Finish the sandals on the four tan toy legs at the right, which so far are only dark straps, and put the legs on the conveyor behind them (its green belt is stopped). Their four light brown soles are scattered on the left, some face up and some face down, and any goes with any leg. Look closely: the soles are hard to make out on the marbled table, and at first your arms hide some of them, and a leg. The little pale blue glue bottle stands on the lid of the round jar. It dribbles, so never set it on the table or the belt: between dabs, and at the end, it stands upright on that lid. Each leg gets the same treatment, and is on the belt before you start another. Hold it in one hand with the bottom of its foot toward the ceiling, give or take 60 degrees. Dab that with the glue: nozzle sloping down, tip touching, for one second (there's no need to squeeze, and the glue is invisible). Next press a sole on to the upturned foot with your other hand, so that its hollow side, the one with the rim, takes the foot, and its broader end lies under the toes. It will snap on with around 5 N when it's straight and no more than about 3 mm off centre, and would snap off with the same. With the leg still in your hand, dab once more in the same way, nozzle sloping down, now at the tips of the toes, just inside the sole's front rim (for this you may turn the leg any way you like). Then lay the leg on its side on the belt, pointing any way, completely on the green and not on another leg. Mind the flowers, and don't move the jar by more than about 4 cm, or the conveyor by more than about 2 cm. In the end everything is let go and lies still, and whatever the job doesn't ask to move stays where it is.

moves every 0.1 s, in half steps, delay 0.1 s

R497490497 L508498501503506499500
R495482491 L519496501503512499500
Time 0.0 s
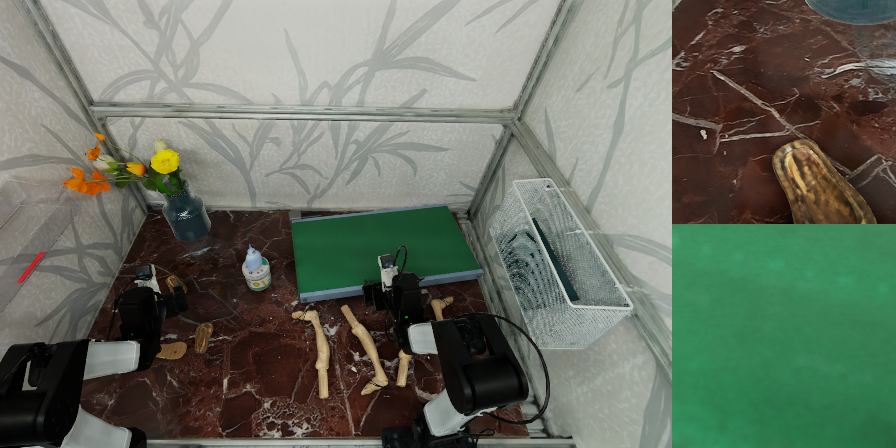C548 R534703383484545588597489523095 L383703371470545584595505531095

R492466477498500499500 L540490503507526499495
R490448466498500499500 L558480507512538496495
R488458445487500499491 L573470511517548496494
R491480427477502497491 L585458515521554496500
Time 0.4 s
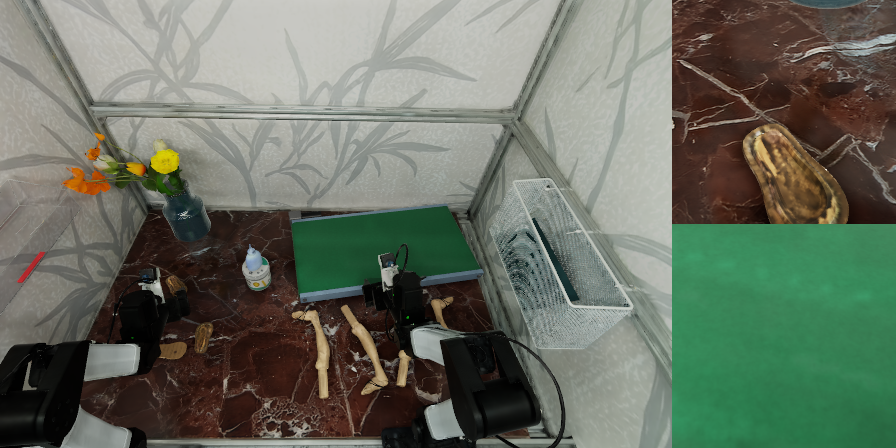C548 R533697380484544588596488524093 L388705370479546586598503522090

R497508412465502496487 L591452516523558497495
R501524403459504494492 L595450516525560497500
R505530398456504492488 L597450512525562497495
R504530396454504492492 L598452510525562497500
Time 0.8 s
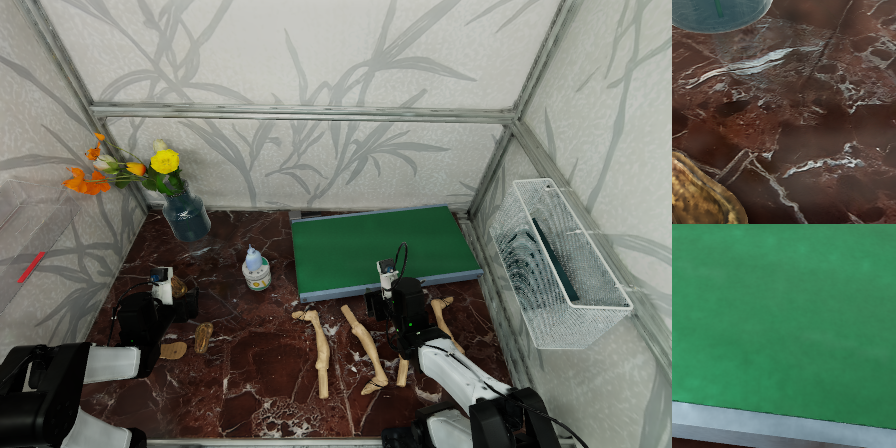C548 R532694368484554583596490526077 L399702372504540591600498497085

R506524396456504492488 L598456508523562497495
R505516398457506493492 L601460507523564497500
R508512397459506494488 L600462509523564497500
R509512395457506493492 L599454513526564495500
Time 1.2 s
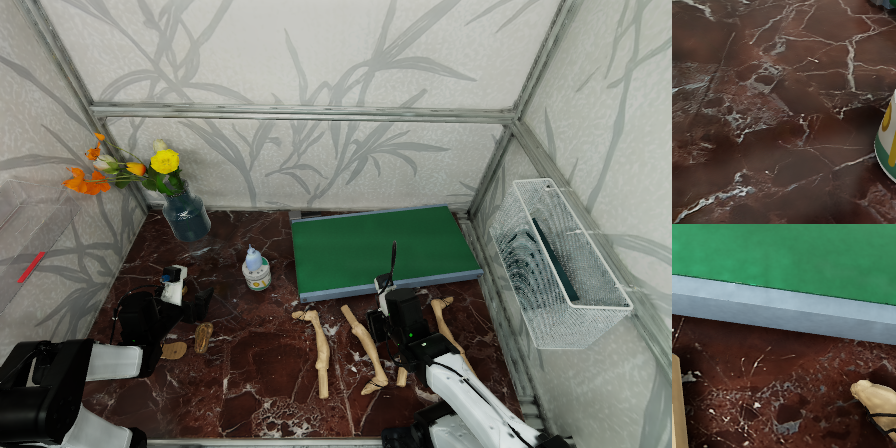C548 R531697353485569571596492529062 L412699372530534589595495470080

R511510396460508492492 L594448513528562494500
R511510394460508492500 L591448510528560496500
R512508397463508491500 L574456505523548497500
R517504407464510492500 L558462502520538498500
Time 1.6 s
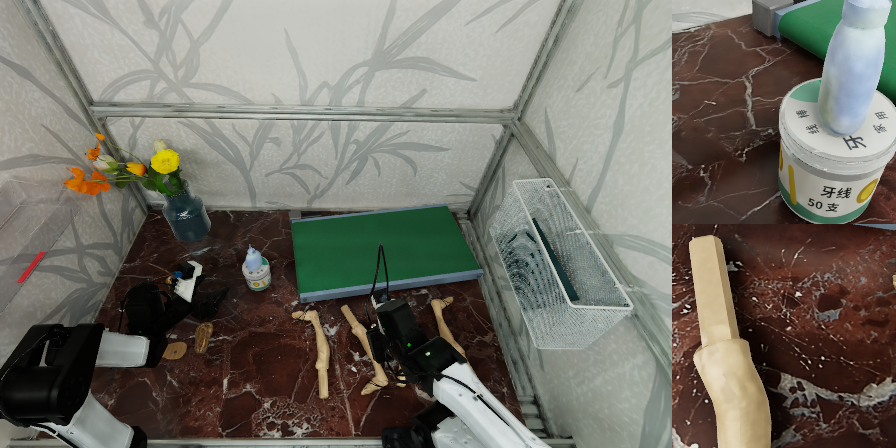C548 R529698338486581557595495531053 L424696374554526580584494445080

R516502424471510492500 L539470501516526498500
R517498438477510493500 L524478504513518501500
R515496448481508494500 L517480505513512501500
R514492456486508496500 L512480507510510502500
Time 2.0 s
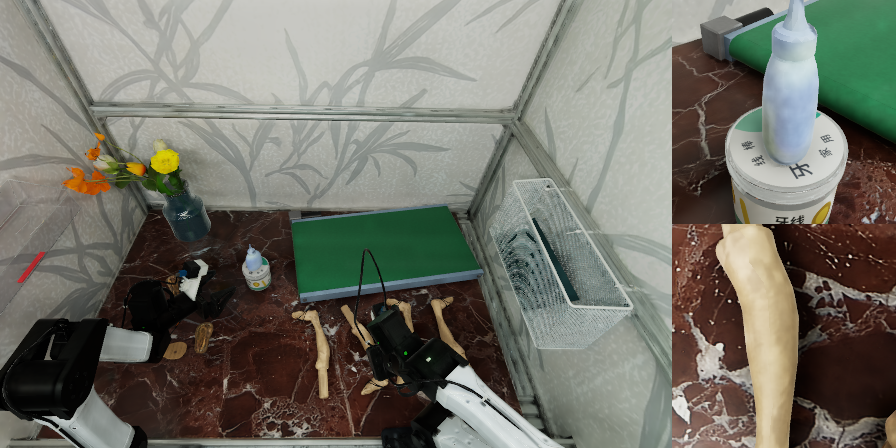C548 R530700327489589544595497530053 L429694373563522575577495436080

R513490464488508497500 L510482506510508502500
R510490470491506496500 L510482506510506502500
R507490477494504498500 L507488505506504500500
R507490479494504498500 L506494502
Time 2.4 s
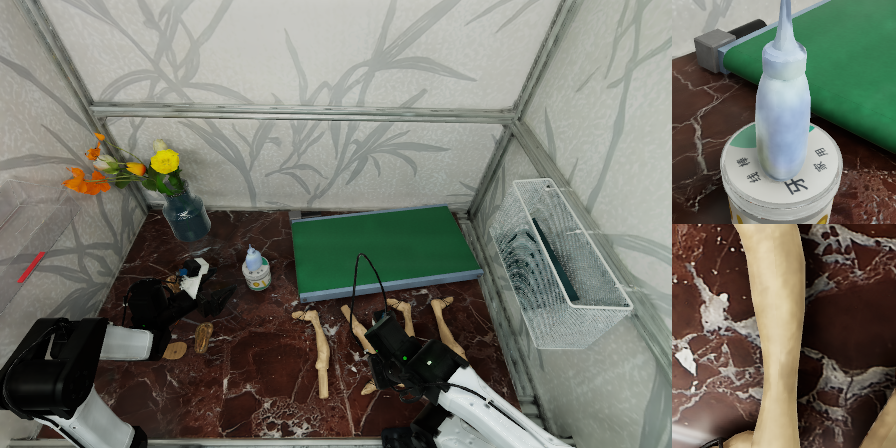C548 R530700321491592538596498529053 L430692374565520574575497434080

R507490479494504498500 L501496503
R507488479494504498500
R507486483
R506486490
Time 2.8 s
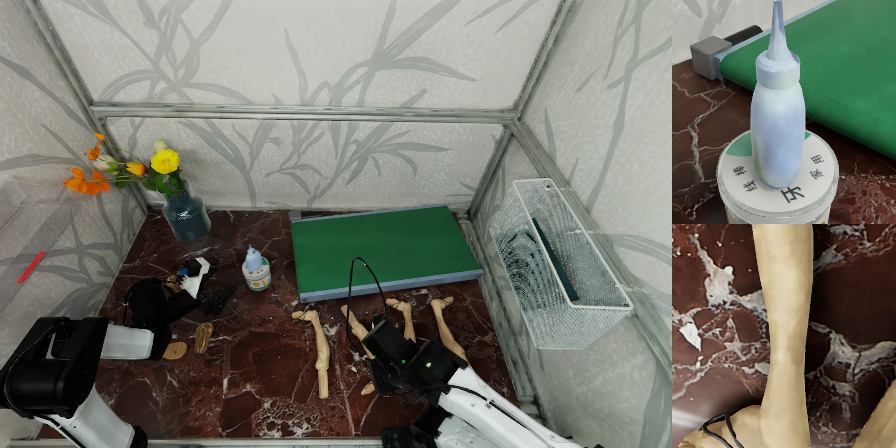C548 R530700318492593535596498529053 L431692374566519573575498434080

R507488494
R506488496
R505486498
R505486498
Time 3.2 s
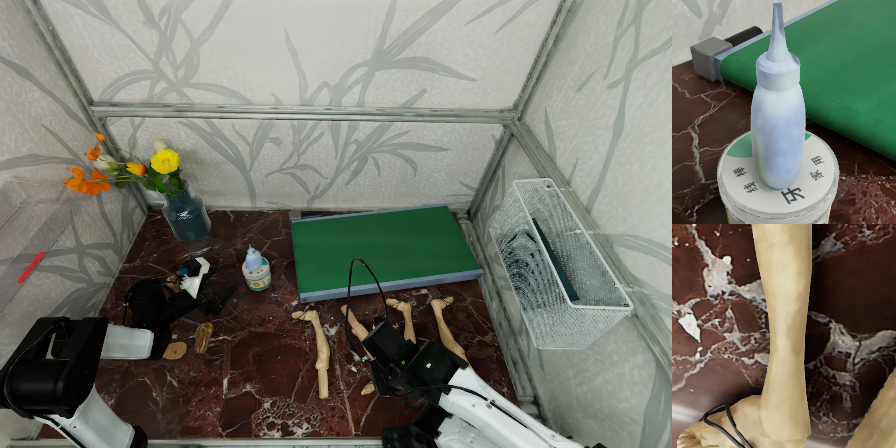C548 R531700318492594534596498528053 L431692374566519573575498434080

R504488500
R503494499
hold
hold
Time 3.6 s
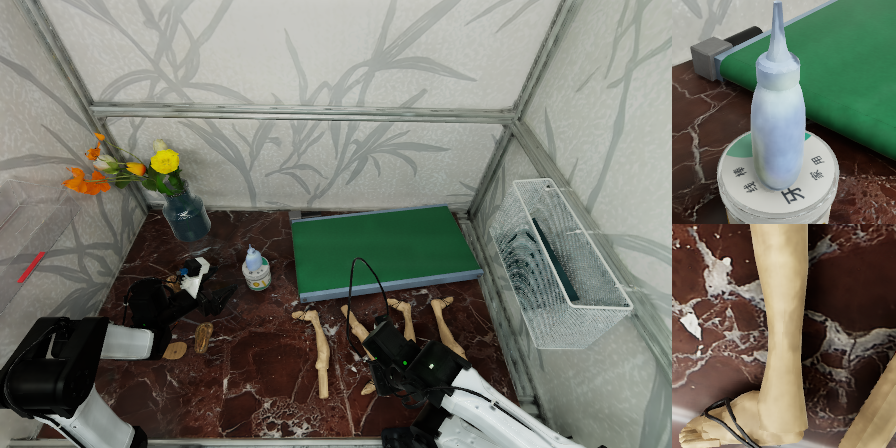C548 R531699317492594535596498528053 L431692374566519573575498434080

hold
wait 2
R497508507 L506500507
R495514513 L511498515
R490534528497500501500 L526496532
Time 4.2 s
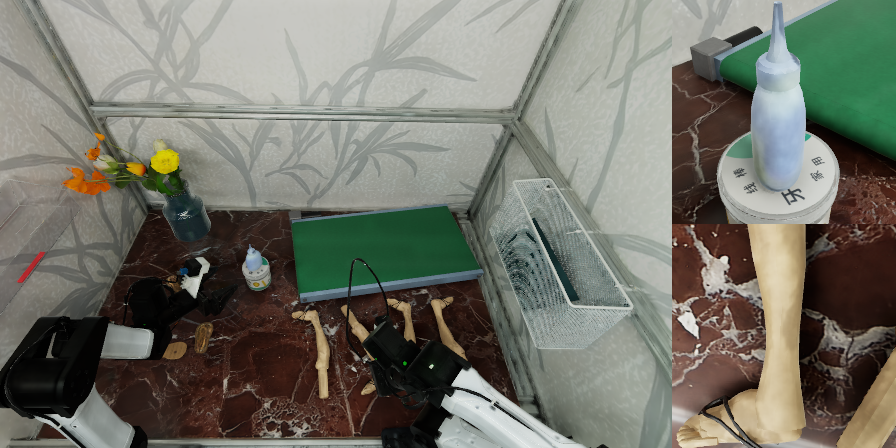C548 R531699317493593535596497527053 L431691374566519573574498433080

R487552538495500502500 L535494547
R482572543492500503500 L541498558
R477574540493496506500 L541506558496496500500
R476552531499494508500 L524512540491494501500
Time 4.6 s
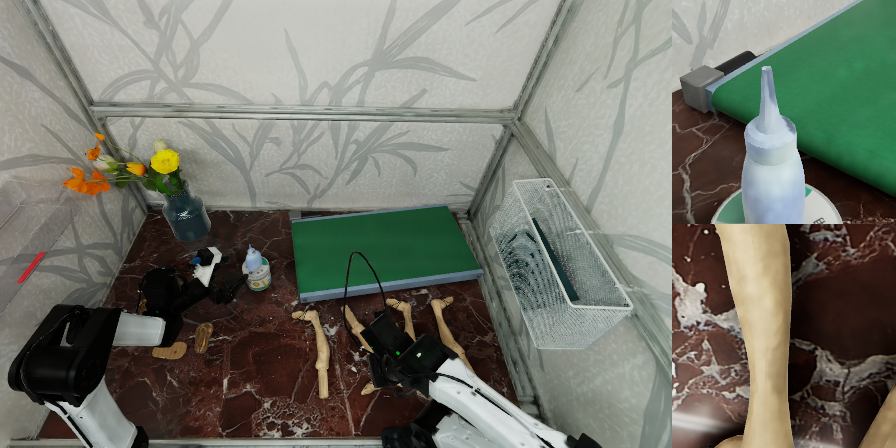C548 R531706323496595532597496524053 L438689382568516572573501431080

R476544527501492509500 L519520534491494501500
R477540523502492510500 L516522528491494501500
R484546517500494506500 L519522532491494501500
R489542511498496506500 L518520525492494499500
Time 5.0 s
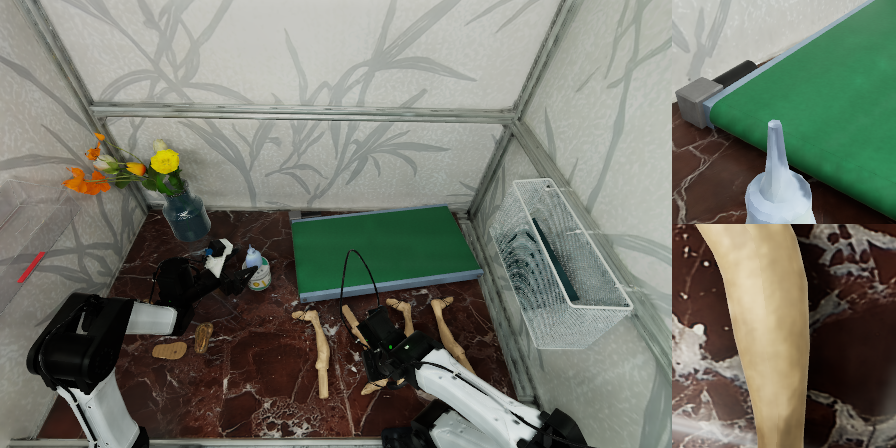C548 R529712327495595532597497525053 L443690388567517572573501431080

R490534509500496506500 L511516520494494500500
R492532508500496506500 L508518516494494500500
R495532502 L507516516494496500500
R496532500 L508514516496496500500
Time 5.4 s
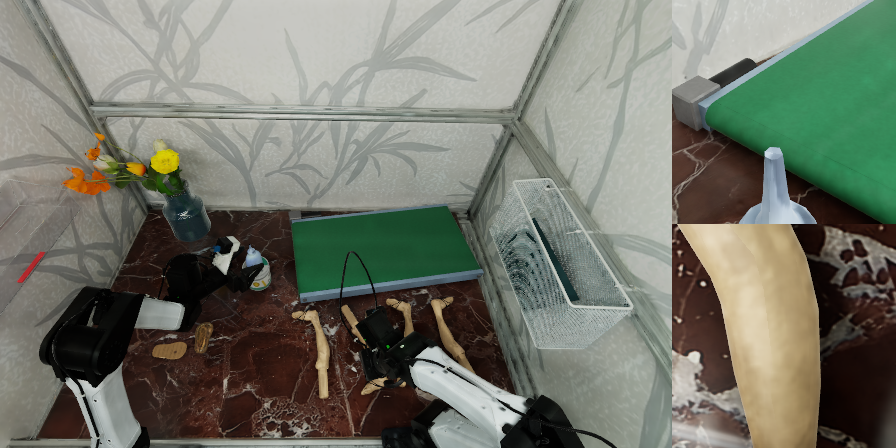C548 R528716329493594533597498525053 L445692391567518572573500432080

R496530500 L507514514
R496528498 L506516511494496500500
R499528497 L505516509494496500500
R500524496 L501512507
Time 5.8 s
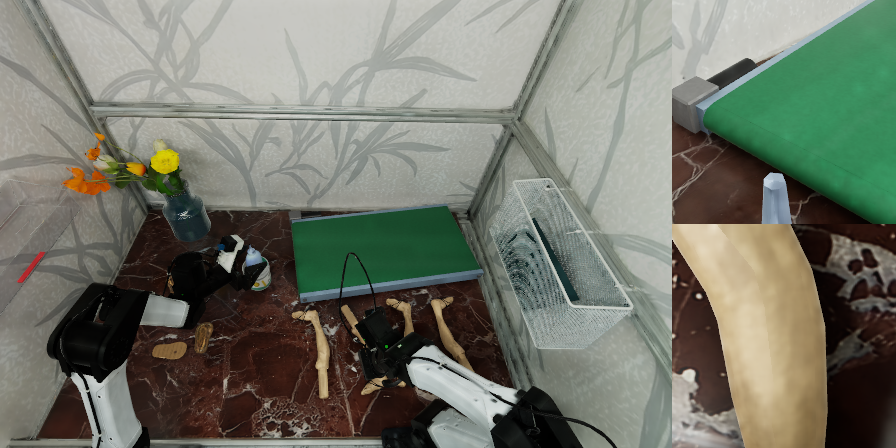C548 R527718330493594533597498525053 L447693393567518572573500432080

R500520494 L500510504
R499518491 L499510502
R500516489 L499508502
R501518487 L499508502
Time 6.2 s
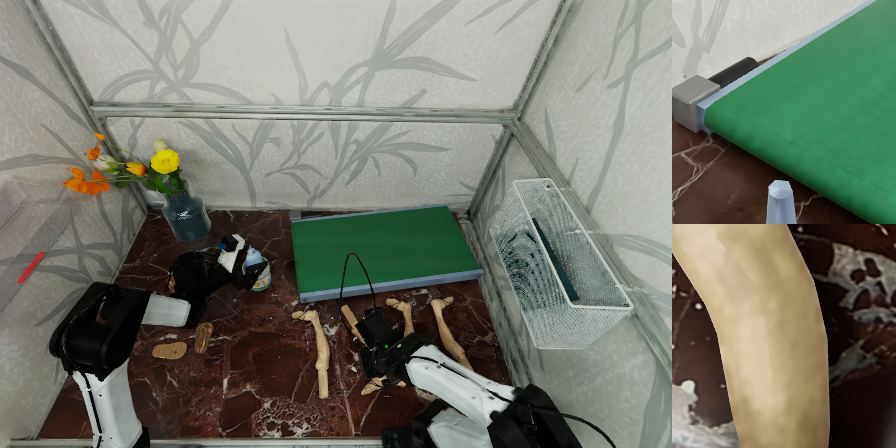C548 R527718331493594534597499525053 L447693393566518573574500433080

R503518488495498502500 L497508501
R502514490496498500460 L498506499
R500508496497498501460 L500504500
R498504499500498500465
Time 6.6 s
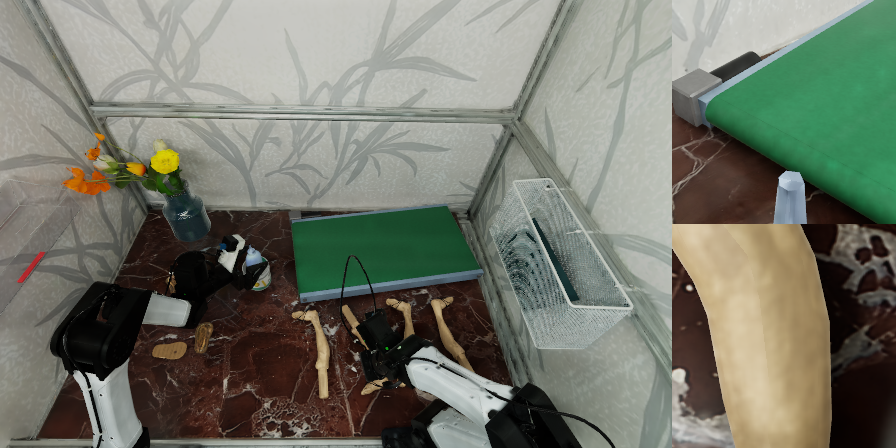C548 R527720330492594532597499526028 L447694394566519573575499433080

R500502500500500500479
R500502500500500500479
R500502500500500500479
R500490500 L500498500502502501460
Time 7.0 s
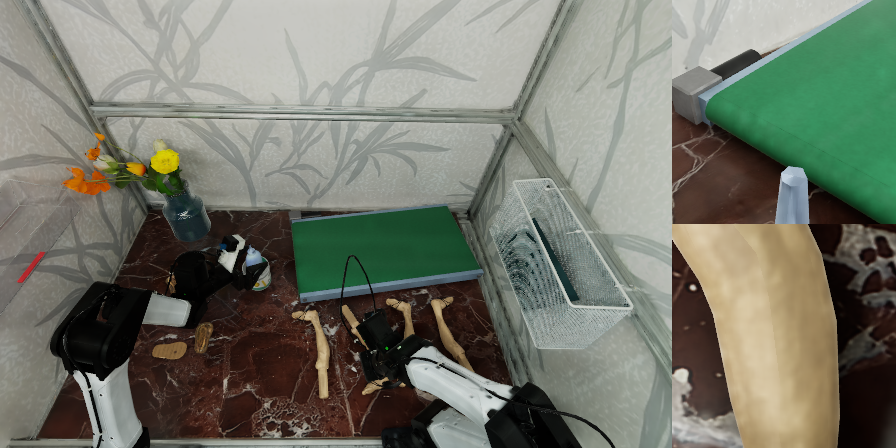C548 R527720330492594532596499526021 L447694394565520573575498434080

R501476498 L500498500502502501460
R501448498 L500498500502500501460
R500420500 L500500500500500500460
R488402512501508507490 L498488499500500500469
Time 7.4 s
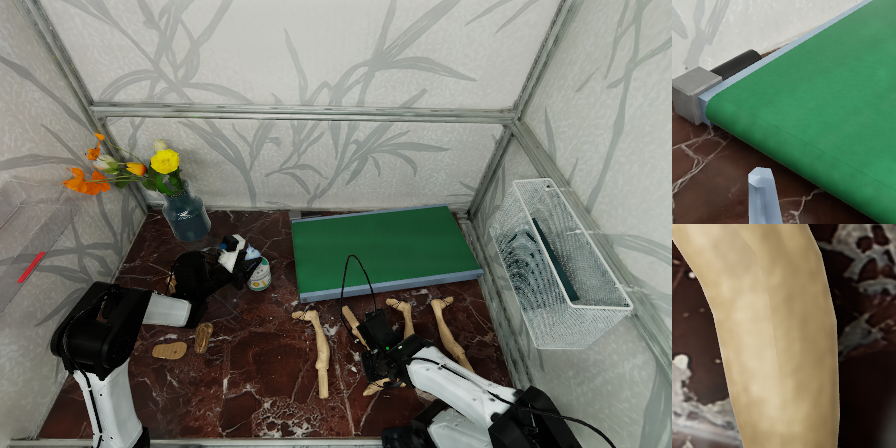C548 R528718329492595531596499527021 L447694394565520573575498434030

R482404517501514513490 L500476500500500500471
R475420518496524524490 L498452499499500497472
R468428519495532533490 L499428497499502497472
R460430529495538539490 L499416491494504489490
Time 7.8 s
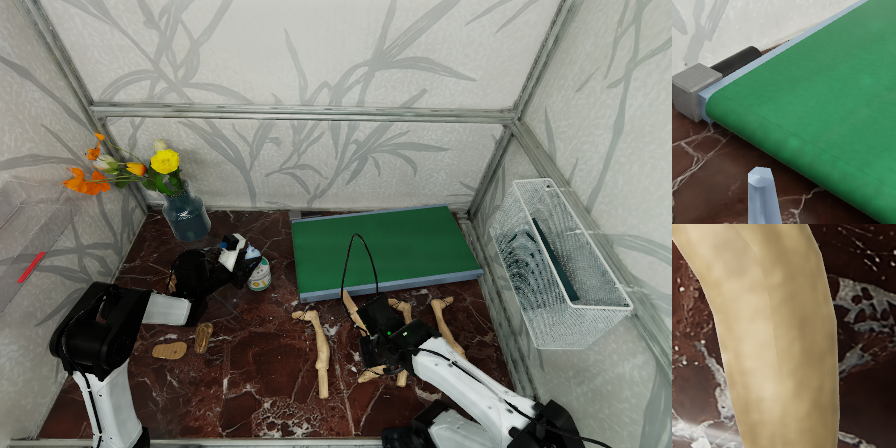C548 R524706332487594533598506521021 L447694394565522573575497434029

R451430534495540543490 L504412486488508482490
R449430540496540546490 L507432477475512472490
R448428541495540548490 L505452472466514467490
R446426547496540550490 L505460467459514463490
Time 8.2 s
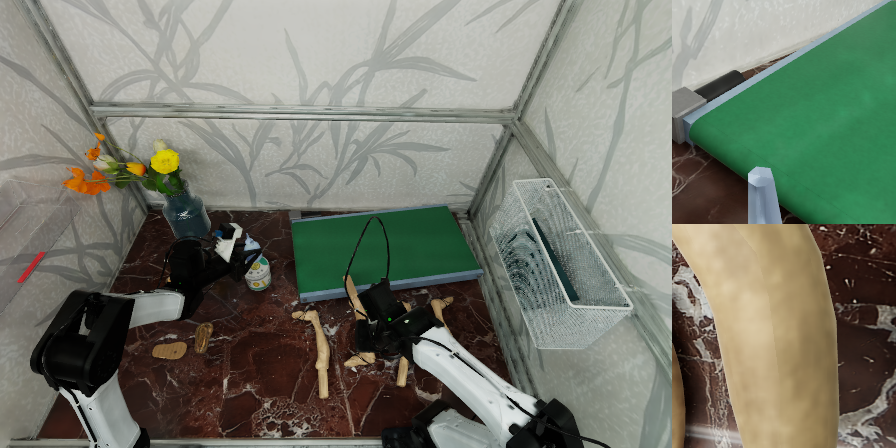C548 R519698336476592532597524503021 L449685393569522569572486432029

R444422552498540553490 L506458466458514461490
R444424552497538555490 L510448465458516461490
R445422555497538555490 L515442465460516462490
R446422558496536557490 L515440463459516463490
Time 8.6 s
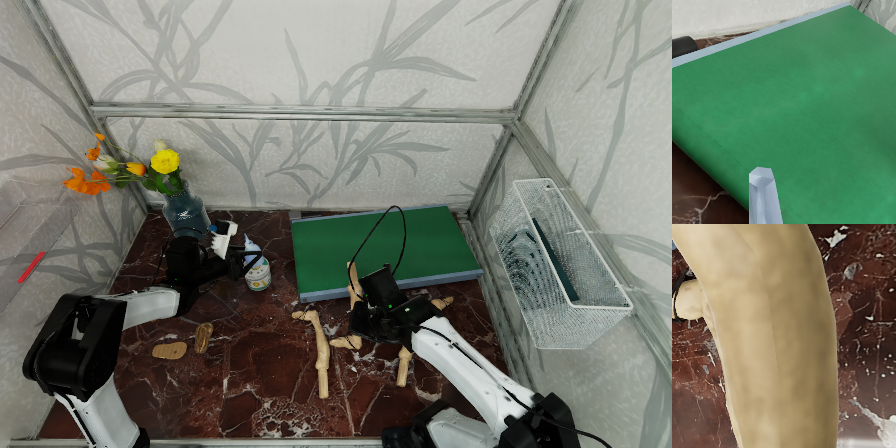C548 R512692342463587534588544483021 L450683389576524560564459435029

R446420558496534557490 L519442460456514465490
R446422558496532557490 L519442458455514466490
R446420558495530559490 L522442457455514468490
R448422558495530559490 L527442455454516470490
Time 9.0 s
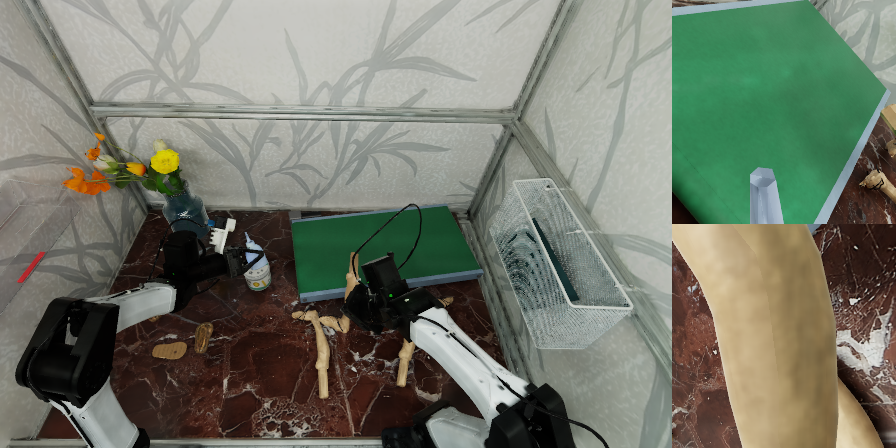C548 R507687349451579536571561465021 L453680385583525550553435445029

R451422560493528560490 L532442453452516469490
R451422560493526560490 L536442450451516471490
R453422561492524562490 L540442445451516473490
R454424559492522562490 L543440444450516475490
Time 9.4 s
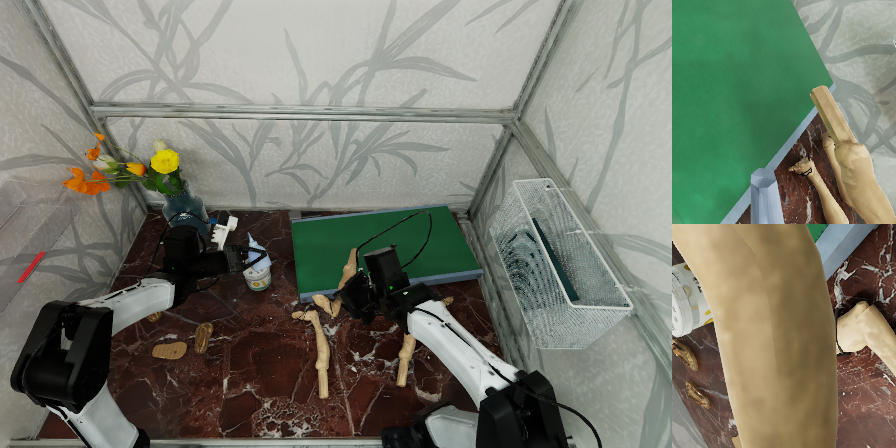C548 R502683355439569538549571449021 L457676380588525541541417462029

R457428558491518563490 L542438446450516475490
R460436555489516563490 L542438446449516477490
R464446550487514562490 L544440445448516479490
R469460543486510561490 L545440443447516480490
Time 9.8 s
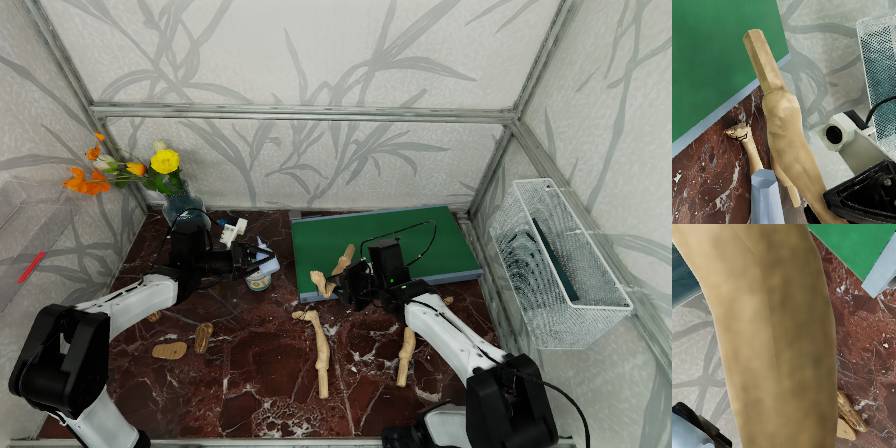C548 R497679363427555541522575438021 L463671375592525529530406484029

R472466541484508560490 L546438441447516480490
R477464534489504552490 L549436440447516482490
R480458528495502543490 L549436440446514484490
R482452518502498531490 L551436439445514486490
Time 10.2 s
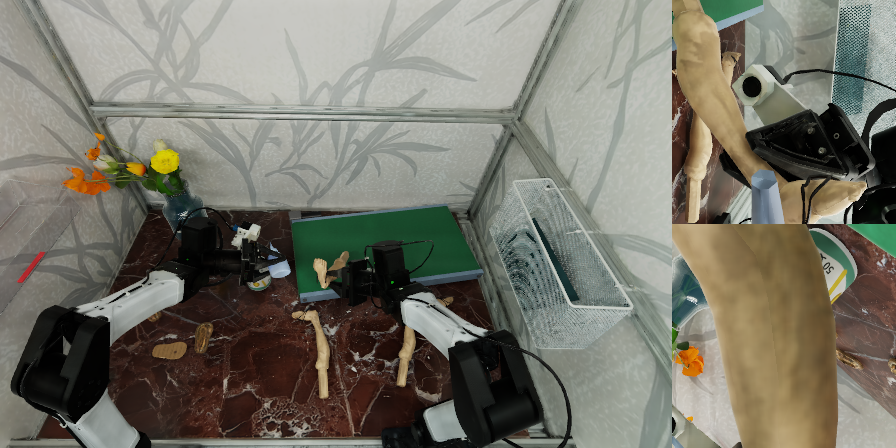C548 R495681368419543540501569427021 L471667369596524517523403509029

R486454514509498521490 L549436438445514486490
R490460509509496515490 L549436440446514489490
R493468506509498510490 L544438445450514490490
R493472506508498508490 L534442455460512492490
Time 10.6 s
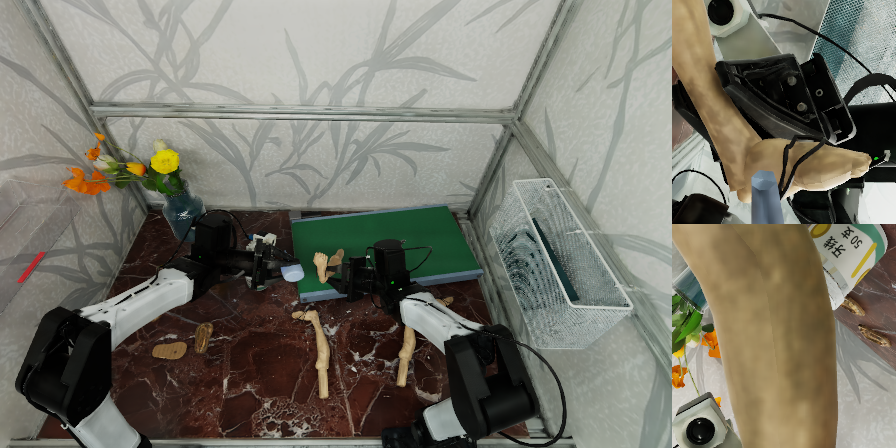C548 R493679369415536540494568427021 L481662362597523505519408535029

R496476505507498505490 L528450459466510494490
R496478505507498505490 L522460463469508496490
R497482503506498502490 L521464465474508496490
R498484504 L517468468478508495490
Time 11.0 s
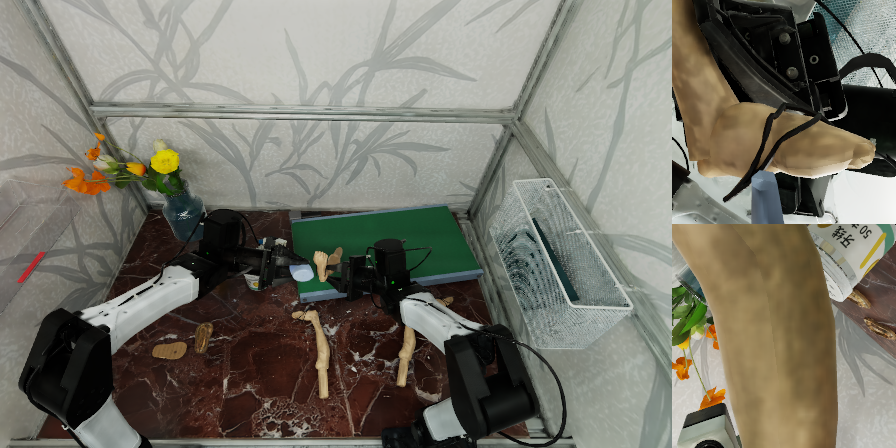C548 R493677369414533539493569428021 L486658358598521499519415549029

R498486504 L515468474483508495490
R500488504 L509470478487508495490
R500488504 L511470479489508495490
R500490504 L511474479488508497490
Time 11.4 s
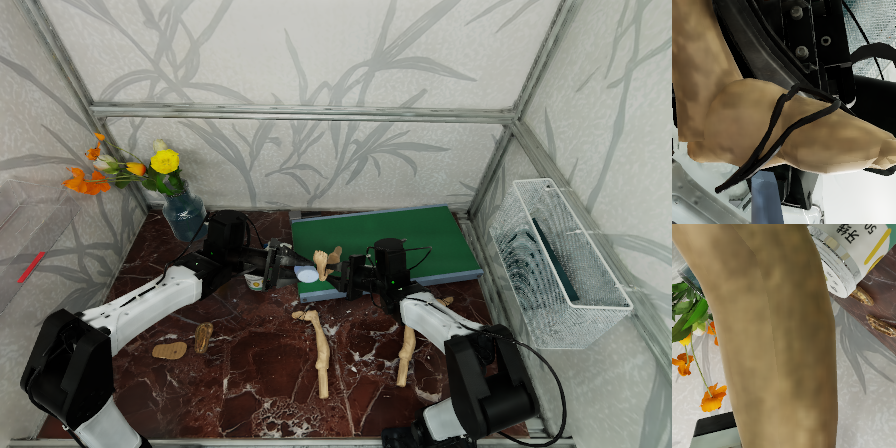C548 R493677370414533539493569428021 L488656356598520496519420556029

R499494502 L514474478486508496490
L510478480488508497490
L505486483491506496490
L501488487494506498490
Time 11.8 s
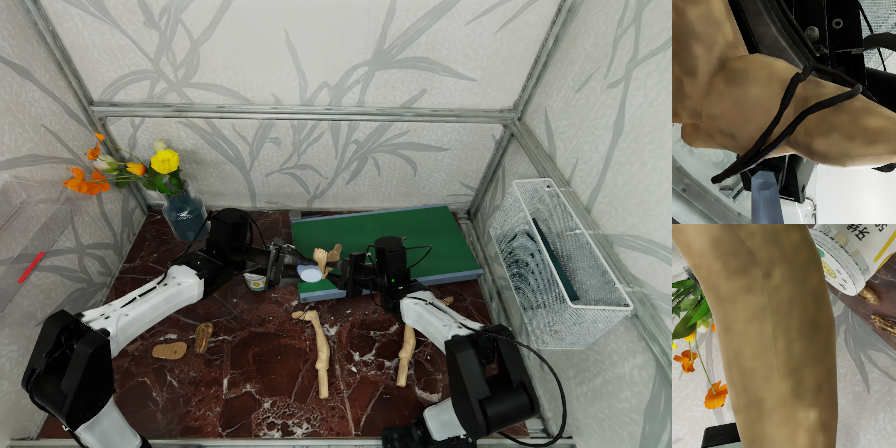C548 R493676370414532540493570429021 L490654354598520494520423560029

L500490489497506497490
L501490487499506497490
L500490489499506497490
L499490491
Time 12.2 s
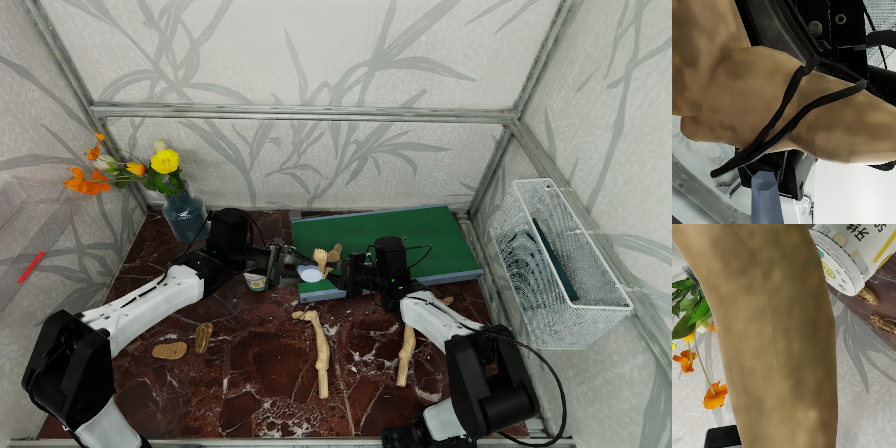C548 R493676370414532540493570429021 L490654354598519493520424561029

L500492494
L500492496
L499496497
hold
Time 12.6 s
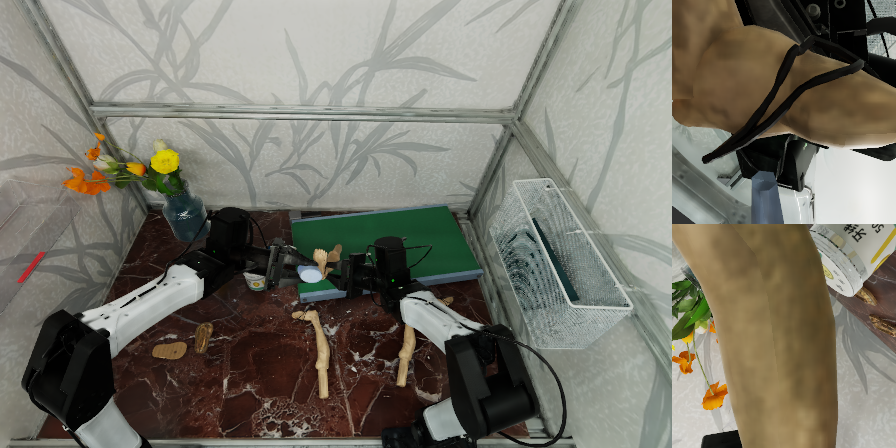C548 R493676370414532540494570429021 L490653353598518491520423561029

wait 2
L502494494
L506488490
L514478478
L519468471
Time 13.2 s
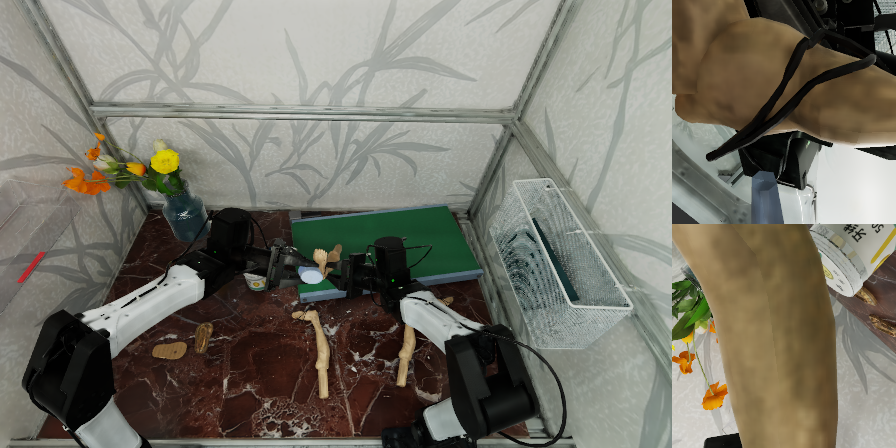C548 R493676370414532540494570429021 L491653352598518489521424562029

L529464473
L534464481504494500490
L526474494504492500490
L521482507504492500490
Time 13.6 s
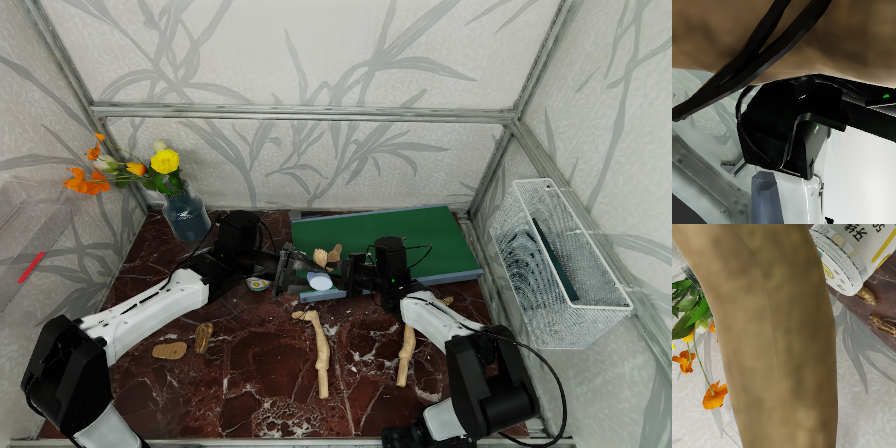C548 R493676370414532540493570429021 L497650346597519486523425562029

L521490513504490500490
L515490515504492500490
L513500516503492499490
L508508523503494499490
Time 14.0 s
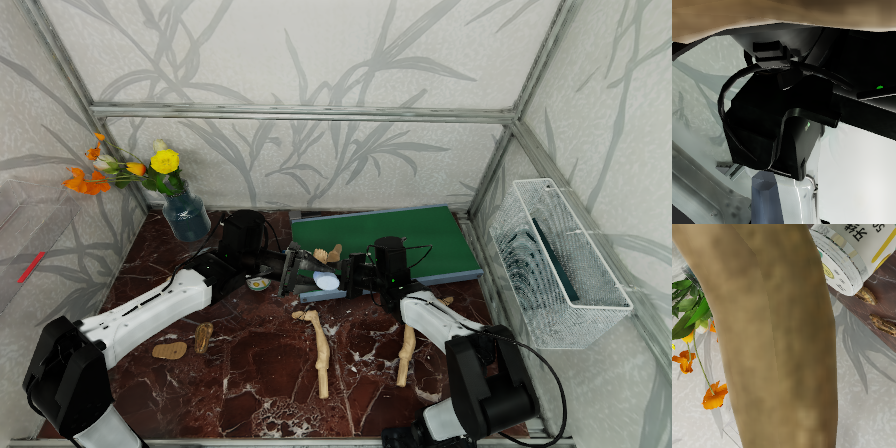C548 R493676370414532540493570429021 L499648346597518487522424561029

L506516528502494501490
L505518530502494501490
L503512525504494500490
L501512524504494500490
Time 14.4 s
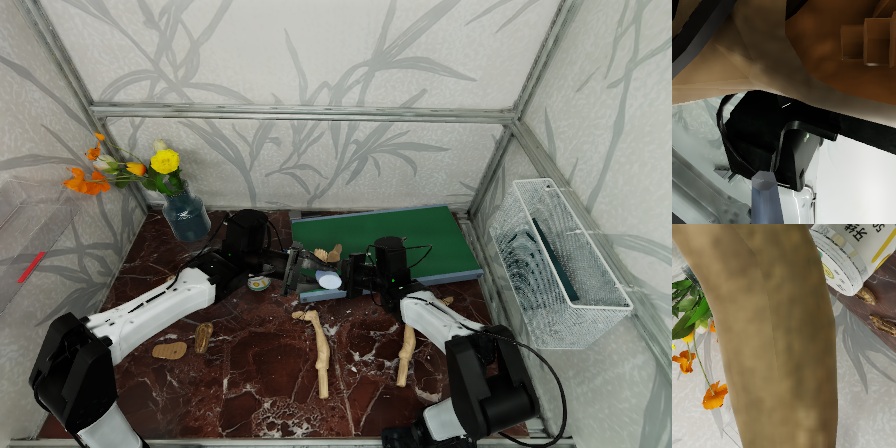C548 R493676370414532540493570429021 L500649347597519487523425562029

L500512526505494498490
L500512526505494498490
L499512528504494500490
L498510525504494500490
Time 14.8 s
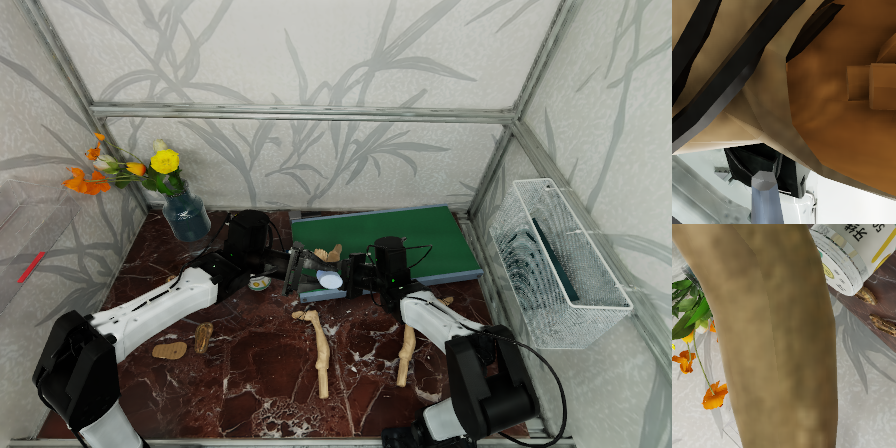C548 R493676370414532540493570429021 L501650348597519487522425562029

L496508524504494500490
L497508523504494500490
L495506522504494500490
L495506522504494500490
L495506522504494500490
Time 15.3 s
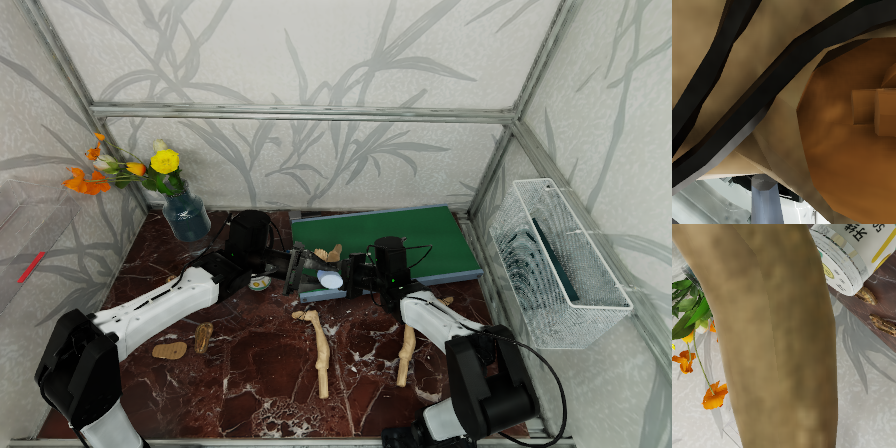C548 R493676370414532540493570429021 L501651348597519488522425562029

L496506520504496500490
L498502514505496498490
L498500510
L499502508
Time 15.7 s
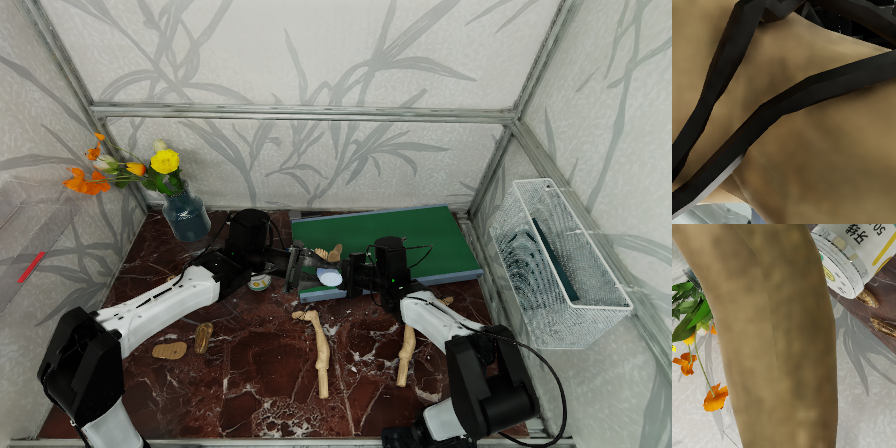C548 R493676370414533540493570429021 L501651350598518489521424561029

L498504504
L499506502
L499508502
L497508501
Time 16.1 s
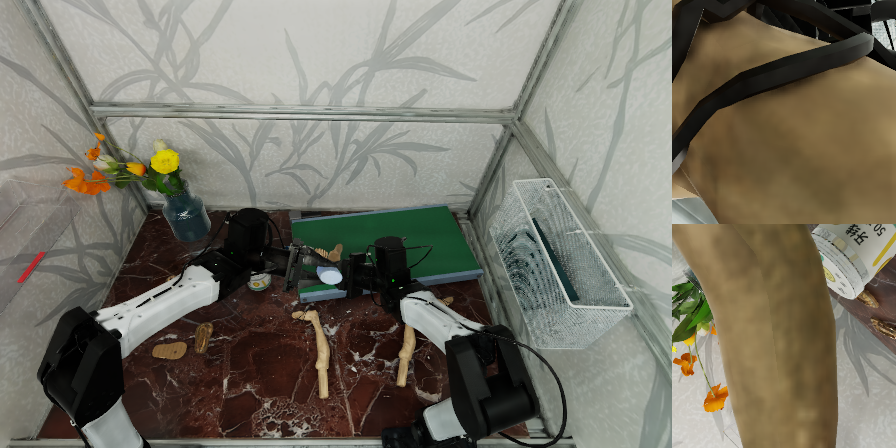C548 R493676370414533540493570429021 L501650351598518490520423560029

L498508499
L498508499
L498508499
L499508497
L499508497
L499506497
L499506497
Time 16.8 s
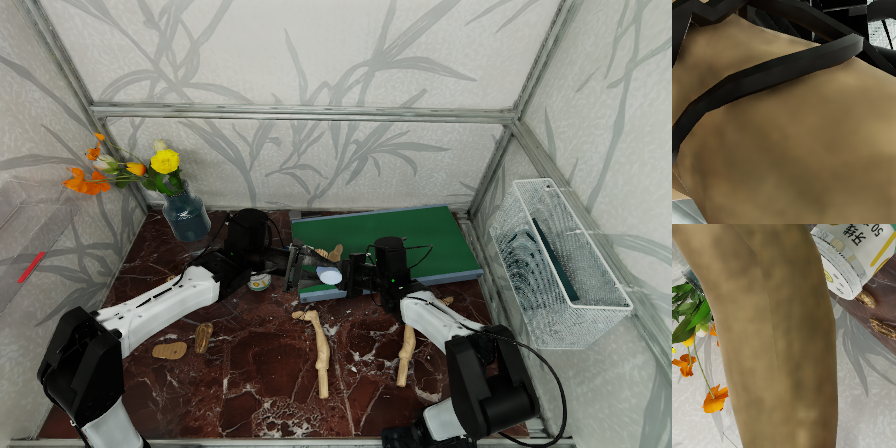C548 R493676370415533540493570429021 L501651351598517490520422560029

L498504499
L498504499
L499504497
L498504499
L499504497
L498504499
L498504499
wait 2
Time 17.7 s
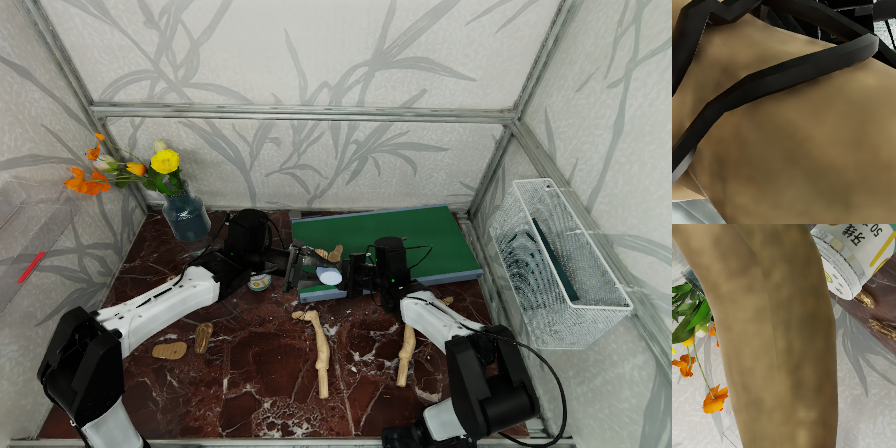C548 R493676370415533540493570428021 L501651351598518489520423560029

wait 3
L500496494
L501490487
L494482478
L487472469
L465476475505500504490
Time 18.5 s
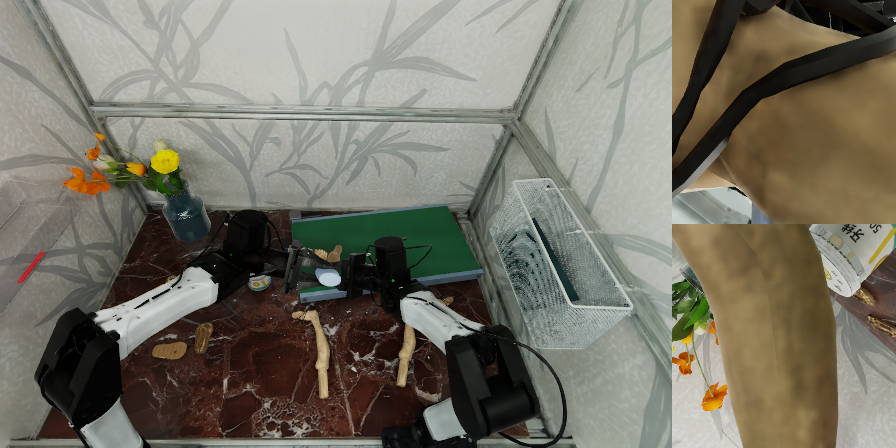C548 R493676370414532539494570429021 L500651349598518490521424561029

L449478483512500503490
R505508504497504497490 L443482496530502506490
R506510502495506496490 L446488499546504508490
R506510502495506496490 L455492499558508511490
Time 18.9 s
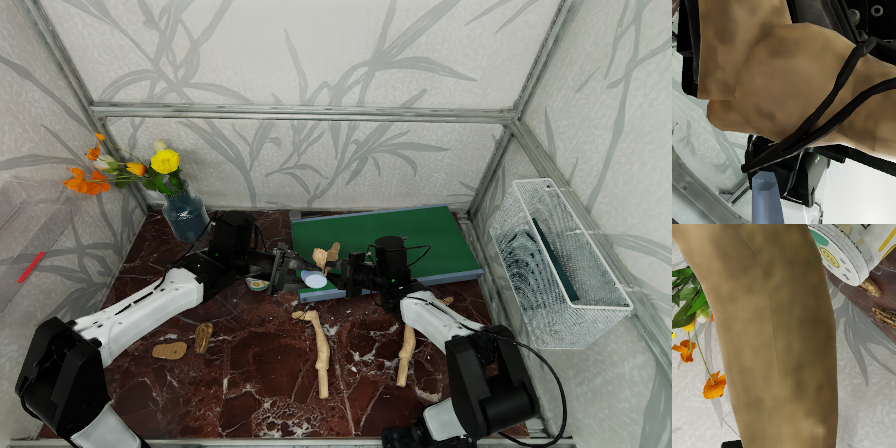C548 R492674370413530539494571430021 L491654350597526495523425562029

R506510502495506496490 L456492501566508514490
R506512502494506498490 L456488506570508514490
R506510502496504498490 L457484510574506515490
R504508502 L458484513574506515490
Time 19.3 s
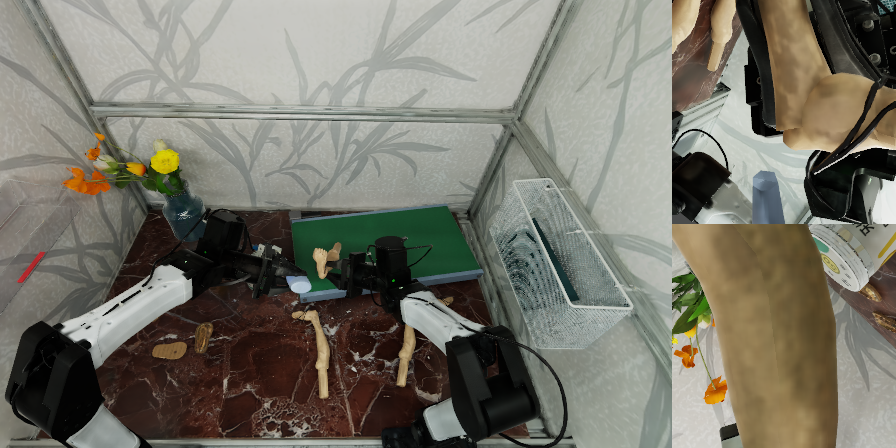C548 R493675370414531540493571430021 L483660353593537501533417545029

R503508499 L457488515574506515490
R501508498 L457496515573506517490
R499506497 L458498517572506519490
R501506498 L459496520572506519490
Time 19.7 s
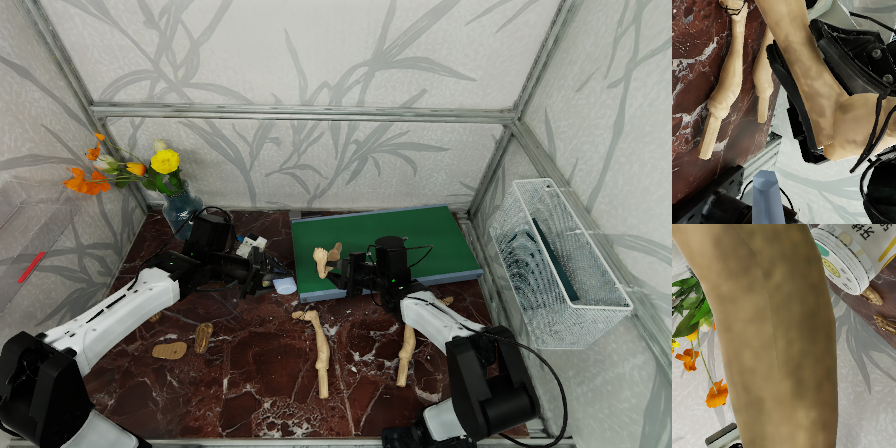C548 R493675370414532540493571430021 L474665355588546513543412522029

R499506497 L460490524573506517490
R501506498 L461488527575506518490
R499506497 L463484532577506517490
R501506498 L466480536579508518490
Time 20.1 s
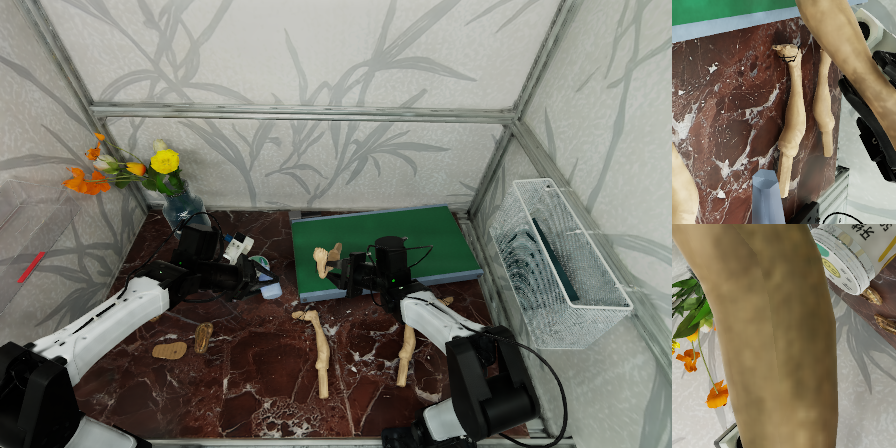C548 R493675370414532540493570429021 L465672357581554524555416502029

R501506498 L464476539580506516490
L465474542582506517490
L465470542582506517490
L468466545583506519490
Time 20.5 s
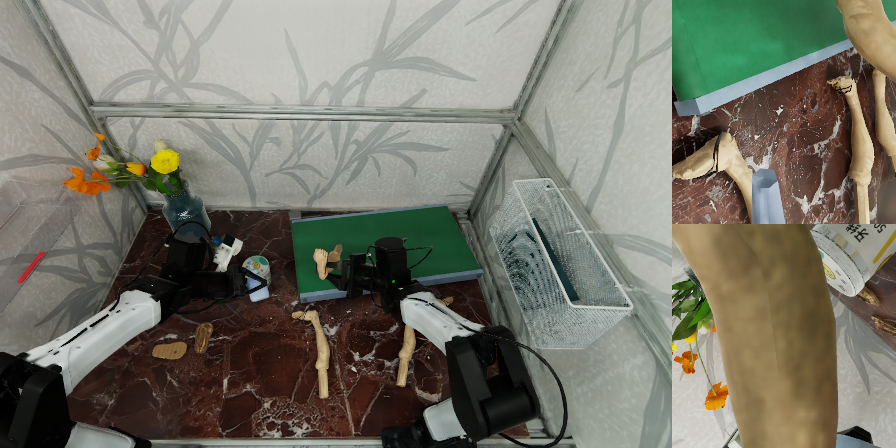C548 R493676370414532540493570429021 L457679360574556537565426482029

L468462547586506518490
L468462547586506518490
L468460547585506520490
L469456550587506521490
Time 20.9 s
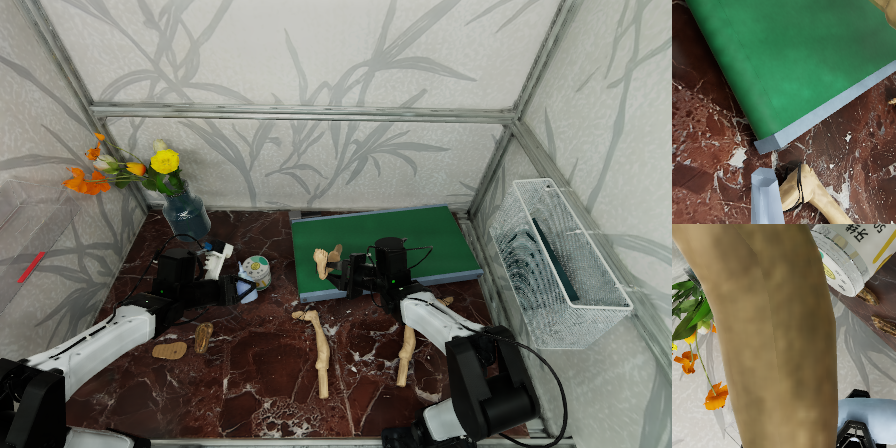C548 R493676370414532540493570429021 L448685364568553551573441465029

L470450551587506519490
L468450552587506519490
L470450551583506519490
L484446543571508516490
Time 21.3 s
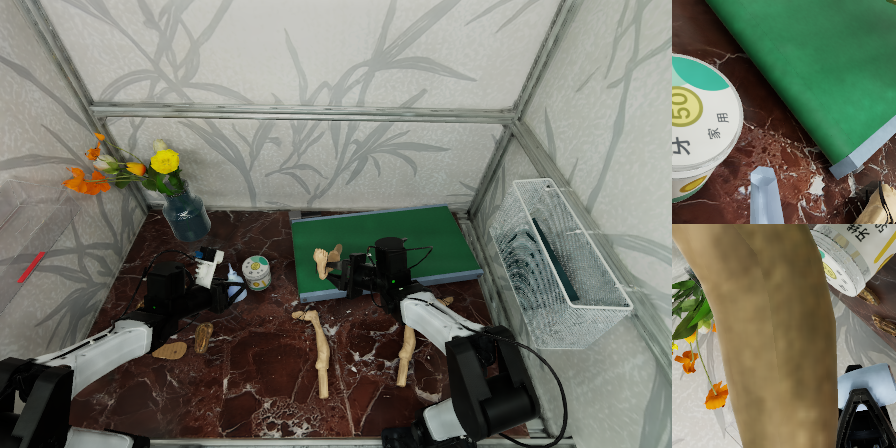C548 R493676370414532540493570429021 L440689367562545564579461452029

L491448537564508513490
L494446534560508512490
L494452530554506510490
L497454527550506510490
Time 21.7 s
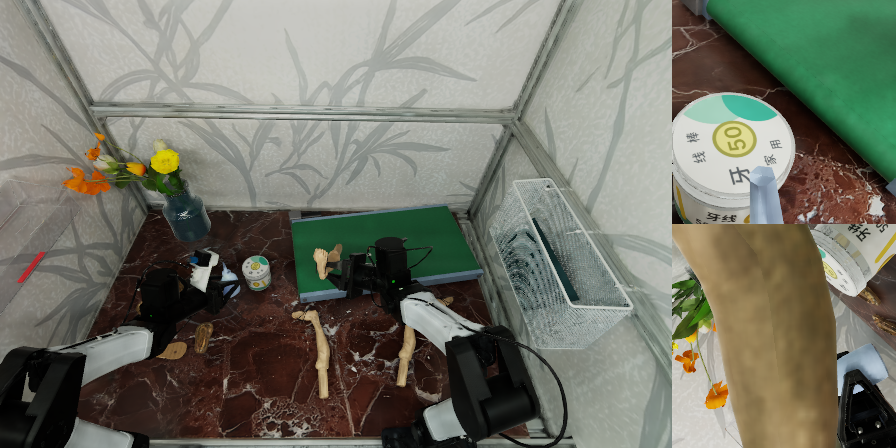C548 R493675370414532540493570429021 L436691371559537572581477446029

L501450524546508508490
L501450524544508508490
L500452522543506507490
L501456518541508506490
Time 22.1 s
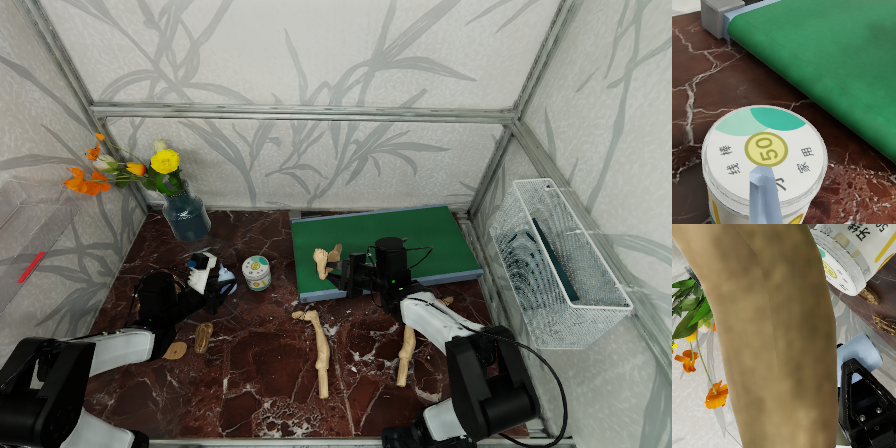C548 R493675370414532540493570429021 L433692373557532576582487444029

L507454516537508505490
L510452513533508503490
L515448511530510501490
L516450509526510500490
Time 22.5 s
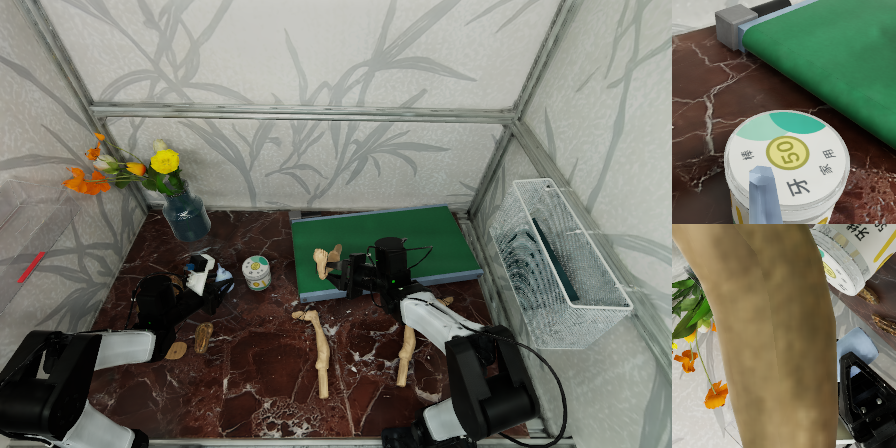C548 R493676370414532540493570429021 L432692374556528578582493444029

L517454507522510498490
L517456507522510498490
L515460506520508499490
L513468505515506500490
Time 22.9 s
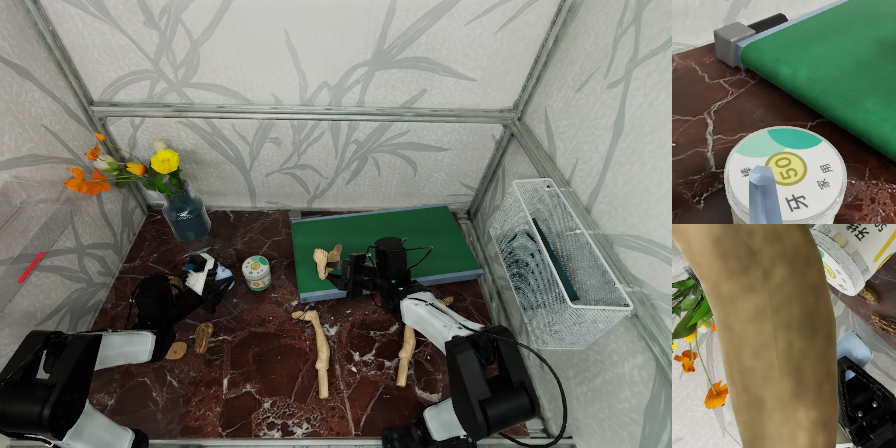C548 R493676370414532540493570429021 L432690375557524578581496442029

L511476505511504500490
L507482505507502499490
L504488506
L502492505
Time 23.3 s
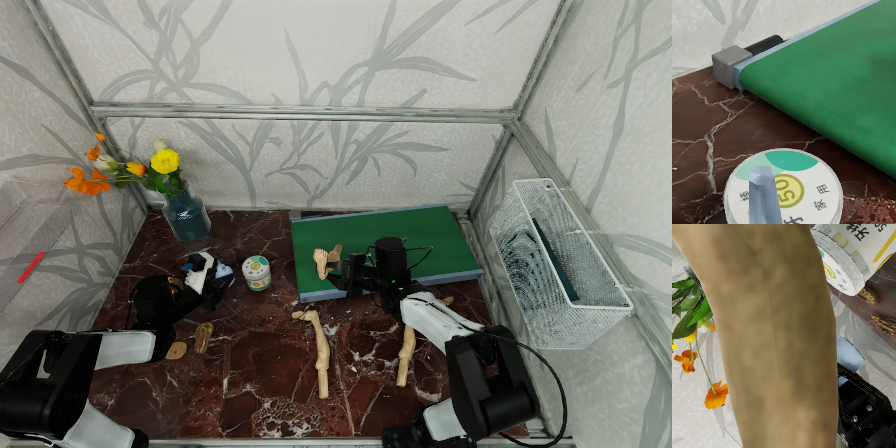C548 R493676370414532540493570429021 L433687375558520579580499441029

L503496503
hold
L502504501
hold
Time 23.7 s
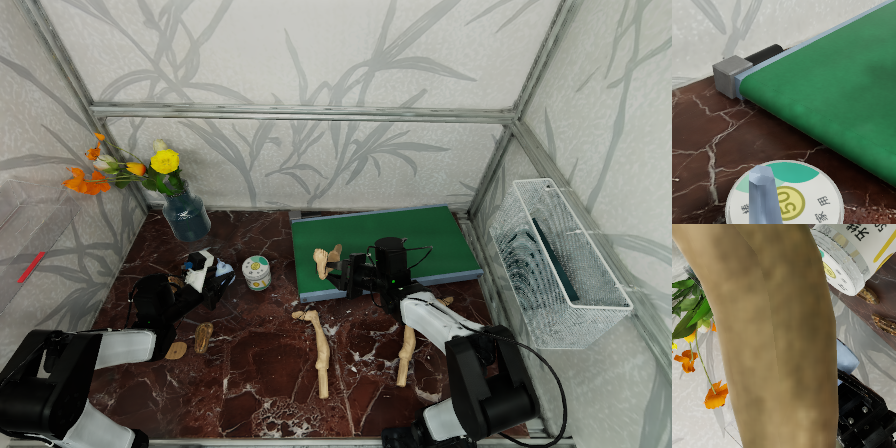C548 R493676370414532540493570429021 L433686376559519579580499440029

L498504499
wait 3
R499496491498498495490 L502506505
R501492481495498491490 L507508509
R502486460491494481490 L517506522
R505472441491492475490 L525498534
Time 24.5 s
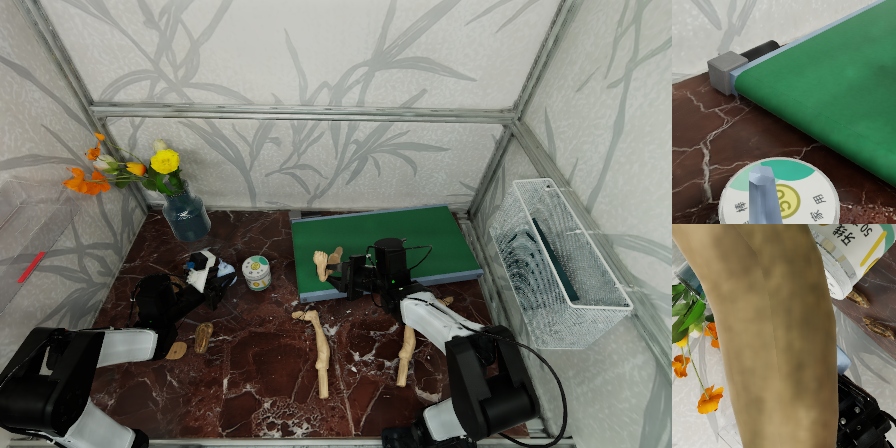C548 R493678368415535538495568427021 L434687376559520578580498440029

R506464429490490466490 L531486550
R505474415488486460490 L535480558
R509502406482486456490 L537492563
R516526403479488452490 L537508563495496502490
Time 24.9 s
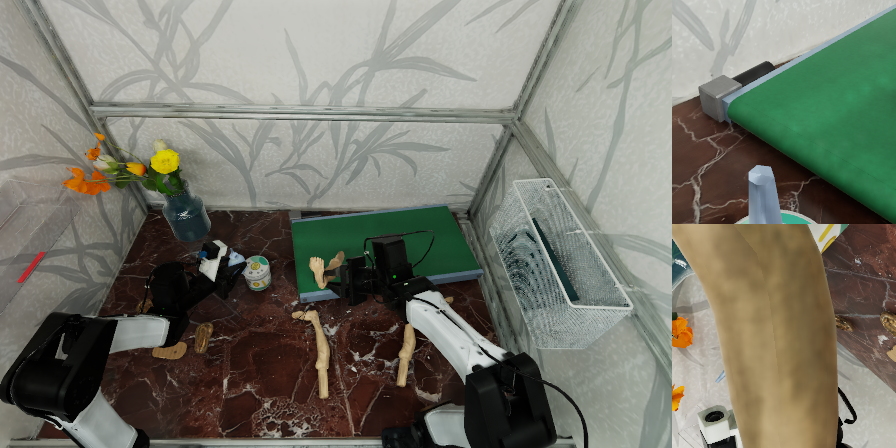C548 R493672359418547532509566426021 L441684384561517578579500438029

R521540403477490451490 L530530553493496501490
R522542405479490452490 L525542545493494501490
R520538415483492456490 L513544527495494502490
R521538422487492458490 L506536518
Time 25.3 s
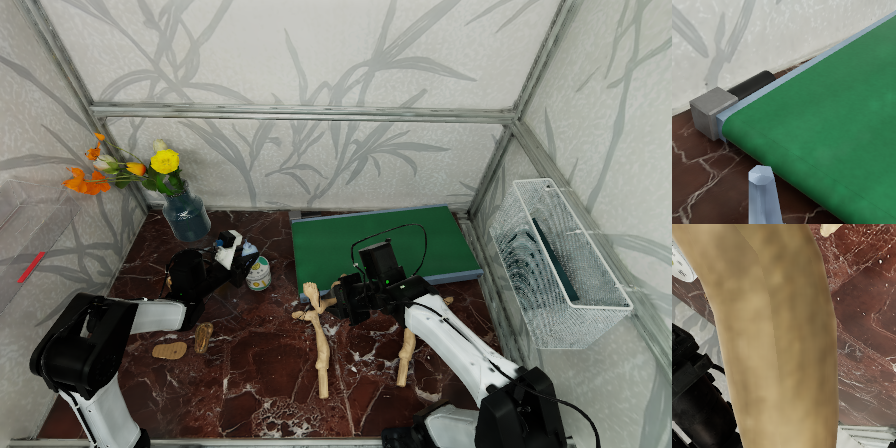C548 R494678346428566519528554420021 L447688392560520577579499439029

R521528439490494466490 L500516511
R521522455494498474490 L496504509504496500490
R520510473497500481490 L497500507505498498490
R516500483499502487490 L498502506
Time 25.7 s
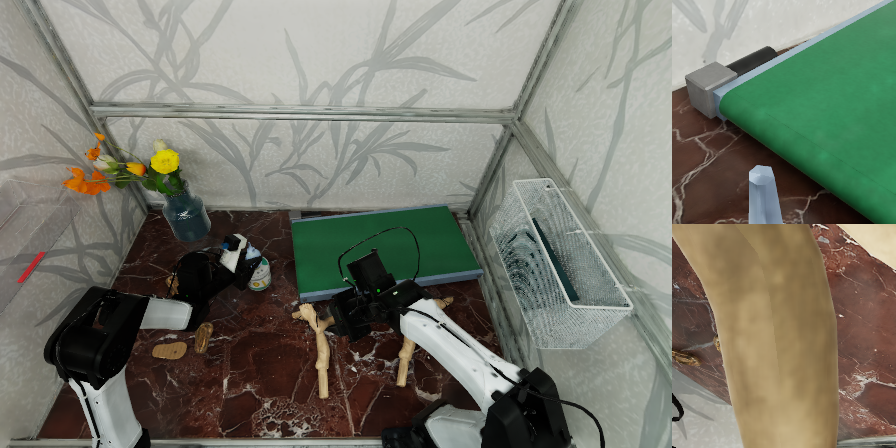C548 R495683338437576513538545419021 L447693393559522578580498440029

R512498486499502491490 L498506506
R510496487499502493490 L497506503
R509494489500500494490 L497504503
R509494489500500494490 L497502503
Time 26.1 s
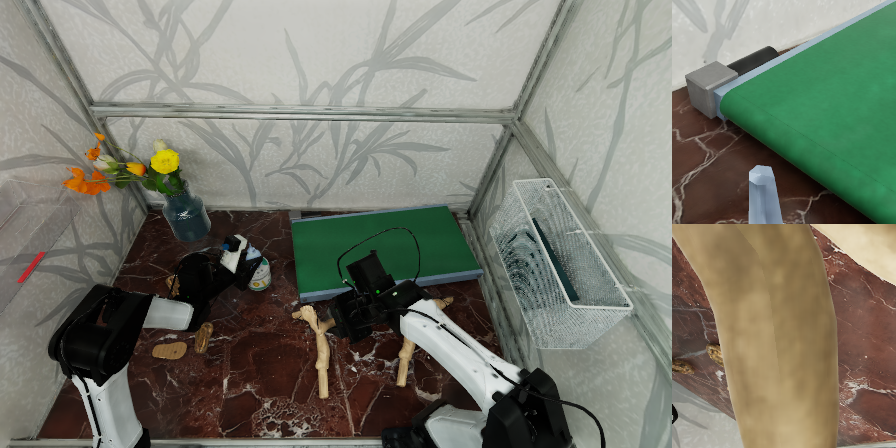C548 R496684337439578513539544419021 L447694393559521578580498440029

R506492490 L495502502
R504492495 L496502500
R501494498 L496502500
R499494502 L496502500
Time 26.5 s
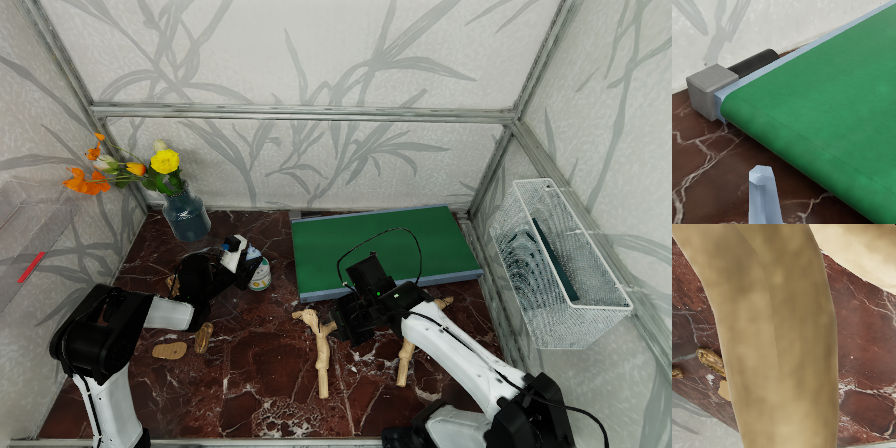C548 R497684335441580512540542419021 L448694394559520578580498440029

R499496502 L496504500502498501532
R499496502 L497506501500498500532
L493502491499500502527
L486502481
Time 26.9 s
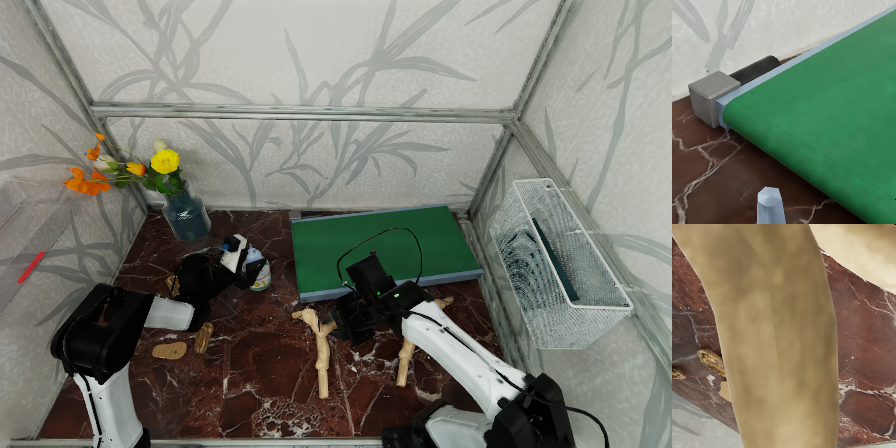C548 R497684335441580513540543419021 L448693394559519578580499440059

L473494461
L460480445
L446460437503502503500
L444452436504506506500
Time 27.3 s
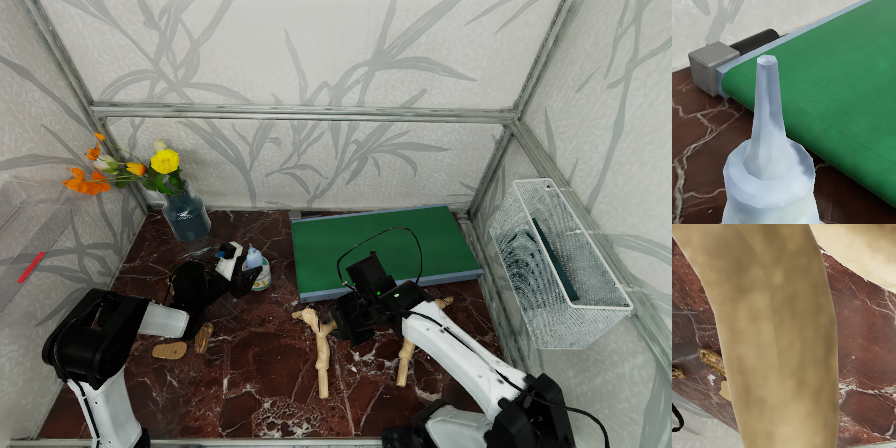C548 R497683335441580513540543419021 L444695388558522578581497441059

L447474435498516516500
L448498433489524526500
L449522429479532535500
L452540424472536541500
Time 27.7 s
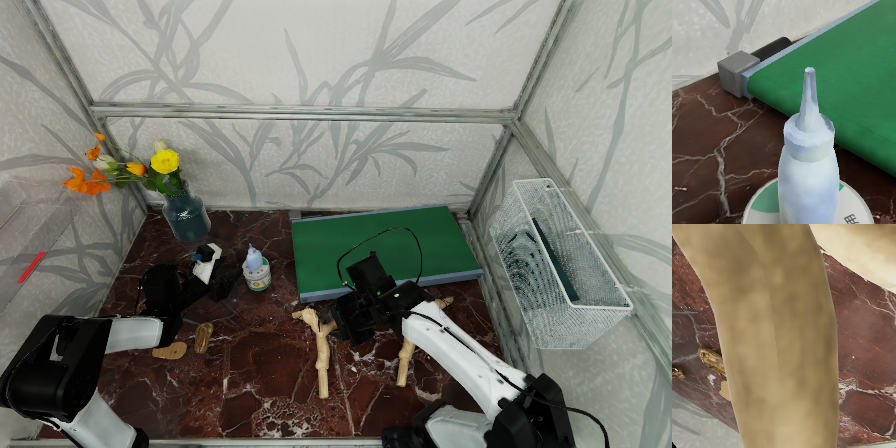C548 R497683335441580513540543419021 L433688381559524577579504439059

L455546421469540543500
L457540421471544544500
L455536416472544542505
L455536410470546542505
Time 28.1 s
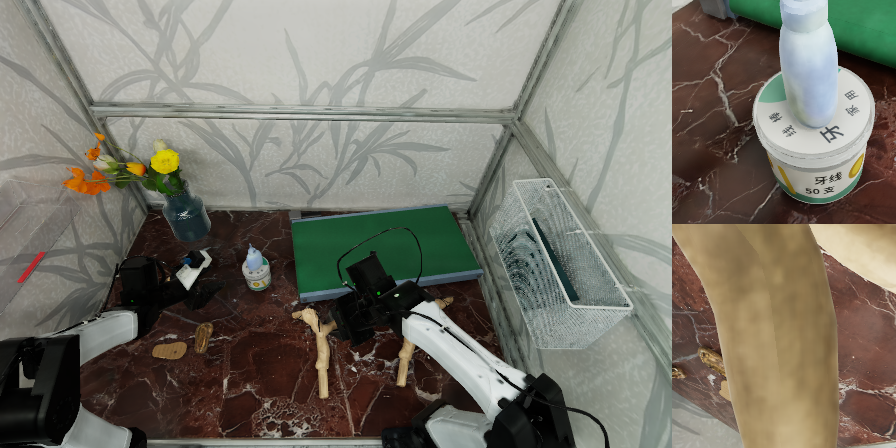C548 R497683335441580513540543419021 L423692374560545566568513428060

L456534402468546541500
L457530400469546539500
L455532399469544539500
L451540398466542540500
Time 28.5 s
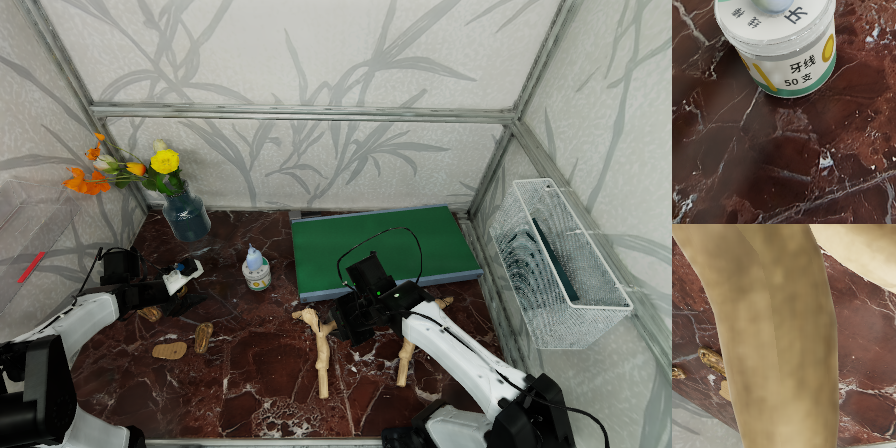C548 R497683335441580513540543419021 L413695367558564550551519416063

L448542396463542541500
L445536397463540541500
L444530399463540541500
L444528401463540541500
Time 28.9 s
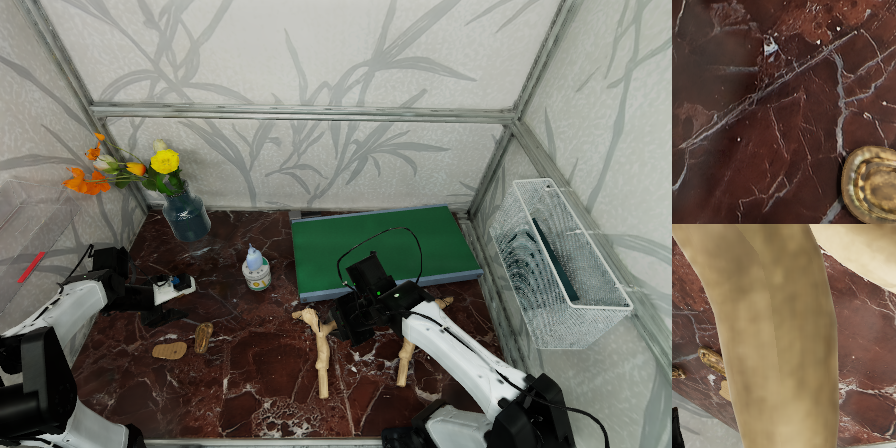C548 R497683335441580513540543419021 L404700358549581533532519407064

L445526404464538539500
L448522407466534536500
L458514418470528526500
L465510427472524521500
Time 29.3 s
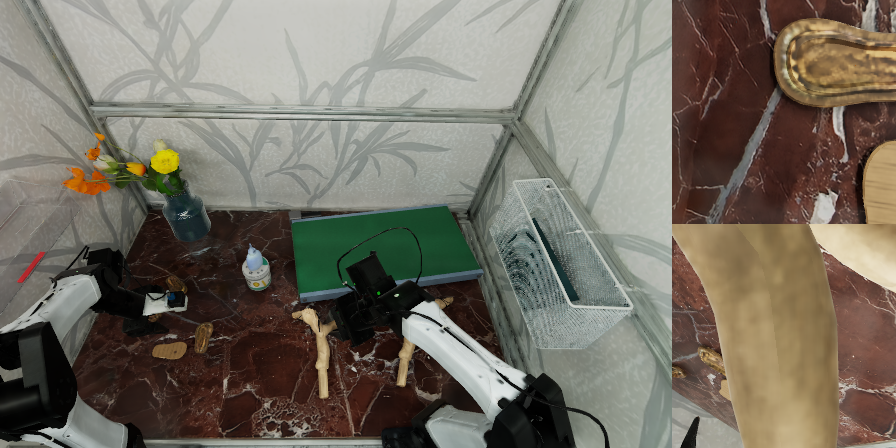C548 R497683335441580513540543419021 L395704349534593518513514402064

L472506437475520518500
L477504441477518514500
L482500445478514511500
L487500447480512507500
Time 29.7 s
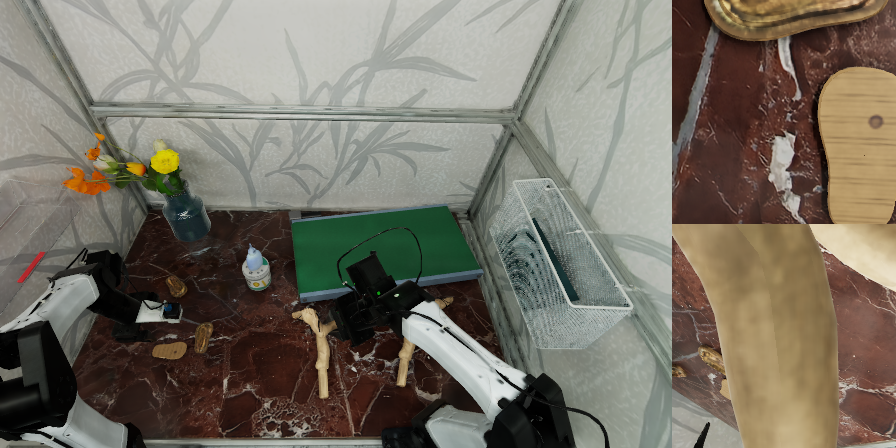C548 R497683335441579513540543419021 L390706345523597510503509400064

L492498451481508503500
L494498452481508503500
L495498450480508502500
L495498448479508504500
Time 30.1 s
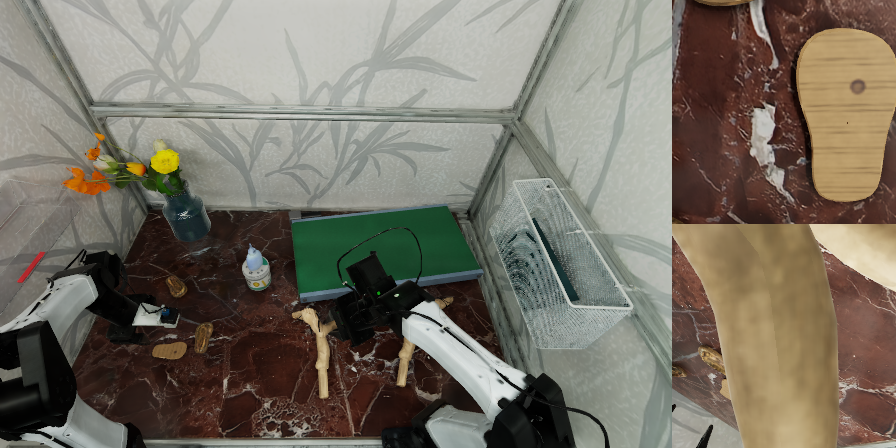C548 R497683335441579513540543419021 L387706343518598507499508400064

L498498452480506501500
L504496454482504497500
L507496457483504495500
L509496458483502493500
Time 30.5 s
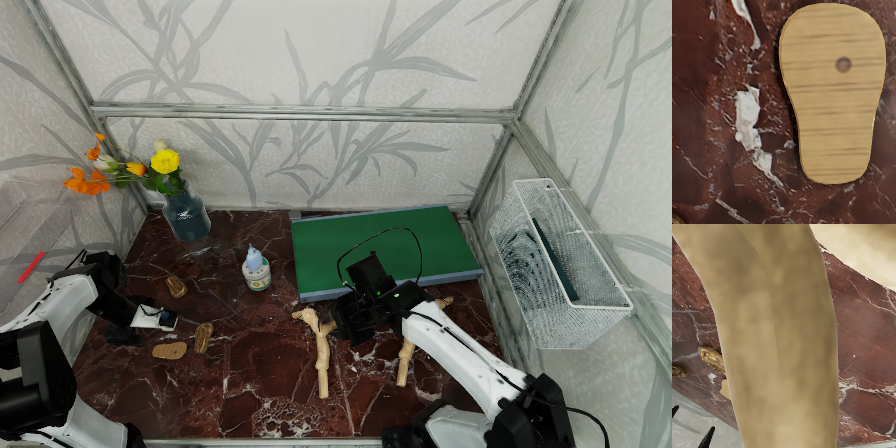C548 R497683335441579513540543419021 L385707342514599505496506400064

L509496458483502493500
L511496459483502493500
L512496462485502494500
L510496470487502495500
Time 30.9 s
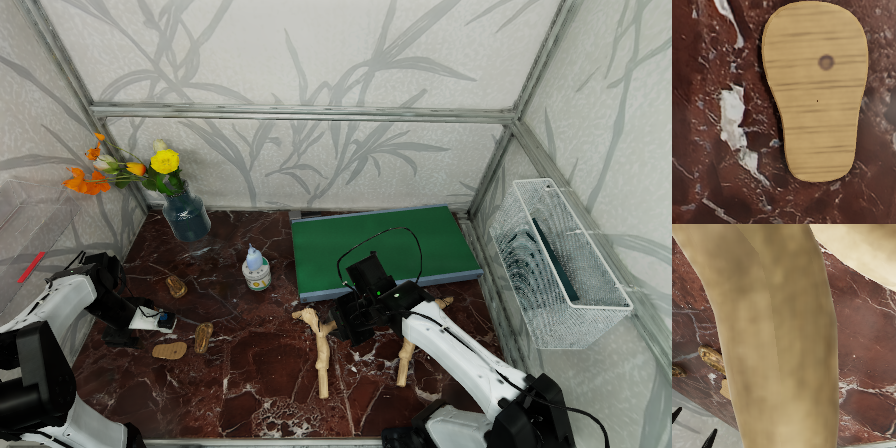C548 R497683335441579513540543419021 L385707340515599503495503400064

L510496476491500496500
L506496485494500498500
L503496493
L501496498
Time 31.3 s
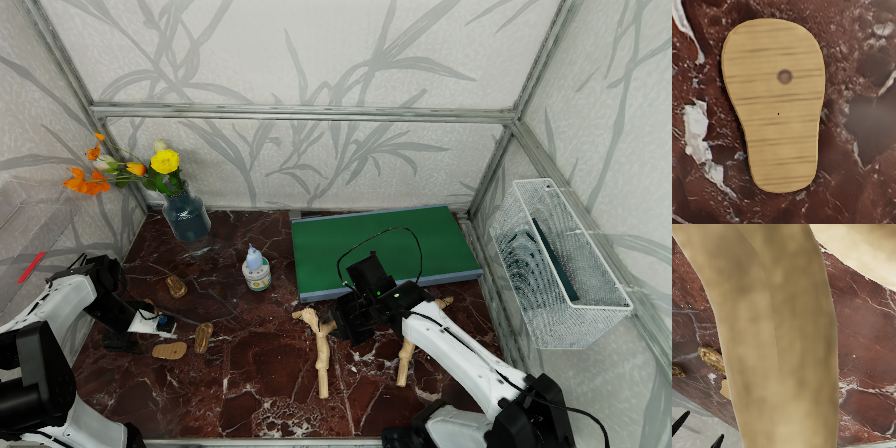C548 R497683335441579513540543419021 L386707337517599497495498400064

hold
L501498503
L500498504
L500498504
L498498504
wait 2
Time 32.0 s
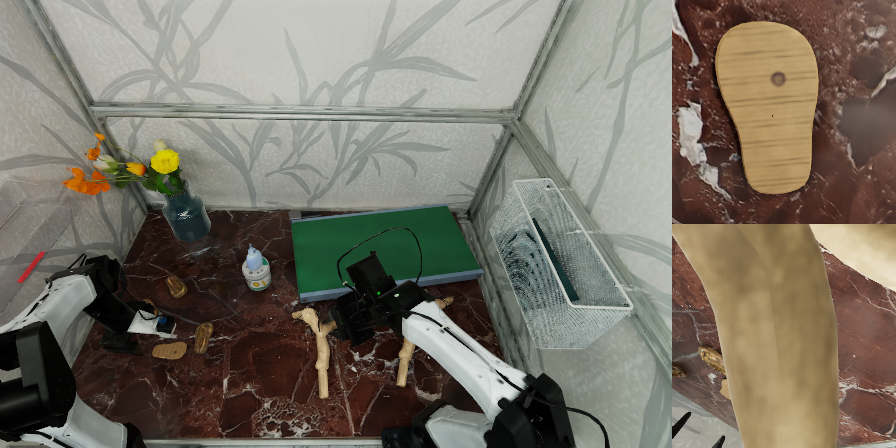C548 R497683335441579513540543419021 L386706337517599497495498400064

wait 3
L501510503
L504520502500496500500
L507542499
L511556494498494499500
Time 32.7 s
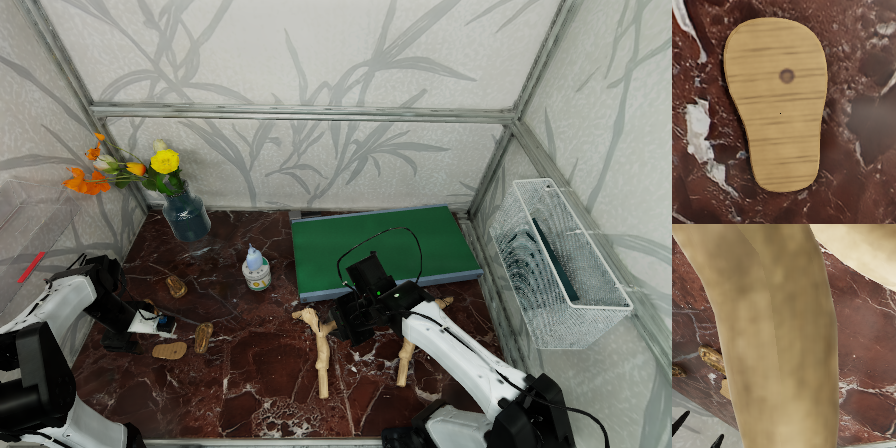C548 R497683335441579513540543419021 L386707337516599498495499400064

L512554496498494499500
L510550502
L508546506
L512548503
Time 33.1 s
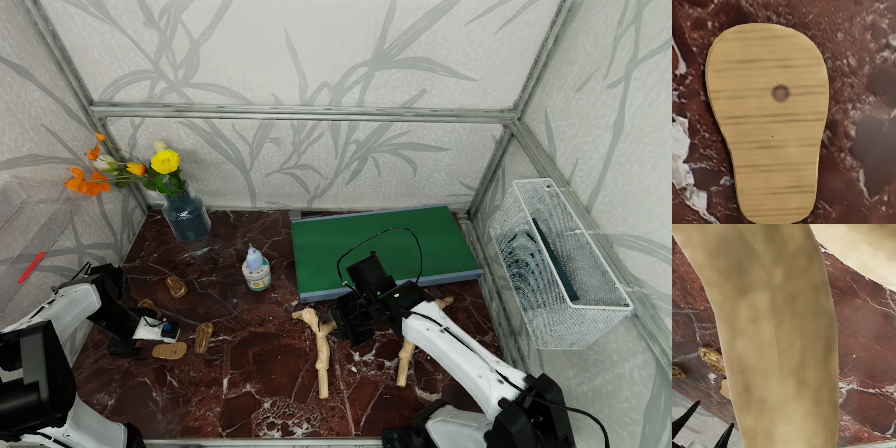C548 R497683335441579513540543419021 L386713336516599500498500400064

L513544499
L513534499
L512532498
L513532495495498496500
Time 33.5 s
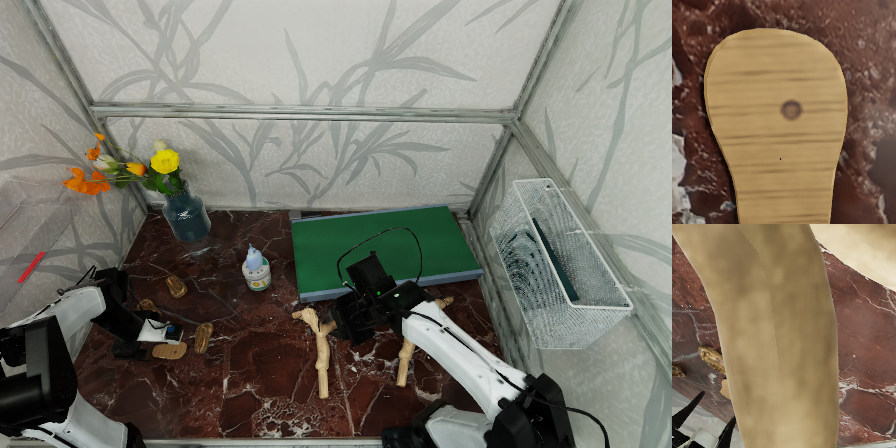C548 R497683335441579513540543419021 L387717337516599501498501400064

L514536493493498497500
L515532491493500497500
L513528495494500498500
L514526493494500498500
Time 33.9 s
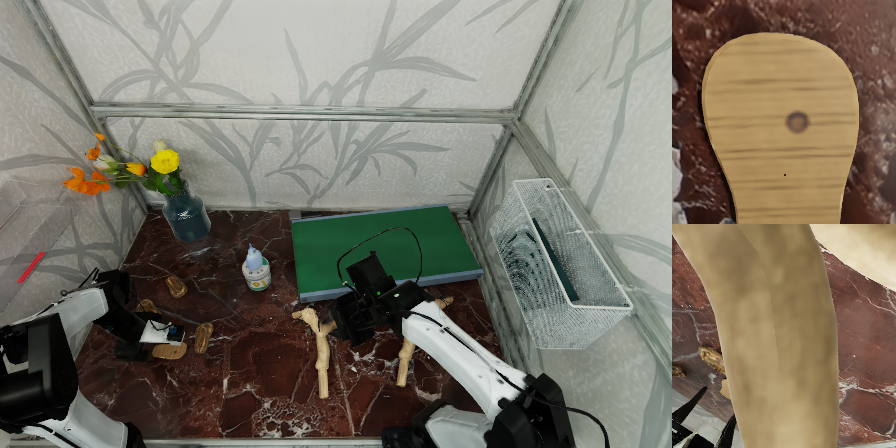C548 R497683335441579513540543419021 L387719337516599501499501400064

L512524492493500495500
L512522492493500497500
L513520490493500497500
L513518490493500497500
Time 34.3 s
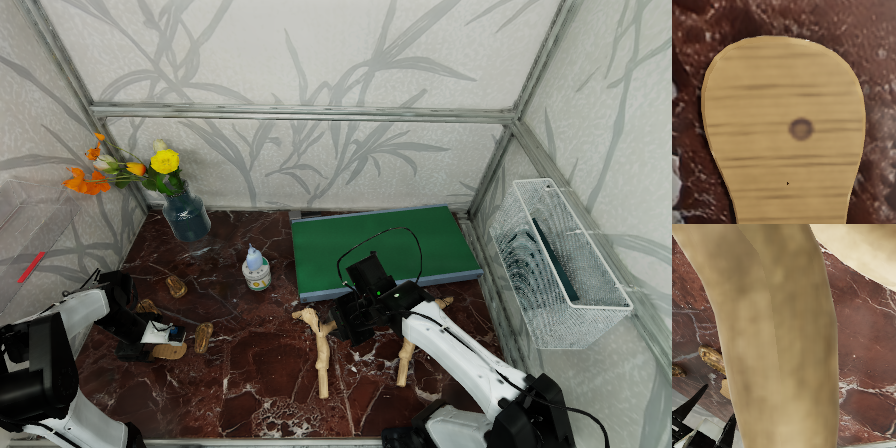C548 R497683335441579513540543419021 L387720337515599501499502400064

L513518490493500497500
L513518490493500497500
L510516491493500495460
L507510494497500497460
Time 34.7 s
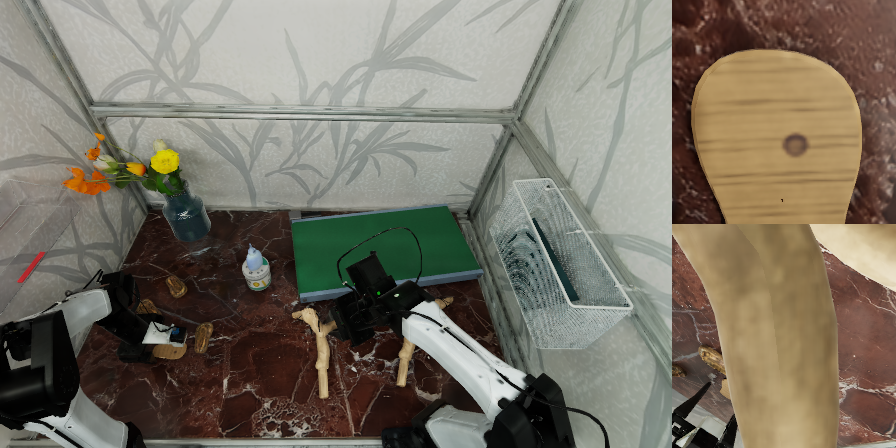C548 R497683335441579513540543419021 L388721337516599499499500400055

L503504499499500497460
L503502497498500499467
L503502497498500499467
L502502496498500499467
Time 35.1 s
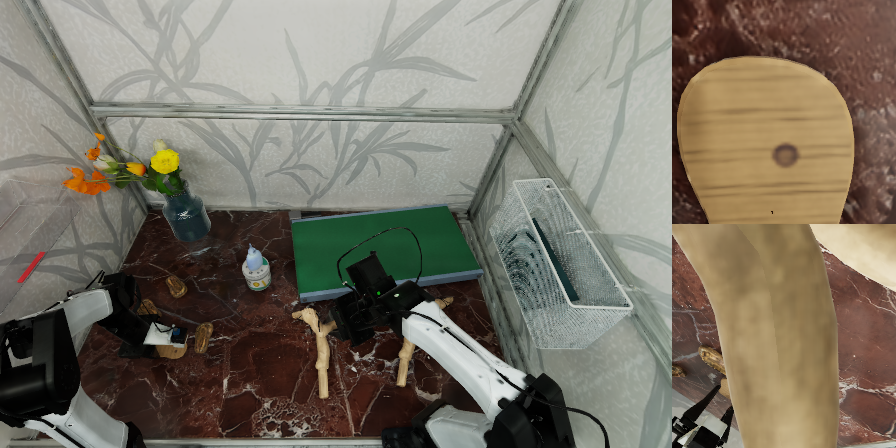C548 R497683335441579513540543419021 L388722337517599499499499400034

hold
L502502496
hold
L502502496
L502502496
L502502496
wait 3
L502492496
L502484496
L509464495499496497490
L514446493500494496490
L532432491501482492490
L542422498507470488490
L559422498511458485490
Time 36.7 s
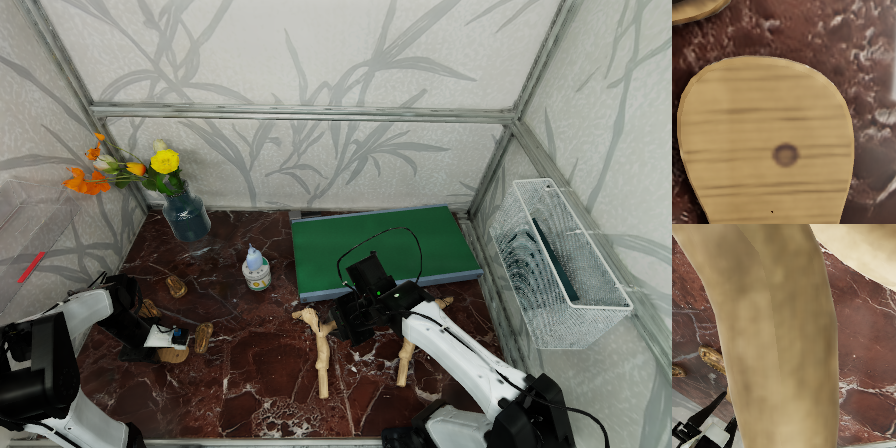C548 R497683335441579513540543419021 L392719333520598495503494400034

L568430492508450482490
L576440484505446478490
L577444482504442476490
L576442484504440474490
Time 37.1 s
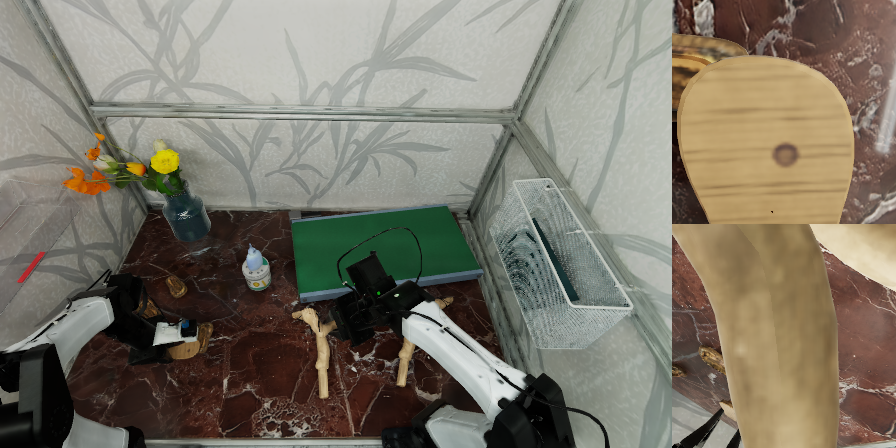C548 R497683335441579513540543419021 L403711330529596501522494403034

L577442486504440474490
L577440491506440474490
L577442491504440474490
L576442495507438473490
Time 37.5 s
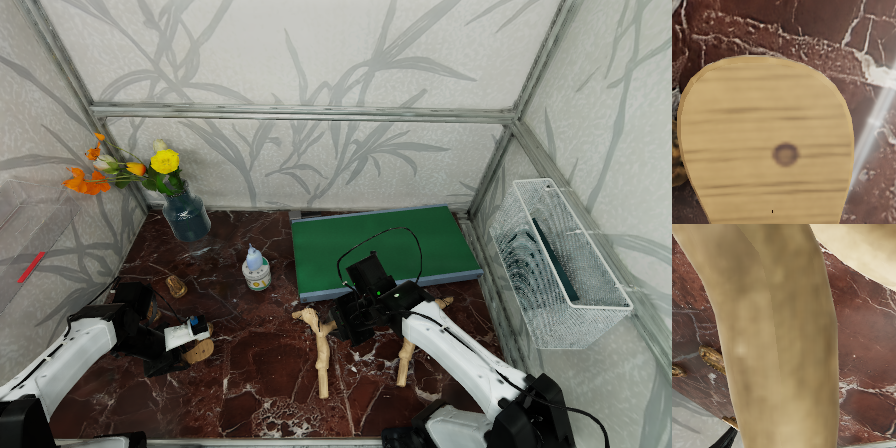C548 R497683335441579513540543419021 L416705324537592508545489411034

L575442501509436473490
L575440503509436473490
L575438507510434472490
L572438510510432472490
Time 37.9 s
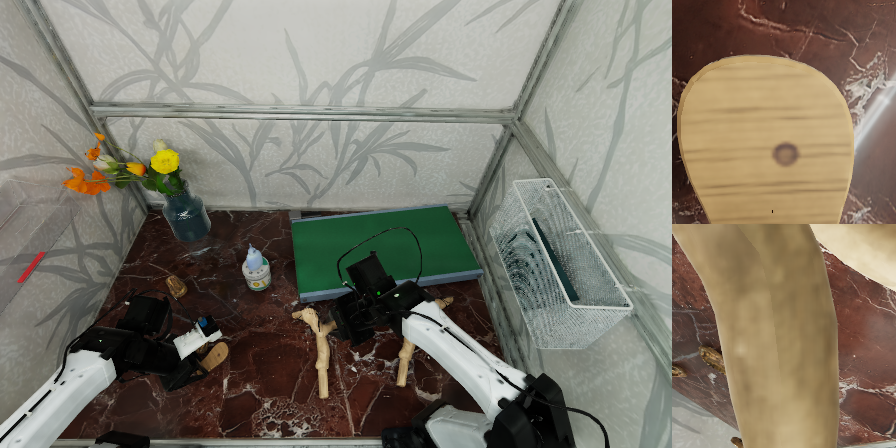C548 R497683335441579513540543419021 L429700318544589516563482425034

L568440513510428472490
L566436519511426472490
L566434523514424471490
L567430528515422469490
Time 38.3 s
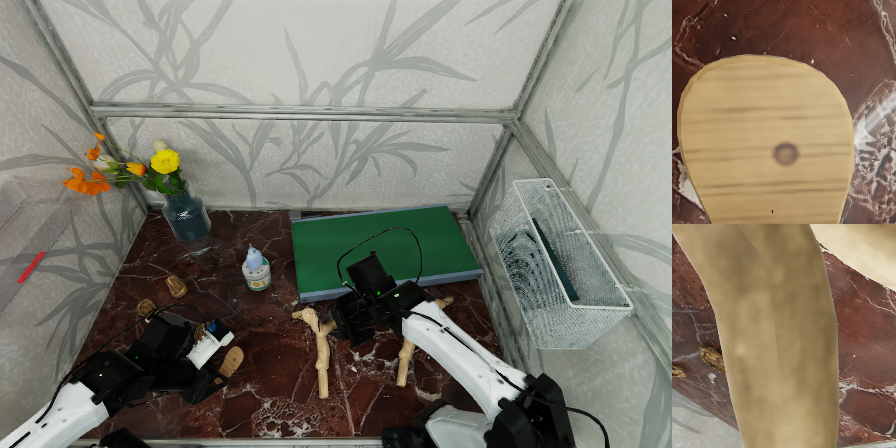C548 R497683335441579513540543419021 L441696312547585524577474441034

L568426530516420467490
L567420532519416465490
L572410536521416461490
L579396539523416455490
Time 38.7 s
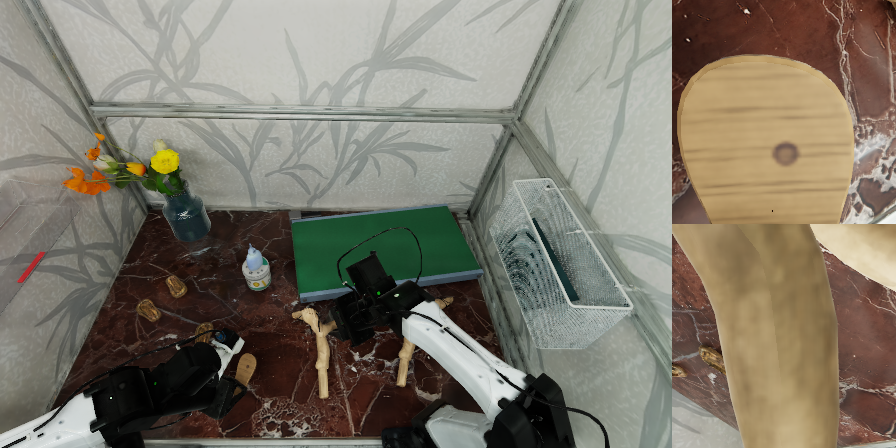C548 R497683335441579513540543419021 L452694306542584534588471462034

L582390538524416452490
L584390533523416449490
L581388529522418446490
L555404534519434454490
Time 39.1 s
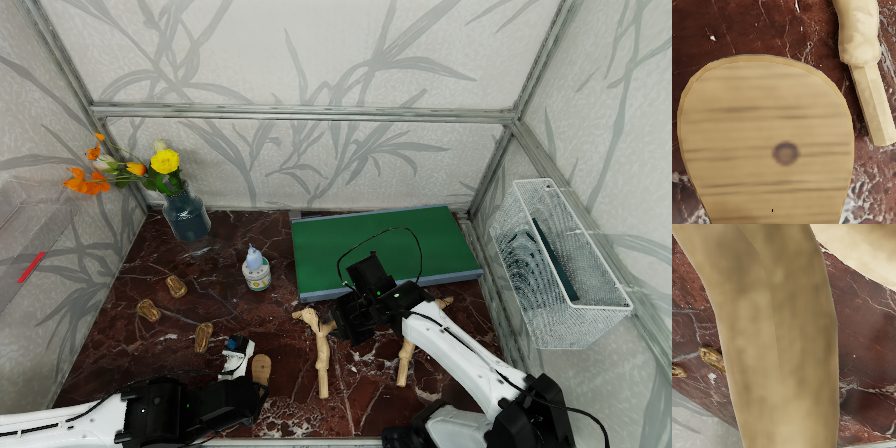C548 R497683335441579513540543419021 L464688304536580548593465487034

L543410533518442457490
L536416528518448462490
L542418524516454466490
L545416532516460467490
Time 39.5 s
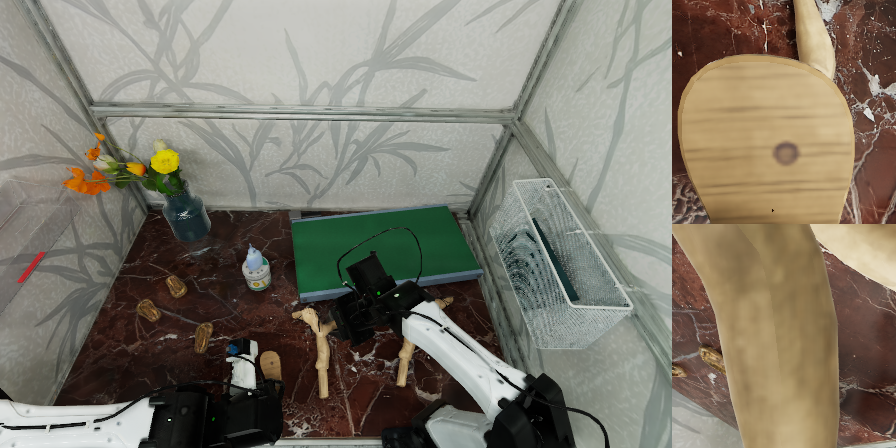C548 R497683335441579513540543419021 L472683304532574559589456507034

L540414545515464469490
L530418547515472474490
L521426543515480478490
L510434543516484483490
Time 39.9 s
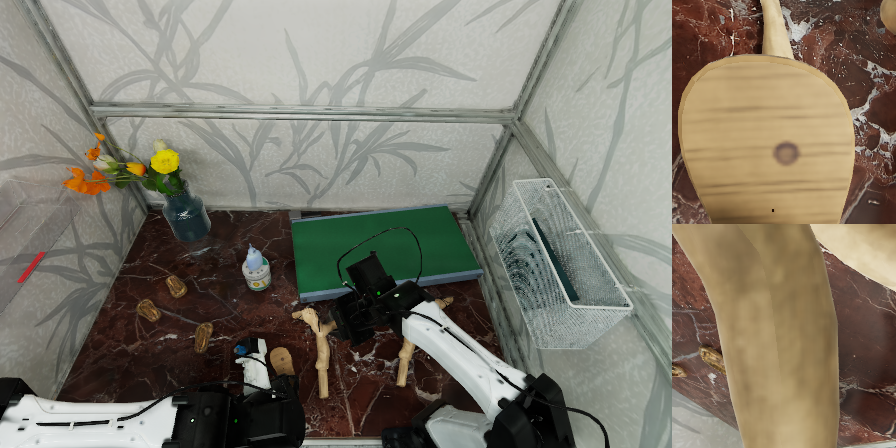C548 R497683335441579513540543419021 L478679306530572563585450517034

L505440539515488485490
L505440535515490485490
L505442530515490485490
L506442528515492485490
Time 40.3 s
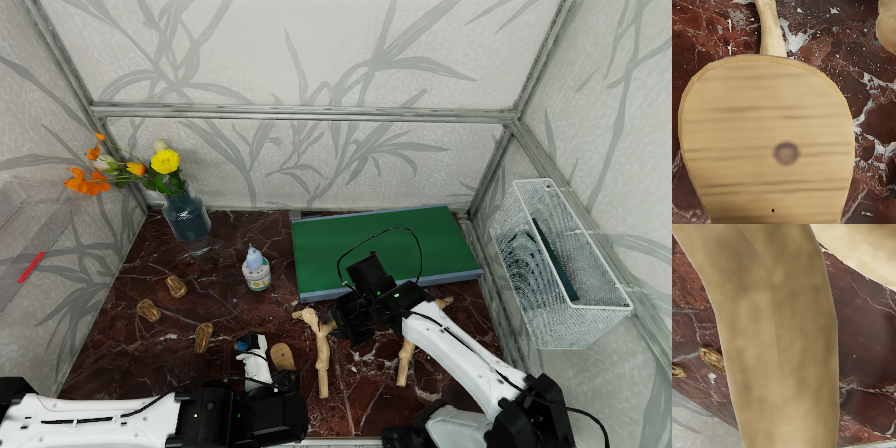C548 R497683335441579513540543419021 L479678307529571564584450518034

L506442528515492485490
L506442528515492485490
L505446524514492486490
L504458517511494489490
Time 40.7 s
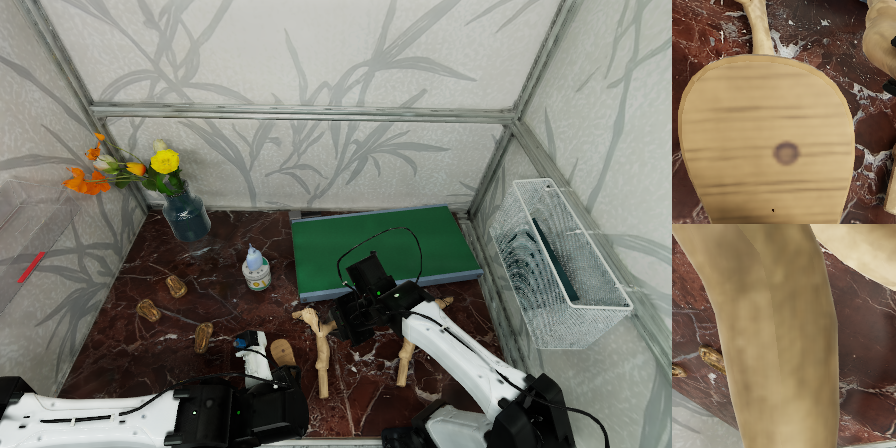C548 R497683335441579513540543419021 L479675309529569566583447519034

L502472510506496492490
L500486506502498494490
L499496502
hold
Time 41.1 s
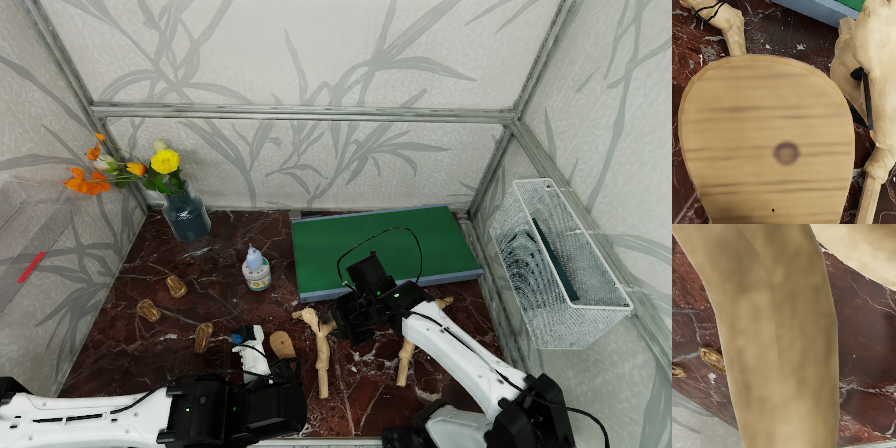C548 R497683335441579513540543419021 L479671311530565569580443518034

L501504498
L501506498
L501506498
L501506498
L501506498
L499506497
L499506497
L499506497
L507500505
L512494512500504500490
L527480529499506497490
L542466539499508493490
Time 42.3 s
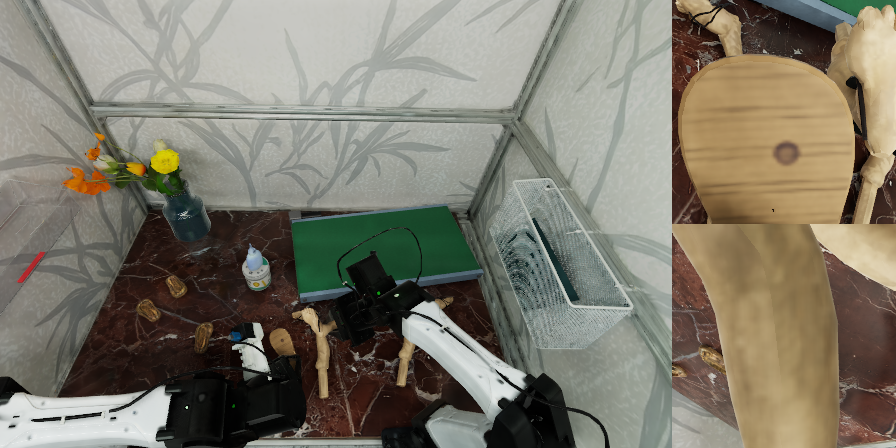C548 R497683335441579513540543419021 L479670313531565570580443518034

L549464540499510491490
L545474527500512494490
L536486517499512497490
L532490511499510497490
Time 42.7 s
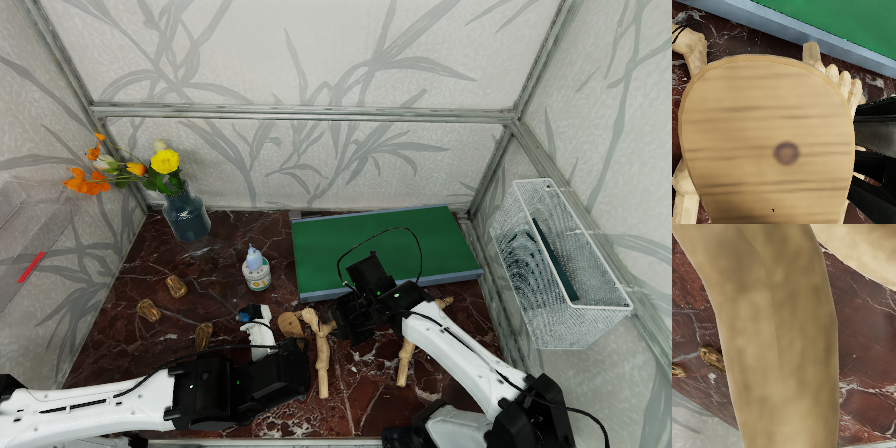C548 R497683335441579513540543419021 L484665319534563569578440517034

L528492510499506497490
L527496509499506497490
L527500509
L524502510
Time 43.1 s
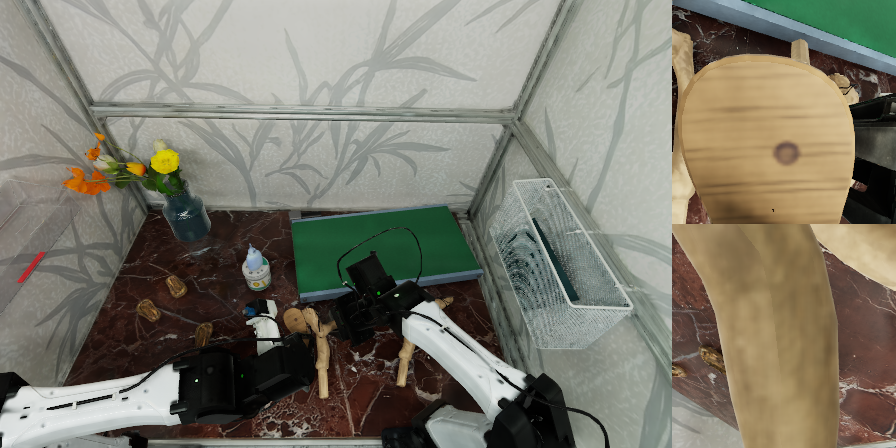C548 R497683335441579513540543419021 L486665321535564569579440515034

L523502507
L521502507
L519500506
L518500503
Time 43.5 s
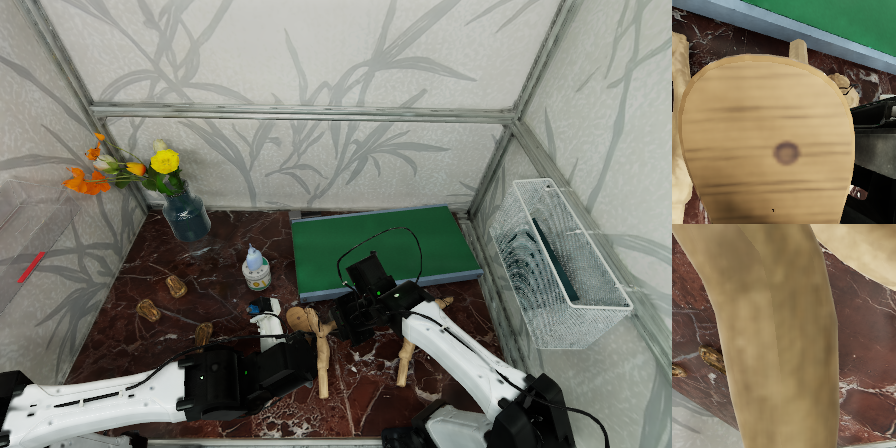C548 R497683335441579513540543419021 L487666322536564568579440514034

L514500502
L515500500
L514500502
L514500502
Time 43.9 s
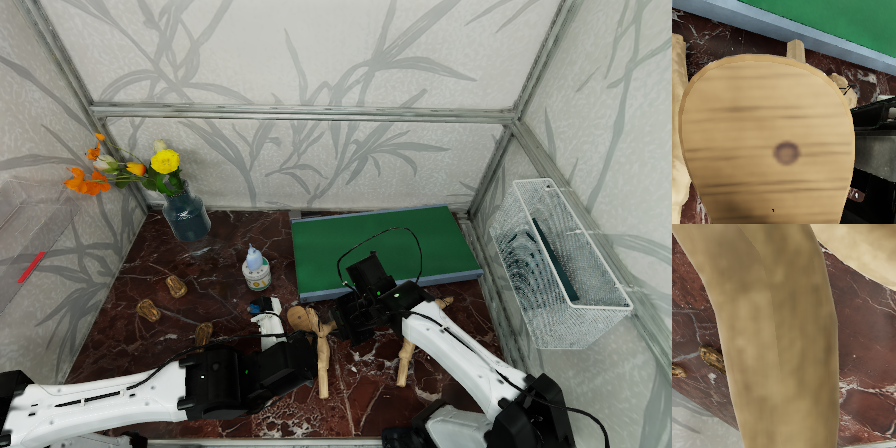C548 R497683335441579513540543419021 L487666322536563568579440514034

L513498501
L509496499
L504496500
hold
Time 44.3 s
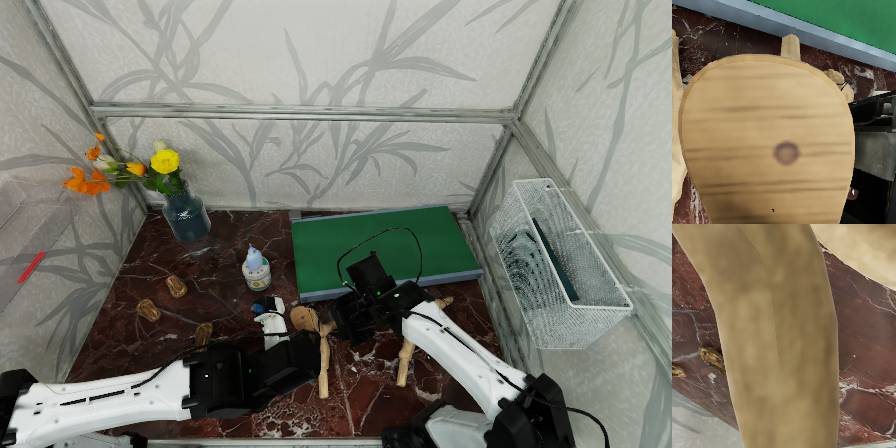C548 R497683335441579513540543419021 L489666322537564568578440514034

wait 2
L500500500
L501502503
L502506505503500499490
L505510509
L506516511
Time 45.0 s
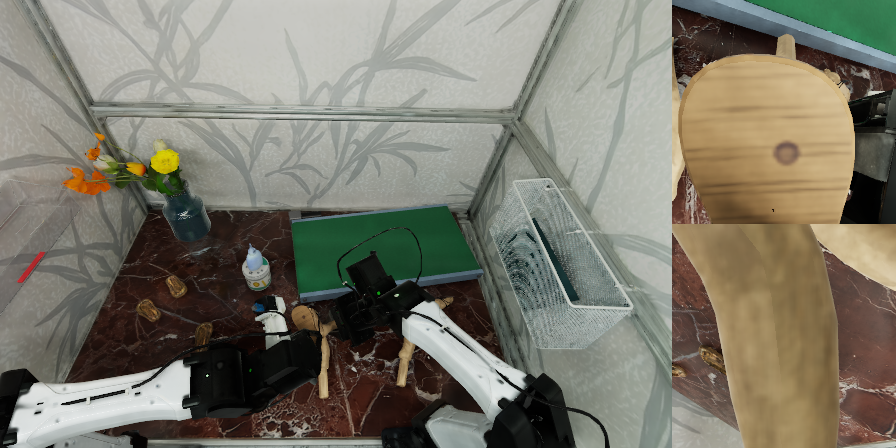C548 R497683335441579513540543419021 L490666322538563568578439514034

L505526513
L505532513
L505534513
L506530511
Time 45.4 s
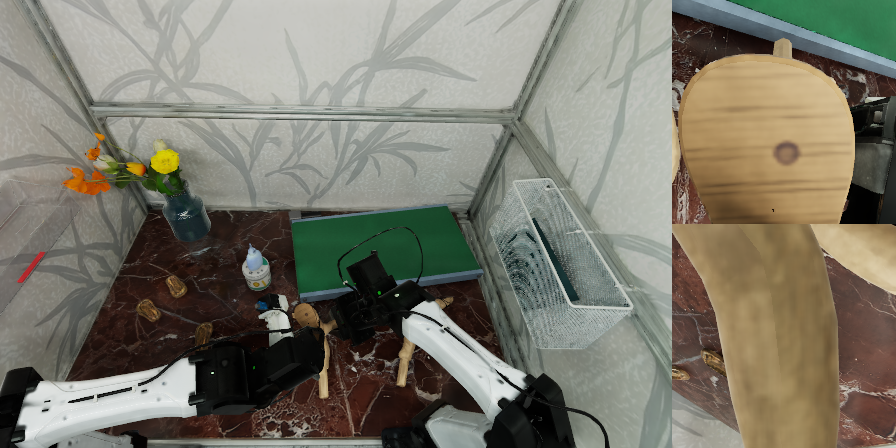C548 R497683336441580514540543419021 L491667324537563568578439514034

R495500496 L509524510
R495498496 L507518505
R493498495 L507516505
R493498495 L507514505
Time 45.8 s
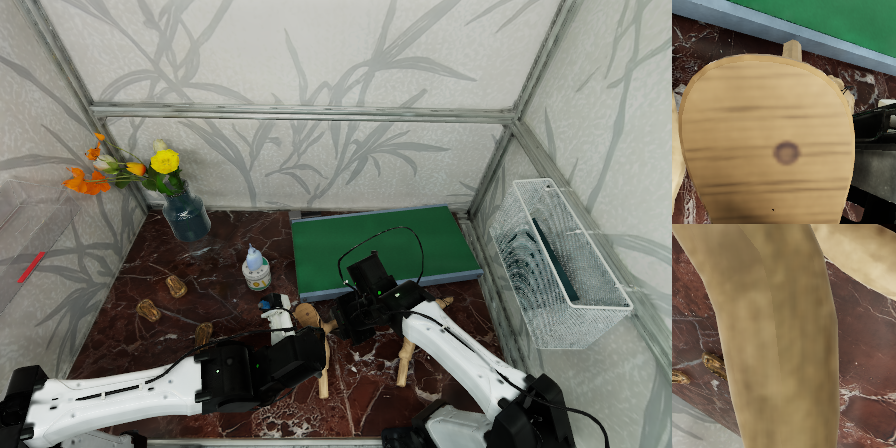C548 R497683336442580514540543419021 L491669325537563568579440513034

R495498496 L506512502
R481480488500492511490 L504530502497500501490
R465462481501484520490 L501546498493500506490
R454444475504478528490 L499562497490500509490
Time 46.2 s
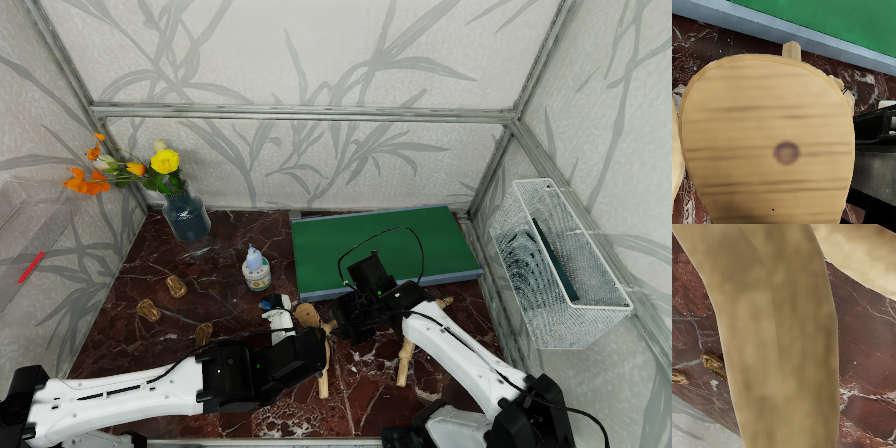C548 R497684336442580514540543419021 L491669325537563568579440513034

R442428467507472535490 L497576497486502514490
R434412460508466542490 L496590494483502519490
R426396454511462548490 L490600492480502522490
R428396455511462548490 L490600492482502523490
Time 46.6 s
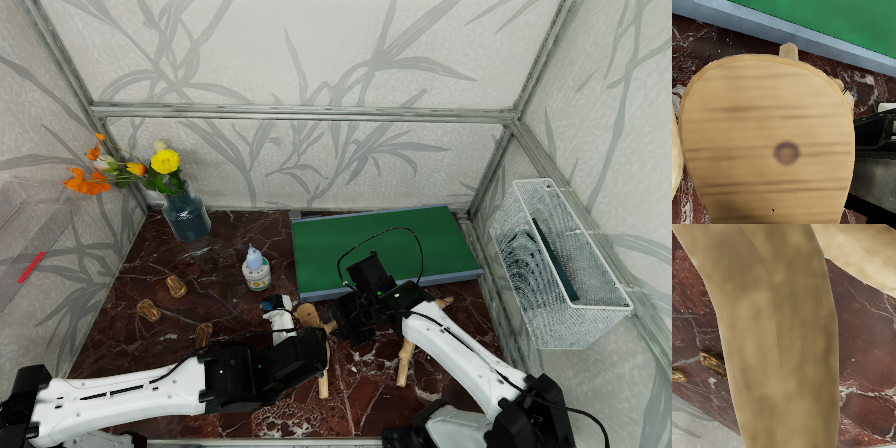C548 R497684336441580513540542419021 L491670326537563569579439513034

R428396455511462548490 L490596492483502521490
R428396455511462548490 L489592491481502520490
R428396455509462547490 L489592491481502520490
R439416464507470540490 L490574494485502515490
R449432472506476533490 L492560494488502512490
R455442477506480528490 L493552495491500511490
R456444480504480528490 L493556495491500511490
R462452482503484523490 L495546496492500510490
R467460484502486520490 L495540496492500508490
R470466488504488517490 L495534496493500506490
R474470489502490516490 L495530496495500507490
R478474491501490513490 L497526497496500505490
R482478492502492512490 L497522497
R484484496501494509490 L497516497497500503490
R488488497501496507490 L497512497
R488488497501496507490 L497512497
R488488497501496507490 L497512497
R488488497501496507490 L497512497
R488488497501496507490 L497512497
R488488497501496507490 L497512497
R488488497500496506490 L497512497
R488488497500496506490 L497512497
R488488497500496506490 L497512497
R488488497500496506490 L497512497
R488488497500496506490 L497512497
R488488497500496506490 L497512497
R490488498500496506490 L497512497
R490488498501496507490 L497510497
R490488498501496507490 L497510497
R490488498501498507490 L499510497
R492488499501498507490 L497510497
R492488499501498507490 L499510497
R492488499502498505490 L499510497
R492488499500498504490 L499510497
R492488499500498504490 L499510497
R492490499500498504490 L499512497
R493490497 L499512497
R494492498 L499512497
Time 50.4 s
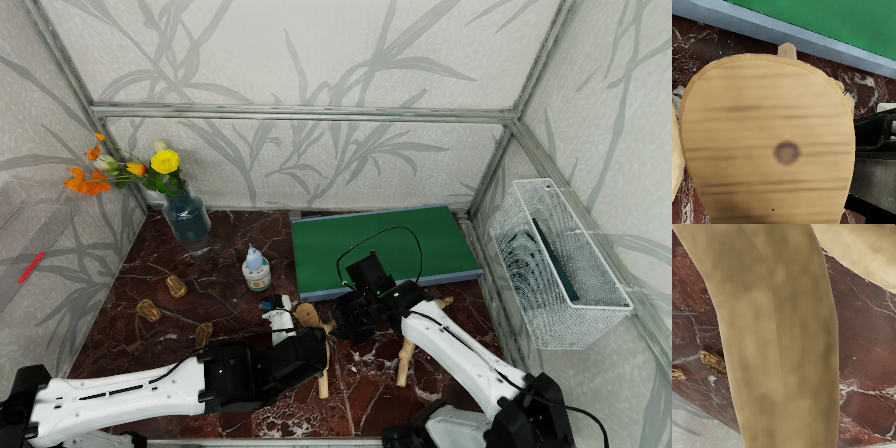C548 R497683336441580513540543419021 L491669326537563569579439513034

R494492498 L499512497
R493492497 L499512497
R493492497 L499512497
R494490498 L499512497
R494492498 L499512497
R494492498 L499512497
R493492497 L499512497
R494492498 L499512497
R498496499499500502490 L499508497501500498490
R504502502500502500490 L499502497504500495490
R504502502 L499502497504500495526
R504504502 L502504496502502496526
R504504502 L502504496502502496523
R534530518501514483490 L499494497
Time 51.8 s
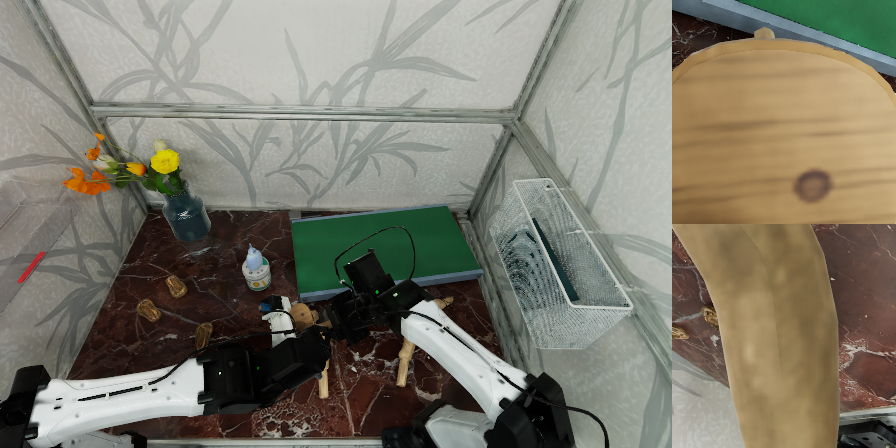C548 R492679333434574508542546421021 L491670325537562569578439513058

R537536520499518480490 L500492496
R538536518499518480490 L497488492
R537536520500516478490 L492480482
R536536517502516479490 L485472472
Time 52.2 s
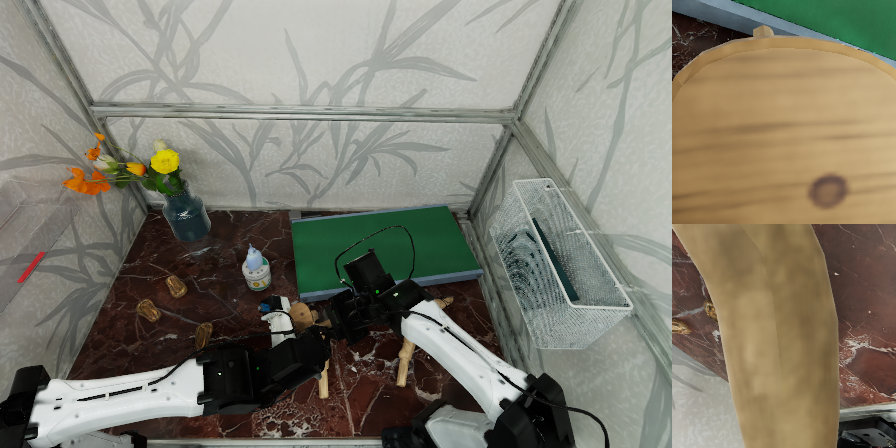C548 R492679333433574508542546422021 L491670325538562569578438513058

R535536515502514479490 L471462464504500500500
R533536516502514479490 L460454462
R531532515502514479490 L439458479512502503500
R527524513503510482490 L421470502517502505500
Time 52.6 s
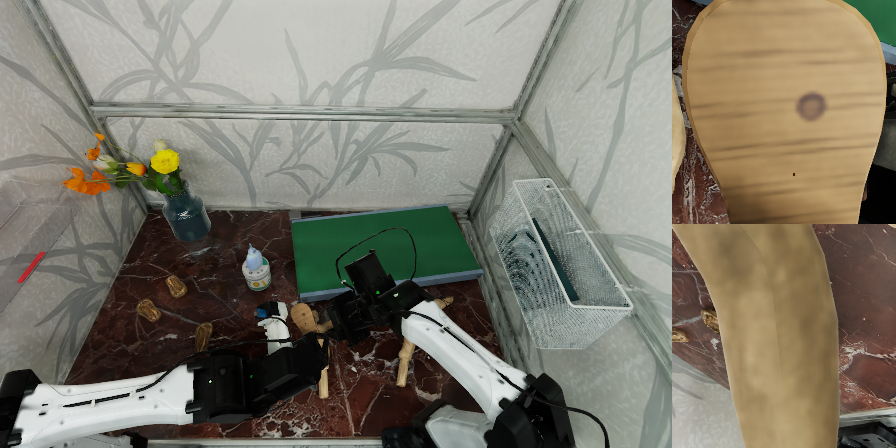C548 R493681334435575508541544420021 L490668321540562567577438512058

R521518511504508486490 L408488523521504511500
R516514509502506490490 L409494538525506513500
R508510506503502493490 L416494547528510511500
R503504503 L425494545528516510500
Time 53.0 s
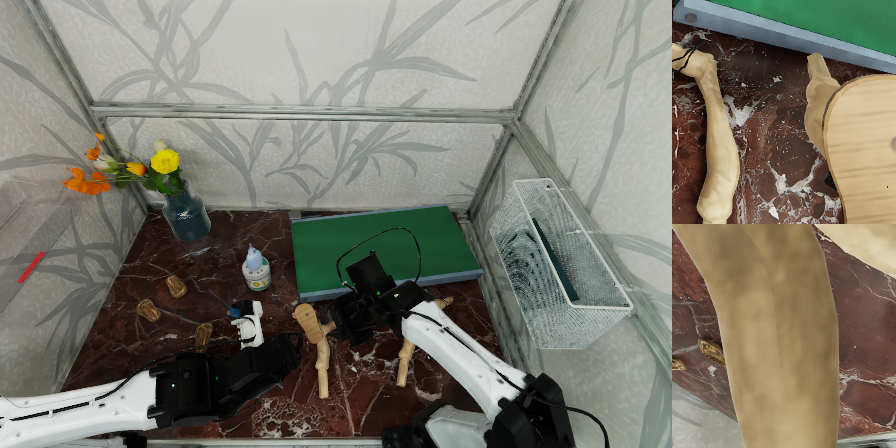C548 R496683335440579511540543419021 L476670323538560570581441507058

L432492543531520509500
L439490544531522509500
L444490546533522509505
L448490548533524509505
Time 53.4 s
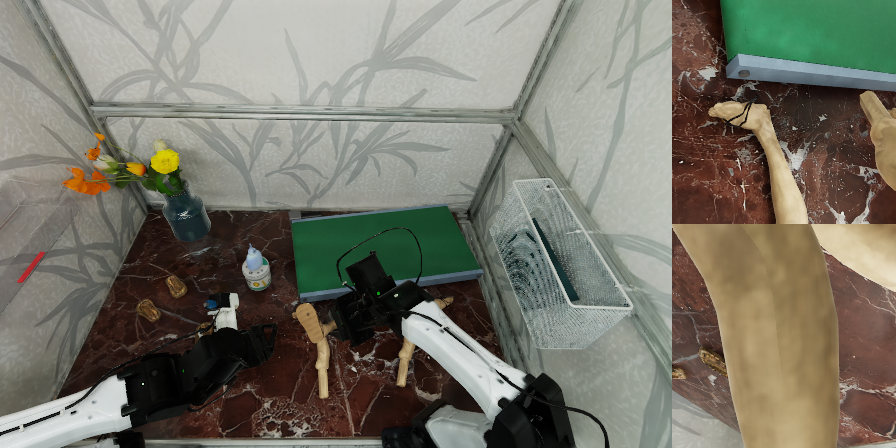C548 R497683335441580513540543419021 L462674331537556574584446498060

L450492548535526510500
L452490549537528511500
L460488550538530512500
L463486552540532512500
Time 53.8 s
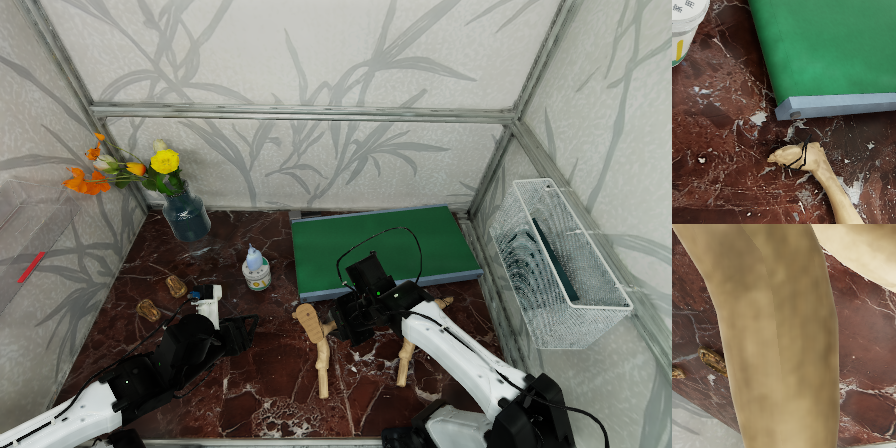C548 R497683335441580513541543419021 L450679340538551577587453488063

L469486554543534511500
L472486558545534512500
L478488563546536515505
L484484565548536514505
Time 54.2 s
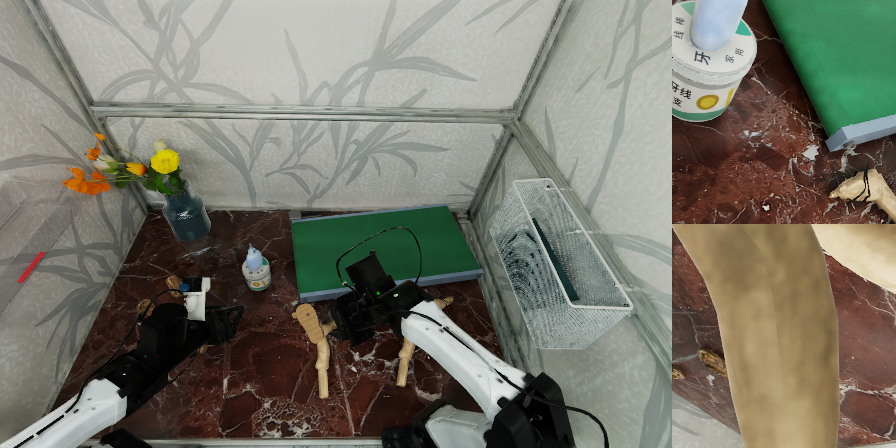C548 R497684335441580512541543419021 L439685349542546578589461476064

L489480569552538515500
L492476570557538515500
L498474573559536516500
L502468568559534516500
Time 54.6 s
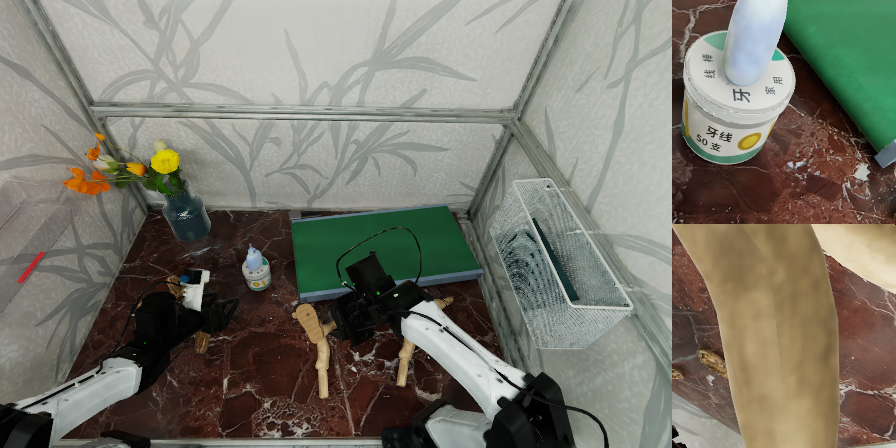C548 R497684335441580512541543419021 L434692360549541577587470461067

L508456555555528514500
L510444554554524511500
L512436555550520510500
L509446551544516509500
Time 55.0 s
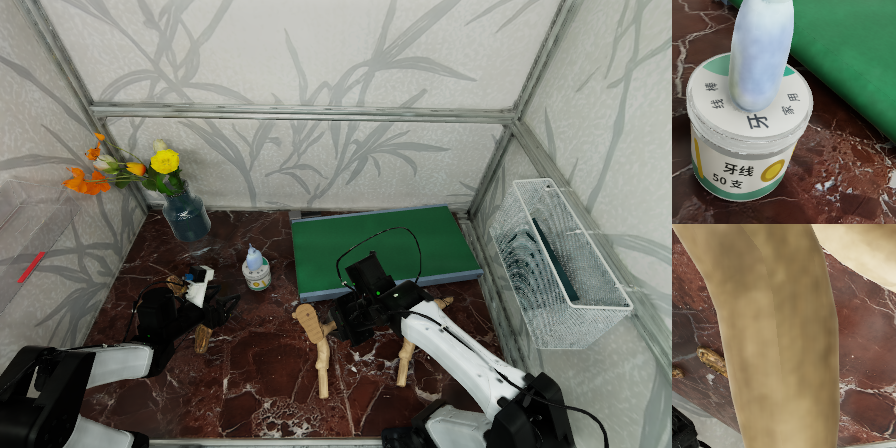C548 R496684335441580512541543419021 L433696367556533576583480447067

L507454542537512509500
L503458534534510507500
L503460529528508505500
L503462529526508504500
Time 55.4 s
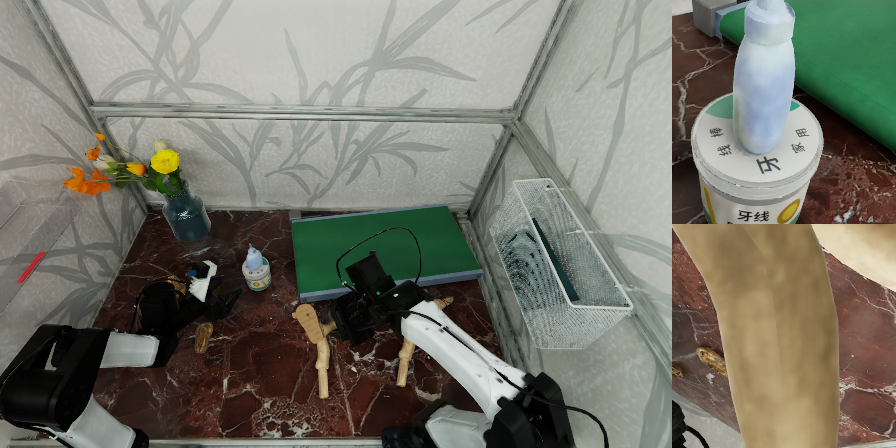C548 R496684335441580512541543419021 L434696372559528576580488441067

L503464529526508506500
L503468529526506506500
L503468525524506505500
L502466520520504504500
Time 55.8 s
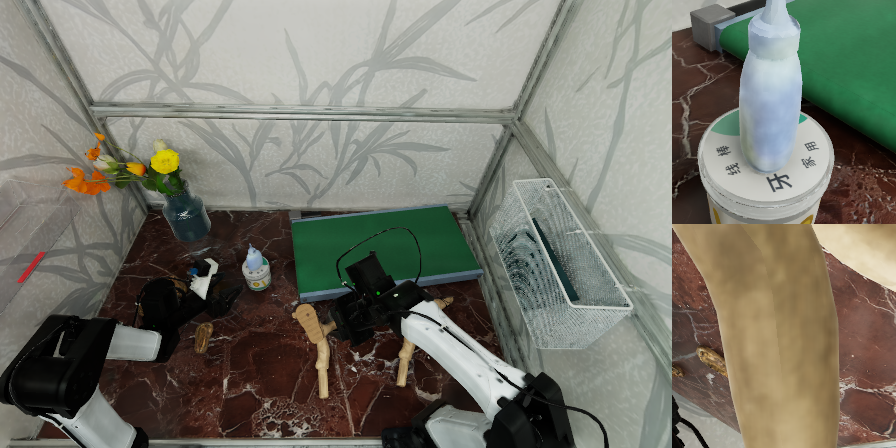C548 R496684335441580512541543419021 L434696374561525575579492439067

L501464518518502503500
L500464515518502503500
L501466513516502502500
L501468513514502502500
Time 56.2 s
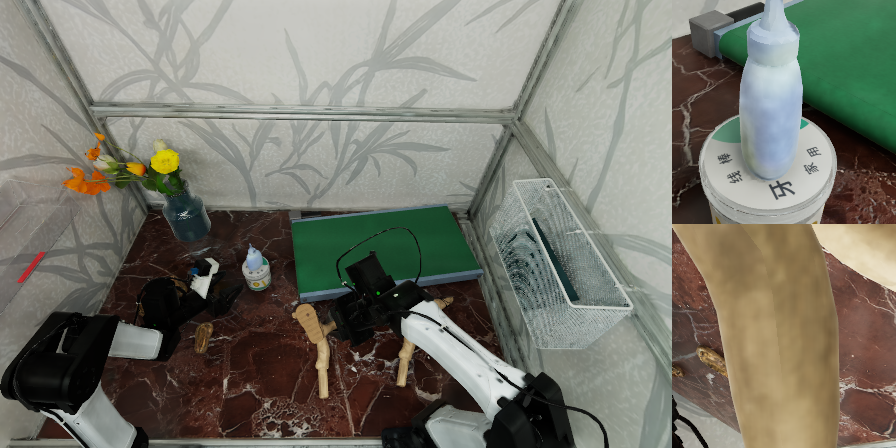C548 R496684335441580512541543419021 L434696375562524575578494438067

L501468513514500502500
L500472511513500501500
L500480506508500501500
L498488504
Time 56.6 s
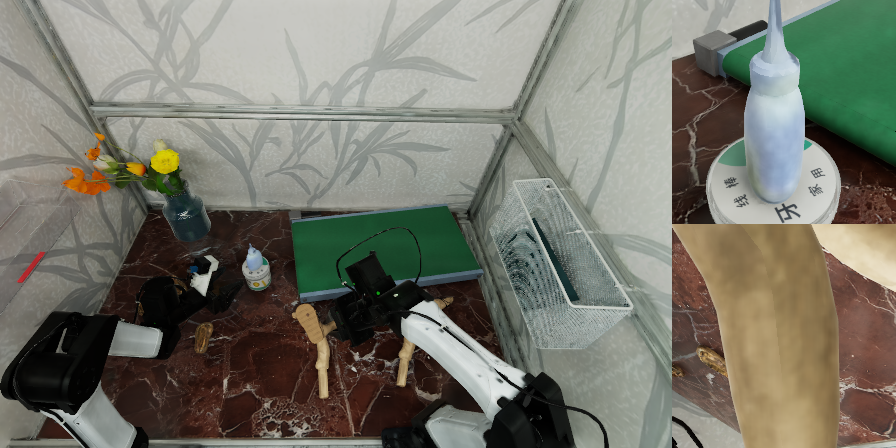C548 R496684335441580512541543419021 L434693376562521576578497437067

L499492502
L500494500
L500496500
L500496500
L500496500
L500496500
L500496500
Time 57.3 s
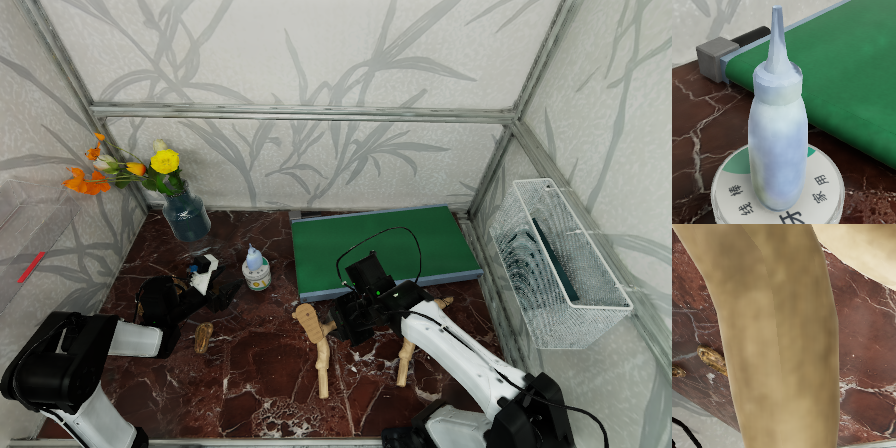C548 R496683335441580512541543419021 L434692377562520576578498437067

hold
hold
hold
hold
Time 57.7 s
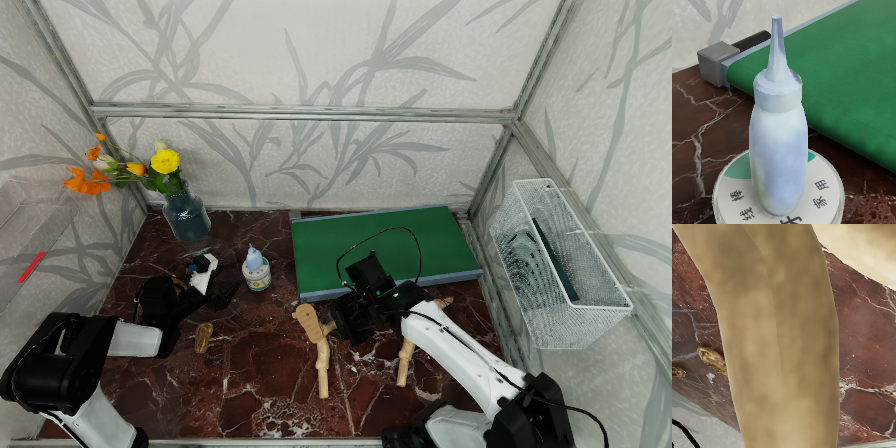C548 R496683335441580512541543419021 L434691377562519576578499437067

hold
R499492508503496499490 L506502507
R498484514505492498490 L513502516
R495468528509480495490 L527504533
R497460538512470492490 L541512547
R497458549515460489490 L551532556494498500500
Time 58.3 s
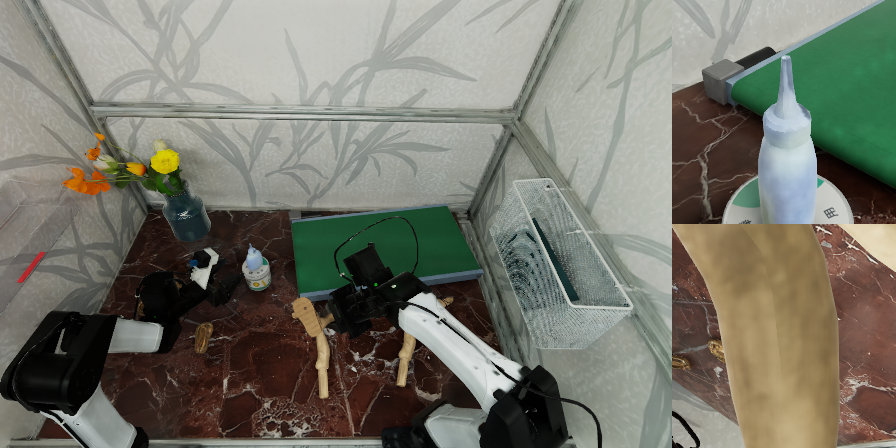C548 R495679340440579513544546423021 L436688381563516576577501436067

R499460549519454486490 L552544558491498501500
R502470546517448485490 L542548550489496500500
R505476545517444485490 L536546543489496500500
R509490545517442485490 L525542528491494501500
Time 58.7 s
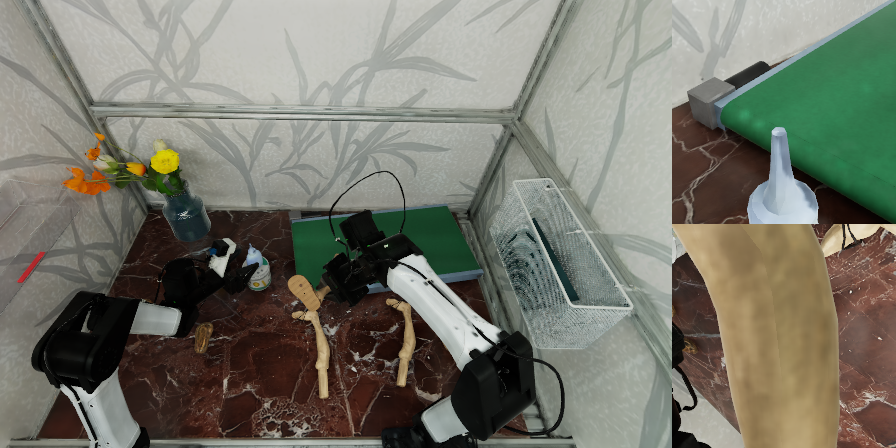C548 R492670352441580511560552439021 L444690390564516575576502435067

R510498543516442487490 L517542518489496500500
R513508542515442489490 L508540506489496500500
R513514542516440492490 L506534502492496499500
R515524543516440493490 L506532500492498499500
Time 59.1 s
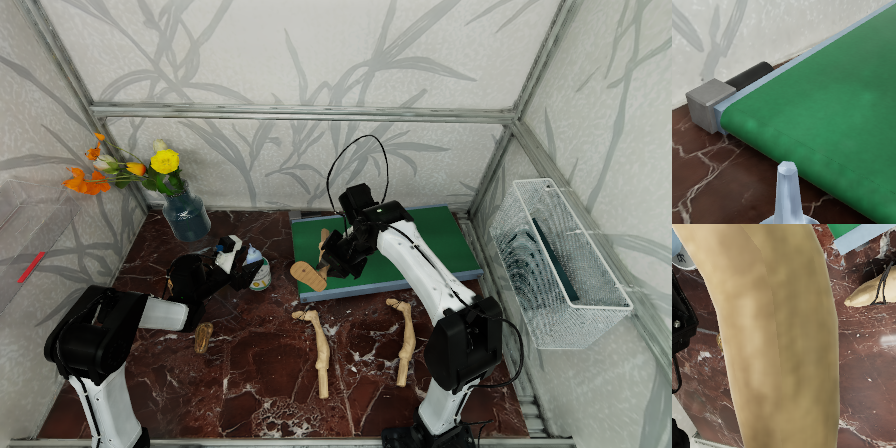C548 R492668364444582506575554463021 L445691392563517576577501436067

R517532544515440495490 L506532500492498499500
R518540540513442499490 L506530500492498499500
R520546536513442501490 L506522500
R518540520510452502490 L504510500498498499460
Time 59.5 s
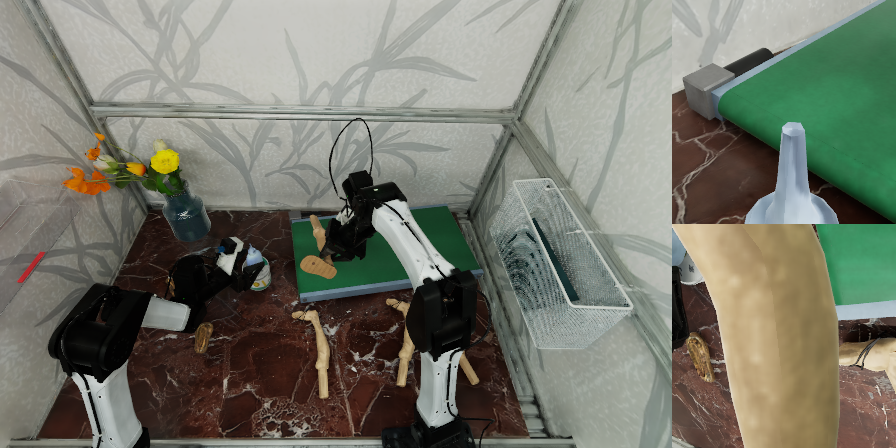C548 R494672376445583500583555490021 L446695392562519576577499437067

R511532509506460502490 L502502501500500500460
R506516492501474503490 L500500500502500501460
R502506486497482503490 L500498500502500501470
R501504481494490504490 L500488500502500501471
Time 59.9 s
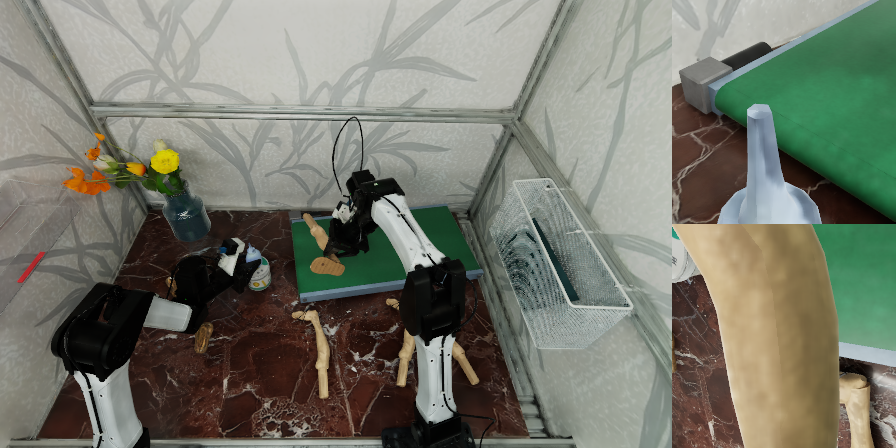C548 R496676380445584496583555508021 L446696392562520576578499437029

R501504483492494503490 L500478500500500500471
R502506484490496502490 L500456500502500501471
R502506484490498502490 L503432499504502502490
R502506486491498501490 L509418495515504506490
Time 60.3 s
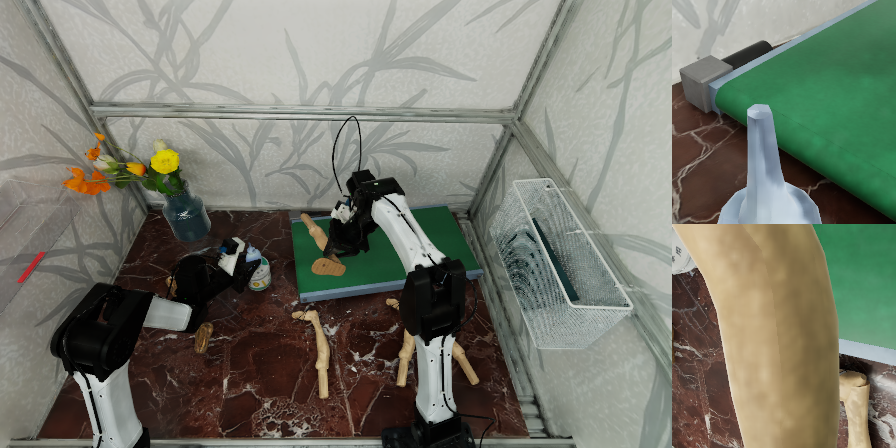C548 R496676380445583495583555510021 L446695393562521576578498437029

R500508489493500501490 L516414493525508513490
R500508494 L524434490535510521490
R500506496 L529452488541512526490
R502508496 L530454486549514529490
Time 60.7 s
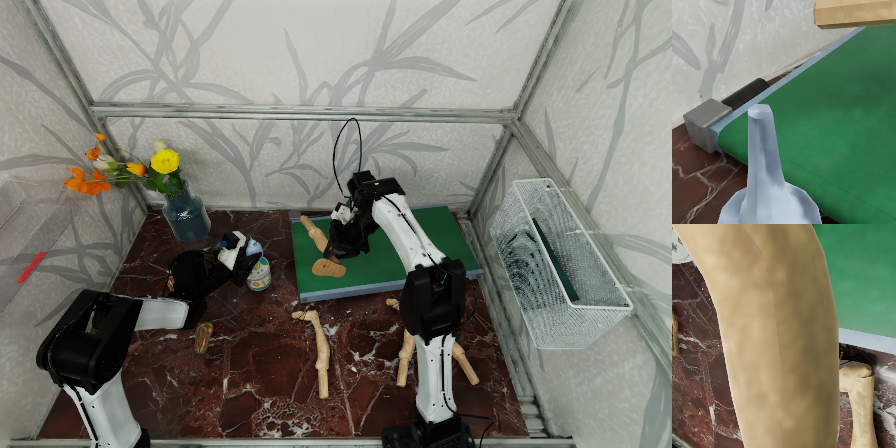C548 R496676379444583493582556510021 L449687392563517576576508435029

R502506496 L530450484555514529490
R501506498 L528456484557514530490
L530462480559514531490
L531472478556514532490
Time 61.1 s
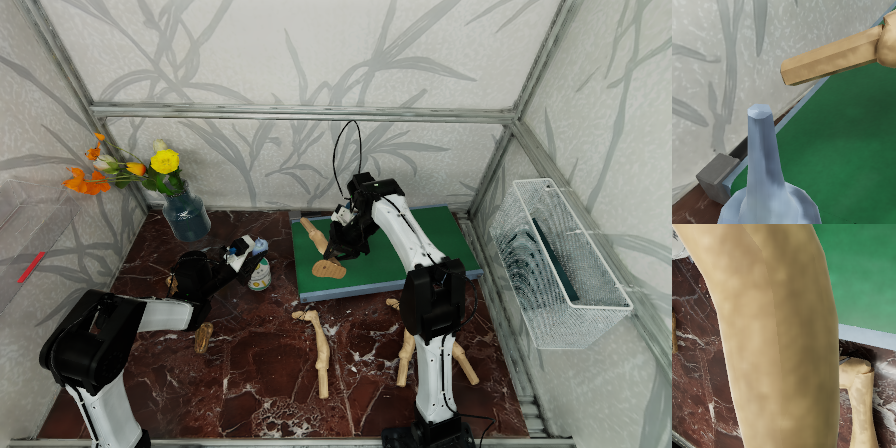C548 R496677378444583492582556509021 L453681391566507574569533435029

L531478476554514531490
L532480474554514531490
L533480473554514531490
L534480471556514532490
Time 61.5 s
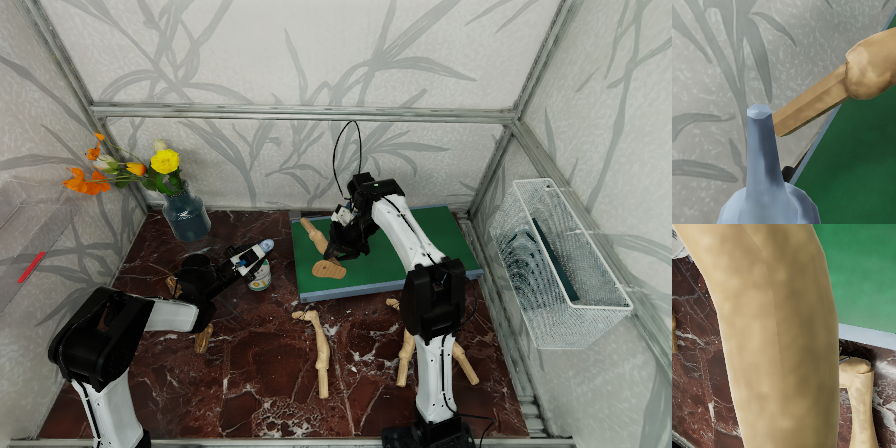C548 R496677378444583492582556509021 L458677390570498571559557443029

L532480470556514532490
L532480470557514530490
L531480472555514529490
L533478473558514528490
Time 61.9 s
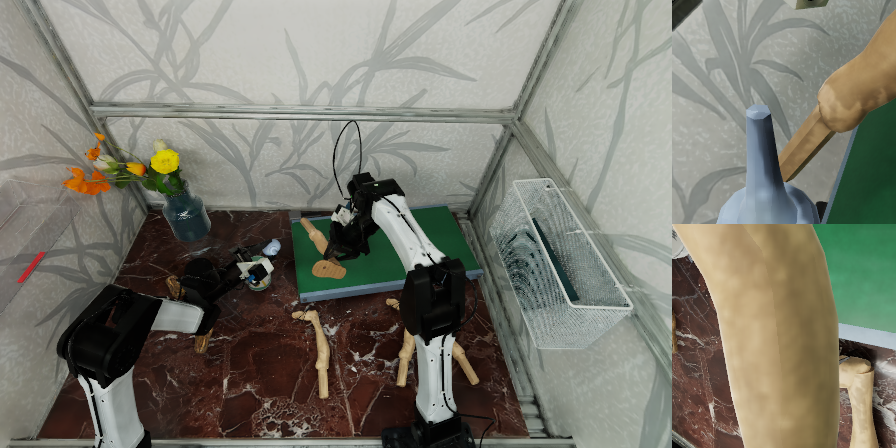C548 R496677378444583492582556508021 L462675387575491566547577457029

L533474473558514528490
L533472473560512527490
L533470473560512527490
L533474473558512526490
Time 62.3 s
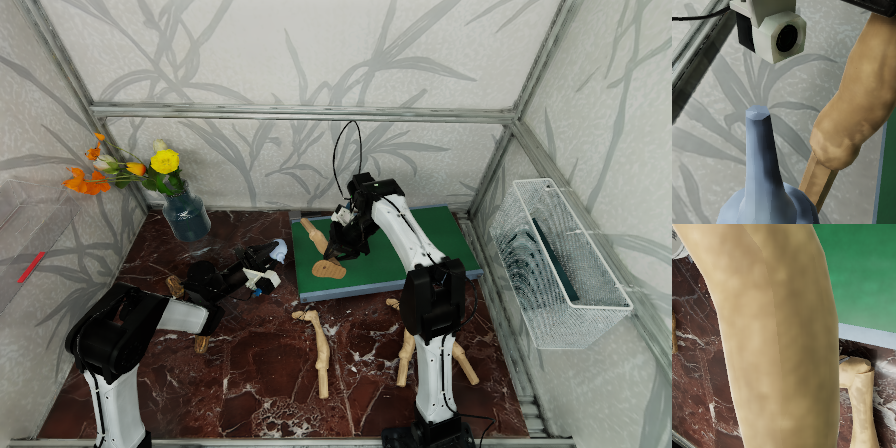C548 R496677378444583492582556508021 L467672383580485558534591477029

L532476474558510526490
L531478472558510526490
L531480472558510526490
L531482472559510524490
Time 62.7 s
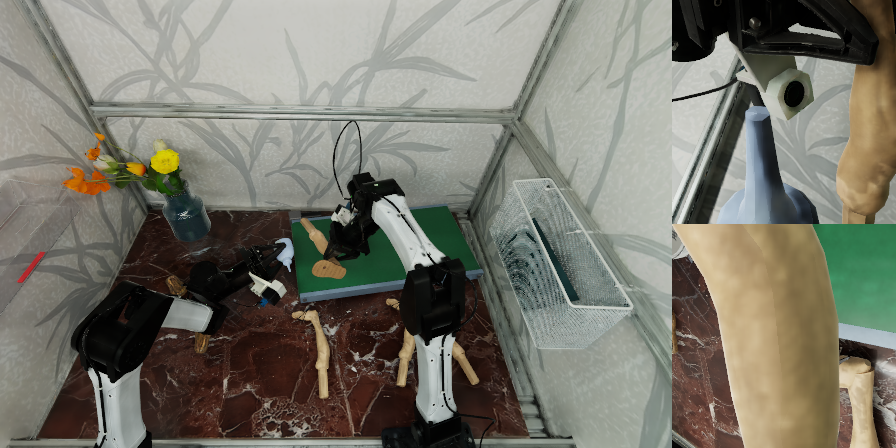C548 R496677378444583492582556508021 L472669380585481549522598501029

L530484474557508524490
L530488474555508523490
L526488474552508521490
L522490479543506518490
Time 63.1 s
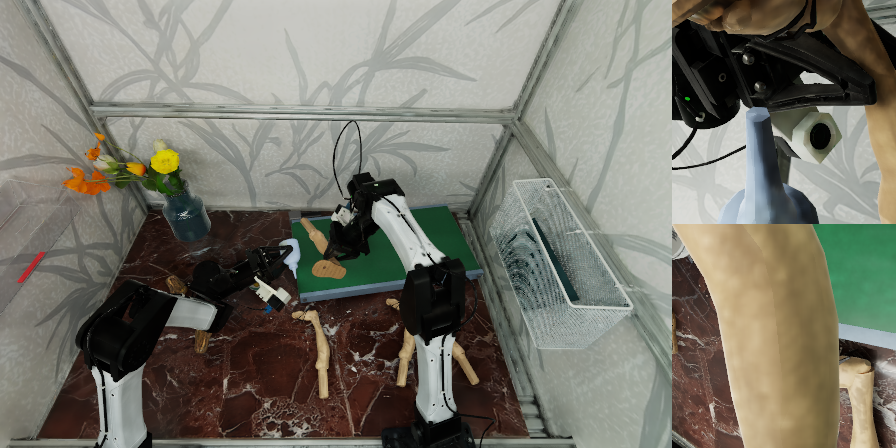C548 R496677378444583492582556508021 L476666377589478540512596527029

L518494482537506515490
L518496483533504516490
L517496485531504515490
L514498486525504513490
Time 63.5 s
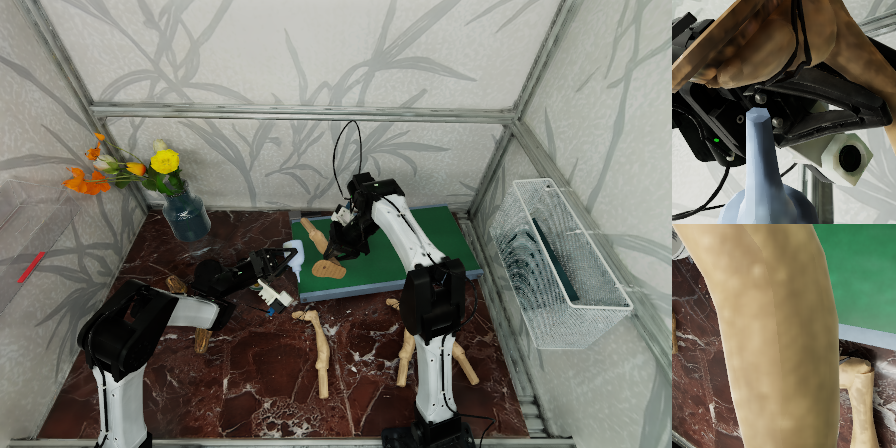C548 R496677378444583492582556508021 L479664374591477534507590544029

L514498488521504511490
L513498490520504510490
L509498493514504508490
L506500496508502506490
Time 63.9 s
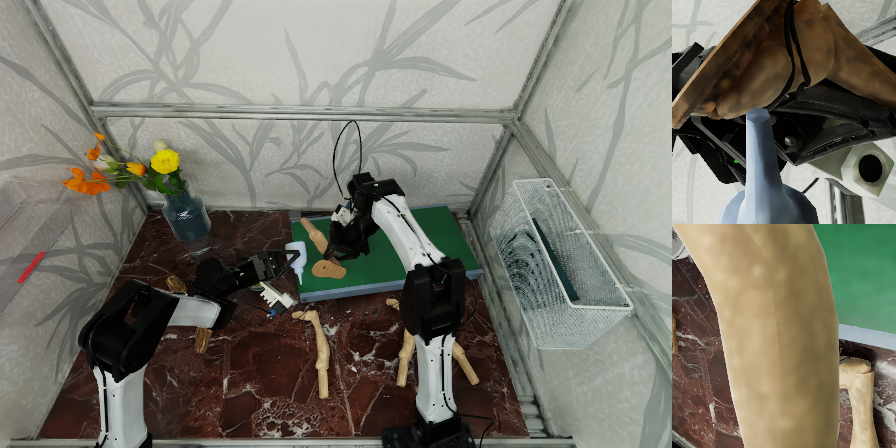C548 R496677378444583492582556508021 L480663373593477530504584554029

L503504497
L503504497
L503504497
L503504497
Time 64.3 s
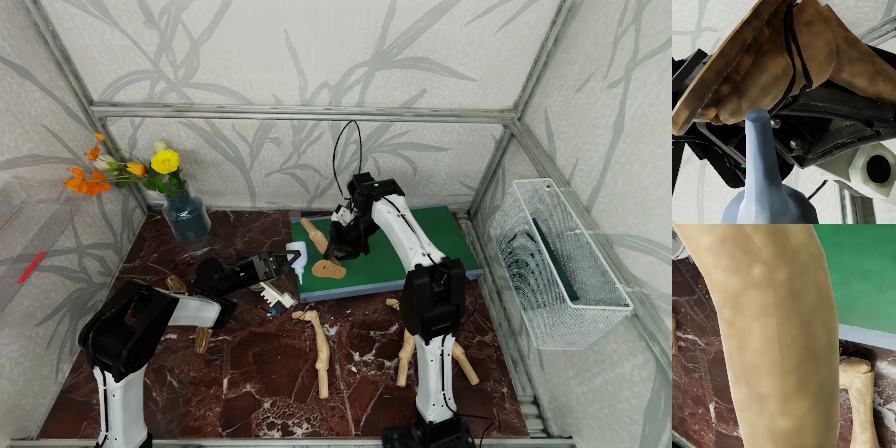C548 R496677378444583492582556508021 L480663373593477529503582557029

L503504499
L503504499
hold
hold
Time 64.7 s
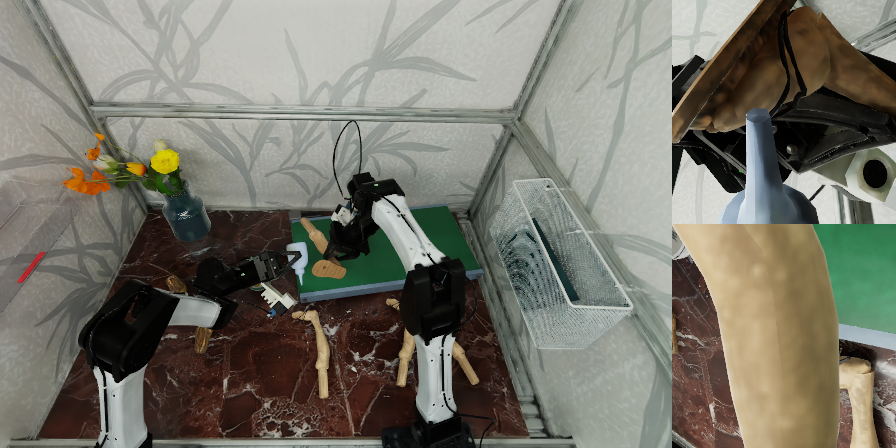C548 R496677378444583492582556508021 L481664373593478529502583556029

hold
L500496500
L500494500
L498494499
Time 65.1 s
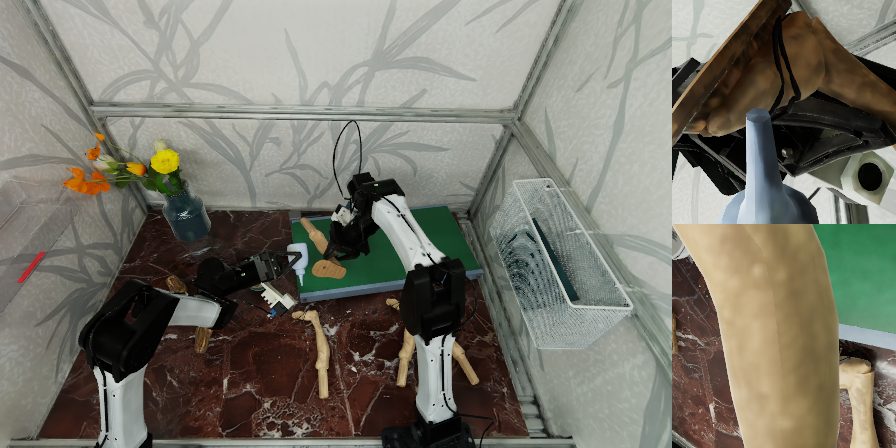C548 R496677378444583492582556508021 L481664373593478529502583556029

L500488504
L501484509
L505468519
L508458527
L512448533
L515446532
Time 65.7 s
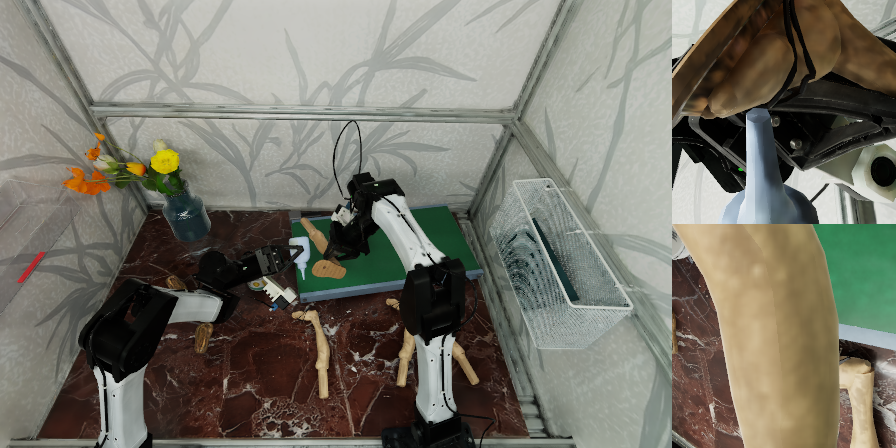C548 R496677378444583492582556508021 L482660376593478528503582557029

L515454526
L515460517
L510474506
L508478501
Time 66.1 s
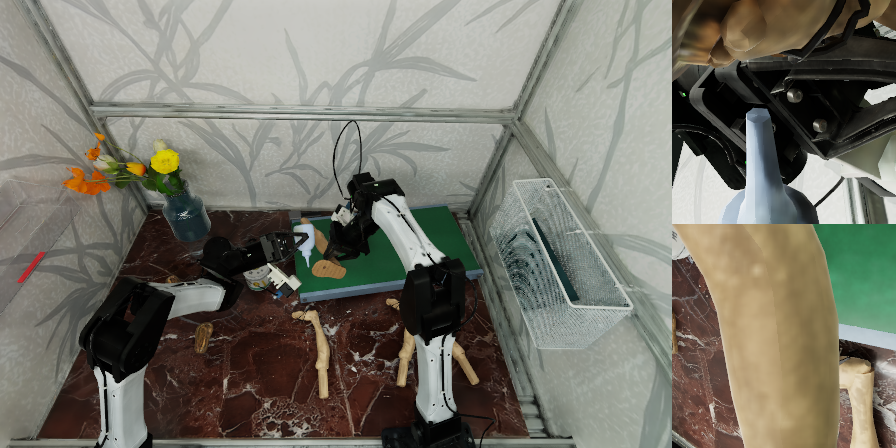C548 R496677378444583492582556508021 L485655380594478528503583556029

L505480498
L503478497
L504474495
L504474495503496497490
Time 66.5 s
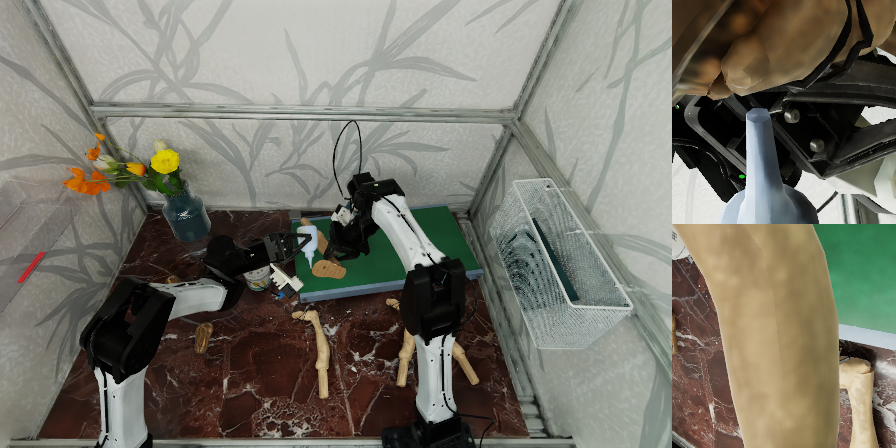C548 R496677378444583492582556508021 L487656379594480527502584554029

L505474493503496497490
L506476492503496497490
L506478492503494497490
L508480492503494497490
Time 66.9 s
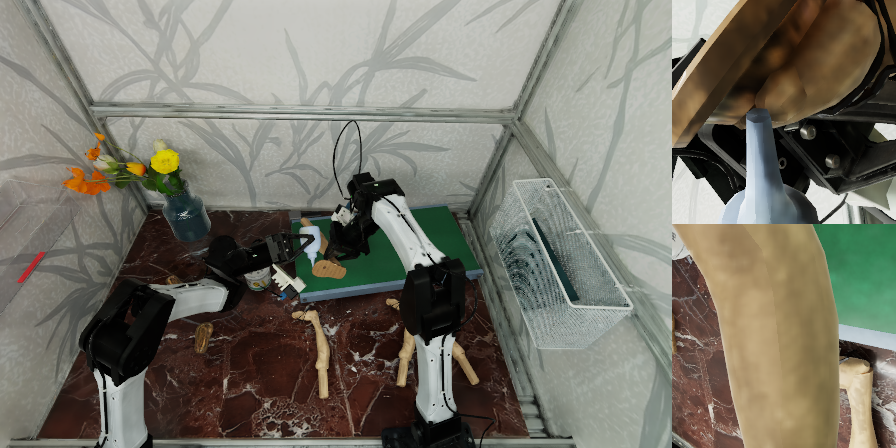C548 R496677378444583492582556508021 L488655378594480526503584555029

L505484493502494496490
L505486493
L503488493
L503488493
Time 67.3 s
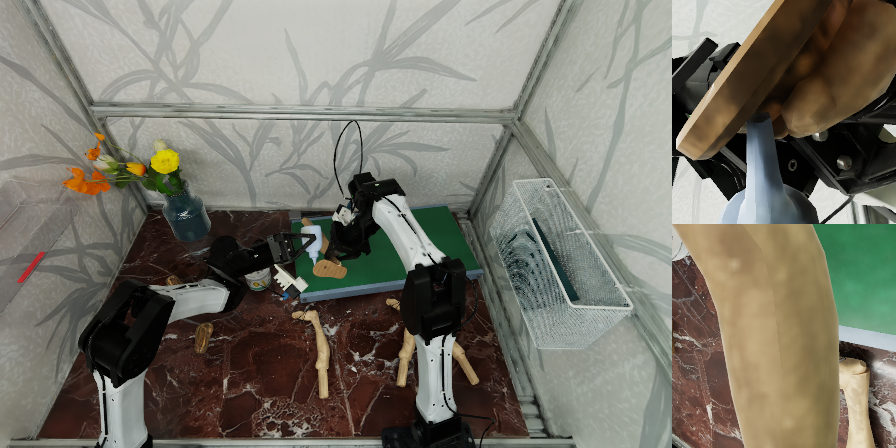C548 R497677378445583492583556508021 L489654378594479527502583555029

L501488492
L502488490
L502488490
L501488492
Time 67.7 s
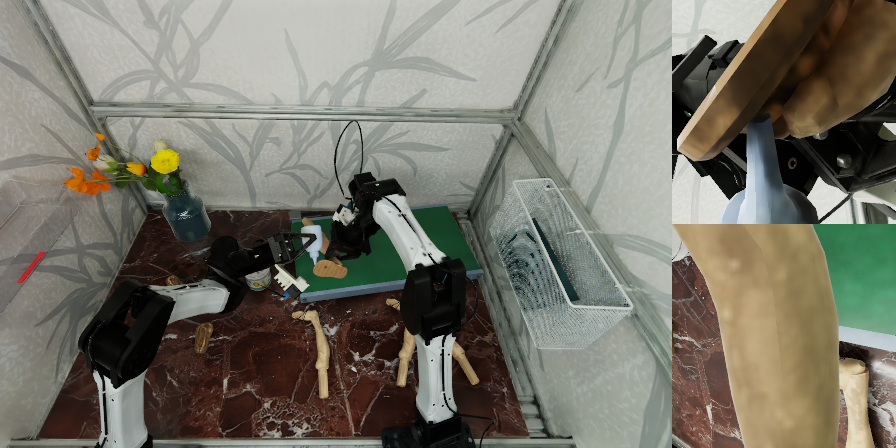C548 R497677378445583492583556508021 L489654378594479529502583555029

L501488492
L501490492
R498498504 L501490492
R498498504 L502492494
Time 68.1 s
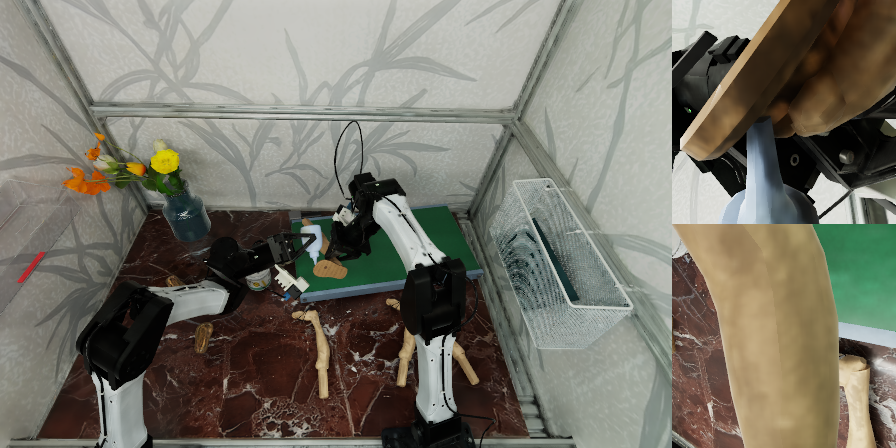C548 R497677378444583492582556508021 L489654377593479530501584555029

R500498504 L502494494
R500500504 L502494494
R500500504 L502494494
R500500504 L502496494
R500500504 L502496496
R500500504 L502496496
R498500504 L502496496
R498500504 L501496498
R500500504 L501496498
R500500504 L501496498
R500500504 L501496498
R500500504
R500500504
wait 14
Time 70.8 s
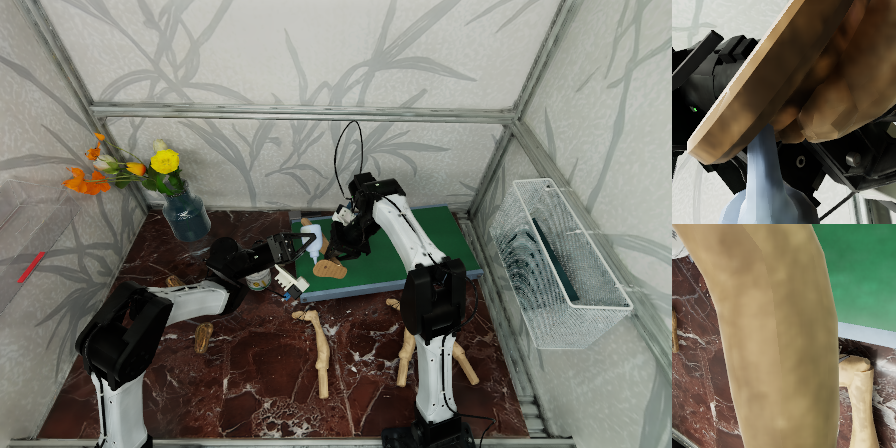C548 R496677378444582492582557508021 L489653377593478530502583555029

L495498502
L491498507
L479500515
L468500526
L456510527
L450524527
R504502495 L448550515493496501490
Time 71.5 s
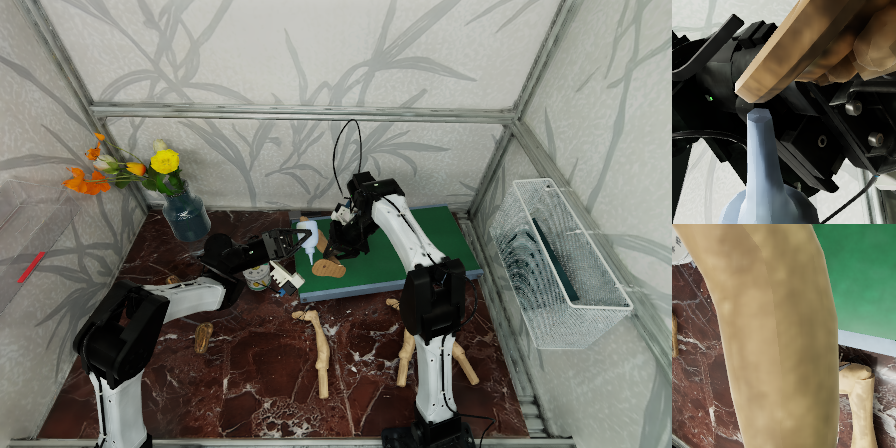C548 R496677380444583495582556510021 L487650377594476525505582558029

R502500479489498500490 L442578519484488502490
R501500477487498501490 L435594527468482500490
R501500477488498502490 L432594533456480497490
R500512489495498496490 L432580539447478493490
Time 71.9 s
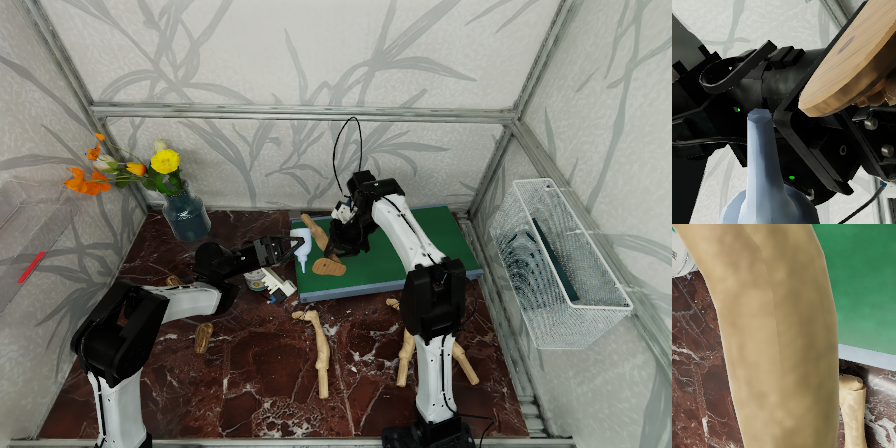C548 R496677380445584496583555510021 L483652373594475521510582556029

R499522502503500493490 L430572544439476490490
R503544525516500483490 L428568548434474486490
R508566544529502473490 L426560549433472485490
R507576557538502466490 L423558550433470483490
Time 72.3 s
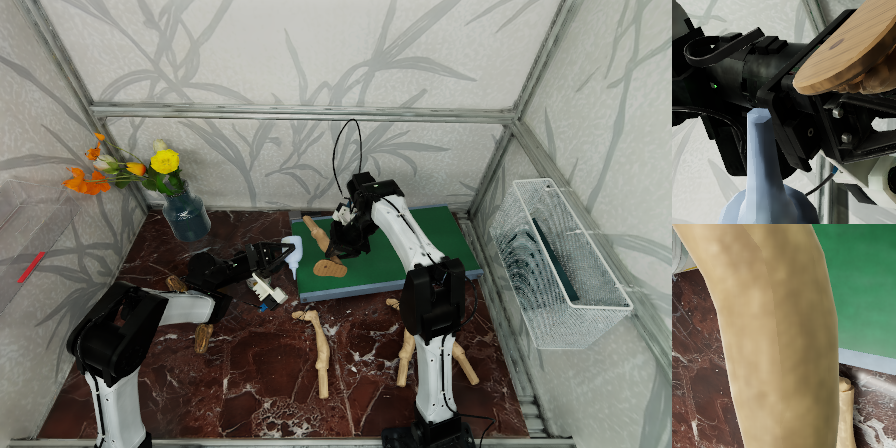C548 R498680381449586497585551511021 L477658372593476526514592536029

R503576566546502463490 L421560550431470482490
R504568575550502462490 L421562550431468482490
R507562583555504462490 L422566548430468482490
R504560580548504468490 L421566545430468482490
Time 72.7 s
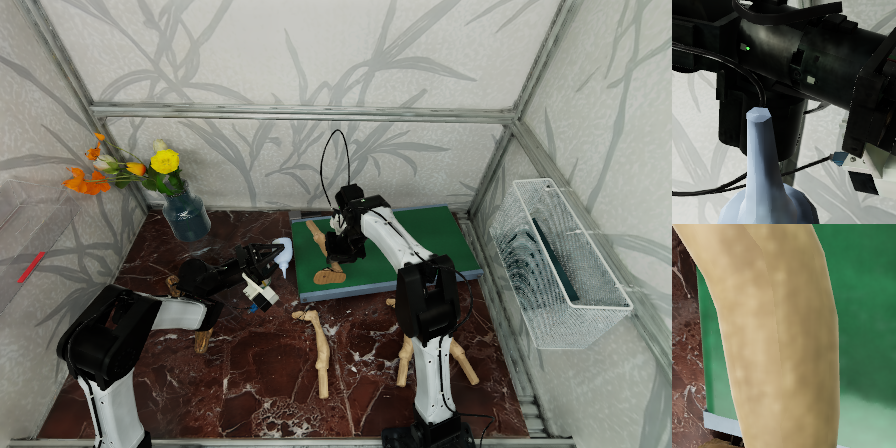C548 R498694388465593511593533518021 L471660373590477536521597511029

R499562571540502476490 L419568544430468482490
R492562562528502484490 L419572544430468482490
R486572550518500488490 L417576544427468483490
R485568535510500491490 L419582540427468483490
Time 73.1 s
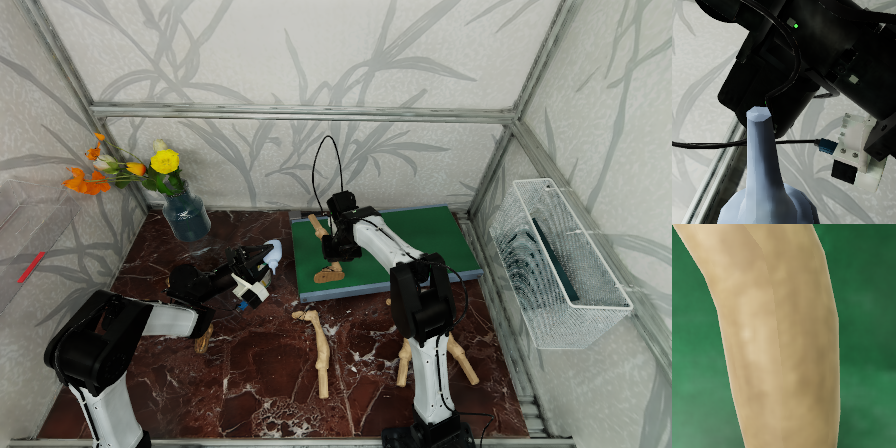C548 R499701396475593526596520521021 L465662373587478545530594487029

R486556524507498494490 L419584540425468482490
R489538517508498497490 L417586537425468482490
R490530513508498497490 L418588535425468482490
R492526510506498496490 L416590530427468483490
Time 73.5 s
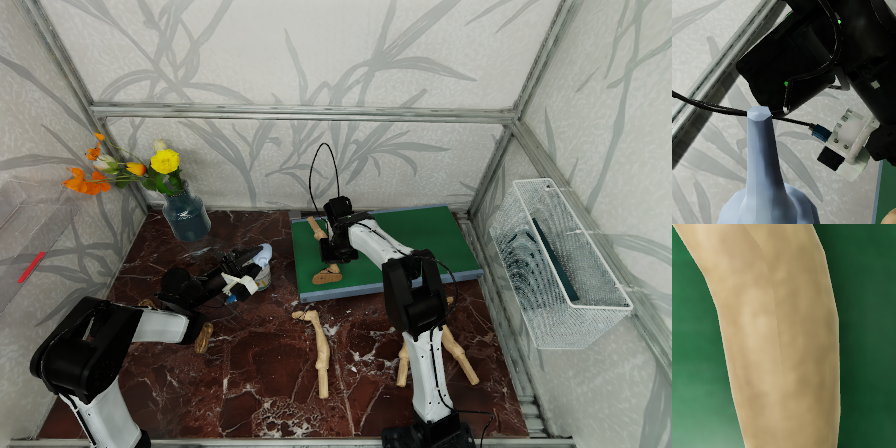C548 R497707399476593528596518521021 L459665374583483553540584465029

R493524506504498495490 L417590528428468481490
R495524502 L418592527428468481490
R495522502 L418594525428468481490
R495522502 L418594520428468481490
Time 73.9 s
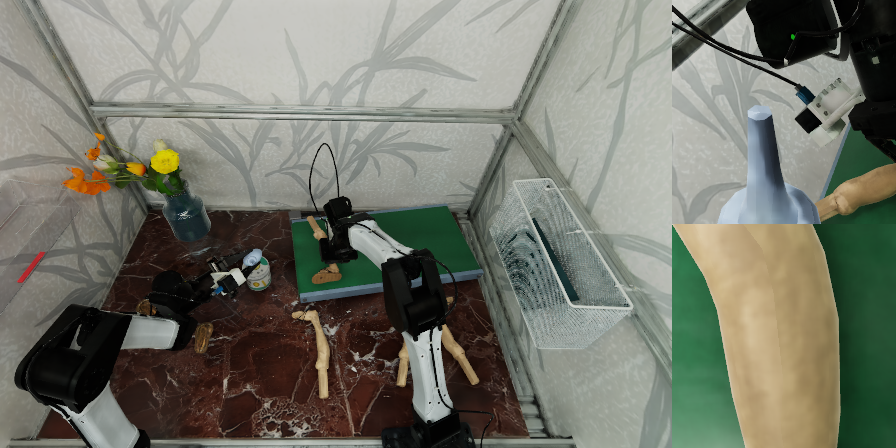C548 R497708400476593529596518521021 L452668374579488560551567446029

R496520500 L417596518428468481490
R498514499 L416596515428468481490
R500506500 L417598513428466481490
R501502503500500500524 L416600509426466480490
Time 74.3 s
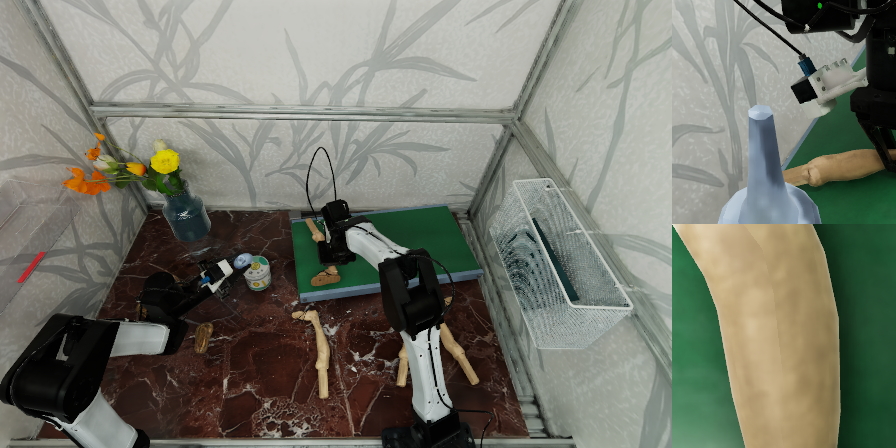C548 R496710400477593530596517522021 L446672374575495566561545435029

R502502501500500500525 L418602505428468481490
R503490497500500500521 L419602503430468482490
R506482492 L421602502430470482490
R512462481 L431596500441472486490
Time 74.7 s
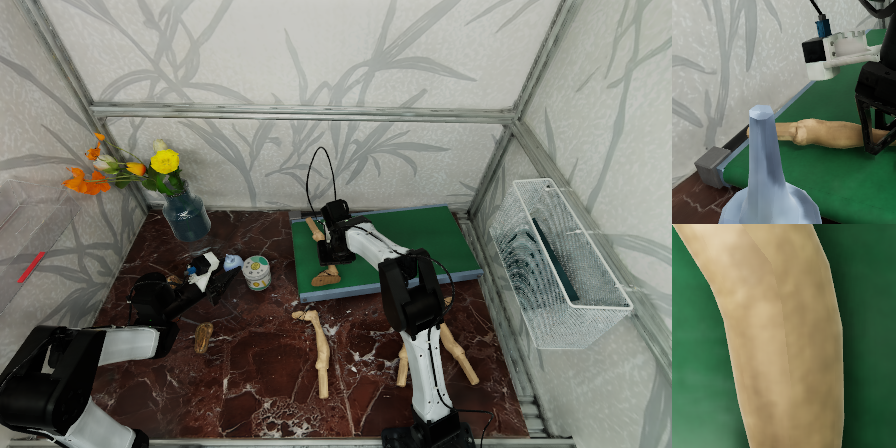C548 R496710401477592531596516523044 L439676374570504571569520431029

R516444476 L440590499449476492490
R519438475 L449586498460478498490
R518426477 L455578499469480502490
R517426481 L458572498474482505490
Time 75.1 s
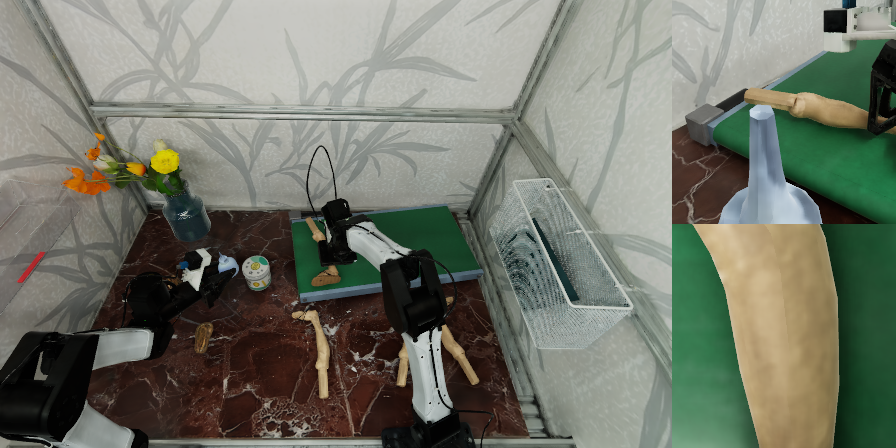C548 R497708399478593529596516523044 L436679374568510573573503432029

R517434481 L459570500477482508490
R517438485 L459568500479482509490
R515438489 L459566500481482509490
R511440494 L465556501485486509490
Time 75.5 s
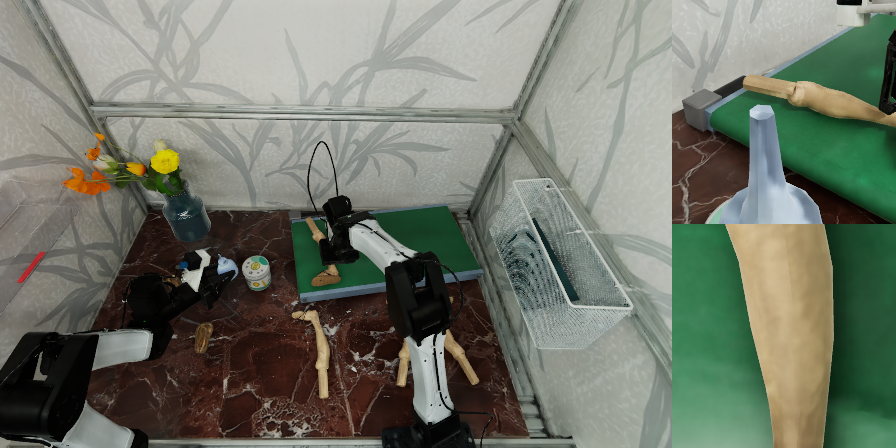C548 R498704396478594528596516523044 L434681373566513574574499433029

R509438495 L478540502491490507490
R510436496 L488524504496494505490
R511434494 L495516502
R510438496505502504500 L499512502
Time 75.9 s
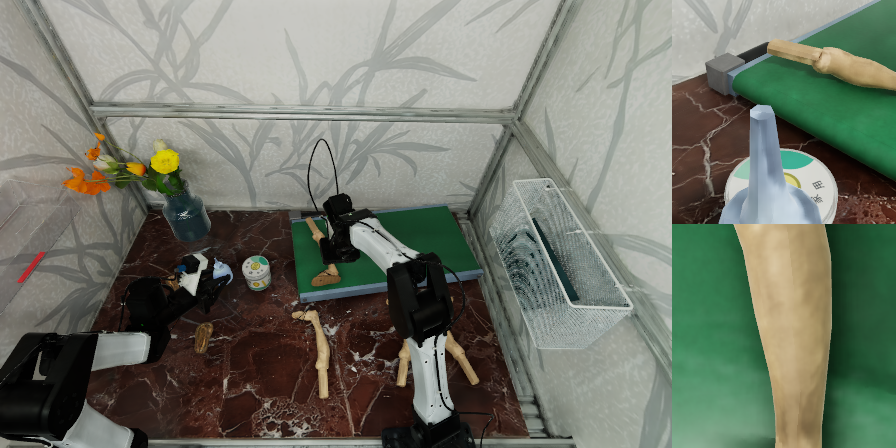C548 R499702396478594527596515523044 L431686373562518577578498438029

R508442497505502504500 L500506500
R508450497
R508454497
R507454499
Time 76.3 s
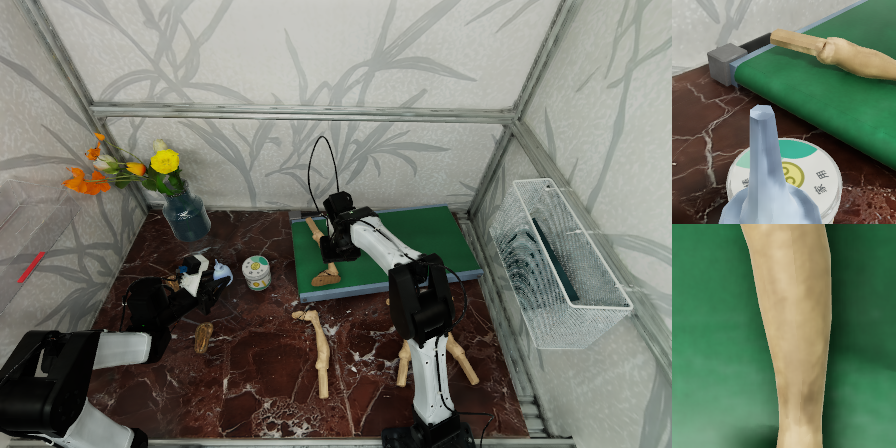C548 R499700395478594527596515523044 L430688373561520577579498438029

R509454499
R506458500506502502500
R506472502 L502496501
R504492500 L502496501
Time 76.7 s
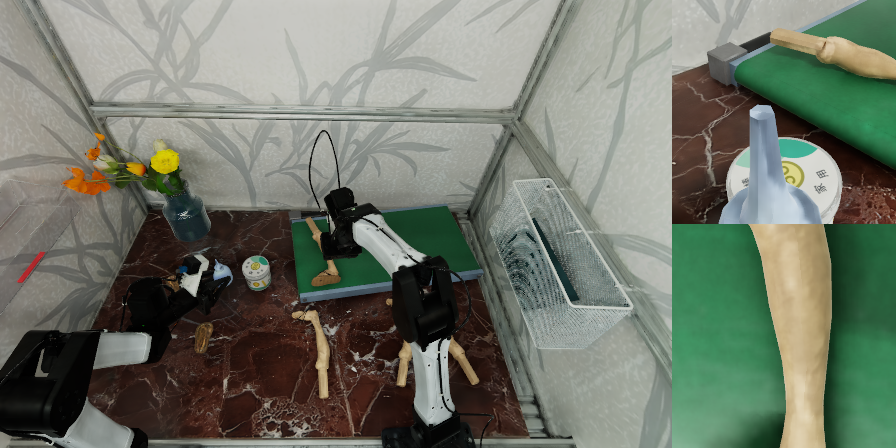C548 R499694395477593530596516523044 L430688373561520577579498438029

R504506500 L502496501
R503510499 L502496501
R502510501 L502496501
R500508500
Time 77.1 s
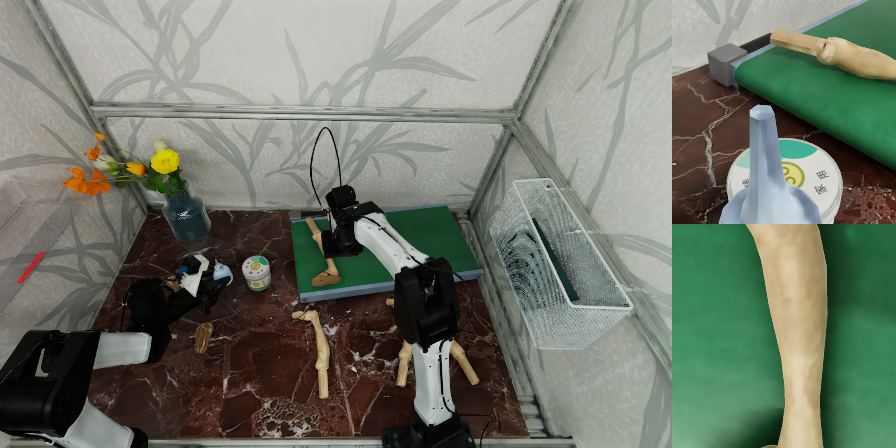C548 R500693395477593530596516523044 L430688374561519577579498438029

R500508500
R500508500
R500508500
R500508500
R500508500
R500508500
R500508500 L510496508
R500508500 L518494518
R500508500 L533488540
R500508500 L546480560
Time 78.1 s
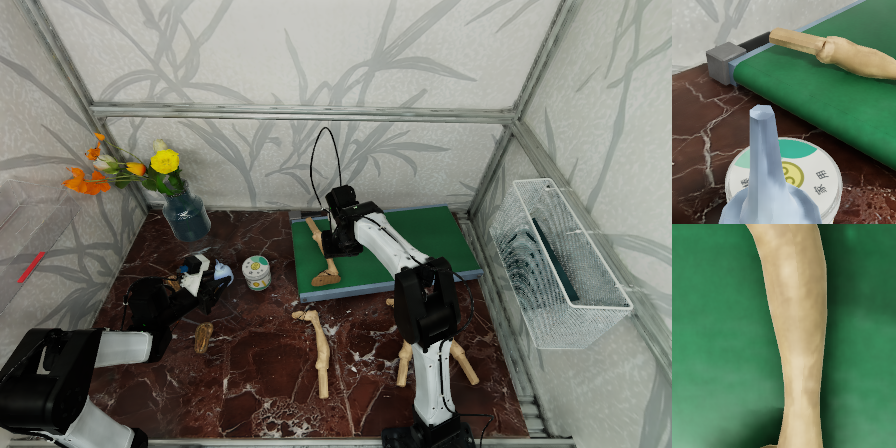C548 R500693395477593530596516523044 L432688374561520576578498438029

R500508500 L554484574
R500508500 L553496576
R500508500 L545516569495494502490
R500506500 L538526561495494502490
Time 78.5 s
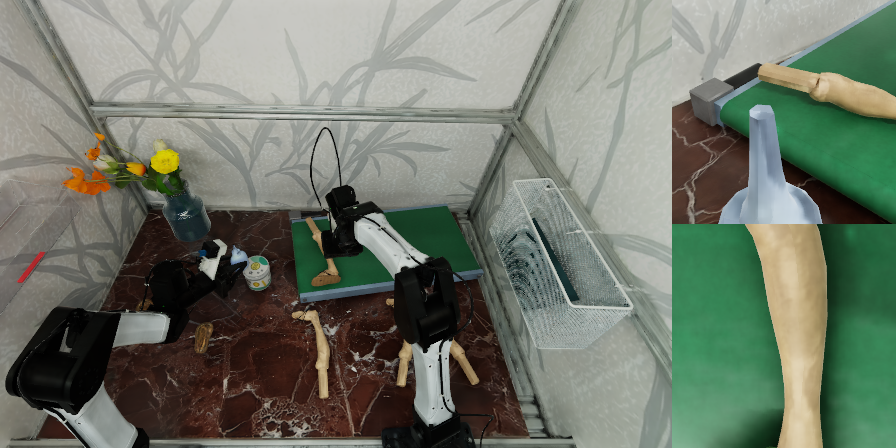C548 R500693395477593530596516523044 L441686385564517575576499435029

L525532545495494502490
L515534532497494501490
L508524518
L505510515504494500490
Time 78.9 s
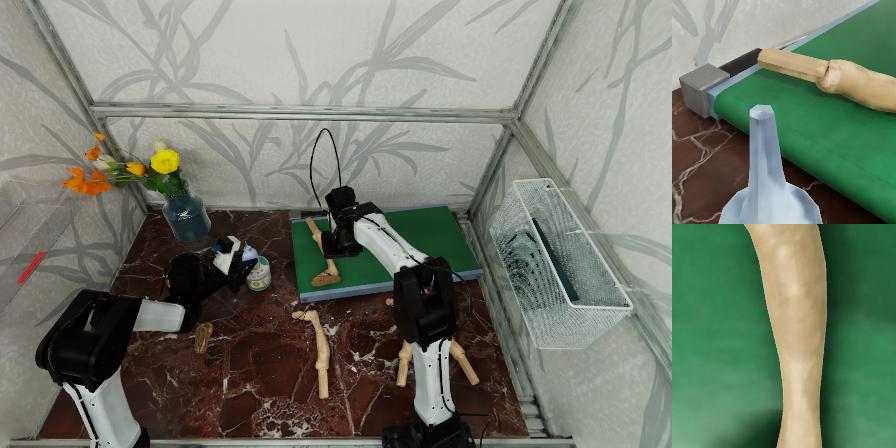C548 R500694395478593530596516523044 L445693390563521575577497436029

L504496512506496500490
L504494510506496500490
L505498509
L503504508
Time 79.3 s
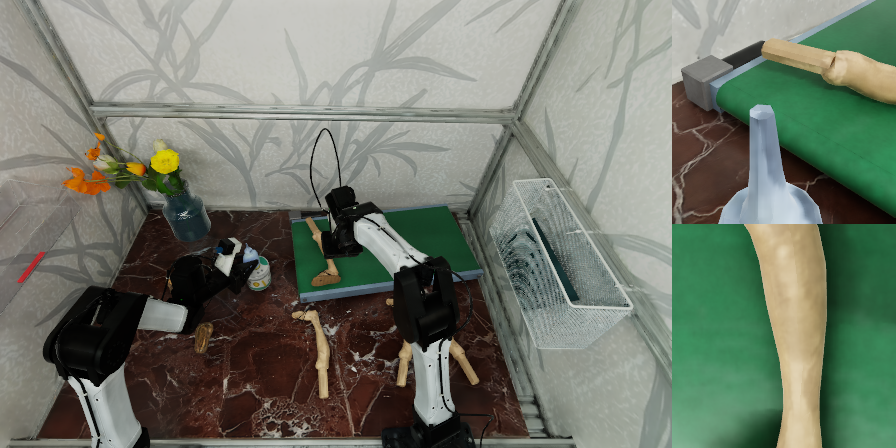C548 R500694395478593530596516523044 L445694391562521576577498437029

L504504506
L504502506
L504500506
L505498504
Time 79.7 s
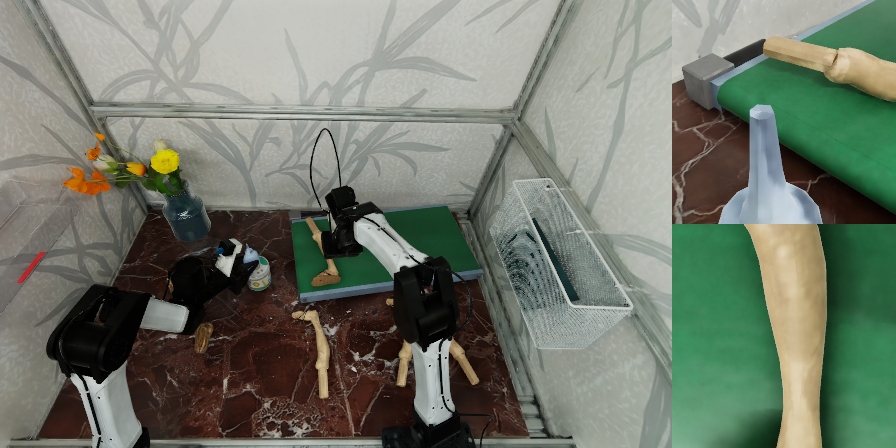C548 R500694395478593530596516523044 L445695391562520576578498437029

L505498504
L503498503
L505498504502498501532
L503498503502498501532
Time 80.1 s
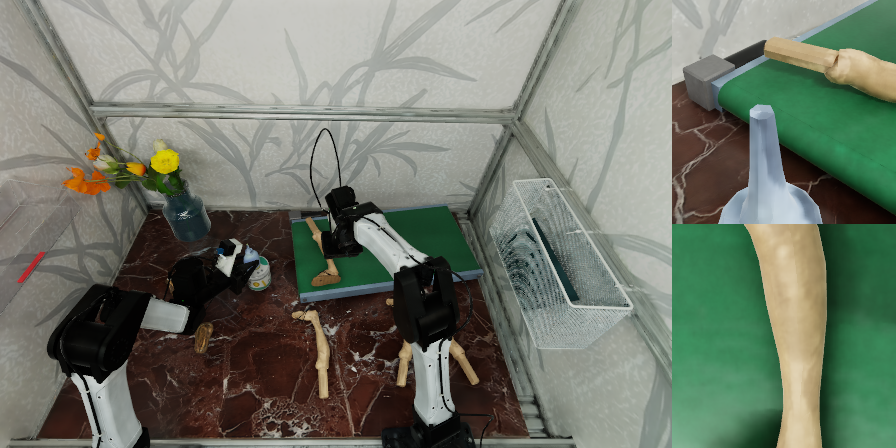C548 R500694395478593530596516523044 L445695392562520576578498437031

L495496496500500500527
L488496488
L473490467
L459482448
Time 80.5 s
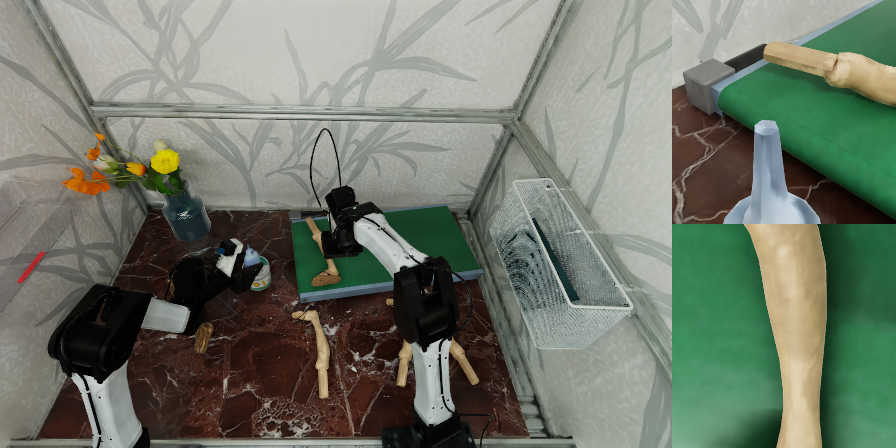C548 R500694395478593530596516523044 L445695391562520576578499437059

L445470434500498500500
L444460431500496500500
L454476429488492504500
L460498425475486507500
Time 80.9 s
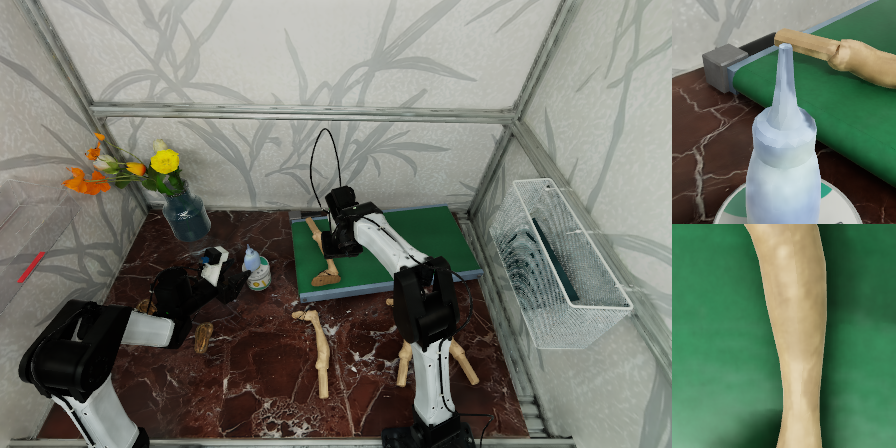C548 R500694395478593530596516523044 L438692382559520578580498440059

L462522426463478511500
L457542426453470513500
L456558423446466515505
L457566420442464515505
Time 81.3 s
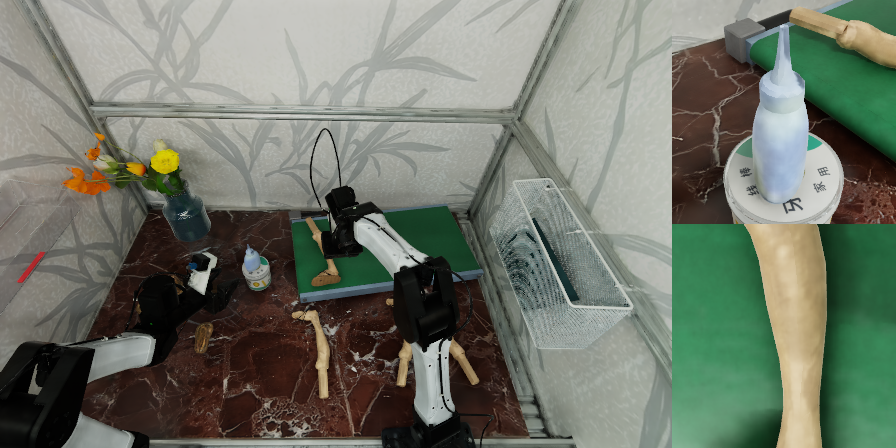C548 R500694395478593530596516523044 L433689373550530581586495449060

L455572414437464515500
L450576412437462515500
L448576407435462516500
L448572407437460517500
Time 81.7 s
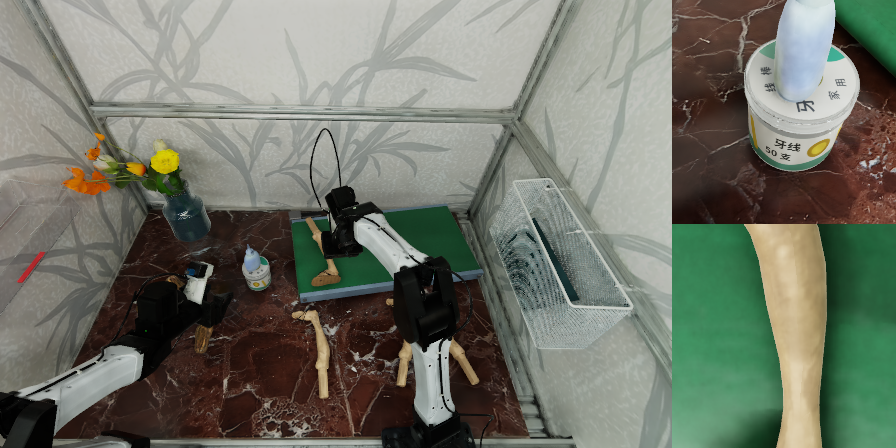C548 R500694395478593530596516523044 L428693363535551579593491464064

L449564408439460516500
L449550410444460516500
L449540414446460515500
L451534419451462514500
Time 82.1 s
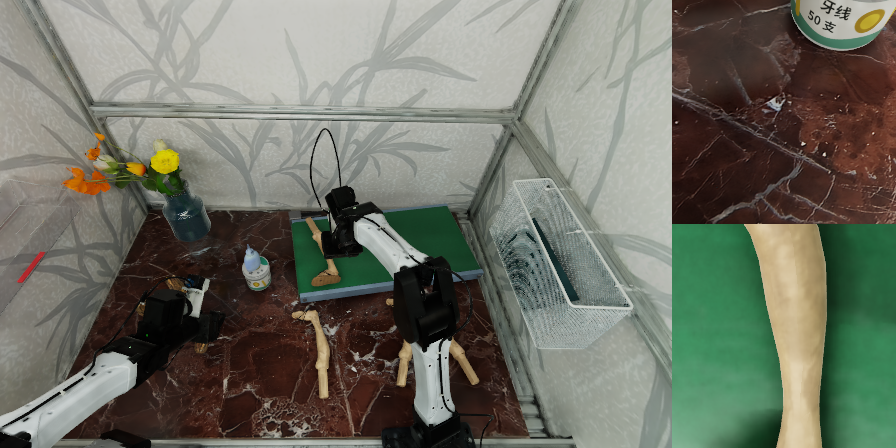C548 R500694395478593530596516523044 L423701351518572567598491483064

L457528430460468514500
L462524435465474511500
L465518442469478511500
L470510451475480509500
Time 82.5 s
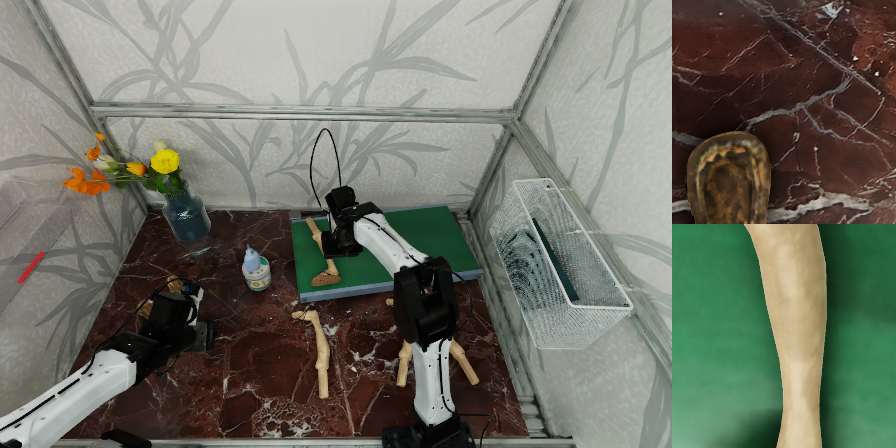C548 R500694395478593530596516523044 L419705343506584555600494498064

L476506458479484509500
L477506460482486508500
L480506466484488507500
L481504468484488507500
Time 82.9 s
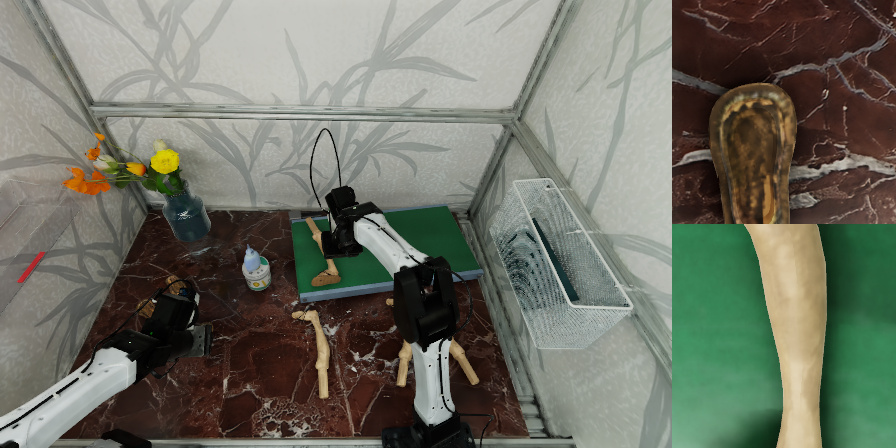C548 R500694395478593530596516523044 L417706339500588548600497505064

L483502469484490507500
L483502469484490507500
L484504472487492505500
L487504475489494506500
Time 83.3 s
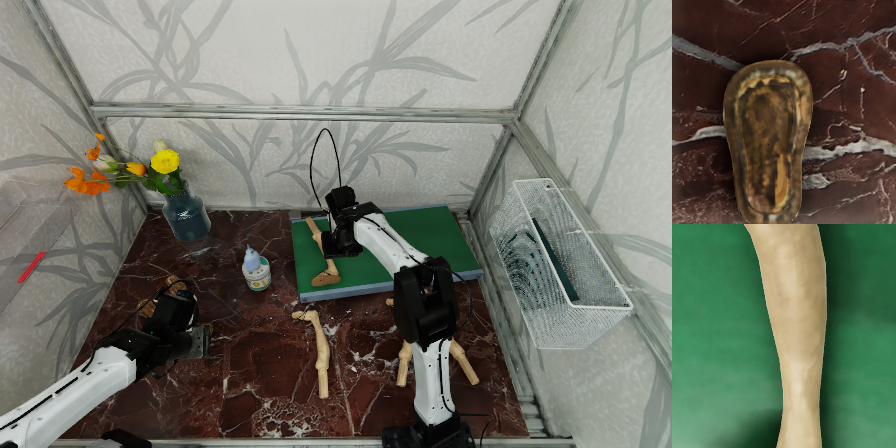C548 R500694395478593530596516523044 L416707337498590544600498509064

L487502479491496505500
L488502482491496505500
L487502484491496505500
L487500484491496505500
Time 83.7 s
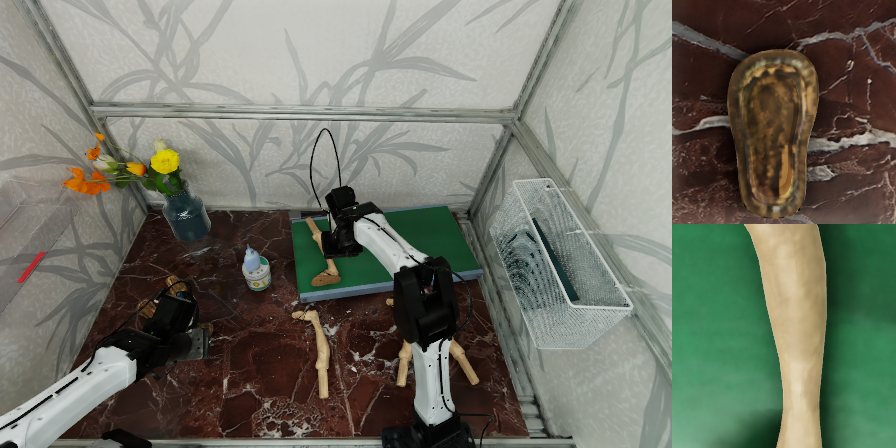C548 R500694395478593530596516523044 L415707336497590543599499510064

L491500485494498504500
L493500491
L496500494
hold
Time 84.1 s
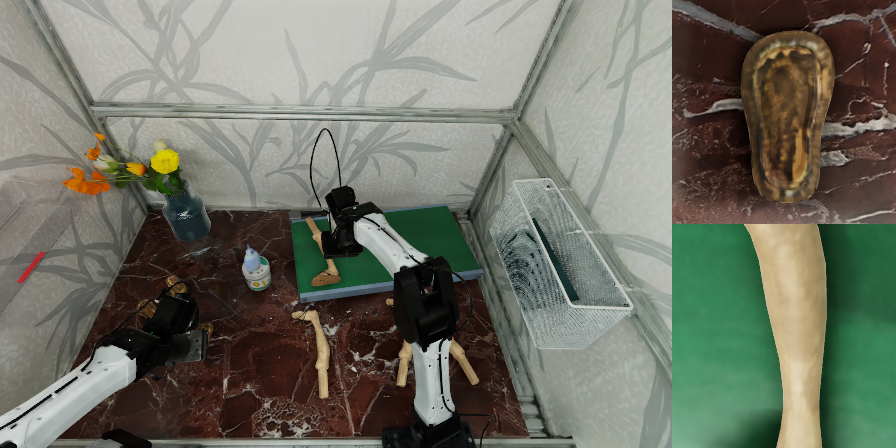C548 R500694395478593530596516523044 L414707334495591540599501511064

hold
hold
L501496503
L501496503
hold
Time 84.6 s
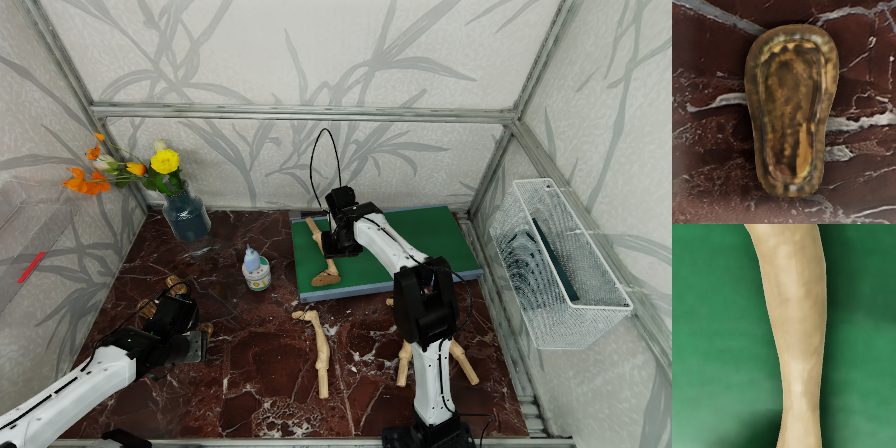C548 R500694395478593530596516523044 L414707334495592540599501511064

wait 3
L502510505
L503520508
L505540515
L505558515
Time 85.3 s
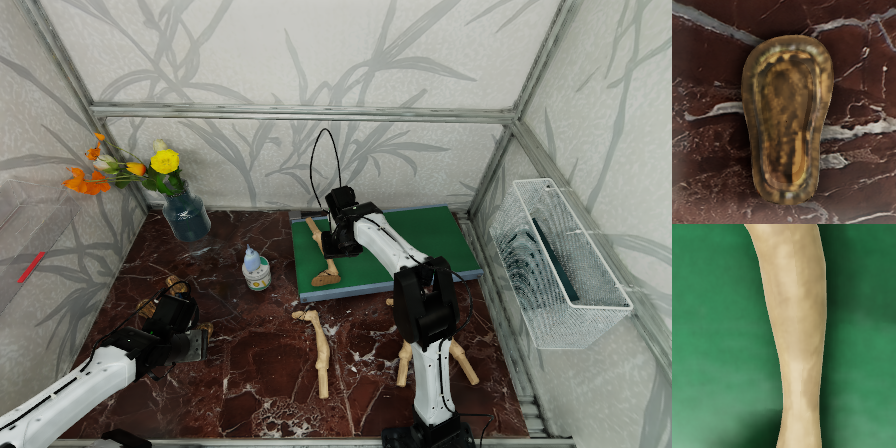C548 R500694395478593530596516523044 L414707335495591541599500511064

L502560510
L501554509
L502544512500498500500
L501542509
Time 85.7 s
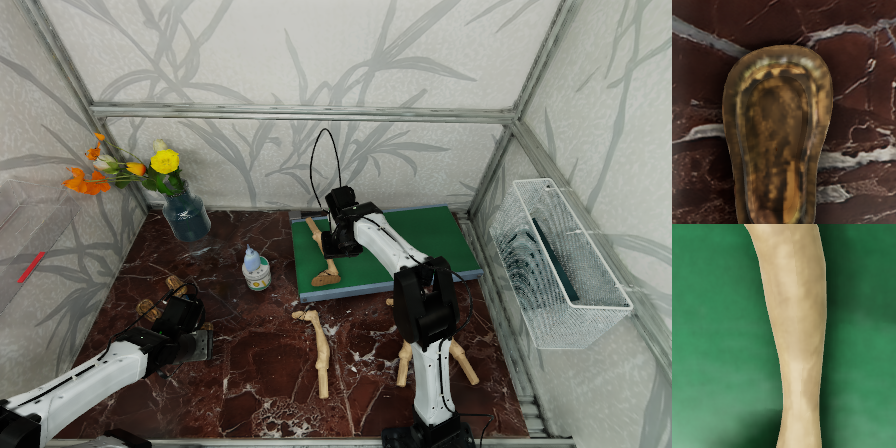C548 R500694395478593530596516523044 L415714338495591541599501511064

L496540505
L496532500
L494532498
L493534497
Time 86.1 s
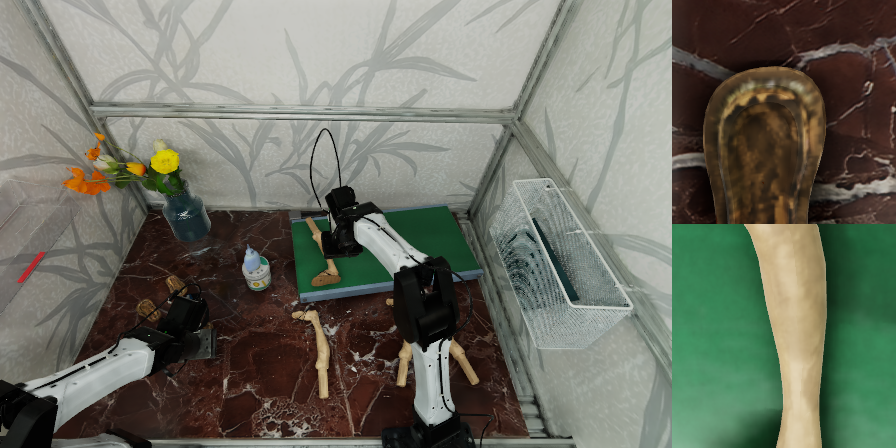C548 R500694395478593530596516523044 L416717340495591542599500511064

L491538496
L490534494
L490530492
L490528492
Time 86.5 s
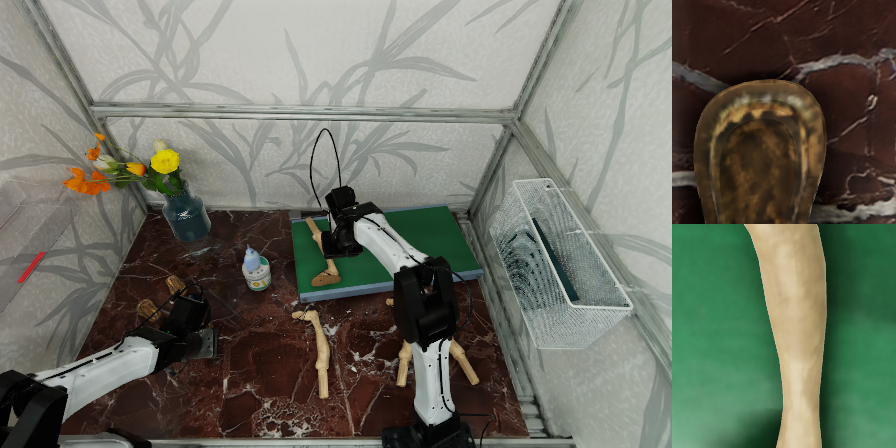C548 R500694395478593530596516523044 L416719341495591542599500511064

L489528489
L489526485495500502500
L489524485495500502500
L489524485493500501500
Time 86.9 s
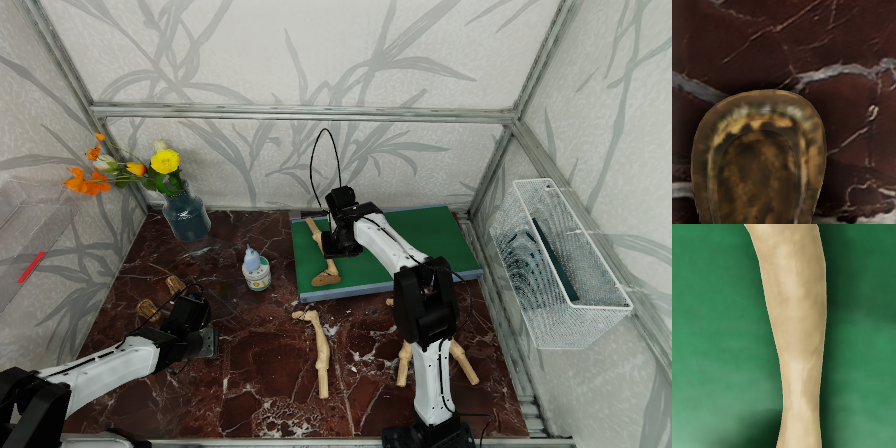C548 R500694395478593530596516523044 L416720342495590543599500512064

L491520485495500502500
L495518487495502502500
L498512490495502502460
L499506497497502501460
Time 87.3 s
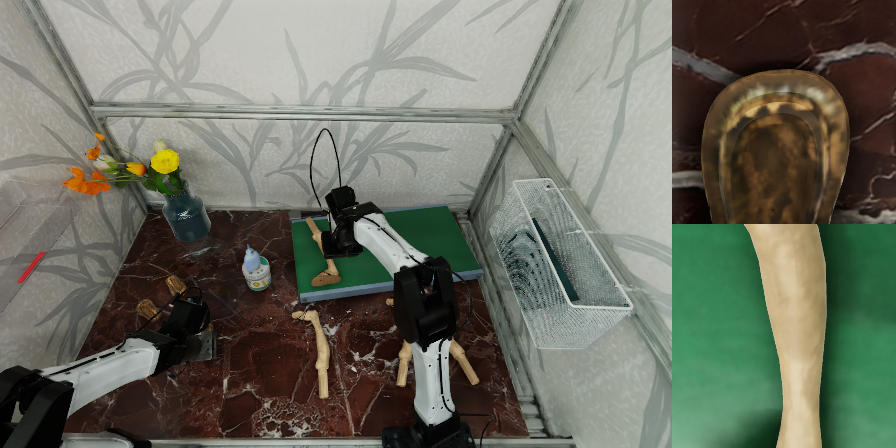C548 R500694395478593530596516523044 L415722340495591541599500512055

L500506496497500501460
L499506493496500500466
L499506493496500500466
L499506493496500500466
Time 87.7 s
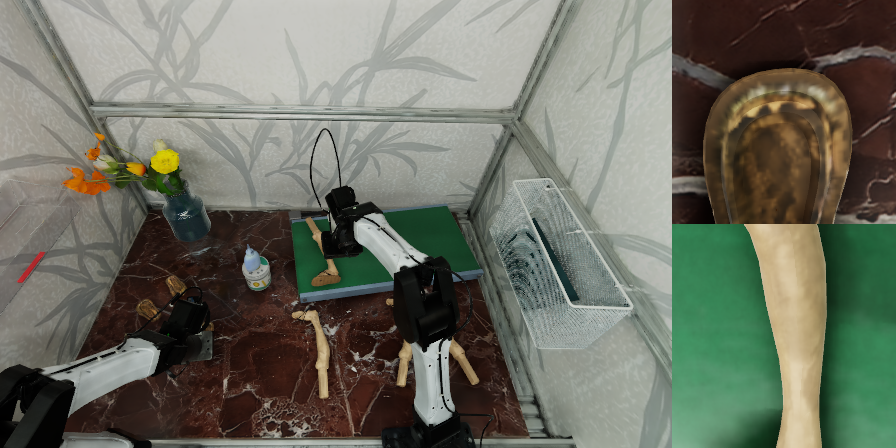C548 R500694395478593530596516523044 L415722341495591542599500511035

L498504495
L498504495
L499504493
L498504495
L498504495
L498504495
L499504493
L499504493
L499504493
L500494494
L500484496
L502460496502502501490
L506436496507504503490
L514412497521512507490
L522390509536518508490
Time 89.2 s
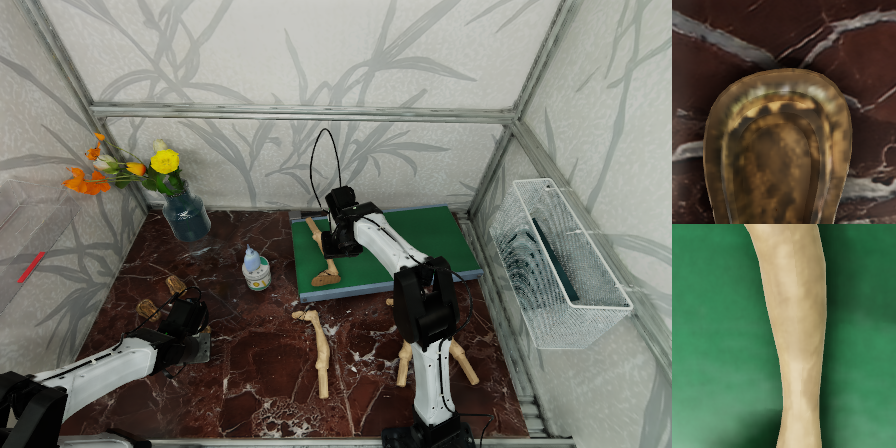C548 R500694395478593530596516523044 L414719337493592538599503511035

L529382514547524513490
L529380514552526515490
L528384511553526518490
L524386510555526518490
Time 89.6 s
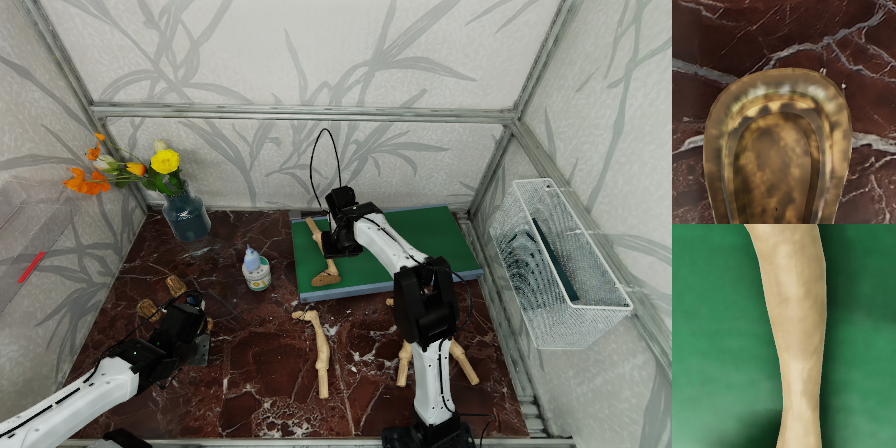C548 R500694395478593530596516523044 L419705336496584554600507498035

L521392507555524518490
L520394504555524518490
R498492490498498504500 L519398501555524518490
R493484480497496507500 L520396504557524519490
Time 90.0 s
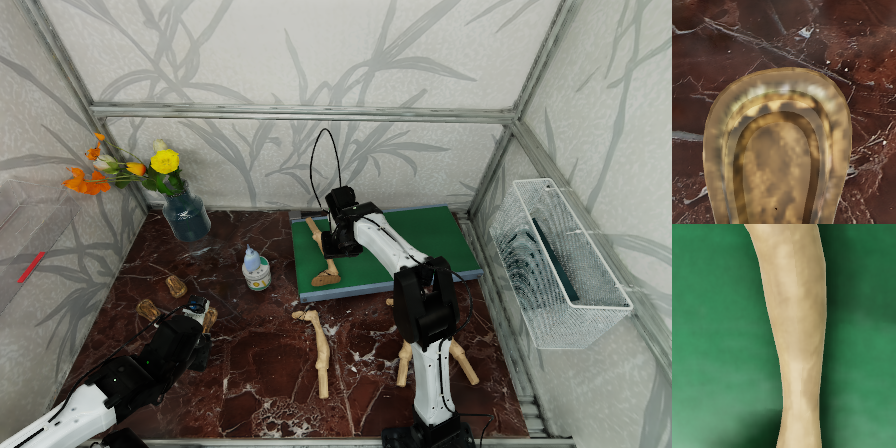C548 R500694395478593530596516523044 L423692335499569572597518484035

R487466458492494514500 L522396505559524516490
R480448438489490521500 L526392506559524514490
R476430421489488528505 L528390505563524511490
R473420413490486530505 L529386503563526511490
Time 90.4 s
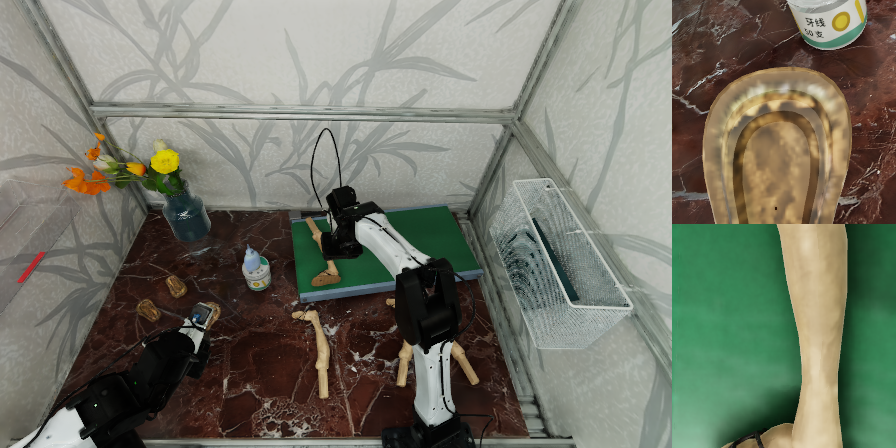C548 R498691391473593526595521524045 L427682334506553585591533473035

R470424410487484531505 L530388501562526508490
R468430409485484531500 L530384500562526506490
R469438407483484530500 L534386497563528504490
R471438403481484529500 L533384494563528504490
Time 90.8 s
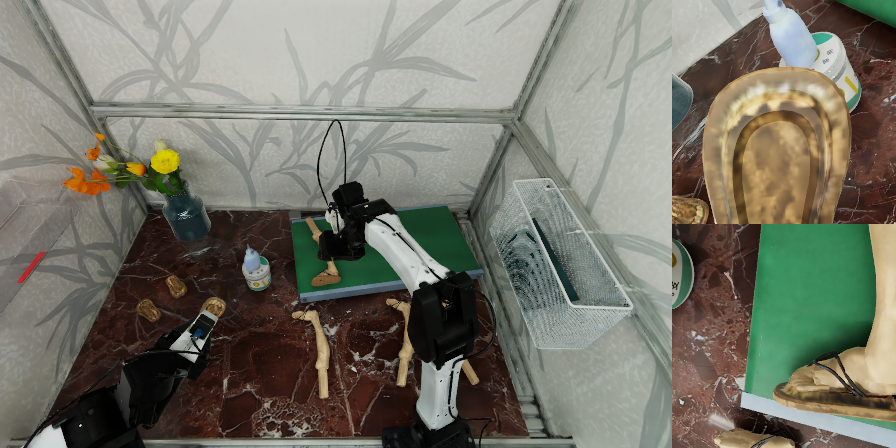C548 R496680381459589521590534528051 L431672333516533593582548469035

R469436403481482529505 L534386492561530504490
R465432401483482532505 L538384487562532502490
R464434399483482532505 L541384485563536500490
R463434396483482532500 L541384480563538500490
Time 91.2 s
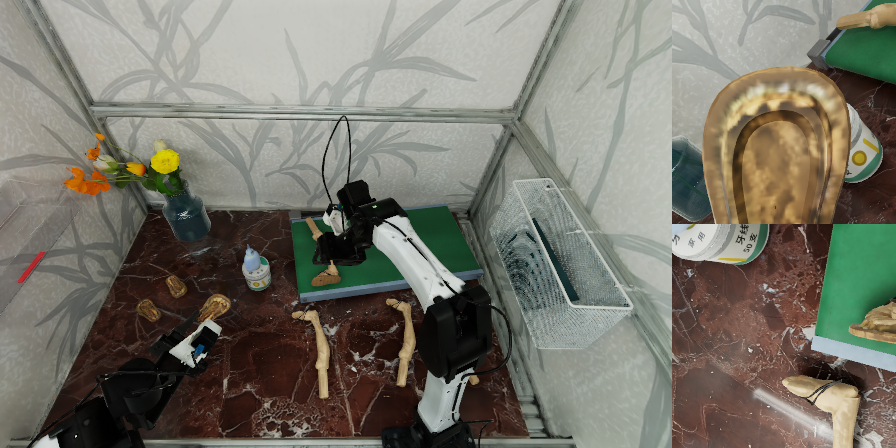C548 R493671371448584513583547530055 L435664332527515595572563470035

R464432399483482532500 L538384477565538501490
R466432399481480531500 L537382472565538499490
R466434399481480531505 L539386469565540499490
R466434399481480531505 L538386466565542499490
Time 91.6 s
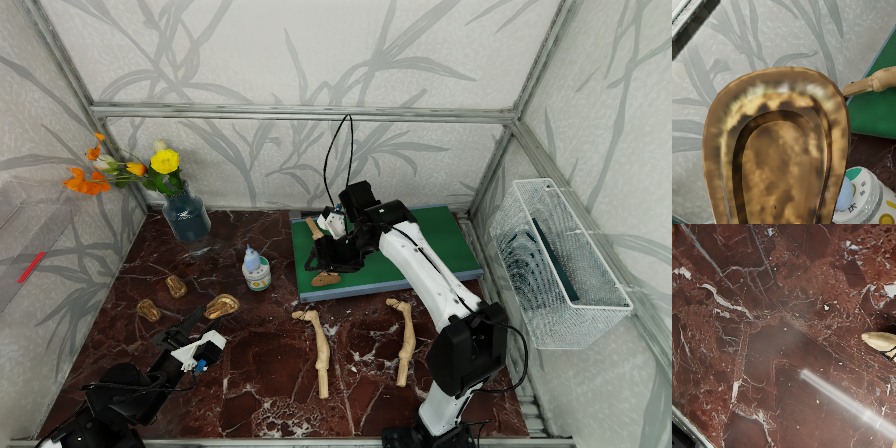C548 R489661359436577505574559532058 L440657332542499591560575473035

R468430400483482532505 L537388463567542500490
R469428398482482534500 L539394458566544502490
R470428399482482534500 L541400452568546504490
R470430399480480533500 L538400449568546504490
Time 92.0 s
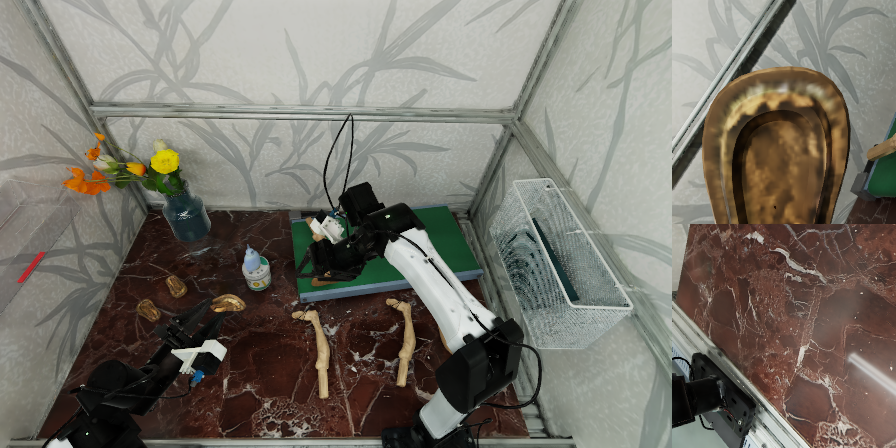C548 R485652348427568496563570533063 L444651332557485581551584480035

R472432400481480531500 L538400444570546503490
R473432402481480531500 L536404439572546504490
R473432402481482531500 L535408437572546504490
R477434408481482529500 L529412436570542503490
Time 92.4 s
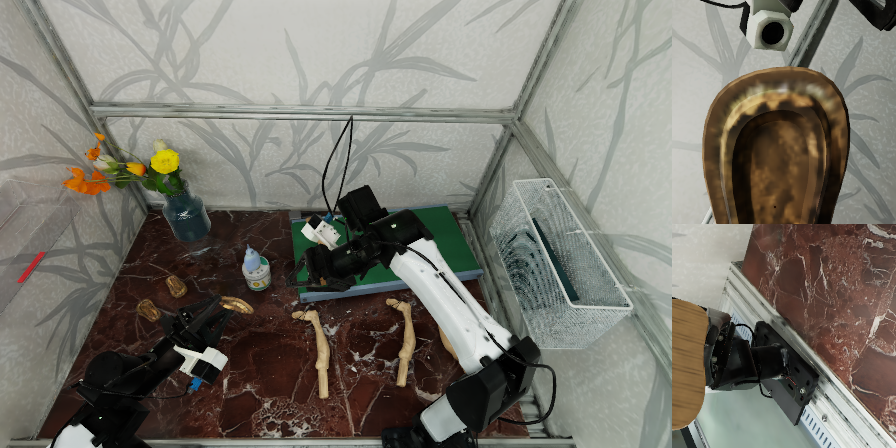C548 R481642336419557486551580532063 L450646331572476565541590488035

R480448427486486524500 L522416437561534499490
R483452441488488523500 L515418437557530498490
R485460448489488521500 L511422442554526496490
R486462451492488520500 L506422448549522496490
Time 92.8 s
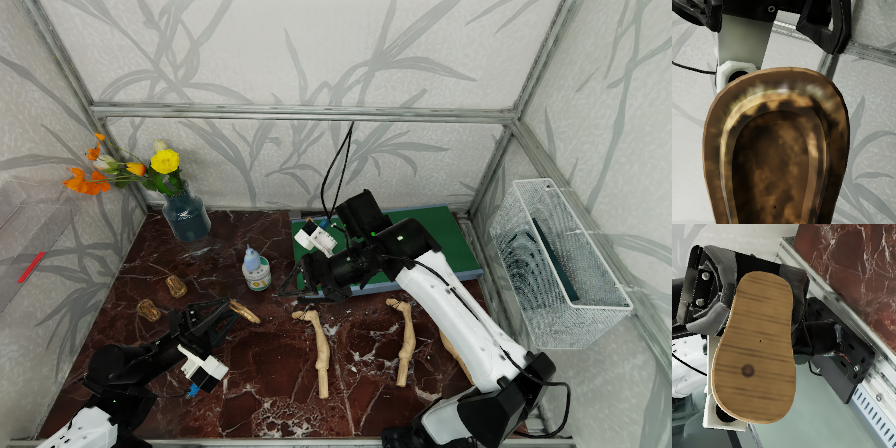C548 R479636327415549480542586529063 L454644328582471549535594497035

R487464453494488519500 L505424452545518495490
R489466459495488517500 L502428458542514493490
R492472466496490514500 L499432461537510494490
R493476469496490514500 L497434464534510492490
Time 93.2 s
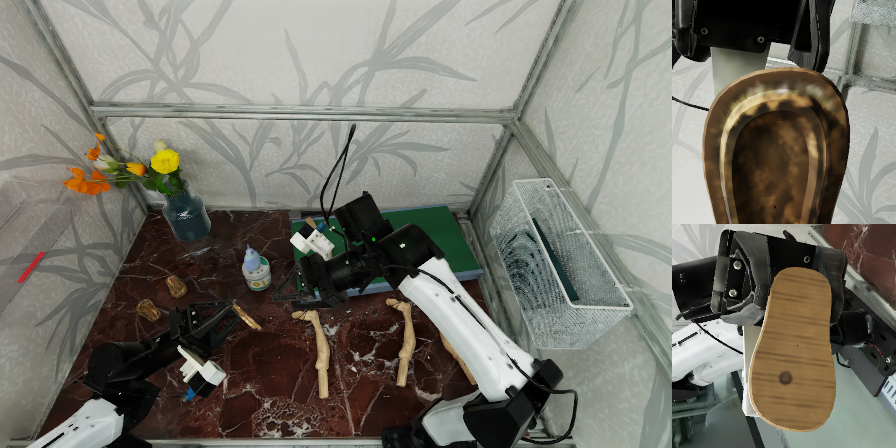C548 R477632323413543476537589527063 L456642326587469539533594503035

R494476467498490514500 L497434466532508491490
R493474465498490514500 L498438469531508493490
R494474463498490514500 L498442469531508493490
R494476467499490513500 L497442471529508493490
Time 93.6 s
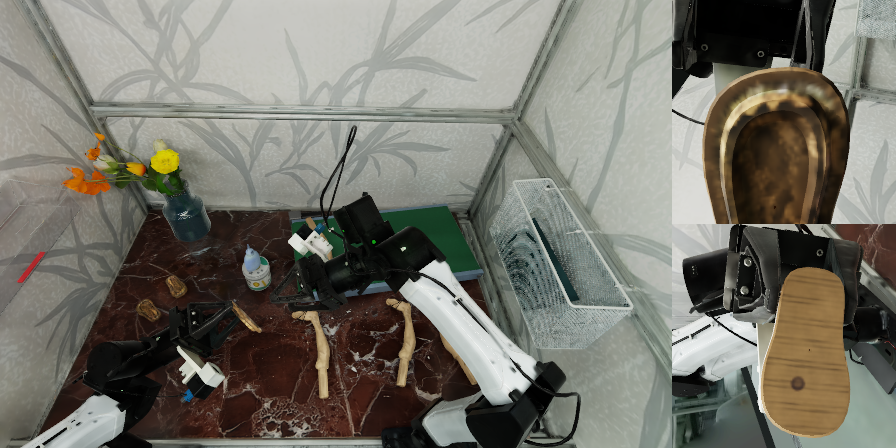C548 R476631321412541475535590526063 L456641325588468535532595507035

R495482474500492511500 L496444472525506491490
R496486479501492509500 L494444472524504490490
R498486480501492509500 L494444474524502490490
R500488478501492509500 L494446474521502491490
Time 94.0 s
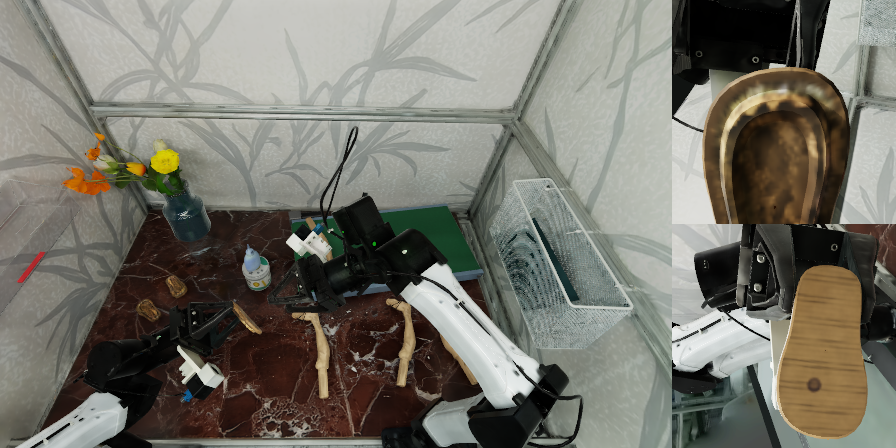C548 R476629320412539474533591525063 L457640324589467532532594509035

R499488480502492510500 L495452476518502492490
R499488482501494507500 L497468481513502495490
R498492488502496505500 L499488491505502498490
R500496496
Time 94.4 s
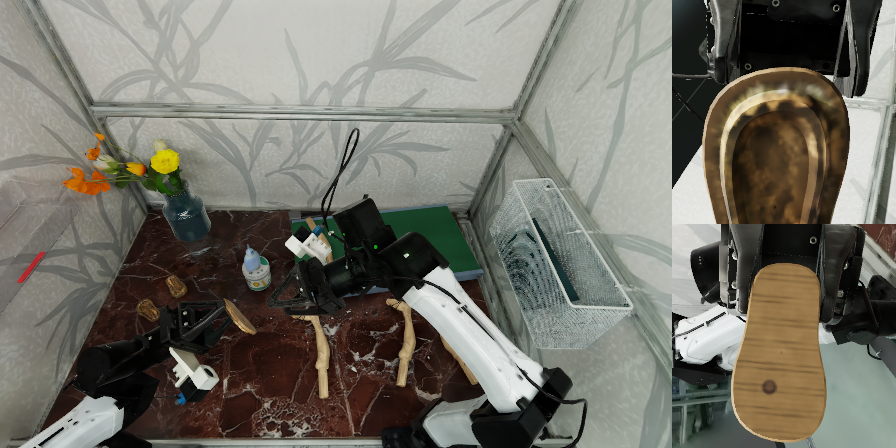C548 R476628318411537472530592526063 L456633321587461528535592518035

L501504503
L501504503
L501504503
L501504503
L501504503
L501504503
L501504503
L501504503
L501504503
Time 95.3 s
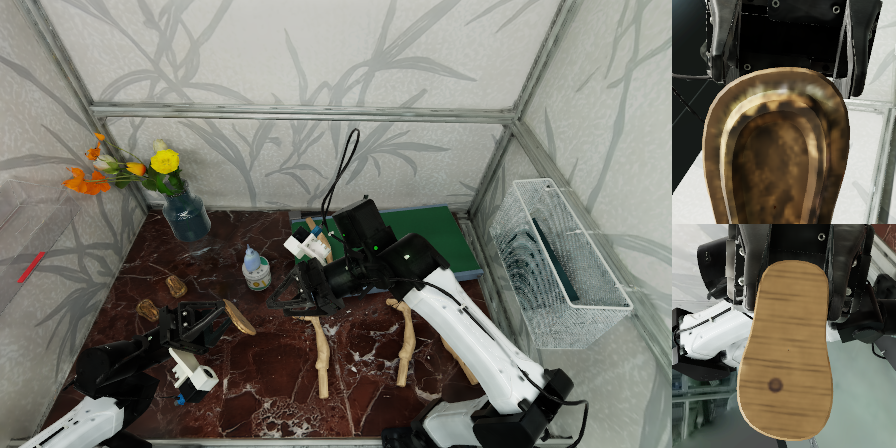C548 R475628318411536471528592527063 L456633321588461528536592518035

hold
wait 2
R489506495499500502500
R478510491
R463514485497502503500
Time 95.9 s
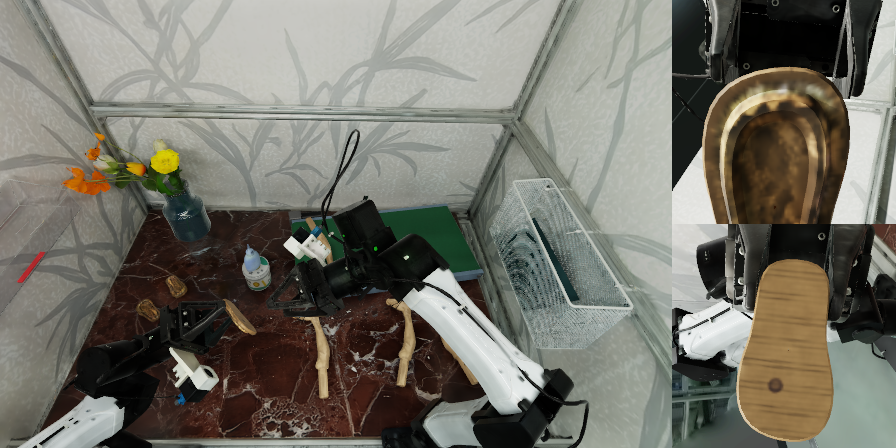C548 R475629317411536471528592526063 L456634321588461528535592517035

R456510486
R456506492500506504500
R462498502502508505500
R467496506502508505500
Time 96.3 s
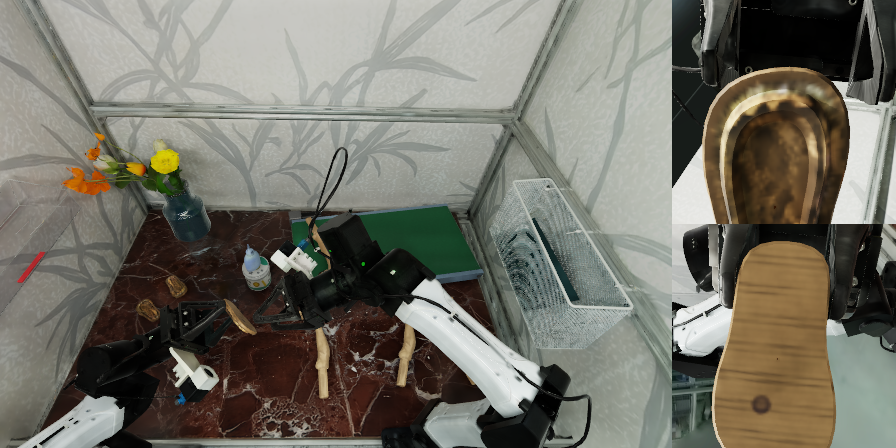C548 R470632313412535468528593524063 L456634321588461528535592517035

R474496506502508505500
R474496505503506503500
R475498503504506502500
R478498502504504502500
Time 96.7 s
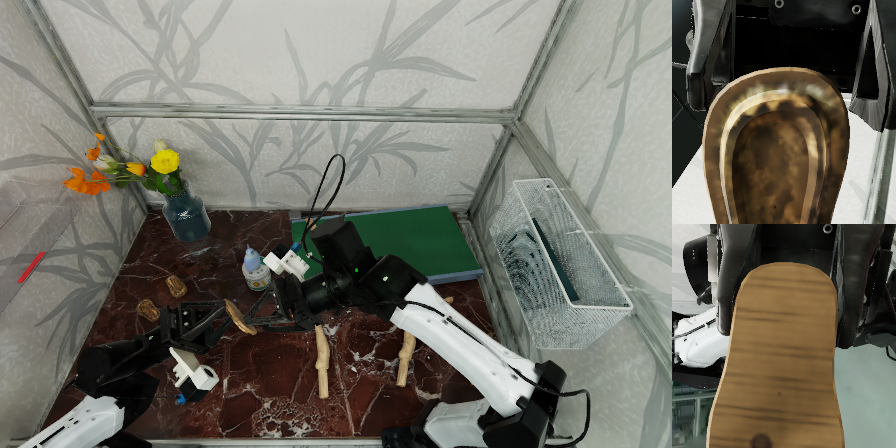C548 R466633313411533469527593524063 L456634321588461528535592517035

R479500504
R479504504
R482506506
R484506507
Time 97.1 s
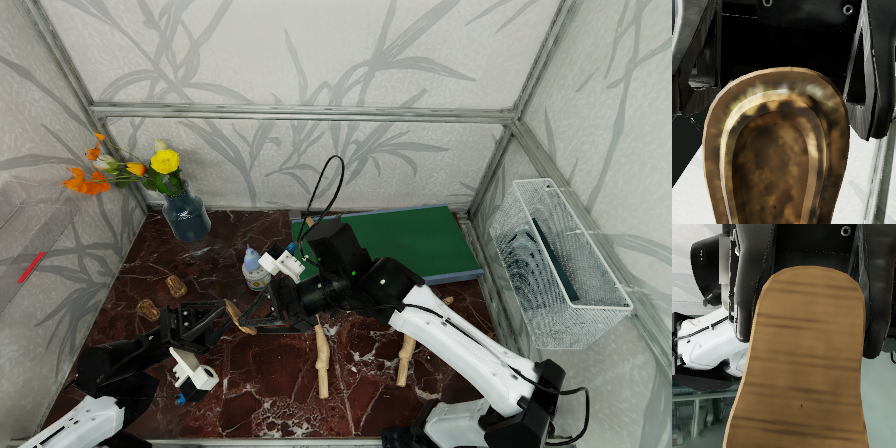C548 R464632312411533469526593525063 L456634321588461528535592517035

R487506510
R488504508
R490506509
R490506509
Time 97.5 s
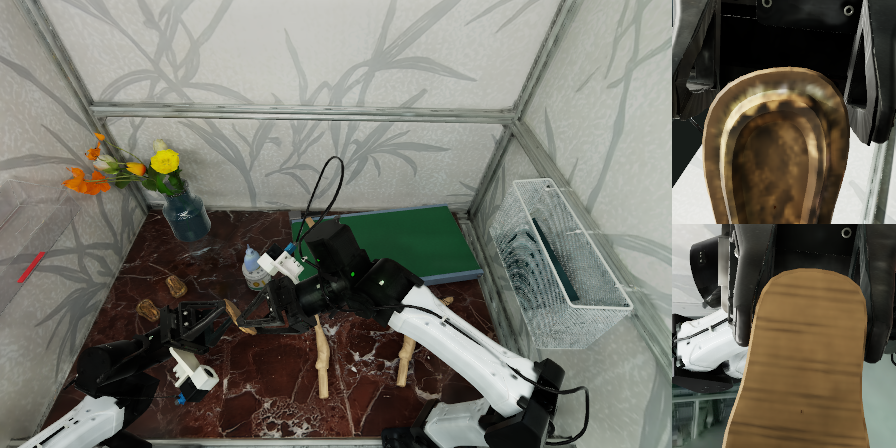C548 R464632312411533470526593525063 L456634321588461528535592517035

R491506507
R493504506
R497502503500502500460
R497500501500502500460
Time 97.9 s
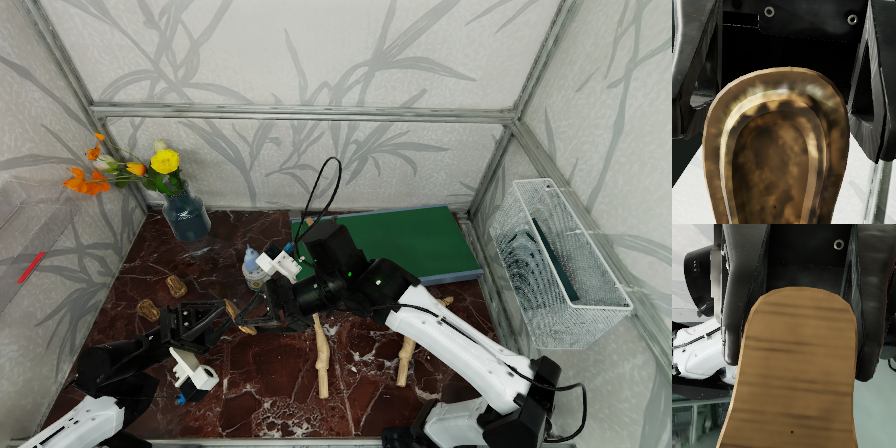C548 R463633313410533471527593524054 L456634321588461528535592517035

R500498500500500500460
R500500500500500500460
R500500500500500500460 L500498500501500498527
R500500500500500500460 L500498500501500498527
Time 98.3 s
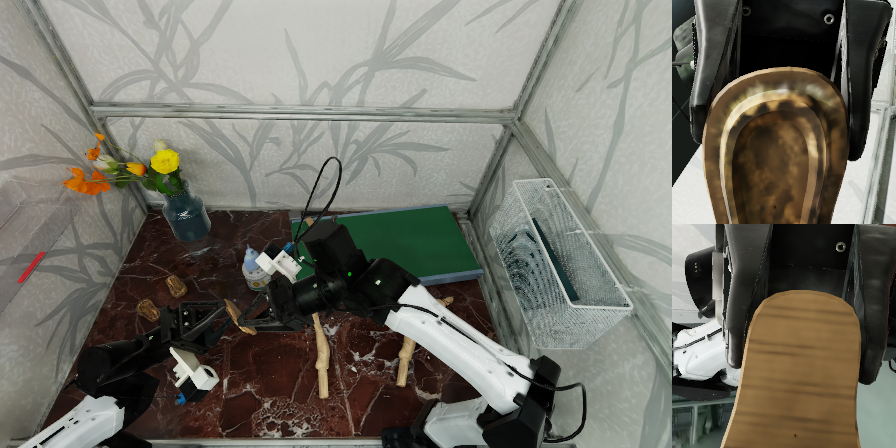C548 R463633313410533471527593524043 L456634322588461528535592517035

L500498500501500498523
L500500500
hold
hold
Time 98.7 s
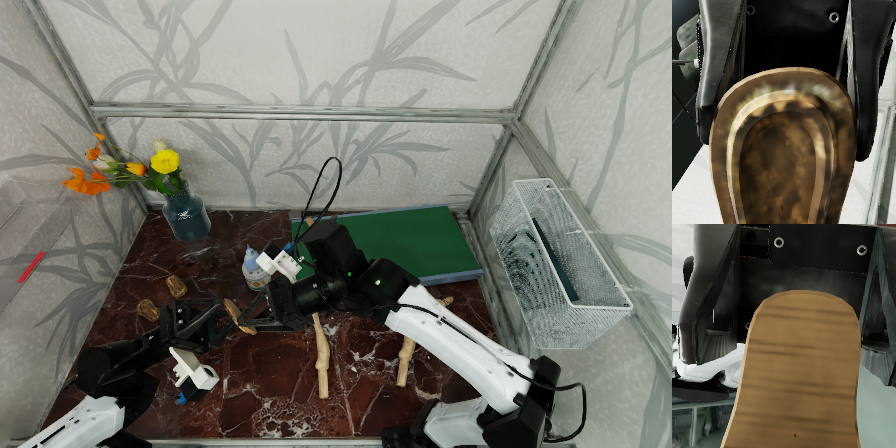C548 R463633313410534471527593524043 L456633322587460528536592518060

hold
R508496501 L493506497
R516494504 L484510496
R527494509502502496490 L475518498493500501500
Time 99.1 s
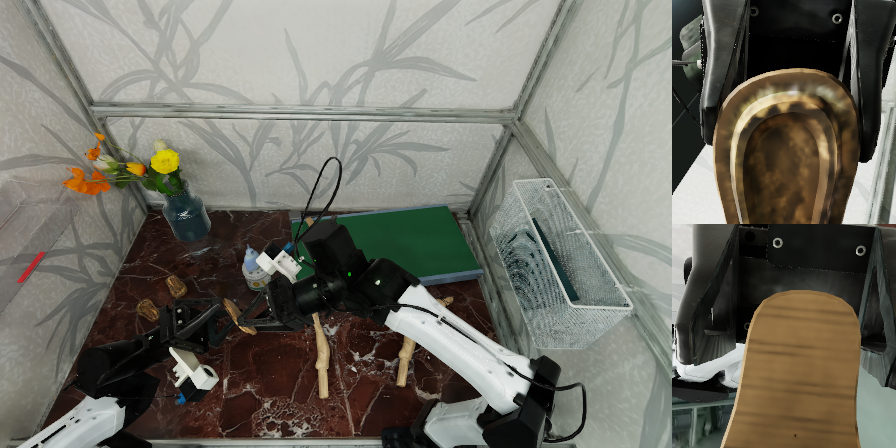C548 R463633313410534471527593524043 L455633322587460528536591518060

R537494511503504493490 L465522501487500499500
R533506514508512482490 L470522516476502496500
R522514514511516474490 L479524530466504493500
R513532516515522465490 L486526544458504491500
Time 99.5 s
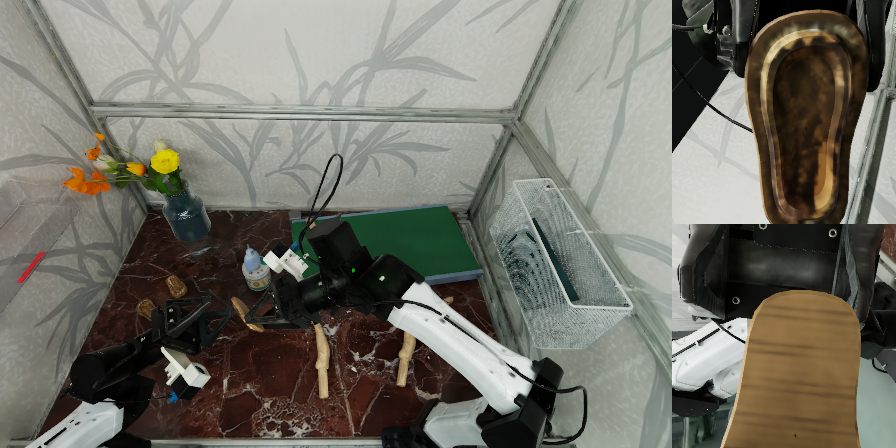C548 R466635315411539475533591524043 L450636324585460534538592512060

R505552519516526457490 L490530556450502490500
R500572522516528450490 L487530562449500488500
R499582528519530449490 L484526565448496485500
R500584532519532449490 L481528572448494485500
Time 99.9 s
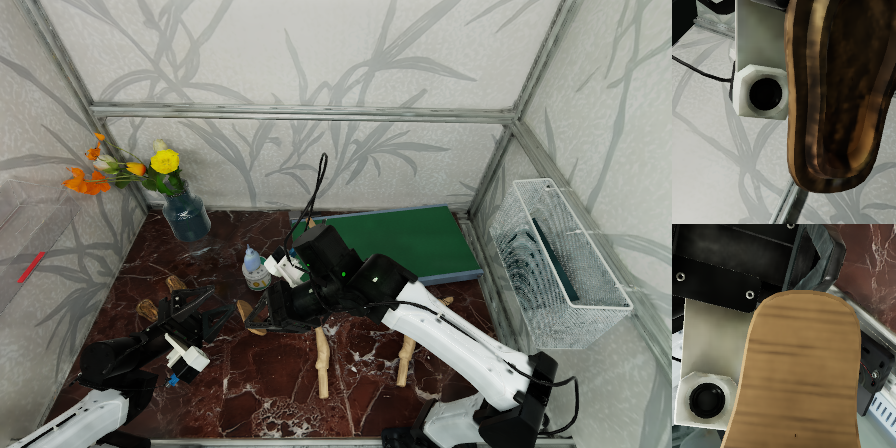C548 R465642316419557486552581526043 L449642332584466543542590489060

R501584535520532452490 L481526572449492483505
R501582535521532455490 L480532574449492483505
R501582535520530456490 L481536572447492482500
R501584535519528458490 L476538573447490482500
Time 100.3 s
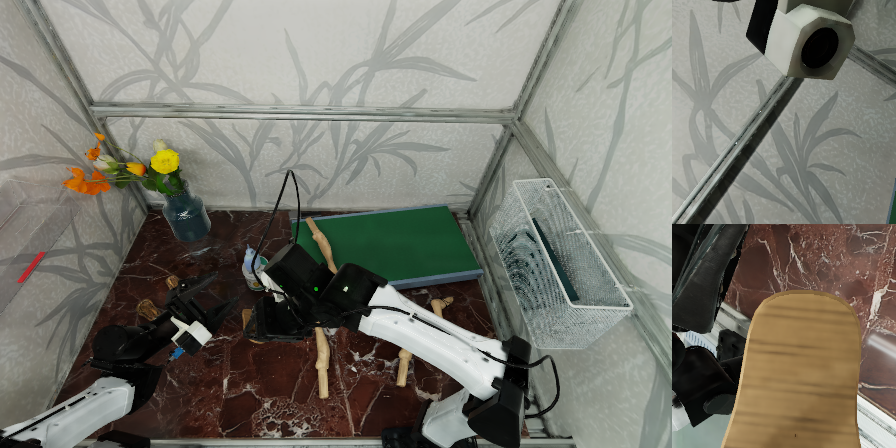C548 R462656319433575500572564526043 L447649342580473554549580467064

R501590533519528458490 L477540571449490483500
R502592531519526460490 L476546568449490481500
R503594529518524462490 L476550568449490481500
R500590532519524465490 L475554565449490481500
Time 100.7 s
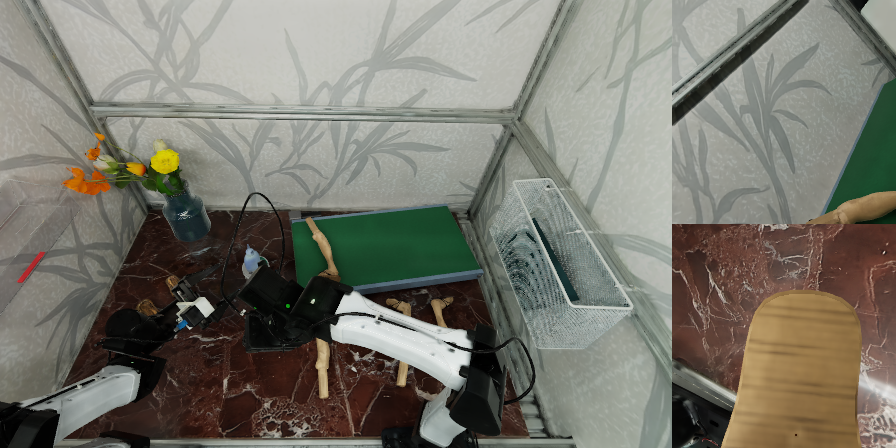C548 R460670321450586512585547523043 L444658352575484564557564449064

R498588532520522467490 L475552565451490482500
R497586529520520467490 L474554563454490481500
R499586530521520470490 L475558561454490481500
R499586530521520470490 L474560557454490481500
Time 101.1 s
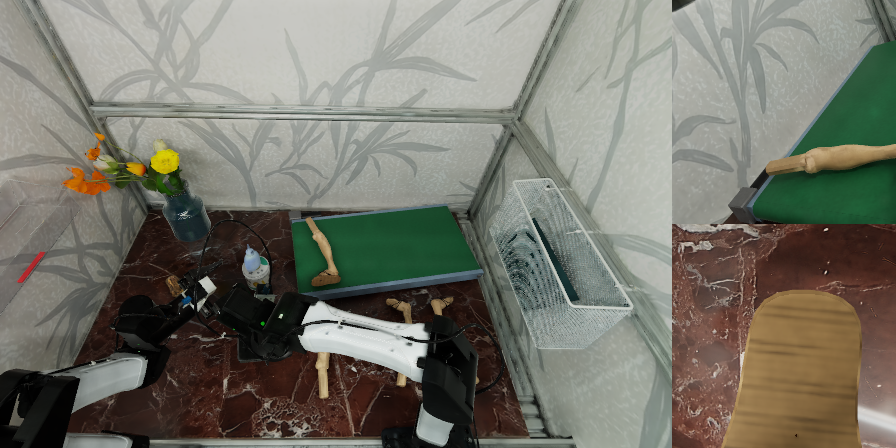C548 R458685323466592521593530519043 L441668361570496571565543438064

R499584530521518470490 L475560555456490482500
R499584528520518472490 L476560553458490481500
R499580528520518472490 L477564551458490481500
R497574529521516474490 L476564547460490481500
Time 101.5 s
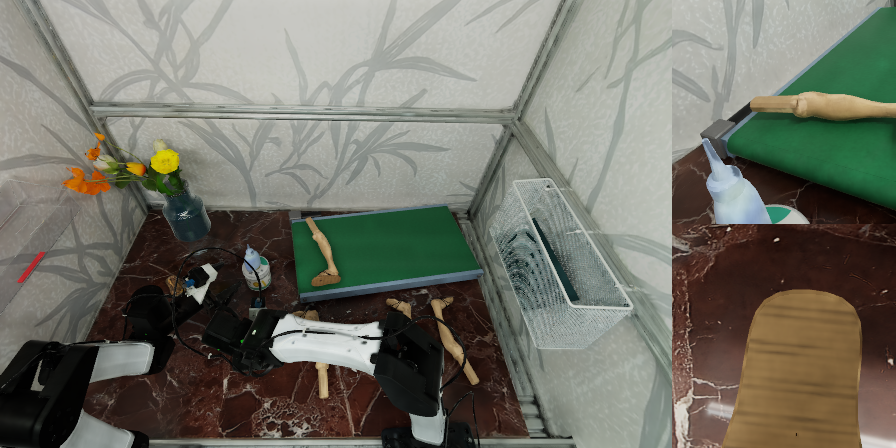C548 R456700325481594529598515516043 L437680369566508575572521434064

R492570529523516477490 L477560545464490483500
R493564527521514481490 L480542537473492487500
R496560524519512486490 L484530528479496489500
R501548520515508491490 L491510518490498494500
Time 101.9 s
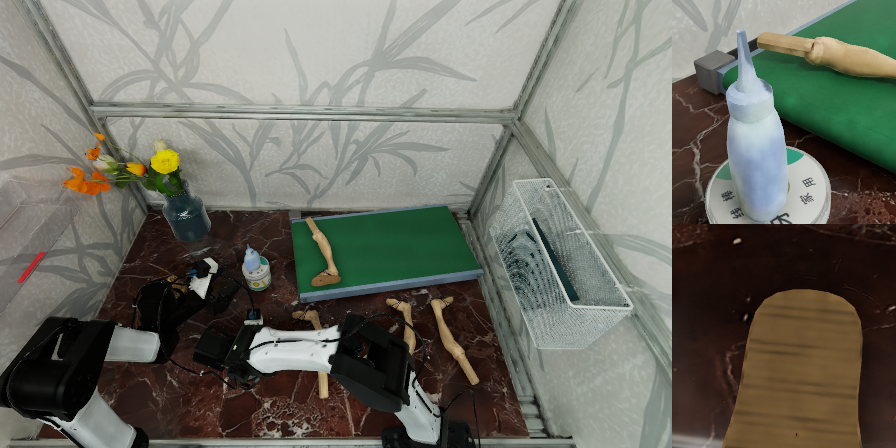C548 R454714327494593536599502511043 L434691375562518576577502437064

R503538519511506494490 L493500512
R509526515509506493490 L496496509
R517522511508504492490 L497494507
R520516508506504490490 L497494507
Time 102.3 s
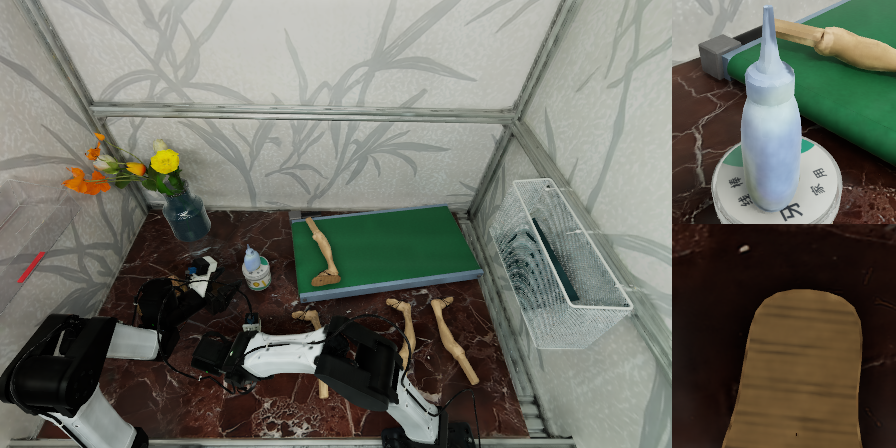C548 R452720328493592538599503510043 L434692376561520577578498438064

R523512507506504490490 L499494508
R520508508506504490490 L499494508
R521508507505504489490 L501496503
R524508505505504489490
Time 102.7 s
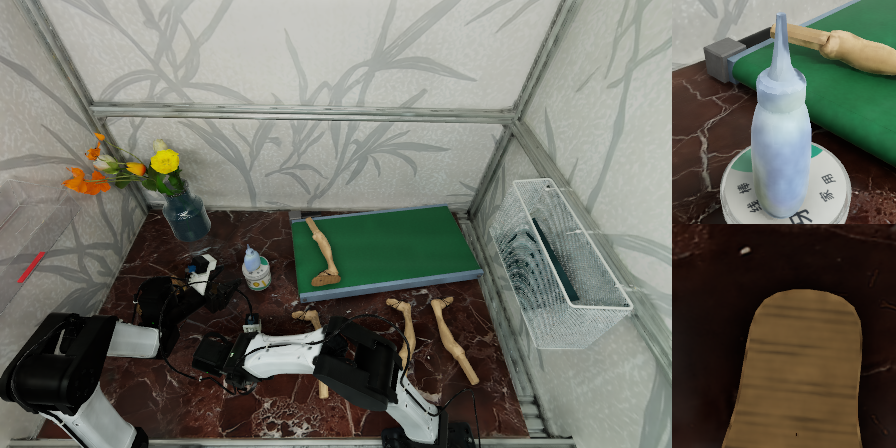C548 R452720329493592539599504510043 L433692377561519577579498438064

R524508505505504487490
R522508505505502489490
R518506503502502490490
R513502501500500494520
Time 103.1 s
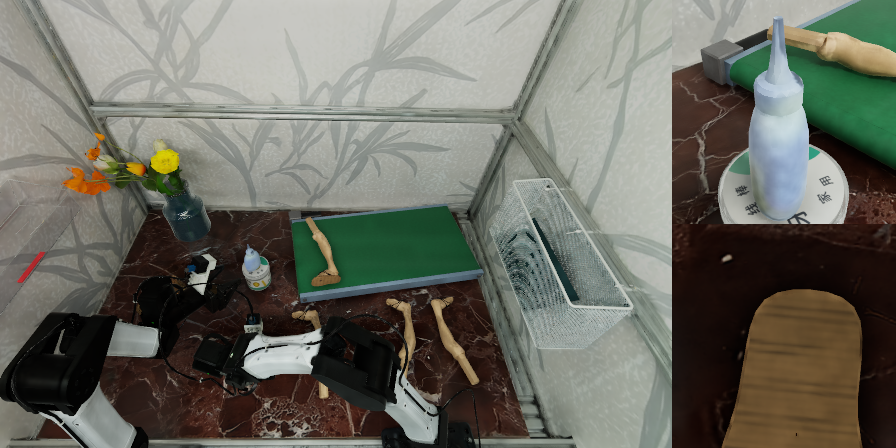C548 R453721329496591541600501508043 L433692377562519576578498437064

R506500500500500496520
R503486499500500500518
R500474496
R498446490
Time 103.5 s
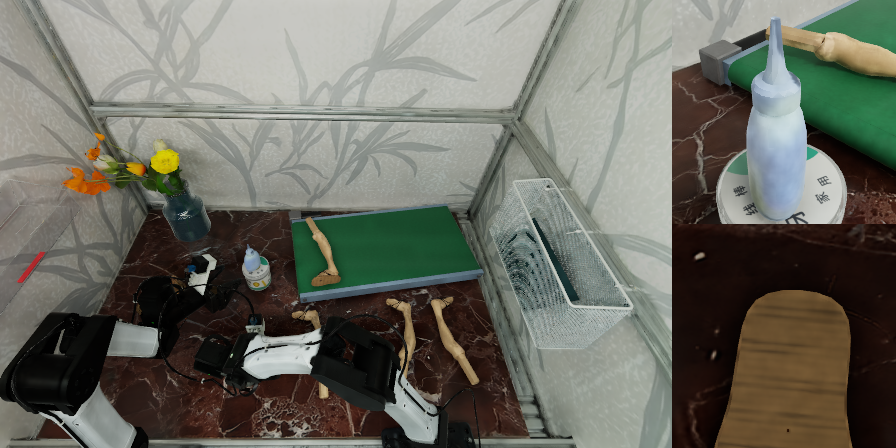C548 R455721329499591541600498508061 L433692377562519576578498437064

R495418487
R500400494501498507500
R510392502504496510500
R539408516504490510500
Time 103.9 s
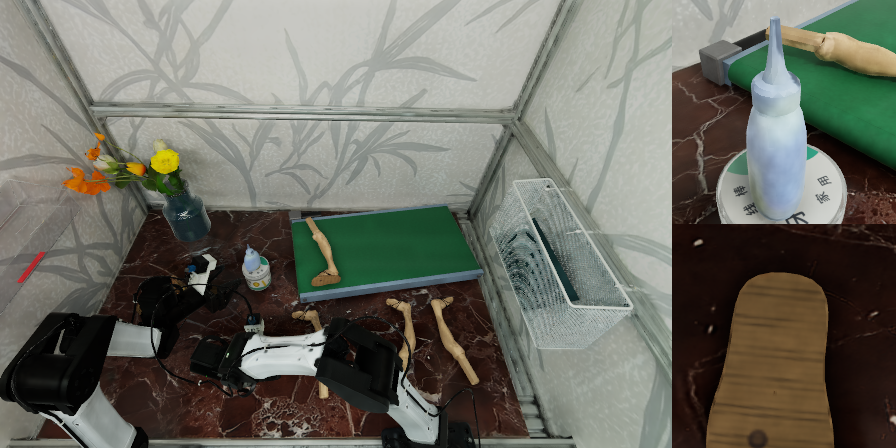C548 R456716328501591541600495509061 L433692377562519576578498437064

R559430529505484509500
R576452536507480505495
R572460545508480508495
R561458547508478512494
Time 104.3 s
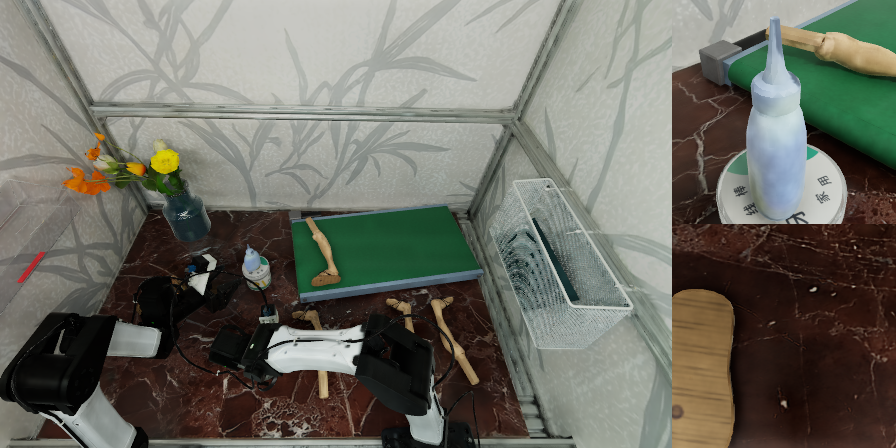C548 R468708330499591542599494514059 L433692377562519576578499437064

R555456544509474515500
R553454546509474515500
R547458539507474514500
R523466529505476515500
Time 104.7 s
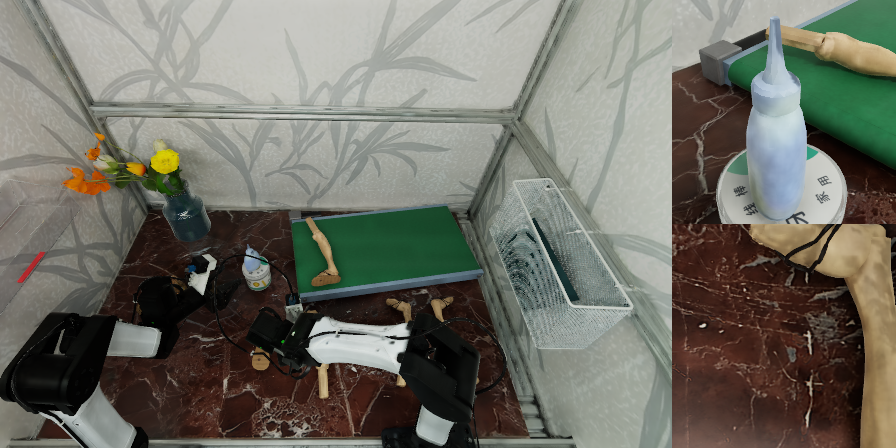C548 R482704336496589545597494521055 L433692377562519576578499437064

R515472521503478514500
R509474519503478514500
R512474518503482514500
R508472516503484514500
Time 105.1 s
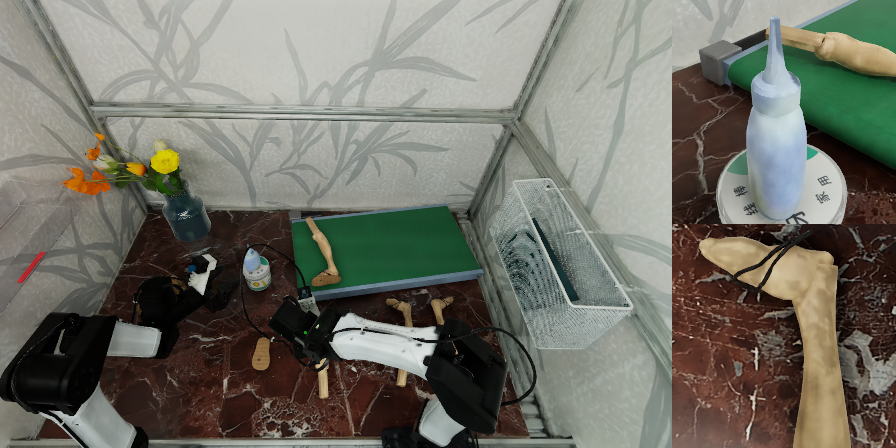C548 R489702340492588546596493528055 L433692377562519576578499437064

R501474513503486514500
R494478510503488514500
R494478508503488514500
R494478508502490516500
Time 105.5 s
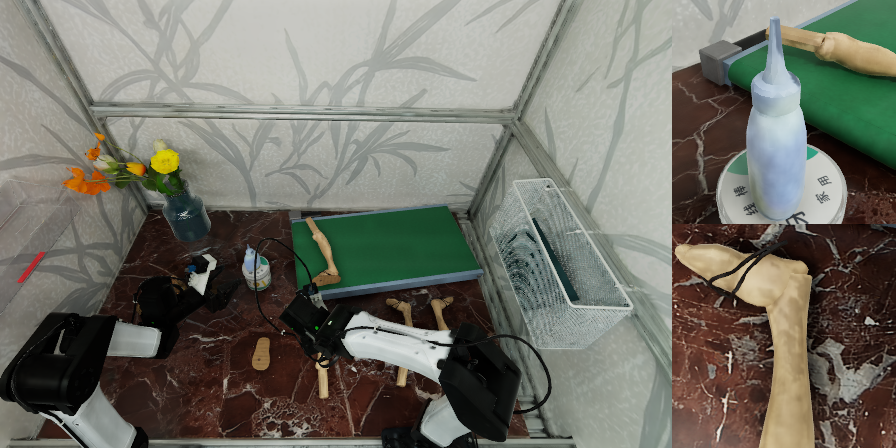C548 R492701341491588546594493532055 L433692377562519576578499437064

R497476512502490516500
R497474512502490516500
R494476510503490514500
R489478506503492514500
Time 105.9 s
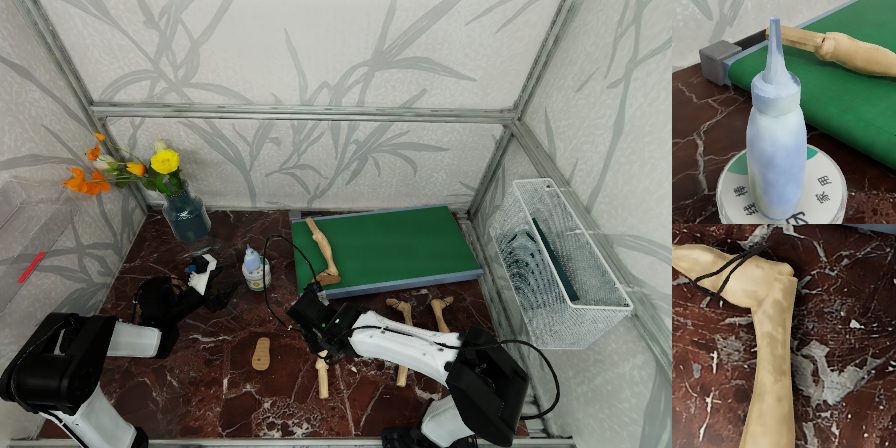C548 R495701342489588546594494534055 L433692377562519576578499437064

R485480505503492514500
R483482504502494516500
R482480506502494516500
R482478506502496516500
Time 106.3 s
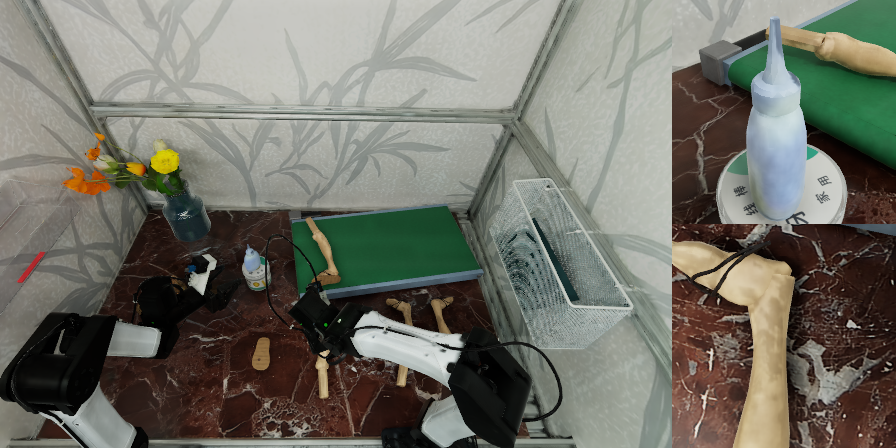C548 R495701342488588546593494536055 L433692377562519576578499437064

R484480507503496514500
R488488504501498509500
R493496501
hold
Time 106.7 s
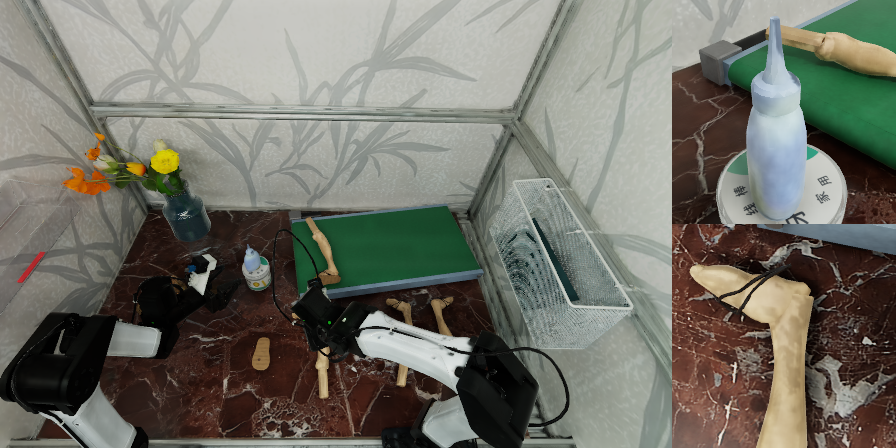C548 R493698343482587546593499537055 L433692377562519576578499437064

hold
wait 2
R500508504 L505500509
R499518508 L511500515
R495540517501502498500 L527502535
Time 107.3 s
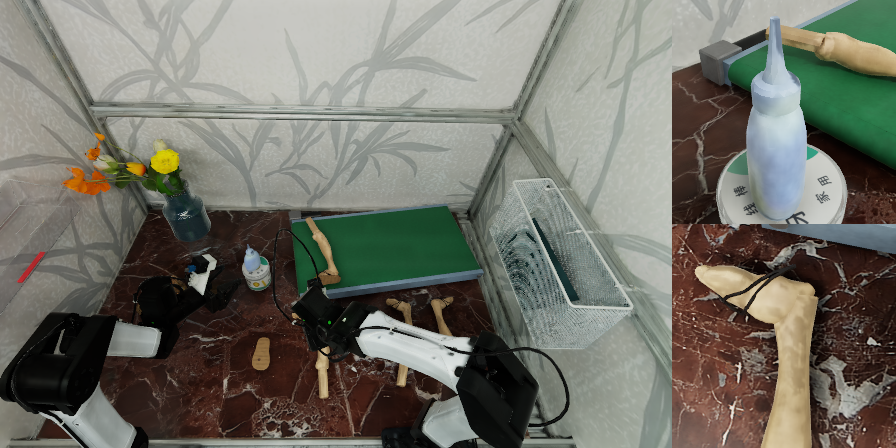C548 R493698343481587546593500537055 L433692377562519576578499437064

R493562523499504497500 L539502553
R490576528 L551508560
R488572530 L549512559
R486548524 L534514542
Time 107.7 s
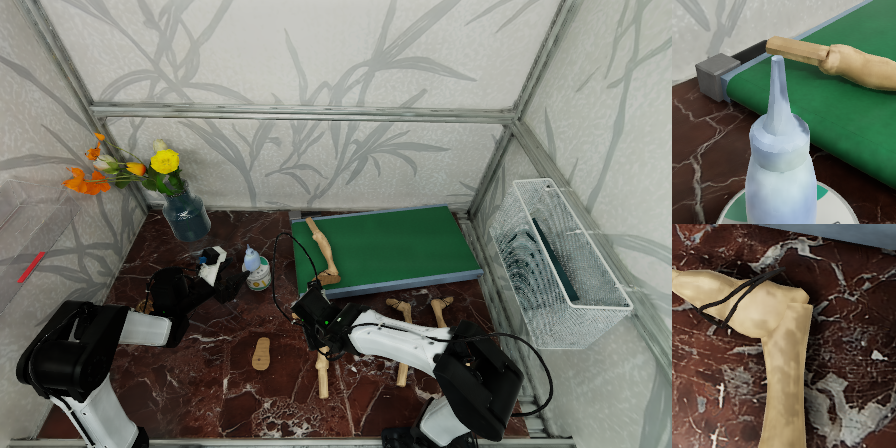C548 R493707346484587546594499535055 L439692384562519576577500436064

R484540524 L526514532
R486534522 L520512525
R490538520 L522512524
R495536513 L521510522
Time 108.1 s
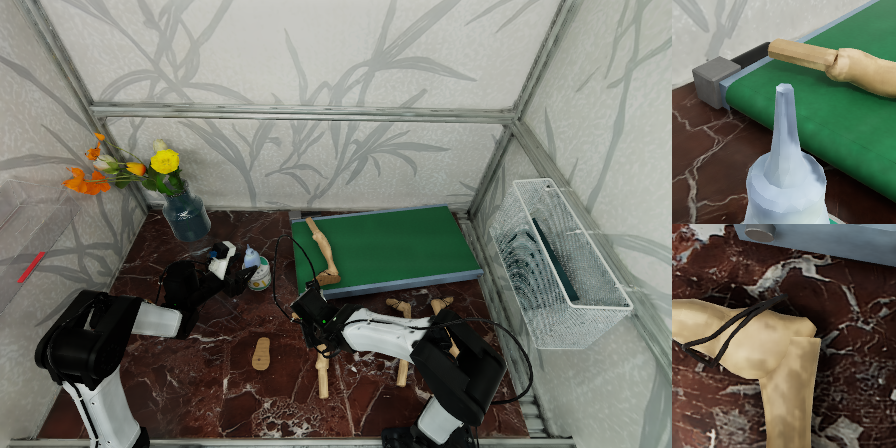C548 R491712350483587547594500535055 L442694389562519576578500437064

R494532510 L518508514
R494530508 L514504512
R497530507 L513506510
R498528506 L513506510
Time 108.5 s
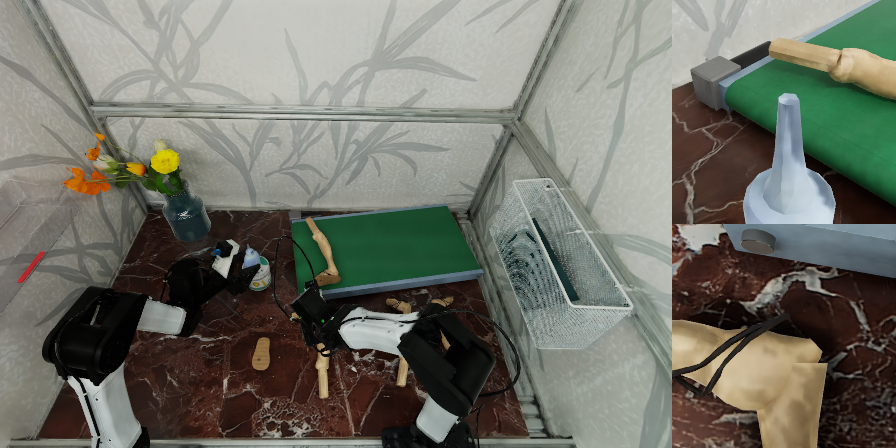C548 R490716352482586547594500535055 L443695391561520577578500437064

R500526504 L514506508
R501524503 L513502505
R501524503 L513500505
R503522499 L513500505
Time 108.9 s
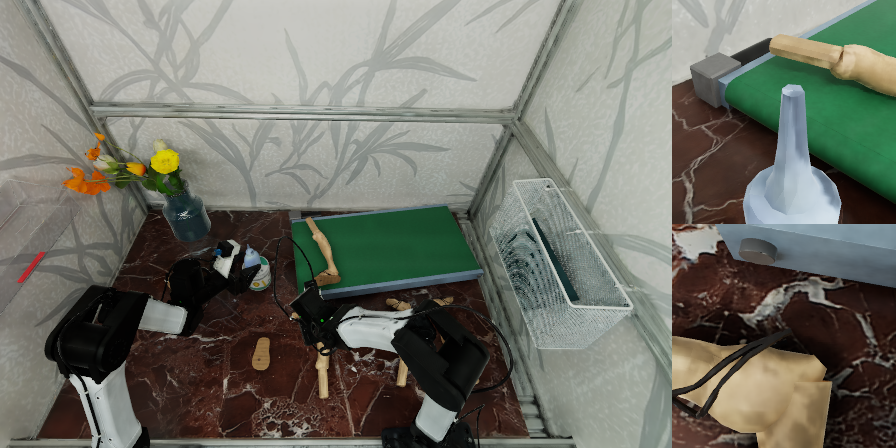C548 R489717354482586548594501535055 L443695391561520577578500438064

R503520499 L513500505
R503516497 L509500504
R504516495 L505498504
R504518495 L501496503
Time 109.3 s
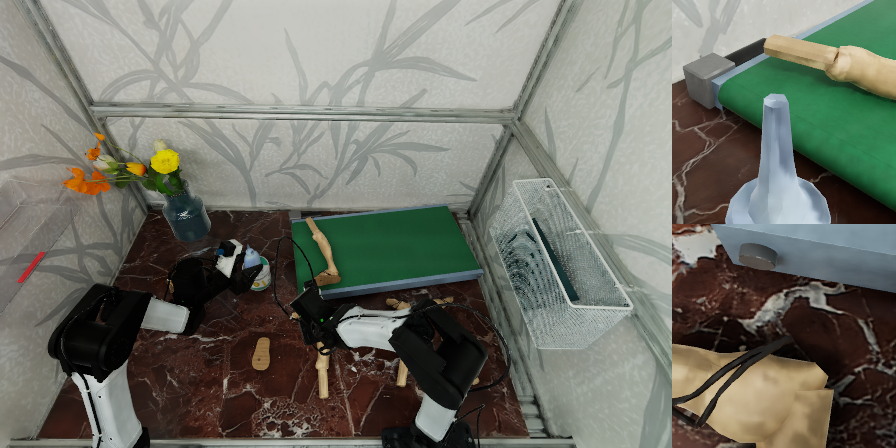C548 R489718354482586548594501535055 L445696391562520576578499437064

R504518495 L501496503
R504516495497502497460
R504510495499502497460
R501502498500502500464
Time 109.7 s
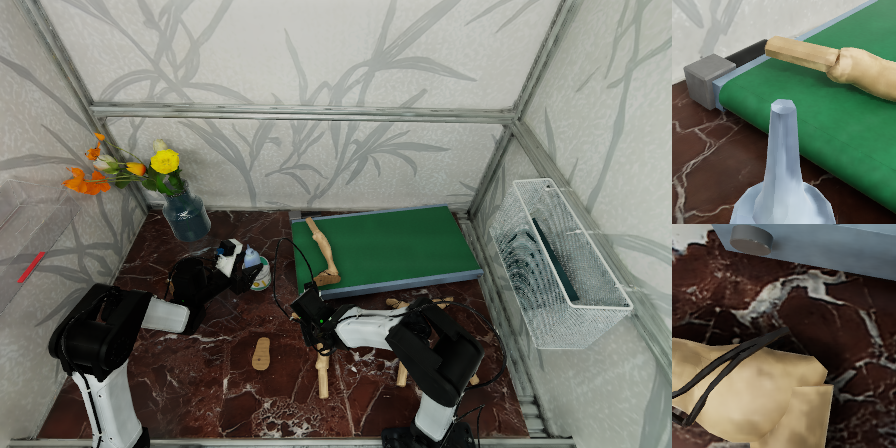C548 R489720354483587547594500535028 L445696392562520576578498437064

R501502498501502498480
R503502499501502498480
R503502499501502498480
R504502500
R504502500
R504502500
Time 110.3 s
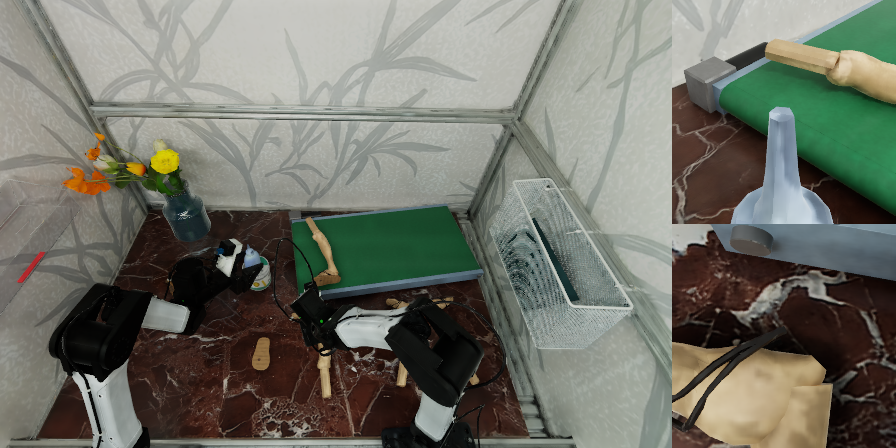C548 R489720354483587547594500535020 L445695392562519576578499437064

R504502500
hold
hold
hold
R503488499 L500500500500500500460
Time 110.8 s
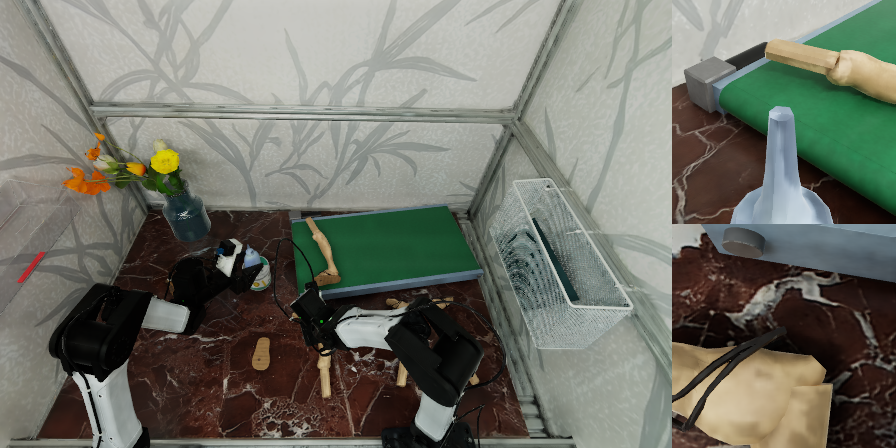C548 R489720354483586547594500534020 L445695392562519576578499437064

R503476499 L500500500500500500460
R503448499 L500500500500500500460
R501420498 L500500500500500500470
R496400498507492505490 L500486500500500500471
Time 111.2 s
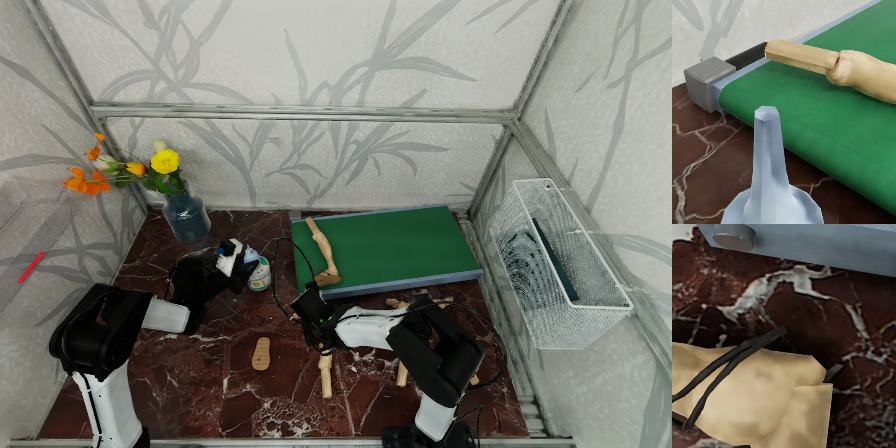C548 R491719353486588546594498533020 L445695392562519576578499437029

R487388501516486513490 L500470500500500500471
R484396498527476518490 L501442498498500499490
R483408493533466520490 L500414494496500498490
R484422487539460521490 L506392481488500497490
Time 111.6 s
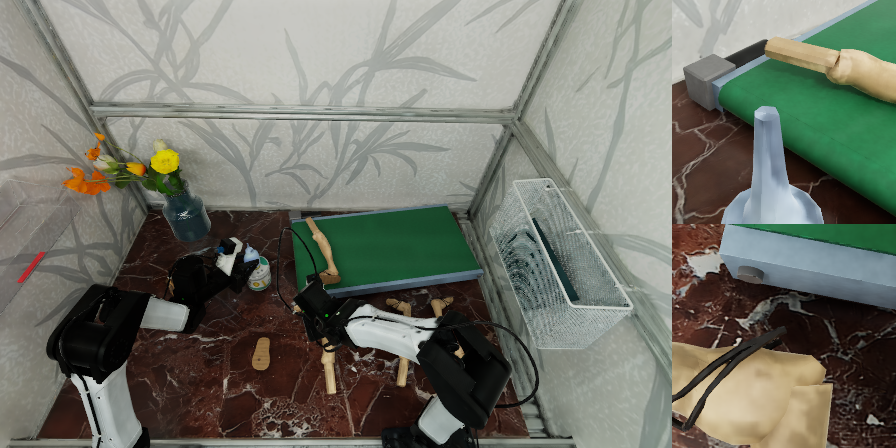C548 R492707353481584551593499537020 L445694392562521576578498437029

R477420488542456524490 L510390470480500496490
R466410494546452530490 L514410456466500494490
R458400498549450533490 L513432447455498494490
R456396497551450534490 L514450441444498494490
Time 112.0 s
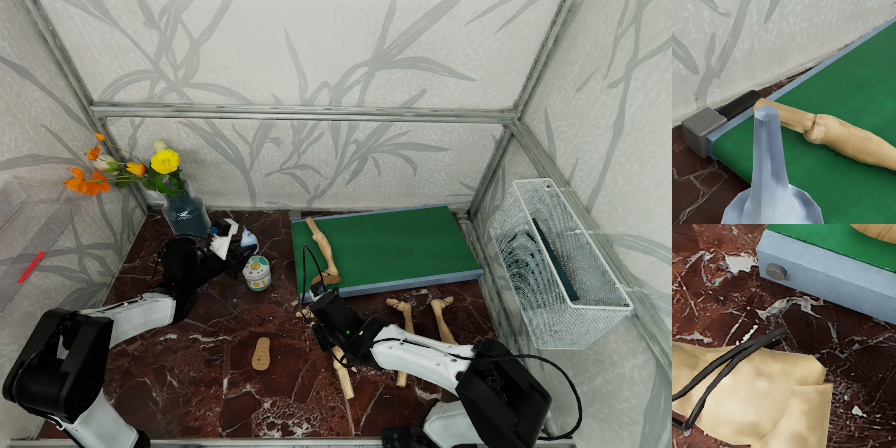C548 R494702348467575558585496553020 L447674389563522575577493437029

R458394496551450534490 L514454434441498495490
R462392497551452534490 L515454428438498494490
R464390494553450535490 L513454421436498493490
R463388491553450535490 L513458417434498492490
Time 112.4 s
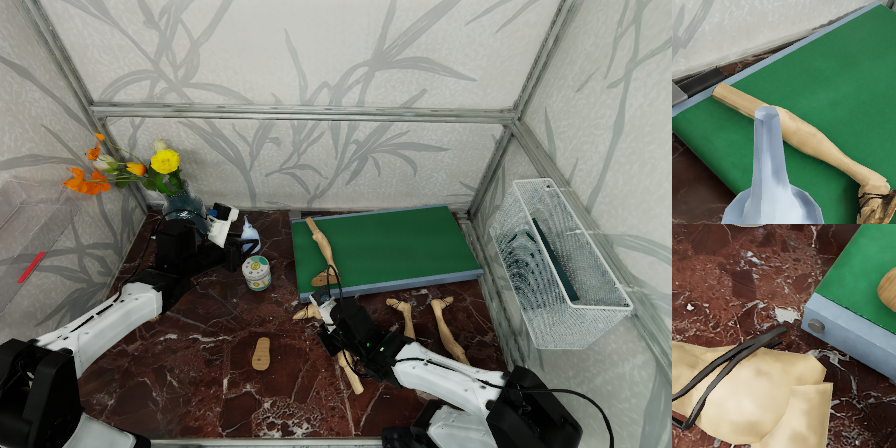C548 R493695347449560562574493567020 L451663383564536568577477440029

R462386487555448536490 L513460410431498493490
R464382483555448536490 L516464405430500492490
R465380479557446534490 L518466399430502491490
R467376475559446535490 L519470395428504490490
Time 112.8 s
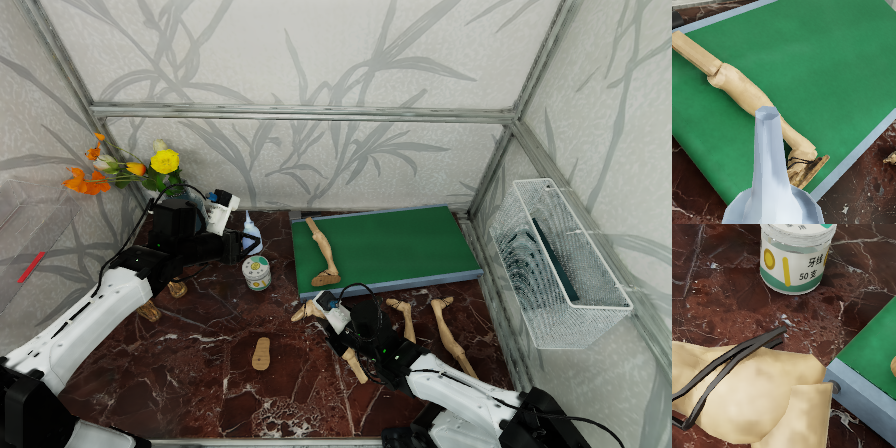C548 R492688345433544560561488578020 L455653374565550557576459450029

R470376473561444536490 L520478394428504490490
R473376467562444534490 L523484397426504491490
R475374461562444534490 L523494397424506490490
R476376458564444533490 L523498397424506490490
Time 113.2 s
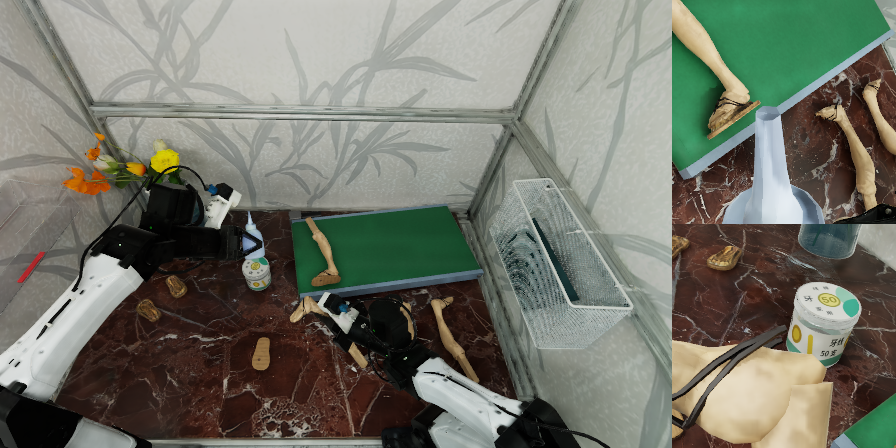C548 R490679344418525552548480585020 L459644363569560541573443462029

R480380455564444533490 L522498394424506490490
R484388455563444530490 L524494395426506491490
R488388450563444530490 L524490395426506491490
R492388447566446529490 L524490395427506489490
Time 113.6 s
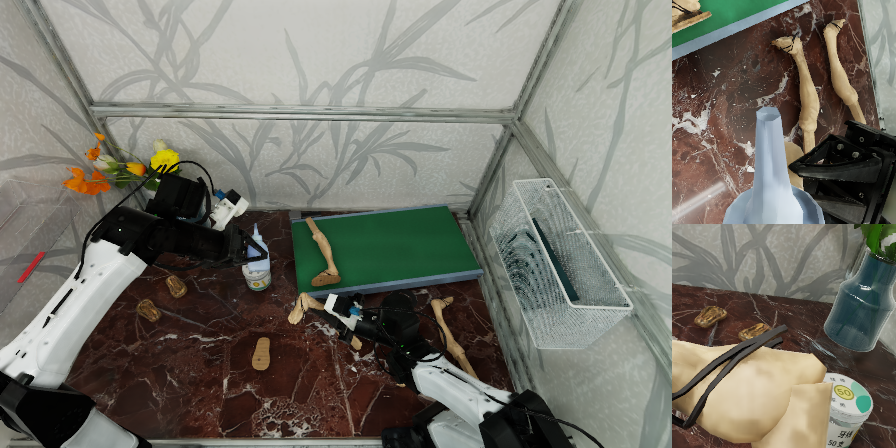C548 R489669342407506537534469589020 L464642353572566521569431480029

R492388445568446530490 L524492395427506489490
R495396448560454527490 L524492395427506489490
R499402454555460523490 L526488396427506489490
R501412461546472519490 L525486398427506489490
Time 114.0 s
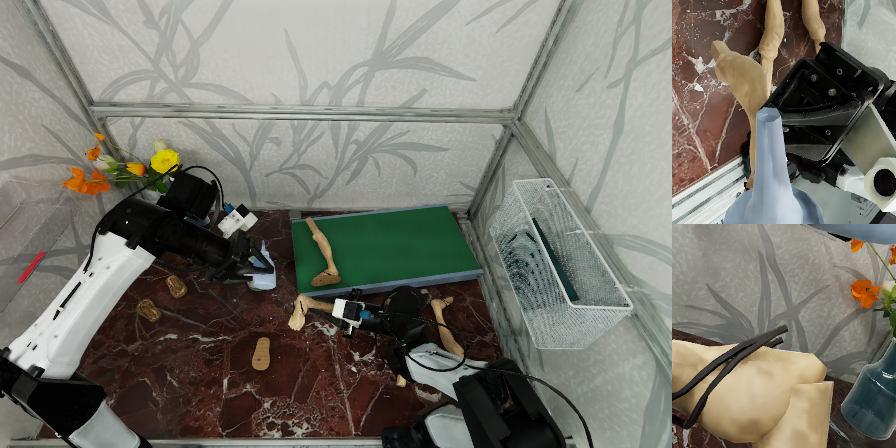C548 R487662339402491518520456588020 L468641342575566500566425499029

R502428468538480513490 L525486398427506489490
R504448476527488509490 L524486400427506489490
R503458482521490507490 L522486405430506491490
R504462486519494506490 L514490424440504493490
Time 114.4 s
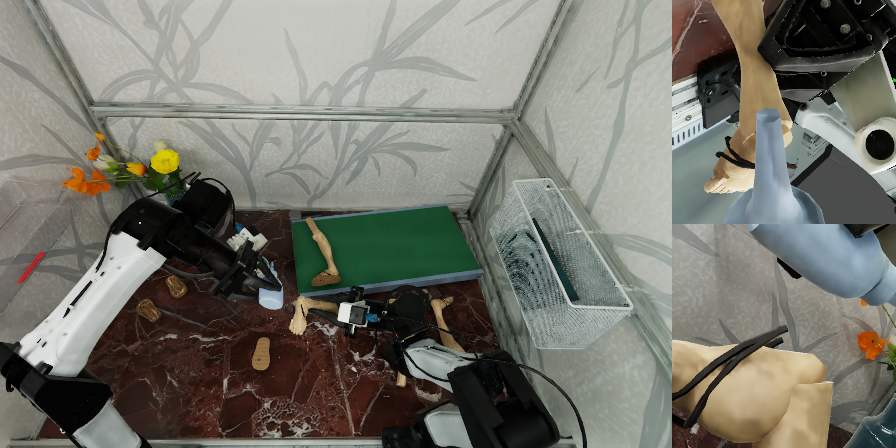C548 R487657336402485509516449584020 L473639331578559480563424519029

R503462488519494506490 L510496433446502495490
R501468492516496504490 L509498441450502495490
R503476493512498503490 L508496443452502495490
R502488494506498500490 L507490447459502494490
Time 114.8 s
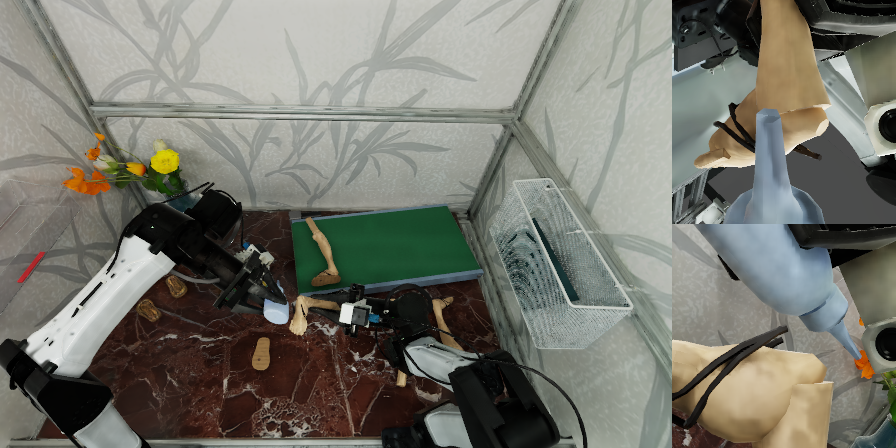C548 R487654335402482506515444581020 L476640324579553468562428533029

R501496498 L503486451466502494490
L502486453470502494490
R498502504 L499482454473502493490
R498504504 L499480454473502493490
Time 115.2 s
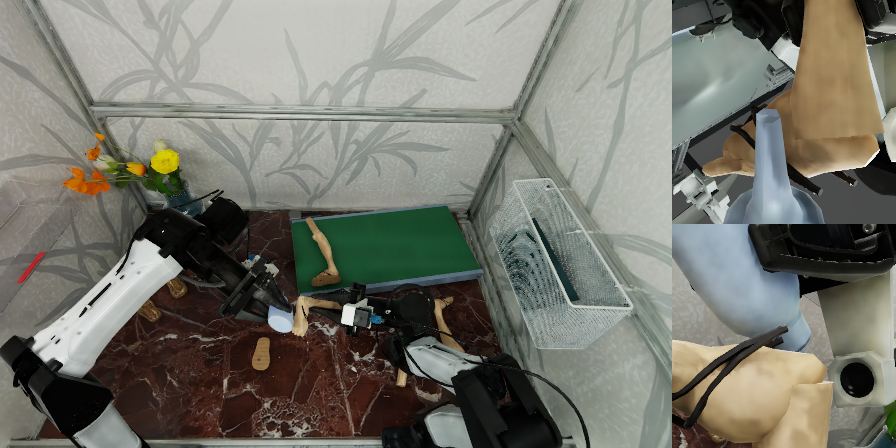C548 R488652334402482504514442580020 L478641320579548462561432541029

R498504504 L498478454473502493490
R498504504 L493476458479502493490
R499504502 L491476464483502493490
R499504502 L490476468485502494490
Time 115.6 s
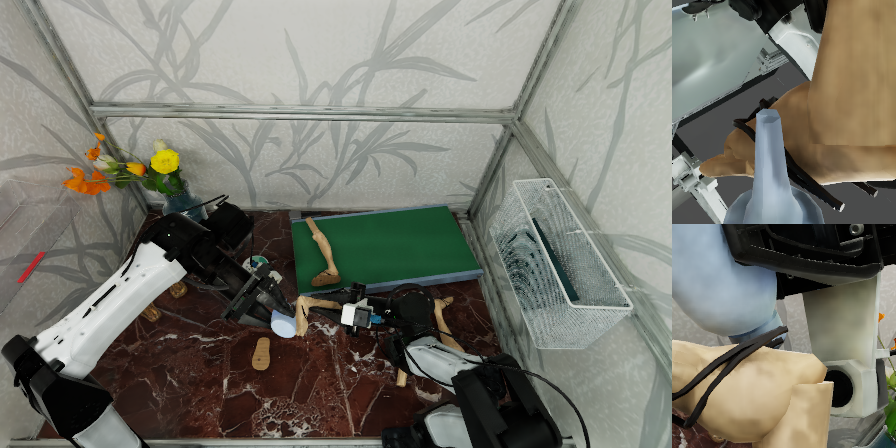C548 R488652334402482504514442580020 L480641318579545458561435545029

L489478469487502495490
L487480469487502495490
L487480469486502496490
L489482474488502497490
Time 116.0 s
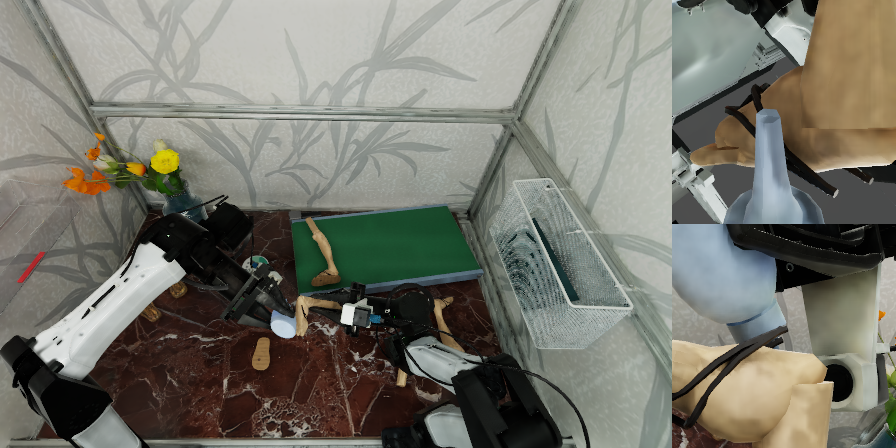C548 R488652334402482504514442580020 L480640317580543458560434546029

L492488482492500499490
L496496490
L497500497
hold
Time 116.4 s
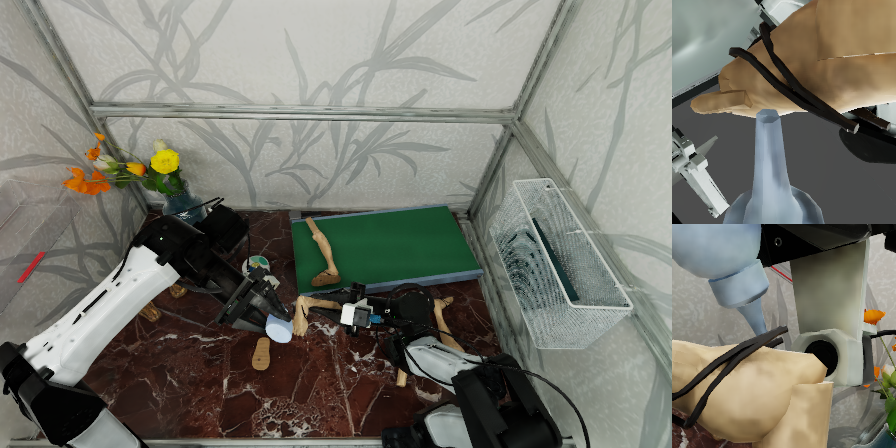C548 R488652334402482504514442580020 L478638315580540456559435548029

hold
L501504503
L501502503
L501502503
L501504503
L501502503
L501502503
hold
L502498496
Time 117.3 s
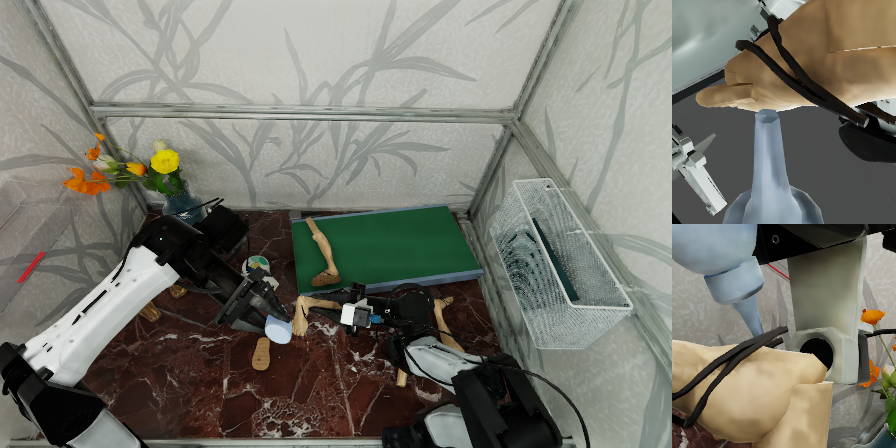C548 R488652334402482504514442580020 L478638314580540456559436549029

L502494490
L506486474
L507478462
L518478456
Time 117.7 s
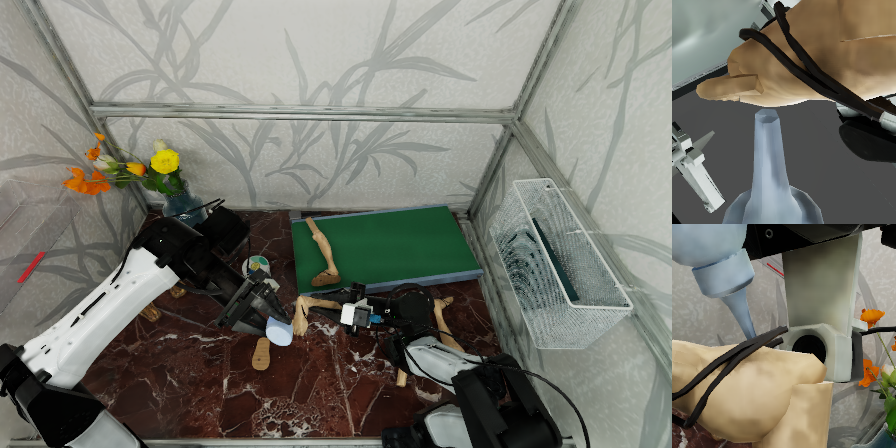C548 R488652334402482505514442580020 L479637312580540455560437549029

L526484463
L523496481
L527506498
L528510505504494502490
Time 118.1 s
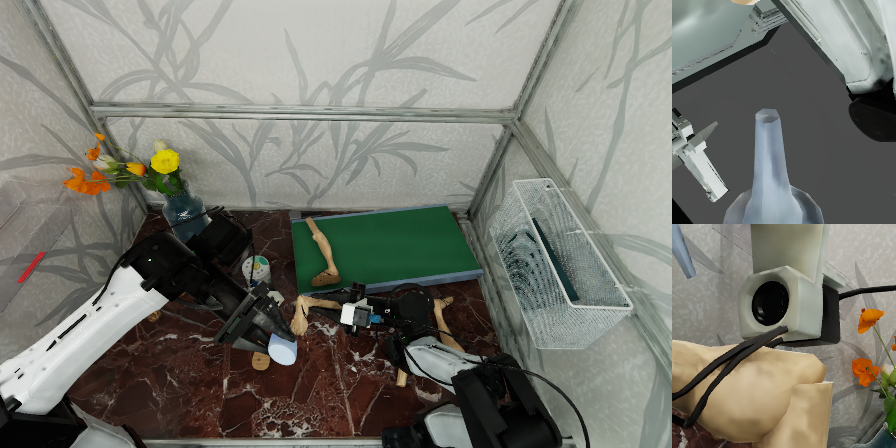C548 R488652334402482505514442580020 L482635305579539453560437549029

L522508505506496500490
L517504507507496499490
L510502513508496497490
L507506514507496499490
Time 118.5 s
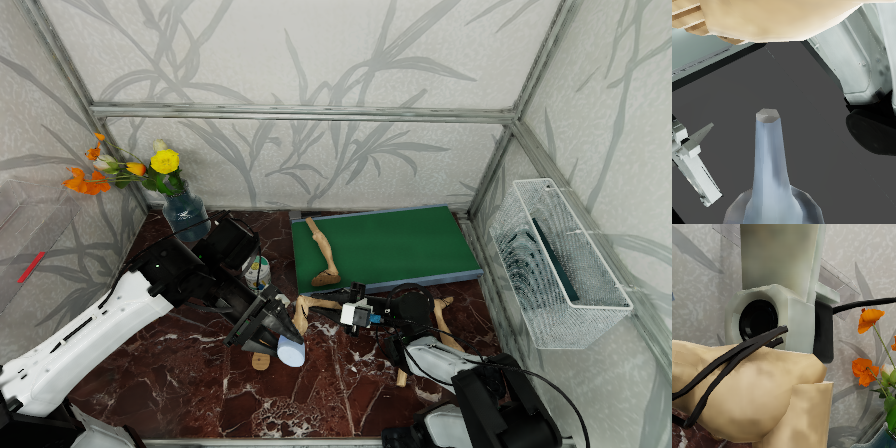C548 R488652334402482505514442580020 L485636305579539453560438550029

L508510516507498499490
L507508516507498499490
L508512518506498500490
L509516521506498500490
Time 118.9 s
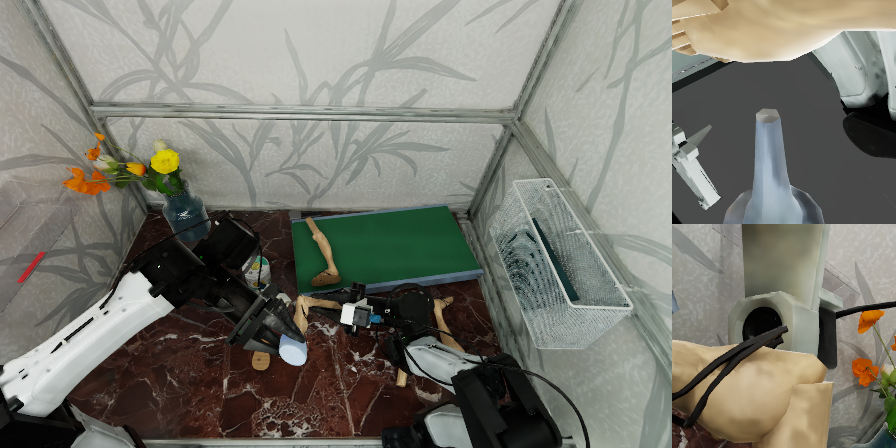C548 R488652334402482505514442580020 L485637305580539454560437550029

L509516521506498500490
L509518521506500500490
L509520521
L509520521
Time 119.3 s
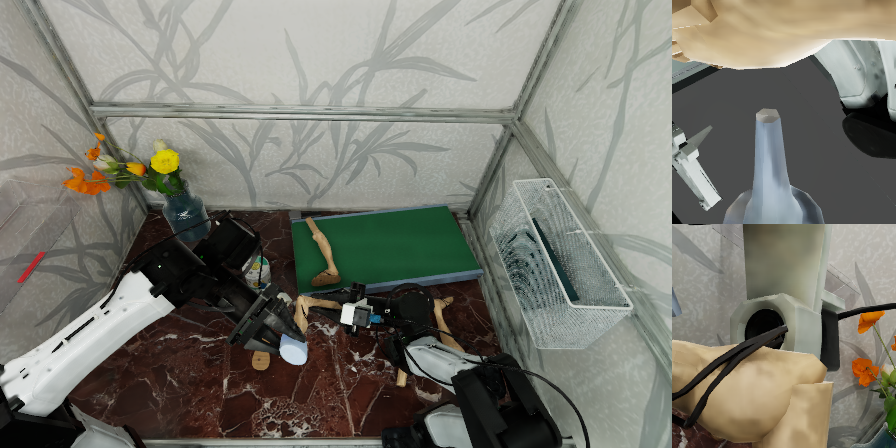C548 R488652334402482505514442580020 L485637305580539454559437550029

L508516518
L506512518
L506512518
L506512518
L506512518
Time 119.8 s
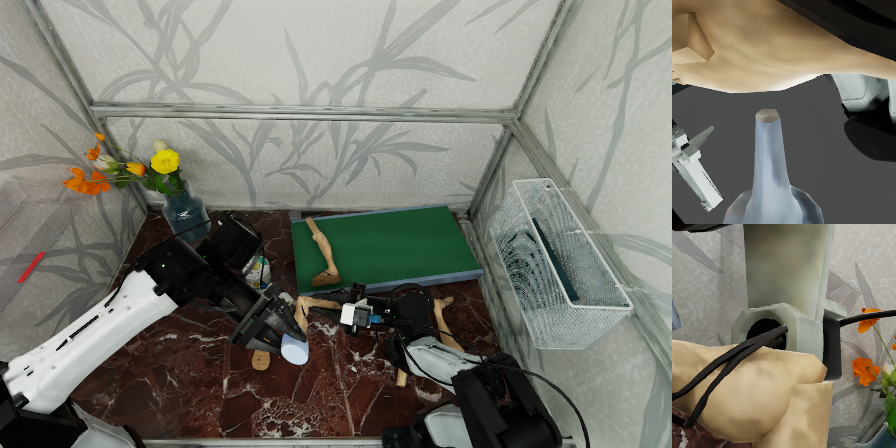C548 R488652334402482505514442580020 L486638306579539453560437549029

L505510515
L503506514
R500496500 L502504512
R501496498 L502504510
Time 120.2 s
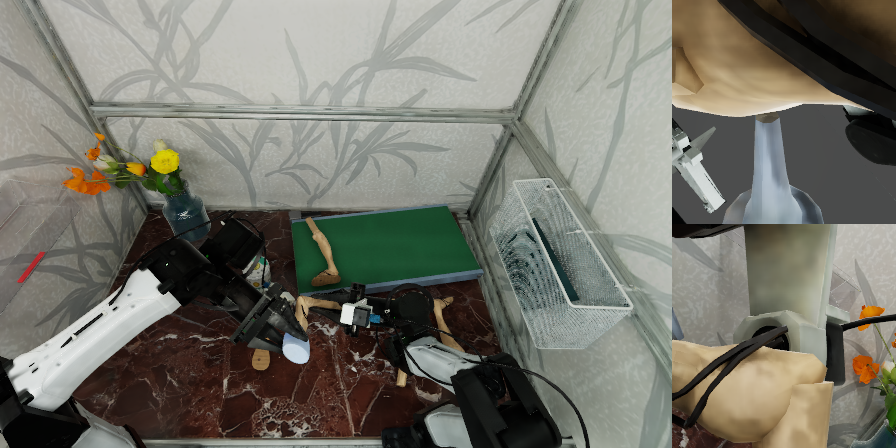C548 R488653335402482505515443581020 L486638307579539453560436548029

R501496498 L501504509
R501496498 L501504507
R500496496 L500502504
R500496496 L500502504
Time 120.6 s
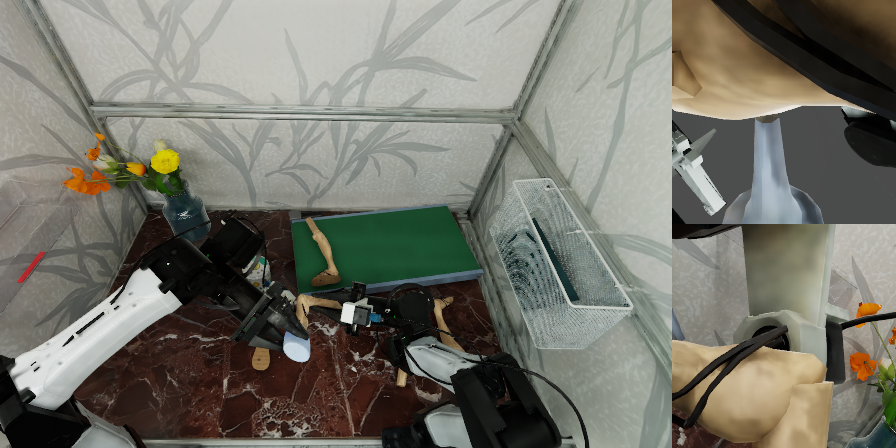C548 R488653335402482506515443581020 L486639307580539454559435548029

R500496496
R500496496
R500496496
R500496496
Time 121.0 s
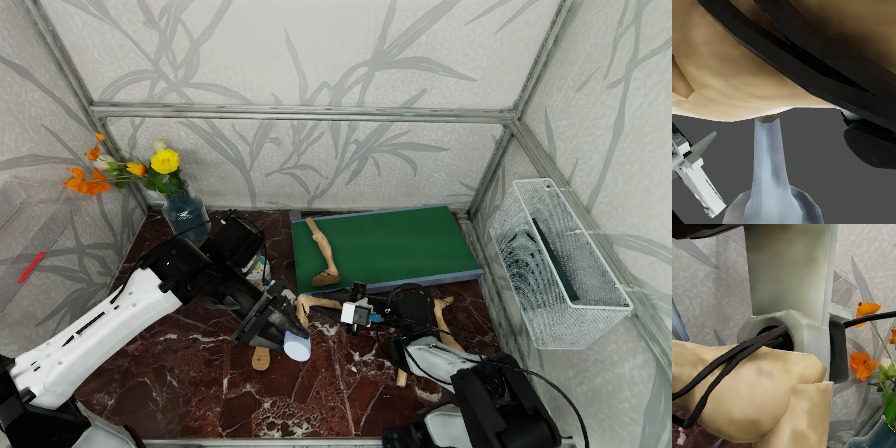C548 R488653335402482506515443581020 L486639308580540454559435548029

R500496496
R500496496
R500496496
R500496496
R499496497
R499496497
R501496498
R501496498
R501496498
R501496498
R501496498
R501496498 L497494492
R500496500 L495488487
R500496500 L486478481
R500496500 L475470477
L456470491504500500490
R498500504 L439474505509500499490
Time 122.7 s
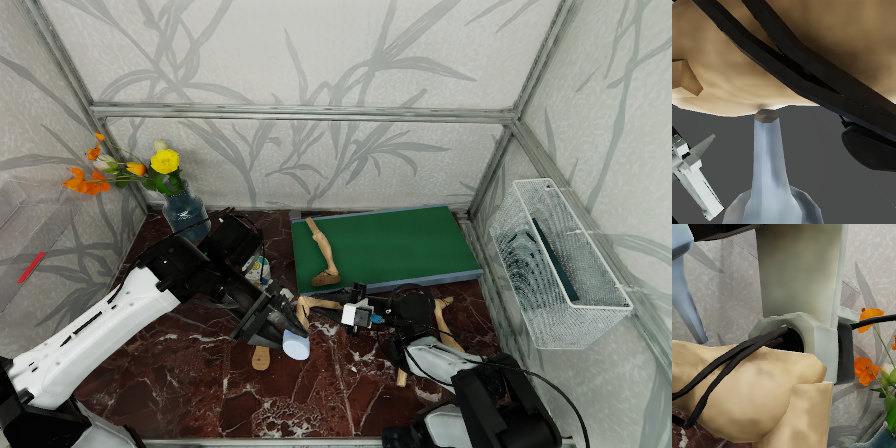C548 R488652334402482504514441580020 L485638308580541456560437549029

R499508508 L437488515524504499490
R498514510492504499490 L445508518537508500490
R498514510492504499490 L453530520544510503490
R498514510492504499490 L457536525551510502490
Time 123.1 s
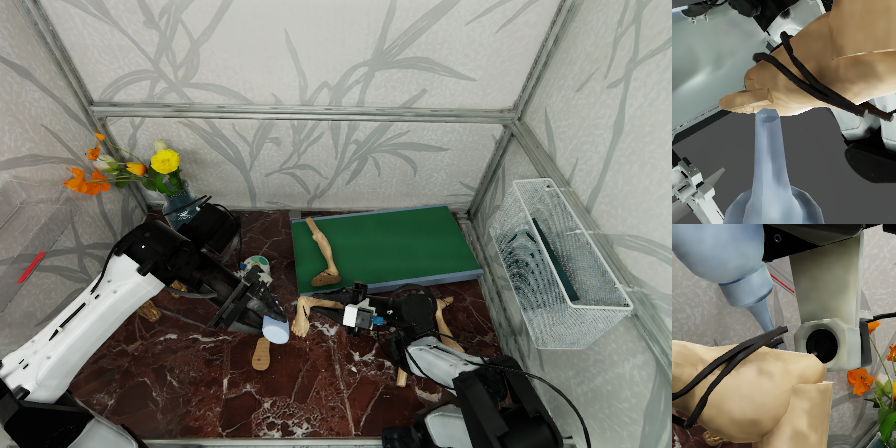C548 R488651333402481504515440578020 L476638315580549465560433544029

R498514510492504499490 L458540528555510503490
R498512510493504497490 L458538528558510502490
R500510506494502498490 L459528531565510499490
R500506504 L460522533568510498490
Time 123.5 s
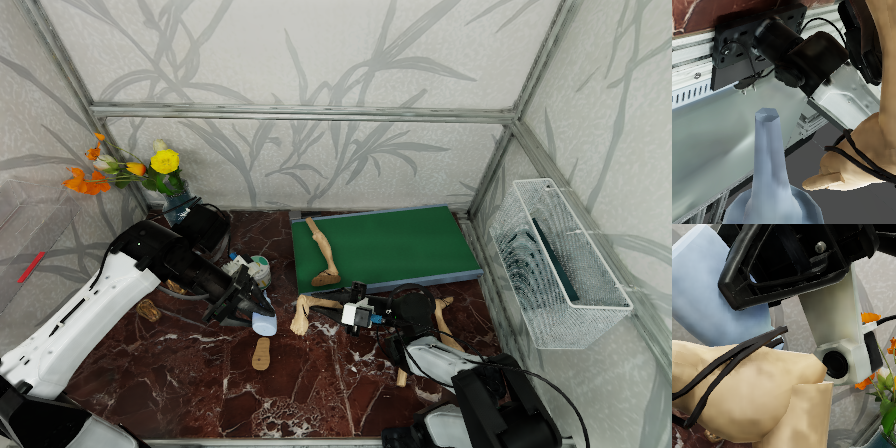C548 R488652334402481505515442580020 L469648323576561477565430528029

L462522539570512499490
L467524543570512499490
L468526545569510500490
L469524548570510499490
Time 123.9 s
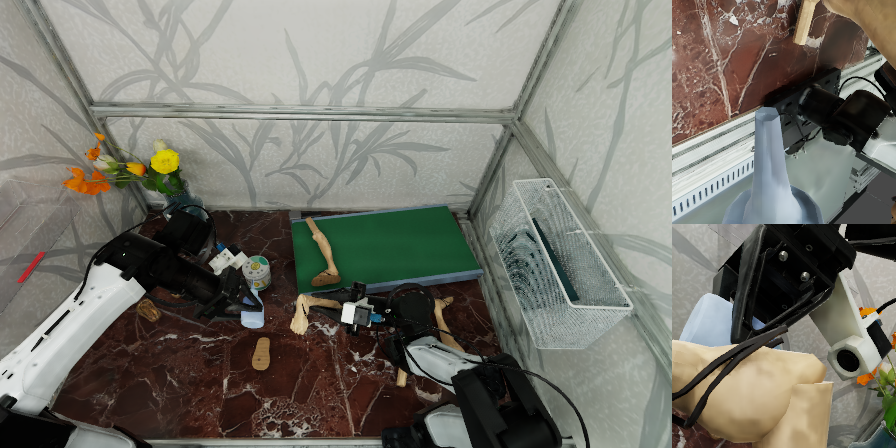C548 R488652335402482505515443580020 L461655330573569495569428508029

L470518551572510499490
L473516554574512500490
L475514555575512501490
L474512557577512502490
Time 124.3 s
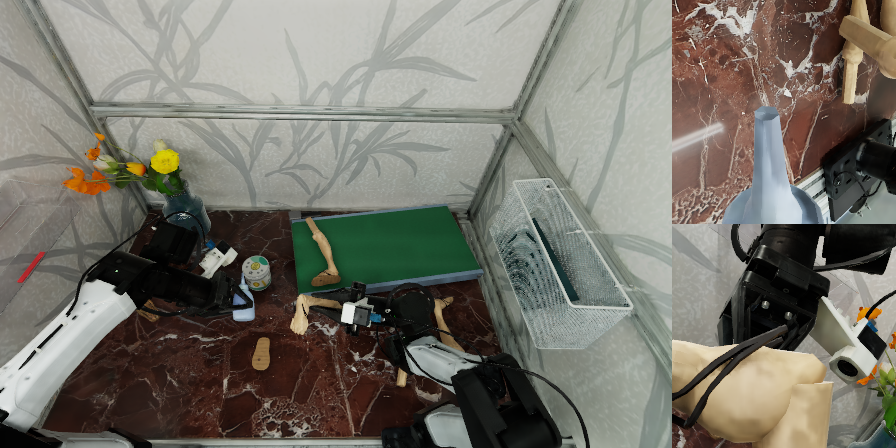C548 R488652335402482505515442580020 L454664338569571513572432489029

L476510559577510502490
L477506562580512501490
L478502564580512501490
L478500564581512503490
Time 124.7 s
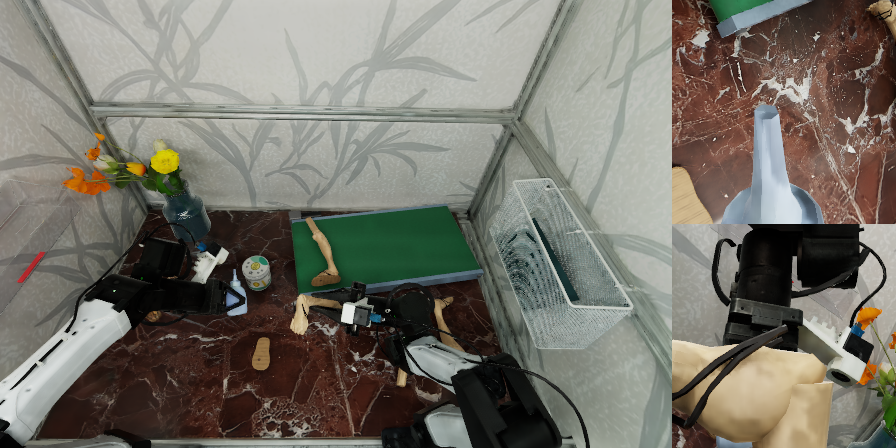C548 R488652335402482505515442580020 L447673346566568532575441472029

L480494565583512504490
L481492566583512504490
L481488568585512505490
L481484568586512505490
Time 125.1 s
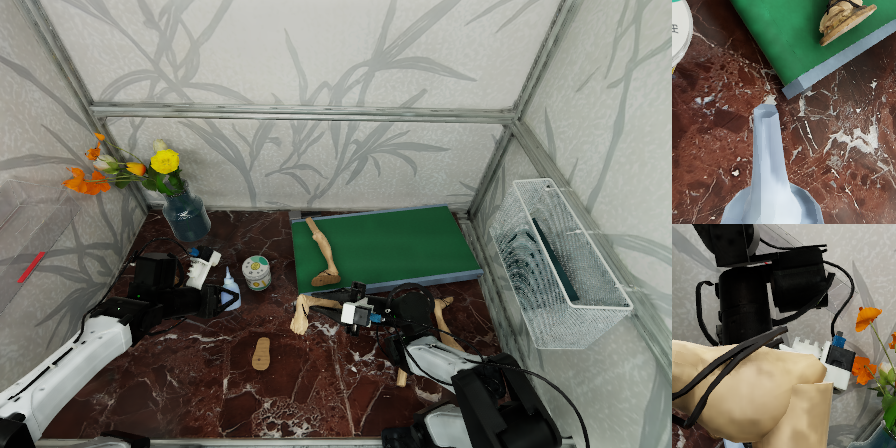C548 R488652335402482505515442580020 L440681355562560550578454458029

L482486569586512505490
L485486563582512506490
L495472548569514505490
L503458540566516503490
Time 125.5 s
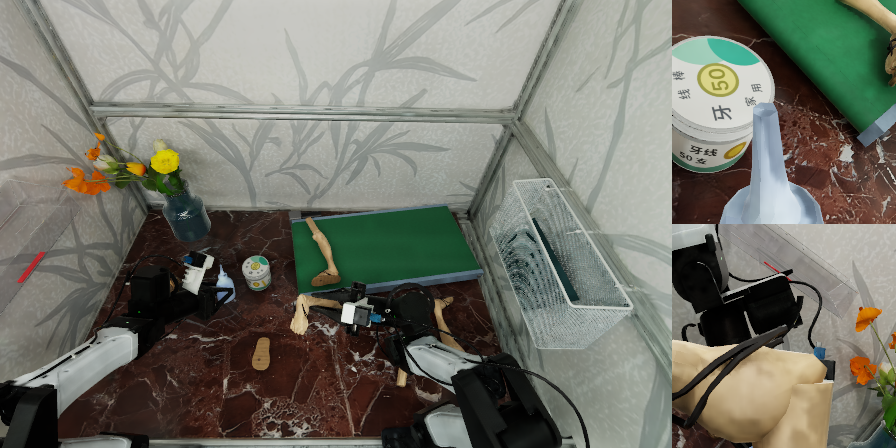C548 R488652335402482505515442580020 L434689364559548565581470449029

L508452534562516502490
L507464525555516503490
L509470515547516502490
L511464511544516503490
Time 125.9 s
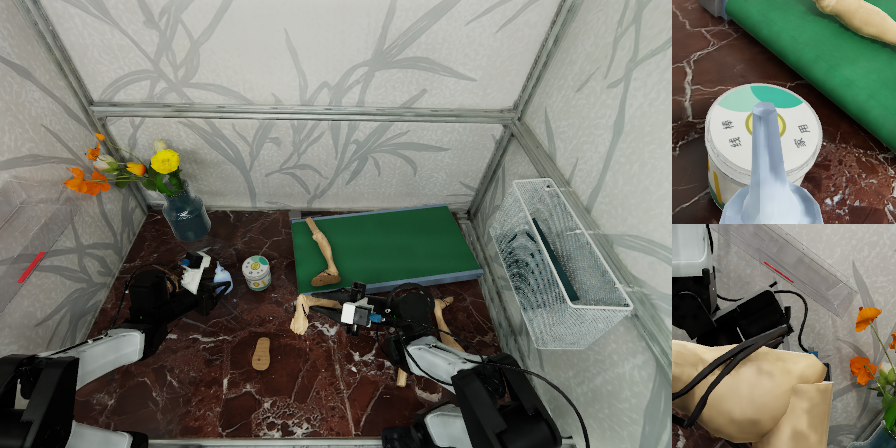C548 R488652335402482505515442580020 L431690370558537573581482444029

L515462506540516502490
L514466504538516503490
L515472500533514503490
L513476499533514503490
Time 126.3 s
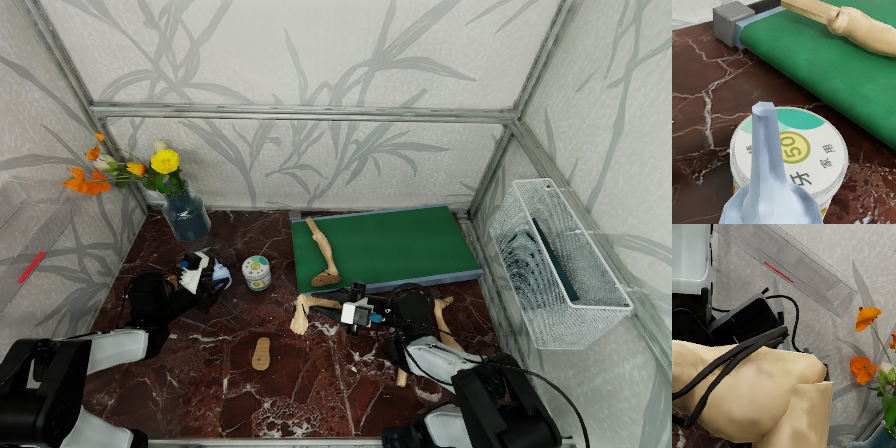C548 R488652335402482505515442580020 L429691374558529576581490442029

L517474496530514501490
L518470492525514502490
L520466489522514500490
L521466487519514501490
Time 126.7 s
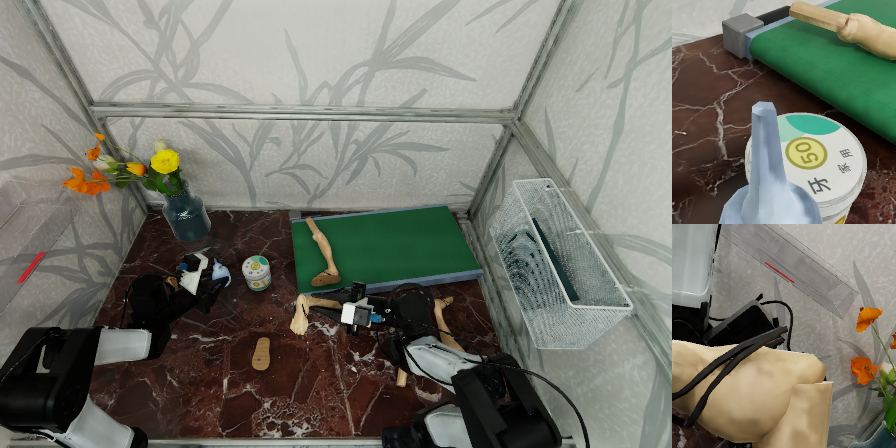C548 R488652335402482505515442580020 L428691375558525578581493442029

L521470485517514501490
L521474485514514502490
L519476486513512501490
L515480491511510500490
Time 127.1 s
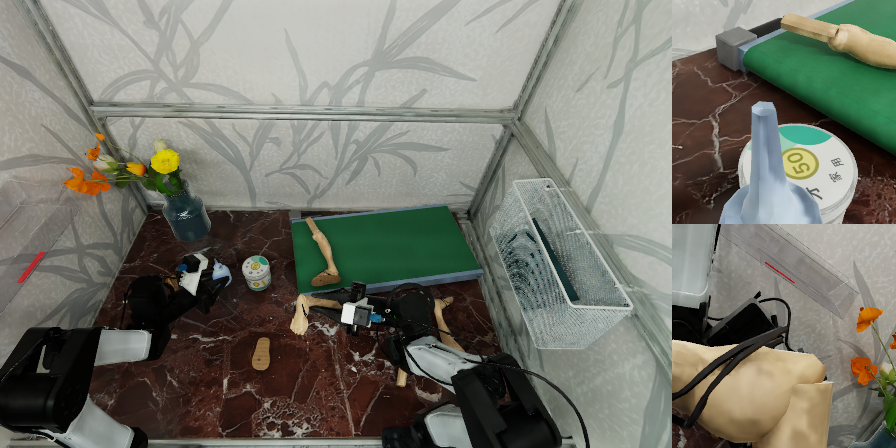C548 R488652335402482505515442580020 L429690375560522577579496439029

L509482493508506501490
L506486496506504500490
L503492497
hold
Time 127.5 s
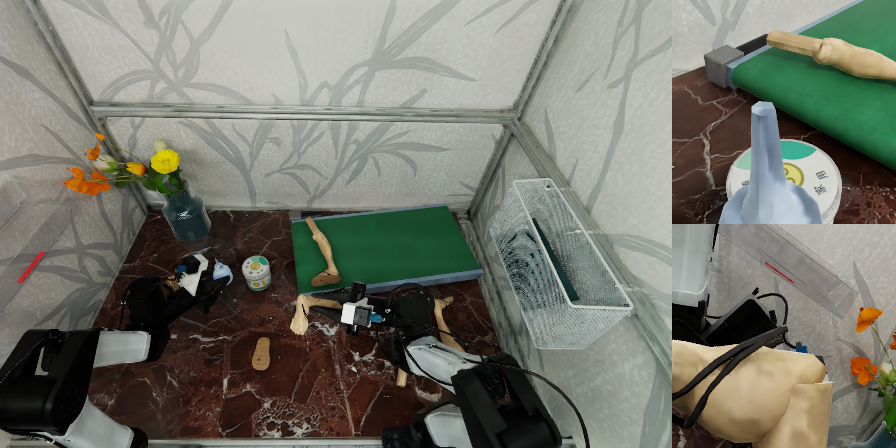C548 R488652335402482505515442580020 L430687374562519576577499437029

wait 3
R498502504496504500490 L508500512
R496504509491508501490 L517498522
R493508521482520501490 L534492544
R491512533471530501490 L544488566
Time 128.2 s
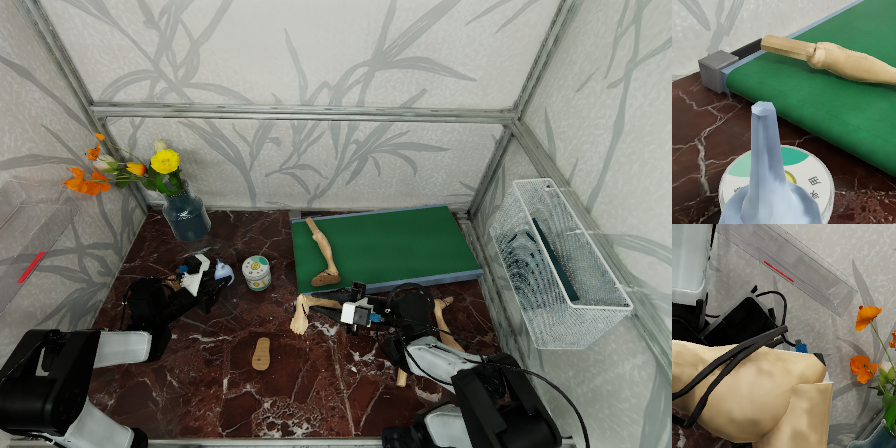C548 R488653335402482507516443581020 L432686374564518575576500435029

R491516542465538501490 L550500579494494500490
R494522552461546501490 L548514583492492499490
R497532555458550498490 L540532575489490500490
R499540556456552497490 L534542570489490500490
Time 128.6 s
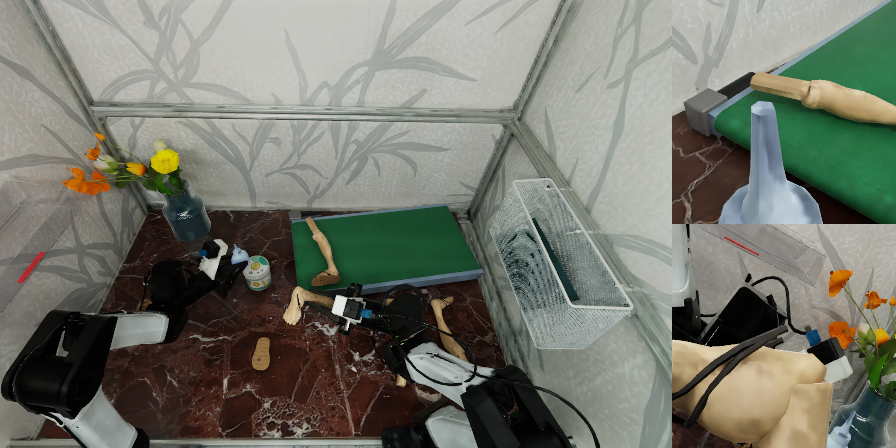C548 R486654339404484523528456585020 L442684384565516574575502433029

R505542556457552495490 L522548552490490498490
R509546556457554493490 L512548540492492499490
R515548554457554493490 L504538528494492498490
R517546548460554492490 L499522523499494497490
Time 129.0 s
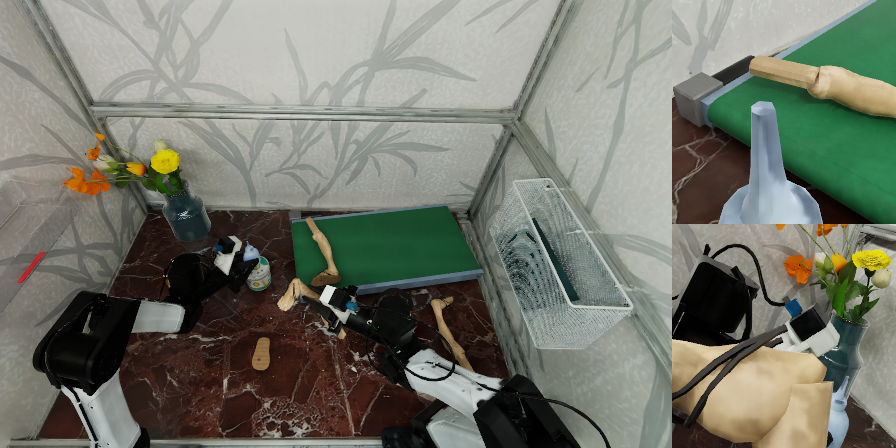C548 R484660345411494546546471584020 L446691390564520574576500435029

R521542543464554492490 L501510520502494496490
R524534542469552491490 L501508520
R522516535476544495490 L501512518
R519500532486536498490 L500516515
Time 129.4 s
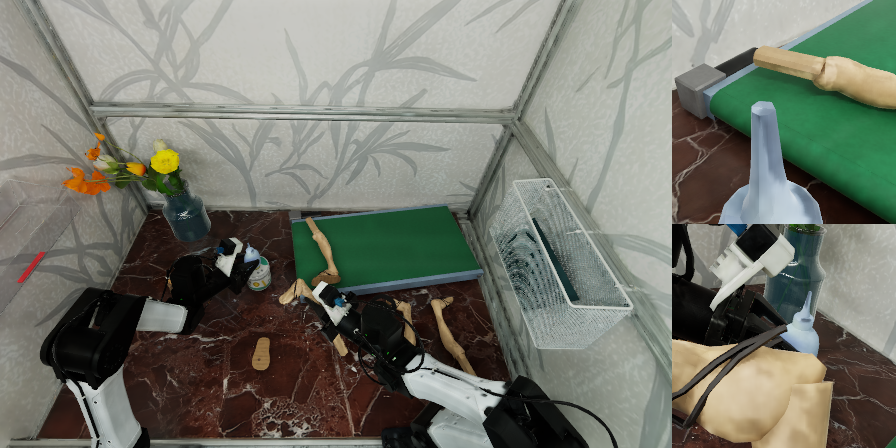C548 R486671349424511564562482576020 L446693390563520575576500435029

R515484521494524504490 L500514515
R509474515500516506490 L501514513
R502468510503510508490 L501512513
R498464506505504509490 L501512513
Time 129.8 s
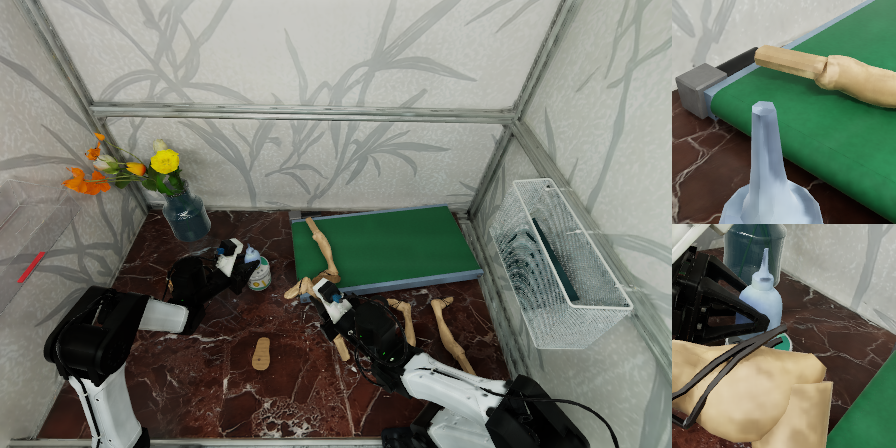C548 R488674352433518572570484570020 L446694391563519575576500436029

R496462505505502509490 L501512513
R497460503505502509490 L499512513
R497464503505502509490 L500510511498498499532
R497474501504500506490 L501500509500498500532
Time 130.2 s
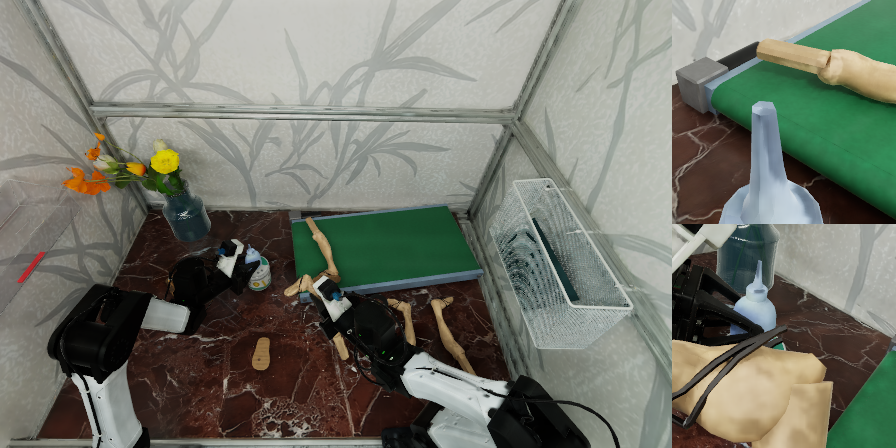C548 R488672353434516573571485568020 L446695391563520575577499436031

R498490499 L494496498500498500527
L488496486
L471490464
L458484446
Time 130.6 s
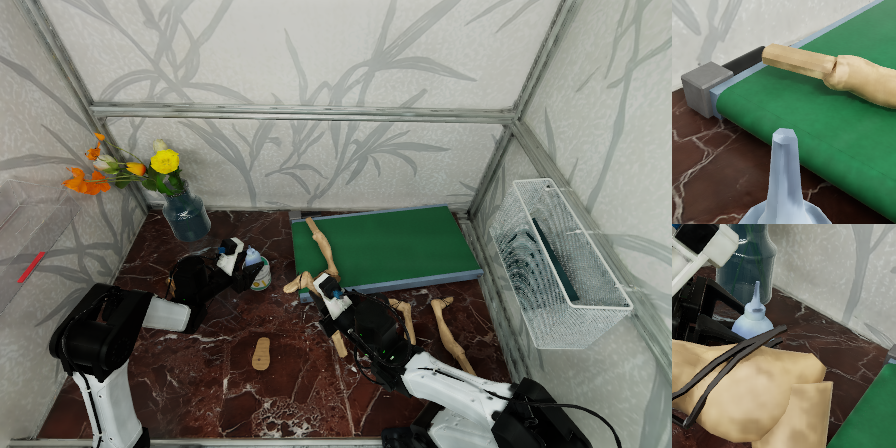C548 R488670353434515573572485568020 L446695392562520576577499437059

L449474429497498501500
L450466427497498501500
L473484419485492505500
L493508413473488508500
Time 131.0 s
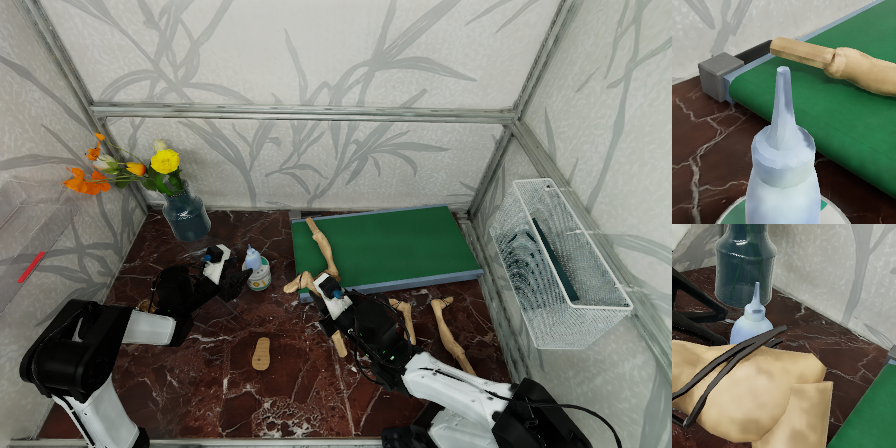C548 R488670353433514573572485568020 L439691383560520578579499439059

L508532408460478512506
L515550407451472514506
L511564405446466516507
L500572407440460519500
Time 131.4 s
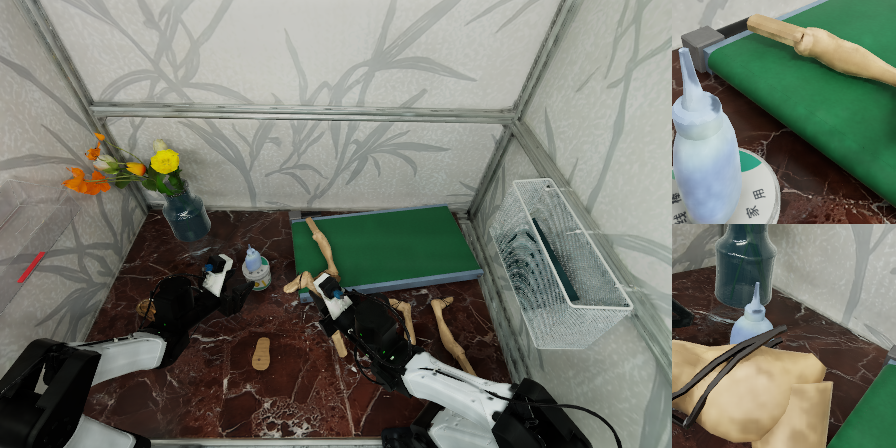C548 R488670353433514573572485568020 L444688370554530579583495445065

L492580404440456520505
L487582401439454522500
L483578404441452523505
L482564408443452524500
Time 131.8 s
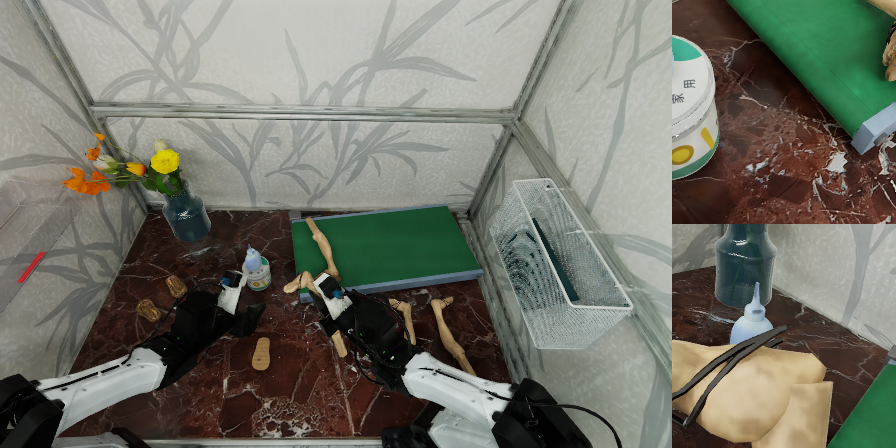C548 R488670353433514573572485568020 L450694356541552575590489459071

L480550412447450524500
L479544409449450524500
L474548407449452524500
L469552412451454525500
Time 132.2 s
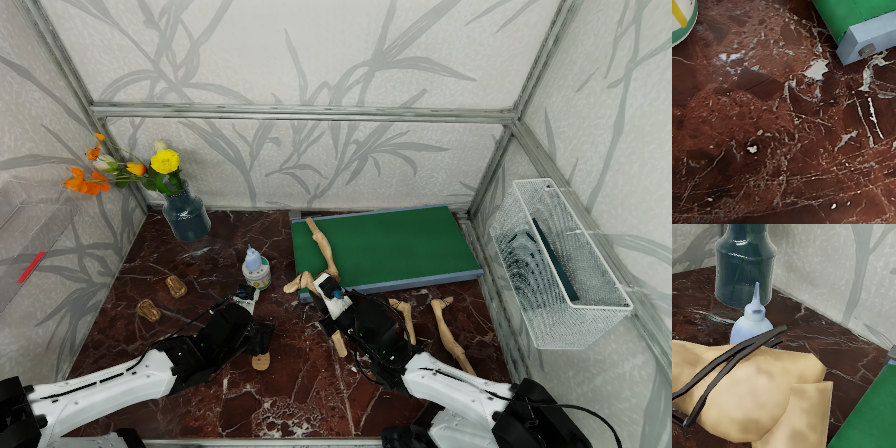C548 R488670353433514573572485568020 L456698344525571566596488477074

L460550425459460526500
L460540436466466525500
L460532445472472521500
L464524451475476520500
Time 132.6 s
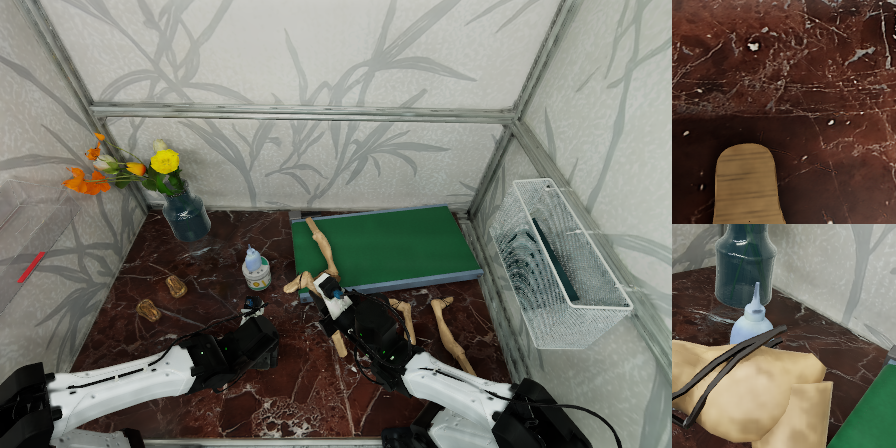C548 R488670353433514573572485568020 L457703334511583555599491493074

L466520456480480518500
L469516461482484518500
L468514467484488517500
L469512470487488516500
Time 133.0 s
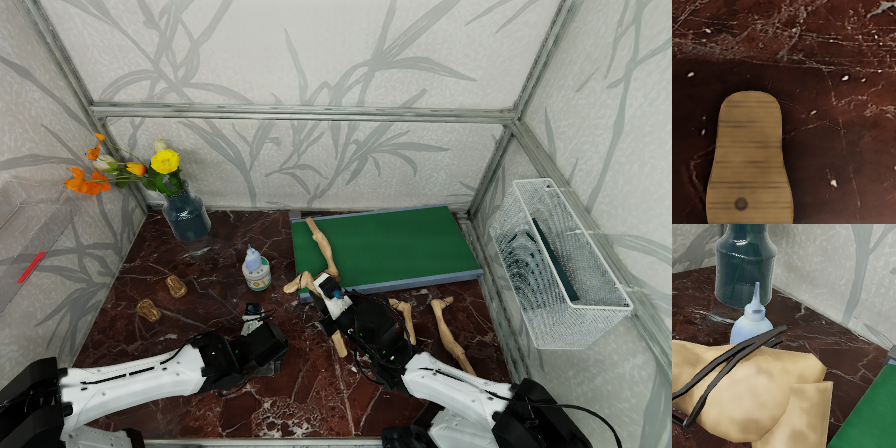C548 R488670353433514573572485568020 L457705329505587548600494502074

L471512471487490516500
L474514468485490515500
L473512471487492516500
L471510477488494514500
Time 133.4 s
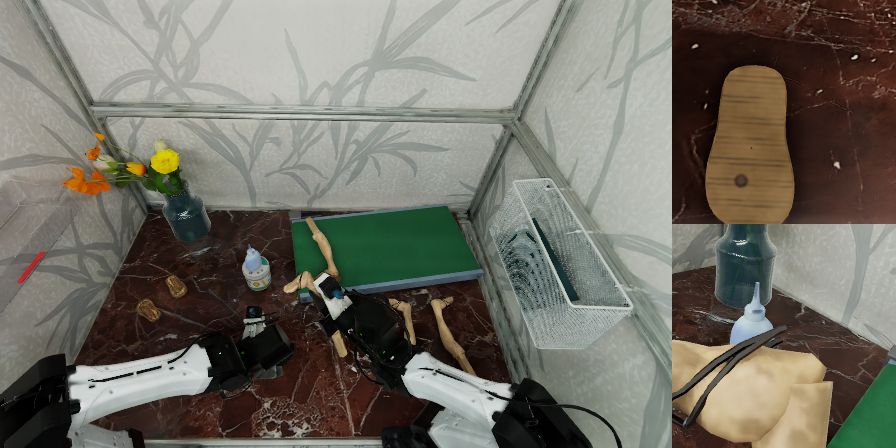C548 R488670353433514573572485568020 L458706327501589545600495506074

L469508481490496513500
L470506483490498513500
L472506484492498514500
L472506484492500514500
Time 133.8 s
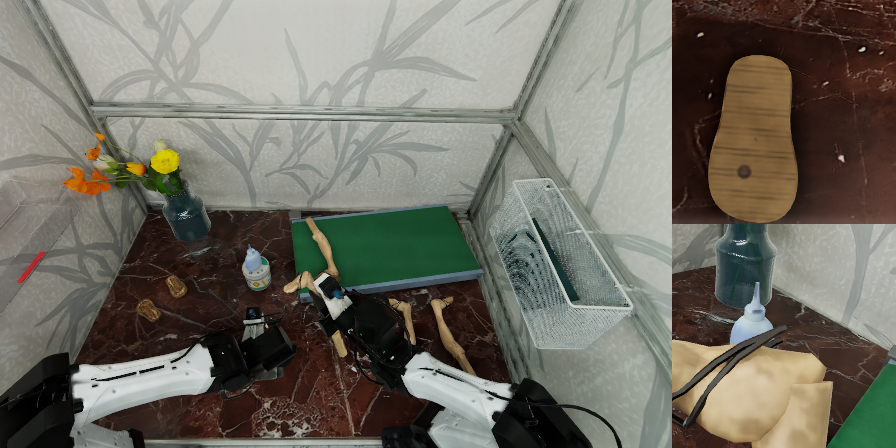C548 R488670353433514573572485568020 L458706326500590544600496508074

L474508485493500512500
L479506487494500508500
L486504492496500505500
L492502494
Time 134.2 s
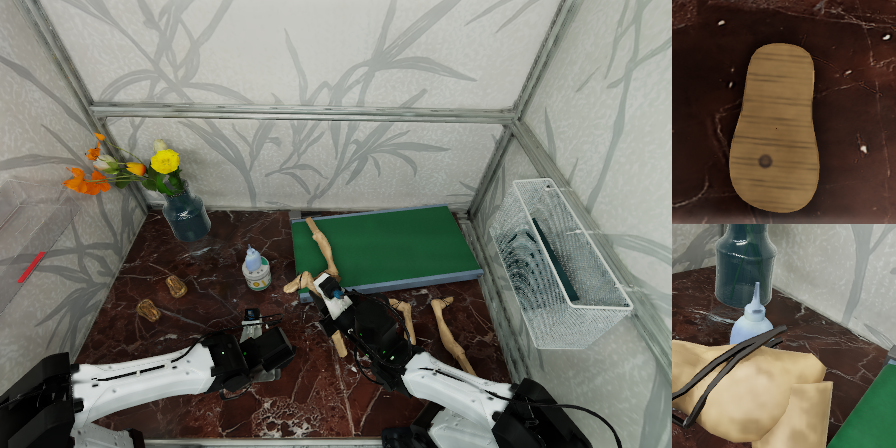C548 R488670353433514573572485568020 L455707325496591542600500509074

L494502498
hold
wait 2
L500510500
L501520503
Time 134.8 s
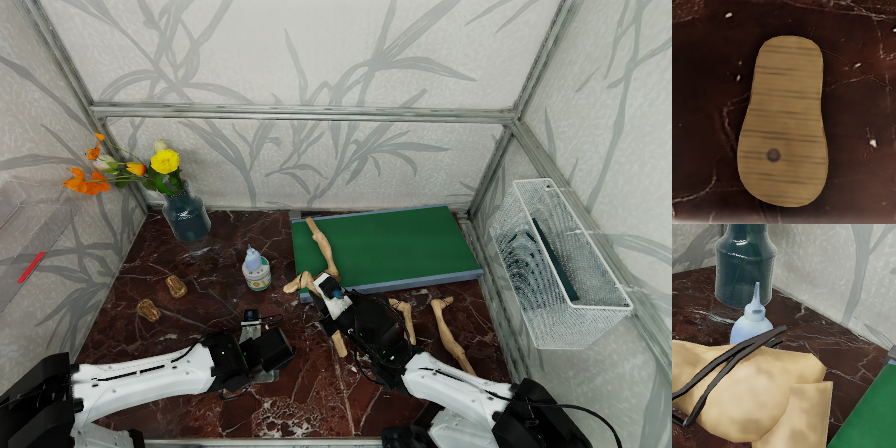C548 R488670353433514573572485568020 L455707324495591541600501508074

L502540510
L507550516
L506550518
L505544519502498501500
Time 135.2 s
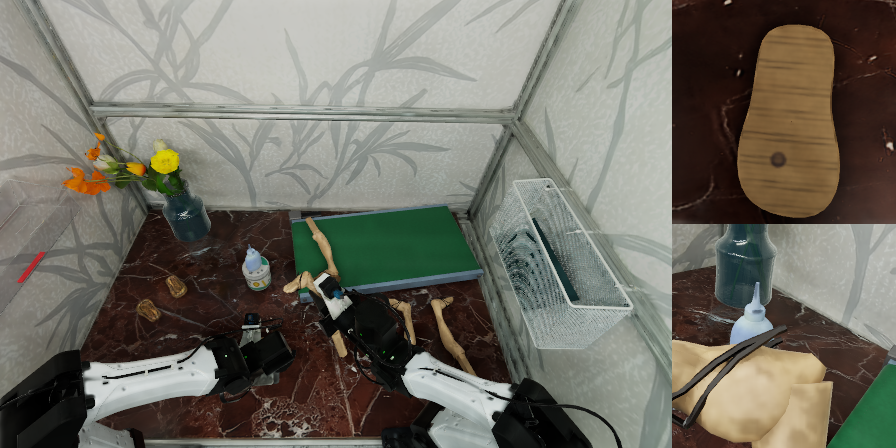C548 R488670353433514573572485568020 L454712324494591540600502508074

L506534522
L504532521
L501530520
L500522515
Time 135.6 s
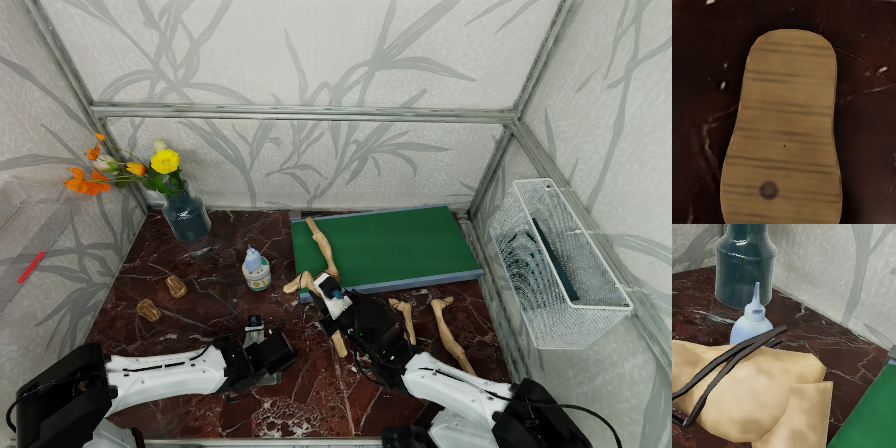C548 R488670353433514573572485568020 L455717326494591540600502509074

L500520515
L498522514
L496526516
L495522513
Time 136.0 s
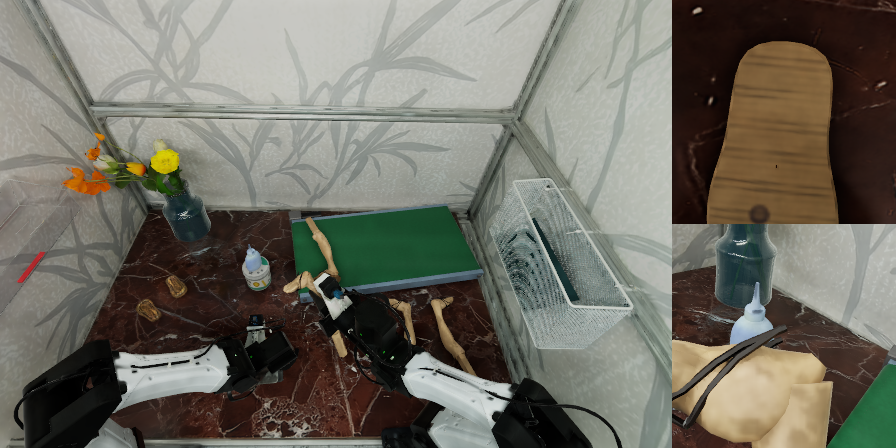C548 R488670353433514573572485568020 L455719327495591541600501509074

L495518511
L496516509
L495514507
L493514506
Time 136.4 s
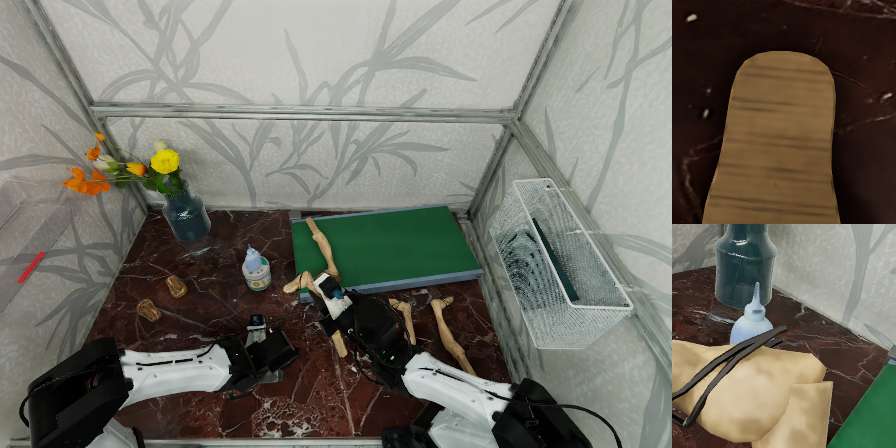C548 R488670353433514573572485568020 L455721328495591541600501509074

L495512507
L496512505
L494512504
L495508502
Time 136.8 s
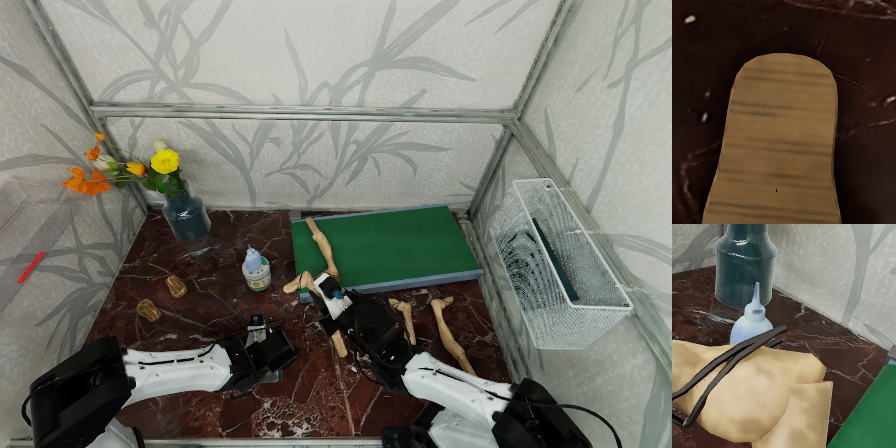C548 R488670353433514573572485568020 L455721329495591541600501509074

L495506502499500502460
L496506500499500502460
L494506498499500502460
L493506497497500501460
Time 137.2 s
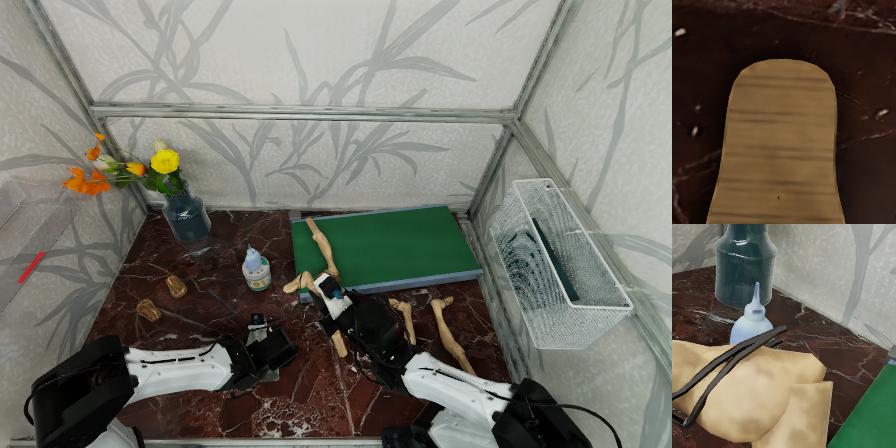C548 R488670353433514573572485568020 L456722330496591542600500509043

L493506495497500503460
L492506494497500503460
L493506495
L493504495
L493504495
L495504496
L493506495
L495504496
L495504496
L495504496
L495504496
L495504496
L495496496
L496486494
L493464495497502501490
L493442497496504498490
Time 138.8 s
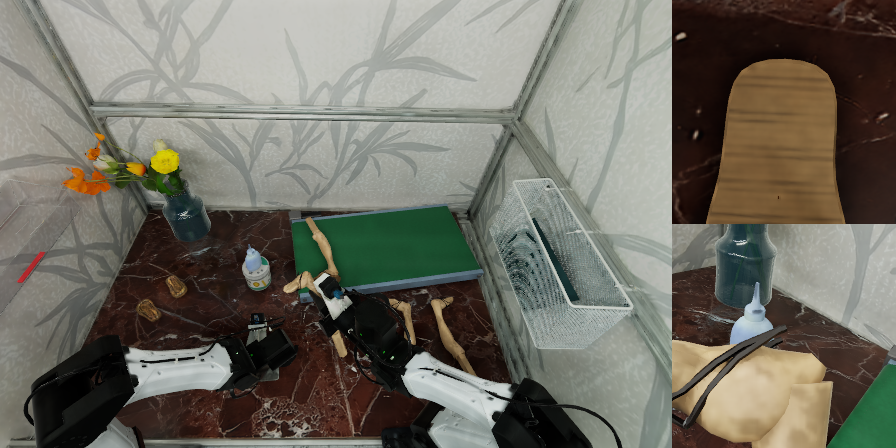C548 R488670353433514573572485568020 L455721330496591542600500509043

L490416502496510490490
L501392513500516478490
L509376525503522467490
L513372527505528461490
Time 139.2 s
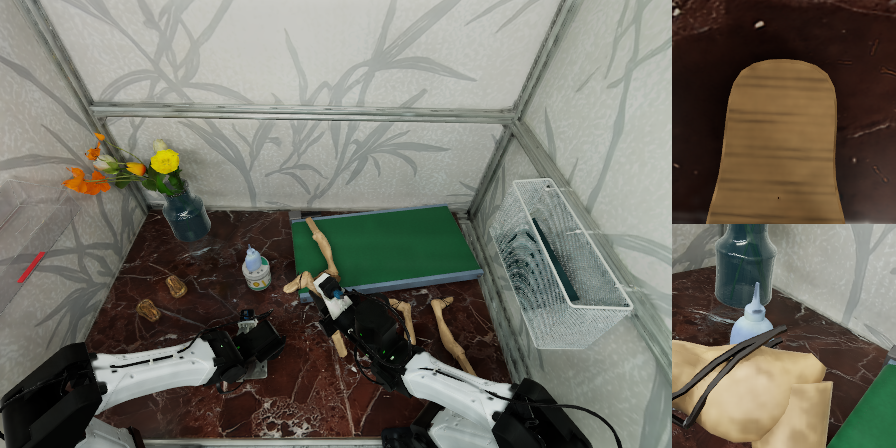C548 R488670353433514573572485568020 L449715328497593536600500507043

L513374527503534460490
L513376525504538458490
L515374526503540456490
L514372523504542454490
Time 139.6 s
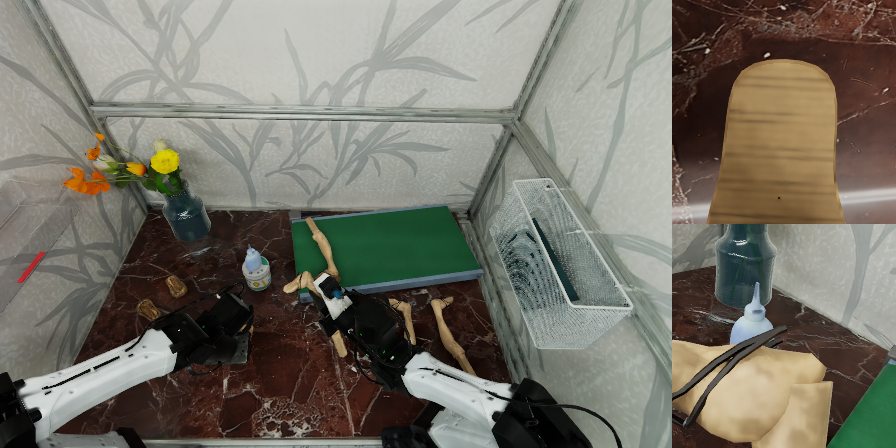C548 R488670353433514573572485568020 L445702331515594531599485498043

R492500494 L512370522505546452490
R484502487 L509368519507548451490
R466502473 L508368516508550449490
R454500466 L507368514509552447490
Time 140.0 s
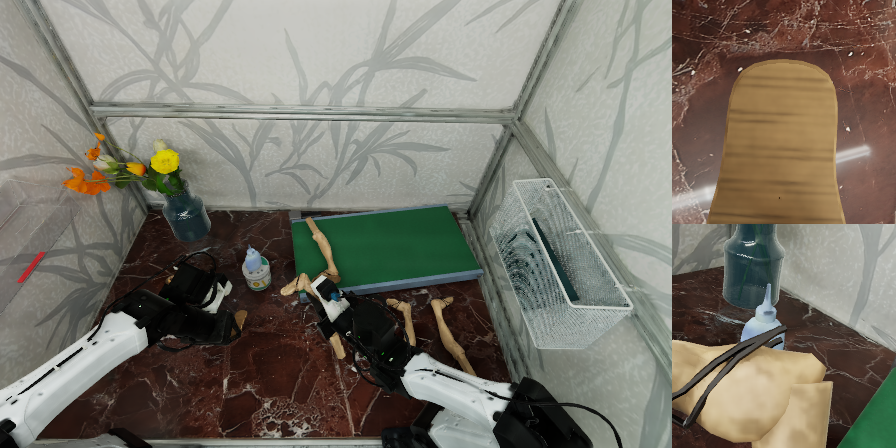C548 R486670350432514572570485569020 L441689335536591522593466487043

R446502463 L506376511509552447490
R452500469499510502490 L507390509508552449490
R473498487500512504490 L515412500511544459490
R487494499500514504490 L516416498511540459490
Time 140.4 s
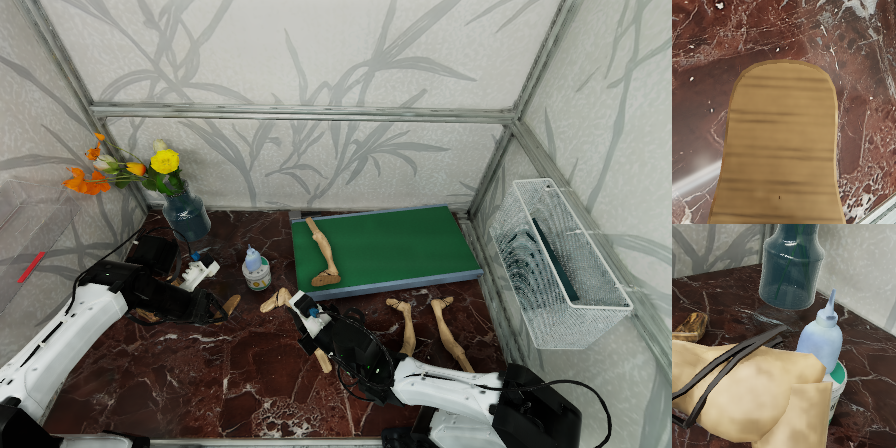C548 R476670342429516569567483572020 L437677338558581511580446475043

R494494504501512507490 L515416500512538462490
R491494501500510506490 L510418506513532464490
R493496501500506504490 L519424506516526472490
R498496506500506504490 L529432497514520476490
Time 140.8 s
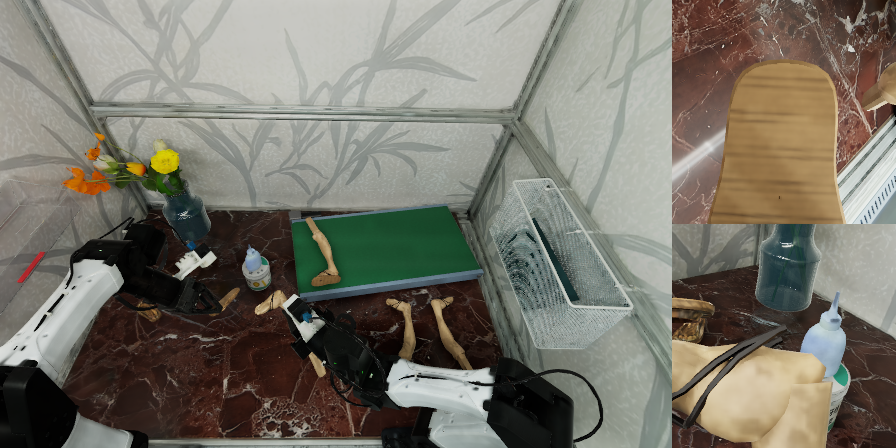C548 R474670341432515571569483570020 L436671340570571500567434466043

R500496506500506504490 L532436500515516480490
R500498506 L531440504514512482490
R498498506 L532446507514510486490
R498498506 L533448505515508489490
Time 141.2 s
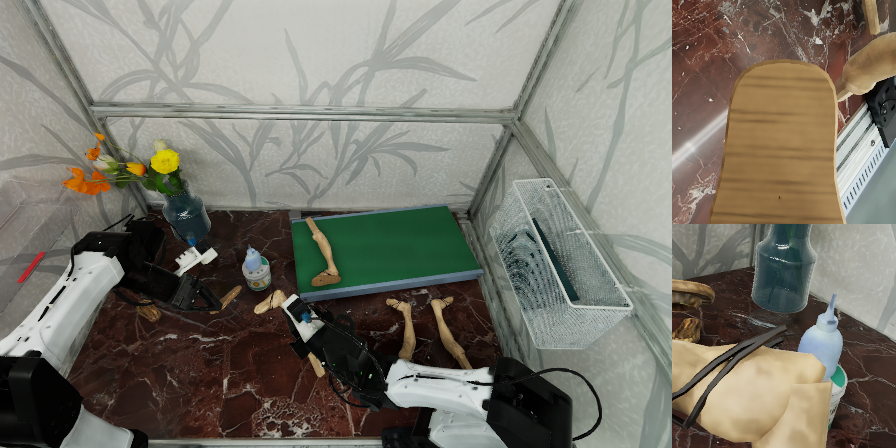C548 R474670341433515572571483569020 L438667339574567496561430463043

R498498504 L537450505515506489490
L532454507515506491490
L525456508515504491490
L520456510516502492490
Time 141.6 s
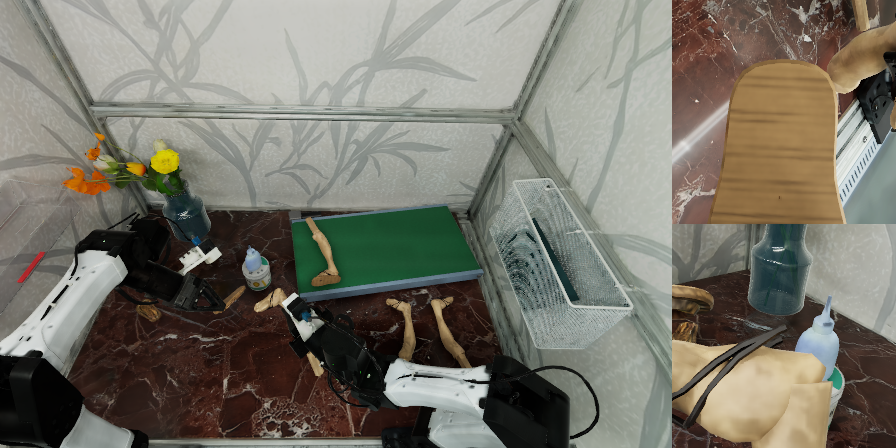C548 R474670342433514573572484568020 L440666339575566495560429462043

L520458510515502491490
L520458510515502491490
L520458510516502492490
L516464509515502491490
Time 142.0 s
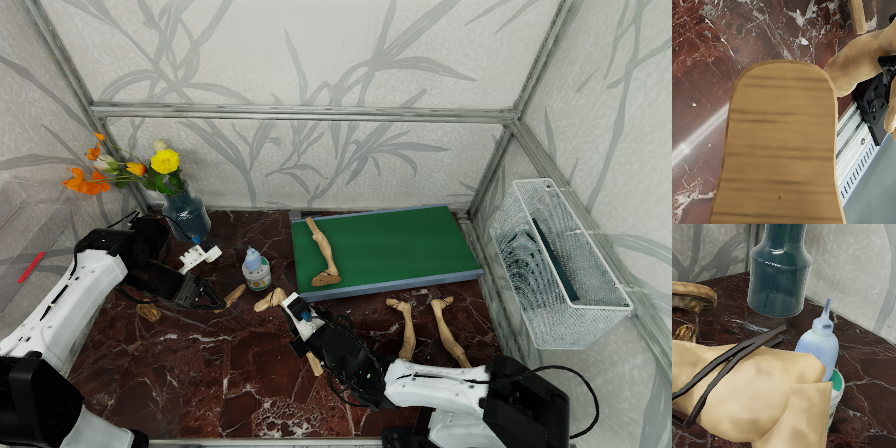C548 R474669342434513573572485568020 L441665339575566495559429461043

L511474505511502494490
L504482500508500497490
L503486499507500499490
L501492498
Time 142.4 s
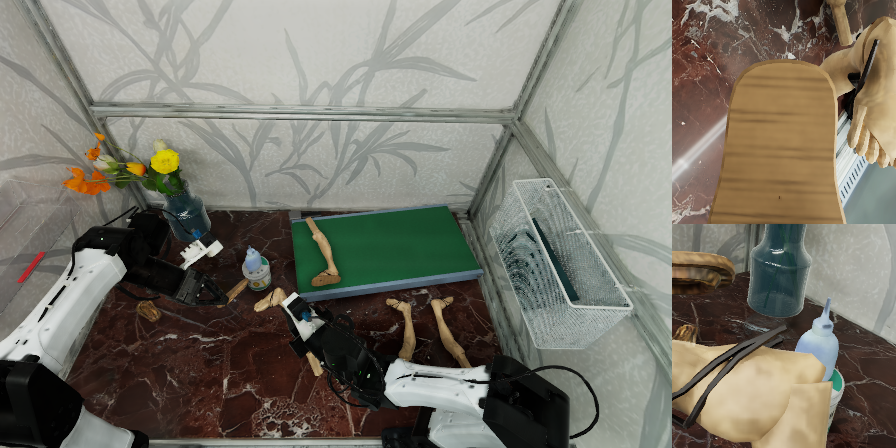C548 R474669342434513573572485568020 L442662340577563497557429458043

hold
hold
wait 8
L508498501500502500490
L516494502502504501490
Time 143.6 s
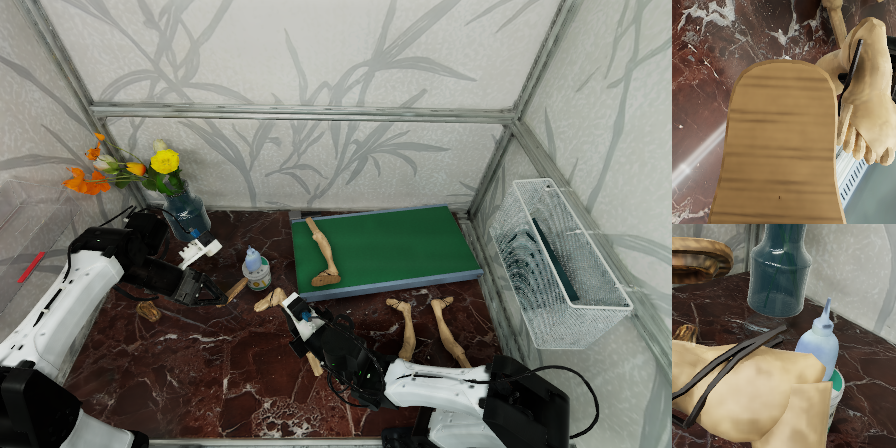C548 R474669342434513573572485568020 L442660339577563498557430457043

L533482505502506501490
L540476508504506502490
L540478512504506502490
L534490512
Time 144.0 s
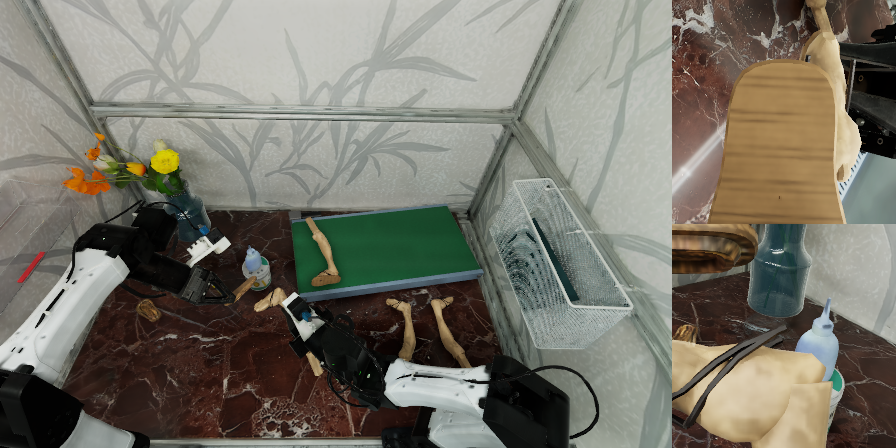C548 R474669342434513573572485568020 L448657339578563496554431452043

L525500513499500502490
L521504513498500504490
L516504513
L511504515500500504490
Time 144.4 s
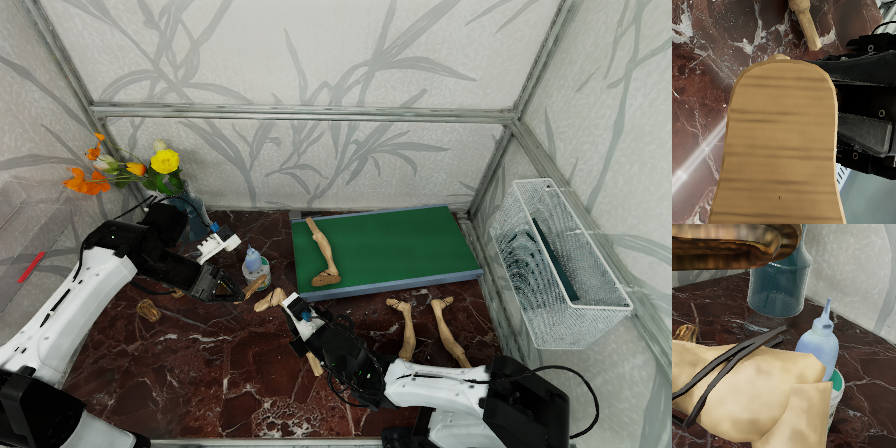C548 R474669342434513573572485568020 L453655338578562495552430451043

L508510512
L509516510
L507518509
L505522509
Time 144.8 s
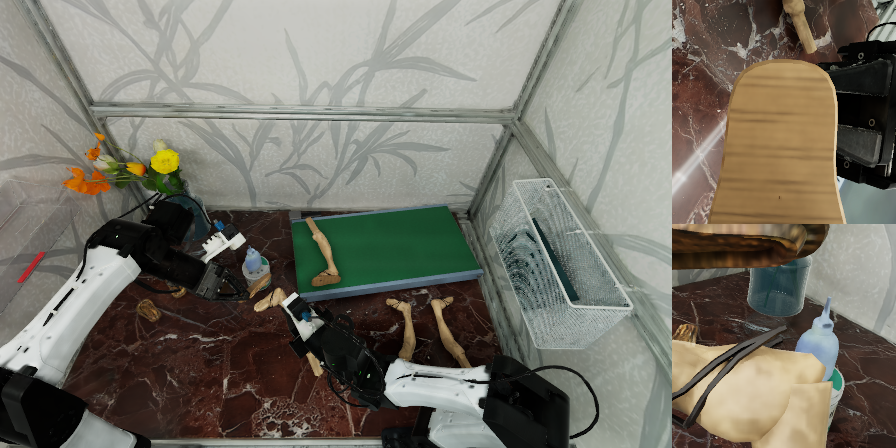C548 R474669342434514573572485568020 L455654339578562494551430450043

L502524505500496504490
L500524504500496506490
L497518503
L496508505
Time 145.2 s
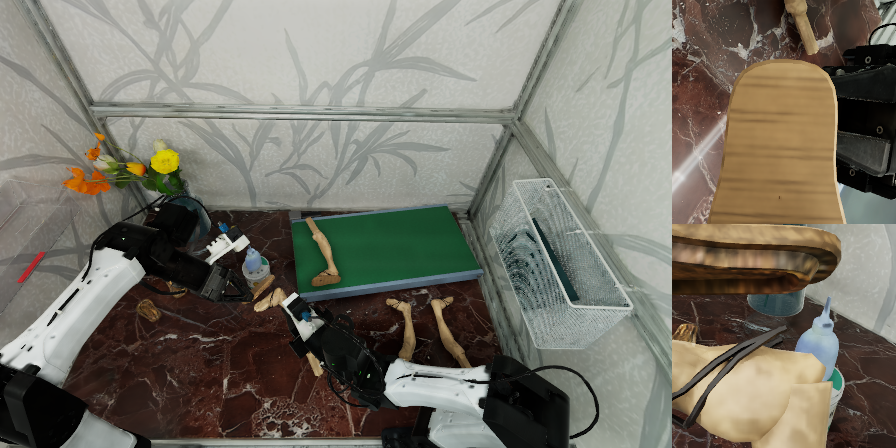C548 R474669342434514573572485568020 L456656339578562494552430451043

L494508504
L495508502
L495508502
L496506500
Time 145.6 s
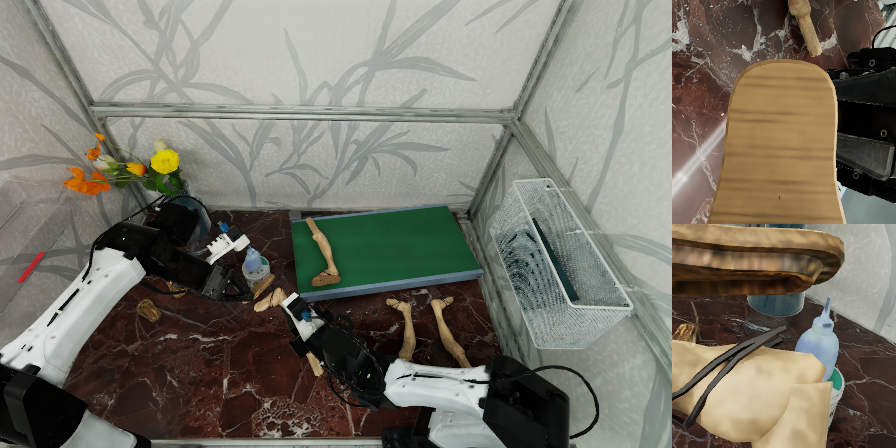C548 R474669342434514573572485568020 L456656339578563495553431451043

L496504500
L497504501
hold
hold
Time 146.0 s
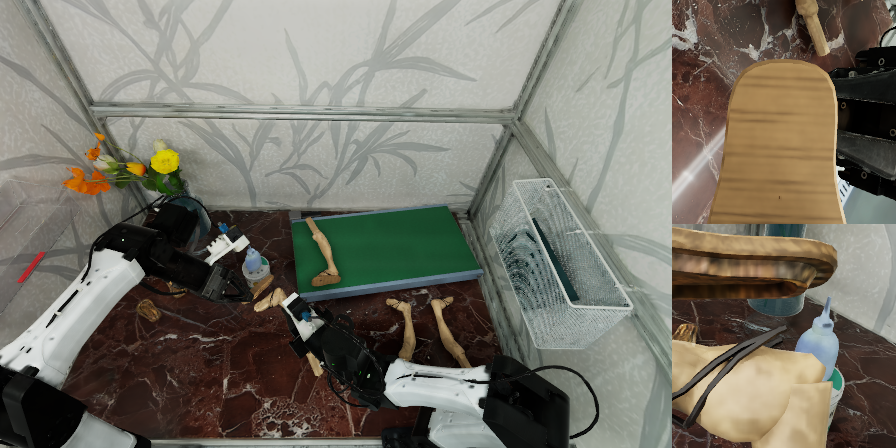C548 R474669342434514573572485568020 L456657339577564496554432450043

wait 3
L501500498
hold
L504504495501500498490
L507508494
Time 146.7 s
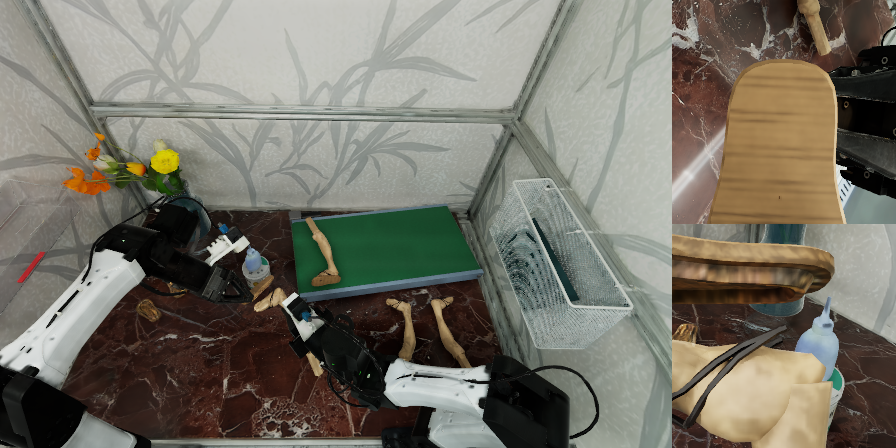C548 R474669342434514573572485568020 L456657339577564496554432450043

L512512492
L516512493
L516514492
L515516491
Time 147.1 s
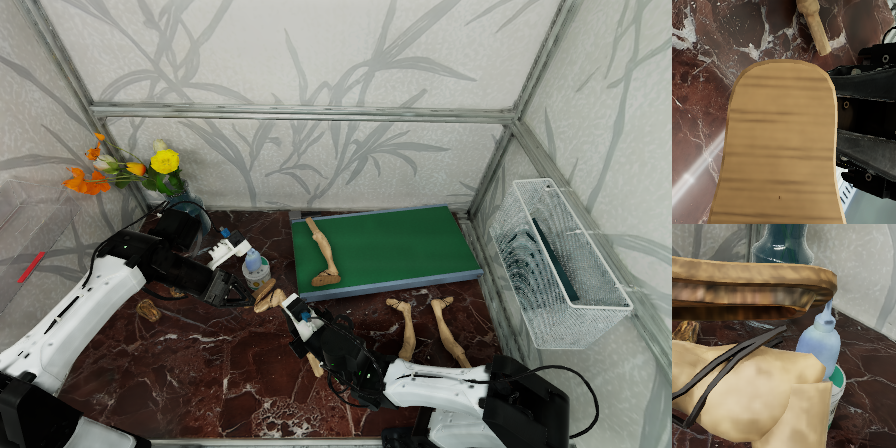C548 R474670341433514573571484568020 L457659338577564496554432450043

L511512494
R501496503 L511510494
R501494503 L511510494
R502494501 L509510493
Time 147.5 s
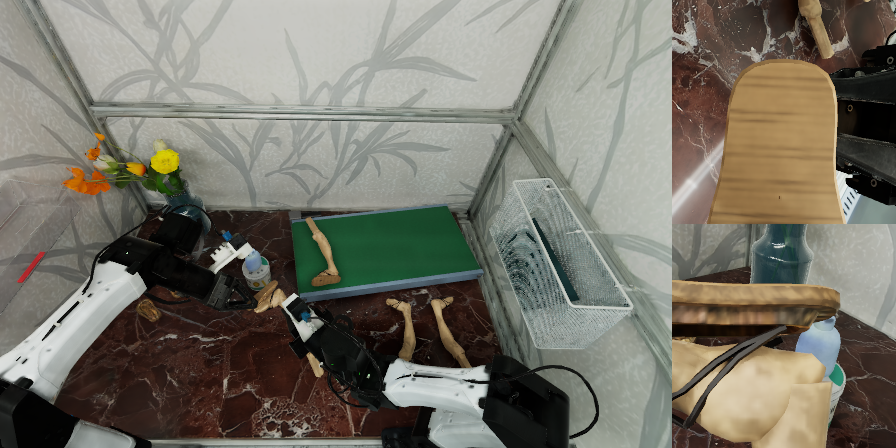C548 R474670341434515573572484568020 L458660338577563498554433449043

R500494500 L509508493494502500490
R500494500 L508508490494502500490
R497466503505500513490 L509516484488504502490
R494436504509500521490 L509526478482506506490
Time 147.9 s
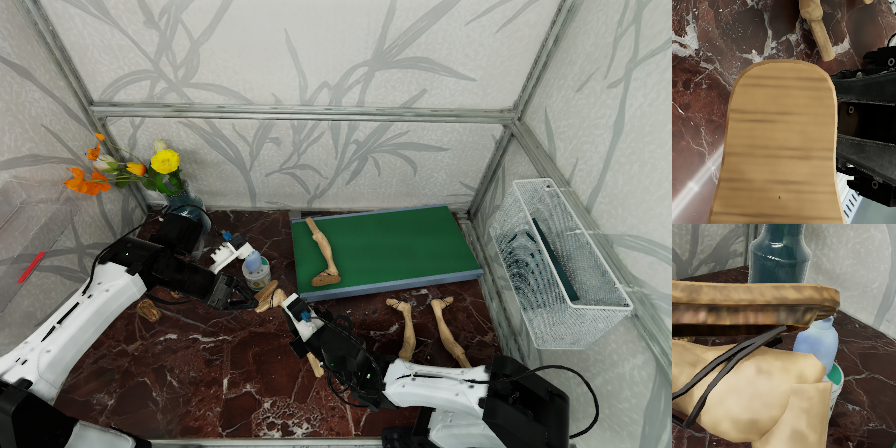C548 R474670342434515574572484568020 L458660338577563499554433448043

R492412503512498529490 L510532472478508506490
R491390505515498537490 L511540463473508508490
R492366503518498544490 L512546460470510509490
R490344502522498552490 L513554453465510511490
R491344501522498552490 L513554453466510510490
R490344502522498552490 L513552453468510510490
R492344503522498552490 L513552453468510510490
R492342503522498552490 L513550453468510510490
R492342503522498552490 L513550453468510510490
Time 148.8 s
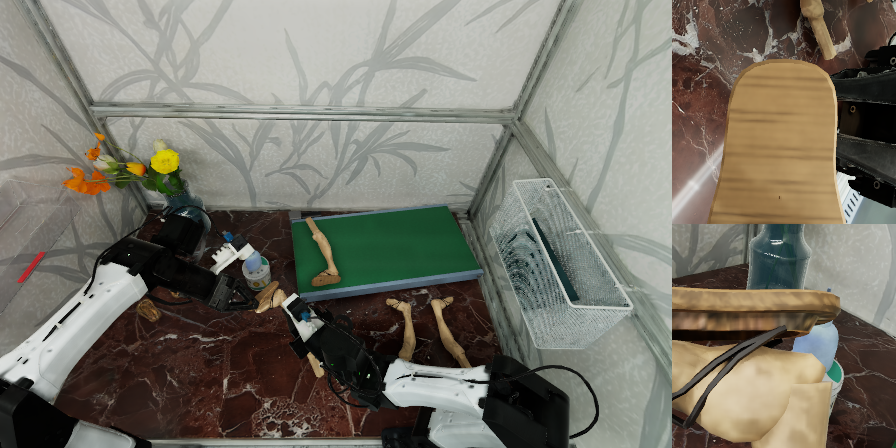C548 R474671342434516574572484568020 L458661338577564498554433448043

R490342502524498553490 L513550453468510510490
R490342502524498553490 L513548453468510510490
R490342502524498553490 L512548455468510510490
R492342503524498553490 L512548455468510510490
R492342503524498553490 L513548453468510510490
R492342503524498553490 L513548453468510510490
R490342502524498553490 L512548455468510510490
R490342502524498553490 L512548455468510510490
R500500500500500500490 L500500500500500500490
hold
R500496500
R500494500 L502504494
R500494500 L502504494
R500494500 L497500497490504498490
R500494500 L492496499484504496490
R501492498 L488486502486506496490
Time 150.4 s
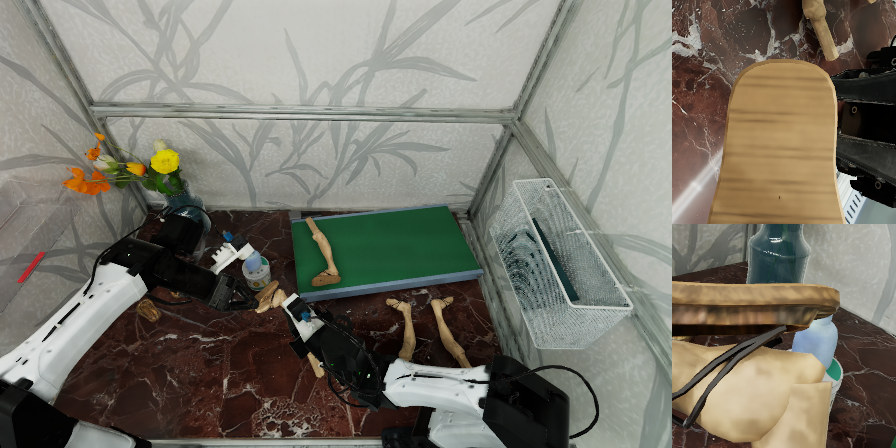C548 R474671342434516574572484568020 L458661338577564498554434448043

R504490495 L488478502489506495490
R514486486504506502490 L495470496493508495490
R524482478505510498490 L501466492499510493490
R542480466507516494490 L518462483503514493490
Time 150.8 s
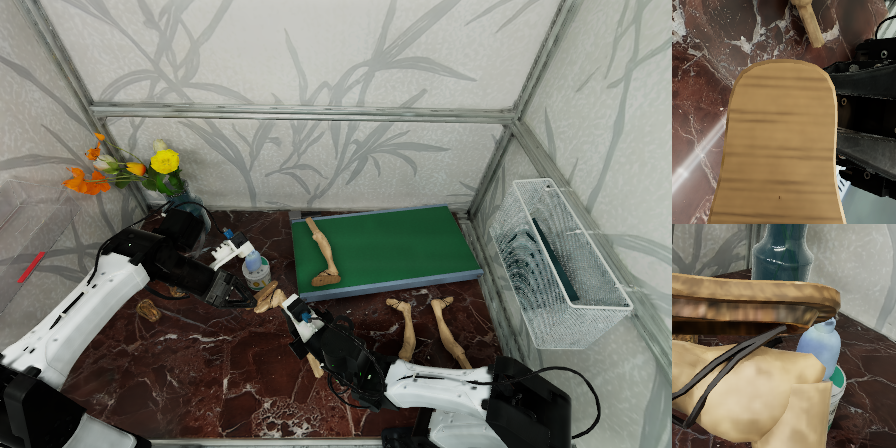C548 R474669340434514574572485568020 L458658337578563492551430450043

R558484459506522492490 L531466478507518494490
R569488453505526489490 L538472477510518498490
R573490454505528487490 L541474478512518498490
R557500472503522488490 L527482492512512498490
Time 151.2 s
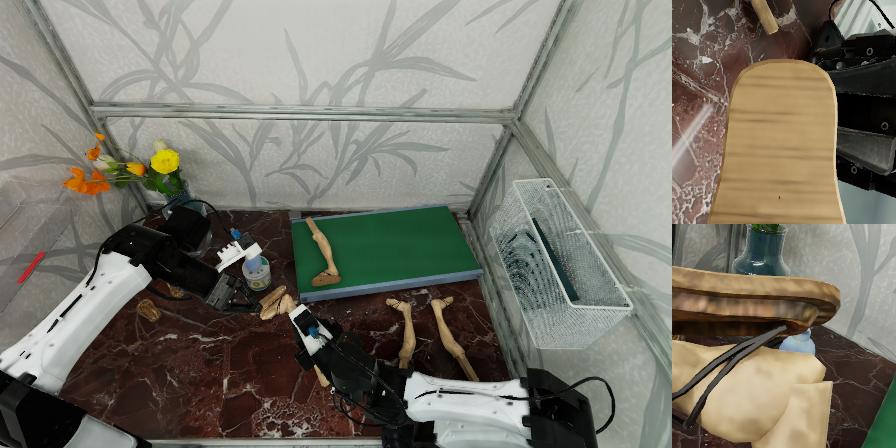C548 R481662333440511579577481561020 L464652331579559484542428445043

R550500478504520491490 L525484497513508499490
R547502480504520491490 L525486497513508499490
R547498476503520493490 L525484497513508499490
R539500484502516494490 L517486505513504499490
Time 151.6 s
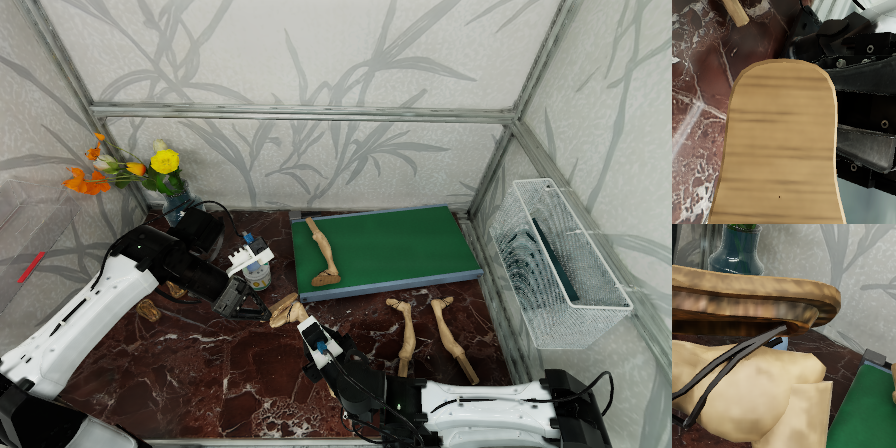C548 R486660327446510583580477555020 L469650326579558479537429440043

R534502490502516494490 L514488508513502499490
R532502491502514494490 L514490508513502499490
R530500491502514494490 L514490508511502500490
R529500493502512494490 L512490507511500500490
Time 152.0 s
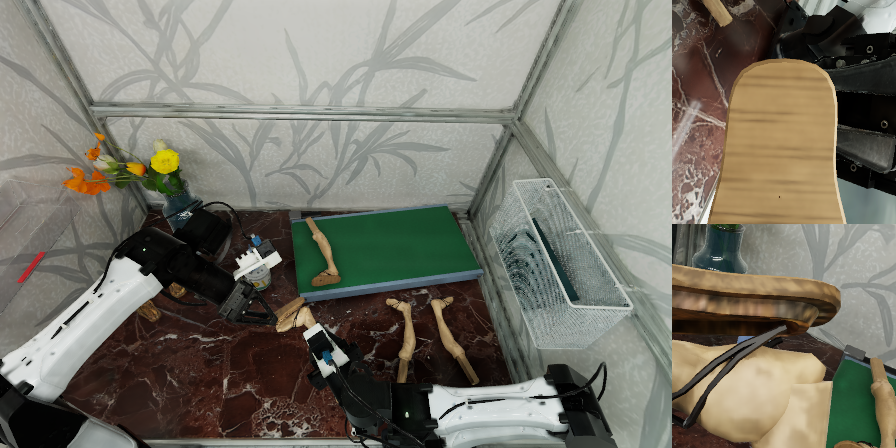C548 R490659324450509586582475551020 L472649324579557477533429438043

R523500497502510494490 L508490512511498500490
R522500498500510494490 L508494512511498500490
R520502498500510494490 L507498509510498502490
R516502498500508494490 L505500509508498501490
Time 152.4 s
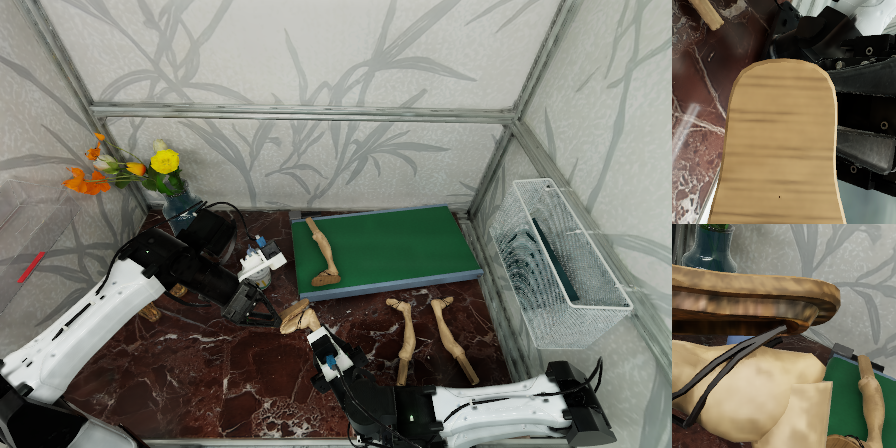C548 R492658323452508587584474548020 L474648323579557476531430436043

R513502501500506496490 L503502508508496501490
R510502502500504496490 L501502509507496503490
R508502501 L499502508506496502490
R508502501 L499502508506498502490
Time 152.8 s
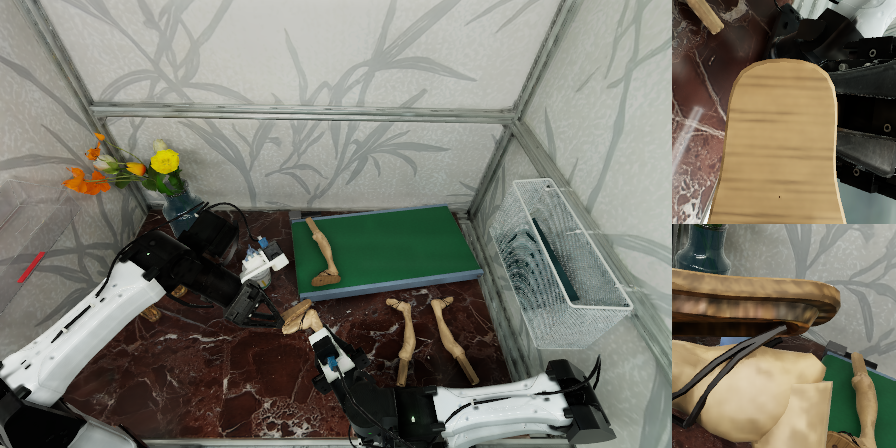C548 R493658323453508588584474547020 L475648323579557477531431435043

R506502500 L498502510
R506504502 L496502509
R506504502 L496502509
R506502502 L496502509
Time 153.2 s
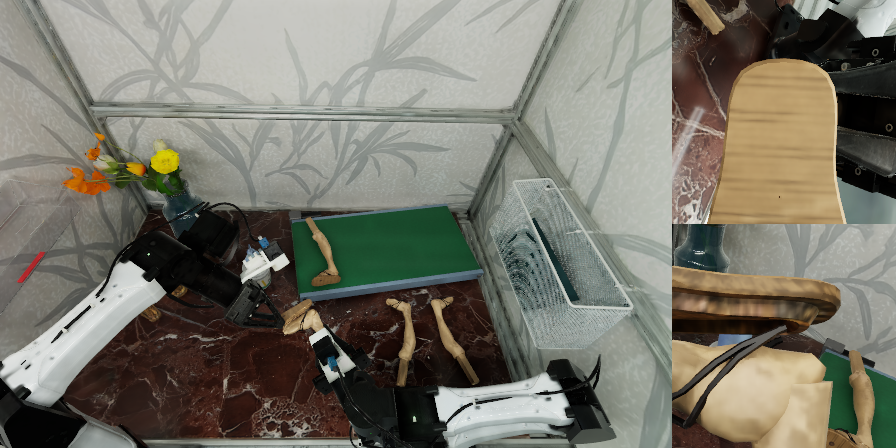C548 R493658323454509588584473547020 L475649323579557477531431435043

R504502502 L497502507
L498500506
L498500504
hold
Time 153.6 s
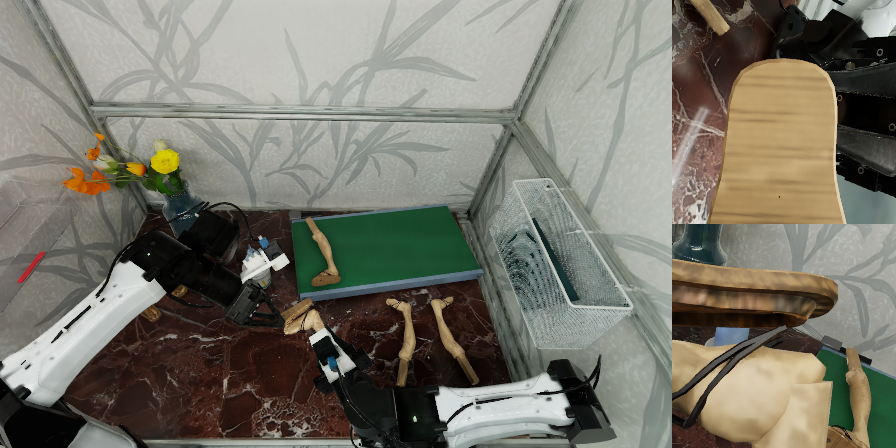C548 R493658323454510588584472547020 L475649323578558478532432434043

hold
L499500502503498499490
L502502501503496499490
L503504497505494498490
L505508493506492496490
L507514494503492497490
L511518494498492499490
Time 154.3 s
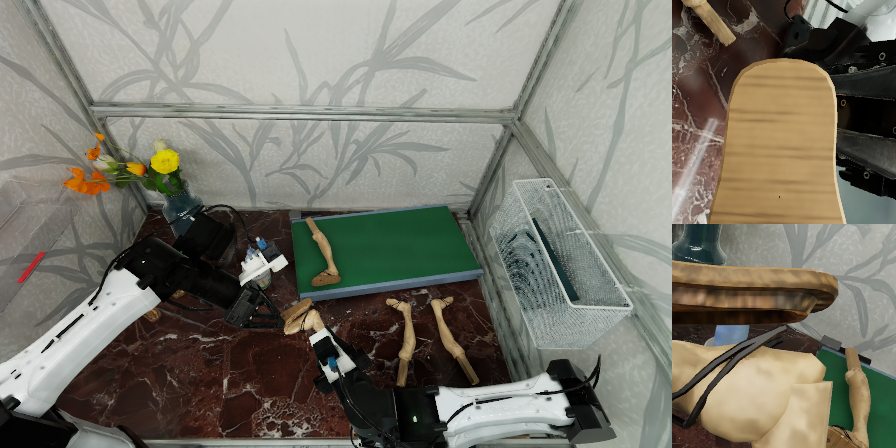C548 R493658323454509588584472546020 L475649323580558483532435431043

L510516496496494500490
L510518496495496502490
L506514496495498502490
L504514495492498503490
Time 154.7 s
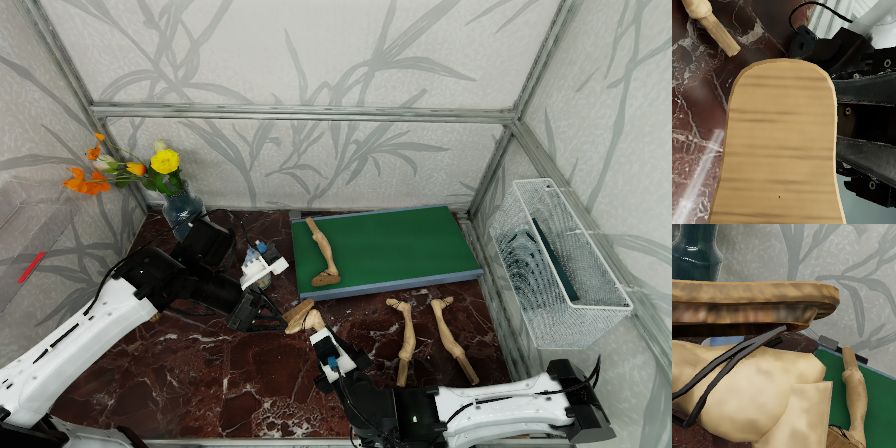C548 R494658323455509589584472545020 L476650323581557486533436430043

L503516493490500502490
R496500498 L503516493490500502490
R494480500499498513490 L502530484484502507490
R494460500497498523490 L504542476478504512490
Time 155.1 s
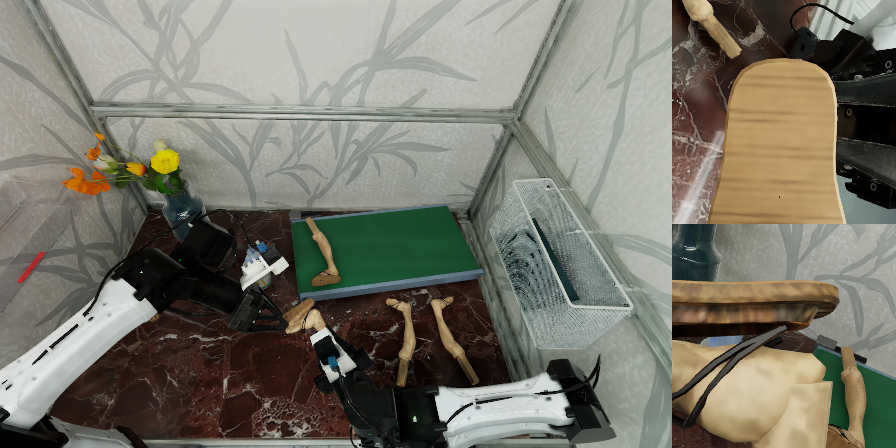C548 R494658323455509589585472545020 L476650323581557486533437430043

R494444500498498532490 L503554467472506516490
R494428500497498540490 L502564460467508521490
R494410498495496548490 L505574452464510524490
R496394498496496557490 L504586443458512528490
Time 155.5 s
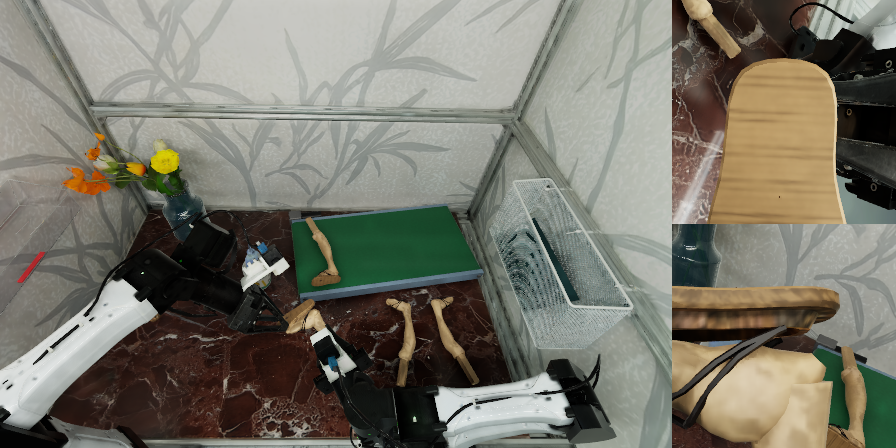C548 R494658323455509589585472545020 L477650322581557486533436430043

R496396498495498554490 L501582446461510527490
R496394500496498557490 L499580450463510526490
R496394500496498557490 L499578450463510526490
R496394500496496557490 L499578450463510526490
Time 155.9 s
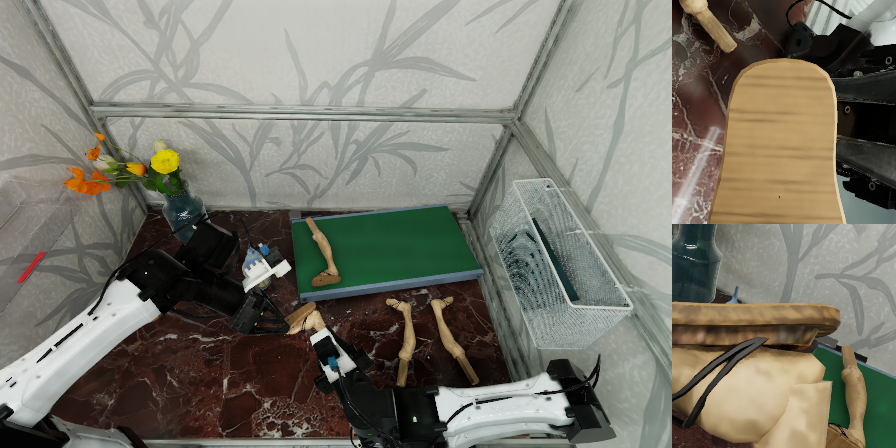C548 R494658323455510589584472545020 L477651322581557484532435431043

R494414500496498546490 L497564460469508522490
R494428500497498538490 L498552469475506518490
R492440499498498532490 L497544475479504515490
R492440499498498532490 L497544475479504515490
R493450497497498527490 L498536480481502514490
R493458497499498523490 L498530484485502511490
R494464498498498521490 L496526488485502509490
R496470500499498517490 L498522490488500508490
R496474500498498514490 L496516494491500507490
R494480498500498511490 L497512497491500505490
R494486498499498508490 L496508498494498504490
R494486498499498508490 L496508498494498504490
R496486500499498508490 L494508498493498506490
R496486498499498508490 L494510498493498506490
R494486498499498508490 L494510498493498506490
R494486498499498508490 L494510498493498506490
R496486498499498508490 L495510496493498506490
R496486500499498508490 L494508498494498504490
R494486498499498508490 L496506498494500504490
R494486498500498506490 L496506498494500504490
R496486498500498506490 L498508499
R500488500 L500510500
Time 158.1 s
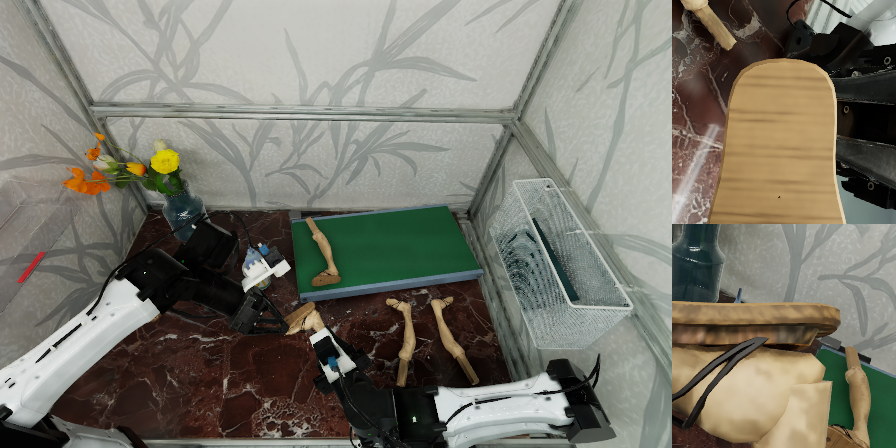C548 R493658323455509589584473546020 L477651322580557484533435432043

R500488500 L500510500
R498488499 L500510500
R500488500 L500510500
R500488500 L500510500
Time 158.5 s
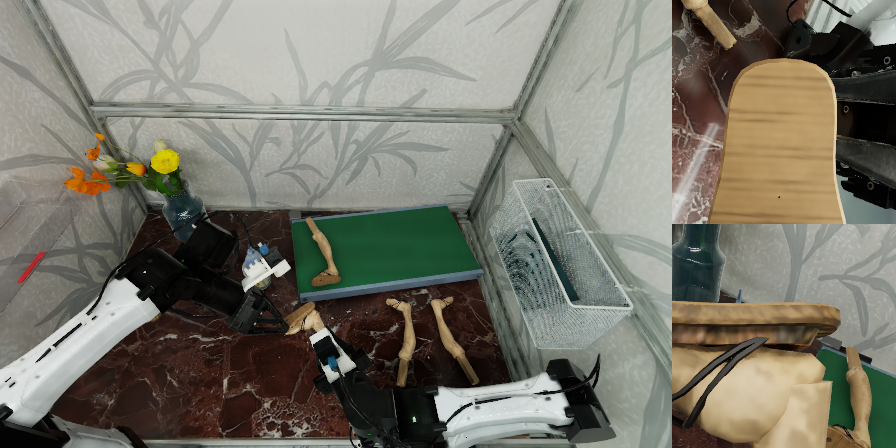C548 R493658323455509589585473546020 L477651322580557484533435432043

R498488499 L500508500
R498488499 L500508500
R500488500 L500508500
R500490500 L500510500
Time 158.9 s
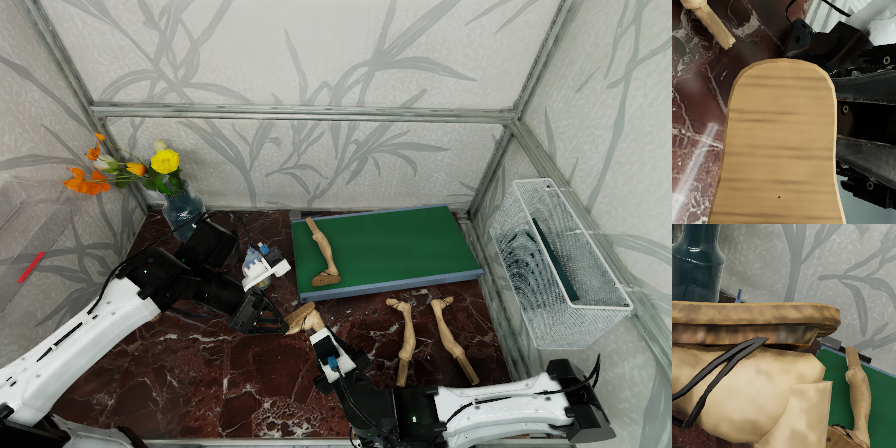C548 R493658323455509589585473546020 L477651322580557484533435432043

R500490500 L500510500
R500490500 L500510500
R500492500 L500510500
R500492500 L500510500
R500494500 L500512500
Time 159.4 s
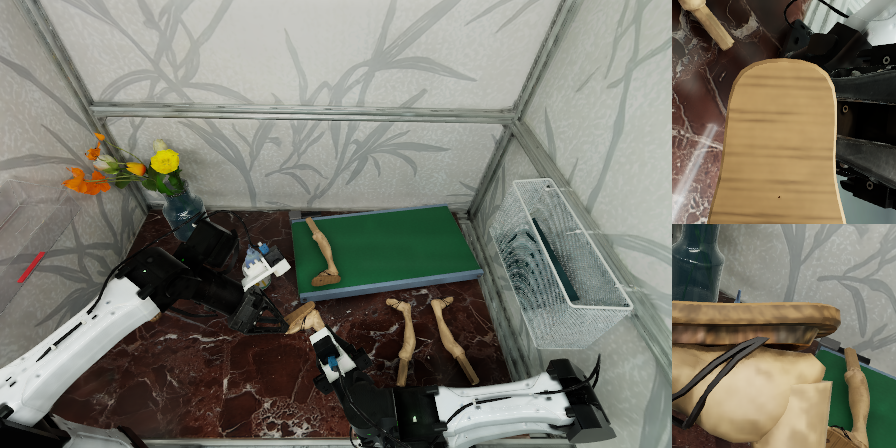C548 R494658323455509589584472546020 L477650322581557484533434432043

R500494500 L500512500
R500494500 L500512500
R500494500 L500512500
R500494500 L500512500
R500496500 L500512500
R498496499 L500512500
R500496500 L500512500
R500496500 L500514500
R500496500 L500514500
R498496499 L500514500
R500496500 L500514500
L500512500
R500502500500500500490 L499508502499500502490
R500508500501500498490 L498504506501498498490
R500508500 L498504506500498500524
R500508500 L498504504500500500524
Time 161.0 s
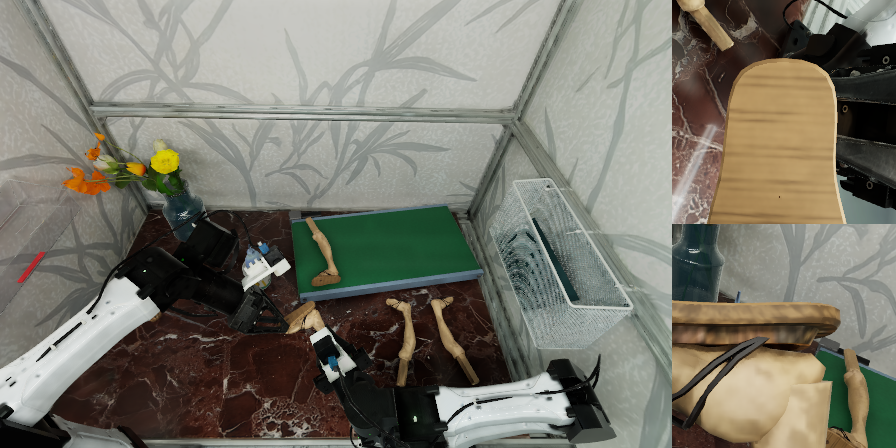C548 R494657323455509589584472546020 L477650322581557484532434432043

R500508500 L498504504502500501522
R502532501502502484490 L499498508507498499500
R502536501502502479490 L495496513509498499500
R502538501502502479490 L492494514509498499500
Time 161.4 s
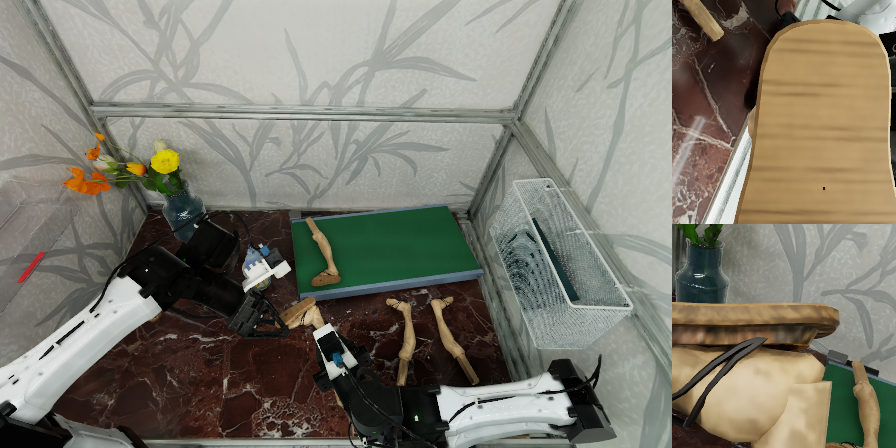C548 R493654323454506588586480547020 L477651320580556480532432435066

R504536502501502481490 L479486515509498499500
R504536502501502481490 L468476519512498498500
R506532502501502483490 L454466528515496495500
R507530503502502484490 L442458536520494493500
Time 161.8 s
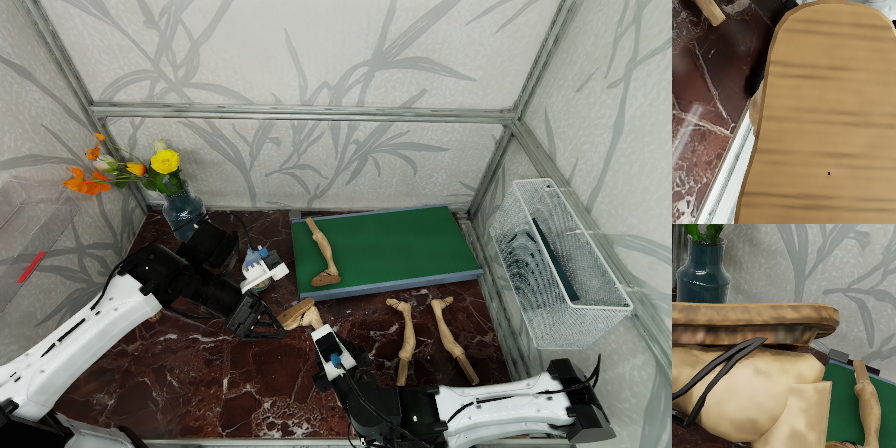C548 R493654323454506588586479546020 L474652320578558479535431437066

R503530499502500484490 L447470550532492490500
R501530498502498484490 L456484553540492486500
R499522497502498486490 L466500557547490485500
R500516500501498487490 L468506562554488484500
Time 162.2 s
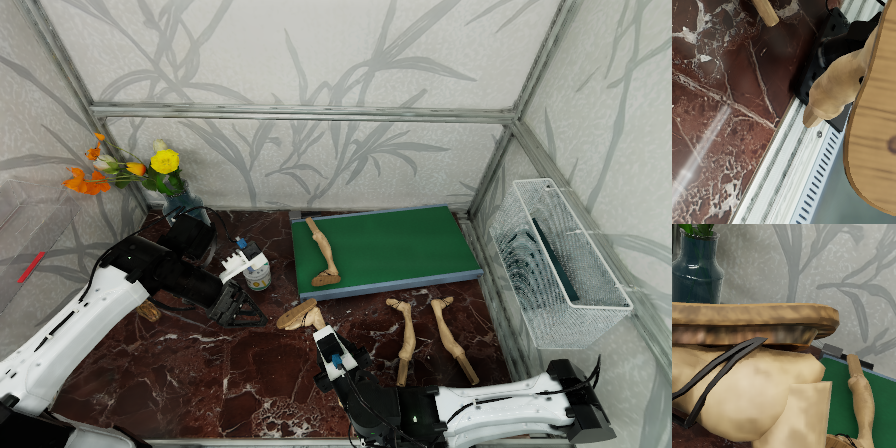C548 R494656323455507589586478545020 L464655327577562488543434438066

R498512499500498489490 L472500573564486481500
R498508499501498492490 L475494581569486481500
R496504498 L475492587570486482500
L475488591572484482500
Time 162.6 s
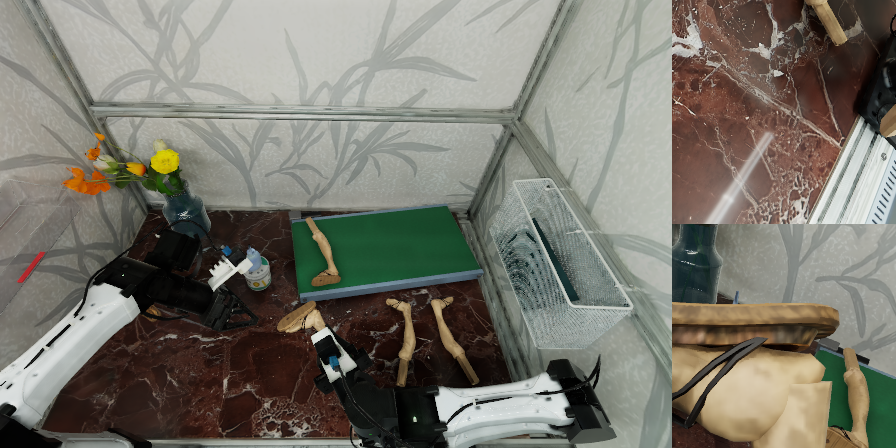C548 R494658323455509589585473546020 L457666334577563504550443435066

L476486594574484483500
L476482594576484484500
L475476598576484484500
L474472600575484486500
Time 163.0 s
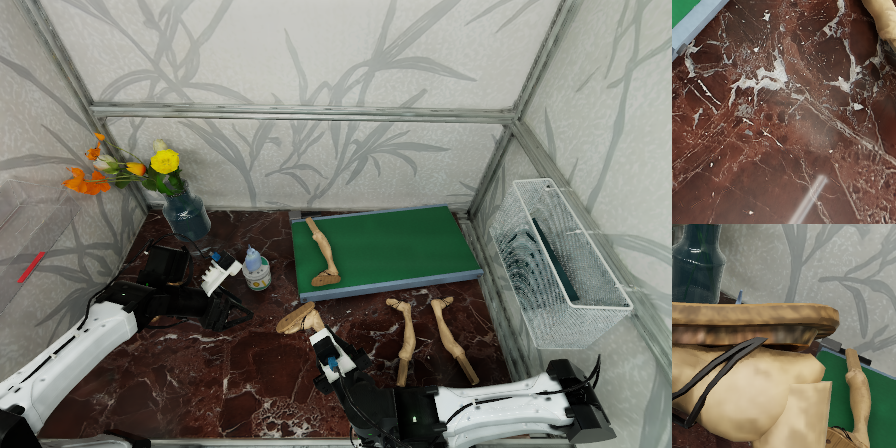C548 R493658323454509589584472546020 L450677344576561523557454432066

L473468601577484486500
L473466601577482486500
L471470601574482488500
L469472600574482489500
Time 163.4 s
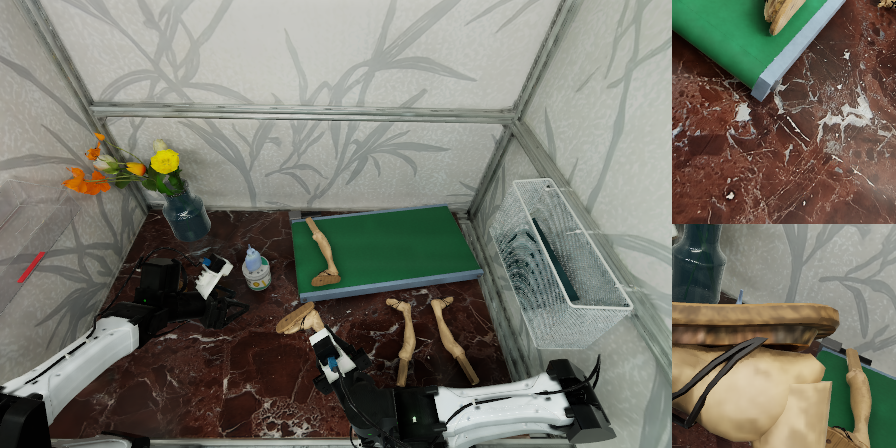C548 R493658323454509588584472546020 L444686354573554543565468431066

L469466600576482490500
L471456596576484490500
L480438580568488492500
L483426573566490493500
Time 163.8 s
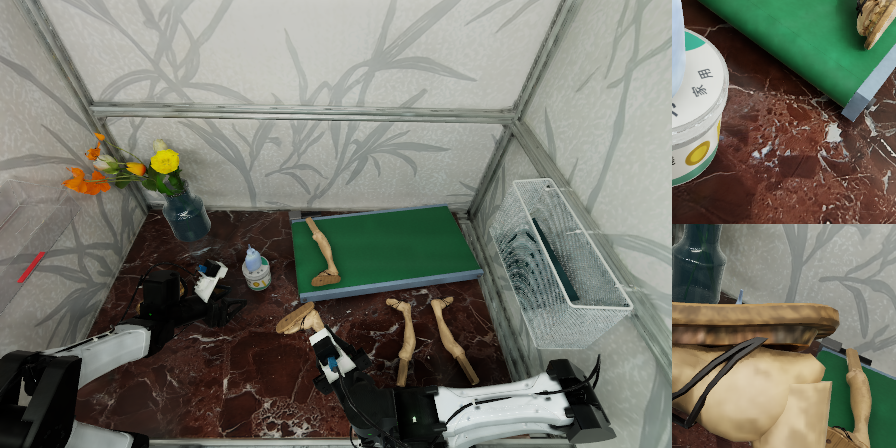C548 R493658323454509588584472546020 L439697364567546558572478434066

L487422564561492493500
L486432555557494493500
L487438547551496493500
L490434539548498494500
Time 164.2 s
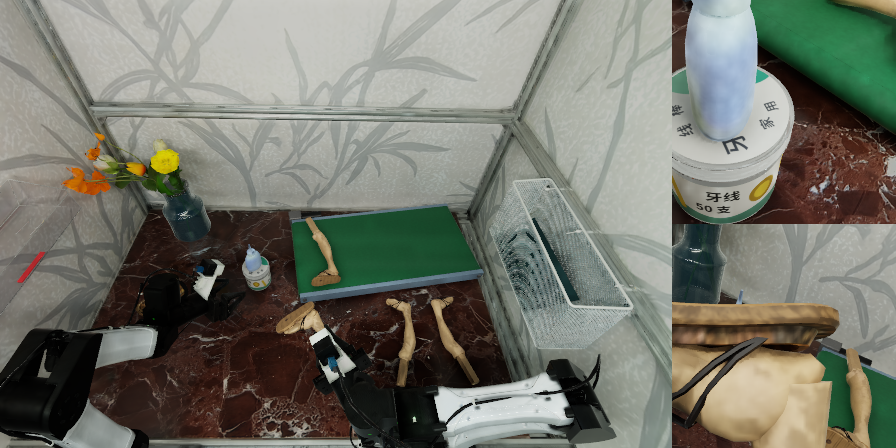C548 R493658323454509588584472546019 L436698370563538568576486436066

L494428534544498494500
L497428529541500495500
L495432528539500495500
L495440528538500496500
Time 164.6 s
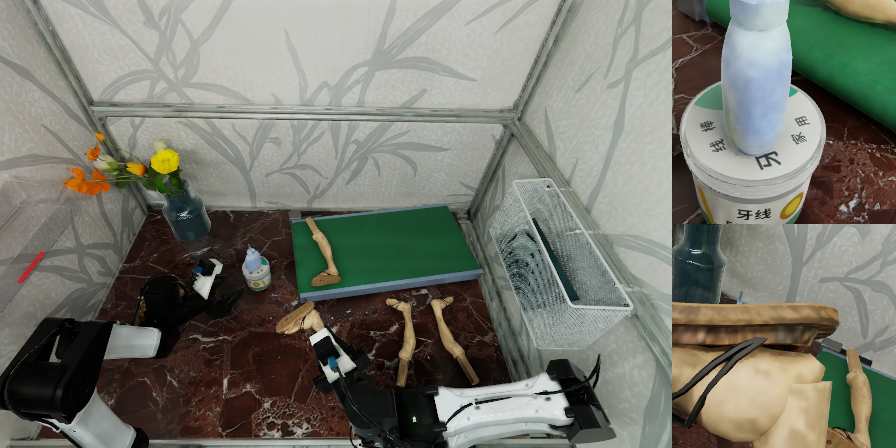C548 R493658323454509588584473546019 L435699374562532572578490438066

L493444527536498496500
L496438520535500495500
L499432517534502497500
L500430515532504496500
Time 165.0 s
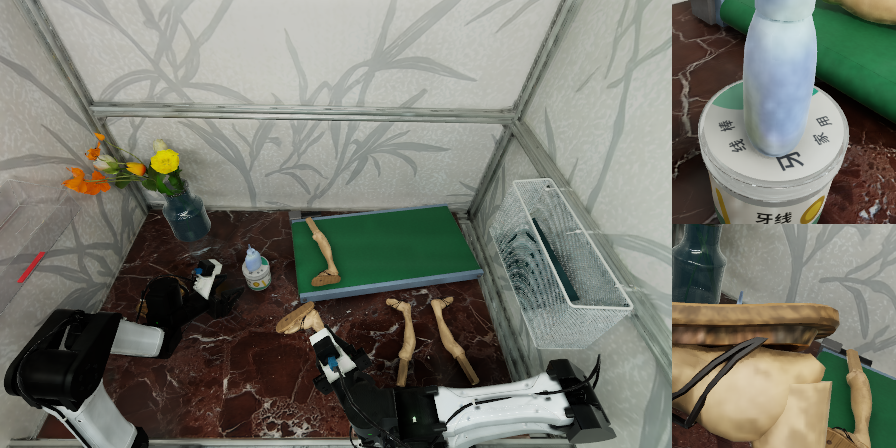C548 R493658323454509588584473546019 L434700375560530574579492439066

L501432513532504496500
L501434513529504497500
L502436512528504496500
L504442510525504497500
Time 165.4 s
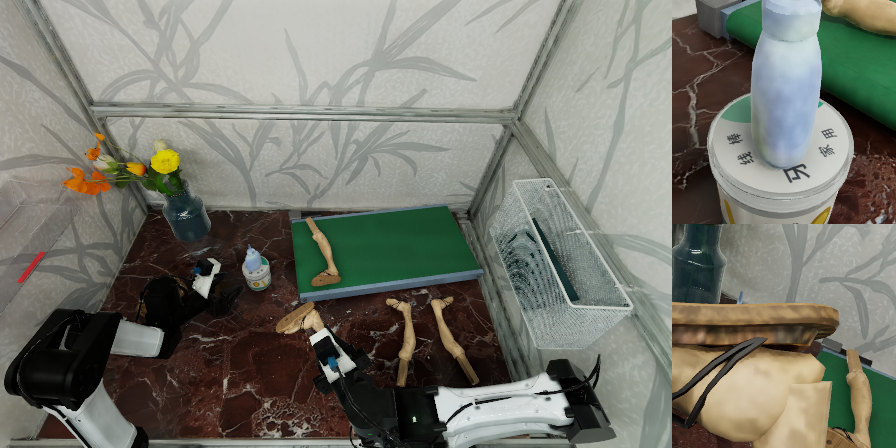C548 R493658323454509588584473546019 L433699376560528575579494439066

L506446507523506497500
L506454507519504497500
L505462504516504498500
L503472503511502500500
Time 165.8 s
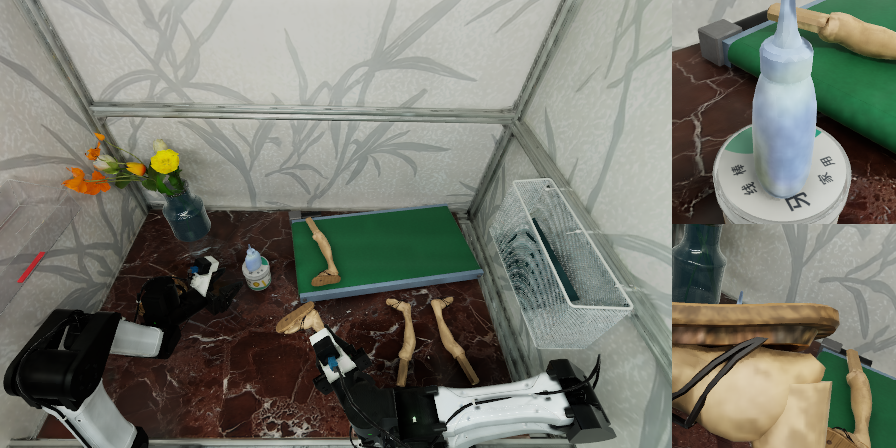C548 R493658323454509588584473546019 L433694377561522576578497438066

L501484503
L498494504
hold
L498502504
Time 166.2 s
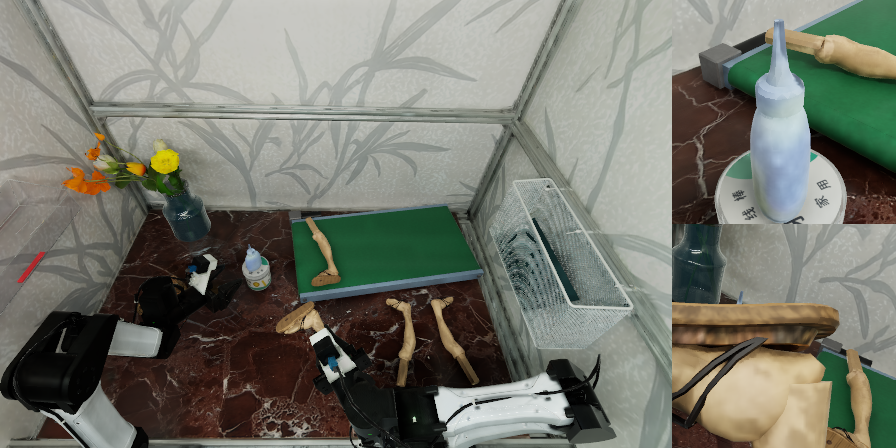C548 R493658323454509588584473546019 L434691377562518576578499437066

hold
L499504502
L500506500
L500506500
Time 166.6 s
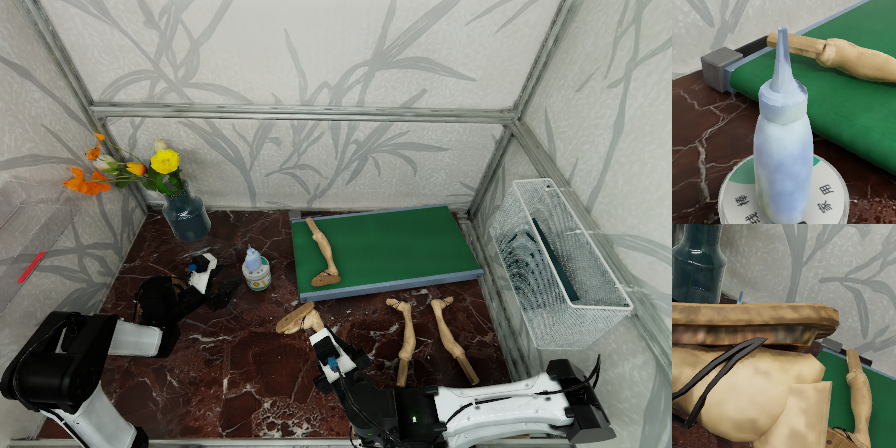C548 R493658323454509588584473546019 L434691377562518576578499437066

L500506500
L500506500
L500506500
L500504500
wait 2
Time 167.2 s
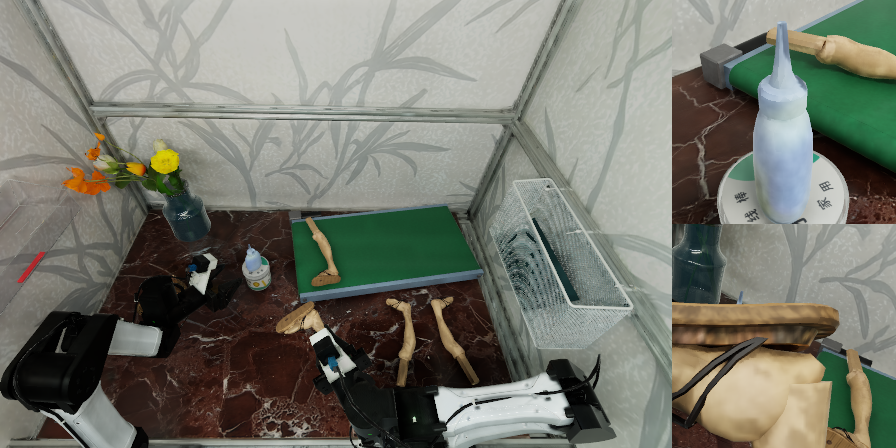C548 R493658323454509588584473546019 L434691377562519576578499437066

hold
hold
R497502512497500503490 L506502507
R495504524495500507490 L513502516
R486508548488500512490 L527504533
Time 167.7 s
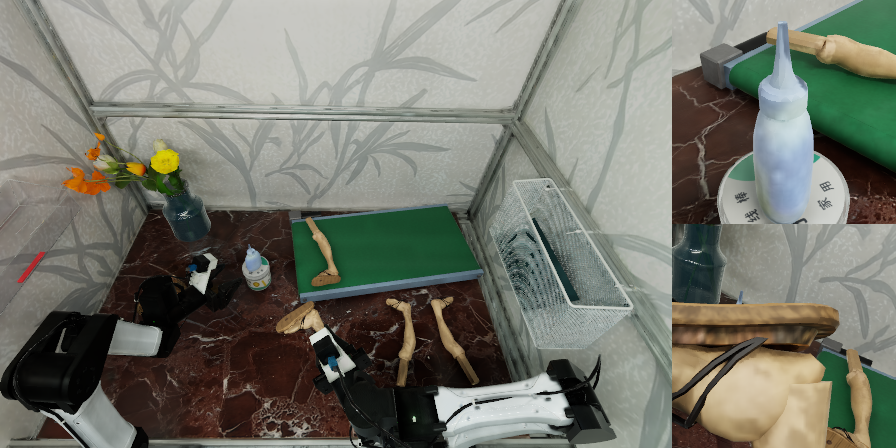C548 R493658324455509589585473546019 L434691378562518576578500437066

R478510564483498519490 L540512545
R468510573479494526490 L550524551494500500500
R459504572478488532490 L550530553492498499500
R453494572478486538490 L541534547492496499500
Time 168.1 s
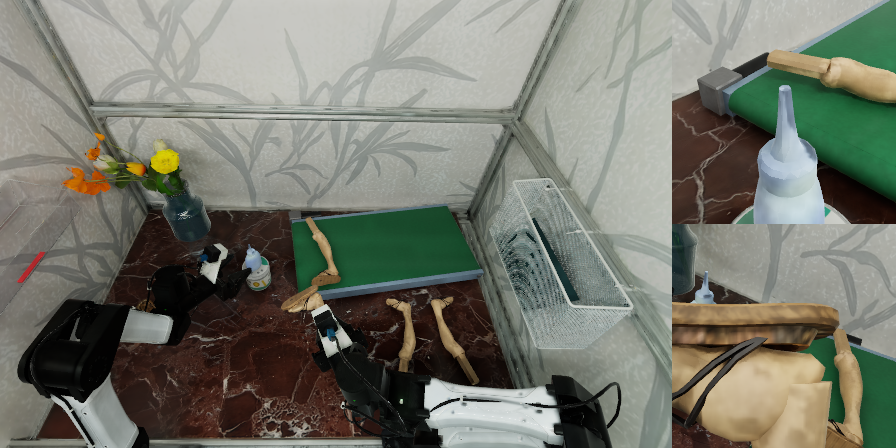C548 R494664336460516591588478542019 L440690386563517576577502436066

R450480573477486545490 L534536538493496497500
R449474572478486547490 L521534524493496497500
R450472573479488550490 L514528514493498497500
R452476573478488549490 L508518506
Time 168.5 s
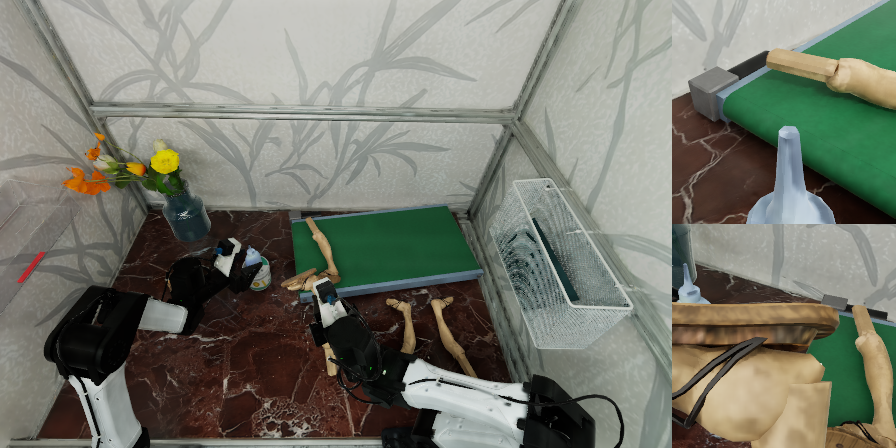C548 R491669350459523588590495543019 L444694392562518577578501437066

R453478576478490549490 L507510503
R457478577478490549490 L509512499
R459480578477492551490 L509514499
R463484578476494553490 L507514499
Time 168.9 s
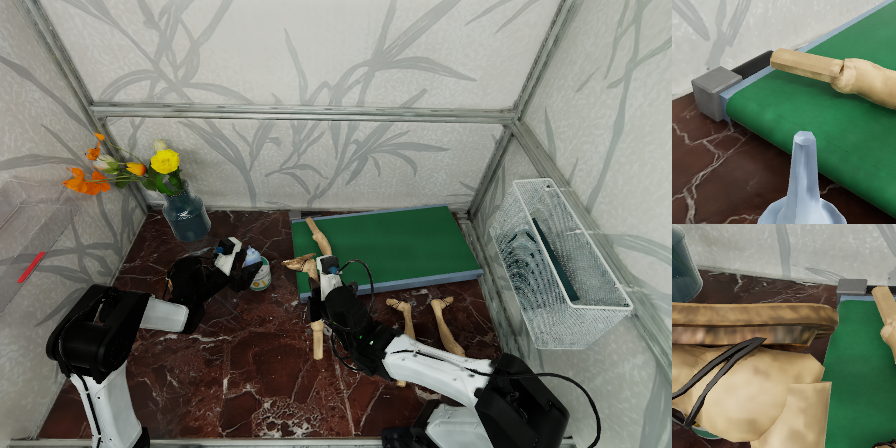C548 R488673363456529585590516541019 L444694392561518577578501438066

R467486579476494553490 L507514499
R472490579473496554490 L507512499496500498460
R476490579473496556490 L505506498498500499460
R482492575470496557490 L503502499501500498460
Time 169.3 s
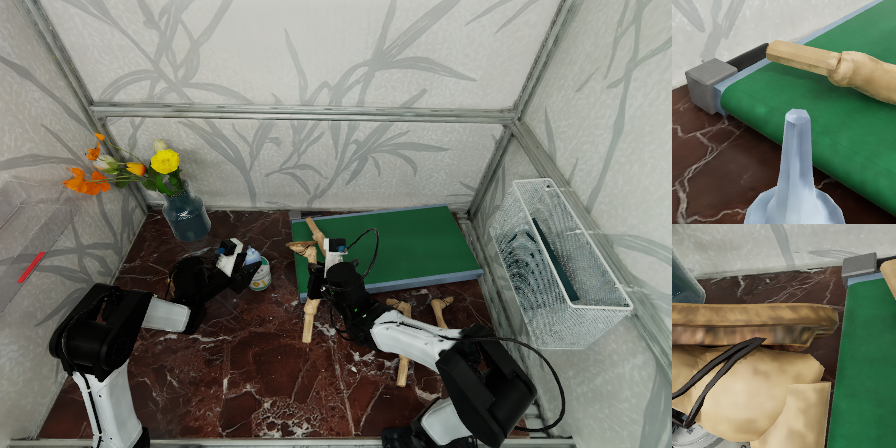C548 R487678376452534581586539534019 L445695392562519576578499437039

R486494570470498557490 L500500500501500498470
R492498562470498557490 L500486500500500500471
R497502555470498557490 L500470500500500500471
R503504545468498556490 L502444501498500499471
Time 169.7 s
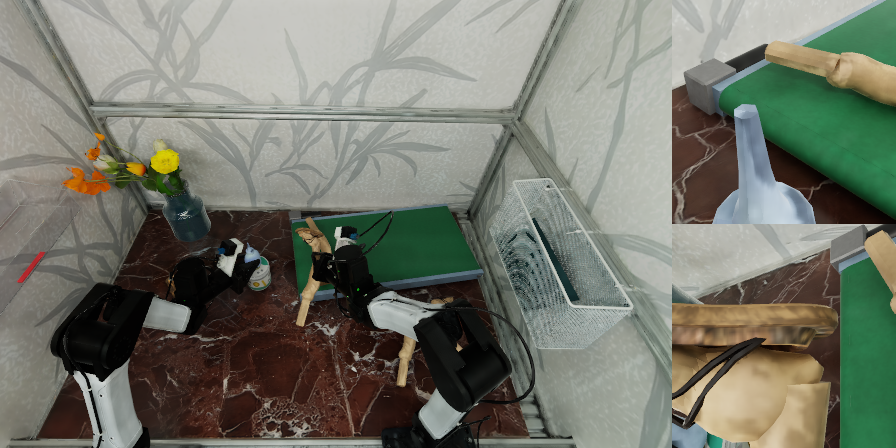C548 R488684387448537577575563520019 L446695392561519576578499438029

R510502539469498554490 L503420499497502497490
R506492528478498549490 L514412504490504487490
R500484522483496541490 L523422507481506477490
R489476515494494530490 L534450507467510471490
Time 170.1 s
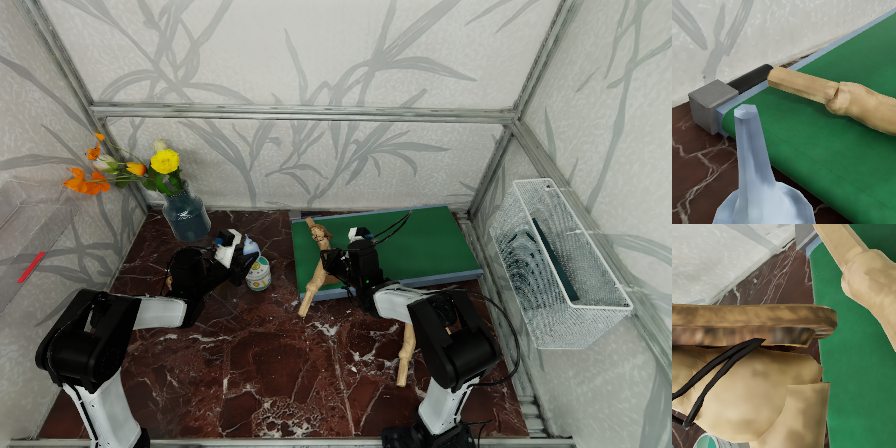C548 R493690392443539572560580504019 L446687394562519576578495438029

R485472509501494520490 L540470502457512467490
R485470509505494515490 L542474498454514464490
R487472510504496510490 L543474496453514463490
R489474511505496509490 L544478494450514464490
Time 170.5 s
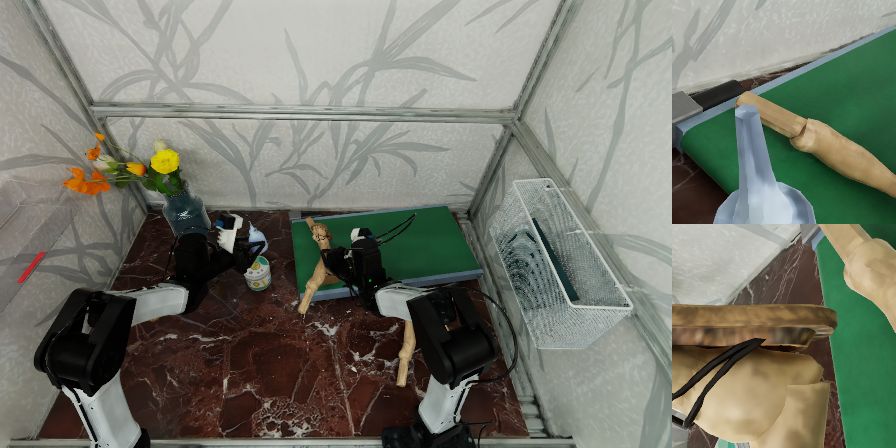C548 R493689392440537570554584502019 L451681397567521571574472438029

R489476511506496507490 L544484494448514463490
R492478510507496505490 L544492494445514464490
R494484508 L542498492445514466490
R498492504 L541498491444514468490
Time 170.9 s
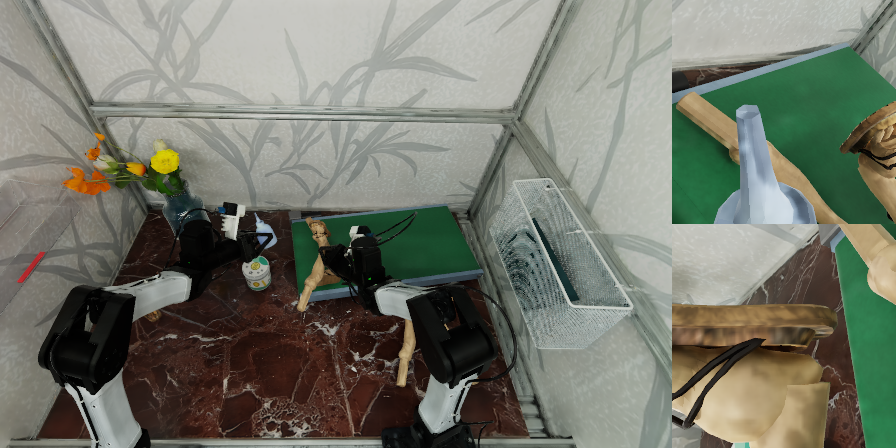C548 R492687393437534570551586504019 L457677398574523563564446444029

L539494490444514468490
L540490488443514470490
L540490488443512470490
L539492484442512472490
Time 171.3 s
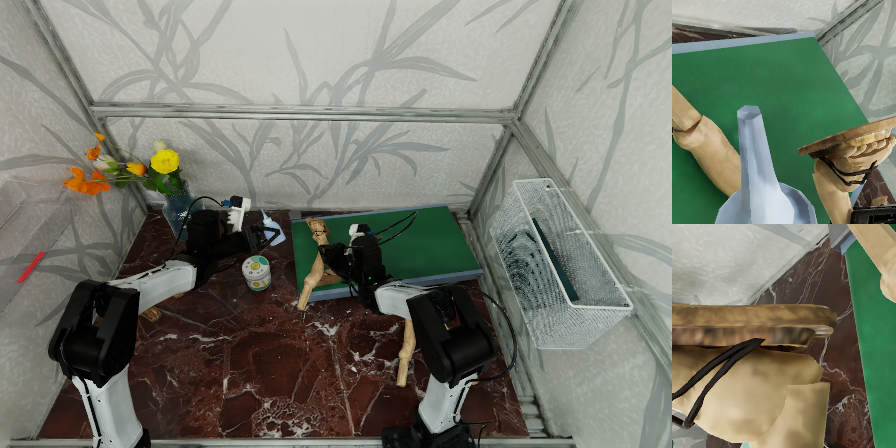C548 R491686394437533570551586505019 L463675399580525554552425458029

L537494483440512473490
L535494482440512473490
L535492482439512475490
L534494480441512476490
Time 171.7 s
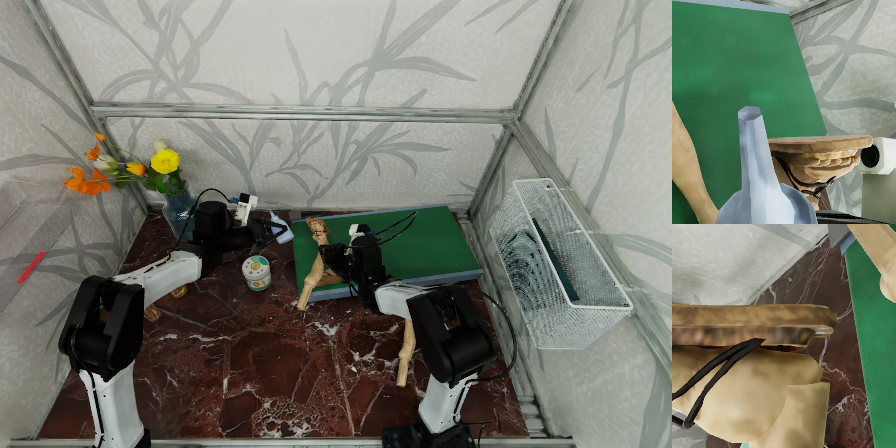C548 R491686394437533570551586505019 L468673399585527545539411479029

L534494480440512477490
L533494479440512477490
L531494478437512478490
L530492475437512478490
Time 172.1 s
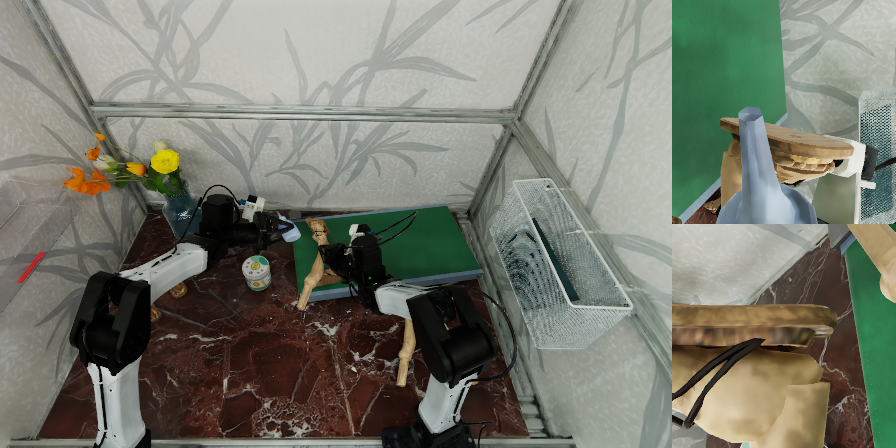C548 R491686394437533570551586505019 L473672399590527535528404502029

L530492474437512480490
L529494473438512483490
L529494473438512483490
L527496472437512485490
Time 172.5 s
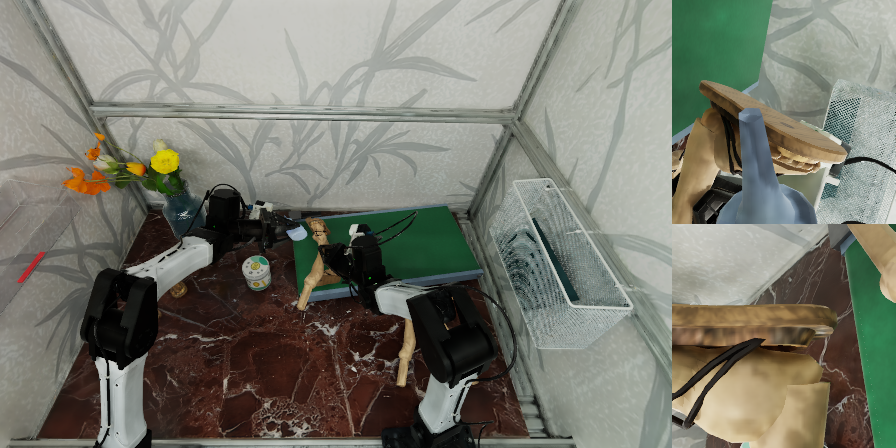C548 R491686394437533570551586505019 L477671397593527525519406528029

L523496471439512486490
L518498473451512488490
L515496474454512490490
L515496474454512490490
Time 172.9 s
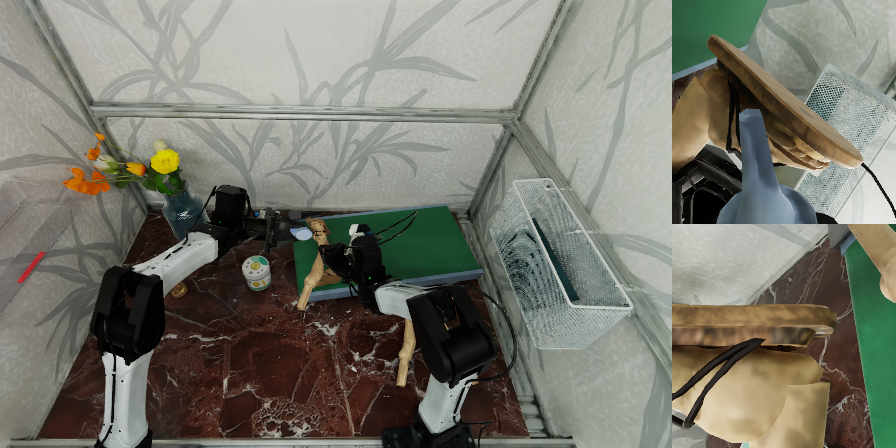C548 R491686394437533570551586505019 L481670396595526516515415550029

L516494476458510491490
L515496474460510492490
L514496476462510493490
L508496480472510495490
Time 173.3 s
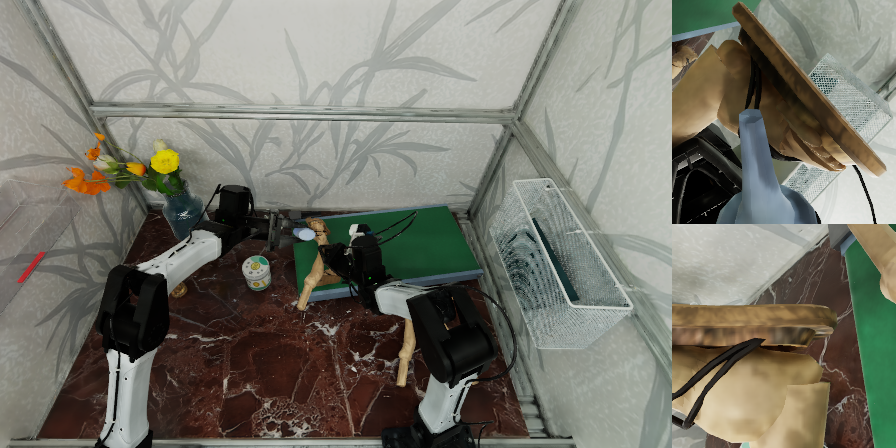C548 R491686394437533570551586505019 L483670394596525510513424564029

L505496483480508496490
L501496483486508496490
L500498485490506498490
L502496486493506497490
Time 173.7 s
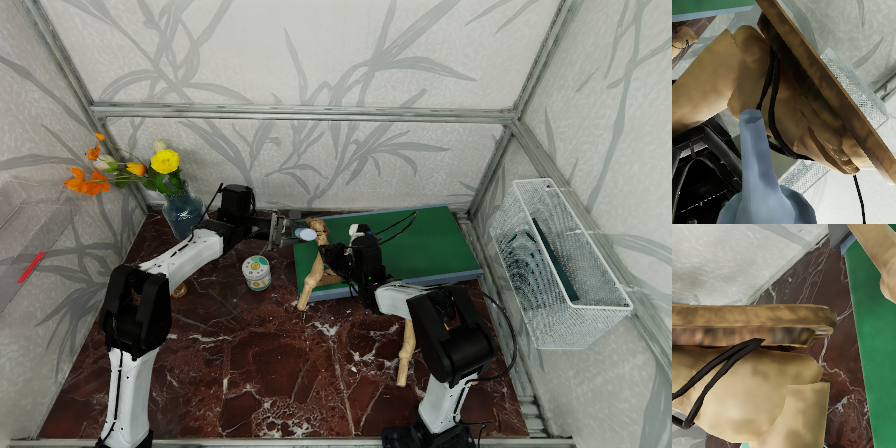C548 R491686394437533570551586505019 L484670394597524507512429570029

L501498487494506498490
L500496489496506498490
L499498491
L500498496
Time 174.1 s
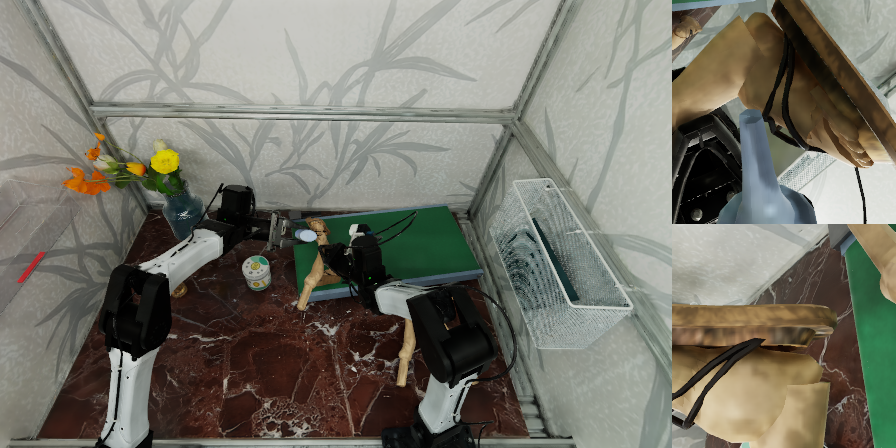C548 R491686394437533570551586505019 L484670392597524505513431572029

hold
hold
hold
hold
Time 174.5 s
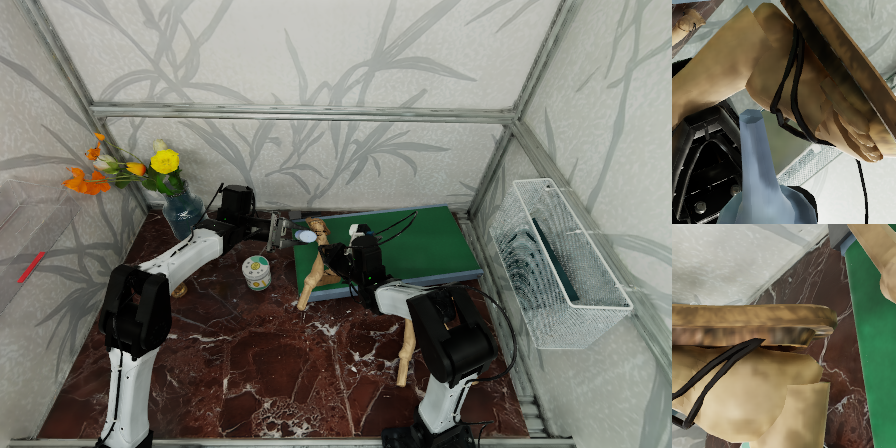C548 R491686394437533570551586505019 L484670392597523504514432572029

hold
hold
hold
L504492495
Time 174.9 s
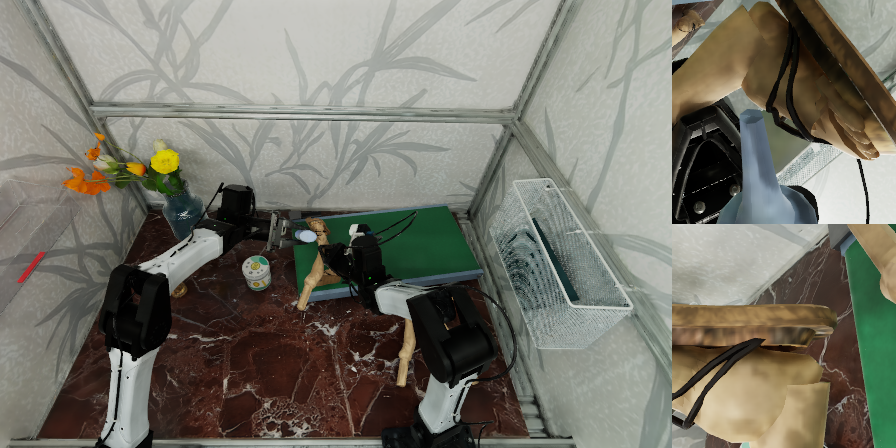C548 R491686394437533570551586505019 L484670392597523504514431571029

L508484490
L518470483
L528454475
L539442479
L545426486
L542418493504496500490
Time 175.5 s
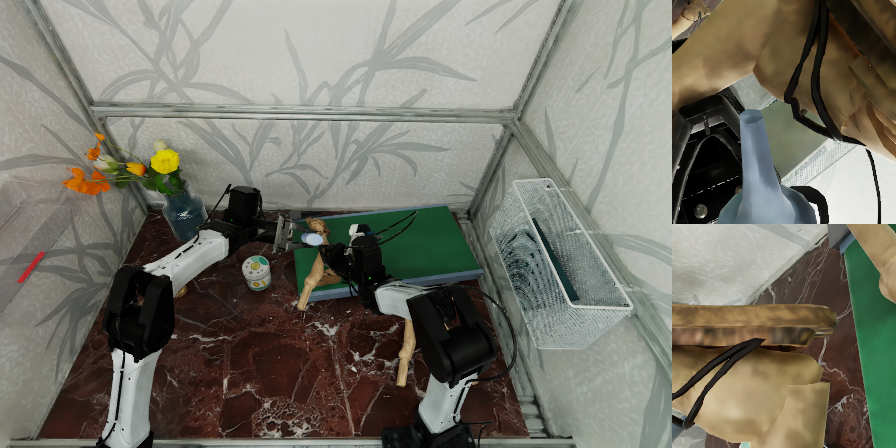C548 R491686394437533570551586505019 L489669389597524501516433572029

L537424500504494500490
L522454505499492502490
L512482507495492502490
L504502510492492503490
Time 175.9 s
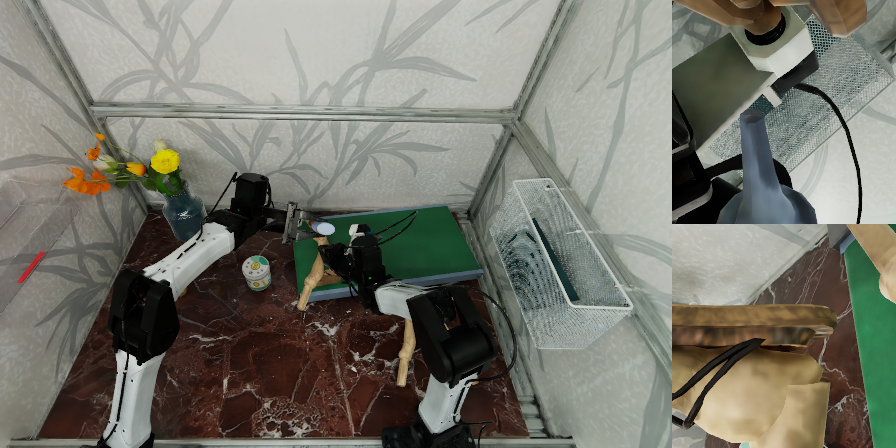C548 R491686394437533570551586505019 L495657388598522501515429568029

L501510513494492504490
L502510516494494504490
L503512519494494504490
L505514519497494503490
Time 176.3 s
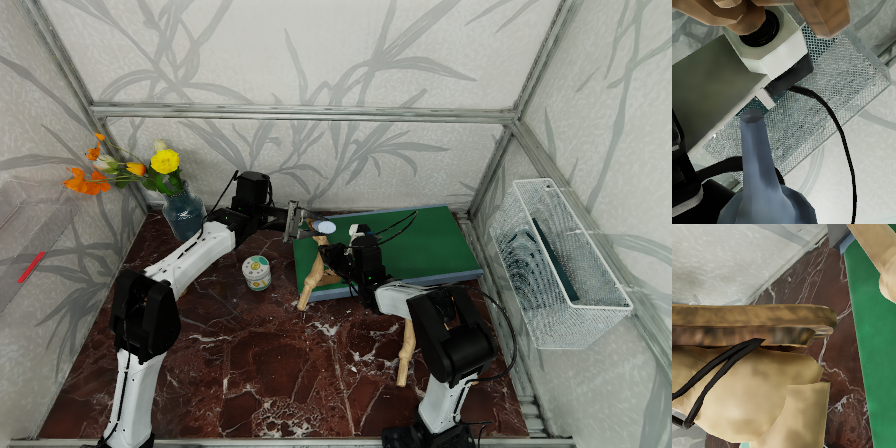C548 R491686394437533570551586505019 L496657389597522501515430569029

L504516521497494503490
L504516521497494503490
L505514524497494503490
L502512520497494503490
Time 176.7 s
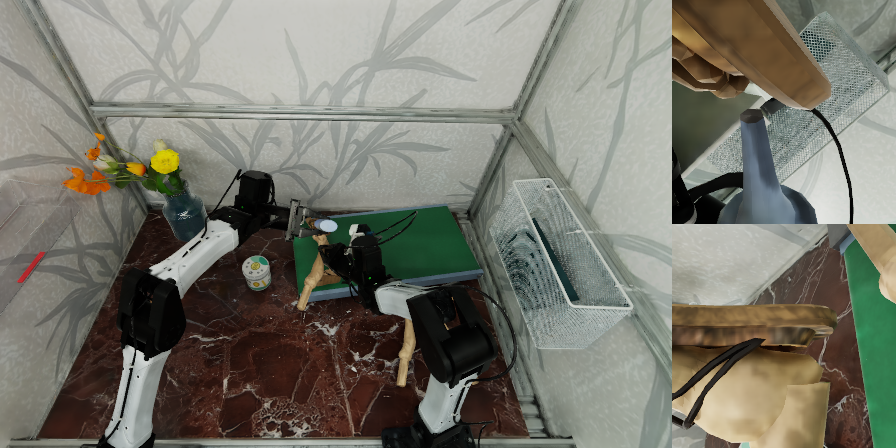C548 R491686394437533570551586505019 L497659391597523501515430570029

L501510518497494503490
L501510513497494503490
L500508511497494503490
L498508510497494501490
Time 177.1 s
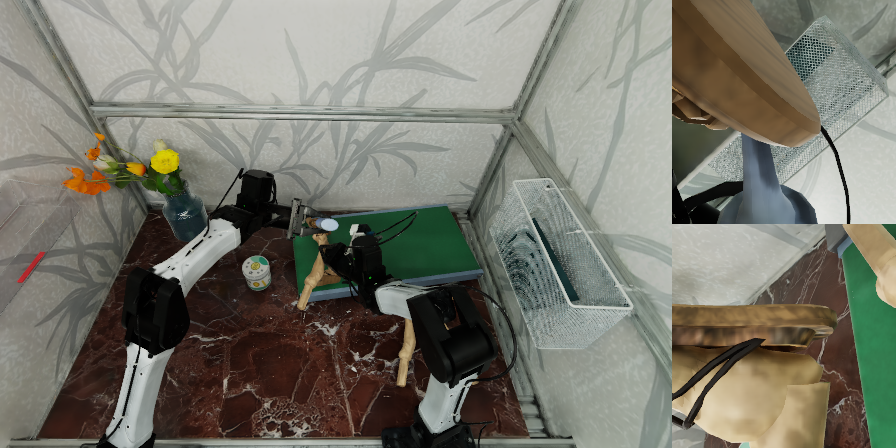C548 R492686394437533570551586505019 L497659392597523501515430570029

L498508510499494502490
L498508510499494502490
L498508510
L499508508
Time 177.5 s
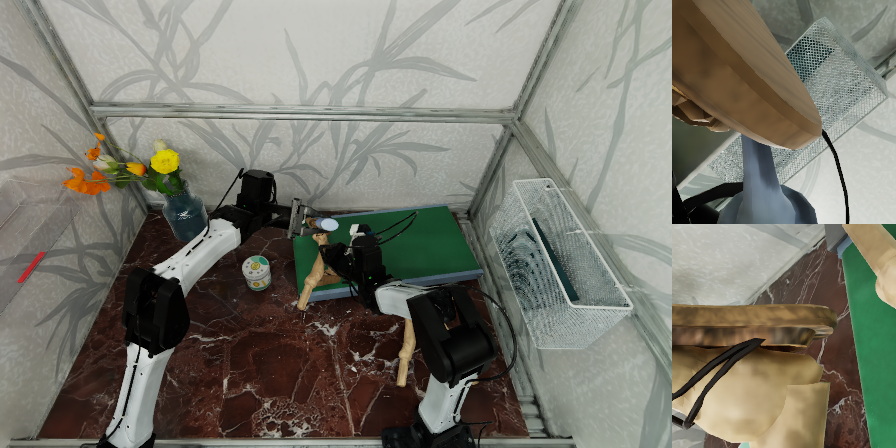C548 R492686394437533570551586505019 L497659393597523502515431571029

L500506506
L500506504
L500506504
L499506502
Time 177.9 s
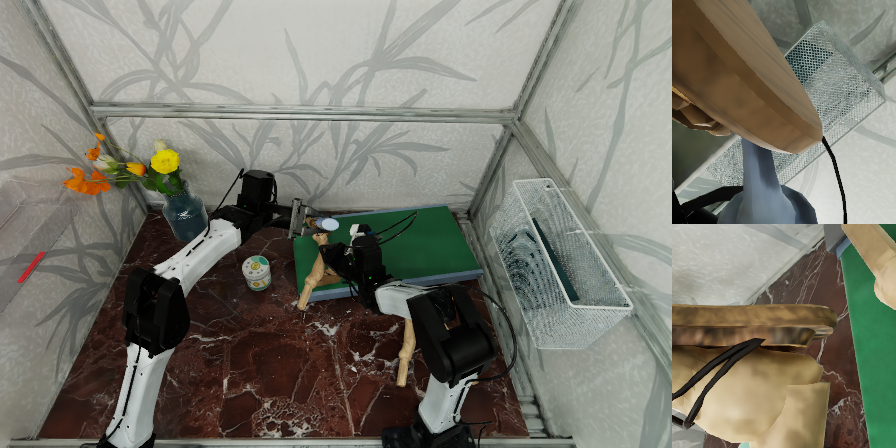C548 R492686394438534571551586505019 L498659393597523503515431571029

hold
hold
hold
hold
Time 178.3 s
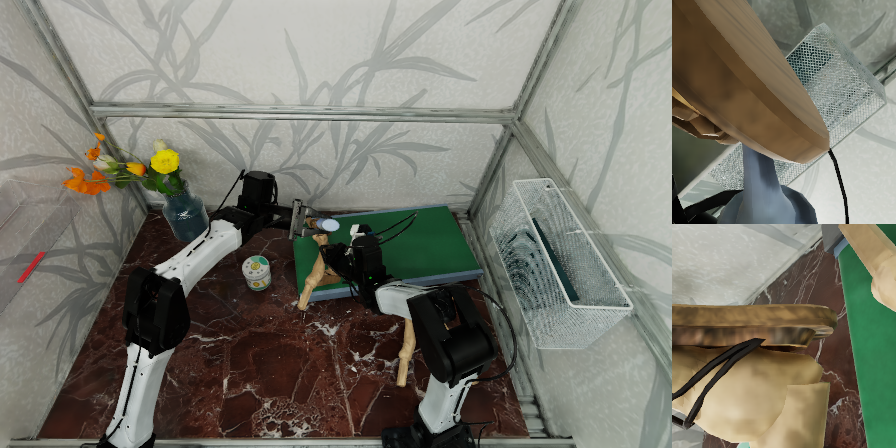C548 R492687394438534571551586504019 L498660393597523503515431571029

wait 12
L498496495
L496494490
L491486475
R499490502 L486472462
R500482506 L473466454
R504480512506506502490 L465466453
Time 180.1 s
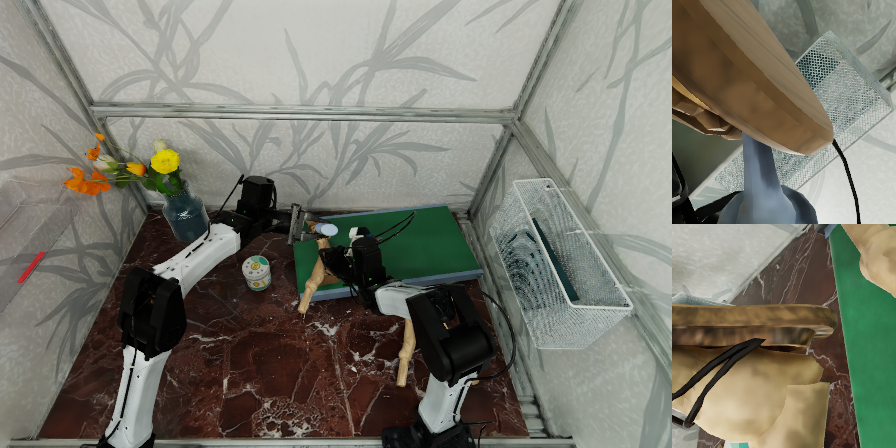C548 R492689393436536568551586503019 L496663391597525504515431571029

R504484510504506502490 L452482465
R505490509502506501490 L439488479508504497490
R504492506 L435486484522504500490
R504492506 L440482482534508506490
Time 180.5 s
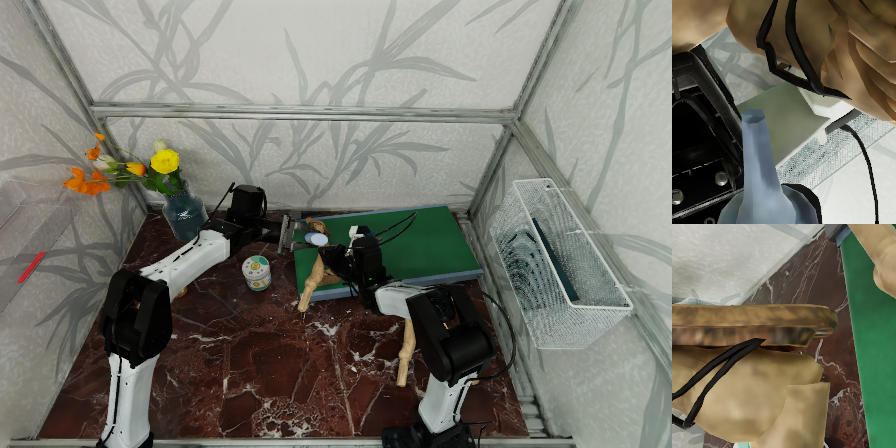C548 R492687393436534569551586505019 L489668388596528505515434573029

R507488514495500496490 L449474470545510512490
R511482520490496492490 L455472468552510515490
R523480533481490479490 L455478468554508520490
R538488539471484466490 L452486476555506523490
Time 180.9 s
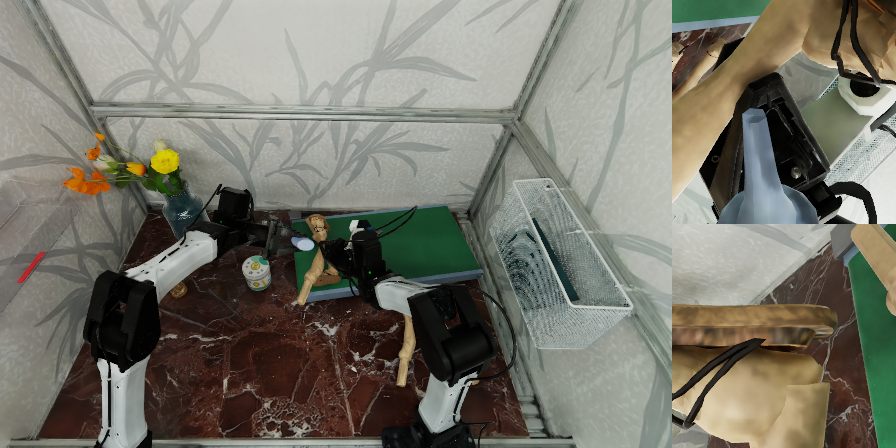C548 R492683397438534570552585504019 L481670386594534509522423559029

R549506540466480456490 L450490479555504523490
R552540530460474449490 L447492480557504524490
R554592520455472442490 L449492481557504524490
R558622511450472438490 L450488484559504524490
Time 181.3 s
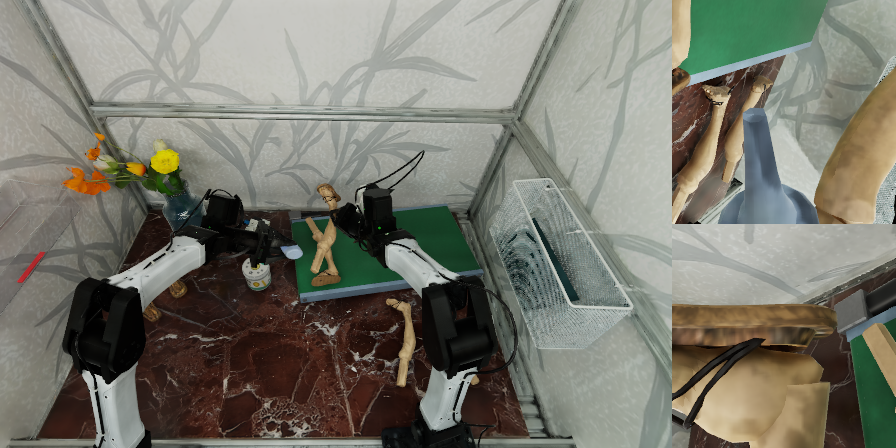C548 R500669411442545568565576505019 L474674383589542517534414538029

R562628506457474437490 L452486486559504524490
R563618504465476438490 L452484491562502523490
R567612506473478439490 L452480495564502522490
R570610509480482440490 L454480496566502523490
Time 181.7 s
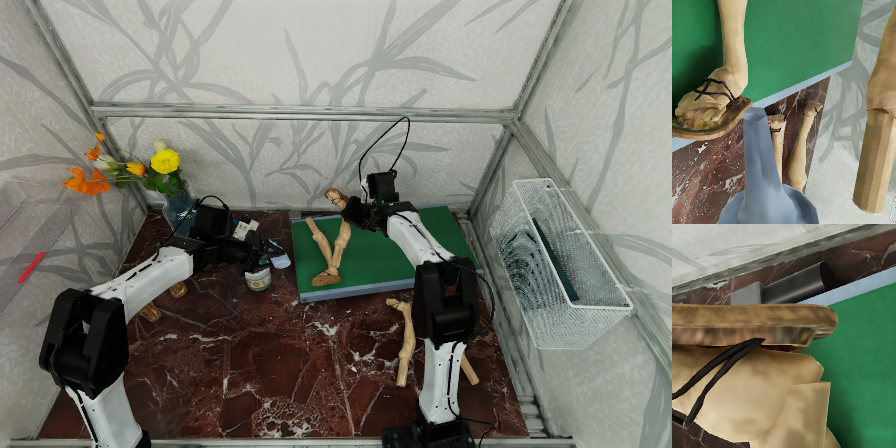C548 R508679419452567557583556504019 L466678380583549526546413517029

R572612510483486441490 L454476501566504523490
R569614511485488442490 L454474501566504523490
R558600507488492452490 L454474502568504524490
R547586502488492460490 L454474502568504524490
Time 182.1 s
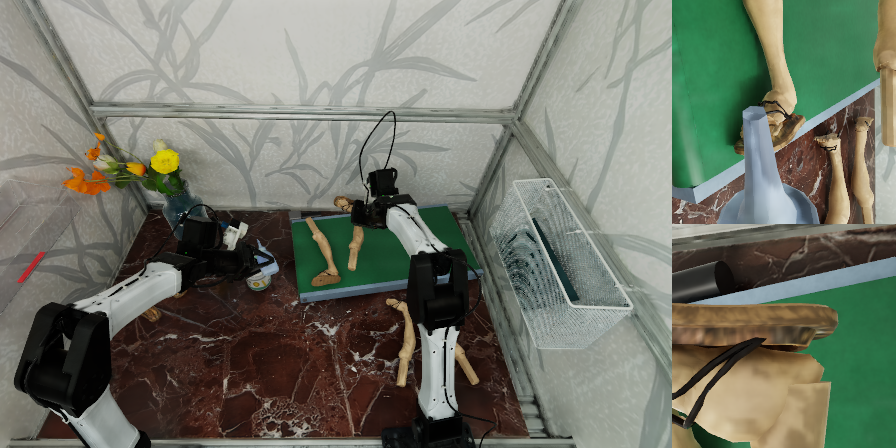C548 R517689424469578555594532508019 L459682378577552538558419495029

R534564492488494476490 L455474503568504524490
R522548489487496484490 L456472506568504524490
R514542486487498490490 L456470506569504522490
R511542485487498495490 L456468506569504522490
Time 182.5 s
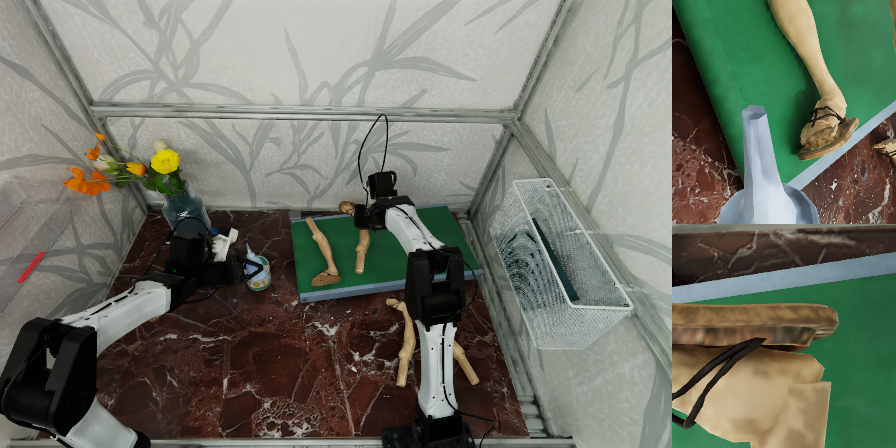C548 R521693426477580555597521510019 L451685376571551549568431474029

R507546483484498496490 L456468506571502523490
R505546483484498496490 L458464507571504523490
R505544483484498496490 L458464507573504524490
R504532484488498497490 L458460508573504524490
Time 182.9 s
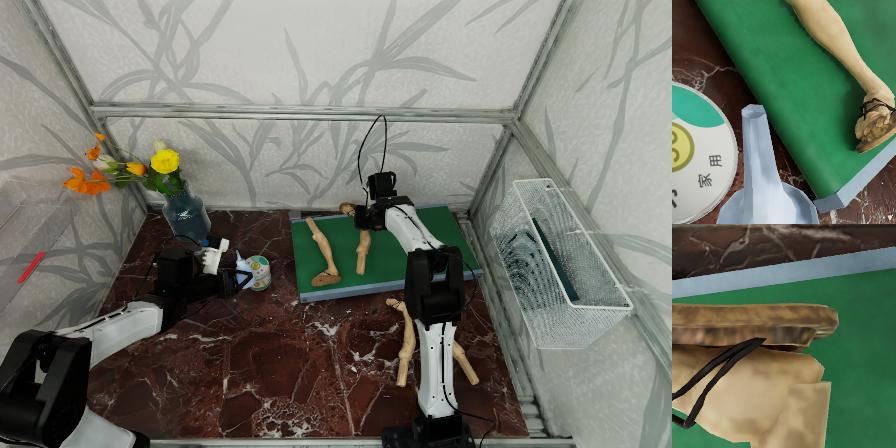C548 R522696426478582553598519510019 L444689374565546561575449458029

R504512491 L460460507573504524490
R502500496 L464454509569504522490
L474450511560504518490
R498496499 L480450511552504515490
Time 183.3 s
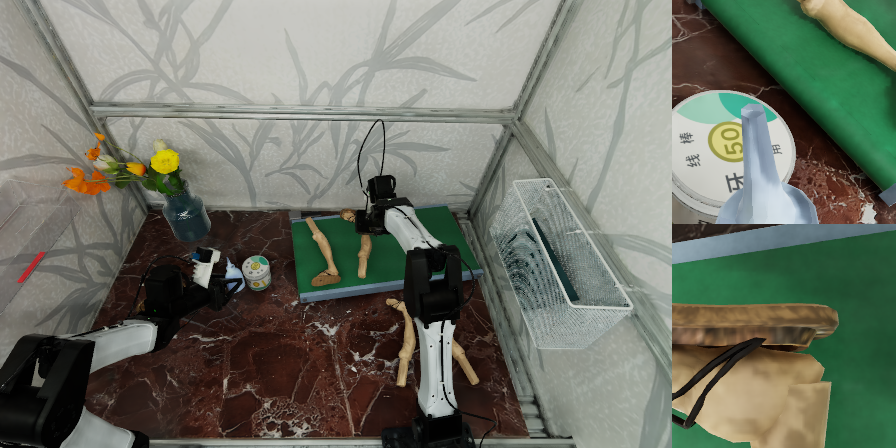C548 R523699424479584550598519509019 L437692373561537570579470447029

R497496501 L484456508545504512490
R497496501 L483466504539504510490
R497496501 L484476502533504509490
R497496501 L490480502527504507490
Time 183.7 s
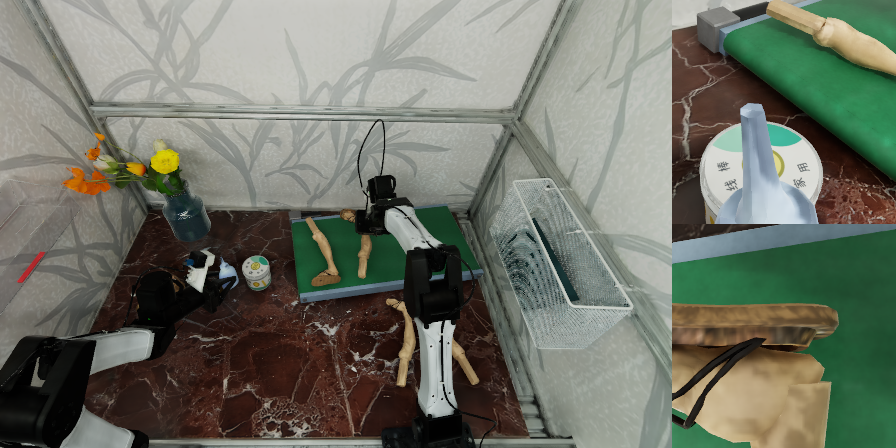C548 R523699424479584550598519509019 L433690374559528576581486443029

R497496501 L493480501527504507490
R497496501 L494480500527506507490
L494480500522506505490
R497496501 L498478499517506501490
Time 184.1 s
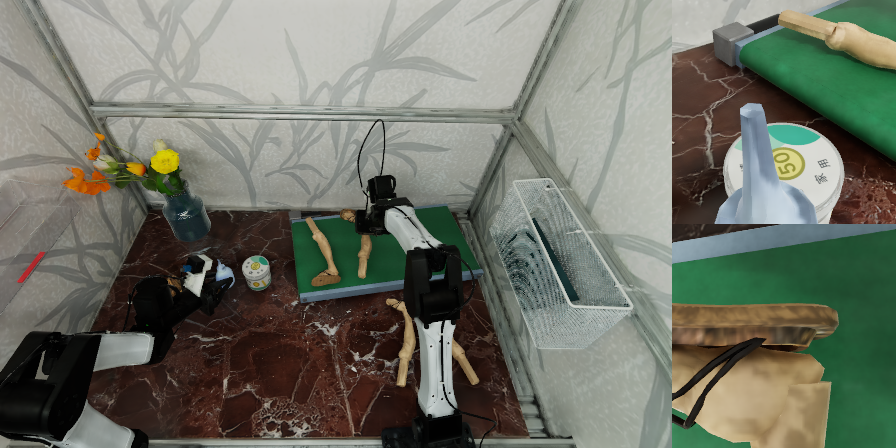C548 R523699424479584550598519509019 L431690374557524578581495442029

R498496499 L504476500513506499490
L507480499510506498490
L507486499507506499490
L508488497505506498490
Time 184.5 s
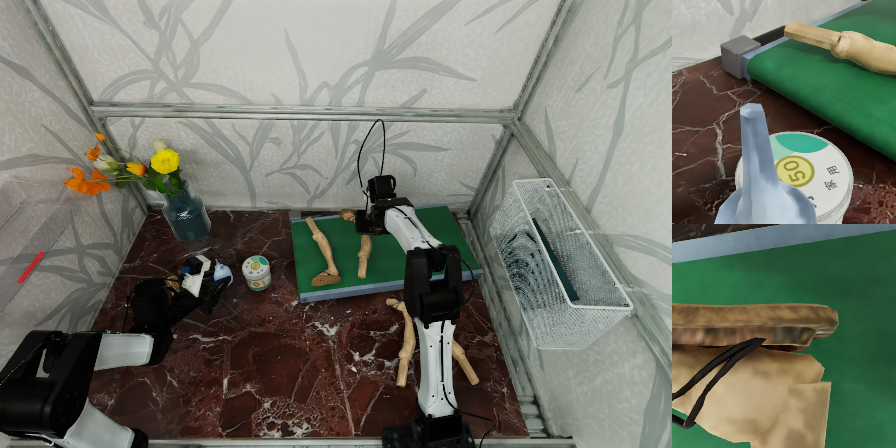C548 R523699424479584549598519510019 L430689374557521579581499442029

L505490498503504497490
L505492498
L503496499
hold
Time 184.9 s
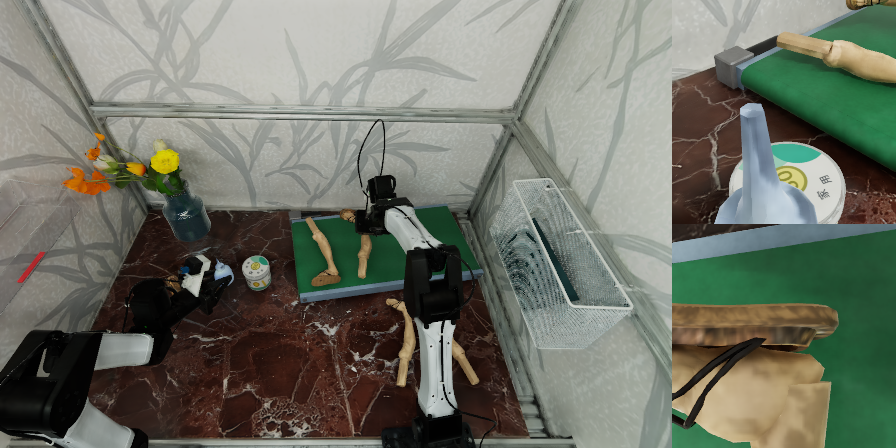C548 R523699424479584549598519510019 L431688374559519579580500440029

hold
hold
hold
R498504506 L507498509
R496510509 L515496521
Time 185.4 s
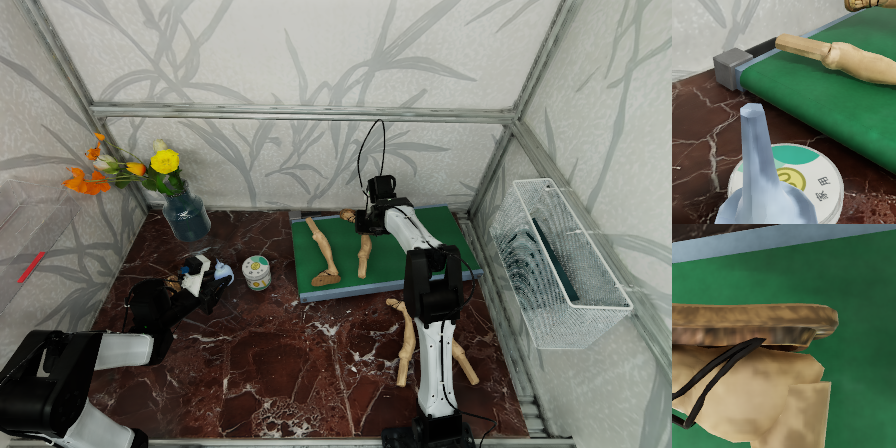C548 R523699424479584549598519510019 L431687374559519579580499440029

R492524520 L532490543
R487536531 L543480568
R486548540 L553482580
R487558538 L551492582
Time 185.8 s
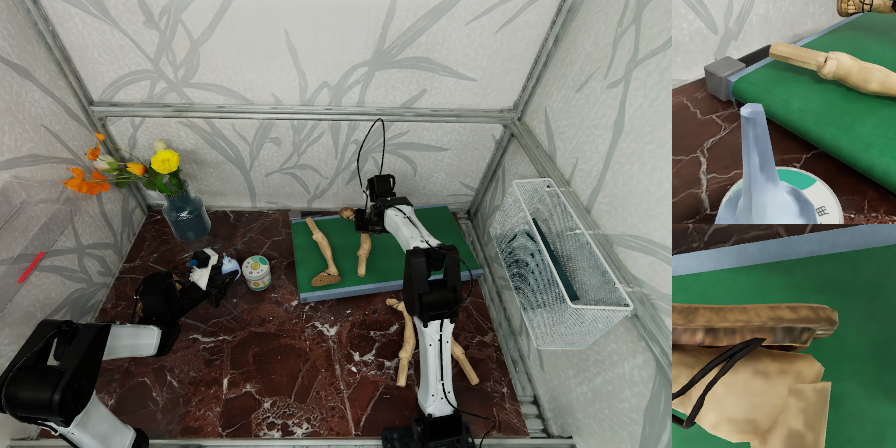C548 R522699426479584551598519510019 L436686379561518577579499438029

R490554528 L546512573497494503490
R491542522 L540522566497494503490
R491530518 L527528550497494501490
R491522516 L518532535
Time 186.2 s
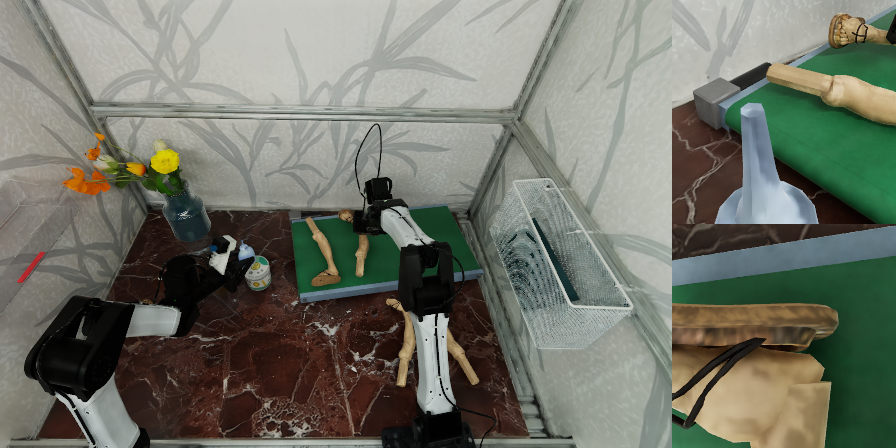C548 R522706430479584549598519510019 L444689390561519577578499438029

R492522514 L508520523
R492522510 L506504518504496500490
R492524508 L507490516509496499490
R493524506 L507488516509498499490
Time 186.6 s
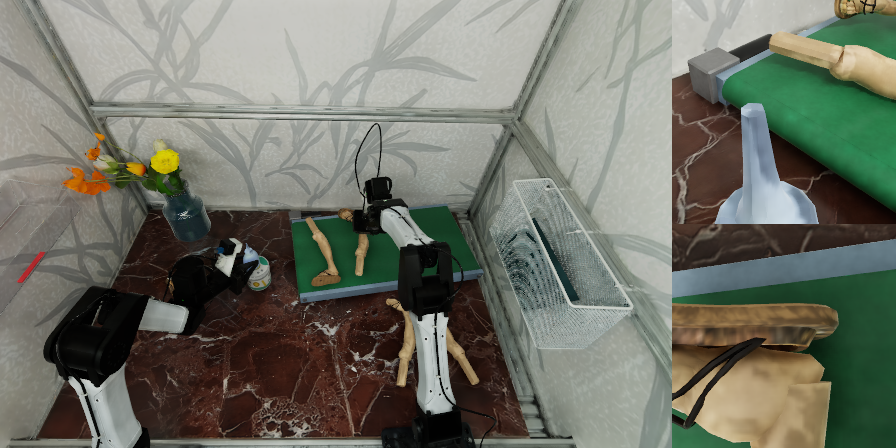C548 R521705431479584550598519510019 L445695391560522577579497439029

R493524506 L505494513506498500490
R494520504 L506498511
R495512502 L506498511
R497500503 L506498511
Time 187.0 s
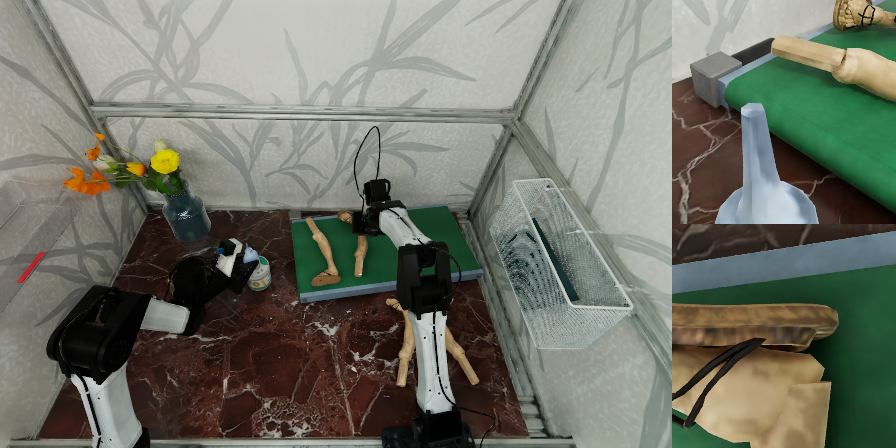C548 R521708431479584550598519510019 L445695392560521577579498439029

R497502501500502500526 L506498511
R502502501500502500526 L505498509
R506492496501502498522 L505498509
R508488486 L505498509
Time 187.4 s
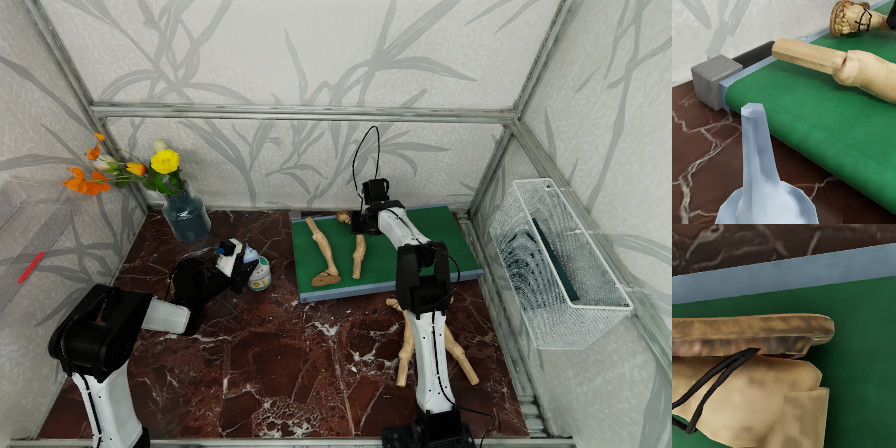C548 R520708432478583551598520510043 L445695392560520578579498439029

R513468473 L505498509502498501532
R519446460 L505498509502498501532
R522424451 L496494498502498501527
R526404448 L488490486
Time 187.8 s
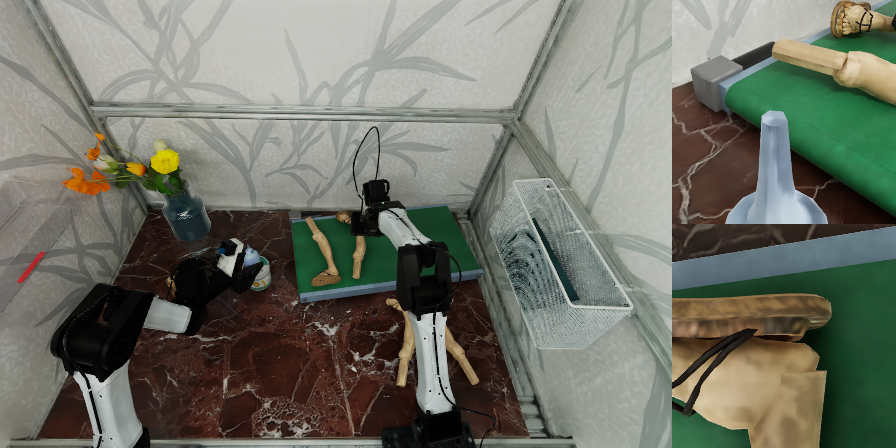C548 R520707430478584550598520509044 L445696392560520578580499440059

R525414454 L470482464
R524440458 L457474441
R519474465493500497500 L444462436500496500500
R518496466490500498500 L440456441501494498500
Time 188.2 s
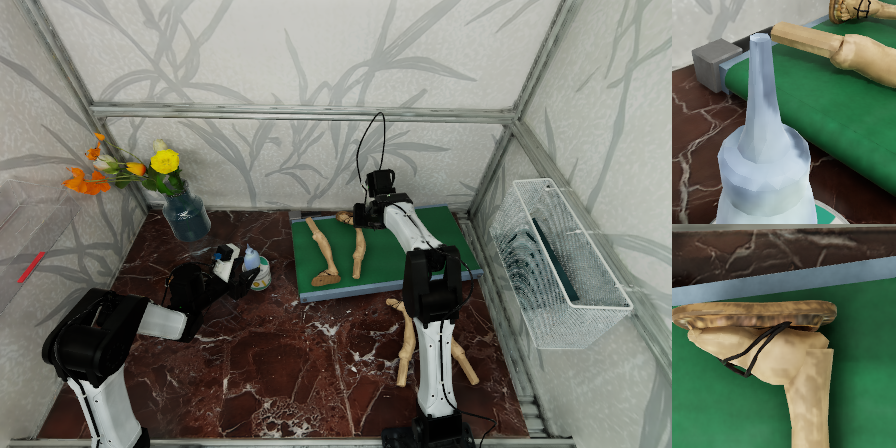C548 R521694427478582553597520510044 L442696387558521578581498441060

R518498473491500496500 L445476456489486500500
R516496476493500497500 L449504466477476499500
R516494476494500498500 L449522477467466497505
R515492480 L442534483460458497505
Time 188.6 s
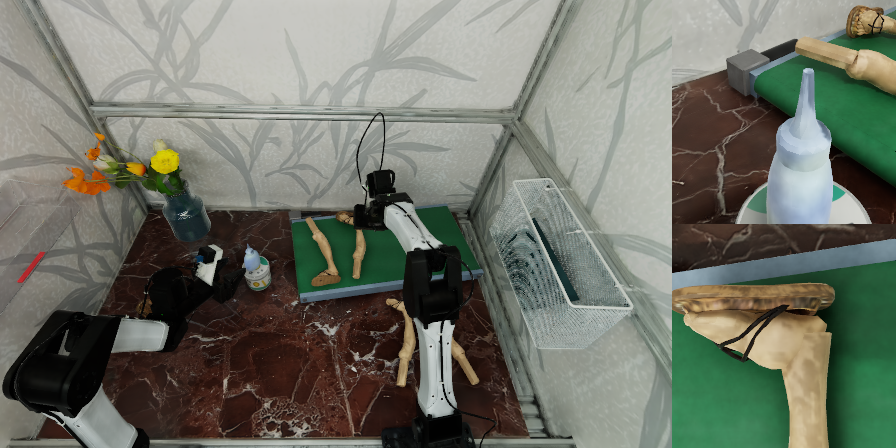C548 R521694425478583551598520510044 L435689382553522582585497447061

R516490483 L438540483456454497505
R513486490 L438542483456452497500
R507488494 L438540483456452497500
R502496496 L439536486456450497500
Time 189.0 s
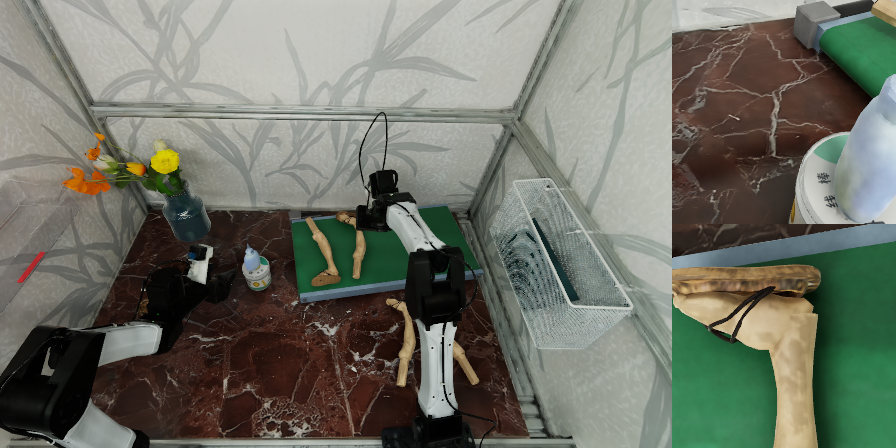C548 R523693423479584550598519509044 L426693381535536587594488468066

R497504497 L440526488458450496500
R498506499 L440520488460450497500
R498504499 L440522484460450497506
R497502501 L439526481460450498506
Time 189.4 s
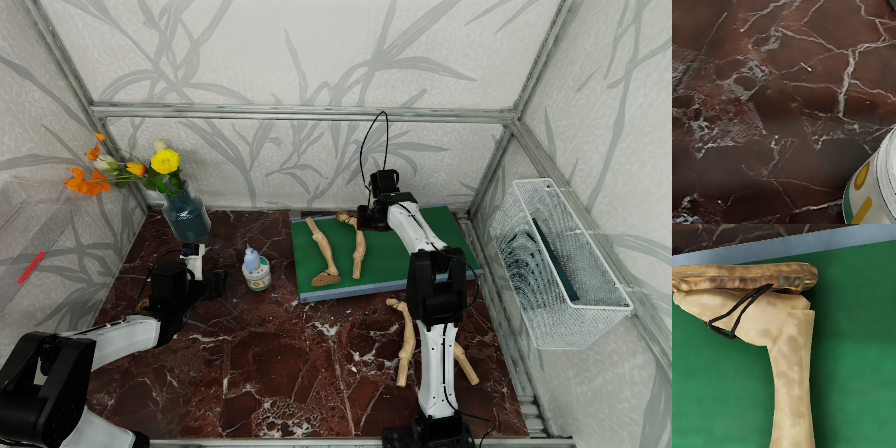C548 R523693423479584550598519509044 L419697381515552584598483493067

R497504501 L438526477460450498506
R497504501 L439528475458450498500
L438532472456450497500
L436540471453448498500
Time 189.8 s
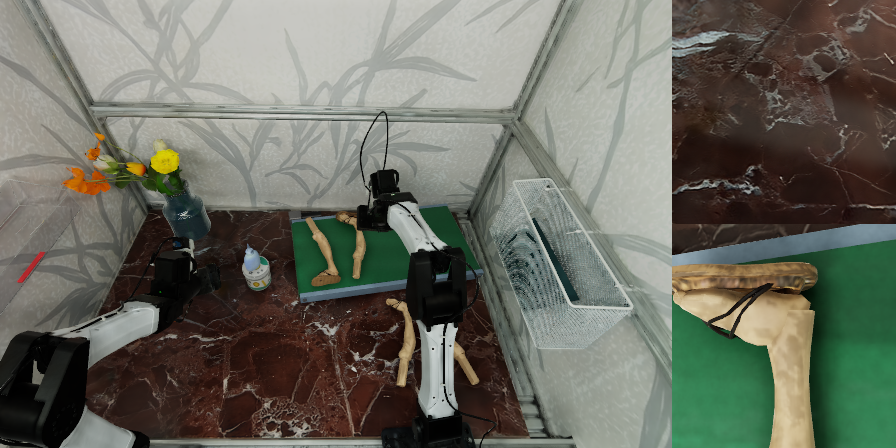C548 R523693423479584550598519509044 L412698382498564577597481518074

L437546465452448500500
L434546462451448499500
L431542458452448500500
L431538458455450499500
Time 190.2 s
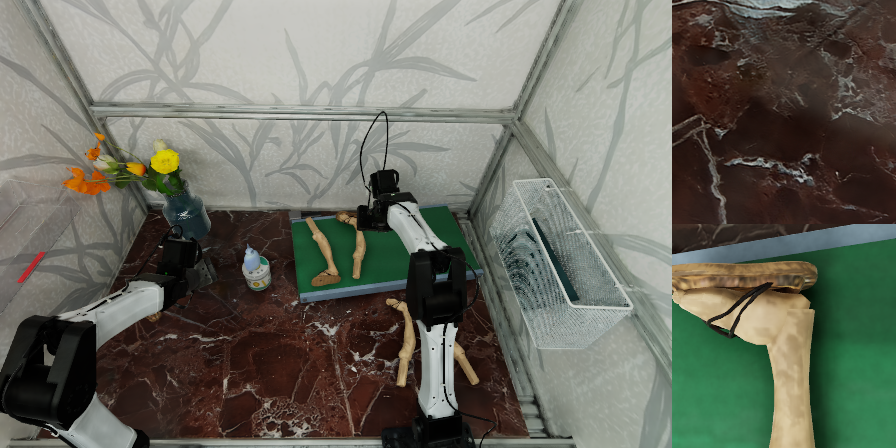C548 R524693423479584550598519509044 L406701382485577562590485541074

L441532458462460502500
L450528458465466501500
L457524458469470502500
L457520463471472501500
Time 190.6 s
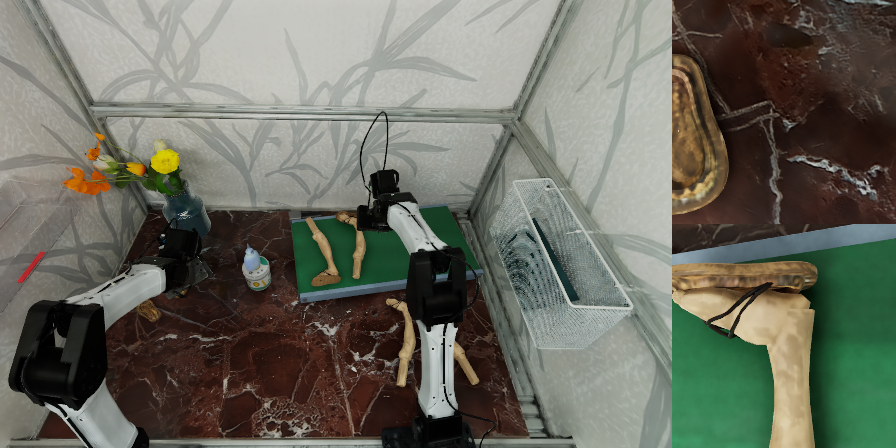C548 R523693423479584550598519509044 L400705381476585547581490558074

L459518463473474502500
L463516465477478503500
L464514466477478503500
L464514466477478503500
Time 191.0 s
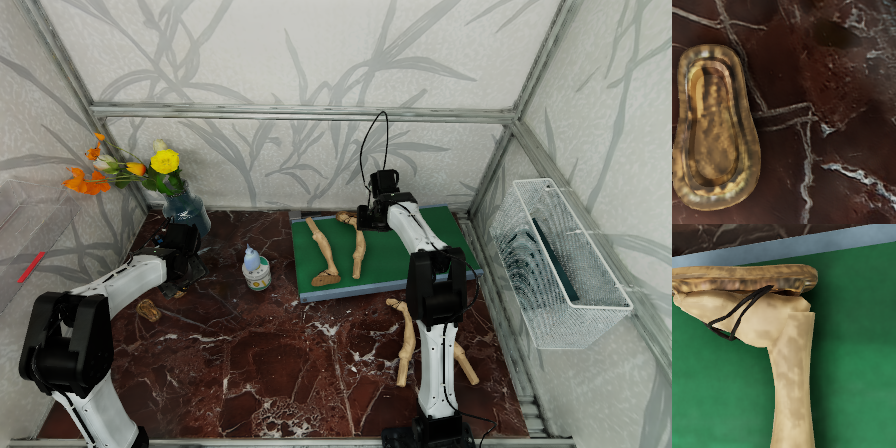C548 R523693423479584550598519509044 L397706381473588538575494566074

L467510469479480504500
L471508466481486503500
L477506467485490505500
L478506469487492505500
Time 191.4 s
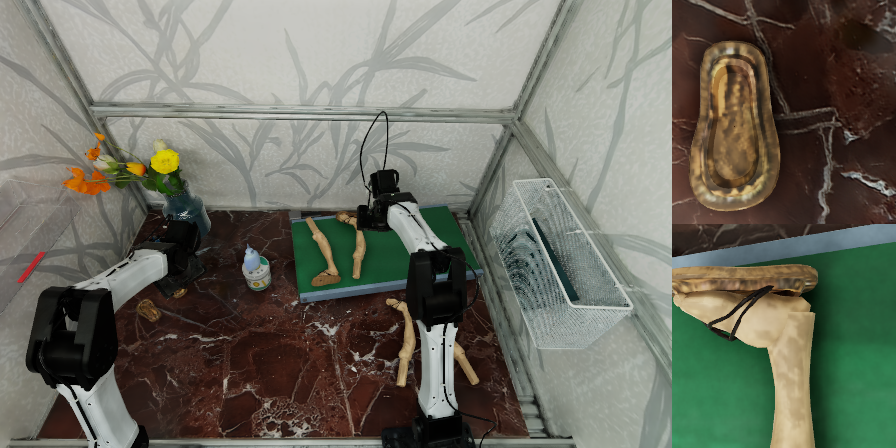C548 R523693423479584550598519509044 L395707380471590533571497570074

L479504472488492504500
L479504472488494504500
L483504478490494504500
L489502485494496504500
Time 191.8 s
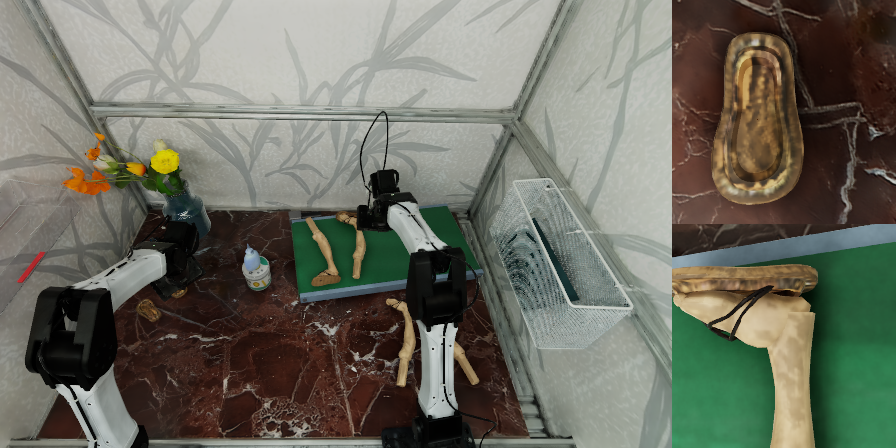C548 R523693423479584550598519509044 L393707378470591529569500572074

L495500491
hold
hold
hold
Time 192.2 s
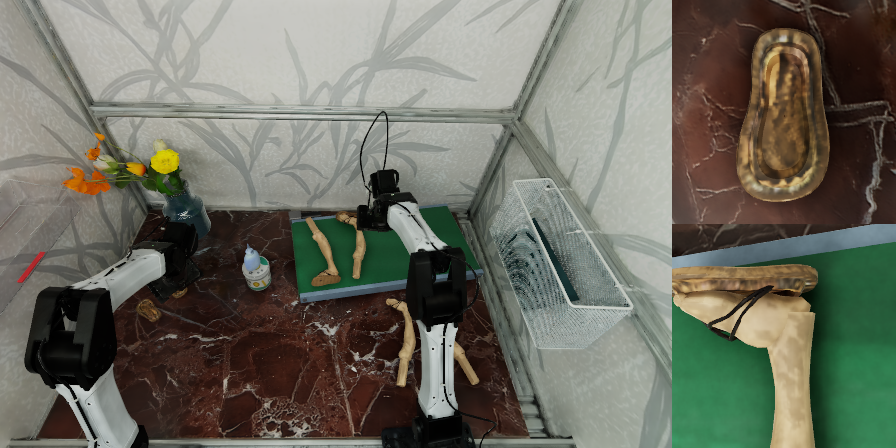C548 R523693423479584550598519509044 L392708376468591527568503573074

hold
L498510504501506498500
L495518507501512498500
L491538511501518498500
L491554511499524497500
L497556512497524497500
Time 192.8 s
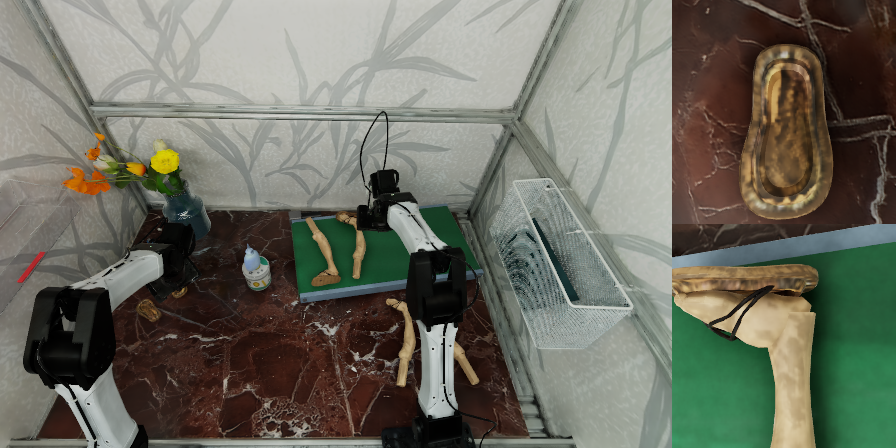C548 R523693423479584550598519509044 L390709377468590528570503571074

L500550515499520497500
L503542519502518496500
L502536516502514496500
L502536512500512496500
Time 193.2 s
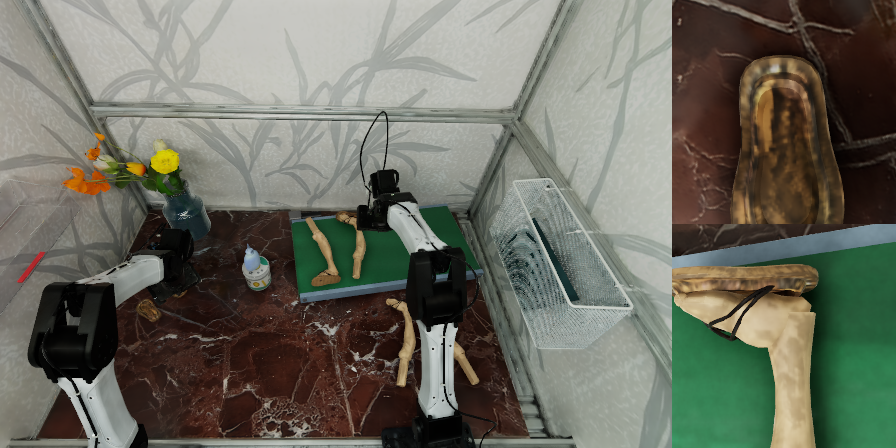C548 R523693423479584550598519509044 L389715379469591529575504566074

L504530506500510496500
L507528505500508496500
L506528502500506496500
L505532504500506496500
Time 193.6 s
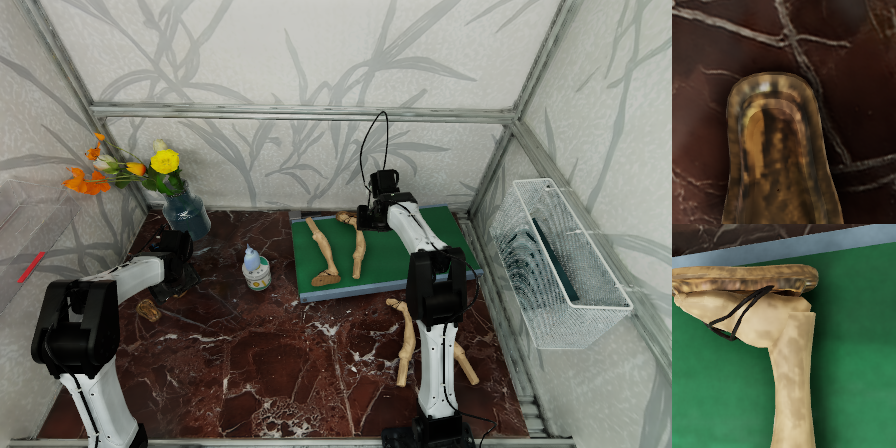C548 R523693423479584550598519509044 L388718380470590530576504565074

L504528502498506495500
L504526500498506495500
L506524500500506496500
L508520501500506496500
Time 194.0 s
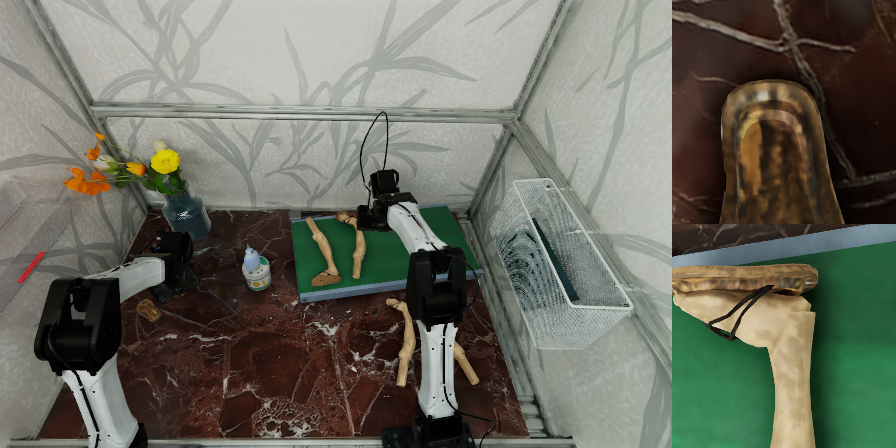C548 R523693423479584550598519509044 L387720381470590530576504565074

L509518499500506496500
L508518497498506495500
L509518495498506495500
L509518495498506495500
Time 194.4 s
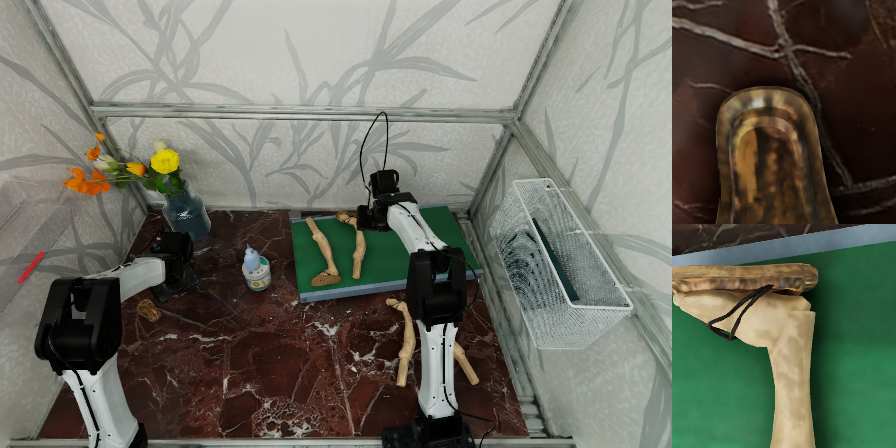C548 R523693423479584550598519509044 L387720381470590531576503564074

L506516496497504497500
L505510498499504497460
L503506499499502497460
L500506496498502499460
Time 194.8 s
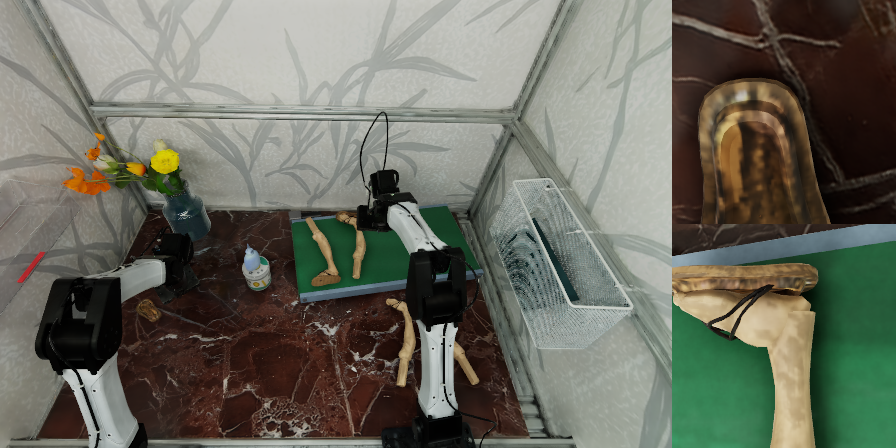C548 R523693423479584550598519509044 L388721382472591532578502563050

L500506494498500499460
L500506494498500499460
L500506494498498499460
L500506494
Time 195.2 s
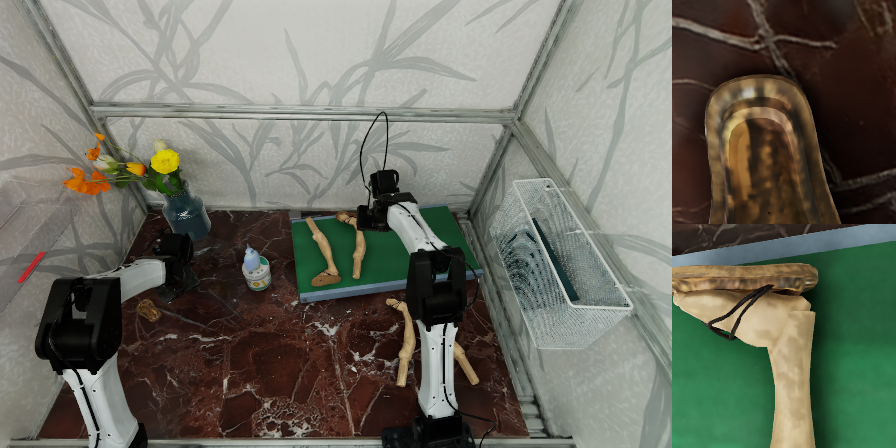C548 R523693423479584550598519509044 L388721382473591532578501562043

L500506494
L500506494
L500506494
L500506494
L500506494
L500506494
L500506494
L500506494
L500494494
L500484494
L505460493500504500490
L509438493504506502490
L526416494513518505490
L540398497524528510490
L550390505535538515490
L560386518543544518490
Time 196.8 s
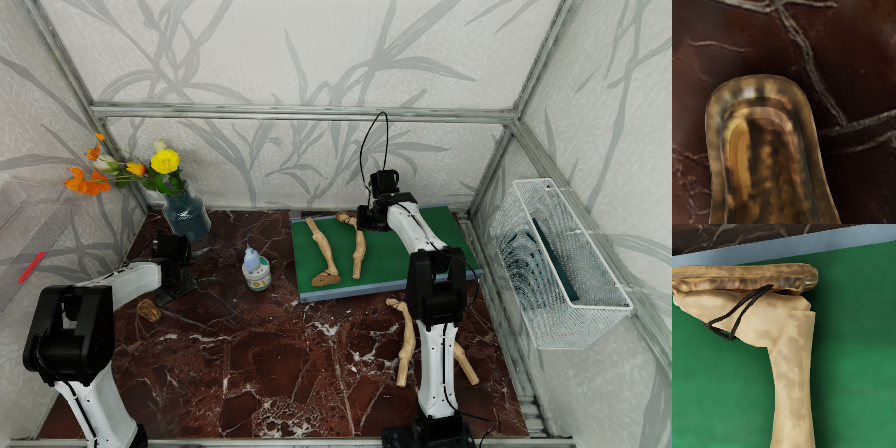C548 R523693423479584550598519509044 L391716377474590534582502556043

R497494492499498502500 L559388524546546519490
R492488484497496503500 L557386526550544521490
R483476463492494508500 L555384525552544521490
R475458444488492512500 L555380525554544520490
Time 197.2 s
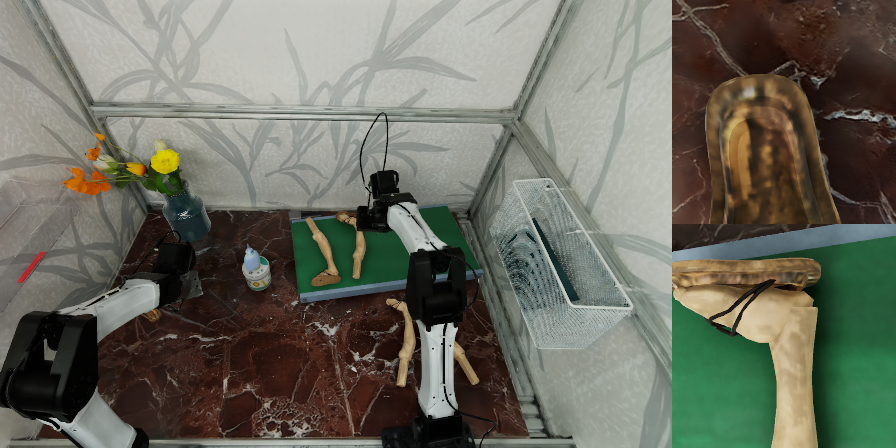C548 R523694422478584549598520510044 L399707375479583552593502536043

R472442426487490516500 L553376524556542521490
R465418416490488520500 L556376521556542521490
R459406411492488520506 L560374518556542521490
R452406411491486522506 L561374514556542521490
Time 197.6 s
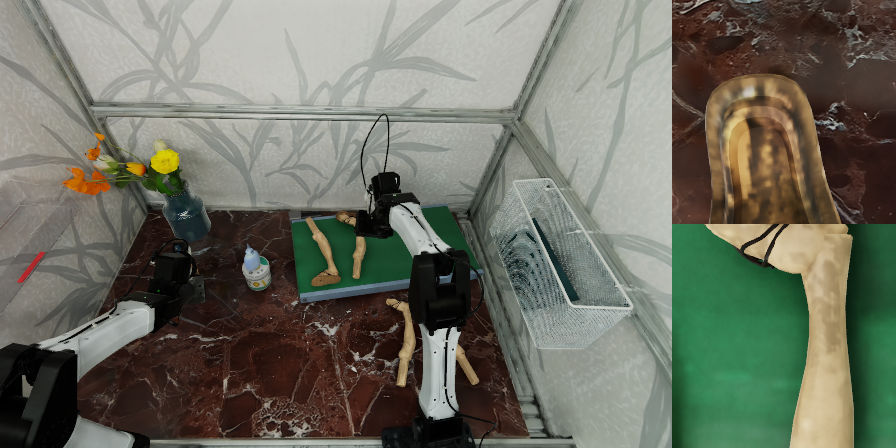C548 R521691414471586541596527511046 L407698373485571569599506516043

R451418408487486521505 L561374510557542519490
R453426405483486521500 L560372506557542519490
R456430402483486521500 L562372502559542520490
R459428401483486521500 L564372498559542520490
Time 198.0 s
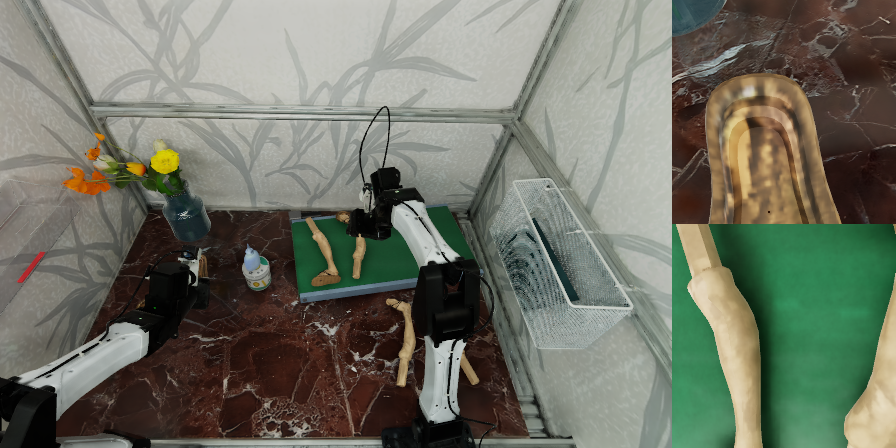C548 R514682403461585534592536515051 L414689371495556582599515496043

R459424401485486522500 L563372494560542518490
R457422400485486522500 L562370491561542519490
R458426398483486521505 L562370487561540519490
R457428395483484521505 L564370481561540519490
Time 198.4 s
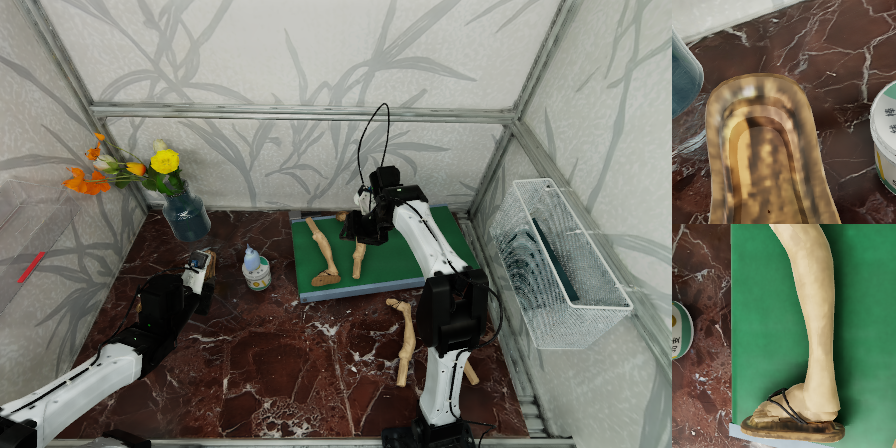C548 R509674392451584525587546516052 L421681368507541591594527481043

R459428396483486521505 L562370476562540517490
R460426397483486521500 L560370471564540518490
R460424397483486521500 L559372466564540518490
R460424397483486521500 L562372461564540518490
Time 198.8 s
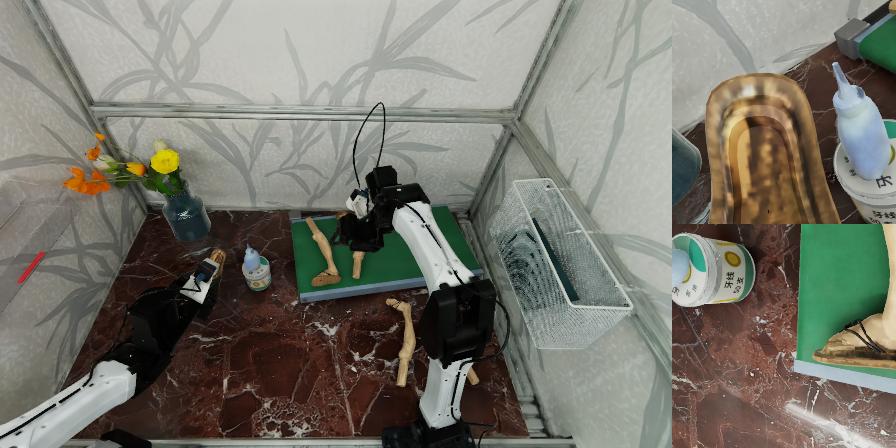C548 R503666380443581515582555517058 L428672364521524595586542470043

R460422397485486522500 L560372455565540516490
R462418398484486524500 L557374450567538517490
R462414398486486524505 L556378448567538517490
R464416399486486524505 L556380443567538517490
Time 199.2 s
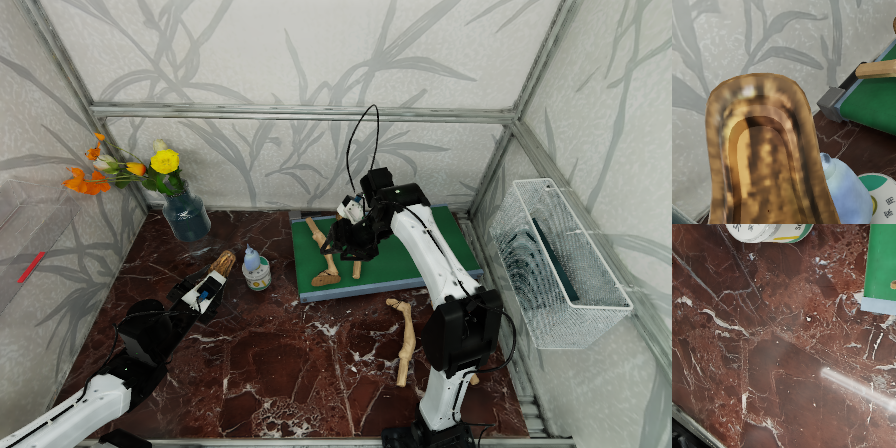C548 R497660368436576504576563517059 L435664359537508592574557465043

R462414398486486524500 L554382438567538517490
R464414399486486524500 L552384433567536517490
R465414397486486524500 L550388427567536515490
R467414397486488524500 L548392425567536515490
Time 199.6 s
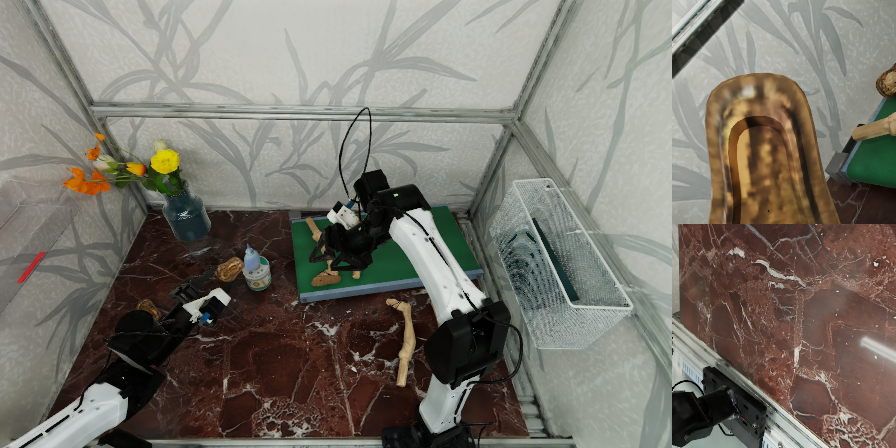C548 R491652356429570494569571515062 L442656353552494585561572468043

R467412397486488524500 L545398421567536515490
R469414398486488524500 L543400418569534516490
R469416398484486524500 L540404415569534516490
R470418401484486524500 L539408412569532516490
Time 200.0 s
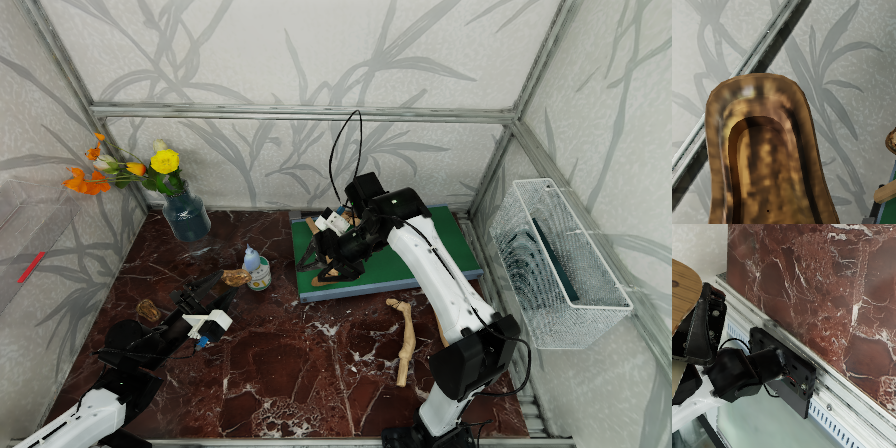C548 R485644344423562485561578514062 L447649345567482572548584477043

R471420402484488524500 L537414411567532515490
R477422410486490522500 L531422413562528513490
R484430424490492520500 L524430426553524509490
R487442436491492518500 L519438432548520505490
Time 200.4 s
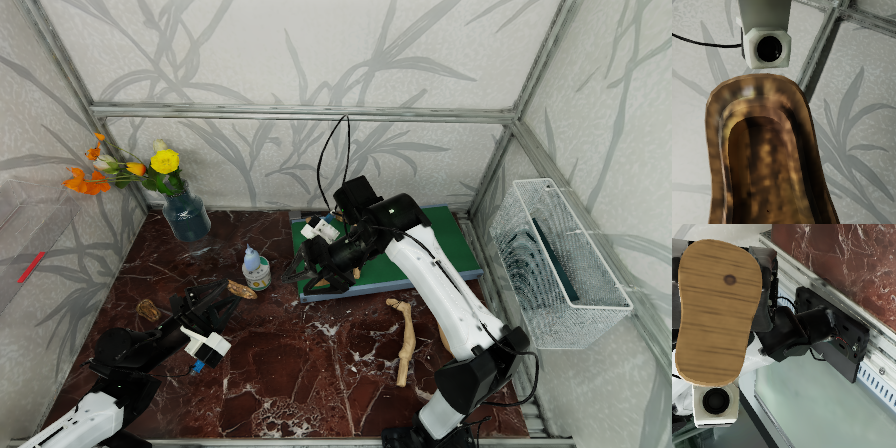C548 R480636332420554476554584511062 L452643336578474556537592492043

R490452446491494516500 L516444440544518503490
R490456450494494515500 L514448445540516503490
R493458454496494514500 L512450451534514501490
R495460459497494512500 L509452456530512500490
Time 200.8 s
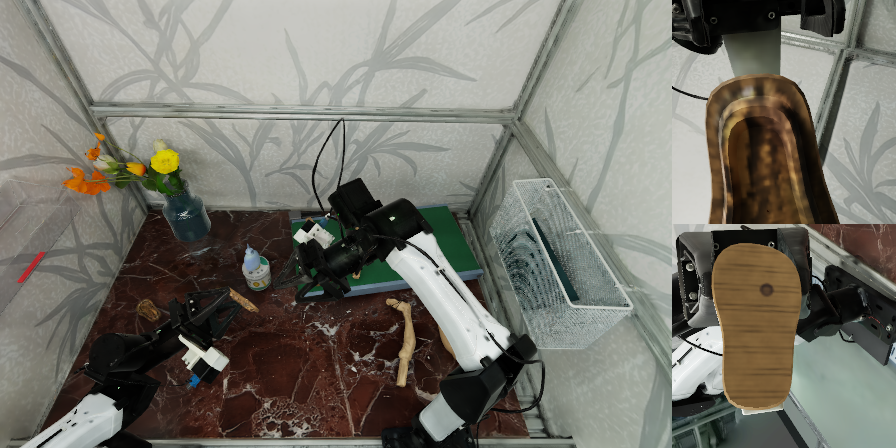C548 R478632327418549472550587507062 L455641331584471546532595502043

R499466465497494512500 L506452459527508498490
R499468465498494510500 L505452461527508498490
R500466463500494511500 L505452461527508498490
R499466461500494511500 L505454463525508497490
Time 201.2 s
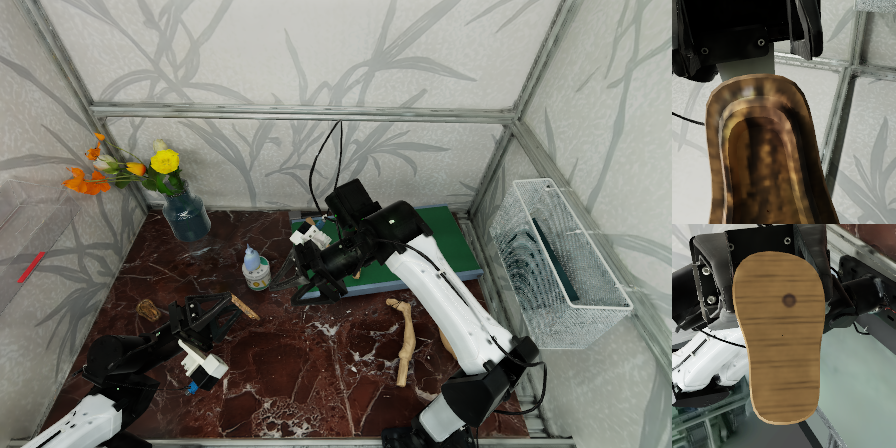C548 R476630325417547469548588505062 L456640328586470541530595507043

R502466464502494512500 L504454465523508497490
R504470469502496510500 L502452468522506494490
R506474474502496510500 L501452470520506493490
R507476477501496507500 L500452474518504492490
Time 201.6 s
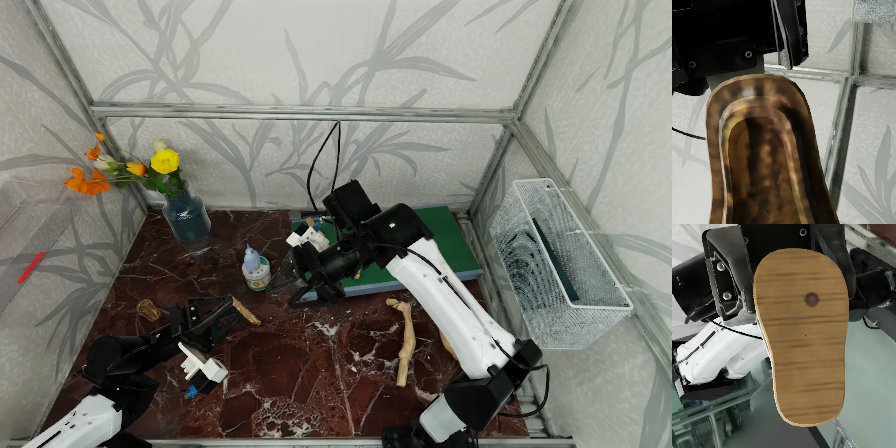C548 R475629323417545468546588505062 L457640326588470538528595510043

R507476477503496508500 L499454476516504492490
R507476477503496508500 L498456478516504493490
R507478479503496508500 L498456478514504493490
R504484484502498505500 L499460480514502493490
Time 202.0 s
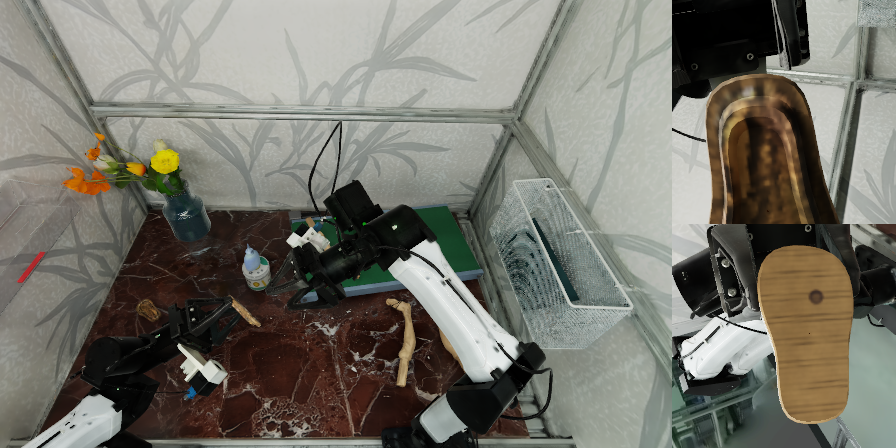C548 R476627321416544468545589506062 L457639325588469536529595512043

R500496494 L499466487511502494490
R497504501 L498476495506500496490
R498506504 L497488501
R498504504 L498496504
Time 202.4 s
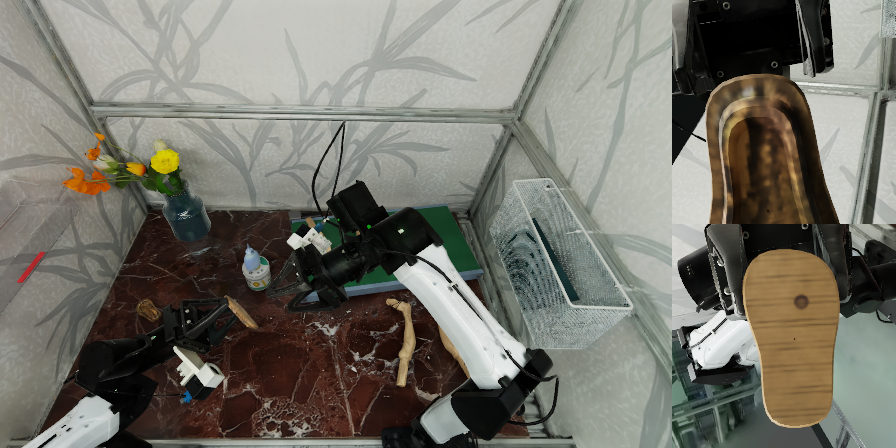C548 R476625319415543468543590507062 L457634323588465533531593518043

R498502504 L498502504
R498504504 L500504506
R498504504 L500504506
R499504502 L500504506
R499502502 L500504504
L500504504
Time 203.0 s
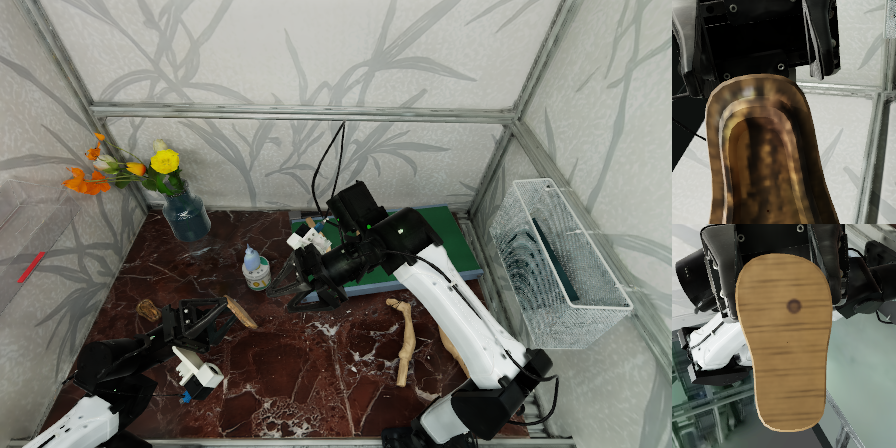C548 R476625320415542468543590507062 L457634323588464533531593518043

hold
hold
hold
R488506497499498502500
R477512493
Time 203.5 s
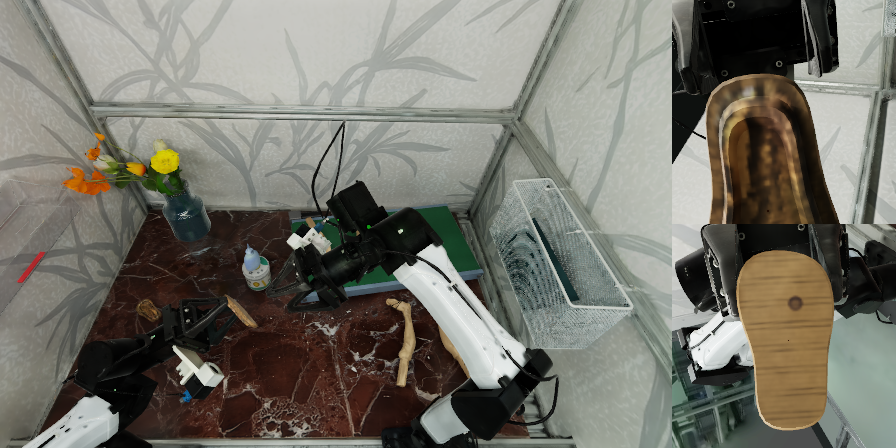C548 R476625320415542468543590507062 L457634323587465533531593517043

R462520487498496504500
R460516488500496506500
R463508491503498508500
R472496495505502509500
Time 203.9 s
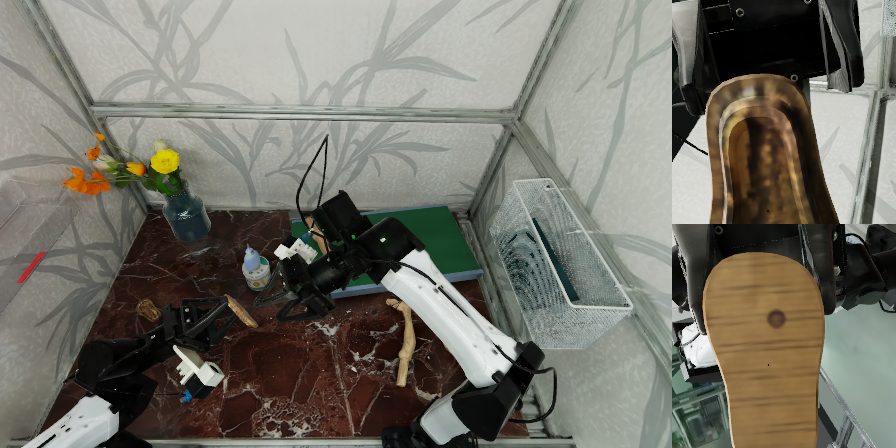C548 R471630317417541462543590505062 L457634323587465533531593517043

R478494495508502508500
R483494495508504506500
R484494496508504506500
R486494496507504503500
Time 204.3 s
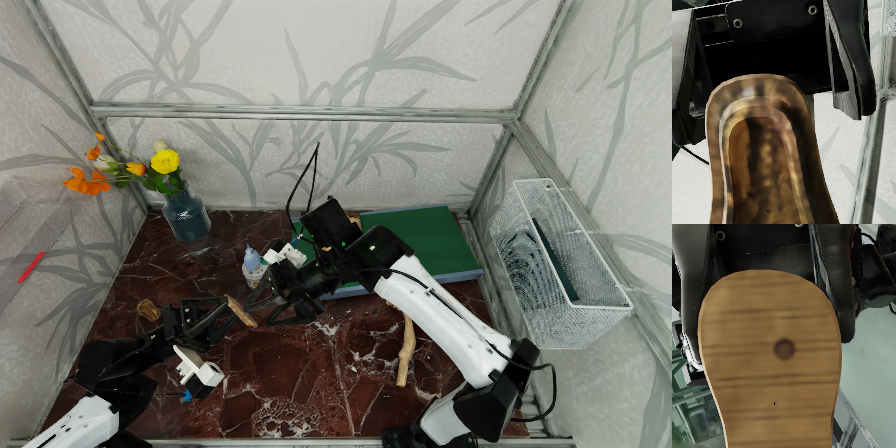C548 R466632316417540461541591505062 L457634323587465533531593517043

R487494499507506503500
R489496500507506503500
R490498498507504503500
R496494500507504503500
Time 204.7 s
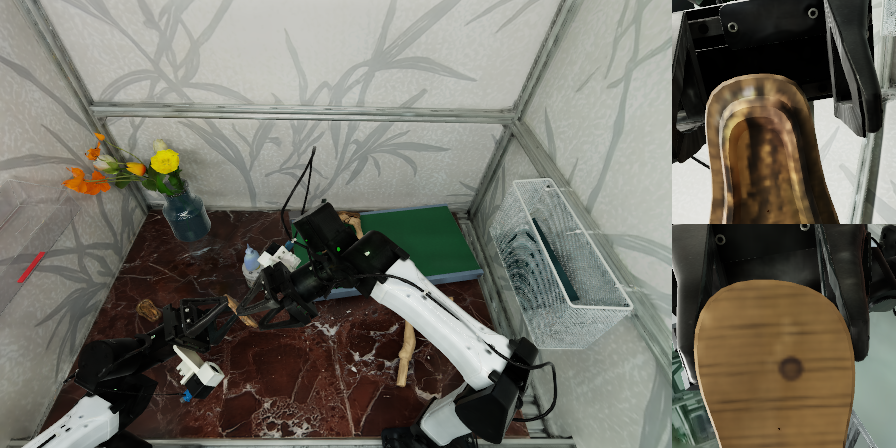C548 R464633315416539462541591505062 L457634323587465533531593517043

R499490502507504503500
R503492503507504503500
R504492502506504502500
R504492502506504502500
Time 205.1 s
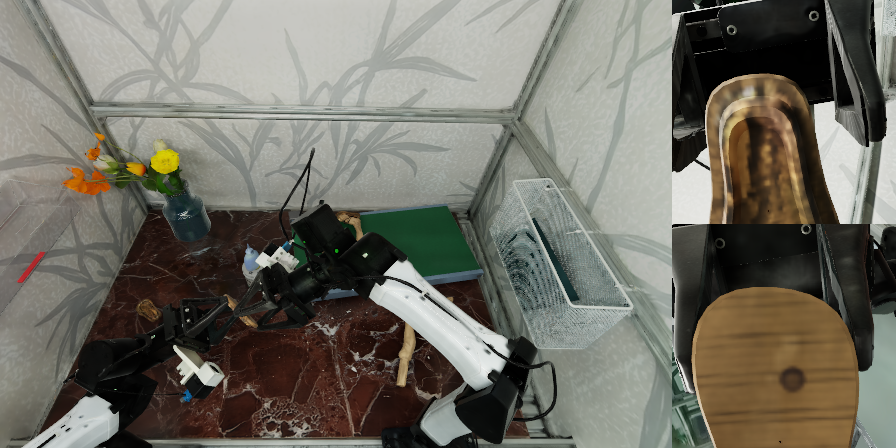C548 R463633315416539462541591505062 L457634323587465533531593517043

R504492502506504502500
R504492502506502502500
R502494501
R500498500502502501460
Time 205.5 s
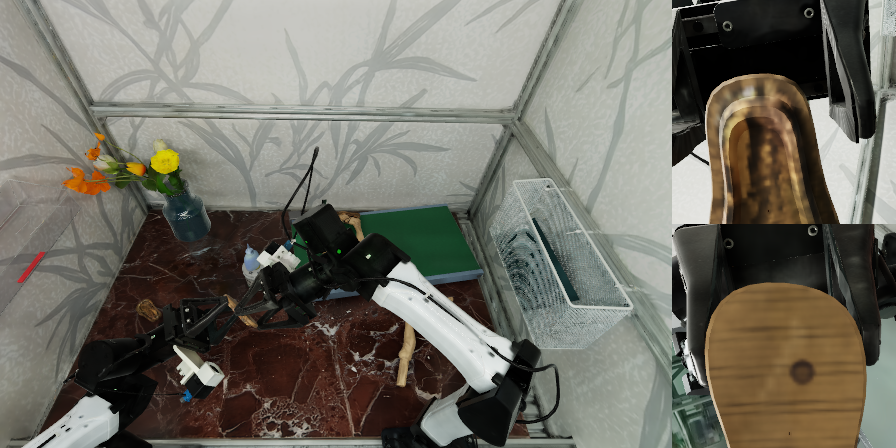C548 R463632315416539464540591506062 L457634323587465533531593517043

R499500502502500501460
R500500500502500501460
R500498500502500501466
R500498500502500501466 L501500498500500500518
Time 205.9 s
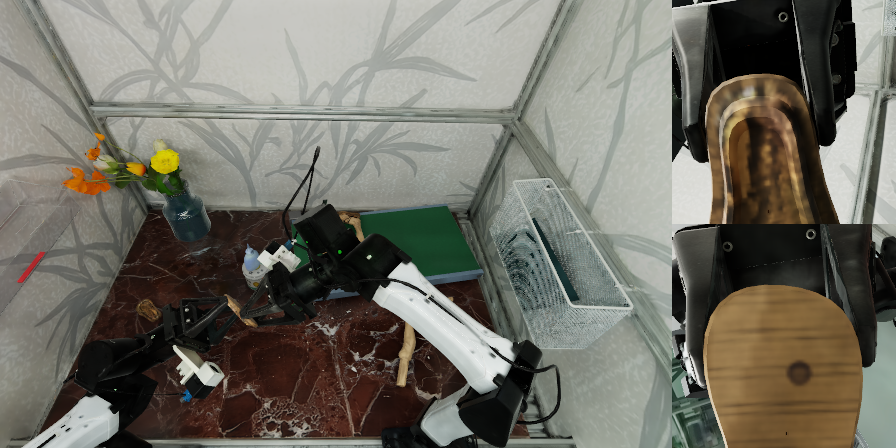C548 R463632315415540464540591506035 L457634323587465533531593517043

R500498500502500501466 L501500498500500500518
L500500500500500500517
hold
hold
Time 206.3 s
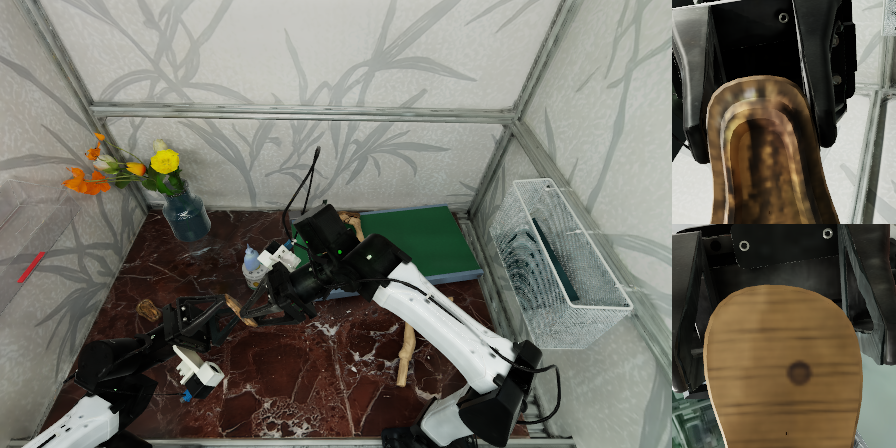C548 R463632315415540465540591506035 L457634323587465533531593517060

hold
R510494502 L489506495
R520490508 L478510491
R534498518505498498490 L468518498492500499500
R544504529510496498490 L464530504482502497500
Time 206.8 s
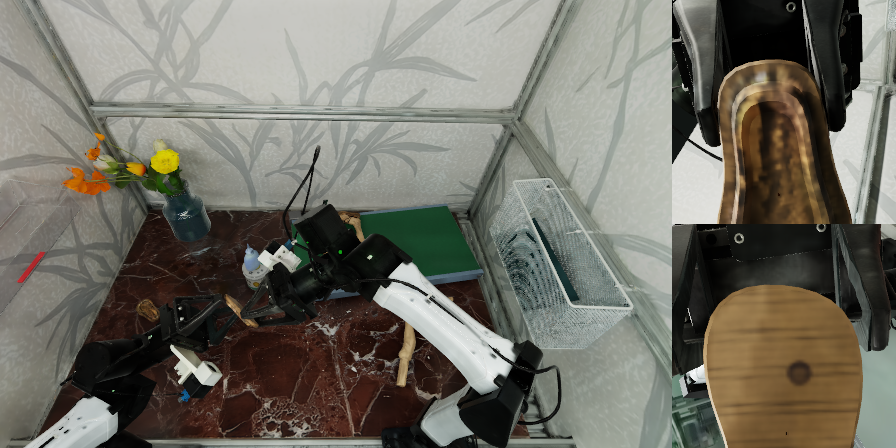C548 R464632315415540465540591508035 L455633323586464535532593518060

R541530537520494498490 L474536526466504493500
R531558539526490495490 L483538541454504490500
R521582539530486491490 L489538552450504486500
R517598544533486488490 L488542564443500485500
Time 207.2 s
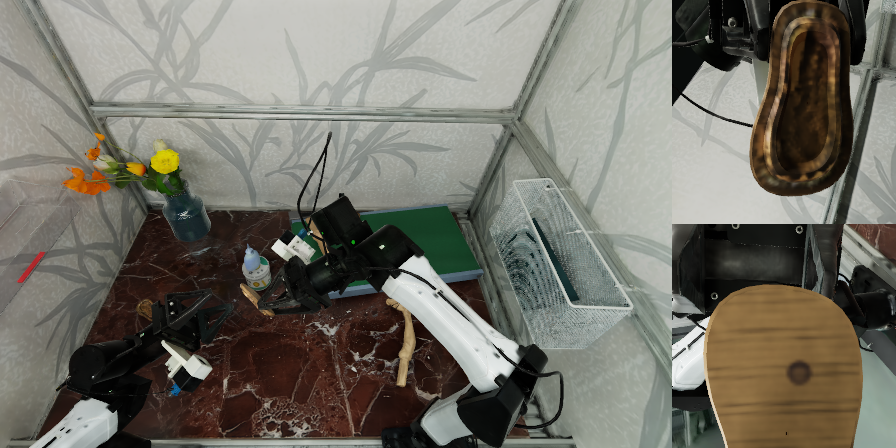C548 R470634321415544470539590521035 L450637328584465541536593505060

R512606548537486485490 L485540567444498483500
R512608548537486485490 L482534569446494480500
R508606549539486484490 L481530568448494479505
R505606550541486485490 L480534570446492478505
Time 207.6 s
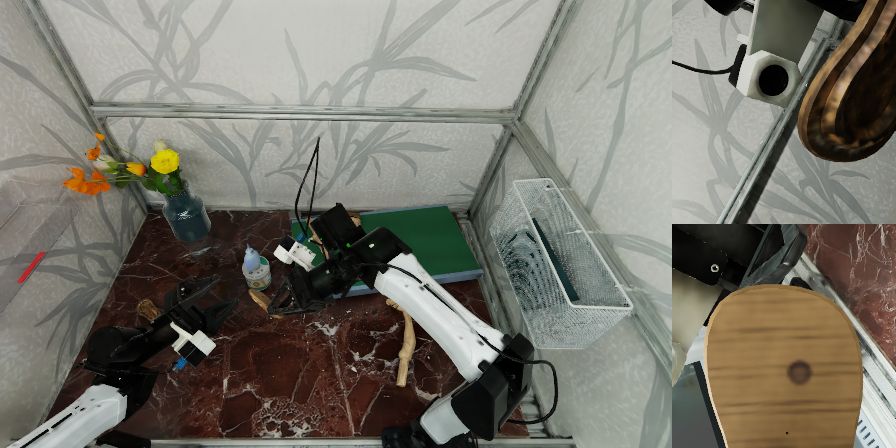C548 R472648326420554473542582540035 L449645338582474551542588478061

R501606550543484485490 L477540571446492478500
R499606549543482485490 L475544570446490478500
R495606548541480485490 L474550569446490478500
R494606545542480483490 L474554567446490478500
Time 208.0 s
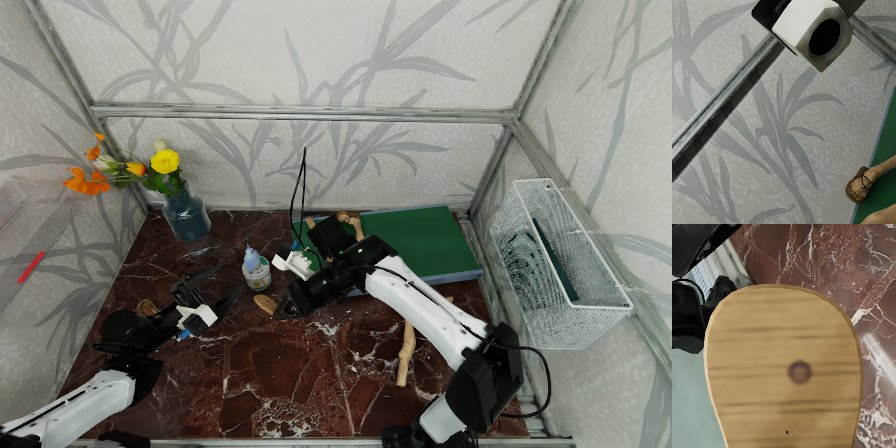C548 R472662331426564479542568560035 L446653349577482561552575458064

R491606542542478483490 L475558565446490478500
R487608536540476482490 L476560564449490477500
R483608532541474480490 L475564561449490477500
R483608532539472479490 L473566560451490478500
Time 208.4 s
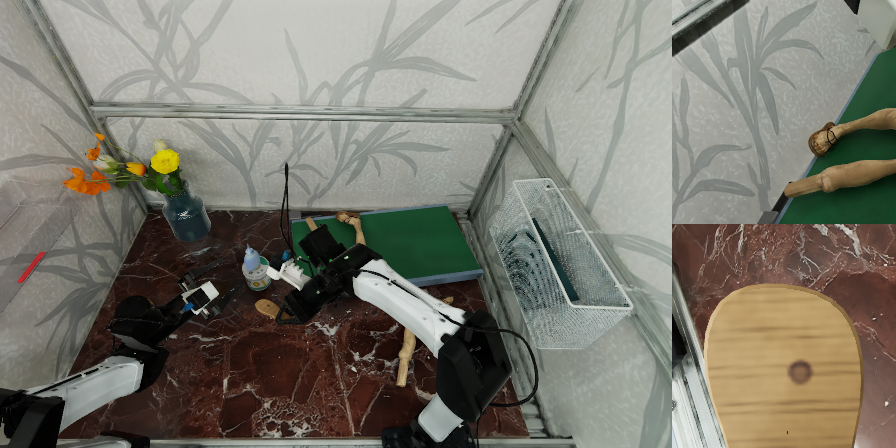C548 R471676337433573486539551577035 L443663359572493569561555443064

R480608528539472479490 L473566556452490476500
R480606527538472477490 L473566554453490476500
R477608523538470477490 L475570550455490477500
R476608522536470476490 L475570550457490478500
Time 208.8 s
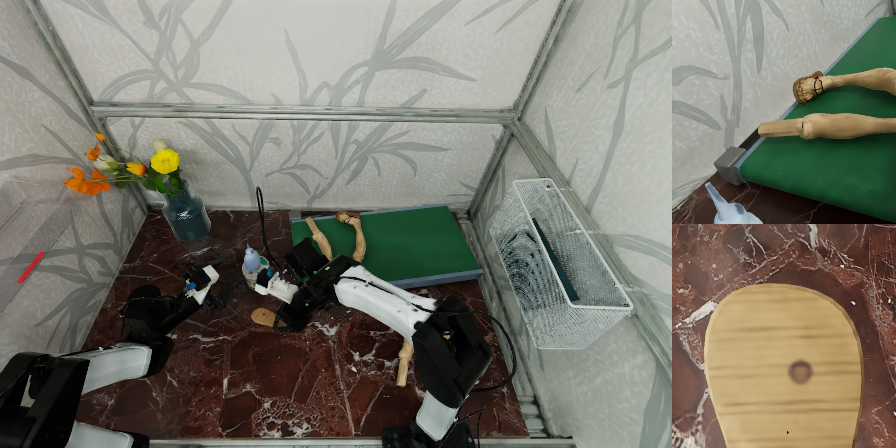C548 R467690340442581492530530591035 L439675368567504574570532436064

R475608520534468475490 L474572548457490478500
R473608517533468473490 L475574546457490478500
R477604514530472475490 L478562537465490481500
R479598513526474478490 L482550527472492484500
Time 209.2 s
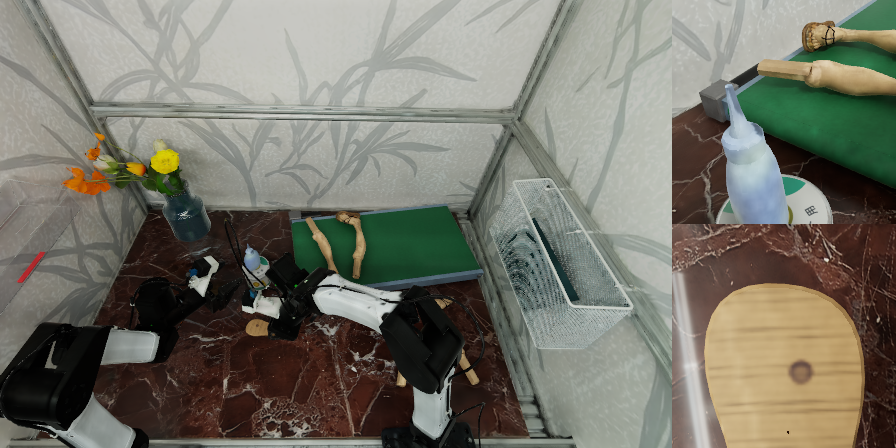C548 R462705341452588498515511598035 L435687375563515576576510435064

R488584514519484486490 L488528514483496489500
R496580514511492489490 L492512508492498494500
R503564508503498493490 L496502505
R508554501499500493490 L497502503
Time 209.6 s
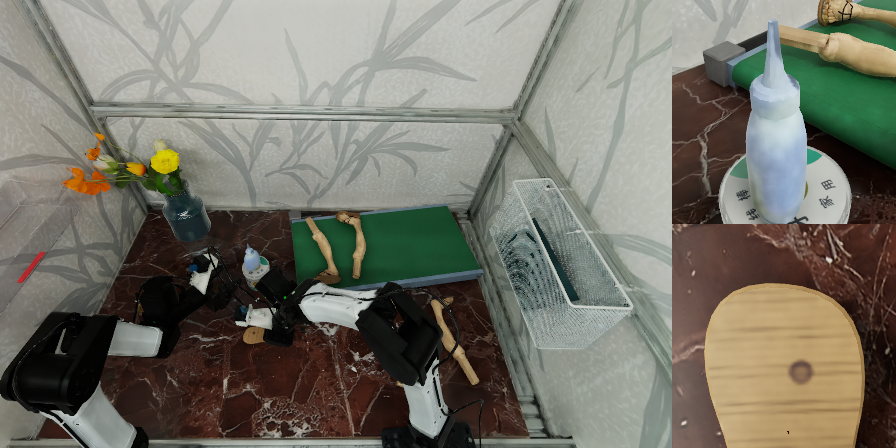C548 R459715343457590503506500600035 L434692377561519577578499438064

R510540498496500494490
R510534496494502493490
R511534494493502491490
R514534493493502491490
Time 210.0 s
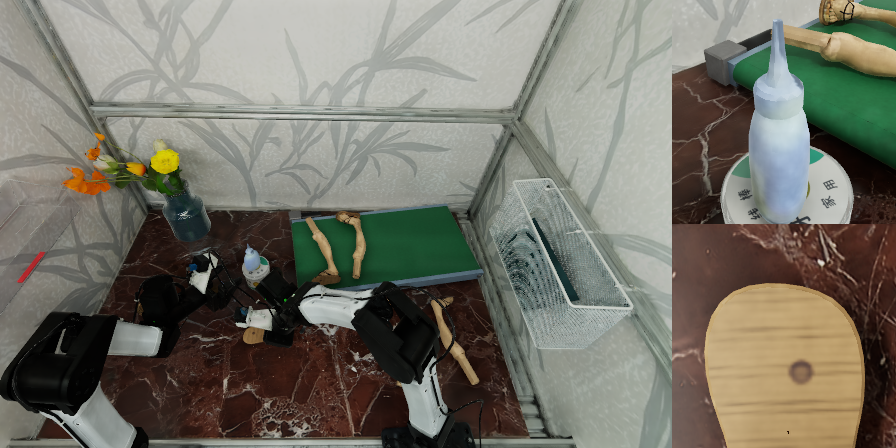C548 R458717344456590505505497600035 L433692378561520577579499438064

R515534491493502491490
R515534491493502491490
R514530493492502492490 L503496499
R511520494494502493490 L503496499
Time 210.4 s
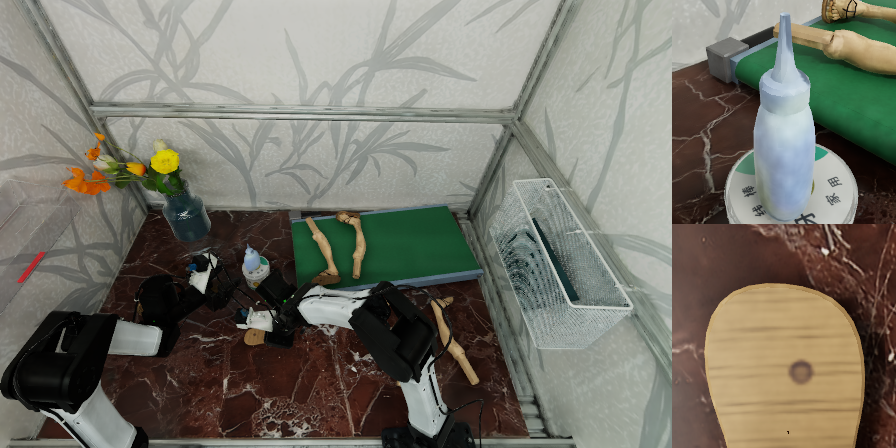C548 R459719343458590504506499600035 L433692378561520577579499438064

R506508496497502497528
R505502498498502499528
R505490498498502499525
R507480499
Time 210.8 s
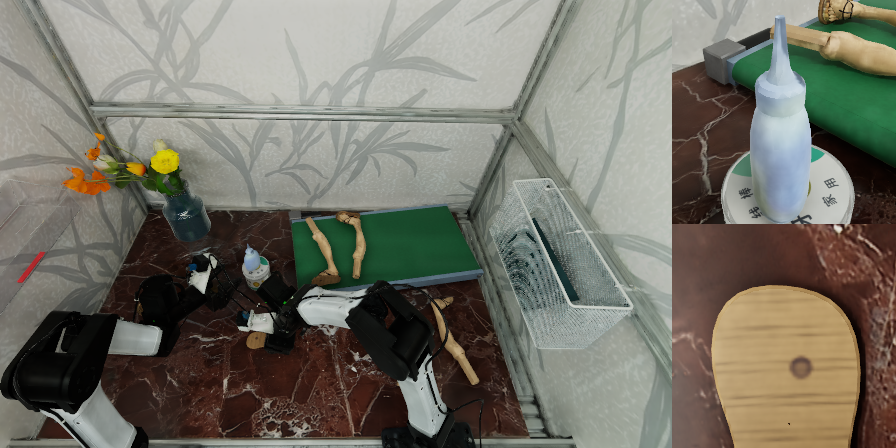C548 R460721343459591503506500600061 L433692378561520577578499438064

R509454499
R510426502
R518404508503506503500
R521390513505510509500
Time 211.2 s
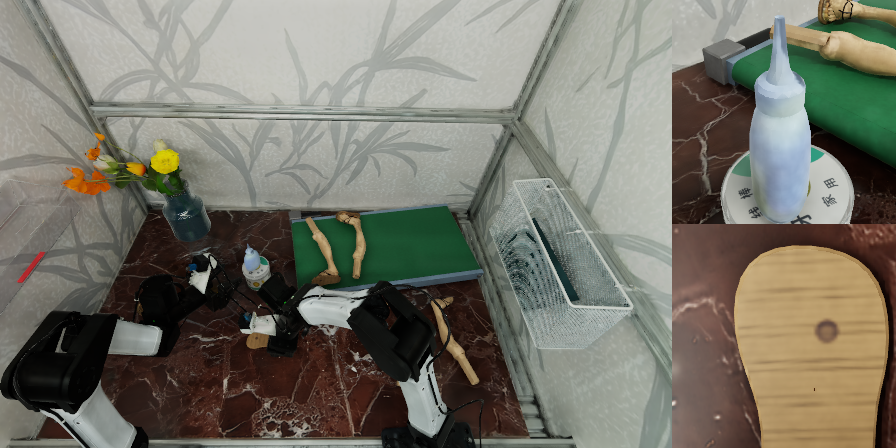C548 R462720341463593500506502600061 L433692378561520577578499438064

R542408513507520509500
R563432515506532507500
R583458513503540503500
R588470513503546503500
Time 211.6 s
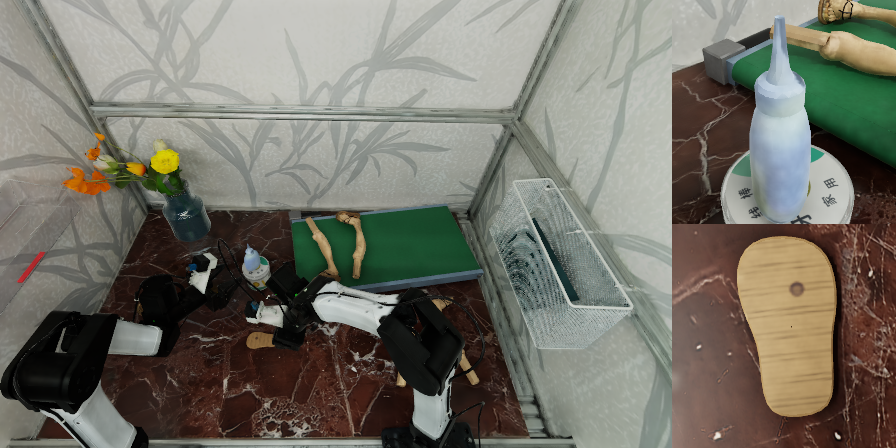C548 R469708341460592505515500599061 L433692378561520577578499438064

R586472516505548504500
R583468519508550508500
R579466524511550509496
R580466527511550509500
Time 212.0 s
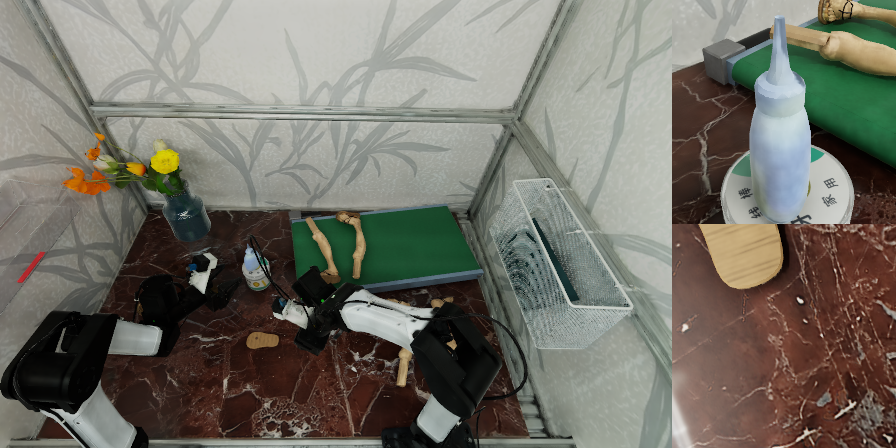C548 R484707341464592513536501593061 L433692378561520577578499438064

R581468525511550509500
R581468525511550509500
R581470523510550508500
R584472522510550506500
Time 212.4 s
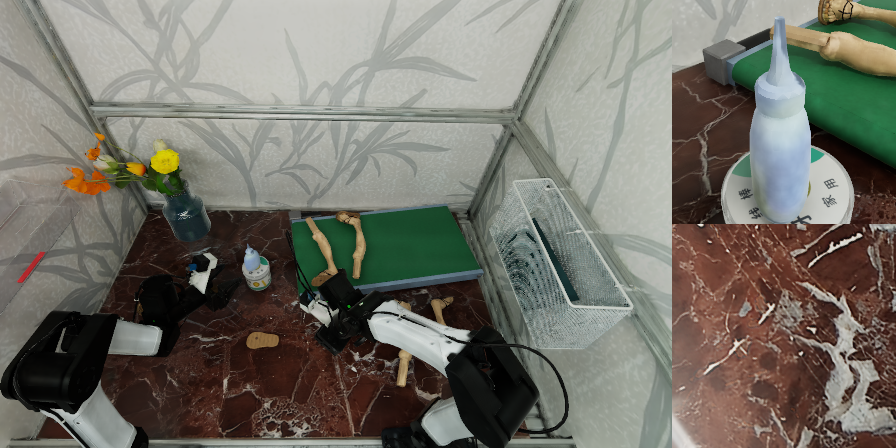C548 R498705342467591525558499582058 L433692378561520577578499438064

R587474521508550506495
R590478513507550505500
R590480511507550505500
R591480510507548503500
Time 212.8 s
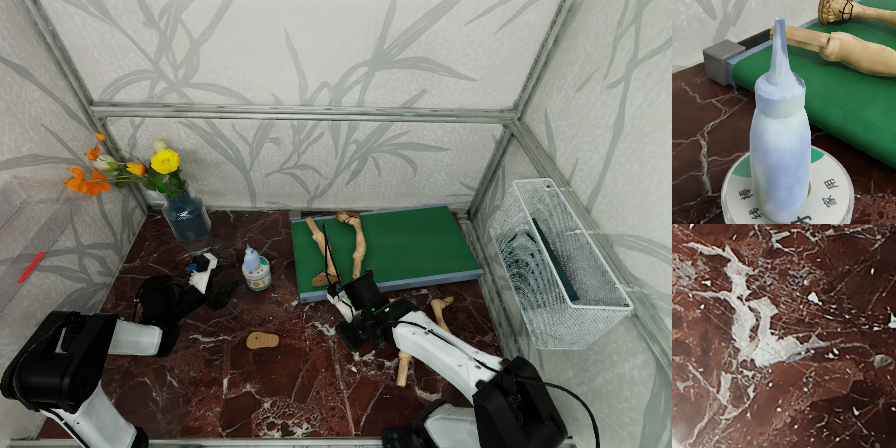C548 R511703344472590535576499565054 L433692378561519577578499438064

R591480510506548502500
R593482510506548502500
R594482509506548502500
R594484504506546502500
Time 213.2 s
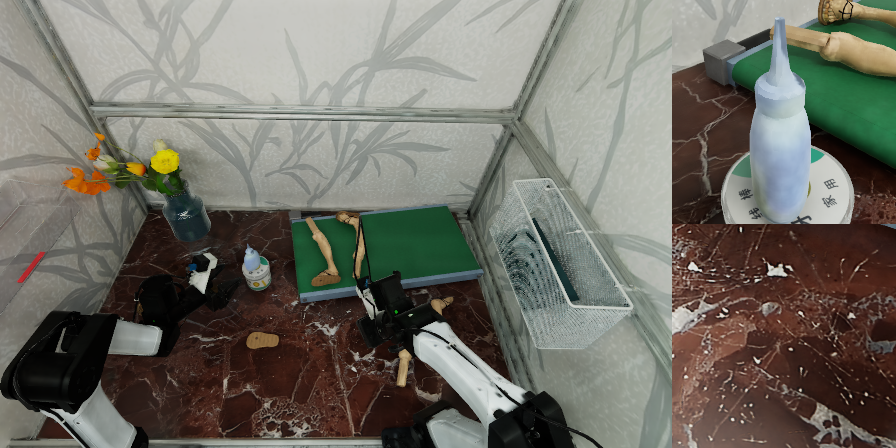C548 R525701346481589542590499544054 L433692378561519577578499438064

R589484504506544502500
R581484503506540502500
R564488503504532502500
R551488502504526500500
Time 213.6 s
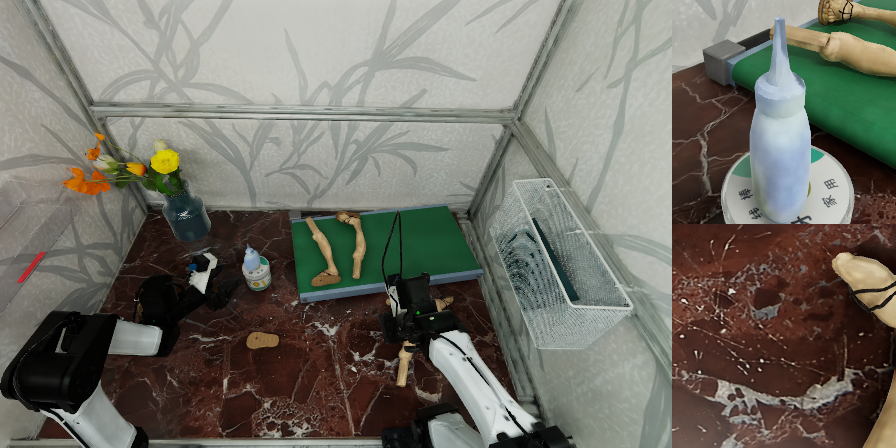C548 R539700347490588547598499522054 L433692378561519577578499438064

R542488502504522500500
R540488502506520500500
R536488502506518500500
R532488502506516500500
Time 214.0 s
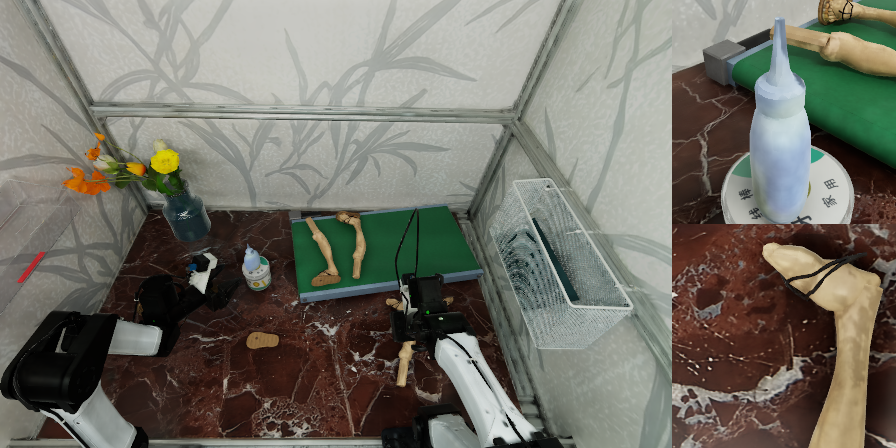C548 R545699347495588547599500511054 L433692378561519577578499438064

R523488503504512500500
R520488504504510500500
R522486505506510500500
R524486505506512500500
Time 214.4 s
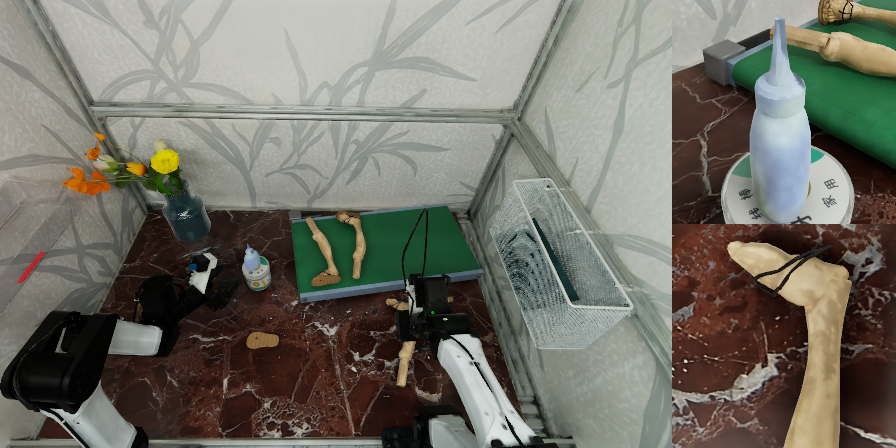C548 R549699346497588547600500506054 L433692378561519577578499438064

R521486507506510500500
R513486505506506500500
R508486506507504499500
R505486504507504499500
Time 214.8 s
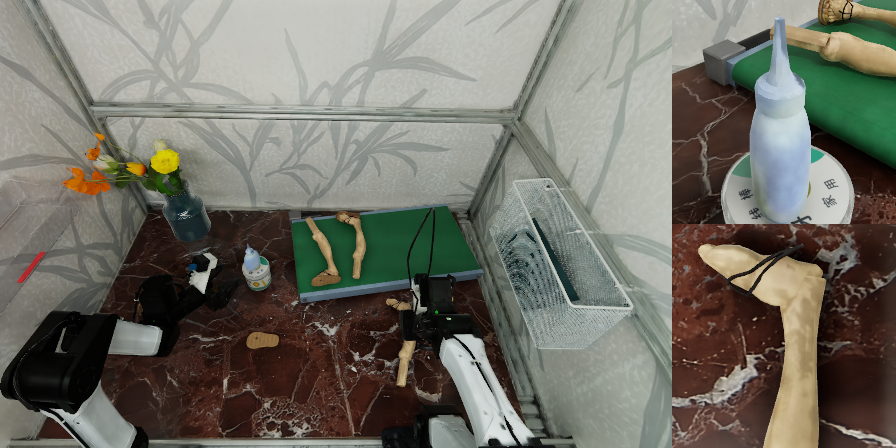C548 R551699347499588547600500502054 L433692378561519577578499438064

R505486504507504499500
R505486504506502500500
R505488504504502500500
R503492503
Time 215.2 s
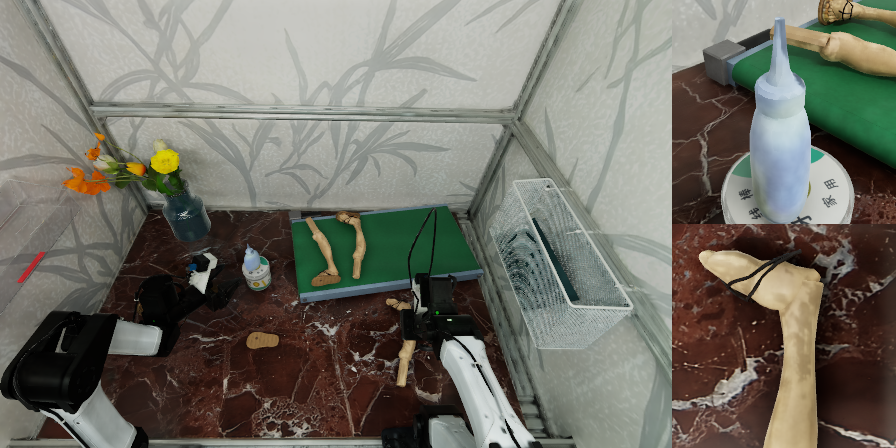C548 R551698347499587549600500501054 L433692378561519577578499438064

R503494503
R503494503
R503494503
R500494504
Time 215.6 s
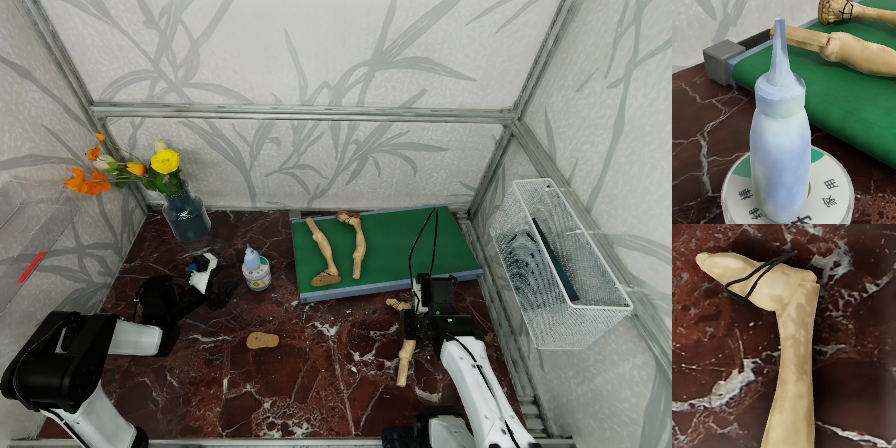C548 R551698347500587549600500500054 L433692378561519577578499438064

R500494504
R498494504
R498494504
R499496502
hold
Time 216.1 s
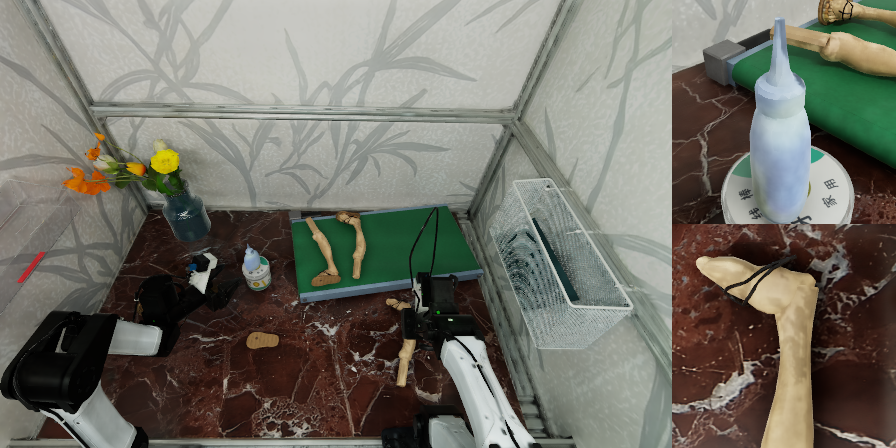C548 R552698347500587549600500500054 L433692378561519577578499438064

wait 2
R500508506 L506500507
R500516511502502501500 L512500514
R500538522502506501500 L526502532
R500558532500510500500 L537508548
R500578537498512499500 L549526555
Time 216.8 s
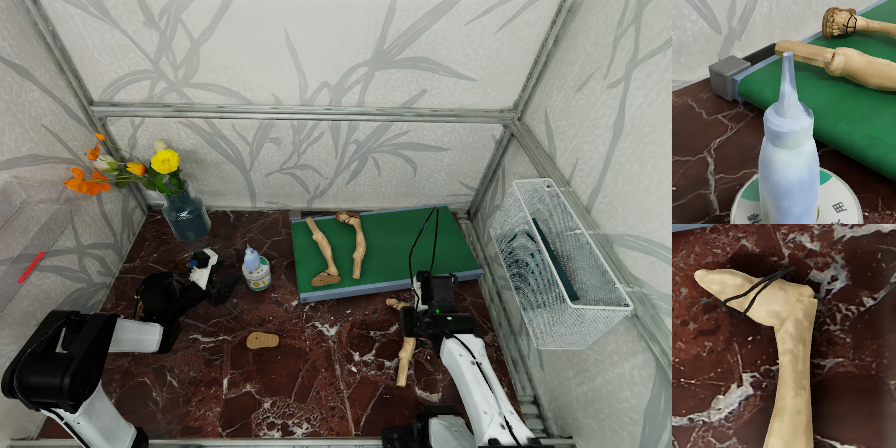C548 R552699349500587550600500499054 L435689381561517577578501438064

R499576539502510501500 L548540552491500501500
R499552534506508500500 L533544535489498500500
R500540532509506499500 L523542527489498500500
R498536532509504499500 L518542520487498499500
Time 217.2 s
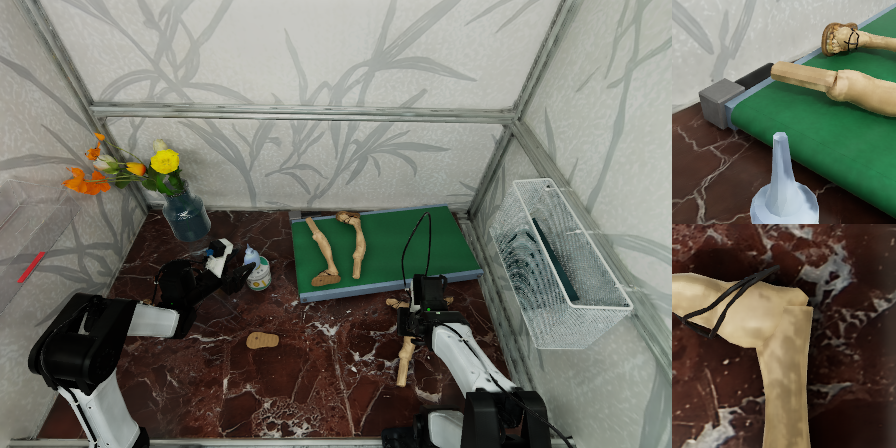C548 R552710353503588547600500494054 L441689389562516577578503437064

R496542524 L518540518490498498500
R498540516 L518540514489500500500
R497534512 L514538508489500500500
R496530509 L510534506492500499500
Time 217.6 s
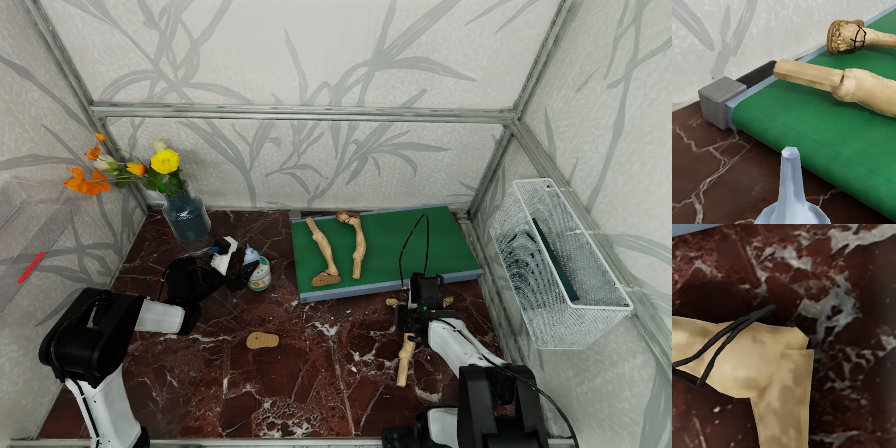C548 R553714358504587549600499493054 L443691391561516577578502437064

R498530506 L511534505490500498500
R498532504 L512536503489500500500
R497530501 L512532503492500499500
R498530499 L510530502492502499500
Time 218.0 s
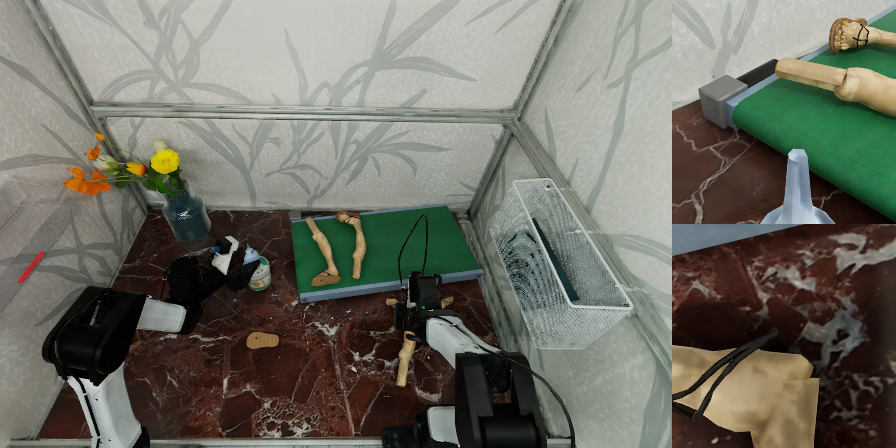C548 R552716360504586551600500493054 L443692392561516577578502438064

R499528497 L508532501492502499500
R499524493 L509530499492502499500
R499522491 L508528501492500499500
R498520488 L507524499494500500500
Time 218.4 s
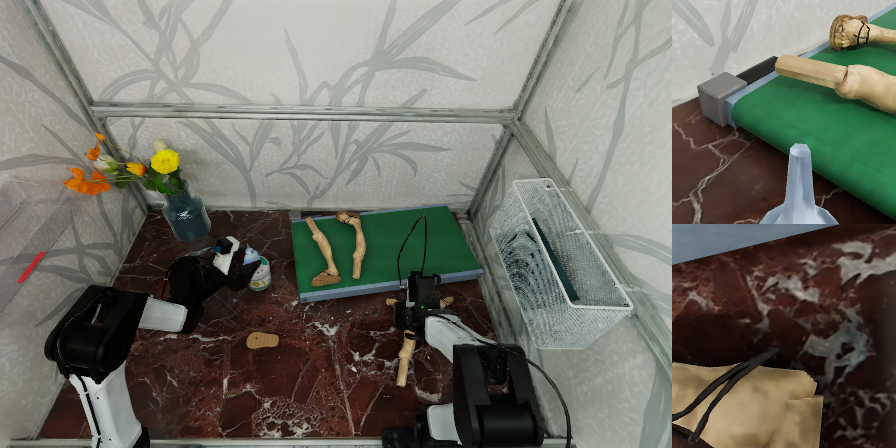C548 R552717361504586551600500493054 L444693393561517577578501438064

R499520487 L507512499
R499522487 L502504501
R500522485
R498518488496500500460
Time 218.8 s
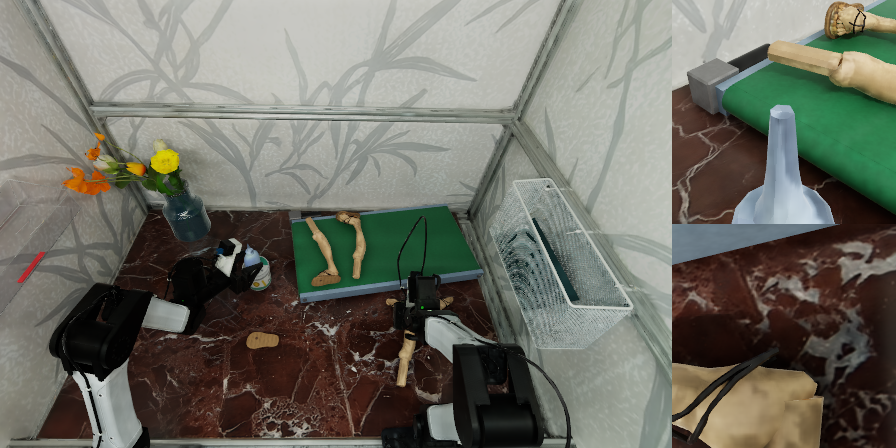C548 R552718361504586551600500493054 L445695392562519576578499437064

R498510495497500501460
R500502500500500500465
R500502500500500500480
R500502500500500500481
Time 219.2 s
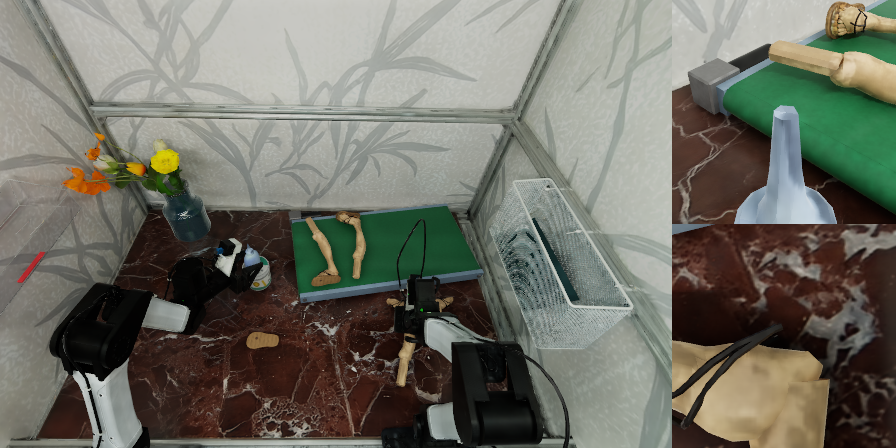C548 R552719360504587550600500493020 L445695392561519577578499438064

R500502500500500500481
R500490500 L500500500500500500460
R500480500 L500500500500500500460
R500452500 L500500500500500500460
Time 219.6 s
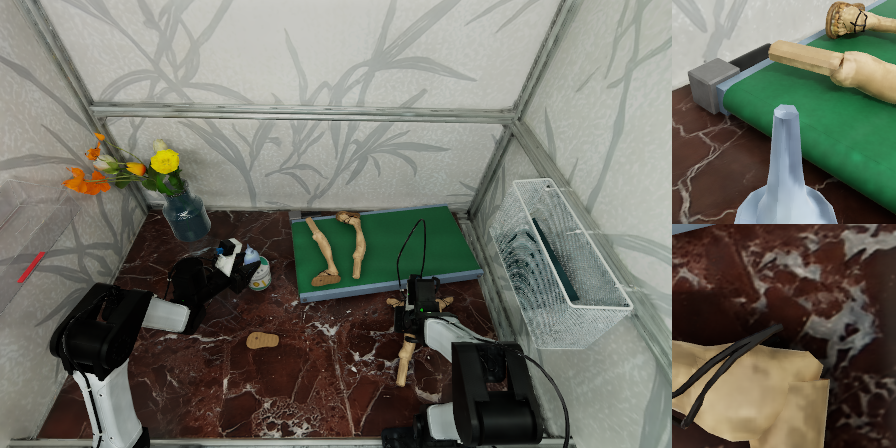C548 R552719360504587550600500493020 L445695392561519577578499438038

R498426499 L500500500500500500470
R488406508507494503490 L500486500500500500471
R479404513515488506490 L500470500500500500471
R462424508520478508490 L501442498498500499490
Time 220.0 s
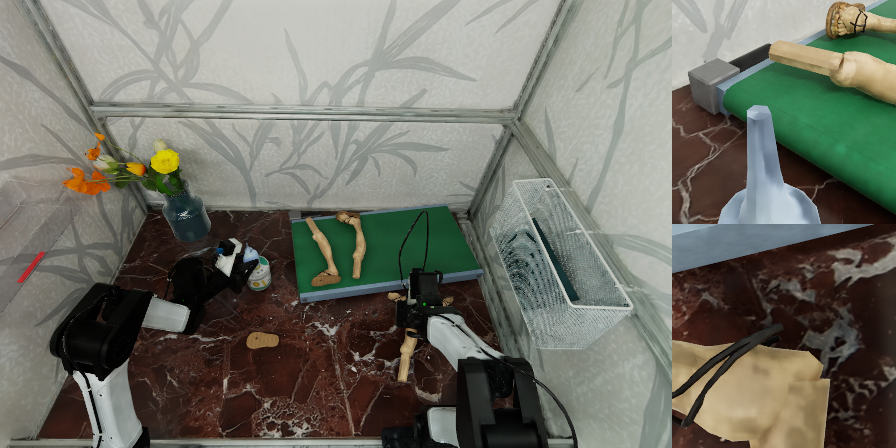C548 R552711361504585552600500493020 L445695392561519577578499438029

R445438508525468513490 L502414494496500498490
R430442512533460516490 L509392484489498495490
R425444514536458517490 L515390474479496493490
R422438515541456517490 L522408462464494492490
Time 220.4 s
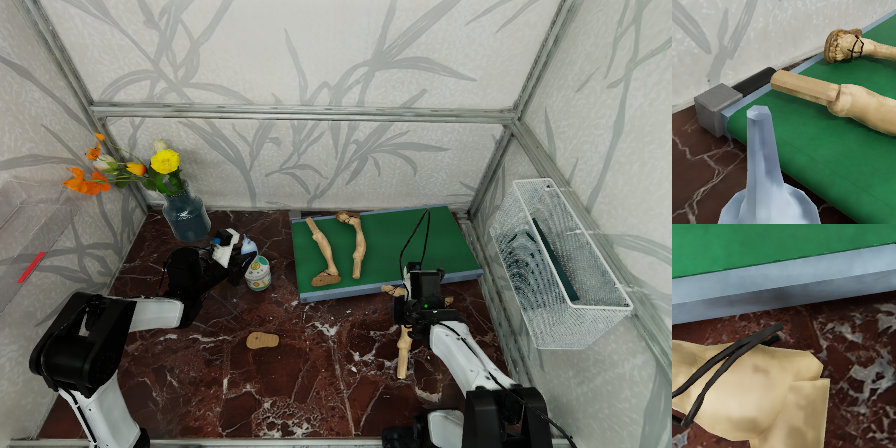C548 R546703361493579561600505505020 L445684392561519577579497438029

R421428519545454517490 L522428453453494489490
R421420519550452516490 L520442447444494490490
R420418517551452517490 L517448444440494488490
R420416510551452517490 L518450436438494487490
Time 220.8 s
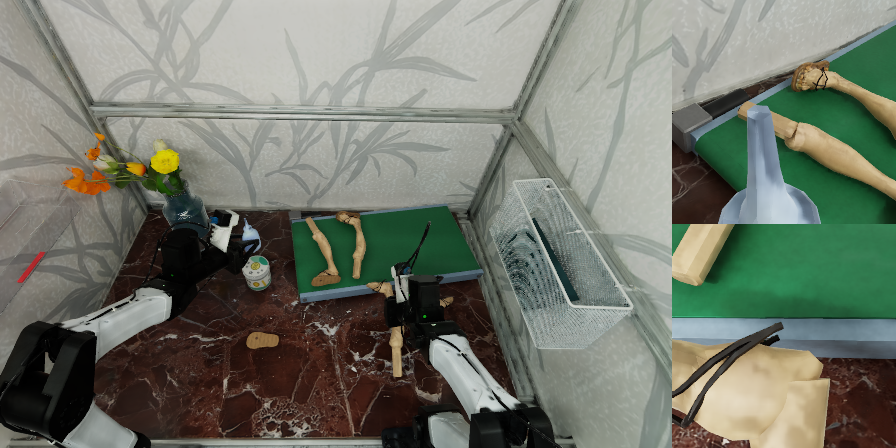C548 R536698363476567570597509524020 L450668388561528574579483441029

R418412505551450517490 L520452430438494487490
R419406501554450516490 L521454424436496488490
R419402497556450517490 L520454420434498488490
R421402491557450515490 L518456414434498488490
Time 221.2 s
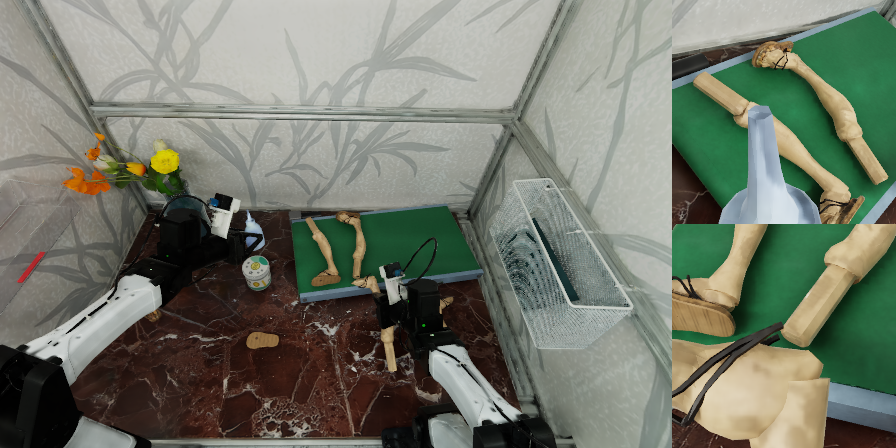C548 R526691363457551575589510545020 L454657382562541566578464449029

R422400485557450515490 L519458406433500485490
R426398480557450513490 L522462399433504485490
R426398474557450513490 L523464397431506484490
R429400468559450514490 L526470396431508484490
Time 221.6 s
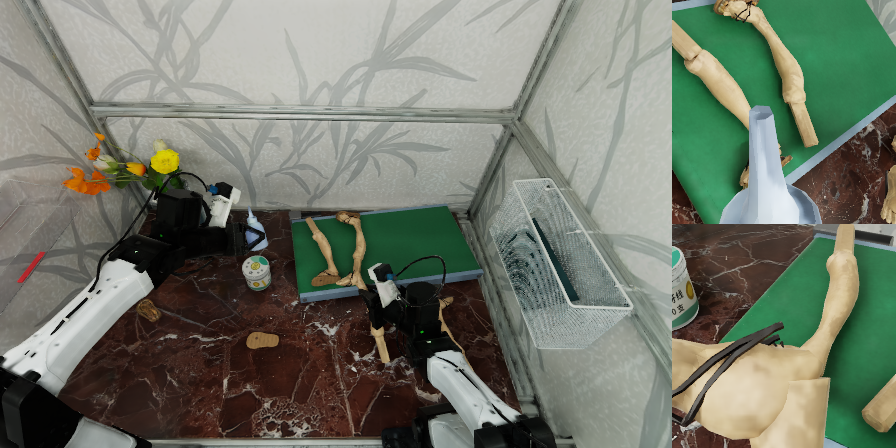C548 R517683361439533572577504563020 L458648373565553554575446462029

R431402463557450513490 L527482399428510485490
R435408458557452513490 L528496397426510486490
R437410454558452511490 L528498397426512486490
R441412450558452511490 L527496394426512486490
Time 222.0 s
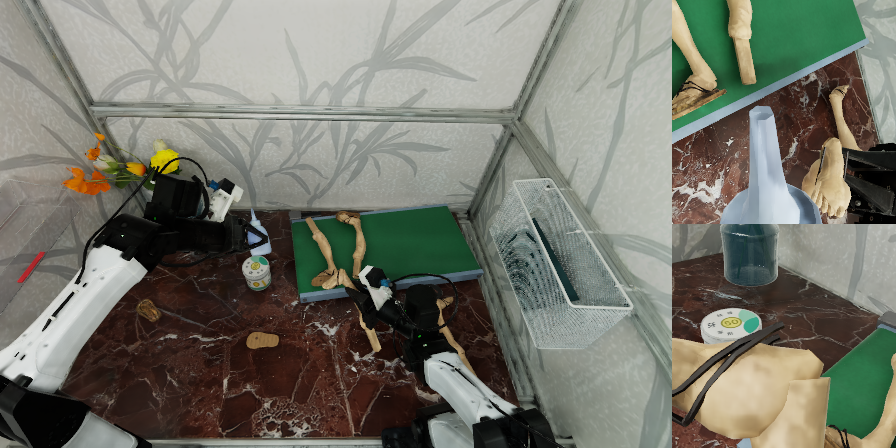C548 R507674357424514563563494578020 L463641363571560537570432477029

R445414445559452509490 L527490394427512487490
R449416440561454510490 L527492392427512487490
R451420436559454509490 L526492390429514488490
R454426433559454509490 L524494391429514488490
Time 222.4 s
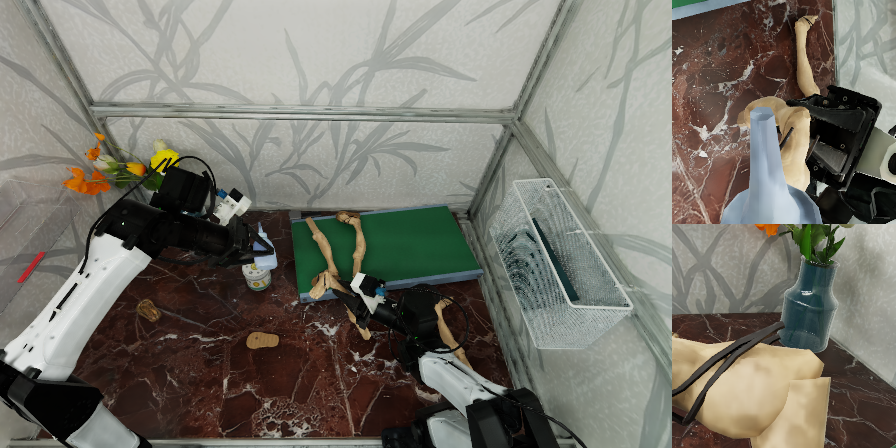C548 R499665351412498547546479586020 L467638352576563516565424495029

R457426432559456509490 L523492393429514488490
R461428432559458509490 L525492393429514488490
R465428433561460510490 L525490391429514488490
R473434445553466509490 L525490391428514490490
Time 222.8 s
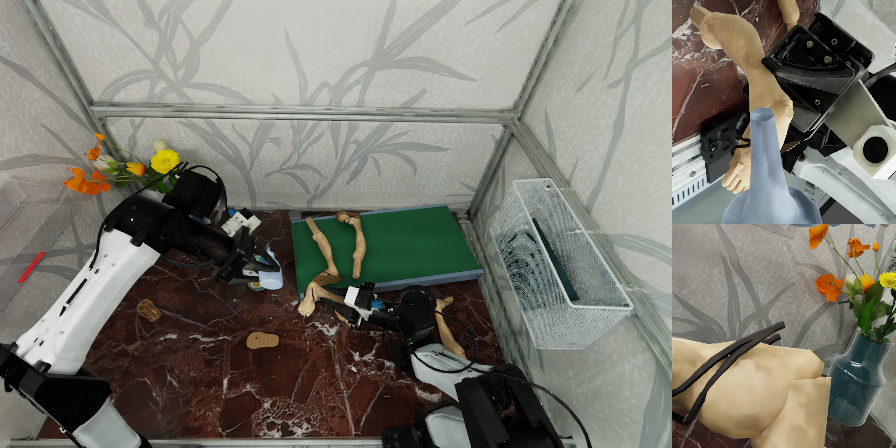C548 R493660343404488526529463588020 L472638340579561494561422514029

R481440457546474508490 L521488398431514489490
R491450470536484506490 L512490418445510492490
R495462481526490504490 L508494428448510494490
R498472490518494503490 L508498434452508495490
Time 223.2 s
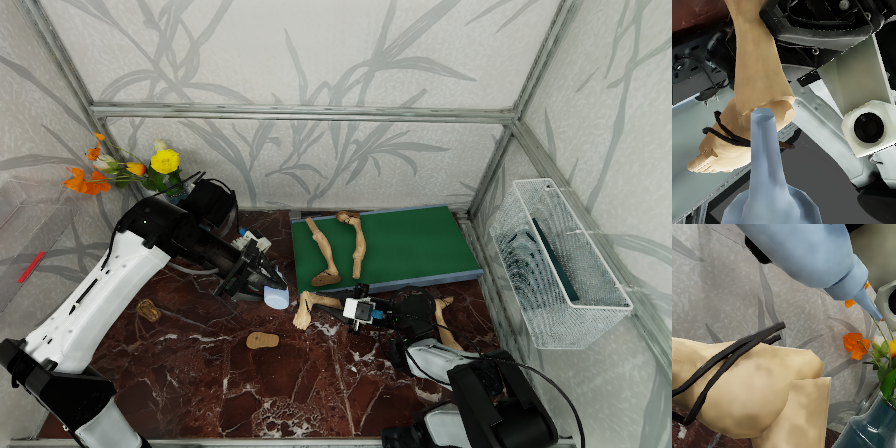C548 R490655337402482512520450584020 L476637330581554476559425529029

R496476494514496504490 L507500436454508496490
R497476497512496503490 L507500442456508497490
R497478497510498502490 L502496447462506497490
R498482499508498501490 L501496451464506498490
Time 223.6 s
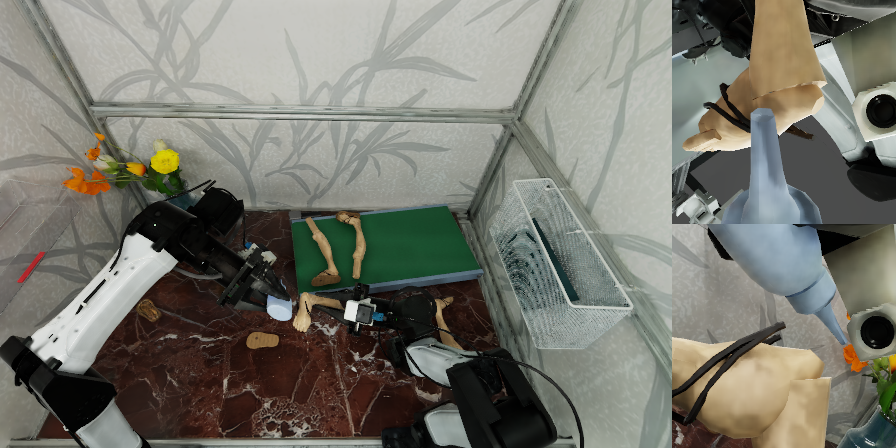C548 R490654336402480509519446582020 L478638325581549467559428537029

R499490497 L500498452466506499490
R501492498 L500496452467506497490
R501496498 L500496452467506497490
L498494458470504499490
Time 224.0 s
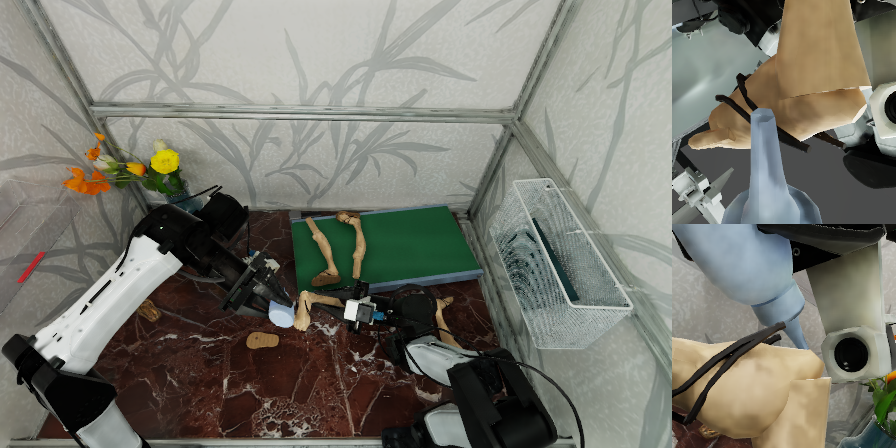C548 R489652336402480508518444581020 L479639322580546462559431541029

L495488465477504499490
L493488469479502498490
L493488471481502499490
L494488474482502497490
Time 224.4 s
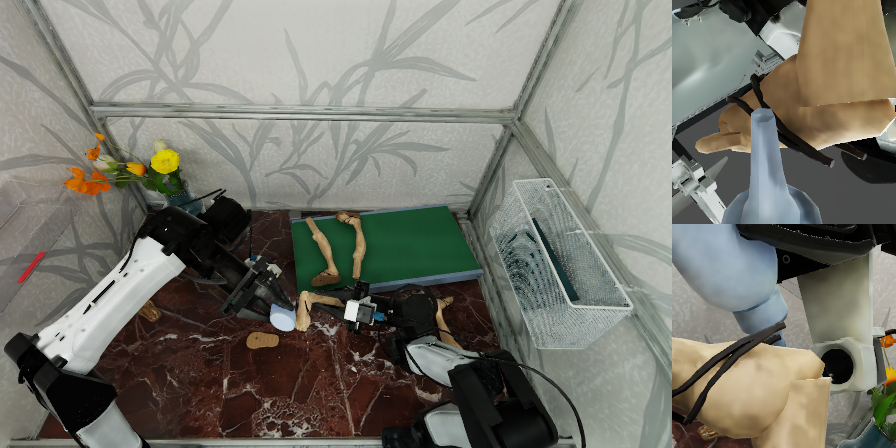C548 R489652336402480508518444580020 L479639320580545460560432543029

L494490474481502499490
L493492475486502498490
L493492480489502500490
L495492485
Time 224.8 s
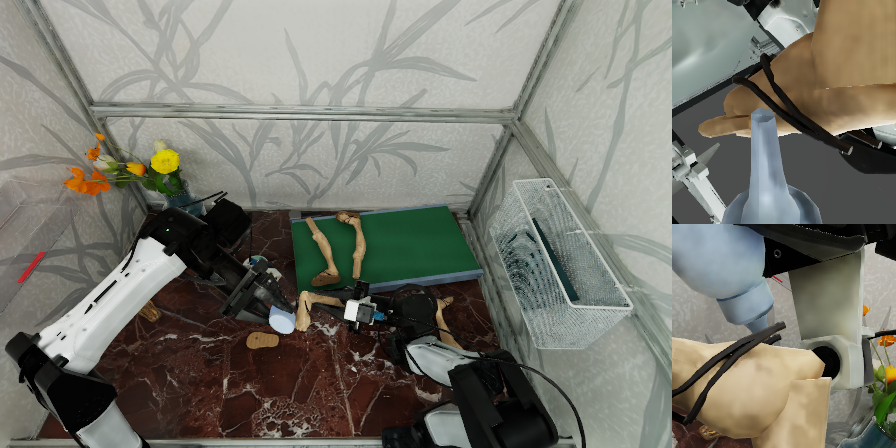C548 R489652336402480508518444581020 L479638319580541457559435547029

L496492490
L498492495
L499494497
hold
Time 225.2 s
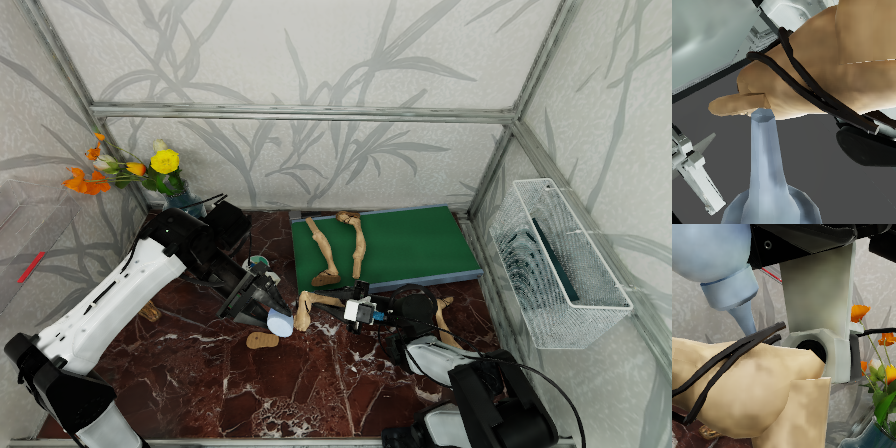C548 R489652336402480508518444581020 L479638317580540455560436549029

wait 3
L502496496
L503492488
L508482475
L511478463
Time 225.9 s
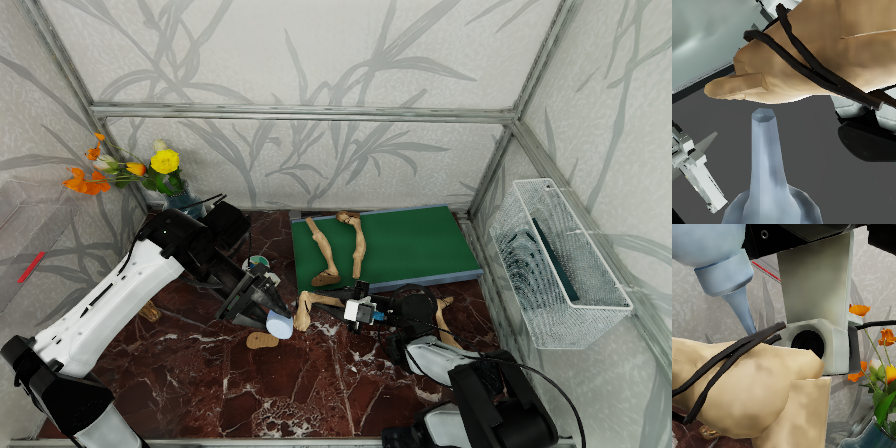C548 R489652336402480508518444581020 L479636315580540455560436548029

L522486462
L533498468497496503490
L531508489496494505490
L534516501498492506490
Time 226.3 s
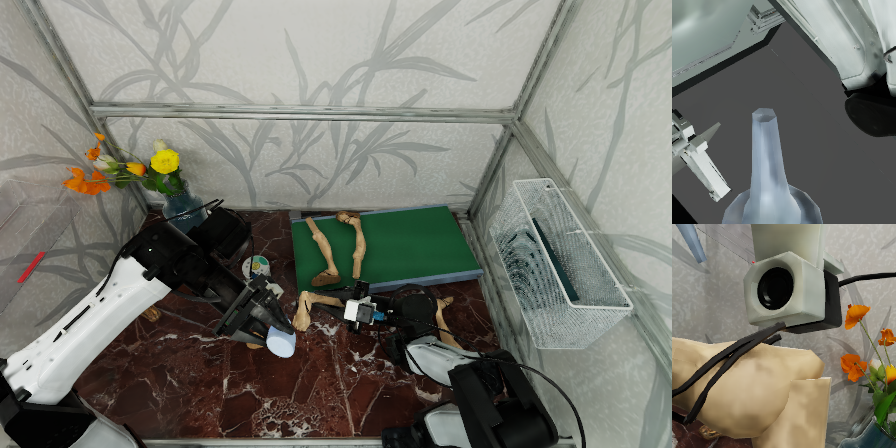C548 R489652336402480508518444581020 L481632306579539452560435547029

L535520510500492504490
L530520510502494505490
L524516514503494503490
L518518520506492502490
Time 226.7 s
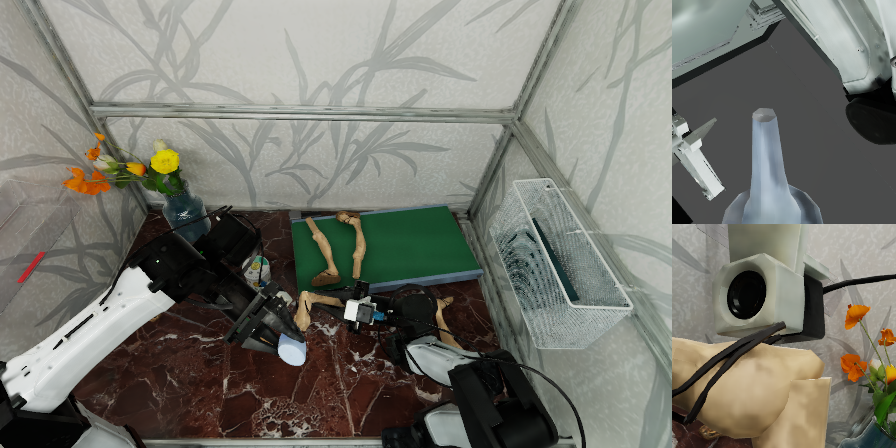C548 R489652336402480508518444581020 L485633304579538452560437548029

L513524525506494502490
L511526526505494504490
L510520524506496502490
L511524526503496503490
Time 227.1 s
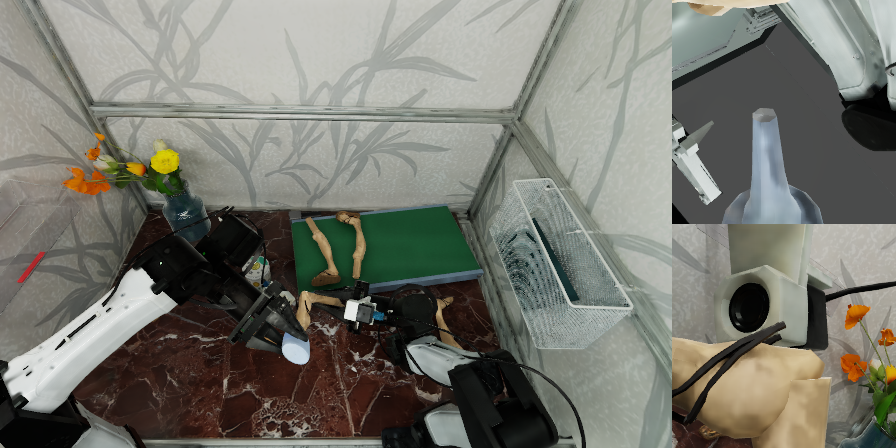C548 R489652336402480508518444581020 L486634305579538453560436549029

L511528531503496503490
L511530531503496503490
L514532530503496503490
L513532531503496503490
L511530531503496503490
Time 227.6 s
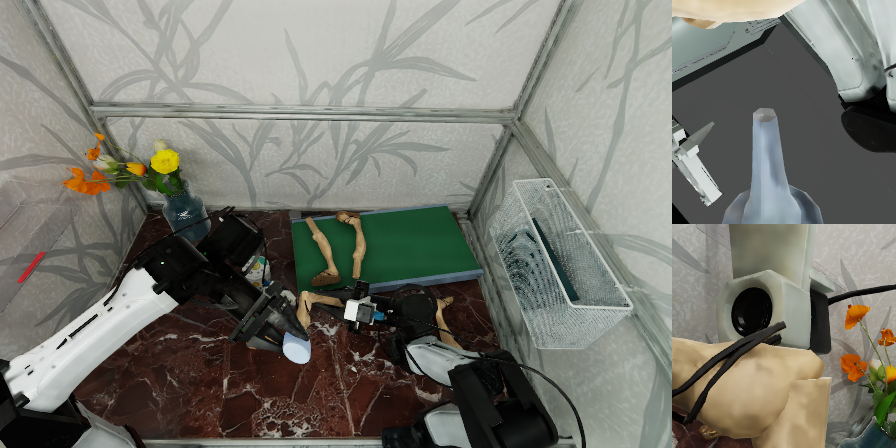C548 R489652336402480508518444581020 L487635305579538453560436548029

L510528528503496503490
L510528528502496505490
L510528528502496505490
L508526527502496505490
L507522525503496503490
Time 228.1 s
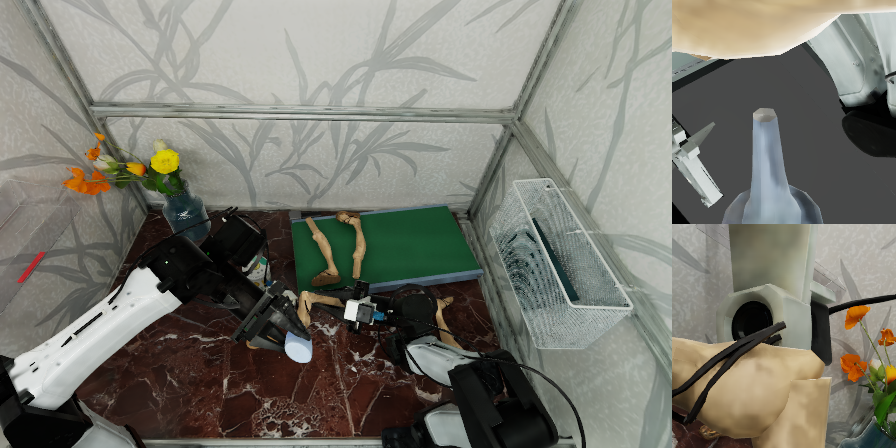C548 R489652336402480508518444581020 L488636306579539452560436549029

L504514517
L502508512
L502508510
L501508509
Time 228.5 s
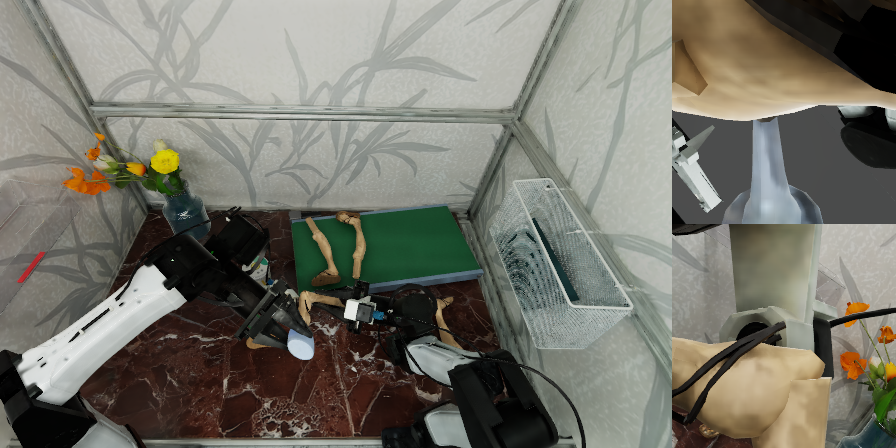C548 R489652337402480509518444581020 L488638308579539453560437549029

R499498497 L501508507
R500498496 L501506507
R500496496 L502506505
R500496496 L502504505
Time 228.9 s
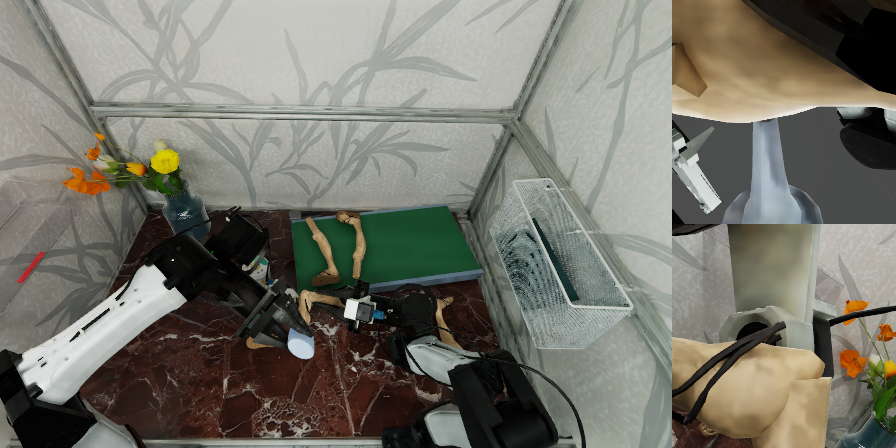C548 R489652337402480509519445581020 L488638308579539453560436549029

R500496496 L500504504
R500496496 L501504503
R500496496 L501504503
R500496496 L501504503
R500496496 L501504503
R500498496 L501504503
R500496496 L501504503
R500496496 L501504503
R500498496 L501502503
R500496496
R499496497
R499496497 L500500500
R499496497 L500496496
R499496497 L497490492
R499496497 L493484491
R499496497 L491482496
R499496497 L489480500
L489482506
L489486511
R499504497 L490494513
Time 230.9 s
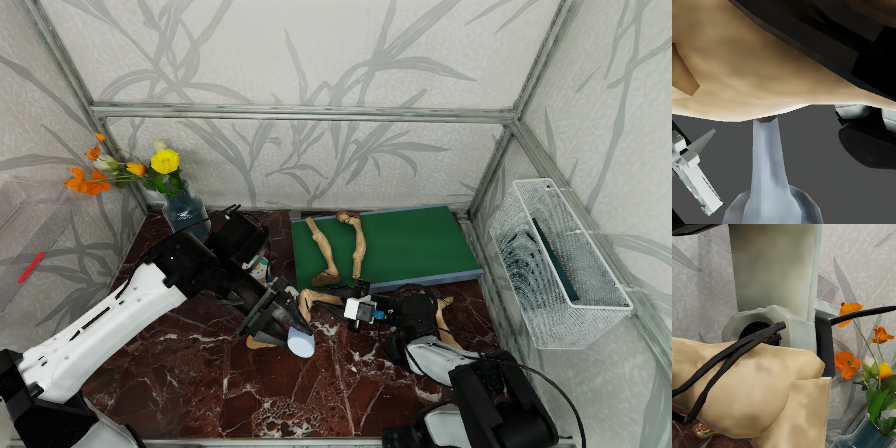C548 R490651337403479509520444581020 L488637309580539454560435548029

L492500510
L493502501494500504490
L493504501491500505490
L493504501491498505490
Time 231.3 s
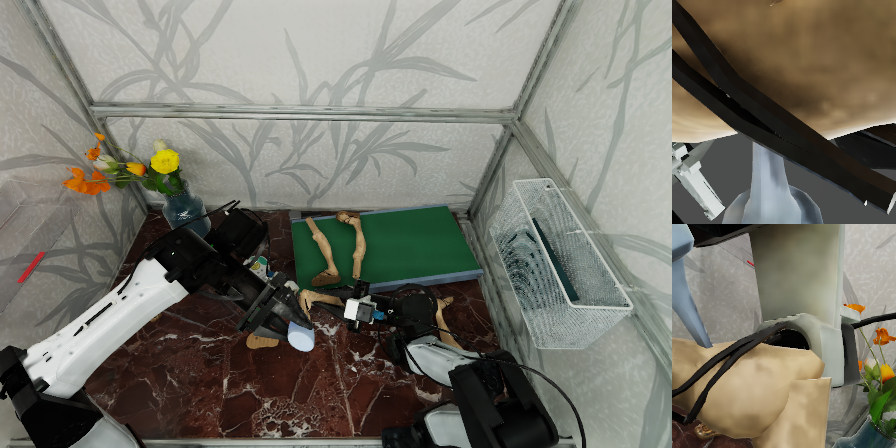C548 R489652337403479509519444581020 L488637311580539455559433546029

L493504501491498505490
L493504501491498505490
L493504501491498505490
L493504501491498505490
L493504501491498505490
L493504501493498506490
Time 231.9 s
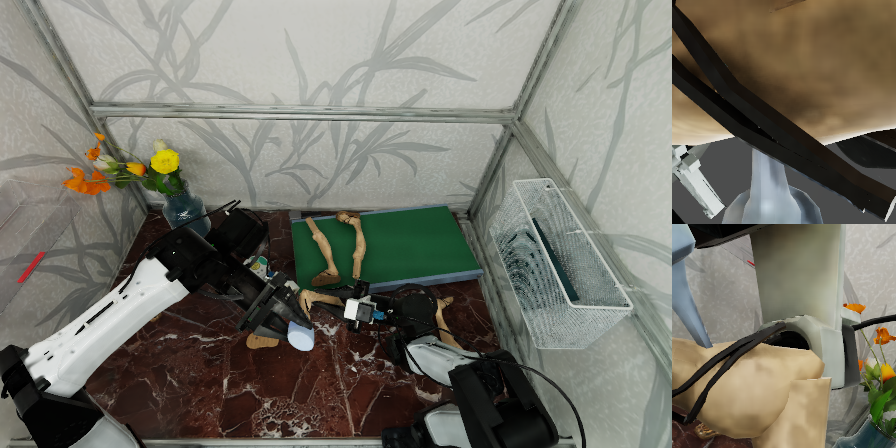C548 R489652337403480509519444581020 L488637311580539454559434547029

L494504500496498505490
L494502500496498505490
L496504500496498505490
L496502500
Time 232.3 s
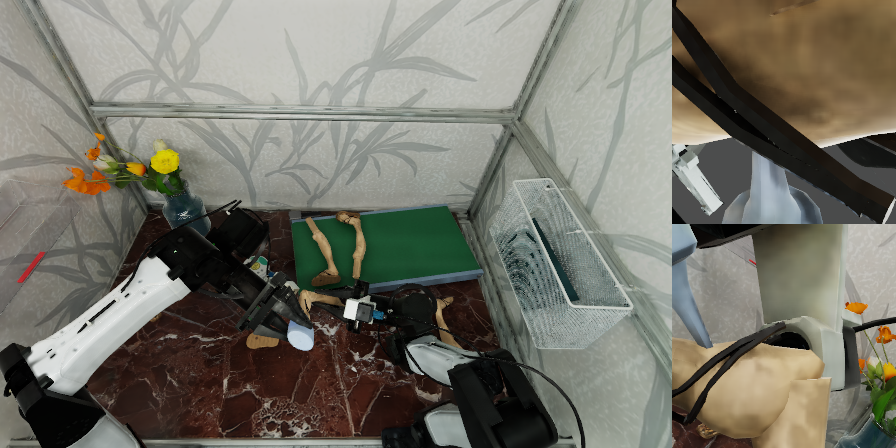C548 R489652337402480509519444581020 L488637311580538454559434547029

L496502500
L497502501
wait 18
L497498497
L495494491
L489484485
L482474480
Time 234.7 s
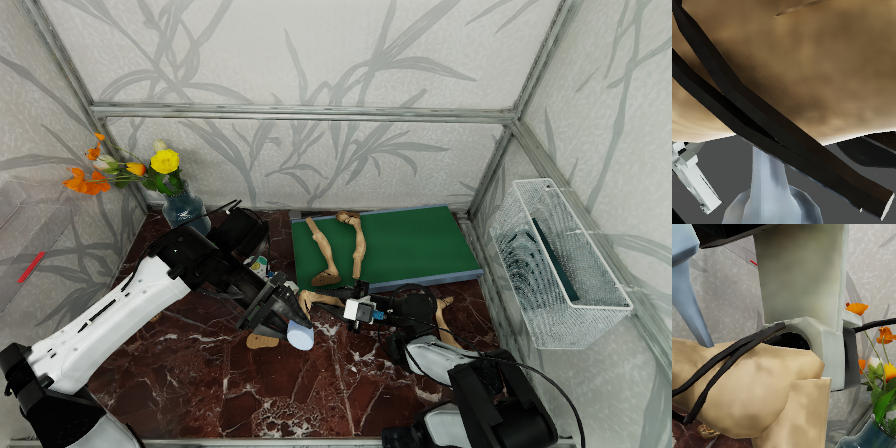C548 R489652337402480509519444581019 L488637311580538454559435548029

L466470488503498503490
L451470499507498503490
R498506504 L444482514520502499490
R498516516488504497490 L455482505530512491490
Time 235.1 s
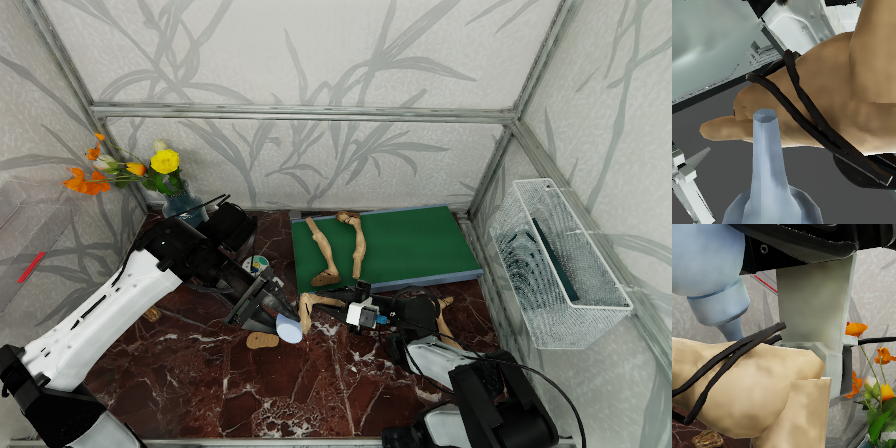C548 R490649334403477505518439577019 L481638316579547460561441552029

R496522520483506495490 L465492501541518489490
R496522520483506495490 L471496503551518486490
R496522520484506496490 L477500508557520487490
R498518516488506497490 L478504511560518486490
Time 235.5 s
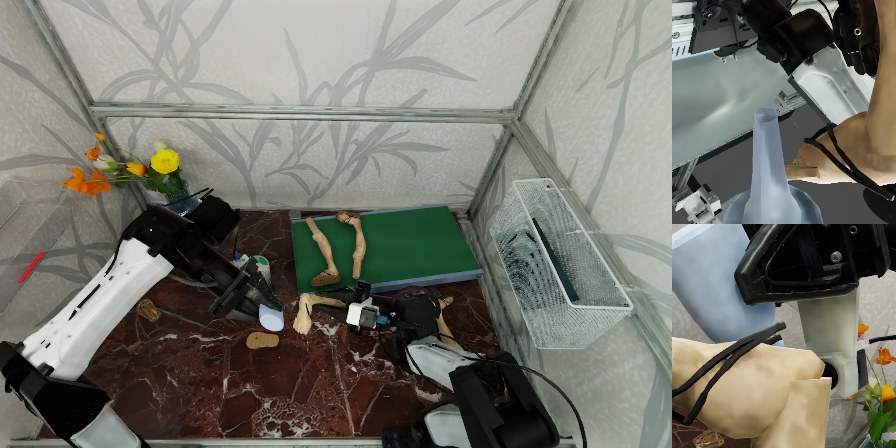C548 R490650334403478505518440578019 L472644323575558469566438542029

R497514512493504497490 L479498513565518484490
R499512508494502498490 L482494518570518483490
R498508504 L486490524574520483490
R499504502 L490492528574520483490
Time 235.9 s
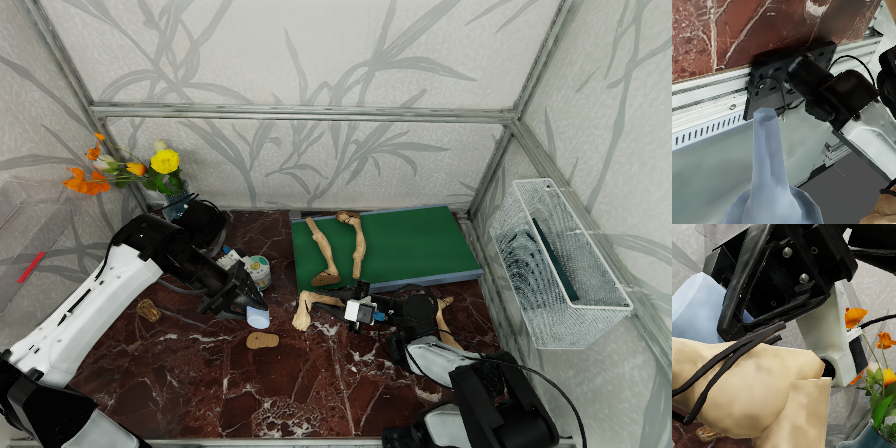C548 R489651336402479508518444580019 L464652329570569482571435527029

L491494531574520483490
L494492534576520484490
L497488540578520485490
L499484543580522485490
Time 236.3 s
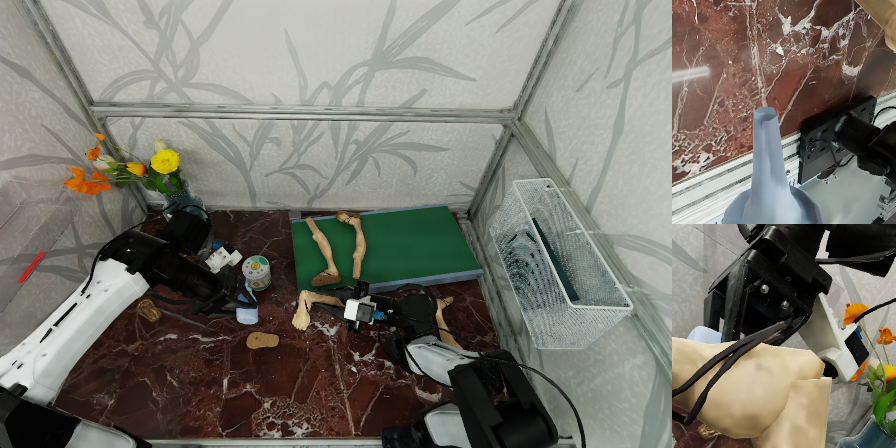C548 R489652337402480508518444581019 L457661335566575499575434509029

L501482546582522486490
L502482548582522486490
L504480549583522489490
L506476552584524489490
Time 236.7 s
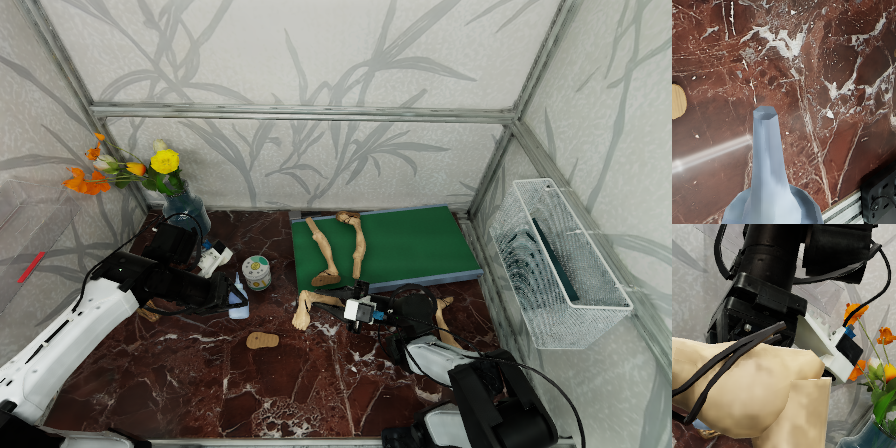C548 R489652337402480508518444581019 L449669342562577518579439491029

L508472555586524490490
L509468558588524491490
L508466560588524491490
L509460562590526492490
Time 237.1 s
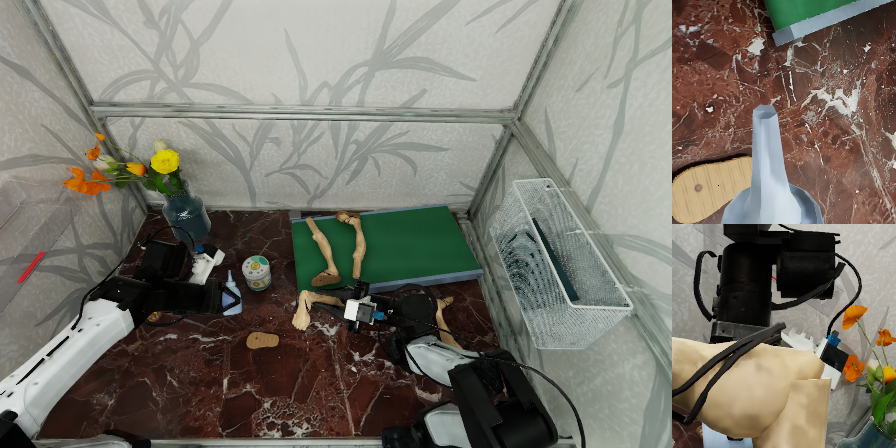C548 R489652336402480508519444581019 L443678349558573537582447476029

L511458563592526493490
L513452564594528493490
L513448562595528496490
L514442566598528497490
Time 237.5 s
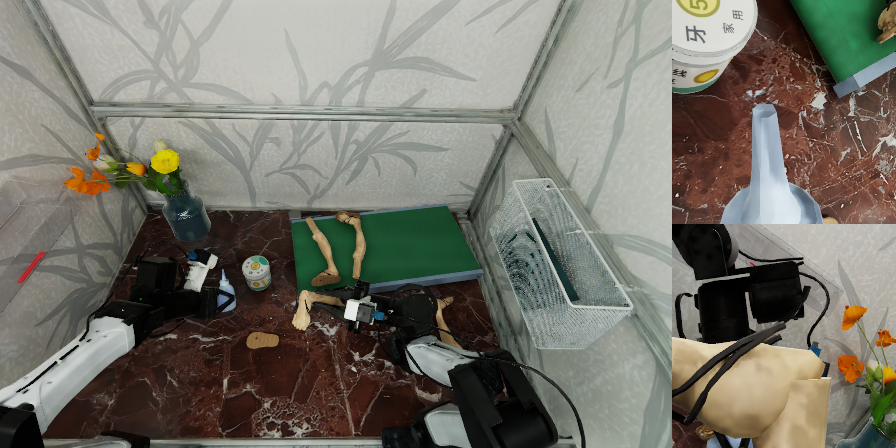C548 R489652336402479508519444580019 L436687357555564554584459464029

L517444563596528499490
L520446556589528500490
L529432545581530499490
L536420539577530497490
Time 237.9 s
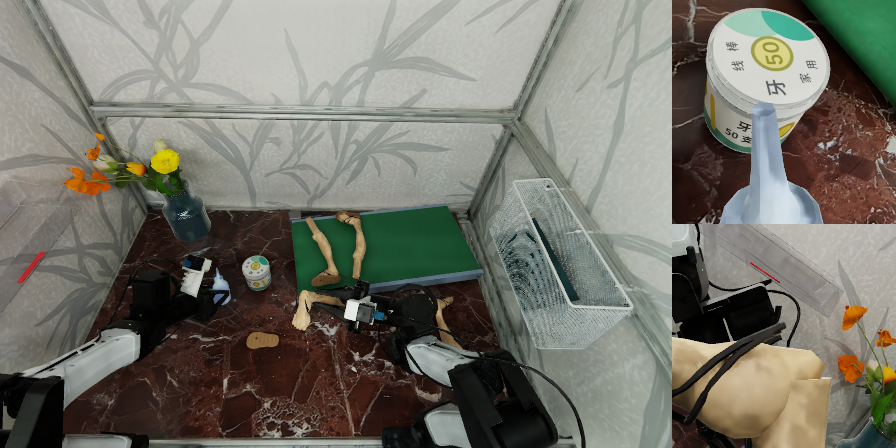C548 R489652336402479508519444580019 L429695365551552568586474456029

L539416531572532498490
L541422521566532497490
L542426513559532498490
L546424508555532499490
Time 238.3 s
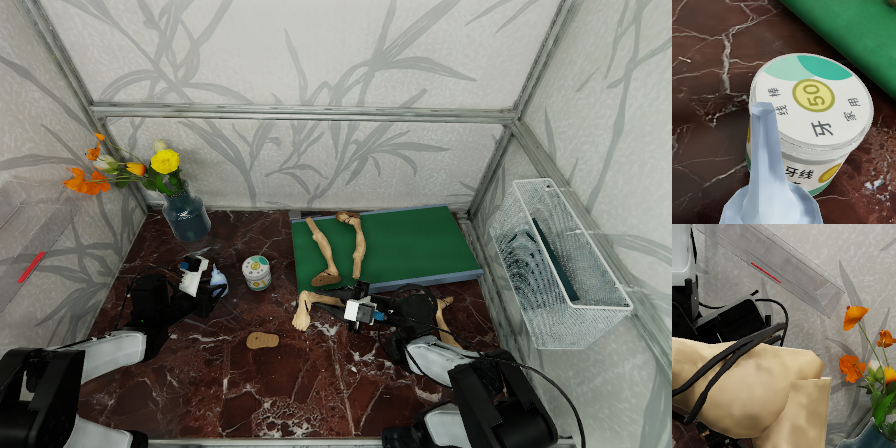C548 R489652336402480508518444580019 L426696371550541576586484452029

L549424501548532498490
L548428498546530498490
L546436498544530499490
L545442497544530499490
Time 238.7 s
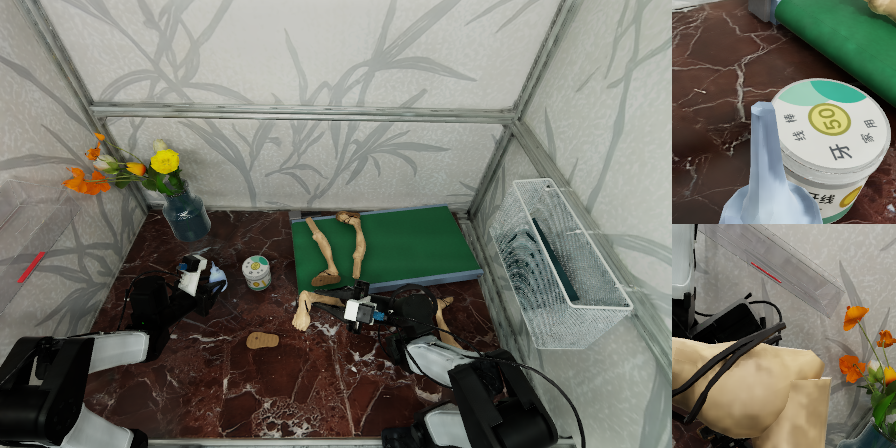C548 R489652336402480508518444580019 L425695374550534580586490450029

L548438494539530499490
L552432489538530498490
L556426486536532497490
L556432486531532498490
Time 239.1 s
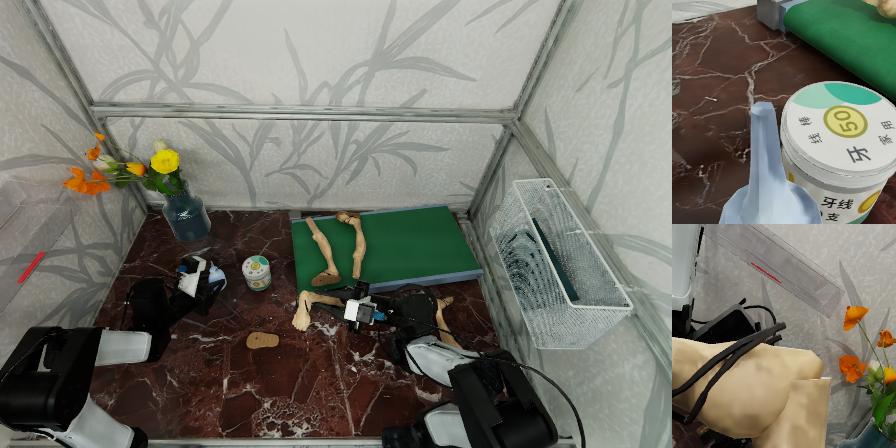C548 R489652336402480508518444580019 L424696376550530581586493450029

L554436484529532497490
L554438484527530498490
L550442484525528497490
L540450486522522498490
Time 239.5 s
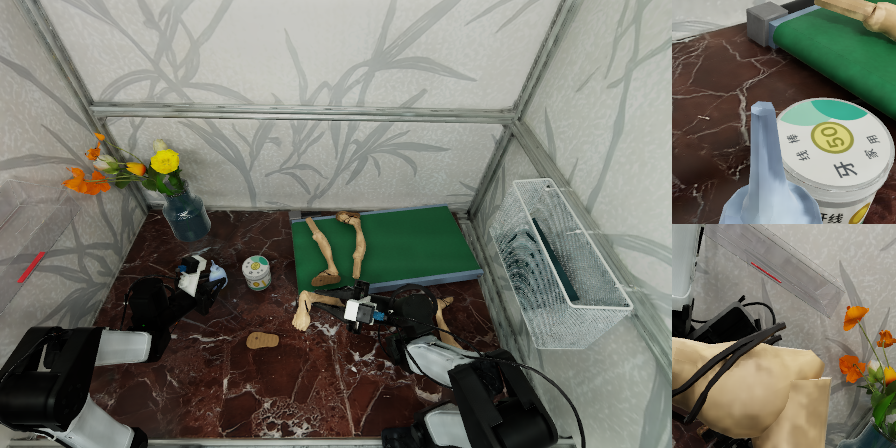C548 R489652336402480508518444580019 L426693375553527580584495446029

L532458490519518497490
L521472491512512498490
L511486494505506498490
L503496497
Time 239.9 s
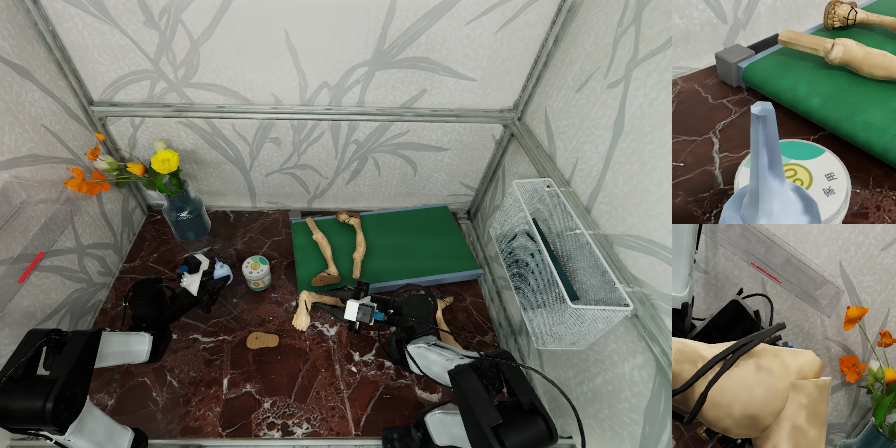C548 R489652336402480508518444580019 L430688374560519578579499439029

hold
L498506499
L498508499
L497506501
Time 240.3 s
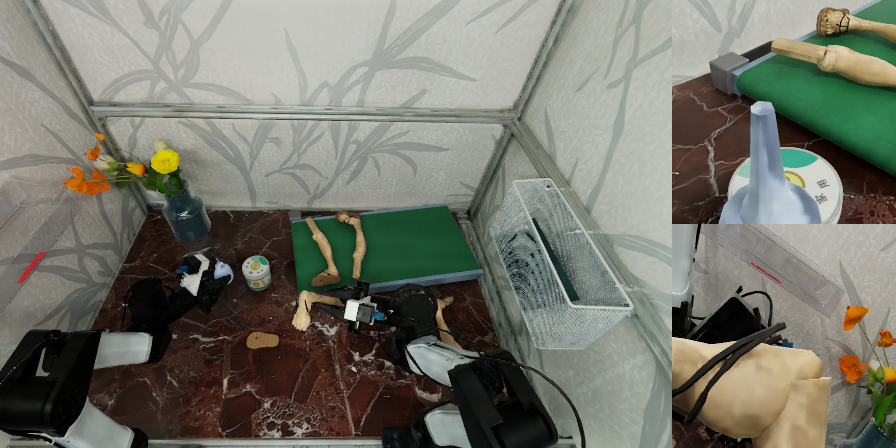C548 R489652336402480508518444581019 L431687374561518577579500438029

L497504501
L497504501
L497504501
L497504501
L497504501
R501498498497506501490 L506500511
R500496496494512500490 L515498521
R502488490489524500490 L535494541
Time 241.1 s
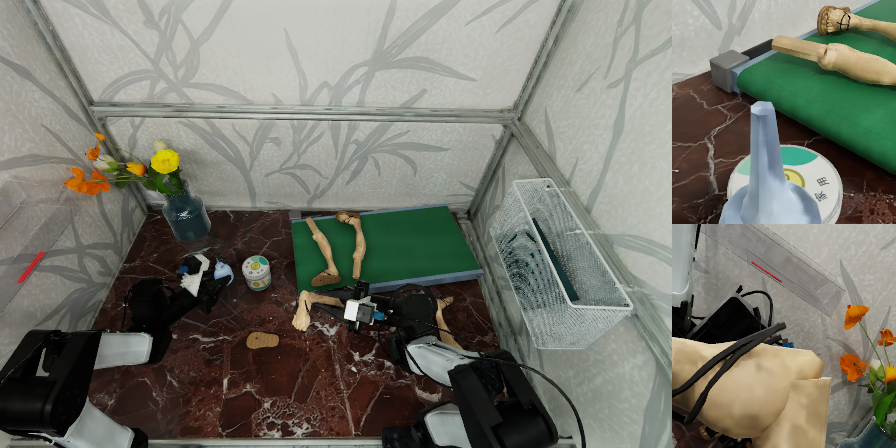C548 R489652336402480508518445581019 L431687374561518577579500438029

R503480488487538501490 L546488562
R504486495481548499490 L552494578
R506504507473556497490 L550504579
R507524520466564493490 L541522573495494502490
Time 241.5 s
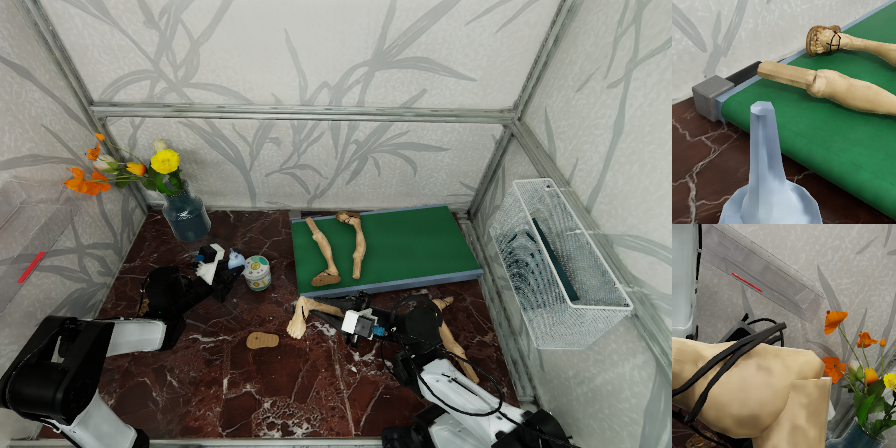C548 R489645329405477519529447580019 L440684381563517576577501436029

R509538525463568491490 L535532567493494501490
R515544528463570489490 L522540550496494500490
R520544530466572488490 L513542538
R526542530470576488490 L503532523
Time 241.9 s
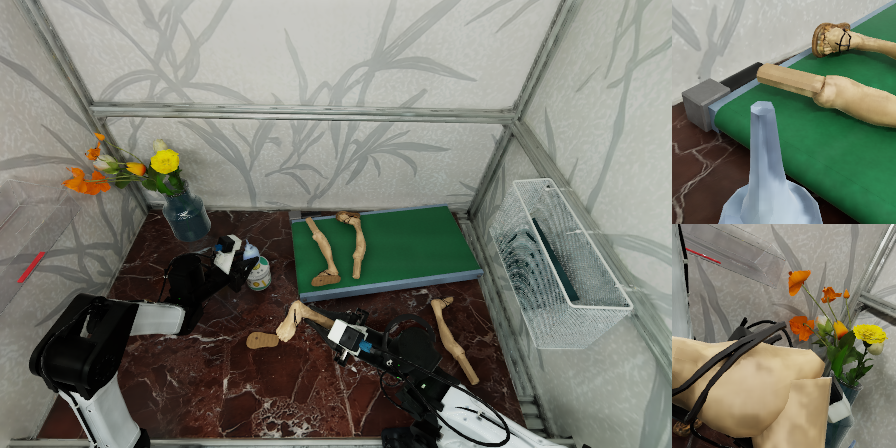C548 R487647325411482543546460579019 L446690390562520576578499437029

R532534528473576491490 L501514520
R538524524478578495490 L501500518507498499490
R544512525481578499490 L502498516507500499490
R544508520481576503490 L503504514
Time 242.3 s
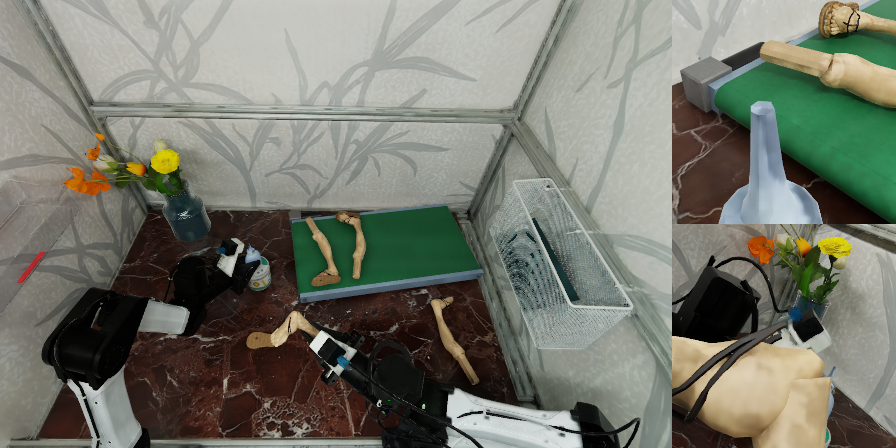C548 R486656322424497565562465570019 L446694390561521577579498438029

R546500519484574508490 L501508513
R543488518488564514490 L501506513
R539480516491552518490 L501504513
R533466516493536521490 L502502512
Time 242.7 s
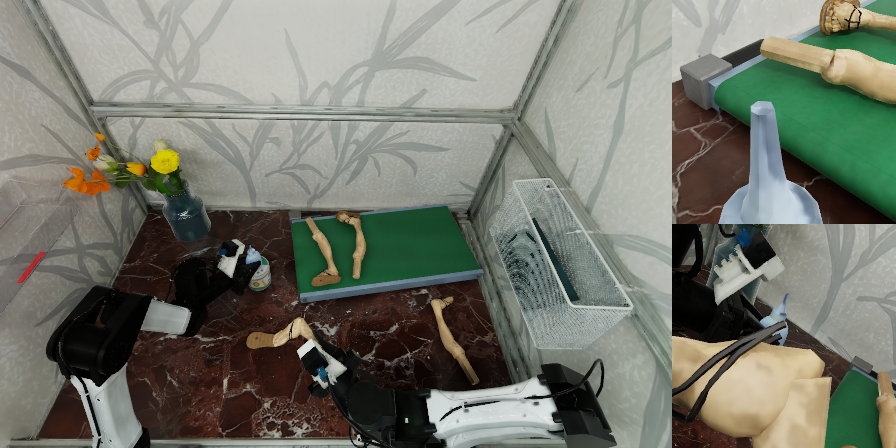C548 R488664322446508584576463553019 L446695391561521577579499438029

R523462512495524522490 L502500512
R516466509497514518490 L500500511
R509472504499508513490 L500502511
R504474502500504511490 L500502511503500499532
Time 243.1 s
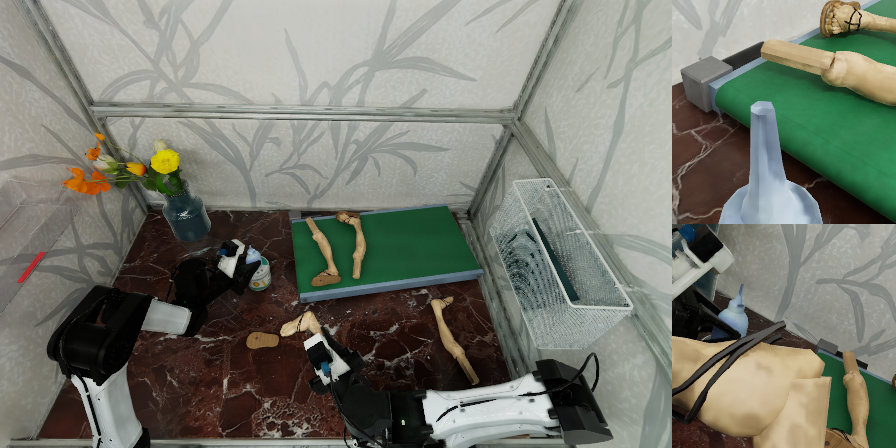C548 R492662324455507589584468544019 L446695391561520577579499438029

R502474501501502509490 L500500511502500501532
R500476500501502509490 L494496500502500501527
R500480500499500508490 L486494488
R500488500 L471488464
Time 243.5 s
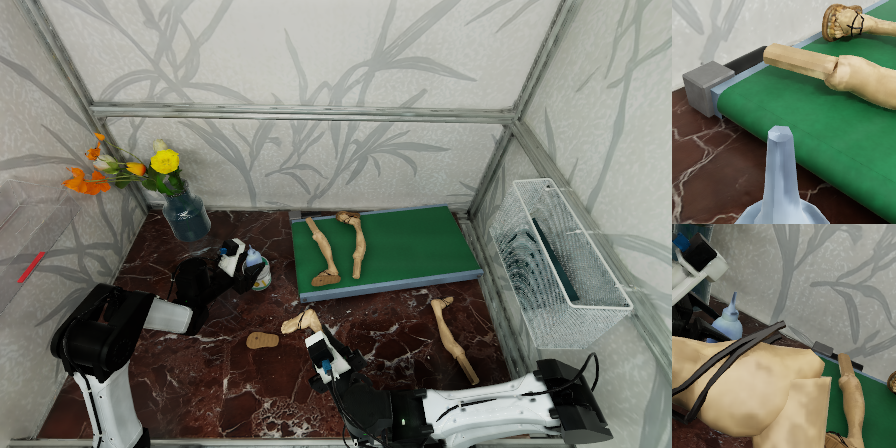C548 R492660324457505590585470543019 L447695392561519577579499438059

R500494500 L458482444
L450472432499502502500
L453464431500506504500
L471484429494516515500
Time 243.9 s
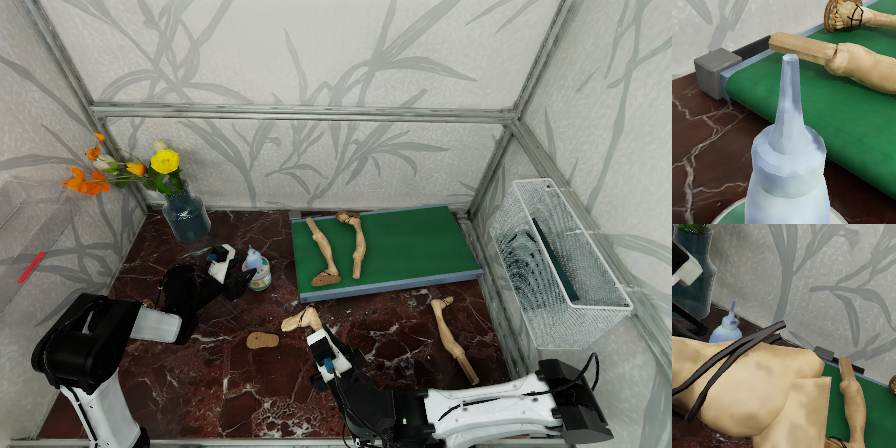C548 R492659324457505590586472543019 L441693385560519578580499439059

L487510427485526526500
L501534425477532536506
L507552421471536540506
L509556421467540543507
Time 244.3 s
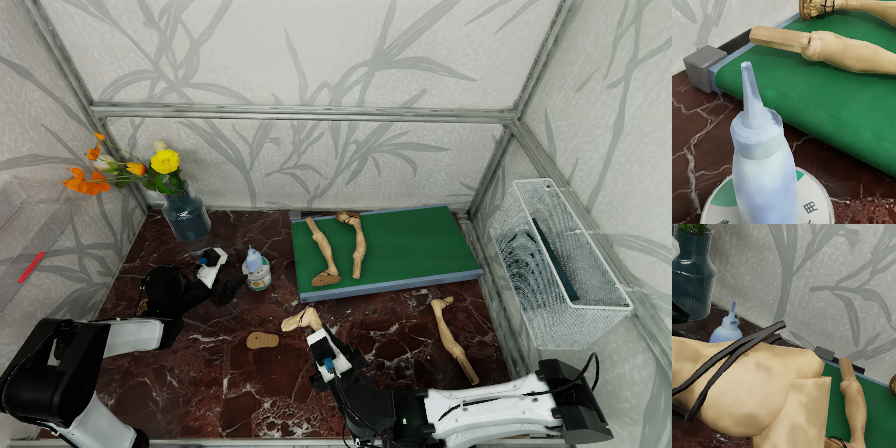C548 R492659324457505590586473543019 L438690377564528572573506432063

L508552423469540543500
L507546421469540543505
L505546414469540543500
L510546409467542543500
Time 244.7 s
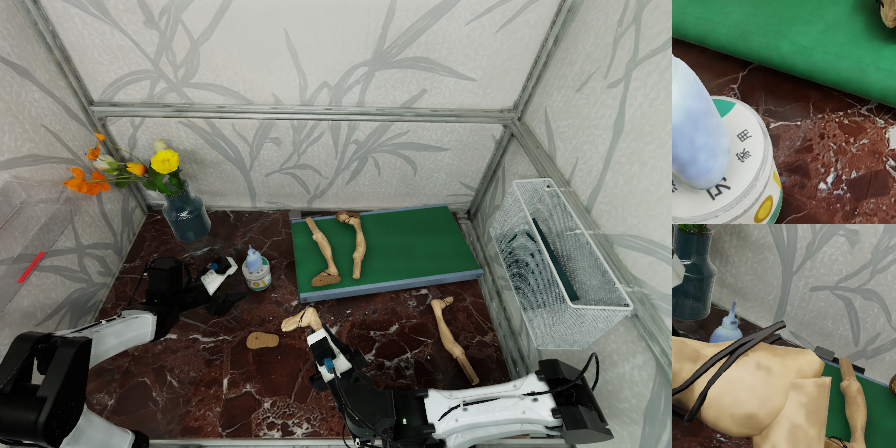C548 R492659324457505590586473543019 L439695370566549557560512421070

L509544406467542543500
L509542406467542543505
L502542406469540543505
L500542407467538543500
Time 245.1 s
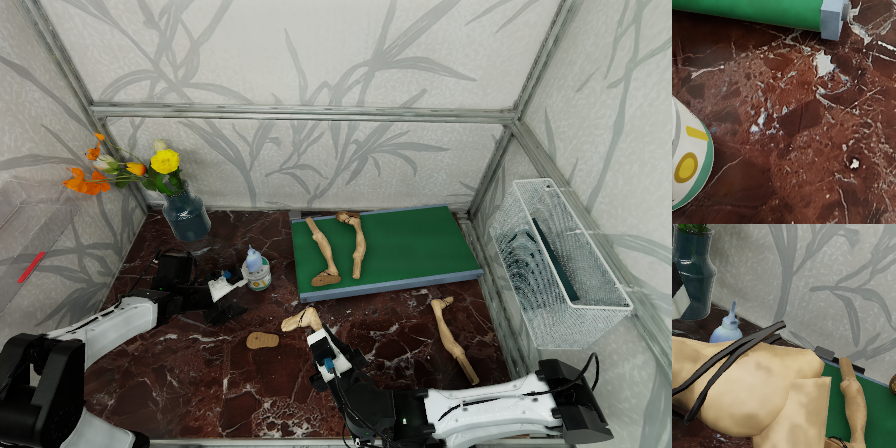C548 R492659324457505590586473543019 L441699362564567538541513410074

L496546410468534541500
L493542422470528535500
L491538427473524530500
L490530435474520526500
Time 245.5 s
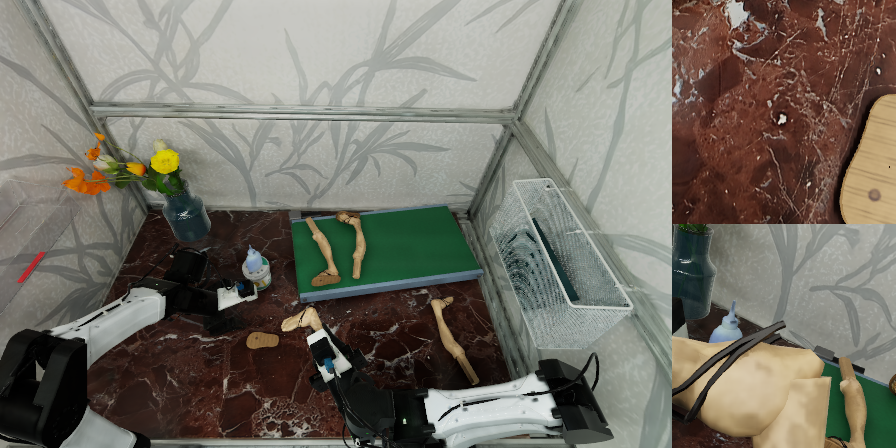C548 R492659324457505590586473543019 L443703354555580523525510404075

L491524442477518523500
L492520447479516519500
L492518451480514518500
L492516451481514516500
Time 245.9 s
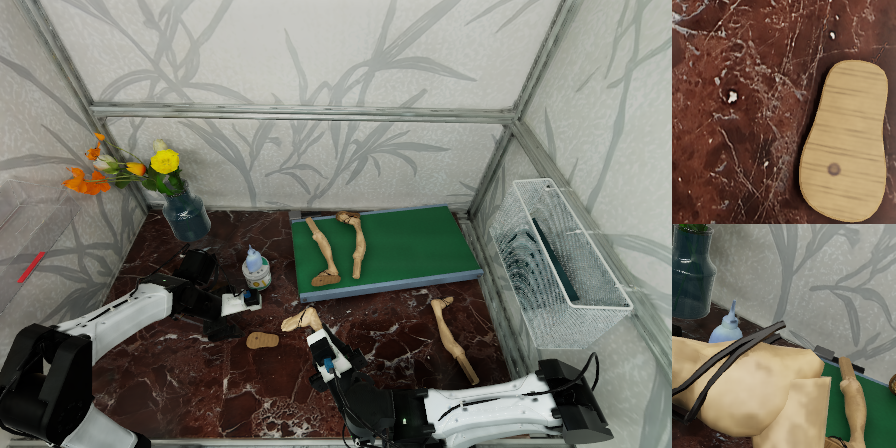C548 R492659324457505590586472543019 L443705349548586514516507402075

L494516452481514516500
L493512454483512515500
L493510460485508511500
L490506466486506507500
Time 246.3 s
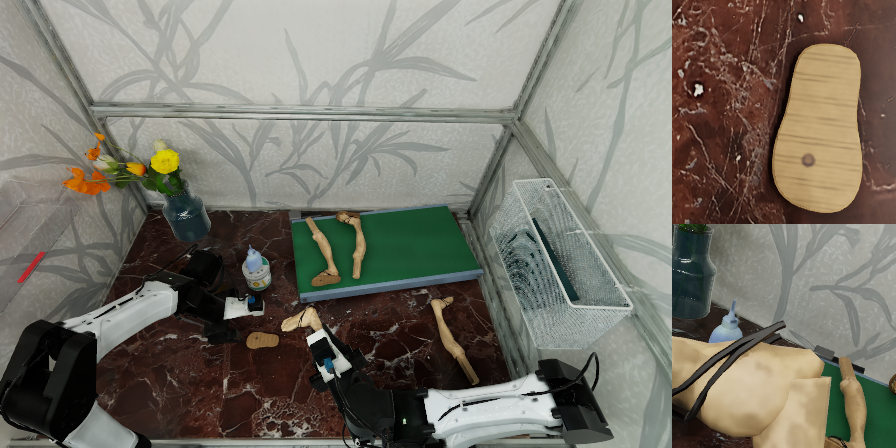C548 R492659324457505590586472543019 L443707347543590509511505401075

L491506470487504505500
L493504471488504504500
L493504471488504504500
L495504474488502502500
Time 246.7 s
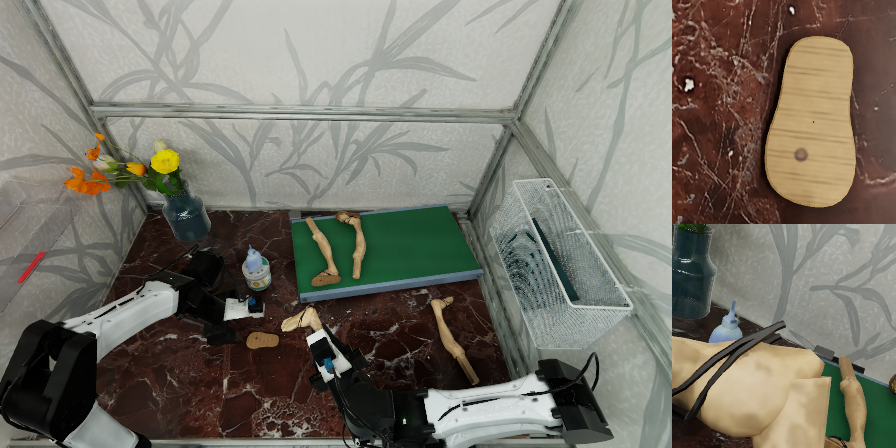C548 R492659324457505590586472543019 L442707346542590508510504401075

L497502481491502501500
L498500488494502500500
L500500494
hold
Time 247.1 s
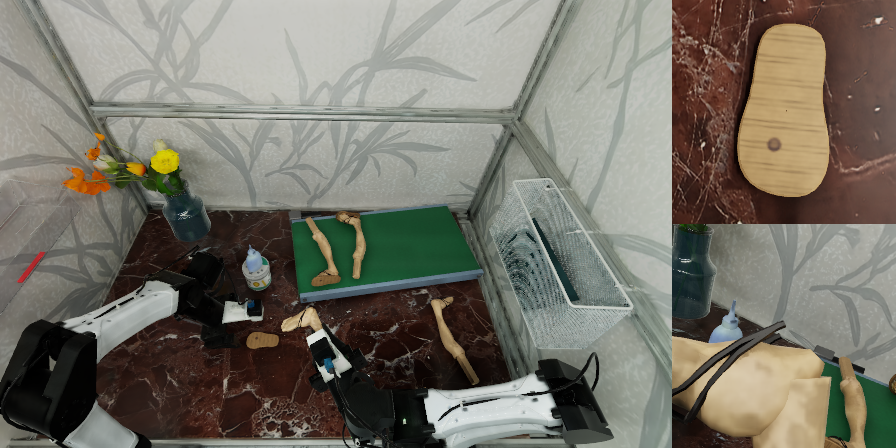C548 R492659324457505590586472543019 L442707344541591504509500400075

hold
hold
hold
L506508500
L510518502
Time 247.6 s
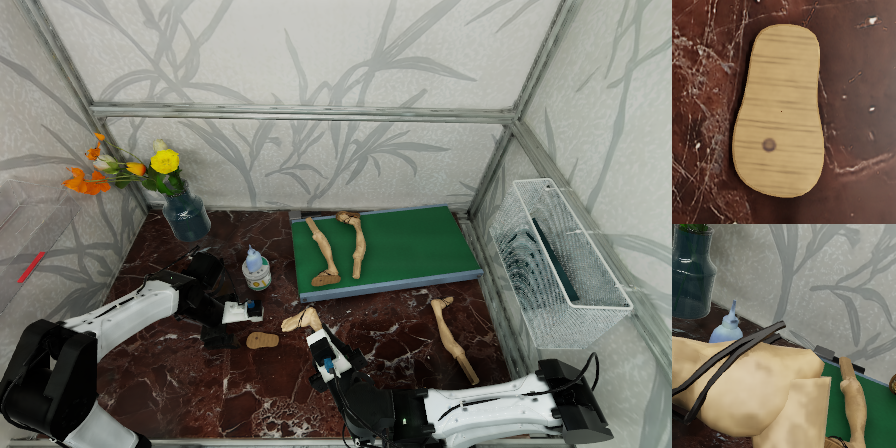C548 R492659324457505590586472543019 L442707343541591503508499400075

L514538502
L519550501
L518550499
L515546500
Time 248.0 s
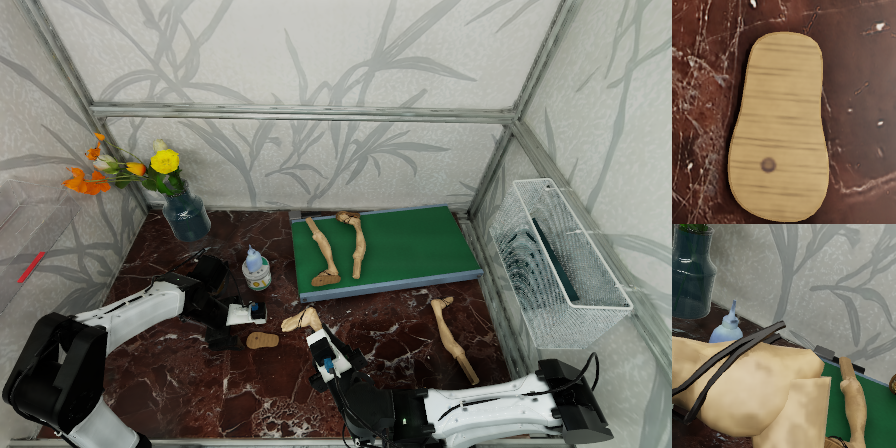C548 R492659324457505590586472543019 L444712343541591501507499400075

L514538504
L513534501
L511532500
L507524499
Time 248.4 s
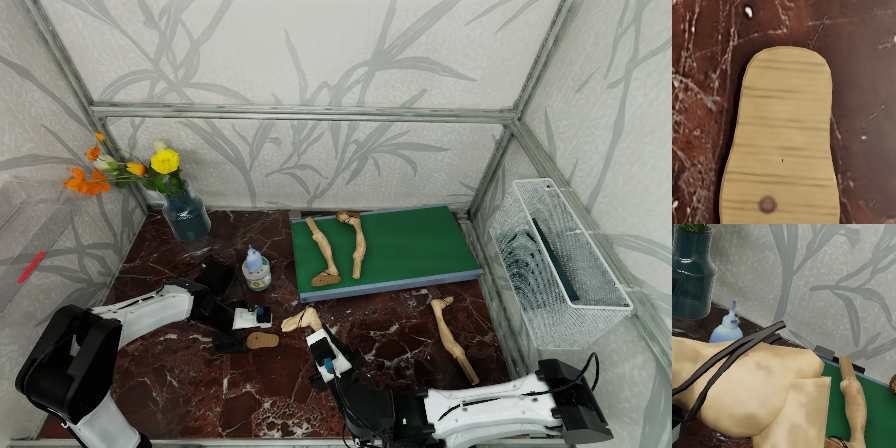C548 R492659324457505590586472543019 L446717344542591502506499400075

L505524498
L504524495
L505528493
L500524494
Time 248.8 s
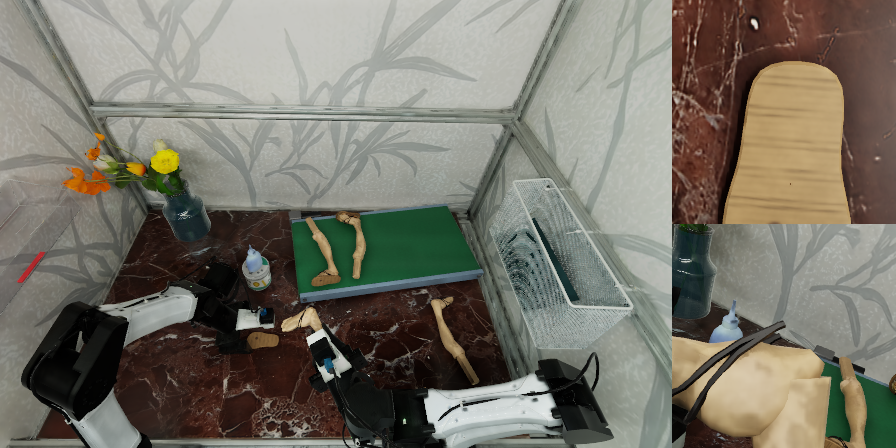C548 R492659324457505590586472543019 L448719344542591502507500400075

L500520494
L498518495
L499516493
L497516492
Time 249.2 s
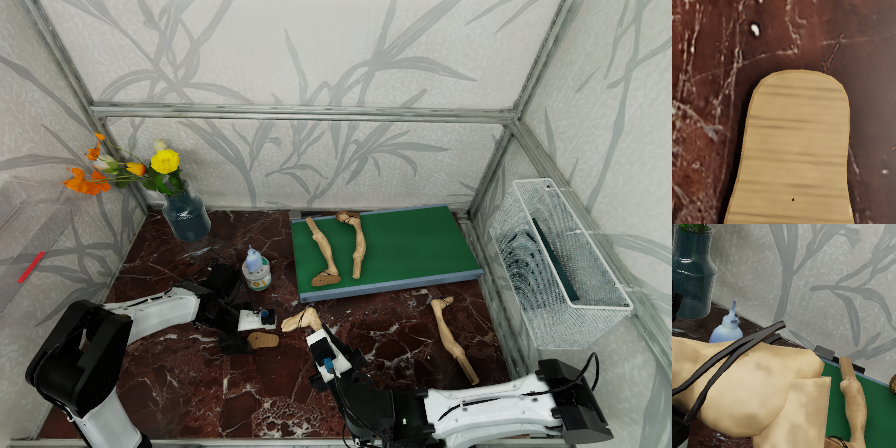C548 R492659324457505590586472543019 L448720345543590503507500400075

L495516491
L495514491
L495514491
L497512492
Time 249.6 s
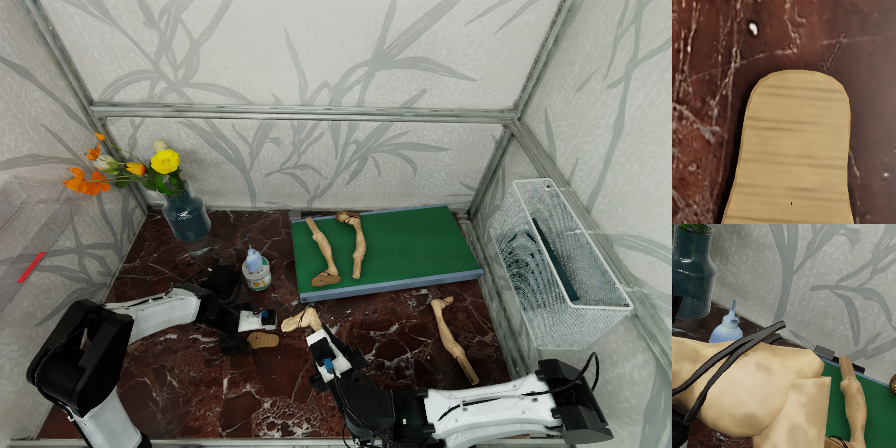C548 R492659324457505590586472543019 L448721344543590503507499400075

L497508497500498504460
L496506498501500503460
L495506496498500504460
L494504493498500504460
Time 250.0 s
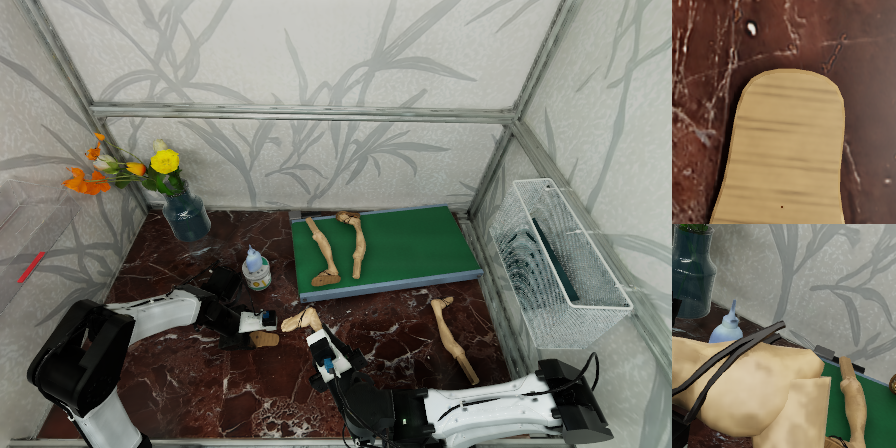C548 R492659324457505590586472543019 L449722344542590503508500400043

L494504493498500504460
L494504493498500504460
L494504493
L495504496
L495504496
L497504497
L497502497
L497502497
L497502497
L497502497
L497502497
L497502497
L497502497
L497502497
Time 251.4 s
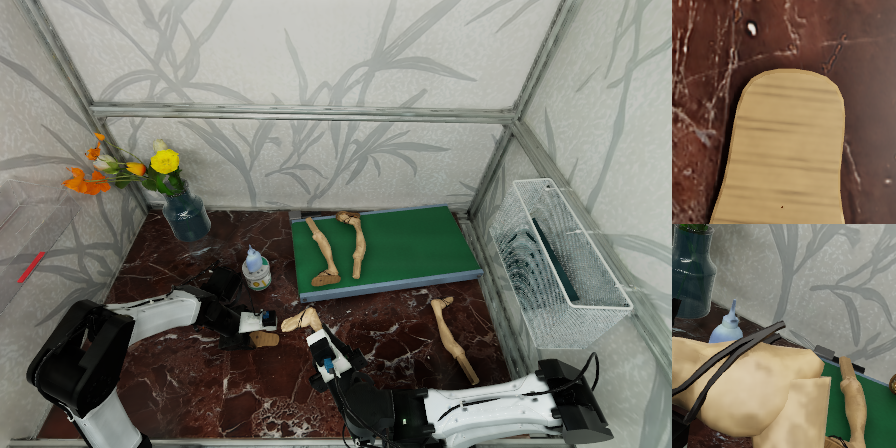C548 R492659324457505590586472543019 L449722344542590504508500400043

L497502497
L497490497
L497478497
L500452496494498498490
L500426496492496494490
L507400499486488488490
L518376508486482477490
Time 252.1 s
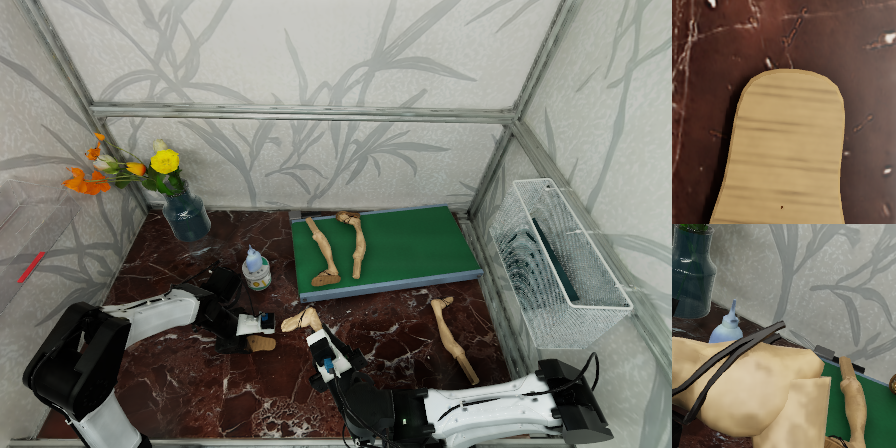C548 R492659324457505590586472543019 L446719341538592498509494401043

L528364510483476469490
L530362501477472462490
L529364497473472461490
L529362493471472460490
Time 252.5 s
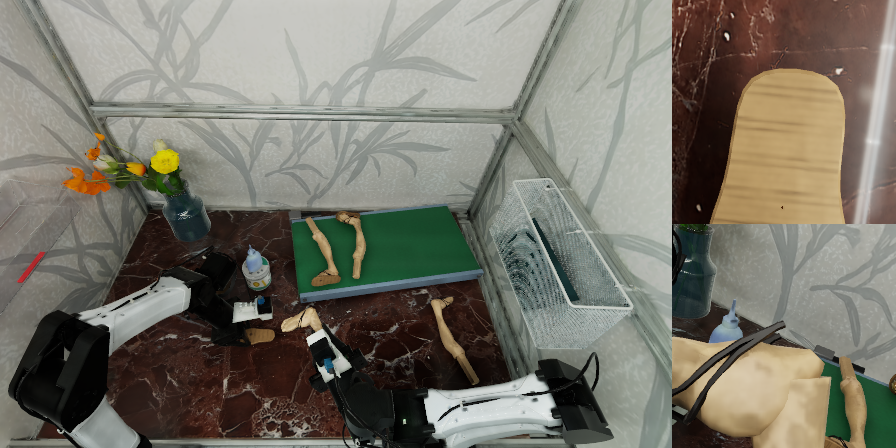C548 R492659324457505590586472543019 L448706340543590493518484403043

L529358493472470458490
L530356491472470458490
L530354491472470458490
L530352491474470459490
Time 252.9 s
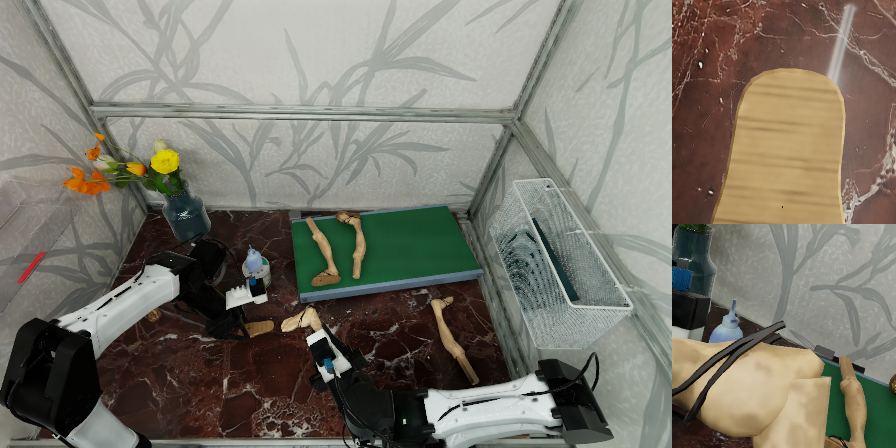C548 R492659324457505590586472543019 L449692337554583486529466411043

L528352490474470459490
L527350487475470457490
L527350487473470456490
L526350489473470456490
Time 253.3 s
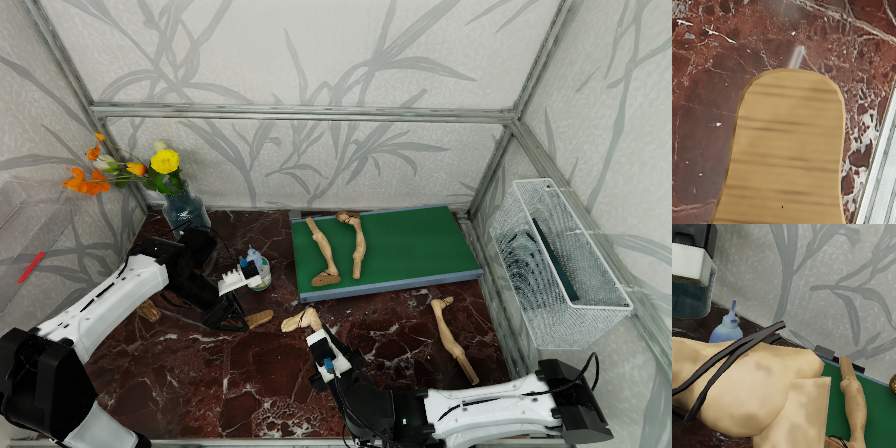C548 R492659324457505590586472543019 L452678335564575482537450422043

L534358486477474460490
L543366485485478463490
L542390487493484469490
L538408492500490474490
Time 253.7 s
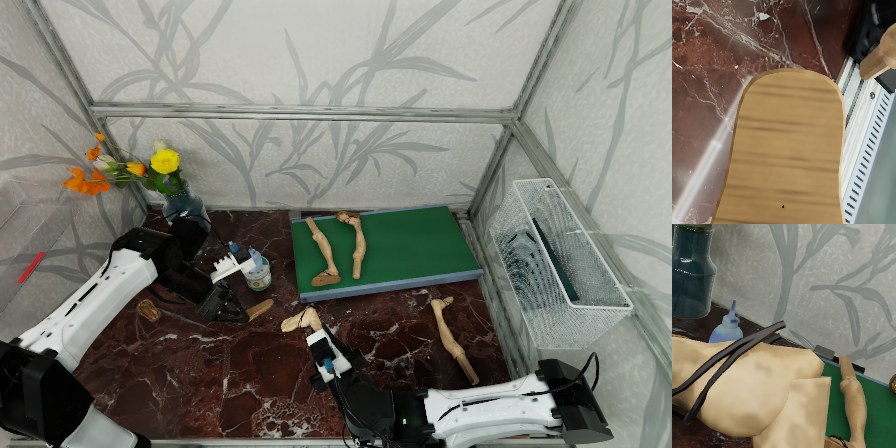C548 R492659324457505590586472543019 L454665333573566482542437435043

L534424497504494476490
L532428502507496477490
L527432507512498477490
L522432509514500476490
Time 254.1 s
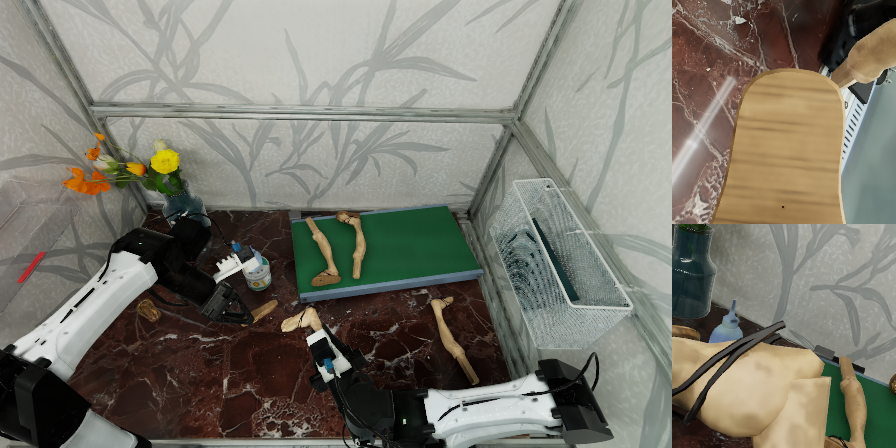C548 R492659324457505590586472543019 L457663331573565480544432441043

L520432510516500476490
L517434511518500477490
L517434511518500477490
L517436511518500477490
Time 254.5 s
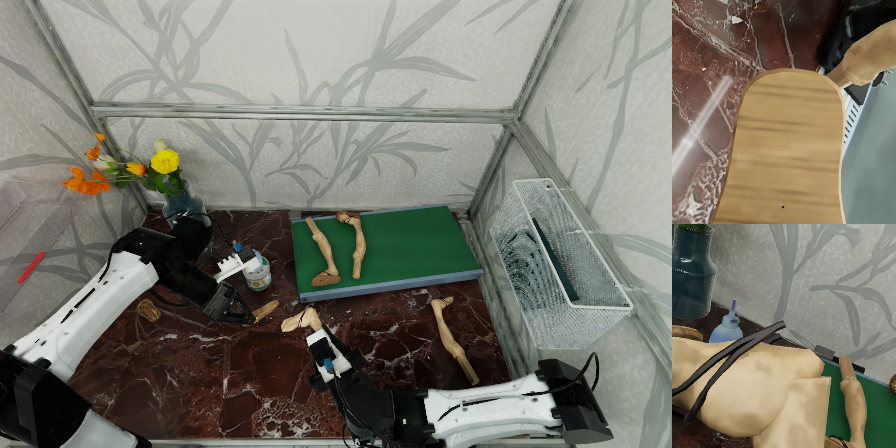C548 R492659324457505590586472543019 L458662331574565480544432441043

L514442508515502478490
L511460505509502484490
L508482501502502490490
L504498500
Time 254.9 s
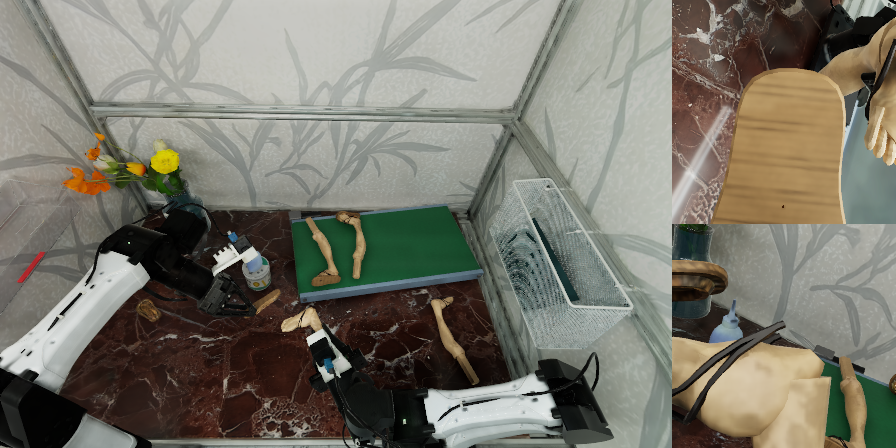C548 R492659324457505590586472543019 L460654331579559485538433436043

hold
L499506502
L499506502
L497508501
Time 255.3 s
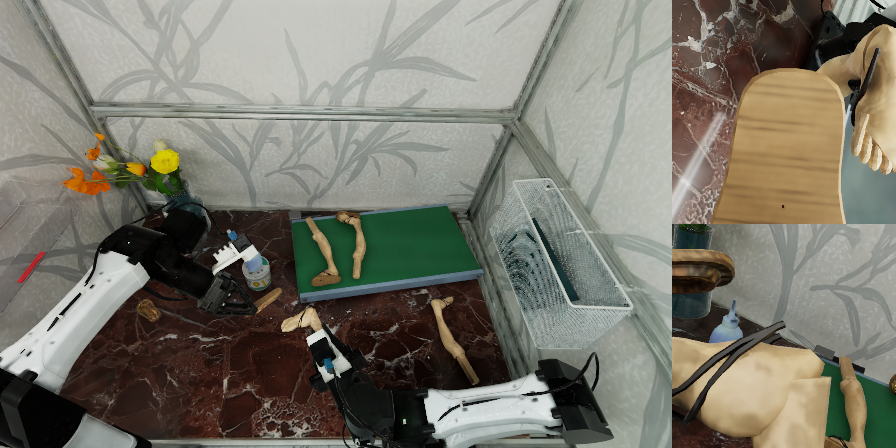C548 R492659324457505590586472543019 L460654331580558484536432436043

L497508501
L497506501
L497506501
L498506499
L498506499
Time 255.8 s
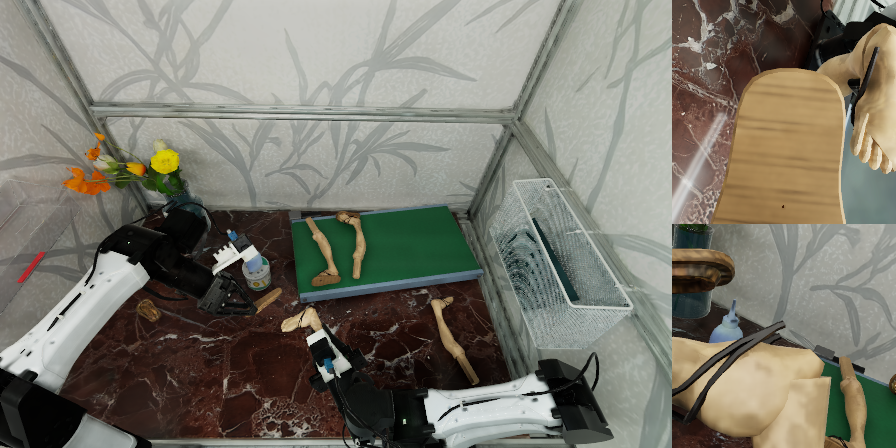C548 R492659324457505590586472543019 L460654331580558484536433435043

L508500497
L516492493500500504490
L534474486502500505490
L551458482506500507490
L556450484510500506490
L550452488510496506490
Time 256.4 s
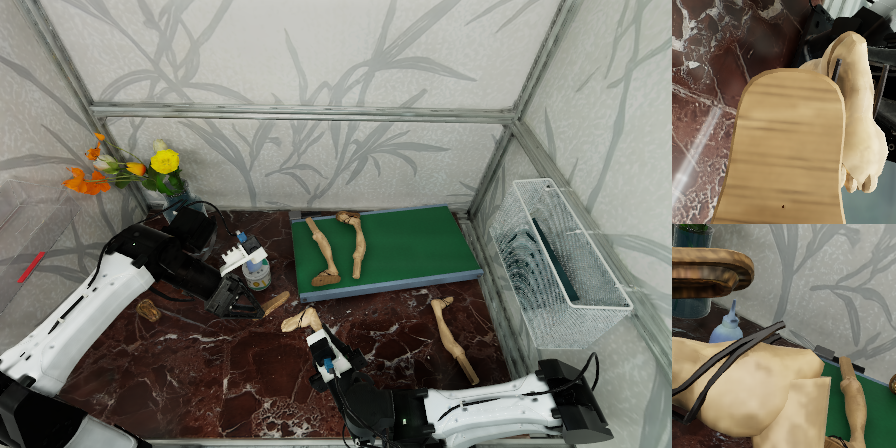C548 R492659324457505590586472543019 L466651328579559482535433434043

L535474495508494508490
L522492500506492507490
L513500505505492504490
L508502506506492502490
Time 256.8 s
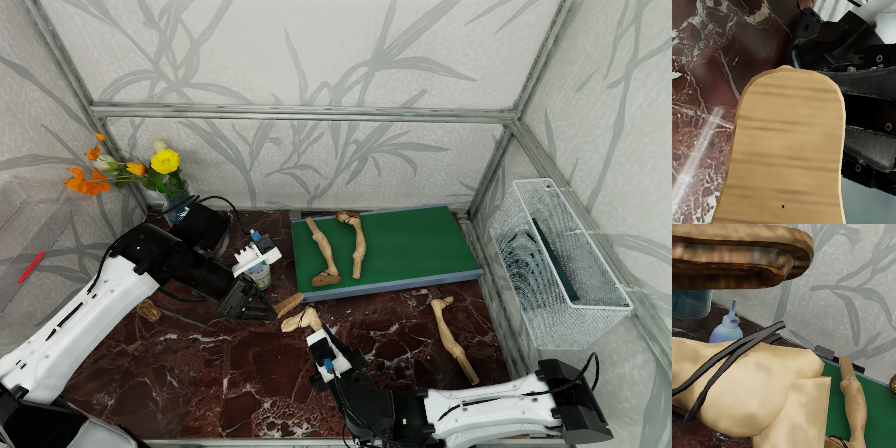C548 R492659324457505590586472543019 L472647326577561482536435433043

L507504503506494502490
L504502500506494502490
L504494502508496501490
L500492500508496501490
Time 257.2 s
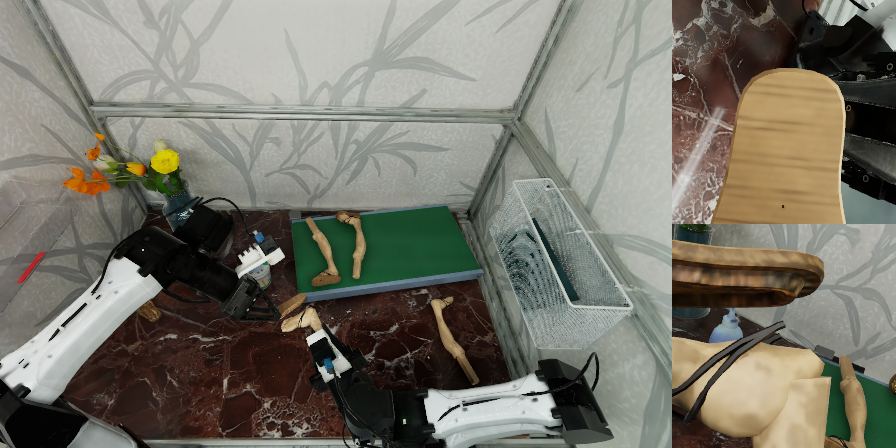C548 R492659324457505590586472543019 L473648326577561483537435434043

L500492500506496500490
L500492500506496500490
L500492500506496500490
L500494500506498500490
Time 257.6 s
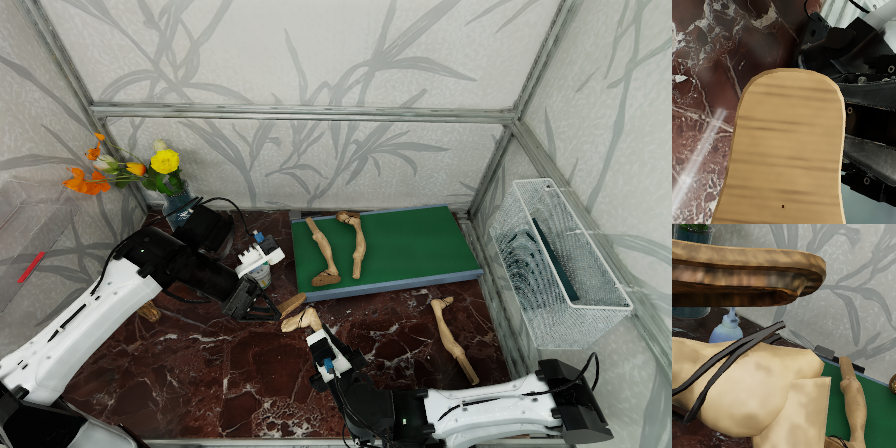C548 R492659324457505590586472543019 L473648326577561484538435434043

hold
hold
hold
hold
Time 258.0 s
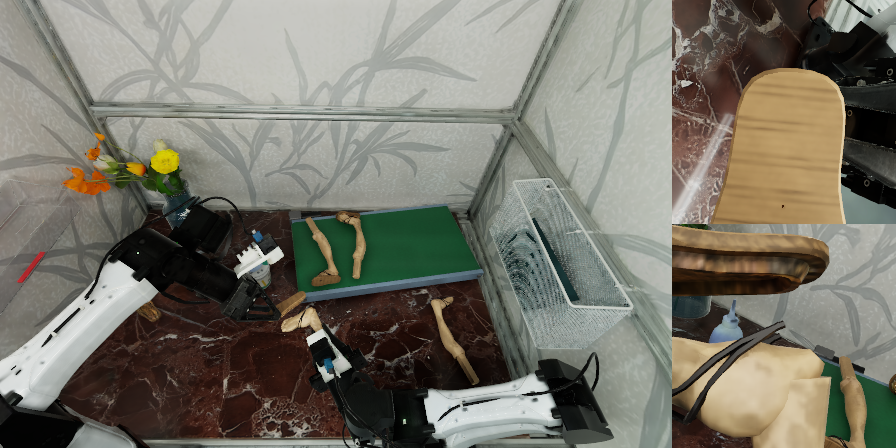C548 R492659324457505590586472543019 L473647326577562486538437432043

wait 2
L501500498
L503502497
L506506496
L507508494501500498490
L509510493
L510510491
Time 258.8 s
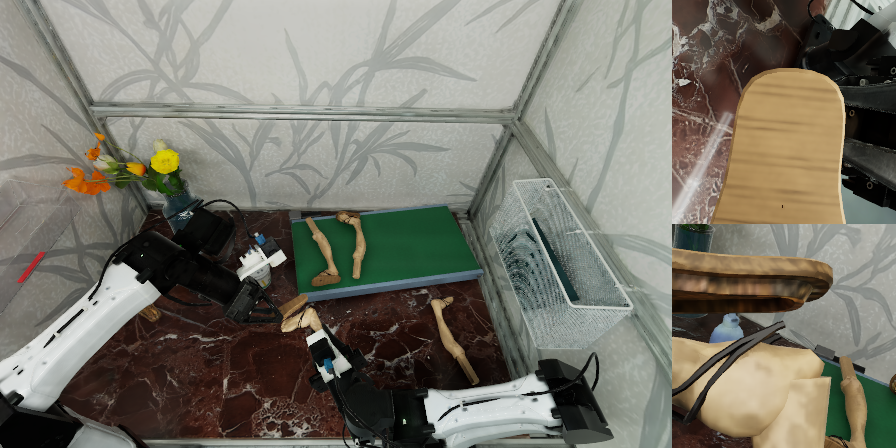C548 R492659324456505590586472543019 L474649325577562486538437432043

L512514492
L511518494
L510514496
L509514495
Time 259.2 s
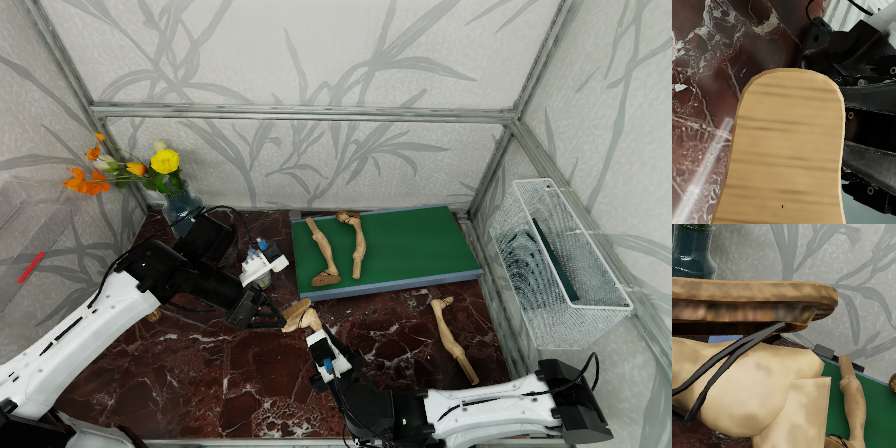C548 R492659324457505590586472543019 L475651324578561487537438431043

R500496500 L509512495
R498496499 L507512494493500501490
R498496499 L505512493493500501490
R496496498 L505512493492500503490
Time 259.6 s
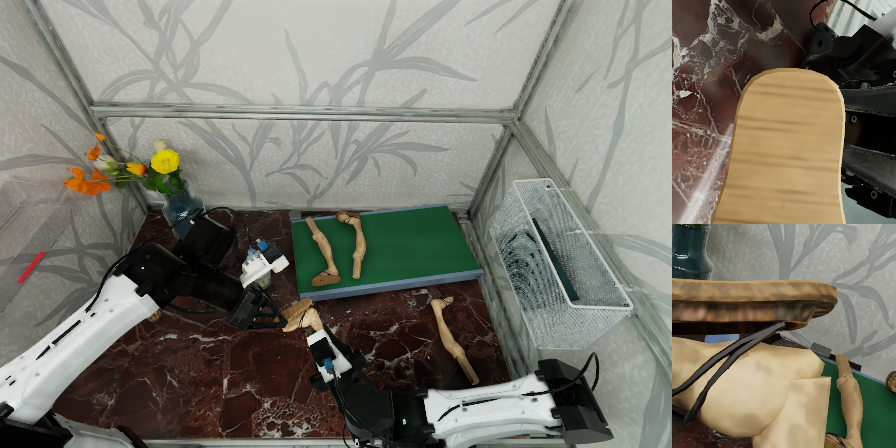C548 R493659324457505590586471542019 L476651324579561489537439430043

R496474498499498513490 L504526484486502507490
R494454498499498523490 L504540476478506512490
R494436498498496532490 L503552467473508517490
R494420500498496540490 L504566458467508521490
R496402500497496549490 L503576451464510524490
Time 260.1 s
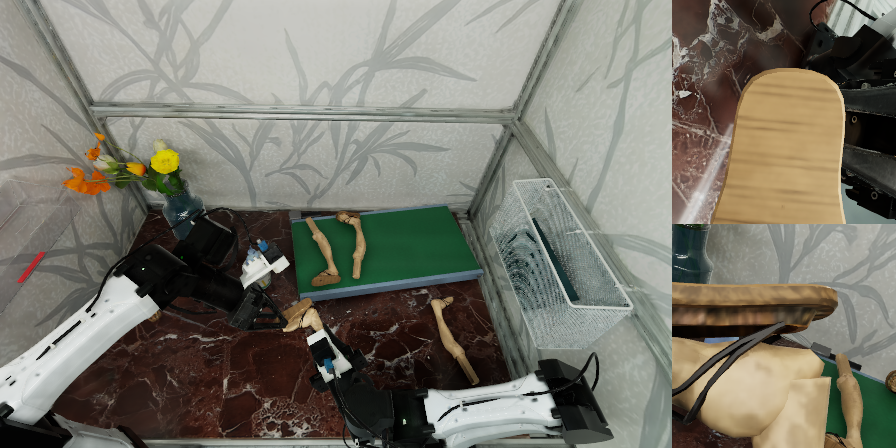C548 R493660324457505590586472542019 L476651324578561488537439430043

R494386498498494558490 L502586442458512528490
R494386498498494558490 L498582447463510528490
R494386498498494558490 L498582447463510528490
R493386497498494558490 L496582446463510528490
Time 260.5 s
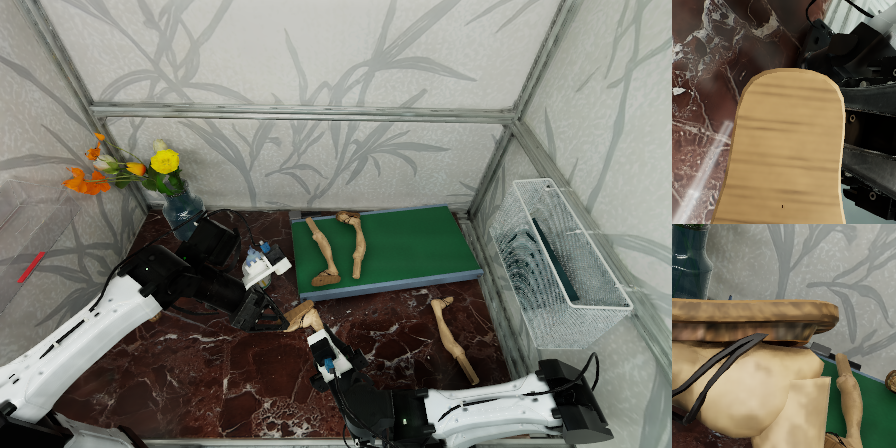C548 R493659324458505590586472542019 L476652324578561487537438431043

R493386497498494558490 L496582446463510528490
R493406497498494547490 L496566457469508524490
R491422496499494539490 L497554466475506520490
R491434496500494532490 L496544472478506517490
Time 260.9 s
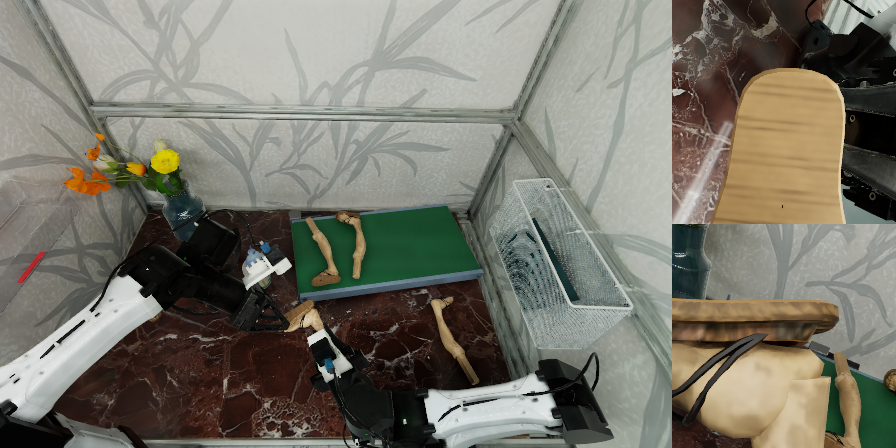C548 R493660324458505591586471542019 L477652324579560487536437431043

R491434496500494532490 L496544472478506517490
R491444496499496528490 L497536477481504514490
R491452496499496523490 L497530481484504513490
R491458496500496522490 L495526485486502512490
R493464497499496517490 L496520488487502510490
R493470497500496515490 L496516490490502509490
R494476498500498511490 L496512494493500506490
R494482498501498509490 L495506496494500504490
R494482498501498509490 L495506496493500506490
R494482498501498509490 L494508493493500506490
R494482498501498509490 L493508495493500506490
R494482498501498509490 L494508493493500506490
R494482498501498509490 L493508495493500506490
R494482498501498509490 L495508496493500506490
R494484498501498509490 L495508496493500506490
R496486498499498508490 L495510496493500506490
R496486498499498508490 L495512496493500506490
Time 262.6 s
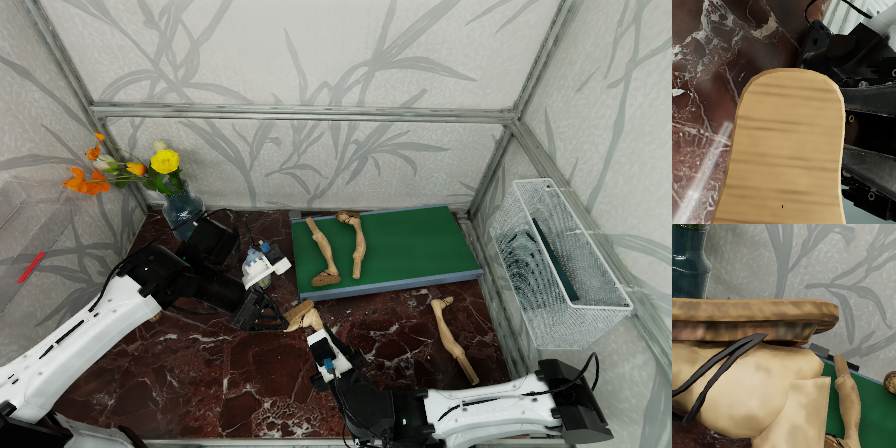C548 R493659324458505591586471542019 L476651324579560487536438431043

R496486498499498508490 L496512494493500506490
R496486498500498506490 L495512496493500506490
R496486498500498506490 L495512496493500506490
R496486498500498506490 L496512494493500506490
R496488498500498506490 L497510497493500506490
R496488498500498506490 L497510497493500506490
R496488498500498506490 L497510497494500504490
R498490499500498506490 L497512497494500504490
R498490499 L499512497494500504490
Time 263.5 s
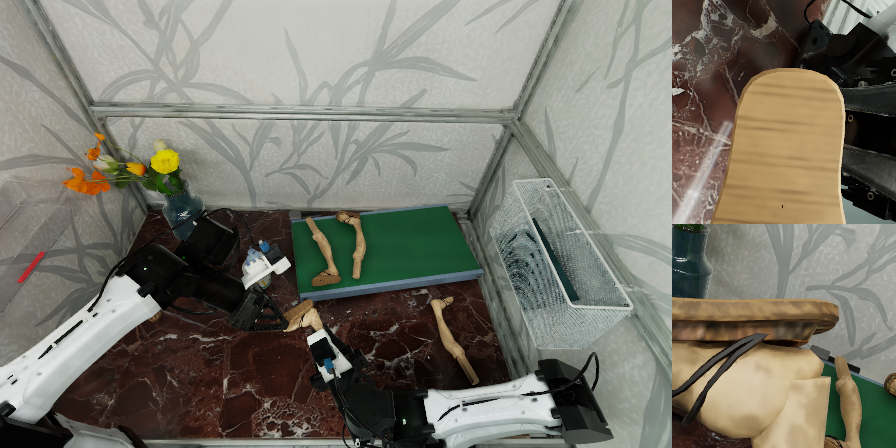C548 R492659324458505590586472542019 L476651324579561487537438431043

R498490499 L498512499494500504490
R498490499 L498512499494500504490
R498490499 L498512499494500504490
R498490499 L499512497494500504490
R498492499 L498512499494500504490
R498492499 L498512499494500504490
R498492499 L498512499
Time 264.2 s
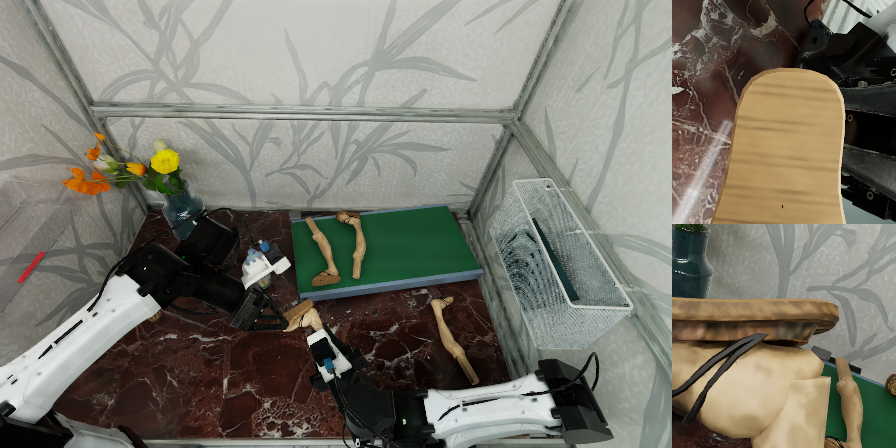C548 R492659324457504590586472542019 L476651323578561487537437431043

R498492499 L498514499
R498492499 L500514500
R498494499 L500514500
R498494499 L500514500
R500494500 L500516500
R500494500 L500516500
R500494500 L500516500
R500494500 L500516500
R500494500 L500516500
R500494500 L500516500
R500496500 L500516500
R498496499 L500516500
R498496499 L500516500
L500516500
L500516500
L500518500
L500518500
R500504500500500500490 L499512502497502501490
R500510500500502496490 L498508506500502500490
R500510500 L498508506500502500524
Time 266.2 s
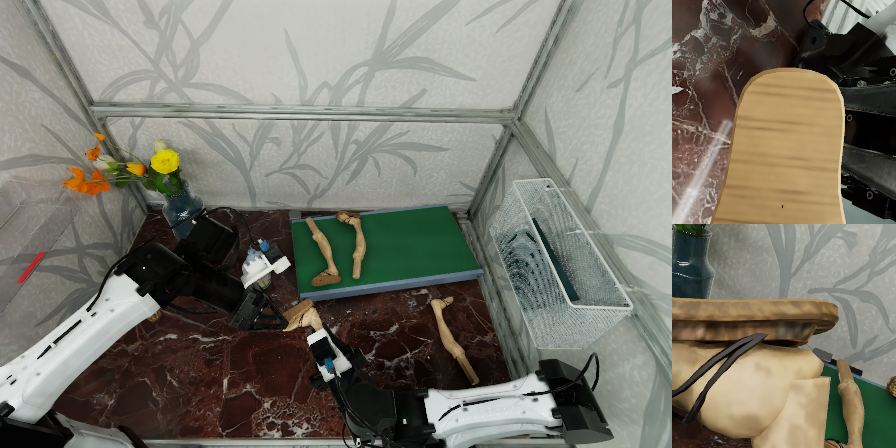C548 R492658324457504590586472543019 L476650323578561487537437431043

R500510500 L498508506500502500524
R502510501 L498508506500502500521
R511544505500506478490 L496504514506498500500
R513554505503508473490 L490504520507496503500
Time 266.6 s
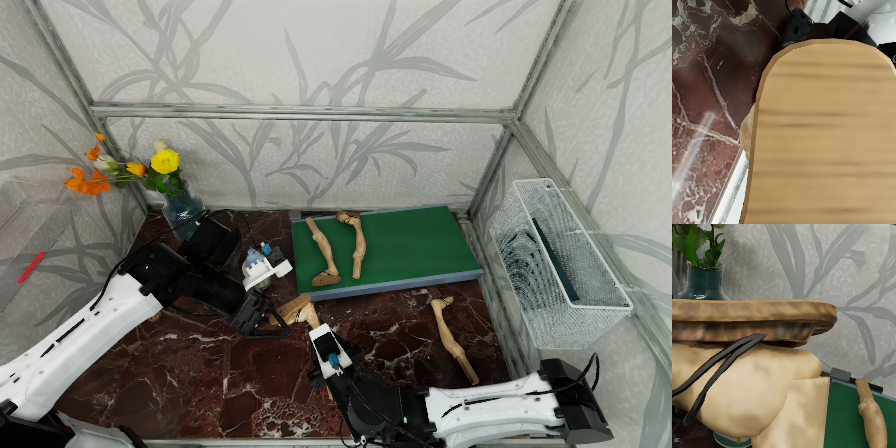C548 R490652324454500589587482546019 L477650321579559481534434433066

R513552505503508473490 L486502522509496504500
R513552505503508473490 L476494522509496504500
R513548505503508473490 L466480525510496502500
R511540505501506477490 L451466534514492497500
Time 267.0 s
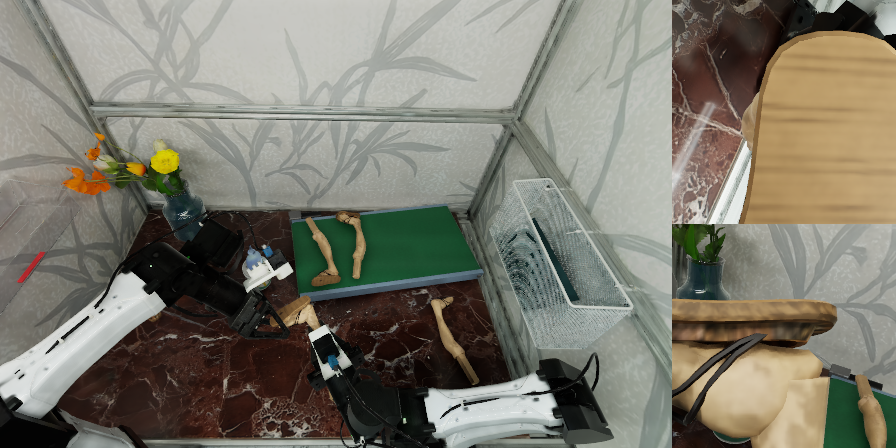C548 R491654324454501589587480545019 L476652321576561480536434435066

R509532504502506479490 L443456539519492495500
R506526502501502481490 L442472547526490494500
R502520501502500486490 L445486555534488490500
R500514500500500489490 L454506559543486490500
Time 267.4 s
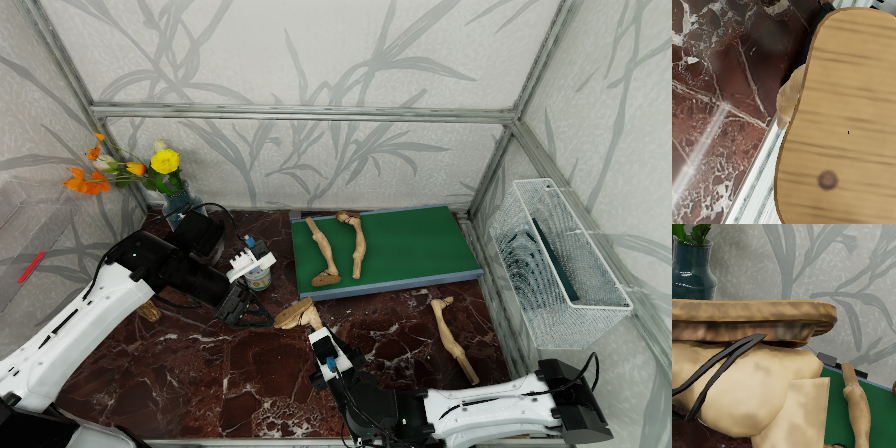C548 R492657324457503590587476543019 L467651326576563486541436435066

R500508500500500494490 L457518562550484488500
R500504500 L461516573557482487500
L465510585563480485500
L466508592564480486500
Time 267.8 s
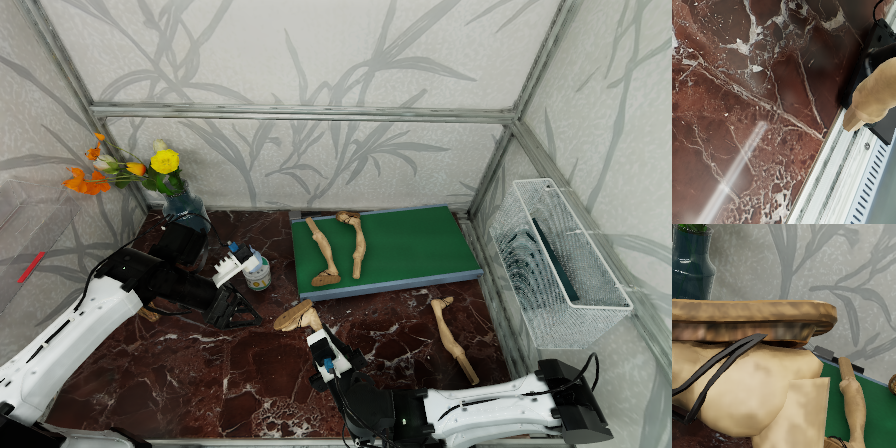C548 R492659324457505590586472543019 L460661332576564500548443433066

L467506597566480486500
L466502598568480487500
L466498598570480488500
L463492599570480488500
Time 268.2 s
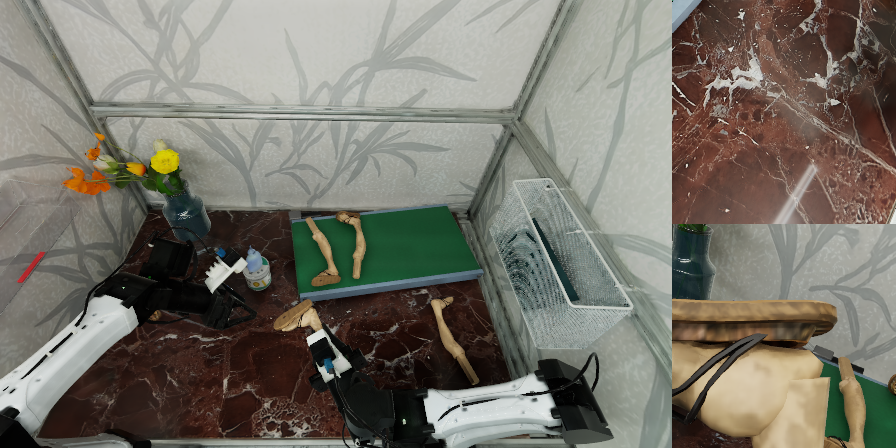C548 R492659324457505590586472543019 L454672342576562519555453430066

L462488601572478489500
L462484601574478489500
L461484601574478489500
L460480602572476489500
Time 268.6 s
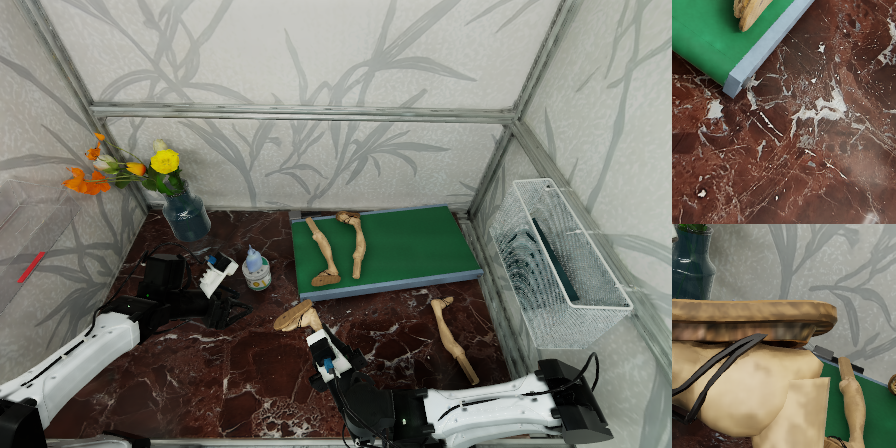C548 R492659324457505590586472543019 L448683351574556538562466429066

L458482606572476489500
L458482602569476490500
L460472596567478491500
L467452584562482491500
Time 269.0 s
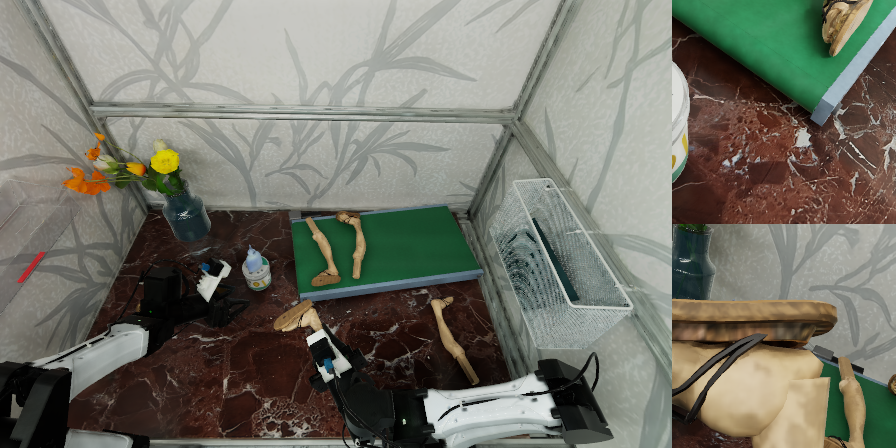C548 R492659324457505590586472543019 L442693361570546555569478431066

L471442575560484492500
L474442563554486494500
L473448554548486494500
L475452546544488494500
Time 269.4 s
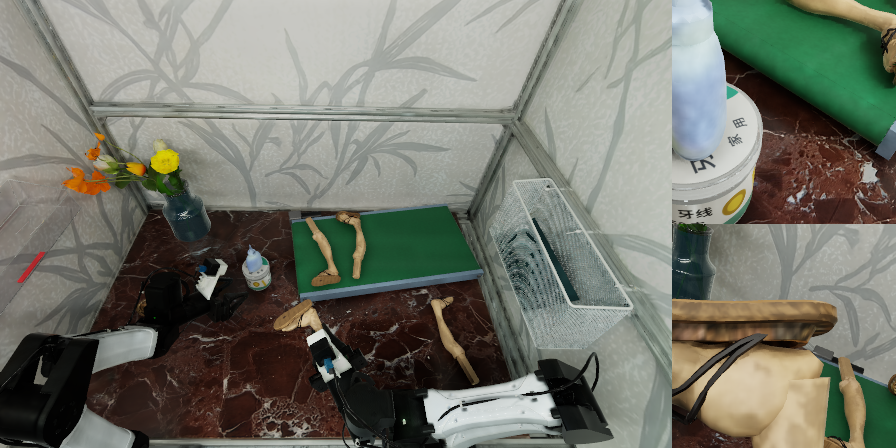C548 R492659324457505590586472543019 L439696369566536565573487433066

L477450540539490495500
L479448535536492496500
L481448531534492497500
L480452528532492496500
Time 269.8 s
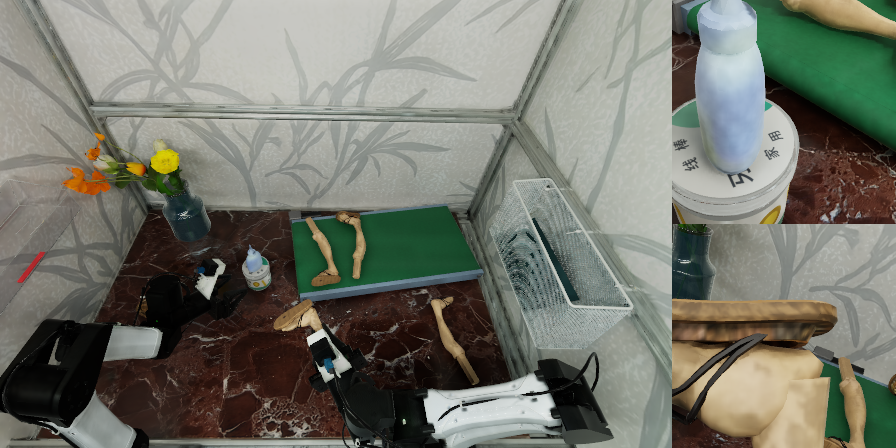C548 R492659324457505590586472543019 L437697373564531570575491435066

L480458528529492497500
L479460526528492496500
L482456523526494495500
L483452519525494497500
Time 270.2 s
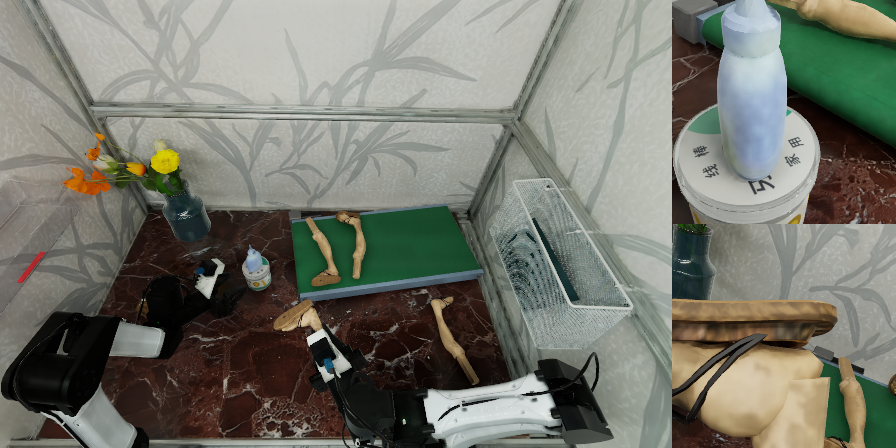C548 R492659324457504590586472543019 L436698375563528573577494436066

L485452515523496497500
L486454514522496498500
L488456514520496498500
L488456512520496498500
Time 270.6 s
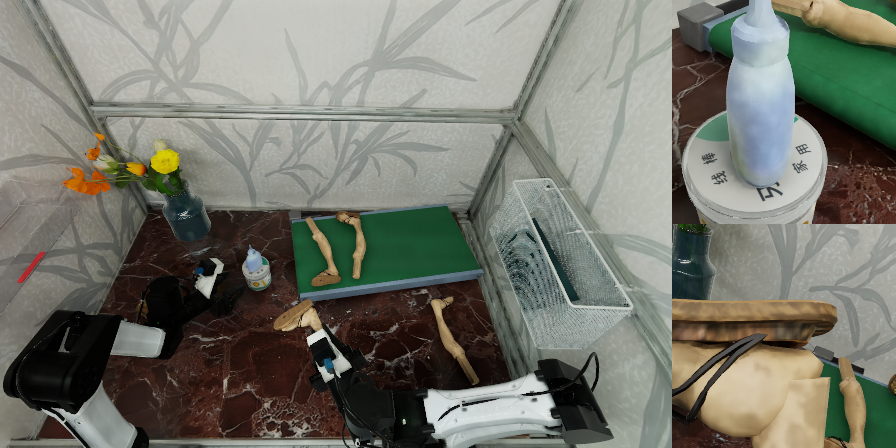C548 R492659324457505590586472543019 L436697375562526574577495437066

L489460511519498497500
L494466508514498497500
L498474506512500498500
L502484501507502499500
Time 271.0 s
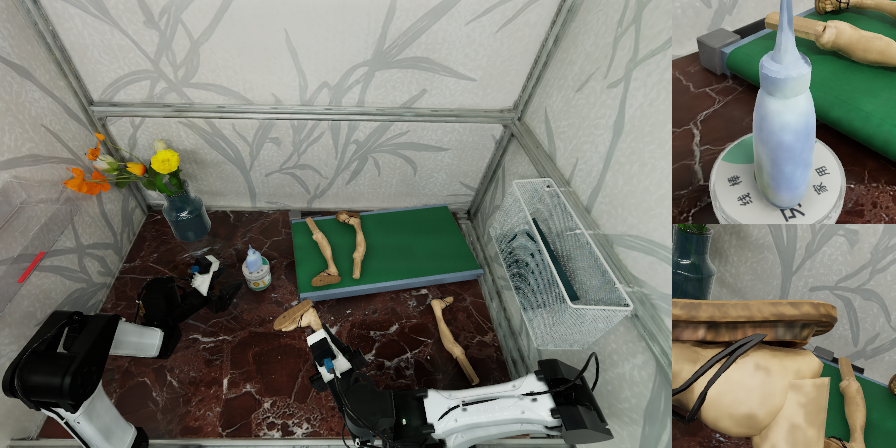C548 R492659324457505590586472543019 L434693377561521576578498438066

L503490499
L503494499
hold
hold
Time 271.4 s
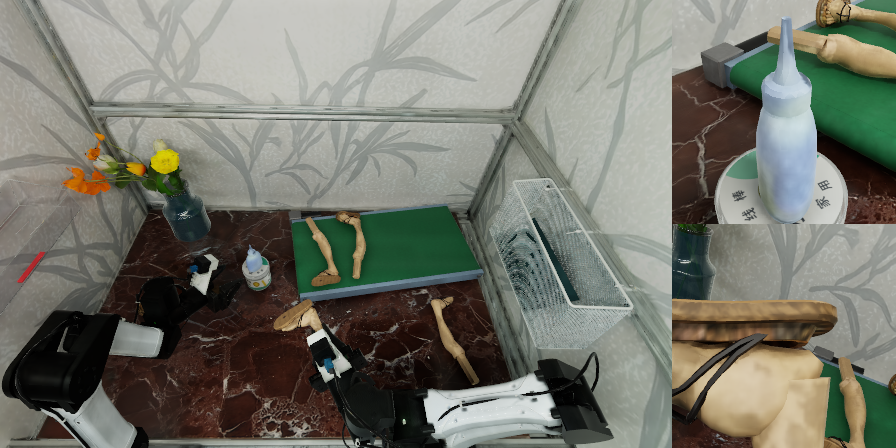C548 R492659324457505590586472543019 L434692377561519577578499438066

hold
R496502514497500503490 L507500505
R494504526494500504490 L514500514
R486508550489498511490 L527500533
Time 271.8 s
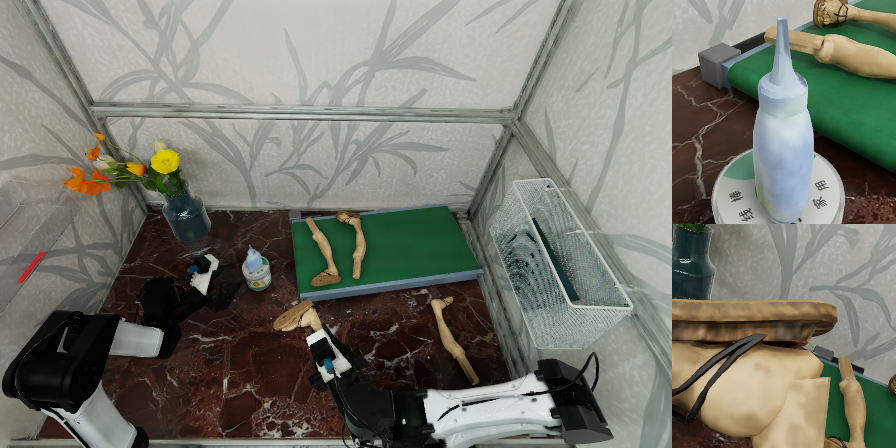C548 R492659325457505590586472542019 L434692377562518576578499437066

R478508569484496517490 L541502552
R470506578479492524490 L549514564
R460498576476488531490 L549526564493496501500
R456488575476486538490 L539534557492494503500
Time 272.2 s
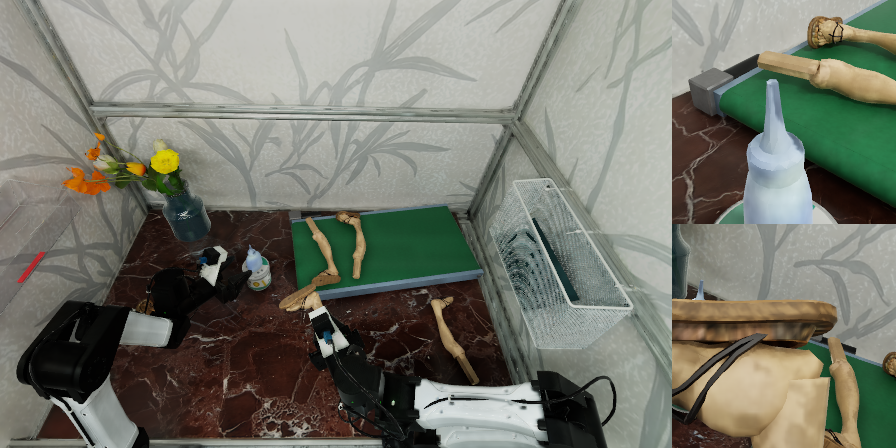C548 R492664337462511592589478539019 L440690384564516575576501435066

R454488574475484539490 L533534551492494503500
R456488575477486540490 L521534537493494501500
R456488575476486542490 L515532526493494501500
R457486577475488544490 L510526517495496502500
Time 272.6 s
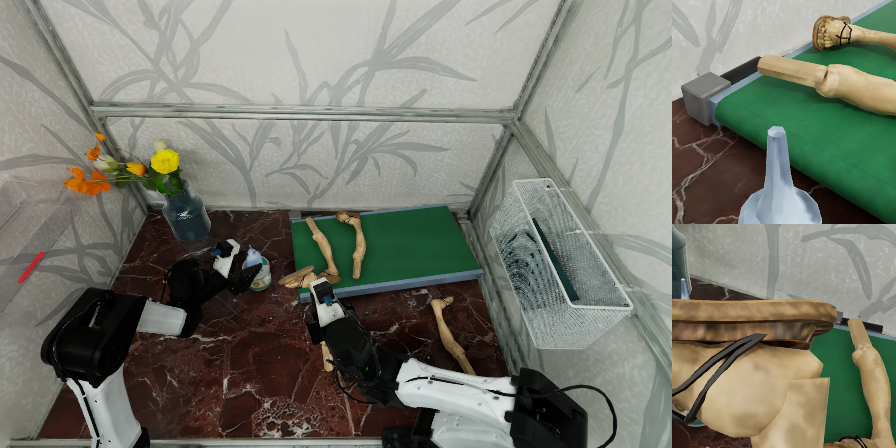C548 R489669351460519590591493542019 L445693390563517576577500436066

R461484579475490546490 L509518515
R465484581474492548490 L508512512
R466486581473492549490 L508514512
R473490582470494551490 L507514509
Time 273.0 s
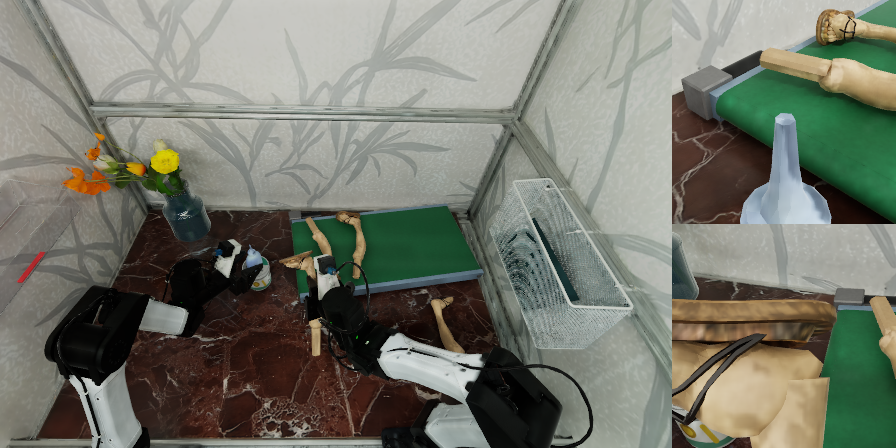C548 R487673364457527586590514540019 L445694390563518576577500437066

R475494581470494551490 L507514509
R481498579468496552490 L506512507497498501460
R484500576465496553490 L504510506497498501460
R489502569465498553490 L501506503497498501460
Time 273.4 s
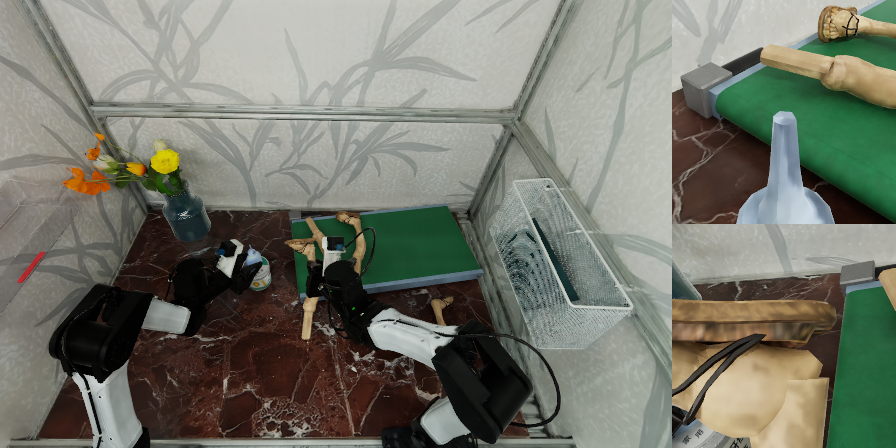C548 R486678378454533582586538533019 L446695391562518576578500437039

R496506563463498552490 L499504502497500501470
R502512553462498551490 L500492500497500501471
R506516548460500550490 L500478500497500501471
R513516538460500550490 L501454498496500498472
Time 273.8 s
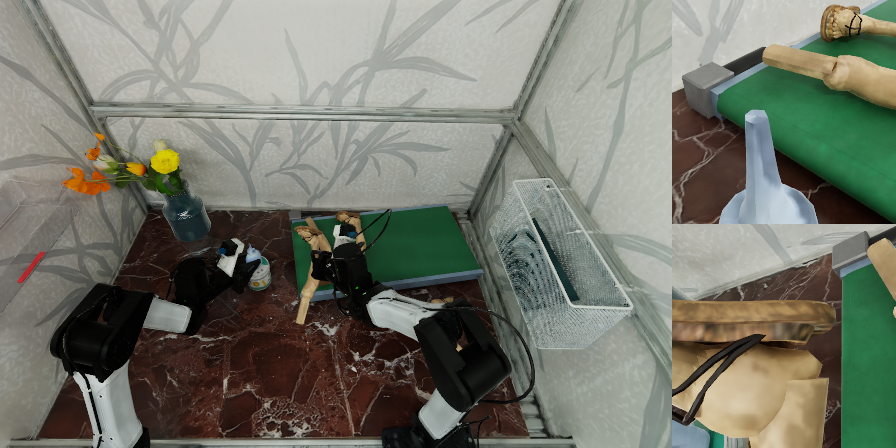C548 R488682388449538577576561521019 L446695392562519577578500437029

R515516532460500550490 L502428496497500497490
R512510522467500543490 L513418501490504487490
R508502518474498537490 L524416505485506479490
R497490512485496526490 L534436507474510470490
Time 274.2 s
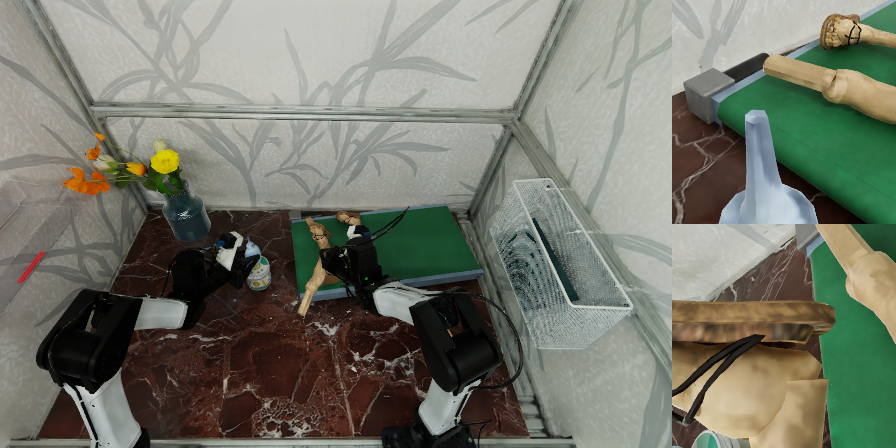C548 R493689392444542572563578504019 L446689393561521576578495438029

R492482510492496518490 L541456500463512463490
R492476510499496513490 L543462496458514461490
R492476510501496509490 L545462495456514460490
R493476512501496507490 L545464495456516460490
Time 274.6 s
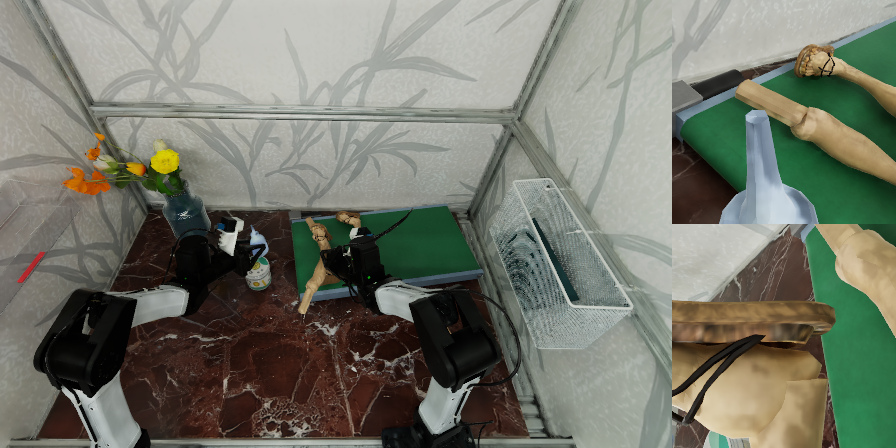C548 R493690392441542569557582499019 L451683396567523571574473439029

R495478513504498506490 L544470494454516459490
R498482510 L544480492451514462490
R500494504 L542488492448514463490
L543488490447514465490
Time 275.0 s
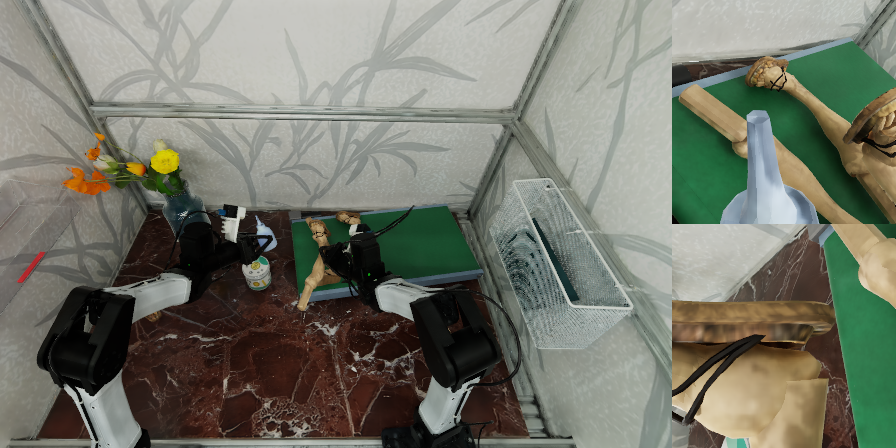C548 R492687393439540569555583501019 L457678397574524563564448444029

L543486490447514465490
R499498502 L541486489447514465490
R501496503 L540486488447514467490
R501496503 L538486486444514468490
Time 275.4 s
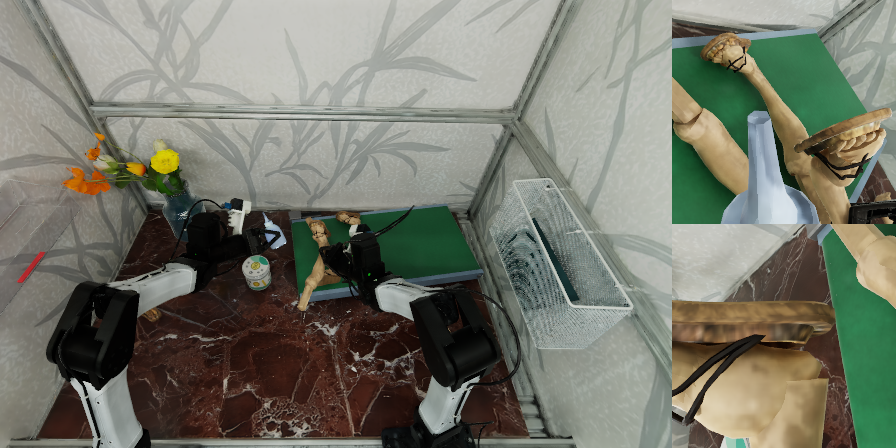C548 R492687393439540568555584500019 L463676398580526554552426458029

R501496503 L538484486444514468490
L539484484445514471490
L537486483445514471490
L536488480444514473490
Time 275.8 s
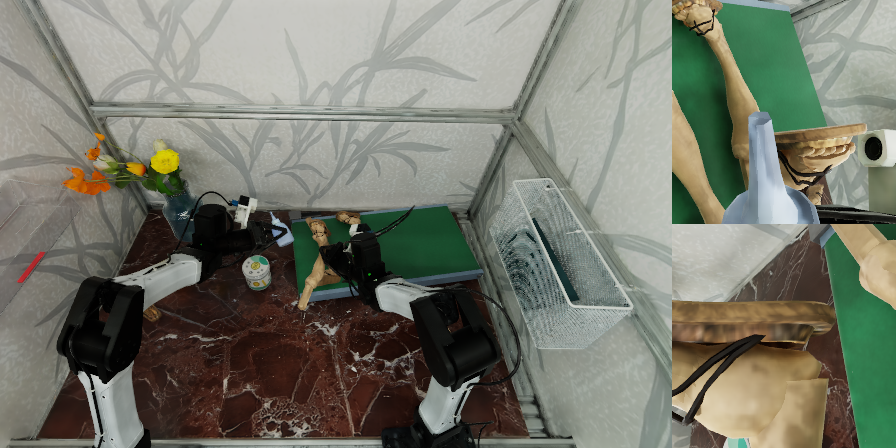C548 R492687393439539569555584501019 L468674398585526545539411477029

L534488480442514474490
L534486480441514476490
L534486480441514476490
L533488477442514478490
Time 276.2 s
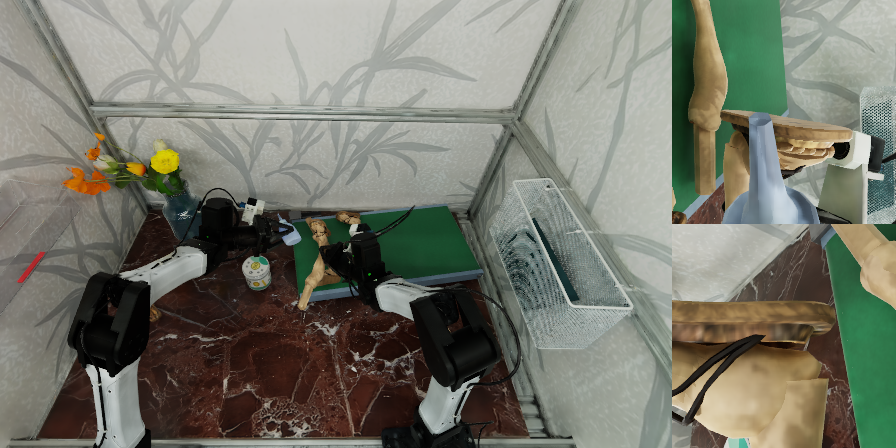C548 R492687393439539569555584501019 L473673397590527535528404501029

L531490476440514477490
L530492475439514479490
L528490475439512481490
L528490475440512482490
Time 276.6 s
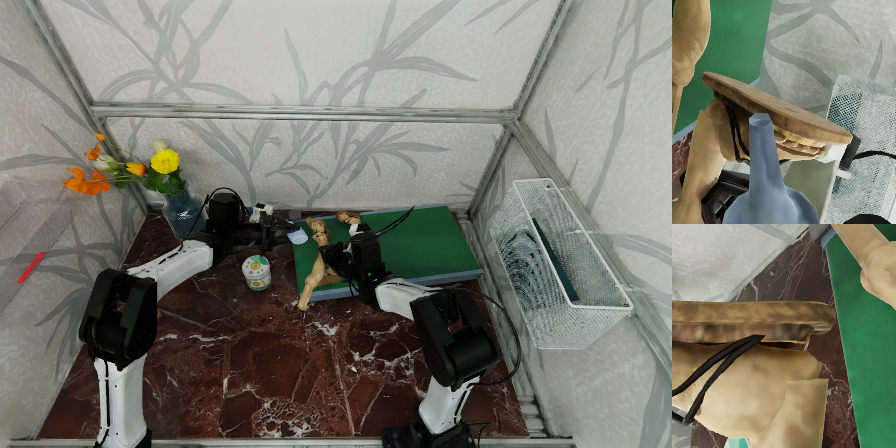C548 R492687393439539569555584501019 L477672396593526525519406527029

L526490474444512483490
L521492476456512486490
L518492477457512489490
L516492476457512489490
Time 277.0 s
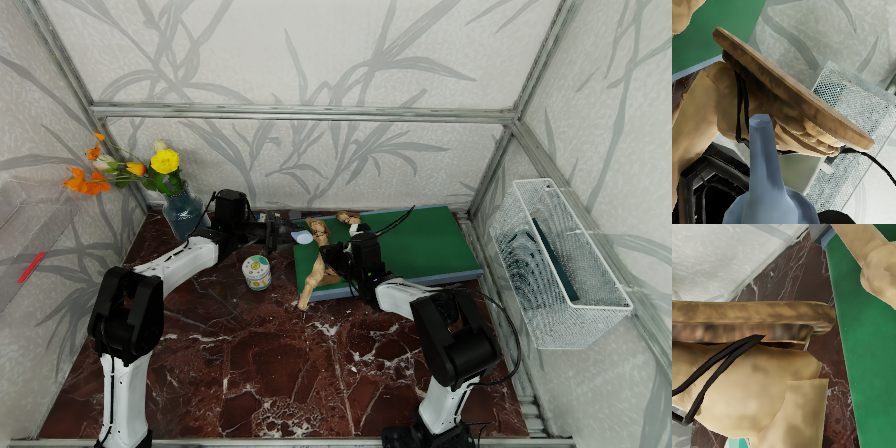C548 R492687393439539569555584501019 L481672394596525516514414549029

L515490478461512490490
L514492478465512490490
L513494479467512491490
L509494482477510493490
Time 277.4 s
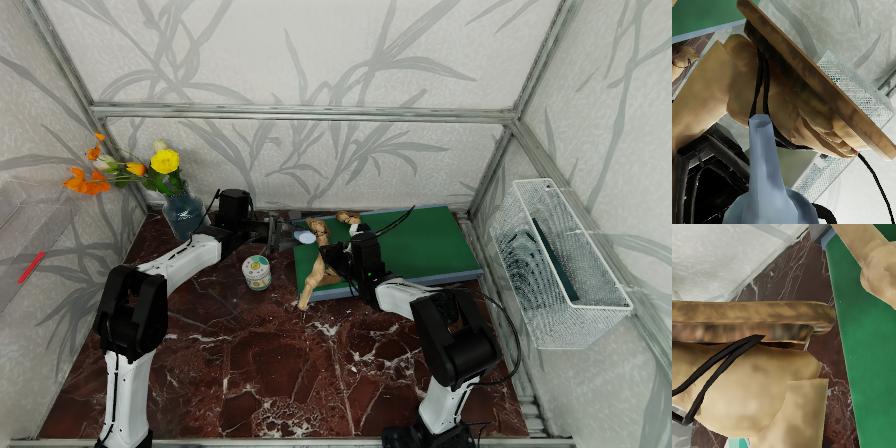C548 R492687393439539569555584501019 L483672393597523510512423563029

L506492485485508494490
L504490486491508496490
L503490488495508496490
L503490488495508496490
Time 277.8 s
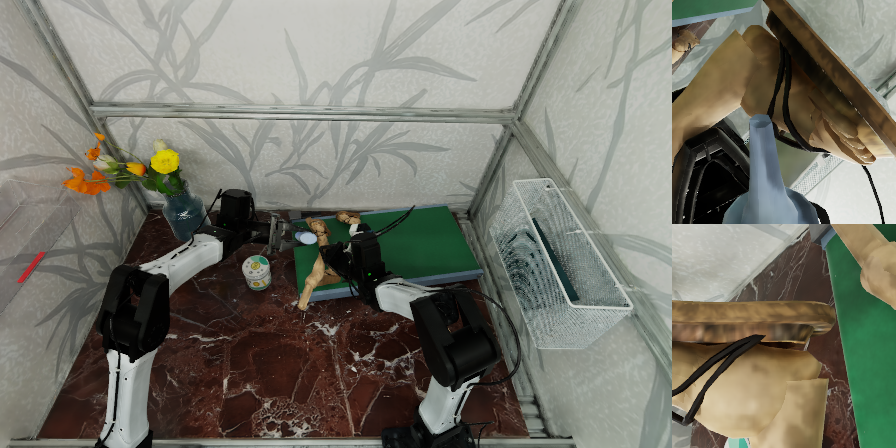C548 R492687393439539569555584501019 L483672393597523508511428568029

L503492488497508497490
L502494490497506497490
L503496493
L502500496
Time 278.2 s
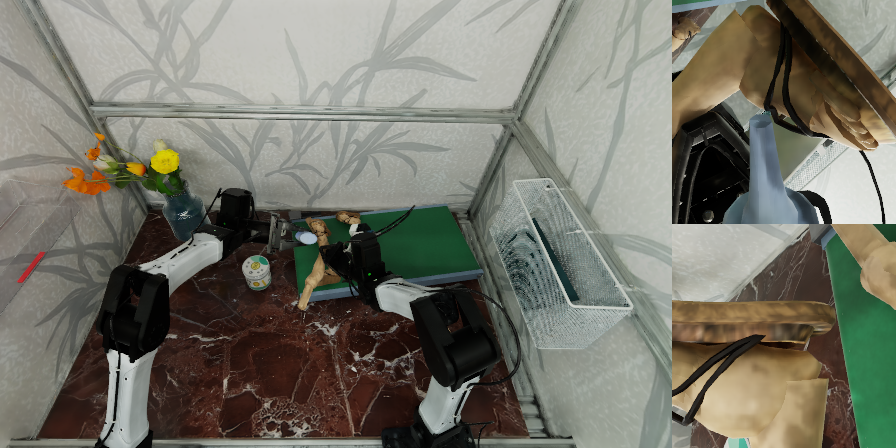C548 R492687393439539569555584501019 L484671391597522505512428569029

hold
hold
hold
hold
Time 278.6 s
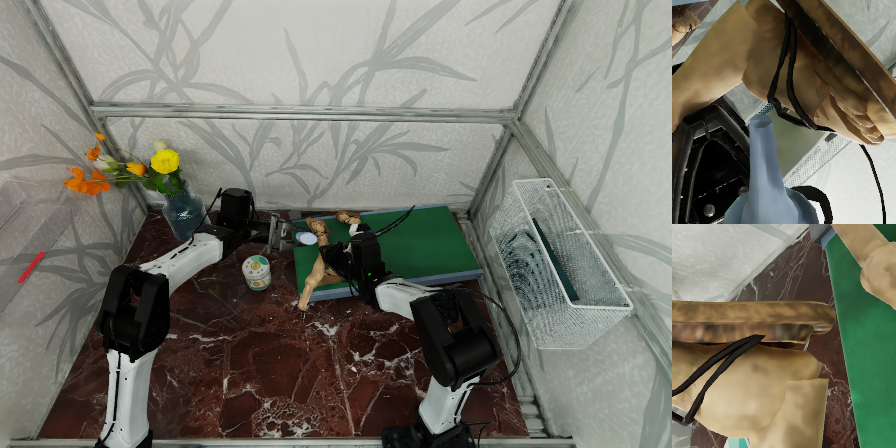C548 R492687393439539569555584501019 L484671391598521504512429569029

L503494497
L508486492
L519472486
L527458483
L538444487
L542430493
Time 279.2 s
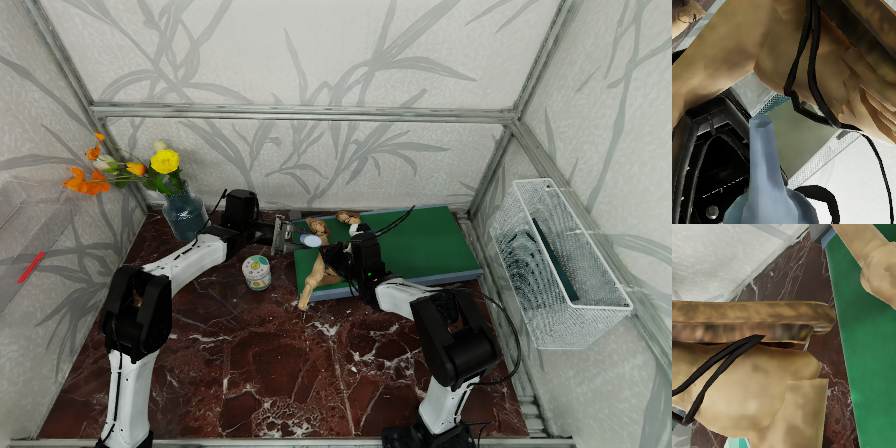C548 R492687393439539569555584501019 L487670389598521502514430571029

L539424501506494500490
L534434506504494500490
L520458510499492502490
L507482514497492503490
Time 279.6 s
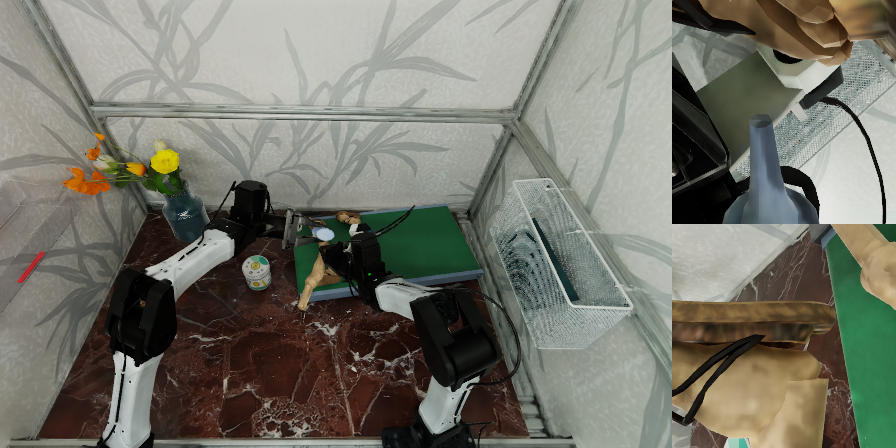C548 R492687393439539569555584501019 L495660387598519501514428568029

L500504515494492504490
L497514518494492504490
L499514519497492503490
L500508522498492504490
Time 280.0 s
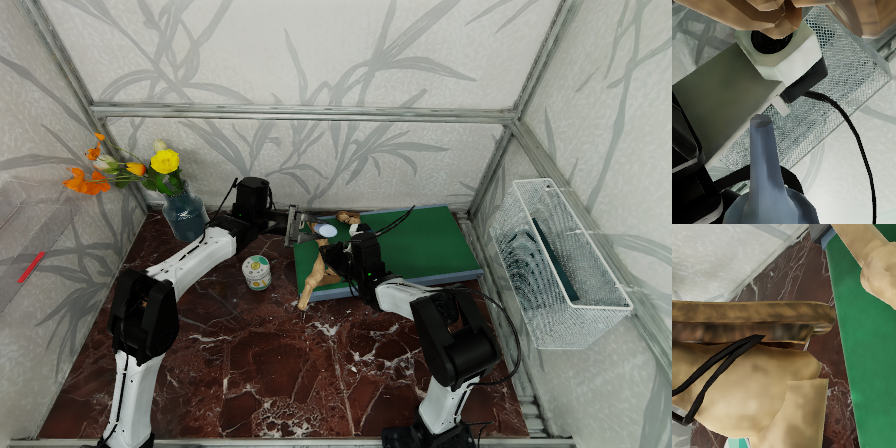C548 R492687393439539569555584501019 L496660388598520501513429569029

L501504524501494503490
L501502524501494503490
L501506524501494503490
L499510523501494503490
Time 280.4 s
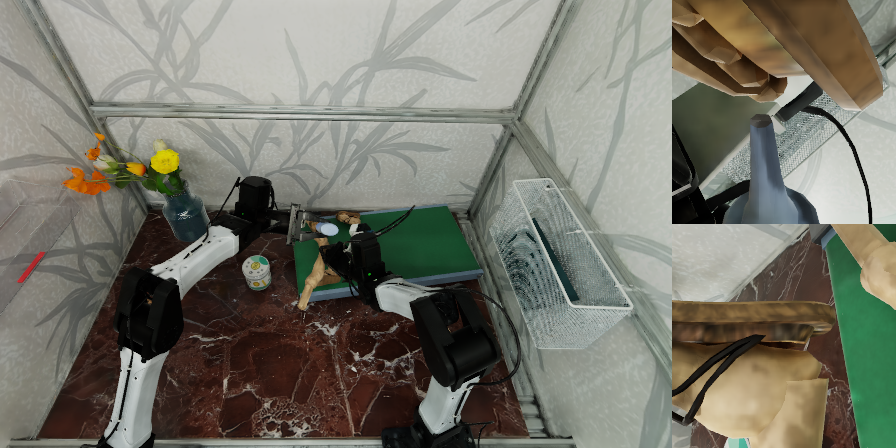C548 R492687393439539569555584501019 L497661390598520502513429569029

L500508522501494503490
L498508521501494503490
R494498498 L497508518498494504490
R494498498 L496508516498494504490
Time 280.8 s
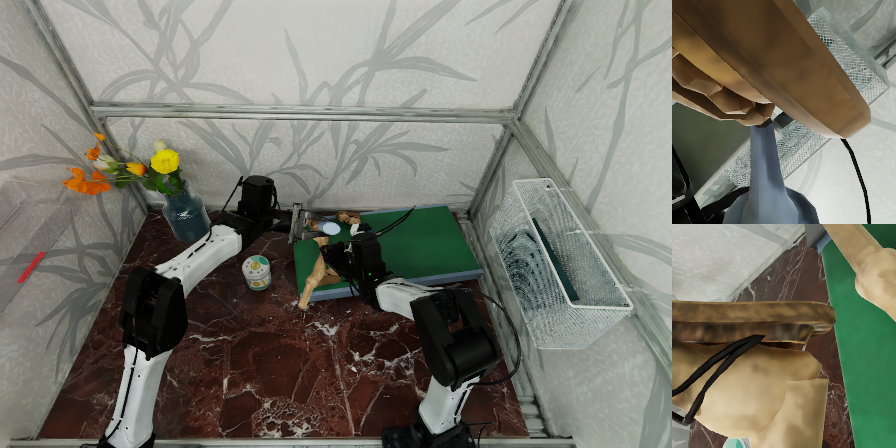C548 R493687394440539569555584500019 L498661391598519501513428568029

R496498498 L495508513498492504490
R496498498 L493508512498492504490
L493508512498492504490
L494508510498494504490
L494508508498494504490
L494506508
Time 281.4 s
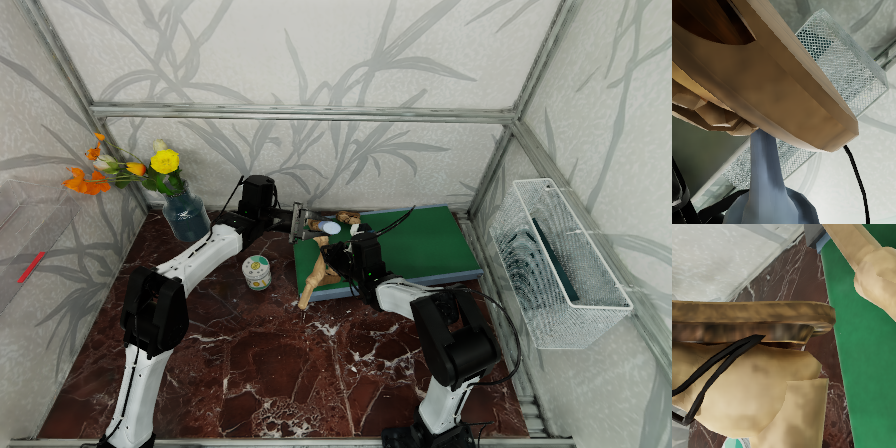C548 R493687394440540569555583500019 L498661392598519501513429569029

L494506508
R499496502 L495504507
R499496502 L495502507
R499494502 L495502507
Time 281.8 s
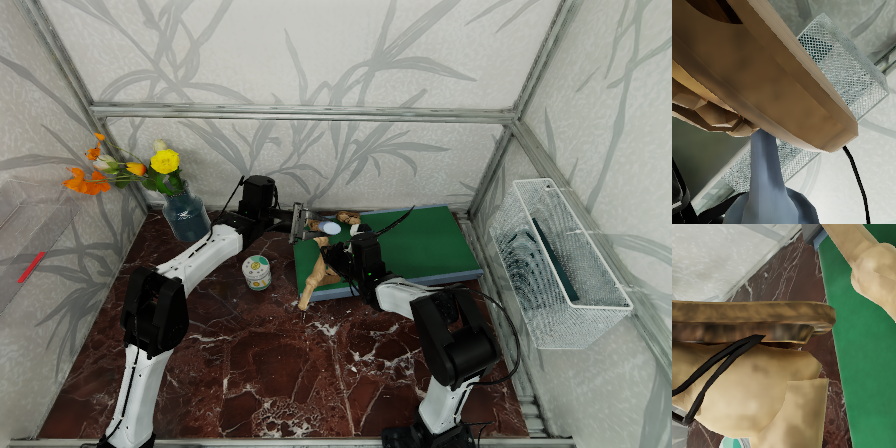C548 R493688394440540569555583500019 L498662392598520502513429569029

R500494500 L495502507
R500494500 L496502505
R500494500 L496500505
R500494500 L496502505
R500494500 L496502505
R500494500 L496502505
R500494500 L496502505
R500494500 L496500505
R500494500 L496500505
R500496500 L497502503
R500494500 L497500503
R500494500 L497500503
R500496500 L497500503
R500496500 L497500503
R500496500
R500496500
R500496500 L496498500
R500496500 L495496496
R502496501 L492494488
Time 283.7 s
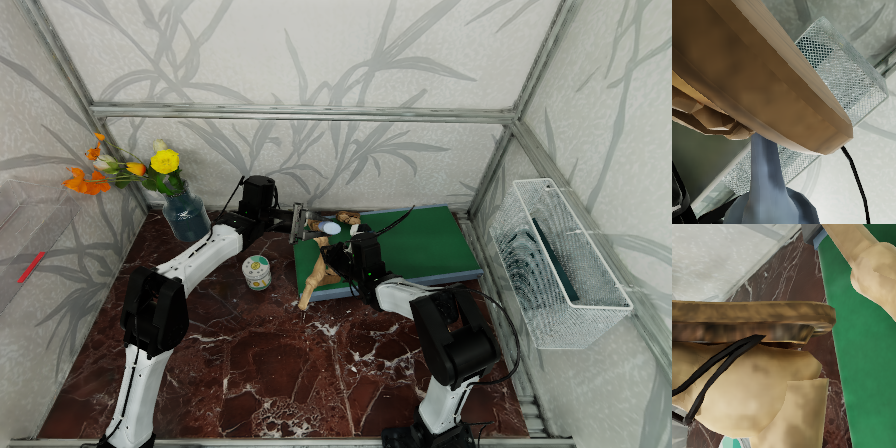C548 R493688393439540569555583500019 L498662392598521502513429569029

R501496503 L489490480
R503496503 L486488481
R503496503 L486486481
R507498505 L490490487497506497490
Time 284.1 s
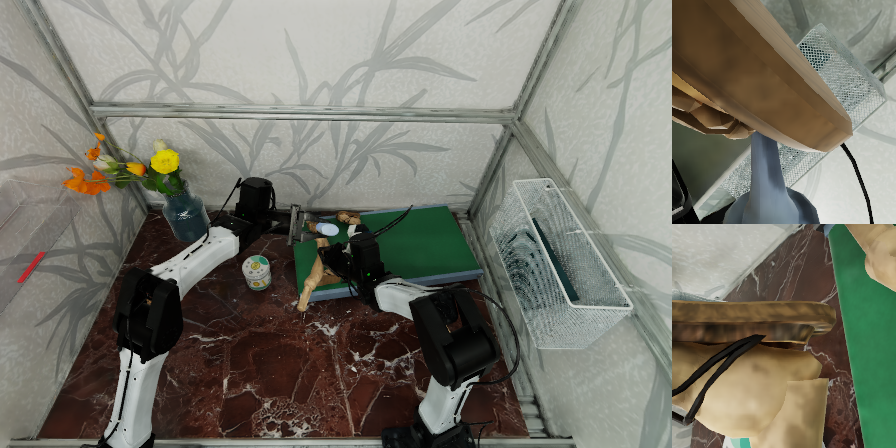C548 R491687392437539567554584502019 L497662391597522506512428568029

R508500506 L492494492497506497490
R510502506 L496498498494506498490
R511502505 L497500503494506498490
R511502505 L499502508494506498490
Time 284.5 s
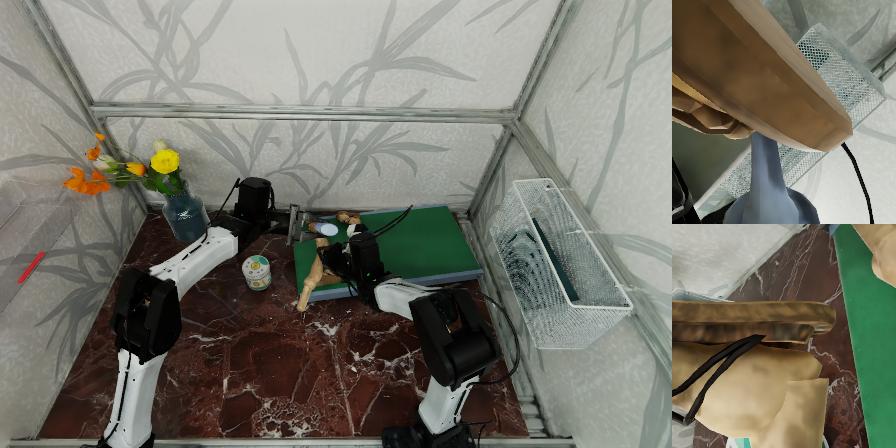C548 R491687392437539567554584502019 L496661391597522506512427568029

R509504504 L502506512494506498490
R506506500 L507512505493510497490
R494518489490496498490 L523504486496518494490
R489526485488494497490 L537486468499522491490
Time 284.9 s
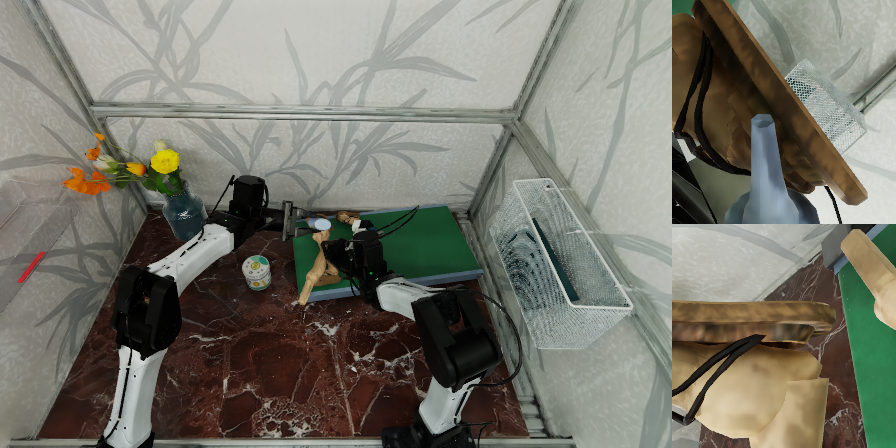C548 R493684395440535572554584504019 L492665398596525513509430571029

R491528485488494497490 L537472463503524488490
R492524488490494498490 L538470461503524488490
R493520491490494498490 L538468461503524488490
R493516491492496499490 L538468461503524488490
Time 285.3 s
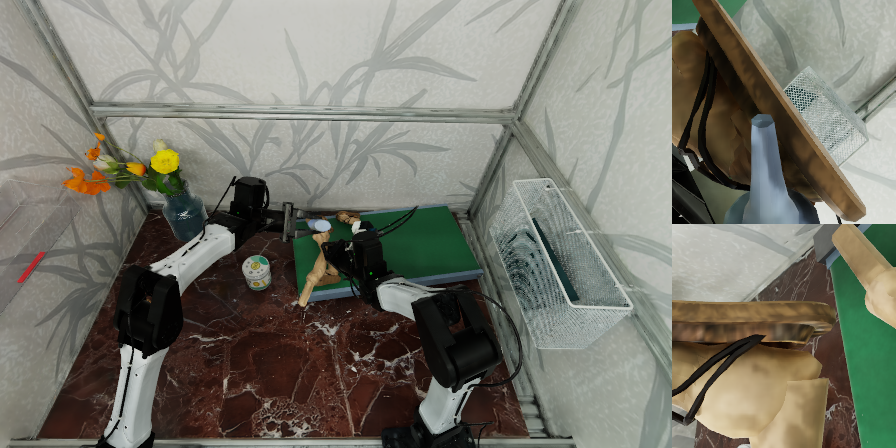C548 R494685395440537571555584502019 L492666398596526513509430571029

R493512495496496500490 L532472464503522488490
R493510495 L530478465502522490490
R493508495 L526480469504518491490
R492506494 L518482477503514493490
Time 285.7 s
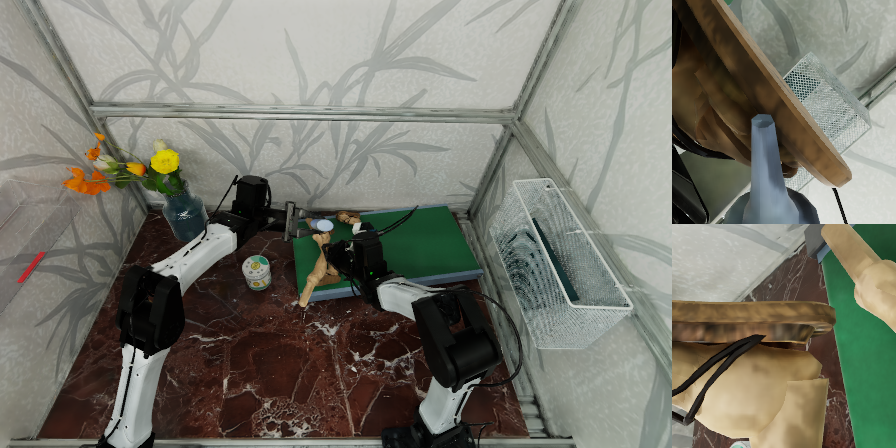C548 R494686394441539571554584499019 L494664396597524509510430571029

R490506494 L509488484502510494490
R491504496 L501494492501506498490
R494502500
L497506503
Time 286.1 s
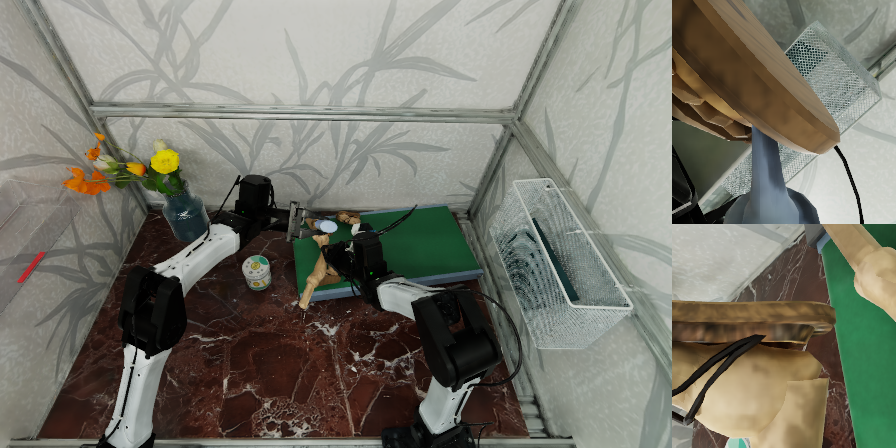C548 R493687393439540569554584500019 L496661393598520503512428569029

L492510508
R502498505 L492510510
R502496505 L492508508
R502496505 L495508507
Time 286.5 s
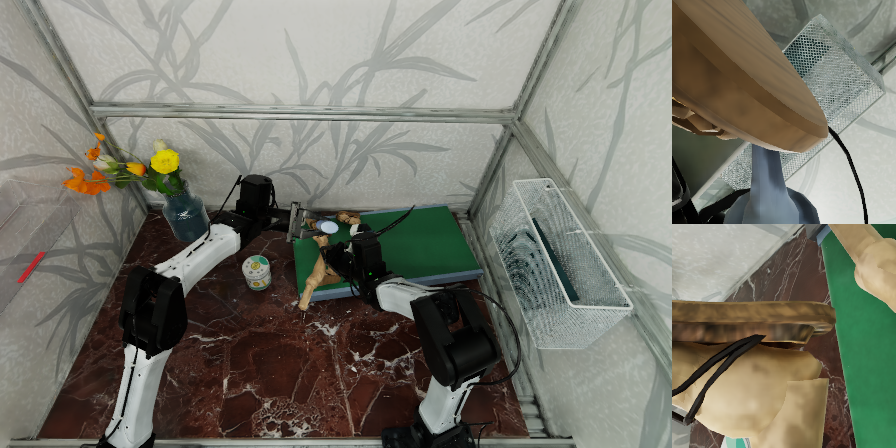C548 R493687393438540568555584500019 L497661393598520502513428569029

R502494505 L495506507
R502494505 L495506507
R505494504 L498506506
R505496504 L498504506
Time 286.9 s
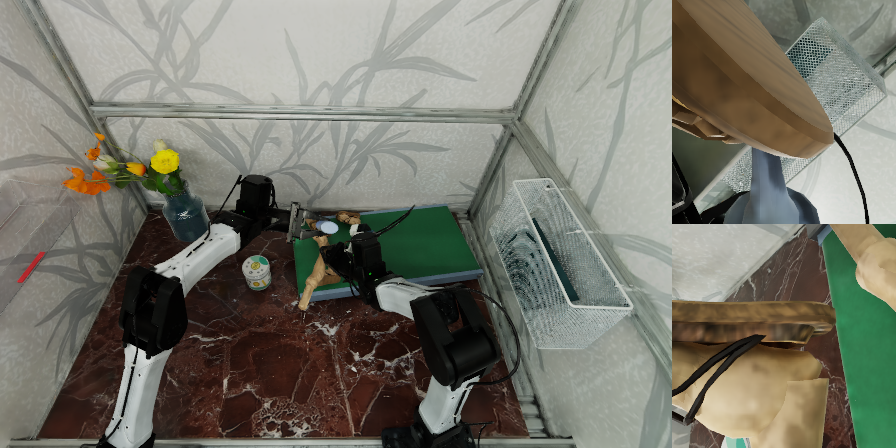C548 R492687393438540568555584500019 L497662393598521502513429569029

R503496503 L498504506
R503496503 L497504503
R503496503 L497504503
R503496503 L497504501
R503496503 L497504501
R501496503 L497504501
R502496501
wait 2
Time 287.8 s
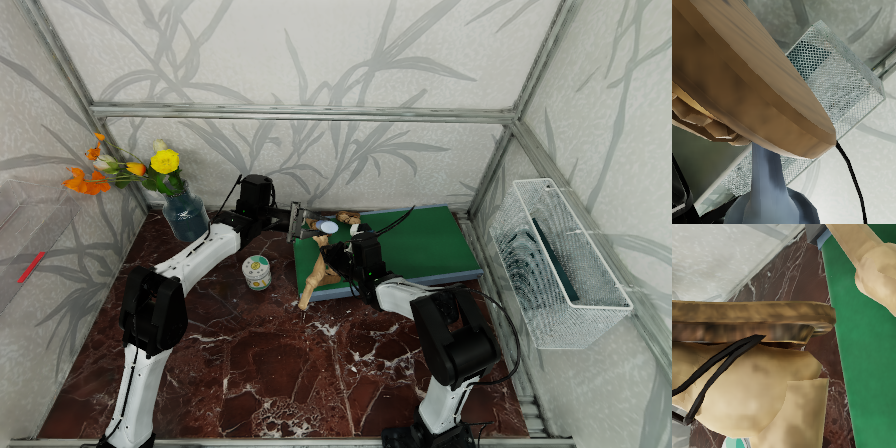C548 R493687394439540569555584500019 L497662393598521503513429569029

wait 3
L496500494
L496496490
L490490476
R499494502 L486478462
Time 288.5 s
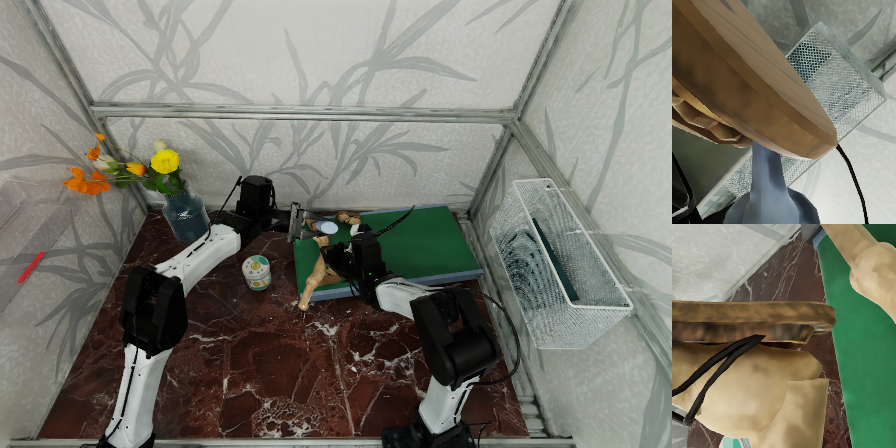C548 R493688393440541568555583499019 L497663393598521503513428568029

R498490504 L473476454
R500488504 L469474450
R501496503 L461478458505502498490
R503506499 L450478469512504496490
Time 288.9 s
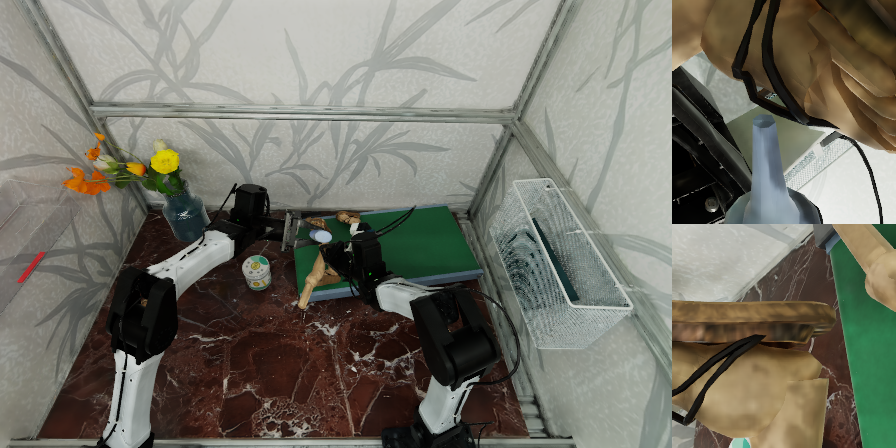C548 R492686394439538569554584502019 L492668389597524504513433573029

R503508497 L446474473528506501490
R503510497 L450470475539508505490
R509504504494500493490 L457466469550510510490
R513498510495500491490 L463466463556512517490
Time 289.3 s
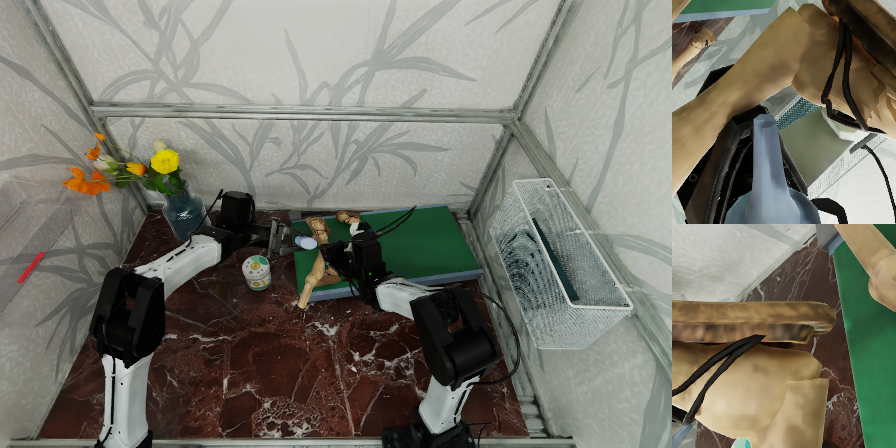C548 R492686394439538569554584502019 L482673388596528508515429568029

R527482524496500483490 L463470465561510521490
R540468538499498476490 L461478469562508523490
R554466546498498469490 L458484472561506525490
R559470546495494465490 L459486474561506525490
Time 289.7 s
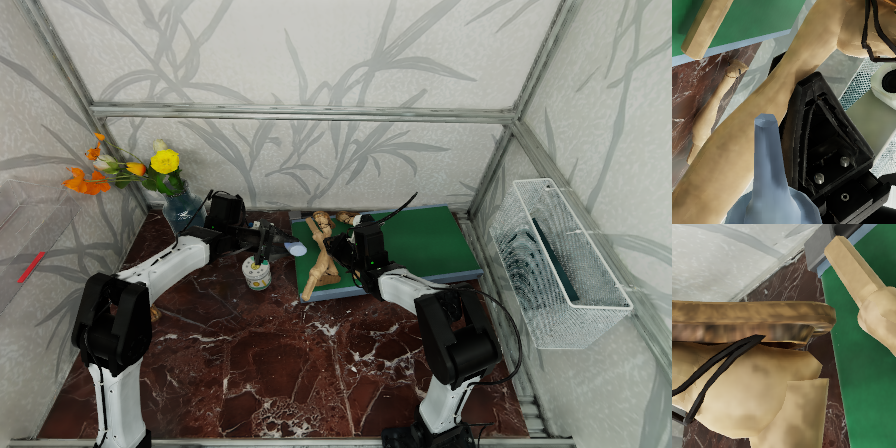C548 R496682399442542570559581501019 L476674385593536513525416549029

R562490539490492461490 L460484477563506526490
R563508535485490459490 L459482479564506524490
R566532534481488457490 L458478481564506524490
R567550532477488456490 L459476485565504525490
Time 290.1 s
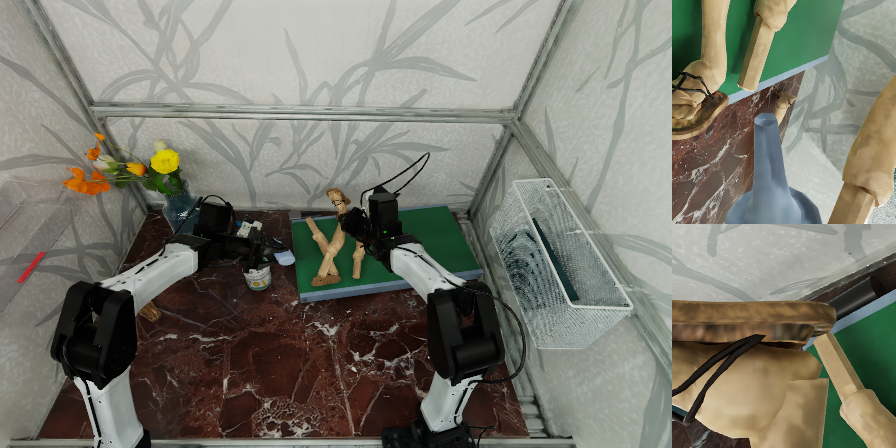C548 R507671410450547573571570503019 L468678382587544521538412528029

R571560527475486457490 L461472490568506524490
R572560525476486458490 L463470491570506525490
R573562524476486458490 L463470495572506525490
R573566522477486460490 L463470495572506525490
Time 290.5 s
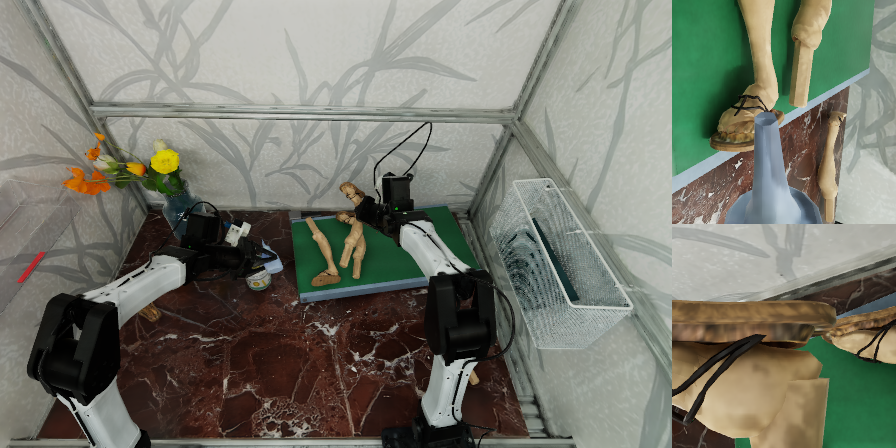C548 R518672418459560569583556502019 L461681380581550532550414506029

R574572520477486460490 L464468498573506524490
R576580516477486462490 L463466500573506524490
R577584512477486462490 L463466500573506524490
R575586512478486465490 L464462503574504524490
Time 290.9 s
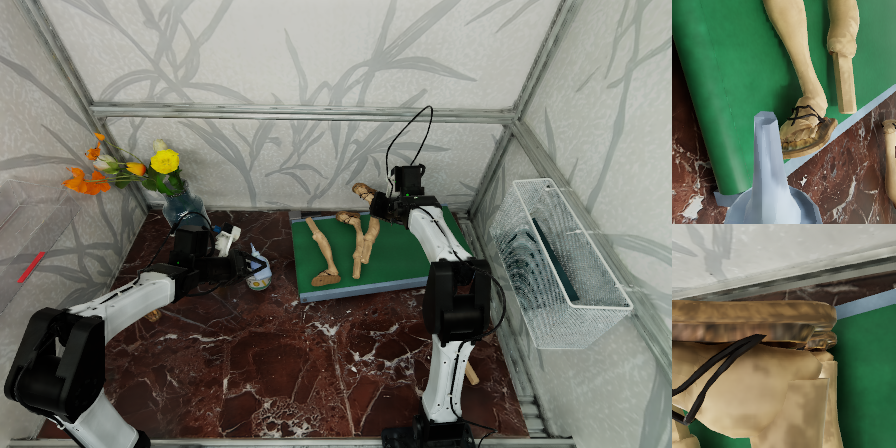C548 R530677424467569564591541503019 L453685377575551543562423485029

R572590508477486467490 L464462503574504526490
R571592506479488467490 L464460503574506526490
R568594504478488469490 L464458504575506527490
R565592501479488472490 L464458504576506525490
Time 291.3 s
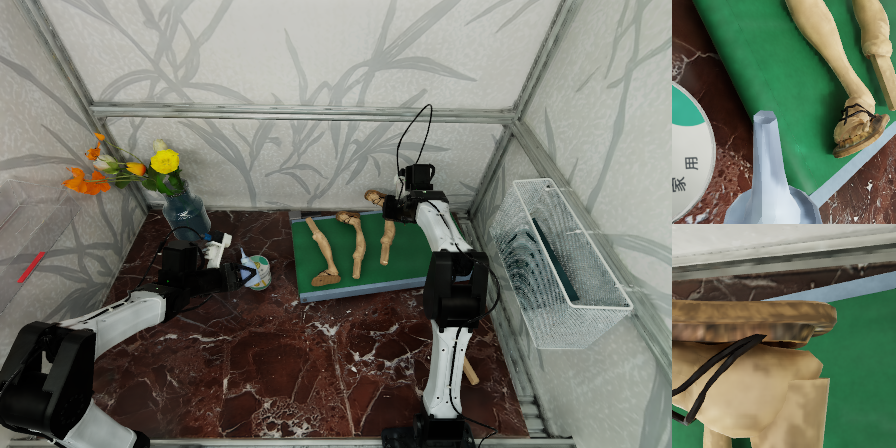C548 R541686428475577559596526506019 L446689375568548555571438466029

R543572496482490480490 L480452507561506519490
R532560491485492485490 L481448509561506519490
R522550489485492489490 L477446508565506520490
R514542493488494493490 L470454500569504522490
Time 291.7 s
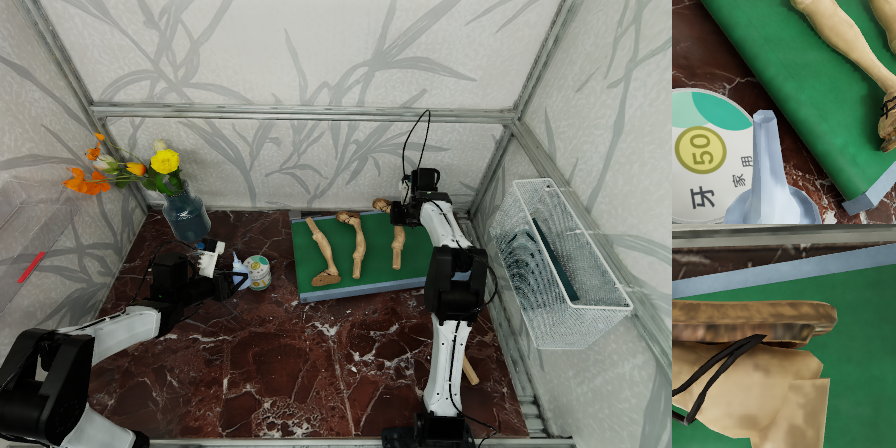C548 R548693429481581555598517508019 L441691375564543564576455453029

R513540490487496495490 L470458500565504520490
R510540487486498496490 L481450505560506518490
R505538487486498498490 L486444507556506517490
R505538487487498499490 L491450505550506514490
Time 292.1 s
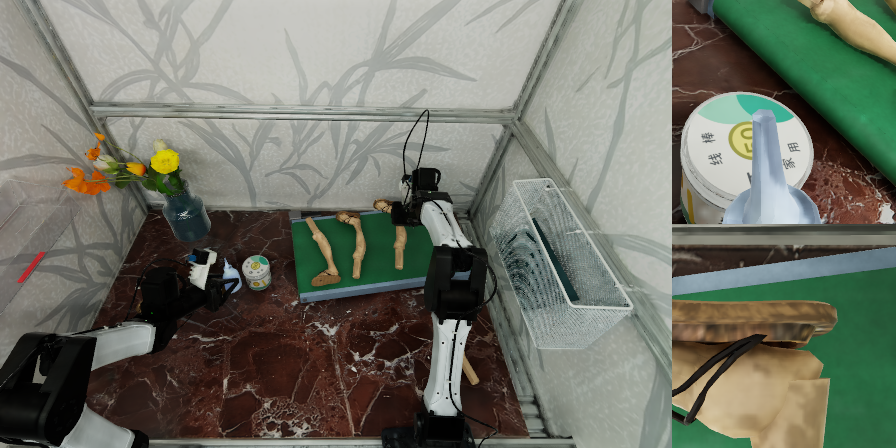C548 R549693430482582555598515510019 L435692374560535572580474446029

R505538487487498499490 L493460501542506513490
R505534487487498499490 L493466501538506512490
R505524489491500501490 L497468503533506509490
R500510494 L498472499531506509490
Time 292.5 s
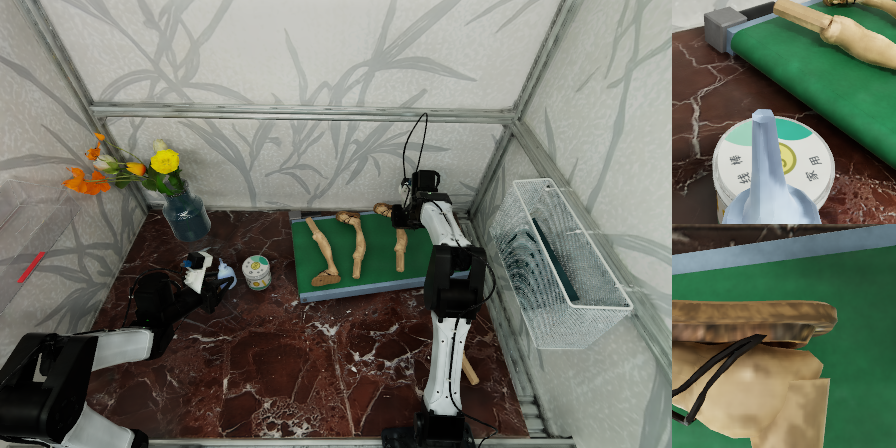C548 R550697429482584551598515509019 L432691374558528576581487443029

L499474497529506508490
R497494501 L503474497526506506490
R497494501 L507472499520508504490
R497494501 L512470498517508501490
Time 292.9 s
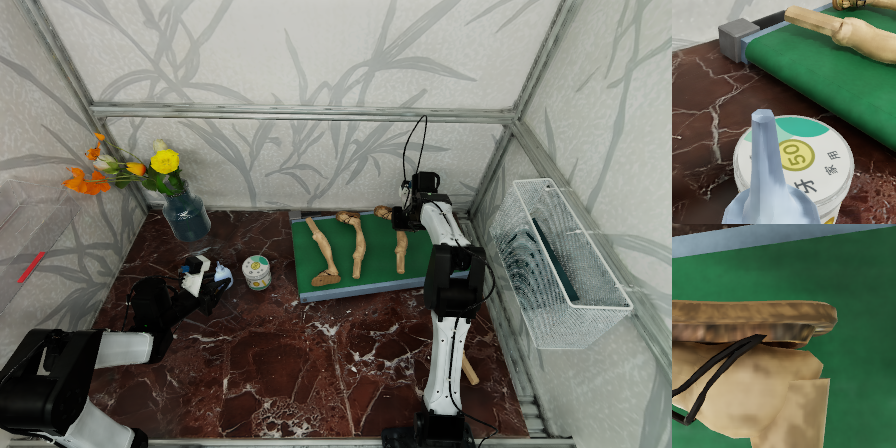C548 R550699428482585550598515509019 L430691374557524579582495442029

R497494501 L512472498513508499490
R497494501 L512474496512508498490
R497494501 L512478496511508500490
R497496501 L510480498509506499490
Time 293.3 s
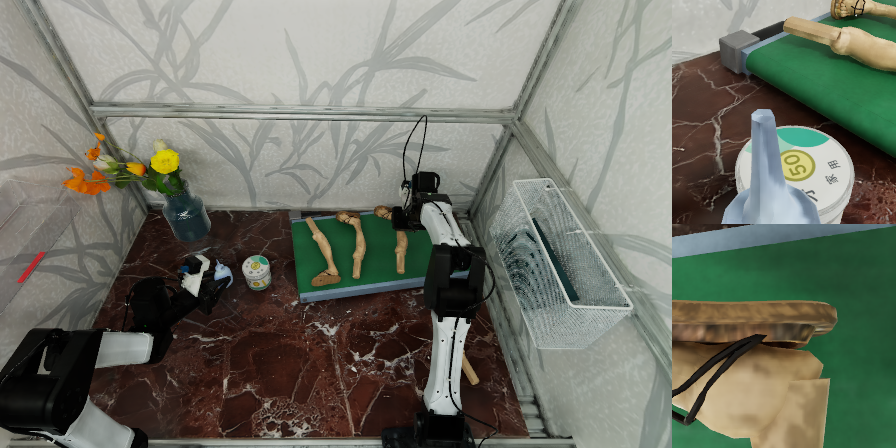C548 R550699428482585550598515509019 L430690374558522579581497441029

R497496501 L508484497506504500490
R497496501 L505490498
R497496501 L504492500
R497496501 L503492499
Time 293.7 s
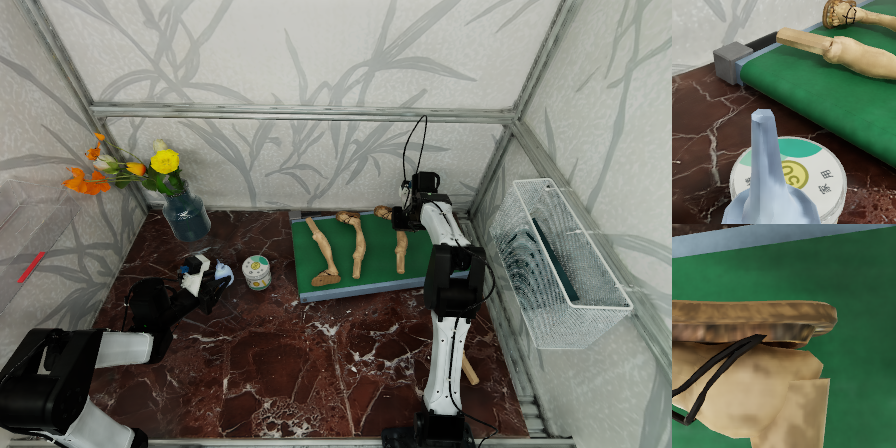C548 R550699428482585550598515509019 L431688374559520578580498440029

R497496501 L503494499
R499496502 L503494499
R500496500 L503494499
hold
hold
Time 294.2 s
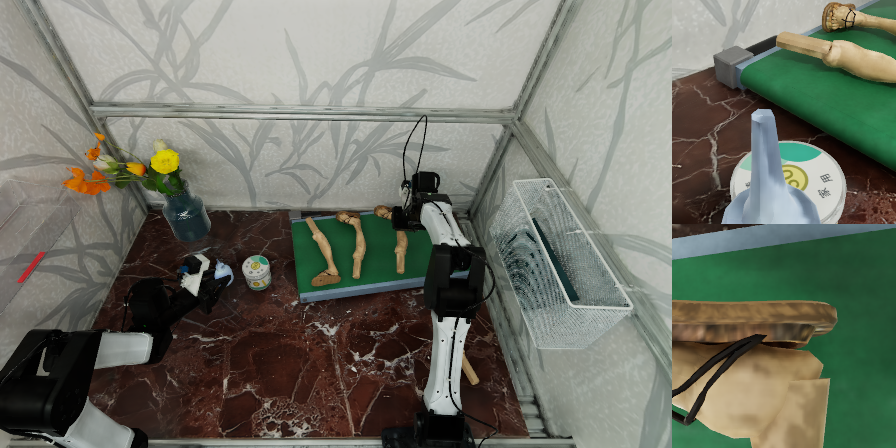C548 R550699428482585550598515509019 L431687374559519578580499440029

hold
hold
hold
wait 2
R500496500
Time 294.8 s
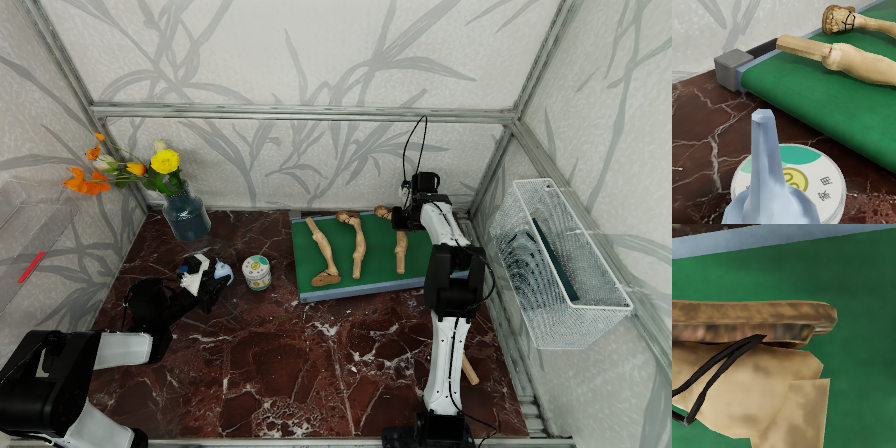C548 R550699428482585550598515509019 L431687374559519578580499440029

R500494500
R500494500
R498500506 L508500512
R496506509 L515498521
R493520521 L532492543
R493536532 L542486565
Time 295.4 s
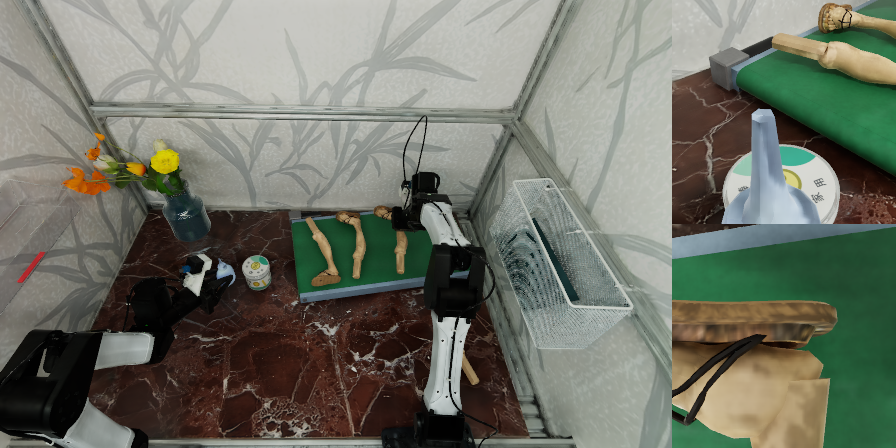C548 R550699428482585550598515509019 L433687375560519578579500439029

R492546540 L550496579
R489562541 L549508581496496498490
R487570531494500498490 L540524575494494498490
R487564525494498498490 L534534570494494498490
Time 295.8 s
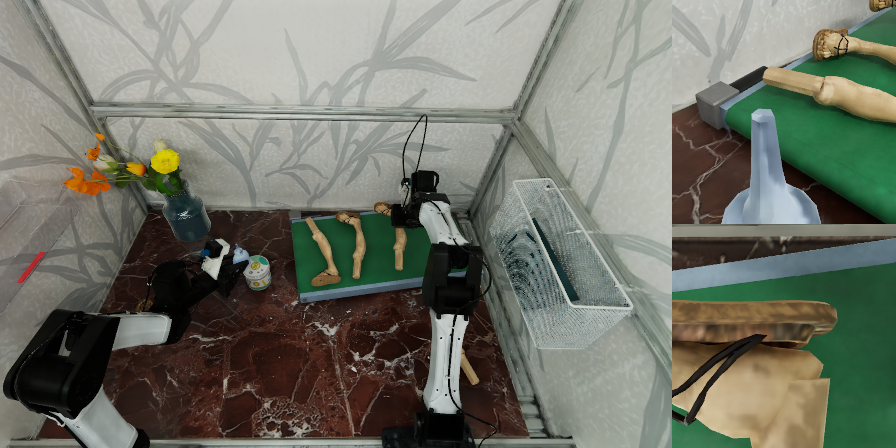C548 R550700433482583552598515509019 L442685385561517577578502437029

R490550520 L522540552494494498490
R492540518 L513540538496496498490
R496534516 L505528526
R495534513 L501514520
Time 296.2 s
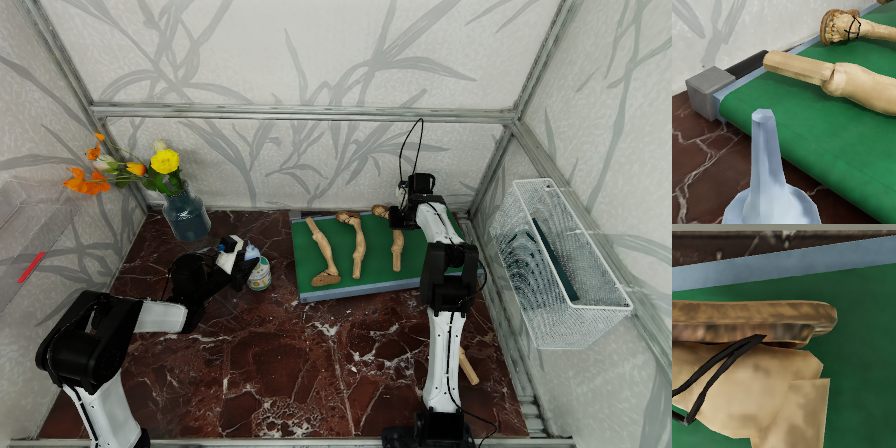C548 R549703434482584552598516509019 L446692391560522577579500438029

R495536511 L501504518506498496490
R496538509 L502502516506498496490
R496540509 L500506515504498495490
R495536507494500498490 L501510513
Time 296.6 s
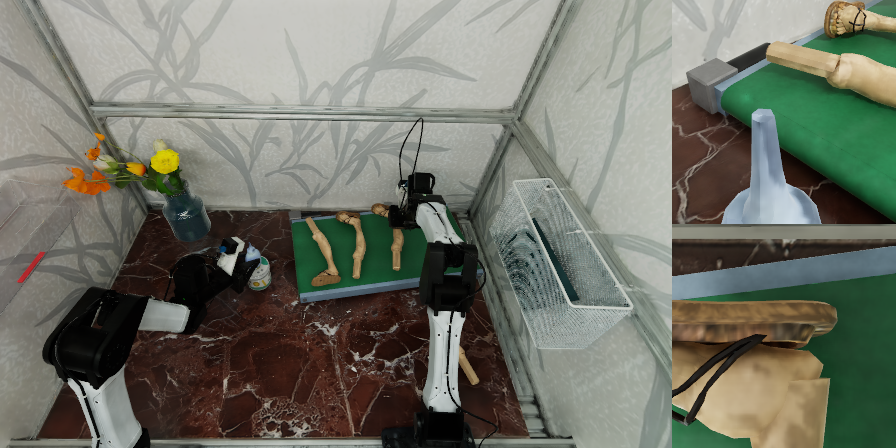C548 R549704435482583552598516510019 L446694392560521577579500439029

R497524503 L502510512
R499506502 L500508511
R503500499498502499527 L500506511
R503502497498502499527 L501506509
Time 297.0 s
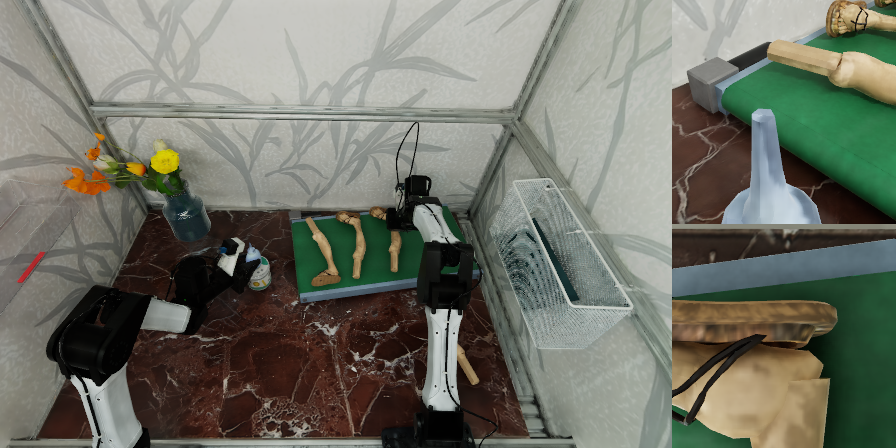C548 R548708436482584551598515510021 L446694392560521577579500439029

R506494492498502499522 L501506509
R507490483 L501508509
R510470470 L501508509502498496532
R515448459 L501506509501498498532
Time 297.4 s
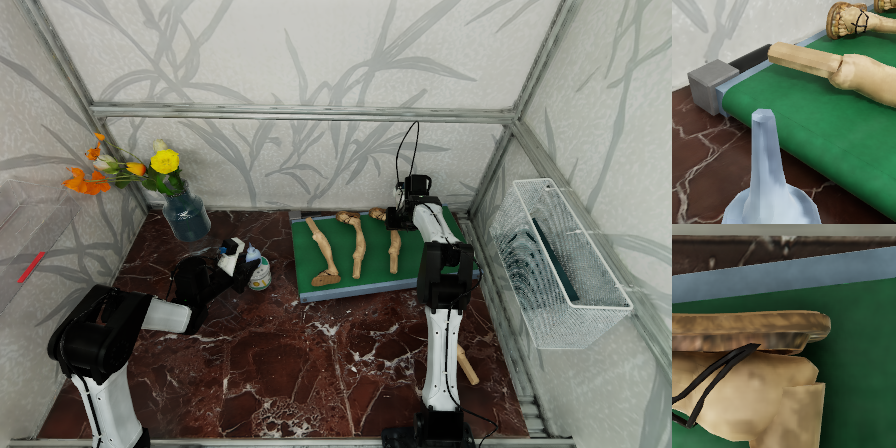C548 R548707436482584551598515510044 L446695392560520578579500439031

R520426447 L494498500501500498527
R521402448 L489490489
R518410456 L474482470
R518434462 L461478447
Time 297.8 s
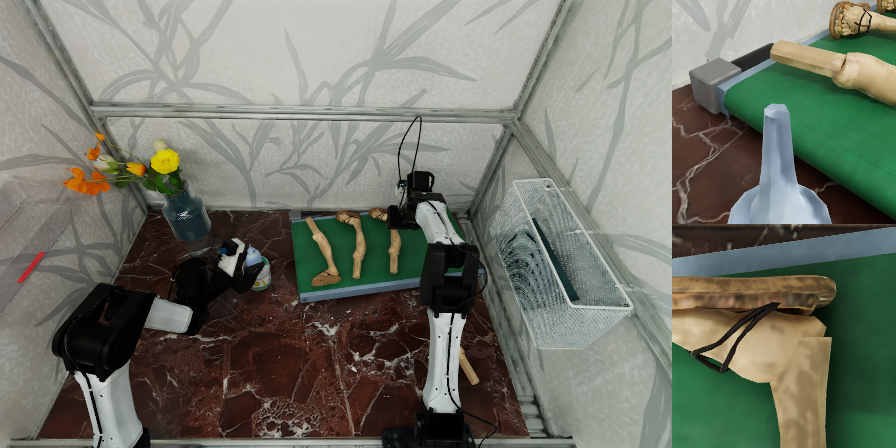C548 R548699431483584551598515509044 L446696392560520578580499439060

R516468467 L447470435498498499500
R512488470493498501500 L442460437500494500500
R512490477 L443474444492486499500
R510488480 L443496450481478499500
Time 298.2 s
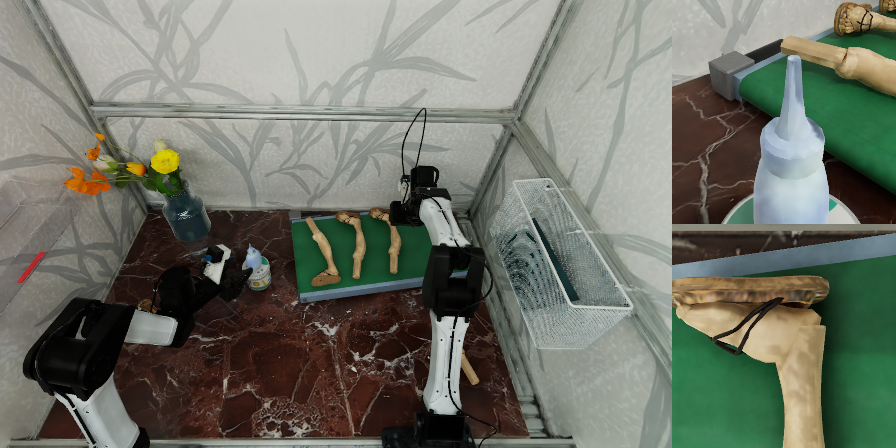C548 R549694429483584551599515509044 L438691384557519580582499442060

R511484483 L441520460469468496500
R511484485 L433532468463460495500
R508484486 L426538469458452496500
R502484490 L422542468457450495500
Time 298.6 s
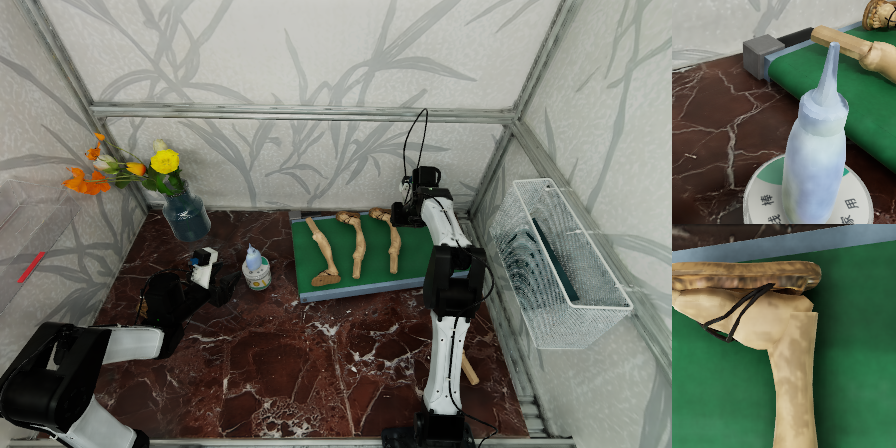C548 R550694428483585550599515509044 L432689379547525585588492453060

R497488492 L421546467456448497500
R495498496 L422550463454448496500
R496506498 L421554461452448495505
R498508499 L422550459454448496505
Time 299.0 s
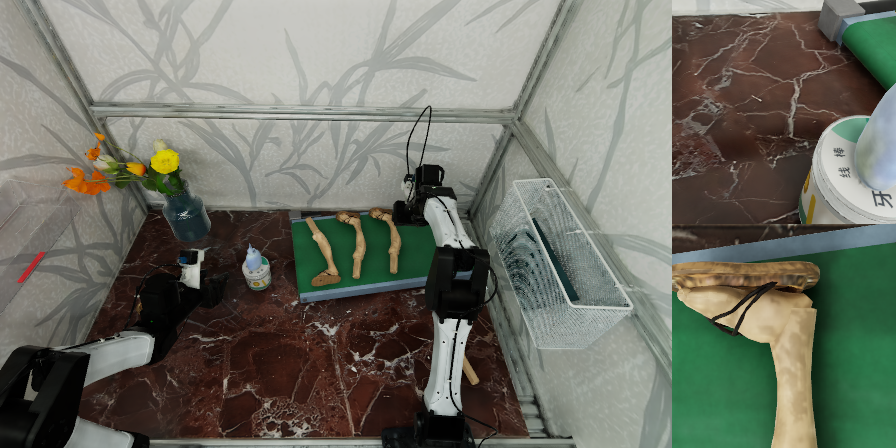C548 R550692427482585550598515510044 L422692376527538588596484477061

R499504502 L424544460454448496500
R499504502 L422536463458448496500
R499504502 L421528465460448497500
R499504502 L421528461460446497500
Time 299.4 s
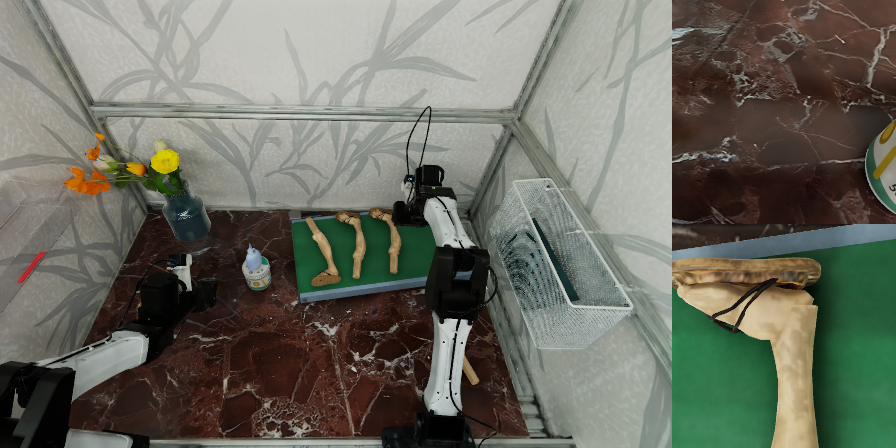C548 R550692427482585550598515510044 L414697372509555583598480503064

R499504502 L420528458458446496500
L421526455458446496500
L420526454458446498500
L421530450458448498500
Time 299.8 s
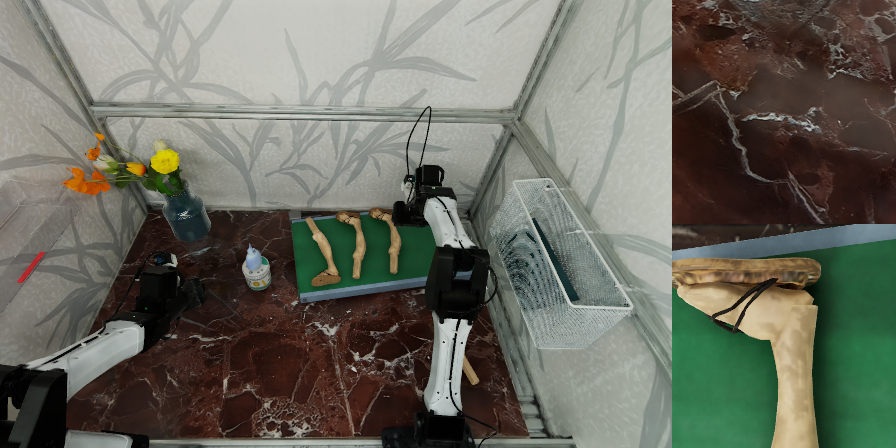C548 R550692427482585550598515510044 L404699370492567573593479530064

L423538446455448499500
L423544440453448498500
L428540440453448498500
L433534442458452498500
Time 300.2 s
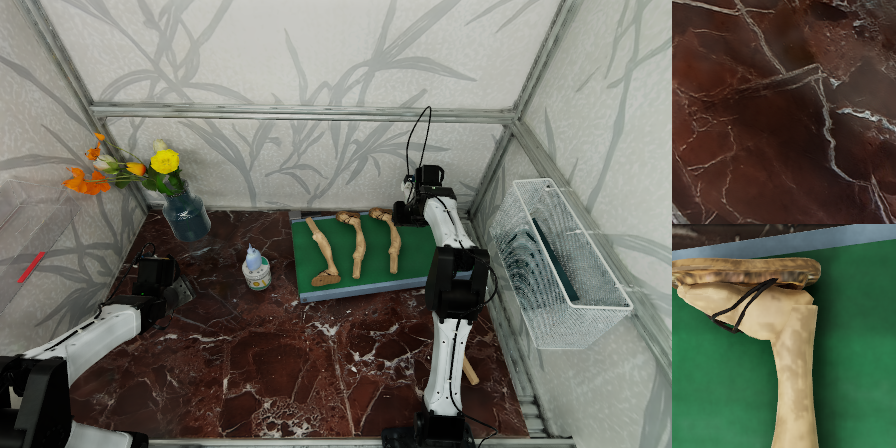C548 R550692427482585550598515510044 L395702367478579558583484554064

L445528445463462500500
L453524446465468501500
L458520450470472500500
L462516456471474501500
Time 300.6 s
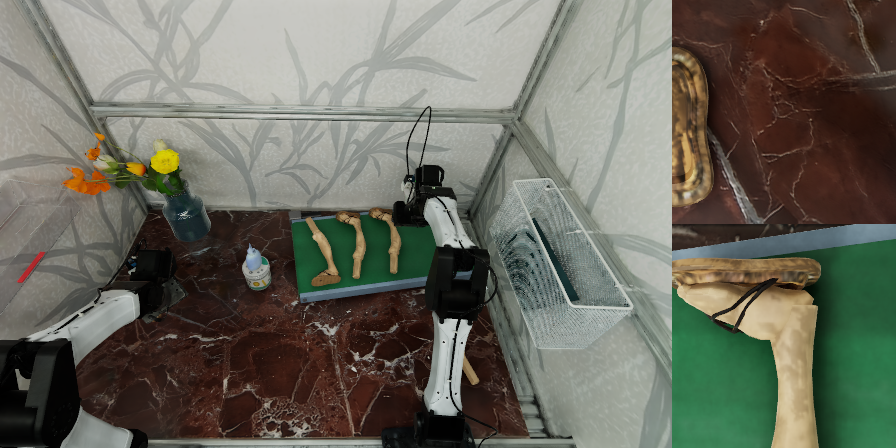C548 R550692427482585550598515510044 L388705364471586543572490569064

L464514457475478503500
L468514457476480501500
L468514457478480502500
L467512458478480502500
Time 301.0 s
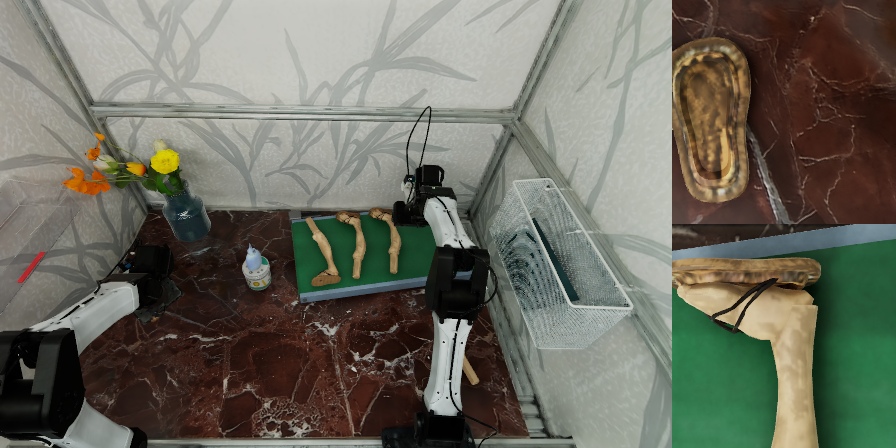C548 R550692427482585550598515510044 L385706362469589534565494576064

L472510463480484502500
L476508464481488503500
L481506466483492504500
L483504467485494505500
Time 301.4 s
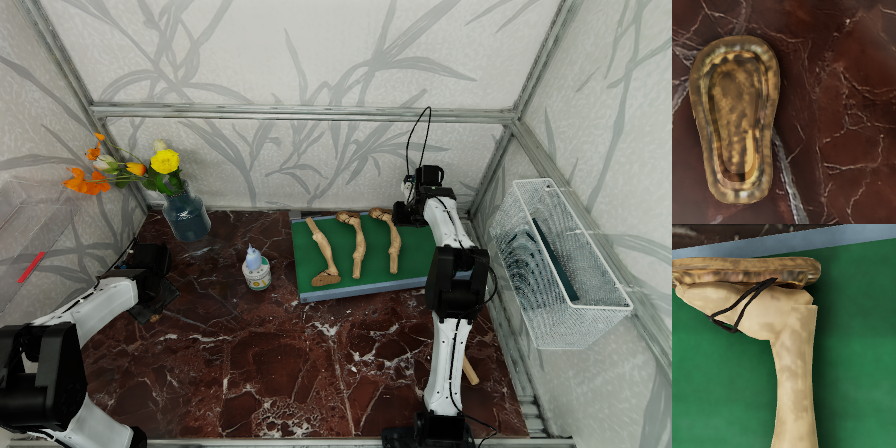C548 R550693427482585550598515510044 L383707361468590529561496579064

L484504470486494503500
L484504472488496504500
L487502475488496504500
L492502482490498502500
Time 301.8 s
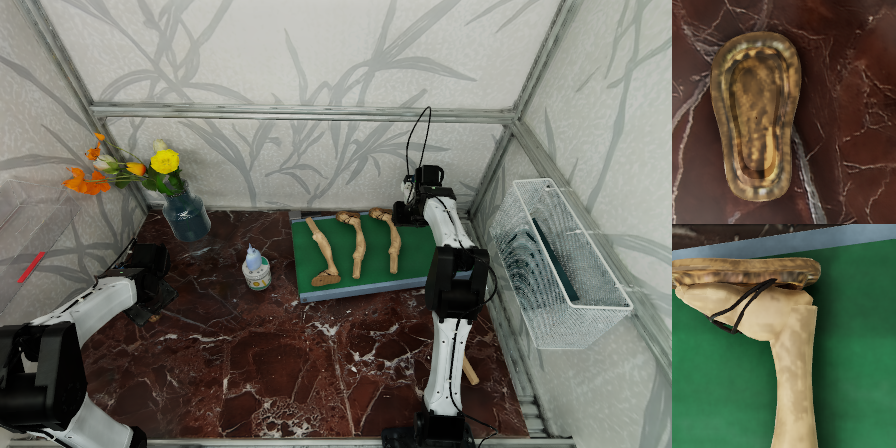C548 R550692427482585550598515510044 L382707359466591526559499581064

L498502488
L500502496
hold
hold
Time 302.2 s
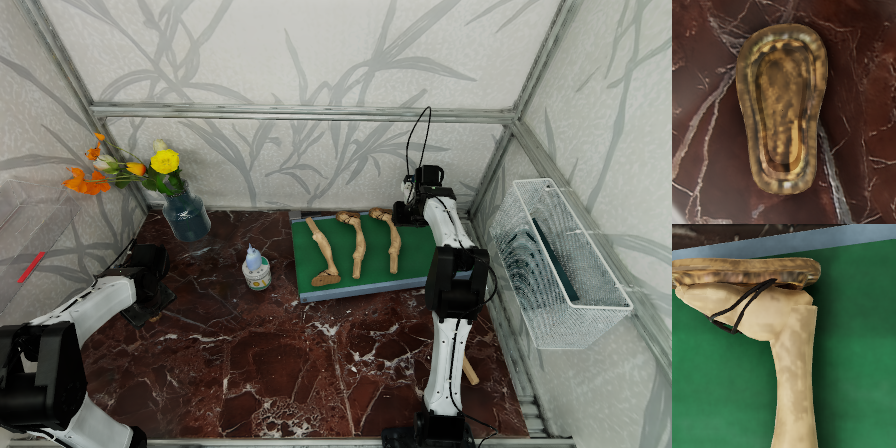C548 R550692427482585550598515510044 L381707357465591522559503581064

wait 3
L498508506
L494518508502498501500
L489538515502494501500
L486548518503494499500
L487544516503494499500
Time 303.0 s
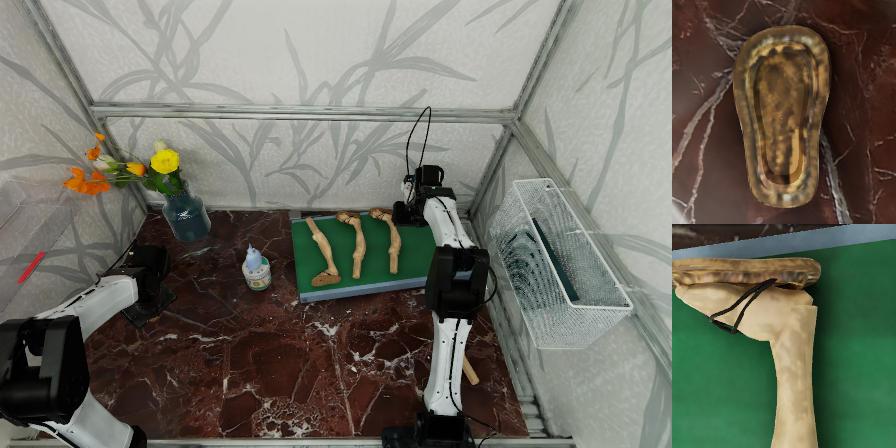C548 R550693427482585550598515510044 L380710358465591521558504582064

L486540512504496500500
L490536509
L491536505
L493534501500498500500
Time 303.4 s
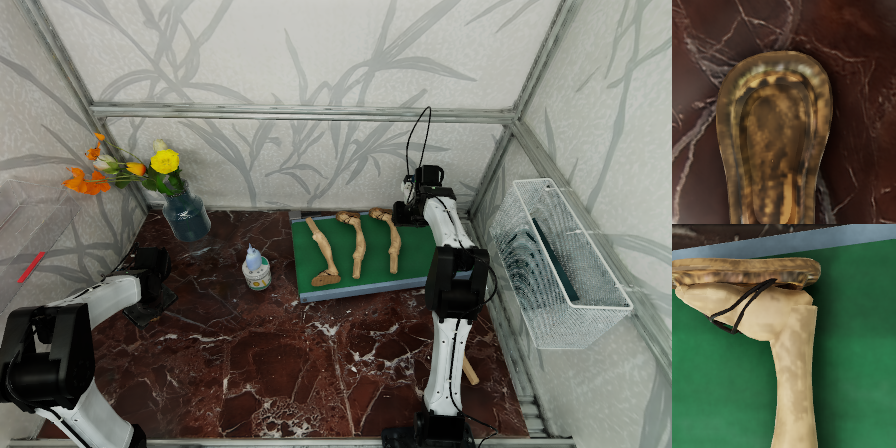C548 R550693427482585550598515510044 L378716361464591521556502583064

L498526499
L498524499
L496522498
L494526498
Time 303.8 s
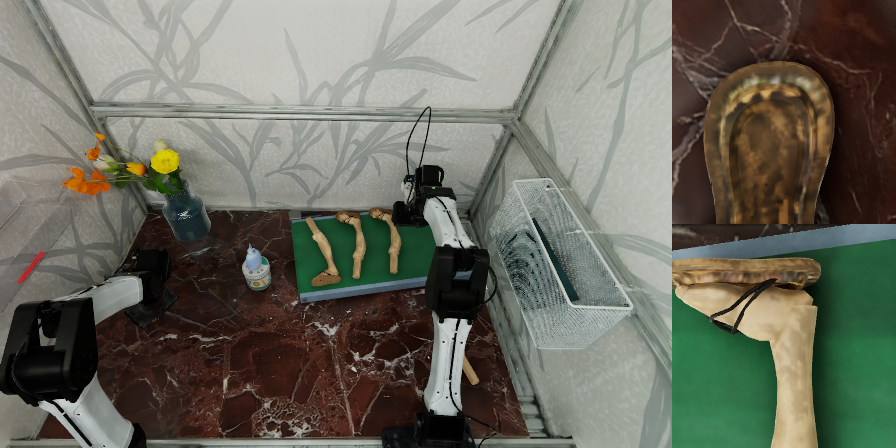C548 R550693427482585550598515510044 L377719362464591521555502583064

L495522496
L496520494
L499520493
L499518491
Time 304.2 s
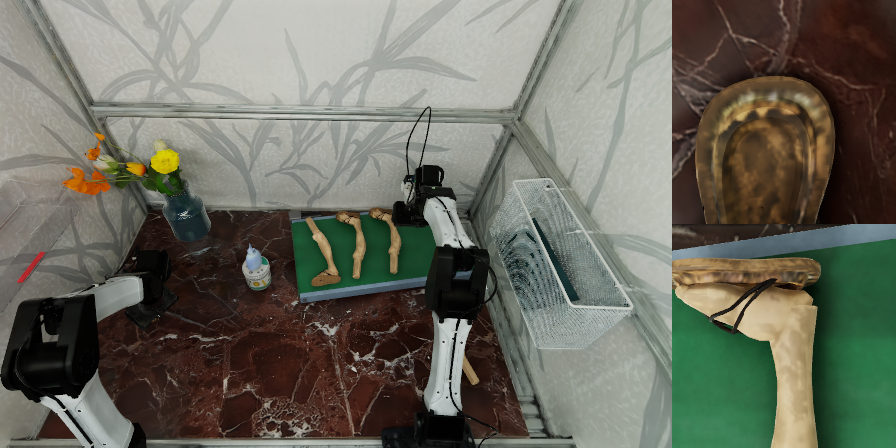C548 R550693427482585550598515510044 L376720363464591521554502584064

L500518489
L501514487
L501514487
L504514486
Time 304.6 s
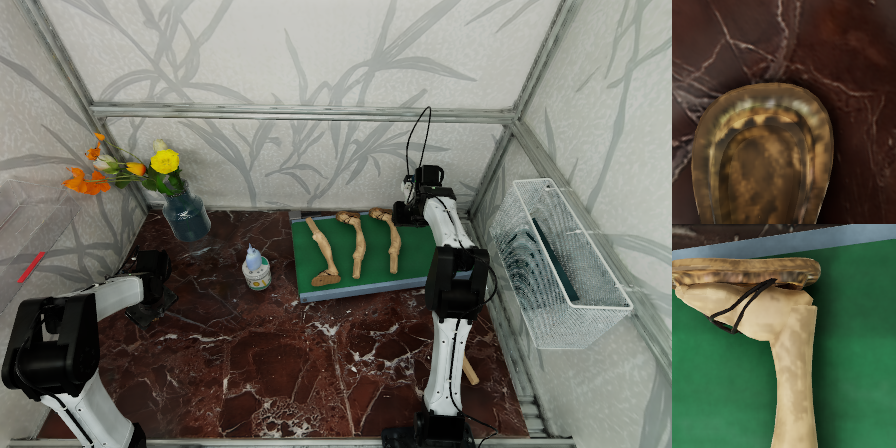C548 R550693427482585550598515510044 L376721363464591522554501584064

L504514486
L502512490498502499460
L502508494498502499460
L501506492498502499460
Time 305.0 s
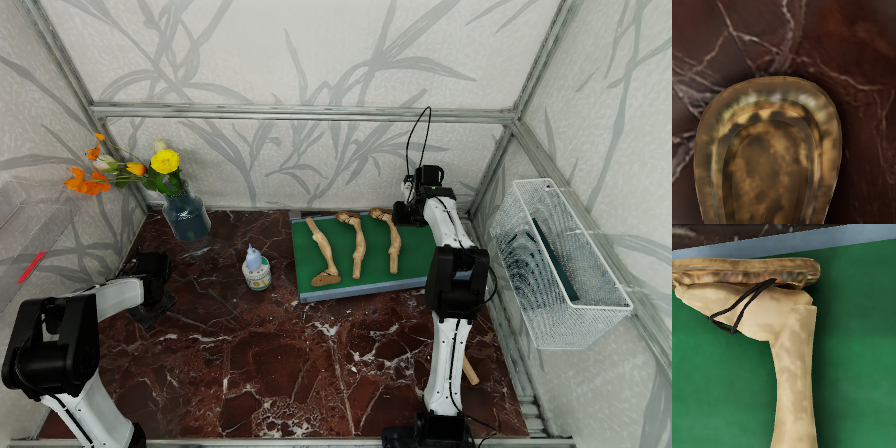C548 R550693427482585550598515510044 L376722363464591522554501584040

L502506490496502498466
L502506490496500498466
L502506490496500498466
L502506490
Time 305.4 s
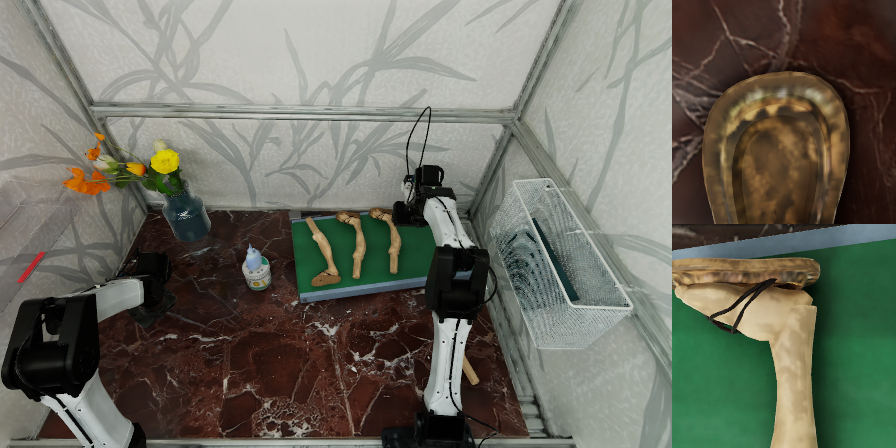C548 R550693427482585550598515510044 L376722363464590523555501584035

L502506490
L503506493
L502504494
L502504494
L502506494
L502504494
L502504494
L502504494
L502504494
L502504494
L502504494
L502494494
L502484494
L504462495502502501490
L509440495504506500490
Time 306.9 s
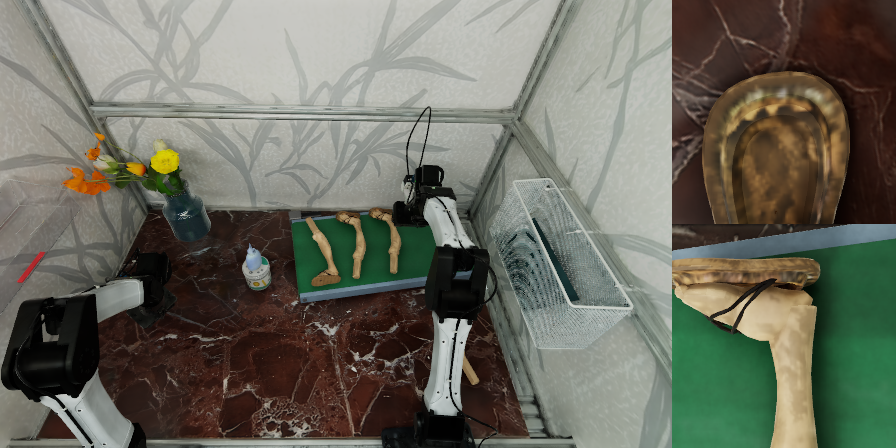C548 R550693427482585550598515510044 L376722363464590522555501583035

L516422498518514503490
L522406514536522508490
L529396529550530514490
L532390548560534516490
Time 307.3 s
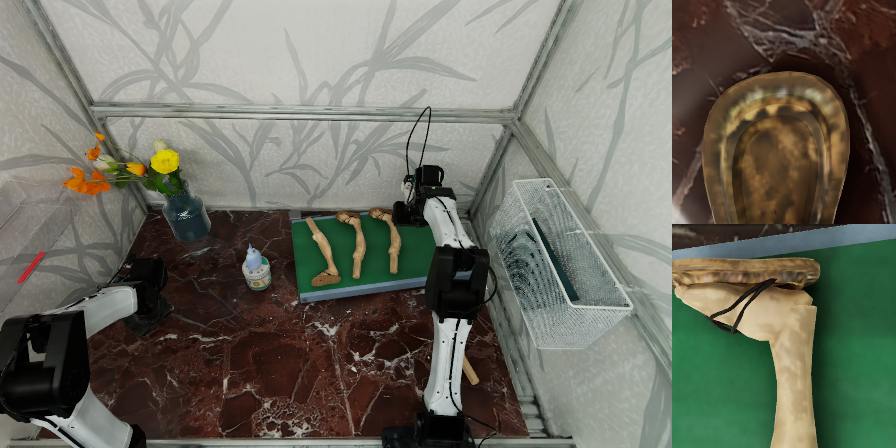C548 R550693427482585550598515510044 L378717354465591522559503581035

R495496491 L538388559565538520490
R489490485498498504500 L539382562566540523490
R476480464495494507500 L541376563565540527490
R465468442493490512500 L539370562566540529490
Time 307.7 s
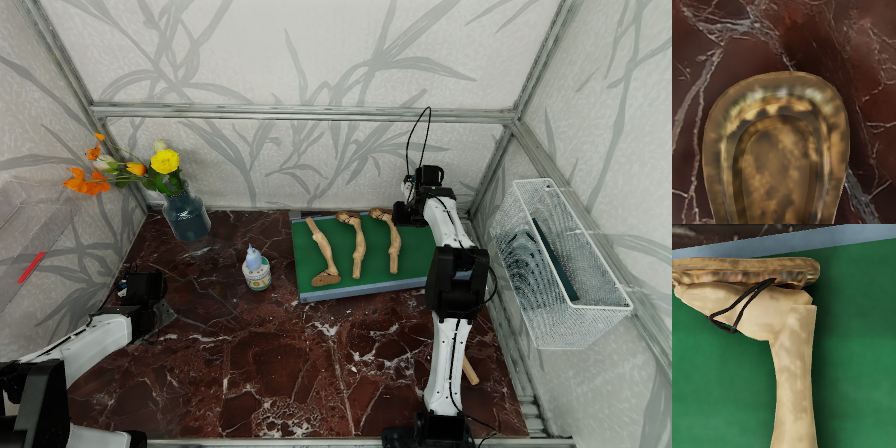C548 R550693427482585550598515510044 L384709353466583544573493568035

R452452424491486518500 L538366559565538531490
R439432416492484520500 L539364553564538533490
R432424413493482523505 L542360550563536535490
R429432410490482524505 L544356546563536535490
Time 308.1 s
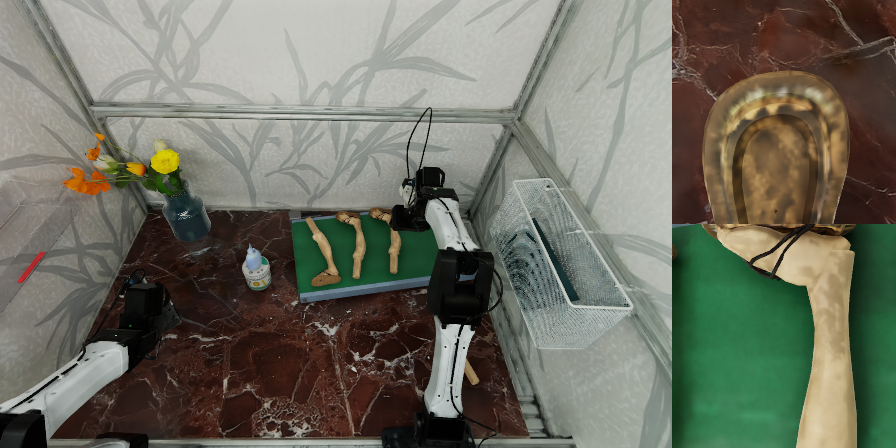C548 R546689419476586545597521512045 L391701354470570565587491549035

R429442406487482525500 L545354543561536536490
R431448404486482524500 L546352536561536536490
R432450403486482524500 L548352531560534538490
R432446403486482524500 L550352525560534538490
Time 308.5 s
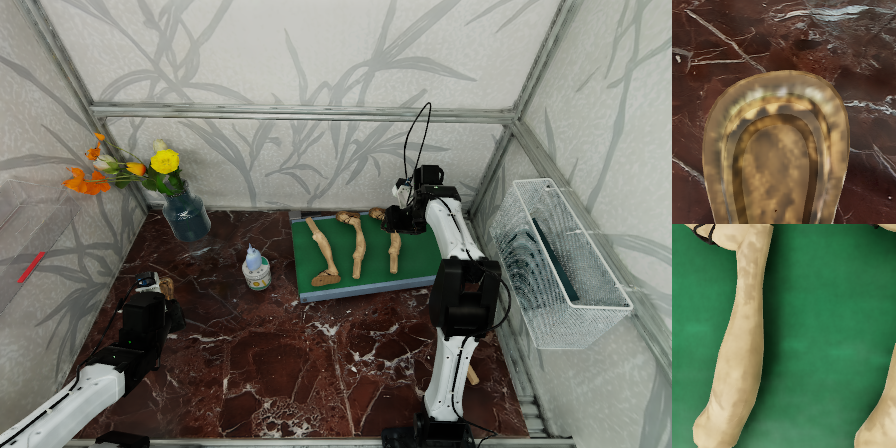C548 R538681409465585540594530518049 L398692355476554581596499529035

R433444401486482524505 L552350521558534537490
R433444401486482524505 L551348517559534535490
R432446398483482525505 L554346511559534535490
R433448396483482525500 L556350506559536535490
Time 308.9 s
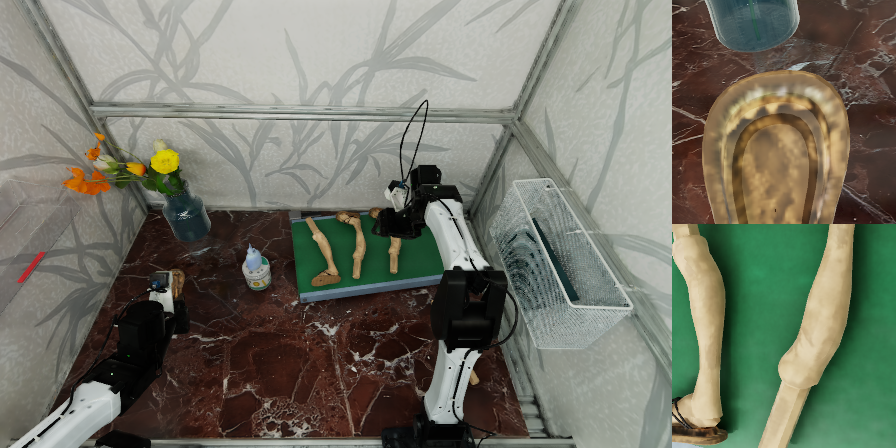C548 R530674398455583533589539523054 L405682355485539591598514510035

R434448397483482525500 L560350501557536534490
R435450395483482525500 L562350496558538533490
R437448396483484525500 L565350490558538533490
R438448394483484525500 L564352486558538533490
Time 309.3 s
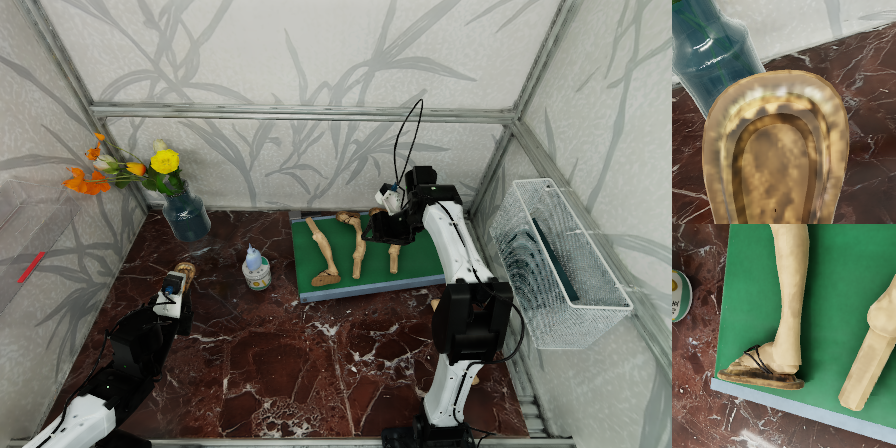C548 R522668387445580525583548527055 L413673354496525597595532495035

R438446394483484525505 L564356481558540533490
R438446394481482525505 L564356477557540530490
R438448394480482527500 L564358470559540529490
R440450395480482527500 L566358467559542529490
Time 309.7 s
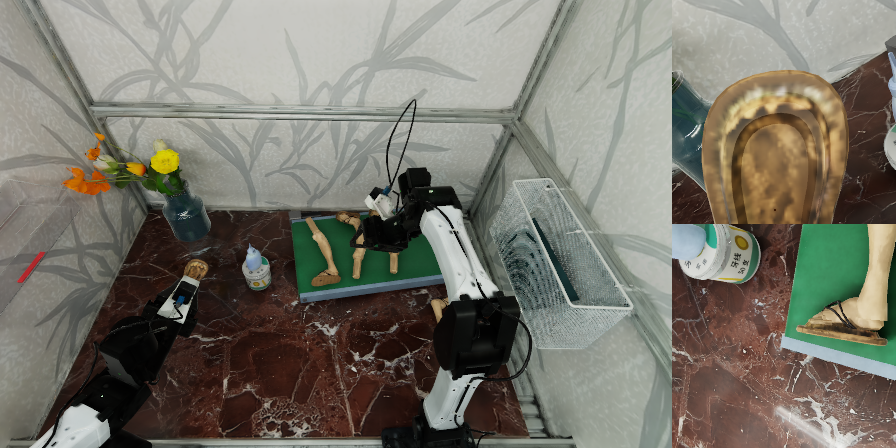C548 R514661376437576517577557530059 L421665352512513598585550483035

R441448396480484527500 L565358462560542527490
R442446394481484525500 L563360457562542528490
R442446394481484525500 L566358451564542524490
R459460416483488521500 L549368460557532515490
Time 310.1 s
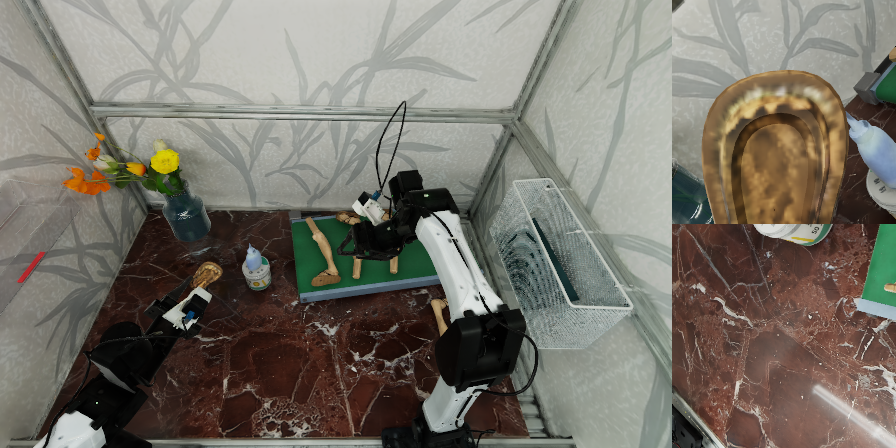C548 R506654365429570508569565533059 L429659349530505595570566474035

R462462419483488521500 L548366457557532513490
R459460416481488520500 L548364453562534513490
R449454403480484522500 L552358443567540515490
R463460417483488519500 L540362450560532506490
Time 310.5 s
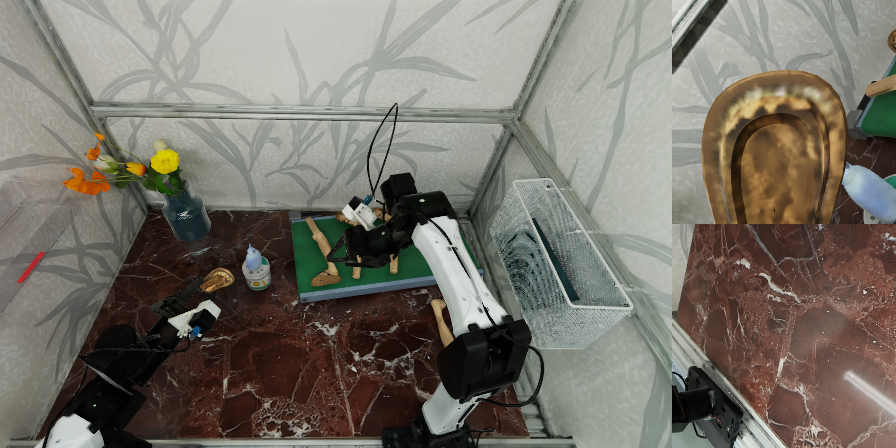C548 R500649356424565501562571533059 L435655345545500589557577471035

R465458418483488519500 L540362445562532506490
R463458416483488521500 L541364443564534507490
R453454405482484523500 L544362436572538508490
R467460423485488520500 L532368444565530501490
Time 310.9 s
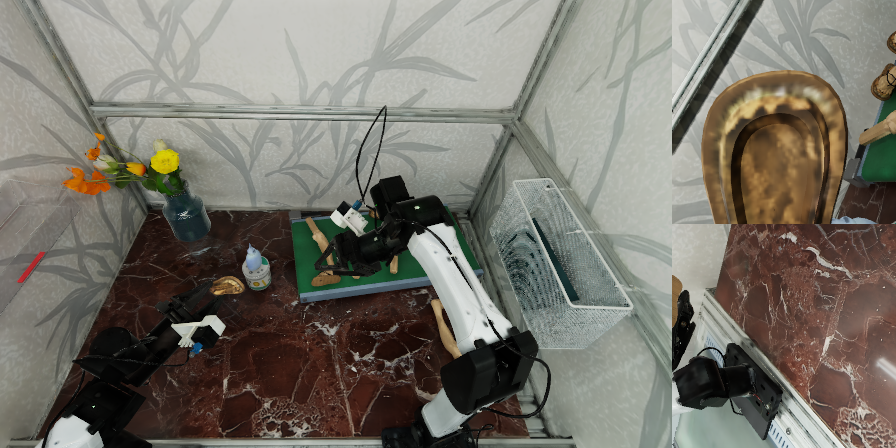C548 R493644347420560494555577532059 L442651341560494580545585473035

R468456426485490520500 L529372441566530502490
R464456425485488520500 L530378437569532500490
R454452412485484522500 L535384432573538502490
R453446409486484524500 L534396429575538501490
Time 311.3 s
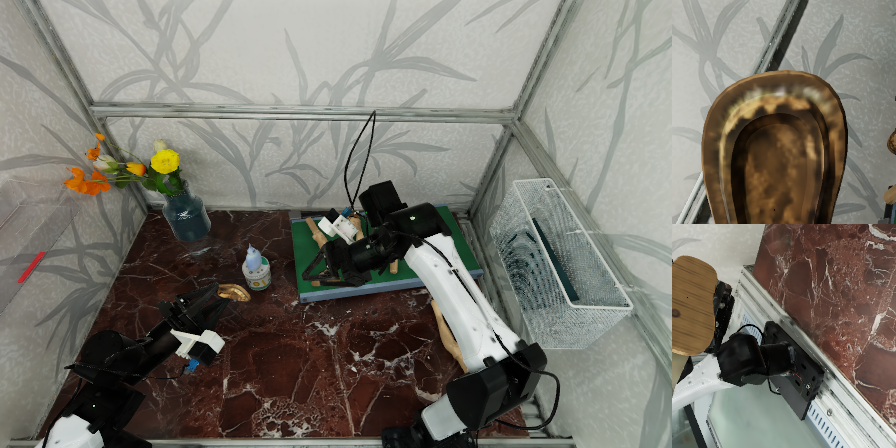C548 R487639338417554487549582531059 L447645336572485568537591481035

R460448419486486524500 L530406428572536498490
R469456433485490520500 L522412431567530495490
R475464444487492516500 L516410435564524492490
R479470452489492515500 L510412439560520490490
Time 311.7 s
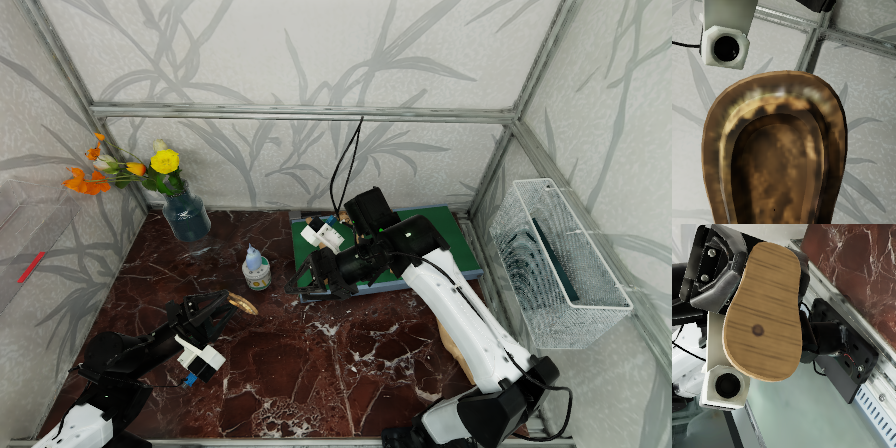C548 R481633328414547480540587530059 L453644331583478551531595491035

R482472454490492513500 L508420445556518491490
R485474457492492514500 L504422448552516489490
R490476461495492513500 L503426451548514489490
R495480465495492511500 L499428456543510490490
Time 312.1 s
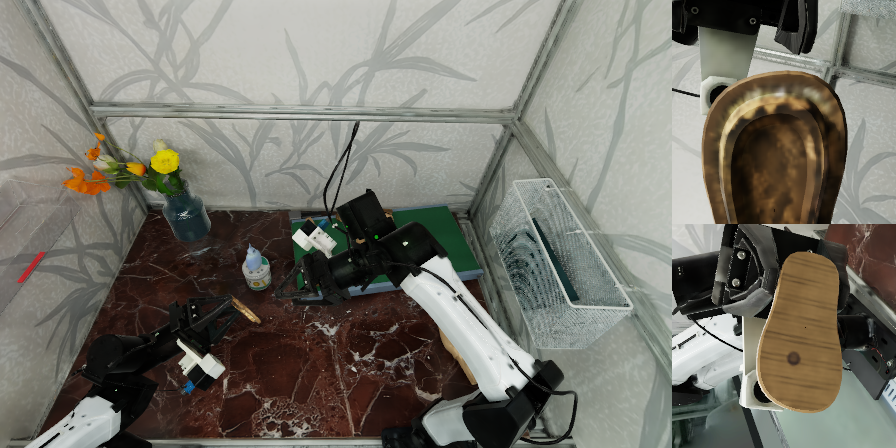C548 R478631324413543477536589527059 L455642328587473541530595499035

R494480467495492511500 L498430458541508489490
R495480465496492509500 L499434461540508488490
R494480463496490509500 L499440461537508489490
R497482464496492509500 L499440461535508489490
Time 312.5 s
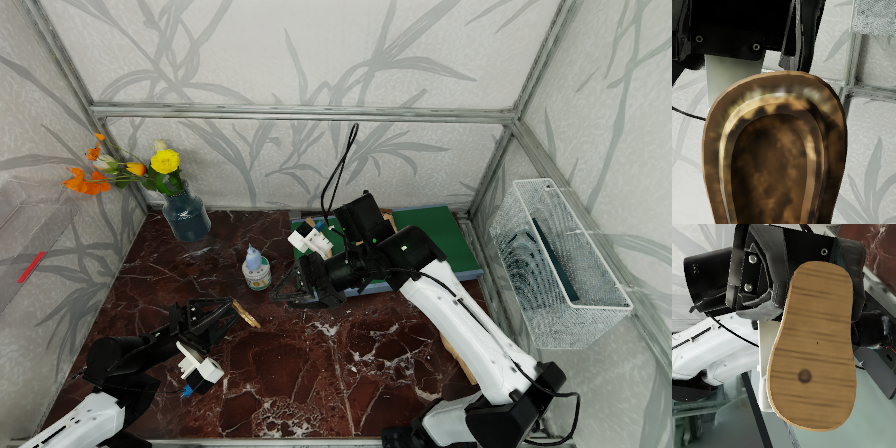C548 R476630322412541475534590526059 L456641326588469536531595505035

R501484470496492509500 L496440462534506490490
R504486474499494508500 L496440468531504489490
R504488476500494506500 L495442470528504490490
R505490476500494506500 L496444472526504489490
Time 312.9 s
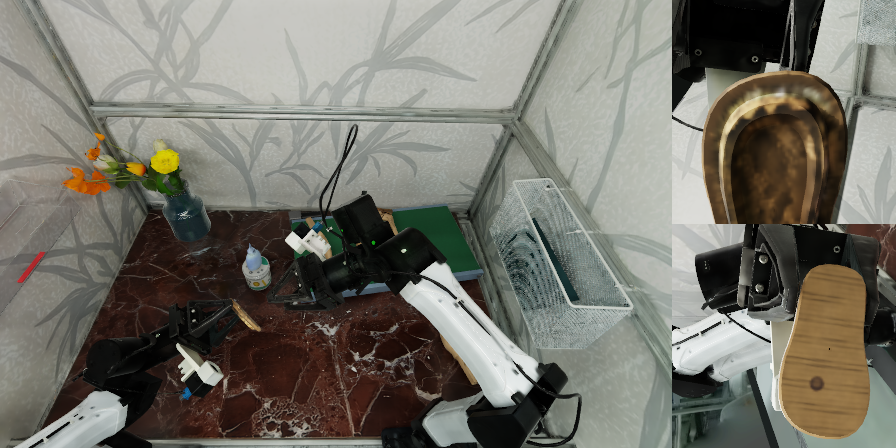C548 R475629321412539475533591526059 L456640325589468532531595508035

R505490476500494506500 L494446472525502491490
R506492481500494506500 L495450476524502490490
R501494487498496504500 L495456481518500492490
R500498494 L496464488513500495490
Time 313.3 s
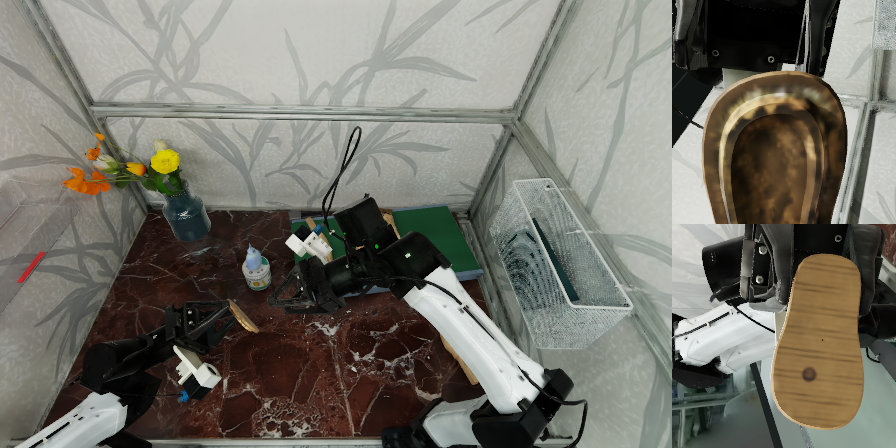C548 R476628318411537473530592526059 L456637323588464530534593513035

L499476493508500497490
L501490498
hold
L500504504
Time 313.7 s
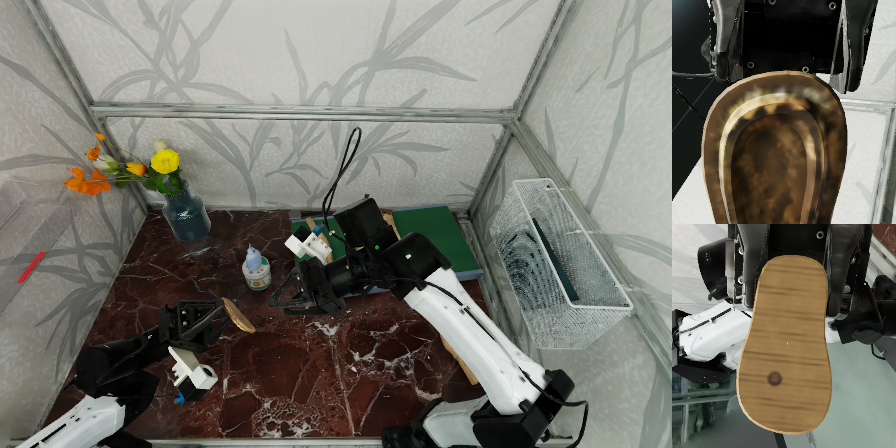C548 R476627318411536472529592526059 L456633321588460527536591519035

L500504506
L500504504
L500504504
L500504504
L500504504
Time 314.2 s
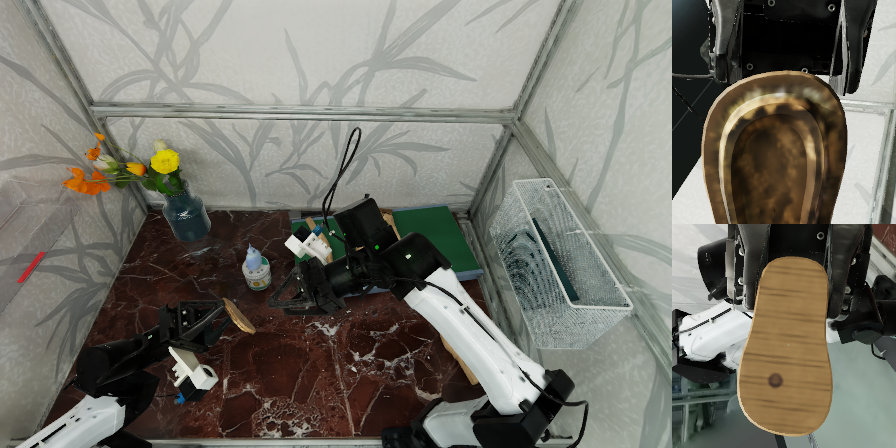C548 R476627318411536472529592526059 L456633321588460527536592518035

L498502504
hold
hold
R488506497497500501500
R475510492497500503500
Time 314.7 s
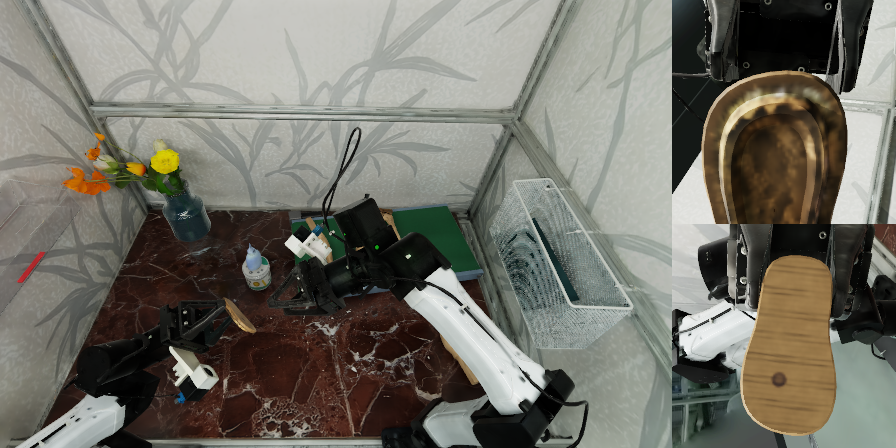C548 R476627318411536472529592526059 L456633322588461527535592518035

R453514483495500507500
R439508481498504510500
R438500487504506510500
R442492500509510510500
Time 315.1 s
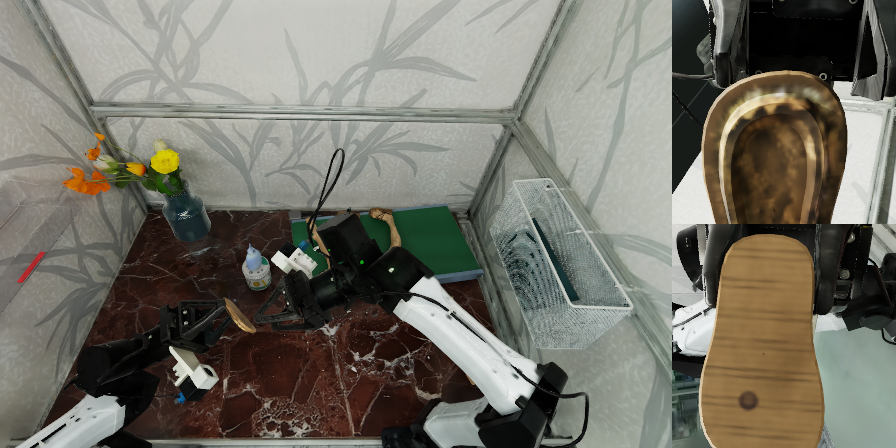C548 R469633313413535466529593520059 L456633322588461527535592518035

R457486510509510510500
R469490513508510508500
R481492516507510505500
R486496514507508503500
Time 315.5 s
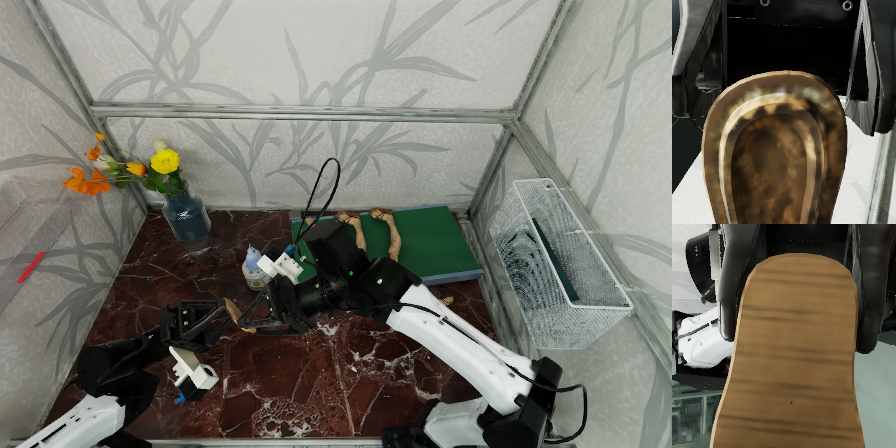C548 R464633311411533468527594521059 L456633322588461527535592518035

R490496513506506502500
R491496511506506502500
R491498511506504502500
R491498511506504502500
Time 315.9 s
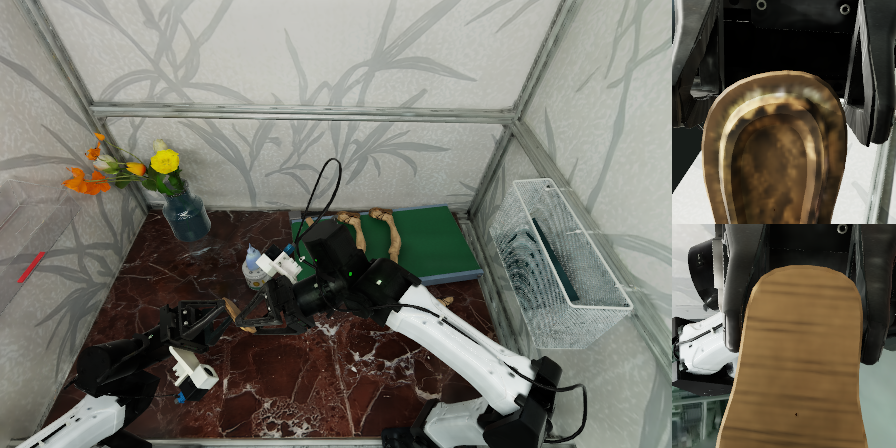C548 R463632312411533469527594521059 L456633322588461527535592518035

R494498508
R495500507
R497500503502502501460
R497500501500500500460
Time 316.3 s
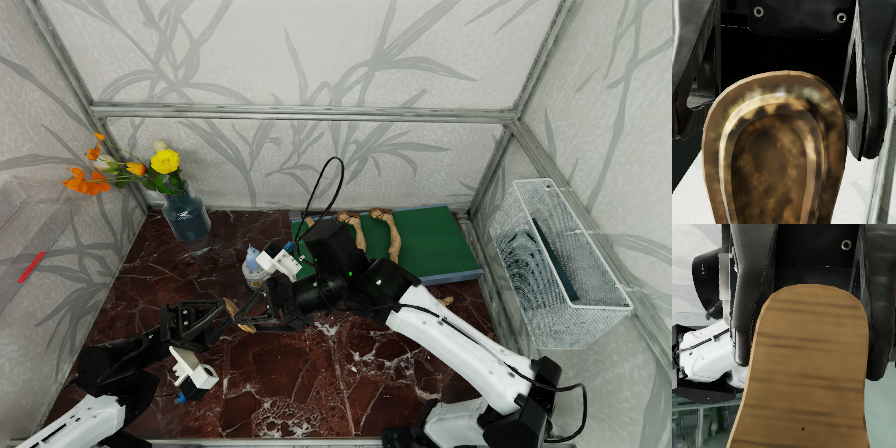C548 R463632313410533472527594523051 L456633322588461528535592518035

R498500499500500500460
R498500499500500500460
R498500499500500500460 L502502501500502500526
L502502501500502500526
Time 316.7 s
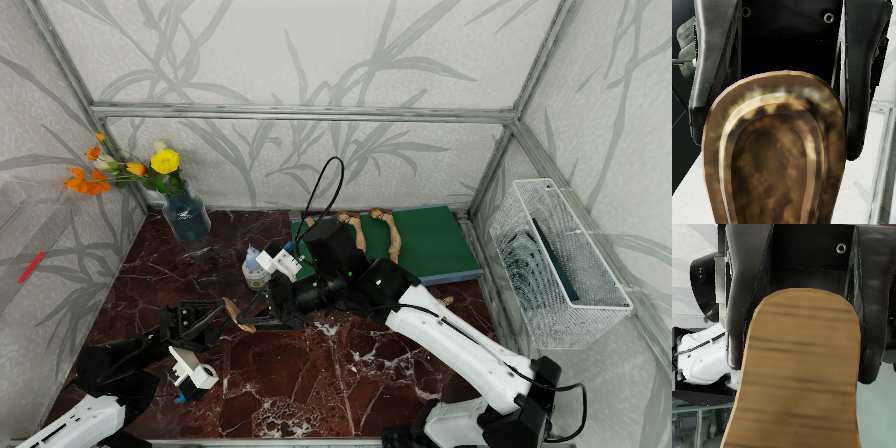C548 R462632313410533472527594523043 L456633322588460528536592518036

R510496502 L494504498500502500523
R525492508 L485504489
R539500521507498499490 L473510493496500498500
R551506530516496498490 L465520496490500498500
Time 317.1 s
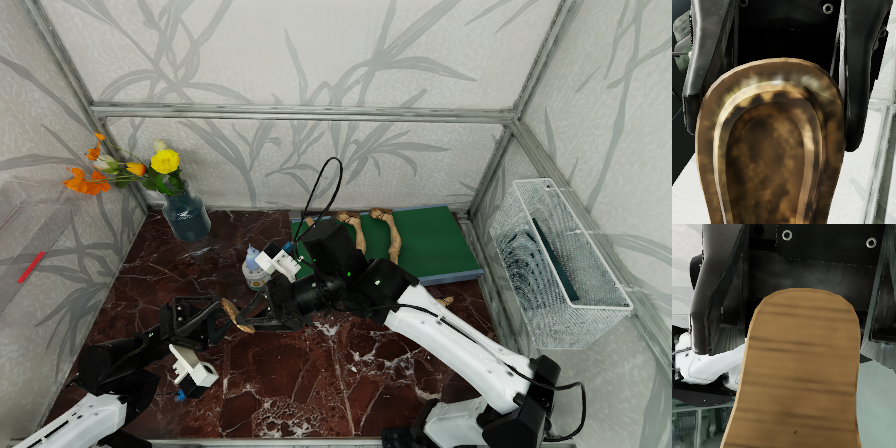C548 R463633314410533472527593523043 L455633323587460529536592517059

R547524537528492496490 L469530513476502496500
R537540537539486495490 L477532529466502493500
R527560539542482492490 L486534544456504491500
R523568540547480491490 L489536554451502488500
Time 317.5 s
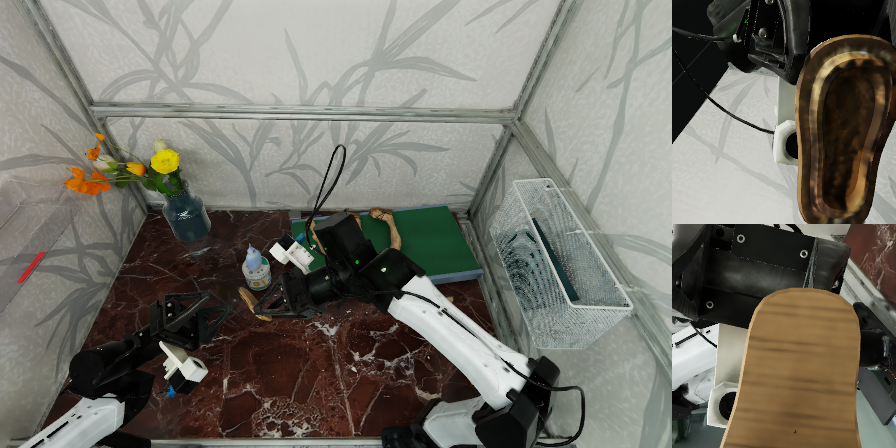C548 R468638321411540476530589535043 L450636326585461534539592508059

R522570541550480490490 L487538562447498487500
R520572541552480489490 L484534565446494484500
R517582542551478486490 L481532568447492482505
R515590541548476483490 L480536574447492482505
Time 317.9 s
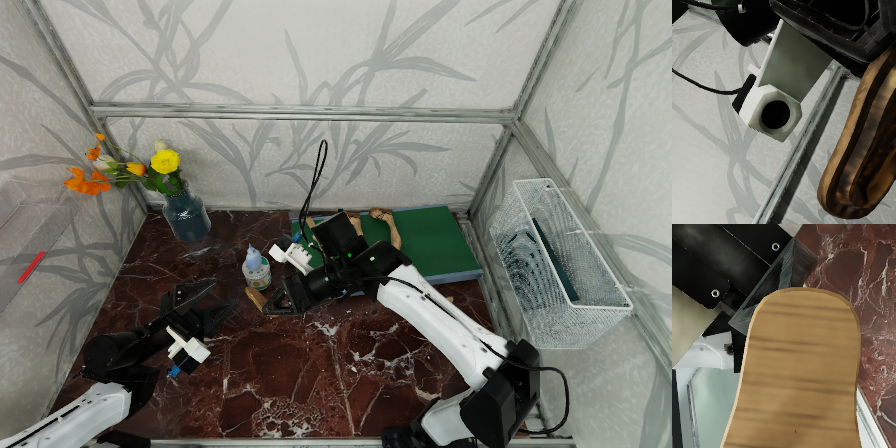C548 R469649328415549478530577557043 L449643335583467544544588484060

R514596540546476482490 L478542573447492482500
R513596538544474482490 L479544571447490482500
R511594535544472482490 L478544569447490482500
R507590535544470482490 L478546569447490482500
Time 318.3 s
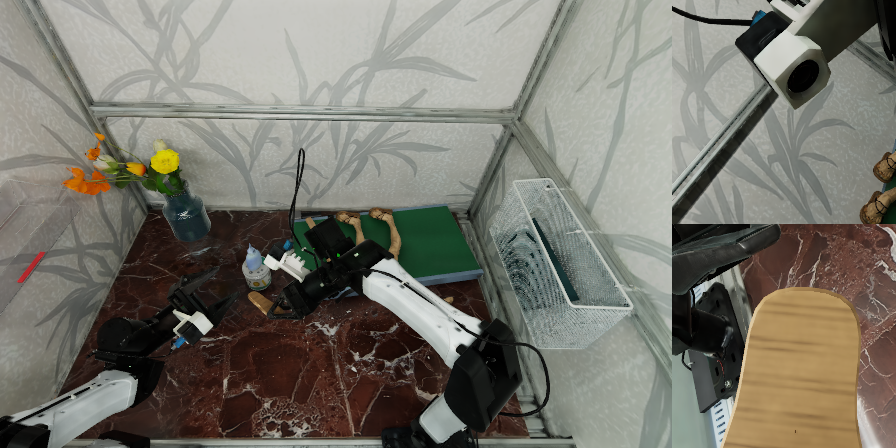C548 R469663334422560481527559576043 L446650346579475556551577462063

R504592532544468482490 L476554568447490482500
R500592530544466482490 L475560565447490480500
R497592527543464481490 L476562564449490481500
R492592520541460480490 L475562561449490481500
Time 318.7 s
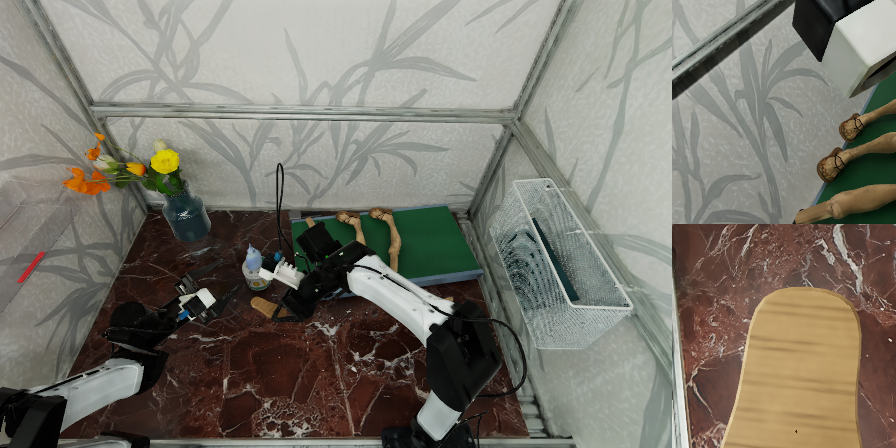C548 R468677340431571484520539590043 L444659356574486566559559446063

R489592517539458479490 L476560559452488480500
R487590516536456480490 L474564557454488481500
R484584517534454480490 L476568553454488481500
R480578518534454481490 L474570552456488482500
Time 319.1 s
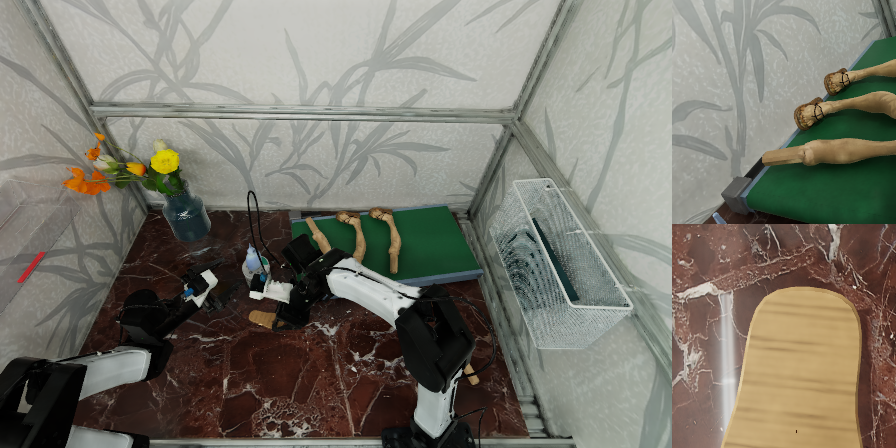C548 R465693342443580484504522597043 L440670365569498572567538437063

R475572518533452483490 L475568550457490482500
R475568513531452483490 L476566547459490483500
R485546509522464488490 L483546532470492488500
R492540508515472489490 L486540524477494488500
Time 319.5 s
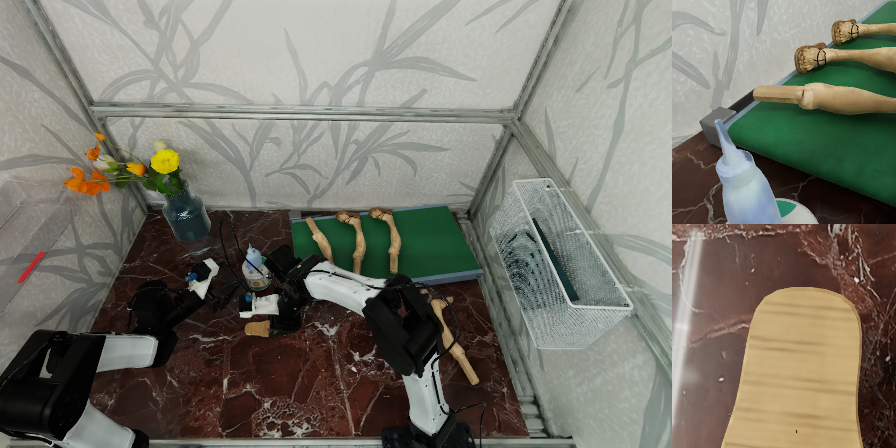C548 R460707344454587485483507598043 L437682372565510575574517435063

R498536506513476490490 L486536522480494490500
R496538505510480491490 L484538524480494490500
R498532499506484492490 L488526519486496492500
R502526496500488494490 L490514513492498494500
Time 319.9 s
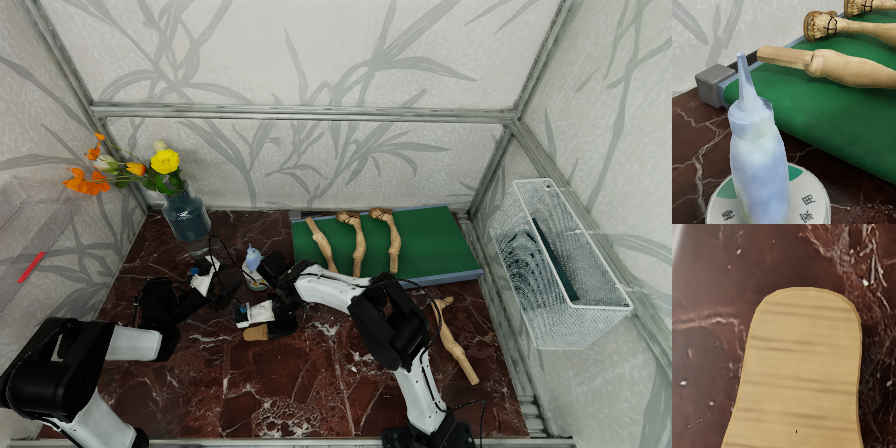C548 R458713345459590487472501596043 L436689376563516576577505436063

R504520500500494496490 L494508510495500496500
R504518500 L492508508496500498500
R506518496 L492508508496500498500
R509522493495496496490 L493508506
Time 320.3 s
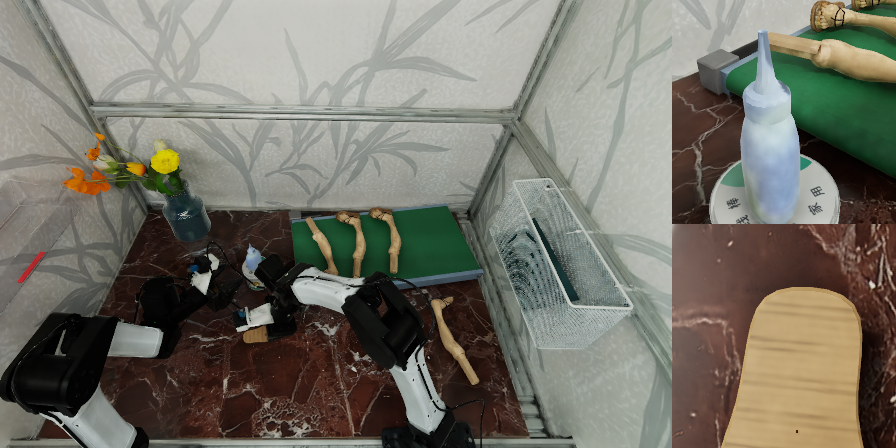C548 R457716346459591489469498595043 L435691377562518576578501437063

R513524490493496495490 L495506507498500499500
R516528487492498492490 L496504505
R517528485492498492490 L496500505
R518524483492498492490 L497498503
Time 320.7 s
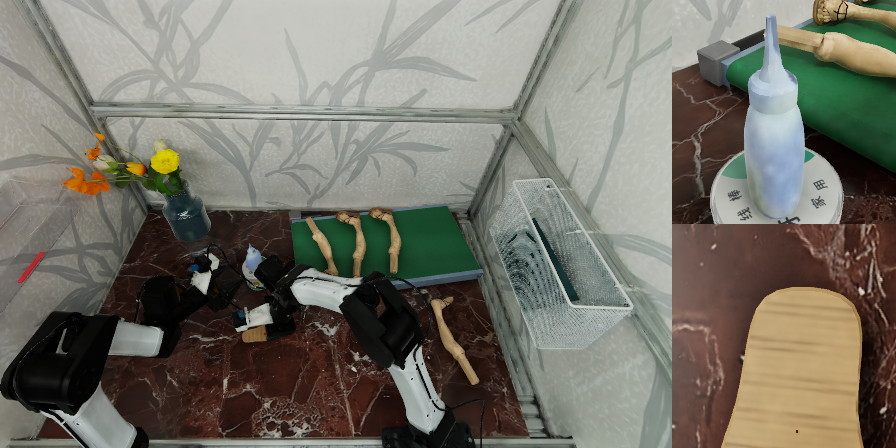C548 R457718347459590489468497595043 L435692377562520576578499437063

R518520483490498492490 L497498503
R517516485490498492490 L497498503
R517514485490498492490
R517512485492498494490
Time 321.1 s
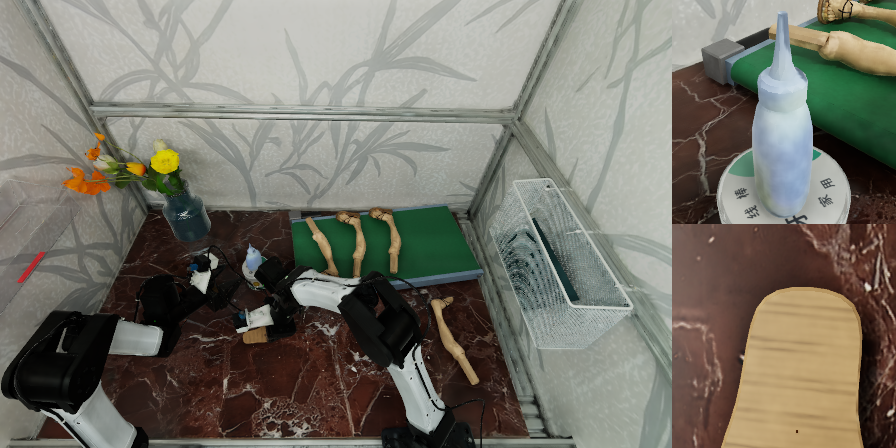C548 R457719347459591489468497595043 L434692378561520577578499438063

R517508485492498494490
R516508487492498494490
R514508488493500495490
R510506491493500497520
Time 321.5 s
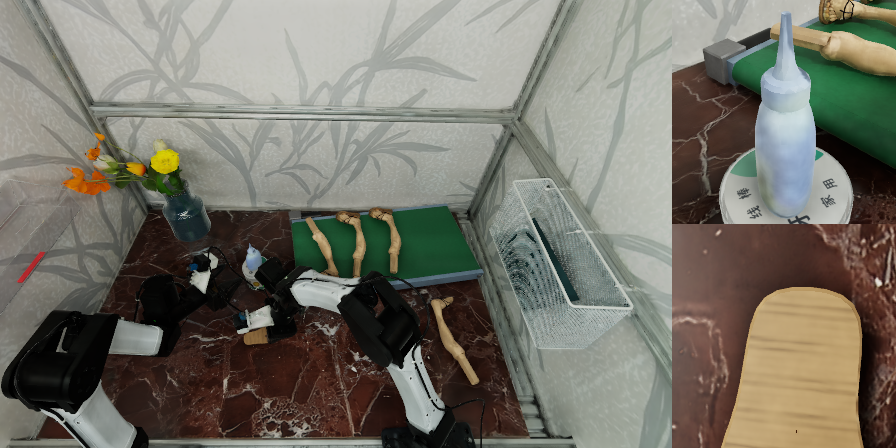C548 R457720346460591488468498595043 L434692378561520577578499438063

R507504494496500498520
R503502497496500500518
hold
hold
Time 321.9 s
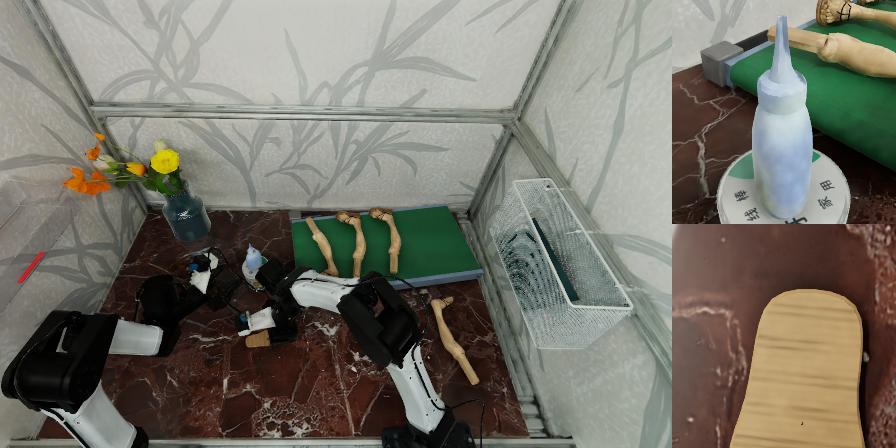C548 R458720345461591486467500594061 L434692378562519576578499437063

hold
hold
hold
R500488500
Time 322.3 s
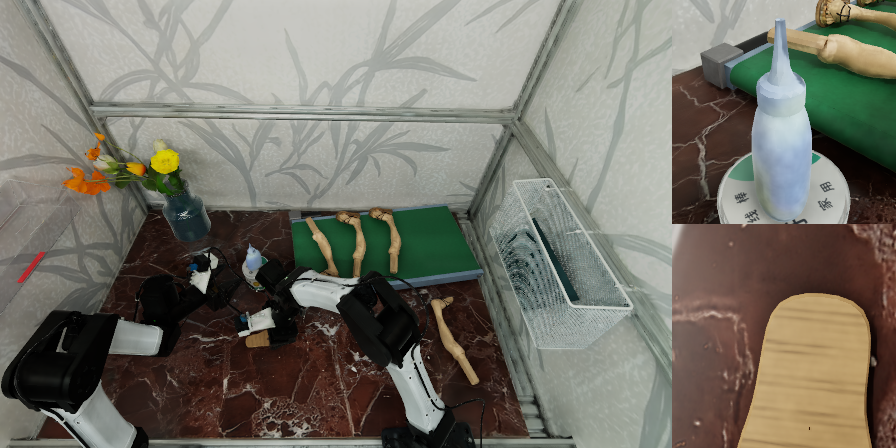C548 R458720344461591485467501594061 L434692378562519576578499437063

R501478503
R507452505
R508426508
R515408515505506504500
R525394517508512508500
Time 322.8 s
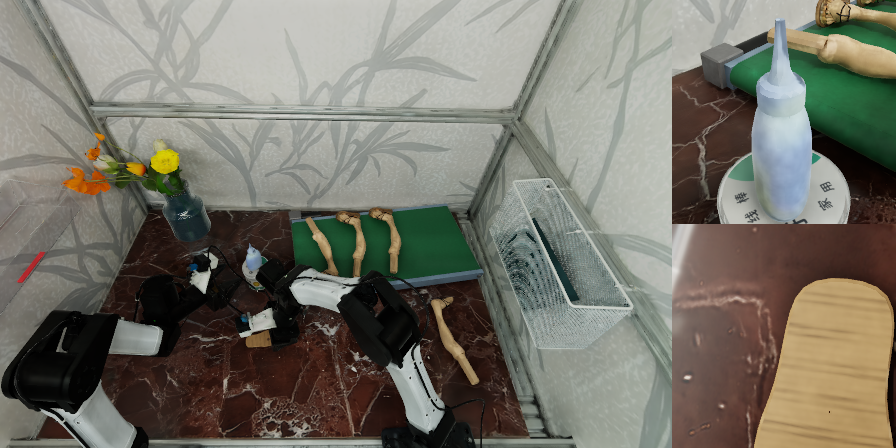C548 R460719343464592482467505594061 L434692378562519576578499437063

R548406515510522508500
R566426514510532508500
R583456508507540505500
R583468515507546505500
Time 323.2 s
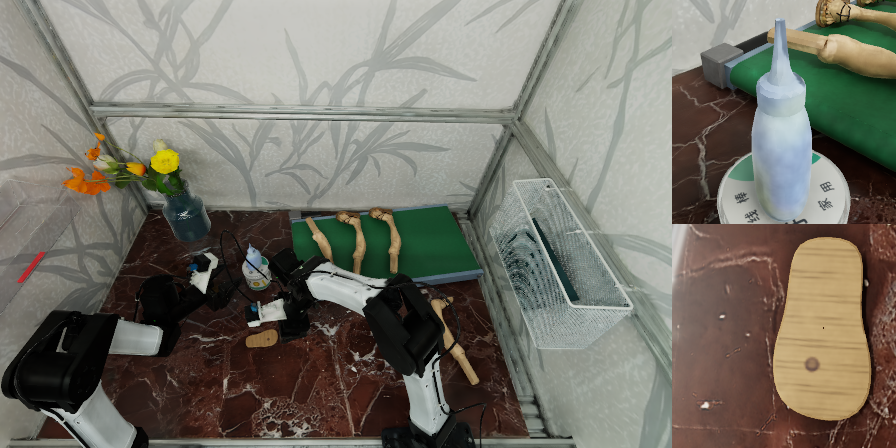C548 R469709343461591487476503597061 L434692378562519576578499437063

R580468522510548506500
R577466528514550508500
R578464530516550509500
R580466531516550509500
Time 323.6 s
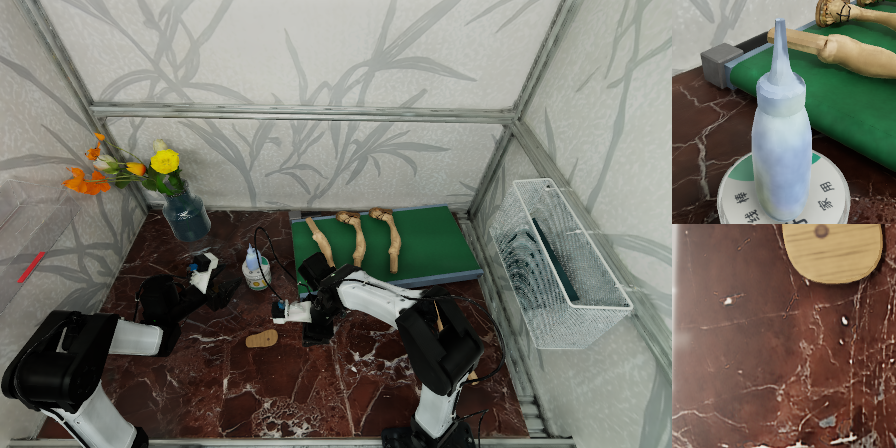C548 R484708342459591494497505600061 L434692378562519576578499437063

R580468531517550507496
R583470530515550506500
R583472530515550506500
R585472529514550504500
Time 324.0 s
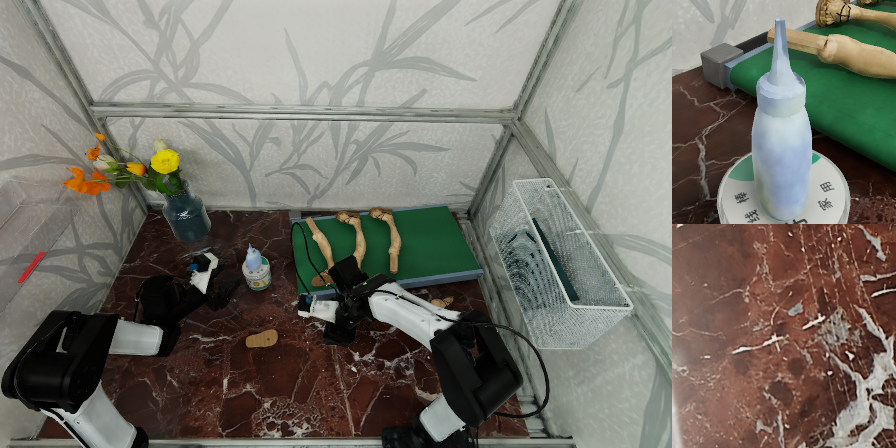C548 R498706343457590506521504598058 L434692378562519576578499437063

R586474527514550504500
R587474525514550504500
R590476522514550504500
R591478520513550501500
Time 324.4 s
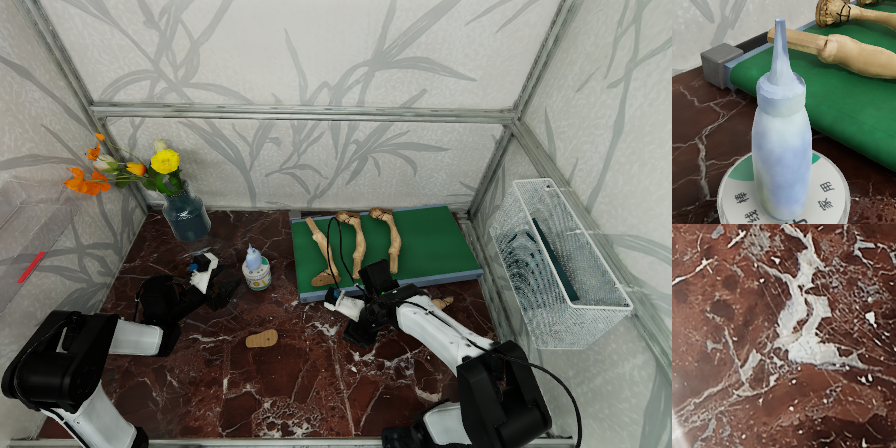C548 R511704344458589518544503590058 L434692378562519576578499437063

R591478520513548501495
R593480517511548500495
R596482514509548499500
R596484509506546500500
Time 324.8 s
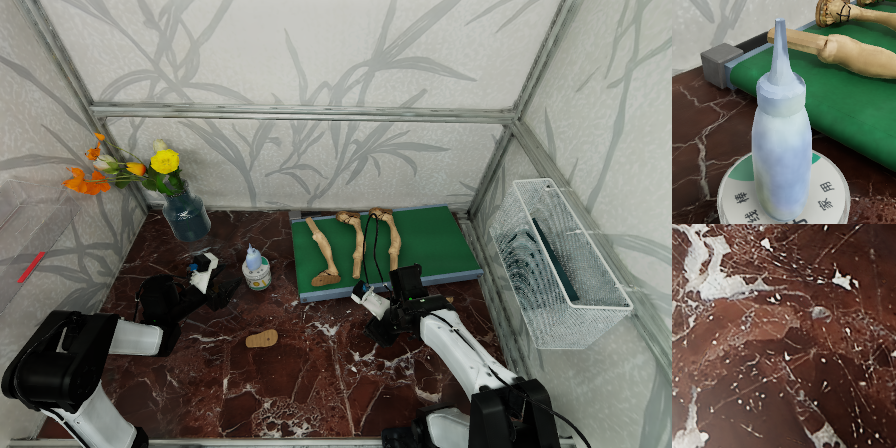C548 R526702346462587530564501577054 L434692378562519576578499437063

R596484509506546500500
R593484506506544500500
R589482504506544500500
R587482504507542503500
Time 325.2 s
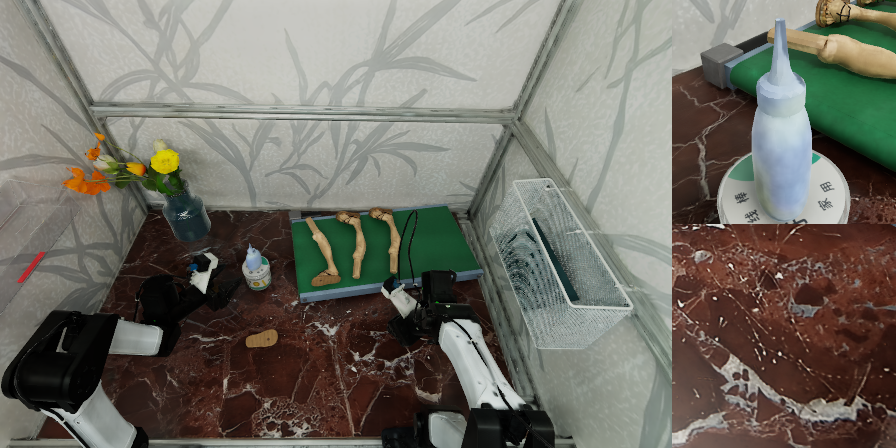C548 R541701347471587539581501558054 L434692378562519576578499437063

R587482504507542503500
R589484504507542503500
R585482505508540501500
R576482505508536501500
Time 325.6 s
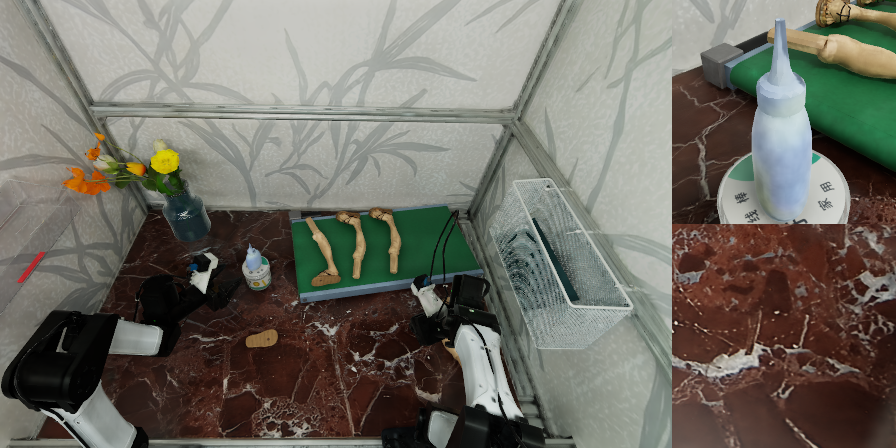C548 R556700347480587546593502537054 L434692378562519576578499437063

R559482509508528501500
R549480512509522499500
R544478514509520499500
R543474516510520498500
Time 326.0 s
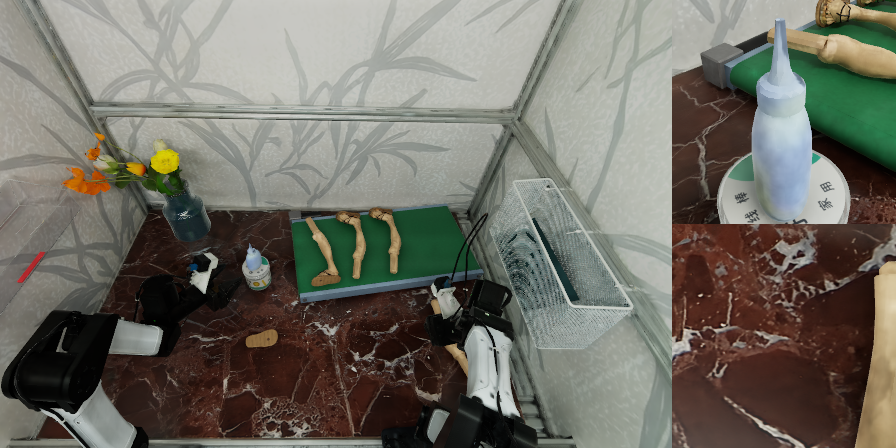C548 R565701346485587548597504522054 L434692378562519576578499437063

R540472519510518496500
R537470520510514496500
R533470520511512494500
R533472520511512494500
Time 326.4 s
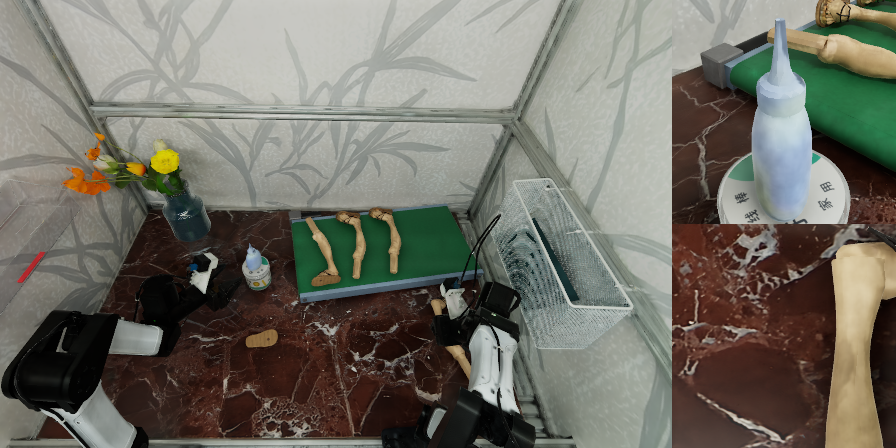C548 R569701346487587548599506515054 L434692378562519576578499437063

R531472519511512494500
R535472521511512494500
R534470523513512495500
R528470522514510493500
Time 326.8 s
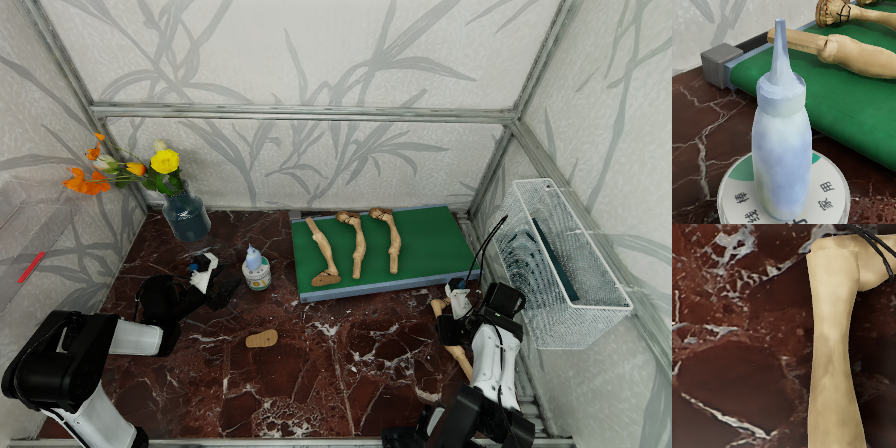C548 R571701346489587548599506511054 L434692378562519576578499437063

R521470522514506493500
R519470521512504492500
R518470520512504492500
R518470520512504492500
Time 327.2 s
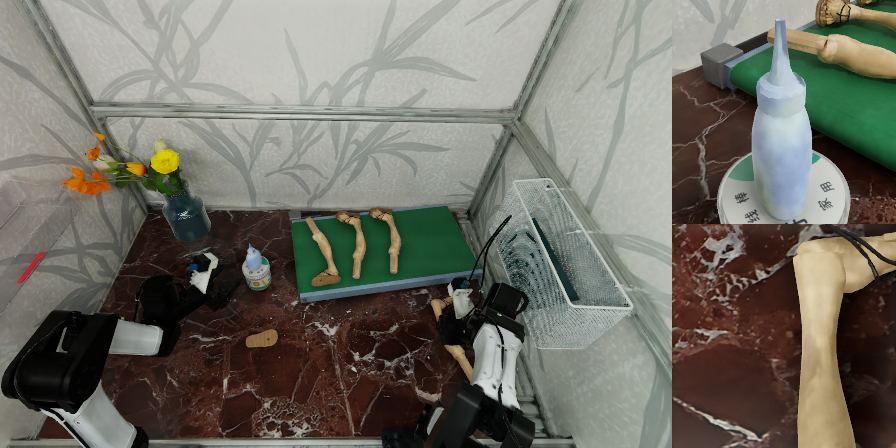C548 R572701346490587549599506510054 L434692378562519576578499437063

R517474518511504494500
R512482512509504495500
R506488507504502495500
R501494503
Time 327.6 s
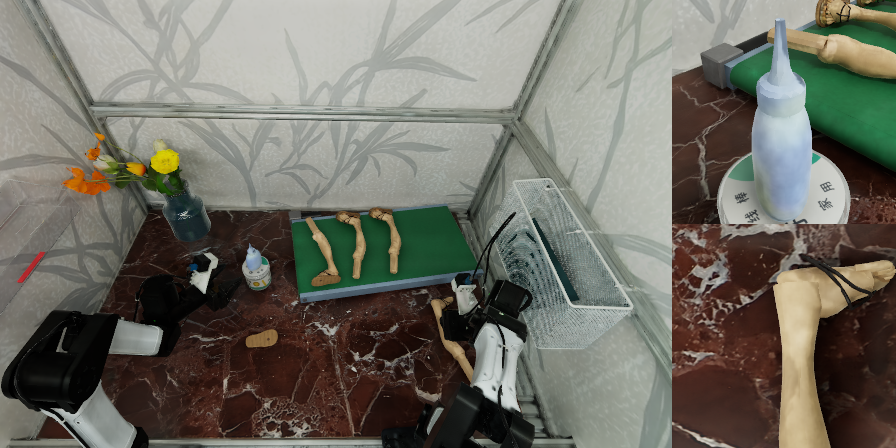C548 R574698348492585553600504508054 L434692378562519576578499437063

hold
hold
hold
hold
R501510503 L506502507
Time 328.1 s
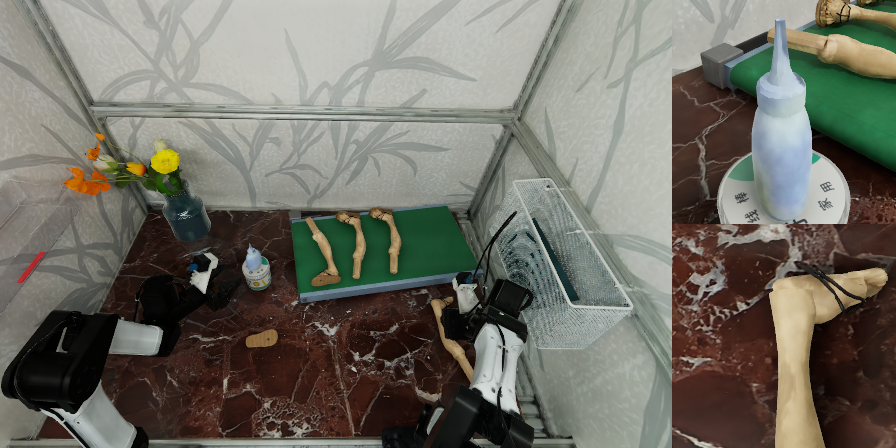C548 R575697348493584554600503508054 L434692378562519576578499437063

R499518508 L514500514
R497540518503500499500 L527502533
R492564525 L542502545
R489584528500500500500 L552510552
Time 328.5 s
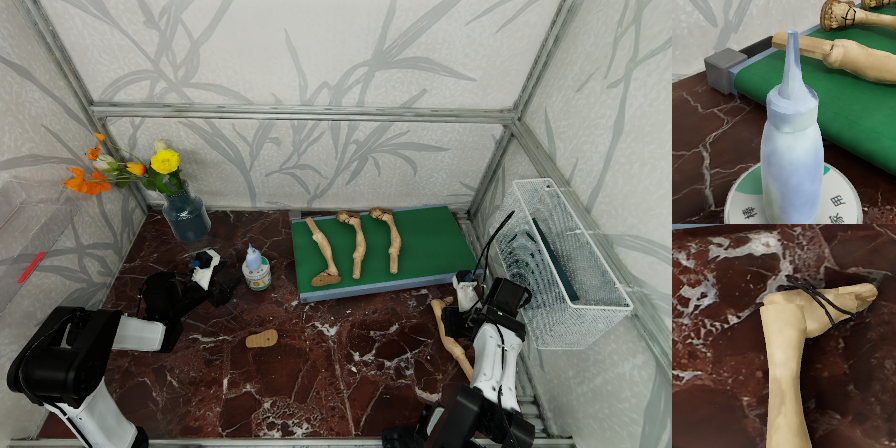C548 R575699351495583555600501508054 L435691382562518577578500437063

R491582533 L548516550
R497558529 L533516535494498498500
R501546529505502498500 L524516525494496498500
R500540526 L521516517494498498500
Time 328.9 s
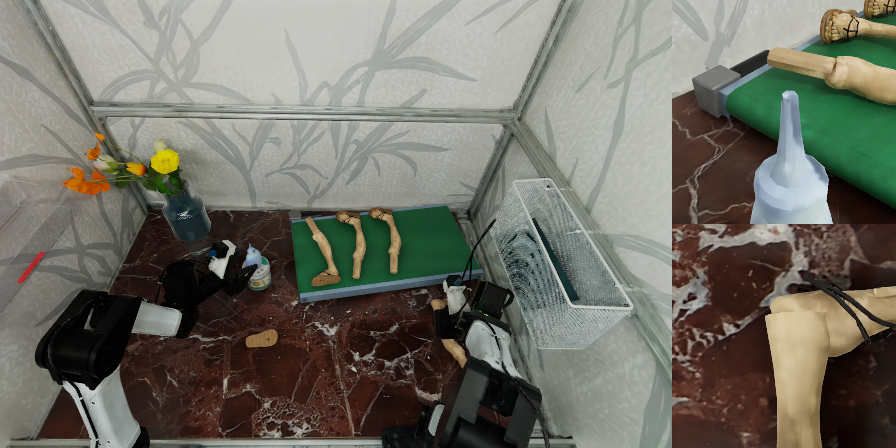C548 R574709355494584555600502508054 L442692389562518576577501437063

R496546520 L522516515
R495544513 L521512513
R494538508 L517510507
R493534506 L514508504
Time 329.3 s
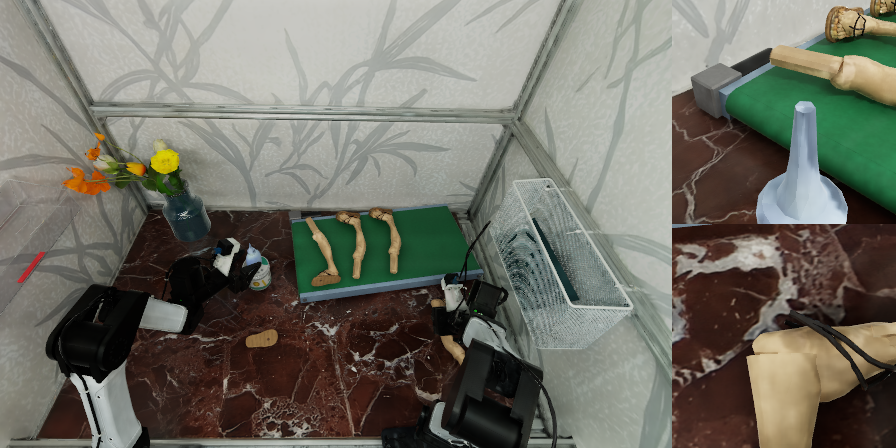C548 R574713359495582557600501507054 L444694392562518577578500437063

R492536503 L512508503
R489538500 L513508501
R490538498 L513506501
R489534495 L512508498
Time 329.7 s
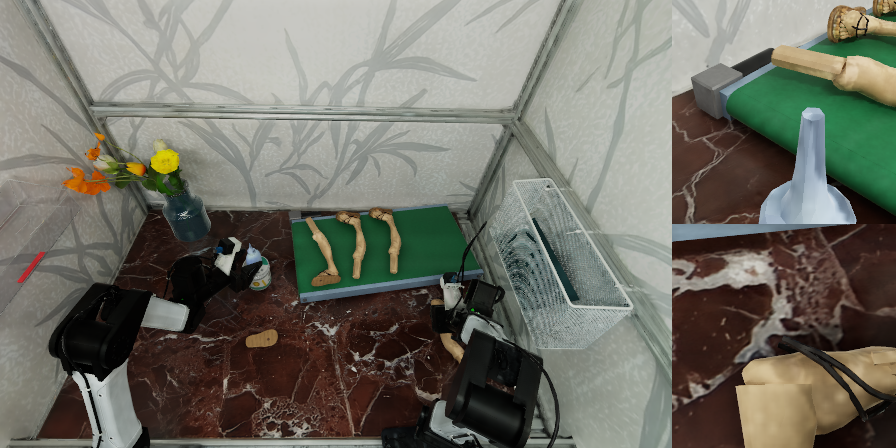C548 R574715362496582558600500507054 L444695393562518577578500437063

R492532494 L512506498
R491528490 L512504498
R490528487493498501500 L512502498
R488526486493498501500 L512502498
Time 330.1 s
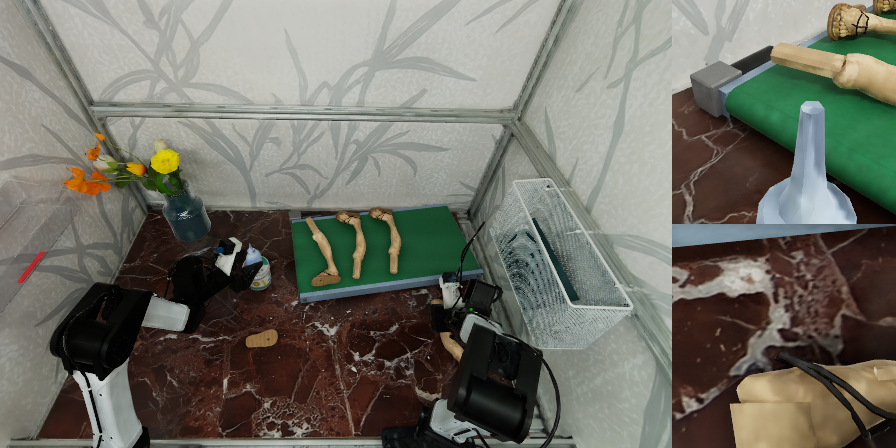C548 R575716363496581558600500507054 L445695393562519577578500437064

R489526485493498501500 L507504499
R489526485493498501500 L504504500
R489526485493498501500
R490522487495498502460
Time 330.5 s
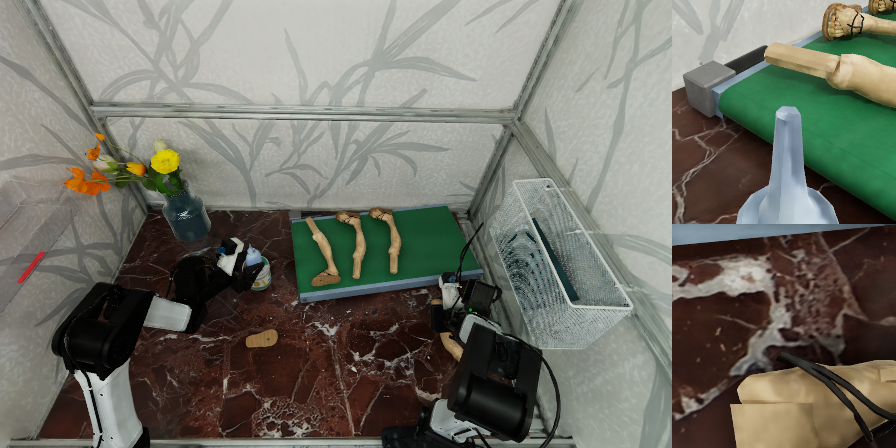C548 R574717362496582557600500507054 L446695393562519576578499437064

R495514491497498501460
R499504497500500500465
R499502497499500502479
R499502497499500502480
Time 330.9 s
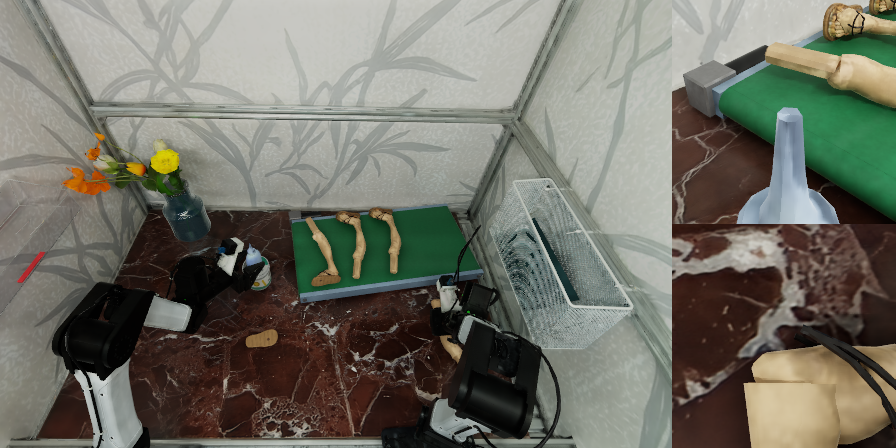C548 R573719361495583556600500508020 L446695393562519576578499437064

R499502497499500502480
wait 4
R496502498
R496502498
R496502498
R499502497
R496502498
R496488498 L500500500500500500460
R496474498 L500500500500500500460
R499446497 L500500500500500500460
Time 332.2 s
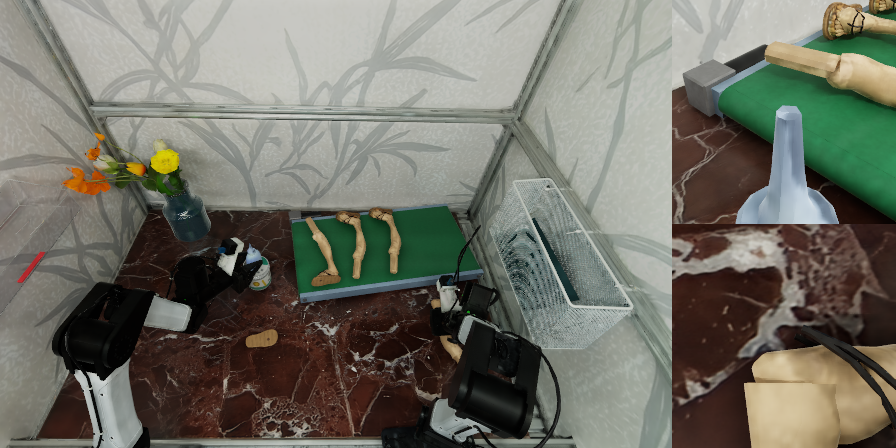C548 R573719361495583556600500508020 L446696393562519576578499437038

R498418499 L500498500502500501470
R490400504508492501490 L498484499502500501471
R478398506514482502490 L500470500500500500471
R458414496519470506490 L499442497
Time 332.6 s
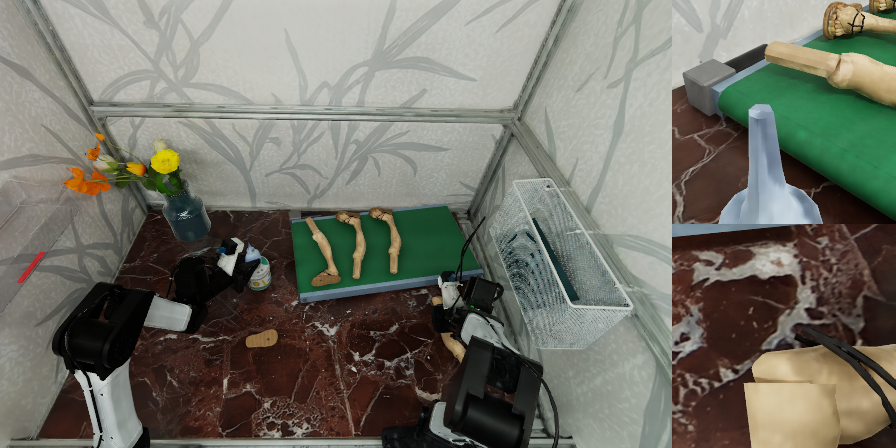C548 R572711360493583555600502509020 L446696393562519576578499437029

R443426487522460509490 L500414496497498501490
R432426487528452510490 L502390486490494498490
R428426485532448511490 L504382476480490496490
R425432482532448511490 L505398463466488494490
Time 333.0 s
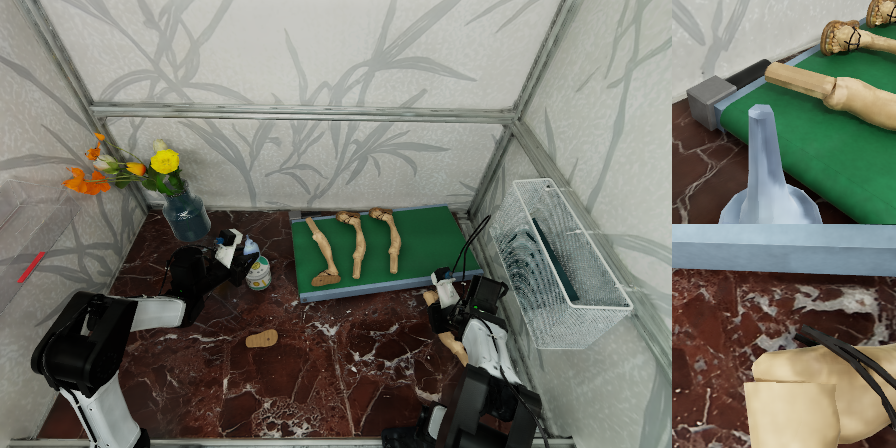C548 R563702358478577560596506527020 L446685392561522576579497438029

R422436479531446513490 L504420454451486493490
R421436476533446514490 L504440448441486491490
R421432476534446512490 L505452441436486488490
R419432475536446513490 L506460433434488488490
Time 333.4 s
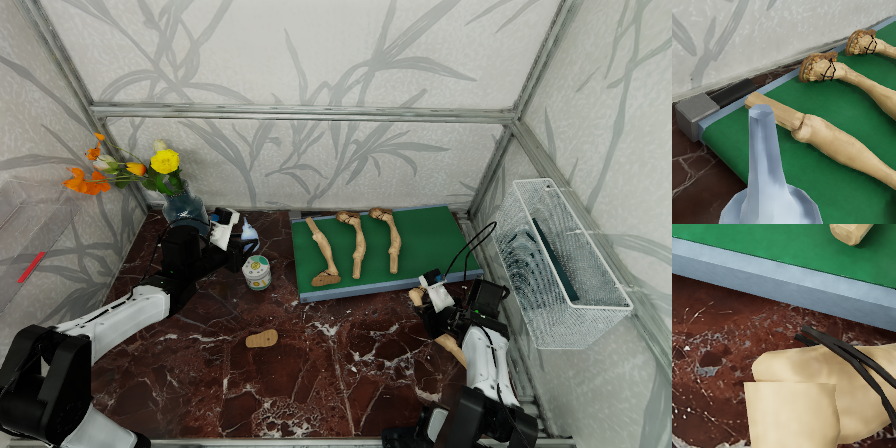C548 R553695355458566562586508550020 L449668387559532574581483443029

R419430475536446513490 L508460430434488486490
R417430475535446515490 L512462425435490484490
R416426474535444515490 L512460423436492482490
R417422475538444513490 L516460420436494482490
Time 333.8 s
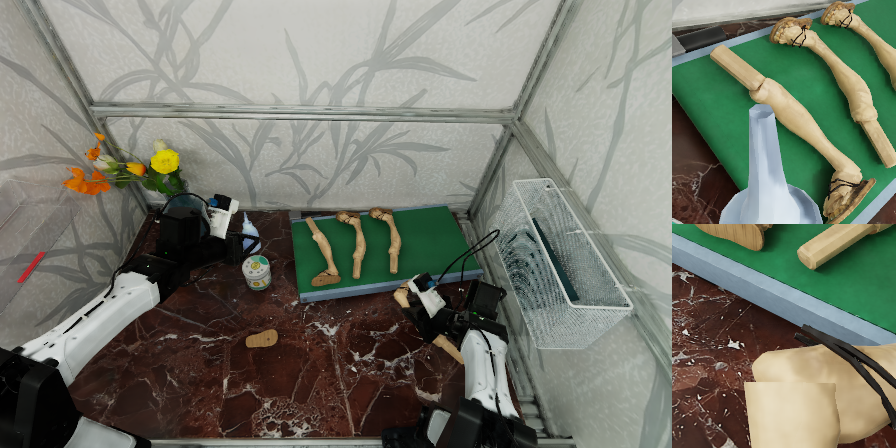C548 R542689351439555557571506570020 L452660380558549565581463455029

R419416475540446514490 L519460417437496480490
R420412478541446515490 L525462413437498478490
R421414476541446517490 L527472414436500478490
R424414475541446517490 L529480415436502478490
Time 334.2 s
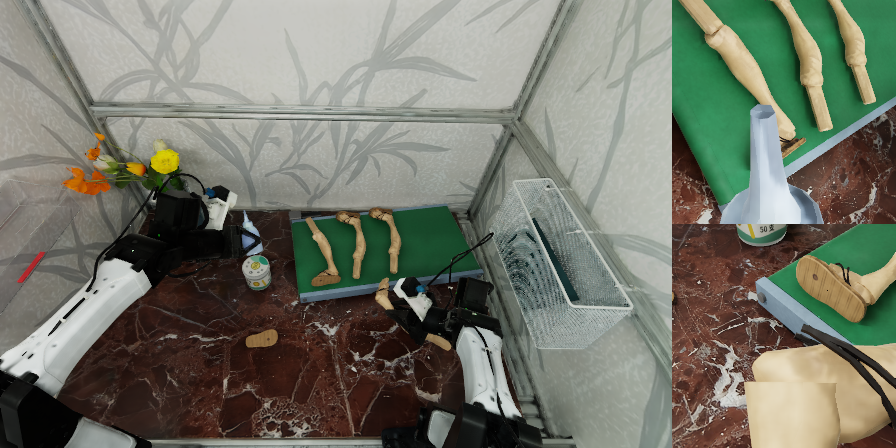C548 R530682347422543546551500586020 L456651371561558553578445470029

R426418474538448518490 L532486418433504479490
R426418474538448518490 L534488417433506479490
R427418472538450518490 L534484417434506477490
R429418473537450520490 L535484415434506477490
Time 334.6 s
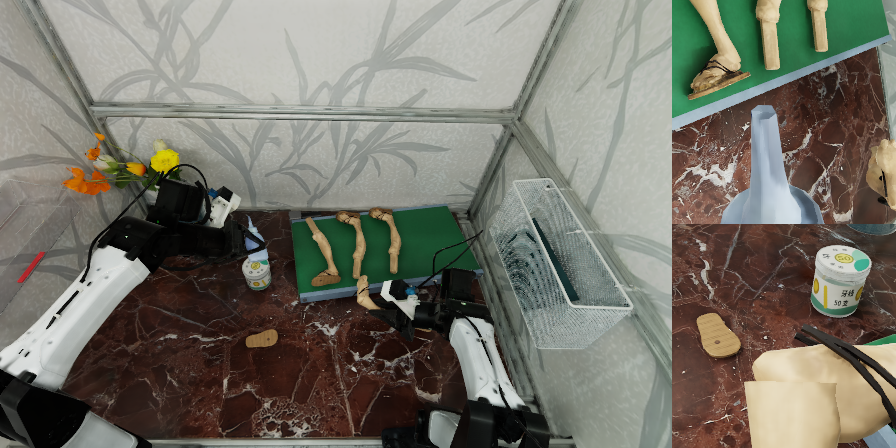C548 R519674343410532529527489596020 L461646362568564535572432486029

R430418471537450520490 L536480413434506477490
R432420472535450519490 L538480414436508478490
R432420470535450519490 L538478414436508478490
R433422468535452521490 L538478414436510478490
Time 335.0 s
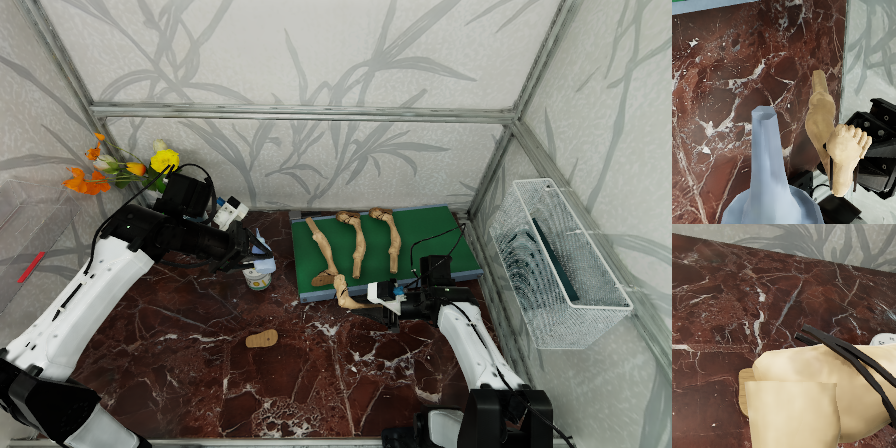C548 R508666340403522508503476597020 L466643353575564516565424505029

R434424466534452523490 L539478417436510478490
R446432469528460520490 L539478417436510478490
R459438474524468516490 L539476417434510477490
R478452480516480513490 L538474418434512477490
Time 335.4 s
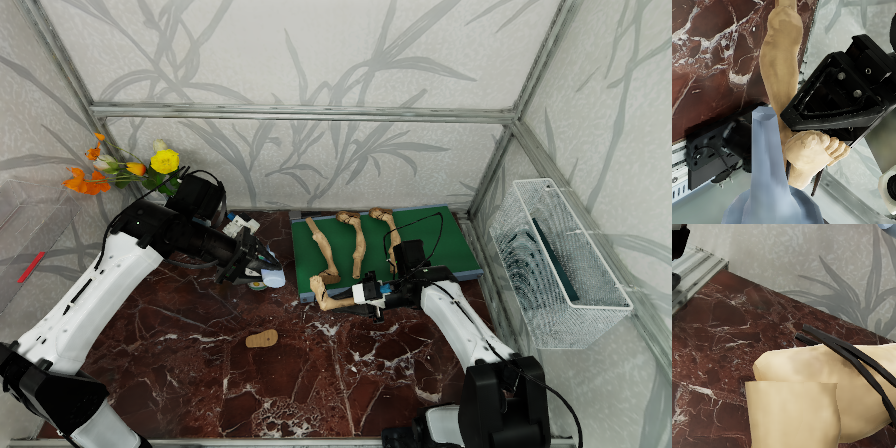C548 R498660337402516488483463591020 L472641343581559496558422524029

R490462483511488511490 L538472425438512477490
R497468486505494509490 L526476442451508482490
R498470488503496508490 L522478446457508484490
R498470490503496508490 L518484451460508486490
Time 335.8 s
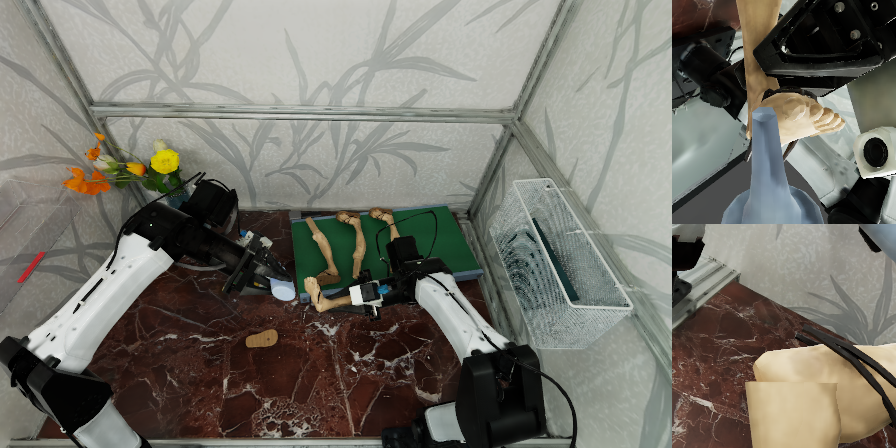C548 R496658336402514483479459589020 L478638335585549480553425540029

R498470490504496506490 L517490453462508488490
R499472493504496506490 L515490459466506488490
R498480495 L510486465470506488490
R500490496 L509486469474506489490
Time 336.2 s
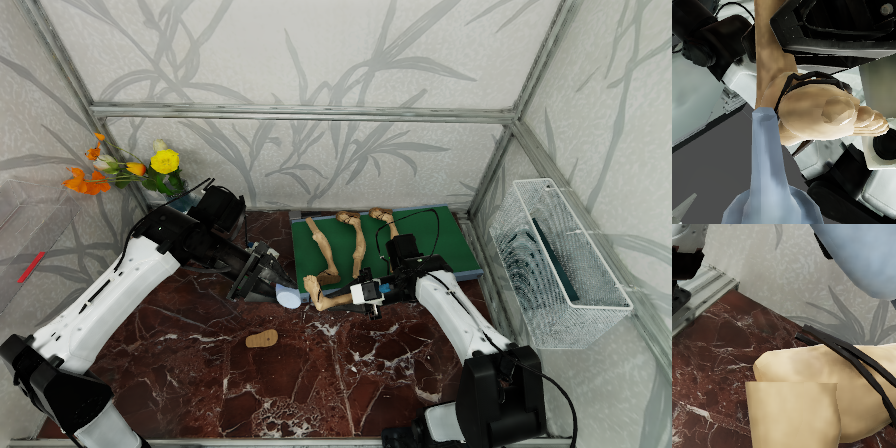C548 R496655335402512482478457587020 L481638330586543472552430549029

L507480466477506488490
L508482464477506488490
L507486466479506489490
L501482470484504491490
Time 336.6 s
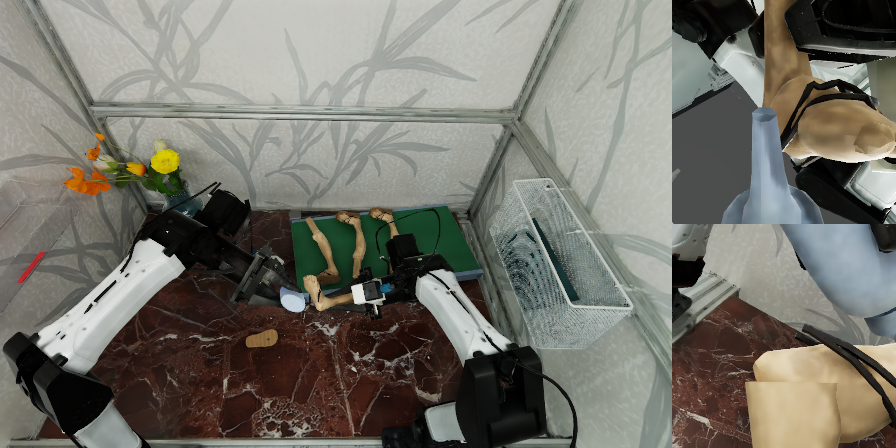C548 R496654334402511481478457588020 L483639328586538467551433555029

L497476475489504491490
L492476477493504491490
L492478477495504491490
L492478477495504491490
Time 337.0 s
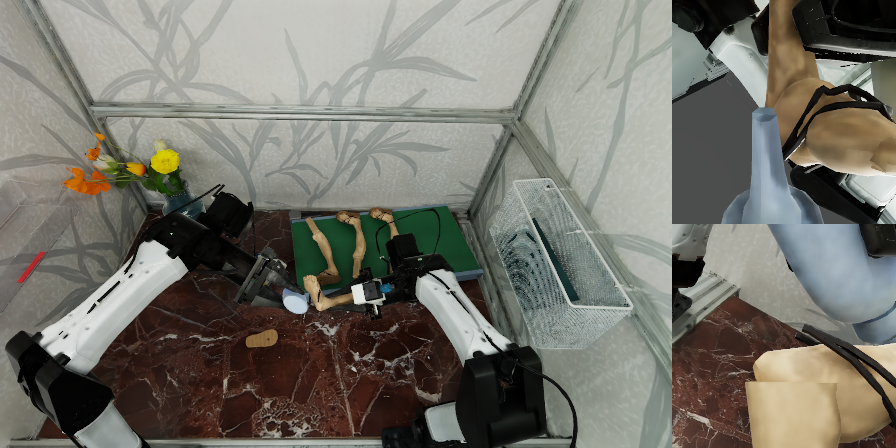C548 R496654334402511481478457588020 L484639328586537466550435557029

L492478477494504493490
L493482480496502494490
L495488487495502496490
L497496492
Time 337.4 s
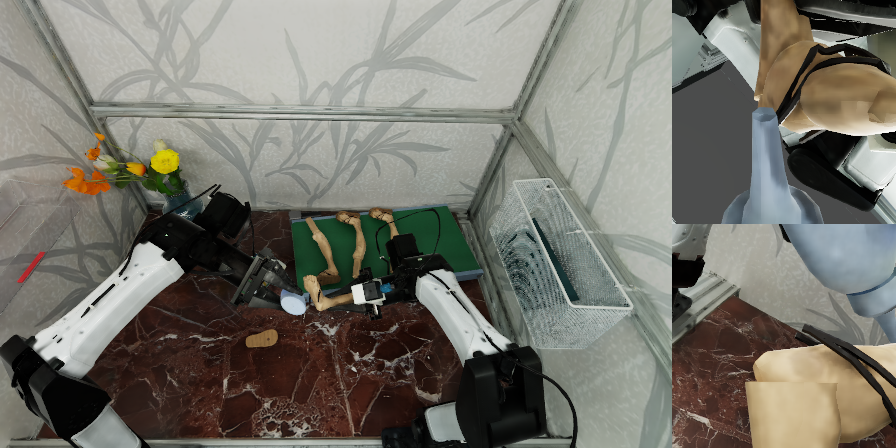C548 R496654334402511481478457588020 L483636326587534464549434557029

hold
L499504502
L499506502
L499506502
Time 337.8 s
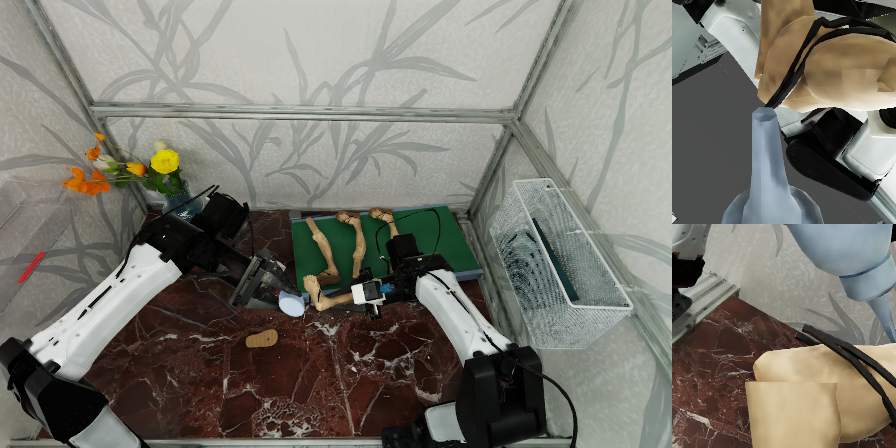C548 R496654334402511481478457587020 L483635325587532463548434557029

L501506503
L501504503
L501504503
L501504503
L501504503
L501504503
L503498497
L503492493
L509482482
L517470470
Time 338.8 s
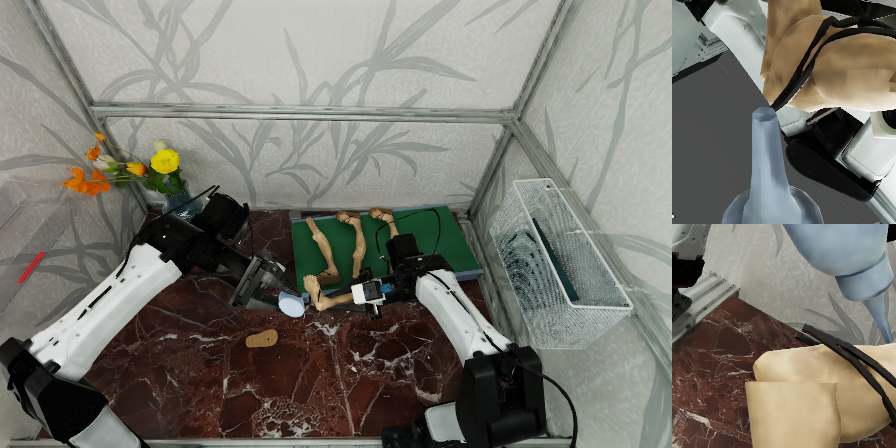C548 R496654334402511481478457587020 L483635324587532463549435559029

L529464467
L534462471507498499490
L526470485507496499490
L528480496507494499490
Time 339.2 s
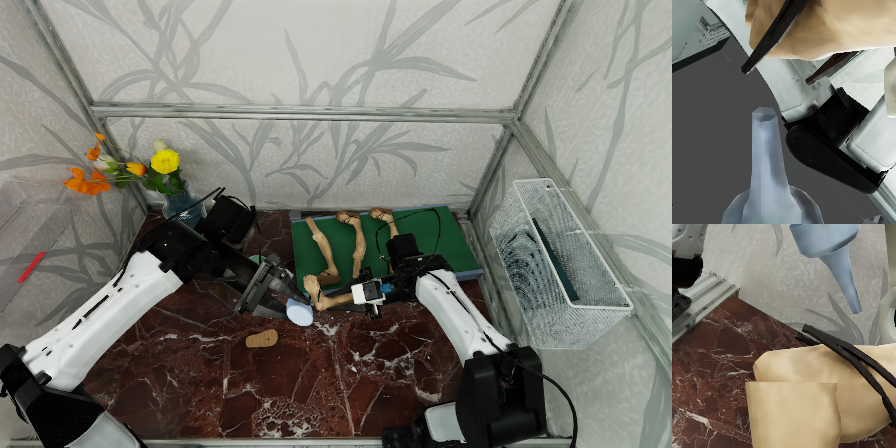C548 R496654334402511481478457587020 L488632318586532460551437559029

L529486503507494499490
L524486504510494498490
L518492508510494498490
L512498514509494499490
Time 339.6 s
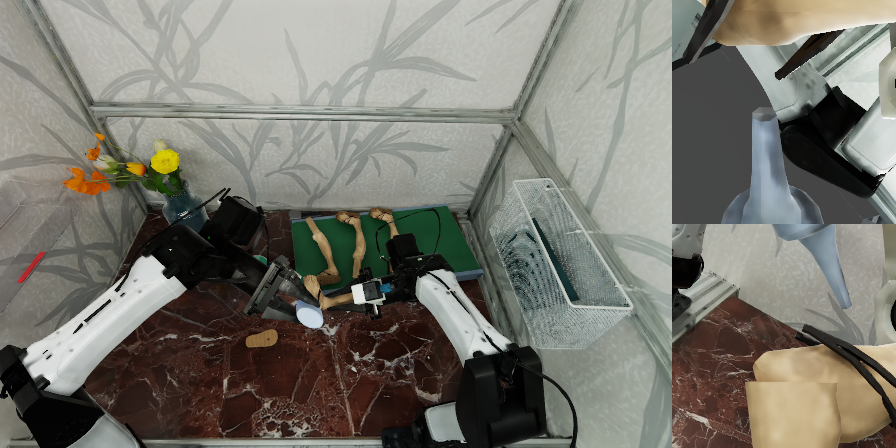C548 R496654334402511481478456587020 L492631317586532460550437559029

L511502515507494499490
L510506517507496499490
L508506516507496499490
L510510517507496499490
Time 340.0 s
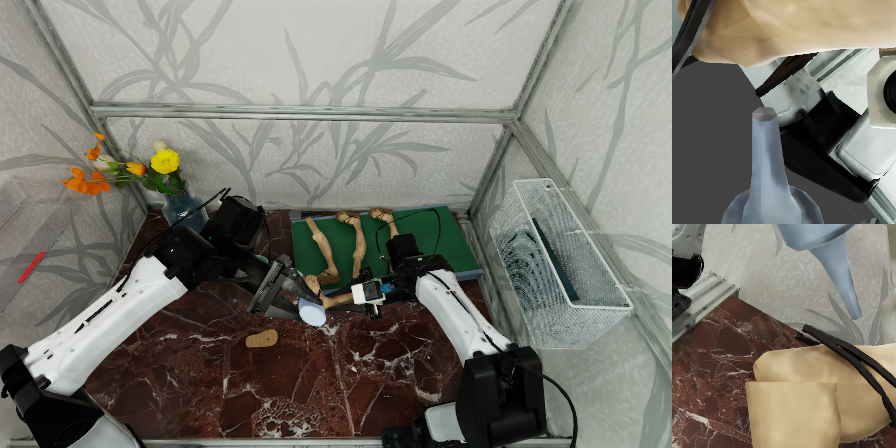C548 R496654334402511481478456587020 L492631318587531461550436559029

L511514522506496500490
L509514521506496500490
L509512521506496500490
L509510519507498499490
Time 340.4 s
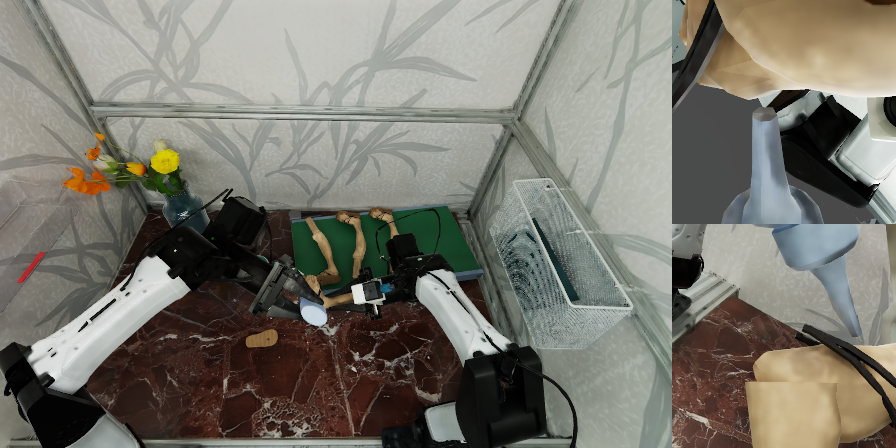C548 R496654334402511481478456587020 L493632319587531461550437559029

L508508516507498499490
L508508516507498499490
L507506514507498499490
L507506514507498499490
L507506514507498499490
L507506514507498499490
L507506514507498499490
L507504514507498499490
L505504513507498499490
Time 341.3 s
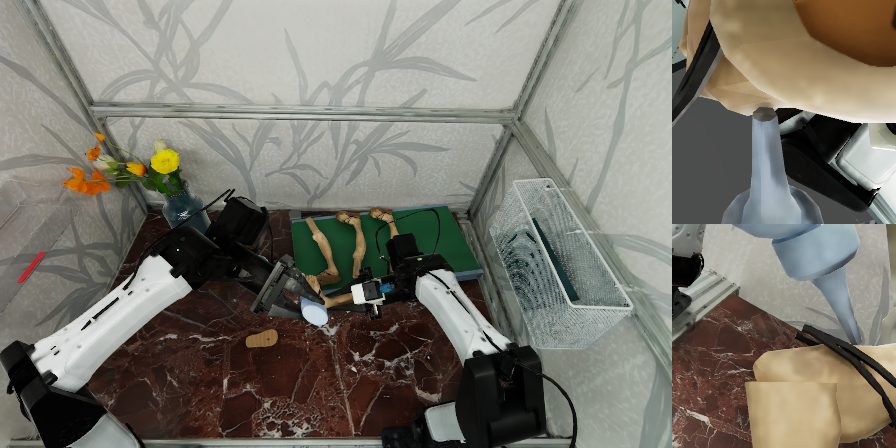C548 R496654335402512482478457587020 L493633320586532461550437560029

L506502511507498499490
R499496497 L504500510507498499490
R499496497 L505500509507498499490
R497496497 L503500508507498499490
R498496495 L503500508507500499490
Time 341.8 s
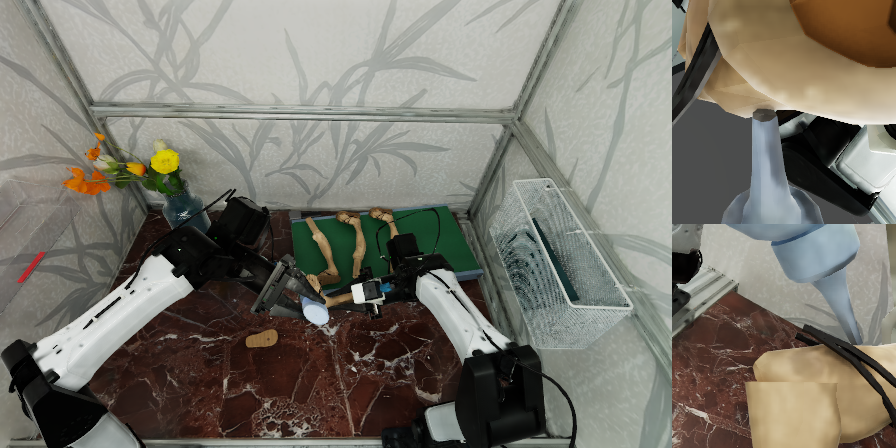C548 R496655335402512482478457588020 L494633320587532462550437559029

R498496495 L504498506505500498490
R498496495 L502498505
R499496493 L502498505
R499496493 L502496505
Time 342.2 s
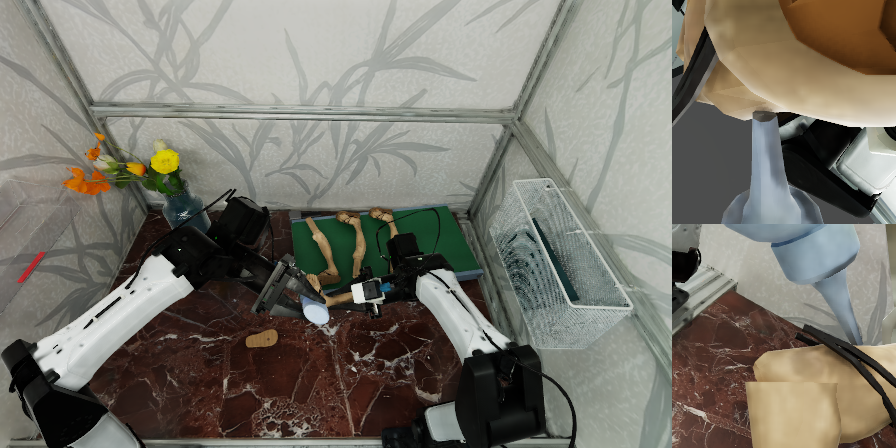C548 R496655335402512482479457587020 L494633320587532462550436559029

R499496493 L503498503
R499496493 L503496503
R499496493 L503496503
R499496493 L503496503
R499496493 L503496503
R498496495 L503496503
R498496495 L503496503
R498496495 L503496503
R498496495 L503496503
R498496495 L503496503
R498496495 L503496503
R498496495 L503496503
R498496495 L503496503
R498496495 L503496503
R498496495 L503496503
R498496495 L503496503
R498496495 L503496503
R498496495 L500492500
R498496495 L498488495
R498496495 L490480487
R498496495 L482472482
R498496495 L463474485507500499490
R498496495 L442476489509500499490
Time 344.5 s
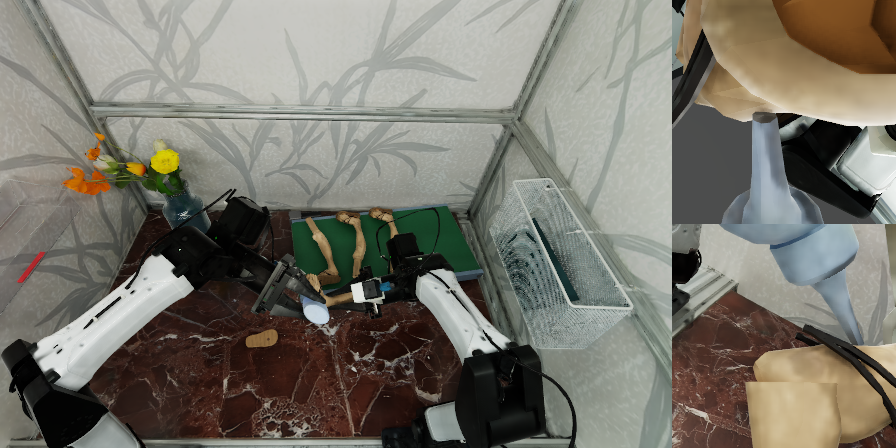C548 R496655335402512482478457588020 L493633320587533462550436558029

R500498496 L429490503521498502490
L422506511527498507490
R505502504 L423520514535498510490
R504506506 L427530509537498515490
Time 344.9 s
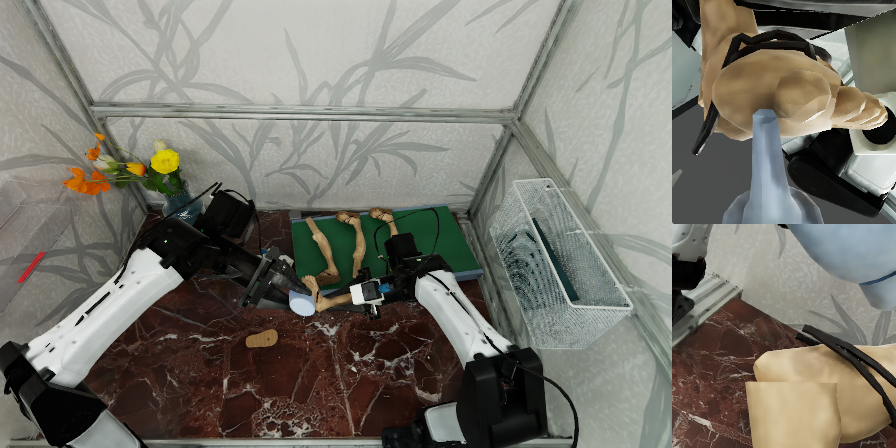C548 R495653334403511480477456587020 L486634326587538470548427548029

R505510509 L431536504538500518490
R505510509497504497490 L432540502538500518490
R505510509497504497490 L431540500538500518490
R503510508 L431536500539500516490
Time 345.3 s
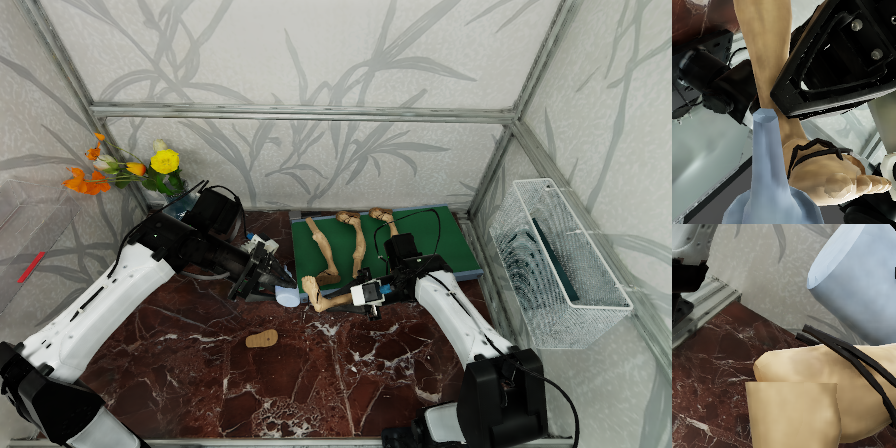C548 R495653333403511480477455587020 L479642334585550483553420528029

R503508508 L435530501544500514490
R501508507 L435530506545498512490
R502508505 L438530509547498513490
R500506504 L441528512547498511490
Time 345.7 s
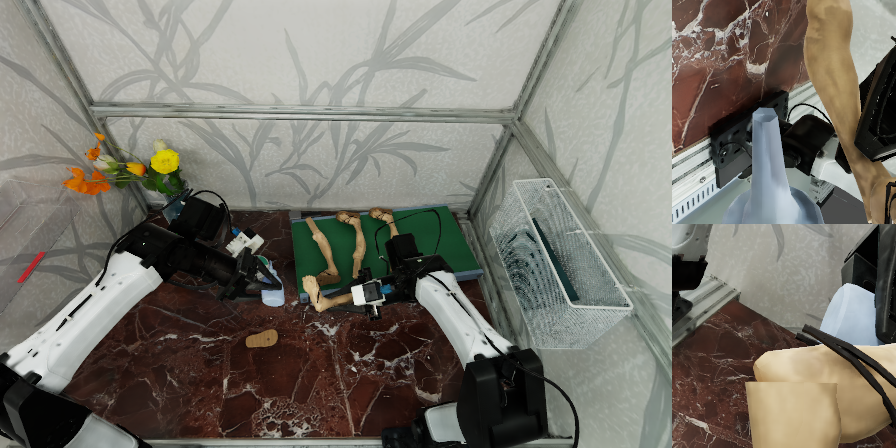C548 R495653334402511481478456587020 L470651340580559498559420508029

R501504503 L444526516549498512490
R499504502 L443528518550498510490
L444526520550498510490
L446524521550498510490
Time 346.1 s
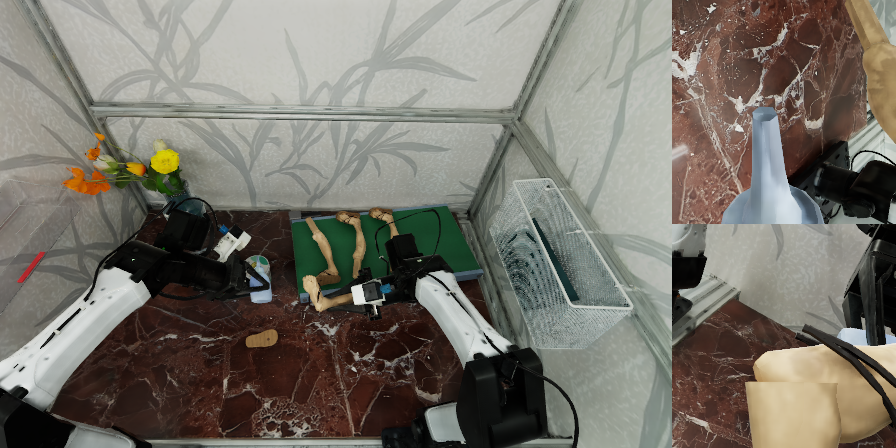C548 R495654334402511481478456587020 L462659346576563515565425488029

L449522524553500509490
L451522525553500509490
L453522526553500509490
L454520527555500508490
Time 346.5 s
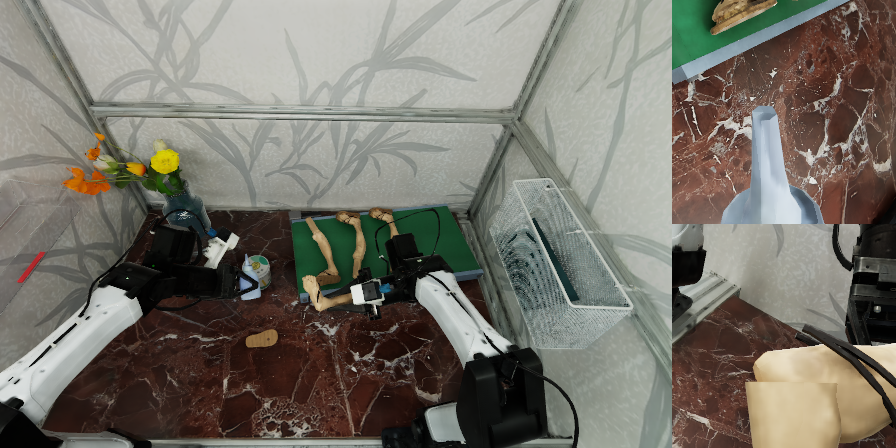C548 R495654334402512481478457587020 L454667353571562533570435469029

L454516528555500508490
L455514531557500508490
L456510534558500507490
L458510534560500507490
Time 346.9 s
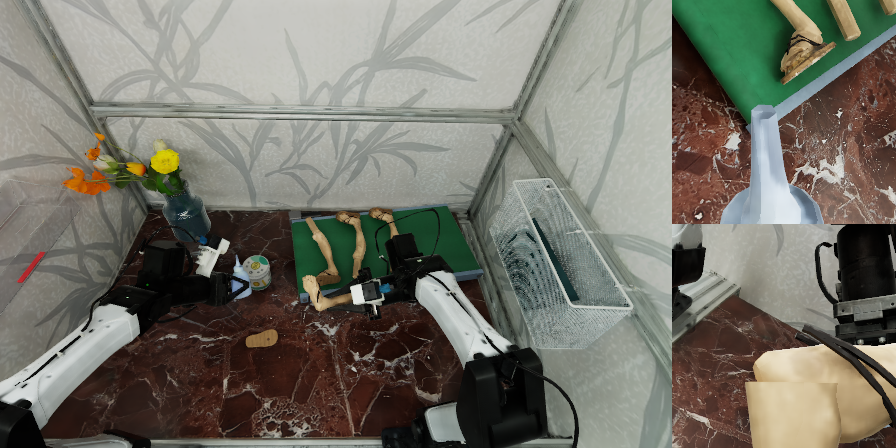C548 R495654334402512481478456587020 L447675359567556549574451455029

L458508534560500507490
L461506536562500508490
L462506539560502507490
L466510536552502506490
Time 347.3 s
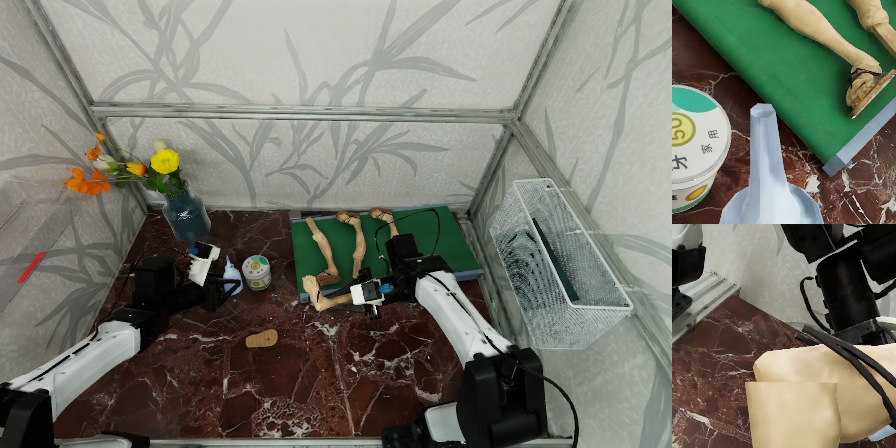C548 R495654334402512481478457587020 L439682366563544564578470444029

L474502526542502502490
L484492517539504501490
L491486511533506499490
L493490506527508498490
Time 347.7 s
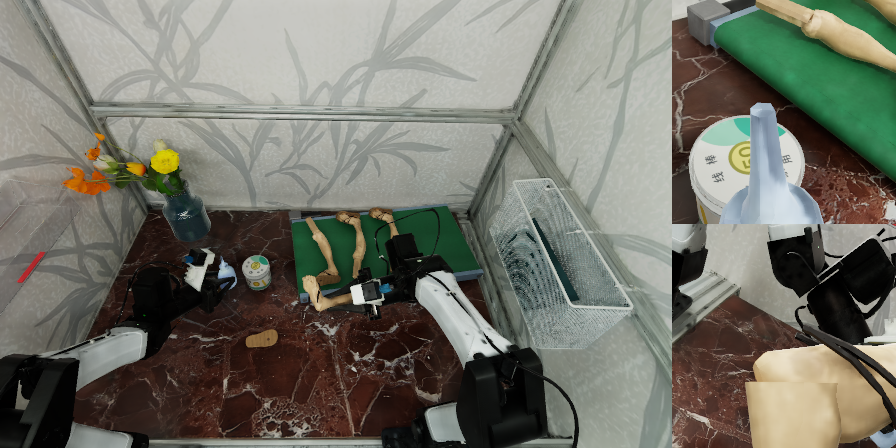C548 R495654334402512481478457587020 L434686372559532574580487441029

L493494501520508498490
L497498497516508498490
L501498492510508498490
L502500490506508496490
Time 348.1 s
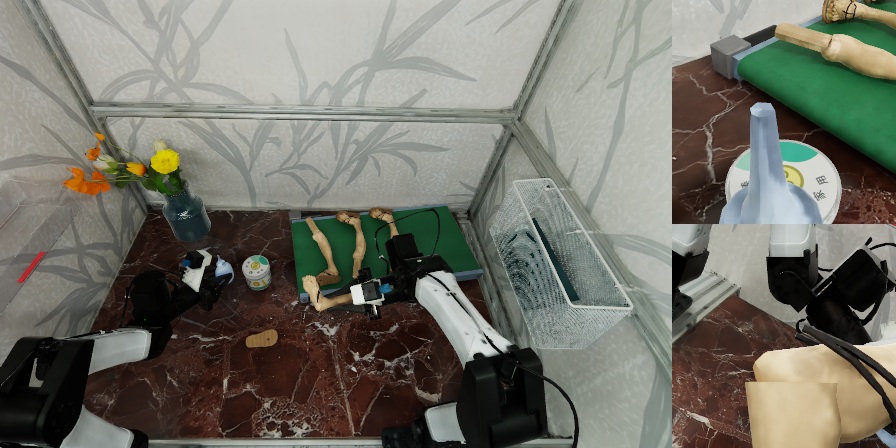C548 R495654334402512481478457587020 L431687375559523577580497440029

L499502491506506496490
L497510492504506495490
L500510489500506496490
L504504486496508494490
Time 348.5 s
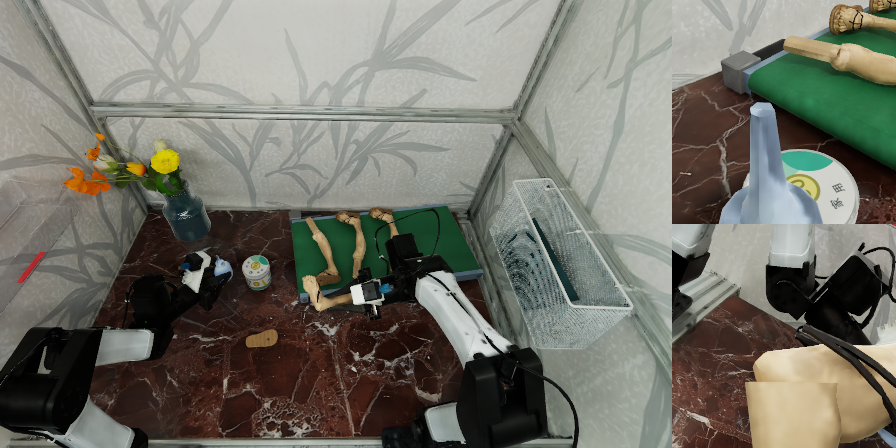C548 R495654334402512481478457587020 L430687376558519579580502440029

L507498483496508494490
L505502483492508494490
L506508481490506494490
L506510481487506495490
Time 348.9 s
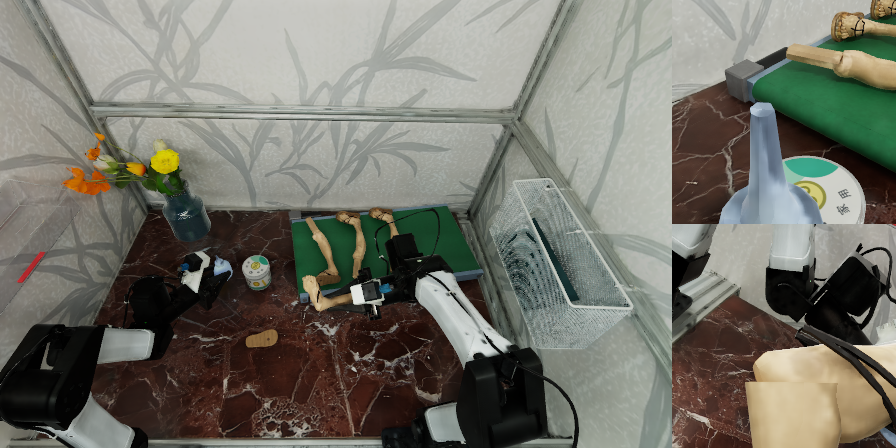C548 R495654334402512481478457587020 L430686377559517579580504440029

L507510483489506495490
L505504489492504494490
L501498492495502496490
L500496496
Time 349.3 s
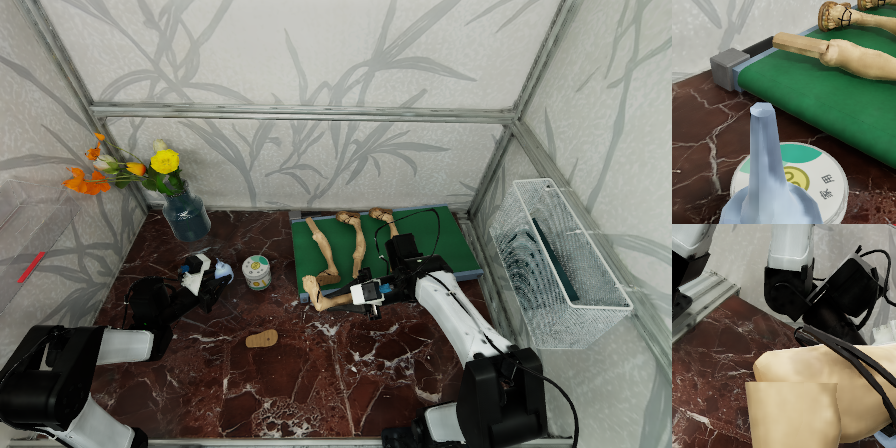C548 R495654334402512481478457587020 L431688375561519577578500438029

L501496498
hold
hold
hold
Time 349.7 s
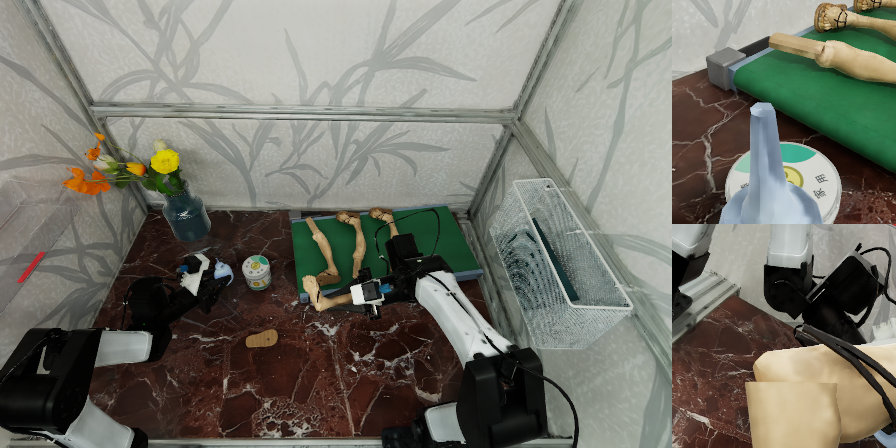C548 R495654334402512481478457587020 L431688374562519576578499437029

R496500498500506500490 L508496512
R494500498499512502490 L515494521
R487496495499526502490 L532490543
R479482504504536502490 L547484565
R469476513505546504490 L557492578
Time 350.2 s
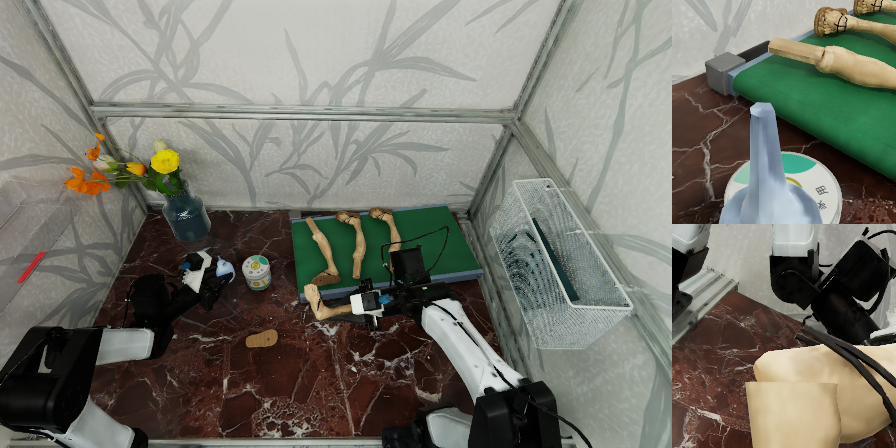C548 R496659330402512487483461590020 L433686377562518576578499437029

R465472522504556506490 L555506581
R467472527503564508490 L547522574497494501490
R470472531505568509490 L541532569496494500490
R475480533502572510490 L529538551497494501490
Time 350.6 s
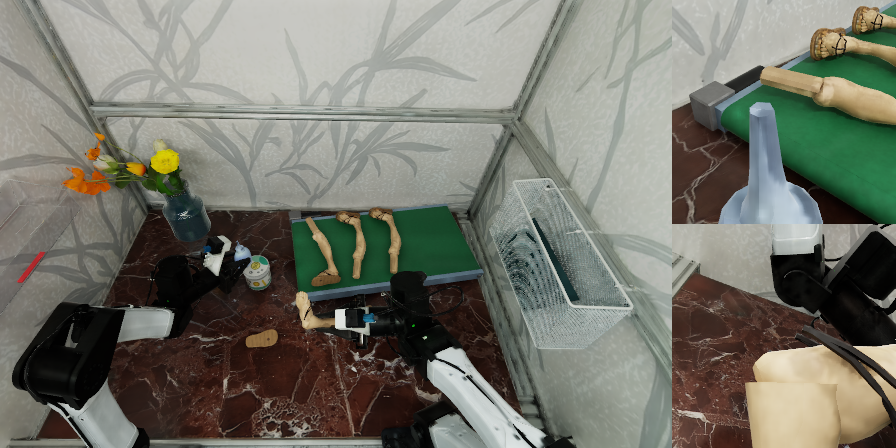C548 R490661326401514505500462593020 L442686387563518575577499436029

R479488535502574510490 L519536538
R484494539502576510490 L512528524
R488496540504578510490 L509514519506496500490
R493494543506582511490 L508504516509498499490
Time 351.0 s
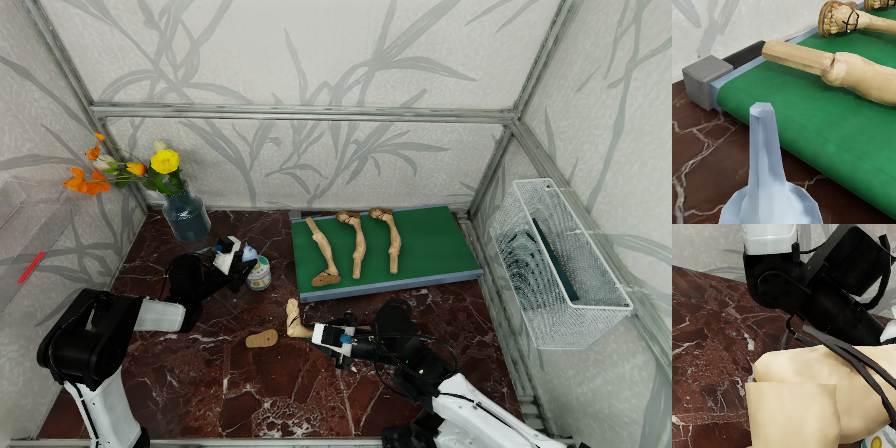C548 R484665323406517528520464591020 L444693391562522575578497437029

R497492544507584514490 L509502515509498499490
R502488546508586516490 L507506514507498499490
R504486547509588521490 L508510512506498500490
R508486544510588524490 L508508512
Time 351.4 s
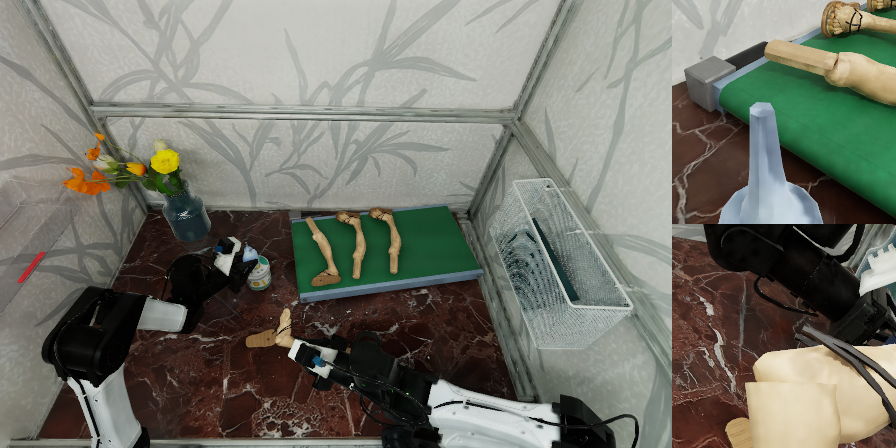C548 R478673321417523551541461583020 L444694391562521576578498437029

R507482540510586528490 L507508509
R510478534509582532490 L507506509
R509476530507580535490 L507506509
R507460525505568539490 L507506509
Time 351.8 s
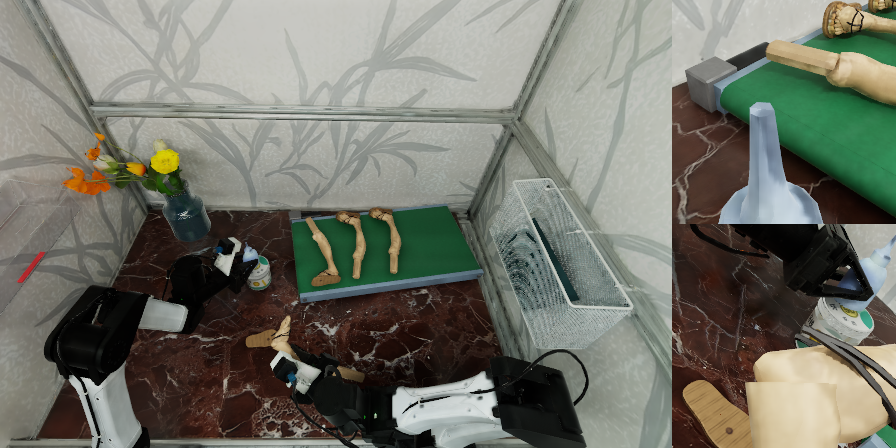C548 R476684322438524575560454565020 L444694392562520576578498437029

R504448521507556542490 L507508509
R509442519505540539490 L508504508504498502532
R509448515503528534490 L505498509504500500532
R506452511504520528490 L496494498502500501527
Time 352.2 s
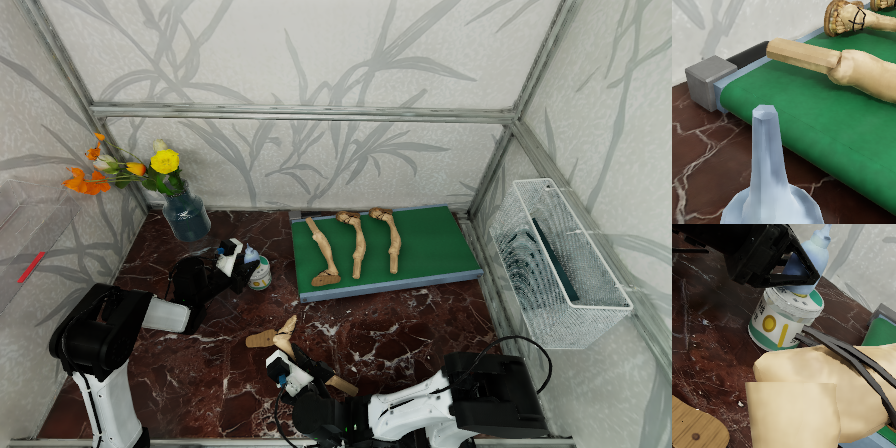C548 R476684324453519586575456550020 L445695392561520576578499438045

R501456507503516525490 L488492488
R498458506502512522490 L473486467
R496462505502512520490 L459480446
R497468503501508518490 L449470436499502502500
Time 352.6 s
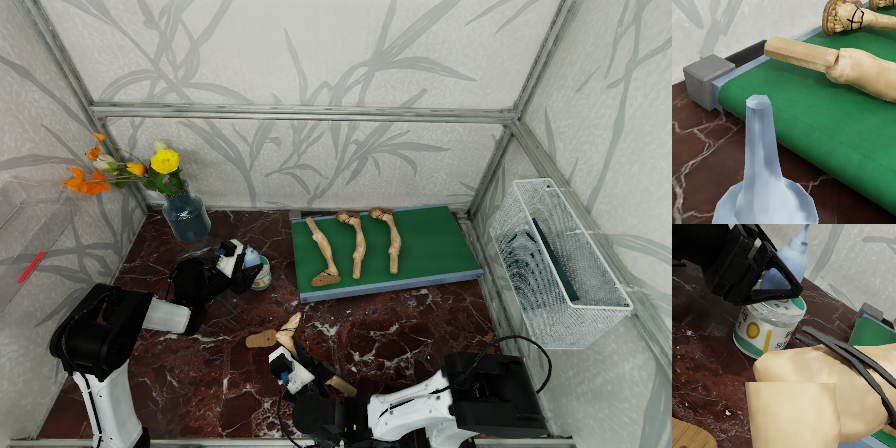C548 R477681325456516588579460546020 L444696390561520577578498438059

R501480503502506512490 L448464431500504504500
R501492503 L468482431495514513500
L484506424486522522500
L499530424476530531500
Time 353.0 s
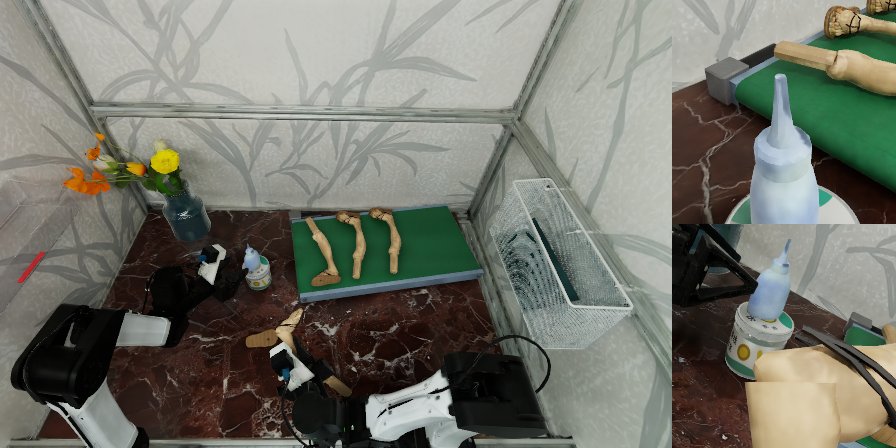C548 R477678325458512590583465543020 L437689382561520577578502438059

L503548419469532537500
L507558416465536542505
L508554419465536542505
L508546419465536542500
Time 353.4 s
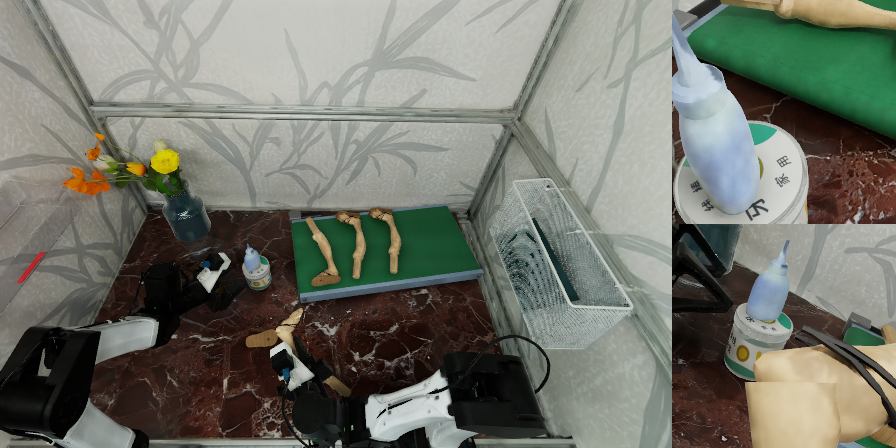C548 R477678325459512590584466543020 L438693374565538566568508427062

L508544412466538540500
L509546406465538542500
L510546402465538542500
L508542402465538542500
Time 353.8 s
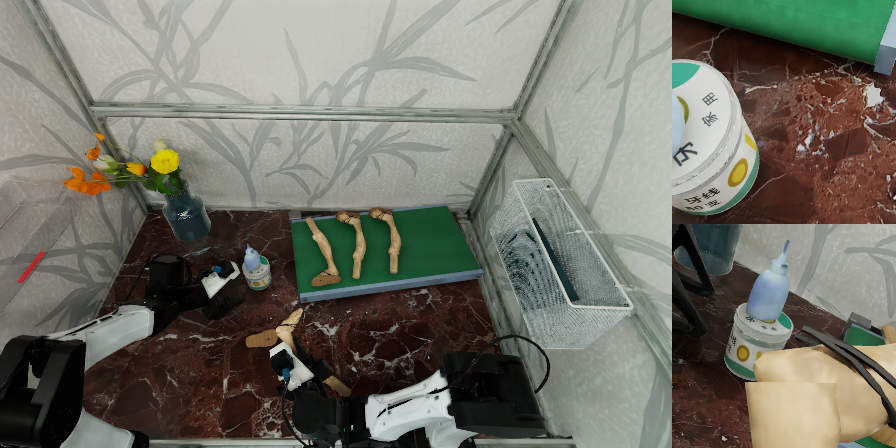C548 R477678325459512590584466543020 L439698366565558549554511416064

L502538406467536543500
L499534409467534543500
L495534412469530539500
L493532422471524533500
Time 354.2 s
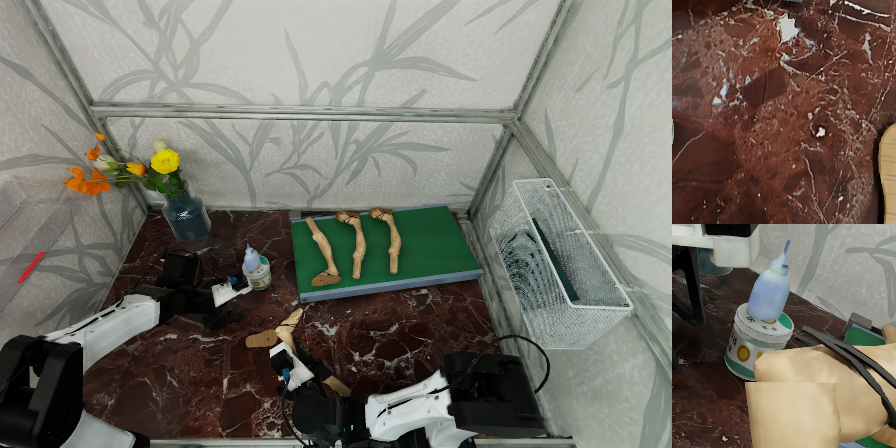C548 R477678325458512590583466543020 L442701357558575532536511407064

L489534426471520527500
L490530435473516523500
L491524442476514521500
L493518449479514519500
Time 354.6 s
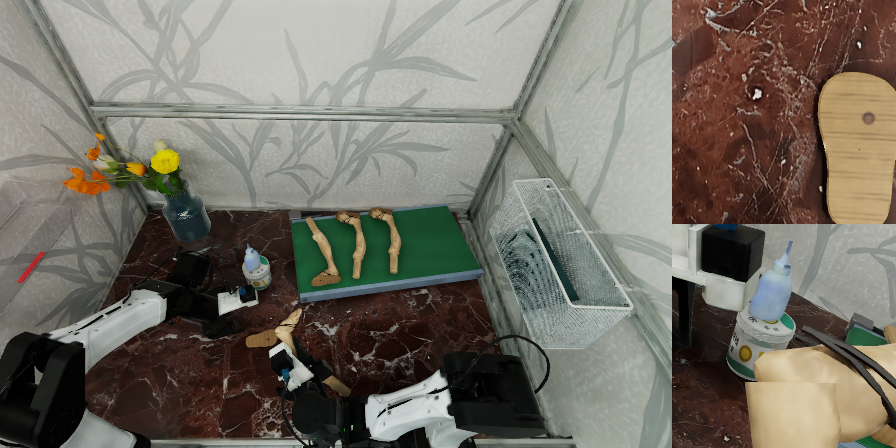C548 R476678325458512590583466543020 L442704350550584520526508404064

L492516451481512516500
L491514453481512516500
L492514451481512516500
L494512456482510512500
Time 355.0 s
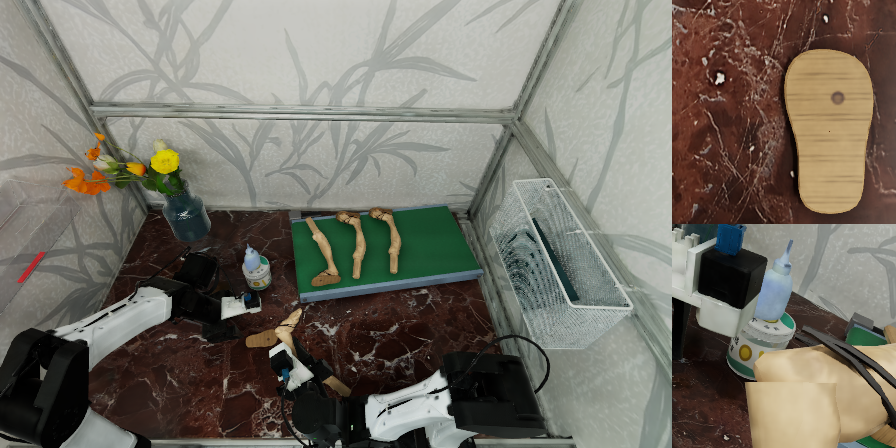C548 R476678325458512590583465543020 L442706347545588514520506402064

L492508462484506508500
L490506466485504505500
L493504471486502503500
L494504472488502504500
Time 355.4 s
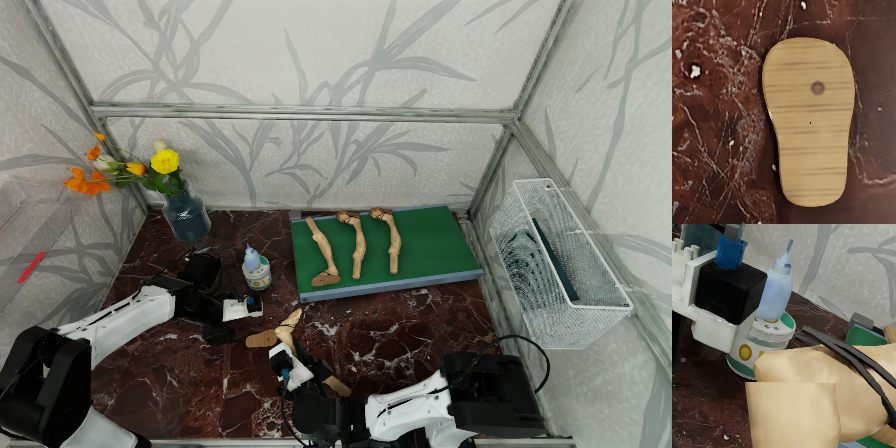C548 R476678325458512590583465543020 L442707346542590511518504402064

L494504474488502504500
L495502476488502502500
L497502481491502501500
L498500488
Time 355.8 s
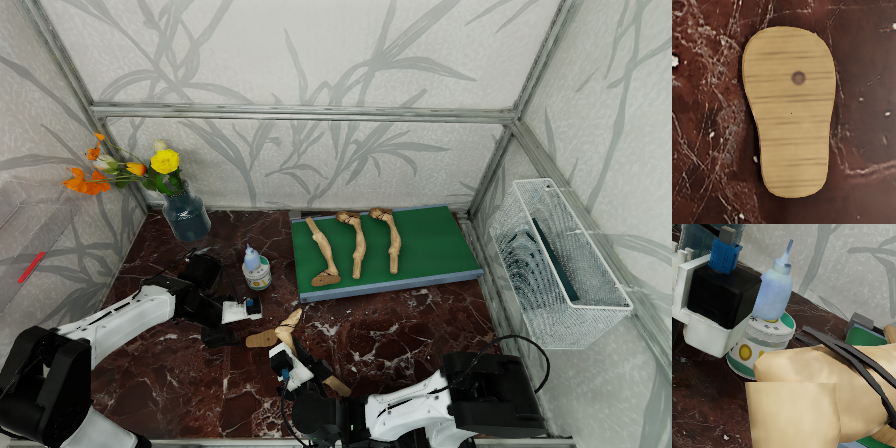C548 R476678325458512590583465543020 L441707343541591508517501401064

L500500494
hold
hold
hold
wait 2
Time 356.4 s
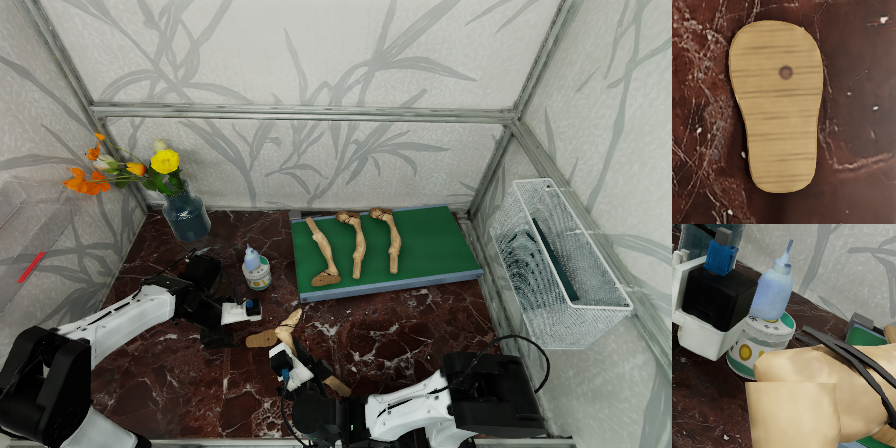C548 R476678325458512590583465543020 L441707343540591506516499401064

hold
hold
hold
hold
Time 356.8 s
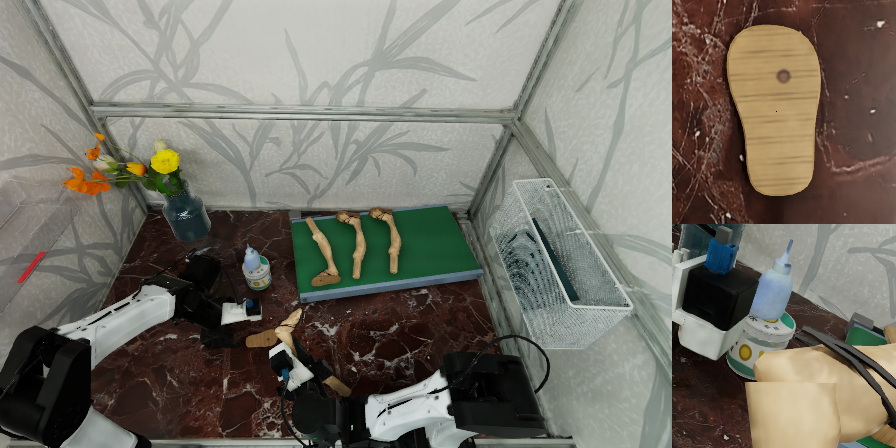C548 R476678325458512590583465543020 L441707342541591506516499401064

L504510502
L506520500
L514538504500498500500
L520550504
L518552499
L513548499499494502500
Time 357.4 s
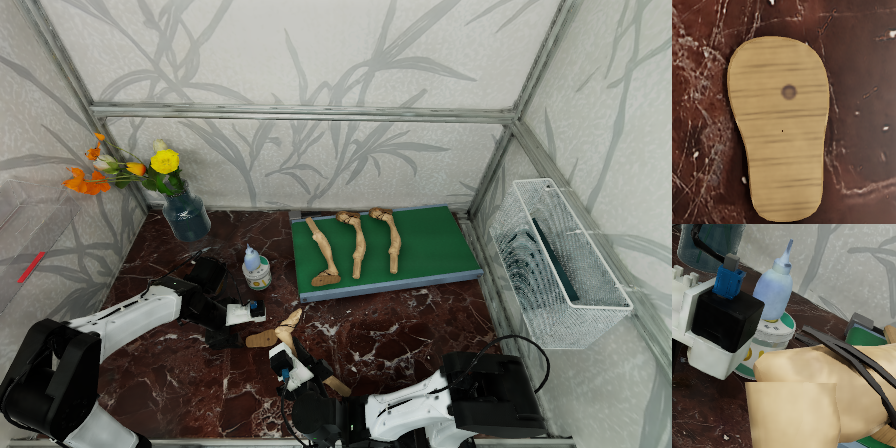C548 R476678325458512590583465543020 L443711343541591505515499401064

L510540502502494501500
L510538502502494501500
L506536500501494503500
L503528499501494503500
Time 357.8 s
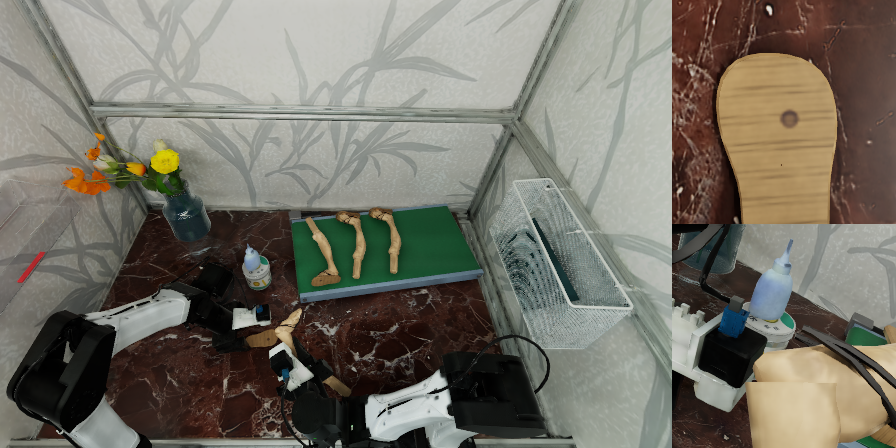C548 R476678325458512590583465543020 L446716344542591506516499401064

L501526498
L500526496500496504500
L500532496498496506500
L499528493498496506500
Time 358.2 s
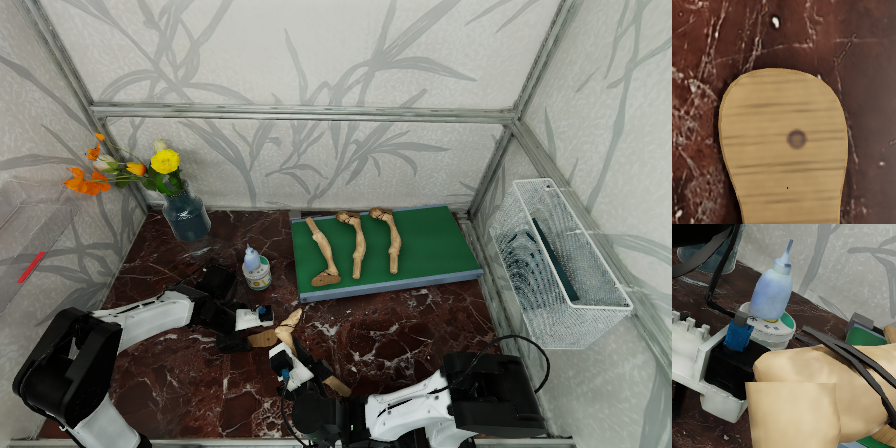C548 R476678325458512590583465543020 L447718344543590506516499401064

L496526494498496506500
L495522496500496504500
L494520493500496504500
L492518492500496506500
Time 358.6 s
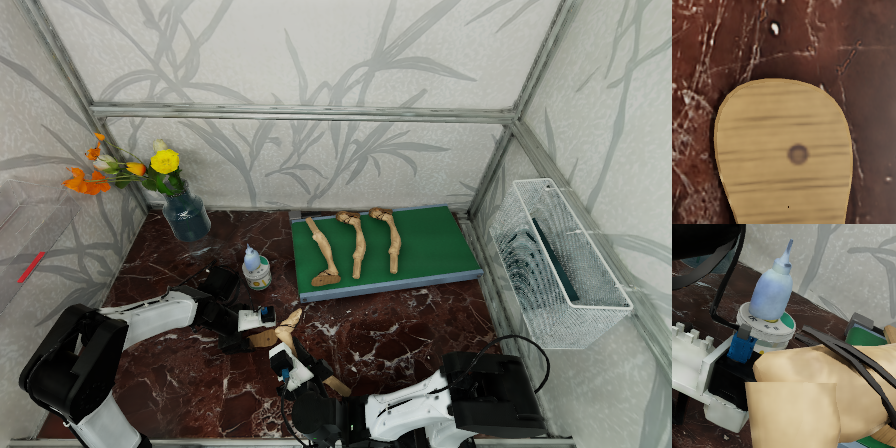C548 R476678325458512590583465543020 L448720345543590506516499401064

L492516492498496506500
L490516492498496506500
L490516494498496506500
L492514492498496506500
L493510495500496504460
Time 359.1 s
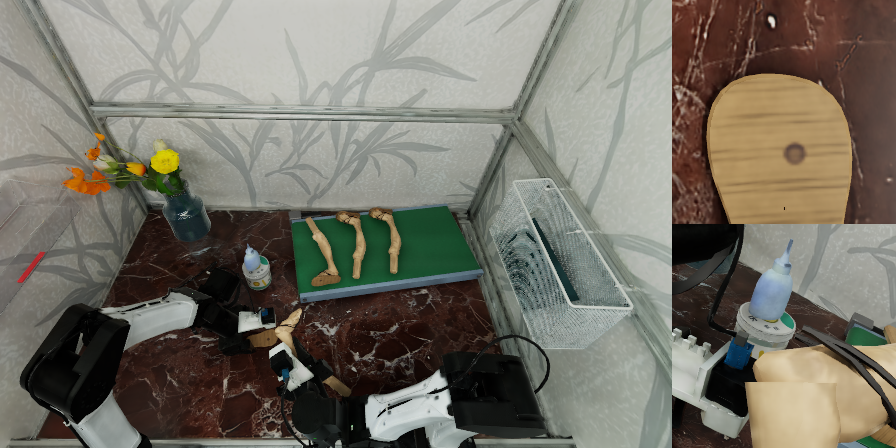C548 R476678325458512590583465543020 L448721344542591506517499401064

L496506498501498503460
L497504497499500502460
L496504494497500501467
L496504494497500501467
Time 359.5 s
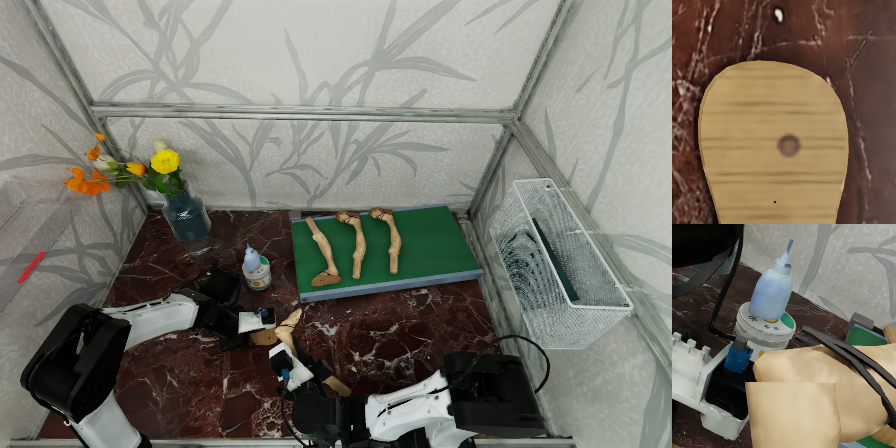C548 R476678325458512590583465543020 L448722344541591507518500402034

L496504494499500502467
L496504494
L496504494
L496504494
L498504495
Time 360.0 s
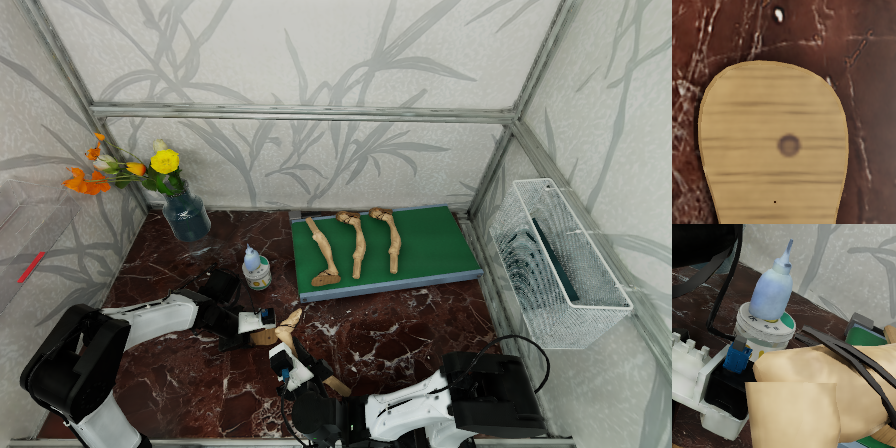C548 R476678325458512590583465543020 L448722344541591508518500402034

L498504495
L498504495
L498502495
L498502495
L498502495
L497502497
L499502497
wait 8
L499490497
L499480497
L500454496494500498490
L500428496492498494490
L504400502483492482490
L512376514480488470490
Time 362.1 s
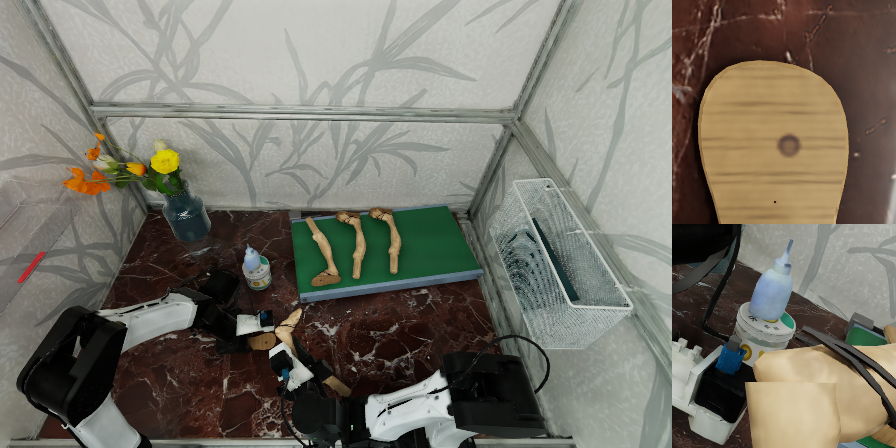C548 R476678325458512590583465543020 L446720340538592501518494402034

L517364516476482460490
L518364508468480457490
L519364495465482453490
L522362494462482452490
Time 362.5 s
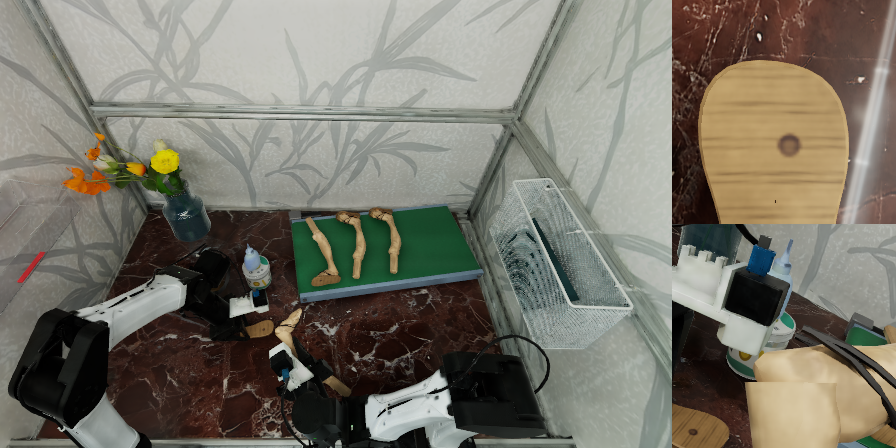C548 R476678325458512590583465543020 L446705342549587494525479405034

L520362493462480452490
L520364493460480451490
L519370491458480450490
L519372491455480451490
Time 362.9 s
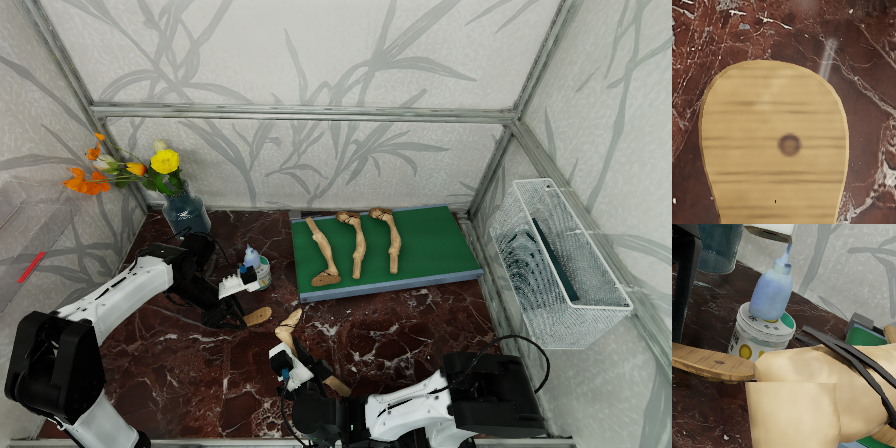C548 R476678325458512590583465543020 L448689342563576485529459413034

L531382489464482457490
L540388486472484463490
L540412488483488469490
L534426497493492475490
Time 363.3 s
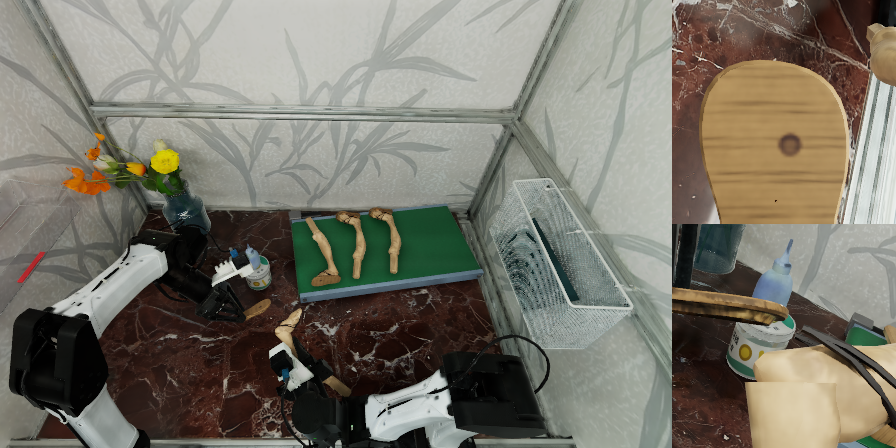C548 R476678325458512590583465543020 L450678339574564477529440426034

L532434500500494478490
L528436505506496481490
L522438509509496482490
L517440511512496481490
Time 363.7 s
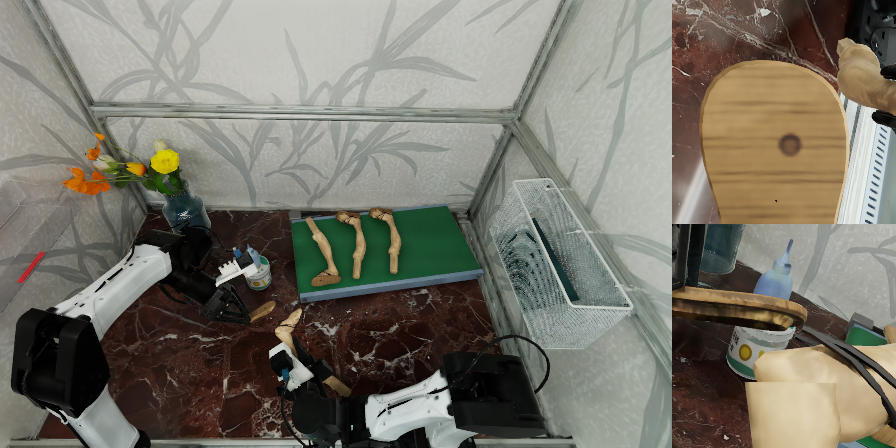C548 R476678325458512590583465543020 L453677337575561474529434431034

L514440514514496482490
L514442514514496482490
L513444516514498482490
L513444516516498483490
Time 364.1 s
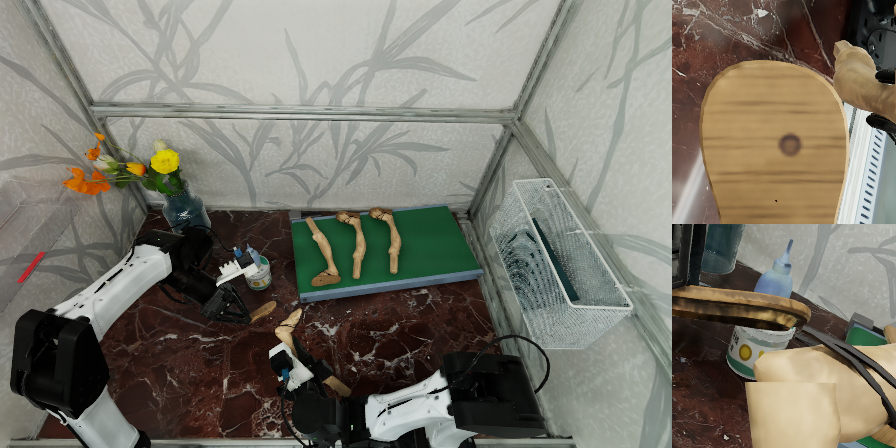C548 R476678325458512590583465543020 L454676337576560474530434431034

L512450514513498484490
L508466506509498489490
L505486504503498493490
L500498504
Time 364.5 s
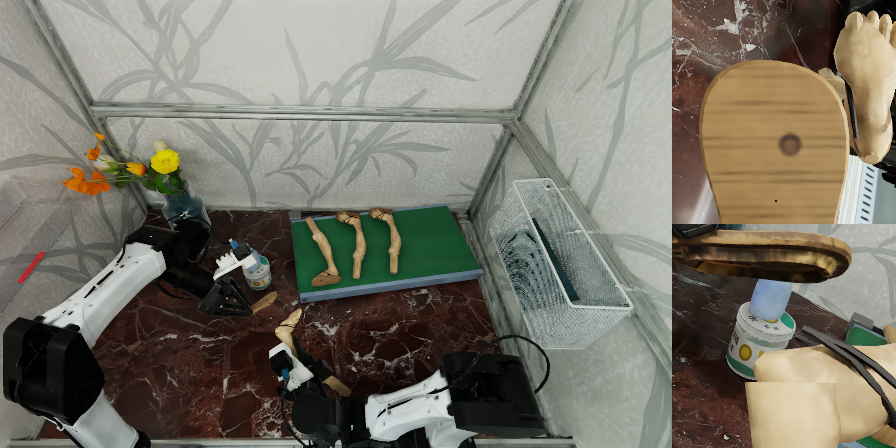C548 R476678325458512590583465543020 L455669338580557479526436427034

L500504504
L499506502
L499506502
L497506501
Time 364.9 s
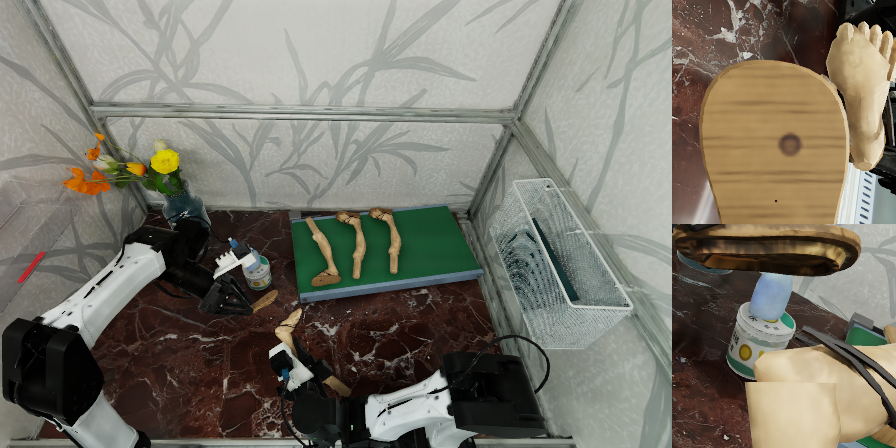C548 R476678325458512590583465543020 L456668339581556479525436427034

L498506499
L498506499
L498506499
L498506499
L498506499
L506500496
L514492493500502500490
L532478485
L549464477503502499490
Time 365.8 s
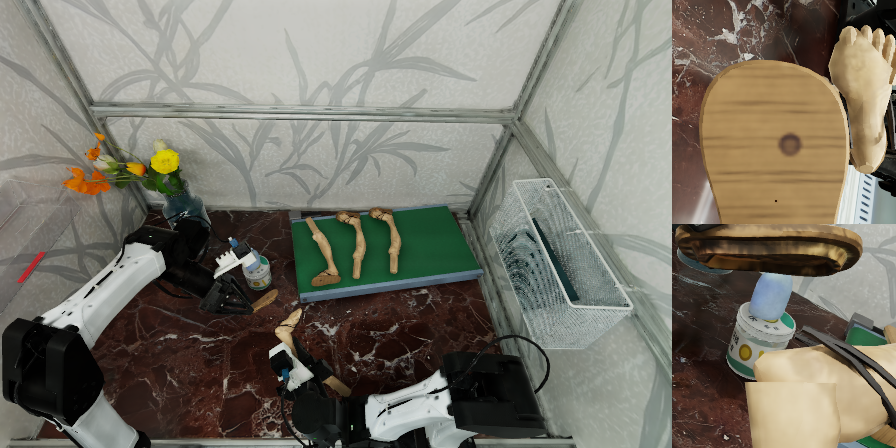C548 R476678325458512590583465543020 L456668339581556479526436428034

L551460476505502498490
L540460482506500496490
L527468492506498496490
L521476496505498498490
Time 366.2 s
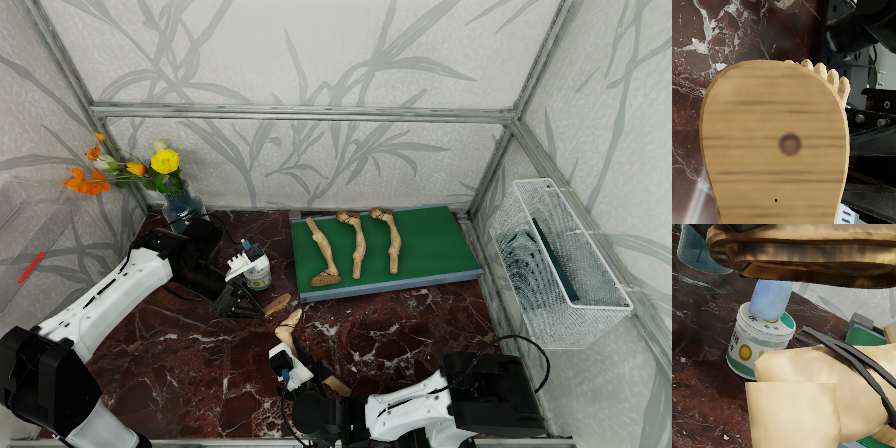C548 R476678325458512590583465543020 L463665335580555477524435428034

L517480496506500496490
L516484493506500496490
L515488491508500497490
L515492489505500498490
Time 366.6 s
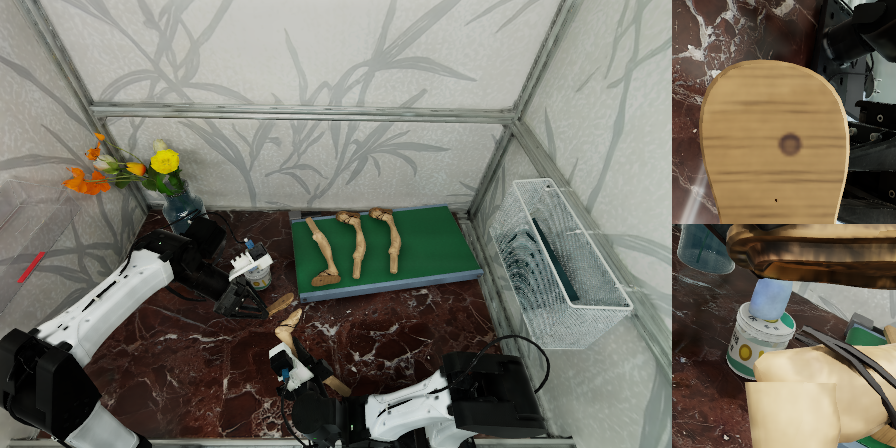C548 R476678325458512590583465543020 L465664334581555478525435428034

L512496488
L509498493
L505498493
L505496493505502498490
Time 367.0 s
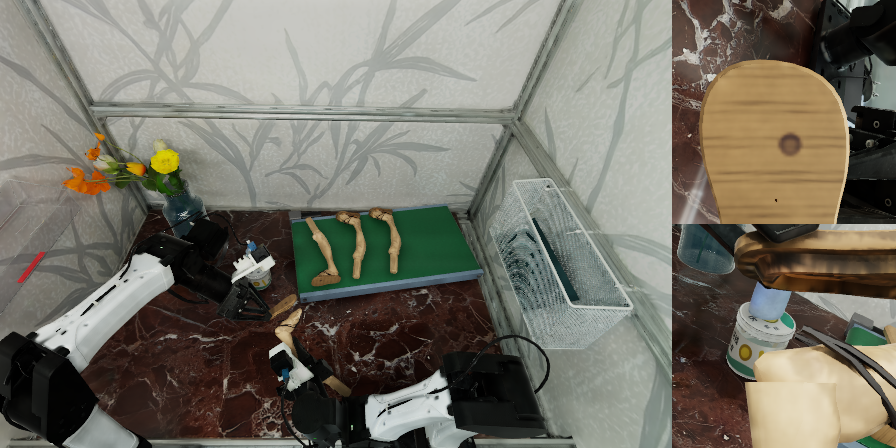C548 R476678325458512590583465543020 L467664333581555478525435429034

L504494495507502499490
L504492495507502499490
L503492493507502499490
L503492493
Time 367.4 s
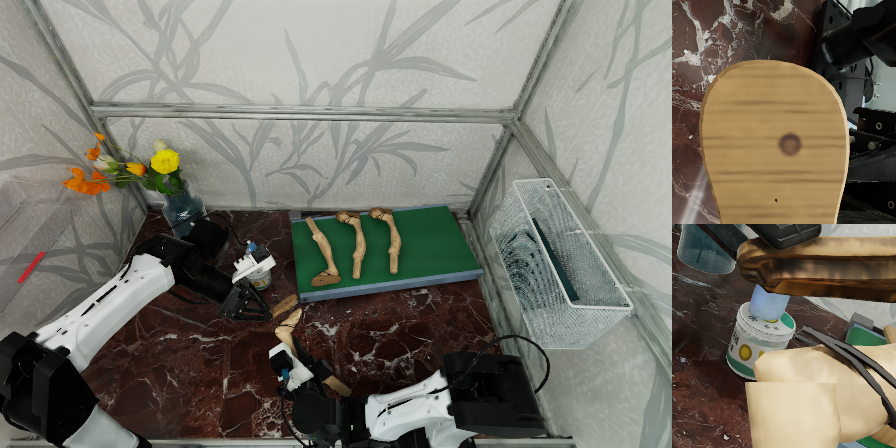C548 R476678325458512590583465543020 L467664334581555478525435428034

L502494494
hold
hold
L499504502
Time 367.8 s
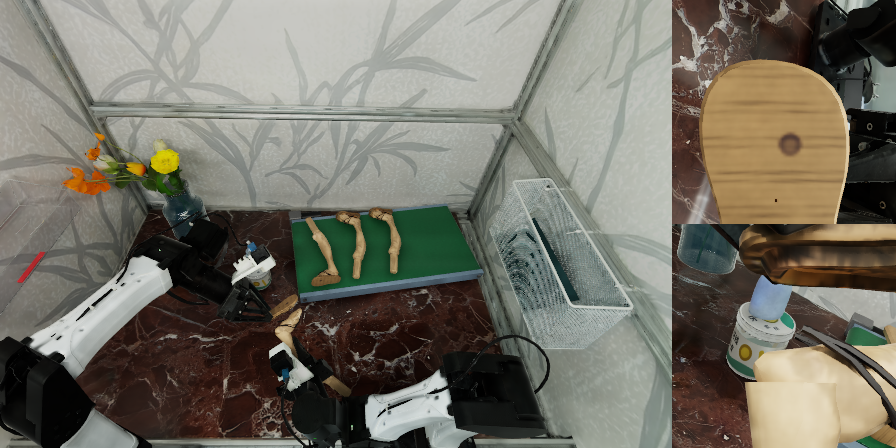C548 R476678325458512590583465543020 L467663333581554479523436426034

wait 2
L500504500
L500504500
L505508498497502501490
L508510497
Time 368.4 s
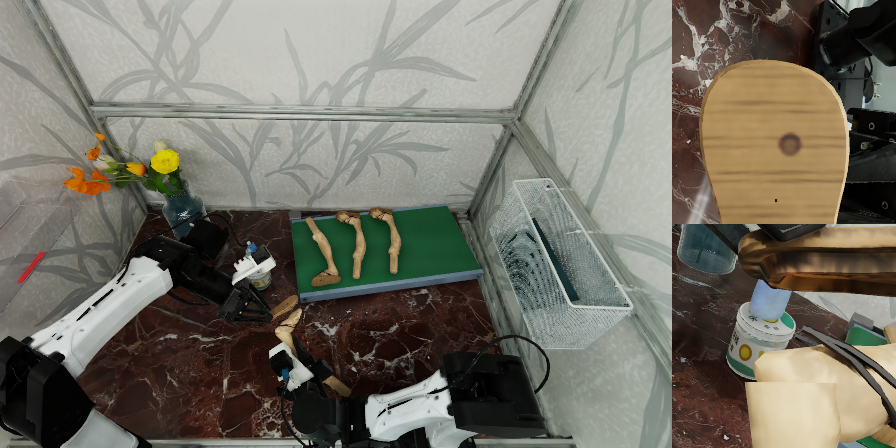C548 R476678325458512590583465543020 L467664333581554479524436426034

L511514494
L511520494
L511520494
L511518494
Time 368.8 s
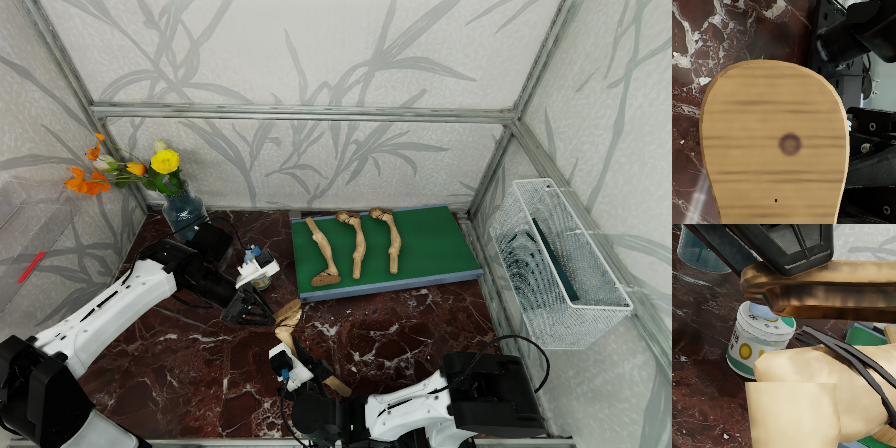C548 R476678325458512590583465544020 L469666331581554477523436427034

L509514495
R500496500 L509514495
R498496499 L507512494
R497496497 L505512493496500505490
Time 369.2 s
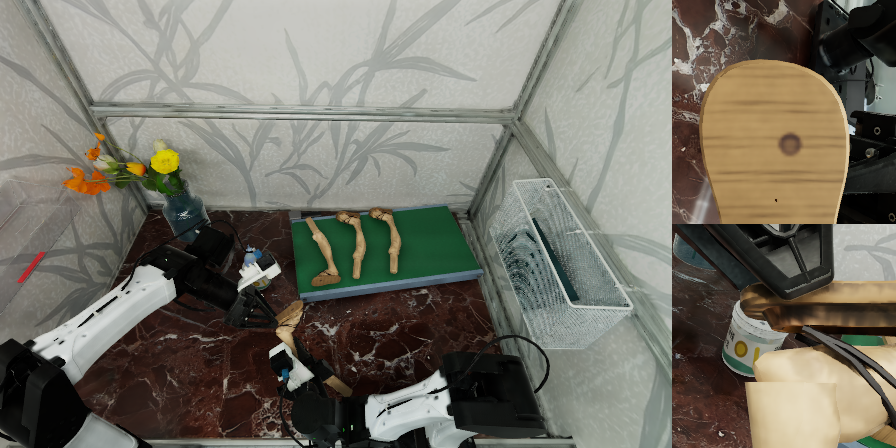C548 R477678325459512590583464542020 L470666331582553479522437426034

R497496497 L503512493496500505490
R496496498 L503512493494502504490
R490478498501496509490 L500526485487504510490
R483460499499496517490 L499540476483506515490
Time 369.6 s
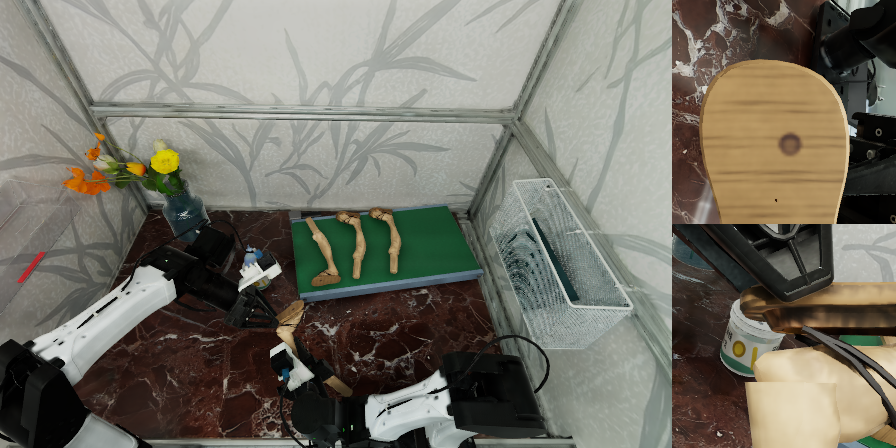C548 R477678326460512591583464542020 L470667331582554480522437425034

R478444500501494524490 L500550468479506519490
R473430497500494530490 L500562459474508522490
R469412496500492537490 L498574452470510526490
R465398496502492542490 L495580444464510529490
R465396496502492542490 L494578446464510529490
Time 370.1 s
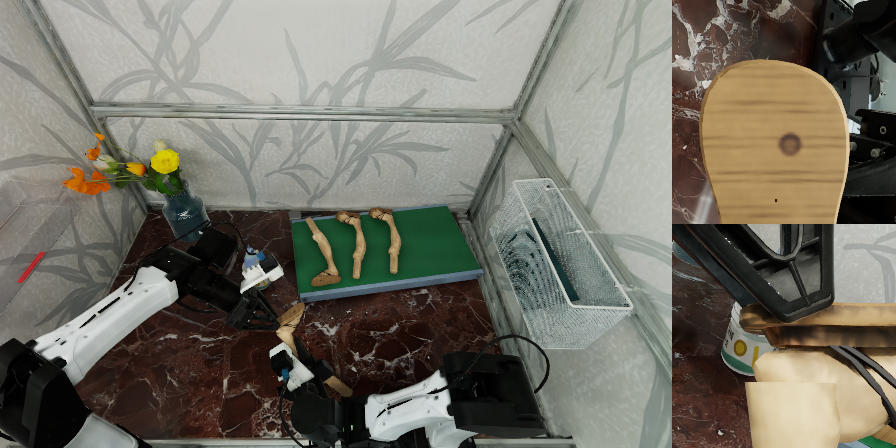C548 R477679325459513591583464542020 L471668330581555479523438425034

R465396496502492542490 L494576446465510527490
R465396496502492542490 L492576445465510527490
R465394496502492542490 L492574445465508527490
R469412496503492536490 L494560456471506523490
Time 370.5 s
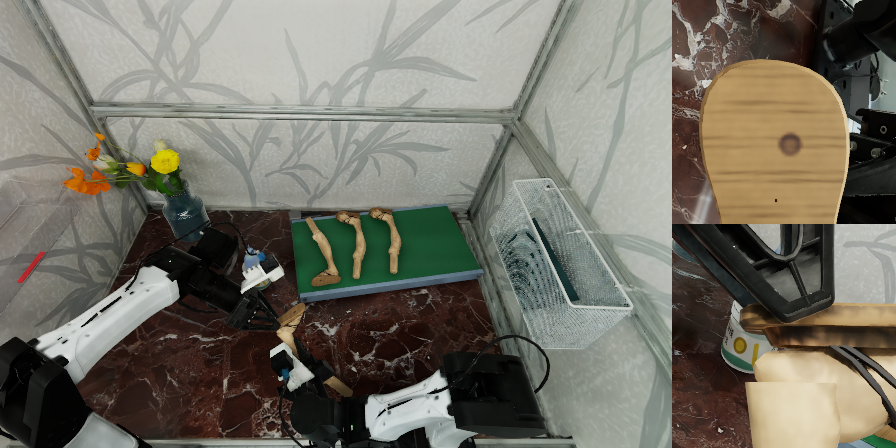C548 R477679325460513591583464542020 L471668330581555478523437425034

R474426496502494531490 L495548465475506518490
R476438496502494527490 L494540472479504515490
R476438496502494527490 L494538472479504515490
R479446498502494522490 L495532476482502512490
R482454497501494520490 L495526481485502511490
R484460498501496518490 L495522485485502509490
R484464496500496515490 L495516487488502508490
R486470496501496513490 L495512491489500506490
R490476498501496509490 L494508493491500505490
R492482499501498507490 L494502498492500503490
R492480499501496509490 L495504496492500503490
R492480499501496509490 L495504496492500503490
R492480499501498509490 L495504496492500503490
R491480496501496509490 L495504496492500503490
R491480496501496509490 L495504496492500503490
R492482499501498507490 L495504496492500503490
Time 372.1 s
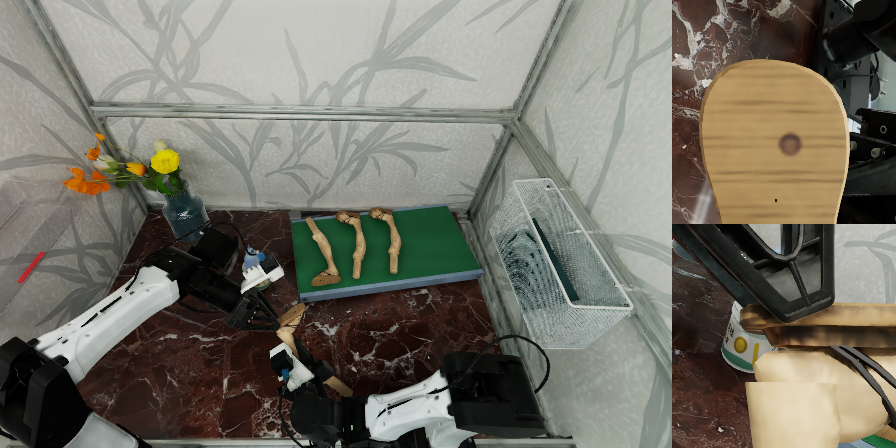C548 R477679325459513590583464543020 L471668330581555478523437426034

R494484500501498507490 L497506497495500502490
R494486500500498506490 L497508497
R494486498500498506490 L499508497
R494488498500498506490 L499508497
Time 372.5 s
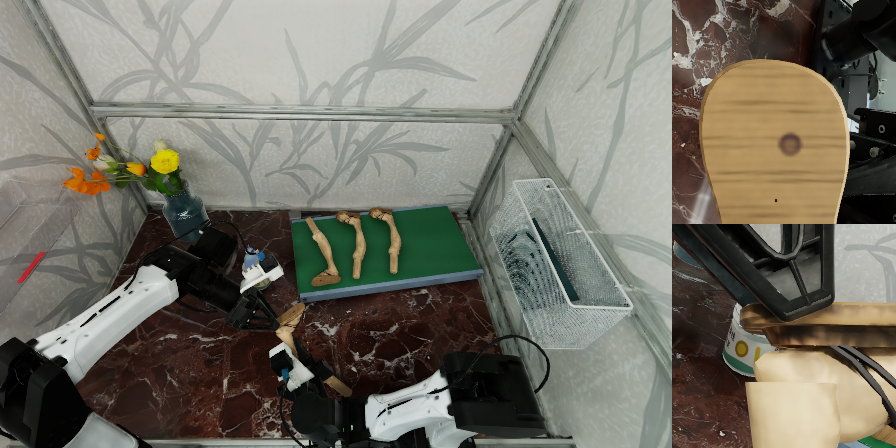C548 R477678325459513590583464543020 L471667330581555478523437426034

R496488498 L499508497
R496488500 L499508497
R496488500 L499508497
R496488498 L499508497
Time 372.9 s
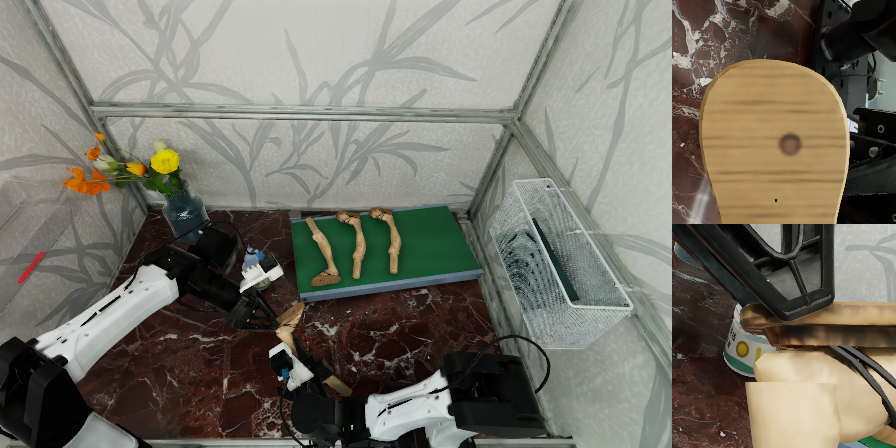C548 R477678325459513590583464543020 L471667330581555478523437426034

R496488498 L499508497
R498488499 L499508497
R496488498 L499508497
R496490498 L499510497
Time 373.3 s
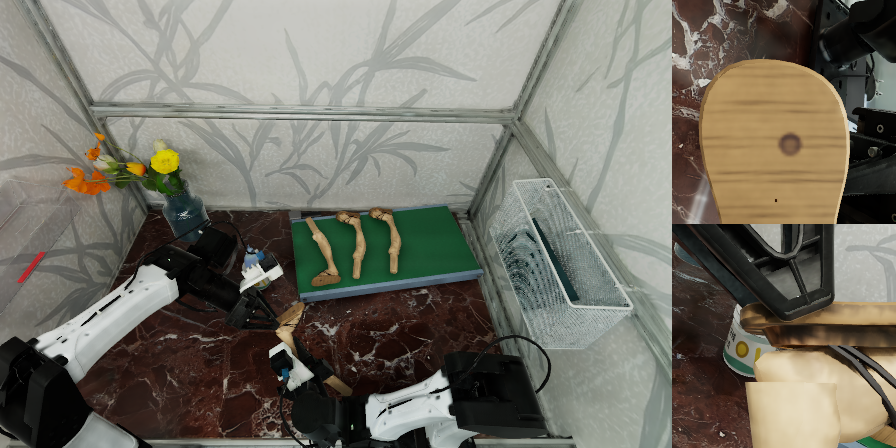C548 R477678325459513590583464543020 L471667330581554478522436426034

R496492498500500506490 L499510497
R496492500 L499510497
R496492500 L499510497
R496492500 L499510497
R496492500 L499510497
R496492500 L499510497
R496492500 L499510497
R497492501 L499510497
R498492499 L499510497
R498492499 L499510497
R500498500499500502490 L499506502
R502504501500502500490 L498502504499500502490
R503504499 L498502504499500502526
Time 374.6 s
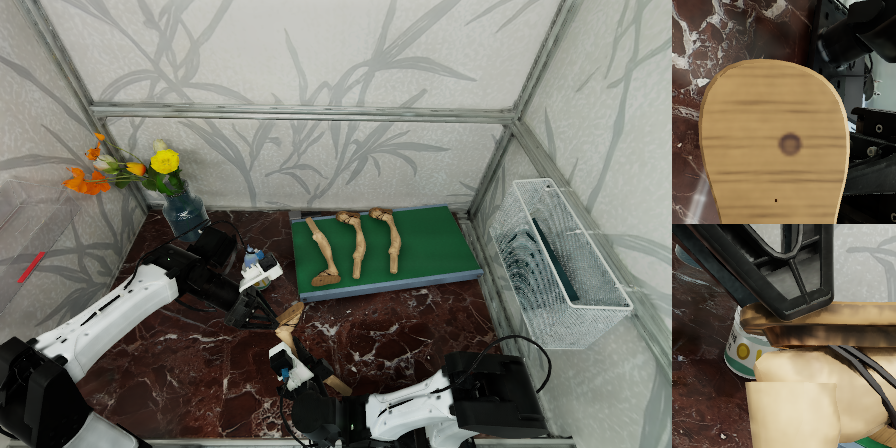C548 R477678325458512590583464543020 L470667330581554477522436427034

R504506500 L498504504500500500526
R504508500 L498506504500500500523
R522548500501502477490 L499498513512500498500
R525560502500504468490 L495500522517498501500
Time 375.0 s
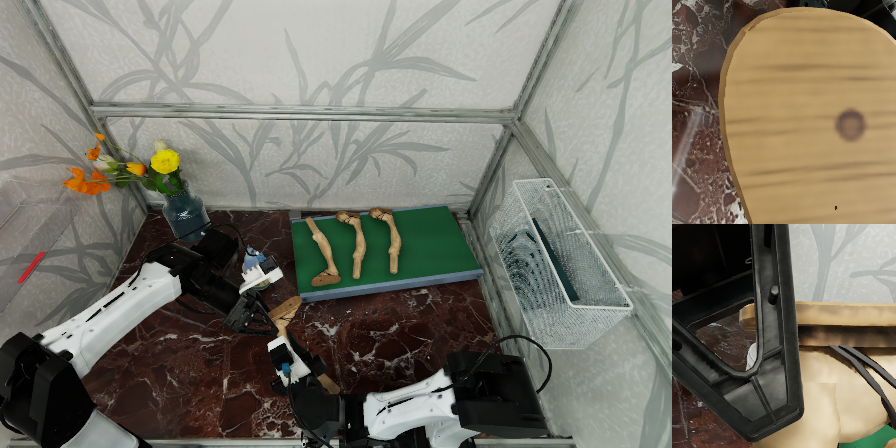C548 R474670325456506590587477544020 L470667327581552471521429433059

R525564502501504466490 L491498527519498501500
R527564503501504466490 L481492529519498501500
R525564502501504466490 L472484532519498501500
R523558501500504468490 L458470543522494500500
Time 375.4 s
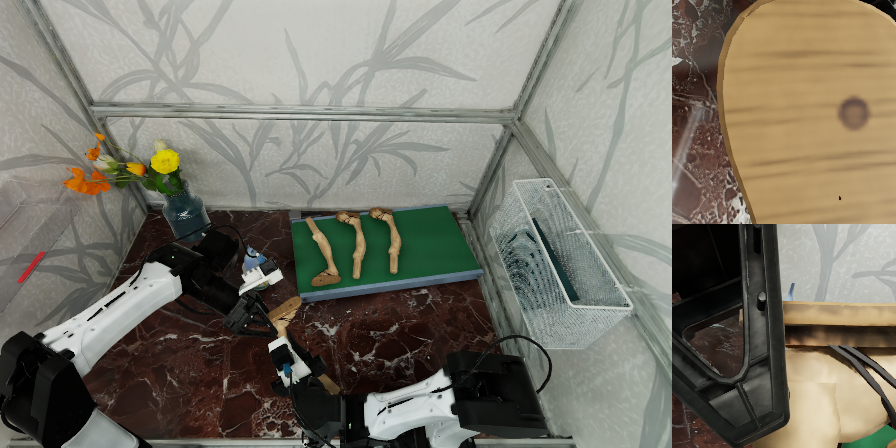C548 R474671325455507589586476545020 L469668327579553470522430432059

R517548501501504470490 L449456550526492495500
R513540501500504474490 L447466560535486493500
R508536501499502476490 L451482562541482491500
R507532503500502478490 L455500568550476490500
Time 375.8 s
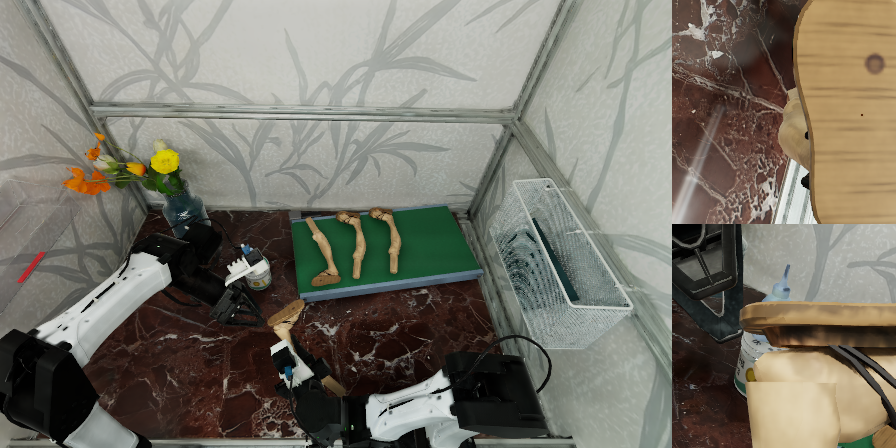C548 R476674325457509590585472544020 L461668333580556478528433431059

R506524502500500485490 L458506576559472488500
R504518502500500489490 L461500588568468487505
R502512501500500494490 L464496602572466489505
R501506503 L463492610574464488500
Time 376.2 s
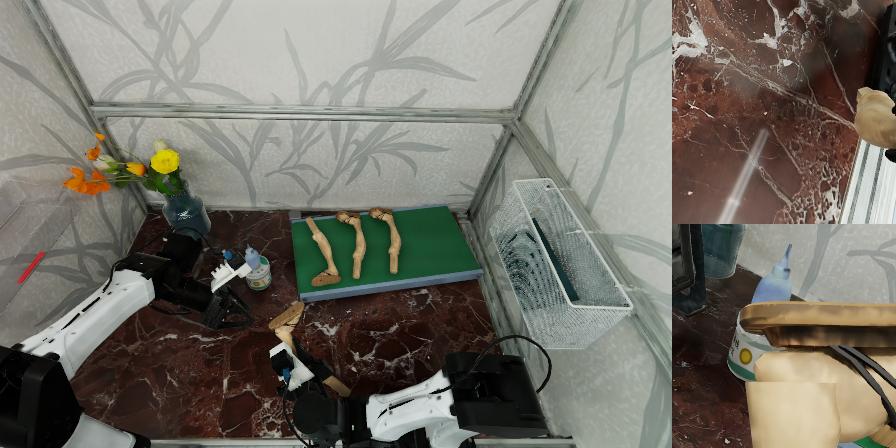C548 R477677325458512590583466544020 L454676339582558496537442427062

L462488614576462488500
L461482616576462488500
L460474618580462490500
L458466621582462491500
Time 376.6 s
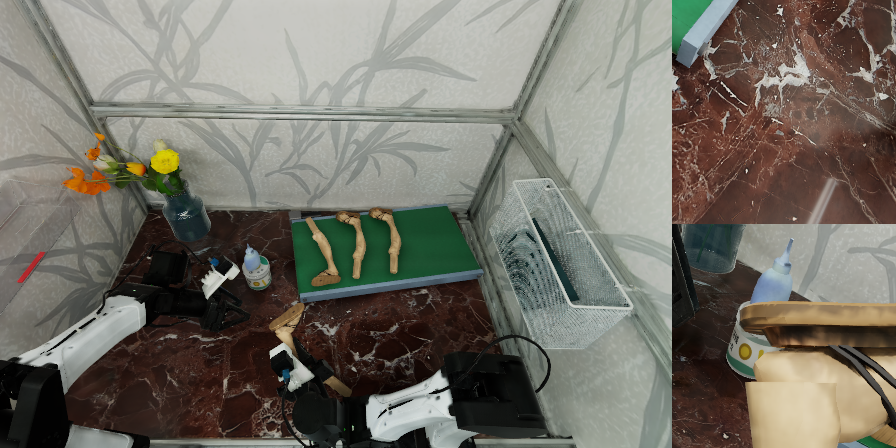C548 R477678325458512590583465544020 L447687349580556521550457425064

L457462621584460491500
L457454621582462491500
L459452615577464491500
L462444601570470492500
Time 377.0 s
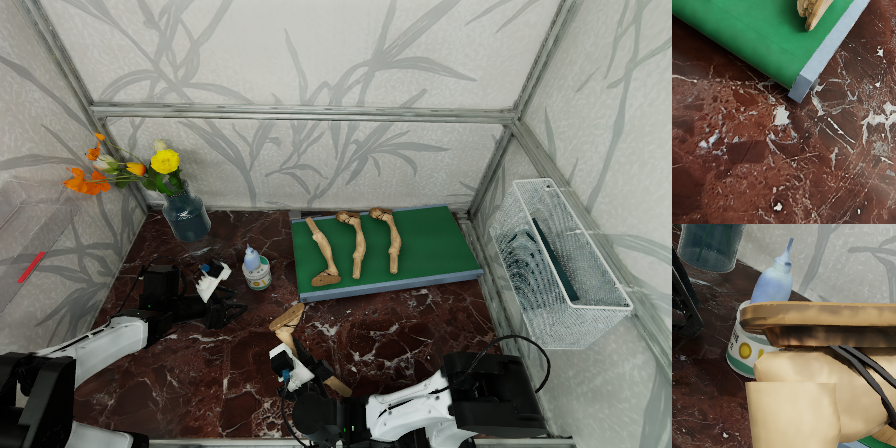C548 R477678325458512590583465544020 L442695359575548546563473427064

L468432588566474493500
L470426578564478492500
L474428569557480493500
L474432557551482493500
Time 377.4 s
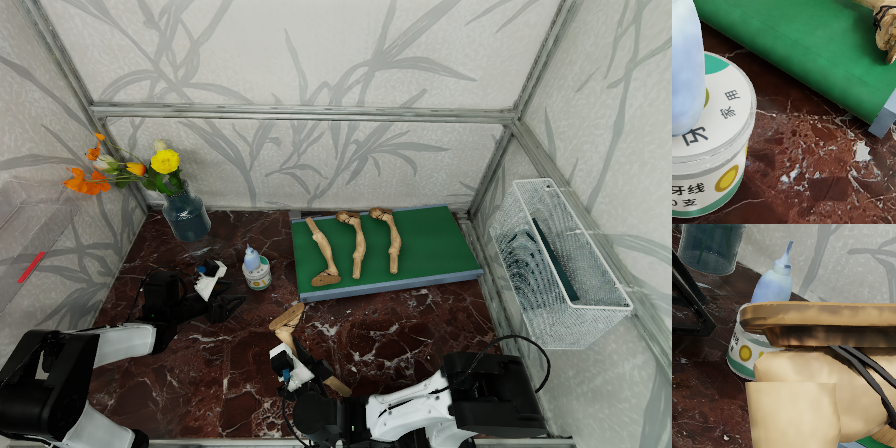C548 R477678325458512590583465544020 L438698368569539561571484431064

L477430551548486494500
L480428544544488494500
L481432540541488495500
L482434538539488495500
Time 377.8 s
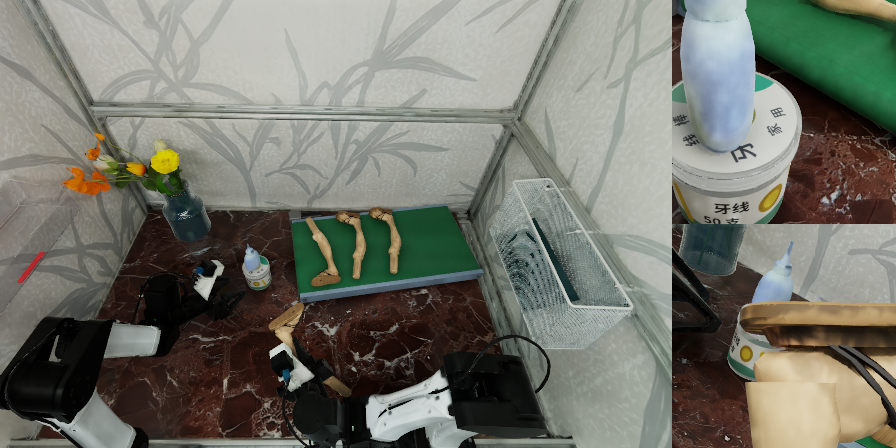C548 R477678325457512590583465544020 L436699372566533568574489434064

L480440537538488496500
L482440534536490496500
L484436528534492497500
L487432525532494496500
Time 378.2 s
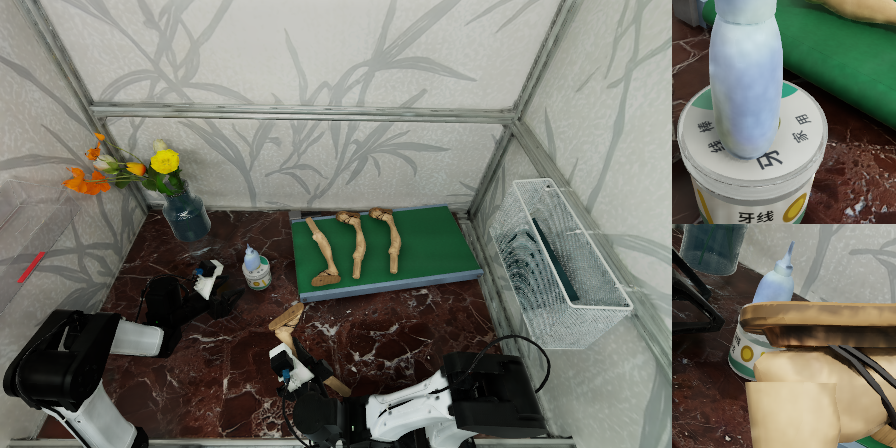C548 R476678325457512590583465544020 L435700375563530571576492436064

L489432521530494495500
L490436520528496496500
L490438520528496496500
L491444516525498497500
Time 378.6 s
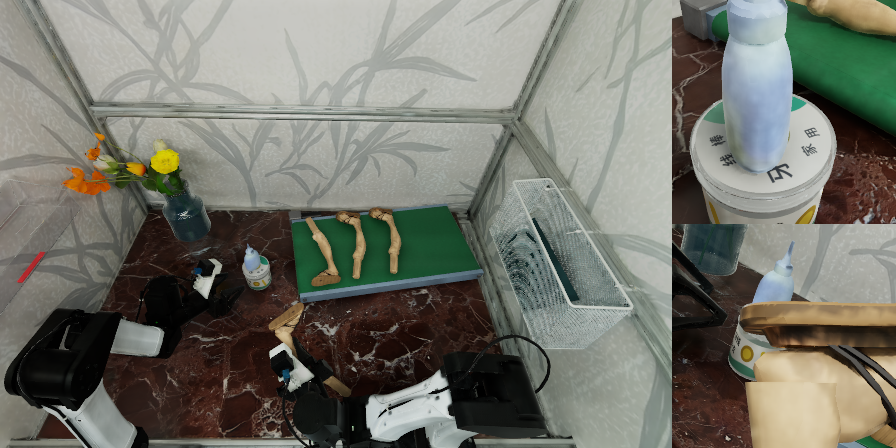C548 R476678325457512590583465544020 L434698376562527573577494437064

L495448513520498498500
L498458510518500499500
L500466506513500499500
L500474506511500500500
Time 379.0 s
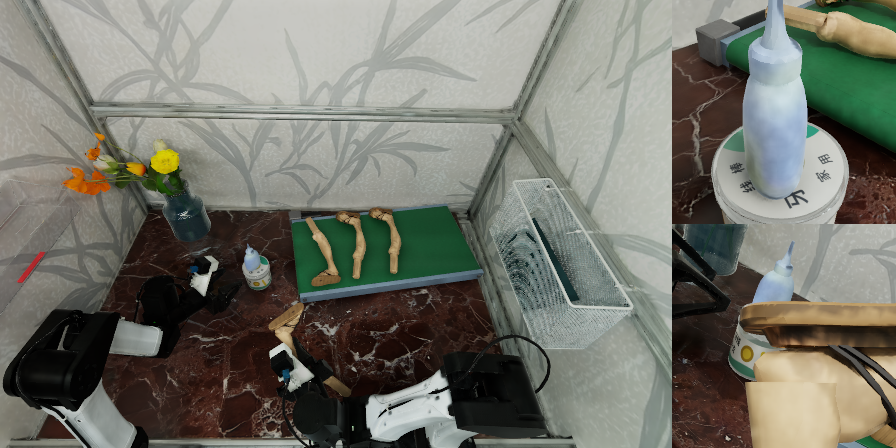C548 R476678325457512590583465544020 L433694377562522576578497437064

L501482503507500499500
L501492503
hold
hold
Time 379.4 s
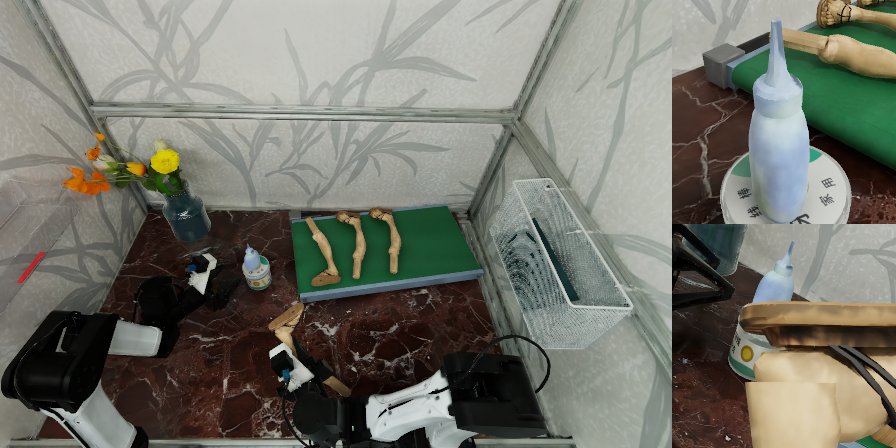C548 R476678325457512590583465544020 L433691378562518577578500437064

hold
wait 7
R500496506495502502490 L505504509
R501492513491504507490 L511502515
R502478531481508516490 L525506534
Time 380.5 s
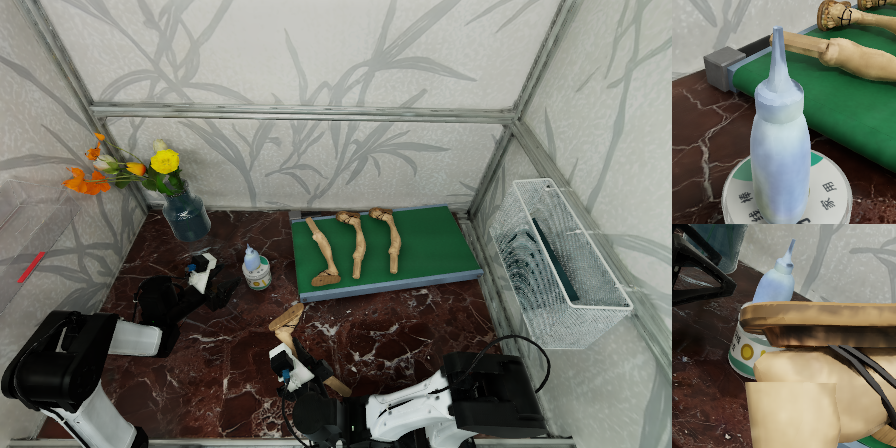C548 R477679325458513590583465544020 L433691378562517577578500437064

R500458548473512528490 L537514546
R500446558467516538490 L550522553493500501500
R500452558462516540490 L550528553493500501500
R502464557459514537490 L542534545491498501500
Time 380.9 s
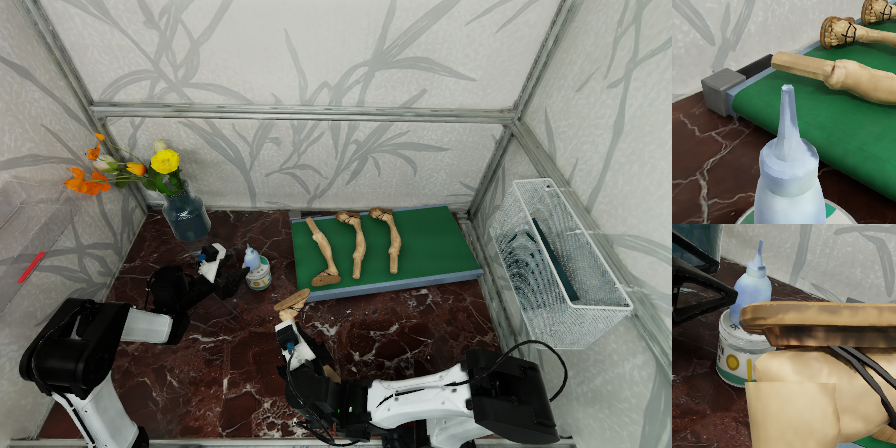C548 R477673333463518591589480540020 L439690386563516576577501436064

R503470555457512536490 L532540537491498501500
R506472554456512538490 L521538522491498501500
R504472554455512540490 L516532513493498501500
R505470552457514541490 L511522505495498502500
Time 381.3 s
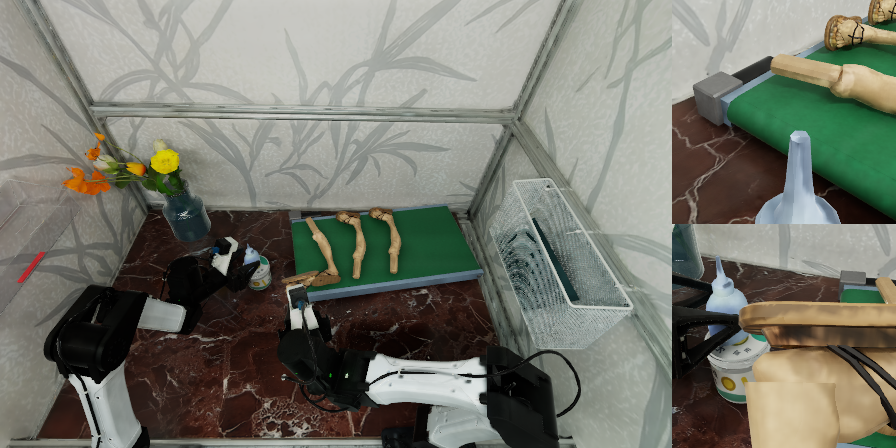C548 R478669344467530590594504533020 L443693392562517576578500437064

R502470553457514541490 L511518500
R500478552455514540490 L509514499
R498486553454512537490 L507516499
R498488551454512537490 L507514499
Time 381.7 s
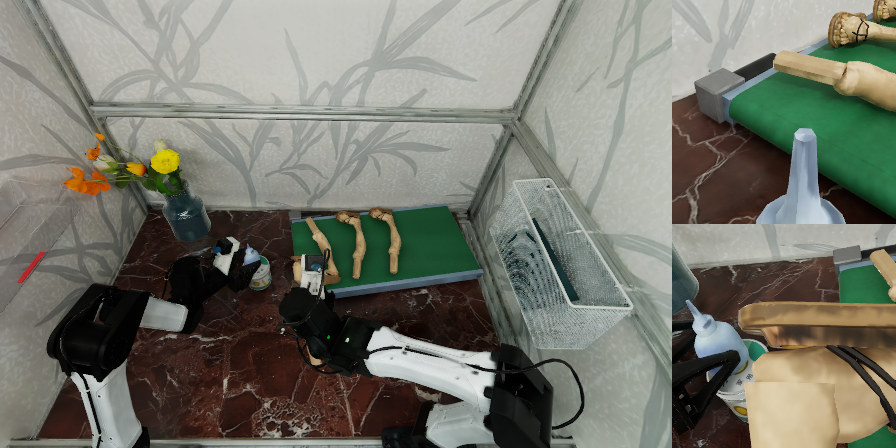C548 R480664355469541586594528521020 L444694393562517577578500438064

R496486550455512540490 L507514499
R497486549457514541490 L507514499496500500460
R496484550457514541490 L505512498496500500460
R496486550457514541490 L503508499497500501460
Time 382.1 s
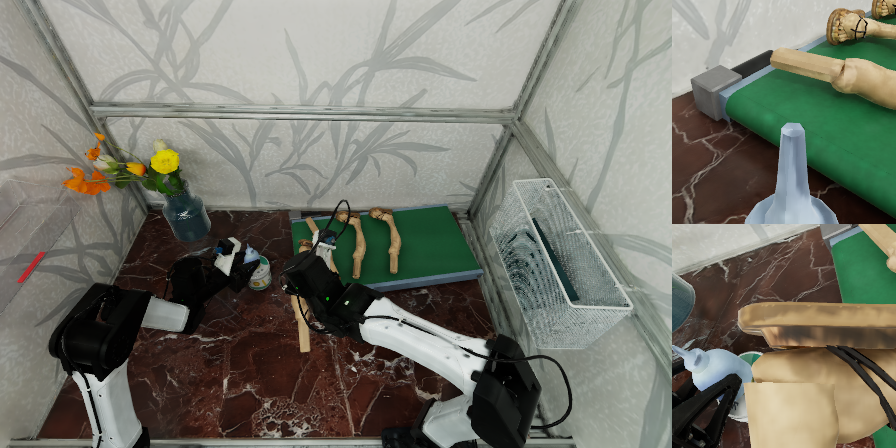C548 R481663365468553579588547504020 L444694393562518577578500437038

R496486550456514543490 L500506500497500501471
R497488549456514543490 L500496500497500501471
R495488548457514541490 L501486498497500501471
R493490549457514541490 L501462498496500498490
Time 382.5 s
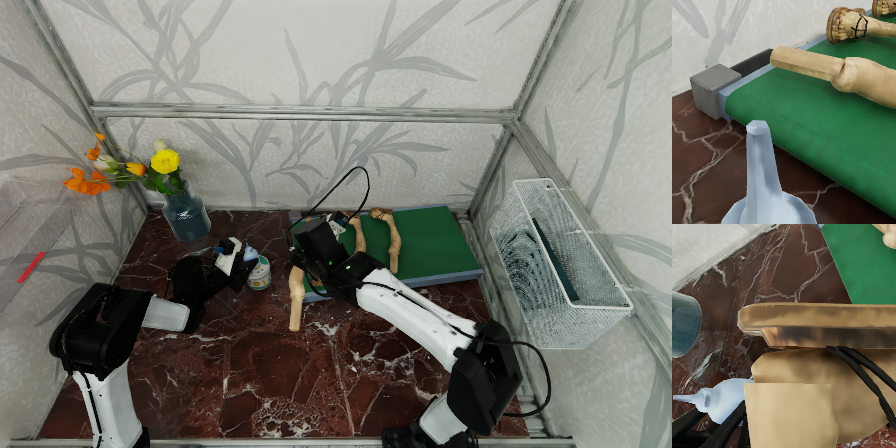C548 R482662375465562570577562484020 L445695393562518577578500437029

R493490549459514541490 L502440494
R495494548458514543490 L509430495491500490490
R495496548456516543490 L516422498491502481490
R495496550456516543490 L526438500482502471490
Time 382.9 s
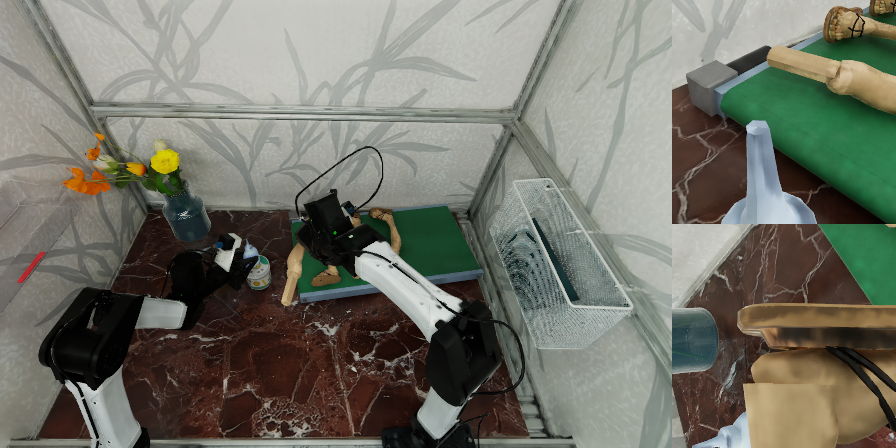C548 R483663385459568561562570464020 L445691393562522576578495438029

R493494549459516541490 L530456500471500466490
R494498547459514541490 L536466497463500463490
R496500546456514543490 L537464500461502462490
R495502548456514543490 L534464501461500462490
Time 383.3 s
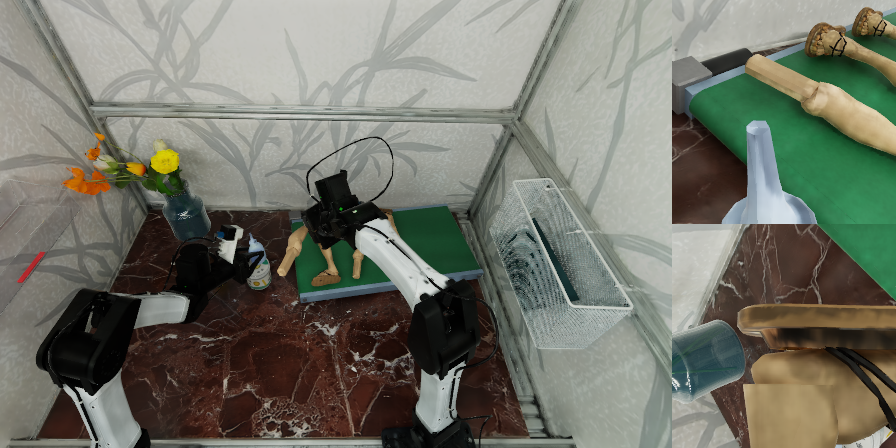C548 R483664396452570552544571445020 L450689394564525573577474441029

R495504548456514543490 L534466501460502462490
R494508547456514543490 L536470497457502463490
R492508544456514543490 L538476498455504462490
R492510544456514543490 L538480498454504464490
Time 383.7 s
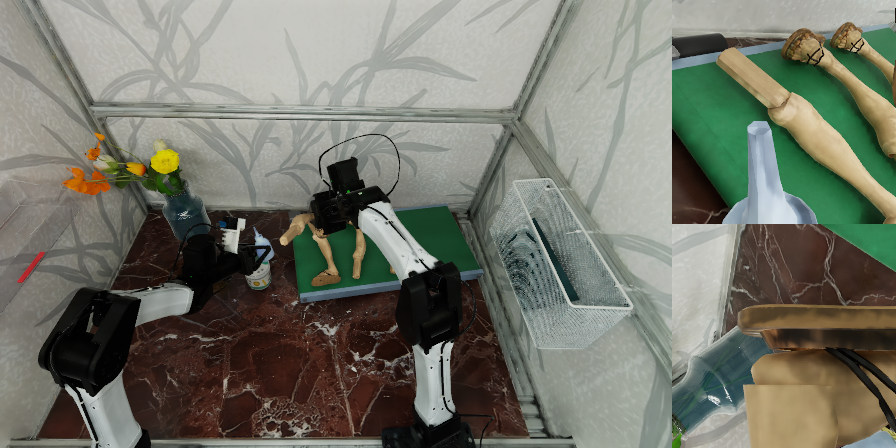C548 R484668406443570544525565428020 L455686395567528568571450451029

R494510545455516542490 L539488499452504465490
R495512543456514543490 L539496499449504466490
R496512542457514541490 L538498496449504466490
R496508526462510534490 L538496496449504466490
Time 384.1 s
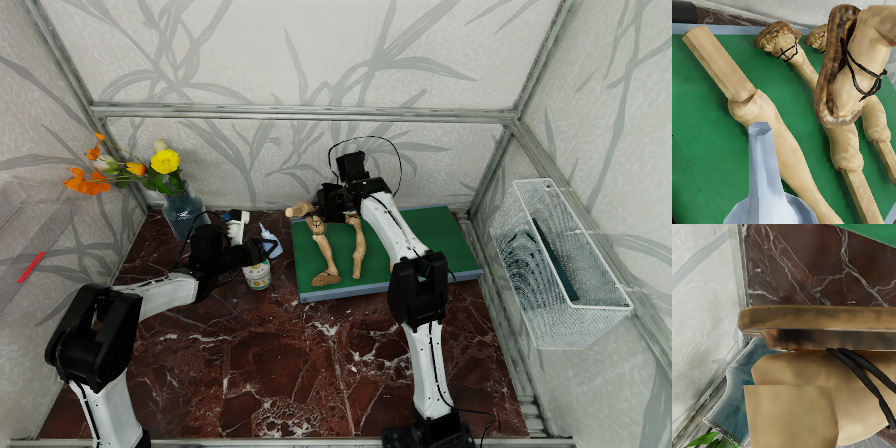C548 R484672417434566537506553416020 L460684396572532562561429465029

R493502517469508528490 L538494498449504466490
R491492501479502519490 L539492499449504466490
R490486492486500514490 L538490498448506468490
R493484491492498510490 L538492496448506468490
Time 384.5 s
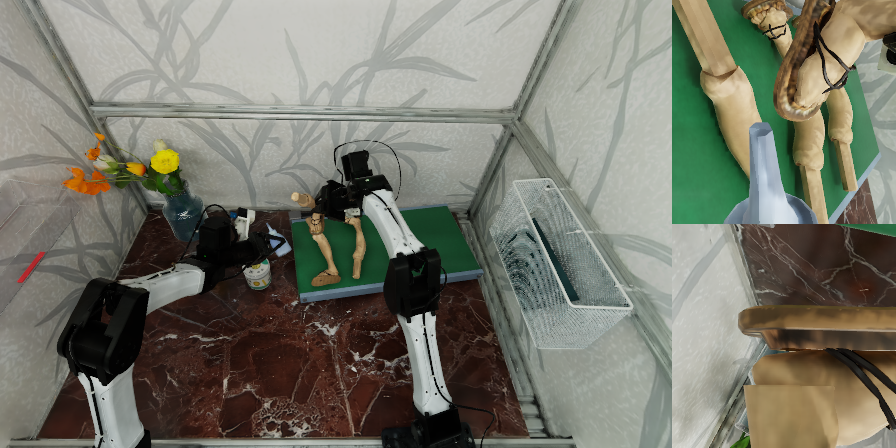C548 R484674421429563533496543410020 L465685398576535554550414485029

R496488490494498508490 L538490496448506468490
R497488492495498507490 L539492495448506468490
R497490492496498505490 L539490495446506469490
R499490493 L538490496446508469490
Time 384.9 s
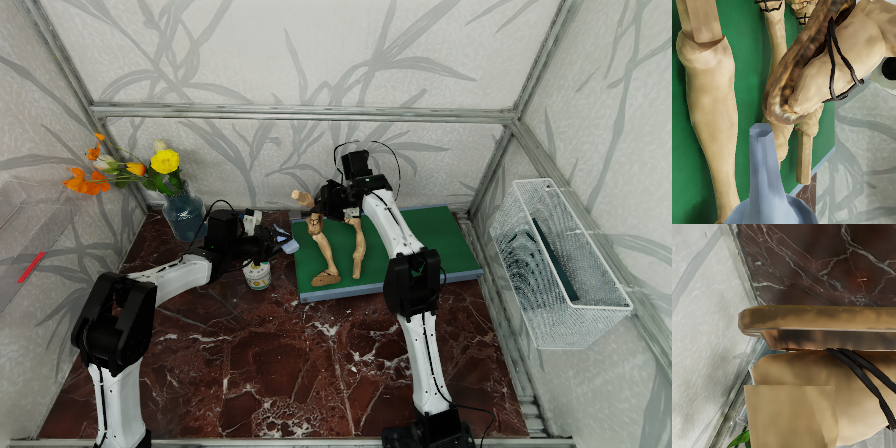C548 R484674421428562531495541409020 L471685399581536545537407508029

R500490496 L538488496448508470490
R501492498 L537490494448508470490
R502494501 L538490492446508469490
L537488494448510470490
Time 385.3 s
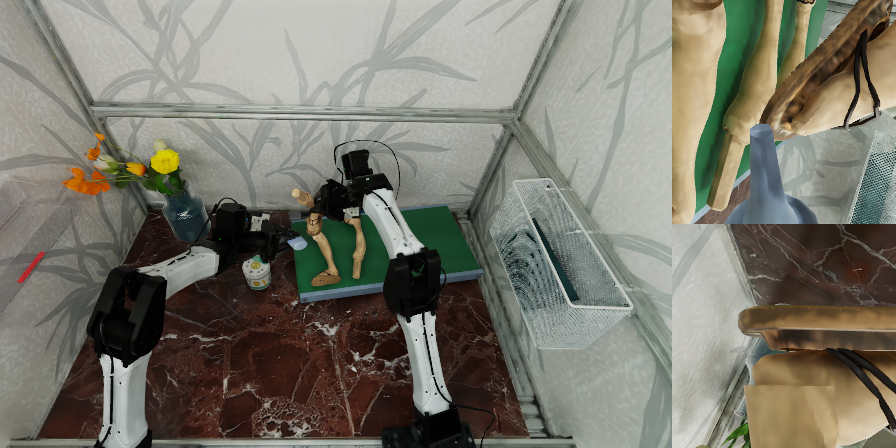C548 R483673420427561530495540408020 L476684401587535536524408531029

L533486494451510471490
L527486492462510478490
L524486490465510479490
L523486492469510481490
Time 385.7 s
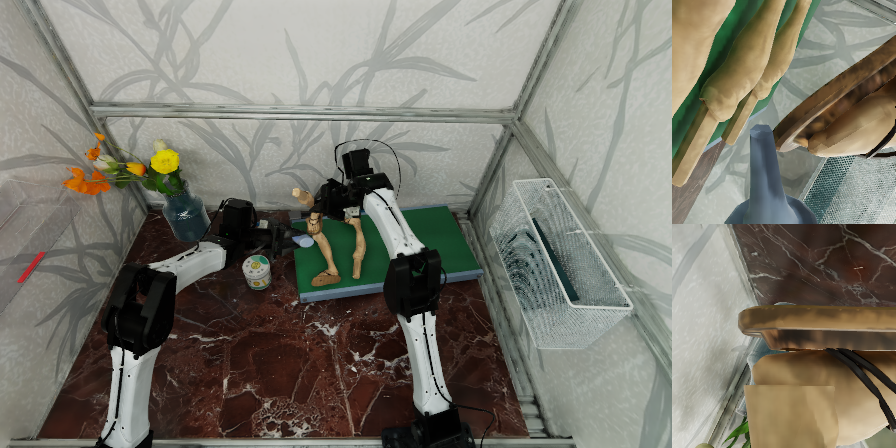C548 R484672420427561530495540408020 L480685402591531528514415551029

L523486492469510481490
L516488492476508486490
L516486492479508487490
L516484493484508487490
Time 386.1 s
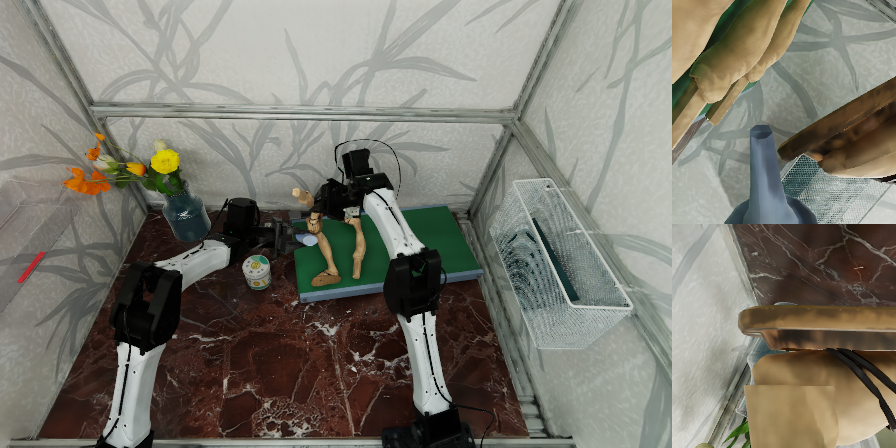C548 R484672420427561530495540408020 L483685402593529523509422562029

L511484494488508488490
L508488492493506491490
L506486492499506493490
L505484493502506494490
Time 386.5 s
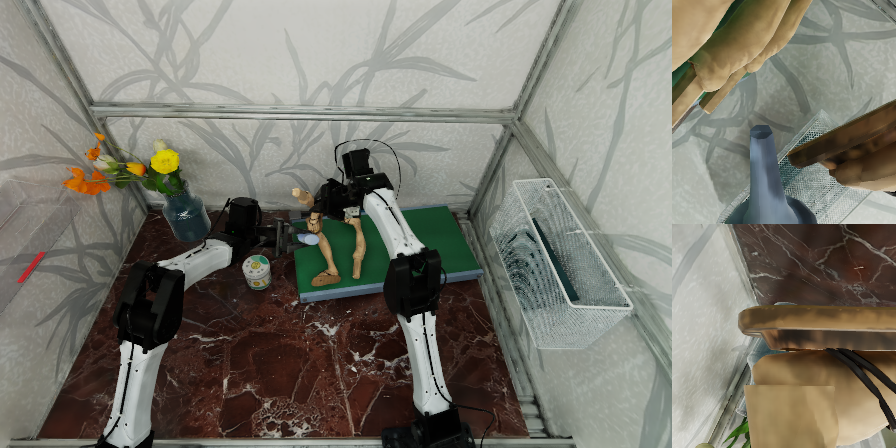C548 R484672420427561530495540408020 L484685402594527520506427568029

L505486493504506495490
L505486493504506495490
L504486495504506495490
L502490496503504497490
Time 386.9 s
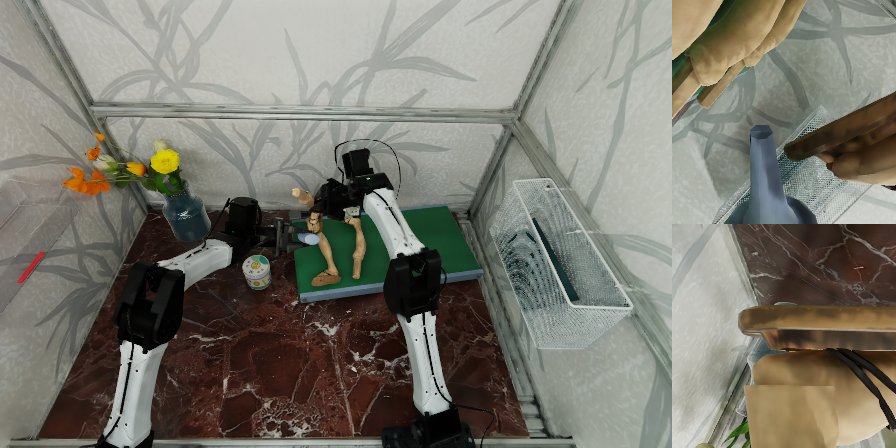C548 R484672420427561530495540408020 L484684402595526519506427568029

L501494498
L500496500
hold
hold
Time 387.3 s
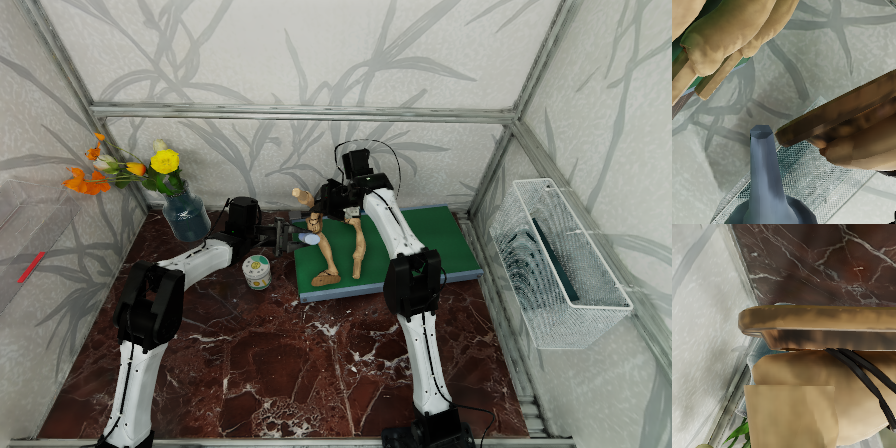C548 R484673420427561530495539408020 L485683401595525518507426567029

hold
L502494496
L506490492
L517480481
L525472471
L535466473
L538458477
L524456488
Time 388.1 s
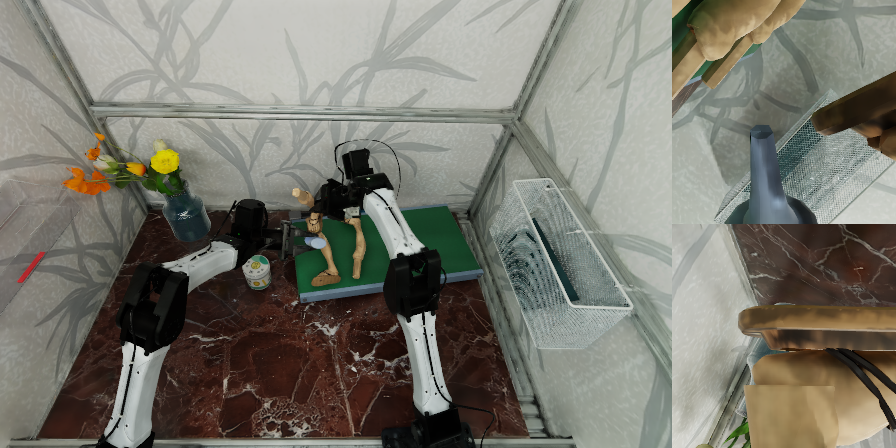C548 R484673420427561530495539408020 L490683397596525515509427568029

L516456498504494500490
L511456505504492500490
L507456509504492500490
L501462513504492500490
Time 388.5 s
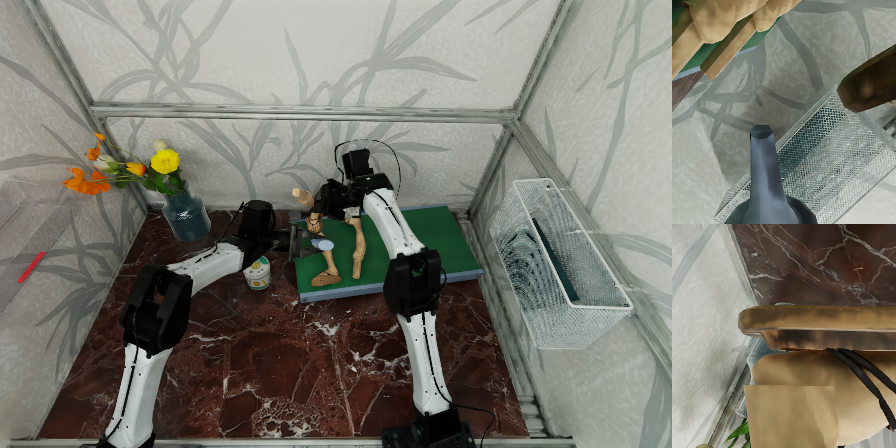C548 R484673420427561530495540408020 L494682396596526515509427568029

L502470512504494500490
L500480511
L499486513
L500494515
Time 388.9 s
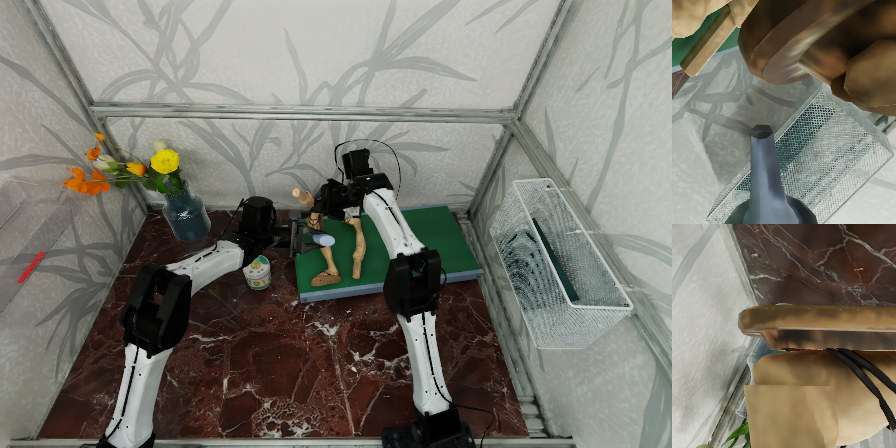C548 R484673420427561530495540408020 L495679397596524516508426567029

L501502518
L501514520497494503490
L500524522494494504490
L501530520491494505490
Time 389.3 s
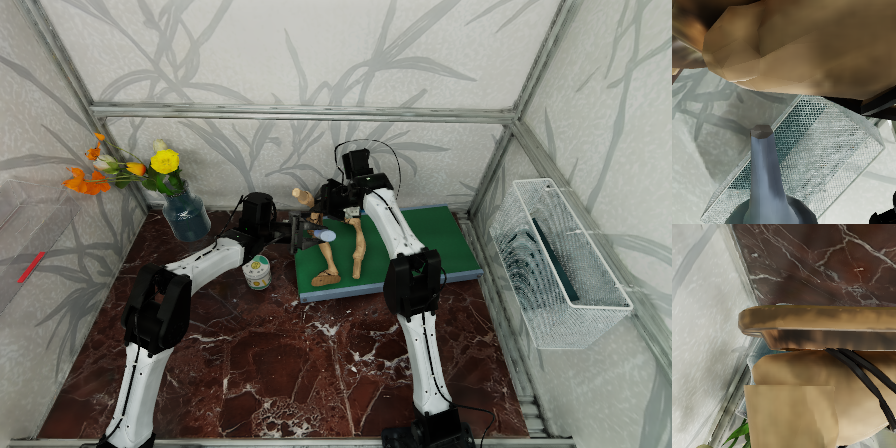C548 R484673420427561530495540408020 L495676399596522516507424564029

L499526519491494505490
L496520514494494504490
L495518511494494504490
L495518511494494504490
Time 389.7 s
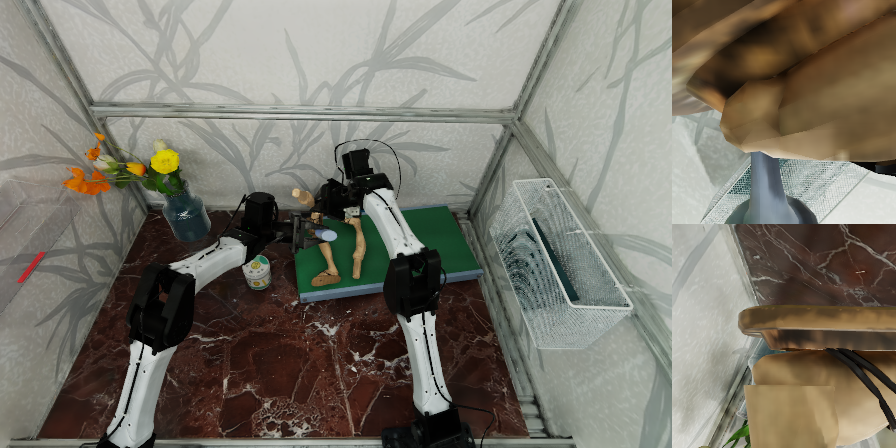C548 R484673420427562531495540409020 L496678400596523516507424565029

L495518511494494504490
L495518511494494504490
L494518508494494504490
L494518508494496504490
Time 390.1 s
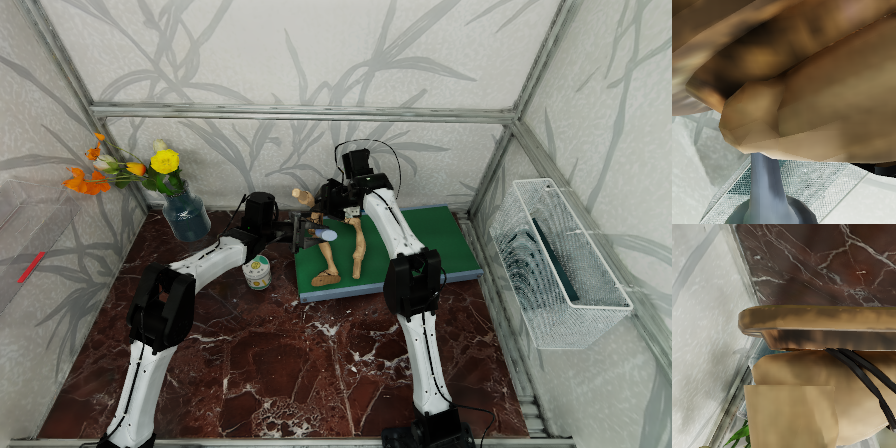C548 R484673420427561531495540409020 L496678400596523516507425565029

L495518507495496502490
L496516505497496503490
R497496497 L498516504
R499496497 L497514501
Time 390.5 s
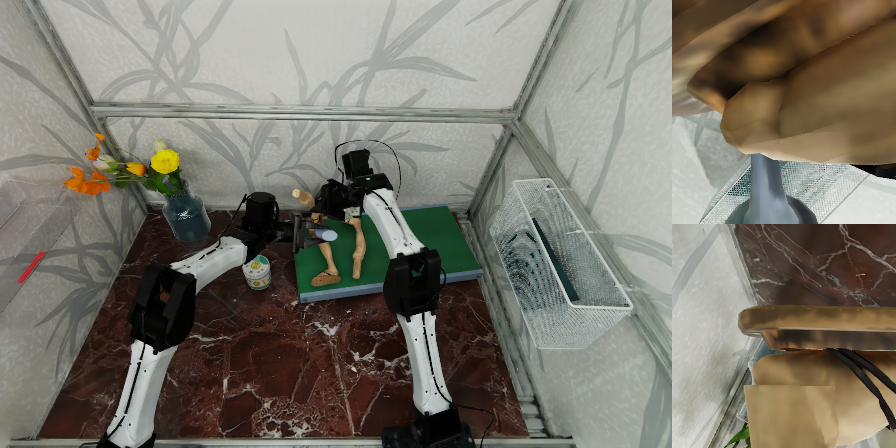C548 R484673420428562531495540408020 L496678401596523516507425566029

R499496497 L497512501
R499496497 L497512501
R497496497 L497512501
R499496497 L497512501
R499496497 L497512501
R499496497 L496512500
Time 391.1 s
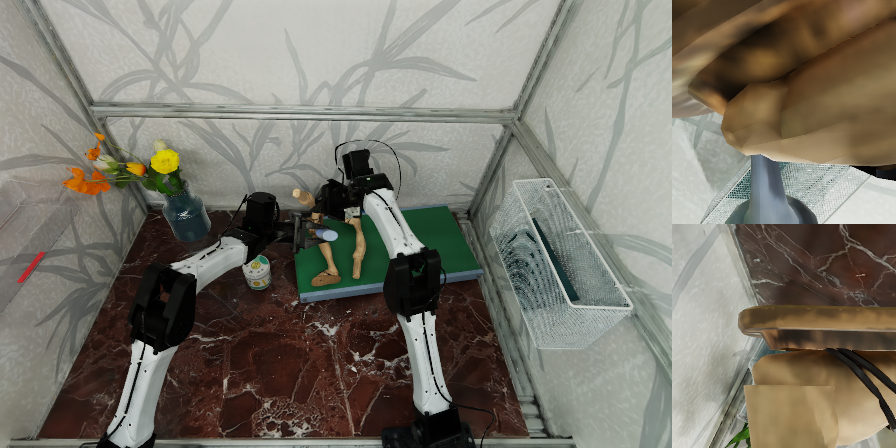C548 R484673420428562531495540408020 L497678401596524517507425566029

R499496497 L496512500
R499496497 L496510500
R499494497 L495508502
R499494497 L497506503
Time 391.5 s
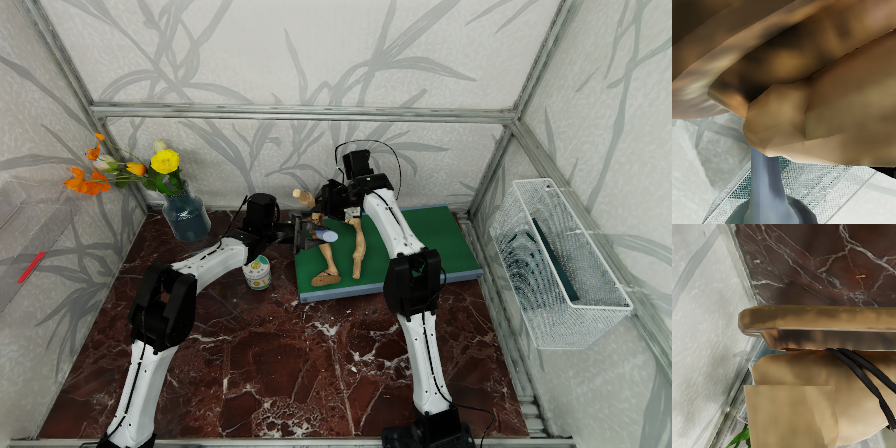C548 R484673421428562531495540408020 L497679400596524517507425566029

R499494497 L497504503
R500494500 L497496501
R500494500 L498496499
R500494500 L497496501
R500494500 L497496501
R500496500 L498496499
R502496501 L498496499
R500496500 L498496499
R500494500 L497496501
R500496500 L497496501
R500496500 L498496499
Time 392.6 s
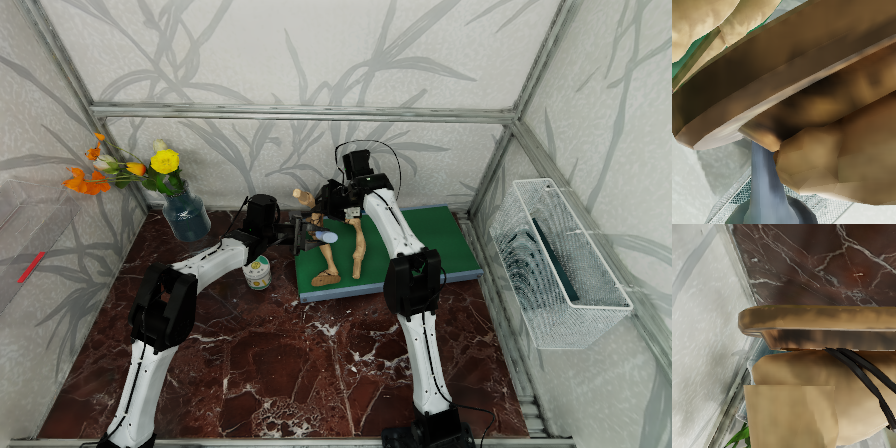C548 R484673420427562530495539408020 L496680401595525517507426567029

R500496500 L499496502
R500496500
R500496500 L499496502
R500496500 L499496502
L499496502
R500496500 L499496502
hold
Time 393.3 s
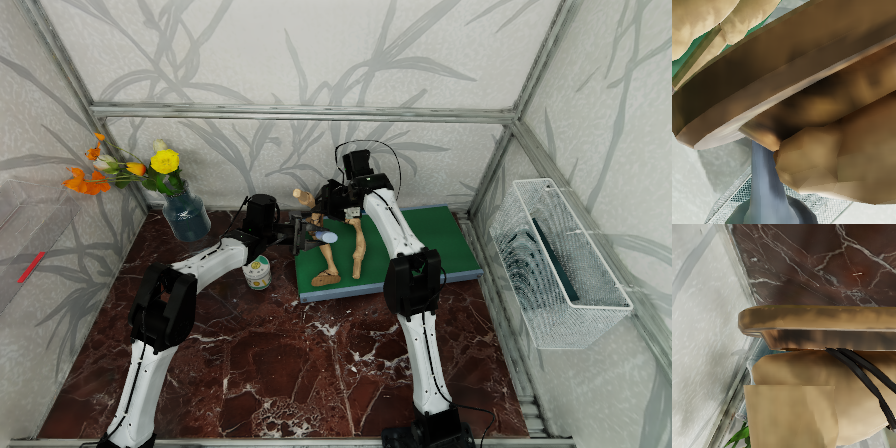C548 R484673420427562530495539408020 L496680400595525517507426567029

R502496501
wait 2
L500494496
L498492488
L496484472
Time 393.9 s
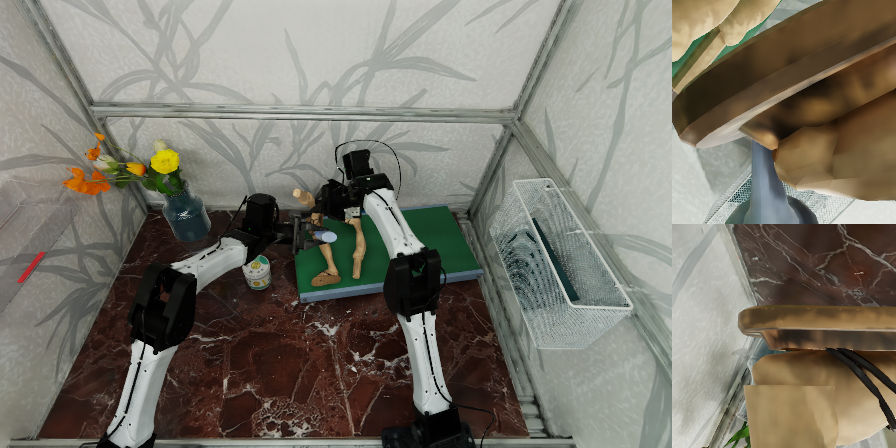C548 R484673420427561530495540408020 L496680401595525517507426567029

L493476458
L480472453
L473466456
L460460466511504500490
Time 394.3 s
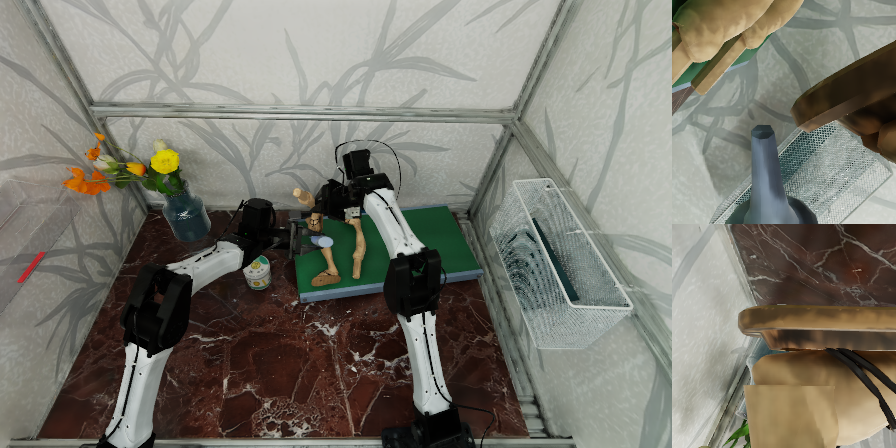C548 R484672420427561530495539408020 L492684398594528518508429570029

R500510504 L452444474526506500490
R500516504 L455434473543510507490
R500518504 L463436465554514511490
R515518506503498493490 L472442458560516516490
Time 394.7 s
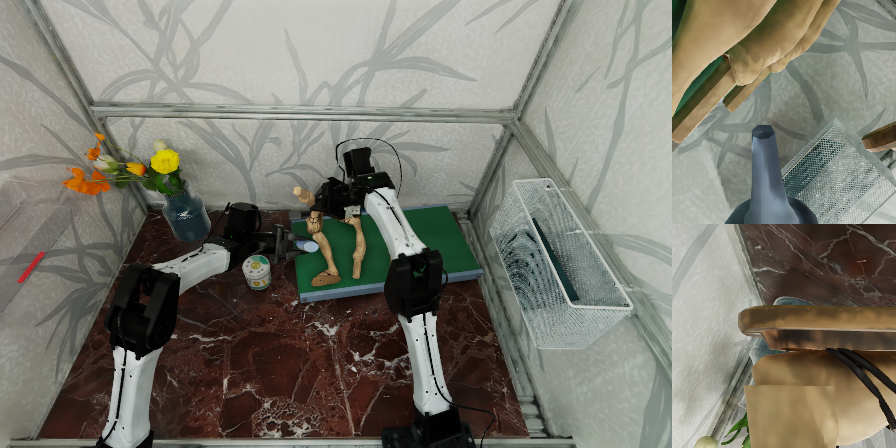C548 R484671420426560531495540409020 L482686397592533522510428568029

R529520508508496486490 L475450457565516520490
R552522506517490475490 L471454460566514523490
R578524506525486465490 L469456465570512525490
R594524509531482457490 L467454469570512525490
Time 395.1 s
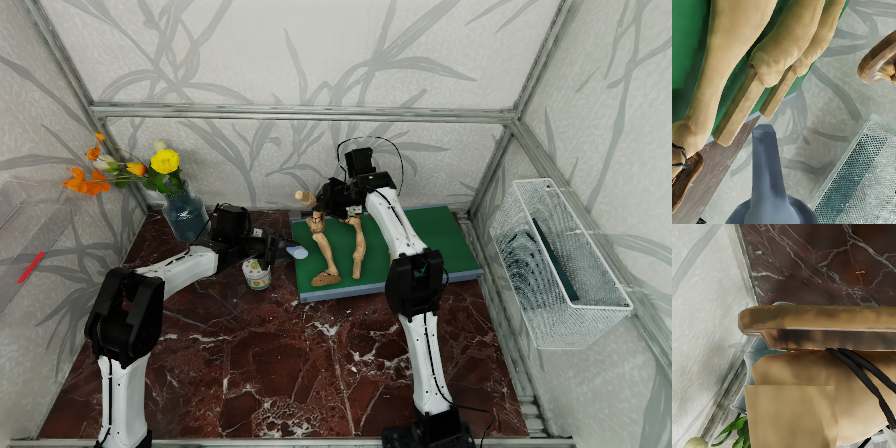C548 R486672420428562531500545411020 L475687393589539525522417550029

R599522506532478453490 L468454472572512525490
R597518501531474450490 L468454474571512527490
R591514499531472450490 L468456474571512527490
R589510500533468451490 L467454475572512525490
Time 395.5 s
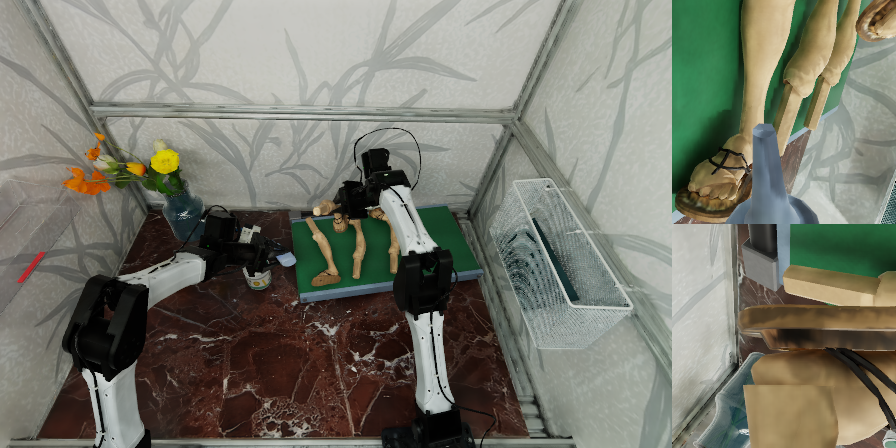C548 R500675422438570534518556419020 L467688389583545533537412529029

R589516500531468450490 L469454476574512526490
R591516501531466450490 L469450481574512526490
R590516503530466449490 L472446484576514525490
R591518501528466449490 L471442486578514526490
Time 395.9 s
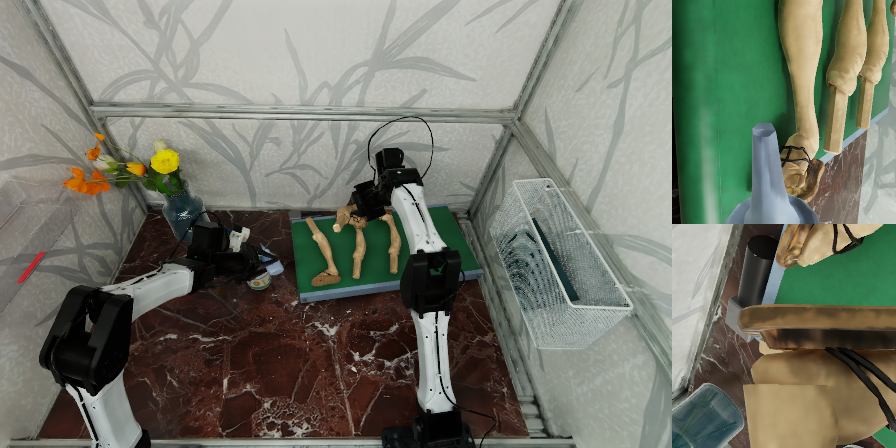C548 R513678424447576537541561432020 L460691385577550540551414508029

R589524500525464450490 L470444488578514526490
R589526500523464449490 L470444488578512526490
R589528500523464449490 L472444489580512527490
R589528500523464449490 L472442489580512527490
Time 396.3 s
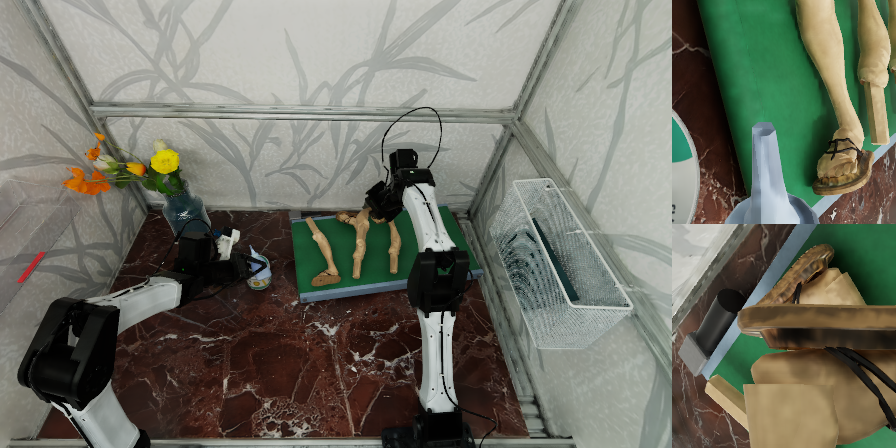C548 R525681425457581540563558449020 L452692382571550550563424485029

R587526504523462449490 L472440490580512527490
R588520513525462450490 L471436492580514527490
R586520516528462449490 L471436492582514527490
R587524514526462448490 L473436491582514527490
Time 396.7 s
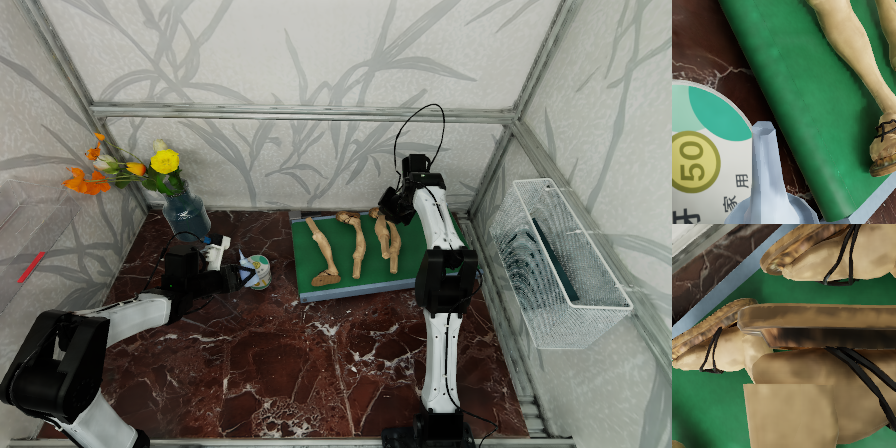C548 R537686425467585542581548467020 L444694379566546559572440466029

R587524514524462447490 L474436489582514527490
R587520521526460448490 L474434489582514527490
R587520521526462448490 L474432489584512528490
R587522521524462447490 L477430488583514530490
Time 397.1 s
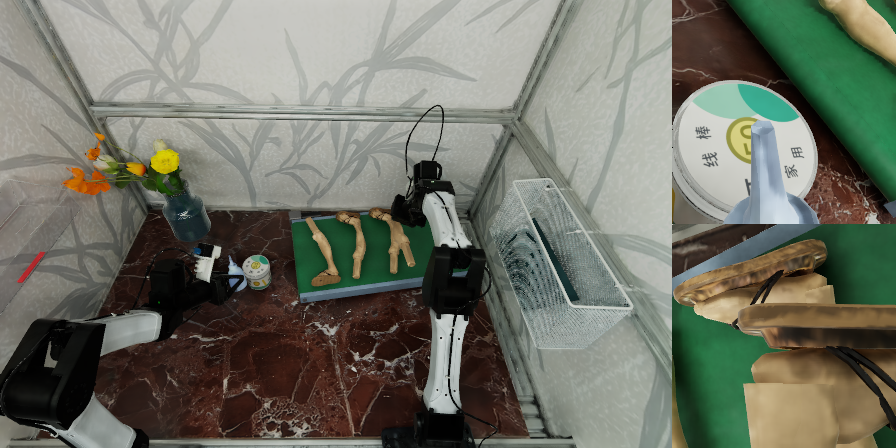C548 R549692427477586545594531487020 L436696377562540567578461452029

R580518520523464449490 L481428488579514528490
R561508519519472460490 L492424492567514521490
R553504518517476464490 L505426493557514515490
R546500515516480467490 L515432491548514509490
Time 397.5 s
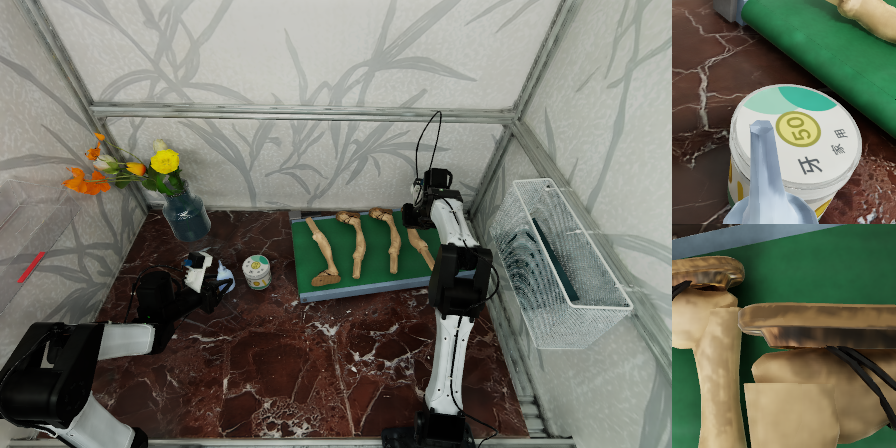C548 R559697429486586549599514505020 L430696376558532575581483444029

R545504512513482469490 L518440488541514506490
R544504509510486472490 L516448487534514506490
R539500510510488476490 L516450487531512504490
R536498508508490480490 L518456488525512502490
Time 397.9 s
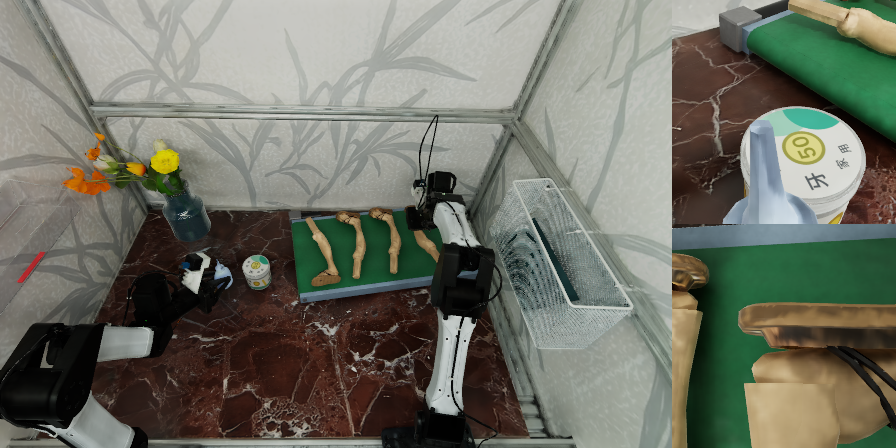C548 R563699430490584553599502514020 L429693376558527577581492442029

R533502505506492481490 L521458487522512500490
R533500505506494481490 L522460488520512499490
R531502504506494481490 L522460488520512499490
R527502503504496484490 L522460489520512499490
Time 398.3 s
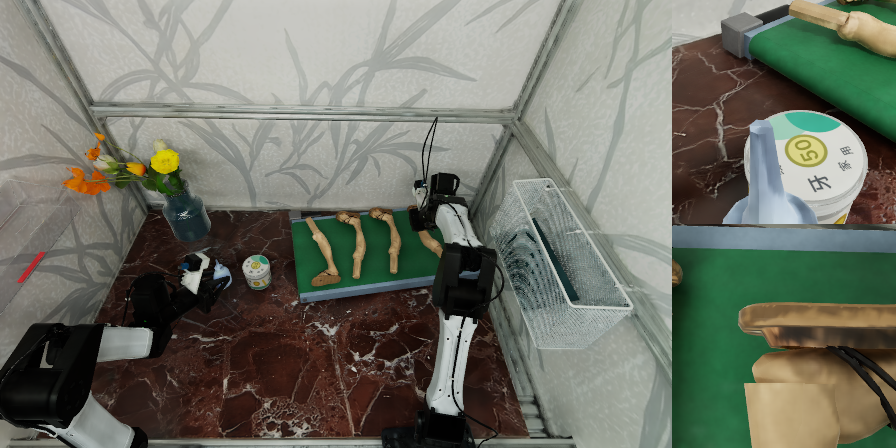C548 R566700431493583555598496519020 L429692376558525577581494441029

R523498503503498488490 L519462491518510499490
R519494501504500491490 L516466493515508500490
R517494501503500493490 L510472496511504500490
R515496500501502492490 L507482499506502500490
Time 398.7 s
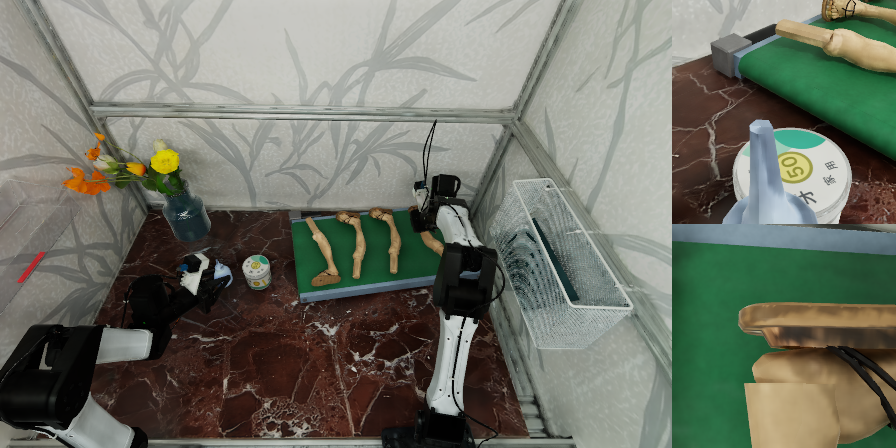C548 R567701432494583556597493521020 L430689375561521577579497438029

R515494500500502494490 L505494498
R513494499500502494490 L503504499
R509492499 L500506500
R506492500 L500506500
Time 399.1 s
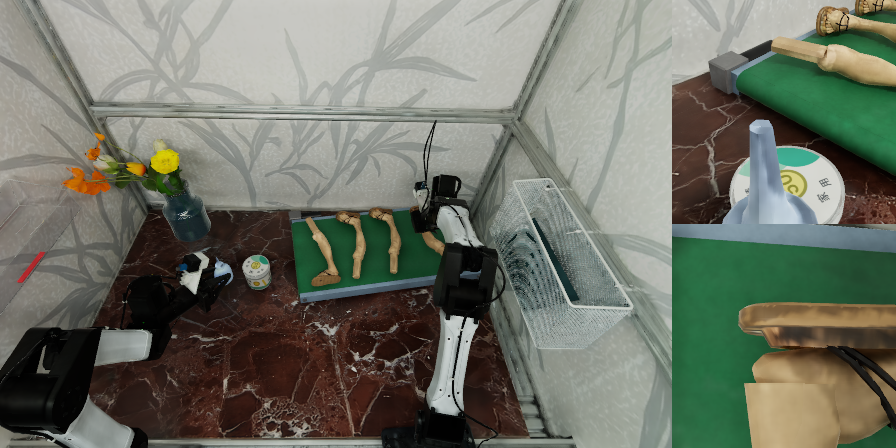C548 R569701431496583556597491521020 L431687375562518577578499437029

R502494501 L500506500
L498504499
L498504499
L497506501
L497504501
L497504501
L497504501
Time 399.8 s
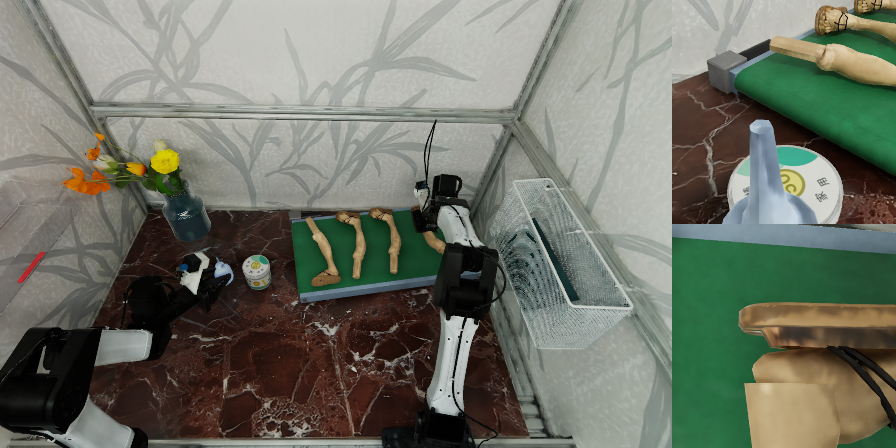C548 R569700431497583556597489521020 L431687375562519576578499437029

hold
hold
hold
hold
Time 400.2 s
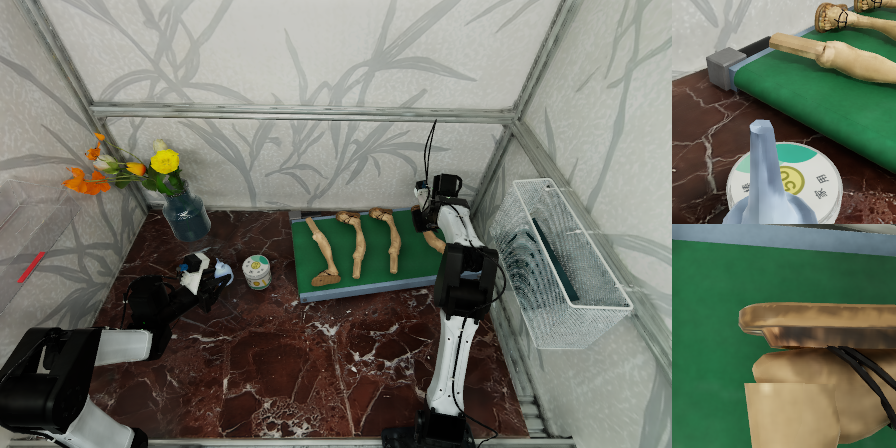C548 R569700432497583556597489521020 L431687375562519576578499437029

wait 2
R498508506 L509498510
R498512510 L518494520
R497528523 L534490542
R496548531 L549484564
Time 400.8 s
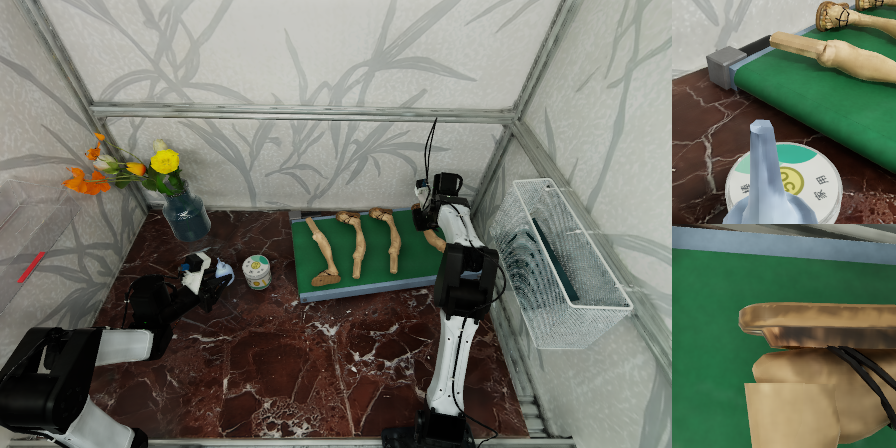C548 R569698432497582558597489520020 L432687375562519576578499437029

R495570533 L555492577
R494592530490500502490 L552502578
R494592519490500502490 L546518573
R495578517493500501490 L540528566496496498490
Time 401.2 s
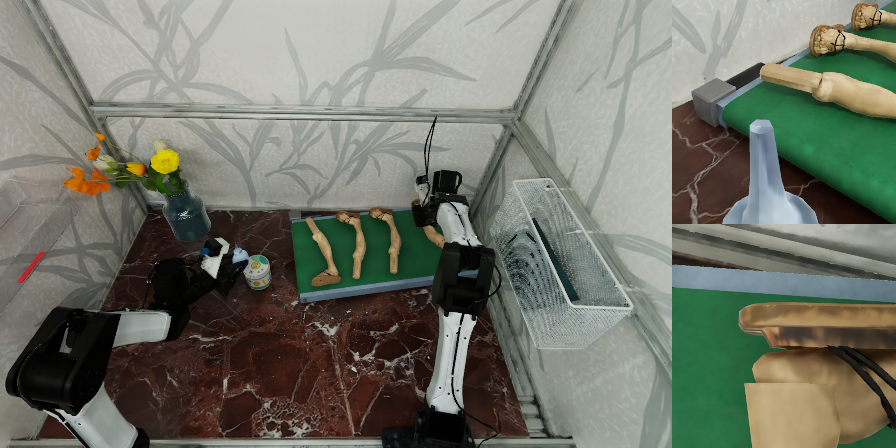C548 R570700437498581559597488520020 L442685386563518575577501436029

R495560513 L530534549
R494550515 L518536535
R495548513 L510522524
R494548510 L506508518504498495490
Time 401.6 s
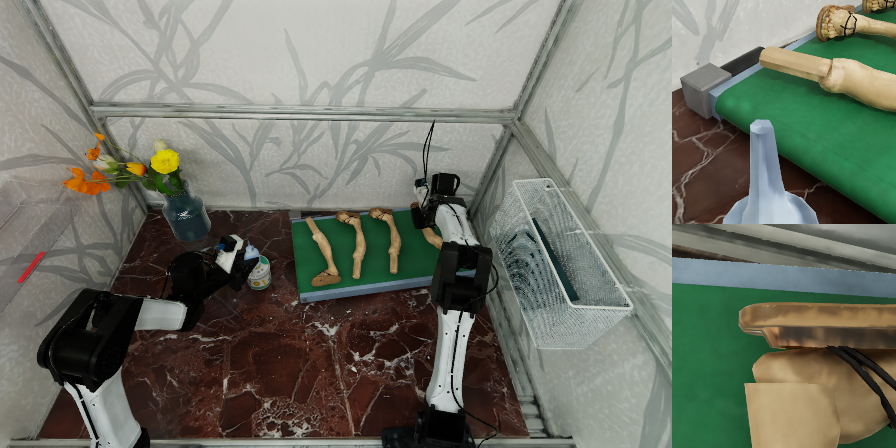C548 R570703438497581558597488520020 L446693392562522575577499437029

R492550508495500502490 L507496516507498494490
R493552506493500501490 L507494514509500495490
R493552506493500501490 L506500511506500496490
R493548501493500501490 L506506511506500496490
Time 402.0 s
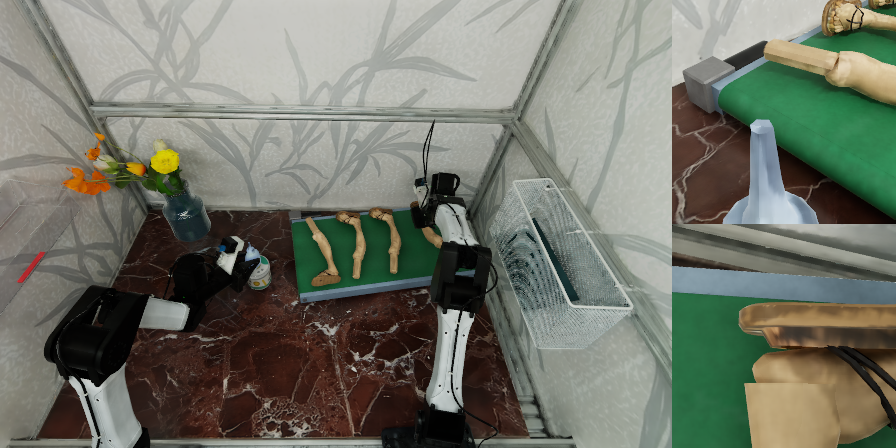C548 R571704439498581558597488520020 L446694392561522576578499437029

R492530499 L507504509
R493506501 L505504509
R496502500500500500525 L506506507
R498504499500500500525 L504506506
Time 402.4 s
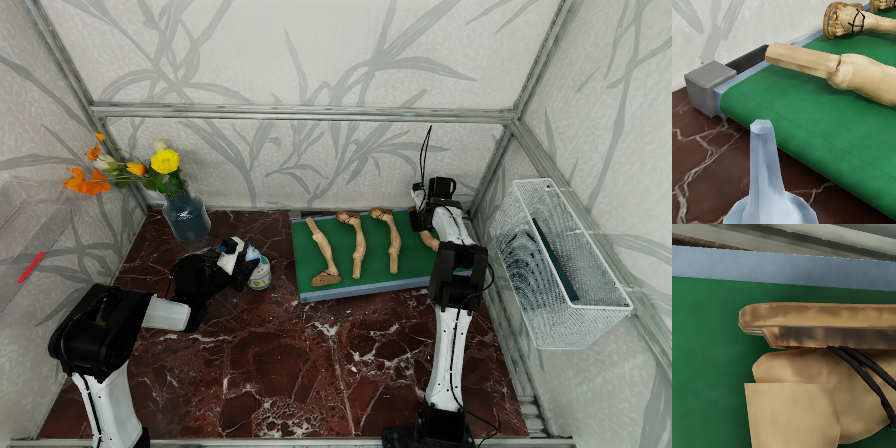C548 R570709440497582557597489521022 L446695393561520576578500437029

R501494492500502500522 L504504506
R502488484 L504504506
R503470467 L504506506499500497532
R504444454 L506504507499500497532
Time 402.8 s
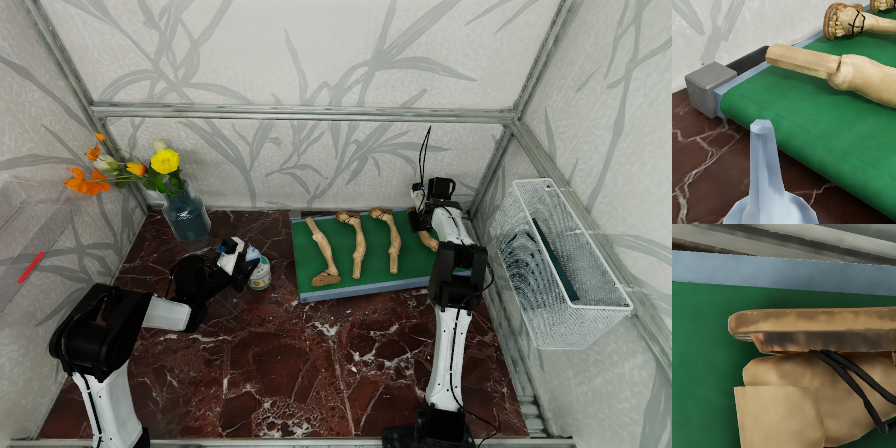C548 R569710440497582557597489520045 L446695393561520576578500437031

R505412450 L498502499499500497527
R506394448 L493496491
R508406456 L478486474
R507434457 L464482457
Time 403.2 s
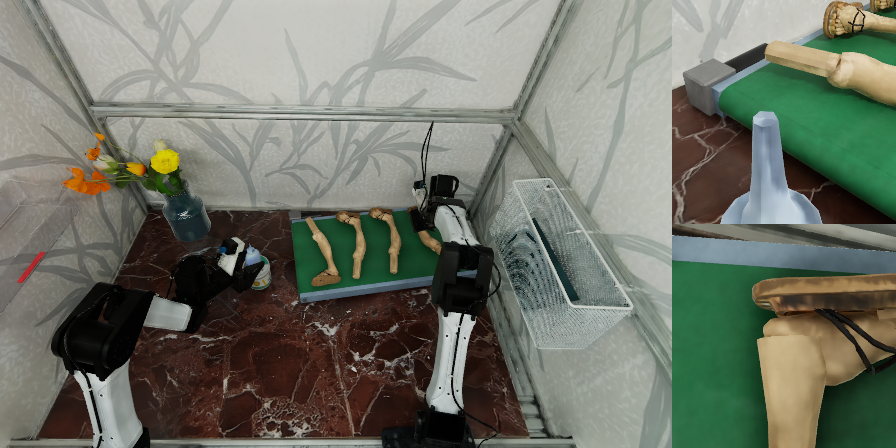C548 R569701435497582558597489520045 L446696393562520576578499437059

R510460454493498501500 L453472442
R516476446488496504500 L446454441507502499500
R527466429487494505500 L449454440507504499500
R538450414486494507500 L454462438504504500500
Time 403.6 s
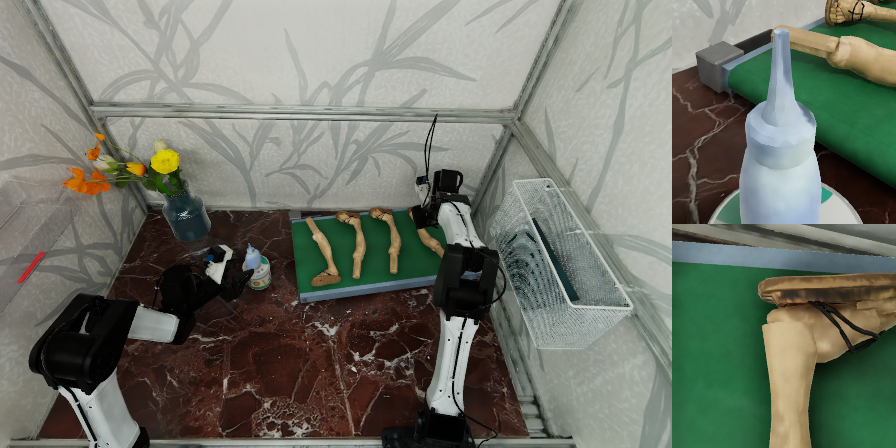C548 R569696431497582557597489520045 L439694385560521577579498439059

R539436406487492510500 L466472447504506502500
R534432408489490511500 L478480459504506502500
R516450424490488509500 L488492471499506502500
R508466430487488510500 L494502478
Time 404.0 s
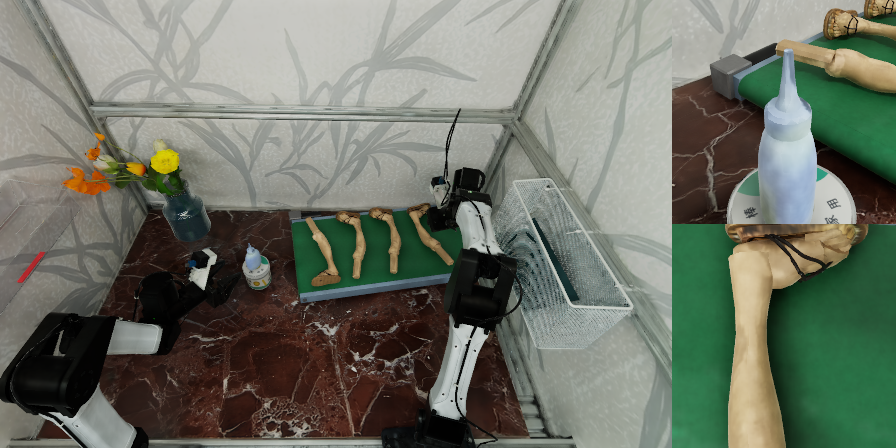C548 R577688422495584554598492521045 L434689379560518578579499439059

R503476434487488510500 L496500483
R503476436487490510500 L495500485
R507466442492492508500 L495500487
R506462448495492507500 L495500487
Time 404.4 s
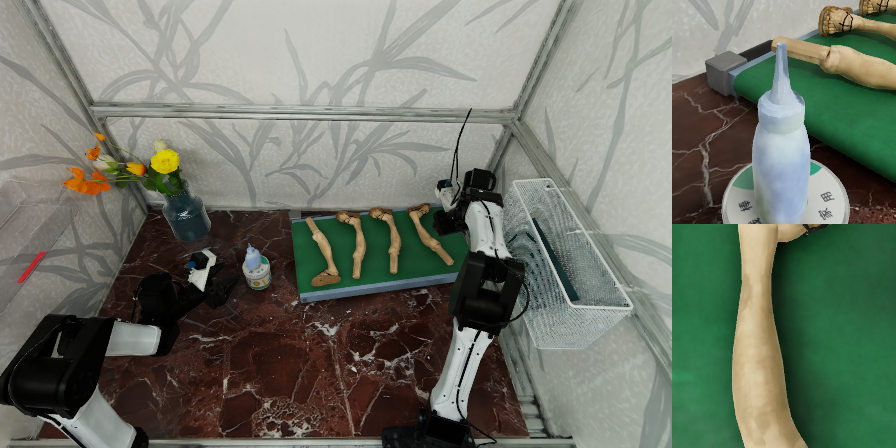C548 R579687416491587549597496524045 L434689378561518577578498438059

R500466459497492507500 L496498490
R498470462497492507500 L499500493
R498470462498494506500 L499504497
R501466461498494506500
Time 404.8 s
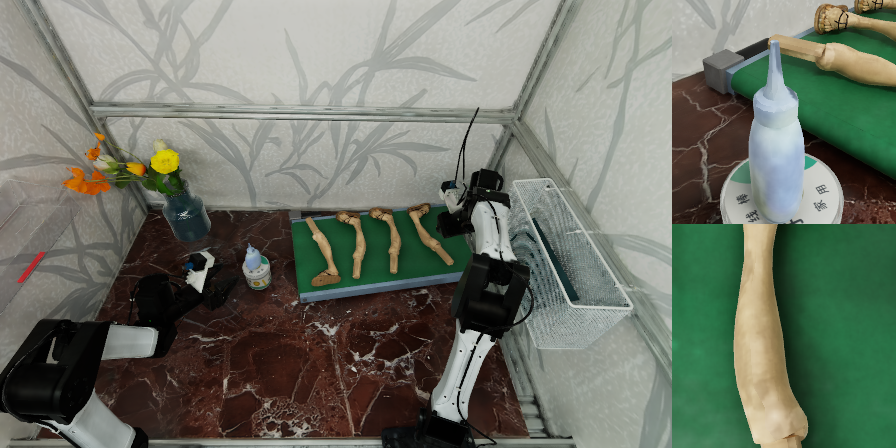C548 R580685413489587547597498525045 L433689377562519576578499437059

R503462462498494506500
R503462462498494506500
R500464468500496504500
R495464474500496504500
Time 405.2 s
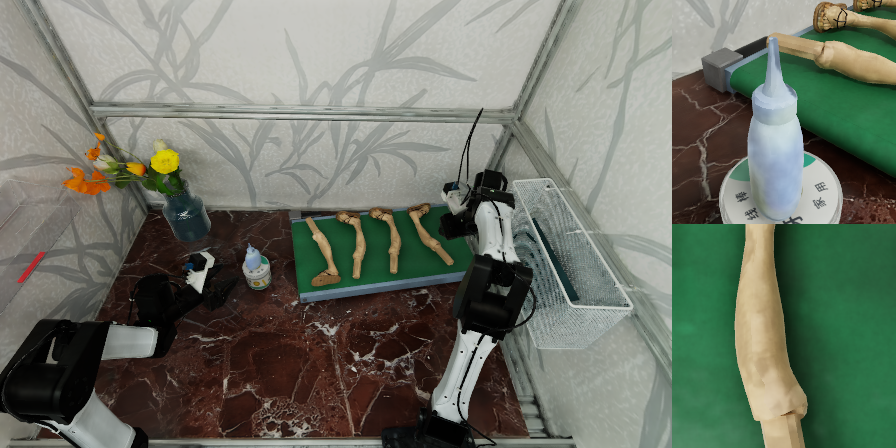C548 R581685410488588546597499526045 L433689376562519576578499437059

R494466478502496505500
R494468478502496505500
R496468479502496505500
R496468479
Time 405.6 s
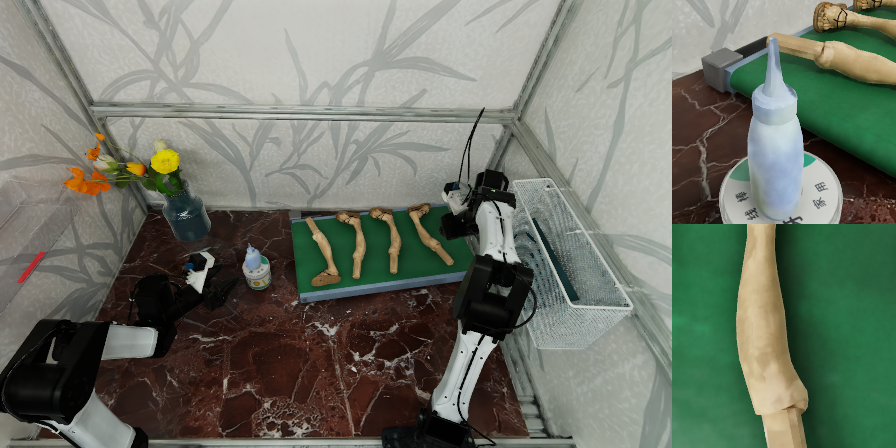C548 R581684410488588545596500526045 L433689376562519576578499437059

R497472481
R496482488
R496496494
R498504499
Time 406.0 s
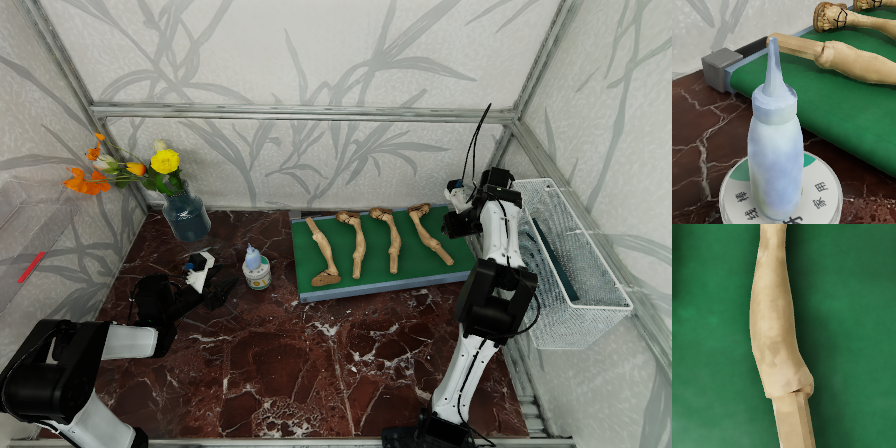C548 R581680407486587547596501528045 L433689376562519576578499437059

R500506500
R502506501
R503506503
R503506503
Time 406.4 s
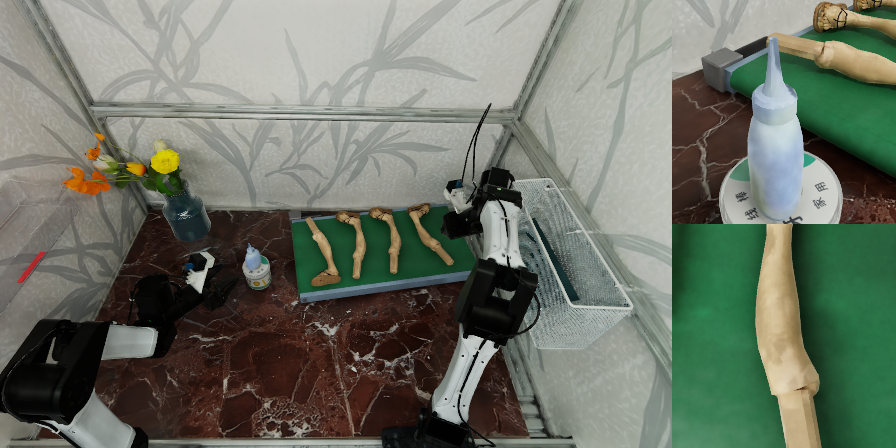C548 R581680407485587546596501528045 L433689376562519576578499437059

R501506503
R503504503
R501506503
R501504503
R501504503
R494504498
R486504492
R466502477
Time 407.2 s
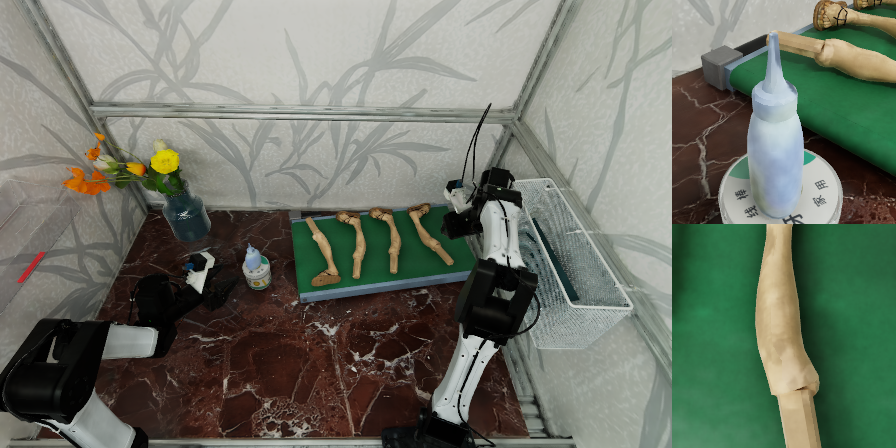C548 R581680407485587546596501528045 L433689376562519576578498437059

R454500466
R455486468
R457474478506500496500
R466478482507502494500
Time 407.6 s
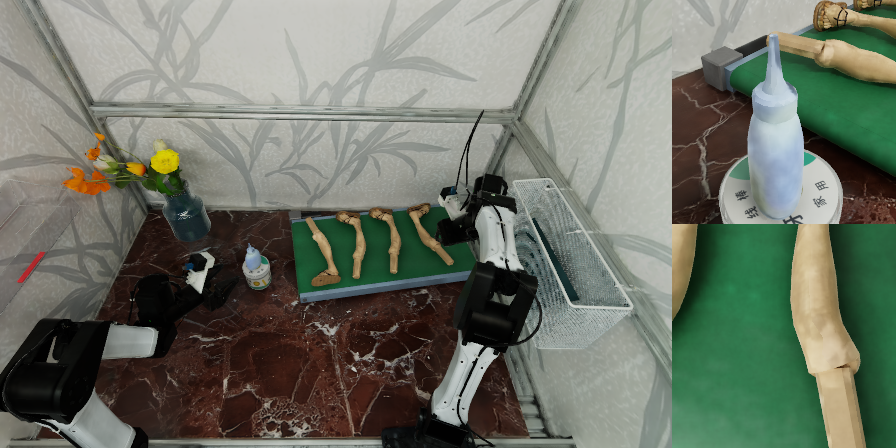C548 R576681402484588544596503529045 L433689376562519576578499437059

R470490479502504494500
R473494480
R478492485
R484492487
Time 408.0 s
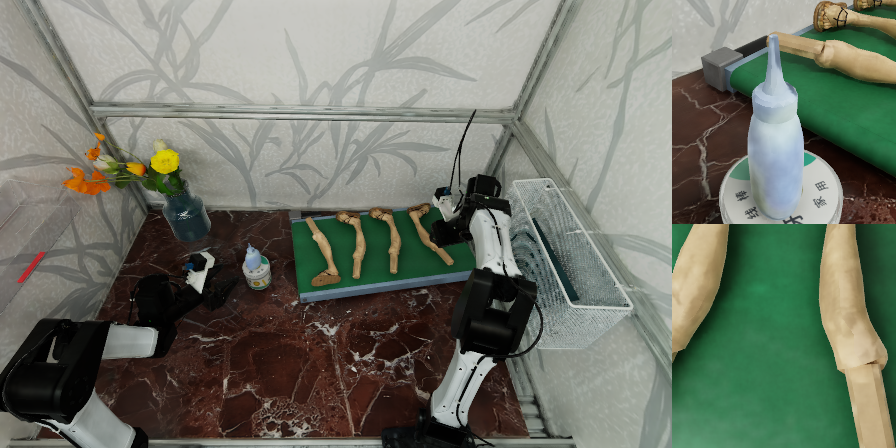C548 R571680400484588545596502529045 L433689376562519576578499437059

R484492487
R482492486
R478494485
R482492486
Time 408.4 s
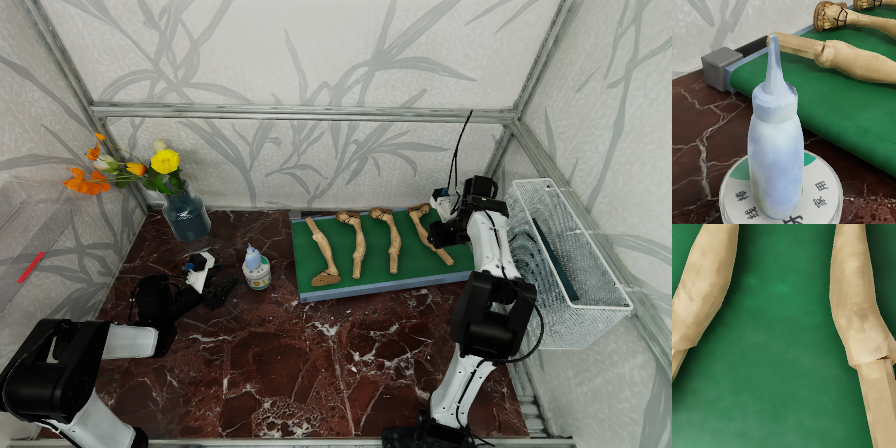C548 R569680399485588545596502528045 L433689376562519576578499437059

R488492488
R492494492
R494496493
R494496493
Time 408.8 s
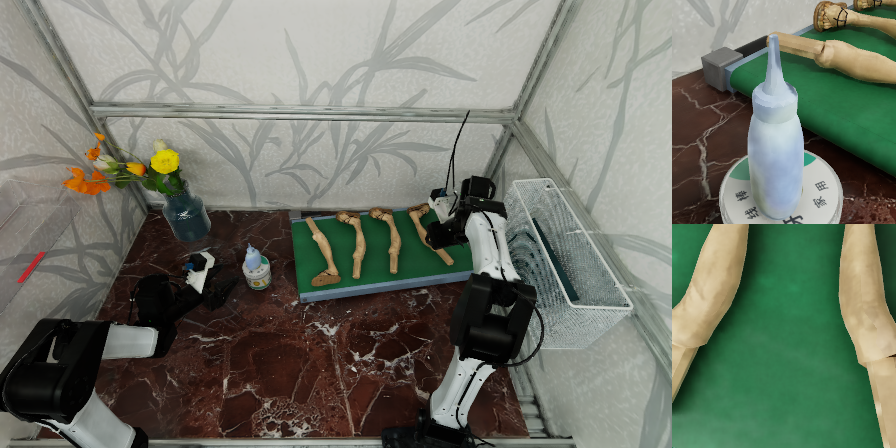C548 R568679398485588546596502528045 L433689376562519576578499437059

R494496493
R494496493
R497496497
hold
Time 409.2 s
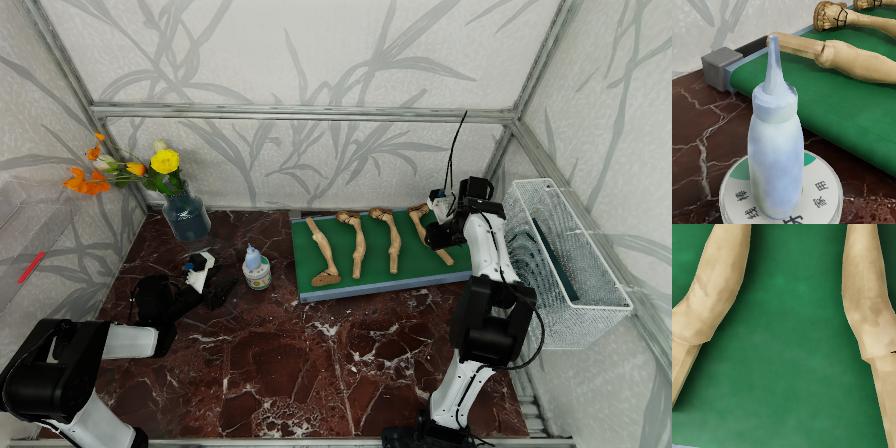C548 R567679397486588546596501528045 L433689376562519576578499437059

hold
hold
hold
hold
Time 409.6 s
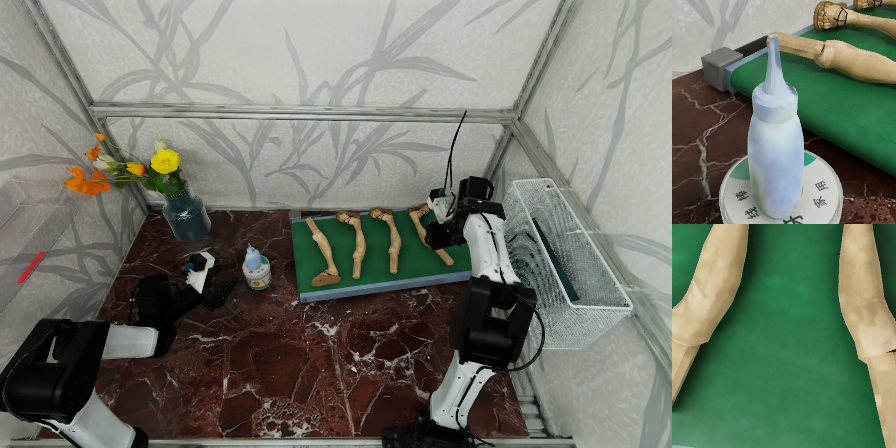C548 R568679397487588546596500527045 L433689376562519576578499437059

hold
hold
hold
hold
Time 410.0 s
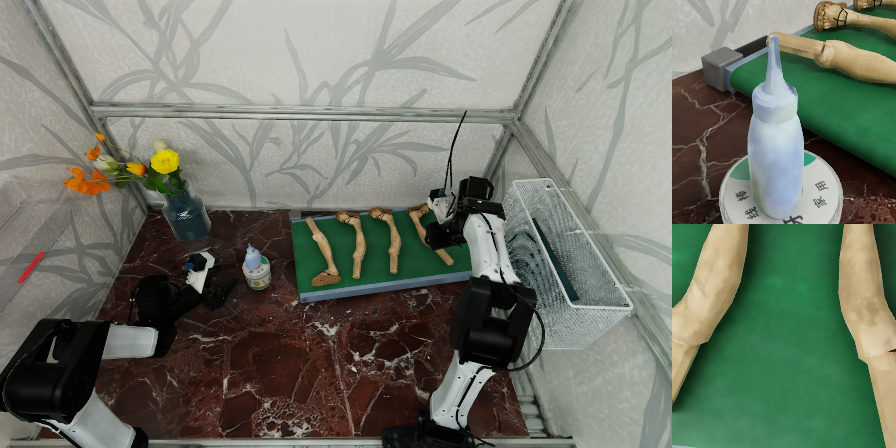C548 R568679397487588546596500527045 L433689376562519576578499437059

hold
hold
hold
hold
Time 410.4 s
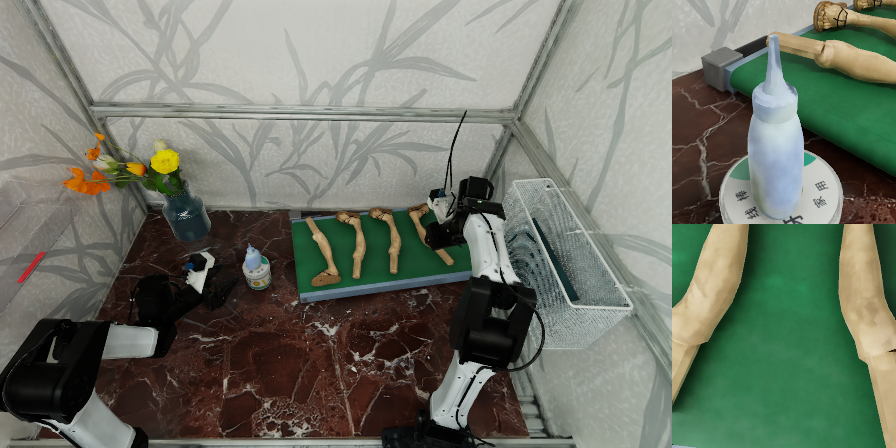C548 R568679397487588546596500527045 L433689376562519576578499437059

hold
hold
hold
hold
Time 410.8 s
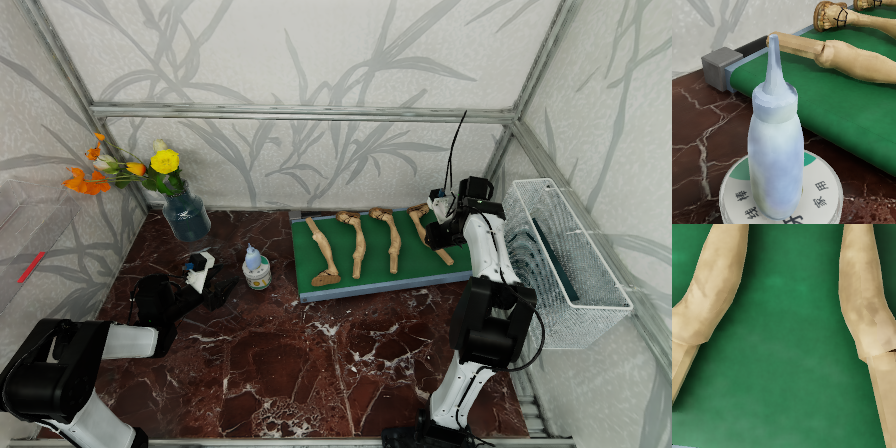C548 R568679397487588546596500527045 L433689376562519576578499437059

done
